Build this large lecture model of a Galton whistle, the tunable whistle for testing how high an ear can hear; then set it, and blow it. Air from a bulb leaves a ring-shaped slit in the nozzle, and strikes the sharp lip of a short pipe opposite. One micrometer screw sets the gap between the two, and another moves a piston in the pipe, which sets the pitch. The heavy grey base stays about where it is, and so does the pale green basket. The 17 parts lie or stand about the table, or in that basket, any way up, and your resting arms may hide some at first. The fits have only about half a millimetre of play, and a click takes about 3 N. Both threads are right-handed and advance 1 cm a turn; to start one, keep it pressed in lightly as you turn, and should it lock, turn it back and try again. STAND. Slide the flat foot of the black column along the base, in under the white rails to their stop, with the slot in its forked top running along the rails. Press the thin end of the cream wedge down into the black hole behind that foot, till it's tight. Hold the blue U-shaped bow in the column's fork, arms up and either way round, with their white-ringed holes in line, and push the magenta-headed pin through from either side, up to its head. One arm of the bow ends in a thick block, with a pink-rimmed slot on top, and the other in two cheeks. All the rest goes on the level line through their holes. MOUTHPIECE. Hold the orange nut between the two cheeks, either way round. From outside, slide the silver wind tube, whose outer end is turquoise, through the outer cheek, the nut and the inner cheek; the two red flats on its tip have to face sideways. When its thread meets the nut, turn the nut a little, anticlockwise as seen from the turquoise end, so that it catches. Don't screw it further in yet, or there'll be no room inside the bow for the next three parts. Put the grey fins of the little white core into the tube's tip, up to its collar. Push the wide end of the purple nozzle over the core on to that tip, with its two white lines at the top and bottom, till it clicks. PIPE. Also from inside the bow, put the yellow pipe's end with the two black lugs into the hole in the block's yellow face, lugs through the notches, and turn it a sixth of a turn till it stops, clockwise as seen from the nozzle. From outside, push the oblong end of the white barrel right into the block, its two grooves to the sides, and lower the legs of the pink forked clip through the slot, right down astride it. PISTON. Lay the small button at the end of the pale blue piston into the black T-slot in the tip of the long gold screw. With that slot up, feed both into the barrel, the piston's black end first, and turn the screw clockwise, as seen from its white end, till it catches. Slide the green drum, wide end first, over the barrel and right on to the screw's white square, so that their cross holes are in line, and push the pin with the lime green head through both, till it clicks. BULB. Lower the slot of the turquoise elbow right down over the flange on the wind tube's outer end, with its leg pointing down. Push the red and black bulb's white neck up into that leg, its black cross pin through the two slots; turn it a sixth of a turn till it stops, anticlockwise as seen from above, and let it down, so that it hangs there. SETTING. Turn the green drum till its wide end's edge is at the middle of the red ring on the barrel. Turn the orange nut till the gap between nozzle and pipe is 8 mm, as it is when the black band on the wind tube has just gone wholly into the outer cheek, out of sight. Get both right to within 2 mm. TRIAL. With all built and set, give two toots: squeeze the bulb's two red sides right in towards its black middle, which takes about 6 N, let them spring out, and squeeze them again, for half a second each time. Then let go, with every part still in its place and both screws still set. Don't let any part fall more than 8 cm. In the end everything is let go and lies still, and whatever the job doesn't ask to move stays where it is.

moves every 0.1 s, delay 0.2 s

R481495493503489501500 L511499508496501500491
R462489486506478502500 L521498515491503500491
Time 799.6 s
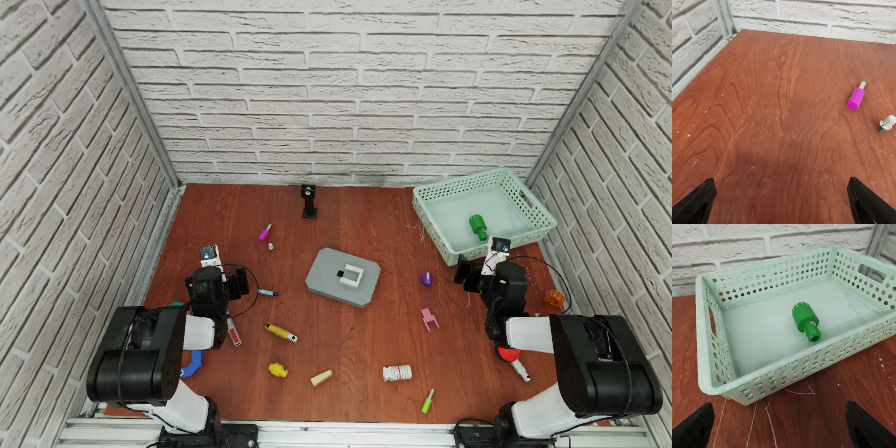C552 R588703377507539592599505490093 L420711372481547586598500522093

R440482474509466502500 L537490533489505500488
R424470469514457502500 L546484546489506500492
R415465465517451502500 L551489550488506500488
R414467461517449501500 L552500548485506500492
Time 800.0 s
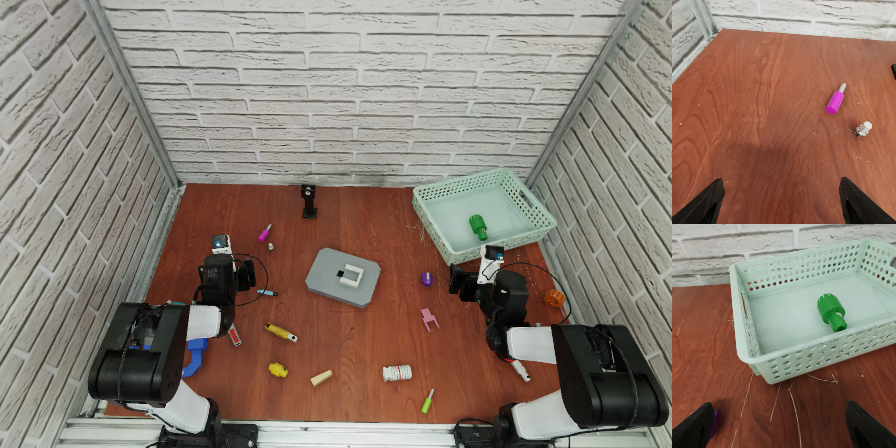C552 R575702370484536592599508513093 L431706382487551585599501514078

R417470459516451501500 L551509545483506500488
R419471458516452501500 L551510546483506500492
R430474463515458501500 L551512546484506500489
R441478467514464501500 L552514546485506500493
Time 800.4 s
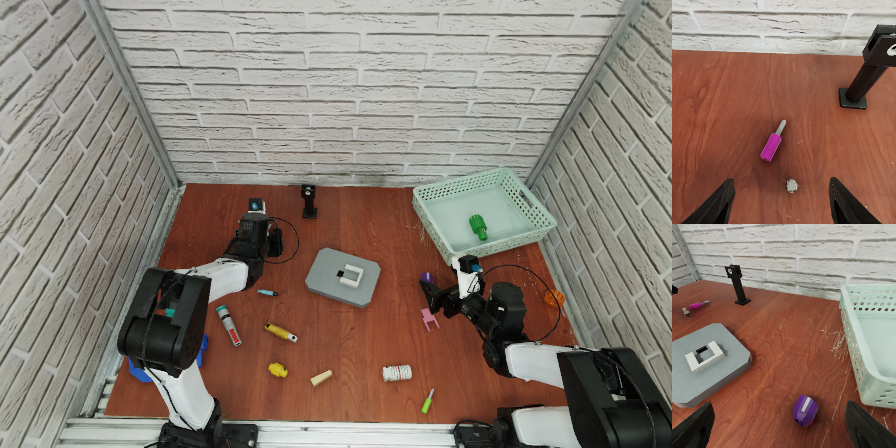C552 R550695359442524578581506559093 L450703401497560580600501504063

R463484480510477500500 L548517540486506500500
R481489491507488500500 L543519535488506500500
R492490499506495500500 L532518525490504500500
R495490501505497500500 L524516520493503500500
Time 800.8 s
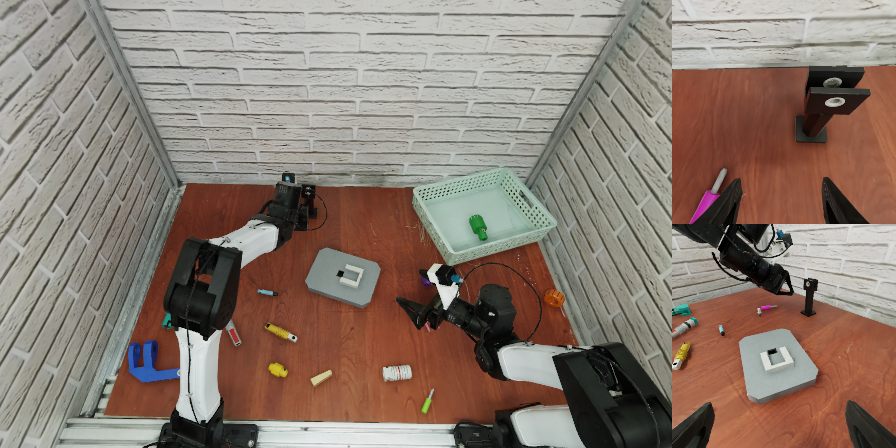C552 R537692351423518561562502578093 L467705419503566575600500496056

R495492501504497500500 L513512509494502500500
R495492501504497500500 L506508503496501499500
R495492502503497500500 L503505499497500499500
R496494502503498500500 L502503501
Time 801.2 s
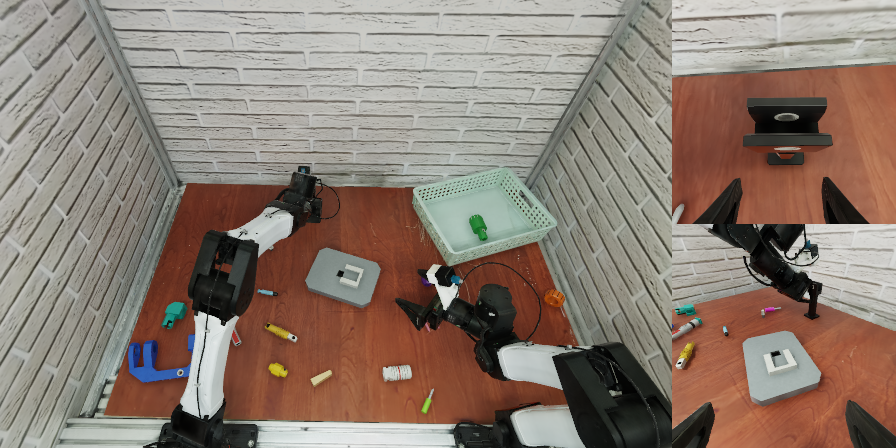C552 R537691351422517560561501579093 L473708424505570571600500493056

R497496501 L502502501
L502502502
L502502502
L502502501
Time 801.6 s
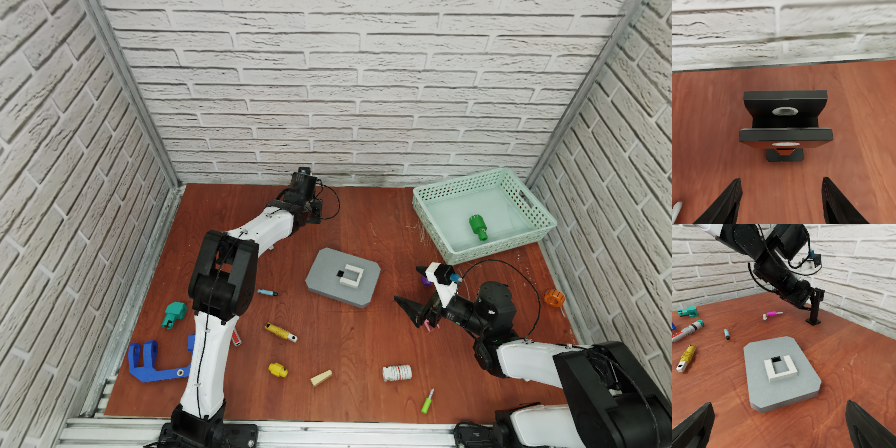C552 R536689352421515559560499580093 L473708424505571571600500493056

L501502500
hold
hold
hold
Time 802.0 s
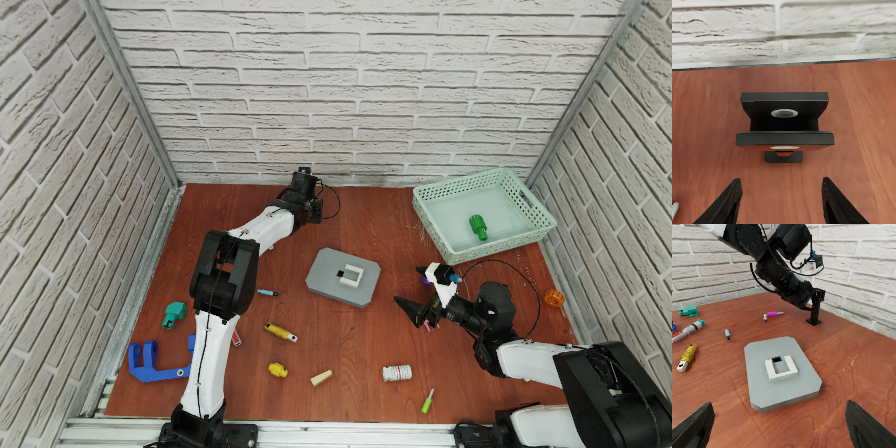C552 R536689352421515559559499580093 L473709424505571570600499493056

hold
L500507509
L499513516
L498516517
L498517514
L498512512
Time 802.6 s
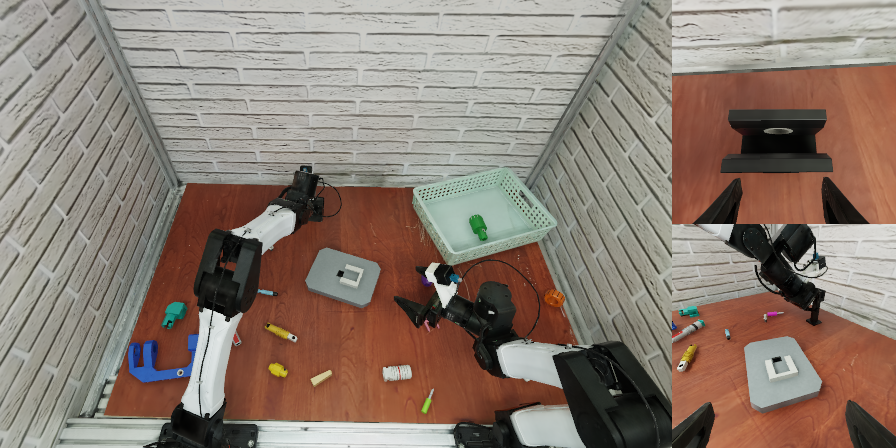C552 R536689352421515559559499580093 L474712428506571570600499493056

L497507513
L496505511
L494506508
L493507507
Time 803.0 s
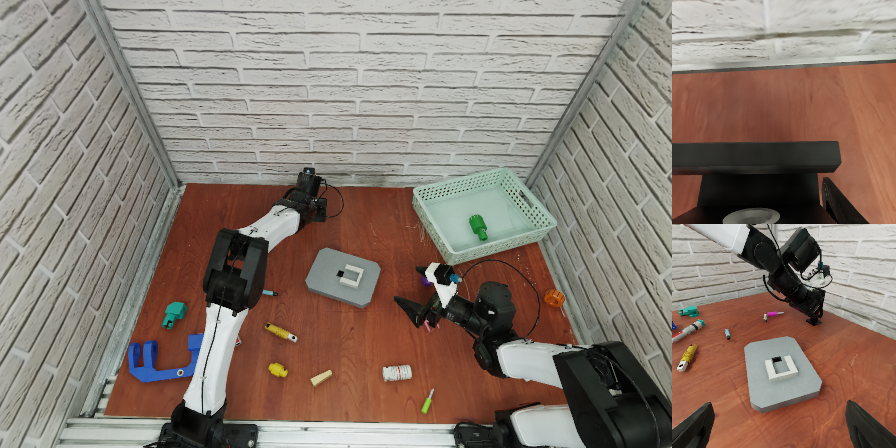C552 R536689352421515559559499580093 L476715431507571570600498492056

L492508507
L492507508
L492506507
L492504505
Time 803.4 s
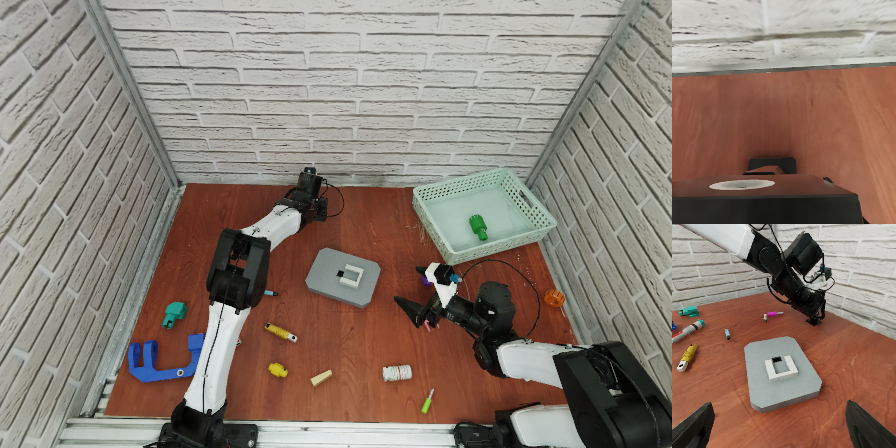C552 R536689352421515559559499580093 L476717433506571570600498493056

L493502503
L493501502500499502494
L493501502500499502494
L493501502500499502488
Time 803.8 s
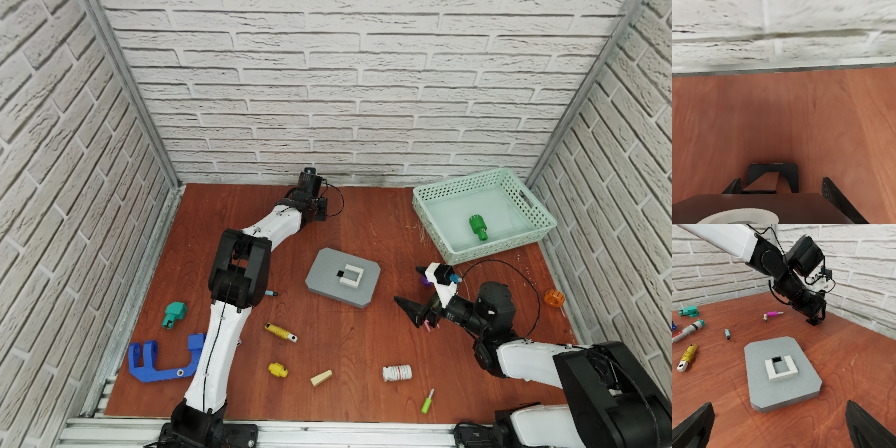C552 R536689352421515559559499580093 L476718434506571570600498493055

L493502501499500501488
L493502501499500501488
L495501501500500501488
L498500501500500501488
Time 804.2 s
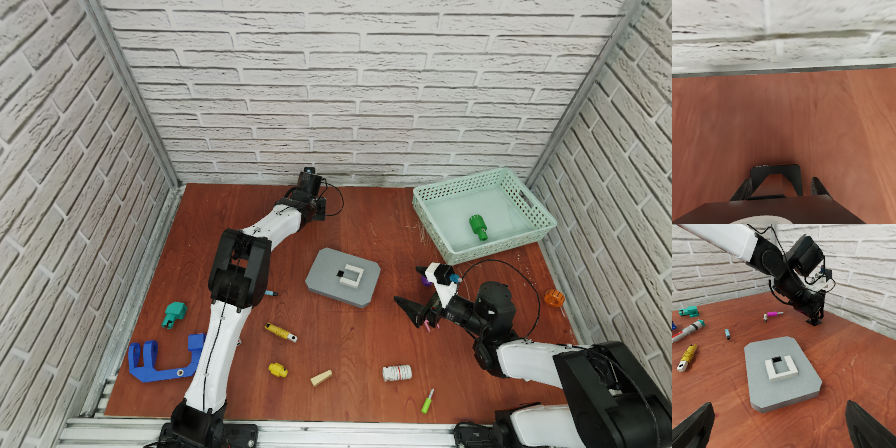C552 R536689352421515559559499580093 L475718434506571570600499493038

L500500500500500501488
L500500500500500500494
L500500500500500500494
L500500500500500500494
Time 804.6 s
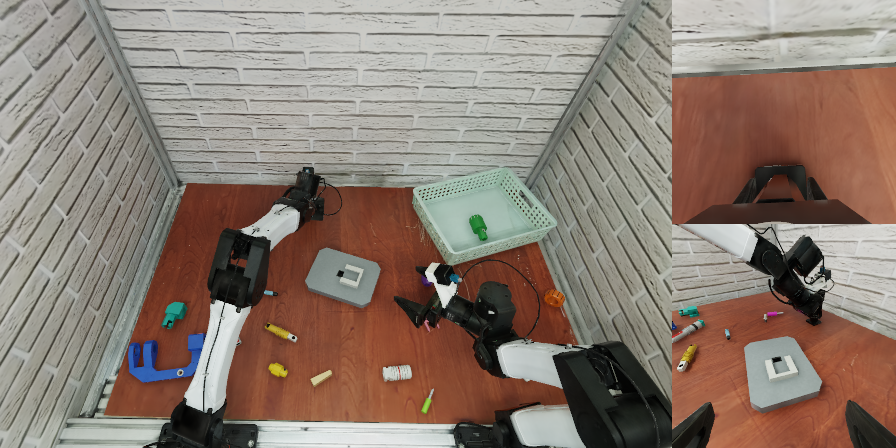C552 R536689352421515559559499580093 L474718434505571570600499493035

L500500500500500500504
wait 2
L500500500500500500514
L500500500500500500513
L500500500500500500508
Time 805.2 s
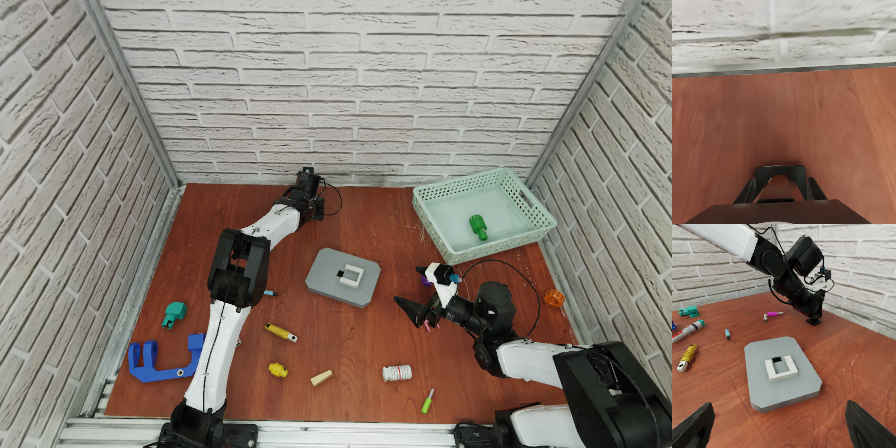C552 R536689352421515559559499580093 L474718434505571570600499493039

hold
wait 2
L502500500505500500500
L503499500510500499500
L503499500515500499500
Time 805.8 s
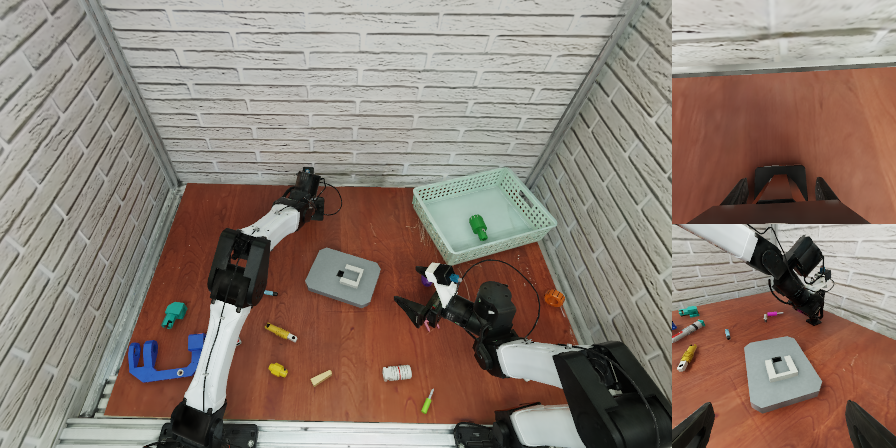C552 R536689352421515559559499580093 L474718434506571570600499493047

L503493499517500499500
L502491498517500499500
L501492497517499499500
L501493497511499500500
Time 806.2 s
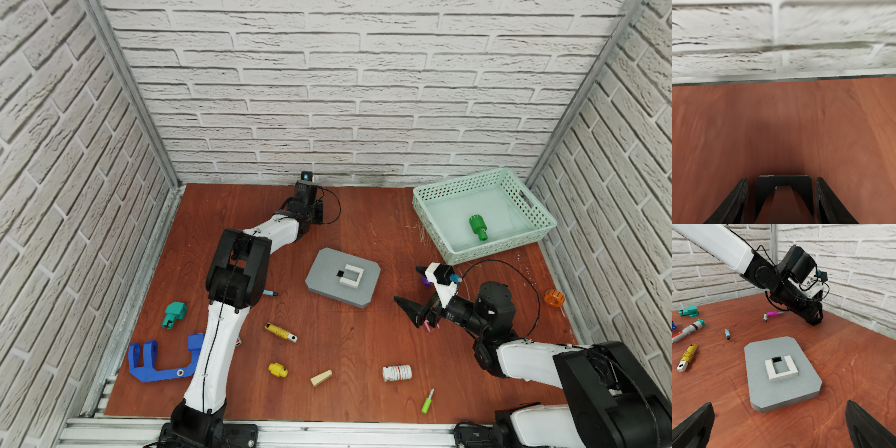C552 R536689352421515559559499580093 L474720436506559581600498493047

L502495496506499501500
L502497495502500501494
L502497495501500501494
L502497495501500500488
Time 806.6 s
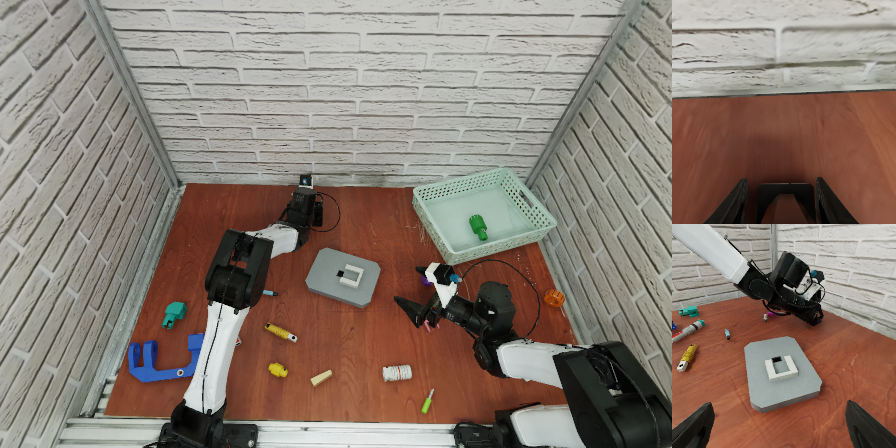C552 R536689352421515559559499580093 L473719436506551586600499494045

L502497494500500500488
L501498495500500500488
L500499495499500500488
L500499496499500500494
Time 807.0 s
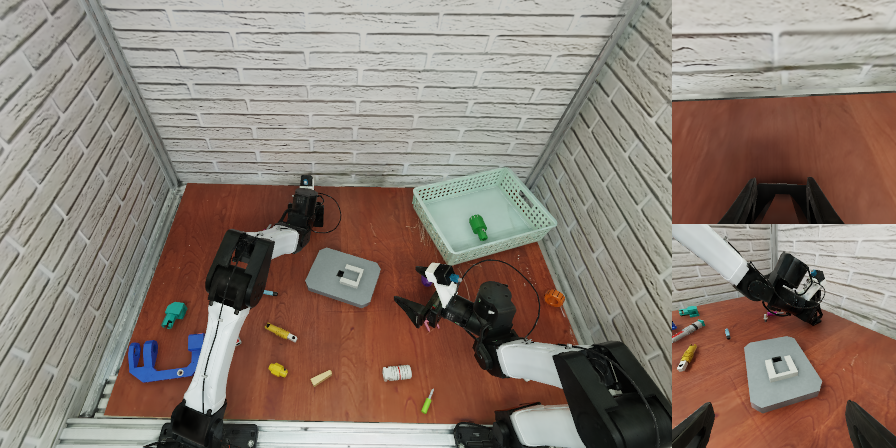C552 R536689352421515559559499580093 L474718436506550587600499494035

L500499497499500500494
L500499499499500500494
L501499499499500500504
hold
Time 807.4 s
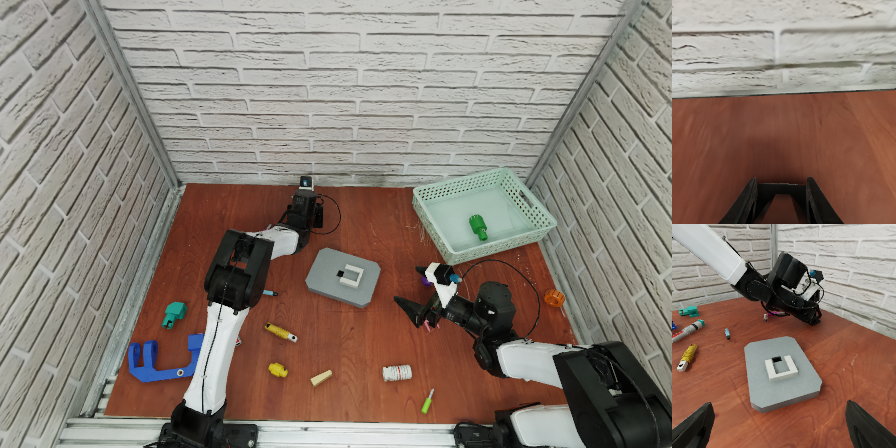C552 R536689352421515559559499580093 L474718435506550586600499494034

hold
hold
L501498501
L501498501
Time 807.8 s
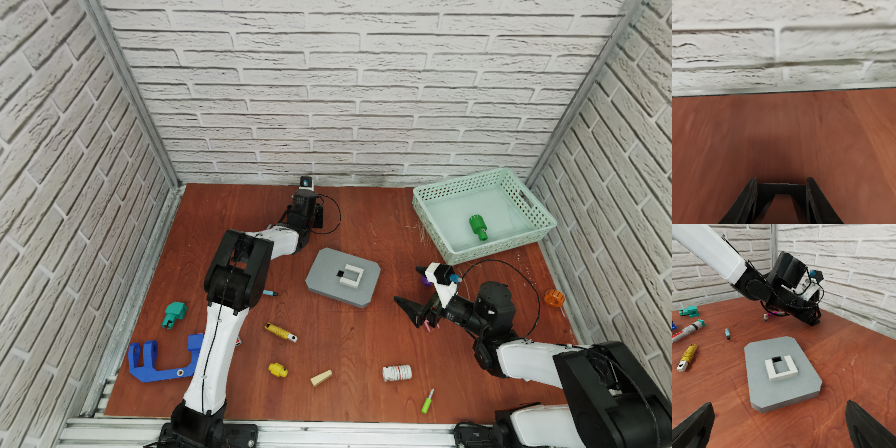C552 R536689352421515559559499580093 L474718435506551586600500494034

L501498501
L501498501
L501498501
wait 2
L501498501
L500499502498500500500
L499500503496500500500
L498501503495499500500
L498501504495499500500
L498501505495500499500
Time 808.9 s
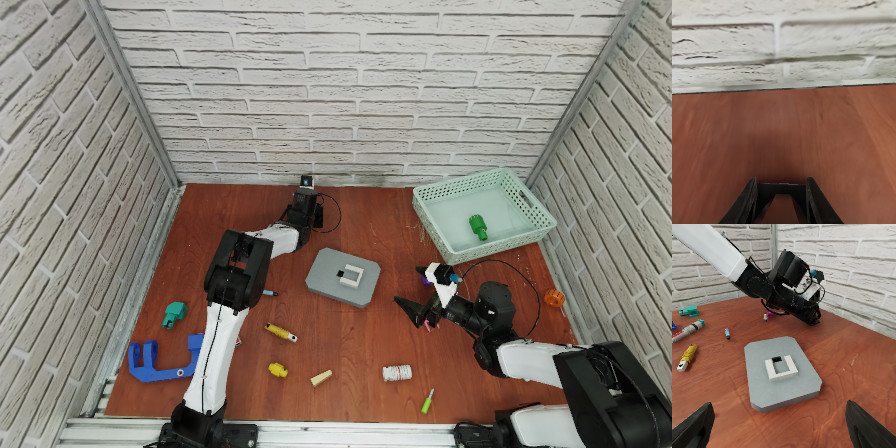C552 R536689352421515559559499580093 L474719434505555583600501494034

L499501507495500499500
L500502508496500498500
L501504508496500498500
L500509506497500498500
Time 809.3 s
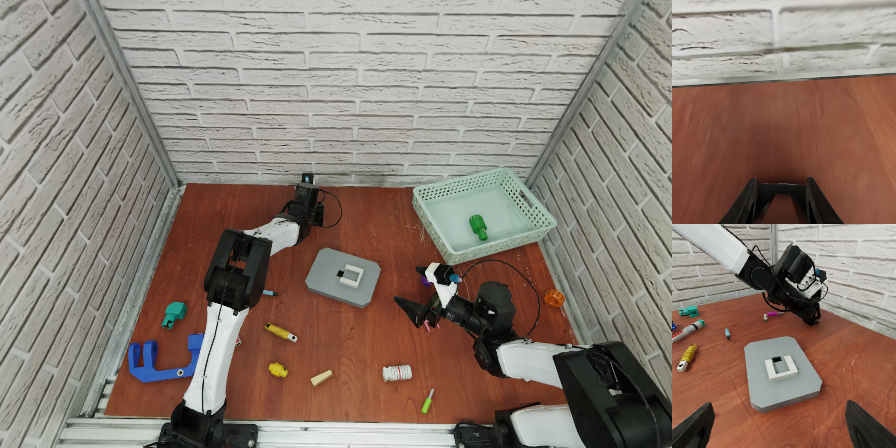C552 R536689352421515559559499580093 L474717434504561579600501493034

L499512505
L498512505500499499521
L499509507501499498521
L499506509502499498514
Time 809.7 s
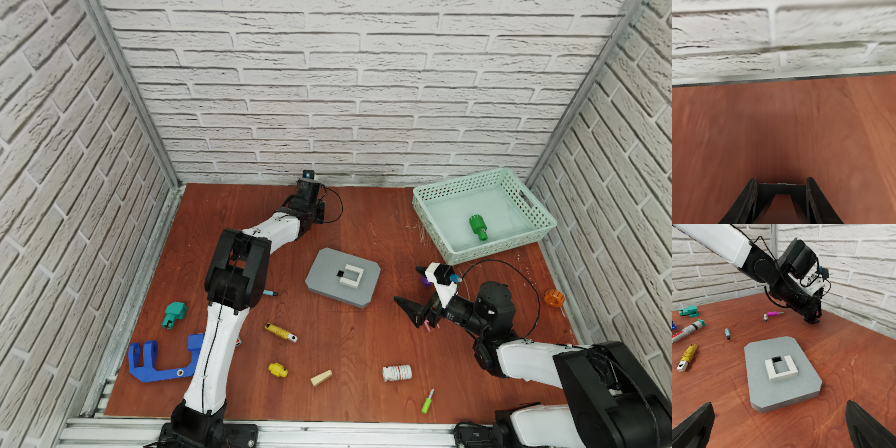C552 R536689352421515559559499580093 L474718433505565576600501493041

L498506507
L498506505
L498503503
L498497501
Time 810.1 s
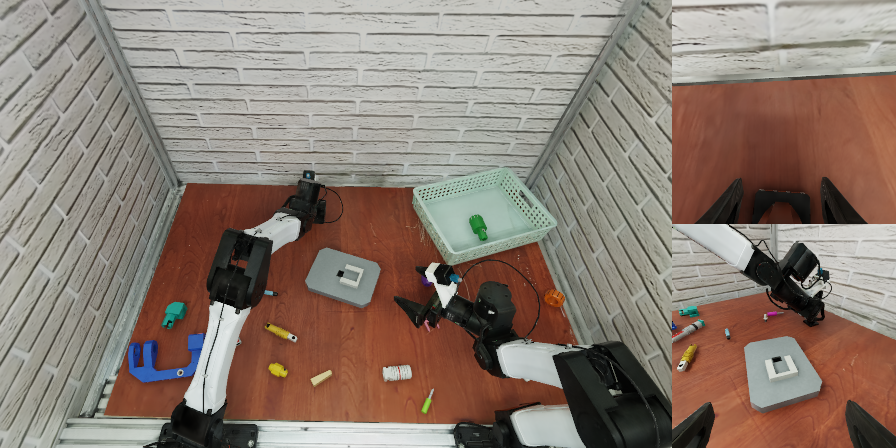C552 R536689352421515559559499580093 L475720435505564577600500494055

L498493498
L499491496
L499488494
L500488493503501500500
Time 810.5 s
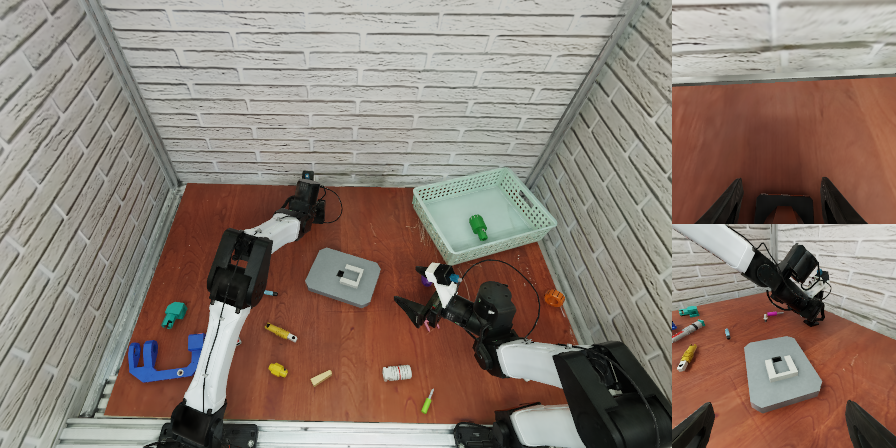C552 R536689352421515559559499580093 L474720435505563577600499494055

L502488492507501500500
L502487492510501500500
L502486493511501500500
L502486493512500501500
L501487493512500502500
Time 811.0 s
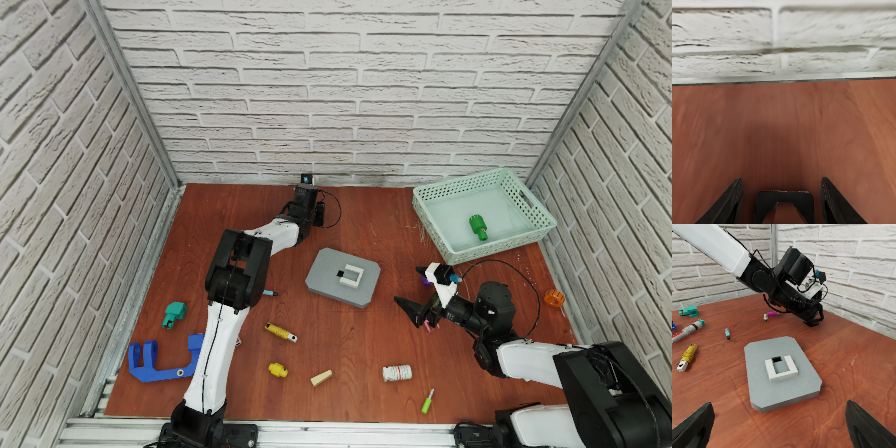C552 R536689352421515559559499580093 L474720435507557582600497494055

L501488492512500502500
L501489492511500502500
L501490492507500503500
L501491493504500503500
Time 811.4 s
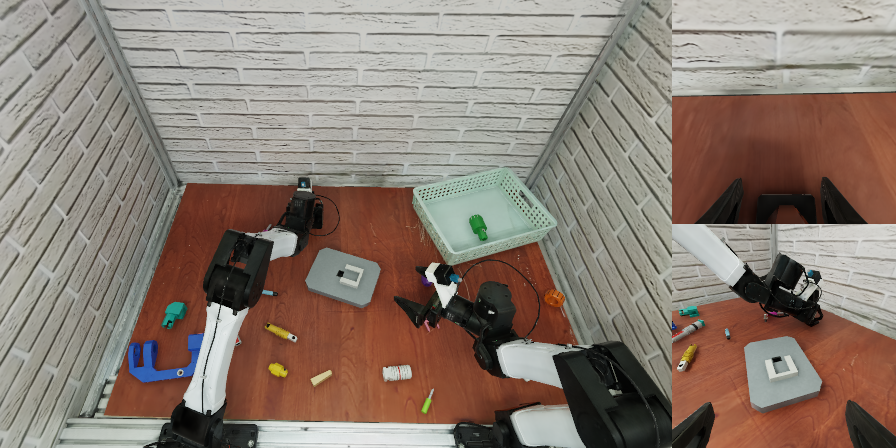C552 R536689352421515559559499580093 L474718434507546589600496494055

L501492493501500504500
L501493493501500504500
L501493493500500503500
L502493493500500503500
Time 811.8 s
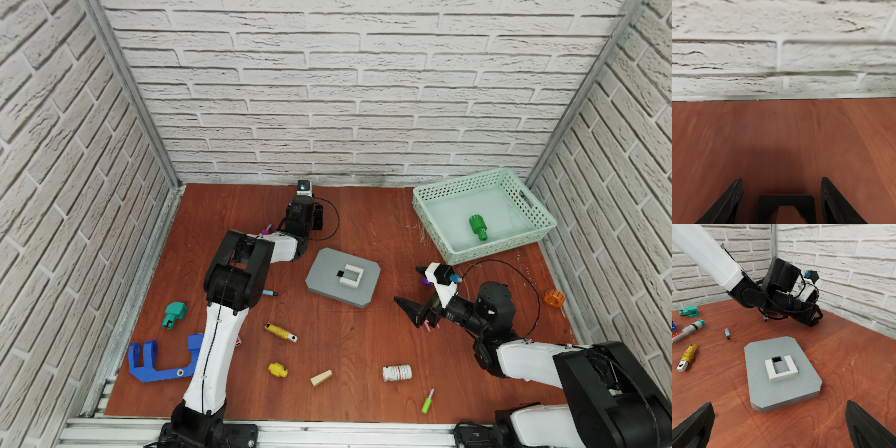C552 R536689352421515559559499580093 L473718434507543590600496494055

L502493494
L502493496
L502494498
L500494500
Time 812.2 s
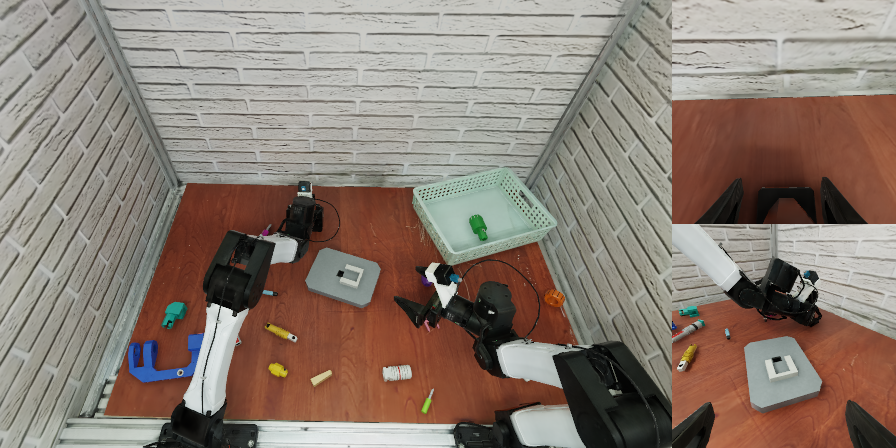C552 R536689352421515559559499580093 L474718433506543590600498494055

L499496501
L499498501
hold
hold
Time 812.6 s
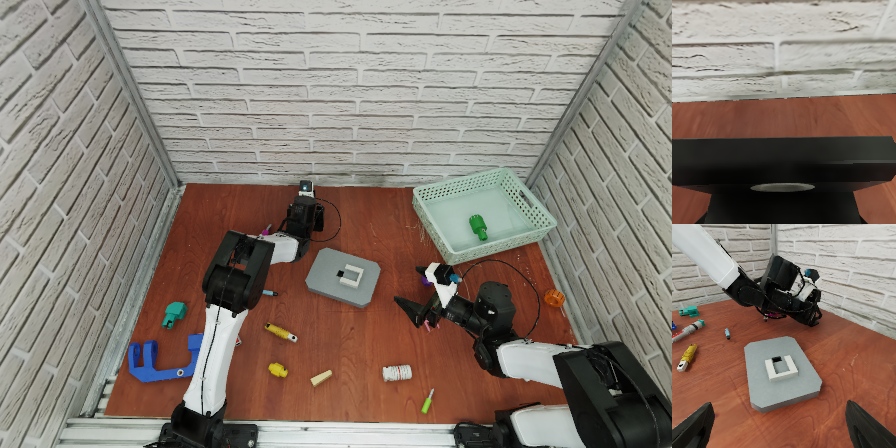C552 R536689352421515559559499580093 L474716432506544590600499494055

hold
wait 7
L500498499501500500495
L501498496501499500495
L500498496
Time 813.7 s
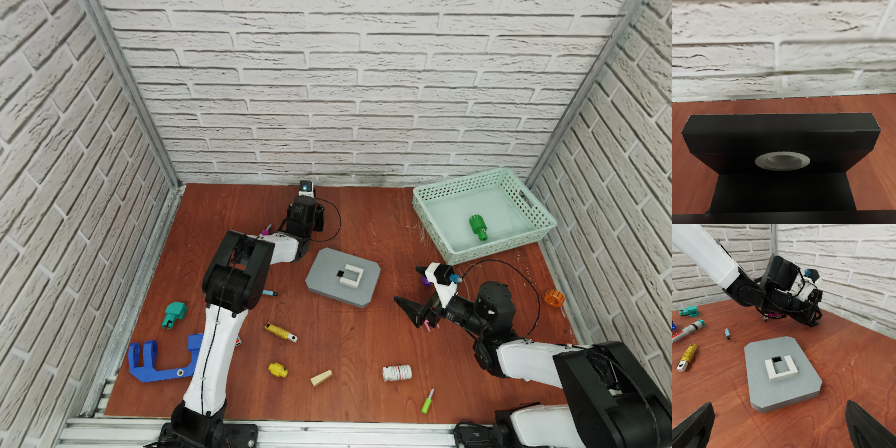C552 R536689352421515559559499580093 L474716432506544590600499494054

L500498497
L501498499501500500494
L501498499501500499494
L501498499501500499488
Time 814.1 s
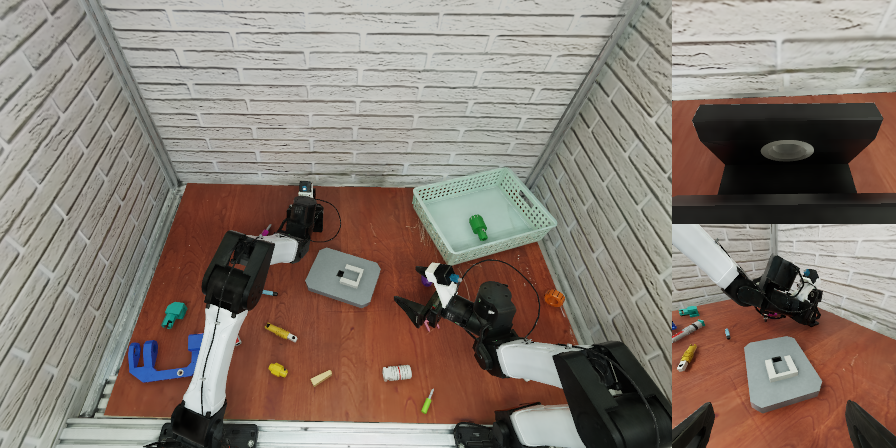C552 R536689352421515559559499580093 L474717432505544590600500495048

L501498499501500499488
L502498500501500499488
L502498500501500500488
L501499500500500500488
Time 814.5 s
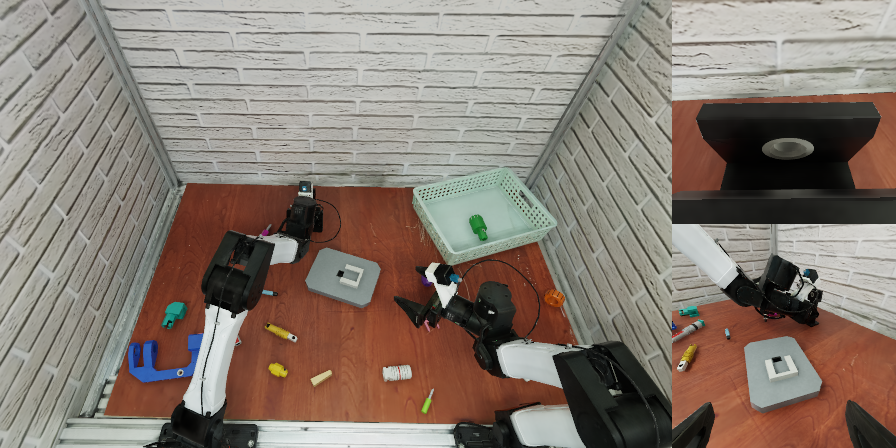C552 R536689352421515559559499580093 L474716431505544590600500495032

L499499500500500500488
L499499500500500500488
L499500500500500500494
L499500500500500500494
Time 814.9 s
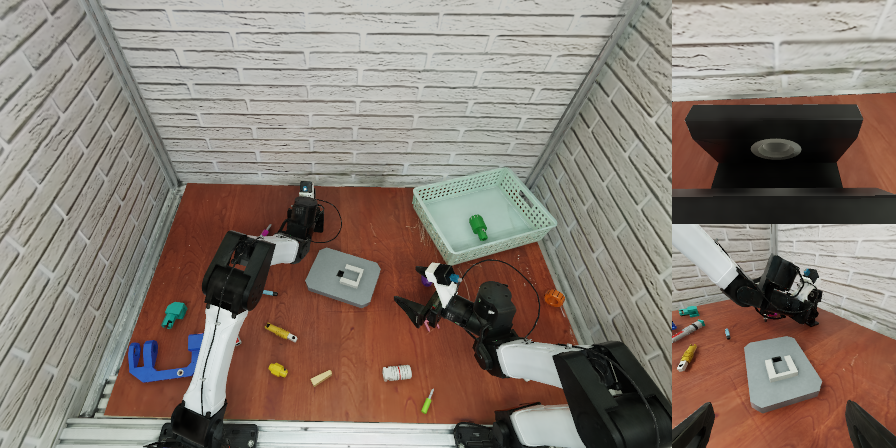C552 R536689352421515559559499580093 L474716431505543590600500494026

L499500501500500500494
L500500500500500500504
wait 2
L500484500
L500469499
L508459478501504500500
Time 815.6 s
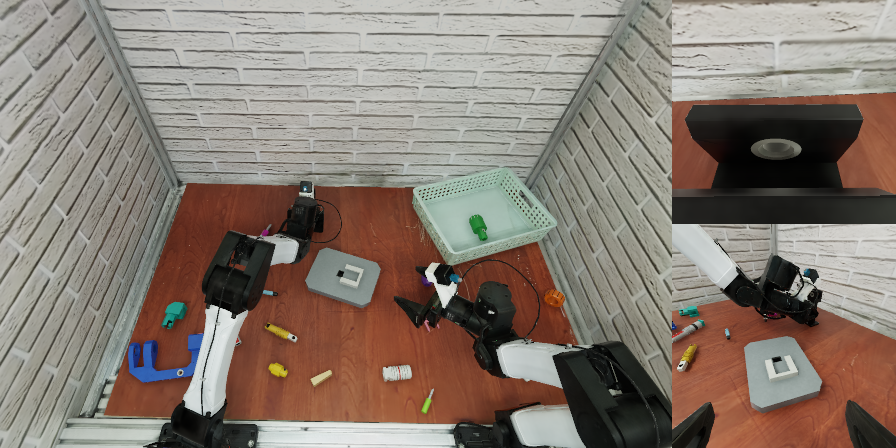C552 R536689352421515559559499580093 L474716431505543590600500494026

L516454458503508499500
L523466437502511499500
L531478430502514499500
L532487428502515499500
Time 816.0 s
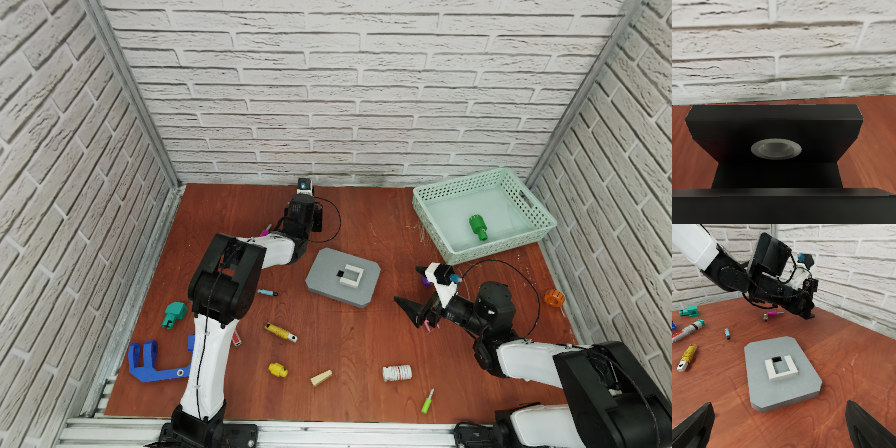C552 R536689352421515559559499580093 L476704419508544589600500491026

L530491429502515500500
L528488433503514499500
L529484436505513498500
L526497456505510498500
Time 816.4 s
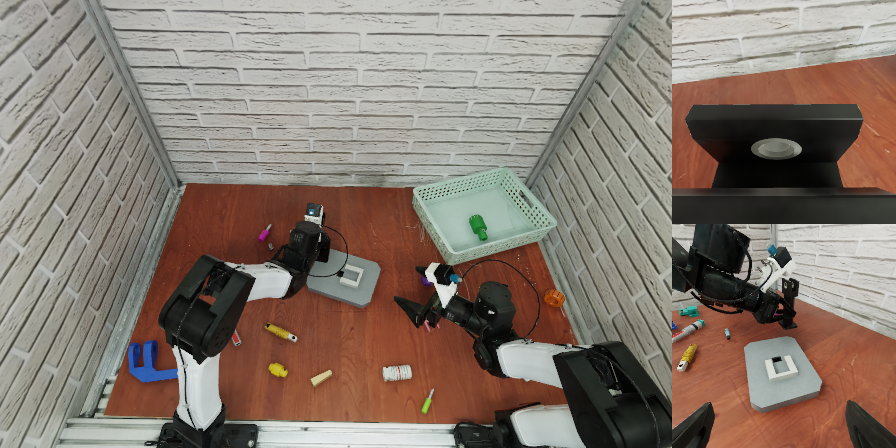C552 R536689352421515559559499580093 L484703392521547586597501476026

L522512474504506498500
L513525491502502499500
L506532498500500501500
L502527501
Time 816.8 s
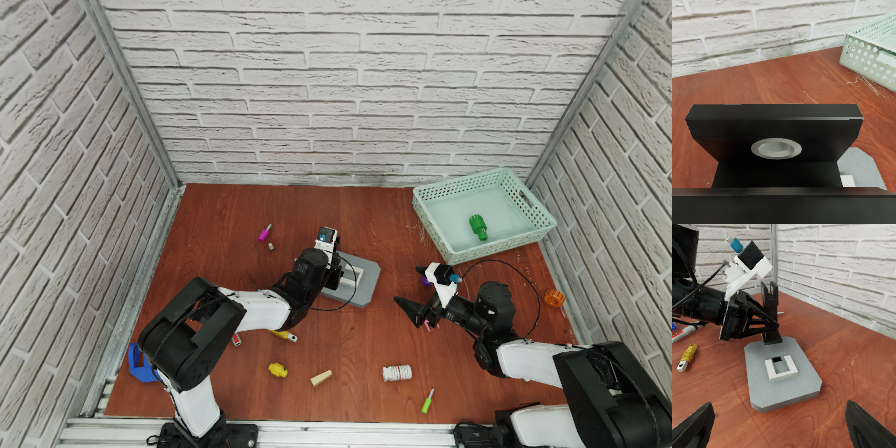C552 R536689352421515559559499580093 L493702379532543584594499465026

L501516502
L501507503
L501506504
L501508503
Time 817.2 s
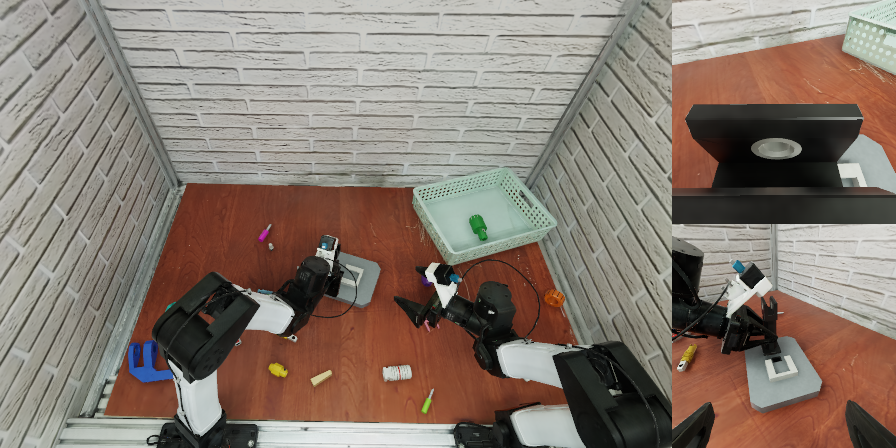C552 R536689352421515559559499580093 L493707379531544584594500465026

L501509502
L500508502
L500505501
hold
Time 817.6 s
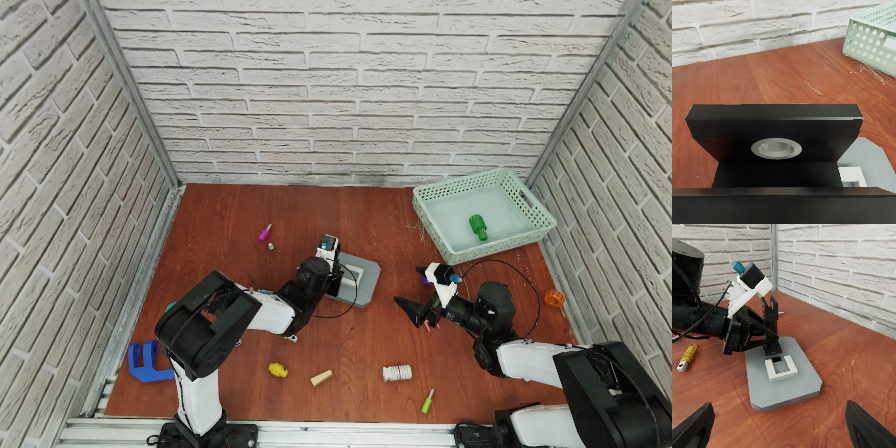C552 R536689352421515559559499580093 L493709379531544584594500466026

hold
hold
hold
hold
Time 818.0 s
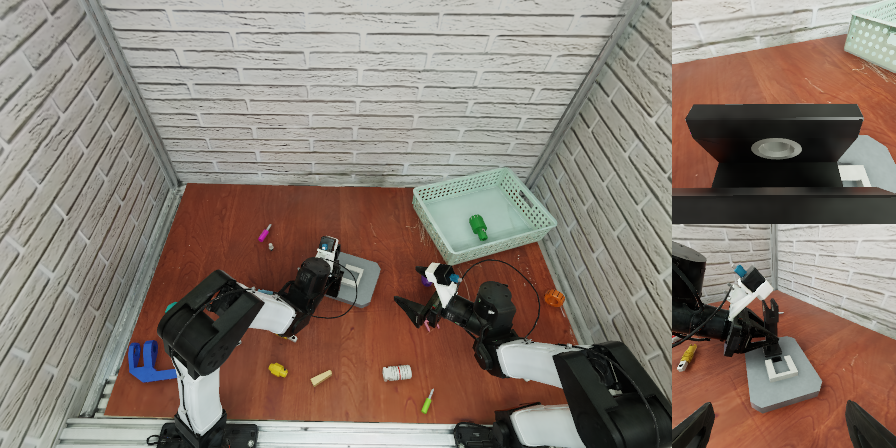C552 R536689352421515559559499580093 L493709379530544585594500466026

L503501501501500501500
L506503502501500502500
L507503502
L506499503
L503496503
L502497502
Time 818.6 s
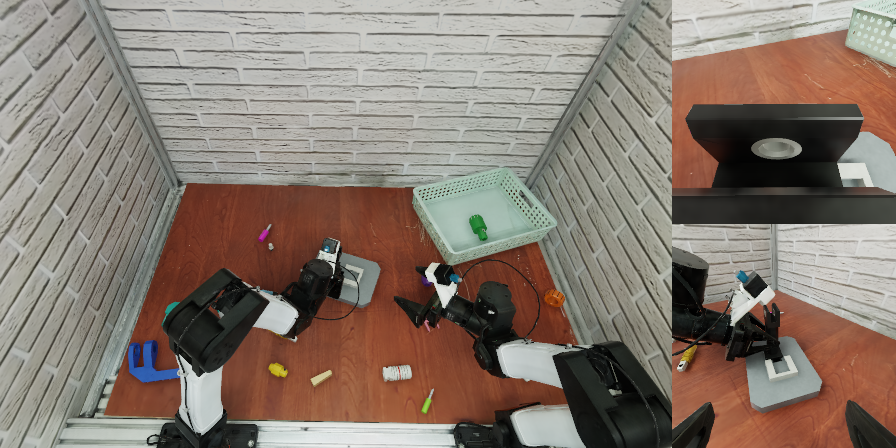C552 R536689352421515559559499580093 L494711379530544584594502466026

L502496502
L502497502
L502497502
L501498501
hold
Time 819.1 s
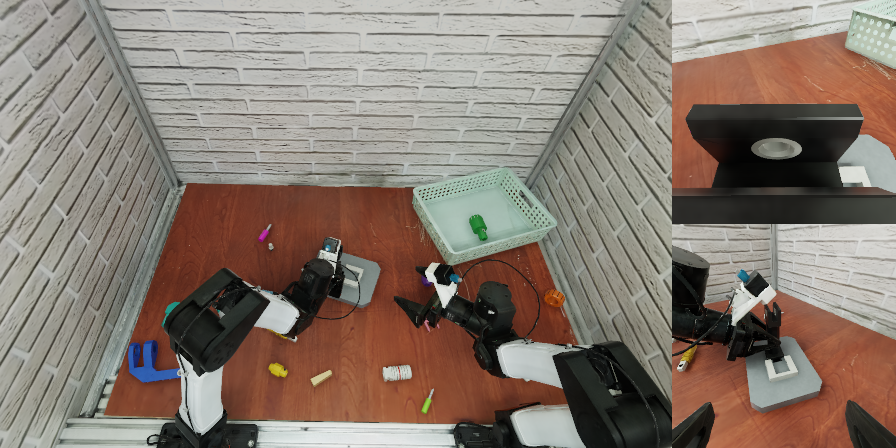C552 R536689352421515559559499580093 L494710380530544585594502466026

hold
hold
L500502500
L500504500
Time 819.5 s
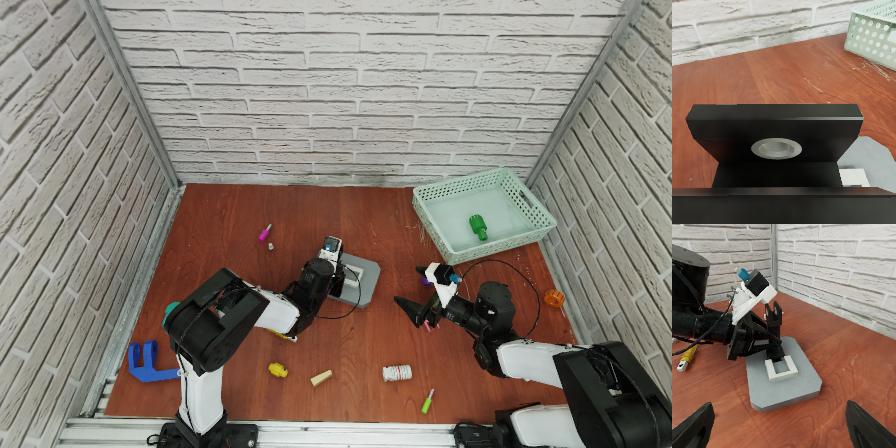C552 R536689352421515559559499580093 L494710380530544585594502466026

L500504500
L500503500
hold
hold
L502501499
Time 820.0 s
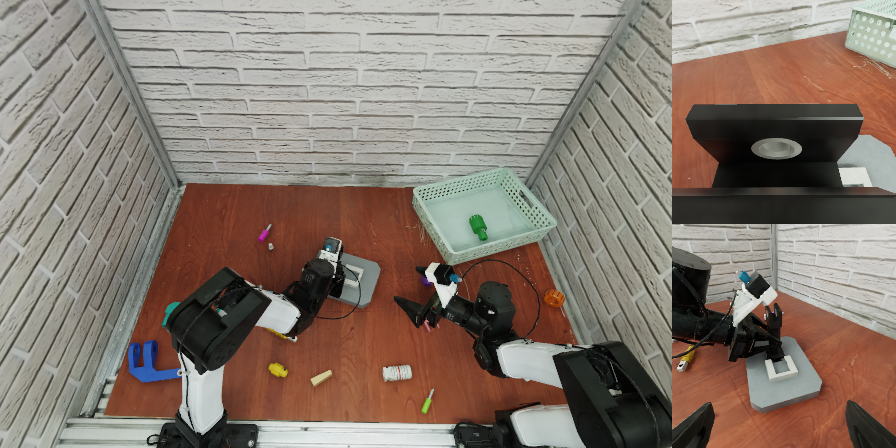C552 R536689352421515559559499580093 L494711380530544585594503466026

L504501498
L504500498
L504501498
L503501499
L503501499
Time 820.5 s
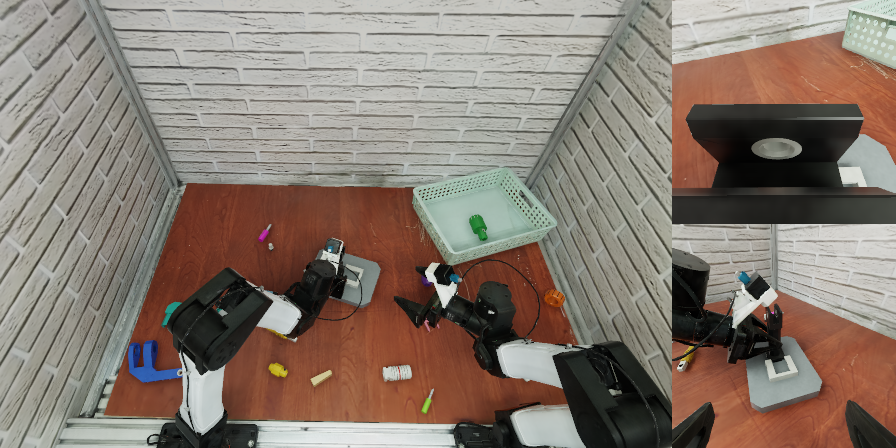C552 R536689352421515559559499580093 L496711379530543585594503465026

L505501499
L506501498
L504501499
hold
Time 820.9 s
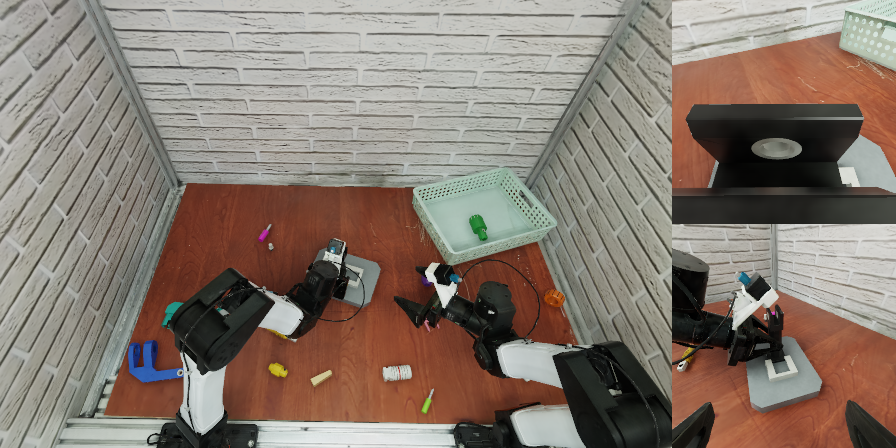C552 R536689352421515559559499580093 L497711379530543585594503465026

hold
hold
hold
hold
hold
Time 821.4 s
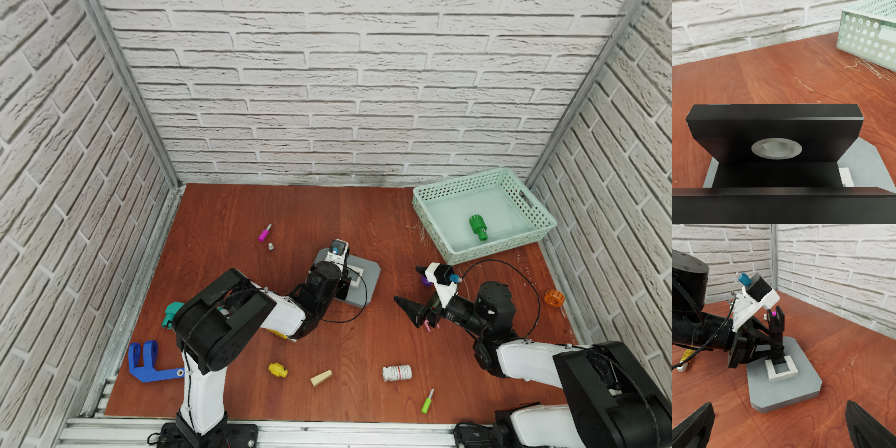C552 R536689352421515559559499580093 L498711379530543585594504465026

hold
L504500498500500500508
L509500496
L513500495
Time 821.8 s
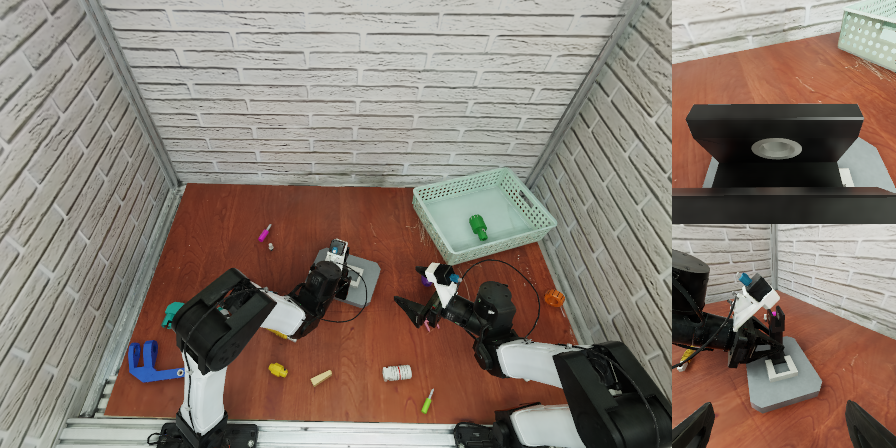C552 R536689352421515559559499580093 L498711379530543585594503466026

L515500494
L514500495
L516500494
L518500493500503499500
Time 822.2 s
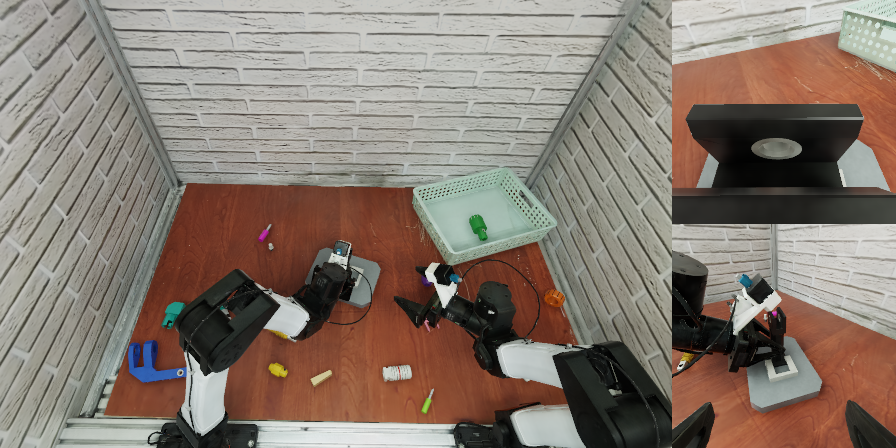C552 R536689352421515559559499580093 L499711378527543586595504469026

L521500492500504499500
L524500491499506498500
L526500490499507498500
L527500490499508497500
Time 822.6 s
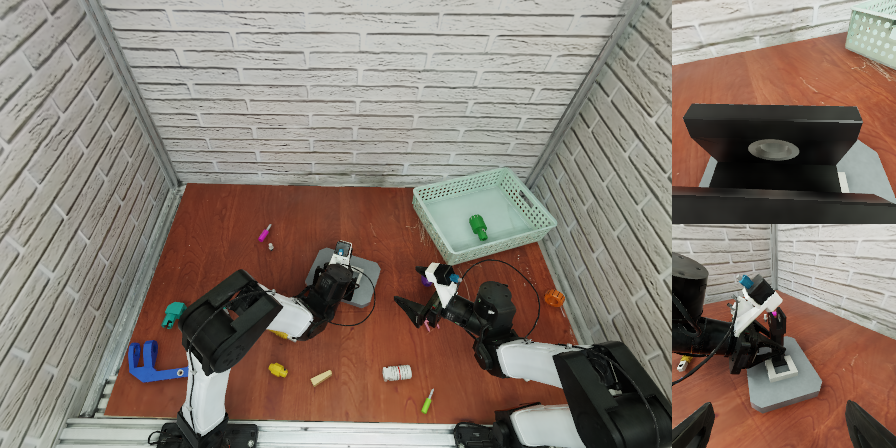C552 R536689352421515559559499580093 L499711378522543588596506473026

L527500490499509497500
L526500490499510497500
L526500490499510497500
L526500490499510497500
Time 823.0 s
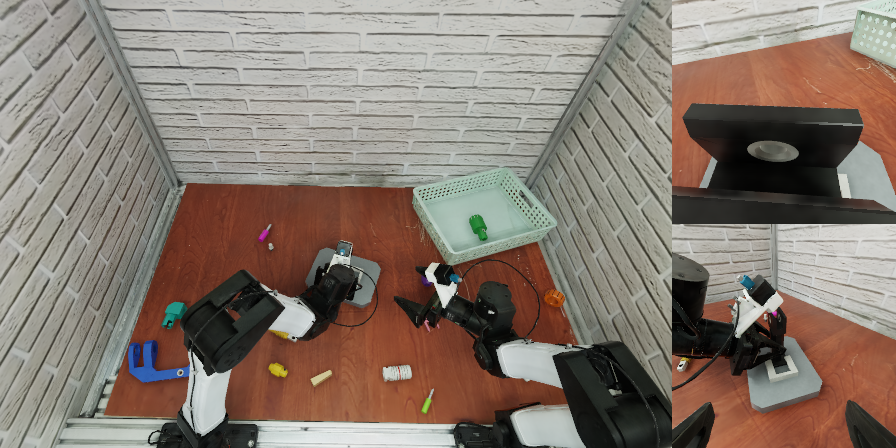C552 R536689352421515559559499580093 L499711378520543588597506475027

L526500490499510497500
L526500490499510497500
L526500490499510497500
L526500490499511497500
L526500490499511497500
L526500490499511497500
L526500490499511497500
L526500490499511497500
L526500490499511497500
L500500500500500500500
hold
hold
L502500499
L502500499
L502500499
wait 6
L501500500
L500500500500500501500
hold
hold
L500500500500500501514
L500501500500500501506
L498501500
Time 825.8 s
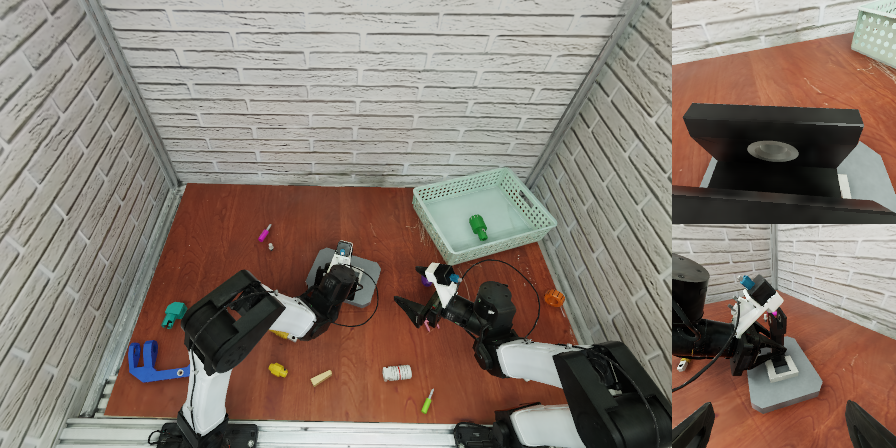C552 R536689352421515559559499580093 L500711378520543588597506475031

L495503501500499501495
L497503500
L497503500
L497503500
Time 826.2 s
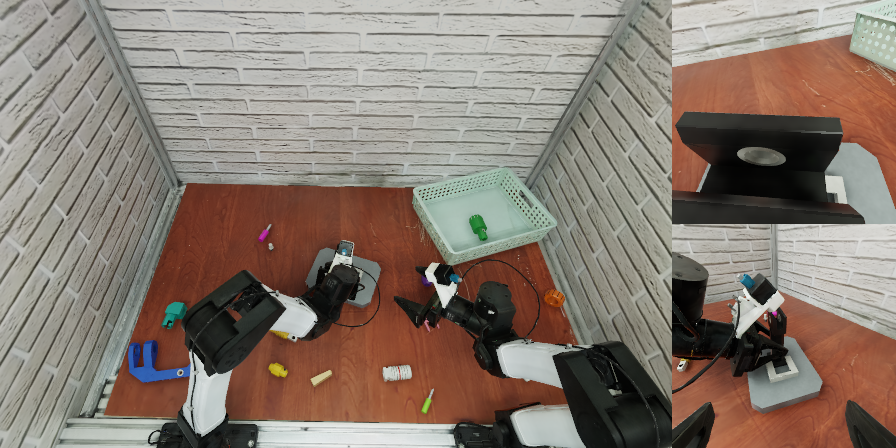C552 R536689352421515559559499580093 L500710378519542589597507476033

L497503500499500501495
L497503500499500501495
L498503499499500501495
L499503499499500500495
L499503498499501500495
L500503498499501500495
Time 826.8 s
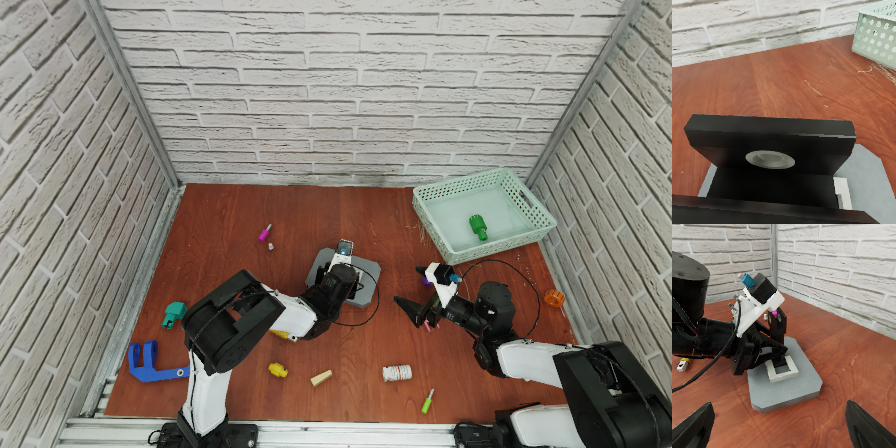C552 R536689352421515559559499580093 L500710379519542589597507476027

L500503498499500500495
L500503498499500501495
L500503498499500501508
L500503498
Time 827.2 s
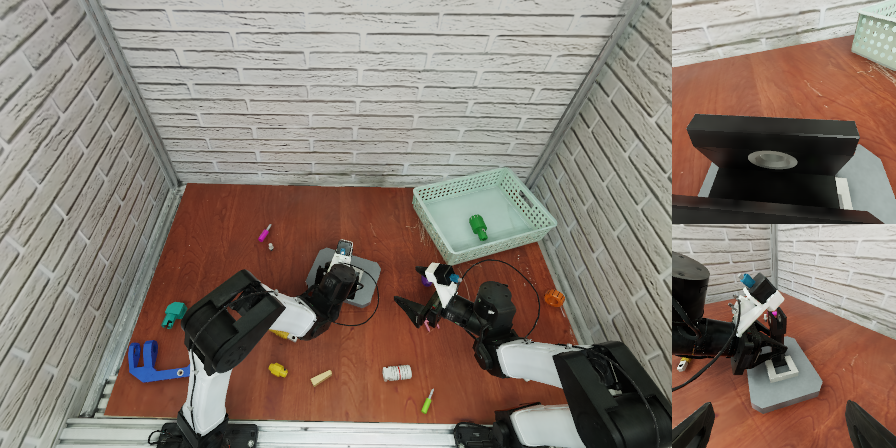C552 R536689352421515559559499580093 L500710379519542589597506476027

L500503499
L500503498
L500503499
L500502499
L500503499
L500502499
L500502499
L500502499
L499502499
L500502499
L500502499
L504502497
L508502496
L508502496
L511502495
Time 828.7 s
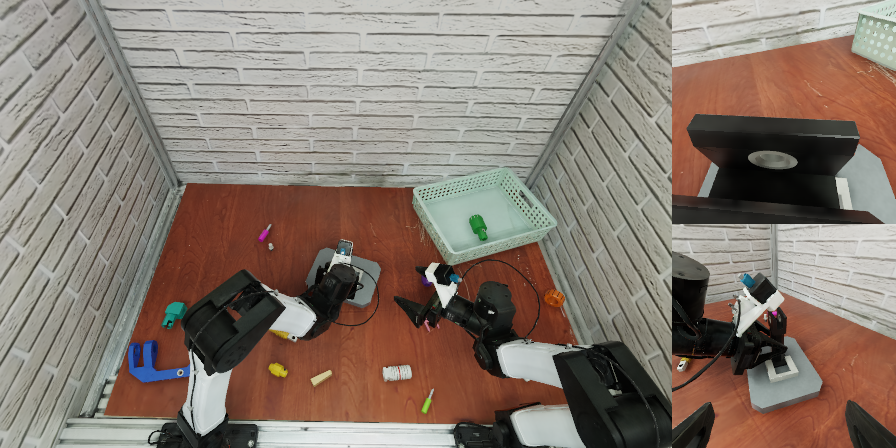C552 R536689352421515559559499580093 L500710379519542589597507476027

L514502494
L516502493
L519502492500503500500
L521502491500504500500
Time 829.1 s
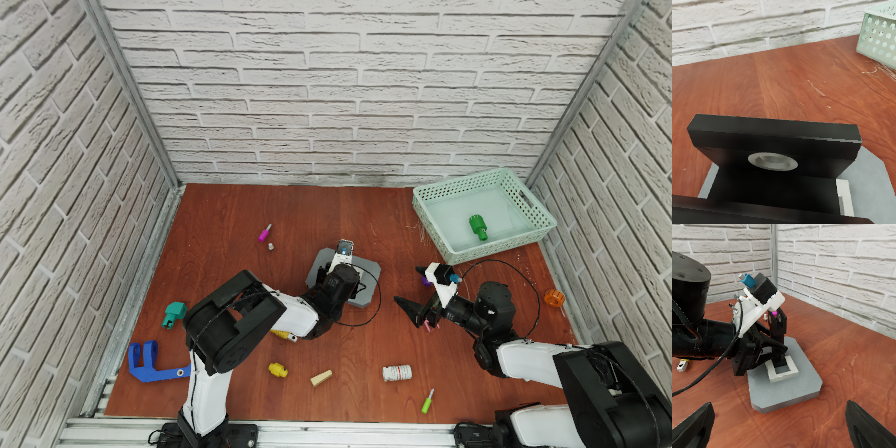C552 R536689352421515559559499580093 L500710379515542589598507480027

L524502490499505500500
L524502490499506500500
L524502490499508500500
L523502490499508500500
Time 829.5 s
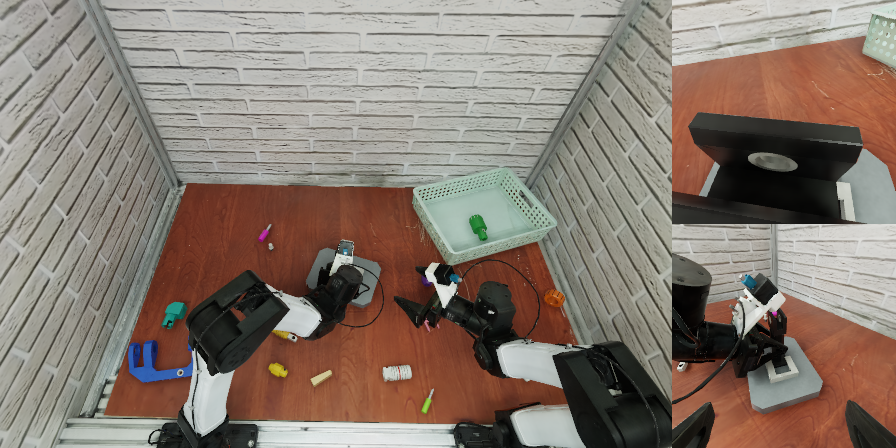C552 R536689352421515559559499580093 L500710379512542590598507483027

L523502491499509499500
L523502491499509499500
L523502491499509499500
L523502491499509499500
L523502491499509500500
L523502490499509500500
L523502491499509499500
L523502491499509499500
L523502491499509499500
L523502491499509499500
L523502490499509500500
L500500500500500500500
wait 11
L499500501
L497500502500499500500
L498500502
L498500502
L498500502500499500514
L498500502500499500506
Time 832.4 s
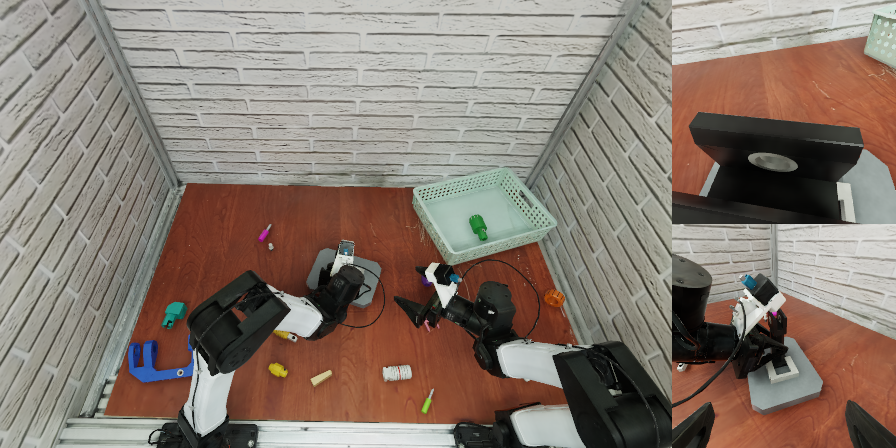C552 R536689352421515559559499580093 L500710379512542590598507484027

L497499503
L493494507502497498495
L495494507502498498500
L496494506502498498500
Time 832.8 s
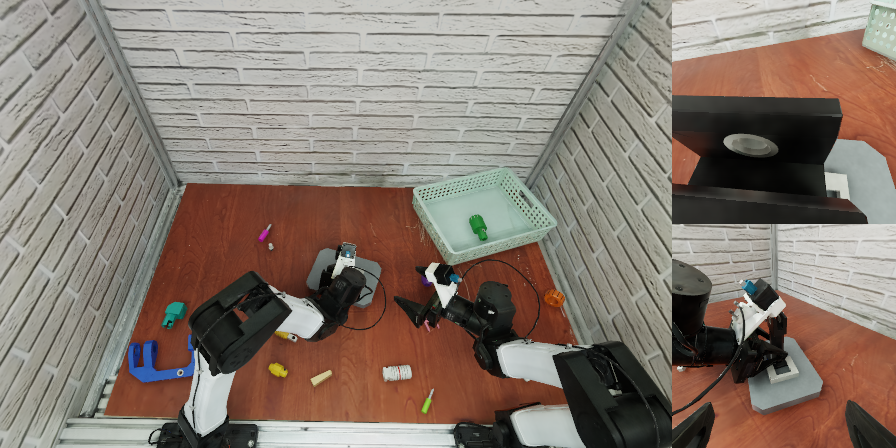C552 R536689352421515559559499580093 L501712377512544589598509483034

L498495504
L499494504502499498495
L499495504502499498495
L499495503502499498495
L500495502502499498495
L501495502502499499495
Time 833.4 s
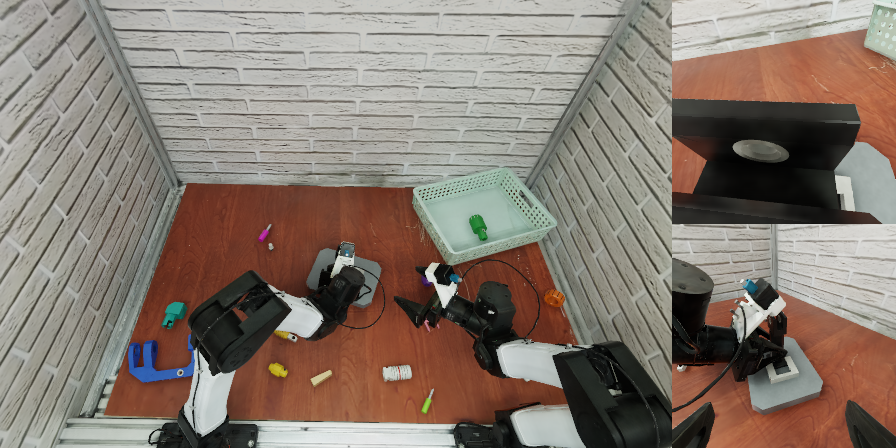C552 R536689352421515559559499580093 L500712378512544589598508483028

L501495502502499499495
L501495502502500499508
L501496502
L501496502
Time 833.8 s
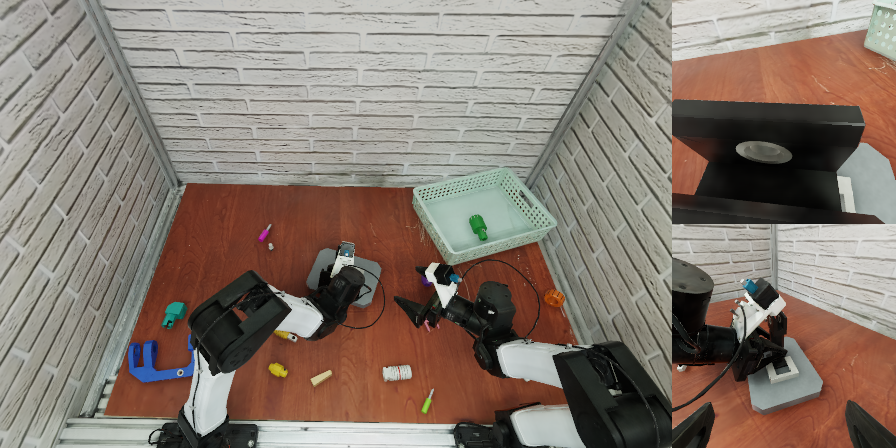C552 R536689352421515559559499580093 L500712378512544589598508483028

L501496501
L501496502
L501496502
L501496502
L501496501
L501496501
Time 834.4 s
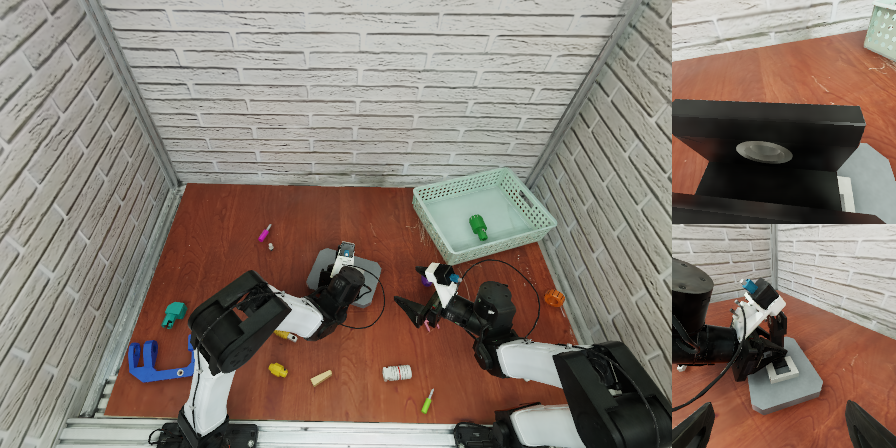C552 R536689352421515559559499580093 L500712378512543589598508483028

L501496501
L501496501
L501496501
L501496501
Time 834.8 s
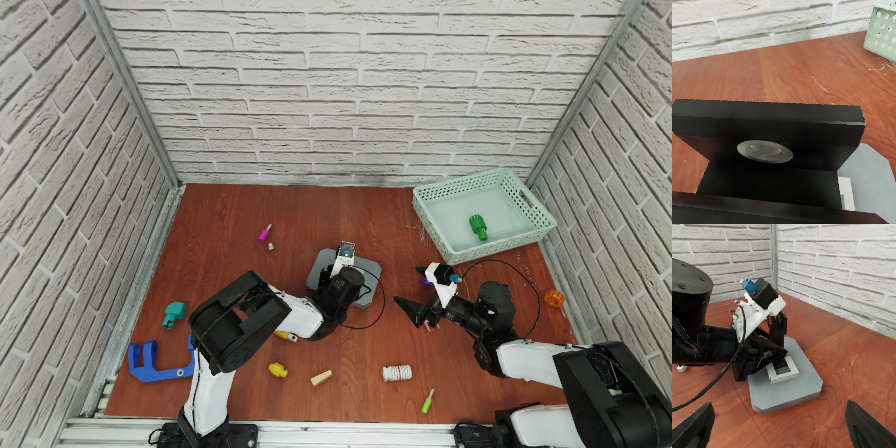C552 R536689352421515559559499580093 L500712378512543589598508483028

L501497501
L506497499
L510497497
L510497497
L512496498
L514496497
L516496496
L519497495
L521497494
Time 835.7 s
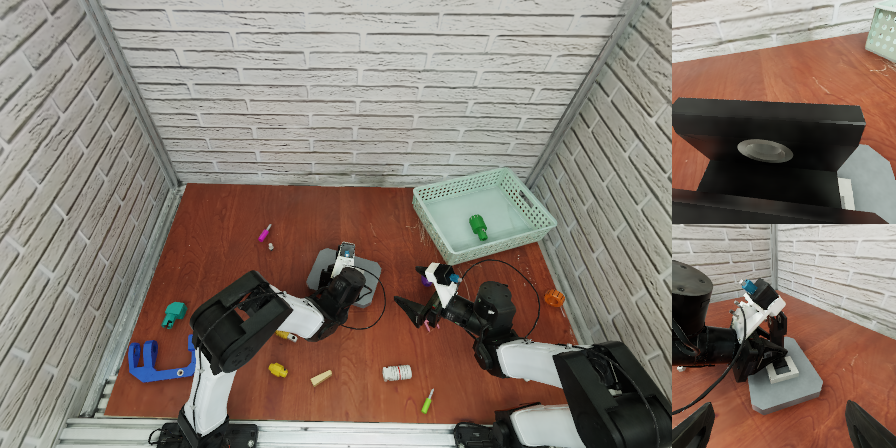C552 R536689352421515559559499580093 L500712378510542590598508485028

L524496493
L523496493499504499500
L522497493499504499500
L522496493498505499500
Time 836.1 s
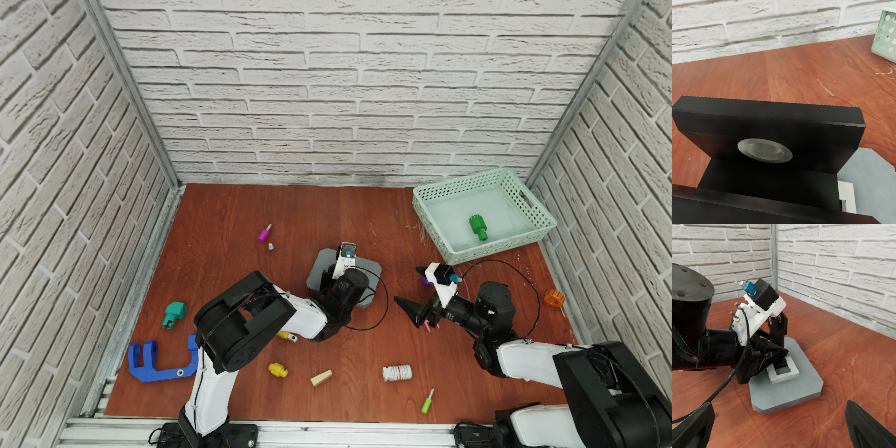C552 R536689352421515559559499580093 L500712378507541591599509489028

L522496493498505499500
L522496493498505499500
L522496493499506499500
L522496493499506499500
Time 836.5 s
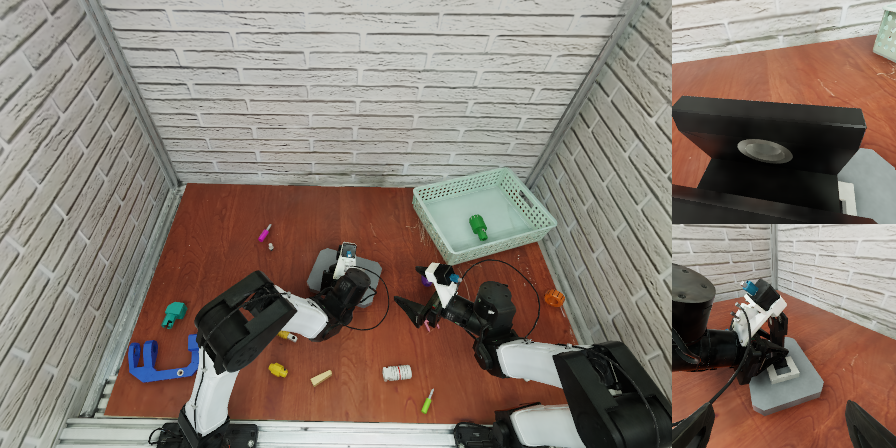C552 R536689352421515559559499580093 L500712378506541591599509489028

L522497493499506499500
L522496493499506499500
L522496493499506499500
L522496493499506499500
L522496493499506499500
L521496493499506499500
L520497493499506499500
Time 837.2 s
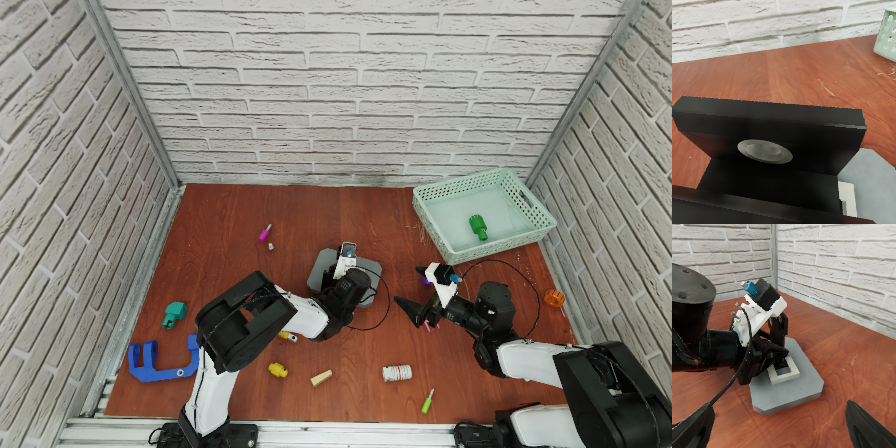C552 R536689352421515559559499580093 L501712378506541591599509490028

L520497493499506499500
L520496493499506499500
L520497493499506499500
L520497493499506499500
L520496493499506499500
L520496493499506499500
L520497493499506499500
L520497493499506499500
L500500500500500500500
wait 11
L499501500
L497502501500500501500
L497502501
L497502500
L497502500499500501514
L497502501499500501506
L496504500
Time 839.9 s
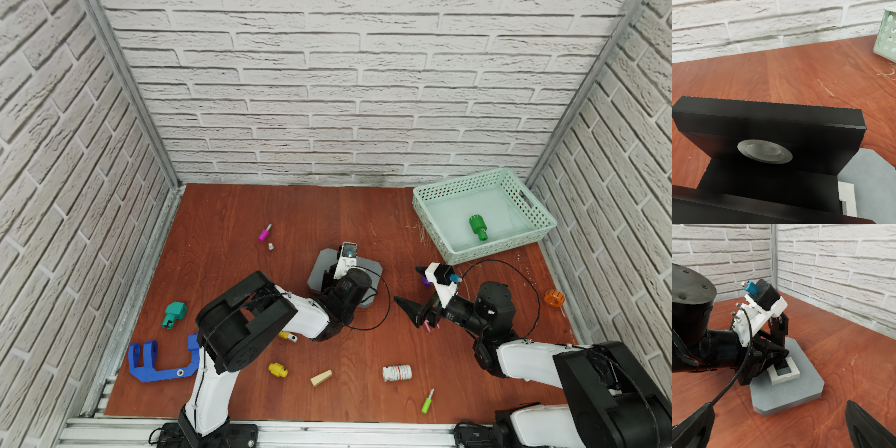C552 R536689352421515559559499580093 L501711378506541591599509489031

L492510497496498503500
L493511497496499503500
L494510497496499503500
L494510497496499503500
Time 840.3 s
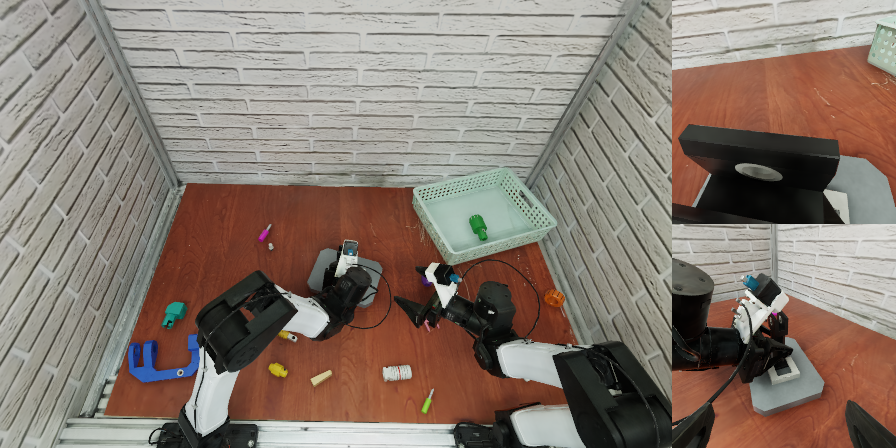C552 R536689352421515559559499580093 L502709379507538592599508489035

L494510497496499503495
L495509497497499502495
L497507497498499501495
L498505498499500500495
L498504499499500500495
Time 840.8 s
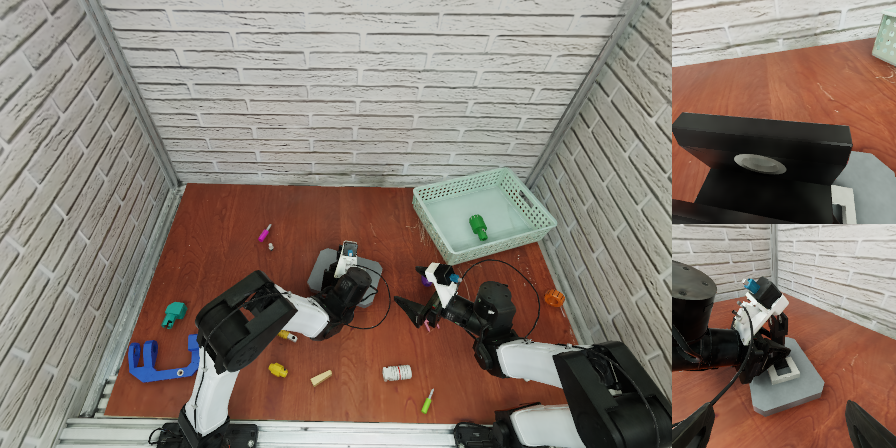C552 R536689352421515559559499580093 L501711379506541591599510489030

L498504498499500500495
L499504498499500501495
L499504498499500501508
L498503499
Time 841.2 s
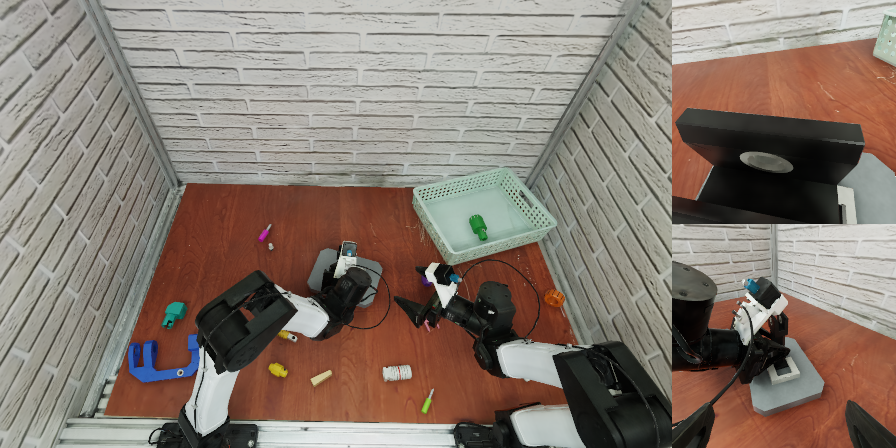C552 R536689352421515559559499580093 L501711379506541591599508490028

L498503499
L498503498
L499503498
L498503499
L498503499
L498503499
L499503498
L498503499
L498503499
L498503499
L499503499
L498503499
L503503497
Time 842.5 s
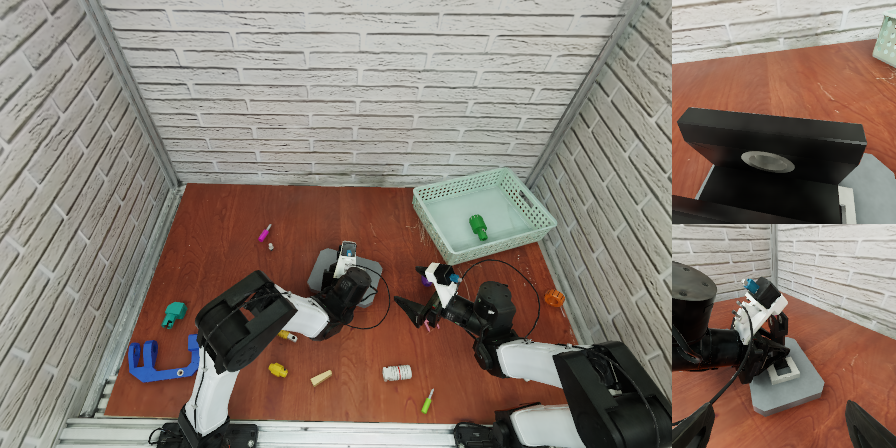C552 R536689352421515559559499580093 L501711379506541591599508490028

L507503495
L510503495
L511502495
L514502494
L516502493
L519502492
L521503491500503501500
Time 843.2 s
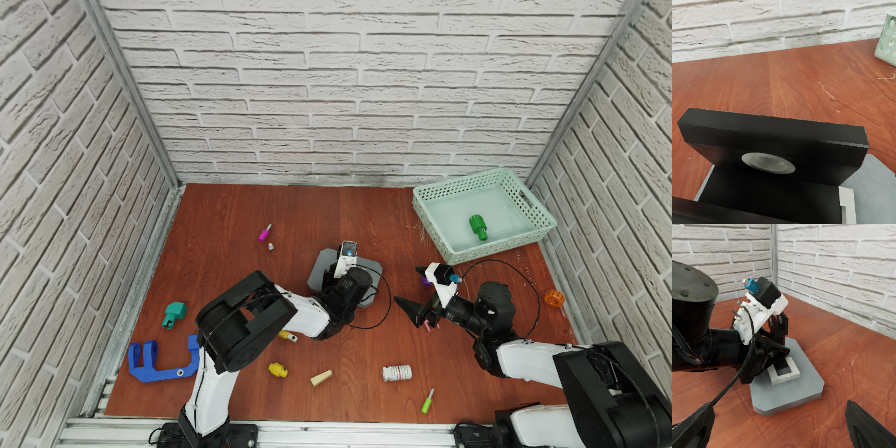C552 R536689352421515559559499580093 L501711379504541591599508492028

L521502491500504501500
L520503492500504501500
L520502492500504501500
L520503492500505501500
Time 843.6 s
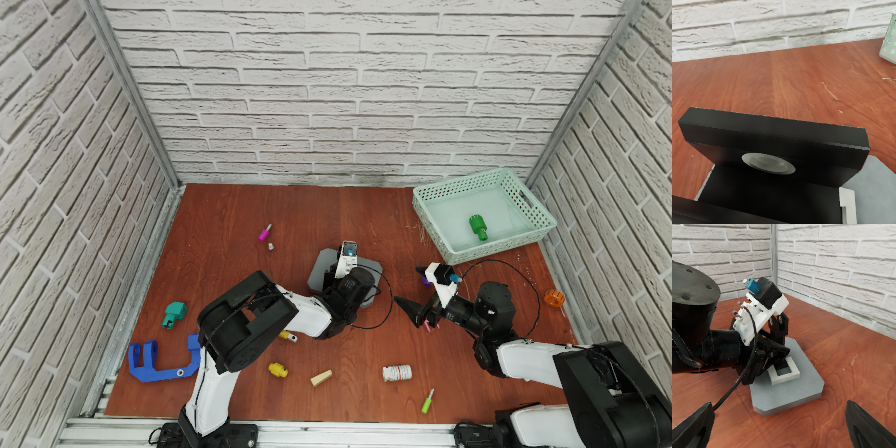C552 R536689352421515559559499580093 L501711379502541591599508494028

L521502492500505501500
L521502492500505501500
L520502492500505501500
L520502492500505501500
L520502492500505501500
L520503492500505501500
L521502492500505501500
L520503492500505501500
L520502492500505501500
L500500500500500500500
L500500500
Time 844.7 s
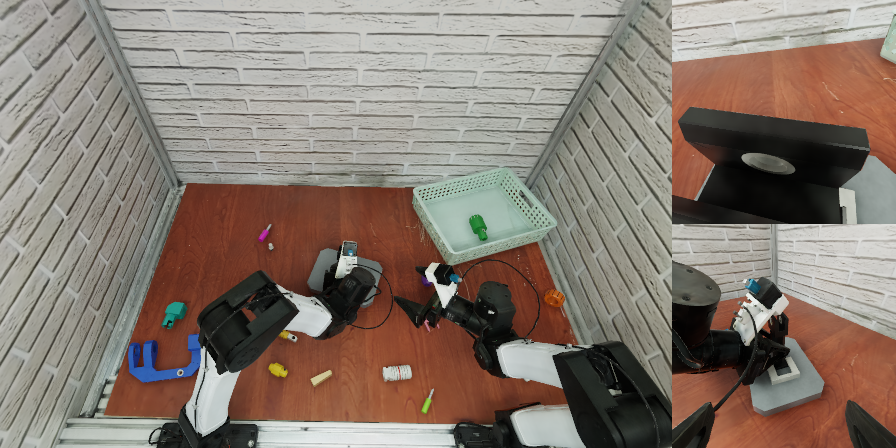C552 R536689352421515559559499580093 L500711379501541591599509495028

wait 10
L501500500
L500499501500500500500
L500499501500500500514
L500499501500500500509
L500496503
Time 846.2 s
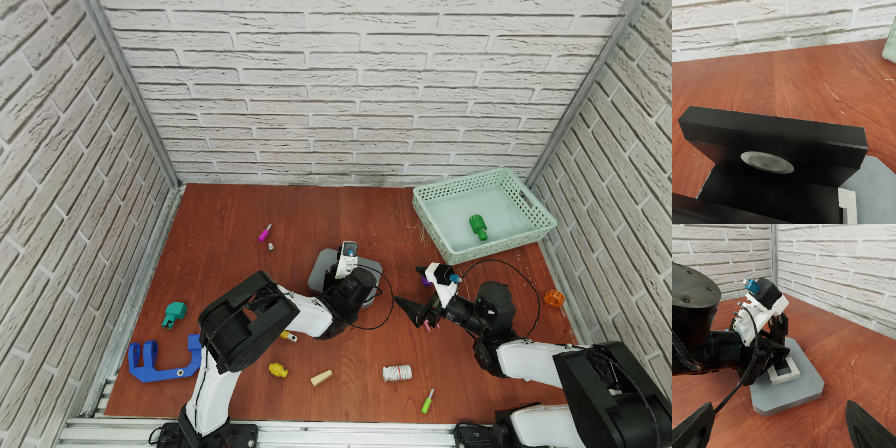C552 R536689352421515559559499580093 L501712378502542591599510494034

L498489509504496496500
L497488509505496496500
L498488509505496495500
L500489508505497496500
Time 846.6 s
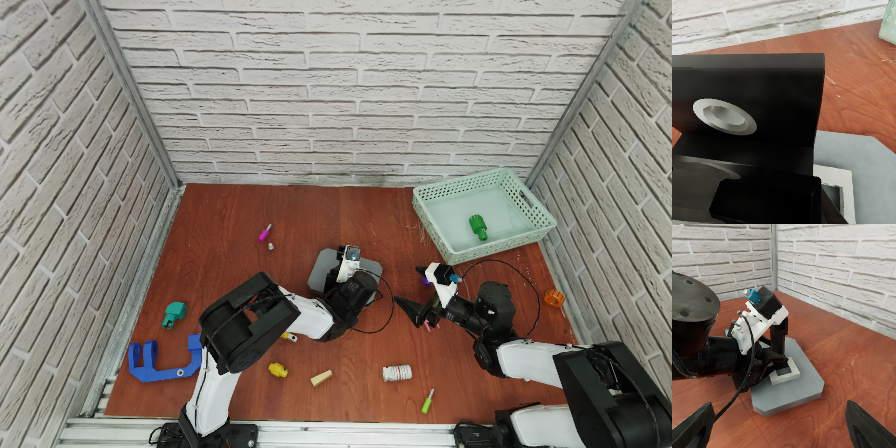C552 R536689352421515559559499580093 L501714376503545589599512491038

L501490506505501494500
L500493504505505494500
L499498501503508494500
L499502498502511496500
L501500498502513495500
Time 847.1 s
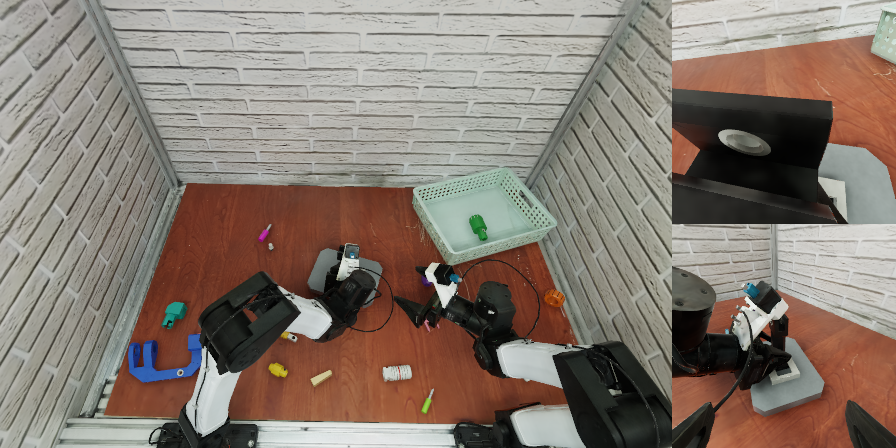C552 R536689352421515559559499580093 L502713377507541591599507489038

L503498497503514495500
L504496497504514494500
L505495497504514494500
L505494498503511495500
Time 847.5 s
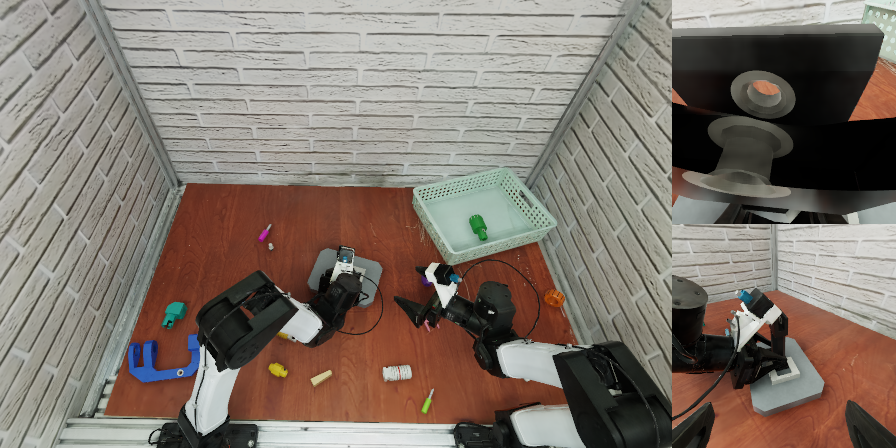C552 R536689352421515559559499580093 L501715376519541589597504478038

L504494498503507497500
L506495497502504499500
L507497495501503500500
L508499495
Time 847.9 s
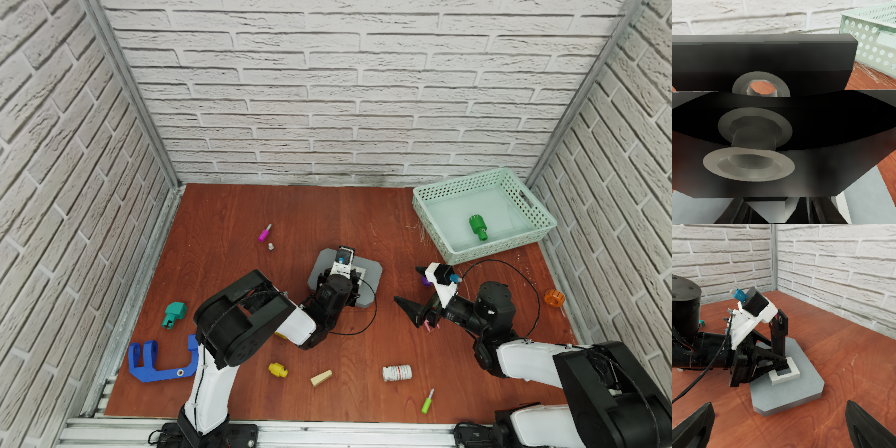C552 R536689352421515559559499580093 L503714376528537589595500470038

L508500495
L510499495
L510499496
L511500496
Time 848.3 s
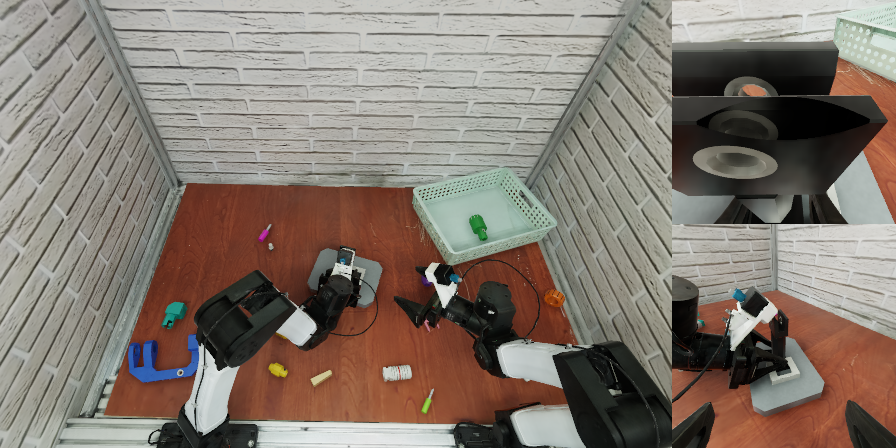C552 R536689352421515559559499580093 L504714375529537588595500469038

L509501497
L508503497
L508503497
L505503498
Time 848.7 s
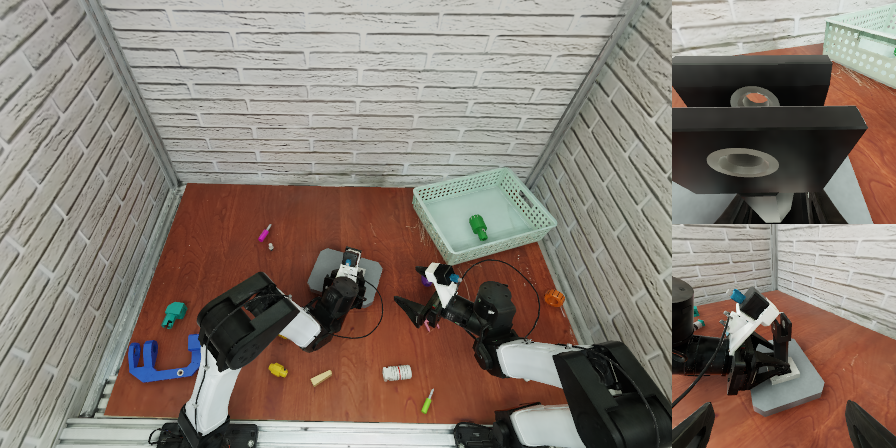C552 R536689352421515559559499580093 L507713374530536588595500468038

L503504498
L503504498
L503504498
L503503498
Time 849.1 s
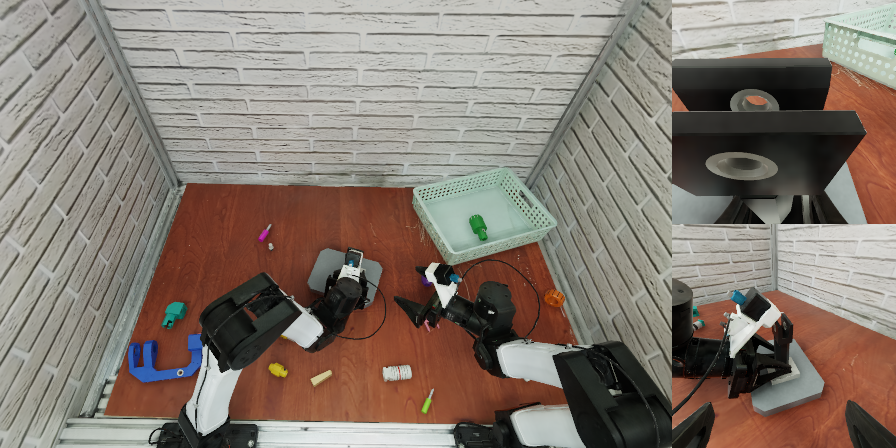C552 R536689352421515559559499580093 L508713374529536589595501469038

L503503498
L503503498
L503503498
L502503498
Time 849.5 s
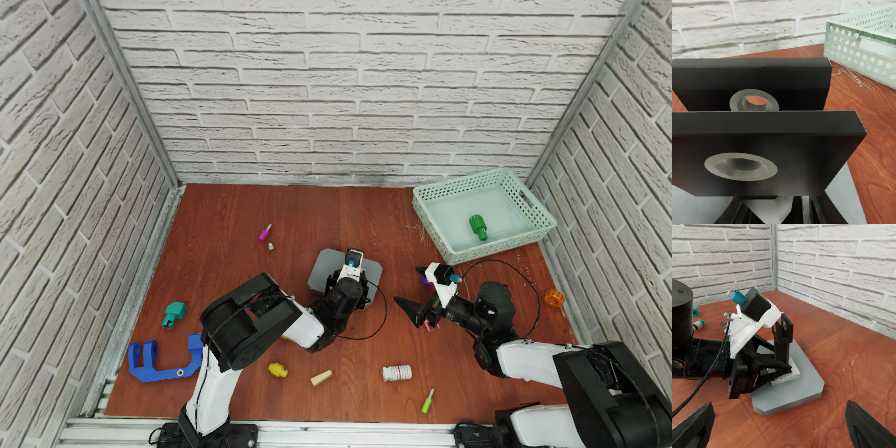C552 R536689352421515559559499580093 L508713375528536589595501470038

L502503498
L502503498
L502503498
L502503498
L502502498
L502502498
L502502498
L501502498
L501502498
L501502498
L501502498
L501502499
L501502499
L492499487
L482495476499500502500
R501505499497500499500 L463487462496496503500
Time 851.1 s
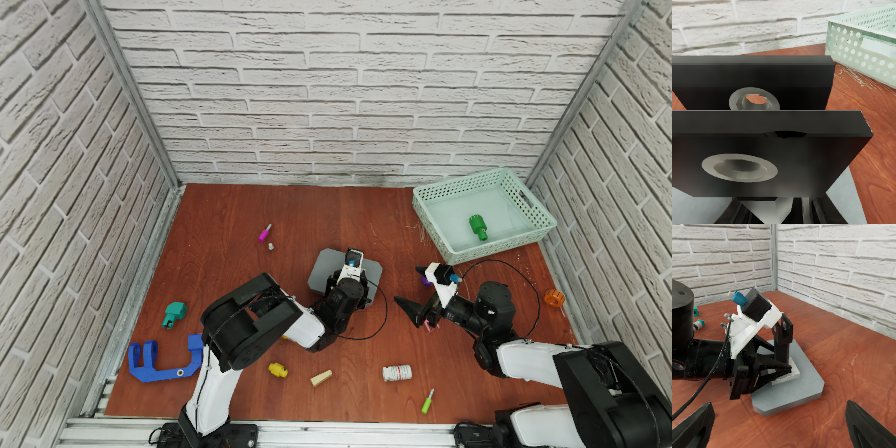C552 R536689352421515559559499580093 L508713374527537589595501470038

R501511498494500498500 L448471459495492503500
R498518499487498492492 L428464469494484502500
R496522501481495485492 L415460480494478501500
R488520498478491476487 L407464485493474502500
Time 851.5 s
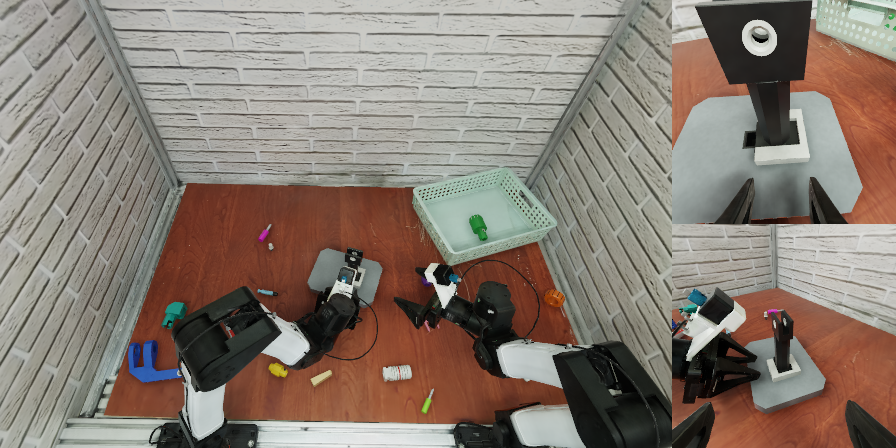C552 R536692351421520558559502580090 L499710358530546583594502465038

R482522489477488468491 L401471484491473504500
R475533471475483458488 L401475480490474505500
R476543458474480450492 L402477476489474506500
R475546449478477444488 L404479474488476506500
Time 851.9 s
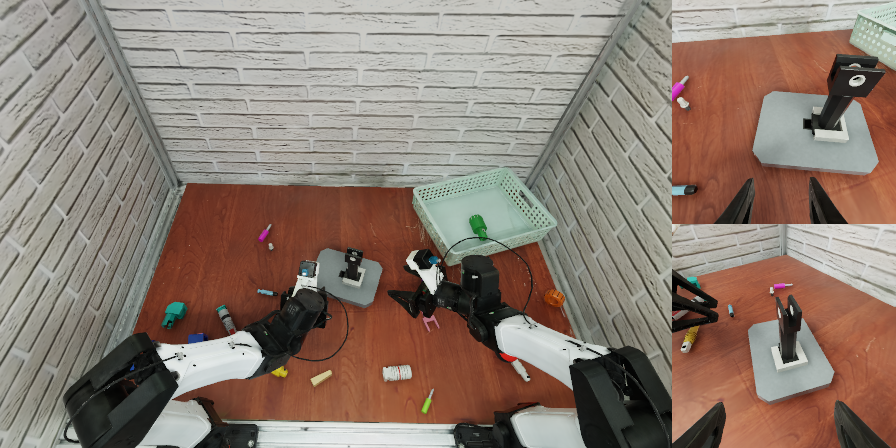C552 R528692353423546545550500586074 L476696352517551584598496483038

R478547445482474441492 L408479472487477505500
R478541440487472441488 L413472474488478503500
R479533442492470442492 L418468474489480501500
R480526442497469445488 L420468473490481501500
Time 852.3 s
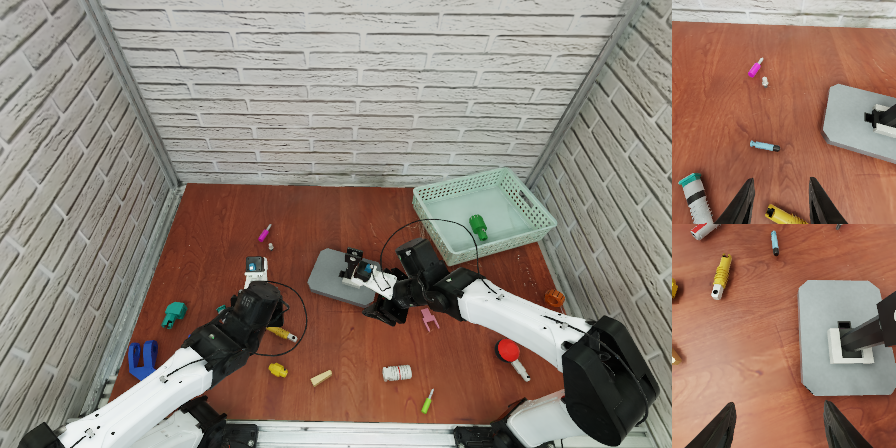C552 R510700340448584516522495598059 L450687345499561579600495505038

R482521443499469448492 L423468472490483502500
R484518445501470452494 L427468472491486503500
R484515448502471455500 L430466474492488504500
R489511454503475461500 L438469477494490505500
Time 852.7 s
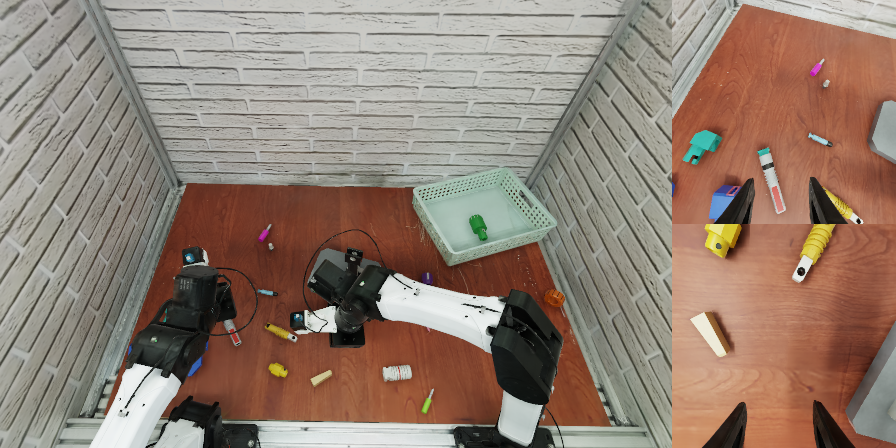C552 R492706323486599506483492598047 L425676338484569571595493529038

R494508459503479466500 L447472481495492507500
R501505469502485474500 L467481488497497507500
R502503478501489480500 L481485492499499508500
R512501489500494484500 L489488495501500508500
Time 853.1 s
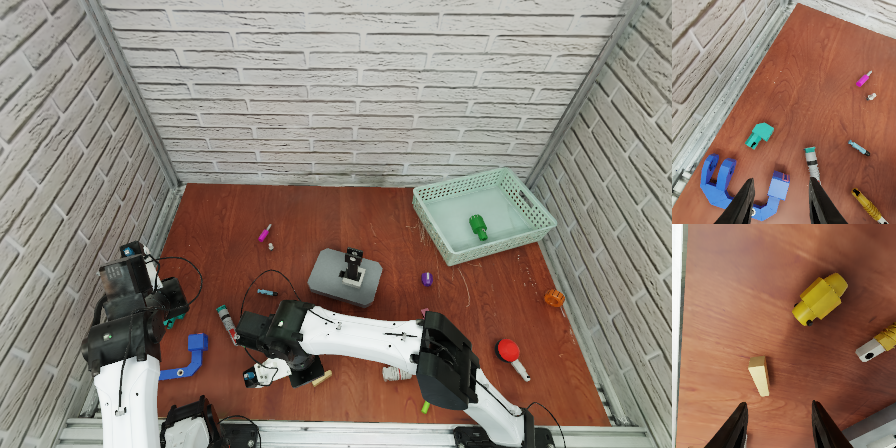C552 R478710308509599510457495590046 L407669333475574563590495542038

R517500495500497487500 L490488496503499508500
R522501498499498488500 L488486496504497508500
R519501498499499490500 L488486497504497508500
R516501498499499491500 L488486497504496508500
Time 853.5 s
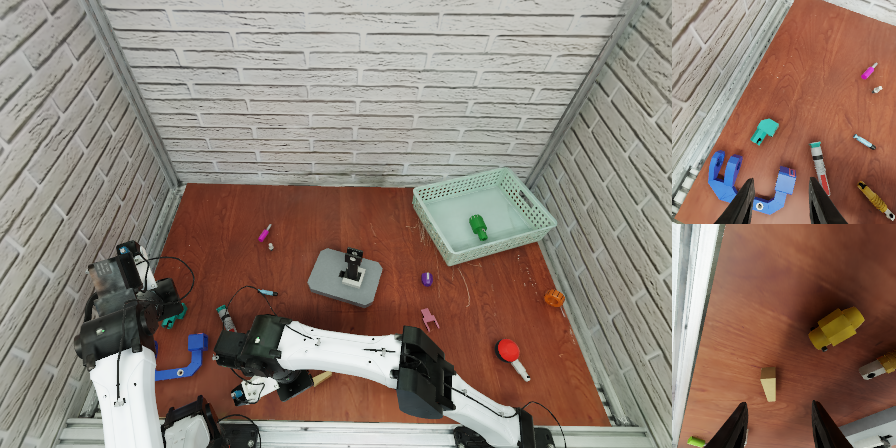C552 R477710306515598512453496588046 L408670333478576561592496539038

R515502498499499492500 L488487497504496507500
R513502498499499493500 L489489498503496506500
R509502498499499494500 L491492500502497504500
R506502499499499496500 L495496501501498502500
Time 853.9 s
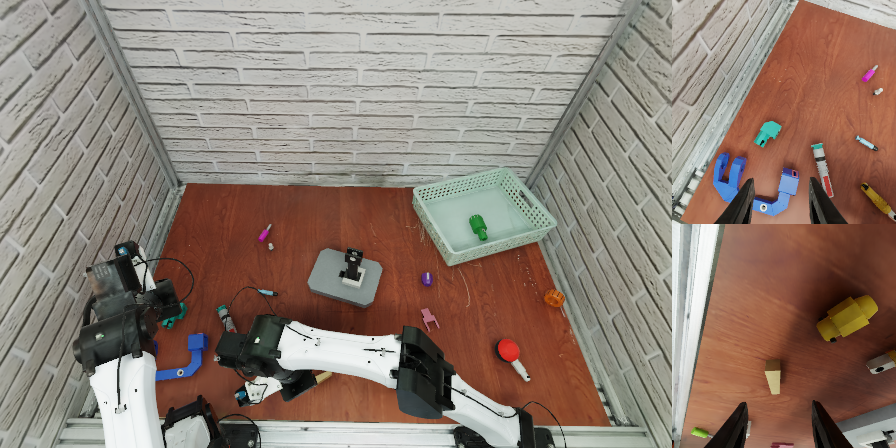C552 R479710306519597512453498588046 L406668332473573563592499540038

R503501499 L497499501
L499500501
hold
hold
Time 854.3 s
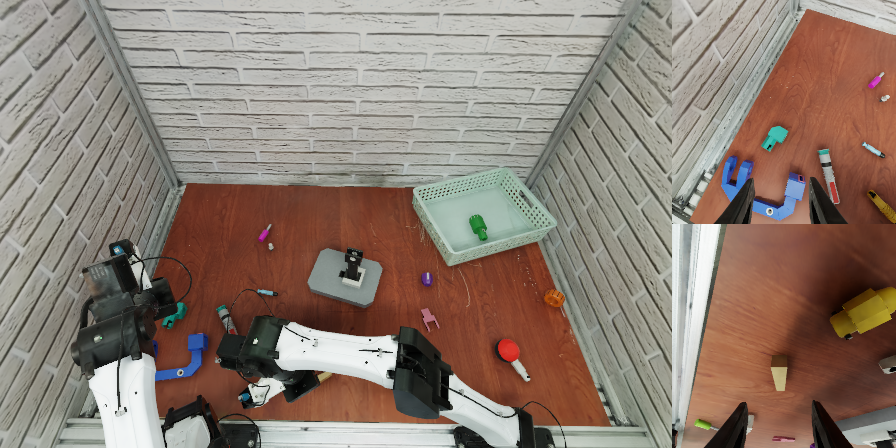C552 R481710305523597511452501588046 L405667332471572563591501541038

hold
R503510502
R506518505
R506520506
R499512508502500506500
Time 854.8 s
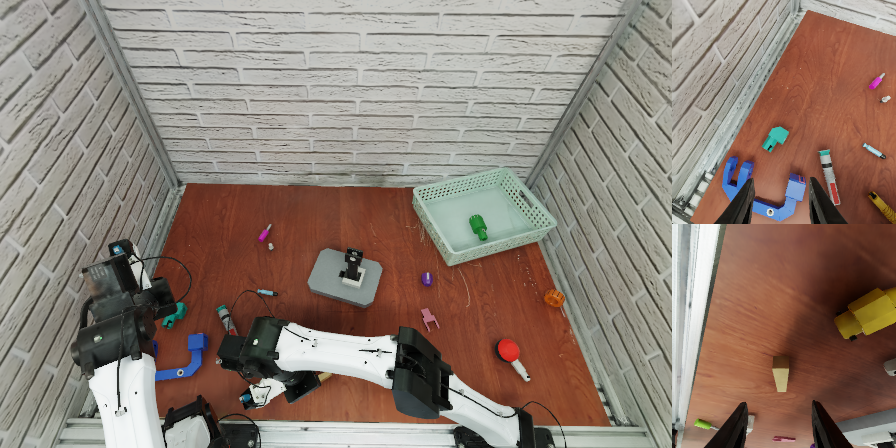C552 R484715305527596510452504588046 L405666332470571563591501541038

R493504509503500509500
R492500509503501509500
R491498510502501509500
R492496509502501508500
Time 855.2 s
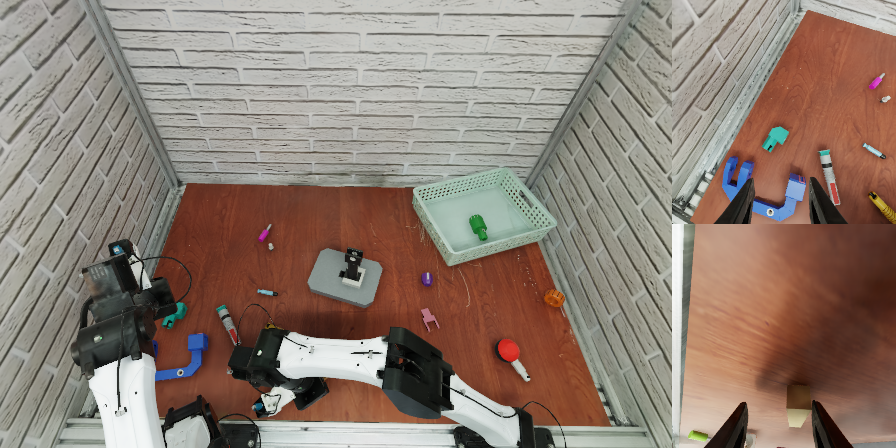C552 R486722304530595510451506587046 L405666332470571563591501541038

R494496508502501507500
R494496508502501507500
R495497508502501507500
R495499508502501506500
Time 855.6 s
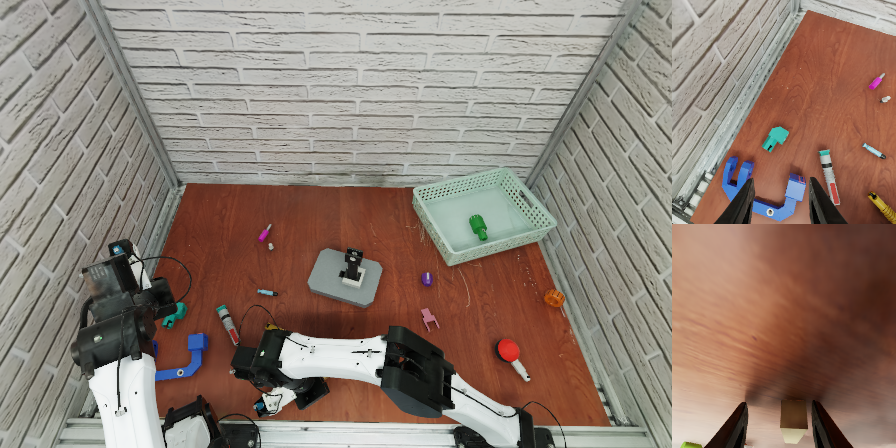C552 R486724305528595511451504587046 L405666332470571563591501542038

R495499508501501506500
R495499508501501505500
R495499508501502505495
R495499508501502505495
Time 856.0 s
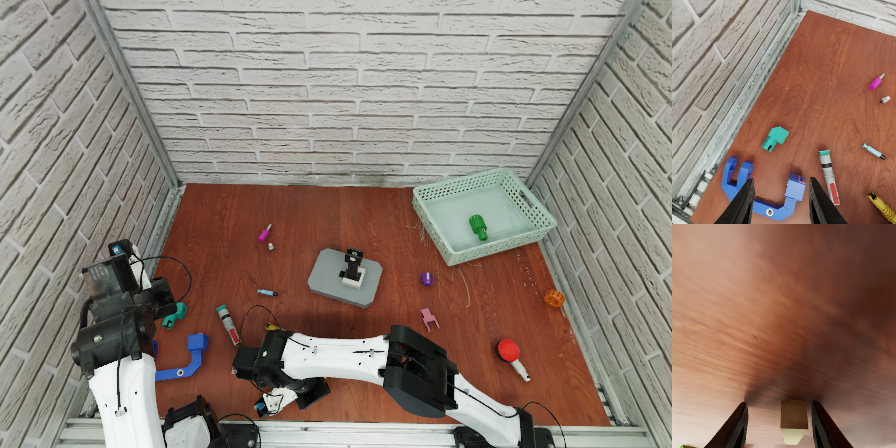C552 R486724305526596511450503587046 L405666332470571563591501542038

R496499507501502504490
R496498506501502504490
R497498505500501503490
R498498502500501502490
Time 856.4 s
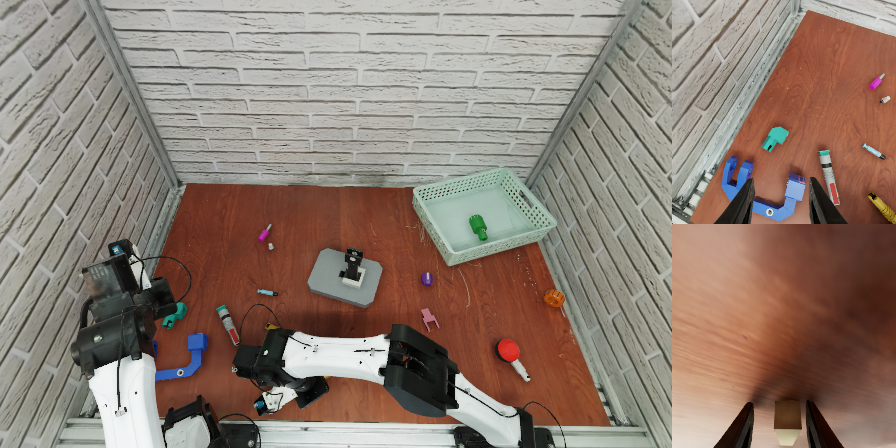C552 R486724306525596512450502587035 L405666332470571563591501542038

R499498501500501502490
R500498499500500501490
R501498498500500500490
R500498498500500500490
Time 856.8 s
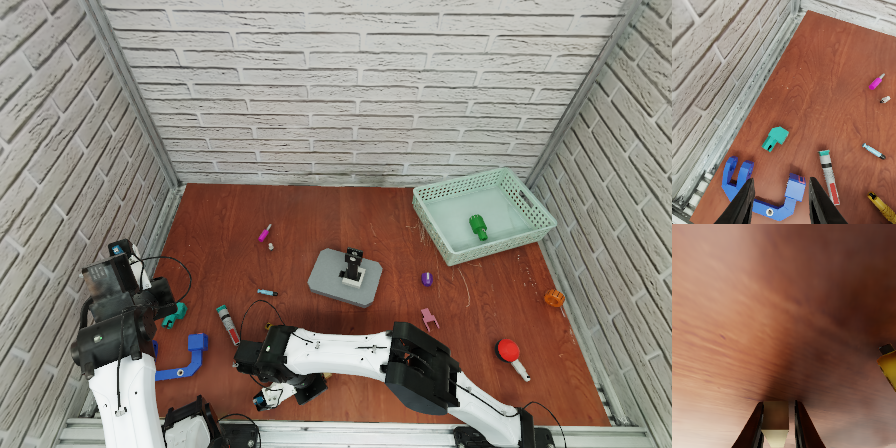C552 R485725308522597512451500587019 L405666332470571563591501542038

R500498498500500500492
R500498499500500500495
R500498499500500500495
R500498500500500500505
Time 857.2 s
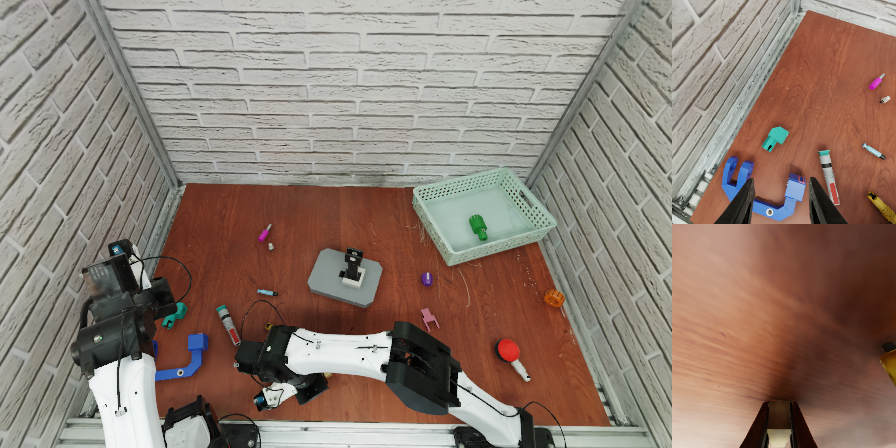C552 R485725308522597513451500587015 L405666332470571563591501542038

R500498500
R500498500
R500498500
R500498500
R500498500
R500498500
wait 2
R499498500
R499498500
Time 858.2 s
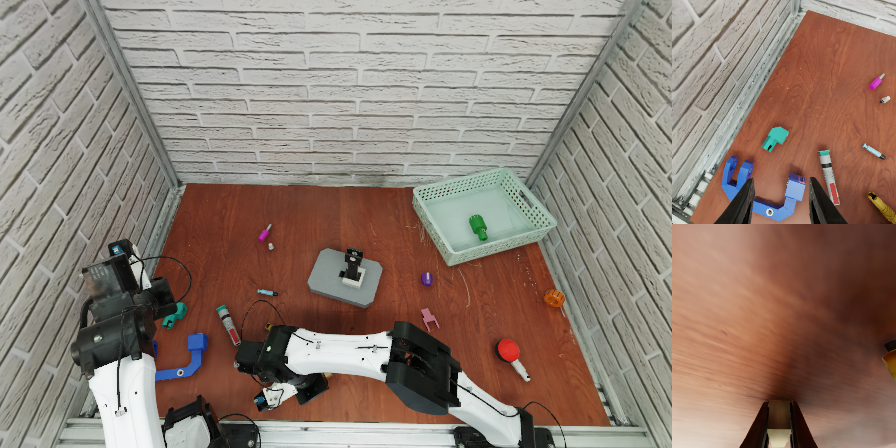C552 R486725308523597512451500587015 L405666332470571563591500542038

R499498500
R498498500
R500483501 L510497510500505500500
R501467501501500499500 L520493520501510501500
R490457520508509508500 L535488535501517500500
R480455538515517516500 L541484544502519500500
R478465554522527524500 L544481548503520500500
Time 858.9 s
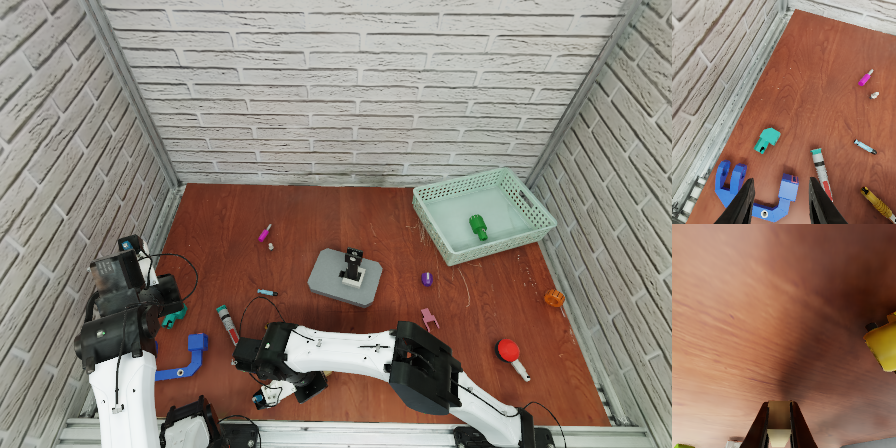C552 R483717308520597513452498588015 L411666337479572566595500531038

R477474566527535529500 L543481548504519500500
R479483570531540533500 L537482542504517500500
R480487570533543536500 L532482537504515500500
R484489568535545538500 L519486524504509501500
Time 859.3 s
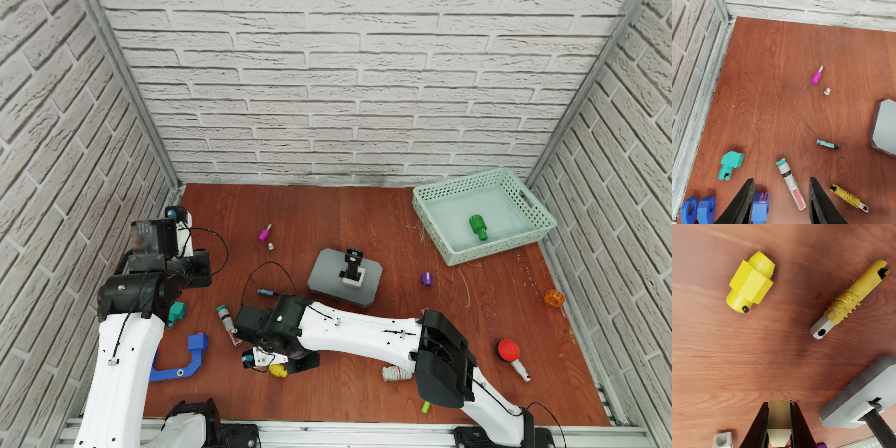C552 R479706325503595531483470594016 L426663351495574567600499507038

R486487567536547541500 L510491513503505501500
R492485566538548543500 L503495505503503501500
R497483564539548544500 L501495504502502501500
R505484560539548544500 L501495504502502501500
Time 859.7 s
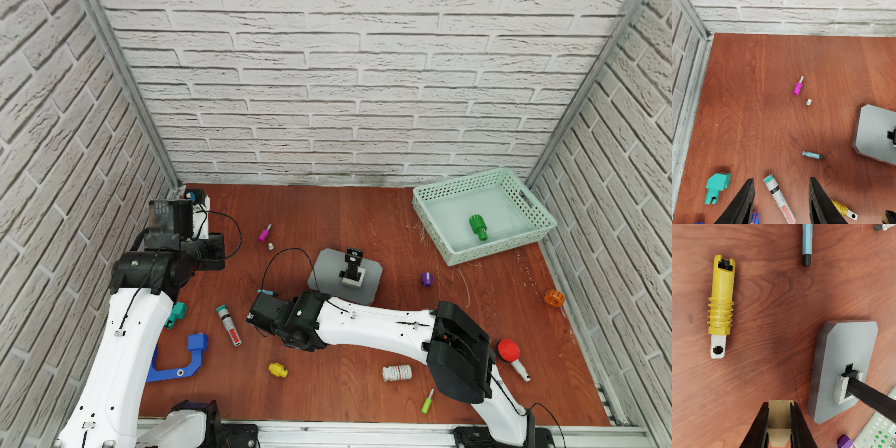C552 R479705341496581558532446578016 L431661357499573568600499502038

R511484556540548544500 L502495504502502501500
R520488550540548543500 L501495503502502501500
R527496546540548542500 L501497503
R534510538537546539500 L501499502
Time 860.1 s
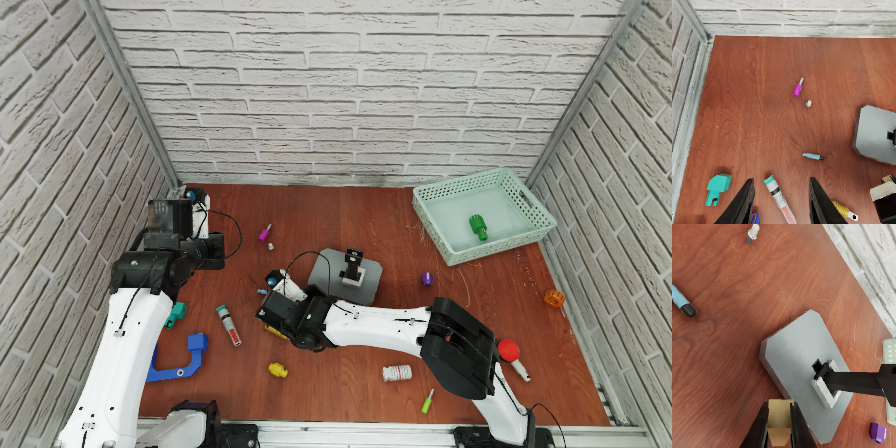C552 R483701356502556583578447534016 L431660357499572569600500501038

R540523532535544537500
R537524529528535530500
R532520529523526524500
R522512528516516516500
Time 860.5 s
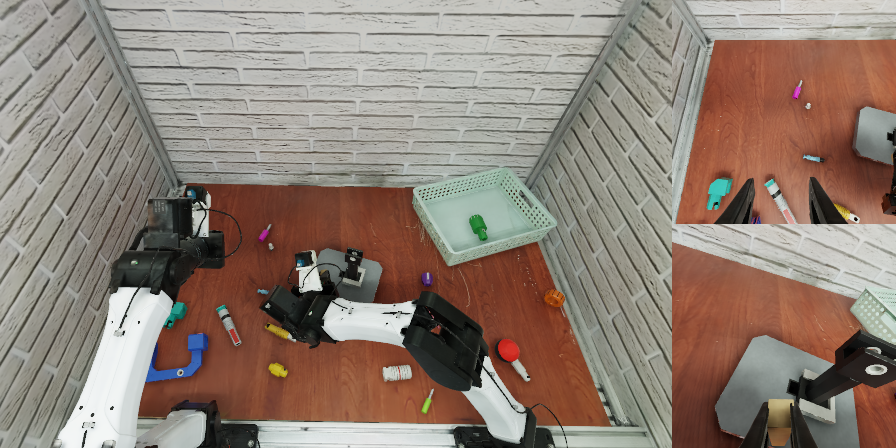C552 R491702365521537590595470490016 L431660358500572570600500500038

R515510525512509510500
R511514520508505503500
R510517516505503499500
R507516510504503497500
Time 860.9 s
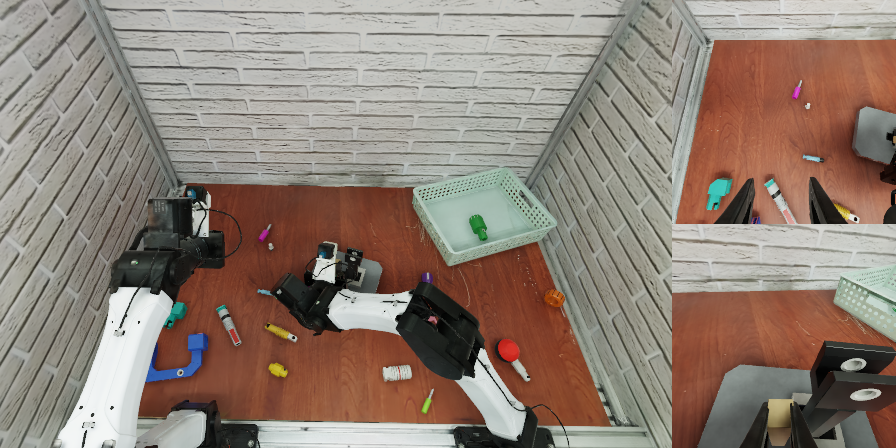C552 R498703374529531591596489473016 L431660358500572570600500500038

R505517506503502497500
R503518502502502497500
R503519501502502497500
R504520500502502497500
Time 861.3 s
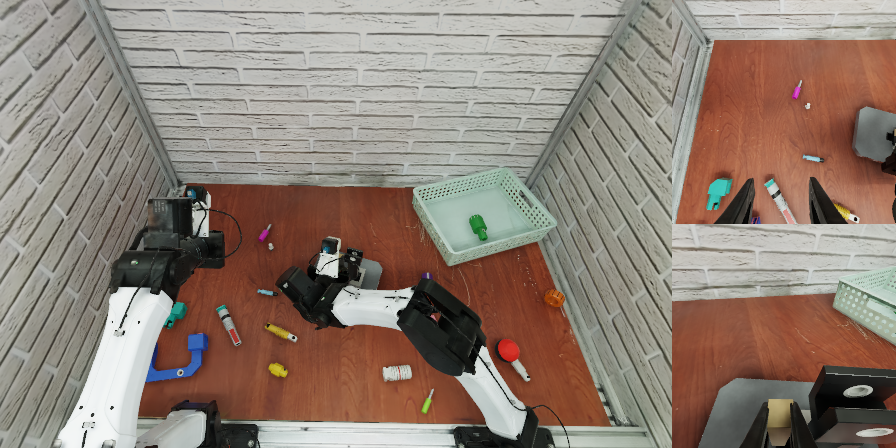C552 R499703377530529591595491472016 L431660358500572570600500500038

R504520500502502497500
R504517500502502497500
R503509500502502498500
hold
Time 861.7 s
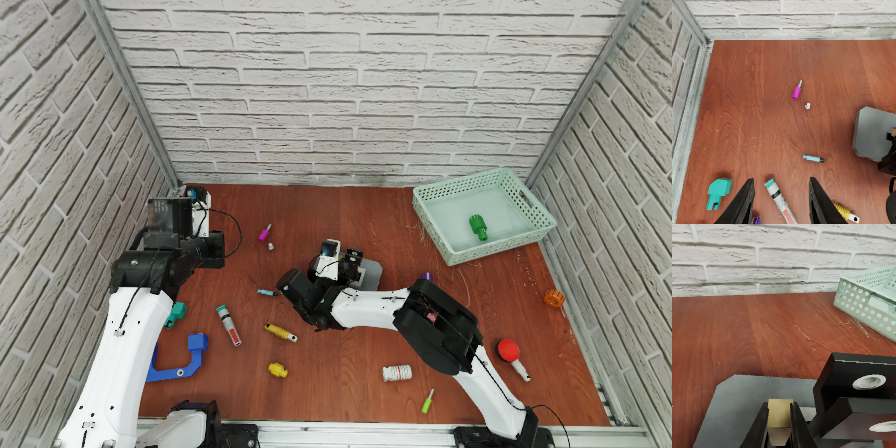C552 R500708377531528591595488471016 L431660358500572570600500500038

R500495501
R500496501
R500498500
hold
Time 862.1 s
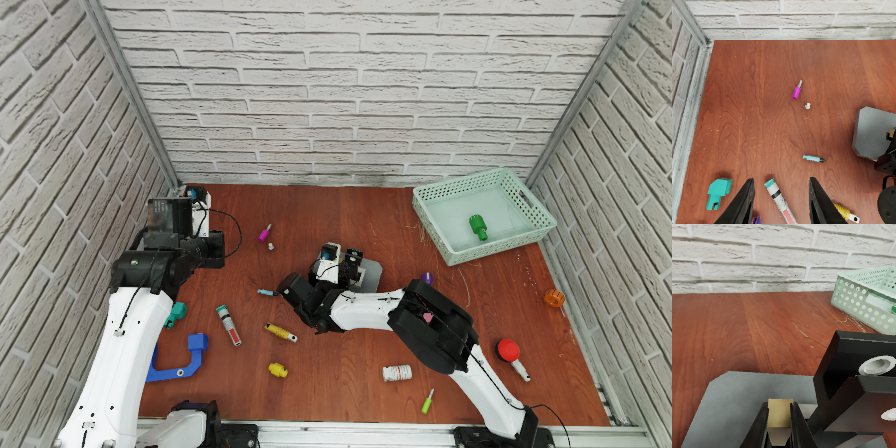C552 R500708377532526591595488470016 L431660358500572570600500500038

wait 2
R499501499499499499500
R499504497499499497500
R499504497499499497500
R500506497499499496500
R501509496499500494500
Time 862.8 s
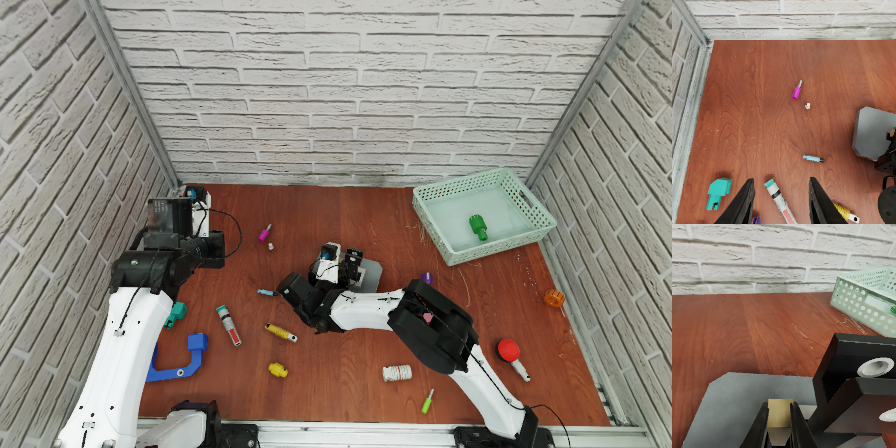C552 R500708377533526591594487470016 L431660358500572570600500500038

R501509497499500495500
R500509497499499496500
R499508497499499497500
R499506497
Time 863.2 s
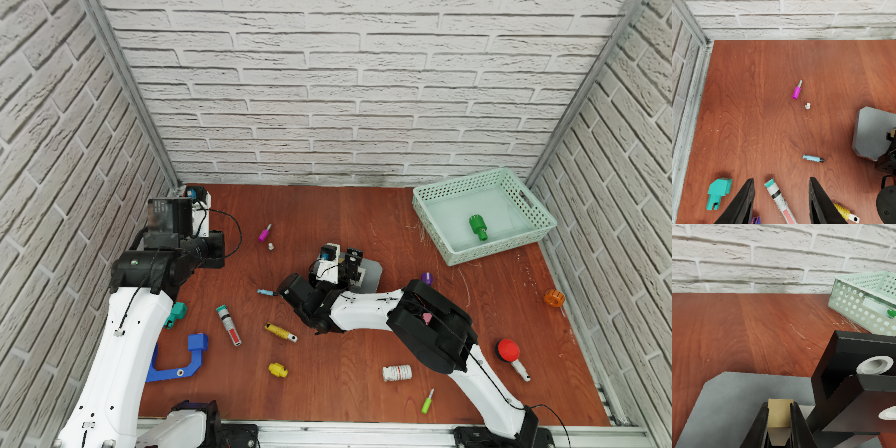C552 R501708377534525591594484470016 L431660358500572570600500500038

R498505497
R498506497
R498506497
R498504497
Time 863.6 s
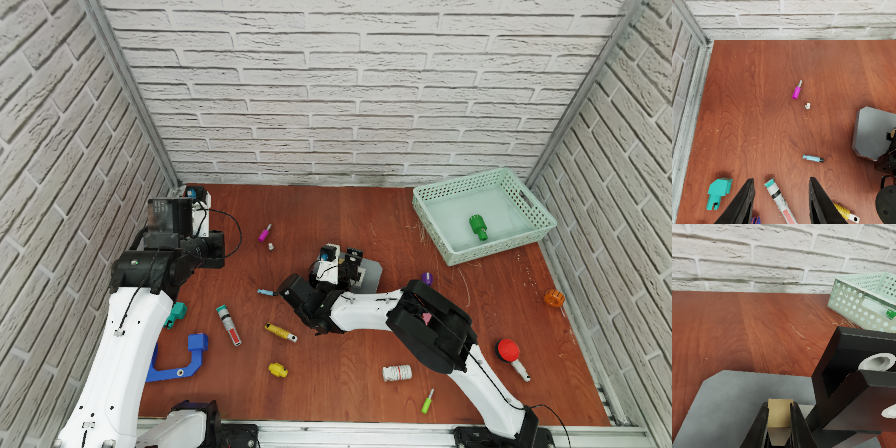C552 R501709377534525591594483470016 L431660358500572570600500500038

R498502498
hold
hold
hold
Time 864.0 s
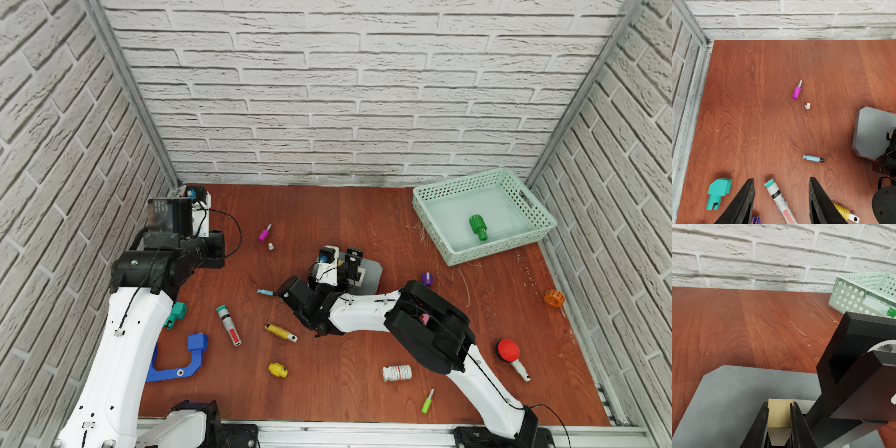C552 R500710376533525591594483470016 L431660358500572570600500500038

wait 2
R500500499
R500501499
hold
R500502499
R500503499
R501504500
R501505500
R501506500
R501506500
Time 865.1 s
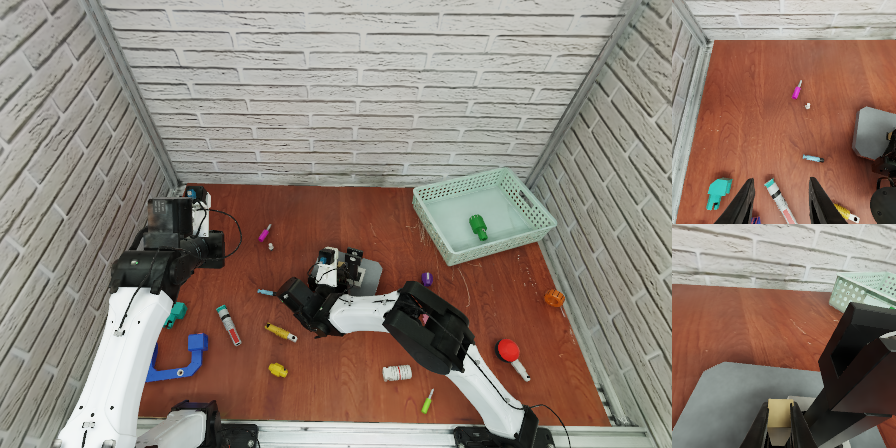C552 R500711376533525591594482471016 L431660358500572570600500500038

R501505500
R500504501
R500502501
hold
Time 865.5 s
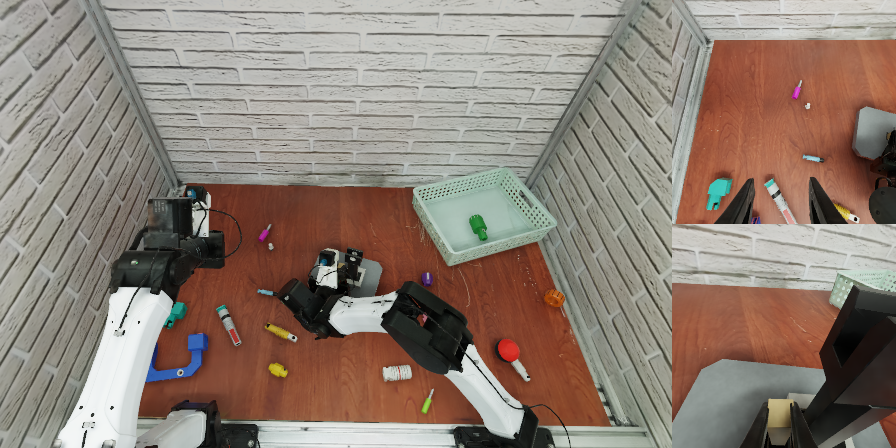C552 R500712376533525591594482470016 L431660358500572570600500500038

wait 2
R501504501
R502506501
R502509501
R503510501
R502508502
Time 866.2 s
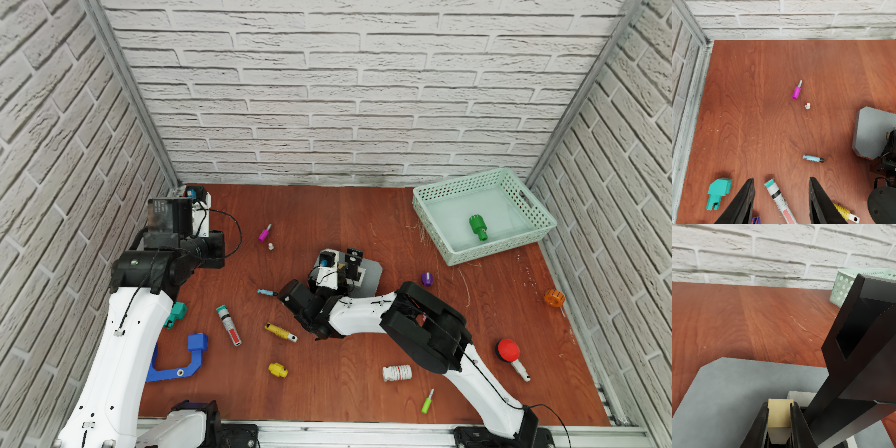C552 R501713376533524591594483470016 L431660358500572570600500500038

R502507501
R502506501
R502506501
R502506501
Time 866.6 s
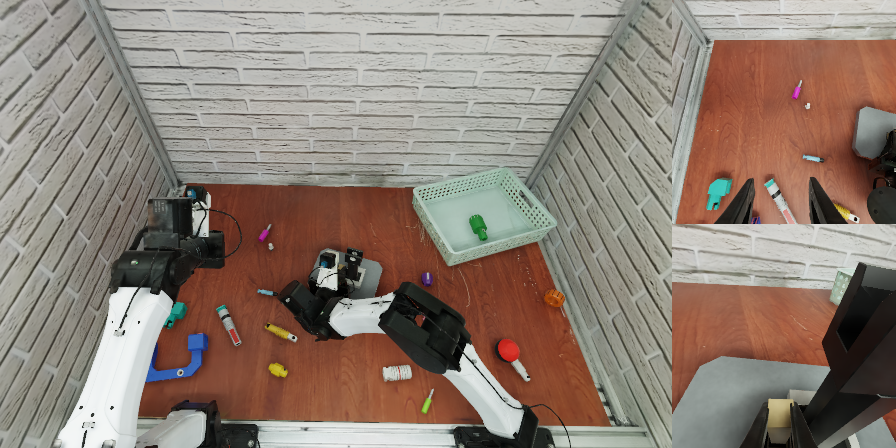C552 R501714376534524591594483470016 L431660358500572570600500500038

R502506501
R502506501
R502506501
R501506501
R500506500
R500506500
R500506500
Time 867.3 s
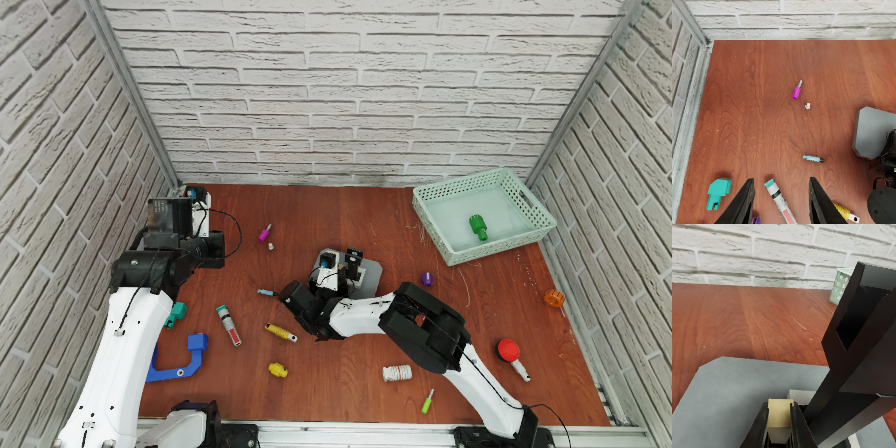C552 R501714376534523591594483470016 L431660358500572570600500500038

R500506500
R500506500
R500505500
R500505500
R501505500
R501505500
R501504500
R501504500
R501504500
R501504500
R501504500
R501504500
R501502499500500499507
R500499499501500500500
R500499499501500500514
R500499499500500500506
R500496500
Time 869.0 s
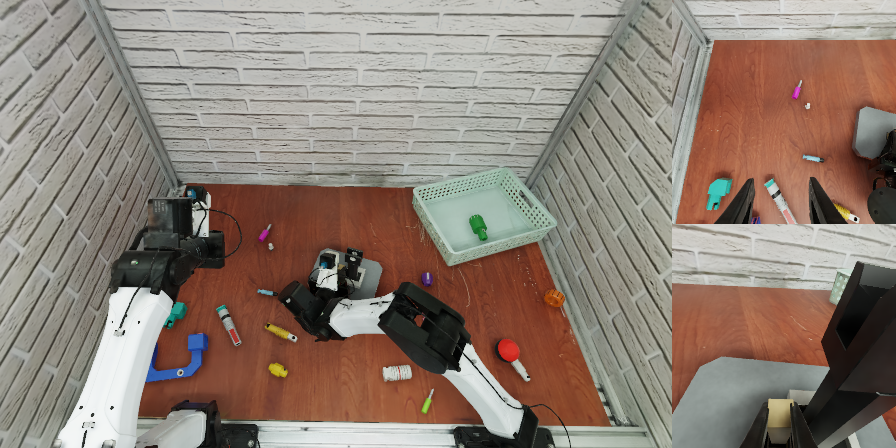C552 R501714376533524591594483470018 L431660358500572570600500500038

R500500500500500500500
hold
hold
hold
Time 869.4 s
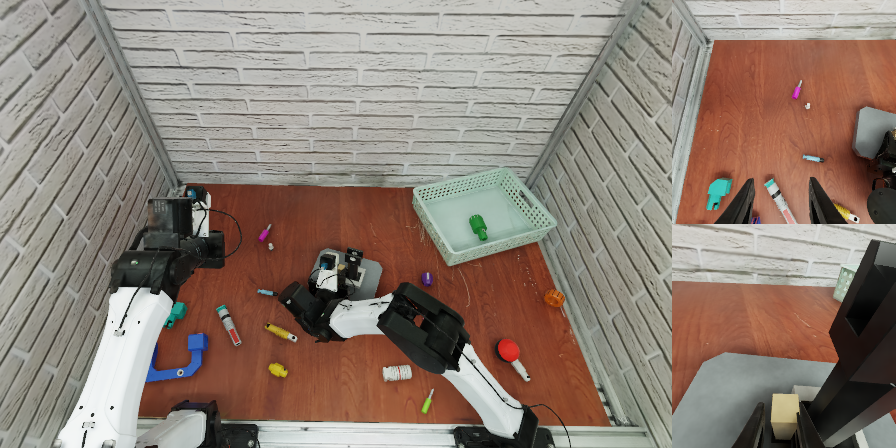C552 R500715376532524592594485471022 L431660358500572570600500500038

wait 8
R500498496 L492510491495500499507
R499497492500500498500 L484521483490499498507
R498495490 L472535472483499497512
R498493488 L465546464478499497509
R497492485 L462551460475500497513
R496490483499500498500 L463553459474501497508
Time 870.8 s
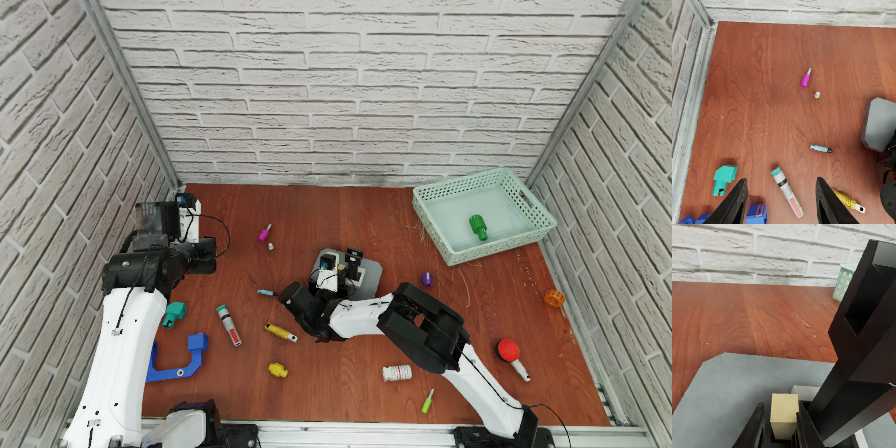C552 R500715375533524591594485470022 L422666352498579561600498506052

R494485479498499498500 L463554458473502497512
R492480475499498500500 L462553457473503497508
R500471466497494502500 L462552457474503497512
R508461459496490505500 L461551458474503497508
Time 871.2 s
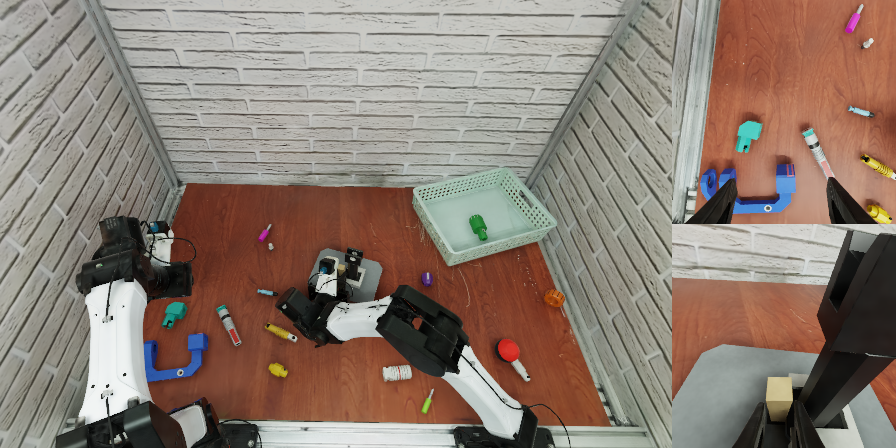C552 R500716371534525591594483470022 L406682340497592539599498513067

R523450454492484507500 L462550458475503497509
R529437456492482510500 L462548458475503498505
R531428459491478512500 L467542461477503498500
R527425461490475514500 L471536466480503499500
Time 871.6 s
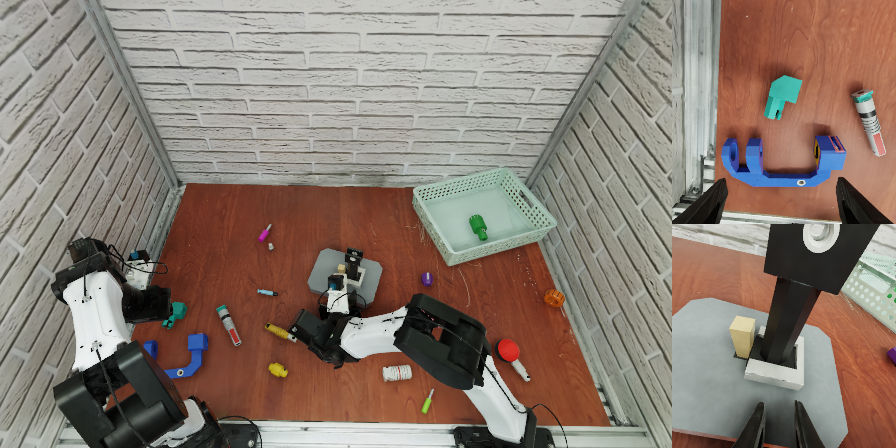C552 R509716357525536590595473484022 L393696330500598518599497515078

R527430459486469513500 L478527473484503499500
R528437456482463511500 L483521477488502499500
R526441461479458509500 L492512484492502498500
R525446467478455508500 L497506489495502498500
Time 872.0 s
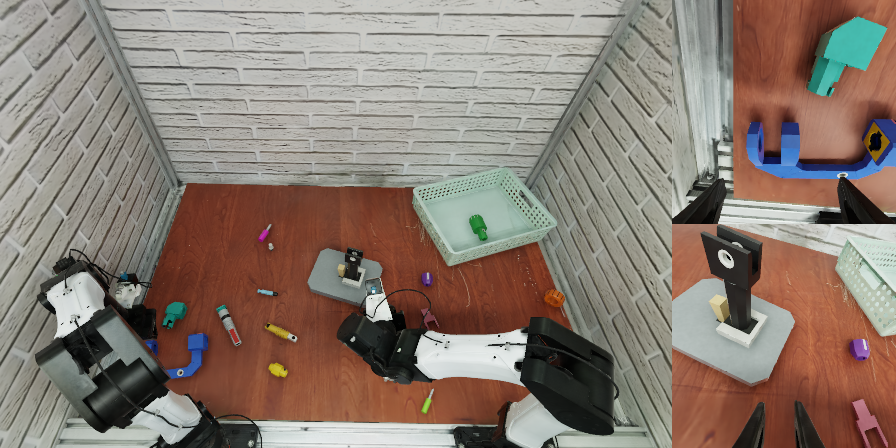C552 R524699341494557582597483519022 L383708321501600499599499516079

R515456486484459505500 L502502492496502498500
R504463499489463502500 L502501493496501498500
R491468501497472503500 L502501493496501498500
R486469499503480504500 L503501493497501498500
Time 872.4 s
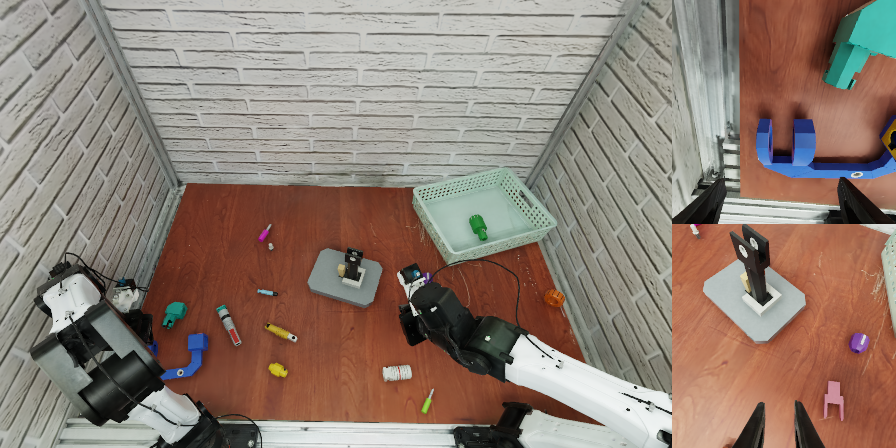C552 R536690338468574559587498550022 L382709320501600497599499515079

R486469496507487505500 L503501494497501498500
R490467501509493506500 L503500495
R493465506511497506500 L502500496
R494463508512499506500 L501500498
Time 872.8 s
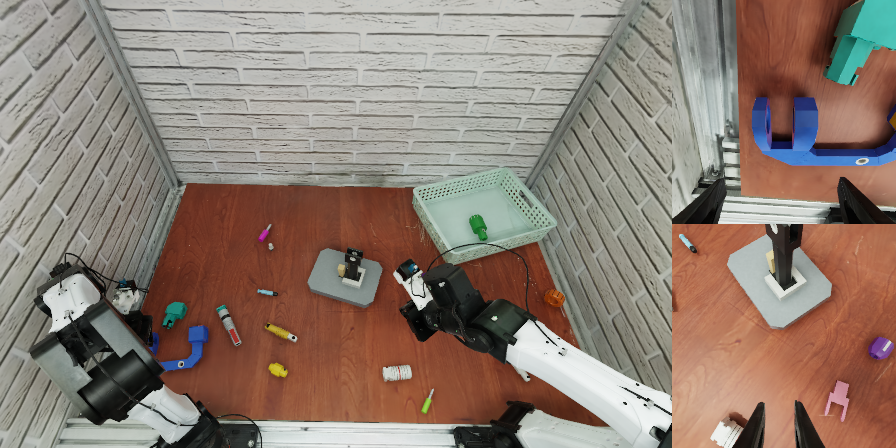C552 R534691336460579547578502563022 L382709319502600495599499514079

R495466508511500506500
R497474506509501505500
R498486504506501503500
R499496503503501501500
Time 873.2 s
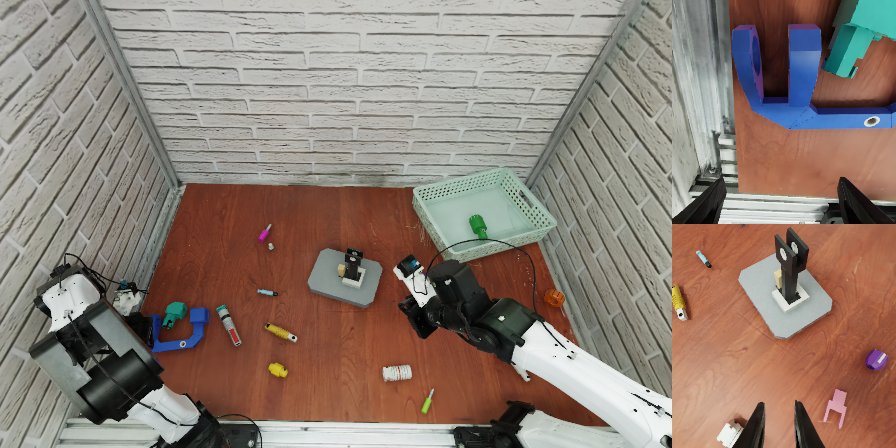C552 R532683337455573552577501564022 L383709318503600494599498514079

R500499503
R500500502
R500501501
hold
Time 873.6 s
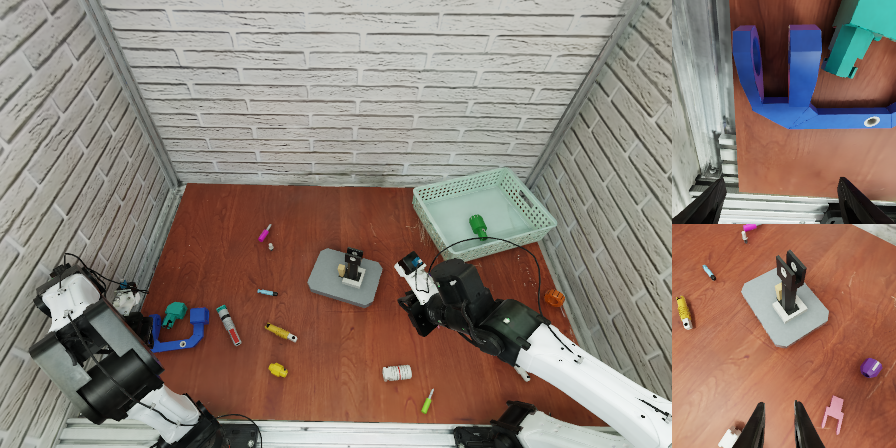C552 R532682338455571554577500564022 L382709319503600494599498514079

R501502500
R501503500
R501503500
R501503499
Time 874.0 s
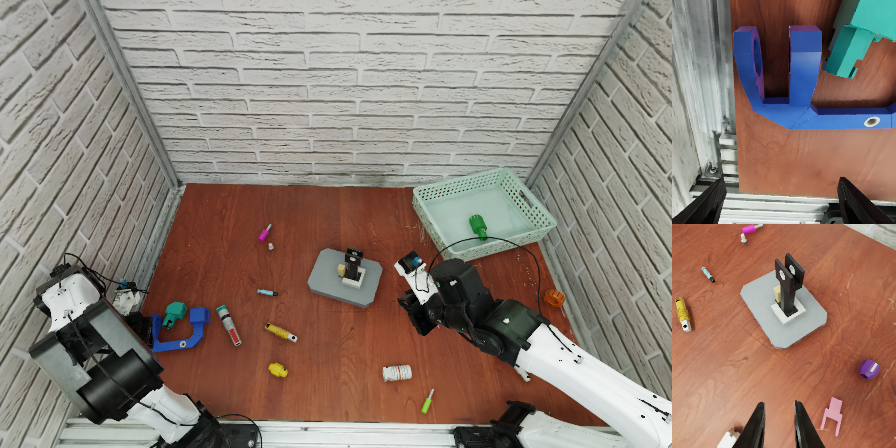C552 R532681338455570555577500564022 L382709319503600494599498514079

R501503499
R501503499
R501503499 L512500492502490501495
R501503499 L523500484504481501495
R501503499 L535500477506466501495
R501502499 L540497478509455501495
R500501500 L535498485510447500495
L530500491511443498495
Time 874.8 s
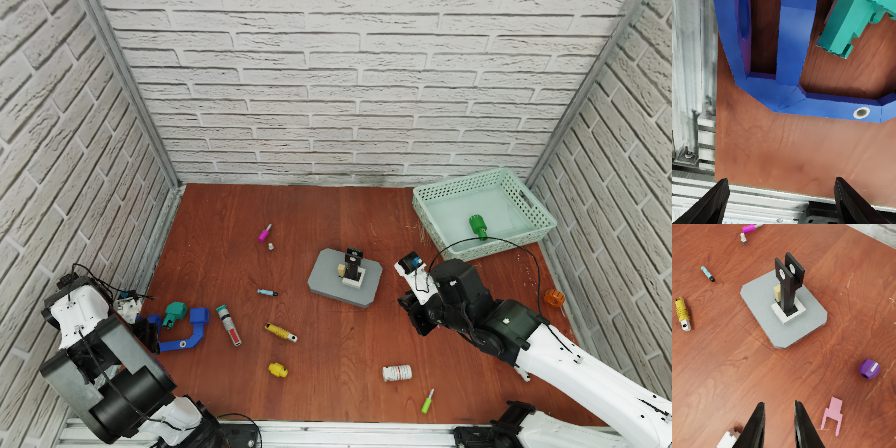C552 R532682338455571555577500564022 L391709312502600497593499536072

L522502500511441496495
L517504506511441495495
L509504515511442493495
L503503520512443493495
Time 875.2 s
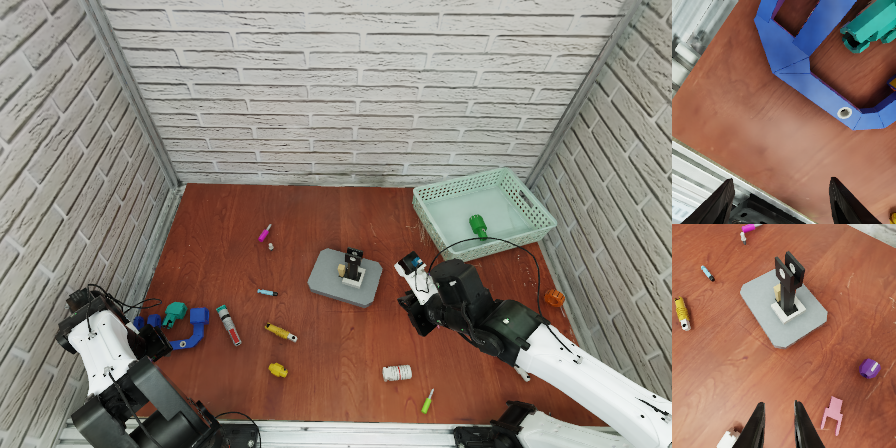C552 R532682338455571555577500564022 L398708309501600507561494579065

L497503526511447492495
L493504528510451492495
L491505527508460492495
L488502526507467494495
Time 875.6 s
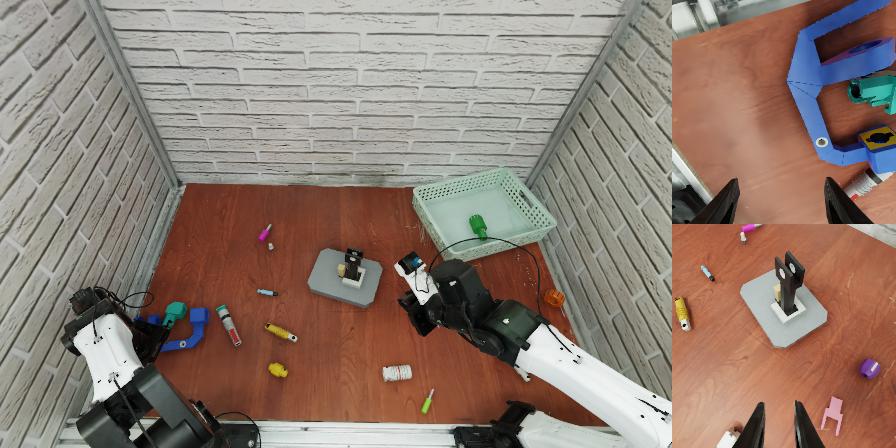C552 R532682338455571555577500564022 L398709315501599516514484598058

L490498520506478497495
L493496514505487500495
L497497509504493500495
L499498506503496500495
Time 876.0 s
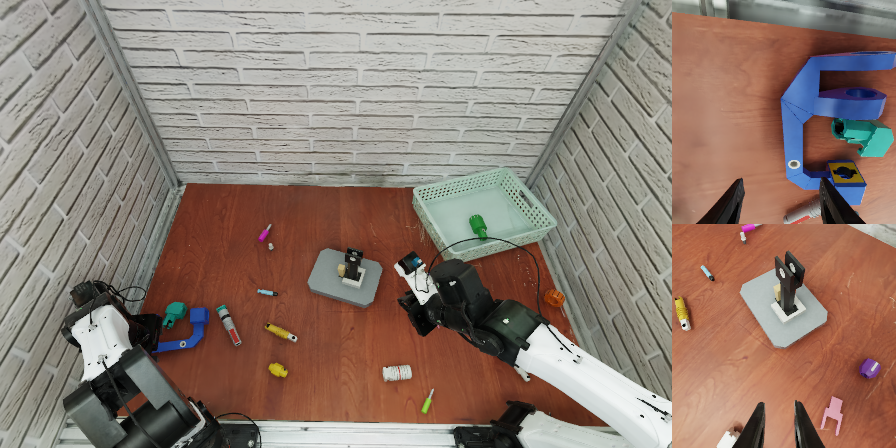C552 R532682338455571555577500564022 L396710320501598520488480597051

L500498505502498500495
L500498505502499501495
L499498504502499501495
L499498503501499501495
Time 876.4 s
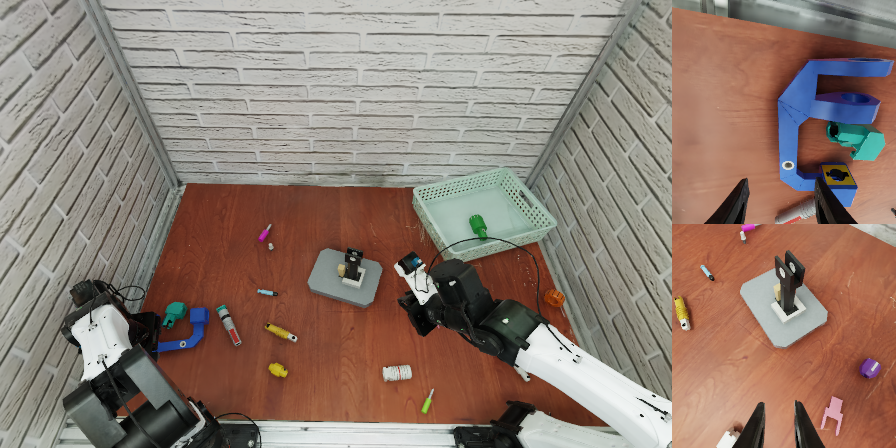C552 R532682338455571555577500564022 L396710321501598520485480597044

L499498501501500501495
L500499500501500500495
L500499500500500500495
hold
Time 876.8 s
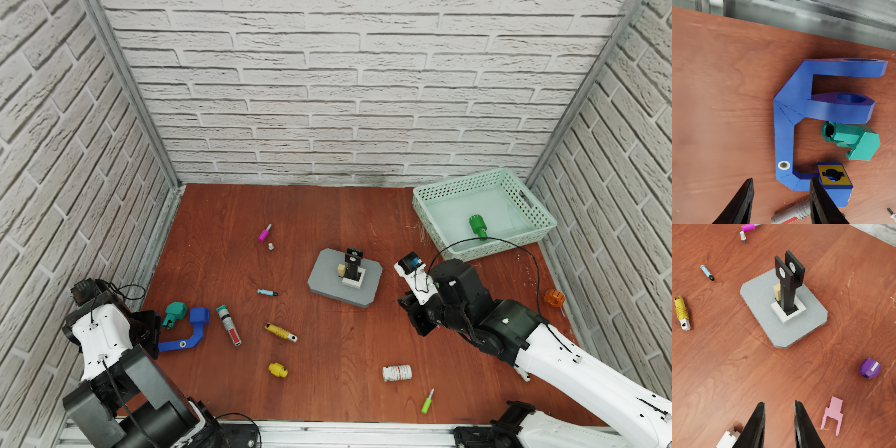C552 R532682338455571555577500564022 L396710321501598521485479597037

hold
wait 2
L500511503500500501500
L499520505
L500524505
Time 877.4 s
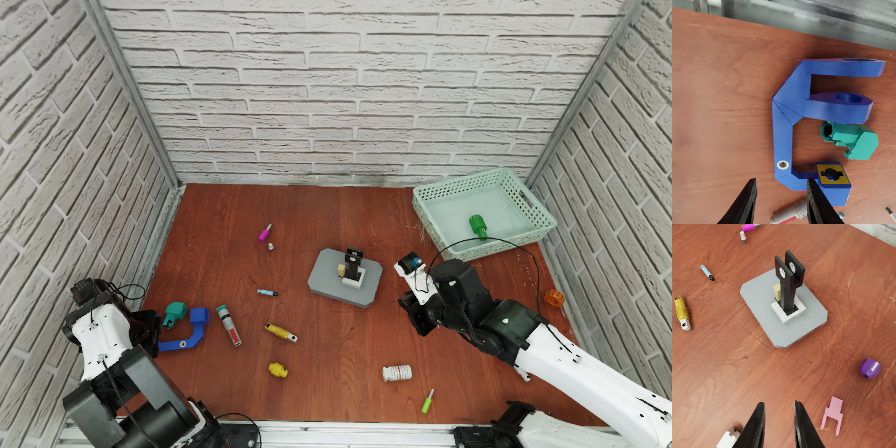C552 R532682338455571555577500564022 L396710322501598522485479596035

L502529502
L502527502
L501525502499500499500
L501522501
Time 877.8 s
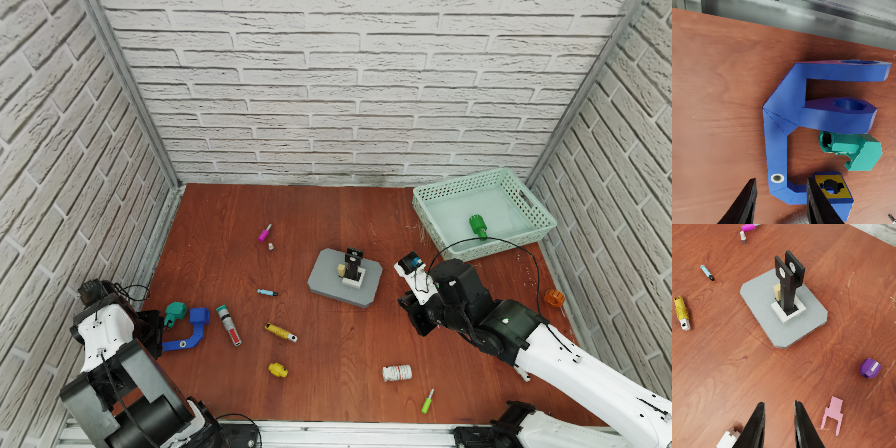C552 R532682338455571555577500564022 L395714324500597523485477596035

L502519500
L503518499
L504518498
L504519497
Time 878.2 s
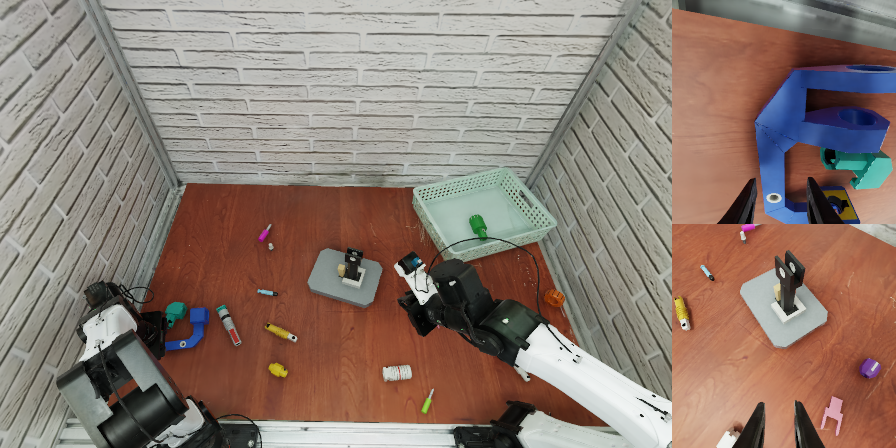C552 R532682338455571555577500564022 L395719326499597524486476596035

L504519496
L504516496
L505513495
L505510495498500499493
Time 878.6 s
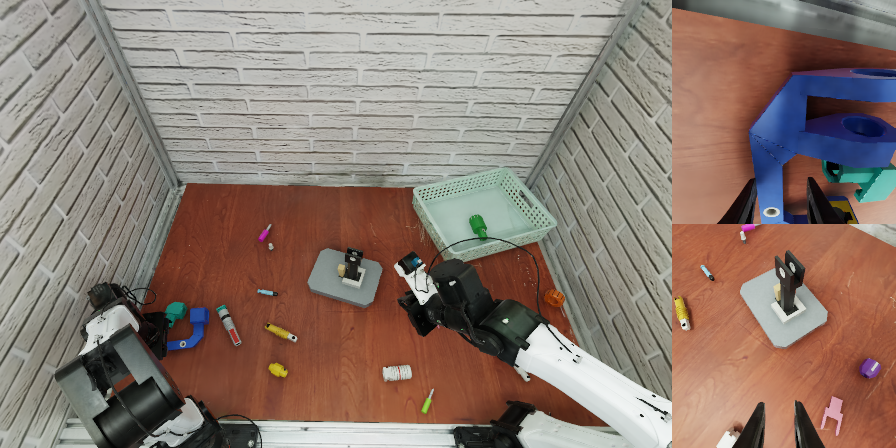C552 R532682338455571555577500564022 L394721326499597524486476596035

L506510493498500498493
L506510493497500498486
L506510493497500498486
L505508494498500498486
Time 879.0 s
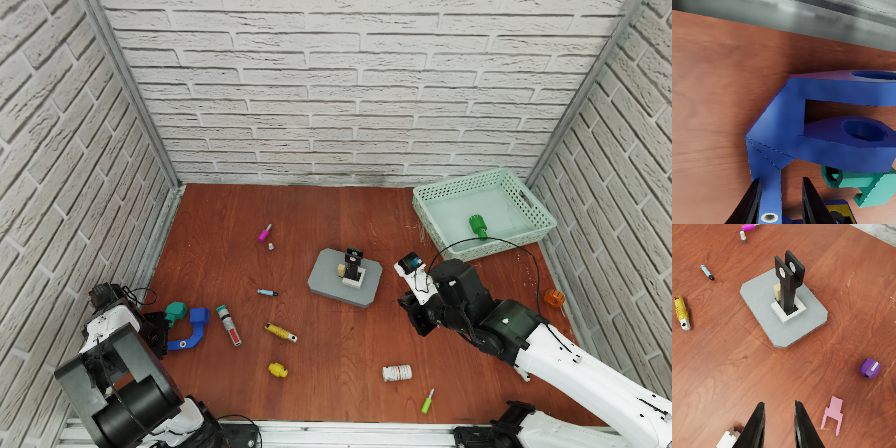C552 R532682338455571555577500564022 L394722327499597525486475596026

L504507496499500499489
L503507498499500499492
L504507496498500498494
L505506495498500498500
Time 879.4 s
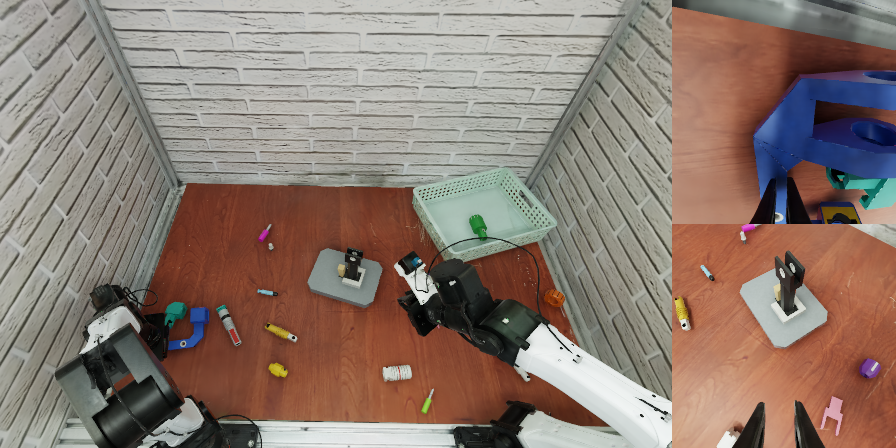C552 R532682338455571555577500564022 L394722326498597525486475596002

L505506495498500498500
L505506495498500498500
L504506495498500498500
L504506495497500498500
L504506495498500498500
L505506495498500498500
L505506495498500498500
L505506495498500498500
L505506495498500498500
L505506495498500498500
L505506495498500498500
L505506495498500498500
L504506495497500498500
L505506495497500498500
L505506495498500498500
L505506495498500498500
L507500493497500497500
L509494491496500496500
L506479492497501497500
L502463495
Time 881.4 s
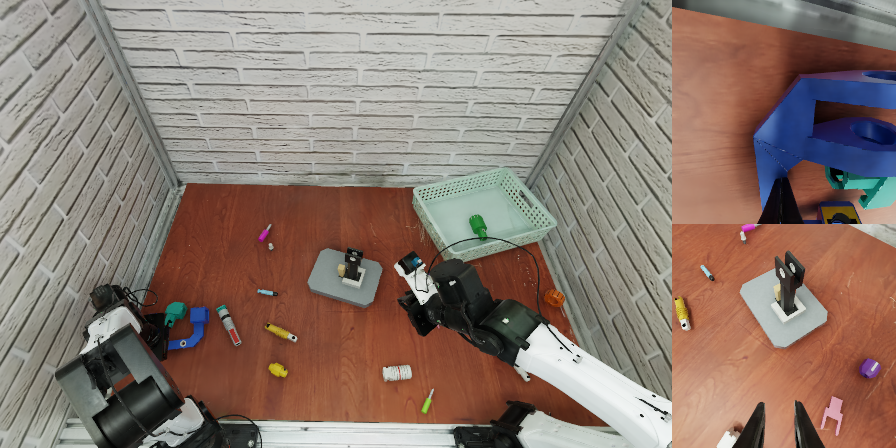C552 R532682338455571555577500564022 L395722326499597524486476596000

L491452502501517504507
L484450506502533509507
L481462503500548512510
L481474501498557514507
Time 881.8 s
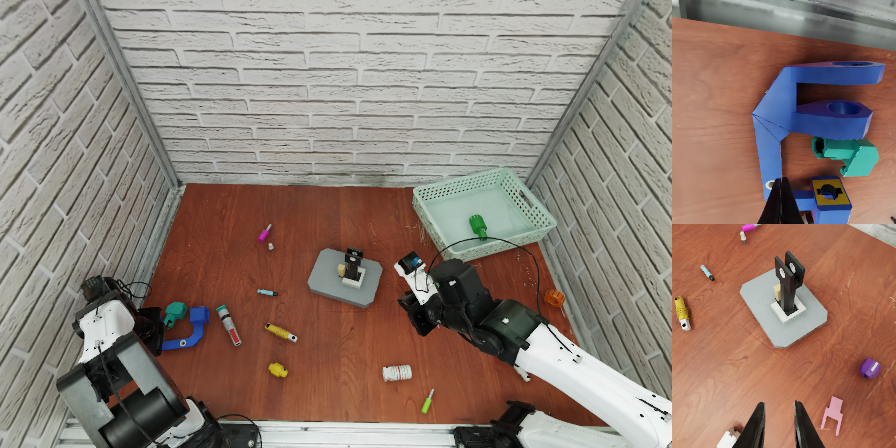C552 R532682338455571555577500564022 L392711327498597525496475597003

L480486502496562514510
L479493503496565515507
L478497505497566516508
L477499506499566516505
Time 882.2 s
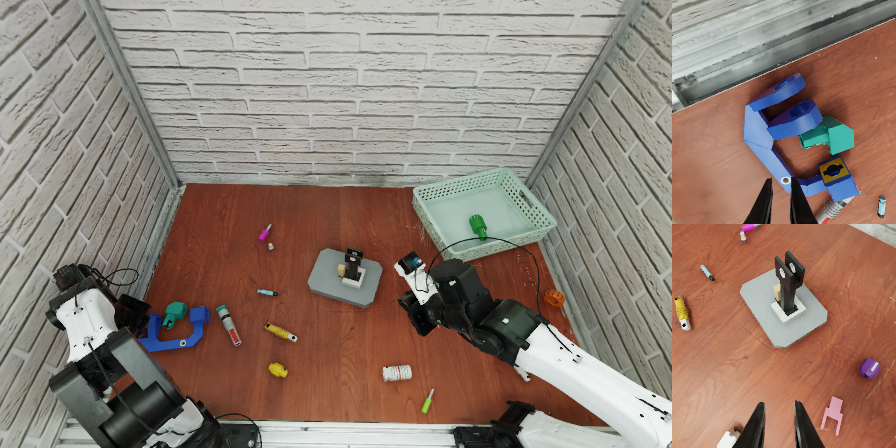C552 R532682338455571555577500564022 L385705328499597523549481585015

L479502506500560515500
L479505507500555514500
L483505507501545511500
L484504508502536509500
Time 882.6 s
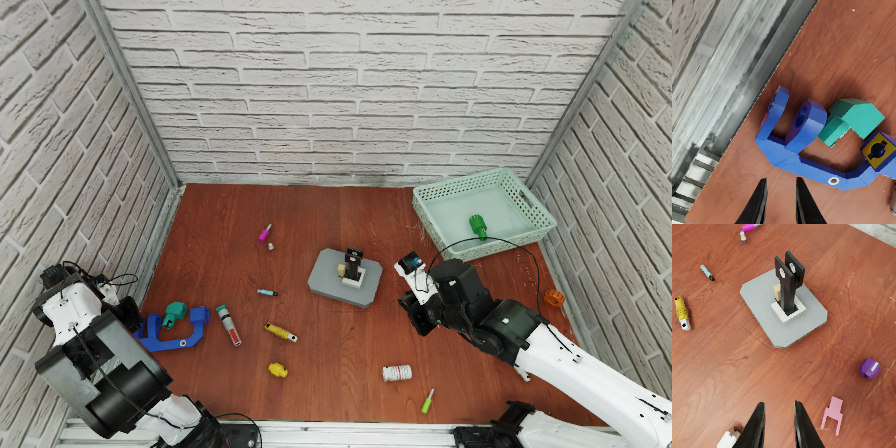C552 R532682338455571555577500564022 L380708328500598520586490550020

L487500507503524507500
L490496507503515505500
L492494506503509504500
L494494505503505502500
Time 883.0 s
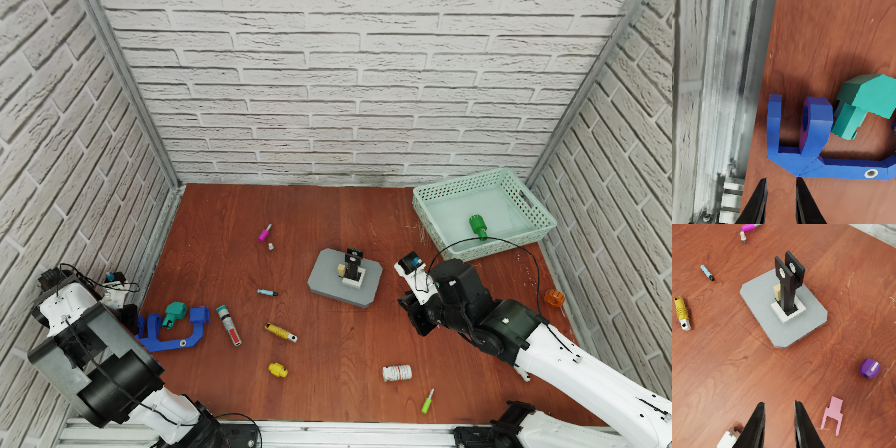C552 R532682338455571555577500564022 L377711329500598519598496519020

L494494505503503502500
L495494505503502501500
L495494505503502501500
L497496504
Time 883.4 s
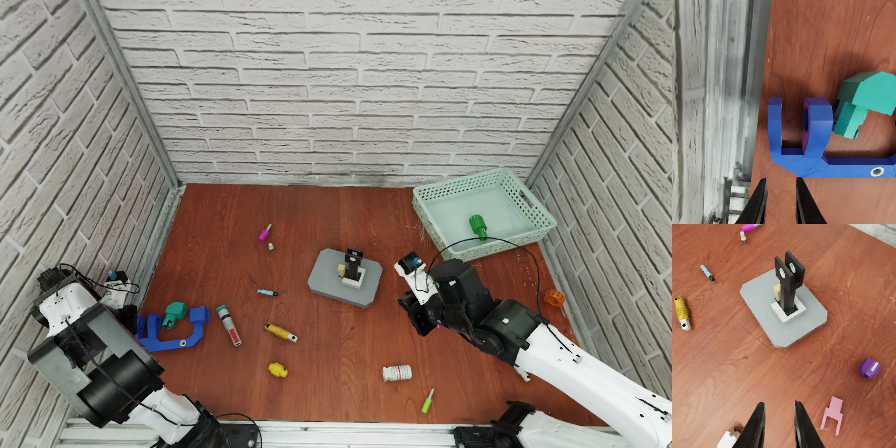C552 R532682338455571555577500564022 L377710329499598520599498515020

L499498502
hold
hold
hold
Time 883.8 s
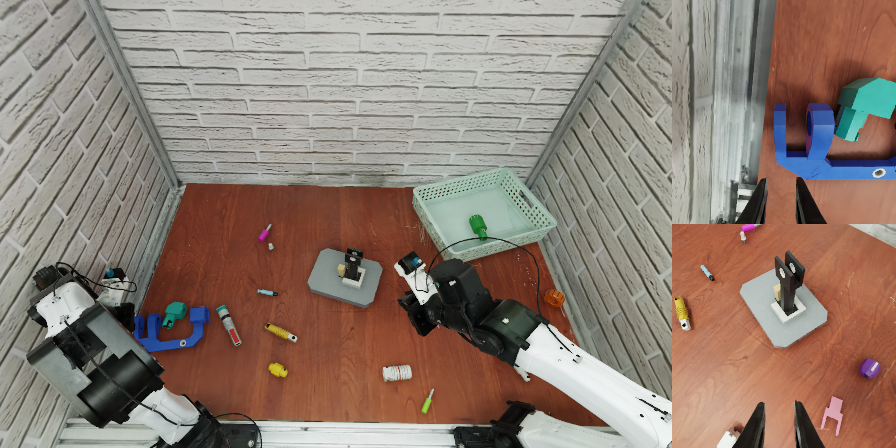C552 R532682338455571555577500564022 L376709330499597522599498514020

L500508502499499499500
L500515504
L500522506
L500524507
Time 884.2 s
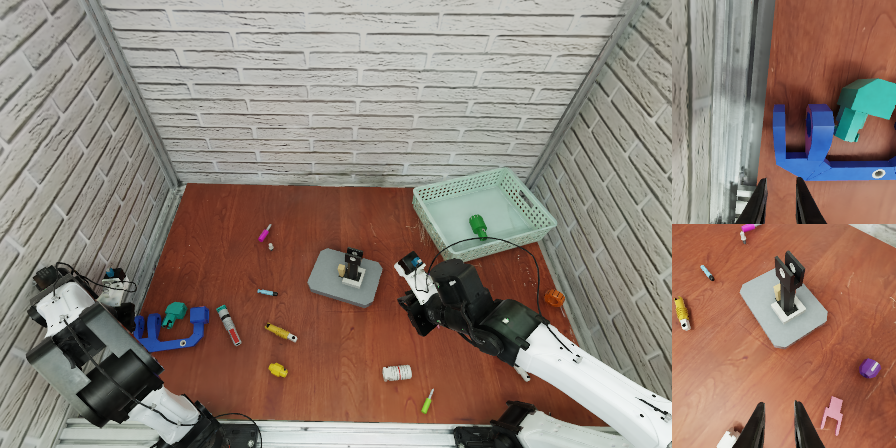C552 R532682338455571555577500564022 L375711331499598522599497514020

L502520503
L504519503
L505518503
L505519502
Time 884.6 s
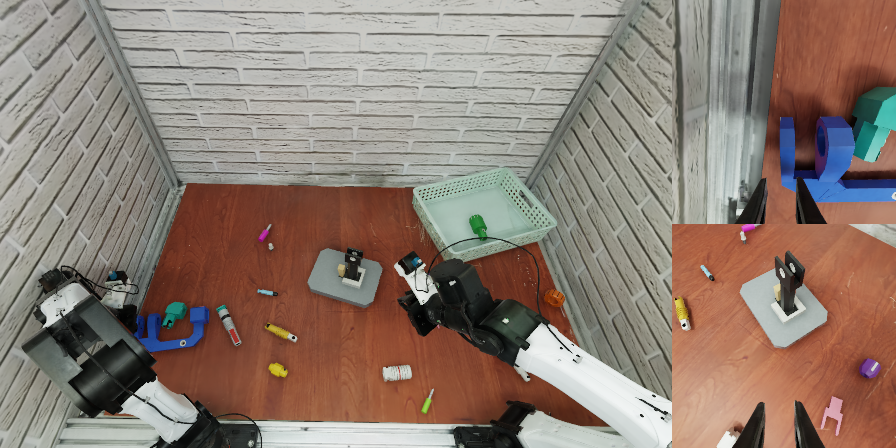C552 R532682338455571555577500564022 L374715332499597522599498514020

L506517500
L506518500498499498500
L506521501498499498500
L506524501498499498500
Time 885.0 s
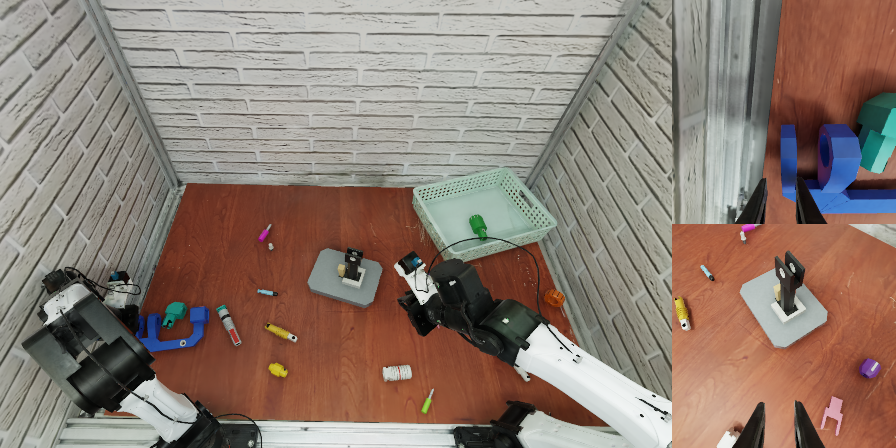C552 R532682338455571555577500564022 L374717333499597523599498514020

L506527502497499498500
L506528501497499498500
L506528500497499498500
L506527500496499498500
L507527499496499498491
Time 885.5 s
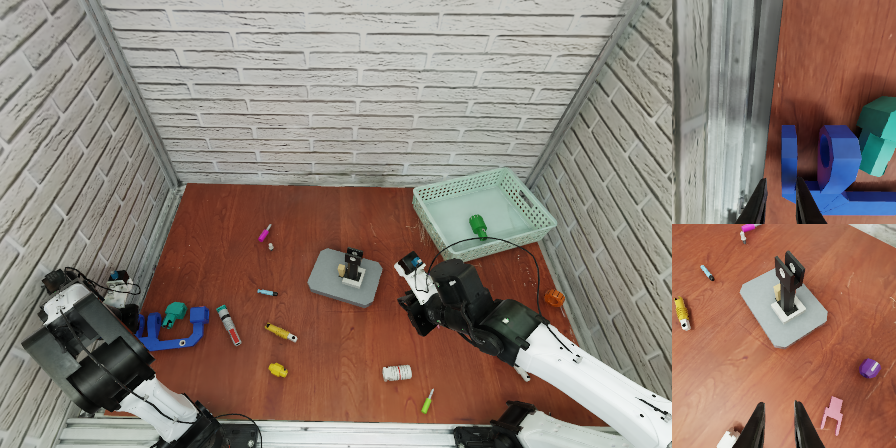C552 R532682338455571555577500564022 L373717334498597525599498514020

L507527498496498498491
L506526497495498499487
L506527496494498499490
L505527494494498499494
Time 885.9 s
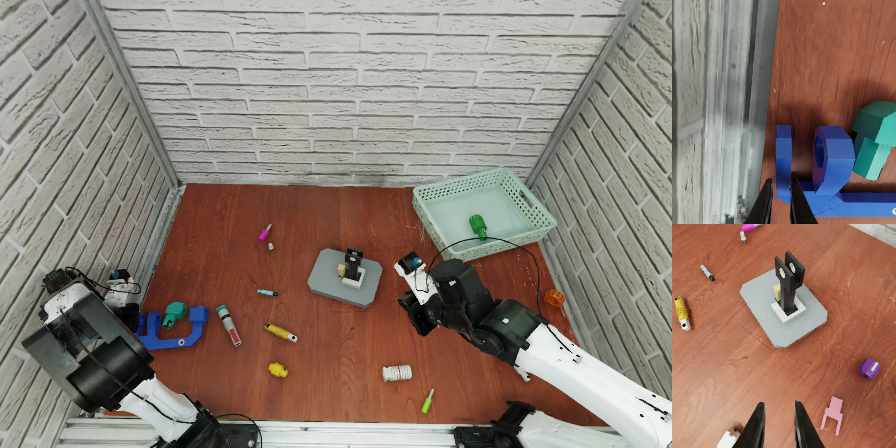C552 R532682338455571555577500564022 L374717335500596527599497513006

L506527489492498498500
L507527487491498498500
L507527487491498498500
L507527487491498498500
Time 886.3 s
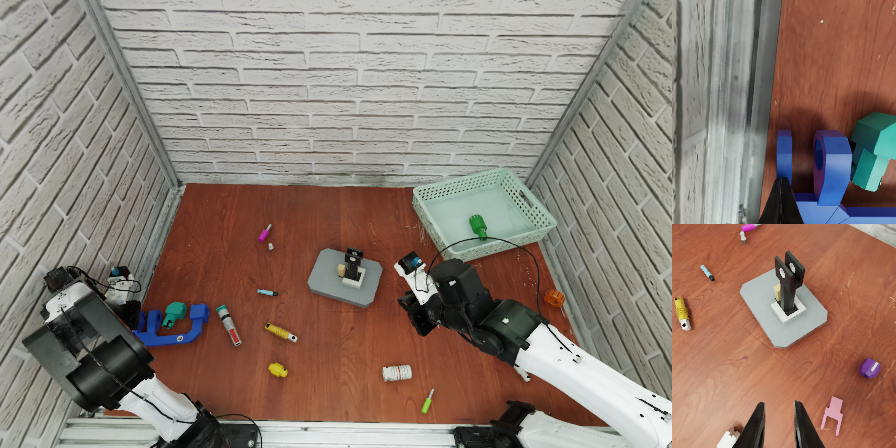C552 R532682338455571555577500564022 L374717337499596529599497513000

L507527487491498498500
L507527487491498498500
L507527487491498498500
L507527487491498498500
L507527487491498498500
L507527487491498498500
L507527487491498498500
L507527487491498498500
L507527487491498498500
L507527487491498498500
L507527487491498498500
L507527487491498498500
L500500500500500500500
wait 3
L501502500
L501502500
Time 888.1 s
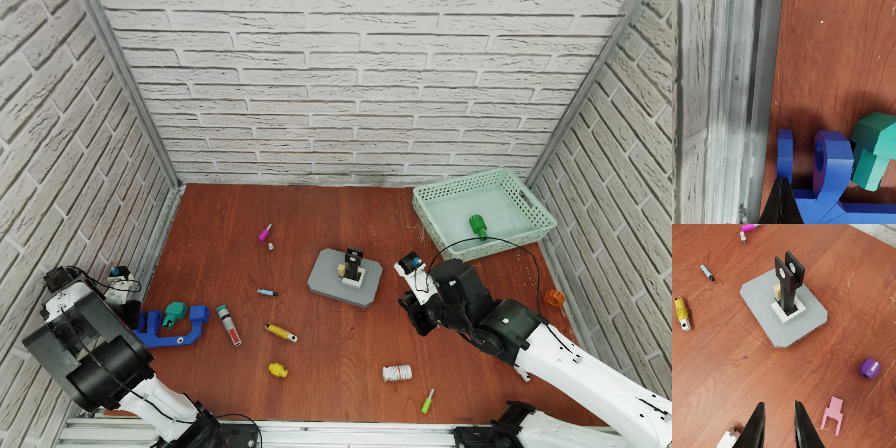C552 R532682338455571555577500564022 L374717337499596529599497513000

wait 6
L500499499
L500496499
L500494499499500500514
L500491499499500500510
L501492497497501500523
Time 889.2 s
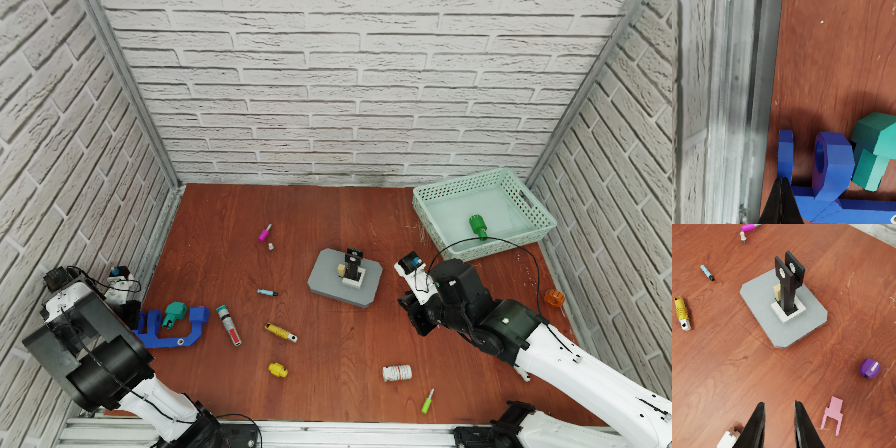C552 R532682338455571555577500564022 L373717337499596529599497513003

L501494494495503500514
L502496492493505499508
L503498490491506499500
L503497492493505499500
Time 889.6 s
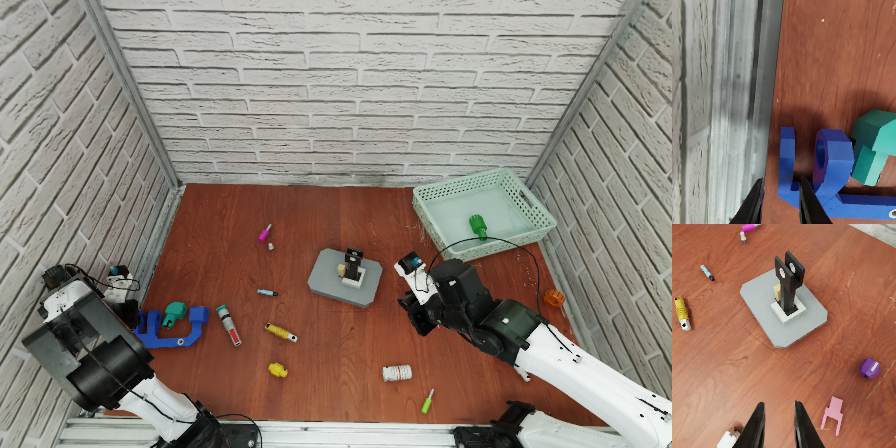C552 R532682338455571555577500564022 L373716337499597526599498511025

L502497494495503499500
L501496496497502500500
L501495498
L500495498
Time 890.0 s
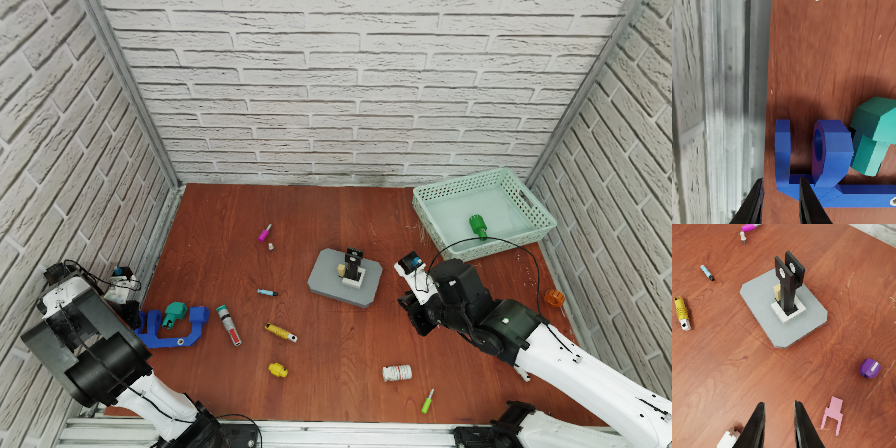C552 R532682338455571555577500564022 L374716335501598521600497508025

L500495498
L500495499
L500496500
L499497501
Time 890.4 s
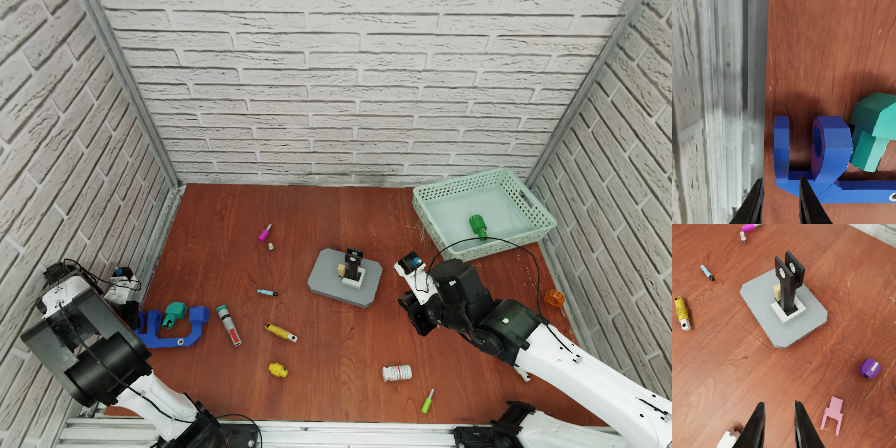C552 R532682338455571555577500564022 L374716335501598520600497507025

L499497501
L499497501
L499498501
L499498501
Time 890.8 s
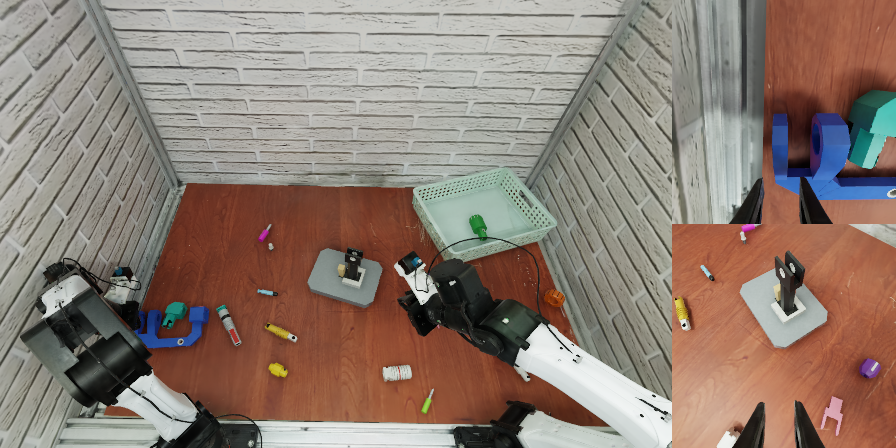C552 R532682338455571555577500564022 L374716335502598519600497507025

L499498501
L499498501
L500498501
L500498501
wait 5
L500504500
L500507501
L500511502
L501514502
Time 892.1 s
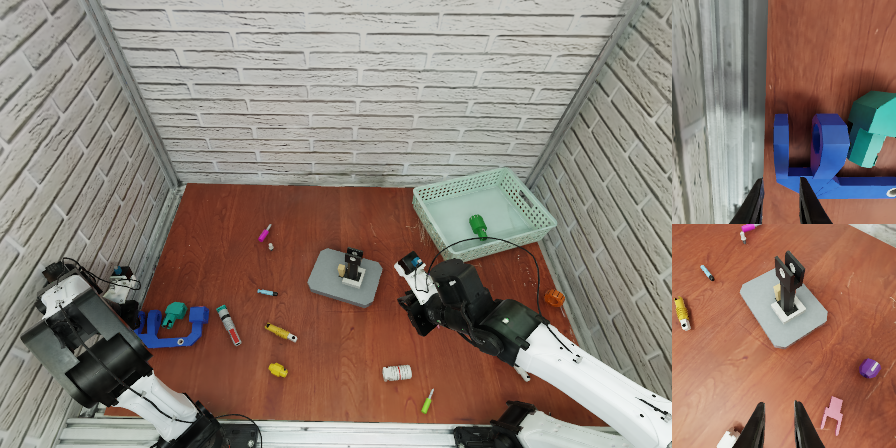C552 R532682338455571555577500564022 L374715335501598520600498507025

L501517502500499499500
L503521501
L504521499499499497500
L505522499498499496500
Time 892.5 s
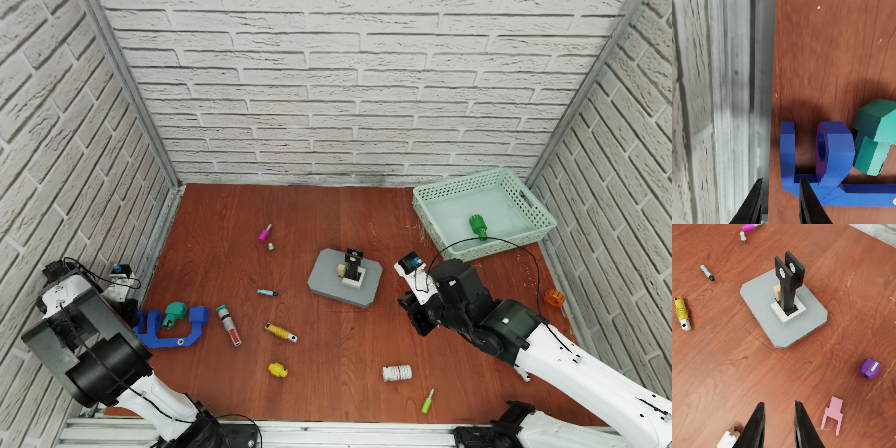C552 R532682338455571555577500564022 L372715337498597522600500506025

L506522499498499496500
L506522498498499496500
L506523498498499496500
L506523498498499496500
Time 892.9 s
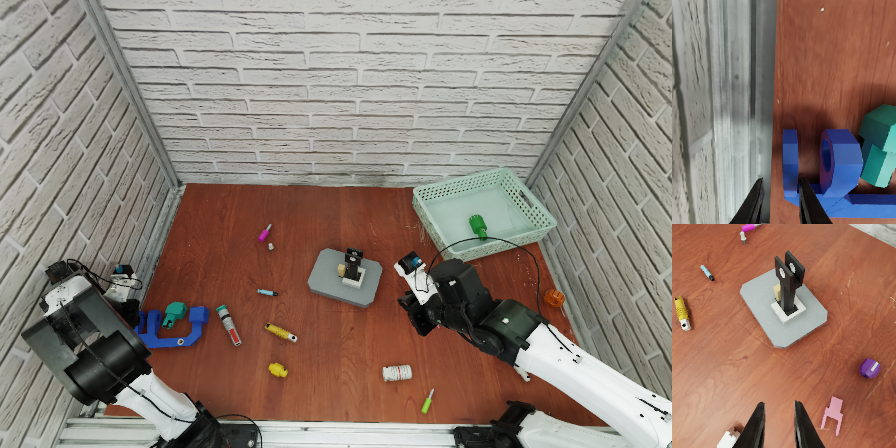C552 R532682338455571555577500564022 L372718337498597523600501506025

L506522498498498496500
L506520497498498496500
L506518496498498496500
L507516496498498496500
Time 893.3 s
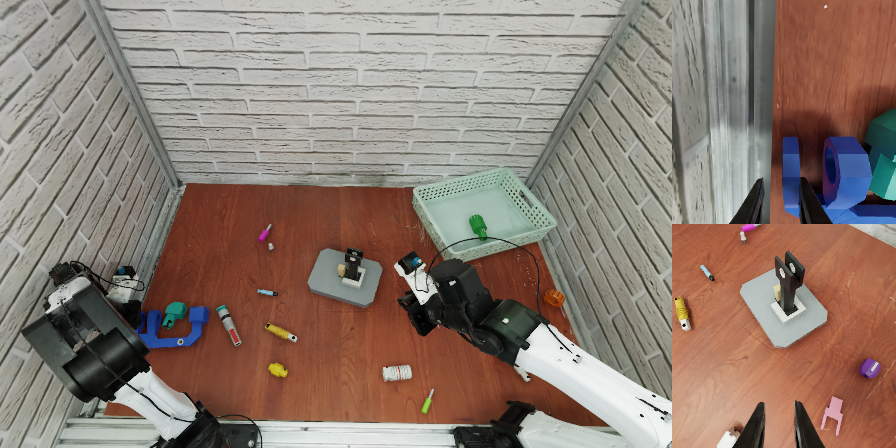C552 R532682338455571555577500564022 L372720338498597523600501506025

L507516496498499496500
L507516496498499496500
L507516495497499496500
L506513496498499496500
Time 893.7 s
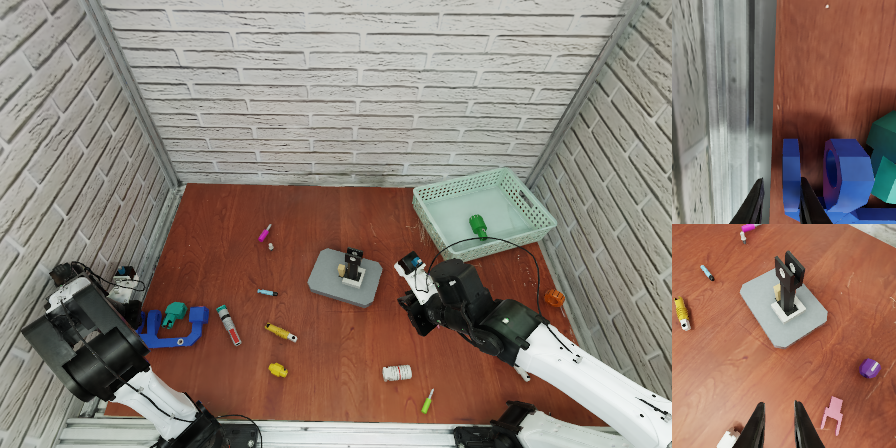C552 R532682338455571555577500564022 L372720338498597523600501506025

L504507498499499497500
L502502500
hold
hold
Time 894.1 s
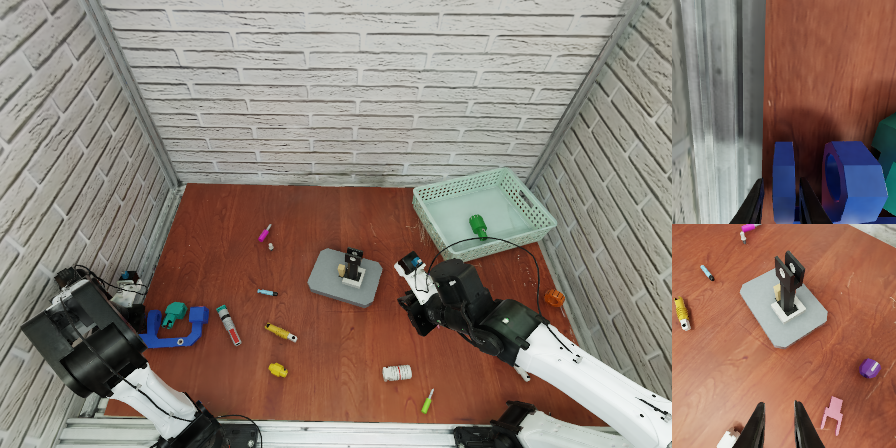C552 R532682338455571555577500564022 L373724337500598521600498507025

L502500500500500499491
L501500500500500499491
L501500499500500499485
L501500499500500499488
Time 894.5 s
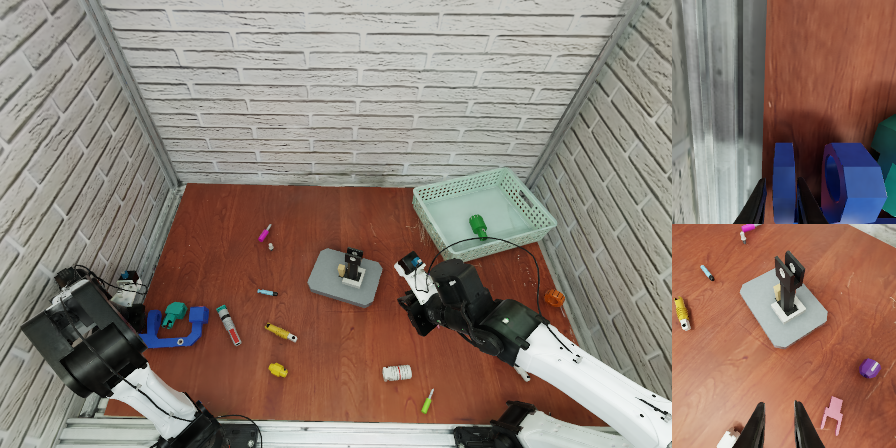C552 R532682338455571555577500564022 L374724337501598521600498507019

L501500499499500500491
L501500500499500500495
L500500499499500500495
L499500499500500500495
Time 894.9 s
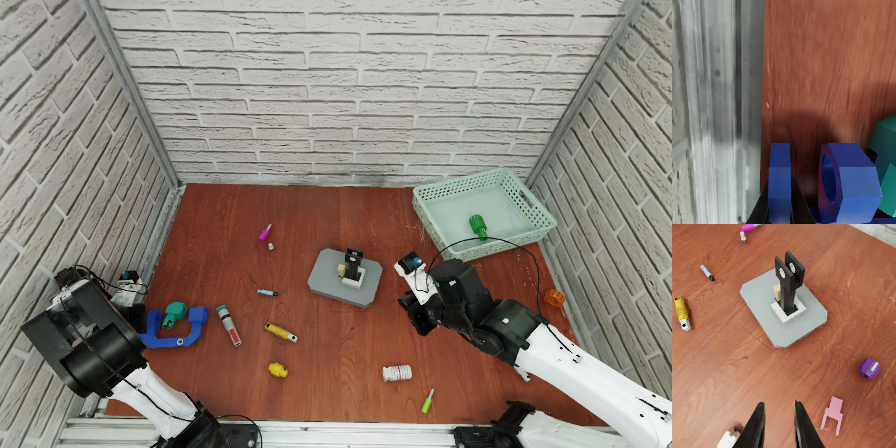C552 R532682338455571555577500564022 L374724337501598522600497507010

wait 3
R484492500500495503510 L502491498499500499490
R468482501501490507510 L505482496498500498490
R447469504502485512517 L507463499500501498490
R433460505504481516512 L507444504504502499490
R427454506505479518517 L522430517517507502490
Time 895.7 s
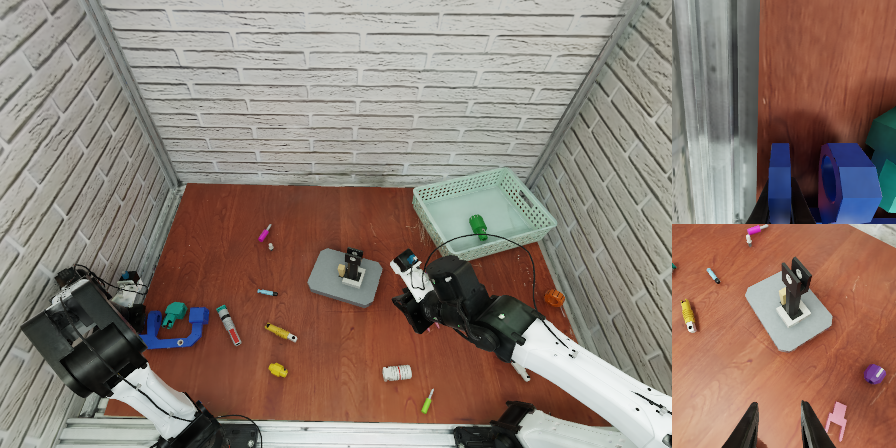C552 R528680339452570552575502567034 L375723336503598519600495507010

R426453505505479519511 L541424527528511502490
R433457504505480517512 L562429531535516500490
R440461503504482515506 L573439531537519497490
R454469501504485512500 L573444531538520497490
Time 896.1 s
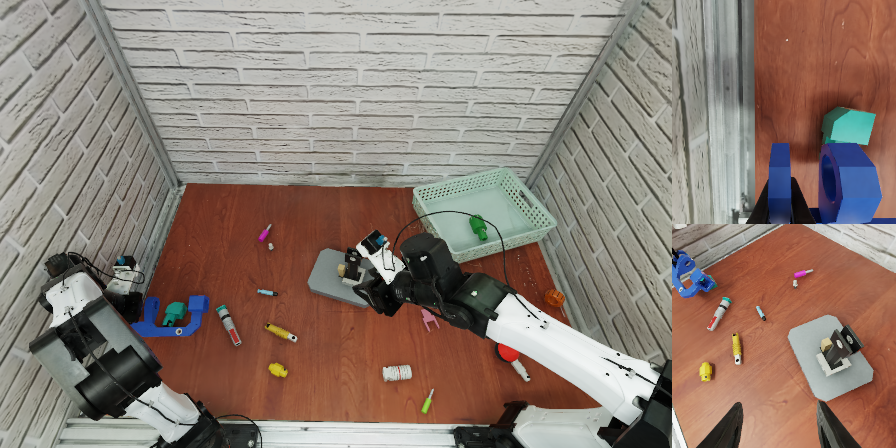C552 R504667342431559542559511580056 L383703341501593536600499499010

R463475500504488509500 L569442535540519498490
R477484498503491506500 L566436538542518499490
R485490497503494504500 L565431540544518499490
R491494497503496502500 L565428539545517498490
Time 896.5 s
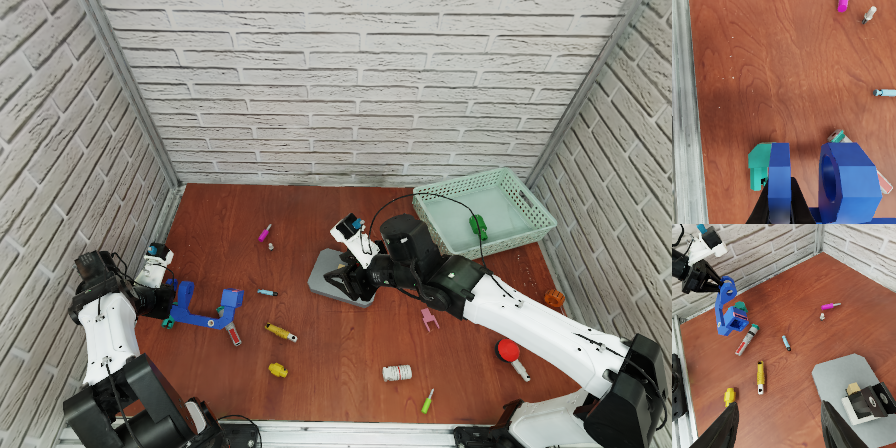C552 R493660344422552535549515586059 L406692348512579561598502478010

R493495497503497502500 L565425538546517497490
R493496497503497502500 L565423535546516496490
R494496498503497502500 L564419534546515496490
R495497498502497501500 L557422529543513496490
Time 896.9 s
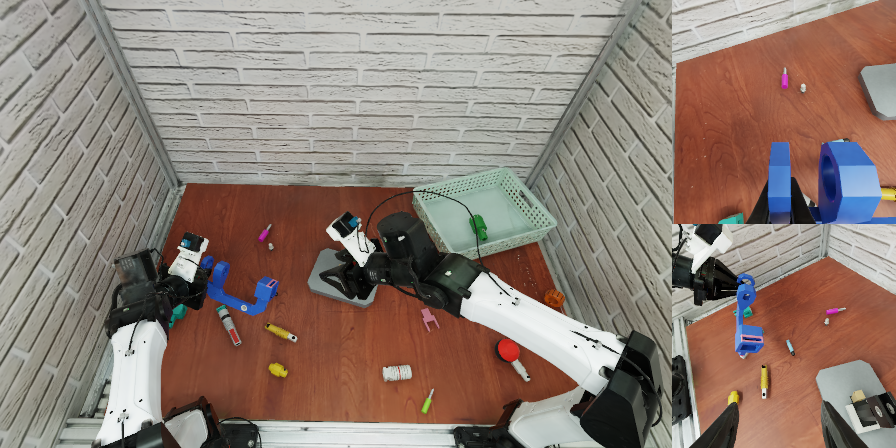C552 R492660343421551535548515586059 L429680356527555579592511461010

R497499499 L548425526540511496490
R498500499 L533435520533507496490
L524445517527504496490
L512455512522501496490
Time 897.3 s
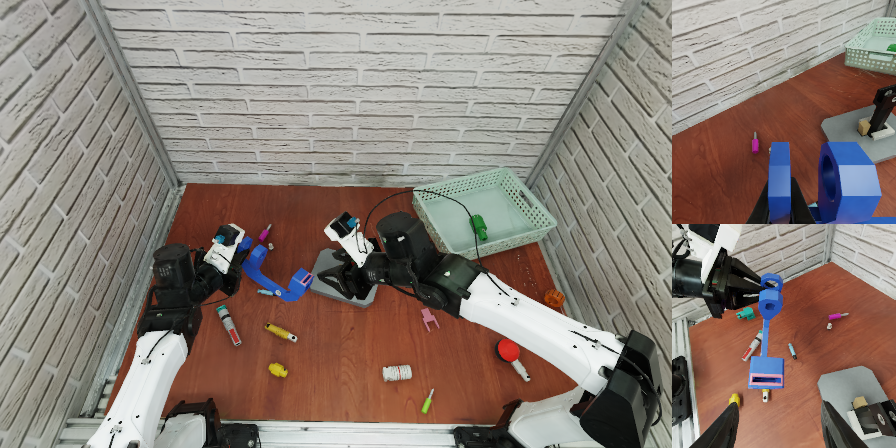C552 R491659343420550534546514588059 L448669363544532584584519448010

L504460508518499497490
L499463505516498497490
L497463504515497498490
L498465504514498498490
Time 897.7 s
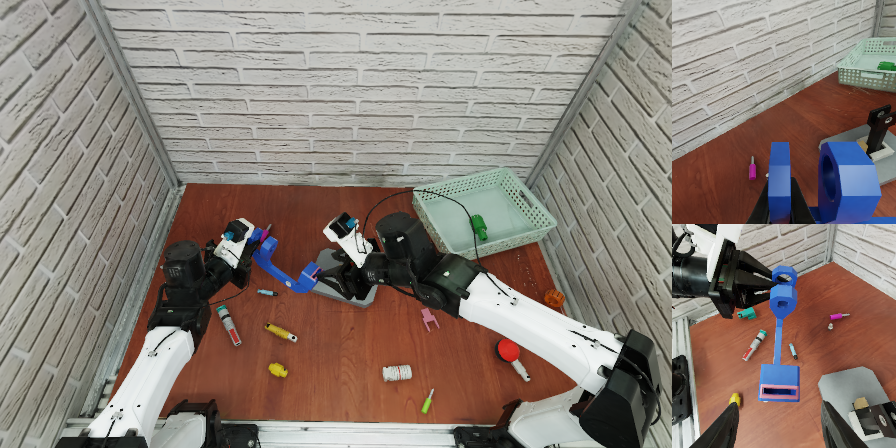C552 R491659343420550534545514588059 L451667365546526585583521448010

L498466503514498498490
L499467502513499498490
L499471502512499498490
L500477501509499499490
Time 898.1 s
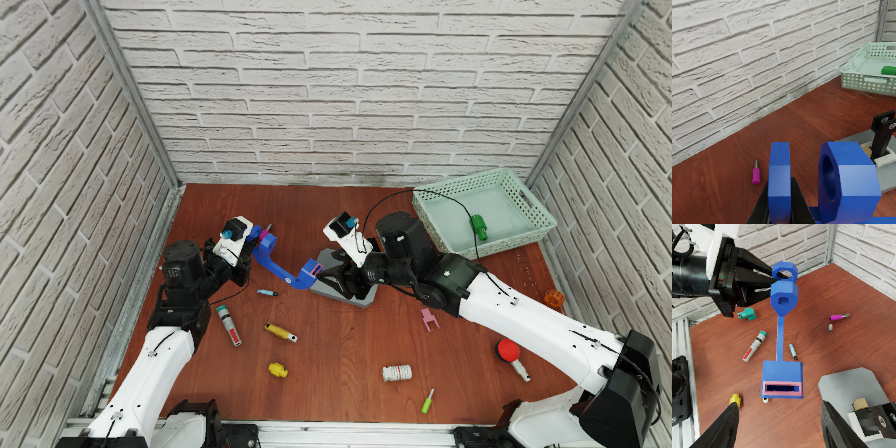C552 R491659343420550534545514588059 L451664366545522586584522450010

L499484501506500500490
L499491501504500500490
L500495501
L501497501
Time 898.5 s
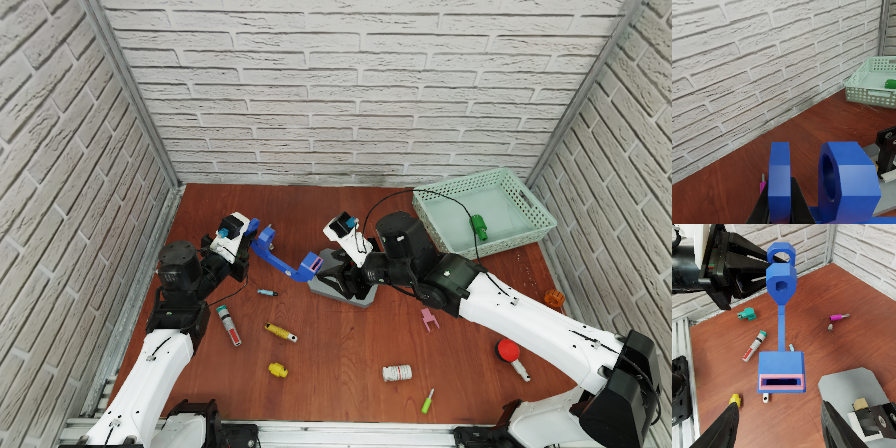C552 R491659343420550534545514588059 L451659366545515588584525452010

hold
hold
hold
hold
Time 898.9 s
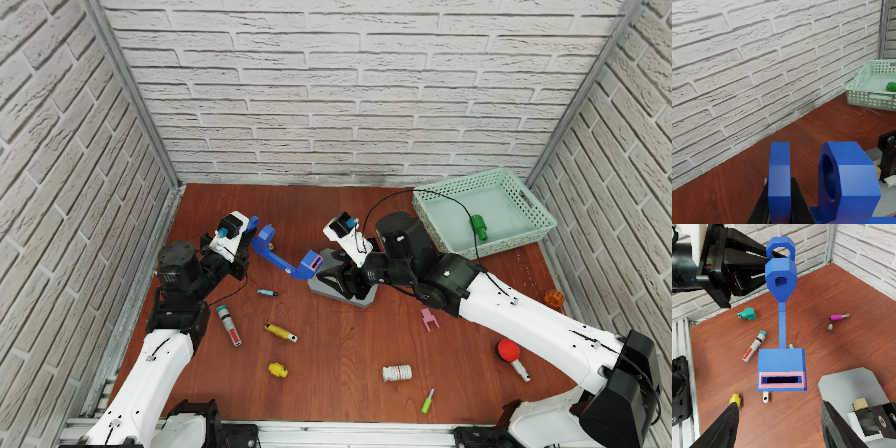C552 R491659343420550534545514588059 L451658366545514588584526453010

R492505504
R486508507
R483509507501501499500
R485507507502501500493
R488501508503502501493
R489498510503502502494
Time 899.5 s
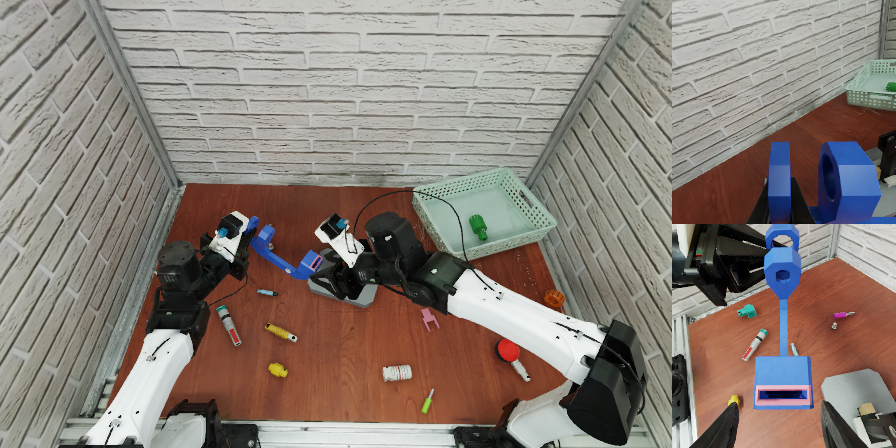C552 R486663344421552531544514589056 L451658366545514588584526453010

R490497509503502502500
R492498507502502502500
R493499506502502502500
R493500507502502502500
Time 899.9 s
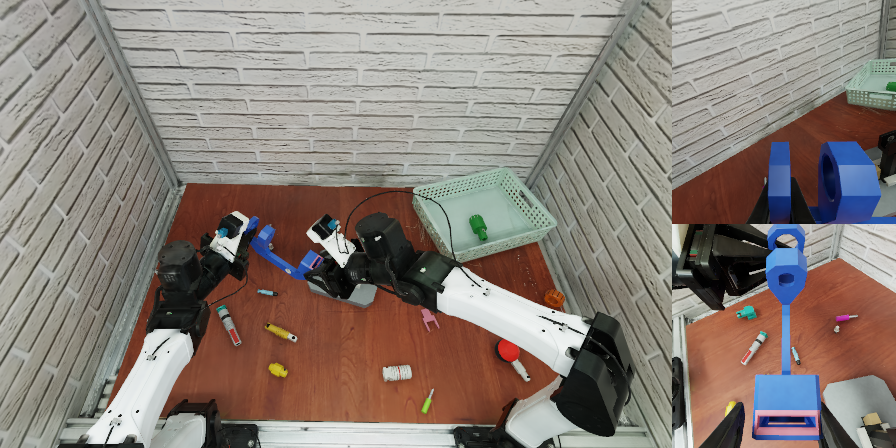C552 R483664345420551532544514589051 L451658366545514588584526453010

R492500507501502502500
R494499506
R496498505
R498496504501503501500
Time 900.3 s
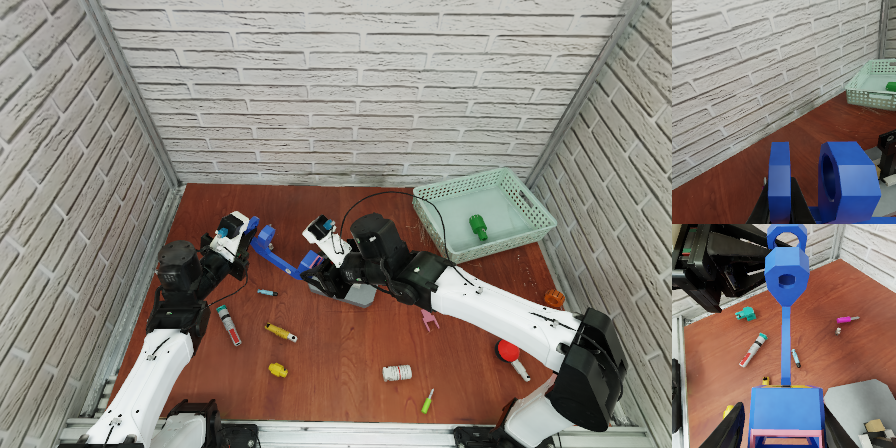C552 R481665346420551531544513589051 L451658366545514588584526453010

R498496504501503501493
R499497504501502501493
R500498503501502501486
R499499502500502501486
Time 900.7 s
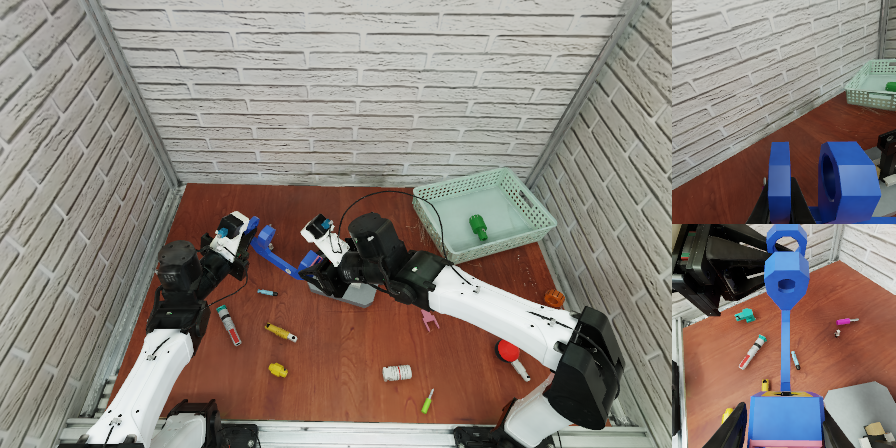C552 R481665347420551533545513589044 L451658366545514588584526452010

R499499501500500501486
R499499501500500501493
R499499501500500501493
R499499501500500501493
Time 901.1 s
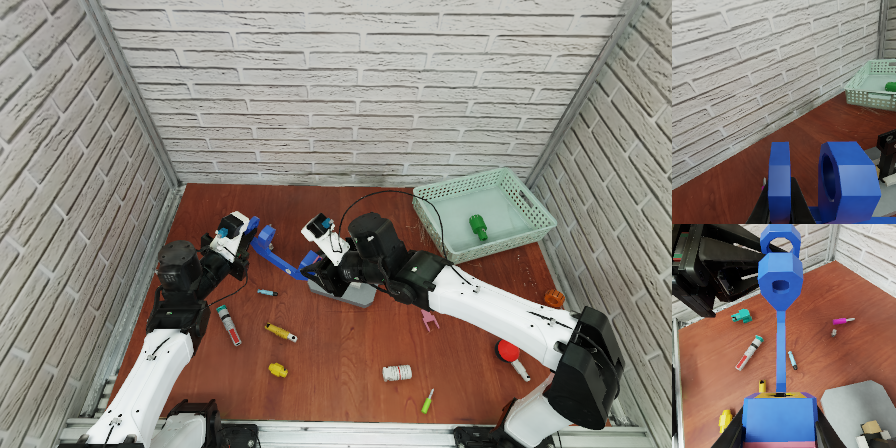C552 R481665347421551534546512588040 L451658366546514588584525452010

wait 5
L500501500499500500514
L500501499499500500514
L498502494498500500512
R501493499 L495511489496501500500
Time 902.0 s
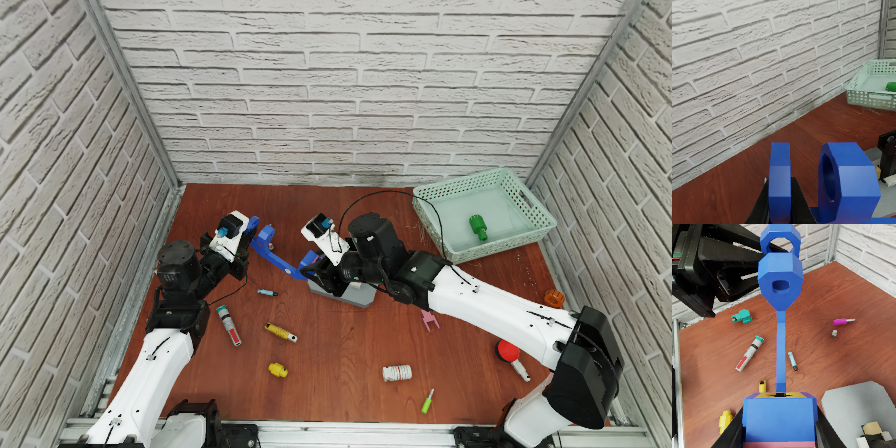C552 R481666348421552534546514588040 L451656367545512588584526453023

R501488499503500502490 L489512479495500501500
R501488499503500502490 L484513471495499501500
R501488499503500502490 L488520476493499501500
R502489499503500502490 L495527486491501501500
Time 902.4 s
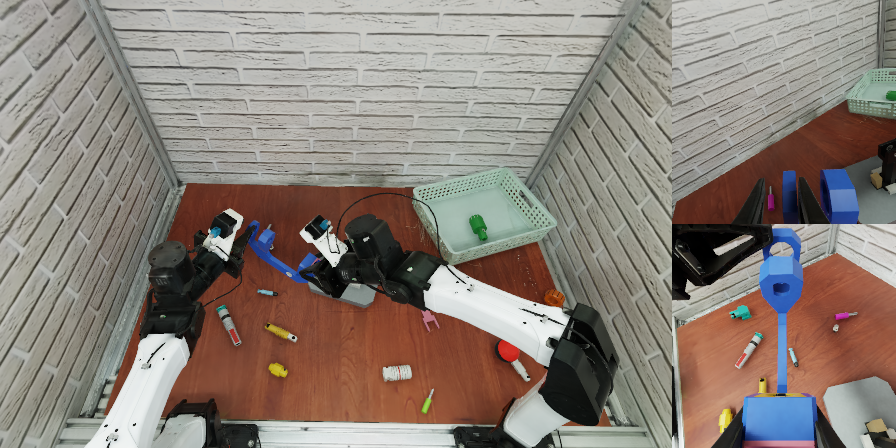C552 R480668348422553533546514587040 L448650362545507589585529455023

R502489499503500502490 L500536497488502501500
R501490499503500502490 L499538500488501501500
R501492500502500502490 L498535500489500501500
R500496500 L498531498491500501500
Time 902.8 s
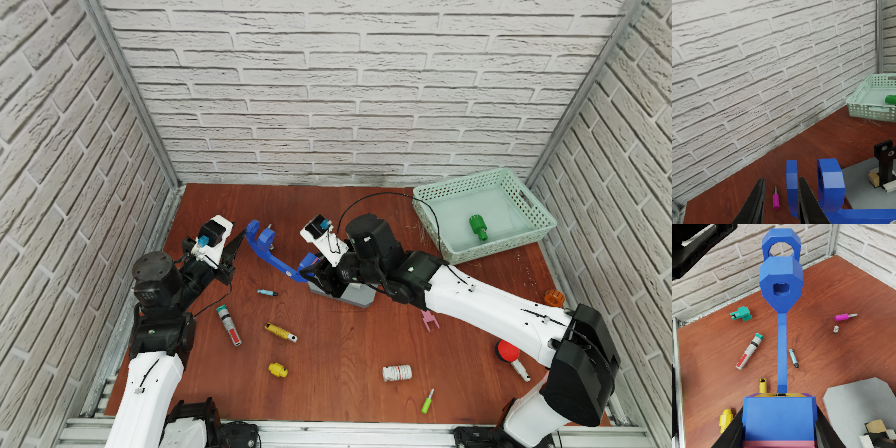C552 R481666347421552534546514588040 L447649359545507589584529455023

L499526498492500501500
L500516499495500501500
L500507500
hold
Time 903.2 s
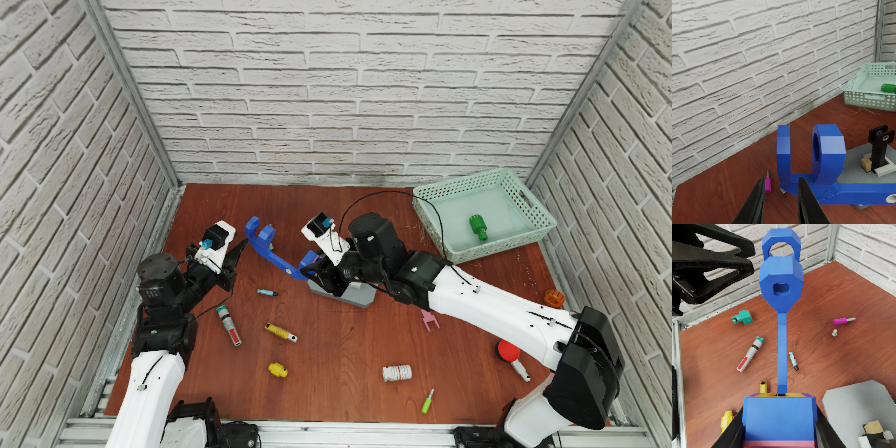C552 R481665347421550534546514588040 L447656358545514588584525453023

hold
hold
hold
hold
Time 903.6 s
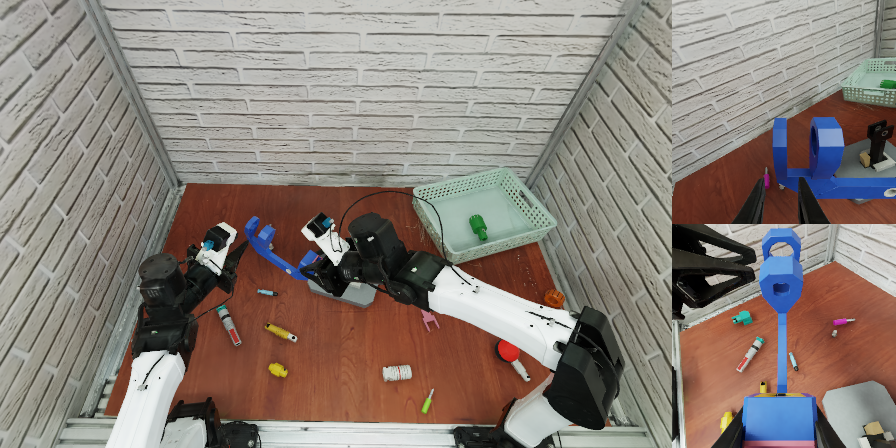C552 R481664347421550534546513588040 L447657358545515588584525452023

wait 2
R514499497499499498490 L496498490
R527496493497497496490 L492498481499501500500
R545497506496493491490 L493497483500501500500
R557498520495490487490 L498496489500501500500
R563502536496488483490 L503501496
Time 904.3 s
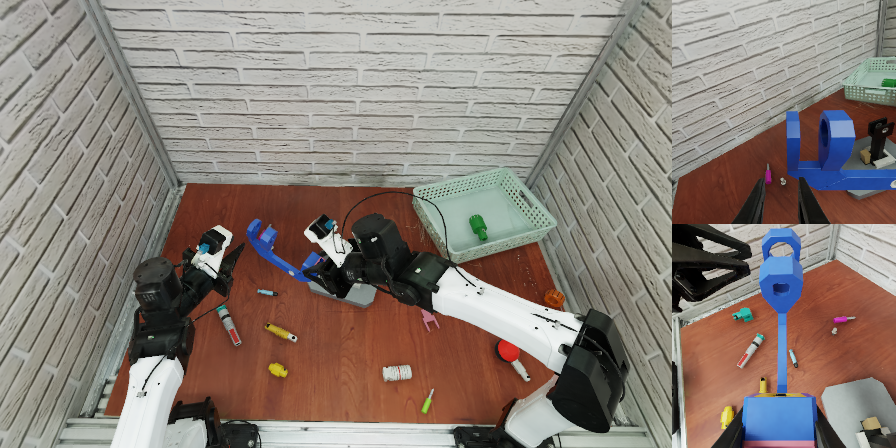C552 R486664347421552532544512589040 L444655355543513589585526454023

R561504538496485481490 L502503498
R551513535497483481490 L502502499
R545524530496482481490 L502501499
R530538514494484486490 L502501499
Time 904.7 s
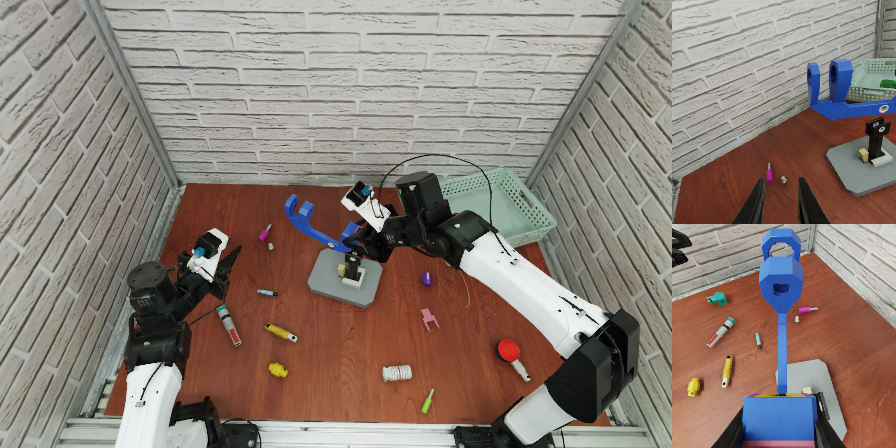C552 R506657366428560534542500591040 L444656354544514589585526454023

R516545503494487491490
R506544490491490496490
R499541484490492498490
R498529488490494500490
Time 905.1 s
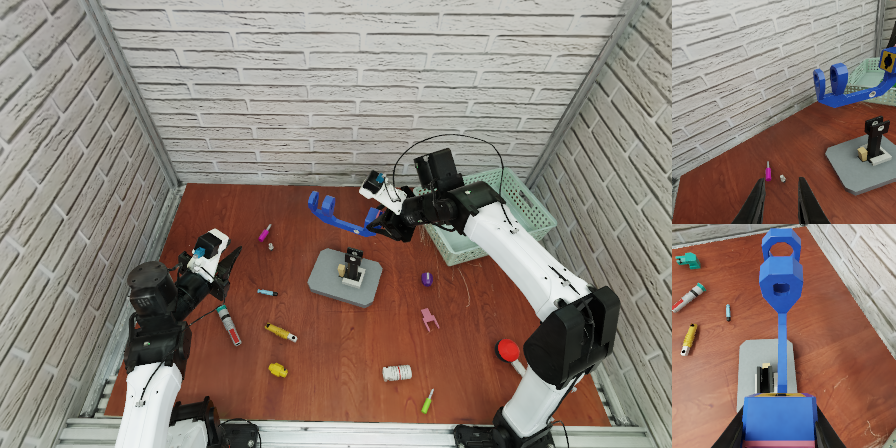C552 R515665374434569530534492594040 L444656354544515588585525453023

R497518491492496501490
R496510493493496502490
R496510492492497502490
R497511491491497502490
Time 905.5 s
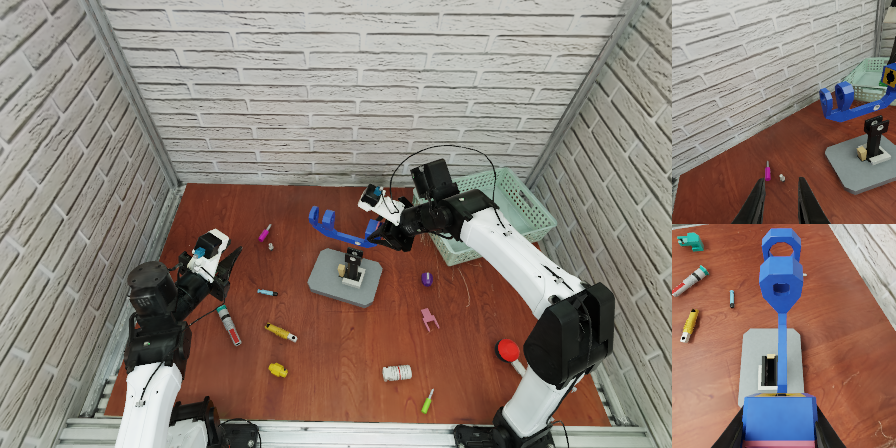C552 R516670373434570528532493594040 L444656354544515588585525453023

R497512490491497502490
R498512491491497501490
R500512492492498500490
R501510494493499499490
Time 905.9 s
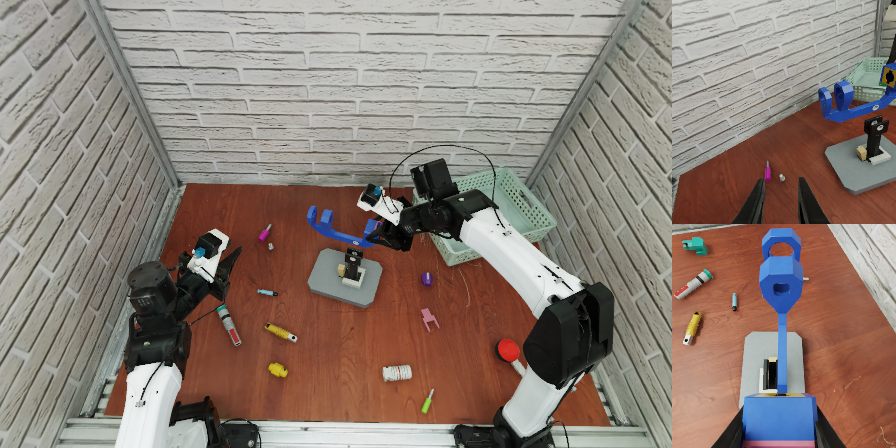C552 R515670372432569526530494595040 L444656354544515588585525453023

R501504496496500500490
R501499498
R500497500
R500497501
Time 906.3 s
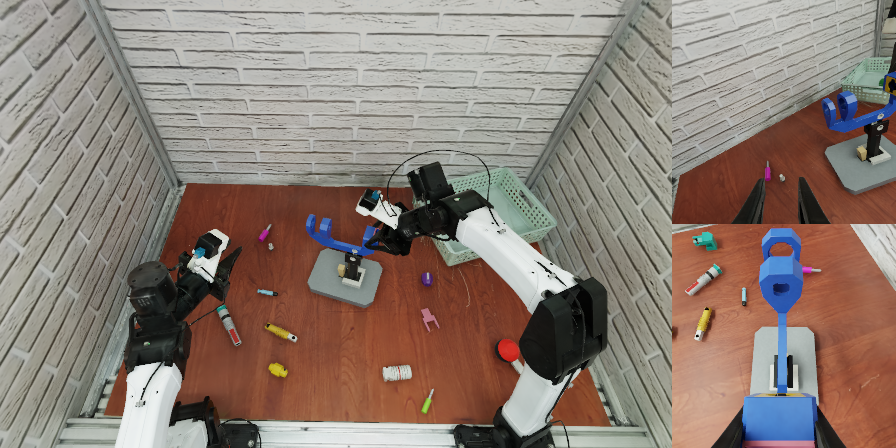C552 R514673370432571520529501596040 L444656354544515588585525453023

R501497501
R501497501
R501498501
R501498501
R501497501
R501498501
R500498500
R500498500
R500498500
R499501500
R499504501
R499504501
R499504500
R499503500
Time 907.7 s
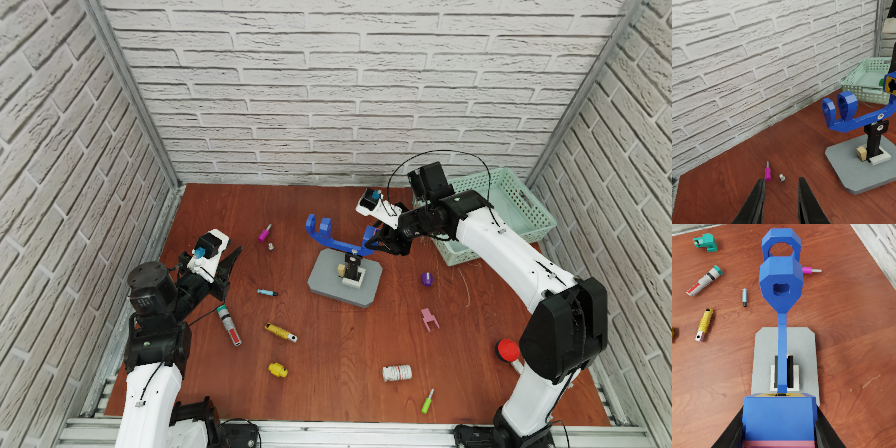C552 R514674370432571520529501596040 L444656354544515588585525453023

R499502500
R499502500
R499502500
hold
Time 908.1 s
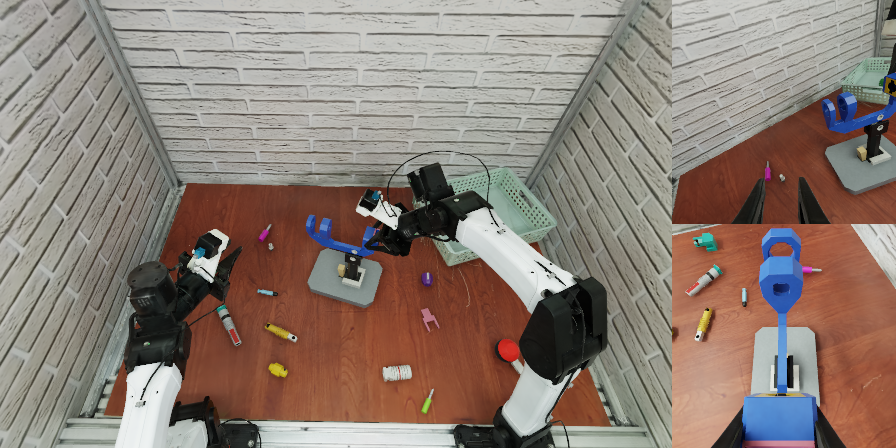C552 R514674370432571520529501596040 L444656354544515588585525453023

hold
hold
hold
hold
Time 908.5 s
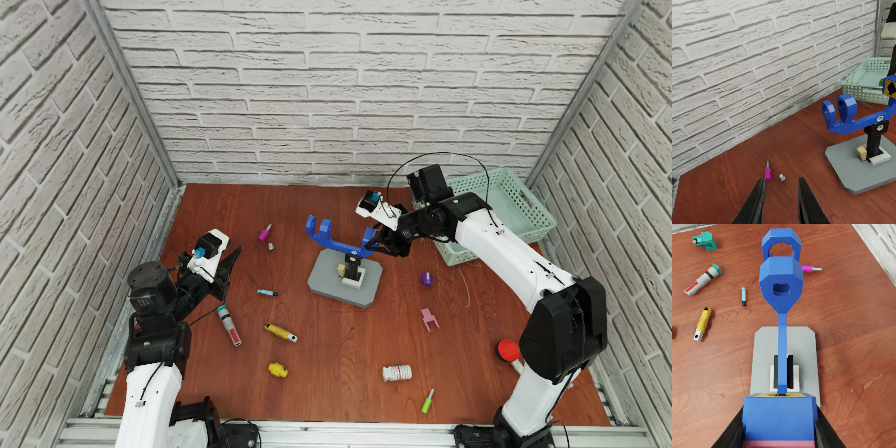C552 R514675370432570520529501596040 L444656354544515588585525453023

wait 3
R500500499501500500490
R500501499
hold
R500501501
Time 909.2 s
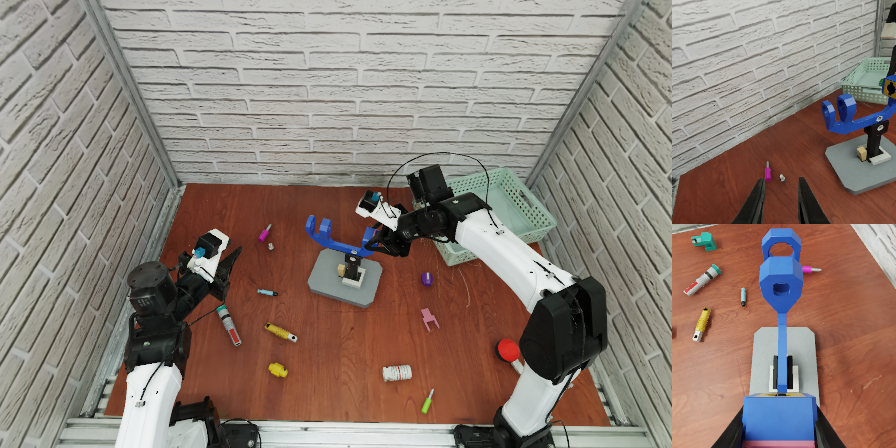C552 R514675370432570520529501596040 L444656354544515588585525453023

R500502501
R500504501
R500505500
R500503500
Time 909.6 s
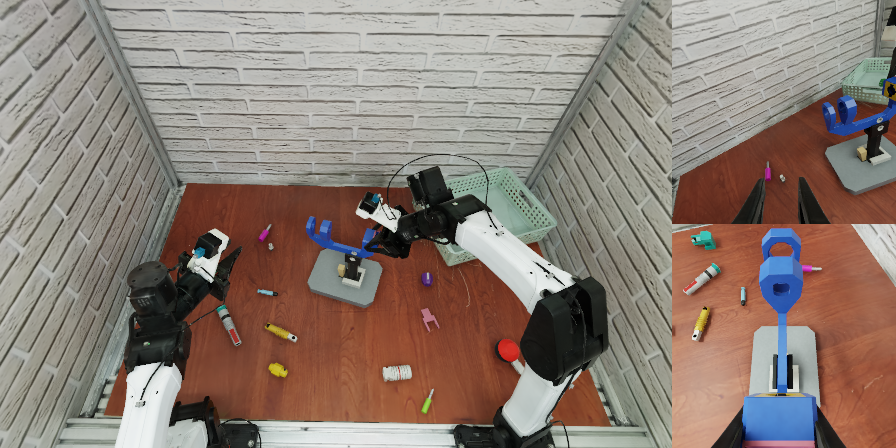C552 R514676370432570520529501596040 L444656354544515588585525453023

hold
hold
hold
hold
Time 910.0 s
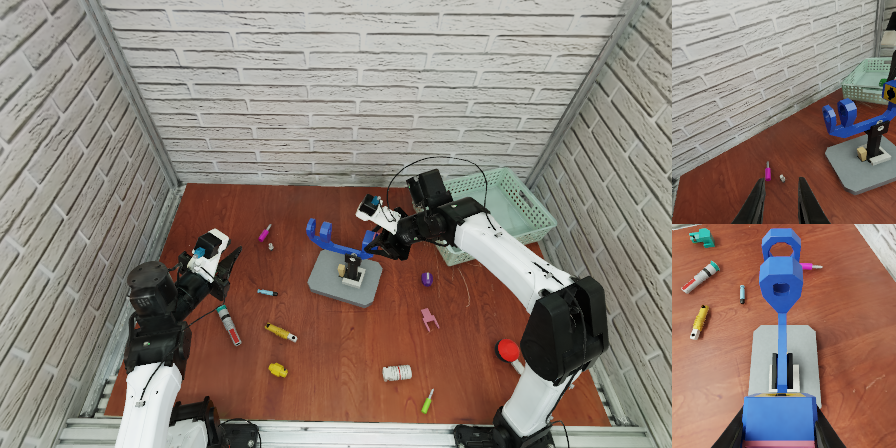C552 R514677370432570520529501596040 L444656354544515588585525453023

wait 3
R500504501
R500507501
R500509500
R499510500
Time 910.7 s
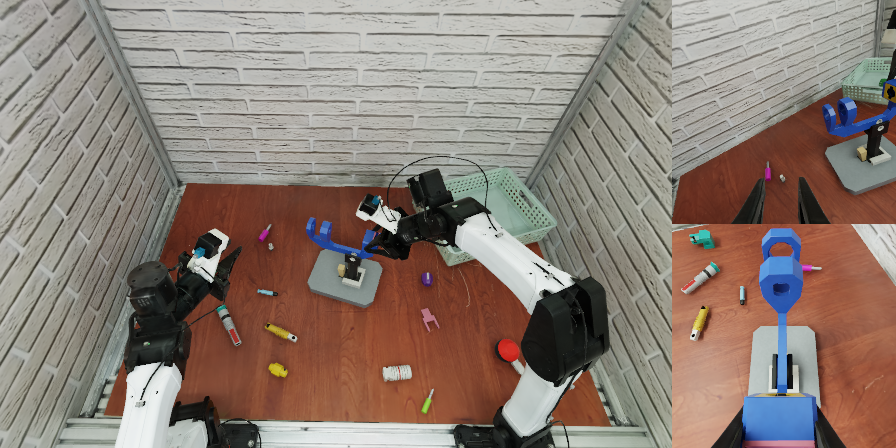C552 R514677370432570521529500596040 L444656354544515588585525453023

R499508500
R499504501
hold
hold
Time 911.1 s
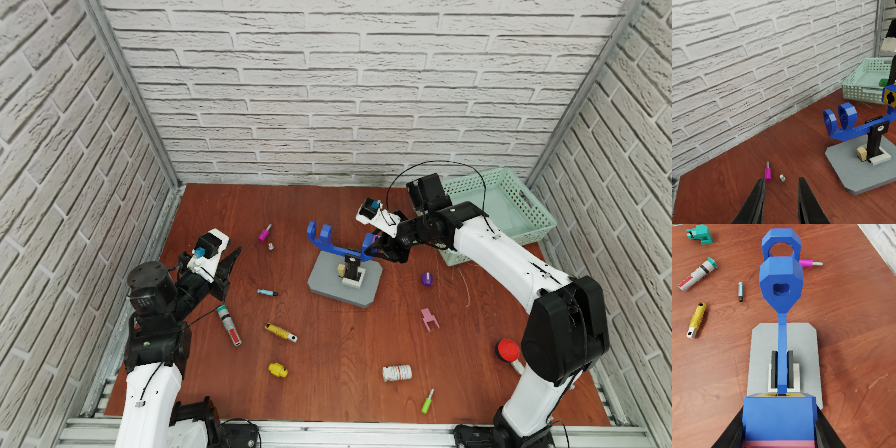C552 R514680370432570521529500596040 L444656354544515588585525453023

hold
L497509510499499500500
L495518521498497500500
L492538535494495499506
L490557545489493499506
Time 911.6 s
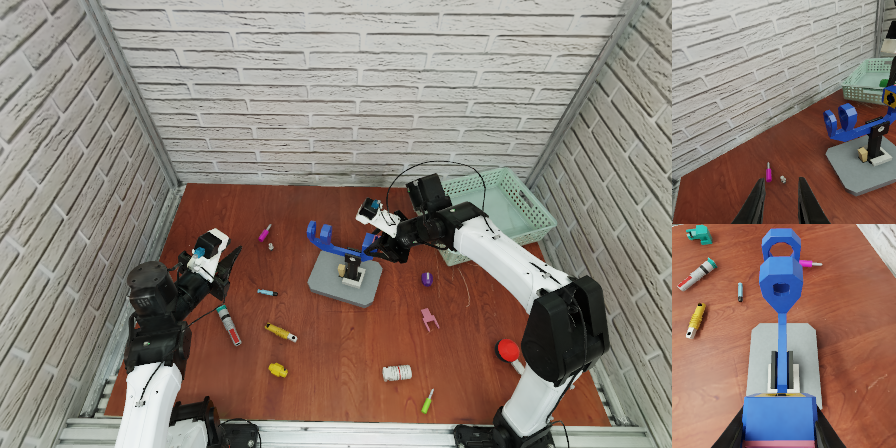C552 R514680370432570521529500596040 L444656356545514588585526453023

L488569548487492498506
L487571547486491498500
L487567546487491498500
L487564546488491498500
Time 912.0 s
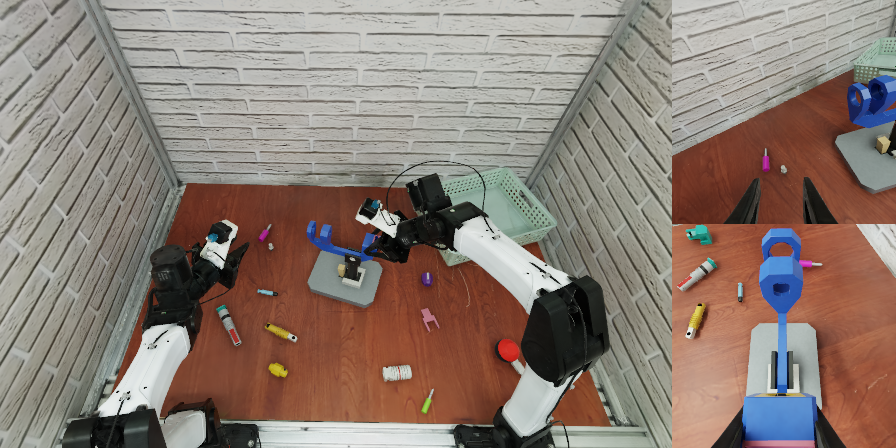C552 R514680370432570521529500596040 L442678371541529587587516453031

L487559548488491498505
L487555549489491498505
L489549543490492498500
L490547536490493498500
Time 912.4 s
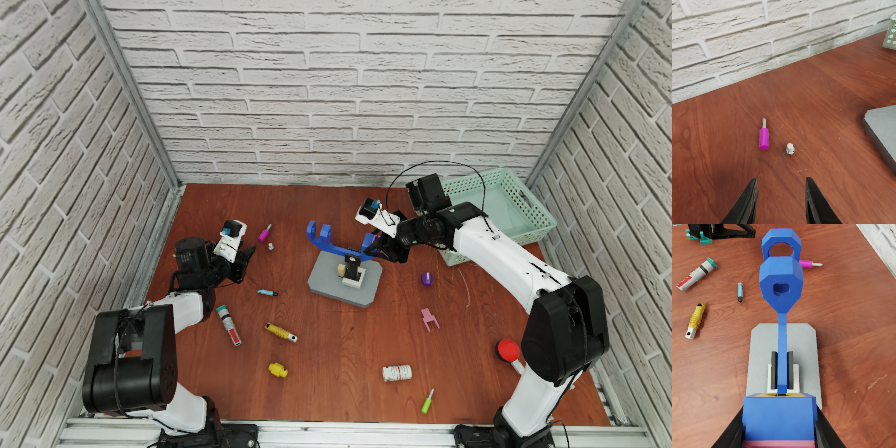C552 R514680370432570521529500596040 L438700386537543583590507456035

L492539525492494498500
L494532519493495498500
L497522509495496498500
L498514503496496498500
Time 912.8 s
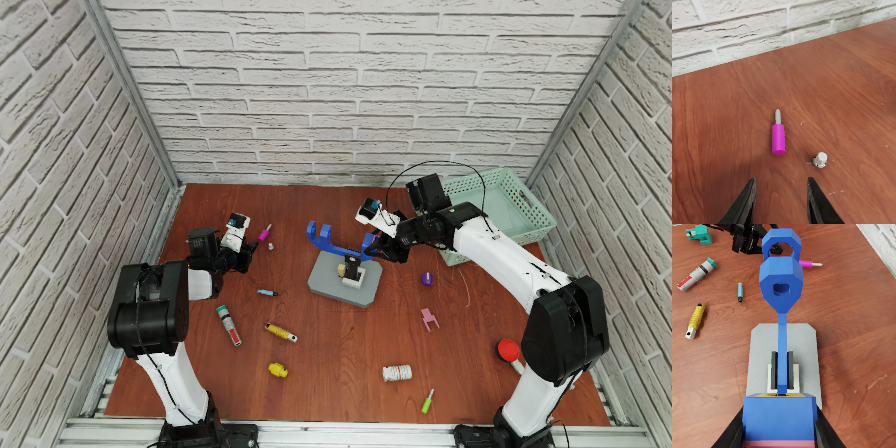C552 R514680370432570521529500596040 L436712396534549580592503460035

L499510499497497499500
L499510498497497499500
L499510498497498499500
L499510498497498499500
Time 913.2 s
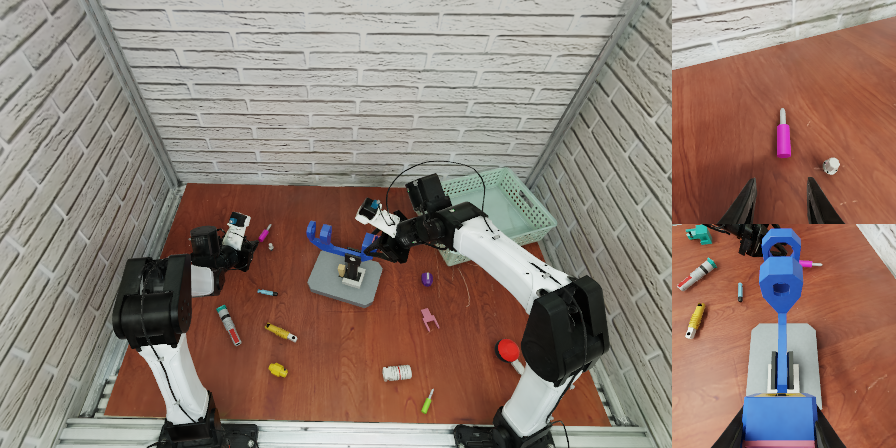C552 R514680370432570521529500596040 L436713398533549580592502461035

L499510498497498499500
L499509498497498499500
L500505498
L500503498
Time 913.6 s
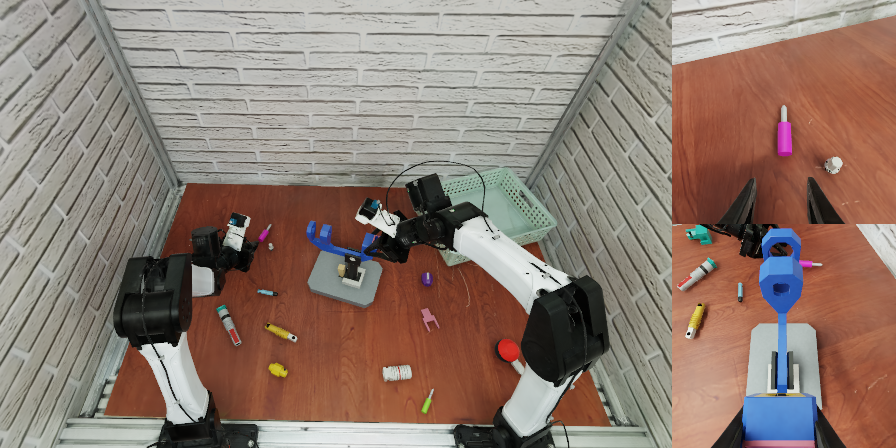C552 R514680370432570521529500596040 L436715397532550580593501462035

L500502498
L500502498
L500502498
L500502498
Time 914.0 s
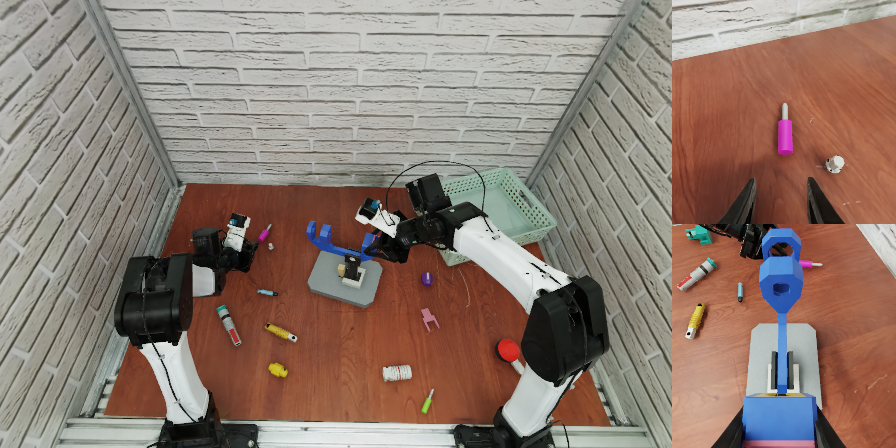C552 R514680370432570521529500596040 L435716397532551580593500463035

L500502498
L500502498
L500502498
L500501499
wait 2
L504506508
L508511516
L508509516
L507503521
L505496522504499501500
L504496524504499501500
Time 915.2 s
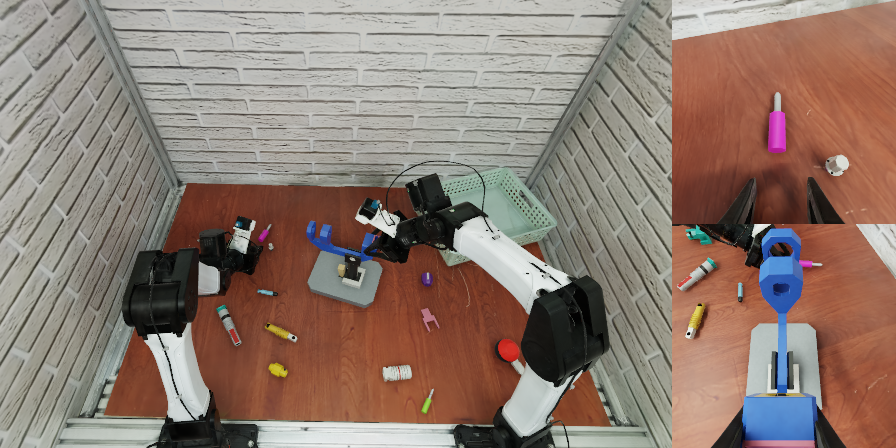C552 R514680370432570521529500596040 L438722399533554577593498462035

L504498520503499500500
L503499517
L502498516
L502496515503499500500
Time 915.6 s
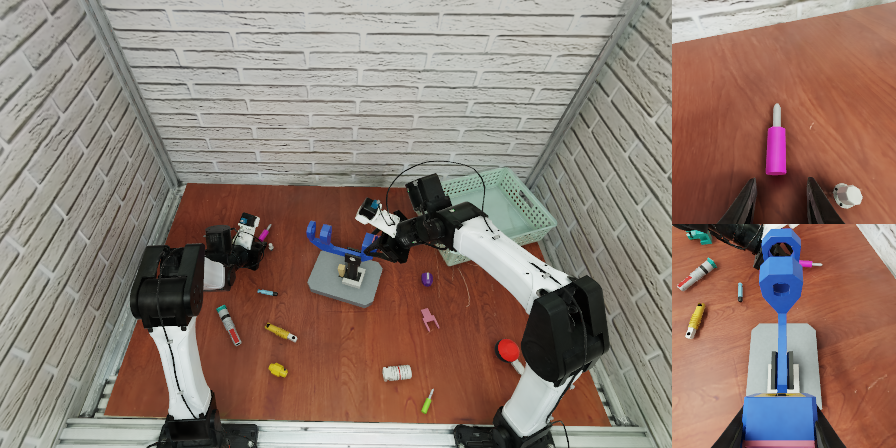C552 R514680370432570521529500596040 L440723403532554578593499462035

L502495515503500500500
L503497514
L502498514
L502498511
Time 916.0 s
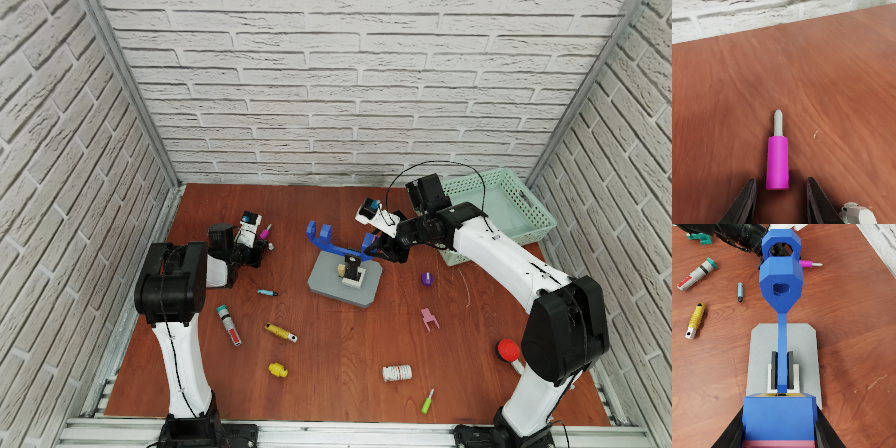C552 R514680370432570521529500596040 L440724406532553579593499463035

L501498508
L501498506501499500495
L501498506501499500495
L501498505501499500490
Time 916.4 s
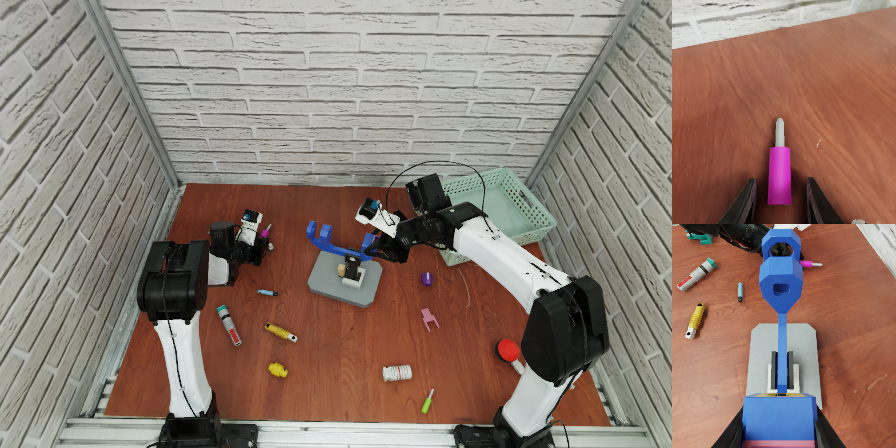C552 R514680370432570521529500596040 L441724408532552579593499462034

L500498503501500500490
L499498502501500500490
L500498501501500500490
L500498501501500500490
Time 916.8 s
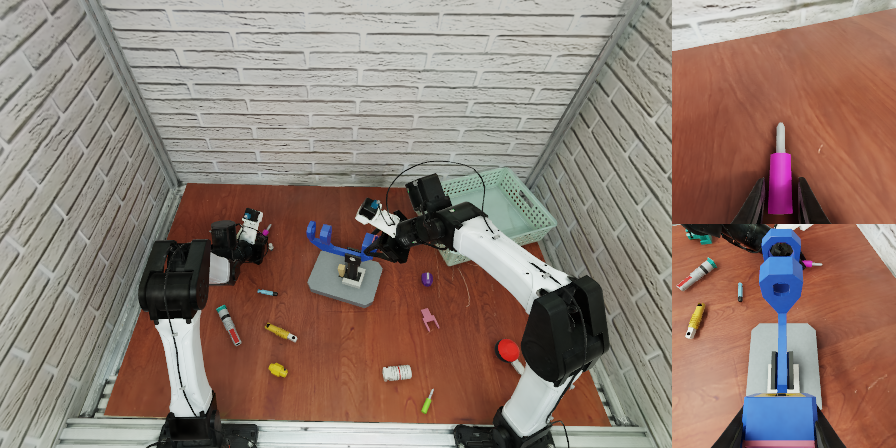C552 R514680370432570521529500596040 L441724409532552579593500463020

L500498501500500500492
L500498501501500501493
L500498501500500500495
L499499500500500500495
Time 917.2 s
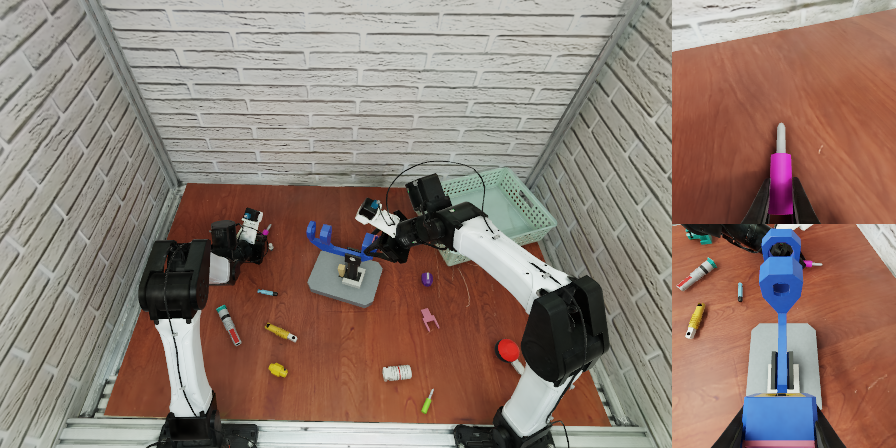C552 R514680370432570521529500596040 L441724409532552579593500463014

L500499500500500500505
hold
hold
hold
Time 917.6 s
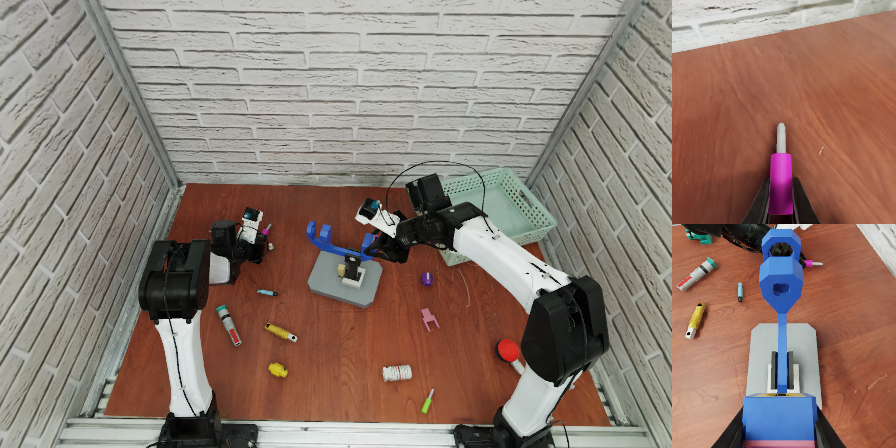C552 R514680370432570521529500596040 L441724409532552580593500463014

L500487498499500500500
L500474496498500500500
L503457479498500499500
L506441463499499498500
L513442443499499497500
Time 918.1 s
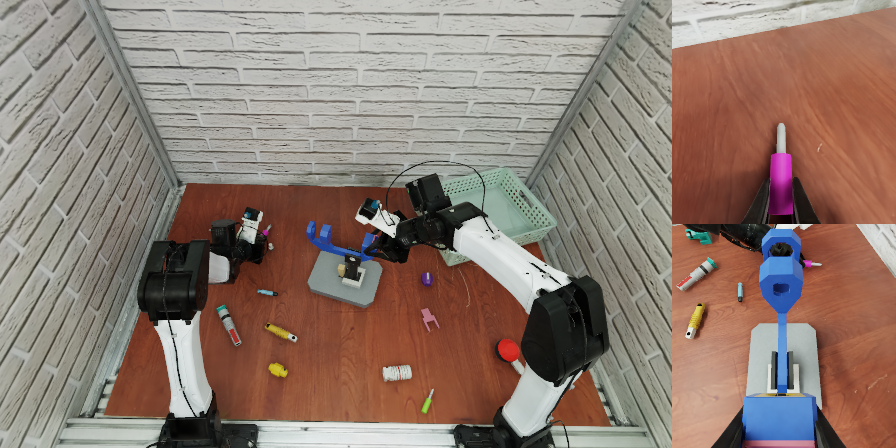C552 R514680370432570521529500596040 L441721407532554578593499463015

L520455431497498495500
L526471425493498494500
L528480424491497493500
L529480426491495493500
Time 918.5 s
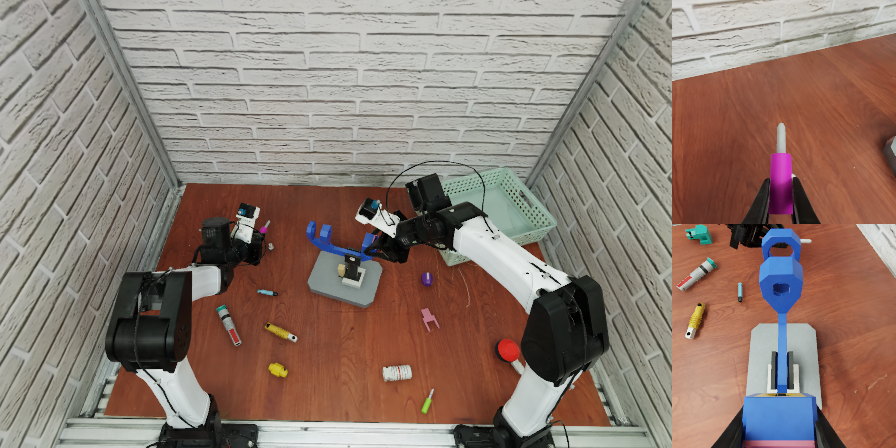C552 R514680370432570521529500596040 L446702392533550580593497463014

L529480427492494492500
L530483429492493491500
L529488431491491491500
L534492436491491488500
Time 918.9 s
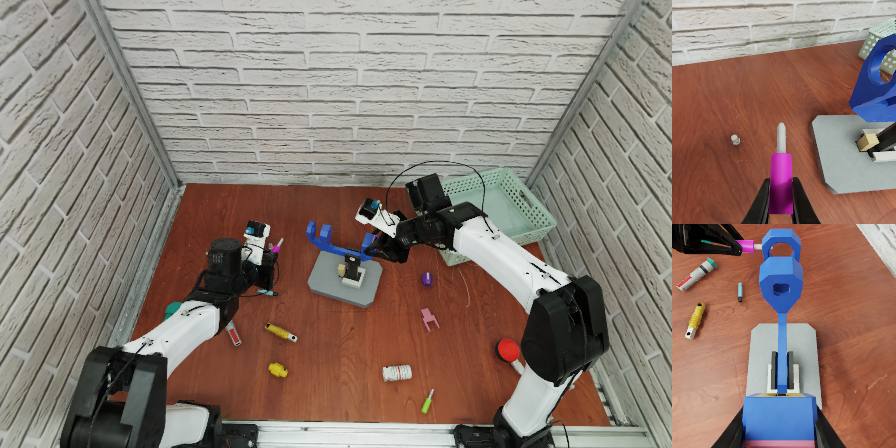C552 R514680370432570521529500596040 L461689367539549578592488462014

L538494440492490485500
L548504453491490480500
L557510465491490475500
L552525496490490477500
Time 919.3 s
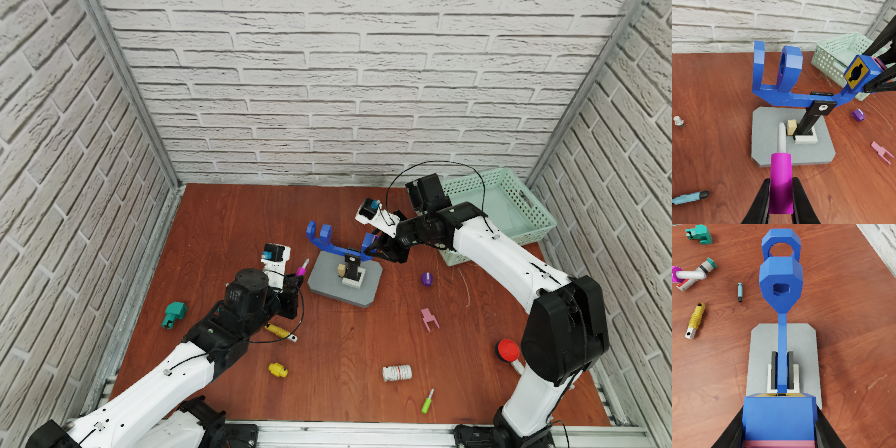C552 R514680370432570521529500596040 L480681345549544575587472460014

L547530522492490478500
L529523542495490484500
L521505545500493487500
L515482542504495488500
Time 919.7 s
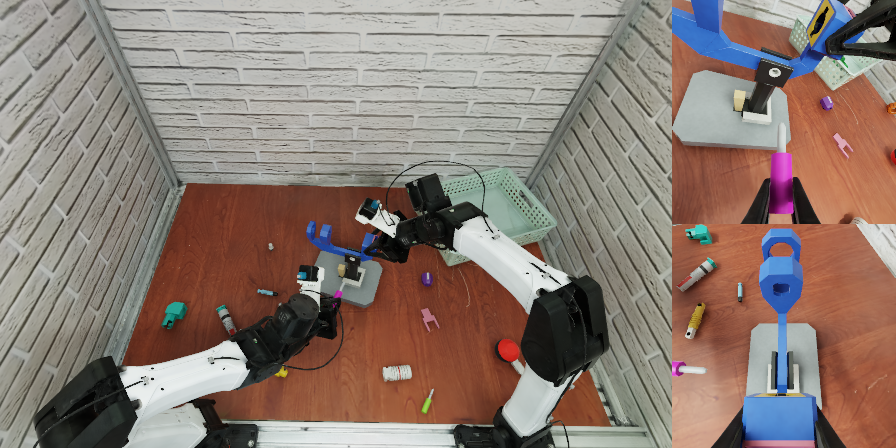C552 R514680370432570521529500596040 L497698344550552570586457471015

L514475535506497490500
L508482519505499494500
L503491509503500497500
L500496504
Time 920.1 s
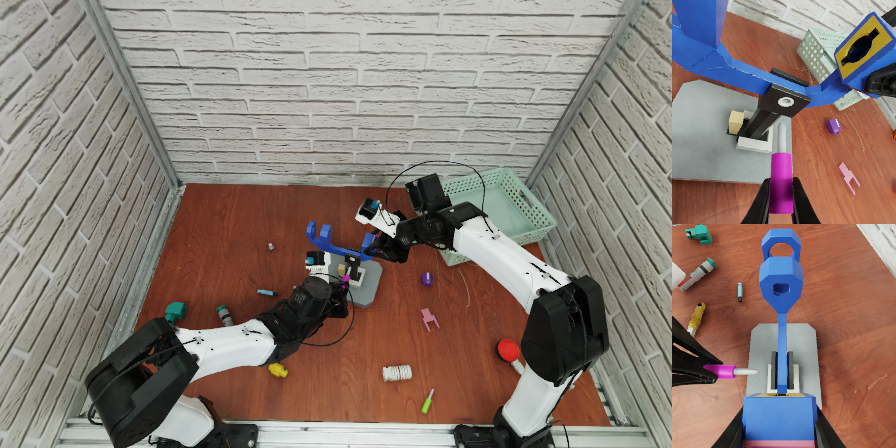C552 R514680370432570521529500596040 L501695356549546574583451474015

L500496503
L499496503
L499496503
L499497503
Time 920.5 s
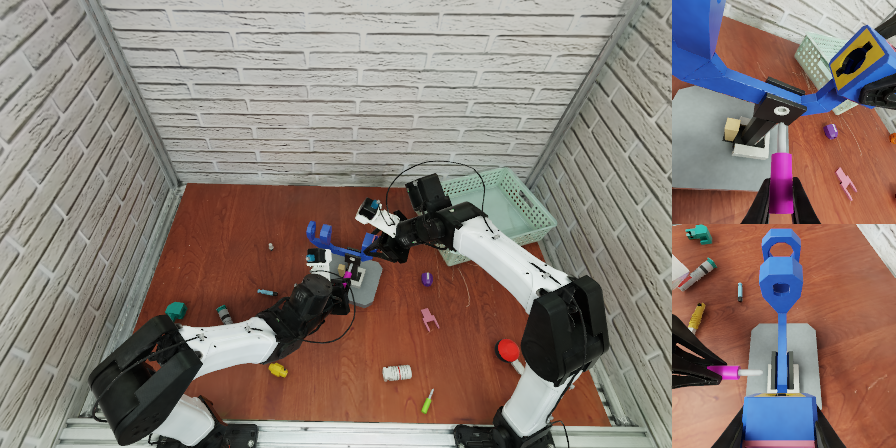C552 R514680370432570521529500596040 L501695356550545574583451474015

L500497501
hold
hold
hold
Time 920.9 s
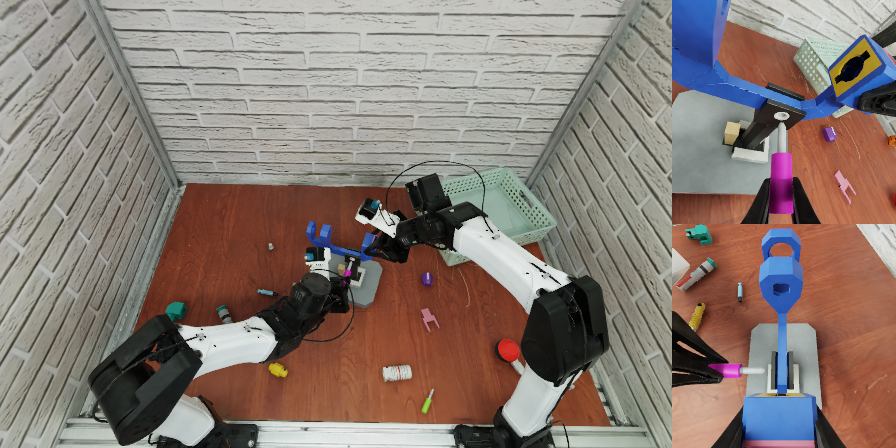C552 R514680370432570521529500596040 L501694357550544575583450474015

hold
R499500499 L501500502499501500500
R499501499 L501501504
L501500504
L501501502
L501502501
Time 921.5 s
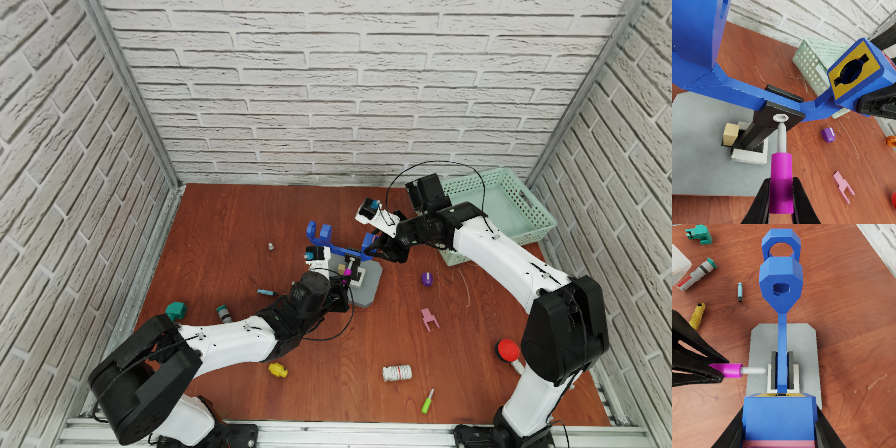C552 R514680370432570521529500596040 L501694358551544574582449474015

L501502501
L501502501
hold
hold
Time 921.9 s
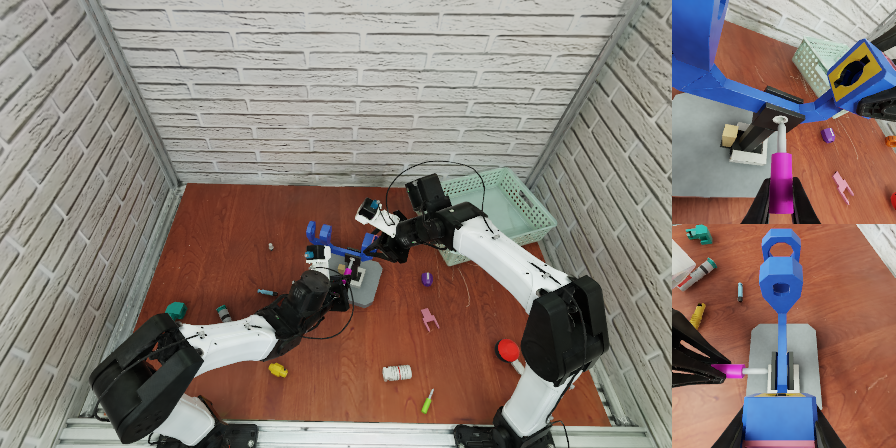C552 R514680370432570521529500596040 L502694358551544574582449473015

hold
hold
hold
hold
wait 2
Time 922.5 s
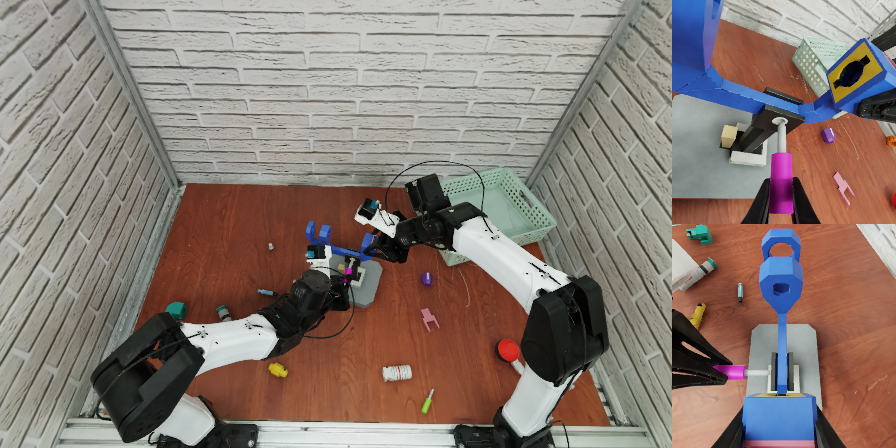C552 R514680370432570521529500596040 L502694358551544574582449473014

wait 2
R500502500500501501490
R500502499
R501502499
R502502498
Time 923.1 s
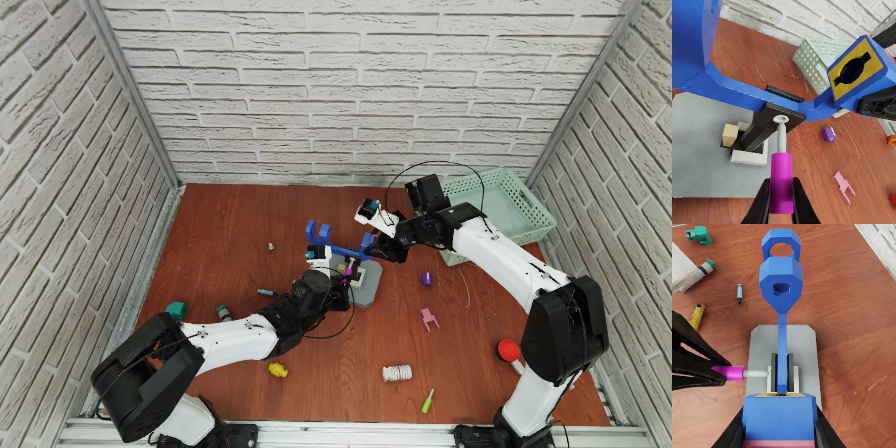C552 R513680371431569521530500596040 L502694358551544574582450473014

R503502498
R503502498
R503502498
R502502498
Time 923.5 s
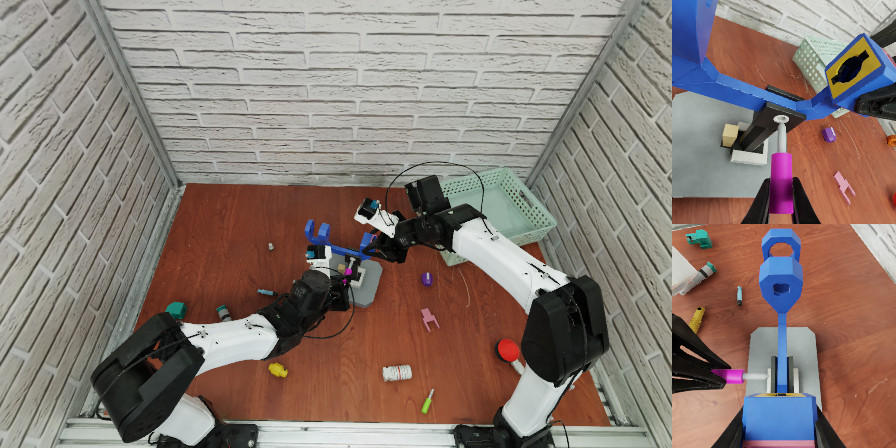C552 R513680371431569522530500595040 L502694358551544574582450473014

R502502498 L500500502
R502502498 L500500503
R502502498 L501500504
R502502498 L502499504
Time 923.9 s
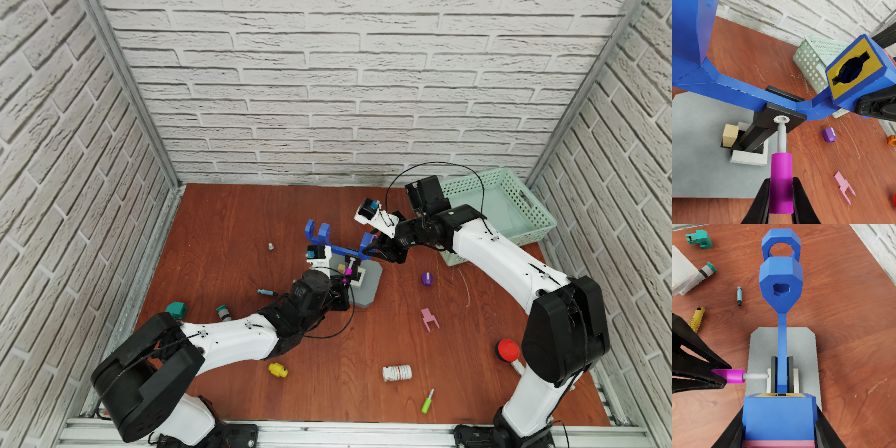C552 R513680371430568522530500595040 L502694358551544574582450474014

R502502498 L503499504
R502502498 L503499505
R502502498 L502500504
R502502499 L501500502
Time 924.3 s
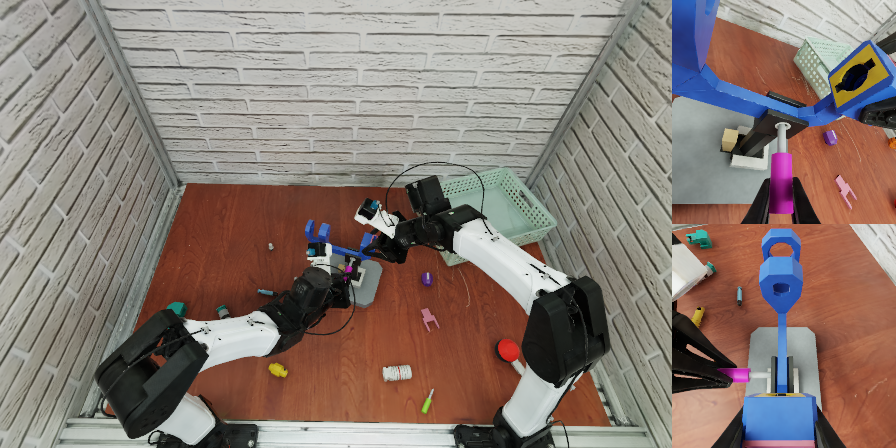C552 R513680371431568522530499595040 L502694360551544574582450474014

R502502499
R502502499
R502501499
R501502499
R501501499
R501501499
R501501499
hold
R501501499 L501500505
R501501500500500498490 L502500508
R502501499 L503500511
L503500510
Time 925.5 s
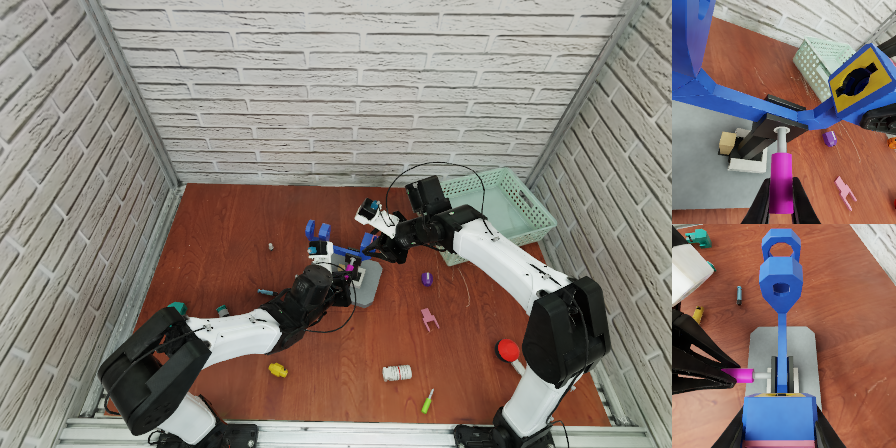C552 R513680371431569522530499595040 L503694361551544573582450473015

R501501498 L503500512
R500501497 L504499514
R500501497 L504499516
R499501496 L504499517
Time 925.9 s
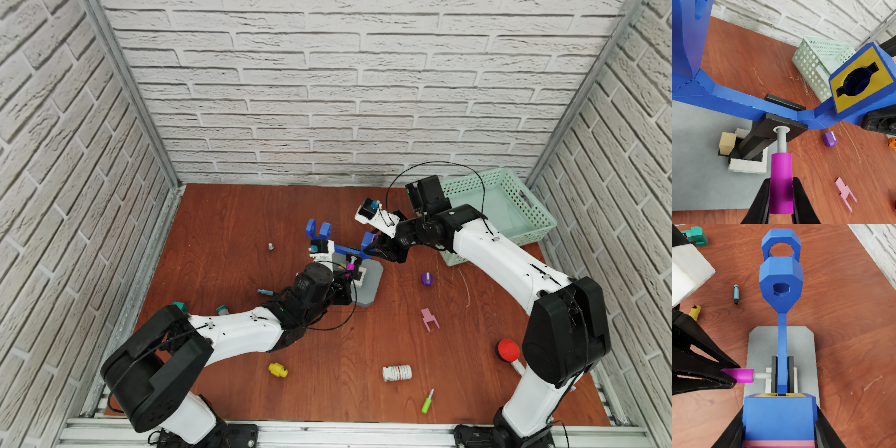C552 R514680371432569524531498595040 L503694362552545573582450473015

R498501495498498500490 L502498516
R496501494498497500490 L500497514
R495501493498497501490 L499497513501497499500
R495501493498497501490 L499497513502497499500
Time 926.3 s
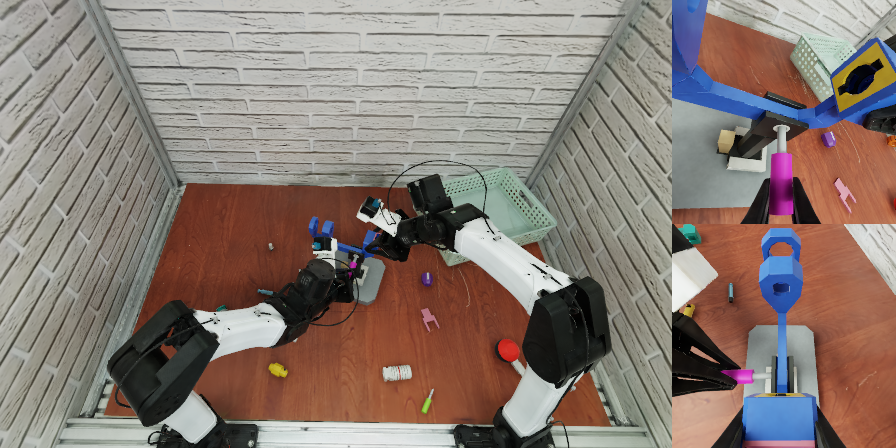C552 R515680372433570525533497594040 L505695363553546571582449472015

R495501493498497501490 L499497513502497499500
R495501493498497501490 L499497513502497499500
R495501493498497501490 L498497513502496499500
R496501493498497501490 L498496513502496499500
R496501493498497501490 L498496513502496499500
R495501493498497501490 L498496513502496499500
R495501493498497501490 L498496513502496499500
R495501493498497501490 L498496513502496499500
R496501493498497501490 L498496513502496499500
R495501493498497501490 L498496513502496499500
R495501493498497501490 L498497509500498500500
R495501493498497501490 L498497505499499500500
R495501493498497501490 L498497503498500501500
R496501493498497501490 L498497500497501502500
R495501493498497501490 L497497497496502502500
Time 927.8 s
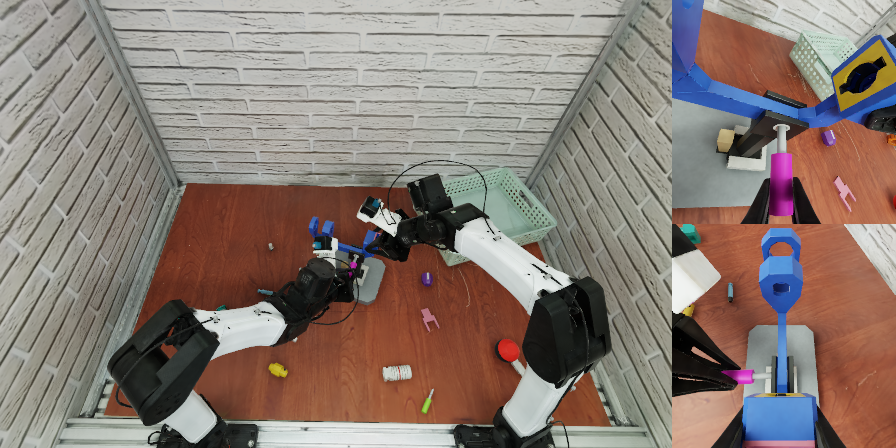C552 R515680372433570525533497594040 L505695363554547570581449471015

R496501493498497501490 L497498494496503502500
R496501494498497501490 L498499493497503502500
R497501494497498501490 L498499494498502502500
R497501494497498501490 L499499495
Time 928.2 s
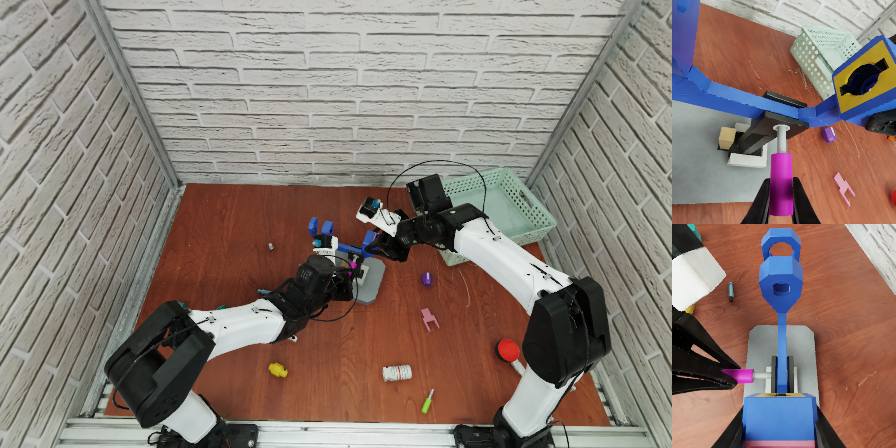C552 R515680372433570525532496595040 L504695362554549568582450472014

R497501495497498501490 L499499495
R497501495497498501490 L499499495
R497501495497498501490 L499499495
R497501495498498501490 L499499495
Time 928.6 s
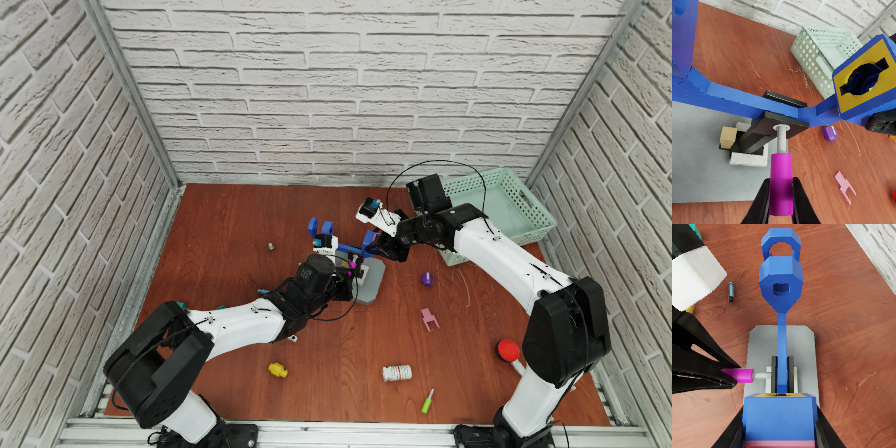C552 R515680372434570525532496595040 L504695362554550568582451471015

R497501494498498501490 L500499497
R497501494498498501490 L500498498
R497501495498498501490 L501498499
R497501495498498501490 L501498500
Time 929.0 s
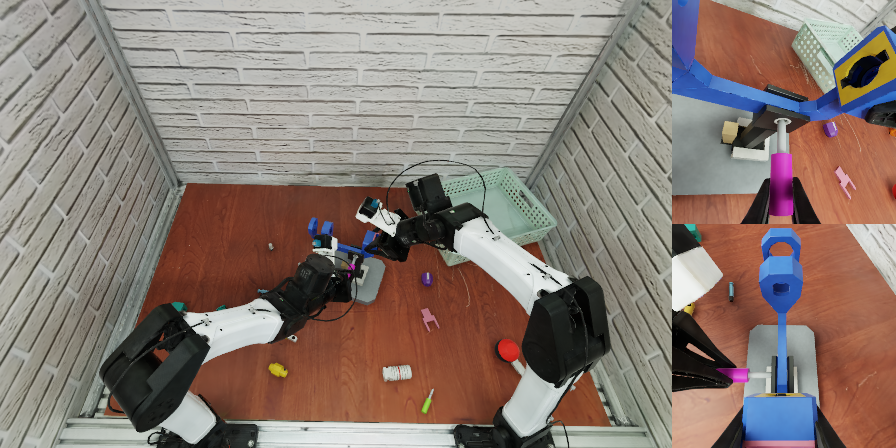C552 R515680372434570525532497595040 L504695361554552566582451472015

R497501495498498501490 L501497501
R497501495497498501490 L501497501
R497501494498498501490 L501497501
R497501494498498501490 L501498501
R497501494498498502490 L500497501
R497501494498498502490 L500497501
R497501495498498501490 L501498501
R497501494498498502490 L501498501
R497501494498498502490 L501498501
R497501494498498502490
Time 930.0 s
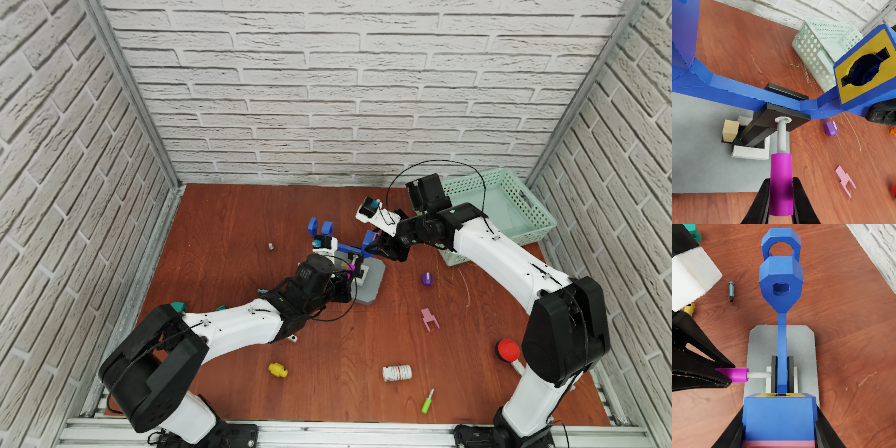C552 R515680372434570525532497595040 L504695361554552567582451472015

R497501494498498501490
R497501495498498501490
R497501495498498502490
R497501495498498502490
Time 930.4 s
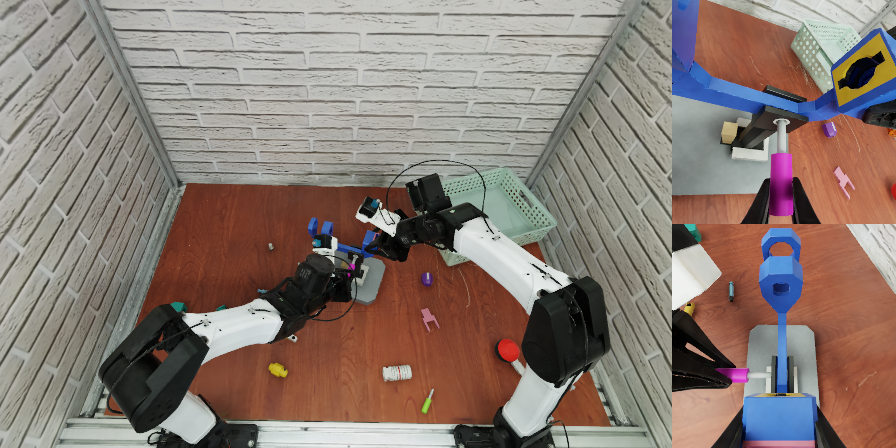C552 R515680372434570525532497595040 L504694361554551567582451471014

R501502496496499503490 L500501501499501500500
R505502498495500504490 L500501502
R505502498495500504490 L501501502
R504502498495500504490 L500501502
R504502498496500504490 L500501503
R502502498496500504490 L500501503
R502502498496500504490 L500501504
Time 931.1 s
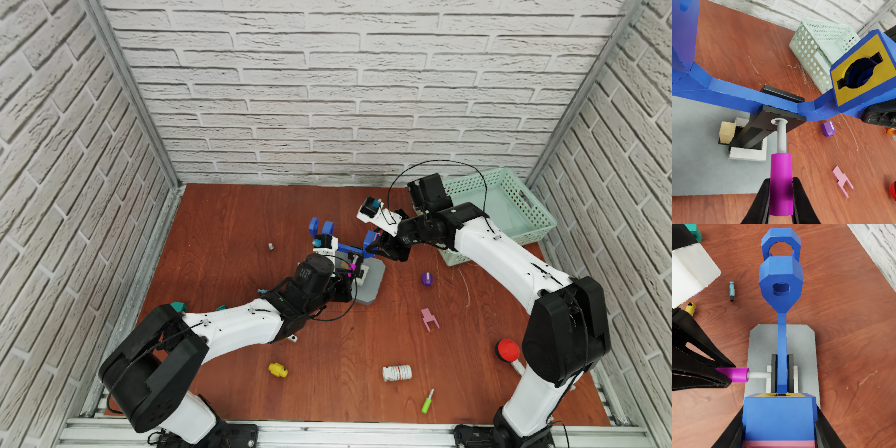C552 R515680372433570524532497595040 L504694361555551566582450471015

R502502498496500504490 L501501505
R501502498497500503490 L503501504
R500501498498500502490 L504501504
R499501498 L504501503501501502500
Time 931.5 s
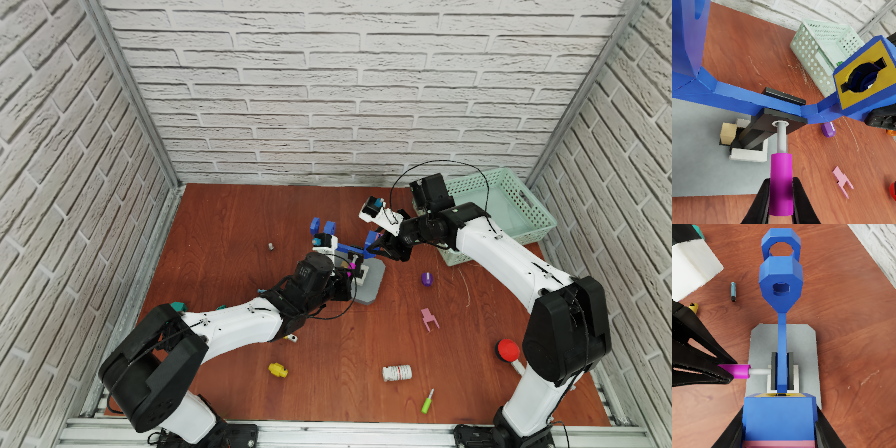C552 R516680372432569523532499595040 L504694362555552566582450471015

R499501498 L505502502502501504500
R499501498 L503502503501501501500
R498501498 L501503504500500498500
R498501498 L500502504499500495500
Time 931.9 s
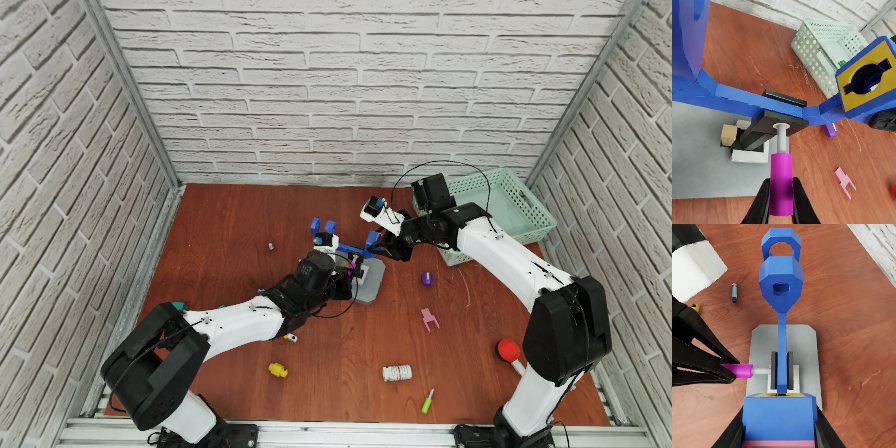C552 R516680372431569523532500595040 L504694362554552566583452471015

R499501498 L500502502498501493500
R499501498 L501502501499500496500
R499501498 L502501500501500499500
R499501498 L502500500502499503500
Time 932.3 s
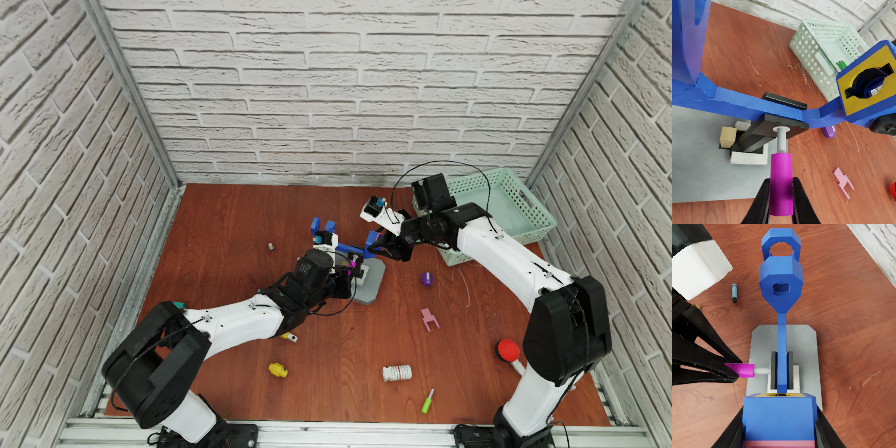C552 R516680372431569523532500595040 L504694363556552565581450470015

R499501498 L503500500503499505500
R499501498 L501500501502499502500
R499501498 L501500502500499499500
R499501498 L501501503
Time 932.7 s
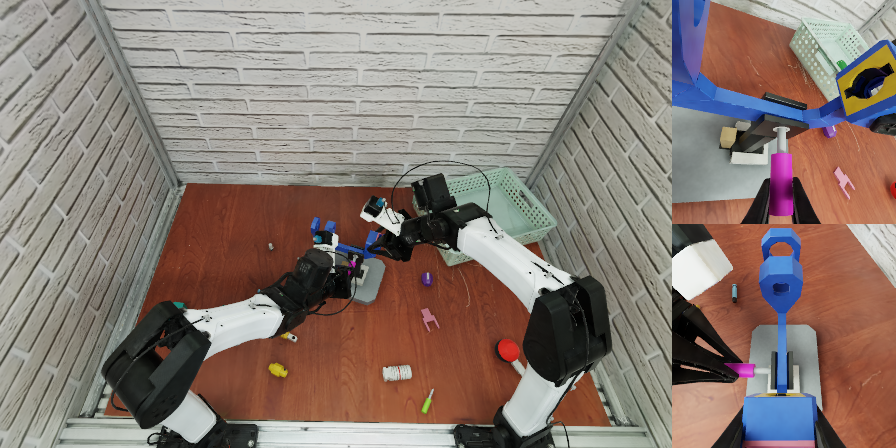C552 R516680372431569523532500595040 L504694363555552565582451470015

R499501498 L501501503
R499501498 L503501505
R499501498 L504501507
R499501498 L505501509
R499501498 L505501510
R499501498 L505501511
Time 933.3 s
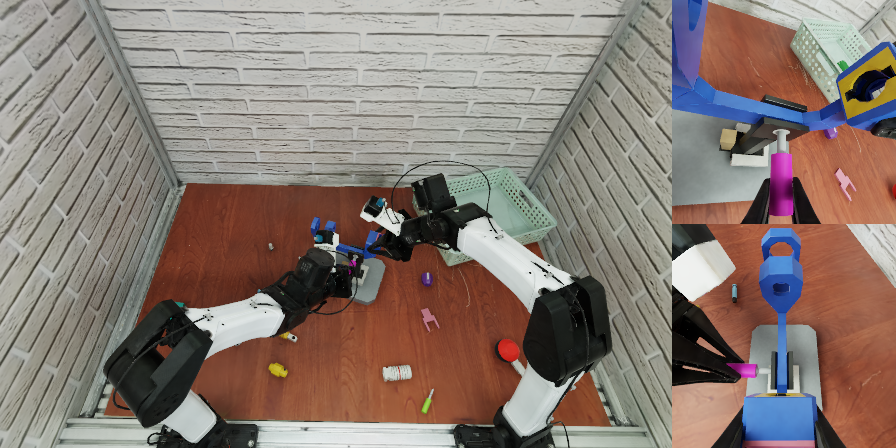C552 R516680372431569523532500595040 L504694364555552565582451470015

R498501498 L505501512
R498501498 L505501512
R498501498 L504501511
R498501498 L503501509
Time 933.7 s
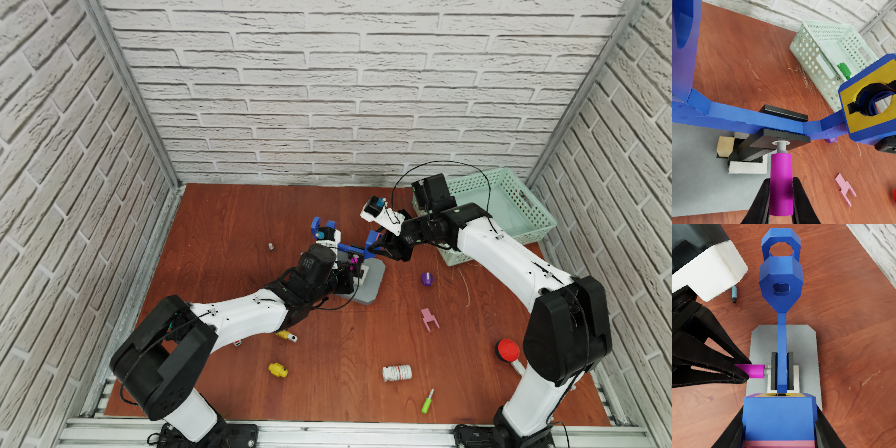C552 R516680372431569523532500595040 L505694366555552565582451471015

R499501498 L503501507
R498501498 L502501505
R499501498 L502501504
R499501498 L502501504
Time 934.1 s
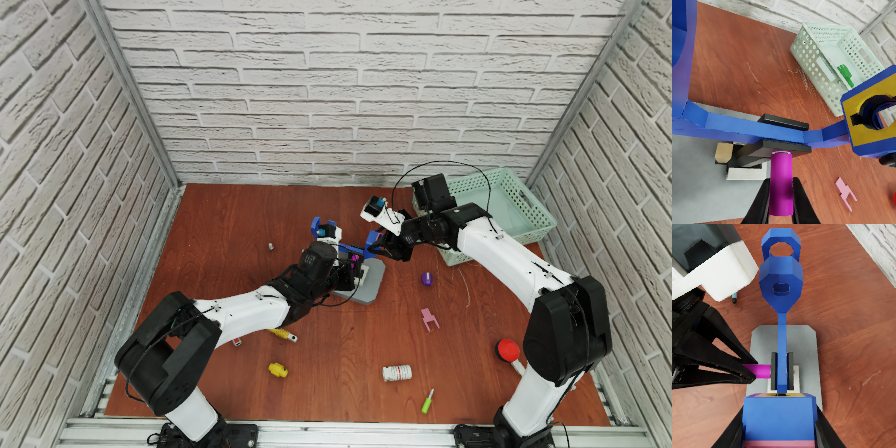C552 R516680372431569523532500595040 L506694367555552565582450471015

R499501498 L502501504
R499501498 L502501503
R499501498 L502501503
R499501498 L501501503
R499501498 L501501502
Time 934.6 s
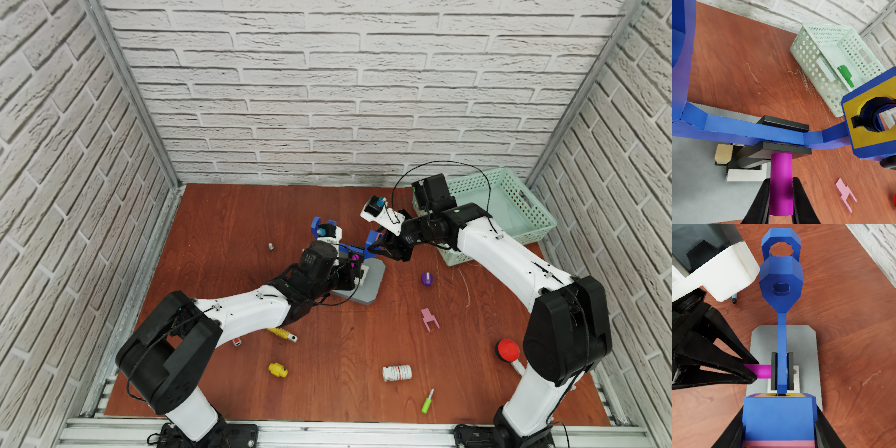C552 R516680372431569523532501595040 L506694368555552565582450471015

R499501498 L501501502
R499501498 L501501502
R499501498 L501501502
R499501498 L501501502
R499501498 L501501502
R499501498 L501501502
R499501498 L501501502
R498501498 L501500501500500500507
R499501498 L501500500
R499501498 L501500500500500500530
R499501498 L501500500500500500530
R499501498 L500501499500500501517
R499501498 L498505497
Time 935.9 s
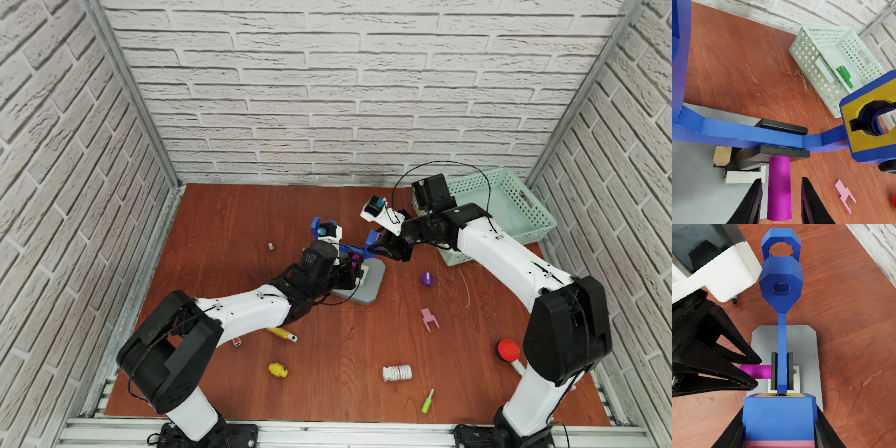C552 R516680372431568523532501595040 L507693369556551566581450470043

R499501498 L497506496
R499501498 L498506496
R499501498 L498506496
R499501498 L498506496
R499501498 L498506496
R499501498 L498505497
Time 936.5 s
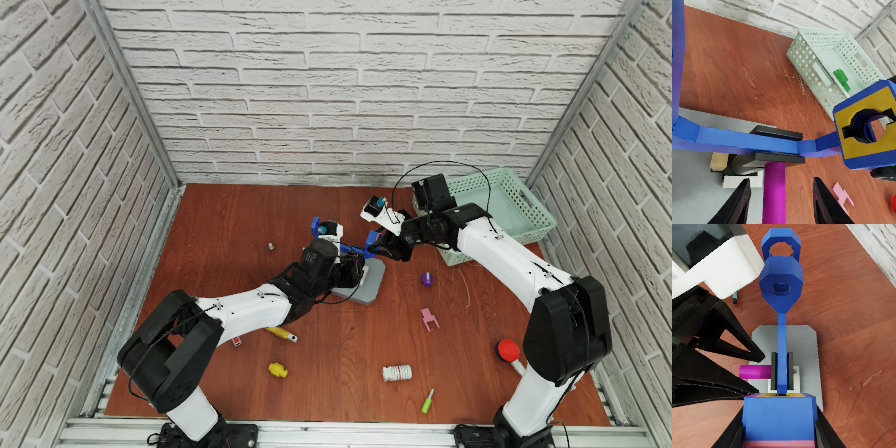C552 R516680372431568523532501595040 L507693369556551566581450470044

R499501498 L498504497
R499501498 L498503498
R499501498 L498502498
R499501498
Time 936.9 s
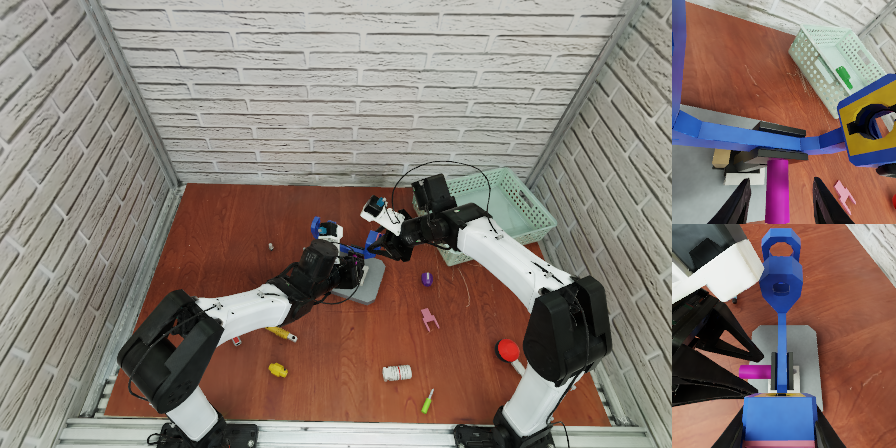C552 R516680372431568523532501595040 L506694368555552565582451470044

R499501498
R499501498 L500498500
R499501498 L500498501
R499501498 L500498500
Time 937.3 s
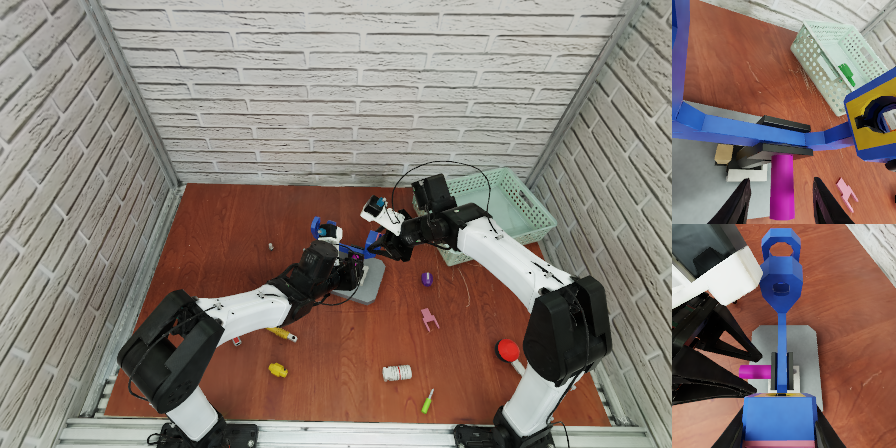C552 R516680372431568523532501595040 L506695368555553565582451471044

R499501498 L500498501
R499501498 L500498500
R499501498 L500497501
R499501498 L500498501
R501500501500500500507 L500498501
R503499503501501500500 L500498500
R504499505502501500500 L500498500
R503499505502501500529 L500498500
R503499504502501500529 L500498501
R507499511505503497517
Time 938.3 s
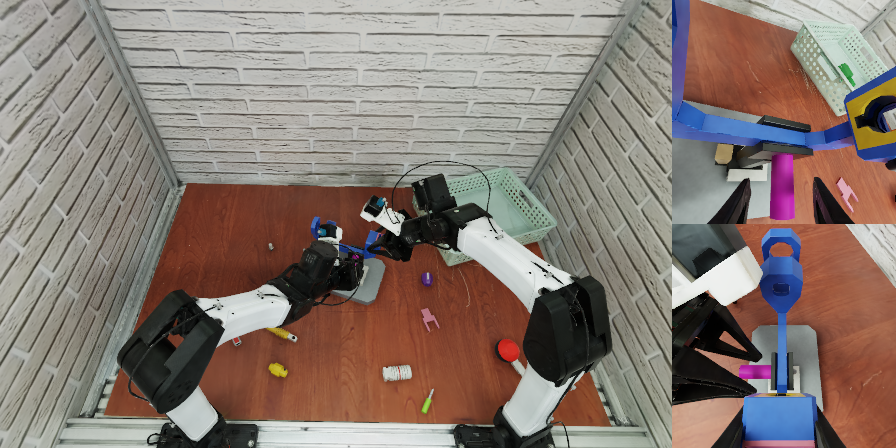C552 R516680371430568521531502595046 L506695368555553565582451471044

R509497519508505496500
R509497519509505496500
R509497519509505496500
R509497519508505496500
R509497519508505496500
R509497518508505496500
R508497517507505496500
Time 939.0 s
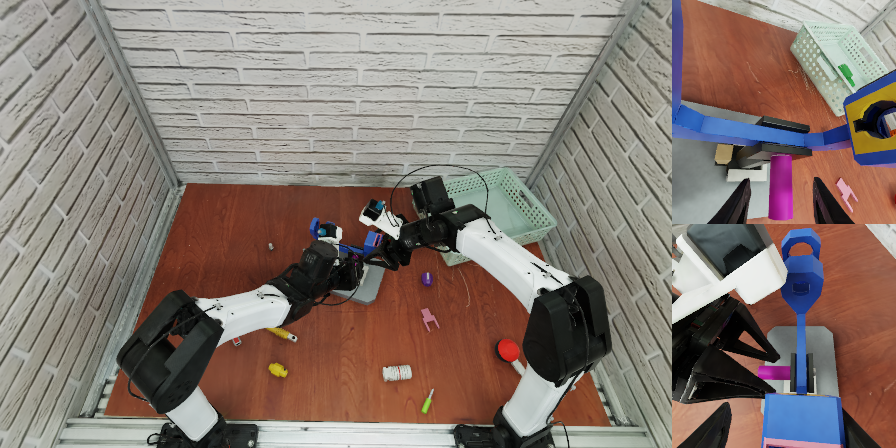C552 R515681368428568516529507596069 L506695368555553565582451471044

R507496516507504497500
R505495514507503499500
R502493511506502500500
R501493510505501501500
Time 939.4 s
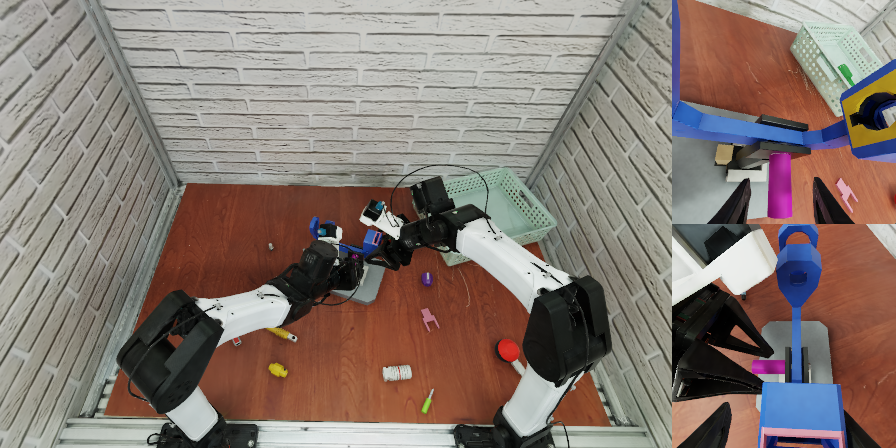C552 R516682369431570519531505595069 L506695368555553565582451470044

R500494507504501501500
R500494505
R499495502
R499496501
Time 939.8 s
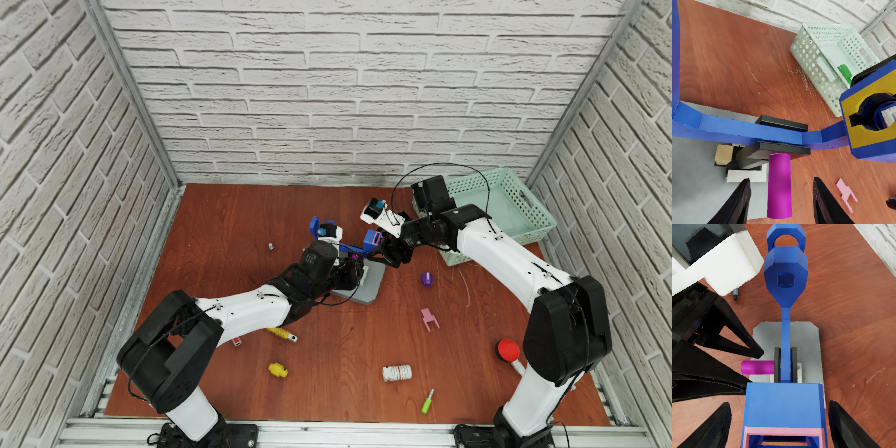C552 R517681372432569523532501595069 L506695368555552565582451470044

R499497500
R500497499
R500498499
R500498499
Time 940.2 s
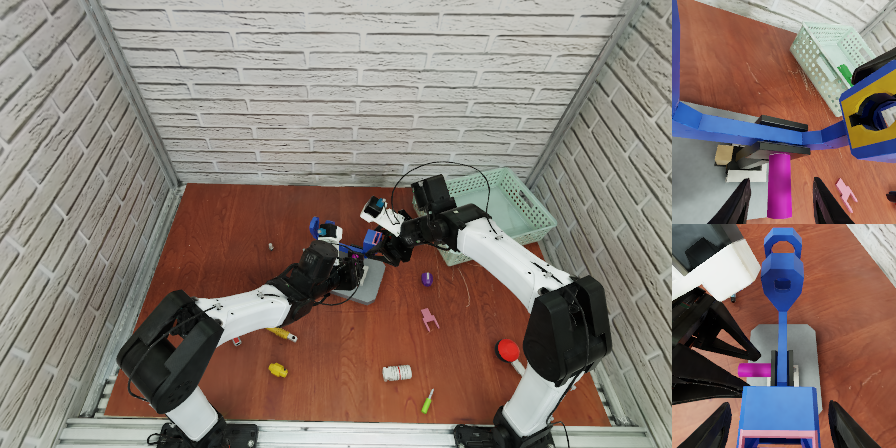C552 R516681372431569524532500595069 L506695368555552565582451470044

R500498499
R500498499
hold
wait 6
R500501498
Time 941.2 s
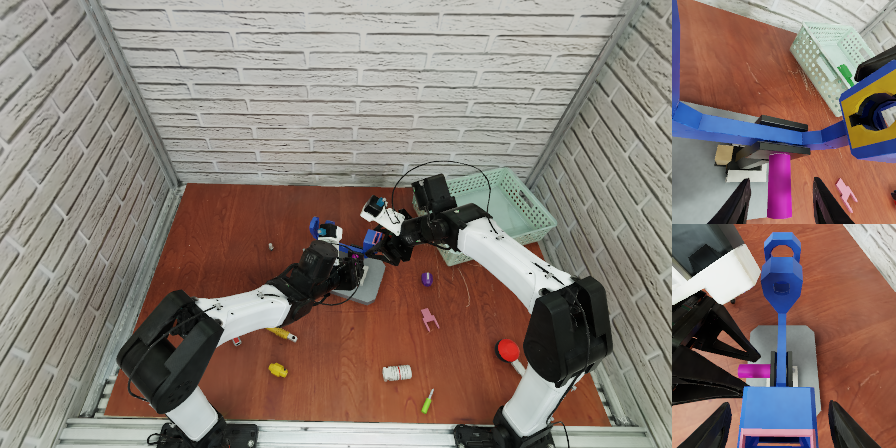C552 R516680372431568524532499595069 L506695368555552565582451470044

R511491495 L493492489
R521482492 L485484479499501499500
R543483492501512500500 L467473470509505499500
R558488493503522500500 L455467466518510500500
R569509489501534499500 L444471467529516503500
R574525494499543499500 L443469472538521505500
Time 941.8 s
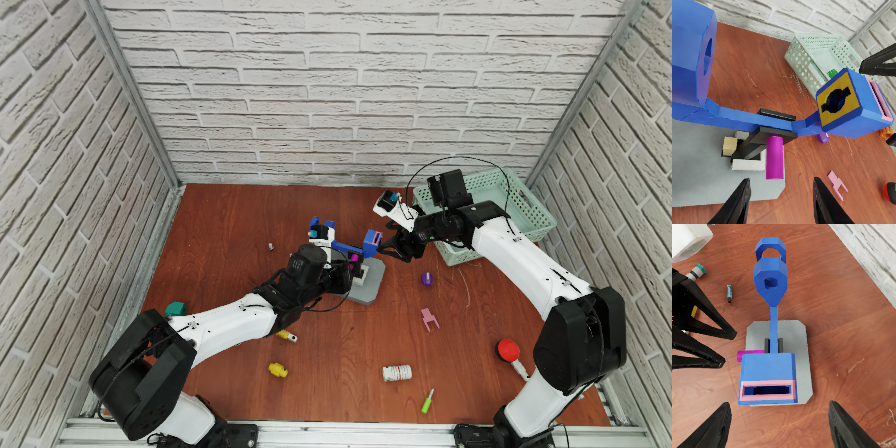C552 R528673370433567532541498591069 L497686360557545568580452464044

R575536498498548499500 L445470473543524507500
R577537501498550500500 L450469471545526509500
R579534502499552500500 L459473473540524509500
R580531502500553501500 L467478475535522510500
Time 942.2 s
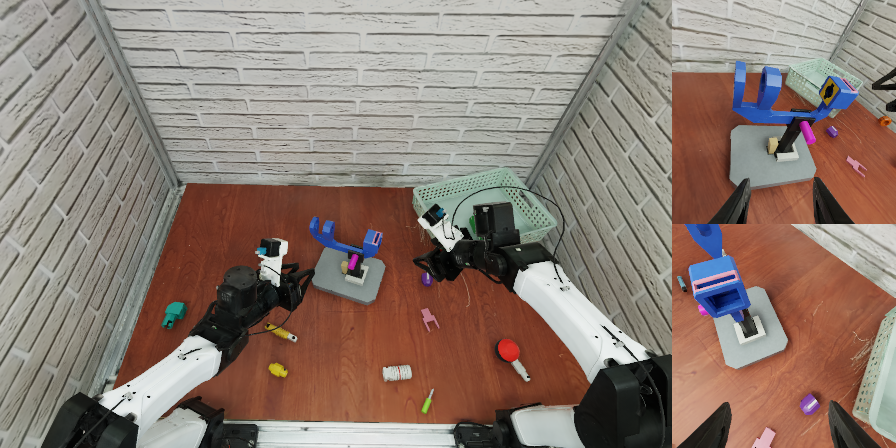C552 R549679365450569553571498570069 L475679355562525574578470445044

R581530500501553501500 L486488481522517507500
R582530498501553501500 L499496486512512505500
R583530496502553500500 L509500489505510503500
R583529495502553500500 L507503493501507501500
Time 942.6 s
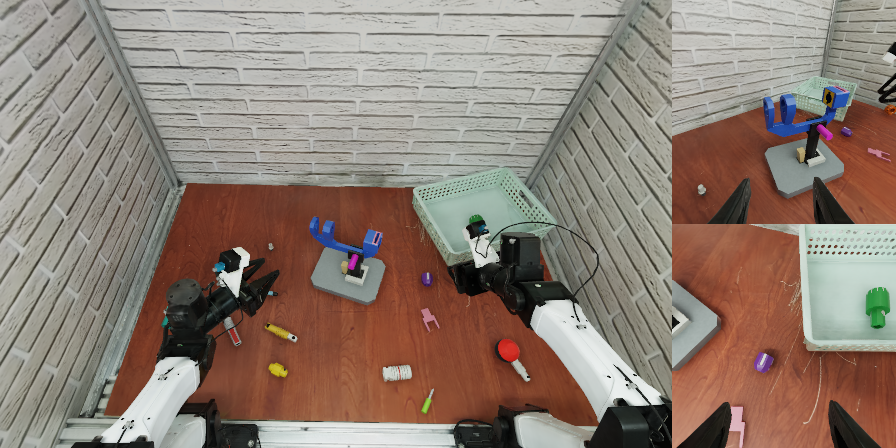C552 R576690361485570570598500521069 L461672351569507572573498431044

R584529493502553499500 L506505494500505500500
R584529491502553499500 L505505495499504500500
R582533489501552499500 L504506496498503500500
R580536486500551499500 L503507496497503500500
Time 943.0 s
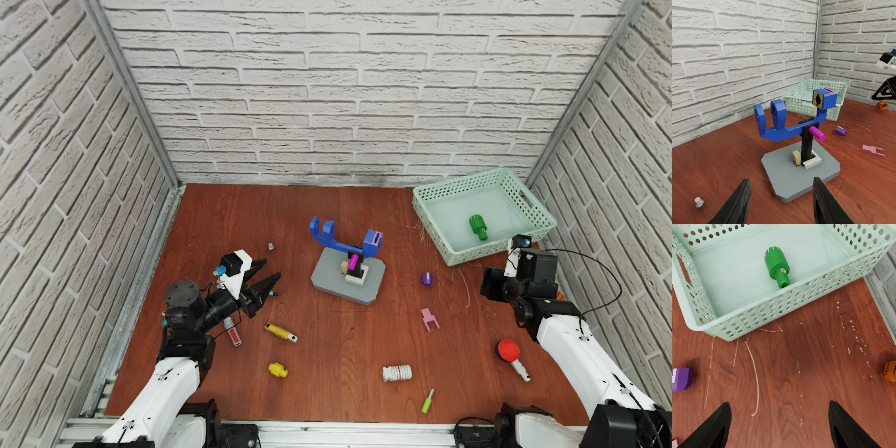C552 R600697359521570568595501470069 L462671351571506571571501429044

R571533486500546499500 L503507497497503500500
R563529486501541499500 L502506498497502500500
R548520490502532498500 L501505499
R539512495503526498500 L500504500
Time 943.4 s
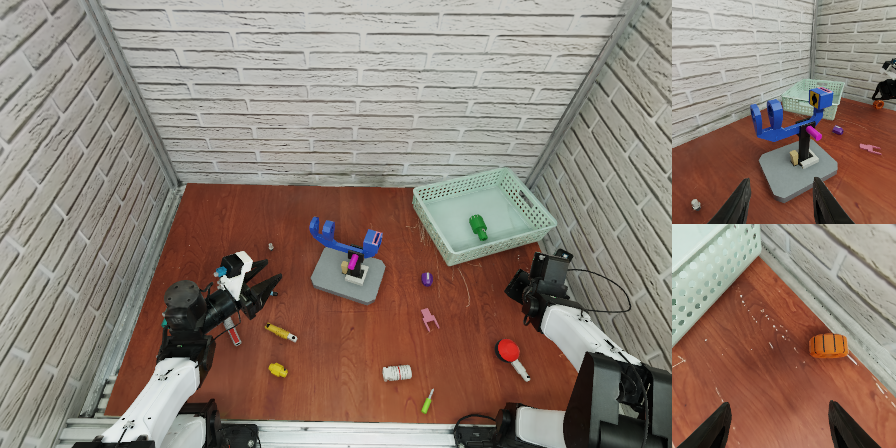C552 R621708354547573549573500431069 L463672350572506569569501427044

R525504500503517497500 L500503500
R516502501503511497500 L500502500
R510503499501507497500
R508505498500506497500
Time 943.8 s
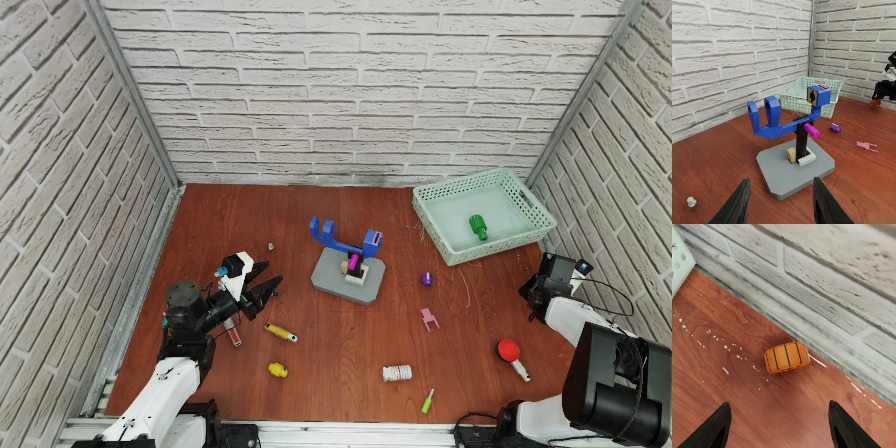C552 R629710353554573542560502420069 L463672350573507568568500427044

R507505498499505497500
R507506498499505497500
R506505498499503497500
R504503499
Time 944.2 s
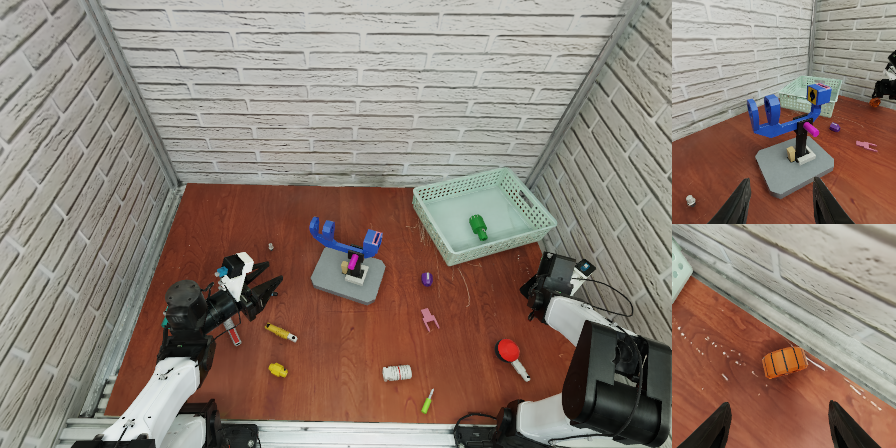C552 R630710353556572541557502418069 L463673349573507568568499427044

R502501499
R500502498
R499504498
R498504497
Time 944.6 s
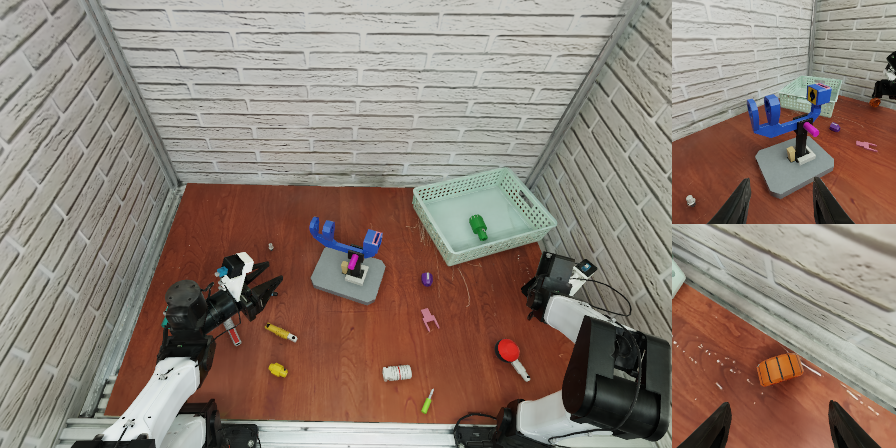C552 R631710353559570540555501417069 L463673349573507568568499427044

R498504497
R498503498
R498503498
R498502498
R498502499
hold
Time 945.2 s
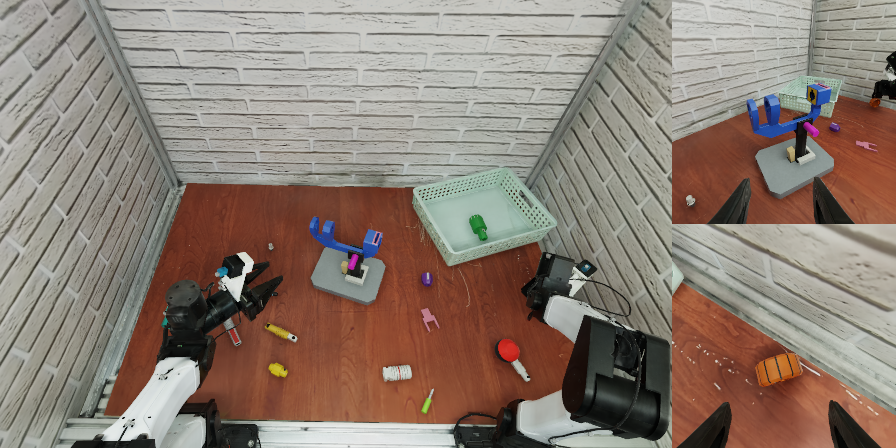C552 R631711353559570540555501417069 L463673349573507568568499427044

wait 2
R503505502499495501500
R506509504499490501500
R508513507500486501500
R507513510500482501500
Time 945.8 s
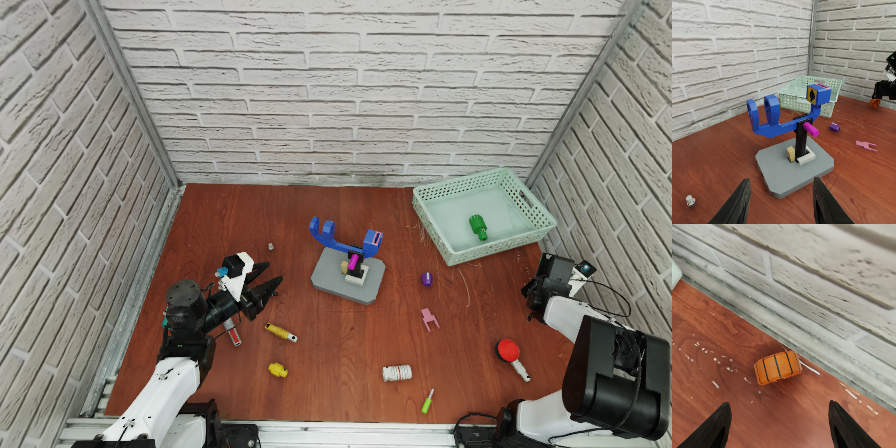C552 R632712352558571540557500418069 L463673349573507568568499427044

R507511516502481500500
R507509519503482499500
R506508519504484499500
R504506518503485499500
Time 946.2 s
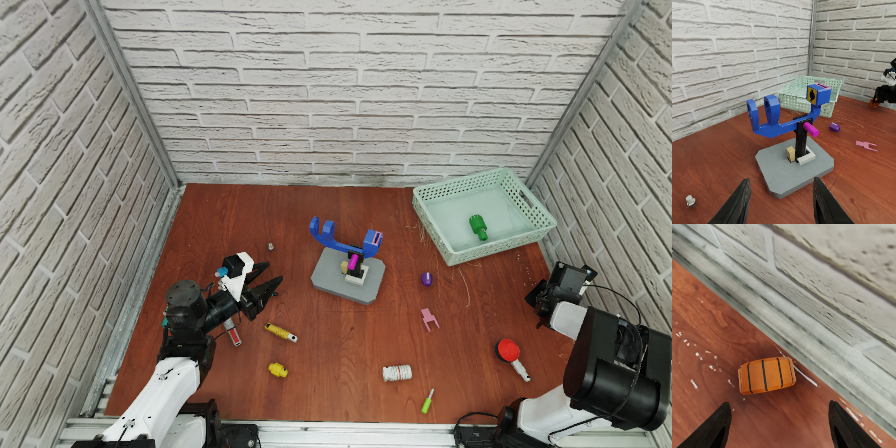C552 R635717352552573544566499424069 L463673349573507568568499427044

R503502516504488499500
R503500515504491499500
R504500515504494499500
R505501514503495499500
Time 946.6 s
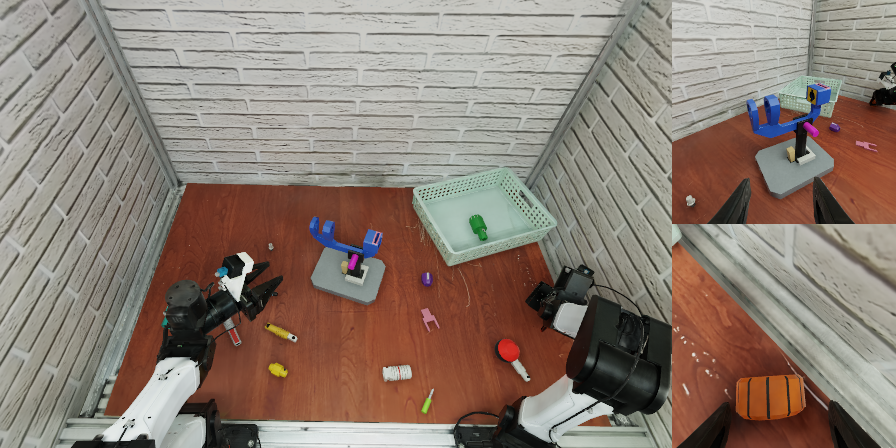C552 R637721355546573550574499433069 L463673349573507568568499427044

R506500514503496499500
R506496514504497499500
R506491514505498498500
R505490513505498499500
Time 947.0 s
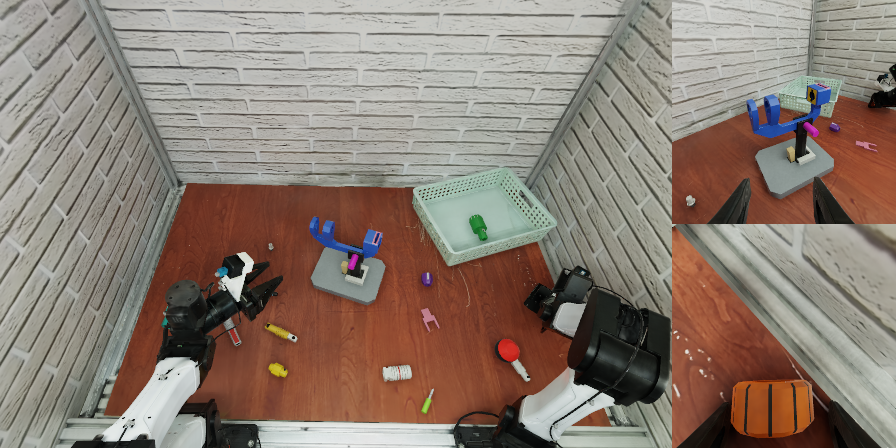C552 R637724356544574550575499434069 L463673349573507568568499427044

R505490512505498499495
R504491511504498499495
R505491511504498499490
R504492510504498499490
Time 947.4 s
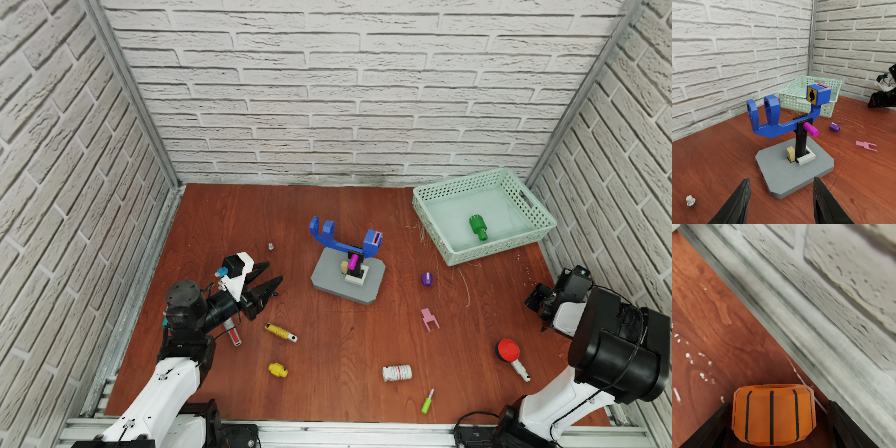C552 R637724357544574551576500435065 L463673349573507568568499427044

R502495506503499499490
R500499502501499500490
R499500500500500500490
R499501500499500500490
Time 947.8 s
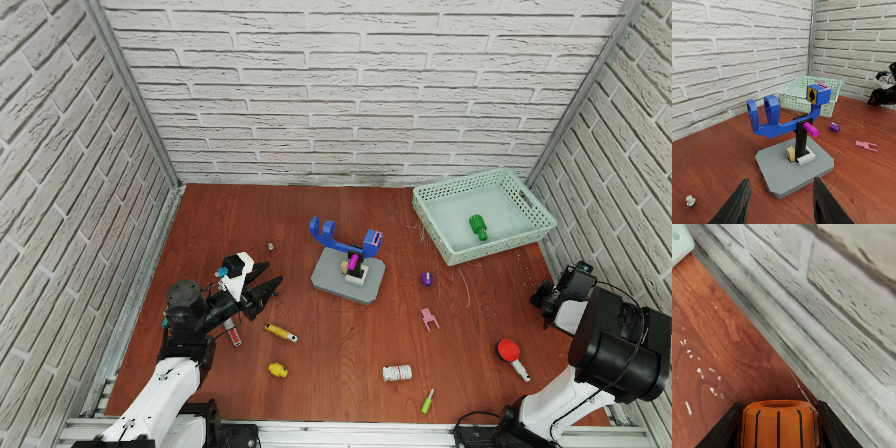C552 R638722359545571554576501436050 L463673349573507568568499427044

R500501499499500500490
R500501499499500500490
R500501499499500500495
R500501499499500500495
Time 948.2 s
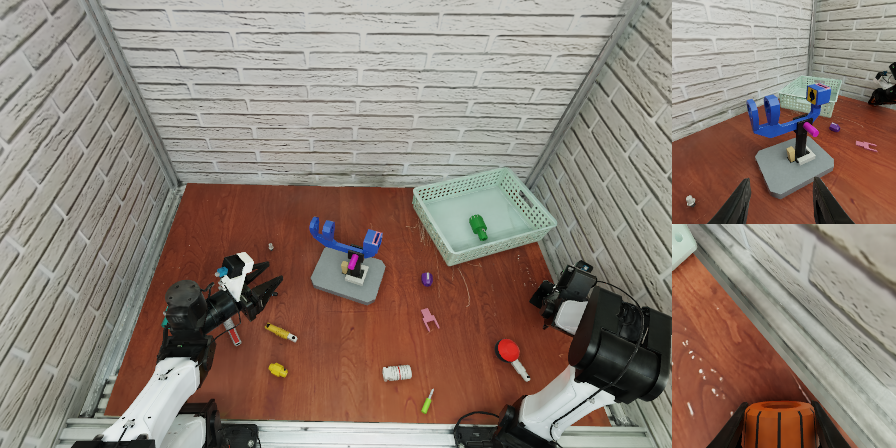C552 R638722359544571554577501436044 L463673349573507568568499427044

R500501499499500500495
R500501499500500500505
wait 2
R499497497498501501500
R498493495497501502500
R496482495497500502500
R494470494497500501500
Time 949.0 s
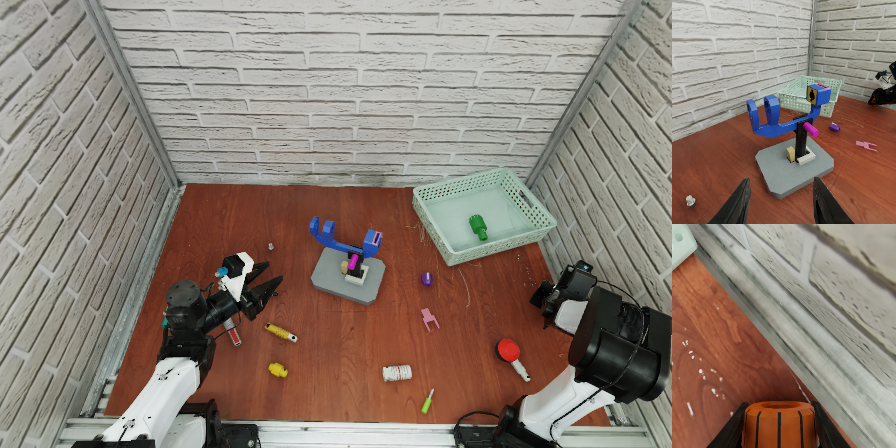C552 R638722359544572554577501436044 L463673349573507568568499427044

R481451497499495499500
R469437501501490496500
R451436503502484494500
R440441502501480493500
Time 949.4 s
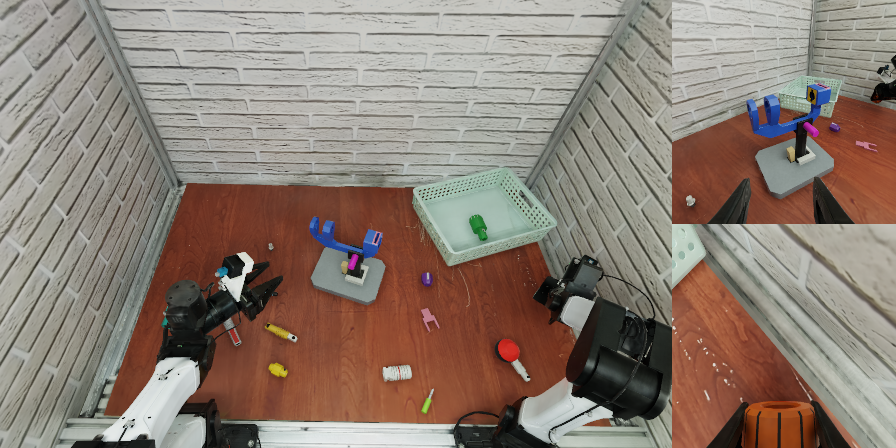C552 R635710359542572554579500438044 L463673349573507568568499427044

R435450500499478493500
R435454499498478492500
R435455499499478491500
R434455499500478490500
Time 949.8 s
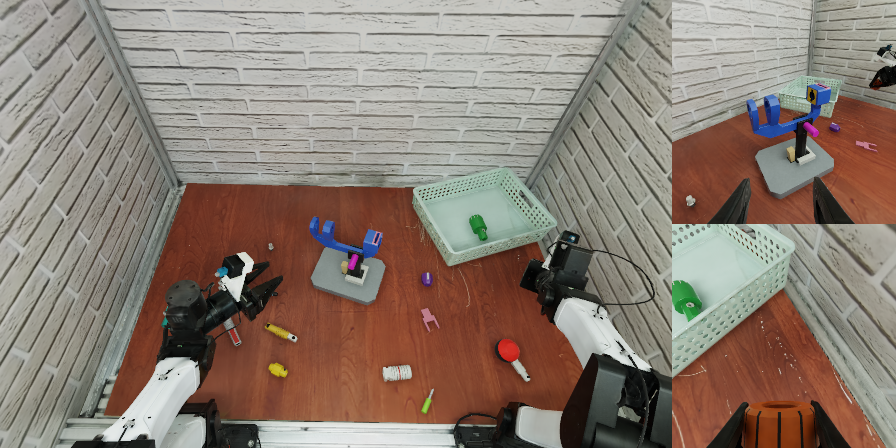C552 R615692363532567566591496460044 L463673349573507568568499427044

R434456499501477490500
R434456500501477490500
R434458500502477490500
R432459501503477490500
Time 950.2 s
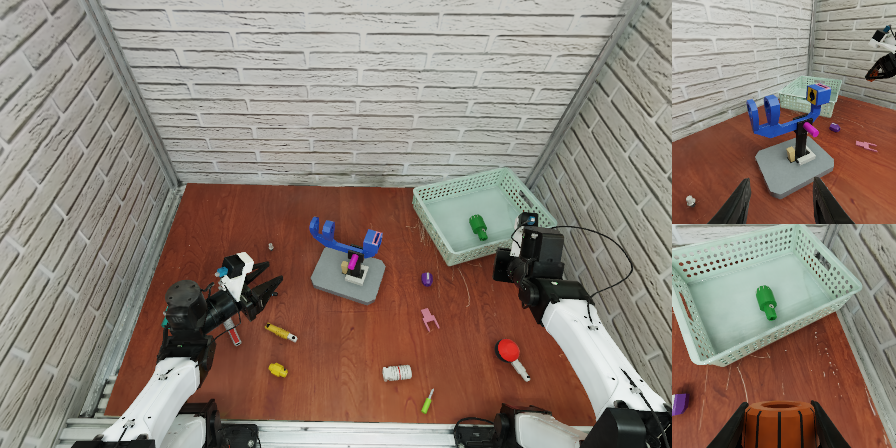C552 R594680365519565574598489484044 L463673349573507568568499427044

R431463500503476490500
R431467502503476489500
R430473503502476489500
R428476504502475489500
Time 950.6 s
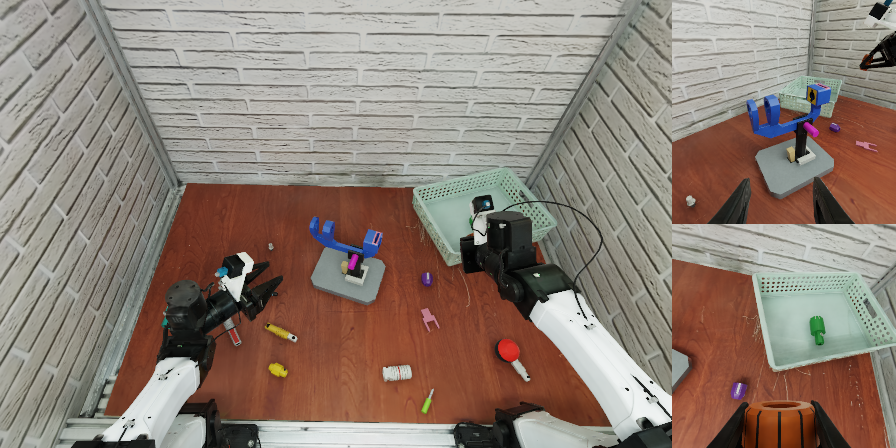C552 R566666367499560580597480516044 L463673349573507568568499427044

R427478504503474489500
R426478503504473490500
R424482503504472490500
R421484502503471490500
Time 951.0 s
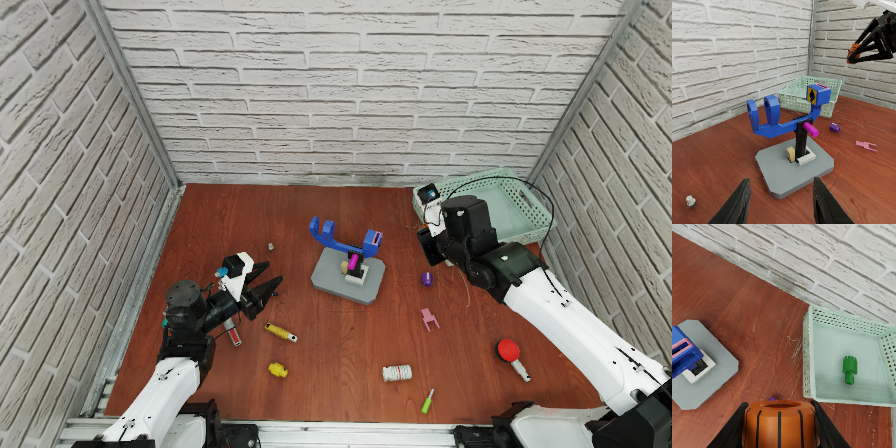C552 R540659370482560578585469543044 L463673349573507568568499427044

R419489502503470490500
R418493500503469490500
R418498499503469490500
R418500498503468491500
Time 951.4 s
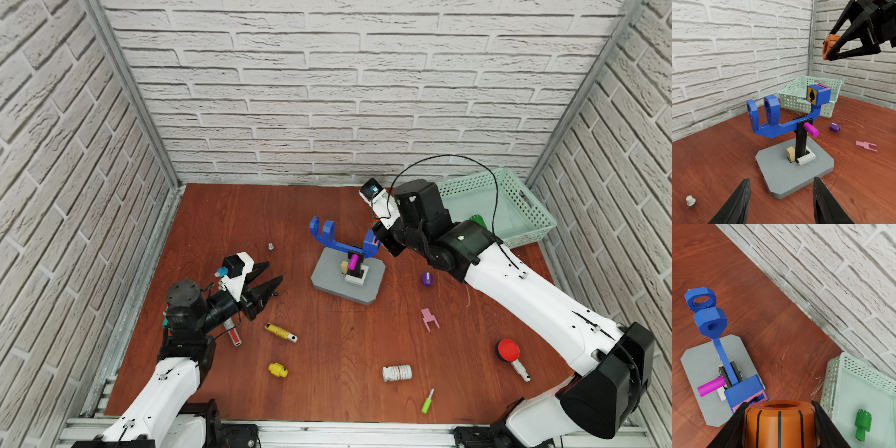C552 R518656373468560573568461562044 L463673349573507568568499427044

R421507500503469492500
R426513500504471492500
R451523505503479494500
R474529510503486496500
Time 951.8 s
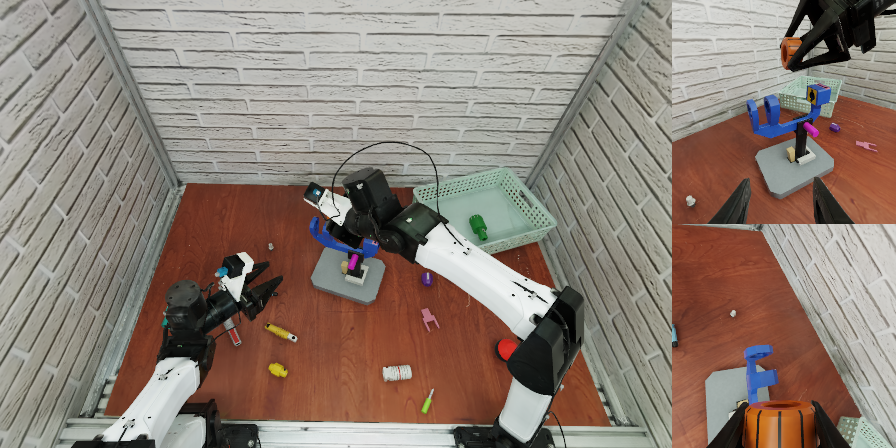C552 R492658376453562563543453577044 L463673349573507568568499427044

R493526510501492498500
R499519510502496501500
R500512508501498502500
R498507504
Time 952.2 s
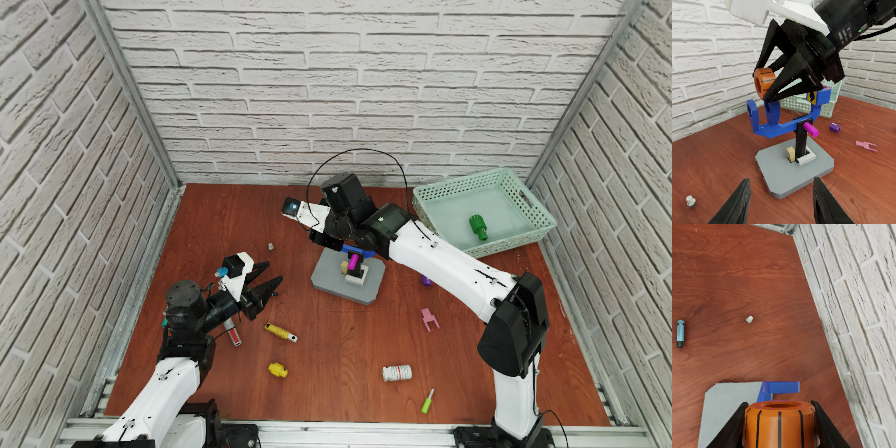C552 R483668379449565557528450582044 L463673349573507568568499427044

R495501501501498502500
R495500499501498502500
R496501499
R497502499
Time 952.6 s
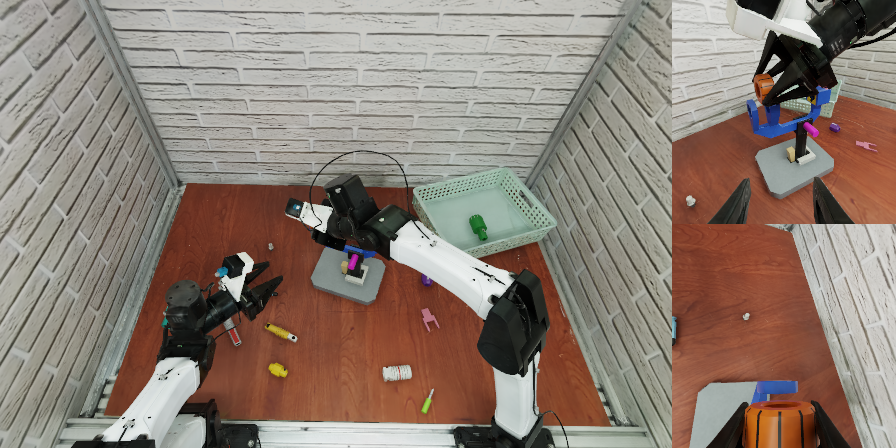C552 R484669380449564557528450582044 L463673349573507568568499427044

R499502499
hold
hold
hold
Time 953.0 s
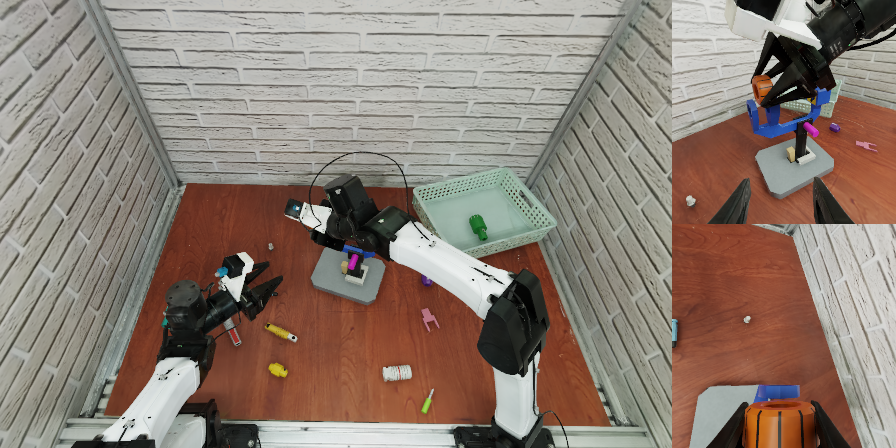C552 R483670380447564557528450582044 L463673349573507568568499427044

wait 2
R501502500500499502500
R501504501500498503500
R501503501500498503500
R502495502501499503500
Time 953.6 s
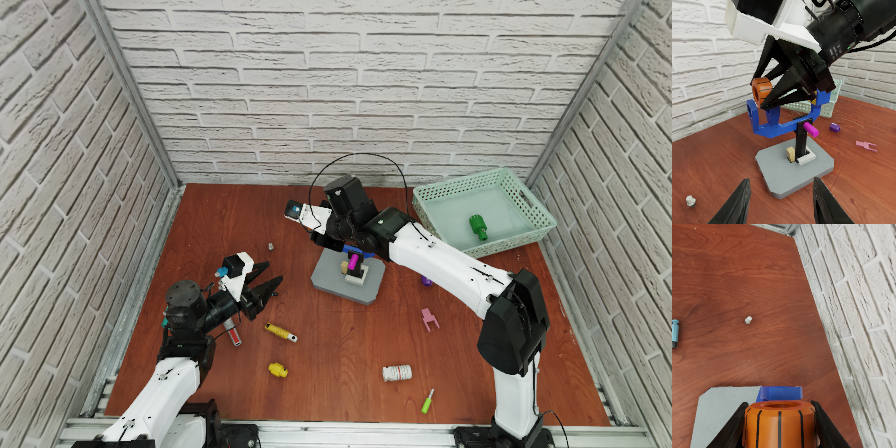C552 R483672379447564555527451583044 L463673349573507568568499427044

R502495502
R502495502
R502495502
R502495502
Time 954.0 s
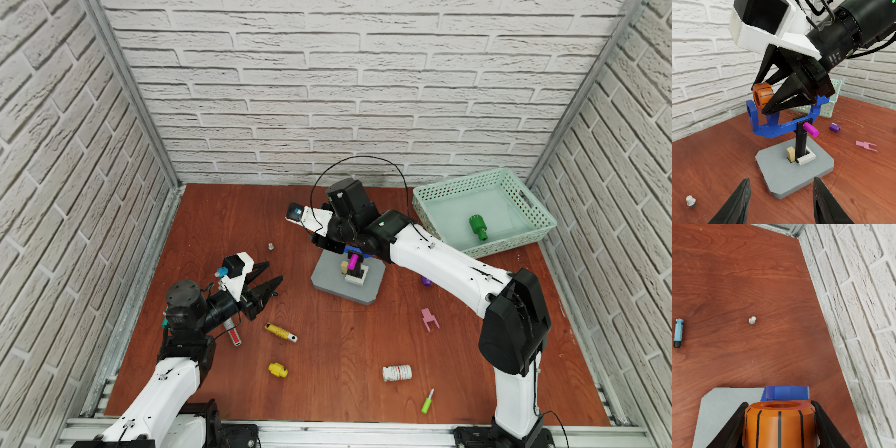C552 R483672379445563554526451583044 L463673349573507568568499427044

R501495502
R501495502
R501495502
R501495502
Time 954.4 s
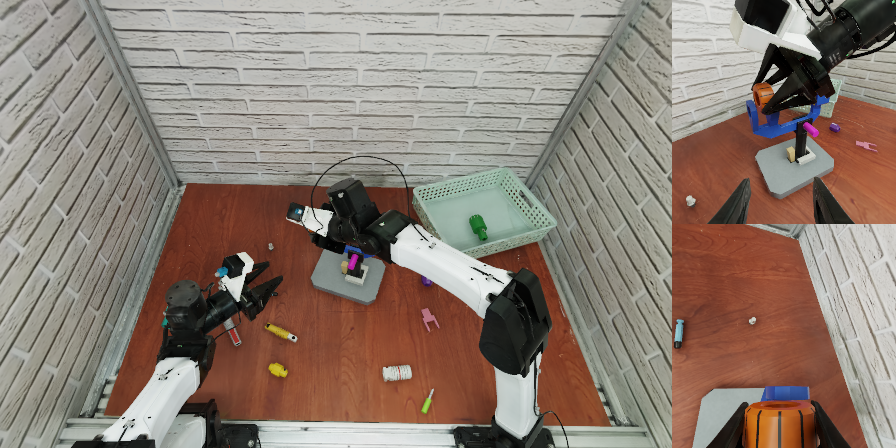C552 R483672379444563554527452583044 L463673349573507568568499427044

R501495502
R501495502
R501495502
R501495502
R501495502
R501495502
R500496501
R500496501
R500496500
R500498499
R499499498
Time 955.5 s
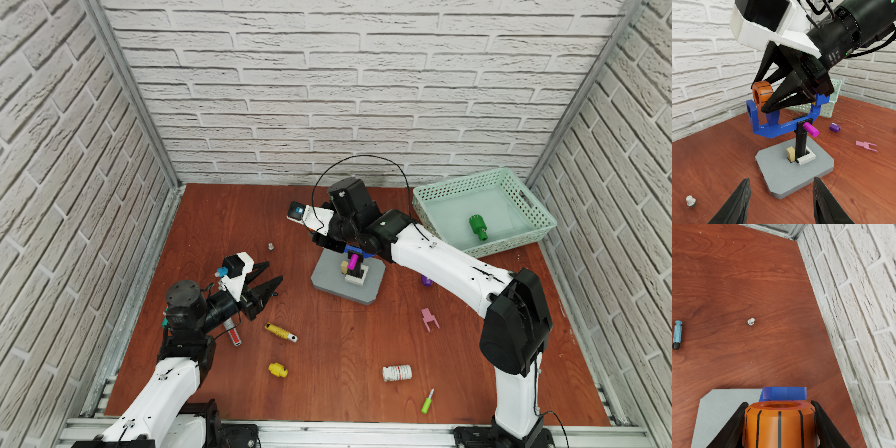C552 R483671380444562555527451583044 L463673349573507568568499427044

R499500497
R500500497
R500501497
R500501497
R500501497
R501501498
R501501498
R501501498
R501501498
R500501498500499500500
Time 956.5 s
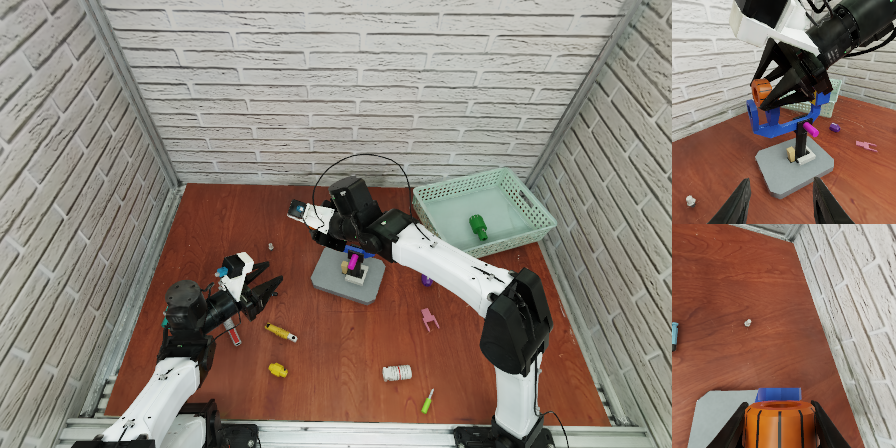C552 R483671381444562556528451583044 L463673349573507568568499427044

R500500499
hold
R500502500
R499503500
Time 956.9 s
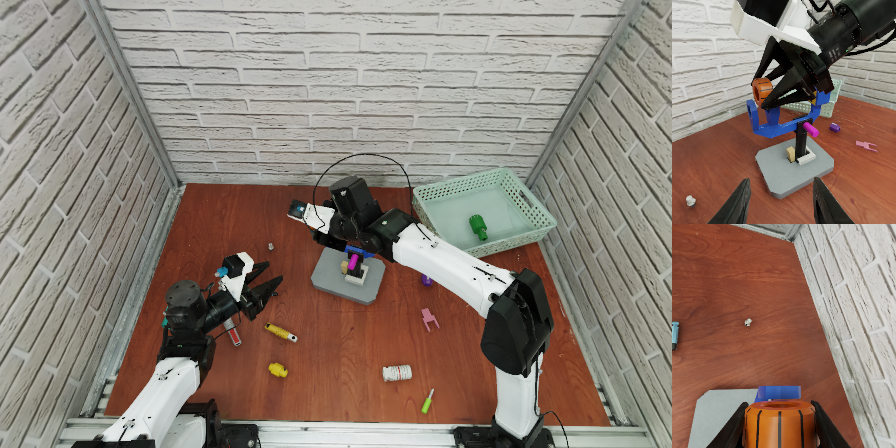C552 R484670380444561556528451582044 L463673349573507568568499427044

R500504500
R500504500
R500505501
R500504502
R500505502
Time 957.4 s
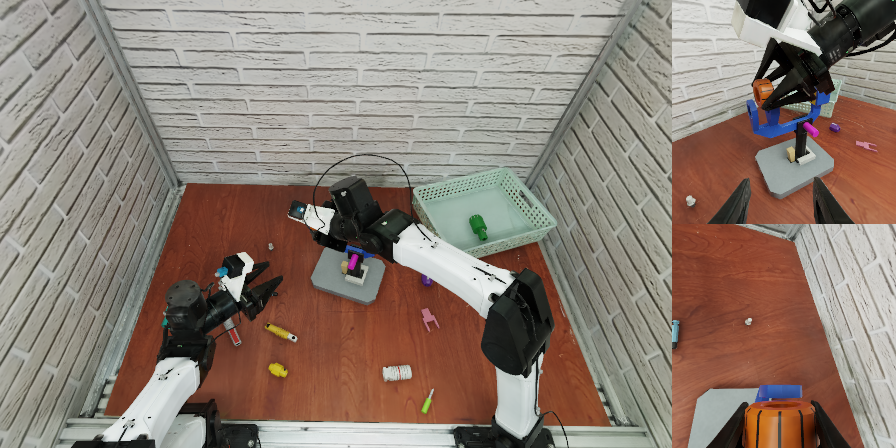C552 R484671380444562555527450582044 L463673349573507568568499427044

R500505502
R500506503
R500507504
R500506504
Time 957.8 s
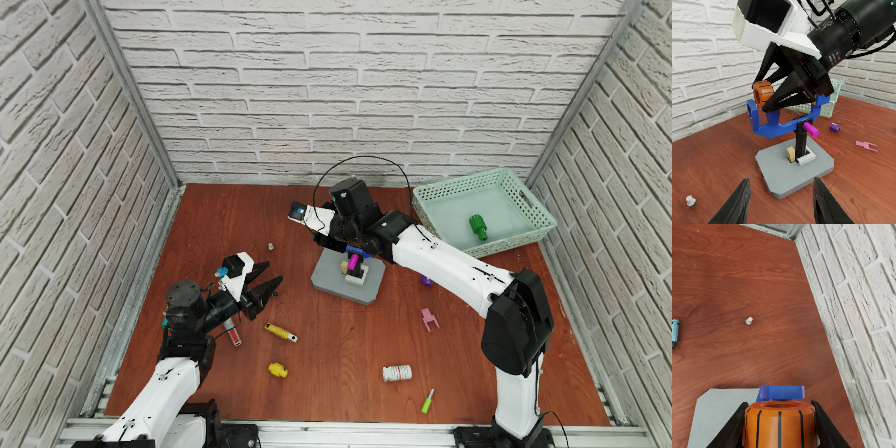C552 R484672380444562555527450582044 L463673349573507568568499427044

R500505504
R500504503
R500504503
R499504503
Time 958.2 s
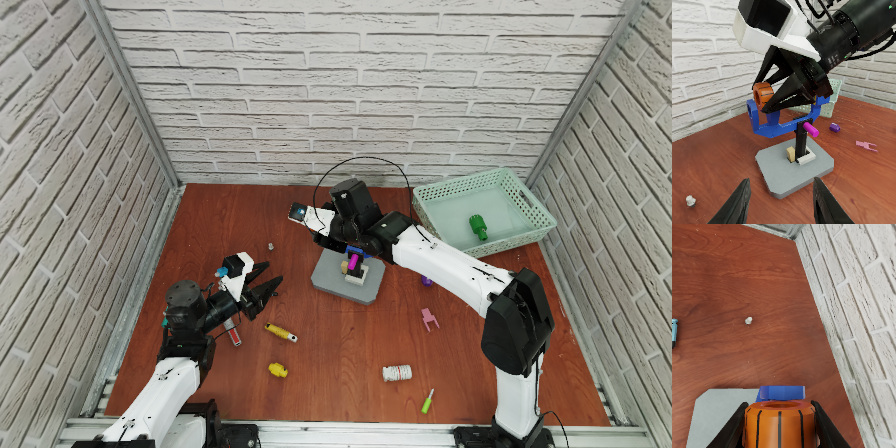C552 R484672381444561556527450582044 L463673349573507568568499427044

R499504503
R499505502
R499505502
R499505501
R499505500
R499505500
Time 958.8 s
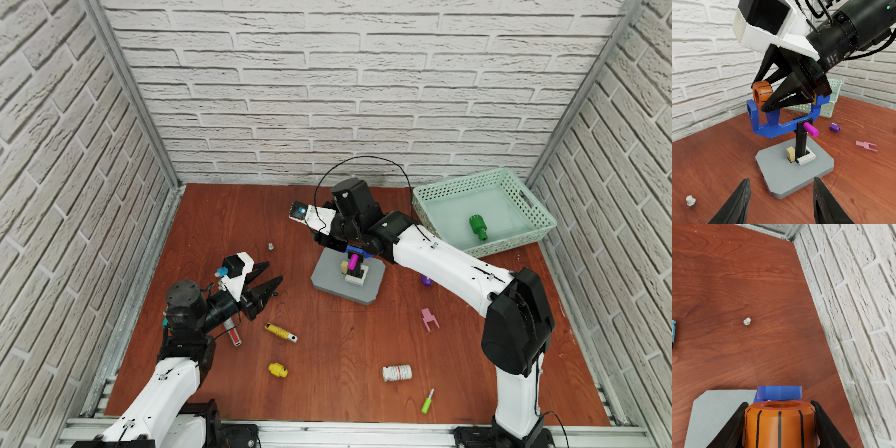C552 R484672381444561556527450582044 L463673349573507568568499427044

R499505500
R499505500
R499502498
R498498497
R498499496500501501500
R498499495500503502500
R500500496500502501500
R500497498499500500500
R498492499500497499500
R497492499500496498500
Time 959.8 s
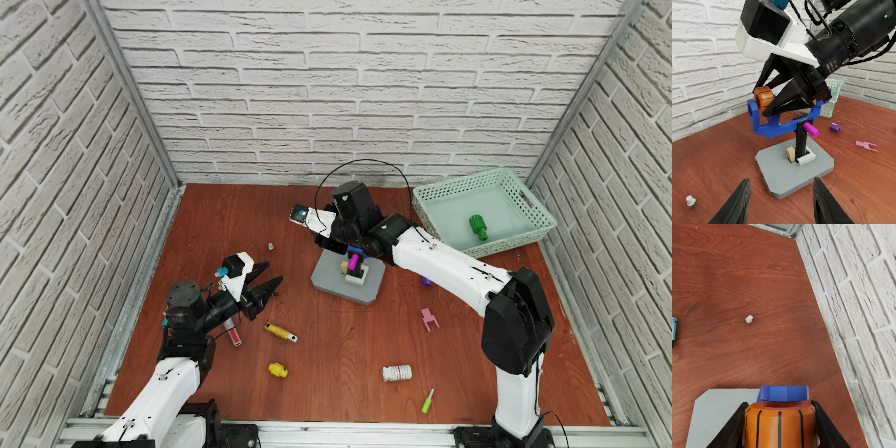C552 R484675381444562555527451583044 L463673349573507568568499427044

R495491499500498499500
R494494499500501501500
R496496499500503502500
R499496501501506503500
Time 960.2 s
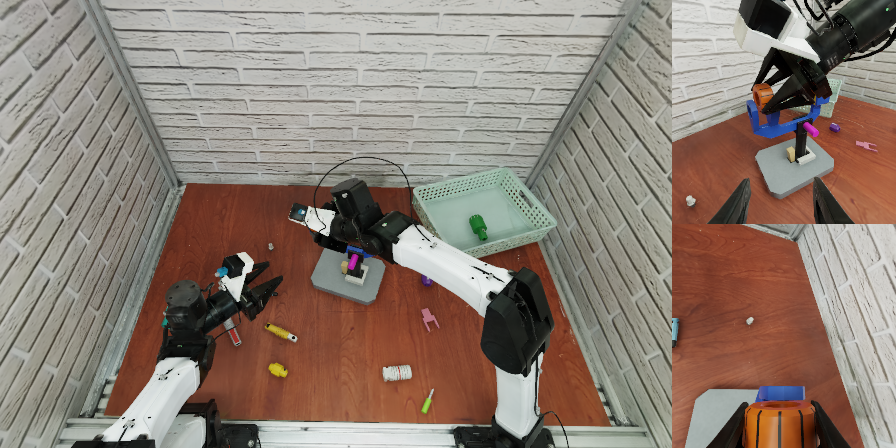C552 R484673381443562554526450583044 L463673349573507568568499427044

R501496502500504502500
R503496502500501500500
R501496502
R500499502
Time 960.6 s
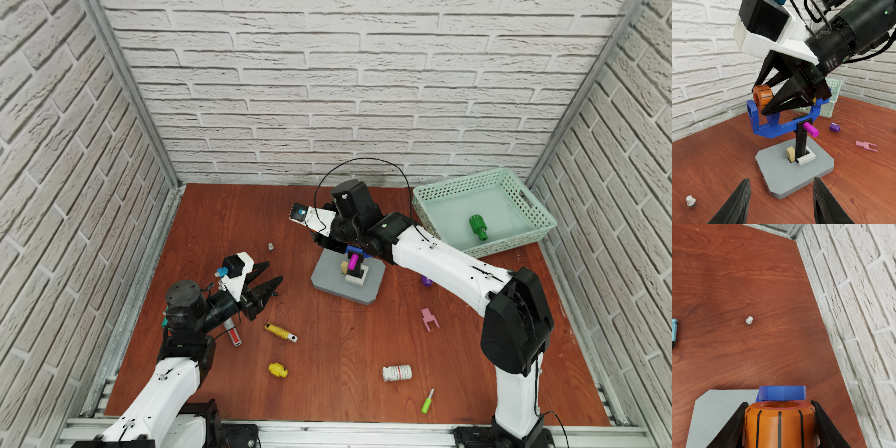C552 R484674381444561555527451583044 L463673349573507568568499427044

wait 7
R500498501
R500497501
R500497501
R500497501
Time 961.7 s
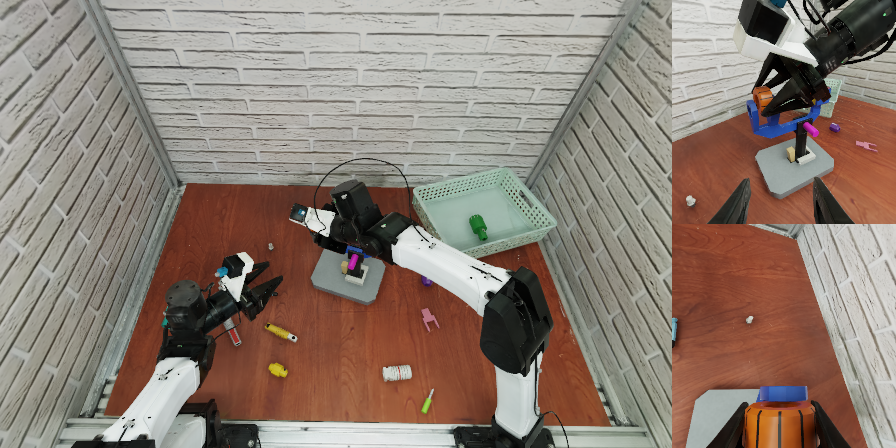C552 R484674381444562555527451583044 L463673349573507568568499427044

R500497500
R500498500
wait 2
R501503502
R502507505
R502507505
R502511506
R502514505
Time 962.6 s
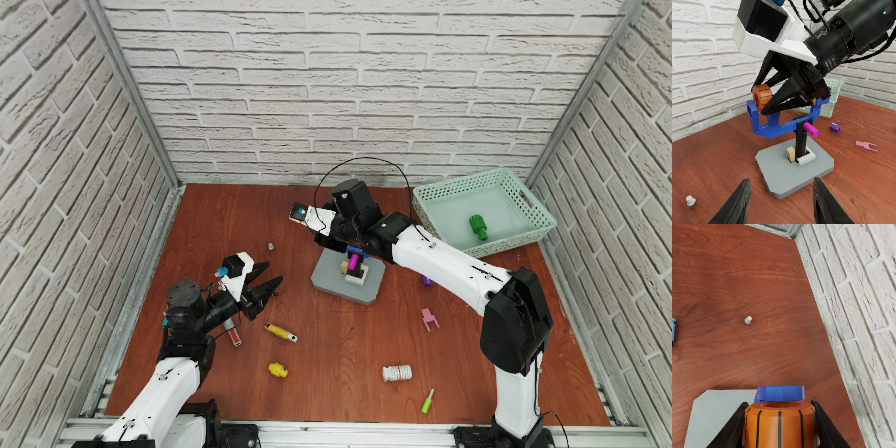C552 R484674382444561555527450582044 L463673349573507568568499427044

R501516504
R501518503
R501519502
R501520502
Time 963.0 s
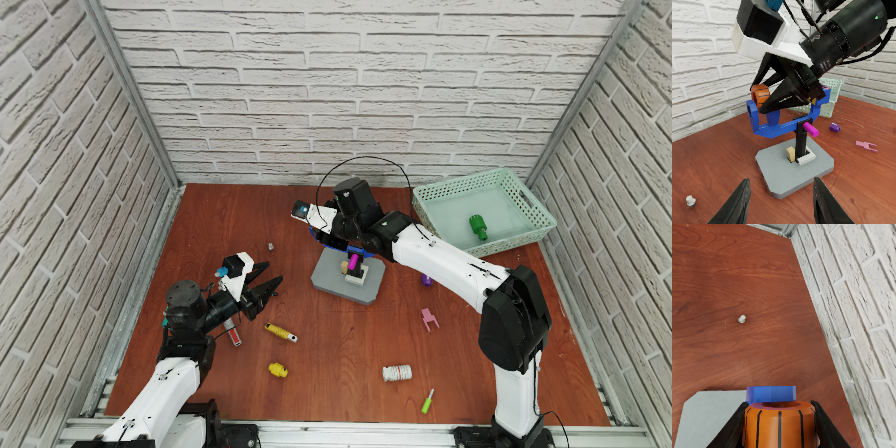C552 R485675384444560557528449581044 L463673349573507568568499427044

R501521502
R501521501
R501520501
R501520501
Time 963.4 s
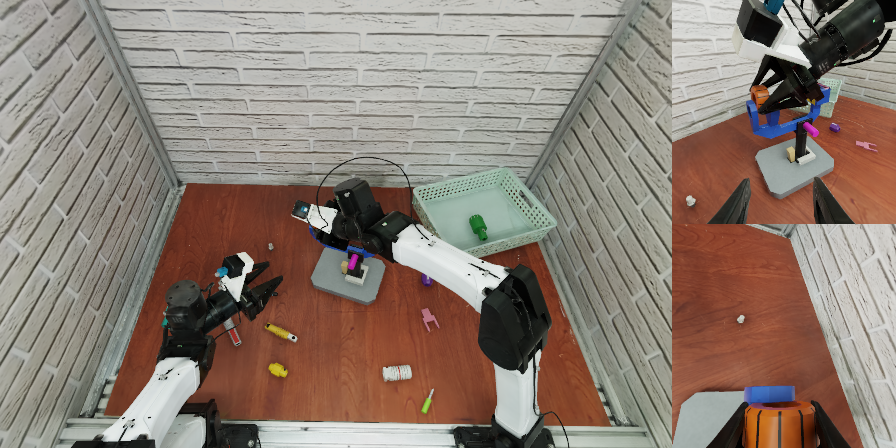C552 R485675384444560557528449581044 L463673349573507568568499427044

R501520501
R502520501
R502520501
R501520501
R501520501
R501520501
R501520501
R501520501
R502520501
R502520501
R500500500500500500500
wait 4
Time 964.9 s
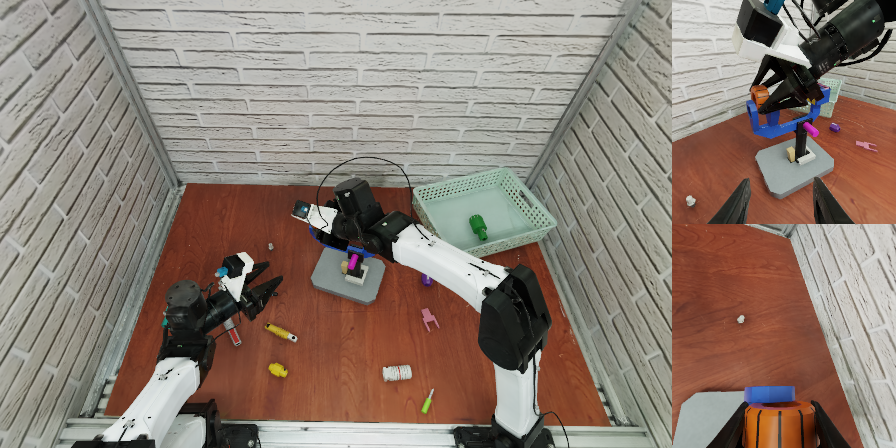C552 R485675384444560557528450582044 L463673349573507568568499427044

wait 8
R498495496
R495490492
R495485490
R495480489500499500500
R495481489
R496485489
R496489490
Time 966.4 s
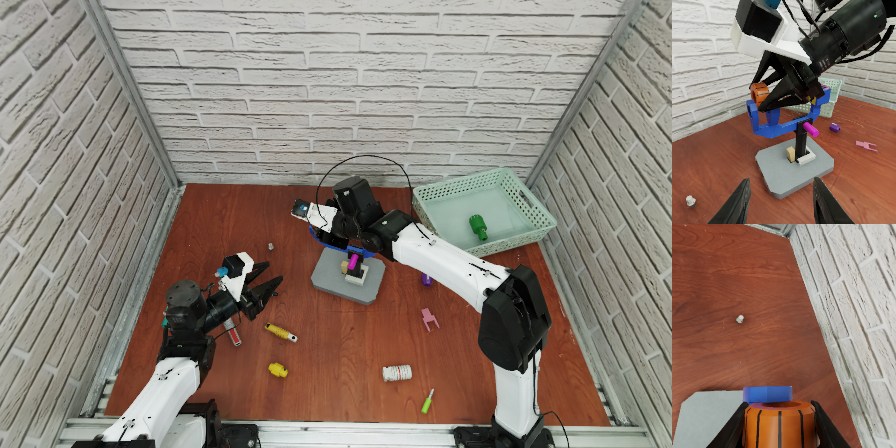C552 R485673384445560557528449581044 L463673349573507568568499427044

R496489490
R496489490
R496489490
R497490491
R497490493
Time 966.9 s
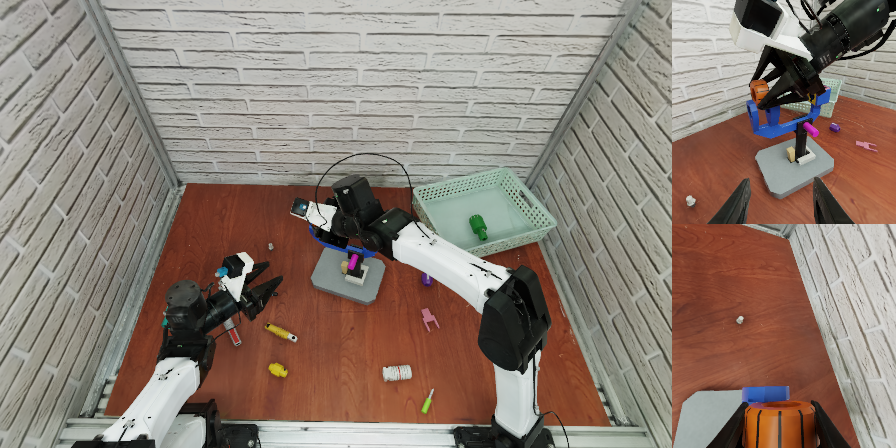C552 R485672384445561557528449581044 L463673349573507568568499427044

R498490494
R499490496
R499490497501500503500
R500492499
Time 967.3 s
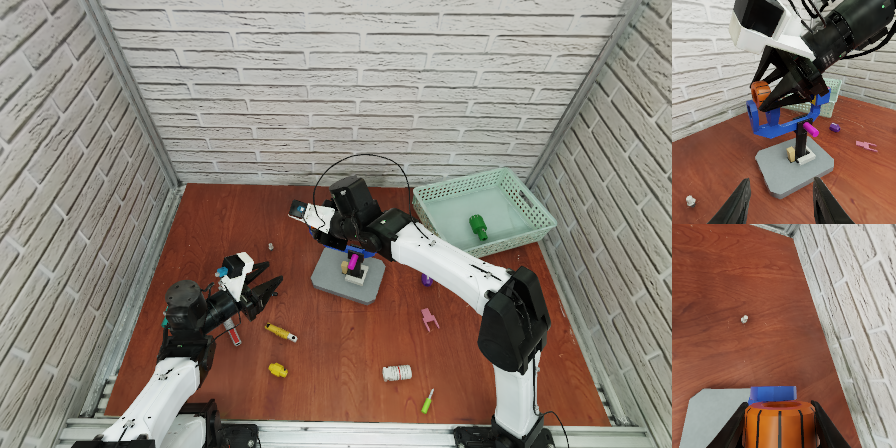C552 R484672382445562556527449582044 L463673349573507568568499427044

R500496501
R501501503
R502505503
R502505503
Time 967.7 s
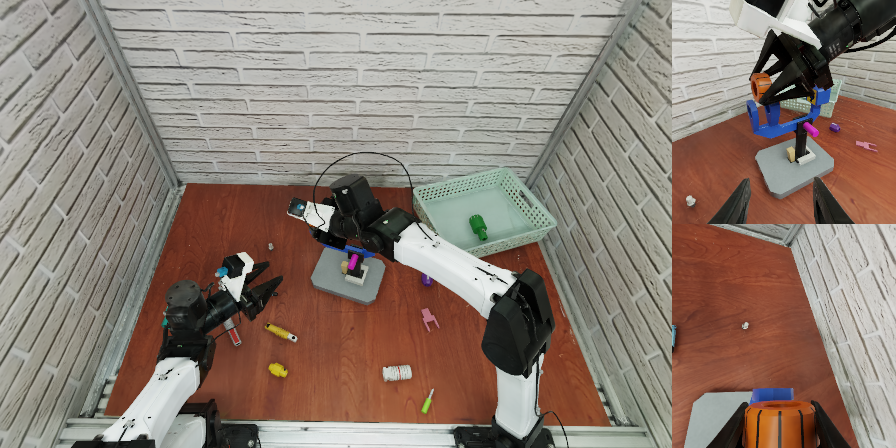C552 R483669381443560556528449582044 L463673349573507568568499427044

R502506503
R503506502
R503506502
R502507501
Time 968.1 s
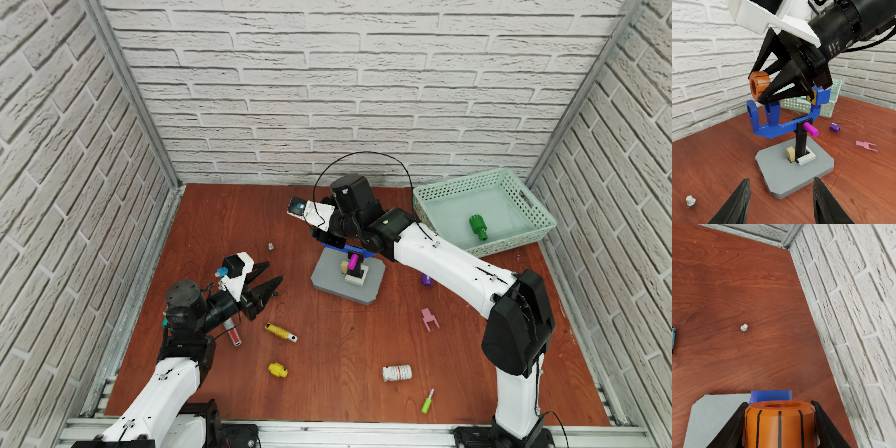C552 R483668381442559557528449581044 L463673349573507568568499427044

R501507501
R501506500
R501505500
R501505500
R500504500
R500502501
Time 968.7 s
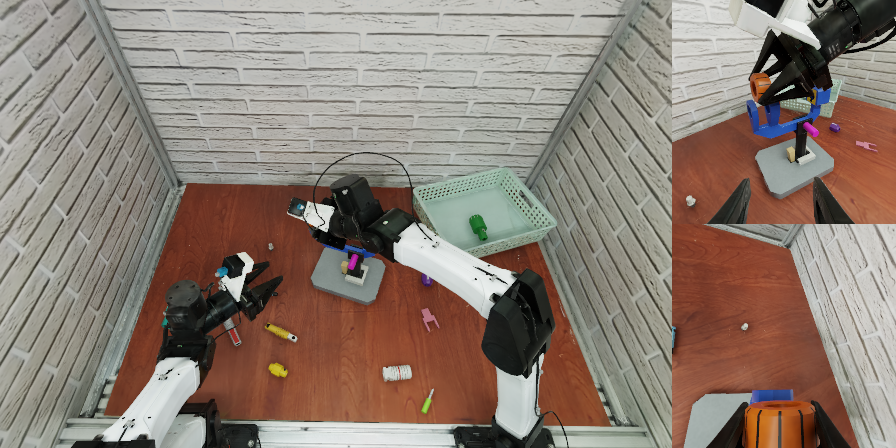C552 R483669381443559557528449582044 L463673349573507568568499427044

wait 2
R499504499499499499500
R499506497
R498508495498498499500
R498510494498498498500
R499507496
R499505497
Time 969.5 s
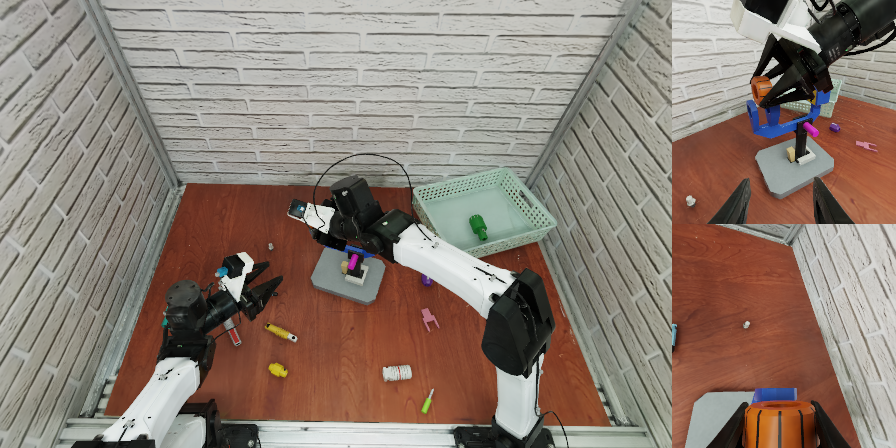C552 R483670381443560556528450582044 L463673349573507568568499427044

R499504497
R499504497
R499504497
R499504497
R499504497
R499504498
R500504498
R500504498
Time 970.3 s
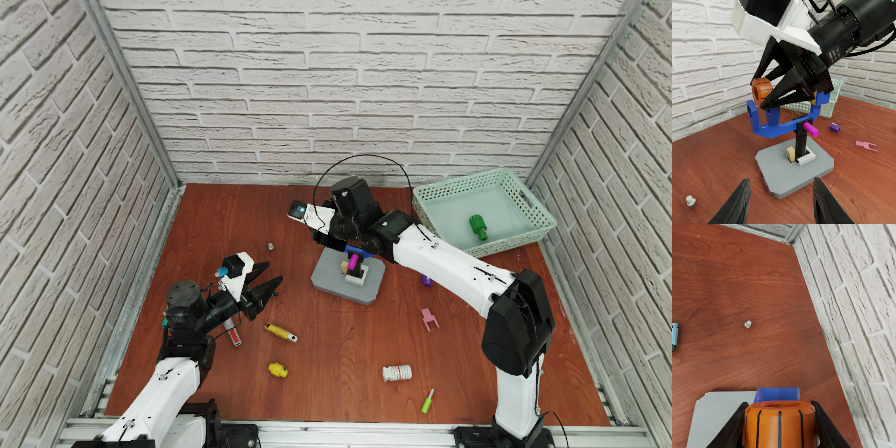C552 R483671380443560556527450582044 L463673349573507568568499427044

R500503499
R499502499
hold
hold
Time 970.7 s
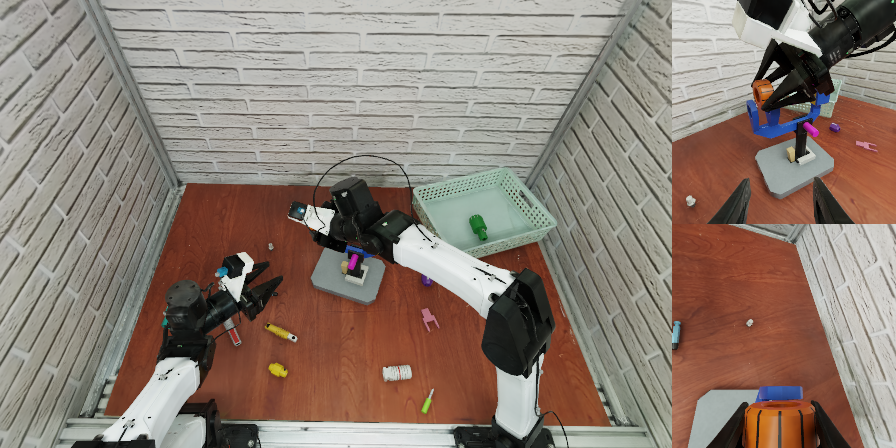C552 R483671380443561555526450583044 L463673349573507568568499427044

hold
R499502500500501499500
R499503501500502498500
R501503503
R502503505
R503502507
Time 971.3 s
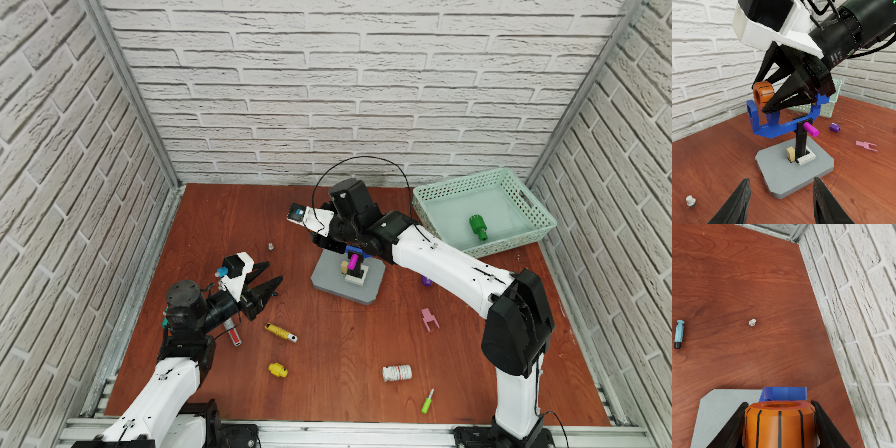C552 R483672379443562554525451583044 L463673349573507568568499427044

R504502508
R504504509
R505506510
R505506510501503500500
R504506510501503499500
R503506509
R504506509
R504506509
R504506509
R503506508
R503506507
R503505507
R502505506
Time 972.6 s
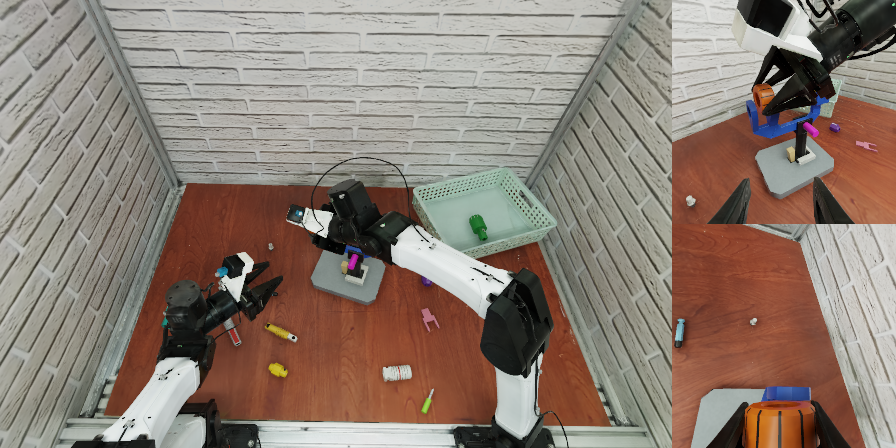C552 R483673379443562554525451583044 L463673349573507568568499427044

R502505506
R502505506
R502505506
R503505506
R502505506
R502505506
R502505506
R502505506
R501502502
R499500499
R498500500500503501500
R498500501501505502500
R499500504500504501500
R501500506500501500500
R501499505499498498500
R502499505499496497500
R502499503500498499500
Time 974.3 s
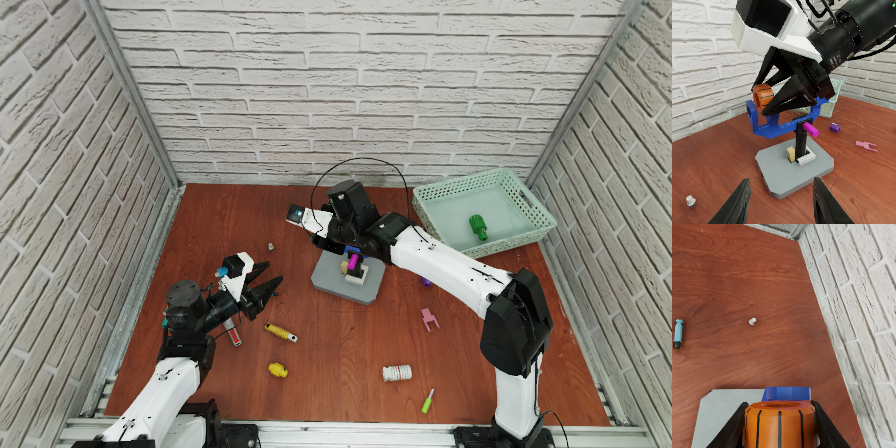C552 R483673379444563554525451583044 L463673349573507568568499427044

R501499502501502502500
R501500501502505503500
R501501500502507504500
R502501501501505502500
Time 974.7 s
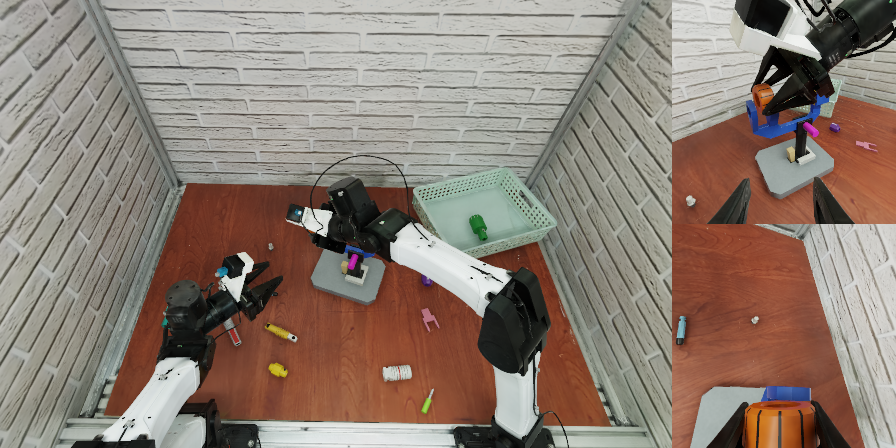C552 R483673379443563553524451584044 L463673349573507568568499427044

R502501502500502500500
R503503504
R503505506
R503505506
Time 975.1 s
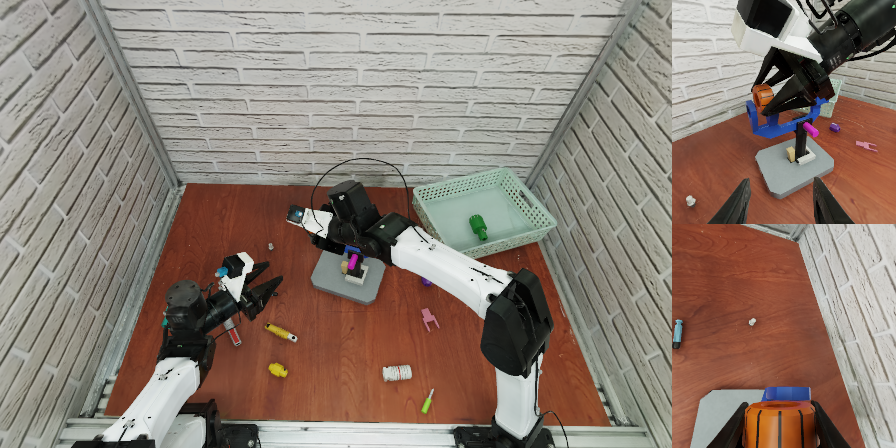C552 R483673379444562555526450583044 L463673349573507568568499427044

R503505506
R503505506
R503505506
R503505506
R503505506
R503505506
R503504506
R503505506
R503504506
R503505506
R503504506
R503504506
R500499502499502497500
R497493499498504496500
R498494499498504496500
R499494500500504498500
R500494501501503500500
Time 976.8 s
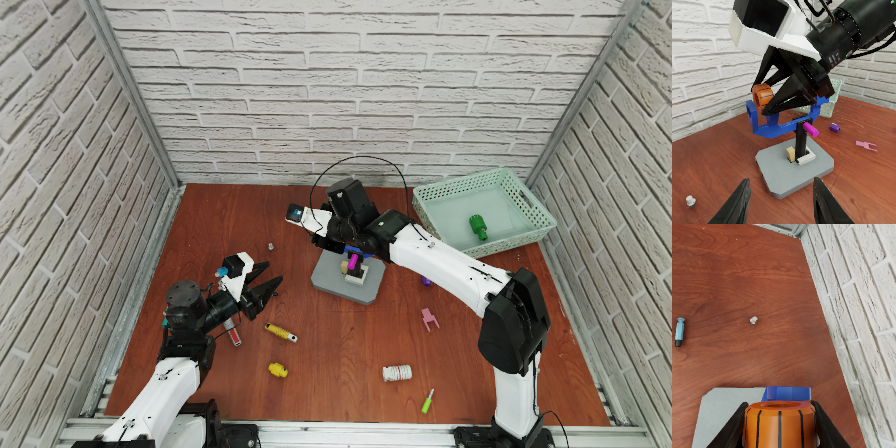C552 R482673379446565554525451584044 L463673349573507568568499427044

R500494501
R499495501
R499494501
R499494501
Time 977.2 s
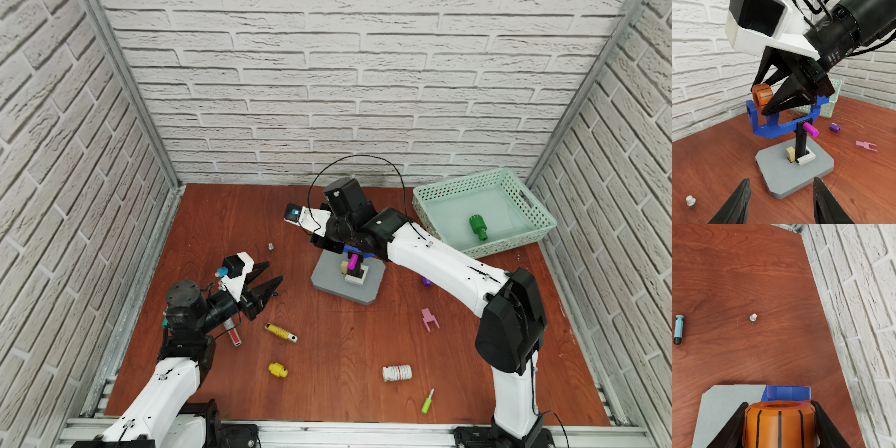C552 R483673379447565554525451583044 L463673349573507568568499427044

R500495501
R500495501
R499495501
R499495500
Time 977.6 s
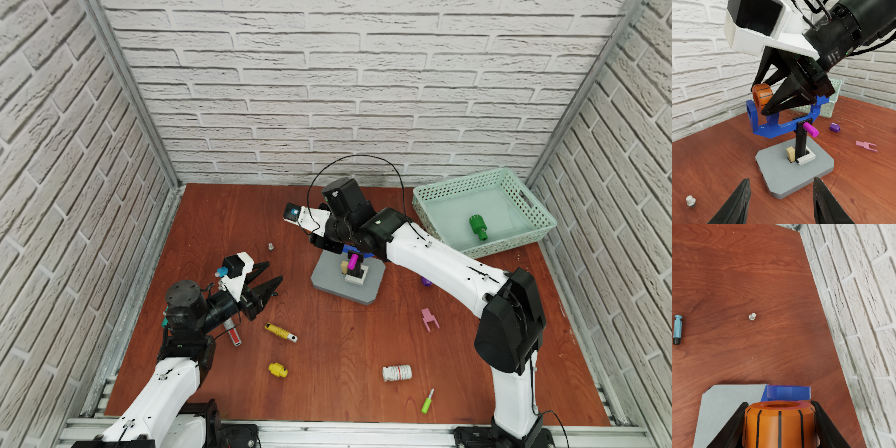C552 R483673379448566555526451583044 L463673349573507568568499427044

R499495500
R499495501
R499495501
R499496501
R499497500
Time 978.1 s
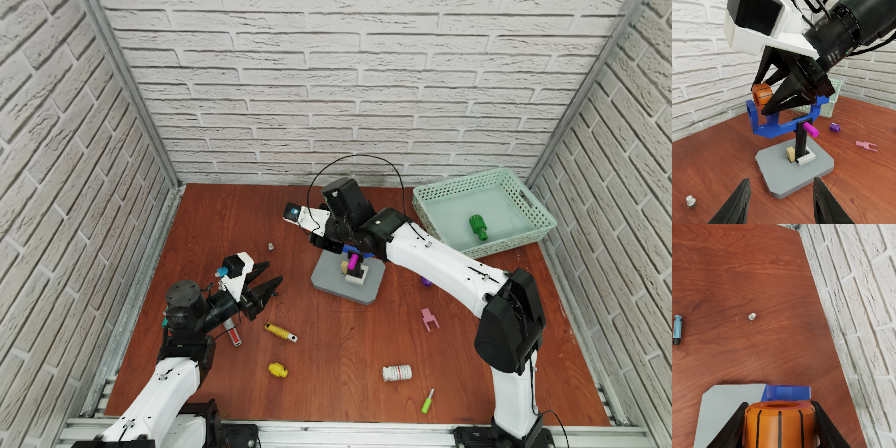C552 R483672379448565555527451583044 L463673349573507568568499427044

R499497499
R499497499
R499497499
R499497500
R499498500
R499497499
R499498499
R499498499
R499498500
R499498499
R501499502501499503500
R503501504502498505500
R502501503502498505500
R502501503501498504500
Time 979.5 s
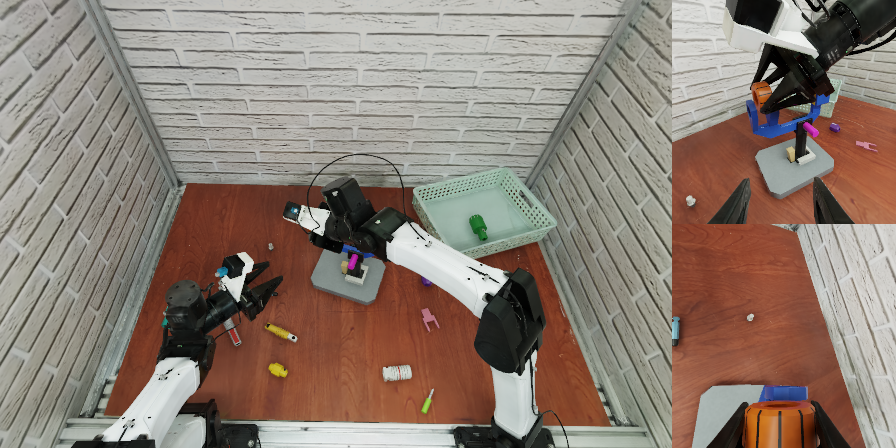C552 R482672380447564556527450583044 L463673349573507568568499427044

R502501503
R502501503
R502501503
R502501503
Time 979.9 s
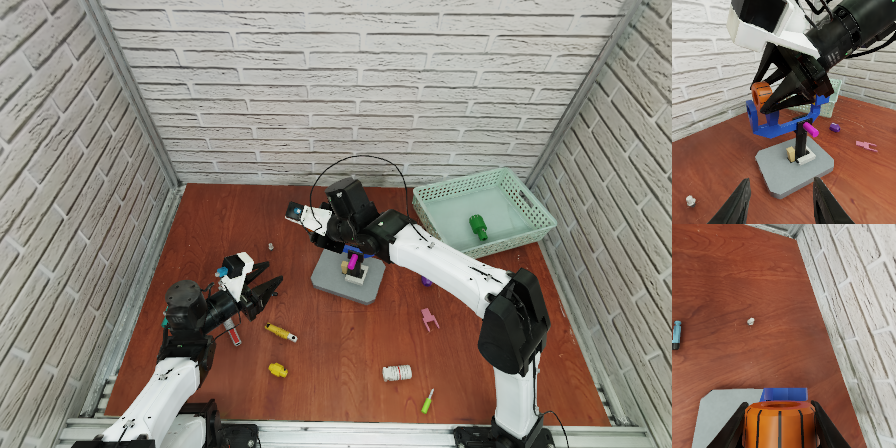C552 R482672380445563555527451583044 L463673349573507568568499427044

R502501503
R502501503
R502501503
R502501503
R502501503
R502501503
R502501503
R502502503
R502502503
R502502503
R503502502
R503502502
R502502501501500500500
R501501500
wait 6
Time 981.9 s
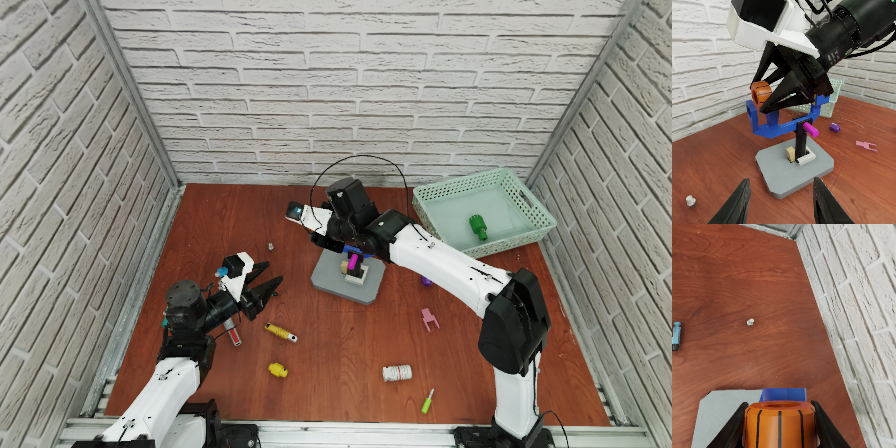C552 R482672380445562555528451583044 L463673349573507568568499427044

hold
hold
hold
R501501502
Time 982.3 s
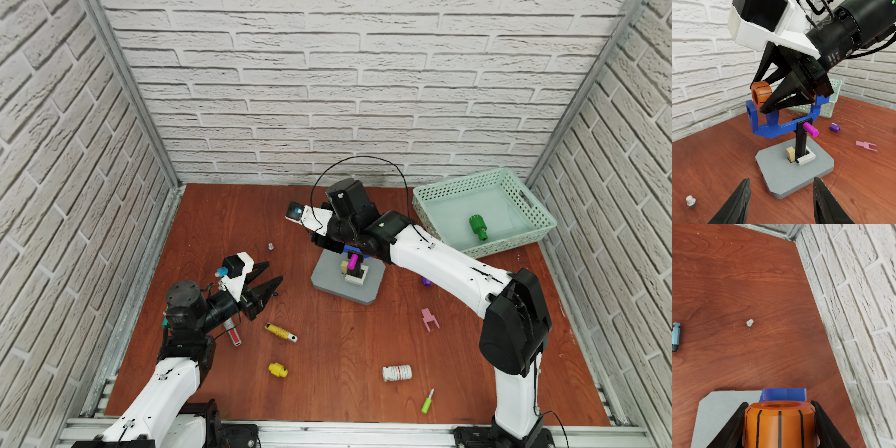C552 R482672380444562556528451582044 L463673349573507568568499427044

R502502503
R503502503
R503502504
R503504504
R503505505
R504507506
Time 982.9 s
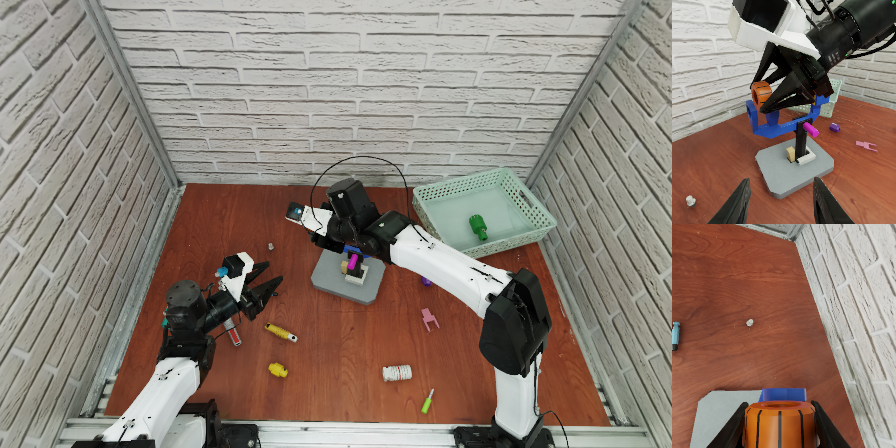C552 R482672380444562556527450582044 L463673349573507568568499427044

R504509507
R504509507
R504509507
R504509506
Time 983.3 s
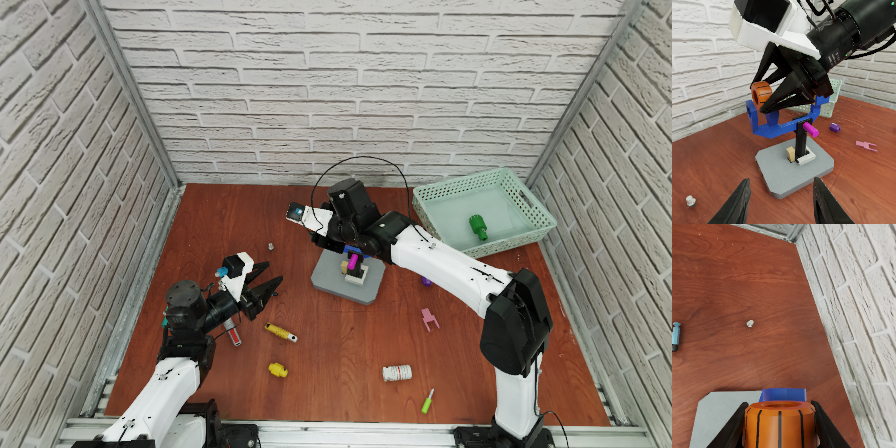C552 R482672380443561555527451583044 L463673349573507568568499427044

R504509506
R504509506
R504509506
R504509506
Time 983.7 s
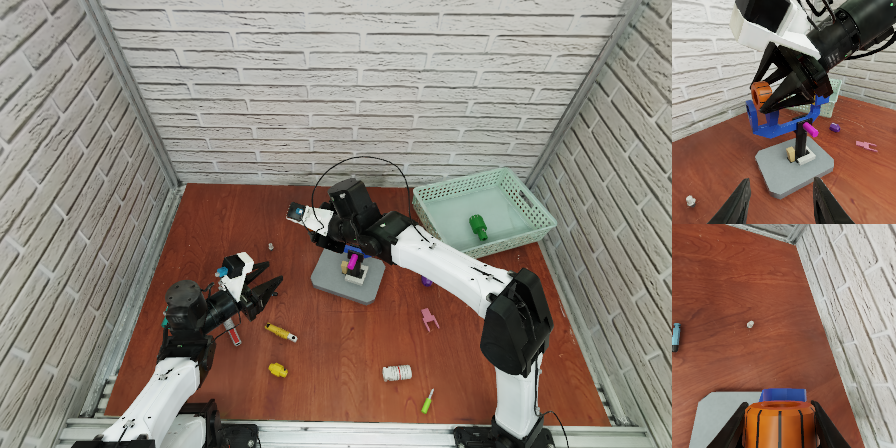C552 R482672380443561555527450583044 L463673349573507568568499427044

R504509506
R504509506
R504509506
R504509506
R504509506
R504509506
R501506504499500499500
R499503502
R500502503499502500500
R502502504500505501500
R503502503499503500500
R505503503499501499500
R504504502498498498500
R504504501498496496500
R502505501498499498500
R501505500499502499500
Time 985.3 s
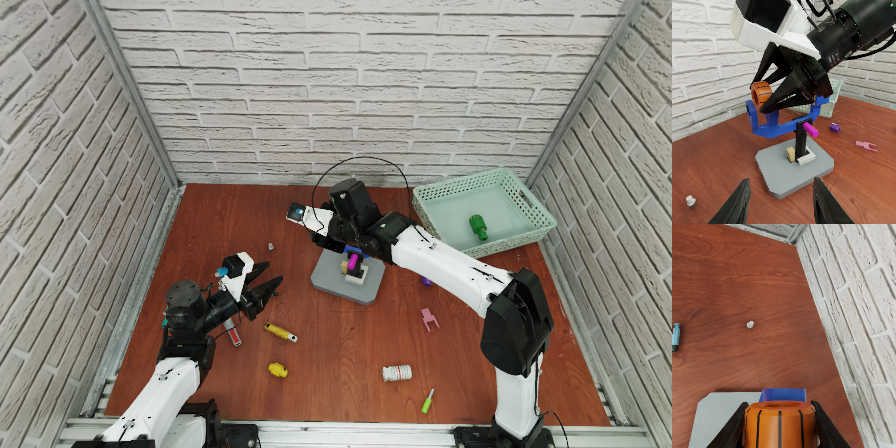C552 R482672380442561555526450583044 L463673349573507568568499427044

R500505501499505501500
R499505502499507502500
R501504505499505500500
R503504507498502498500
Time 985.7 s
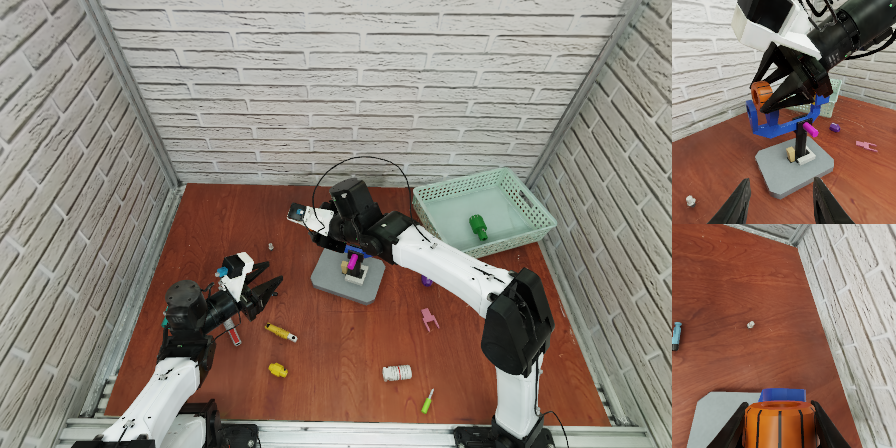C552 R482672380442560555526450583044 L463673349573507568568499427044

R504507507
R503509506
R503510505498501498500
R503510505498501498500
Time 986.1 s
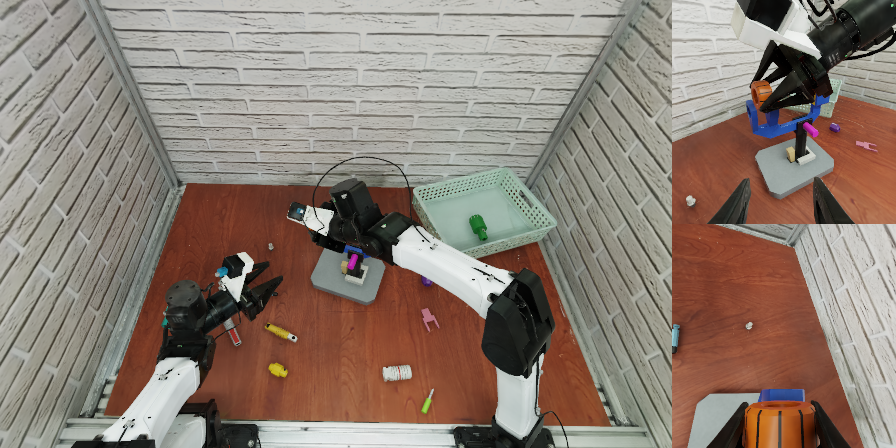C552 R482671380442560556527450582044 L463673349573507568568499427044

R503511505498501498500
R503511504497501498500
R503512504497501497500
R503512503497501497500
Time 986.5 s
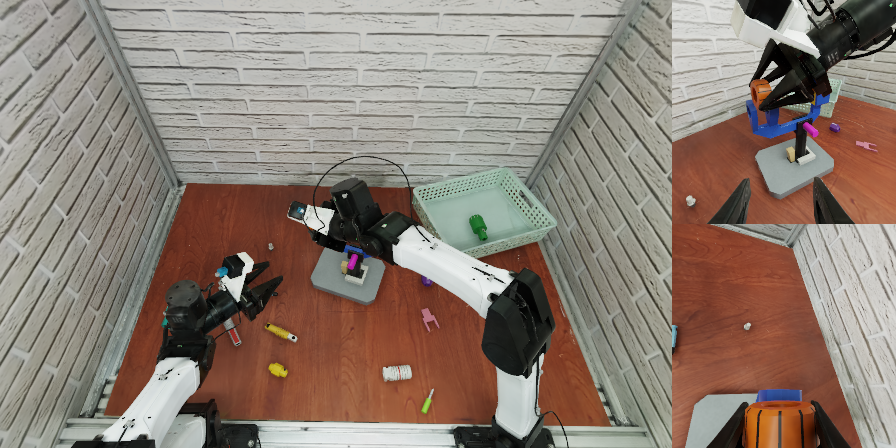C552 R483671381442559556528450582044 L463673349573507568568499427044

R503512503497501497500
R503512503497501497500
R503511502497501497500
R503511502498501498500
R503511502498501498500
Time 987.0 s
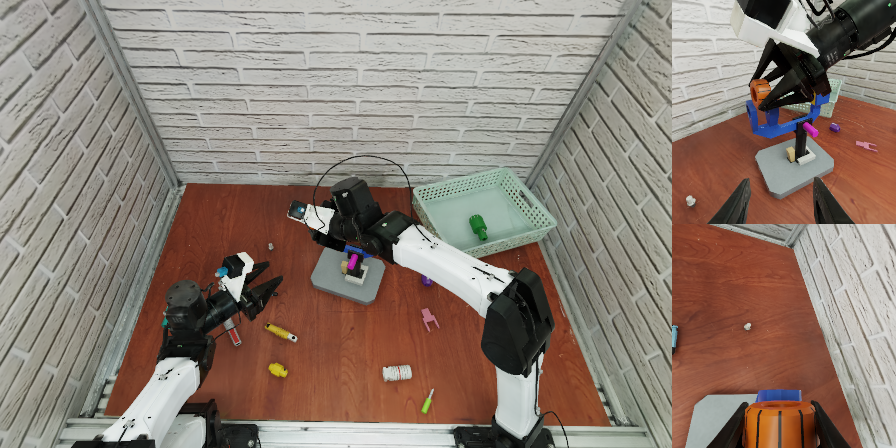C552 R483671381442559555527450582044 L463673349573507568568499427044

R503511502498501498500
R503511502498501497500
R502507501499500498500
R500502500500500500500
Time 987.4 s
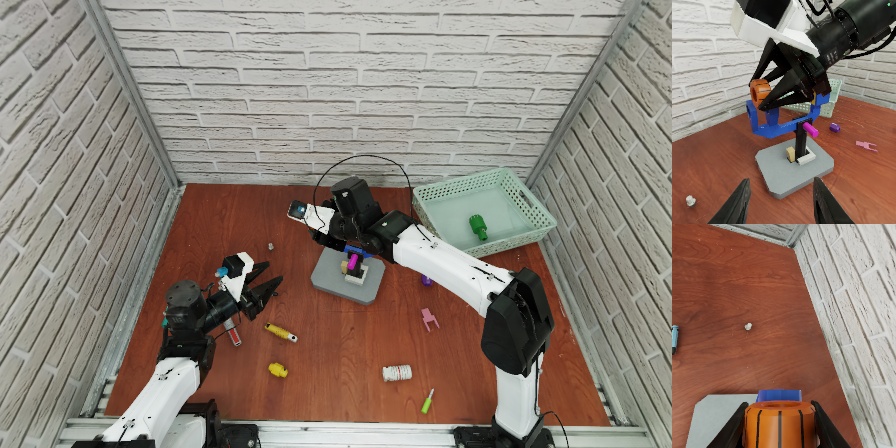C552 R483671381441560555527450583044 L463673349573507568568499427044

R500502500
R501502500
R501502500
R500502500
R501503500
R501503500
R501503500
R500502500
R500503500
R501502500
R501502500
R501503500
R500502500
R500502498499500498500
R500501495499501496500
R500500493498502495500
R500499492498503494500
R502500492498503495500
R501501491498502496500
R500501491498501497500
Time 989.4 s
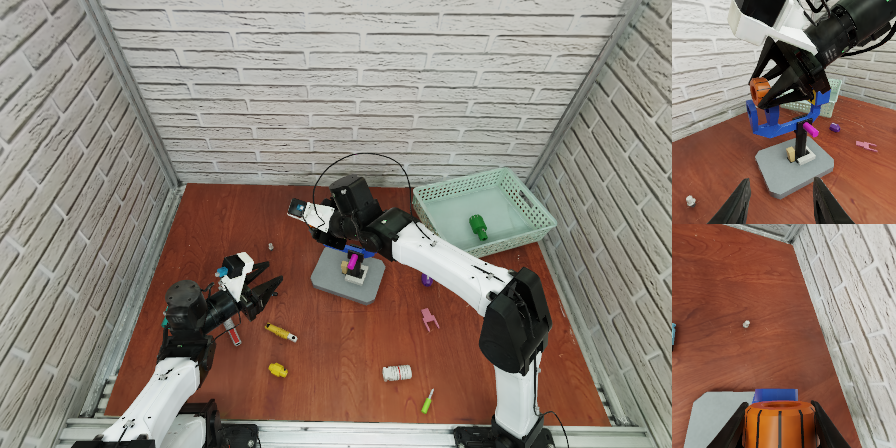C552 R483671382444561556527450582044 L463673349573507568568499427044

R500501490498500497500
R500501490498500497500
R499500489498499498500
R498499489
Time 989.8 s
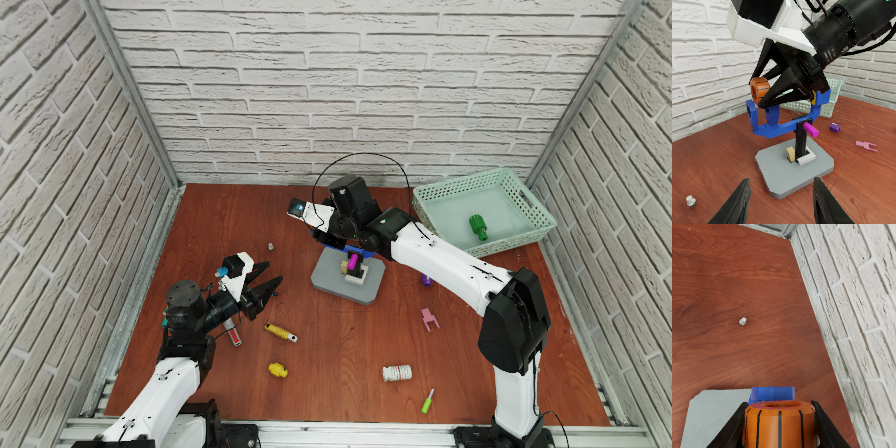C552 R484671382446562557528449581044 L463673349573507568568499427044

R498497492
R500495495
R501494498
R501493499
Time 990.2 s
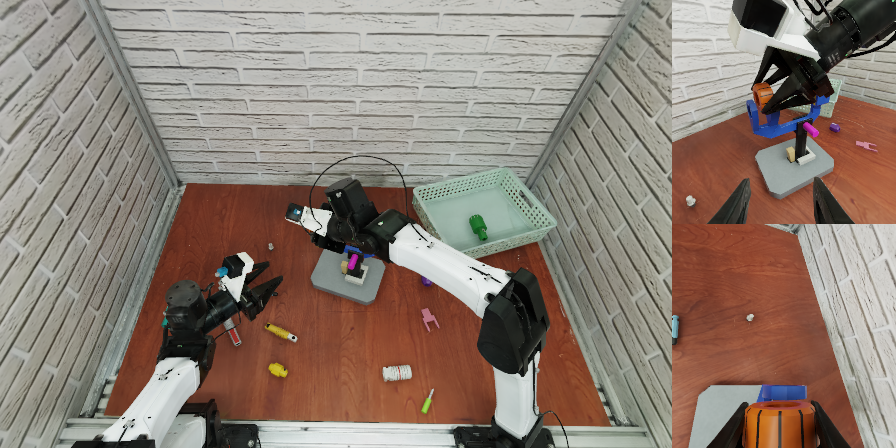C552 R483673380447564555526450583044 L463673349573507568568499427044

R501493499
R501493499
R501493499
R501493500
R501493499
R501493500
R501494500
R500496500
hold
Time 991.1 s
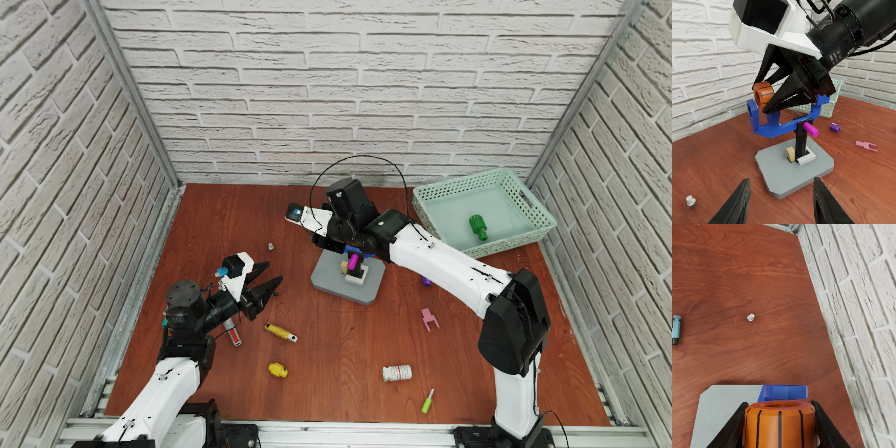C552 R483671379447564556526450583044 L463673349573507568568499427044

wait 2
R501501502
R502502504499501500500
R502502504
R502503504
R501503504
R501504505
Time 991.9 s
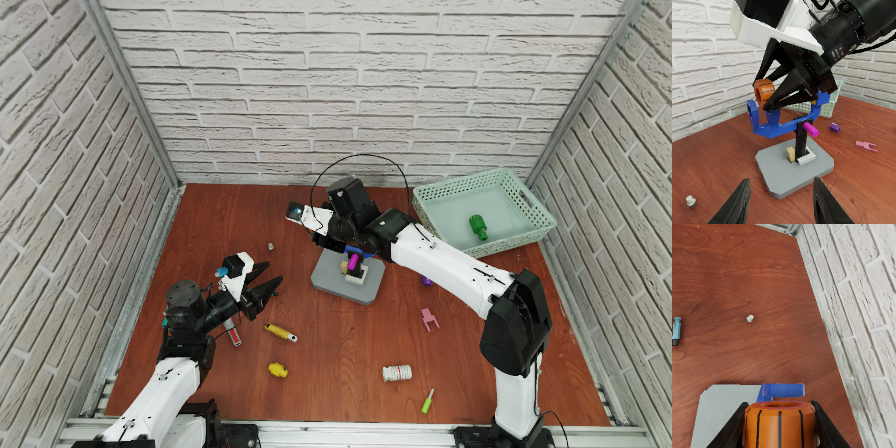C552 R483671379446564556527450583044 L463673349573507568568499427044

R501505505
R501506505
R501507506
R501508506
R501509507
R502510507
R502512508
R502513508
R501513507
R501514506
R500514505
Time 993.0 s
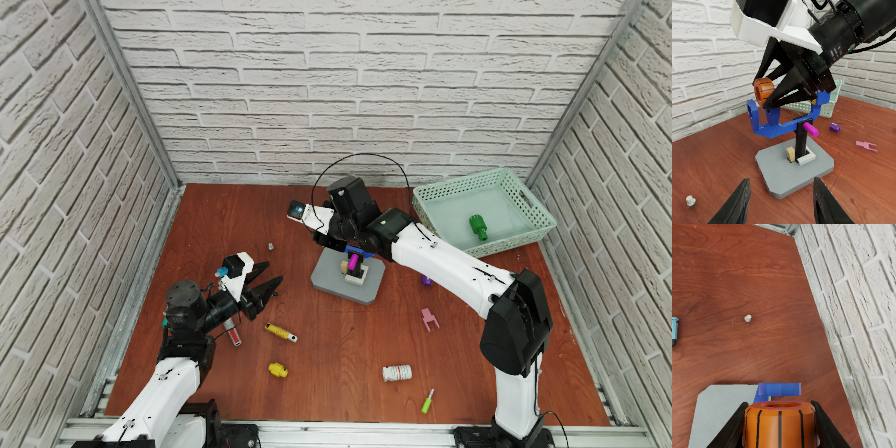C552 R484671380447563556527450582044 L463673349573507568568499427044

R500515505
R500514505
R500514505
R500514504
R500514503
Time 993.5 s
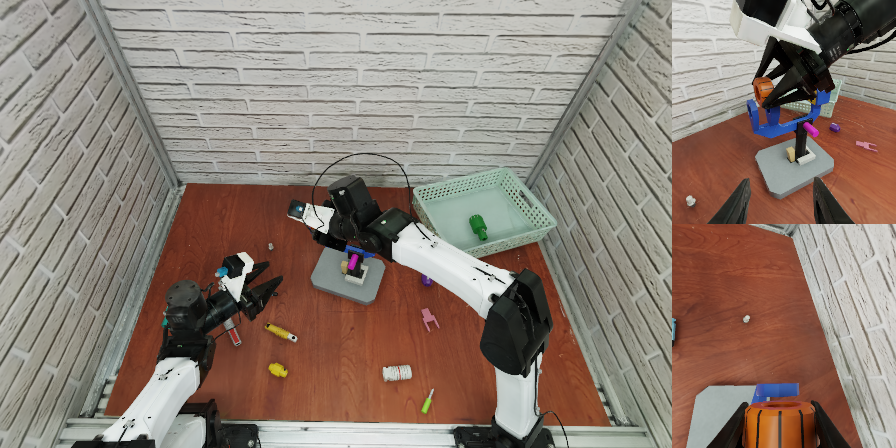C552 R484671381446562557528450582044 L463673349573507568568499427044

R500514502
R501513501498500497500
R500510500
R500504499
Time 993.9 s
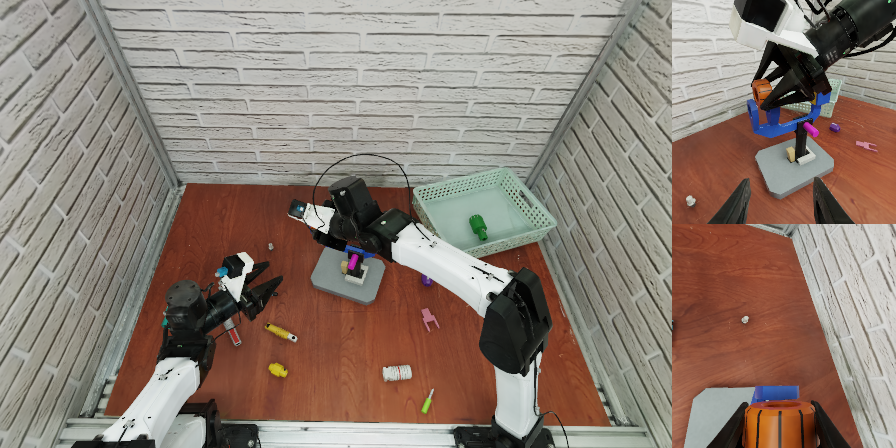C552 R484673382446563556528450582044 L463673349573507568568499427044

hold
R500499498
R500499498
R500498498
R501498499
R501498500
R501498500
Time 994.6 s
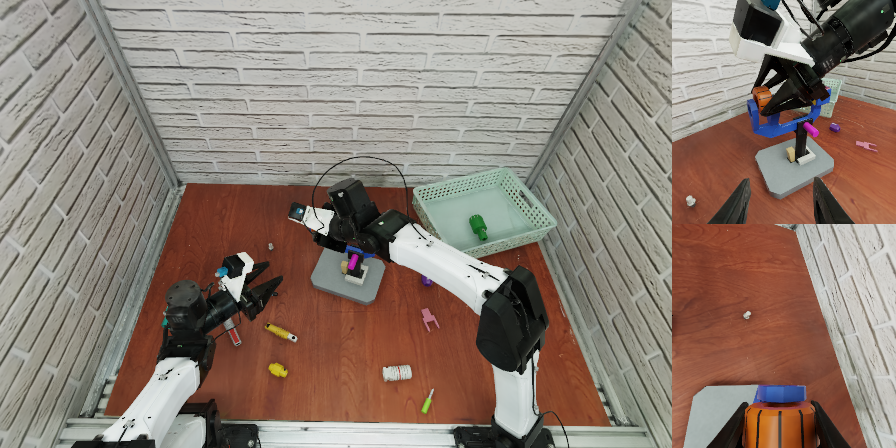C552 R484675382447564556527451583044 L463673349573507568568499427044

R500497500
R500497500
R501499501
R501501503
R501504504
R501506504
R501509506
R502511507
R502511507
R502513507
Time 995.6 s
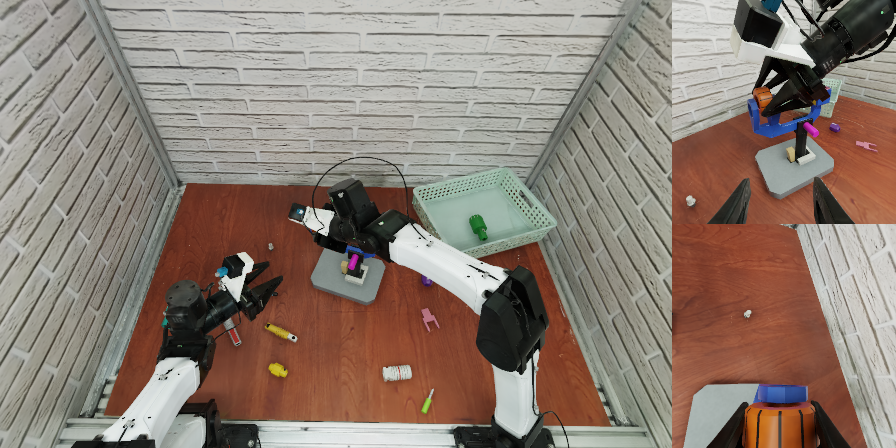C552 R484675382447564556527450583044 L463673349573507568568499427044

R503515508
R503517509
R504519509
R503517507
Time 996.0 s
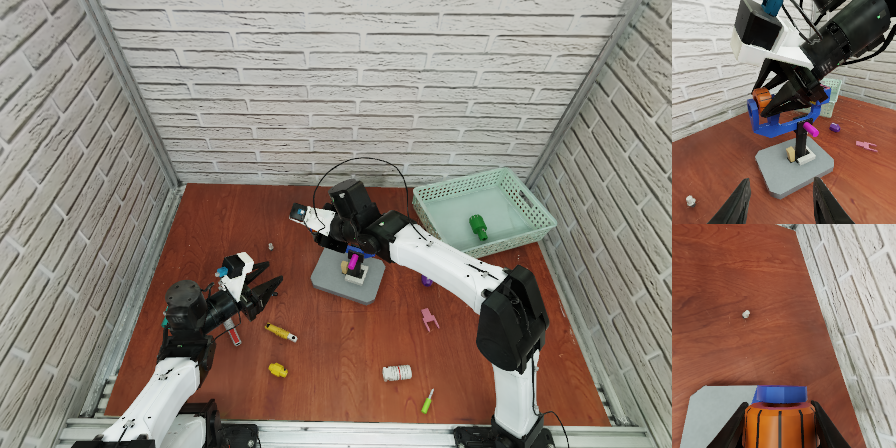C552 R485676383447563556527450582044 L463673349573507568568499427044

R502514505
R501511504
R501510504
R501509503
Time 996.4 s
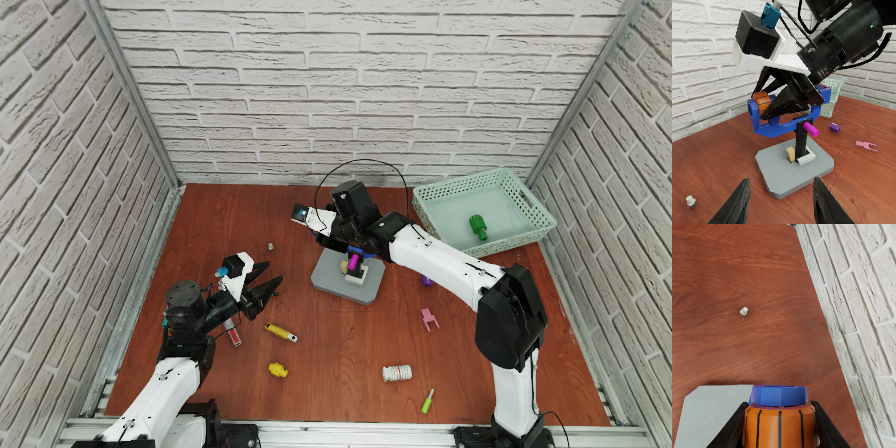C552 R485678384447564556527450582044 L463673349573507568568499427044

R500506502
R500503501
hold
hold
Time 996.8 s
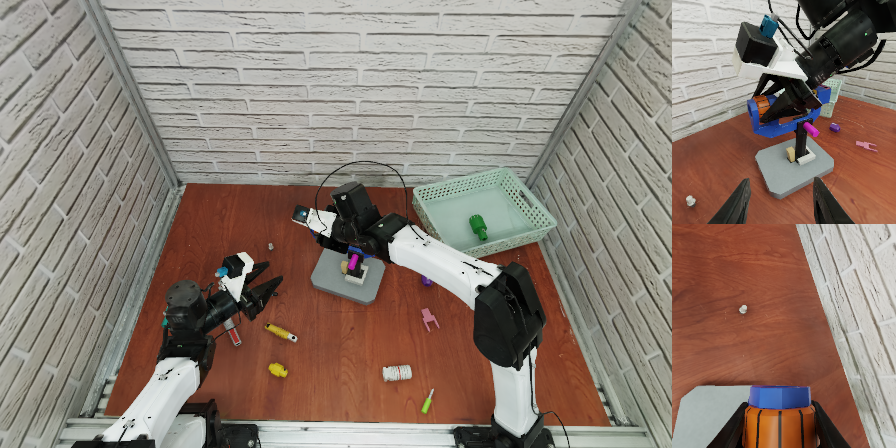C552 R485680385447564556527450582044 L463673349573507568568499427044

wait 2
L491515500486493501500
L481530500472487503500
L470538499458479506500
L462543499449474508500
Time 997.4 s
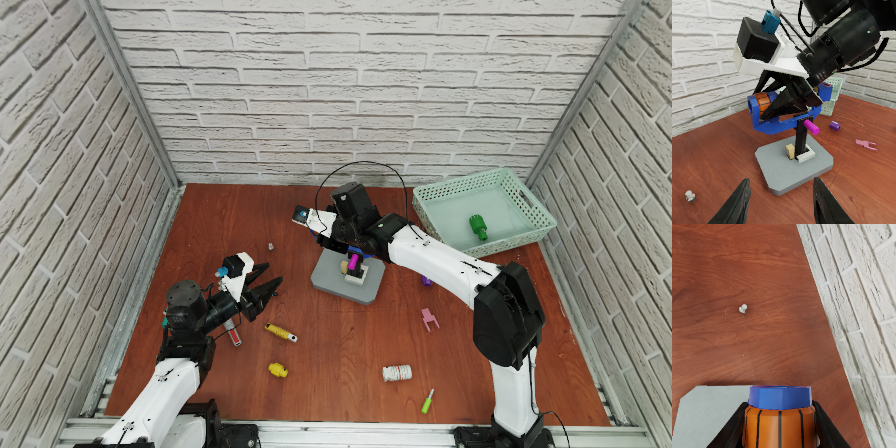C552 R485680385447564556527450582044 L462675349570513570571494430044

L457550495443471509500
L455558490439470510500
L455560485437470509506
L455555483438469509506
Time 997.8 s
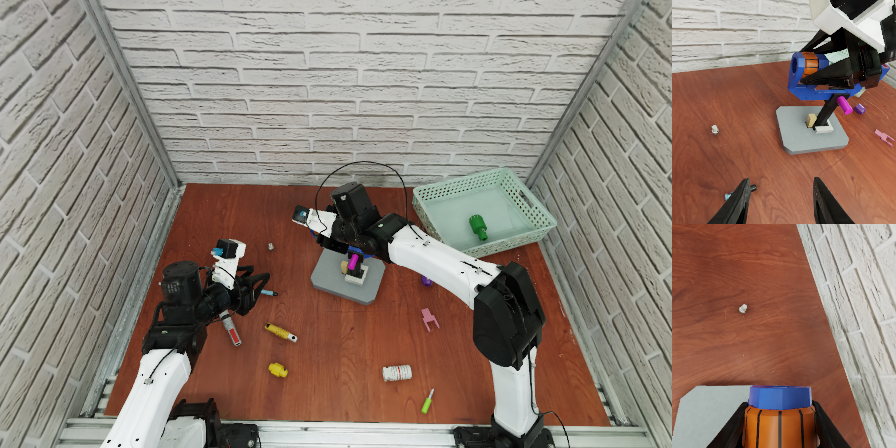C552 R485680385447564556527450582044 L451682352549550571587475458044

L455549480439469509505
L456542480441468509500
L457538479442468509500
L459536478443469509500
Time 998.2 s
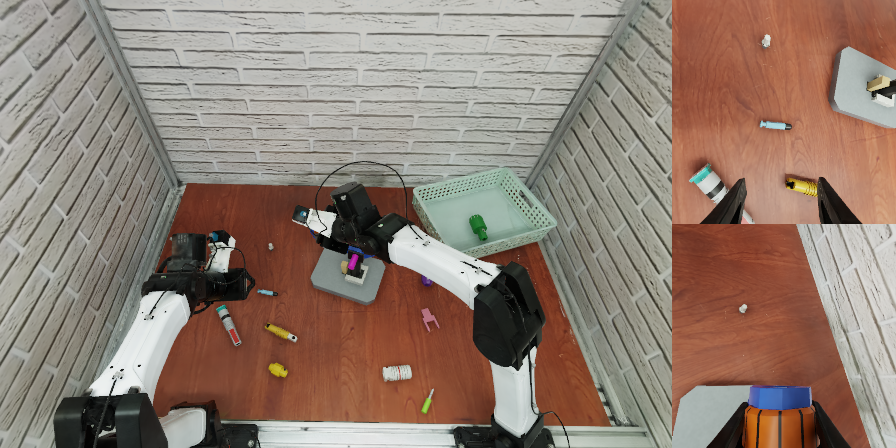C552 R485680385447564556527450582044 L438696352527588540595470502051

L463530478448472508500
L468525478453474507500
L476517480463479505500
L482512482471483504500
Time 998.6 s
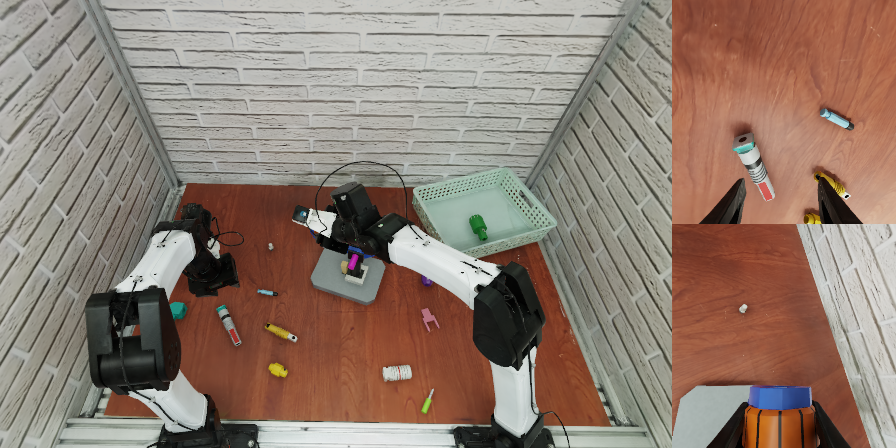C552 R485680385447564556527450582044 L427707354515599500591487539051

L490505482480488503500
L495501482486492502500
L498498482489495501500
L498498484491497500500
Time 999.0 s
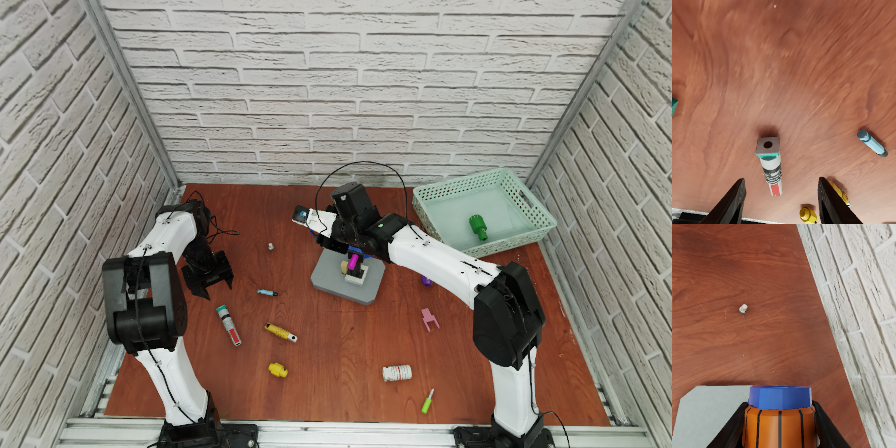C552 R485680385447564556527450583044 L423710354513598485586497551051

L498499486492498500500
L498499487492498500500
L498500489493498500500
L499500492495499500500
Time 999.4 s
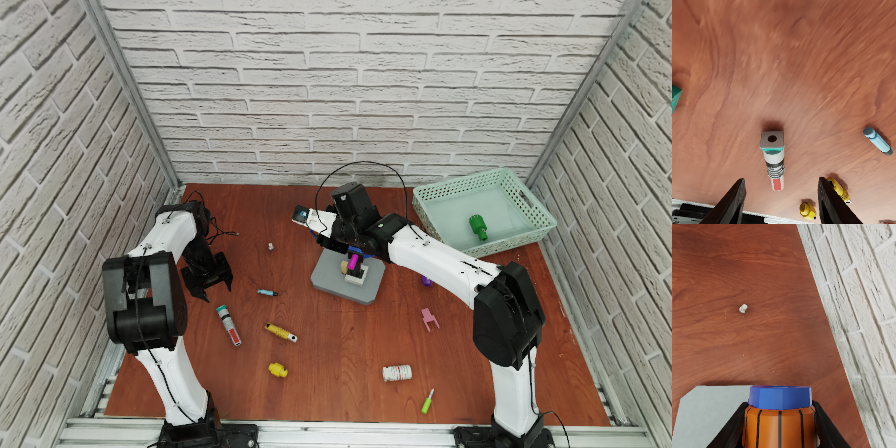C552 R485680385447564556527450583044 L423710351513597481585499553051

L500500494497499500500
L500500497
hold
hold
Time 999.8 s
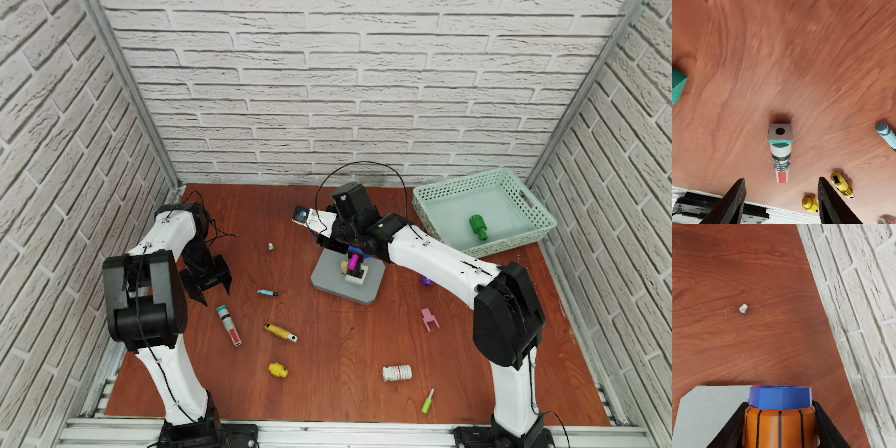C552 R485680385447564556527450583044 L423710349513596477584502554051

hold
L502512498500500501500
L503521496
L504525495500501502500
L505525496
L504522500
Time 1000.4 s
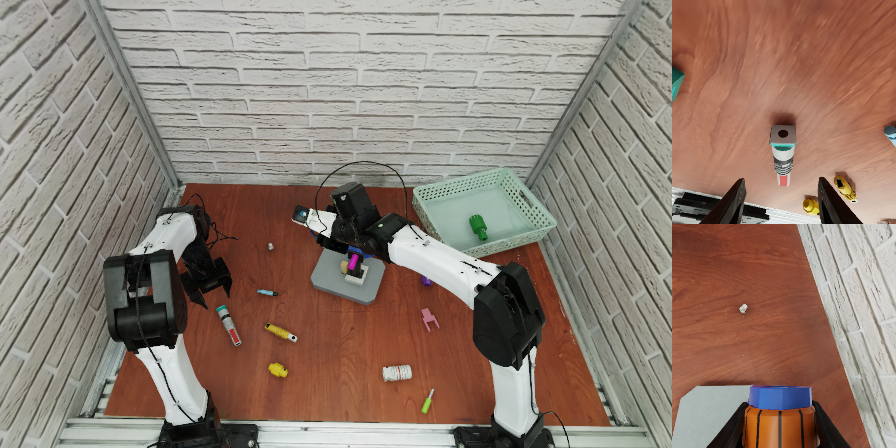C552 R485680385447564556527450583044 L423713347513596475584503555051

L504521501502501502500
L504518501
L504516501
L504514500
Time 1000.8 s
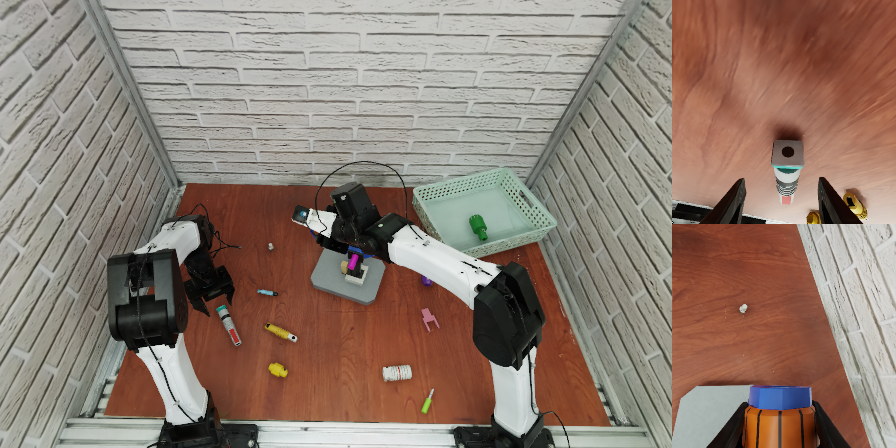C552 R485680385447564556527451583044 L423719346511596475584505555051

L503514500
L504514499
L504514499
L504511499
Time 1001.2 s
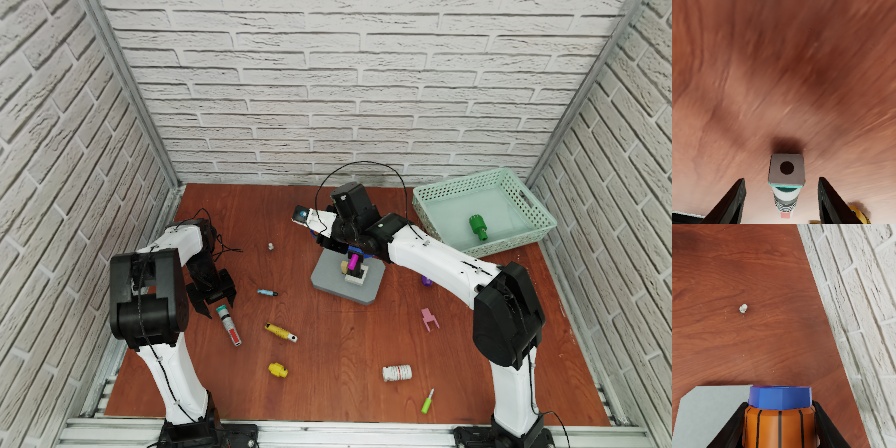C552 R485680385447564556527451583044 L423721346511596476583505555051

L504508500
L503506500501501500495
L503505500500501500495
L503505499500501500490
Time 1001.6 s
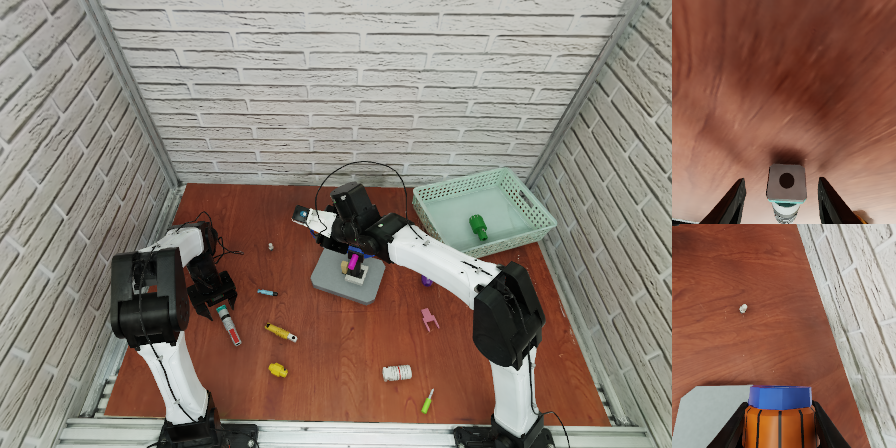C552 R485680385447564556527451583044 L423723346511597476583504555049

L503505499500501500490
L503504499500501500490
L502503499500501500490
L501502500500500500490
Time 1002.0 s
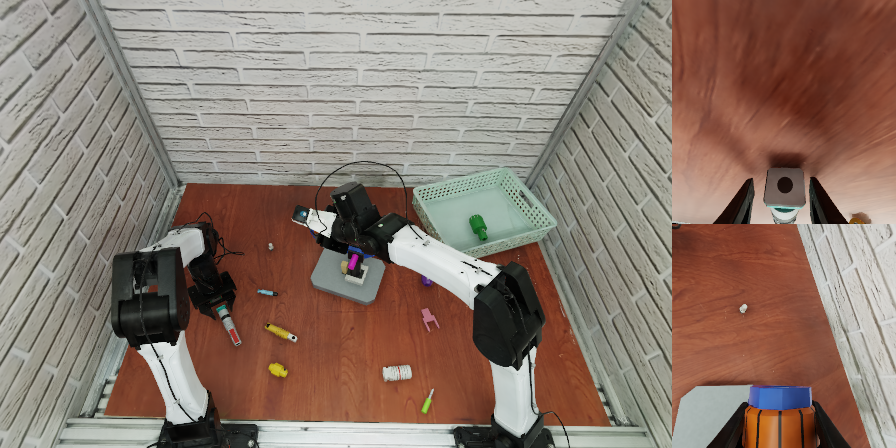C552 R485680385447564556527451583044 L424724346510597476584505554036

L500501500500500500490
L500500500500500500490
L500500499500500500490
L500500500500500500495
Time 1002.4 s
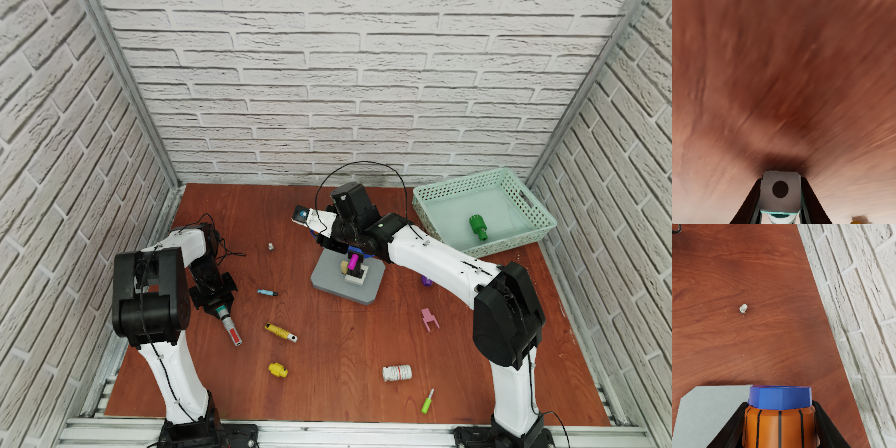C552 R485680385447564556527451583044 L424724346510597476584504554024

L500500500500500500495
L500500499500500500495
L500500499500500500505
hold
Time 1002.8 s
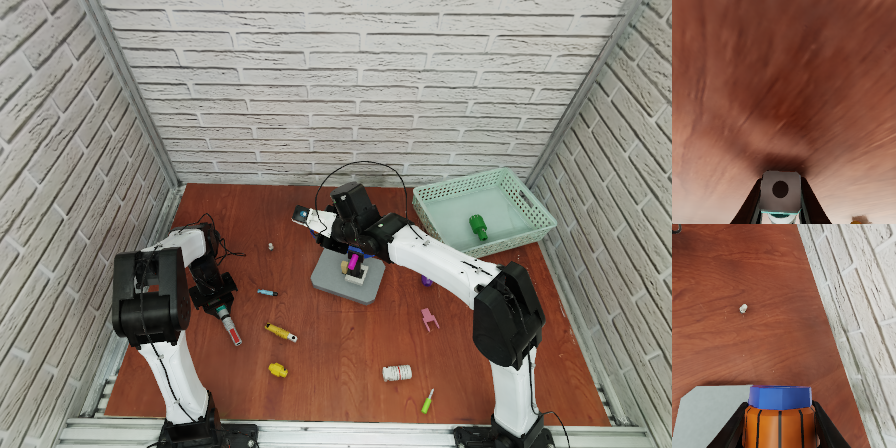C552 R485680385447564556527451583044 L424724346510597476584504554024

hold
L502487498499500499500
L504474497
L510458512509496490500
L516442531520493483500
L523435555536489473500
L527434569546486466500
L530437574550486461500
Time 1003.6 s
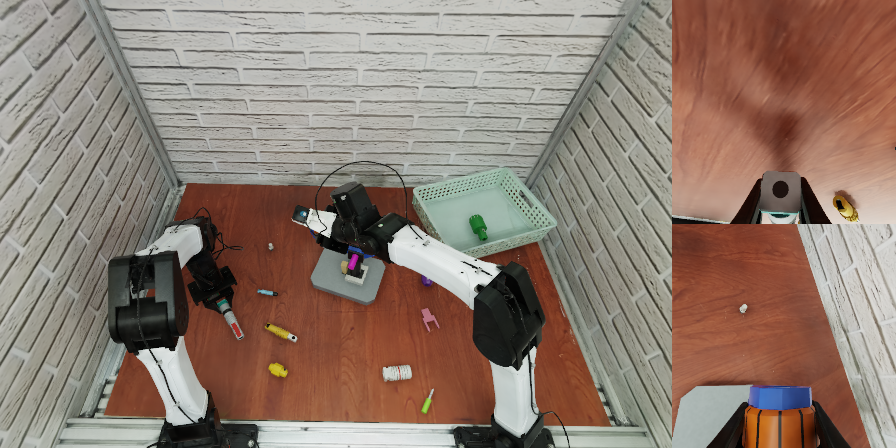C552 R485680385447564556527451583044 L427714351521597489581489558024

L533438576552487459500
L534439573551488460500
L533434571552488462500
L527431568551489466500
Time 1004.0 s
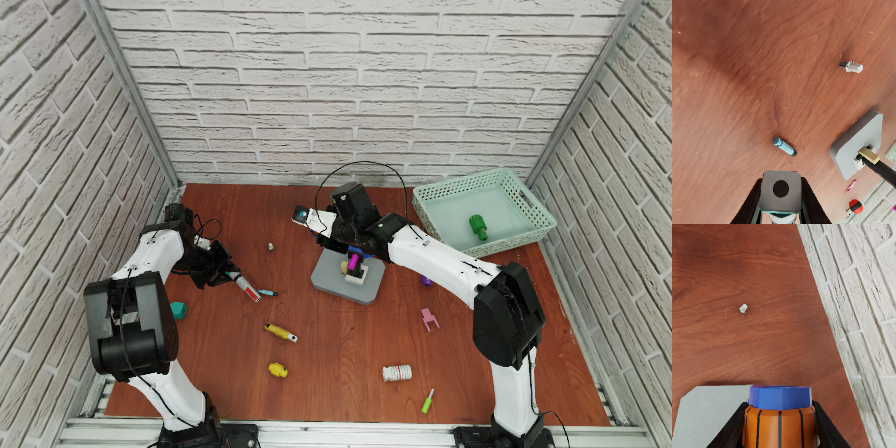C552 R485680385447564556527451583044 L434705366546584528562447557024

L522426566550489470500
L519422562549490473500
L519420557548491474500
L520425551546491474500
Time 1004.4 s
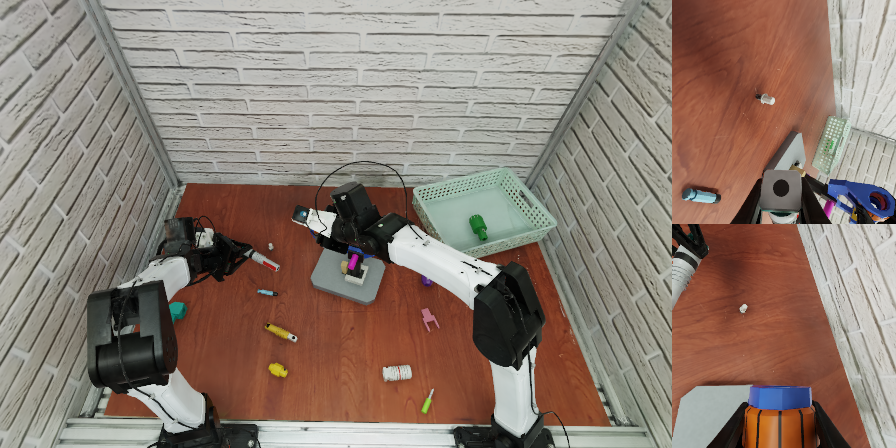C552 R485680385447564556527451583044 L441698383558550564530413540024

L520431544543491473500
L528441530535493478500
L534447517529494483500
L532450505523497489500
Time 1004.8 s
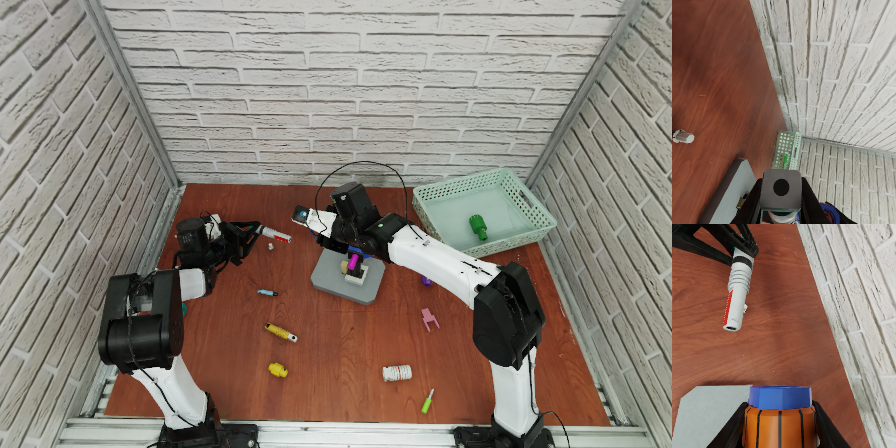C552 R485680385447564556527451583044 L447692394558524578510403522024

L524455499519499493500
L510461501516498496500
L500465503514498498500
L498467503513498499500
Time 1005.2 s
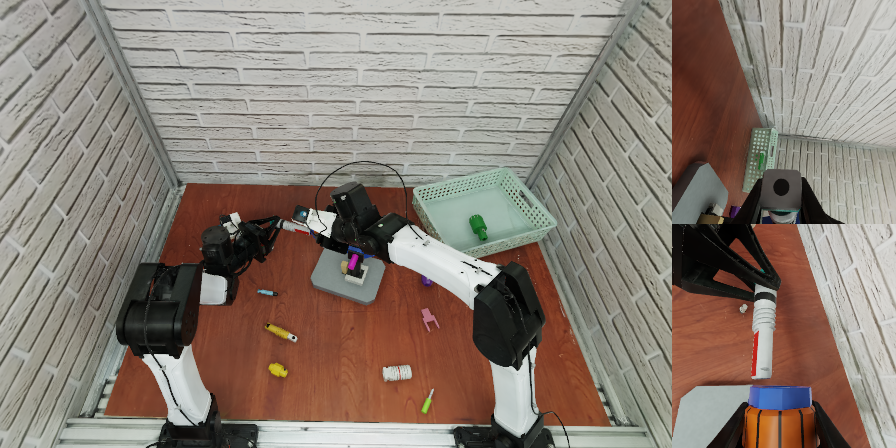C552 R485680385447564556527451583044 L459688395559509580498401512024

L499468503513499500500
L500469502513500500500
L499469502513500500500
L500471501512501500500
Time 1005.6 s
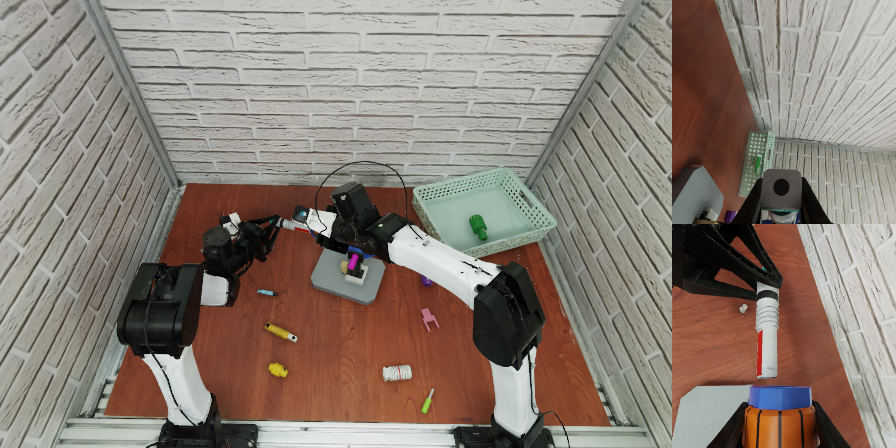C552 R485680385447564556527451583044 L459687395558508581497401511024

L501474501510501500500
L501479501508501500500
L500484501506500500500
L500490501503500500500
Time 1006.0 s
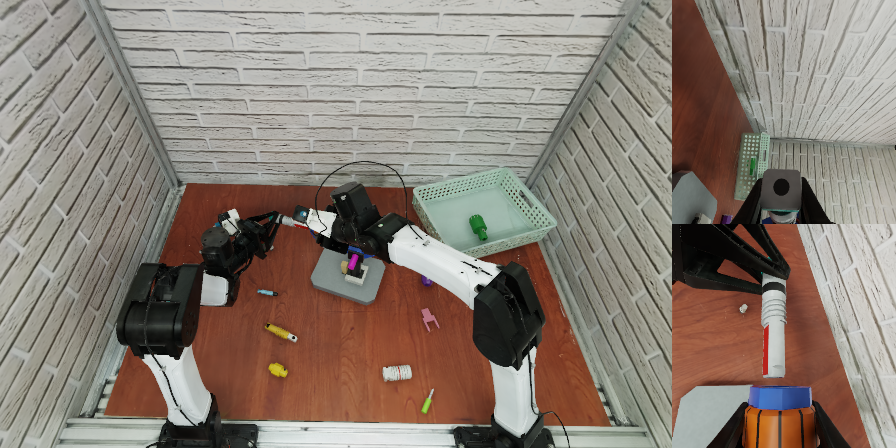C552 R485680385447564556527451583044 L459682395558502582497400504024

L500496502
hold
hold
L500503500
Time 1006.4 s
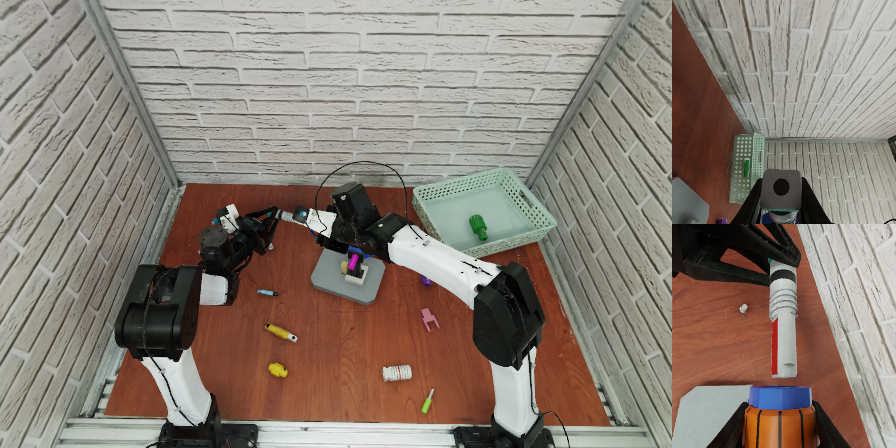C552 R485680385447564556527451583044 L459679396558499582497400500024

L500504500
L500504500
L500504500
L500504500
L500503500
L500502500
hold
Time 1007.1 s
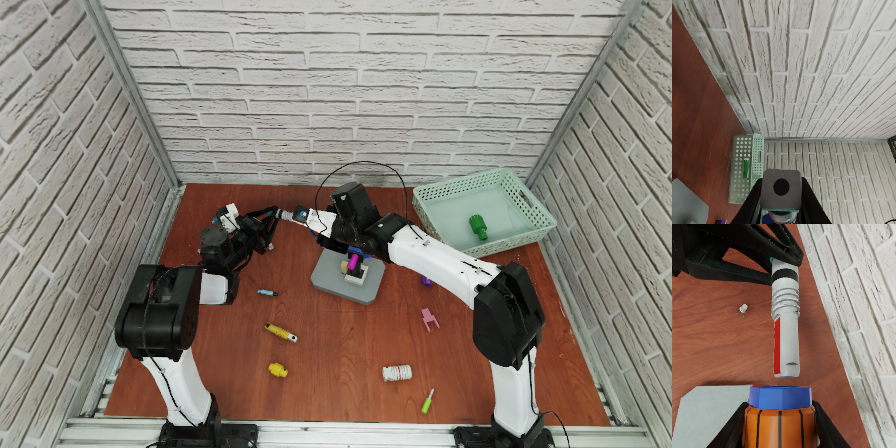C552 R485680385447564556527451583044 L459679396558499582497400500024

hold
hold
hold
R499500499501500501500 L501500499498501502500
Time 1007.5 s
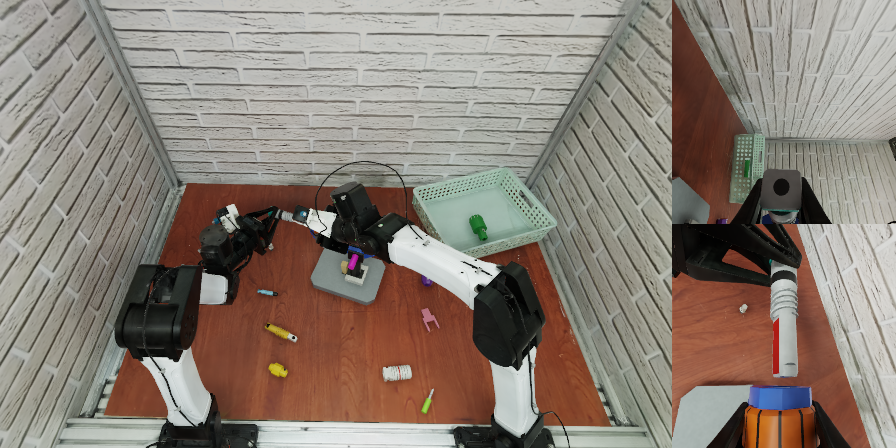C552 R485680385447564556527451583044 L459680396558500582497400501024

R499499498 L502501498495501503500
R499499498 L502500498496501503500
L502498498499501503500
L502501499
L502502499
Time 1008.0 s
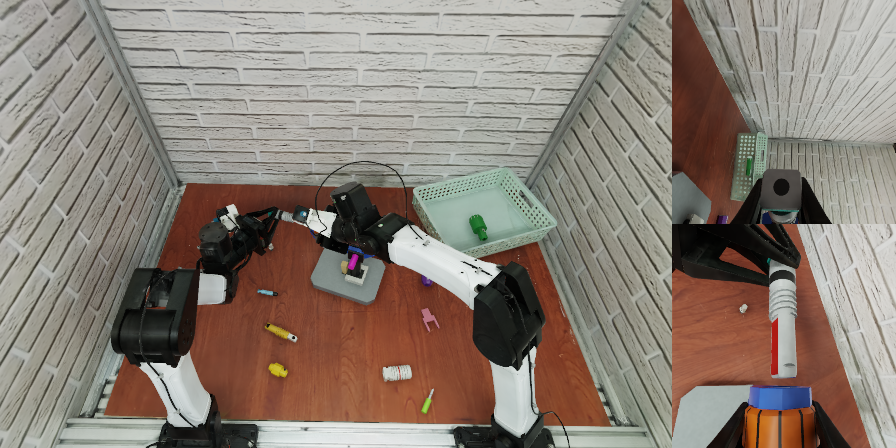C552 R485680385447564556527451583044 L459679395558503582498400505024

hold
hold
R501498499
R501497499
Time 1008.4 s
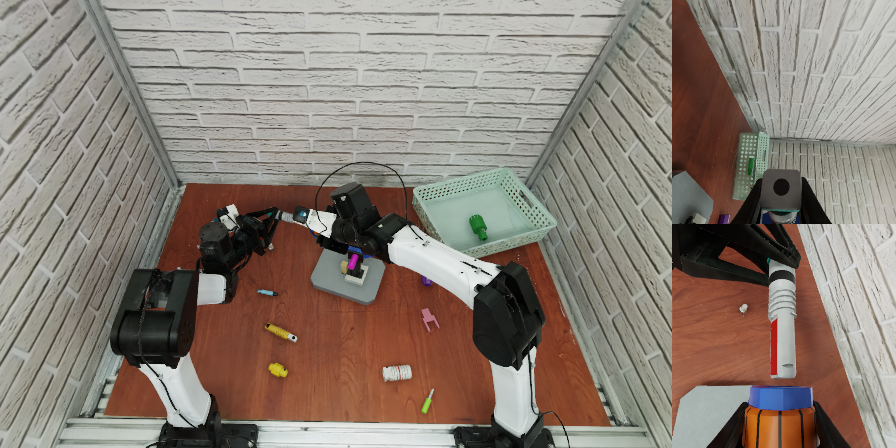C552 R485681385447564556527450583044 L459680395558505582499400506024

R501496499
R500494499
R500494499
R500494499
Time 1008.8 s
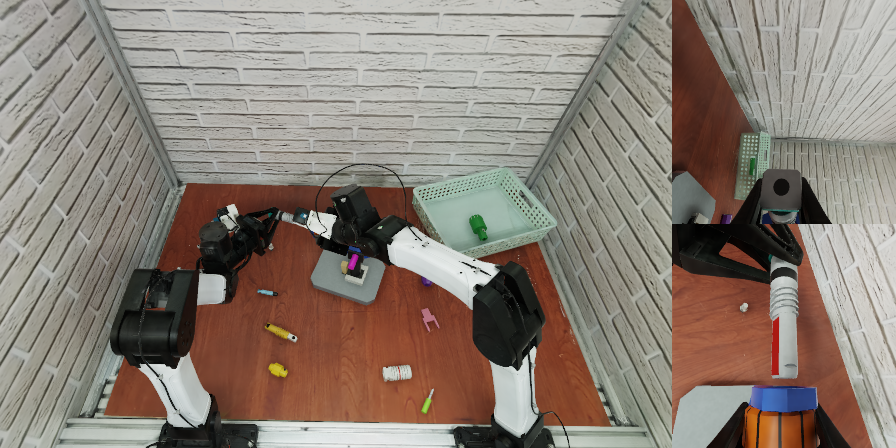C552 R485682385447564556527450582044 L459680395558505581500400505024

R500494499
R500495499
R500495499
R500495499
R500495500
R500495500
R500494499 L502500499
R500493499 L505499498
R499493500 L504499498
R499493500 L506500497
R499493500 L506501497
R499493500 L504503497
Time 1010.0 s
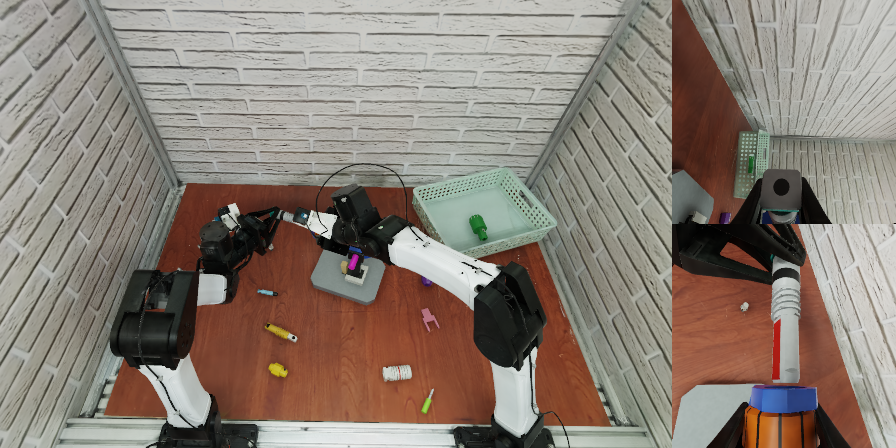C552 R486681384447564556527451583044 L460679395559504581500400504024

R499494500 L501504498498498500500
R498495501 L499505498497498500500
R498496501 L498505499498498500500
R498496501 L498505499
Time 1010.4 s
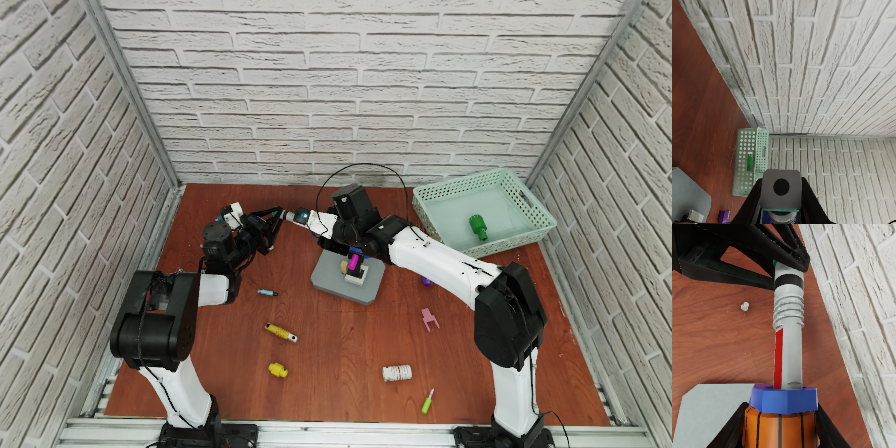C552 R486681384447564556527451583044 L462678394560504580501400504024

R498496501 L498505499
R498496501 L498505499
R498496501 L499505499
R498496501 L499503499
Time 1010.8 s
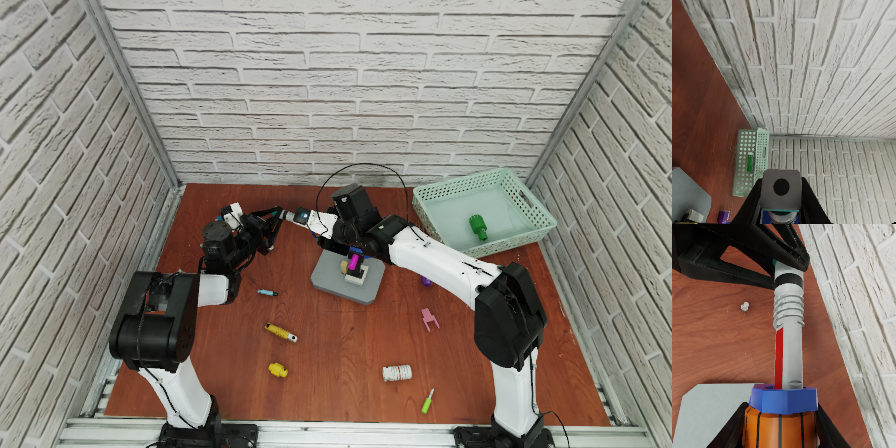C552 R486681384447564556527451583044 L461679394559504581501400505024

R498496501 L500502499
R498496501
R498496501
R498496501
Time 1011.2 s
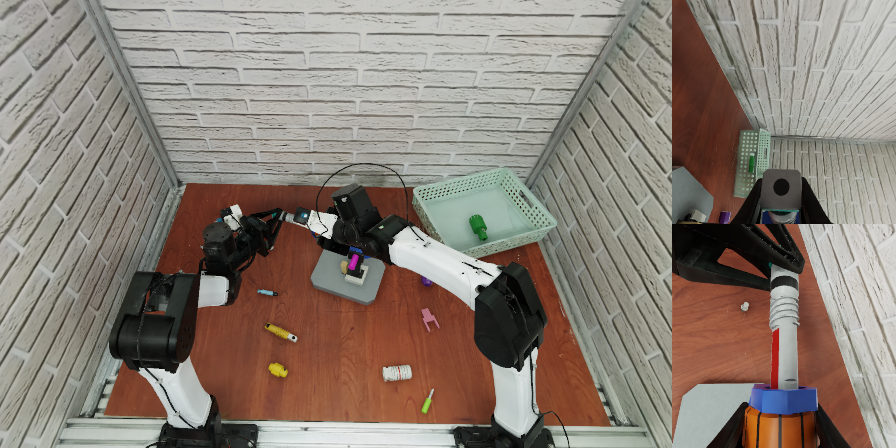C552 R486681384447564556527451583044 L461680394558505581501400506024

R498496501
R498496501
R498497501
R498497501
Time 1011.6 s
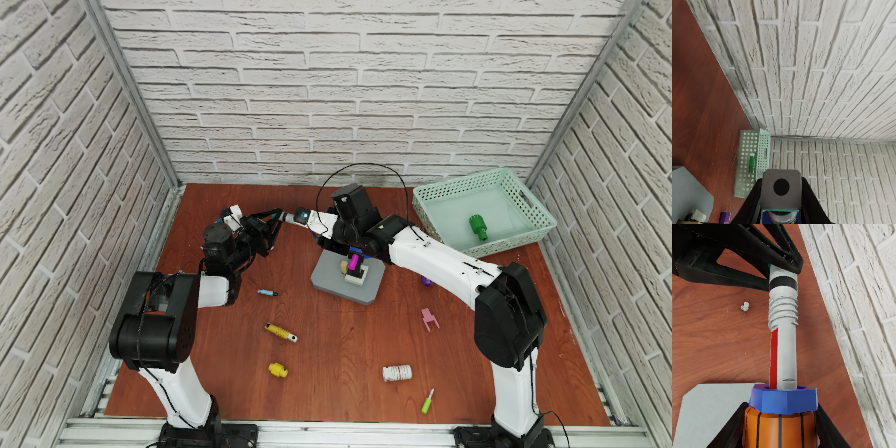C552 R486681384447564556527451583044 L461679394558505581501400505024

R498497501
R498497501
R499497501
R499497502
R499498502
R500498502502499502500
R502498503502498504500
R502498503502499504500
R502498503502499503500
R502505500
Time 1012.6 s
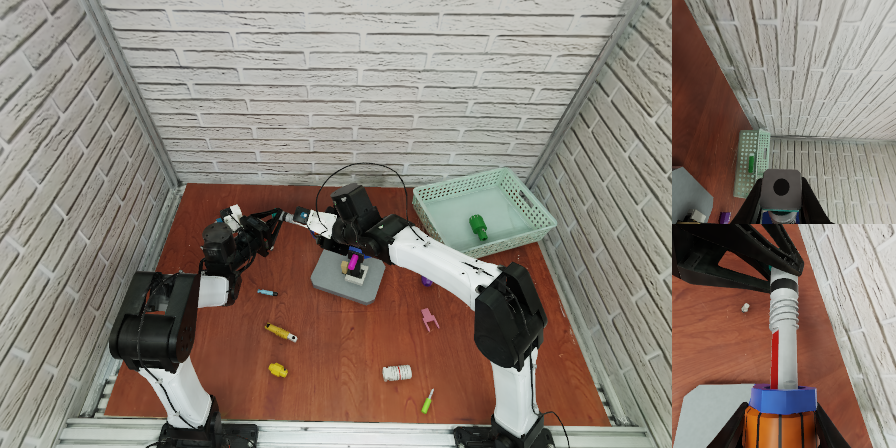C552 R486680384447563556528451582044 L461679394558505581501400505024

R502508501
R503509502
R503509502
R501509501
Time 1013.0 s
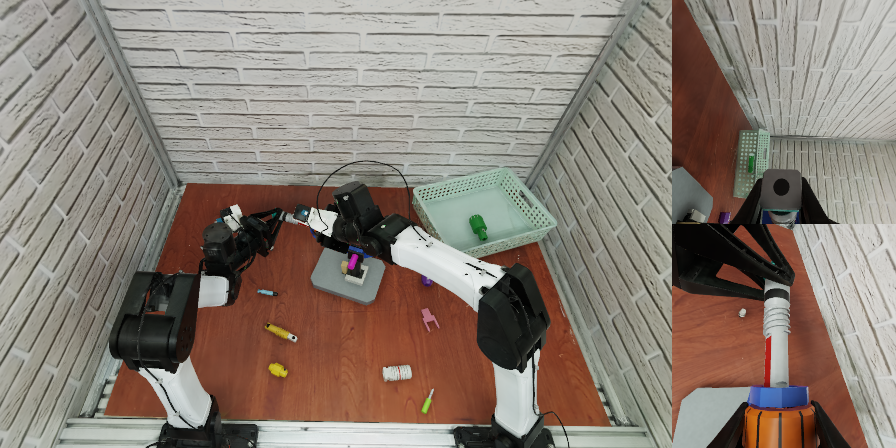C552 R485678384446562557528450582044 L461679394558504581501400505024

R501509501
R501508501
R501508500
R501508500
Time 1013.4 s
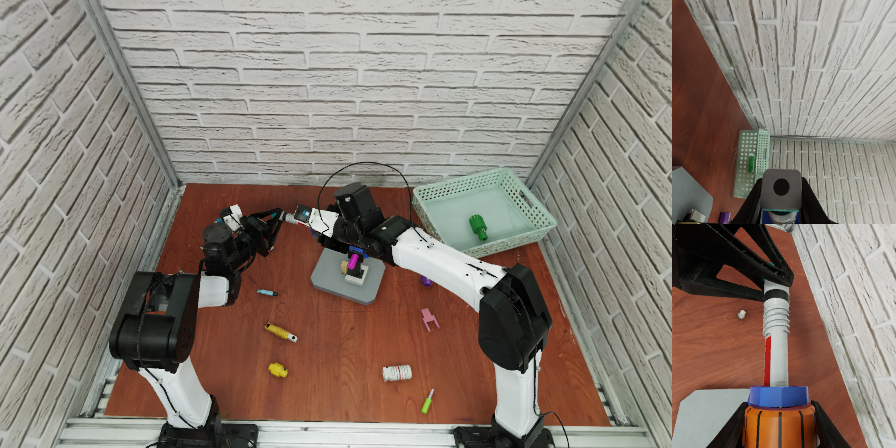C552 R485678384444560557528450582044 L461679394558504581501400505024

R501507500
R501507499
R501507499
R501507499
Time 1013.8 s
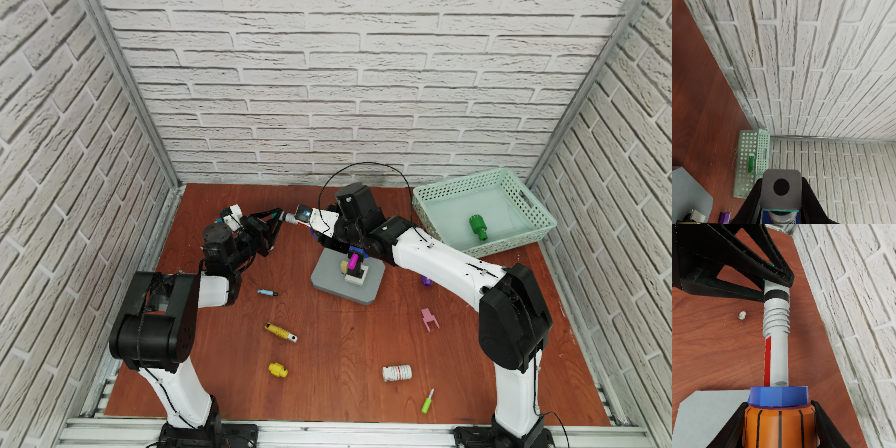C552 R485678384443560557528450582044 L461679394558505581501400505024

R501506500
R501507500
R501506499
R501506499
R501506500
R501506499
R501506499
R501506500
R501506499 L500498501499499501500
R501506499 L500495501498499503500
R501506500 L501495500498499503500
R501506500 L502494500
R501505500 L503494501
R501505500 L504493501
R501505500 L505493500502501502500
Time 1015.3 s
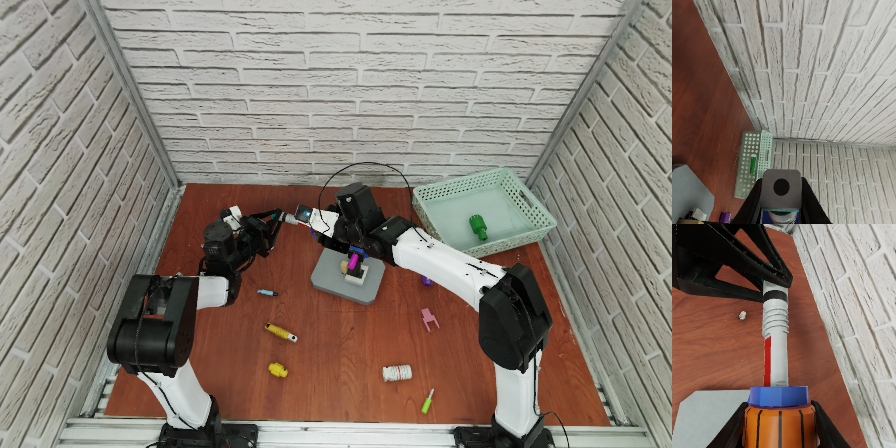C552 R485678384443560557528450582044 L461680394557508582501400509024

R501505500 L505493500502501502500
R501505500 L506493499502501502500
R501505500 L507493499502501502500
R500505499 L508493498502501502500
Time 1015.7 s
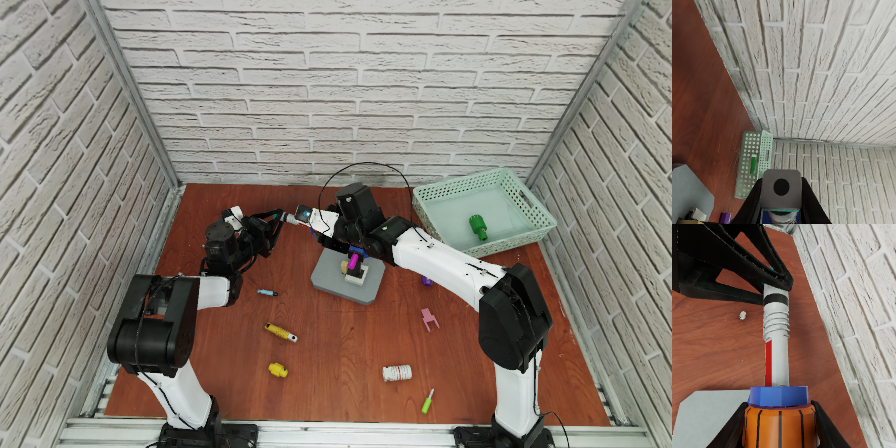C552 R485678384443560556528450582044 L462680394557508582501400509024

R500505499 L508493498
R500504499 L511493497502502502500
R500504499 L513493495502502502500
R500504499 L512493495502503501500
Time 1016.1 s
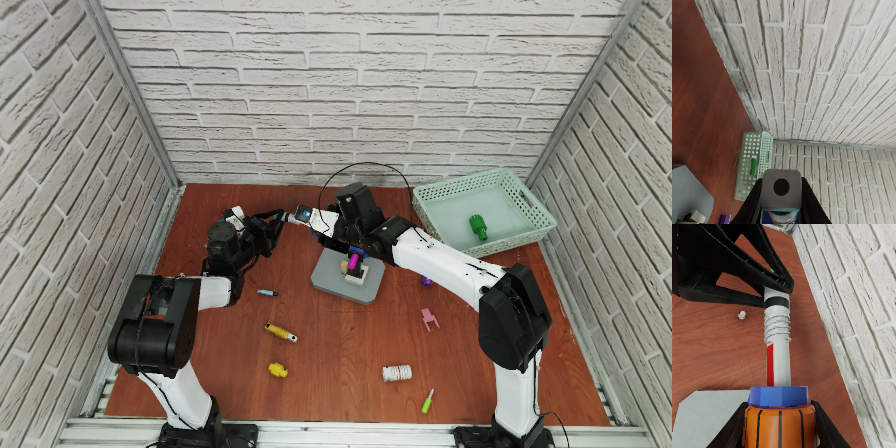C552 R485678385444560557528449581044 L462680394555508583501400509024

R500504498 L512493495502503501500
R500504498 L512494494502504501500
R500504498 L512494494502505501500
R501504498 L512494494502505501500
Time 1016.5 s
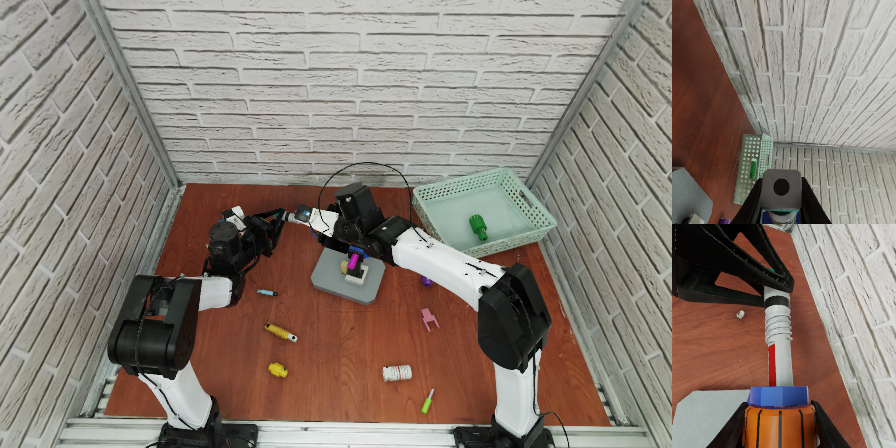C552 R486678385444560557528449581044 L462680394554508584502400509024

R501503498 L512493494502505501500
R501503498 L512494494502505501500
R500503498 L511494495502505501500
R500495499 L501495499
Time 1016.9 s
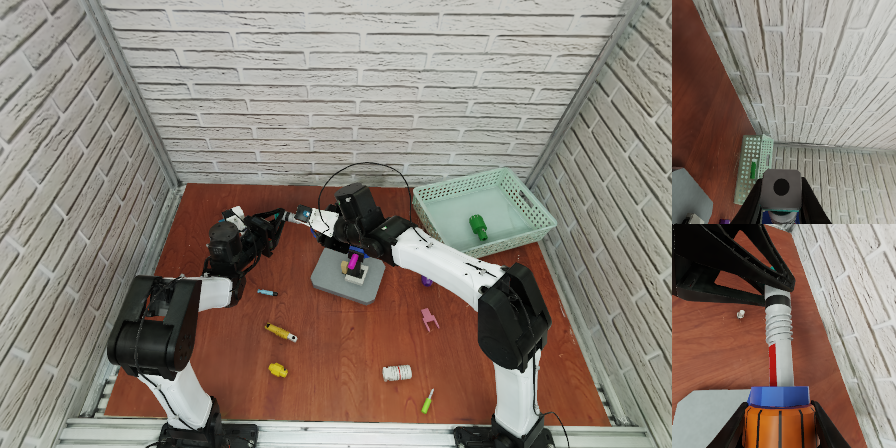C552 R486681385445562556528450582044 L465680393556509582503400509024

R501494499 L497494501
R501494499 L497494501
R501494500 L496494501
R501494500 L497495501
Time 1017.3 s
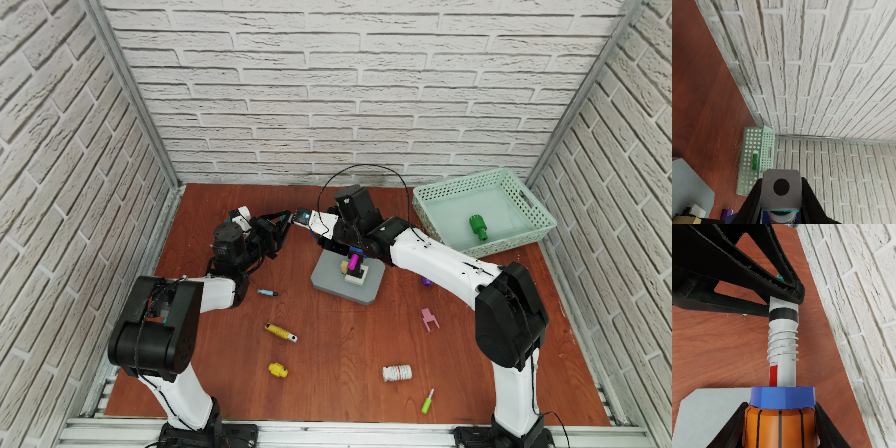C552 R485681385444562555527451583044 L467680392558509581504400508024

R501494500 L498495501
R501494500 L499495501
R501494500 L499495501
R501494500 L499495501
R501494500 L499495501
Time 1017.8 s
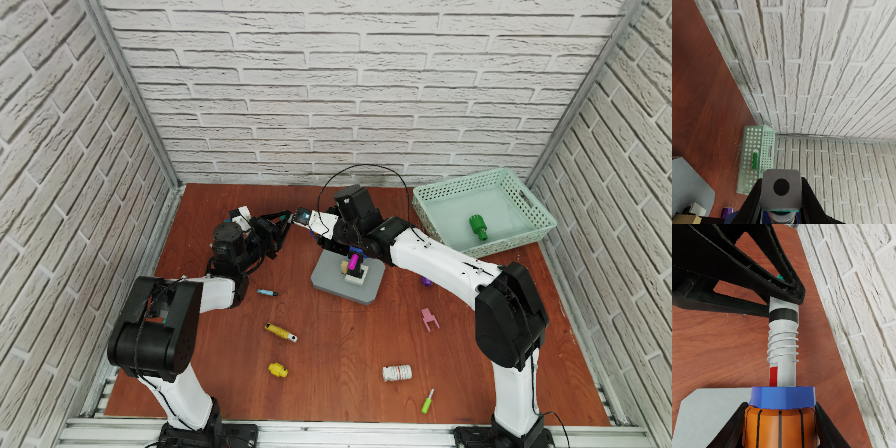C552 R485681385444562555527451583044 L467680392558509581504400508024

R500496499501500500508 L499497501
R499498499501500498500 L499498501
R498498499501500498514 L499500500501500498500
R500498500501500499509 L500502500502500496500
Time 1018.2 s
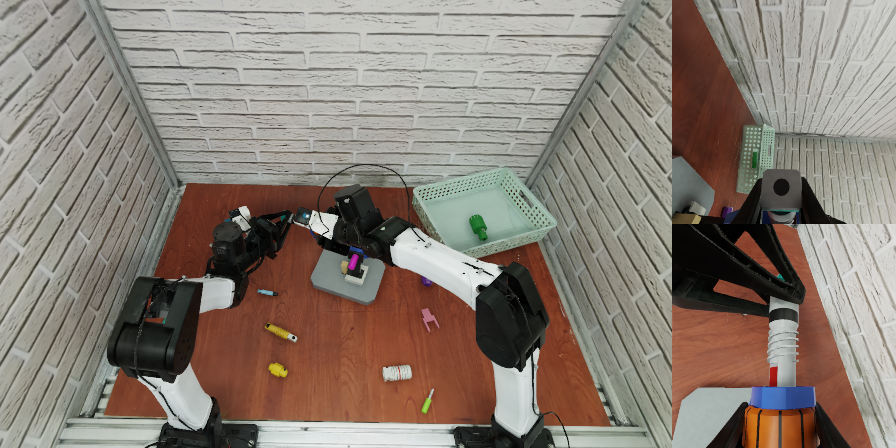C552 R485681384445562555527451583044 L467679392558509581504400508024

R498496501 L499503501501499497500
R495493502 L497509502499498498500
R495492502503500502500 L496511503498497498500
R495492502503499502500 L496511503498497498500
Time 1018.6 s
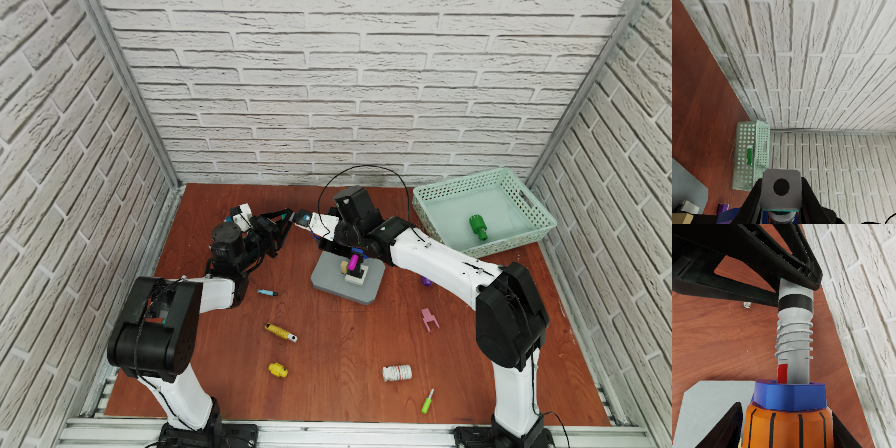C552 R487683384447565555526451583053 L468677391561505579503400504024

R495492502502499502500 L496511503498497498500
R495492502502499502500 L496512503497497498500
R495492502502500502500 L496511503497497499500
R495492502502500502500 L496510503497497499500
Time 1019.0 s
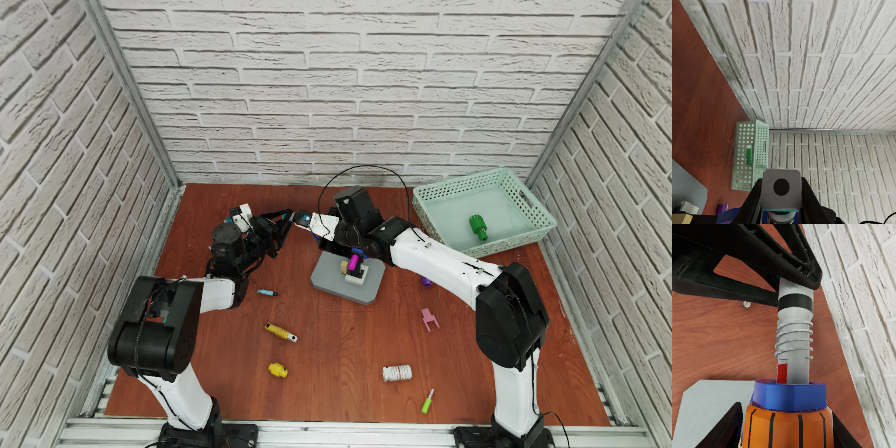C552 R487683384447565555526451583053 L468677391561504579501400503024

R496493502 L496509502497497500500
R498496502 L497507502498498500500
L498506501
L498505501
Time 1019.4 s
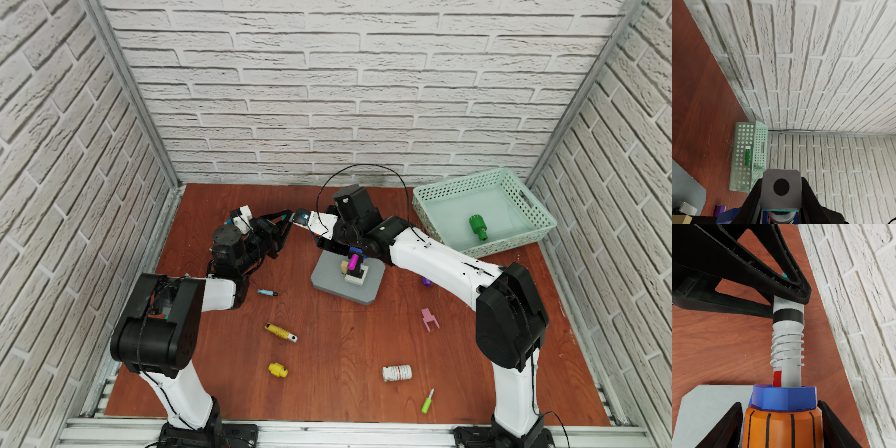C552 R486681384446563556526450582053 L468678391560503580500400505024

R501502501 L498505501
R501502501 L499504500
R501502500 L499504500
R501502500 L499504500
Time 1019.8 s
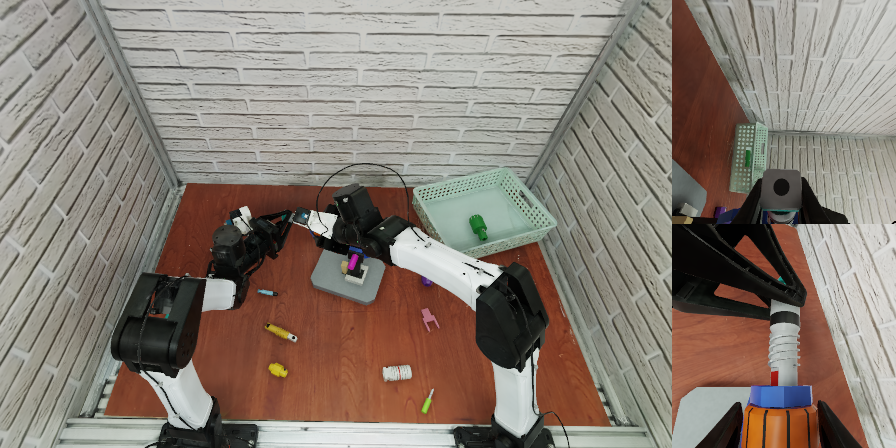C552 R485680384445562556526449582053 L467679392560504580500400505024

R501502500 L499503500
R501502500 L499503500
R501502500 L500502500
R501502500 L500502500
R501502500 L501502500
R501502500
R501502500
R501502500
R501502500
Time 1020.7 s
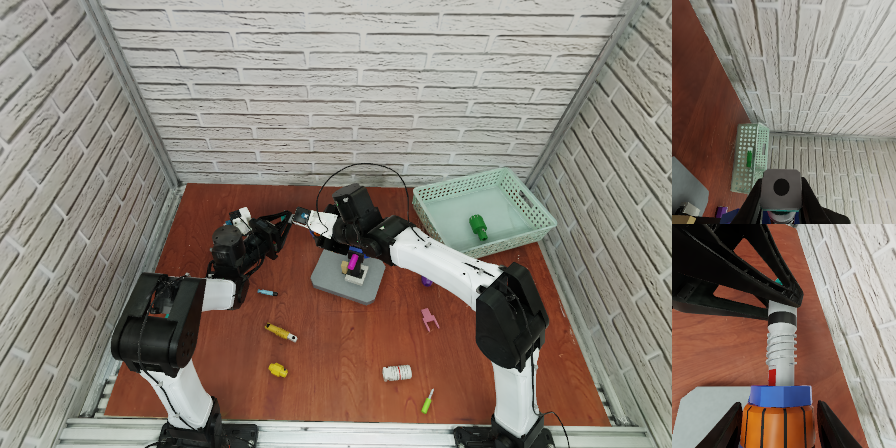C552 R485680384445562556526449582053 L467679392559505580500400506024

R501502500
R501502500 L499500500
L497500501500499500500
R500502500 L497500501
R500502500 L497499501
L499499500
L502499499
L503499499
L504499498
L504499498
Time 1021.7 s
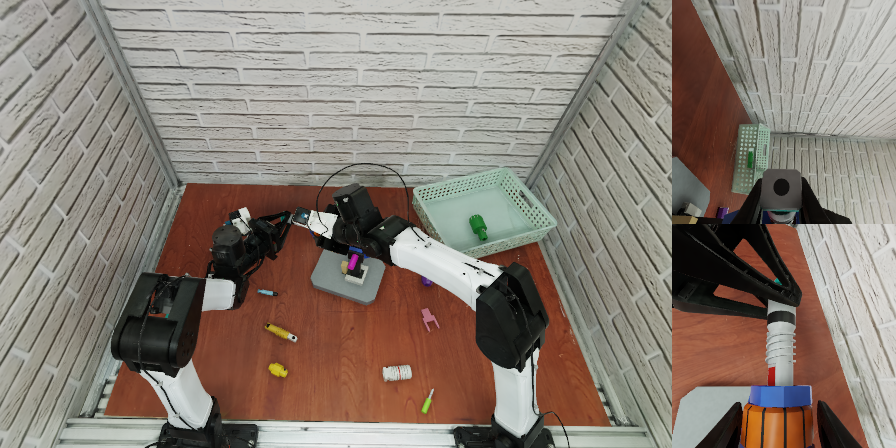C552 R485680384445562556526449582053 L466680392559505581500400507024

L504498498
L506498497
L507498496
L508498496
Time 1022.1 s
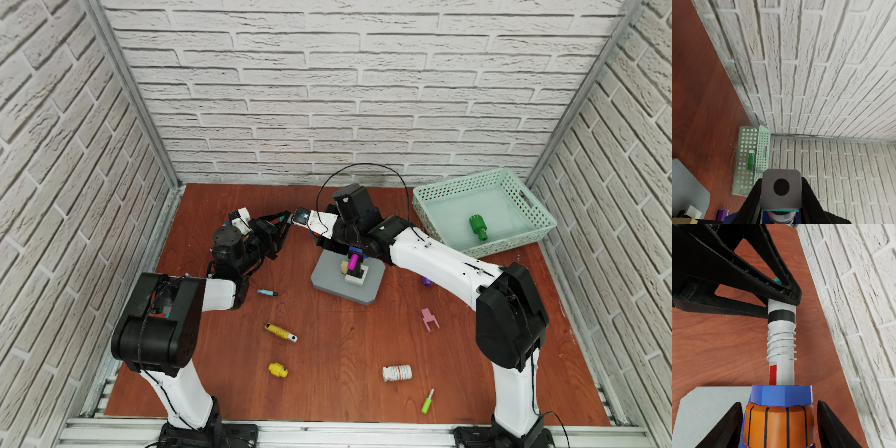C552 R485680384445562556526449582053 L466680392558505581500400507024

L509498495
L508498495
L507498496
L505498496
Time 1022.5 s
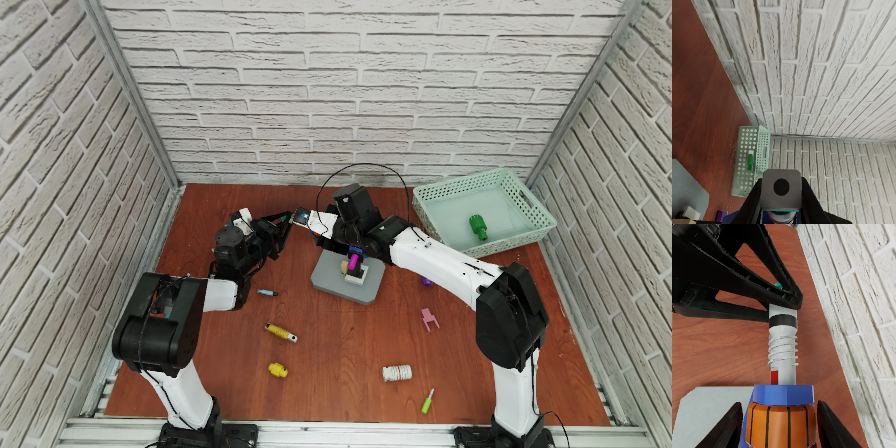C552 R485680384445562556526449582053 L467680392557505582500400506024

L505498496
L505498496
L505498496
L504498496
L503498497
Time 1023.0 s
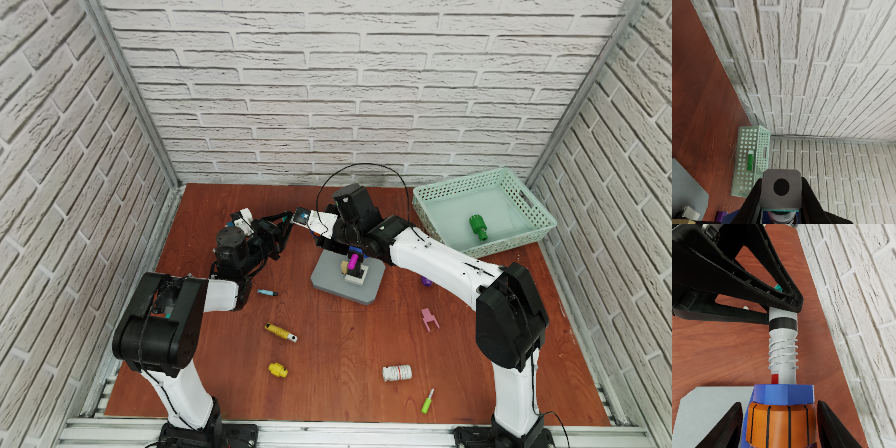C552 R485680384445562556526449582053 L468680392557505582500400506024

L502498498
L502498498
L501499499
L501499499
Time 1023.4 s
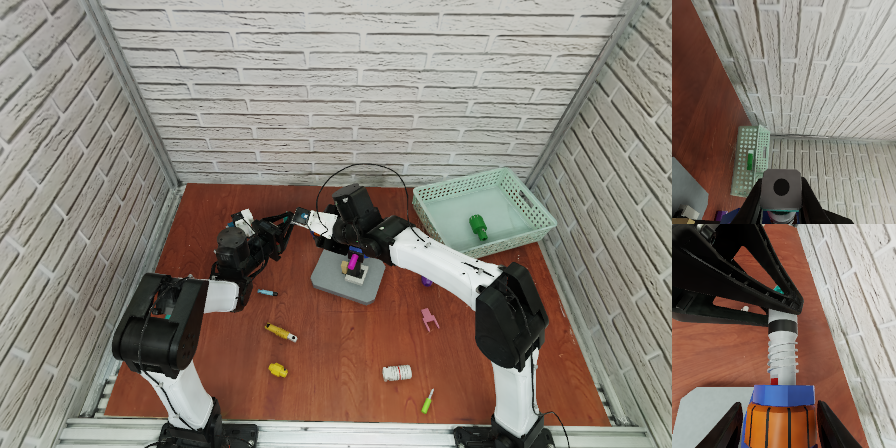C552 R485680384445563556526450582053 L468680391557505582500400506024

L502499499
L503499499
L504499499
L503499499
L502499499
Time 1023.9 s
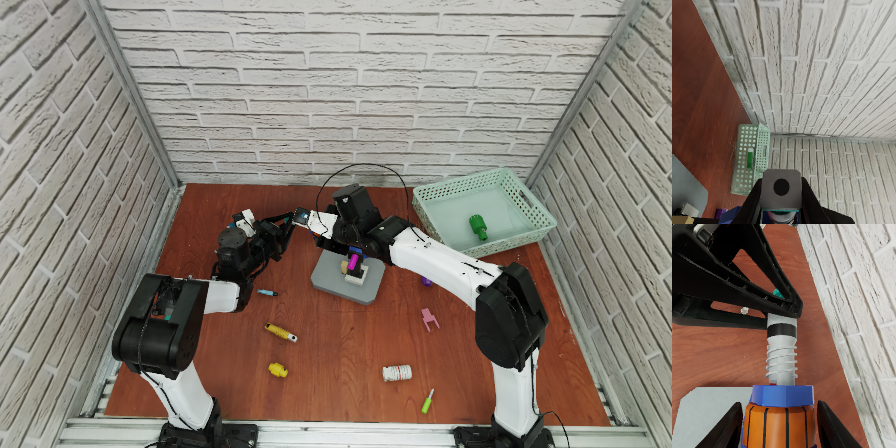C552 R485680384445563556526450582053 L470680391558505581500400507024

L502498499
L503498499
L505499498
L505499498
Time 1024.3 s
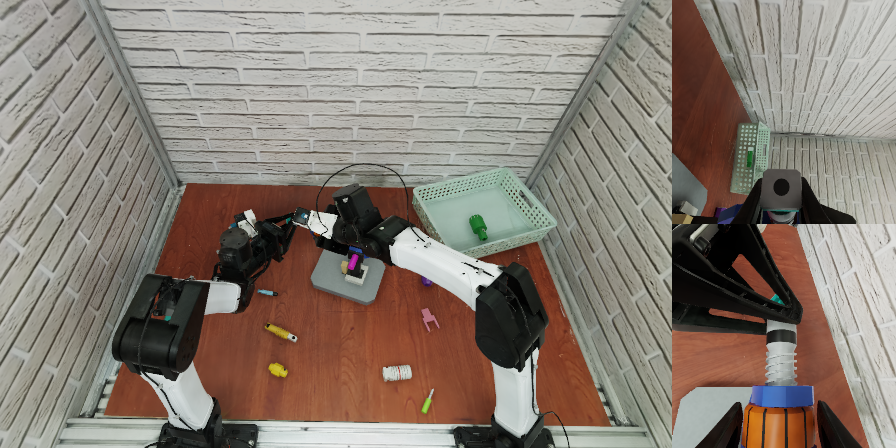C552 R485680384445563556526450582053 L470680391558506581500400507024

L506499498
L507499498
L507499497
L509500496
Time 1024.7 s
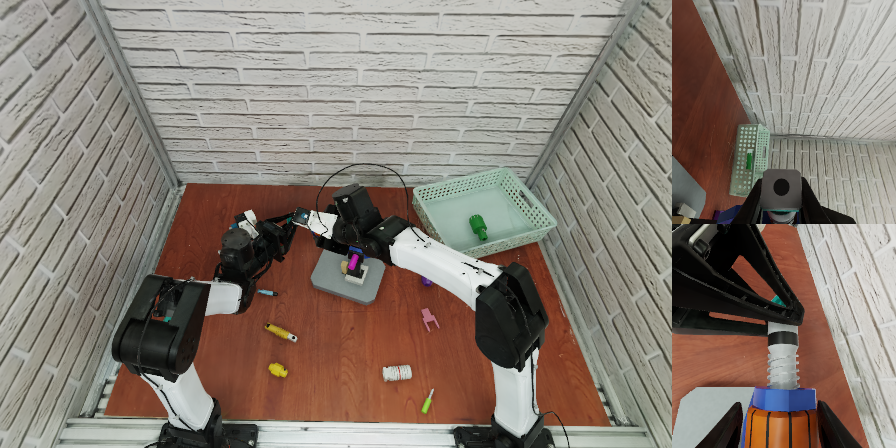C552 R485680384445563556526450582053 L470679391556505583500400507024

L510500496
L512501495
L513501495500504500500
L513501495500504500500
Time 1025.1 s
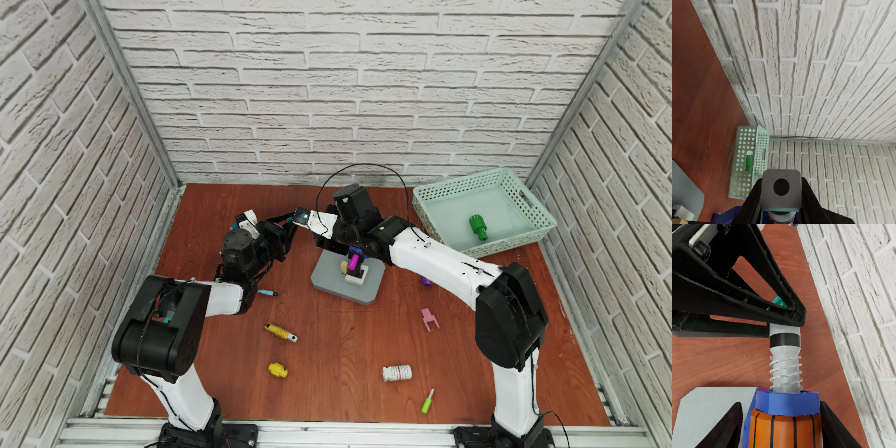C552 R485680384445563556526450582053 L471679391555505583500400506024

L512501495500504500500
L512502495500505500500
L512501494500505500500
L512502494500505500500
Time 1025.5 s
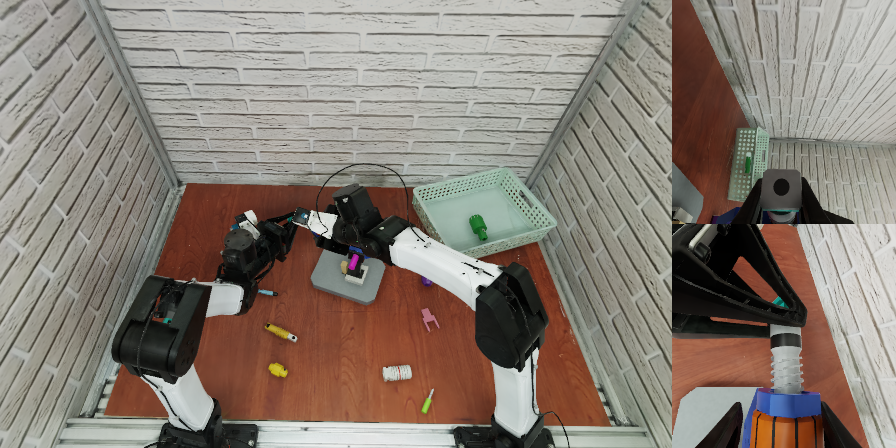C552 R485680384445563556526450582053 L471679391554505584500400506024

L512502495500505500500
L512501495500505500500
L511502495499505500500
L511502495499505500500
L511502495499505500500
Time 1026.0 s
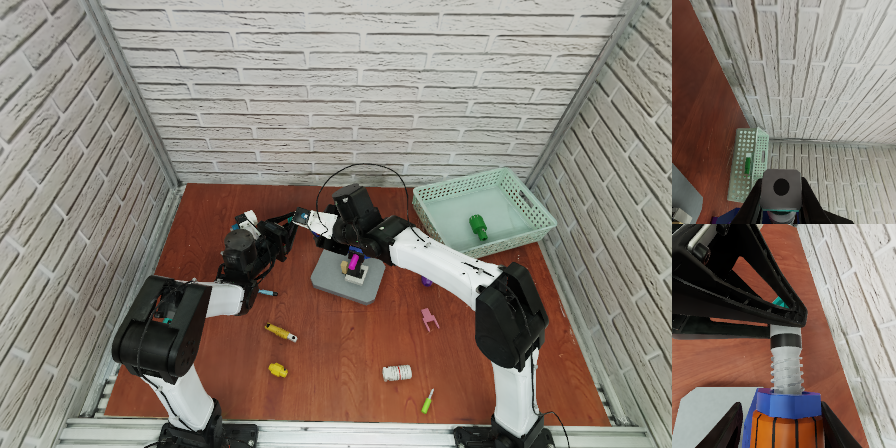C552 R485680384446563556526450582053 L471679391554505584500400506024

L511502495499505500500
L511502495499505500500
L511502495499505500500
L511502495499505500500
L511502495499505500500
L510502495499505500500
L507501497499505500500
L504500498499505501500
L502499500499505501500
L502499500499505501500
L500498501499505501500
L497497503499505502500
L495496504499505502500
L495496504500504502500
L495496504
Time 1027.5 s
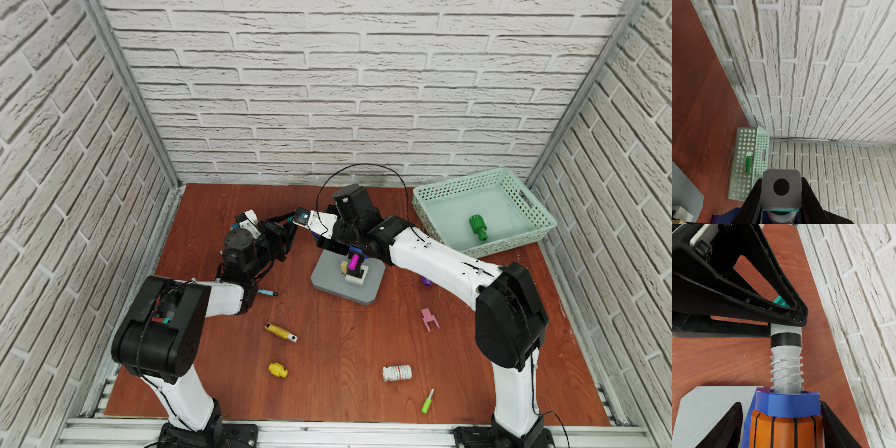C552 R485681384446563556526450582053 L471679391556506583500400507024

L495496504
L495496504
L495496504
L495496504
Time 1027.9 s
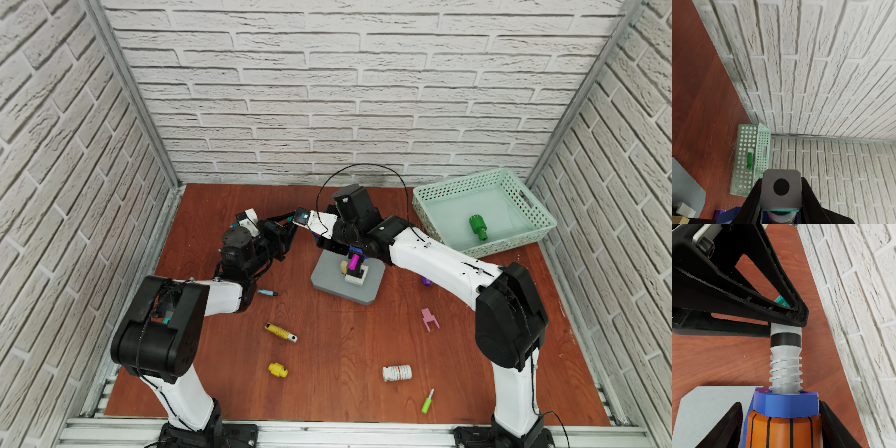C552 R485681384446563556526450582053 L471679391557506582501400507024

L495496504
L495496503
L495496503
L495496503
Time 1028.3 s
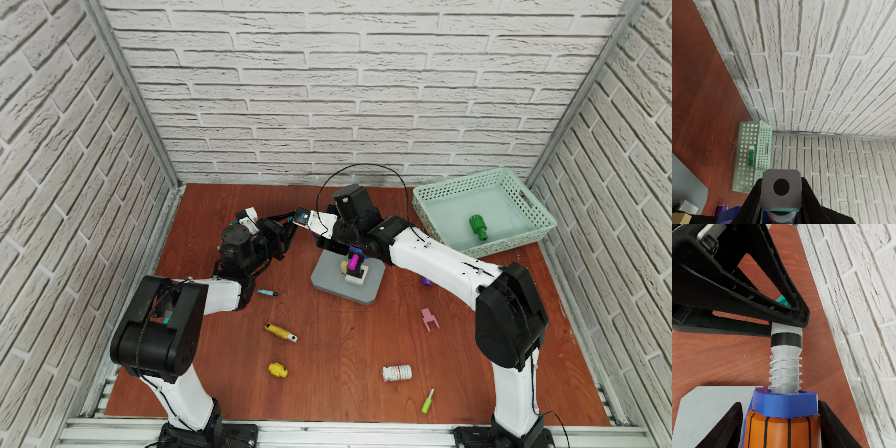C552 R485681384446563556526450582053 L471679391559507580502400508024

L495496503501497500500
L495496503501497500500
L496496503501497500500
L496496503
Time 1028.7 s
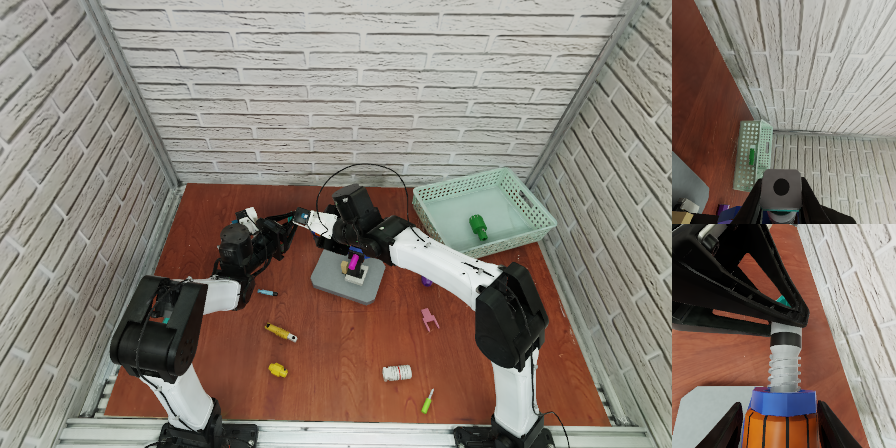C552 R485681384446563556526450582053 L471679391559508580502400508024

L497496503
L497496502
L497496502
L497495502
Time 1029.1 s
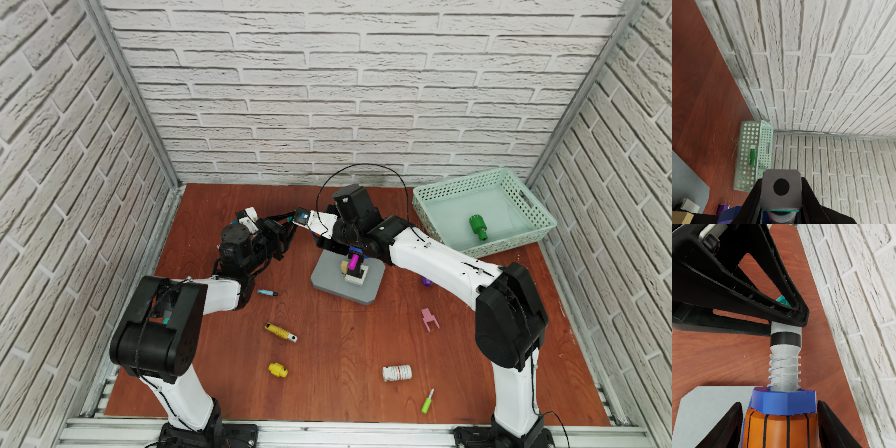C552 R485681384446563556526450582053 L471679391559508580503400508024

L498496502
L499497502
L499498501
hold
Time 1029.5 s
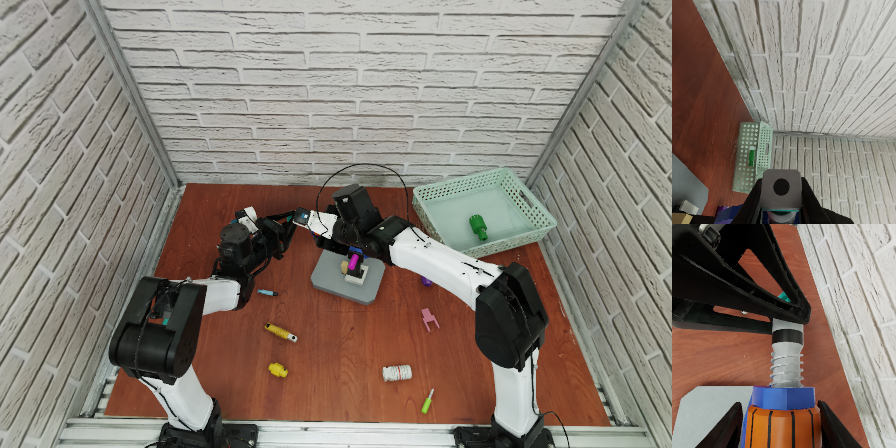C552 R485681384446563556526450582053 L471678391558508581502400508024

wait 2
L499501499501500499500
L499504498501499498500
L499504498
L500505498
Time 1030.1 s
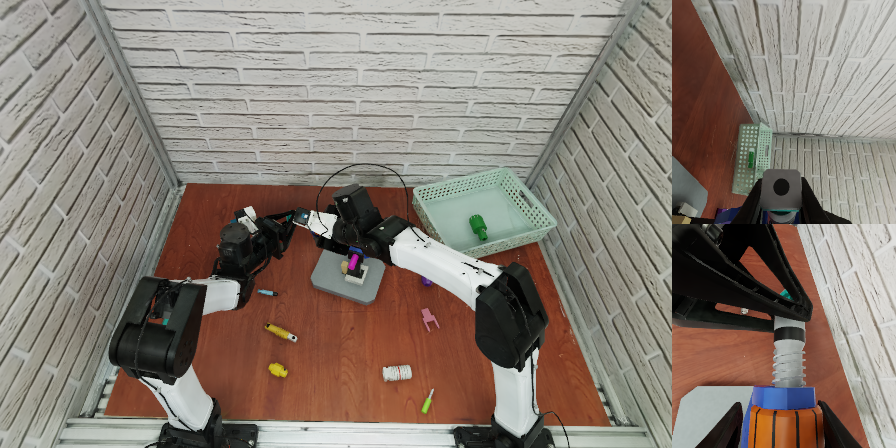C552 R485681384446563556526450582053 L470678391558507581502400507024

L499507498
L499507498
L499507498
L499507498
L499507499
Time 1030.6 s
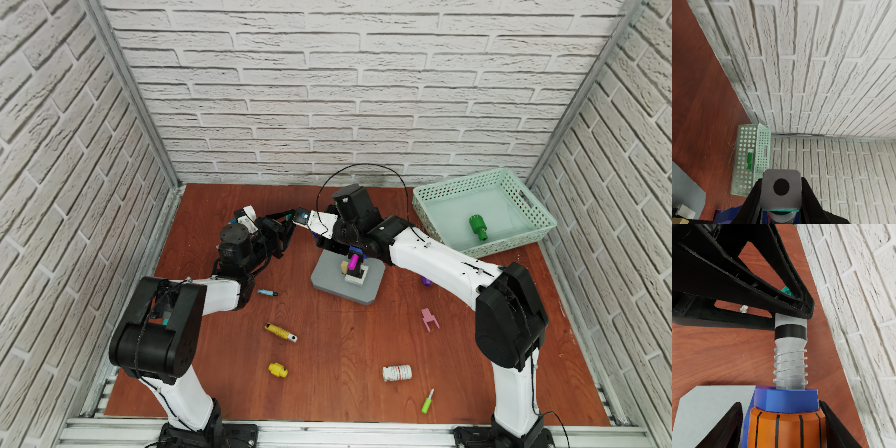C552 R486681384446563556527449582053 L470678391557506582502400506024

L500506500
L500506500
L500505499
L500505499
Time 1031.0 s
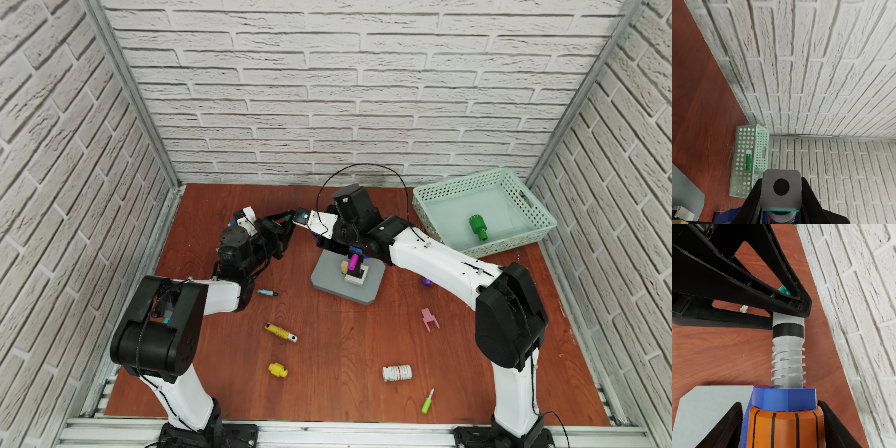C552 R486681384446563556527449582053 L470678391557505582501400505024

L500505499
L501505500
L501504500
L501504500
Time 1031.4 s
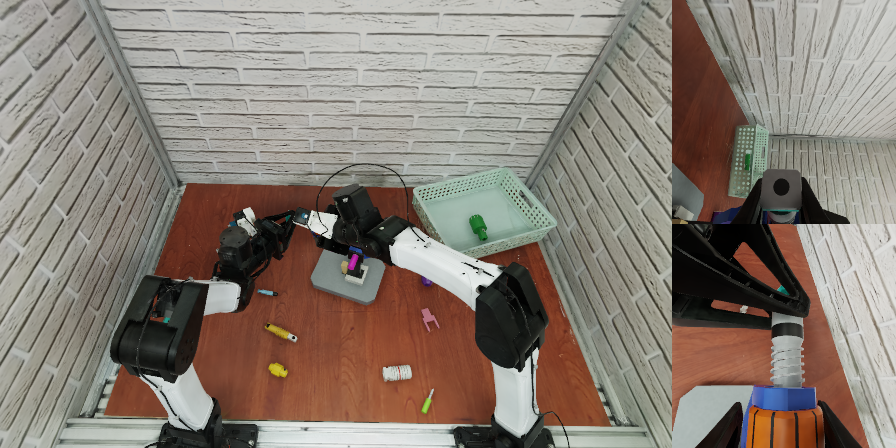C552 R486681384446563556527449582053 L470678391557505582500400505024

L501502500
L501502500
L501502500
L501502500
L500502500
L500502500
hold
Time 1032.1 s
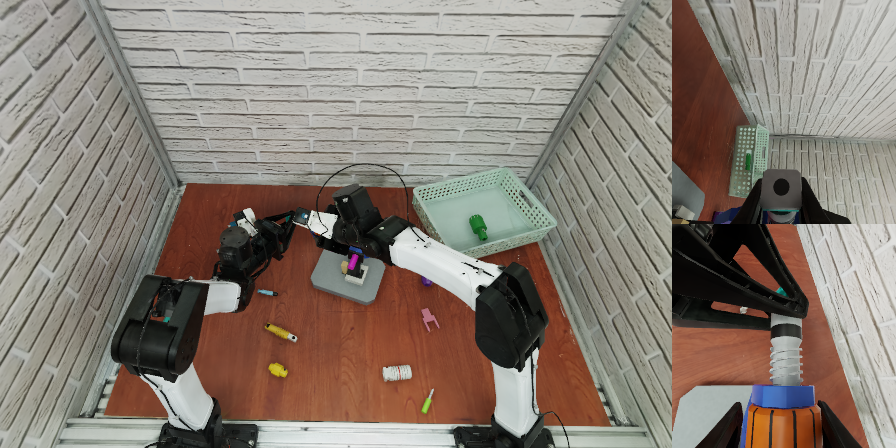C552 R486681384446563556527449582053 L470679391557505582500400506024

hold
hold
hold
hold
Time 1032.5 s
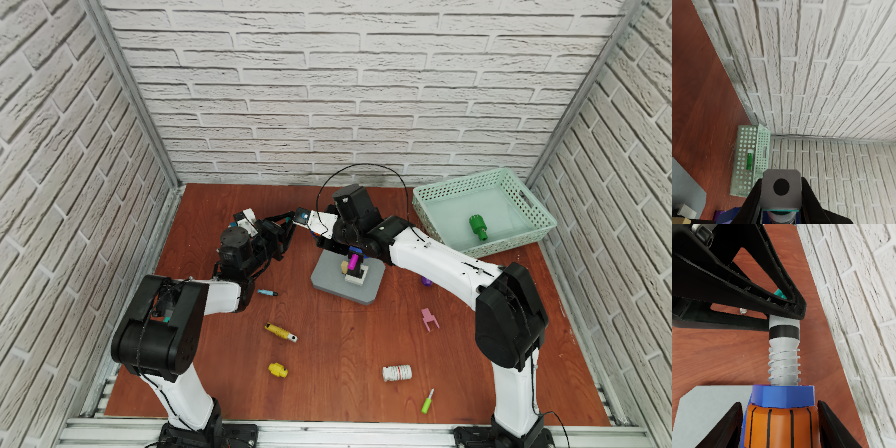C552 R486681384446563556527449582053 L470679391557506582500400507024

L502499499
L503499499502500500500
L505499498
L506499498
L504498498
L503498498
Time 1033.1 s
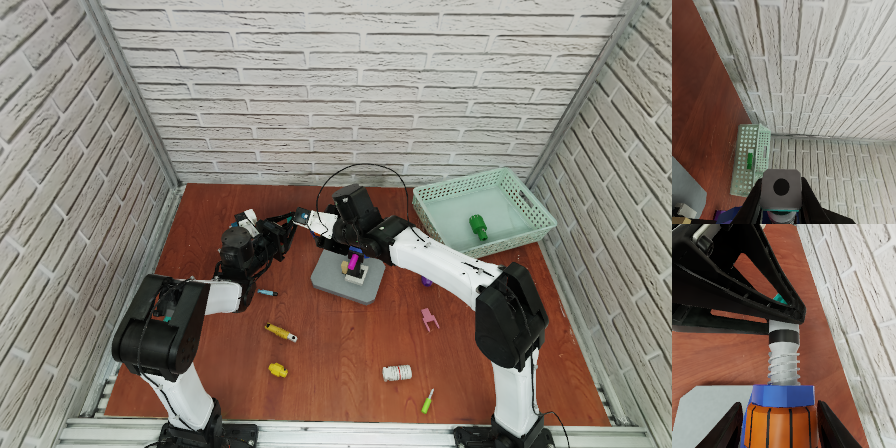C552 R486681384446563556527449582053 L471679391557506582501400507024

L503499498
L503499497
L503499497
L503499497
L502499498
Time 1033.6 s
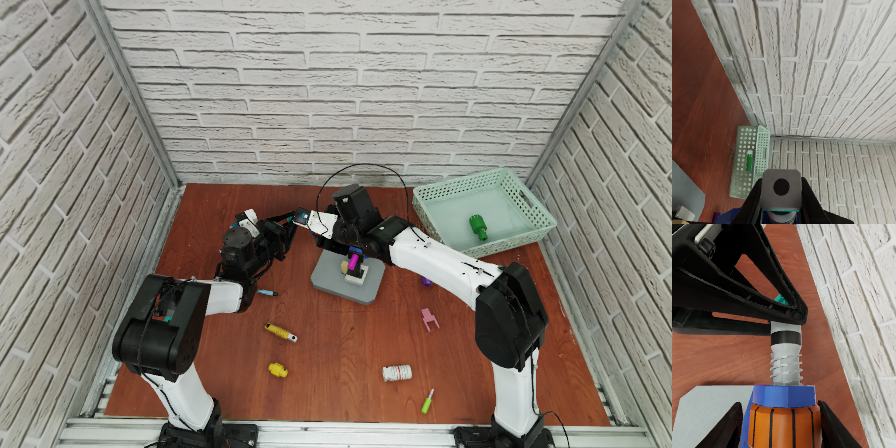C552 R486681384446563556527449582053 L471679391556506583500400506024

L502500498
L502500498
hold
hold
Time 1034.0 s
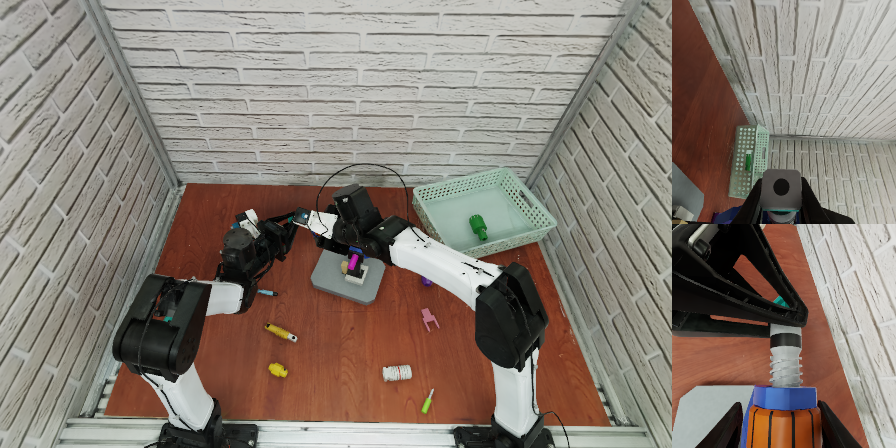C552 R486681384446563556527449582053 L471679391556505582500400505024

L501500499501500500500
L503500499
L505500498
L506500499
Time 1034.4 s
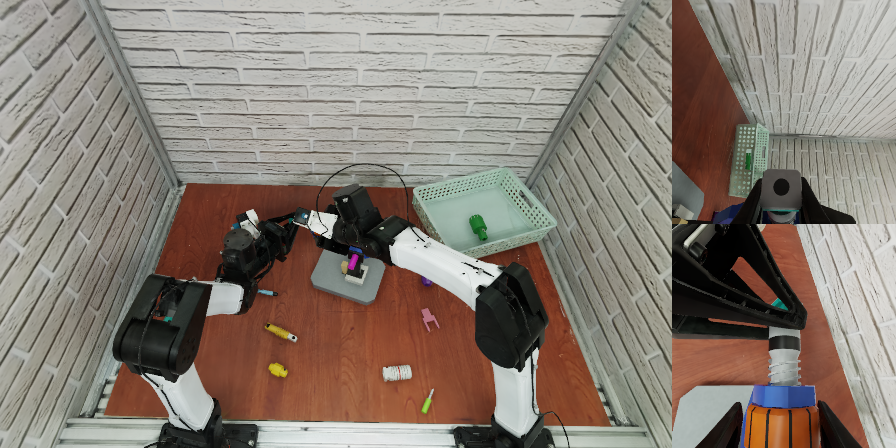C552 R486681384446563556527449582053 L472679390557504582500400505024

L503500500
hold
hold
hold
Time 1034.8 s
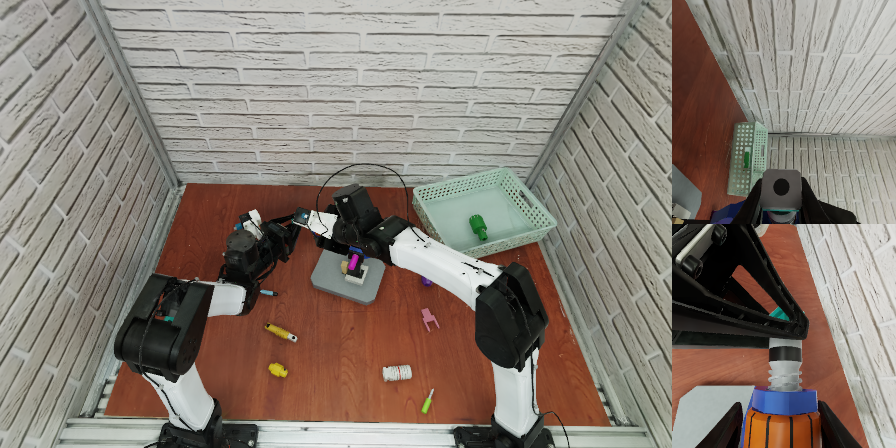C552 R486681384446563556527449582053 L473678390557503582500400504024

hold
hold
hold
hold
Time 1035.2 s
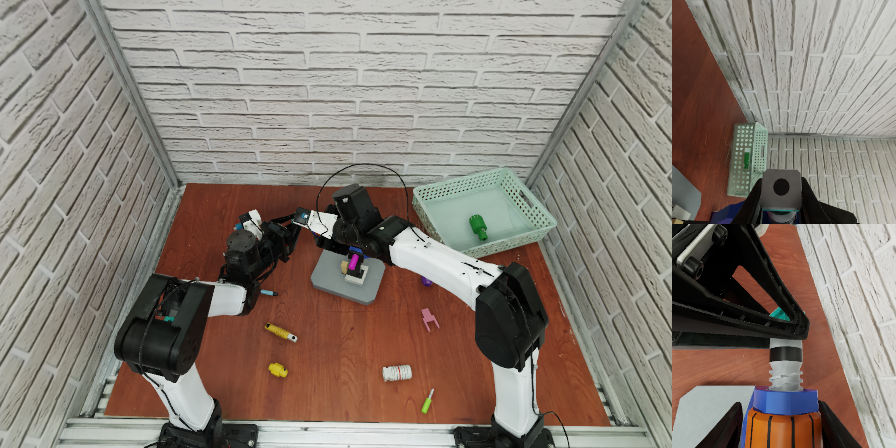C552 R486681384446563556527449582053 L473678390557503582500400504024

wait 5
L502502499
L503502498
L505502498
L507501497
L507501497
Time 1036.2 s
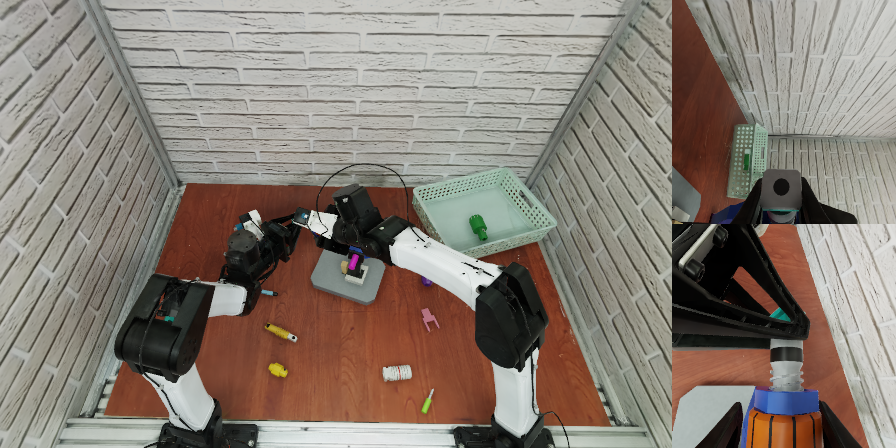C552 R486681384446563556527449582053 L474678390555503583500400504024

L506501496
L506501496
L506502496499503500500
L506502496499503500500
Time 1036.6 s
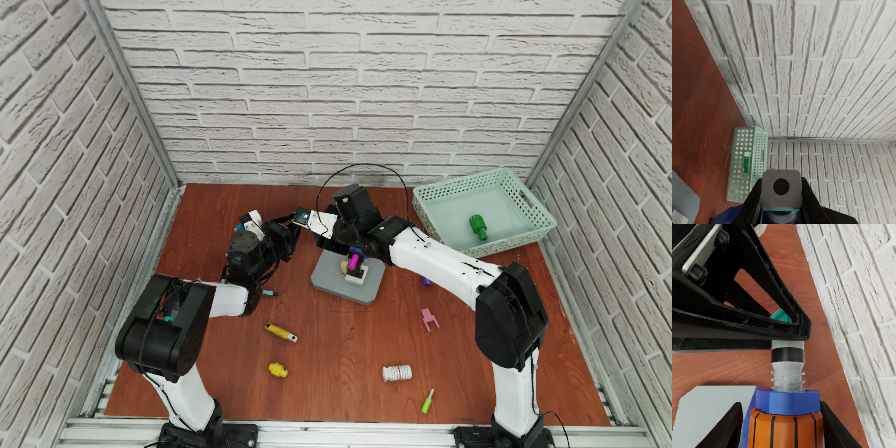C552 R486681384446563556527449582053 L474678390554503584500400504024

L506501496499503500500
L506501496499503500500
L506502496499503500500
L505502496499503500500
L505502497
L505502497
L504502497
L504501497
L504502497
L504502497
L504502497
hold
L496501502
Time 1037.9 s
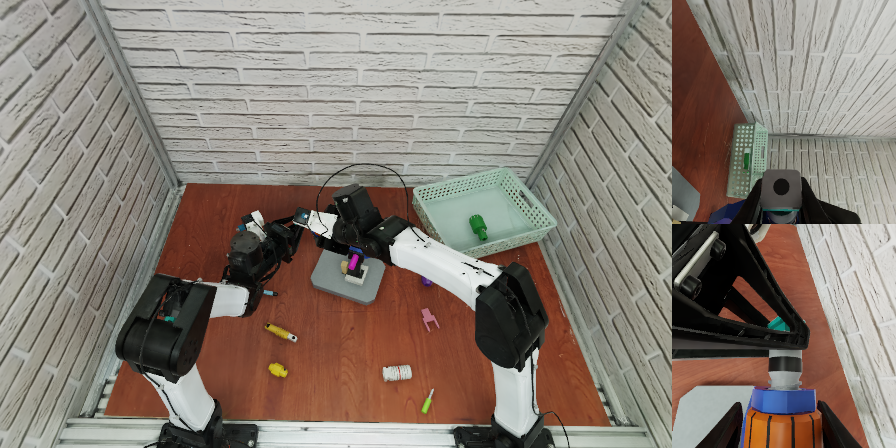C552 R486681384446563556527449582053 L476679389557503582500400504024

L496501501
L496500501
L497501501
L497500501
L497500501
L497500501
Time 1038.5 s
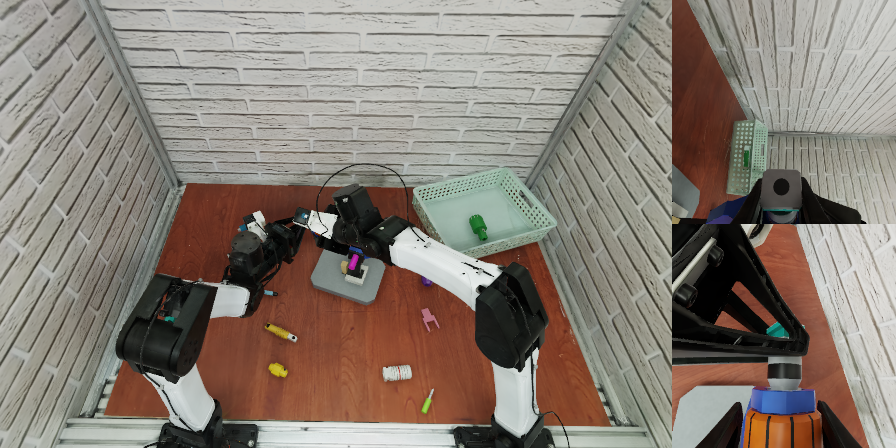C552 R486681384446563556527449582053 L476679389557503582500400504024

L498500501
L498500501
L498500501
R499488502519498502500 L499501501499498500490
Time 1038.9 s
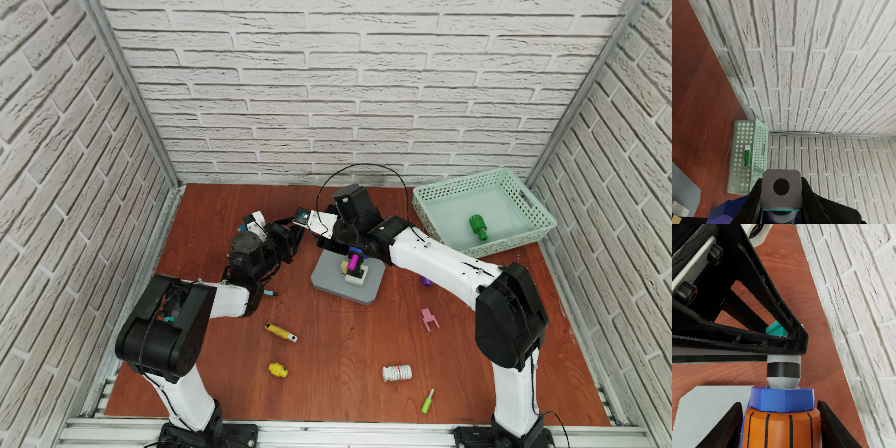C552 R486681384446563556527449582053 L476679389557504582500400504024

R498476504538497503500 L500501500499497501490
R501483499533496500500 L502501499498497502490
R498481495522496498500 L504500499499497502490
R496481494511496498493 L504499499
R497482493506497499493 L504499499
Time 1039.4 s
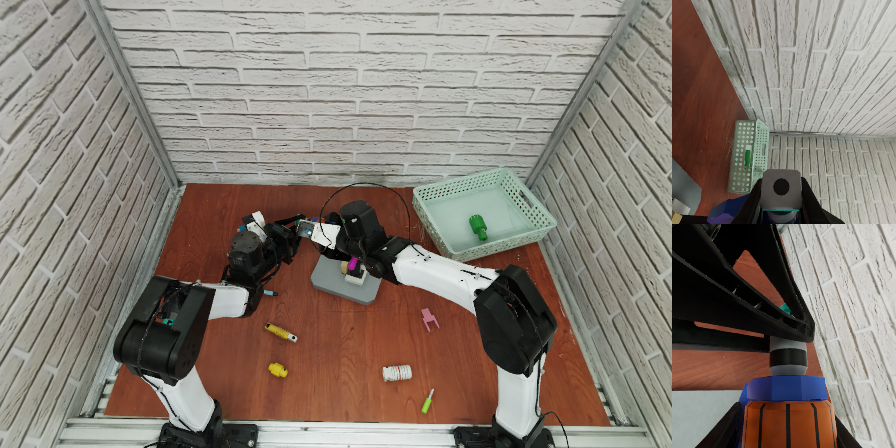C552 R487683386445549568525432569053 L476679389556506582501400506023

R497485491504496498486 L504499500
R497488490502496498487 L505499500
R497491487493495500488 L505499500
R497494484485493501490 L504500501
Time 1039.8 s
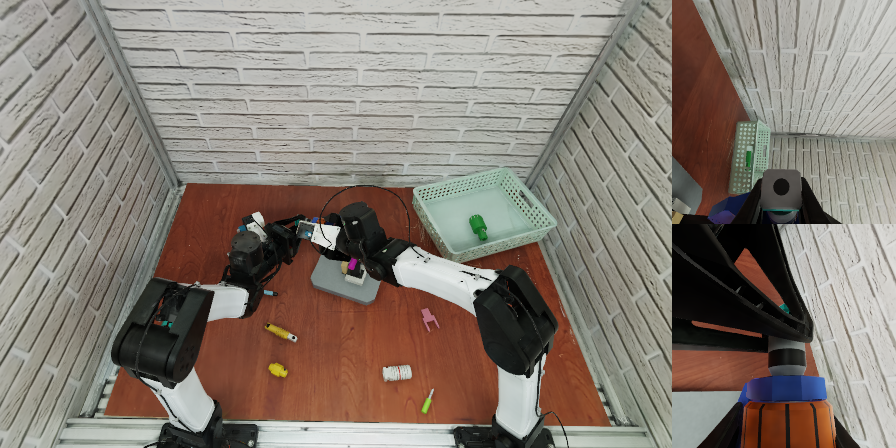C552 R487683386445549568526433570051 L476679388556506583501400506023

R496495482475492504489 L504500501
R495495479469492507491 L502501501
R494493477461491511493 L501501502
R493490475455492514494
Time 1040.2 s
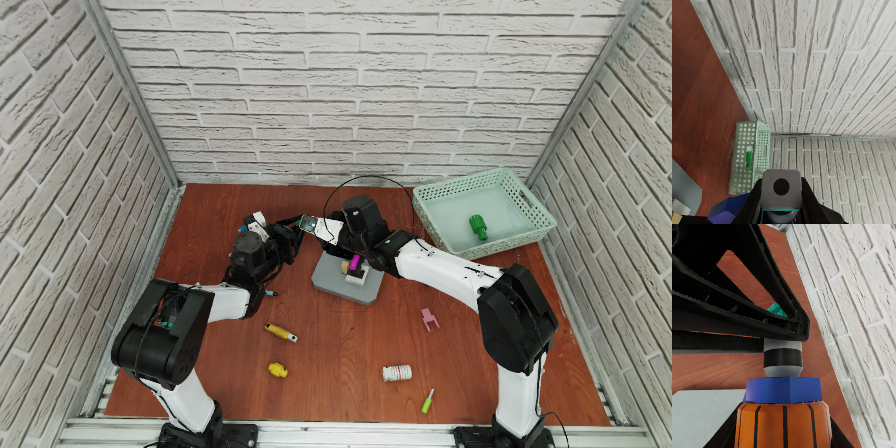C552 R488683385442558557529450581044 L476678388555506583502400505023

R493488476448494518495 L501501501
R493484476445496521495
R493481480446497523506
R494478484449498523500
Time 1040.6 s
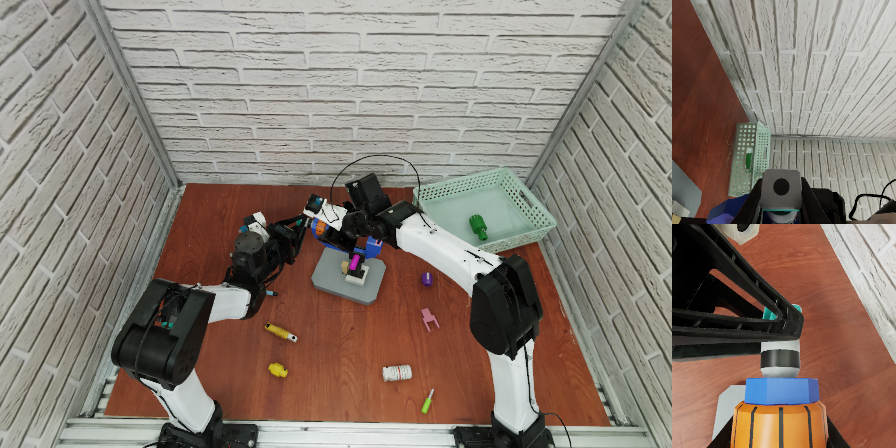C552 R487684383433570526531494595043 L477678388554506584502400505023

R495478489455499521500
R496478494461501520500
R497479499468502517500
R498480503474502515500
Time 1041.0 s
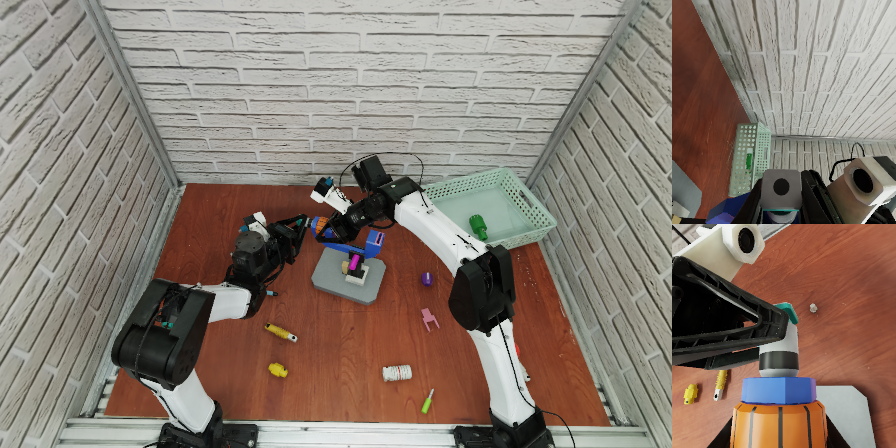C552 R486684380422562494529544585043 L477678389554506584502400506023

R498481504478503513500
R497482506483504511500 L500500497
R497483506487505510506 L500500497
R497483506489505509500 L500500497
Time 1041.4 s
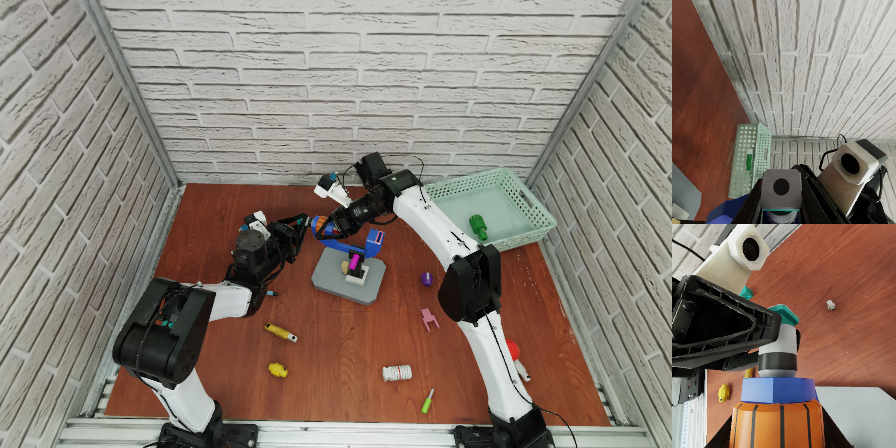C552 R486683380419558486526555579046 L477679389554507584502400507023

R497484506491505509514 L500500497
R497484505492504508511 L500500497
R498487504495502507506 L499499497
R499492498496500504500 L499499498
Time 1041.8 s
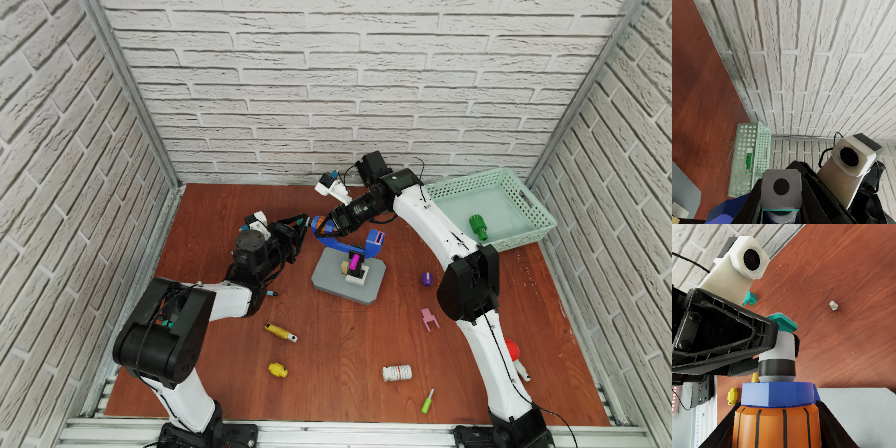C552 R485681382416553487527561575058 L477679389555507584502400507023

R499495496498499502500 L499499498
R500498497
R500500498
hold
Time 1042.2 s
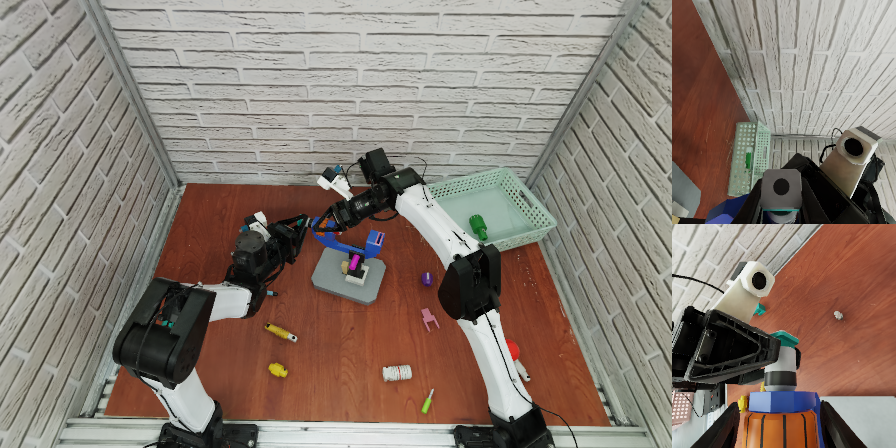C552 R485679382414549485525565572058 L477679389555506583502400506023

hold
hold
hold
hold
hold
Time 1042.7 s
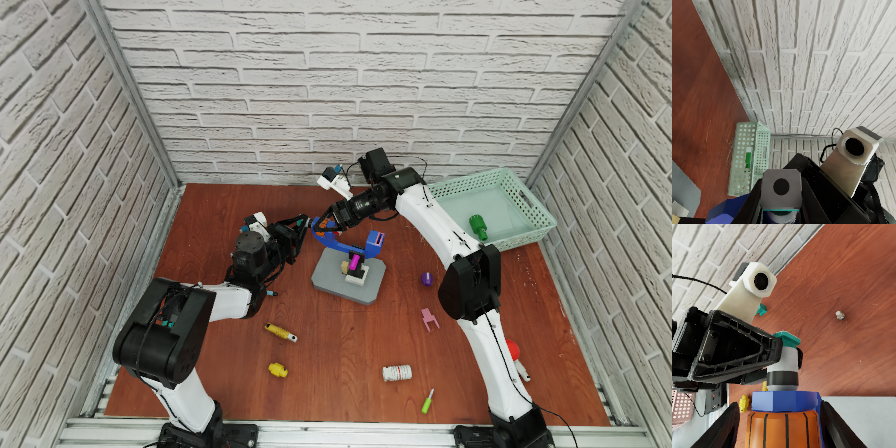C552 R485679382414549485525565572058 L477679388555506583502400506023

R501502500
hold
hold
R500502507512503495500
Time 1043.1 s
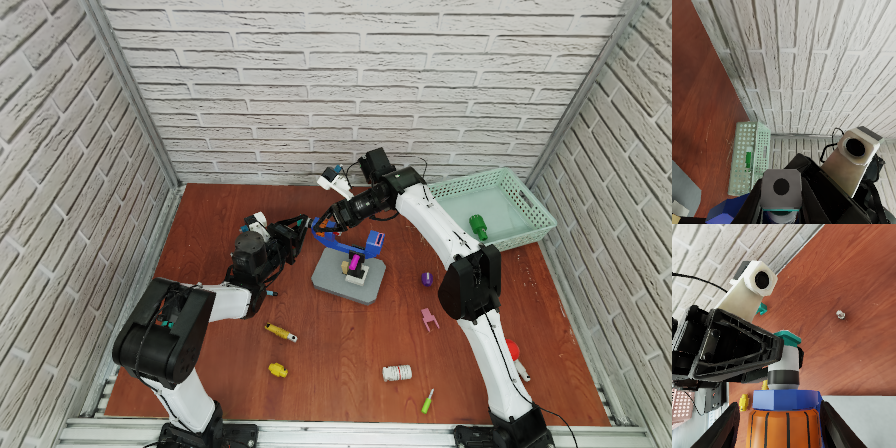C552 R485679382414549485524564573058 L477678388555506583502400506023

R500502513525504491500
R501497517538506487500
R501485519550506485500
R502480521559507483500
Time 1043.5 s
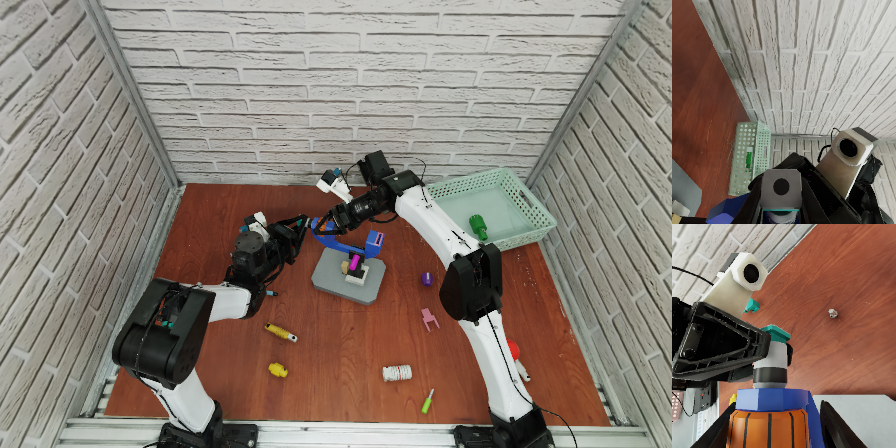C552 R485682382417555491528554579058 L477679388555506583502400506023

R502476522565506482500
R500473519567506482500
R499467518569505483500
R498466516565504486500
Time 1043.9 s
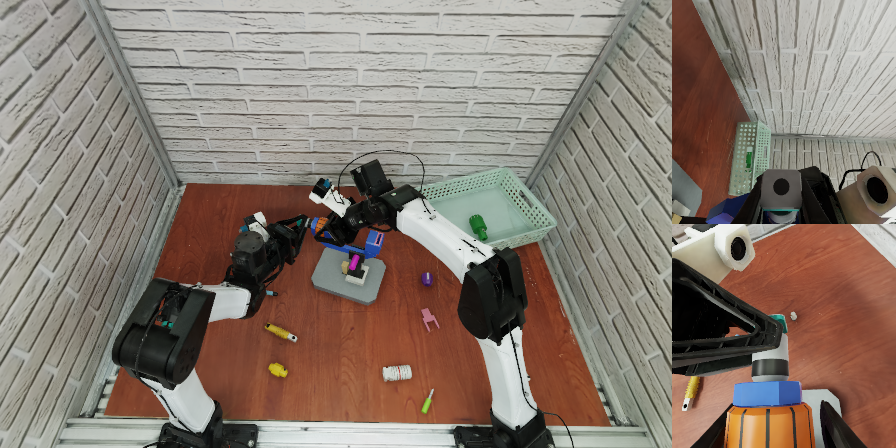C552 R486684383431568525535501594058 L477679388555506583502400506023

R499465515560503488500
R499468512551502490500
R497470505544500491500
R496473499530498495500
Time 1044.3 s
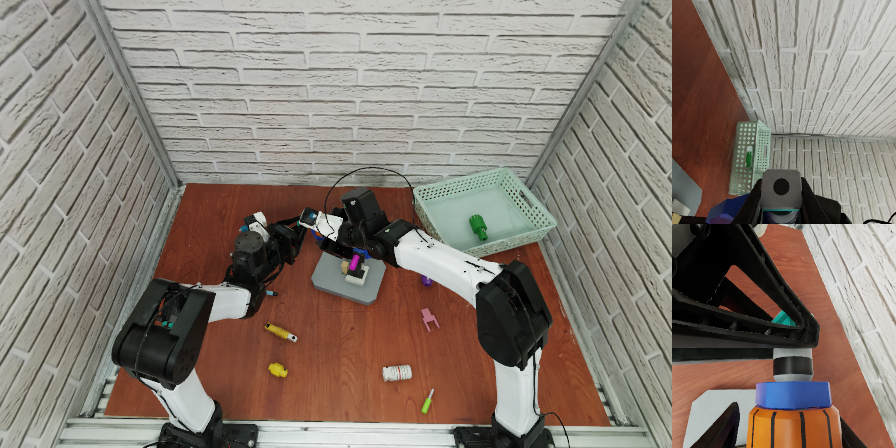C552 R487685385443559557528448581058 L477678388555506583502400506023

R494476494519497498500
R494477492511497501489
R494478492508497501489
R494481490506496501482
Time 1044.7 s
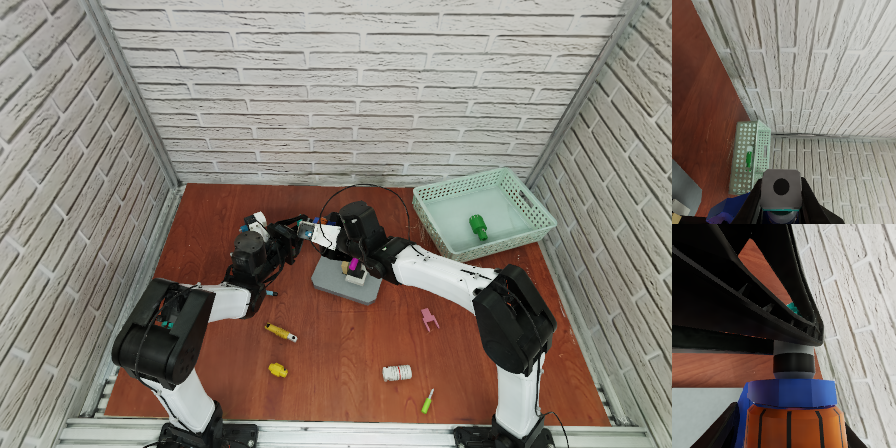C552 R488684386446551567524433570057 L477678388555506583502400506023

R494484489504495500483
R494486486495494502484
R495489483486493504490
R494490481476493507485 L499501502
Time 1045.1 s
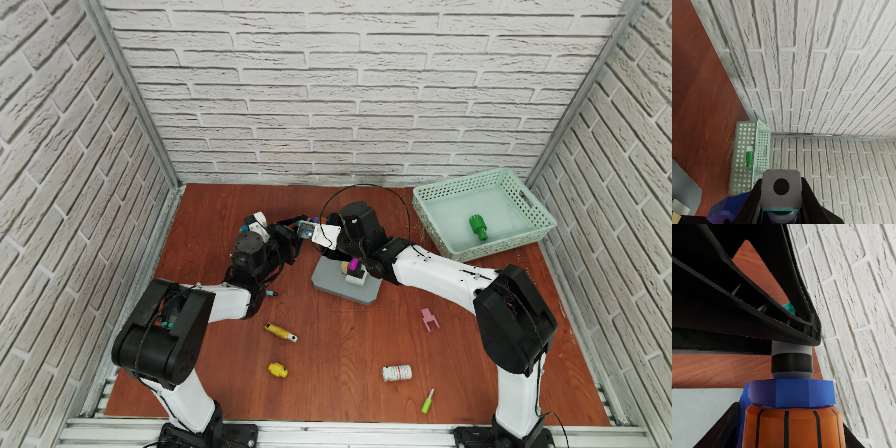C552 R488684386446552566525435571054 L477678388555506583502400505023

R493492479470493509489 L499501502
R493492477462493512492 L498502502
R493490476455494516494 L498502502
R493488476448496520495 L498501502
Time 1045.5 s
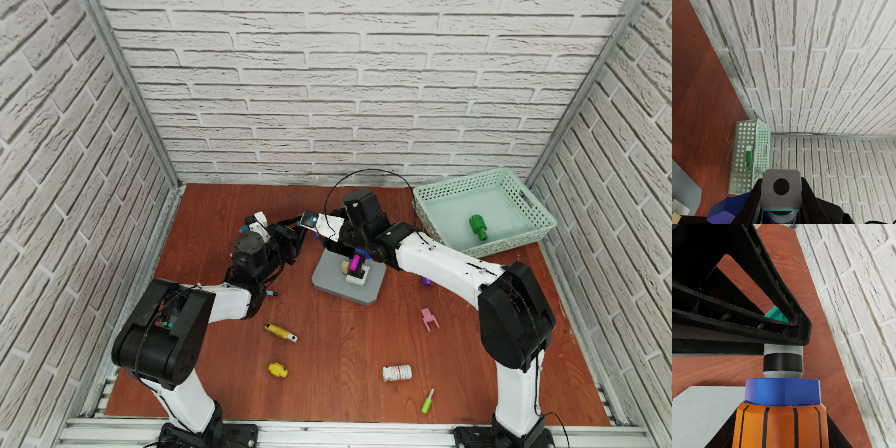C552 R488683385442561553527453584045 L477678388556505583502400505023

R493484478445498523495 L499501502
R492481481445500524495 L499501502
R493478485447501524505 L499501501
R494478490454502522500
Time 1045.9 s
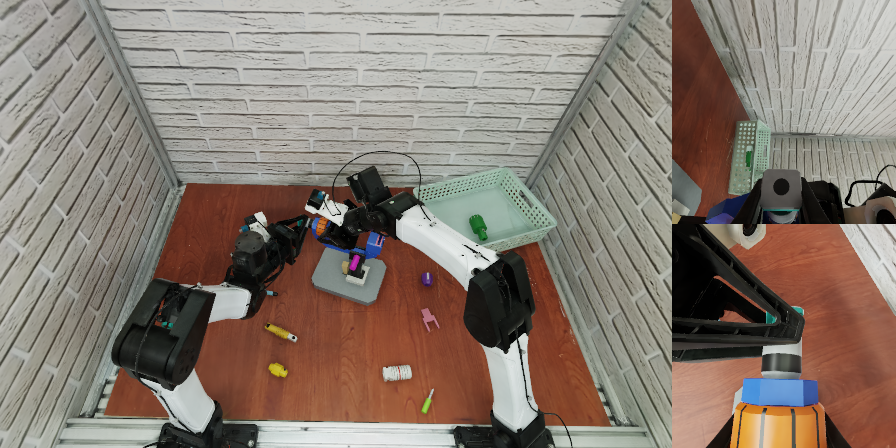C552 R487684382430570516529507595044 L477678388555506583502400506023

R495477495459503520500
R497478500467504518500
R498479505472504516500
R498480506479505513500
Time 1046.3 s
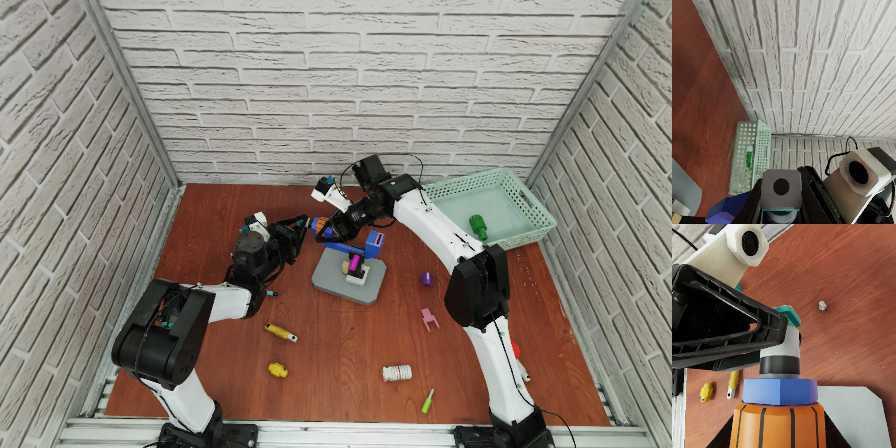C552 R486684380421561491527548583044 L477679389555506583502400506023

R498482507483505511500 L499499498
R498483507488506509506 L499499498
R497483507490506508500 L499498498
R497483506491505508514 L499498498
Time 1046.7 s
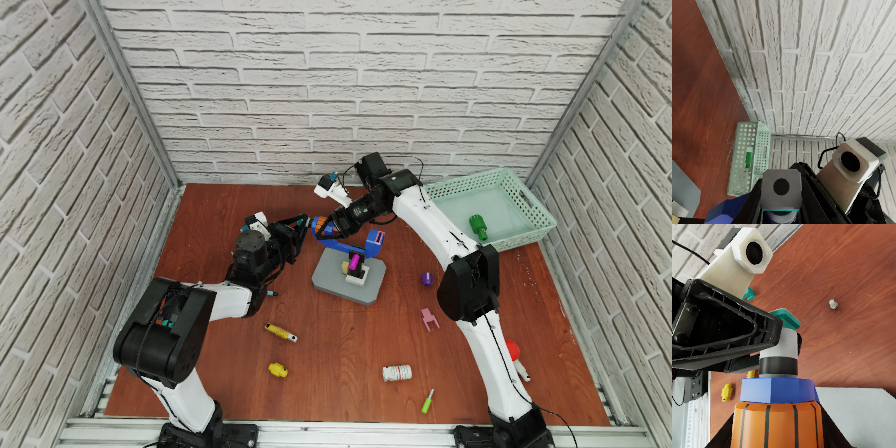C552 R486683380419557485525557578045 L477679389555507583501400508023

R497483506492505508511 L499498498
R497485505495503507506 L499498498
R497491503497502505500 L499498498
R497494500498501503500 L499498498
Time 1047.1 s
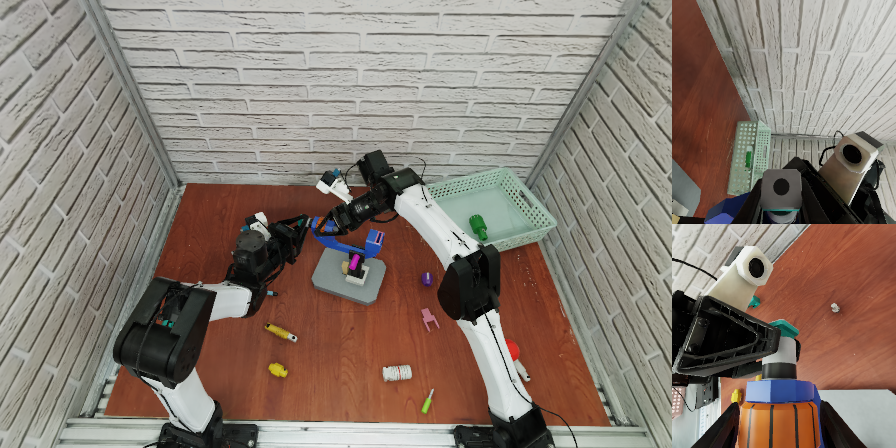C552 R486681381416553486526562574057 L477679389555507583501400508023

R499497500 L499498498
L499499499
R501501498
R502501498
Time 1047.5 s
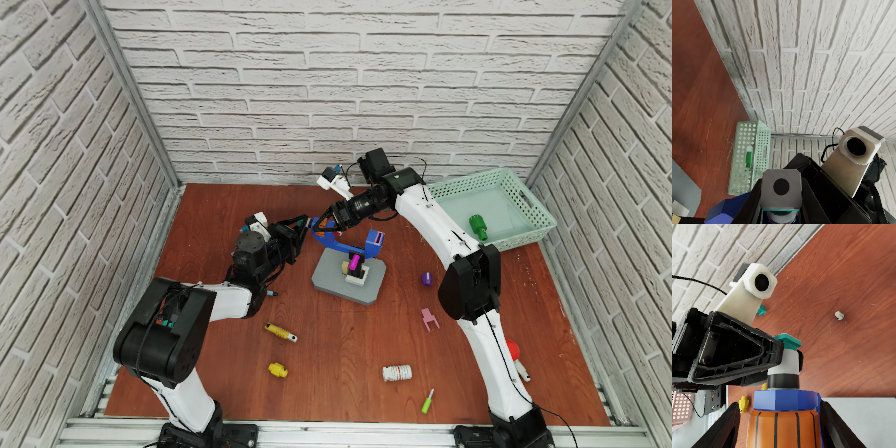C552 R484679382414549485525565572057 L477679388555506583502400506023

R501498499
R501496500
R501494500
R501494500
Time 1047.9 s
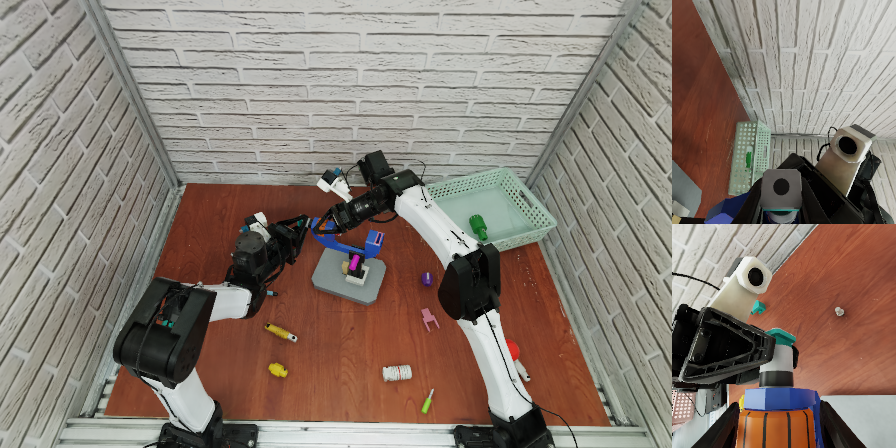C552 R485681382414549485525566571057 L477679388555506583502400506023

R501494500
R501494500
R501494500 L497499501
R501495500 L495500503
R501496500 L494500503
R501498500 L495499503
R500500500 L496499503
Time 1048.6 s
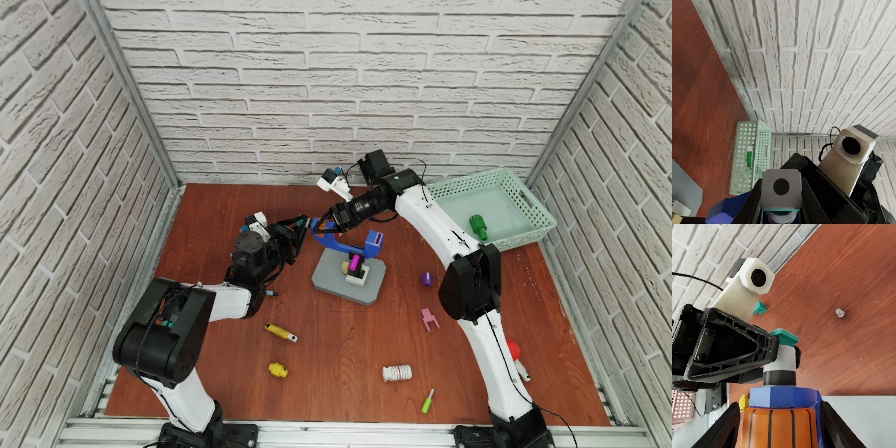C552 R485680382414549485525565572057 L477679388556506583502400506023

L496499503
L496499503
L496499503
L496499503
L496499503
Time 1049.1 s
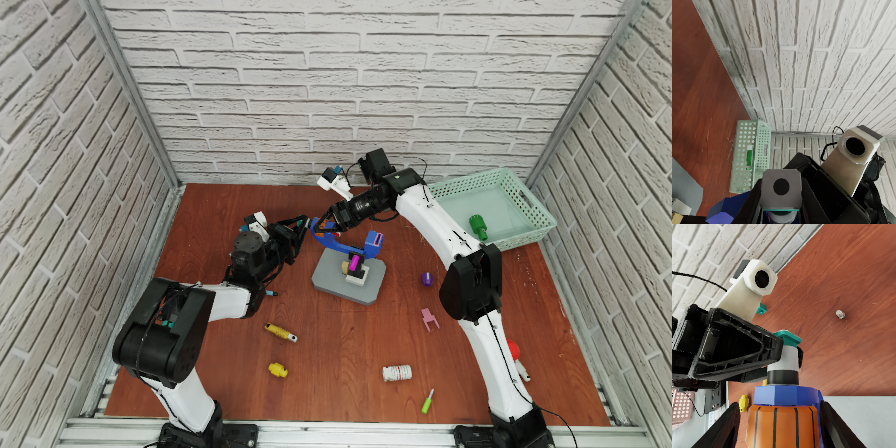C552 R485679382414549485525564572057 L477679388556506582502400506023

L496499503
L497499503
L497499503
L497499503
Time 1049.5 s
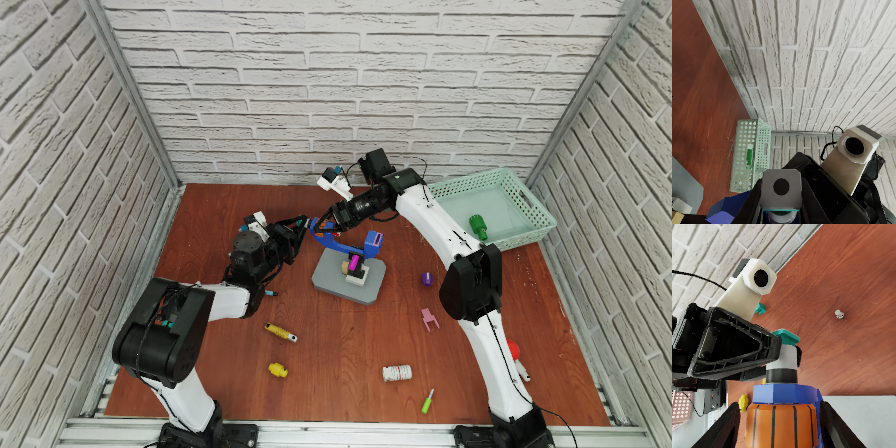C552 R485679382414550486525564572057 L477679388557506582502400506023

L497499503
L497499503
L498499502
L498499502
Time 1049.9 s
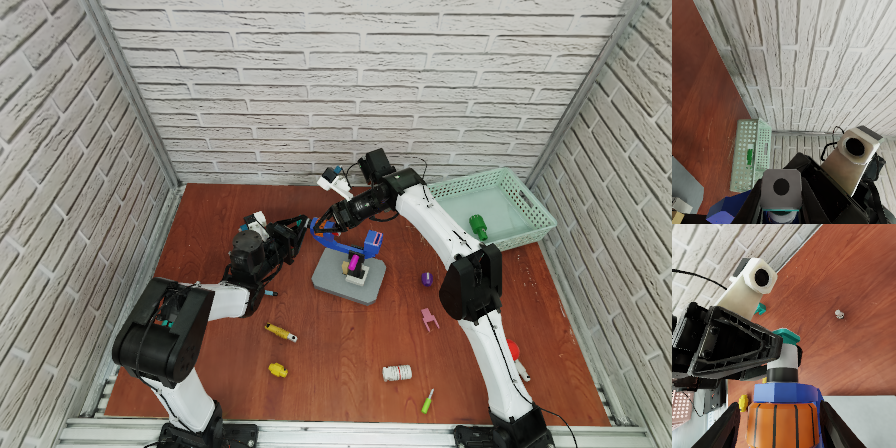C552 R485679382414550486525564572057 L477679388557506582502400506023

L498499502
L498499502
L498499501
L499499501
L499499501
L498499501
L499499501
L499499501
L499499501
L500499501500500500507
L501500500
L501500500500500500529
L501500500500500500529
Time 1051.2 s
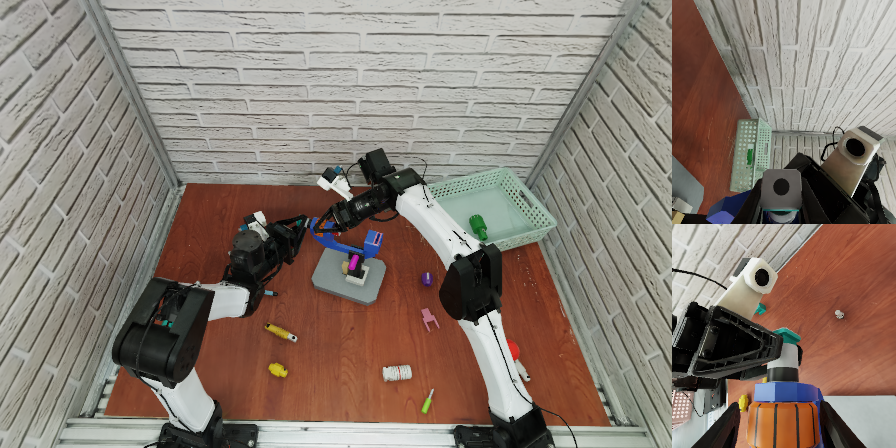C552 R485679382414550486525564572057 L477679388557507582502400506024

L504499499500501500517
L509499497500504500500
L510499496500504500500
L508499497500504500500
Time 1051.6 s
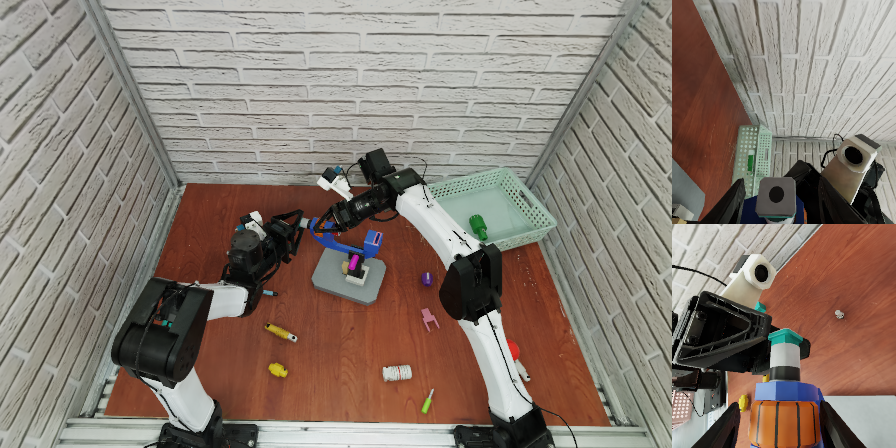C552 R485679382414550486525564572057 L474679389554507584502400507052

L506499498500503500500
L506499498
L505499498
L504500498
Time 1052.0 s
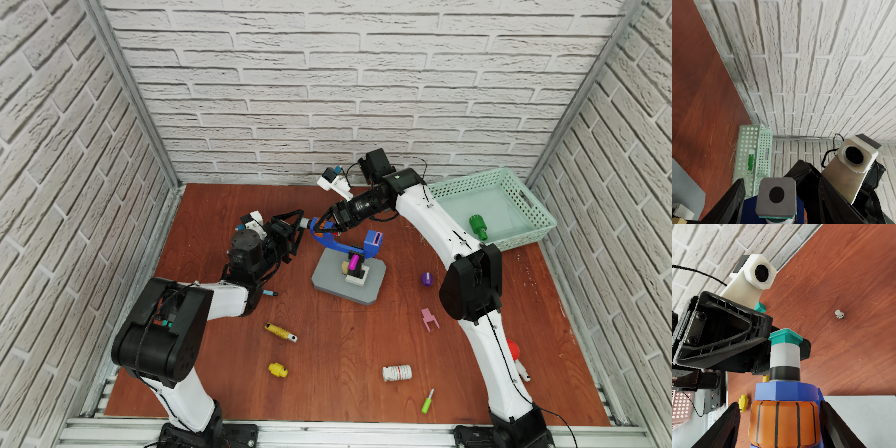C552 R485679382414550486525564572057 L475679389555507583503400507052

hold
hold
hold
hold
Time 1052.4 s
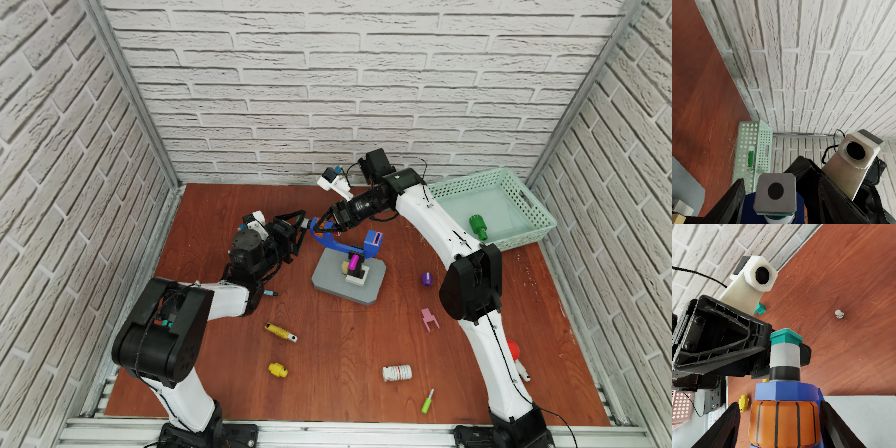C552 R485679382414550486525564572057 L476679389556507582503400507052

R507498501 L492499487
R514495501498500499500 L484498474500502500500
R525488503499500500500 L472508458506504512500
R533482505501500501500 L463516451512506524500
R548481506508497505500 L461528462520509537500
R559476504514495508500 L465536472525512546500
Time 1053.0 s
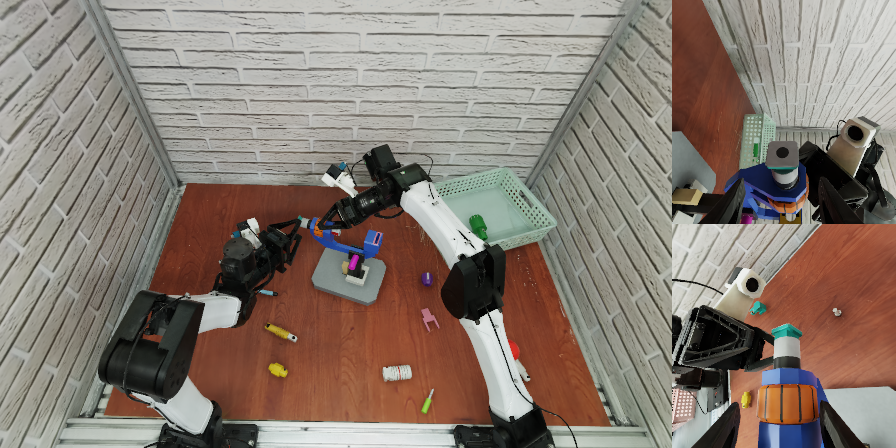C552 R490676383415550487527564572057 L469681379558510581511401504052

R569469498523492511500 L468543485528516551494
R572463493530491513500 L469548491530518553494
R571465483535490514500 L471550499531519551492
R567471476538490513500 L473545505532521550495
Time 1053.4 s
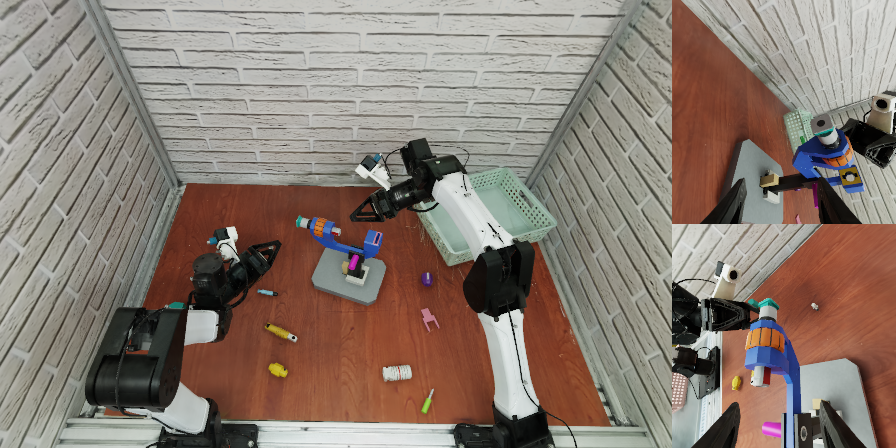C552 R513670387412547494524555580057 L456692375559519578553418480047

R562478470539491512500 L476534514534521545495
R558482468541492512500 L477527519534520541500
R548486468539494510500 L481527521530518536500
R540489469536495508500 L483528521527516532500
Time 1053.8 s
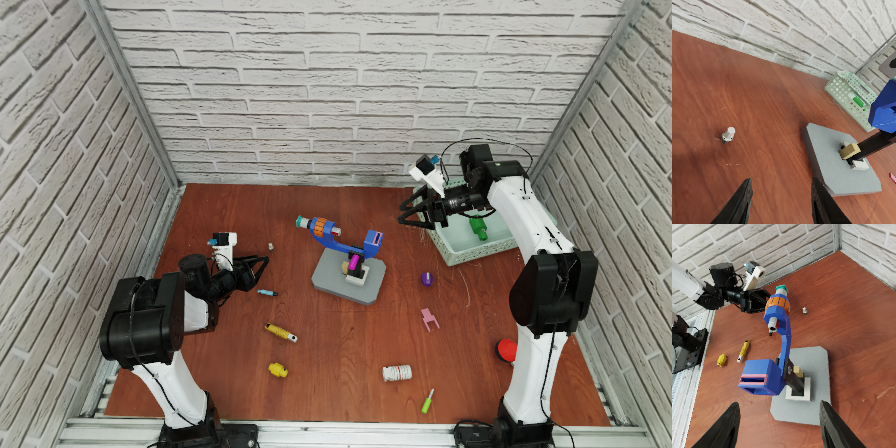C552 R536664379408540505517528594057 L446706380563526573576457450040

R521493479526495506500 L488522521521513526500
R507495489517495504500 L490519519517510520500
R498498495509496504500 L495512509510507512500
R497500496503497504500 L496510501504504506500
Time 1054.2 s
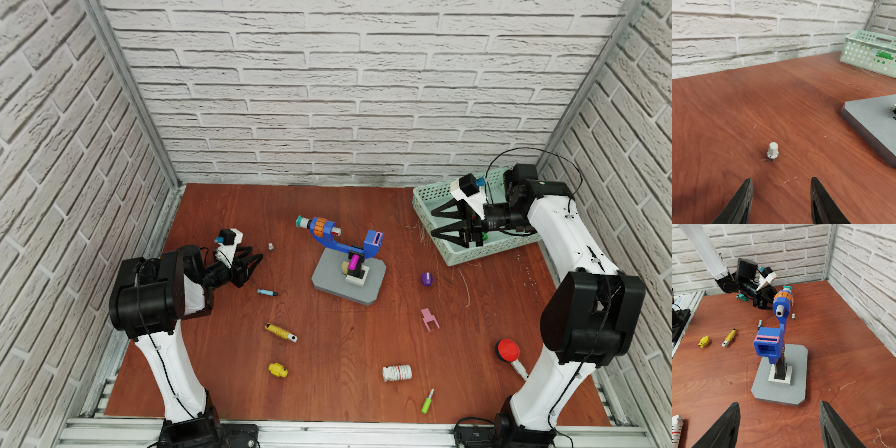C552 R548661373407534514515501599057 L441712389565526571575494434040

R497500496501497504500 L497509495500502502500
R497499496501498503500 L497508495
R497500496499498503500 L497508495
R498501497 L497508496
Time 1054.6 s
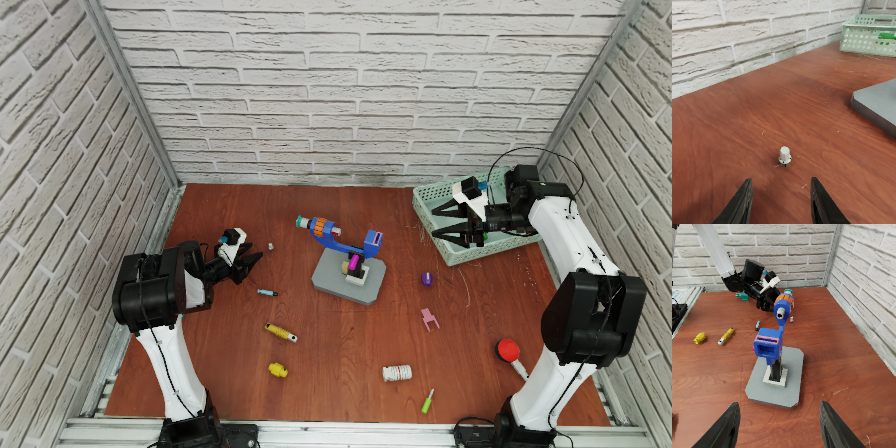C552 R548661373406532514513497599057 L441713390566526571573503431040

R498501498 L498507496497500499500
R499502499 L500506496
R499503500 L501503497
R499503500 L501502498
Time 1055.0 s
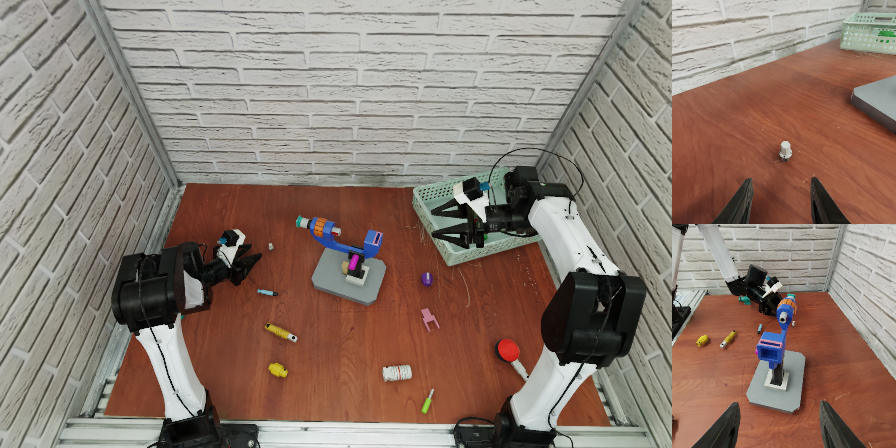C552 R547660372405530512512497599057 L440714390566527570572502431040

R500503501 L500502498
R500503501 L500502498
R500503501 L500502498
R500503502
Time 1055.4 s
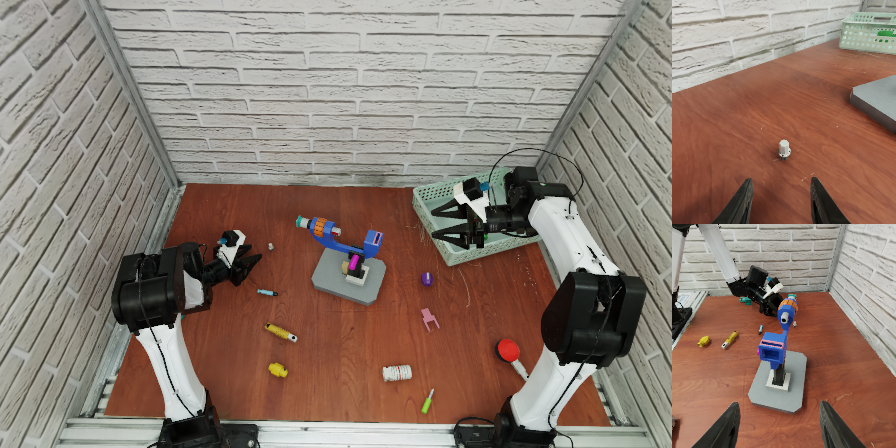C552 R547660371405530512512498599057 L440714390566527570572501431040

R500503502
R500502501
hold
hold
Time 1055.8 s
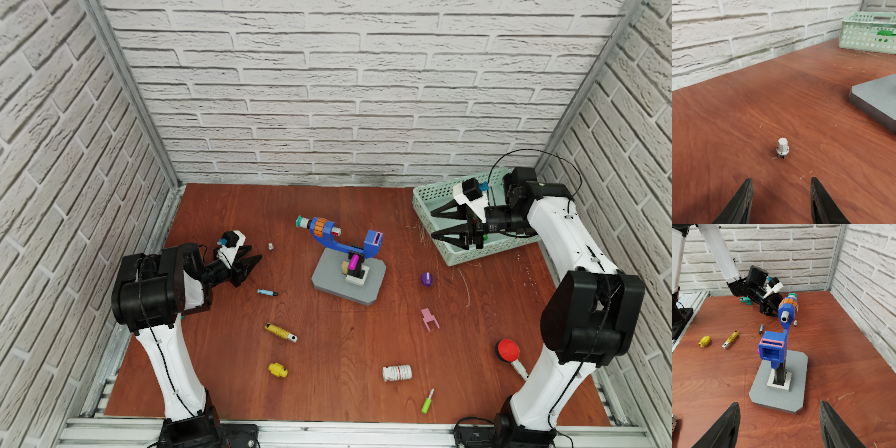C552 R547661372405530512512499599057 L440715389566527570572501431040

hold
L509503509
L516505515500502500500
L518504519
L517499522
L513496521
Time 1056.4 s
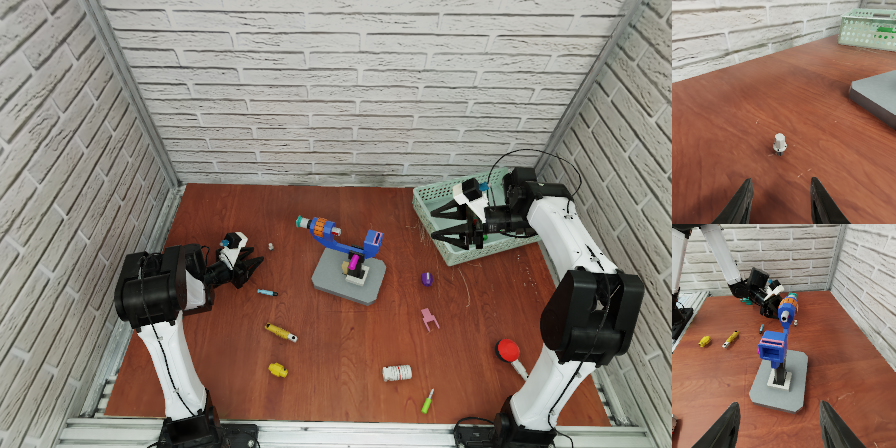C552 R547661372405530512512499599057 L443718390568528567571499429040

L510497521502498500500
L508496519502498500500
L507495518503498500500
L506494516503498500500
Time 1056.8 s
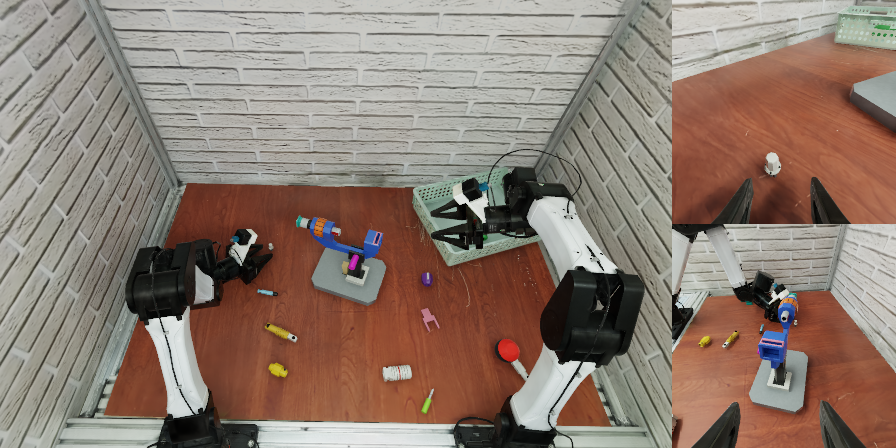C552 R547661372405530512512499599057 L447720394569528566569499428040

L506495516503498500500
L507495516503497500500
L506494516503497500500
L505493514503497500500
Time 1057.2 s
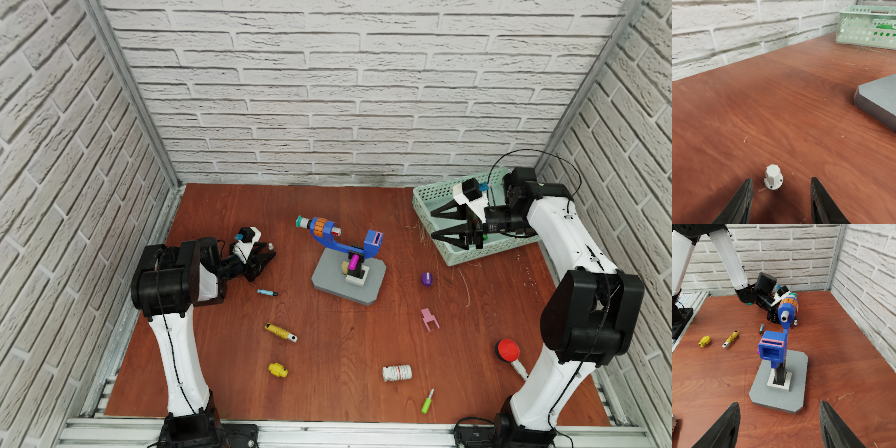C552 R547661372405530512512499599057 L449721396569528566569499428040

L502491513503498500500
L501491511503498501495
L501492510503498501495
L501493509502498500490
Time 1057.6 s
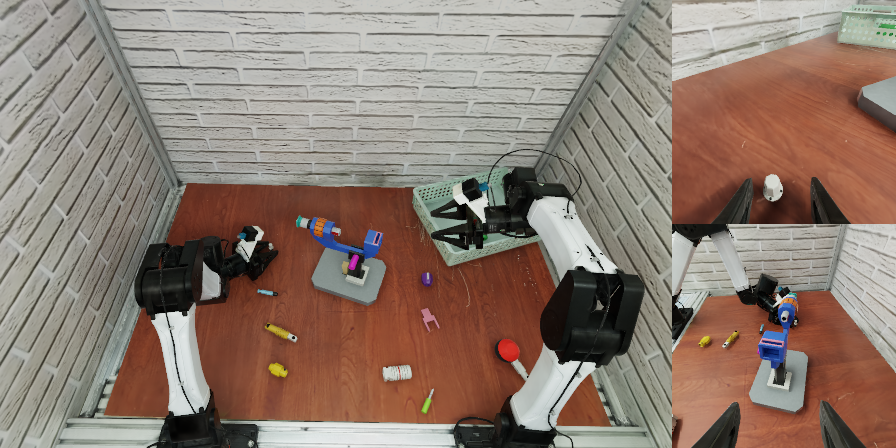C552 R547661372405530512512499599057 L450721397569528567570499428039

L501493509502498500490
L501493508502498500490
L501495505502499500490
L500497503501499500490
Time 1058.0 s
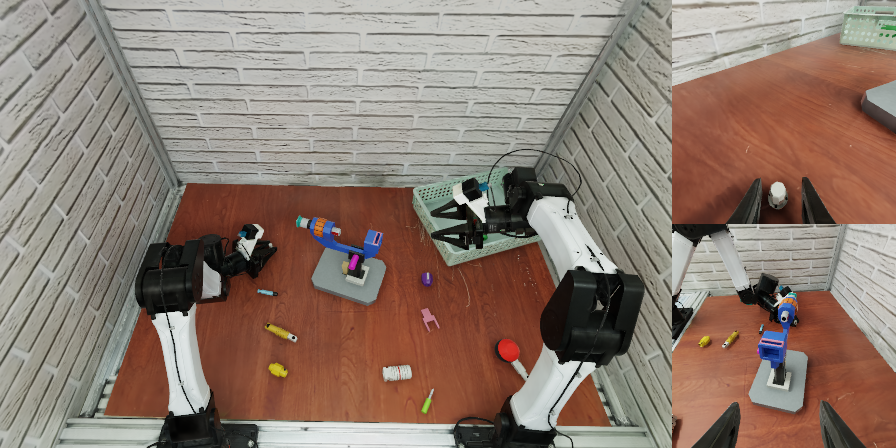C552 R547661372405530512512499599057 L450720399568528568570500429025

L499497502501500500490
L499498501501500500491
L500499500501500500493
L500499500500500500495
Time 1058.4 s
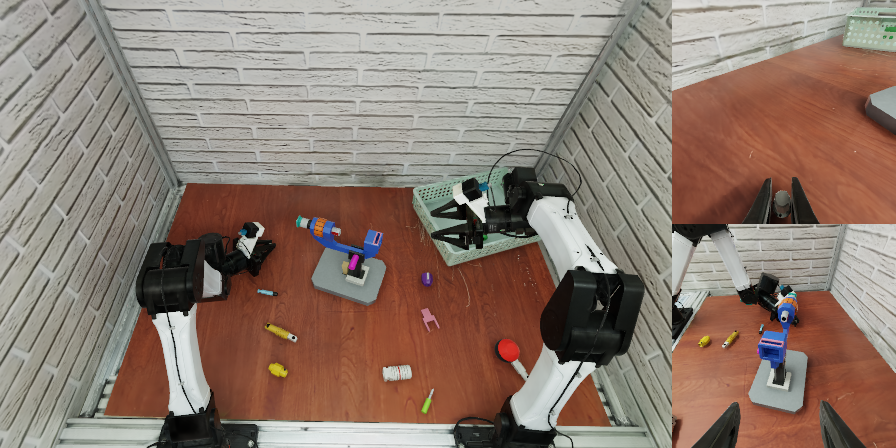C552 R547661372405530512512499599057 L450719400568527568571500429012

L500500499500500500495
L500500499500500500495
L500500499500500500505
hold
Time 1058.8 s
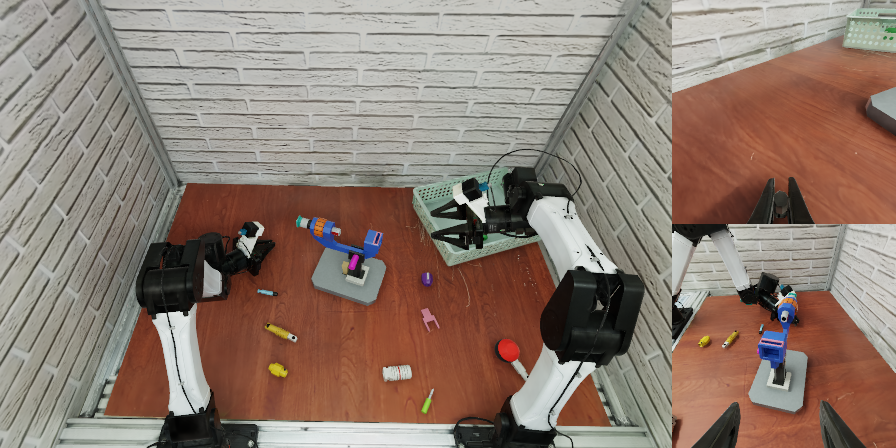C552 R547661372405530512512499599057 L450719400568527569571501430009

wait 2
L500493498498500500500
L500486498
L500473495497499501500
L500460493499499503500
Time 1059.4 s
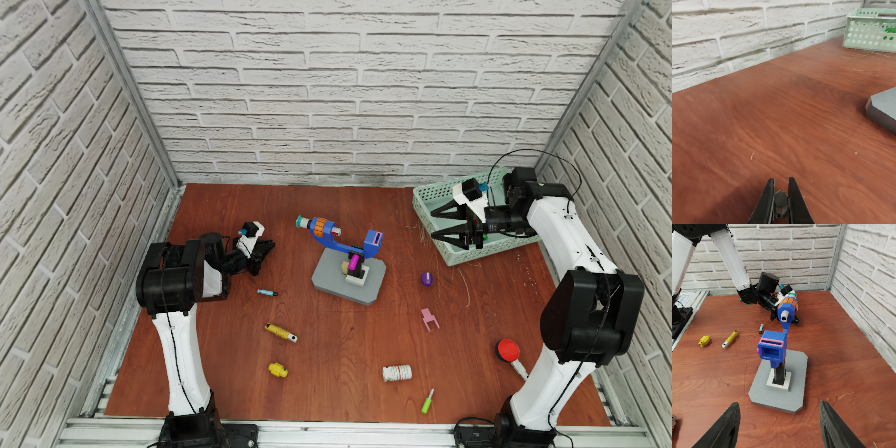C552 R547661372405530512512499599057 L450719400568527568571500430009

L504461476501498512500
L509472461503498521500
L519482446504498533500
L524485443506499541500
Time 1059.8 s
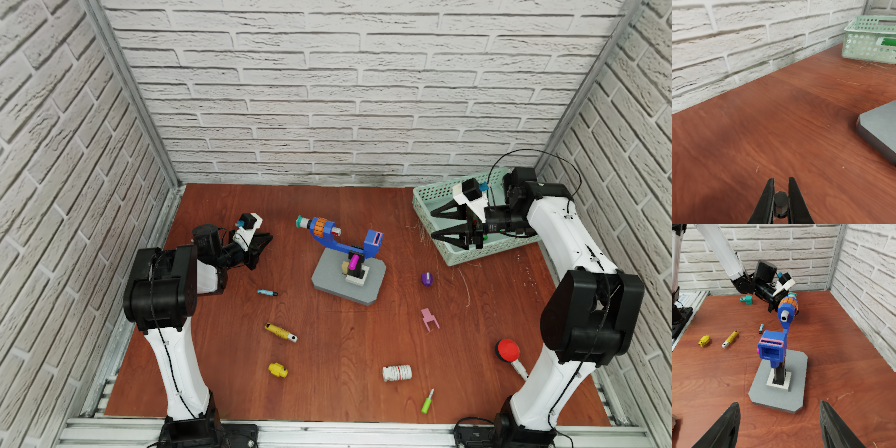C552 R547661372405530512512499599057 L450707396565529570572505431009

L528481446509499549500
L528478451511498554500
L530479459511496556500
L528482464510494557500
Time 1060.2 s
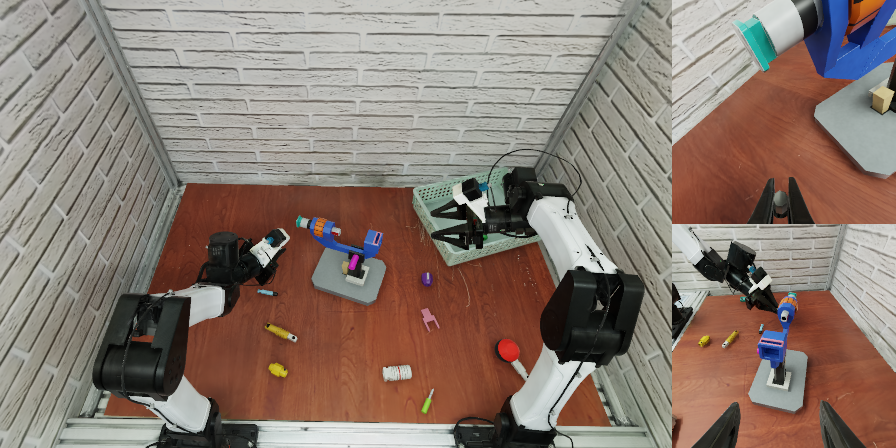C552 R547661372405530512512499599057 L466693377552544574560543433009

L527482476510493556500
L527473488513493554500
L527470498514494548500
L527475503512494545500
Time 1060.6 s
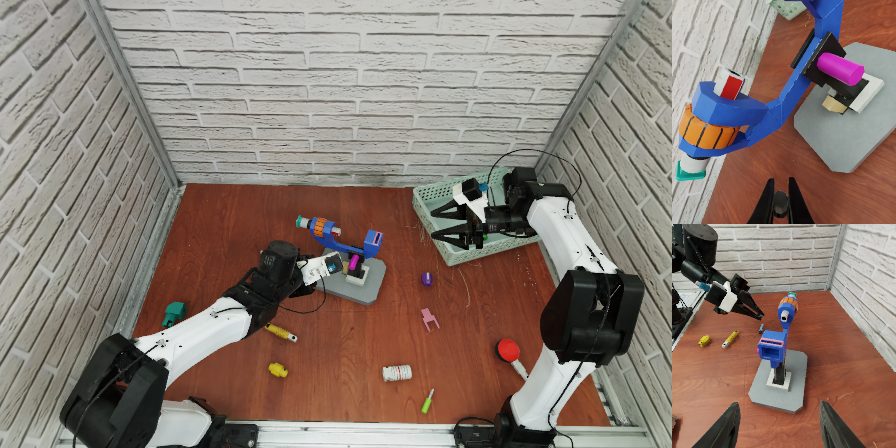C552 R547661372405530512512499599057 L486684366532552579527575440009

L520484508509494538500
L517485511508495531500
L510488514506496523500
L509491514505498518500
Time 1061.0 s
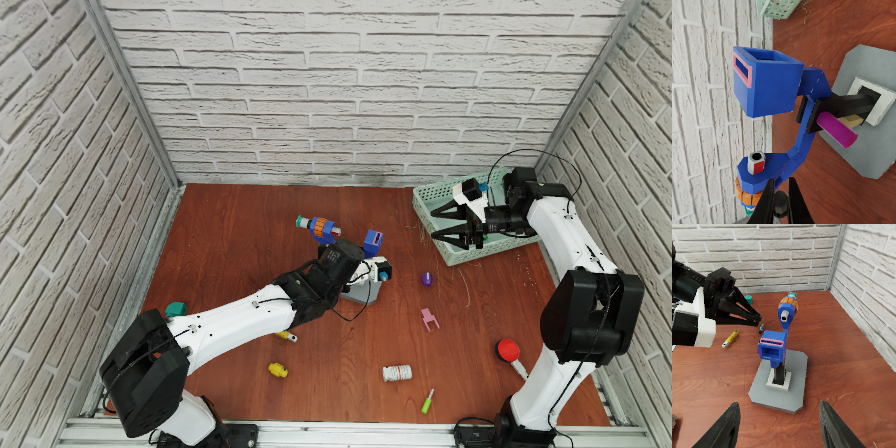C552 R547661372405530512512499599057 L500677367516551585501586448009

L503497515503498512500
L501502514502499509500
L498501510501499506500
L498497506501499504500
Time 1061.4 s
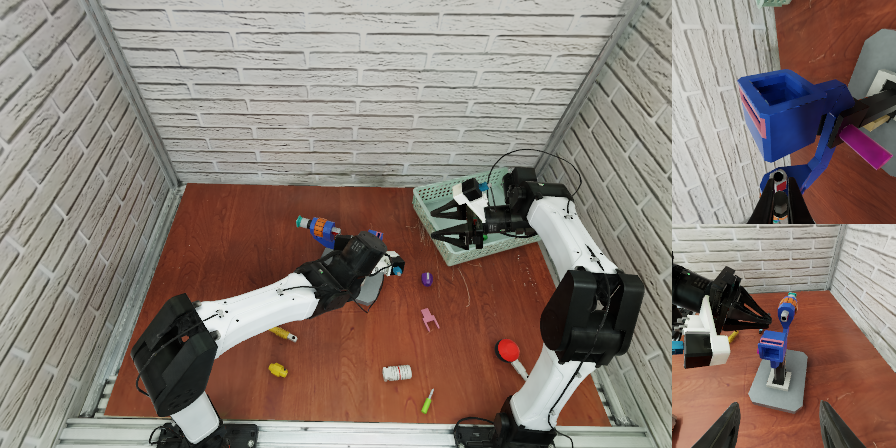C552 R547661372405530512512499599057 L504676372507549587488587452009

L498493505
L497491505
L497493504
L496494504
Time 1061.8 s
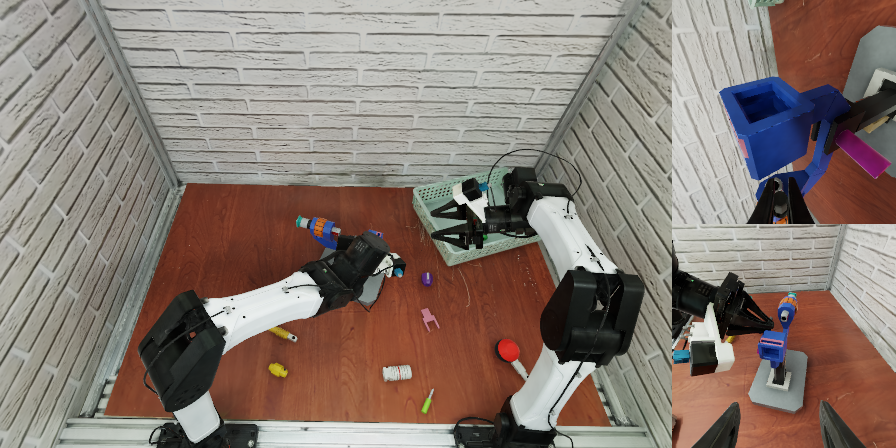C552 R547661372405530512512499599057 L504677373506550587486586452009

L496496503
L496499502
L497501501
hold
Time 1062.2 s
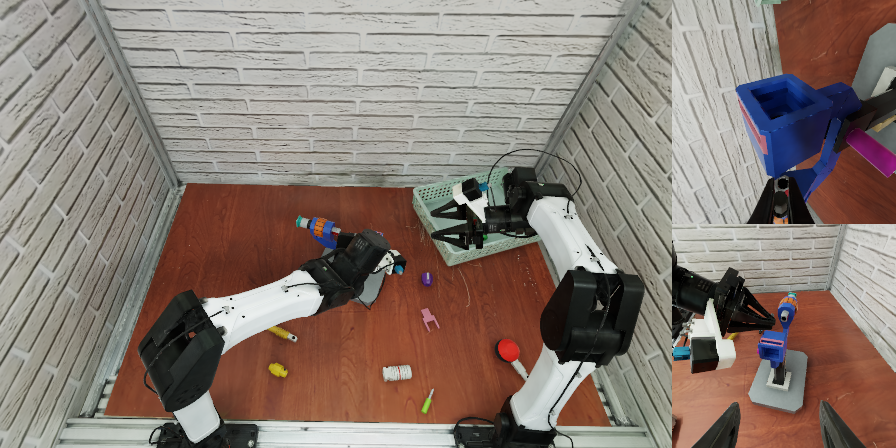C552 R547661372405530512512499599057 L504675373505548587486587453009

hold
hold
hold
hold
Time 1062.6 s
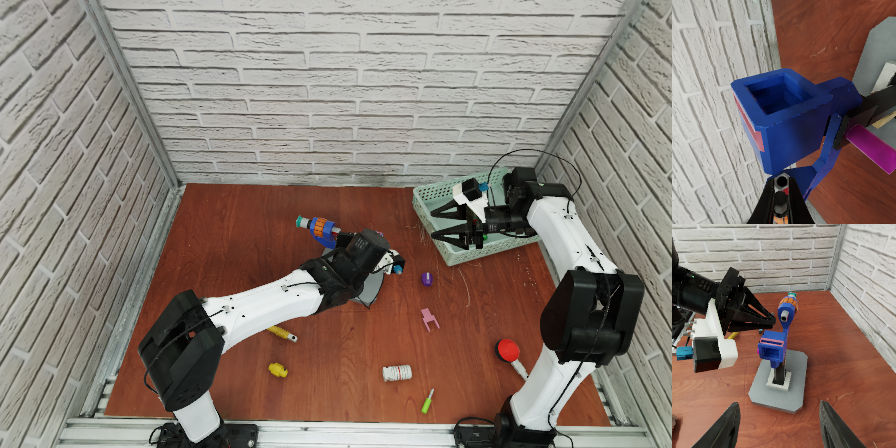C552 R547661372405530512512499599057 L503676374504549587485587452009

L500500501
L500501502
L501503506
L503504508
L505504509
L506502506
L507500506501502497500
L507499507501502496500
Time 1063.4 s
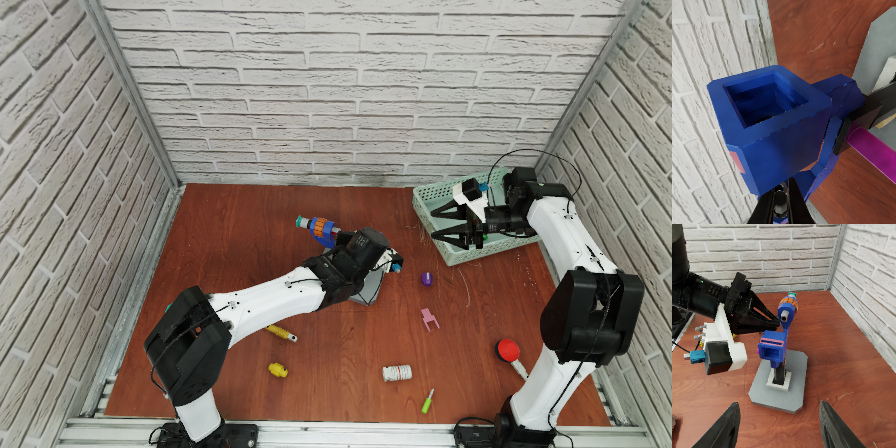C552 R547661372405530512512499599057 L503678376502550587484586451009

L508499509501502496500
L509500509501502497500
L508499506501502497500
L506499504501502497500
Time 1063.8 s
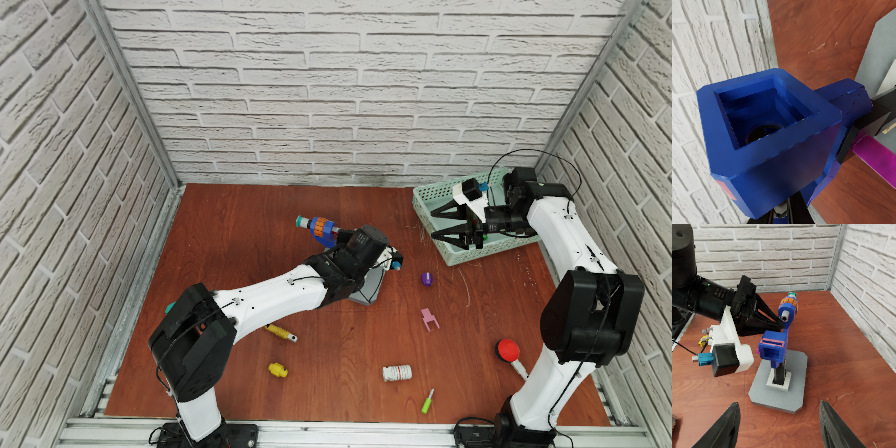C552 R547661372405530512512498599057 L503679378502550587484586451009

L505498503501502497500
L506498501501502497500
L506498500501502497500
L506498500501502497500
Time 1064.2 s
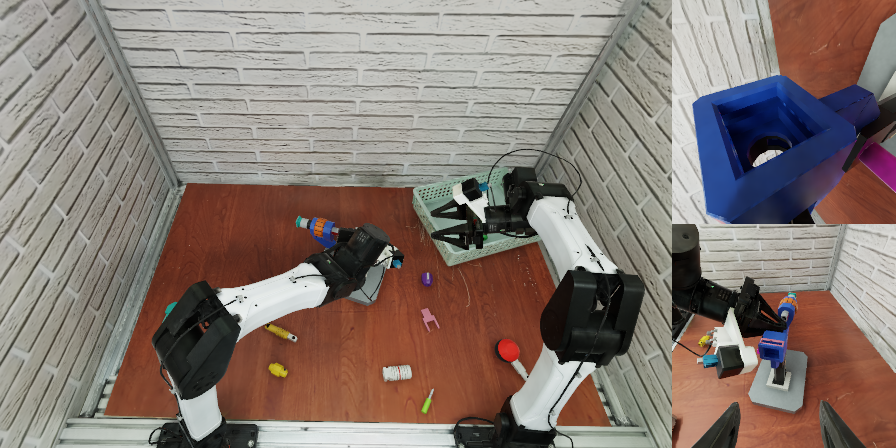C552 R547661372405530512512498599057 L504679379502549587484586452009

L505499500
L503500499
L502501499
L500502499
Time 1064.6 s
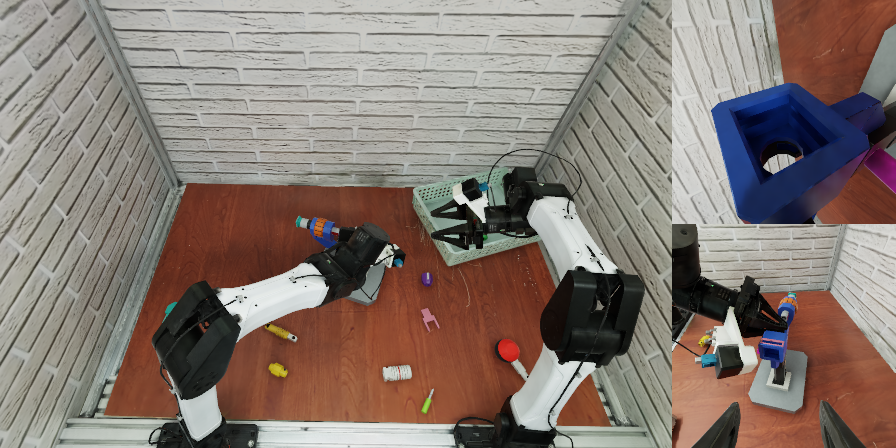C552 R547661372405530512512498599057 L505678379505548588486587453009

L500502498
L499503498
L499503498
L499503499
L499502499
L499502499
L499501499
hold
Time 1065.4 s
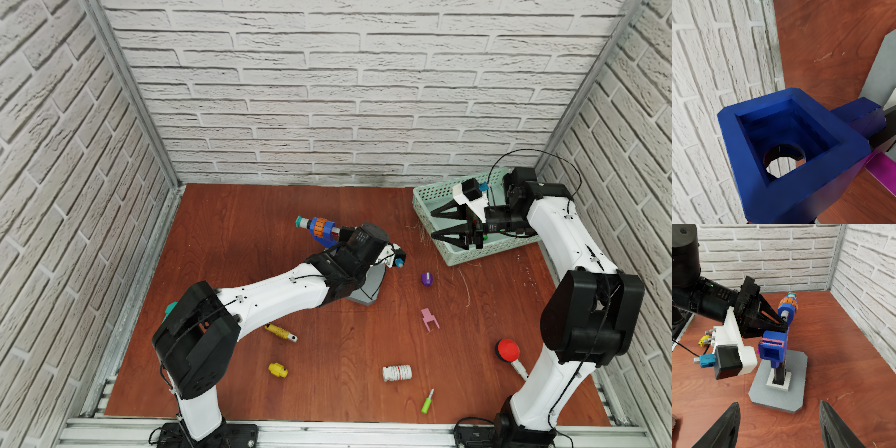C552 R547661372405530512512498599057 L505678379505548587486587453009

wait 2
L500500499
L501500498
L500500499
L499500500499499501500
L496500501
L495500502
L495499502
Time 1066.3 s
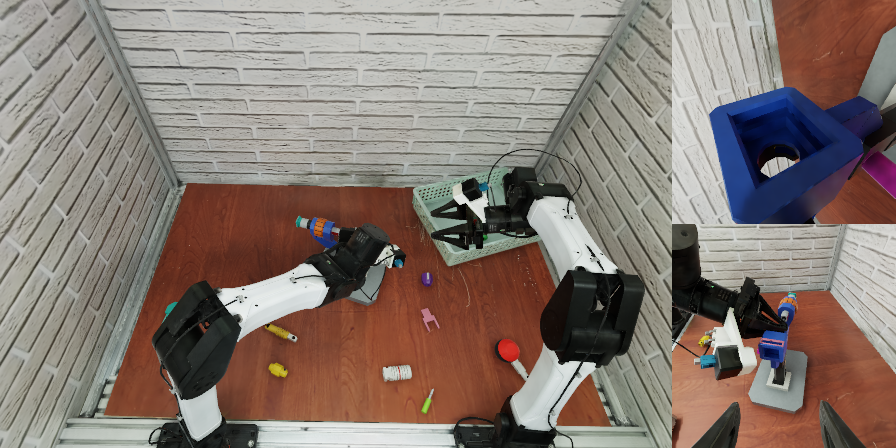C552 R547661372405530512512498599057 L505679379505549587486587452009

L495499502
L492499503
L490499504
L491499503
L491497503
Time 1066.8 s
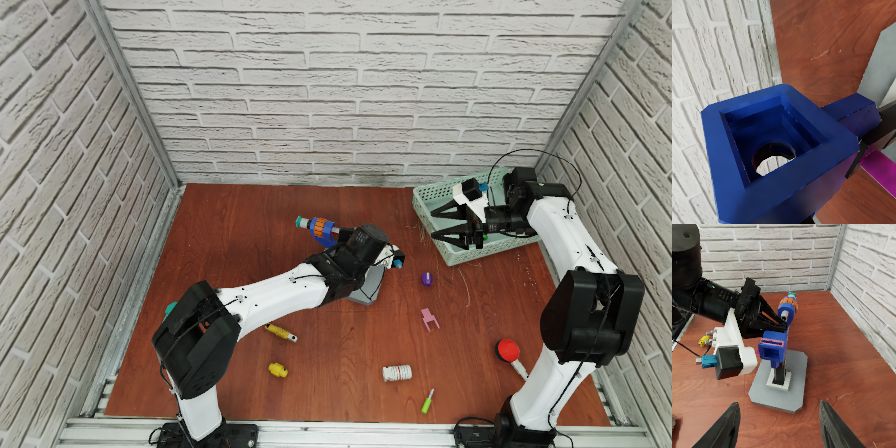C552 R547661372405530512512498599057 L504680379504549587485586452009

L488495504
L487494504
L488492504502498499500
L488491504502497499500
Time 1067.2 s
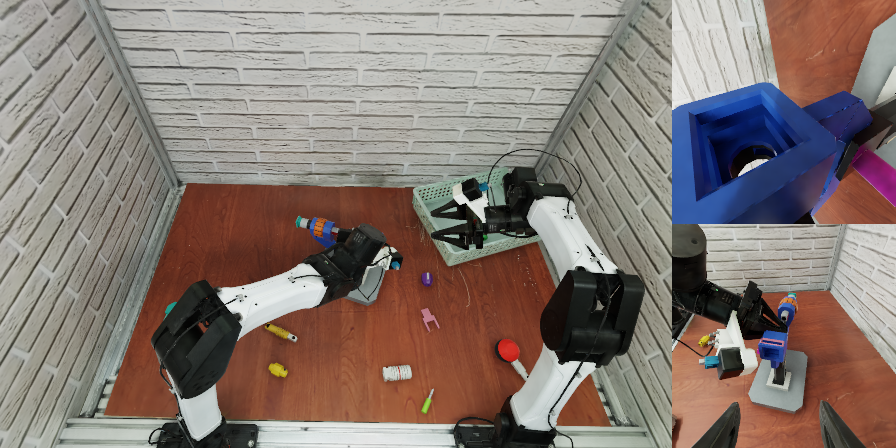C552 R547661372405530512512498599057 L504681379506551586484586451009

L487491504502496499500
L487491504502496499500
L487490504502496499500
L488491504502496500500
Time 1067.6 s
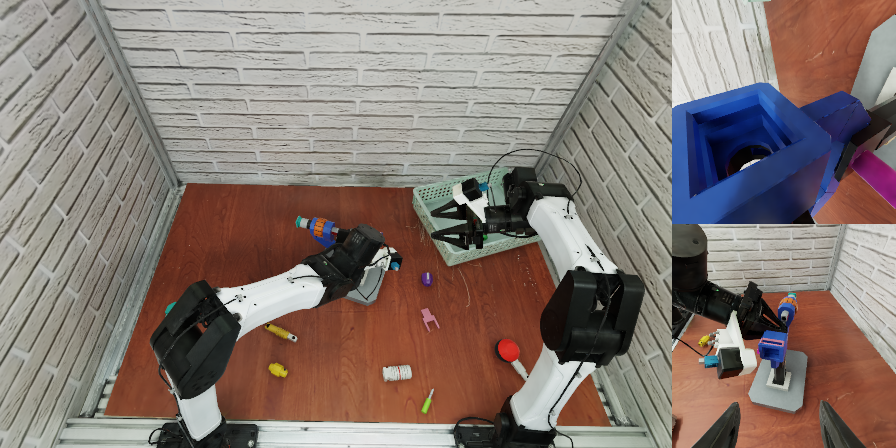C552 R547661372405530512512498599057 L504681379507550586484586451009

L488492505502496500500
L489493505502496501500
L489493504502496501500
L489493504502495501500
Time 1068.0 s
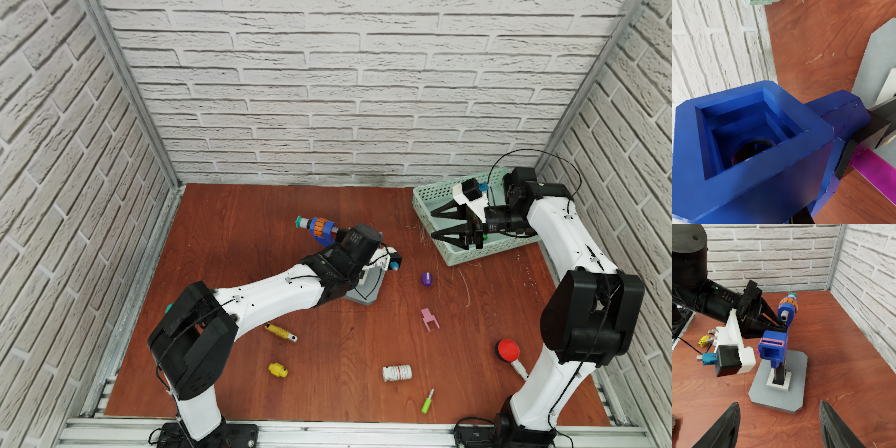C552 R547661372405530512512498599057 L504681379509551586484586451009

L490493504502495501500
L490493504502495501500
L490493504502496501500
L490493504502496501500
L490493504502495501500
L490493504502495501500
L490493504502495501500
L490493504502495501500
L490493504502495501500
L495495502502497501500
L498496500501498501500
L501497499
L502497499501499500500
L504498498
L506499496500500500500
L509500495500501500500
L511501494
L511501495
L511501495
L510501495
L510501495
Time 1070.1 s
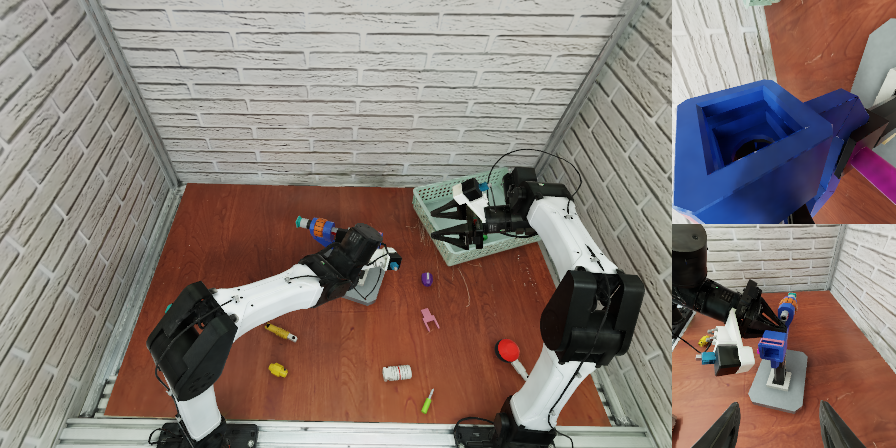C552 R547661372405530512512498599057 L504681379509551586484586451009

L511501495
L510501496
L510502496498503499500
L511504497498504498500
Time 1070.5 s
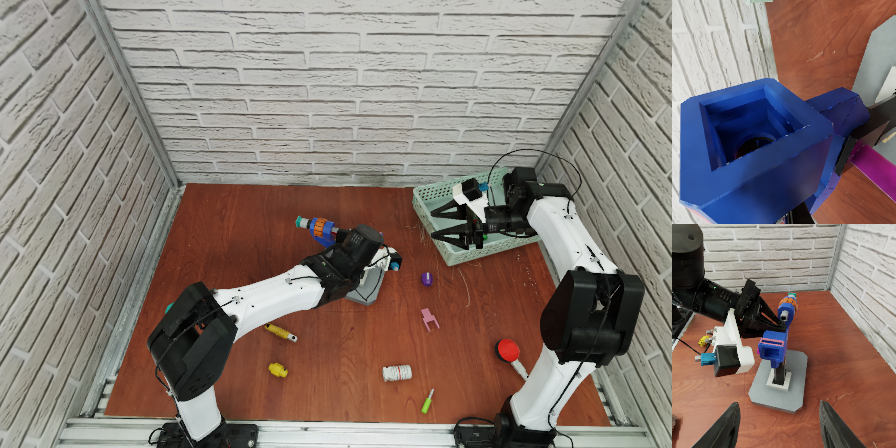C552 R547661372405530512512498599057 L504680378506550586484586452009

L511505497498504498500
L510505497498504498500
L510505498498504499500
L509505498498504499500
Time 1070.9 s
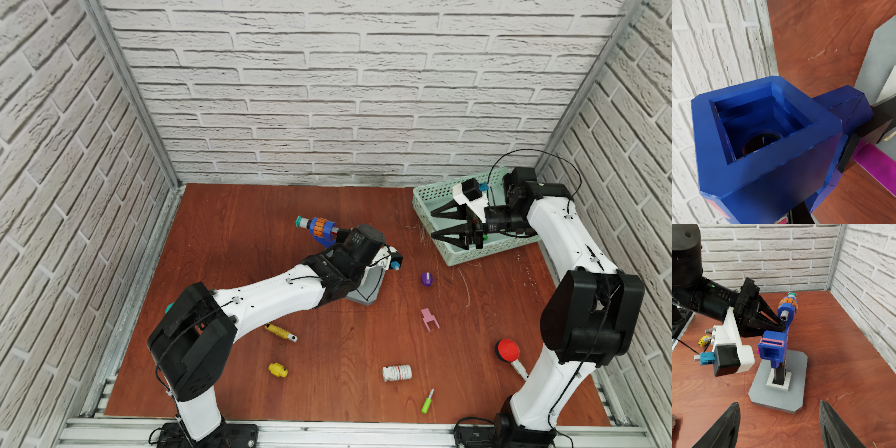C552 R547661372405530512512498599057 L504680378506550587485586452009

L508505499498504499500
L506506499498503499500
L505506499
L503503499
hold
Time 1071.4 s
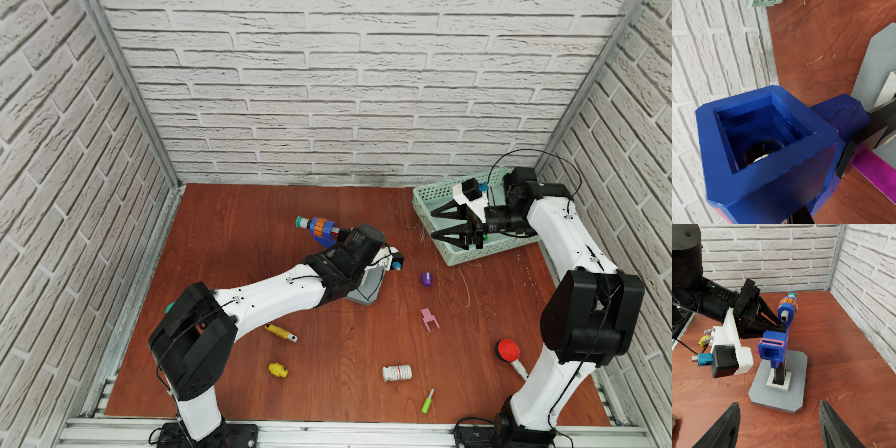C552 R547661372405530512512498599057 L505680378509551586485586451009

hold
hold
hold
L499495502502497501500
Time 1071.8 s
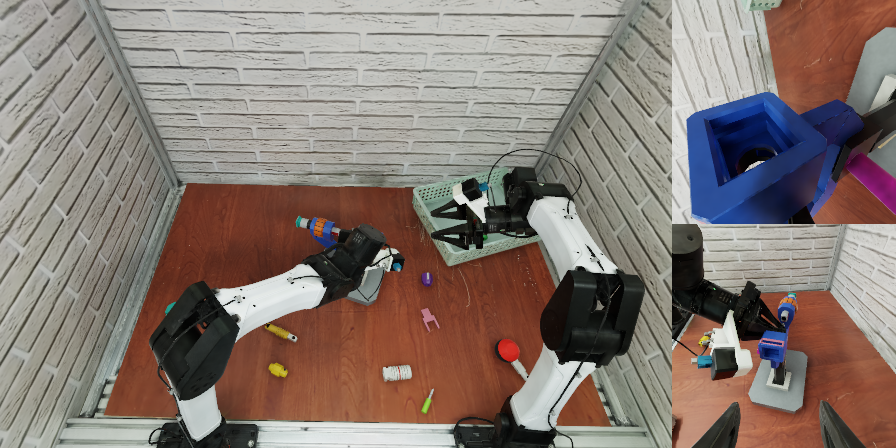C552 R547661372405530512512498599057 L505681378509551585484585450009

L498491503504494501500
L497491504504494501500
L496494503502495501500
L496497502501496501500
L496499501501497501500
L496500500500497502500
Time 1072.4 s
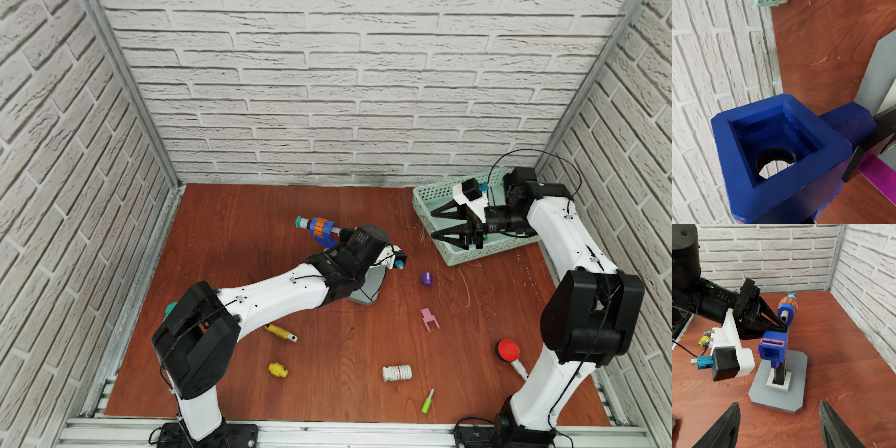C552 R547661372405530512512498599057 L506679379507549587486587452009

L496501500500498502500
L496501500
L497500500
hold
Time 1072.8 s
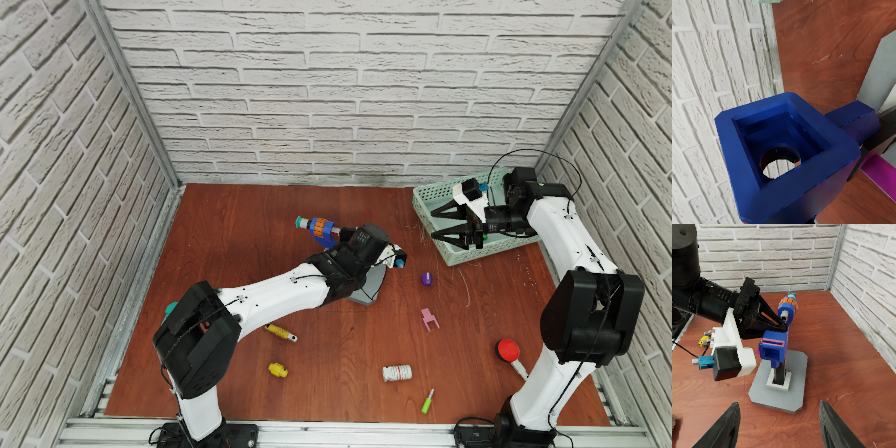C552 R547661372405530512512498599057 L506679379506549587486587452009

hold
hold
hold
hold
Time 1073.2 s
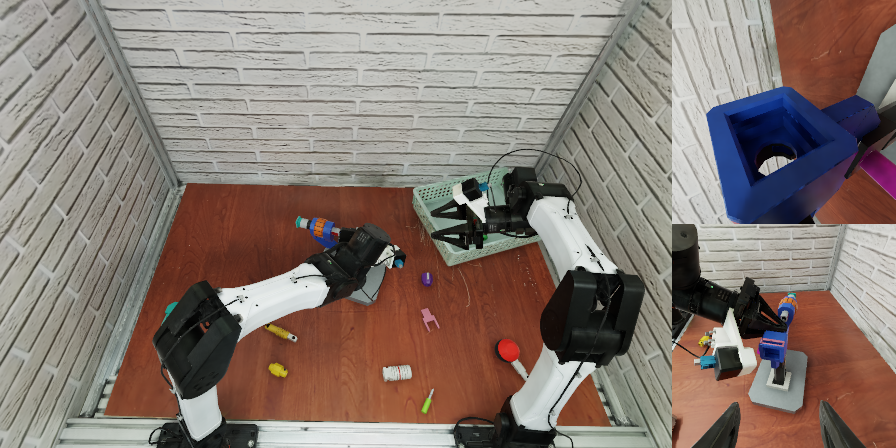C552 R547661372405530512512498599057 L505679379504549587486586452009

hold
L500499501500499500500
L499499501
L498500502
L496502502
L495502502
L495503501
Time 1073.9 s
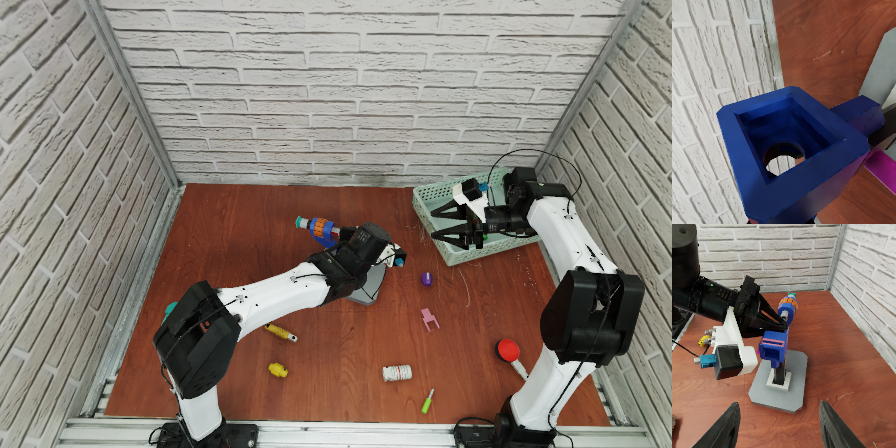C552 R547661372405530512512498599057 L505678379504549587486587452009

L495503501
L492503502
L489503503
L490503503
L490503502
L487502502
L487502502
L487501501
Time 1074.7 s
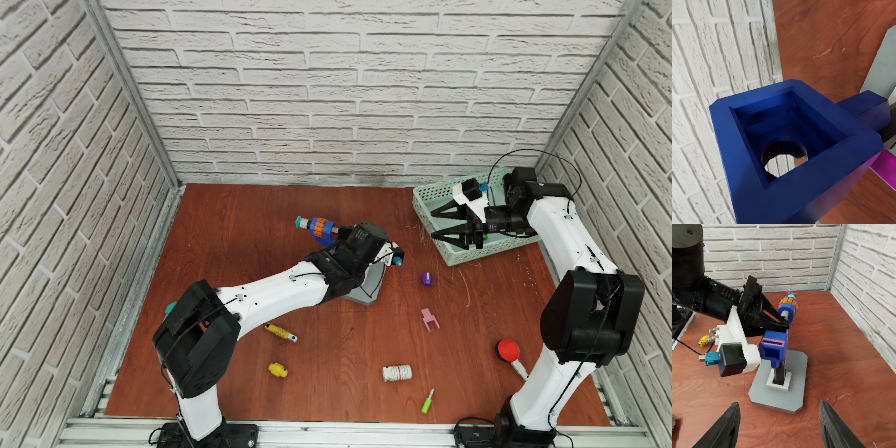C552 R547661372405530512512498599057 L504679380504549587487587452009

L487499501
L487498501
L487498501
L487498501
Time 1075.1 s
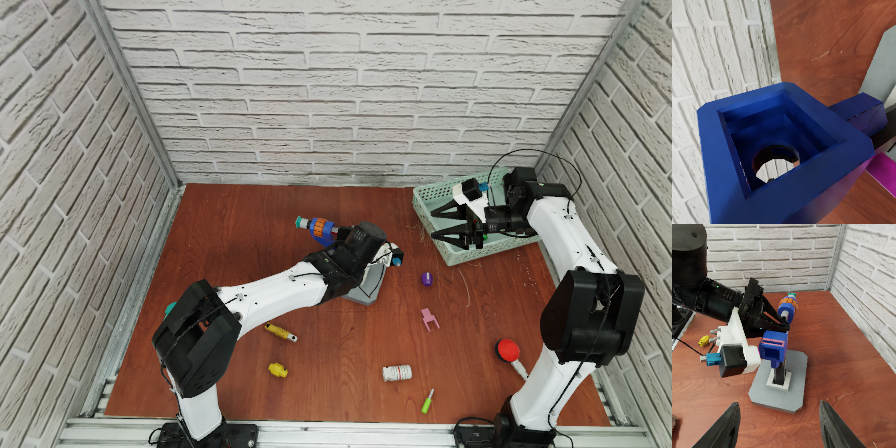C552 R547661372405530512512498599057 L504680380505549587487586452009

L487498501
L488498502501497502500
L488499502501496502500
L488499503501496502500
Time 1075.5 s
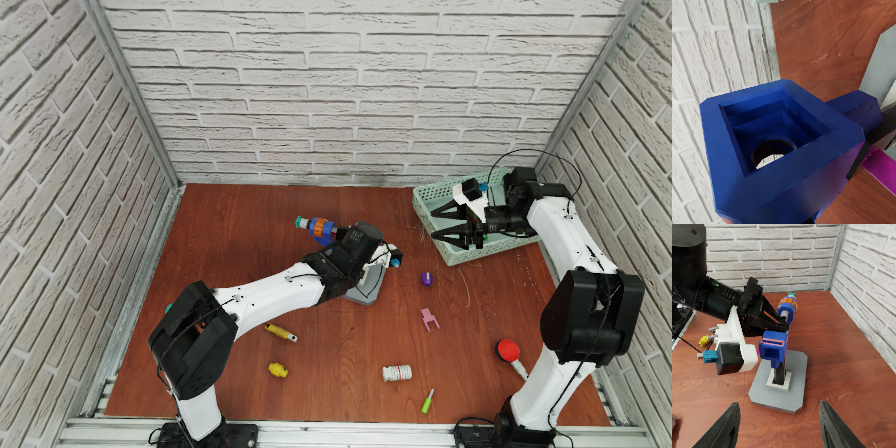C552 R547661372405530512512498599057 L504679380508550586486586452009

L489499503501496502500
L489499503501496502500
L490499503501496502500
L490499503501496502500
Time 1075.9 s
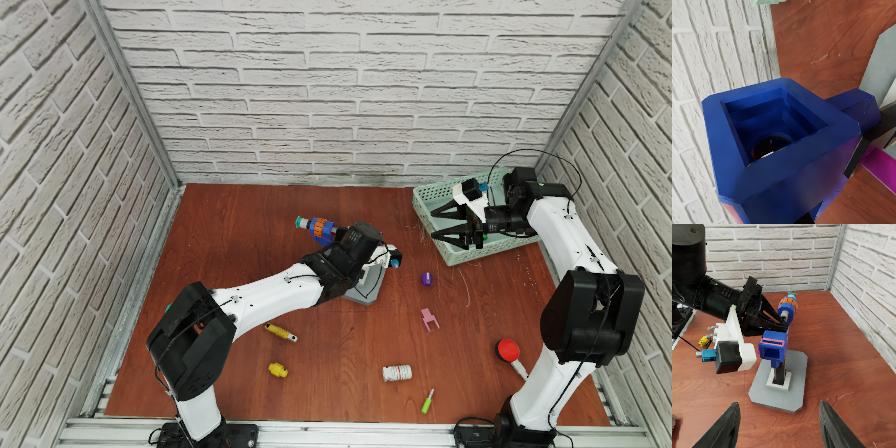C552 R547661372405530512512498599057 L504679380509549587486587452009

L490499503501496502500
L490499503501496502500
L490499503501496502500
L490499503501496502500
L490500503501496502500
L490499503501496502500
L490500503501496502500
L493499501501496502500
L496499500501496502500
L498498499500496502500
L500498498501496502500
L502497497501496502500
L504497497501496502500
L506497499498498502500
L516498498495502499500
L517499499498502498500
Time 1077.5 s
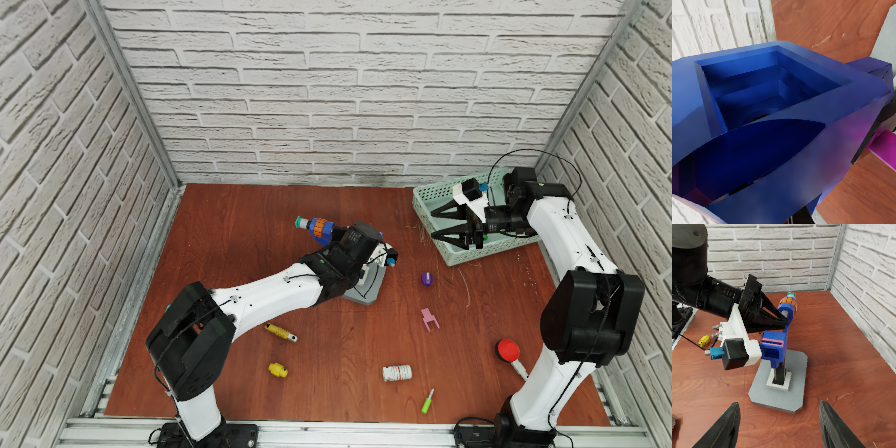C552 R547661372405530512512498599057 L500679380502549587485586452009

L518500499502502496500
L518500498505502495500
L517501498508502494500
L516501497504502495500
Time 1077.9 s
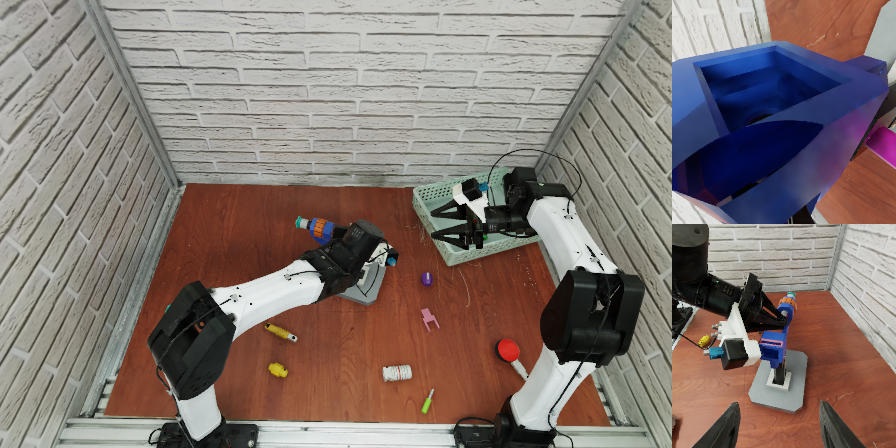C552 R547661372405530512512498599057 L500679380501550586484585450009

L515500495499503497500
L515499494495504499500
L514498494493504500500
L515498495496504498500
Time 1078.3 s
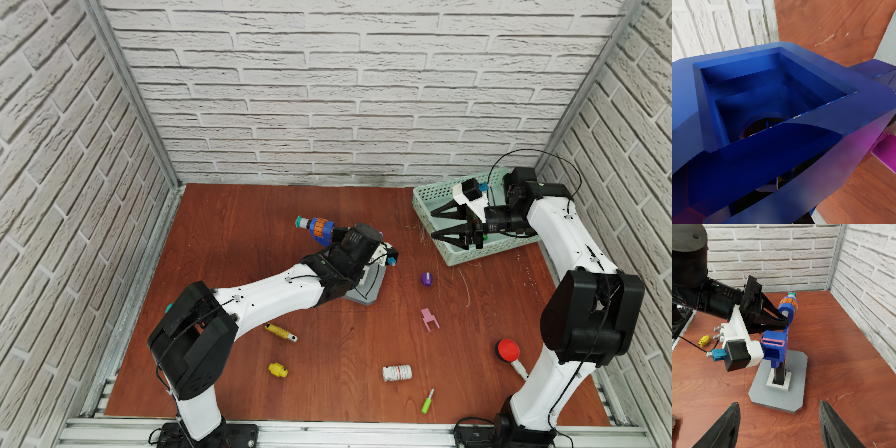C552 R547661372405530512512498599057 L500679380500548588485587453009

L516497496501503496500
L513498499502503496500
L510498500502502496500
L509498500502503496500
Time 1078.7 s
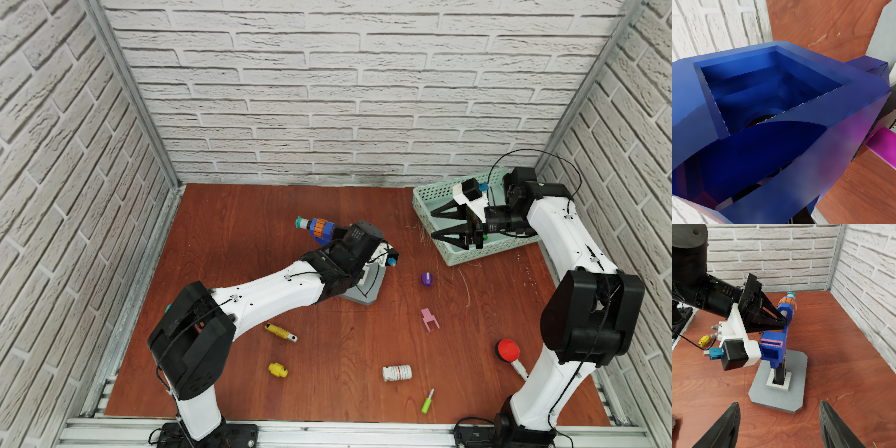C552 R547661372405530512512498599057 L500679380501550586484585450009

L506499500501503497500
L504500501501503497500
L503500501500503497500
L504500500500502498500
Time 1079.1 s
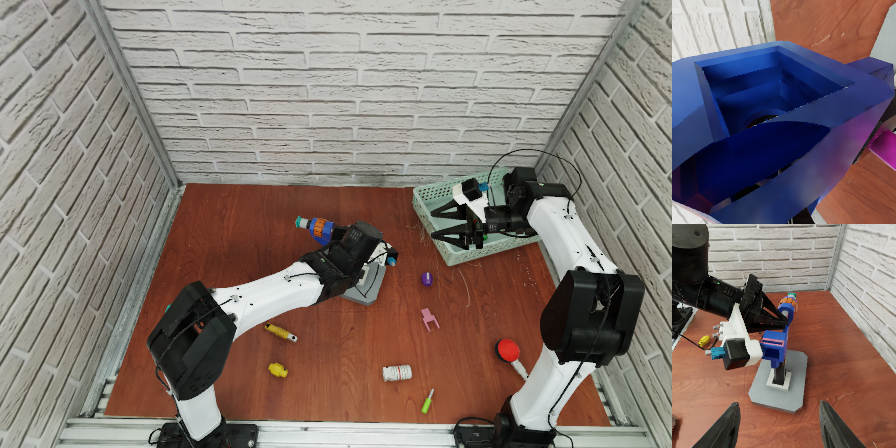C552 R547661372405530512512498599057 L500679380502549587485586452009

L504500500
L503500500
L503500500
L503500500
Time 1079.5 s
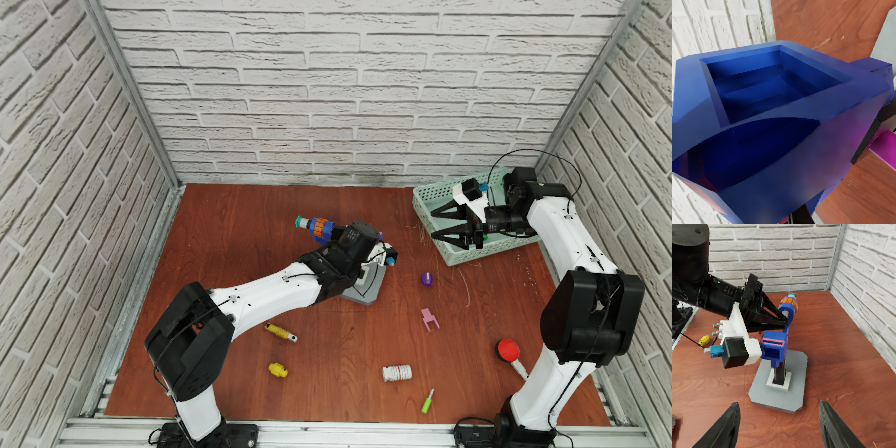C552 R547661372405530512512498599057 L500679380503549587486586452009

L503500500
L503500500
L503500500
L503500500
L503500500
L503500500
L503500500
L503500500
L503500499500501499507
L503501498
L503501498500501500530
L503501498500501500529
L506501497499502500516
L508501495
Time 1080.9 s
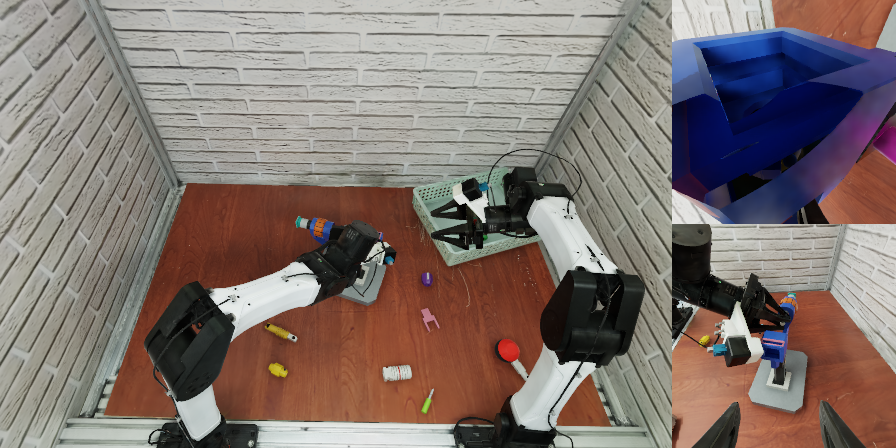C552 R547661372405530512512498599057 L499679381502549587486587452038

L508501495
L508501496
L507501496
L507501496
L506501497
L505500498
L505499499
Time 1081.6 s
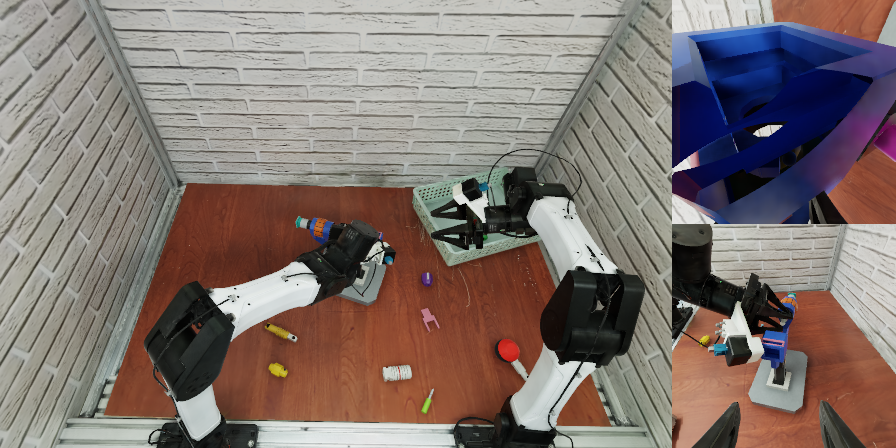C552 R547661372405530512512498599057 L499679381502549587485586452038

L505498500
L504498500
L504498501
L503499501
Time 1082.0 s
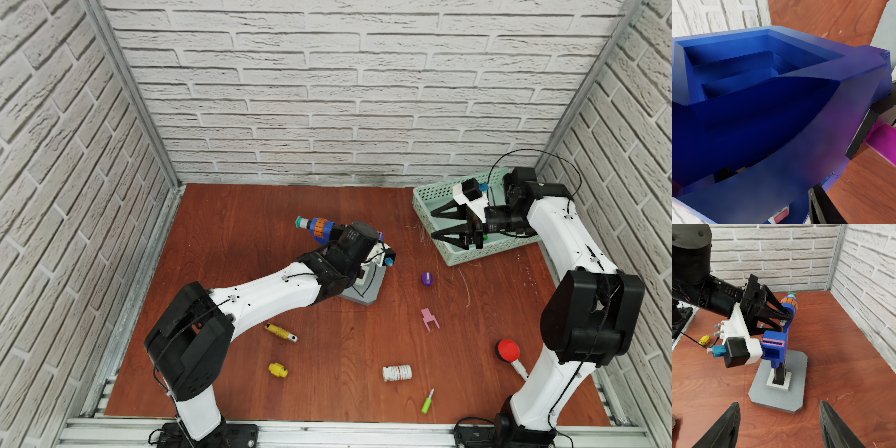C552 R547661372405530512512498599057 L499679380502550587485586451038

L503499501
L503500500
L502500500
hold
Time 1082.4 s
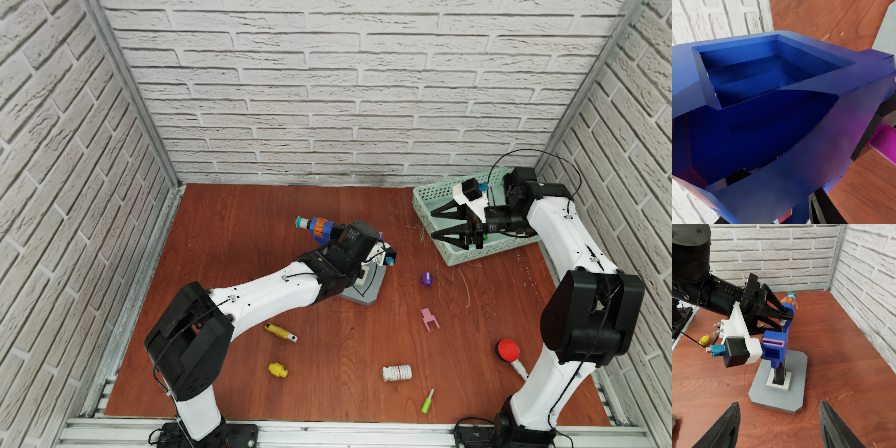C552 R547661372405530512512498599057 L500679380502550587485586451038

hold
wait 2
R502510506497508493500 L498495490
R505520511495516487500 L496491480500499501500
R509532511485527480500 L496486471
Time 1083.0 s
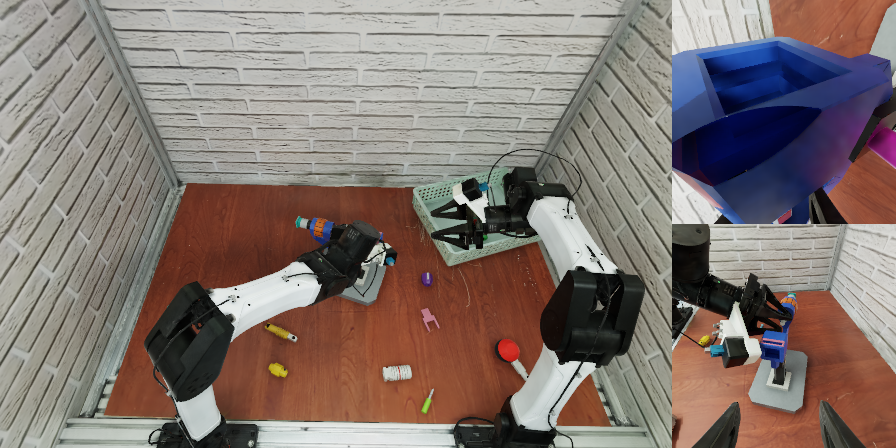C552 R547662372406531513513499599057 L500679380503550587485586451038

R513536514479535476500 L492483466
R516541515473541474500 L488490476499497501500
R519546515469545473500 L486500487499497502500
R521550513468547473500 L485509494498496503500
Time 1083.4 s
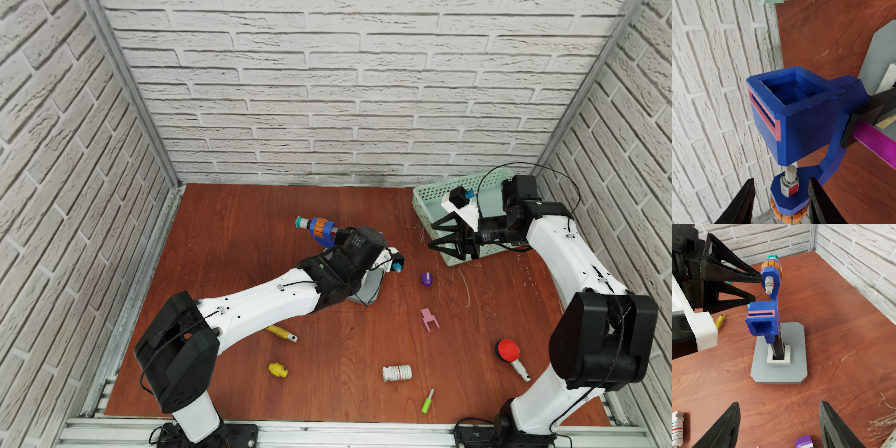C552 R549672370420554526538513592057 L504671372508548588487588454038

R523550510468548472500 L486511496498497504500
R524549507468548471500 L487508497498497504500
R525550505467548471500 L488507497498497504500
R524550506468547472500 L489505498499497503500
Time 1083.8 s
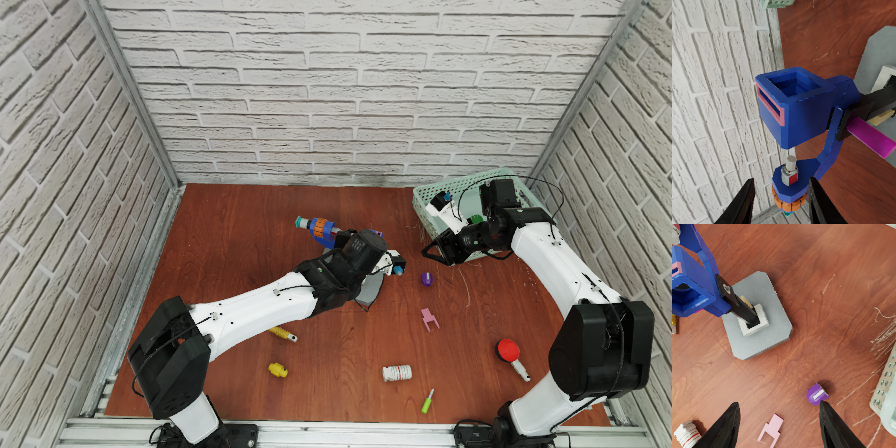C552 R551685370449581530574524563057 L503672371507548587486587453038

R524548504469545472500 L491502499
R521541502473540475500 L494500500
R518534502477536477500 L497498500
R514527502483529482500
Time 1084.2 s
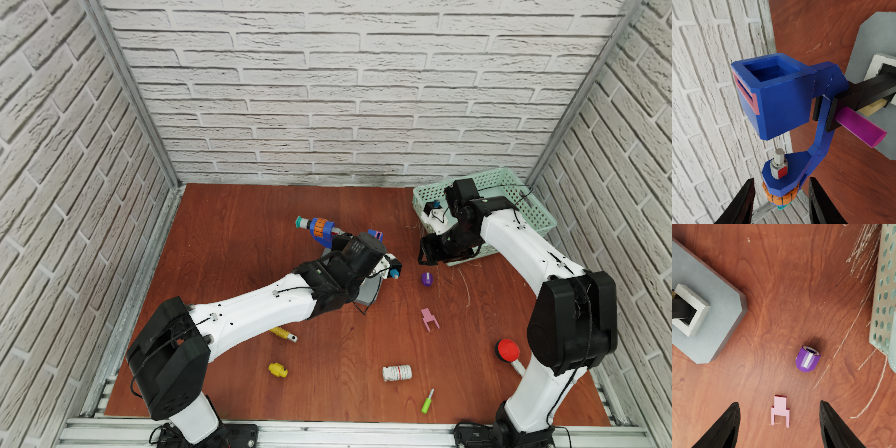C552 R554698371477596516595518527057 L501674370504550587485586451038

R511521503487524486500
R509514501492516490500
R508509501495510492500
R507506501497505494500
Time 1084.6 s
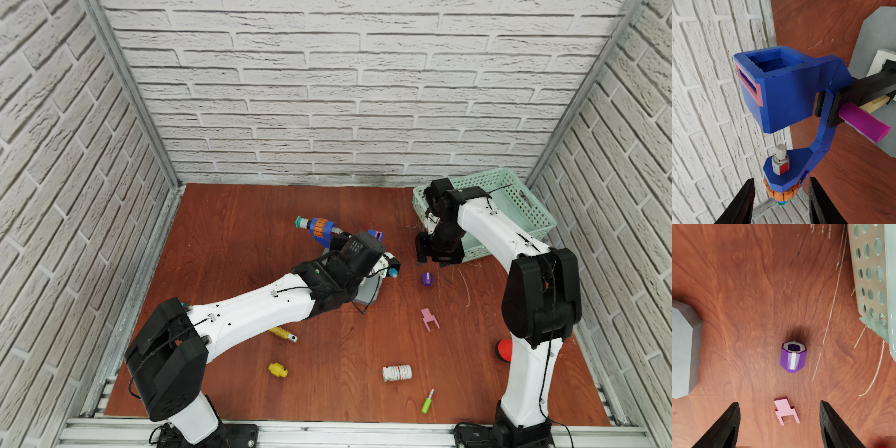C552 R556705372494600502600506497057 L500674370503549587485586452038

R505506502499503495500
R504507503499502496500
R504508503499502496500
R503507503499501496500
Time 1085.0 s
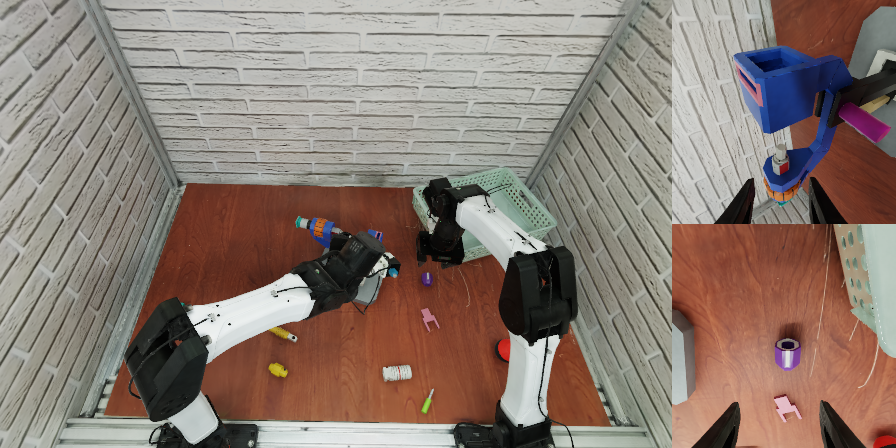C552 R557705371496600501600504493057 L500674370503549587485586452038

R502504502
hold
R501498501
hold
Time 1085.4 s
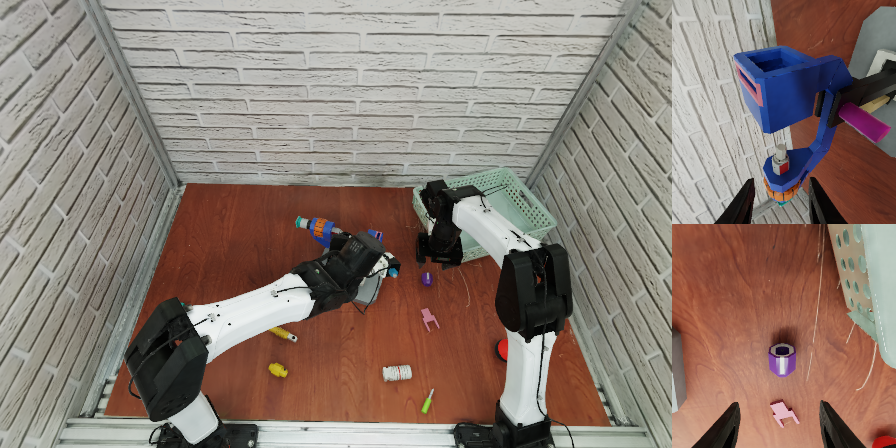C552 R557707372499600499600501492057 L500674370503549587485586452038

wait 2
R499512503501500501500
R499525506503499501500
R500536506502499501495
R501543503500499501495
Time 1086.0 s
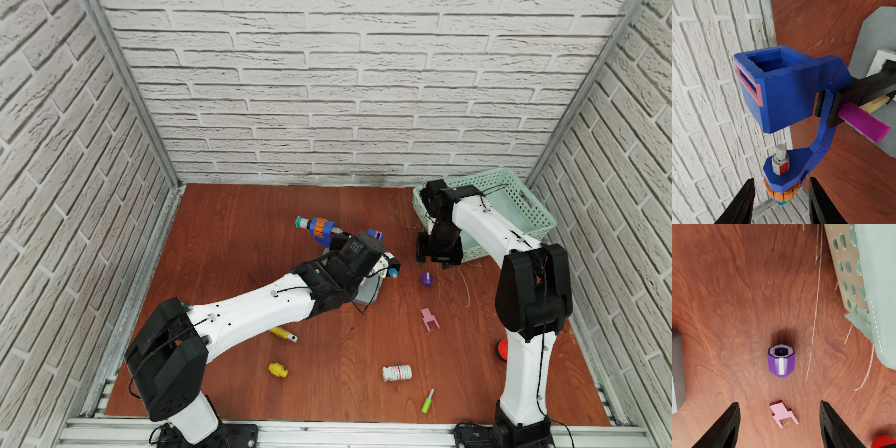C552 R557708373500600501600501492057 L500674370503549587485586452038

R501537503500499501488
R501531502501499501489
R501520501501499501488
R501512501501499501488
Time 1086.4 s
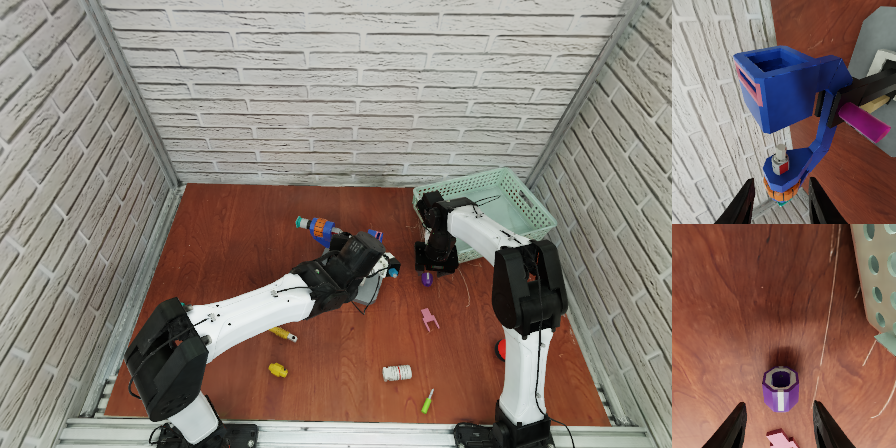C552 R558718372500600499600500492045 L500674370503549587485586452038

R501508501500499501488
R501508499500499501488
R502508499499499501492
R502508499
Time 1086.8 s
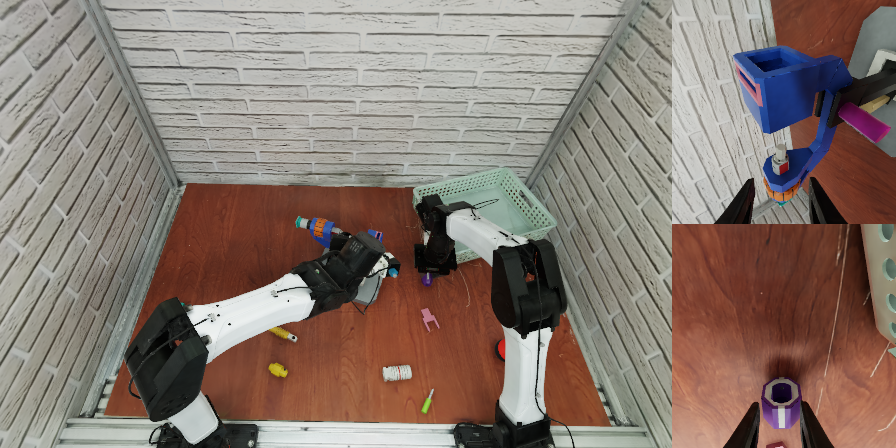C552 R557720373500600501600500492025 L500674370503549587485586452038

R501508498
R500508498
R500508497
R501506496
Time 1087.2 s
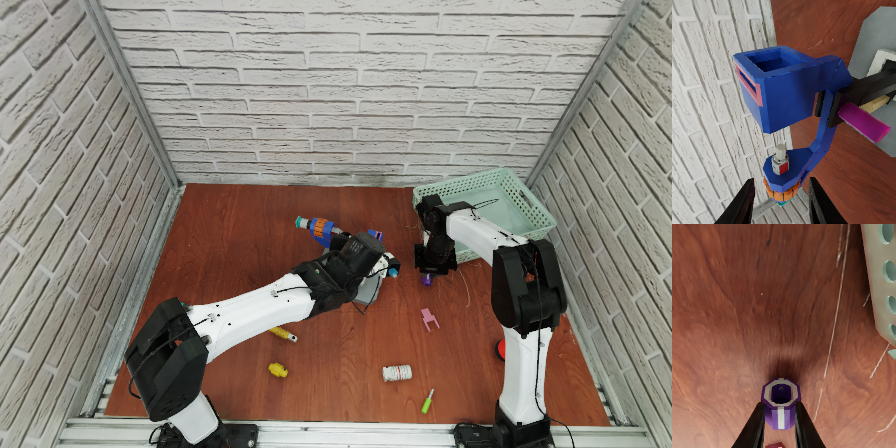C552 R558720373500600501600500493022 L500674370503549587485586452038

R501505496
R497501494498499502500
R493498493498498503500
R484494489499495508500
R475491486500492513500
R467490483500490522500
R461489480499488528500
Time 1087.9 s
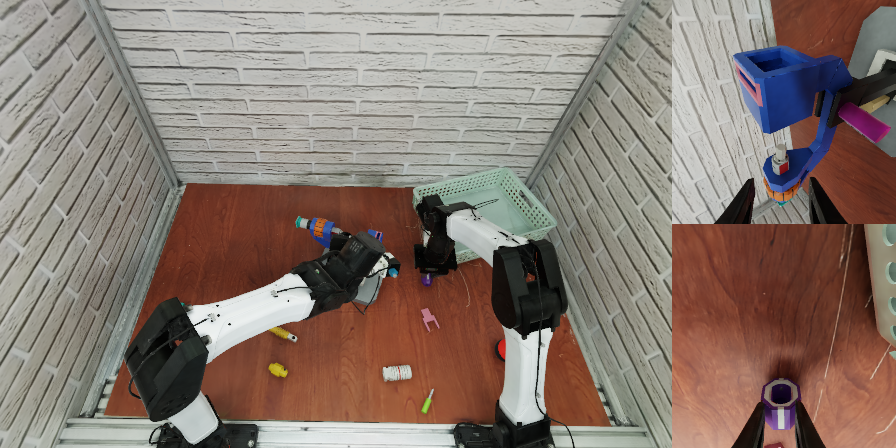C552 R557720372497600502600503496022 L500674370503549587485586452038

R463490482499488533500
R468490486499489536500
R477492490498492537500
R484494494498494536500
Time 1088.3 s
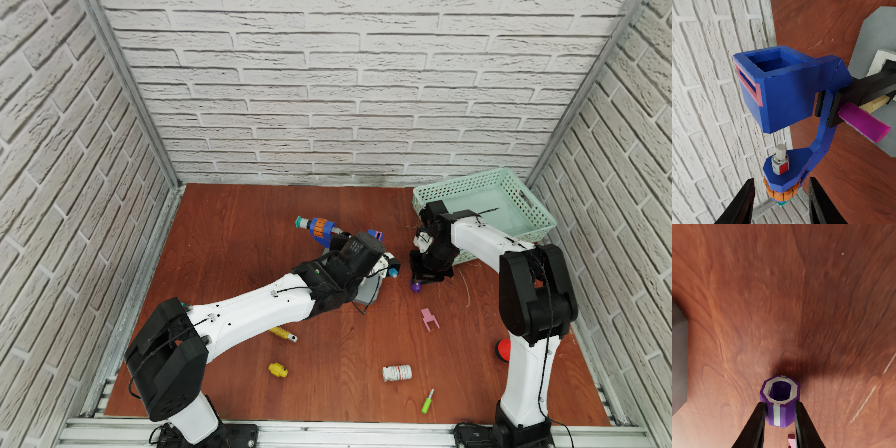C552 R549720367476597499597524504022 L500674370503549587485586452038

R487497495499495531500
R489500496499496527500
R491502497499496520500
R493504497499497514500
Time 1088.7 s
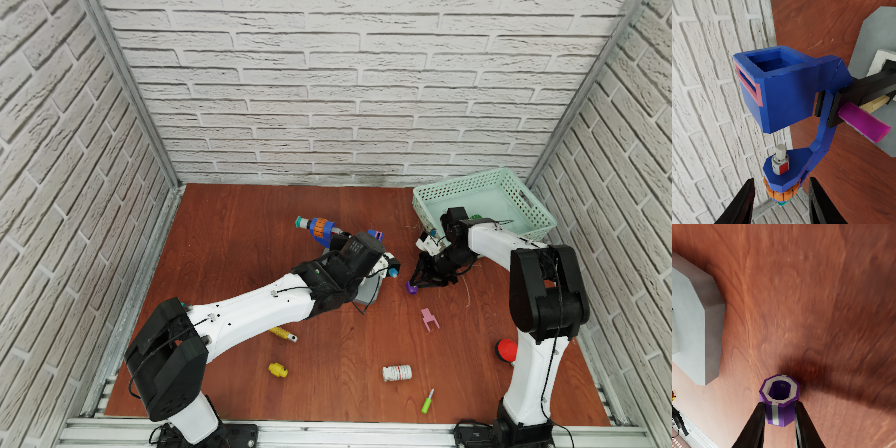C552 R547720366447585496585553506022 L500674370503549587485586452038

R495505497499497508500
R496506496499498503500
R498505497
R499505497
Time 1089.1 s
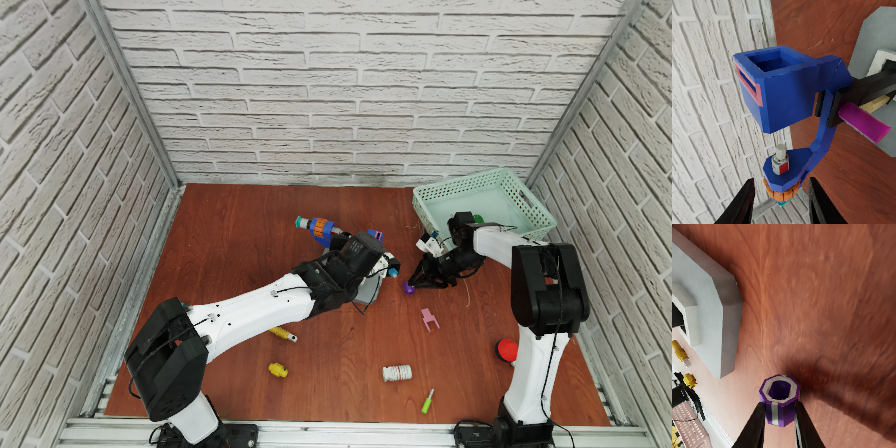C552 R546720366435576495576565508022 L500674370503549587485586452038

R500505497
R500505497
R500505496
R501506497498499499510
R502506497498499498510
R503506496499499492510
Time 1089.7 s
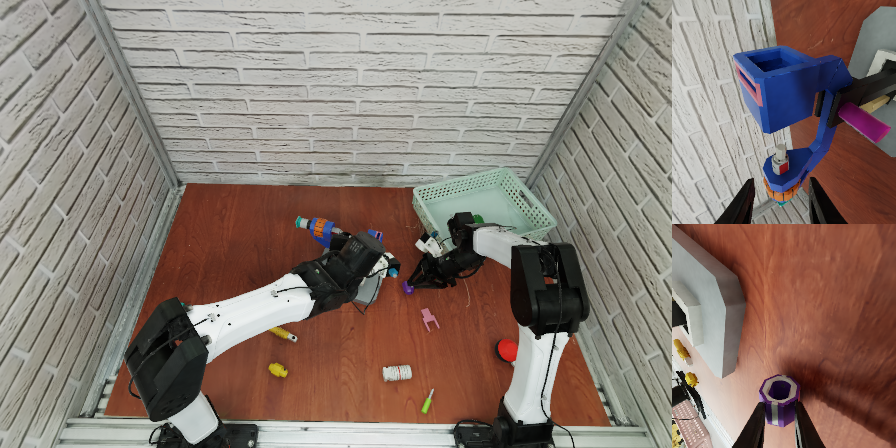C552 R546720366435576495575565508024 L500674370503549587485586452038

R505504496500499485505
R507503496501500473509
R510500498502501464507
R513498498503503457509
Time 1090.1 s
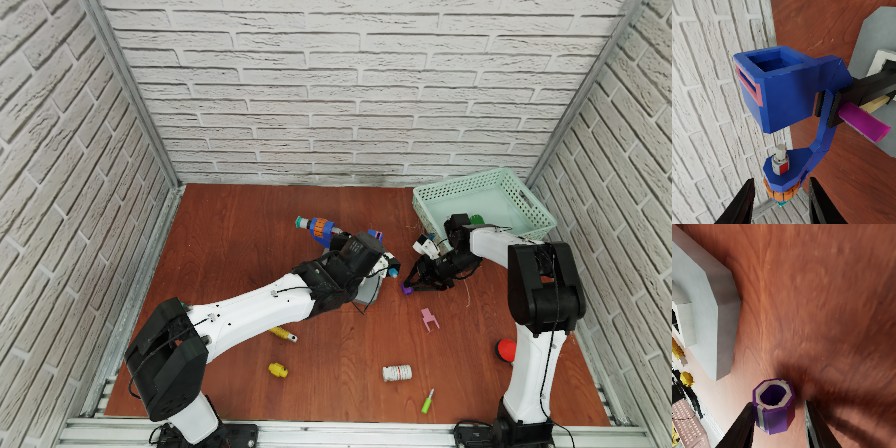C552 R544722365438578494577563509037 L500674370503549587485586452038

R516496498503504454505
R515493502505506456500
R515489506507507460500
R510485507513508474500
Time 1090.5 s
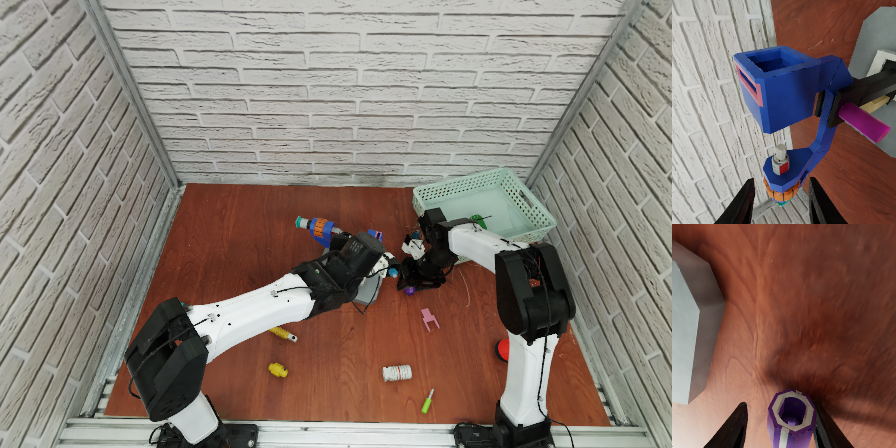C552 R544724364476597496596525515046 L500674370503549587486586452038

R507484505519508485500
R507483504517507493500
R504478508514506498500
R500478515511505501500
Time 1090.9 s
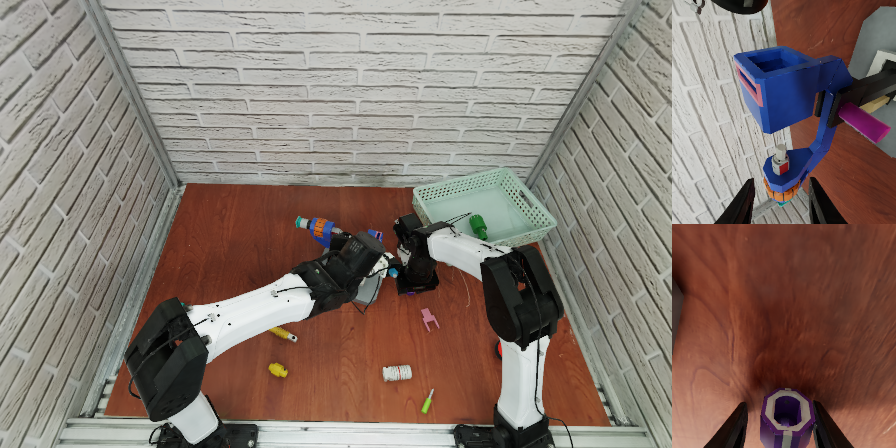C552 R546725361498600504599501515046 L500674370503549587486586452038

R498478515510504502500
R498478512508504502500
R498478510507504502500
R498479509506503502500
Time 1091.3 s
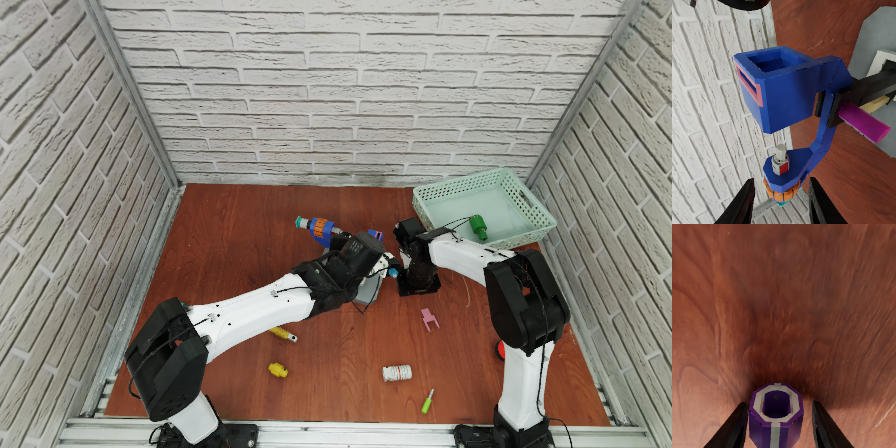C552 R546725363500600508599499513046 L500674370503549587486586452038

R498484507505502502500
R498490505503501502500
R498496503
R499499502
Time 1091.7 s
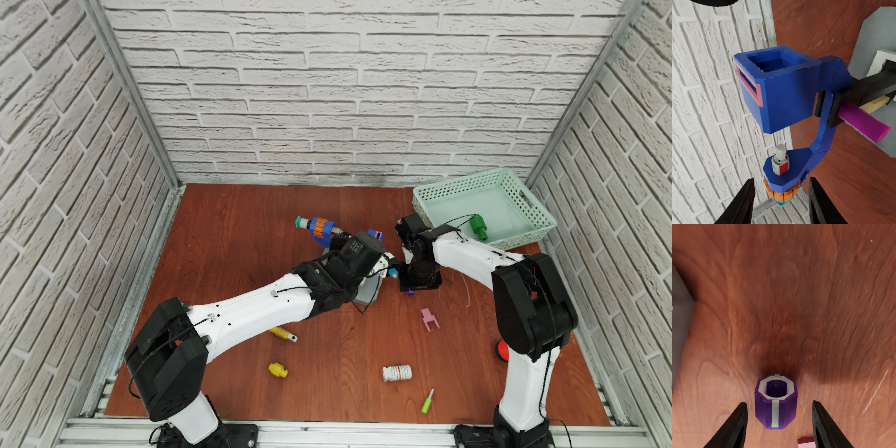C552 R546720364498599513599500511046 L500674370503549587486586452038

R499499502
R499499502
hold
hold
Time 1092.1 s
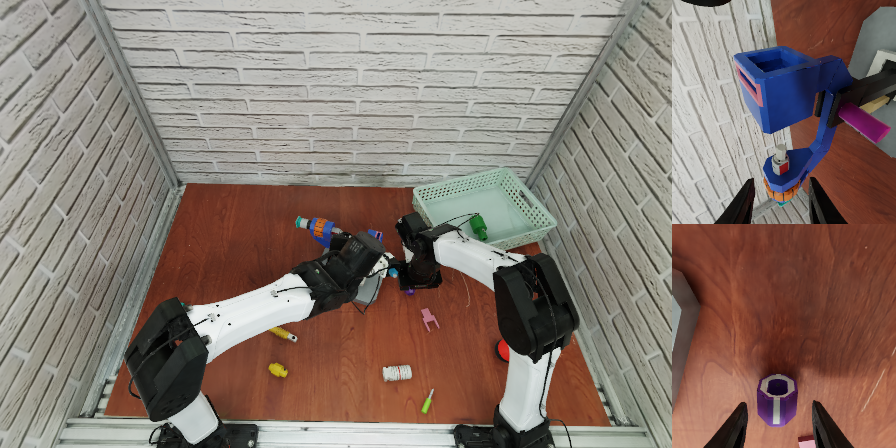C552 R546719365498599514599501510046 L500674370503549587486586452038

R500502499
R500502499
R499502498
R500502498
R500502498
R501505496490503499495
R501509494480506498495
R500511498483505498490
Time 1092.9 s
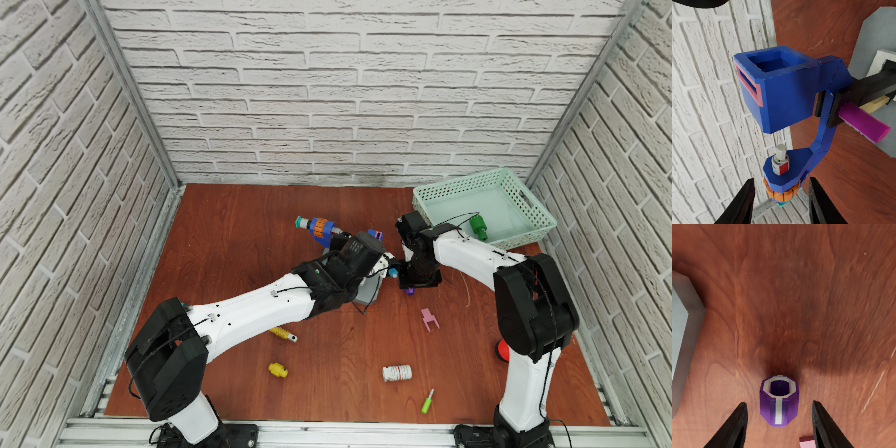C552 R545719365498599514599501510046 L500674370503549587486586452038

R504517494487504498493
R507516485490503497482
R505512488493502498485
R503511491494502499492
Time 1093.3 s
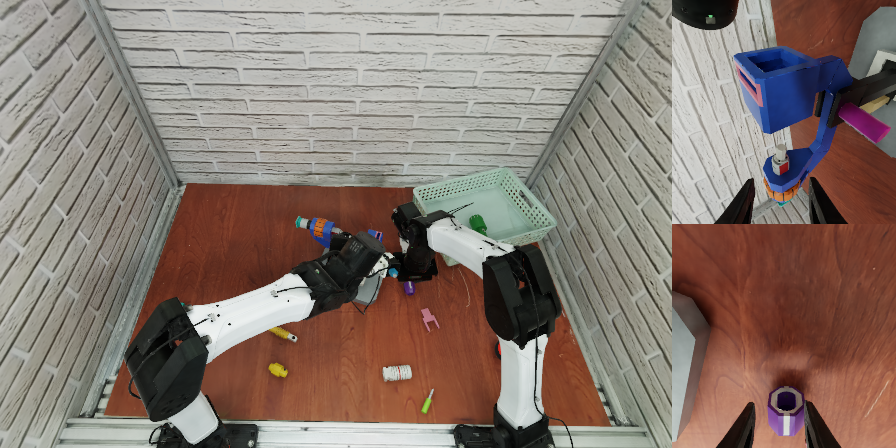C552 R544719368498600505600502507029 L500674370503549587486586452038

R501511492495501500500
R498509493494501510500
R496507493494500519500
R496505493494500530500
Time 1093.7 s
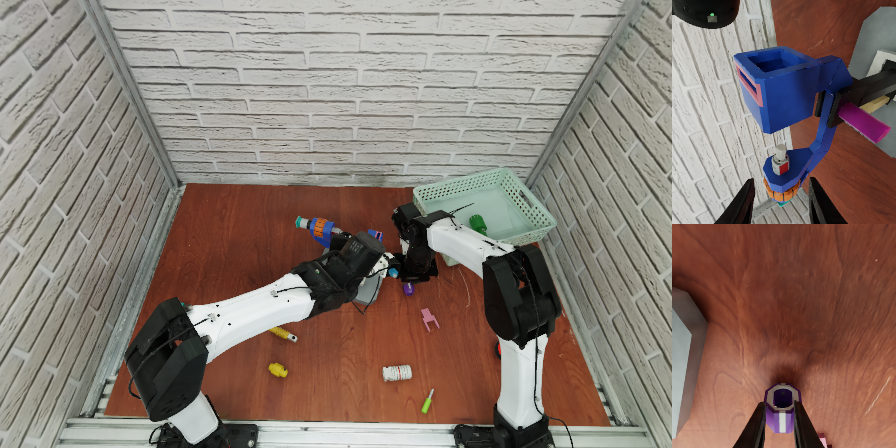C552 R544719367496600504600503506021 L500674370503549587486586452038

R494502493496498537500
R494502493497496540500
R493502493497495541500
R493503492498494535500
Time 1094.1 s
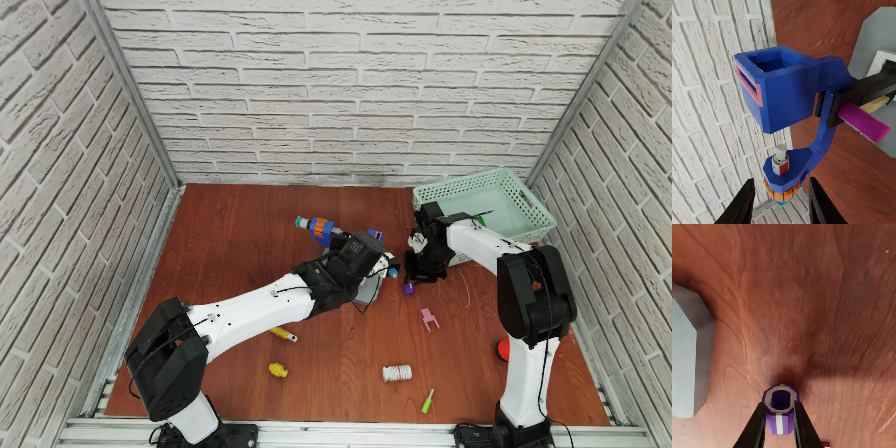C552 R545719368466594501594534502021 L500674370503549587486586452038

R493505492498494530500
R492507493499495521500
R493510493498496514500
R494511492498496508512
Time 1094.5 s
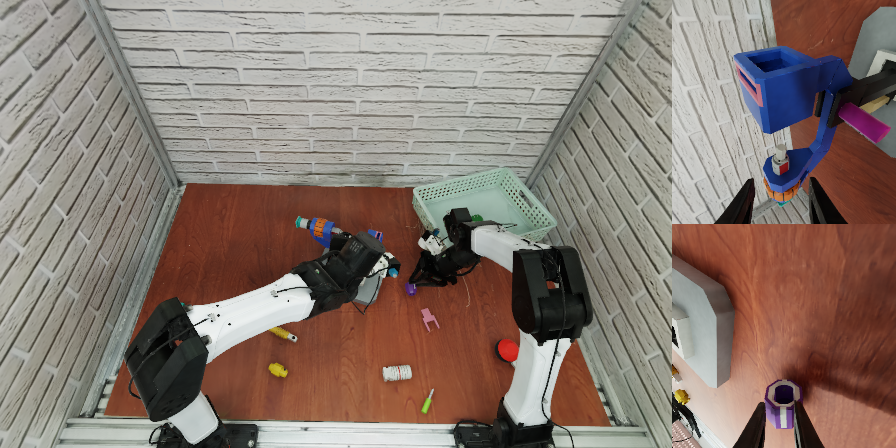C552 R546719367441580500580559503021 L500674370503549587486586452038

R495510492497497505512
R497511492497498503507
R498511492497498503500
R498511492497498502500
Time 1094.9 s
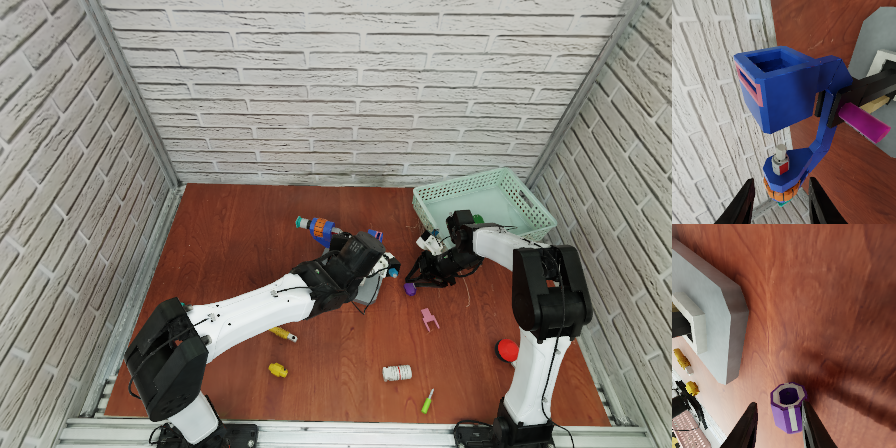C552 R545719367437578499578563505033 L500674370503549587486586452038

R499510493497499502500
R499506496
R500502499
hold
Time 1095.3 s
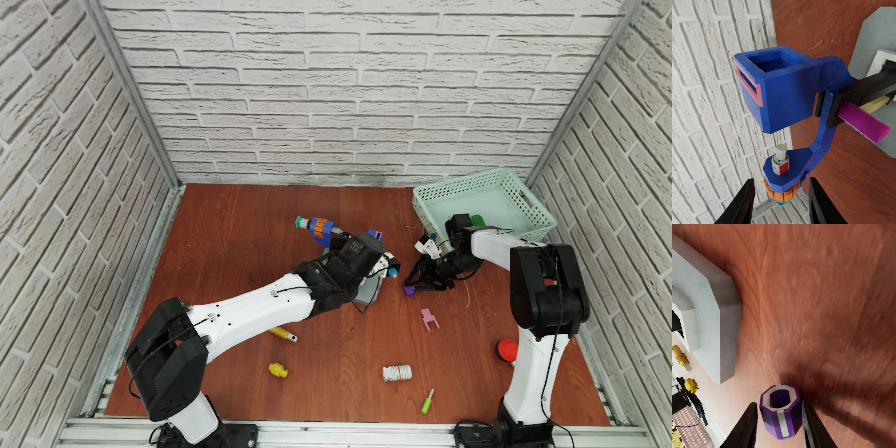C552 R545721365436577497577564504033 L500674370503549587486586452038

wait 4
R507496501504499493500
R515492502508499486500
R514489502519497471512
R512486503530496458512
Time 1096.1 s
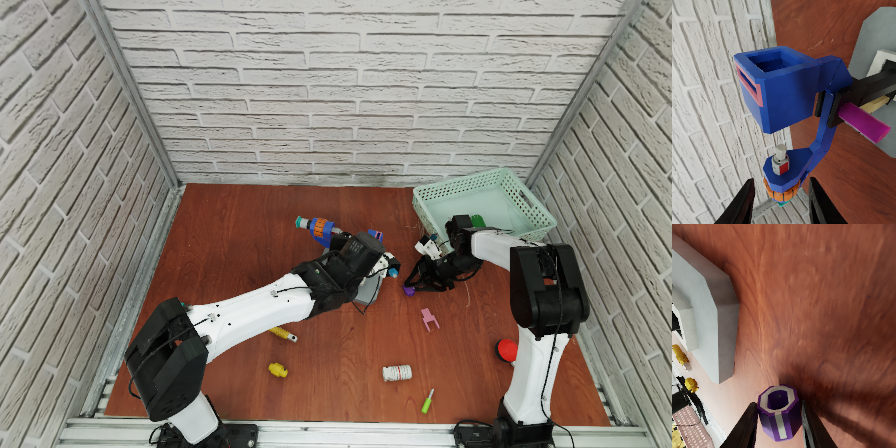C552 R545722365436577497577564505033 L500674370503549587486586452038

R503484502533494455515
R498484505534495458509
R501488509528499467505
R504491507522502475500
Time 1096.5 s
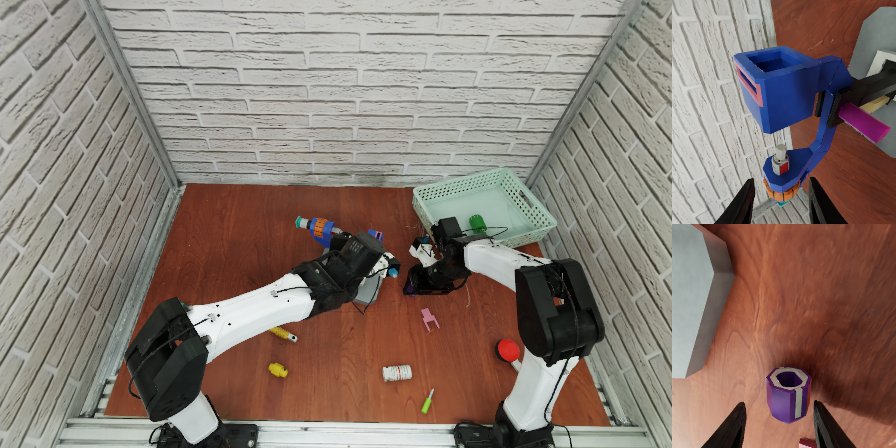C552 R544720361468594513592528528052 L500674370503549587486586452038

R507489511516504484500
R507486513512505491500
R506484513510505495500
R503484511509505497500
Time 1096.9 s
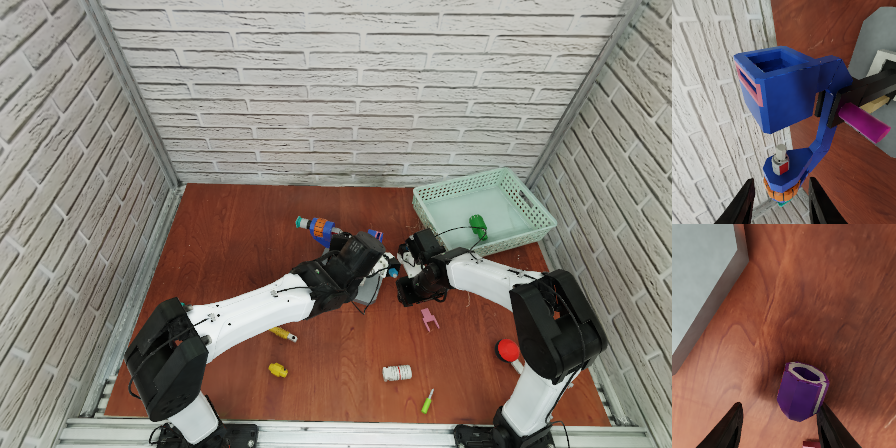C552 R544722359485596522594507533053 L500674370503549587486586452038

R502484510508504499500
R501484509508503499500
R499486508506502500500
R499492505504502500500
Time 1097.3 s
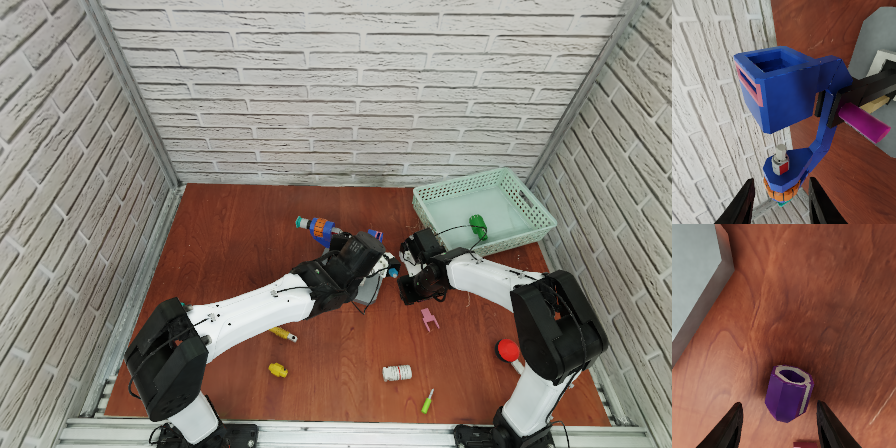C552 R546720361488595527595503531053 L500674370503549587486586452038

R499498502
hold
hold
hold
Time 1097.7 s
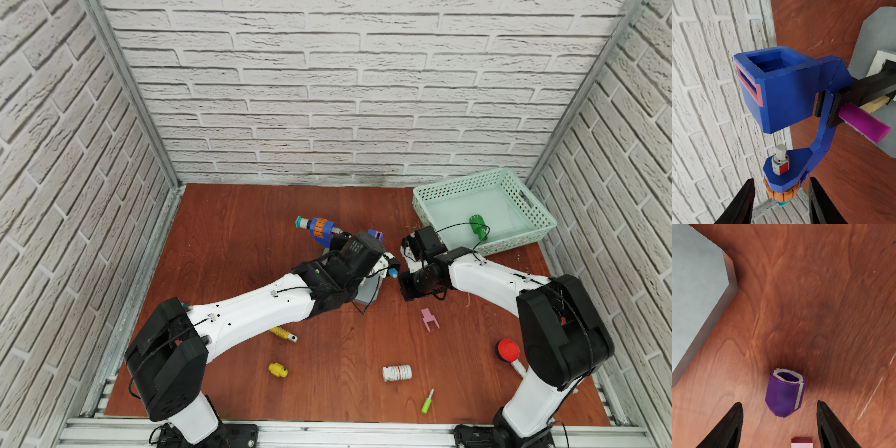C552 R545718362489595531596502529053 L500674370503549587486586452038

R500501500500504500500
R500502500500508500500
R501503500500512499500
R502504500500514499500
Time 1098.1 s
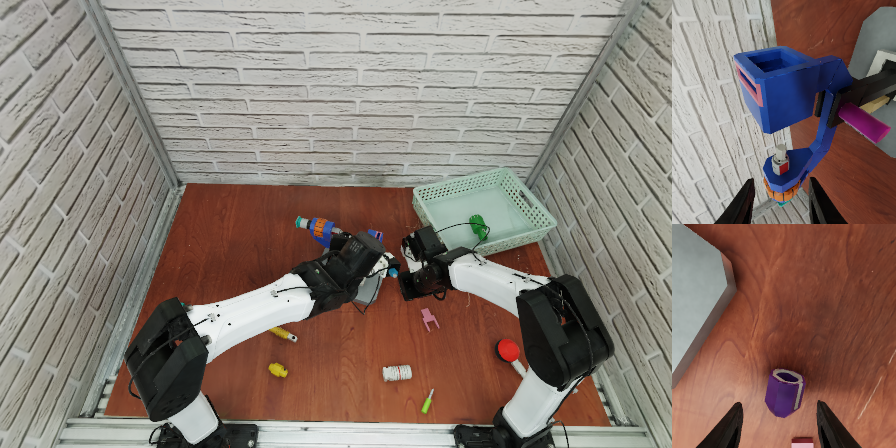C552 R545718362490594531596502526053 L500674370503549587486586452038

R503509502499513499500
R503513503499512499500
R503515504499510499500
R502517502498507499500
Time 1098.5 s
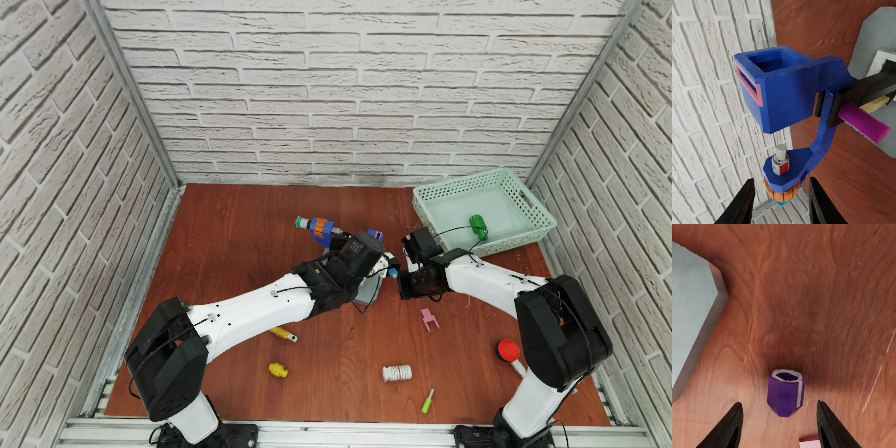C552 R545718363493594534599502515053 L500674370503549587486586452038

R502518502498505499500
R502518502498503498500
R503520502497502498500
R504520501497501498500
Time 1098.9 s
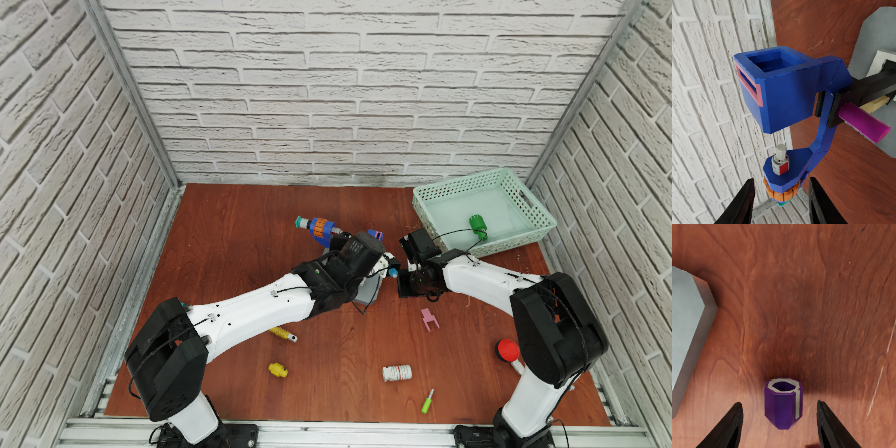C552 R545719364495594535600502509053 L500674370503549587486586452038

R503517500497501498500
R504513499498501498500
R504512498497501498495
R504513497497500498495
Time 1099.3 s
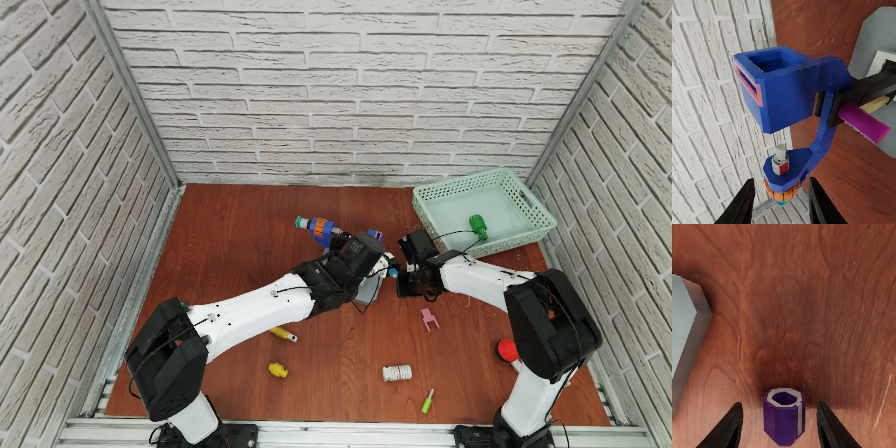C552 R545721365495593535600502508053 L500674370503549587486586452038

R504513497497500498490
R504511497497500498490
R504507498498500499490
R503503499499500499490
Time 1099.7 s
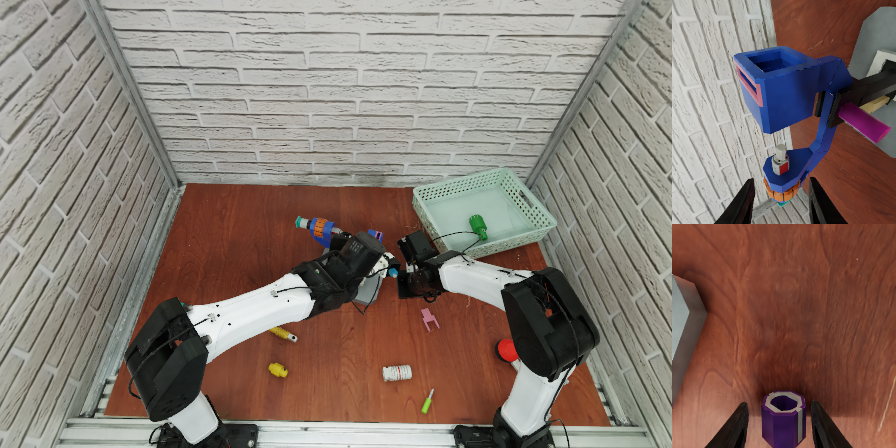C552 R545724364496594533600501508041 L500674370503549587486586452038

R501501500500500500490
R501500500500500500490
R500500500500500500490
R500500500500500500490
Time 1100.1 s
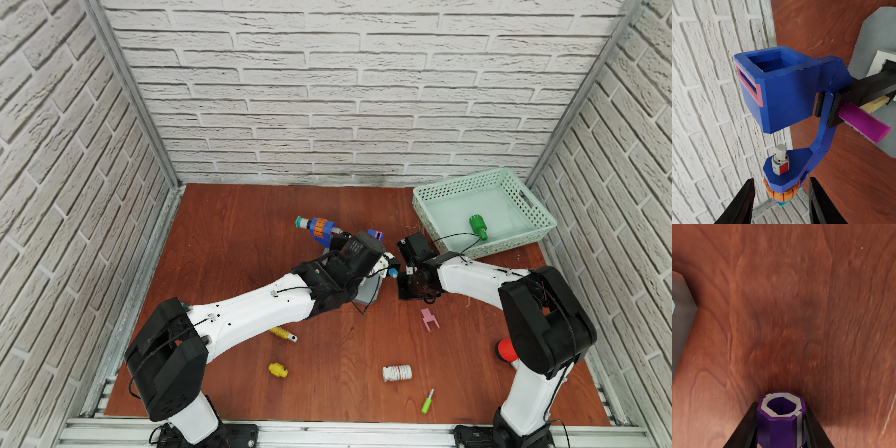C552 R545724364496594533600501508028 L500674370503549587486586452038

R500500500500500500495
R500500500500500500495
R500500500500500500495
R500500500500500500505
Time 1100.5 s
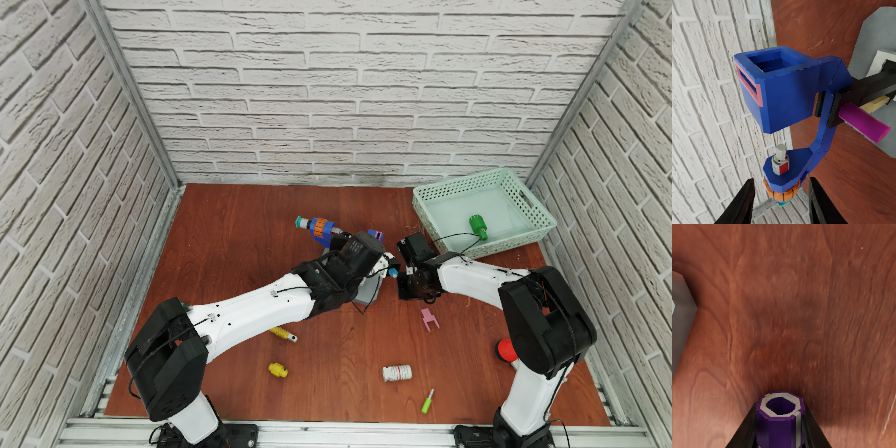C552 R545724364496594533600501508028 L500674370503549587486586452038

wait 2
R502491497498500499500 L498500495496504487500
R503483495497500499500 L496500490493507475500
R504468495497499498500 L485496481489509459500
R504452498 L479488477487510447500
R506435509503494496500 L477483473486511439500
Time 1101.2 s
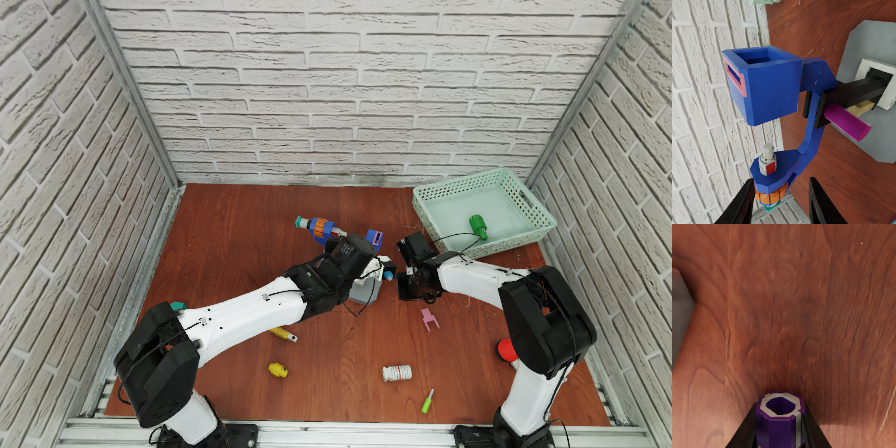C552 R546724362498596529600499508028 L496676367515554583497584446038

R510423517507490494500 L480482471486513436500
R512417521509483490500 L483483469486515436500
R512414520509478486500 L484482468486517437500
R503412520511472482500 L483481468487517439500
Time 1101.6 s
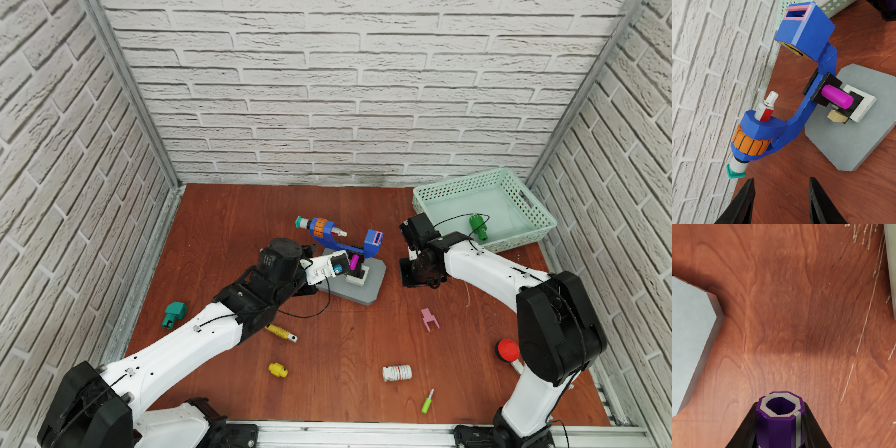C552 R547708367499594533599496513028 L483674361542547577536570438038

R495410520513467479500 L481478468489517441500
R481415518516461475500 L483482470489515448500
R466423516518457471500 L485485474490512454500
R445446509518454468500 L495486482493510469500
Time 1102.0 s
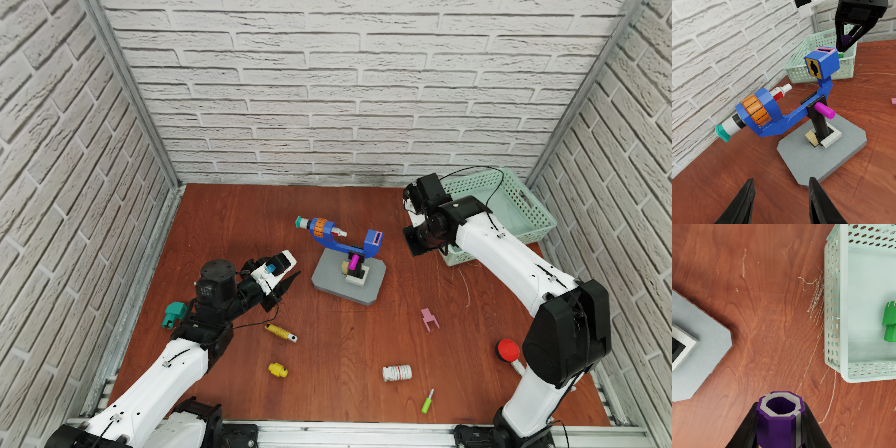C552 R546677379502586550589476538028 L469675353568521570566524429038

R432465505519453467500 L501488489495507482500
R431487498516459470500 L504489494498505491500
R434495498516465476500 L502494497499503496500
R446499498514474483500 L501497498499502498500
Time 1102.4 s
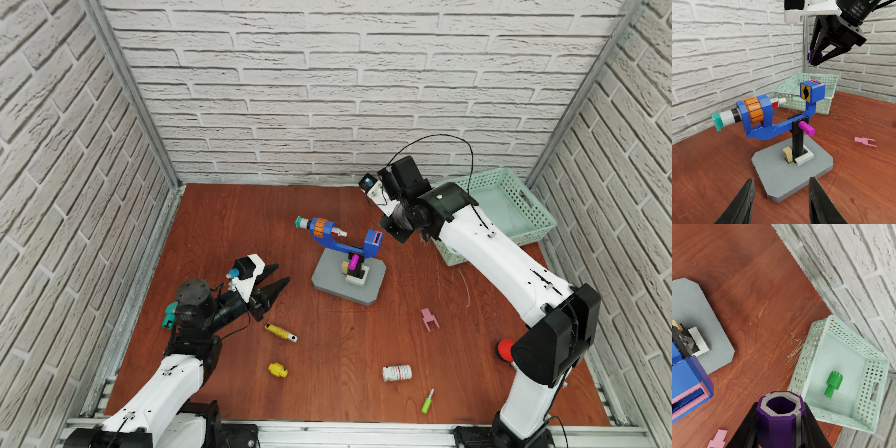C552 R526666380498577564551446566028 L468673349575508565565502424038

R456504498512481488500 L500498499
R468509499509487492500 L500498500
R474512499507491495500 L500498500
R484512501505494498500
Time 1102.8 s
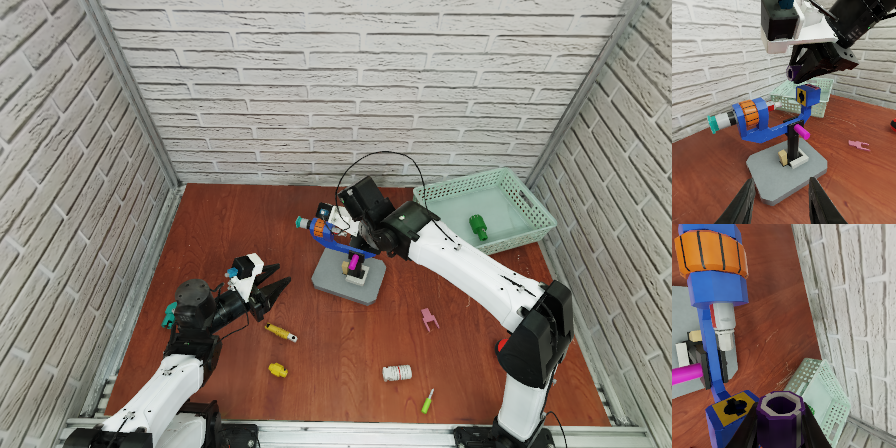C552 R511669378493571570525433570028 L468673349576507564565500424038

R490511501504497499500 L500498500
R493504502503498501500
R493497502503499502500 L500498501
R495495502503499501500
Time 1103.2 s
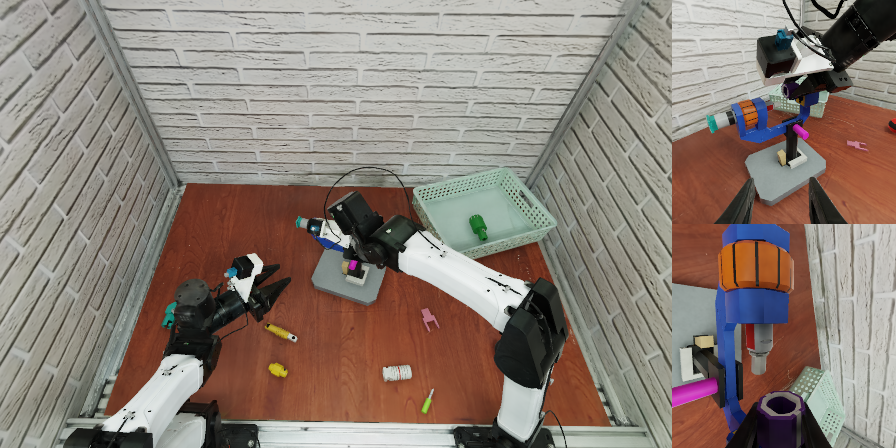C552 R508675377493570571519431570028 L468673349577507564564500423038

R495495501
R495496501 L500498501
R495496500
R495497500
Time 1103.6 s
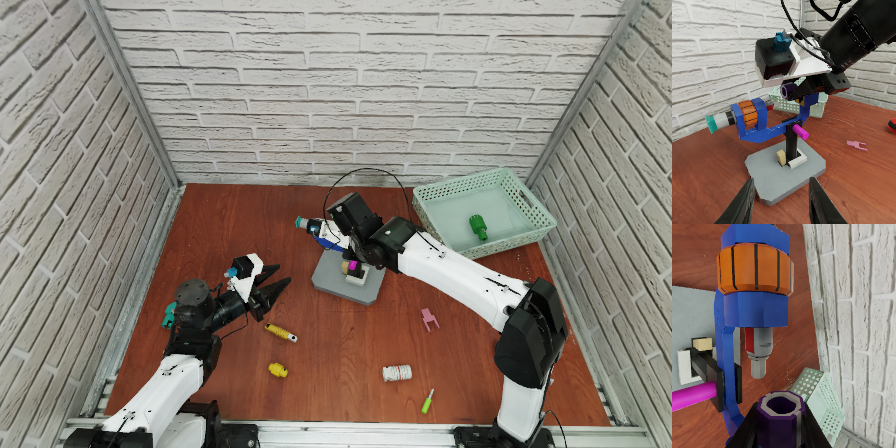C552 R508674378493570572520431569028 L468673349577507564564500423038

R496498499
R498498500
R499499500
hold
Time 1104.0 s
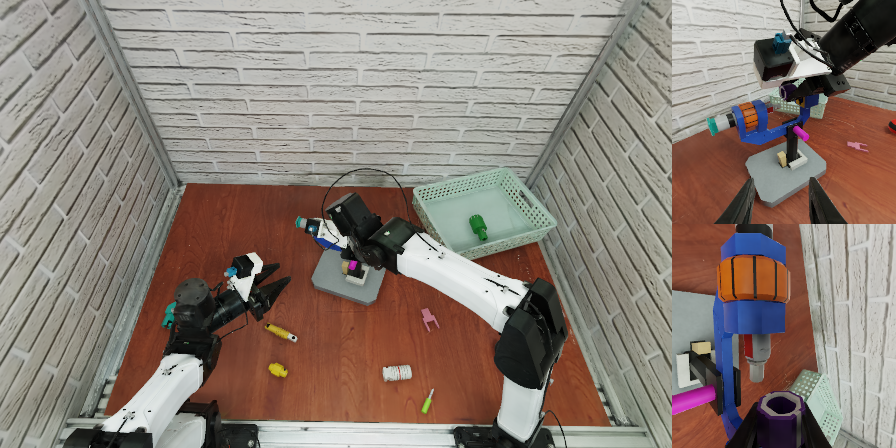C552 R507674378492568572519430568028 L468672349577507564564500423038

hold
R501501501499500501500
R501502501498500502500
R500506501
R499510500
R499512500
R498512500
R497511500
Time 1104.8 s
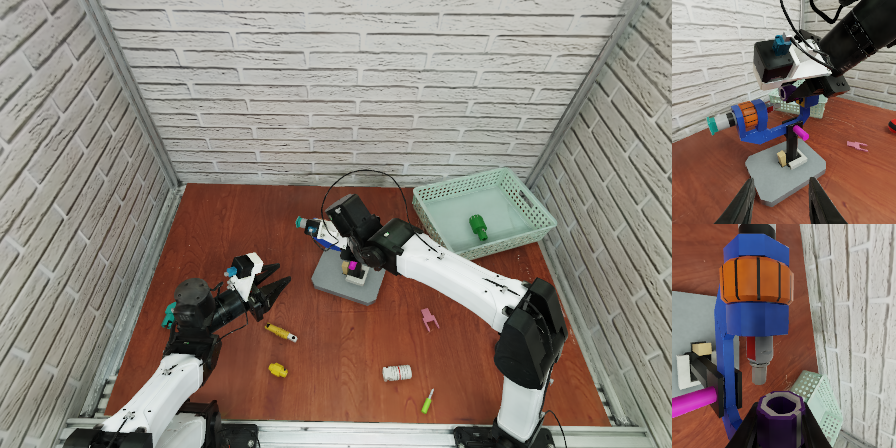C552 R507675378492569572519430569028 L468672349577507564564500423038

R497511500
R497510500
R497507500
R497504500
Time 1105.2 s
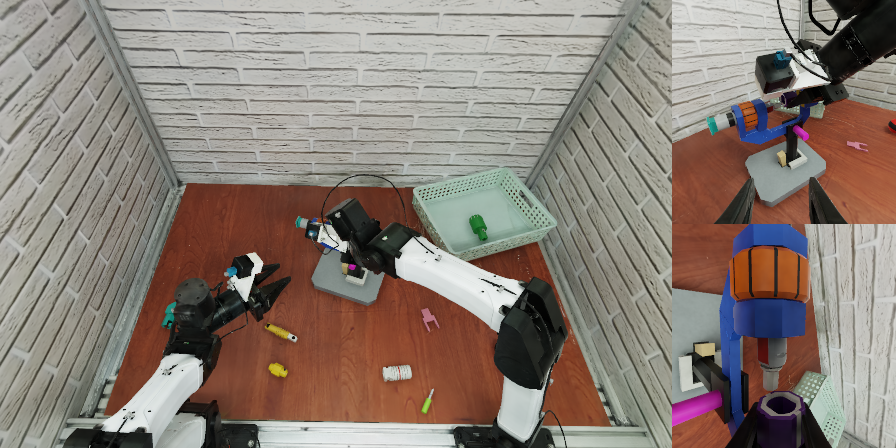C552 R507678378492569572519430569028 L468672349577507564564500423038

R497503500
R498504499
R498503499
R499503499
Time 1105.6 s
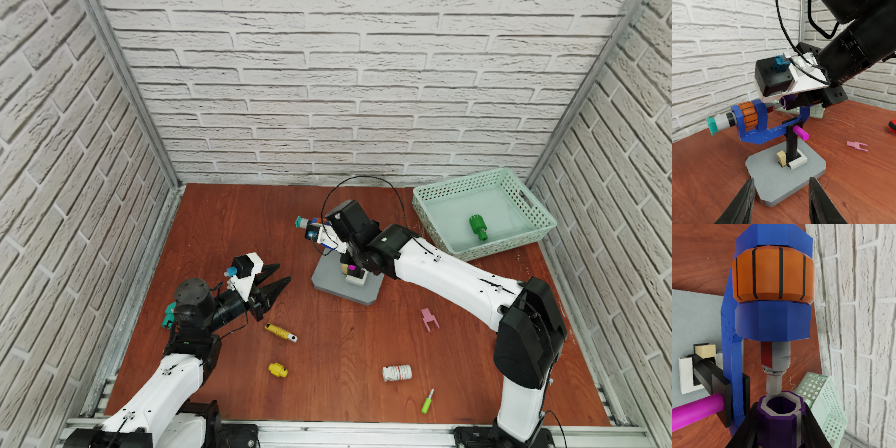C552 R507678378492569572519430569028 L468672349577507564564500423038

R499502500
hold
hold
hold
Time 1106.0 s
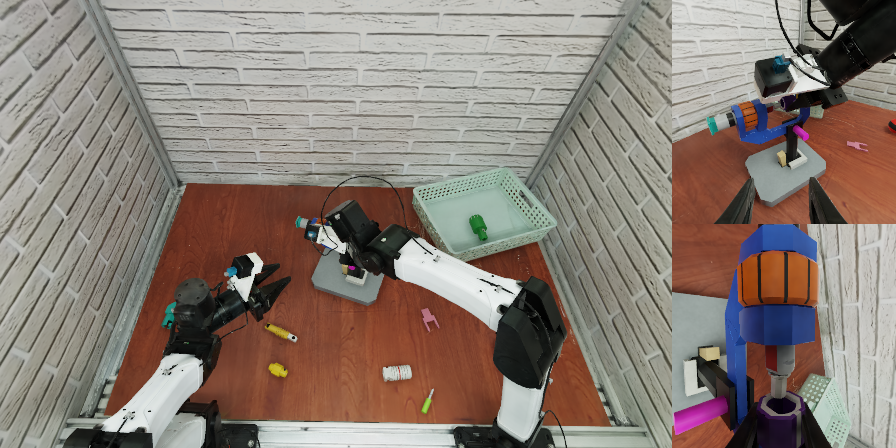C552 R506679377491569571520431570028 L468672349577507564564500423038

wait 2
R497499502
R494499503500500499500
R490498504
R489494504
R490492502501500499500
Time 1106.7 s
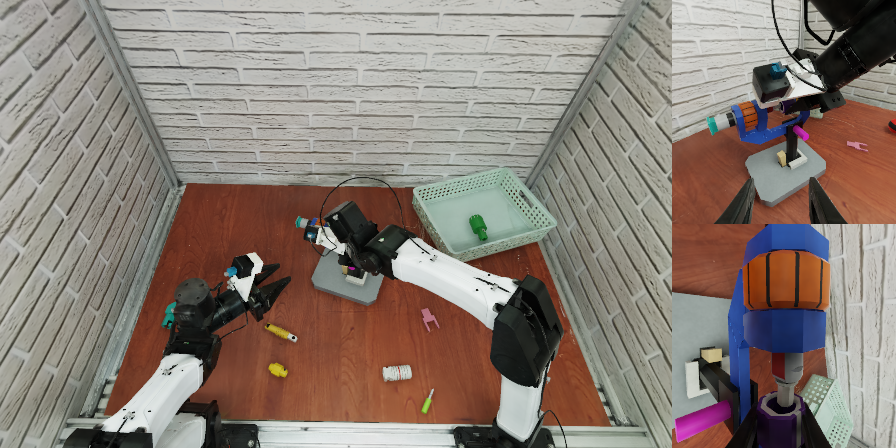C552 R505681378491570571520432570028 L468672349577507564564500423038

R491495500
R493496500
R493495501
R492495501
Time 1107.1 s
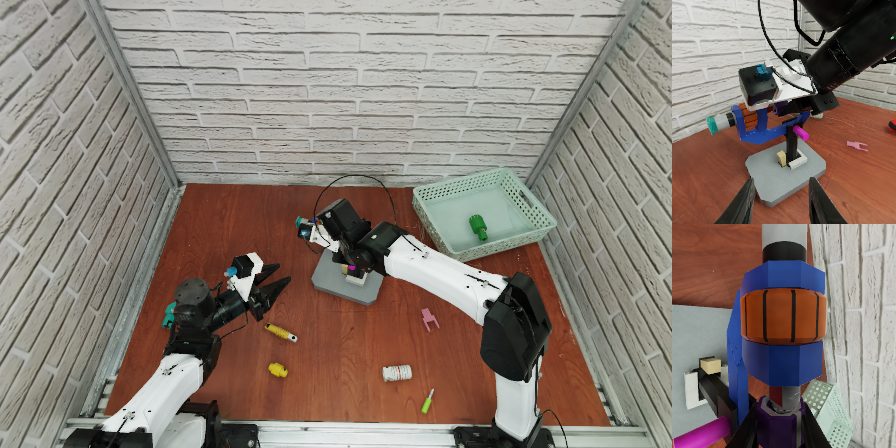C552 R502681379491570571520432570028 L468672349577507564564500423038

R493496501
R493496501
R493496501
R492496501
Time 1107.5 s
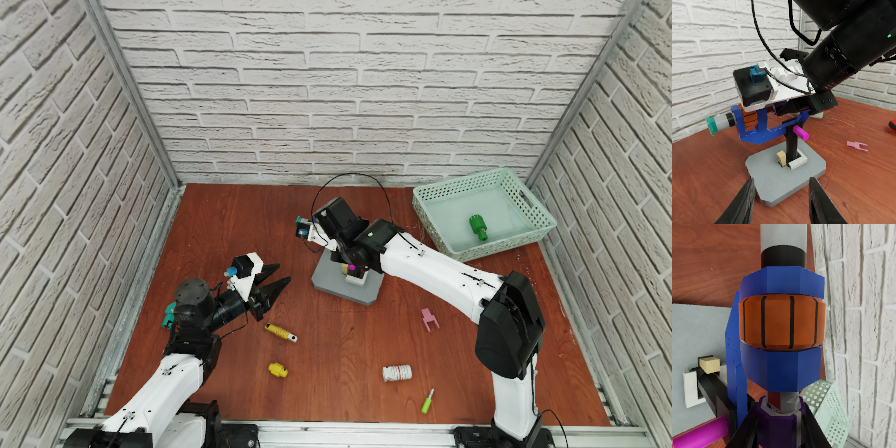C552 R502680380493571571519432570028 L468672349577507564564500423038

R492496501
R493496501
R493496501502499503500
R494496501502499503500
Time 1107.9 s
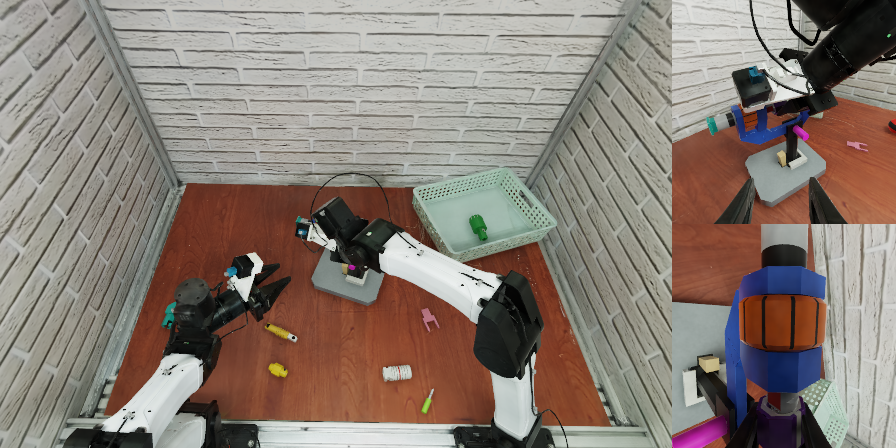C552 R502680380495571571519431570028 L468672349577507564564500423038

R494496501502500503500
R494496501502500503500
R495496501502499503500
R496497502
hold
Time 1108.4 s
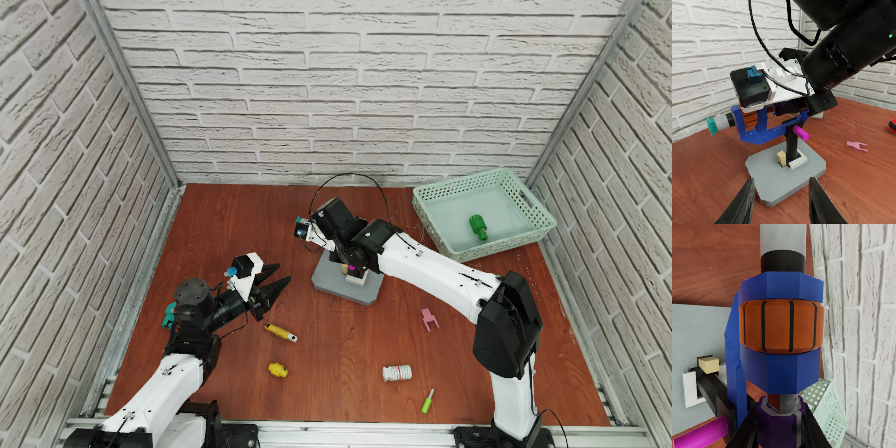C552 R500679380492569572520431569028 L468672349577507564564500423038

R504500500
R505500499
R505500499
R505500499
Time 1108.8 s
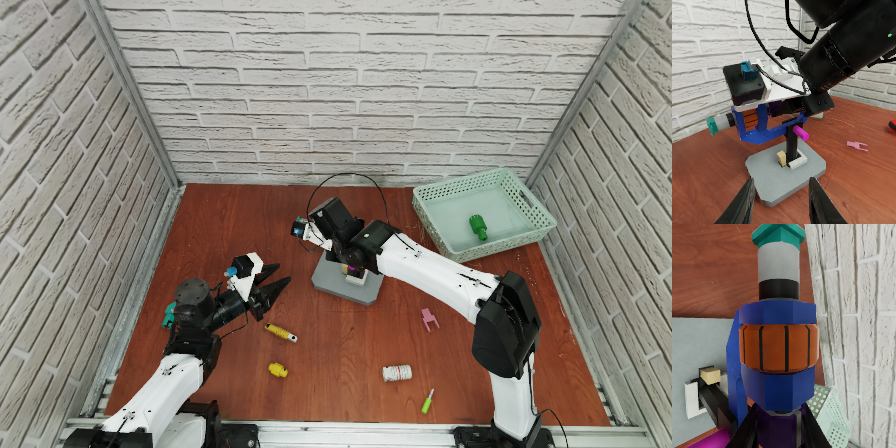C552 R499679380491569572521431569028 L468672349577507564564500423038

R505500499
R505500498
R505499498
R505499498
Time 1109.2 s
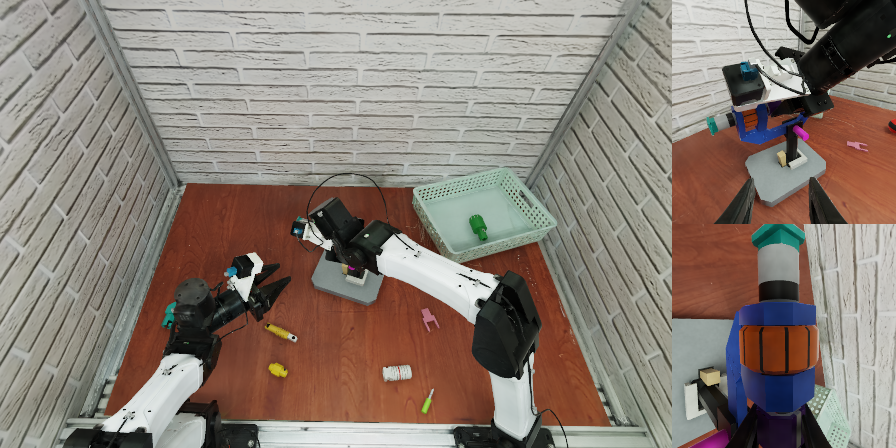C552 R498680380491569572521431569028 L468672349577507564564500423038

R502499499
R499499500
R499499501
R496499502
R493500502
R492500503
R493500503
R493500502
R494500502
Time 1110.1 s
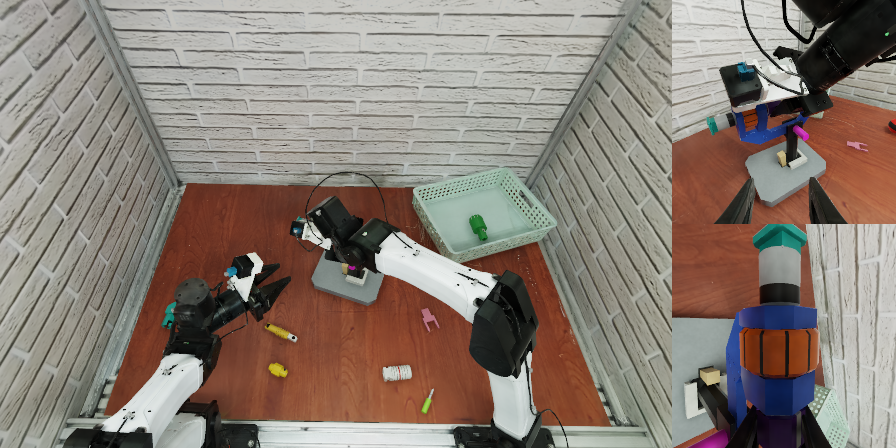C552 R498679380491570571519431570028 L468672349577507564564500423038

R494500502
R494500502
R494500502
R494500501
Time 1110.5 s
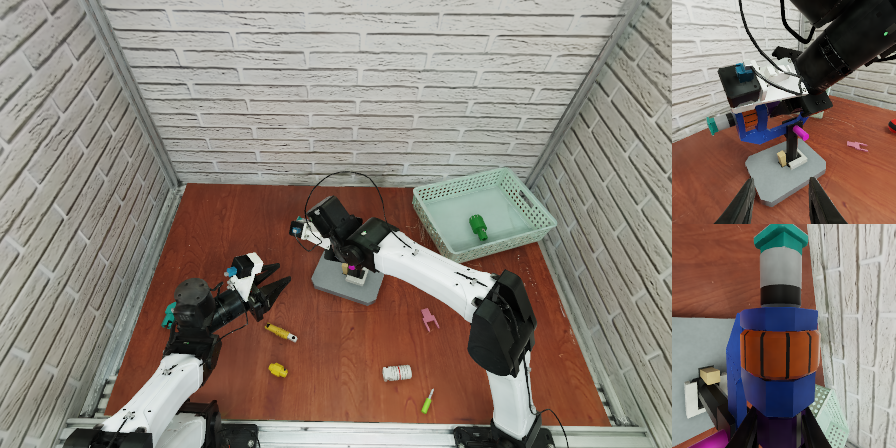C552 R498680381492570571519431570028 L468672349577507564564500423038

R495500501
R495499501
R495500501
R495499501
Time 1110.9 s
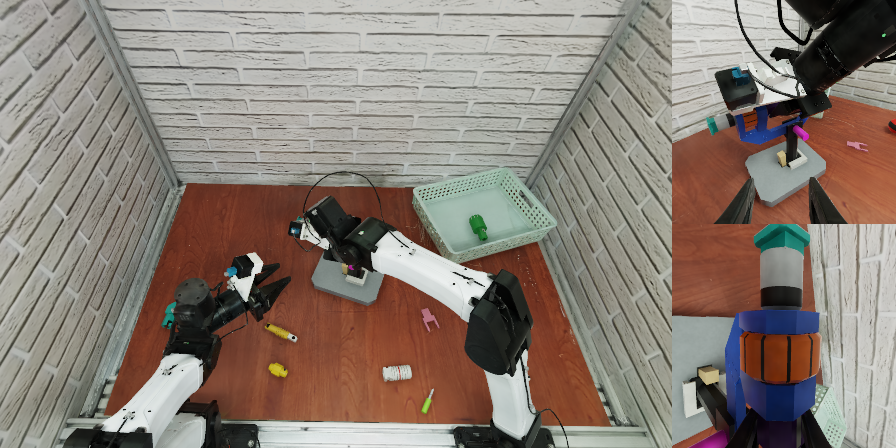C552 R498680381494570572518430569028 L468672349577507564564500423038

R496499501
R496499501
R497499501
R497499501
R497499501
R497499501
R497499501
R497499501
R497499501
R497499501
R497499501
R500500502500500500507
R502500502500501499500
R502500502500501499530
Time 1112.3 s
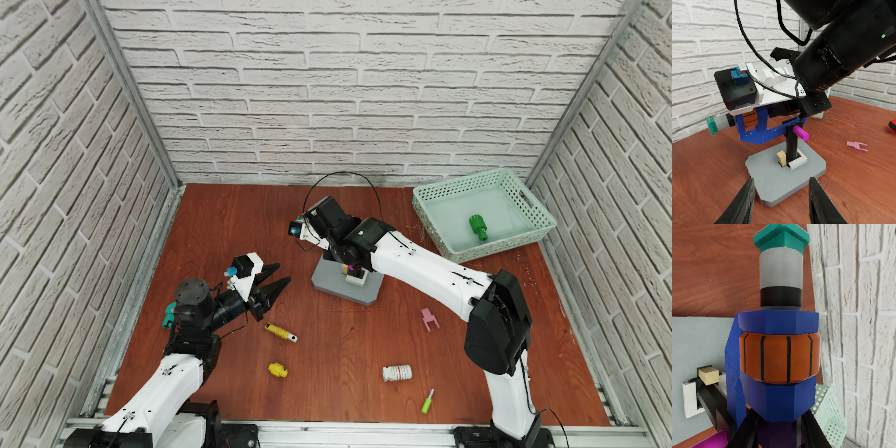C552 R498680381494569572519430569028 L468672349577507564564500423038

R502500502500501499530
R507502499499501496517
R507505496497500496500
R507505496497500496500
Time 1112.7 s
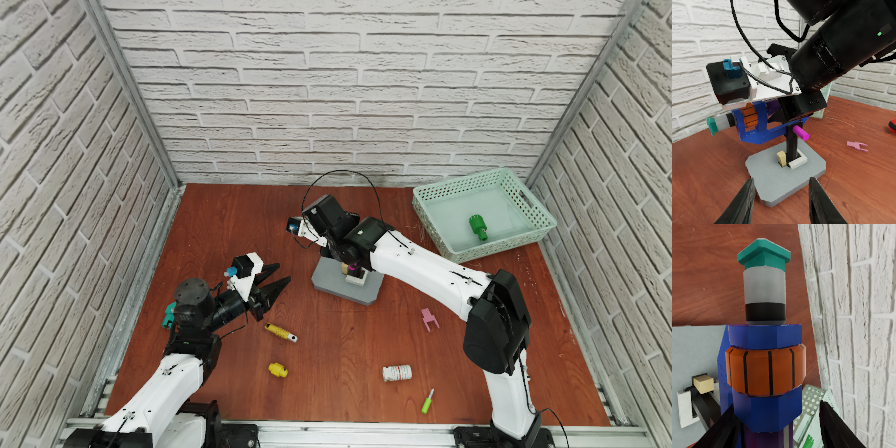C552 R496678382492567574521429567057 L468672349577507564564500423038

R507505496497500496500
R507505496497500496500
R507505496497500496500
R507505497498500496500
R507504498498501496500
R508504499499502496500
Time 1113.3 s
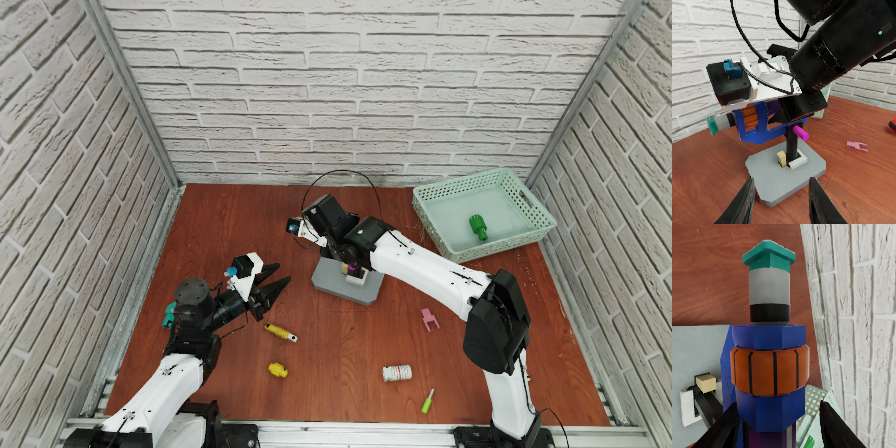C552 R496679382491568572521430569057 L468672349577507564564500423038

R508503499499502496500
R507501500
R505500501
R504499502
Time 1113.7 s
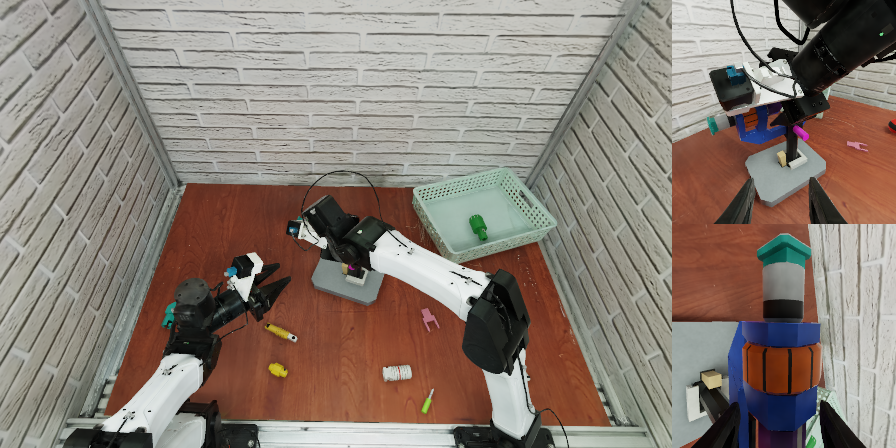C552 R497680381492570571519431570057 L468672349577507564564500423038

R502498502
R501498502
R501499502
hold
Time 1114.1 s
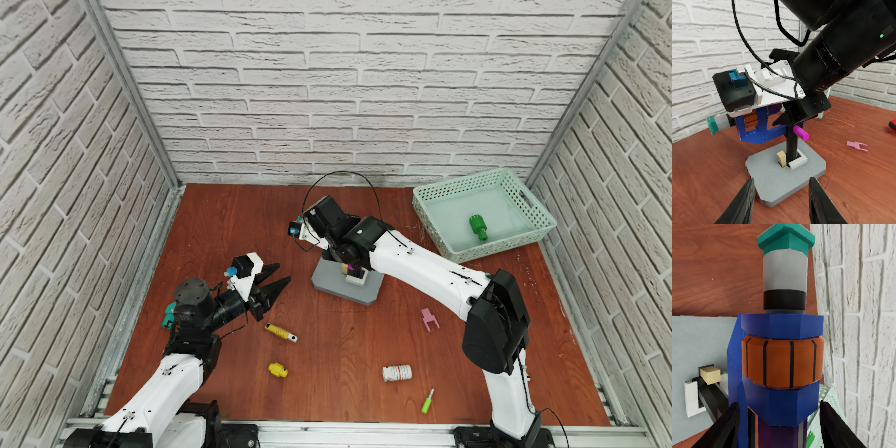C552 R498680381494570571518431570057 L468672349577507564564500423038

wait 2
R501490490 L500514490495506507500
R502481479 L501528480489511515500
R508465463503501510500 L499535473489516524500
R513447451506503521500 L499540467488519530500
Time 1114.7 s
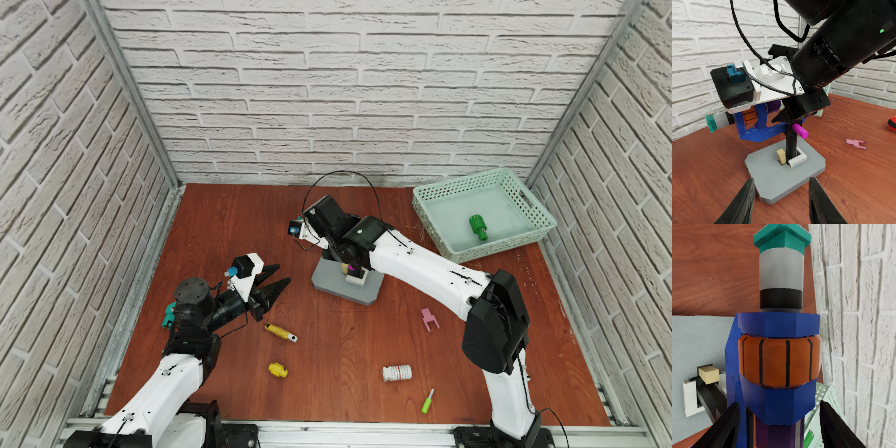C552 R498680380496571571518431570057 L468674348577512562563501422038

R526436442510507535500 L497550459487523537500
R530432443513510546500 L496557451485526543500
R533445443513512552500 L493562447486529548506
R532456444512513553500 L489564445487530553506
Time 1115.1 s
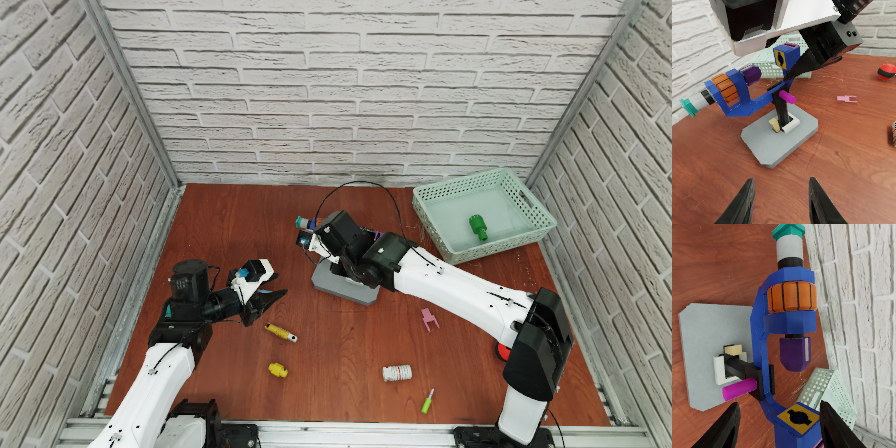C552 R506668362485565575535433565057 L466680342577541549547516413038

R533466444512515554500 L487562444488532555500
R537469443512516556500 L483557448490531556500
R540475445512517556500 L481552452491529554500
R542478448511518555500 L479547457491527552500
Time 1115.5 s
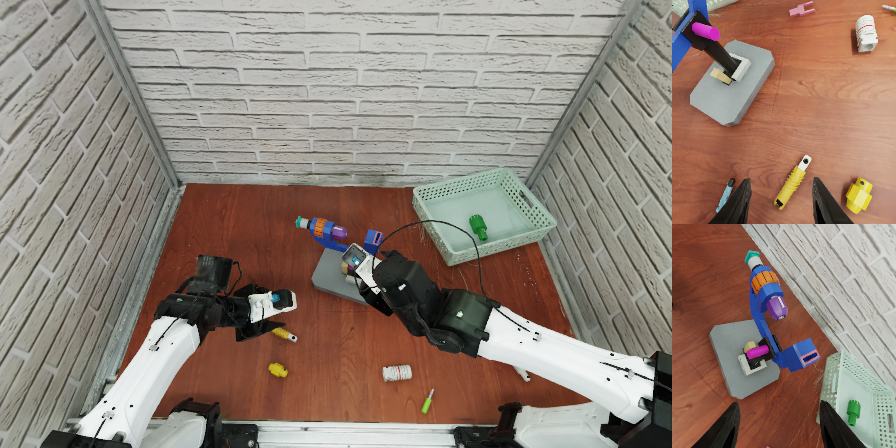C552 R519662341468546583569451553057 L467695330557579523507523403043

R536486456508516549500 L479541463492523546500
R532495463505514543500 L480534469493519541500
R522498480502510530500 L483526475494514531500
R514499492501507518500 L486519479494510524500
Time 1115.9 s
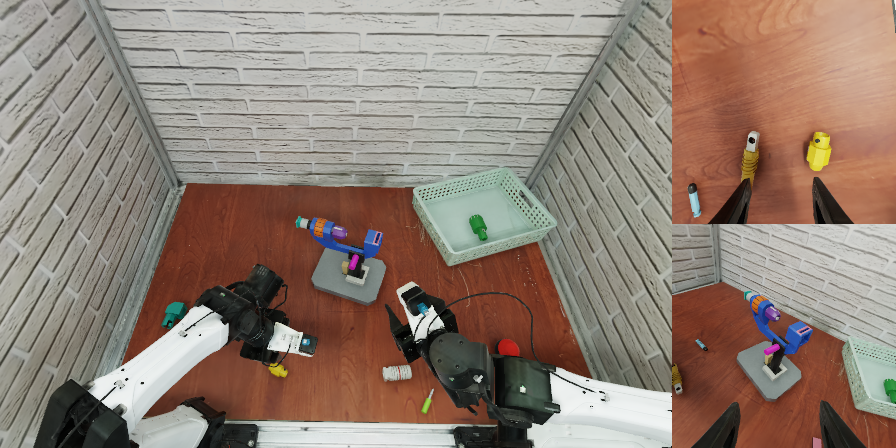C552 R528659323461522589589484543057 L466707318520598506469513406043

R508496501500505511500 L487511485495504516500
R505498501500503507500 L488506489496500510500
R504500501500502505500 L490503491496498507500
R504501500500501504500 L491503491496498505500
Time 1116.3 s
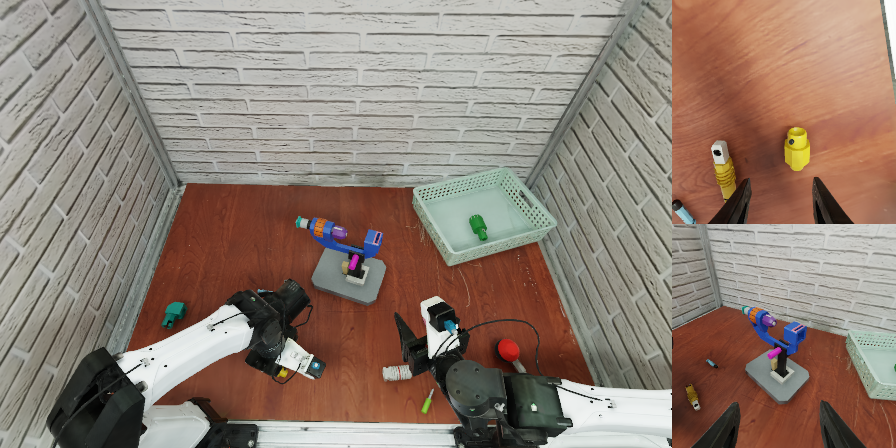C552 R530659321463516591592495539057 L465711315505600504459506409043

R503501500500500503500 L492503490495499505500
R503502500 L493503490495499504500
R503501500 L494503491495500504500
L495502493496500503500
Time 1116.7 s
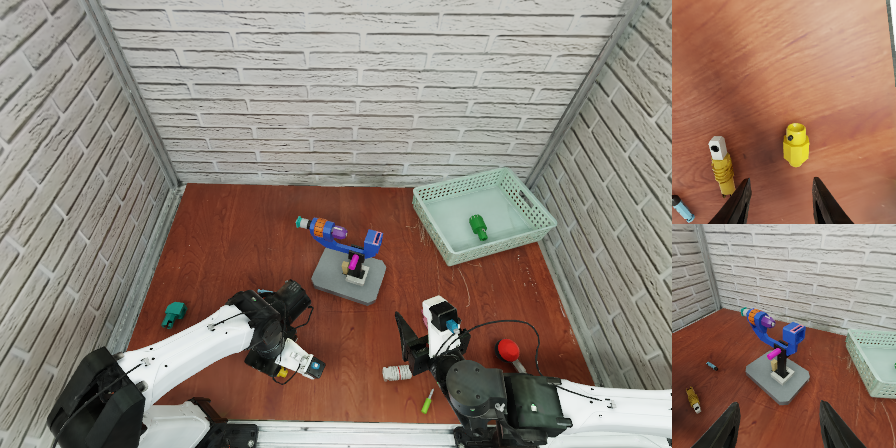C552 R531659321463516592593497538057 L464712315502600504460504409043

L497501496
L499500498
hold
hold
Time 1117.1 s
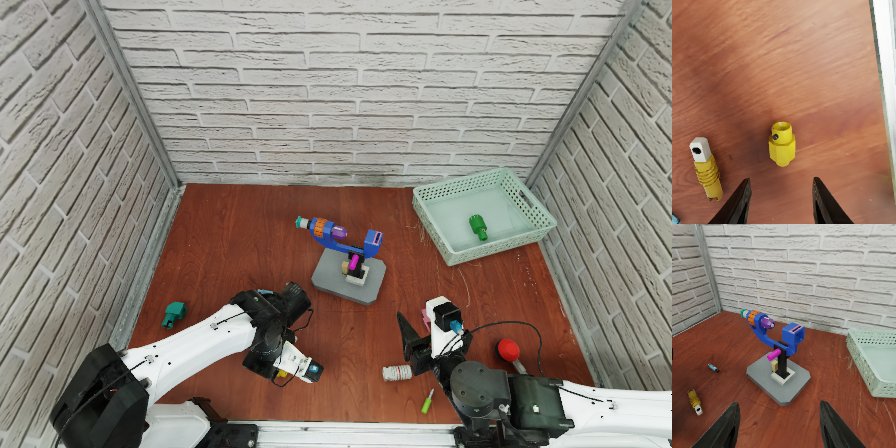C552 R531659321463515592593499538057 L462712313499600500460500409043

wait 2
L503513503501500498500
L506526505503499497500
L504532503502499498489
L501532499500499499489
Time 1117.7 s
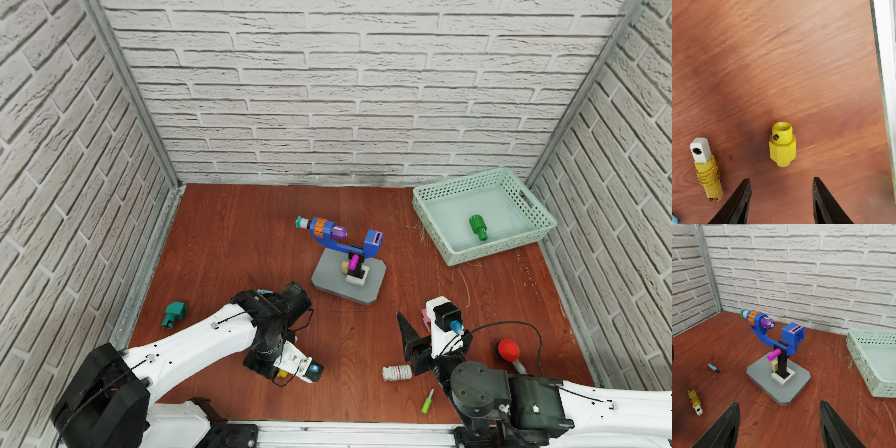C552 R531659321463515592593499538057 L463713313499600501460500408043

L501520500501499499478
L501511500501500499484
L500506499500500499492
L499505497499500500495
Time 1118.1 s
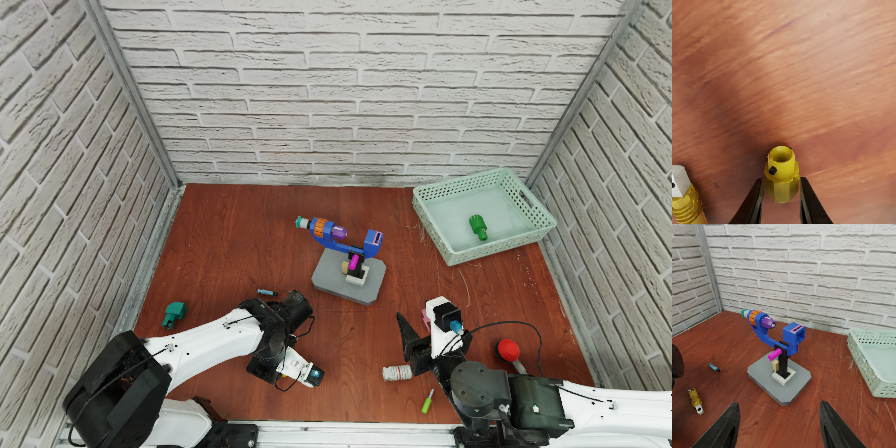C552 R531659321462515591592499538057 L462721313498600500460499408022

L498504495492500503495
L496502493485499506500
L496501493475499510506
L496500491469500511500
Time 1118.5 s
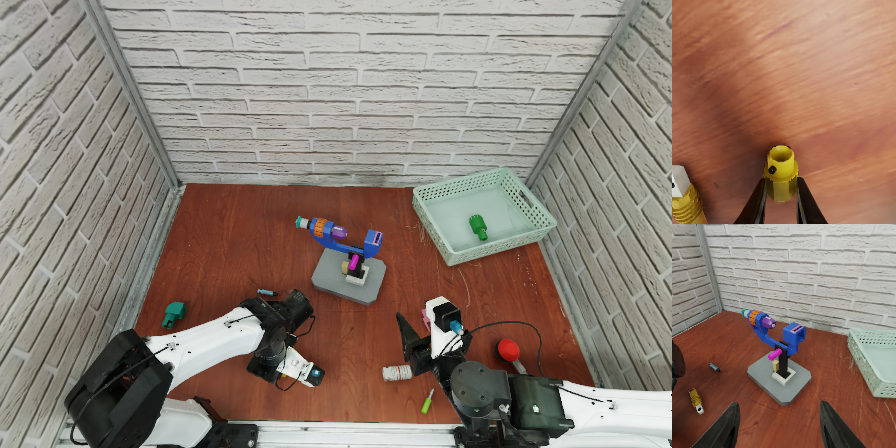C552 R531659321462515591592499538057 L462721313496600497461496408020

L496500490465501512500
L496499489465501511500
L496501489468501510500
L496502489470501509500
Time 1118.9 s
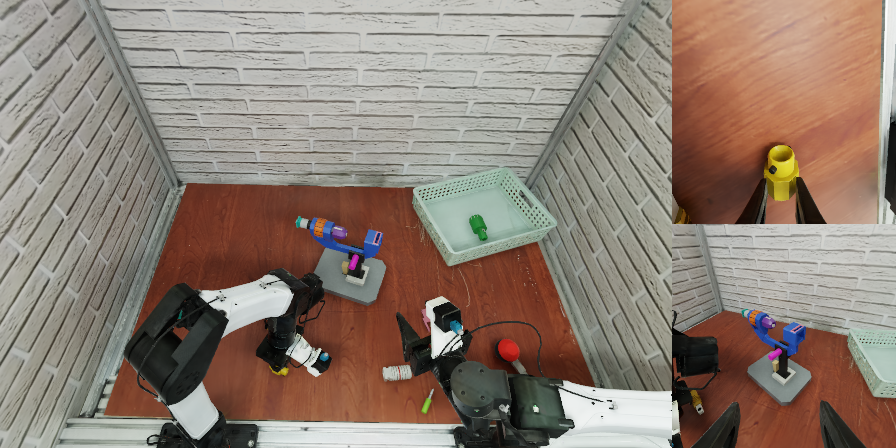C552 R531659321462515591592499538057 L463720314482592466466461414020

L496503489477501506500
L496504489481501504500
L496505489488501501514
L496505490491501500500
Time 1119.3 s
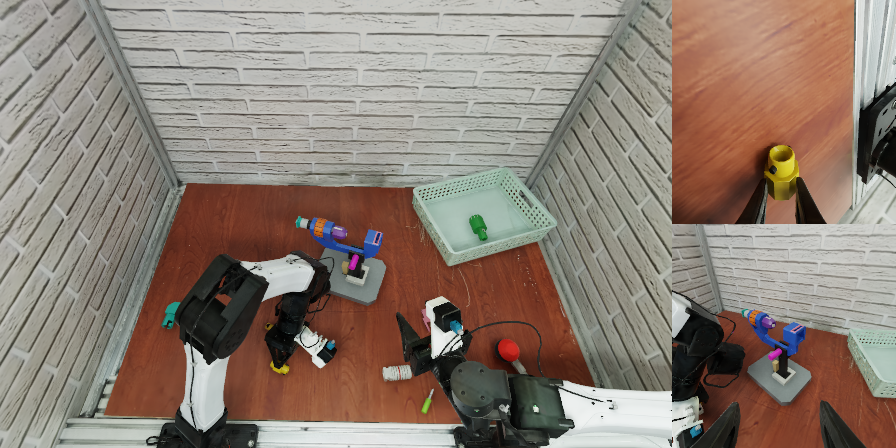C552 R531659321462515591592499538057 L463721315475581447470441425019

L496504492494500499500
L497501492495500499500
L496500492495500499500
L496500491495500499500
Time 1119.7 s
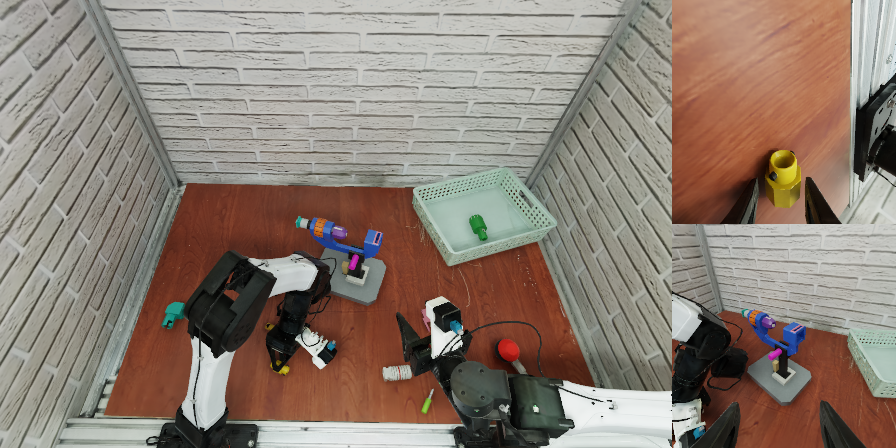C552 R531659321462515591592499538057 L463722315474579445470439427032

L496500491495500499500
L496499492495500500500
L496499494496500500500
L498496497497500501500
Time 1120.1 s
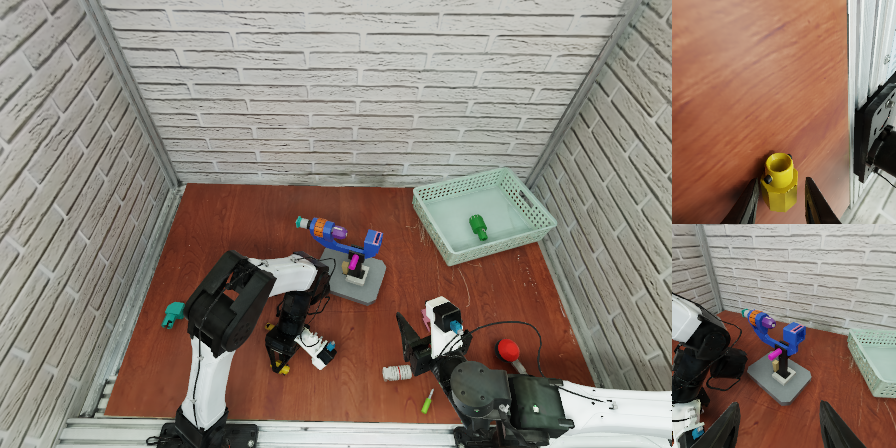C552 R531659321462515591592499538057 L463722314475578443469438428032

L499494499
L502491504503500499500
L505489510508500497500
L506489512520500492505
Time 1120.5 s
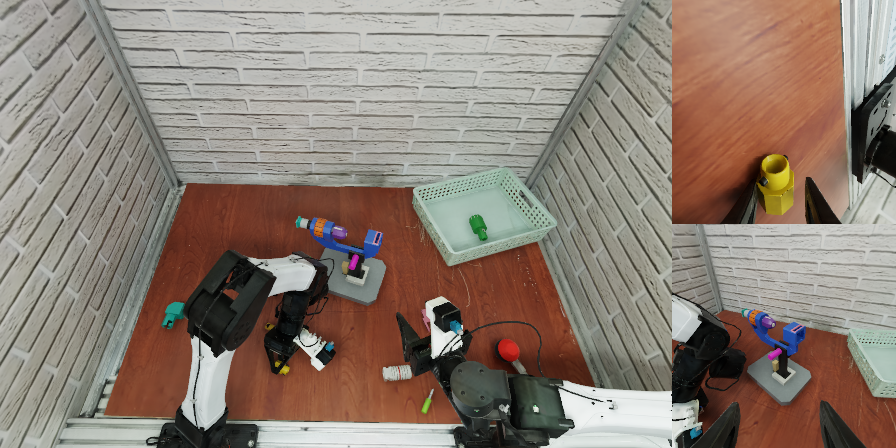C552 R531659321462515591592499538057 L463722313475577442469437429032

L507490512531500487505
L505490508538500484508
L505493509541499484506
L505497511538499487506
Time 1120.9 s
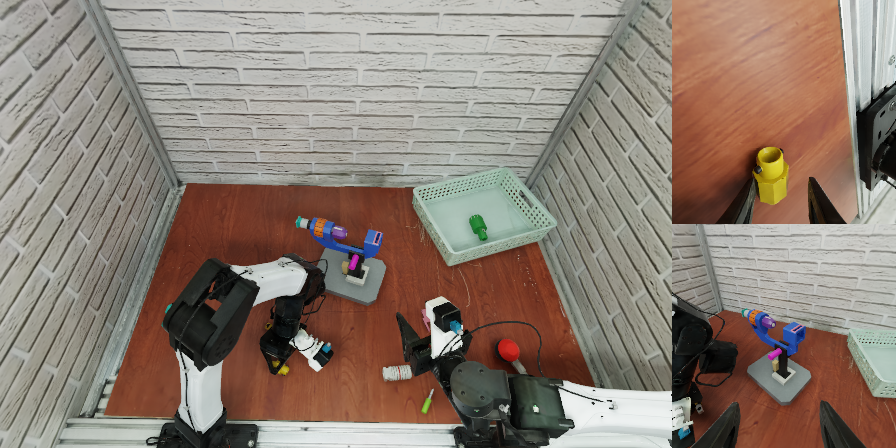C552 R531659321462515591592499538057 L462719312484589458463455419039

L506499512535498488500
L506500513528497491500
L505499512523496492500
L506498513516496495500
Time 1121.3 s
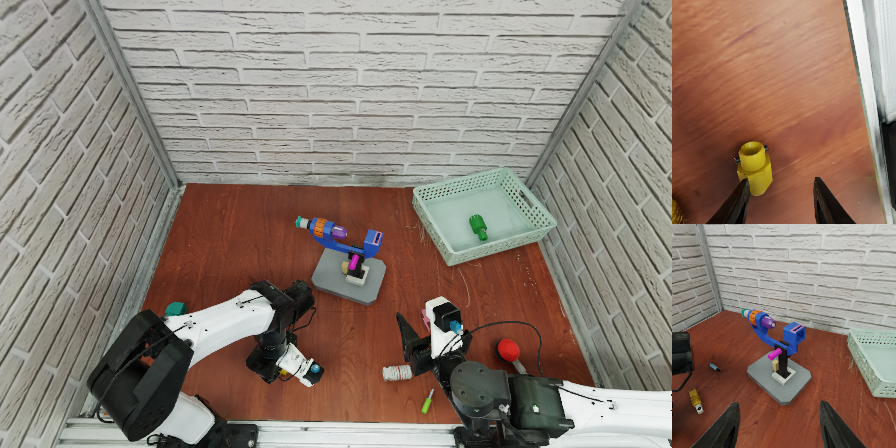C552 R531659321462515591592499538057 L461718310494598483458482411045

L506497514512496497500
L507497514509497498500
L506497513508497498500
L506497512508498498500
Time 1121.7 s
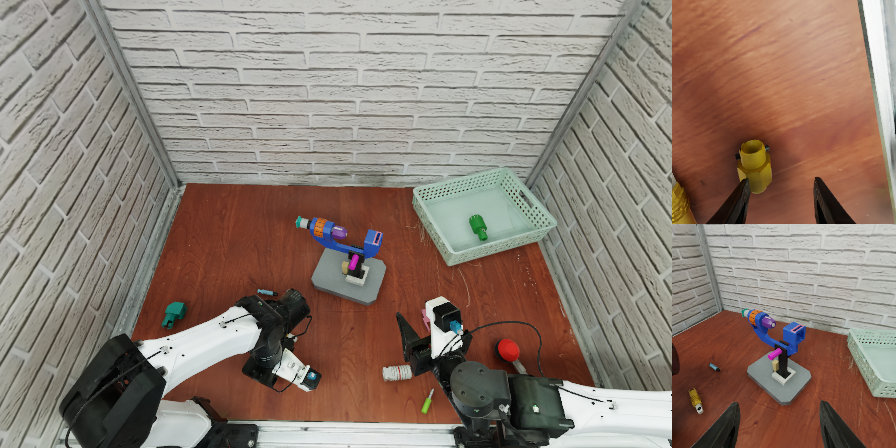C552 R531659321462515591592499538057 L461718310498600494459493409045

L506497511508498498500
L505497510506498498500
L503498507504498499500
L501499504
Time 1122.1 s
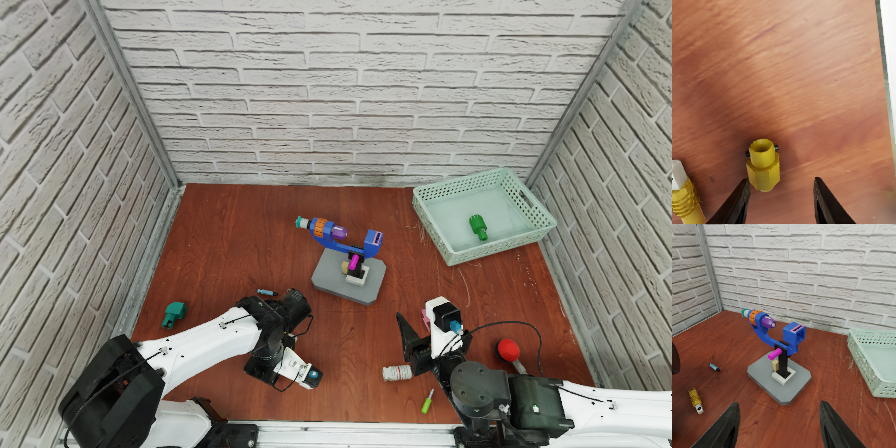C552 R531659321462515591592499538057 L462718312499600498459498409045

L501499502
hold
hold
hold
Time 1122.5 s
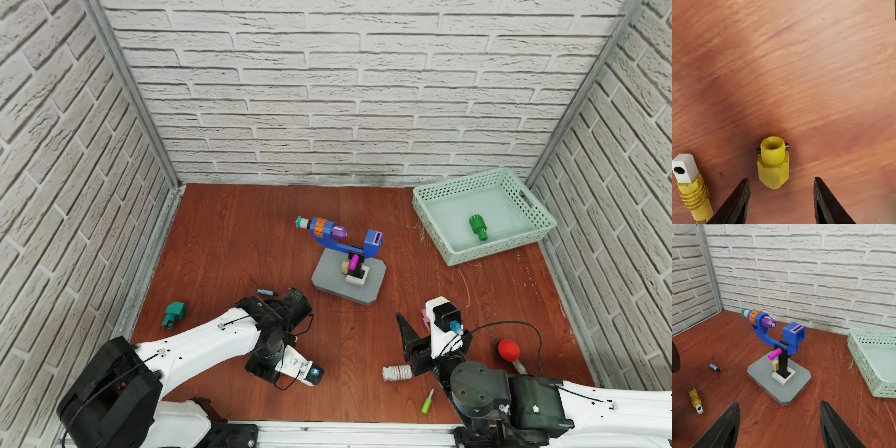C552 R531659321462515591592499538057 L462718313499600500461500408045

L502505503501501499500
L504510506
L503513506500500499488
L501516503499501500488
L499512500498501501477
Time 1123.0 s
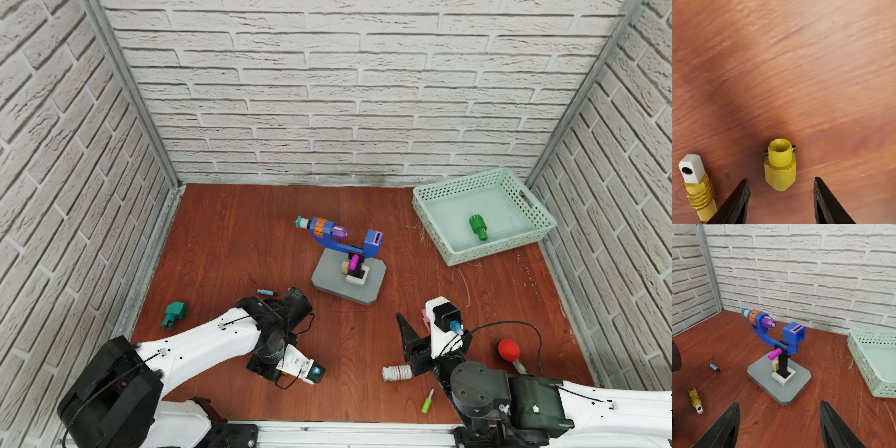C552 R531659321462515591592499538057 L464719314500600502461502408040

L498508499499501501483
L499505500499501501491
L499505502500501500495
L500503504508501497495
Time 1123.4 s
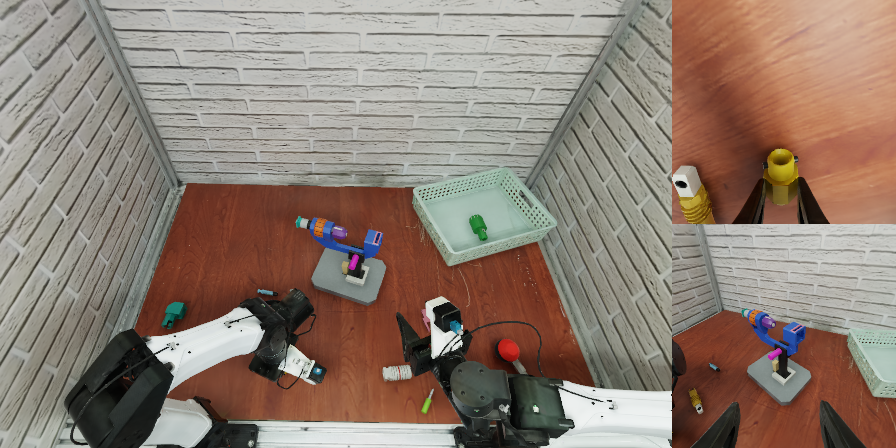C552 R531659321462515591592499538057 L464721314500600501461501408022

L501501505515501495495
L500500505524501491505
L501498507530499489500
L501497508533498488500
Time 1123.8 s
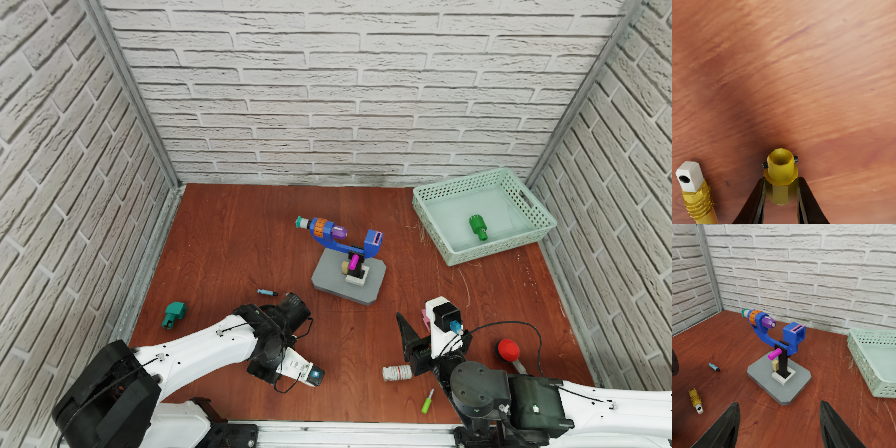C552 R531659321462515591592499538057 L463721314505599513460514409022

L500497509534496487500
L500498508531496488500
L500499508527495488500
L501500507520495491500
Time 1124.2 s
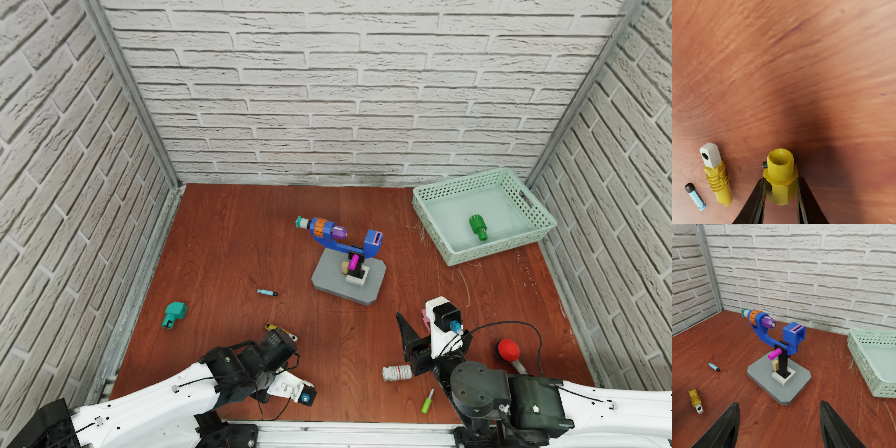C552 R531659321462515591592499538057 L463720313519588544462547421022

L501500507514495493500
L500501506508495495514
L499501505504496497500
L500500504502497498500
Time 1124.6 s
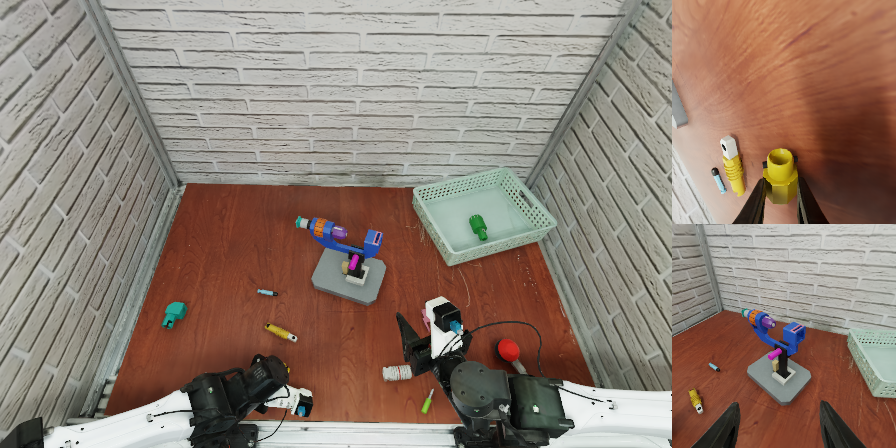C552 R531659321462515591592499538057 L464721313525579557466562429024

L502498504502498498494
L502498504502499498494
L502498504502499498500
L502499503
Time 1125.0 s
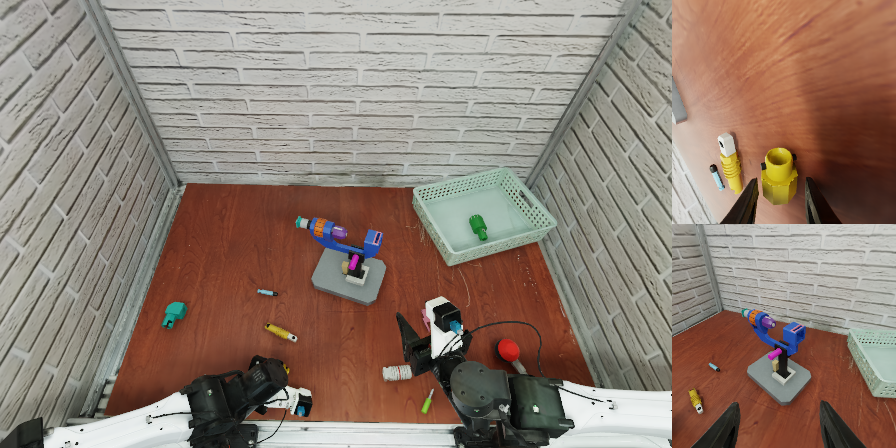C552 R531659321462515591592499538057 L463721314524578558468563429030

L501499502
hold
L499500500
L498501500
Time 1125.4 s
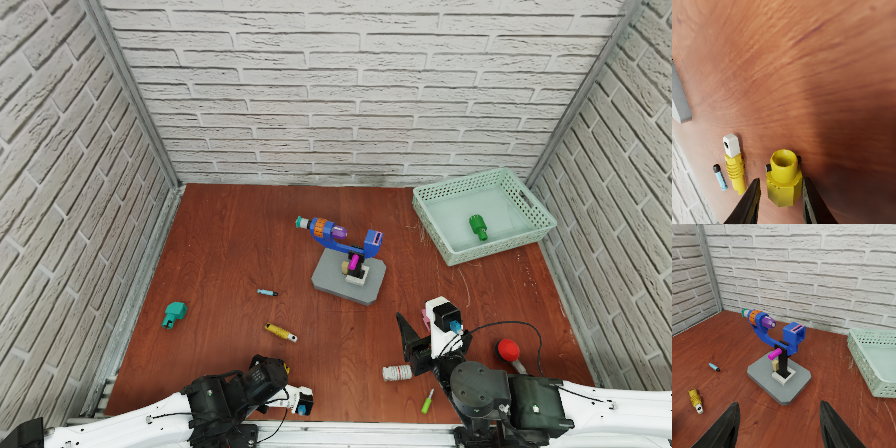C552 R531659321462515591592499538057 L464721314525577559469564430030

L497500496499500501500
L496499492498501502500
L497496487491503500500
L498492484485505498500
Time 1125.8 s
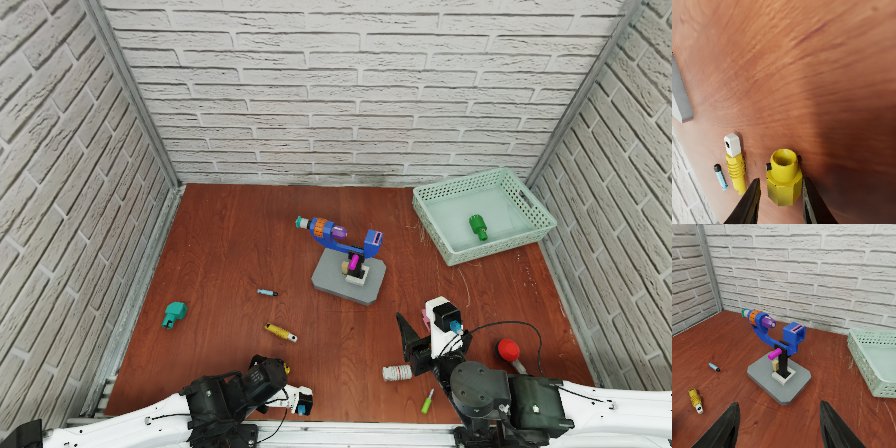C552 R531659321462515591592499538057 L463721314525576559470565430030

L501488488473507494508
L505488492464512491508
L504492494458515491510
L508495490455521490506
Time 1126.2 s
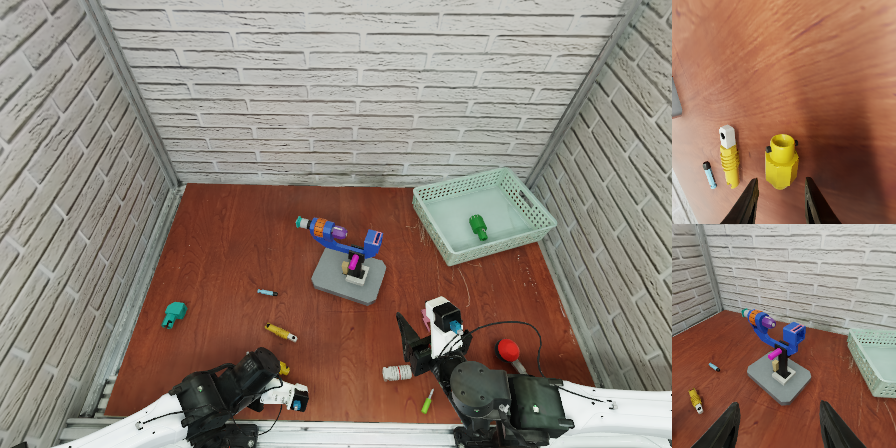C552 R531659321462515591592499538057 L460718315525585546477552418037

L512494489460523488506
L512491491465521486500
L510491492474517487500
L508491493480513489500
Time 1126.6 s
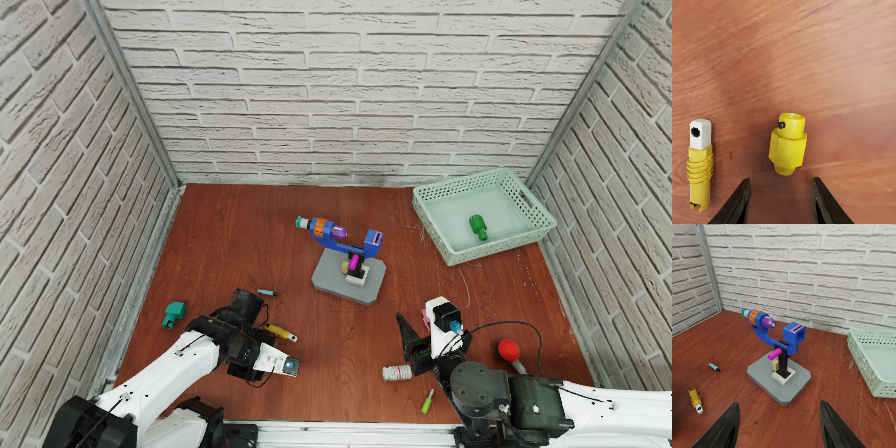C552 R531659321462515591592499538057 L458720318530595504470514406045

L508491489486510492500
L507491487491507493500
L507491487493504494500
L506492488493503494500
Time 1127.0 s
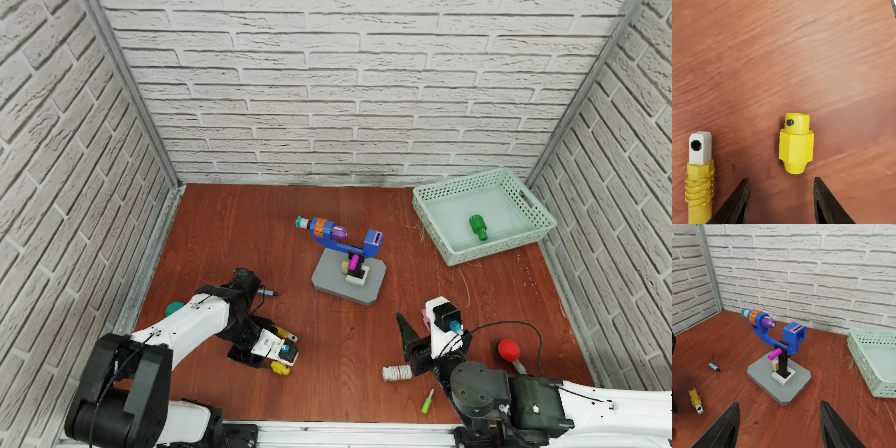C552 R531659321462515591592499538057 L459720319534593490462504407045

L506492489494502495500
L506492489494502495500
L504493491495501496500
L503495493496501497500
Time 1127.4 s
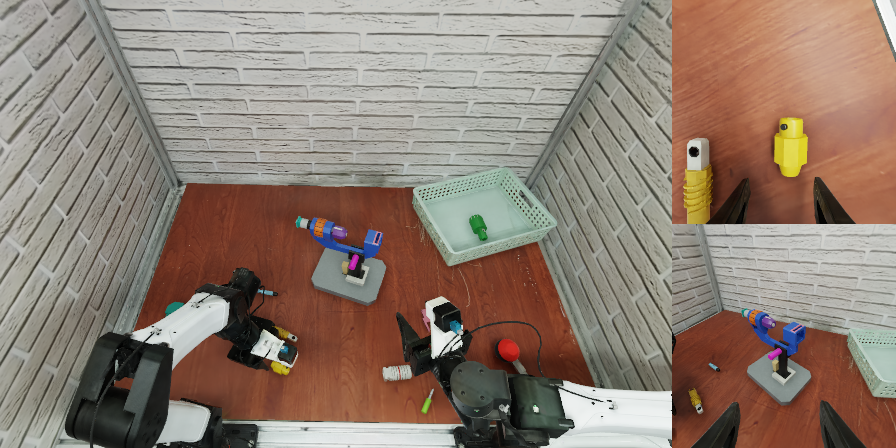C552 R531659321462515591592499538057 L460719317536592487461503408045

L501497496497500499500
L500499498
hold
hold
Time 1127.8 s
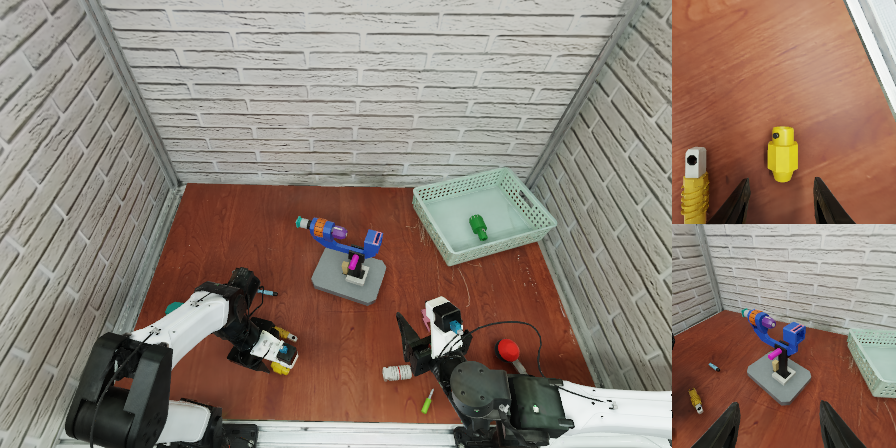C552 R531659321462515591592499538057 L460717316539591484460501408045

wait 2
L503506499501501500500
L506510498501502500500
L508513498
L508514496500502501500
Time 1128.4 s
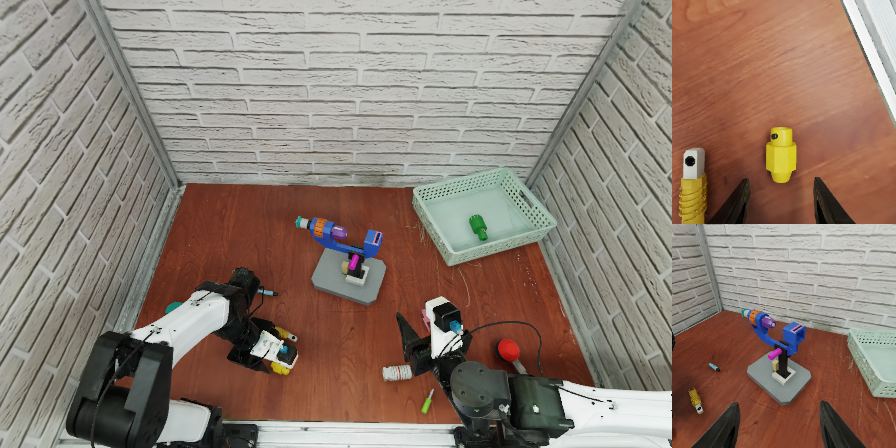C552 R531659321462515591592499538057 L461718316539591484460501408045

L506512496
L505511497
L503512497
L503513496
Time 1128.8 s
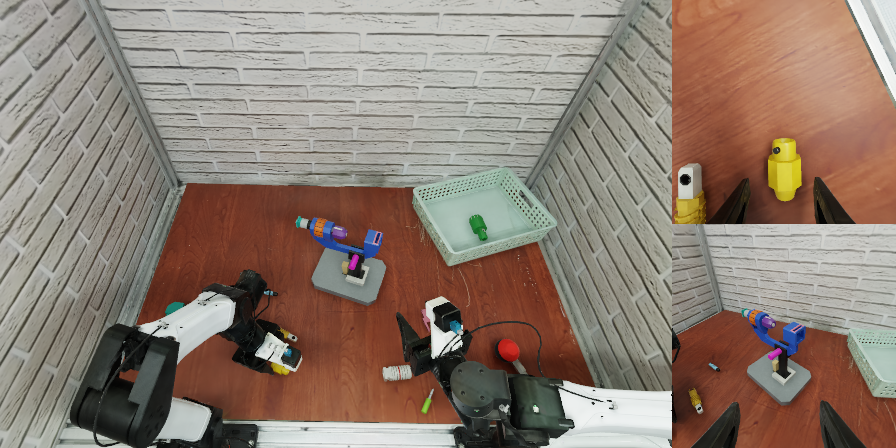C552 R531659321462515591592499538057 L463720315538591483457501410045

L503513496
L503510497
L502507498
L501505498500499500495
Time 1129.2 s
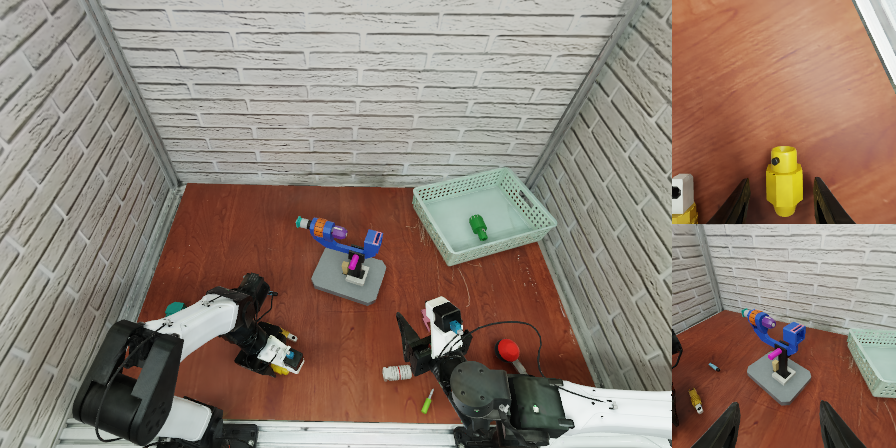C552 R531659321462515591592499538057 L464723315538591483457501410045

L500505497500500500495
L500505496499500501490
L500505496499500501490
L500504497499500501490
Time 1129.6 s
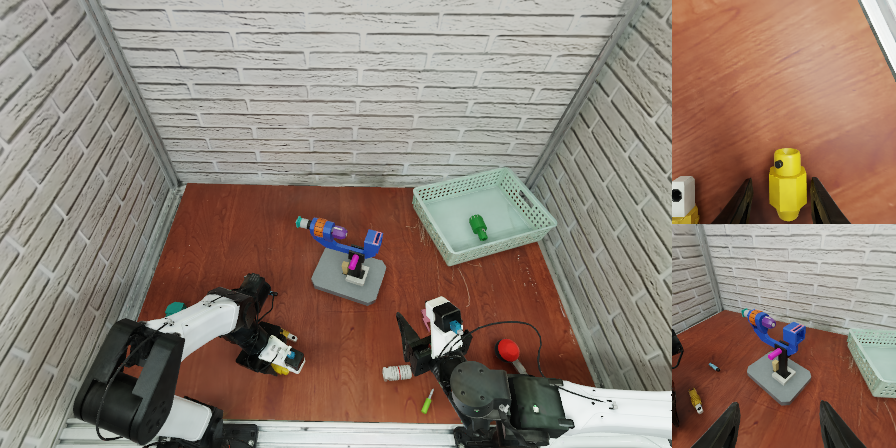C552 R531659321462515591592499538057 L464723315538591483457501410037

L500503498500499500490
L500501500500499500490
L500501500500500500490
L500500500501500500490
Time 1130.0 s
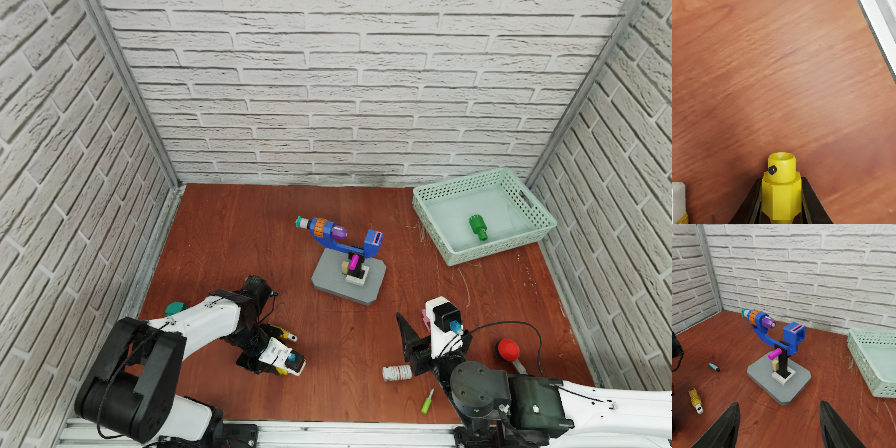C552 R531659321462515591592499538057 L464724314538591482458500409025

L500500500501500500495
L500500500501500500495
L500500500501500500495
L500500500501500500505
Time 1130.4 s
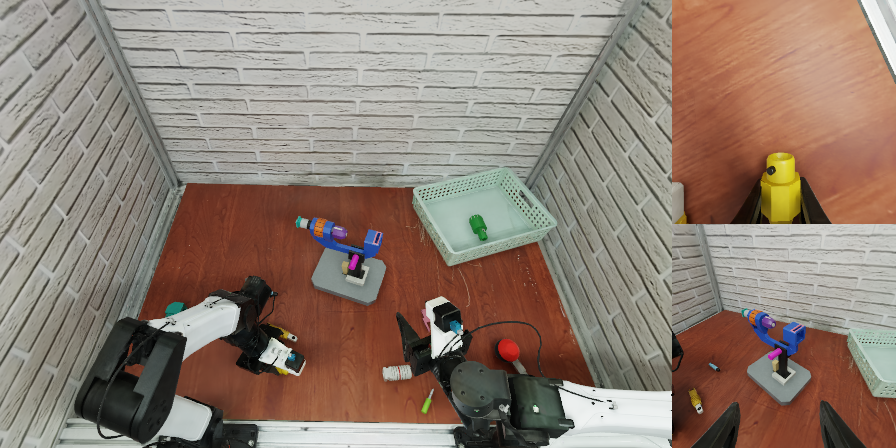C552 R531659321462515591592499538057 L464724314538591482458500409024

hold
hold
hold
hold
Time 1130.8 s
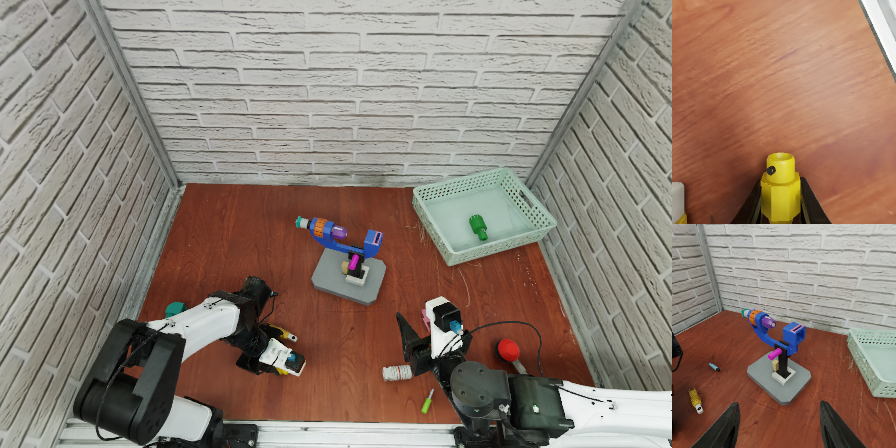C552 R531659321462515591592499538057 L464724314538591483458501409024

L498491497498500501500
L497482493496500502500
L499462497497500501500
L503445504499500500500
L513434521504499498500
L521431529505498497500
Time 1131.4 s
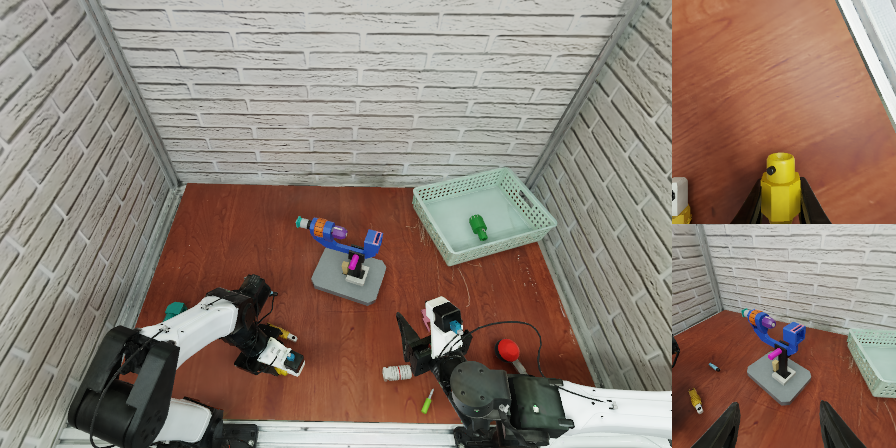C552 R531659321462515591592499538057 L464719314538591482458500409024

L527434536506497496500
L530438541506496496500
L532444545506495496500
L534447548507495495500
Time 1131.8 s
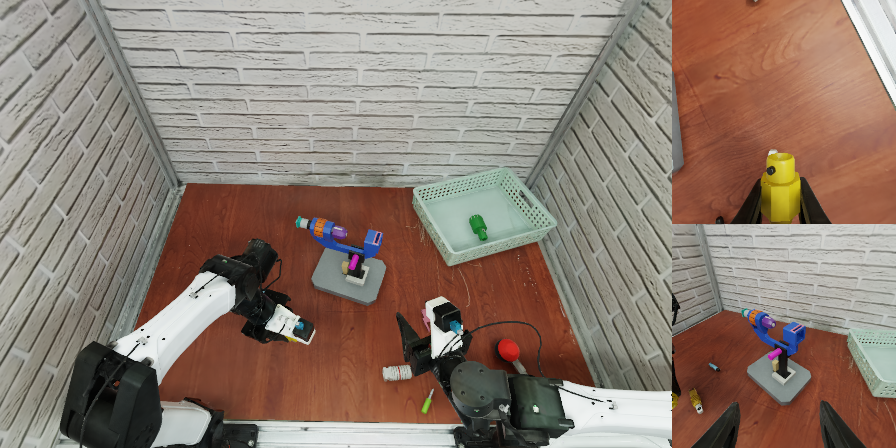C552 R531659321462515591592499538057 L472697326542590494458514410024

L536451553509495494500
L537453556511495494500
L539459561512494494500
L541463565514494493500
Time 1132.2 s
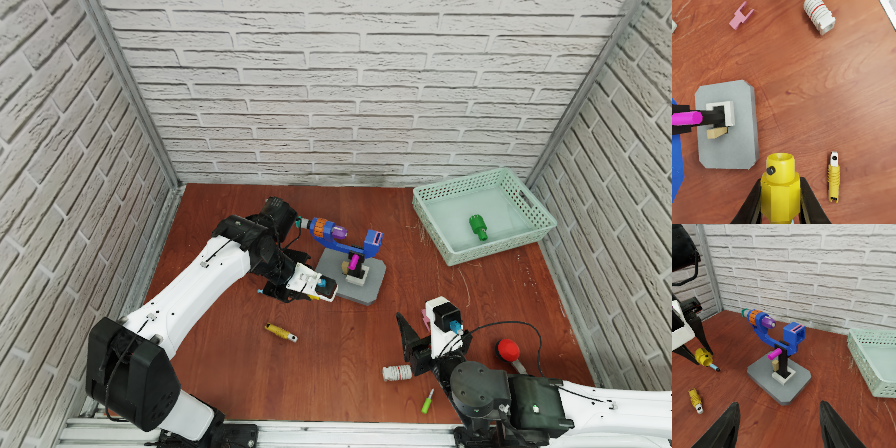C552 R531659321462515591592499538057 L486678345549587506462528412024

L542471569515494493500
L542476571517494492500
L537487563515494493500
L531495555514495494500
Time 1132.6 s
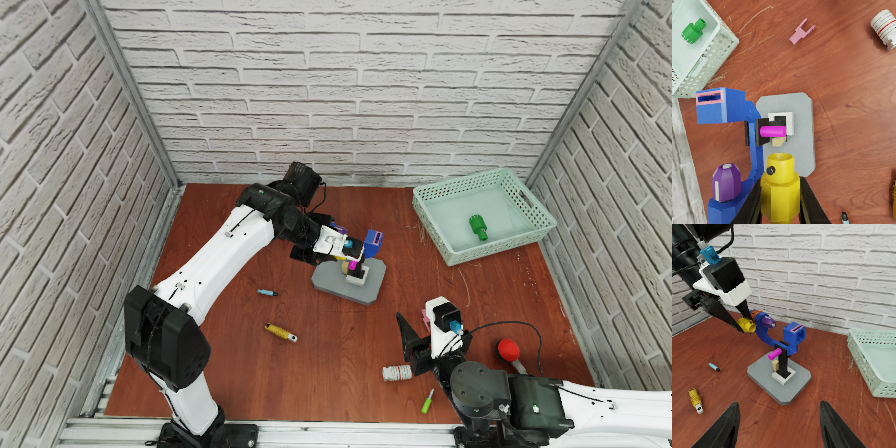C552 R531659321462515591592499538057 L499670364554582518467540414024

L519504537510496496500
L510508525507497497500
L504503516505497498500
L502501512504498499500
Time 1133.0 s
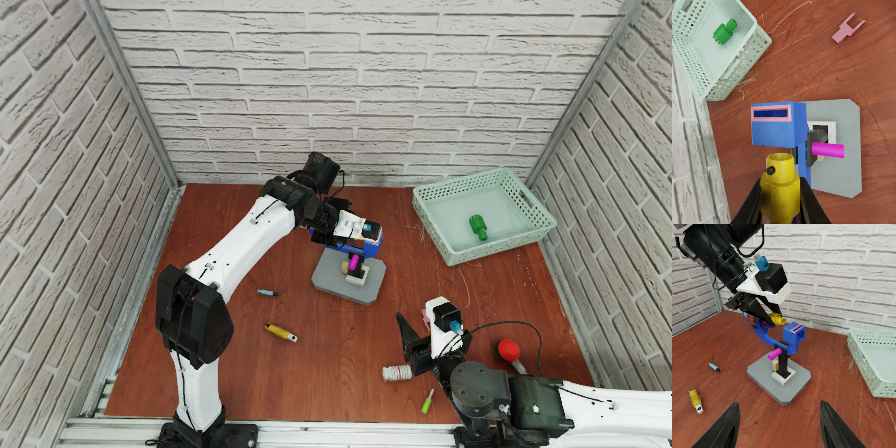C552 R531659321462515591592499538057 L506673374557579525471547417024

L502496512504498499500
L502497511504498499500
L501497510504498499500
L501497510504498499500
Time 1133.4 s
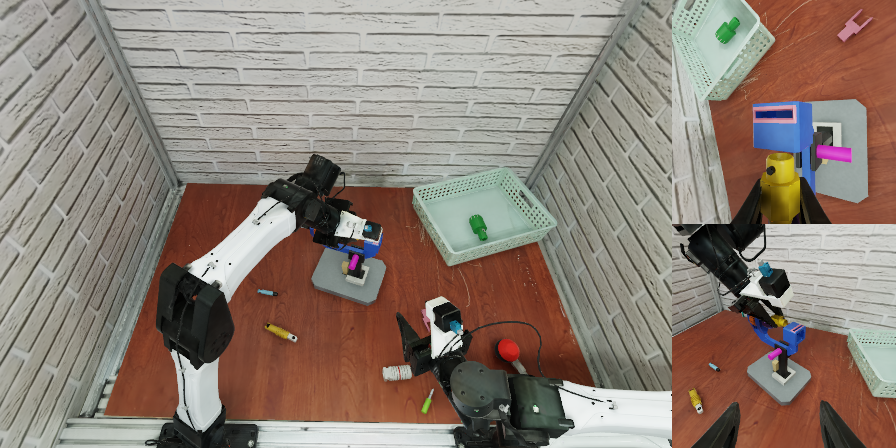C552 R531659321462515591592499538057 L507674375557578525472548417024

L501498508503499499500
L500499506
L500500504
L500501502
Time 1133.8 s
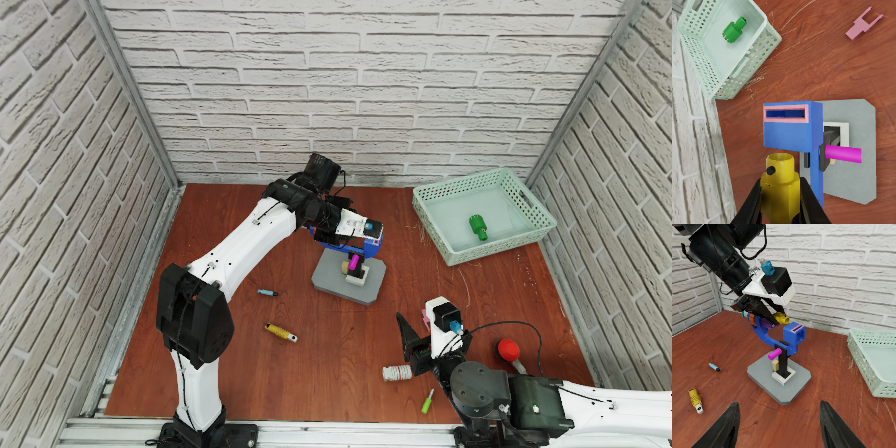C552 R531659321462515591592499538057 L507673377557577528473551418024

hold
hold
hold
hold
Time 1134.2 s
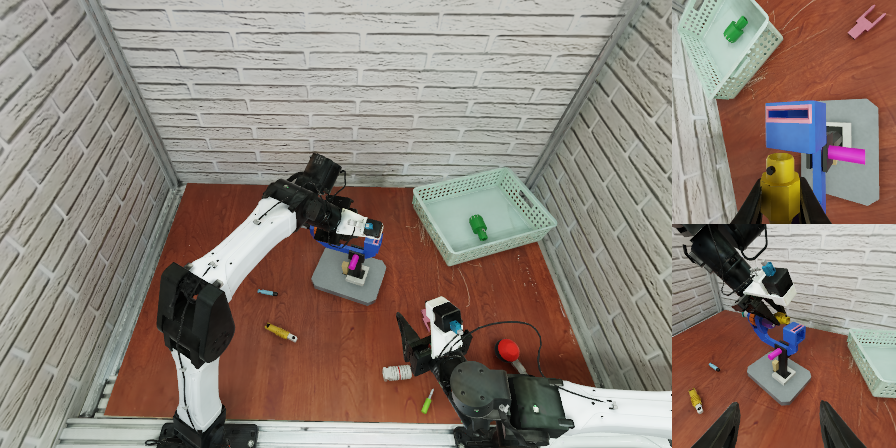C552 R531659321462515591592499538057 L507673377557577528473550418024

L498501501
L497502502499499500500
L498505501
L499509500
L499512500
L499513499
L499510500
L500508500
L500508500
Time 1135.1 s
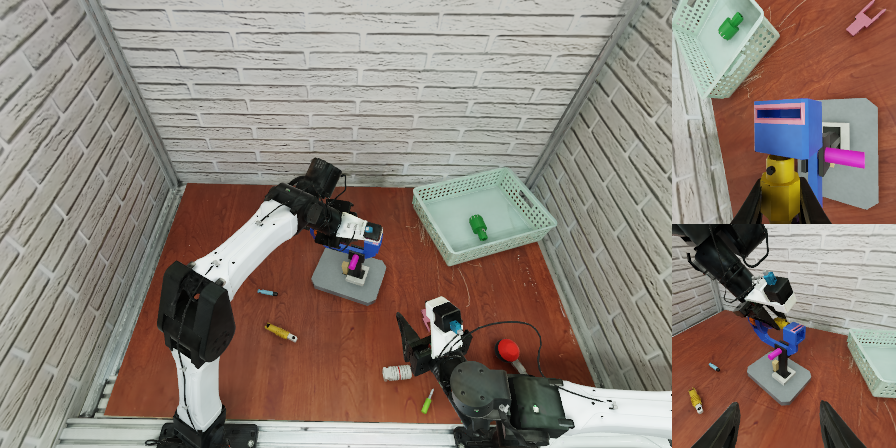C552 R531659321462515591592499538057 L507677377557577528473550418024

L499509499
L499505499
L499502499
hold
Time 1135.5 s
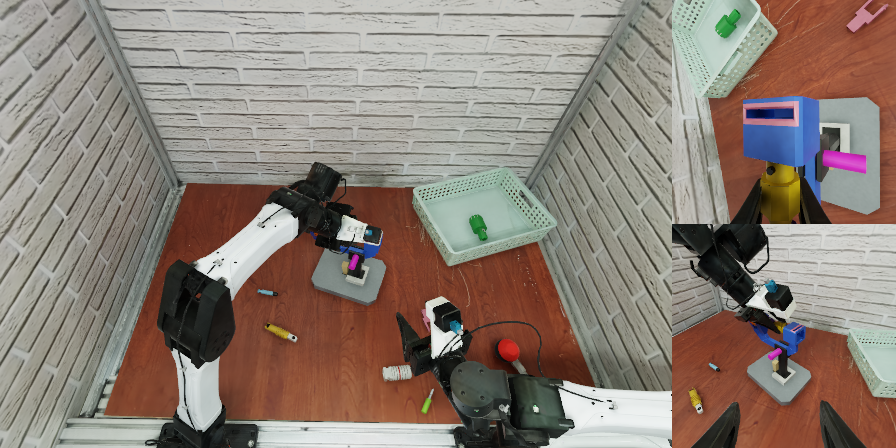C552 R531659321462515591592499538057 L507680377557577528473549417024

hold
L499500498
L499500498
L499500498
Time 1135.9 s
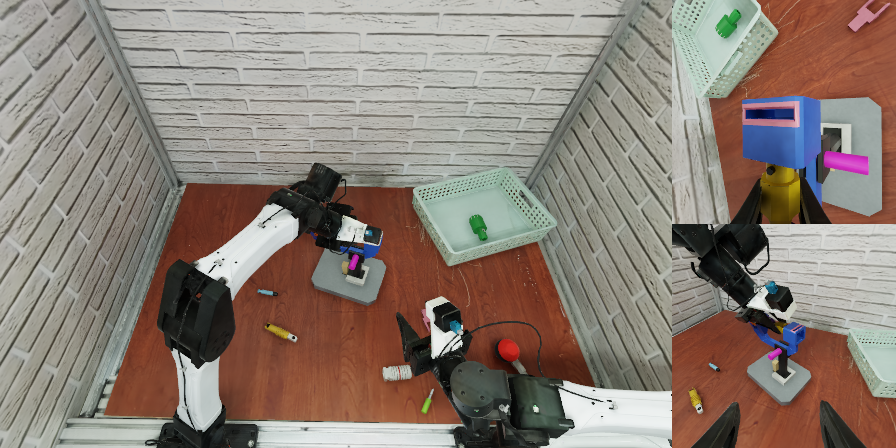C552 R531659321462515591592499538057 L508680377557577528473550418024

L499499498
L499498499
L500496499
L500495500
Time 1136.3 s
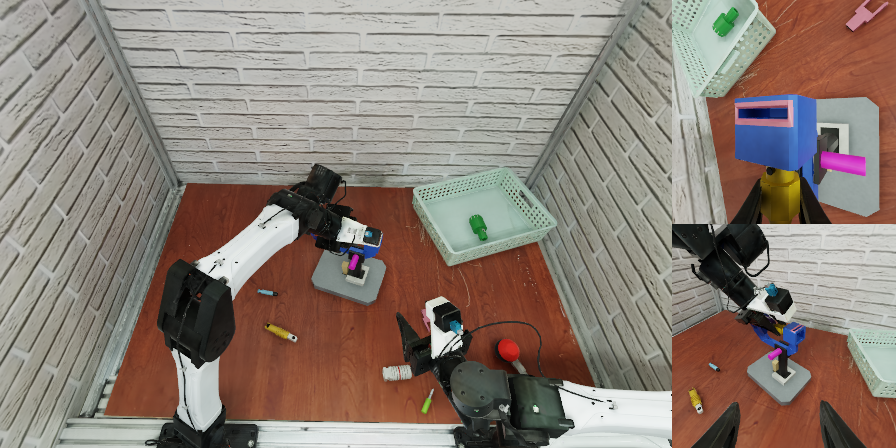C552 R531659321462515591592499538057 L507681377557578528473549417024

L500495500
L500496500
L499495500
L499495500
L499495500
L499495500
L500496500
L500497500
hold
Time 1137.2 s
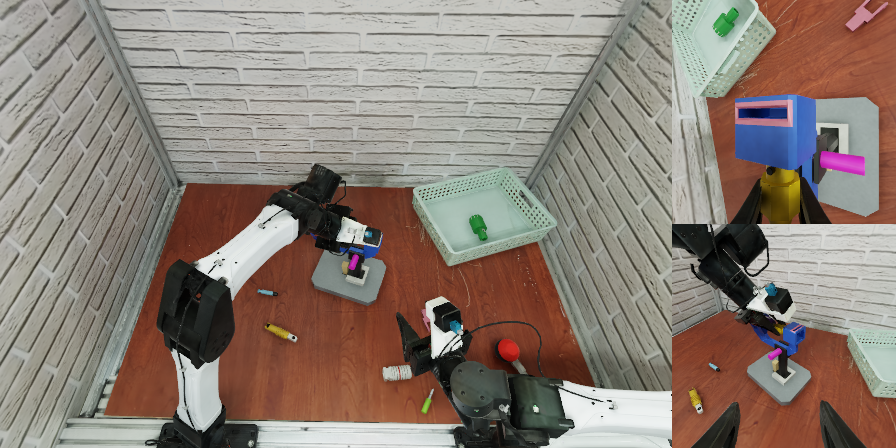C552 R531659321462515591592499538057 L507680377557577528473550417024

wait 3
L501499500
L503499499
L504498499
L505499498
L506499498
L508500497
L507500498
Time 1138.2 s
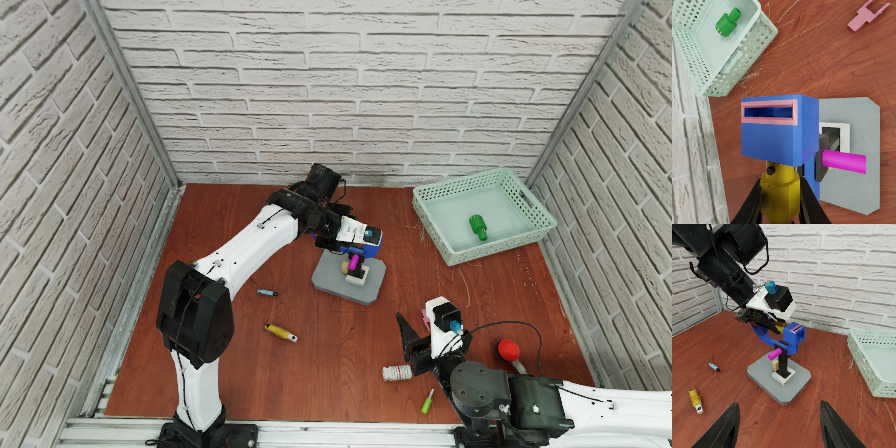C552 R531659321462515591592499538057 L507679377557577529474550417024

L505500499
L503501500
L503501500
L503501500
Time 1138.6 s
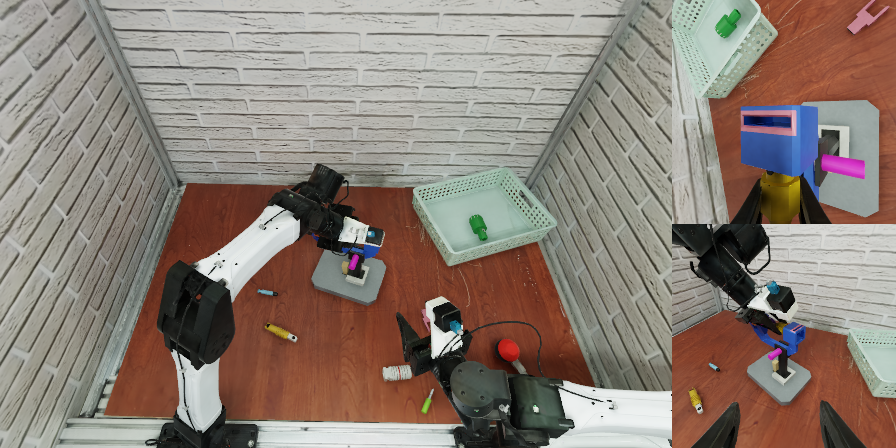C552 R531659321462515591592499538057 L508679376557577529474550417024

L503501500
L503501500
L503501500
L503501500
L503500500
L503500500
L502500500
L502500500
L502500500
L505500499
L508500498
L509500498
L508500499
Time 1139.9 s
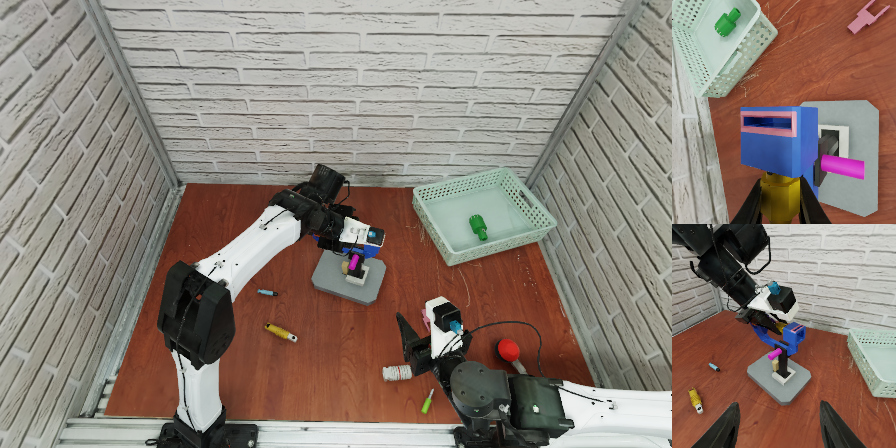C552 R531659321462515591592499538057 L509679376556578529474550417024

L505500500
L502500501
hold
L501500502
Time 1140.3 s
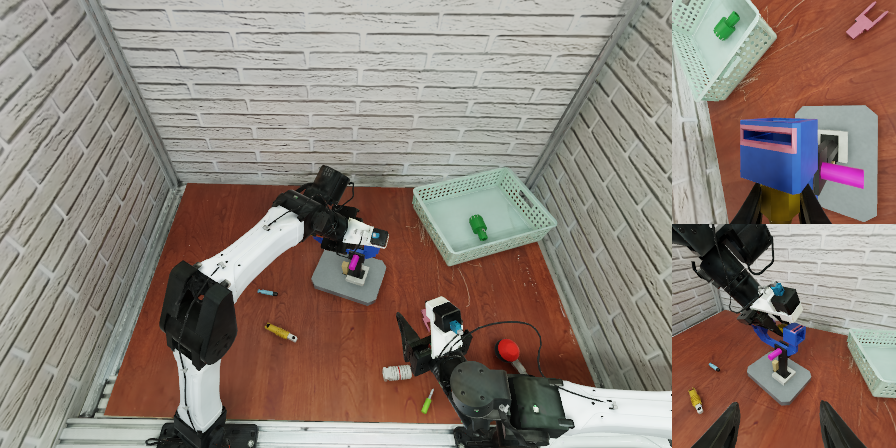C552 R531659321462515591592499538057 L511679376556578529474550417024

L501500501
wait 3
L502500500
L502500500501501499500
L502500500505501498500
L502500500509501497500
L501500500514500496500
L497498499517499496500
L497498500520499496500
L498498502522498496500
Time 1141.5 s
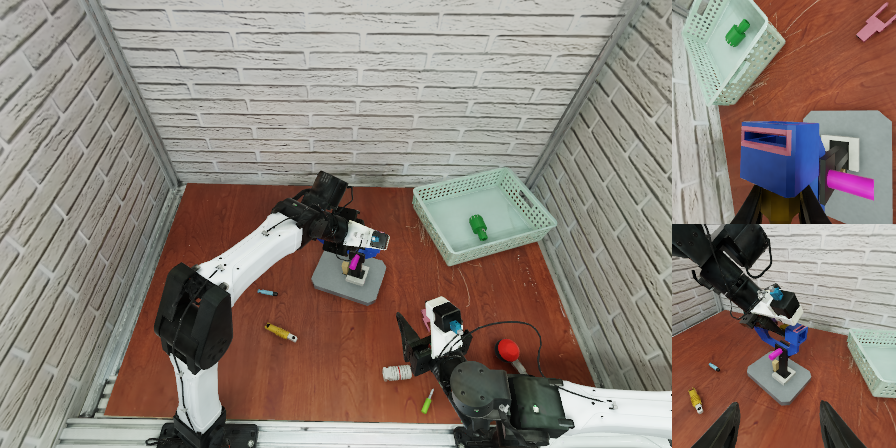C552 R531659321462515591592499538057 L512680376560572534476557421024

L499498503524498495500
L499498503525498495500
L499498503525498494500
L499498503525498495500
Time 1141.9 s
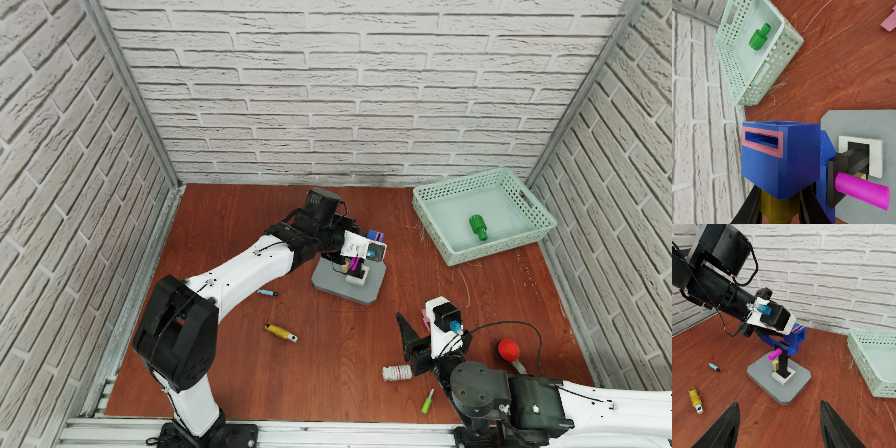C552 R531659321462515591592499538057 L511679376565558549482575436024

L499498503525497495500
L498498502525497494500
L497498501525497494500
L497498501524497494500
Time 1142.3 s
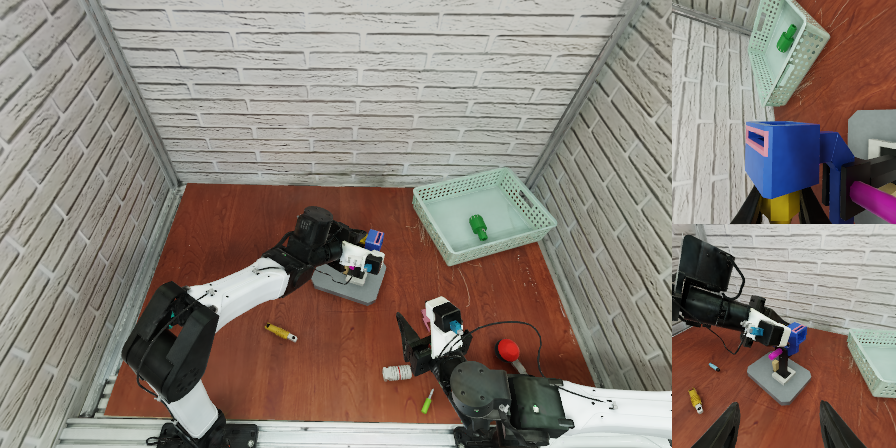C552 R531659321462515591592499538057 L512678377569539561489589456024

L497498501524496494500
L498498502525496494500
L498498502524496494500
L497498501523496495500
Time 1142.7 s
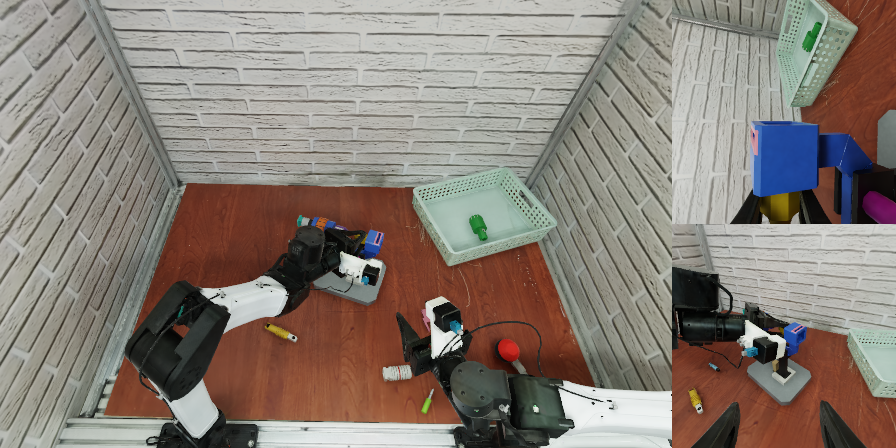C552 R531659321462515591592499538057 L512678377571519568497597477024

L496498500521496495500
L496498499520496495500
L496499499518495495500
L496499499516495495500
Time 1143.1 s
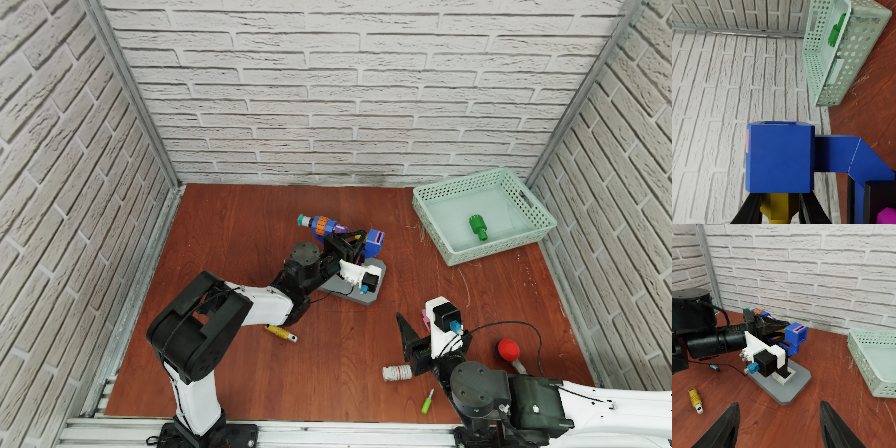C552 R531659321462515591592499538057 L512677377571500570503600497024

L496499500511495497500
L495499501507495499500
L495500501504495500500
L495500501503495501500
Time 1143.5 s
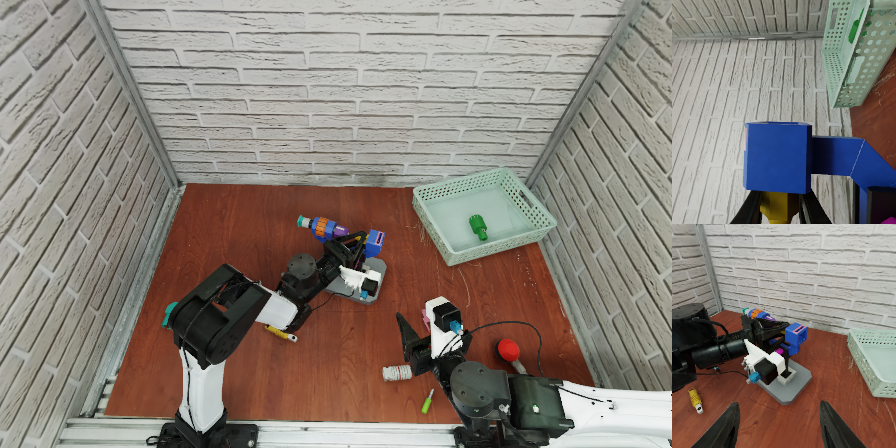C552 R531659321462515591592499538057 L512677377571489570507599508024

L495500501503495501500
L495500501502495501500
L496500501502496500500
L496500501502496500500
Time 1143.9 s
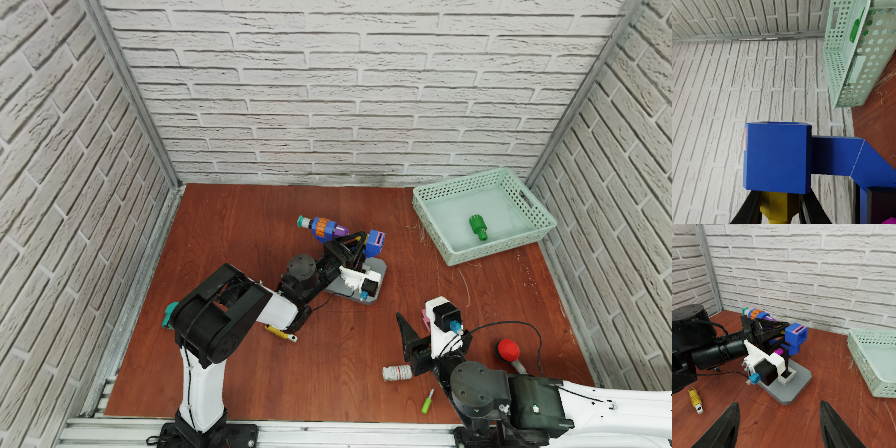C552 R531659321462515591592499538057 L512677376571488570507599509024

L496500502501497500500
L496500502
L496500503
L497500503
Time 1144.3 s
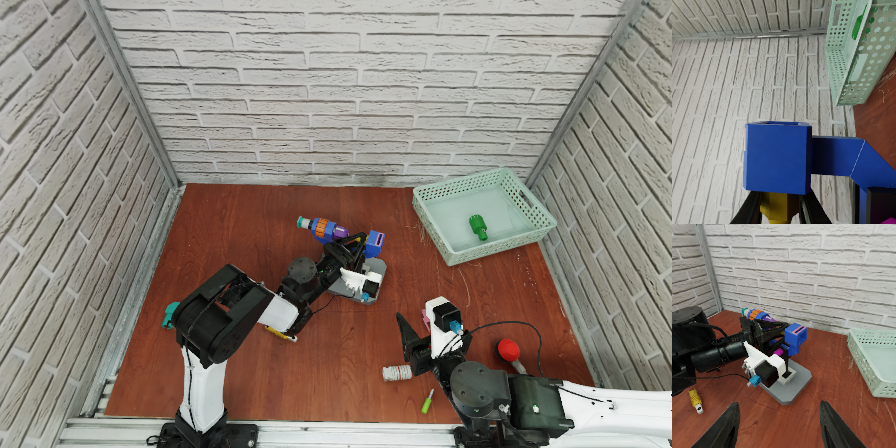C552 R531659321462515591592499538057 L512677376569487571507599510024

L497500503
L498500501500499500507
L499501500500500498500
L499501500500501498522
L499501500499500499522
L500503500498501499513
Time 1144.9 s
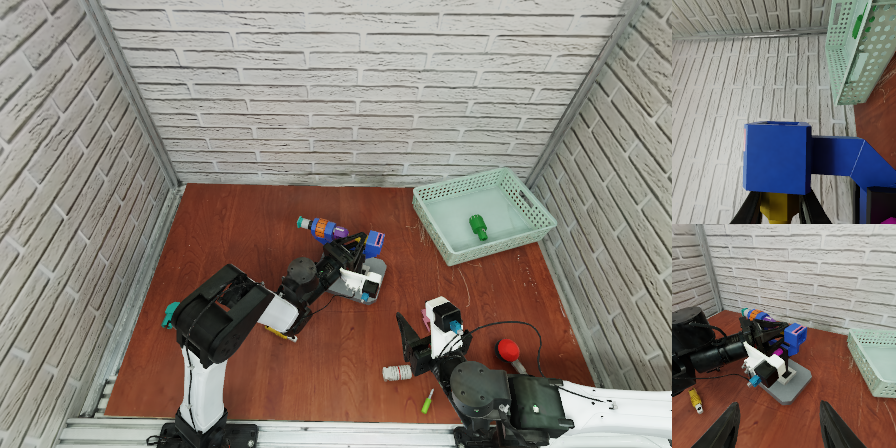C552 R531659321462515591592499538057 L512677376569486571508599512028

L502508499495502501500
L502510500494503501500
L503511499494503501500
L503511499494503501500
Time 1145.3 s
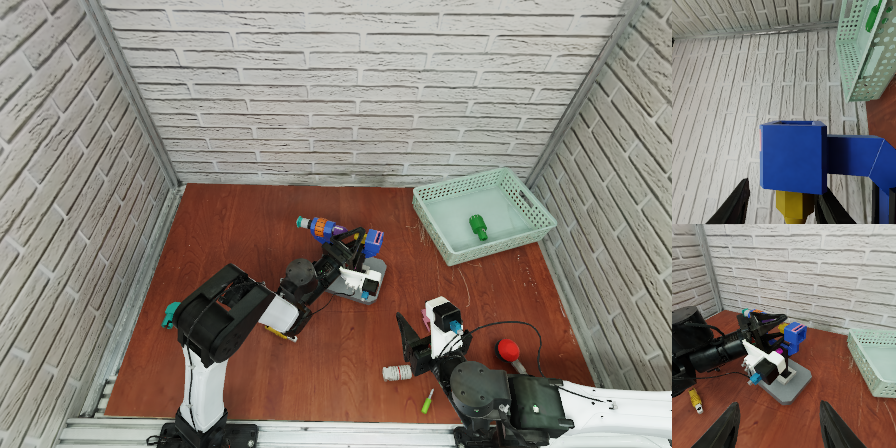C552 R531659321462515591592499538057 L511674376567482572509598516045

L504510499494503501500
L503509499495503501500
L502506498497502500500
L502502499
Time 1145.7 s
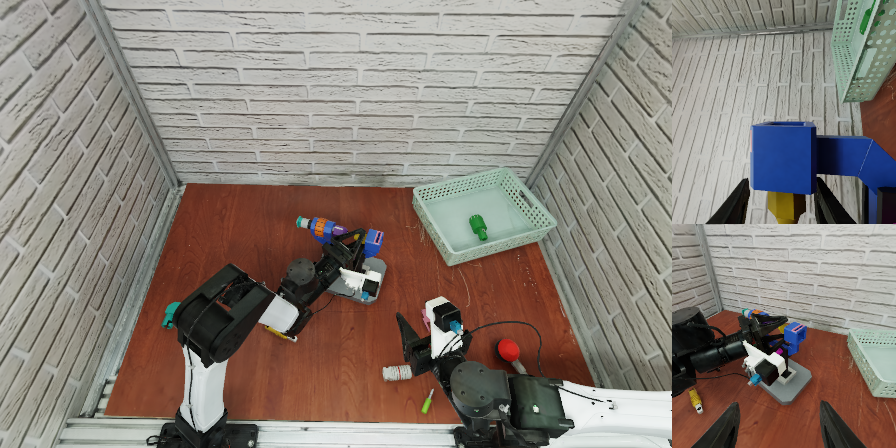C552 R531659321462515591592499538057 L511676376568485572508599513045

hold
hold
R497516495495489492500 L488504490500499501500
R495533489489478483500 L476508481499498501500
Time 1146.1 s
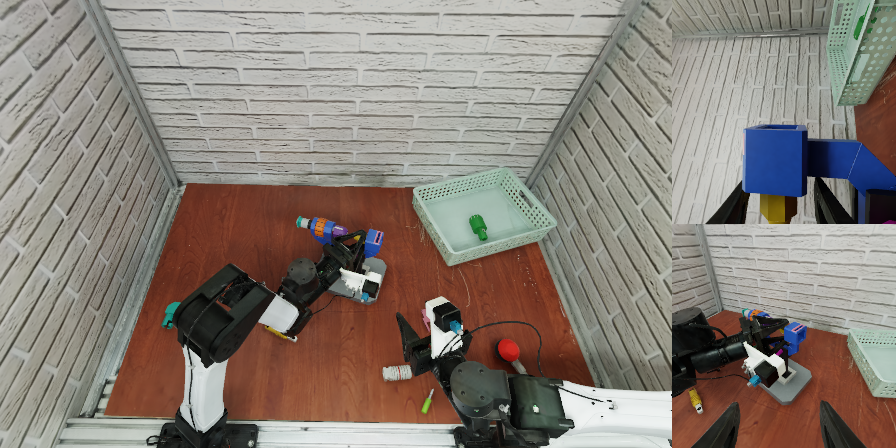C552 R531659321462515591592499538057 L512677376569487571509599510045

R498548485483468475500 L469507472489494498500
R500560480479461468500 L466501472479489495500
R500566476476455464500 L471492477472486491500
R498567470475450464500 L476489481467483489500
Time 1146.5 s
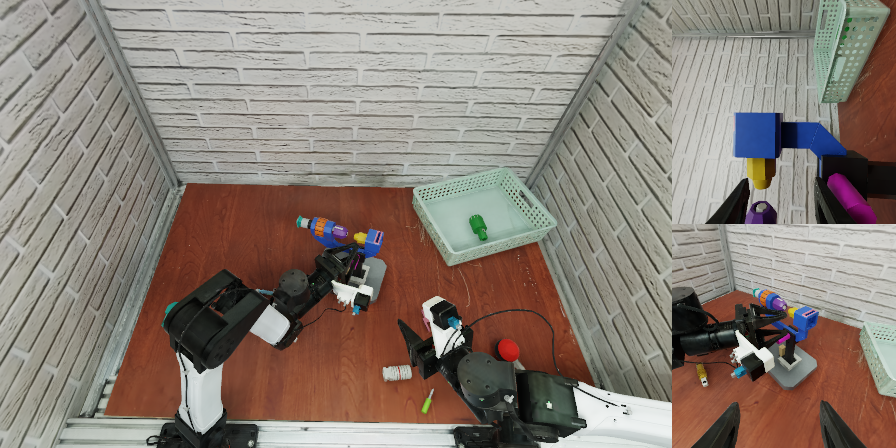C552 R533667321450532581583491555057 L504682368568496574507600499045

R498564468474449464500 L476493480461481487500
R498559467474448465500 L473503478454480487500
R499555469475448467500 L470505475448478487500
R502551472477450469500 L470502473445478486500
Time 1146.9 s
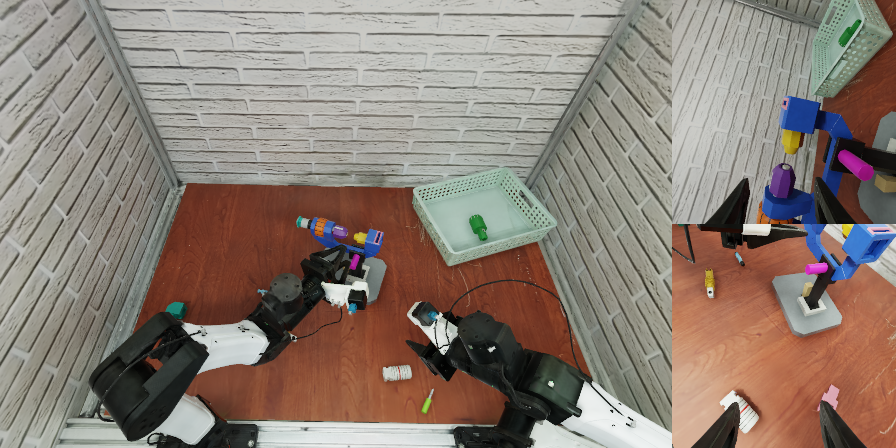C552 R537686320448566554558482579057 L500673360560506580522595476045

R503543475481455474500 L468500468441477485500
R504536479483460477500 L466504462438476484500
R503523484487468484500 L465507458436476485500
R503517487490474488500 L465506456437477484500
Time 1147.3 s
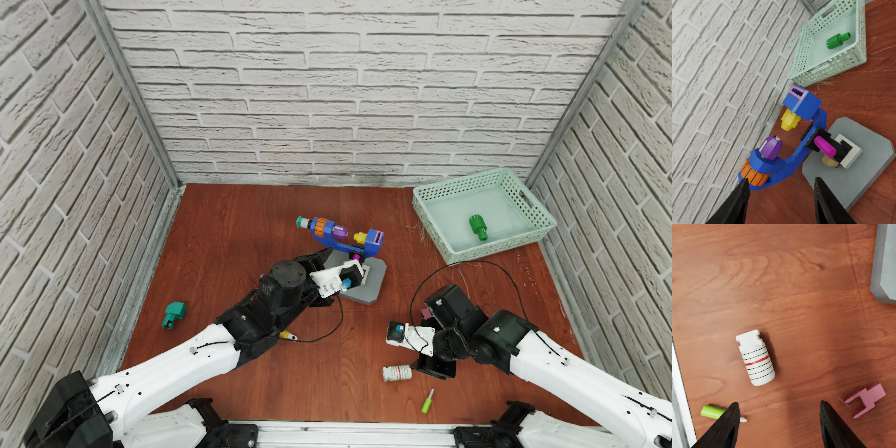C552 R539706315466593510510493599057 L493663351550538578550561438045

R502508489493483494500 L470500463447479484500
R501502490495489498500 L475494472456481484500
R500499492496494500500 L484500480470487490500
R500498492496496500500 L491505486482493495500
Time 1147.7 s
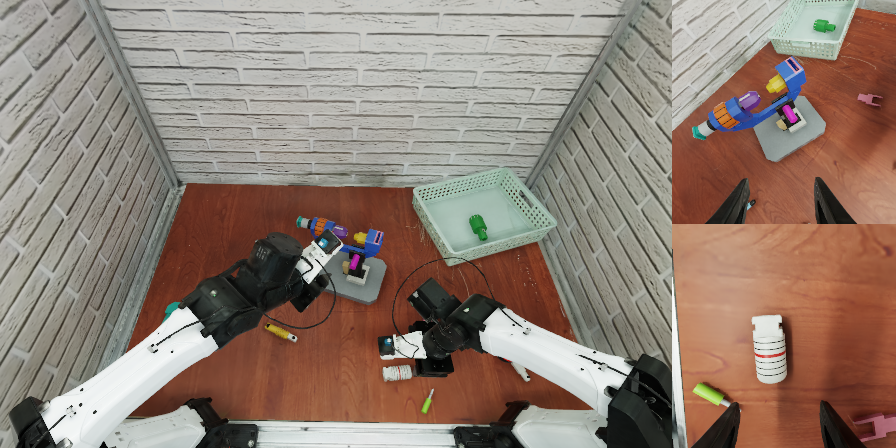C552 R539710314474597500492498600057 L487659343546562563569520430045

R499498492495497500500 L495507489490497498500
R500498492495497500500 L497502495495499499500
R500498492495498500500 L498498498
R500499493496498500500 L498497500
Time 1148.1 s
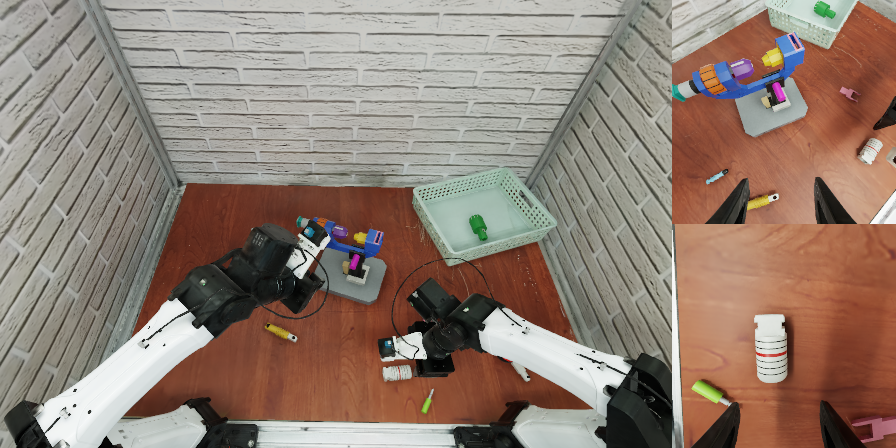C552 R539710314474597499489498599057 L484660339545571553576500435045

R500500494496499500500 L499495501
R500500496 L499495502
L500495502
L500497502
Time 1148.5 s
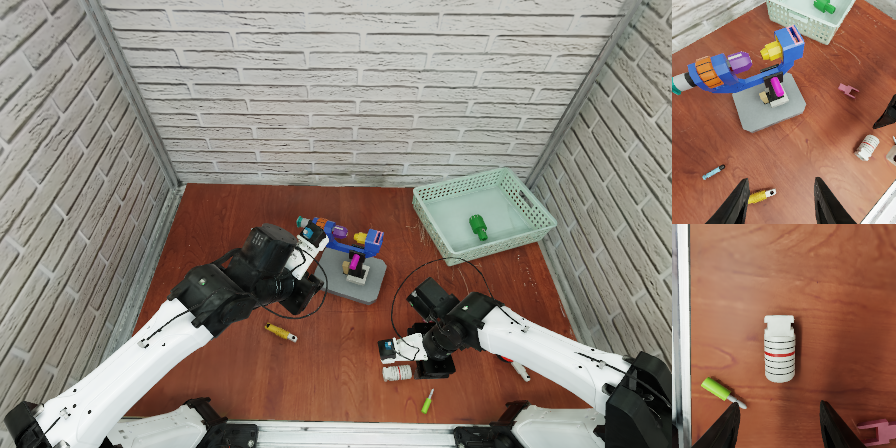C552 R539710313475597495487501599057 L484661338545572552576499435045

L500498501
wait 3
R497511501
R495520501499501499500
R495524501
R495526499
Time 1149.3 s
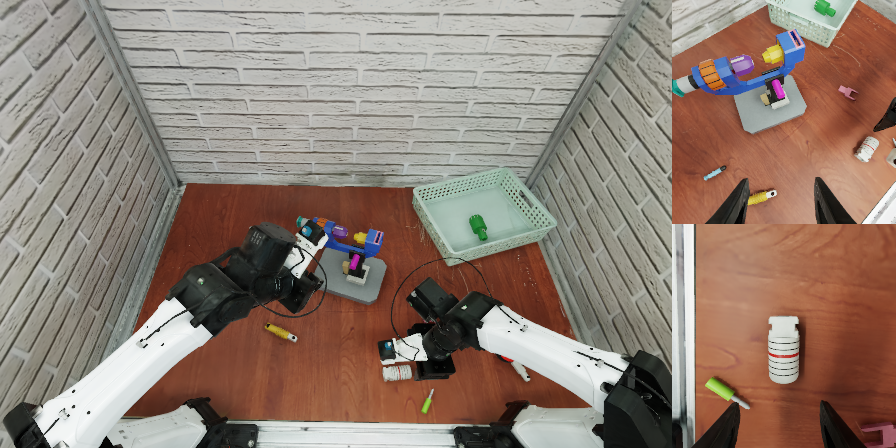C552 R539711312475597494487503599057 L483660339545572553576499435045

R495523498
R495521499
R496519499500502500500
R497516499
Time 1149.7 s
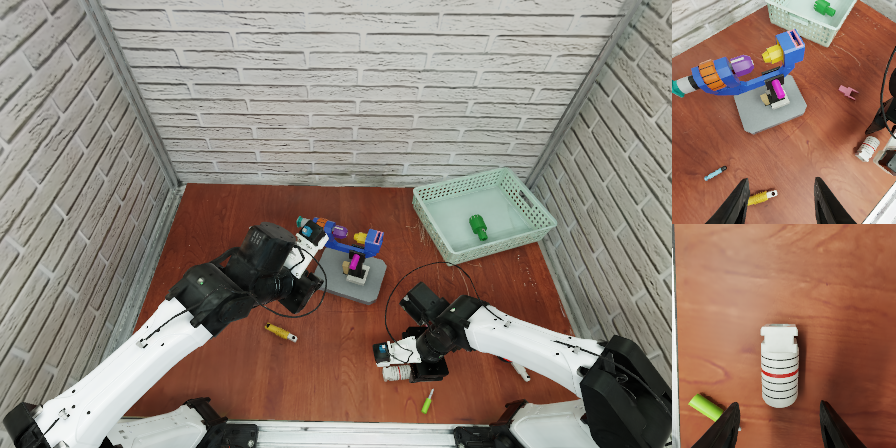C552 R537717313475597493487504599057 L483660339545572553576500435045

R498515498
R498515497
R499515496
R499515496
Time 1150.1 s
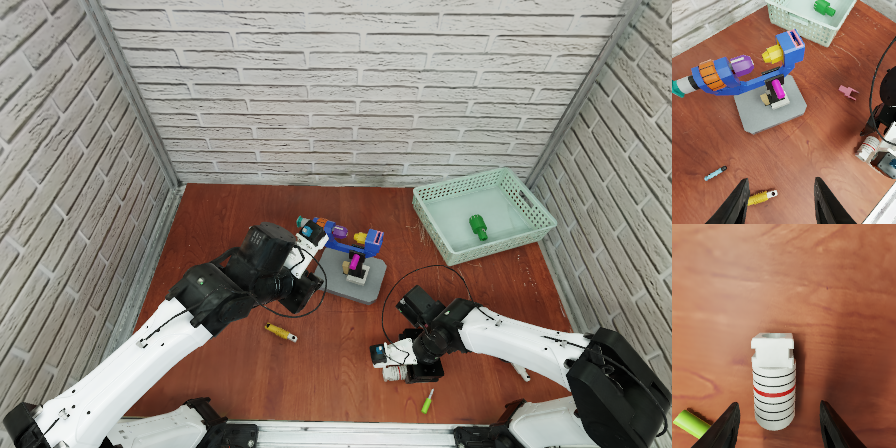C552 R536720313475597493487504599057 L483660339545572553576500435045

R500512497
R501509497
R502507496500501499495
R502507496499501498495
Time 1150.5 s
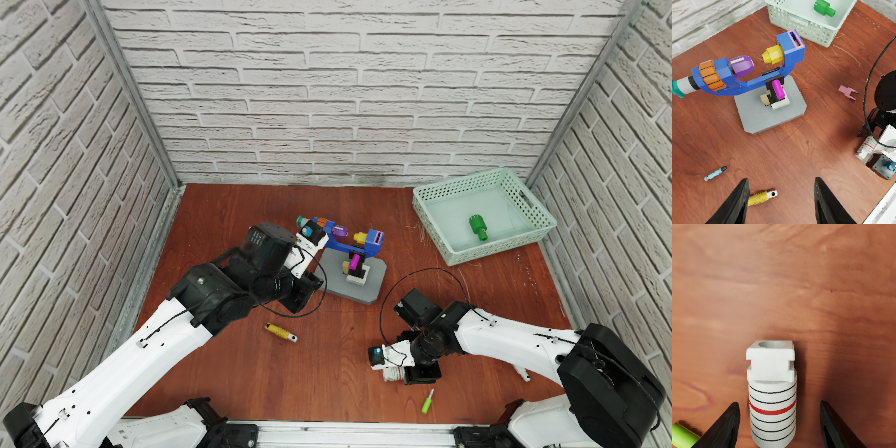C552 R535722313475596493487504599057 L483660339546572553576500435045

R503507495499501498490
R503507496499502498490
R503505496500501499490
R502503498500501499490
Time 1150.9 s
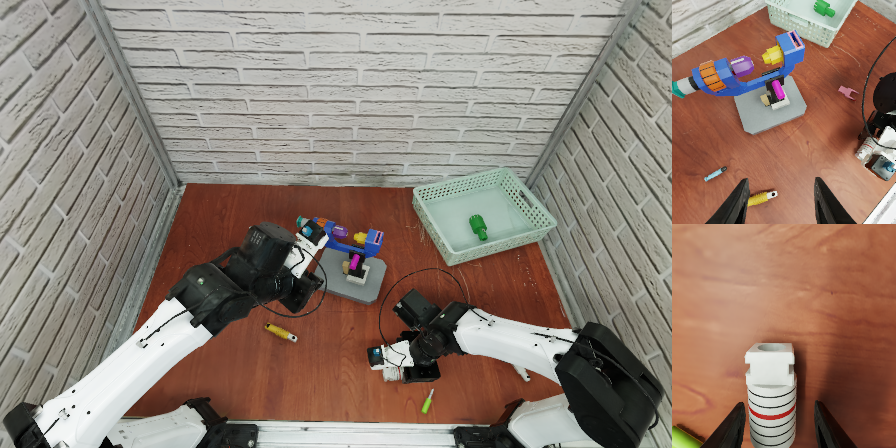C552 R535723312475597493488504599045 L484660339546572553576500435045

R501501500501501499490
R500500502501501500490
R501500502501500500490
R501500501501500500490
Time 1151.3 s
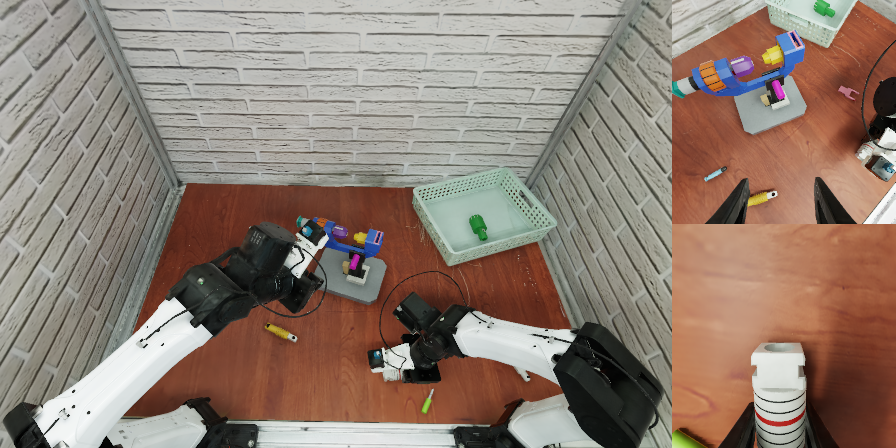C552 R535724312476597492489505599032 L484660339546572553576500435045

R501500501500500500490
R501500501500500500495
R501500501500500500495
R501500501500500500495
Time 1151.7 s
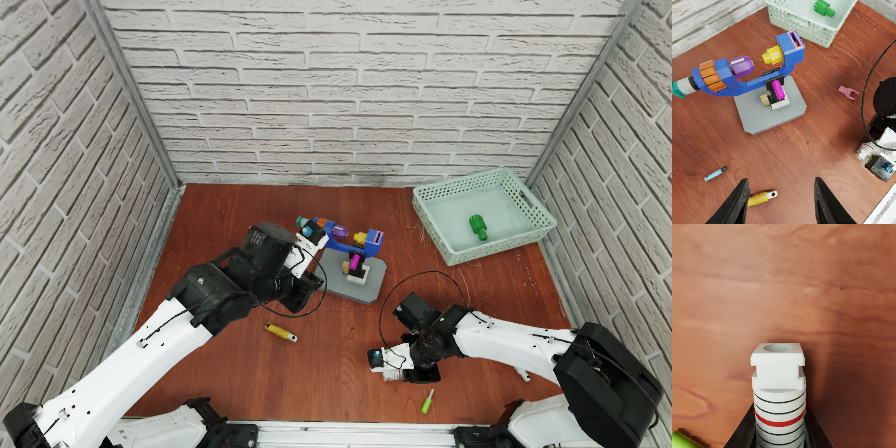C552 R535724312475597493489505599029 L484660339546572553576500435045

R501500500500500500505
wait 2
R503493497499499498500
R506485494498499497500
R507468497498501497500
R506451503498502498500
R504439522500505500500
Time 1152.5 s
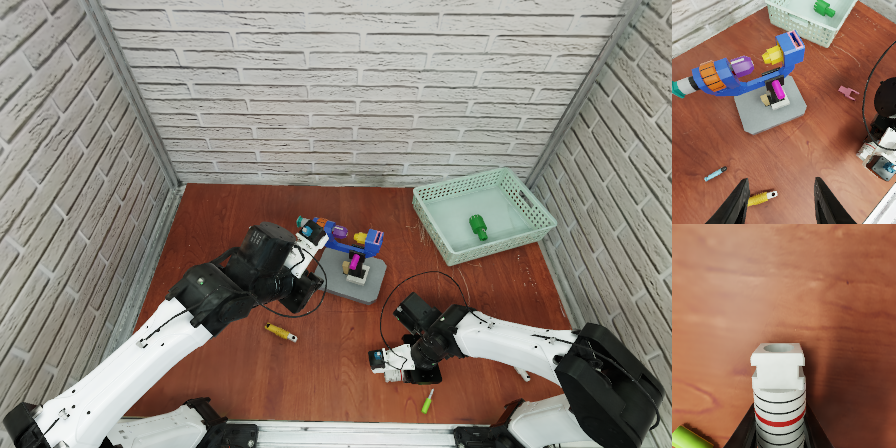C552 R537722310478597491489507599029 L484660339546572553576500435045

R508437535500509499500
R514442543499511498500
R515448545498511497500
R516455546496512496500
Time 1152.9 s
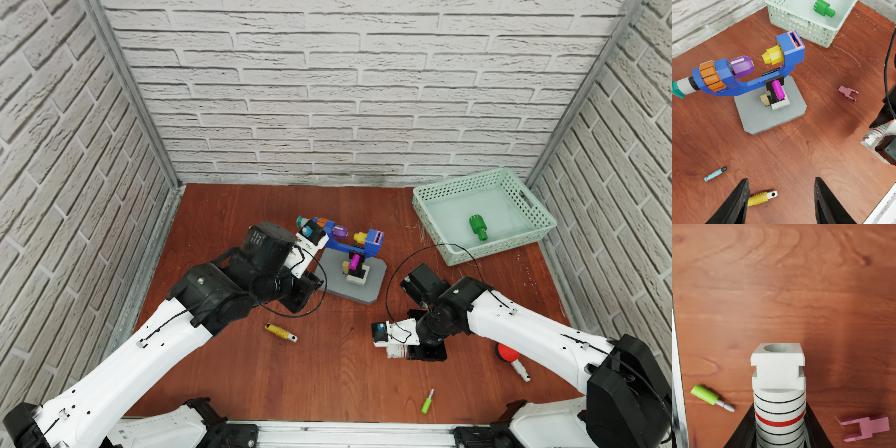C552 R537702323474597498499501600029 L484660339546572553576500435045

R516458548496512496500
R516461552497513497500
R516464555498514497500
R512472555498514497500
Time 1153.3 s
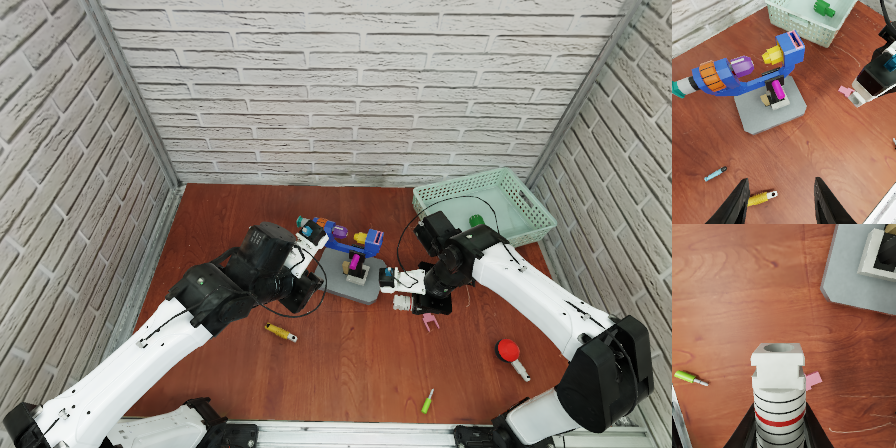C552 R541688343476597503515501599029 L484660339546572553576500435045

R508479554498514498500
R493489538498510498500
R480496524497507499500
R476499510497504499500
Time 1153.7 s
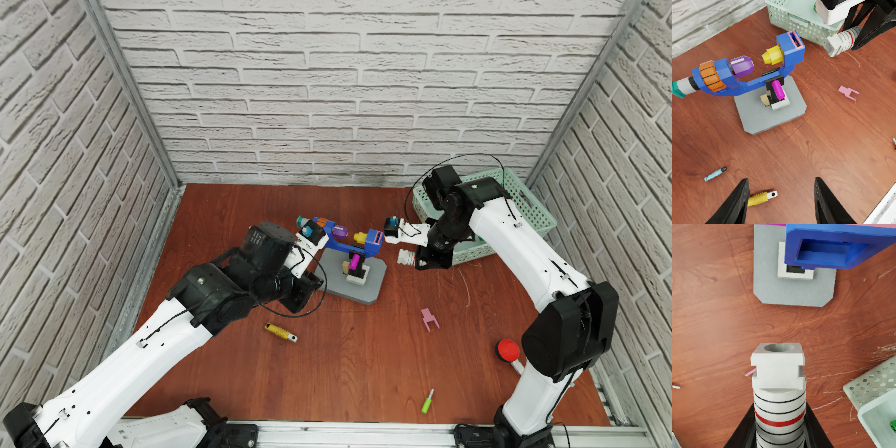C552 R543680364478597509528498596029 L484660339546572553576500435045

R475499504497502500500
R484498501
R493498500
R497498500
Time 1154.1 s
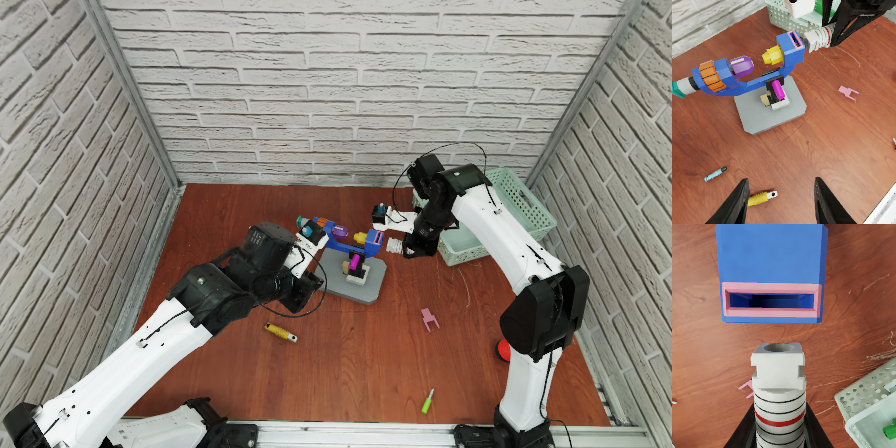C552 R536680367478597508530499595029 L484660339546572553576500435045

R497498499
R497498500
R497498500
R497499500
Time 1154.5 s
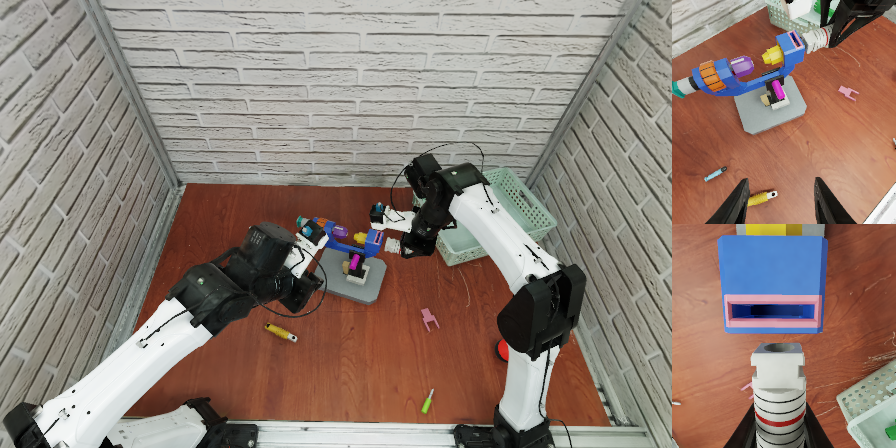C552 R536680367479597507531500595029 L484660339546572553576500435045

R497500499
R498501499
hold
hold
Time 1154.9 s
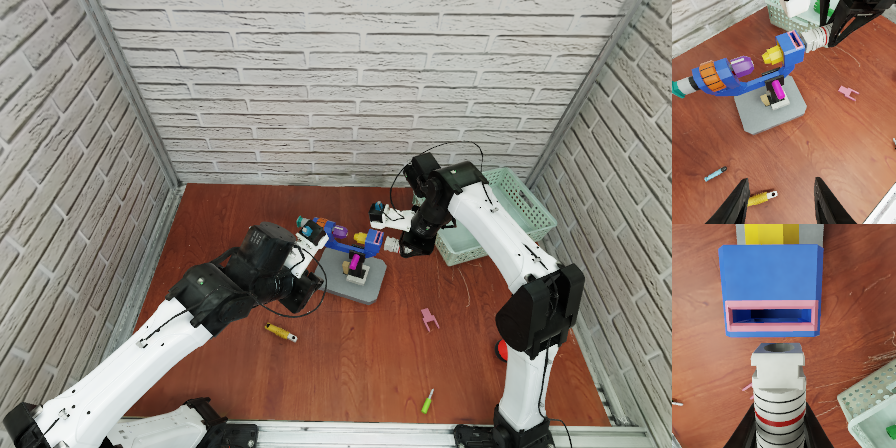C552 R536680367479597507532500595029 L484660339546572553576500435045

hold
R498500500
R496501500
R496501500
R497501500
hold
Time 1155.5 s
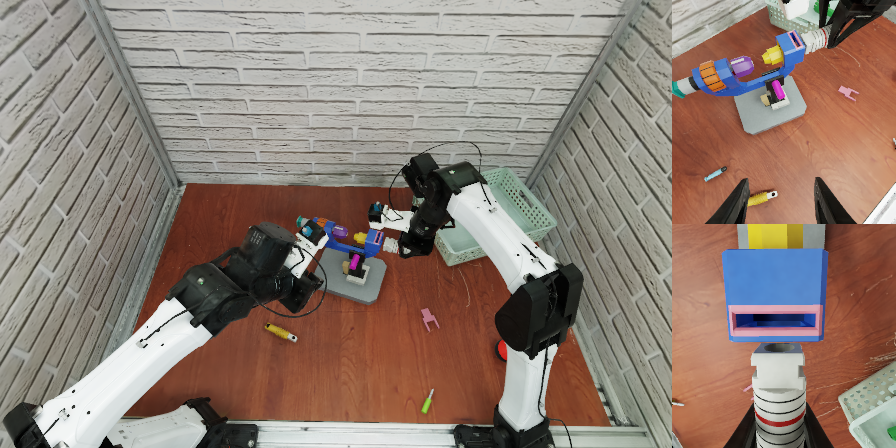C552 R535680366479597506531501595029 L484660339546572553576500435045

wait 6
R500499502
R500499502
R499499502
R498499502
R497499502
R496499502
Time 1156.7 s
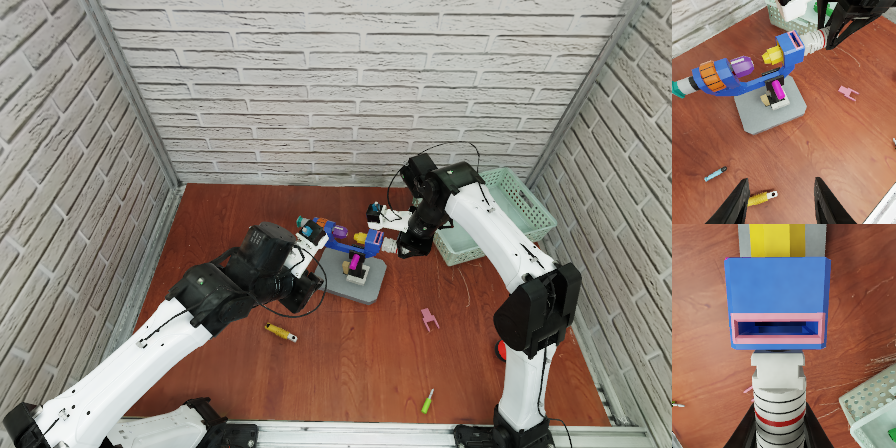C552 R534680367479597507532501595029 L484660339546572553576500435045

R494499503
R492499503
R494499502
R497500501
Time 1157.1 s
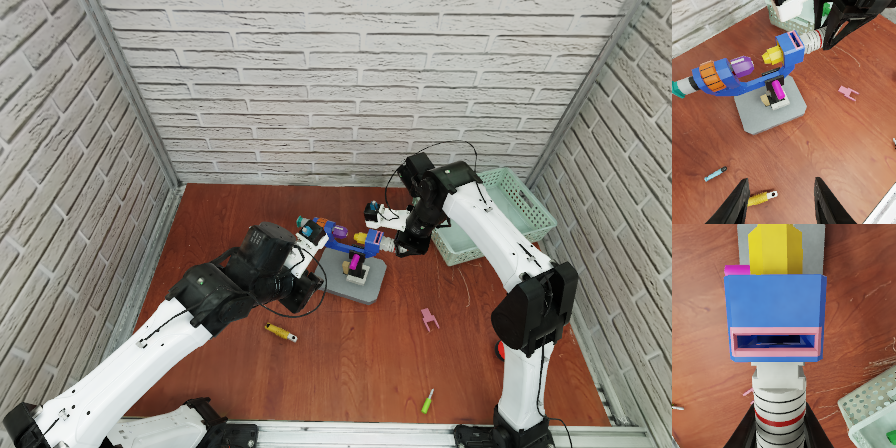C552 R533680367478597507531500595029 L484660339546572553576500435045

R498500500
R498501500
R498501500
R498500501
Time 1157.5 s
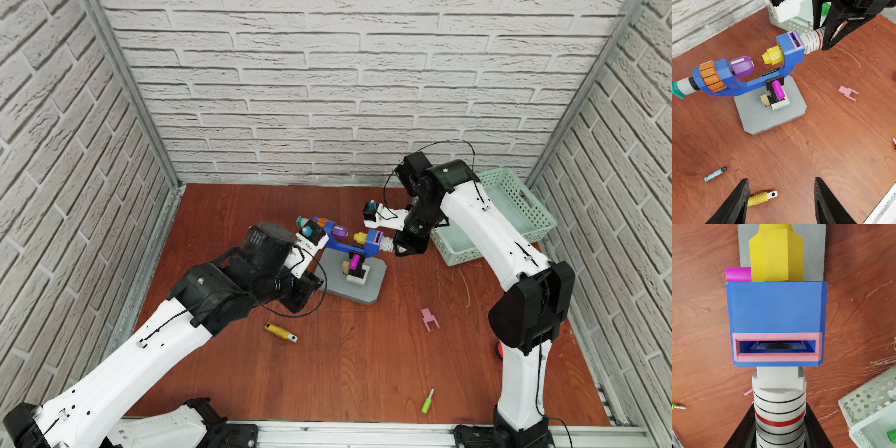C552 R533680367479598506532501595029 L484660339546572553576500435045

R498500501
R498501500
R498500501
R498501501
R498501501
R498500501
R498500501
R498500500
R495501501
R492501502
R492501503
R489501504
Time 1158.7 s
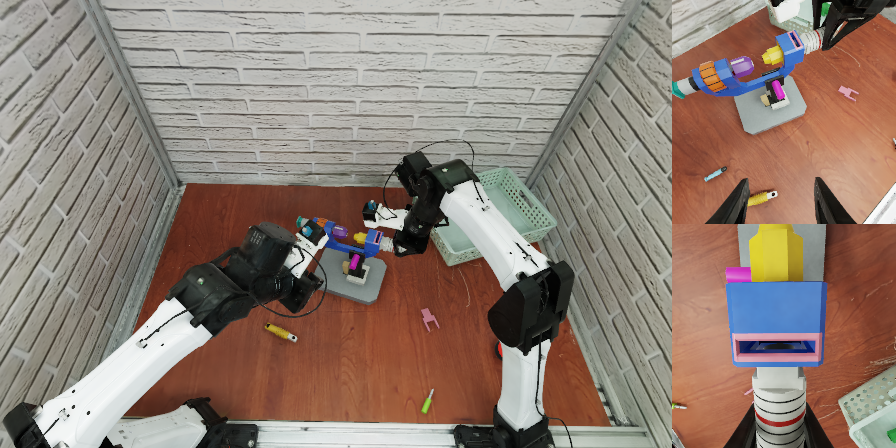C552 R533680367480598506532501595029 L484660339546572553576500435045

R486502505
R486502505
R486502505502500503500
R486503505502500504500
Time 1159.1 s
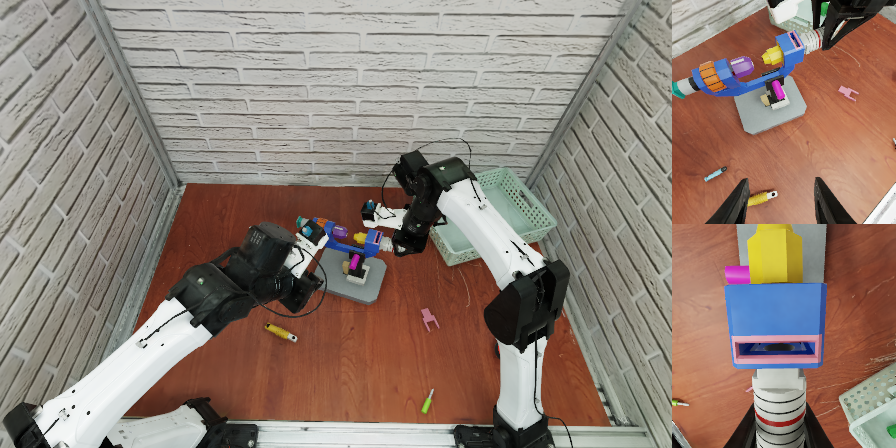C552 R532679367482598505533501594029 L484660339546572553576500435045

R491502505501500503500
R495501503
R495501503
R495501503
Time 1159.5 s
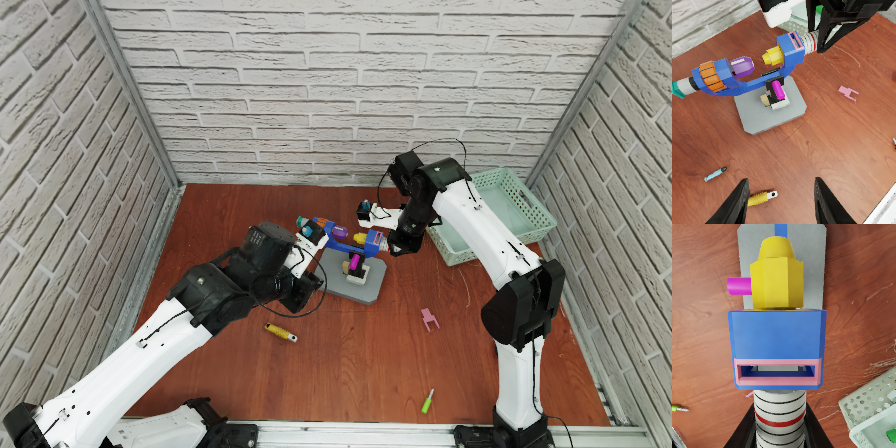C552 R530680368481598506533500595029 L484660339546572553576500435045

R495501503
R495501503
R496501503
R496501503
R496501503
R496501503
R496501503
R493501504502500504500
R491501504503500505500
R491501504503500505500
R491500504503499504500
R494499503503499503500
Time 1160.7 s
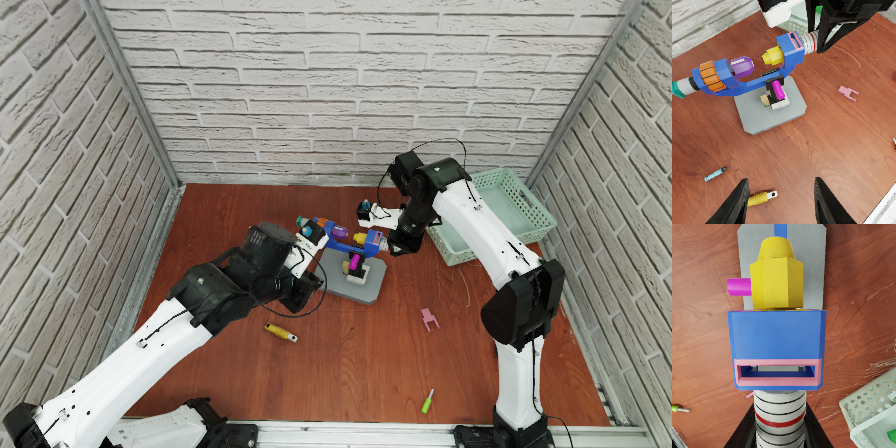C552 R529680368480598506533501594029 L484660339546572553576500435045

R494499503503499503500
R494499503503499503500
R495499503503499503500
R495499503503499503500
R494499503503499503500
R494499503503499503500
R494499503503499503500
R494499503503499503500
R494499503503499503500
R494499503503499503500
R497499502502500501507
R500500501501500500500
R502500500500501499500
R502500500500501500529
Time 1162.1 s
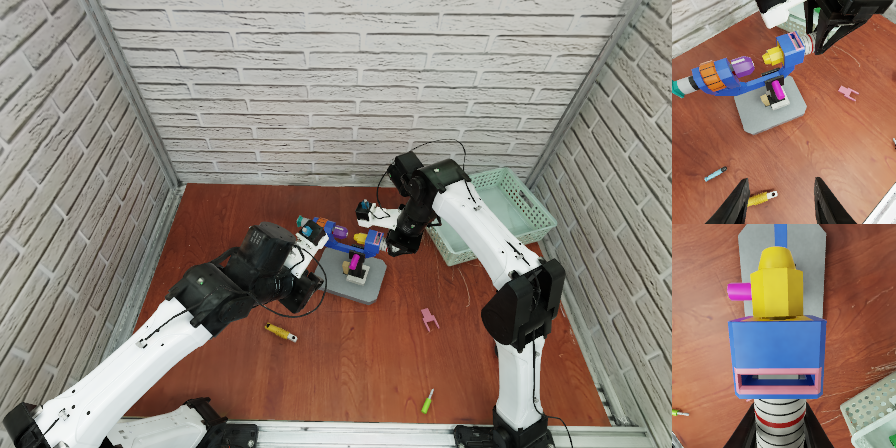C552 R529680368479598506533501594030 L484660339546572553576500435045

R502500500500501500529
R505500498499500498517
R511499494498501496500
R514498492497501496500
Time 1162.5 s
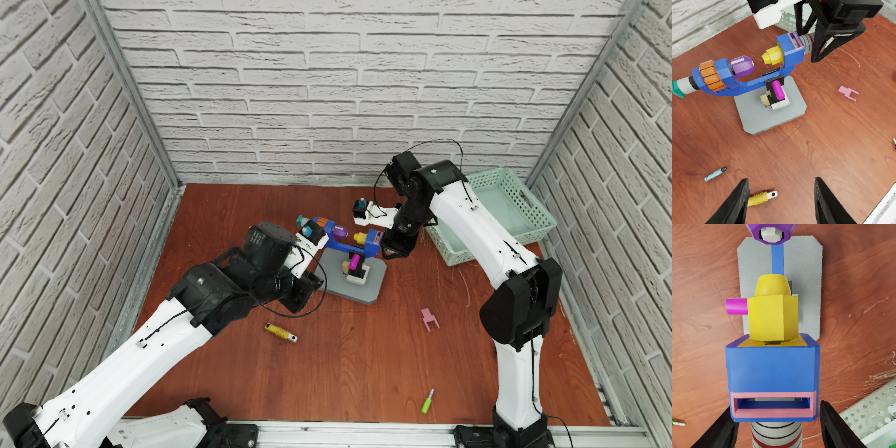C552 R526681370476597508533500594058 L484660339546572553576500435045

R513497493498501496500
R513497494498501496500
R511496495499501497500
R508496497
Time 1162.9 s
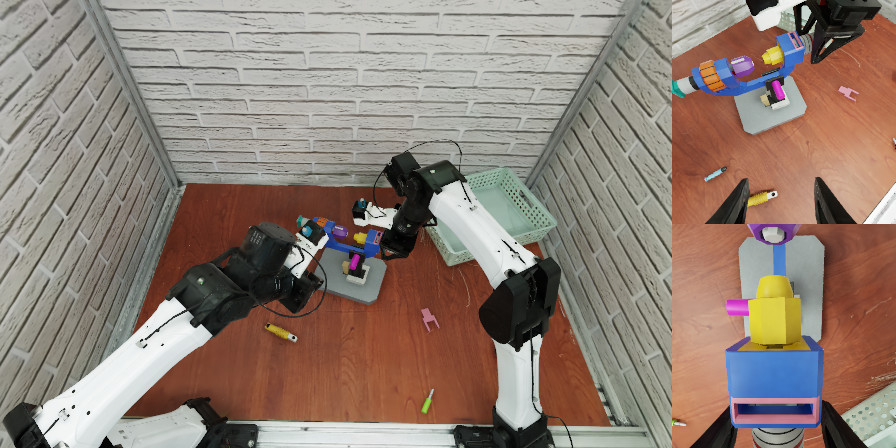C552 R527682369477597506533502594058 L484660339546572553576500435045

R505495499
R504495500
R503495501
R501495501
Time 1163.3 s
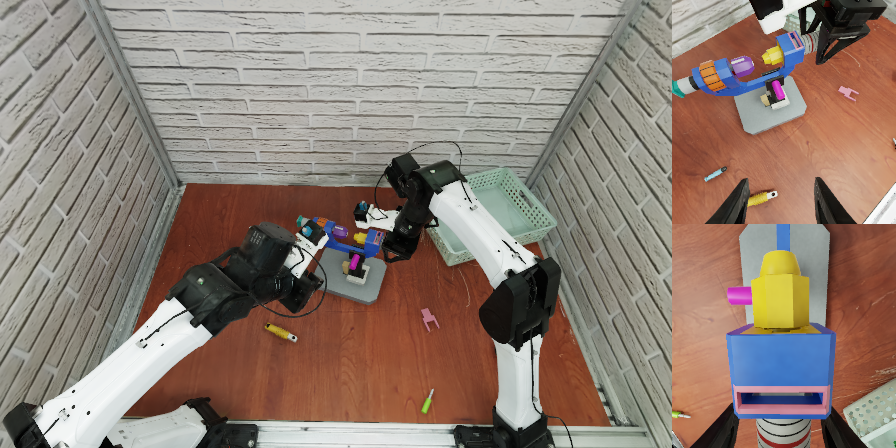C552 R528682368480598505533502594058 L484660339546572553576500435045

R500495500
R499496500
R499498500
hold
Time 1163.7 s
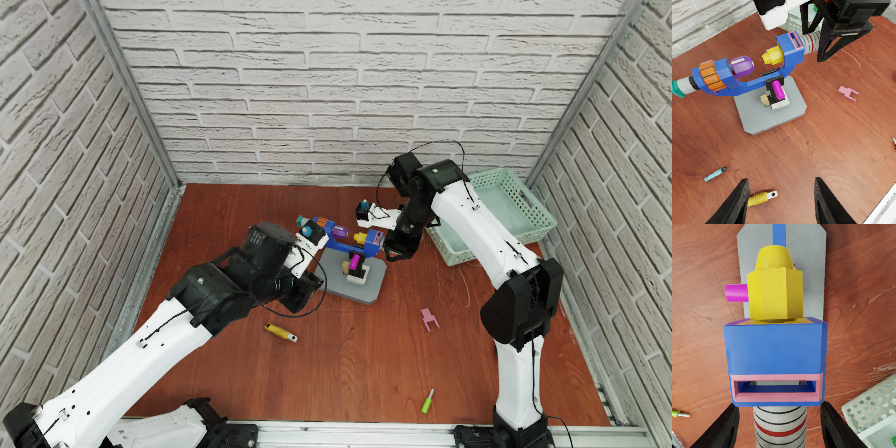C552 R529681368479598506534501594058 L484660339546572553576500435045

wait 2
R503496498
R507492495499499499500
R512486493
R516482492
R520479494500500500500
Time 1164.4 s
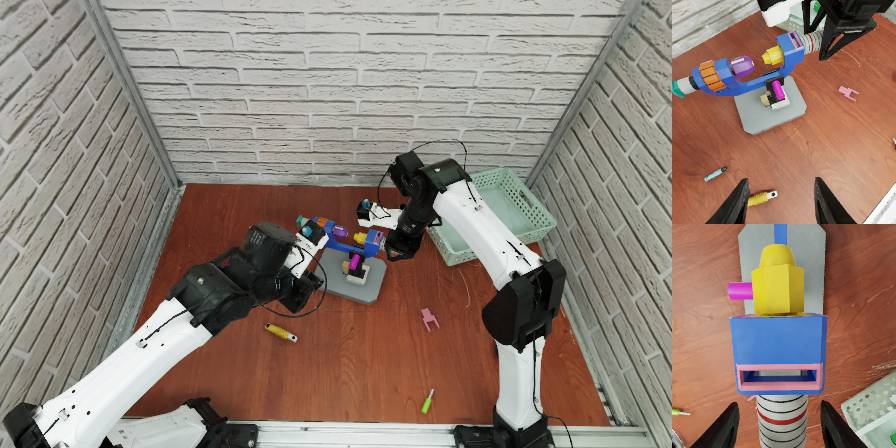C552 R530680367480598506534501594058 L484660339546572553576500435045

R522478495501501500500
R527490500501504500500
R530502505500507499500
R535516506498511498500
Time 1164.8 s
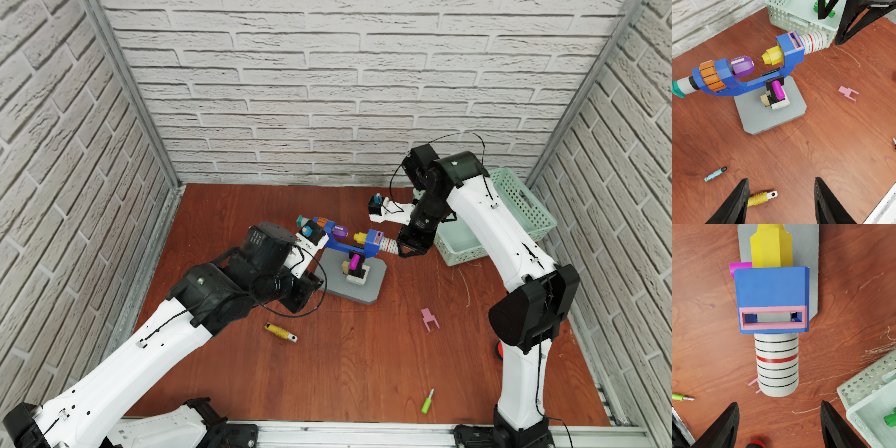C552 R537673367480598508536500593058 L484660339546572553576500435045

R536525509498513497500
R537532508498517497496
R537533509499521497500
R534535505499526496495
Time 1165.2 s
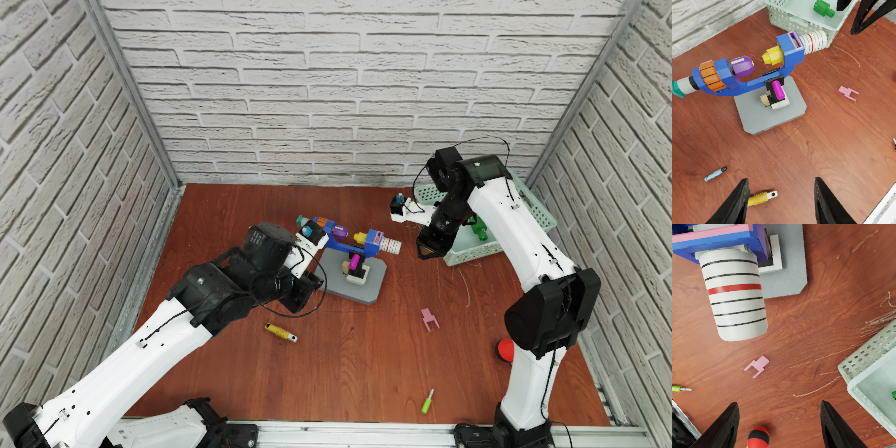C552 R548677366483598506546503589058 L484660339546572553576500435045

R531538503499530496500
R520541496498532495500
R512543491498533495500
R502539488499532496500
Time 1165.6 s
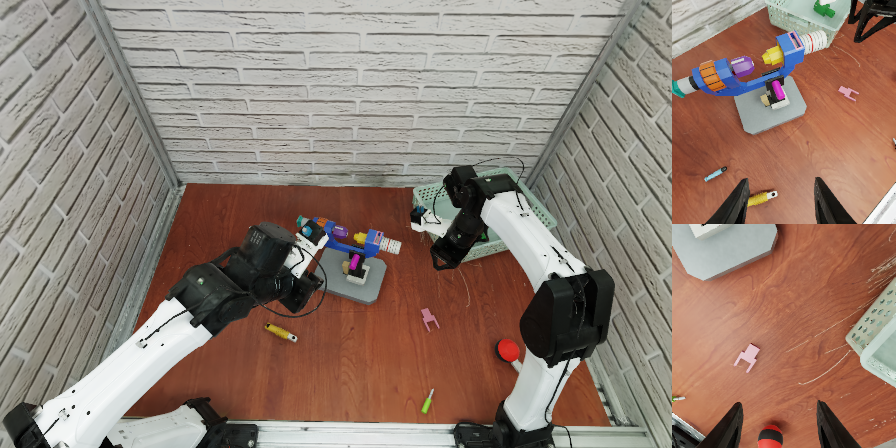C552 R561691363490599504569504573053 L484660339546572553576500435045

R496535487499530496500
R488527488500525497500
R484523488500522497500
R484520488500519498500
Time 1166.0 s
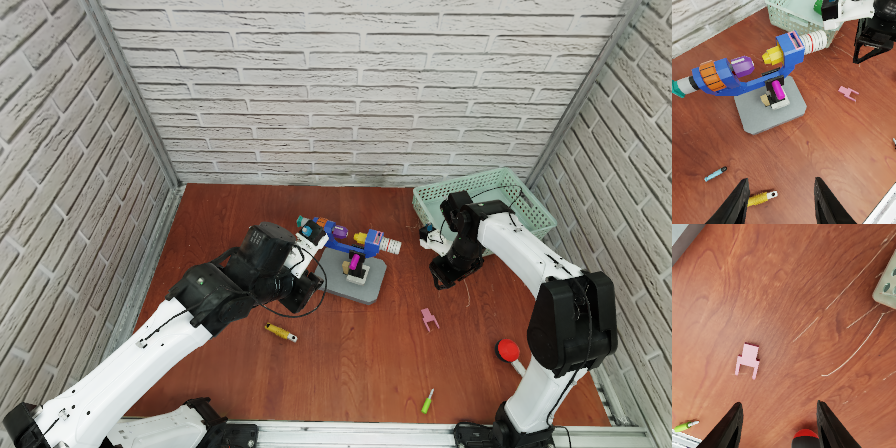C552 R562702356496600500586504551053 L484660339546572553576500435045

R484517488500517498500
R485515489500514498500
R486513489500513498500
R491510493500509498500
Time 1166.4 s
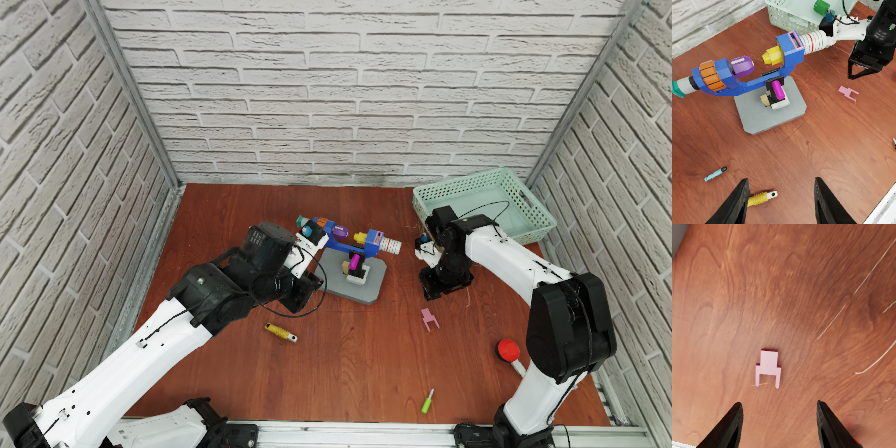C552 R556707351497600499593503538053 L484660339546572553576500435045

R495507497500507498500
R499504501501504498500
R499504501501503498500
R499504500
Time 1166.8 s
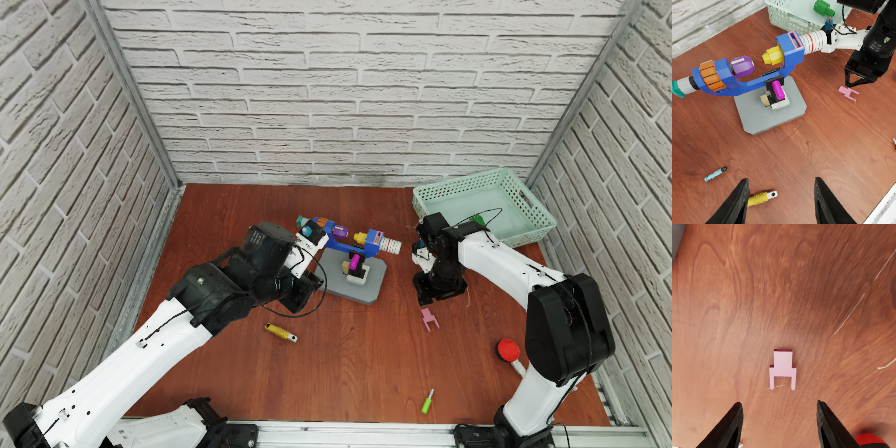C552 R554709349497600499595503531053 L484660339546572553576500435045

R499504500
R499504499
R500504499
R501503499
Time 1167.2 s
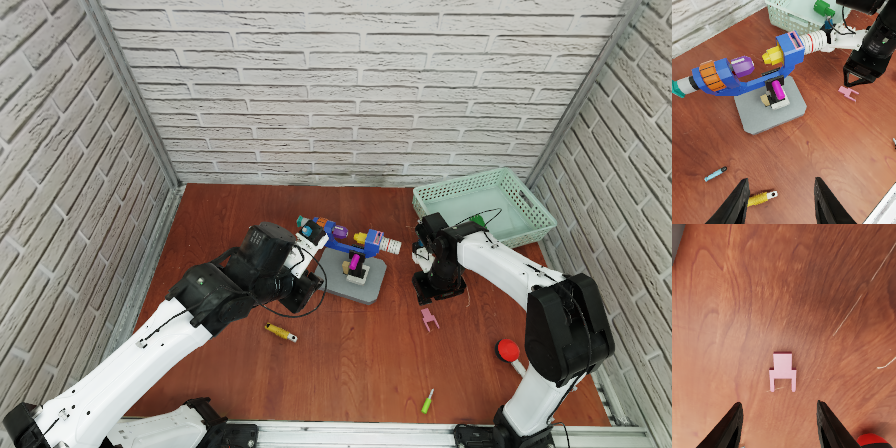C552 R554709350498600500595501530053 L484660339546572553576500435046

R501502499
hold
hold
hold
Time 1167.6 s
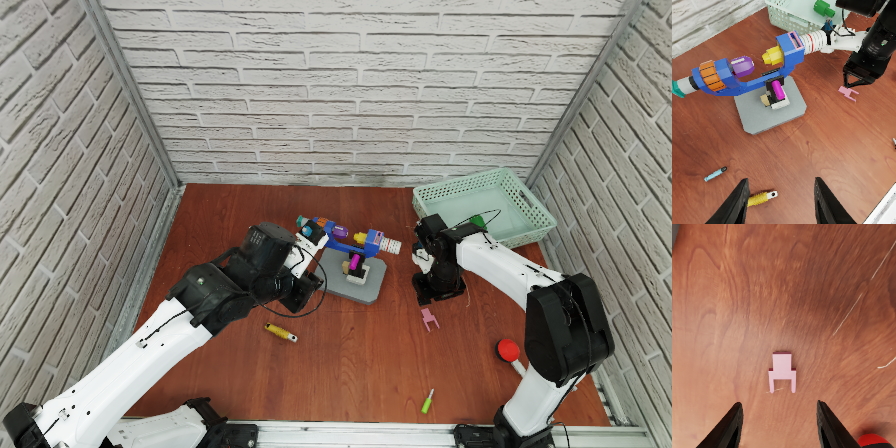C552 R554710350499600500596501530053 L484660339546572553576500435046

R500513500
R500523500
R500525501
R499524503
R498523505
R499522504
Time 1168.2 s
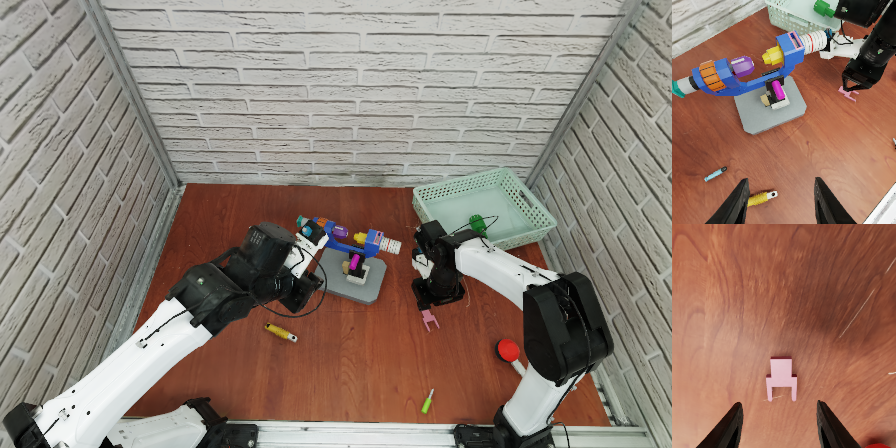C552 R555714349499600500596501530053 L484660339546572553576500435046

R499520503
R499517503
R500515503
R500515502
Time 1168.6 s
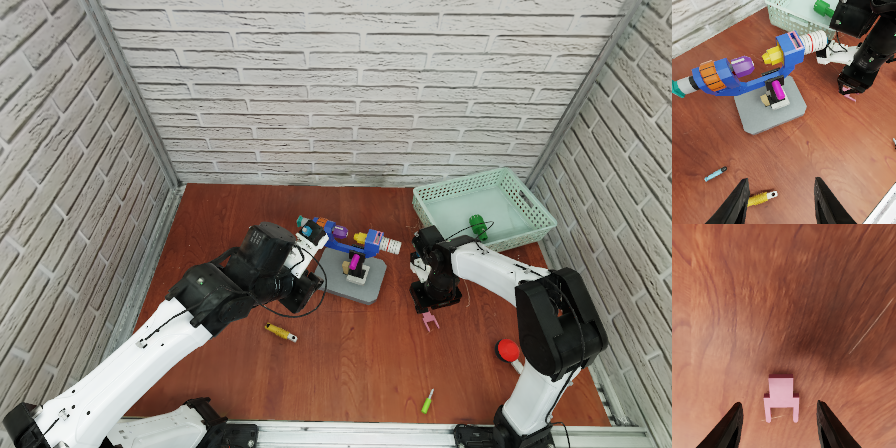C552 R554720349499600501596501530053 L484660339546572553576500435046

R500516500
R501516500
R501513500
R501509500
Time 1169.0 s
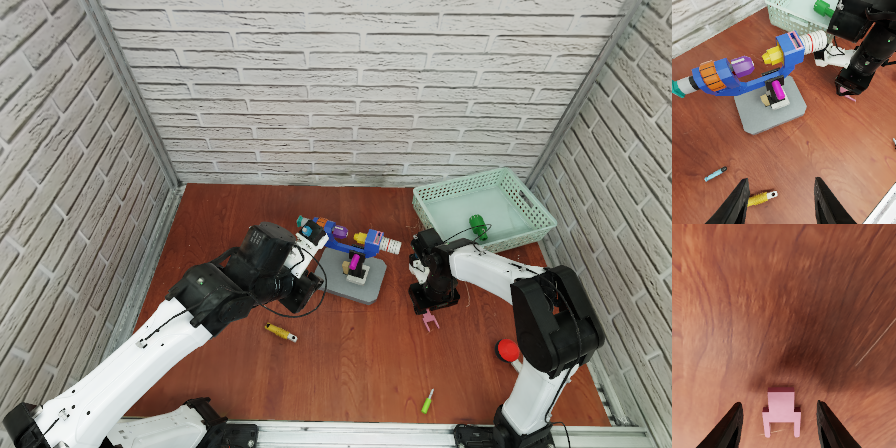C552 R554722350499600501596501530053 L484660339546571553576500435046

R501507500498500500495
R501507499498500500495
R501507499498499500490
R501506499498499500490
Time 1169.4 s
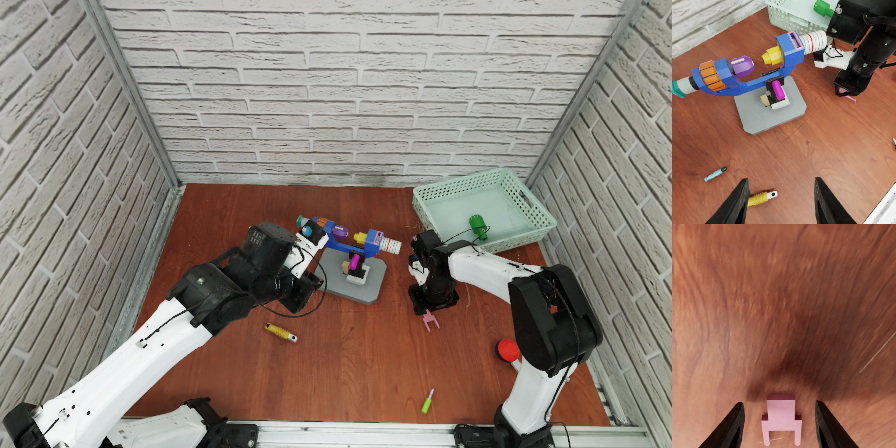C552 R554723350498600502596501530049 L484660339546571553576500435046

R501506498498500500490
R501504498498500500490
R500502499499500500490
R500500500499499500490
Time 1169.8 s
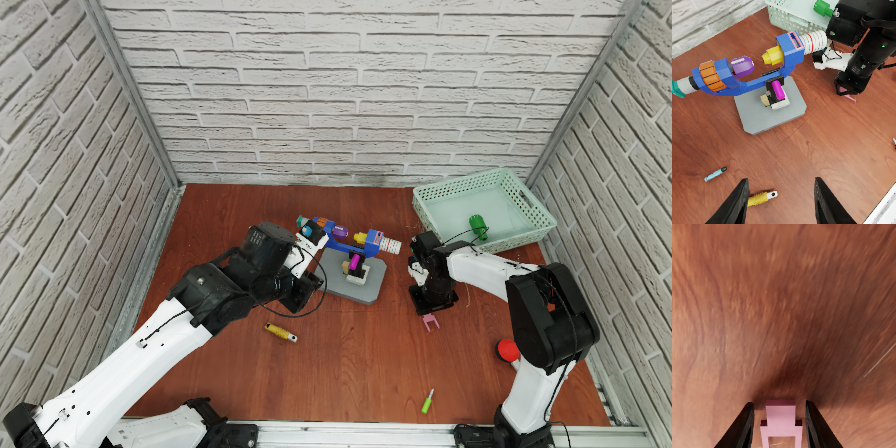C552 R554725350499600501596501530035 L484660339546571553576500435046

R500499500500499500490
R500499500500499500490
R500499500500500500490
R500499500500500500490
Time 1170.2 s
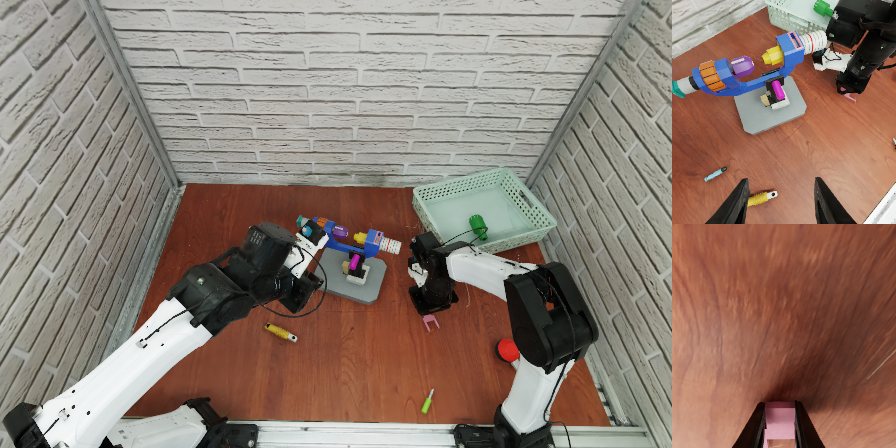C552 R554725350499600500595501530020 L484660339546571553576500435046

R500499500500500500495
R500499500500500500495
R500499500500500500495
R500499500500500500505
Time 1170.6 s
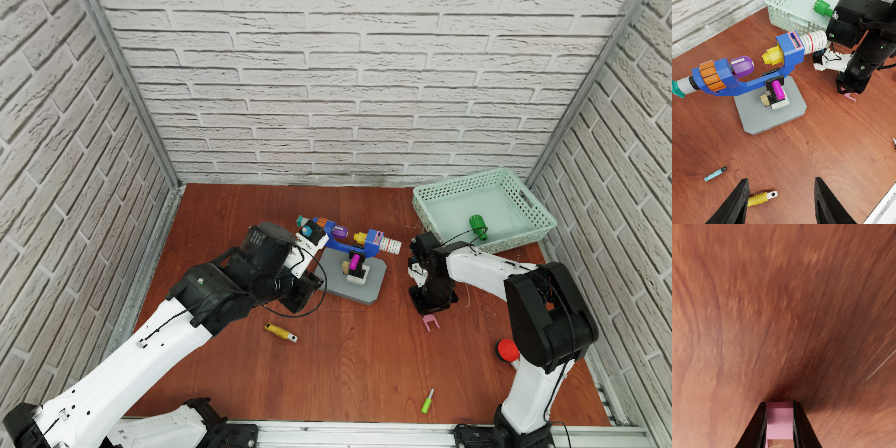C552 R554725350499600500595501530019 L484660339546571553576500435046

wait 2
R501493499
R501487497499500500500
R501478497
R500470499
R499462501
R499456502504499502500
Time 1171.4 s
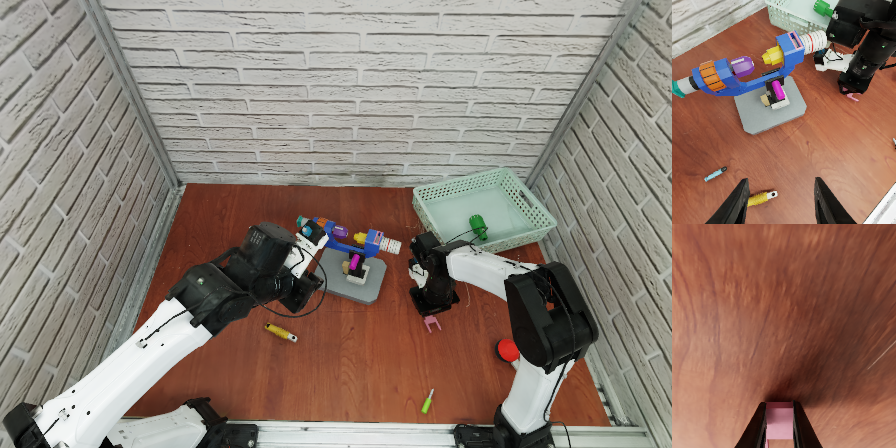C552 R555723348501600496595501530020 L484660339546571553576500435046

R499452498506498505500
R499451494508496507500
R498448490509495510500
R497445490510494512500
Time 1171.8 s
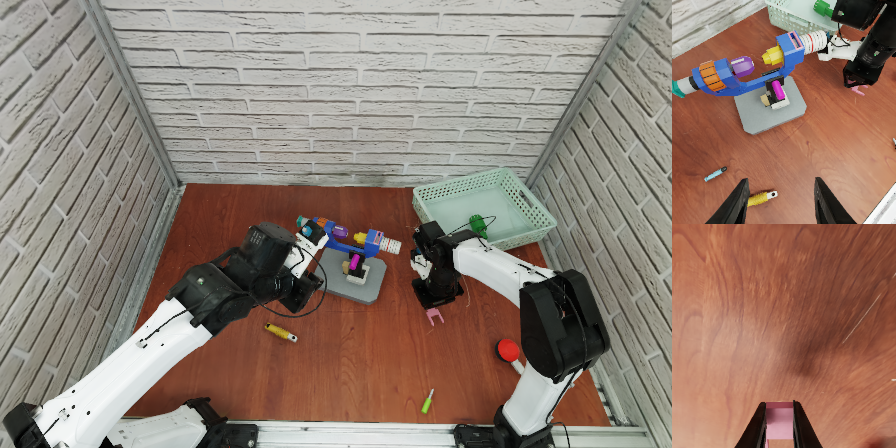C552 R554712348498600501595502532020 L484660339546571553576500435046

R494443491512492514500
R492442492514491515500
R488438496517489518500
R485435499519488519500
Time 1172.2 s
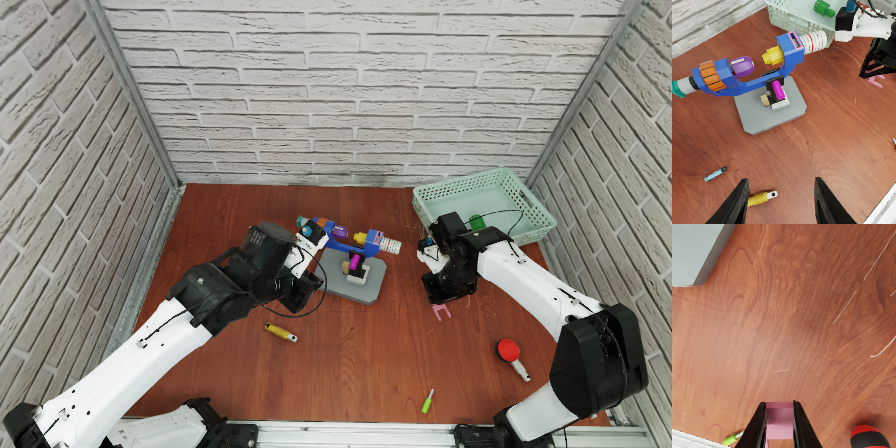C552 R554698346488599510592508537020 L484660339546571553576500435046

R482434503521487521500
R479433504522486522500
R476433507525485524500
R473430510527483526500
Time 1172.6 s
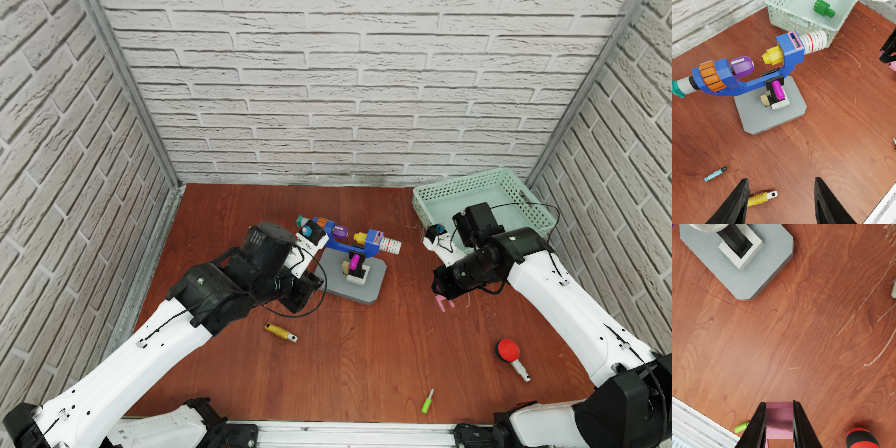C552 R551680344468591525585516550020 L484660339546571553576500435046

R469427516532481528500
R466424522536480530500
R463426526538479531500
R461429528540479531500
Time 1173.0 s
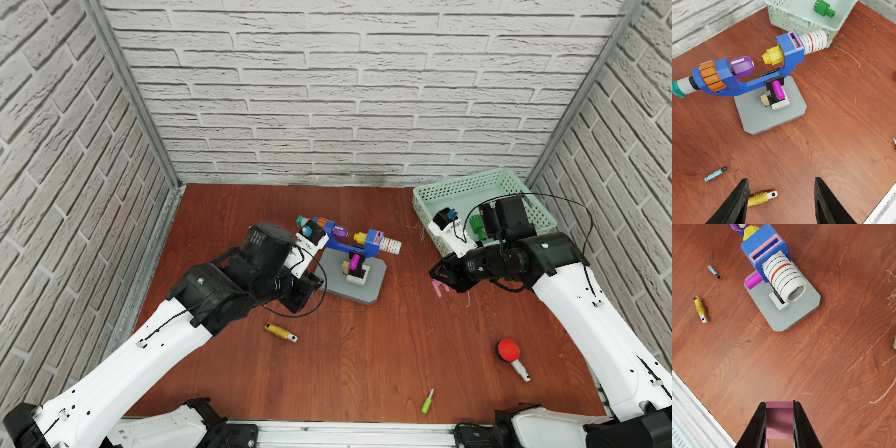C552 R544664347445575536573522565020 L484660339546571553576500435046

R462441527537480528500
R465449525535481526500
R468454525533483524500
R469461525530485522500
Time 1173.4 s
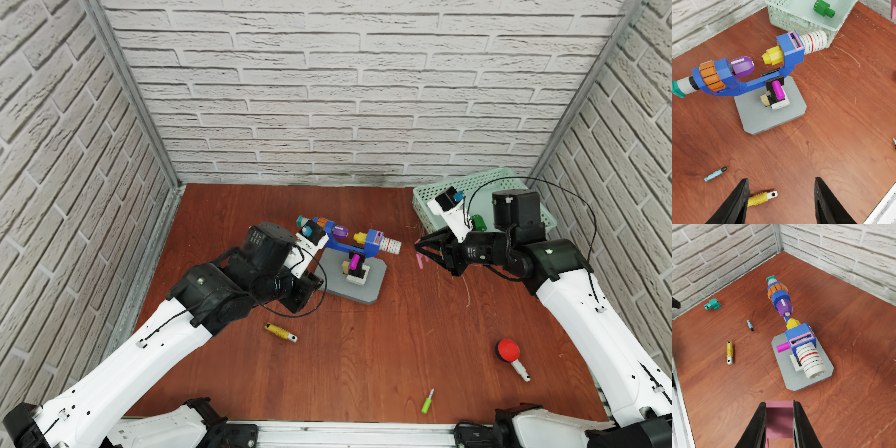C552 R534652355422546543555517582020 L484660339546571553576500435046

R472468525527486521500
R473471523525487520500
R475475520523489518500
R475479518522490516500
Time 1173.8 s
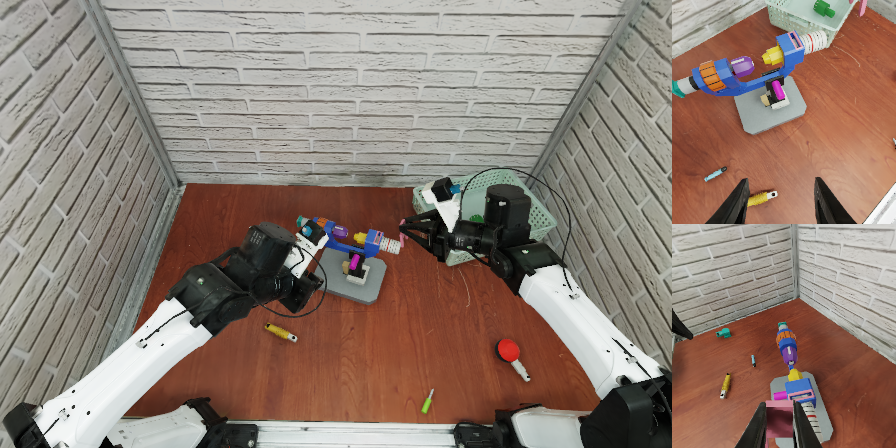C552 R528649363413526541545510589020 L484660339546571553576500435046

R477485515519491514500
R479490513517491513500
R486498507512494510500
R492503500509496507500
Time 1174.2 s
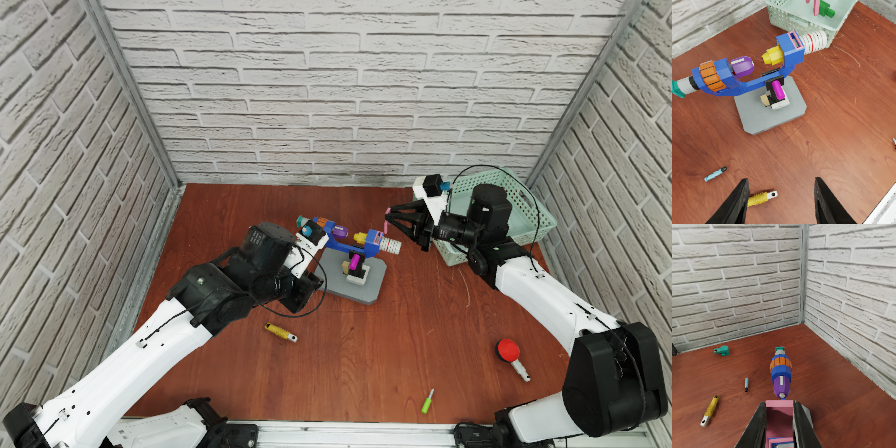C552 R521652372407509536536503593020 L484660339546571553576500435046

R496503495507497506500
R497503495507497505500
R497504496506498504500
R498506497504498503500
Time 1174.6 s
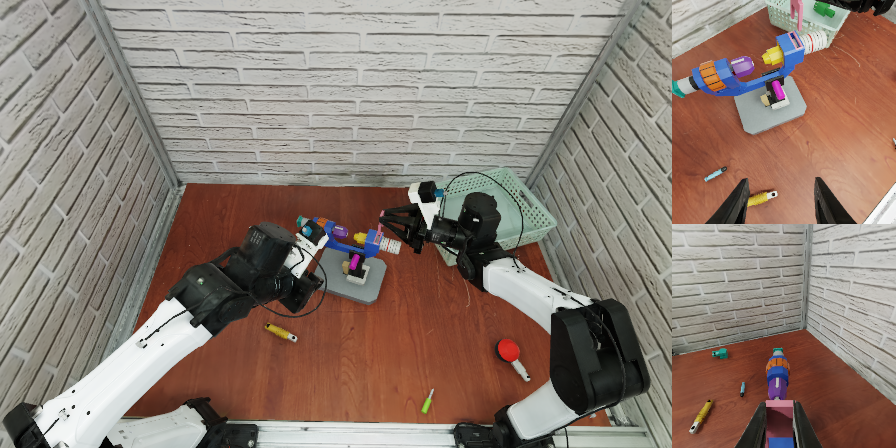C552 R519656373406505535535502594020 L484660339546571553576500435046

R498500496504498503500
R498495497505498503500
R498492497505499503500
R498492497504499503500
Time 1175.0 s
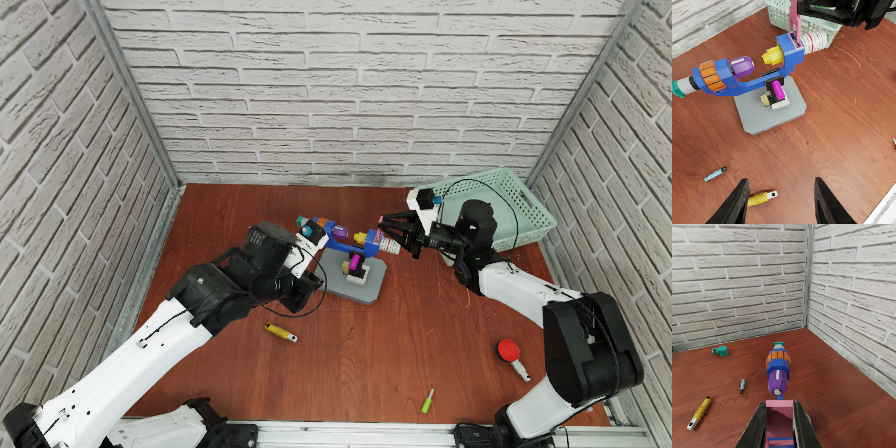C552 R519661373406504534534502594020 L484660339546571553576500435046

R498493497503499502500
R498493497503499502500
R498493497503499502500
R498494497503499502500
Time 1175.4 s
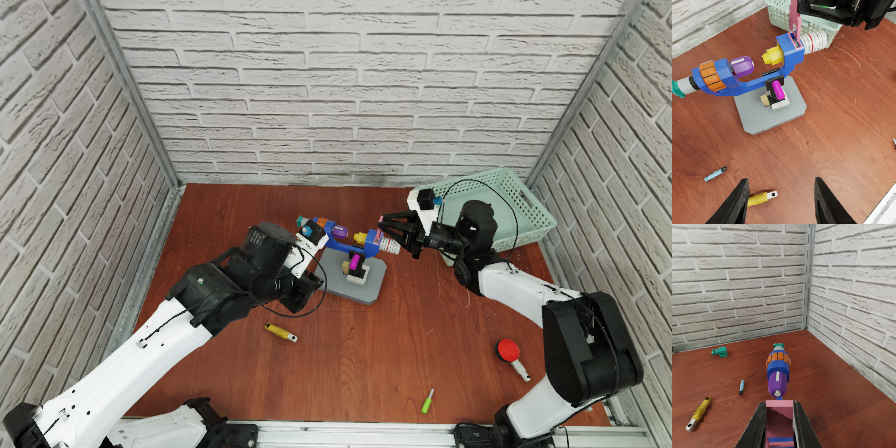C552 R519660373406503534534501594020 L484660339546571553576500435046

R498496498
R499498498
hold
hold
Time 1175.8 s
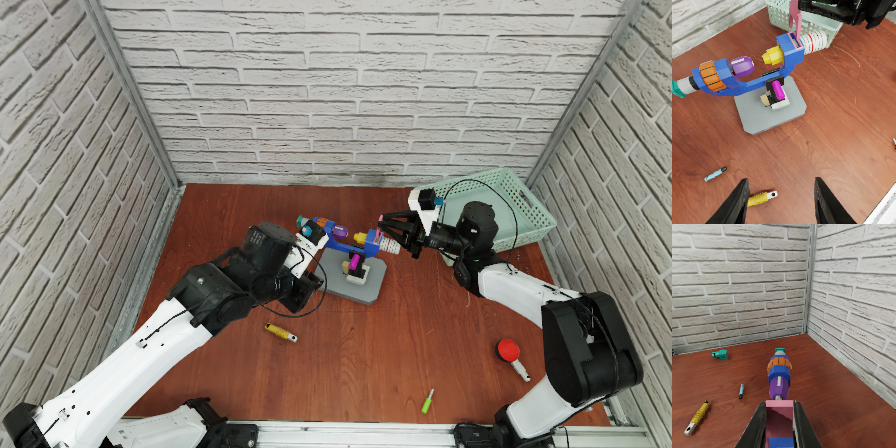C552 R519658373406501533533499594020 L484660339546571553576500435046

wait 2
R500502500499499499500
R500503499
R500503499
R500503500
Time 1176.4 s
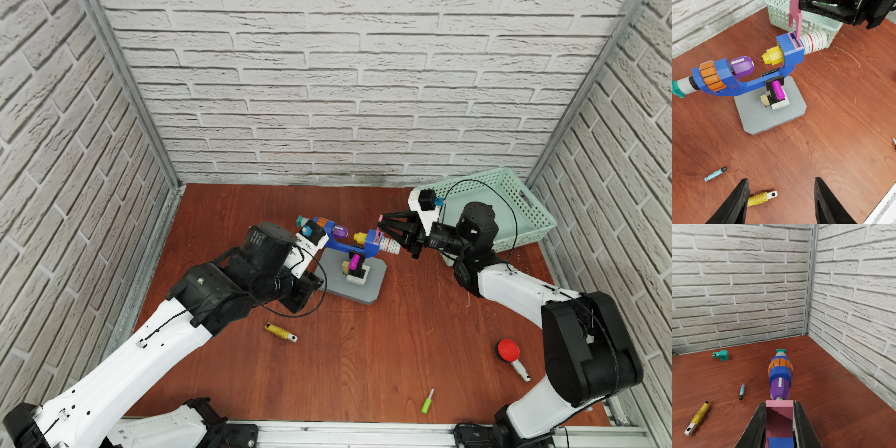C552 R519658372405500533533499595020 L484660339546571553576500435046

R500503500
R500503500
R500503500
R500503500
R500503500
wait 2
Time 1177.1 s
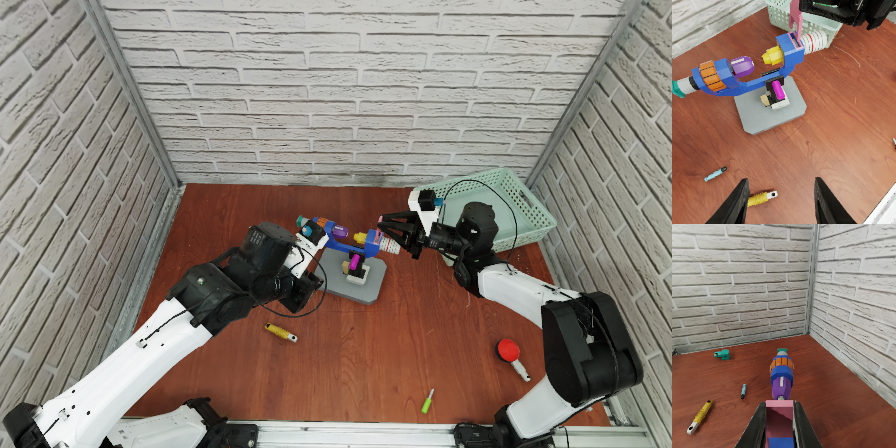C552 R519659372405501532532500595020 L484660339546571553576500435046

hold
hold
hold
hold
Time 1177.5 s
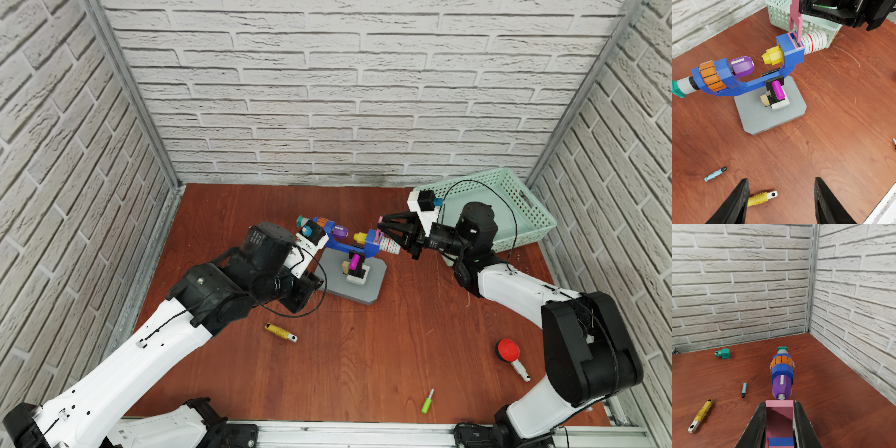C552 R519659372405502532532500595020 L484660339546571553576500435046

R500501500
R501503500
R501504500
R500504501
R500504501
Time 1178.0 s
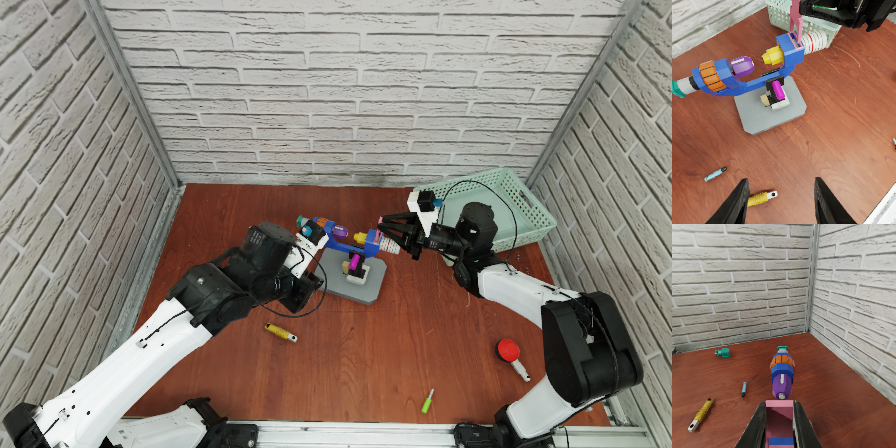C552 R519660372405502532532500595020 L484660339546571553576500435046

R501505502
R501507501
R501507501
R501505501
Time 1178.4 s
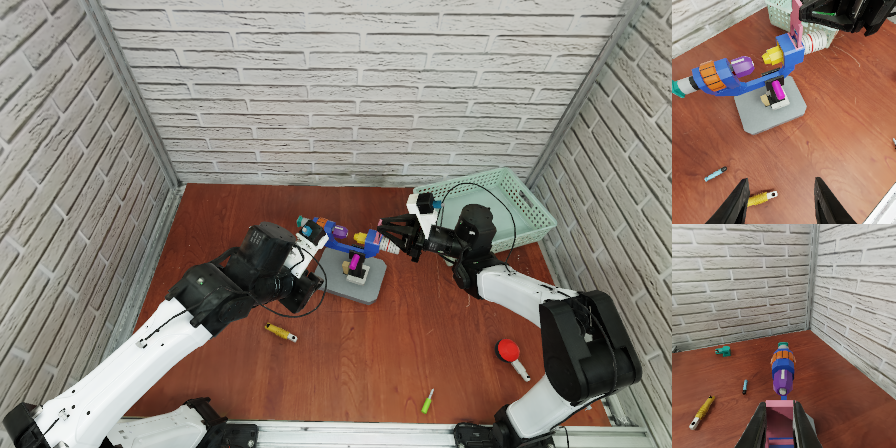C552 R519662372405503532532501595020 L484660339546571553576500435046

R501504501
R501505502
R501504501
R501503502
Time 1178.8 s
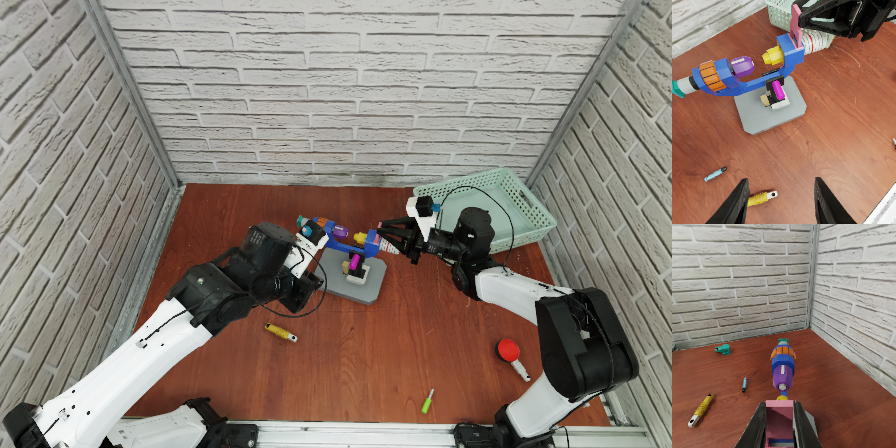C552 R519664372405502532532501595020 L484660339546571553576500435046

hold
R501498501
R501498501
R501498501
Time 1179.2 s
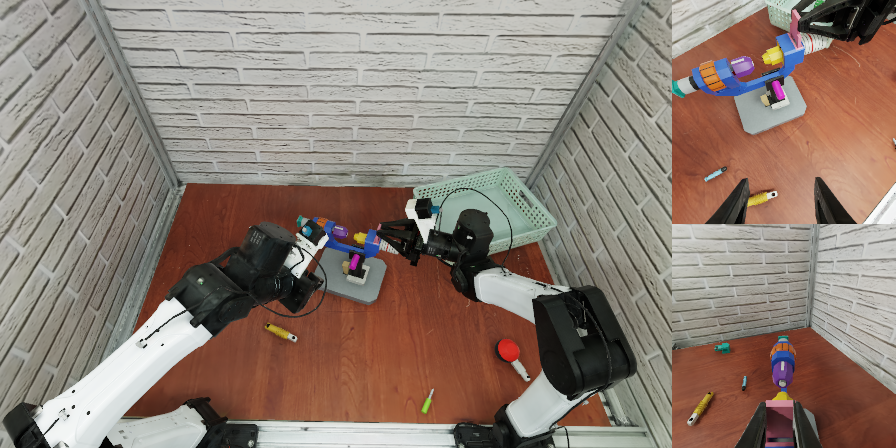C552 R519665372405503532532501595020 L484660339546571553576500435046

R501498501
hold
R501499501
hold
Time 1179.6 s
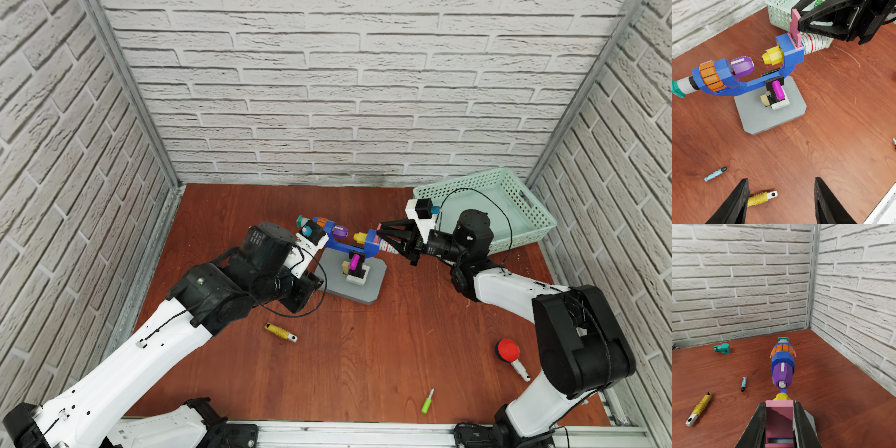C552 R519665372405502532532500595020 L484660339546571553576500435046

hold
hold
hold
hold
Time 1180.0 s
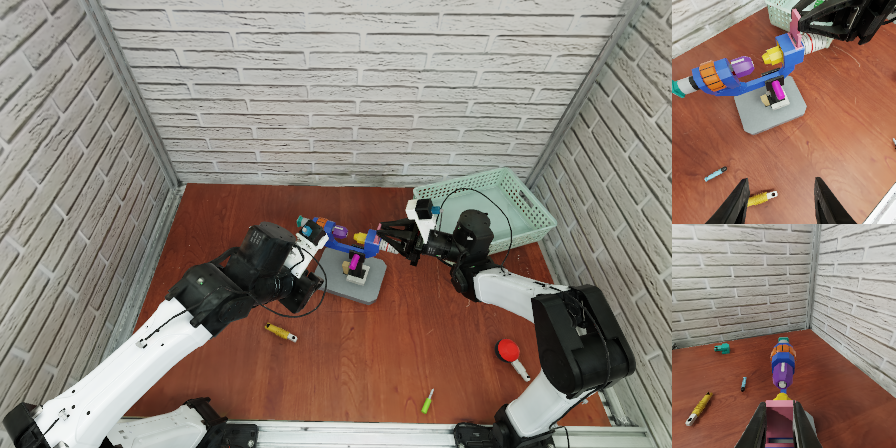C552 R519665372405502532532500595020 L484660339546571553576500435046

hold
R500503501
R500506501
R500508501
R500511501
R500513501
R500516501497500499500
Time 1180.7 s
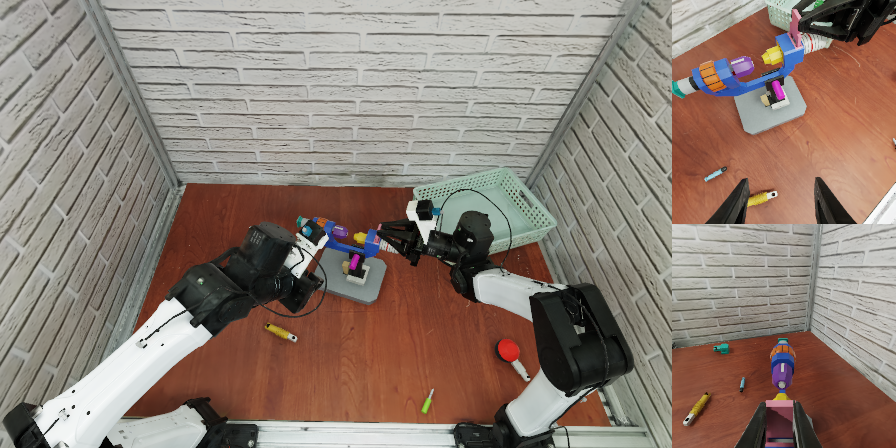C552 R519665372405500531531497595020 L484660339546571553576500435046

R500516501496501499500
R500516501495501498500
R500515502494501498500
R500515502494501498500
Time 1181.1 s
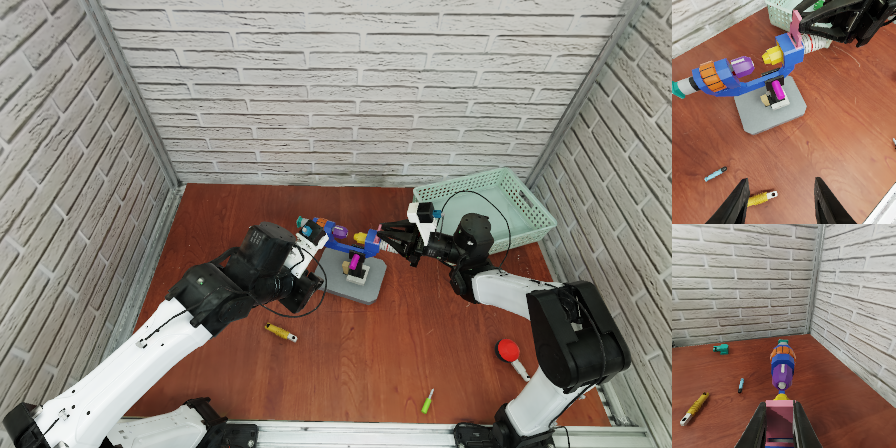C552 R519665371405498531531495595020 L484660339546571553576500435046

R500515502493501498500
R500515502493501498500
R500515502494501498500
R500515502494501498500
R500515502494501498500
R500514502494501498500
R500513502494501498500
R500513502494501498500
R500513502494501498500
R500513502495501498500
R500513502494501498500
R500513502494501498500
R500513502494501498500
R500513502495501498500
R500513502495501498500
R500510502493501498500
R500506502491501498500
R500507502490501497500
R500506502489501497500
R500498500495500499500
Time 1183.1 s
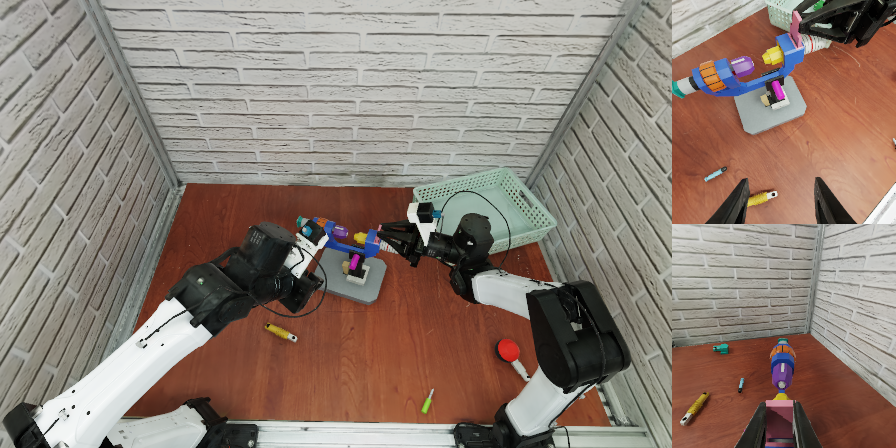C552 R519667372405501531531498595020 L484660339546571553576500435046

R500498499496500499500
R500500499497500499500
R500501499497500499500
R500501499497500499500
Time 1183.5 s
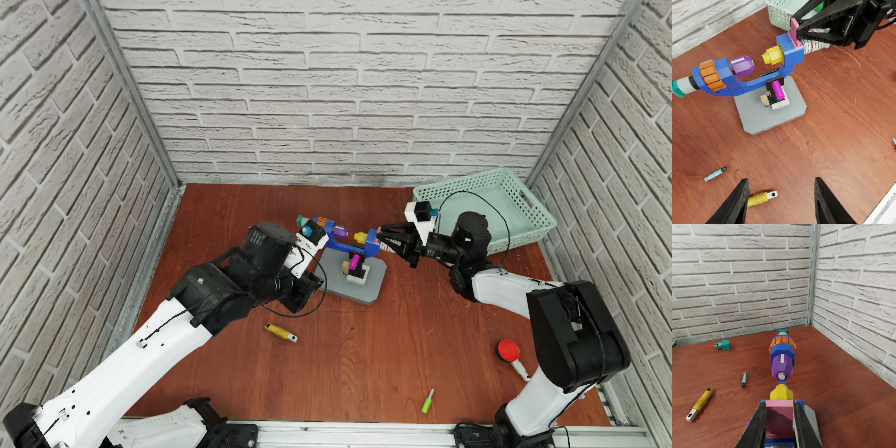C552 R519668372405503531531502595020 L484660339546571553576500435046

R500501499497500499500
R500501499497500499500
R500501499497500499500
R500501499497500499500
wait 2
R500502499
hold
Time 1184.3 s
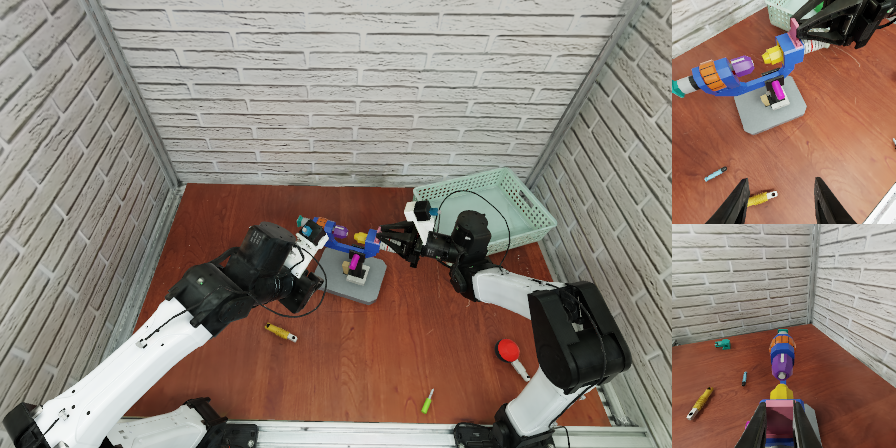C552 R519668372405504531531502595020 L484660339546571553576500435046

hold
hold
hold
R500500500500500500507
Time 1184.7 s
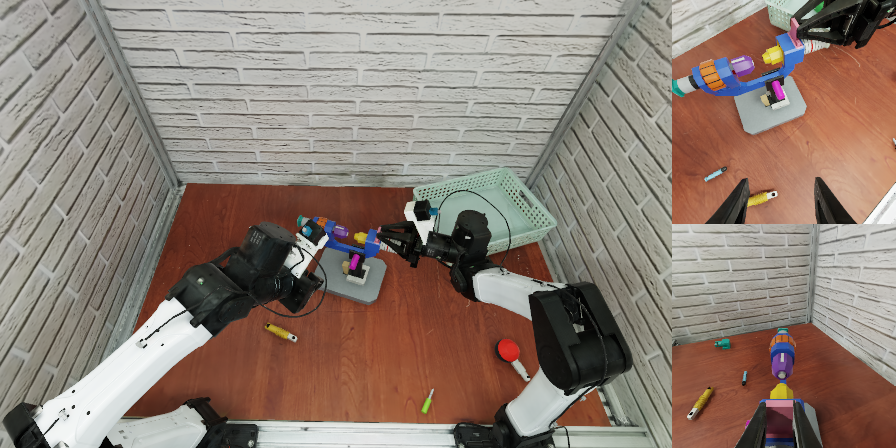C552 R519669372405505532532503595020 L484660339546571553576500435046

R500500501502500500500
R500500501502500500530
R500500501502500500530
R500495501504500501517
R499487502509500502500
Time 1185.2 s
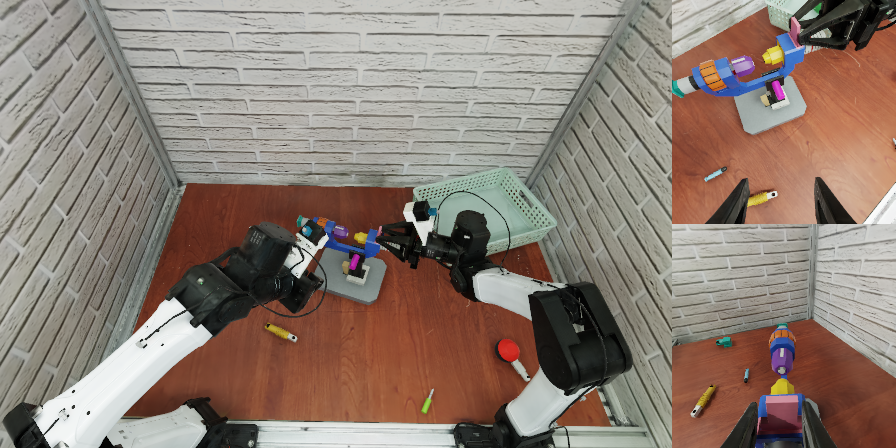C552 R519671372405507532532507594040 L484660339546571553576500435046

R499481502511499503500
R499481502511499503500
R499481502511499503500
R499483502510500502500
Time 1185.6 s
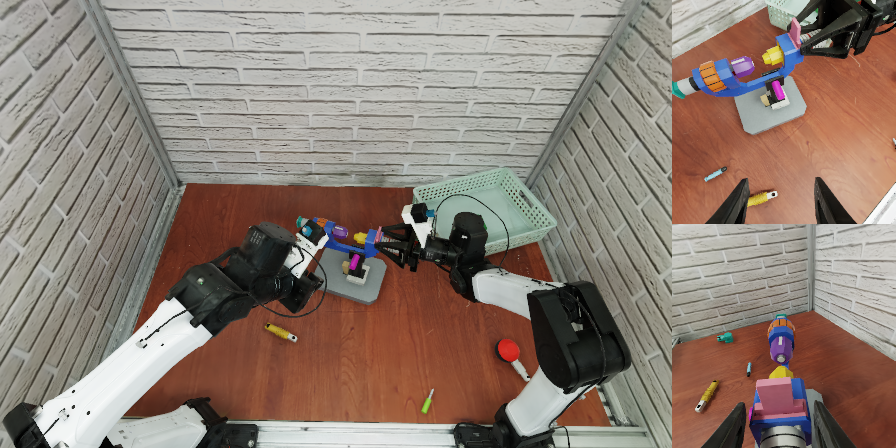C552 R519673372406509532533510594049 L484660339546571553576500435046

R500486502508500502500
R500489502506500502500
R500491501504500501500
R500495501
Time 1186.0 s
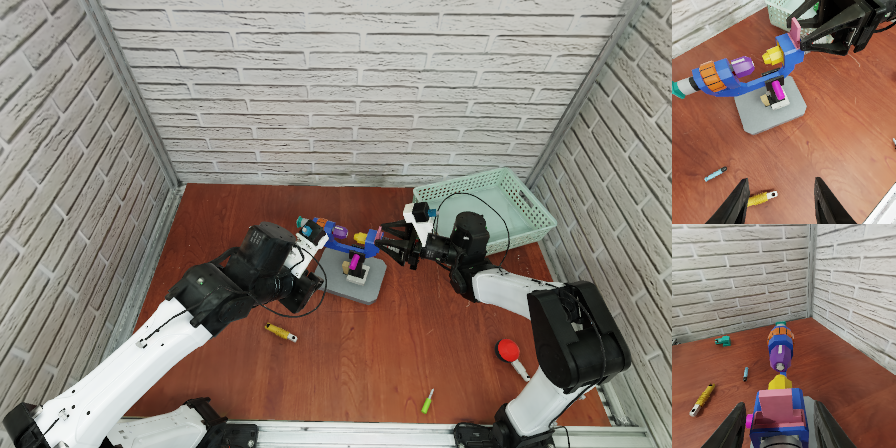C552 R519670372406506532532504594049 L484660339546571553576500435046

R500497501
R500498501
hold
hold
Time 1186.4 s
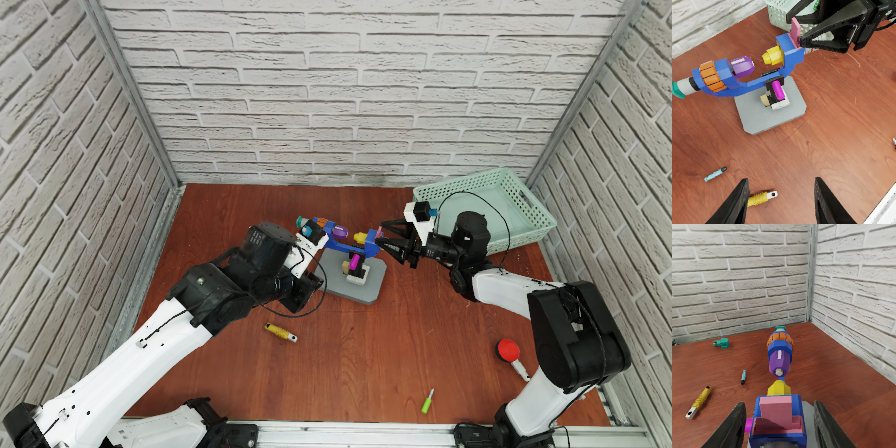C552 R519669373405505532532503595049 L484660339546571553576500435046

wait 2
R514501494499499500500 L494509500496490500500
R527502488497499499500 L488519500492481500500
R531500483495501497500 L481534500485468499500
R530498479493503495500 L475547498478459497500
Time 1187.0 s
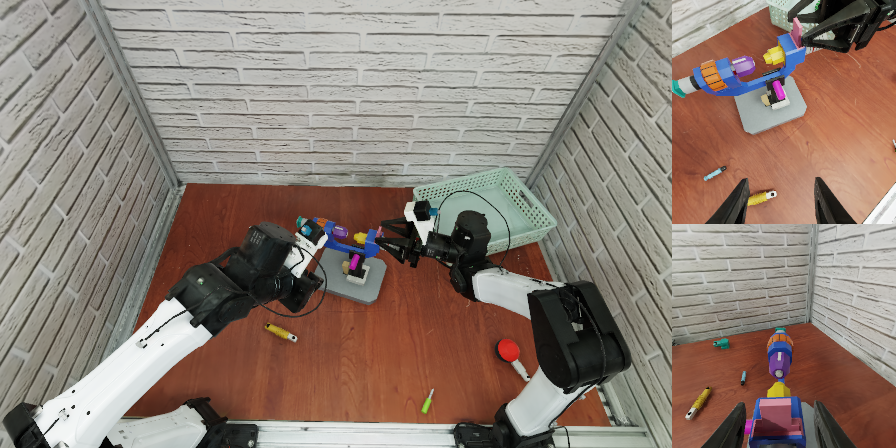C552 R521669373405505532532503595049 L483660339543572554580498440046

R517495475492504493500 L470554498474451496500
R510499475490505491500 L468557498472447495500
R507505474486509487500 L468558497471445495500
R507509474483512484500 L468557496471445495500
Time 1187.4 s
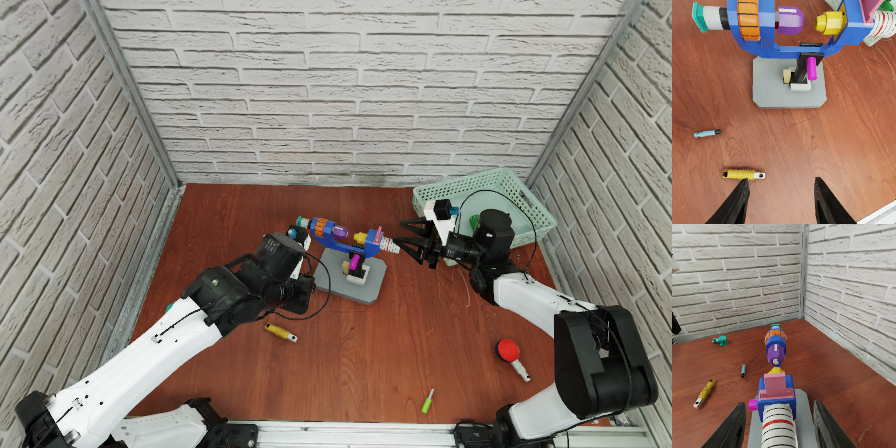C552 R529663368407509537537503593049 L477673339526582551596484477046

R509507468481518477500 L467556495471444495500
R512501463480522472500 L468556493471444495500
R516502450478527465500 L470555491471445495500
R522509440474531459500 L472554489472447494500
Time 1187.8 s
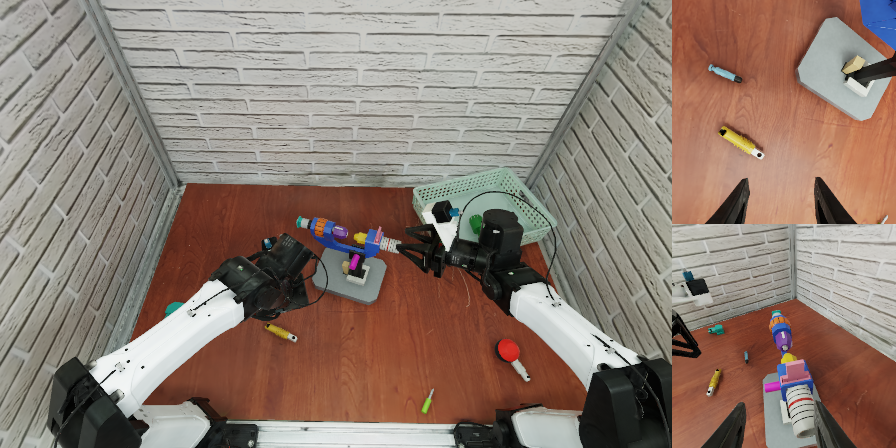C552 R530659360417529547551507586049 L468689340508593535592479534046

R521522442474530462500 L475548487474453495500
R522531451475529466500 L478542486476458496500
R522534471481523477500 L483532487481467497500
R519525487488516487500 L486527487484474499500
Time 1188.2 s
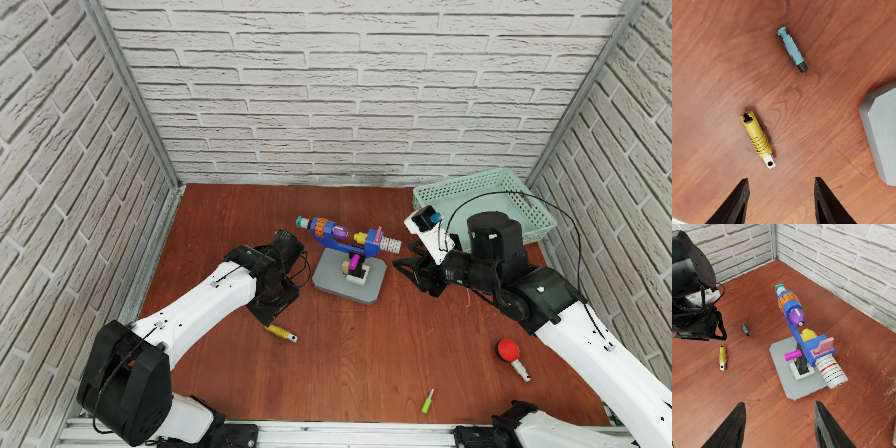C552 R527654341439558554567502574049 L461703340502599514562487577046

R516516498493511493500 L491518487488484500500
R510509501496507497500 L494512487491491501500
R506506501497504498500 L495509487493495502500
R505503501498503499500 L495508488493497502500
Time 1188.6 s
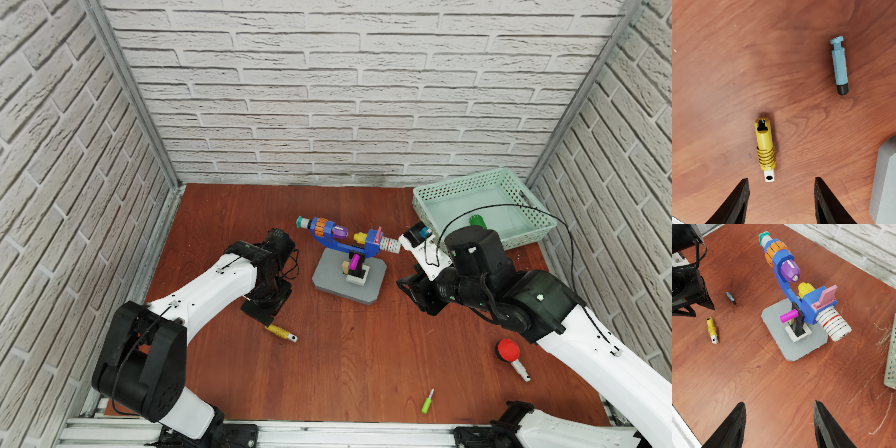C552 R530659338451569554574500567049 L459708340503600507546493588046

R503502500 L495508488493497502500
R503502500 L495508487493498503500
R503501500 L494507488494498503500
R502501500 L495504489495499502500
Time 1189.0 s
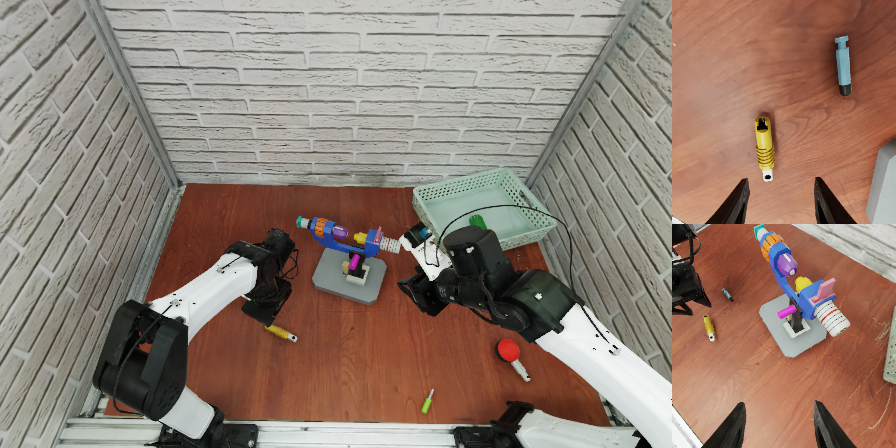C552 R531660337453570553575500566049 L459709340503600505544494590046

L497502493497500502500
L498501497
hold
hold
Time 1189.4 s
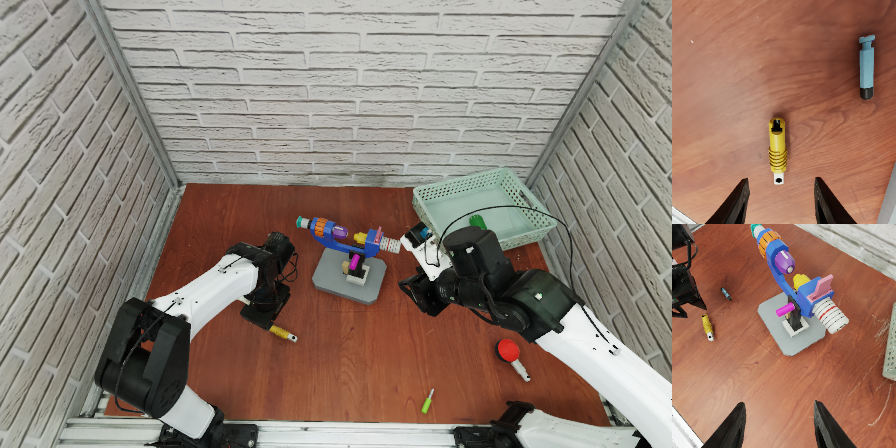C552 R532660337454571553576501565049 L458710337502600501543498590046

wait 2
L500511501
L500521500
L500524501
L502521505
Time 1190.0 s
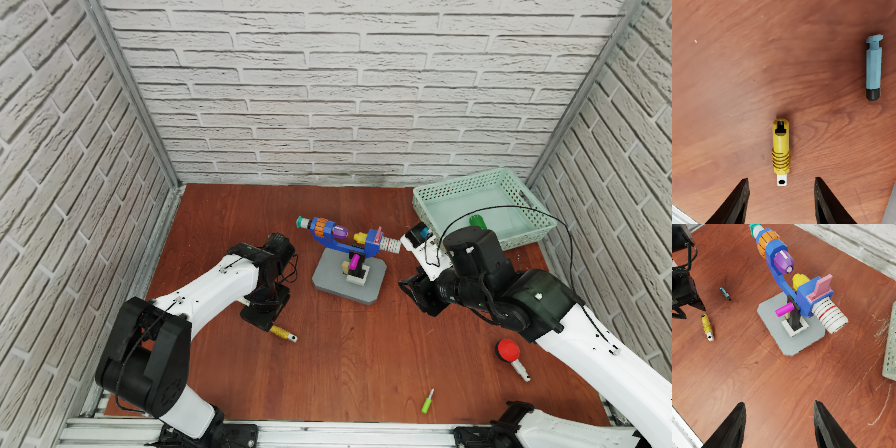C552 R532660337454571553576501565049 L457711336501600499543500590046

L503516510504500499500
L504514511504500498500
L503513509504500499500
L503511508504500499500
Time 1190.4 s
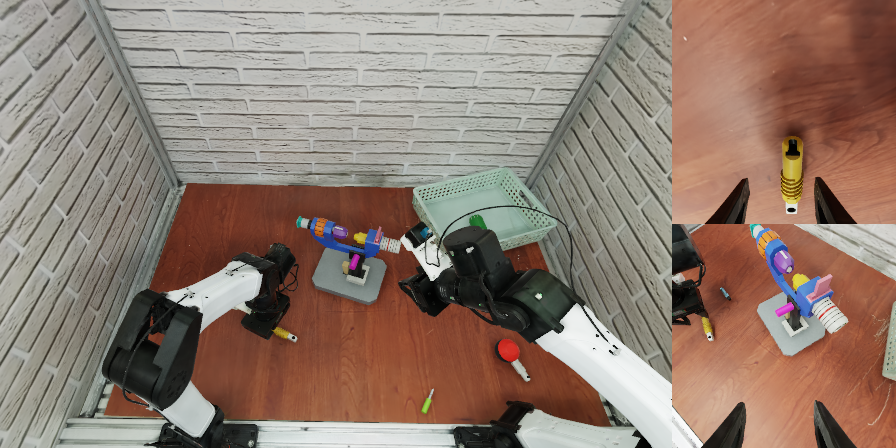C552 R532660337454571553576501565049 L457719335500600497543503590046

L502509508504500499500
L502509508503500499500
L502509507503500499500
L502509506
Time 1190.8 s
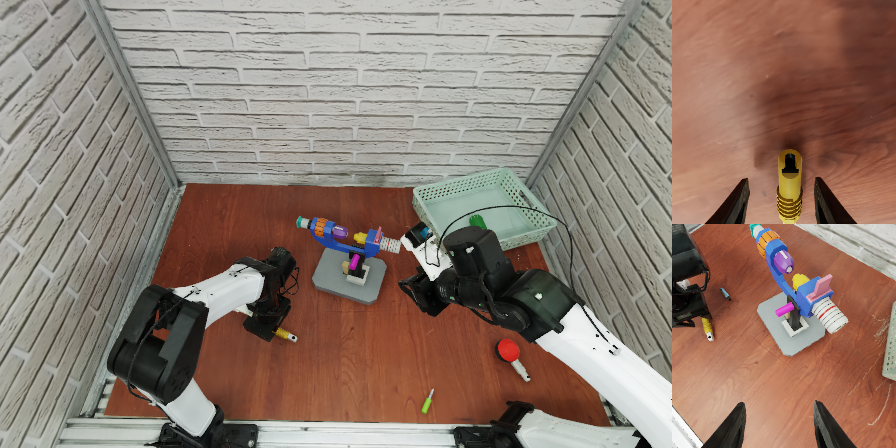C552 R532660337454571553576501565049 L457722335500600498543502590046

L502506506
L502503507
L502501506503500499495
L501500505502500499495
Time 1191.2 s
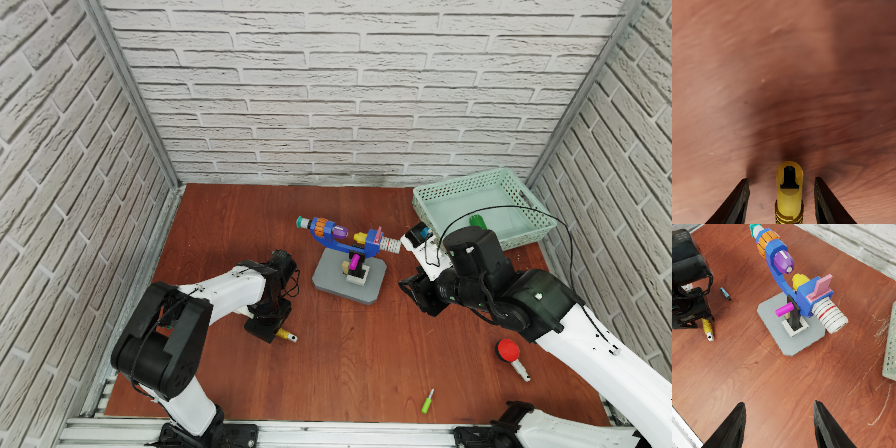C552 R532660337454571553576501565049 L457725335500600498543502590046

L501500505502500499490
L501500505502500499490
L501500504502500500490
L501500503501500500490
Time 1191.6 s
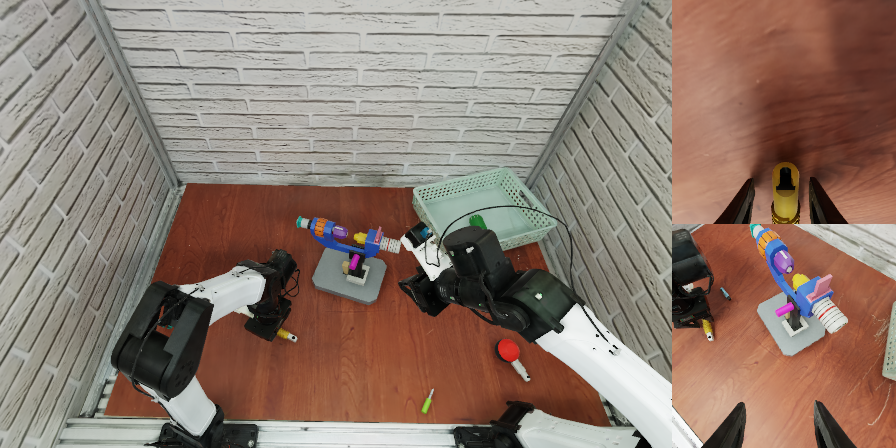C552 R532660337454571553576501565049 L457725336501600499543500590033

L500500502501500500490
L500500501500500500490
L500500500500500500490
L500500500500500500490
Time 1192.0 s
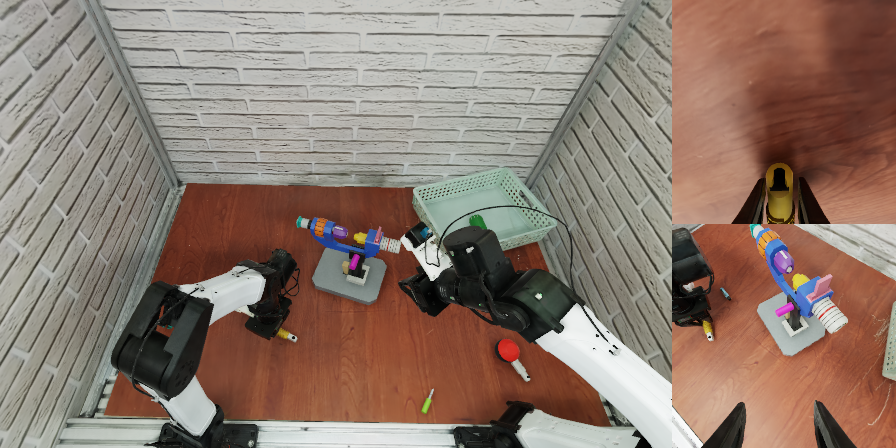C552 R532660337454571553576501565049 L458725337501600500543499591019

L500500500500500500492
L500500500500500500495
L500500500500500500495
L500500500500500500505
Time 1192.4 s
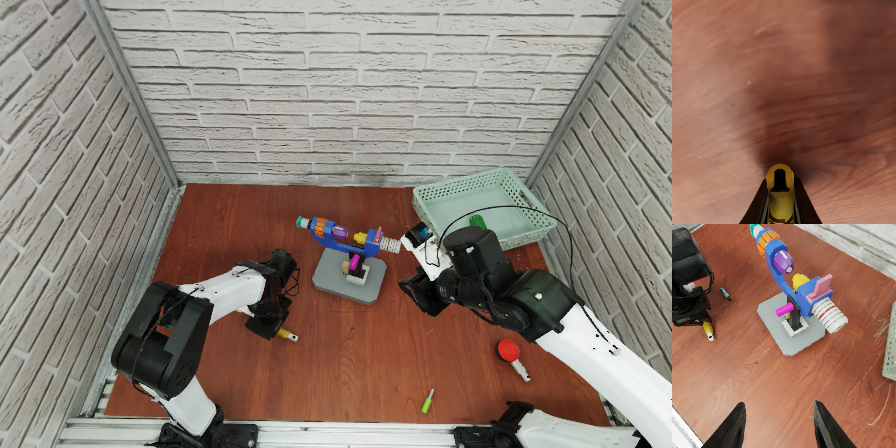C552 R532660337454571553576501565049 L458725337501600500543499591016

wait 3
R506503493511499495500 L498489496498501501500
R512505486522498490500 L496479492497501502500
R508512473535494484495 L504459489496500502500
R501514469544492480495 L512440489
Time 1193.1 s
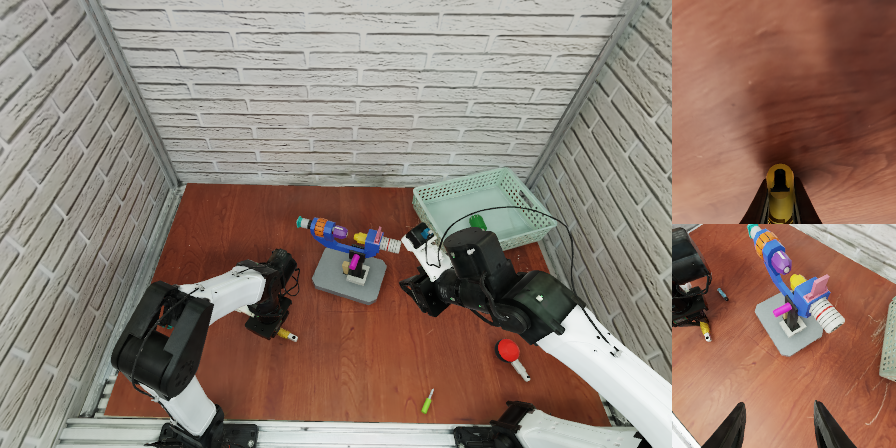C552 R533661335456569558576494565049 L457724335500600498543502591016

R487516472549490479494 L529430486501498500500
R480516479552492480500 L539430478
R472514486552492481495 L538441473498495501500
R467512488550492482500 L532449475497493501500
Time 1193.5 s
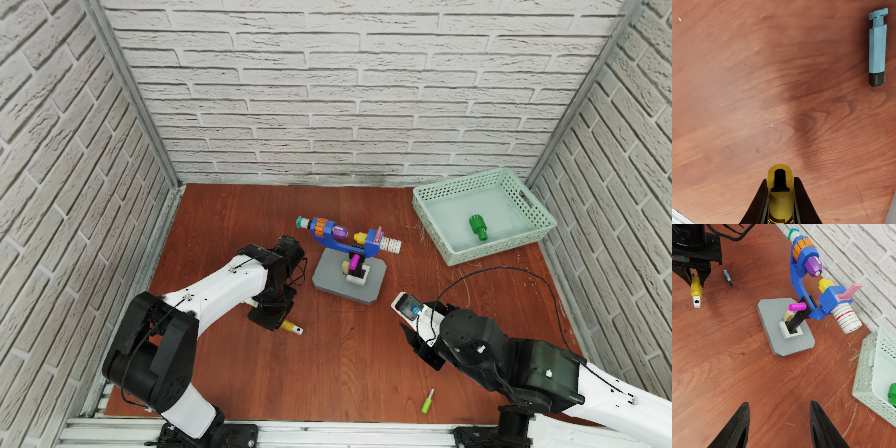C552 R528671320453550573554451569042 L466706335502600501544499590016

R464505494546492485500 L522460479498492501500
R462501495541492488500 L517468484498493501500
R462495498537492492495 L509482489498495501500
R461490497535490495495 L503490493498496501500
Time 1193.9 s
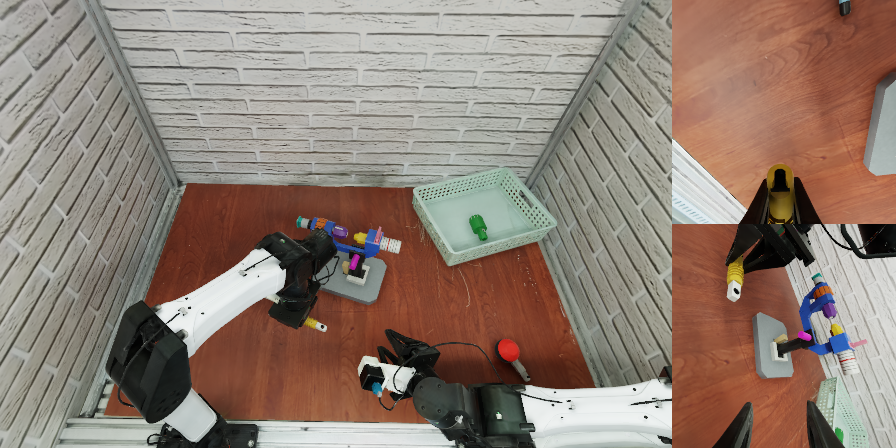C552 R518681316450530581529417548039 L476694331503600502542497591016

R459488499533490496500 L500495495498497501500
R457492500533489495500 L500495496
R463496502527490493500 L501495497
R470495504522492494500 L502494497
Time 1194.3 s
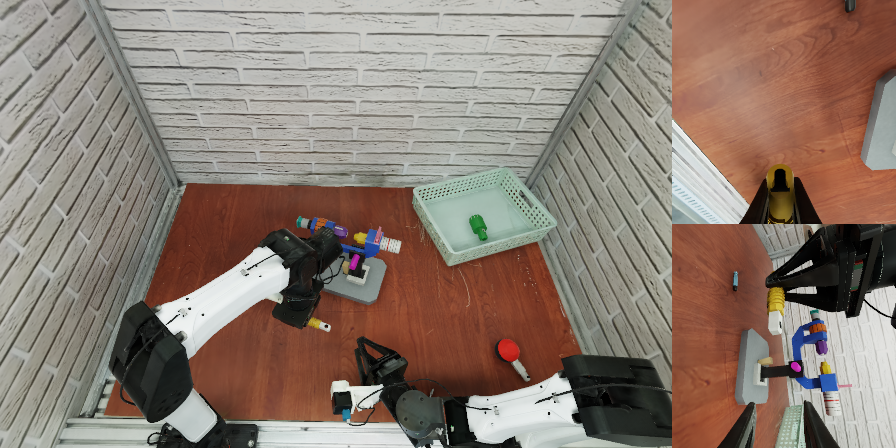C552 R504689315444513582506402519034 L477692329502600500539499592016

R480482503515495501500 L502494498
R487481500509496504500 L502495498
R495488498505497503500 L501497498
R498493498503498502500 L500499498
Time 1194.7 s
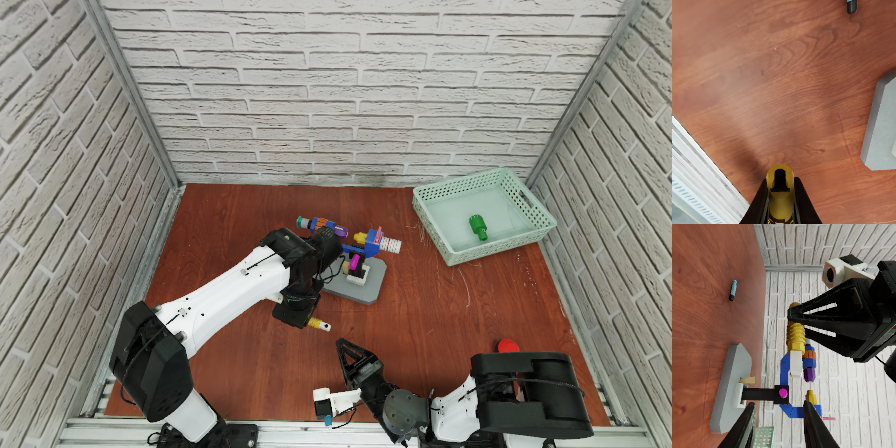C552 R498690317441504581497400504034 L477691329502600500538499593016

R499496498
R499498498
hold
R499502499
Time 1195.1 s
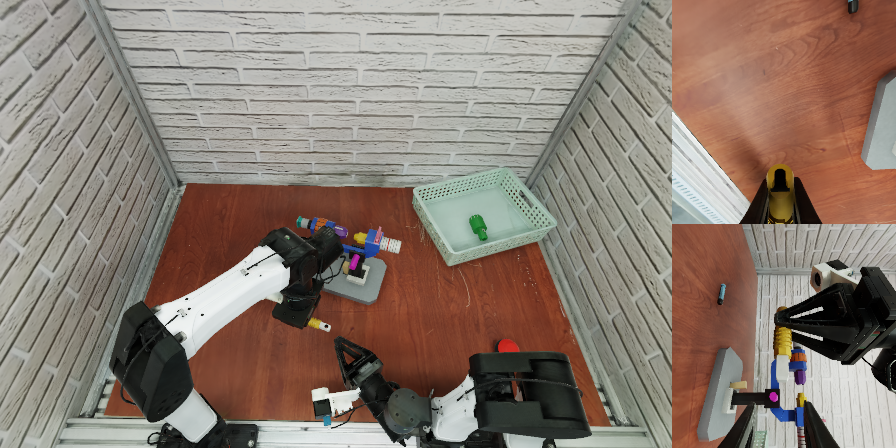C552 R497687317440500580500400500034 L477690329501600500538500593016

R500503499
R500503499
R500502499
R501502500
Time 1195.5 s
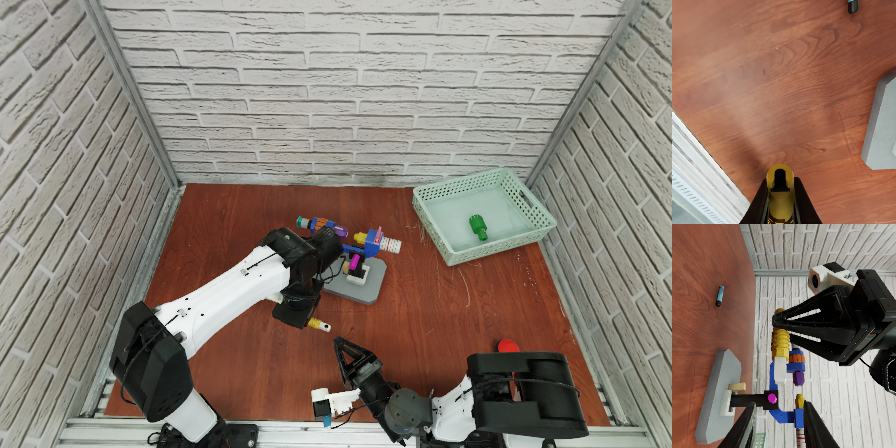C552 R496687317439500579500400500034 L477690329501600500538500593016

hold
hold
R495501508500500500495
R490501515500499500495
R488500517
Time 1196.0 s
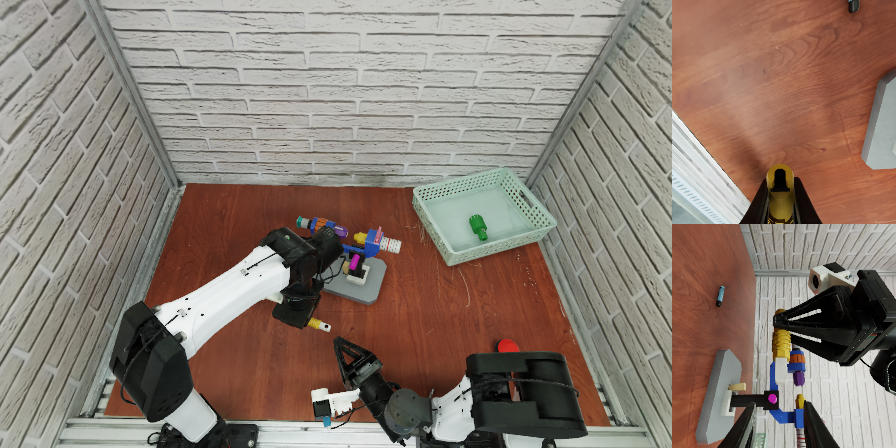C552 R496687317439500579500400500032 L477690329501600500538500593016

R485497514500498501495
R485498510500498500495
R487500509
R489502509
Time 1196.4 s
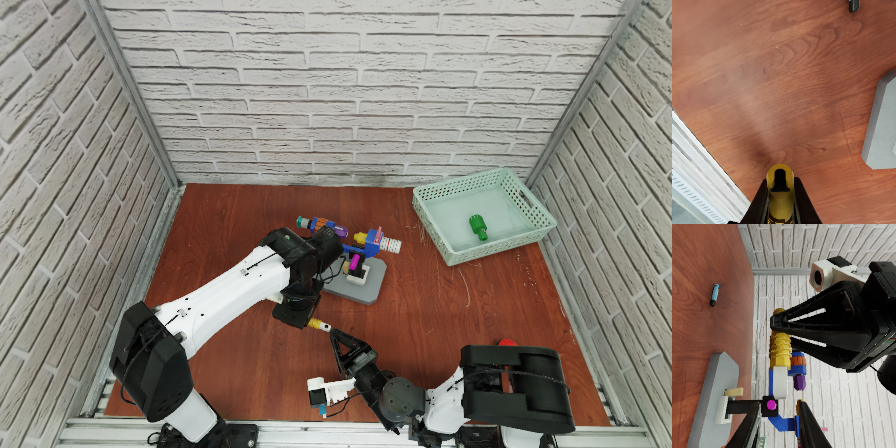C552 R494687322439499580501400499027 L477690329501600500538500593016

R491503507
R491504507
R492503507
R492503508
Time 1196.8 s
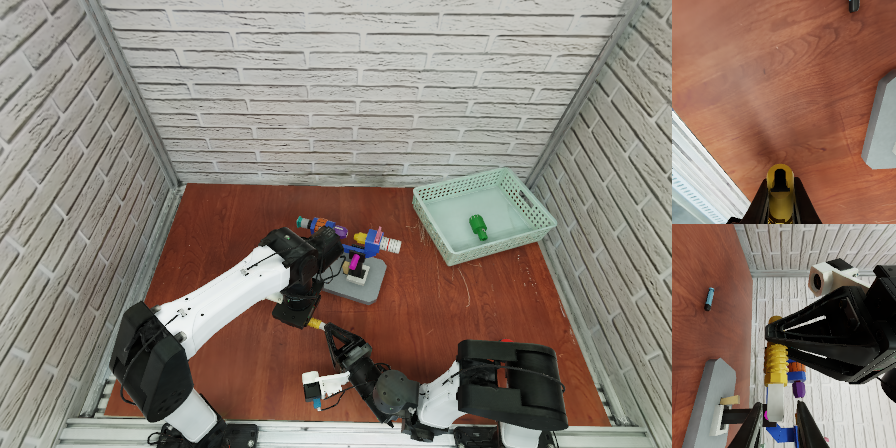C552 R491686324439499579501400499026 L477690329501600500538500593016

R493502507
R494503505
R495503503
R496502502499499499493
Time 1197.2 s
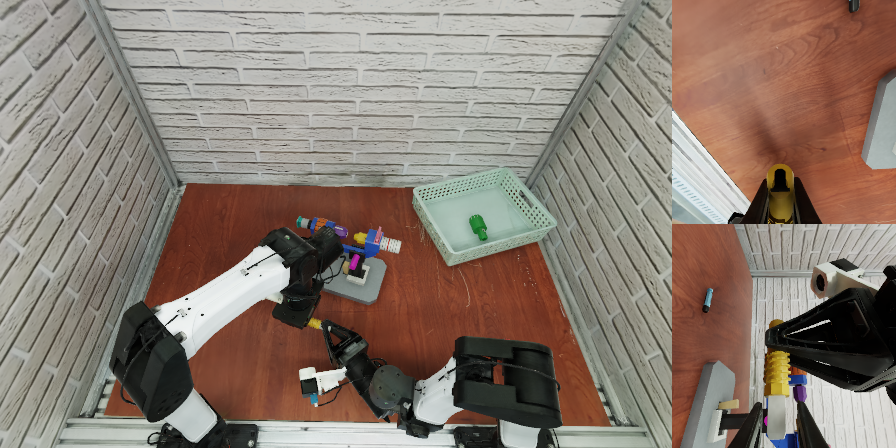C552 R490687326439499579501400499026 L477690329501600500538500593016

R497502502499500499493
R497502502499500499486
R497501502499500499488
R498501502500500500491
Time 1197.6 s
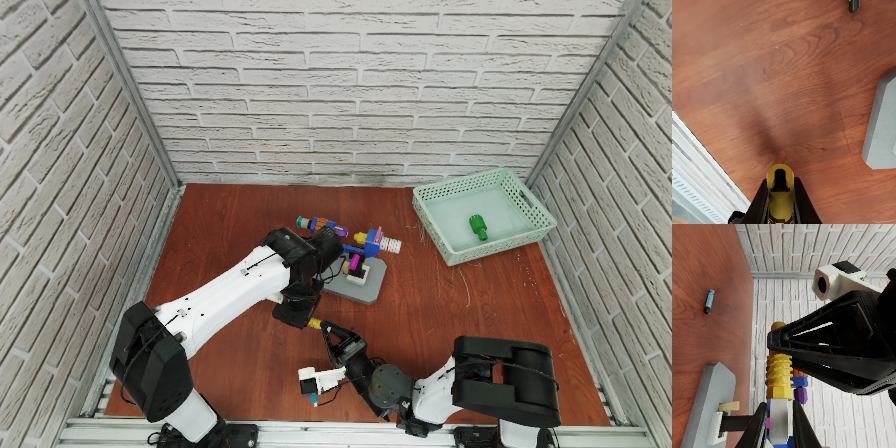C552 R489687326438499579500400499017 L477690329501600500538500593016

R498500501500500500492
R499500501500500500495
R499500501500500500495
hold
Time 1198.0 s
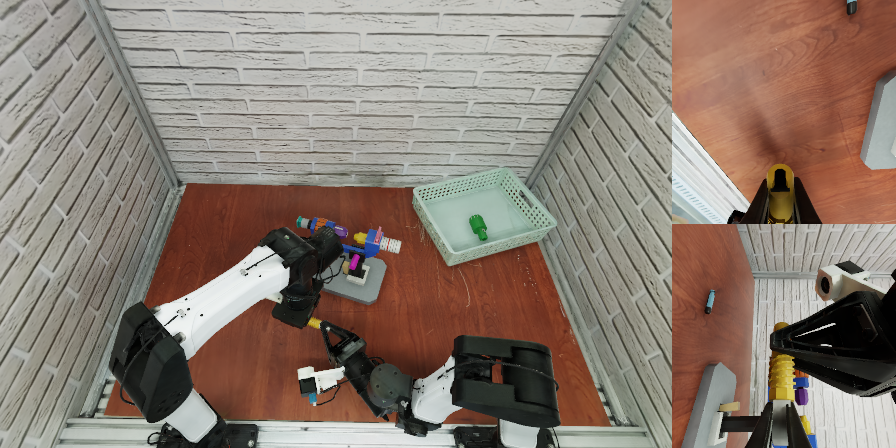C552 R489687326438500579500400500011 L477690329501600500538499593016

hold
hold
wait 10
L501500499500500500516
L501500499500500500516
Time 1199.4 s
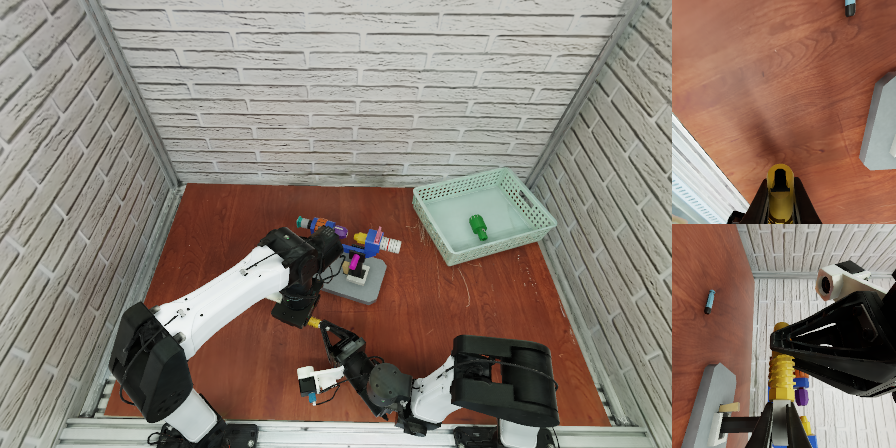C552 R489687327438500579500400500011 L477690329501600501538499593016

L501500500500500500510
R502499498 L497501502
R502499498 L496500503
R502499498 L496500503
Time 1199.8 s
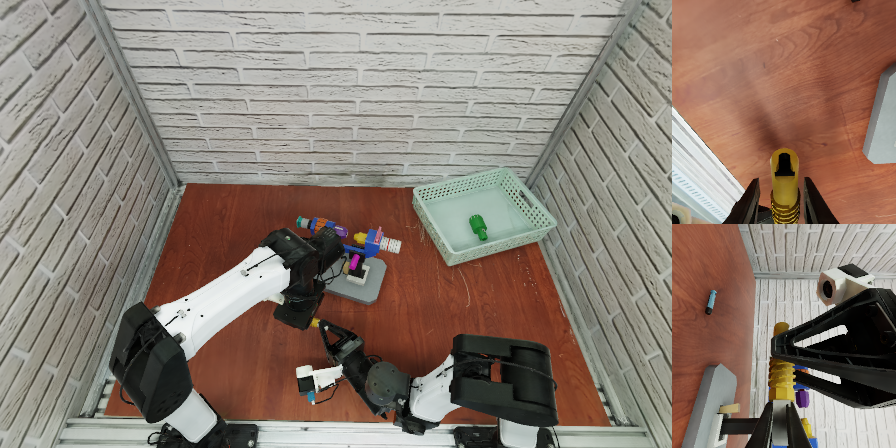C552 R488688327438500578499400500011 L479690328503600499539500592031

R503499499 L495500502
R503499499 L495500501
R503499500 L495495500500500503500
R503499500 L495488498499500503500
R502498500 L497477499500500502500
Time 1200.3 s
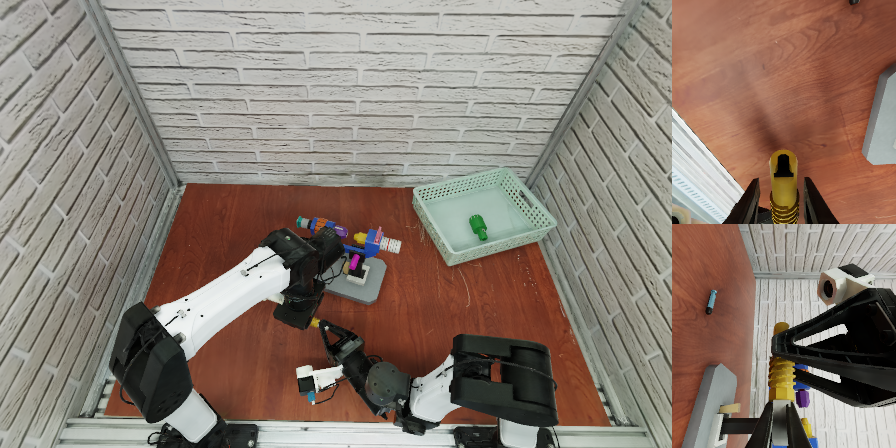C552 R488688327438500578499400500011 L478690328503600499539499592031

R501498500 L498470500501500501500
L497478499
L495490497498500503500
L494500495497500504500
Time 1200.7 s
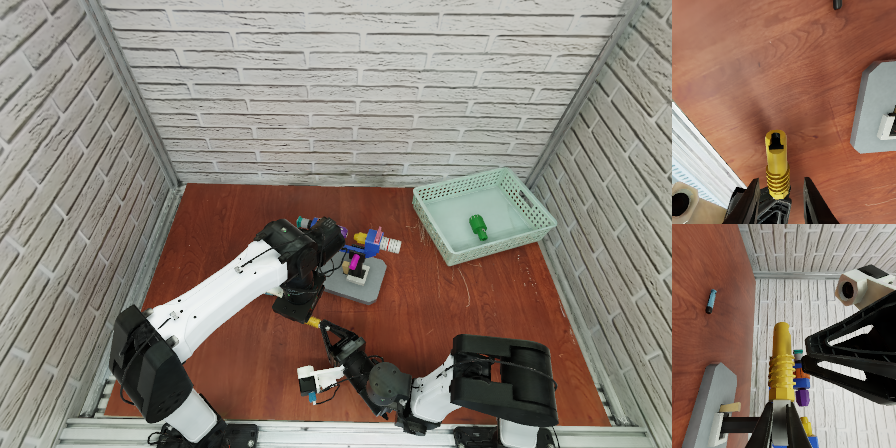C552 R489688327438500579500400500011 L479682330505600503538495592031

L495502496497500503500
L496502498498500503500
L497501499498500502500
L498501499
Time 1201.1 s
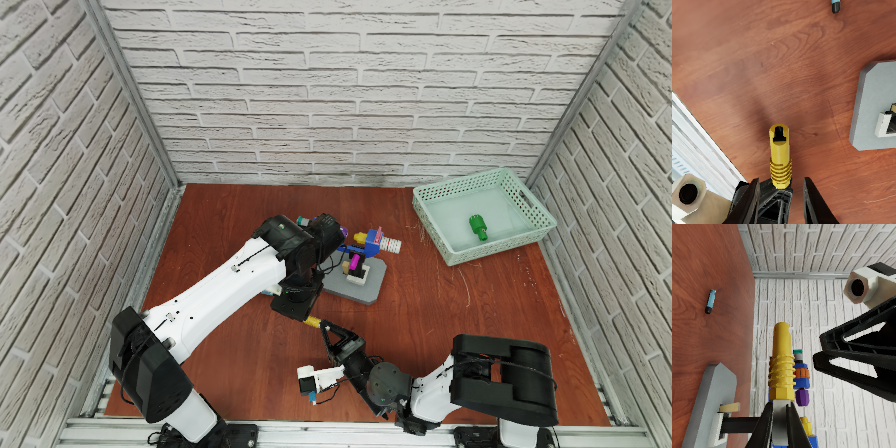C552 R489688327438500579500400500011 L478681329503600501538497592031

hold
hold
hold
hold
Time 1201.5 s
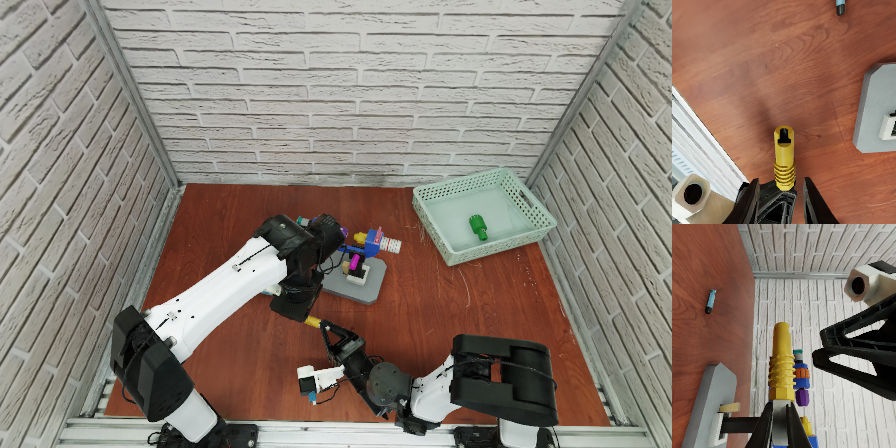C552 R489688327438500579500400500011 L478681328502600500539499592031

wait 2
L494489506500499501500
L487477512499497501500
L474483534501494500500
L461497551502492500500
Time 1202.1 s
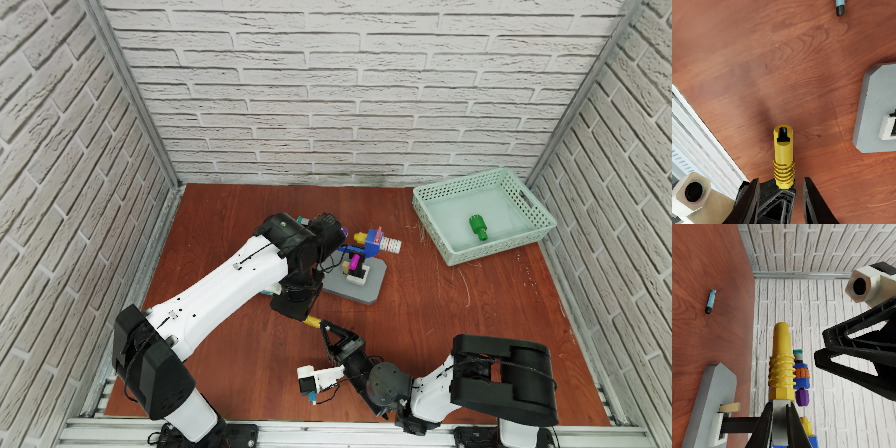C552 R489688327438500579500400500011 L478680329502600500538499593031

L456525556501493501505
L461543557501495500505
L469556552503498499507
L473563548503498499500
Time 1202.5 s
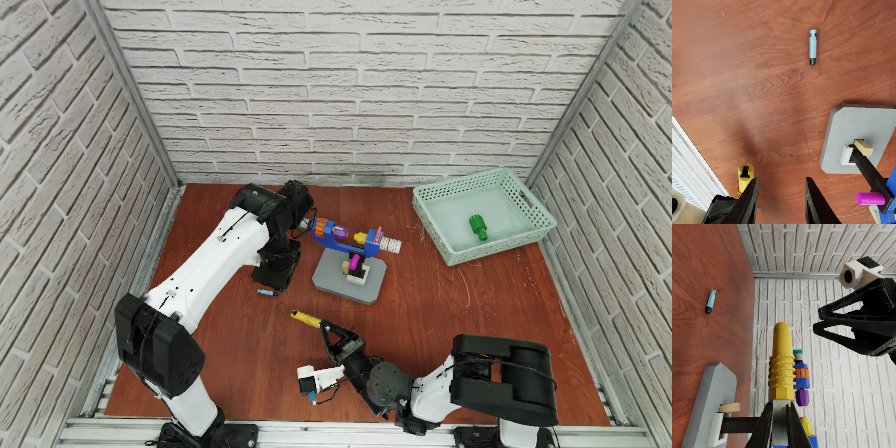C552 R489688327438500579500400500011 L464681347501600501524498597035

L480562540503499498500
L485557535504499498500
L489545525503500498500
L492536517503501499500
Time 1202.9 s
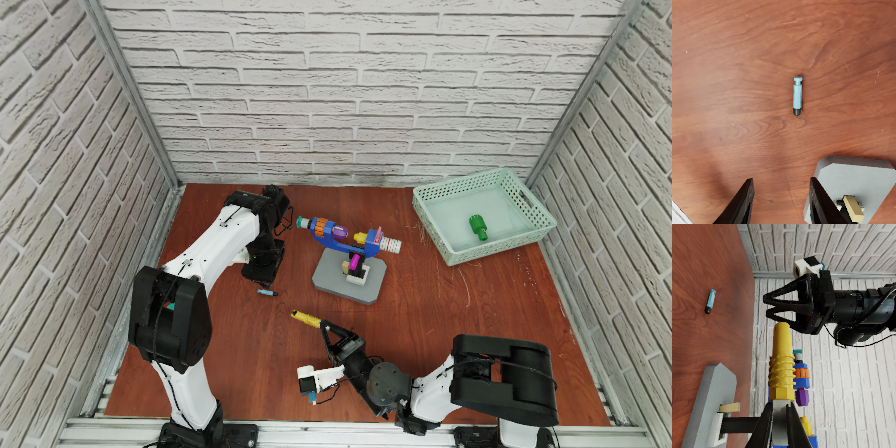C552 R489687327438500579500400500011 L454701358500600498520501598039

L496522511503501499500
L498513506
L499507504
L499506502
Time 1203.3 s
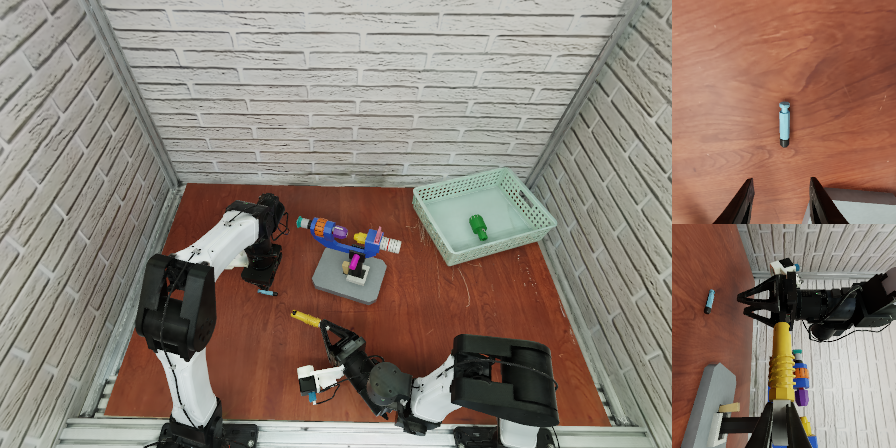C552 R489687327438500579500400500011 L453708361501600500520500598039

L498506500
L498505500
L498503500
hold
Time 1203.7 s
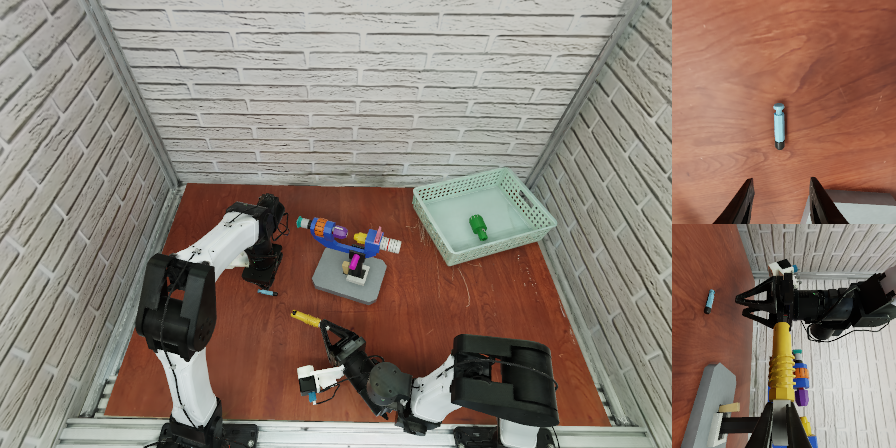C552 R489687327438500579500400500011 L453709362501600501520499598039

hold
hold
hold
L501512499
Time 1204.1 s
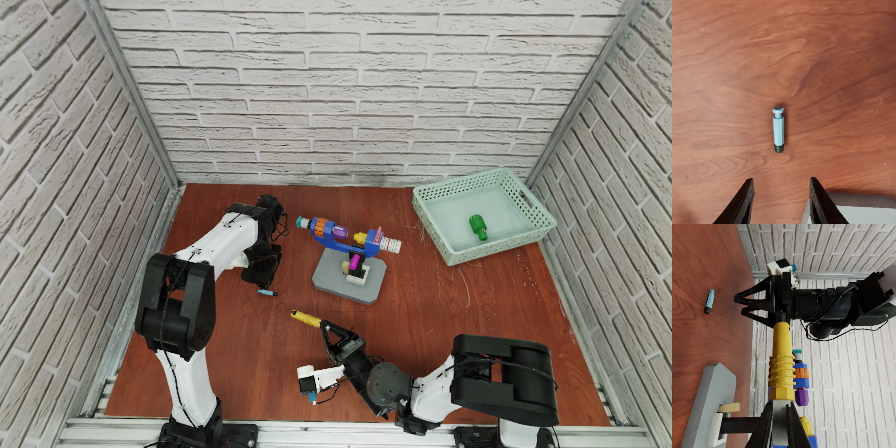C552 R489687327438500579500400500011 L452710362501600501520498598039

L500522499
L500524499
L501522502500500499500
L502517505
L502515506
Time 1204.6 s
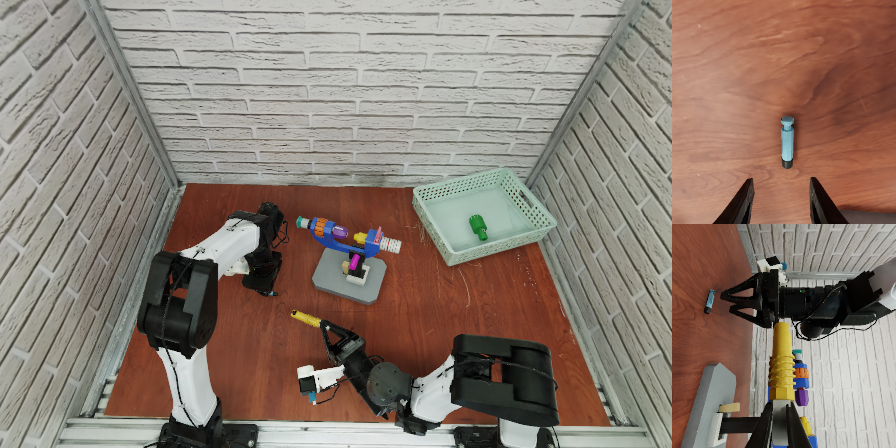C552 R489687327438500579500400500011 L452717360500600499520501598039

L502513504
L502511503
L502509503
L502509503
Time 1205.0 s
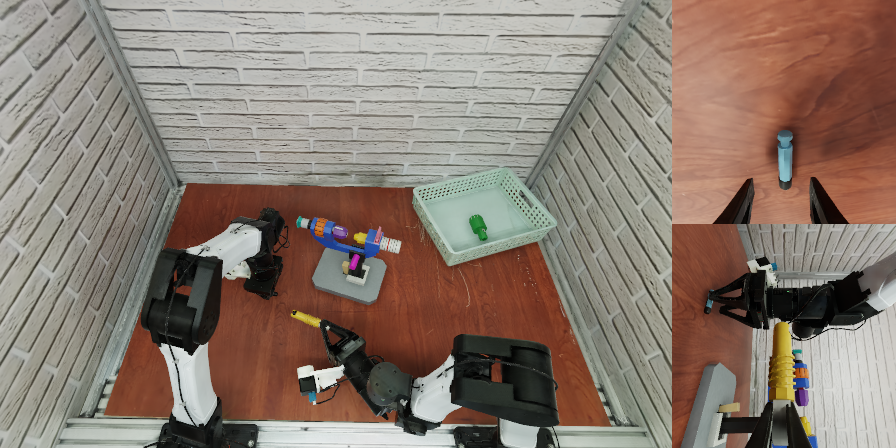C552 R489687327438500579500400500011 L452721361501600500520500598039

L502510502
L501510501
L501507501
L501503502
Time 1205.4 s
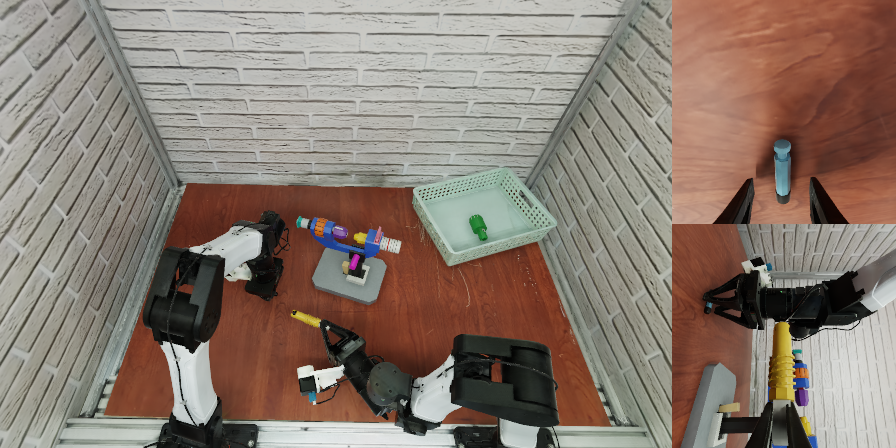C552 R489687327438500579500400500011 L452724361501600500520500598039

L502501502500500499495
L502501501500500499495
L502500501500500499490
L501500501500500499490
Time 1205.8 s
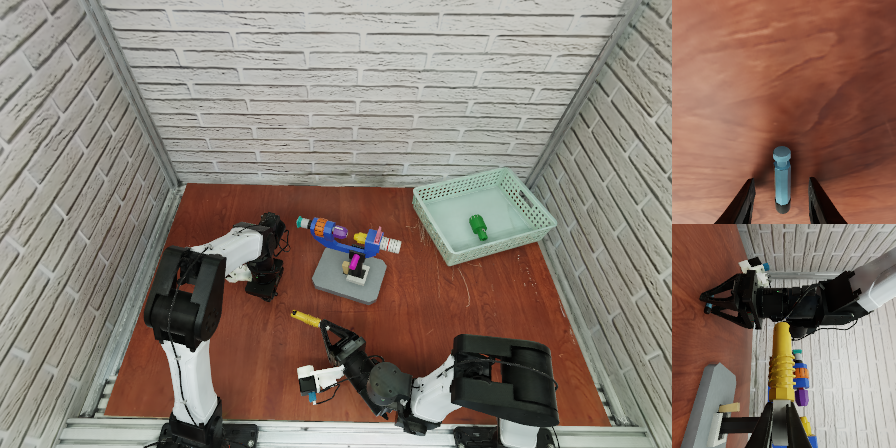C552 R489687327438500579500400500011 L452725361501600501520499598035

L501500501499500499490
L501500500499500499490
L501499501500500500490
L501498501500500500490
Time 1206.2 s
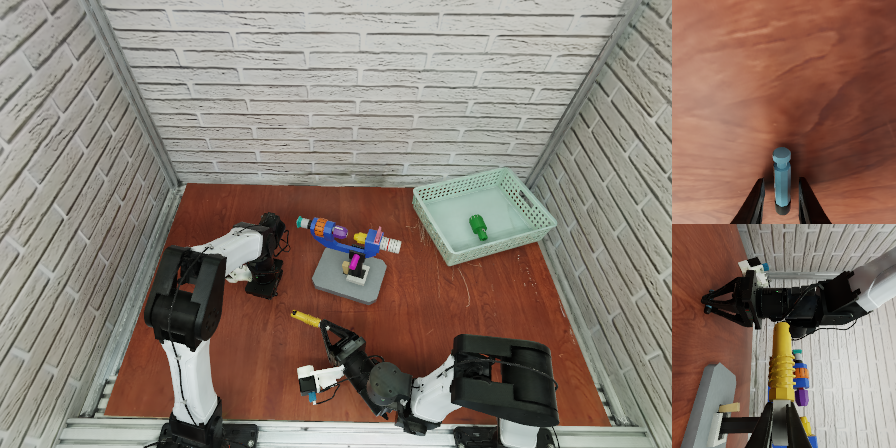C552 R489687327438500579500400500011 L452725361501600500520500598022

L501498501500500500492
L501498501500500500494
L501498501500500500495
L501498500500500500495
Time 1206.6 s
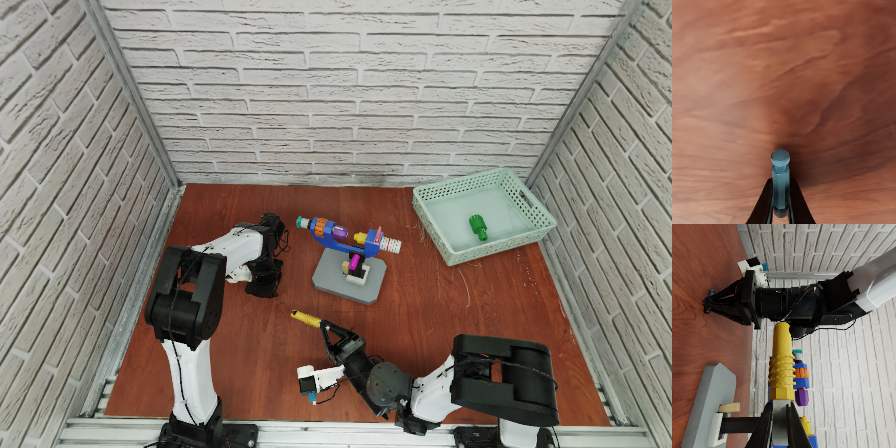C552 R489687327438500579500400500011 L452725361502600500520500598010

L501499500500500500495
L500500499500500500505
hold
hold
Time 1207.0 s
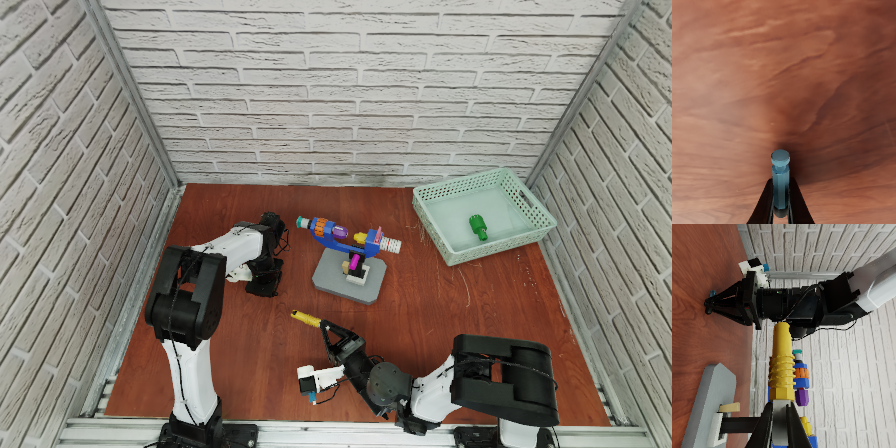C552 R489687327438500579500400500011 L452725362502600500520500598009

hold
L500488496499500500500
L499476493497500501500
L501459492499510501500
L504445492502520500500
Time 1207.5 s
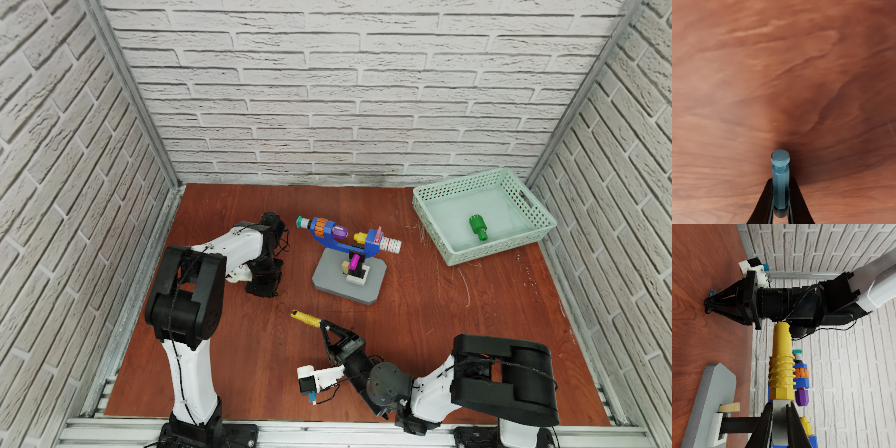C552 R489687327438500579500400500011 L452724361501600499520501598009

L506443488505536500500
L507447485506548500500
L508456481505557502500
L507462481505561503500
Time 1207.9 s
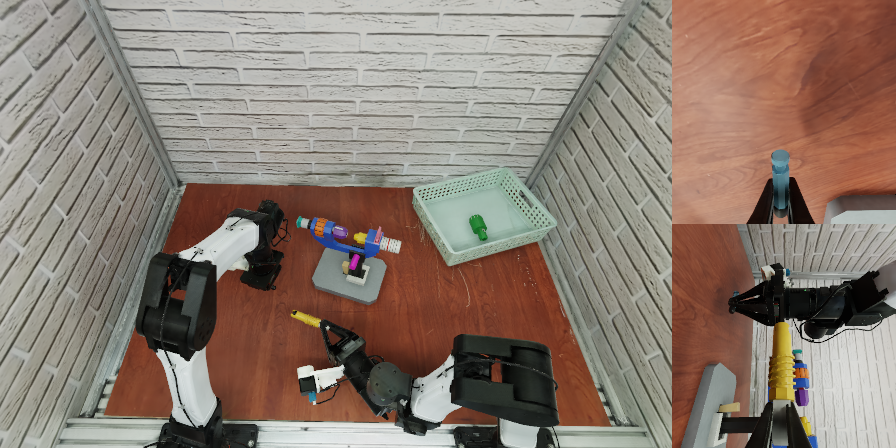C552 R489687327438500579500400500011 L453711360502600500539499592009

L507464482506563504500
L506463483507564504500
L506464484508565505500
L506465485509565505500
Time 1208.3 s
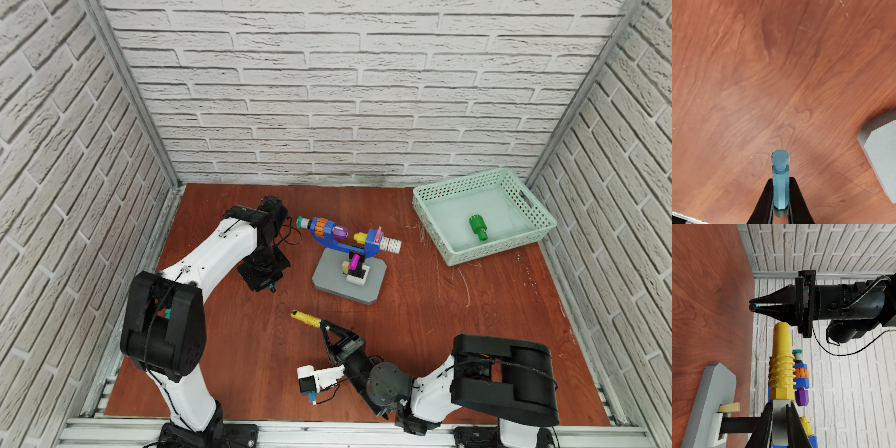C552 R489687327438500579500400500011 L456701354502600503583496556009

L506467486509565506500
L506467487510565506500
L506468487511565507500
L506469487511565507500
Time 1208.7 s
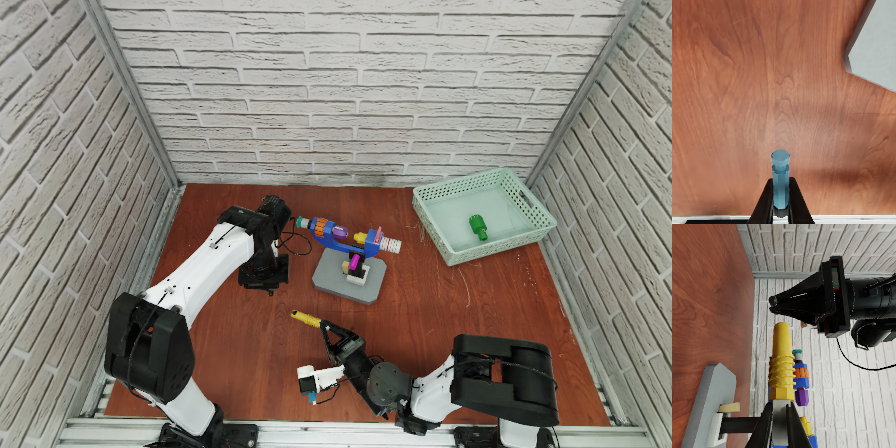C552 R489687327438500579500400500011 L458692348503600506600497497009

L507470487512564508500
L507471488512564508500
L508473488513564508500
L508473489513564509500
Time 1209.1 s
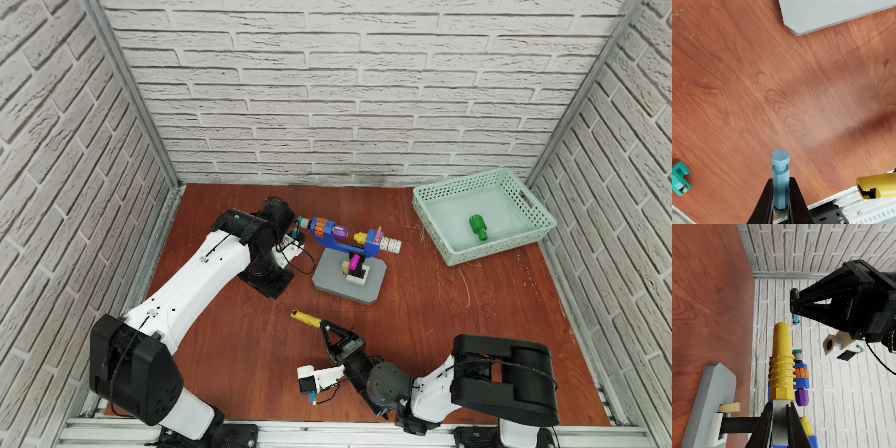C552 R489687327438500579500400500011 L461684342504599512574505433009

L508475489513564509500
L509476489514564509500
L510480491514561509500
L511484492515559508500
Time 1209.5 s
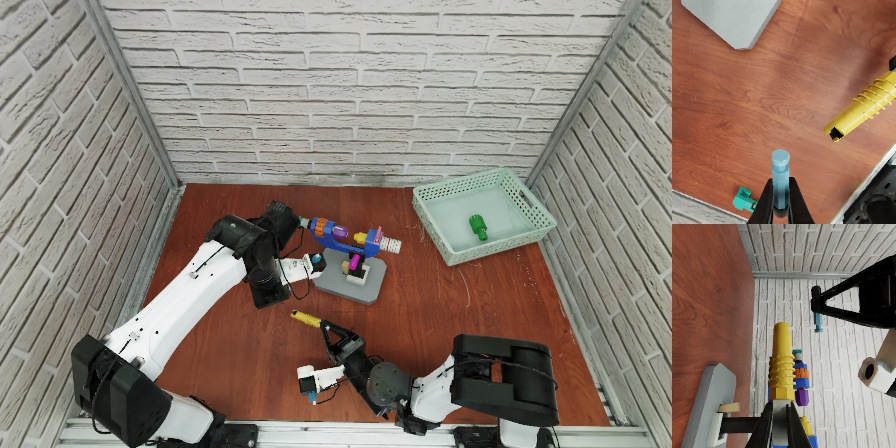C552 R489687327438500579500400500011 L464679338504598517528515405009

L509502496513544506500
L505519499510531504500
L503526501506517503500
L503522505505510501500
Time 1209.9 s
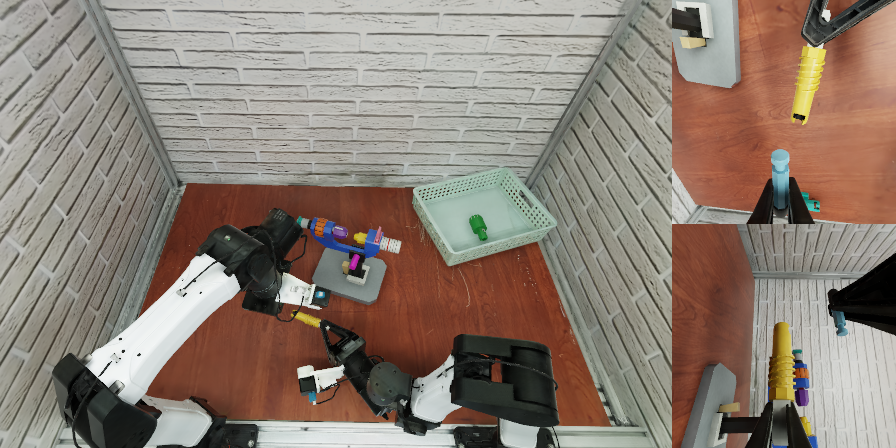C552 R489687327438500579500400500011 L466678334507597522472523407009

L505509507506505498500
L505502507506503497500
L505497507506502497500
L504496506506501497500
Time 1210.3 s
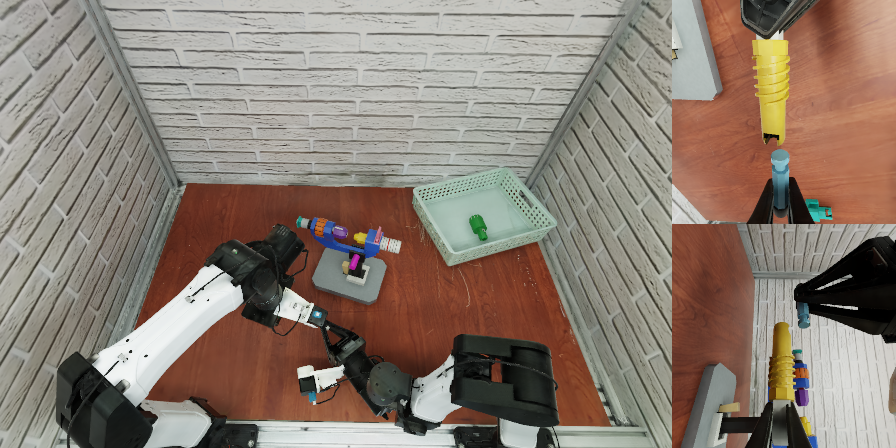C552 R489687327438500579500400500011 L465685333506598521465521409009

L503497505505501497500
L503497504505501497500
L503497503504501498500
L502498502
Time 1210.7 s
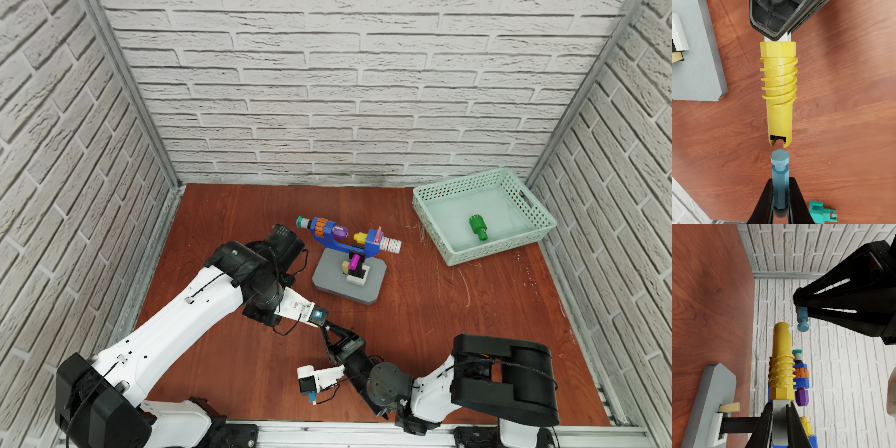C552 R489687327438500579500400500011 L466685334507597523464524410009

L502499502
L501500500
L500501500
hold
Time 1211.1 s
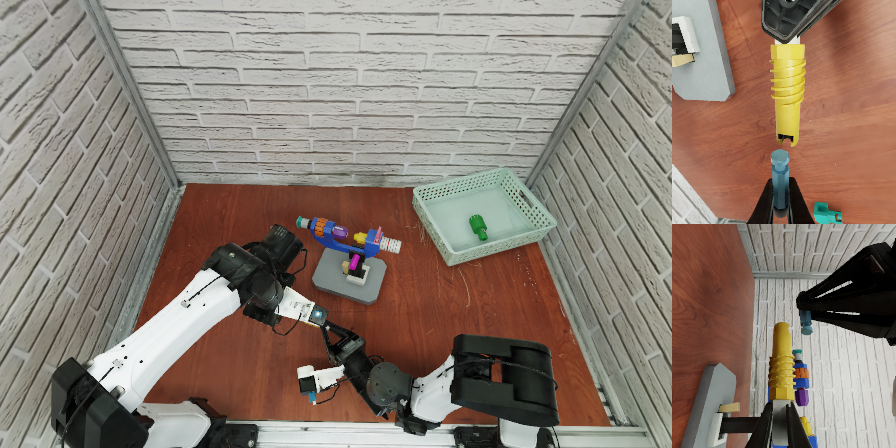C552 R489687327438500579500400500011 L467684335509596526464527411009

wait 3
L501503500
L501506500501500499500
L502506500
L502503501
L503499502
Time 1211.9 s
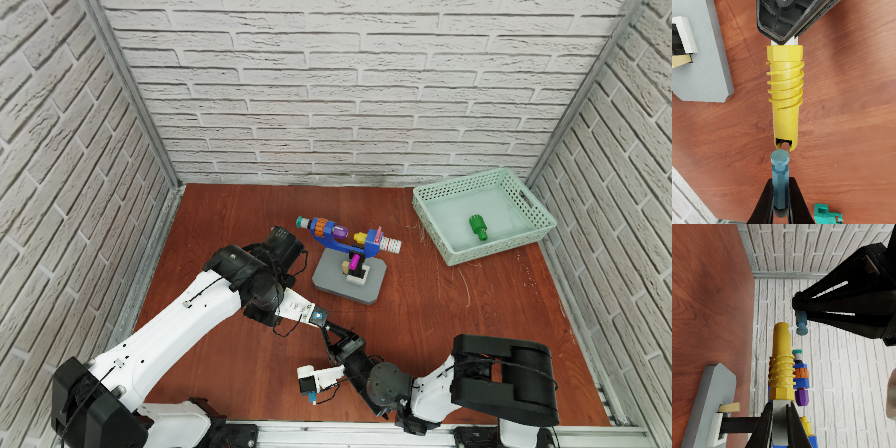C552 R489687327438500579500400500011 L466686334508596525464527411009

L502498502
L501499501
hold
hold
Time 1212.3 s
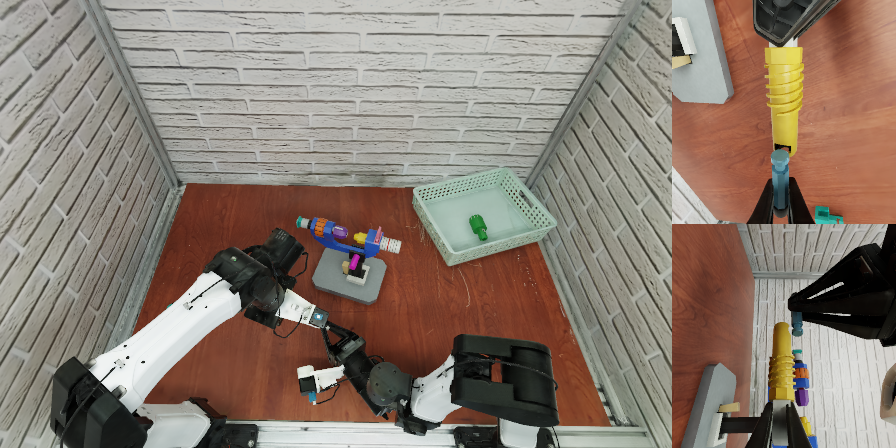C552 R489687327438500579500400500011 L467686335509596526464528411009

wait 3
L500502500
L500503500
L500504500
L500504500
L501505500
L501505501
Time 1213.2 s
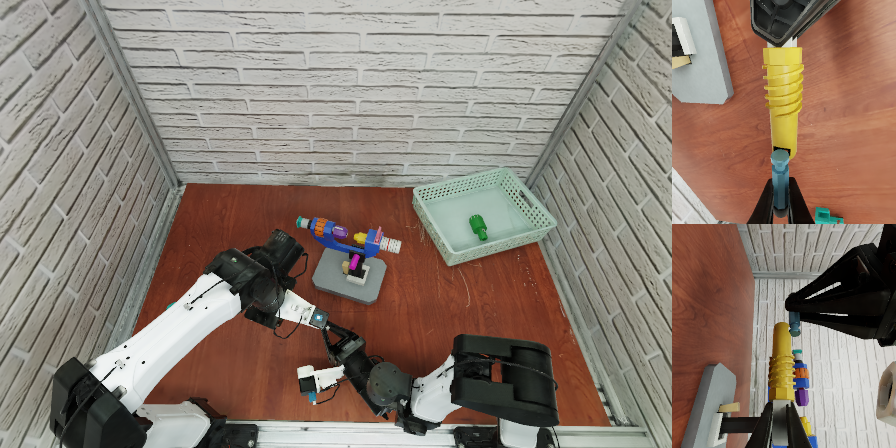C552 R489687327438500579500400500011 L467687335509596526464528411009

L501506501
L501506500
L500506500
L500505500
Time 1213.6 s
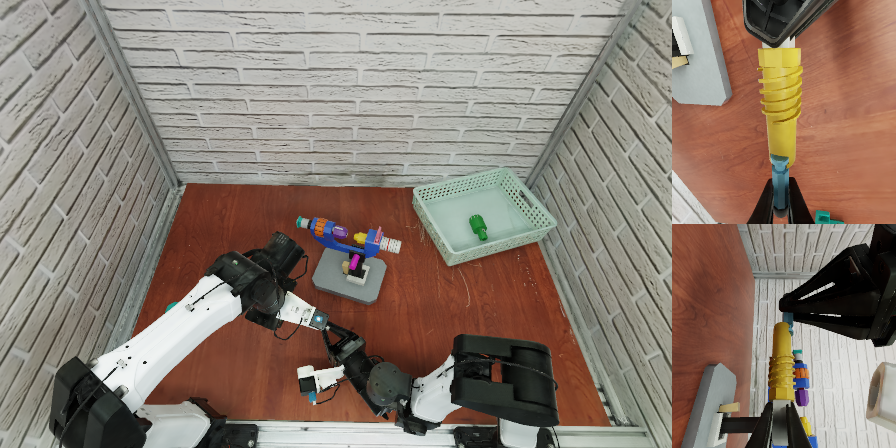C552 R489687327438500578500400500011 L467689335509596527464528411009

L501503500
hold
hold
hold
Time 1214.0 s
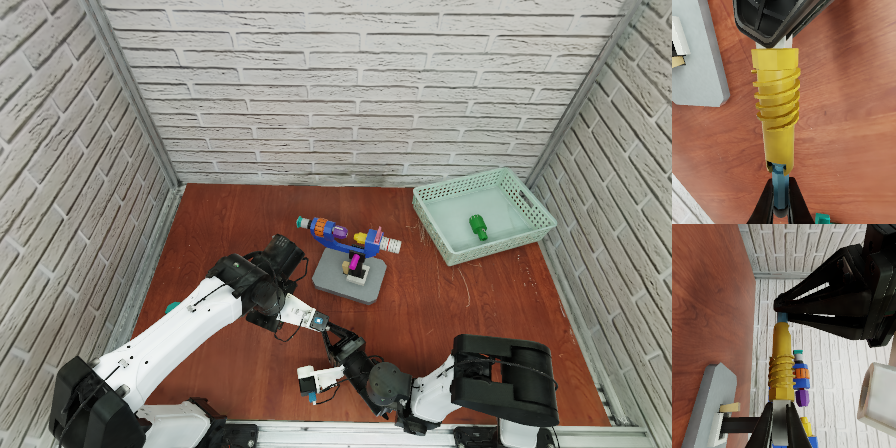C552 R489688327438500578499400500011 L467690335509596527464528411009

L500499500500499500507
L500498499
L500498500499500501530
L500498500499500500529
L500498500499499500516
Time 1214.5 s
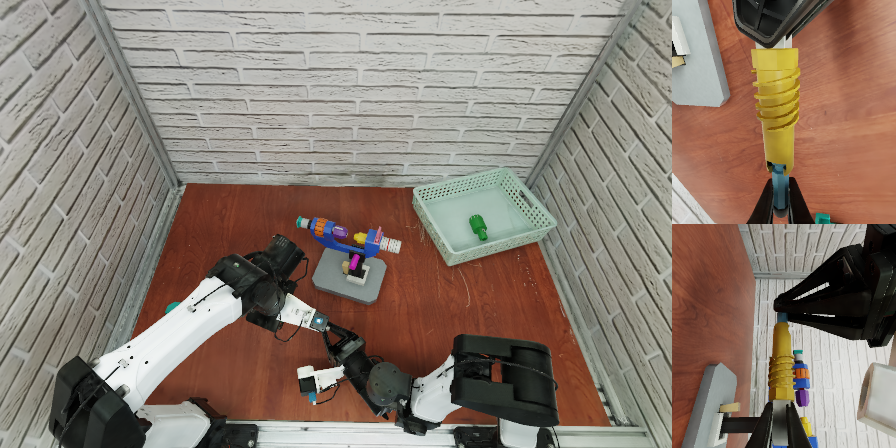C552 R489688327438500578499400500011 L467690335509596527464528411022

hold
L500498500
L500498500
L500498500
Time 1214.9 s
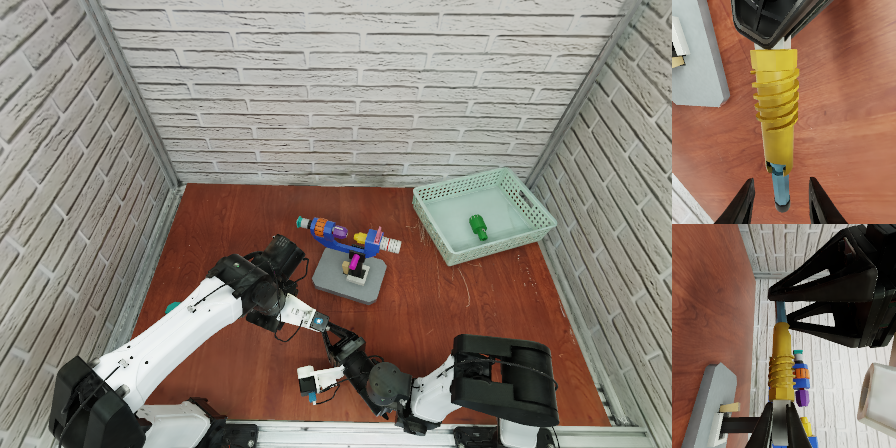C552 R489688327438500578499400500011 L467690335509596527463528411038

L500498501
hold
hold
hold
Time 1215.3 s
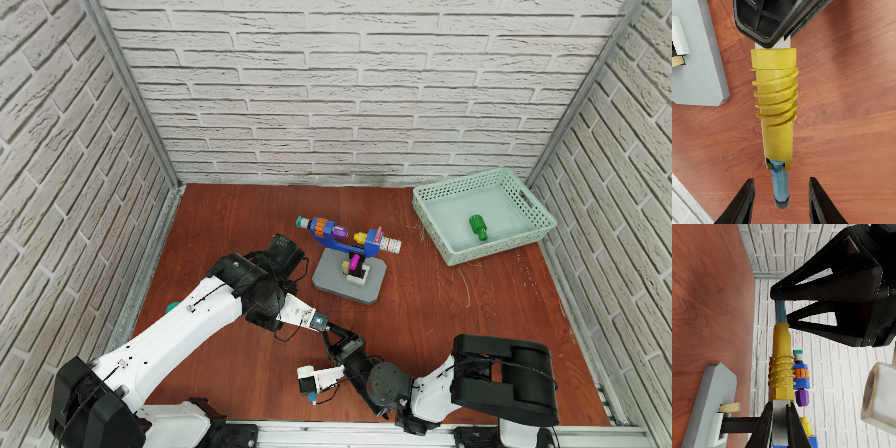C552 R489688327438500578499400500011 L467689335509596527464528411038

hold
hold
hold
R512496497499500498490 L499488493499501500500
R525491494499499496490 L498476486497501499500
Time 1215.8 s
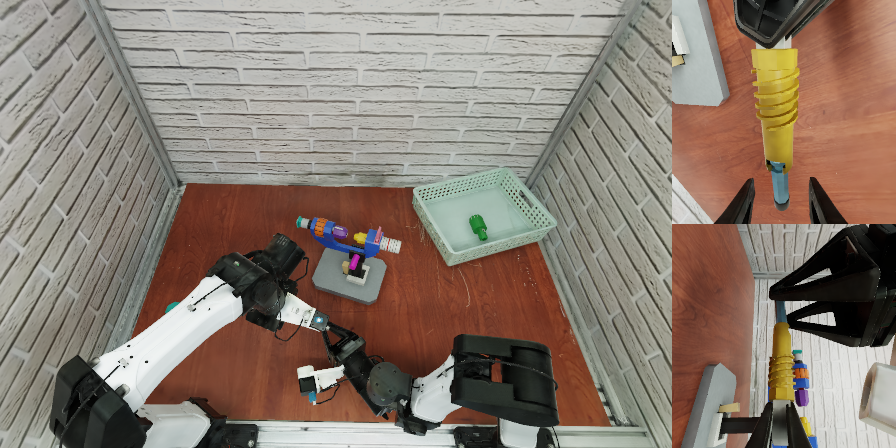C552 R489687327438500578500400500011 L467689335509596526464528411038

R545485492498498494490 L504457490497497487500
R556483492498497492490 L511445494496493474500
R562487494497495491490 L516444502496488460500
R563494496496494489490 L520448508496485452500
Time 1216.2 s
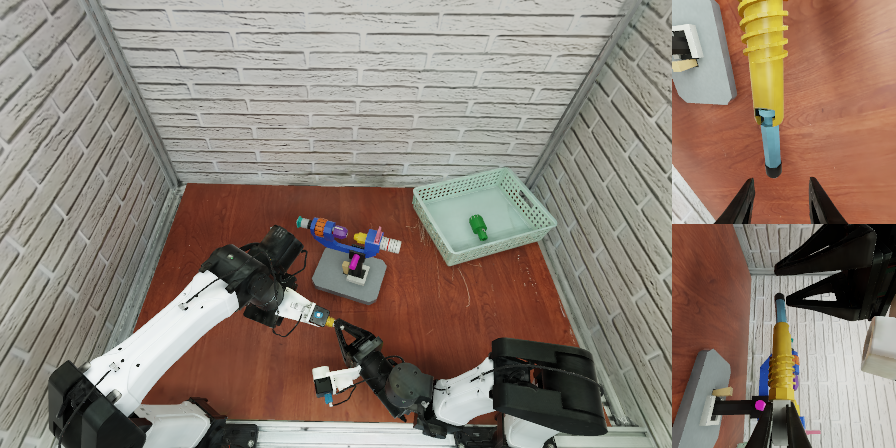C552 R502679325438499578501400499011 L468678334517595526469530410038

R560504498494491487490 L523457511496485448500
R557513498492489485490 L527458515499486446500
R556518504493489485490 L527464517500486445500
R553522507492487485490 L525466518501486445500
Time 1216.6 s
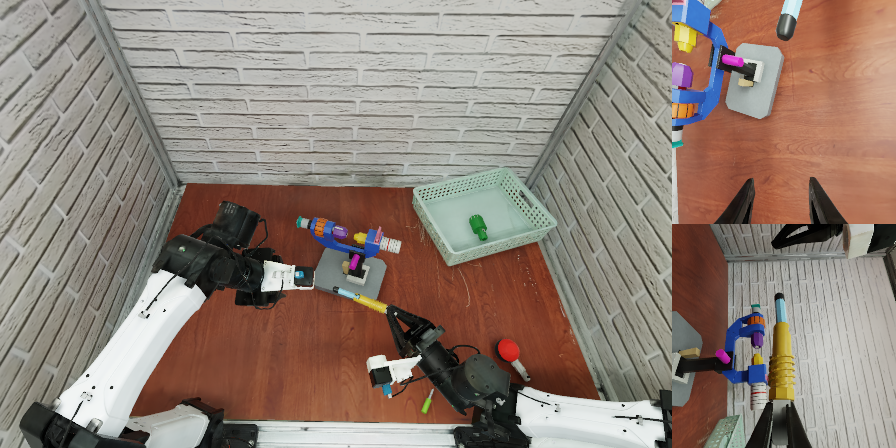C552 R528662327439489578510401493011 L471665339552579532505534406038

R548524514493486484490 L523469519502485447500
R542518515495481487490 L520469520503484448500
R537512520497478491490 L517475517501486454500
R540506528500479493490 L514478515500487458500
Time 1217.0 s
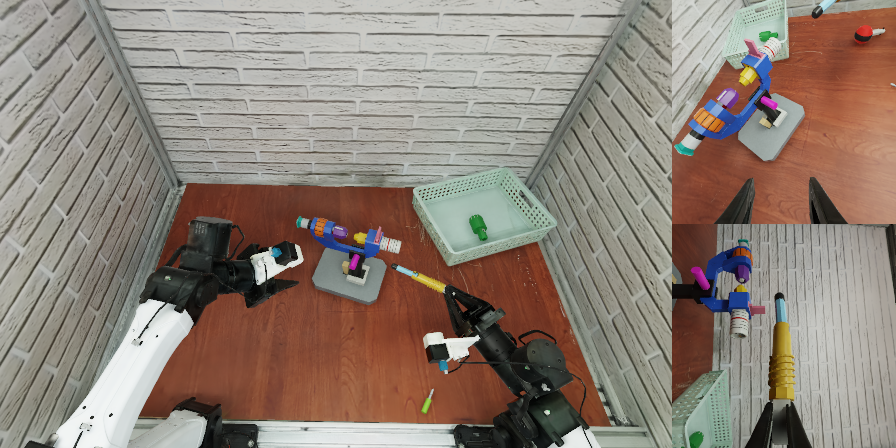C552 R555664337447494584499400493011 L476663343576549542538520410038

R537509538502483496490 L509481511500491471500
R525507542506485497490 L505484505501495482500
R495500533509487497490 L503481503504498490500
R480494527510493496490 L502486500505500495500
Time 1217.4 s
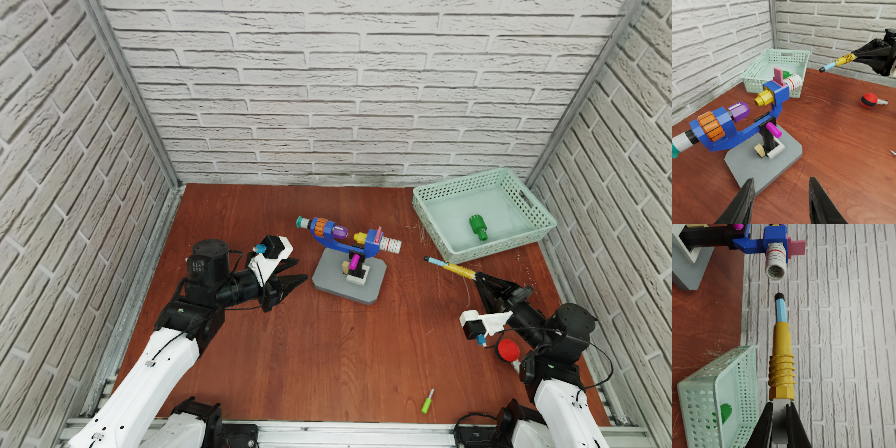C552 R571676352441506580500400508011 L478663346581529551553499415038

R471488515509494497490 L502492499505501497500
R473493511504496499490 L502494498505501498500
R488499510 L501494498505501499500
R496501509 L501495498505501499500
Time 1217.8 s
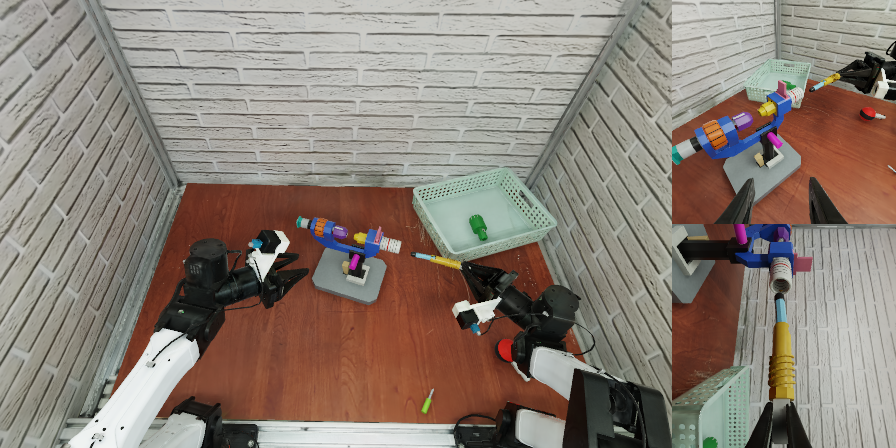C552 R563675357433501574497400499011 L479661347582526551554497416038

R501503509498502500490 L501496498504501499500
R501503508497502500490 L501498499503500499500
R500504507497501500490
R500504506497501501490
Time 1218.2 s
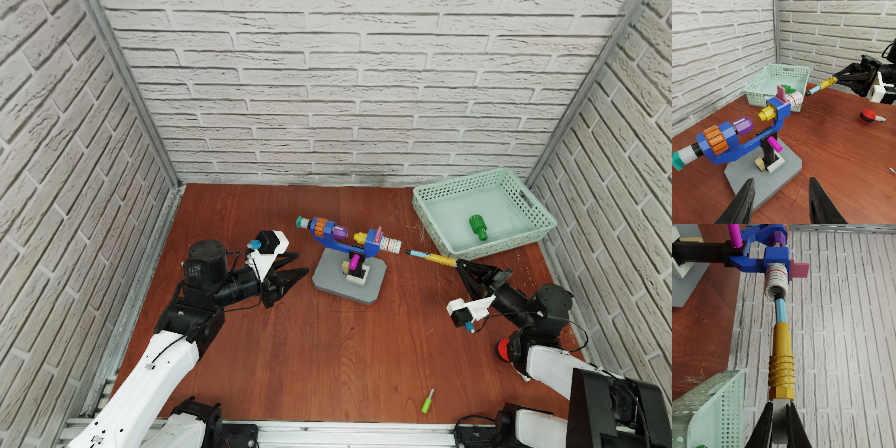C552 R562674357433500575497400498011 L479660346582523552553500415038

R500505505496500501490
R500506503496500501490
R500503501
R499503500
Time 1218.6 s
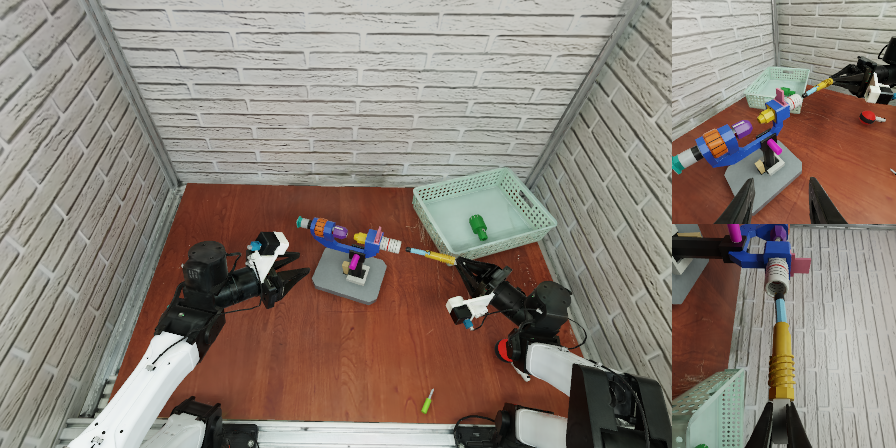C552 R562674359434501575497400499011 L479659346583522552553501415038

R499502500
hold
hold
hold
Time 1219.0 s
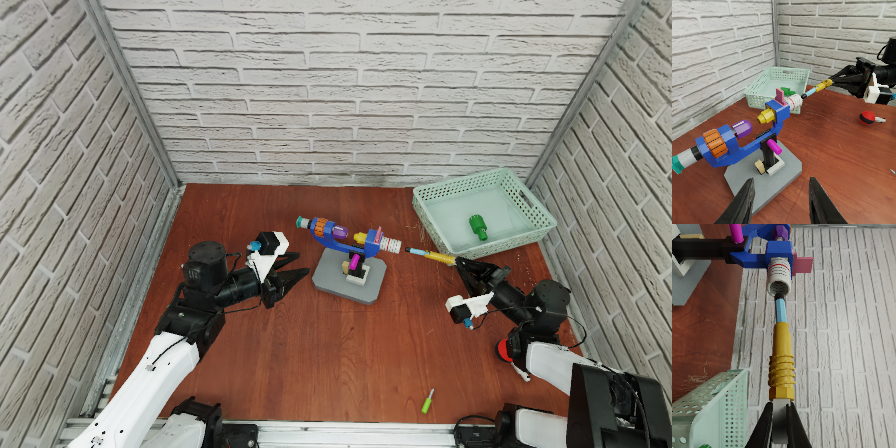C552 R562675359434502575497400500011 L479659346583522552553500415038

hold
hold
R498499501
R497499503
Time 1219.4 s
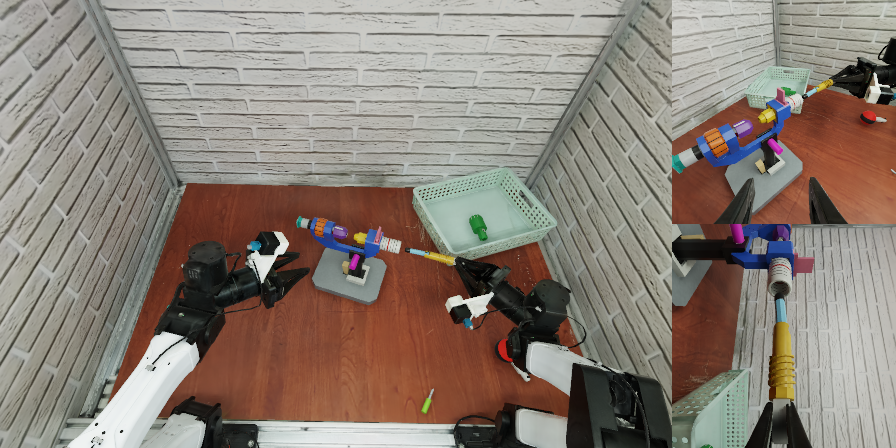C552 R562675359434502575497400501011 L479659346582522552553500415038

R492499504
R489499505
R488499505
R490500505
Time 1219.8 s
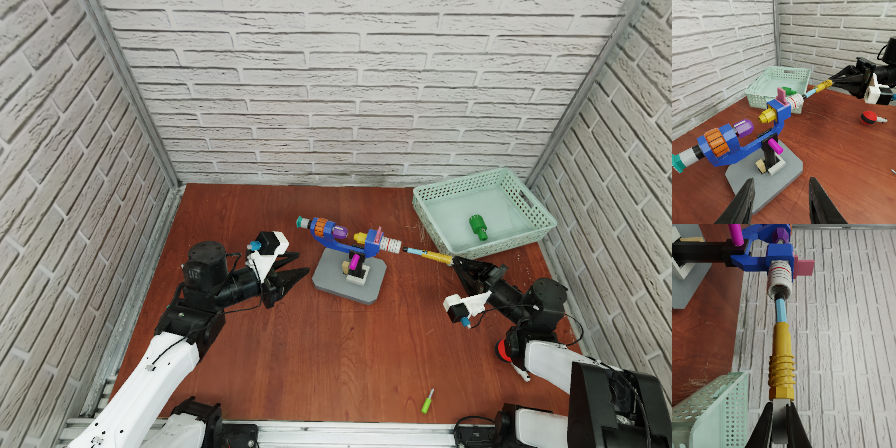C552 R559675360433503574497400501011 L479659346582522552554500416038

R493500506
R494500505
R492498506
R491498506
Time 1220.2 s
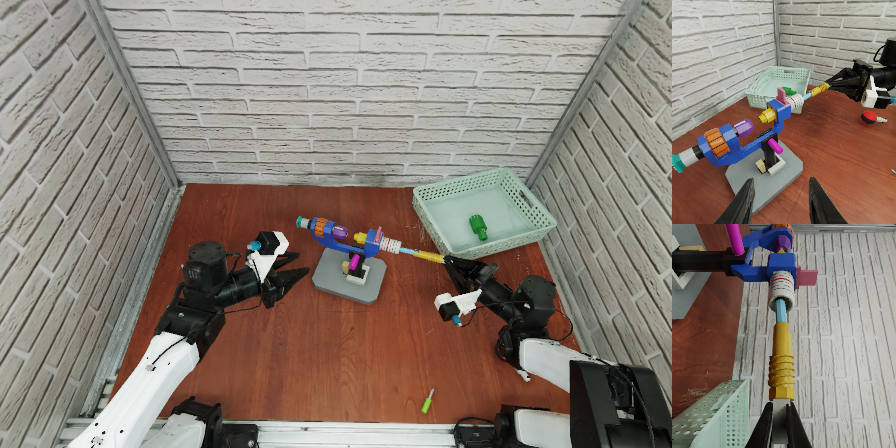C552 R556676361433503574497400502011 L479659346582522552554500416038

R493497505
R495496504503502500490
R495494504503502500490
R494494504504501500490
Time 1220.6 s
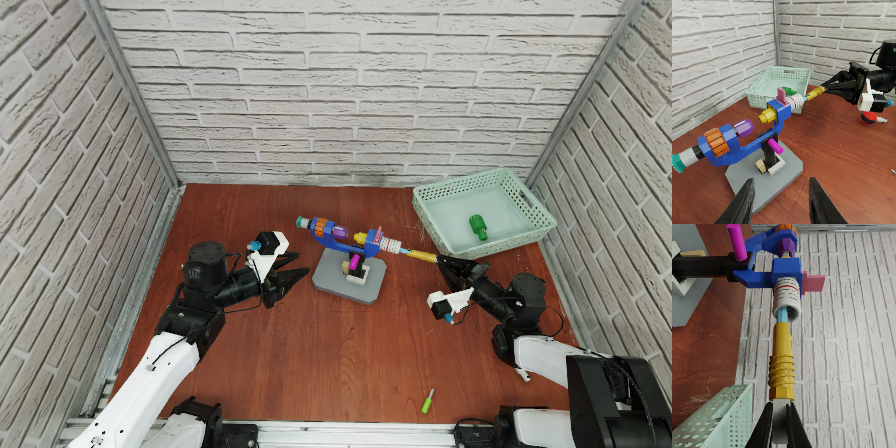C552 R553677362433505574497400504011 L479659346582522552554500416038

R495494504504501500490
R496495504503501501490
R494493503503501501490
R495494502503500501490
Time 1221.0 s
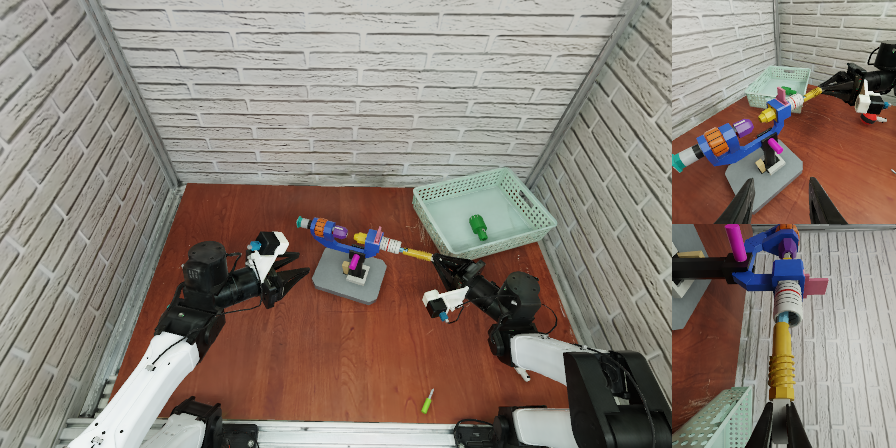C552 R551677363433505574497400504011 L479660346582522552554500416038

R498494501503500500490
R501494501503501500490
R501494501503501500490
R501494501
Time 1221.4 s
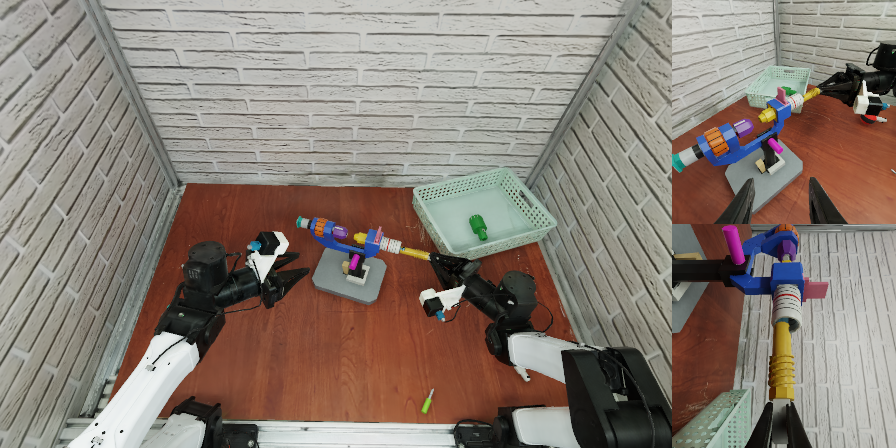C552 R549677363433505574497400503011 L479660346582522552554500416038

R500494500
R500495500
R500495500
R500495500
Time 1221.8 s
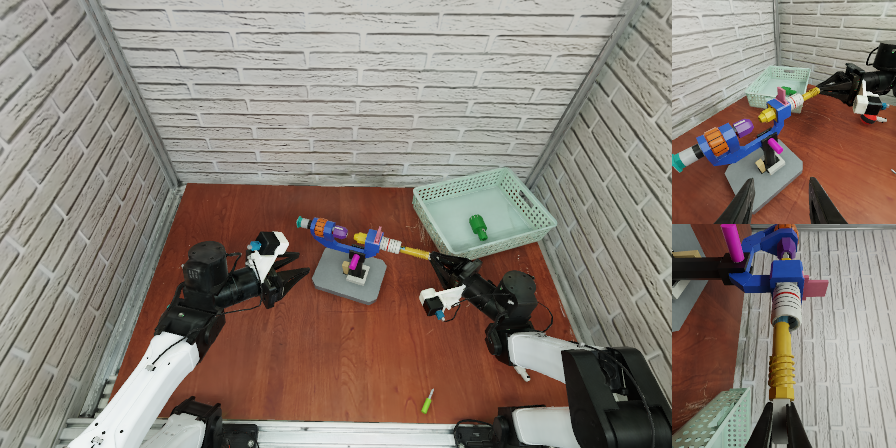C552 R549677364434504575497400503011 L479660346582522552554500416038

R500497500
R500498500
hold
hold
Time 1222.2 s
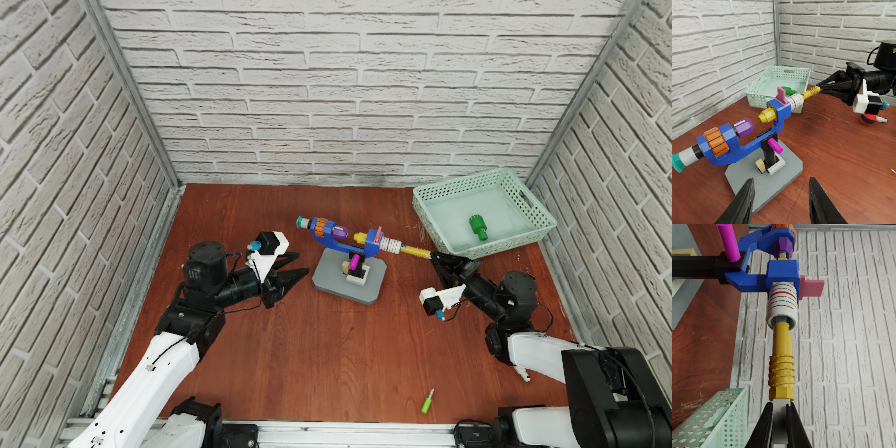C552 R549676364434503575497400501011 L479660346582522552554500416038

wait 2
R499500500
R497500500499500500490
R494500501
R493501502
R495502502
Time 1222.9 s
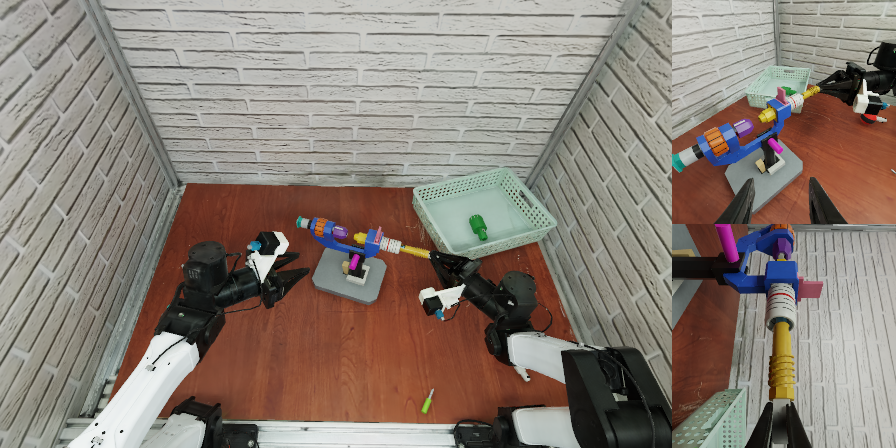C552 R548676364433502575497400501011 L479660346582522552554500416038

R495504502
R494504503
R493504503
R493505504
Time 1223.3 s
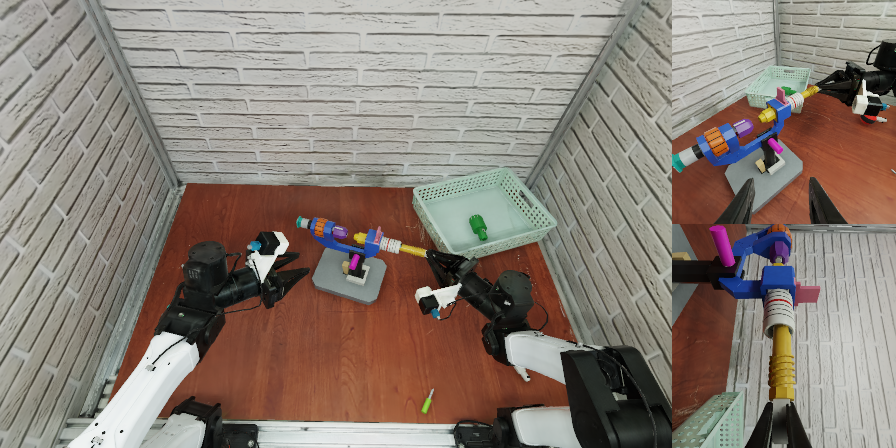C552 R546675364434502575497400500011 L479660346582522552554500416038

R495505503
R497504502
R499504502
R500504501
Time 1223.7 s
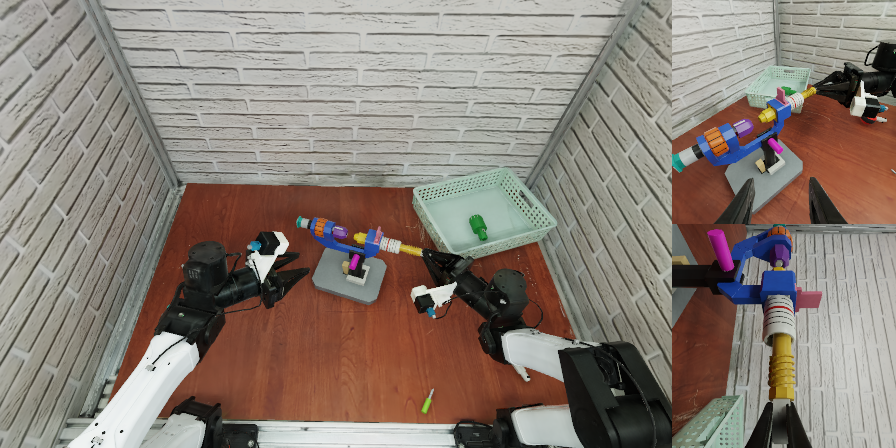C552 R545675365434502575497400500011 L479660346582522552554500416038

R500504501
R500504501
R500504501
R500504501
R500503501
R500502500
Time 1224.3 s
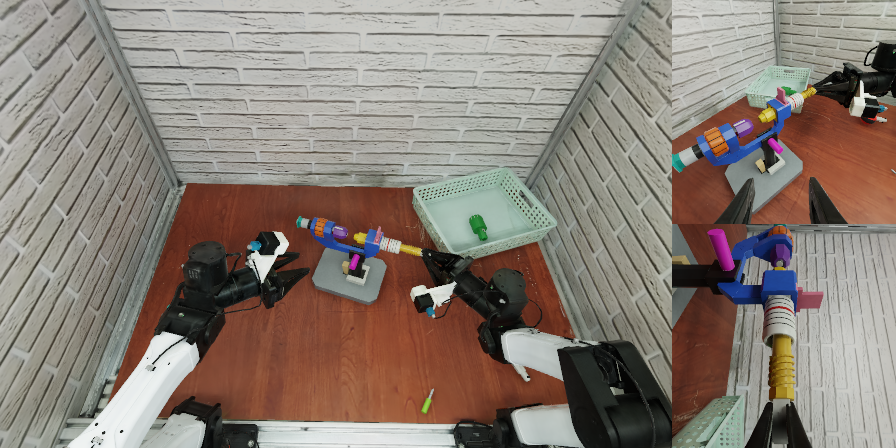C552 R545676365434503575497400501011 L479660346582522552554500416038

hold
R497501501
R494501502
R495501502
R495502502
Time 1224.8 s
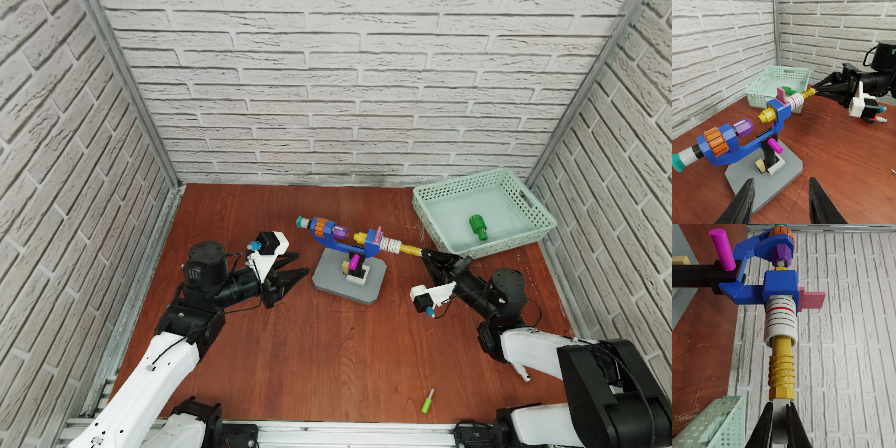C552 R544676365433503575497400501011 L479660346582522552554500416038

R495502503
R495501502
R498500502
hold
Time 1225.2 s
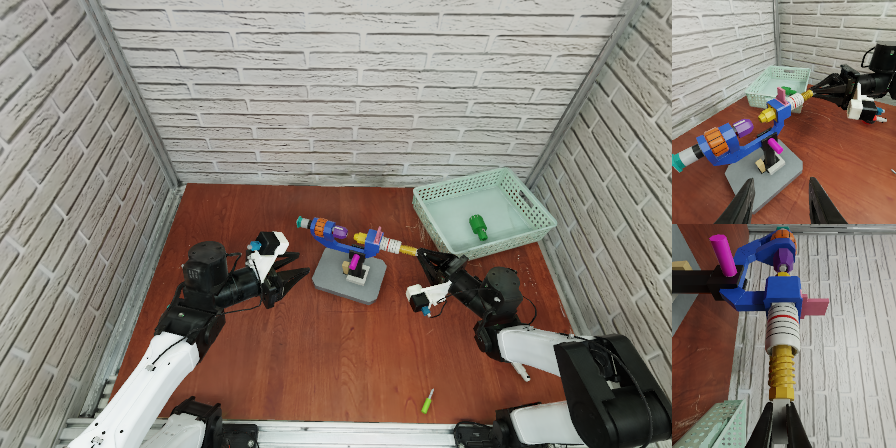C552 R542677366433504574497400502011 L479660346582522552554500416038

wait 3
R499499500
R498499500
R497498500
R496499501
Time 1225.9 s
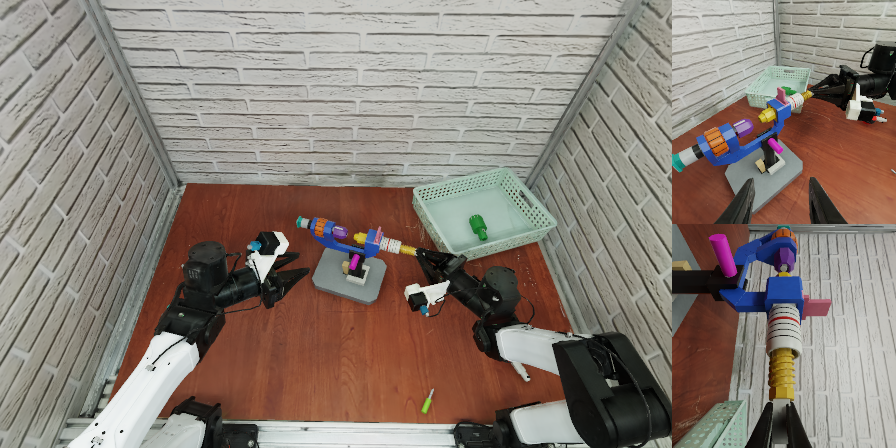C552 R542677366434504575497400502011 L479660346582522552554500416038

R495499502
R495499502
R495499502
R495499501
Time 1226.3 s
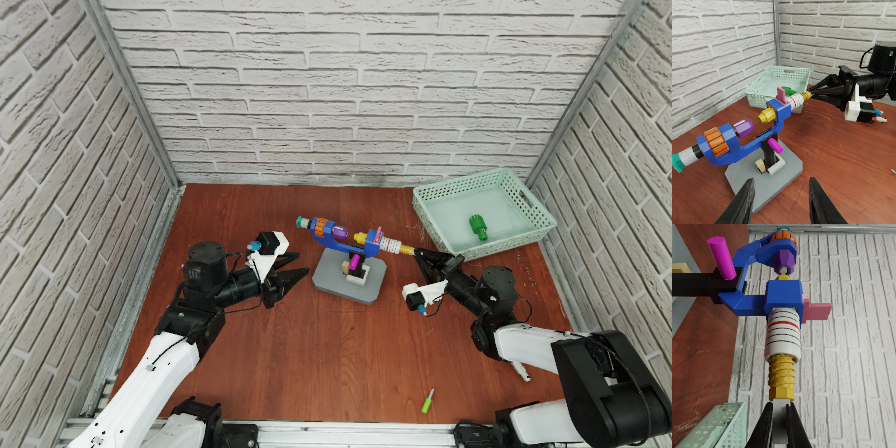C552 R540676366434504575497400502011 L479660346582522552554500416038

R496500501
R496501500
R496501500
R496501500
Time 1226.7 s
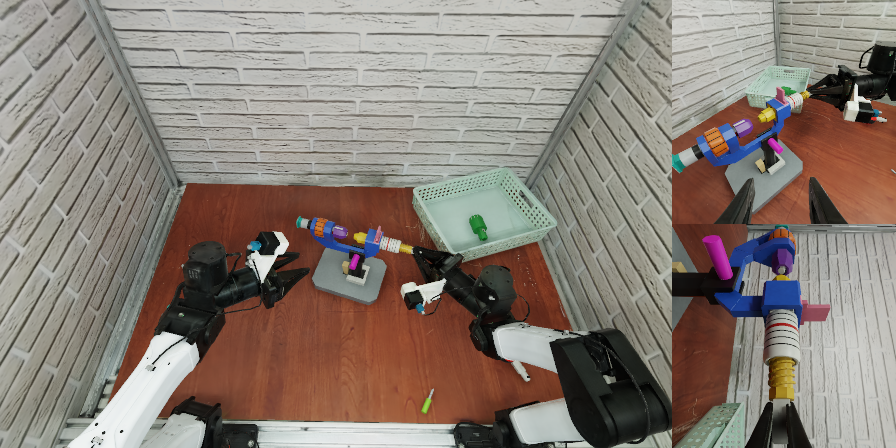C552 R540676367434503575497400501011 L479660346582522552554500416038

R496501500
R496501500
R496501500
R496501500
R496501500
R496501500
R496501500
R496501500
R496501500
R497506500492500501490
R498512500484499502490
R498512500479499503490
R498512499476500504490
R498512497474500505490
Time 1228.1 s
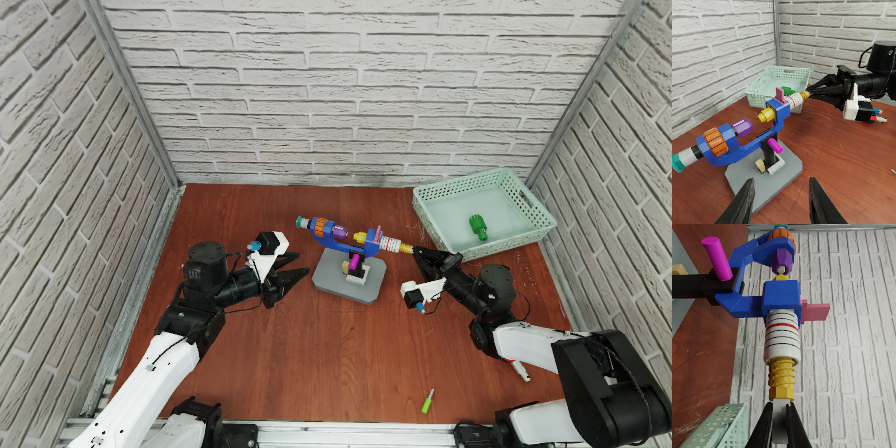C552 R540676367434506575498400506011 L479660346582522552554500416038

R498513495472500506490
R497513494470499507490
R497514493468499508490
R498514492466499509490
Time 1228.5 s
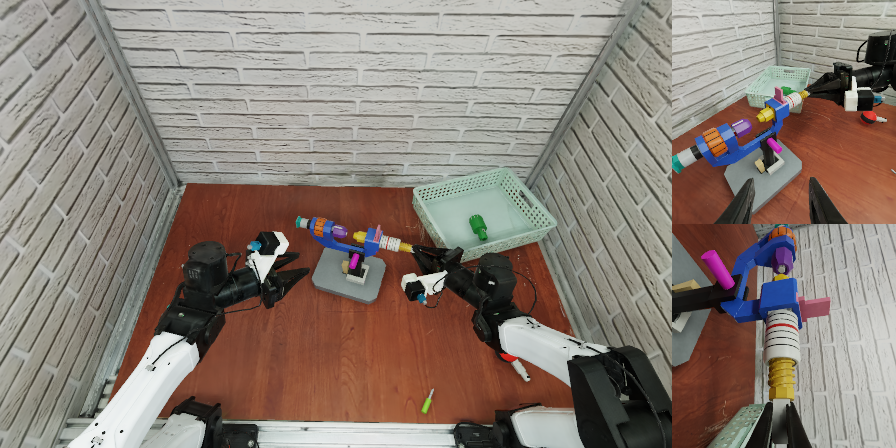C552 R540676368434518573504404528011 L479660346582522552554500416038

R498514491464500509490
R498513489462500510490
R497513487460500511490
R498512486459500512490
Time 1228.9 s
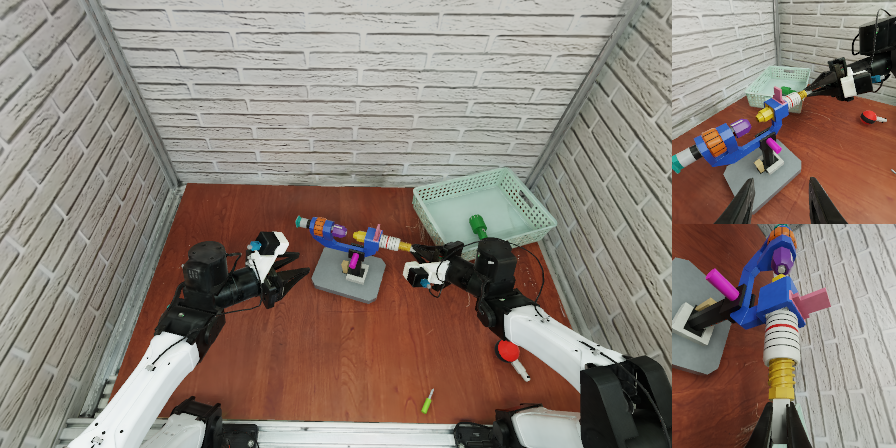C552 R539677368433532567512416553011 L479660346582522552554500416038

R497511486457499513490
R497510485456499515490
R497509484455499515490
R497507484454500516490
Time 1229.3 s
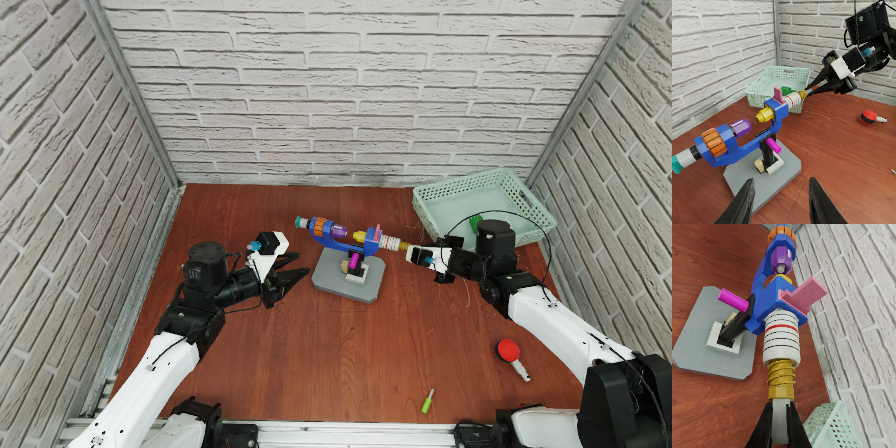C552 R539677368430544556520437575011 L479660346582522552554500416038

R497506483454500516490
R496504483454501516490
R497503483454501516490
R497502484455501516490
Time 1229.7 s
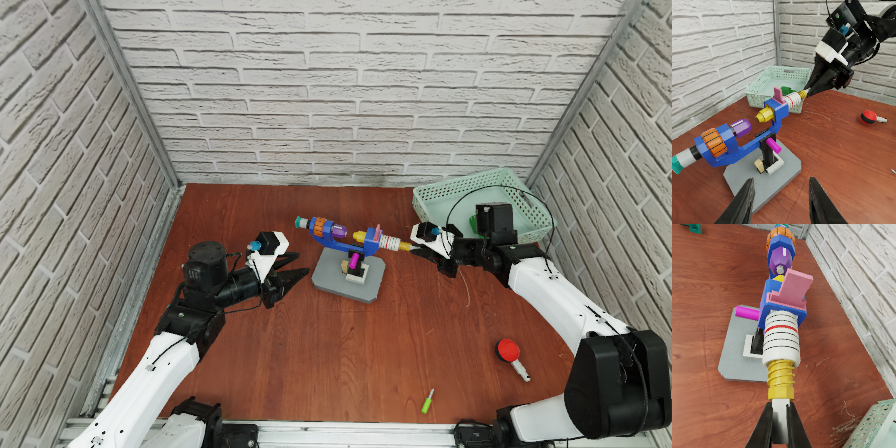C552 R539678367424554536528478593011 L479660346582522552554500416038

R497500484456501517490
R497499485457501516490
R497498486459502516490
R497498487460502515490
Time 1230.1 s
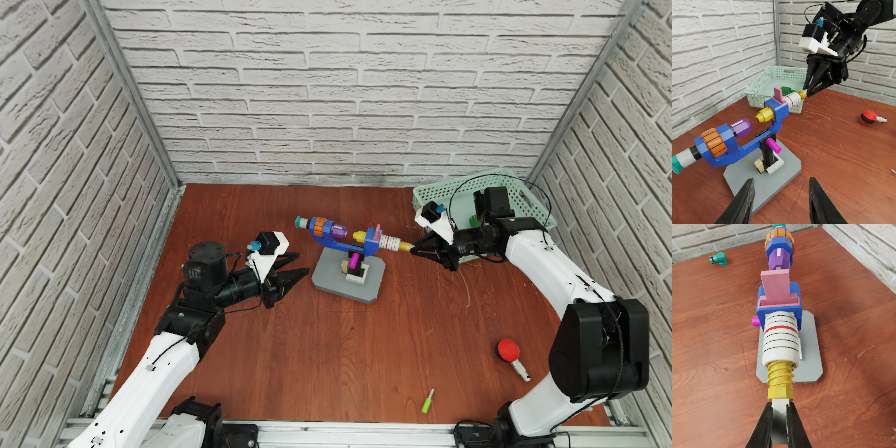C552 R539678367418555519530513594011 L479660346582522552554500416038

R498497487462502514490
R498496488464502513490
R498496489466502513490
R498496490468502512490
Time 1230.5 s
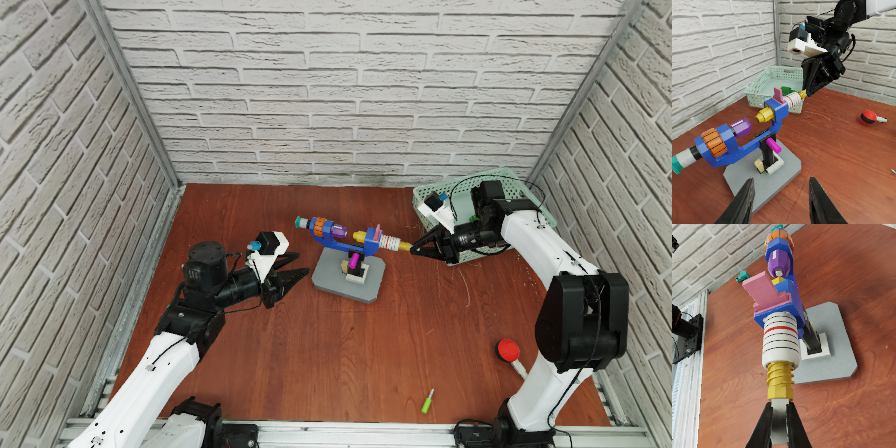C552 R538678366413549504529545584011 L479660346582522552554500416038

R498496490468502512490
R498496491470502512490
R499496491472502511490
R499497494476502510490
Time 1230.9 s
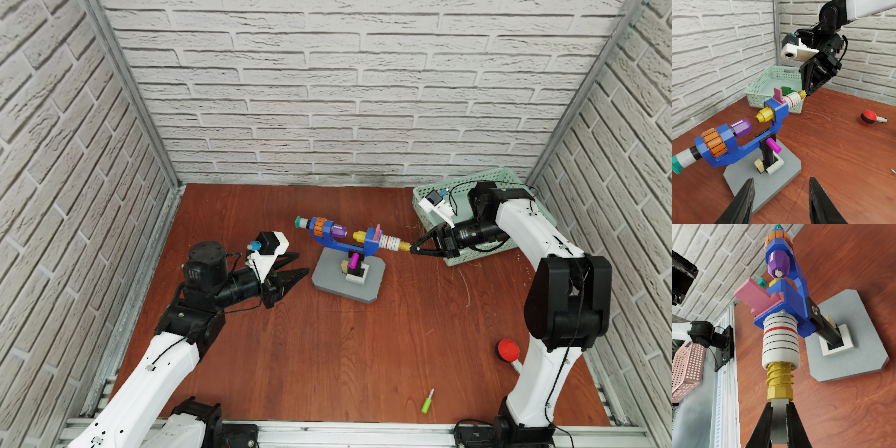C552 R538678366409541492525569568011 L479660346582522552554500416038

R499499497479502509490
R499499497483502508490
R499499497488502507490
R499499497491502505490
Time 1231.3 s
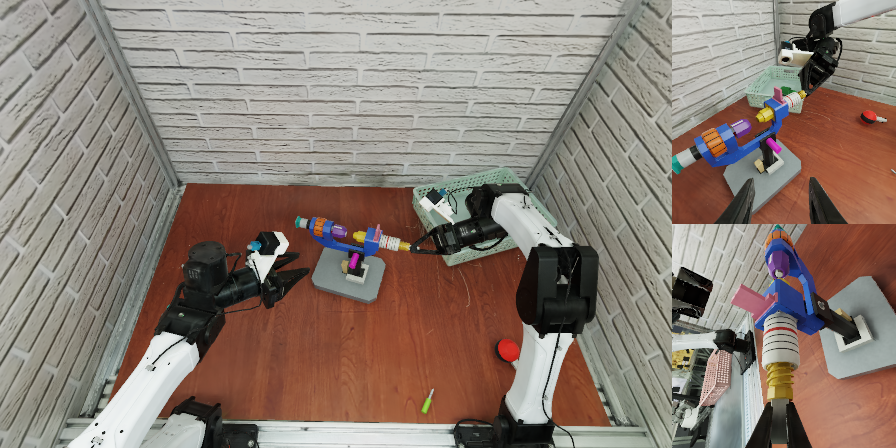C552 R538678365407535486522580556011 L479660346582522552554500416038

R500499497492502505490
R500499497492502505490
R500499497492502505490
R499499497493502504490
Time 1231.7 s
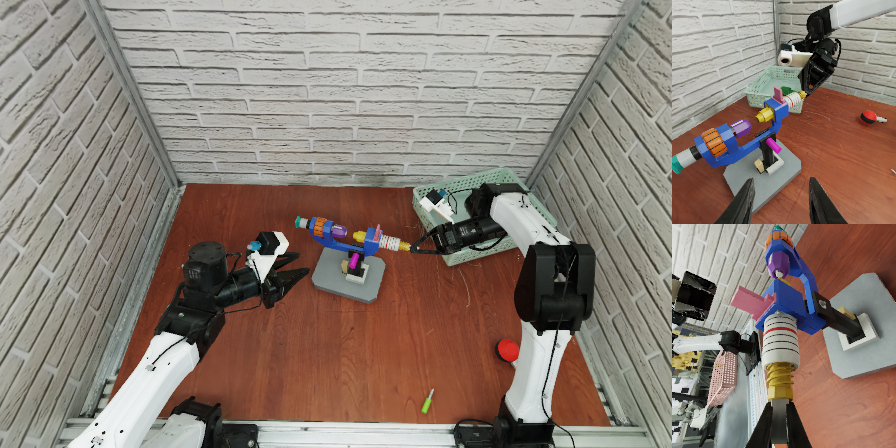C552 R538678365407534486521581554011 L479660346582522552554500416038

R500499497496501503490
R500499498497501502490
R500499498498501502490
R500498498
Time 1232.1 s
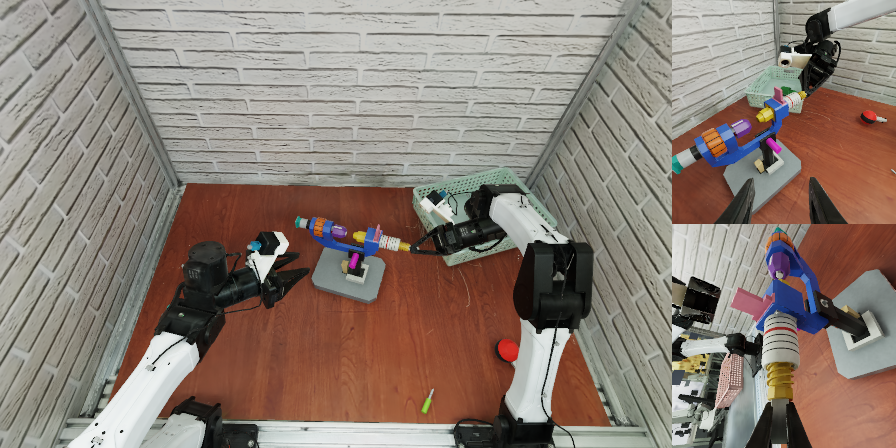C552 R538678365406531486520584550011 L479660346582522552554500416038

R500498498
R500498499
R500498499
R500498499
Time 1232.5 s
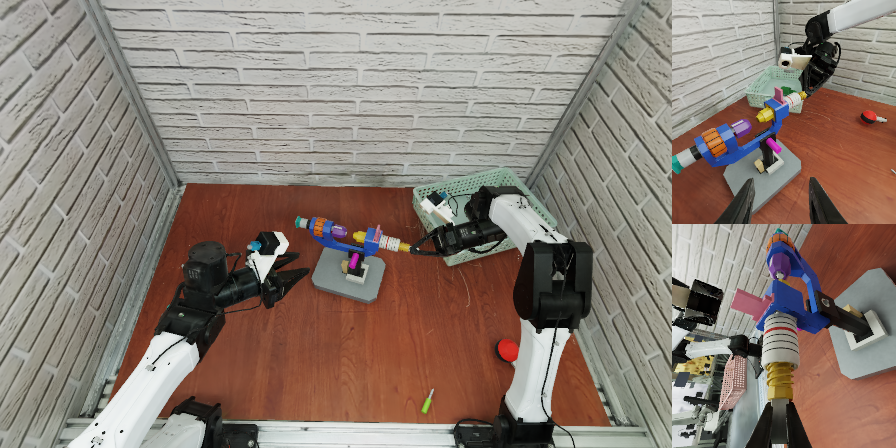C552 R538678365405529486519585549011 L479660346582522552554500416038

R500498499
R501499500500500500507
R501499502499501500500
R501499502499501500530
R501499501499500500529
R501500501500500499517
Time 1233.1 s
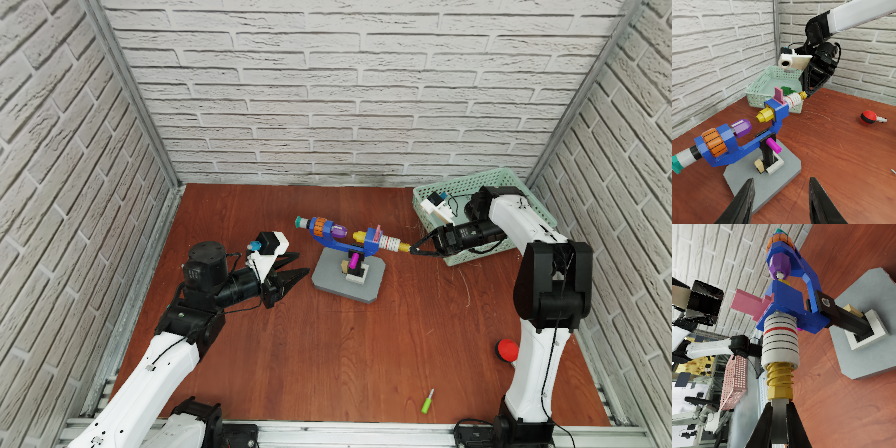C552 R538678365405528486518586548023 L479660346582522552554500416038

hold
R502500502
R501500502
R501500501
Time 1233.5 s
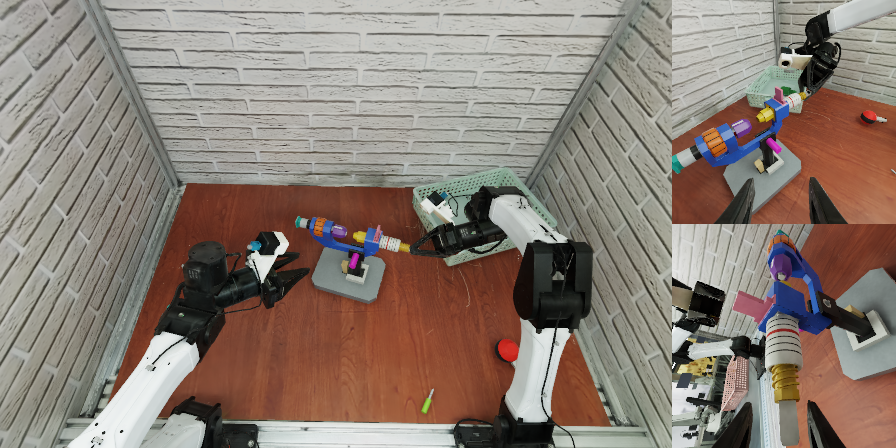C552 R538678365405528486518586548040 L479660346582522552554500416038

hold
R501502500
R501502500
R501503500
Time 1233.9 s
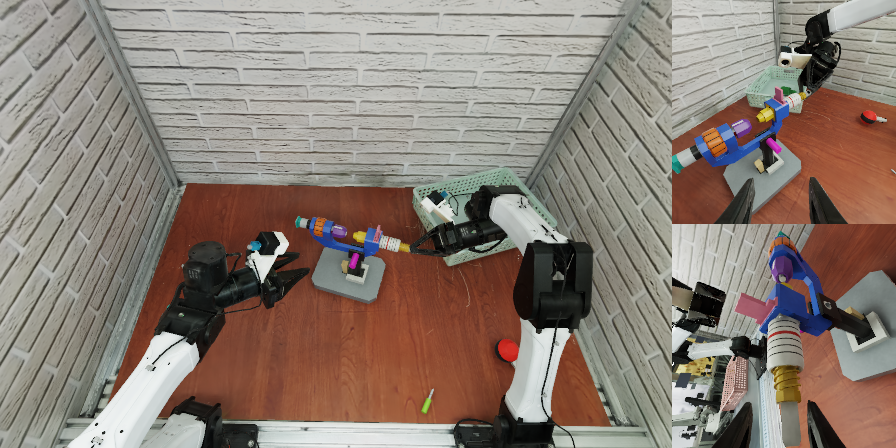C552 R538677365405528486518585549040 L479660346582522552554500416038

R501503499
R500502499
hold
hold
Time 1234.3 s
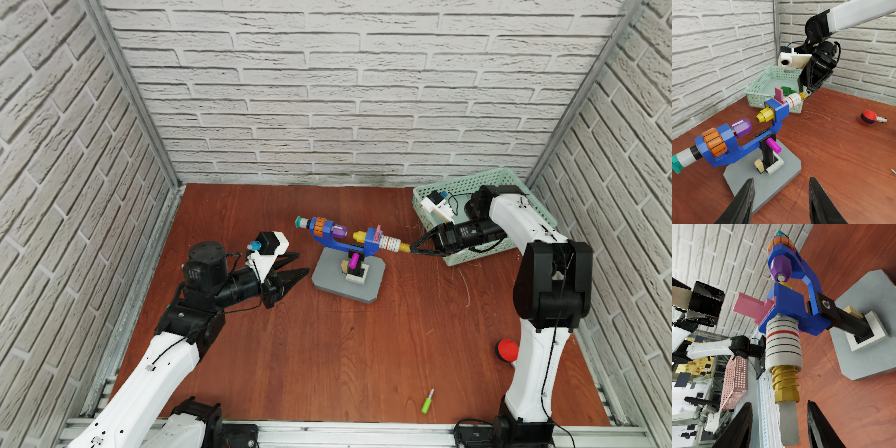C552 R538678365405529486519585549040 L479660346582522552554500416038

hold
R516498502501503498500
R531495505503506496500
R552498522508512486500
R565501537514517476500
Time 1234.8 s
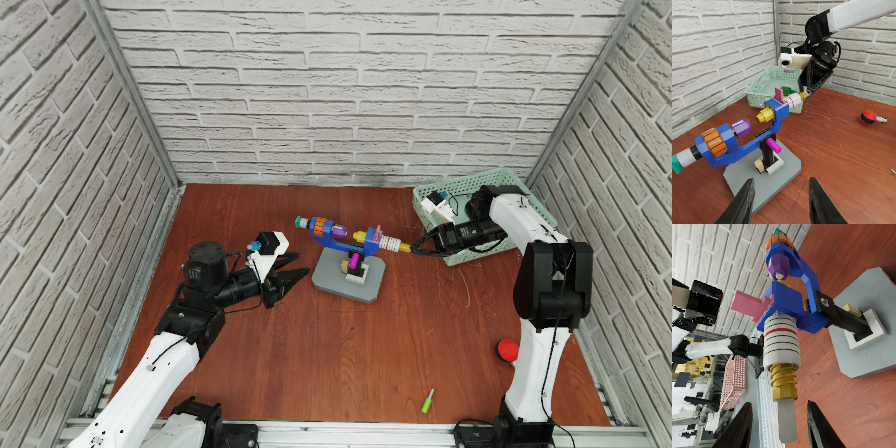C552 R541678365406530487521586547040 L479660346582522552554500416038

R567506549516521468506
R566510556517523462506
R565514560517524460512
R566517564517526460509
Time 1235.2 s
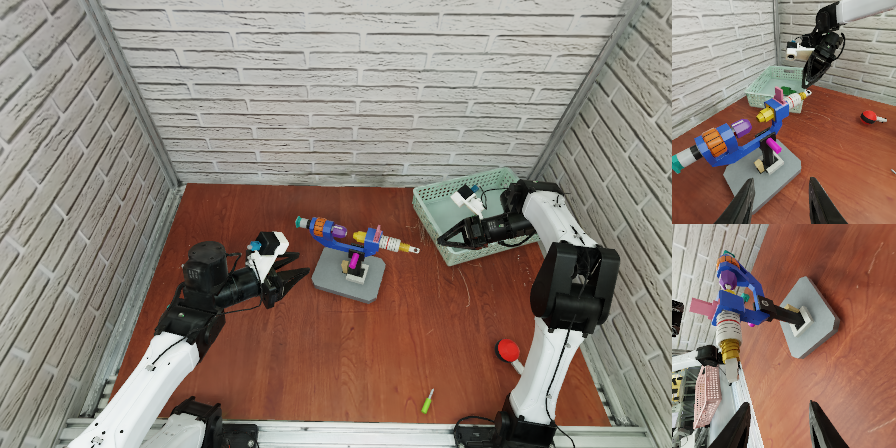C552 R562683377416554508551573545045 L479660346582522552554500416038

R567521565517526460514
R570521566518527461510
R569524565518526463511
R567530564517526464506
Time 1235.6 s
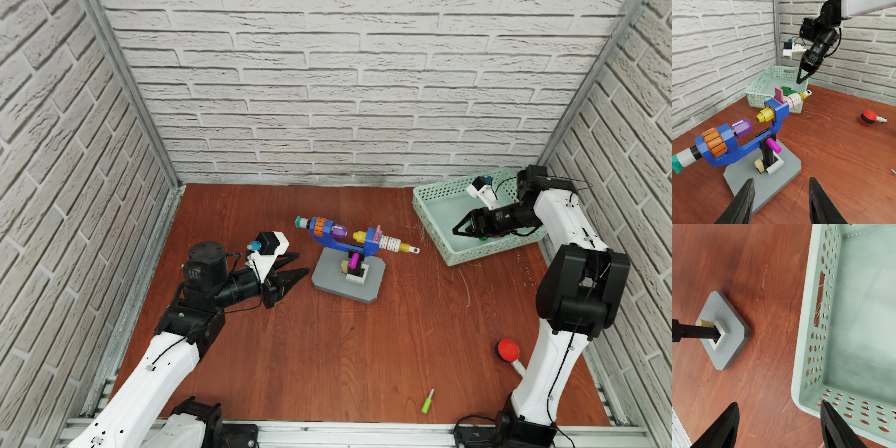C552 R579692392446579529582543537063 L479660346582522552554500416038

R559536556513523469500
R552539548511520473500
R539531537509515480500
R528521530509511485500
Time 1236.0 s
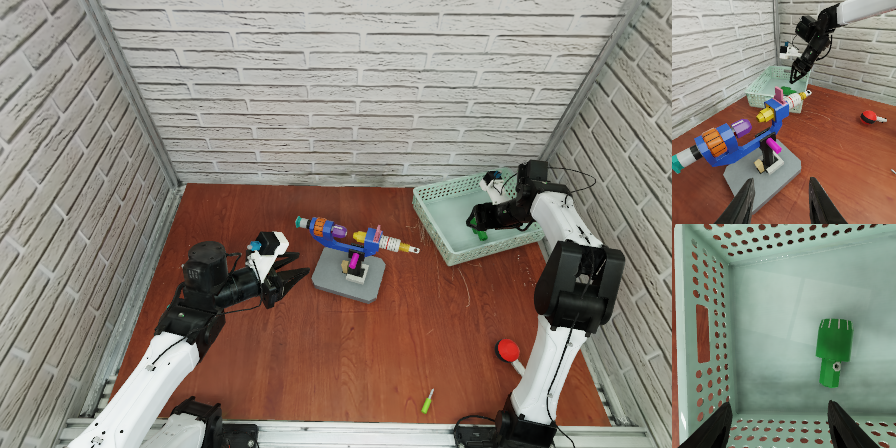C552 R596704406480588544597512520068 L479660346582522552554500416038

R517507523508507490500
R510500518508504494500
R504496515507502496500
R502496513507501497500
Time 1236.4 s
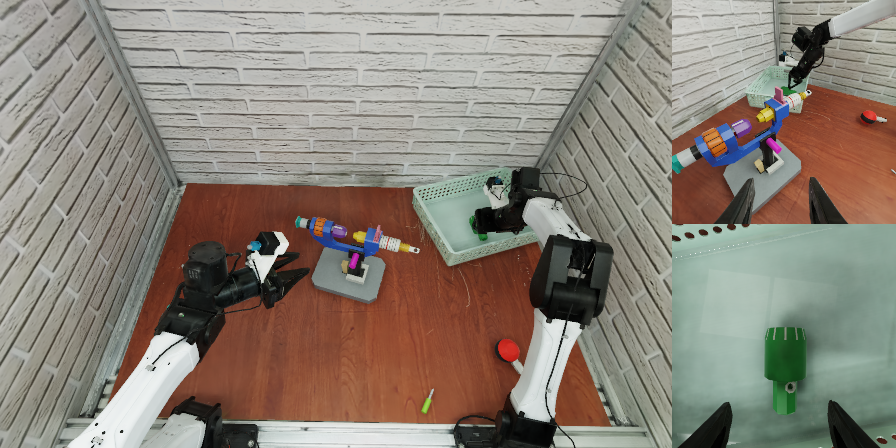C552 R603710410493589546599501512068 L479660346582522552554500416038

R501496512506501498500
R500497511506501498500
R500497510505500499500
R499498507504500499500
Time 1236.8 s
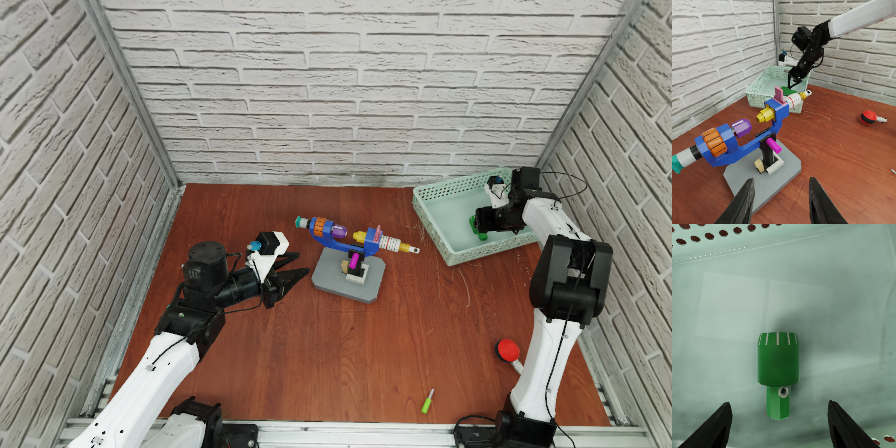C552 R603710411495587548599499511068 L479660346582522552554500416038

R500497505
R500499503
hold
hold
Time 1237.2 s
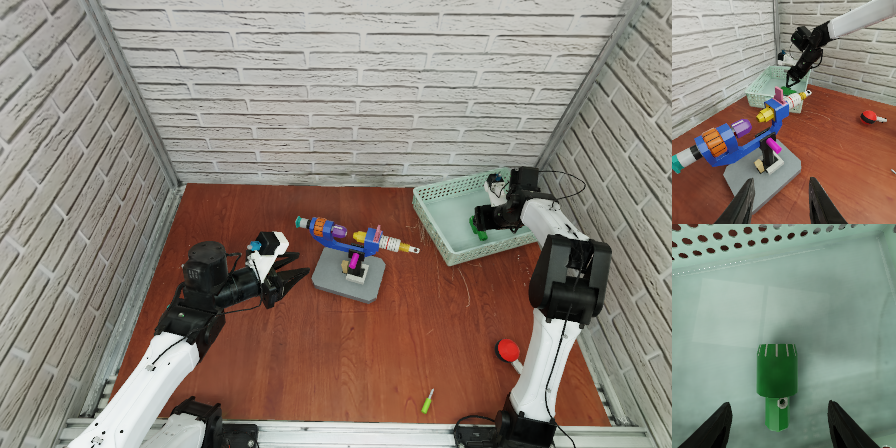C552 R603709413496586551599498511068 L479660346582522552554500416038

hold
hold
R498510505499500502500
R497518510
R496520512499500503500
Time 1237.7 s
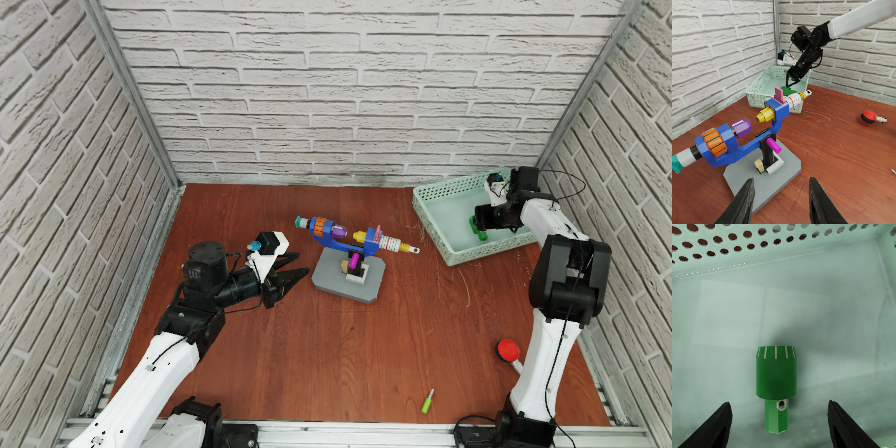C552 R603709413496586552599498511068 L479660346582522552554500416038

R496517514501499503500
R497507516503499503500
R497501518505499502500
R497499518505499502500
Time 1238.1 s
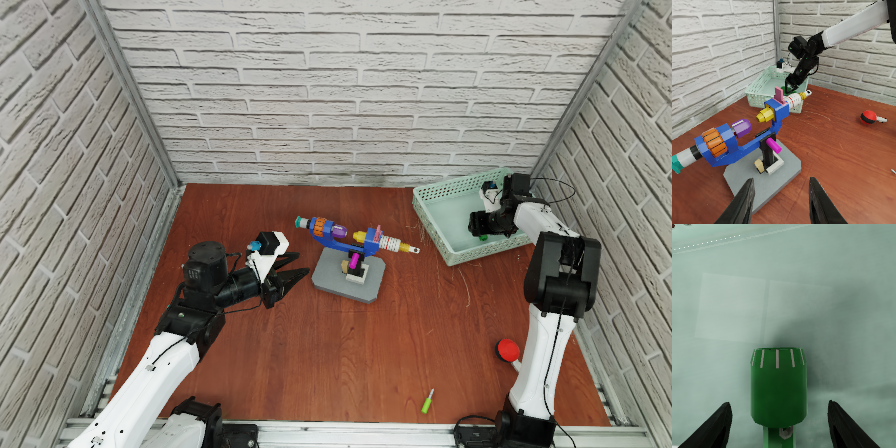C552 R602719414494588547599500511068 L479660346582522552554500416038

R496499515504499502500
R496500513503499502500
R497500512503499502500
R497500512503499502500
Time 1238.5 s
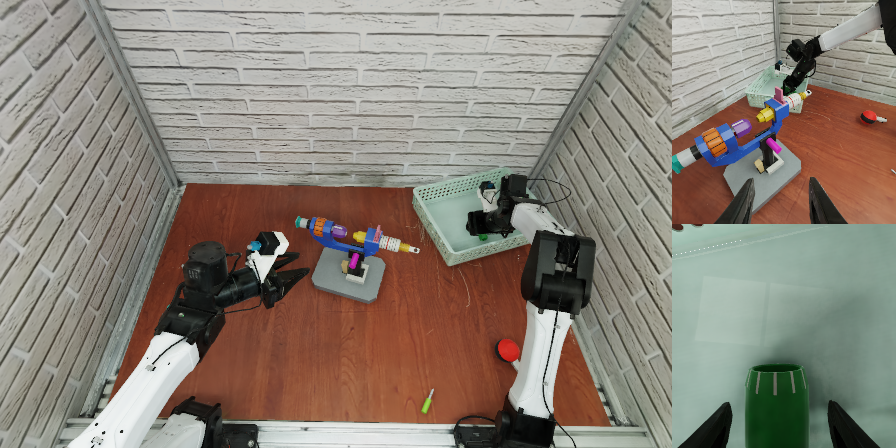C552 R602721417494587549599501511068 L479660346582522552554500416038

R498500512503499502500
R498497511503499502500
R497495509503499502500
R497493508503499502494
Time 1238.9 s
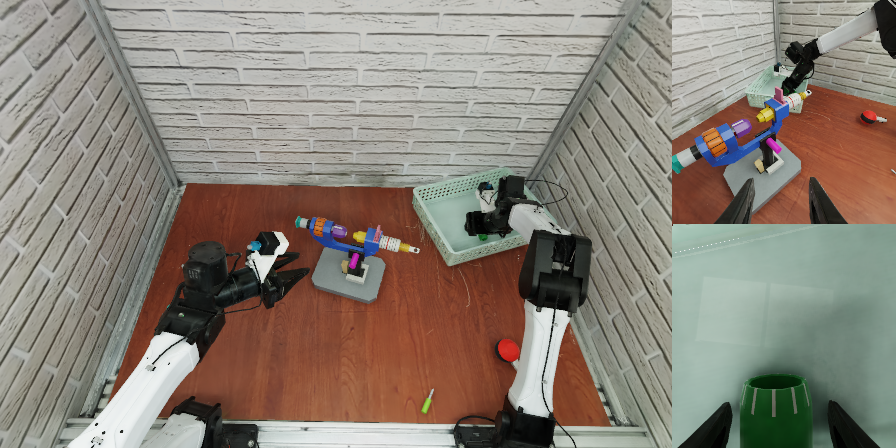C552 R602723419494587549599501510068 L479660346582522552554500416038

R497493508503499501494
R497493507502499501488
R498493507502499501488
R498494505502499501488
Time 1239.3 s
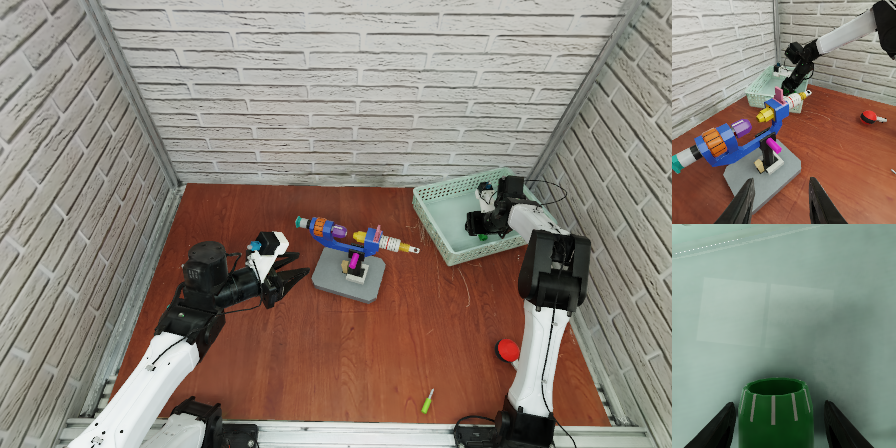C552 R602723419494587550599501510059 L479660346582522552554500416038

R499498501500499501488
R499501499499499501488
R500501499499500501488
R500502498499500500488
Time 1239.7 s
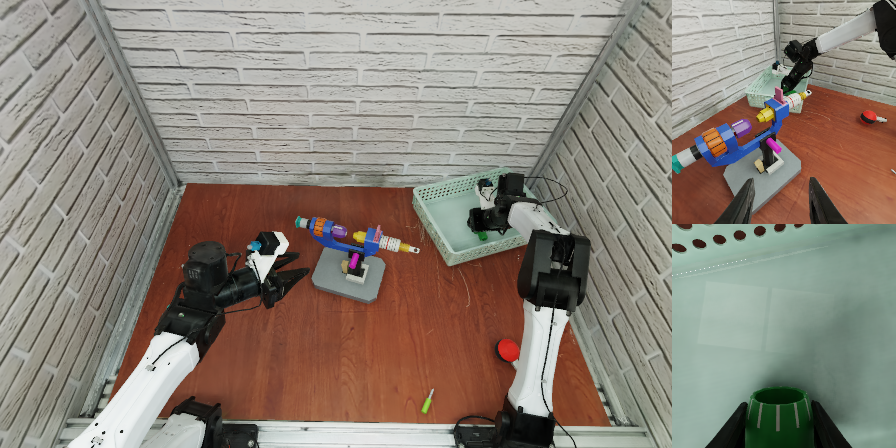C552 R601722421493585552599502511040 L479660346582522552554500416038

R501502498499500500494
R501502498499500500494
R501501498499500500494
R501501498499500500504
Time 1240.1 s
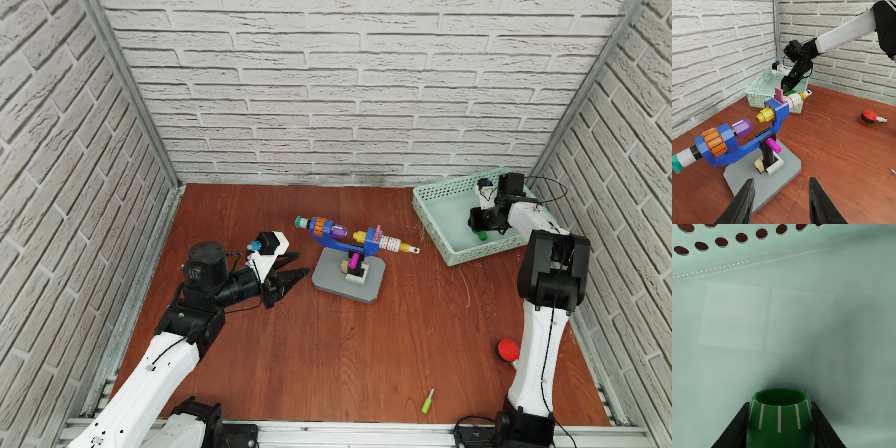C552 R601722421492585552599502511040 L479660346582522552554500416038

R501502498
R501501498
R501501498
R501501498
R500501498
hold
R500502499
R500501499
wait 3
R500488497 L497509497490492510500
R500475495498500500500 L494519494481484521500
R491451494503495496500 L496513487475478530500
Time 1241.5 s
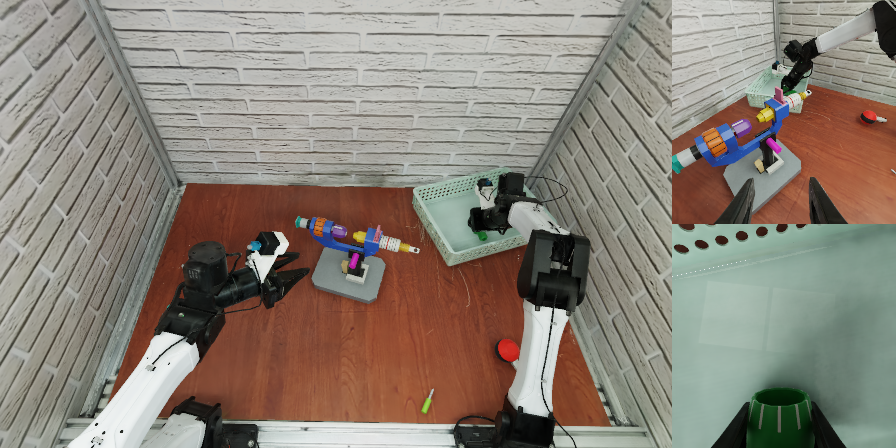C552 R601722421492586551599502511040 L479661346582525552554499416038

R483427495509489492500 L493509484474473537500
R470409492517481487500 L494510485474474535500
R458395488524475482500 L492515489475474531500
R452399478527471479500 L487519495481480521500
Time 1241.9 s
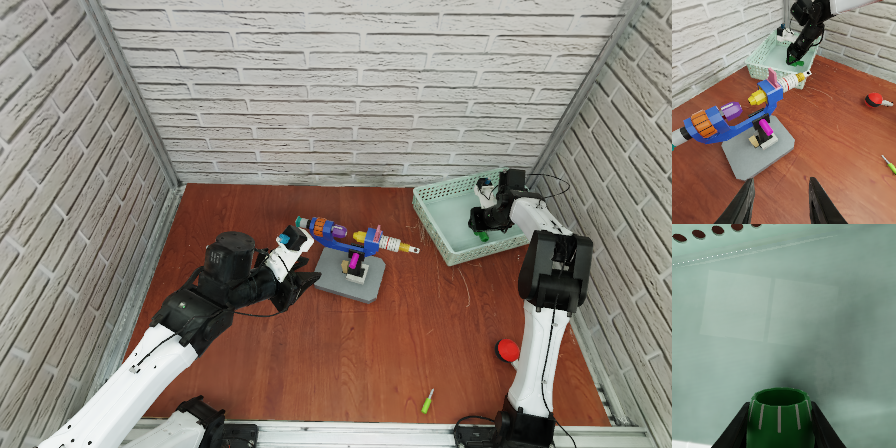C552 R598714417491587548598500518040 L487656340565553554564500423038

R452408475529469476500 L485513500489485512500
R457421468530469474500 L484508502495490506500
R460428464532469473500 L490502503498493503500
R462435456534470472500 L494498503499495502500
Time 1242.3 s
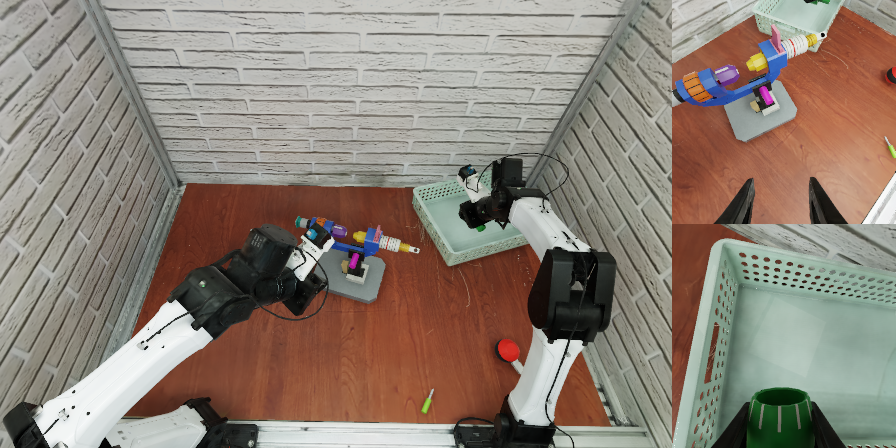C552 R581690405488579560586478546040 L486660338549571551573499431038

R463438453537469472500 L495497503500496501500
R466447448539470471500 L496497503500497501500
R469455445541471471500 L497497504
R475472445540474472500 L498497503
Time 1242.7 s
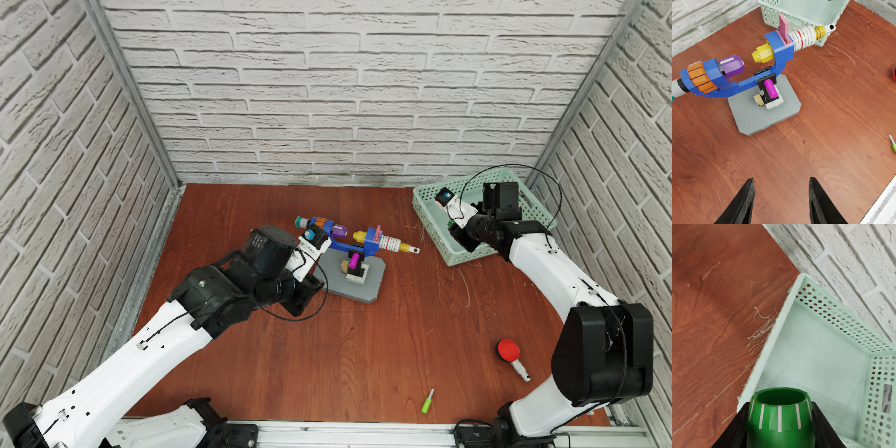C552 R569682388484570570562452562040 L485660338547571552574500433038

R479483448539476473500 L499498503
R475485471532484480500 L499501501
R469482492526490486500 L499501501
R469474510520496494500
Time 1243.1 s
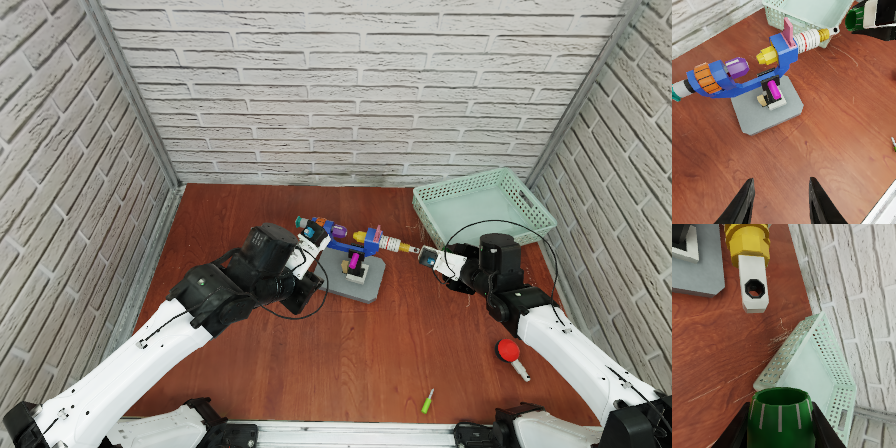C552 R558684363474555580522423560040 L484660338546572553575500434038

R476476513516500498500
R490478512512503500500
R497475511512503502500
R501471510512503503500
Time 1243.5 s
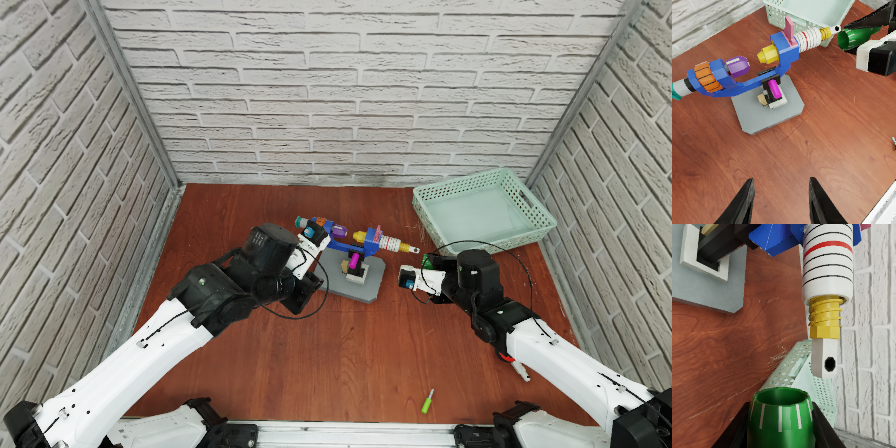C552 R549685363472552581512418556040 L484660338546572553575500434038

R500470510512502504500
R500471509512502504500
R500471509512502504500
R499473508511502503500
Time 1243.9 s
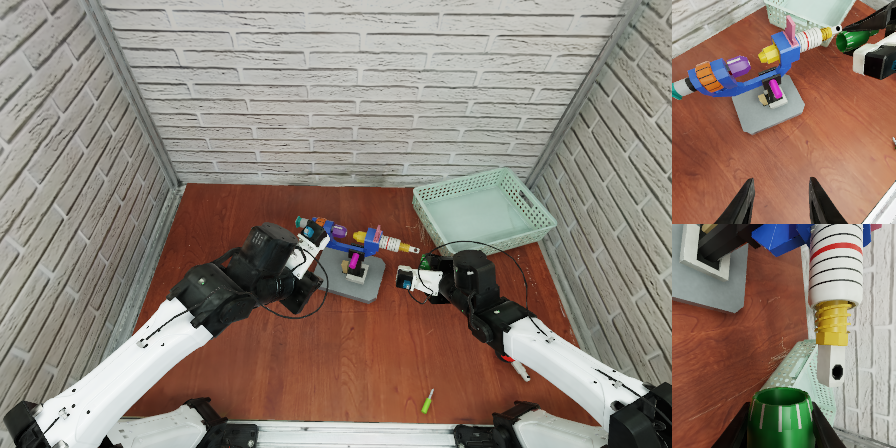C552 R548685364473551582511417555040 L484660338545572553576500435038

R500477506509502503500
R499482504507501502500
R498489502504500502500
R498495501
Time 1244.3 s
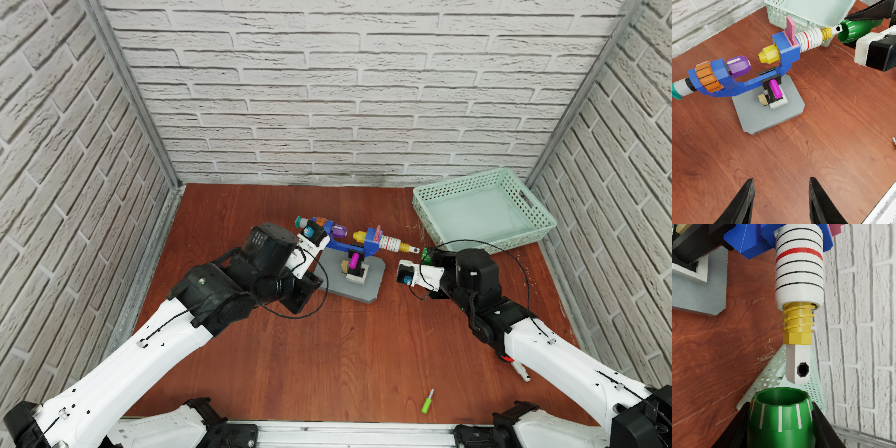C552 R549679366474544586515414548040 L484660338545572553576500435038

hold
R499501499
R499502499
R499502499
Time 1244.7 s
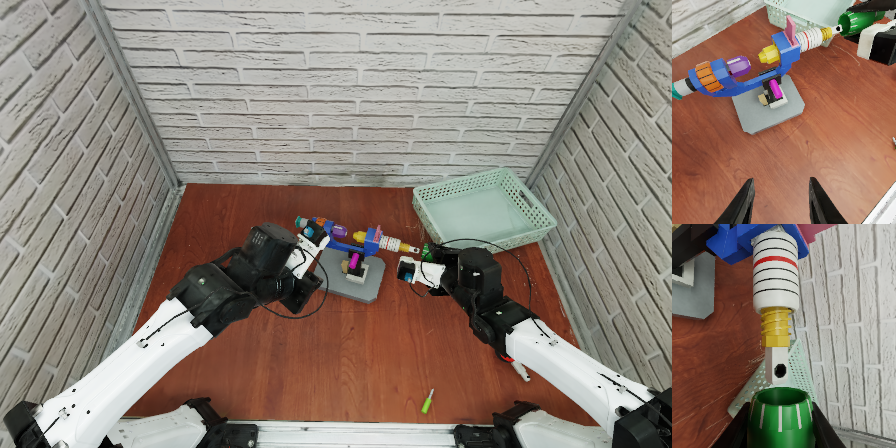C552 R548678366473541587515413546040 L484660338545572553576500435038

R499502499
R499502499
R500502499
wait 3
R498501500499499500500
R495501501498498501500
R489501503
R483503504
R480507505497499500500
R483509505
R489506506
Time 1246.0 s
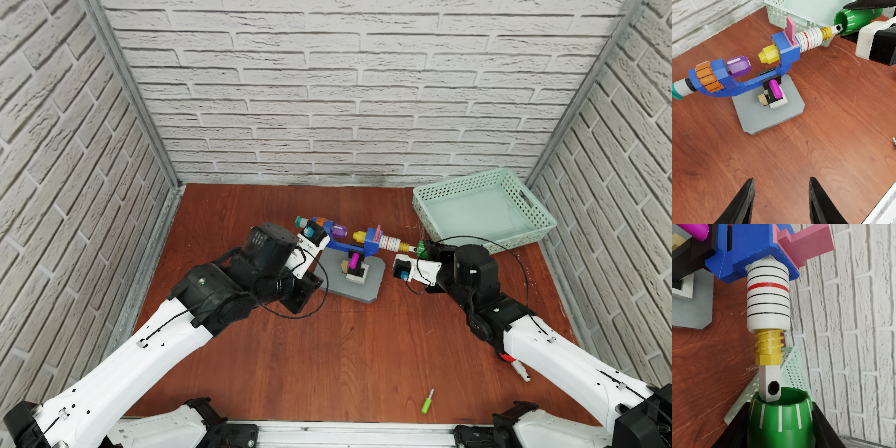C552 R544676367470541586514413546040 L484660338545572553576500435038

R493504506
R494504506
R493504506
R492504506
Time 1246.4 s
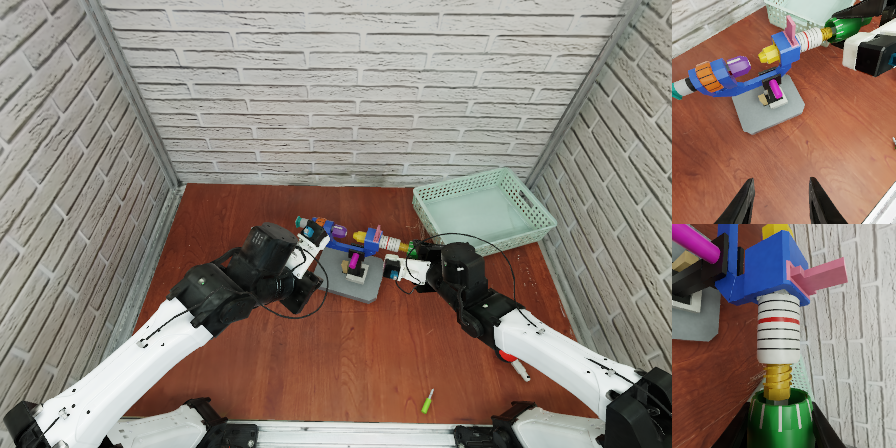C552 R540677368470542585514413548040 L484660338545572553576500435038

R494504505
R496503505
R498503505
R498503505
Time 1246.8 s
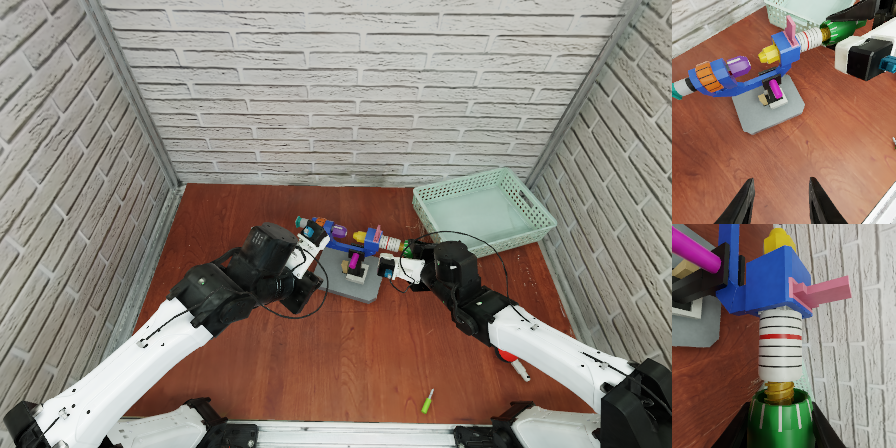C552 R538677368470543585513414548040 L484660338545572553576500435038

R499503504
R499503504
R499503504
R499503504
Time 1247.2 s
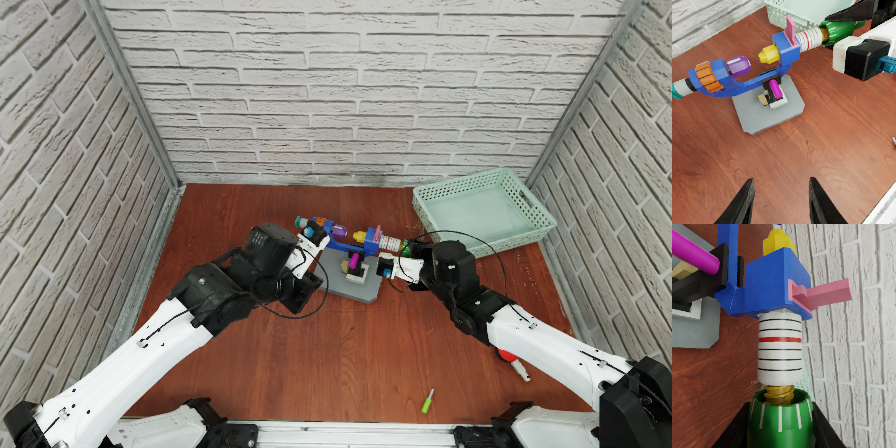C552 R537677368470543585513413548040 L484660338545572553576500435038

R499502503
hold
hold
hold
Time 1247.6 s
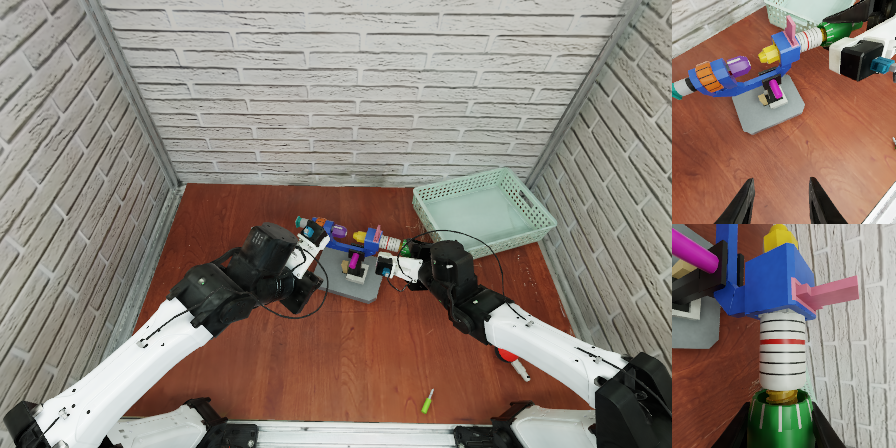C552 R537678369471543586514414548040 L484660338545572553576500435038

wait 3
R499501500
R497501500
R496501501
R495500502
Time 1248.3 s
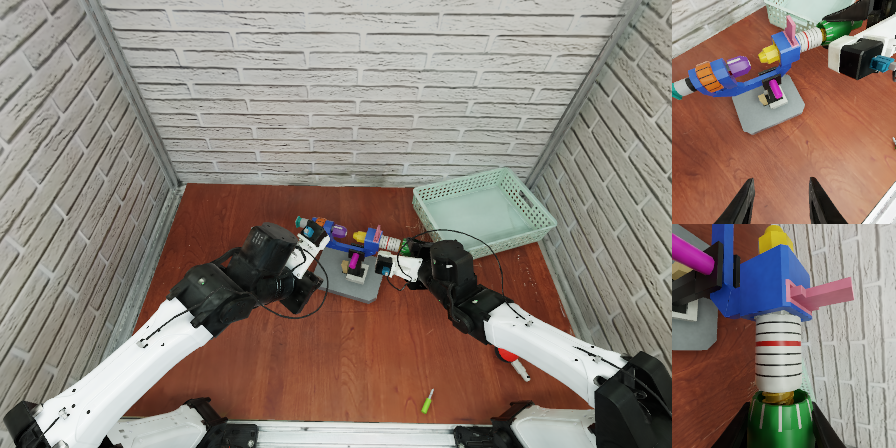C552 R537678369471543586515414548040 L484660338545572553576500435038

R494500503
R493499503500500499500
R493499501
R493500499
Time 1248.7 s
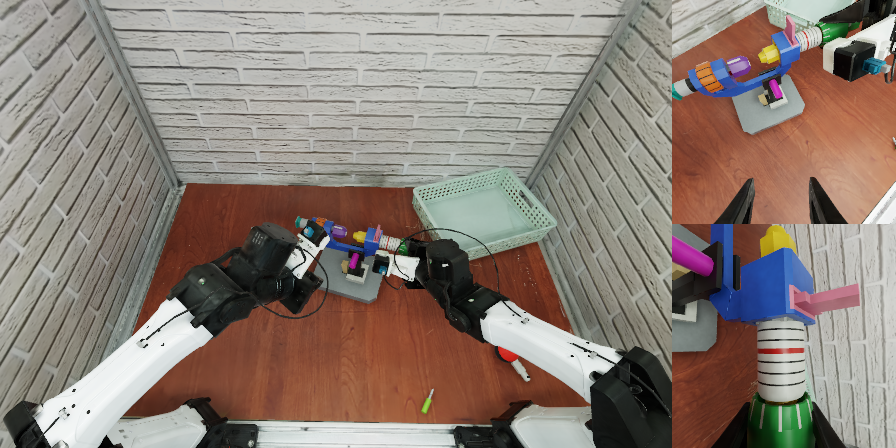C552 R536678371474543587515413547040 L484660338545572553576500435038

R492500499
R492500499499497501500
R492500499499497501500
R492500498500497501500
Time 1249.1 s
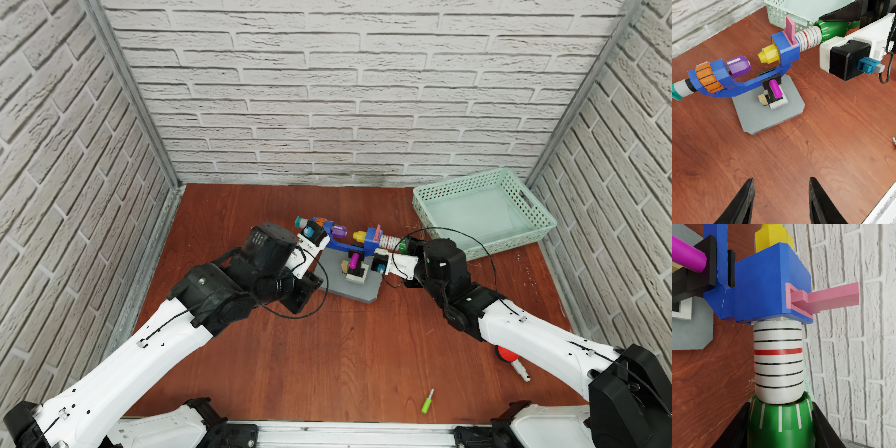C552 R536678371476543587514413547040 L484660338545572553576500435038

R493500498500497501500
R493500499500497502500
R493500499500497502500
R493500499500497502500
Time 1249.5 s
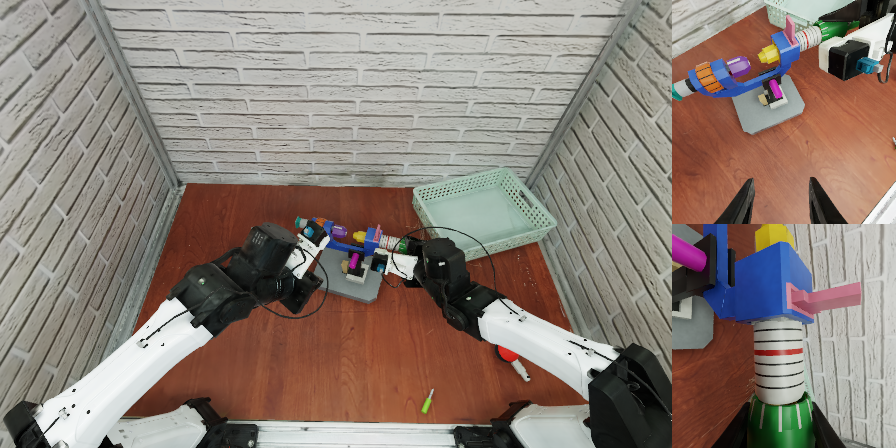C552 R536678371476544587514413548040 L484660338545572553576500435038

R493500499500497502500
R493499499500497501500
R493500499500497501500
R493500498500497501500
R496499498500496501500
R499499498499496501500
R500499498499496501500
R502499497499496500500
R504499496499495500500
R504499496499496499500
R504499496499496499500
R505499497
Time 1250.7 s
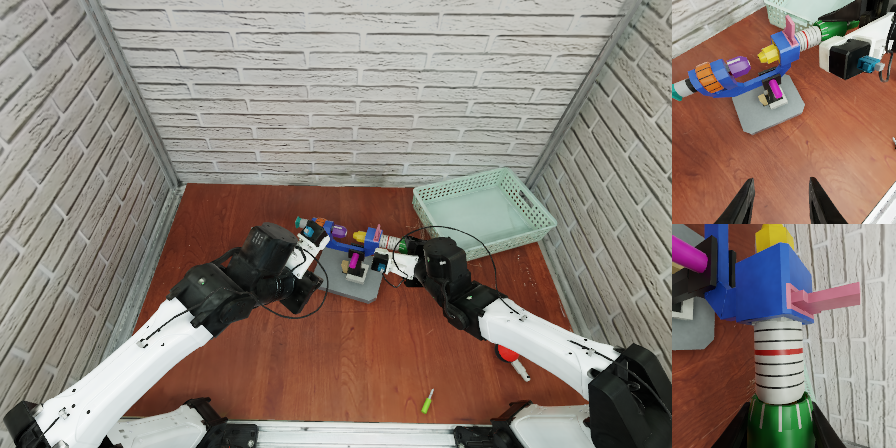C552 R536678371474544586514414548040 L484660338545572553576500435038

R505499497
R505499497
R505499497
R505499497
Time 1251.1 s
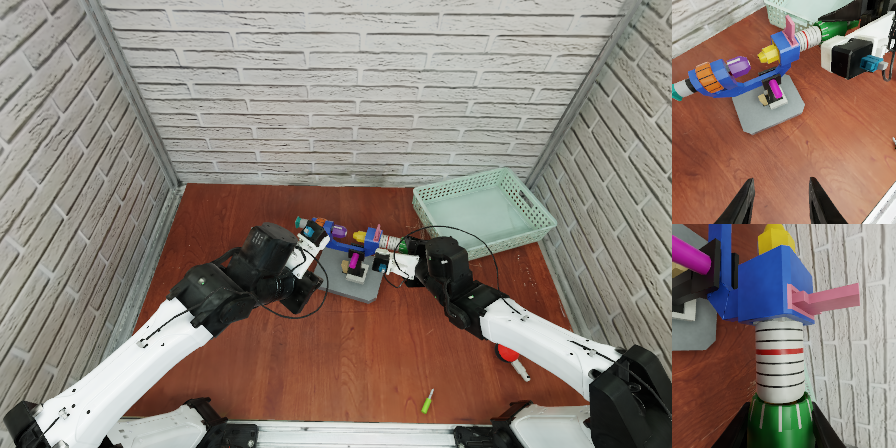C552 R536678371473544585514414549040 L484660338545572553576500435038

R505499498
R505499499
R506500500
R506502500500503499500
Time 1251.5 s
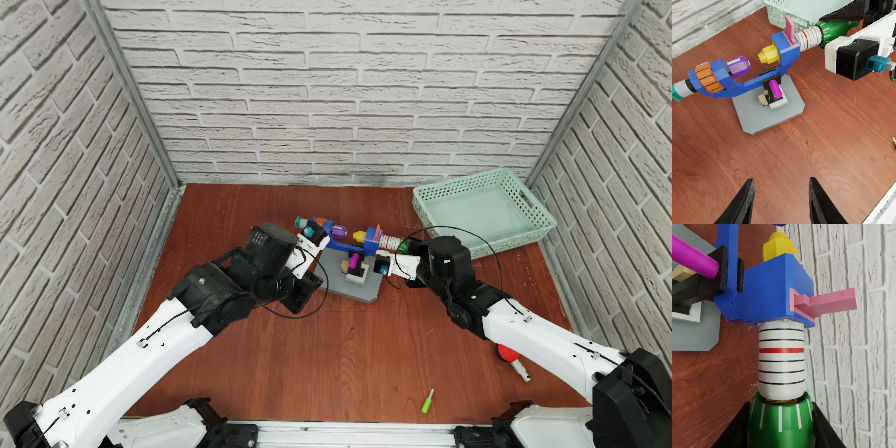C552 R536677370469545584512414550040 L484660338545572553576500435038

R506502500500503499500
R505503500500503499500
R505503500500503499500
R504503500
R504503500
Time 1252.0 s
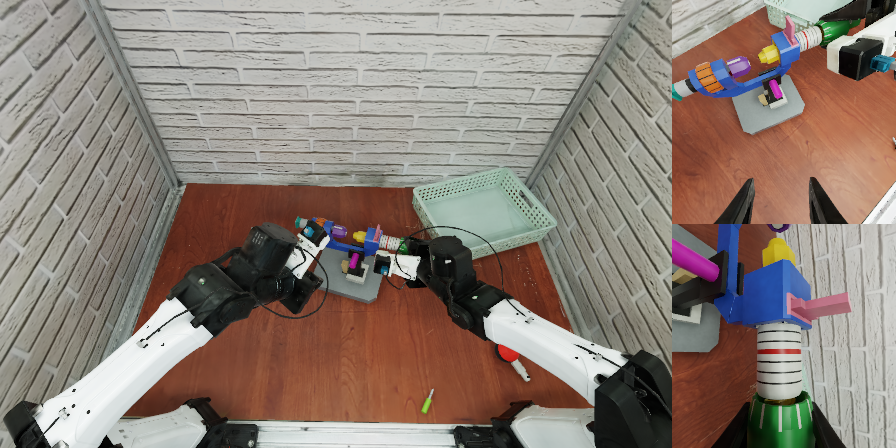C552 R536677370469544584512414549040 L484660338545572553576500435038

R503503500
R502502500
hold
hold
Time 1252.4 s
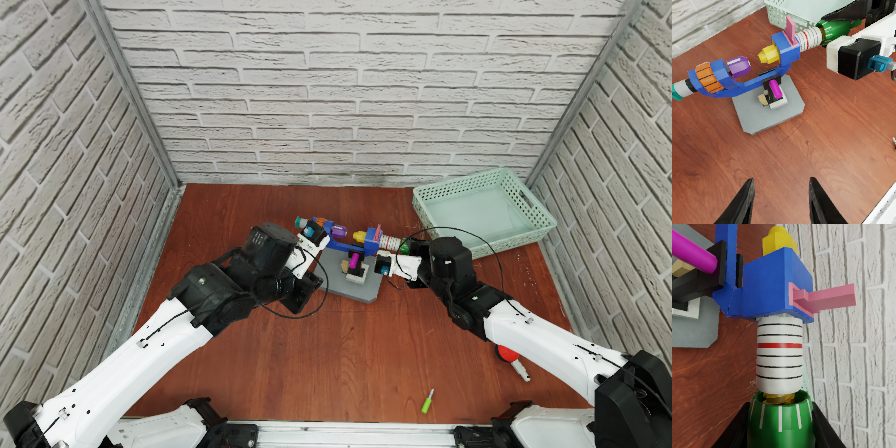C552 R537678370472545585512414549040 L484660338545572553576500435038

hold
R498500500
R497501500500500502500
R497501501
R495500501
R494499502
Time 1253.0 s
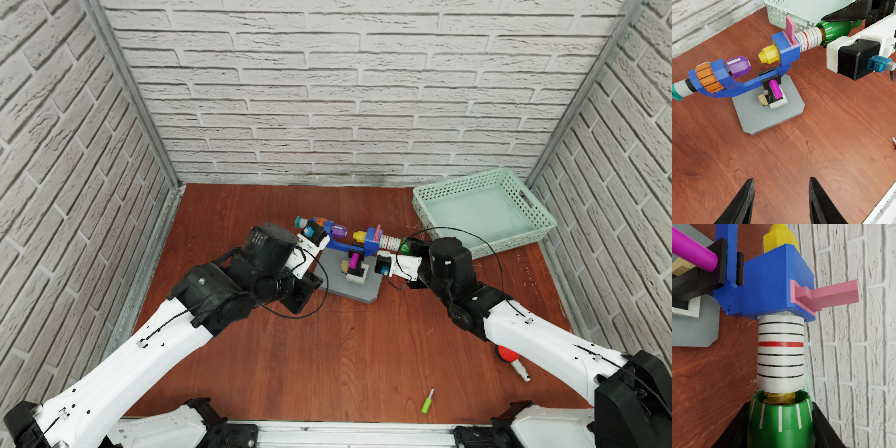C552 R537678370472545585512414550040 L484660338545572553576500435038

R493499502
R492500502
R492499503
R492500503
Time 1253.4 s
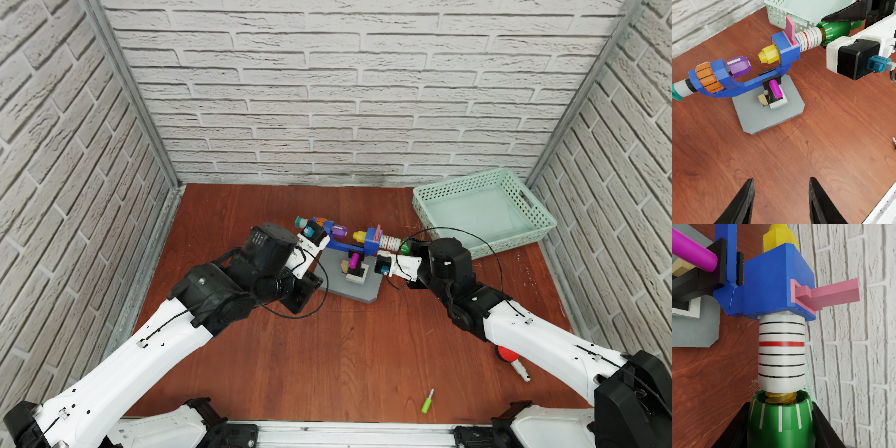C552 R537678370472545585513414549040 L484660338545572553576500435038

R493500503
R493500503
R493500503
R493500503
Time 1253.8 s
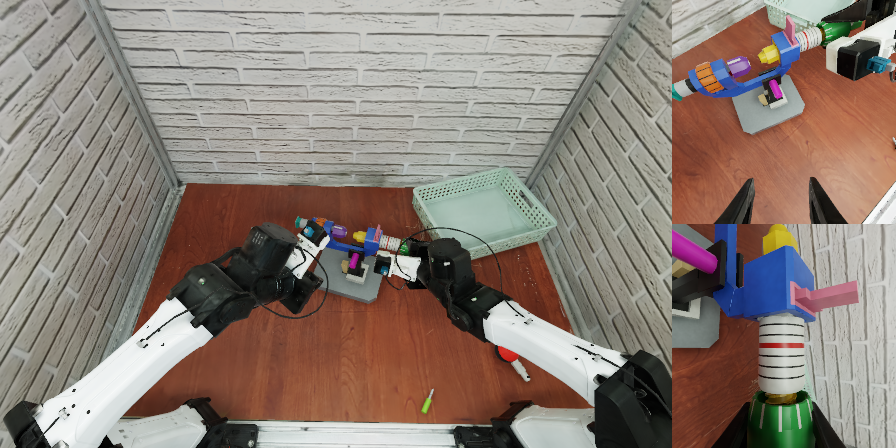C552 R537678370472545585513414549040 L484660338545572553576500435038

R494499503
R496497503
R497496502
R497497501
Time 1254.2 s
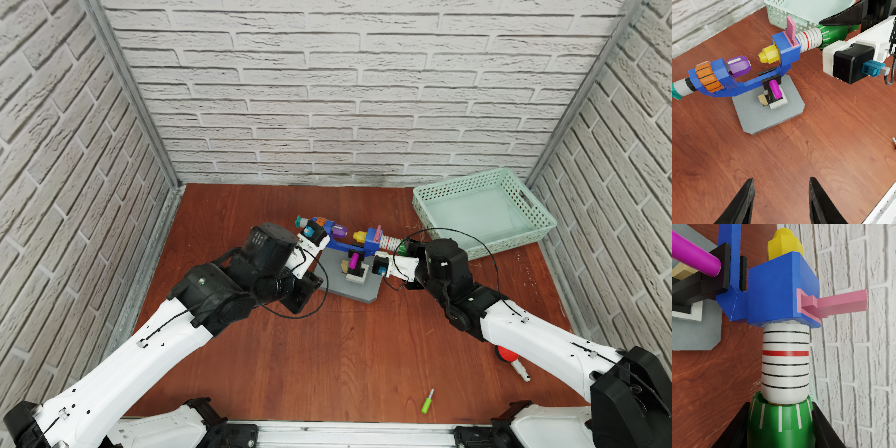C552 R536679370472545585513414549040 L484660338545572553576500435038

R498498500
R499498500
hold
hold
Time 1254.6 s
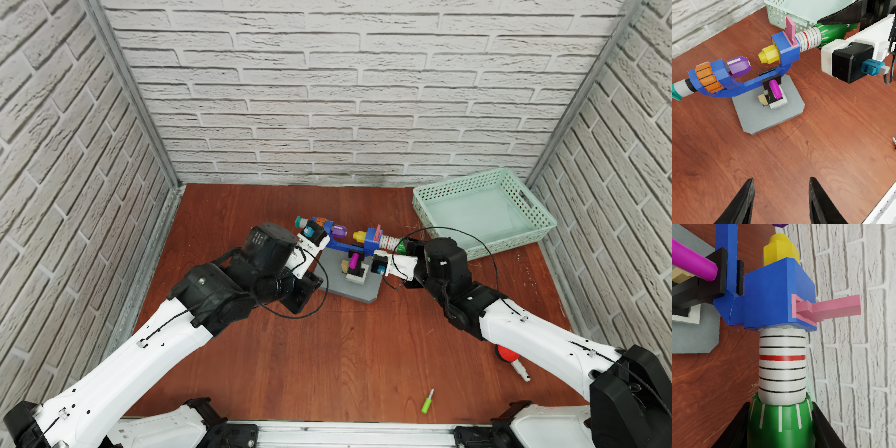C552 R535678370472544585513414549040 L484660338545572553576500435038

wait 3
R499500501
R497500501
R494501501
R493501501
R493500502
R495500503
R496500502
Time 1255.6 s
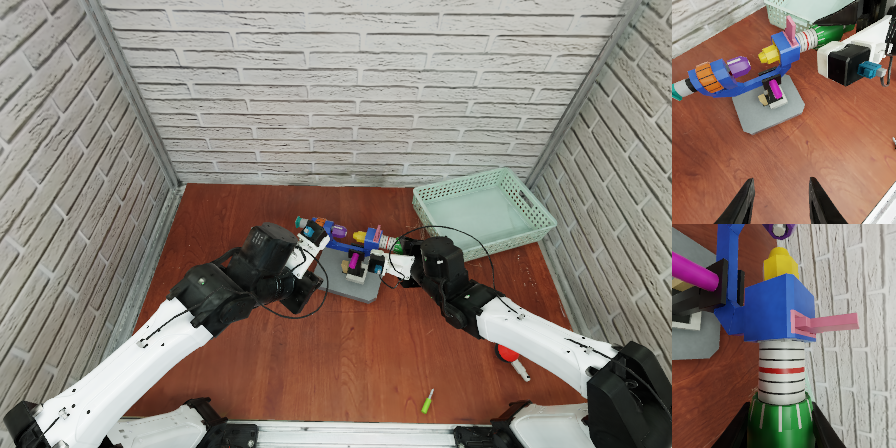C552 R533678371471544585513414550040 L484660338545572553576500435038

R496500502
R498500502
R498500501
hold
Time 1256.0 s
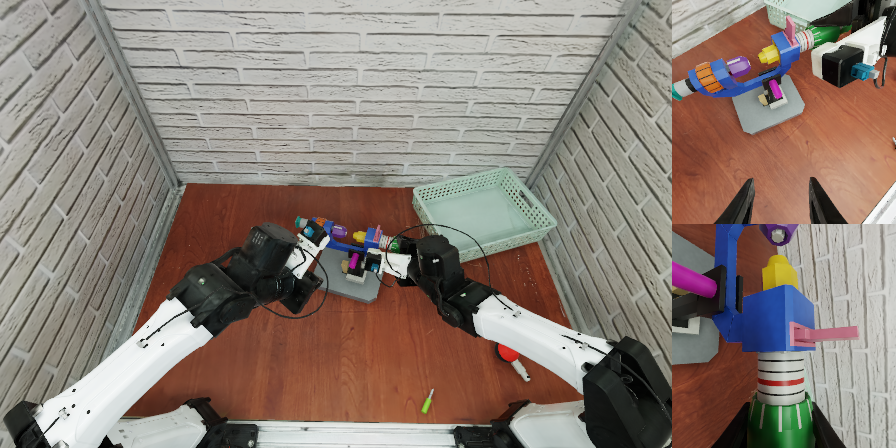C552 R532678371472544585513414549040 L484660338545572553576500435038

hold
hold
R498501500
hold
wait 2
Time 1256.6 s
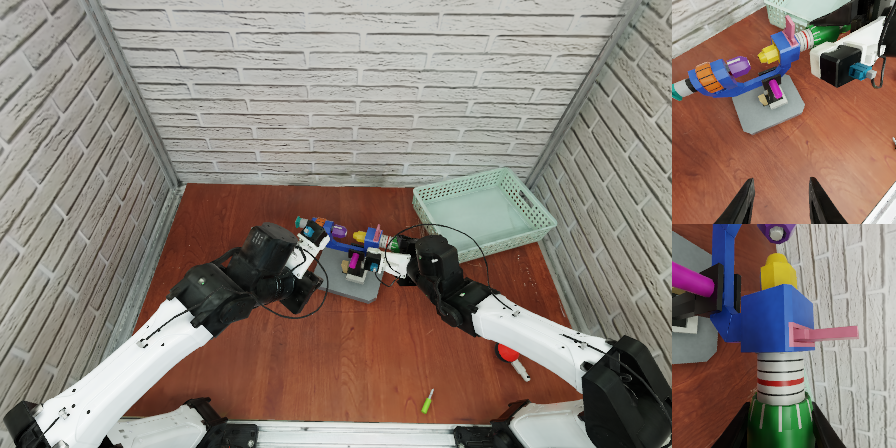C552 R532678371472544585513414549040 L484660338545572553576500435038

R499500501500500500507
hold
R499500501500501500529
R499500501500501500529
R501500500500501500517
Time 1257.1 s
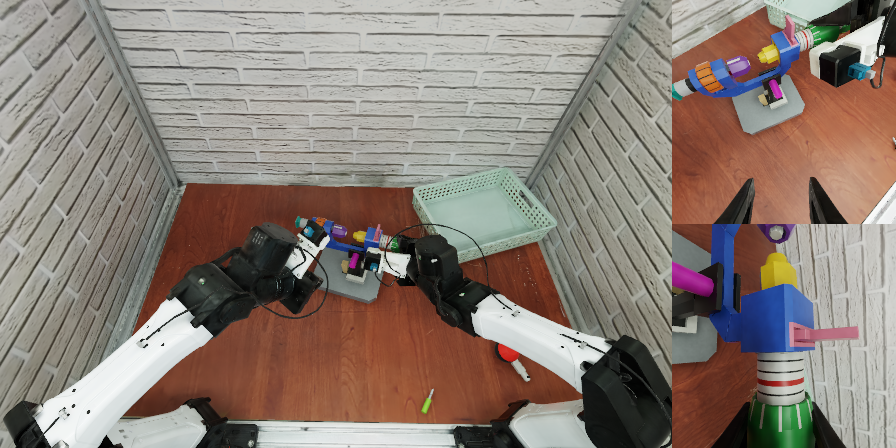C552 R532678372473544585513414549046 L484660338545572553576500435038

R505501499
R505501499
R505502499
R504502499
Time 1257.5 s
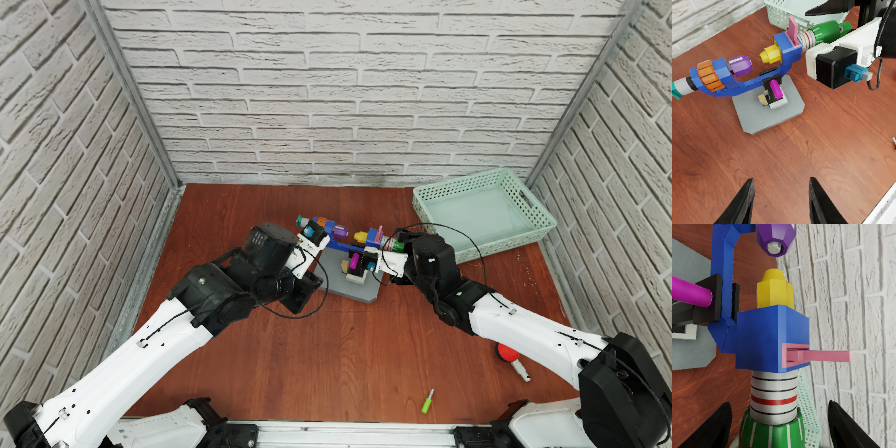C552 R530677372472544585514414549068 L484660338545572553576500435038

R504502499
R504502498
R503502498
R502501498
R502502498
R503502498
R502503498
R502503499
R501503499
R501502500
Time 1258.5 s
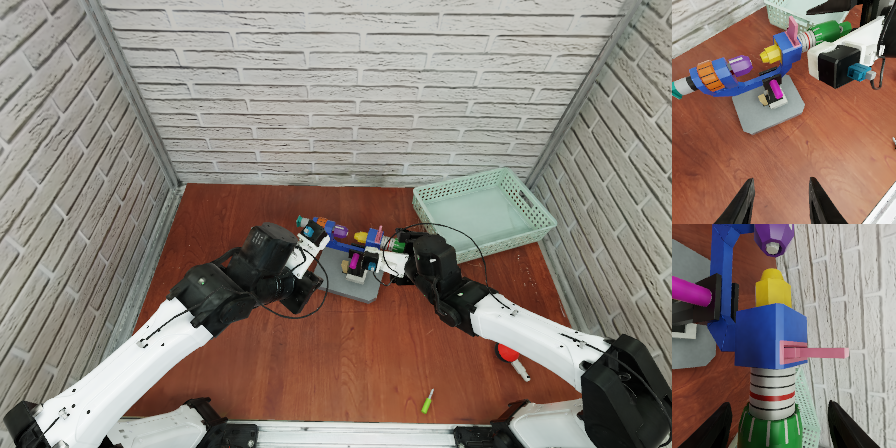C552 R530677371472544585514414549068 L484660338545572553576500435038

hold
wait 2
R506498487499500498500
R511496474497500497500
R515495460494498494500
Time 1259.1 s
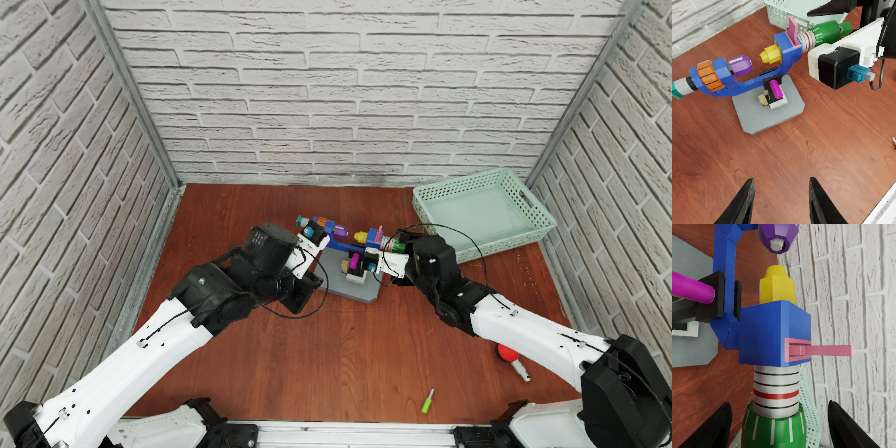C552 R531678371472545585513414549068 L484660338545572553576500435038

R513495453492495491500
R511508444487489483500
R512524437481484474500
R514535428477479466494
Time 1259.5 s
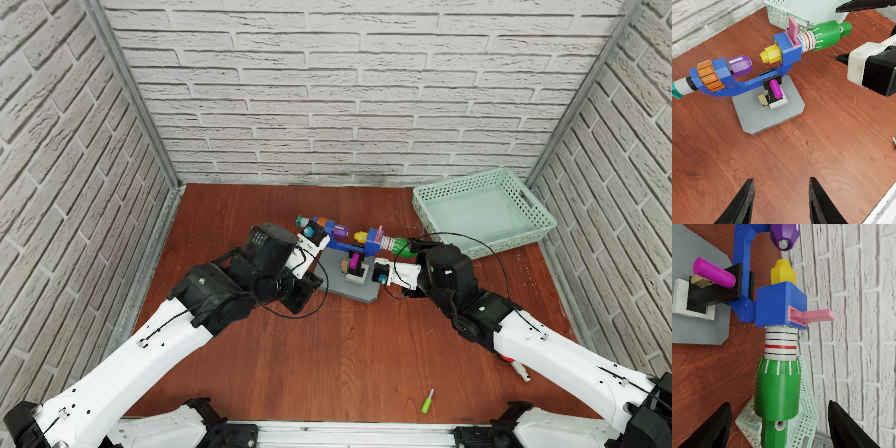C552 R536672358472548583508415552068 L484660338545572553576500435038

R515538422475476461494
R516535421477474461488
R518534422478474461488
R520538424479475462488
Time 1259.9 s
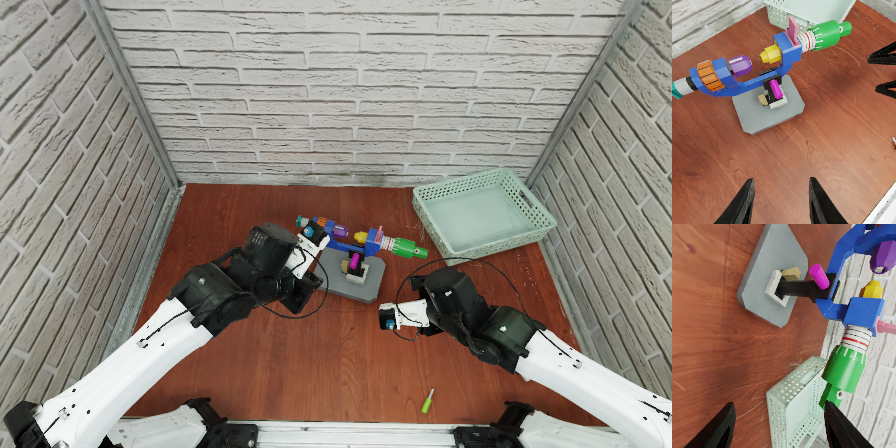C552 R537681339473570566476429566061 L484660338545572553576500435038

R520539426479476463489
R519541430479478465490
R518542433480480466495
R517540441482483470500
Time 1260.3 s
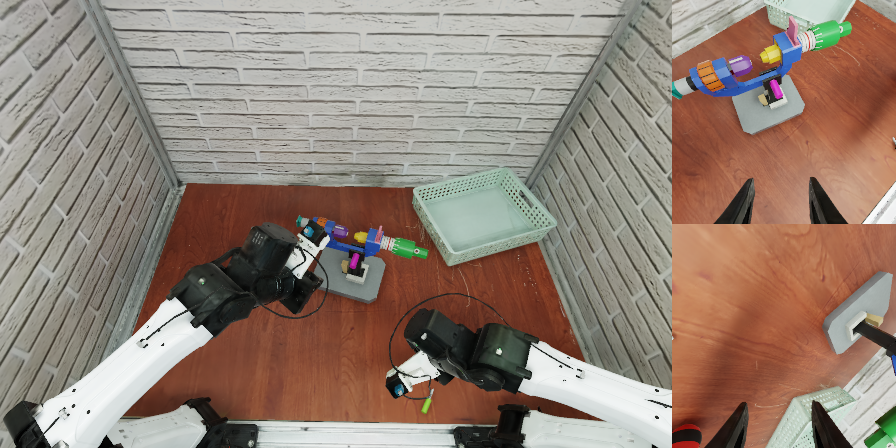C552 R539694312487590541433461563042 L484660338545572553576500435038

R517539447484486474500
R518533459487491478500
R516527468490493482500
R513516480493497488500
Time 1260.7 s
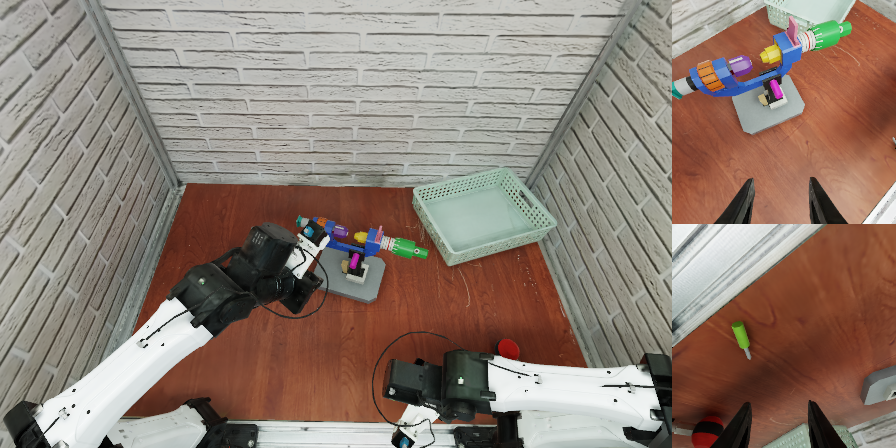C552 R541706297504596529416488552041 L484660338545572553576500435038

R511509487495498491500
R509504492496499494500
R509503493496499494500
R509503493496499494500
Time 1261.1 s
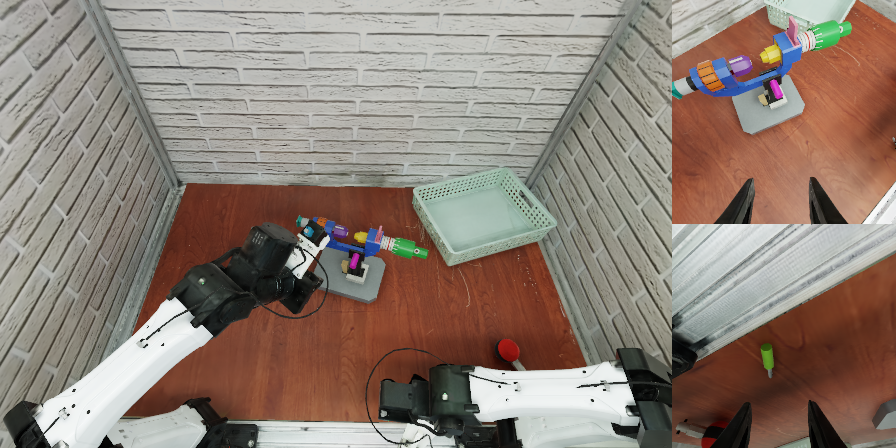C552 R542709293508596526414494551041 L484660338545572553576500435038

R509503493496498493500
R509503494497498494500
R507502496498499495500
R504500497499499497500
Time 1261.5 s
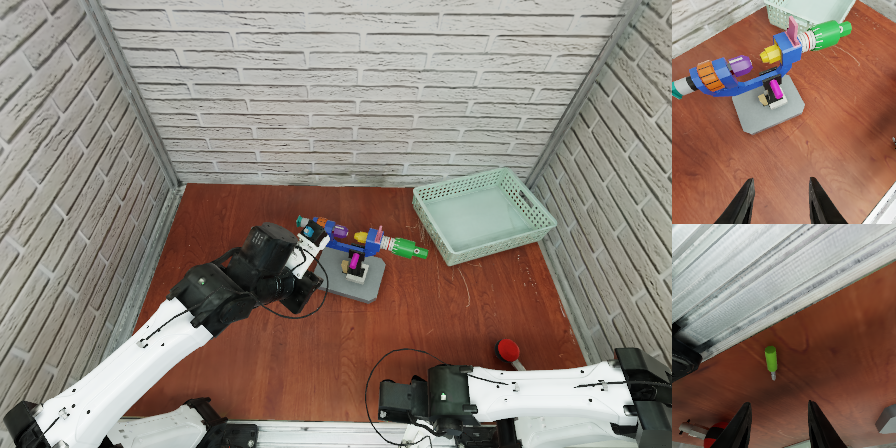C552 R542710292510597524414496551041 L484660338545572553576500435038

R503500499
hold
hold
hold
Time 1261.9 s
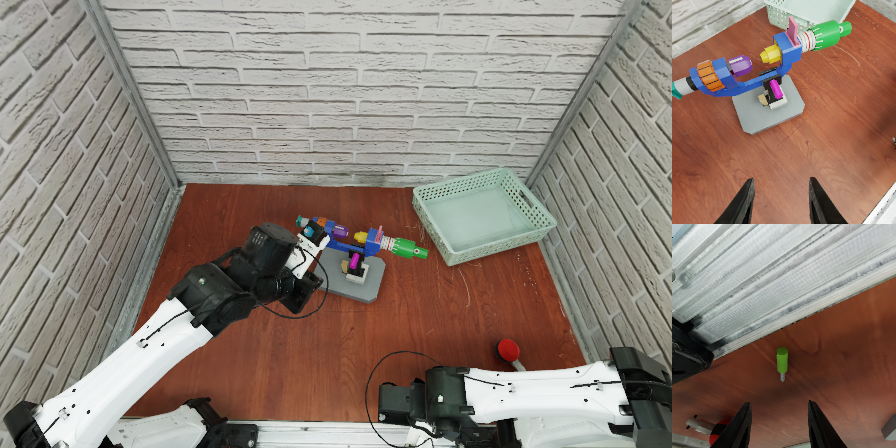C552 R544710291514596523414501550041 L484660338545572553576500435038

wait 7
R500511504
R502520506
R502524507
R501524507
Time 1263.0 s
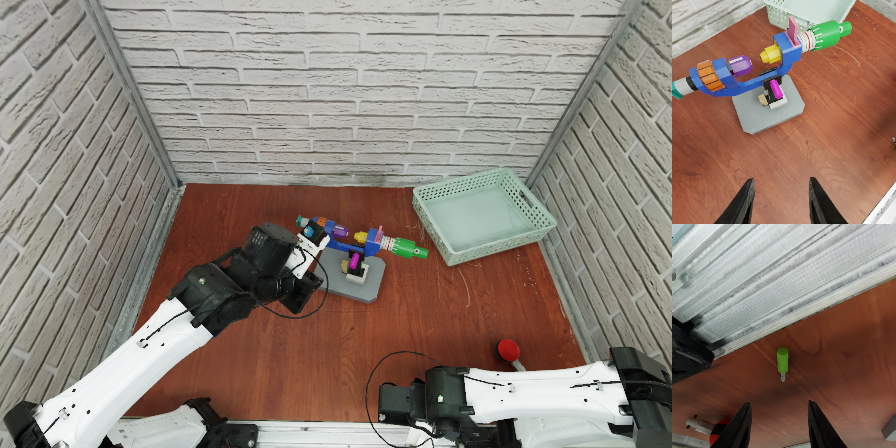C552 R545712292514596523413501550041 L484660338545572553576500435038

R497520507
R496519506500500503500
R497516505
R497514505
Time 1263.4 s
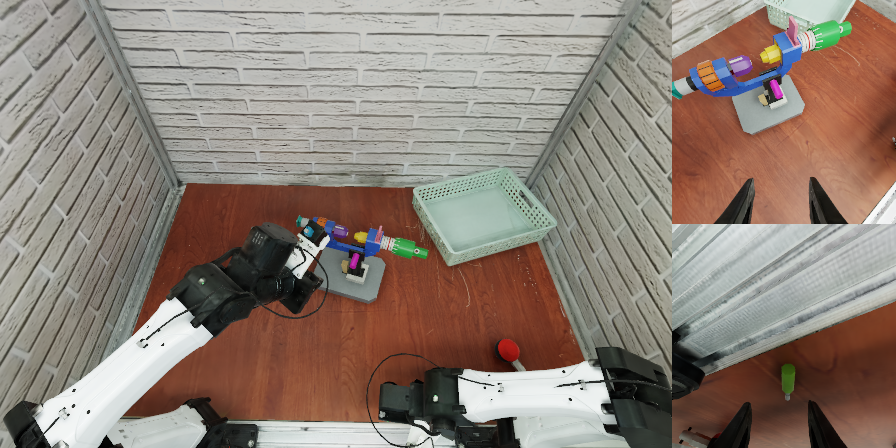C552 R546717293515596522414502550041 L484660338545572553576500435038

R498513504
R498513504
R499513504
R499512504
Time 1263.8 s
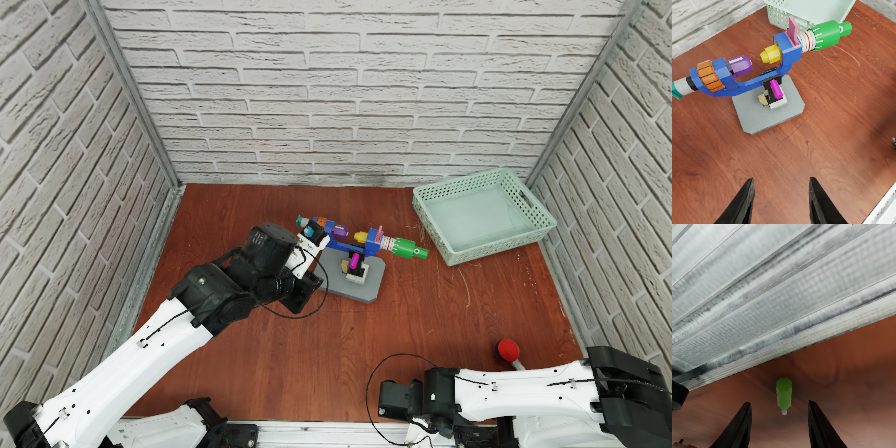C552 R546721294514596522414502550041 L484660338545572553576500435038

R499508503
R500506503
R500504502500500501495
R501504502500500501495
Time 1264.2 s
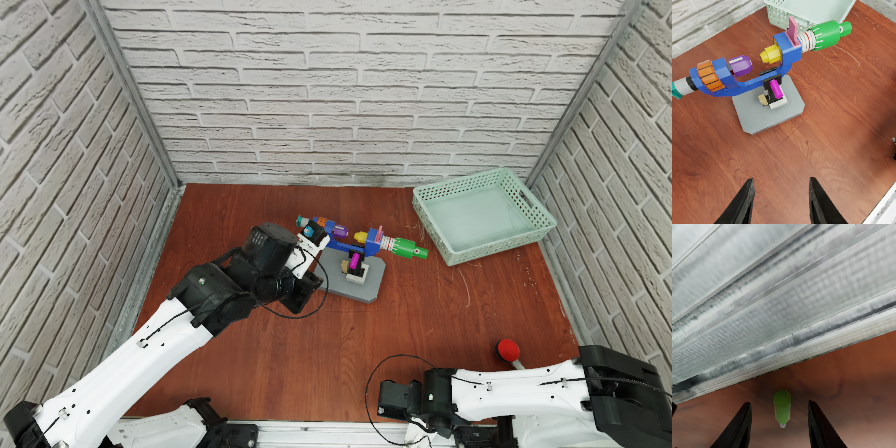C552 R545723294514597522413501550041 L484660338545572553576500435038

R501504502500500501490
R501503502500500501490
R501502501500500501490
R499501501500500501490
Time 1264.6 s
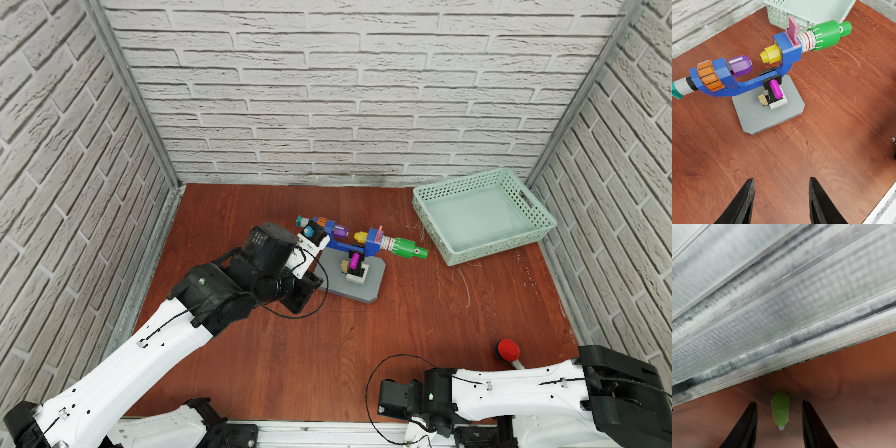C552 R546724295514597522413501550028 L484660338545572553576500435038

R499500500500500501490
R499500500500500500490
R500500500500500500491
R500499500500500500493
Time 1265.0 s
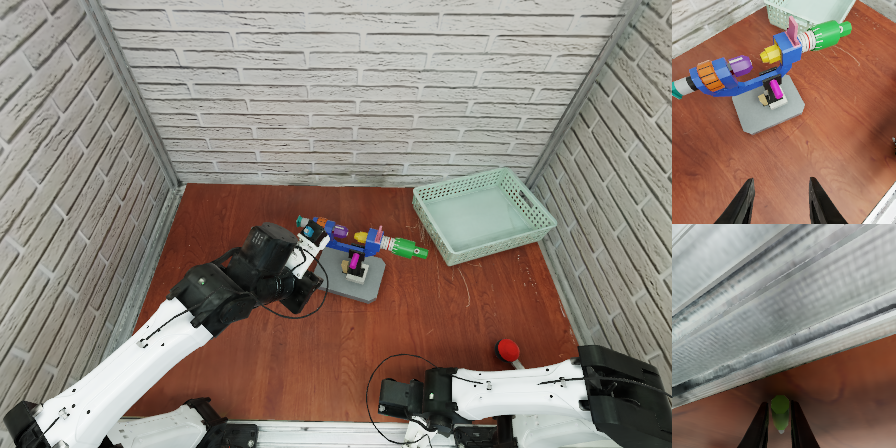C552 R546724295513597522413500550014 L484660338545572553576500435038

R500500500500500500494
R500500500500500500495
R500500500500500500495
R500500500500500500505
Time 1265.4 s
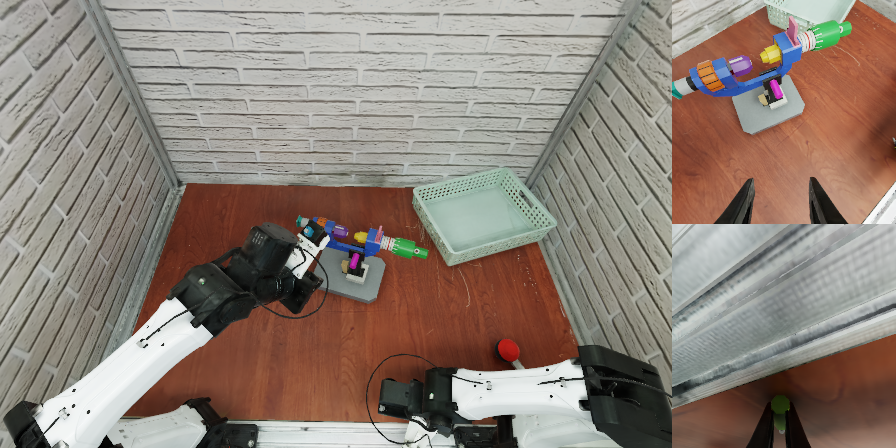C552 R546724295513597522413500550010 L484660338545572553576500435038

hold
hold
hold
R503492499500500499500 L510493505509501492500
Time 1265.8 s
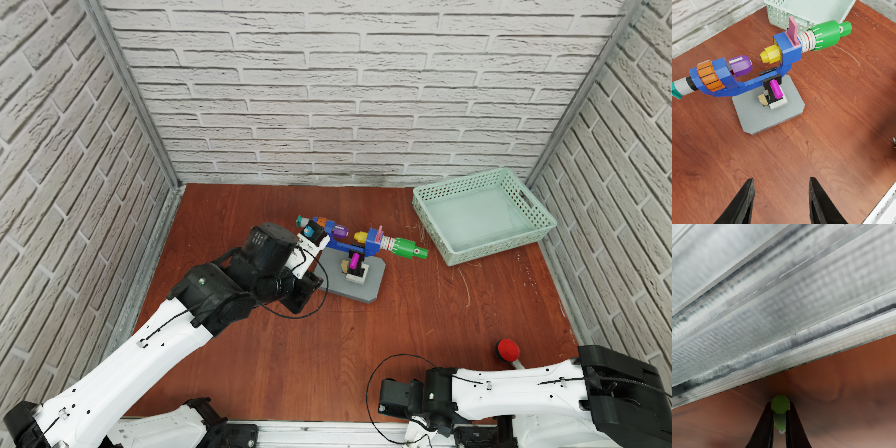C552 R546724295513597522413500550010 L484660338545572553576500435038

R506484499500500497500 L520486510518502484500
R505471499499500499500 L527485509525504477500
R501460499499501501500 L531481509530505472500
R493454512497505514500 L530482508528505473500
R491452523494508525500 L527484507526504475500
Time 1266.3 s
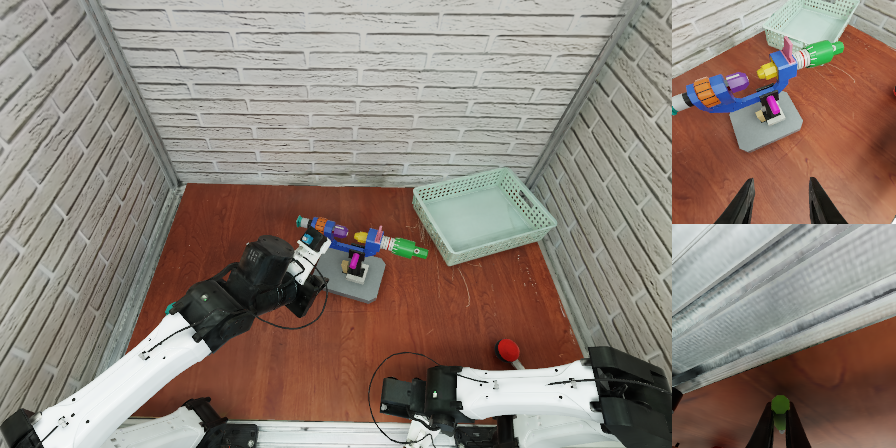C552 R546720295513597522413500550010 L488662340554559560574500433038

R490448537492511536500 L519484505518503483500
R484443542492509544500 L511485502511502489500
R478438547494506549500 L506482501507500493500
R473433551497504554500 L503487499504500495500
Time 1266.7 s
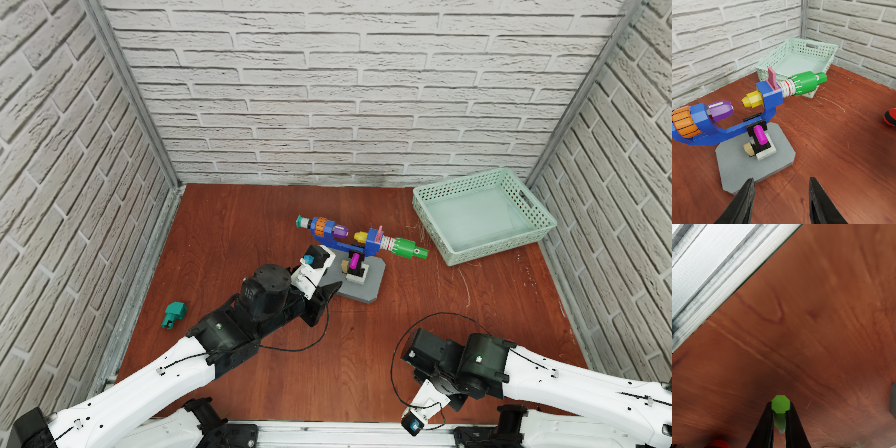C552 R546703308485597519430476567010 L494664342565536567572501430038

R470428555500503556500 L502493498502500497500
R469423558504503558500 L501495498
R470421560505503557500 L501495498
R474419561507505557500 L501496498
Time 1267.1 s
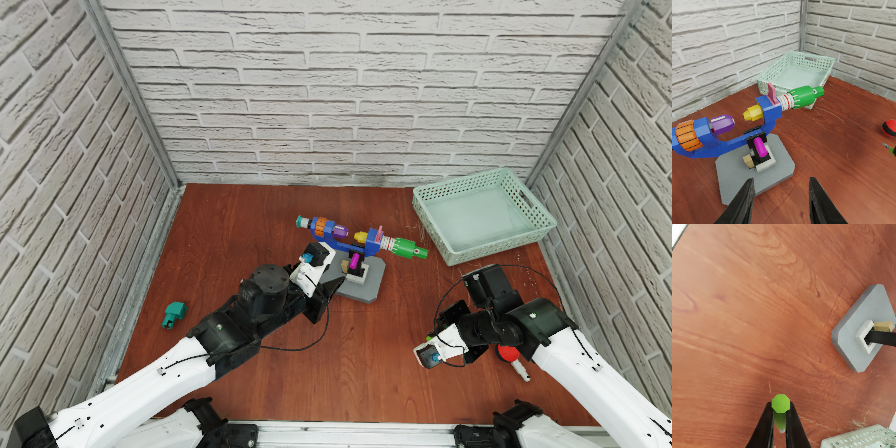C552 R545689324449583522459454579010 L495662342566533568571501430038

R478422555506506551500 L500496498
R482427549505507546500 L500498499
R486437539503506539500
R490448533500505533500 L500503500
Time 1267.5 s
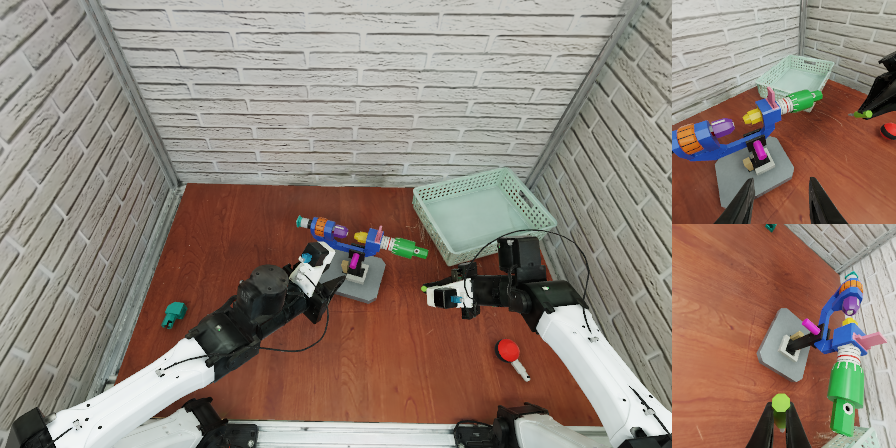C552 R541670344418546535500439579010 L495660342566530568572500430038

R493467528498504527500 L500503500
R495480526497503522500 L500503500
R498496522497501515500
R500504519499500510500
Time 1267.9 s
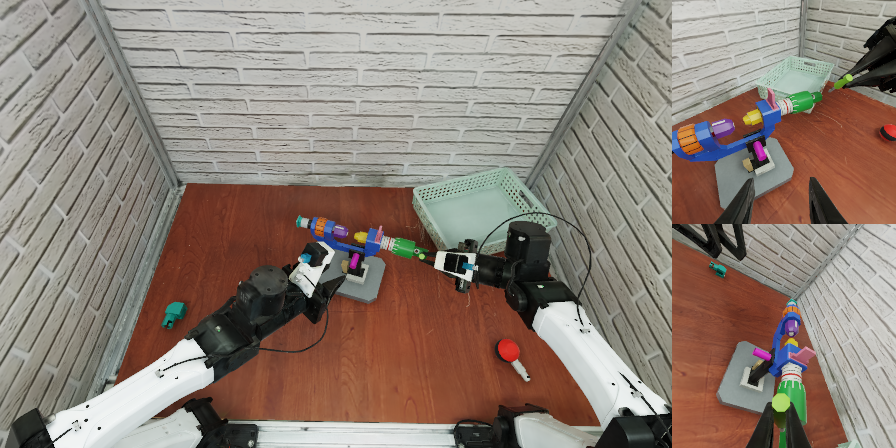C552 R539662354412524541522444580010 L495660342566530568572500430038

R500506514500499506500
R500507511501499504500
R499501507502499503500
R499497504502499503500
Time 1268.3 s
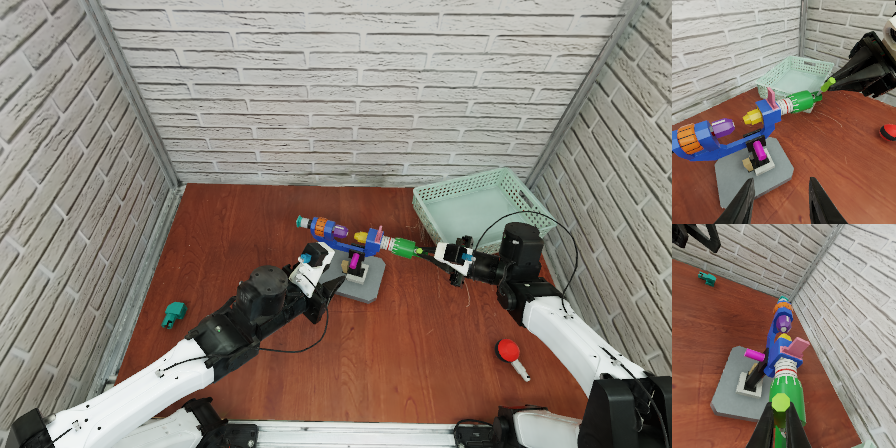C552 R539667358411521541526449582010 L495660342566530568572500430038

R499494502502499503500
R499494502502498502500
R499495501502498502500
R499495501
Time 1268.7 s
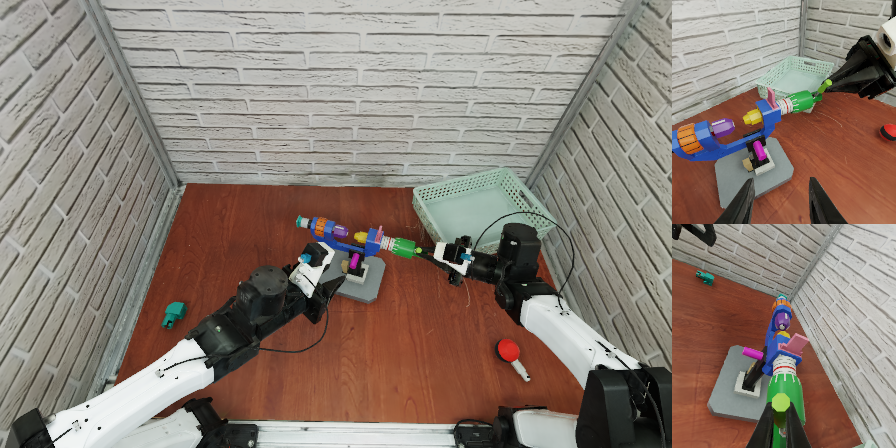C552 R539667359411520542527449582010 L495660342566530568572500430038

R499495501
R499496501
R499497501
hold
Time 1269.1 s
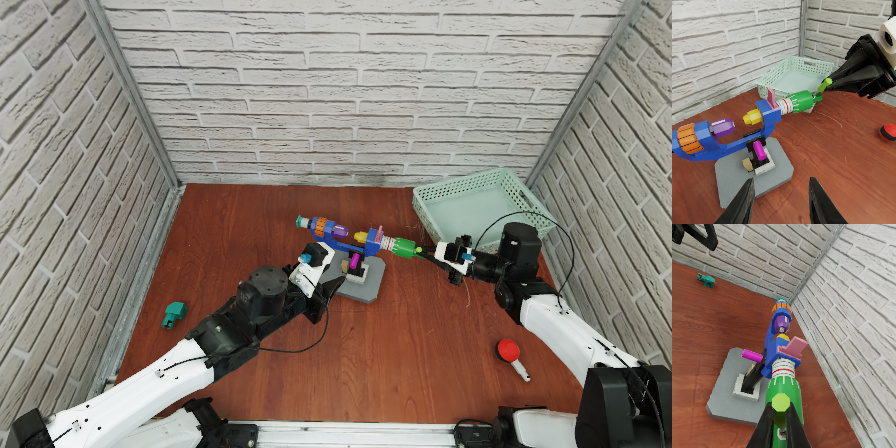C552 R539666359410518540526448581010 L495660342566530568572500430038

hold
hold
hold
R500500501
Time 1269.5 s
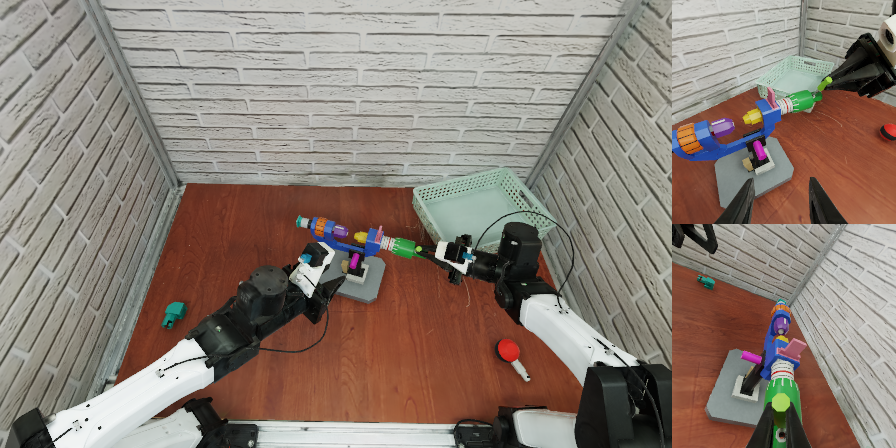C552 R539666359410518540526448581010 L495660342566531568572500430038

R501501501
R501502501
R502502501500500501500
R502503502
R502504502
R501506501
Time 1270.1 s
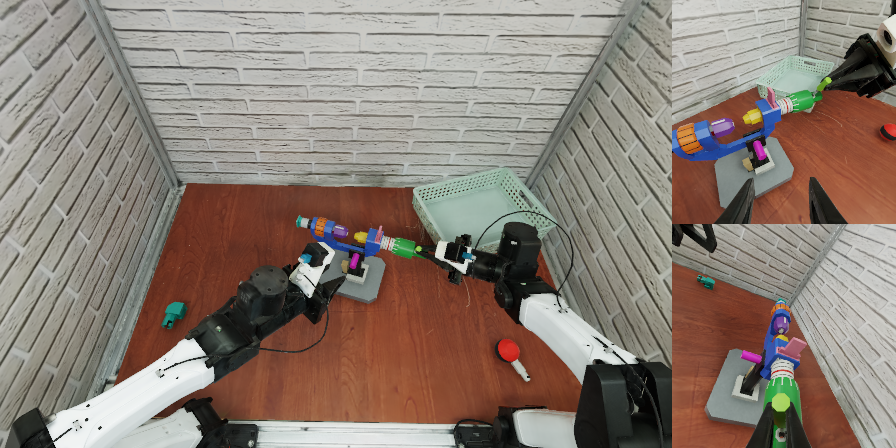C552 R539667360410518540526448582010 L495660342566531568572500430038

R501506501
R501508501
R502509501
R502509501
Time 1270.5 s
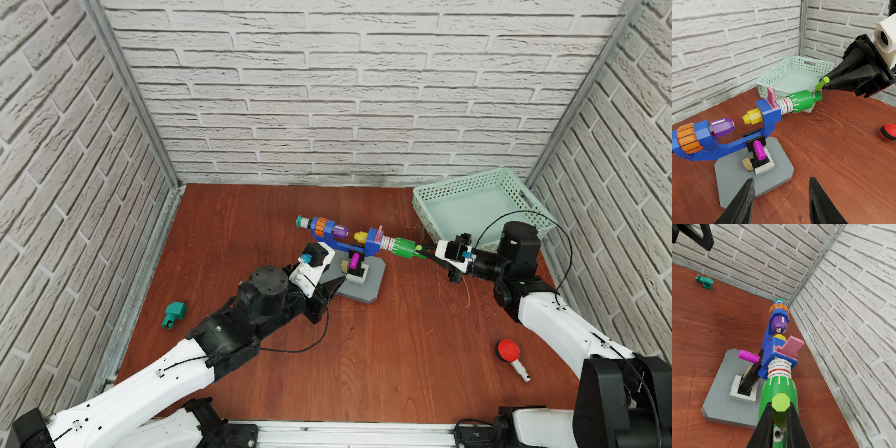C552 R539667361410517540527448581010 L495660342566531568572500430038

R502510501
R502511501
R502512501
R502512501
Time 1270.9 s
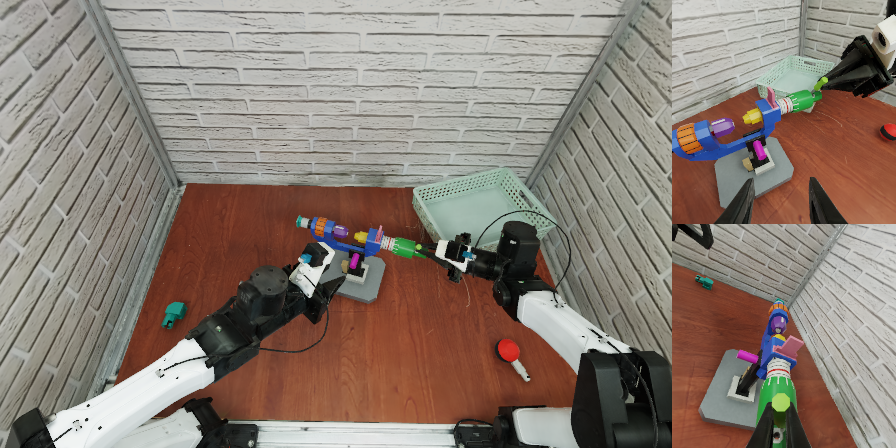C552 R539667361409516539526447581010 L495660342566531568572500430038

R503512501497502499500
R503512500497502499500
R503512500497502499500
R503512500497502499500
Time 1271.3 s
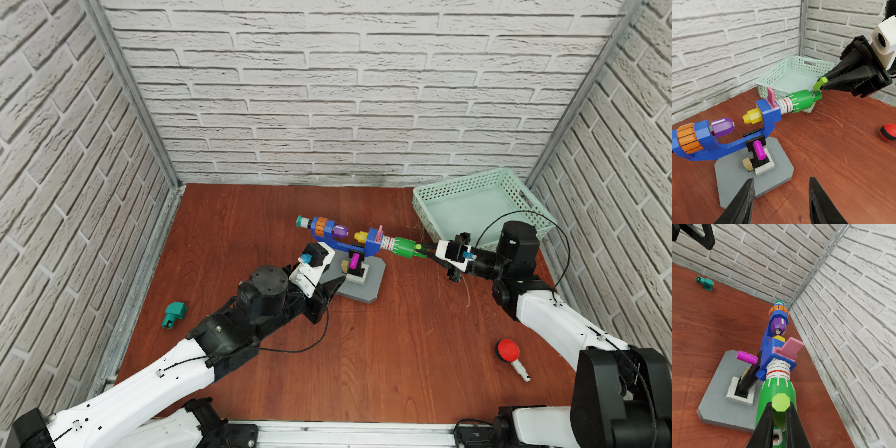C552 R539667362409515539525446580010 L495660342566531568572500430038

R502511501496502499500
R502510501496502499500
R501509500496502499500
R501509500497501499500
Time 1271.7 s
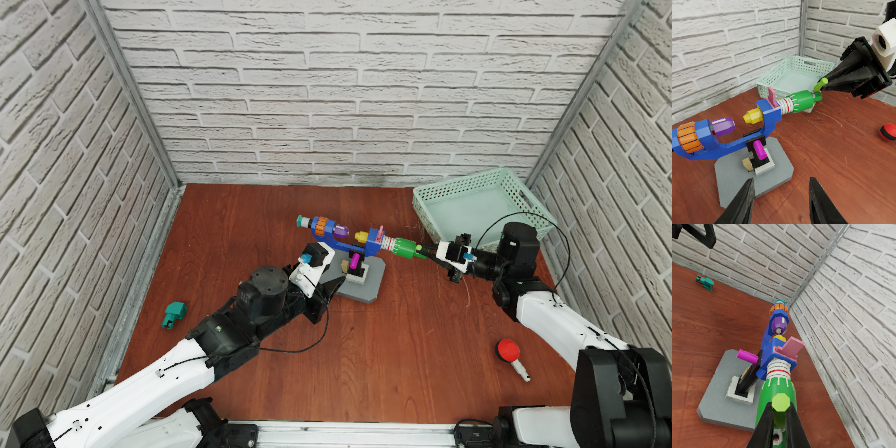C552 R540668361409515539526446580010 L495660342566531568572500430038

R500508500497501499500
R500508500497501499500
R500507500497501499500
R500506500497501499500
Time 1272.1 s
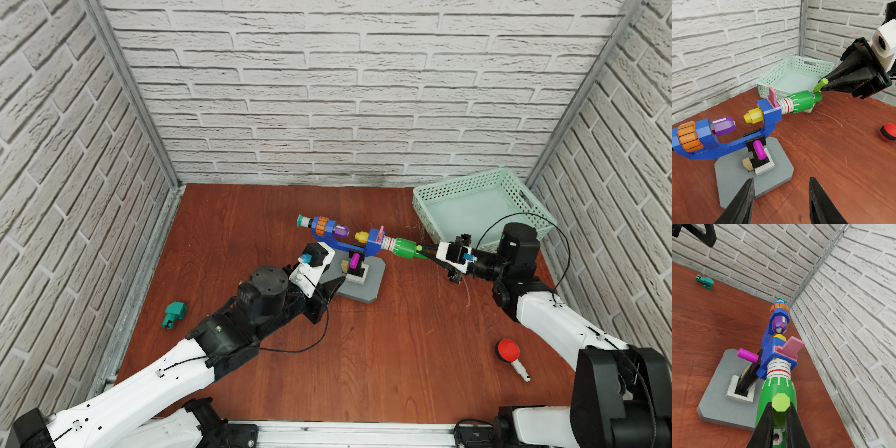C552 R540668361409515539526446580010 L495660342566531568572500430038

R500506500497501500500
R501506501497501500500
R501506501497501500500
R501506501496501500500
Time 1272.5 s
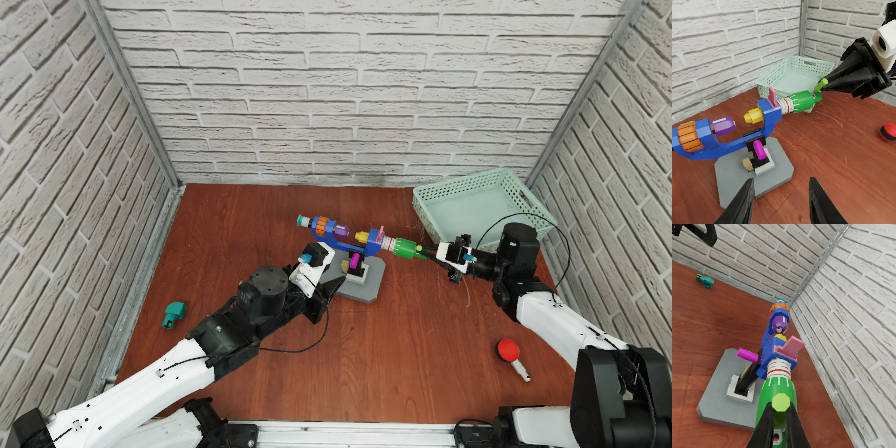C552 R540668361409515539525445580010 L495660342566531568572500430038

R500506500496501500500
R500506500496501500500
R500506500496501500500
R501506501497501500500
R501506501497501500500
R499503499496501500500
R498500498496501499500
R498497497495501499500
R499495497495501499500
R498492497496500499500
R497488496497499499500
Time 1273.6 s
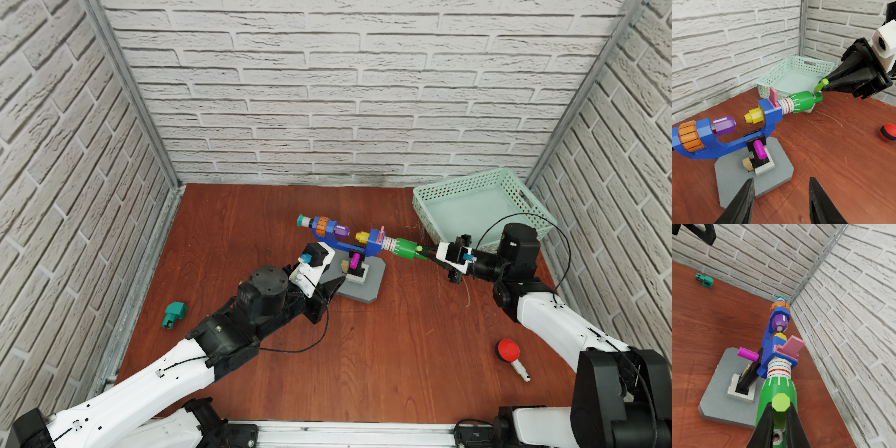C552 R540668361410516540526448581010 L495660342566531568572500430038

R498489497
R499489497
R499488497
R499488498503500500500
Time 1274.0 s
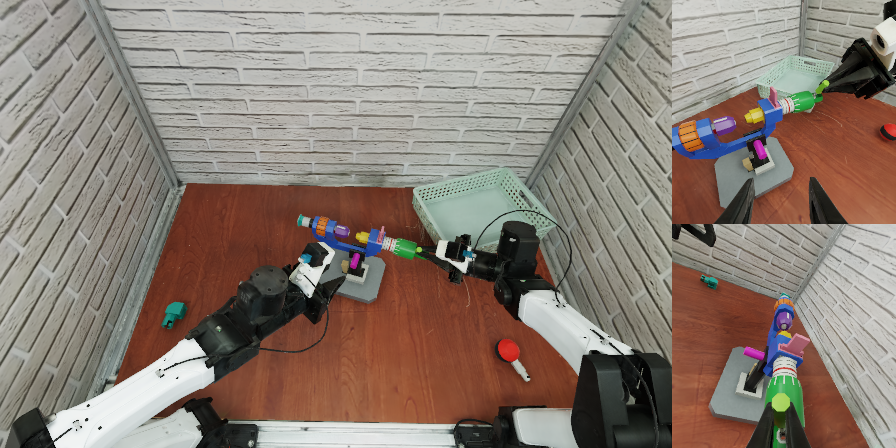C552 R540669360410519538525452584010 L495660342566531568572500430038

R499488499504500500500
R499487499504500500500
R499487499504500500500
R499487500504500500500
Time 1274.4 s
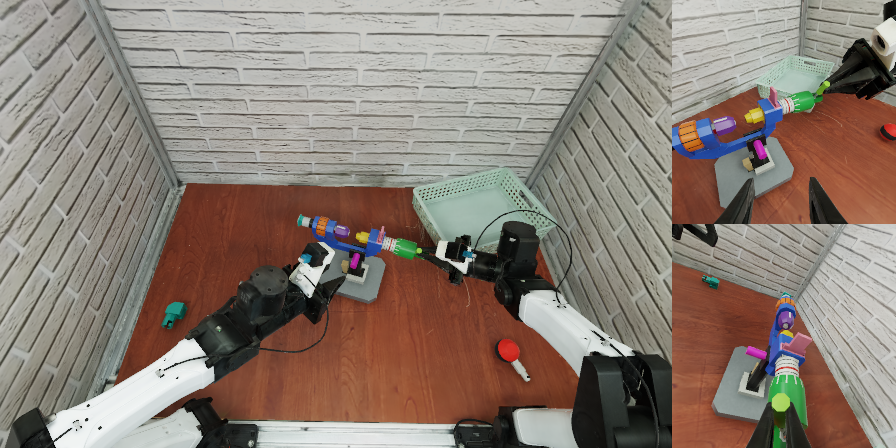C552 R540669360410520538525453584010 L495660342566531568572500430038

R499487501505500501500
R499486501506499501500
R498483501508498502500
R498483501508498502500
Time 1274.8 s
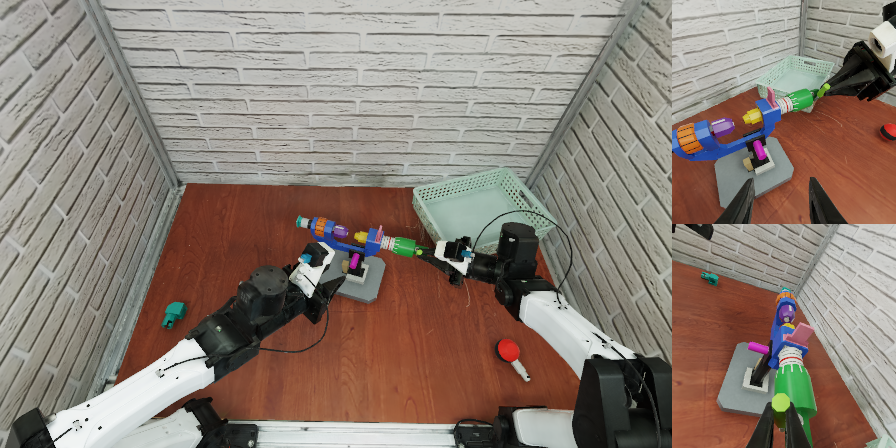C552 R540671360411522540527456586010 L495660342566531568572500430038

R498484501508498501500
R498485500507498501500
R499488500506498501500
R499490500505498501500
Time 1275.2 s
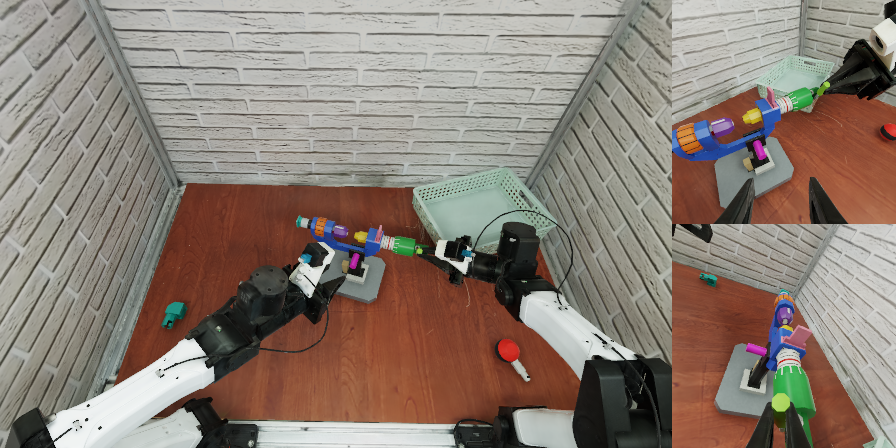C552 R540669360411521540527454585010 L495660342566531568572500430038

R499493500503499501500
hold
R500504497
R500506497496499500500
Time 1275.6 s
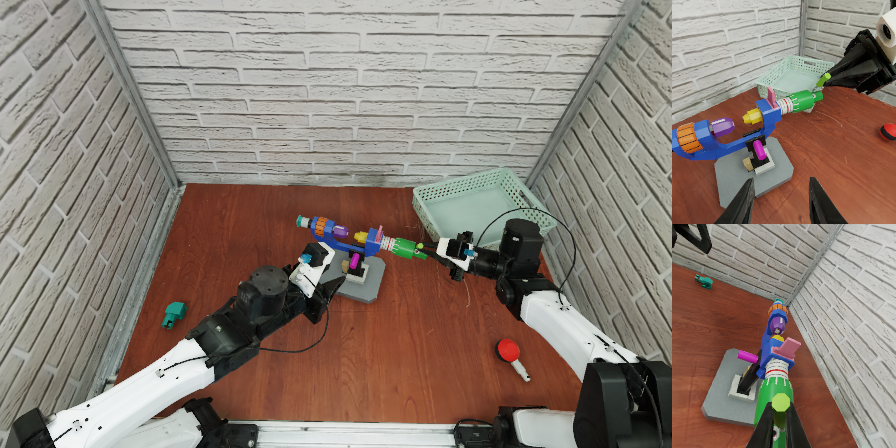C552 R540665361410518541527448581010 L495660342566531568572500430038

R500506497496499500500
R500506498496499500500
R500505499
R500504500
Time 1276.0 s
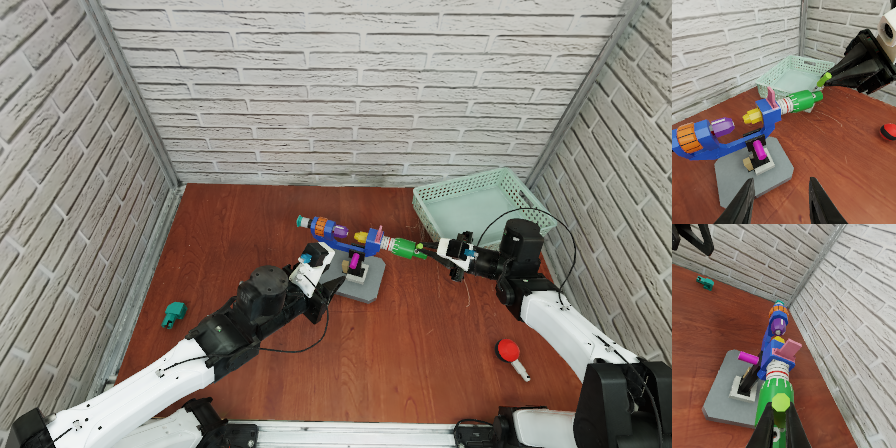C552 R540665360410518540526449582010 L495660342566531568572500430038

R501503500
R501502501
hold
hold
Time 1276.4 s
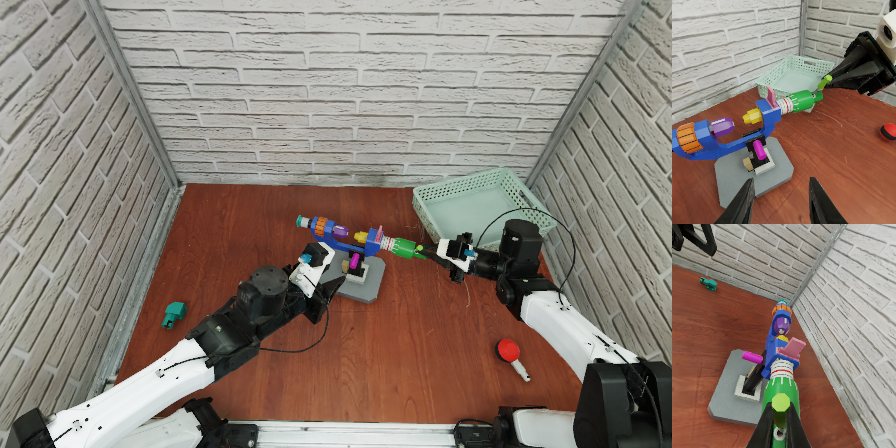C552 R540666360410518539526451583010 L495660342566531568572500430038

hold
hold
hold
hold
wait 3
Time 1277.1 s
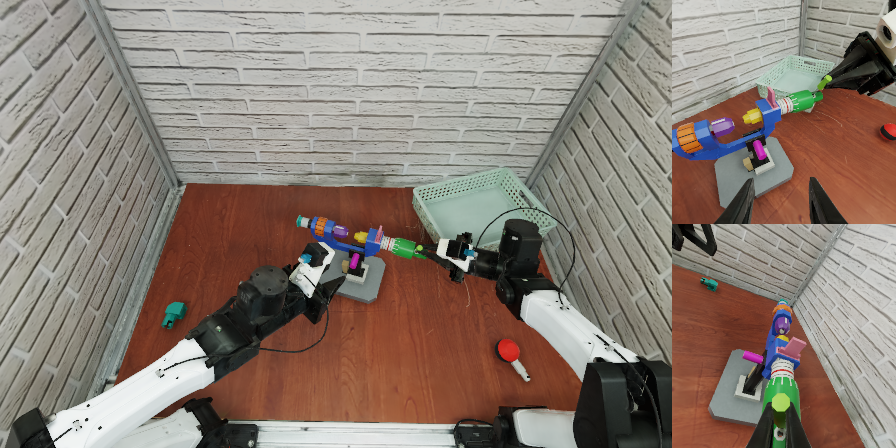C552 R540666360410519539525451583010 L495660342566531568572500430038

hold
R500502500500502501500
R501503500499503502500
R502505500500503502500
R502508500498503501500
R502507500498503501500
R502506500498502501500
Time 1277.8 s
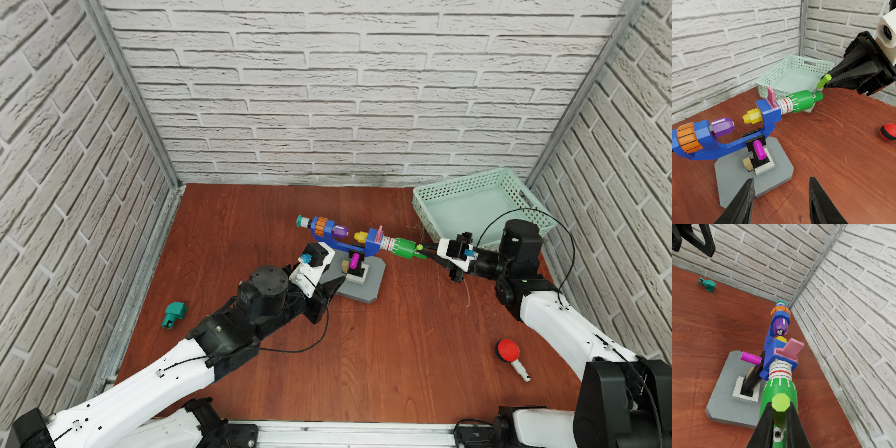C552 R540666360410517539526450582010 L495660342566531568572500430038

R502507500498502500500
R501508500498502500500
R501508500497502500500
R501507500498502500500
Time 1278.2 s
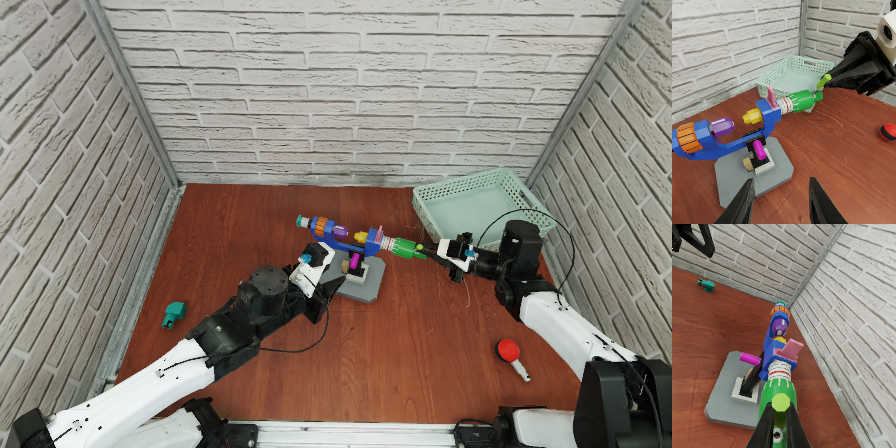C552 R540666360410517539526450582010 L495660342566531568572500430038

R501504501
R501502501
hold
hold
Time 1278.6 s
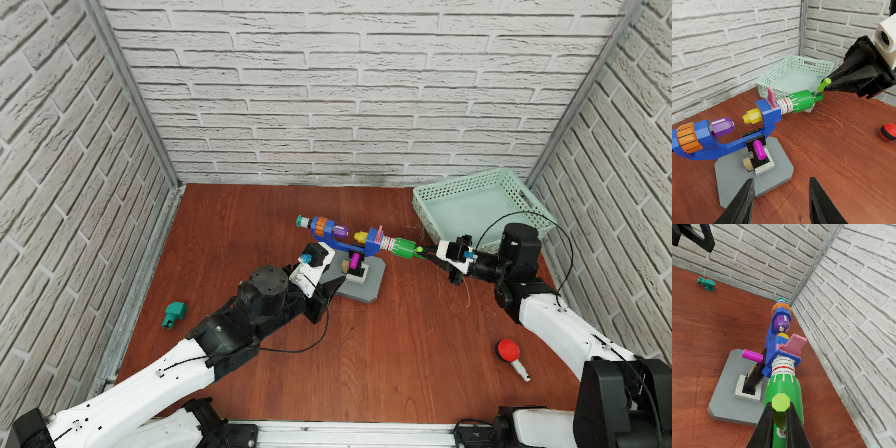C552 R540668360410517540528451583010 L495660342566531568572500430038

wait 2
R500501500
R500502501499500501500
R500503502
R500504502
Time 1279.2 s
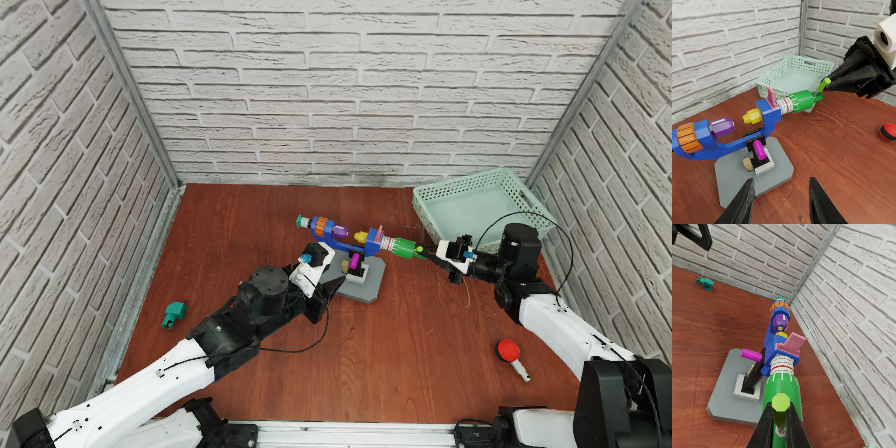C552 R540668360410517541528451583010 L495660342566531568572500430038

R500504502
R500504502
R500502501
hold
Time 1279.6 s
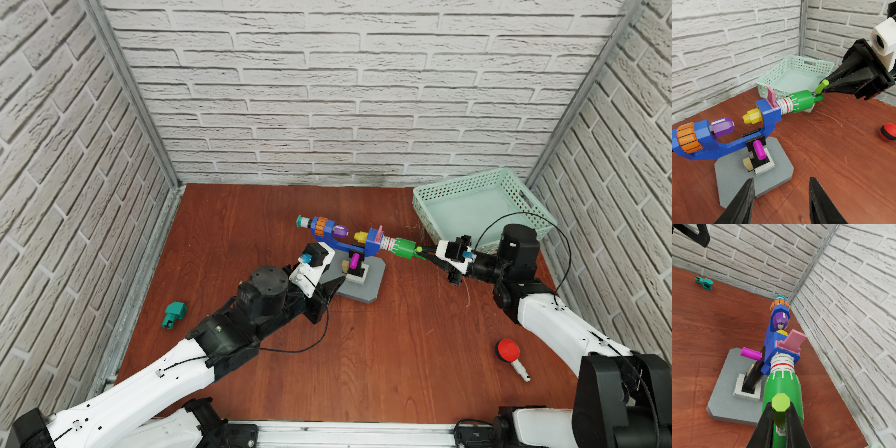C552 R540669361410517541529452583010 L495660342566531568572500430038

hold
hold
R501503501
R501506503
R501509504
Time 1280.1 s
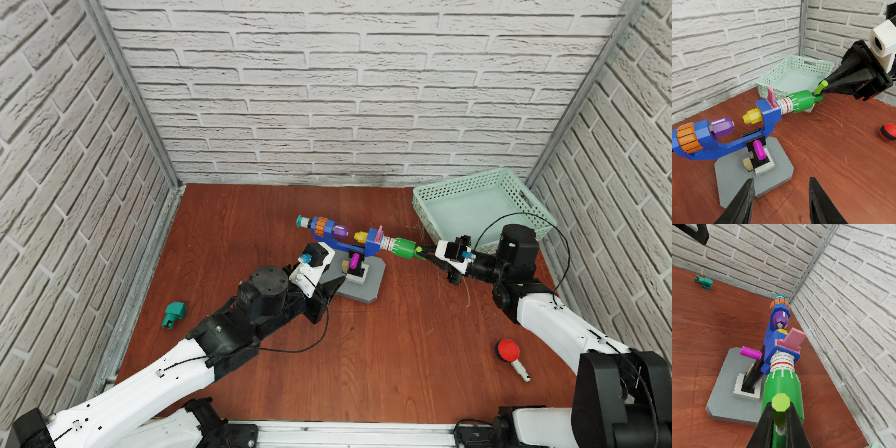C552 R540669361410517541529452583010 L495660342566531568572500430038

R501509504
R501507502
R501506502
R501506501499499500500
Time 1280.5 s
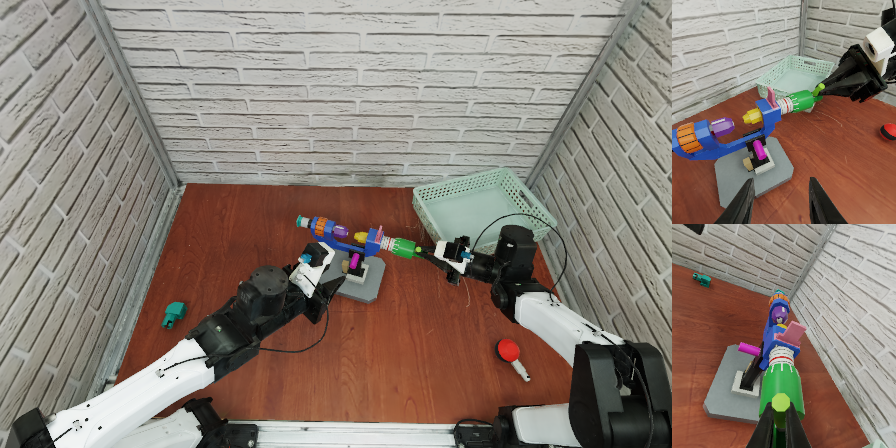C552 R540672363411517541529452583010 L495660342566531568572500430038

R502508501498499501500
R502510501497499501500
R501509500496499501500
R501507499497499500500
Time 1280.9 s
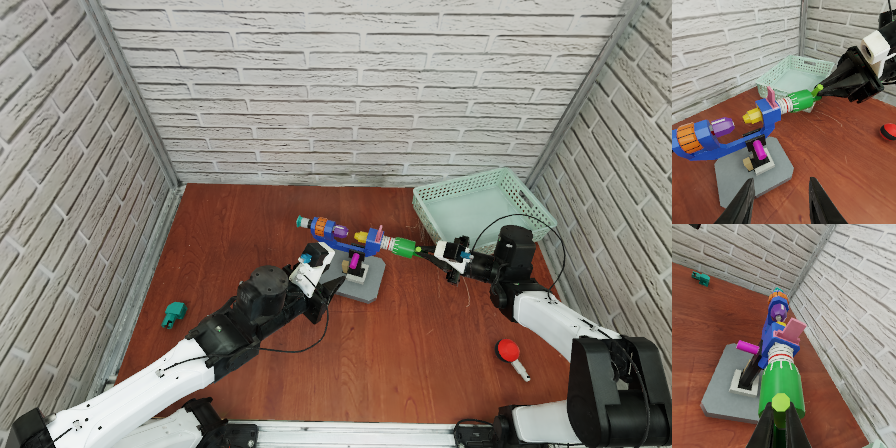C552 R541673364410517541529452583010 L495660342566531568572500430038

R501507499496500500500
R501507499496500500500
R501507499496500500500
R501507499497500500500
R501506499497500500500
R500506499497500500500
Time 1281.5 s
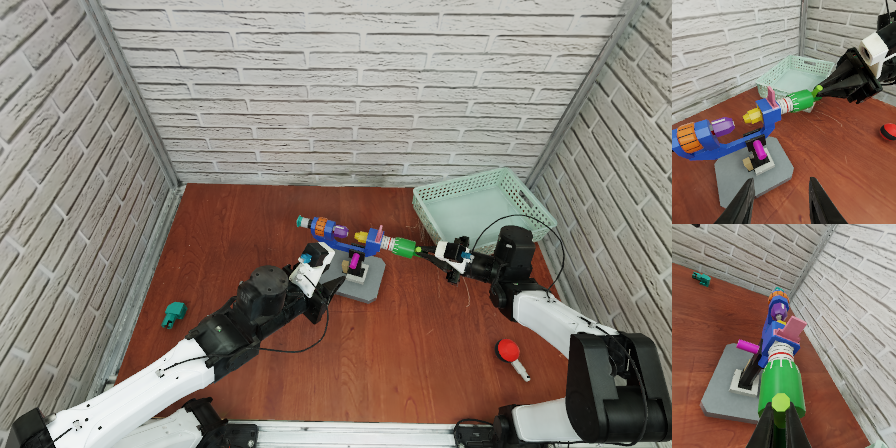C552 R541673364410516541529452583010 L495660342566531568572500430038

R500506499497500500500
R500505499
R500505499
R500504499
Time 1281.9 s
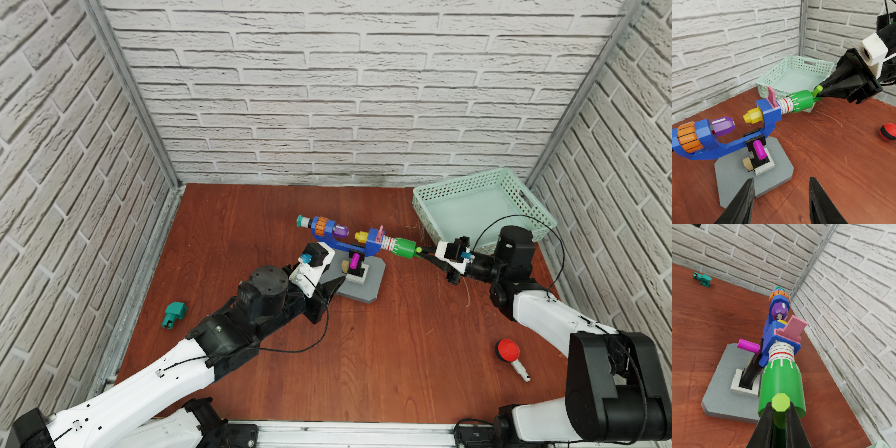C552 R541674364410516540529452583010 L495660342566531568572500430038

R499504499
R499504500
R500503500
R500503500
R500503500
R500503500
R500502500
R500502500
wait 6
R500500500500500500507
R500498501501500500500
R500498501501500500530
R500498501501500500530
R500493501504500500517
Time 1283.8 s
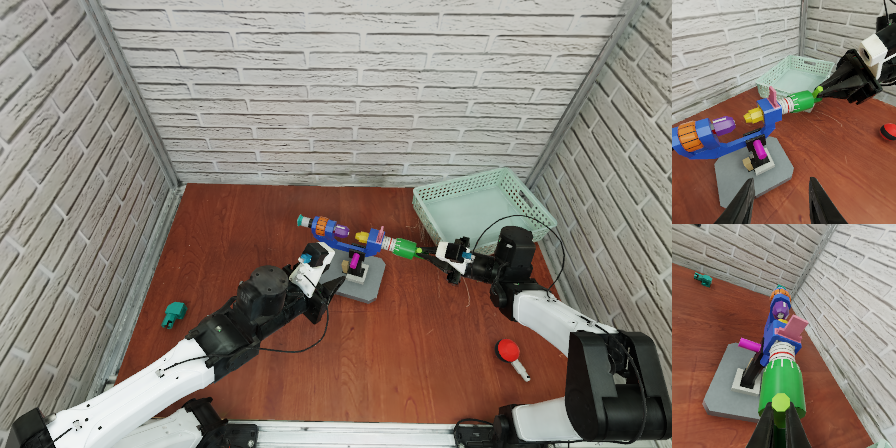C552 R541676364410518541529456585023 L495660342566531568572500430038

R500483502508499500500
R500483502508499501500
R500484502508499501500
R500484501508499500500
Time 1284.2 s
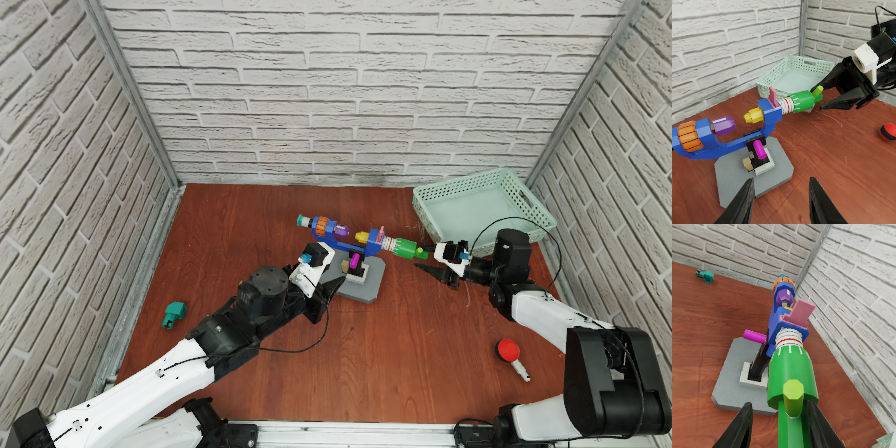C552 R541678363411520540530458586039 L495660342566531568572500430038

R499485501507499500500
R499486501507499500500
R499488501506499500500
R500491502505499500500
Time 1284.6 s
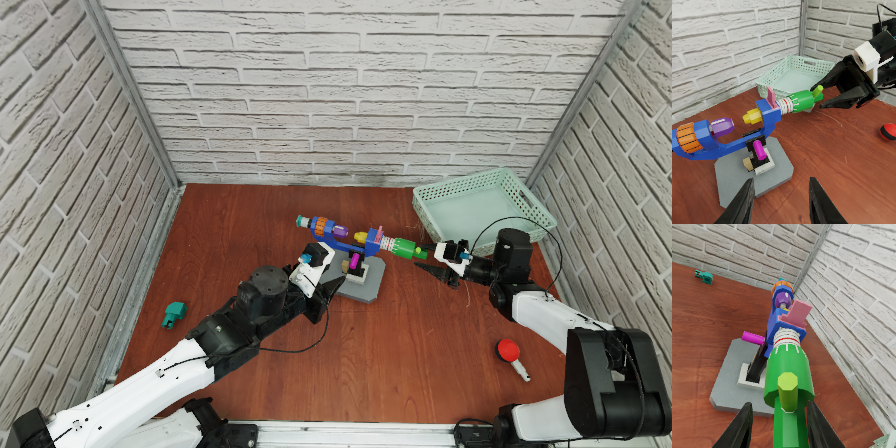C552 R541676363411518541530456585039 L495660342566531568572500430038

R500494501503499500500
R500496500
R499499499
hold
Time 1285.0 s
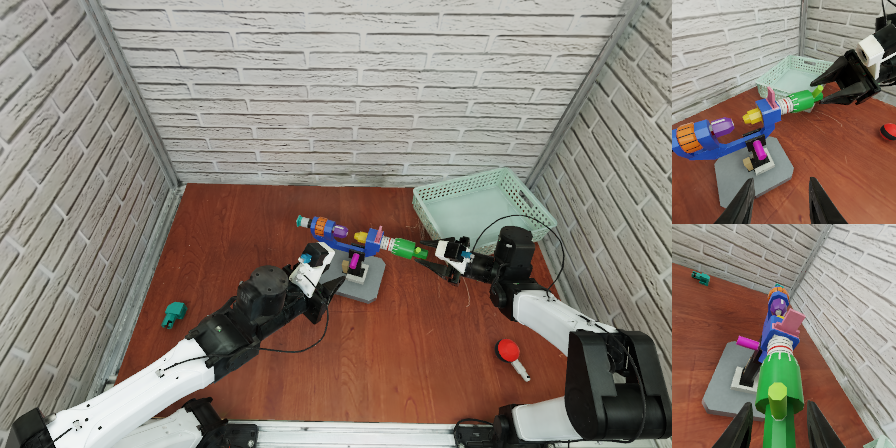C552 R541674364410517541530454583039 L495660342566531568572500430038

hold
hold
R510500493498499501500 L484510501494492500508
R519500486496498501500 L467520503487484499508
R528498483496499501500 L446532502478473496512
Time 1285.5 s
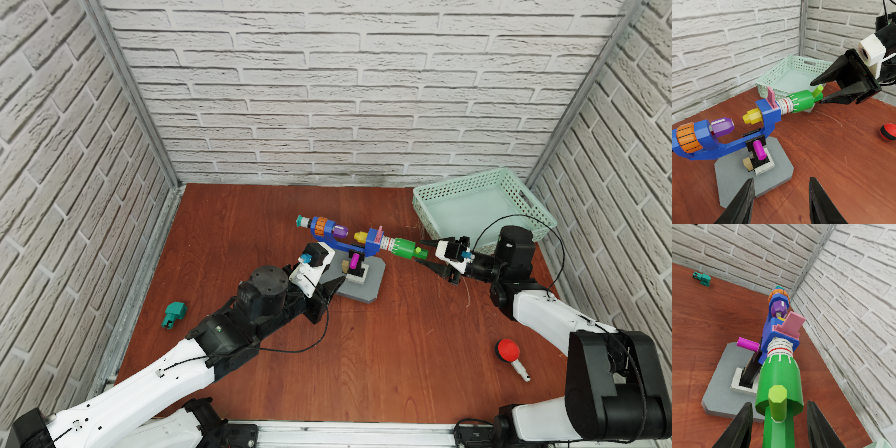C552 R541674364410516540529453583039 L495661342566531568572500430040

R529499482497499501500 L431538502471465494508
R518503486497499500500 L424542502467461491511
R507505492497498500500 L422546500464459490508
R500506495497498500500 L423548498463459489512
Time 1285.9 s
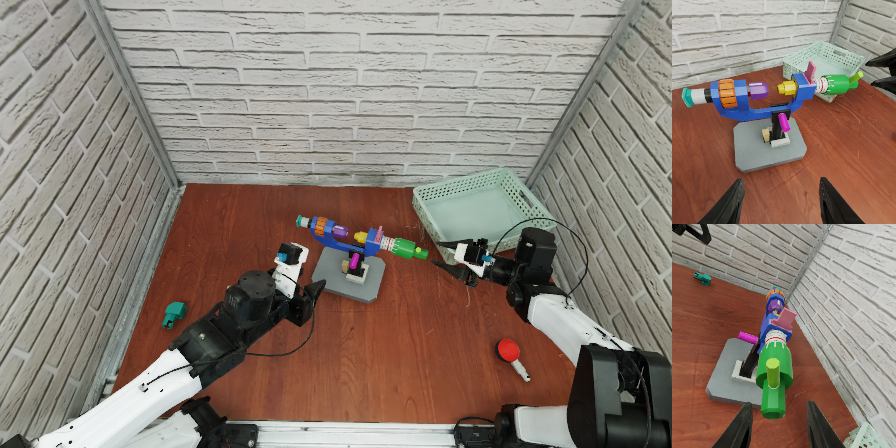C552 R551671360411515542530451582039 L478668343547544576588482456056

R500505497497499500500 L425547495463459488508
R500505498497500501500 L428541495465459486511
R500505498496500501500 L432536495467460485508
R499505498496500501500 L434532495468461485512
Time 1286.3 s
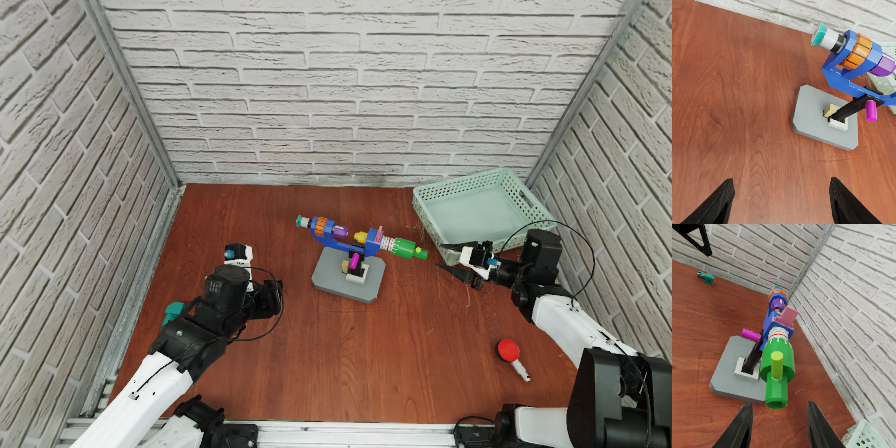C552 R551671359410516541529450582039 L451683344517567572594466509070

R499505498496500501500 L435531495469462485508
R499505498496500501500 L435531494469462486511
R500505499496500501500 L436530494469462486508
R500504499497500501500 L438529494470463487500
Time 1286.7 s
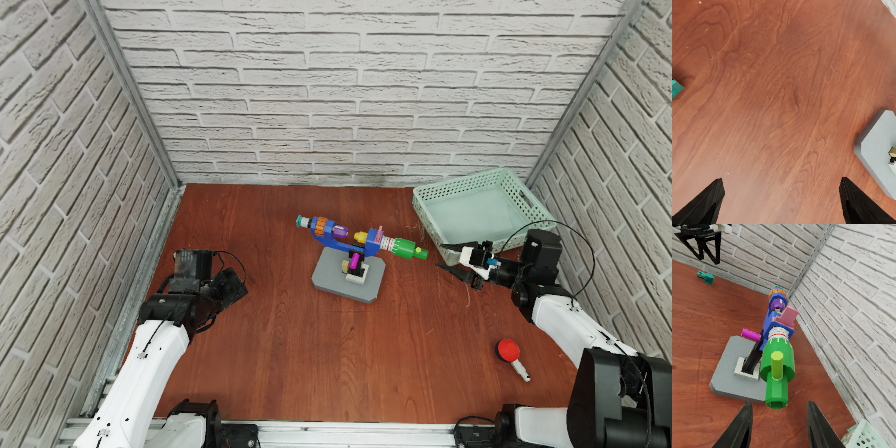C552 R551671359410516541529450582039 L427694344499587549573467560085

R500504499 L439529494470463487500
R500504499 L446525493474466489500
R500504499 L453521493476470490500
R500504499 L465514493481476493500
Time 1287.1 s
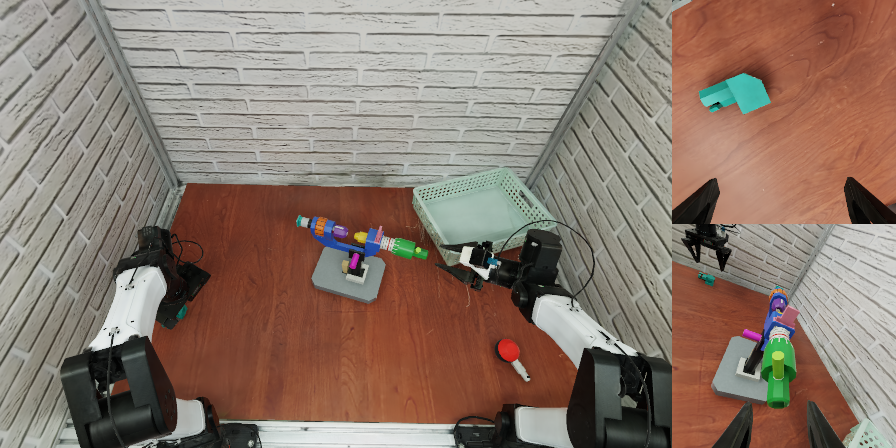C552 R551671359410516541529452583039 L405705345497598519538484591089

R500504499 L473510493485480494500
R500503500 L486505490489487497500
L494501488492492498500
L500499488493496499500
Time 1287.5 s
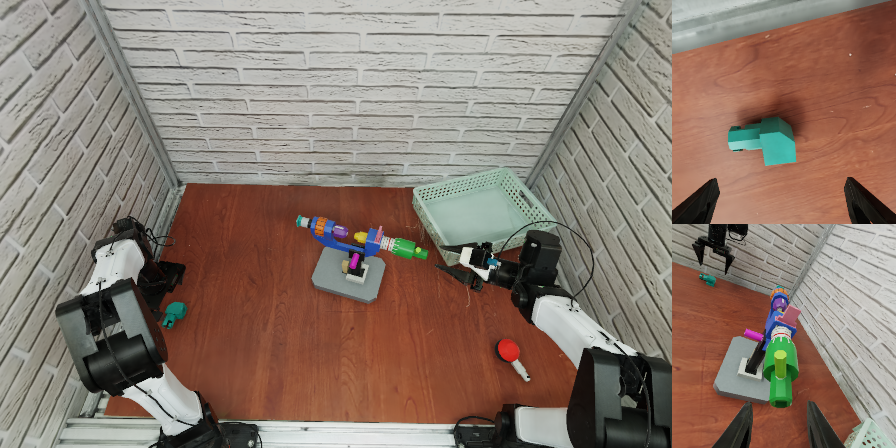C552 R551672359410516540529453583039 L394709347500600506518494598089

L500498489494497499500
L499498491495498499500
L499498491495498499500
L499500492496498500500
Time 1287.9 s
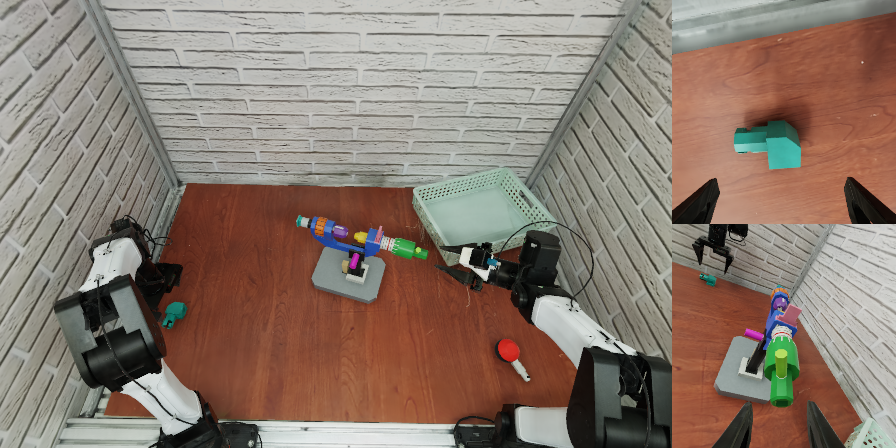C552 R551672359410516540529453583039 L394709346501600504516495599089

L499501494496499500500
L500501496
L500501498
hold
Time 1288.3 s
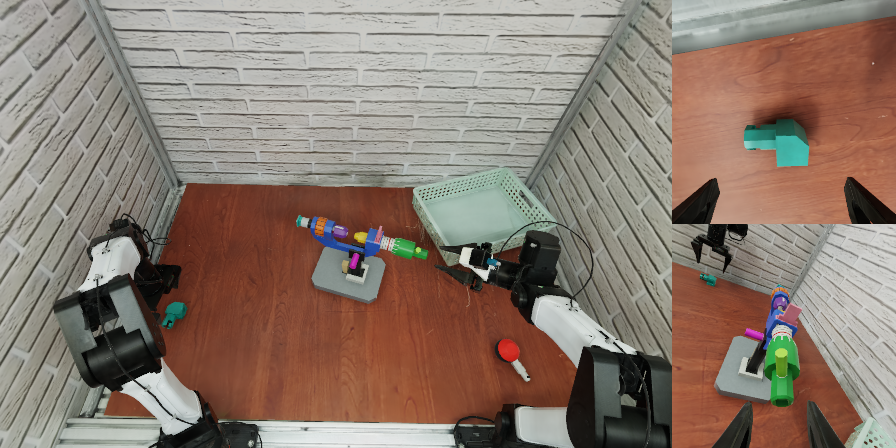C552 R551672359410516540529453583039 L394709344501600501515499599089

hold
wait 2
L500512501
L500521500501499500500
L500525500
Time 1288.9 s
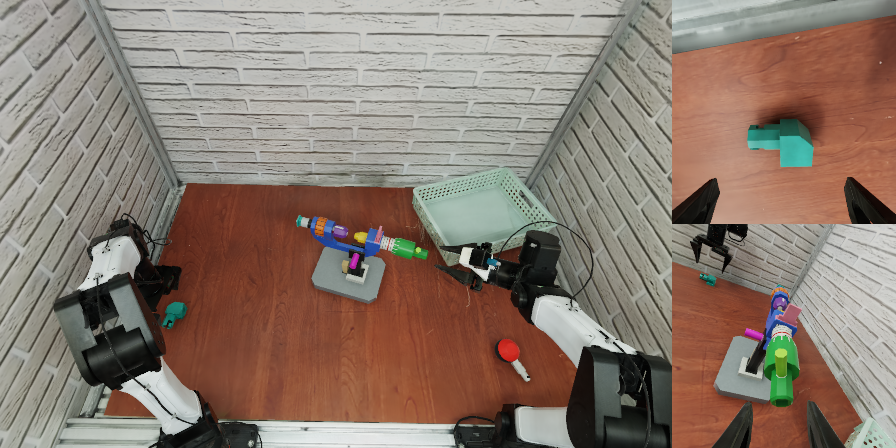C552 R551672359410516540529453583039 L394709344501600500515500599089

L500527499
L499524501
L499522501
L500519501
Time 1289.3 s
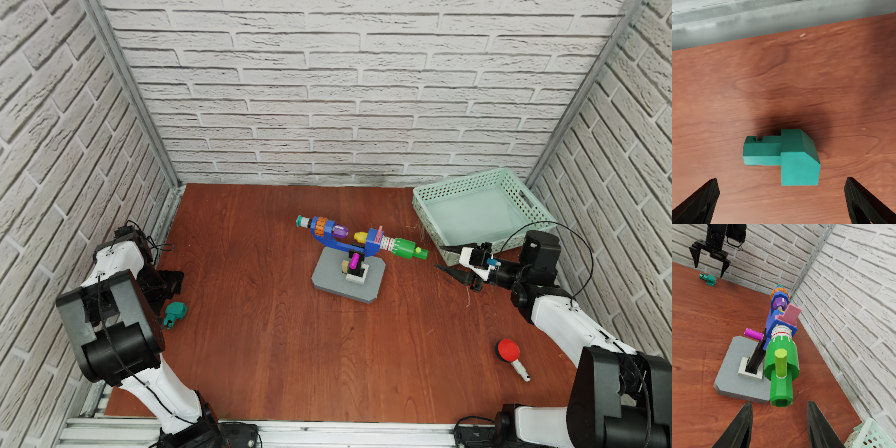C552 R551672359410516540529453583039 L394715344502600499514500599089

L500516501
L500515500
L501515499
L502516498
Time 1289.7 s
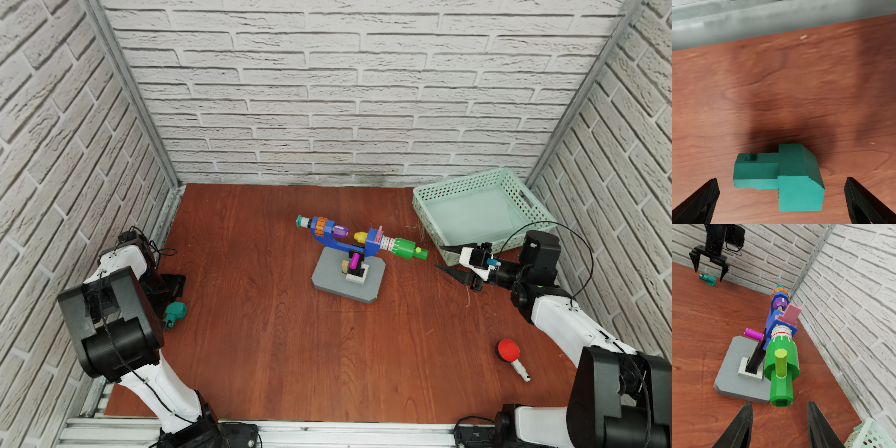C552 R551672359410516540529453583039 L394720344501600501514499599089

L502515499
L502512499
L501509499
L502507498500500499495
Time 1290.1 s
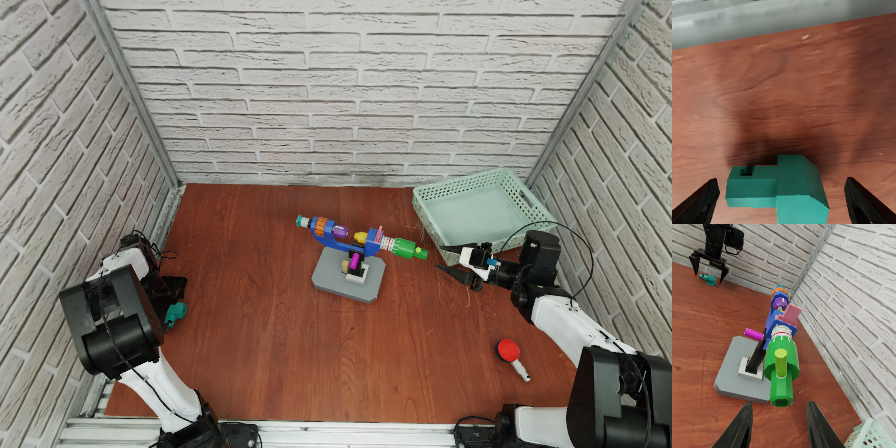C552 R551672359410516540529453583039 L394722344501600501514499599089

L502506497500500499495
L503506496499500499490
L503506497499500499490
L503505497499500499490
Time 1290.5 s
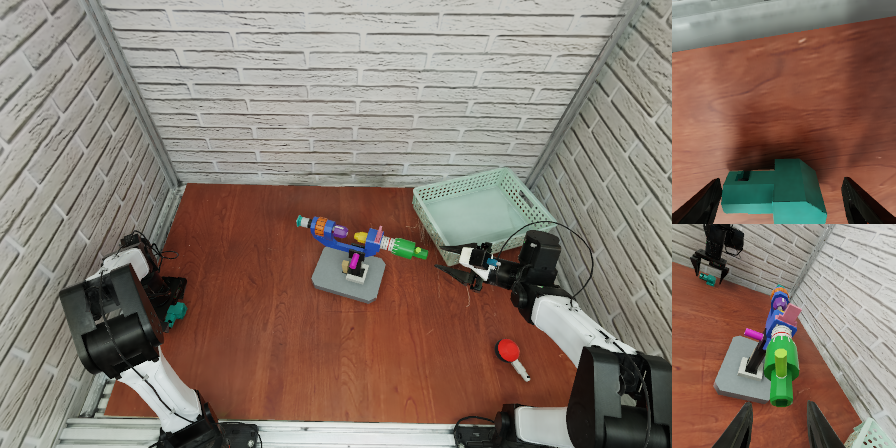C552 R551672359410516540529453583039 L393723344501600501514499599082

L502503499500500499490
L501502500500500500490
L501500501501500500490
L501500500500500500490
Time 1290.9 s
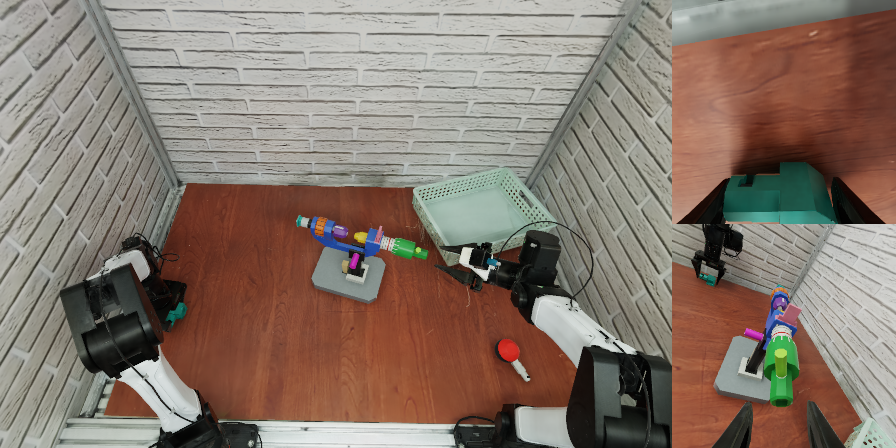C552 R551672359410516540529453583039 L394724344501600500514500599066

L501500500500500500490
L501499500500500500490
L501499500500500500495
L501500500500500500495
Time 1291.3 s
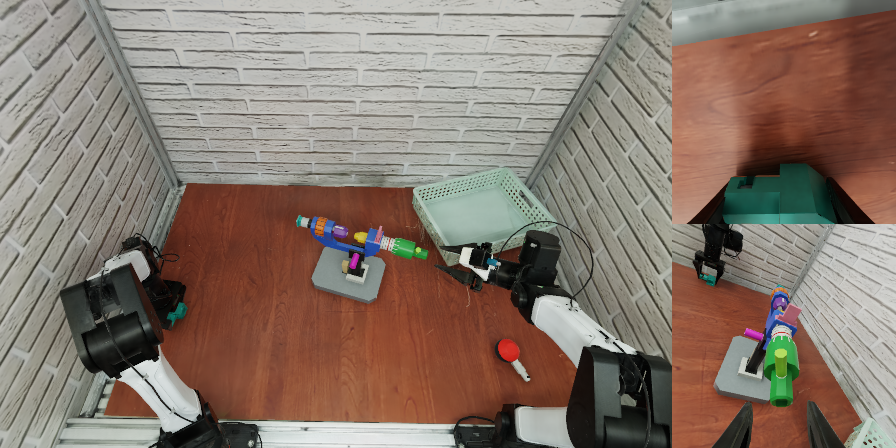C552 R551672359410516540529453583039 L394724344501600500513499599061

L501500500500500500495
L501499500500500500505
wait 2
L501493498
L502487497499500499500
L502479497
L503470498
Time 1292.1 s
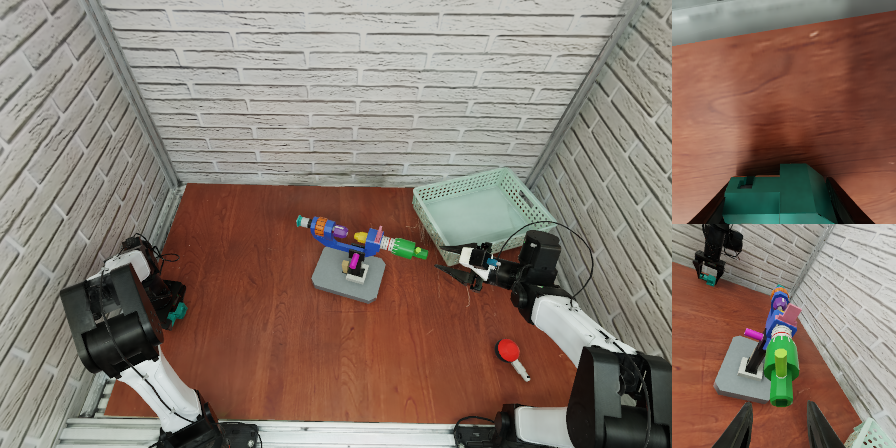C552 R551672359410516540529453583039 L394724343501600500513500599061

L504462506504501499500
L505456514509501500500
L514458522516502498500
L523462529522502497500
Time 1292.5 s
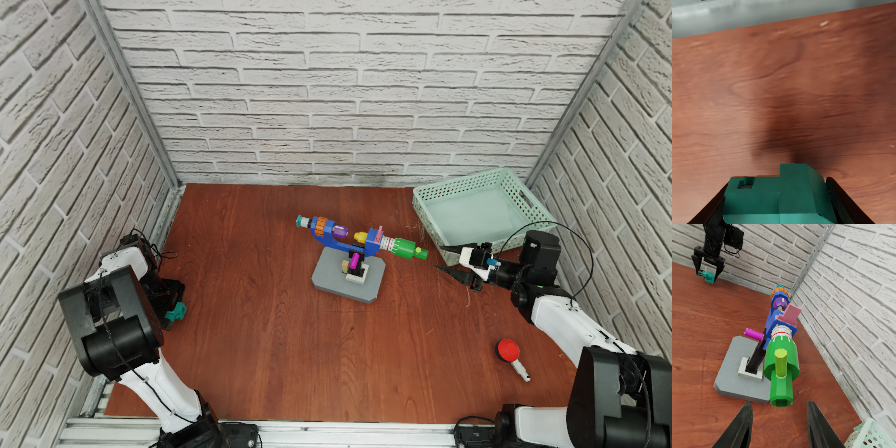C552 R551672359410516540529453583039 L395719342503600498513501599061

L531463534526503495500
L535465536529503494500
L537464539531503494500
L538461543533502494500
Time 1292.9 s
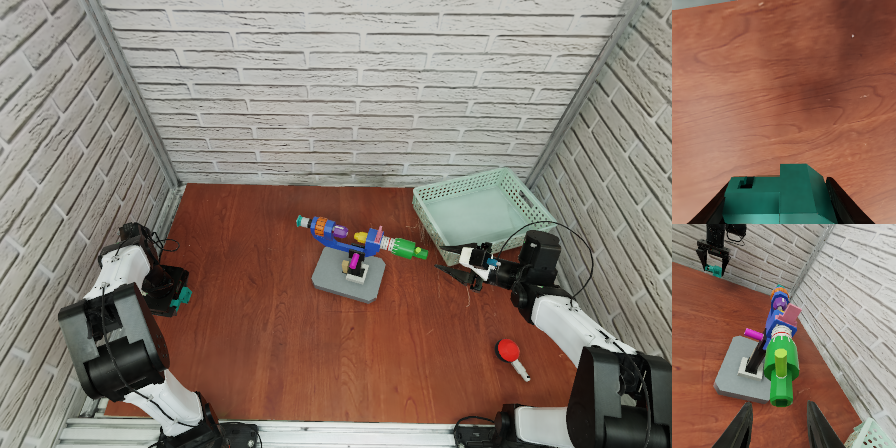C552 R551672359410516540529453583039 L401710349505599516515484598061

L538457546535502494500
L537455548537502494500
L536453548538502493500
L537450549539502493500
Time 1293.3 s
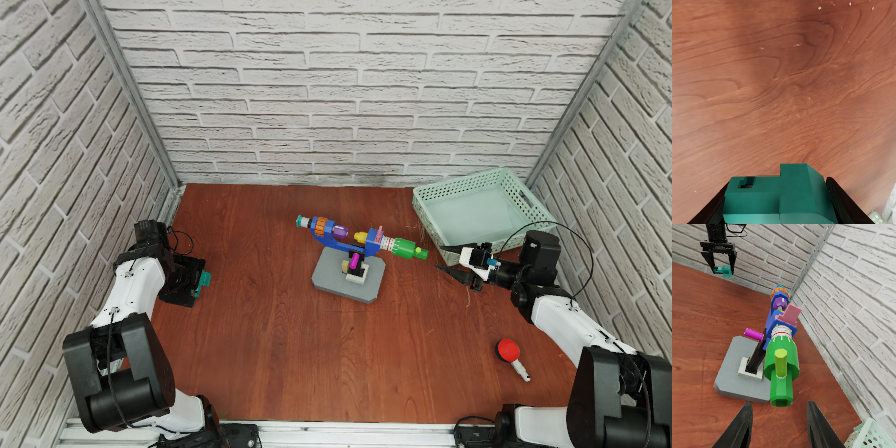C552 R551672359410516540529453583039 L416701358512589543516455588061

L537446550540502493500
L537442550541502493500
L537438550542501493500
L537434549543501493500
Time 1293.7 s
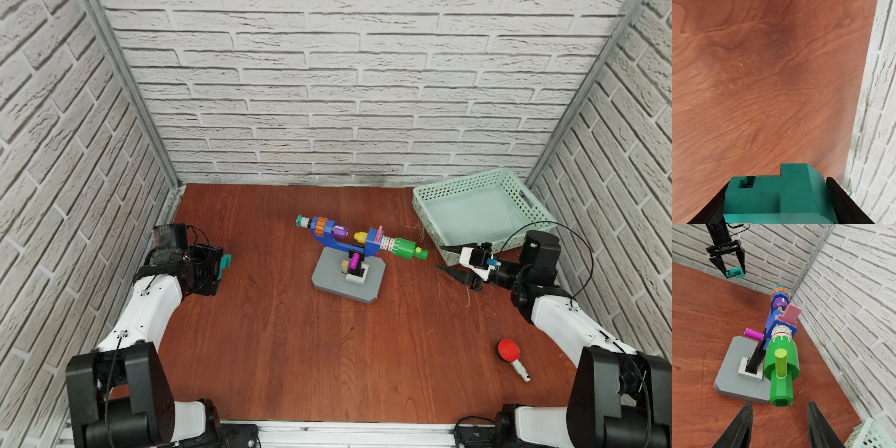C552 R551672359410516540529453583039 L427696367517576563514435574061

L537431547544501493500
L534428546545500493500
L532429543544499492500
L532432541543499492500
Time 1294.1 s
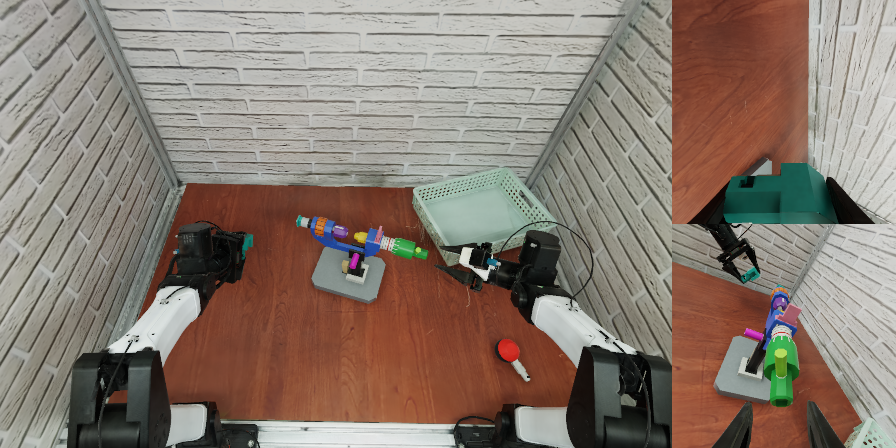C552 R551672359410516540529453583039 L442686378526550583510413549061

L529437536540499492500
L526437532538499493500
L523440526535498494500
L521443522532498494500
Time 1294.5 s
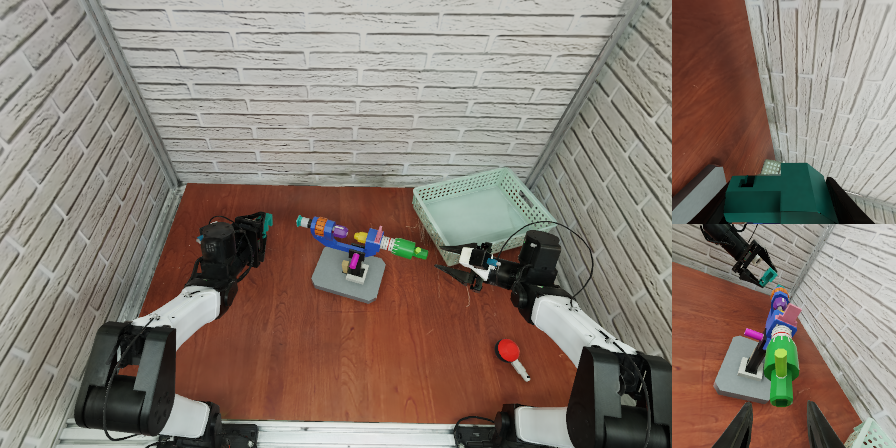C552 R551672359410516540529453583039 L452680387529528591505404528061

L520453514526498495500
L518462508521498496500
L516466503518498497500
L514471500516498497500
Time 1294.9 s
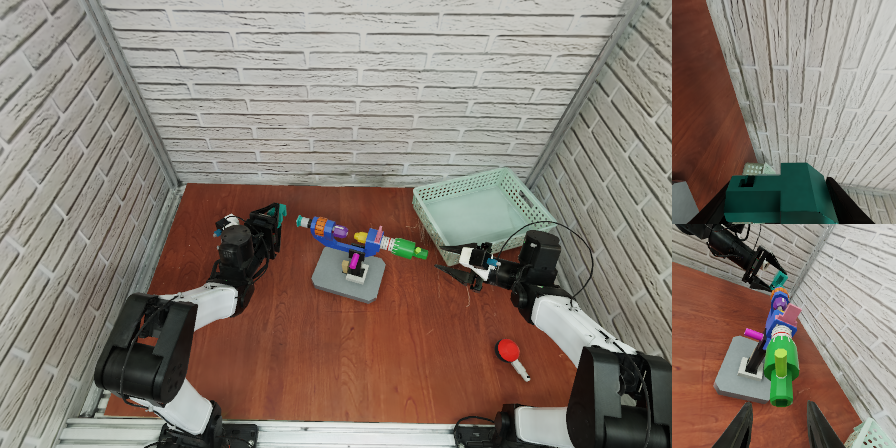C552 R551672359410516540529453583039 L461678392530513594502401513061

L513477499513499498500
L512482498511499498500
L507480500511499498500
L503477501511499498500
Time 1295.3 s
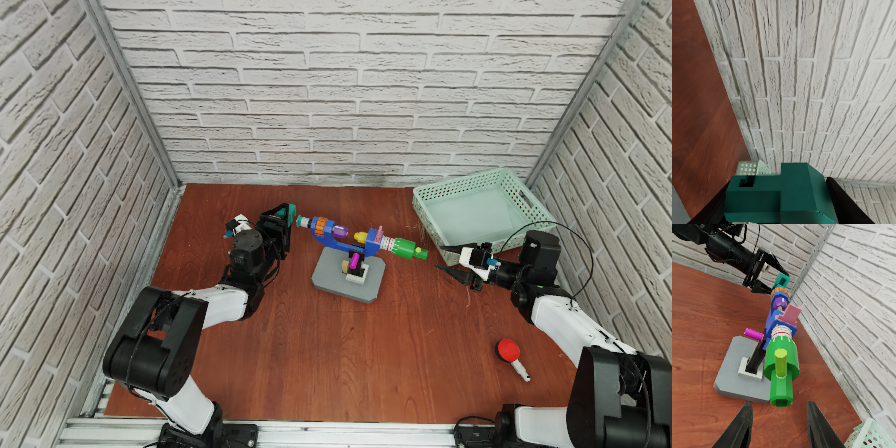C552 R551672359410516540529453583039 L466678392531509595502400509061

L499475503511499498500
L499474503511499498500
L499474503511499498500
L500475502510499498500
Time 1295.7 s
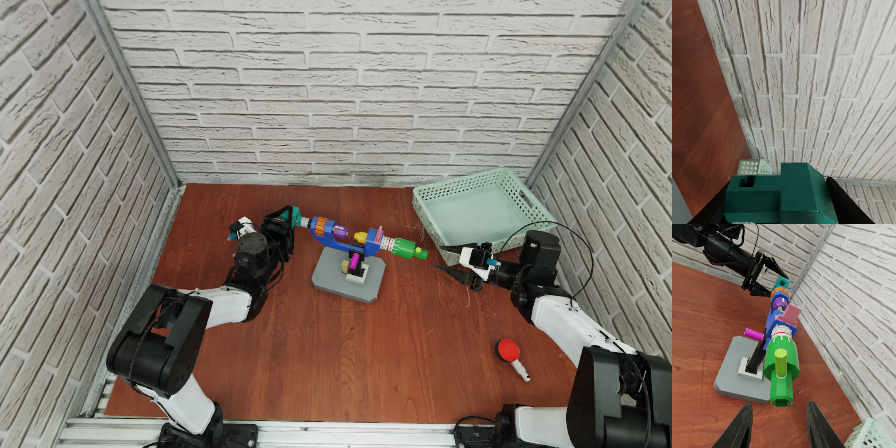C552 R551672359410516540529453583039 L467678391530509595502400509061

L500477502510499498500
L500480502508500499500
L500484502506500499500
L501490501504500500500
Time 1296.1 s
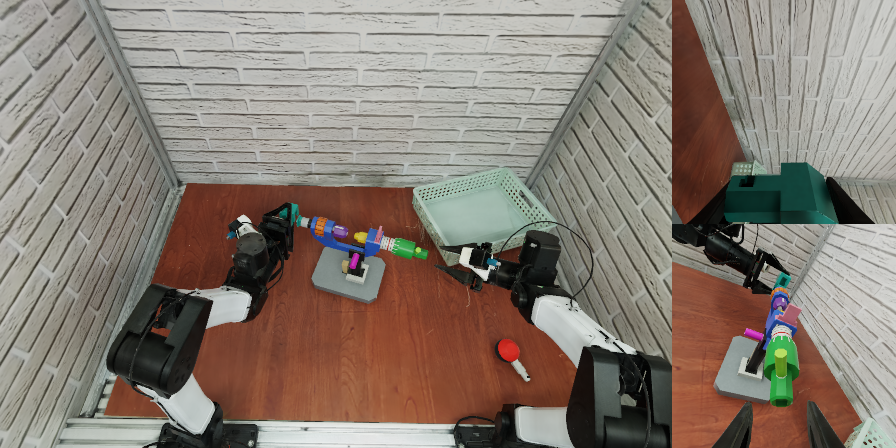C552 R551672359410516540529453583039 L467675392530504595500400504061

L501493501
L501495501
L501497501
L501498501
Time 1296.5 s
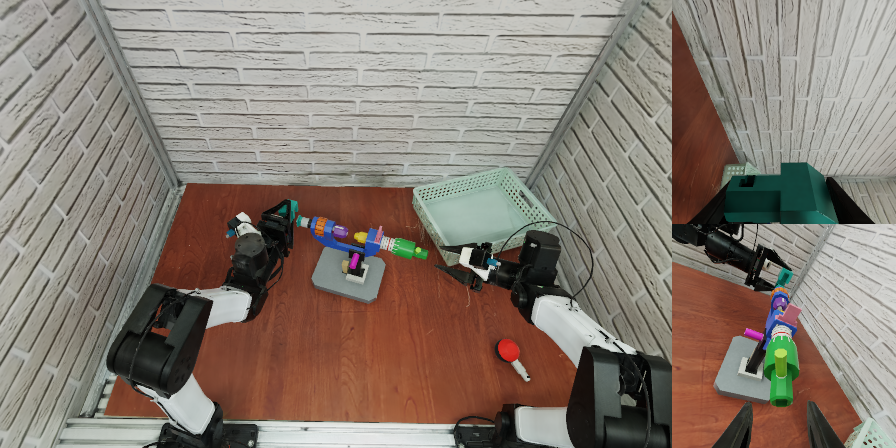C552 R551672359410516540529453583039 L467673392529500596500400500061

hold
hold
hold
hold
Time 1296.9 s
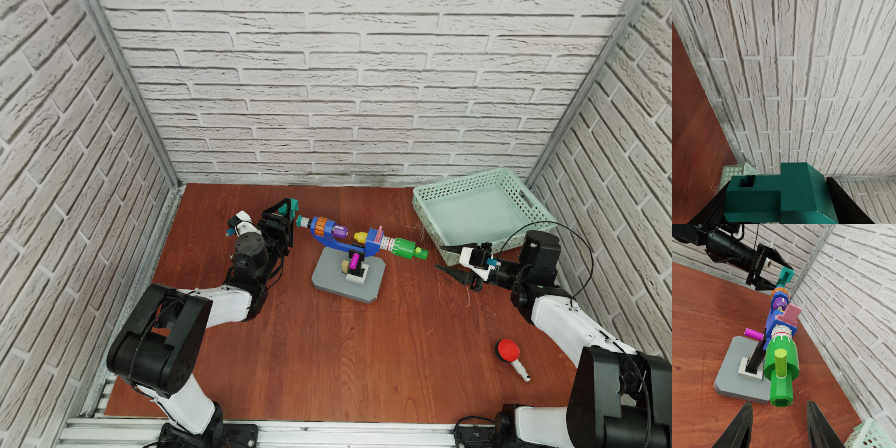C552 R551672359410516540529453583039 L467672392529499596500400499061

L502503499
L503505498
L504506498
L504508497
L505508497
L506508496
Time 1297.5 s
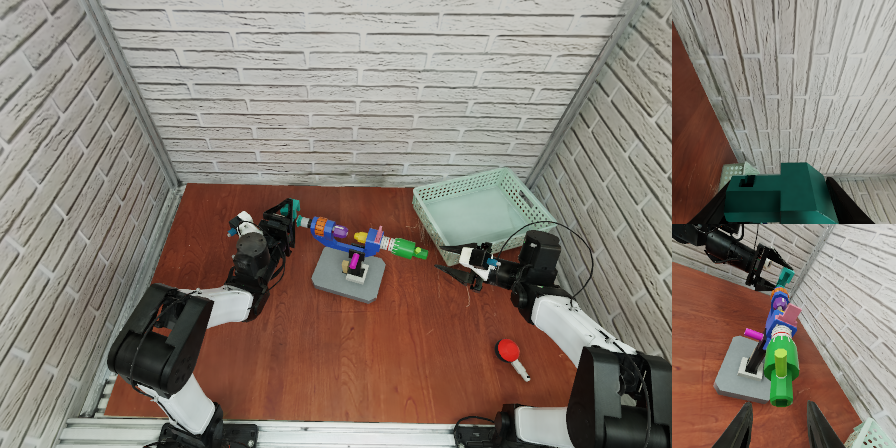C552 R551672359410516540529453583039 L468672392530499595500400499061

L505508496
L504508496
L503508496
L503508496
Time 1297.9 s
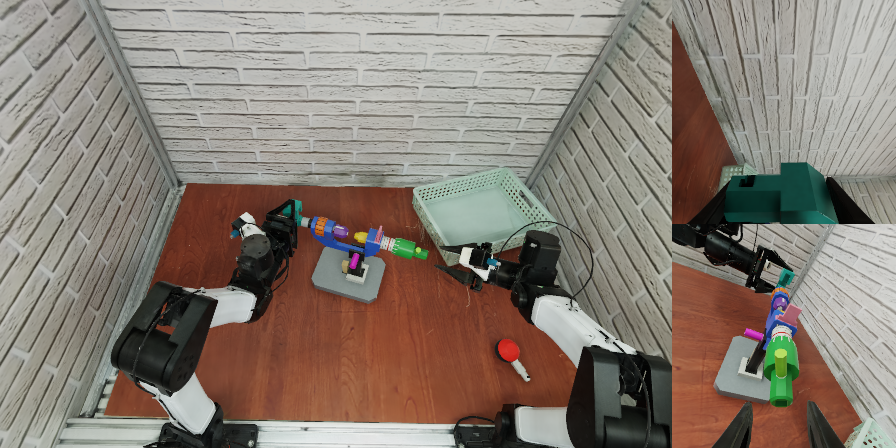C552 R551672359410516540529453583039 L469673392528498596500400498061

L503508496
L504508496
L504508496
L503508497
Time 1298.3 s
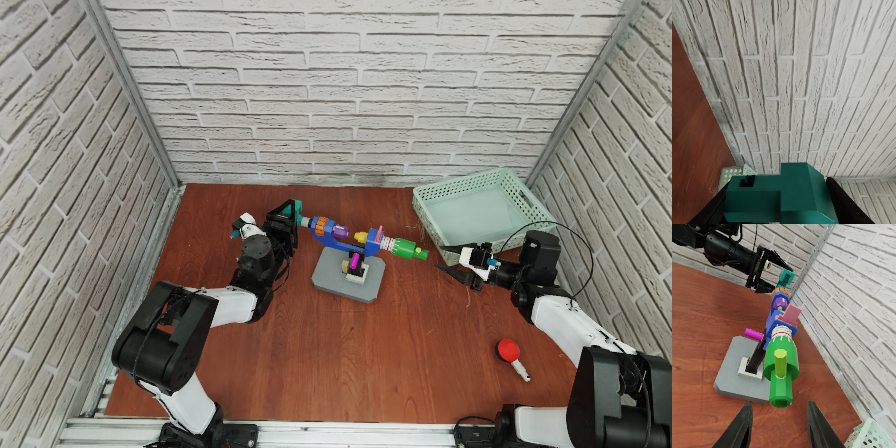C552 R551672359410516540529453583039 L469673392527498596500400498061

L503506498
L501502499
L498499500
L497499500
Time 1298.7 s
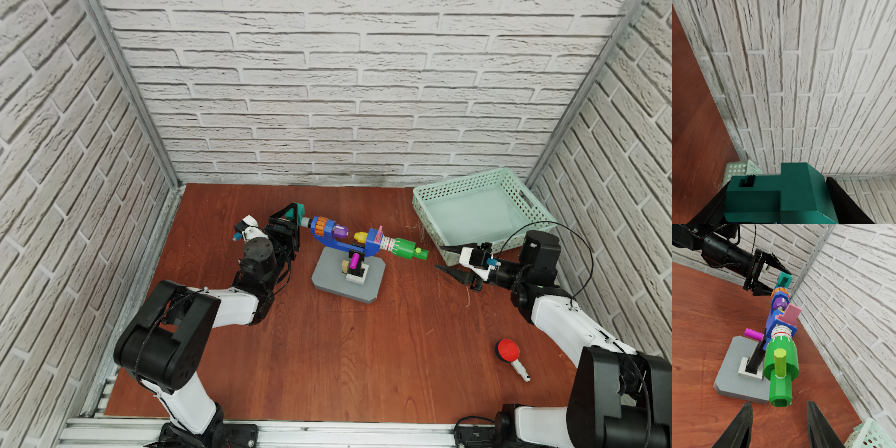C552 R551672359410516540529453583039 L471675391530500596501400500061

L497499500
L498499500
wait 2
L498499501
L497500503
L497500502
L497500502
L498502502
L498503502
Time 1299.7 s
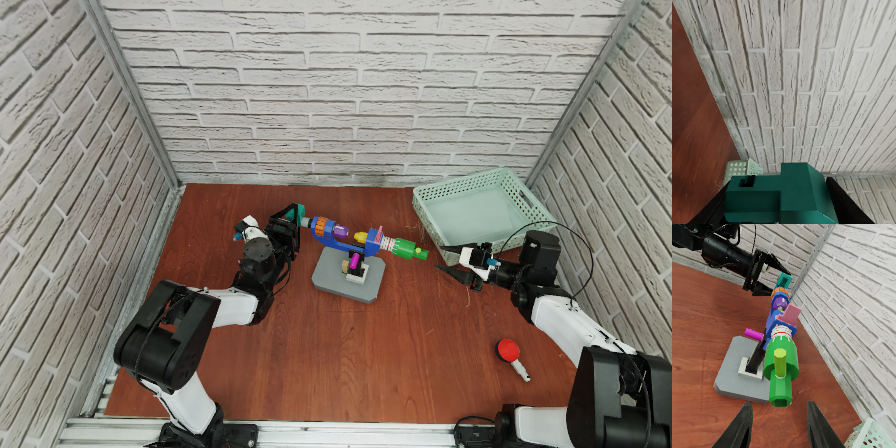C552 R551672359410516540529453583039 L471675391530500595501400500061

L498505502
L498507502
L498507502
L498506502
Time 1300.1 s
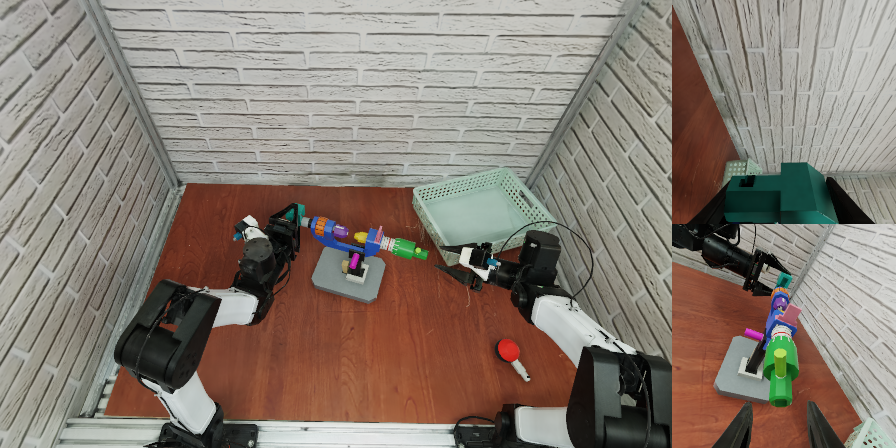C552 R551672359410516540529453583039 L471675391530499595500400499061

L498505501
L498505501
L498505501
L498505501
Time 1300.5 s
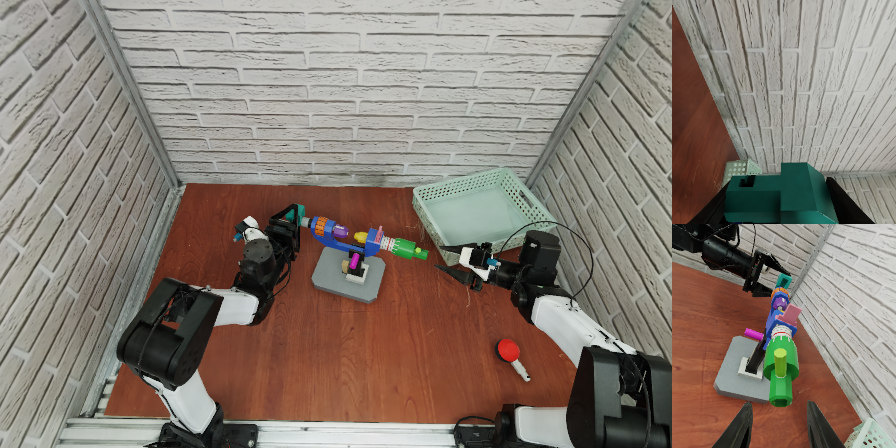C552 R551672359410516540529453583039 L471676391530498595500400498061

L499504501
L499503501
L499502500
L499502500
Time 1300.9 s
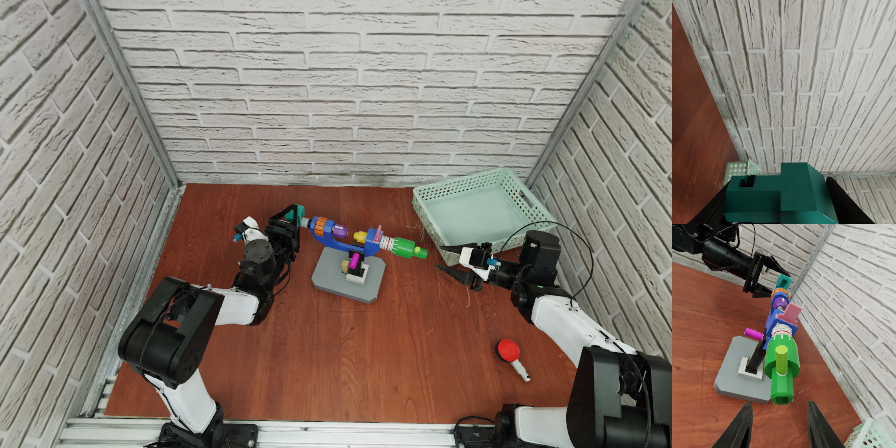C552 R551672359410516540529453583039 L471676391530499595500400499061

L500502500
hold
L499502500
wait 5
L499500501499500499500
L497500502499501498500
L498500501
L498500501
L501498500
L501497500
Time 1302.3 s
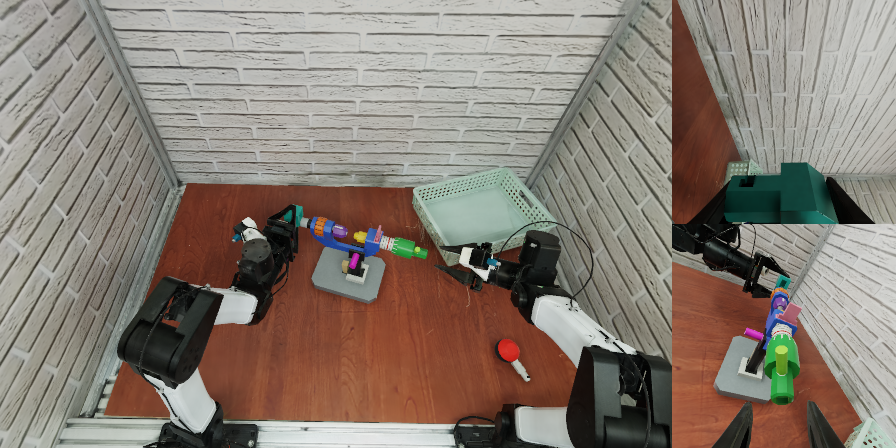C552 R551672359410516540529453583039 L470677391530501595499400501061

L501498500
L501499500
L501497500
L501494500504500498500
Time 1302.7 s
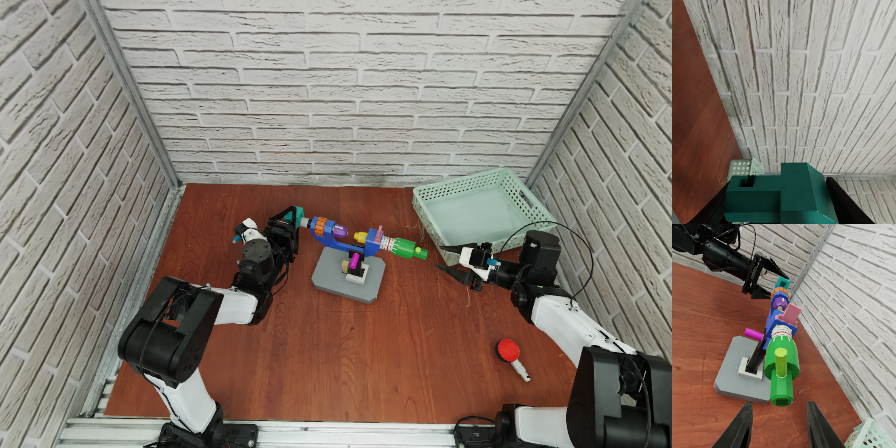C552 R551672359410516540529453583039 L470679391531502595499400503061

L501490500504499498500
L501490500504499498500
L501488500505500498500
L502488500505500498500
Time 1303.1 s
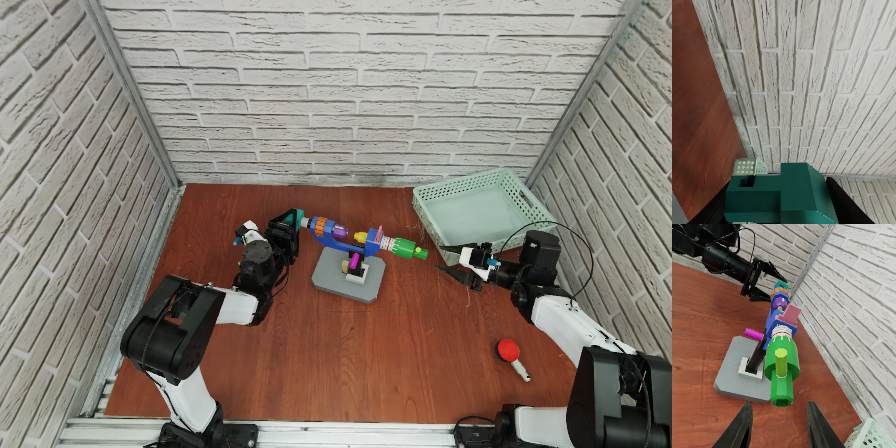C552 R551672359410516540529453583039 L470681391531503595499400504061

L501488500505500498500
L501490500504500499500
L501494500
L501497500
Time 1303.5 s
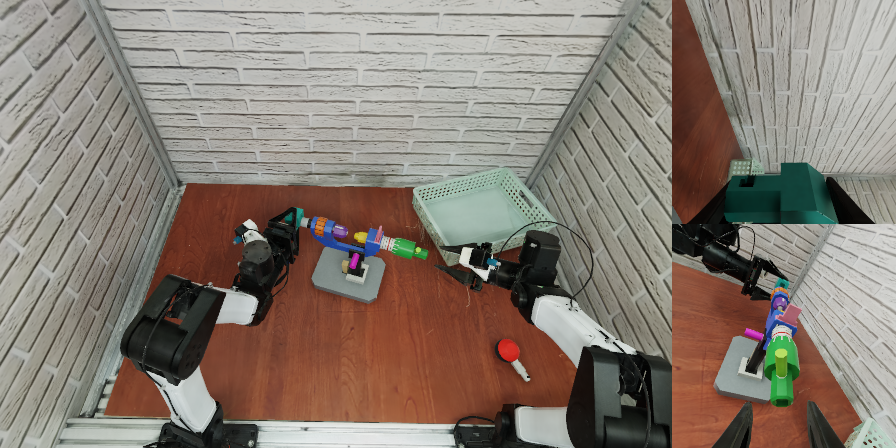C552 R551672359410516540529453583039 L470678391531500595498400501061

hold
hold
hold
L500502500
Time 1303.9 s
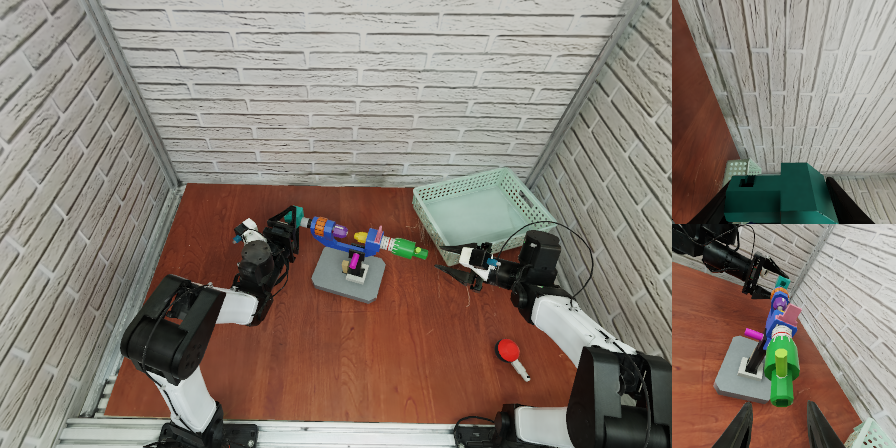C552 R551672359410516540529453583039 L470678391531499595498400500061

L501505499501499502500
L500507499
L499510499
L499511499
L499510499
L499511499
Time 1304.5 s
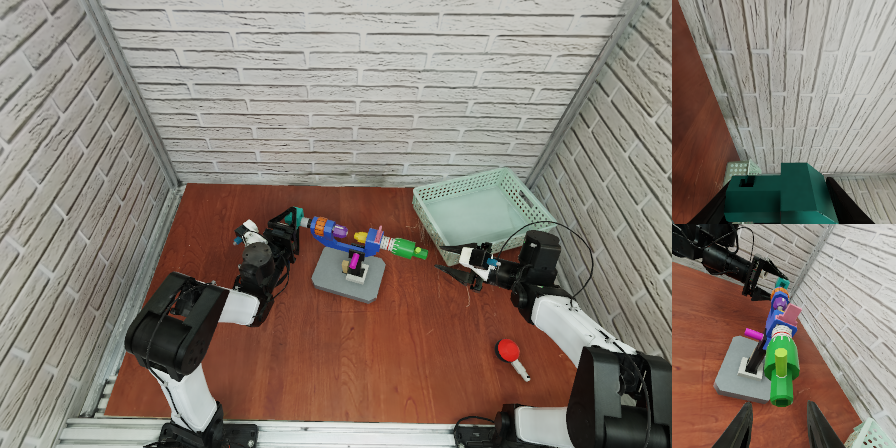C552 R551672359410516540529453583039 L470679391530498595498400499061

L498512499
L499510499
L499508499
L500505499
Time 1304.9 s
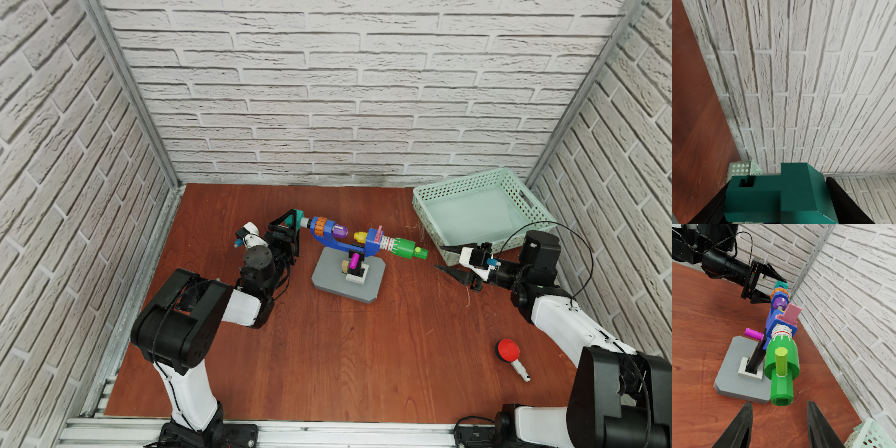C552 R551672359410516540529453583039 L470682391530498595498400498061

L500504499
L500504499
L500504499
L500504499
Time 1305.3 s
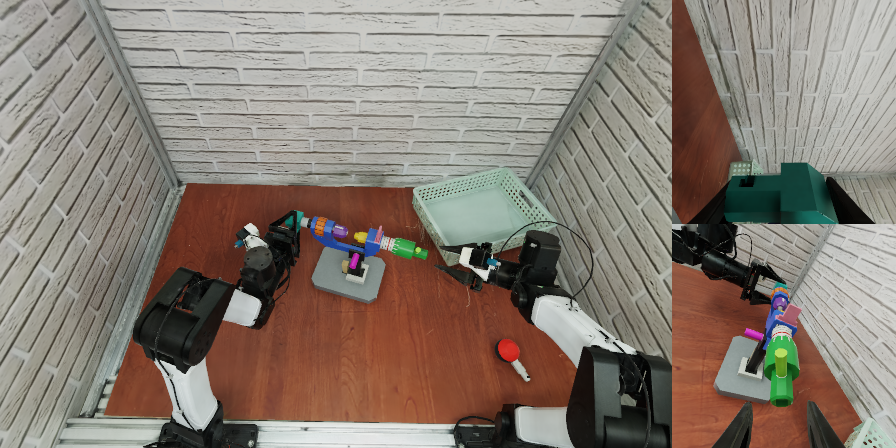C552 R551672359410516540529453583039 L470682391530497595498400498061

L500503499
L500503499
L501503499
L501503500
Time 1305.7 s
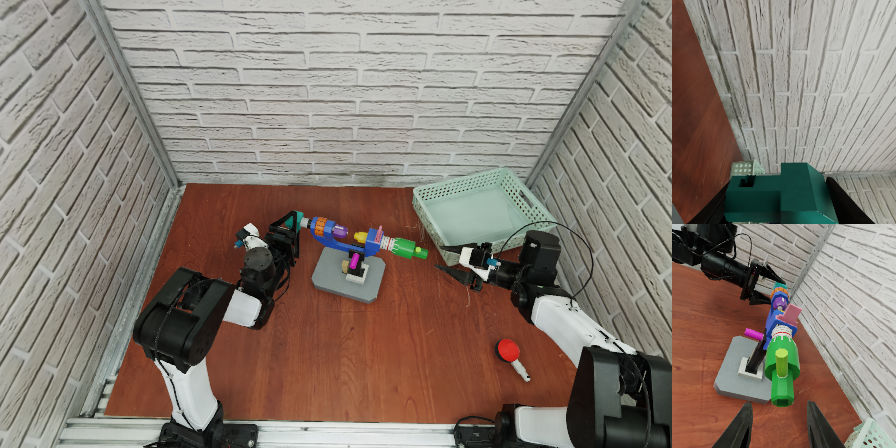C552 R551672359410516540529453583039 L470682391530497595499400498061

L501503500
L500503500
L500503500
L500502500
L500502500
L500502500
L500502500
L500502500
L500502500
L500501500500500501507
L500500500
L500500500501500501529
L500500500501500501529
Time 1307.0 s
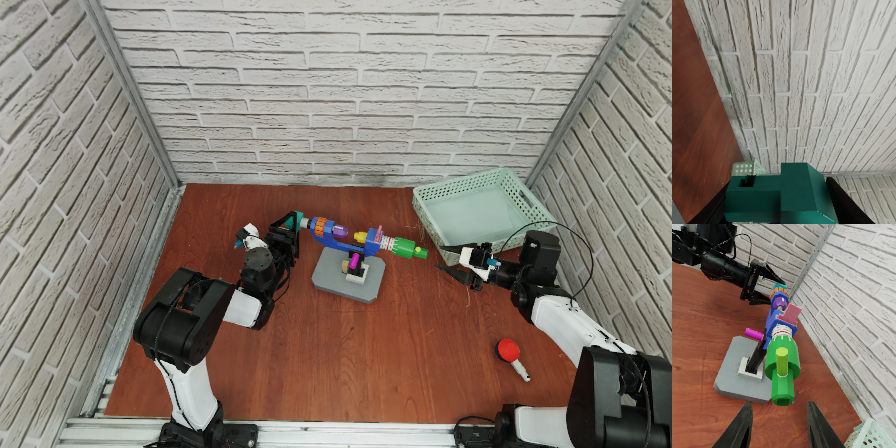C552 R551672359410516540529453583039 L470682391530498595499400498061

L501500500501500500517
hold
L500498500
L500497500
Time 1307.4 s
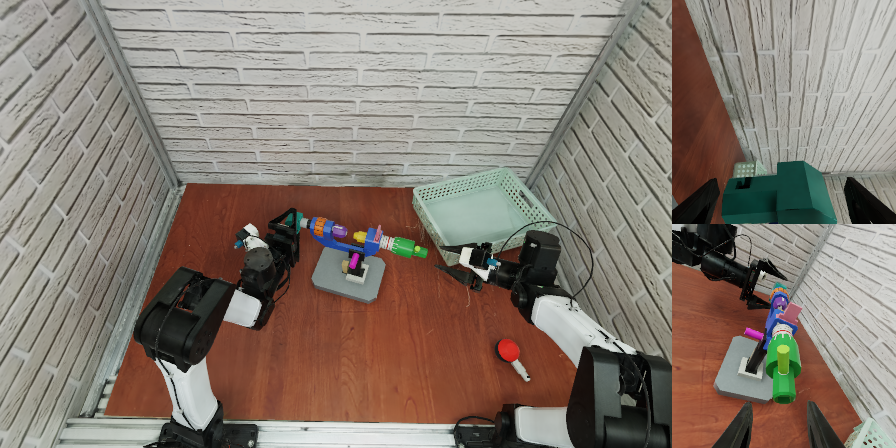C552 R551672359410516540529453583039 L470683391530498595500400498089

L500497500
L500498500
hold
hold
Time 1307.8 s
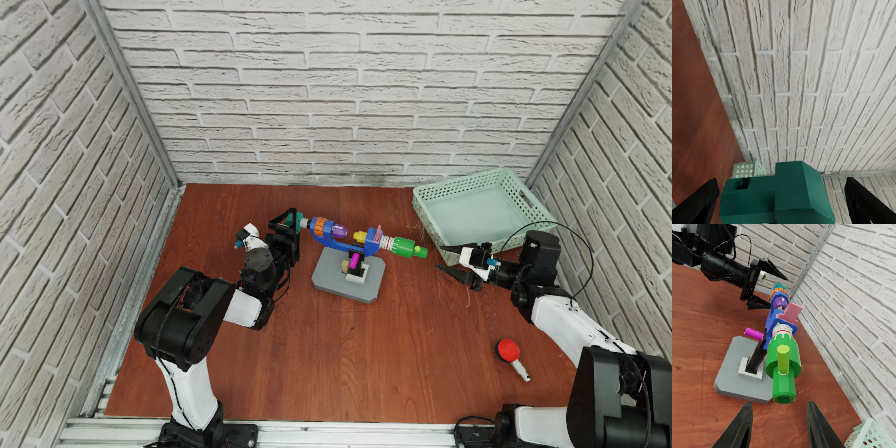C552 R551672359410516540529453583039 L470682391530497595500400497089

hold
hold
R506510493492503495509 L498499485500501500500
R513520486484506490509 L496497470501502500500
R523527477479510481514 L497492457509508512500
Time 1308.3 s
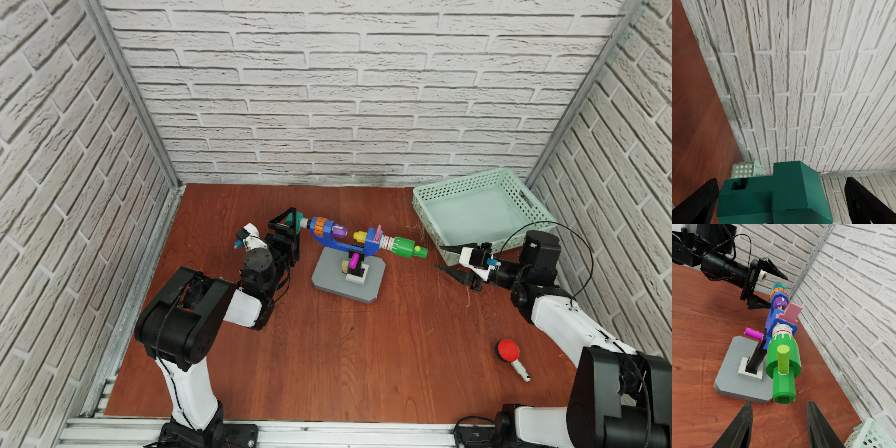C552 R551673359410517540529454584043 L470683390530497595500400497089

R531529470478512474509 L502477453520513523500
R542537458474515464514 L510475458527519536500
R551546448469517457510 L514476464530521544500
R558550442466518452514 L516478468532522548500
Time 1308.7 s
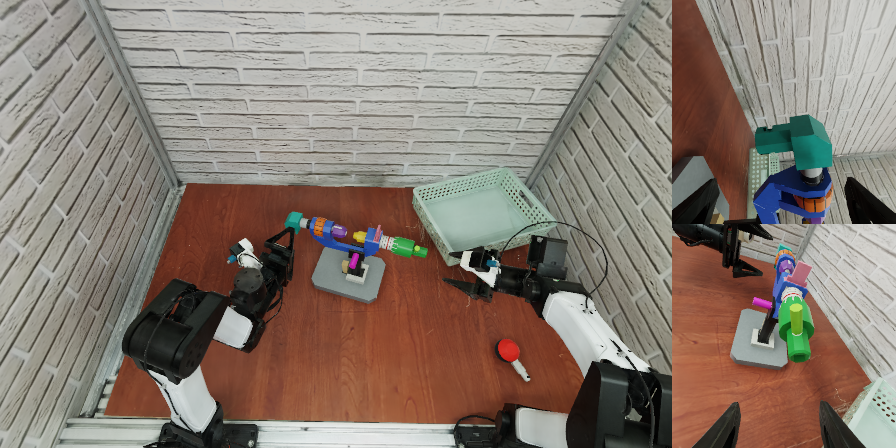C552 R558679355419538545531462587059 L469686378537499593513401494089

R562550441464519450509 L518483467532524551500
R564547442464520451513 L518490465530524552500
R565543444465521452509 L517497465528524553500
R558535450469519457505 L516500465526523552500
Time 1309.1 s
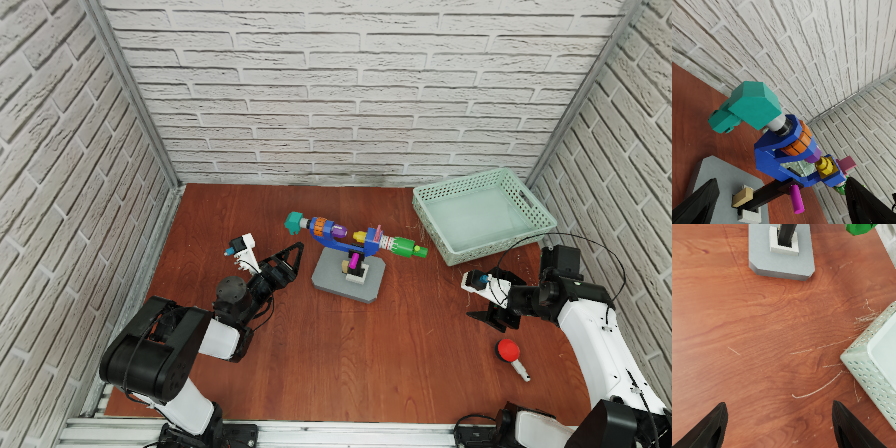C552 R577694339460584538534476591078 L472679367559495581553427457089

R550531454473518462500 L515504466524522551500
R538526461478516471500 L513499472524518545500
R528522467481514479500 L511491479525515540500
R518513477487510487500 L506495487517510527500
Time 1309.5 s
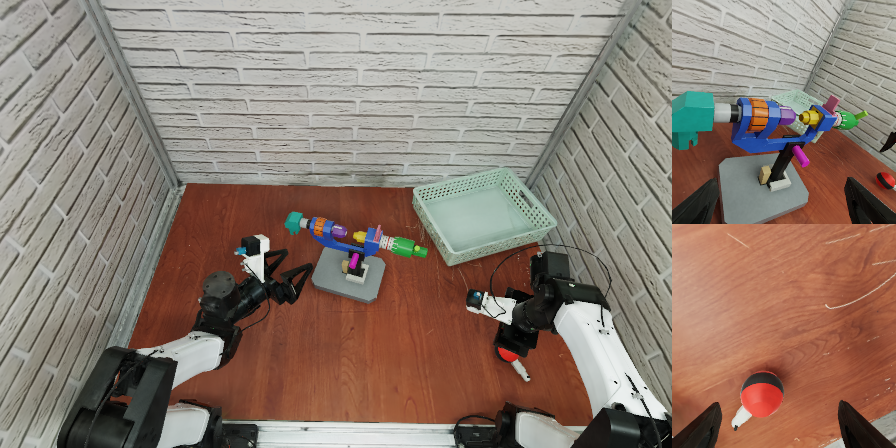C552 R591703328499598518541484590083 L476675358574506567566474430089

R511508484492506492500 L504500492509507516500
R506504487495504496500 L503504496503504508500
R503504489495502497500 L502501498501503504500
R501503490496502498500 L502497499501502502500
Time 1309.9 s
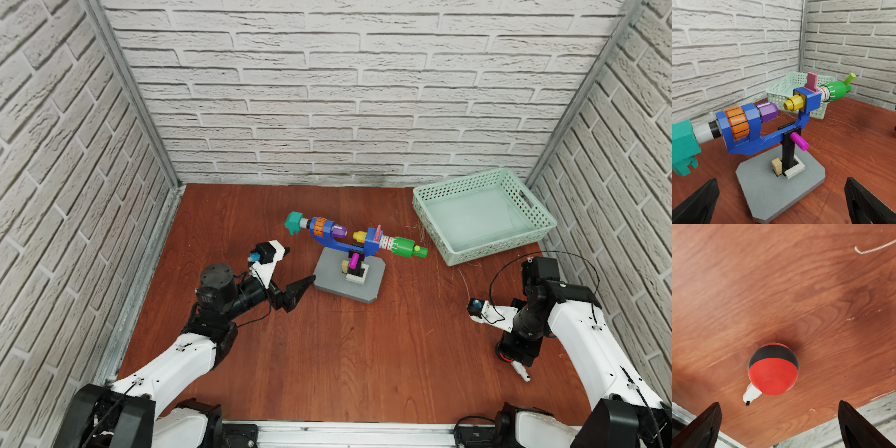C552 R595705325510599510546487588083 L477674355576513563564499423089

R501503490496502499500 L502496499
R500503491496501499500 L501494499
R499502493 L501493500
R499501496 L500494500
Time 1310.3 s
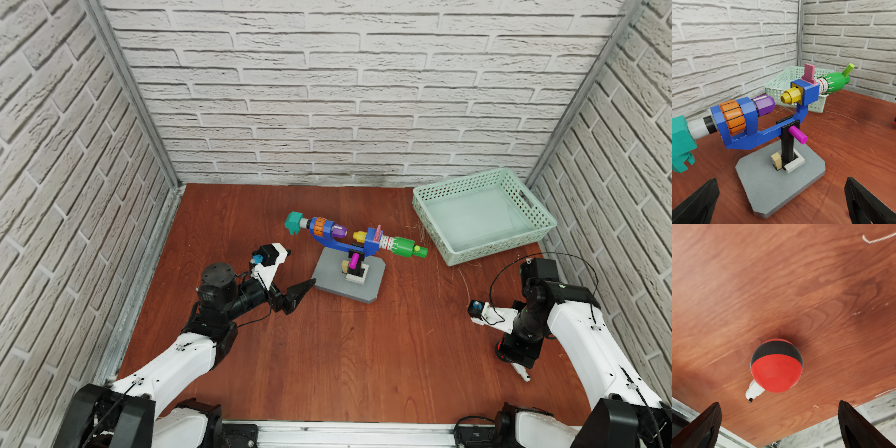C552 R596706323511599507547488588083 L477675354577515562563500422089

L500495500
L500496500
L499497500
hold
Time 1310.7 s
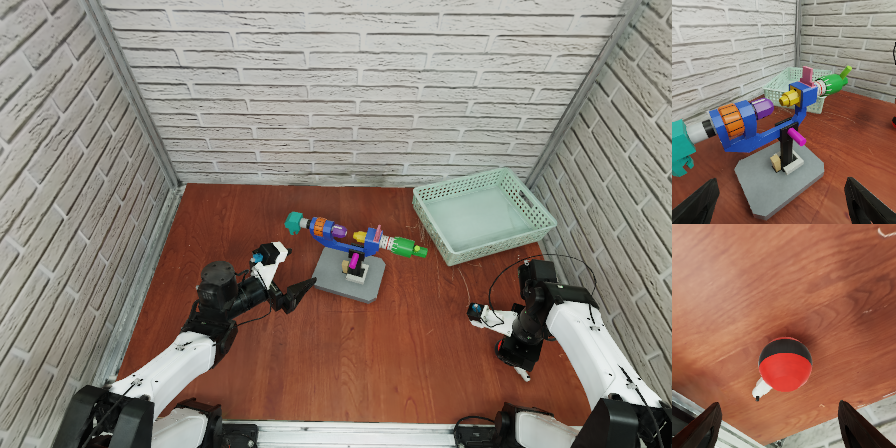C552 R595706322511599506547490588083 L477674354577514562562500422089

hold
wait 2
R502511503500501499500
R503521504500502499500
R504523506
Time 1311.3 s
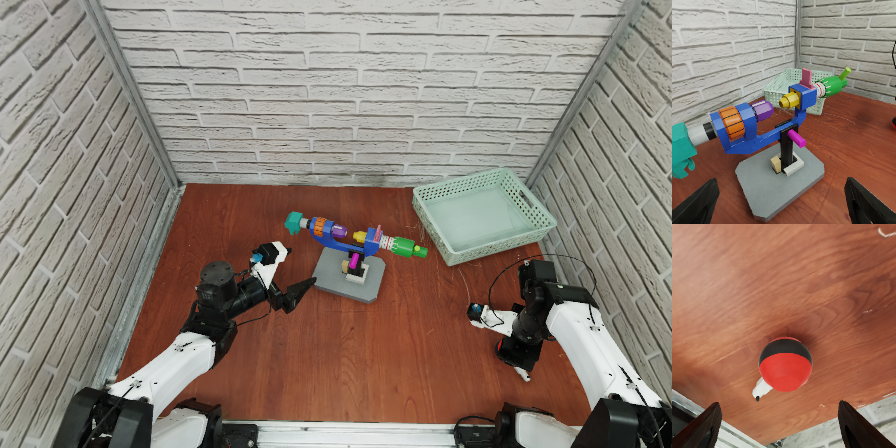C552 R595707322511599505547490588083 L477674354577514562562501422089

R504521509501502498500
R505517513503502498500
R505516512504502498500
R505515510503502499500
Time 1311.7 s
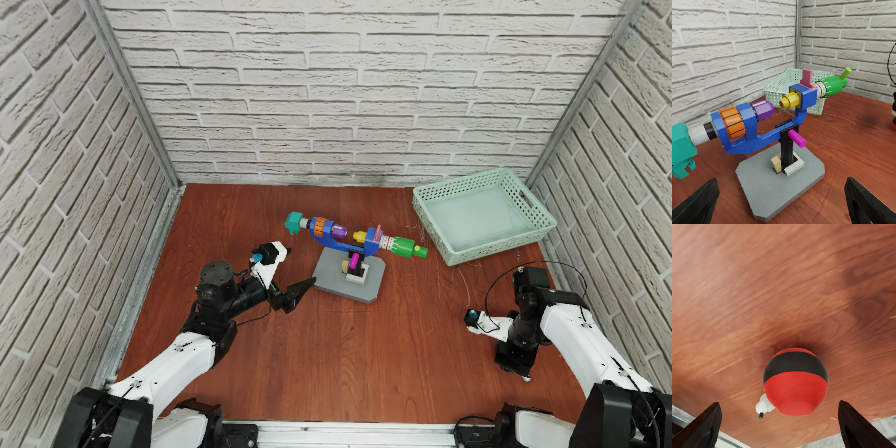C552 R596713321512599502548492587083 L477674354577514562562501422089

R504512510503502499500
R505510509503502499500
R504510508502501499500
R504510507
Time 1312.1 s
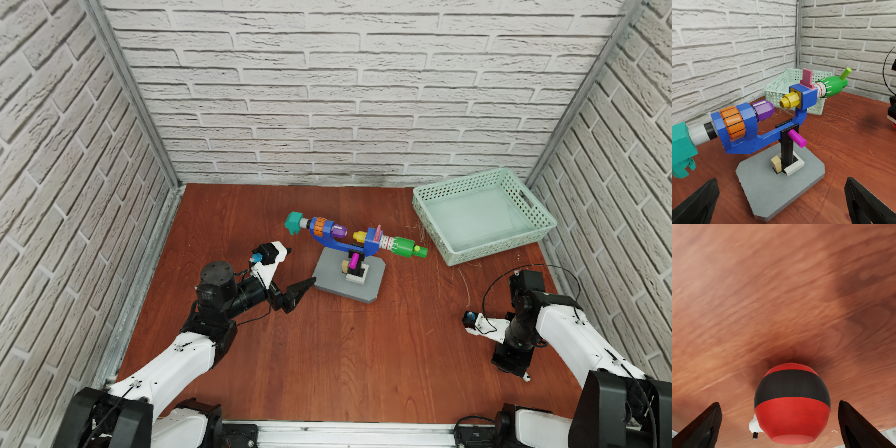C552 R596718322513599503549491587083 L477674354577514562562501422089

R504510507
R504507506
R504504505
R503503505502501499495
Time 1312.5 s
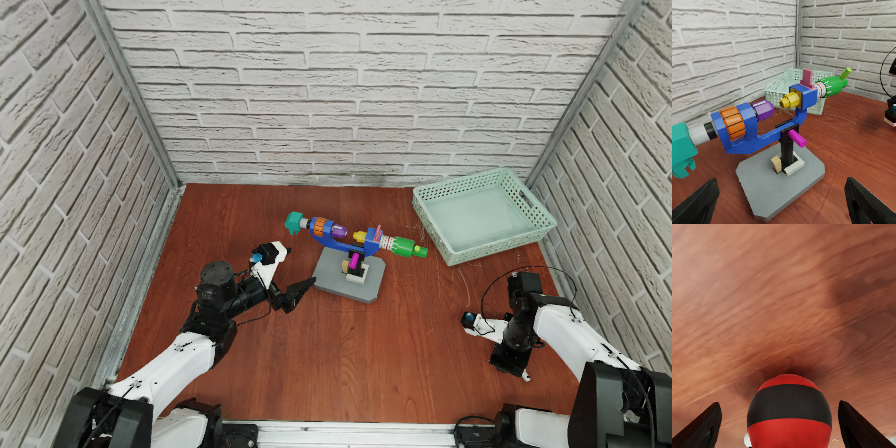C552 R596720323513599503549491587083 L477674354577514562562501422089

R503502504501501500495
R503502503501501500490
R503502503501501500490
R503502503501501500490
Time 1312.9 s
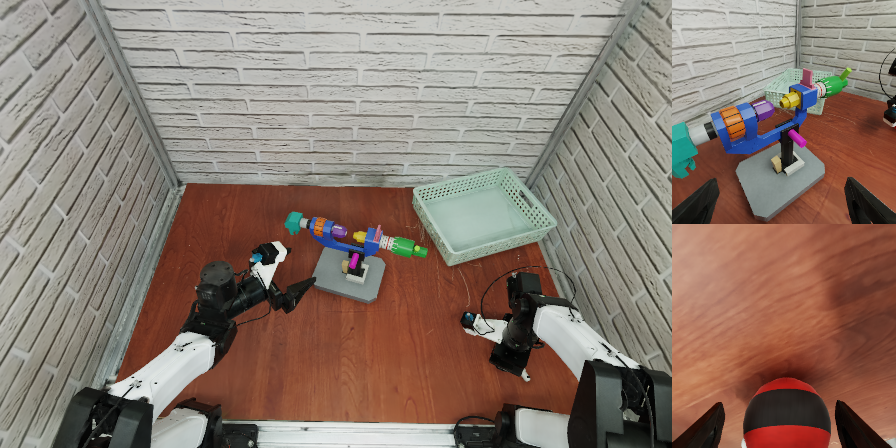C552 R597721323513599504549490587075 L477674354577514562562501422089

R502501502501500500490
R501501501500500500490
R500500500500500500490
R500500500500500500490
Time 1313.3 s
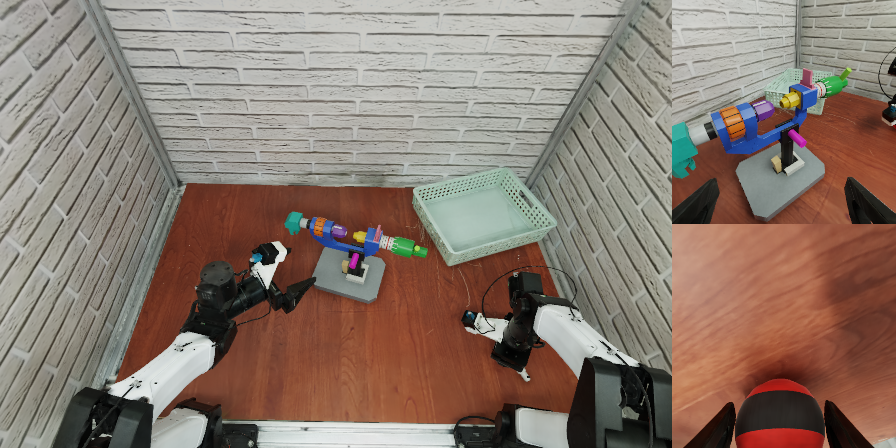C552 R597721324514599505550489586061 L477674354577514562562501422090

R500500500500500500490
R500500500500500500490
R500500500500500500495
R500500500500500500495
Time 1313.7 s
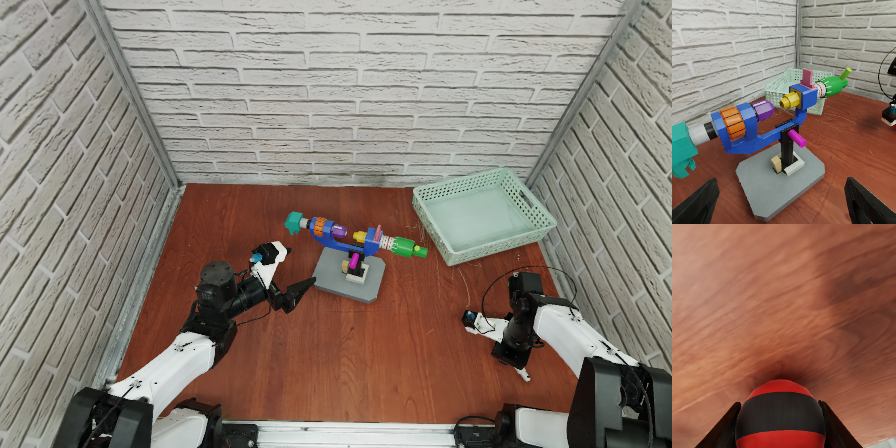C552 R597721324514599505550489586053 L477674354577514562562501422090

R500500500500500500495
R500500500500500500505
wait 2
R500492496498500500500 L513503492490507504495
R500484493497500500500 L527506483481513508495
R501467492498494495500 L547501473474522513490
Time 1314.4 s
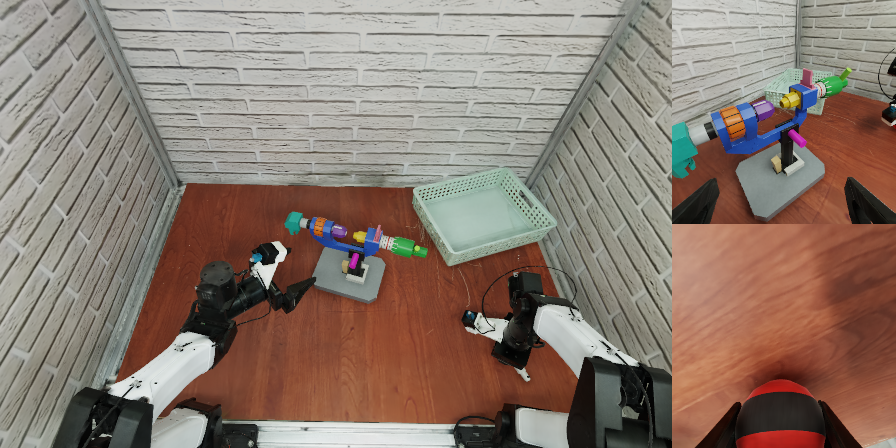C552 R597721324514599505550489586053 L477674354578515561562499422088

R503452495501488491500 L561502462471529517490
R501453500505474482500 L566512457467533520490
R497464501505463476500 L565526454463535523490
R488476501505455471500 L562536453463534524490
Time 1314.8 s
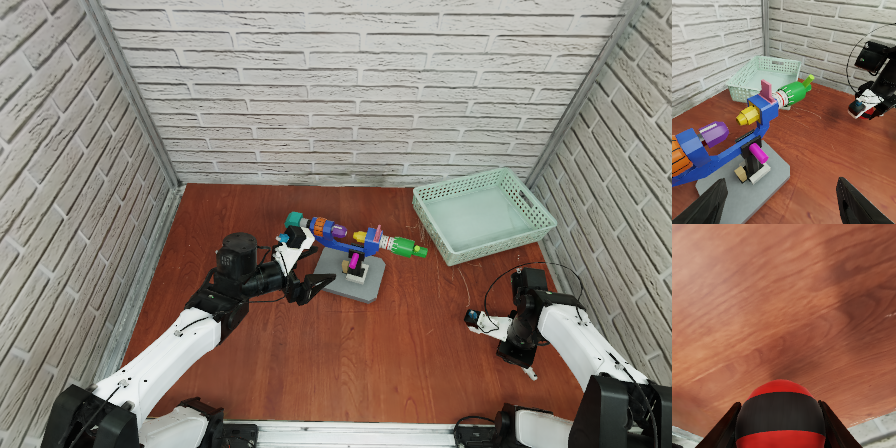C552 R598711324520598509541483590053 L496665349588533535541489409074

R484481503505453467500 L559535453465534523490
R473480508509453465500 L550533456471531520490
R466476514514454464500 L542529461475527517490
R455473517519456466500 L529526467481522513490
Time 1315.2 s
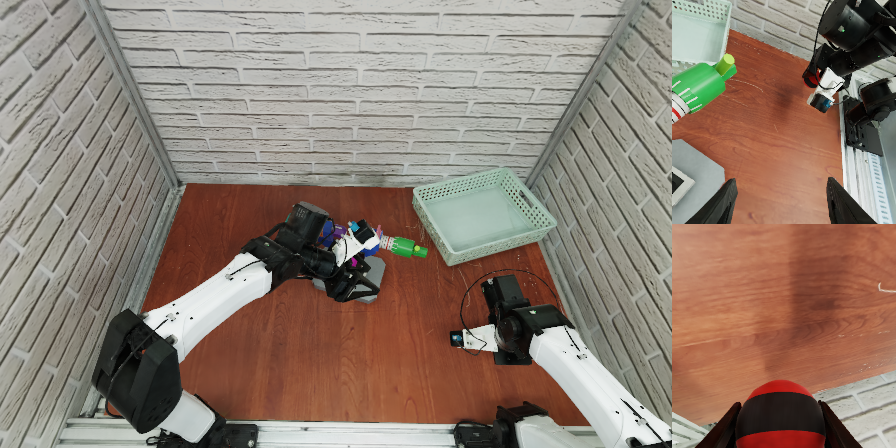C552 R589705325536588530484474595053 L520671340583555492514465407059

R448470518524458468500 L521522473485518509490
R439469516527461471500 L510515480490512505490
R433470513530463474500 L503509485494508503493
R430470507532467479500 L500506487496505501500
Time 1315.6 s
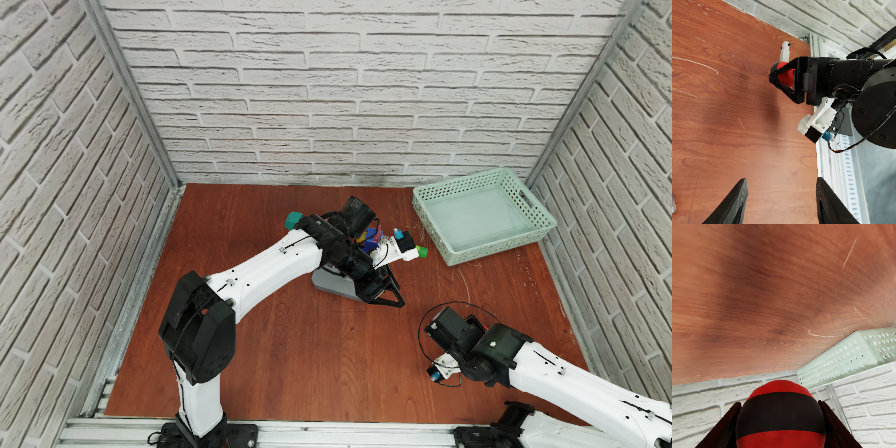C552 R572701327536572559435474571053 L529677336575560472503454411046

R426468504534469485500 L501504489497504500500
R430469502532473490500 L501504490497504500500
R435471501529477493500 L501504490497504500500
R452478502523482492500 L501504490497504500500
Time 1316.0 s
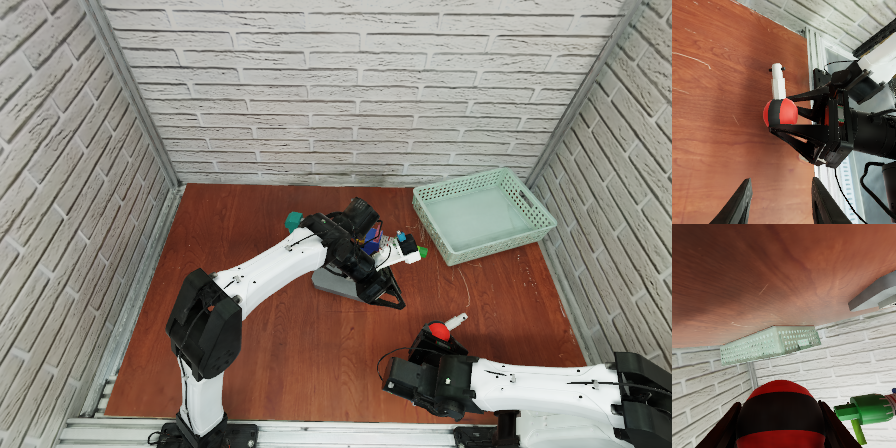C552 R545697327515545588406480527053 L529677335573561469502453412042

R465485501518485489500 L501504491497504501500
R480487502513491491500 L500505493498503501500
R487486501510496495500 L500504497
R491485501508499499500 L500502500
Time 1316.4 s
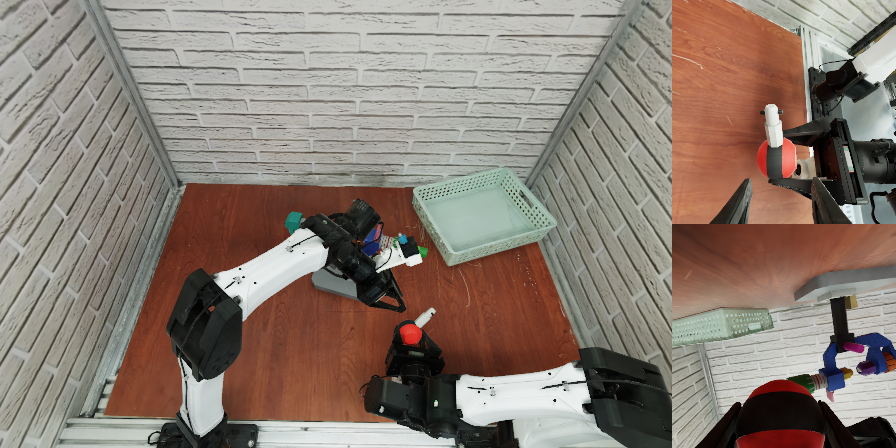C552 R534695327502530595401488506053 L529678332572560466499451413042

R494488500506500500500
R496488500506500500500
R497489500505500500500
R497491500504500501500
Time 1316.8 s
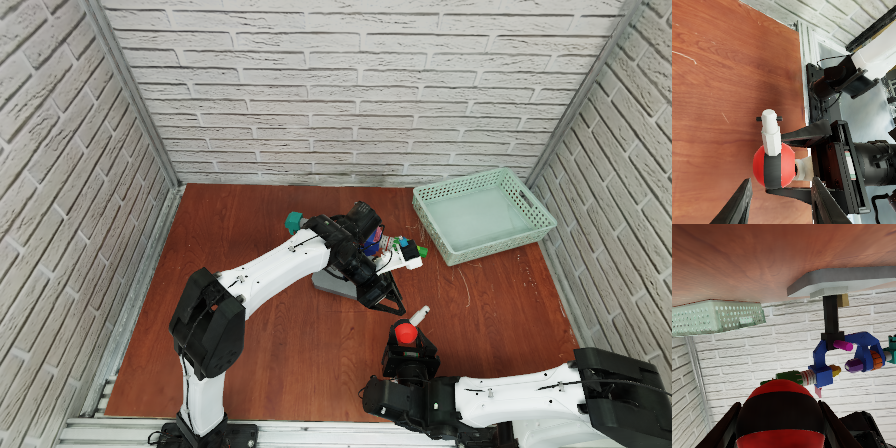C552 R532694327501528596401489504053 L529679332572560465499450413042

R499494500
R499496500
R500497500
hold
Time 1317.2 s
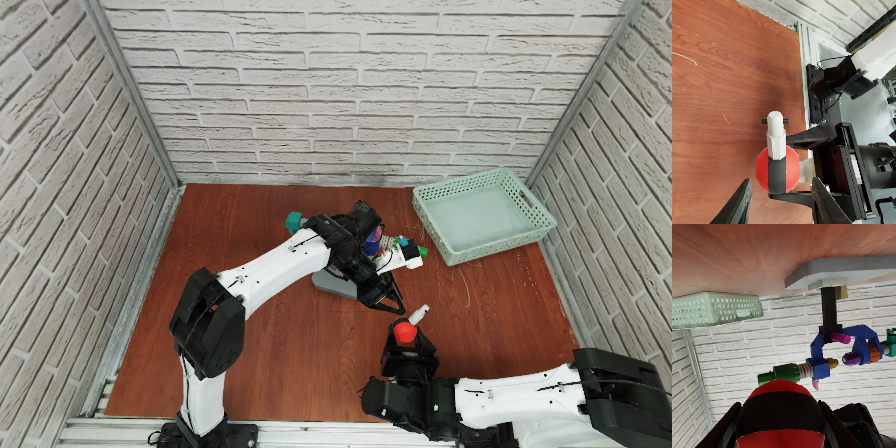C552 R532692327501524597401489504053 L529678332572560465499451413042

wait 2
L508506498500500499495
L514511496499500499495
L516513495
L515516494498499500494
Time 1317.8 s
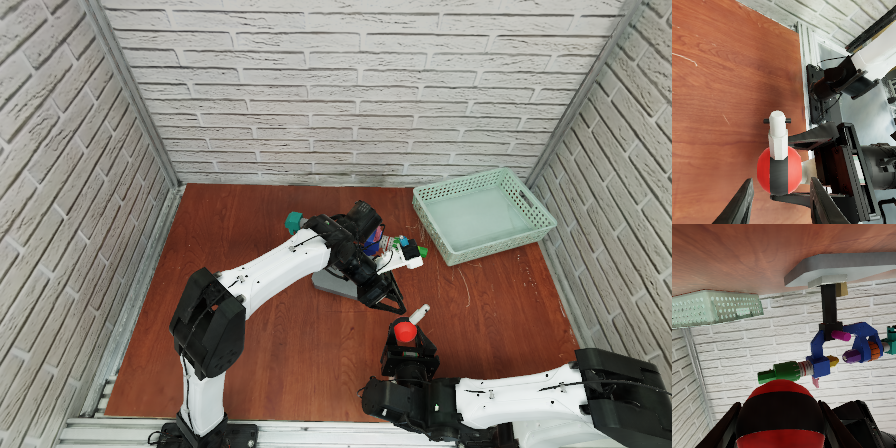C552 R532691327501524597401489504053 L530678332572560465498451413038

L511515495498498500494
L510514497
L509513497
L507512498
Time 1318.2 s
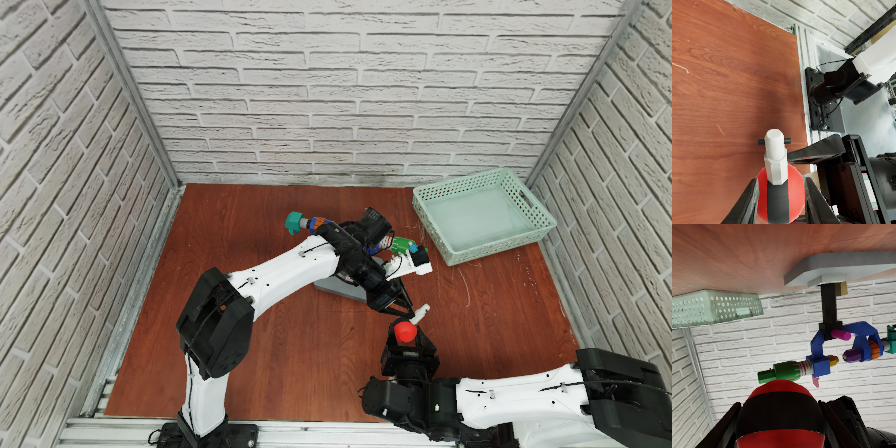C552 R532691327501524597401488504053 L535681330573558464496451413032

L506513497
L505513498499498502500
L506514497499498502500
L504514498499498503500
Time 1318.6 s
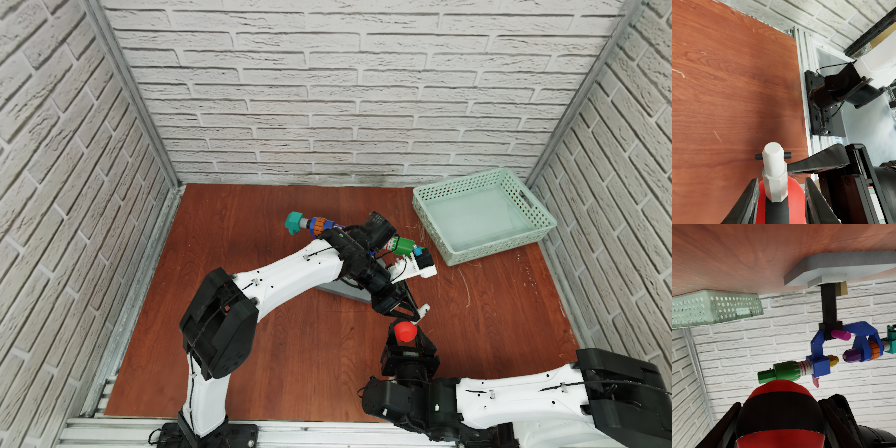C552 R532691327501524597401488504053 L538682329574557464496451413032

L502513499499498503500
L500511500499498503500
L499509501500498503494
L499508501500498502494
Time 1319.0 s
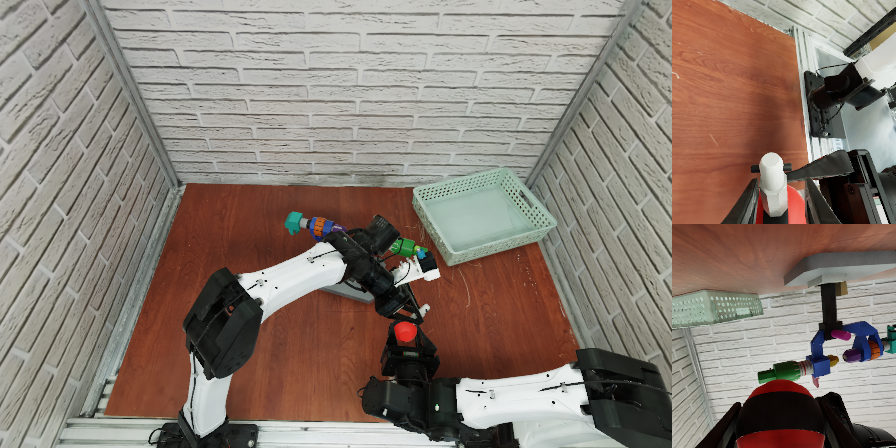C552 R532691327501524597401488504053 L539684328573557463495450413032

L499509501500498502488
L499508501500498502488
L499506500500498502488
L499503499500499501490
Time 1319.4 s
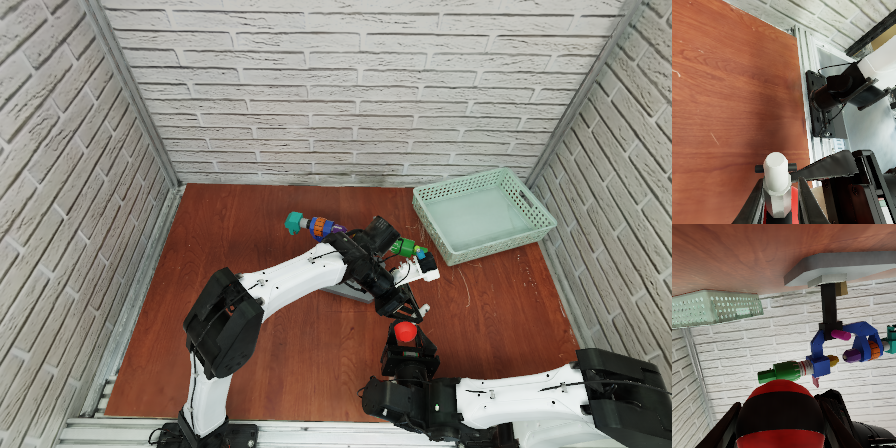C552 R532691327501524597401489504053 L539685329573558464497450413018

L499502499500500501494
L499501499500500501494
L499501499501500501494
L499501499501500501504
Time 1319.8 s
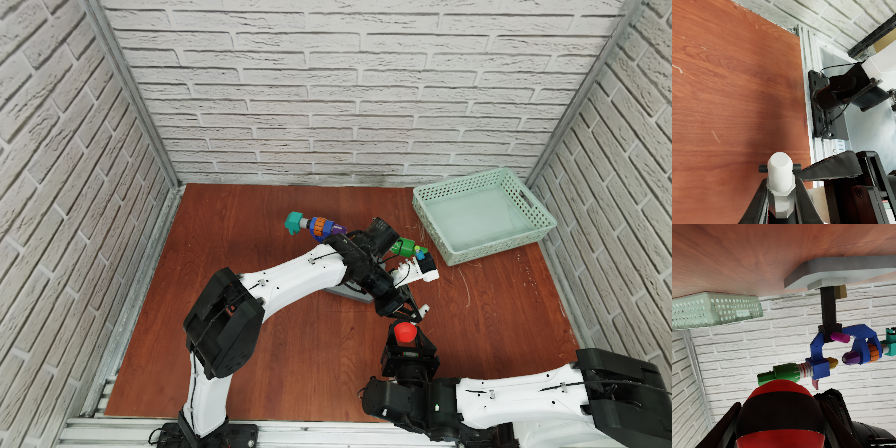C552 R532692327501525597401489503053 L539686329574558464498449414017

hold
hold
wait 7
R499499500501501500516
R500499500501501500516
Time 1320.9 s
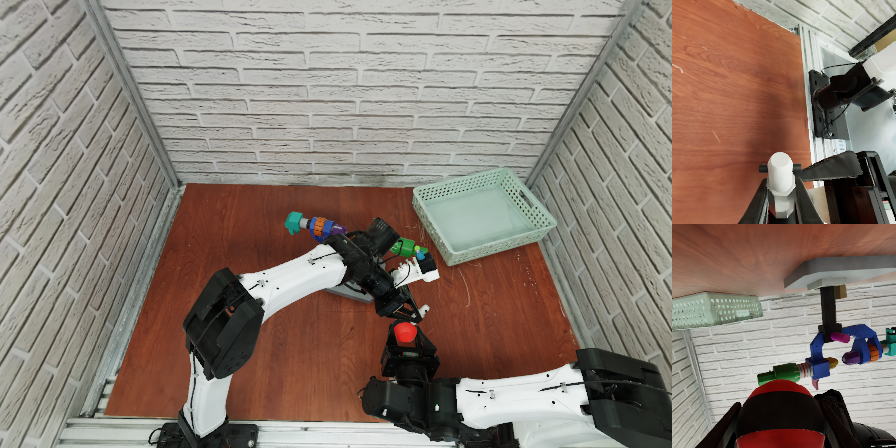C552 R532692327501525597401489503053 L539685329573558465499450414017

R500500500501501500510
R499503500 L502492504499500497500
R499504499 L502491505499500496500
R499504499 L503491504499500496500
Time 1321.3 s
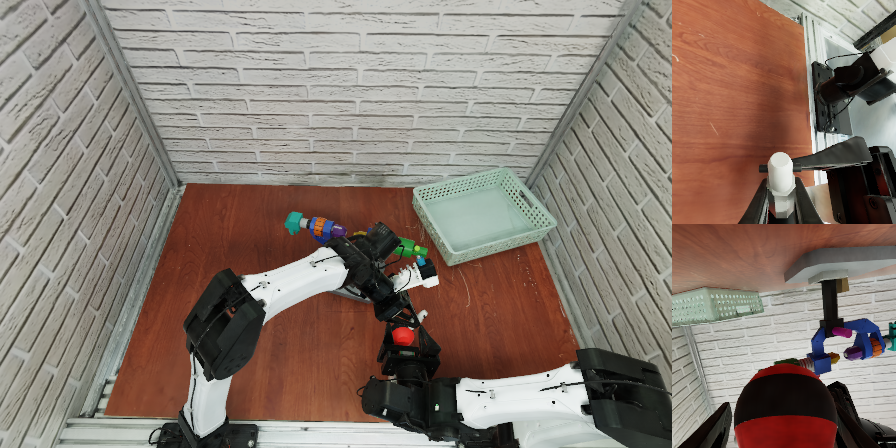C552 R532690327502522597401488504068 L538688327571561465500450413017

R501505499498499497500 L503491503500501496500
R503505499498499495500 L503491503500501496500
R506504493498499492500 L503492503500500497500
R509502487498499490500 L502495502
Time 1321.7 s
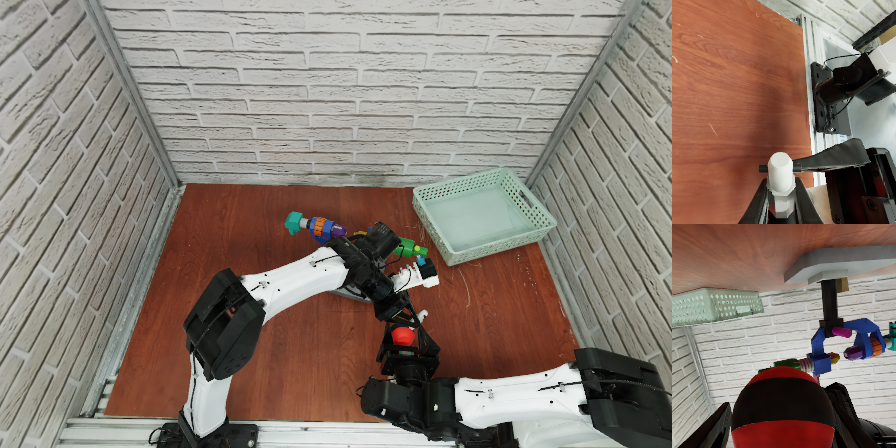C552 R532691327502522597401488505068 L539687327571560464499450413017

R503498478499499496500 L501499501
R501495472500500502500
R505497480
R511498490
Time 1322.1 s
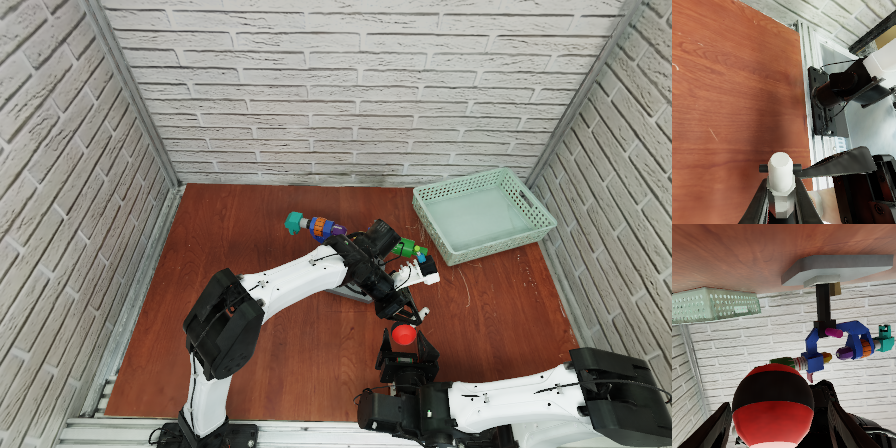C552 R529690321499524597401490502069 L539686328572559464498449414017

R516498499500504499500
R513499501500503497500
R509499501500501496500
R507501501500501496500
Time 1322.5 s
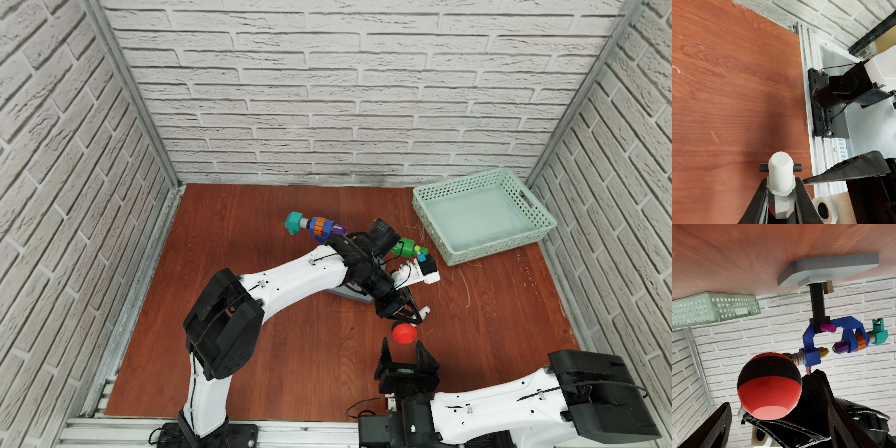C552 R530689318500524597401485503069 L539686328573558464497450413017

R506501501500500496500
R505501501500500497500
R504501501
R503501500
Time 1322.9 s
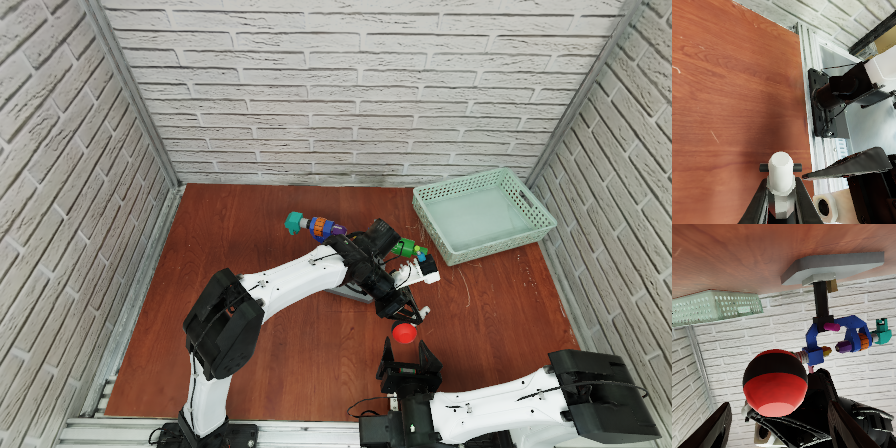C552 R531689319500524597401487504069 L539686328573558464498450413017

R503501500
hold
hold
hold
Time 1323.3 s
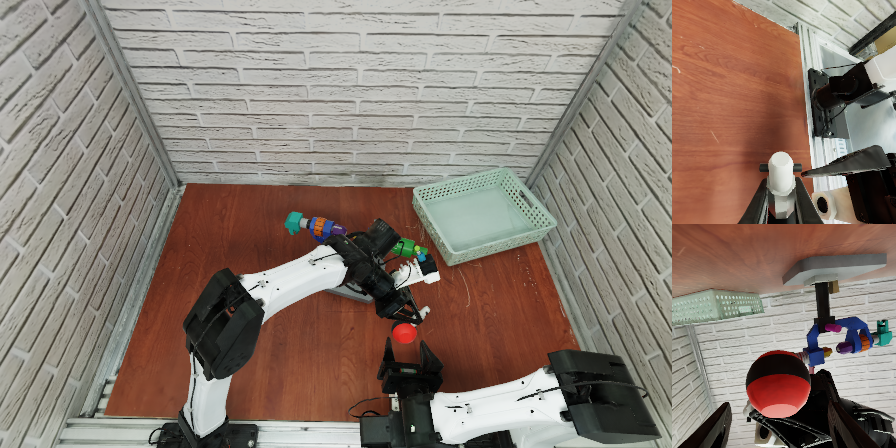C552 R531690319501524597401488504069 L539686328573558464498450413017

hold
hold
hold
hold
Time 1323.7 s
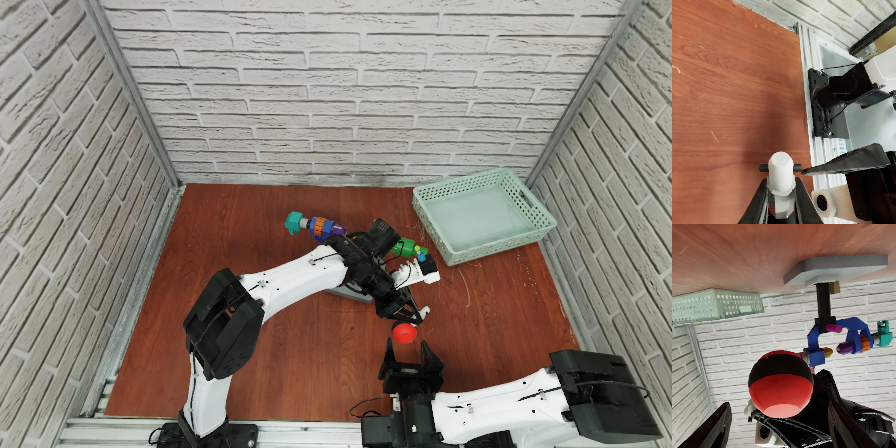C552 R532689319501524597401489503069 L539686328573558464498450413017

R501498493500500498500 L485498502502499497500
R503495486500500496500 L471495504505497493500
R500496487500500498500 L449493512509495488500
R498498491500501502500 L439482520515494481500
R501500497499502503500 L436479529520494476500
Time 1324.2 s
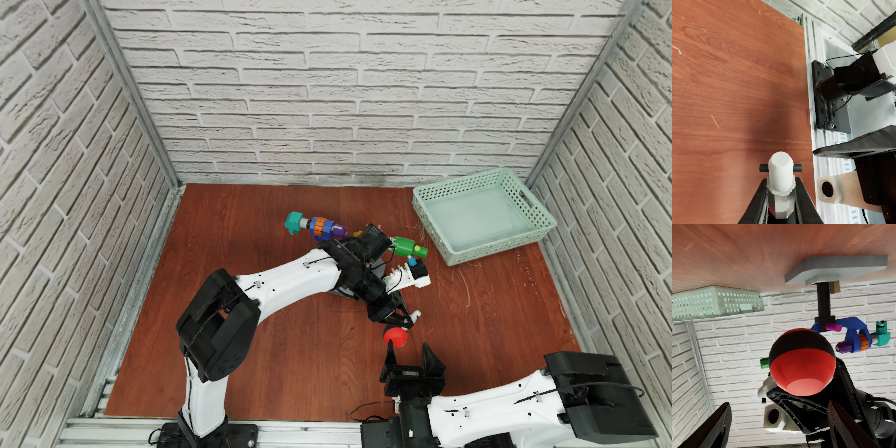C552 R531688316500523597400491502069 L530691328573559467503449414017

R499501498 L437483533521495475500
R498502497 L441490538522496475500
R497502497 L444494541523497476500
R497502498 L447497545525497477500
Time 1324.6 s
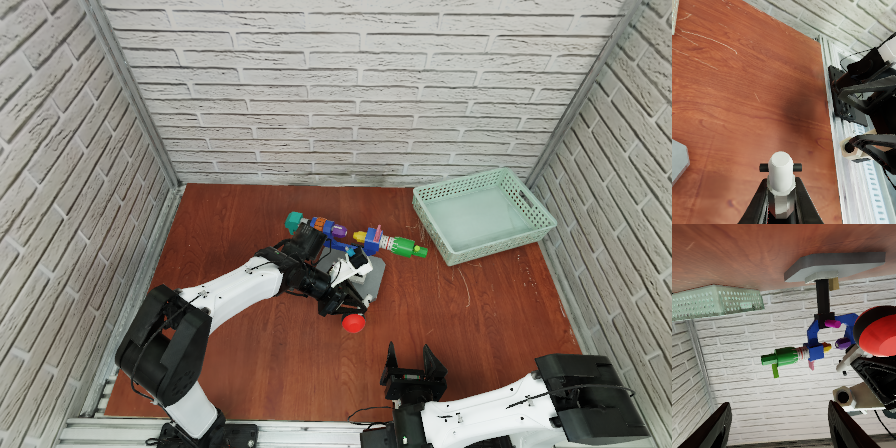C552 R532688316500522597401489503069 L506690340586549487509460409017

R497502498 L451498548527498477500
R498502498 L455506553526498478500
R499502498 L458512554525498480500
R500502499 L467510548523499483500
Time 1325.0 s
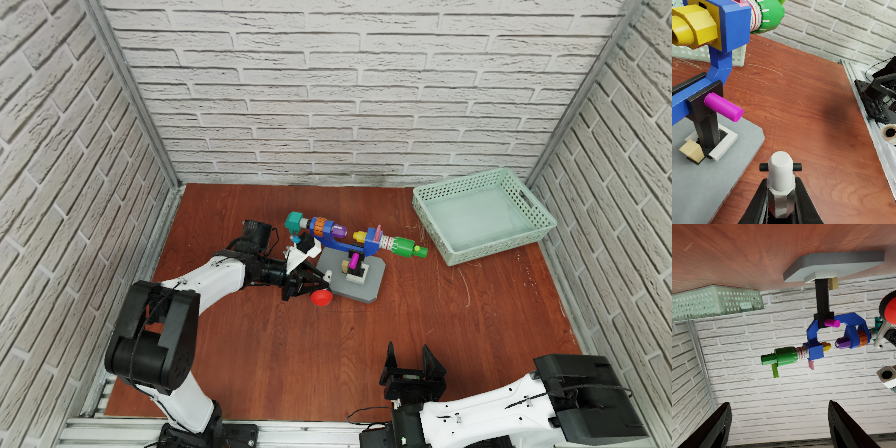C552 R532688316500522597401488503069 L489692355594535503513474404017

L475504544522499485500
L484497537520500488500
L488493533517501490500
L491491528514501492500
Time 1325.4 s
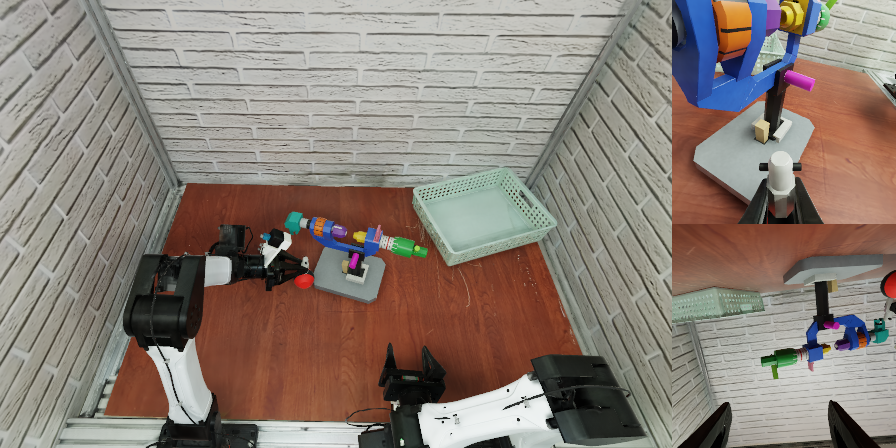C552 R532688315501524597401488504069 L476701371597520515518487403017

L492492525511501493500
L493495521509500493500
L494497520507500494500
L494497520507500495500
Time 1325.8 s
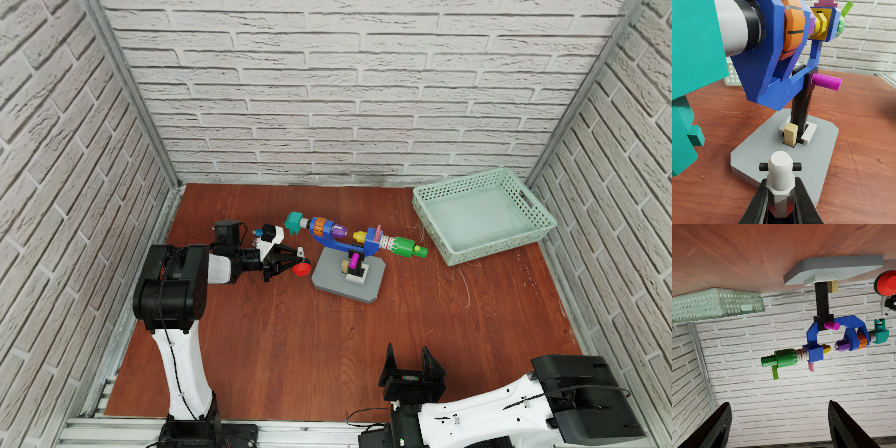C552 R532689315501524597401488504069 L474702379597513519519494402017

L494495520508500495500
L494495523507499495500
L494497524506499495500
L495490518504500497500
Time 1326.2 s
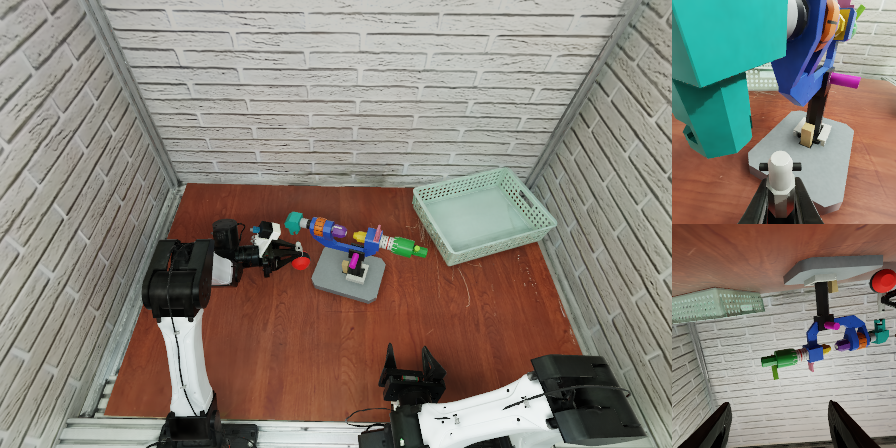C552 R532689315501524597401488504069 L472704385598508521521496402017

L496481510503500498500
L497481504
L498483503503501499500
L498483503505501500500
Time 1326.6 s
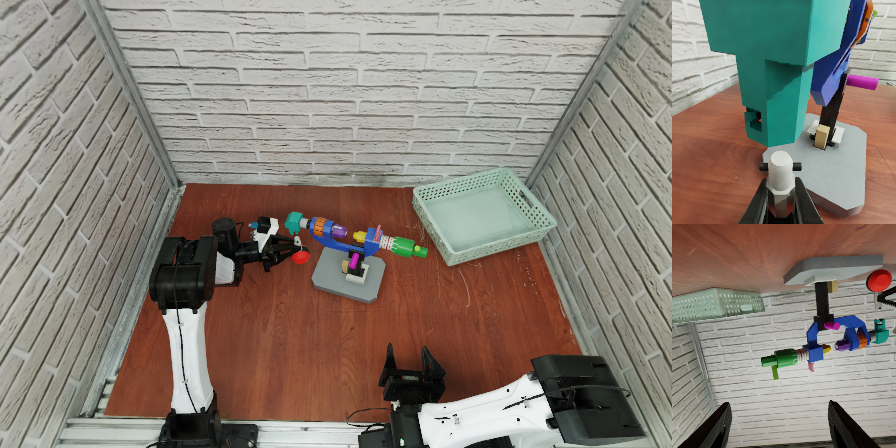C552 R532689315501524597401488504069 L471705388597505522522493403017

L498483503506501500500
L498484503506500500500
L498483504506500500500
L498485503506500500500
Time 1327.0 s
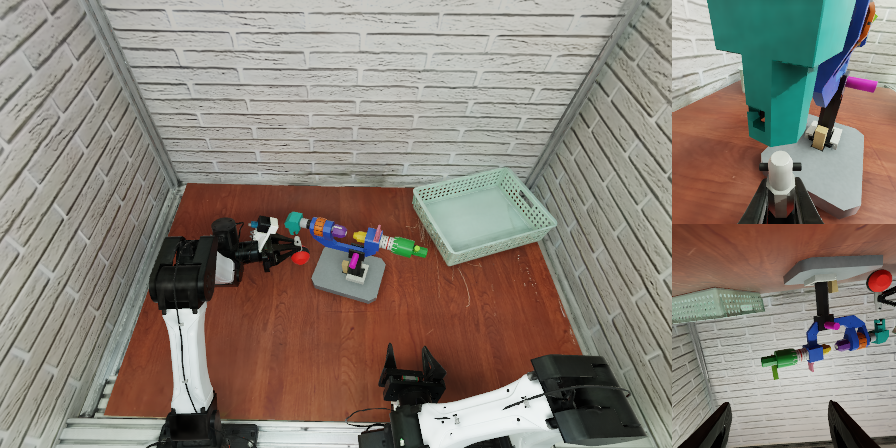C552 R532689315501524597401488504069 L471704388598505521521492403017

L498489503505500500500
L499495501
hold
hold
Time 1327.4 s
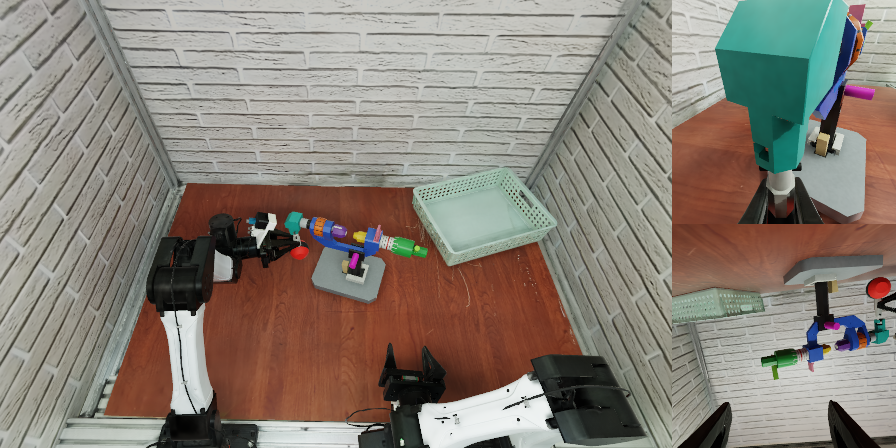C552 R532689315501524597401489504069 L471700389598504521521498402017

hold
L500502500
L500502500
L500502500
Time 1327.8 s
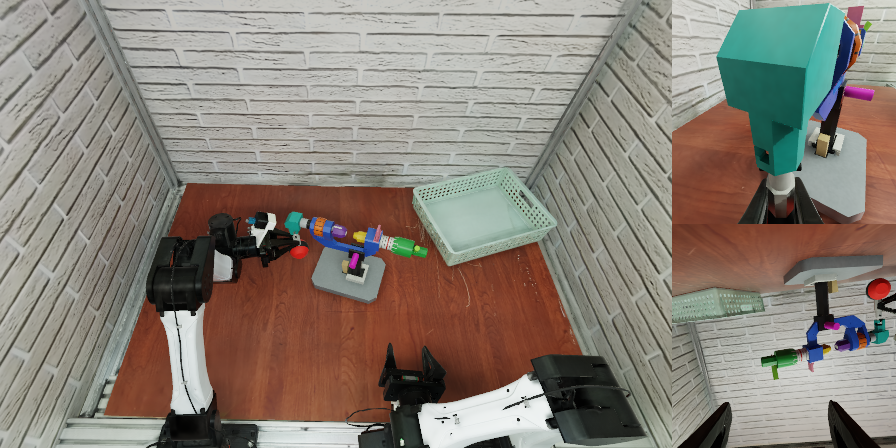C552 R532689315501524597401489504069 L471700389598504521521498402017

L500502500
L500502500
L500502500
hold
L499501500
L498500501501500499500
hold
L499500500
L499501500
L500502500
L500502500
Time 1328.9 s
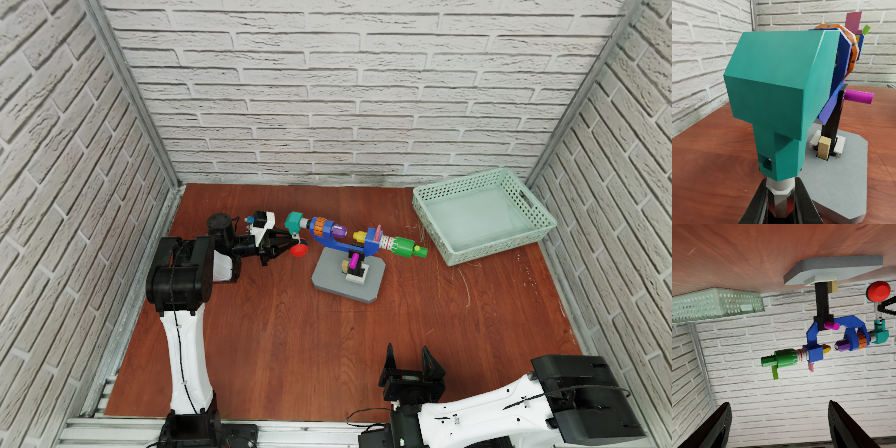C552 R532689315501524597401489504069 L470698389598503522522500402017

L499502500
L499502500
L500503500
L500502500
L500503500
L500502500
L500502500
L500502500
L500502500
L500502500
L500502500
L500502500
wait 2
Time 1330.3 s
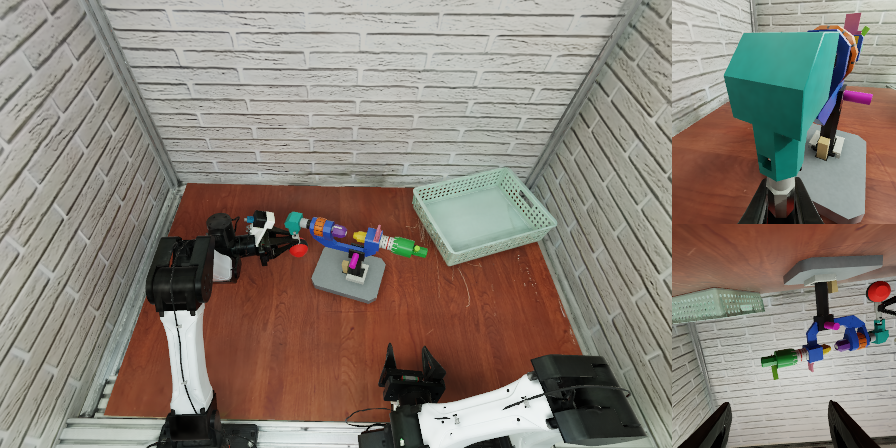C552 R532689315501524597401489504069 L470698389598503521521499402017

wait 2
L500498500
L500497500
L500495500
L500493500
L500491500
L499490500
L499488500
L500487500
L500487500
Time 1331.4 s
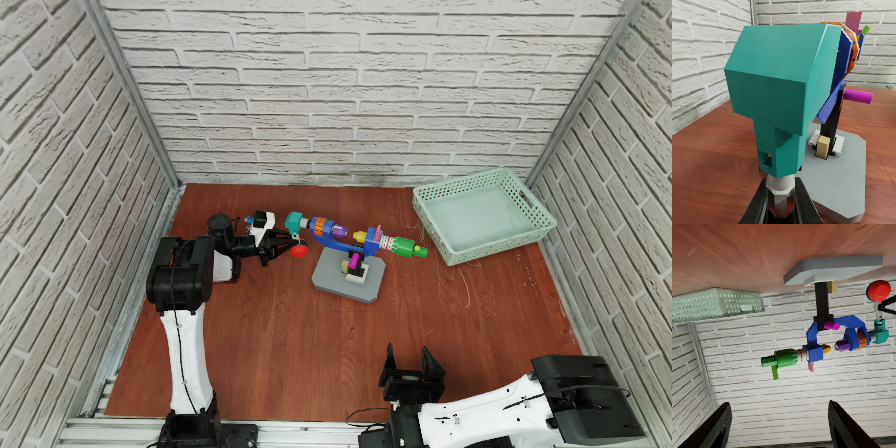C552 R532689315501524597401489504069 L470699389598503521521498402017

L500486500
L500486500
L500486500
L500487500
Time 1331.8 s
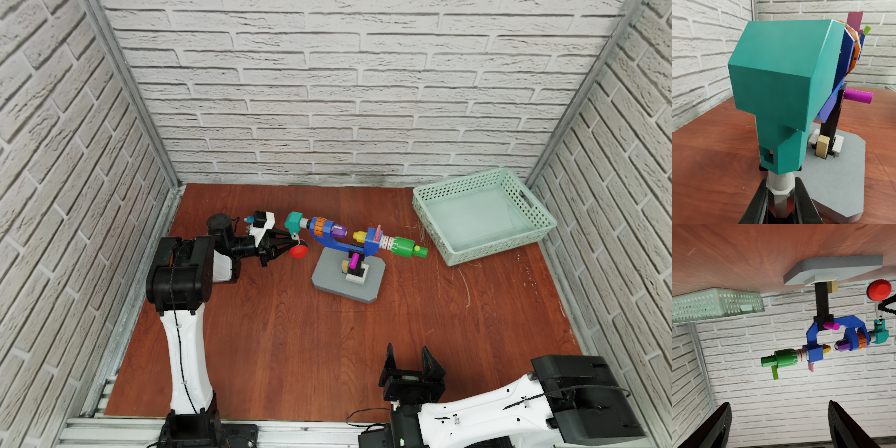C552 R532689315501524597401489504069 L470699389598503521521497402017

L500490500
L500496500
hold
hold
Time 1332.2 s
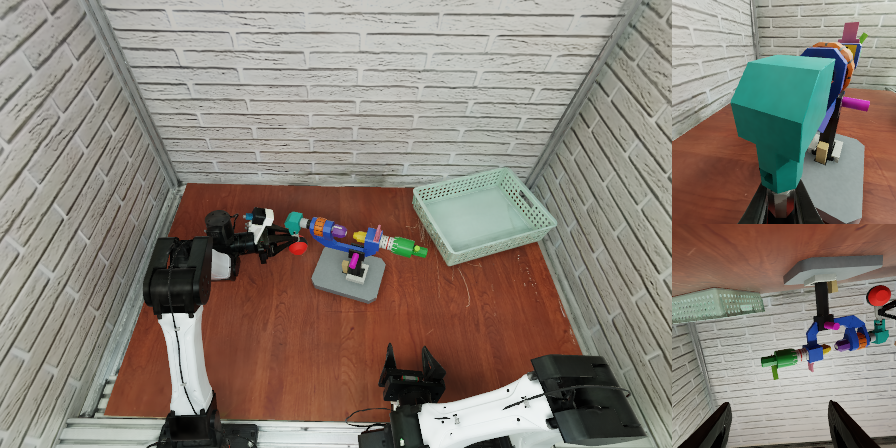C552 R532689315501524597401489504069 L470695389598503521521499402017

hold
L500497500
L500493500
L500492501
L499492502501499500500
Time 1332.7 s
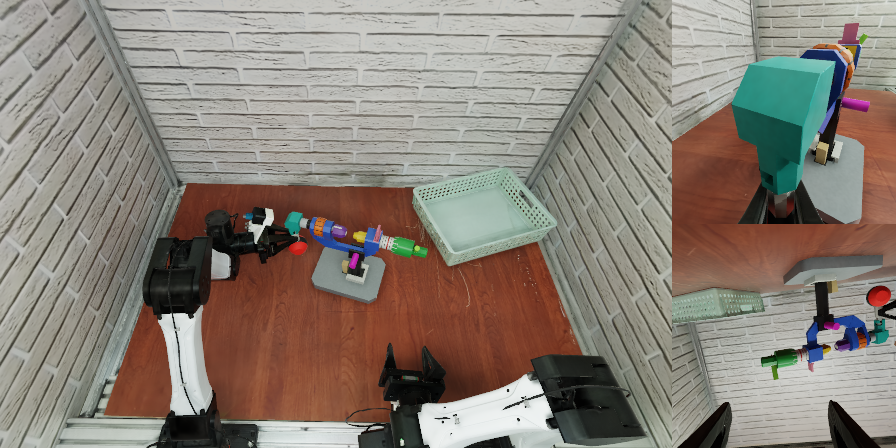C552 R532689315501524597401489504069 L470695389598503521521498402017

L500495503501494499500
L500497504501489499500
L500497505501483499500
L500496505501479500500
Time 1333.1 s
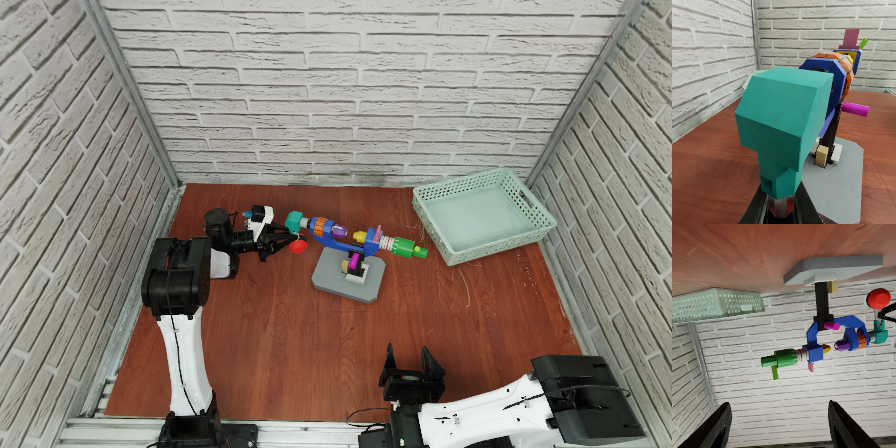C552 R532689315501524597401489504069 L470694390597503523524497403017

L499495506501476500500
L498496507501474500500
L497497508501473499500
L496497508501472499500
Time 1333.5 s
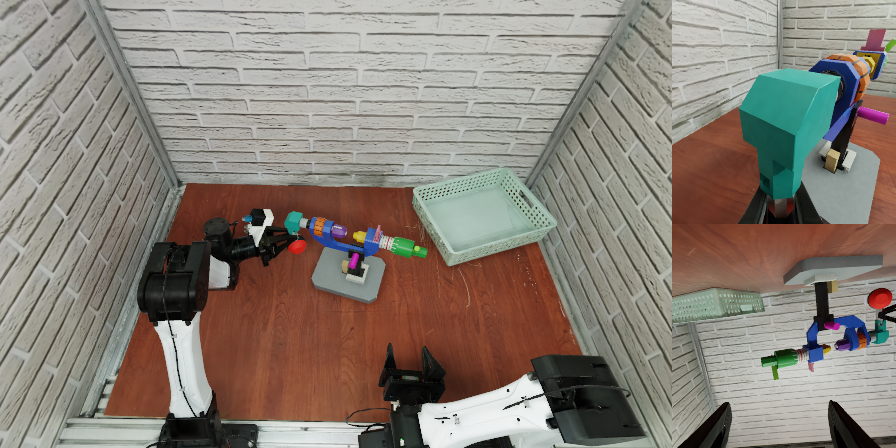C552 R532689315501524597401489504069 L469694389591504542542495409017

L495496508502472499500
L494496508501472499500
L493496507501471499500
L492496507501471499500
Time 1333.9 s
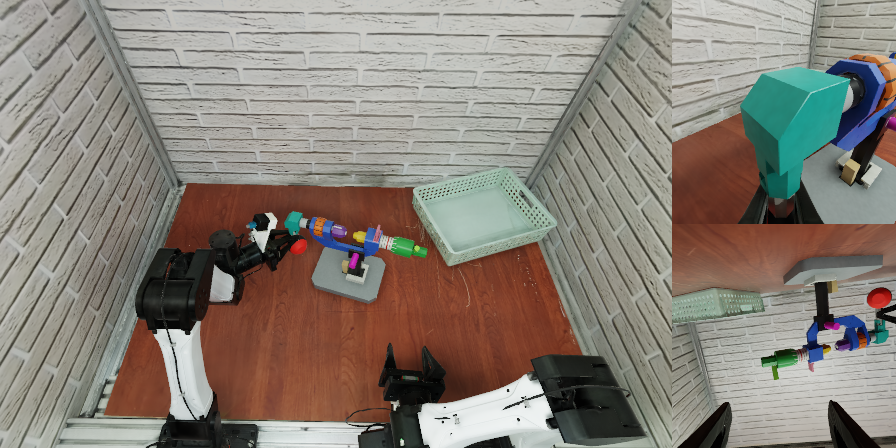C552 R532689315501524597401489504069 L469694390581505559559494420017

L492497506501471499500
L491497505501471499500
L490497504501471499500
L490498503500471499500
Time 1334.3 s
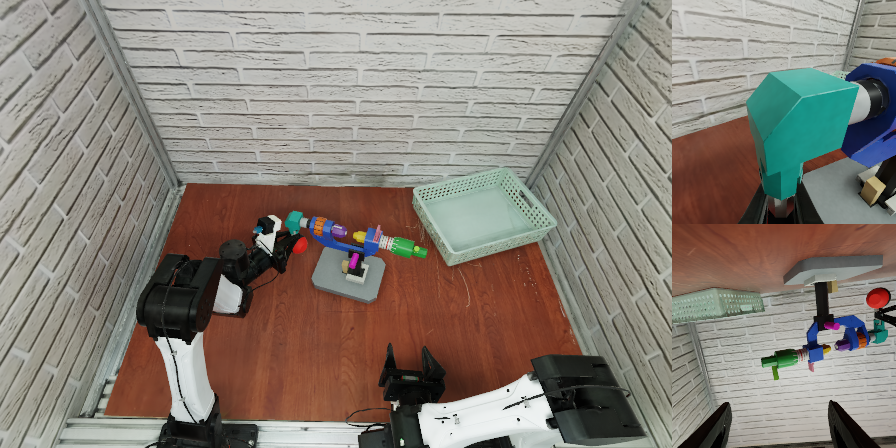C552 R532689315501524597401489504069 L469694390564507576577493436017

L490499502500471499500
L490499500500472499500
L492499499500476499500
L493498498500480499500
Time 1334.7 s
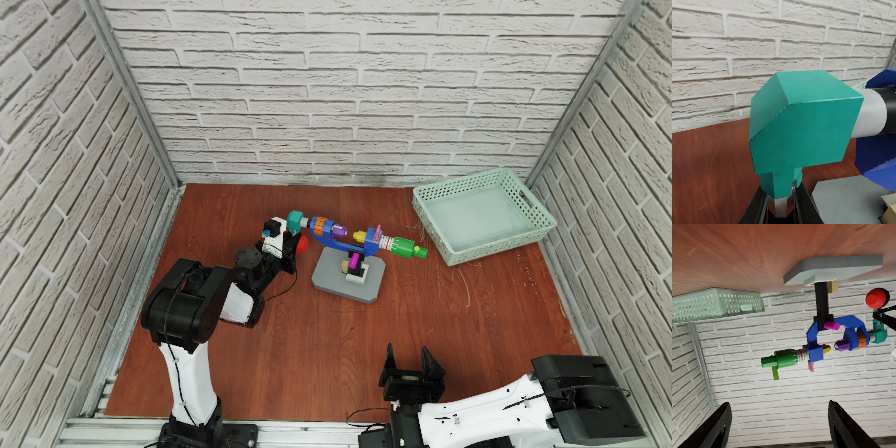C552 R532689315501524597401489504069 L469694391541509591591493459017

L495498497500485499500
L497498497500490499500
L497498497501493499500
L498499497501495499500
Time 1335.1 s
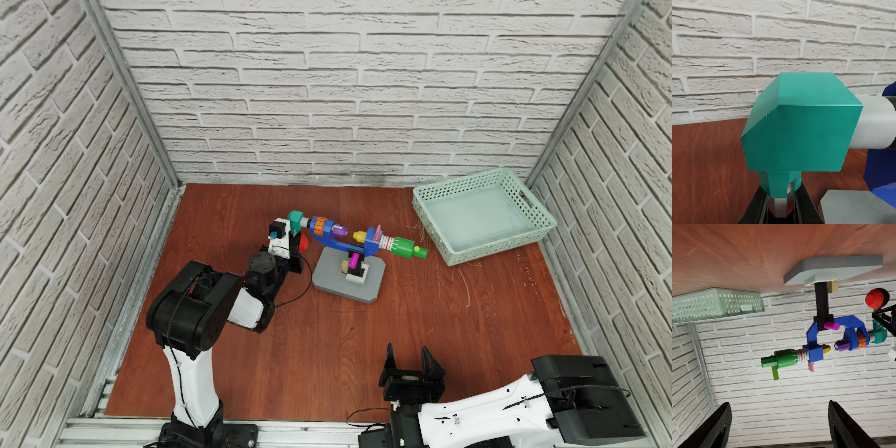C552 R532689315501524597401489504069 L469694391528510595596493472017

L499498497501497498500
L499498497501497498500
L499499497501497498500
L499499497501497499500
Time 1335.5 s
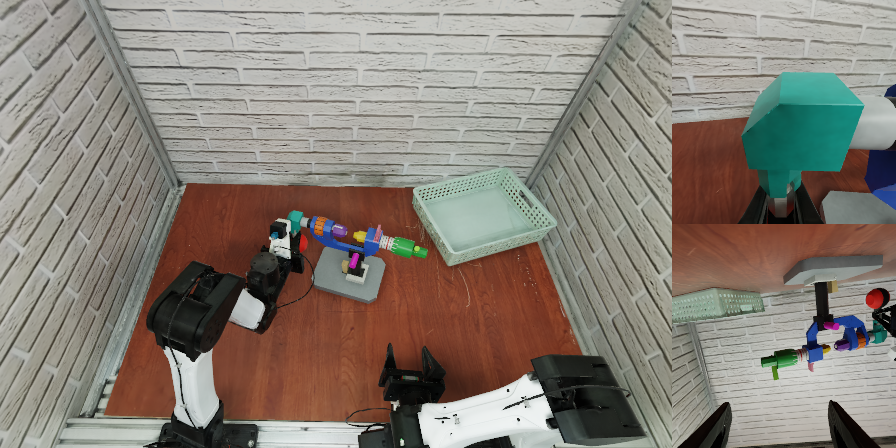C552 R532689315501524597401489504069 L469694391526510596596493474017

L499499497
L499498498
L499498498
hold
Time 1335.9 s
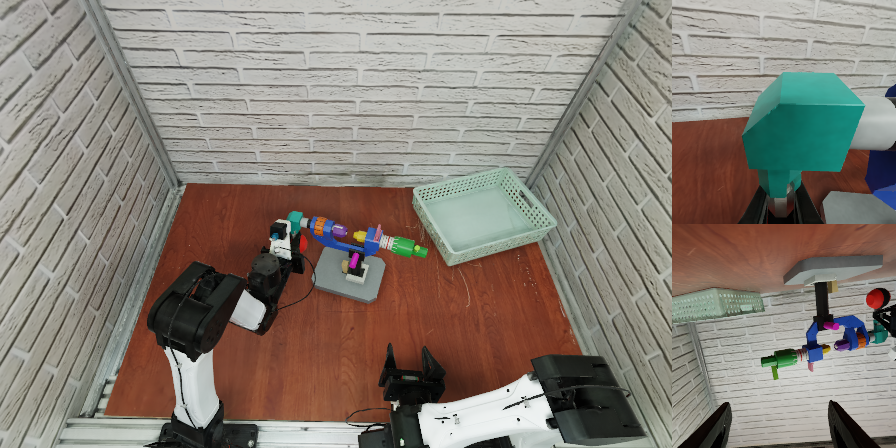C552 R532689315501524597401489504069 L469694391524510596597493476017

hold
L500498500
L500498500
L500498500
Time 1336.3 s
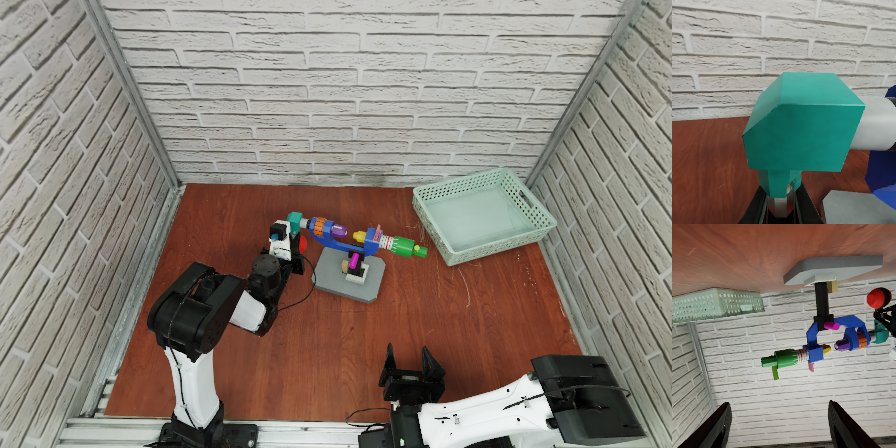C552 R532689315501524597401489504069 L468694390524509597597493477017

L500498500
L500498500
hold
L500498501
L500500501
L500502500
L500504500
L500506500499500500500
L500506501
L500507501
L500507501
L500507501
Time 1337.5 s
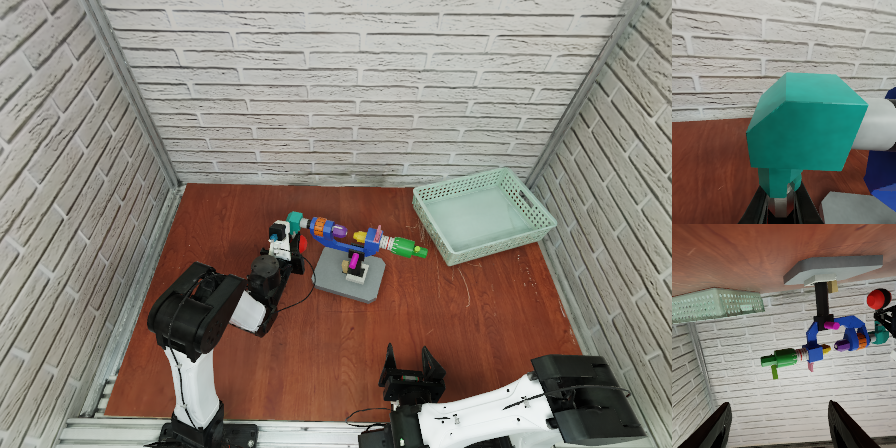C552 R532689315501524597401489504069 L468694390524508597597492477017

L500507501
L500507501
L500507501
L500507501
L500506501
L501505501
L500504501
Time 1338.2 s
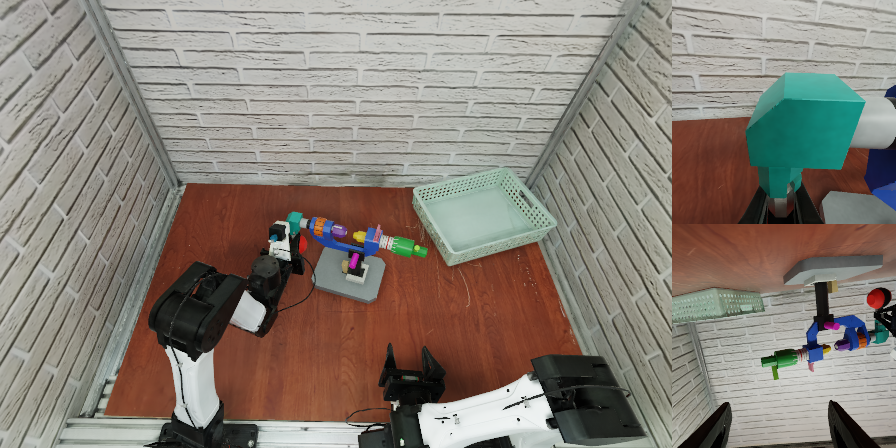C552 R532689315501524597401489504069 L468694390524508597597492477017

L500504500
L500504501
L501504500
L501504500
L501504500
L500504501
L500504500
L500504500
L501504500
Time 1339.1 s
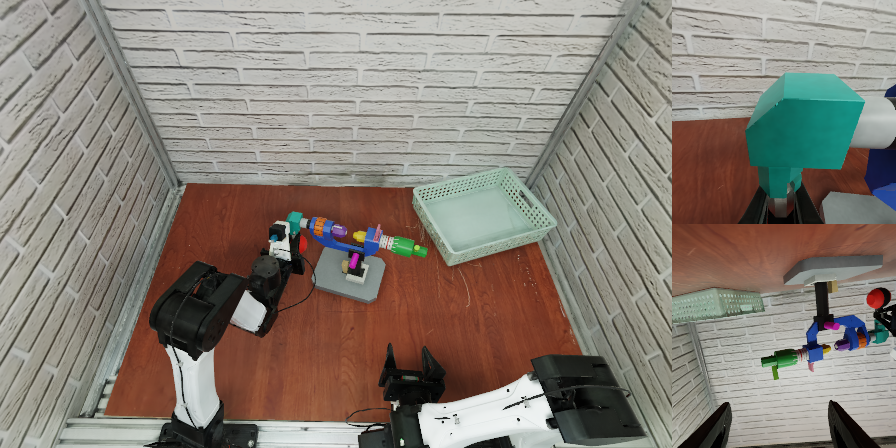C552 R532689315501524597401489504069 L468694390524508597597492477017

L500504500
L500502500500500500507
L499500500
L499500500500500500530
L500500500500500500529
L500497500501500500516
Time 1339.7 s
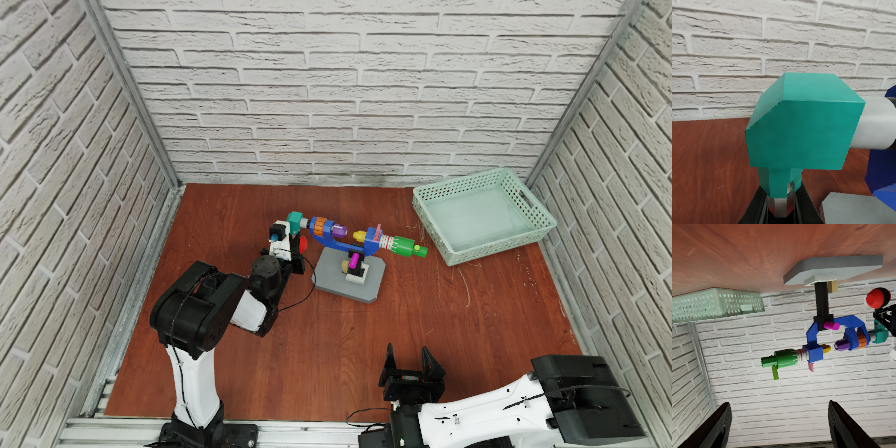C552 R532689315501524597401489504069 L469695390524509597597492477030

L500493500
L500490500504500499500
L500490500504500498500
L500490500504500498500
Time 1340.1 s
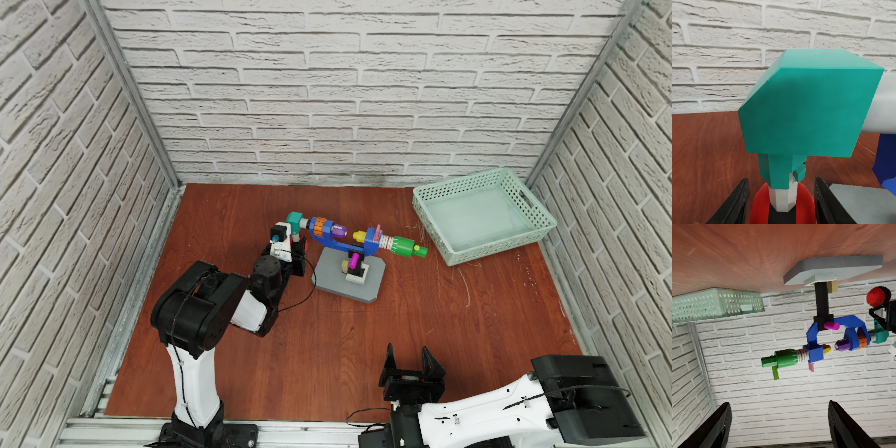C552 R532689315501524597401489504069 L468697390524512596597492477046

L500490500504500499500
L500492500503500499500
L500494500
L500496500
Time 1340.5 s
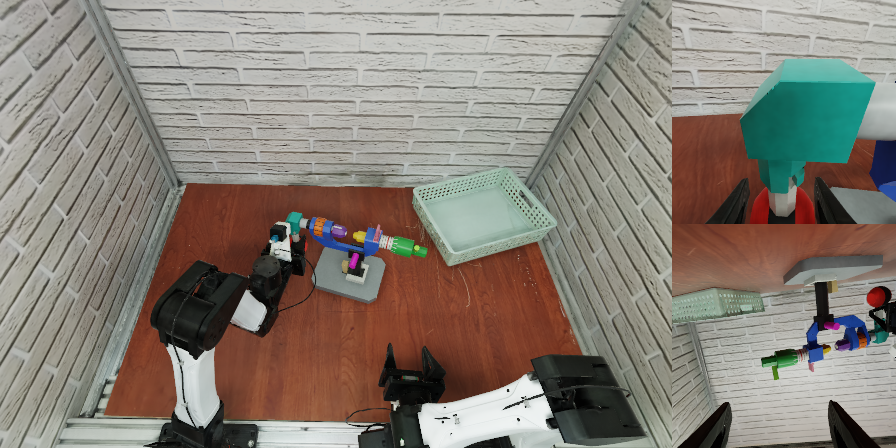C552 R532689315501524597401489504069 L469696390524510597597492477046

L500497500
L500498500
hold
hold
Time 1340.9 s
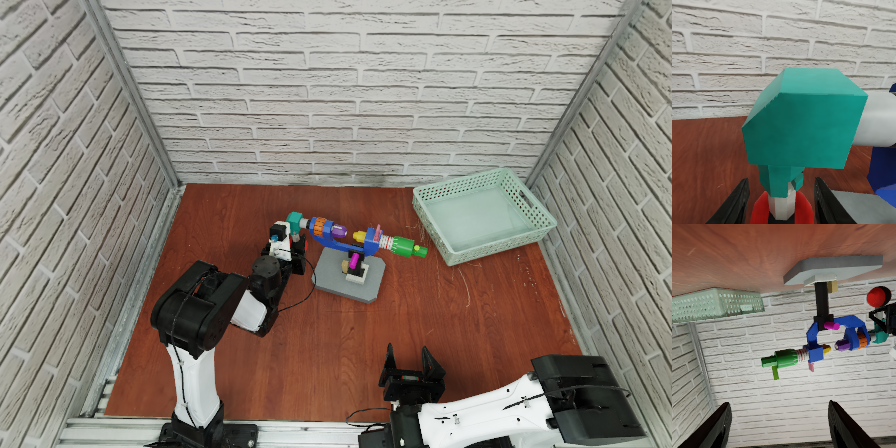C552 R532689315501524597401489504069 L469695390524509597597492477046

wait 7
R499502499496504500500 L497498485
R499505499492507500500 L494499471
R496507498487511501495 L501495450497506502500
R495511498484513501495 L511490440496512504500
R496513498480515502494 L524480437495518506500
R498515498478516503500 L532481437494522508500
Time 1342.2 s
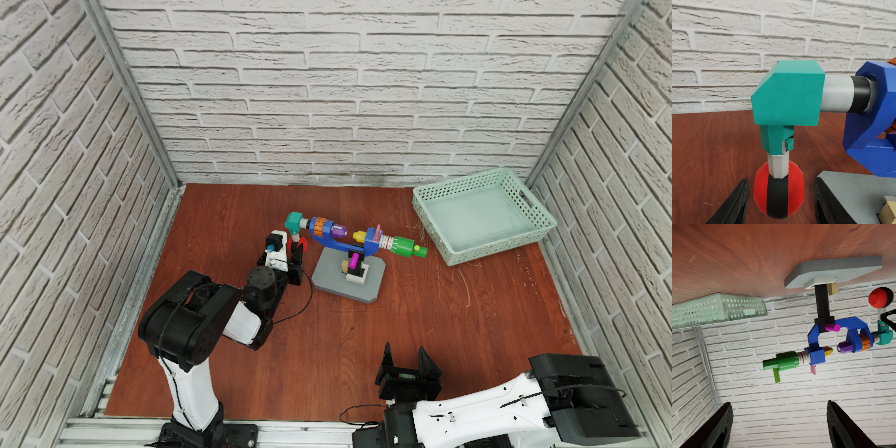C552 R530688315505529596401486509066 L468693380526510596596492475046

R498515498474517505495 L535488439492523510500
R497516498472516506500 L534498440489523512500
R496516498468515509495 L529505449489520512500
R494516498466514512500 L525508456490517511500
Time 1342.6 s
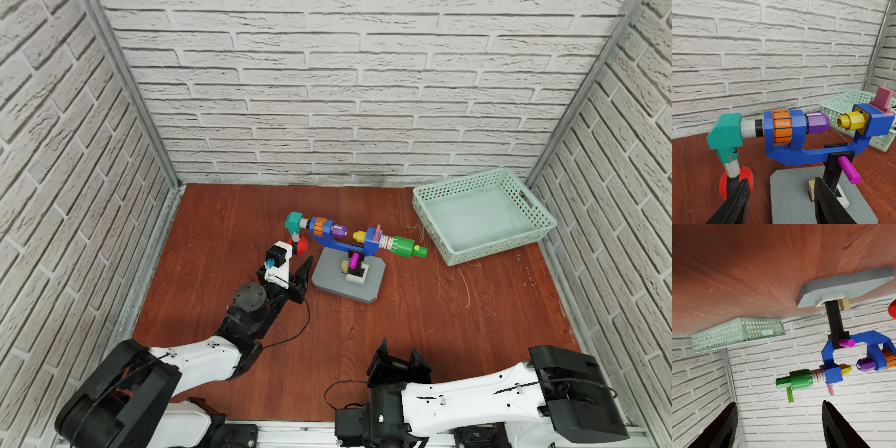C552 R528690317517549585407480530059 L479673358548503588588497452046

R491513499464512518495 L516515475491511510500
R486508499464510525500 L510515489493506507500
R482504501466506532500 L505514498494503505500
R478502503468503536500 L504511500496502503500
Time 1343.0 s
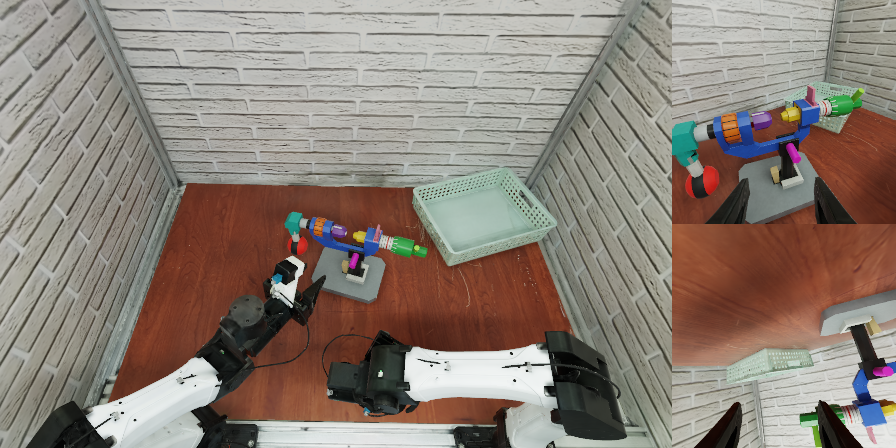C552 R529693320522574563417481552053 L485671347559509580581500441046

R476499506472498540495 L504507501497502502500
R476498507475494542495 L504505500498502502500
R478496509481489544494 L504505500498502502500
R476490513487486548500 L504505501498502502500
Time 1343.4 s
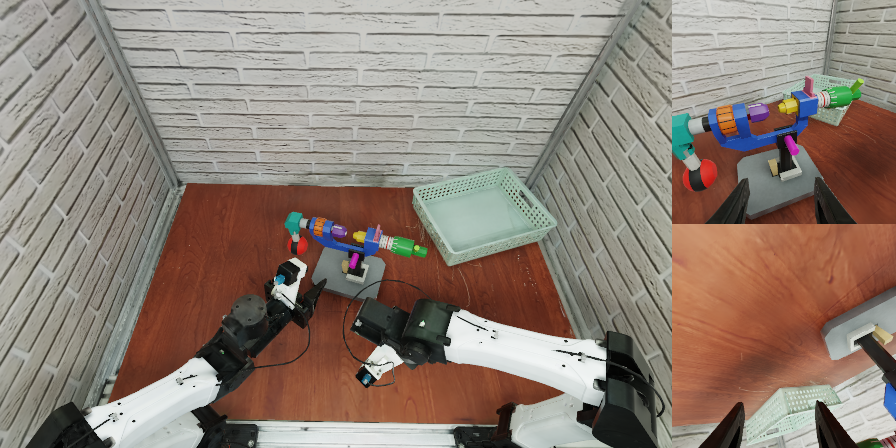C552 R530693325499591541431469566048 L485672347559512580580500440046

R477484517496483550495 L503504501
R477477521503480551500 L502503500
R479471524512477549495
R482465527519475548500
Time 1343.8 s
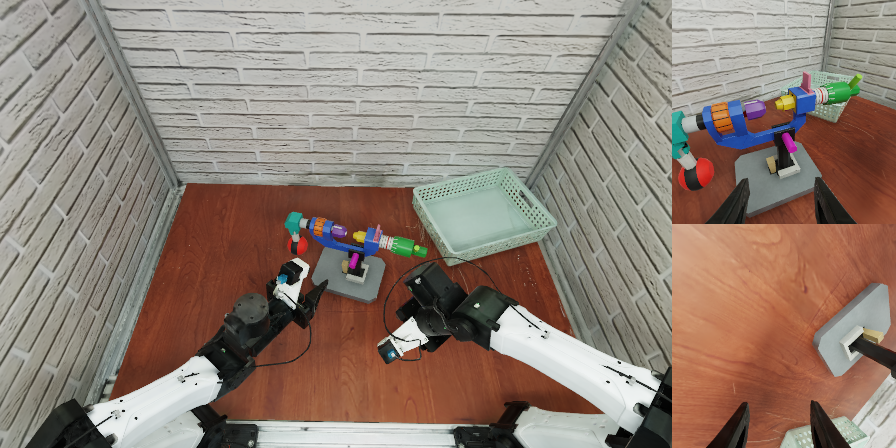C552 R534694331463587532446452569042 L486674347560514578579500439046

R487462527526474544495
R492459528531474541500
R495459525534475534500
R497460523535476529500
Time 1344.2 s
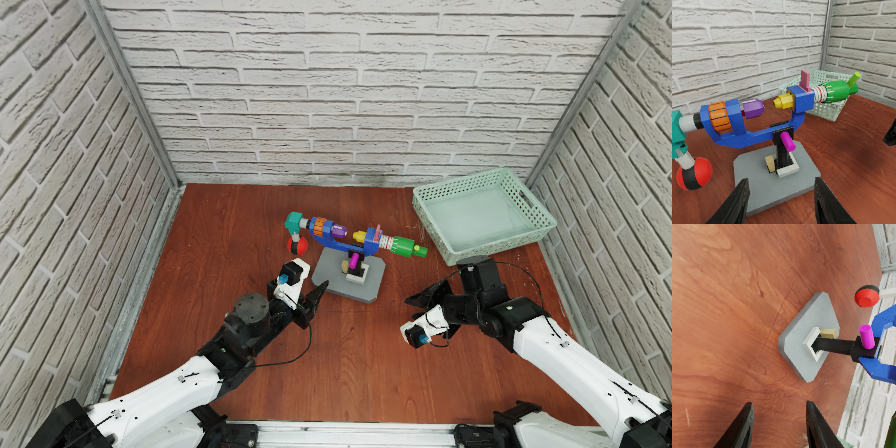C552 R537693340435567536461430559037 L486674347561514578579500439046

R498465519533477523500
R500468516531479519500
R502469513530481516500
R503472511529483513500
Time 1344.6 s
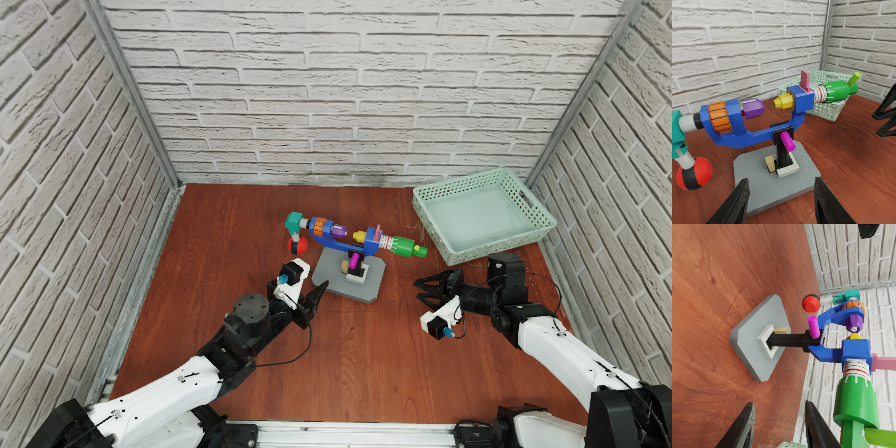C552 R541687350417538541475409533037 L486674347561514578579500439046

R505474509527484511500
R505476508526484509500
R508477509526485508500
R509476511526485507500
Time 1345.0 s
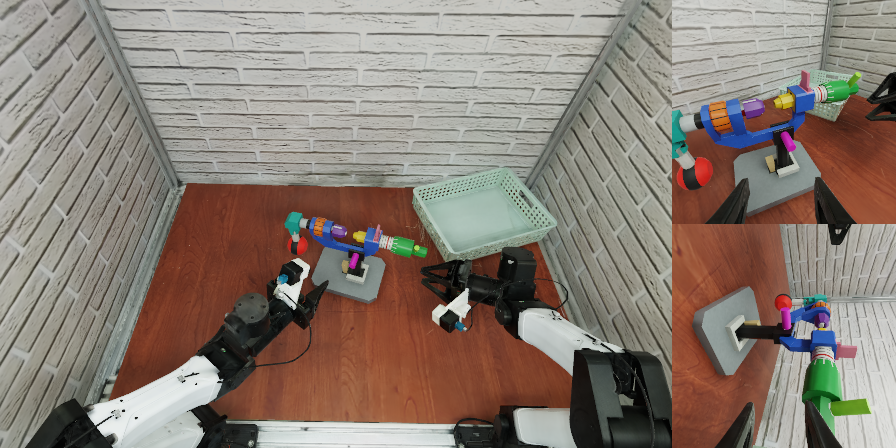C552 R545684355411522540481403512037 L486674347561514578579500439046

R511473513526486506500
R512471513526486504500
R511474511523488503500
R511479510519489502500
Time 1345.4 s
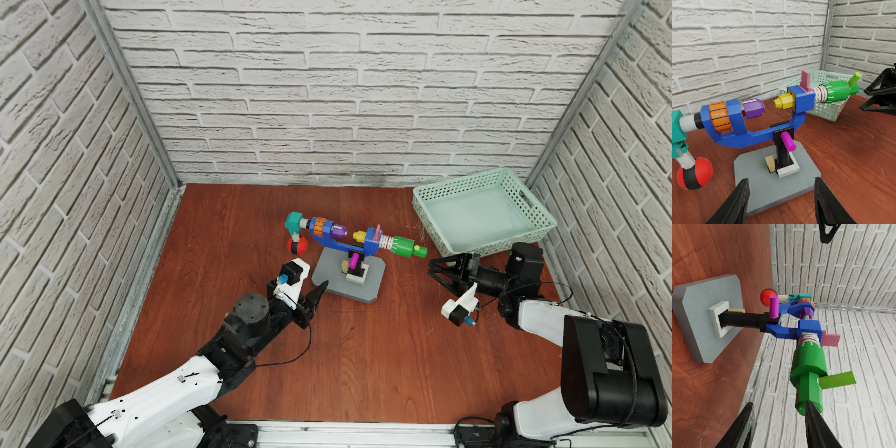C552 R550681361408511537486401495037 L486674347561514578579500439046

R506485503514490502500
R502488499510491502500
R498490496508492501500
R498492496506493501500
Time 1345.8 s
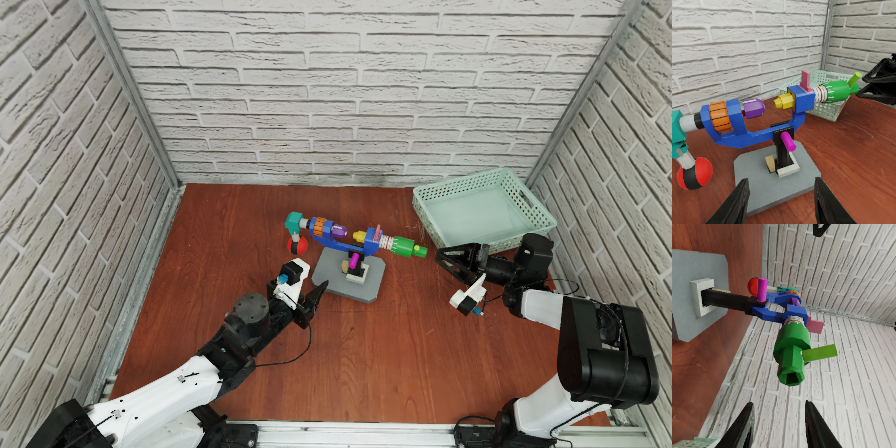C552 R553678364407507535487402484037 L486674347561514578579500439046

R498493496504494501500
R498494496504494501500
R499494497503495501500
R499496498502496501500
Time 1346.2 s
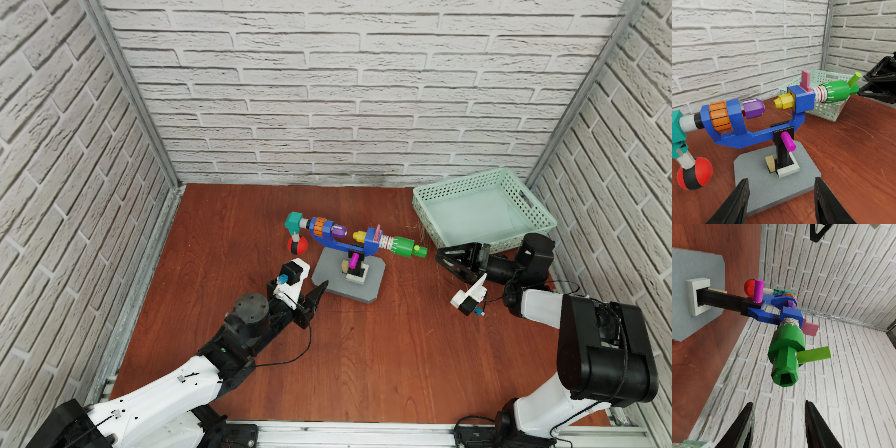C552 R552677363406505532488403480037 L486674347561514578579500439046

R500498499
hold
hold
hold
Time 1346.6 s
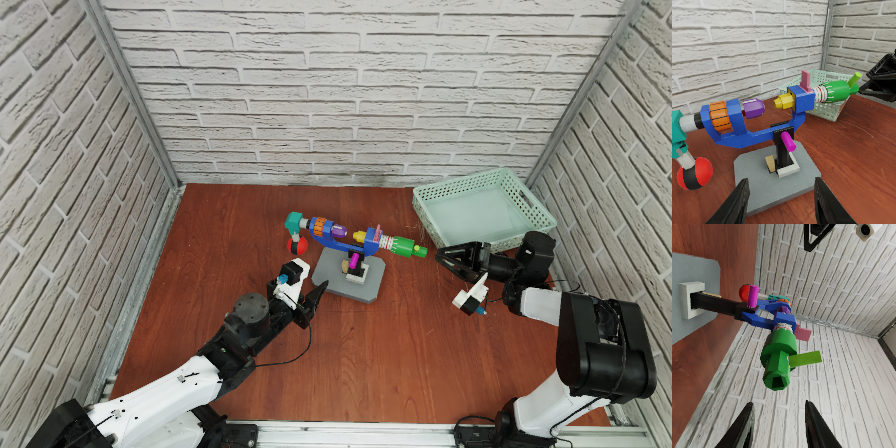C552 R552675363404503529490403477037 L486674347561514578579500439046

hold
R489500506501502499500
R477499511503503499500
R472501512502503499500
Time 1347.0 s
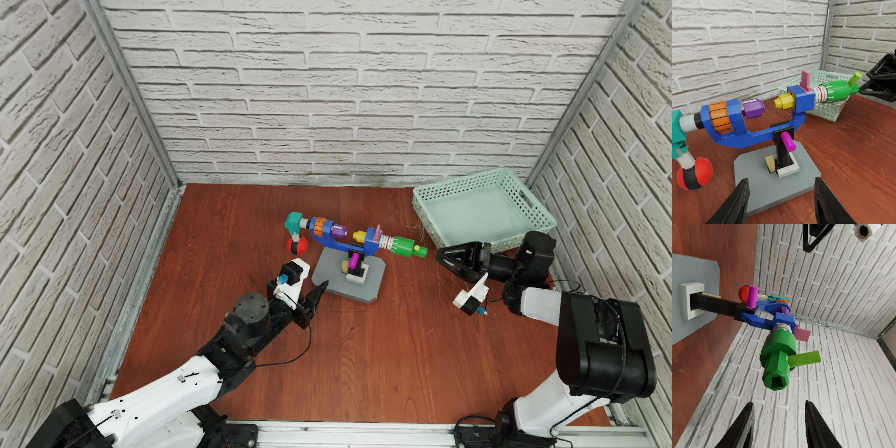C552 R552675363404503529490403477037 L486674347561514578579500439046

R471502510500502500500
R484501507
R492500505501502500500
R497499504501502499488
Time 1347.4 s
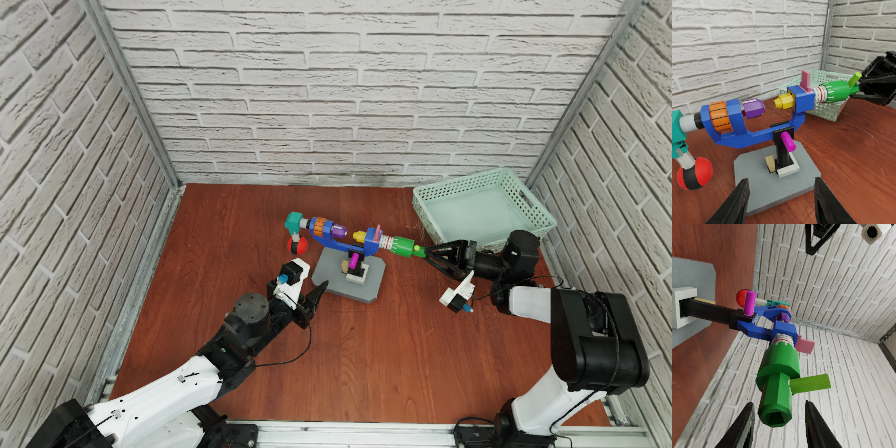C552 R544676364404503527490403477037 L486674347561514578579500439046

R497500503500501500488
R497501502499501500486
R497501502499501500491
R497500501489501503494
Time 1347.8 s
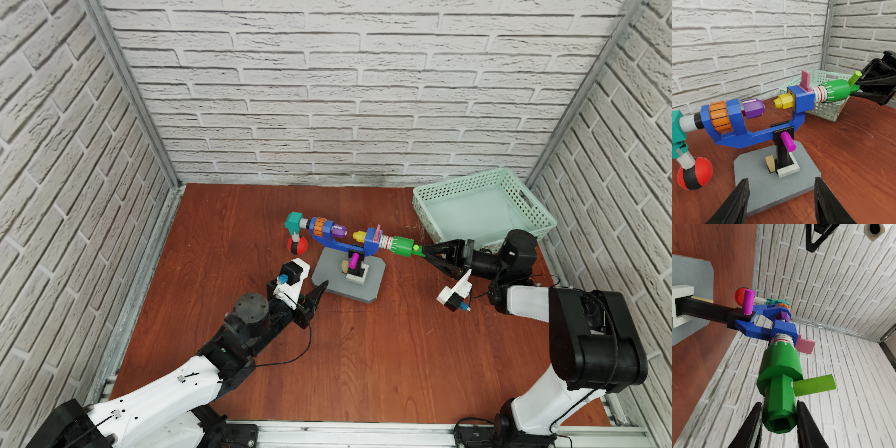C552 R544676365404503528490403477024 L486674347561514578579500439046

R497500501479502506494
R497500501469502509494
R497501501462502511504
R497501501456502513500
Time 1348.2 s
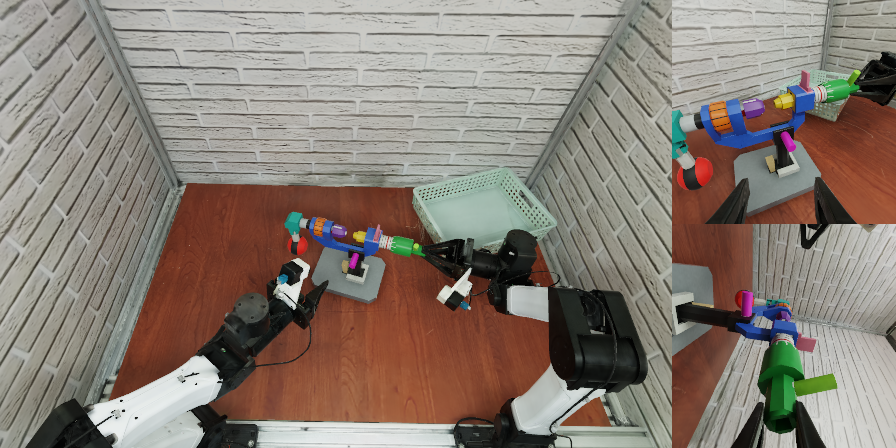C552 R544676365404503528494401491023 L486674347561514578579500439046

R497501501451502514500
R497501501445502516500
R497501501440502517500
R496501501434503519500
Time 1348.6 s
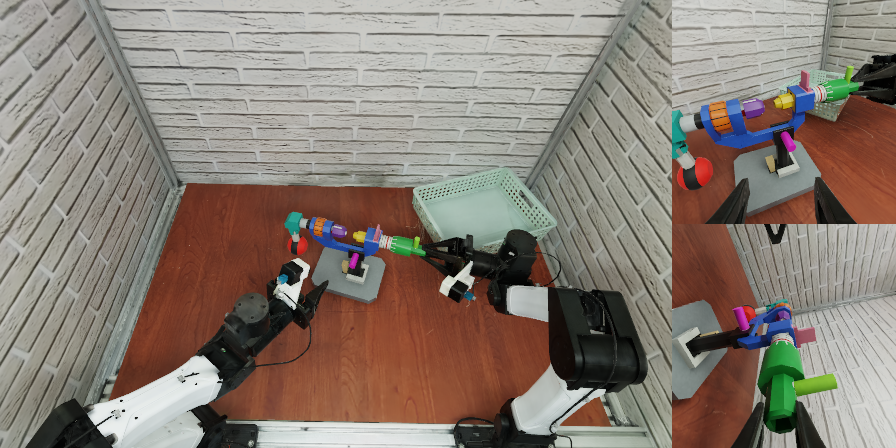C552 R544676366404503528505404527023 L486674347561514578579500439046

R496501501430503520500
R496501501425503522500
R496502501421503523500
R496501500419502524500
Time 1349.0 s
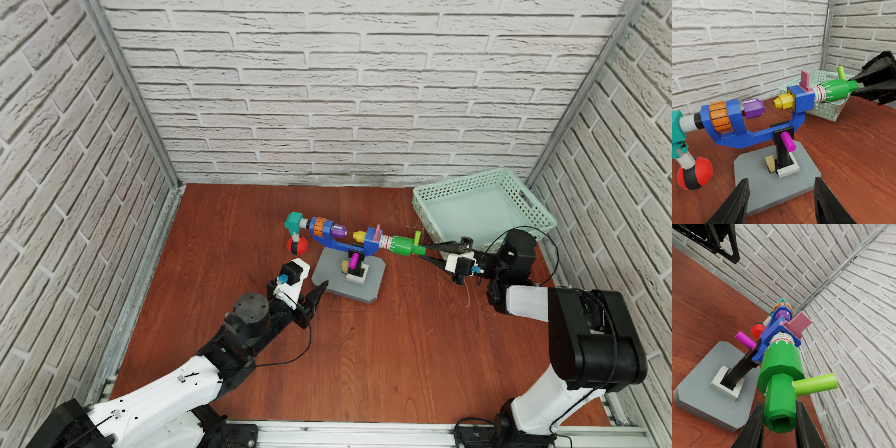C552 R543676366404503528522446581023 L486674347561514578579500439046

R496501500418502524500
R496501500420502524500
R496501500422502523500
R496501500426502522500
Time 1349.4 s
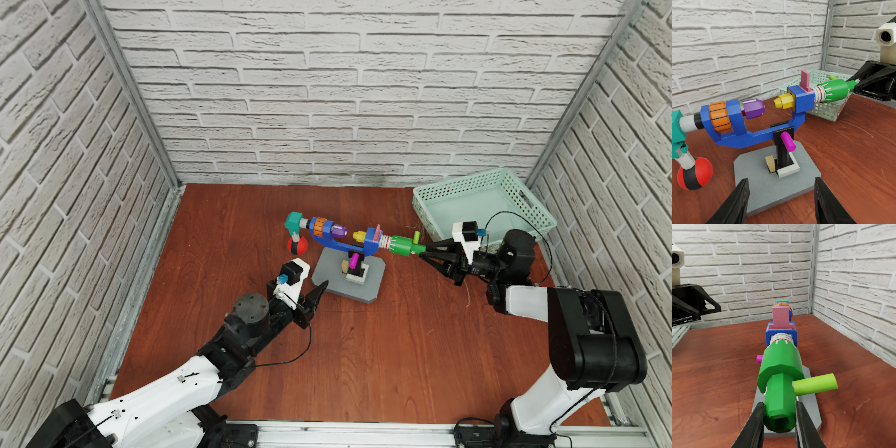C552 R543677366404503529529513595023 L486674347561514578579500439046

R496501500429502521500
R496501500435501519500
R496501500440501518500
R496501500446501516500
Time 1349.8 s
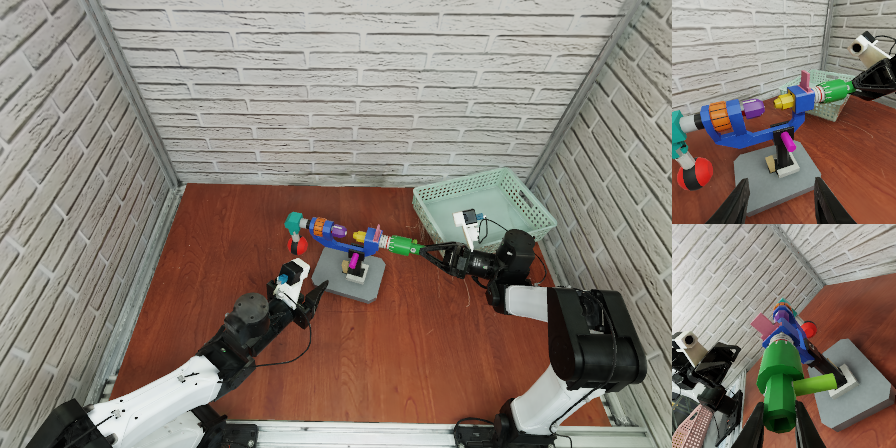C552 R543677365404503529519581555023 L486674347561514578579500439046

R496500500450501515500
R496500500455501513500
R496500500458501513500
R497500500470500509500
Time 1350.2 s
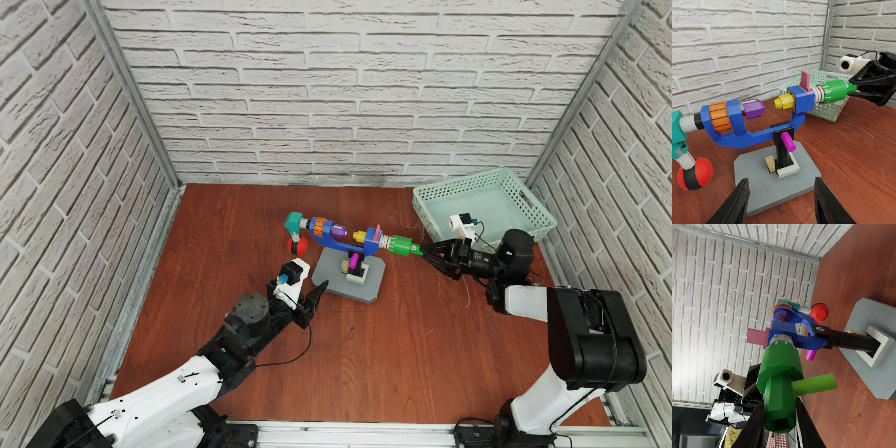C552 R542677365404503529505600508023 L486674347561514578579500439046

R497500500481500506500
R497500500491500503507
R497500500497500501500
R497500500500500500514
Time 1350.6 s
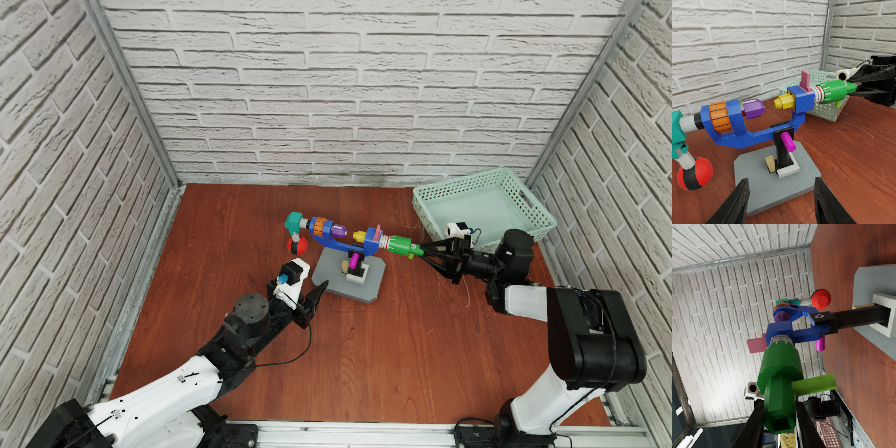C552 R542677365404503529498599484023 L486674347561514578579500439046

R497500500502500499510
R498500500502500499505
hold
hold
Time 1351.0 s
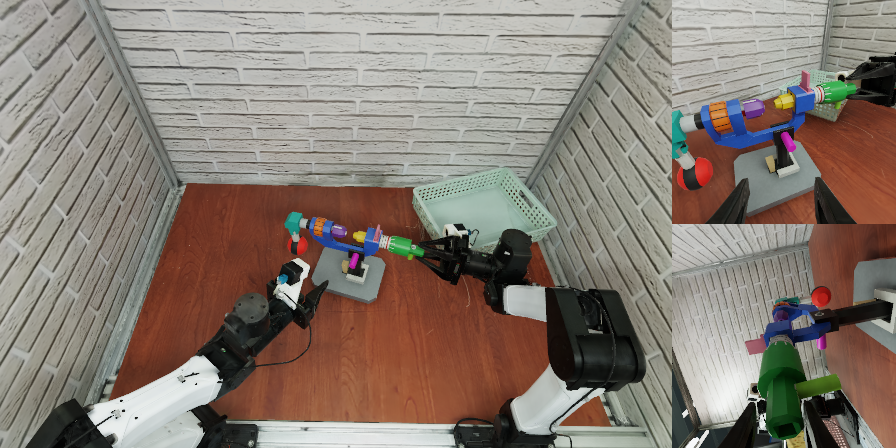C552 R541677365404503529497598481034 L486674347561514578579500439046

hold
hold
hold
R501498500
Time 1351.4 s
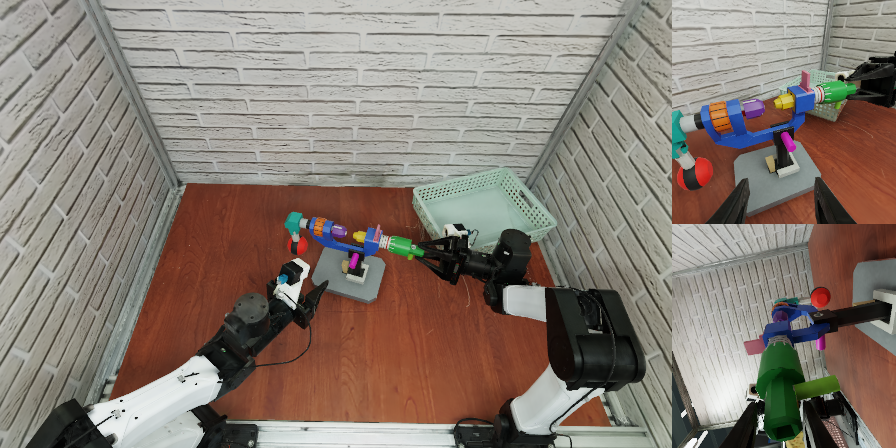C552 R541678365404503529498598482033 L486674347561514578579500439046

R501498500
R501498500
R500498500
R500498499
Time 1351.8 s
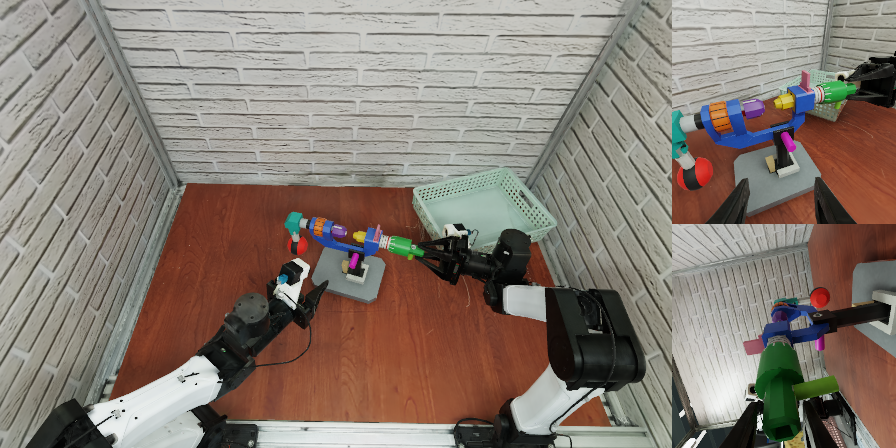C552 R541678365404503529498598482033 L486674347561514578579500439046

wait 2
R500499499512499497500
R500499500524499493500
R500499500537499489500
R500499500545499487500
R500500500554498484500
R500500499560498482500
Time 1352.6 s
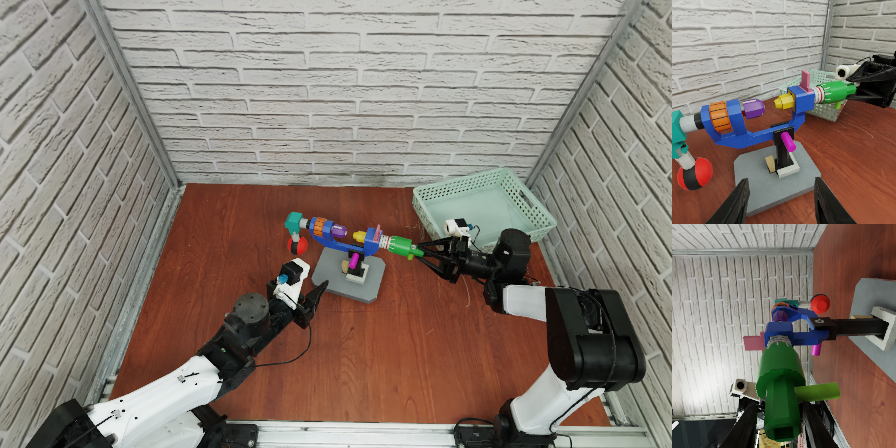C552 R541678365404503529506599508033 L486674347561514578579500439046

R500500499569498479500
R500500499575498478500
R500500499581497475500
R500500499586497474500
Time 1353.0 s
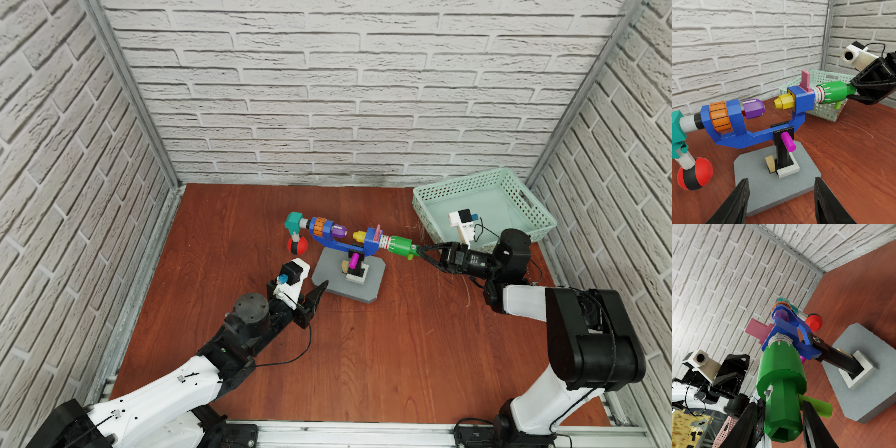C552 R541678365404503528521574563033 L486674347561514578579500439046

R500501499589497473500
R500501499590497473500
R500501499588497473500
R500501499585497474500
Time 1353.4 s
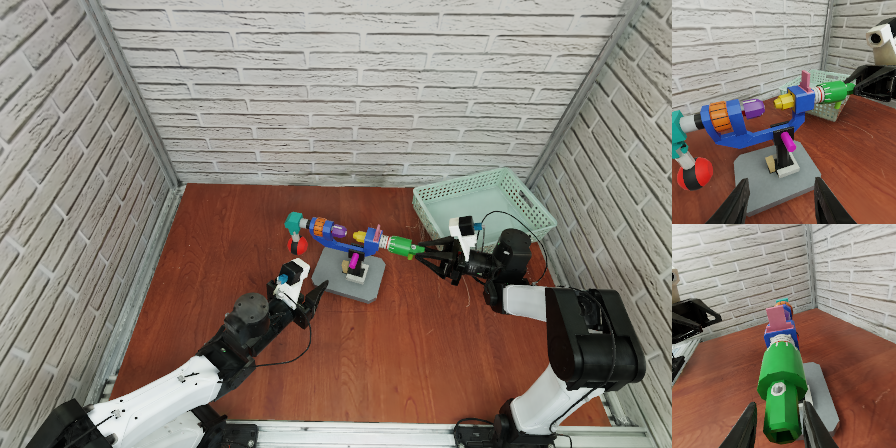C552 R541677366404504528528496596033 L486674347561514578579500439046

R500501499579497476500
R500501499574498477500
R500502499566498480500
R500501499560498482500
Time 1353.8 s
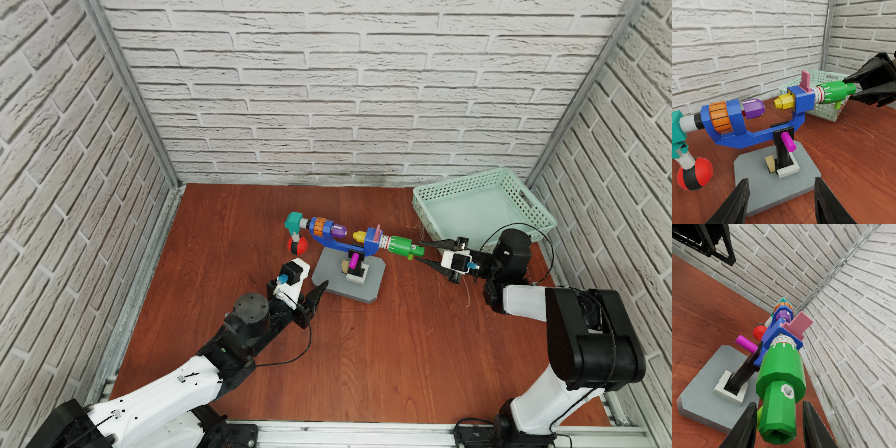C552 R541677366404504529515423562033 L486674347561514578579500439046

R500501499553498484500
R500502499548498485500
R500502499534499489500
R500502499521499493500
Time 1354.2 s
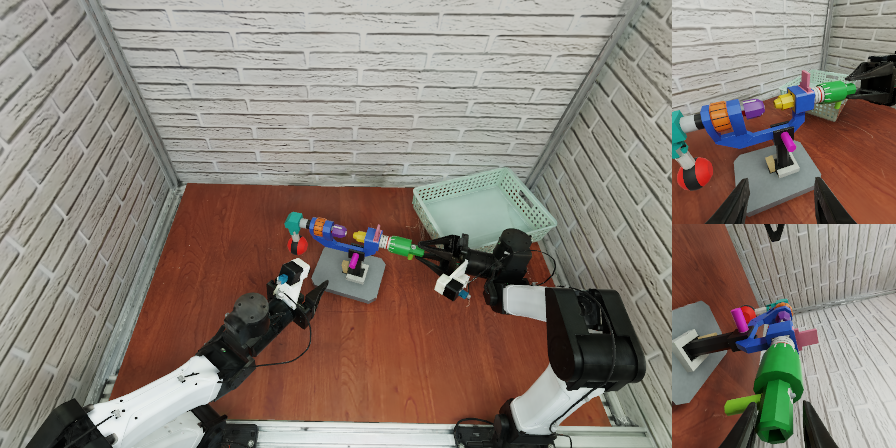C552 R541676366404504529499401511033 L486674347561514578579500439046

R500502499509500497491
R500502499502500499491
R500502499499500500487
R500502499497500501492
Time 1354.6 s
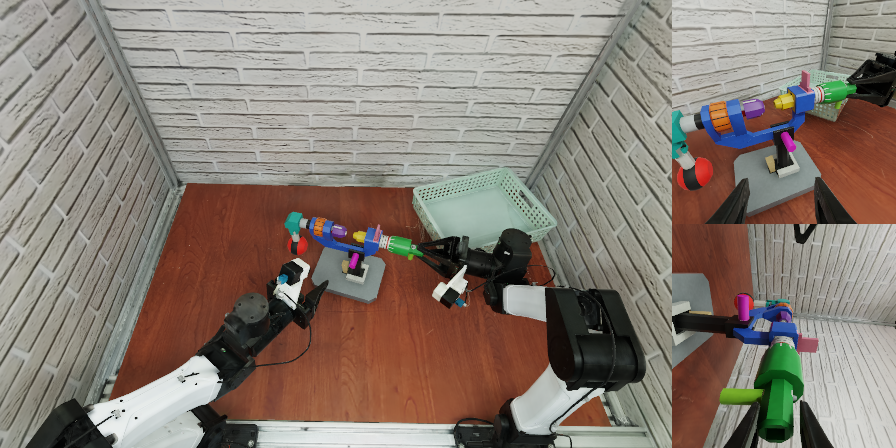C552 R541676366404504529494400492027 L486674347561514578579500439046

R500502499487500504495
R500502499477500507495
R499502499467501510495
R499502499461501511505
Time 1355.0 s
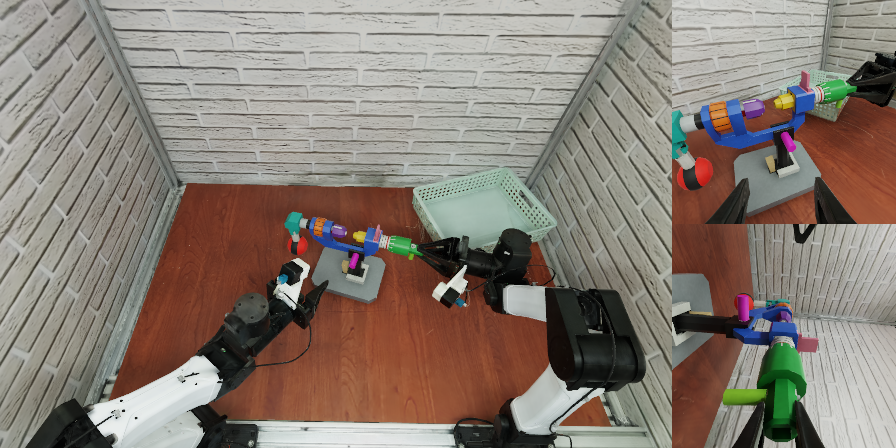C552 R541676366404504529496400498022 L486674347561514578579500439046

R499502500455501513500
R500502500450502515500
R499502500444502517500
R499502500439502518500
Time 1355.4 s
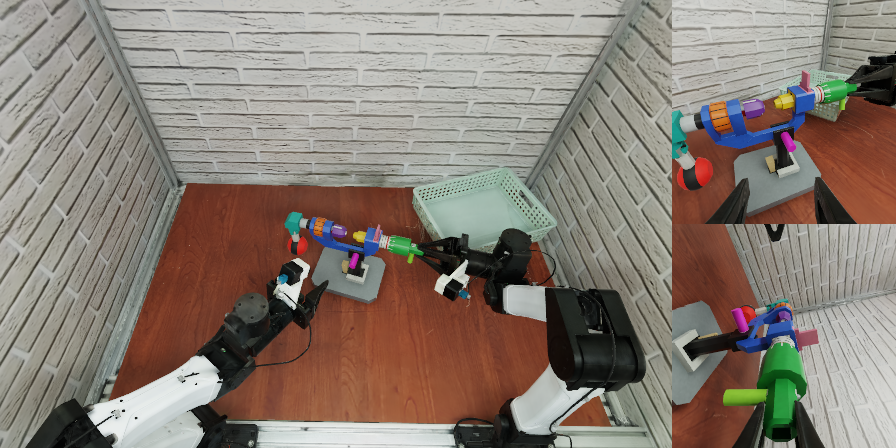C552 R541676366404504529506406533022 L486674347561514578579500439046

R499502500434502520500
R499502500430502521500
R499502500425502523500
R499502500422503523500
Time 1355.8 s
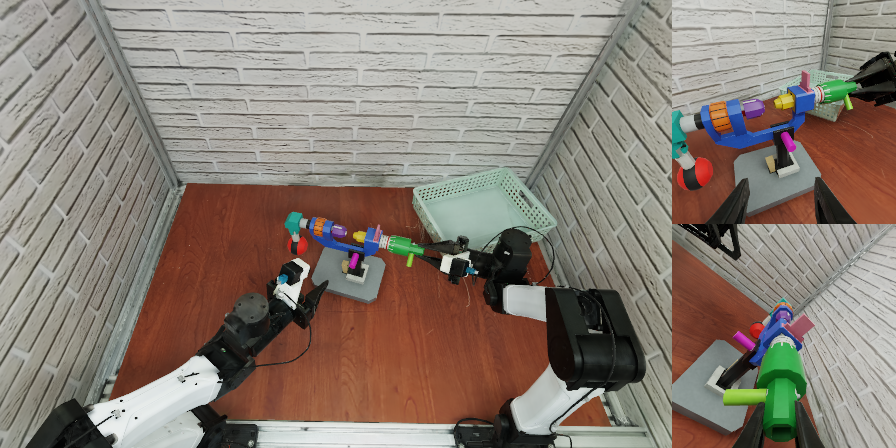C552 R541677366404504529521441578022 L486674347561514578579500439046

R499502500420503524500
R498502500420502524500
R498502500420502524500
R498502500422502524500
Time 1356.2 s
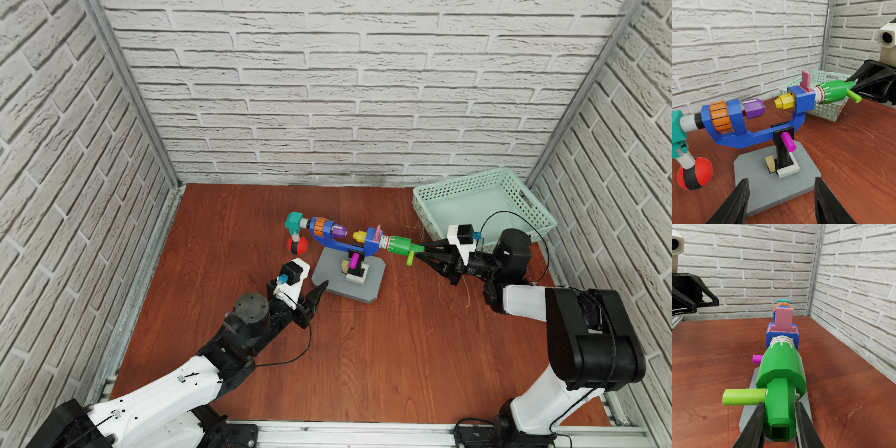C552 R541677366404504529529503596022 L486674347561514578579500439046

R498502500426502523500
R499502501429502521500
R499502501436502519500
R499501501440502518500
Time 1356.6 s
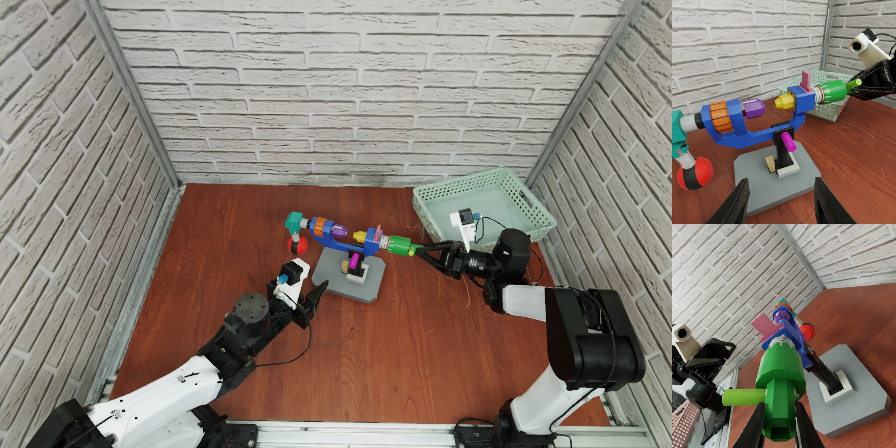C552 R541677366404503529521576561022 L486674347561514578579500439046

R499501501446502517500
R498501501450502515500
R498501501455502514500
R499501501458501513500
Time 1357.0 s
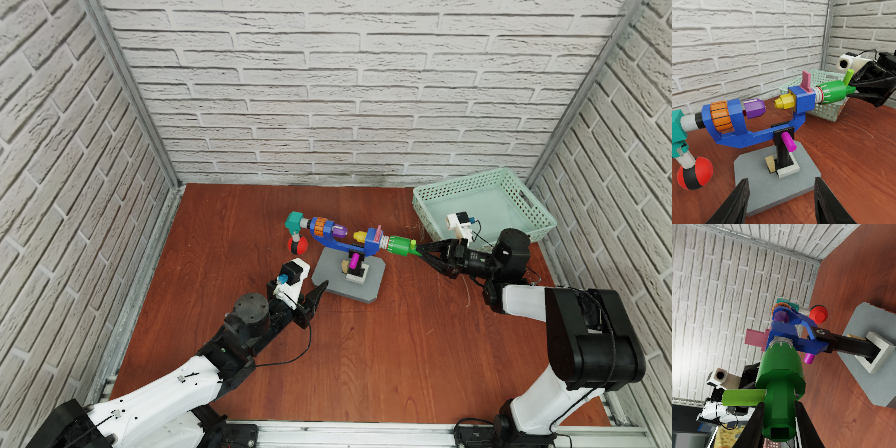C552 R541677365404503529507599513022 L486674347561514578579500439046

R499501501469501510500
R499501501479501506500
R499501501489500504508
R499501501494500502500
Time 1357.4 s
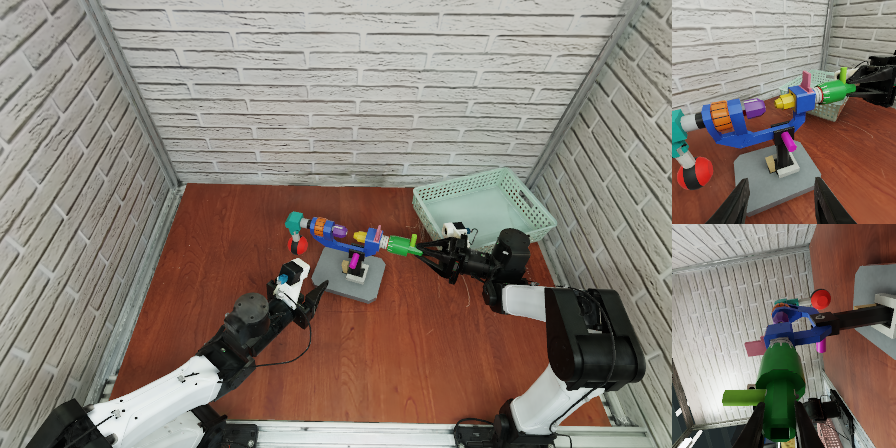C552 R540677365404503529497598480022 L486674347561514578579500439046

R499501501497500501516
R499501501499500500516
R499501501500500500509
hold
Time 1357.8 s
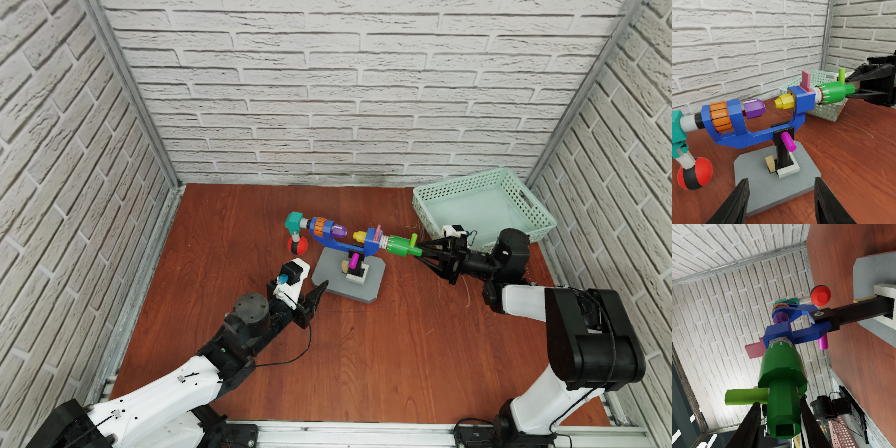C552 R540677365404503529496597476037 L486674347561514578579500439046

hold
hold
R513502494498499500500 L495498501501509499500
R527504488496498501500 L489496501502518498500
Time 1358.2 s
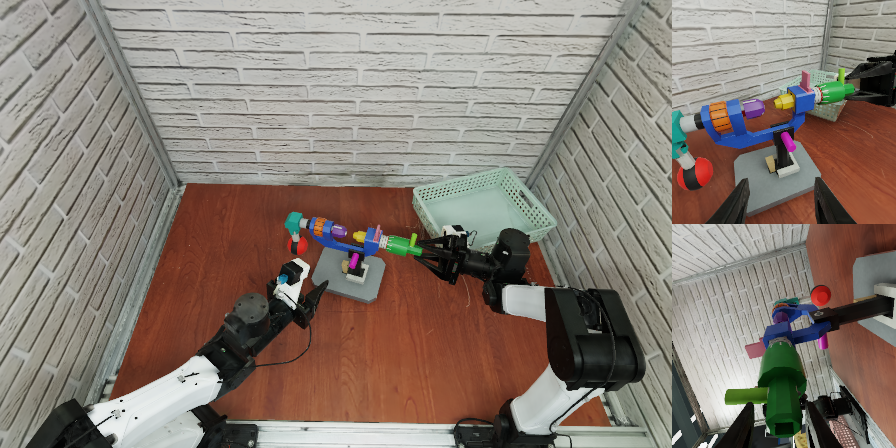C552 R540677365404503529496597475037 L486674347561514578579500439046

R534498479498499499500 L475495505503526497500
R535491470501500498500 L472496503505533498500
R520478457511500492500 L471500503504537498500
R510471450519501488500 L474498500504541498500
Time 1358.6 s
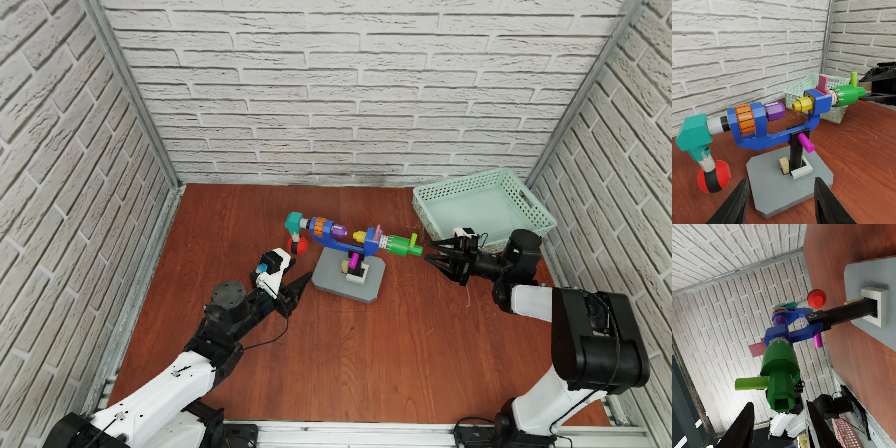C552 R550677364406505533495596473037 L472673354566511574575498434046

R499469449530502480500 L478488501507537497500
R493470452539503474500 L480484502509532498500
R487477464544504468505 L492488497508523499500
R483479474548504463500 L500493495505515500500
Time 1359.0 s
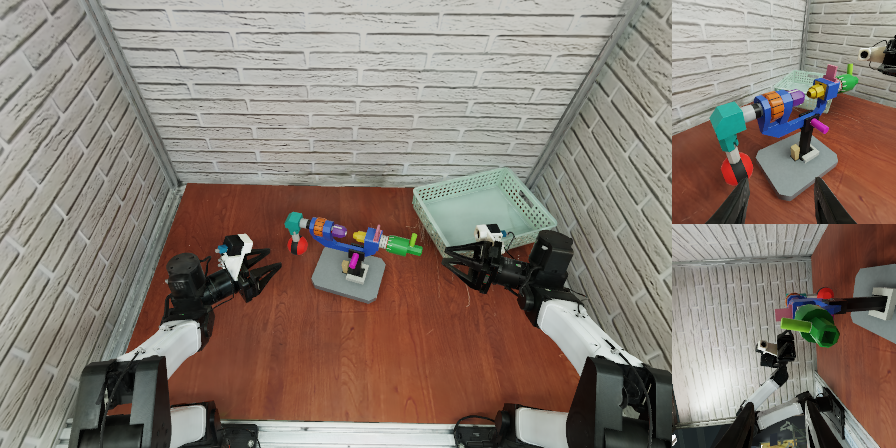C552 R551663350408510538512599504037 L459675361583509556556496417046

R478486486548503460506 L506497493503510500500
R477491495548504459500 L504498496501506500500
R473498506547503458506 L503498499501504500500
R471501514548503457505 L502499500500503500500
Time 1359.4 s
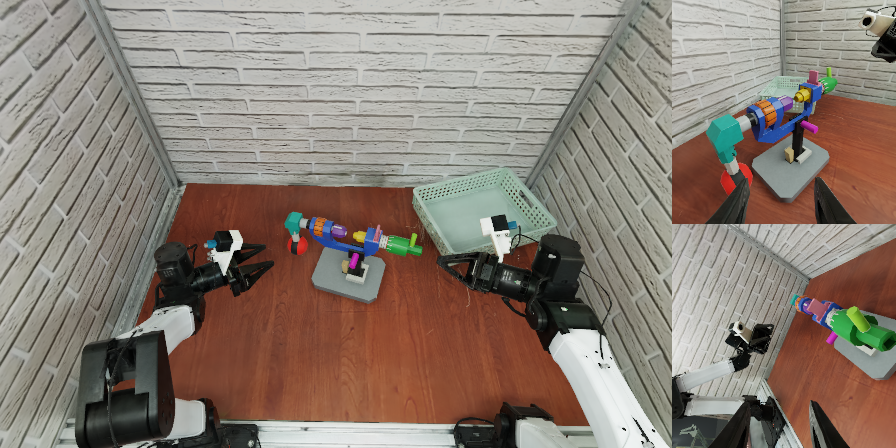C552 R542654343413520545543575550044 L459673359588507547548500412046

R468504524548502456507 L502499500500503500500
R465507531548501456505 L502499500500503500500
R461512540548499455506
R457512545549497456500
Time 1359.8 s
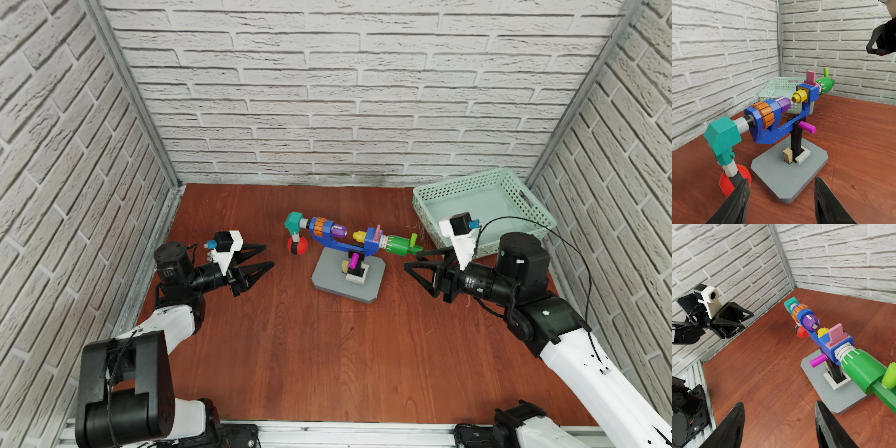C552 R530655344419530550558532574051 L459672359588506547547501412046

R454512550547495458500 L501502500
R453511551546494460500
R454511552541493464500
R455512550538492467500
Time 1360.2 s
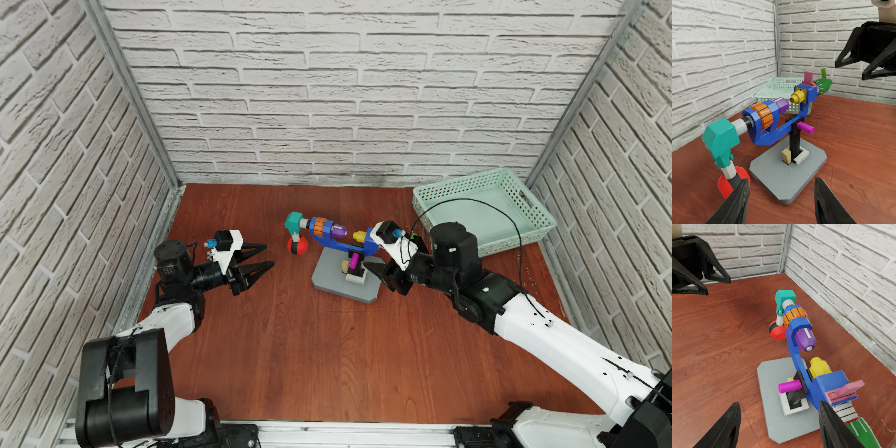C552 R510665358431544558549469582056 L459673359589506545545500411046

R462510545531493474500
R467510540526493479500
R476506530519495485500
R480502524515495489500
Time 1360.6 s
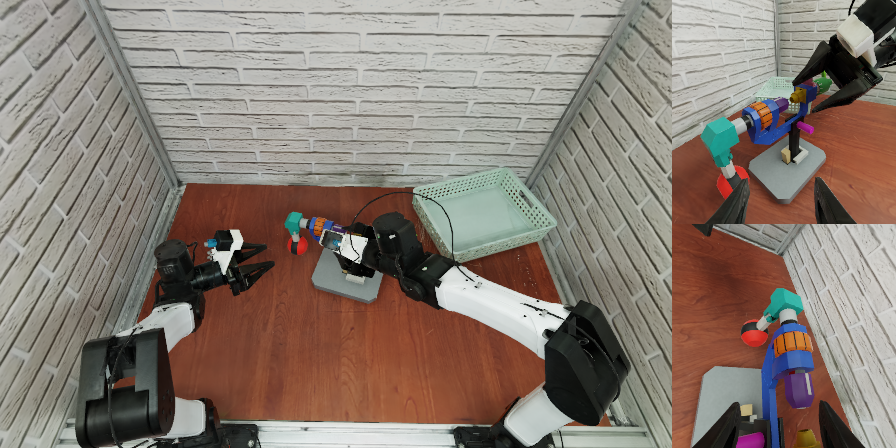C552 R496674371439547564526436572056 L459673359589507545545500411046

R488496514511497494500
R493493508508498497500
R497492503505499499500
R497493502504499500500
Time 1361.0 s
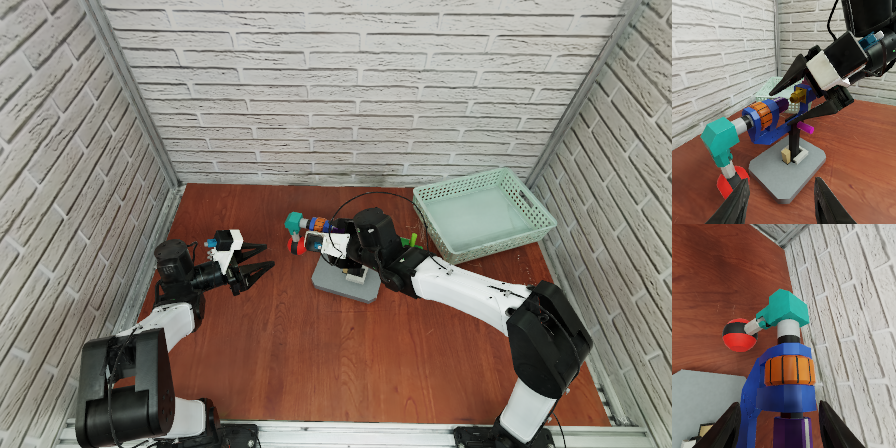C552 R491676377442546567517427566056 L459673359589507545545500411046

R497493502503499501500
R497494502
R497495501
R498497501
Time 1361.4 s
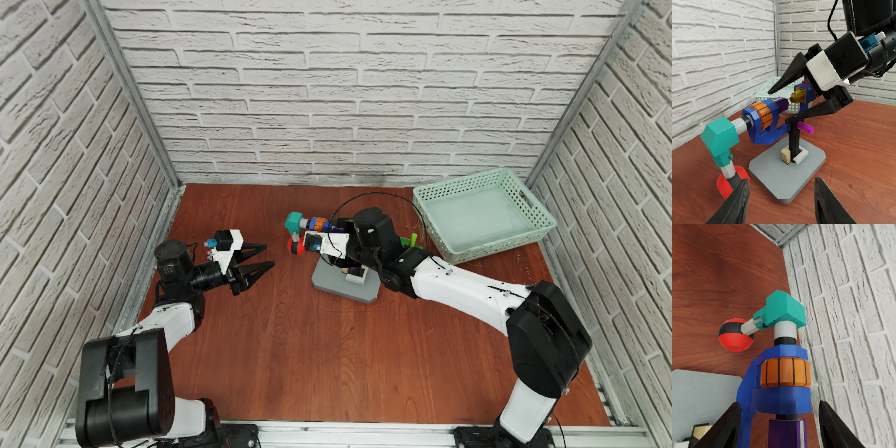C552 R491675377442546567516425565056 L459673359589507545545500411046

hold
hold
hold
hold
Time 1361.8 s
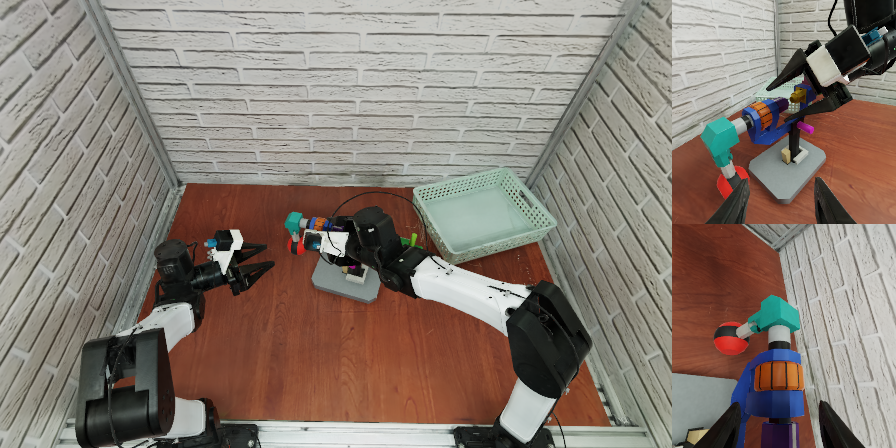C552 R491674378441544568517424563056 L459673359589507545545500411046

R493505508
R486510516
R483512519
R486513517
R493507509501500499500
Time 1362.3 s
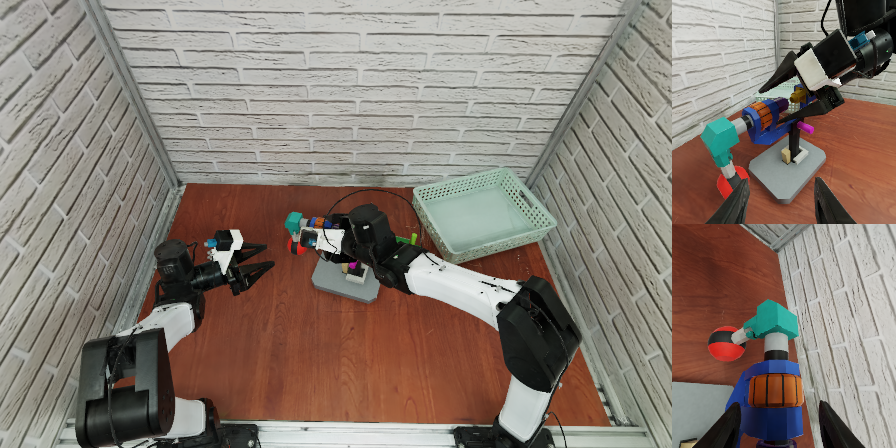C552 R487676382441544568517424563056 L459673359589507545545500411046

R497500504
R501497501502500500490
R501498500501500500490
R502502498498500499487
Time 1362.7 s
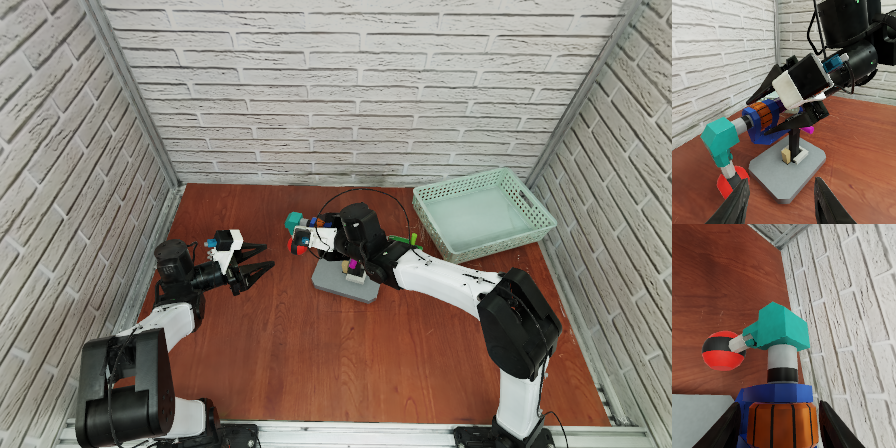C552 R485679384441544568516424563052 L459673359589507545545500411046

R502505497496499499493
R503508493486499500494
R504511490475498502494
R504511487463498505494
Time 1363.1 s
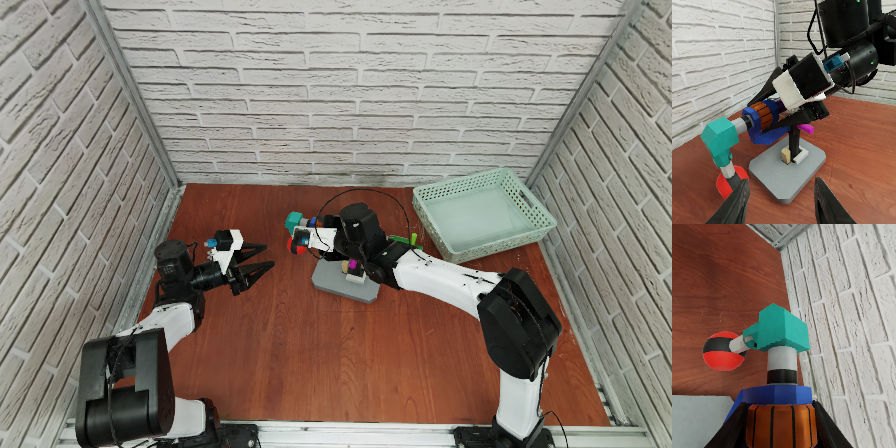C552 R484679384441545567516425564045 L459673359589507545545500411046

R502512483455497509504
R502509480446498513500
R502507478440498515500
R502505478437499517500
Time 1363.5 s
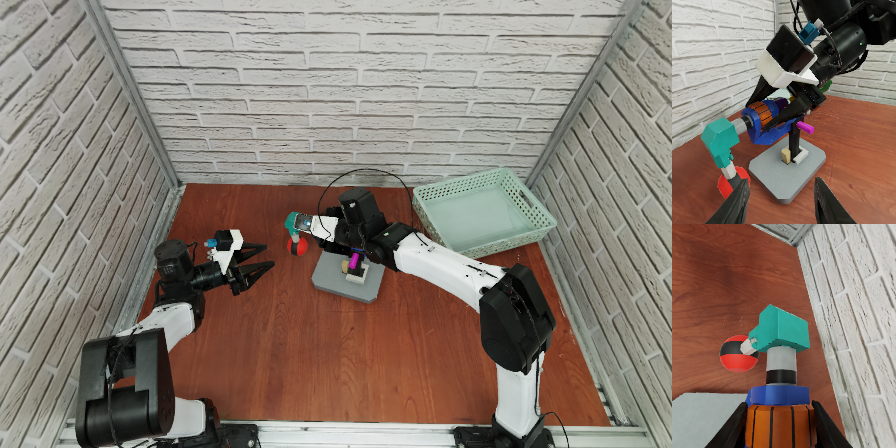C552 R484679384438560550522451585045 L459673359589507545545500411046

R502502479436499518500
R502501481441500518500
R502499483446501516500
R501499487455502514500
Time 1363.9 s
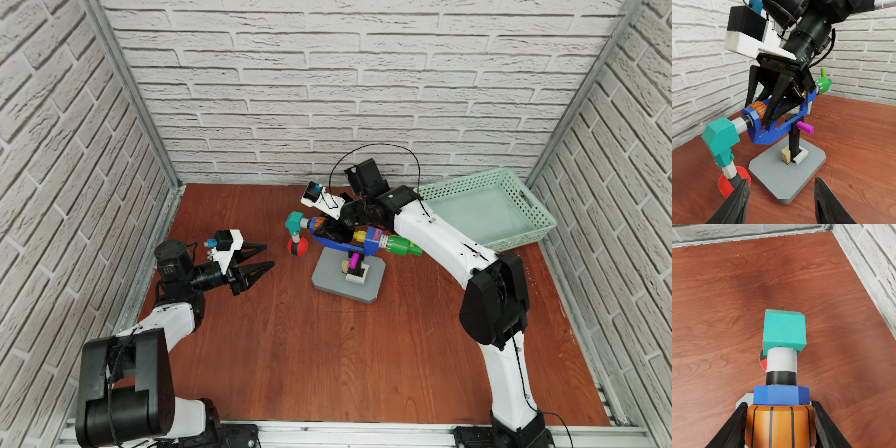C552 R484679384428567516527506596045 L459673359589507545545500411046

R501500491461502512500
R501499494473501509500
R500499496483501506500
R500499497490501504506
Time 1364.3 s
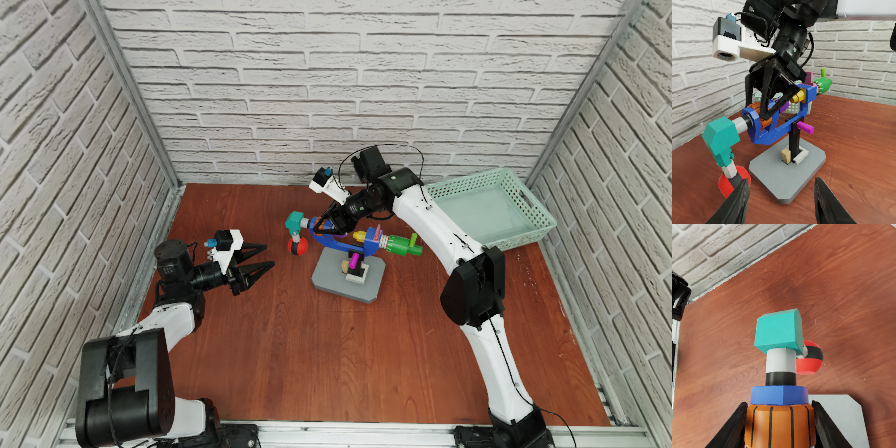C552 R484679384421561496528542587045 L459673359589507545545500411046

R501499498494501503500
R501499498496500503514
R501499497496500503512
R502500497496500502507
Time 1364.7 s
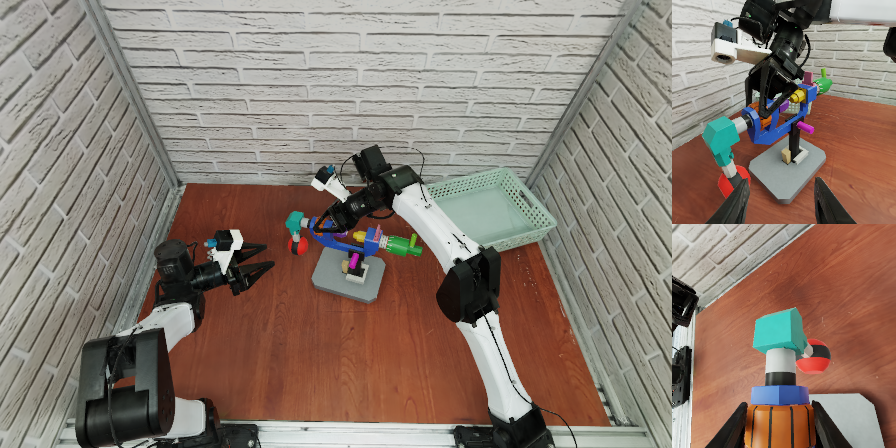C552 R484679384420559495528545585050 L459673359589507545545500411046

R504501494494500501500
R503498494495500501500
R503498494496499500500
R503497496
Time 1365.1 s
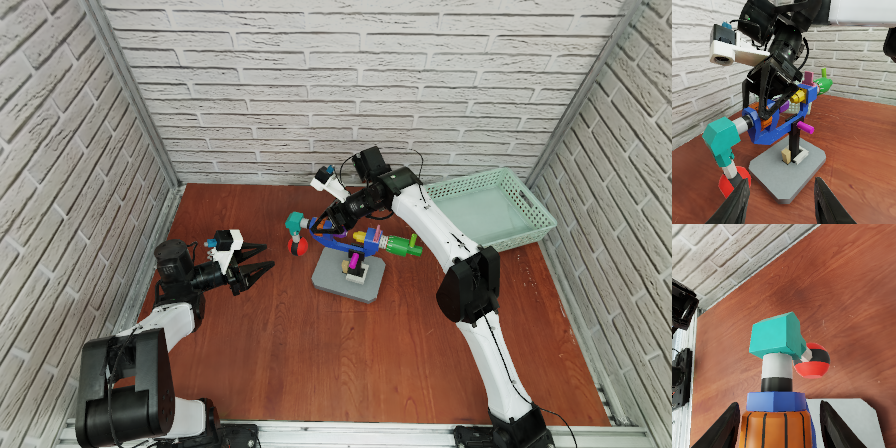C552 R484680384419558494527546584057 L459673359589507545545500411046

R503496497
R502496500
R502498501
hold
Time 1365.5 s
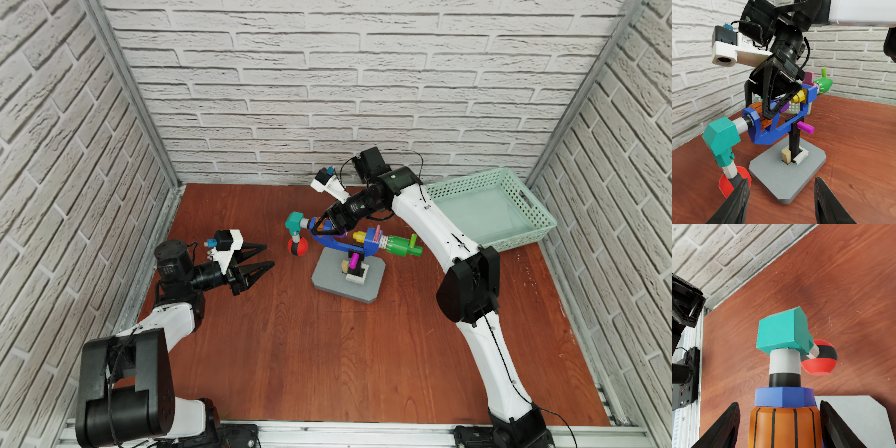C552 R484680382419558491526549583057 L459673359589507545545500411046

R500503501
R500505501
R499504501
R499504501
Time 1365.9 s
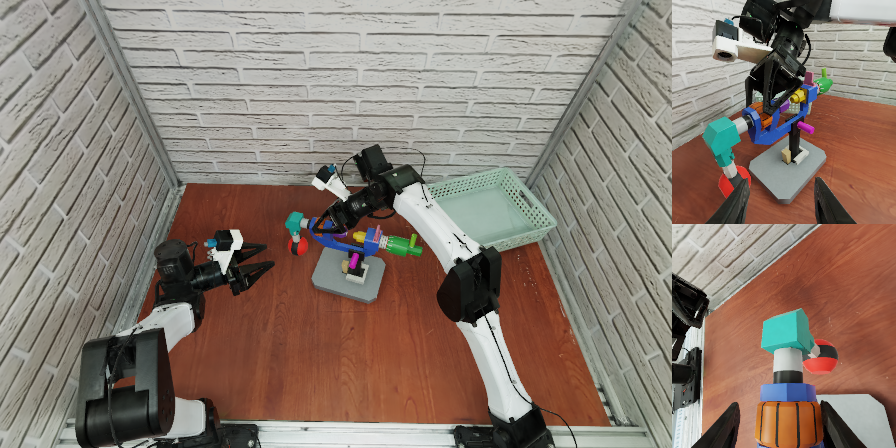C552 R484678382419558492527549583057 L459673359589507545545500411046

R499505501
R499506501
R499506501
R499506501
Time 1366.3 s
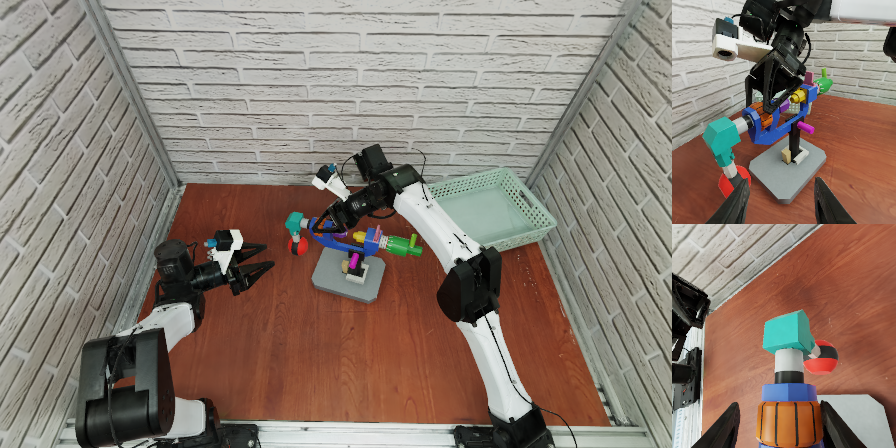C552 R484678382419558492526549583057 L459673359589507545545500411046

R499504501
hold
hold
hold
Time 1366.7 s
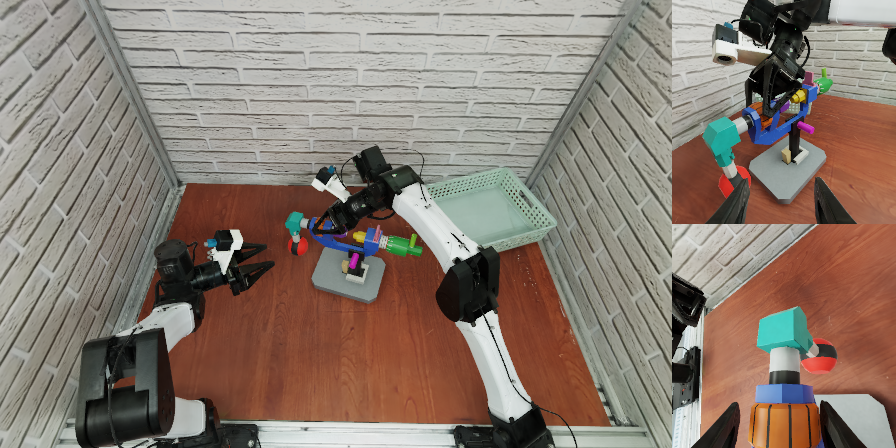C552 R484679382419558491526549583057 L459673359589507545545500411046

hold
R500497510517503497500
R499494520533505493500
R502487521548506488500
R500469523562506486500
R502465521571506483500
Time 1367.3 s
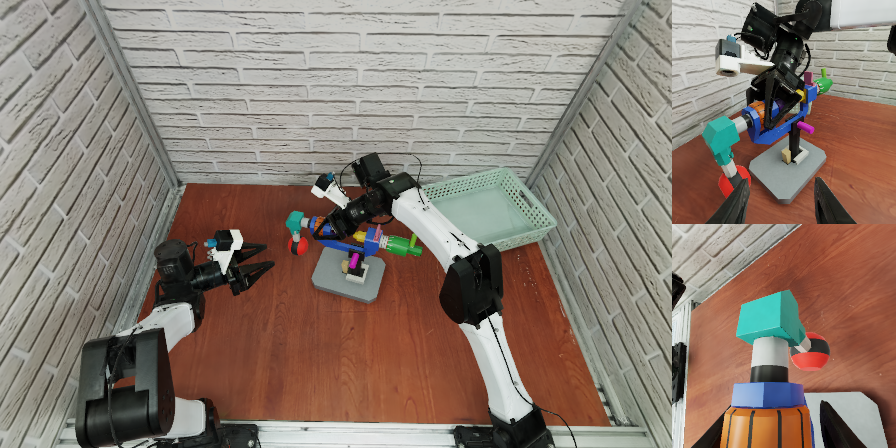C552 R485685383423564500529535589057 L459673359589507545545500411046

R501463518575505482500
R499461515574503484500
R498457515572502487500
R498462512562500489500
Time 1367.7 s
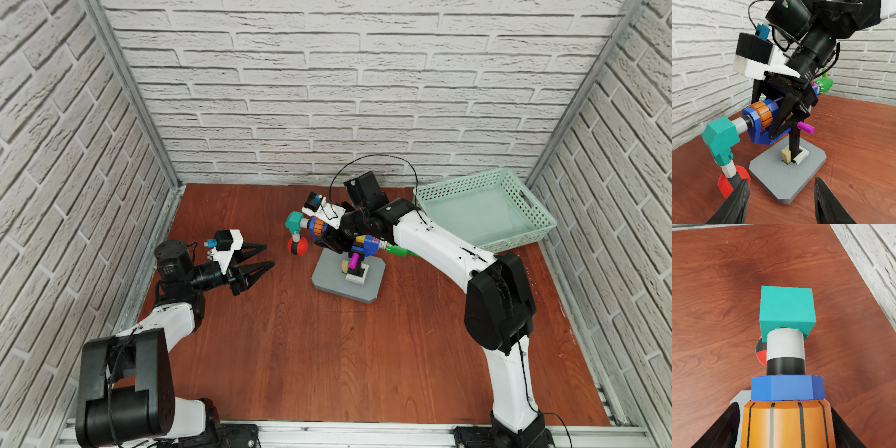C552 R486685383437566540528471592057 L459673359589507545545500411046

R497467505552499490500
R496472500535498493500
R496477494521497496500
R495478493512497499489
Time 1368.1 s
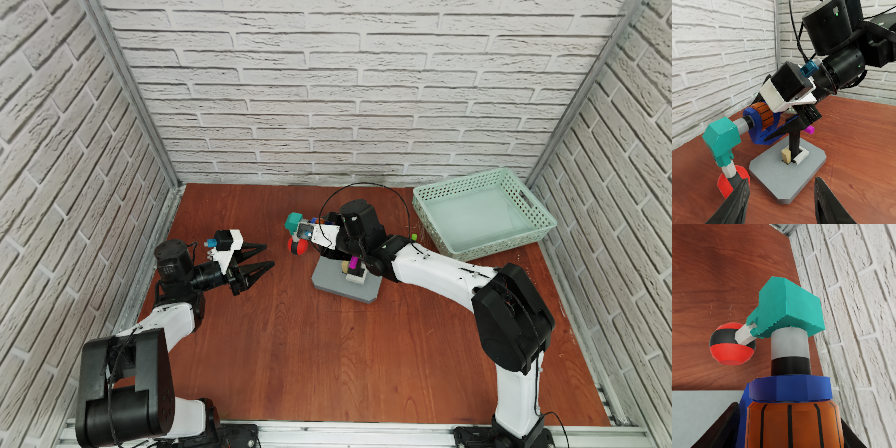C552 R486684386444549567519429567057 L459673359589507545545500411046

R496479493509497500488
R496482492507496499482
R496485491506495498483
R496488489497495499483
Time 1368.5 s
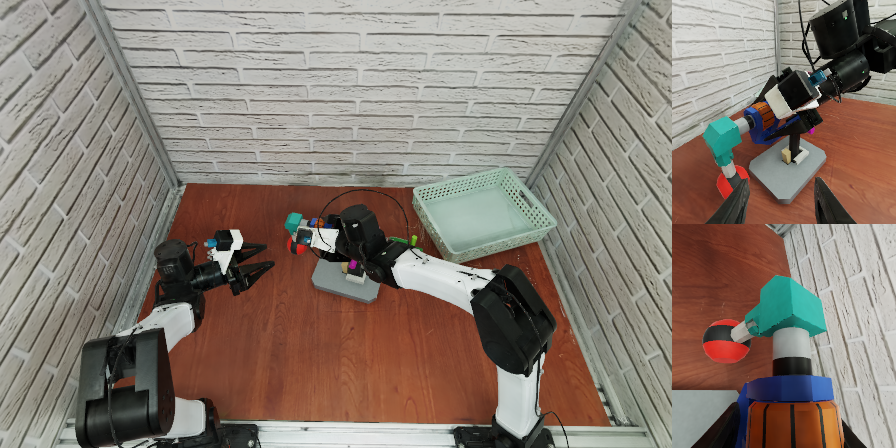C552 R486684386444548568519428566057 L459673359589507545545500411046

R497491486488495501490
R496492484479494504490
R496493482472494506487
R496494481464495508491
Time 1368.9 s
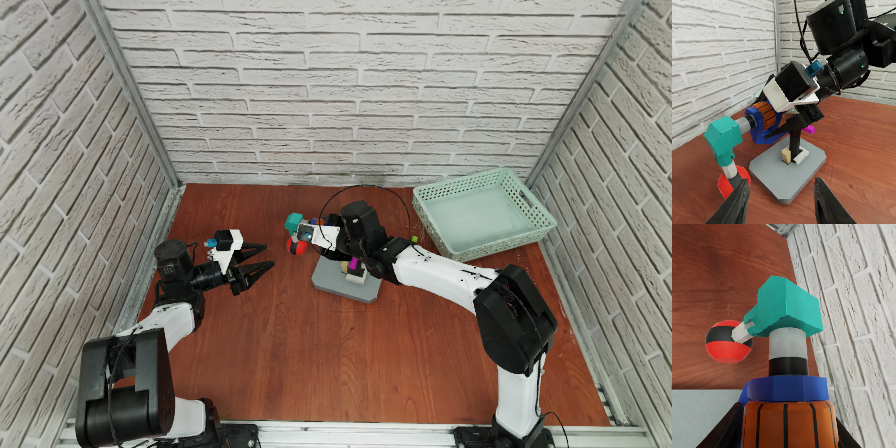C552 R487683385442553562521436574049 L459673359589507545545500411046

R496492478457495511492
R496488478452497515495
R496485478448499519500
R495482480448501520500
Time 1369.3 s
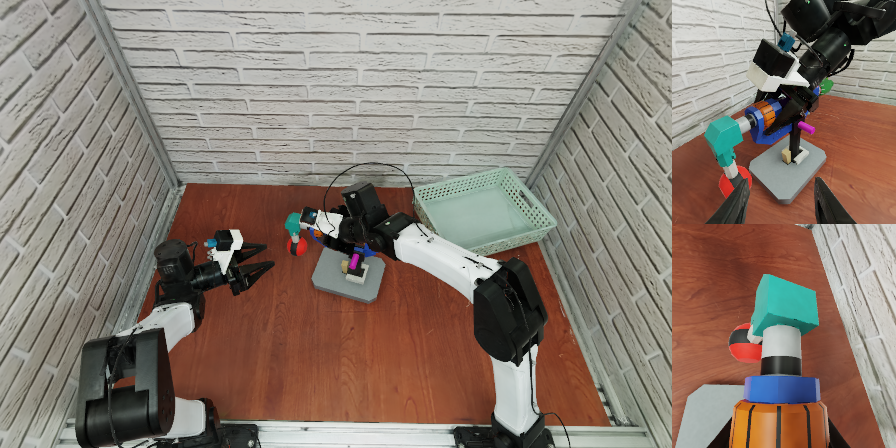C552 R487685385439566543523463590043 L459673359589507545545500411046

R494479483450502521500
R495478487455503519506
R495476489459503518500
R496477494467503516500
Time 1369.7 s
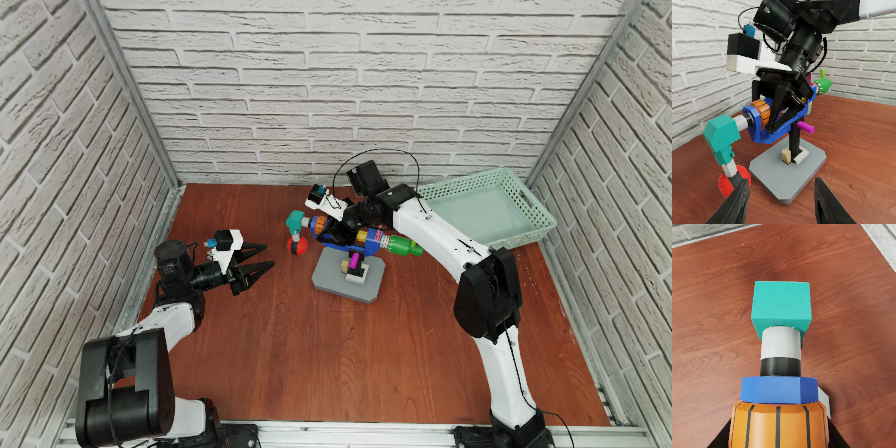C552 R486685383428569508528518594043 L459673359589507545545500411046

R496477499473503515500
R496478504483504512500
R497478508491504509500
R497479509498504507508
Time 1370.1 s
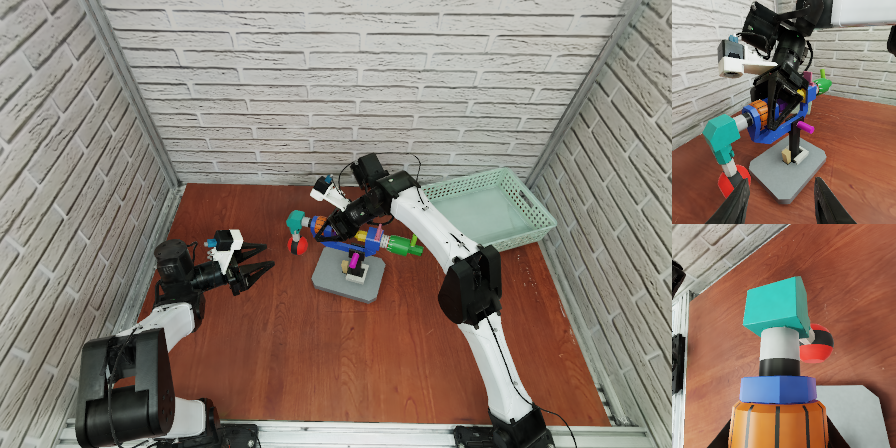C552 R485685381422562489526548584043 L459673359589507545545500411046

R496479508500504507500
R496479507500504507515
R496479507501504507515
R498481506501503506509
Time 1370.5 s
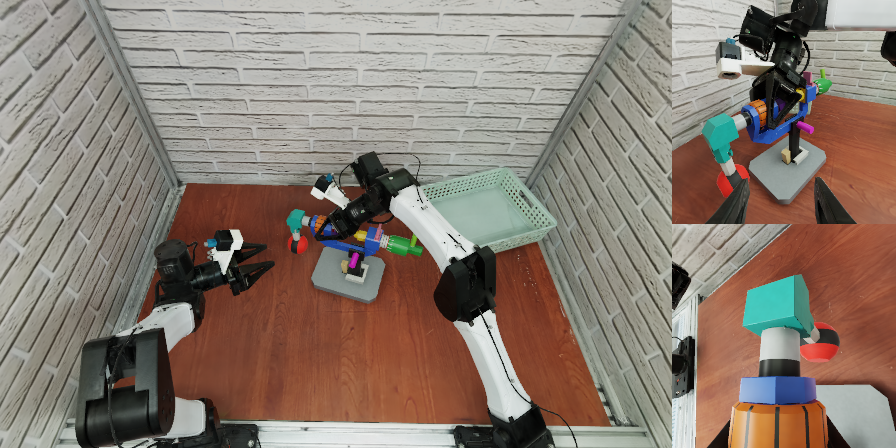C552 R485684381422561489527550583049 L459673359589507545545500411046

R500484501500502504500
R501485499500502503500
R502485499
R502485499
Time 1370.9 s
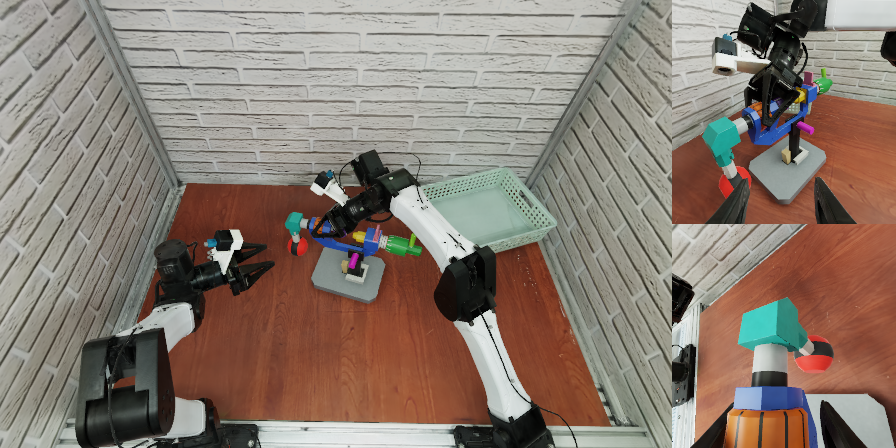C552 R484683383419558490526550582058 L459673359589507545545500411046

R502485500
R501487499
R501492498
R500498498
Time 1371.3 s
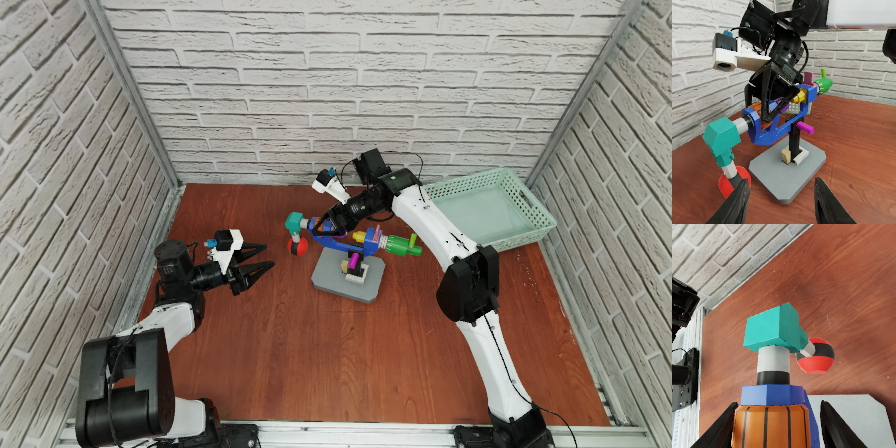C552 R484680383418557492527550582058 L459673359589507545545500411046

R500503499
R499504499
R499504499
R499504499
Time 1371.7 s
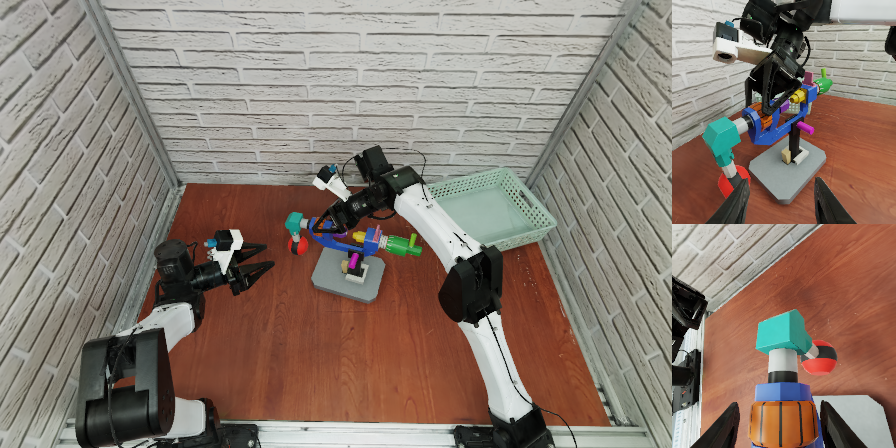C552 R484679383418557493527550583058 L459673359589507545545500411046

R499504499
R499504500
R500504500
R500504500
R500504500
R500504500
R500503500
R500503500
R500503500
R500503500
R500503500
R500503501
R500503500
R499502500
R499502500
R500502501
R500502501
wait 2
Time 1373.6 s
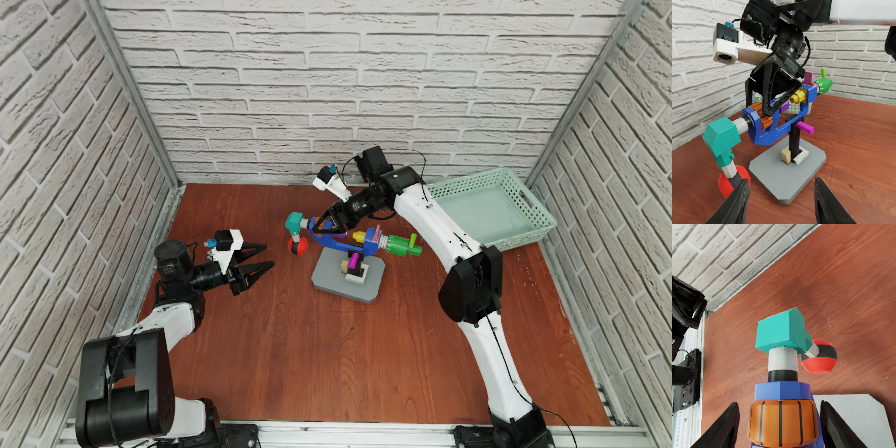C552 R484679383418557492527550582058 L459673360589507545545500411046

hold
hold
hold
hold
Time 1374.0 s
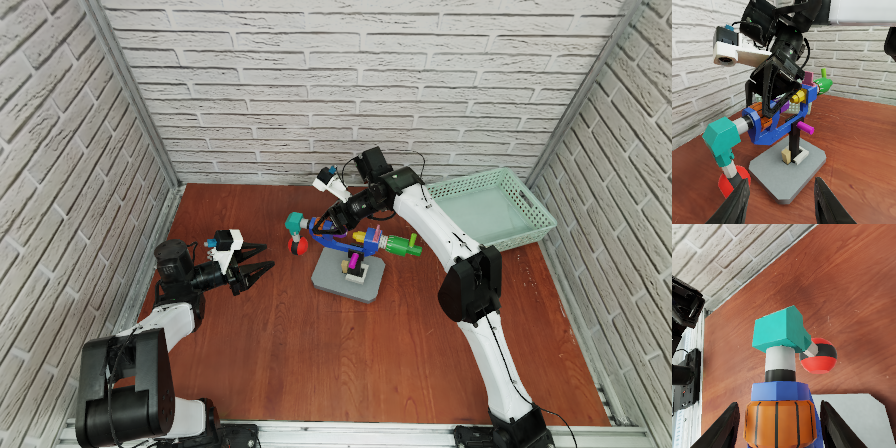C552 R484680383418557492527550582058 L459673360589507545545500411046

hold
hold
R500500503501500500513
R500500505503501499513
R499499509514501497507
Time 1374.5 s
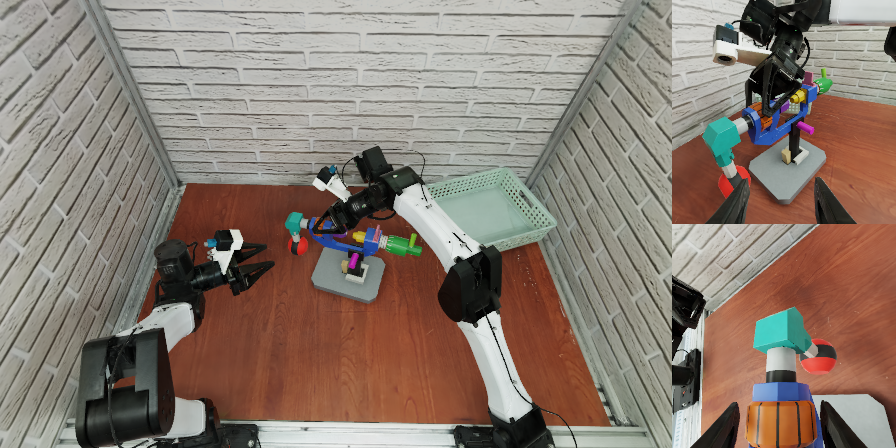C552 R484679383418557492527550582061 L459673360589507545545500411046

R499498511524502493500
R500494514537503490500
R499477514548503489500
R500465517560504487500
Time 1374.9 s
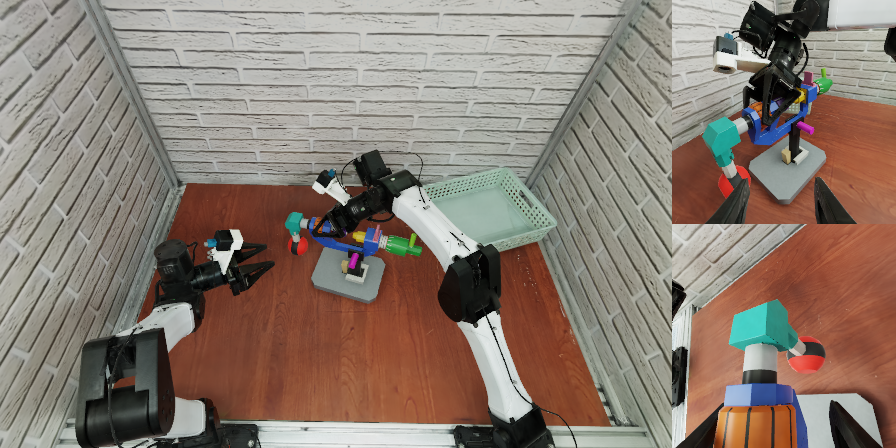C552 R485686384422562497529541586070 L459673360589507545545500411046

R498465516565504486500
R498465515568503485500
R499463516569503486500
R500462517565503488500
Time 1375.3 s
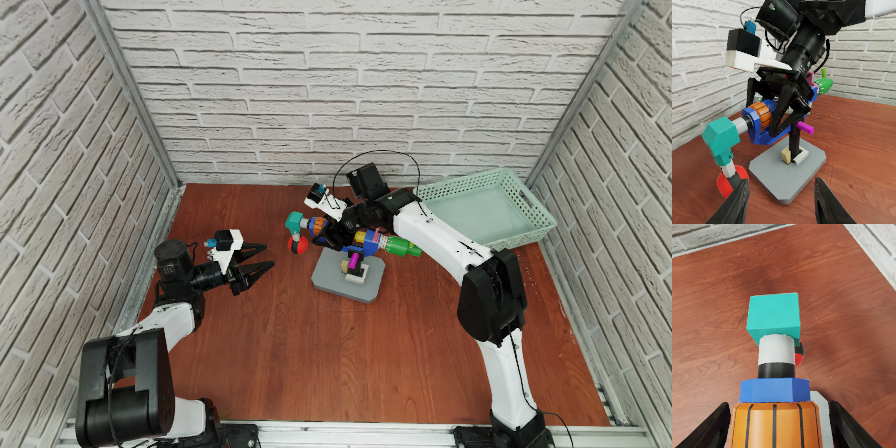C552 R485684383431568524530497595071 L459673360589507545545500411046

R500462515560503490500
R501465512551502492500
R501469507544501493500
R501472503532500495490
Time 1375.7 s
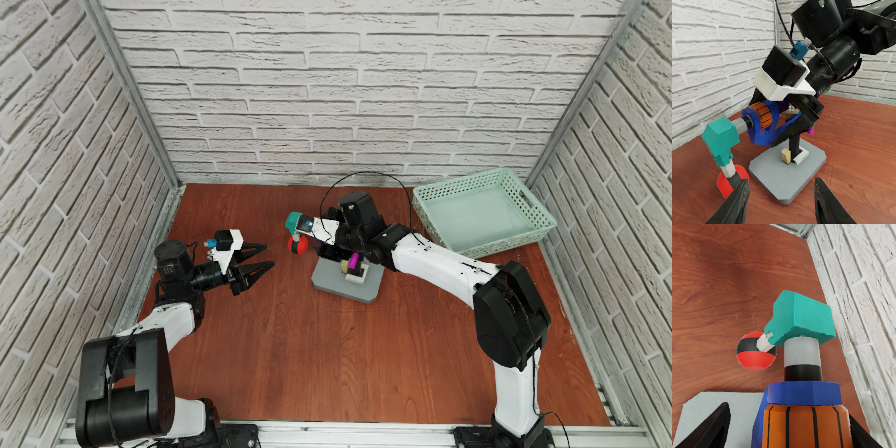C552 R485685384440556558520441578071 L459673360589507545545500411046

R500476499521499497490
R500478496512499500480
R499481493507500501485
R500486491504499501483
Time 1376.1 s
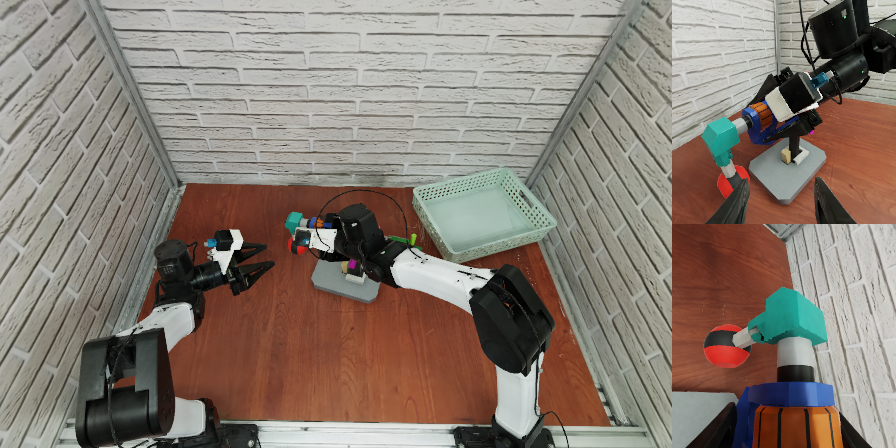C552 R485683386443546568515425564056 L459673360589507545545500411046

R500491491503499499486
R500494489494498500488
R501497487486497501488
R501497484476497503488
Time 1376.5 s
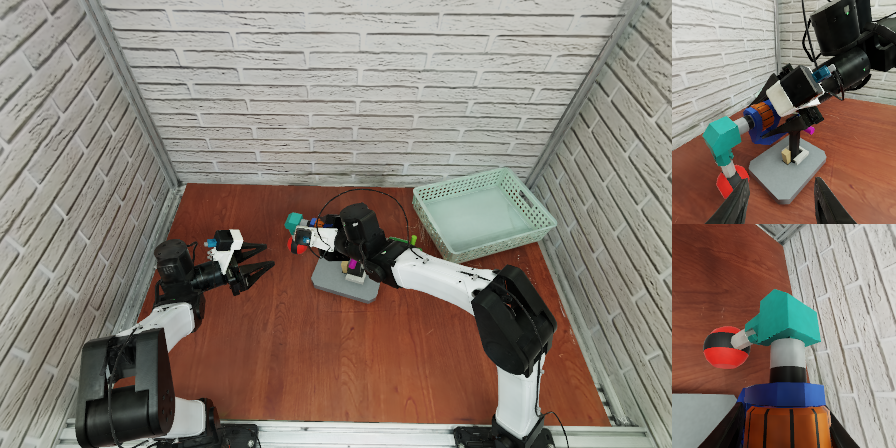C552 R485682385442546567517427566051 L459673360589507545545500411046

R500499482469496505490
R500498481461496508491
R500497479456497511493
R500495479451498513494
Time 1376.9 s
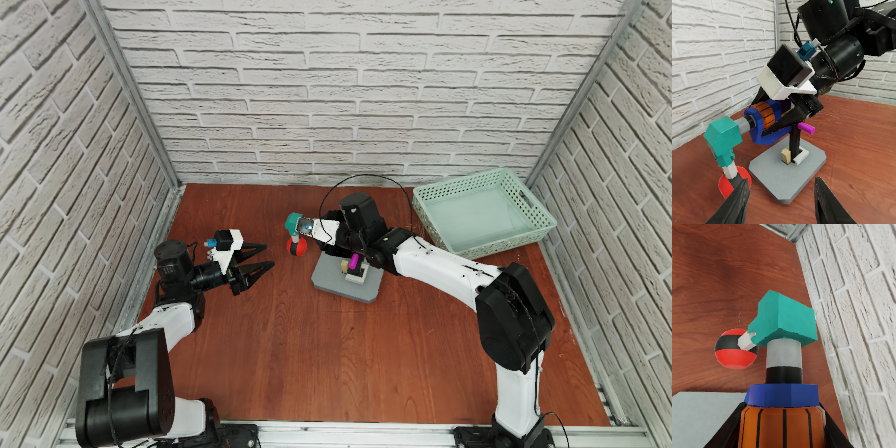C552 R485682385439559553521448583045 L459673360589507545545500411046

R500492479447499516495
R499489480447500517495
R499486482448501518505
R499486485454502516500
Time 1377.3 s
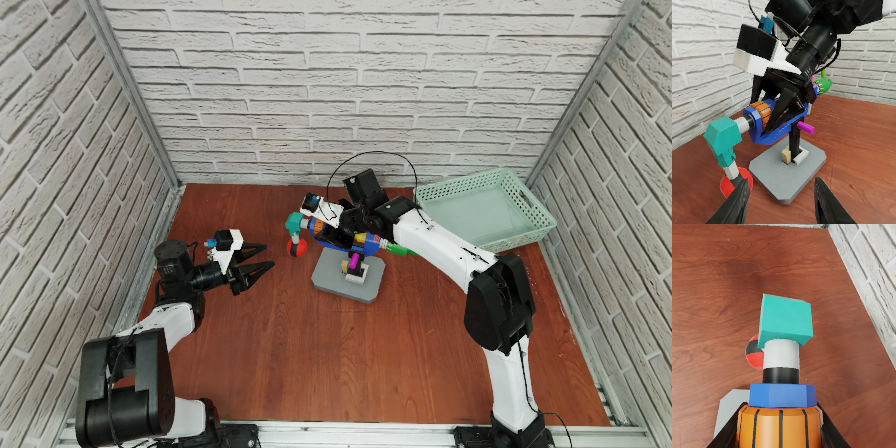C552 R485683384432568527525487596044 L459673360589507545545500411046

R499485488459502515500
R499485491466502513500
R499486495471503512500
R499486499481503509500
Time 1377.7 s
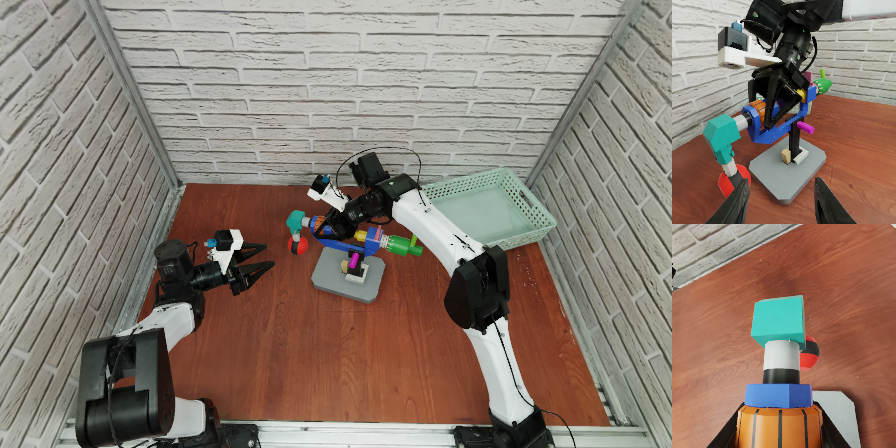C552 R485683383424565500527532591044 L459673360589507545545500411046

R500486503490503506500
R500487504497503504508
R499487504501502504500
R499487504502502503527
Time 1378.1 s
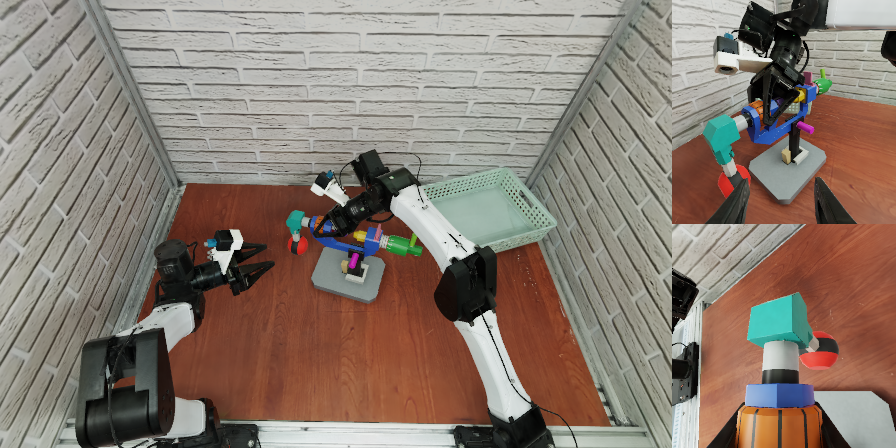C552 R484683382420559489526551582044 L459673360589507545545500411046

R499487504502502503527
R500487503502502503516
R501488502502501502500
R501489501
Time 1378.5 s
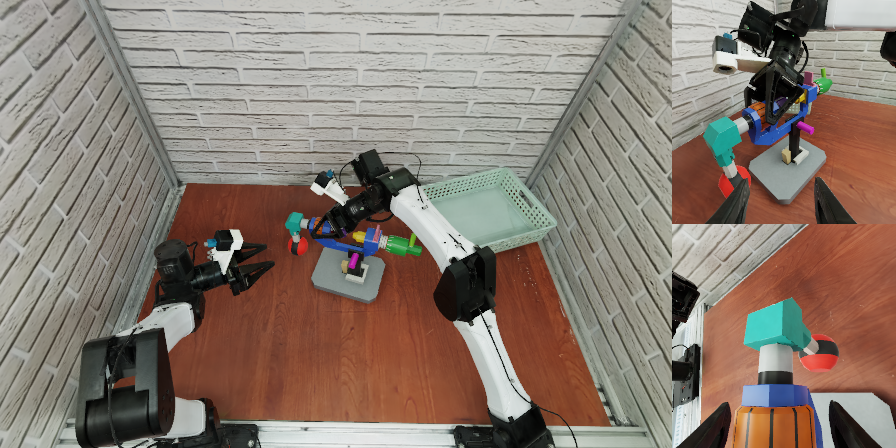C552 R484682382419558490526551582070 L459673360589507545545500411046

R502488500
R501488499
R501488499
R501489499
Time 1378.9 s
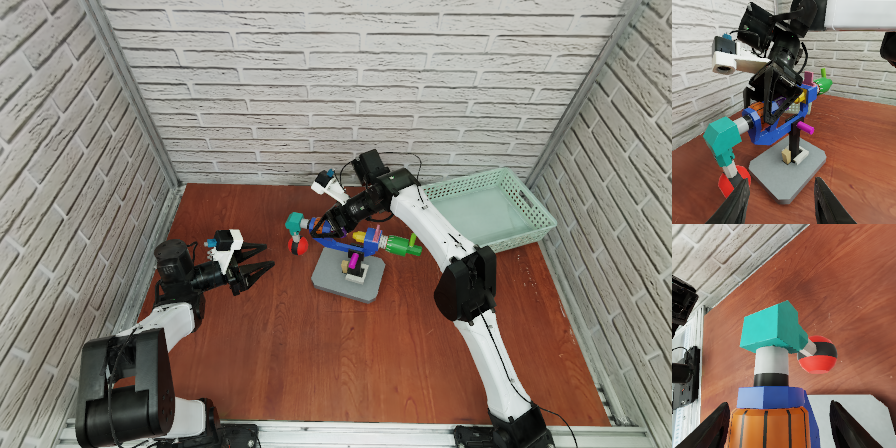C552 R484683383419558490527551582071 L459673360589507545545500411046

R500492499
R500496499
hold
R501502499
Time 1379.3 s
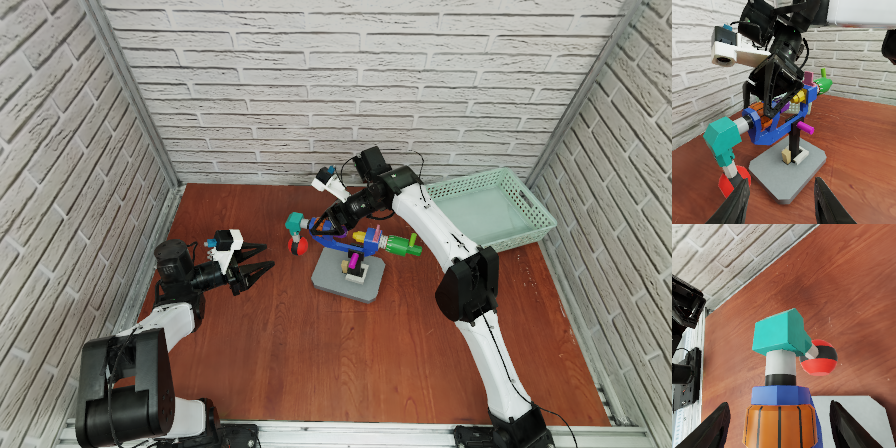C552 R484679383418557491526550583071 L459673360589507545545500411046

R500502499
R500502499
R500502499
hold
hold
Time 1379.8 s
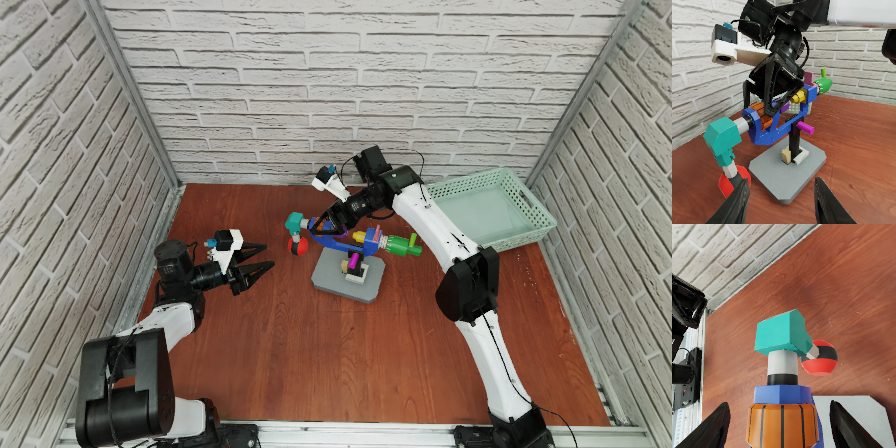C552 R484679383418557491526550583071 L459673360589507545545500411046

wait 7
R499500507512502497500
R499499514524503494500
R500496517536504491500
R496488520546503490500
R493485518554502488500
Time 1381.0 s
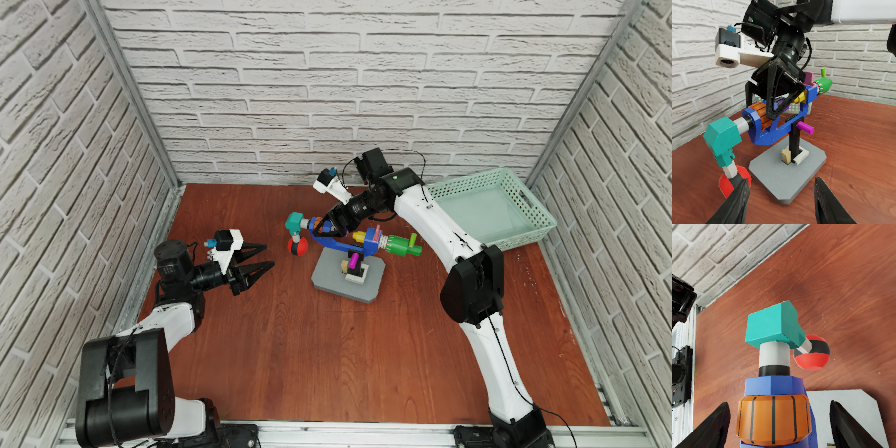C552 R486681384422562499531540586071 L459673360589507545545500411046

R492484519560502486500
R494487518561503485500
R495486520562503485500
R497487520558503486500
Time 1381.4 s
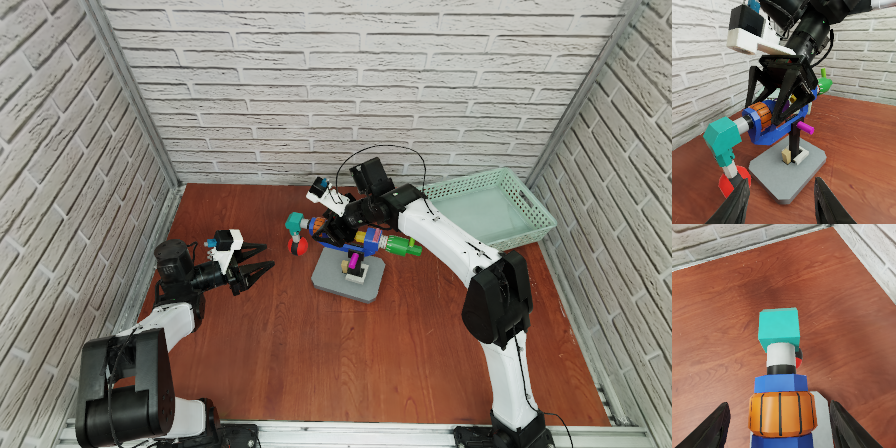C552 R485679382430566528530492595071 L459673360589507545545500411046

R498487518554503487500
R499488516546502489500
R499489512540501490500
R498489510529500493488
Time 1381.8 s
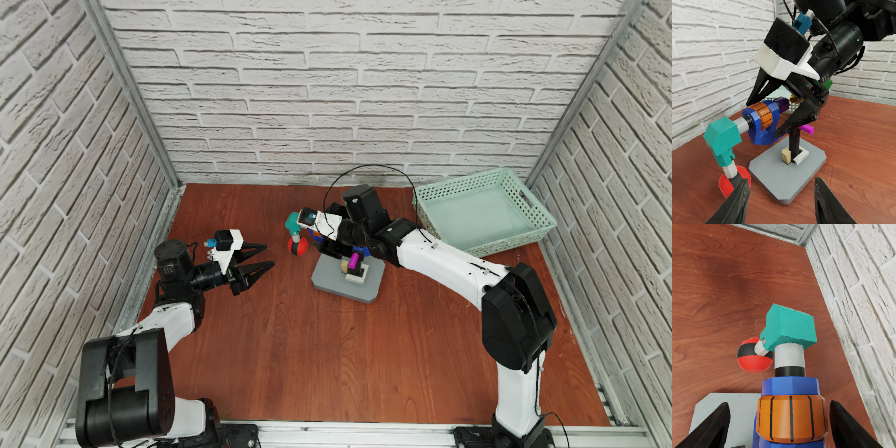C552 R485680382437558552523451584071 L459673360589507545545500411046

R499491507519500496488
R499490507512501499480
R499493504507501500487
R499495503505502500485
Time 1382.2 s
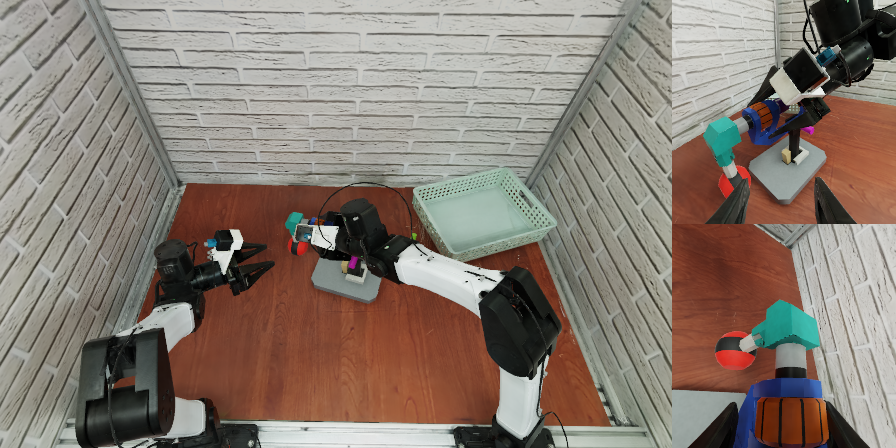C552 R485680383440549563516431570053 L459673360589507545545500411046

R499497502503502500491
R499497502503502500492
R499497502503502500492
R499497502
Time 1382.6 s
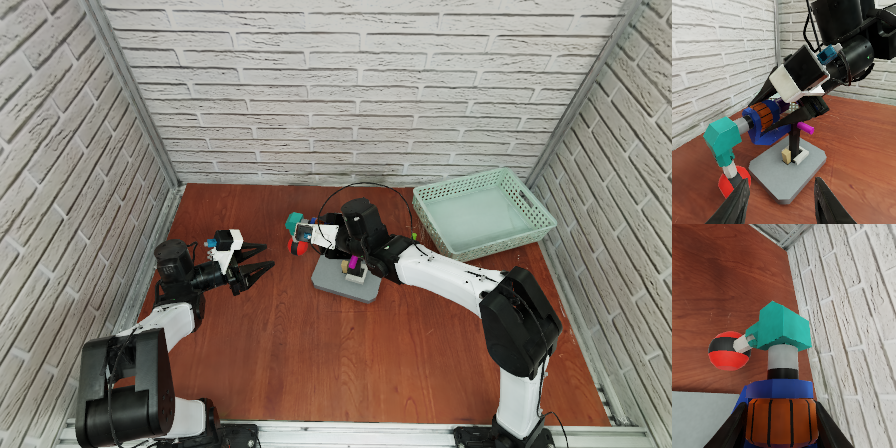C552 R485679384440548564517430569046 L459673360589507545545500411046

R499497501
R499497501
R499497501
R499497501
R499498501
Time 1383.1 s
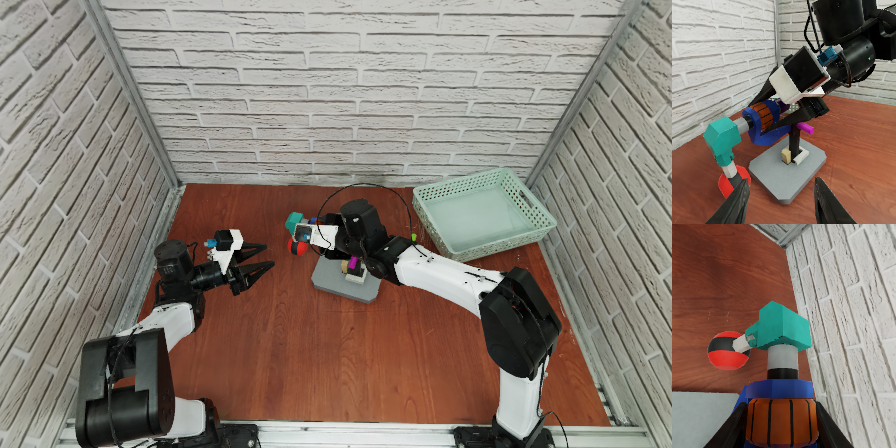C552 R485679384441548565517429568046 L459673360589507545545500411046

R499498501
R499498501
R499498501
R499498501
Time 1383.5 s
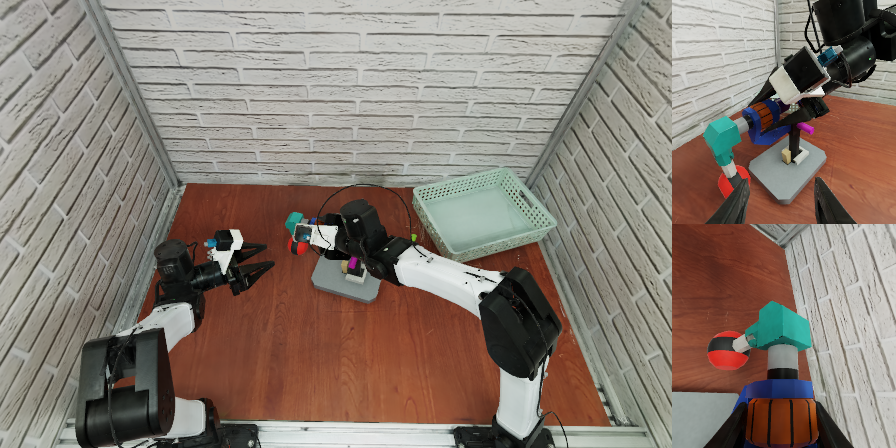C552 R485679384441548565517429568046 L459673360589507545545500411046

R499498501
R499498501
R499502497492498502490
R499506493484497502490
R500507492476498504490
R500508491469498506490
R499508489462498508490
R498509487458498510504
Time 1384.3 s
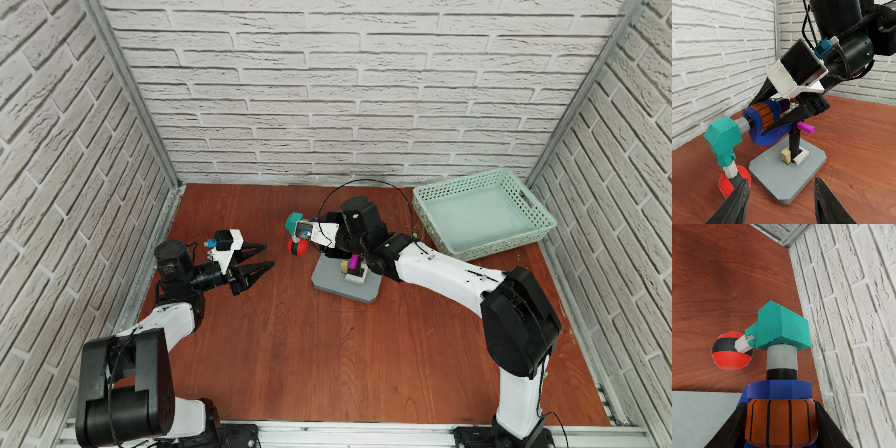C552 R485679383440553560519437575045 L459673360589507545545500411046

R498508486453498512500
R499506484450498513490
R498504484448499514490
R498502483448499515504
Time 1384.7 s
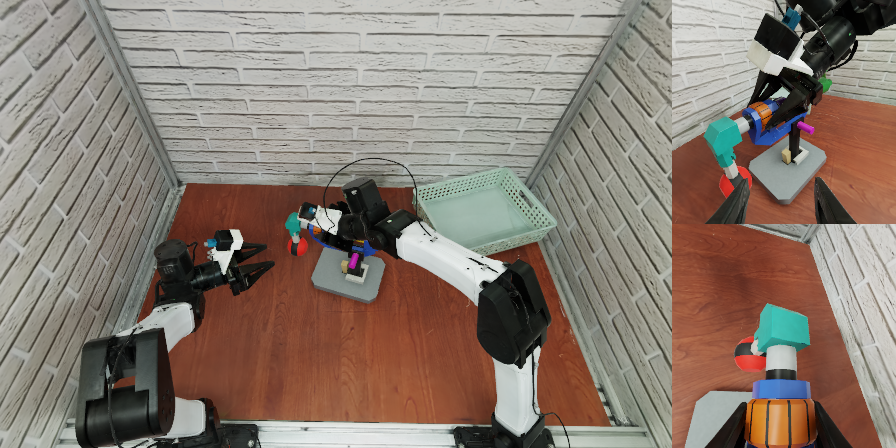C552 R485680384434564540524468592045 L459673360589507545545500411046

R498501484450500515500
R498500486453500515490
R498500488457500513490
R498499489460500512504
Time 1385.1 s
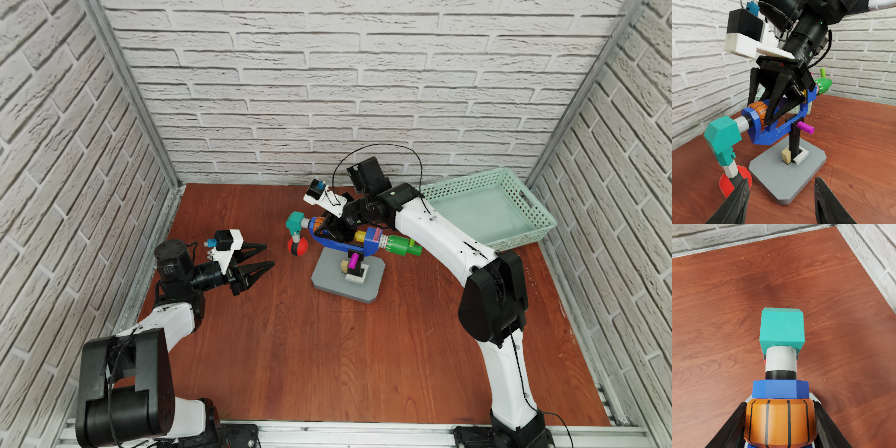C552 R485680384428567518528505596045 L459673360589507545545500411046

R498499493467501511500
R498499498472502510490
R498499499480501508490
R498499499485501507504
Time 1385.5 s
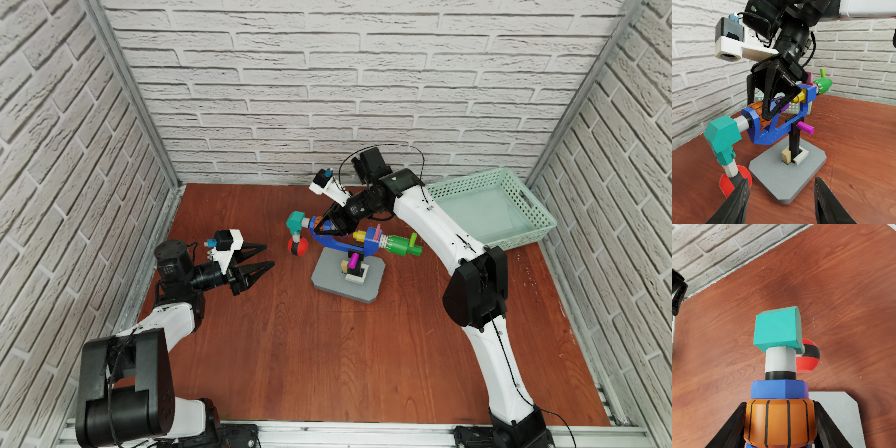C552 R485680383422563500528535589045 L459673360589507545545500411046

R498499499490500506500
R499499500492500505490
R499499499492500505490
R500500500497500502508
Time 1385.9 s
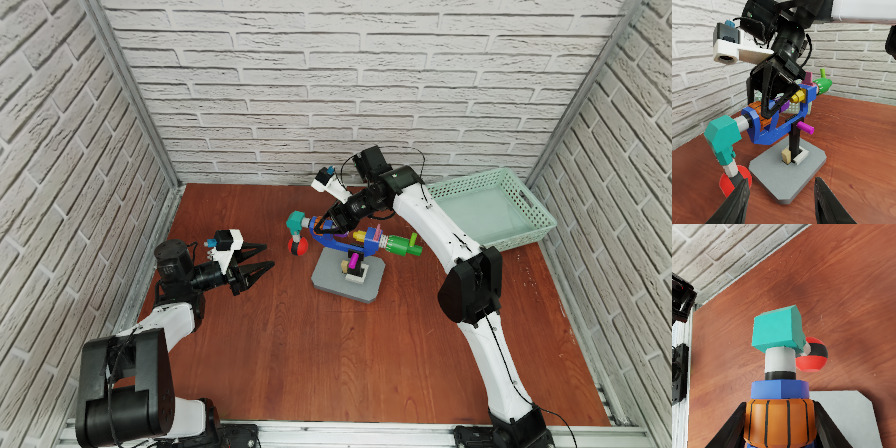C552 R485680383421561495528544585045 L459673360589507545545500411046

R500501500502500498500
R499500504505500498522
R499499508507501499522
R499497510518502496513
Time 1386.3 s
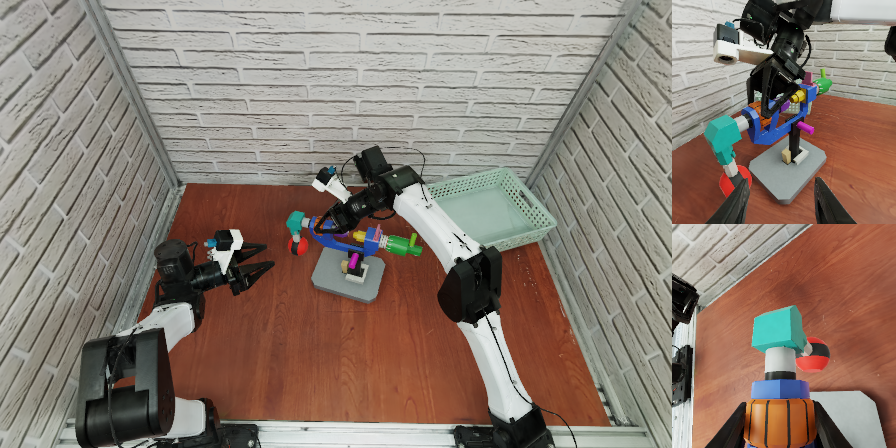C552 R485679384420559495528544585054 L459673360589507545545500411046

R500500509527504491500
R503498505537505486500
R505488507548506483500
R508484508556506481500
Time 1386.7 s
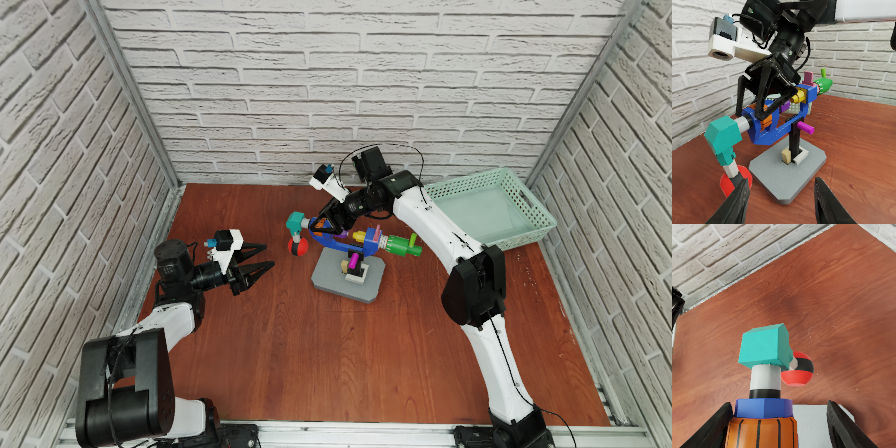C552 R483680386421561509530526592067 L459673360589507545545500411046

R509483509561506479500
R509487507559505480500
R508490507556504480500
R510496506547503481500
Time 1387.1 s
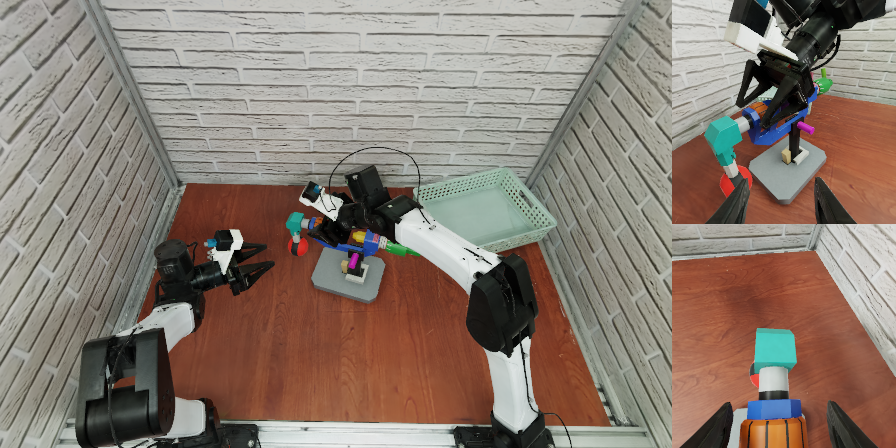C552 R482677385430558542530471591067 L459673360589507545545500411046

R512500505540503482500
R513501502526502485492
R512502499515502488492
R511498499508502492482
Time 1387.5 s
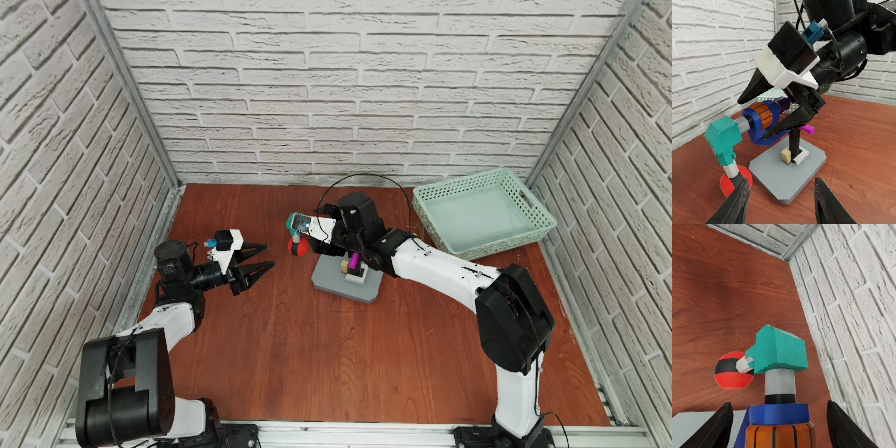C552 R482679384436547561522435572064 L459673360589507545545500411046

R511500497503502493487
R511503496500502494485
R512500498500503495491
R512500498500503496493
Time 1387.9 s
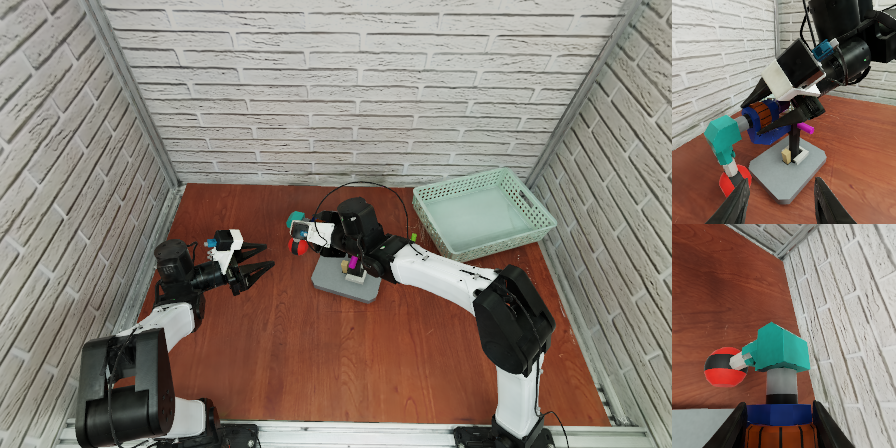C552 R482678385437545563519430569046 L459673360589507545545500411046

R512500498500503496494
R512500498500503496494
R511501499499503496504
R509502501499503496500
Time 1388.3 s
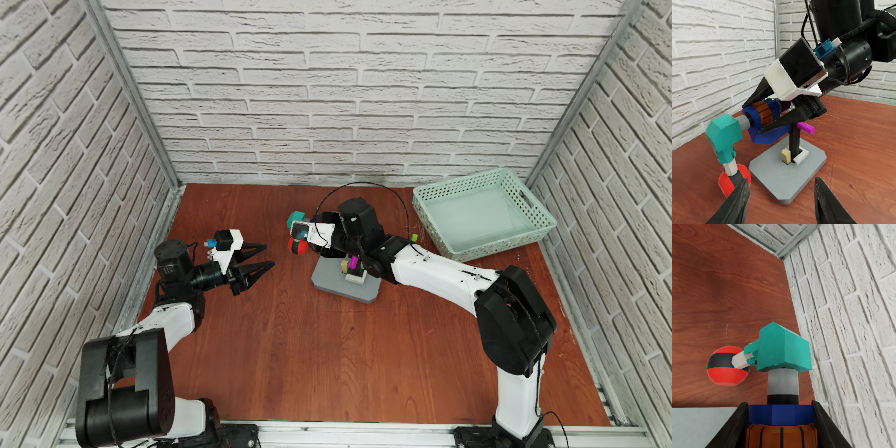C552 R482678384437545563519430569045 L459673360589507545545500411046

R507503501499502497500
R506504501499502497500
R505504501499502497500
R505504501499501497500
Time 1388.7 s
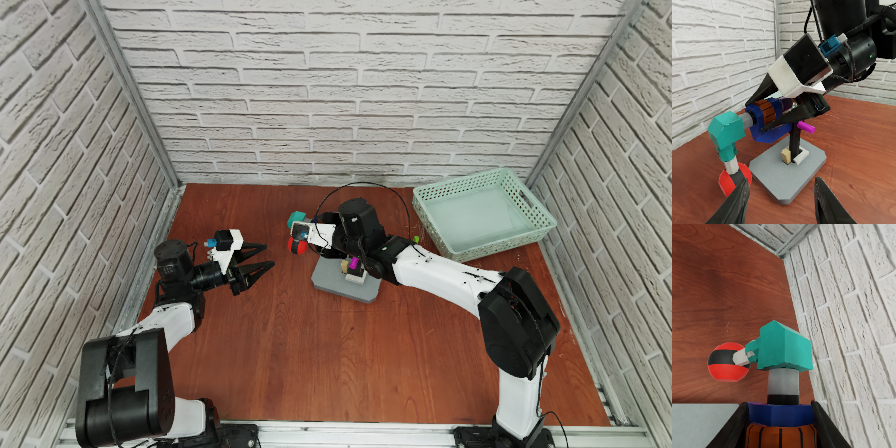C552 R483677383438546564519430568044 L459673360589507545545500411046

R505504501
R505504501
R505504501
R505504501
R505504501
R505504501
R505509498491500499500
R505514494483499499500
R505515492474499501500
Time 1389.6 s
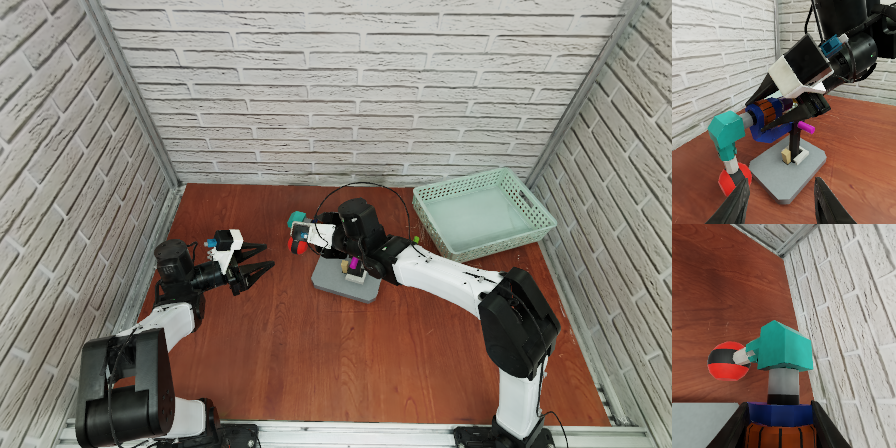C552 R483677383438546564518429568044 L459673360589507545545500411046

R505516491468499504500
R503517491462500507500
R502518492458500510500
R501517493454501512500
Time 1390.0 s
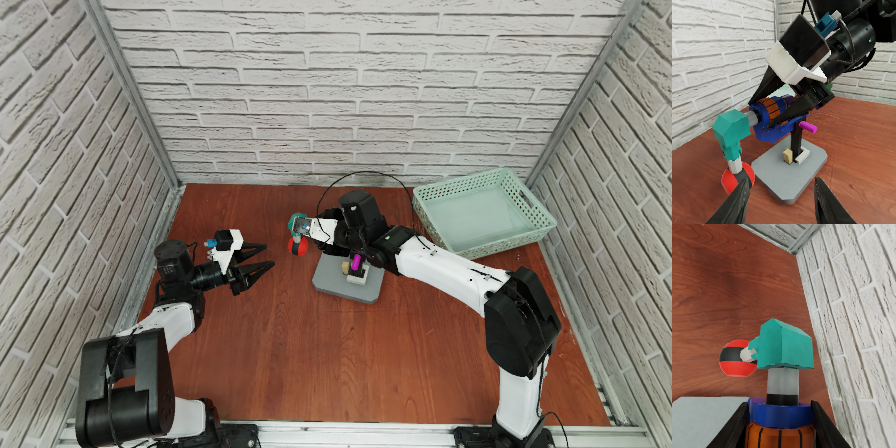C552 R484677382437555555518441579044 L459673360589507545545500411046

R501515492450501513500
R501514492448502514500
R501513492447503514500
R501512493450504514500
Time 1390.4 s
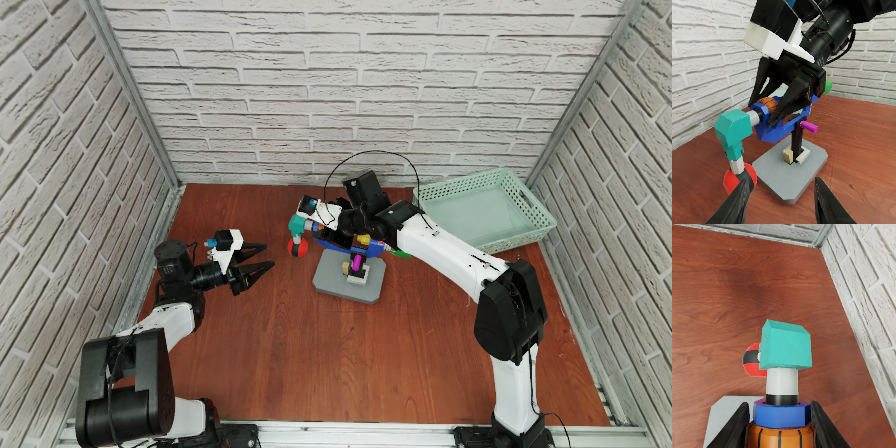C552 R484677381431566531522479595044 L459673360589507545545500411046

R501511494451504514500
R501510494454504513500
R501510495456504512500
R500510499461505511500
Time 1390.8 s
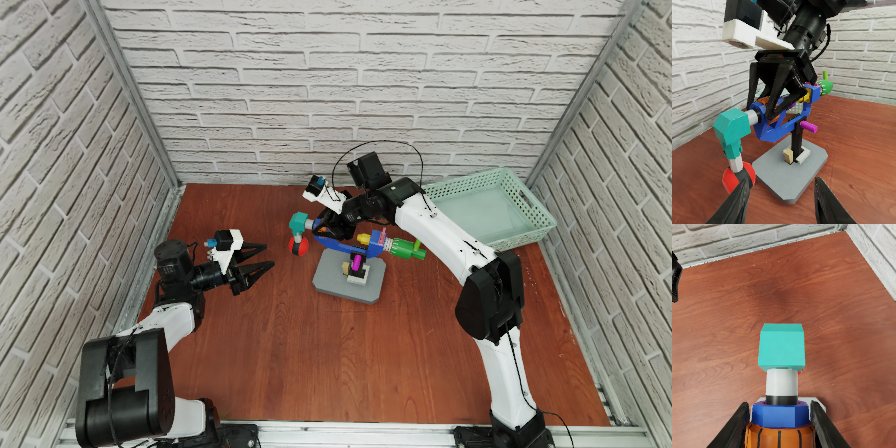C552 R484677382425565510525514596044 L459673360589507545545500411046

R500510503465506510500
R500510502472505508500
R500509501478504506500
R501509501482504505500
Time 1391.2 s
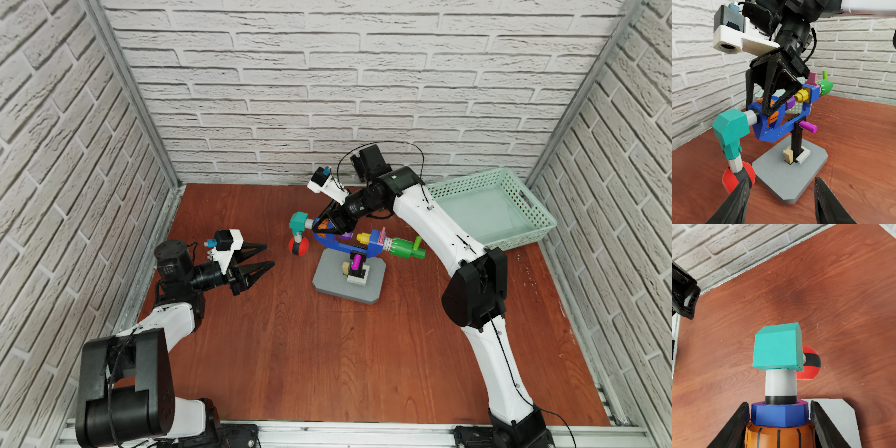C552 R484677383421561498525535590044 L459673360589507545545500411046

R500509501484503504500
R500509501484503504500
R500509502485503504500
R500509501486503504500
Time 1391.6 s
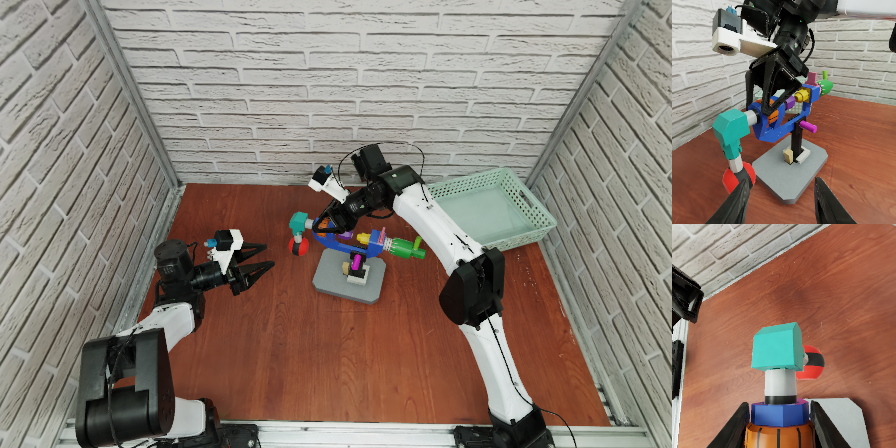C552 R484677383420560496525539589044 L459673360589507545545500411046

R500508500490503502500
R500508500493502501500
R500508500495501500500
R500508500496501499500
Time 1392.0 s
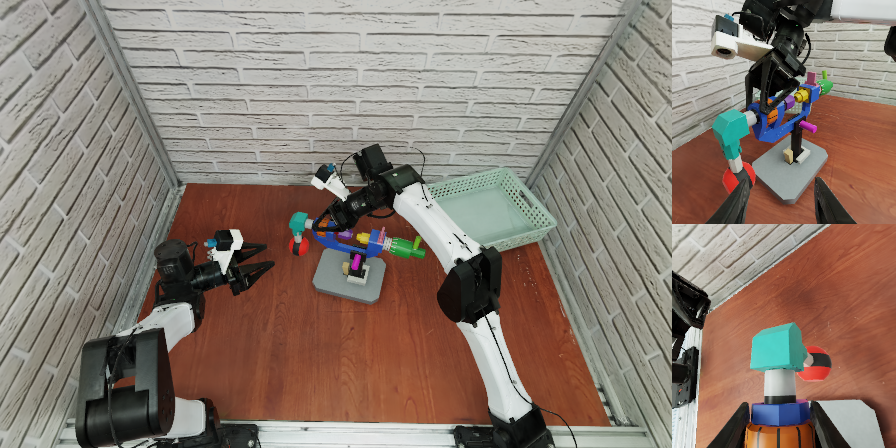C552 R484677383418557493525547584044 L459673360589507545545500411046

R500507500
R501506500
R501505501
R501504501
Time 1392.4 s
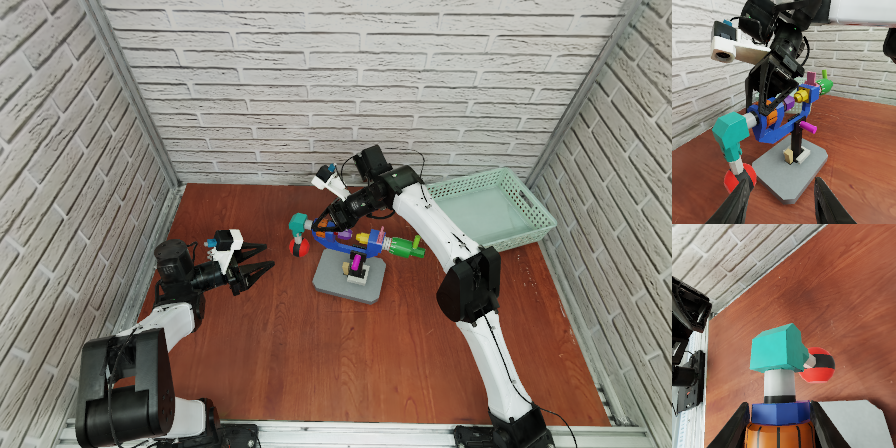C552 R483678383417556491526551582044 L459673360589507545545500411046

R501504501
R501504501
R501504500
R501504500
R501503500
R501503500
R501503500
R501503500
R501503500
R501503500
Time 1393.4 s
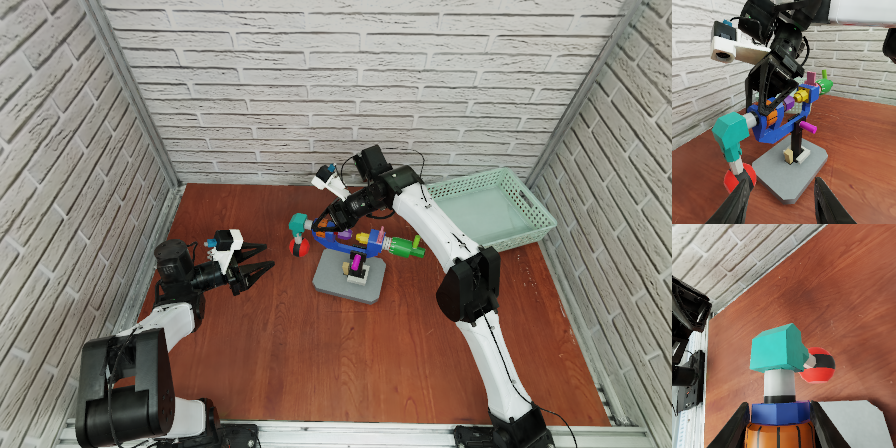C552 R483678383417556491526551582044 L459673360589507545545500411046

R501503500
R500503500
R500503500
R500501500500500500509
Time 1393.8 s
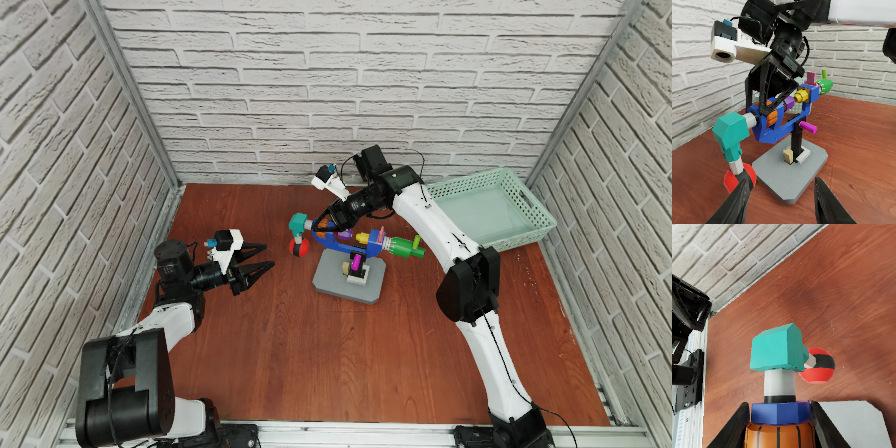C552 R483678383417556491525550583044 L459673360589507545545500411046

R499499500
R499499504502501500523
R499499508504502499523
R497494509522499497513
R493486507540495494500
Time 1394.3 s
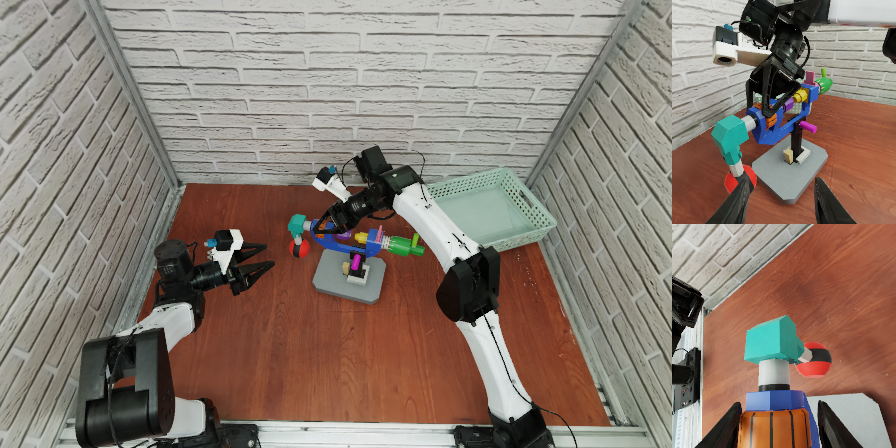C552 R486681383420560492530551581066 L459673360589507545545500411046

R493482508554497490500
R491466515564498491500
R488458517570498492500
R486456515570497492500
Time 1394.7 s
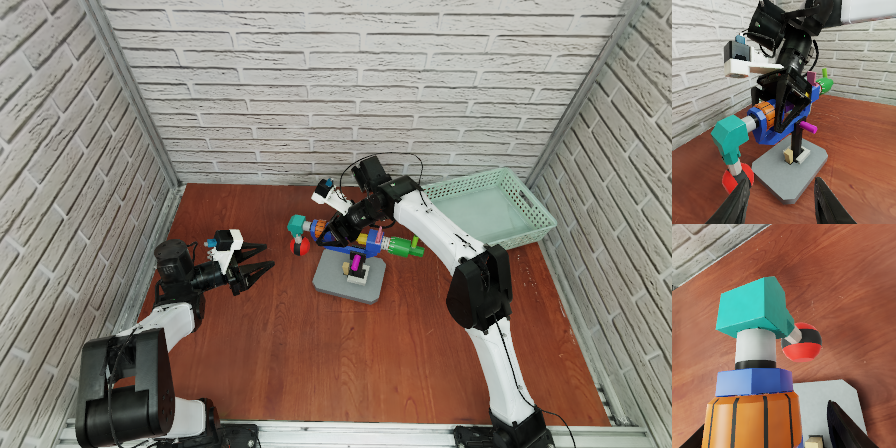C552 R488686382428569505531526591067 L459673360589507545545500411046

R484457508567495493500
R483458504563495494500
R484464500553493495500
R485469497544493496500
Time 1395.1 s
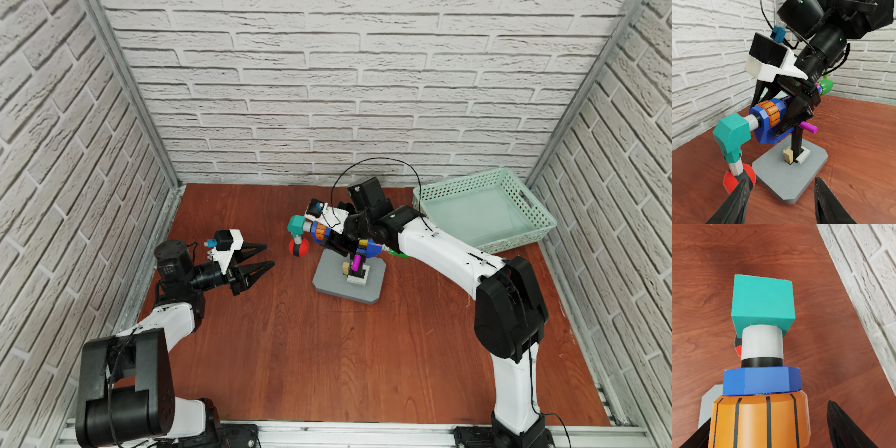C552 R489684384439566544527465590067 L459673360589507545545500411046

R485470495531492499492
R486471493520493502492
R486472491511493505482
R486474489506493506486
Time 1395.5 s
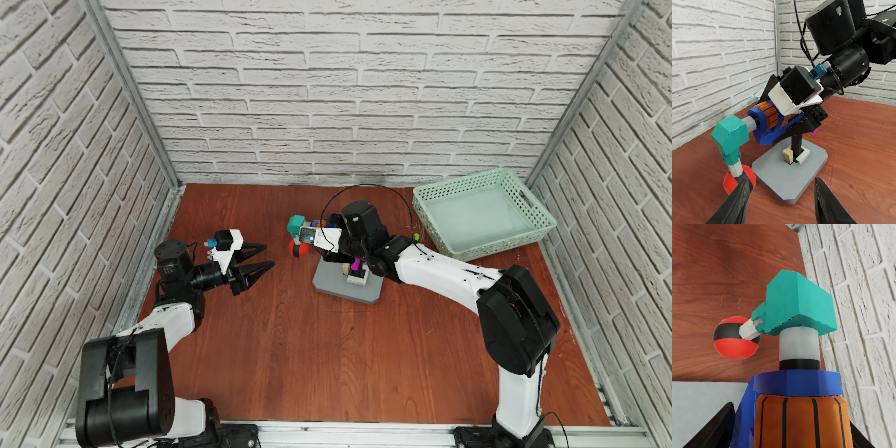C552 R488685384444554563515432571060 L459673360589507545545500411046

R487475490505494507482
R487475492506494506484
R487476493506493505485
R487476493507493505486
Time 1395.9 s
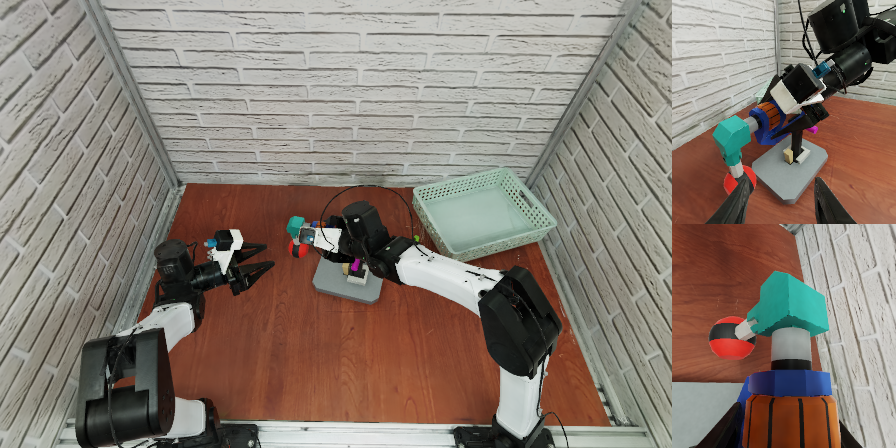C552 R488684383443554563516433572053 L459673360589507545545500411046

R487476493507493505486
R487476493507494505490
R487477493507494504490
R490477495507495504490
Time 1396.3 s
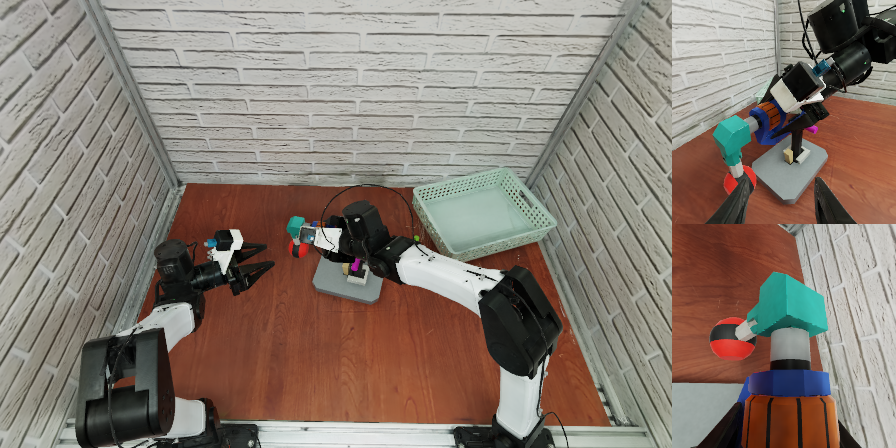C552 R488684383443554562516433573052 L459673360589507545545500411046

R490478495507495504490
R490478496507495504490
R491478496507496504490
R491479497506496503490
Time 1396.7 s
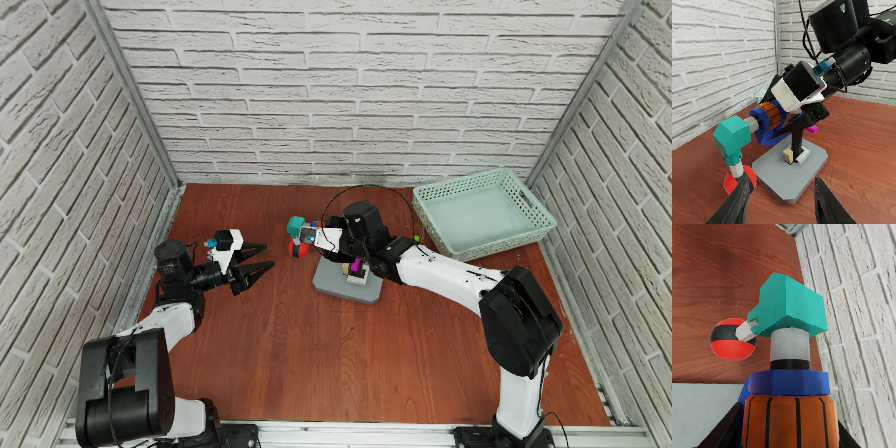C552 R488684383442553562516433572052 L459673360589507545545500411046

R492480497506497503490
R492480498505497503490
R492480498505497503490
R493481499505497503490
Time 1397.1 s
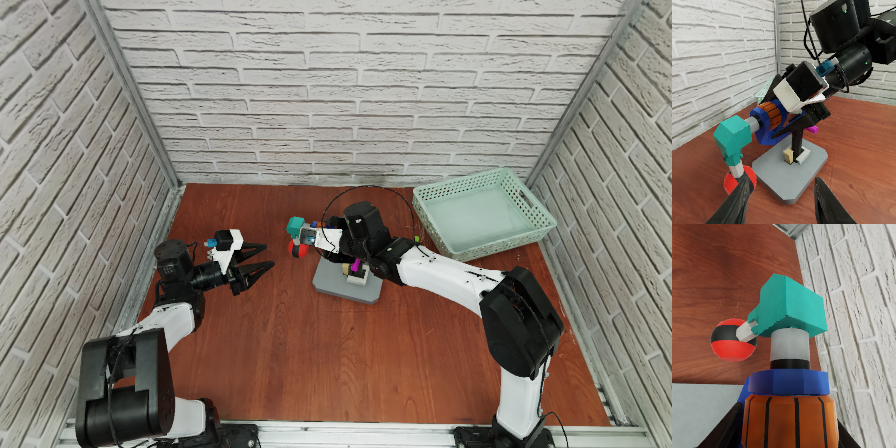C552 R488684383442553562516432572052 L459673360589507545545500411046

R493481500505498503490
R493482500505498503490
R494482501505498504490
R494483502505499504490
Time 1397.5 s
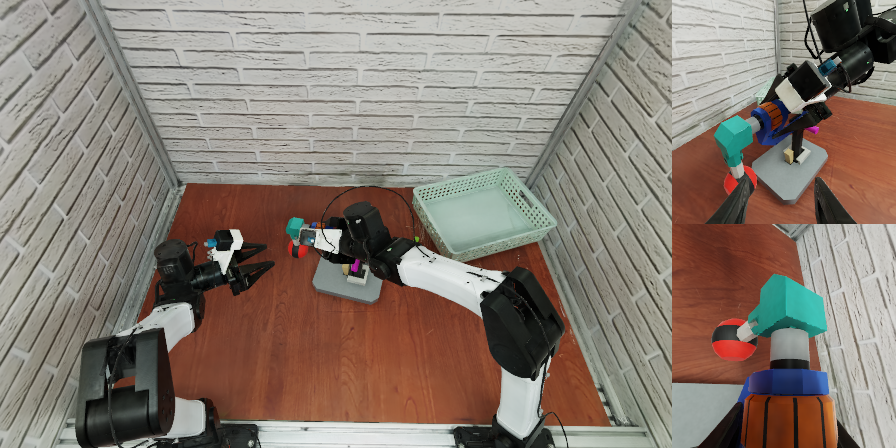C552 R487683382441553561515432572051 L459673360589507545545500411046

R495483502505499504490
R495484503504499504490
R495484503504499504490
R495484503504499504490
R496484503504500504490
R496485503504500504490
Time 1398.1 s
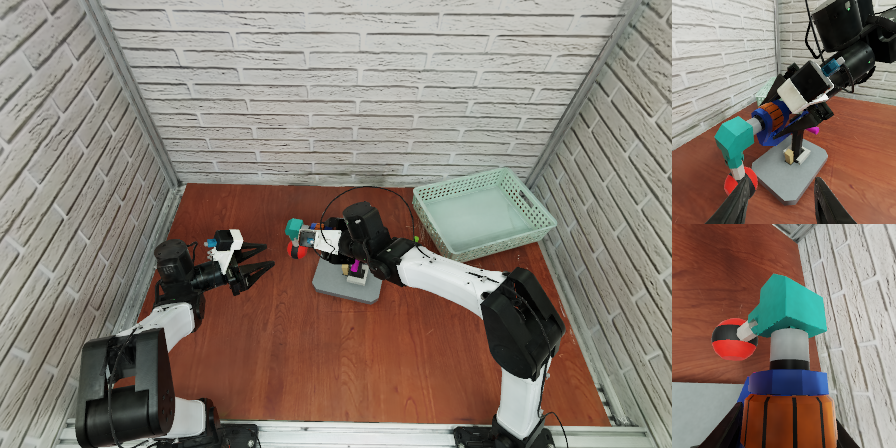C552 R487683382441553561514432572051 L459673360589507545545500411046

R496485504504500504490
R497485504504500504490
R497485504504500504490
R497485504504500504490
R497486504504500504490
R497486504504501504490
R497486505504501504490
R498486505504501504490
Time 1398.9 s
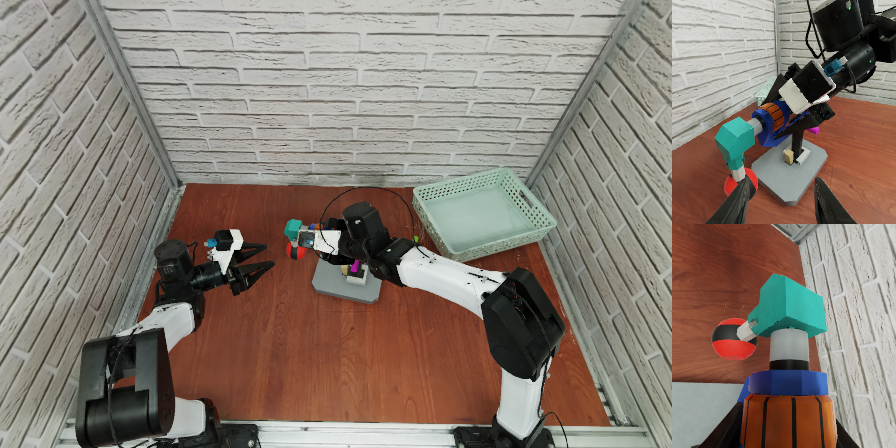C552 R487683381440553560512432572051 L459673360589507545545500411046

R498486505504501504490
R498486505504501504490
R498487506504501504490
R498492502495500504490
R499497499487500505490
R499498497479500507490
R500499499473501508490
R503500503467504510490
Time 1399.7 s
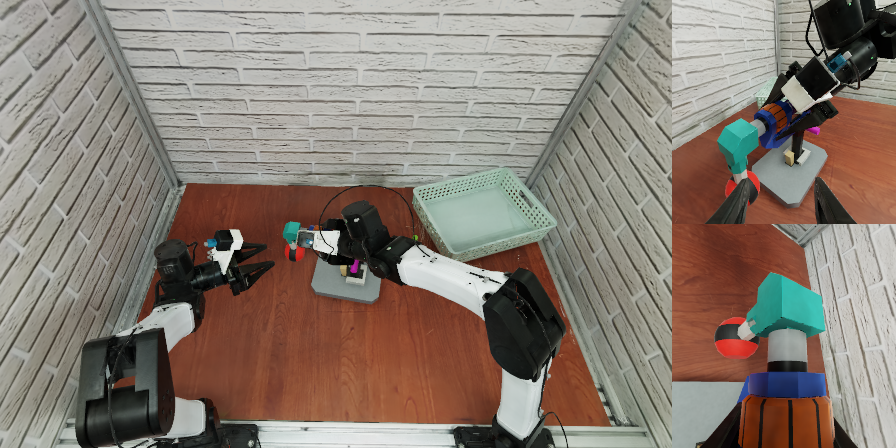C552 R485683378438557554510437577049 L459673360589507545545500411046

R506501509462508512492
R506500512456510514493
R506500512451512516494
R506499513447514517495
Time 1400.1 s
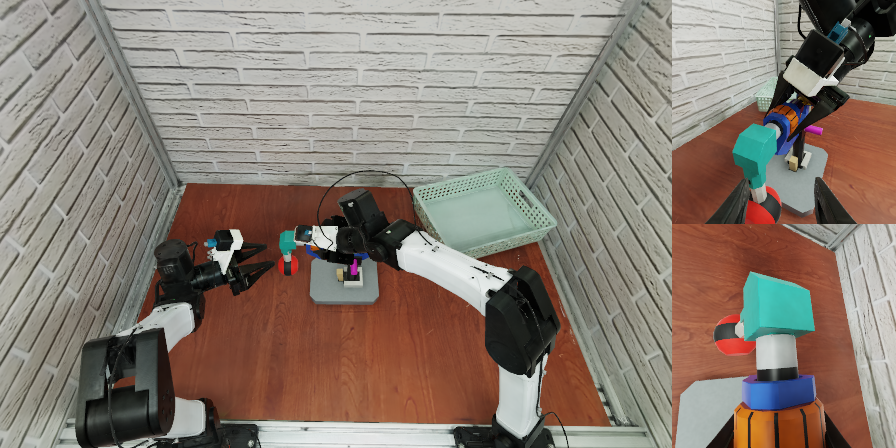C552 R484682374435568535506459591044 L459673360589507545545500411046

R507496514445516519495
R507495515446516519505
R508493514447516518500
R510493512449515517500
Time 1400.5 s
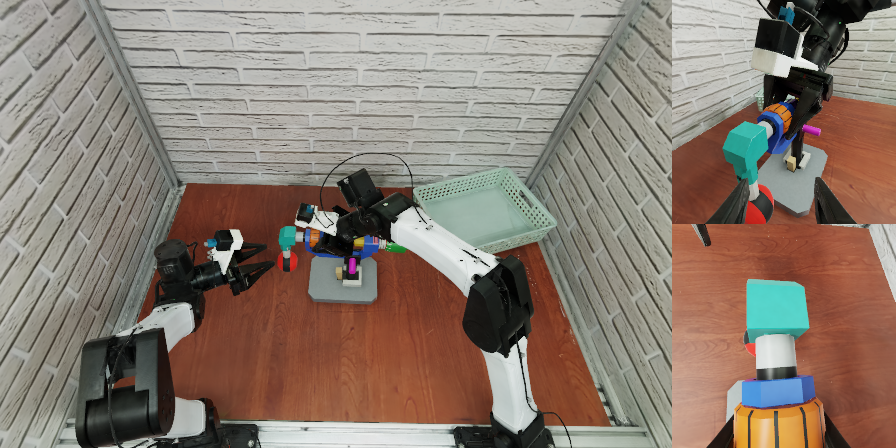C552 R483682375433572515511490599044 L459673360589507545545500411046

R511493509451513516500
R512493510456512516500
R512493512460511516500
R513493509466509514500
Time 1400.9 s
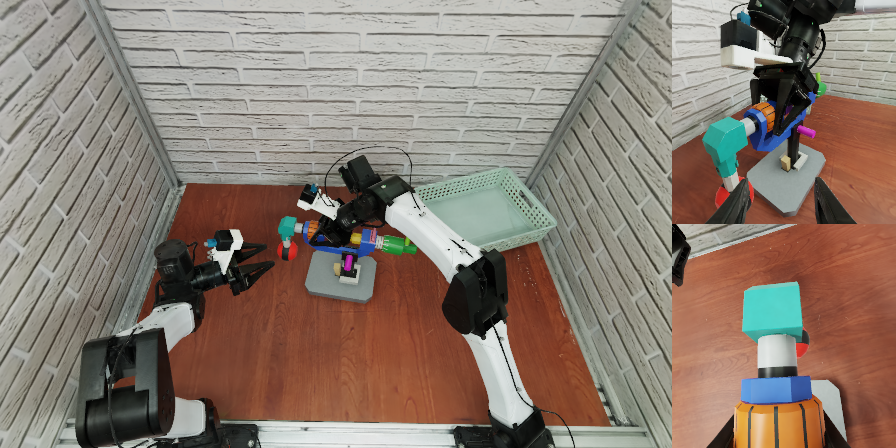C552 R482682378428569500520521596044 L459673360589507545545500411046

R514493507471508513500
R514494504474506512500
R514494502475506511500
R514494503475506511500
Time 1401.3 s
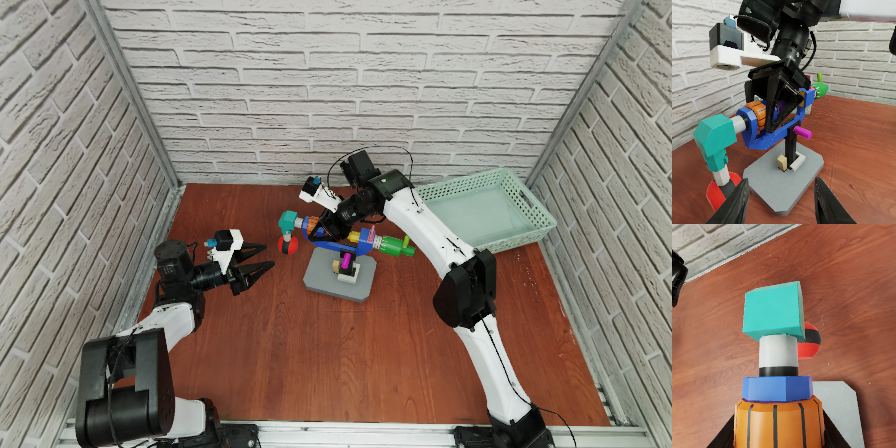C552 R481682380426567497523529593044 L459673360589507545545500411046

R514494503475506511500
R513494502477505511500
R512495500480504509500
R509496498484503507500
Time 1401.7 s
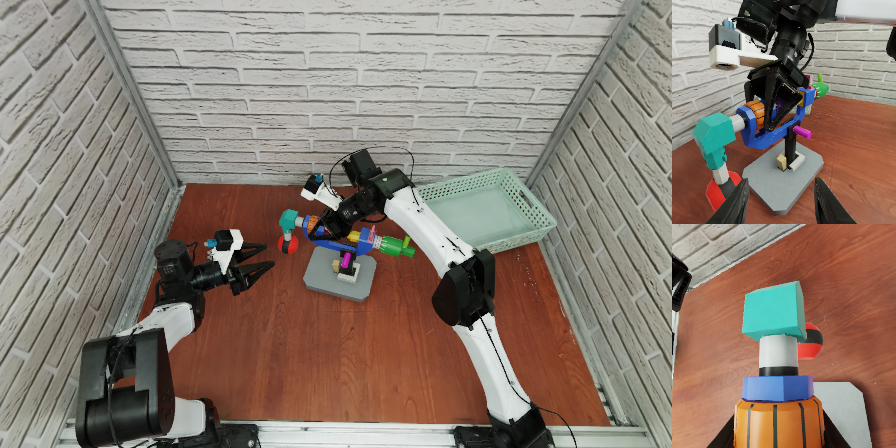C552 R482681381423564494524537590044 L459673360589507545545500411046

R506498495486501506500
R502499492488500505500
R499500490490499504500
R497501489491498504500
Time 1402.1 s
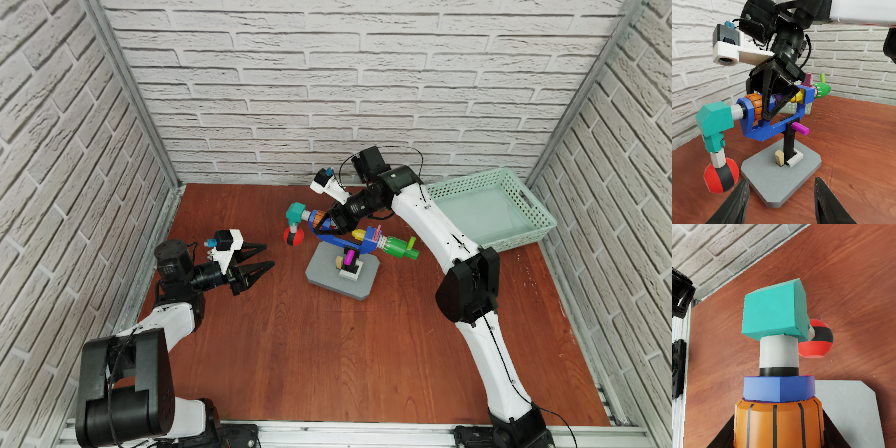C552 R485680383421561494527543586044 L459673360589507545545500411046

R497501489492497503500
R496501489492497503500
R496501489493497503500
R496501489494498502500
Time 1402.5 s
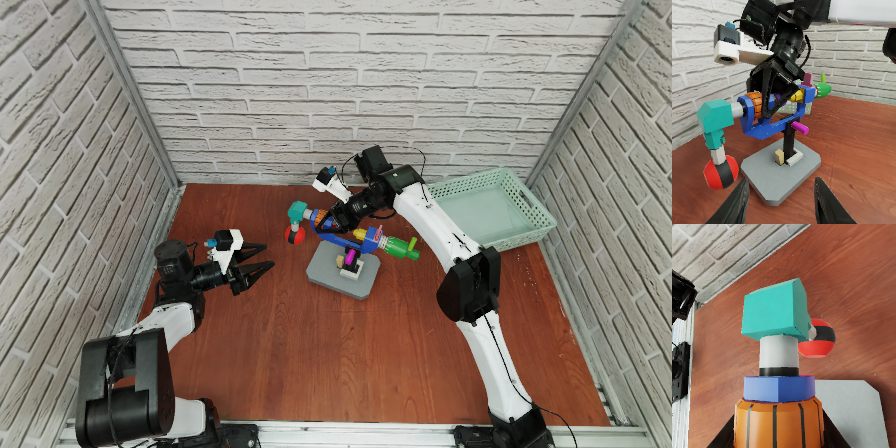C552 R486680383420560493526545585044 L459673360589507545545500411046

R497501490494498502500
R497501490494498502500
R497501490494498502500
R497501490494498502500
R497501490495498502500
R498500490495498501500
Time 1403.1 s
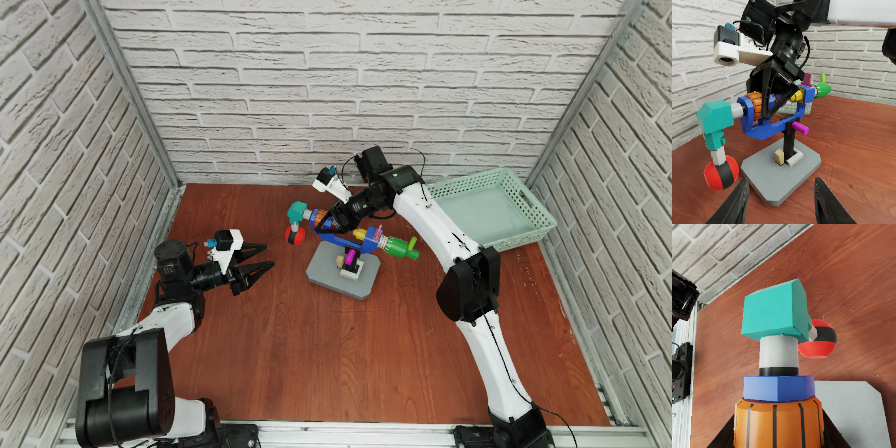C552 R485680383420559493526546585044 L459673360589507545545500411046

R499499491495498501500
R501498492496499500500
R501497493496499500500
R501497493496499500500
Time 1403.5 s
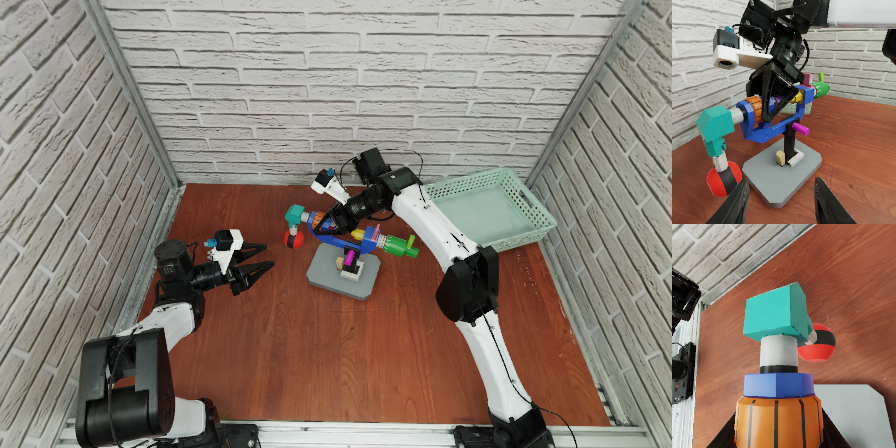C552 R484681383419558491525547585044 L459673360589507545545500411046

R501497493496499500500
R501497493497499500500
R501497494497499501500
R500496494497499501500
R500496495497499501500
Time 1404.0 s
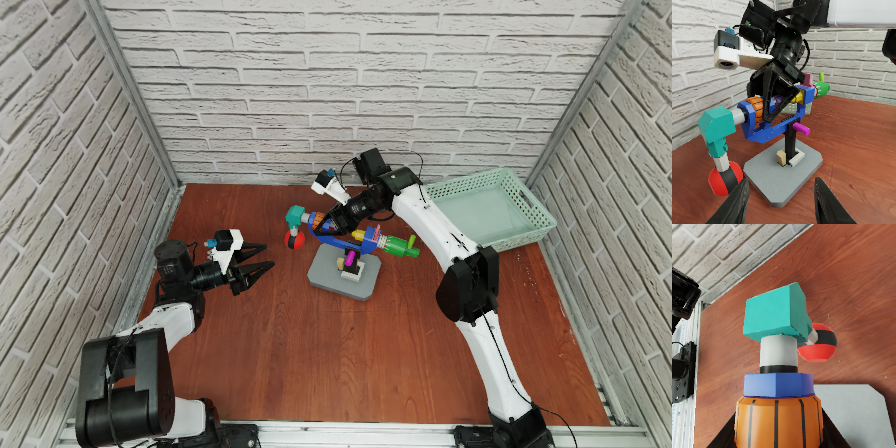C552 R485681382420559491525548584044 L459673360589507545545500411046

R500496495497499501500
R500496495
R499496496
R499495496
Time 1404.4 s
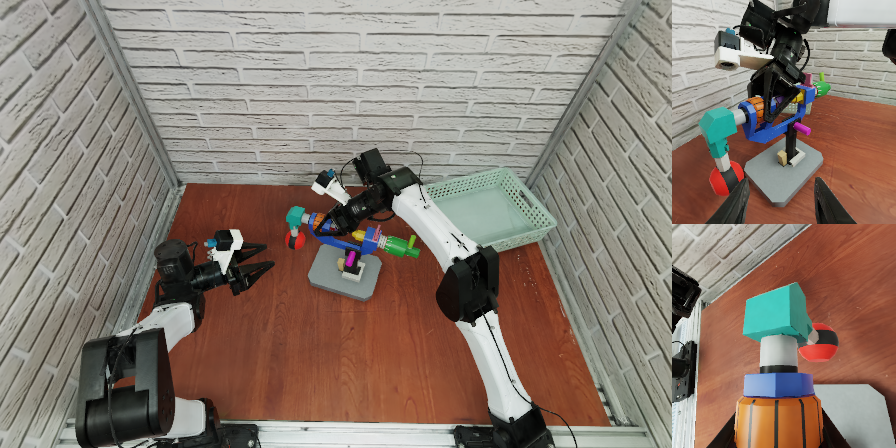C552 R485682382420559490525548584044 L459673360589507545545500411046

R499495497
R499495497
R498495497
R498495497
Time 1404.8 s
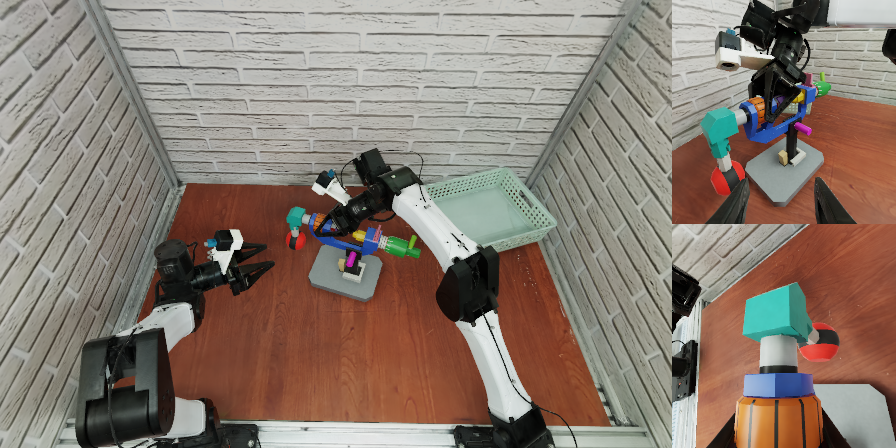C552 R485682382420560490525548584044 L459673360589507545545500411046

R497495497
R497495497
R497495498
R497495498
R497495497
R497496497
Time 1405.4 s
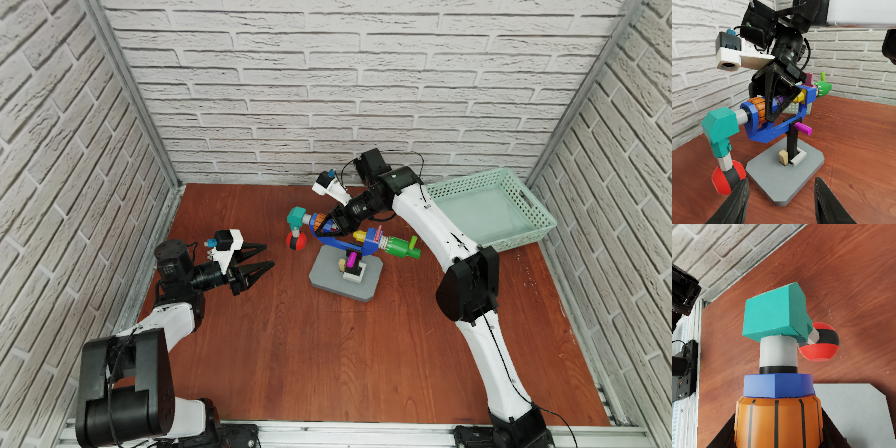C552 R485682382420560490526549584044 L459673360589507545545500411046

R497496497
R497496497
R497496498
R497496498
R497496497
R497496498
R498496500501499502500
R499497501503500501500
R499498503504500501500
R500498505506501501500
R500498504506500500507
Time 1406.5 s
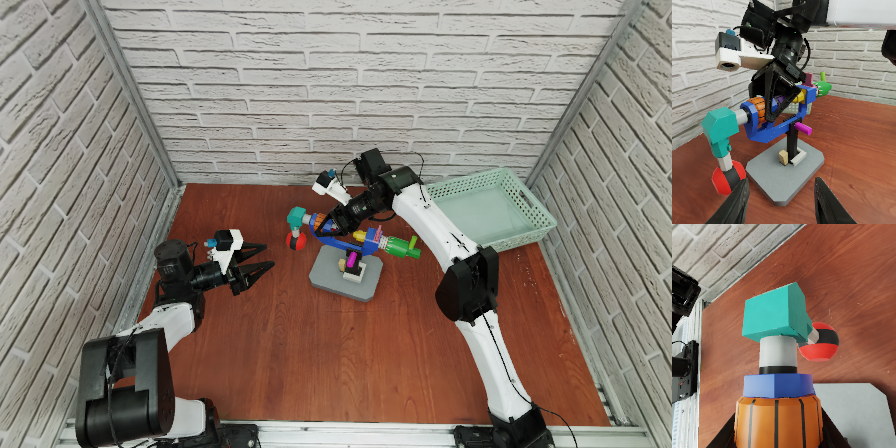C552 R485682382420560490526549583044 L459673360589507545545500411046

R500498504506500500500
R500498504506500500500
R500498504506499500500
R500498504506499500500
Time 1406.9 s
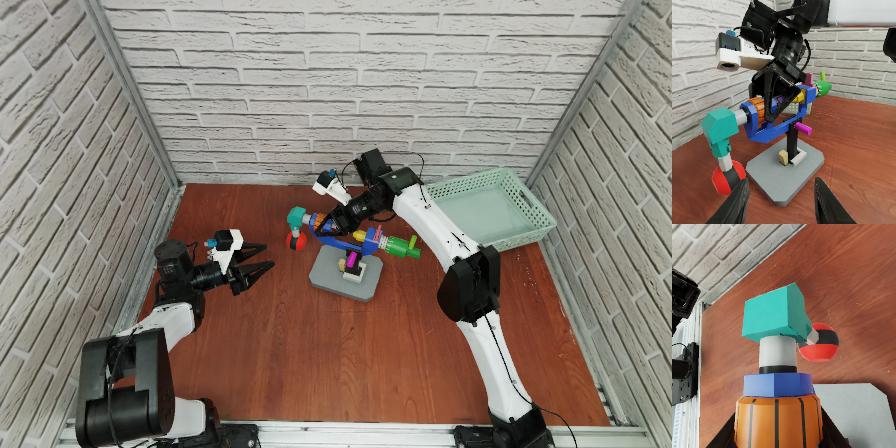C552 R485682382420559490527550582044 L459673360589507545545500411046

R500498504506499500509
R500498504506499500500
R500498504506499500500
R500498504506499500500
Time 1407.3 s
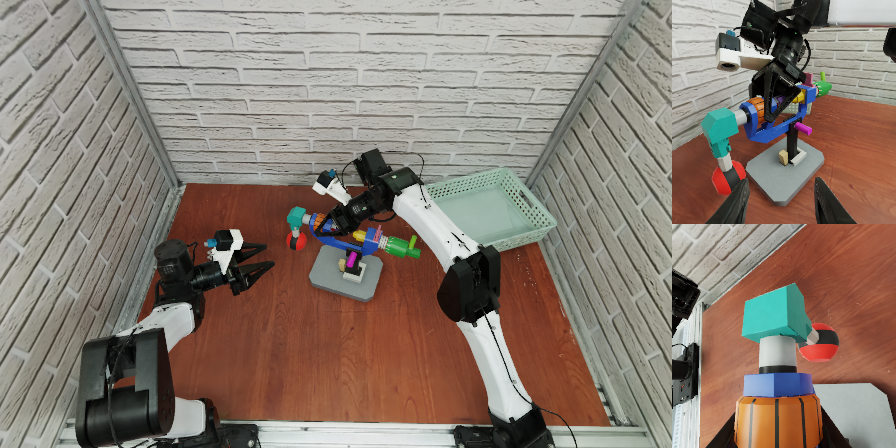C552 R485682382420559490527550582045 L459673360589507545545500411046

R500499504506499500500
R500499504506499500522
R500499504506499500522
R502513503503500496512
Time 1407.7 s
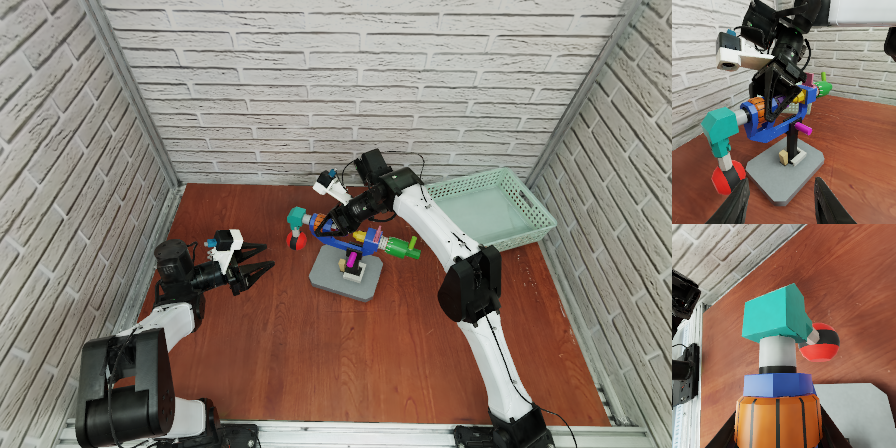C552 R485678382418556492525548584055 L459673360589507545545500411046

R502549505494502489500
R503578510487504484500
R503583510485504483500
R503577509486504484500
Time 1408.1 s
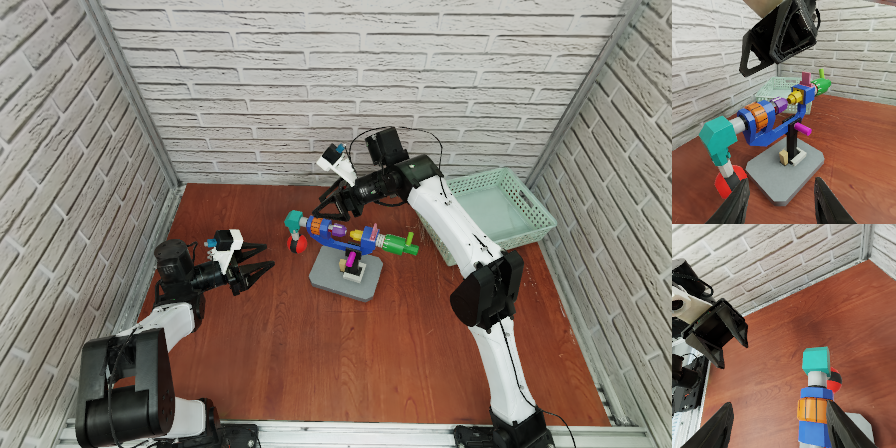C552 R485661381412547497517538591066 L459673360589507545545500411046

R503560507489504486500
R503538505493503490500
R502518504497502494500
R500504503
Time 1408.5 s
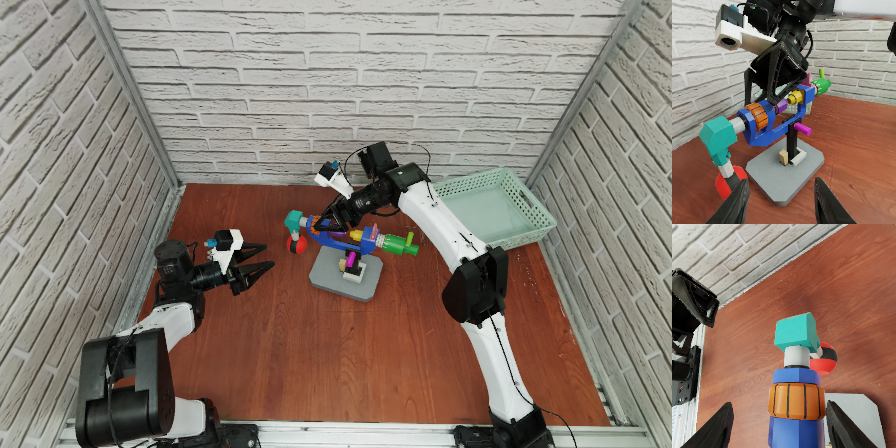C552 R486676382418556493524546586066 L459673360589507545545500411046

R498501504
R498504503
R498504504
R498504504
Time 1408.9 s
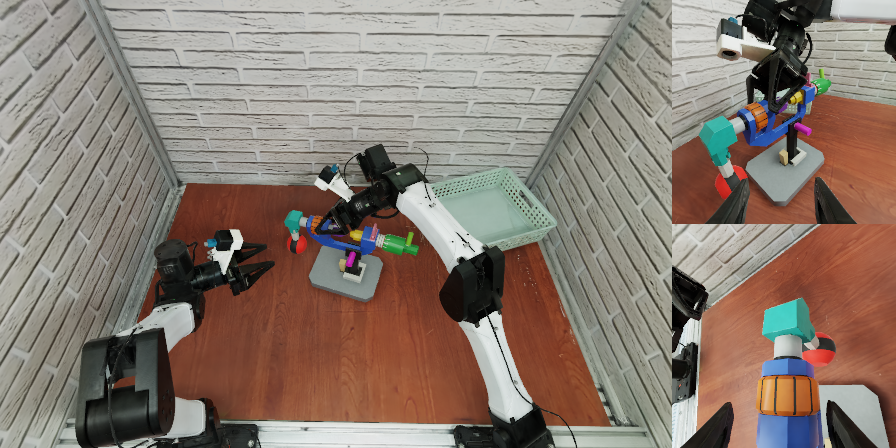C552 R486678382419559492526546585066 L459673360589507545545500411046

R498504503
R498505502
R498504501
R498503500
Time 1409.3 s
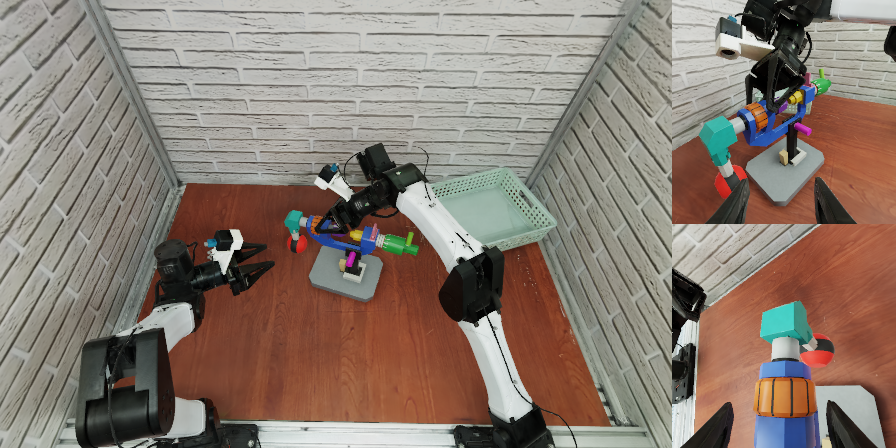C552 R486678383420559493526546585066 L459673360589507545545500411046

R499500499
R499499499
hold
hold
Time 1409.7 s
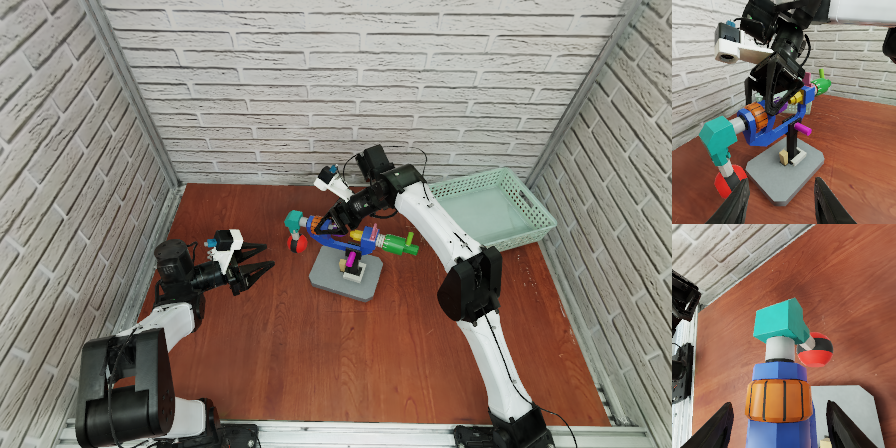C552 R486679383420559493527546585066 L459673360589507545545500411046

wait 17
R493495508513503498500
R486492517527505496500
R488486517536505493500
R491471518544504493500
R495464518551503492500
R496467517555503490500
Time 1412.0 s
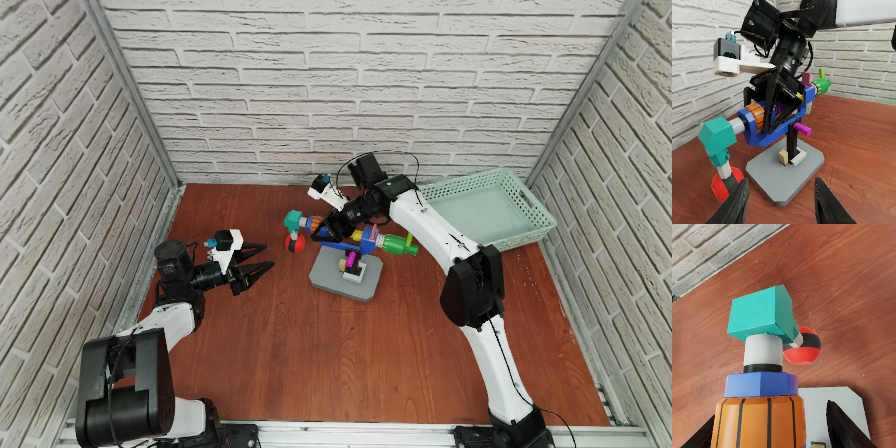C552 R484684385425566507532526591066 L459673360589507545545500411046

R500470517556503489500
R502469519557503489500
R503469519553502490500
R502469516549502491500
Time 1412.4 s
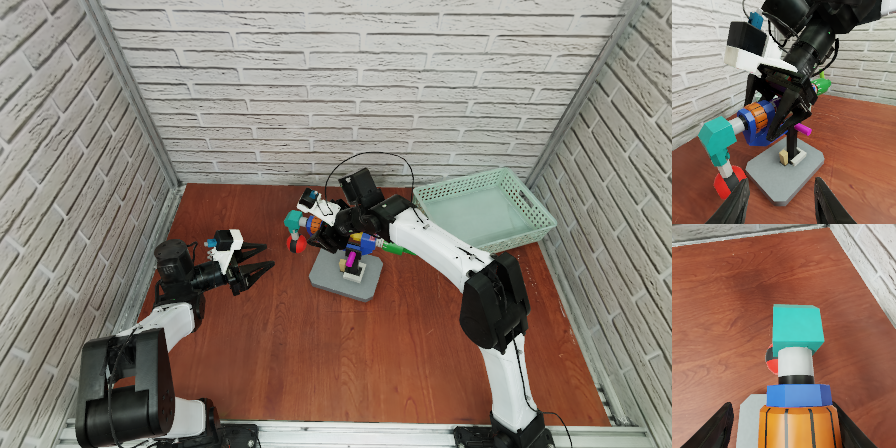C552 R482683383434566535529480593066 L459673360589507545545500411046

R501472513542500492500
R501475509537499492500
R500477506526499495495
R500480502517499497495
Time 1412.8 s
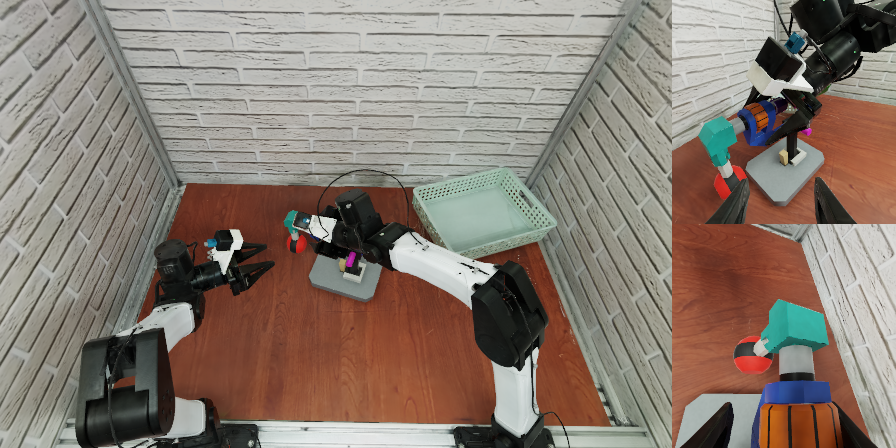C552 R483683384439557555524447581066 L459673360589507545545500411046

R500481501510499499484
R499482499506499500487
R499484498504499501483
R499487497502498501489
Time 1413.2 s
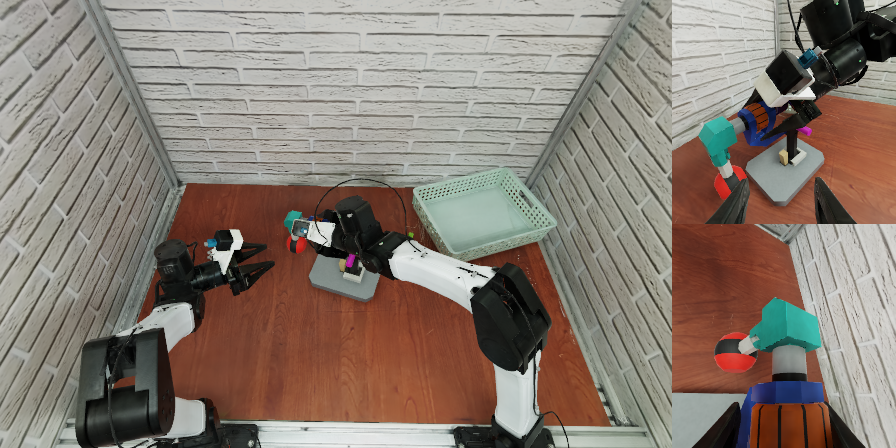C552 R484682386441551563521435573053 L459673360589507545545500411046

R498487496502498501492
R498487496502498501492
R498487496502498501492
R498487496
R498487497
R498488497
R499488497
R498488497
R498488497
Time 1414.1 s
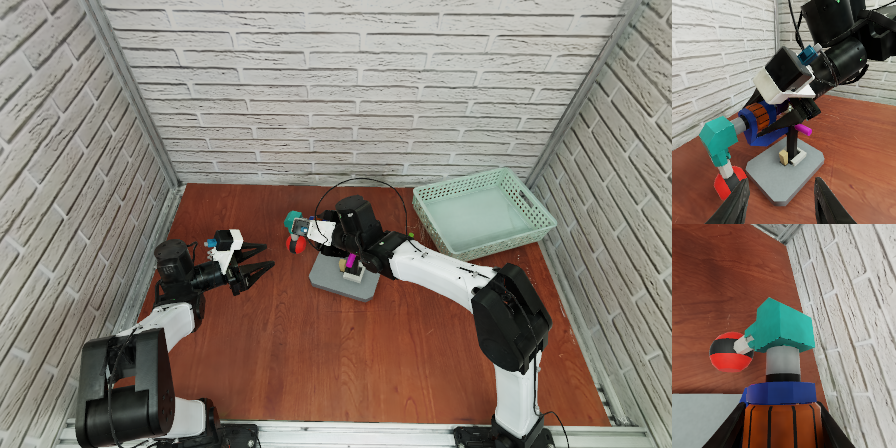C552 R484681386442551563521434572048 L459673360589507545545500411046

R498489498
R498489498
R498489498
R498489499
R498490500
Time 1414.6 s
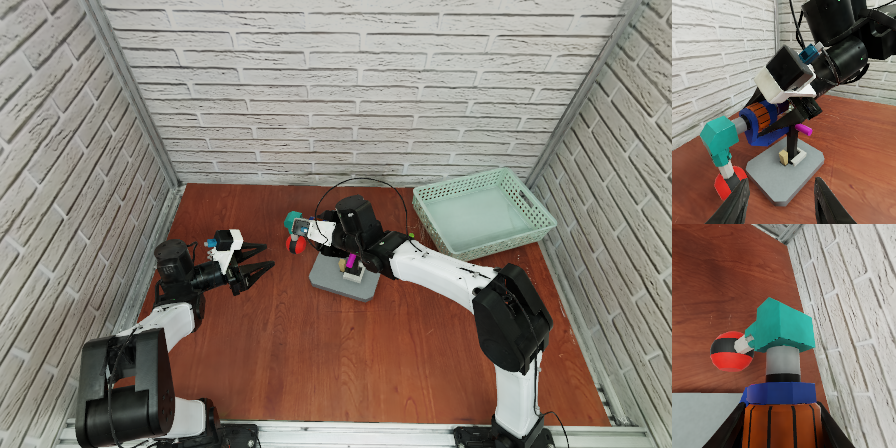C552 R484681385442551563521435573047 L459673360589507545545500411046

R498490501
R499490502503499501490
R499491502503500501490
R499491503503500501490
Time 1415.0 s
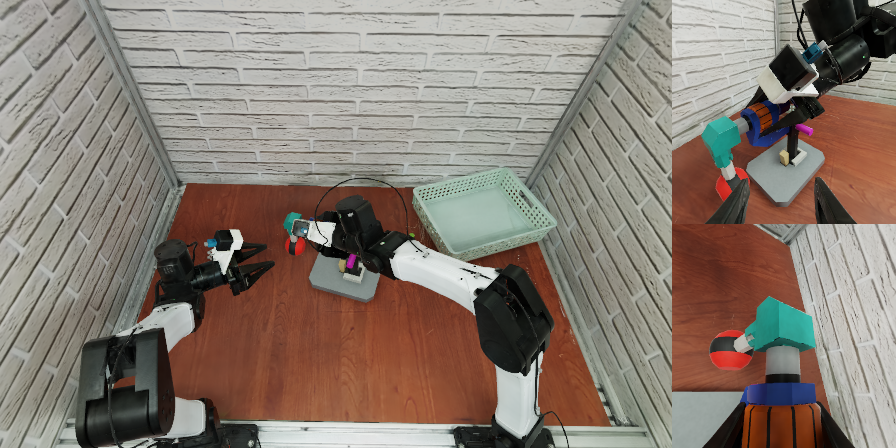C552 R484681385441552562520435573047 L459673360589507545545500411046

R499491503503500501490
R499491503503500501490
R499491503503500502490
R499491503503500502490
R499491503
R499491503
R499491503
R499491502
R499492502
R499492502
R499492502
R499492502
R499492502
R499492502
R499492502
R499492502
R499493502
R499493502
R499493502
R499493502
R499493502
R499495502501500501507
R500497501
R500497501501500501516
R500498502500501501516
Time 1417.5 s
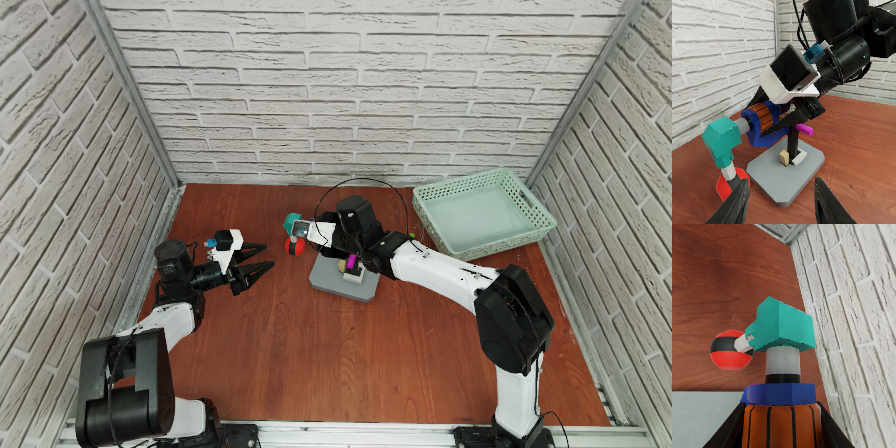C552 R484681384441552562518434573047 L459673360589507545545500411046

R502514502494504500510
R507559506483507493500
R507607506472507485500
R507630506466507481500
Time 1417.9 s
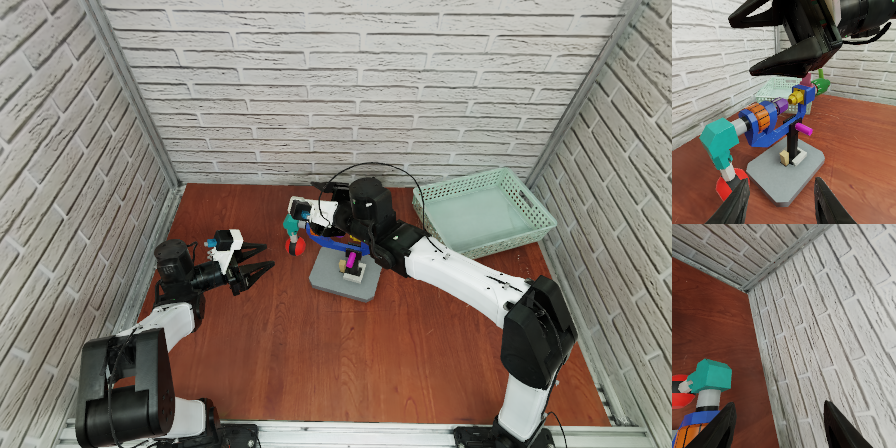C552 R481646384431520569529419551062 L459673360589507545545500411046

R507630505466506481500
R507624504467506481500
R507605500471505484500
R508579499477504487500
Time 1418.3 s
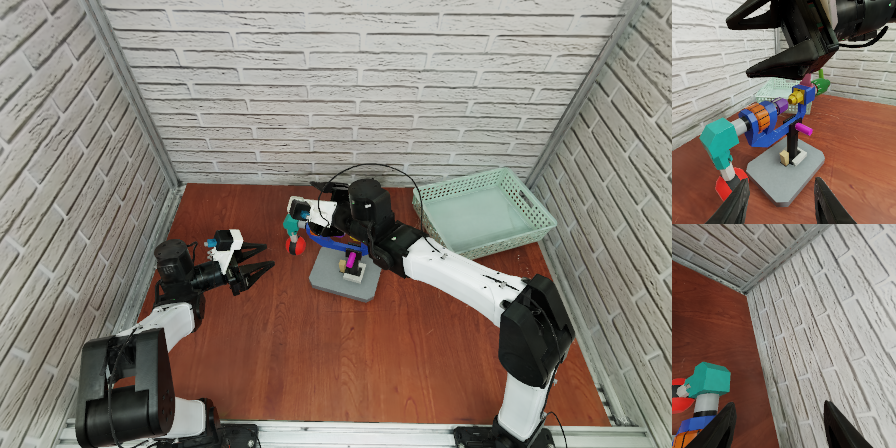C552 R480659385432530567525423559062 L459673360589507545545500411046

R508555494484502491500
R507537491491499493500
R507528491494498493500
R506519493497497494500
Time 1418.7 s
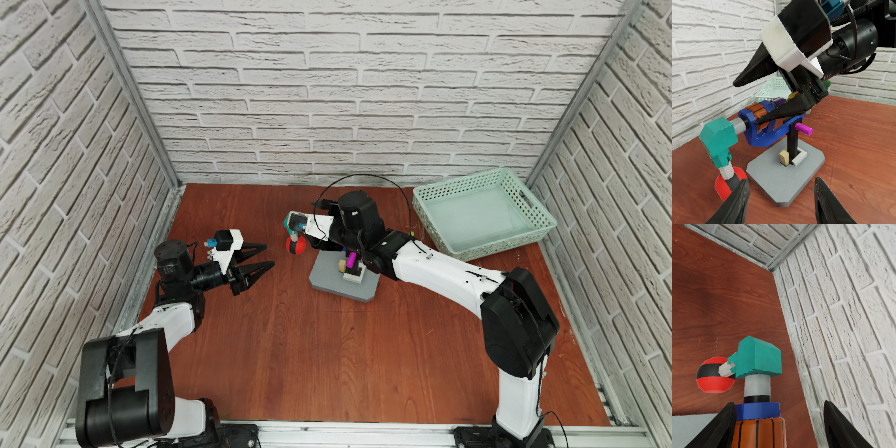C552 R481673384436542564522430568062 L459673360589507545545500411046

R503508495499497496500
R502505496499497497500
R502504496499498497500
R501503496500498497500
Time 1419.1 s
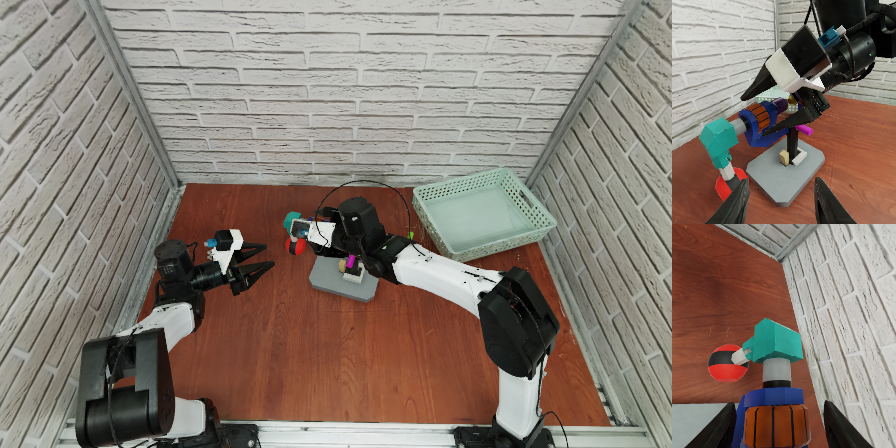C552 R482677383437545563521431570062 L459673360589507545545500411046

R501503496500498497500
R501503496499498497500
R501502496499498498500
R501501497
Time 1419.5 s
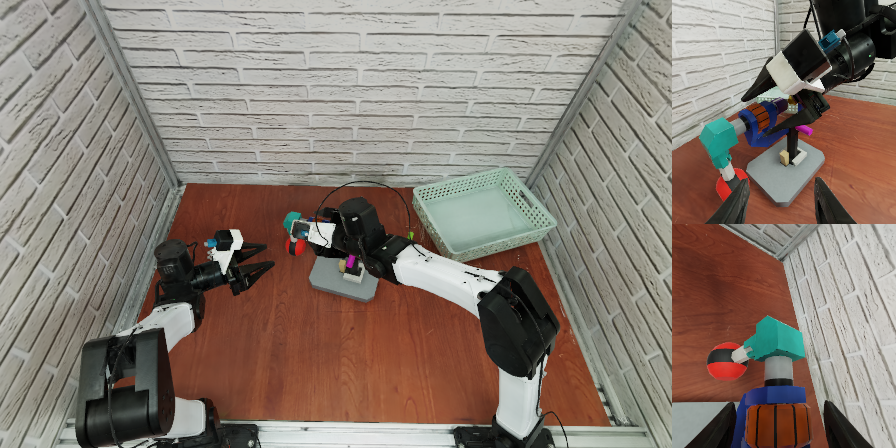C552 R482677383437545563520431569062 L459673360589507545545500411046

R500500497
R500499498
R500498499
R500496499
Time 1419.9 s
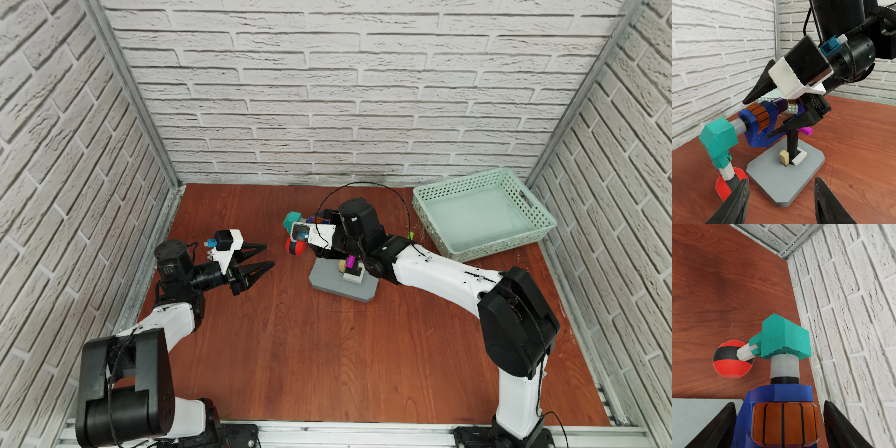C552 R482678383437547562518431570062 L459673360589507545545500411046

R500496500
R500495500
R500495501
R500496501
R500495501
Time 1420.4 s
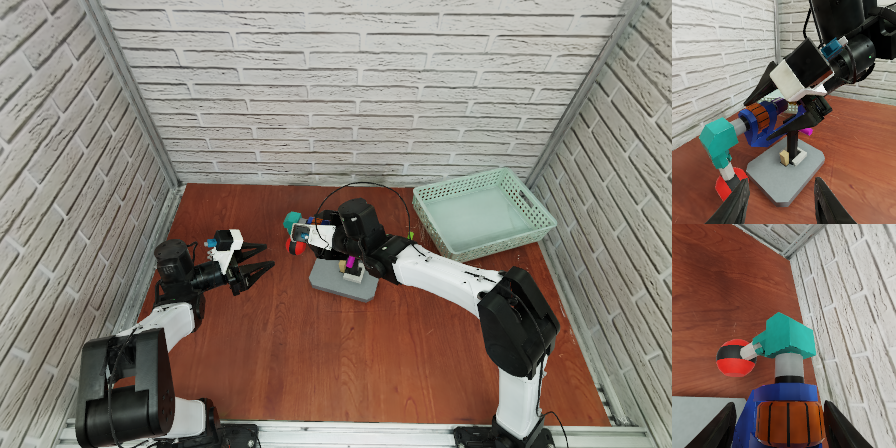C552 R482679382437548561517432571062 L459673360589507545545500411046

R500496500
R500496500
R500497500
hold
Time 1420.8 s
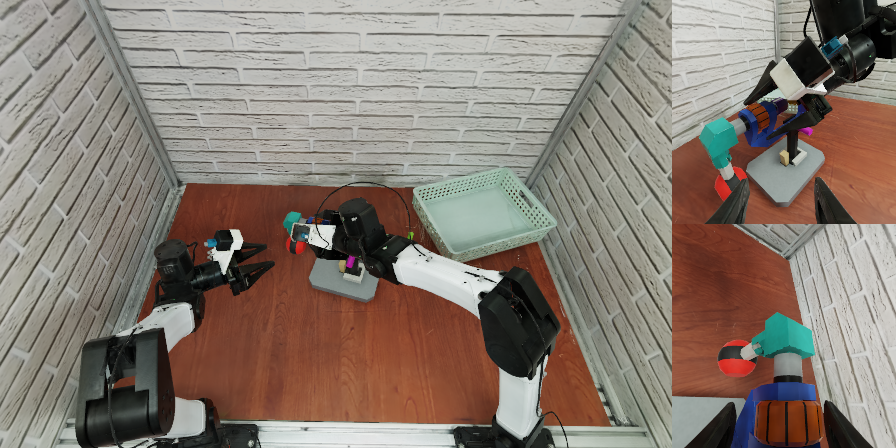C552 R482678382437547561517431571062 L459673360589507545545500411046

hold
hold
hold
hold
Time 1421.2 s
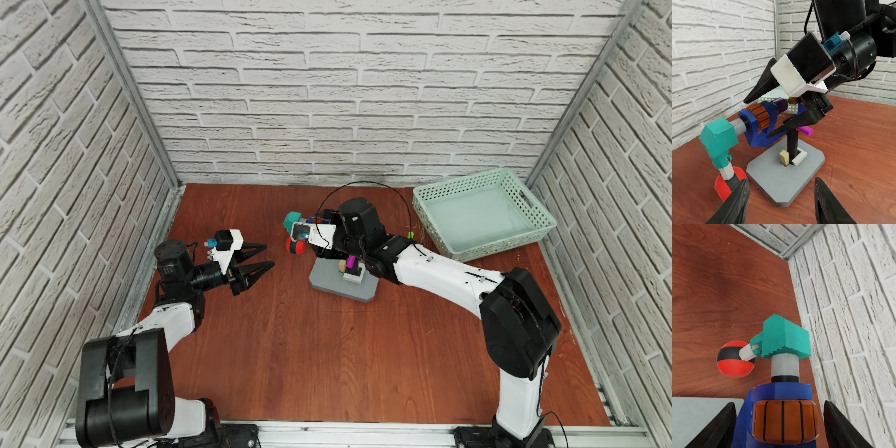C552 R482678382437547562518431570062 L459673360589507545545500411046

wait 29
R501503504498502498500
R503505507496504497500
R502504506498503497495
R500503505500502498494
R500507504499501497485
R500508504498501497488
R500509503497501497487
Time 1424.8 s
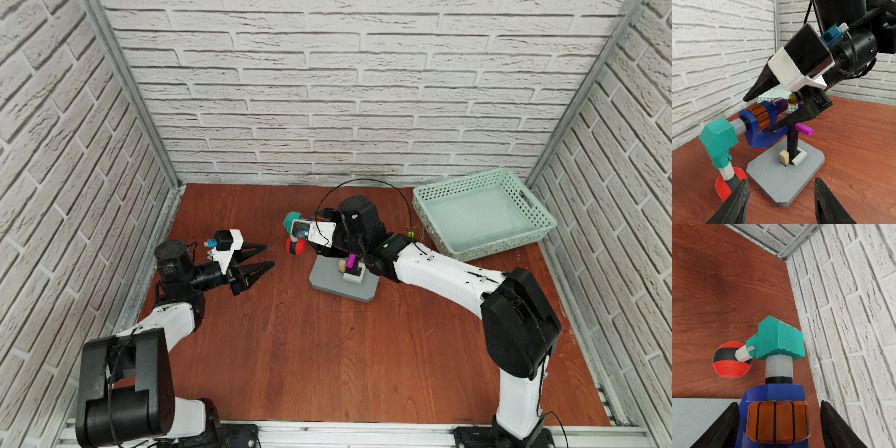C552 R483676383437547562519432571052 L459673360589507545545500411046

R500511502496500497493
R500511501491500498500
R500512500486500499500
R501513499481500501500
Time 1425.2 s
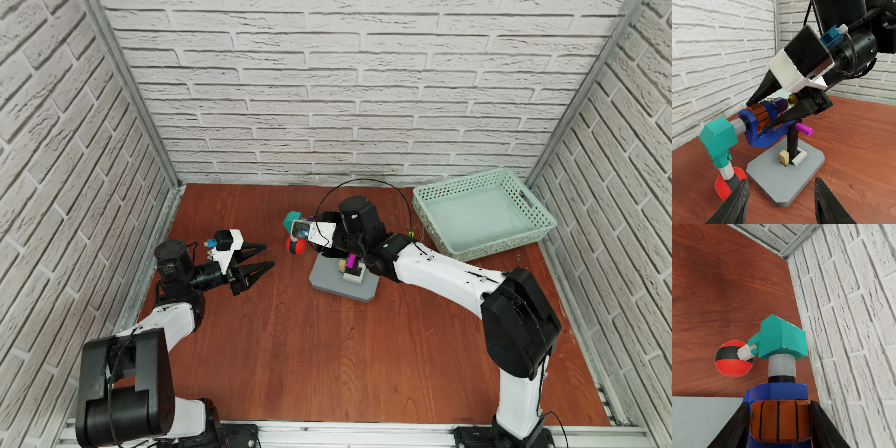C552 R483677382437548561518433572043 L459673360589507545545500411046

R501514498478500502506
R501515497474499503500
R500515495471499503500
R500515494467499505500
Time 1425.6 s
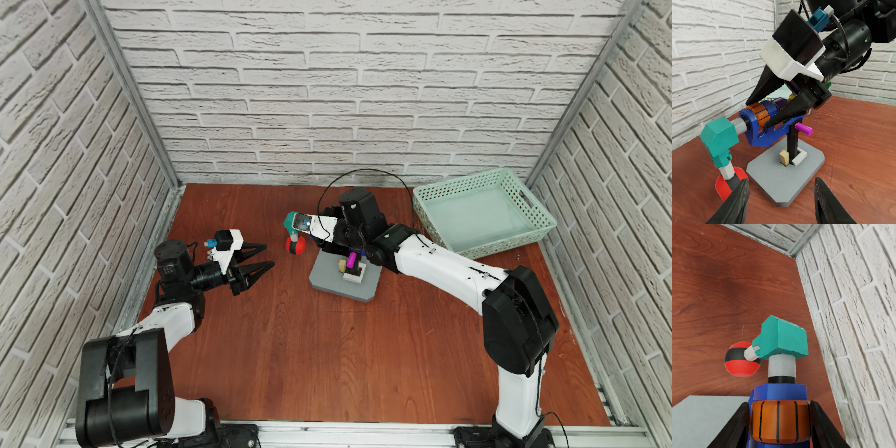C552 R483677383436555553521446581043 L459673360589507545545500411046

R501515492465499505500
R501514491463499506500
R501513490461499507500
R501513490461499507500
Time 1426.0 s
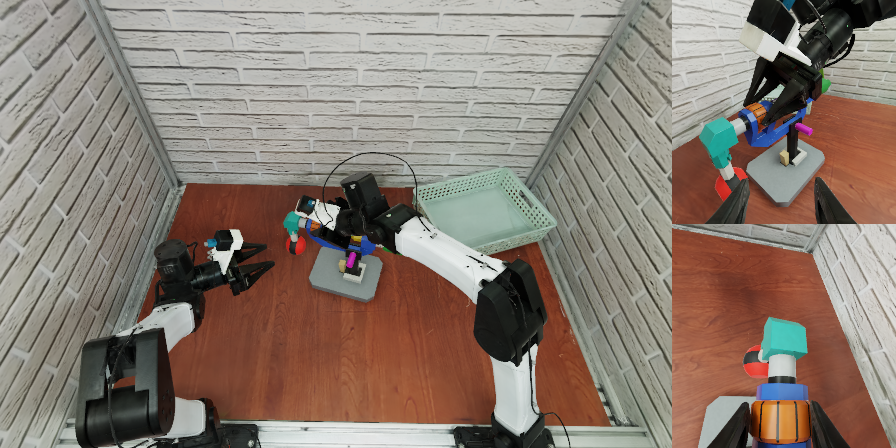C552 R483677383431562537525472593043 L459673360589507545545500411046

R500512489462499507500
R500511489464499507500
R500511490466500507500
R500510490469499506500
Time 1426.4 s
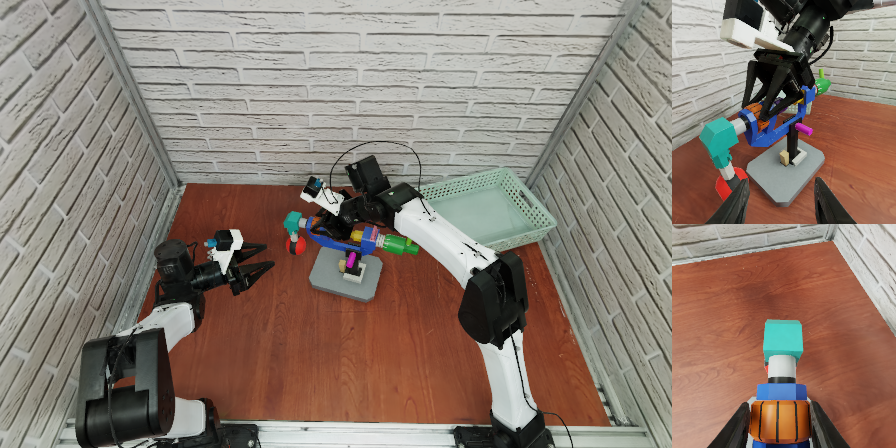C552 R483677384426565518527504596043 L459673360589507545545500411046

R500510491471499505500
R499510492475499505500
R499510493477499505500
R499509494483499503500
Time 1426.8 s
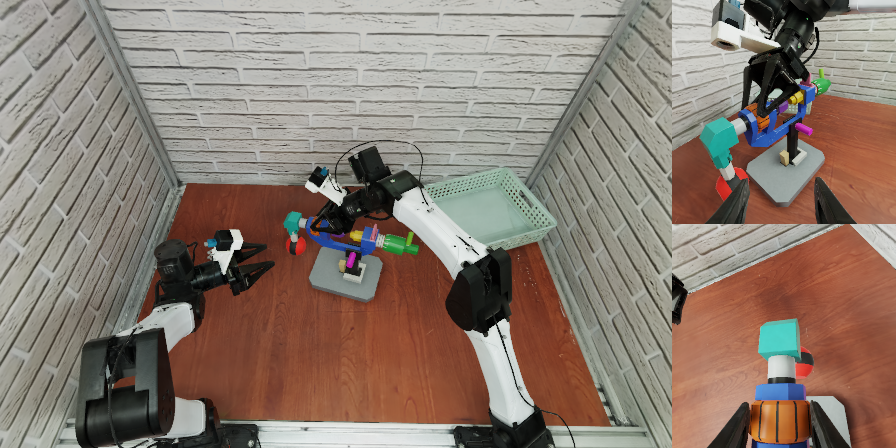C552 R483677384422562505528528592043 L459673360589507545545500411046

R498509496488499502500
R498509495492498501508
R498509496495498500500
R498509495495498500526
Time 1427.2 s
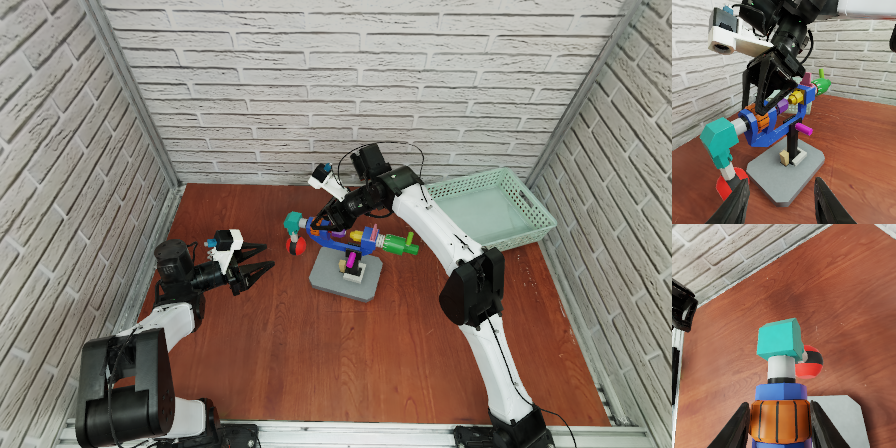C552 R483677384420560500528537588043 L459673360589507545545500411046

R497509495496498500526
R497509495496498500514
R498509495496497500500
R499509496496498500500
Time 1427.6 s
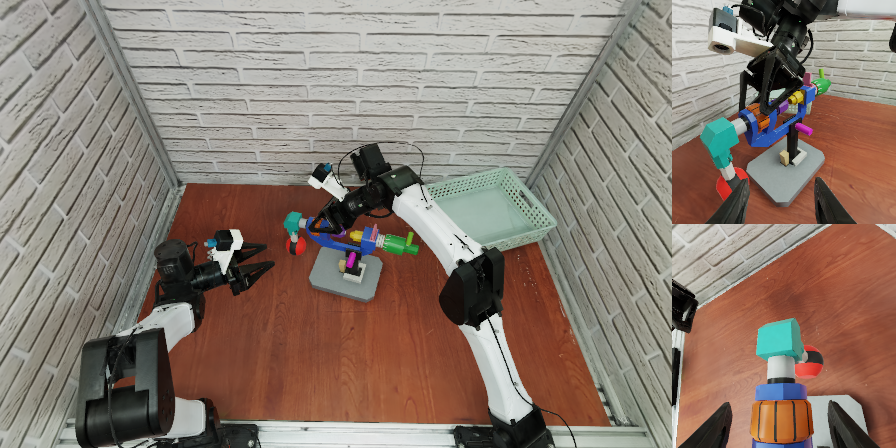C552 R483677384420560500528538588068 L459673360589507545545500411046

R499509497497498499500
R500507497
R500504498
hold
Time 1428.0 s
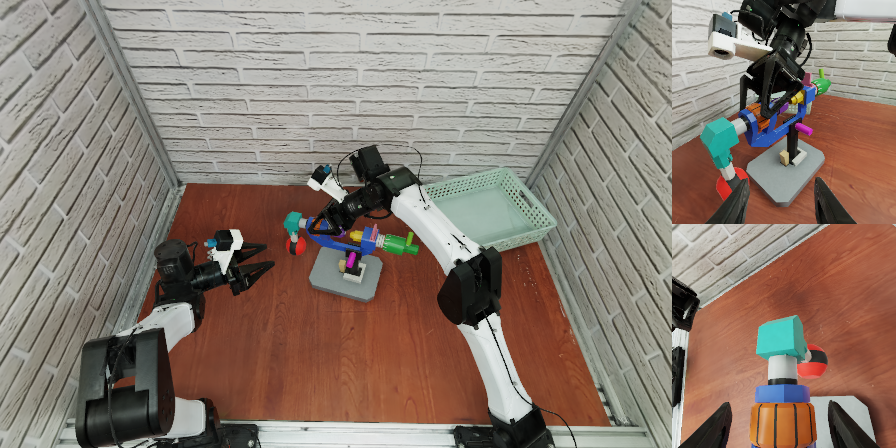C552 R482679383420560497527541587068 L459673360589507545545500411046

hold
hold
R500498500
R500498500
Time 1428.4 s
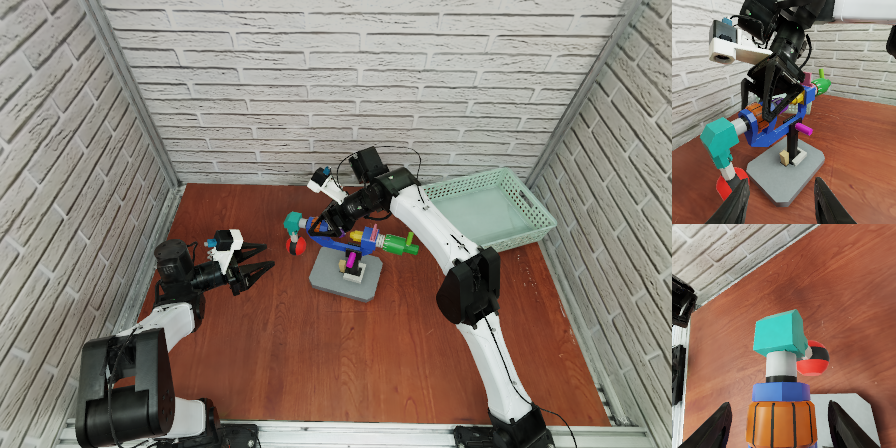C552 R483680383420561496527541587068 L459673360589507545545500411046

R500498501
R500498501
hold
hold
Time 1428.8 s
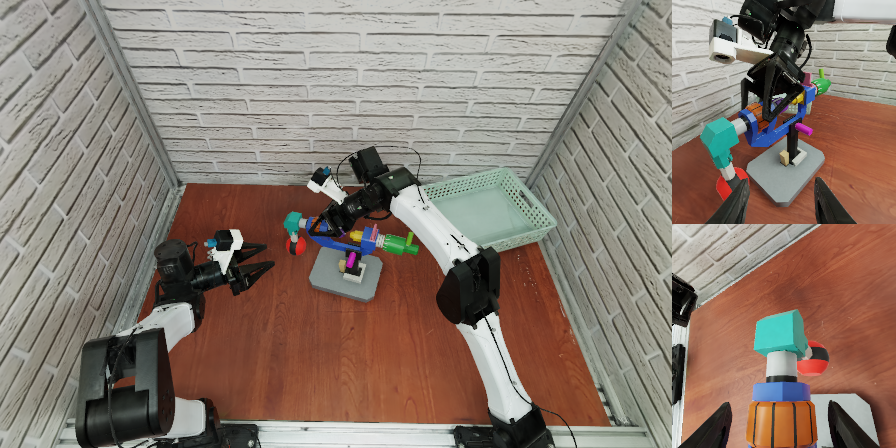C552 R483679383420560496527540587068 L459673360589507545545500411046

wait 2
R502498502499501499500
R504496503498501498500
R502490509506502498500
R501488513514502496500
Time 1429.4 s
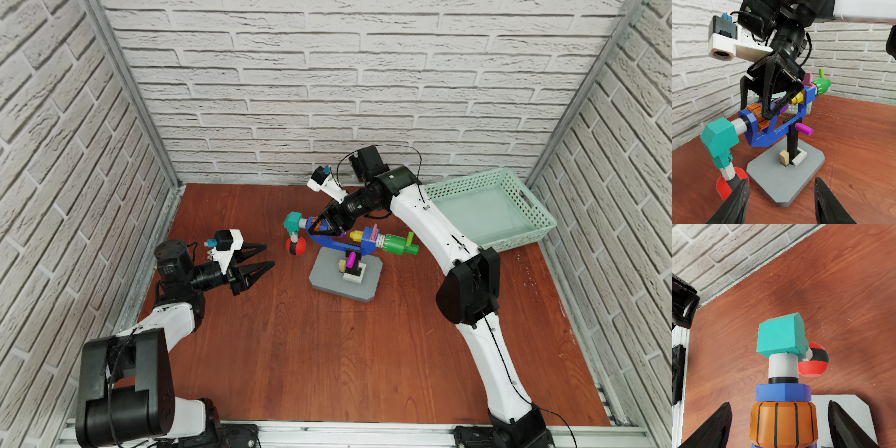C552 R482678383420560497527540588068 L459673360589507545545500411046

R501489513525503493500
R500481515536504491500
R499477507543504490500
R495462505551503491500
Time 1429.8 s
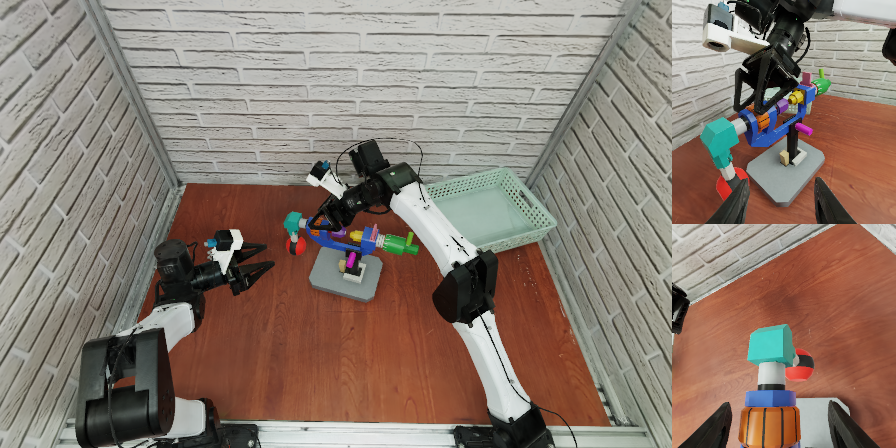C552 R484680386424565505530527591068 L459673360589507545545500411046

R494458505555503492500
R494459507556503493500
R497468508553503493500
R499475508550503493500
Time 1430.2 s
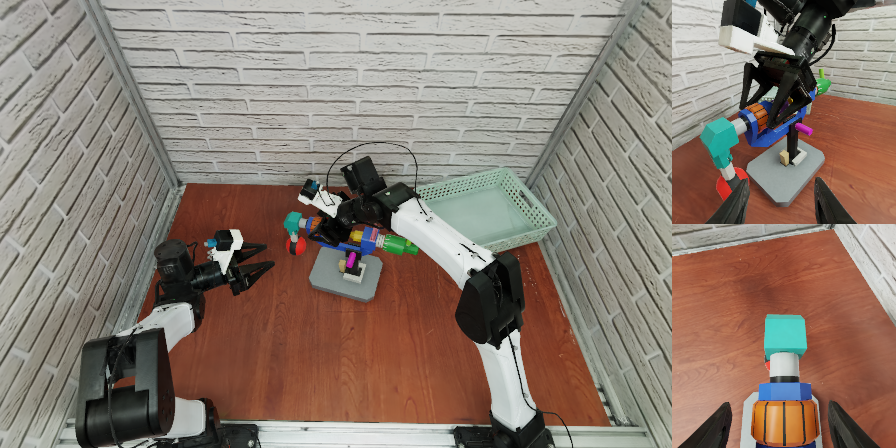C552 R482677382432567530527485595068 L459673360589507545545500411046

R500479509544503494500
R501479509539502495500
R501480507530501496500
R502483504522500497500
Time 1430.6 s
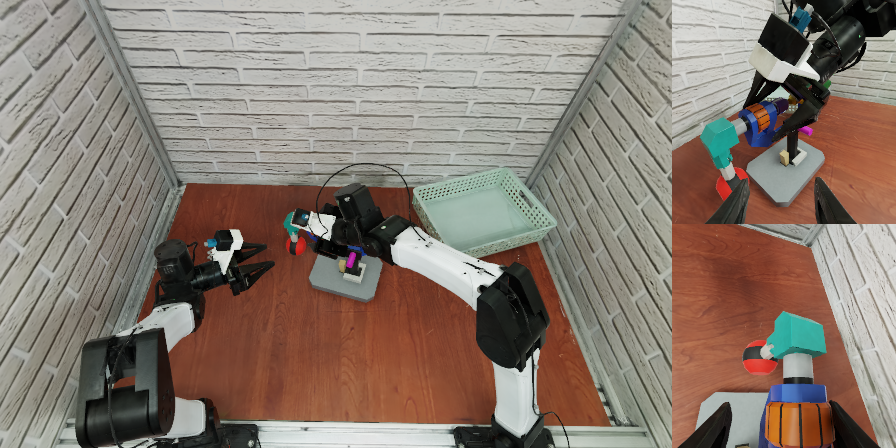C552 R482680381437560550521452585068 L459673360589507545545500411046

R502482502515501499500
R502480500511501501500
R501478499508502503500
R501478498507502503500
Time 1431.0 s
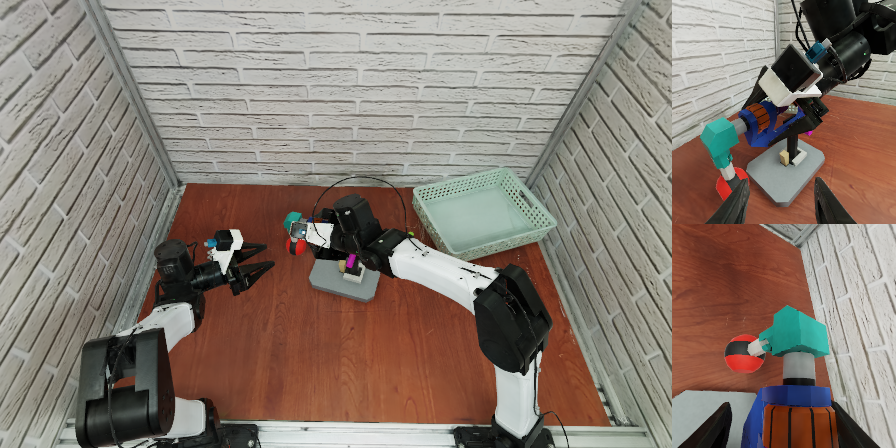C552 R482682383440555558516437576068 L459673360589507545545500411046

R501478498506502504500
R501478498506502504500
R501479498505502504500
R500484500504502503500
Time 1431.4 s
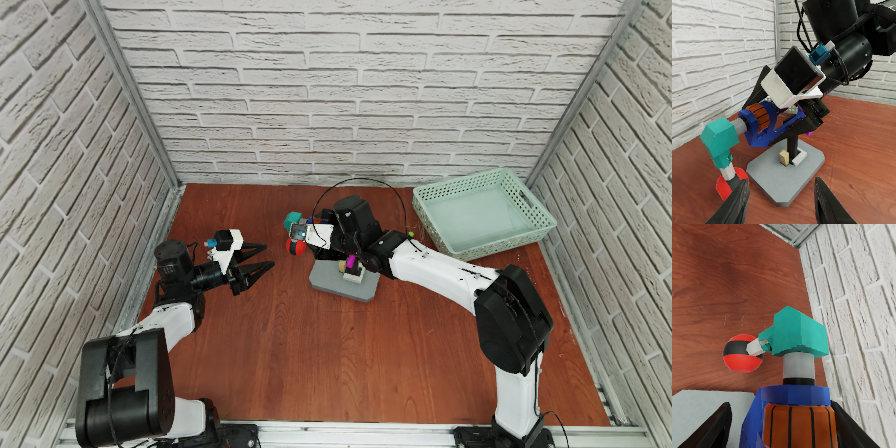C552 R482681382440554559516436575068 L459673360589507545545500411046

R501493501
R501502501
R501506501
R500505500
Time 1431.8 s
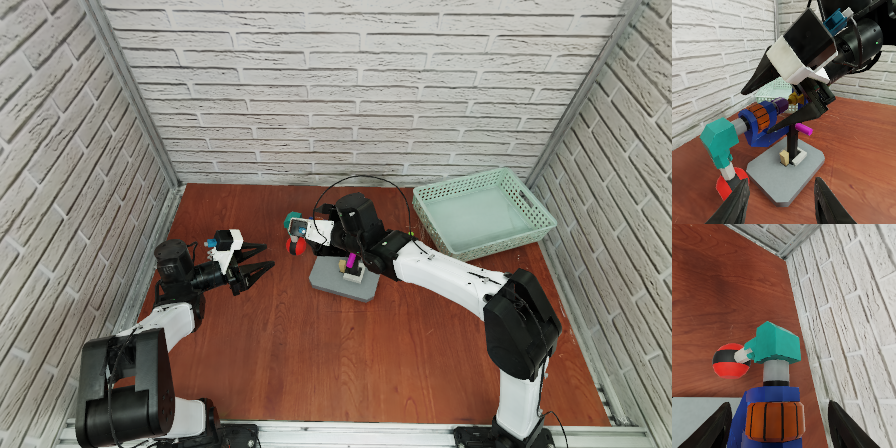C552 R482675382439548562519432571068 L459673360589507545545500411046

R500504500
R500504500
R500504500
R500504500
R500504500
R500504500
R500504500
R501508505499500499491
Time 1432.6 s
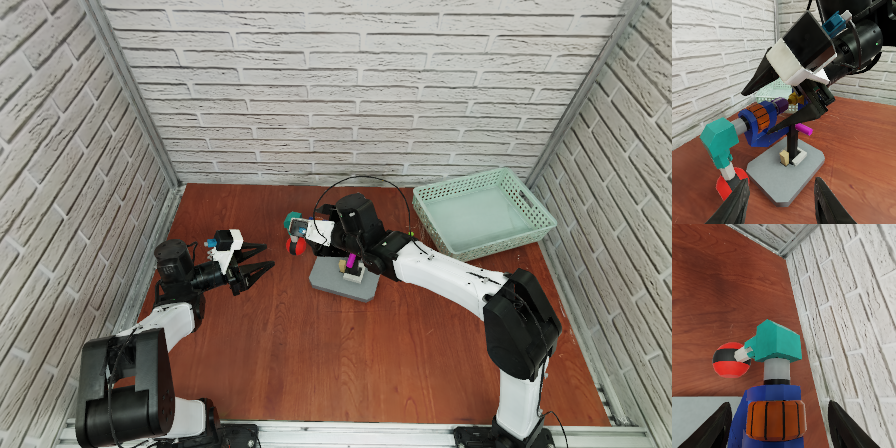C552 R482675382439548562519433571068 L459673360589507545545500411046

R503512510500500500491
R503513510500500499492
R501513507501500498500
R502513506500500498487
R502511505500499499489
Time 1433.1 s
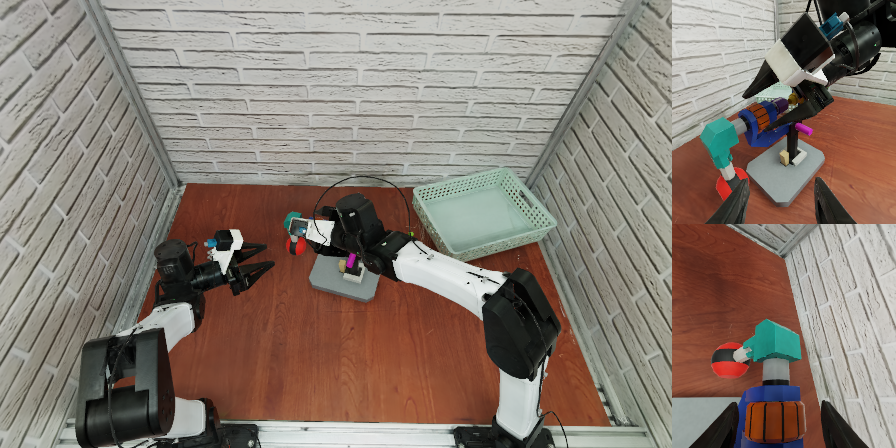C552 R482676383439549563519433571057 L459673360589507545545500411046

R502511504499499498487
R502513503498499498493
R502513502492499499500
R502514501487499500500
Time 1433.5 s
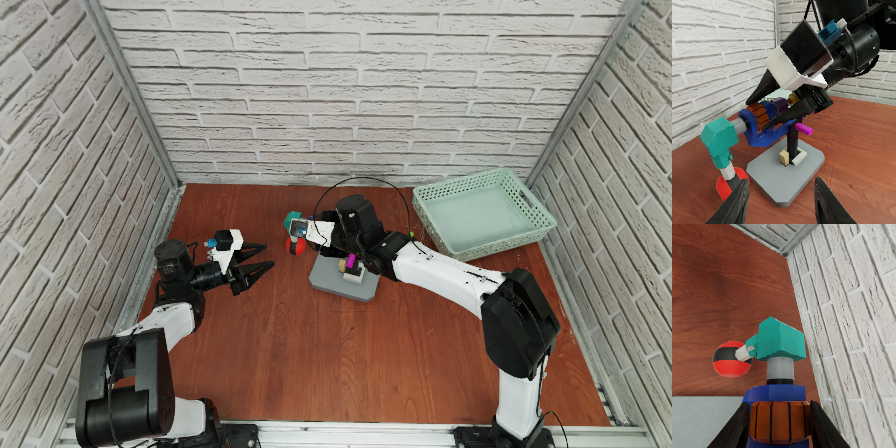C552 R482676382439549562519433572041 L459673360589507545545500411046

R503514501482499502500
R503515500478499503500
R502515498474499504500
R502516496471499504500
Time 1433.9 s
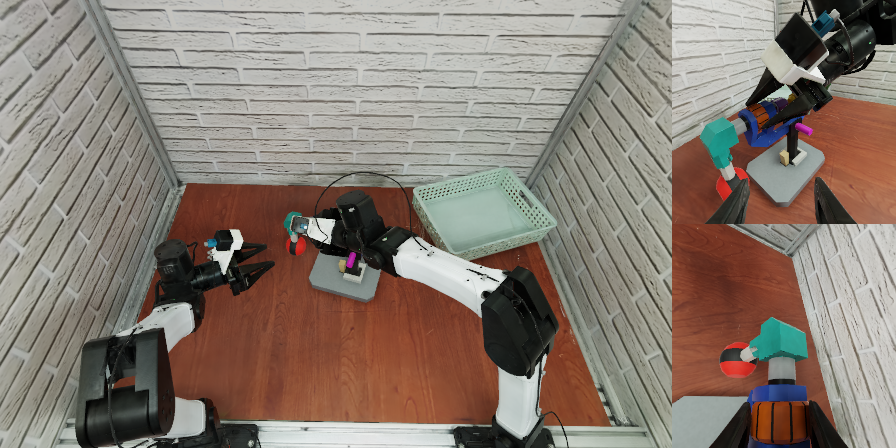C552 R482676382437552557520440577041 L459673360589507545545500411046

R502516494467499505500
R502516493465498506500
R502515492462498507500
R502515491461499508500
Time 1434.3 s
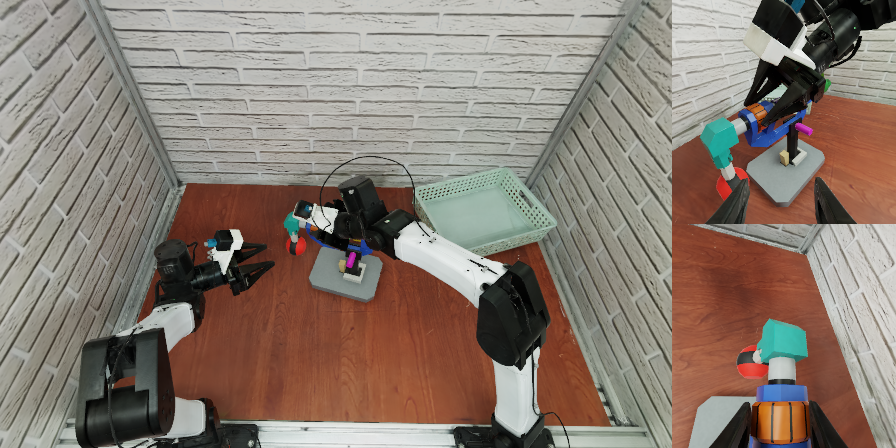C552 R482676383433561542524464590041 L459673360589507545545500411046

R502514491461499508500
R501514490462499508500
R501513490464499508500
R501513490466499507500
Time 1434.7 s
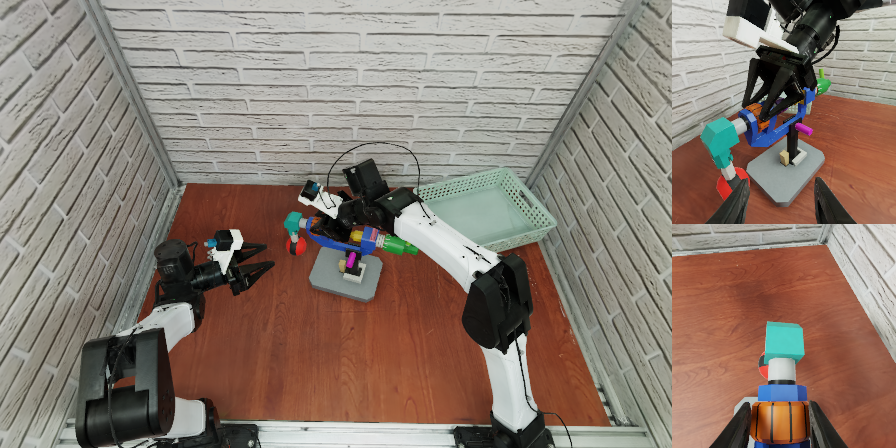C552 R483676384428565526527493596041 L459673360589507545545500411046

R501512491469498507500
R501512491471498506500
R500512492475498505500
R500511493477498505500
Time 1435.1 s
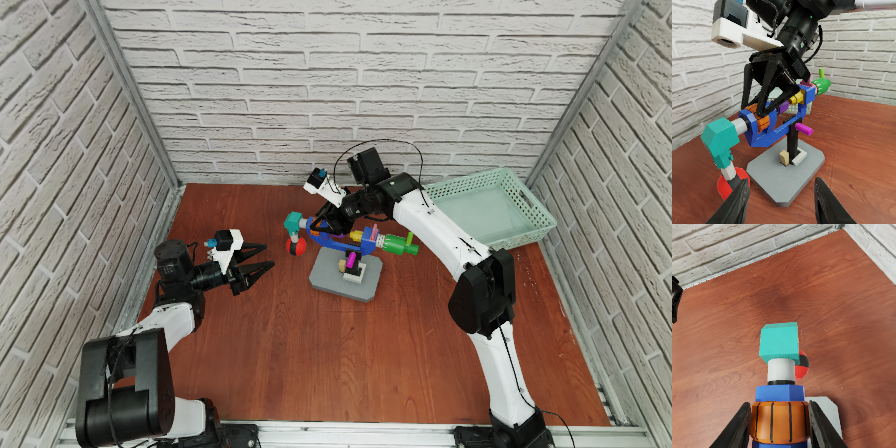C552 R483676384423563508529523593041 L459673360589507545545500411046

R500511494482499503500
R500510496487499502500
R501510497492499501500
R500510497494499500500
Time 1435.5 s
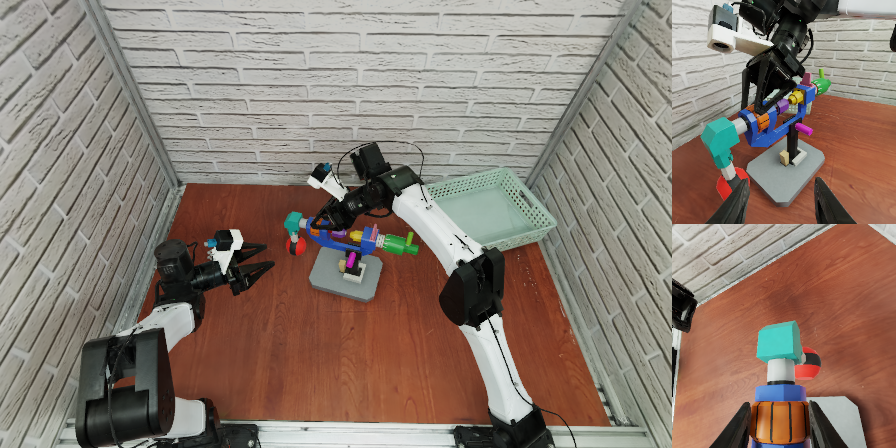C552 R483677384420560501528537589041 L459673360589507545545500411046

R500510497495498500528
R500510496496498500528
R500510496496498500515
R500509497496498500500
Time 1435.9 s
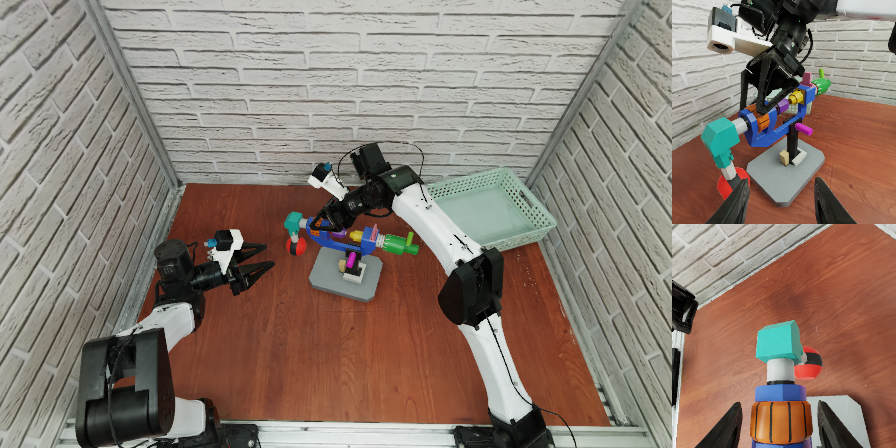C552 R483677384420560500529538588068 L459673360589507545545500411046

R500509497497498500500
R500508497497499500500
R501503499
hold
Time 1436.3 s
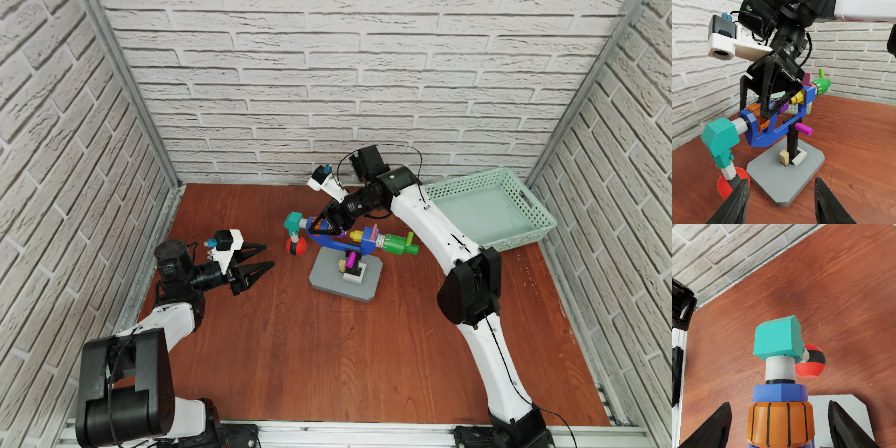C552 R483679384420560497528540587069 L459673360589507545545500411046

R500497500
R500497500
R500497500
R500497501
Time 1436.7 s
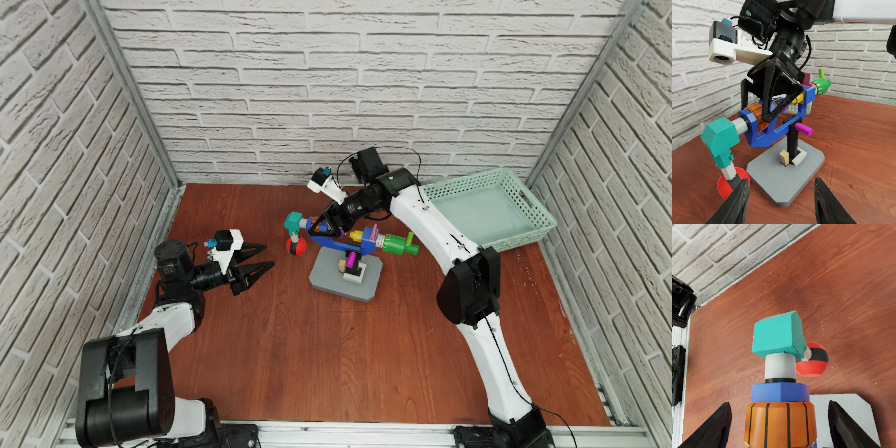C552 R483680383420560496527542587069 L459673360589507545545500411046

R500497501
R500497500
R500497500
R500497501
R500495501
R500494501
R500494501
R502492502
R504490504500500499500
R502483510508501498500
R501485514515501496500
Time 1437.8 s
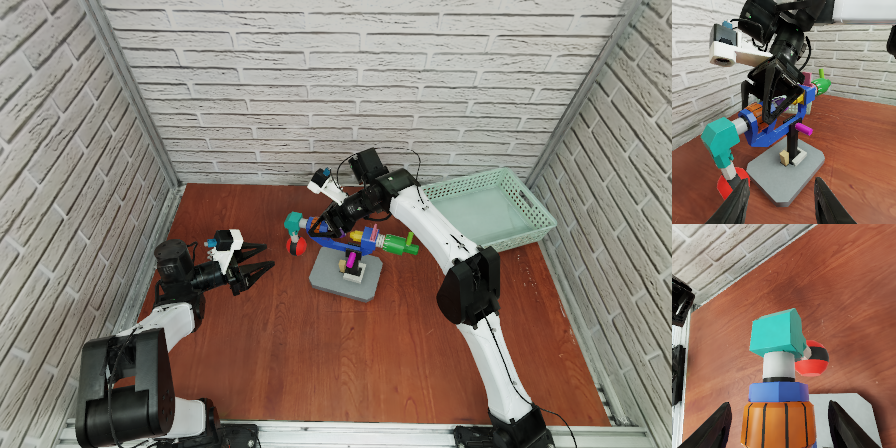C552 R483678383420560497527541587069 L459673360589507545545500411046

R502499513523503491500
R501500513531504488500
R499492507540504487500
R494473504549502489500
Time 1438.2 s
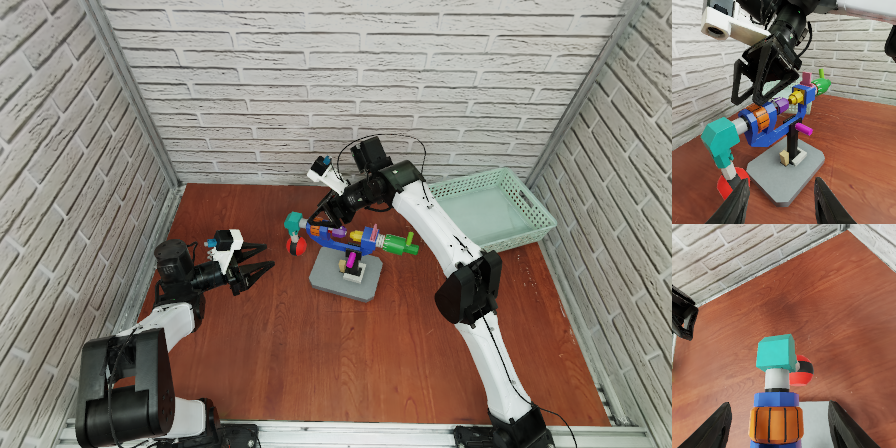C552 R483675387422562506529528591069 L459673360589507545545500411046

R493467503553501490500
R494469506554502491500
R496480509551503490500
R498489509548503490500
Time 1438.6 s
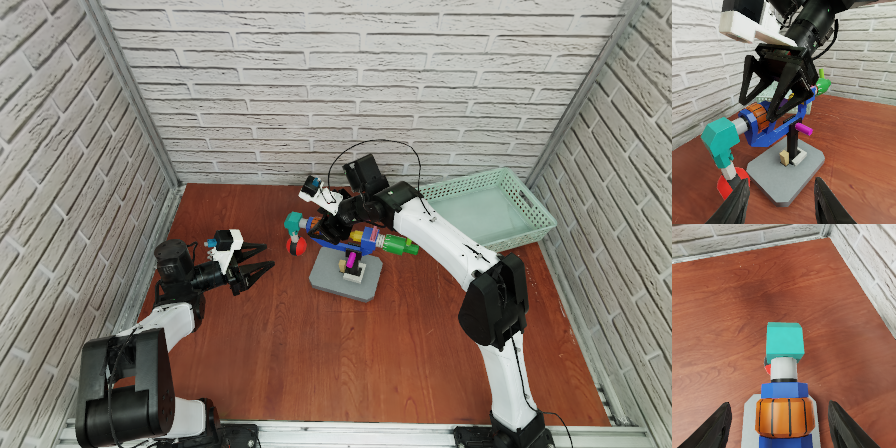C552 R482673382430564532528484595069 L459673360589507545545500411046

R499494509541503490500
R500493509536502492500
R501492509529501494500
R502493507522500495500
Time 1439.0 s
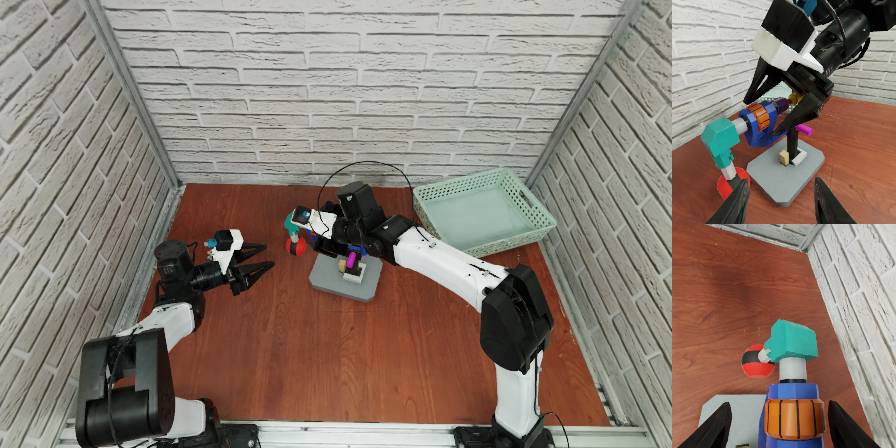C552 R482678380437558552522449583069 L459673360589507545545500411046

R502488506516501497500
R501486505511501499500
R500485503508501500500
R500486501506501501500
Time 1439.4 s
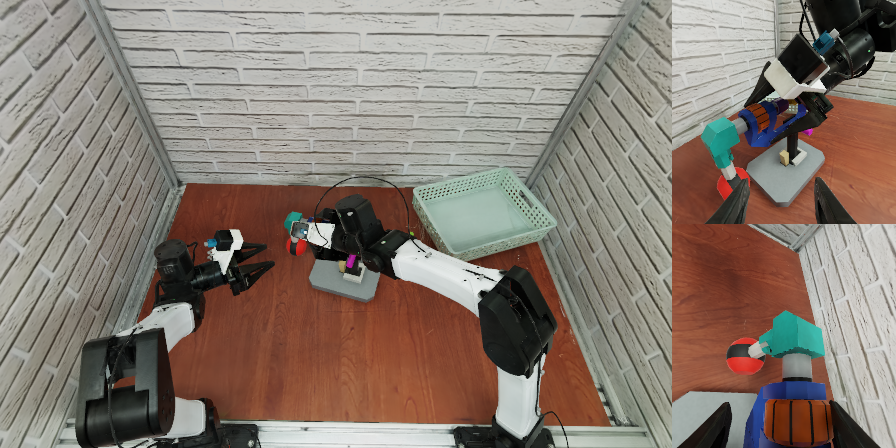C552 R482680382438553558517437576069 L459673360589507545545500411046

R500488501505502501500
R500488501505502501500
R500490500504502501500
R500494500
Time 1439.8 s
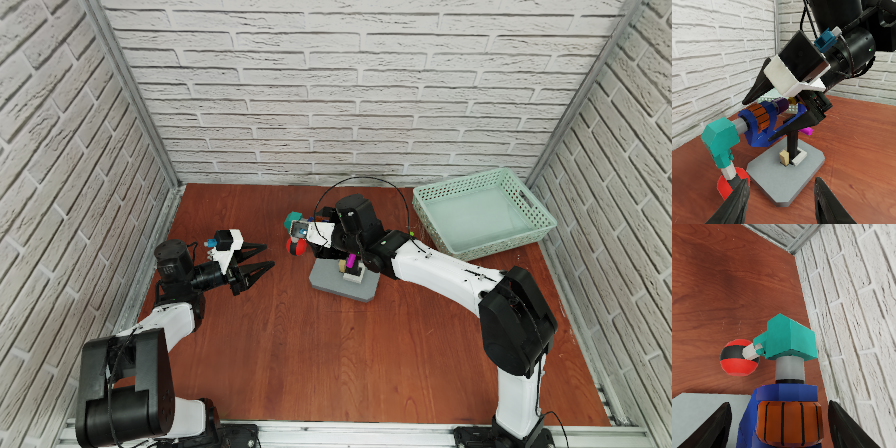C552 R482678382438551560518435574069 L459673360589507545545500411046

hold
R501502501
R501503500
R500503500
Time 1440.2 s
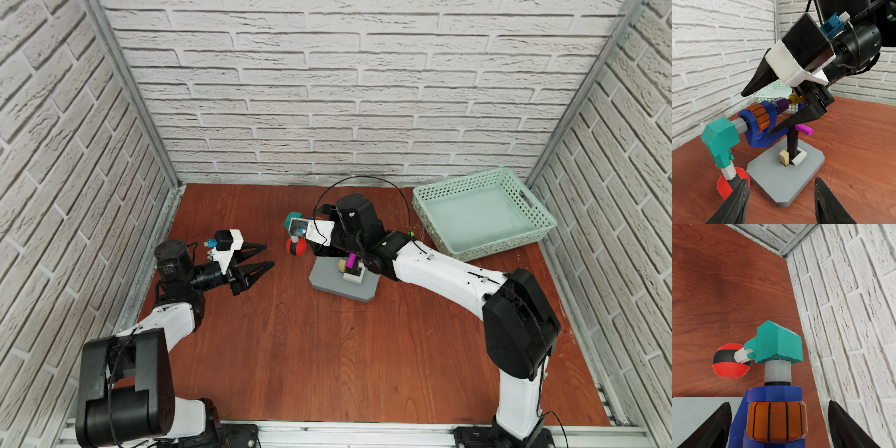C552 R482675382439549562519433571069 L459673360589507545545500411046

R500502500
hold
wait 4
R501506505500500500490
R503510510500500500490
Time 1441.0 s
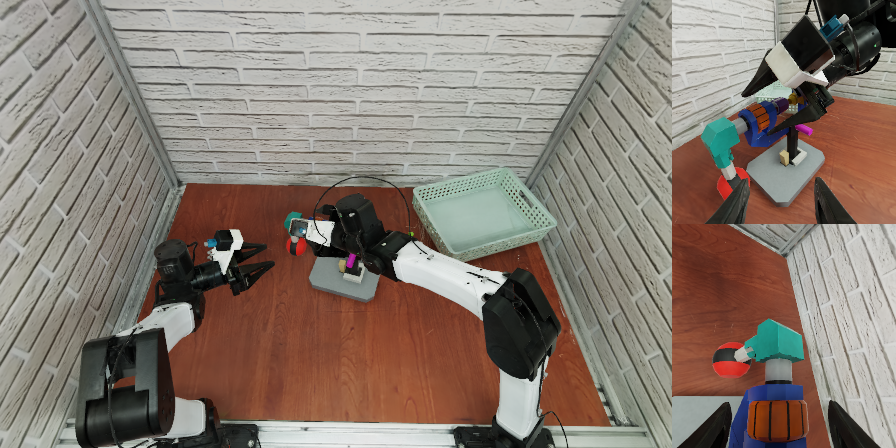C552 R482676382439549562519433572069 L459673360589507545545500411046

R503510509501500499493
R501512507
R502514505499500498487
R502515505498500498488
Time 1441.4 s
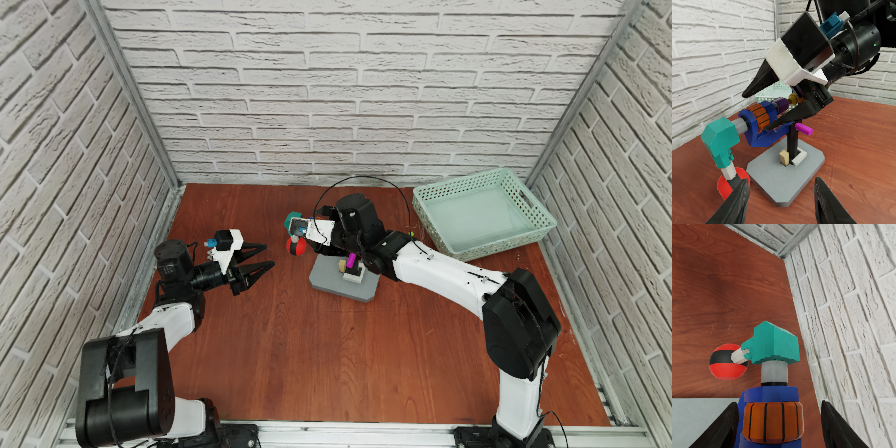C552 R482675383438547563519432570058 L459673360589507545545500411046

R503517504497500498487
R503517503496500498493
R503518503491500499500
R504518502486500500500
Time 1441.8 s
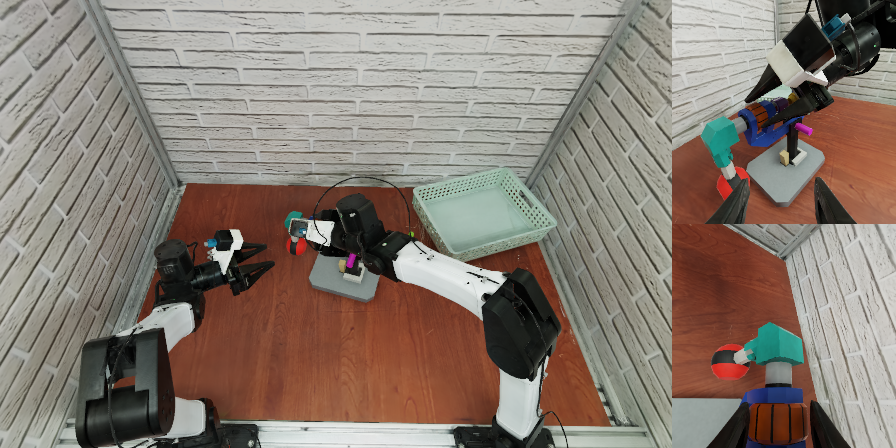C552 R482675382438548562519432571042 L459673360589507545545500411046

R504518502480500501500
R503517501476500503500
R502518500472500504500
R502519498469501505500
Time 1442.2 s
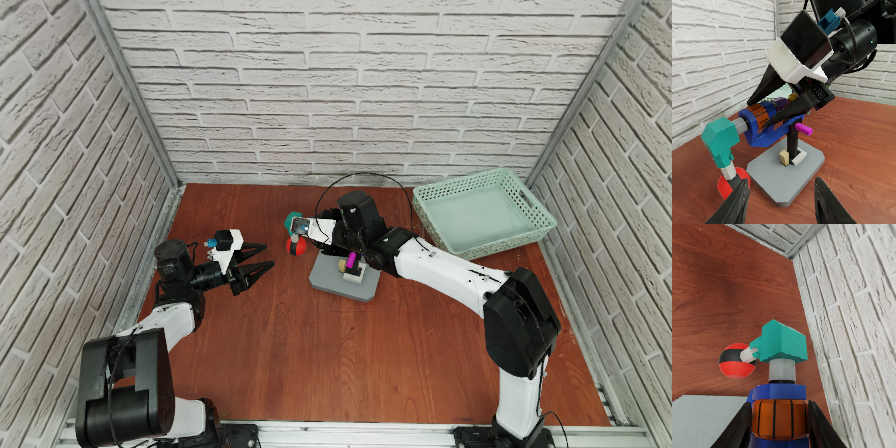C552 R482676382436553556519440578040 L459673360589507545545500411046

R502519497465501506500
R502519495463501506500
R502519494460501507500
R503518493459501508500
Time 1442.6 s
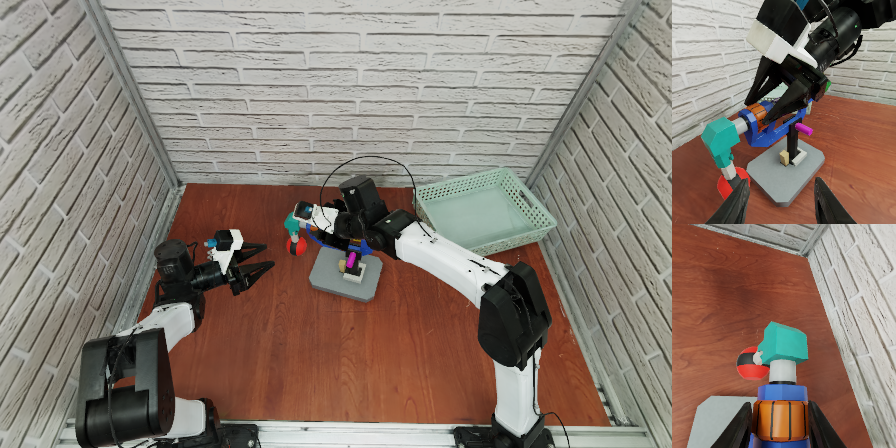C552 R482675383432561542523463590040 L459673360589507545545500411046

R503518492459501508500
R503518491459500508500
R502518490460500507500
R502518490462500506500
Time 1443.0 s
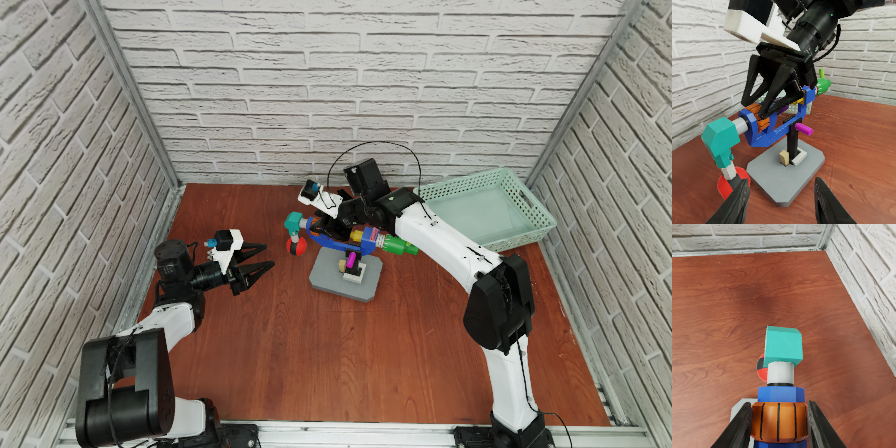C552 R482675384427563524526494596040 L459673360589507545545500411046

R502518490465500505500
R502517490468500505500
R503517492471500504500
R503517493473500504500
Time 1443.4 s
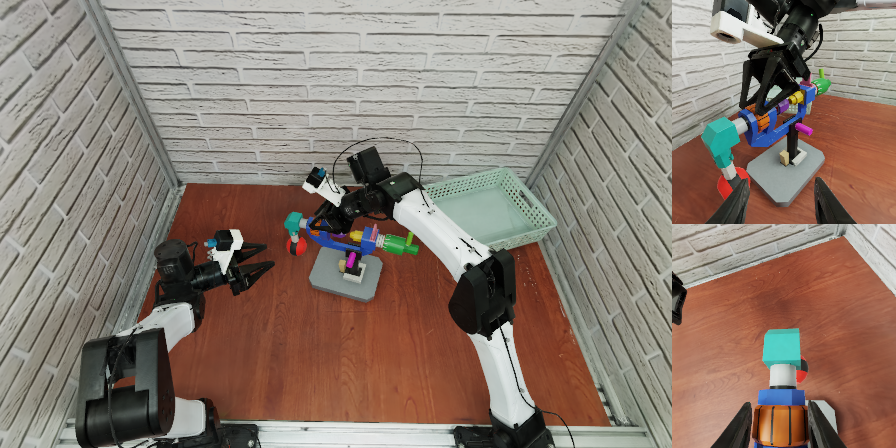C552 R482675384422562511527517595040 L459673360589507545545500411046

R502517494478500502500
R502517495482500501500
R502516495487500500500
R501516495490500499500
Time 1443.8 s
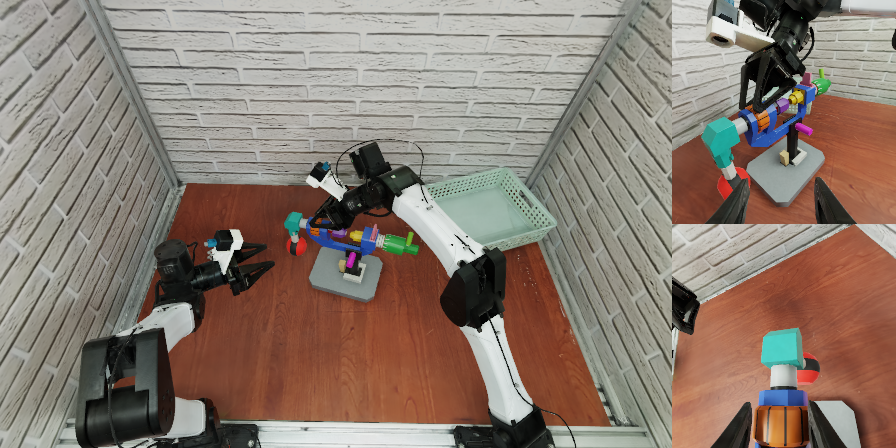C552 R482675385420560502527532591040 L459673360589507545545500411046

R501516495491499499529
R501516495491499499529
R502516495491499499515
R502516496492499499500
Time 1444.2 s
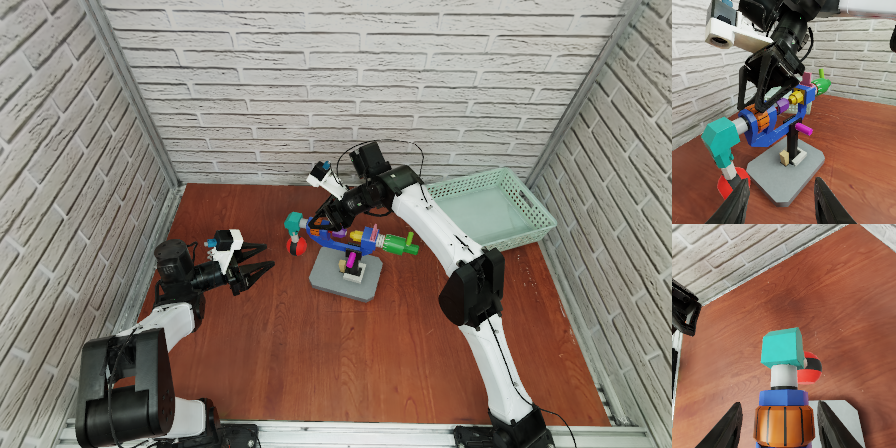C552 R482675384420560501527535590068 L459673360589507545545500411046

R501514497493499499500
R501510498495500499500
R501504500
R501498501
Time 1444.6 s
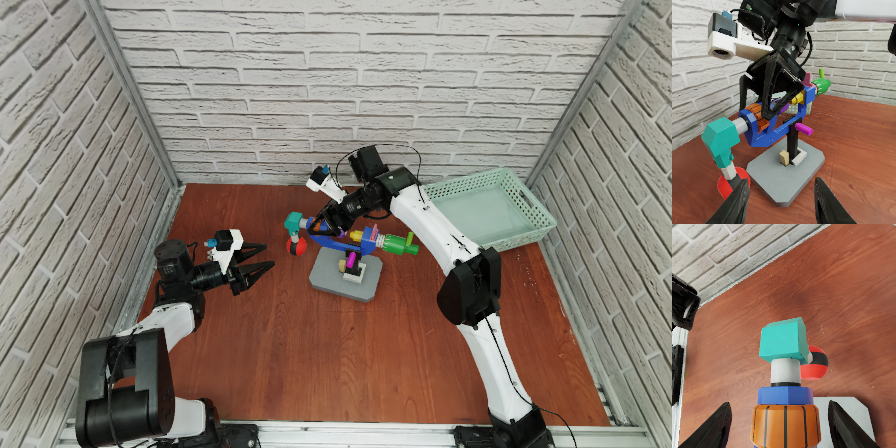C552 R482680383420561496527540588069 L459673360589507545545500411046

R501496501
R501496501
R500497501
R500497501
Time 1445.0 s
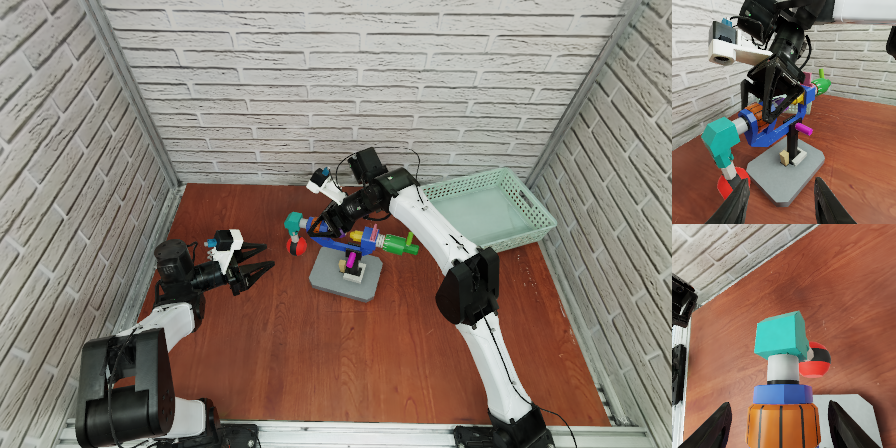C552 R482680383420560496527541587069 L459673360589507545545500411046

R500497501
R500497501
R500497501
R500498501
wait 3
R503497502
R505495503499501498500
R503489509507501497500
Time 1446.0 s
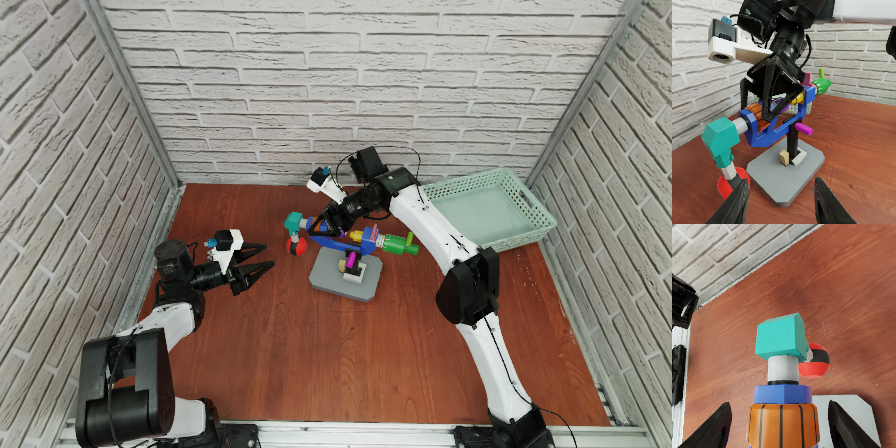C552 R482679383420560496527541587069 L459673360589507545545500411046

R501490514513502496500
R499497512523502492500
R498499512531503489500
R497491506540503488500
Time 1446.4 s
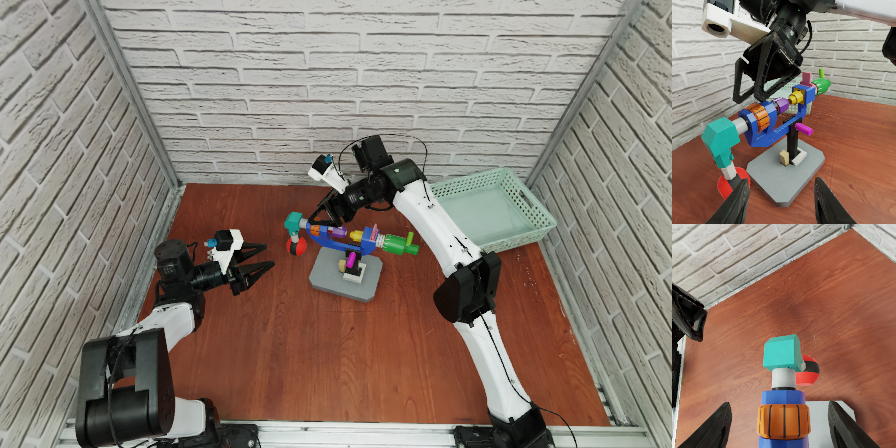C552 R483673387420560504529532590069 L459673360589507545545500411046

R493471502549501489500
R493466503553501490500
R493467505554501491500
R495477505551502491500
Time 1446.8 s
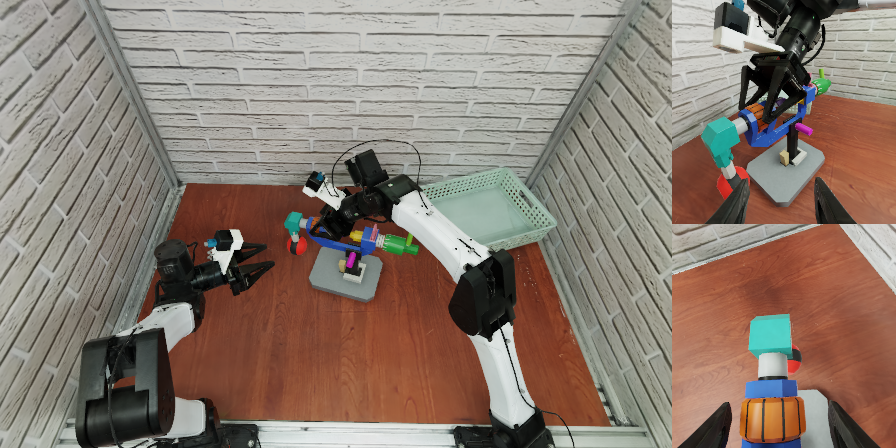C552 R483676384430567523530498595069 L459673360589507545545500411046

R496485505548502490500
R498488506542501491500
R498488506537500493500
R500488506529500495500
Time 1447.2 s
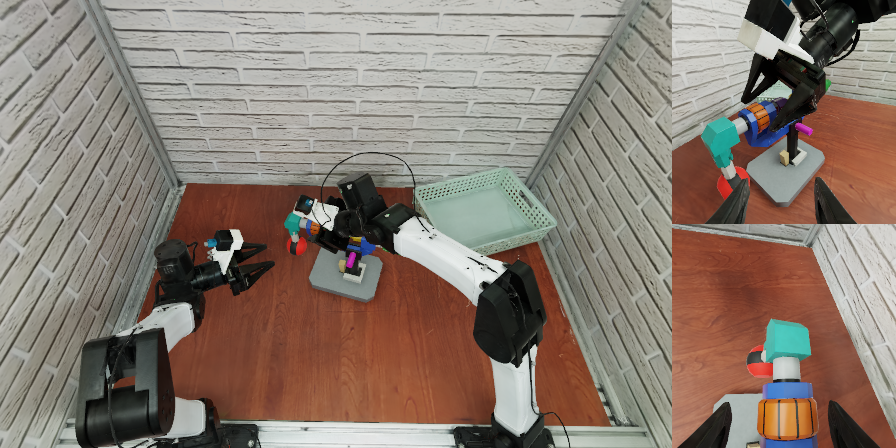C552 R482678381436561547525459588069 L459673360589507545545500411046

R501489503523499496500
R500485502517499498500
R500481500512500500500
R499479500510500501500
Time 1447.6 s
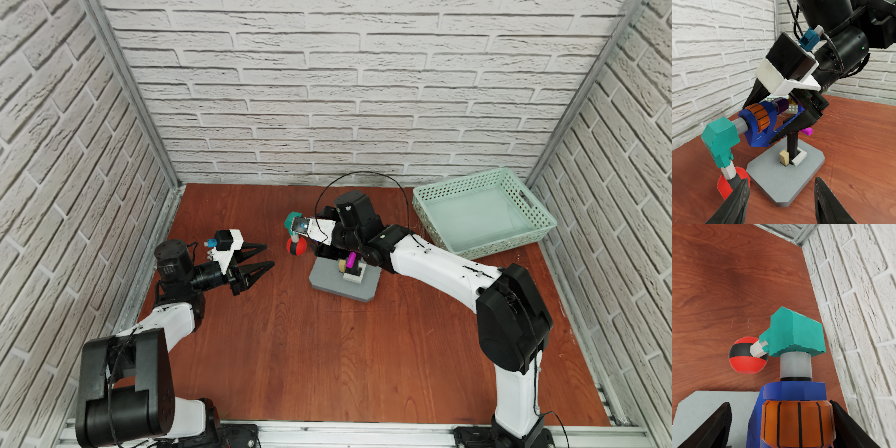C552 R483682383439557556519442579069 L459673360589507545545500411046

R499480498508501502500
R499482497507501502500
R499484497506501501500
R499486497505500501500
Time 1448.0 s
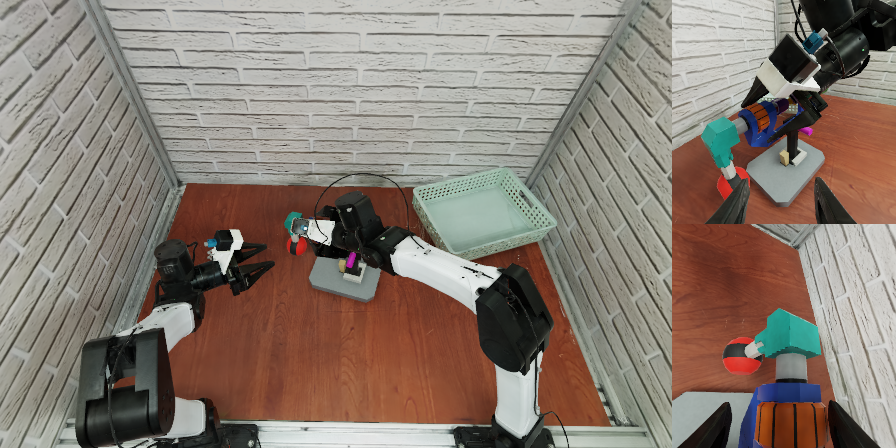C552 R483680383439554558519439577069 L459673360589507545545500411046

R499491499503500501500
hold
R501504500
R501505500
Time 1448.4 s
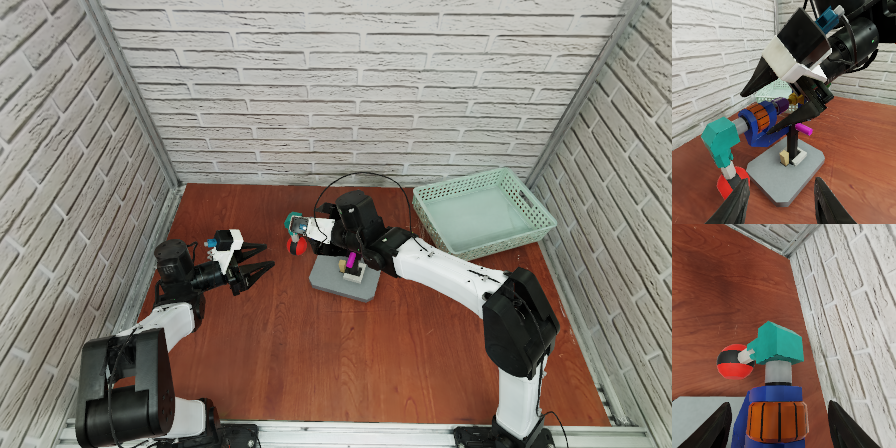C552 R482675382438550560520436574069 L459673360589507545545500411046

R500504500
R500502500
R500502500
R500502500
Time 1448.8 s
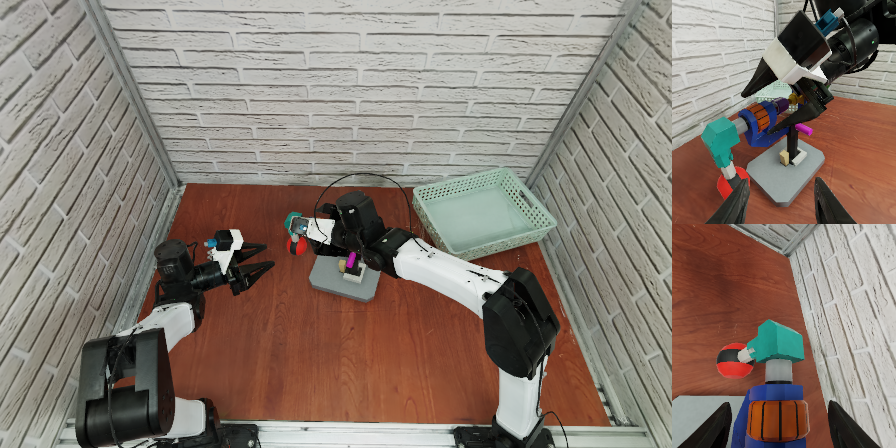C552 R482676382438551560520436574069 L459673360589507545545500411046

R500502500
R500502500
hold
R501506505500500500488
R502510510500500500488
R503511509501500500490
R501512507
R501514506499500499491
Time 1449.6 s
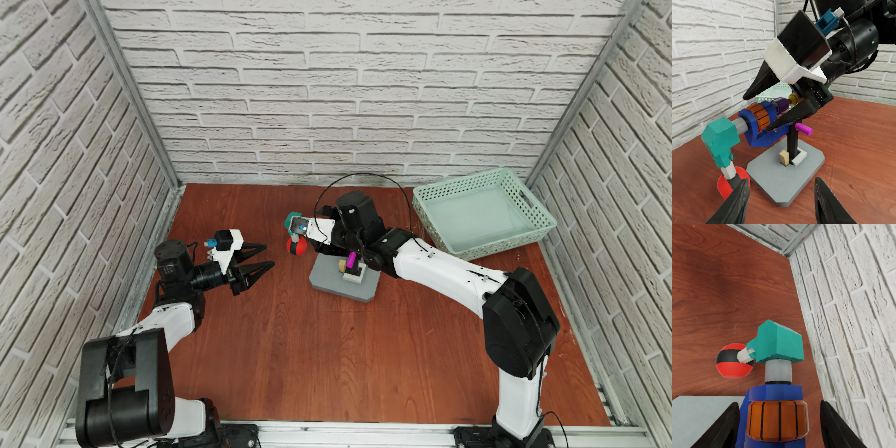C552 R482675383438550561520435573056 L459673360589507545545500411046

R501514505498500499492
R501514504497500499486
R502515503497500498489
R502516503492500499494
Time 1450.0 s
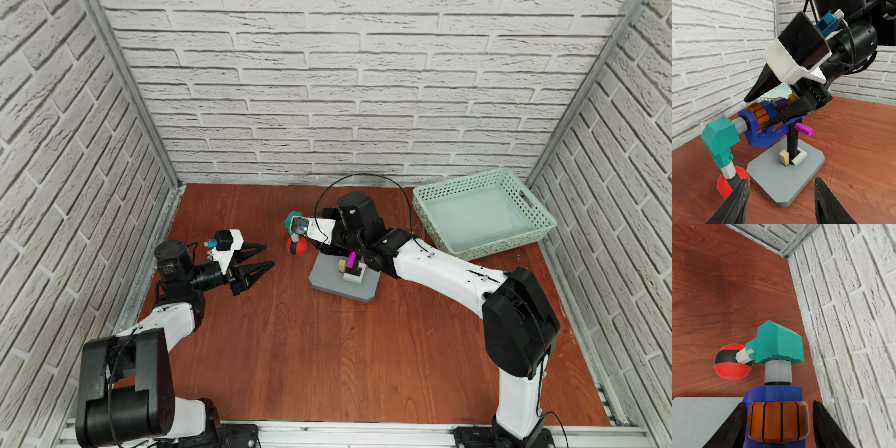C552 R482676382438550560519435574042 L459673360589507545545500411046

R502517502487500500500
R503516502482500502500
R503517501478501503500
R503517499473501504506
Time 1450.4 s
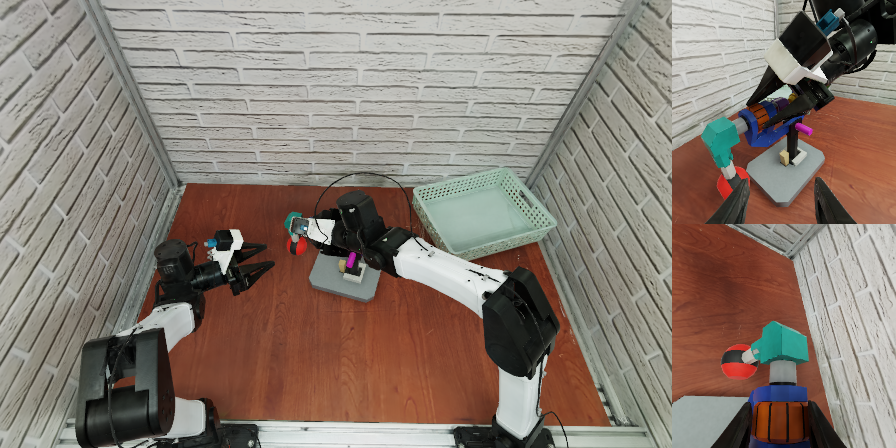C552 R482676382436553556519440577040 L459673360589507545545500411046

R503518498470501505500
R503518496466500506500
R503518495464500506500
R503518494462500507500
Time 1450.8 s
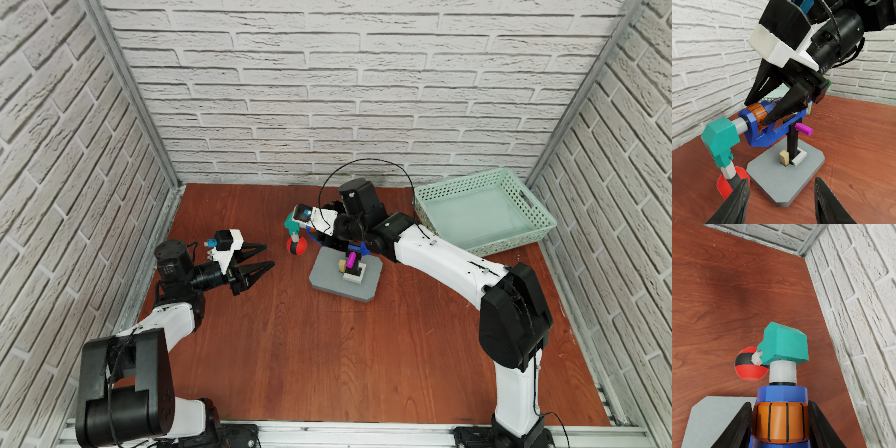C552 R482676383433559545522458588040 L459673360589507545545500411046

R503518492460500507500
R502517492460500508500
R502517492461501507500
R502516492463501507500
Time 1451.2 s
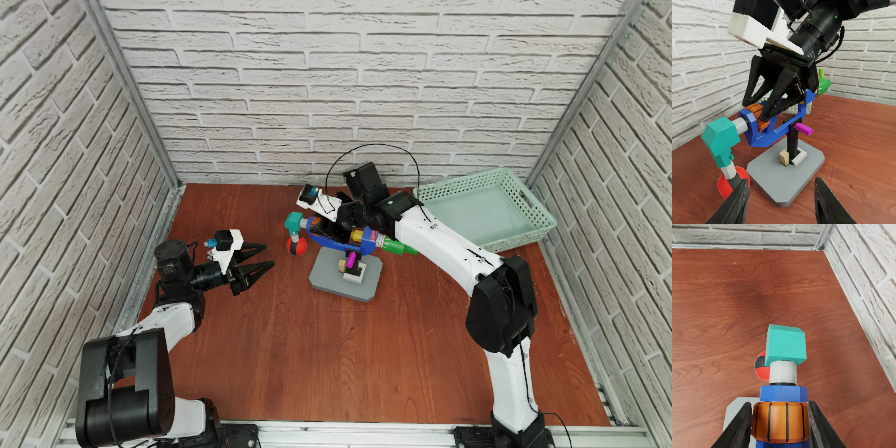C552 R482675383429564529525484596040 L459673360589507545545500411046

R502516492465501507500
R501516492467500506500
R501515492469500505500
R501515492472500505500
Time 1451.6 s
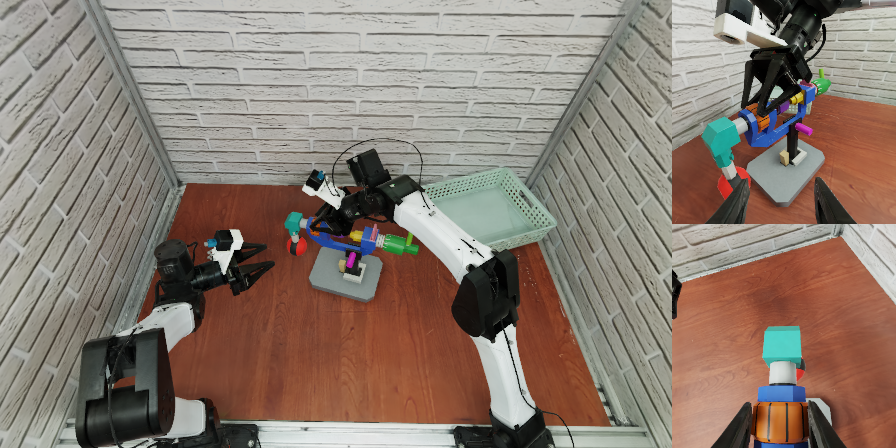C552 R483676384424563513527513595040 L459673360589507545545500411046

R501515493475500504500
R500514494480500503500
R500514495484500502500
R500514495487500501500
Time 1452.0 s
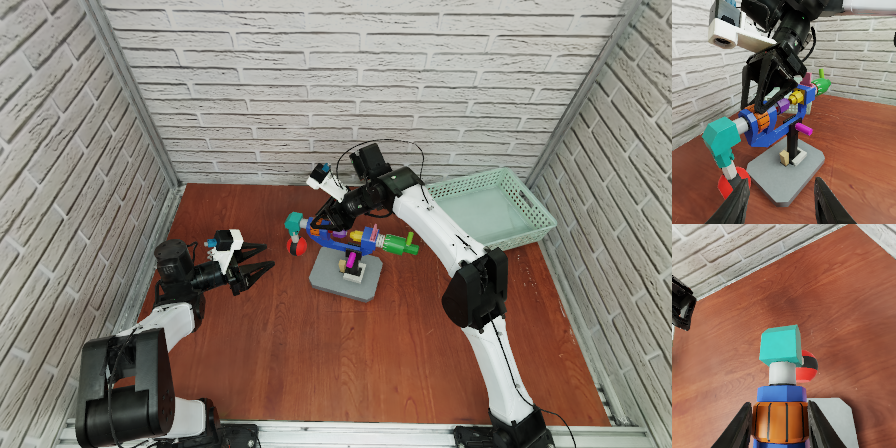C552 R483676384420560502527533591040 L459673360589507545545500411046

R500513497489500501500
R499514496491499500514
R499513496493499500500
R499514496494499500524
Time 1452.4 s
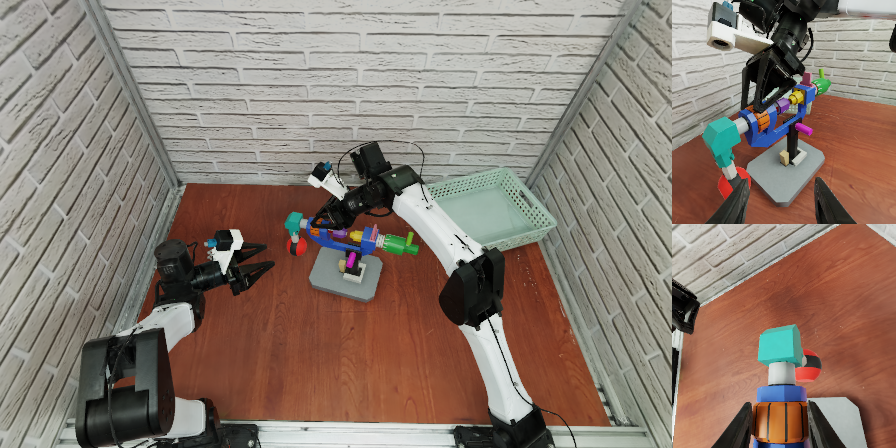C552 R483676384420560501528536589042 L459673360589507545545500411046

R500513496494499500516
R500513497494499500509
R500509497495499500500
R500508497495499500500
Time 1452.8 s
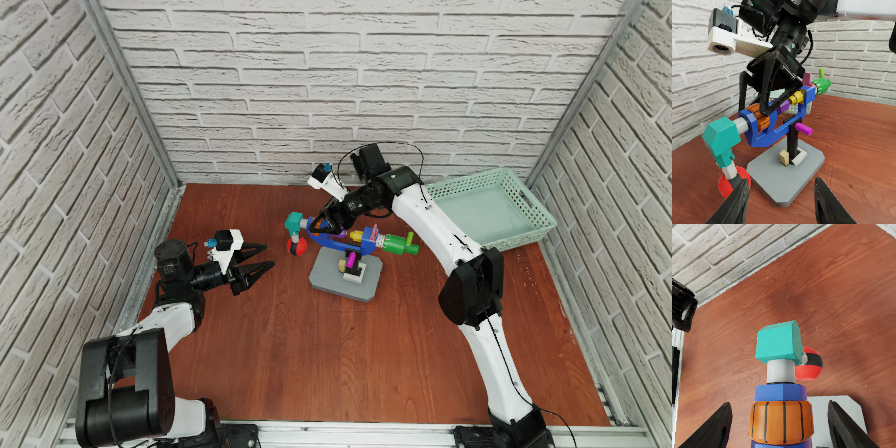C552 R483677384420560500528537589069 L459673360589507545545500411046

R500508498495499500500
R500508498496499500500
R500508499496499500500
R500507499497500500500
R500504499
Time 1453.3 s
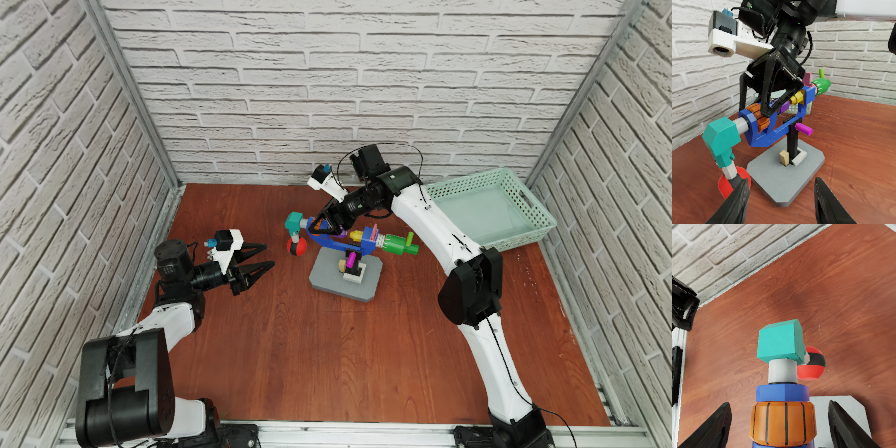C552 R483678383420560498527539588069 L459673360589507545545500411046

hold
hold
hold
hold
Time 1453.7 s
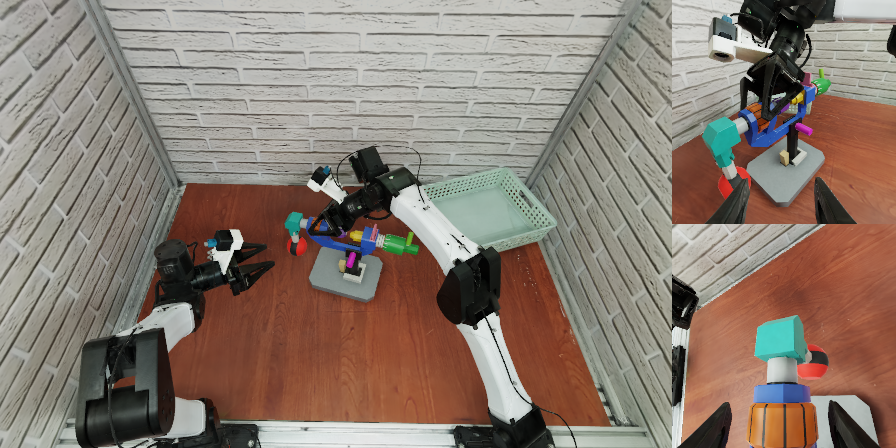C552 R482679383420560497527541587069 L459673360589507545545500411046

R500498501
R500496501
R500495501
R500495501
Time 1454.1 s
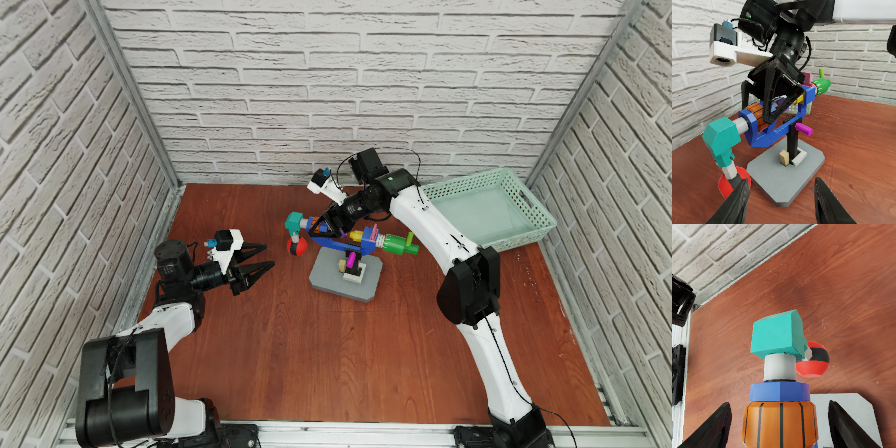C552 R483680383420560496527542587069 L459673360589507545545500411046

R500494500
R500494500
R503492502500500500500
R505490503499500499500
R503484509507501498500
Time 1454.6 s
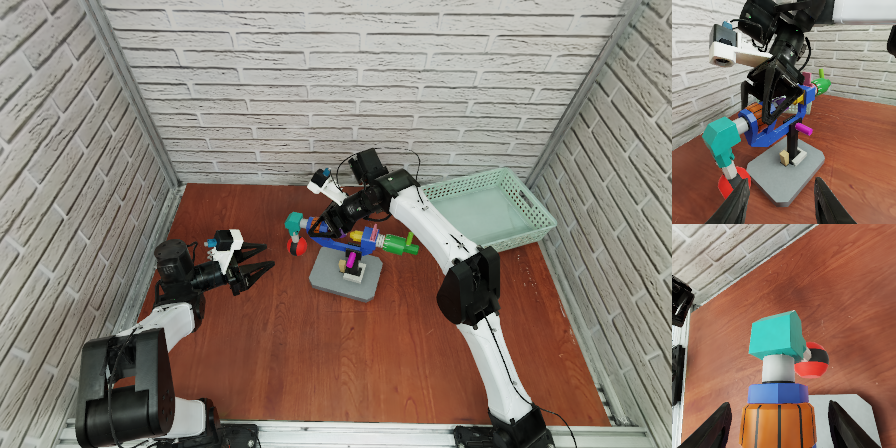C552 R483680383420560496527542587069 L459673360589507545545500411046

R502491514513501496500
R501501514522503491500
R500499514531504488500
R500494509540504487500
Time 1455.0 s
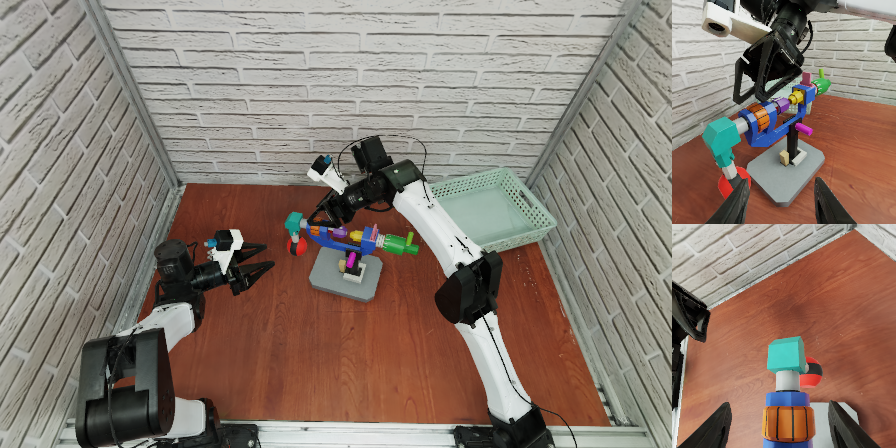C552 R483672387420559504528532591069 L459673360589507545545500411046

R494475504548502489500
R492467503552500490500
R493467507554501491500
R496478509551502490500
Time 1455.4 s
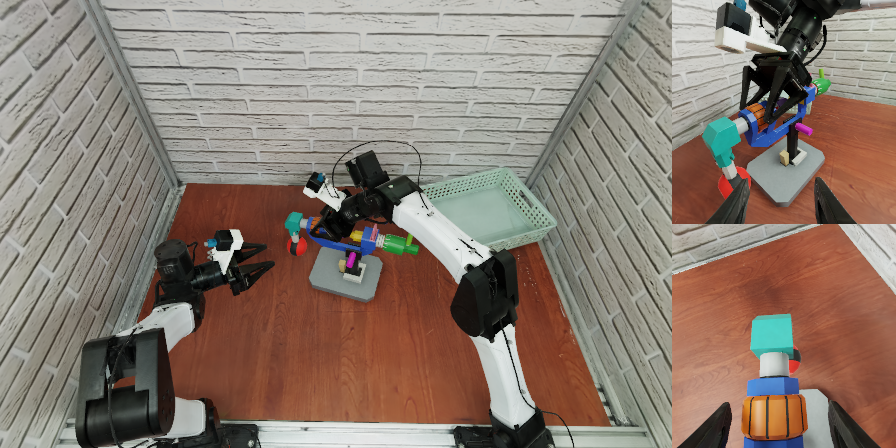C552 R483676383429567523530498595069 L459673360589507545545500411046

R498488509547502490500
R498491510541502491500
R499491510537501492500
R500491509529500493500
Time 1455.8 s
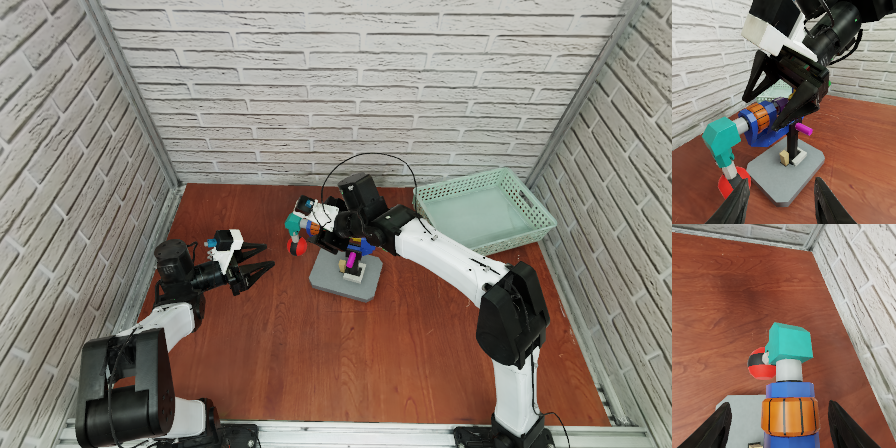C552 R482676381434561544526463589069 L459673360589507545545500411046

R501491507522500494500
R500487507516500497500
R500485505511501499500
R500484504509501500500
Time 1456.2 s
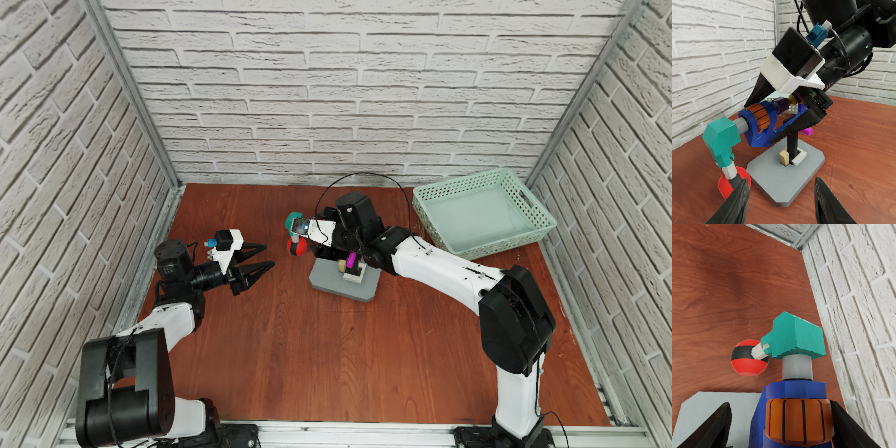C552 R483680381438556555519443580069 L459673360589507545545500411046

R500484503507501500500
R500486502506501500500
R500487501505501500500
R500488501505501501500
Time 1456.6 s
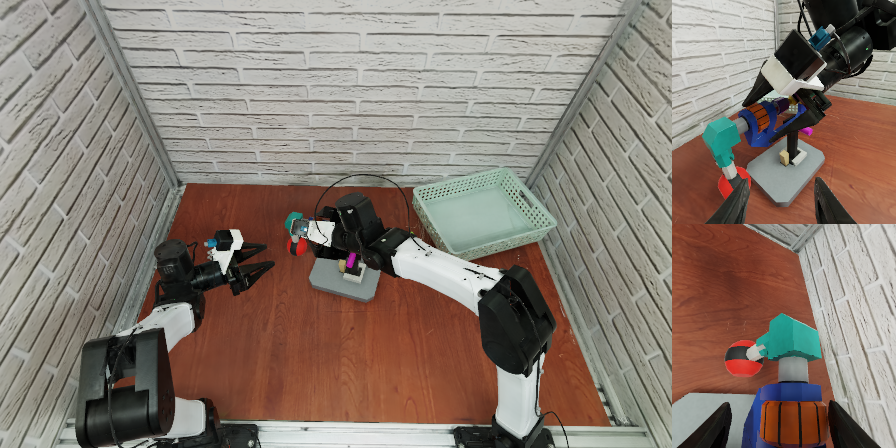C552 R482679382438554557518439577069 L459673360589507545545500411046

R499491500503501501500
R500497500
hold
R500504500
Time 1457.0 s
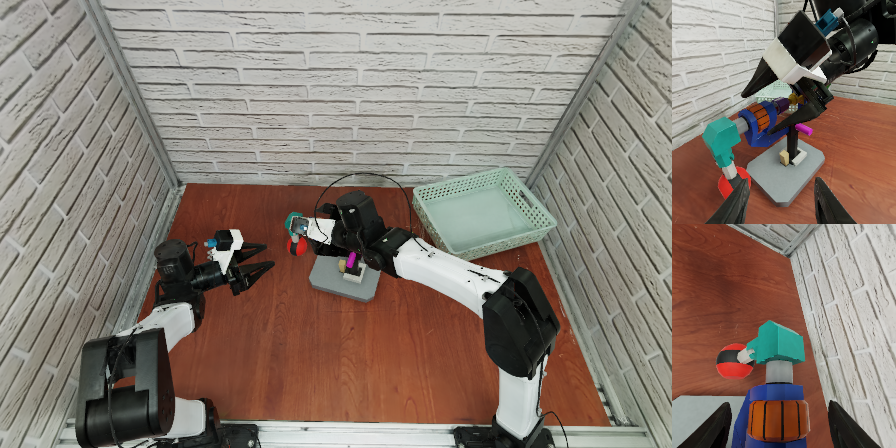C552 R482675382438551560519436574069 L459673360589507545545500411046

R500504500
R500503500
R500503500
R500503500
R500503500
R500503500
R500503500
R501508505500500500488
R503512509500500500488
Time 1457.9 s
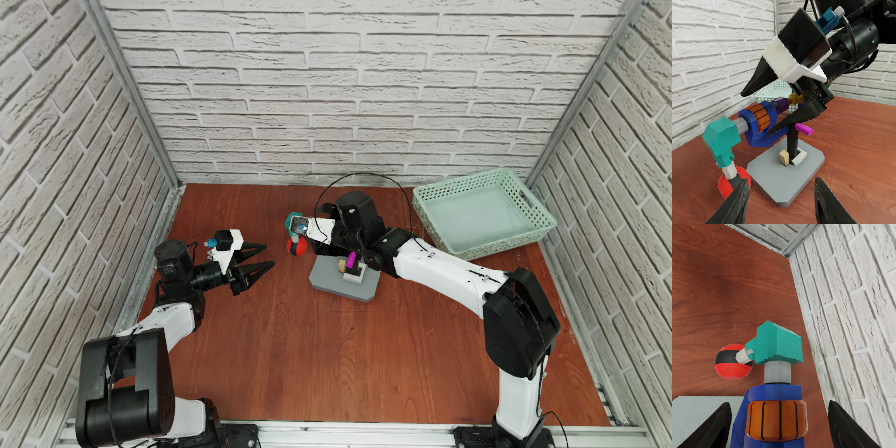C552 R482675382438550560520436574069 L459673360589507545545500411046

R503512509500500499489
R502512507
R501512506500500499491
R502513506499500499493
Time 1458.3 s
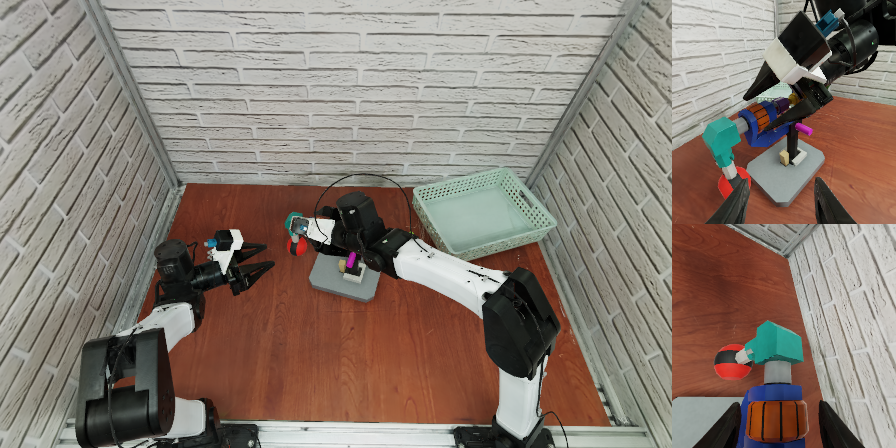C552 R482675383438550561520435573053 L459673360589507545545500411046

R502514505498500498486
R502514504497500498489
R502515503492499499494
R503516502487499500500
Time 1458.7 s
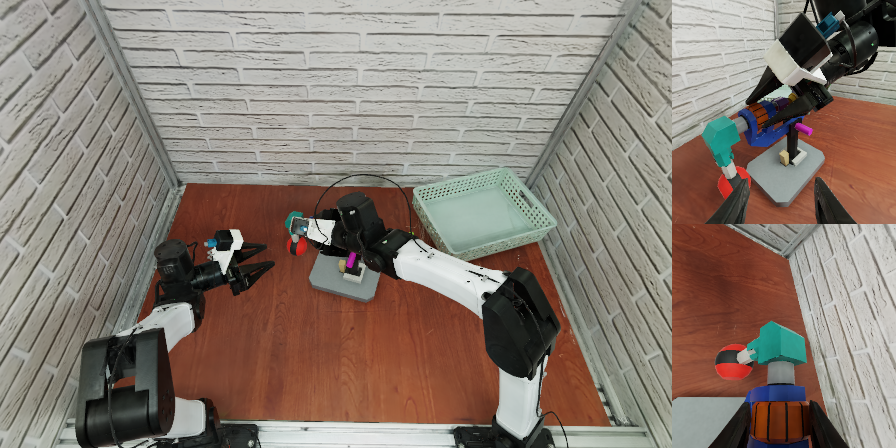C552 R482676382438550560520435574041 L459673360589507545545500411046

R503516501481499501500
R503517501477500502500
R503517499473500503506
R503518497470500504500
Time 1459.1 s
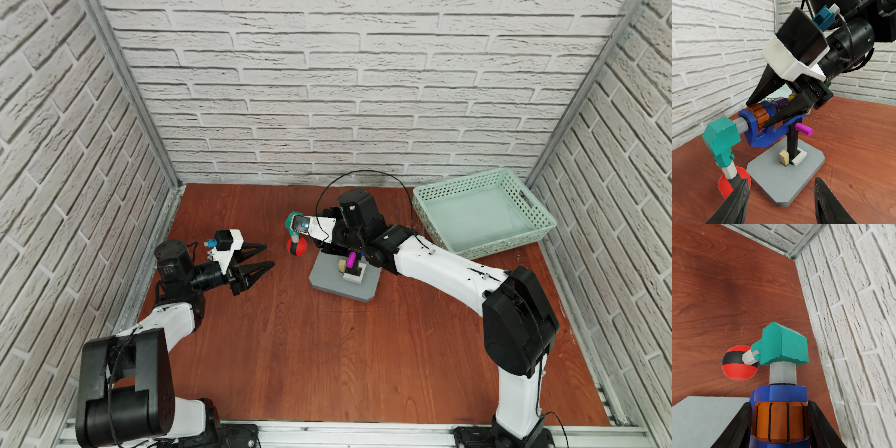C552 R482676382436554554520443580040 L459673360589507545545500411046

R503518496467500505500
R503518494464500506500
R502518493462500507500
R502517492460500508500
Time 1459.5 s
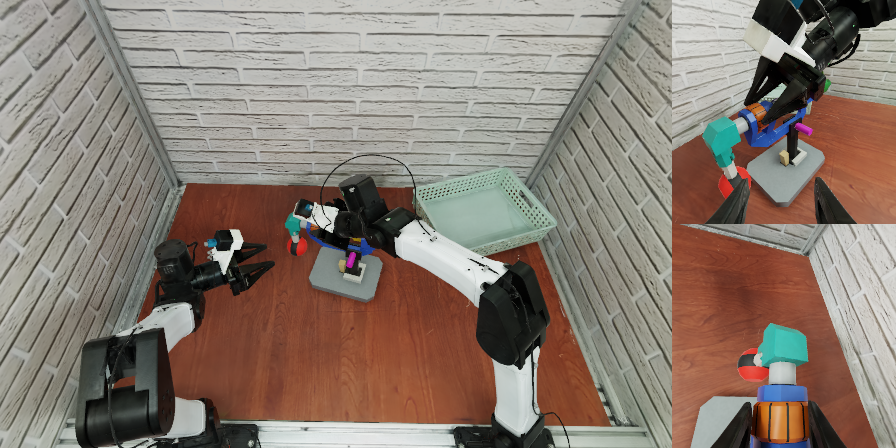C552 R482676383432561541524465591040 L459673360589507545545500411046

R502517492460500508500
R502516492461500508500
R502516491463500507500
R501515491465499507500
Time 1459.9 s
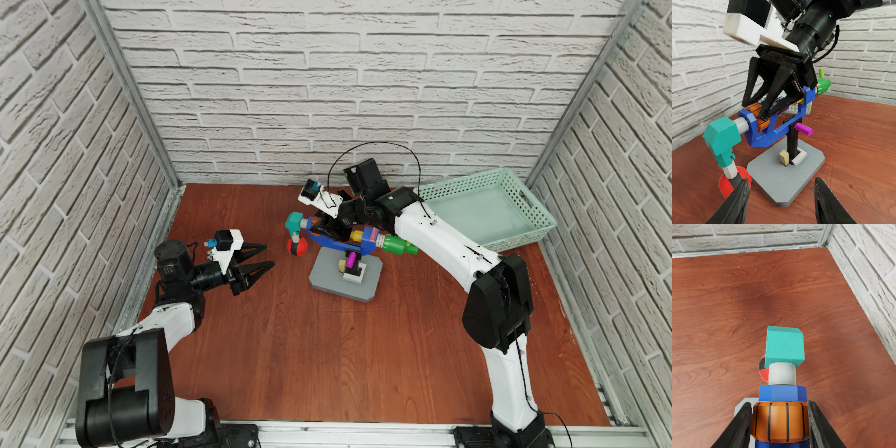C552 R483676384427564523527496596040 L459673360589507545545500411046

R501515491467499506500
R501515491469499505500
R500515492473499505500
R500514493475499504500
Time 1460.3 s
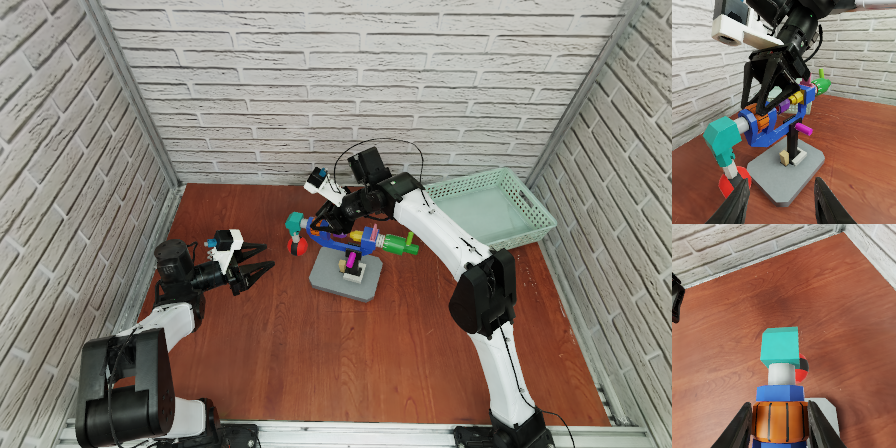C552 R483676384422562508528522594040 L459673360589507545545500411046

R500514494480500503500
R501513495484500502500
R501513496488500501500
R501513497490499501500
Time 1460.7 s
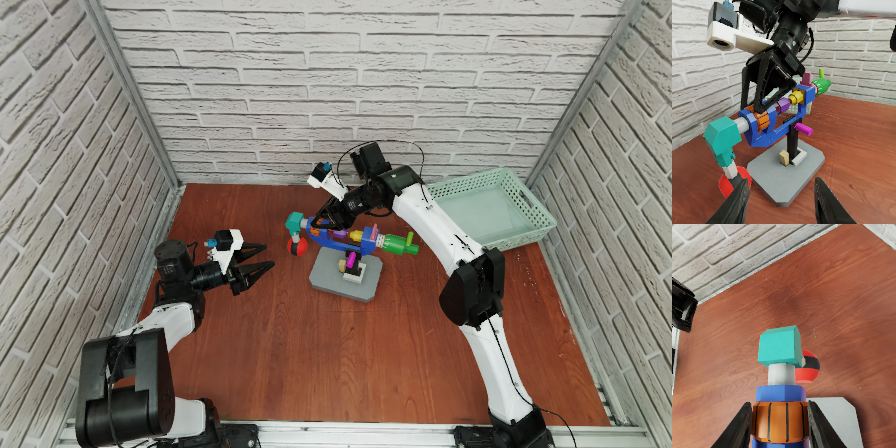C552 R483676385420560502528534590040 L459673360589507545545500411046

R500513497492499501514
R500513497494499500500
R500513497494499500524
R500512496495499500516
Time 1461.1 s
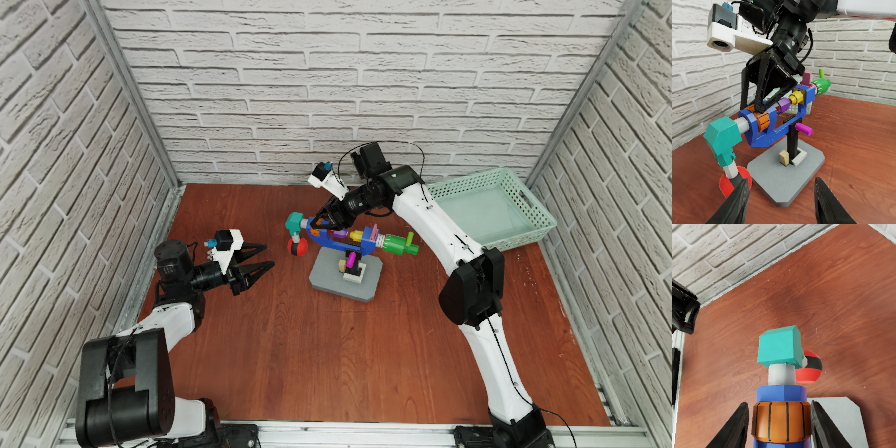C552 R483676384420560500528537589053 L459673360589507545545500411046

R500511497495499500508
R500510497496499500500
R500505498497499500500
R500505498497499500500
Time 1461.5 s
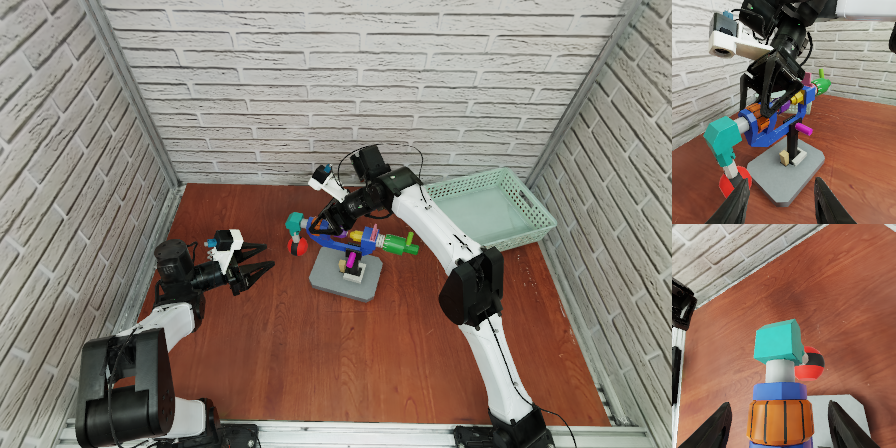C552 R483678384420560499528538588068 L459673360589507545545500411046

R500505499497499500500
R500505499
R500504500
hold
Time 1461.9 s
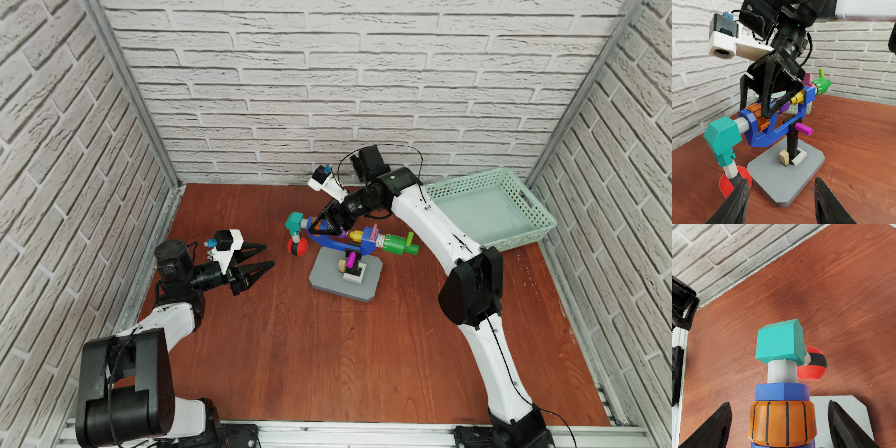C552 R483679384420560497527540588068 L459673360589507545545500411046

R501498500
R500497500
hold
hold
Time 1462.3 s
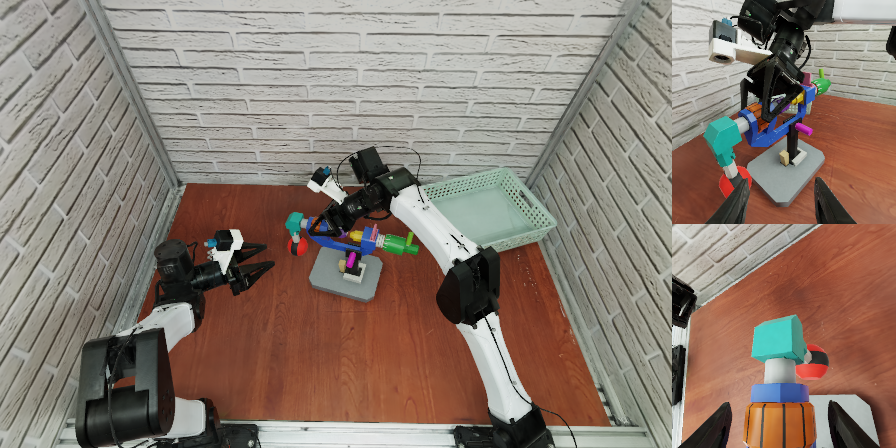C552 R483680383420560496527541587068 L459673360589507545545500411046

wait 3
R508492502505500498500 L500504506500495501505
R515485503509501497500 L501508511501490501505
R523473502515501495500 L501514516500485501508
R531460501520502494500 L502519518498482501506
R536444490520506494500 L500521523497478501508
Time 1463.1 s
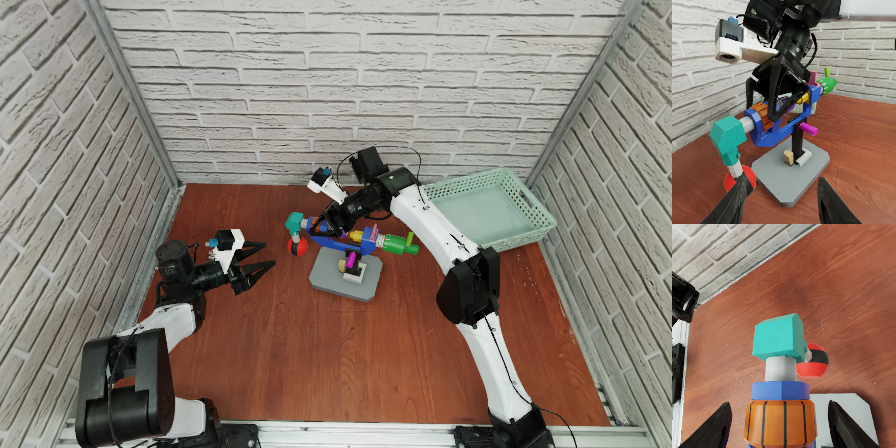C552 R484680383421562497527539588068 L460674361586507550550501413052

R538435479518509494500 L499522526498475500506
R542437467516514493500 L499526528497472500508
R546442463515518493500 L498528529497470500505
R552456456512522492500 L497526530498469500508
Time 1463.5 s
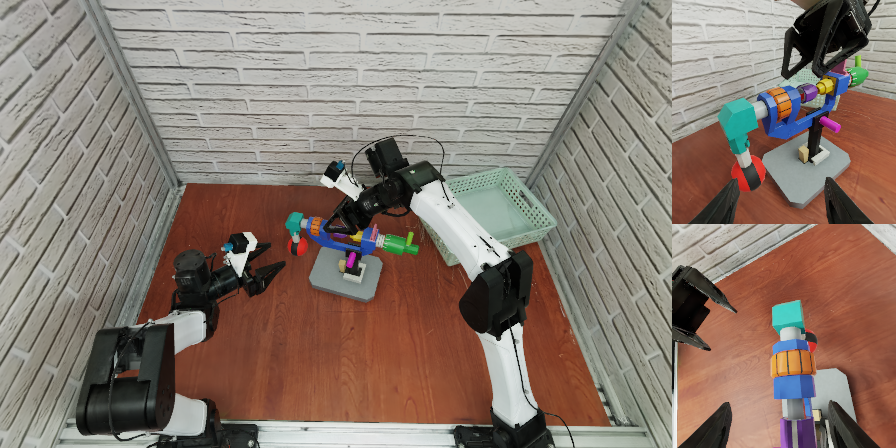C552 R494667378425566508534527590068 L462681366577511562563499422061

R553464454512524492500 L495525530498468500506
R554479451512526492500 L494523527498469500506
R556488452512527492500 L494521525499471499500
R553502456511526493500 L493518522499474499500
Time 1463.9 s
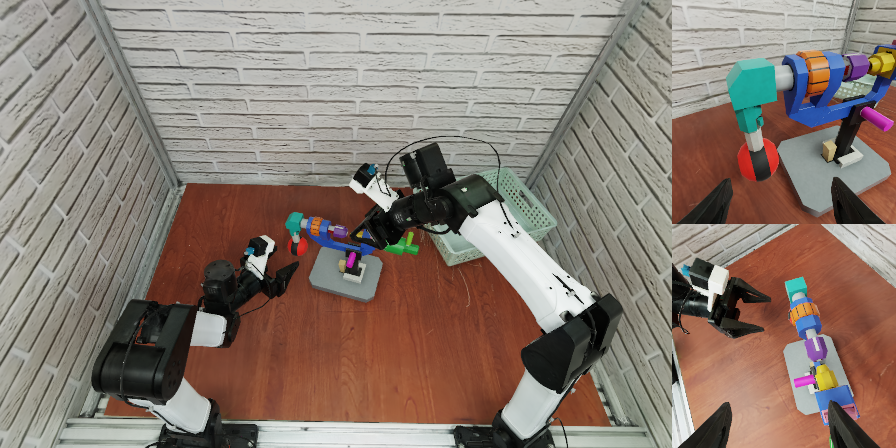C552 R512653359435570529553514584068 L466694373558518579581495442071

R550509461511526494500 L493516521500476499500
R540518470509521495500 L495510519501479499500
R532522476507518497500 L499505518502483498500
R520513492506513499500 L498499514503487498500
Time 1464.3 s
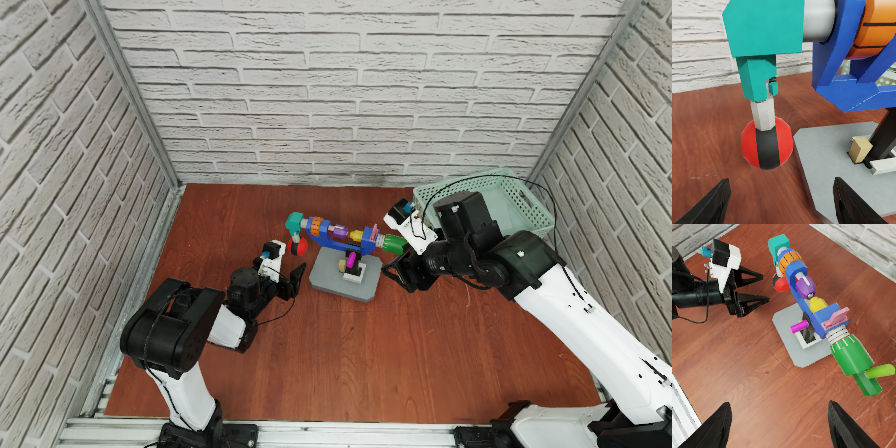C552 R527657340448573545569505573068 L468704377541525588591494459073

R511504502506510500500 L495495511503491498500
R505495508506507501500 L494492508503494498500
R503495507506505501500 L495492506503496498500
R502496505505504501500 L497493505503497498500
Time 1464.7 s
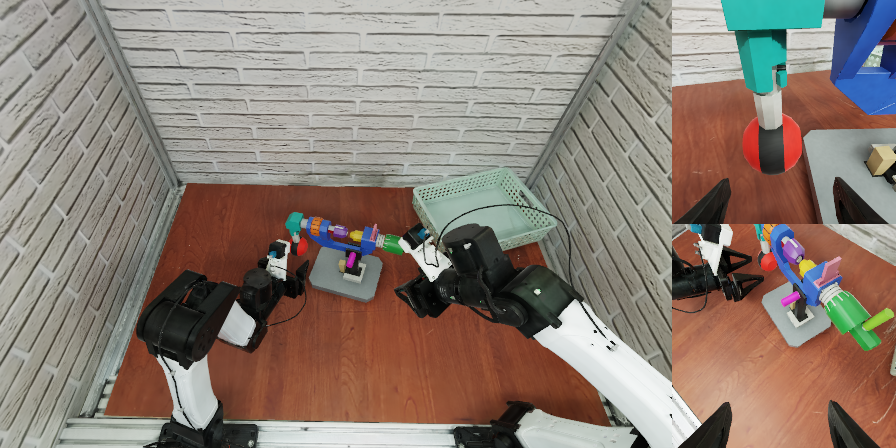C552 R531661336453573549574503567068 L468705379534525590594495466073

R502497505505503501500 L498493505503497498500
R502497503504502501500 L499494504503498498500
R502497502503502500500 L499496503
R501497501
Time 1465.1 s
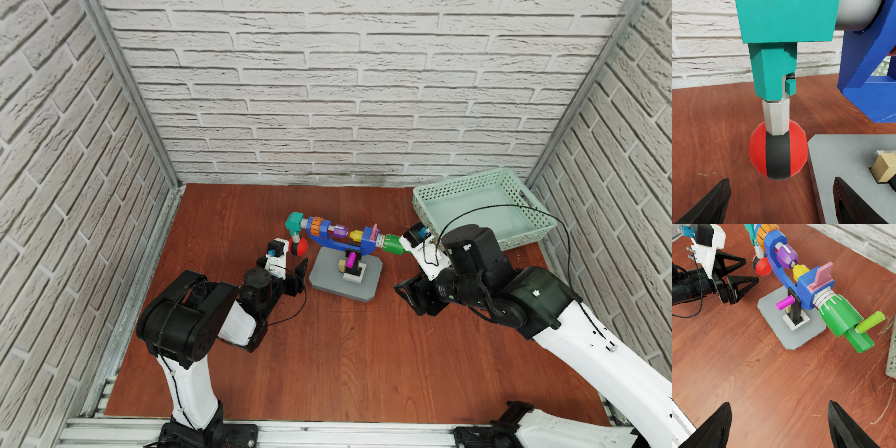C552 R532661338454572552576501565068 L467704380532523592595494468073

hold
hold
hold
hold
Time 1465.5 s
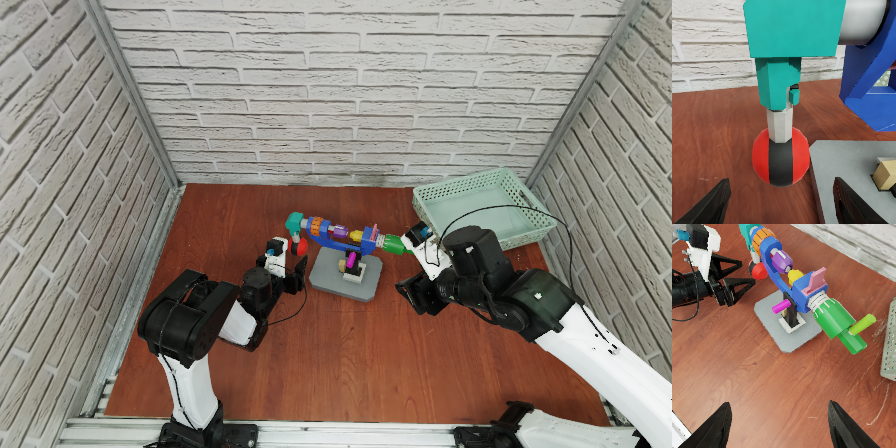C552 R532660338455571554577500564068 L467703380532521592595494469073

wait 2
L503502508500500500495
L505503514500500500495
L506504517500500500494
L504504514
L503505509
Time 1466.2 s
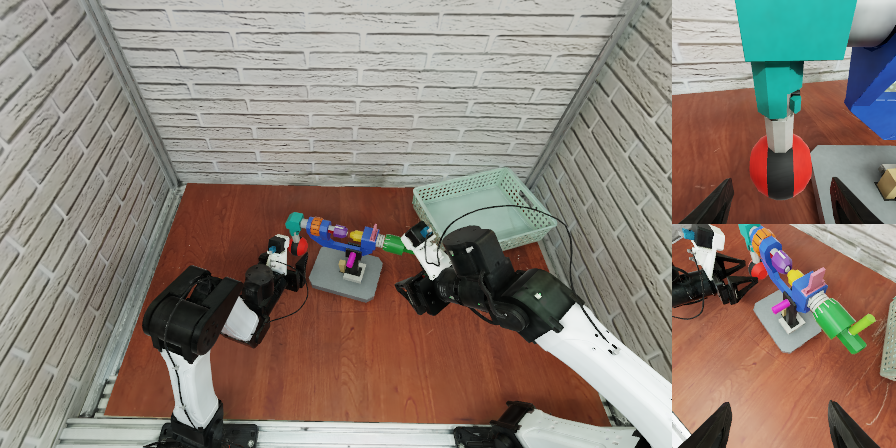C552 R532660338455571554577500564068 L468703384532520593595494469067

L503506507
L503507506
L502507507
L502507507
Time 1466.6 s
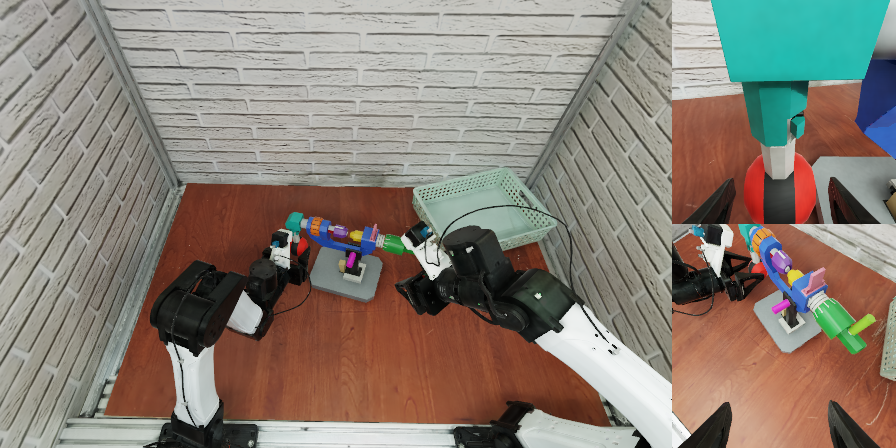C552 R532660338455571554577500564068 L469703387532519593595494469066

L502508507497499501500
L502509504497499501500
L500509501497499501495
L499508499497500501495
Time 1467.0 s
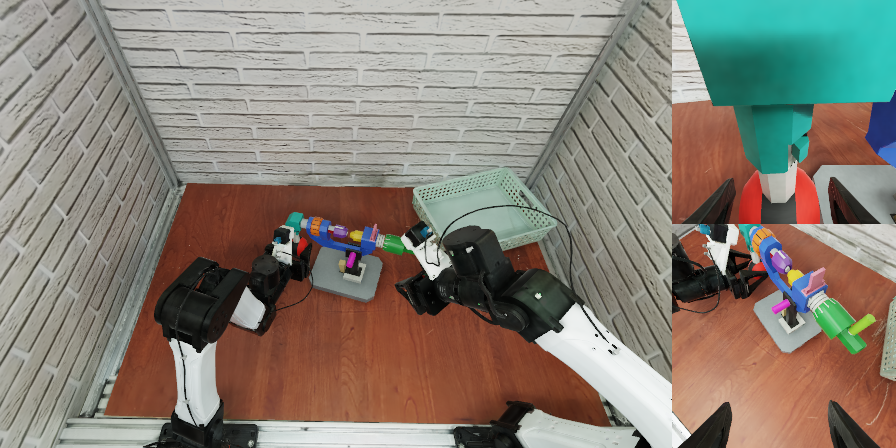C552 R532660338455571554577500564068 L470703391531518593595494469066

L500507499497500501494
L500506499497500501500
L500506498497500501500
L500505499
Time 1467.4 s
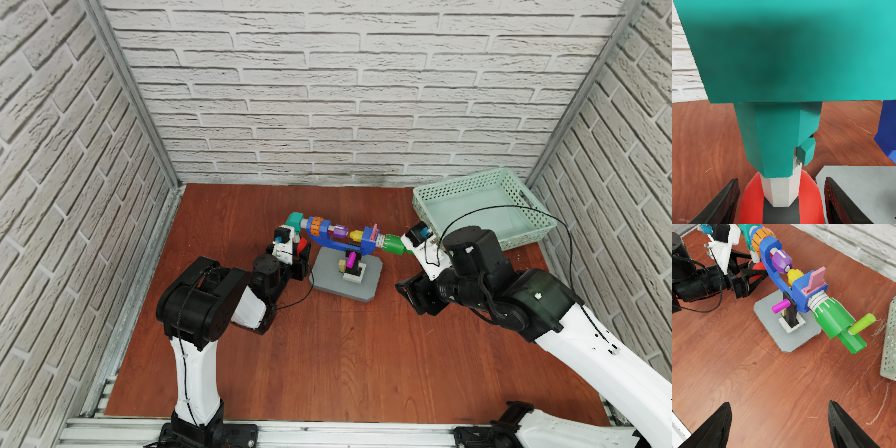C552 R532660338455571554577500564068 L470704391531519593595494470059

L500503499
hold
L500500500500500500495
L500499500500500500495
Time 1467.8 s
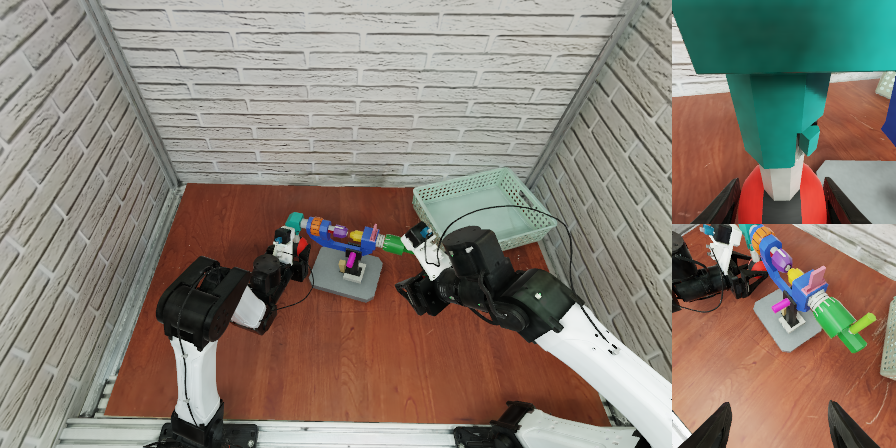C552 R532660338455571554577500564068 L470706390531522593595494470058

L500499500501500500492
L500499500501500500492
L500498500501500500492
L500498500501500500492
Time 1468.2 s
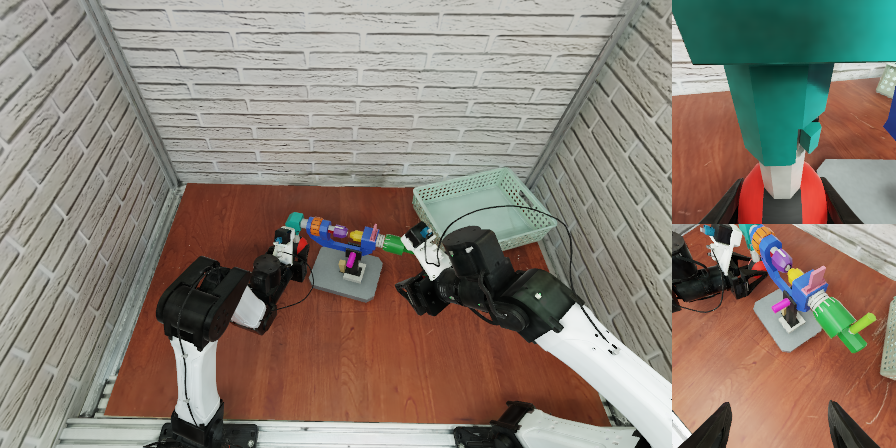C552 R532660338455571554577500564068 L470706390531522593595494470048

L500498500501500500492
L500498500501500500492
L500498500501500500492
L500498500501500500492
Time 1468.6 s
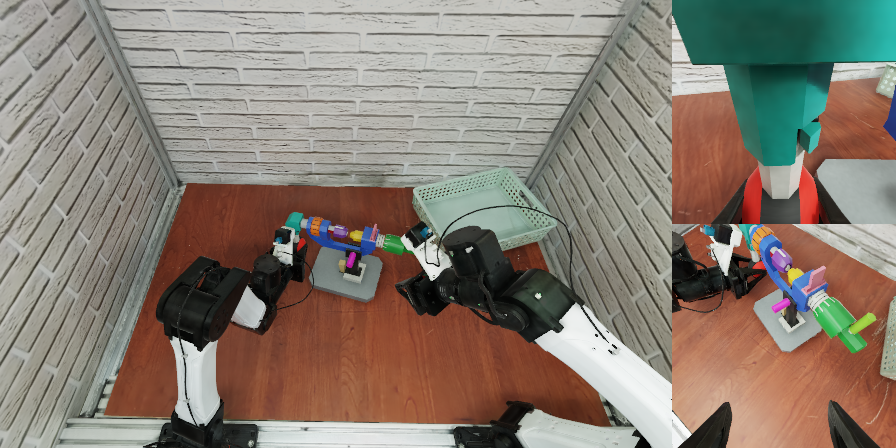C552 R532660338455571554577500564068 L470706390531522593595494470039

L500499500501500500492
L500499500501500500492
L500499500501500500492
L500499500500500500492
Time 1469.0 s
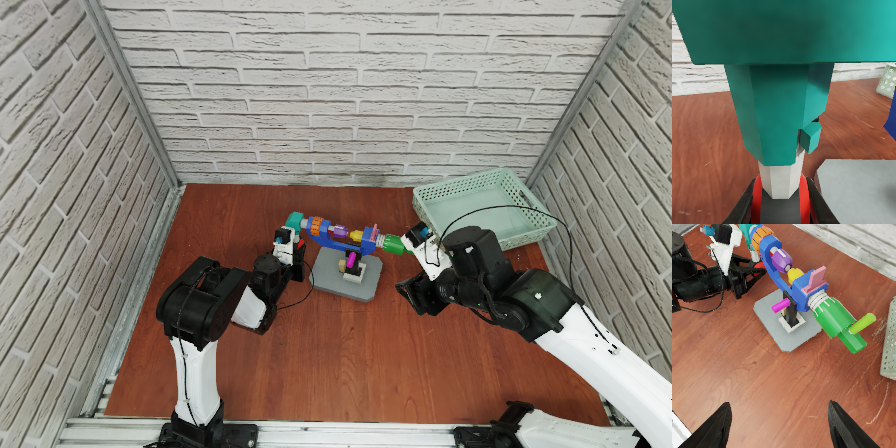C552 R532660338455571554577500564068 L470706390531522593595494470030

L500500500500500500495
L500501499500500500495
L500501499500500500506
hold
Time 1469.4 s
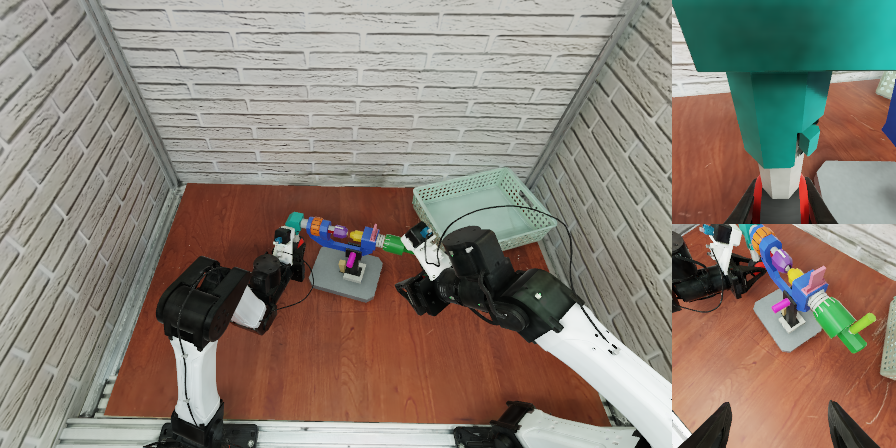C552 R532660338455571554577500564068 L470705390531521593595494470029

hold
hold
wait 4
L500501499499500500530
L500501500499500500530
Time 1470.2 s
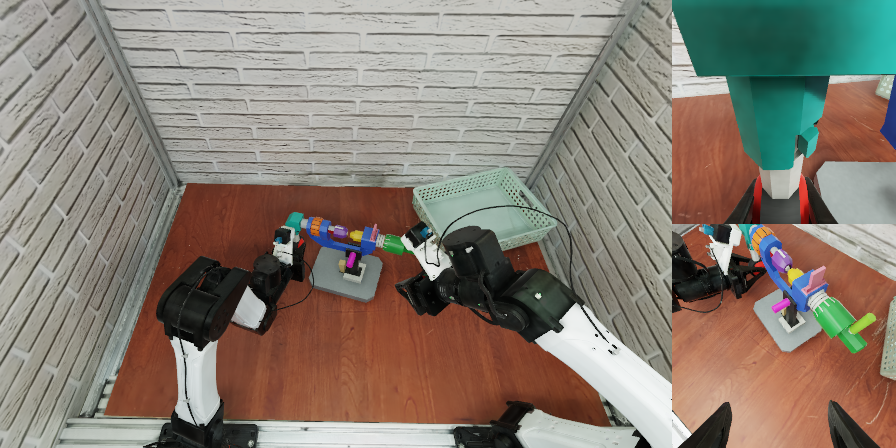C552 R532660338455571554577500564068 L470705390531521593595494470029

L500501500499500500517
hold
hold
hold
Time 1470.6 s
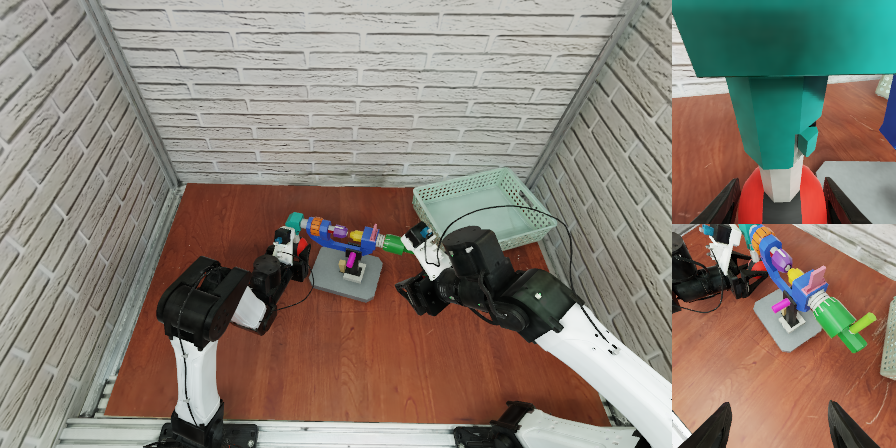C552 R532660338455571554577500564068 L470705390531521593595494470059

hold
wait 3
L500500500500500500495
L500499500500500500495
L500498500501500500492
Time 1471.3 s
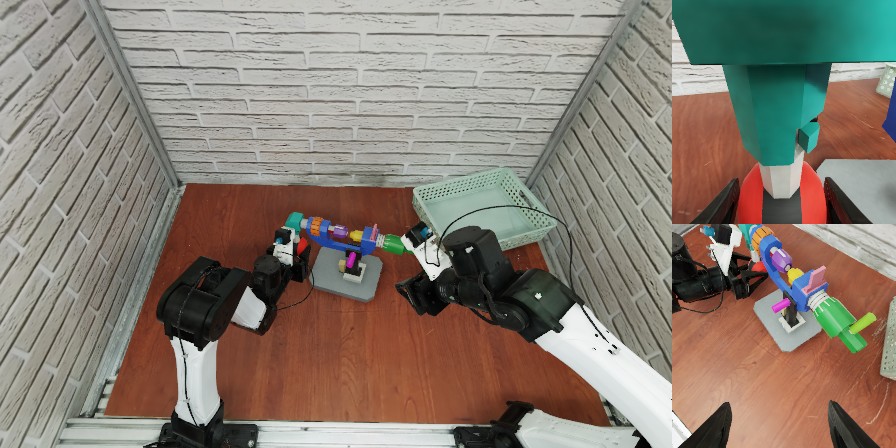C552 R532660338455571554577500564068 L470706390531522593595494470058

L500498500501500500492
L500498500501500500492
L500498500501500500492
L500498501501500500492
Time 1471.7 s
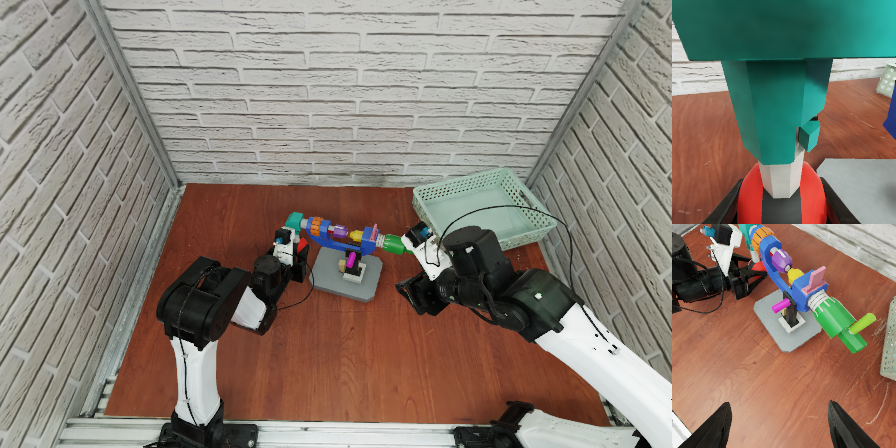C552 R532660338455571554577500564068 L470706390531522593595494470047

L500498501501500500492
L500498500501500500492
L500498500500500500492
L500498500500500500492
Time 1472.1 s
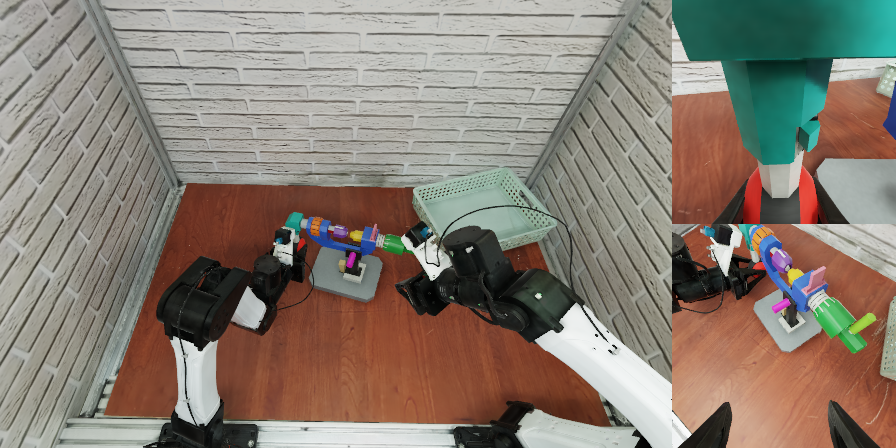C552 R532660338455571554577500564068 L470706390531522593595494470037

L500498500500500500492
L500498501500500500492
L500498500500500500492
L500498500500500500495
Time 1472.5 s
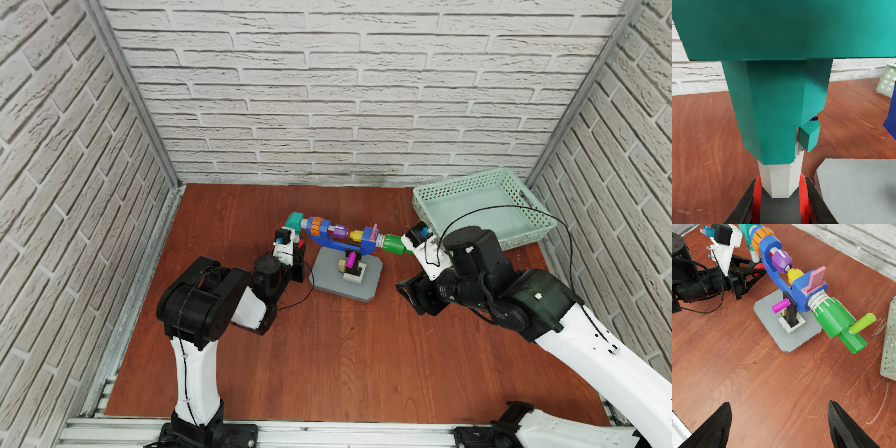C552 R532660338455571554577500564068 L470706390531522593595494470030

L500498500500500500495
L500499500500500500506
hold
hold
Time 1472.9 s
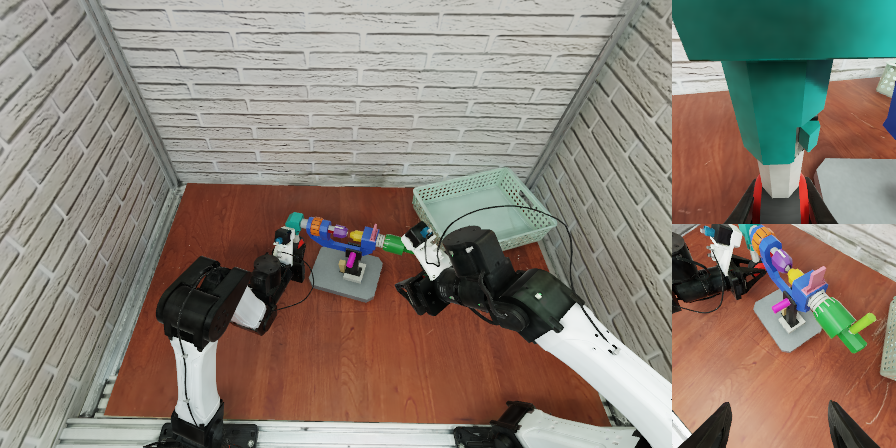C552 R532660338455571554577500564068 L470706390531522593595494470029

hold
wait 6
L500499501501500500514
L500499501501500500514
L500499501501500500538
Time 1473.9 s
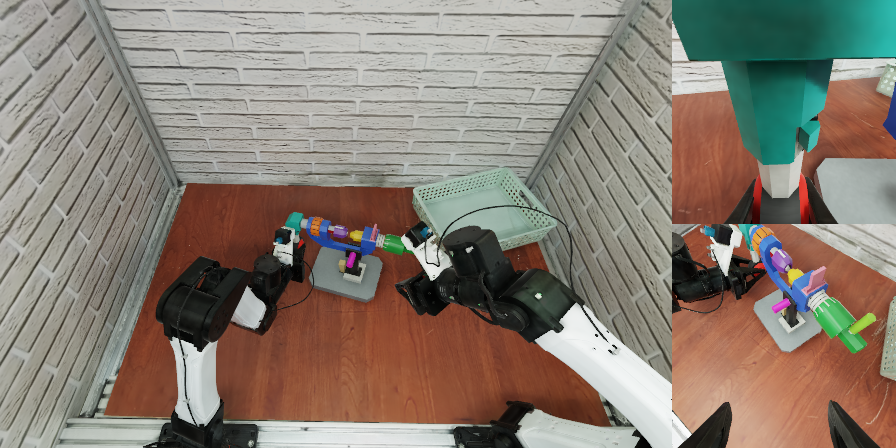C552 R532660338455571554577500564068 L470706390531522593595494470035

L500499501501500500530
L500499501501500500516
hold
hold
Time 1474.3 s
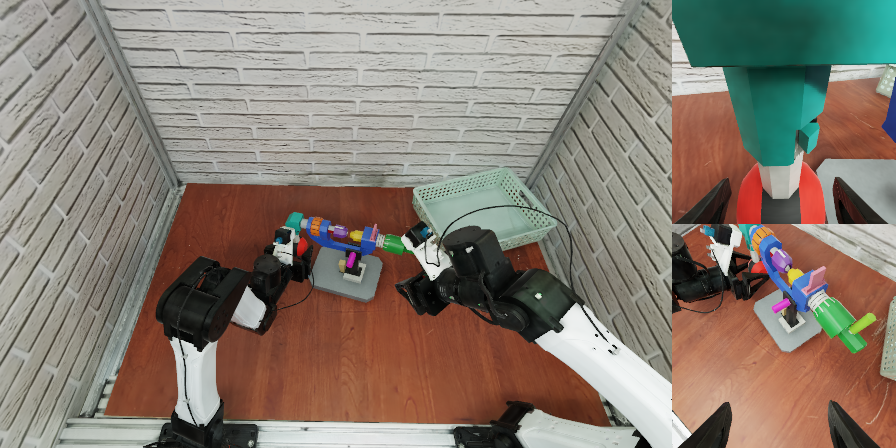C552 R532660338455571554577500564068 L470706390531522593595494470073

hold
L498500494
L497500489
L493498479
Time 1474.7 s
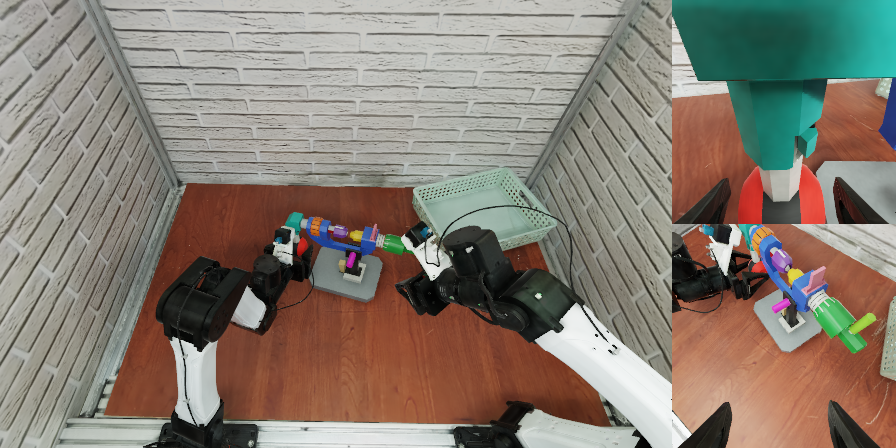C552 R532660338455571554577500564068 L470705390531521593595494470073

L491495473
L491492472
L492492476
L494495479
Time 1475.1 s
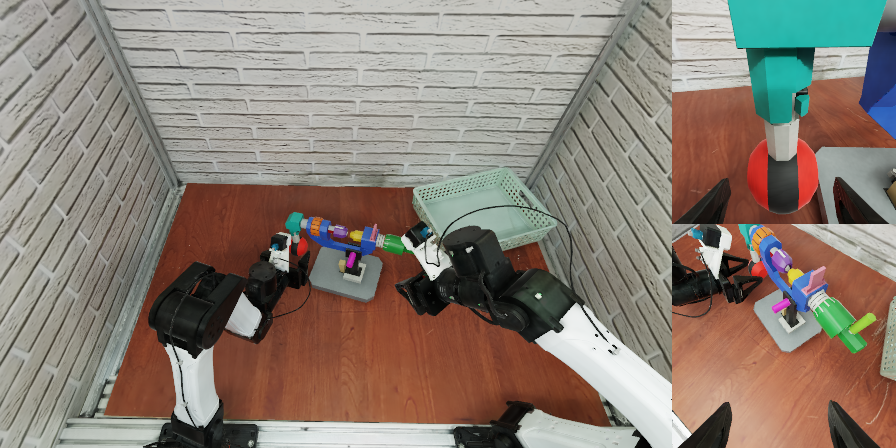C552 R532660338455571554577500564068 L467704383531522593595494470073

L496499486
L497500488
L497500489
L496500487
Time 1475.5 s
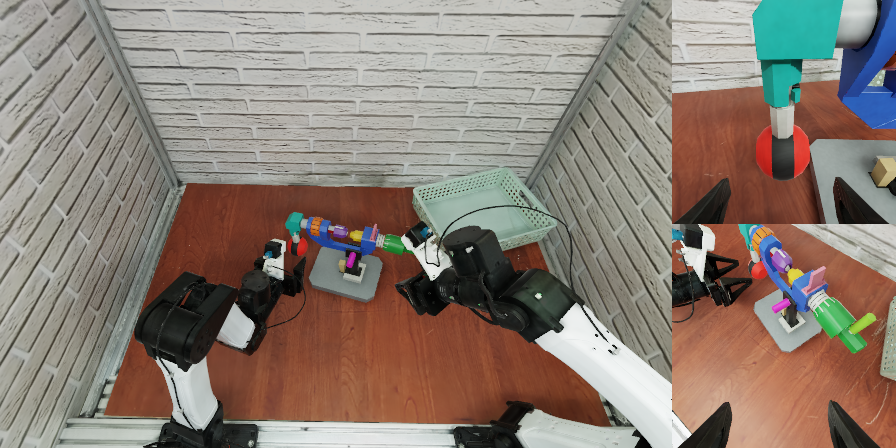C552 R532660338455571554577500564068 L466702378531521593595494470073

L497499488
L497500488
L497501489
L497502490
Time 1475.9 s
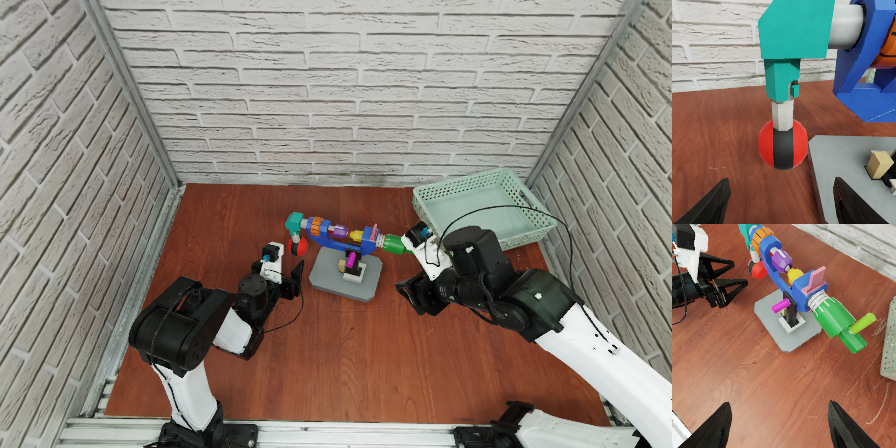C552 R532660338455571554577500564068 L465701375531520593595494470073

L498501493
L499502495
L499502496
L499504496
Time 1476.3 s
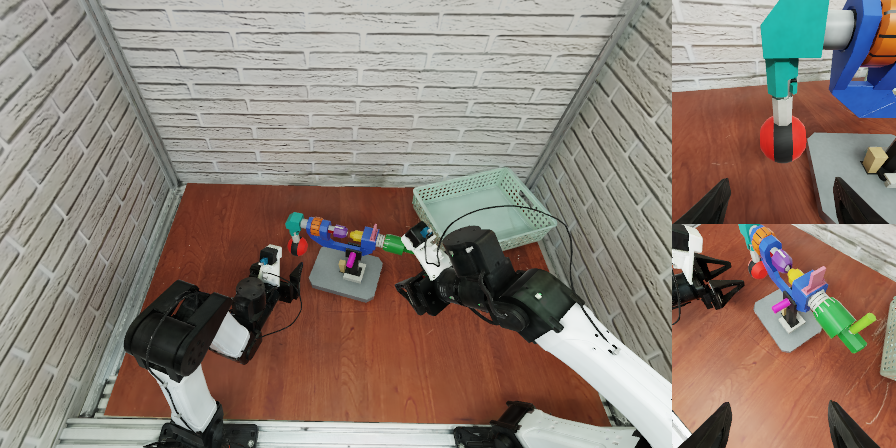C552 R532660338455571554577500564068 L464701374531520593595494470073

L499504496
L499504496
L500503497
L500501498
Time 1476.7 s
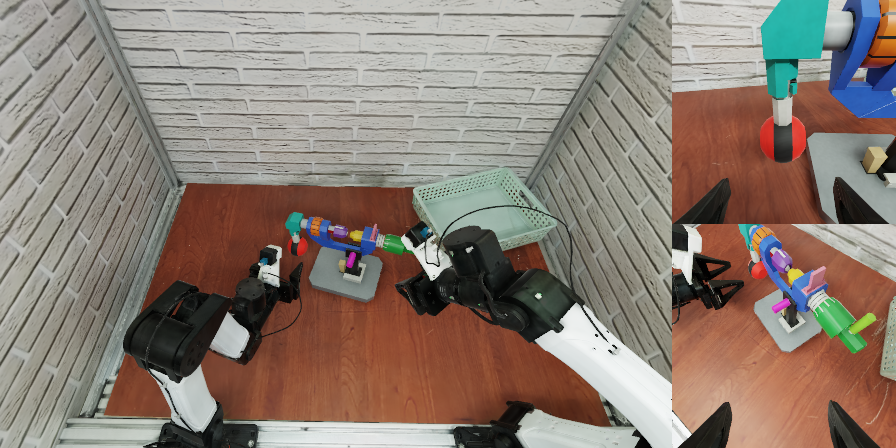C552 R532660338455571554577500564068 L464701374531521593595494470073

hold
hold
L500502500
L500502500
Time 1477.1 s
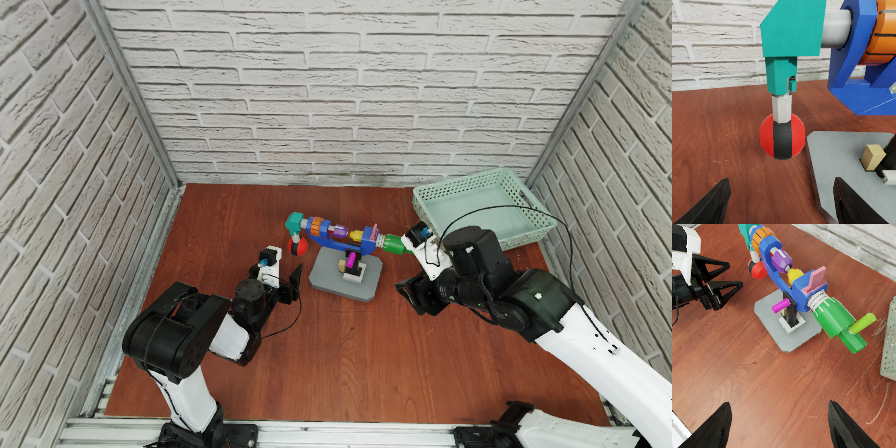C552 R532660338455571554577500564068 L464701373531521593595494470073

L500502500
L500502500
L500502500
L500502500
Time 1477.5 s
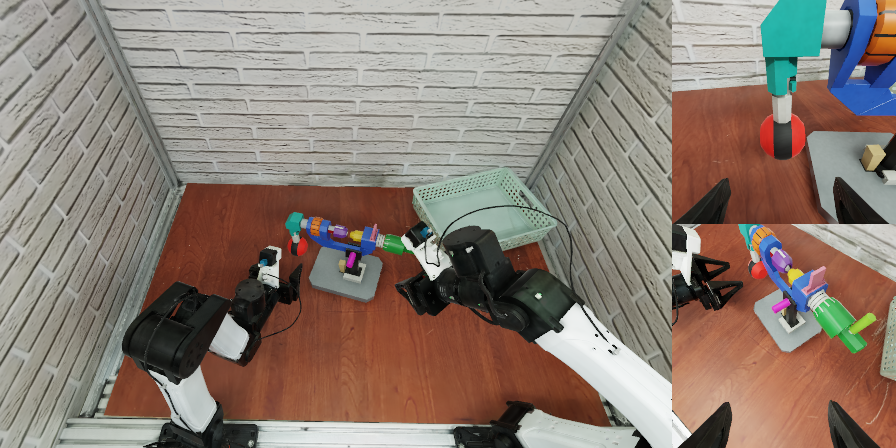C552 R532660338455571554577500564068 L464701373531521593595494470073

L500502500
L500502500
hold
hold
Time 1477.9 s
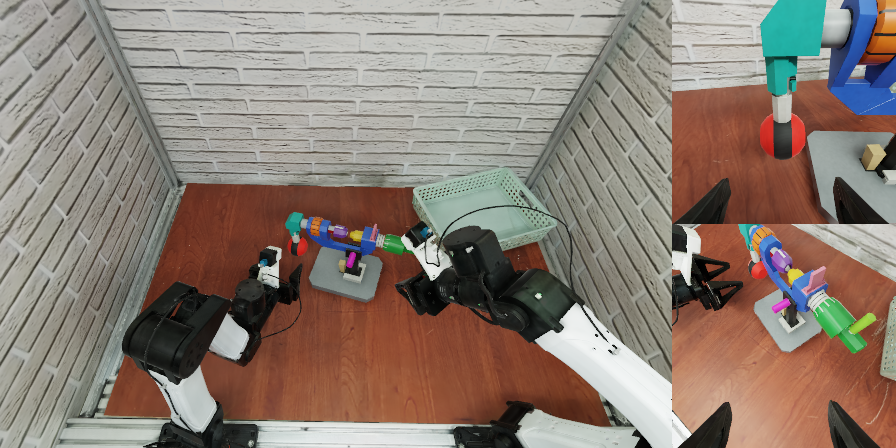C552 R532660338455571554577500564068 L464701373531521593595494470073

hold
hold
hold
hold
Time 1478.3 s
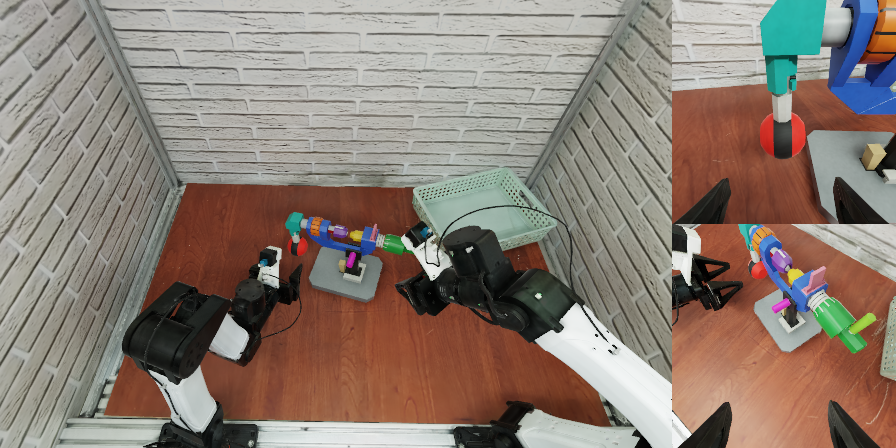C552 R532660338455571554577500564068 L464701373531521593595494470073

done
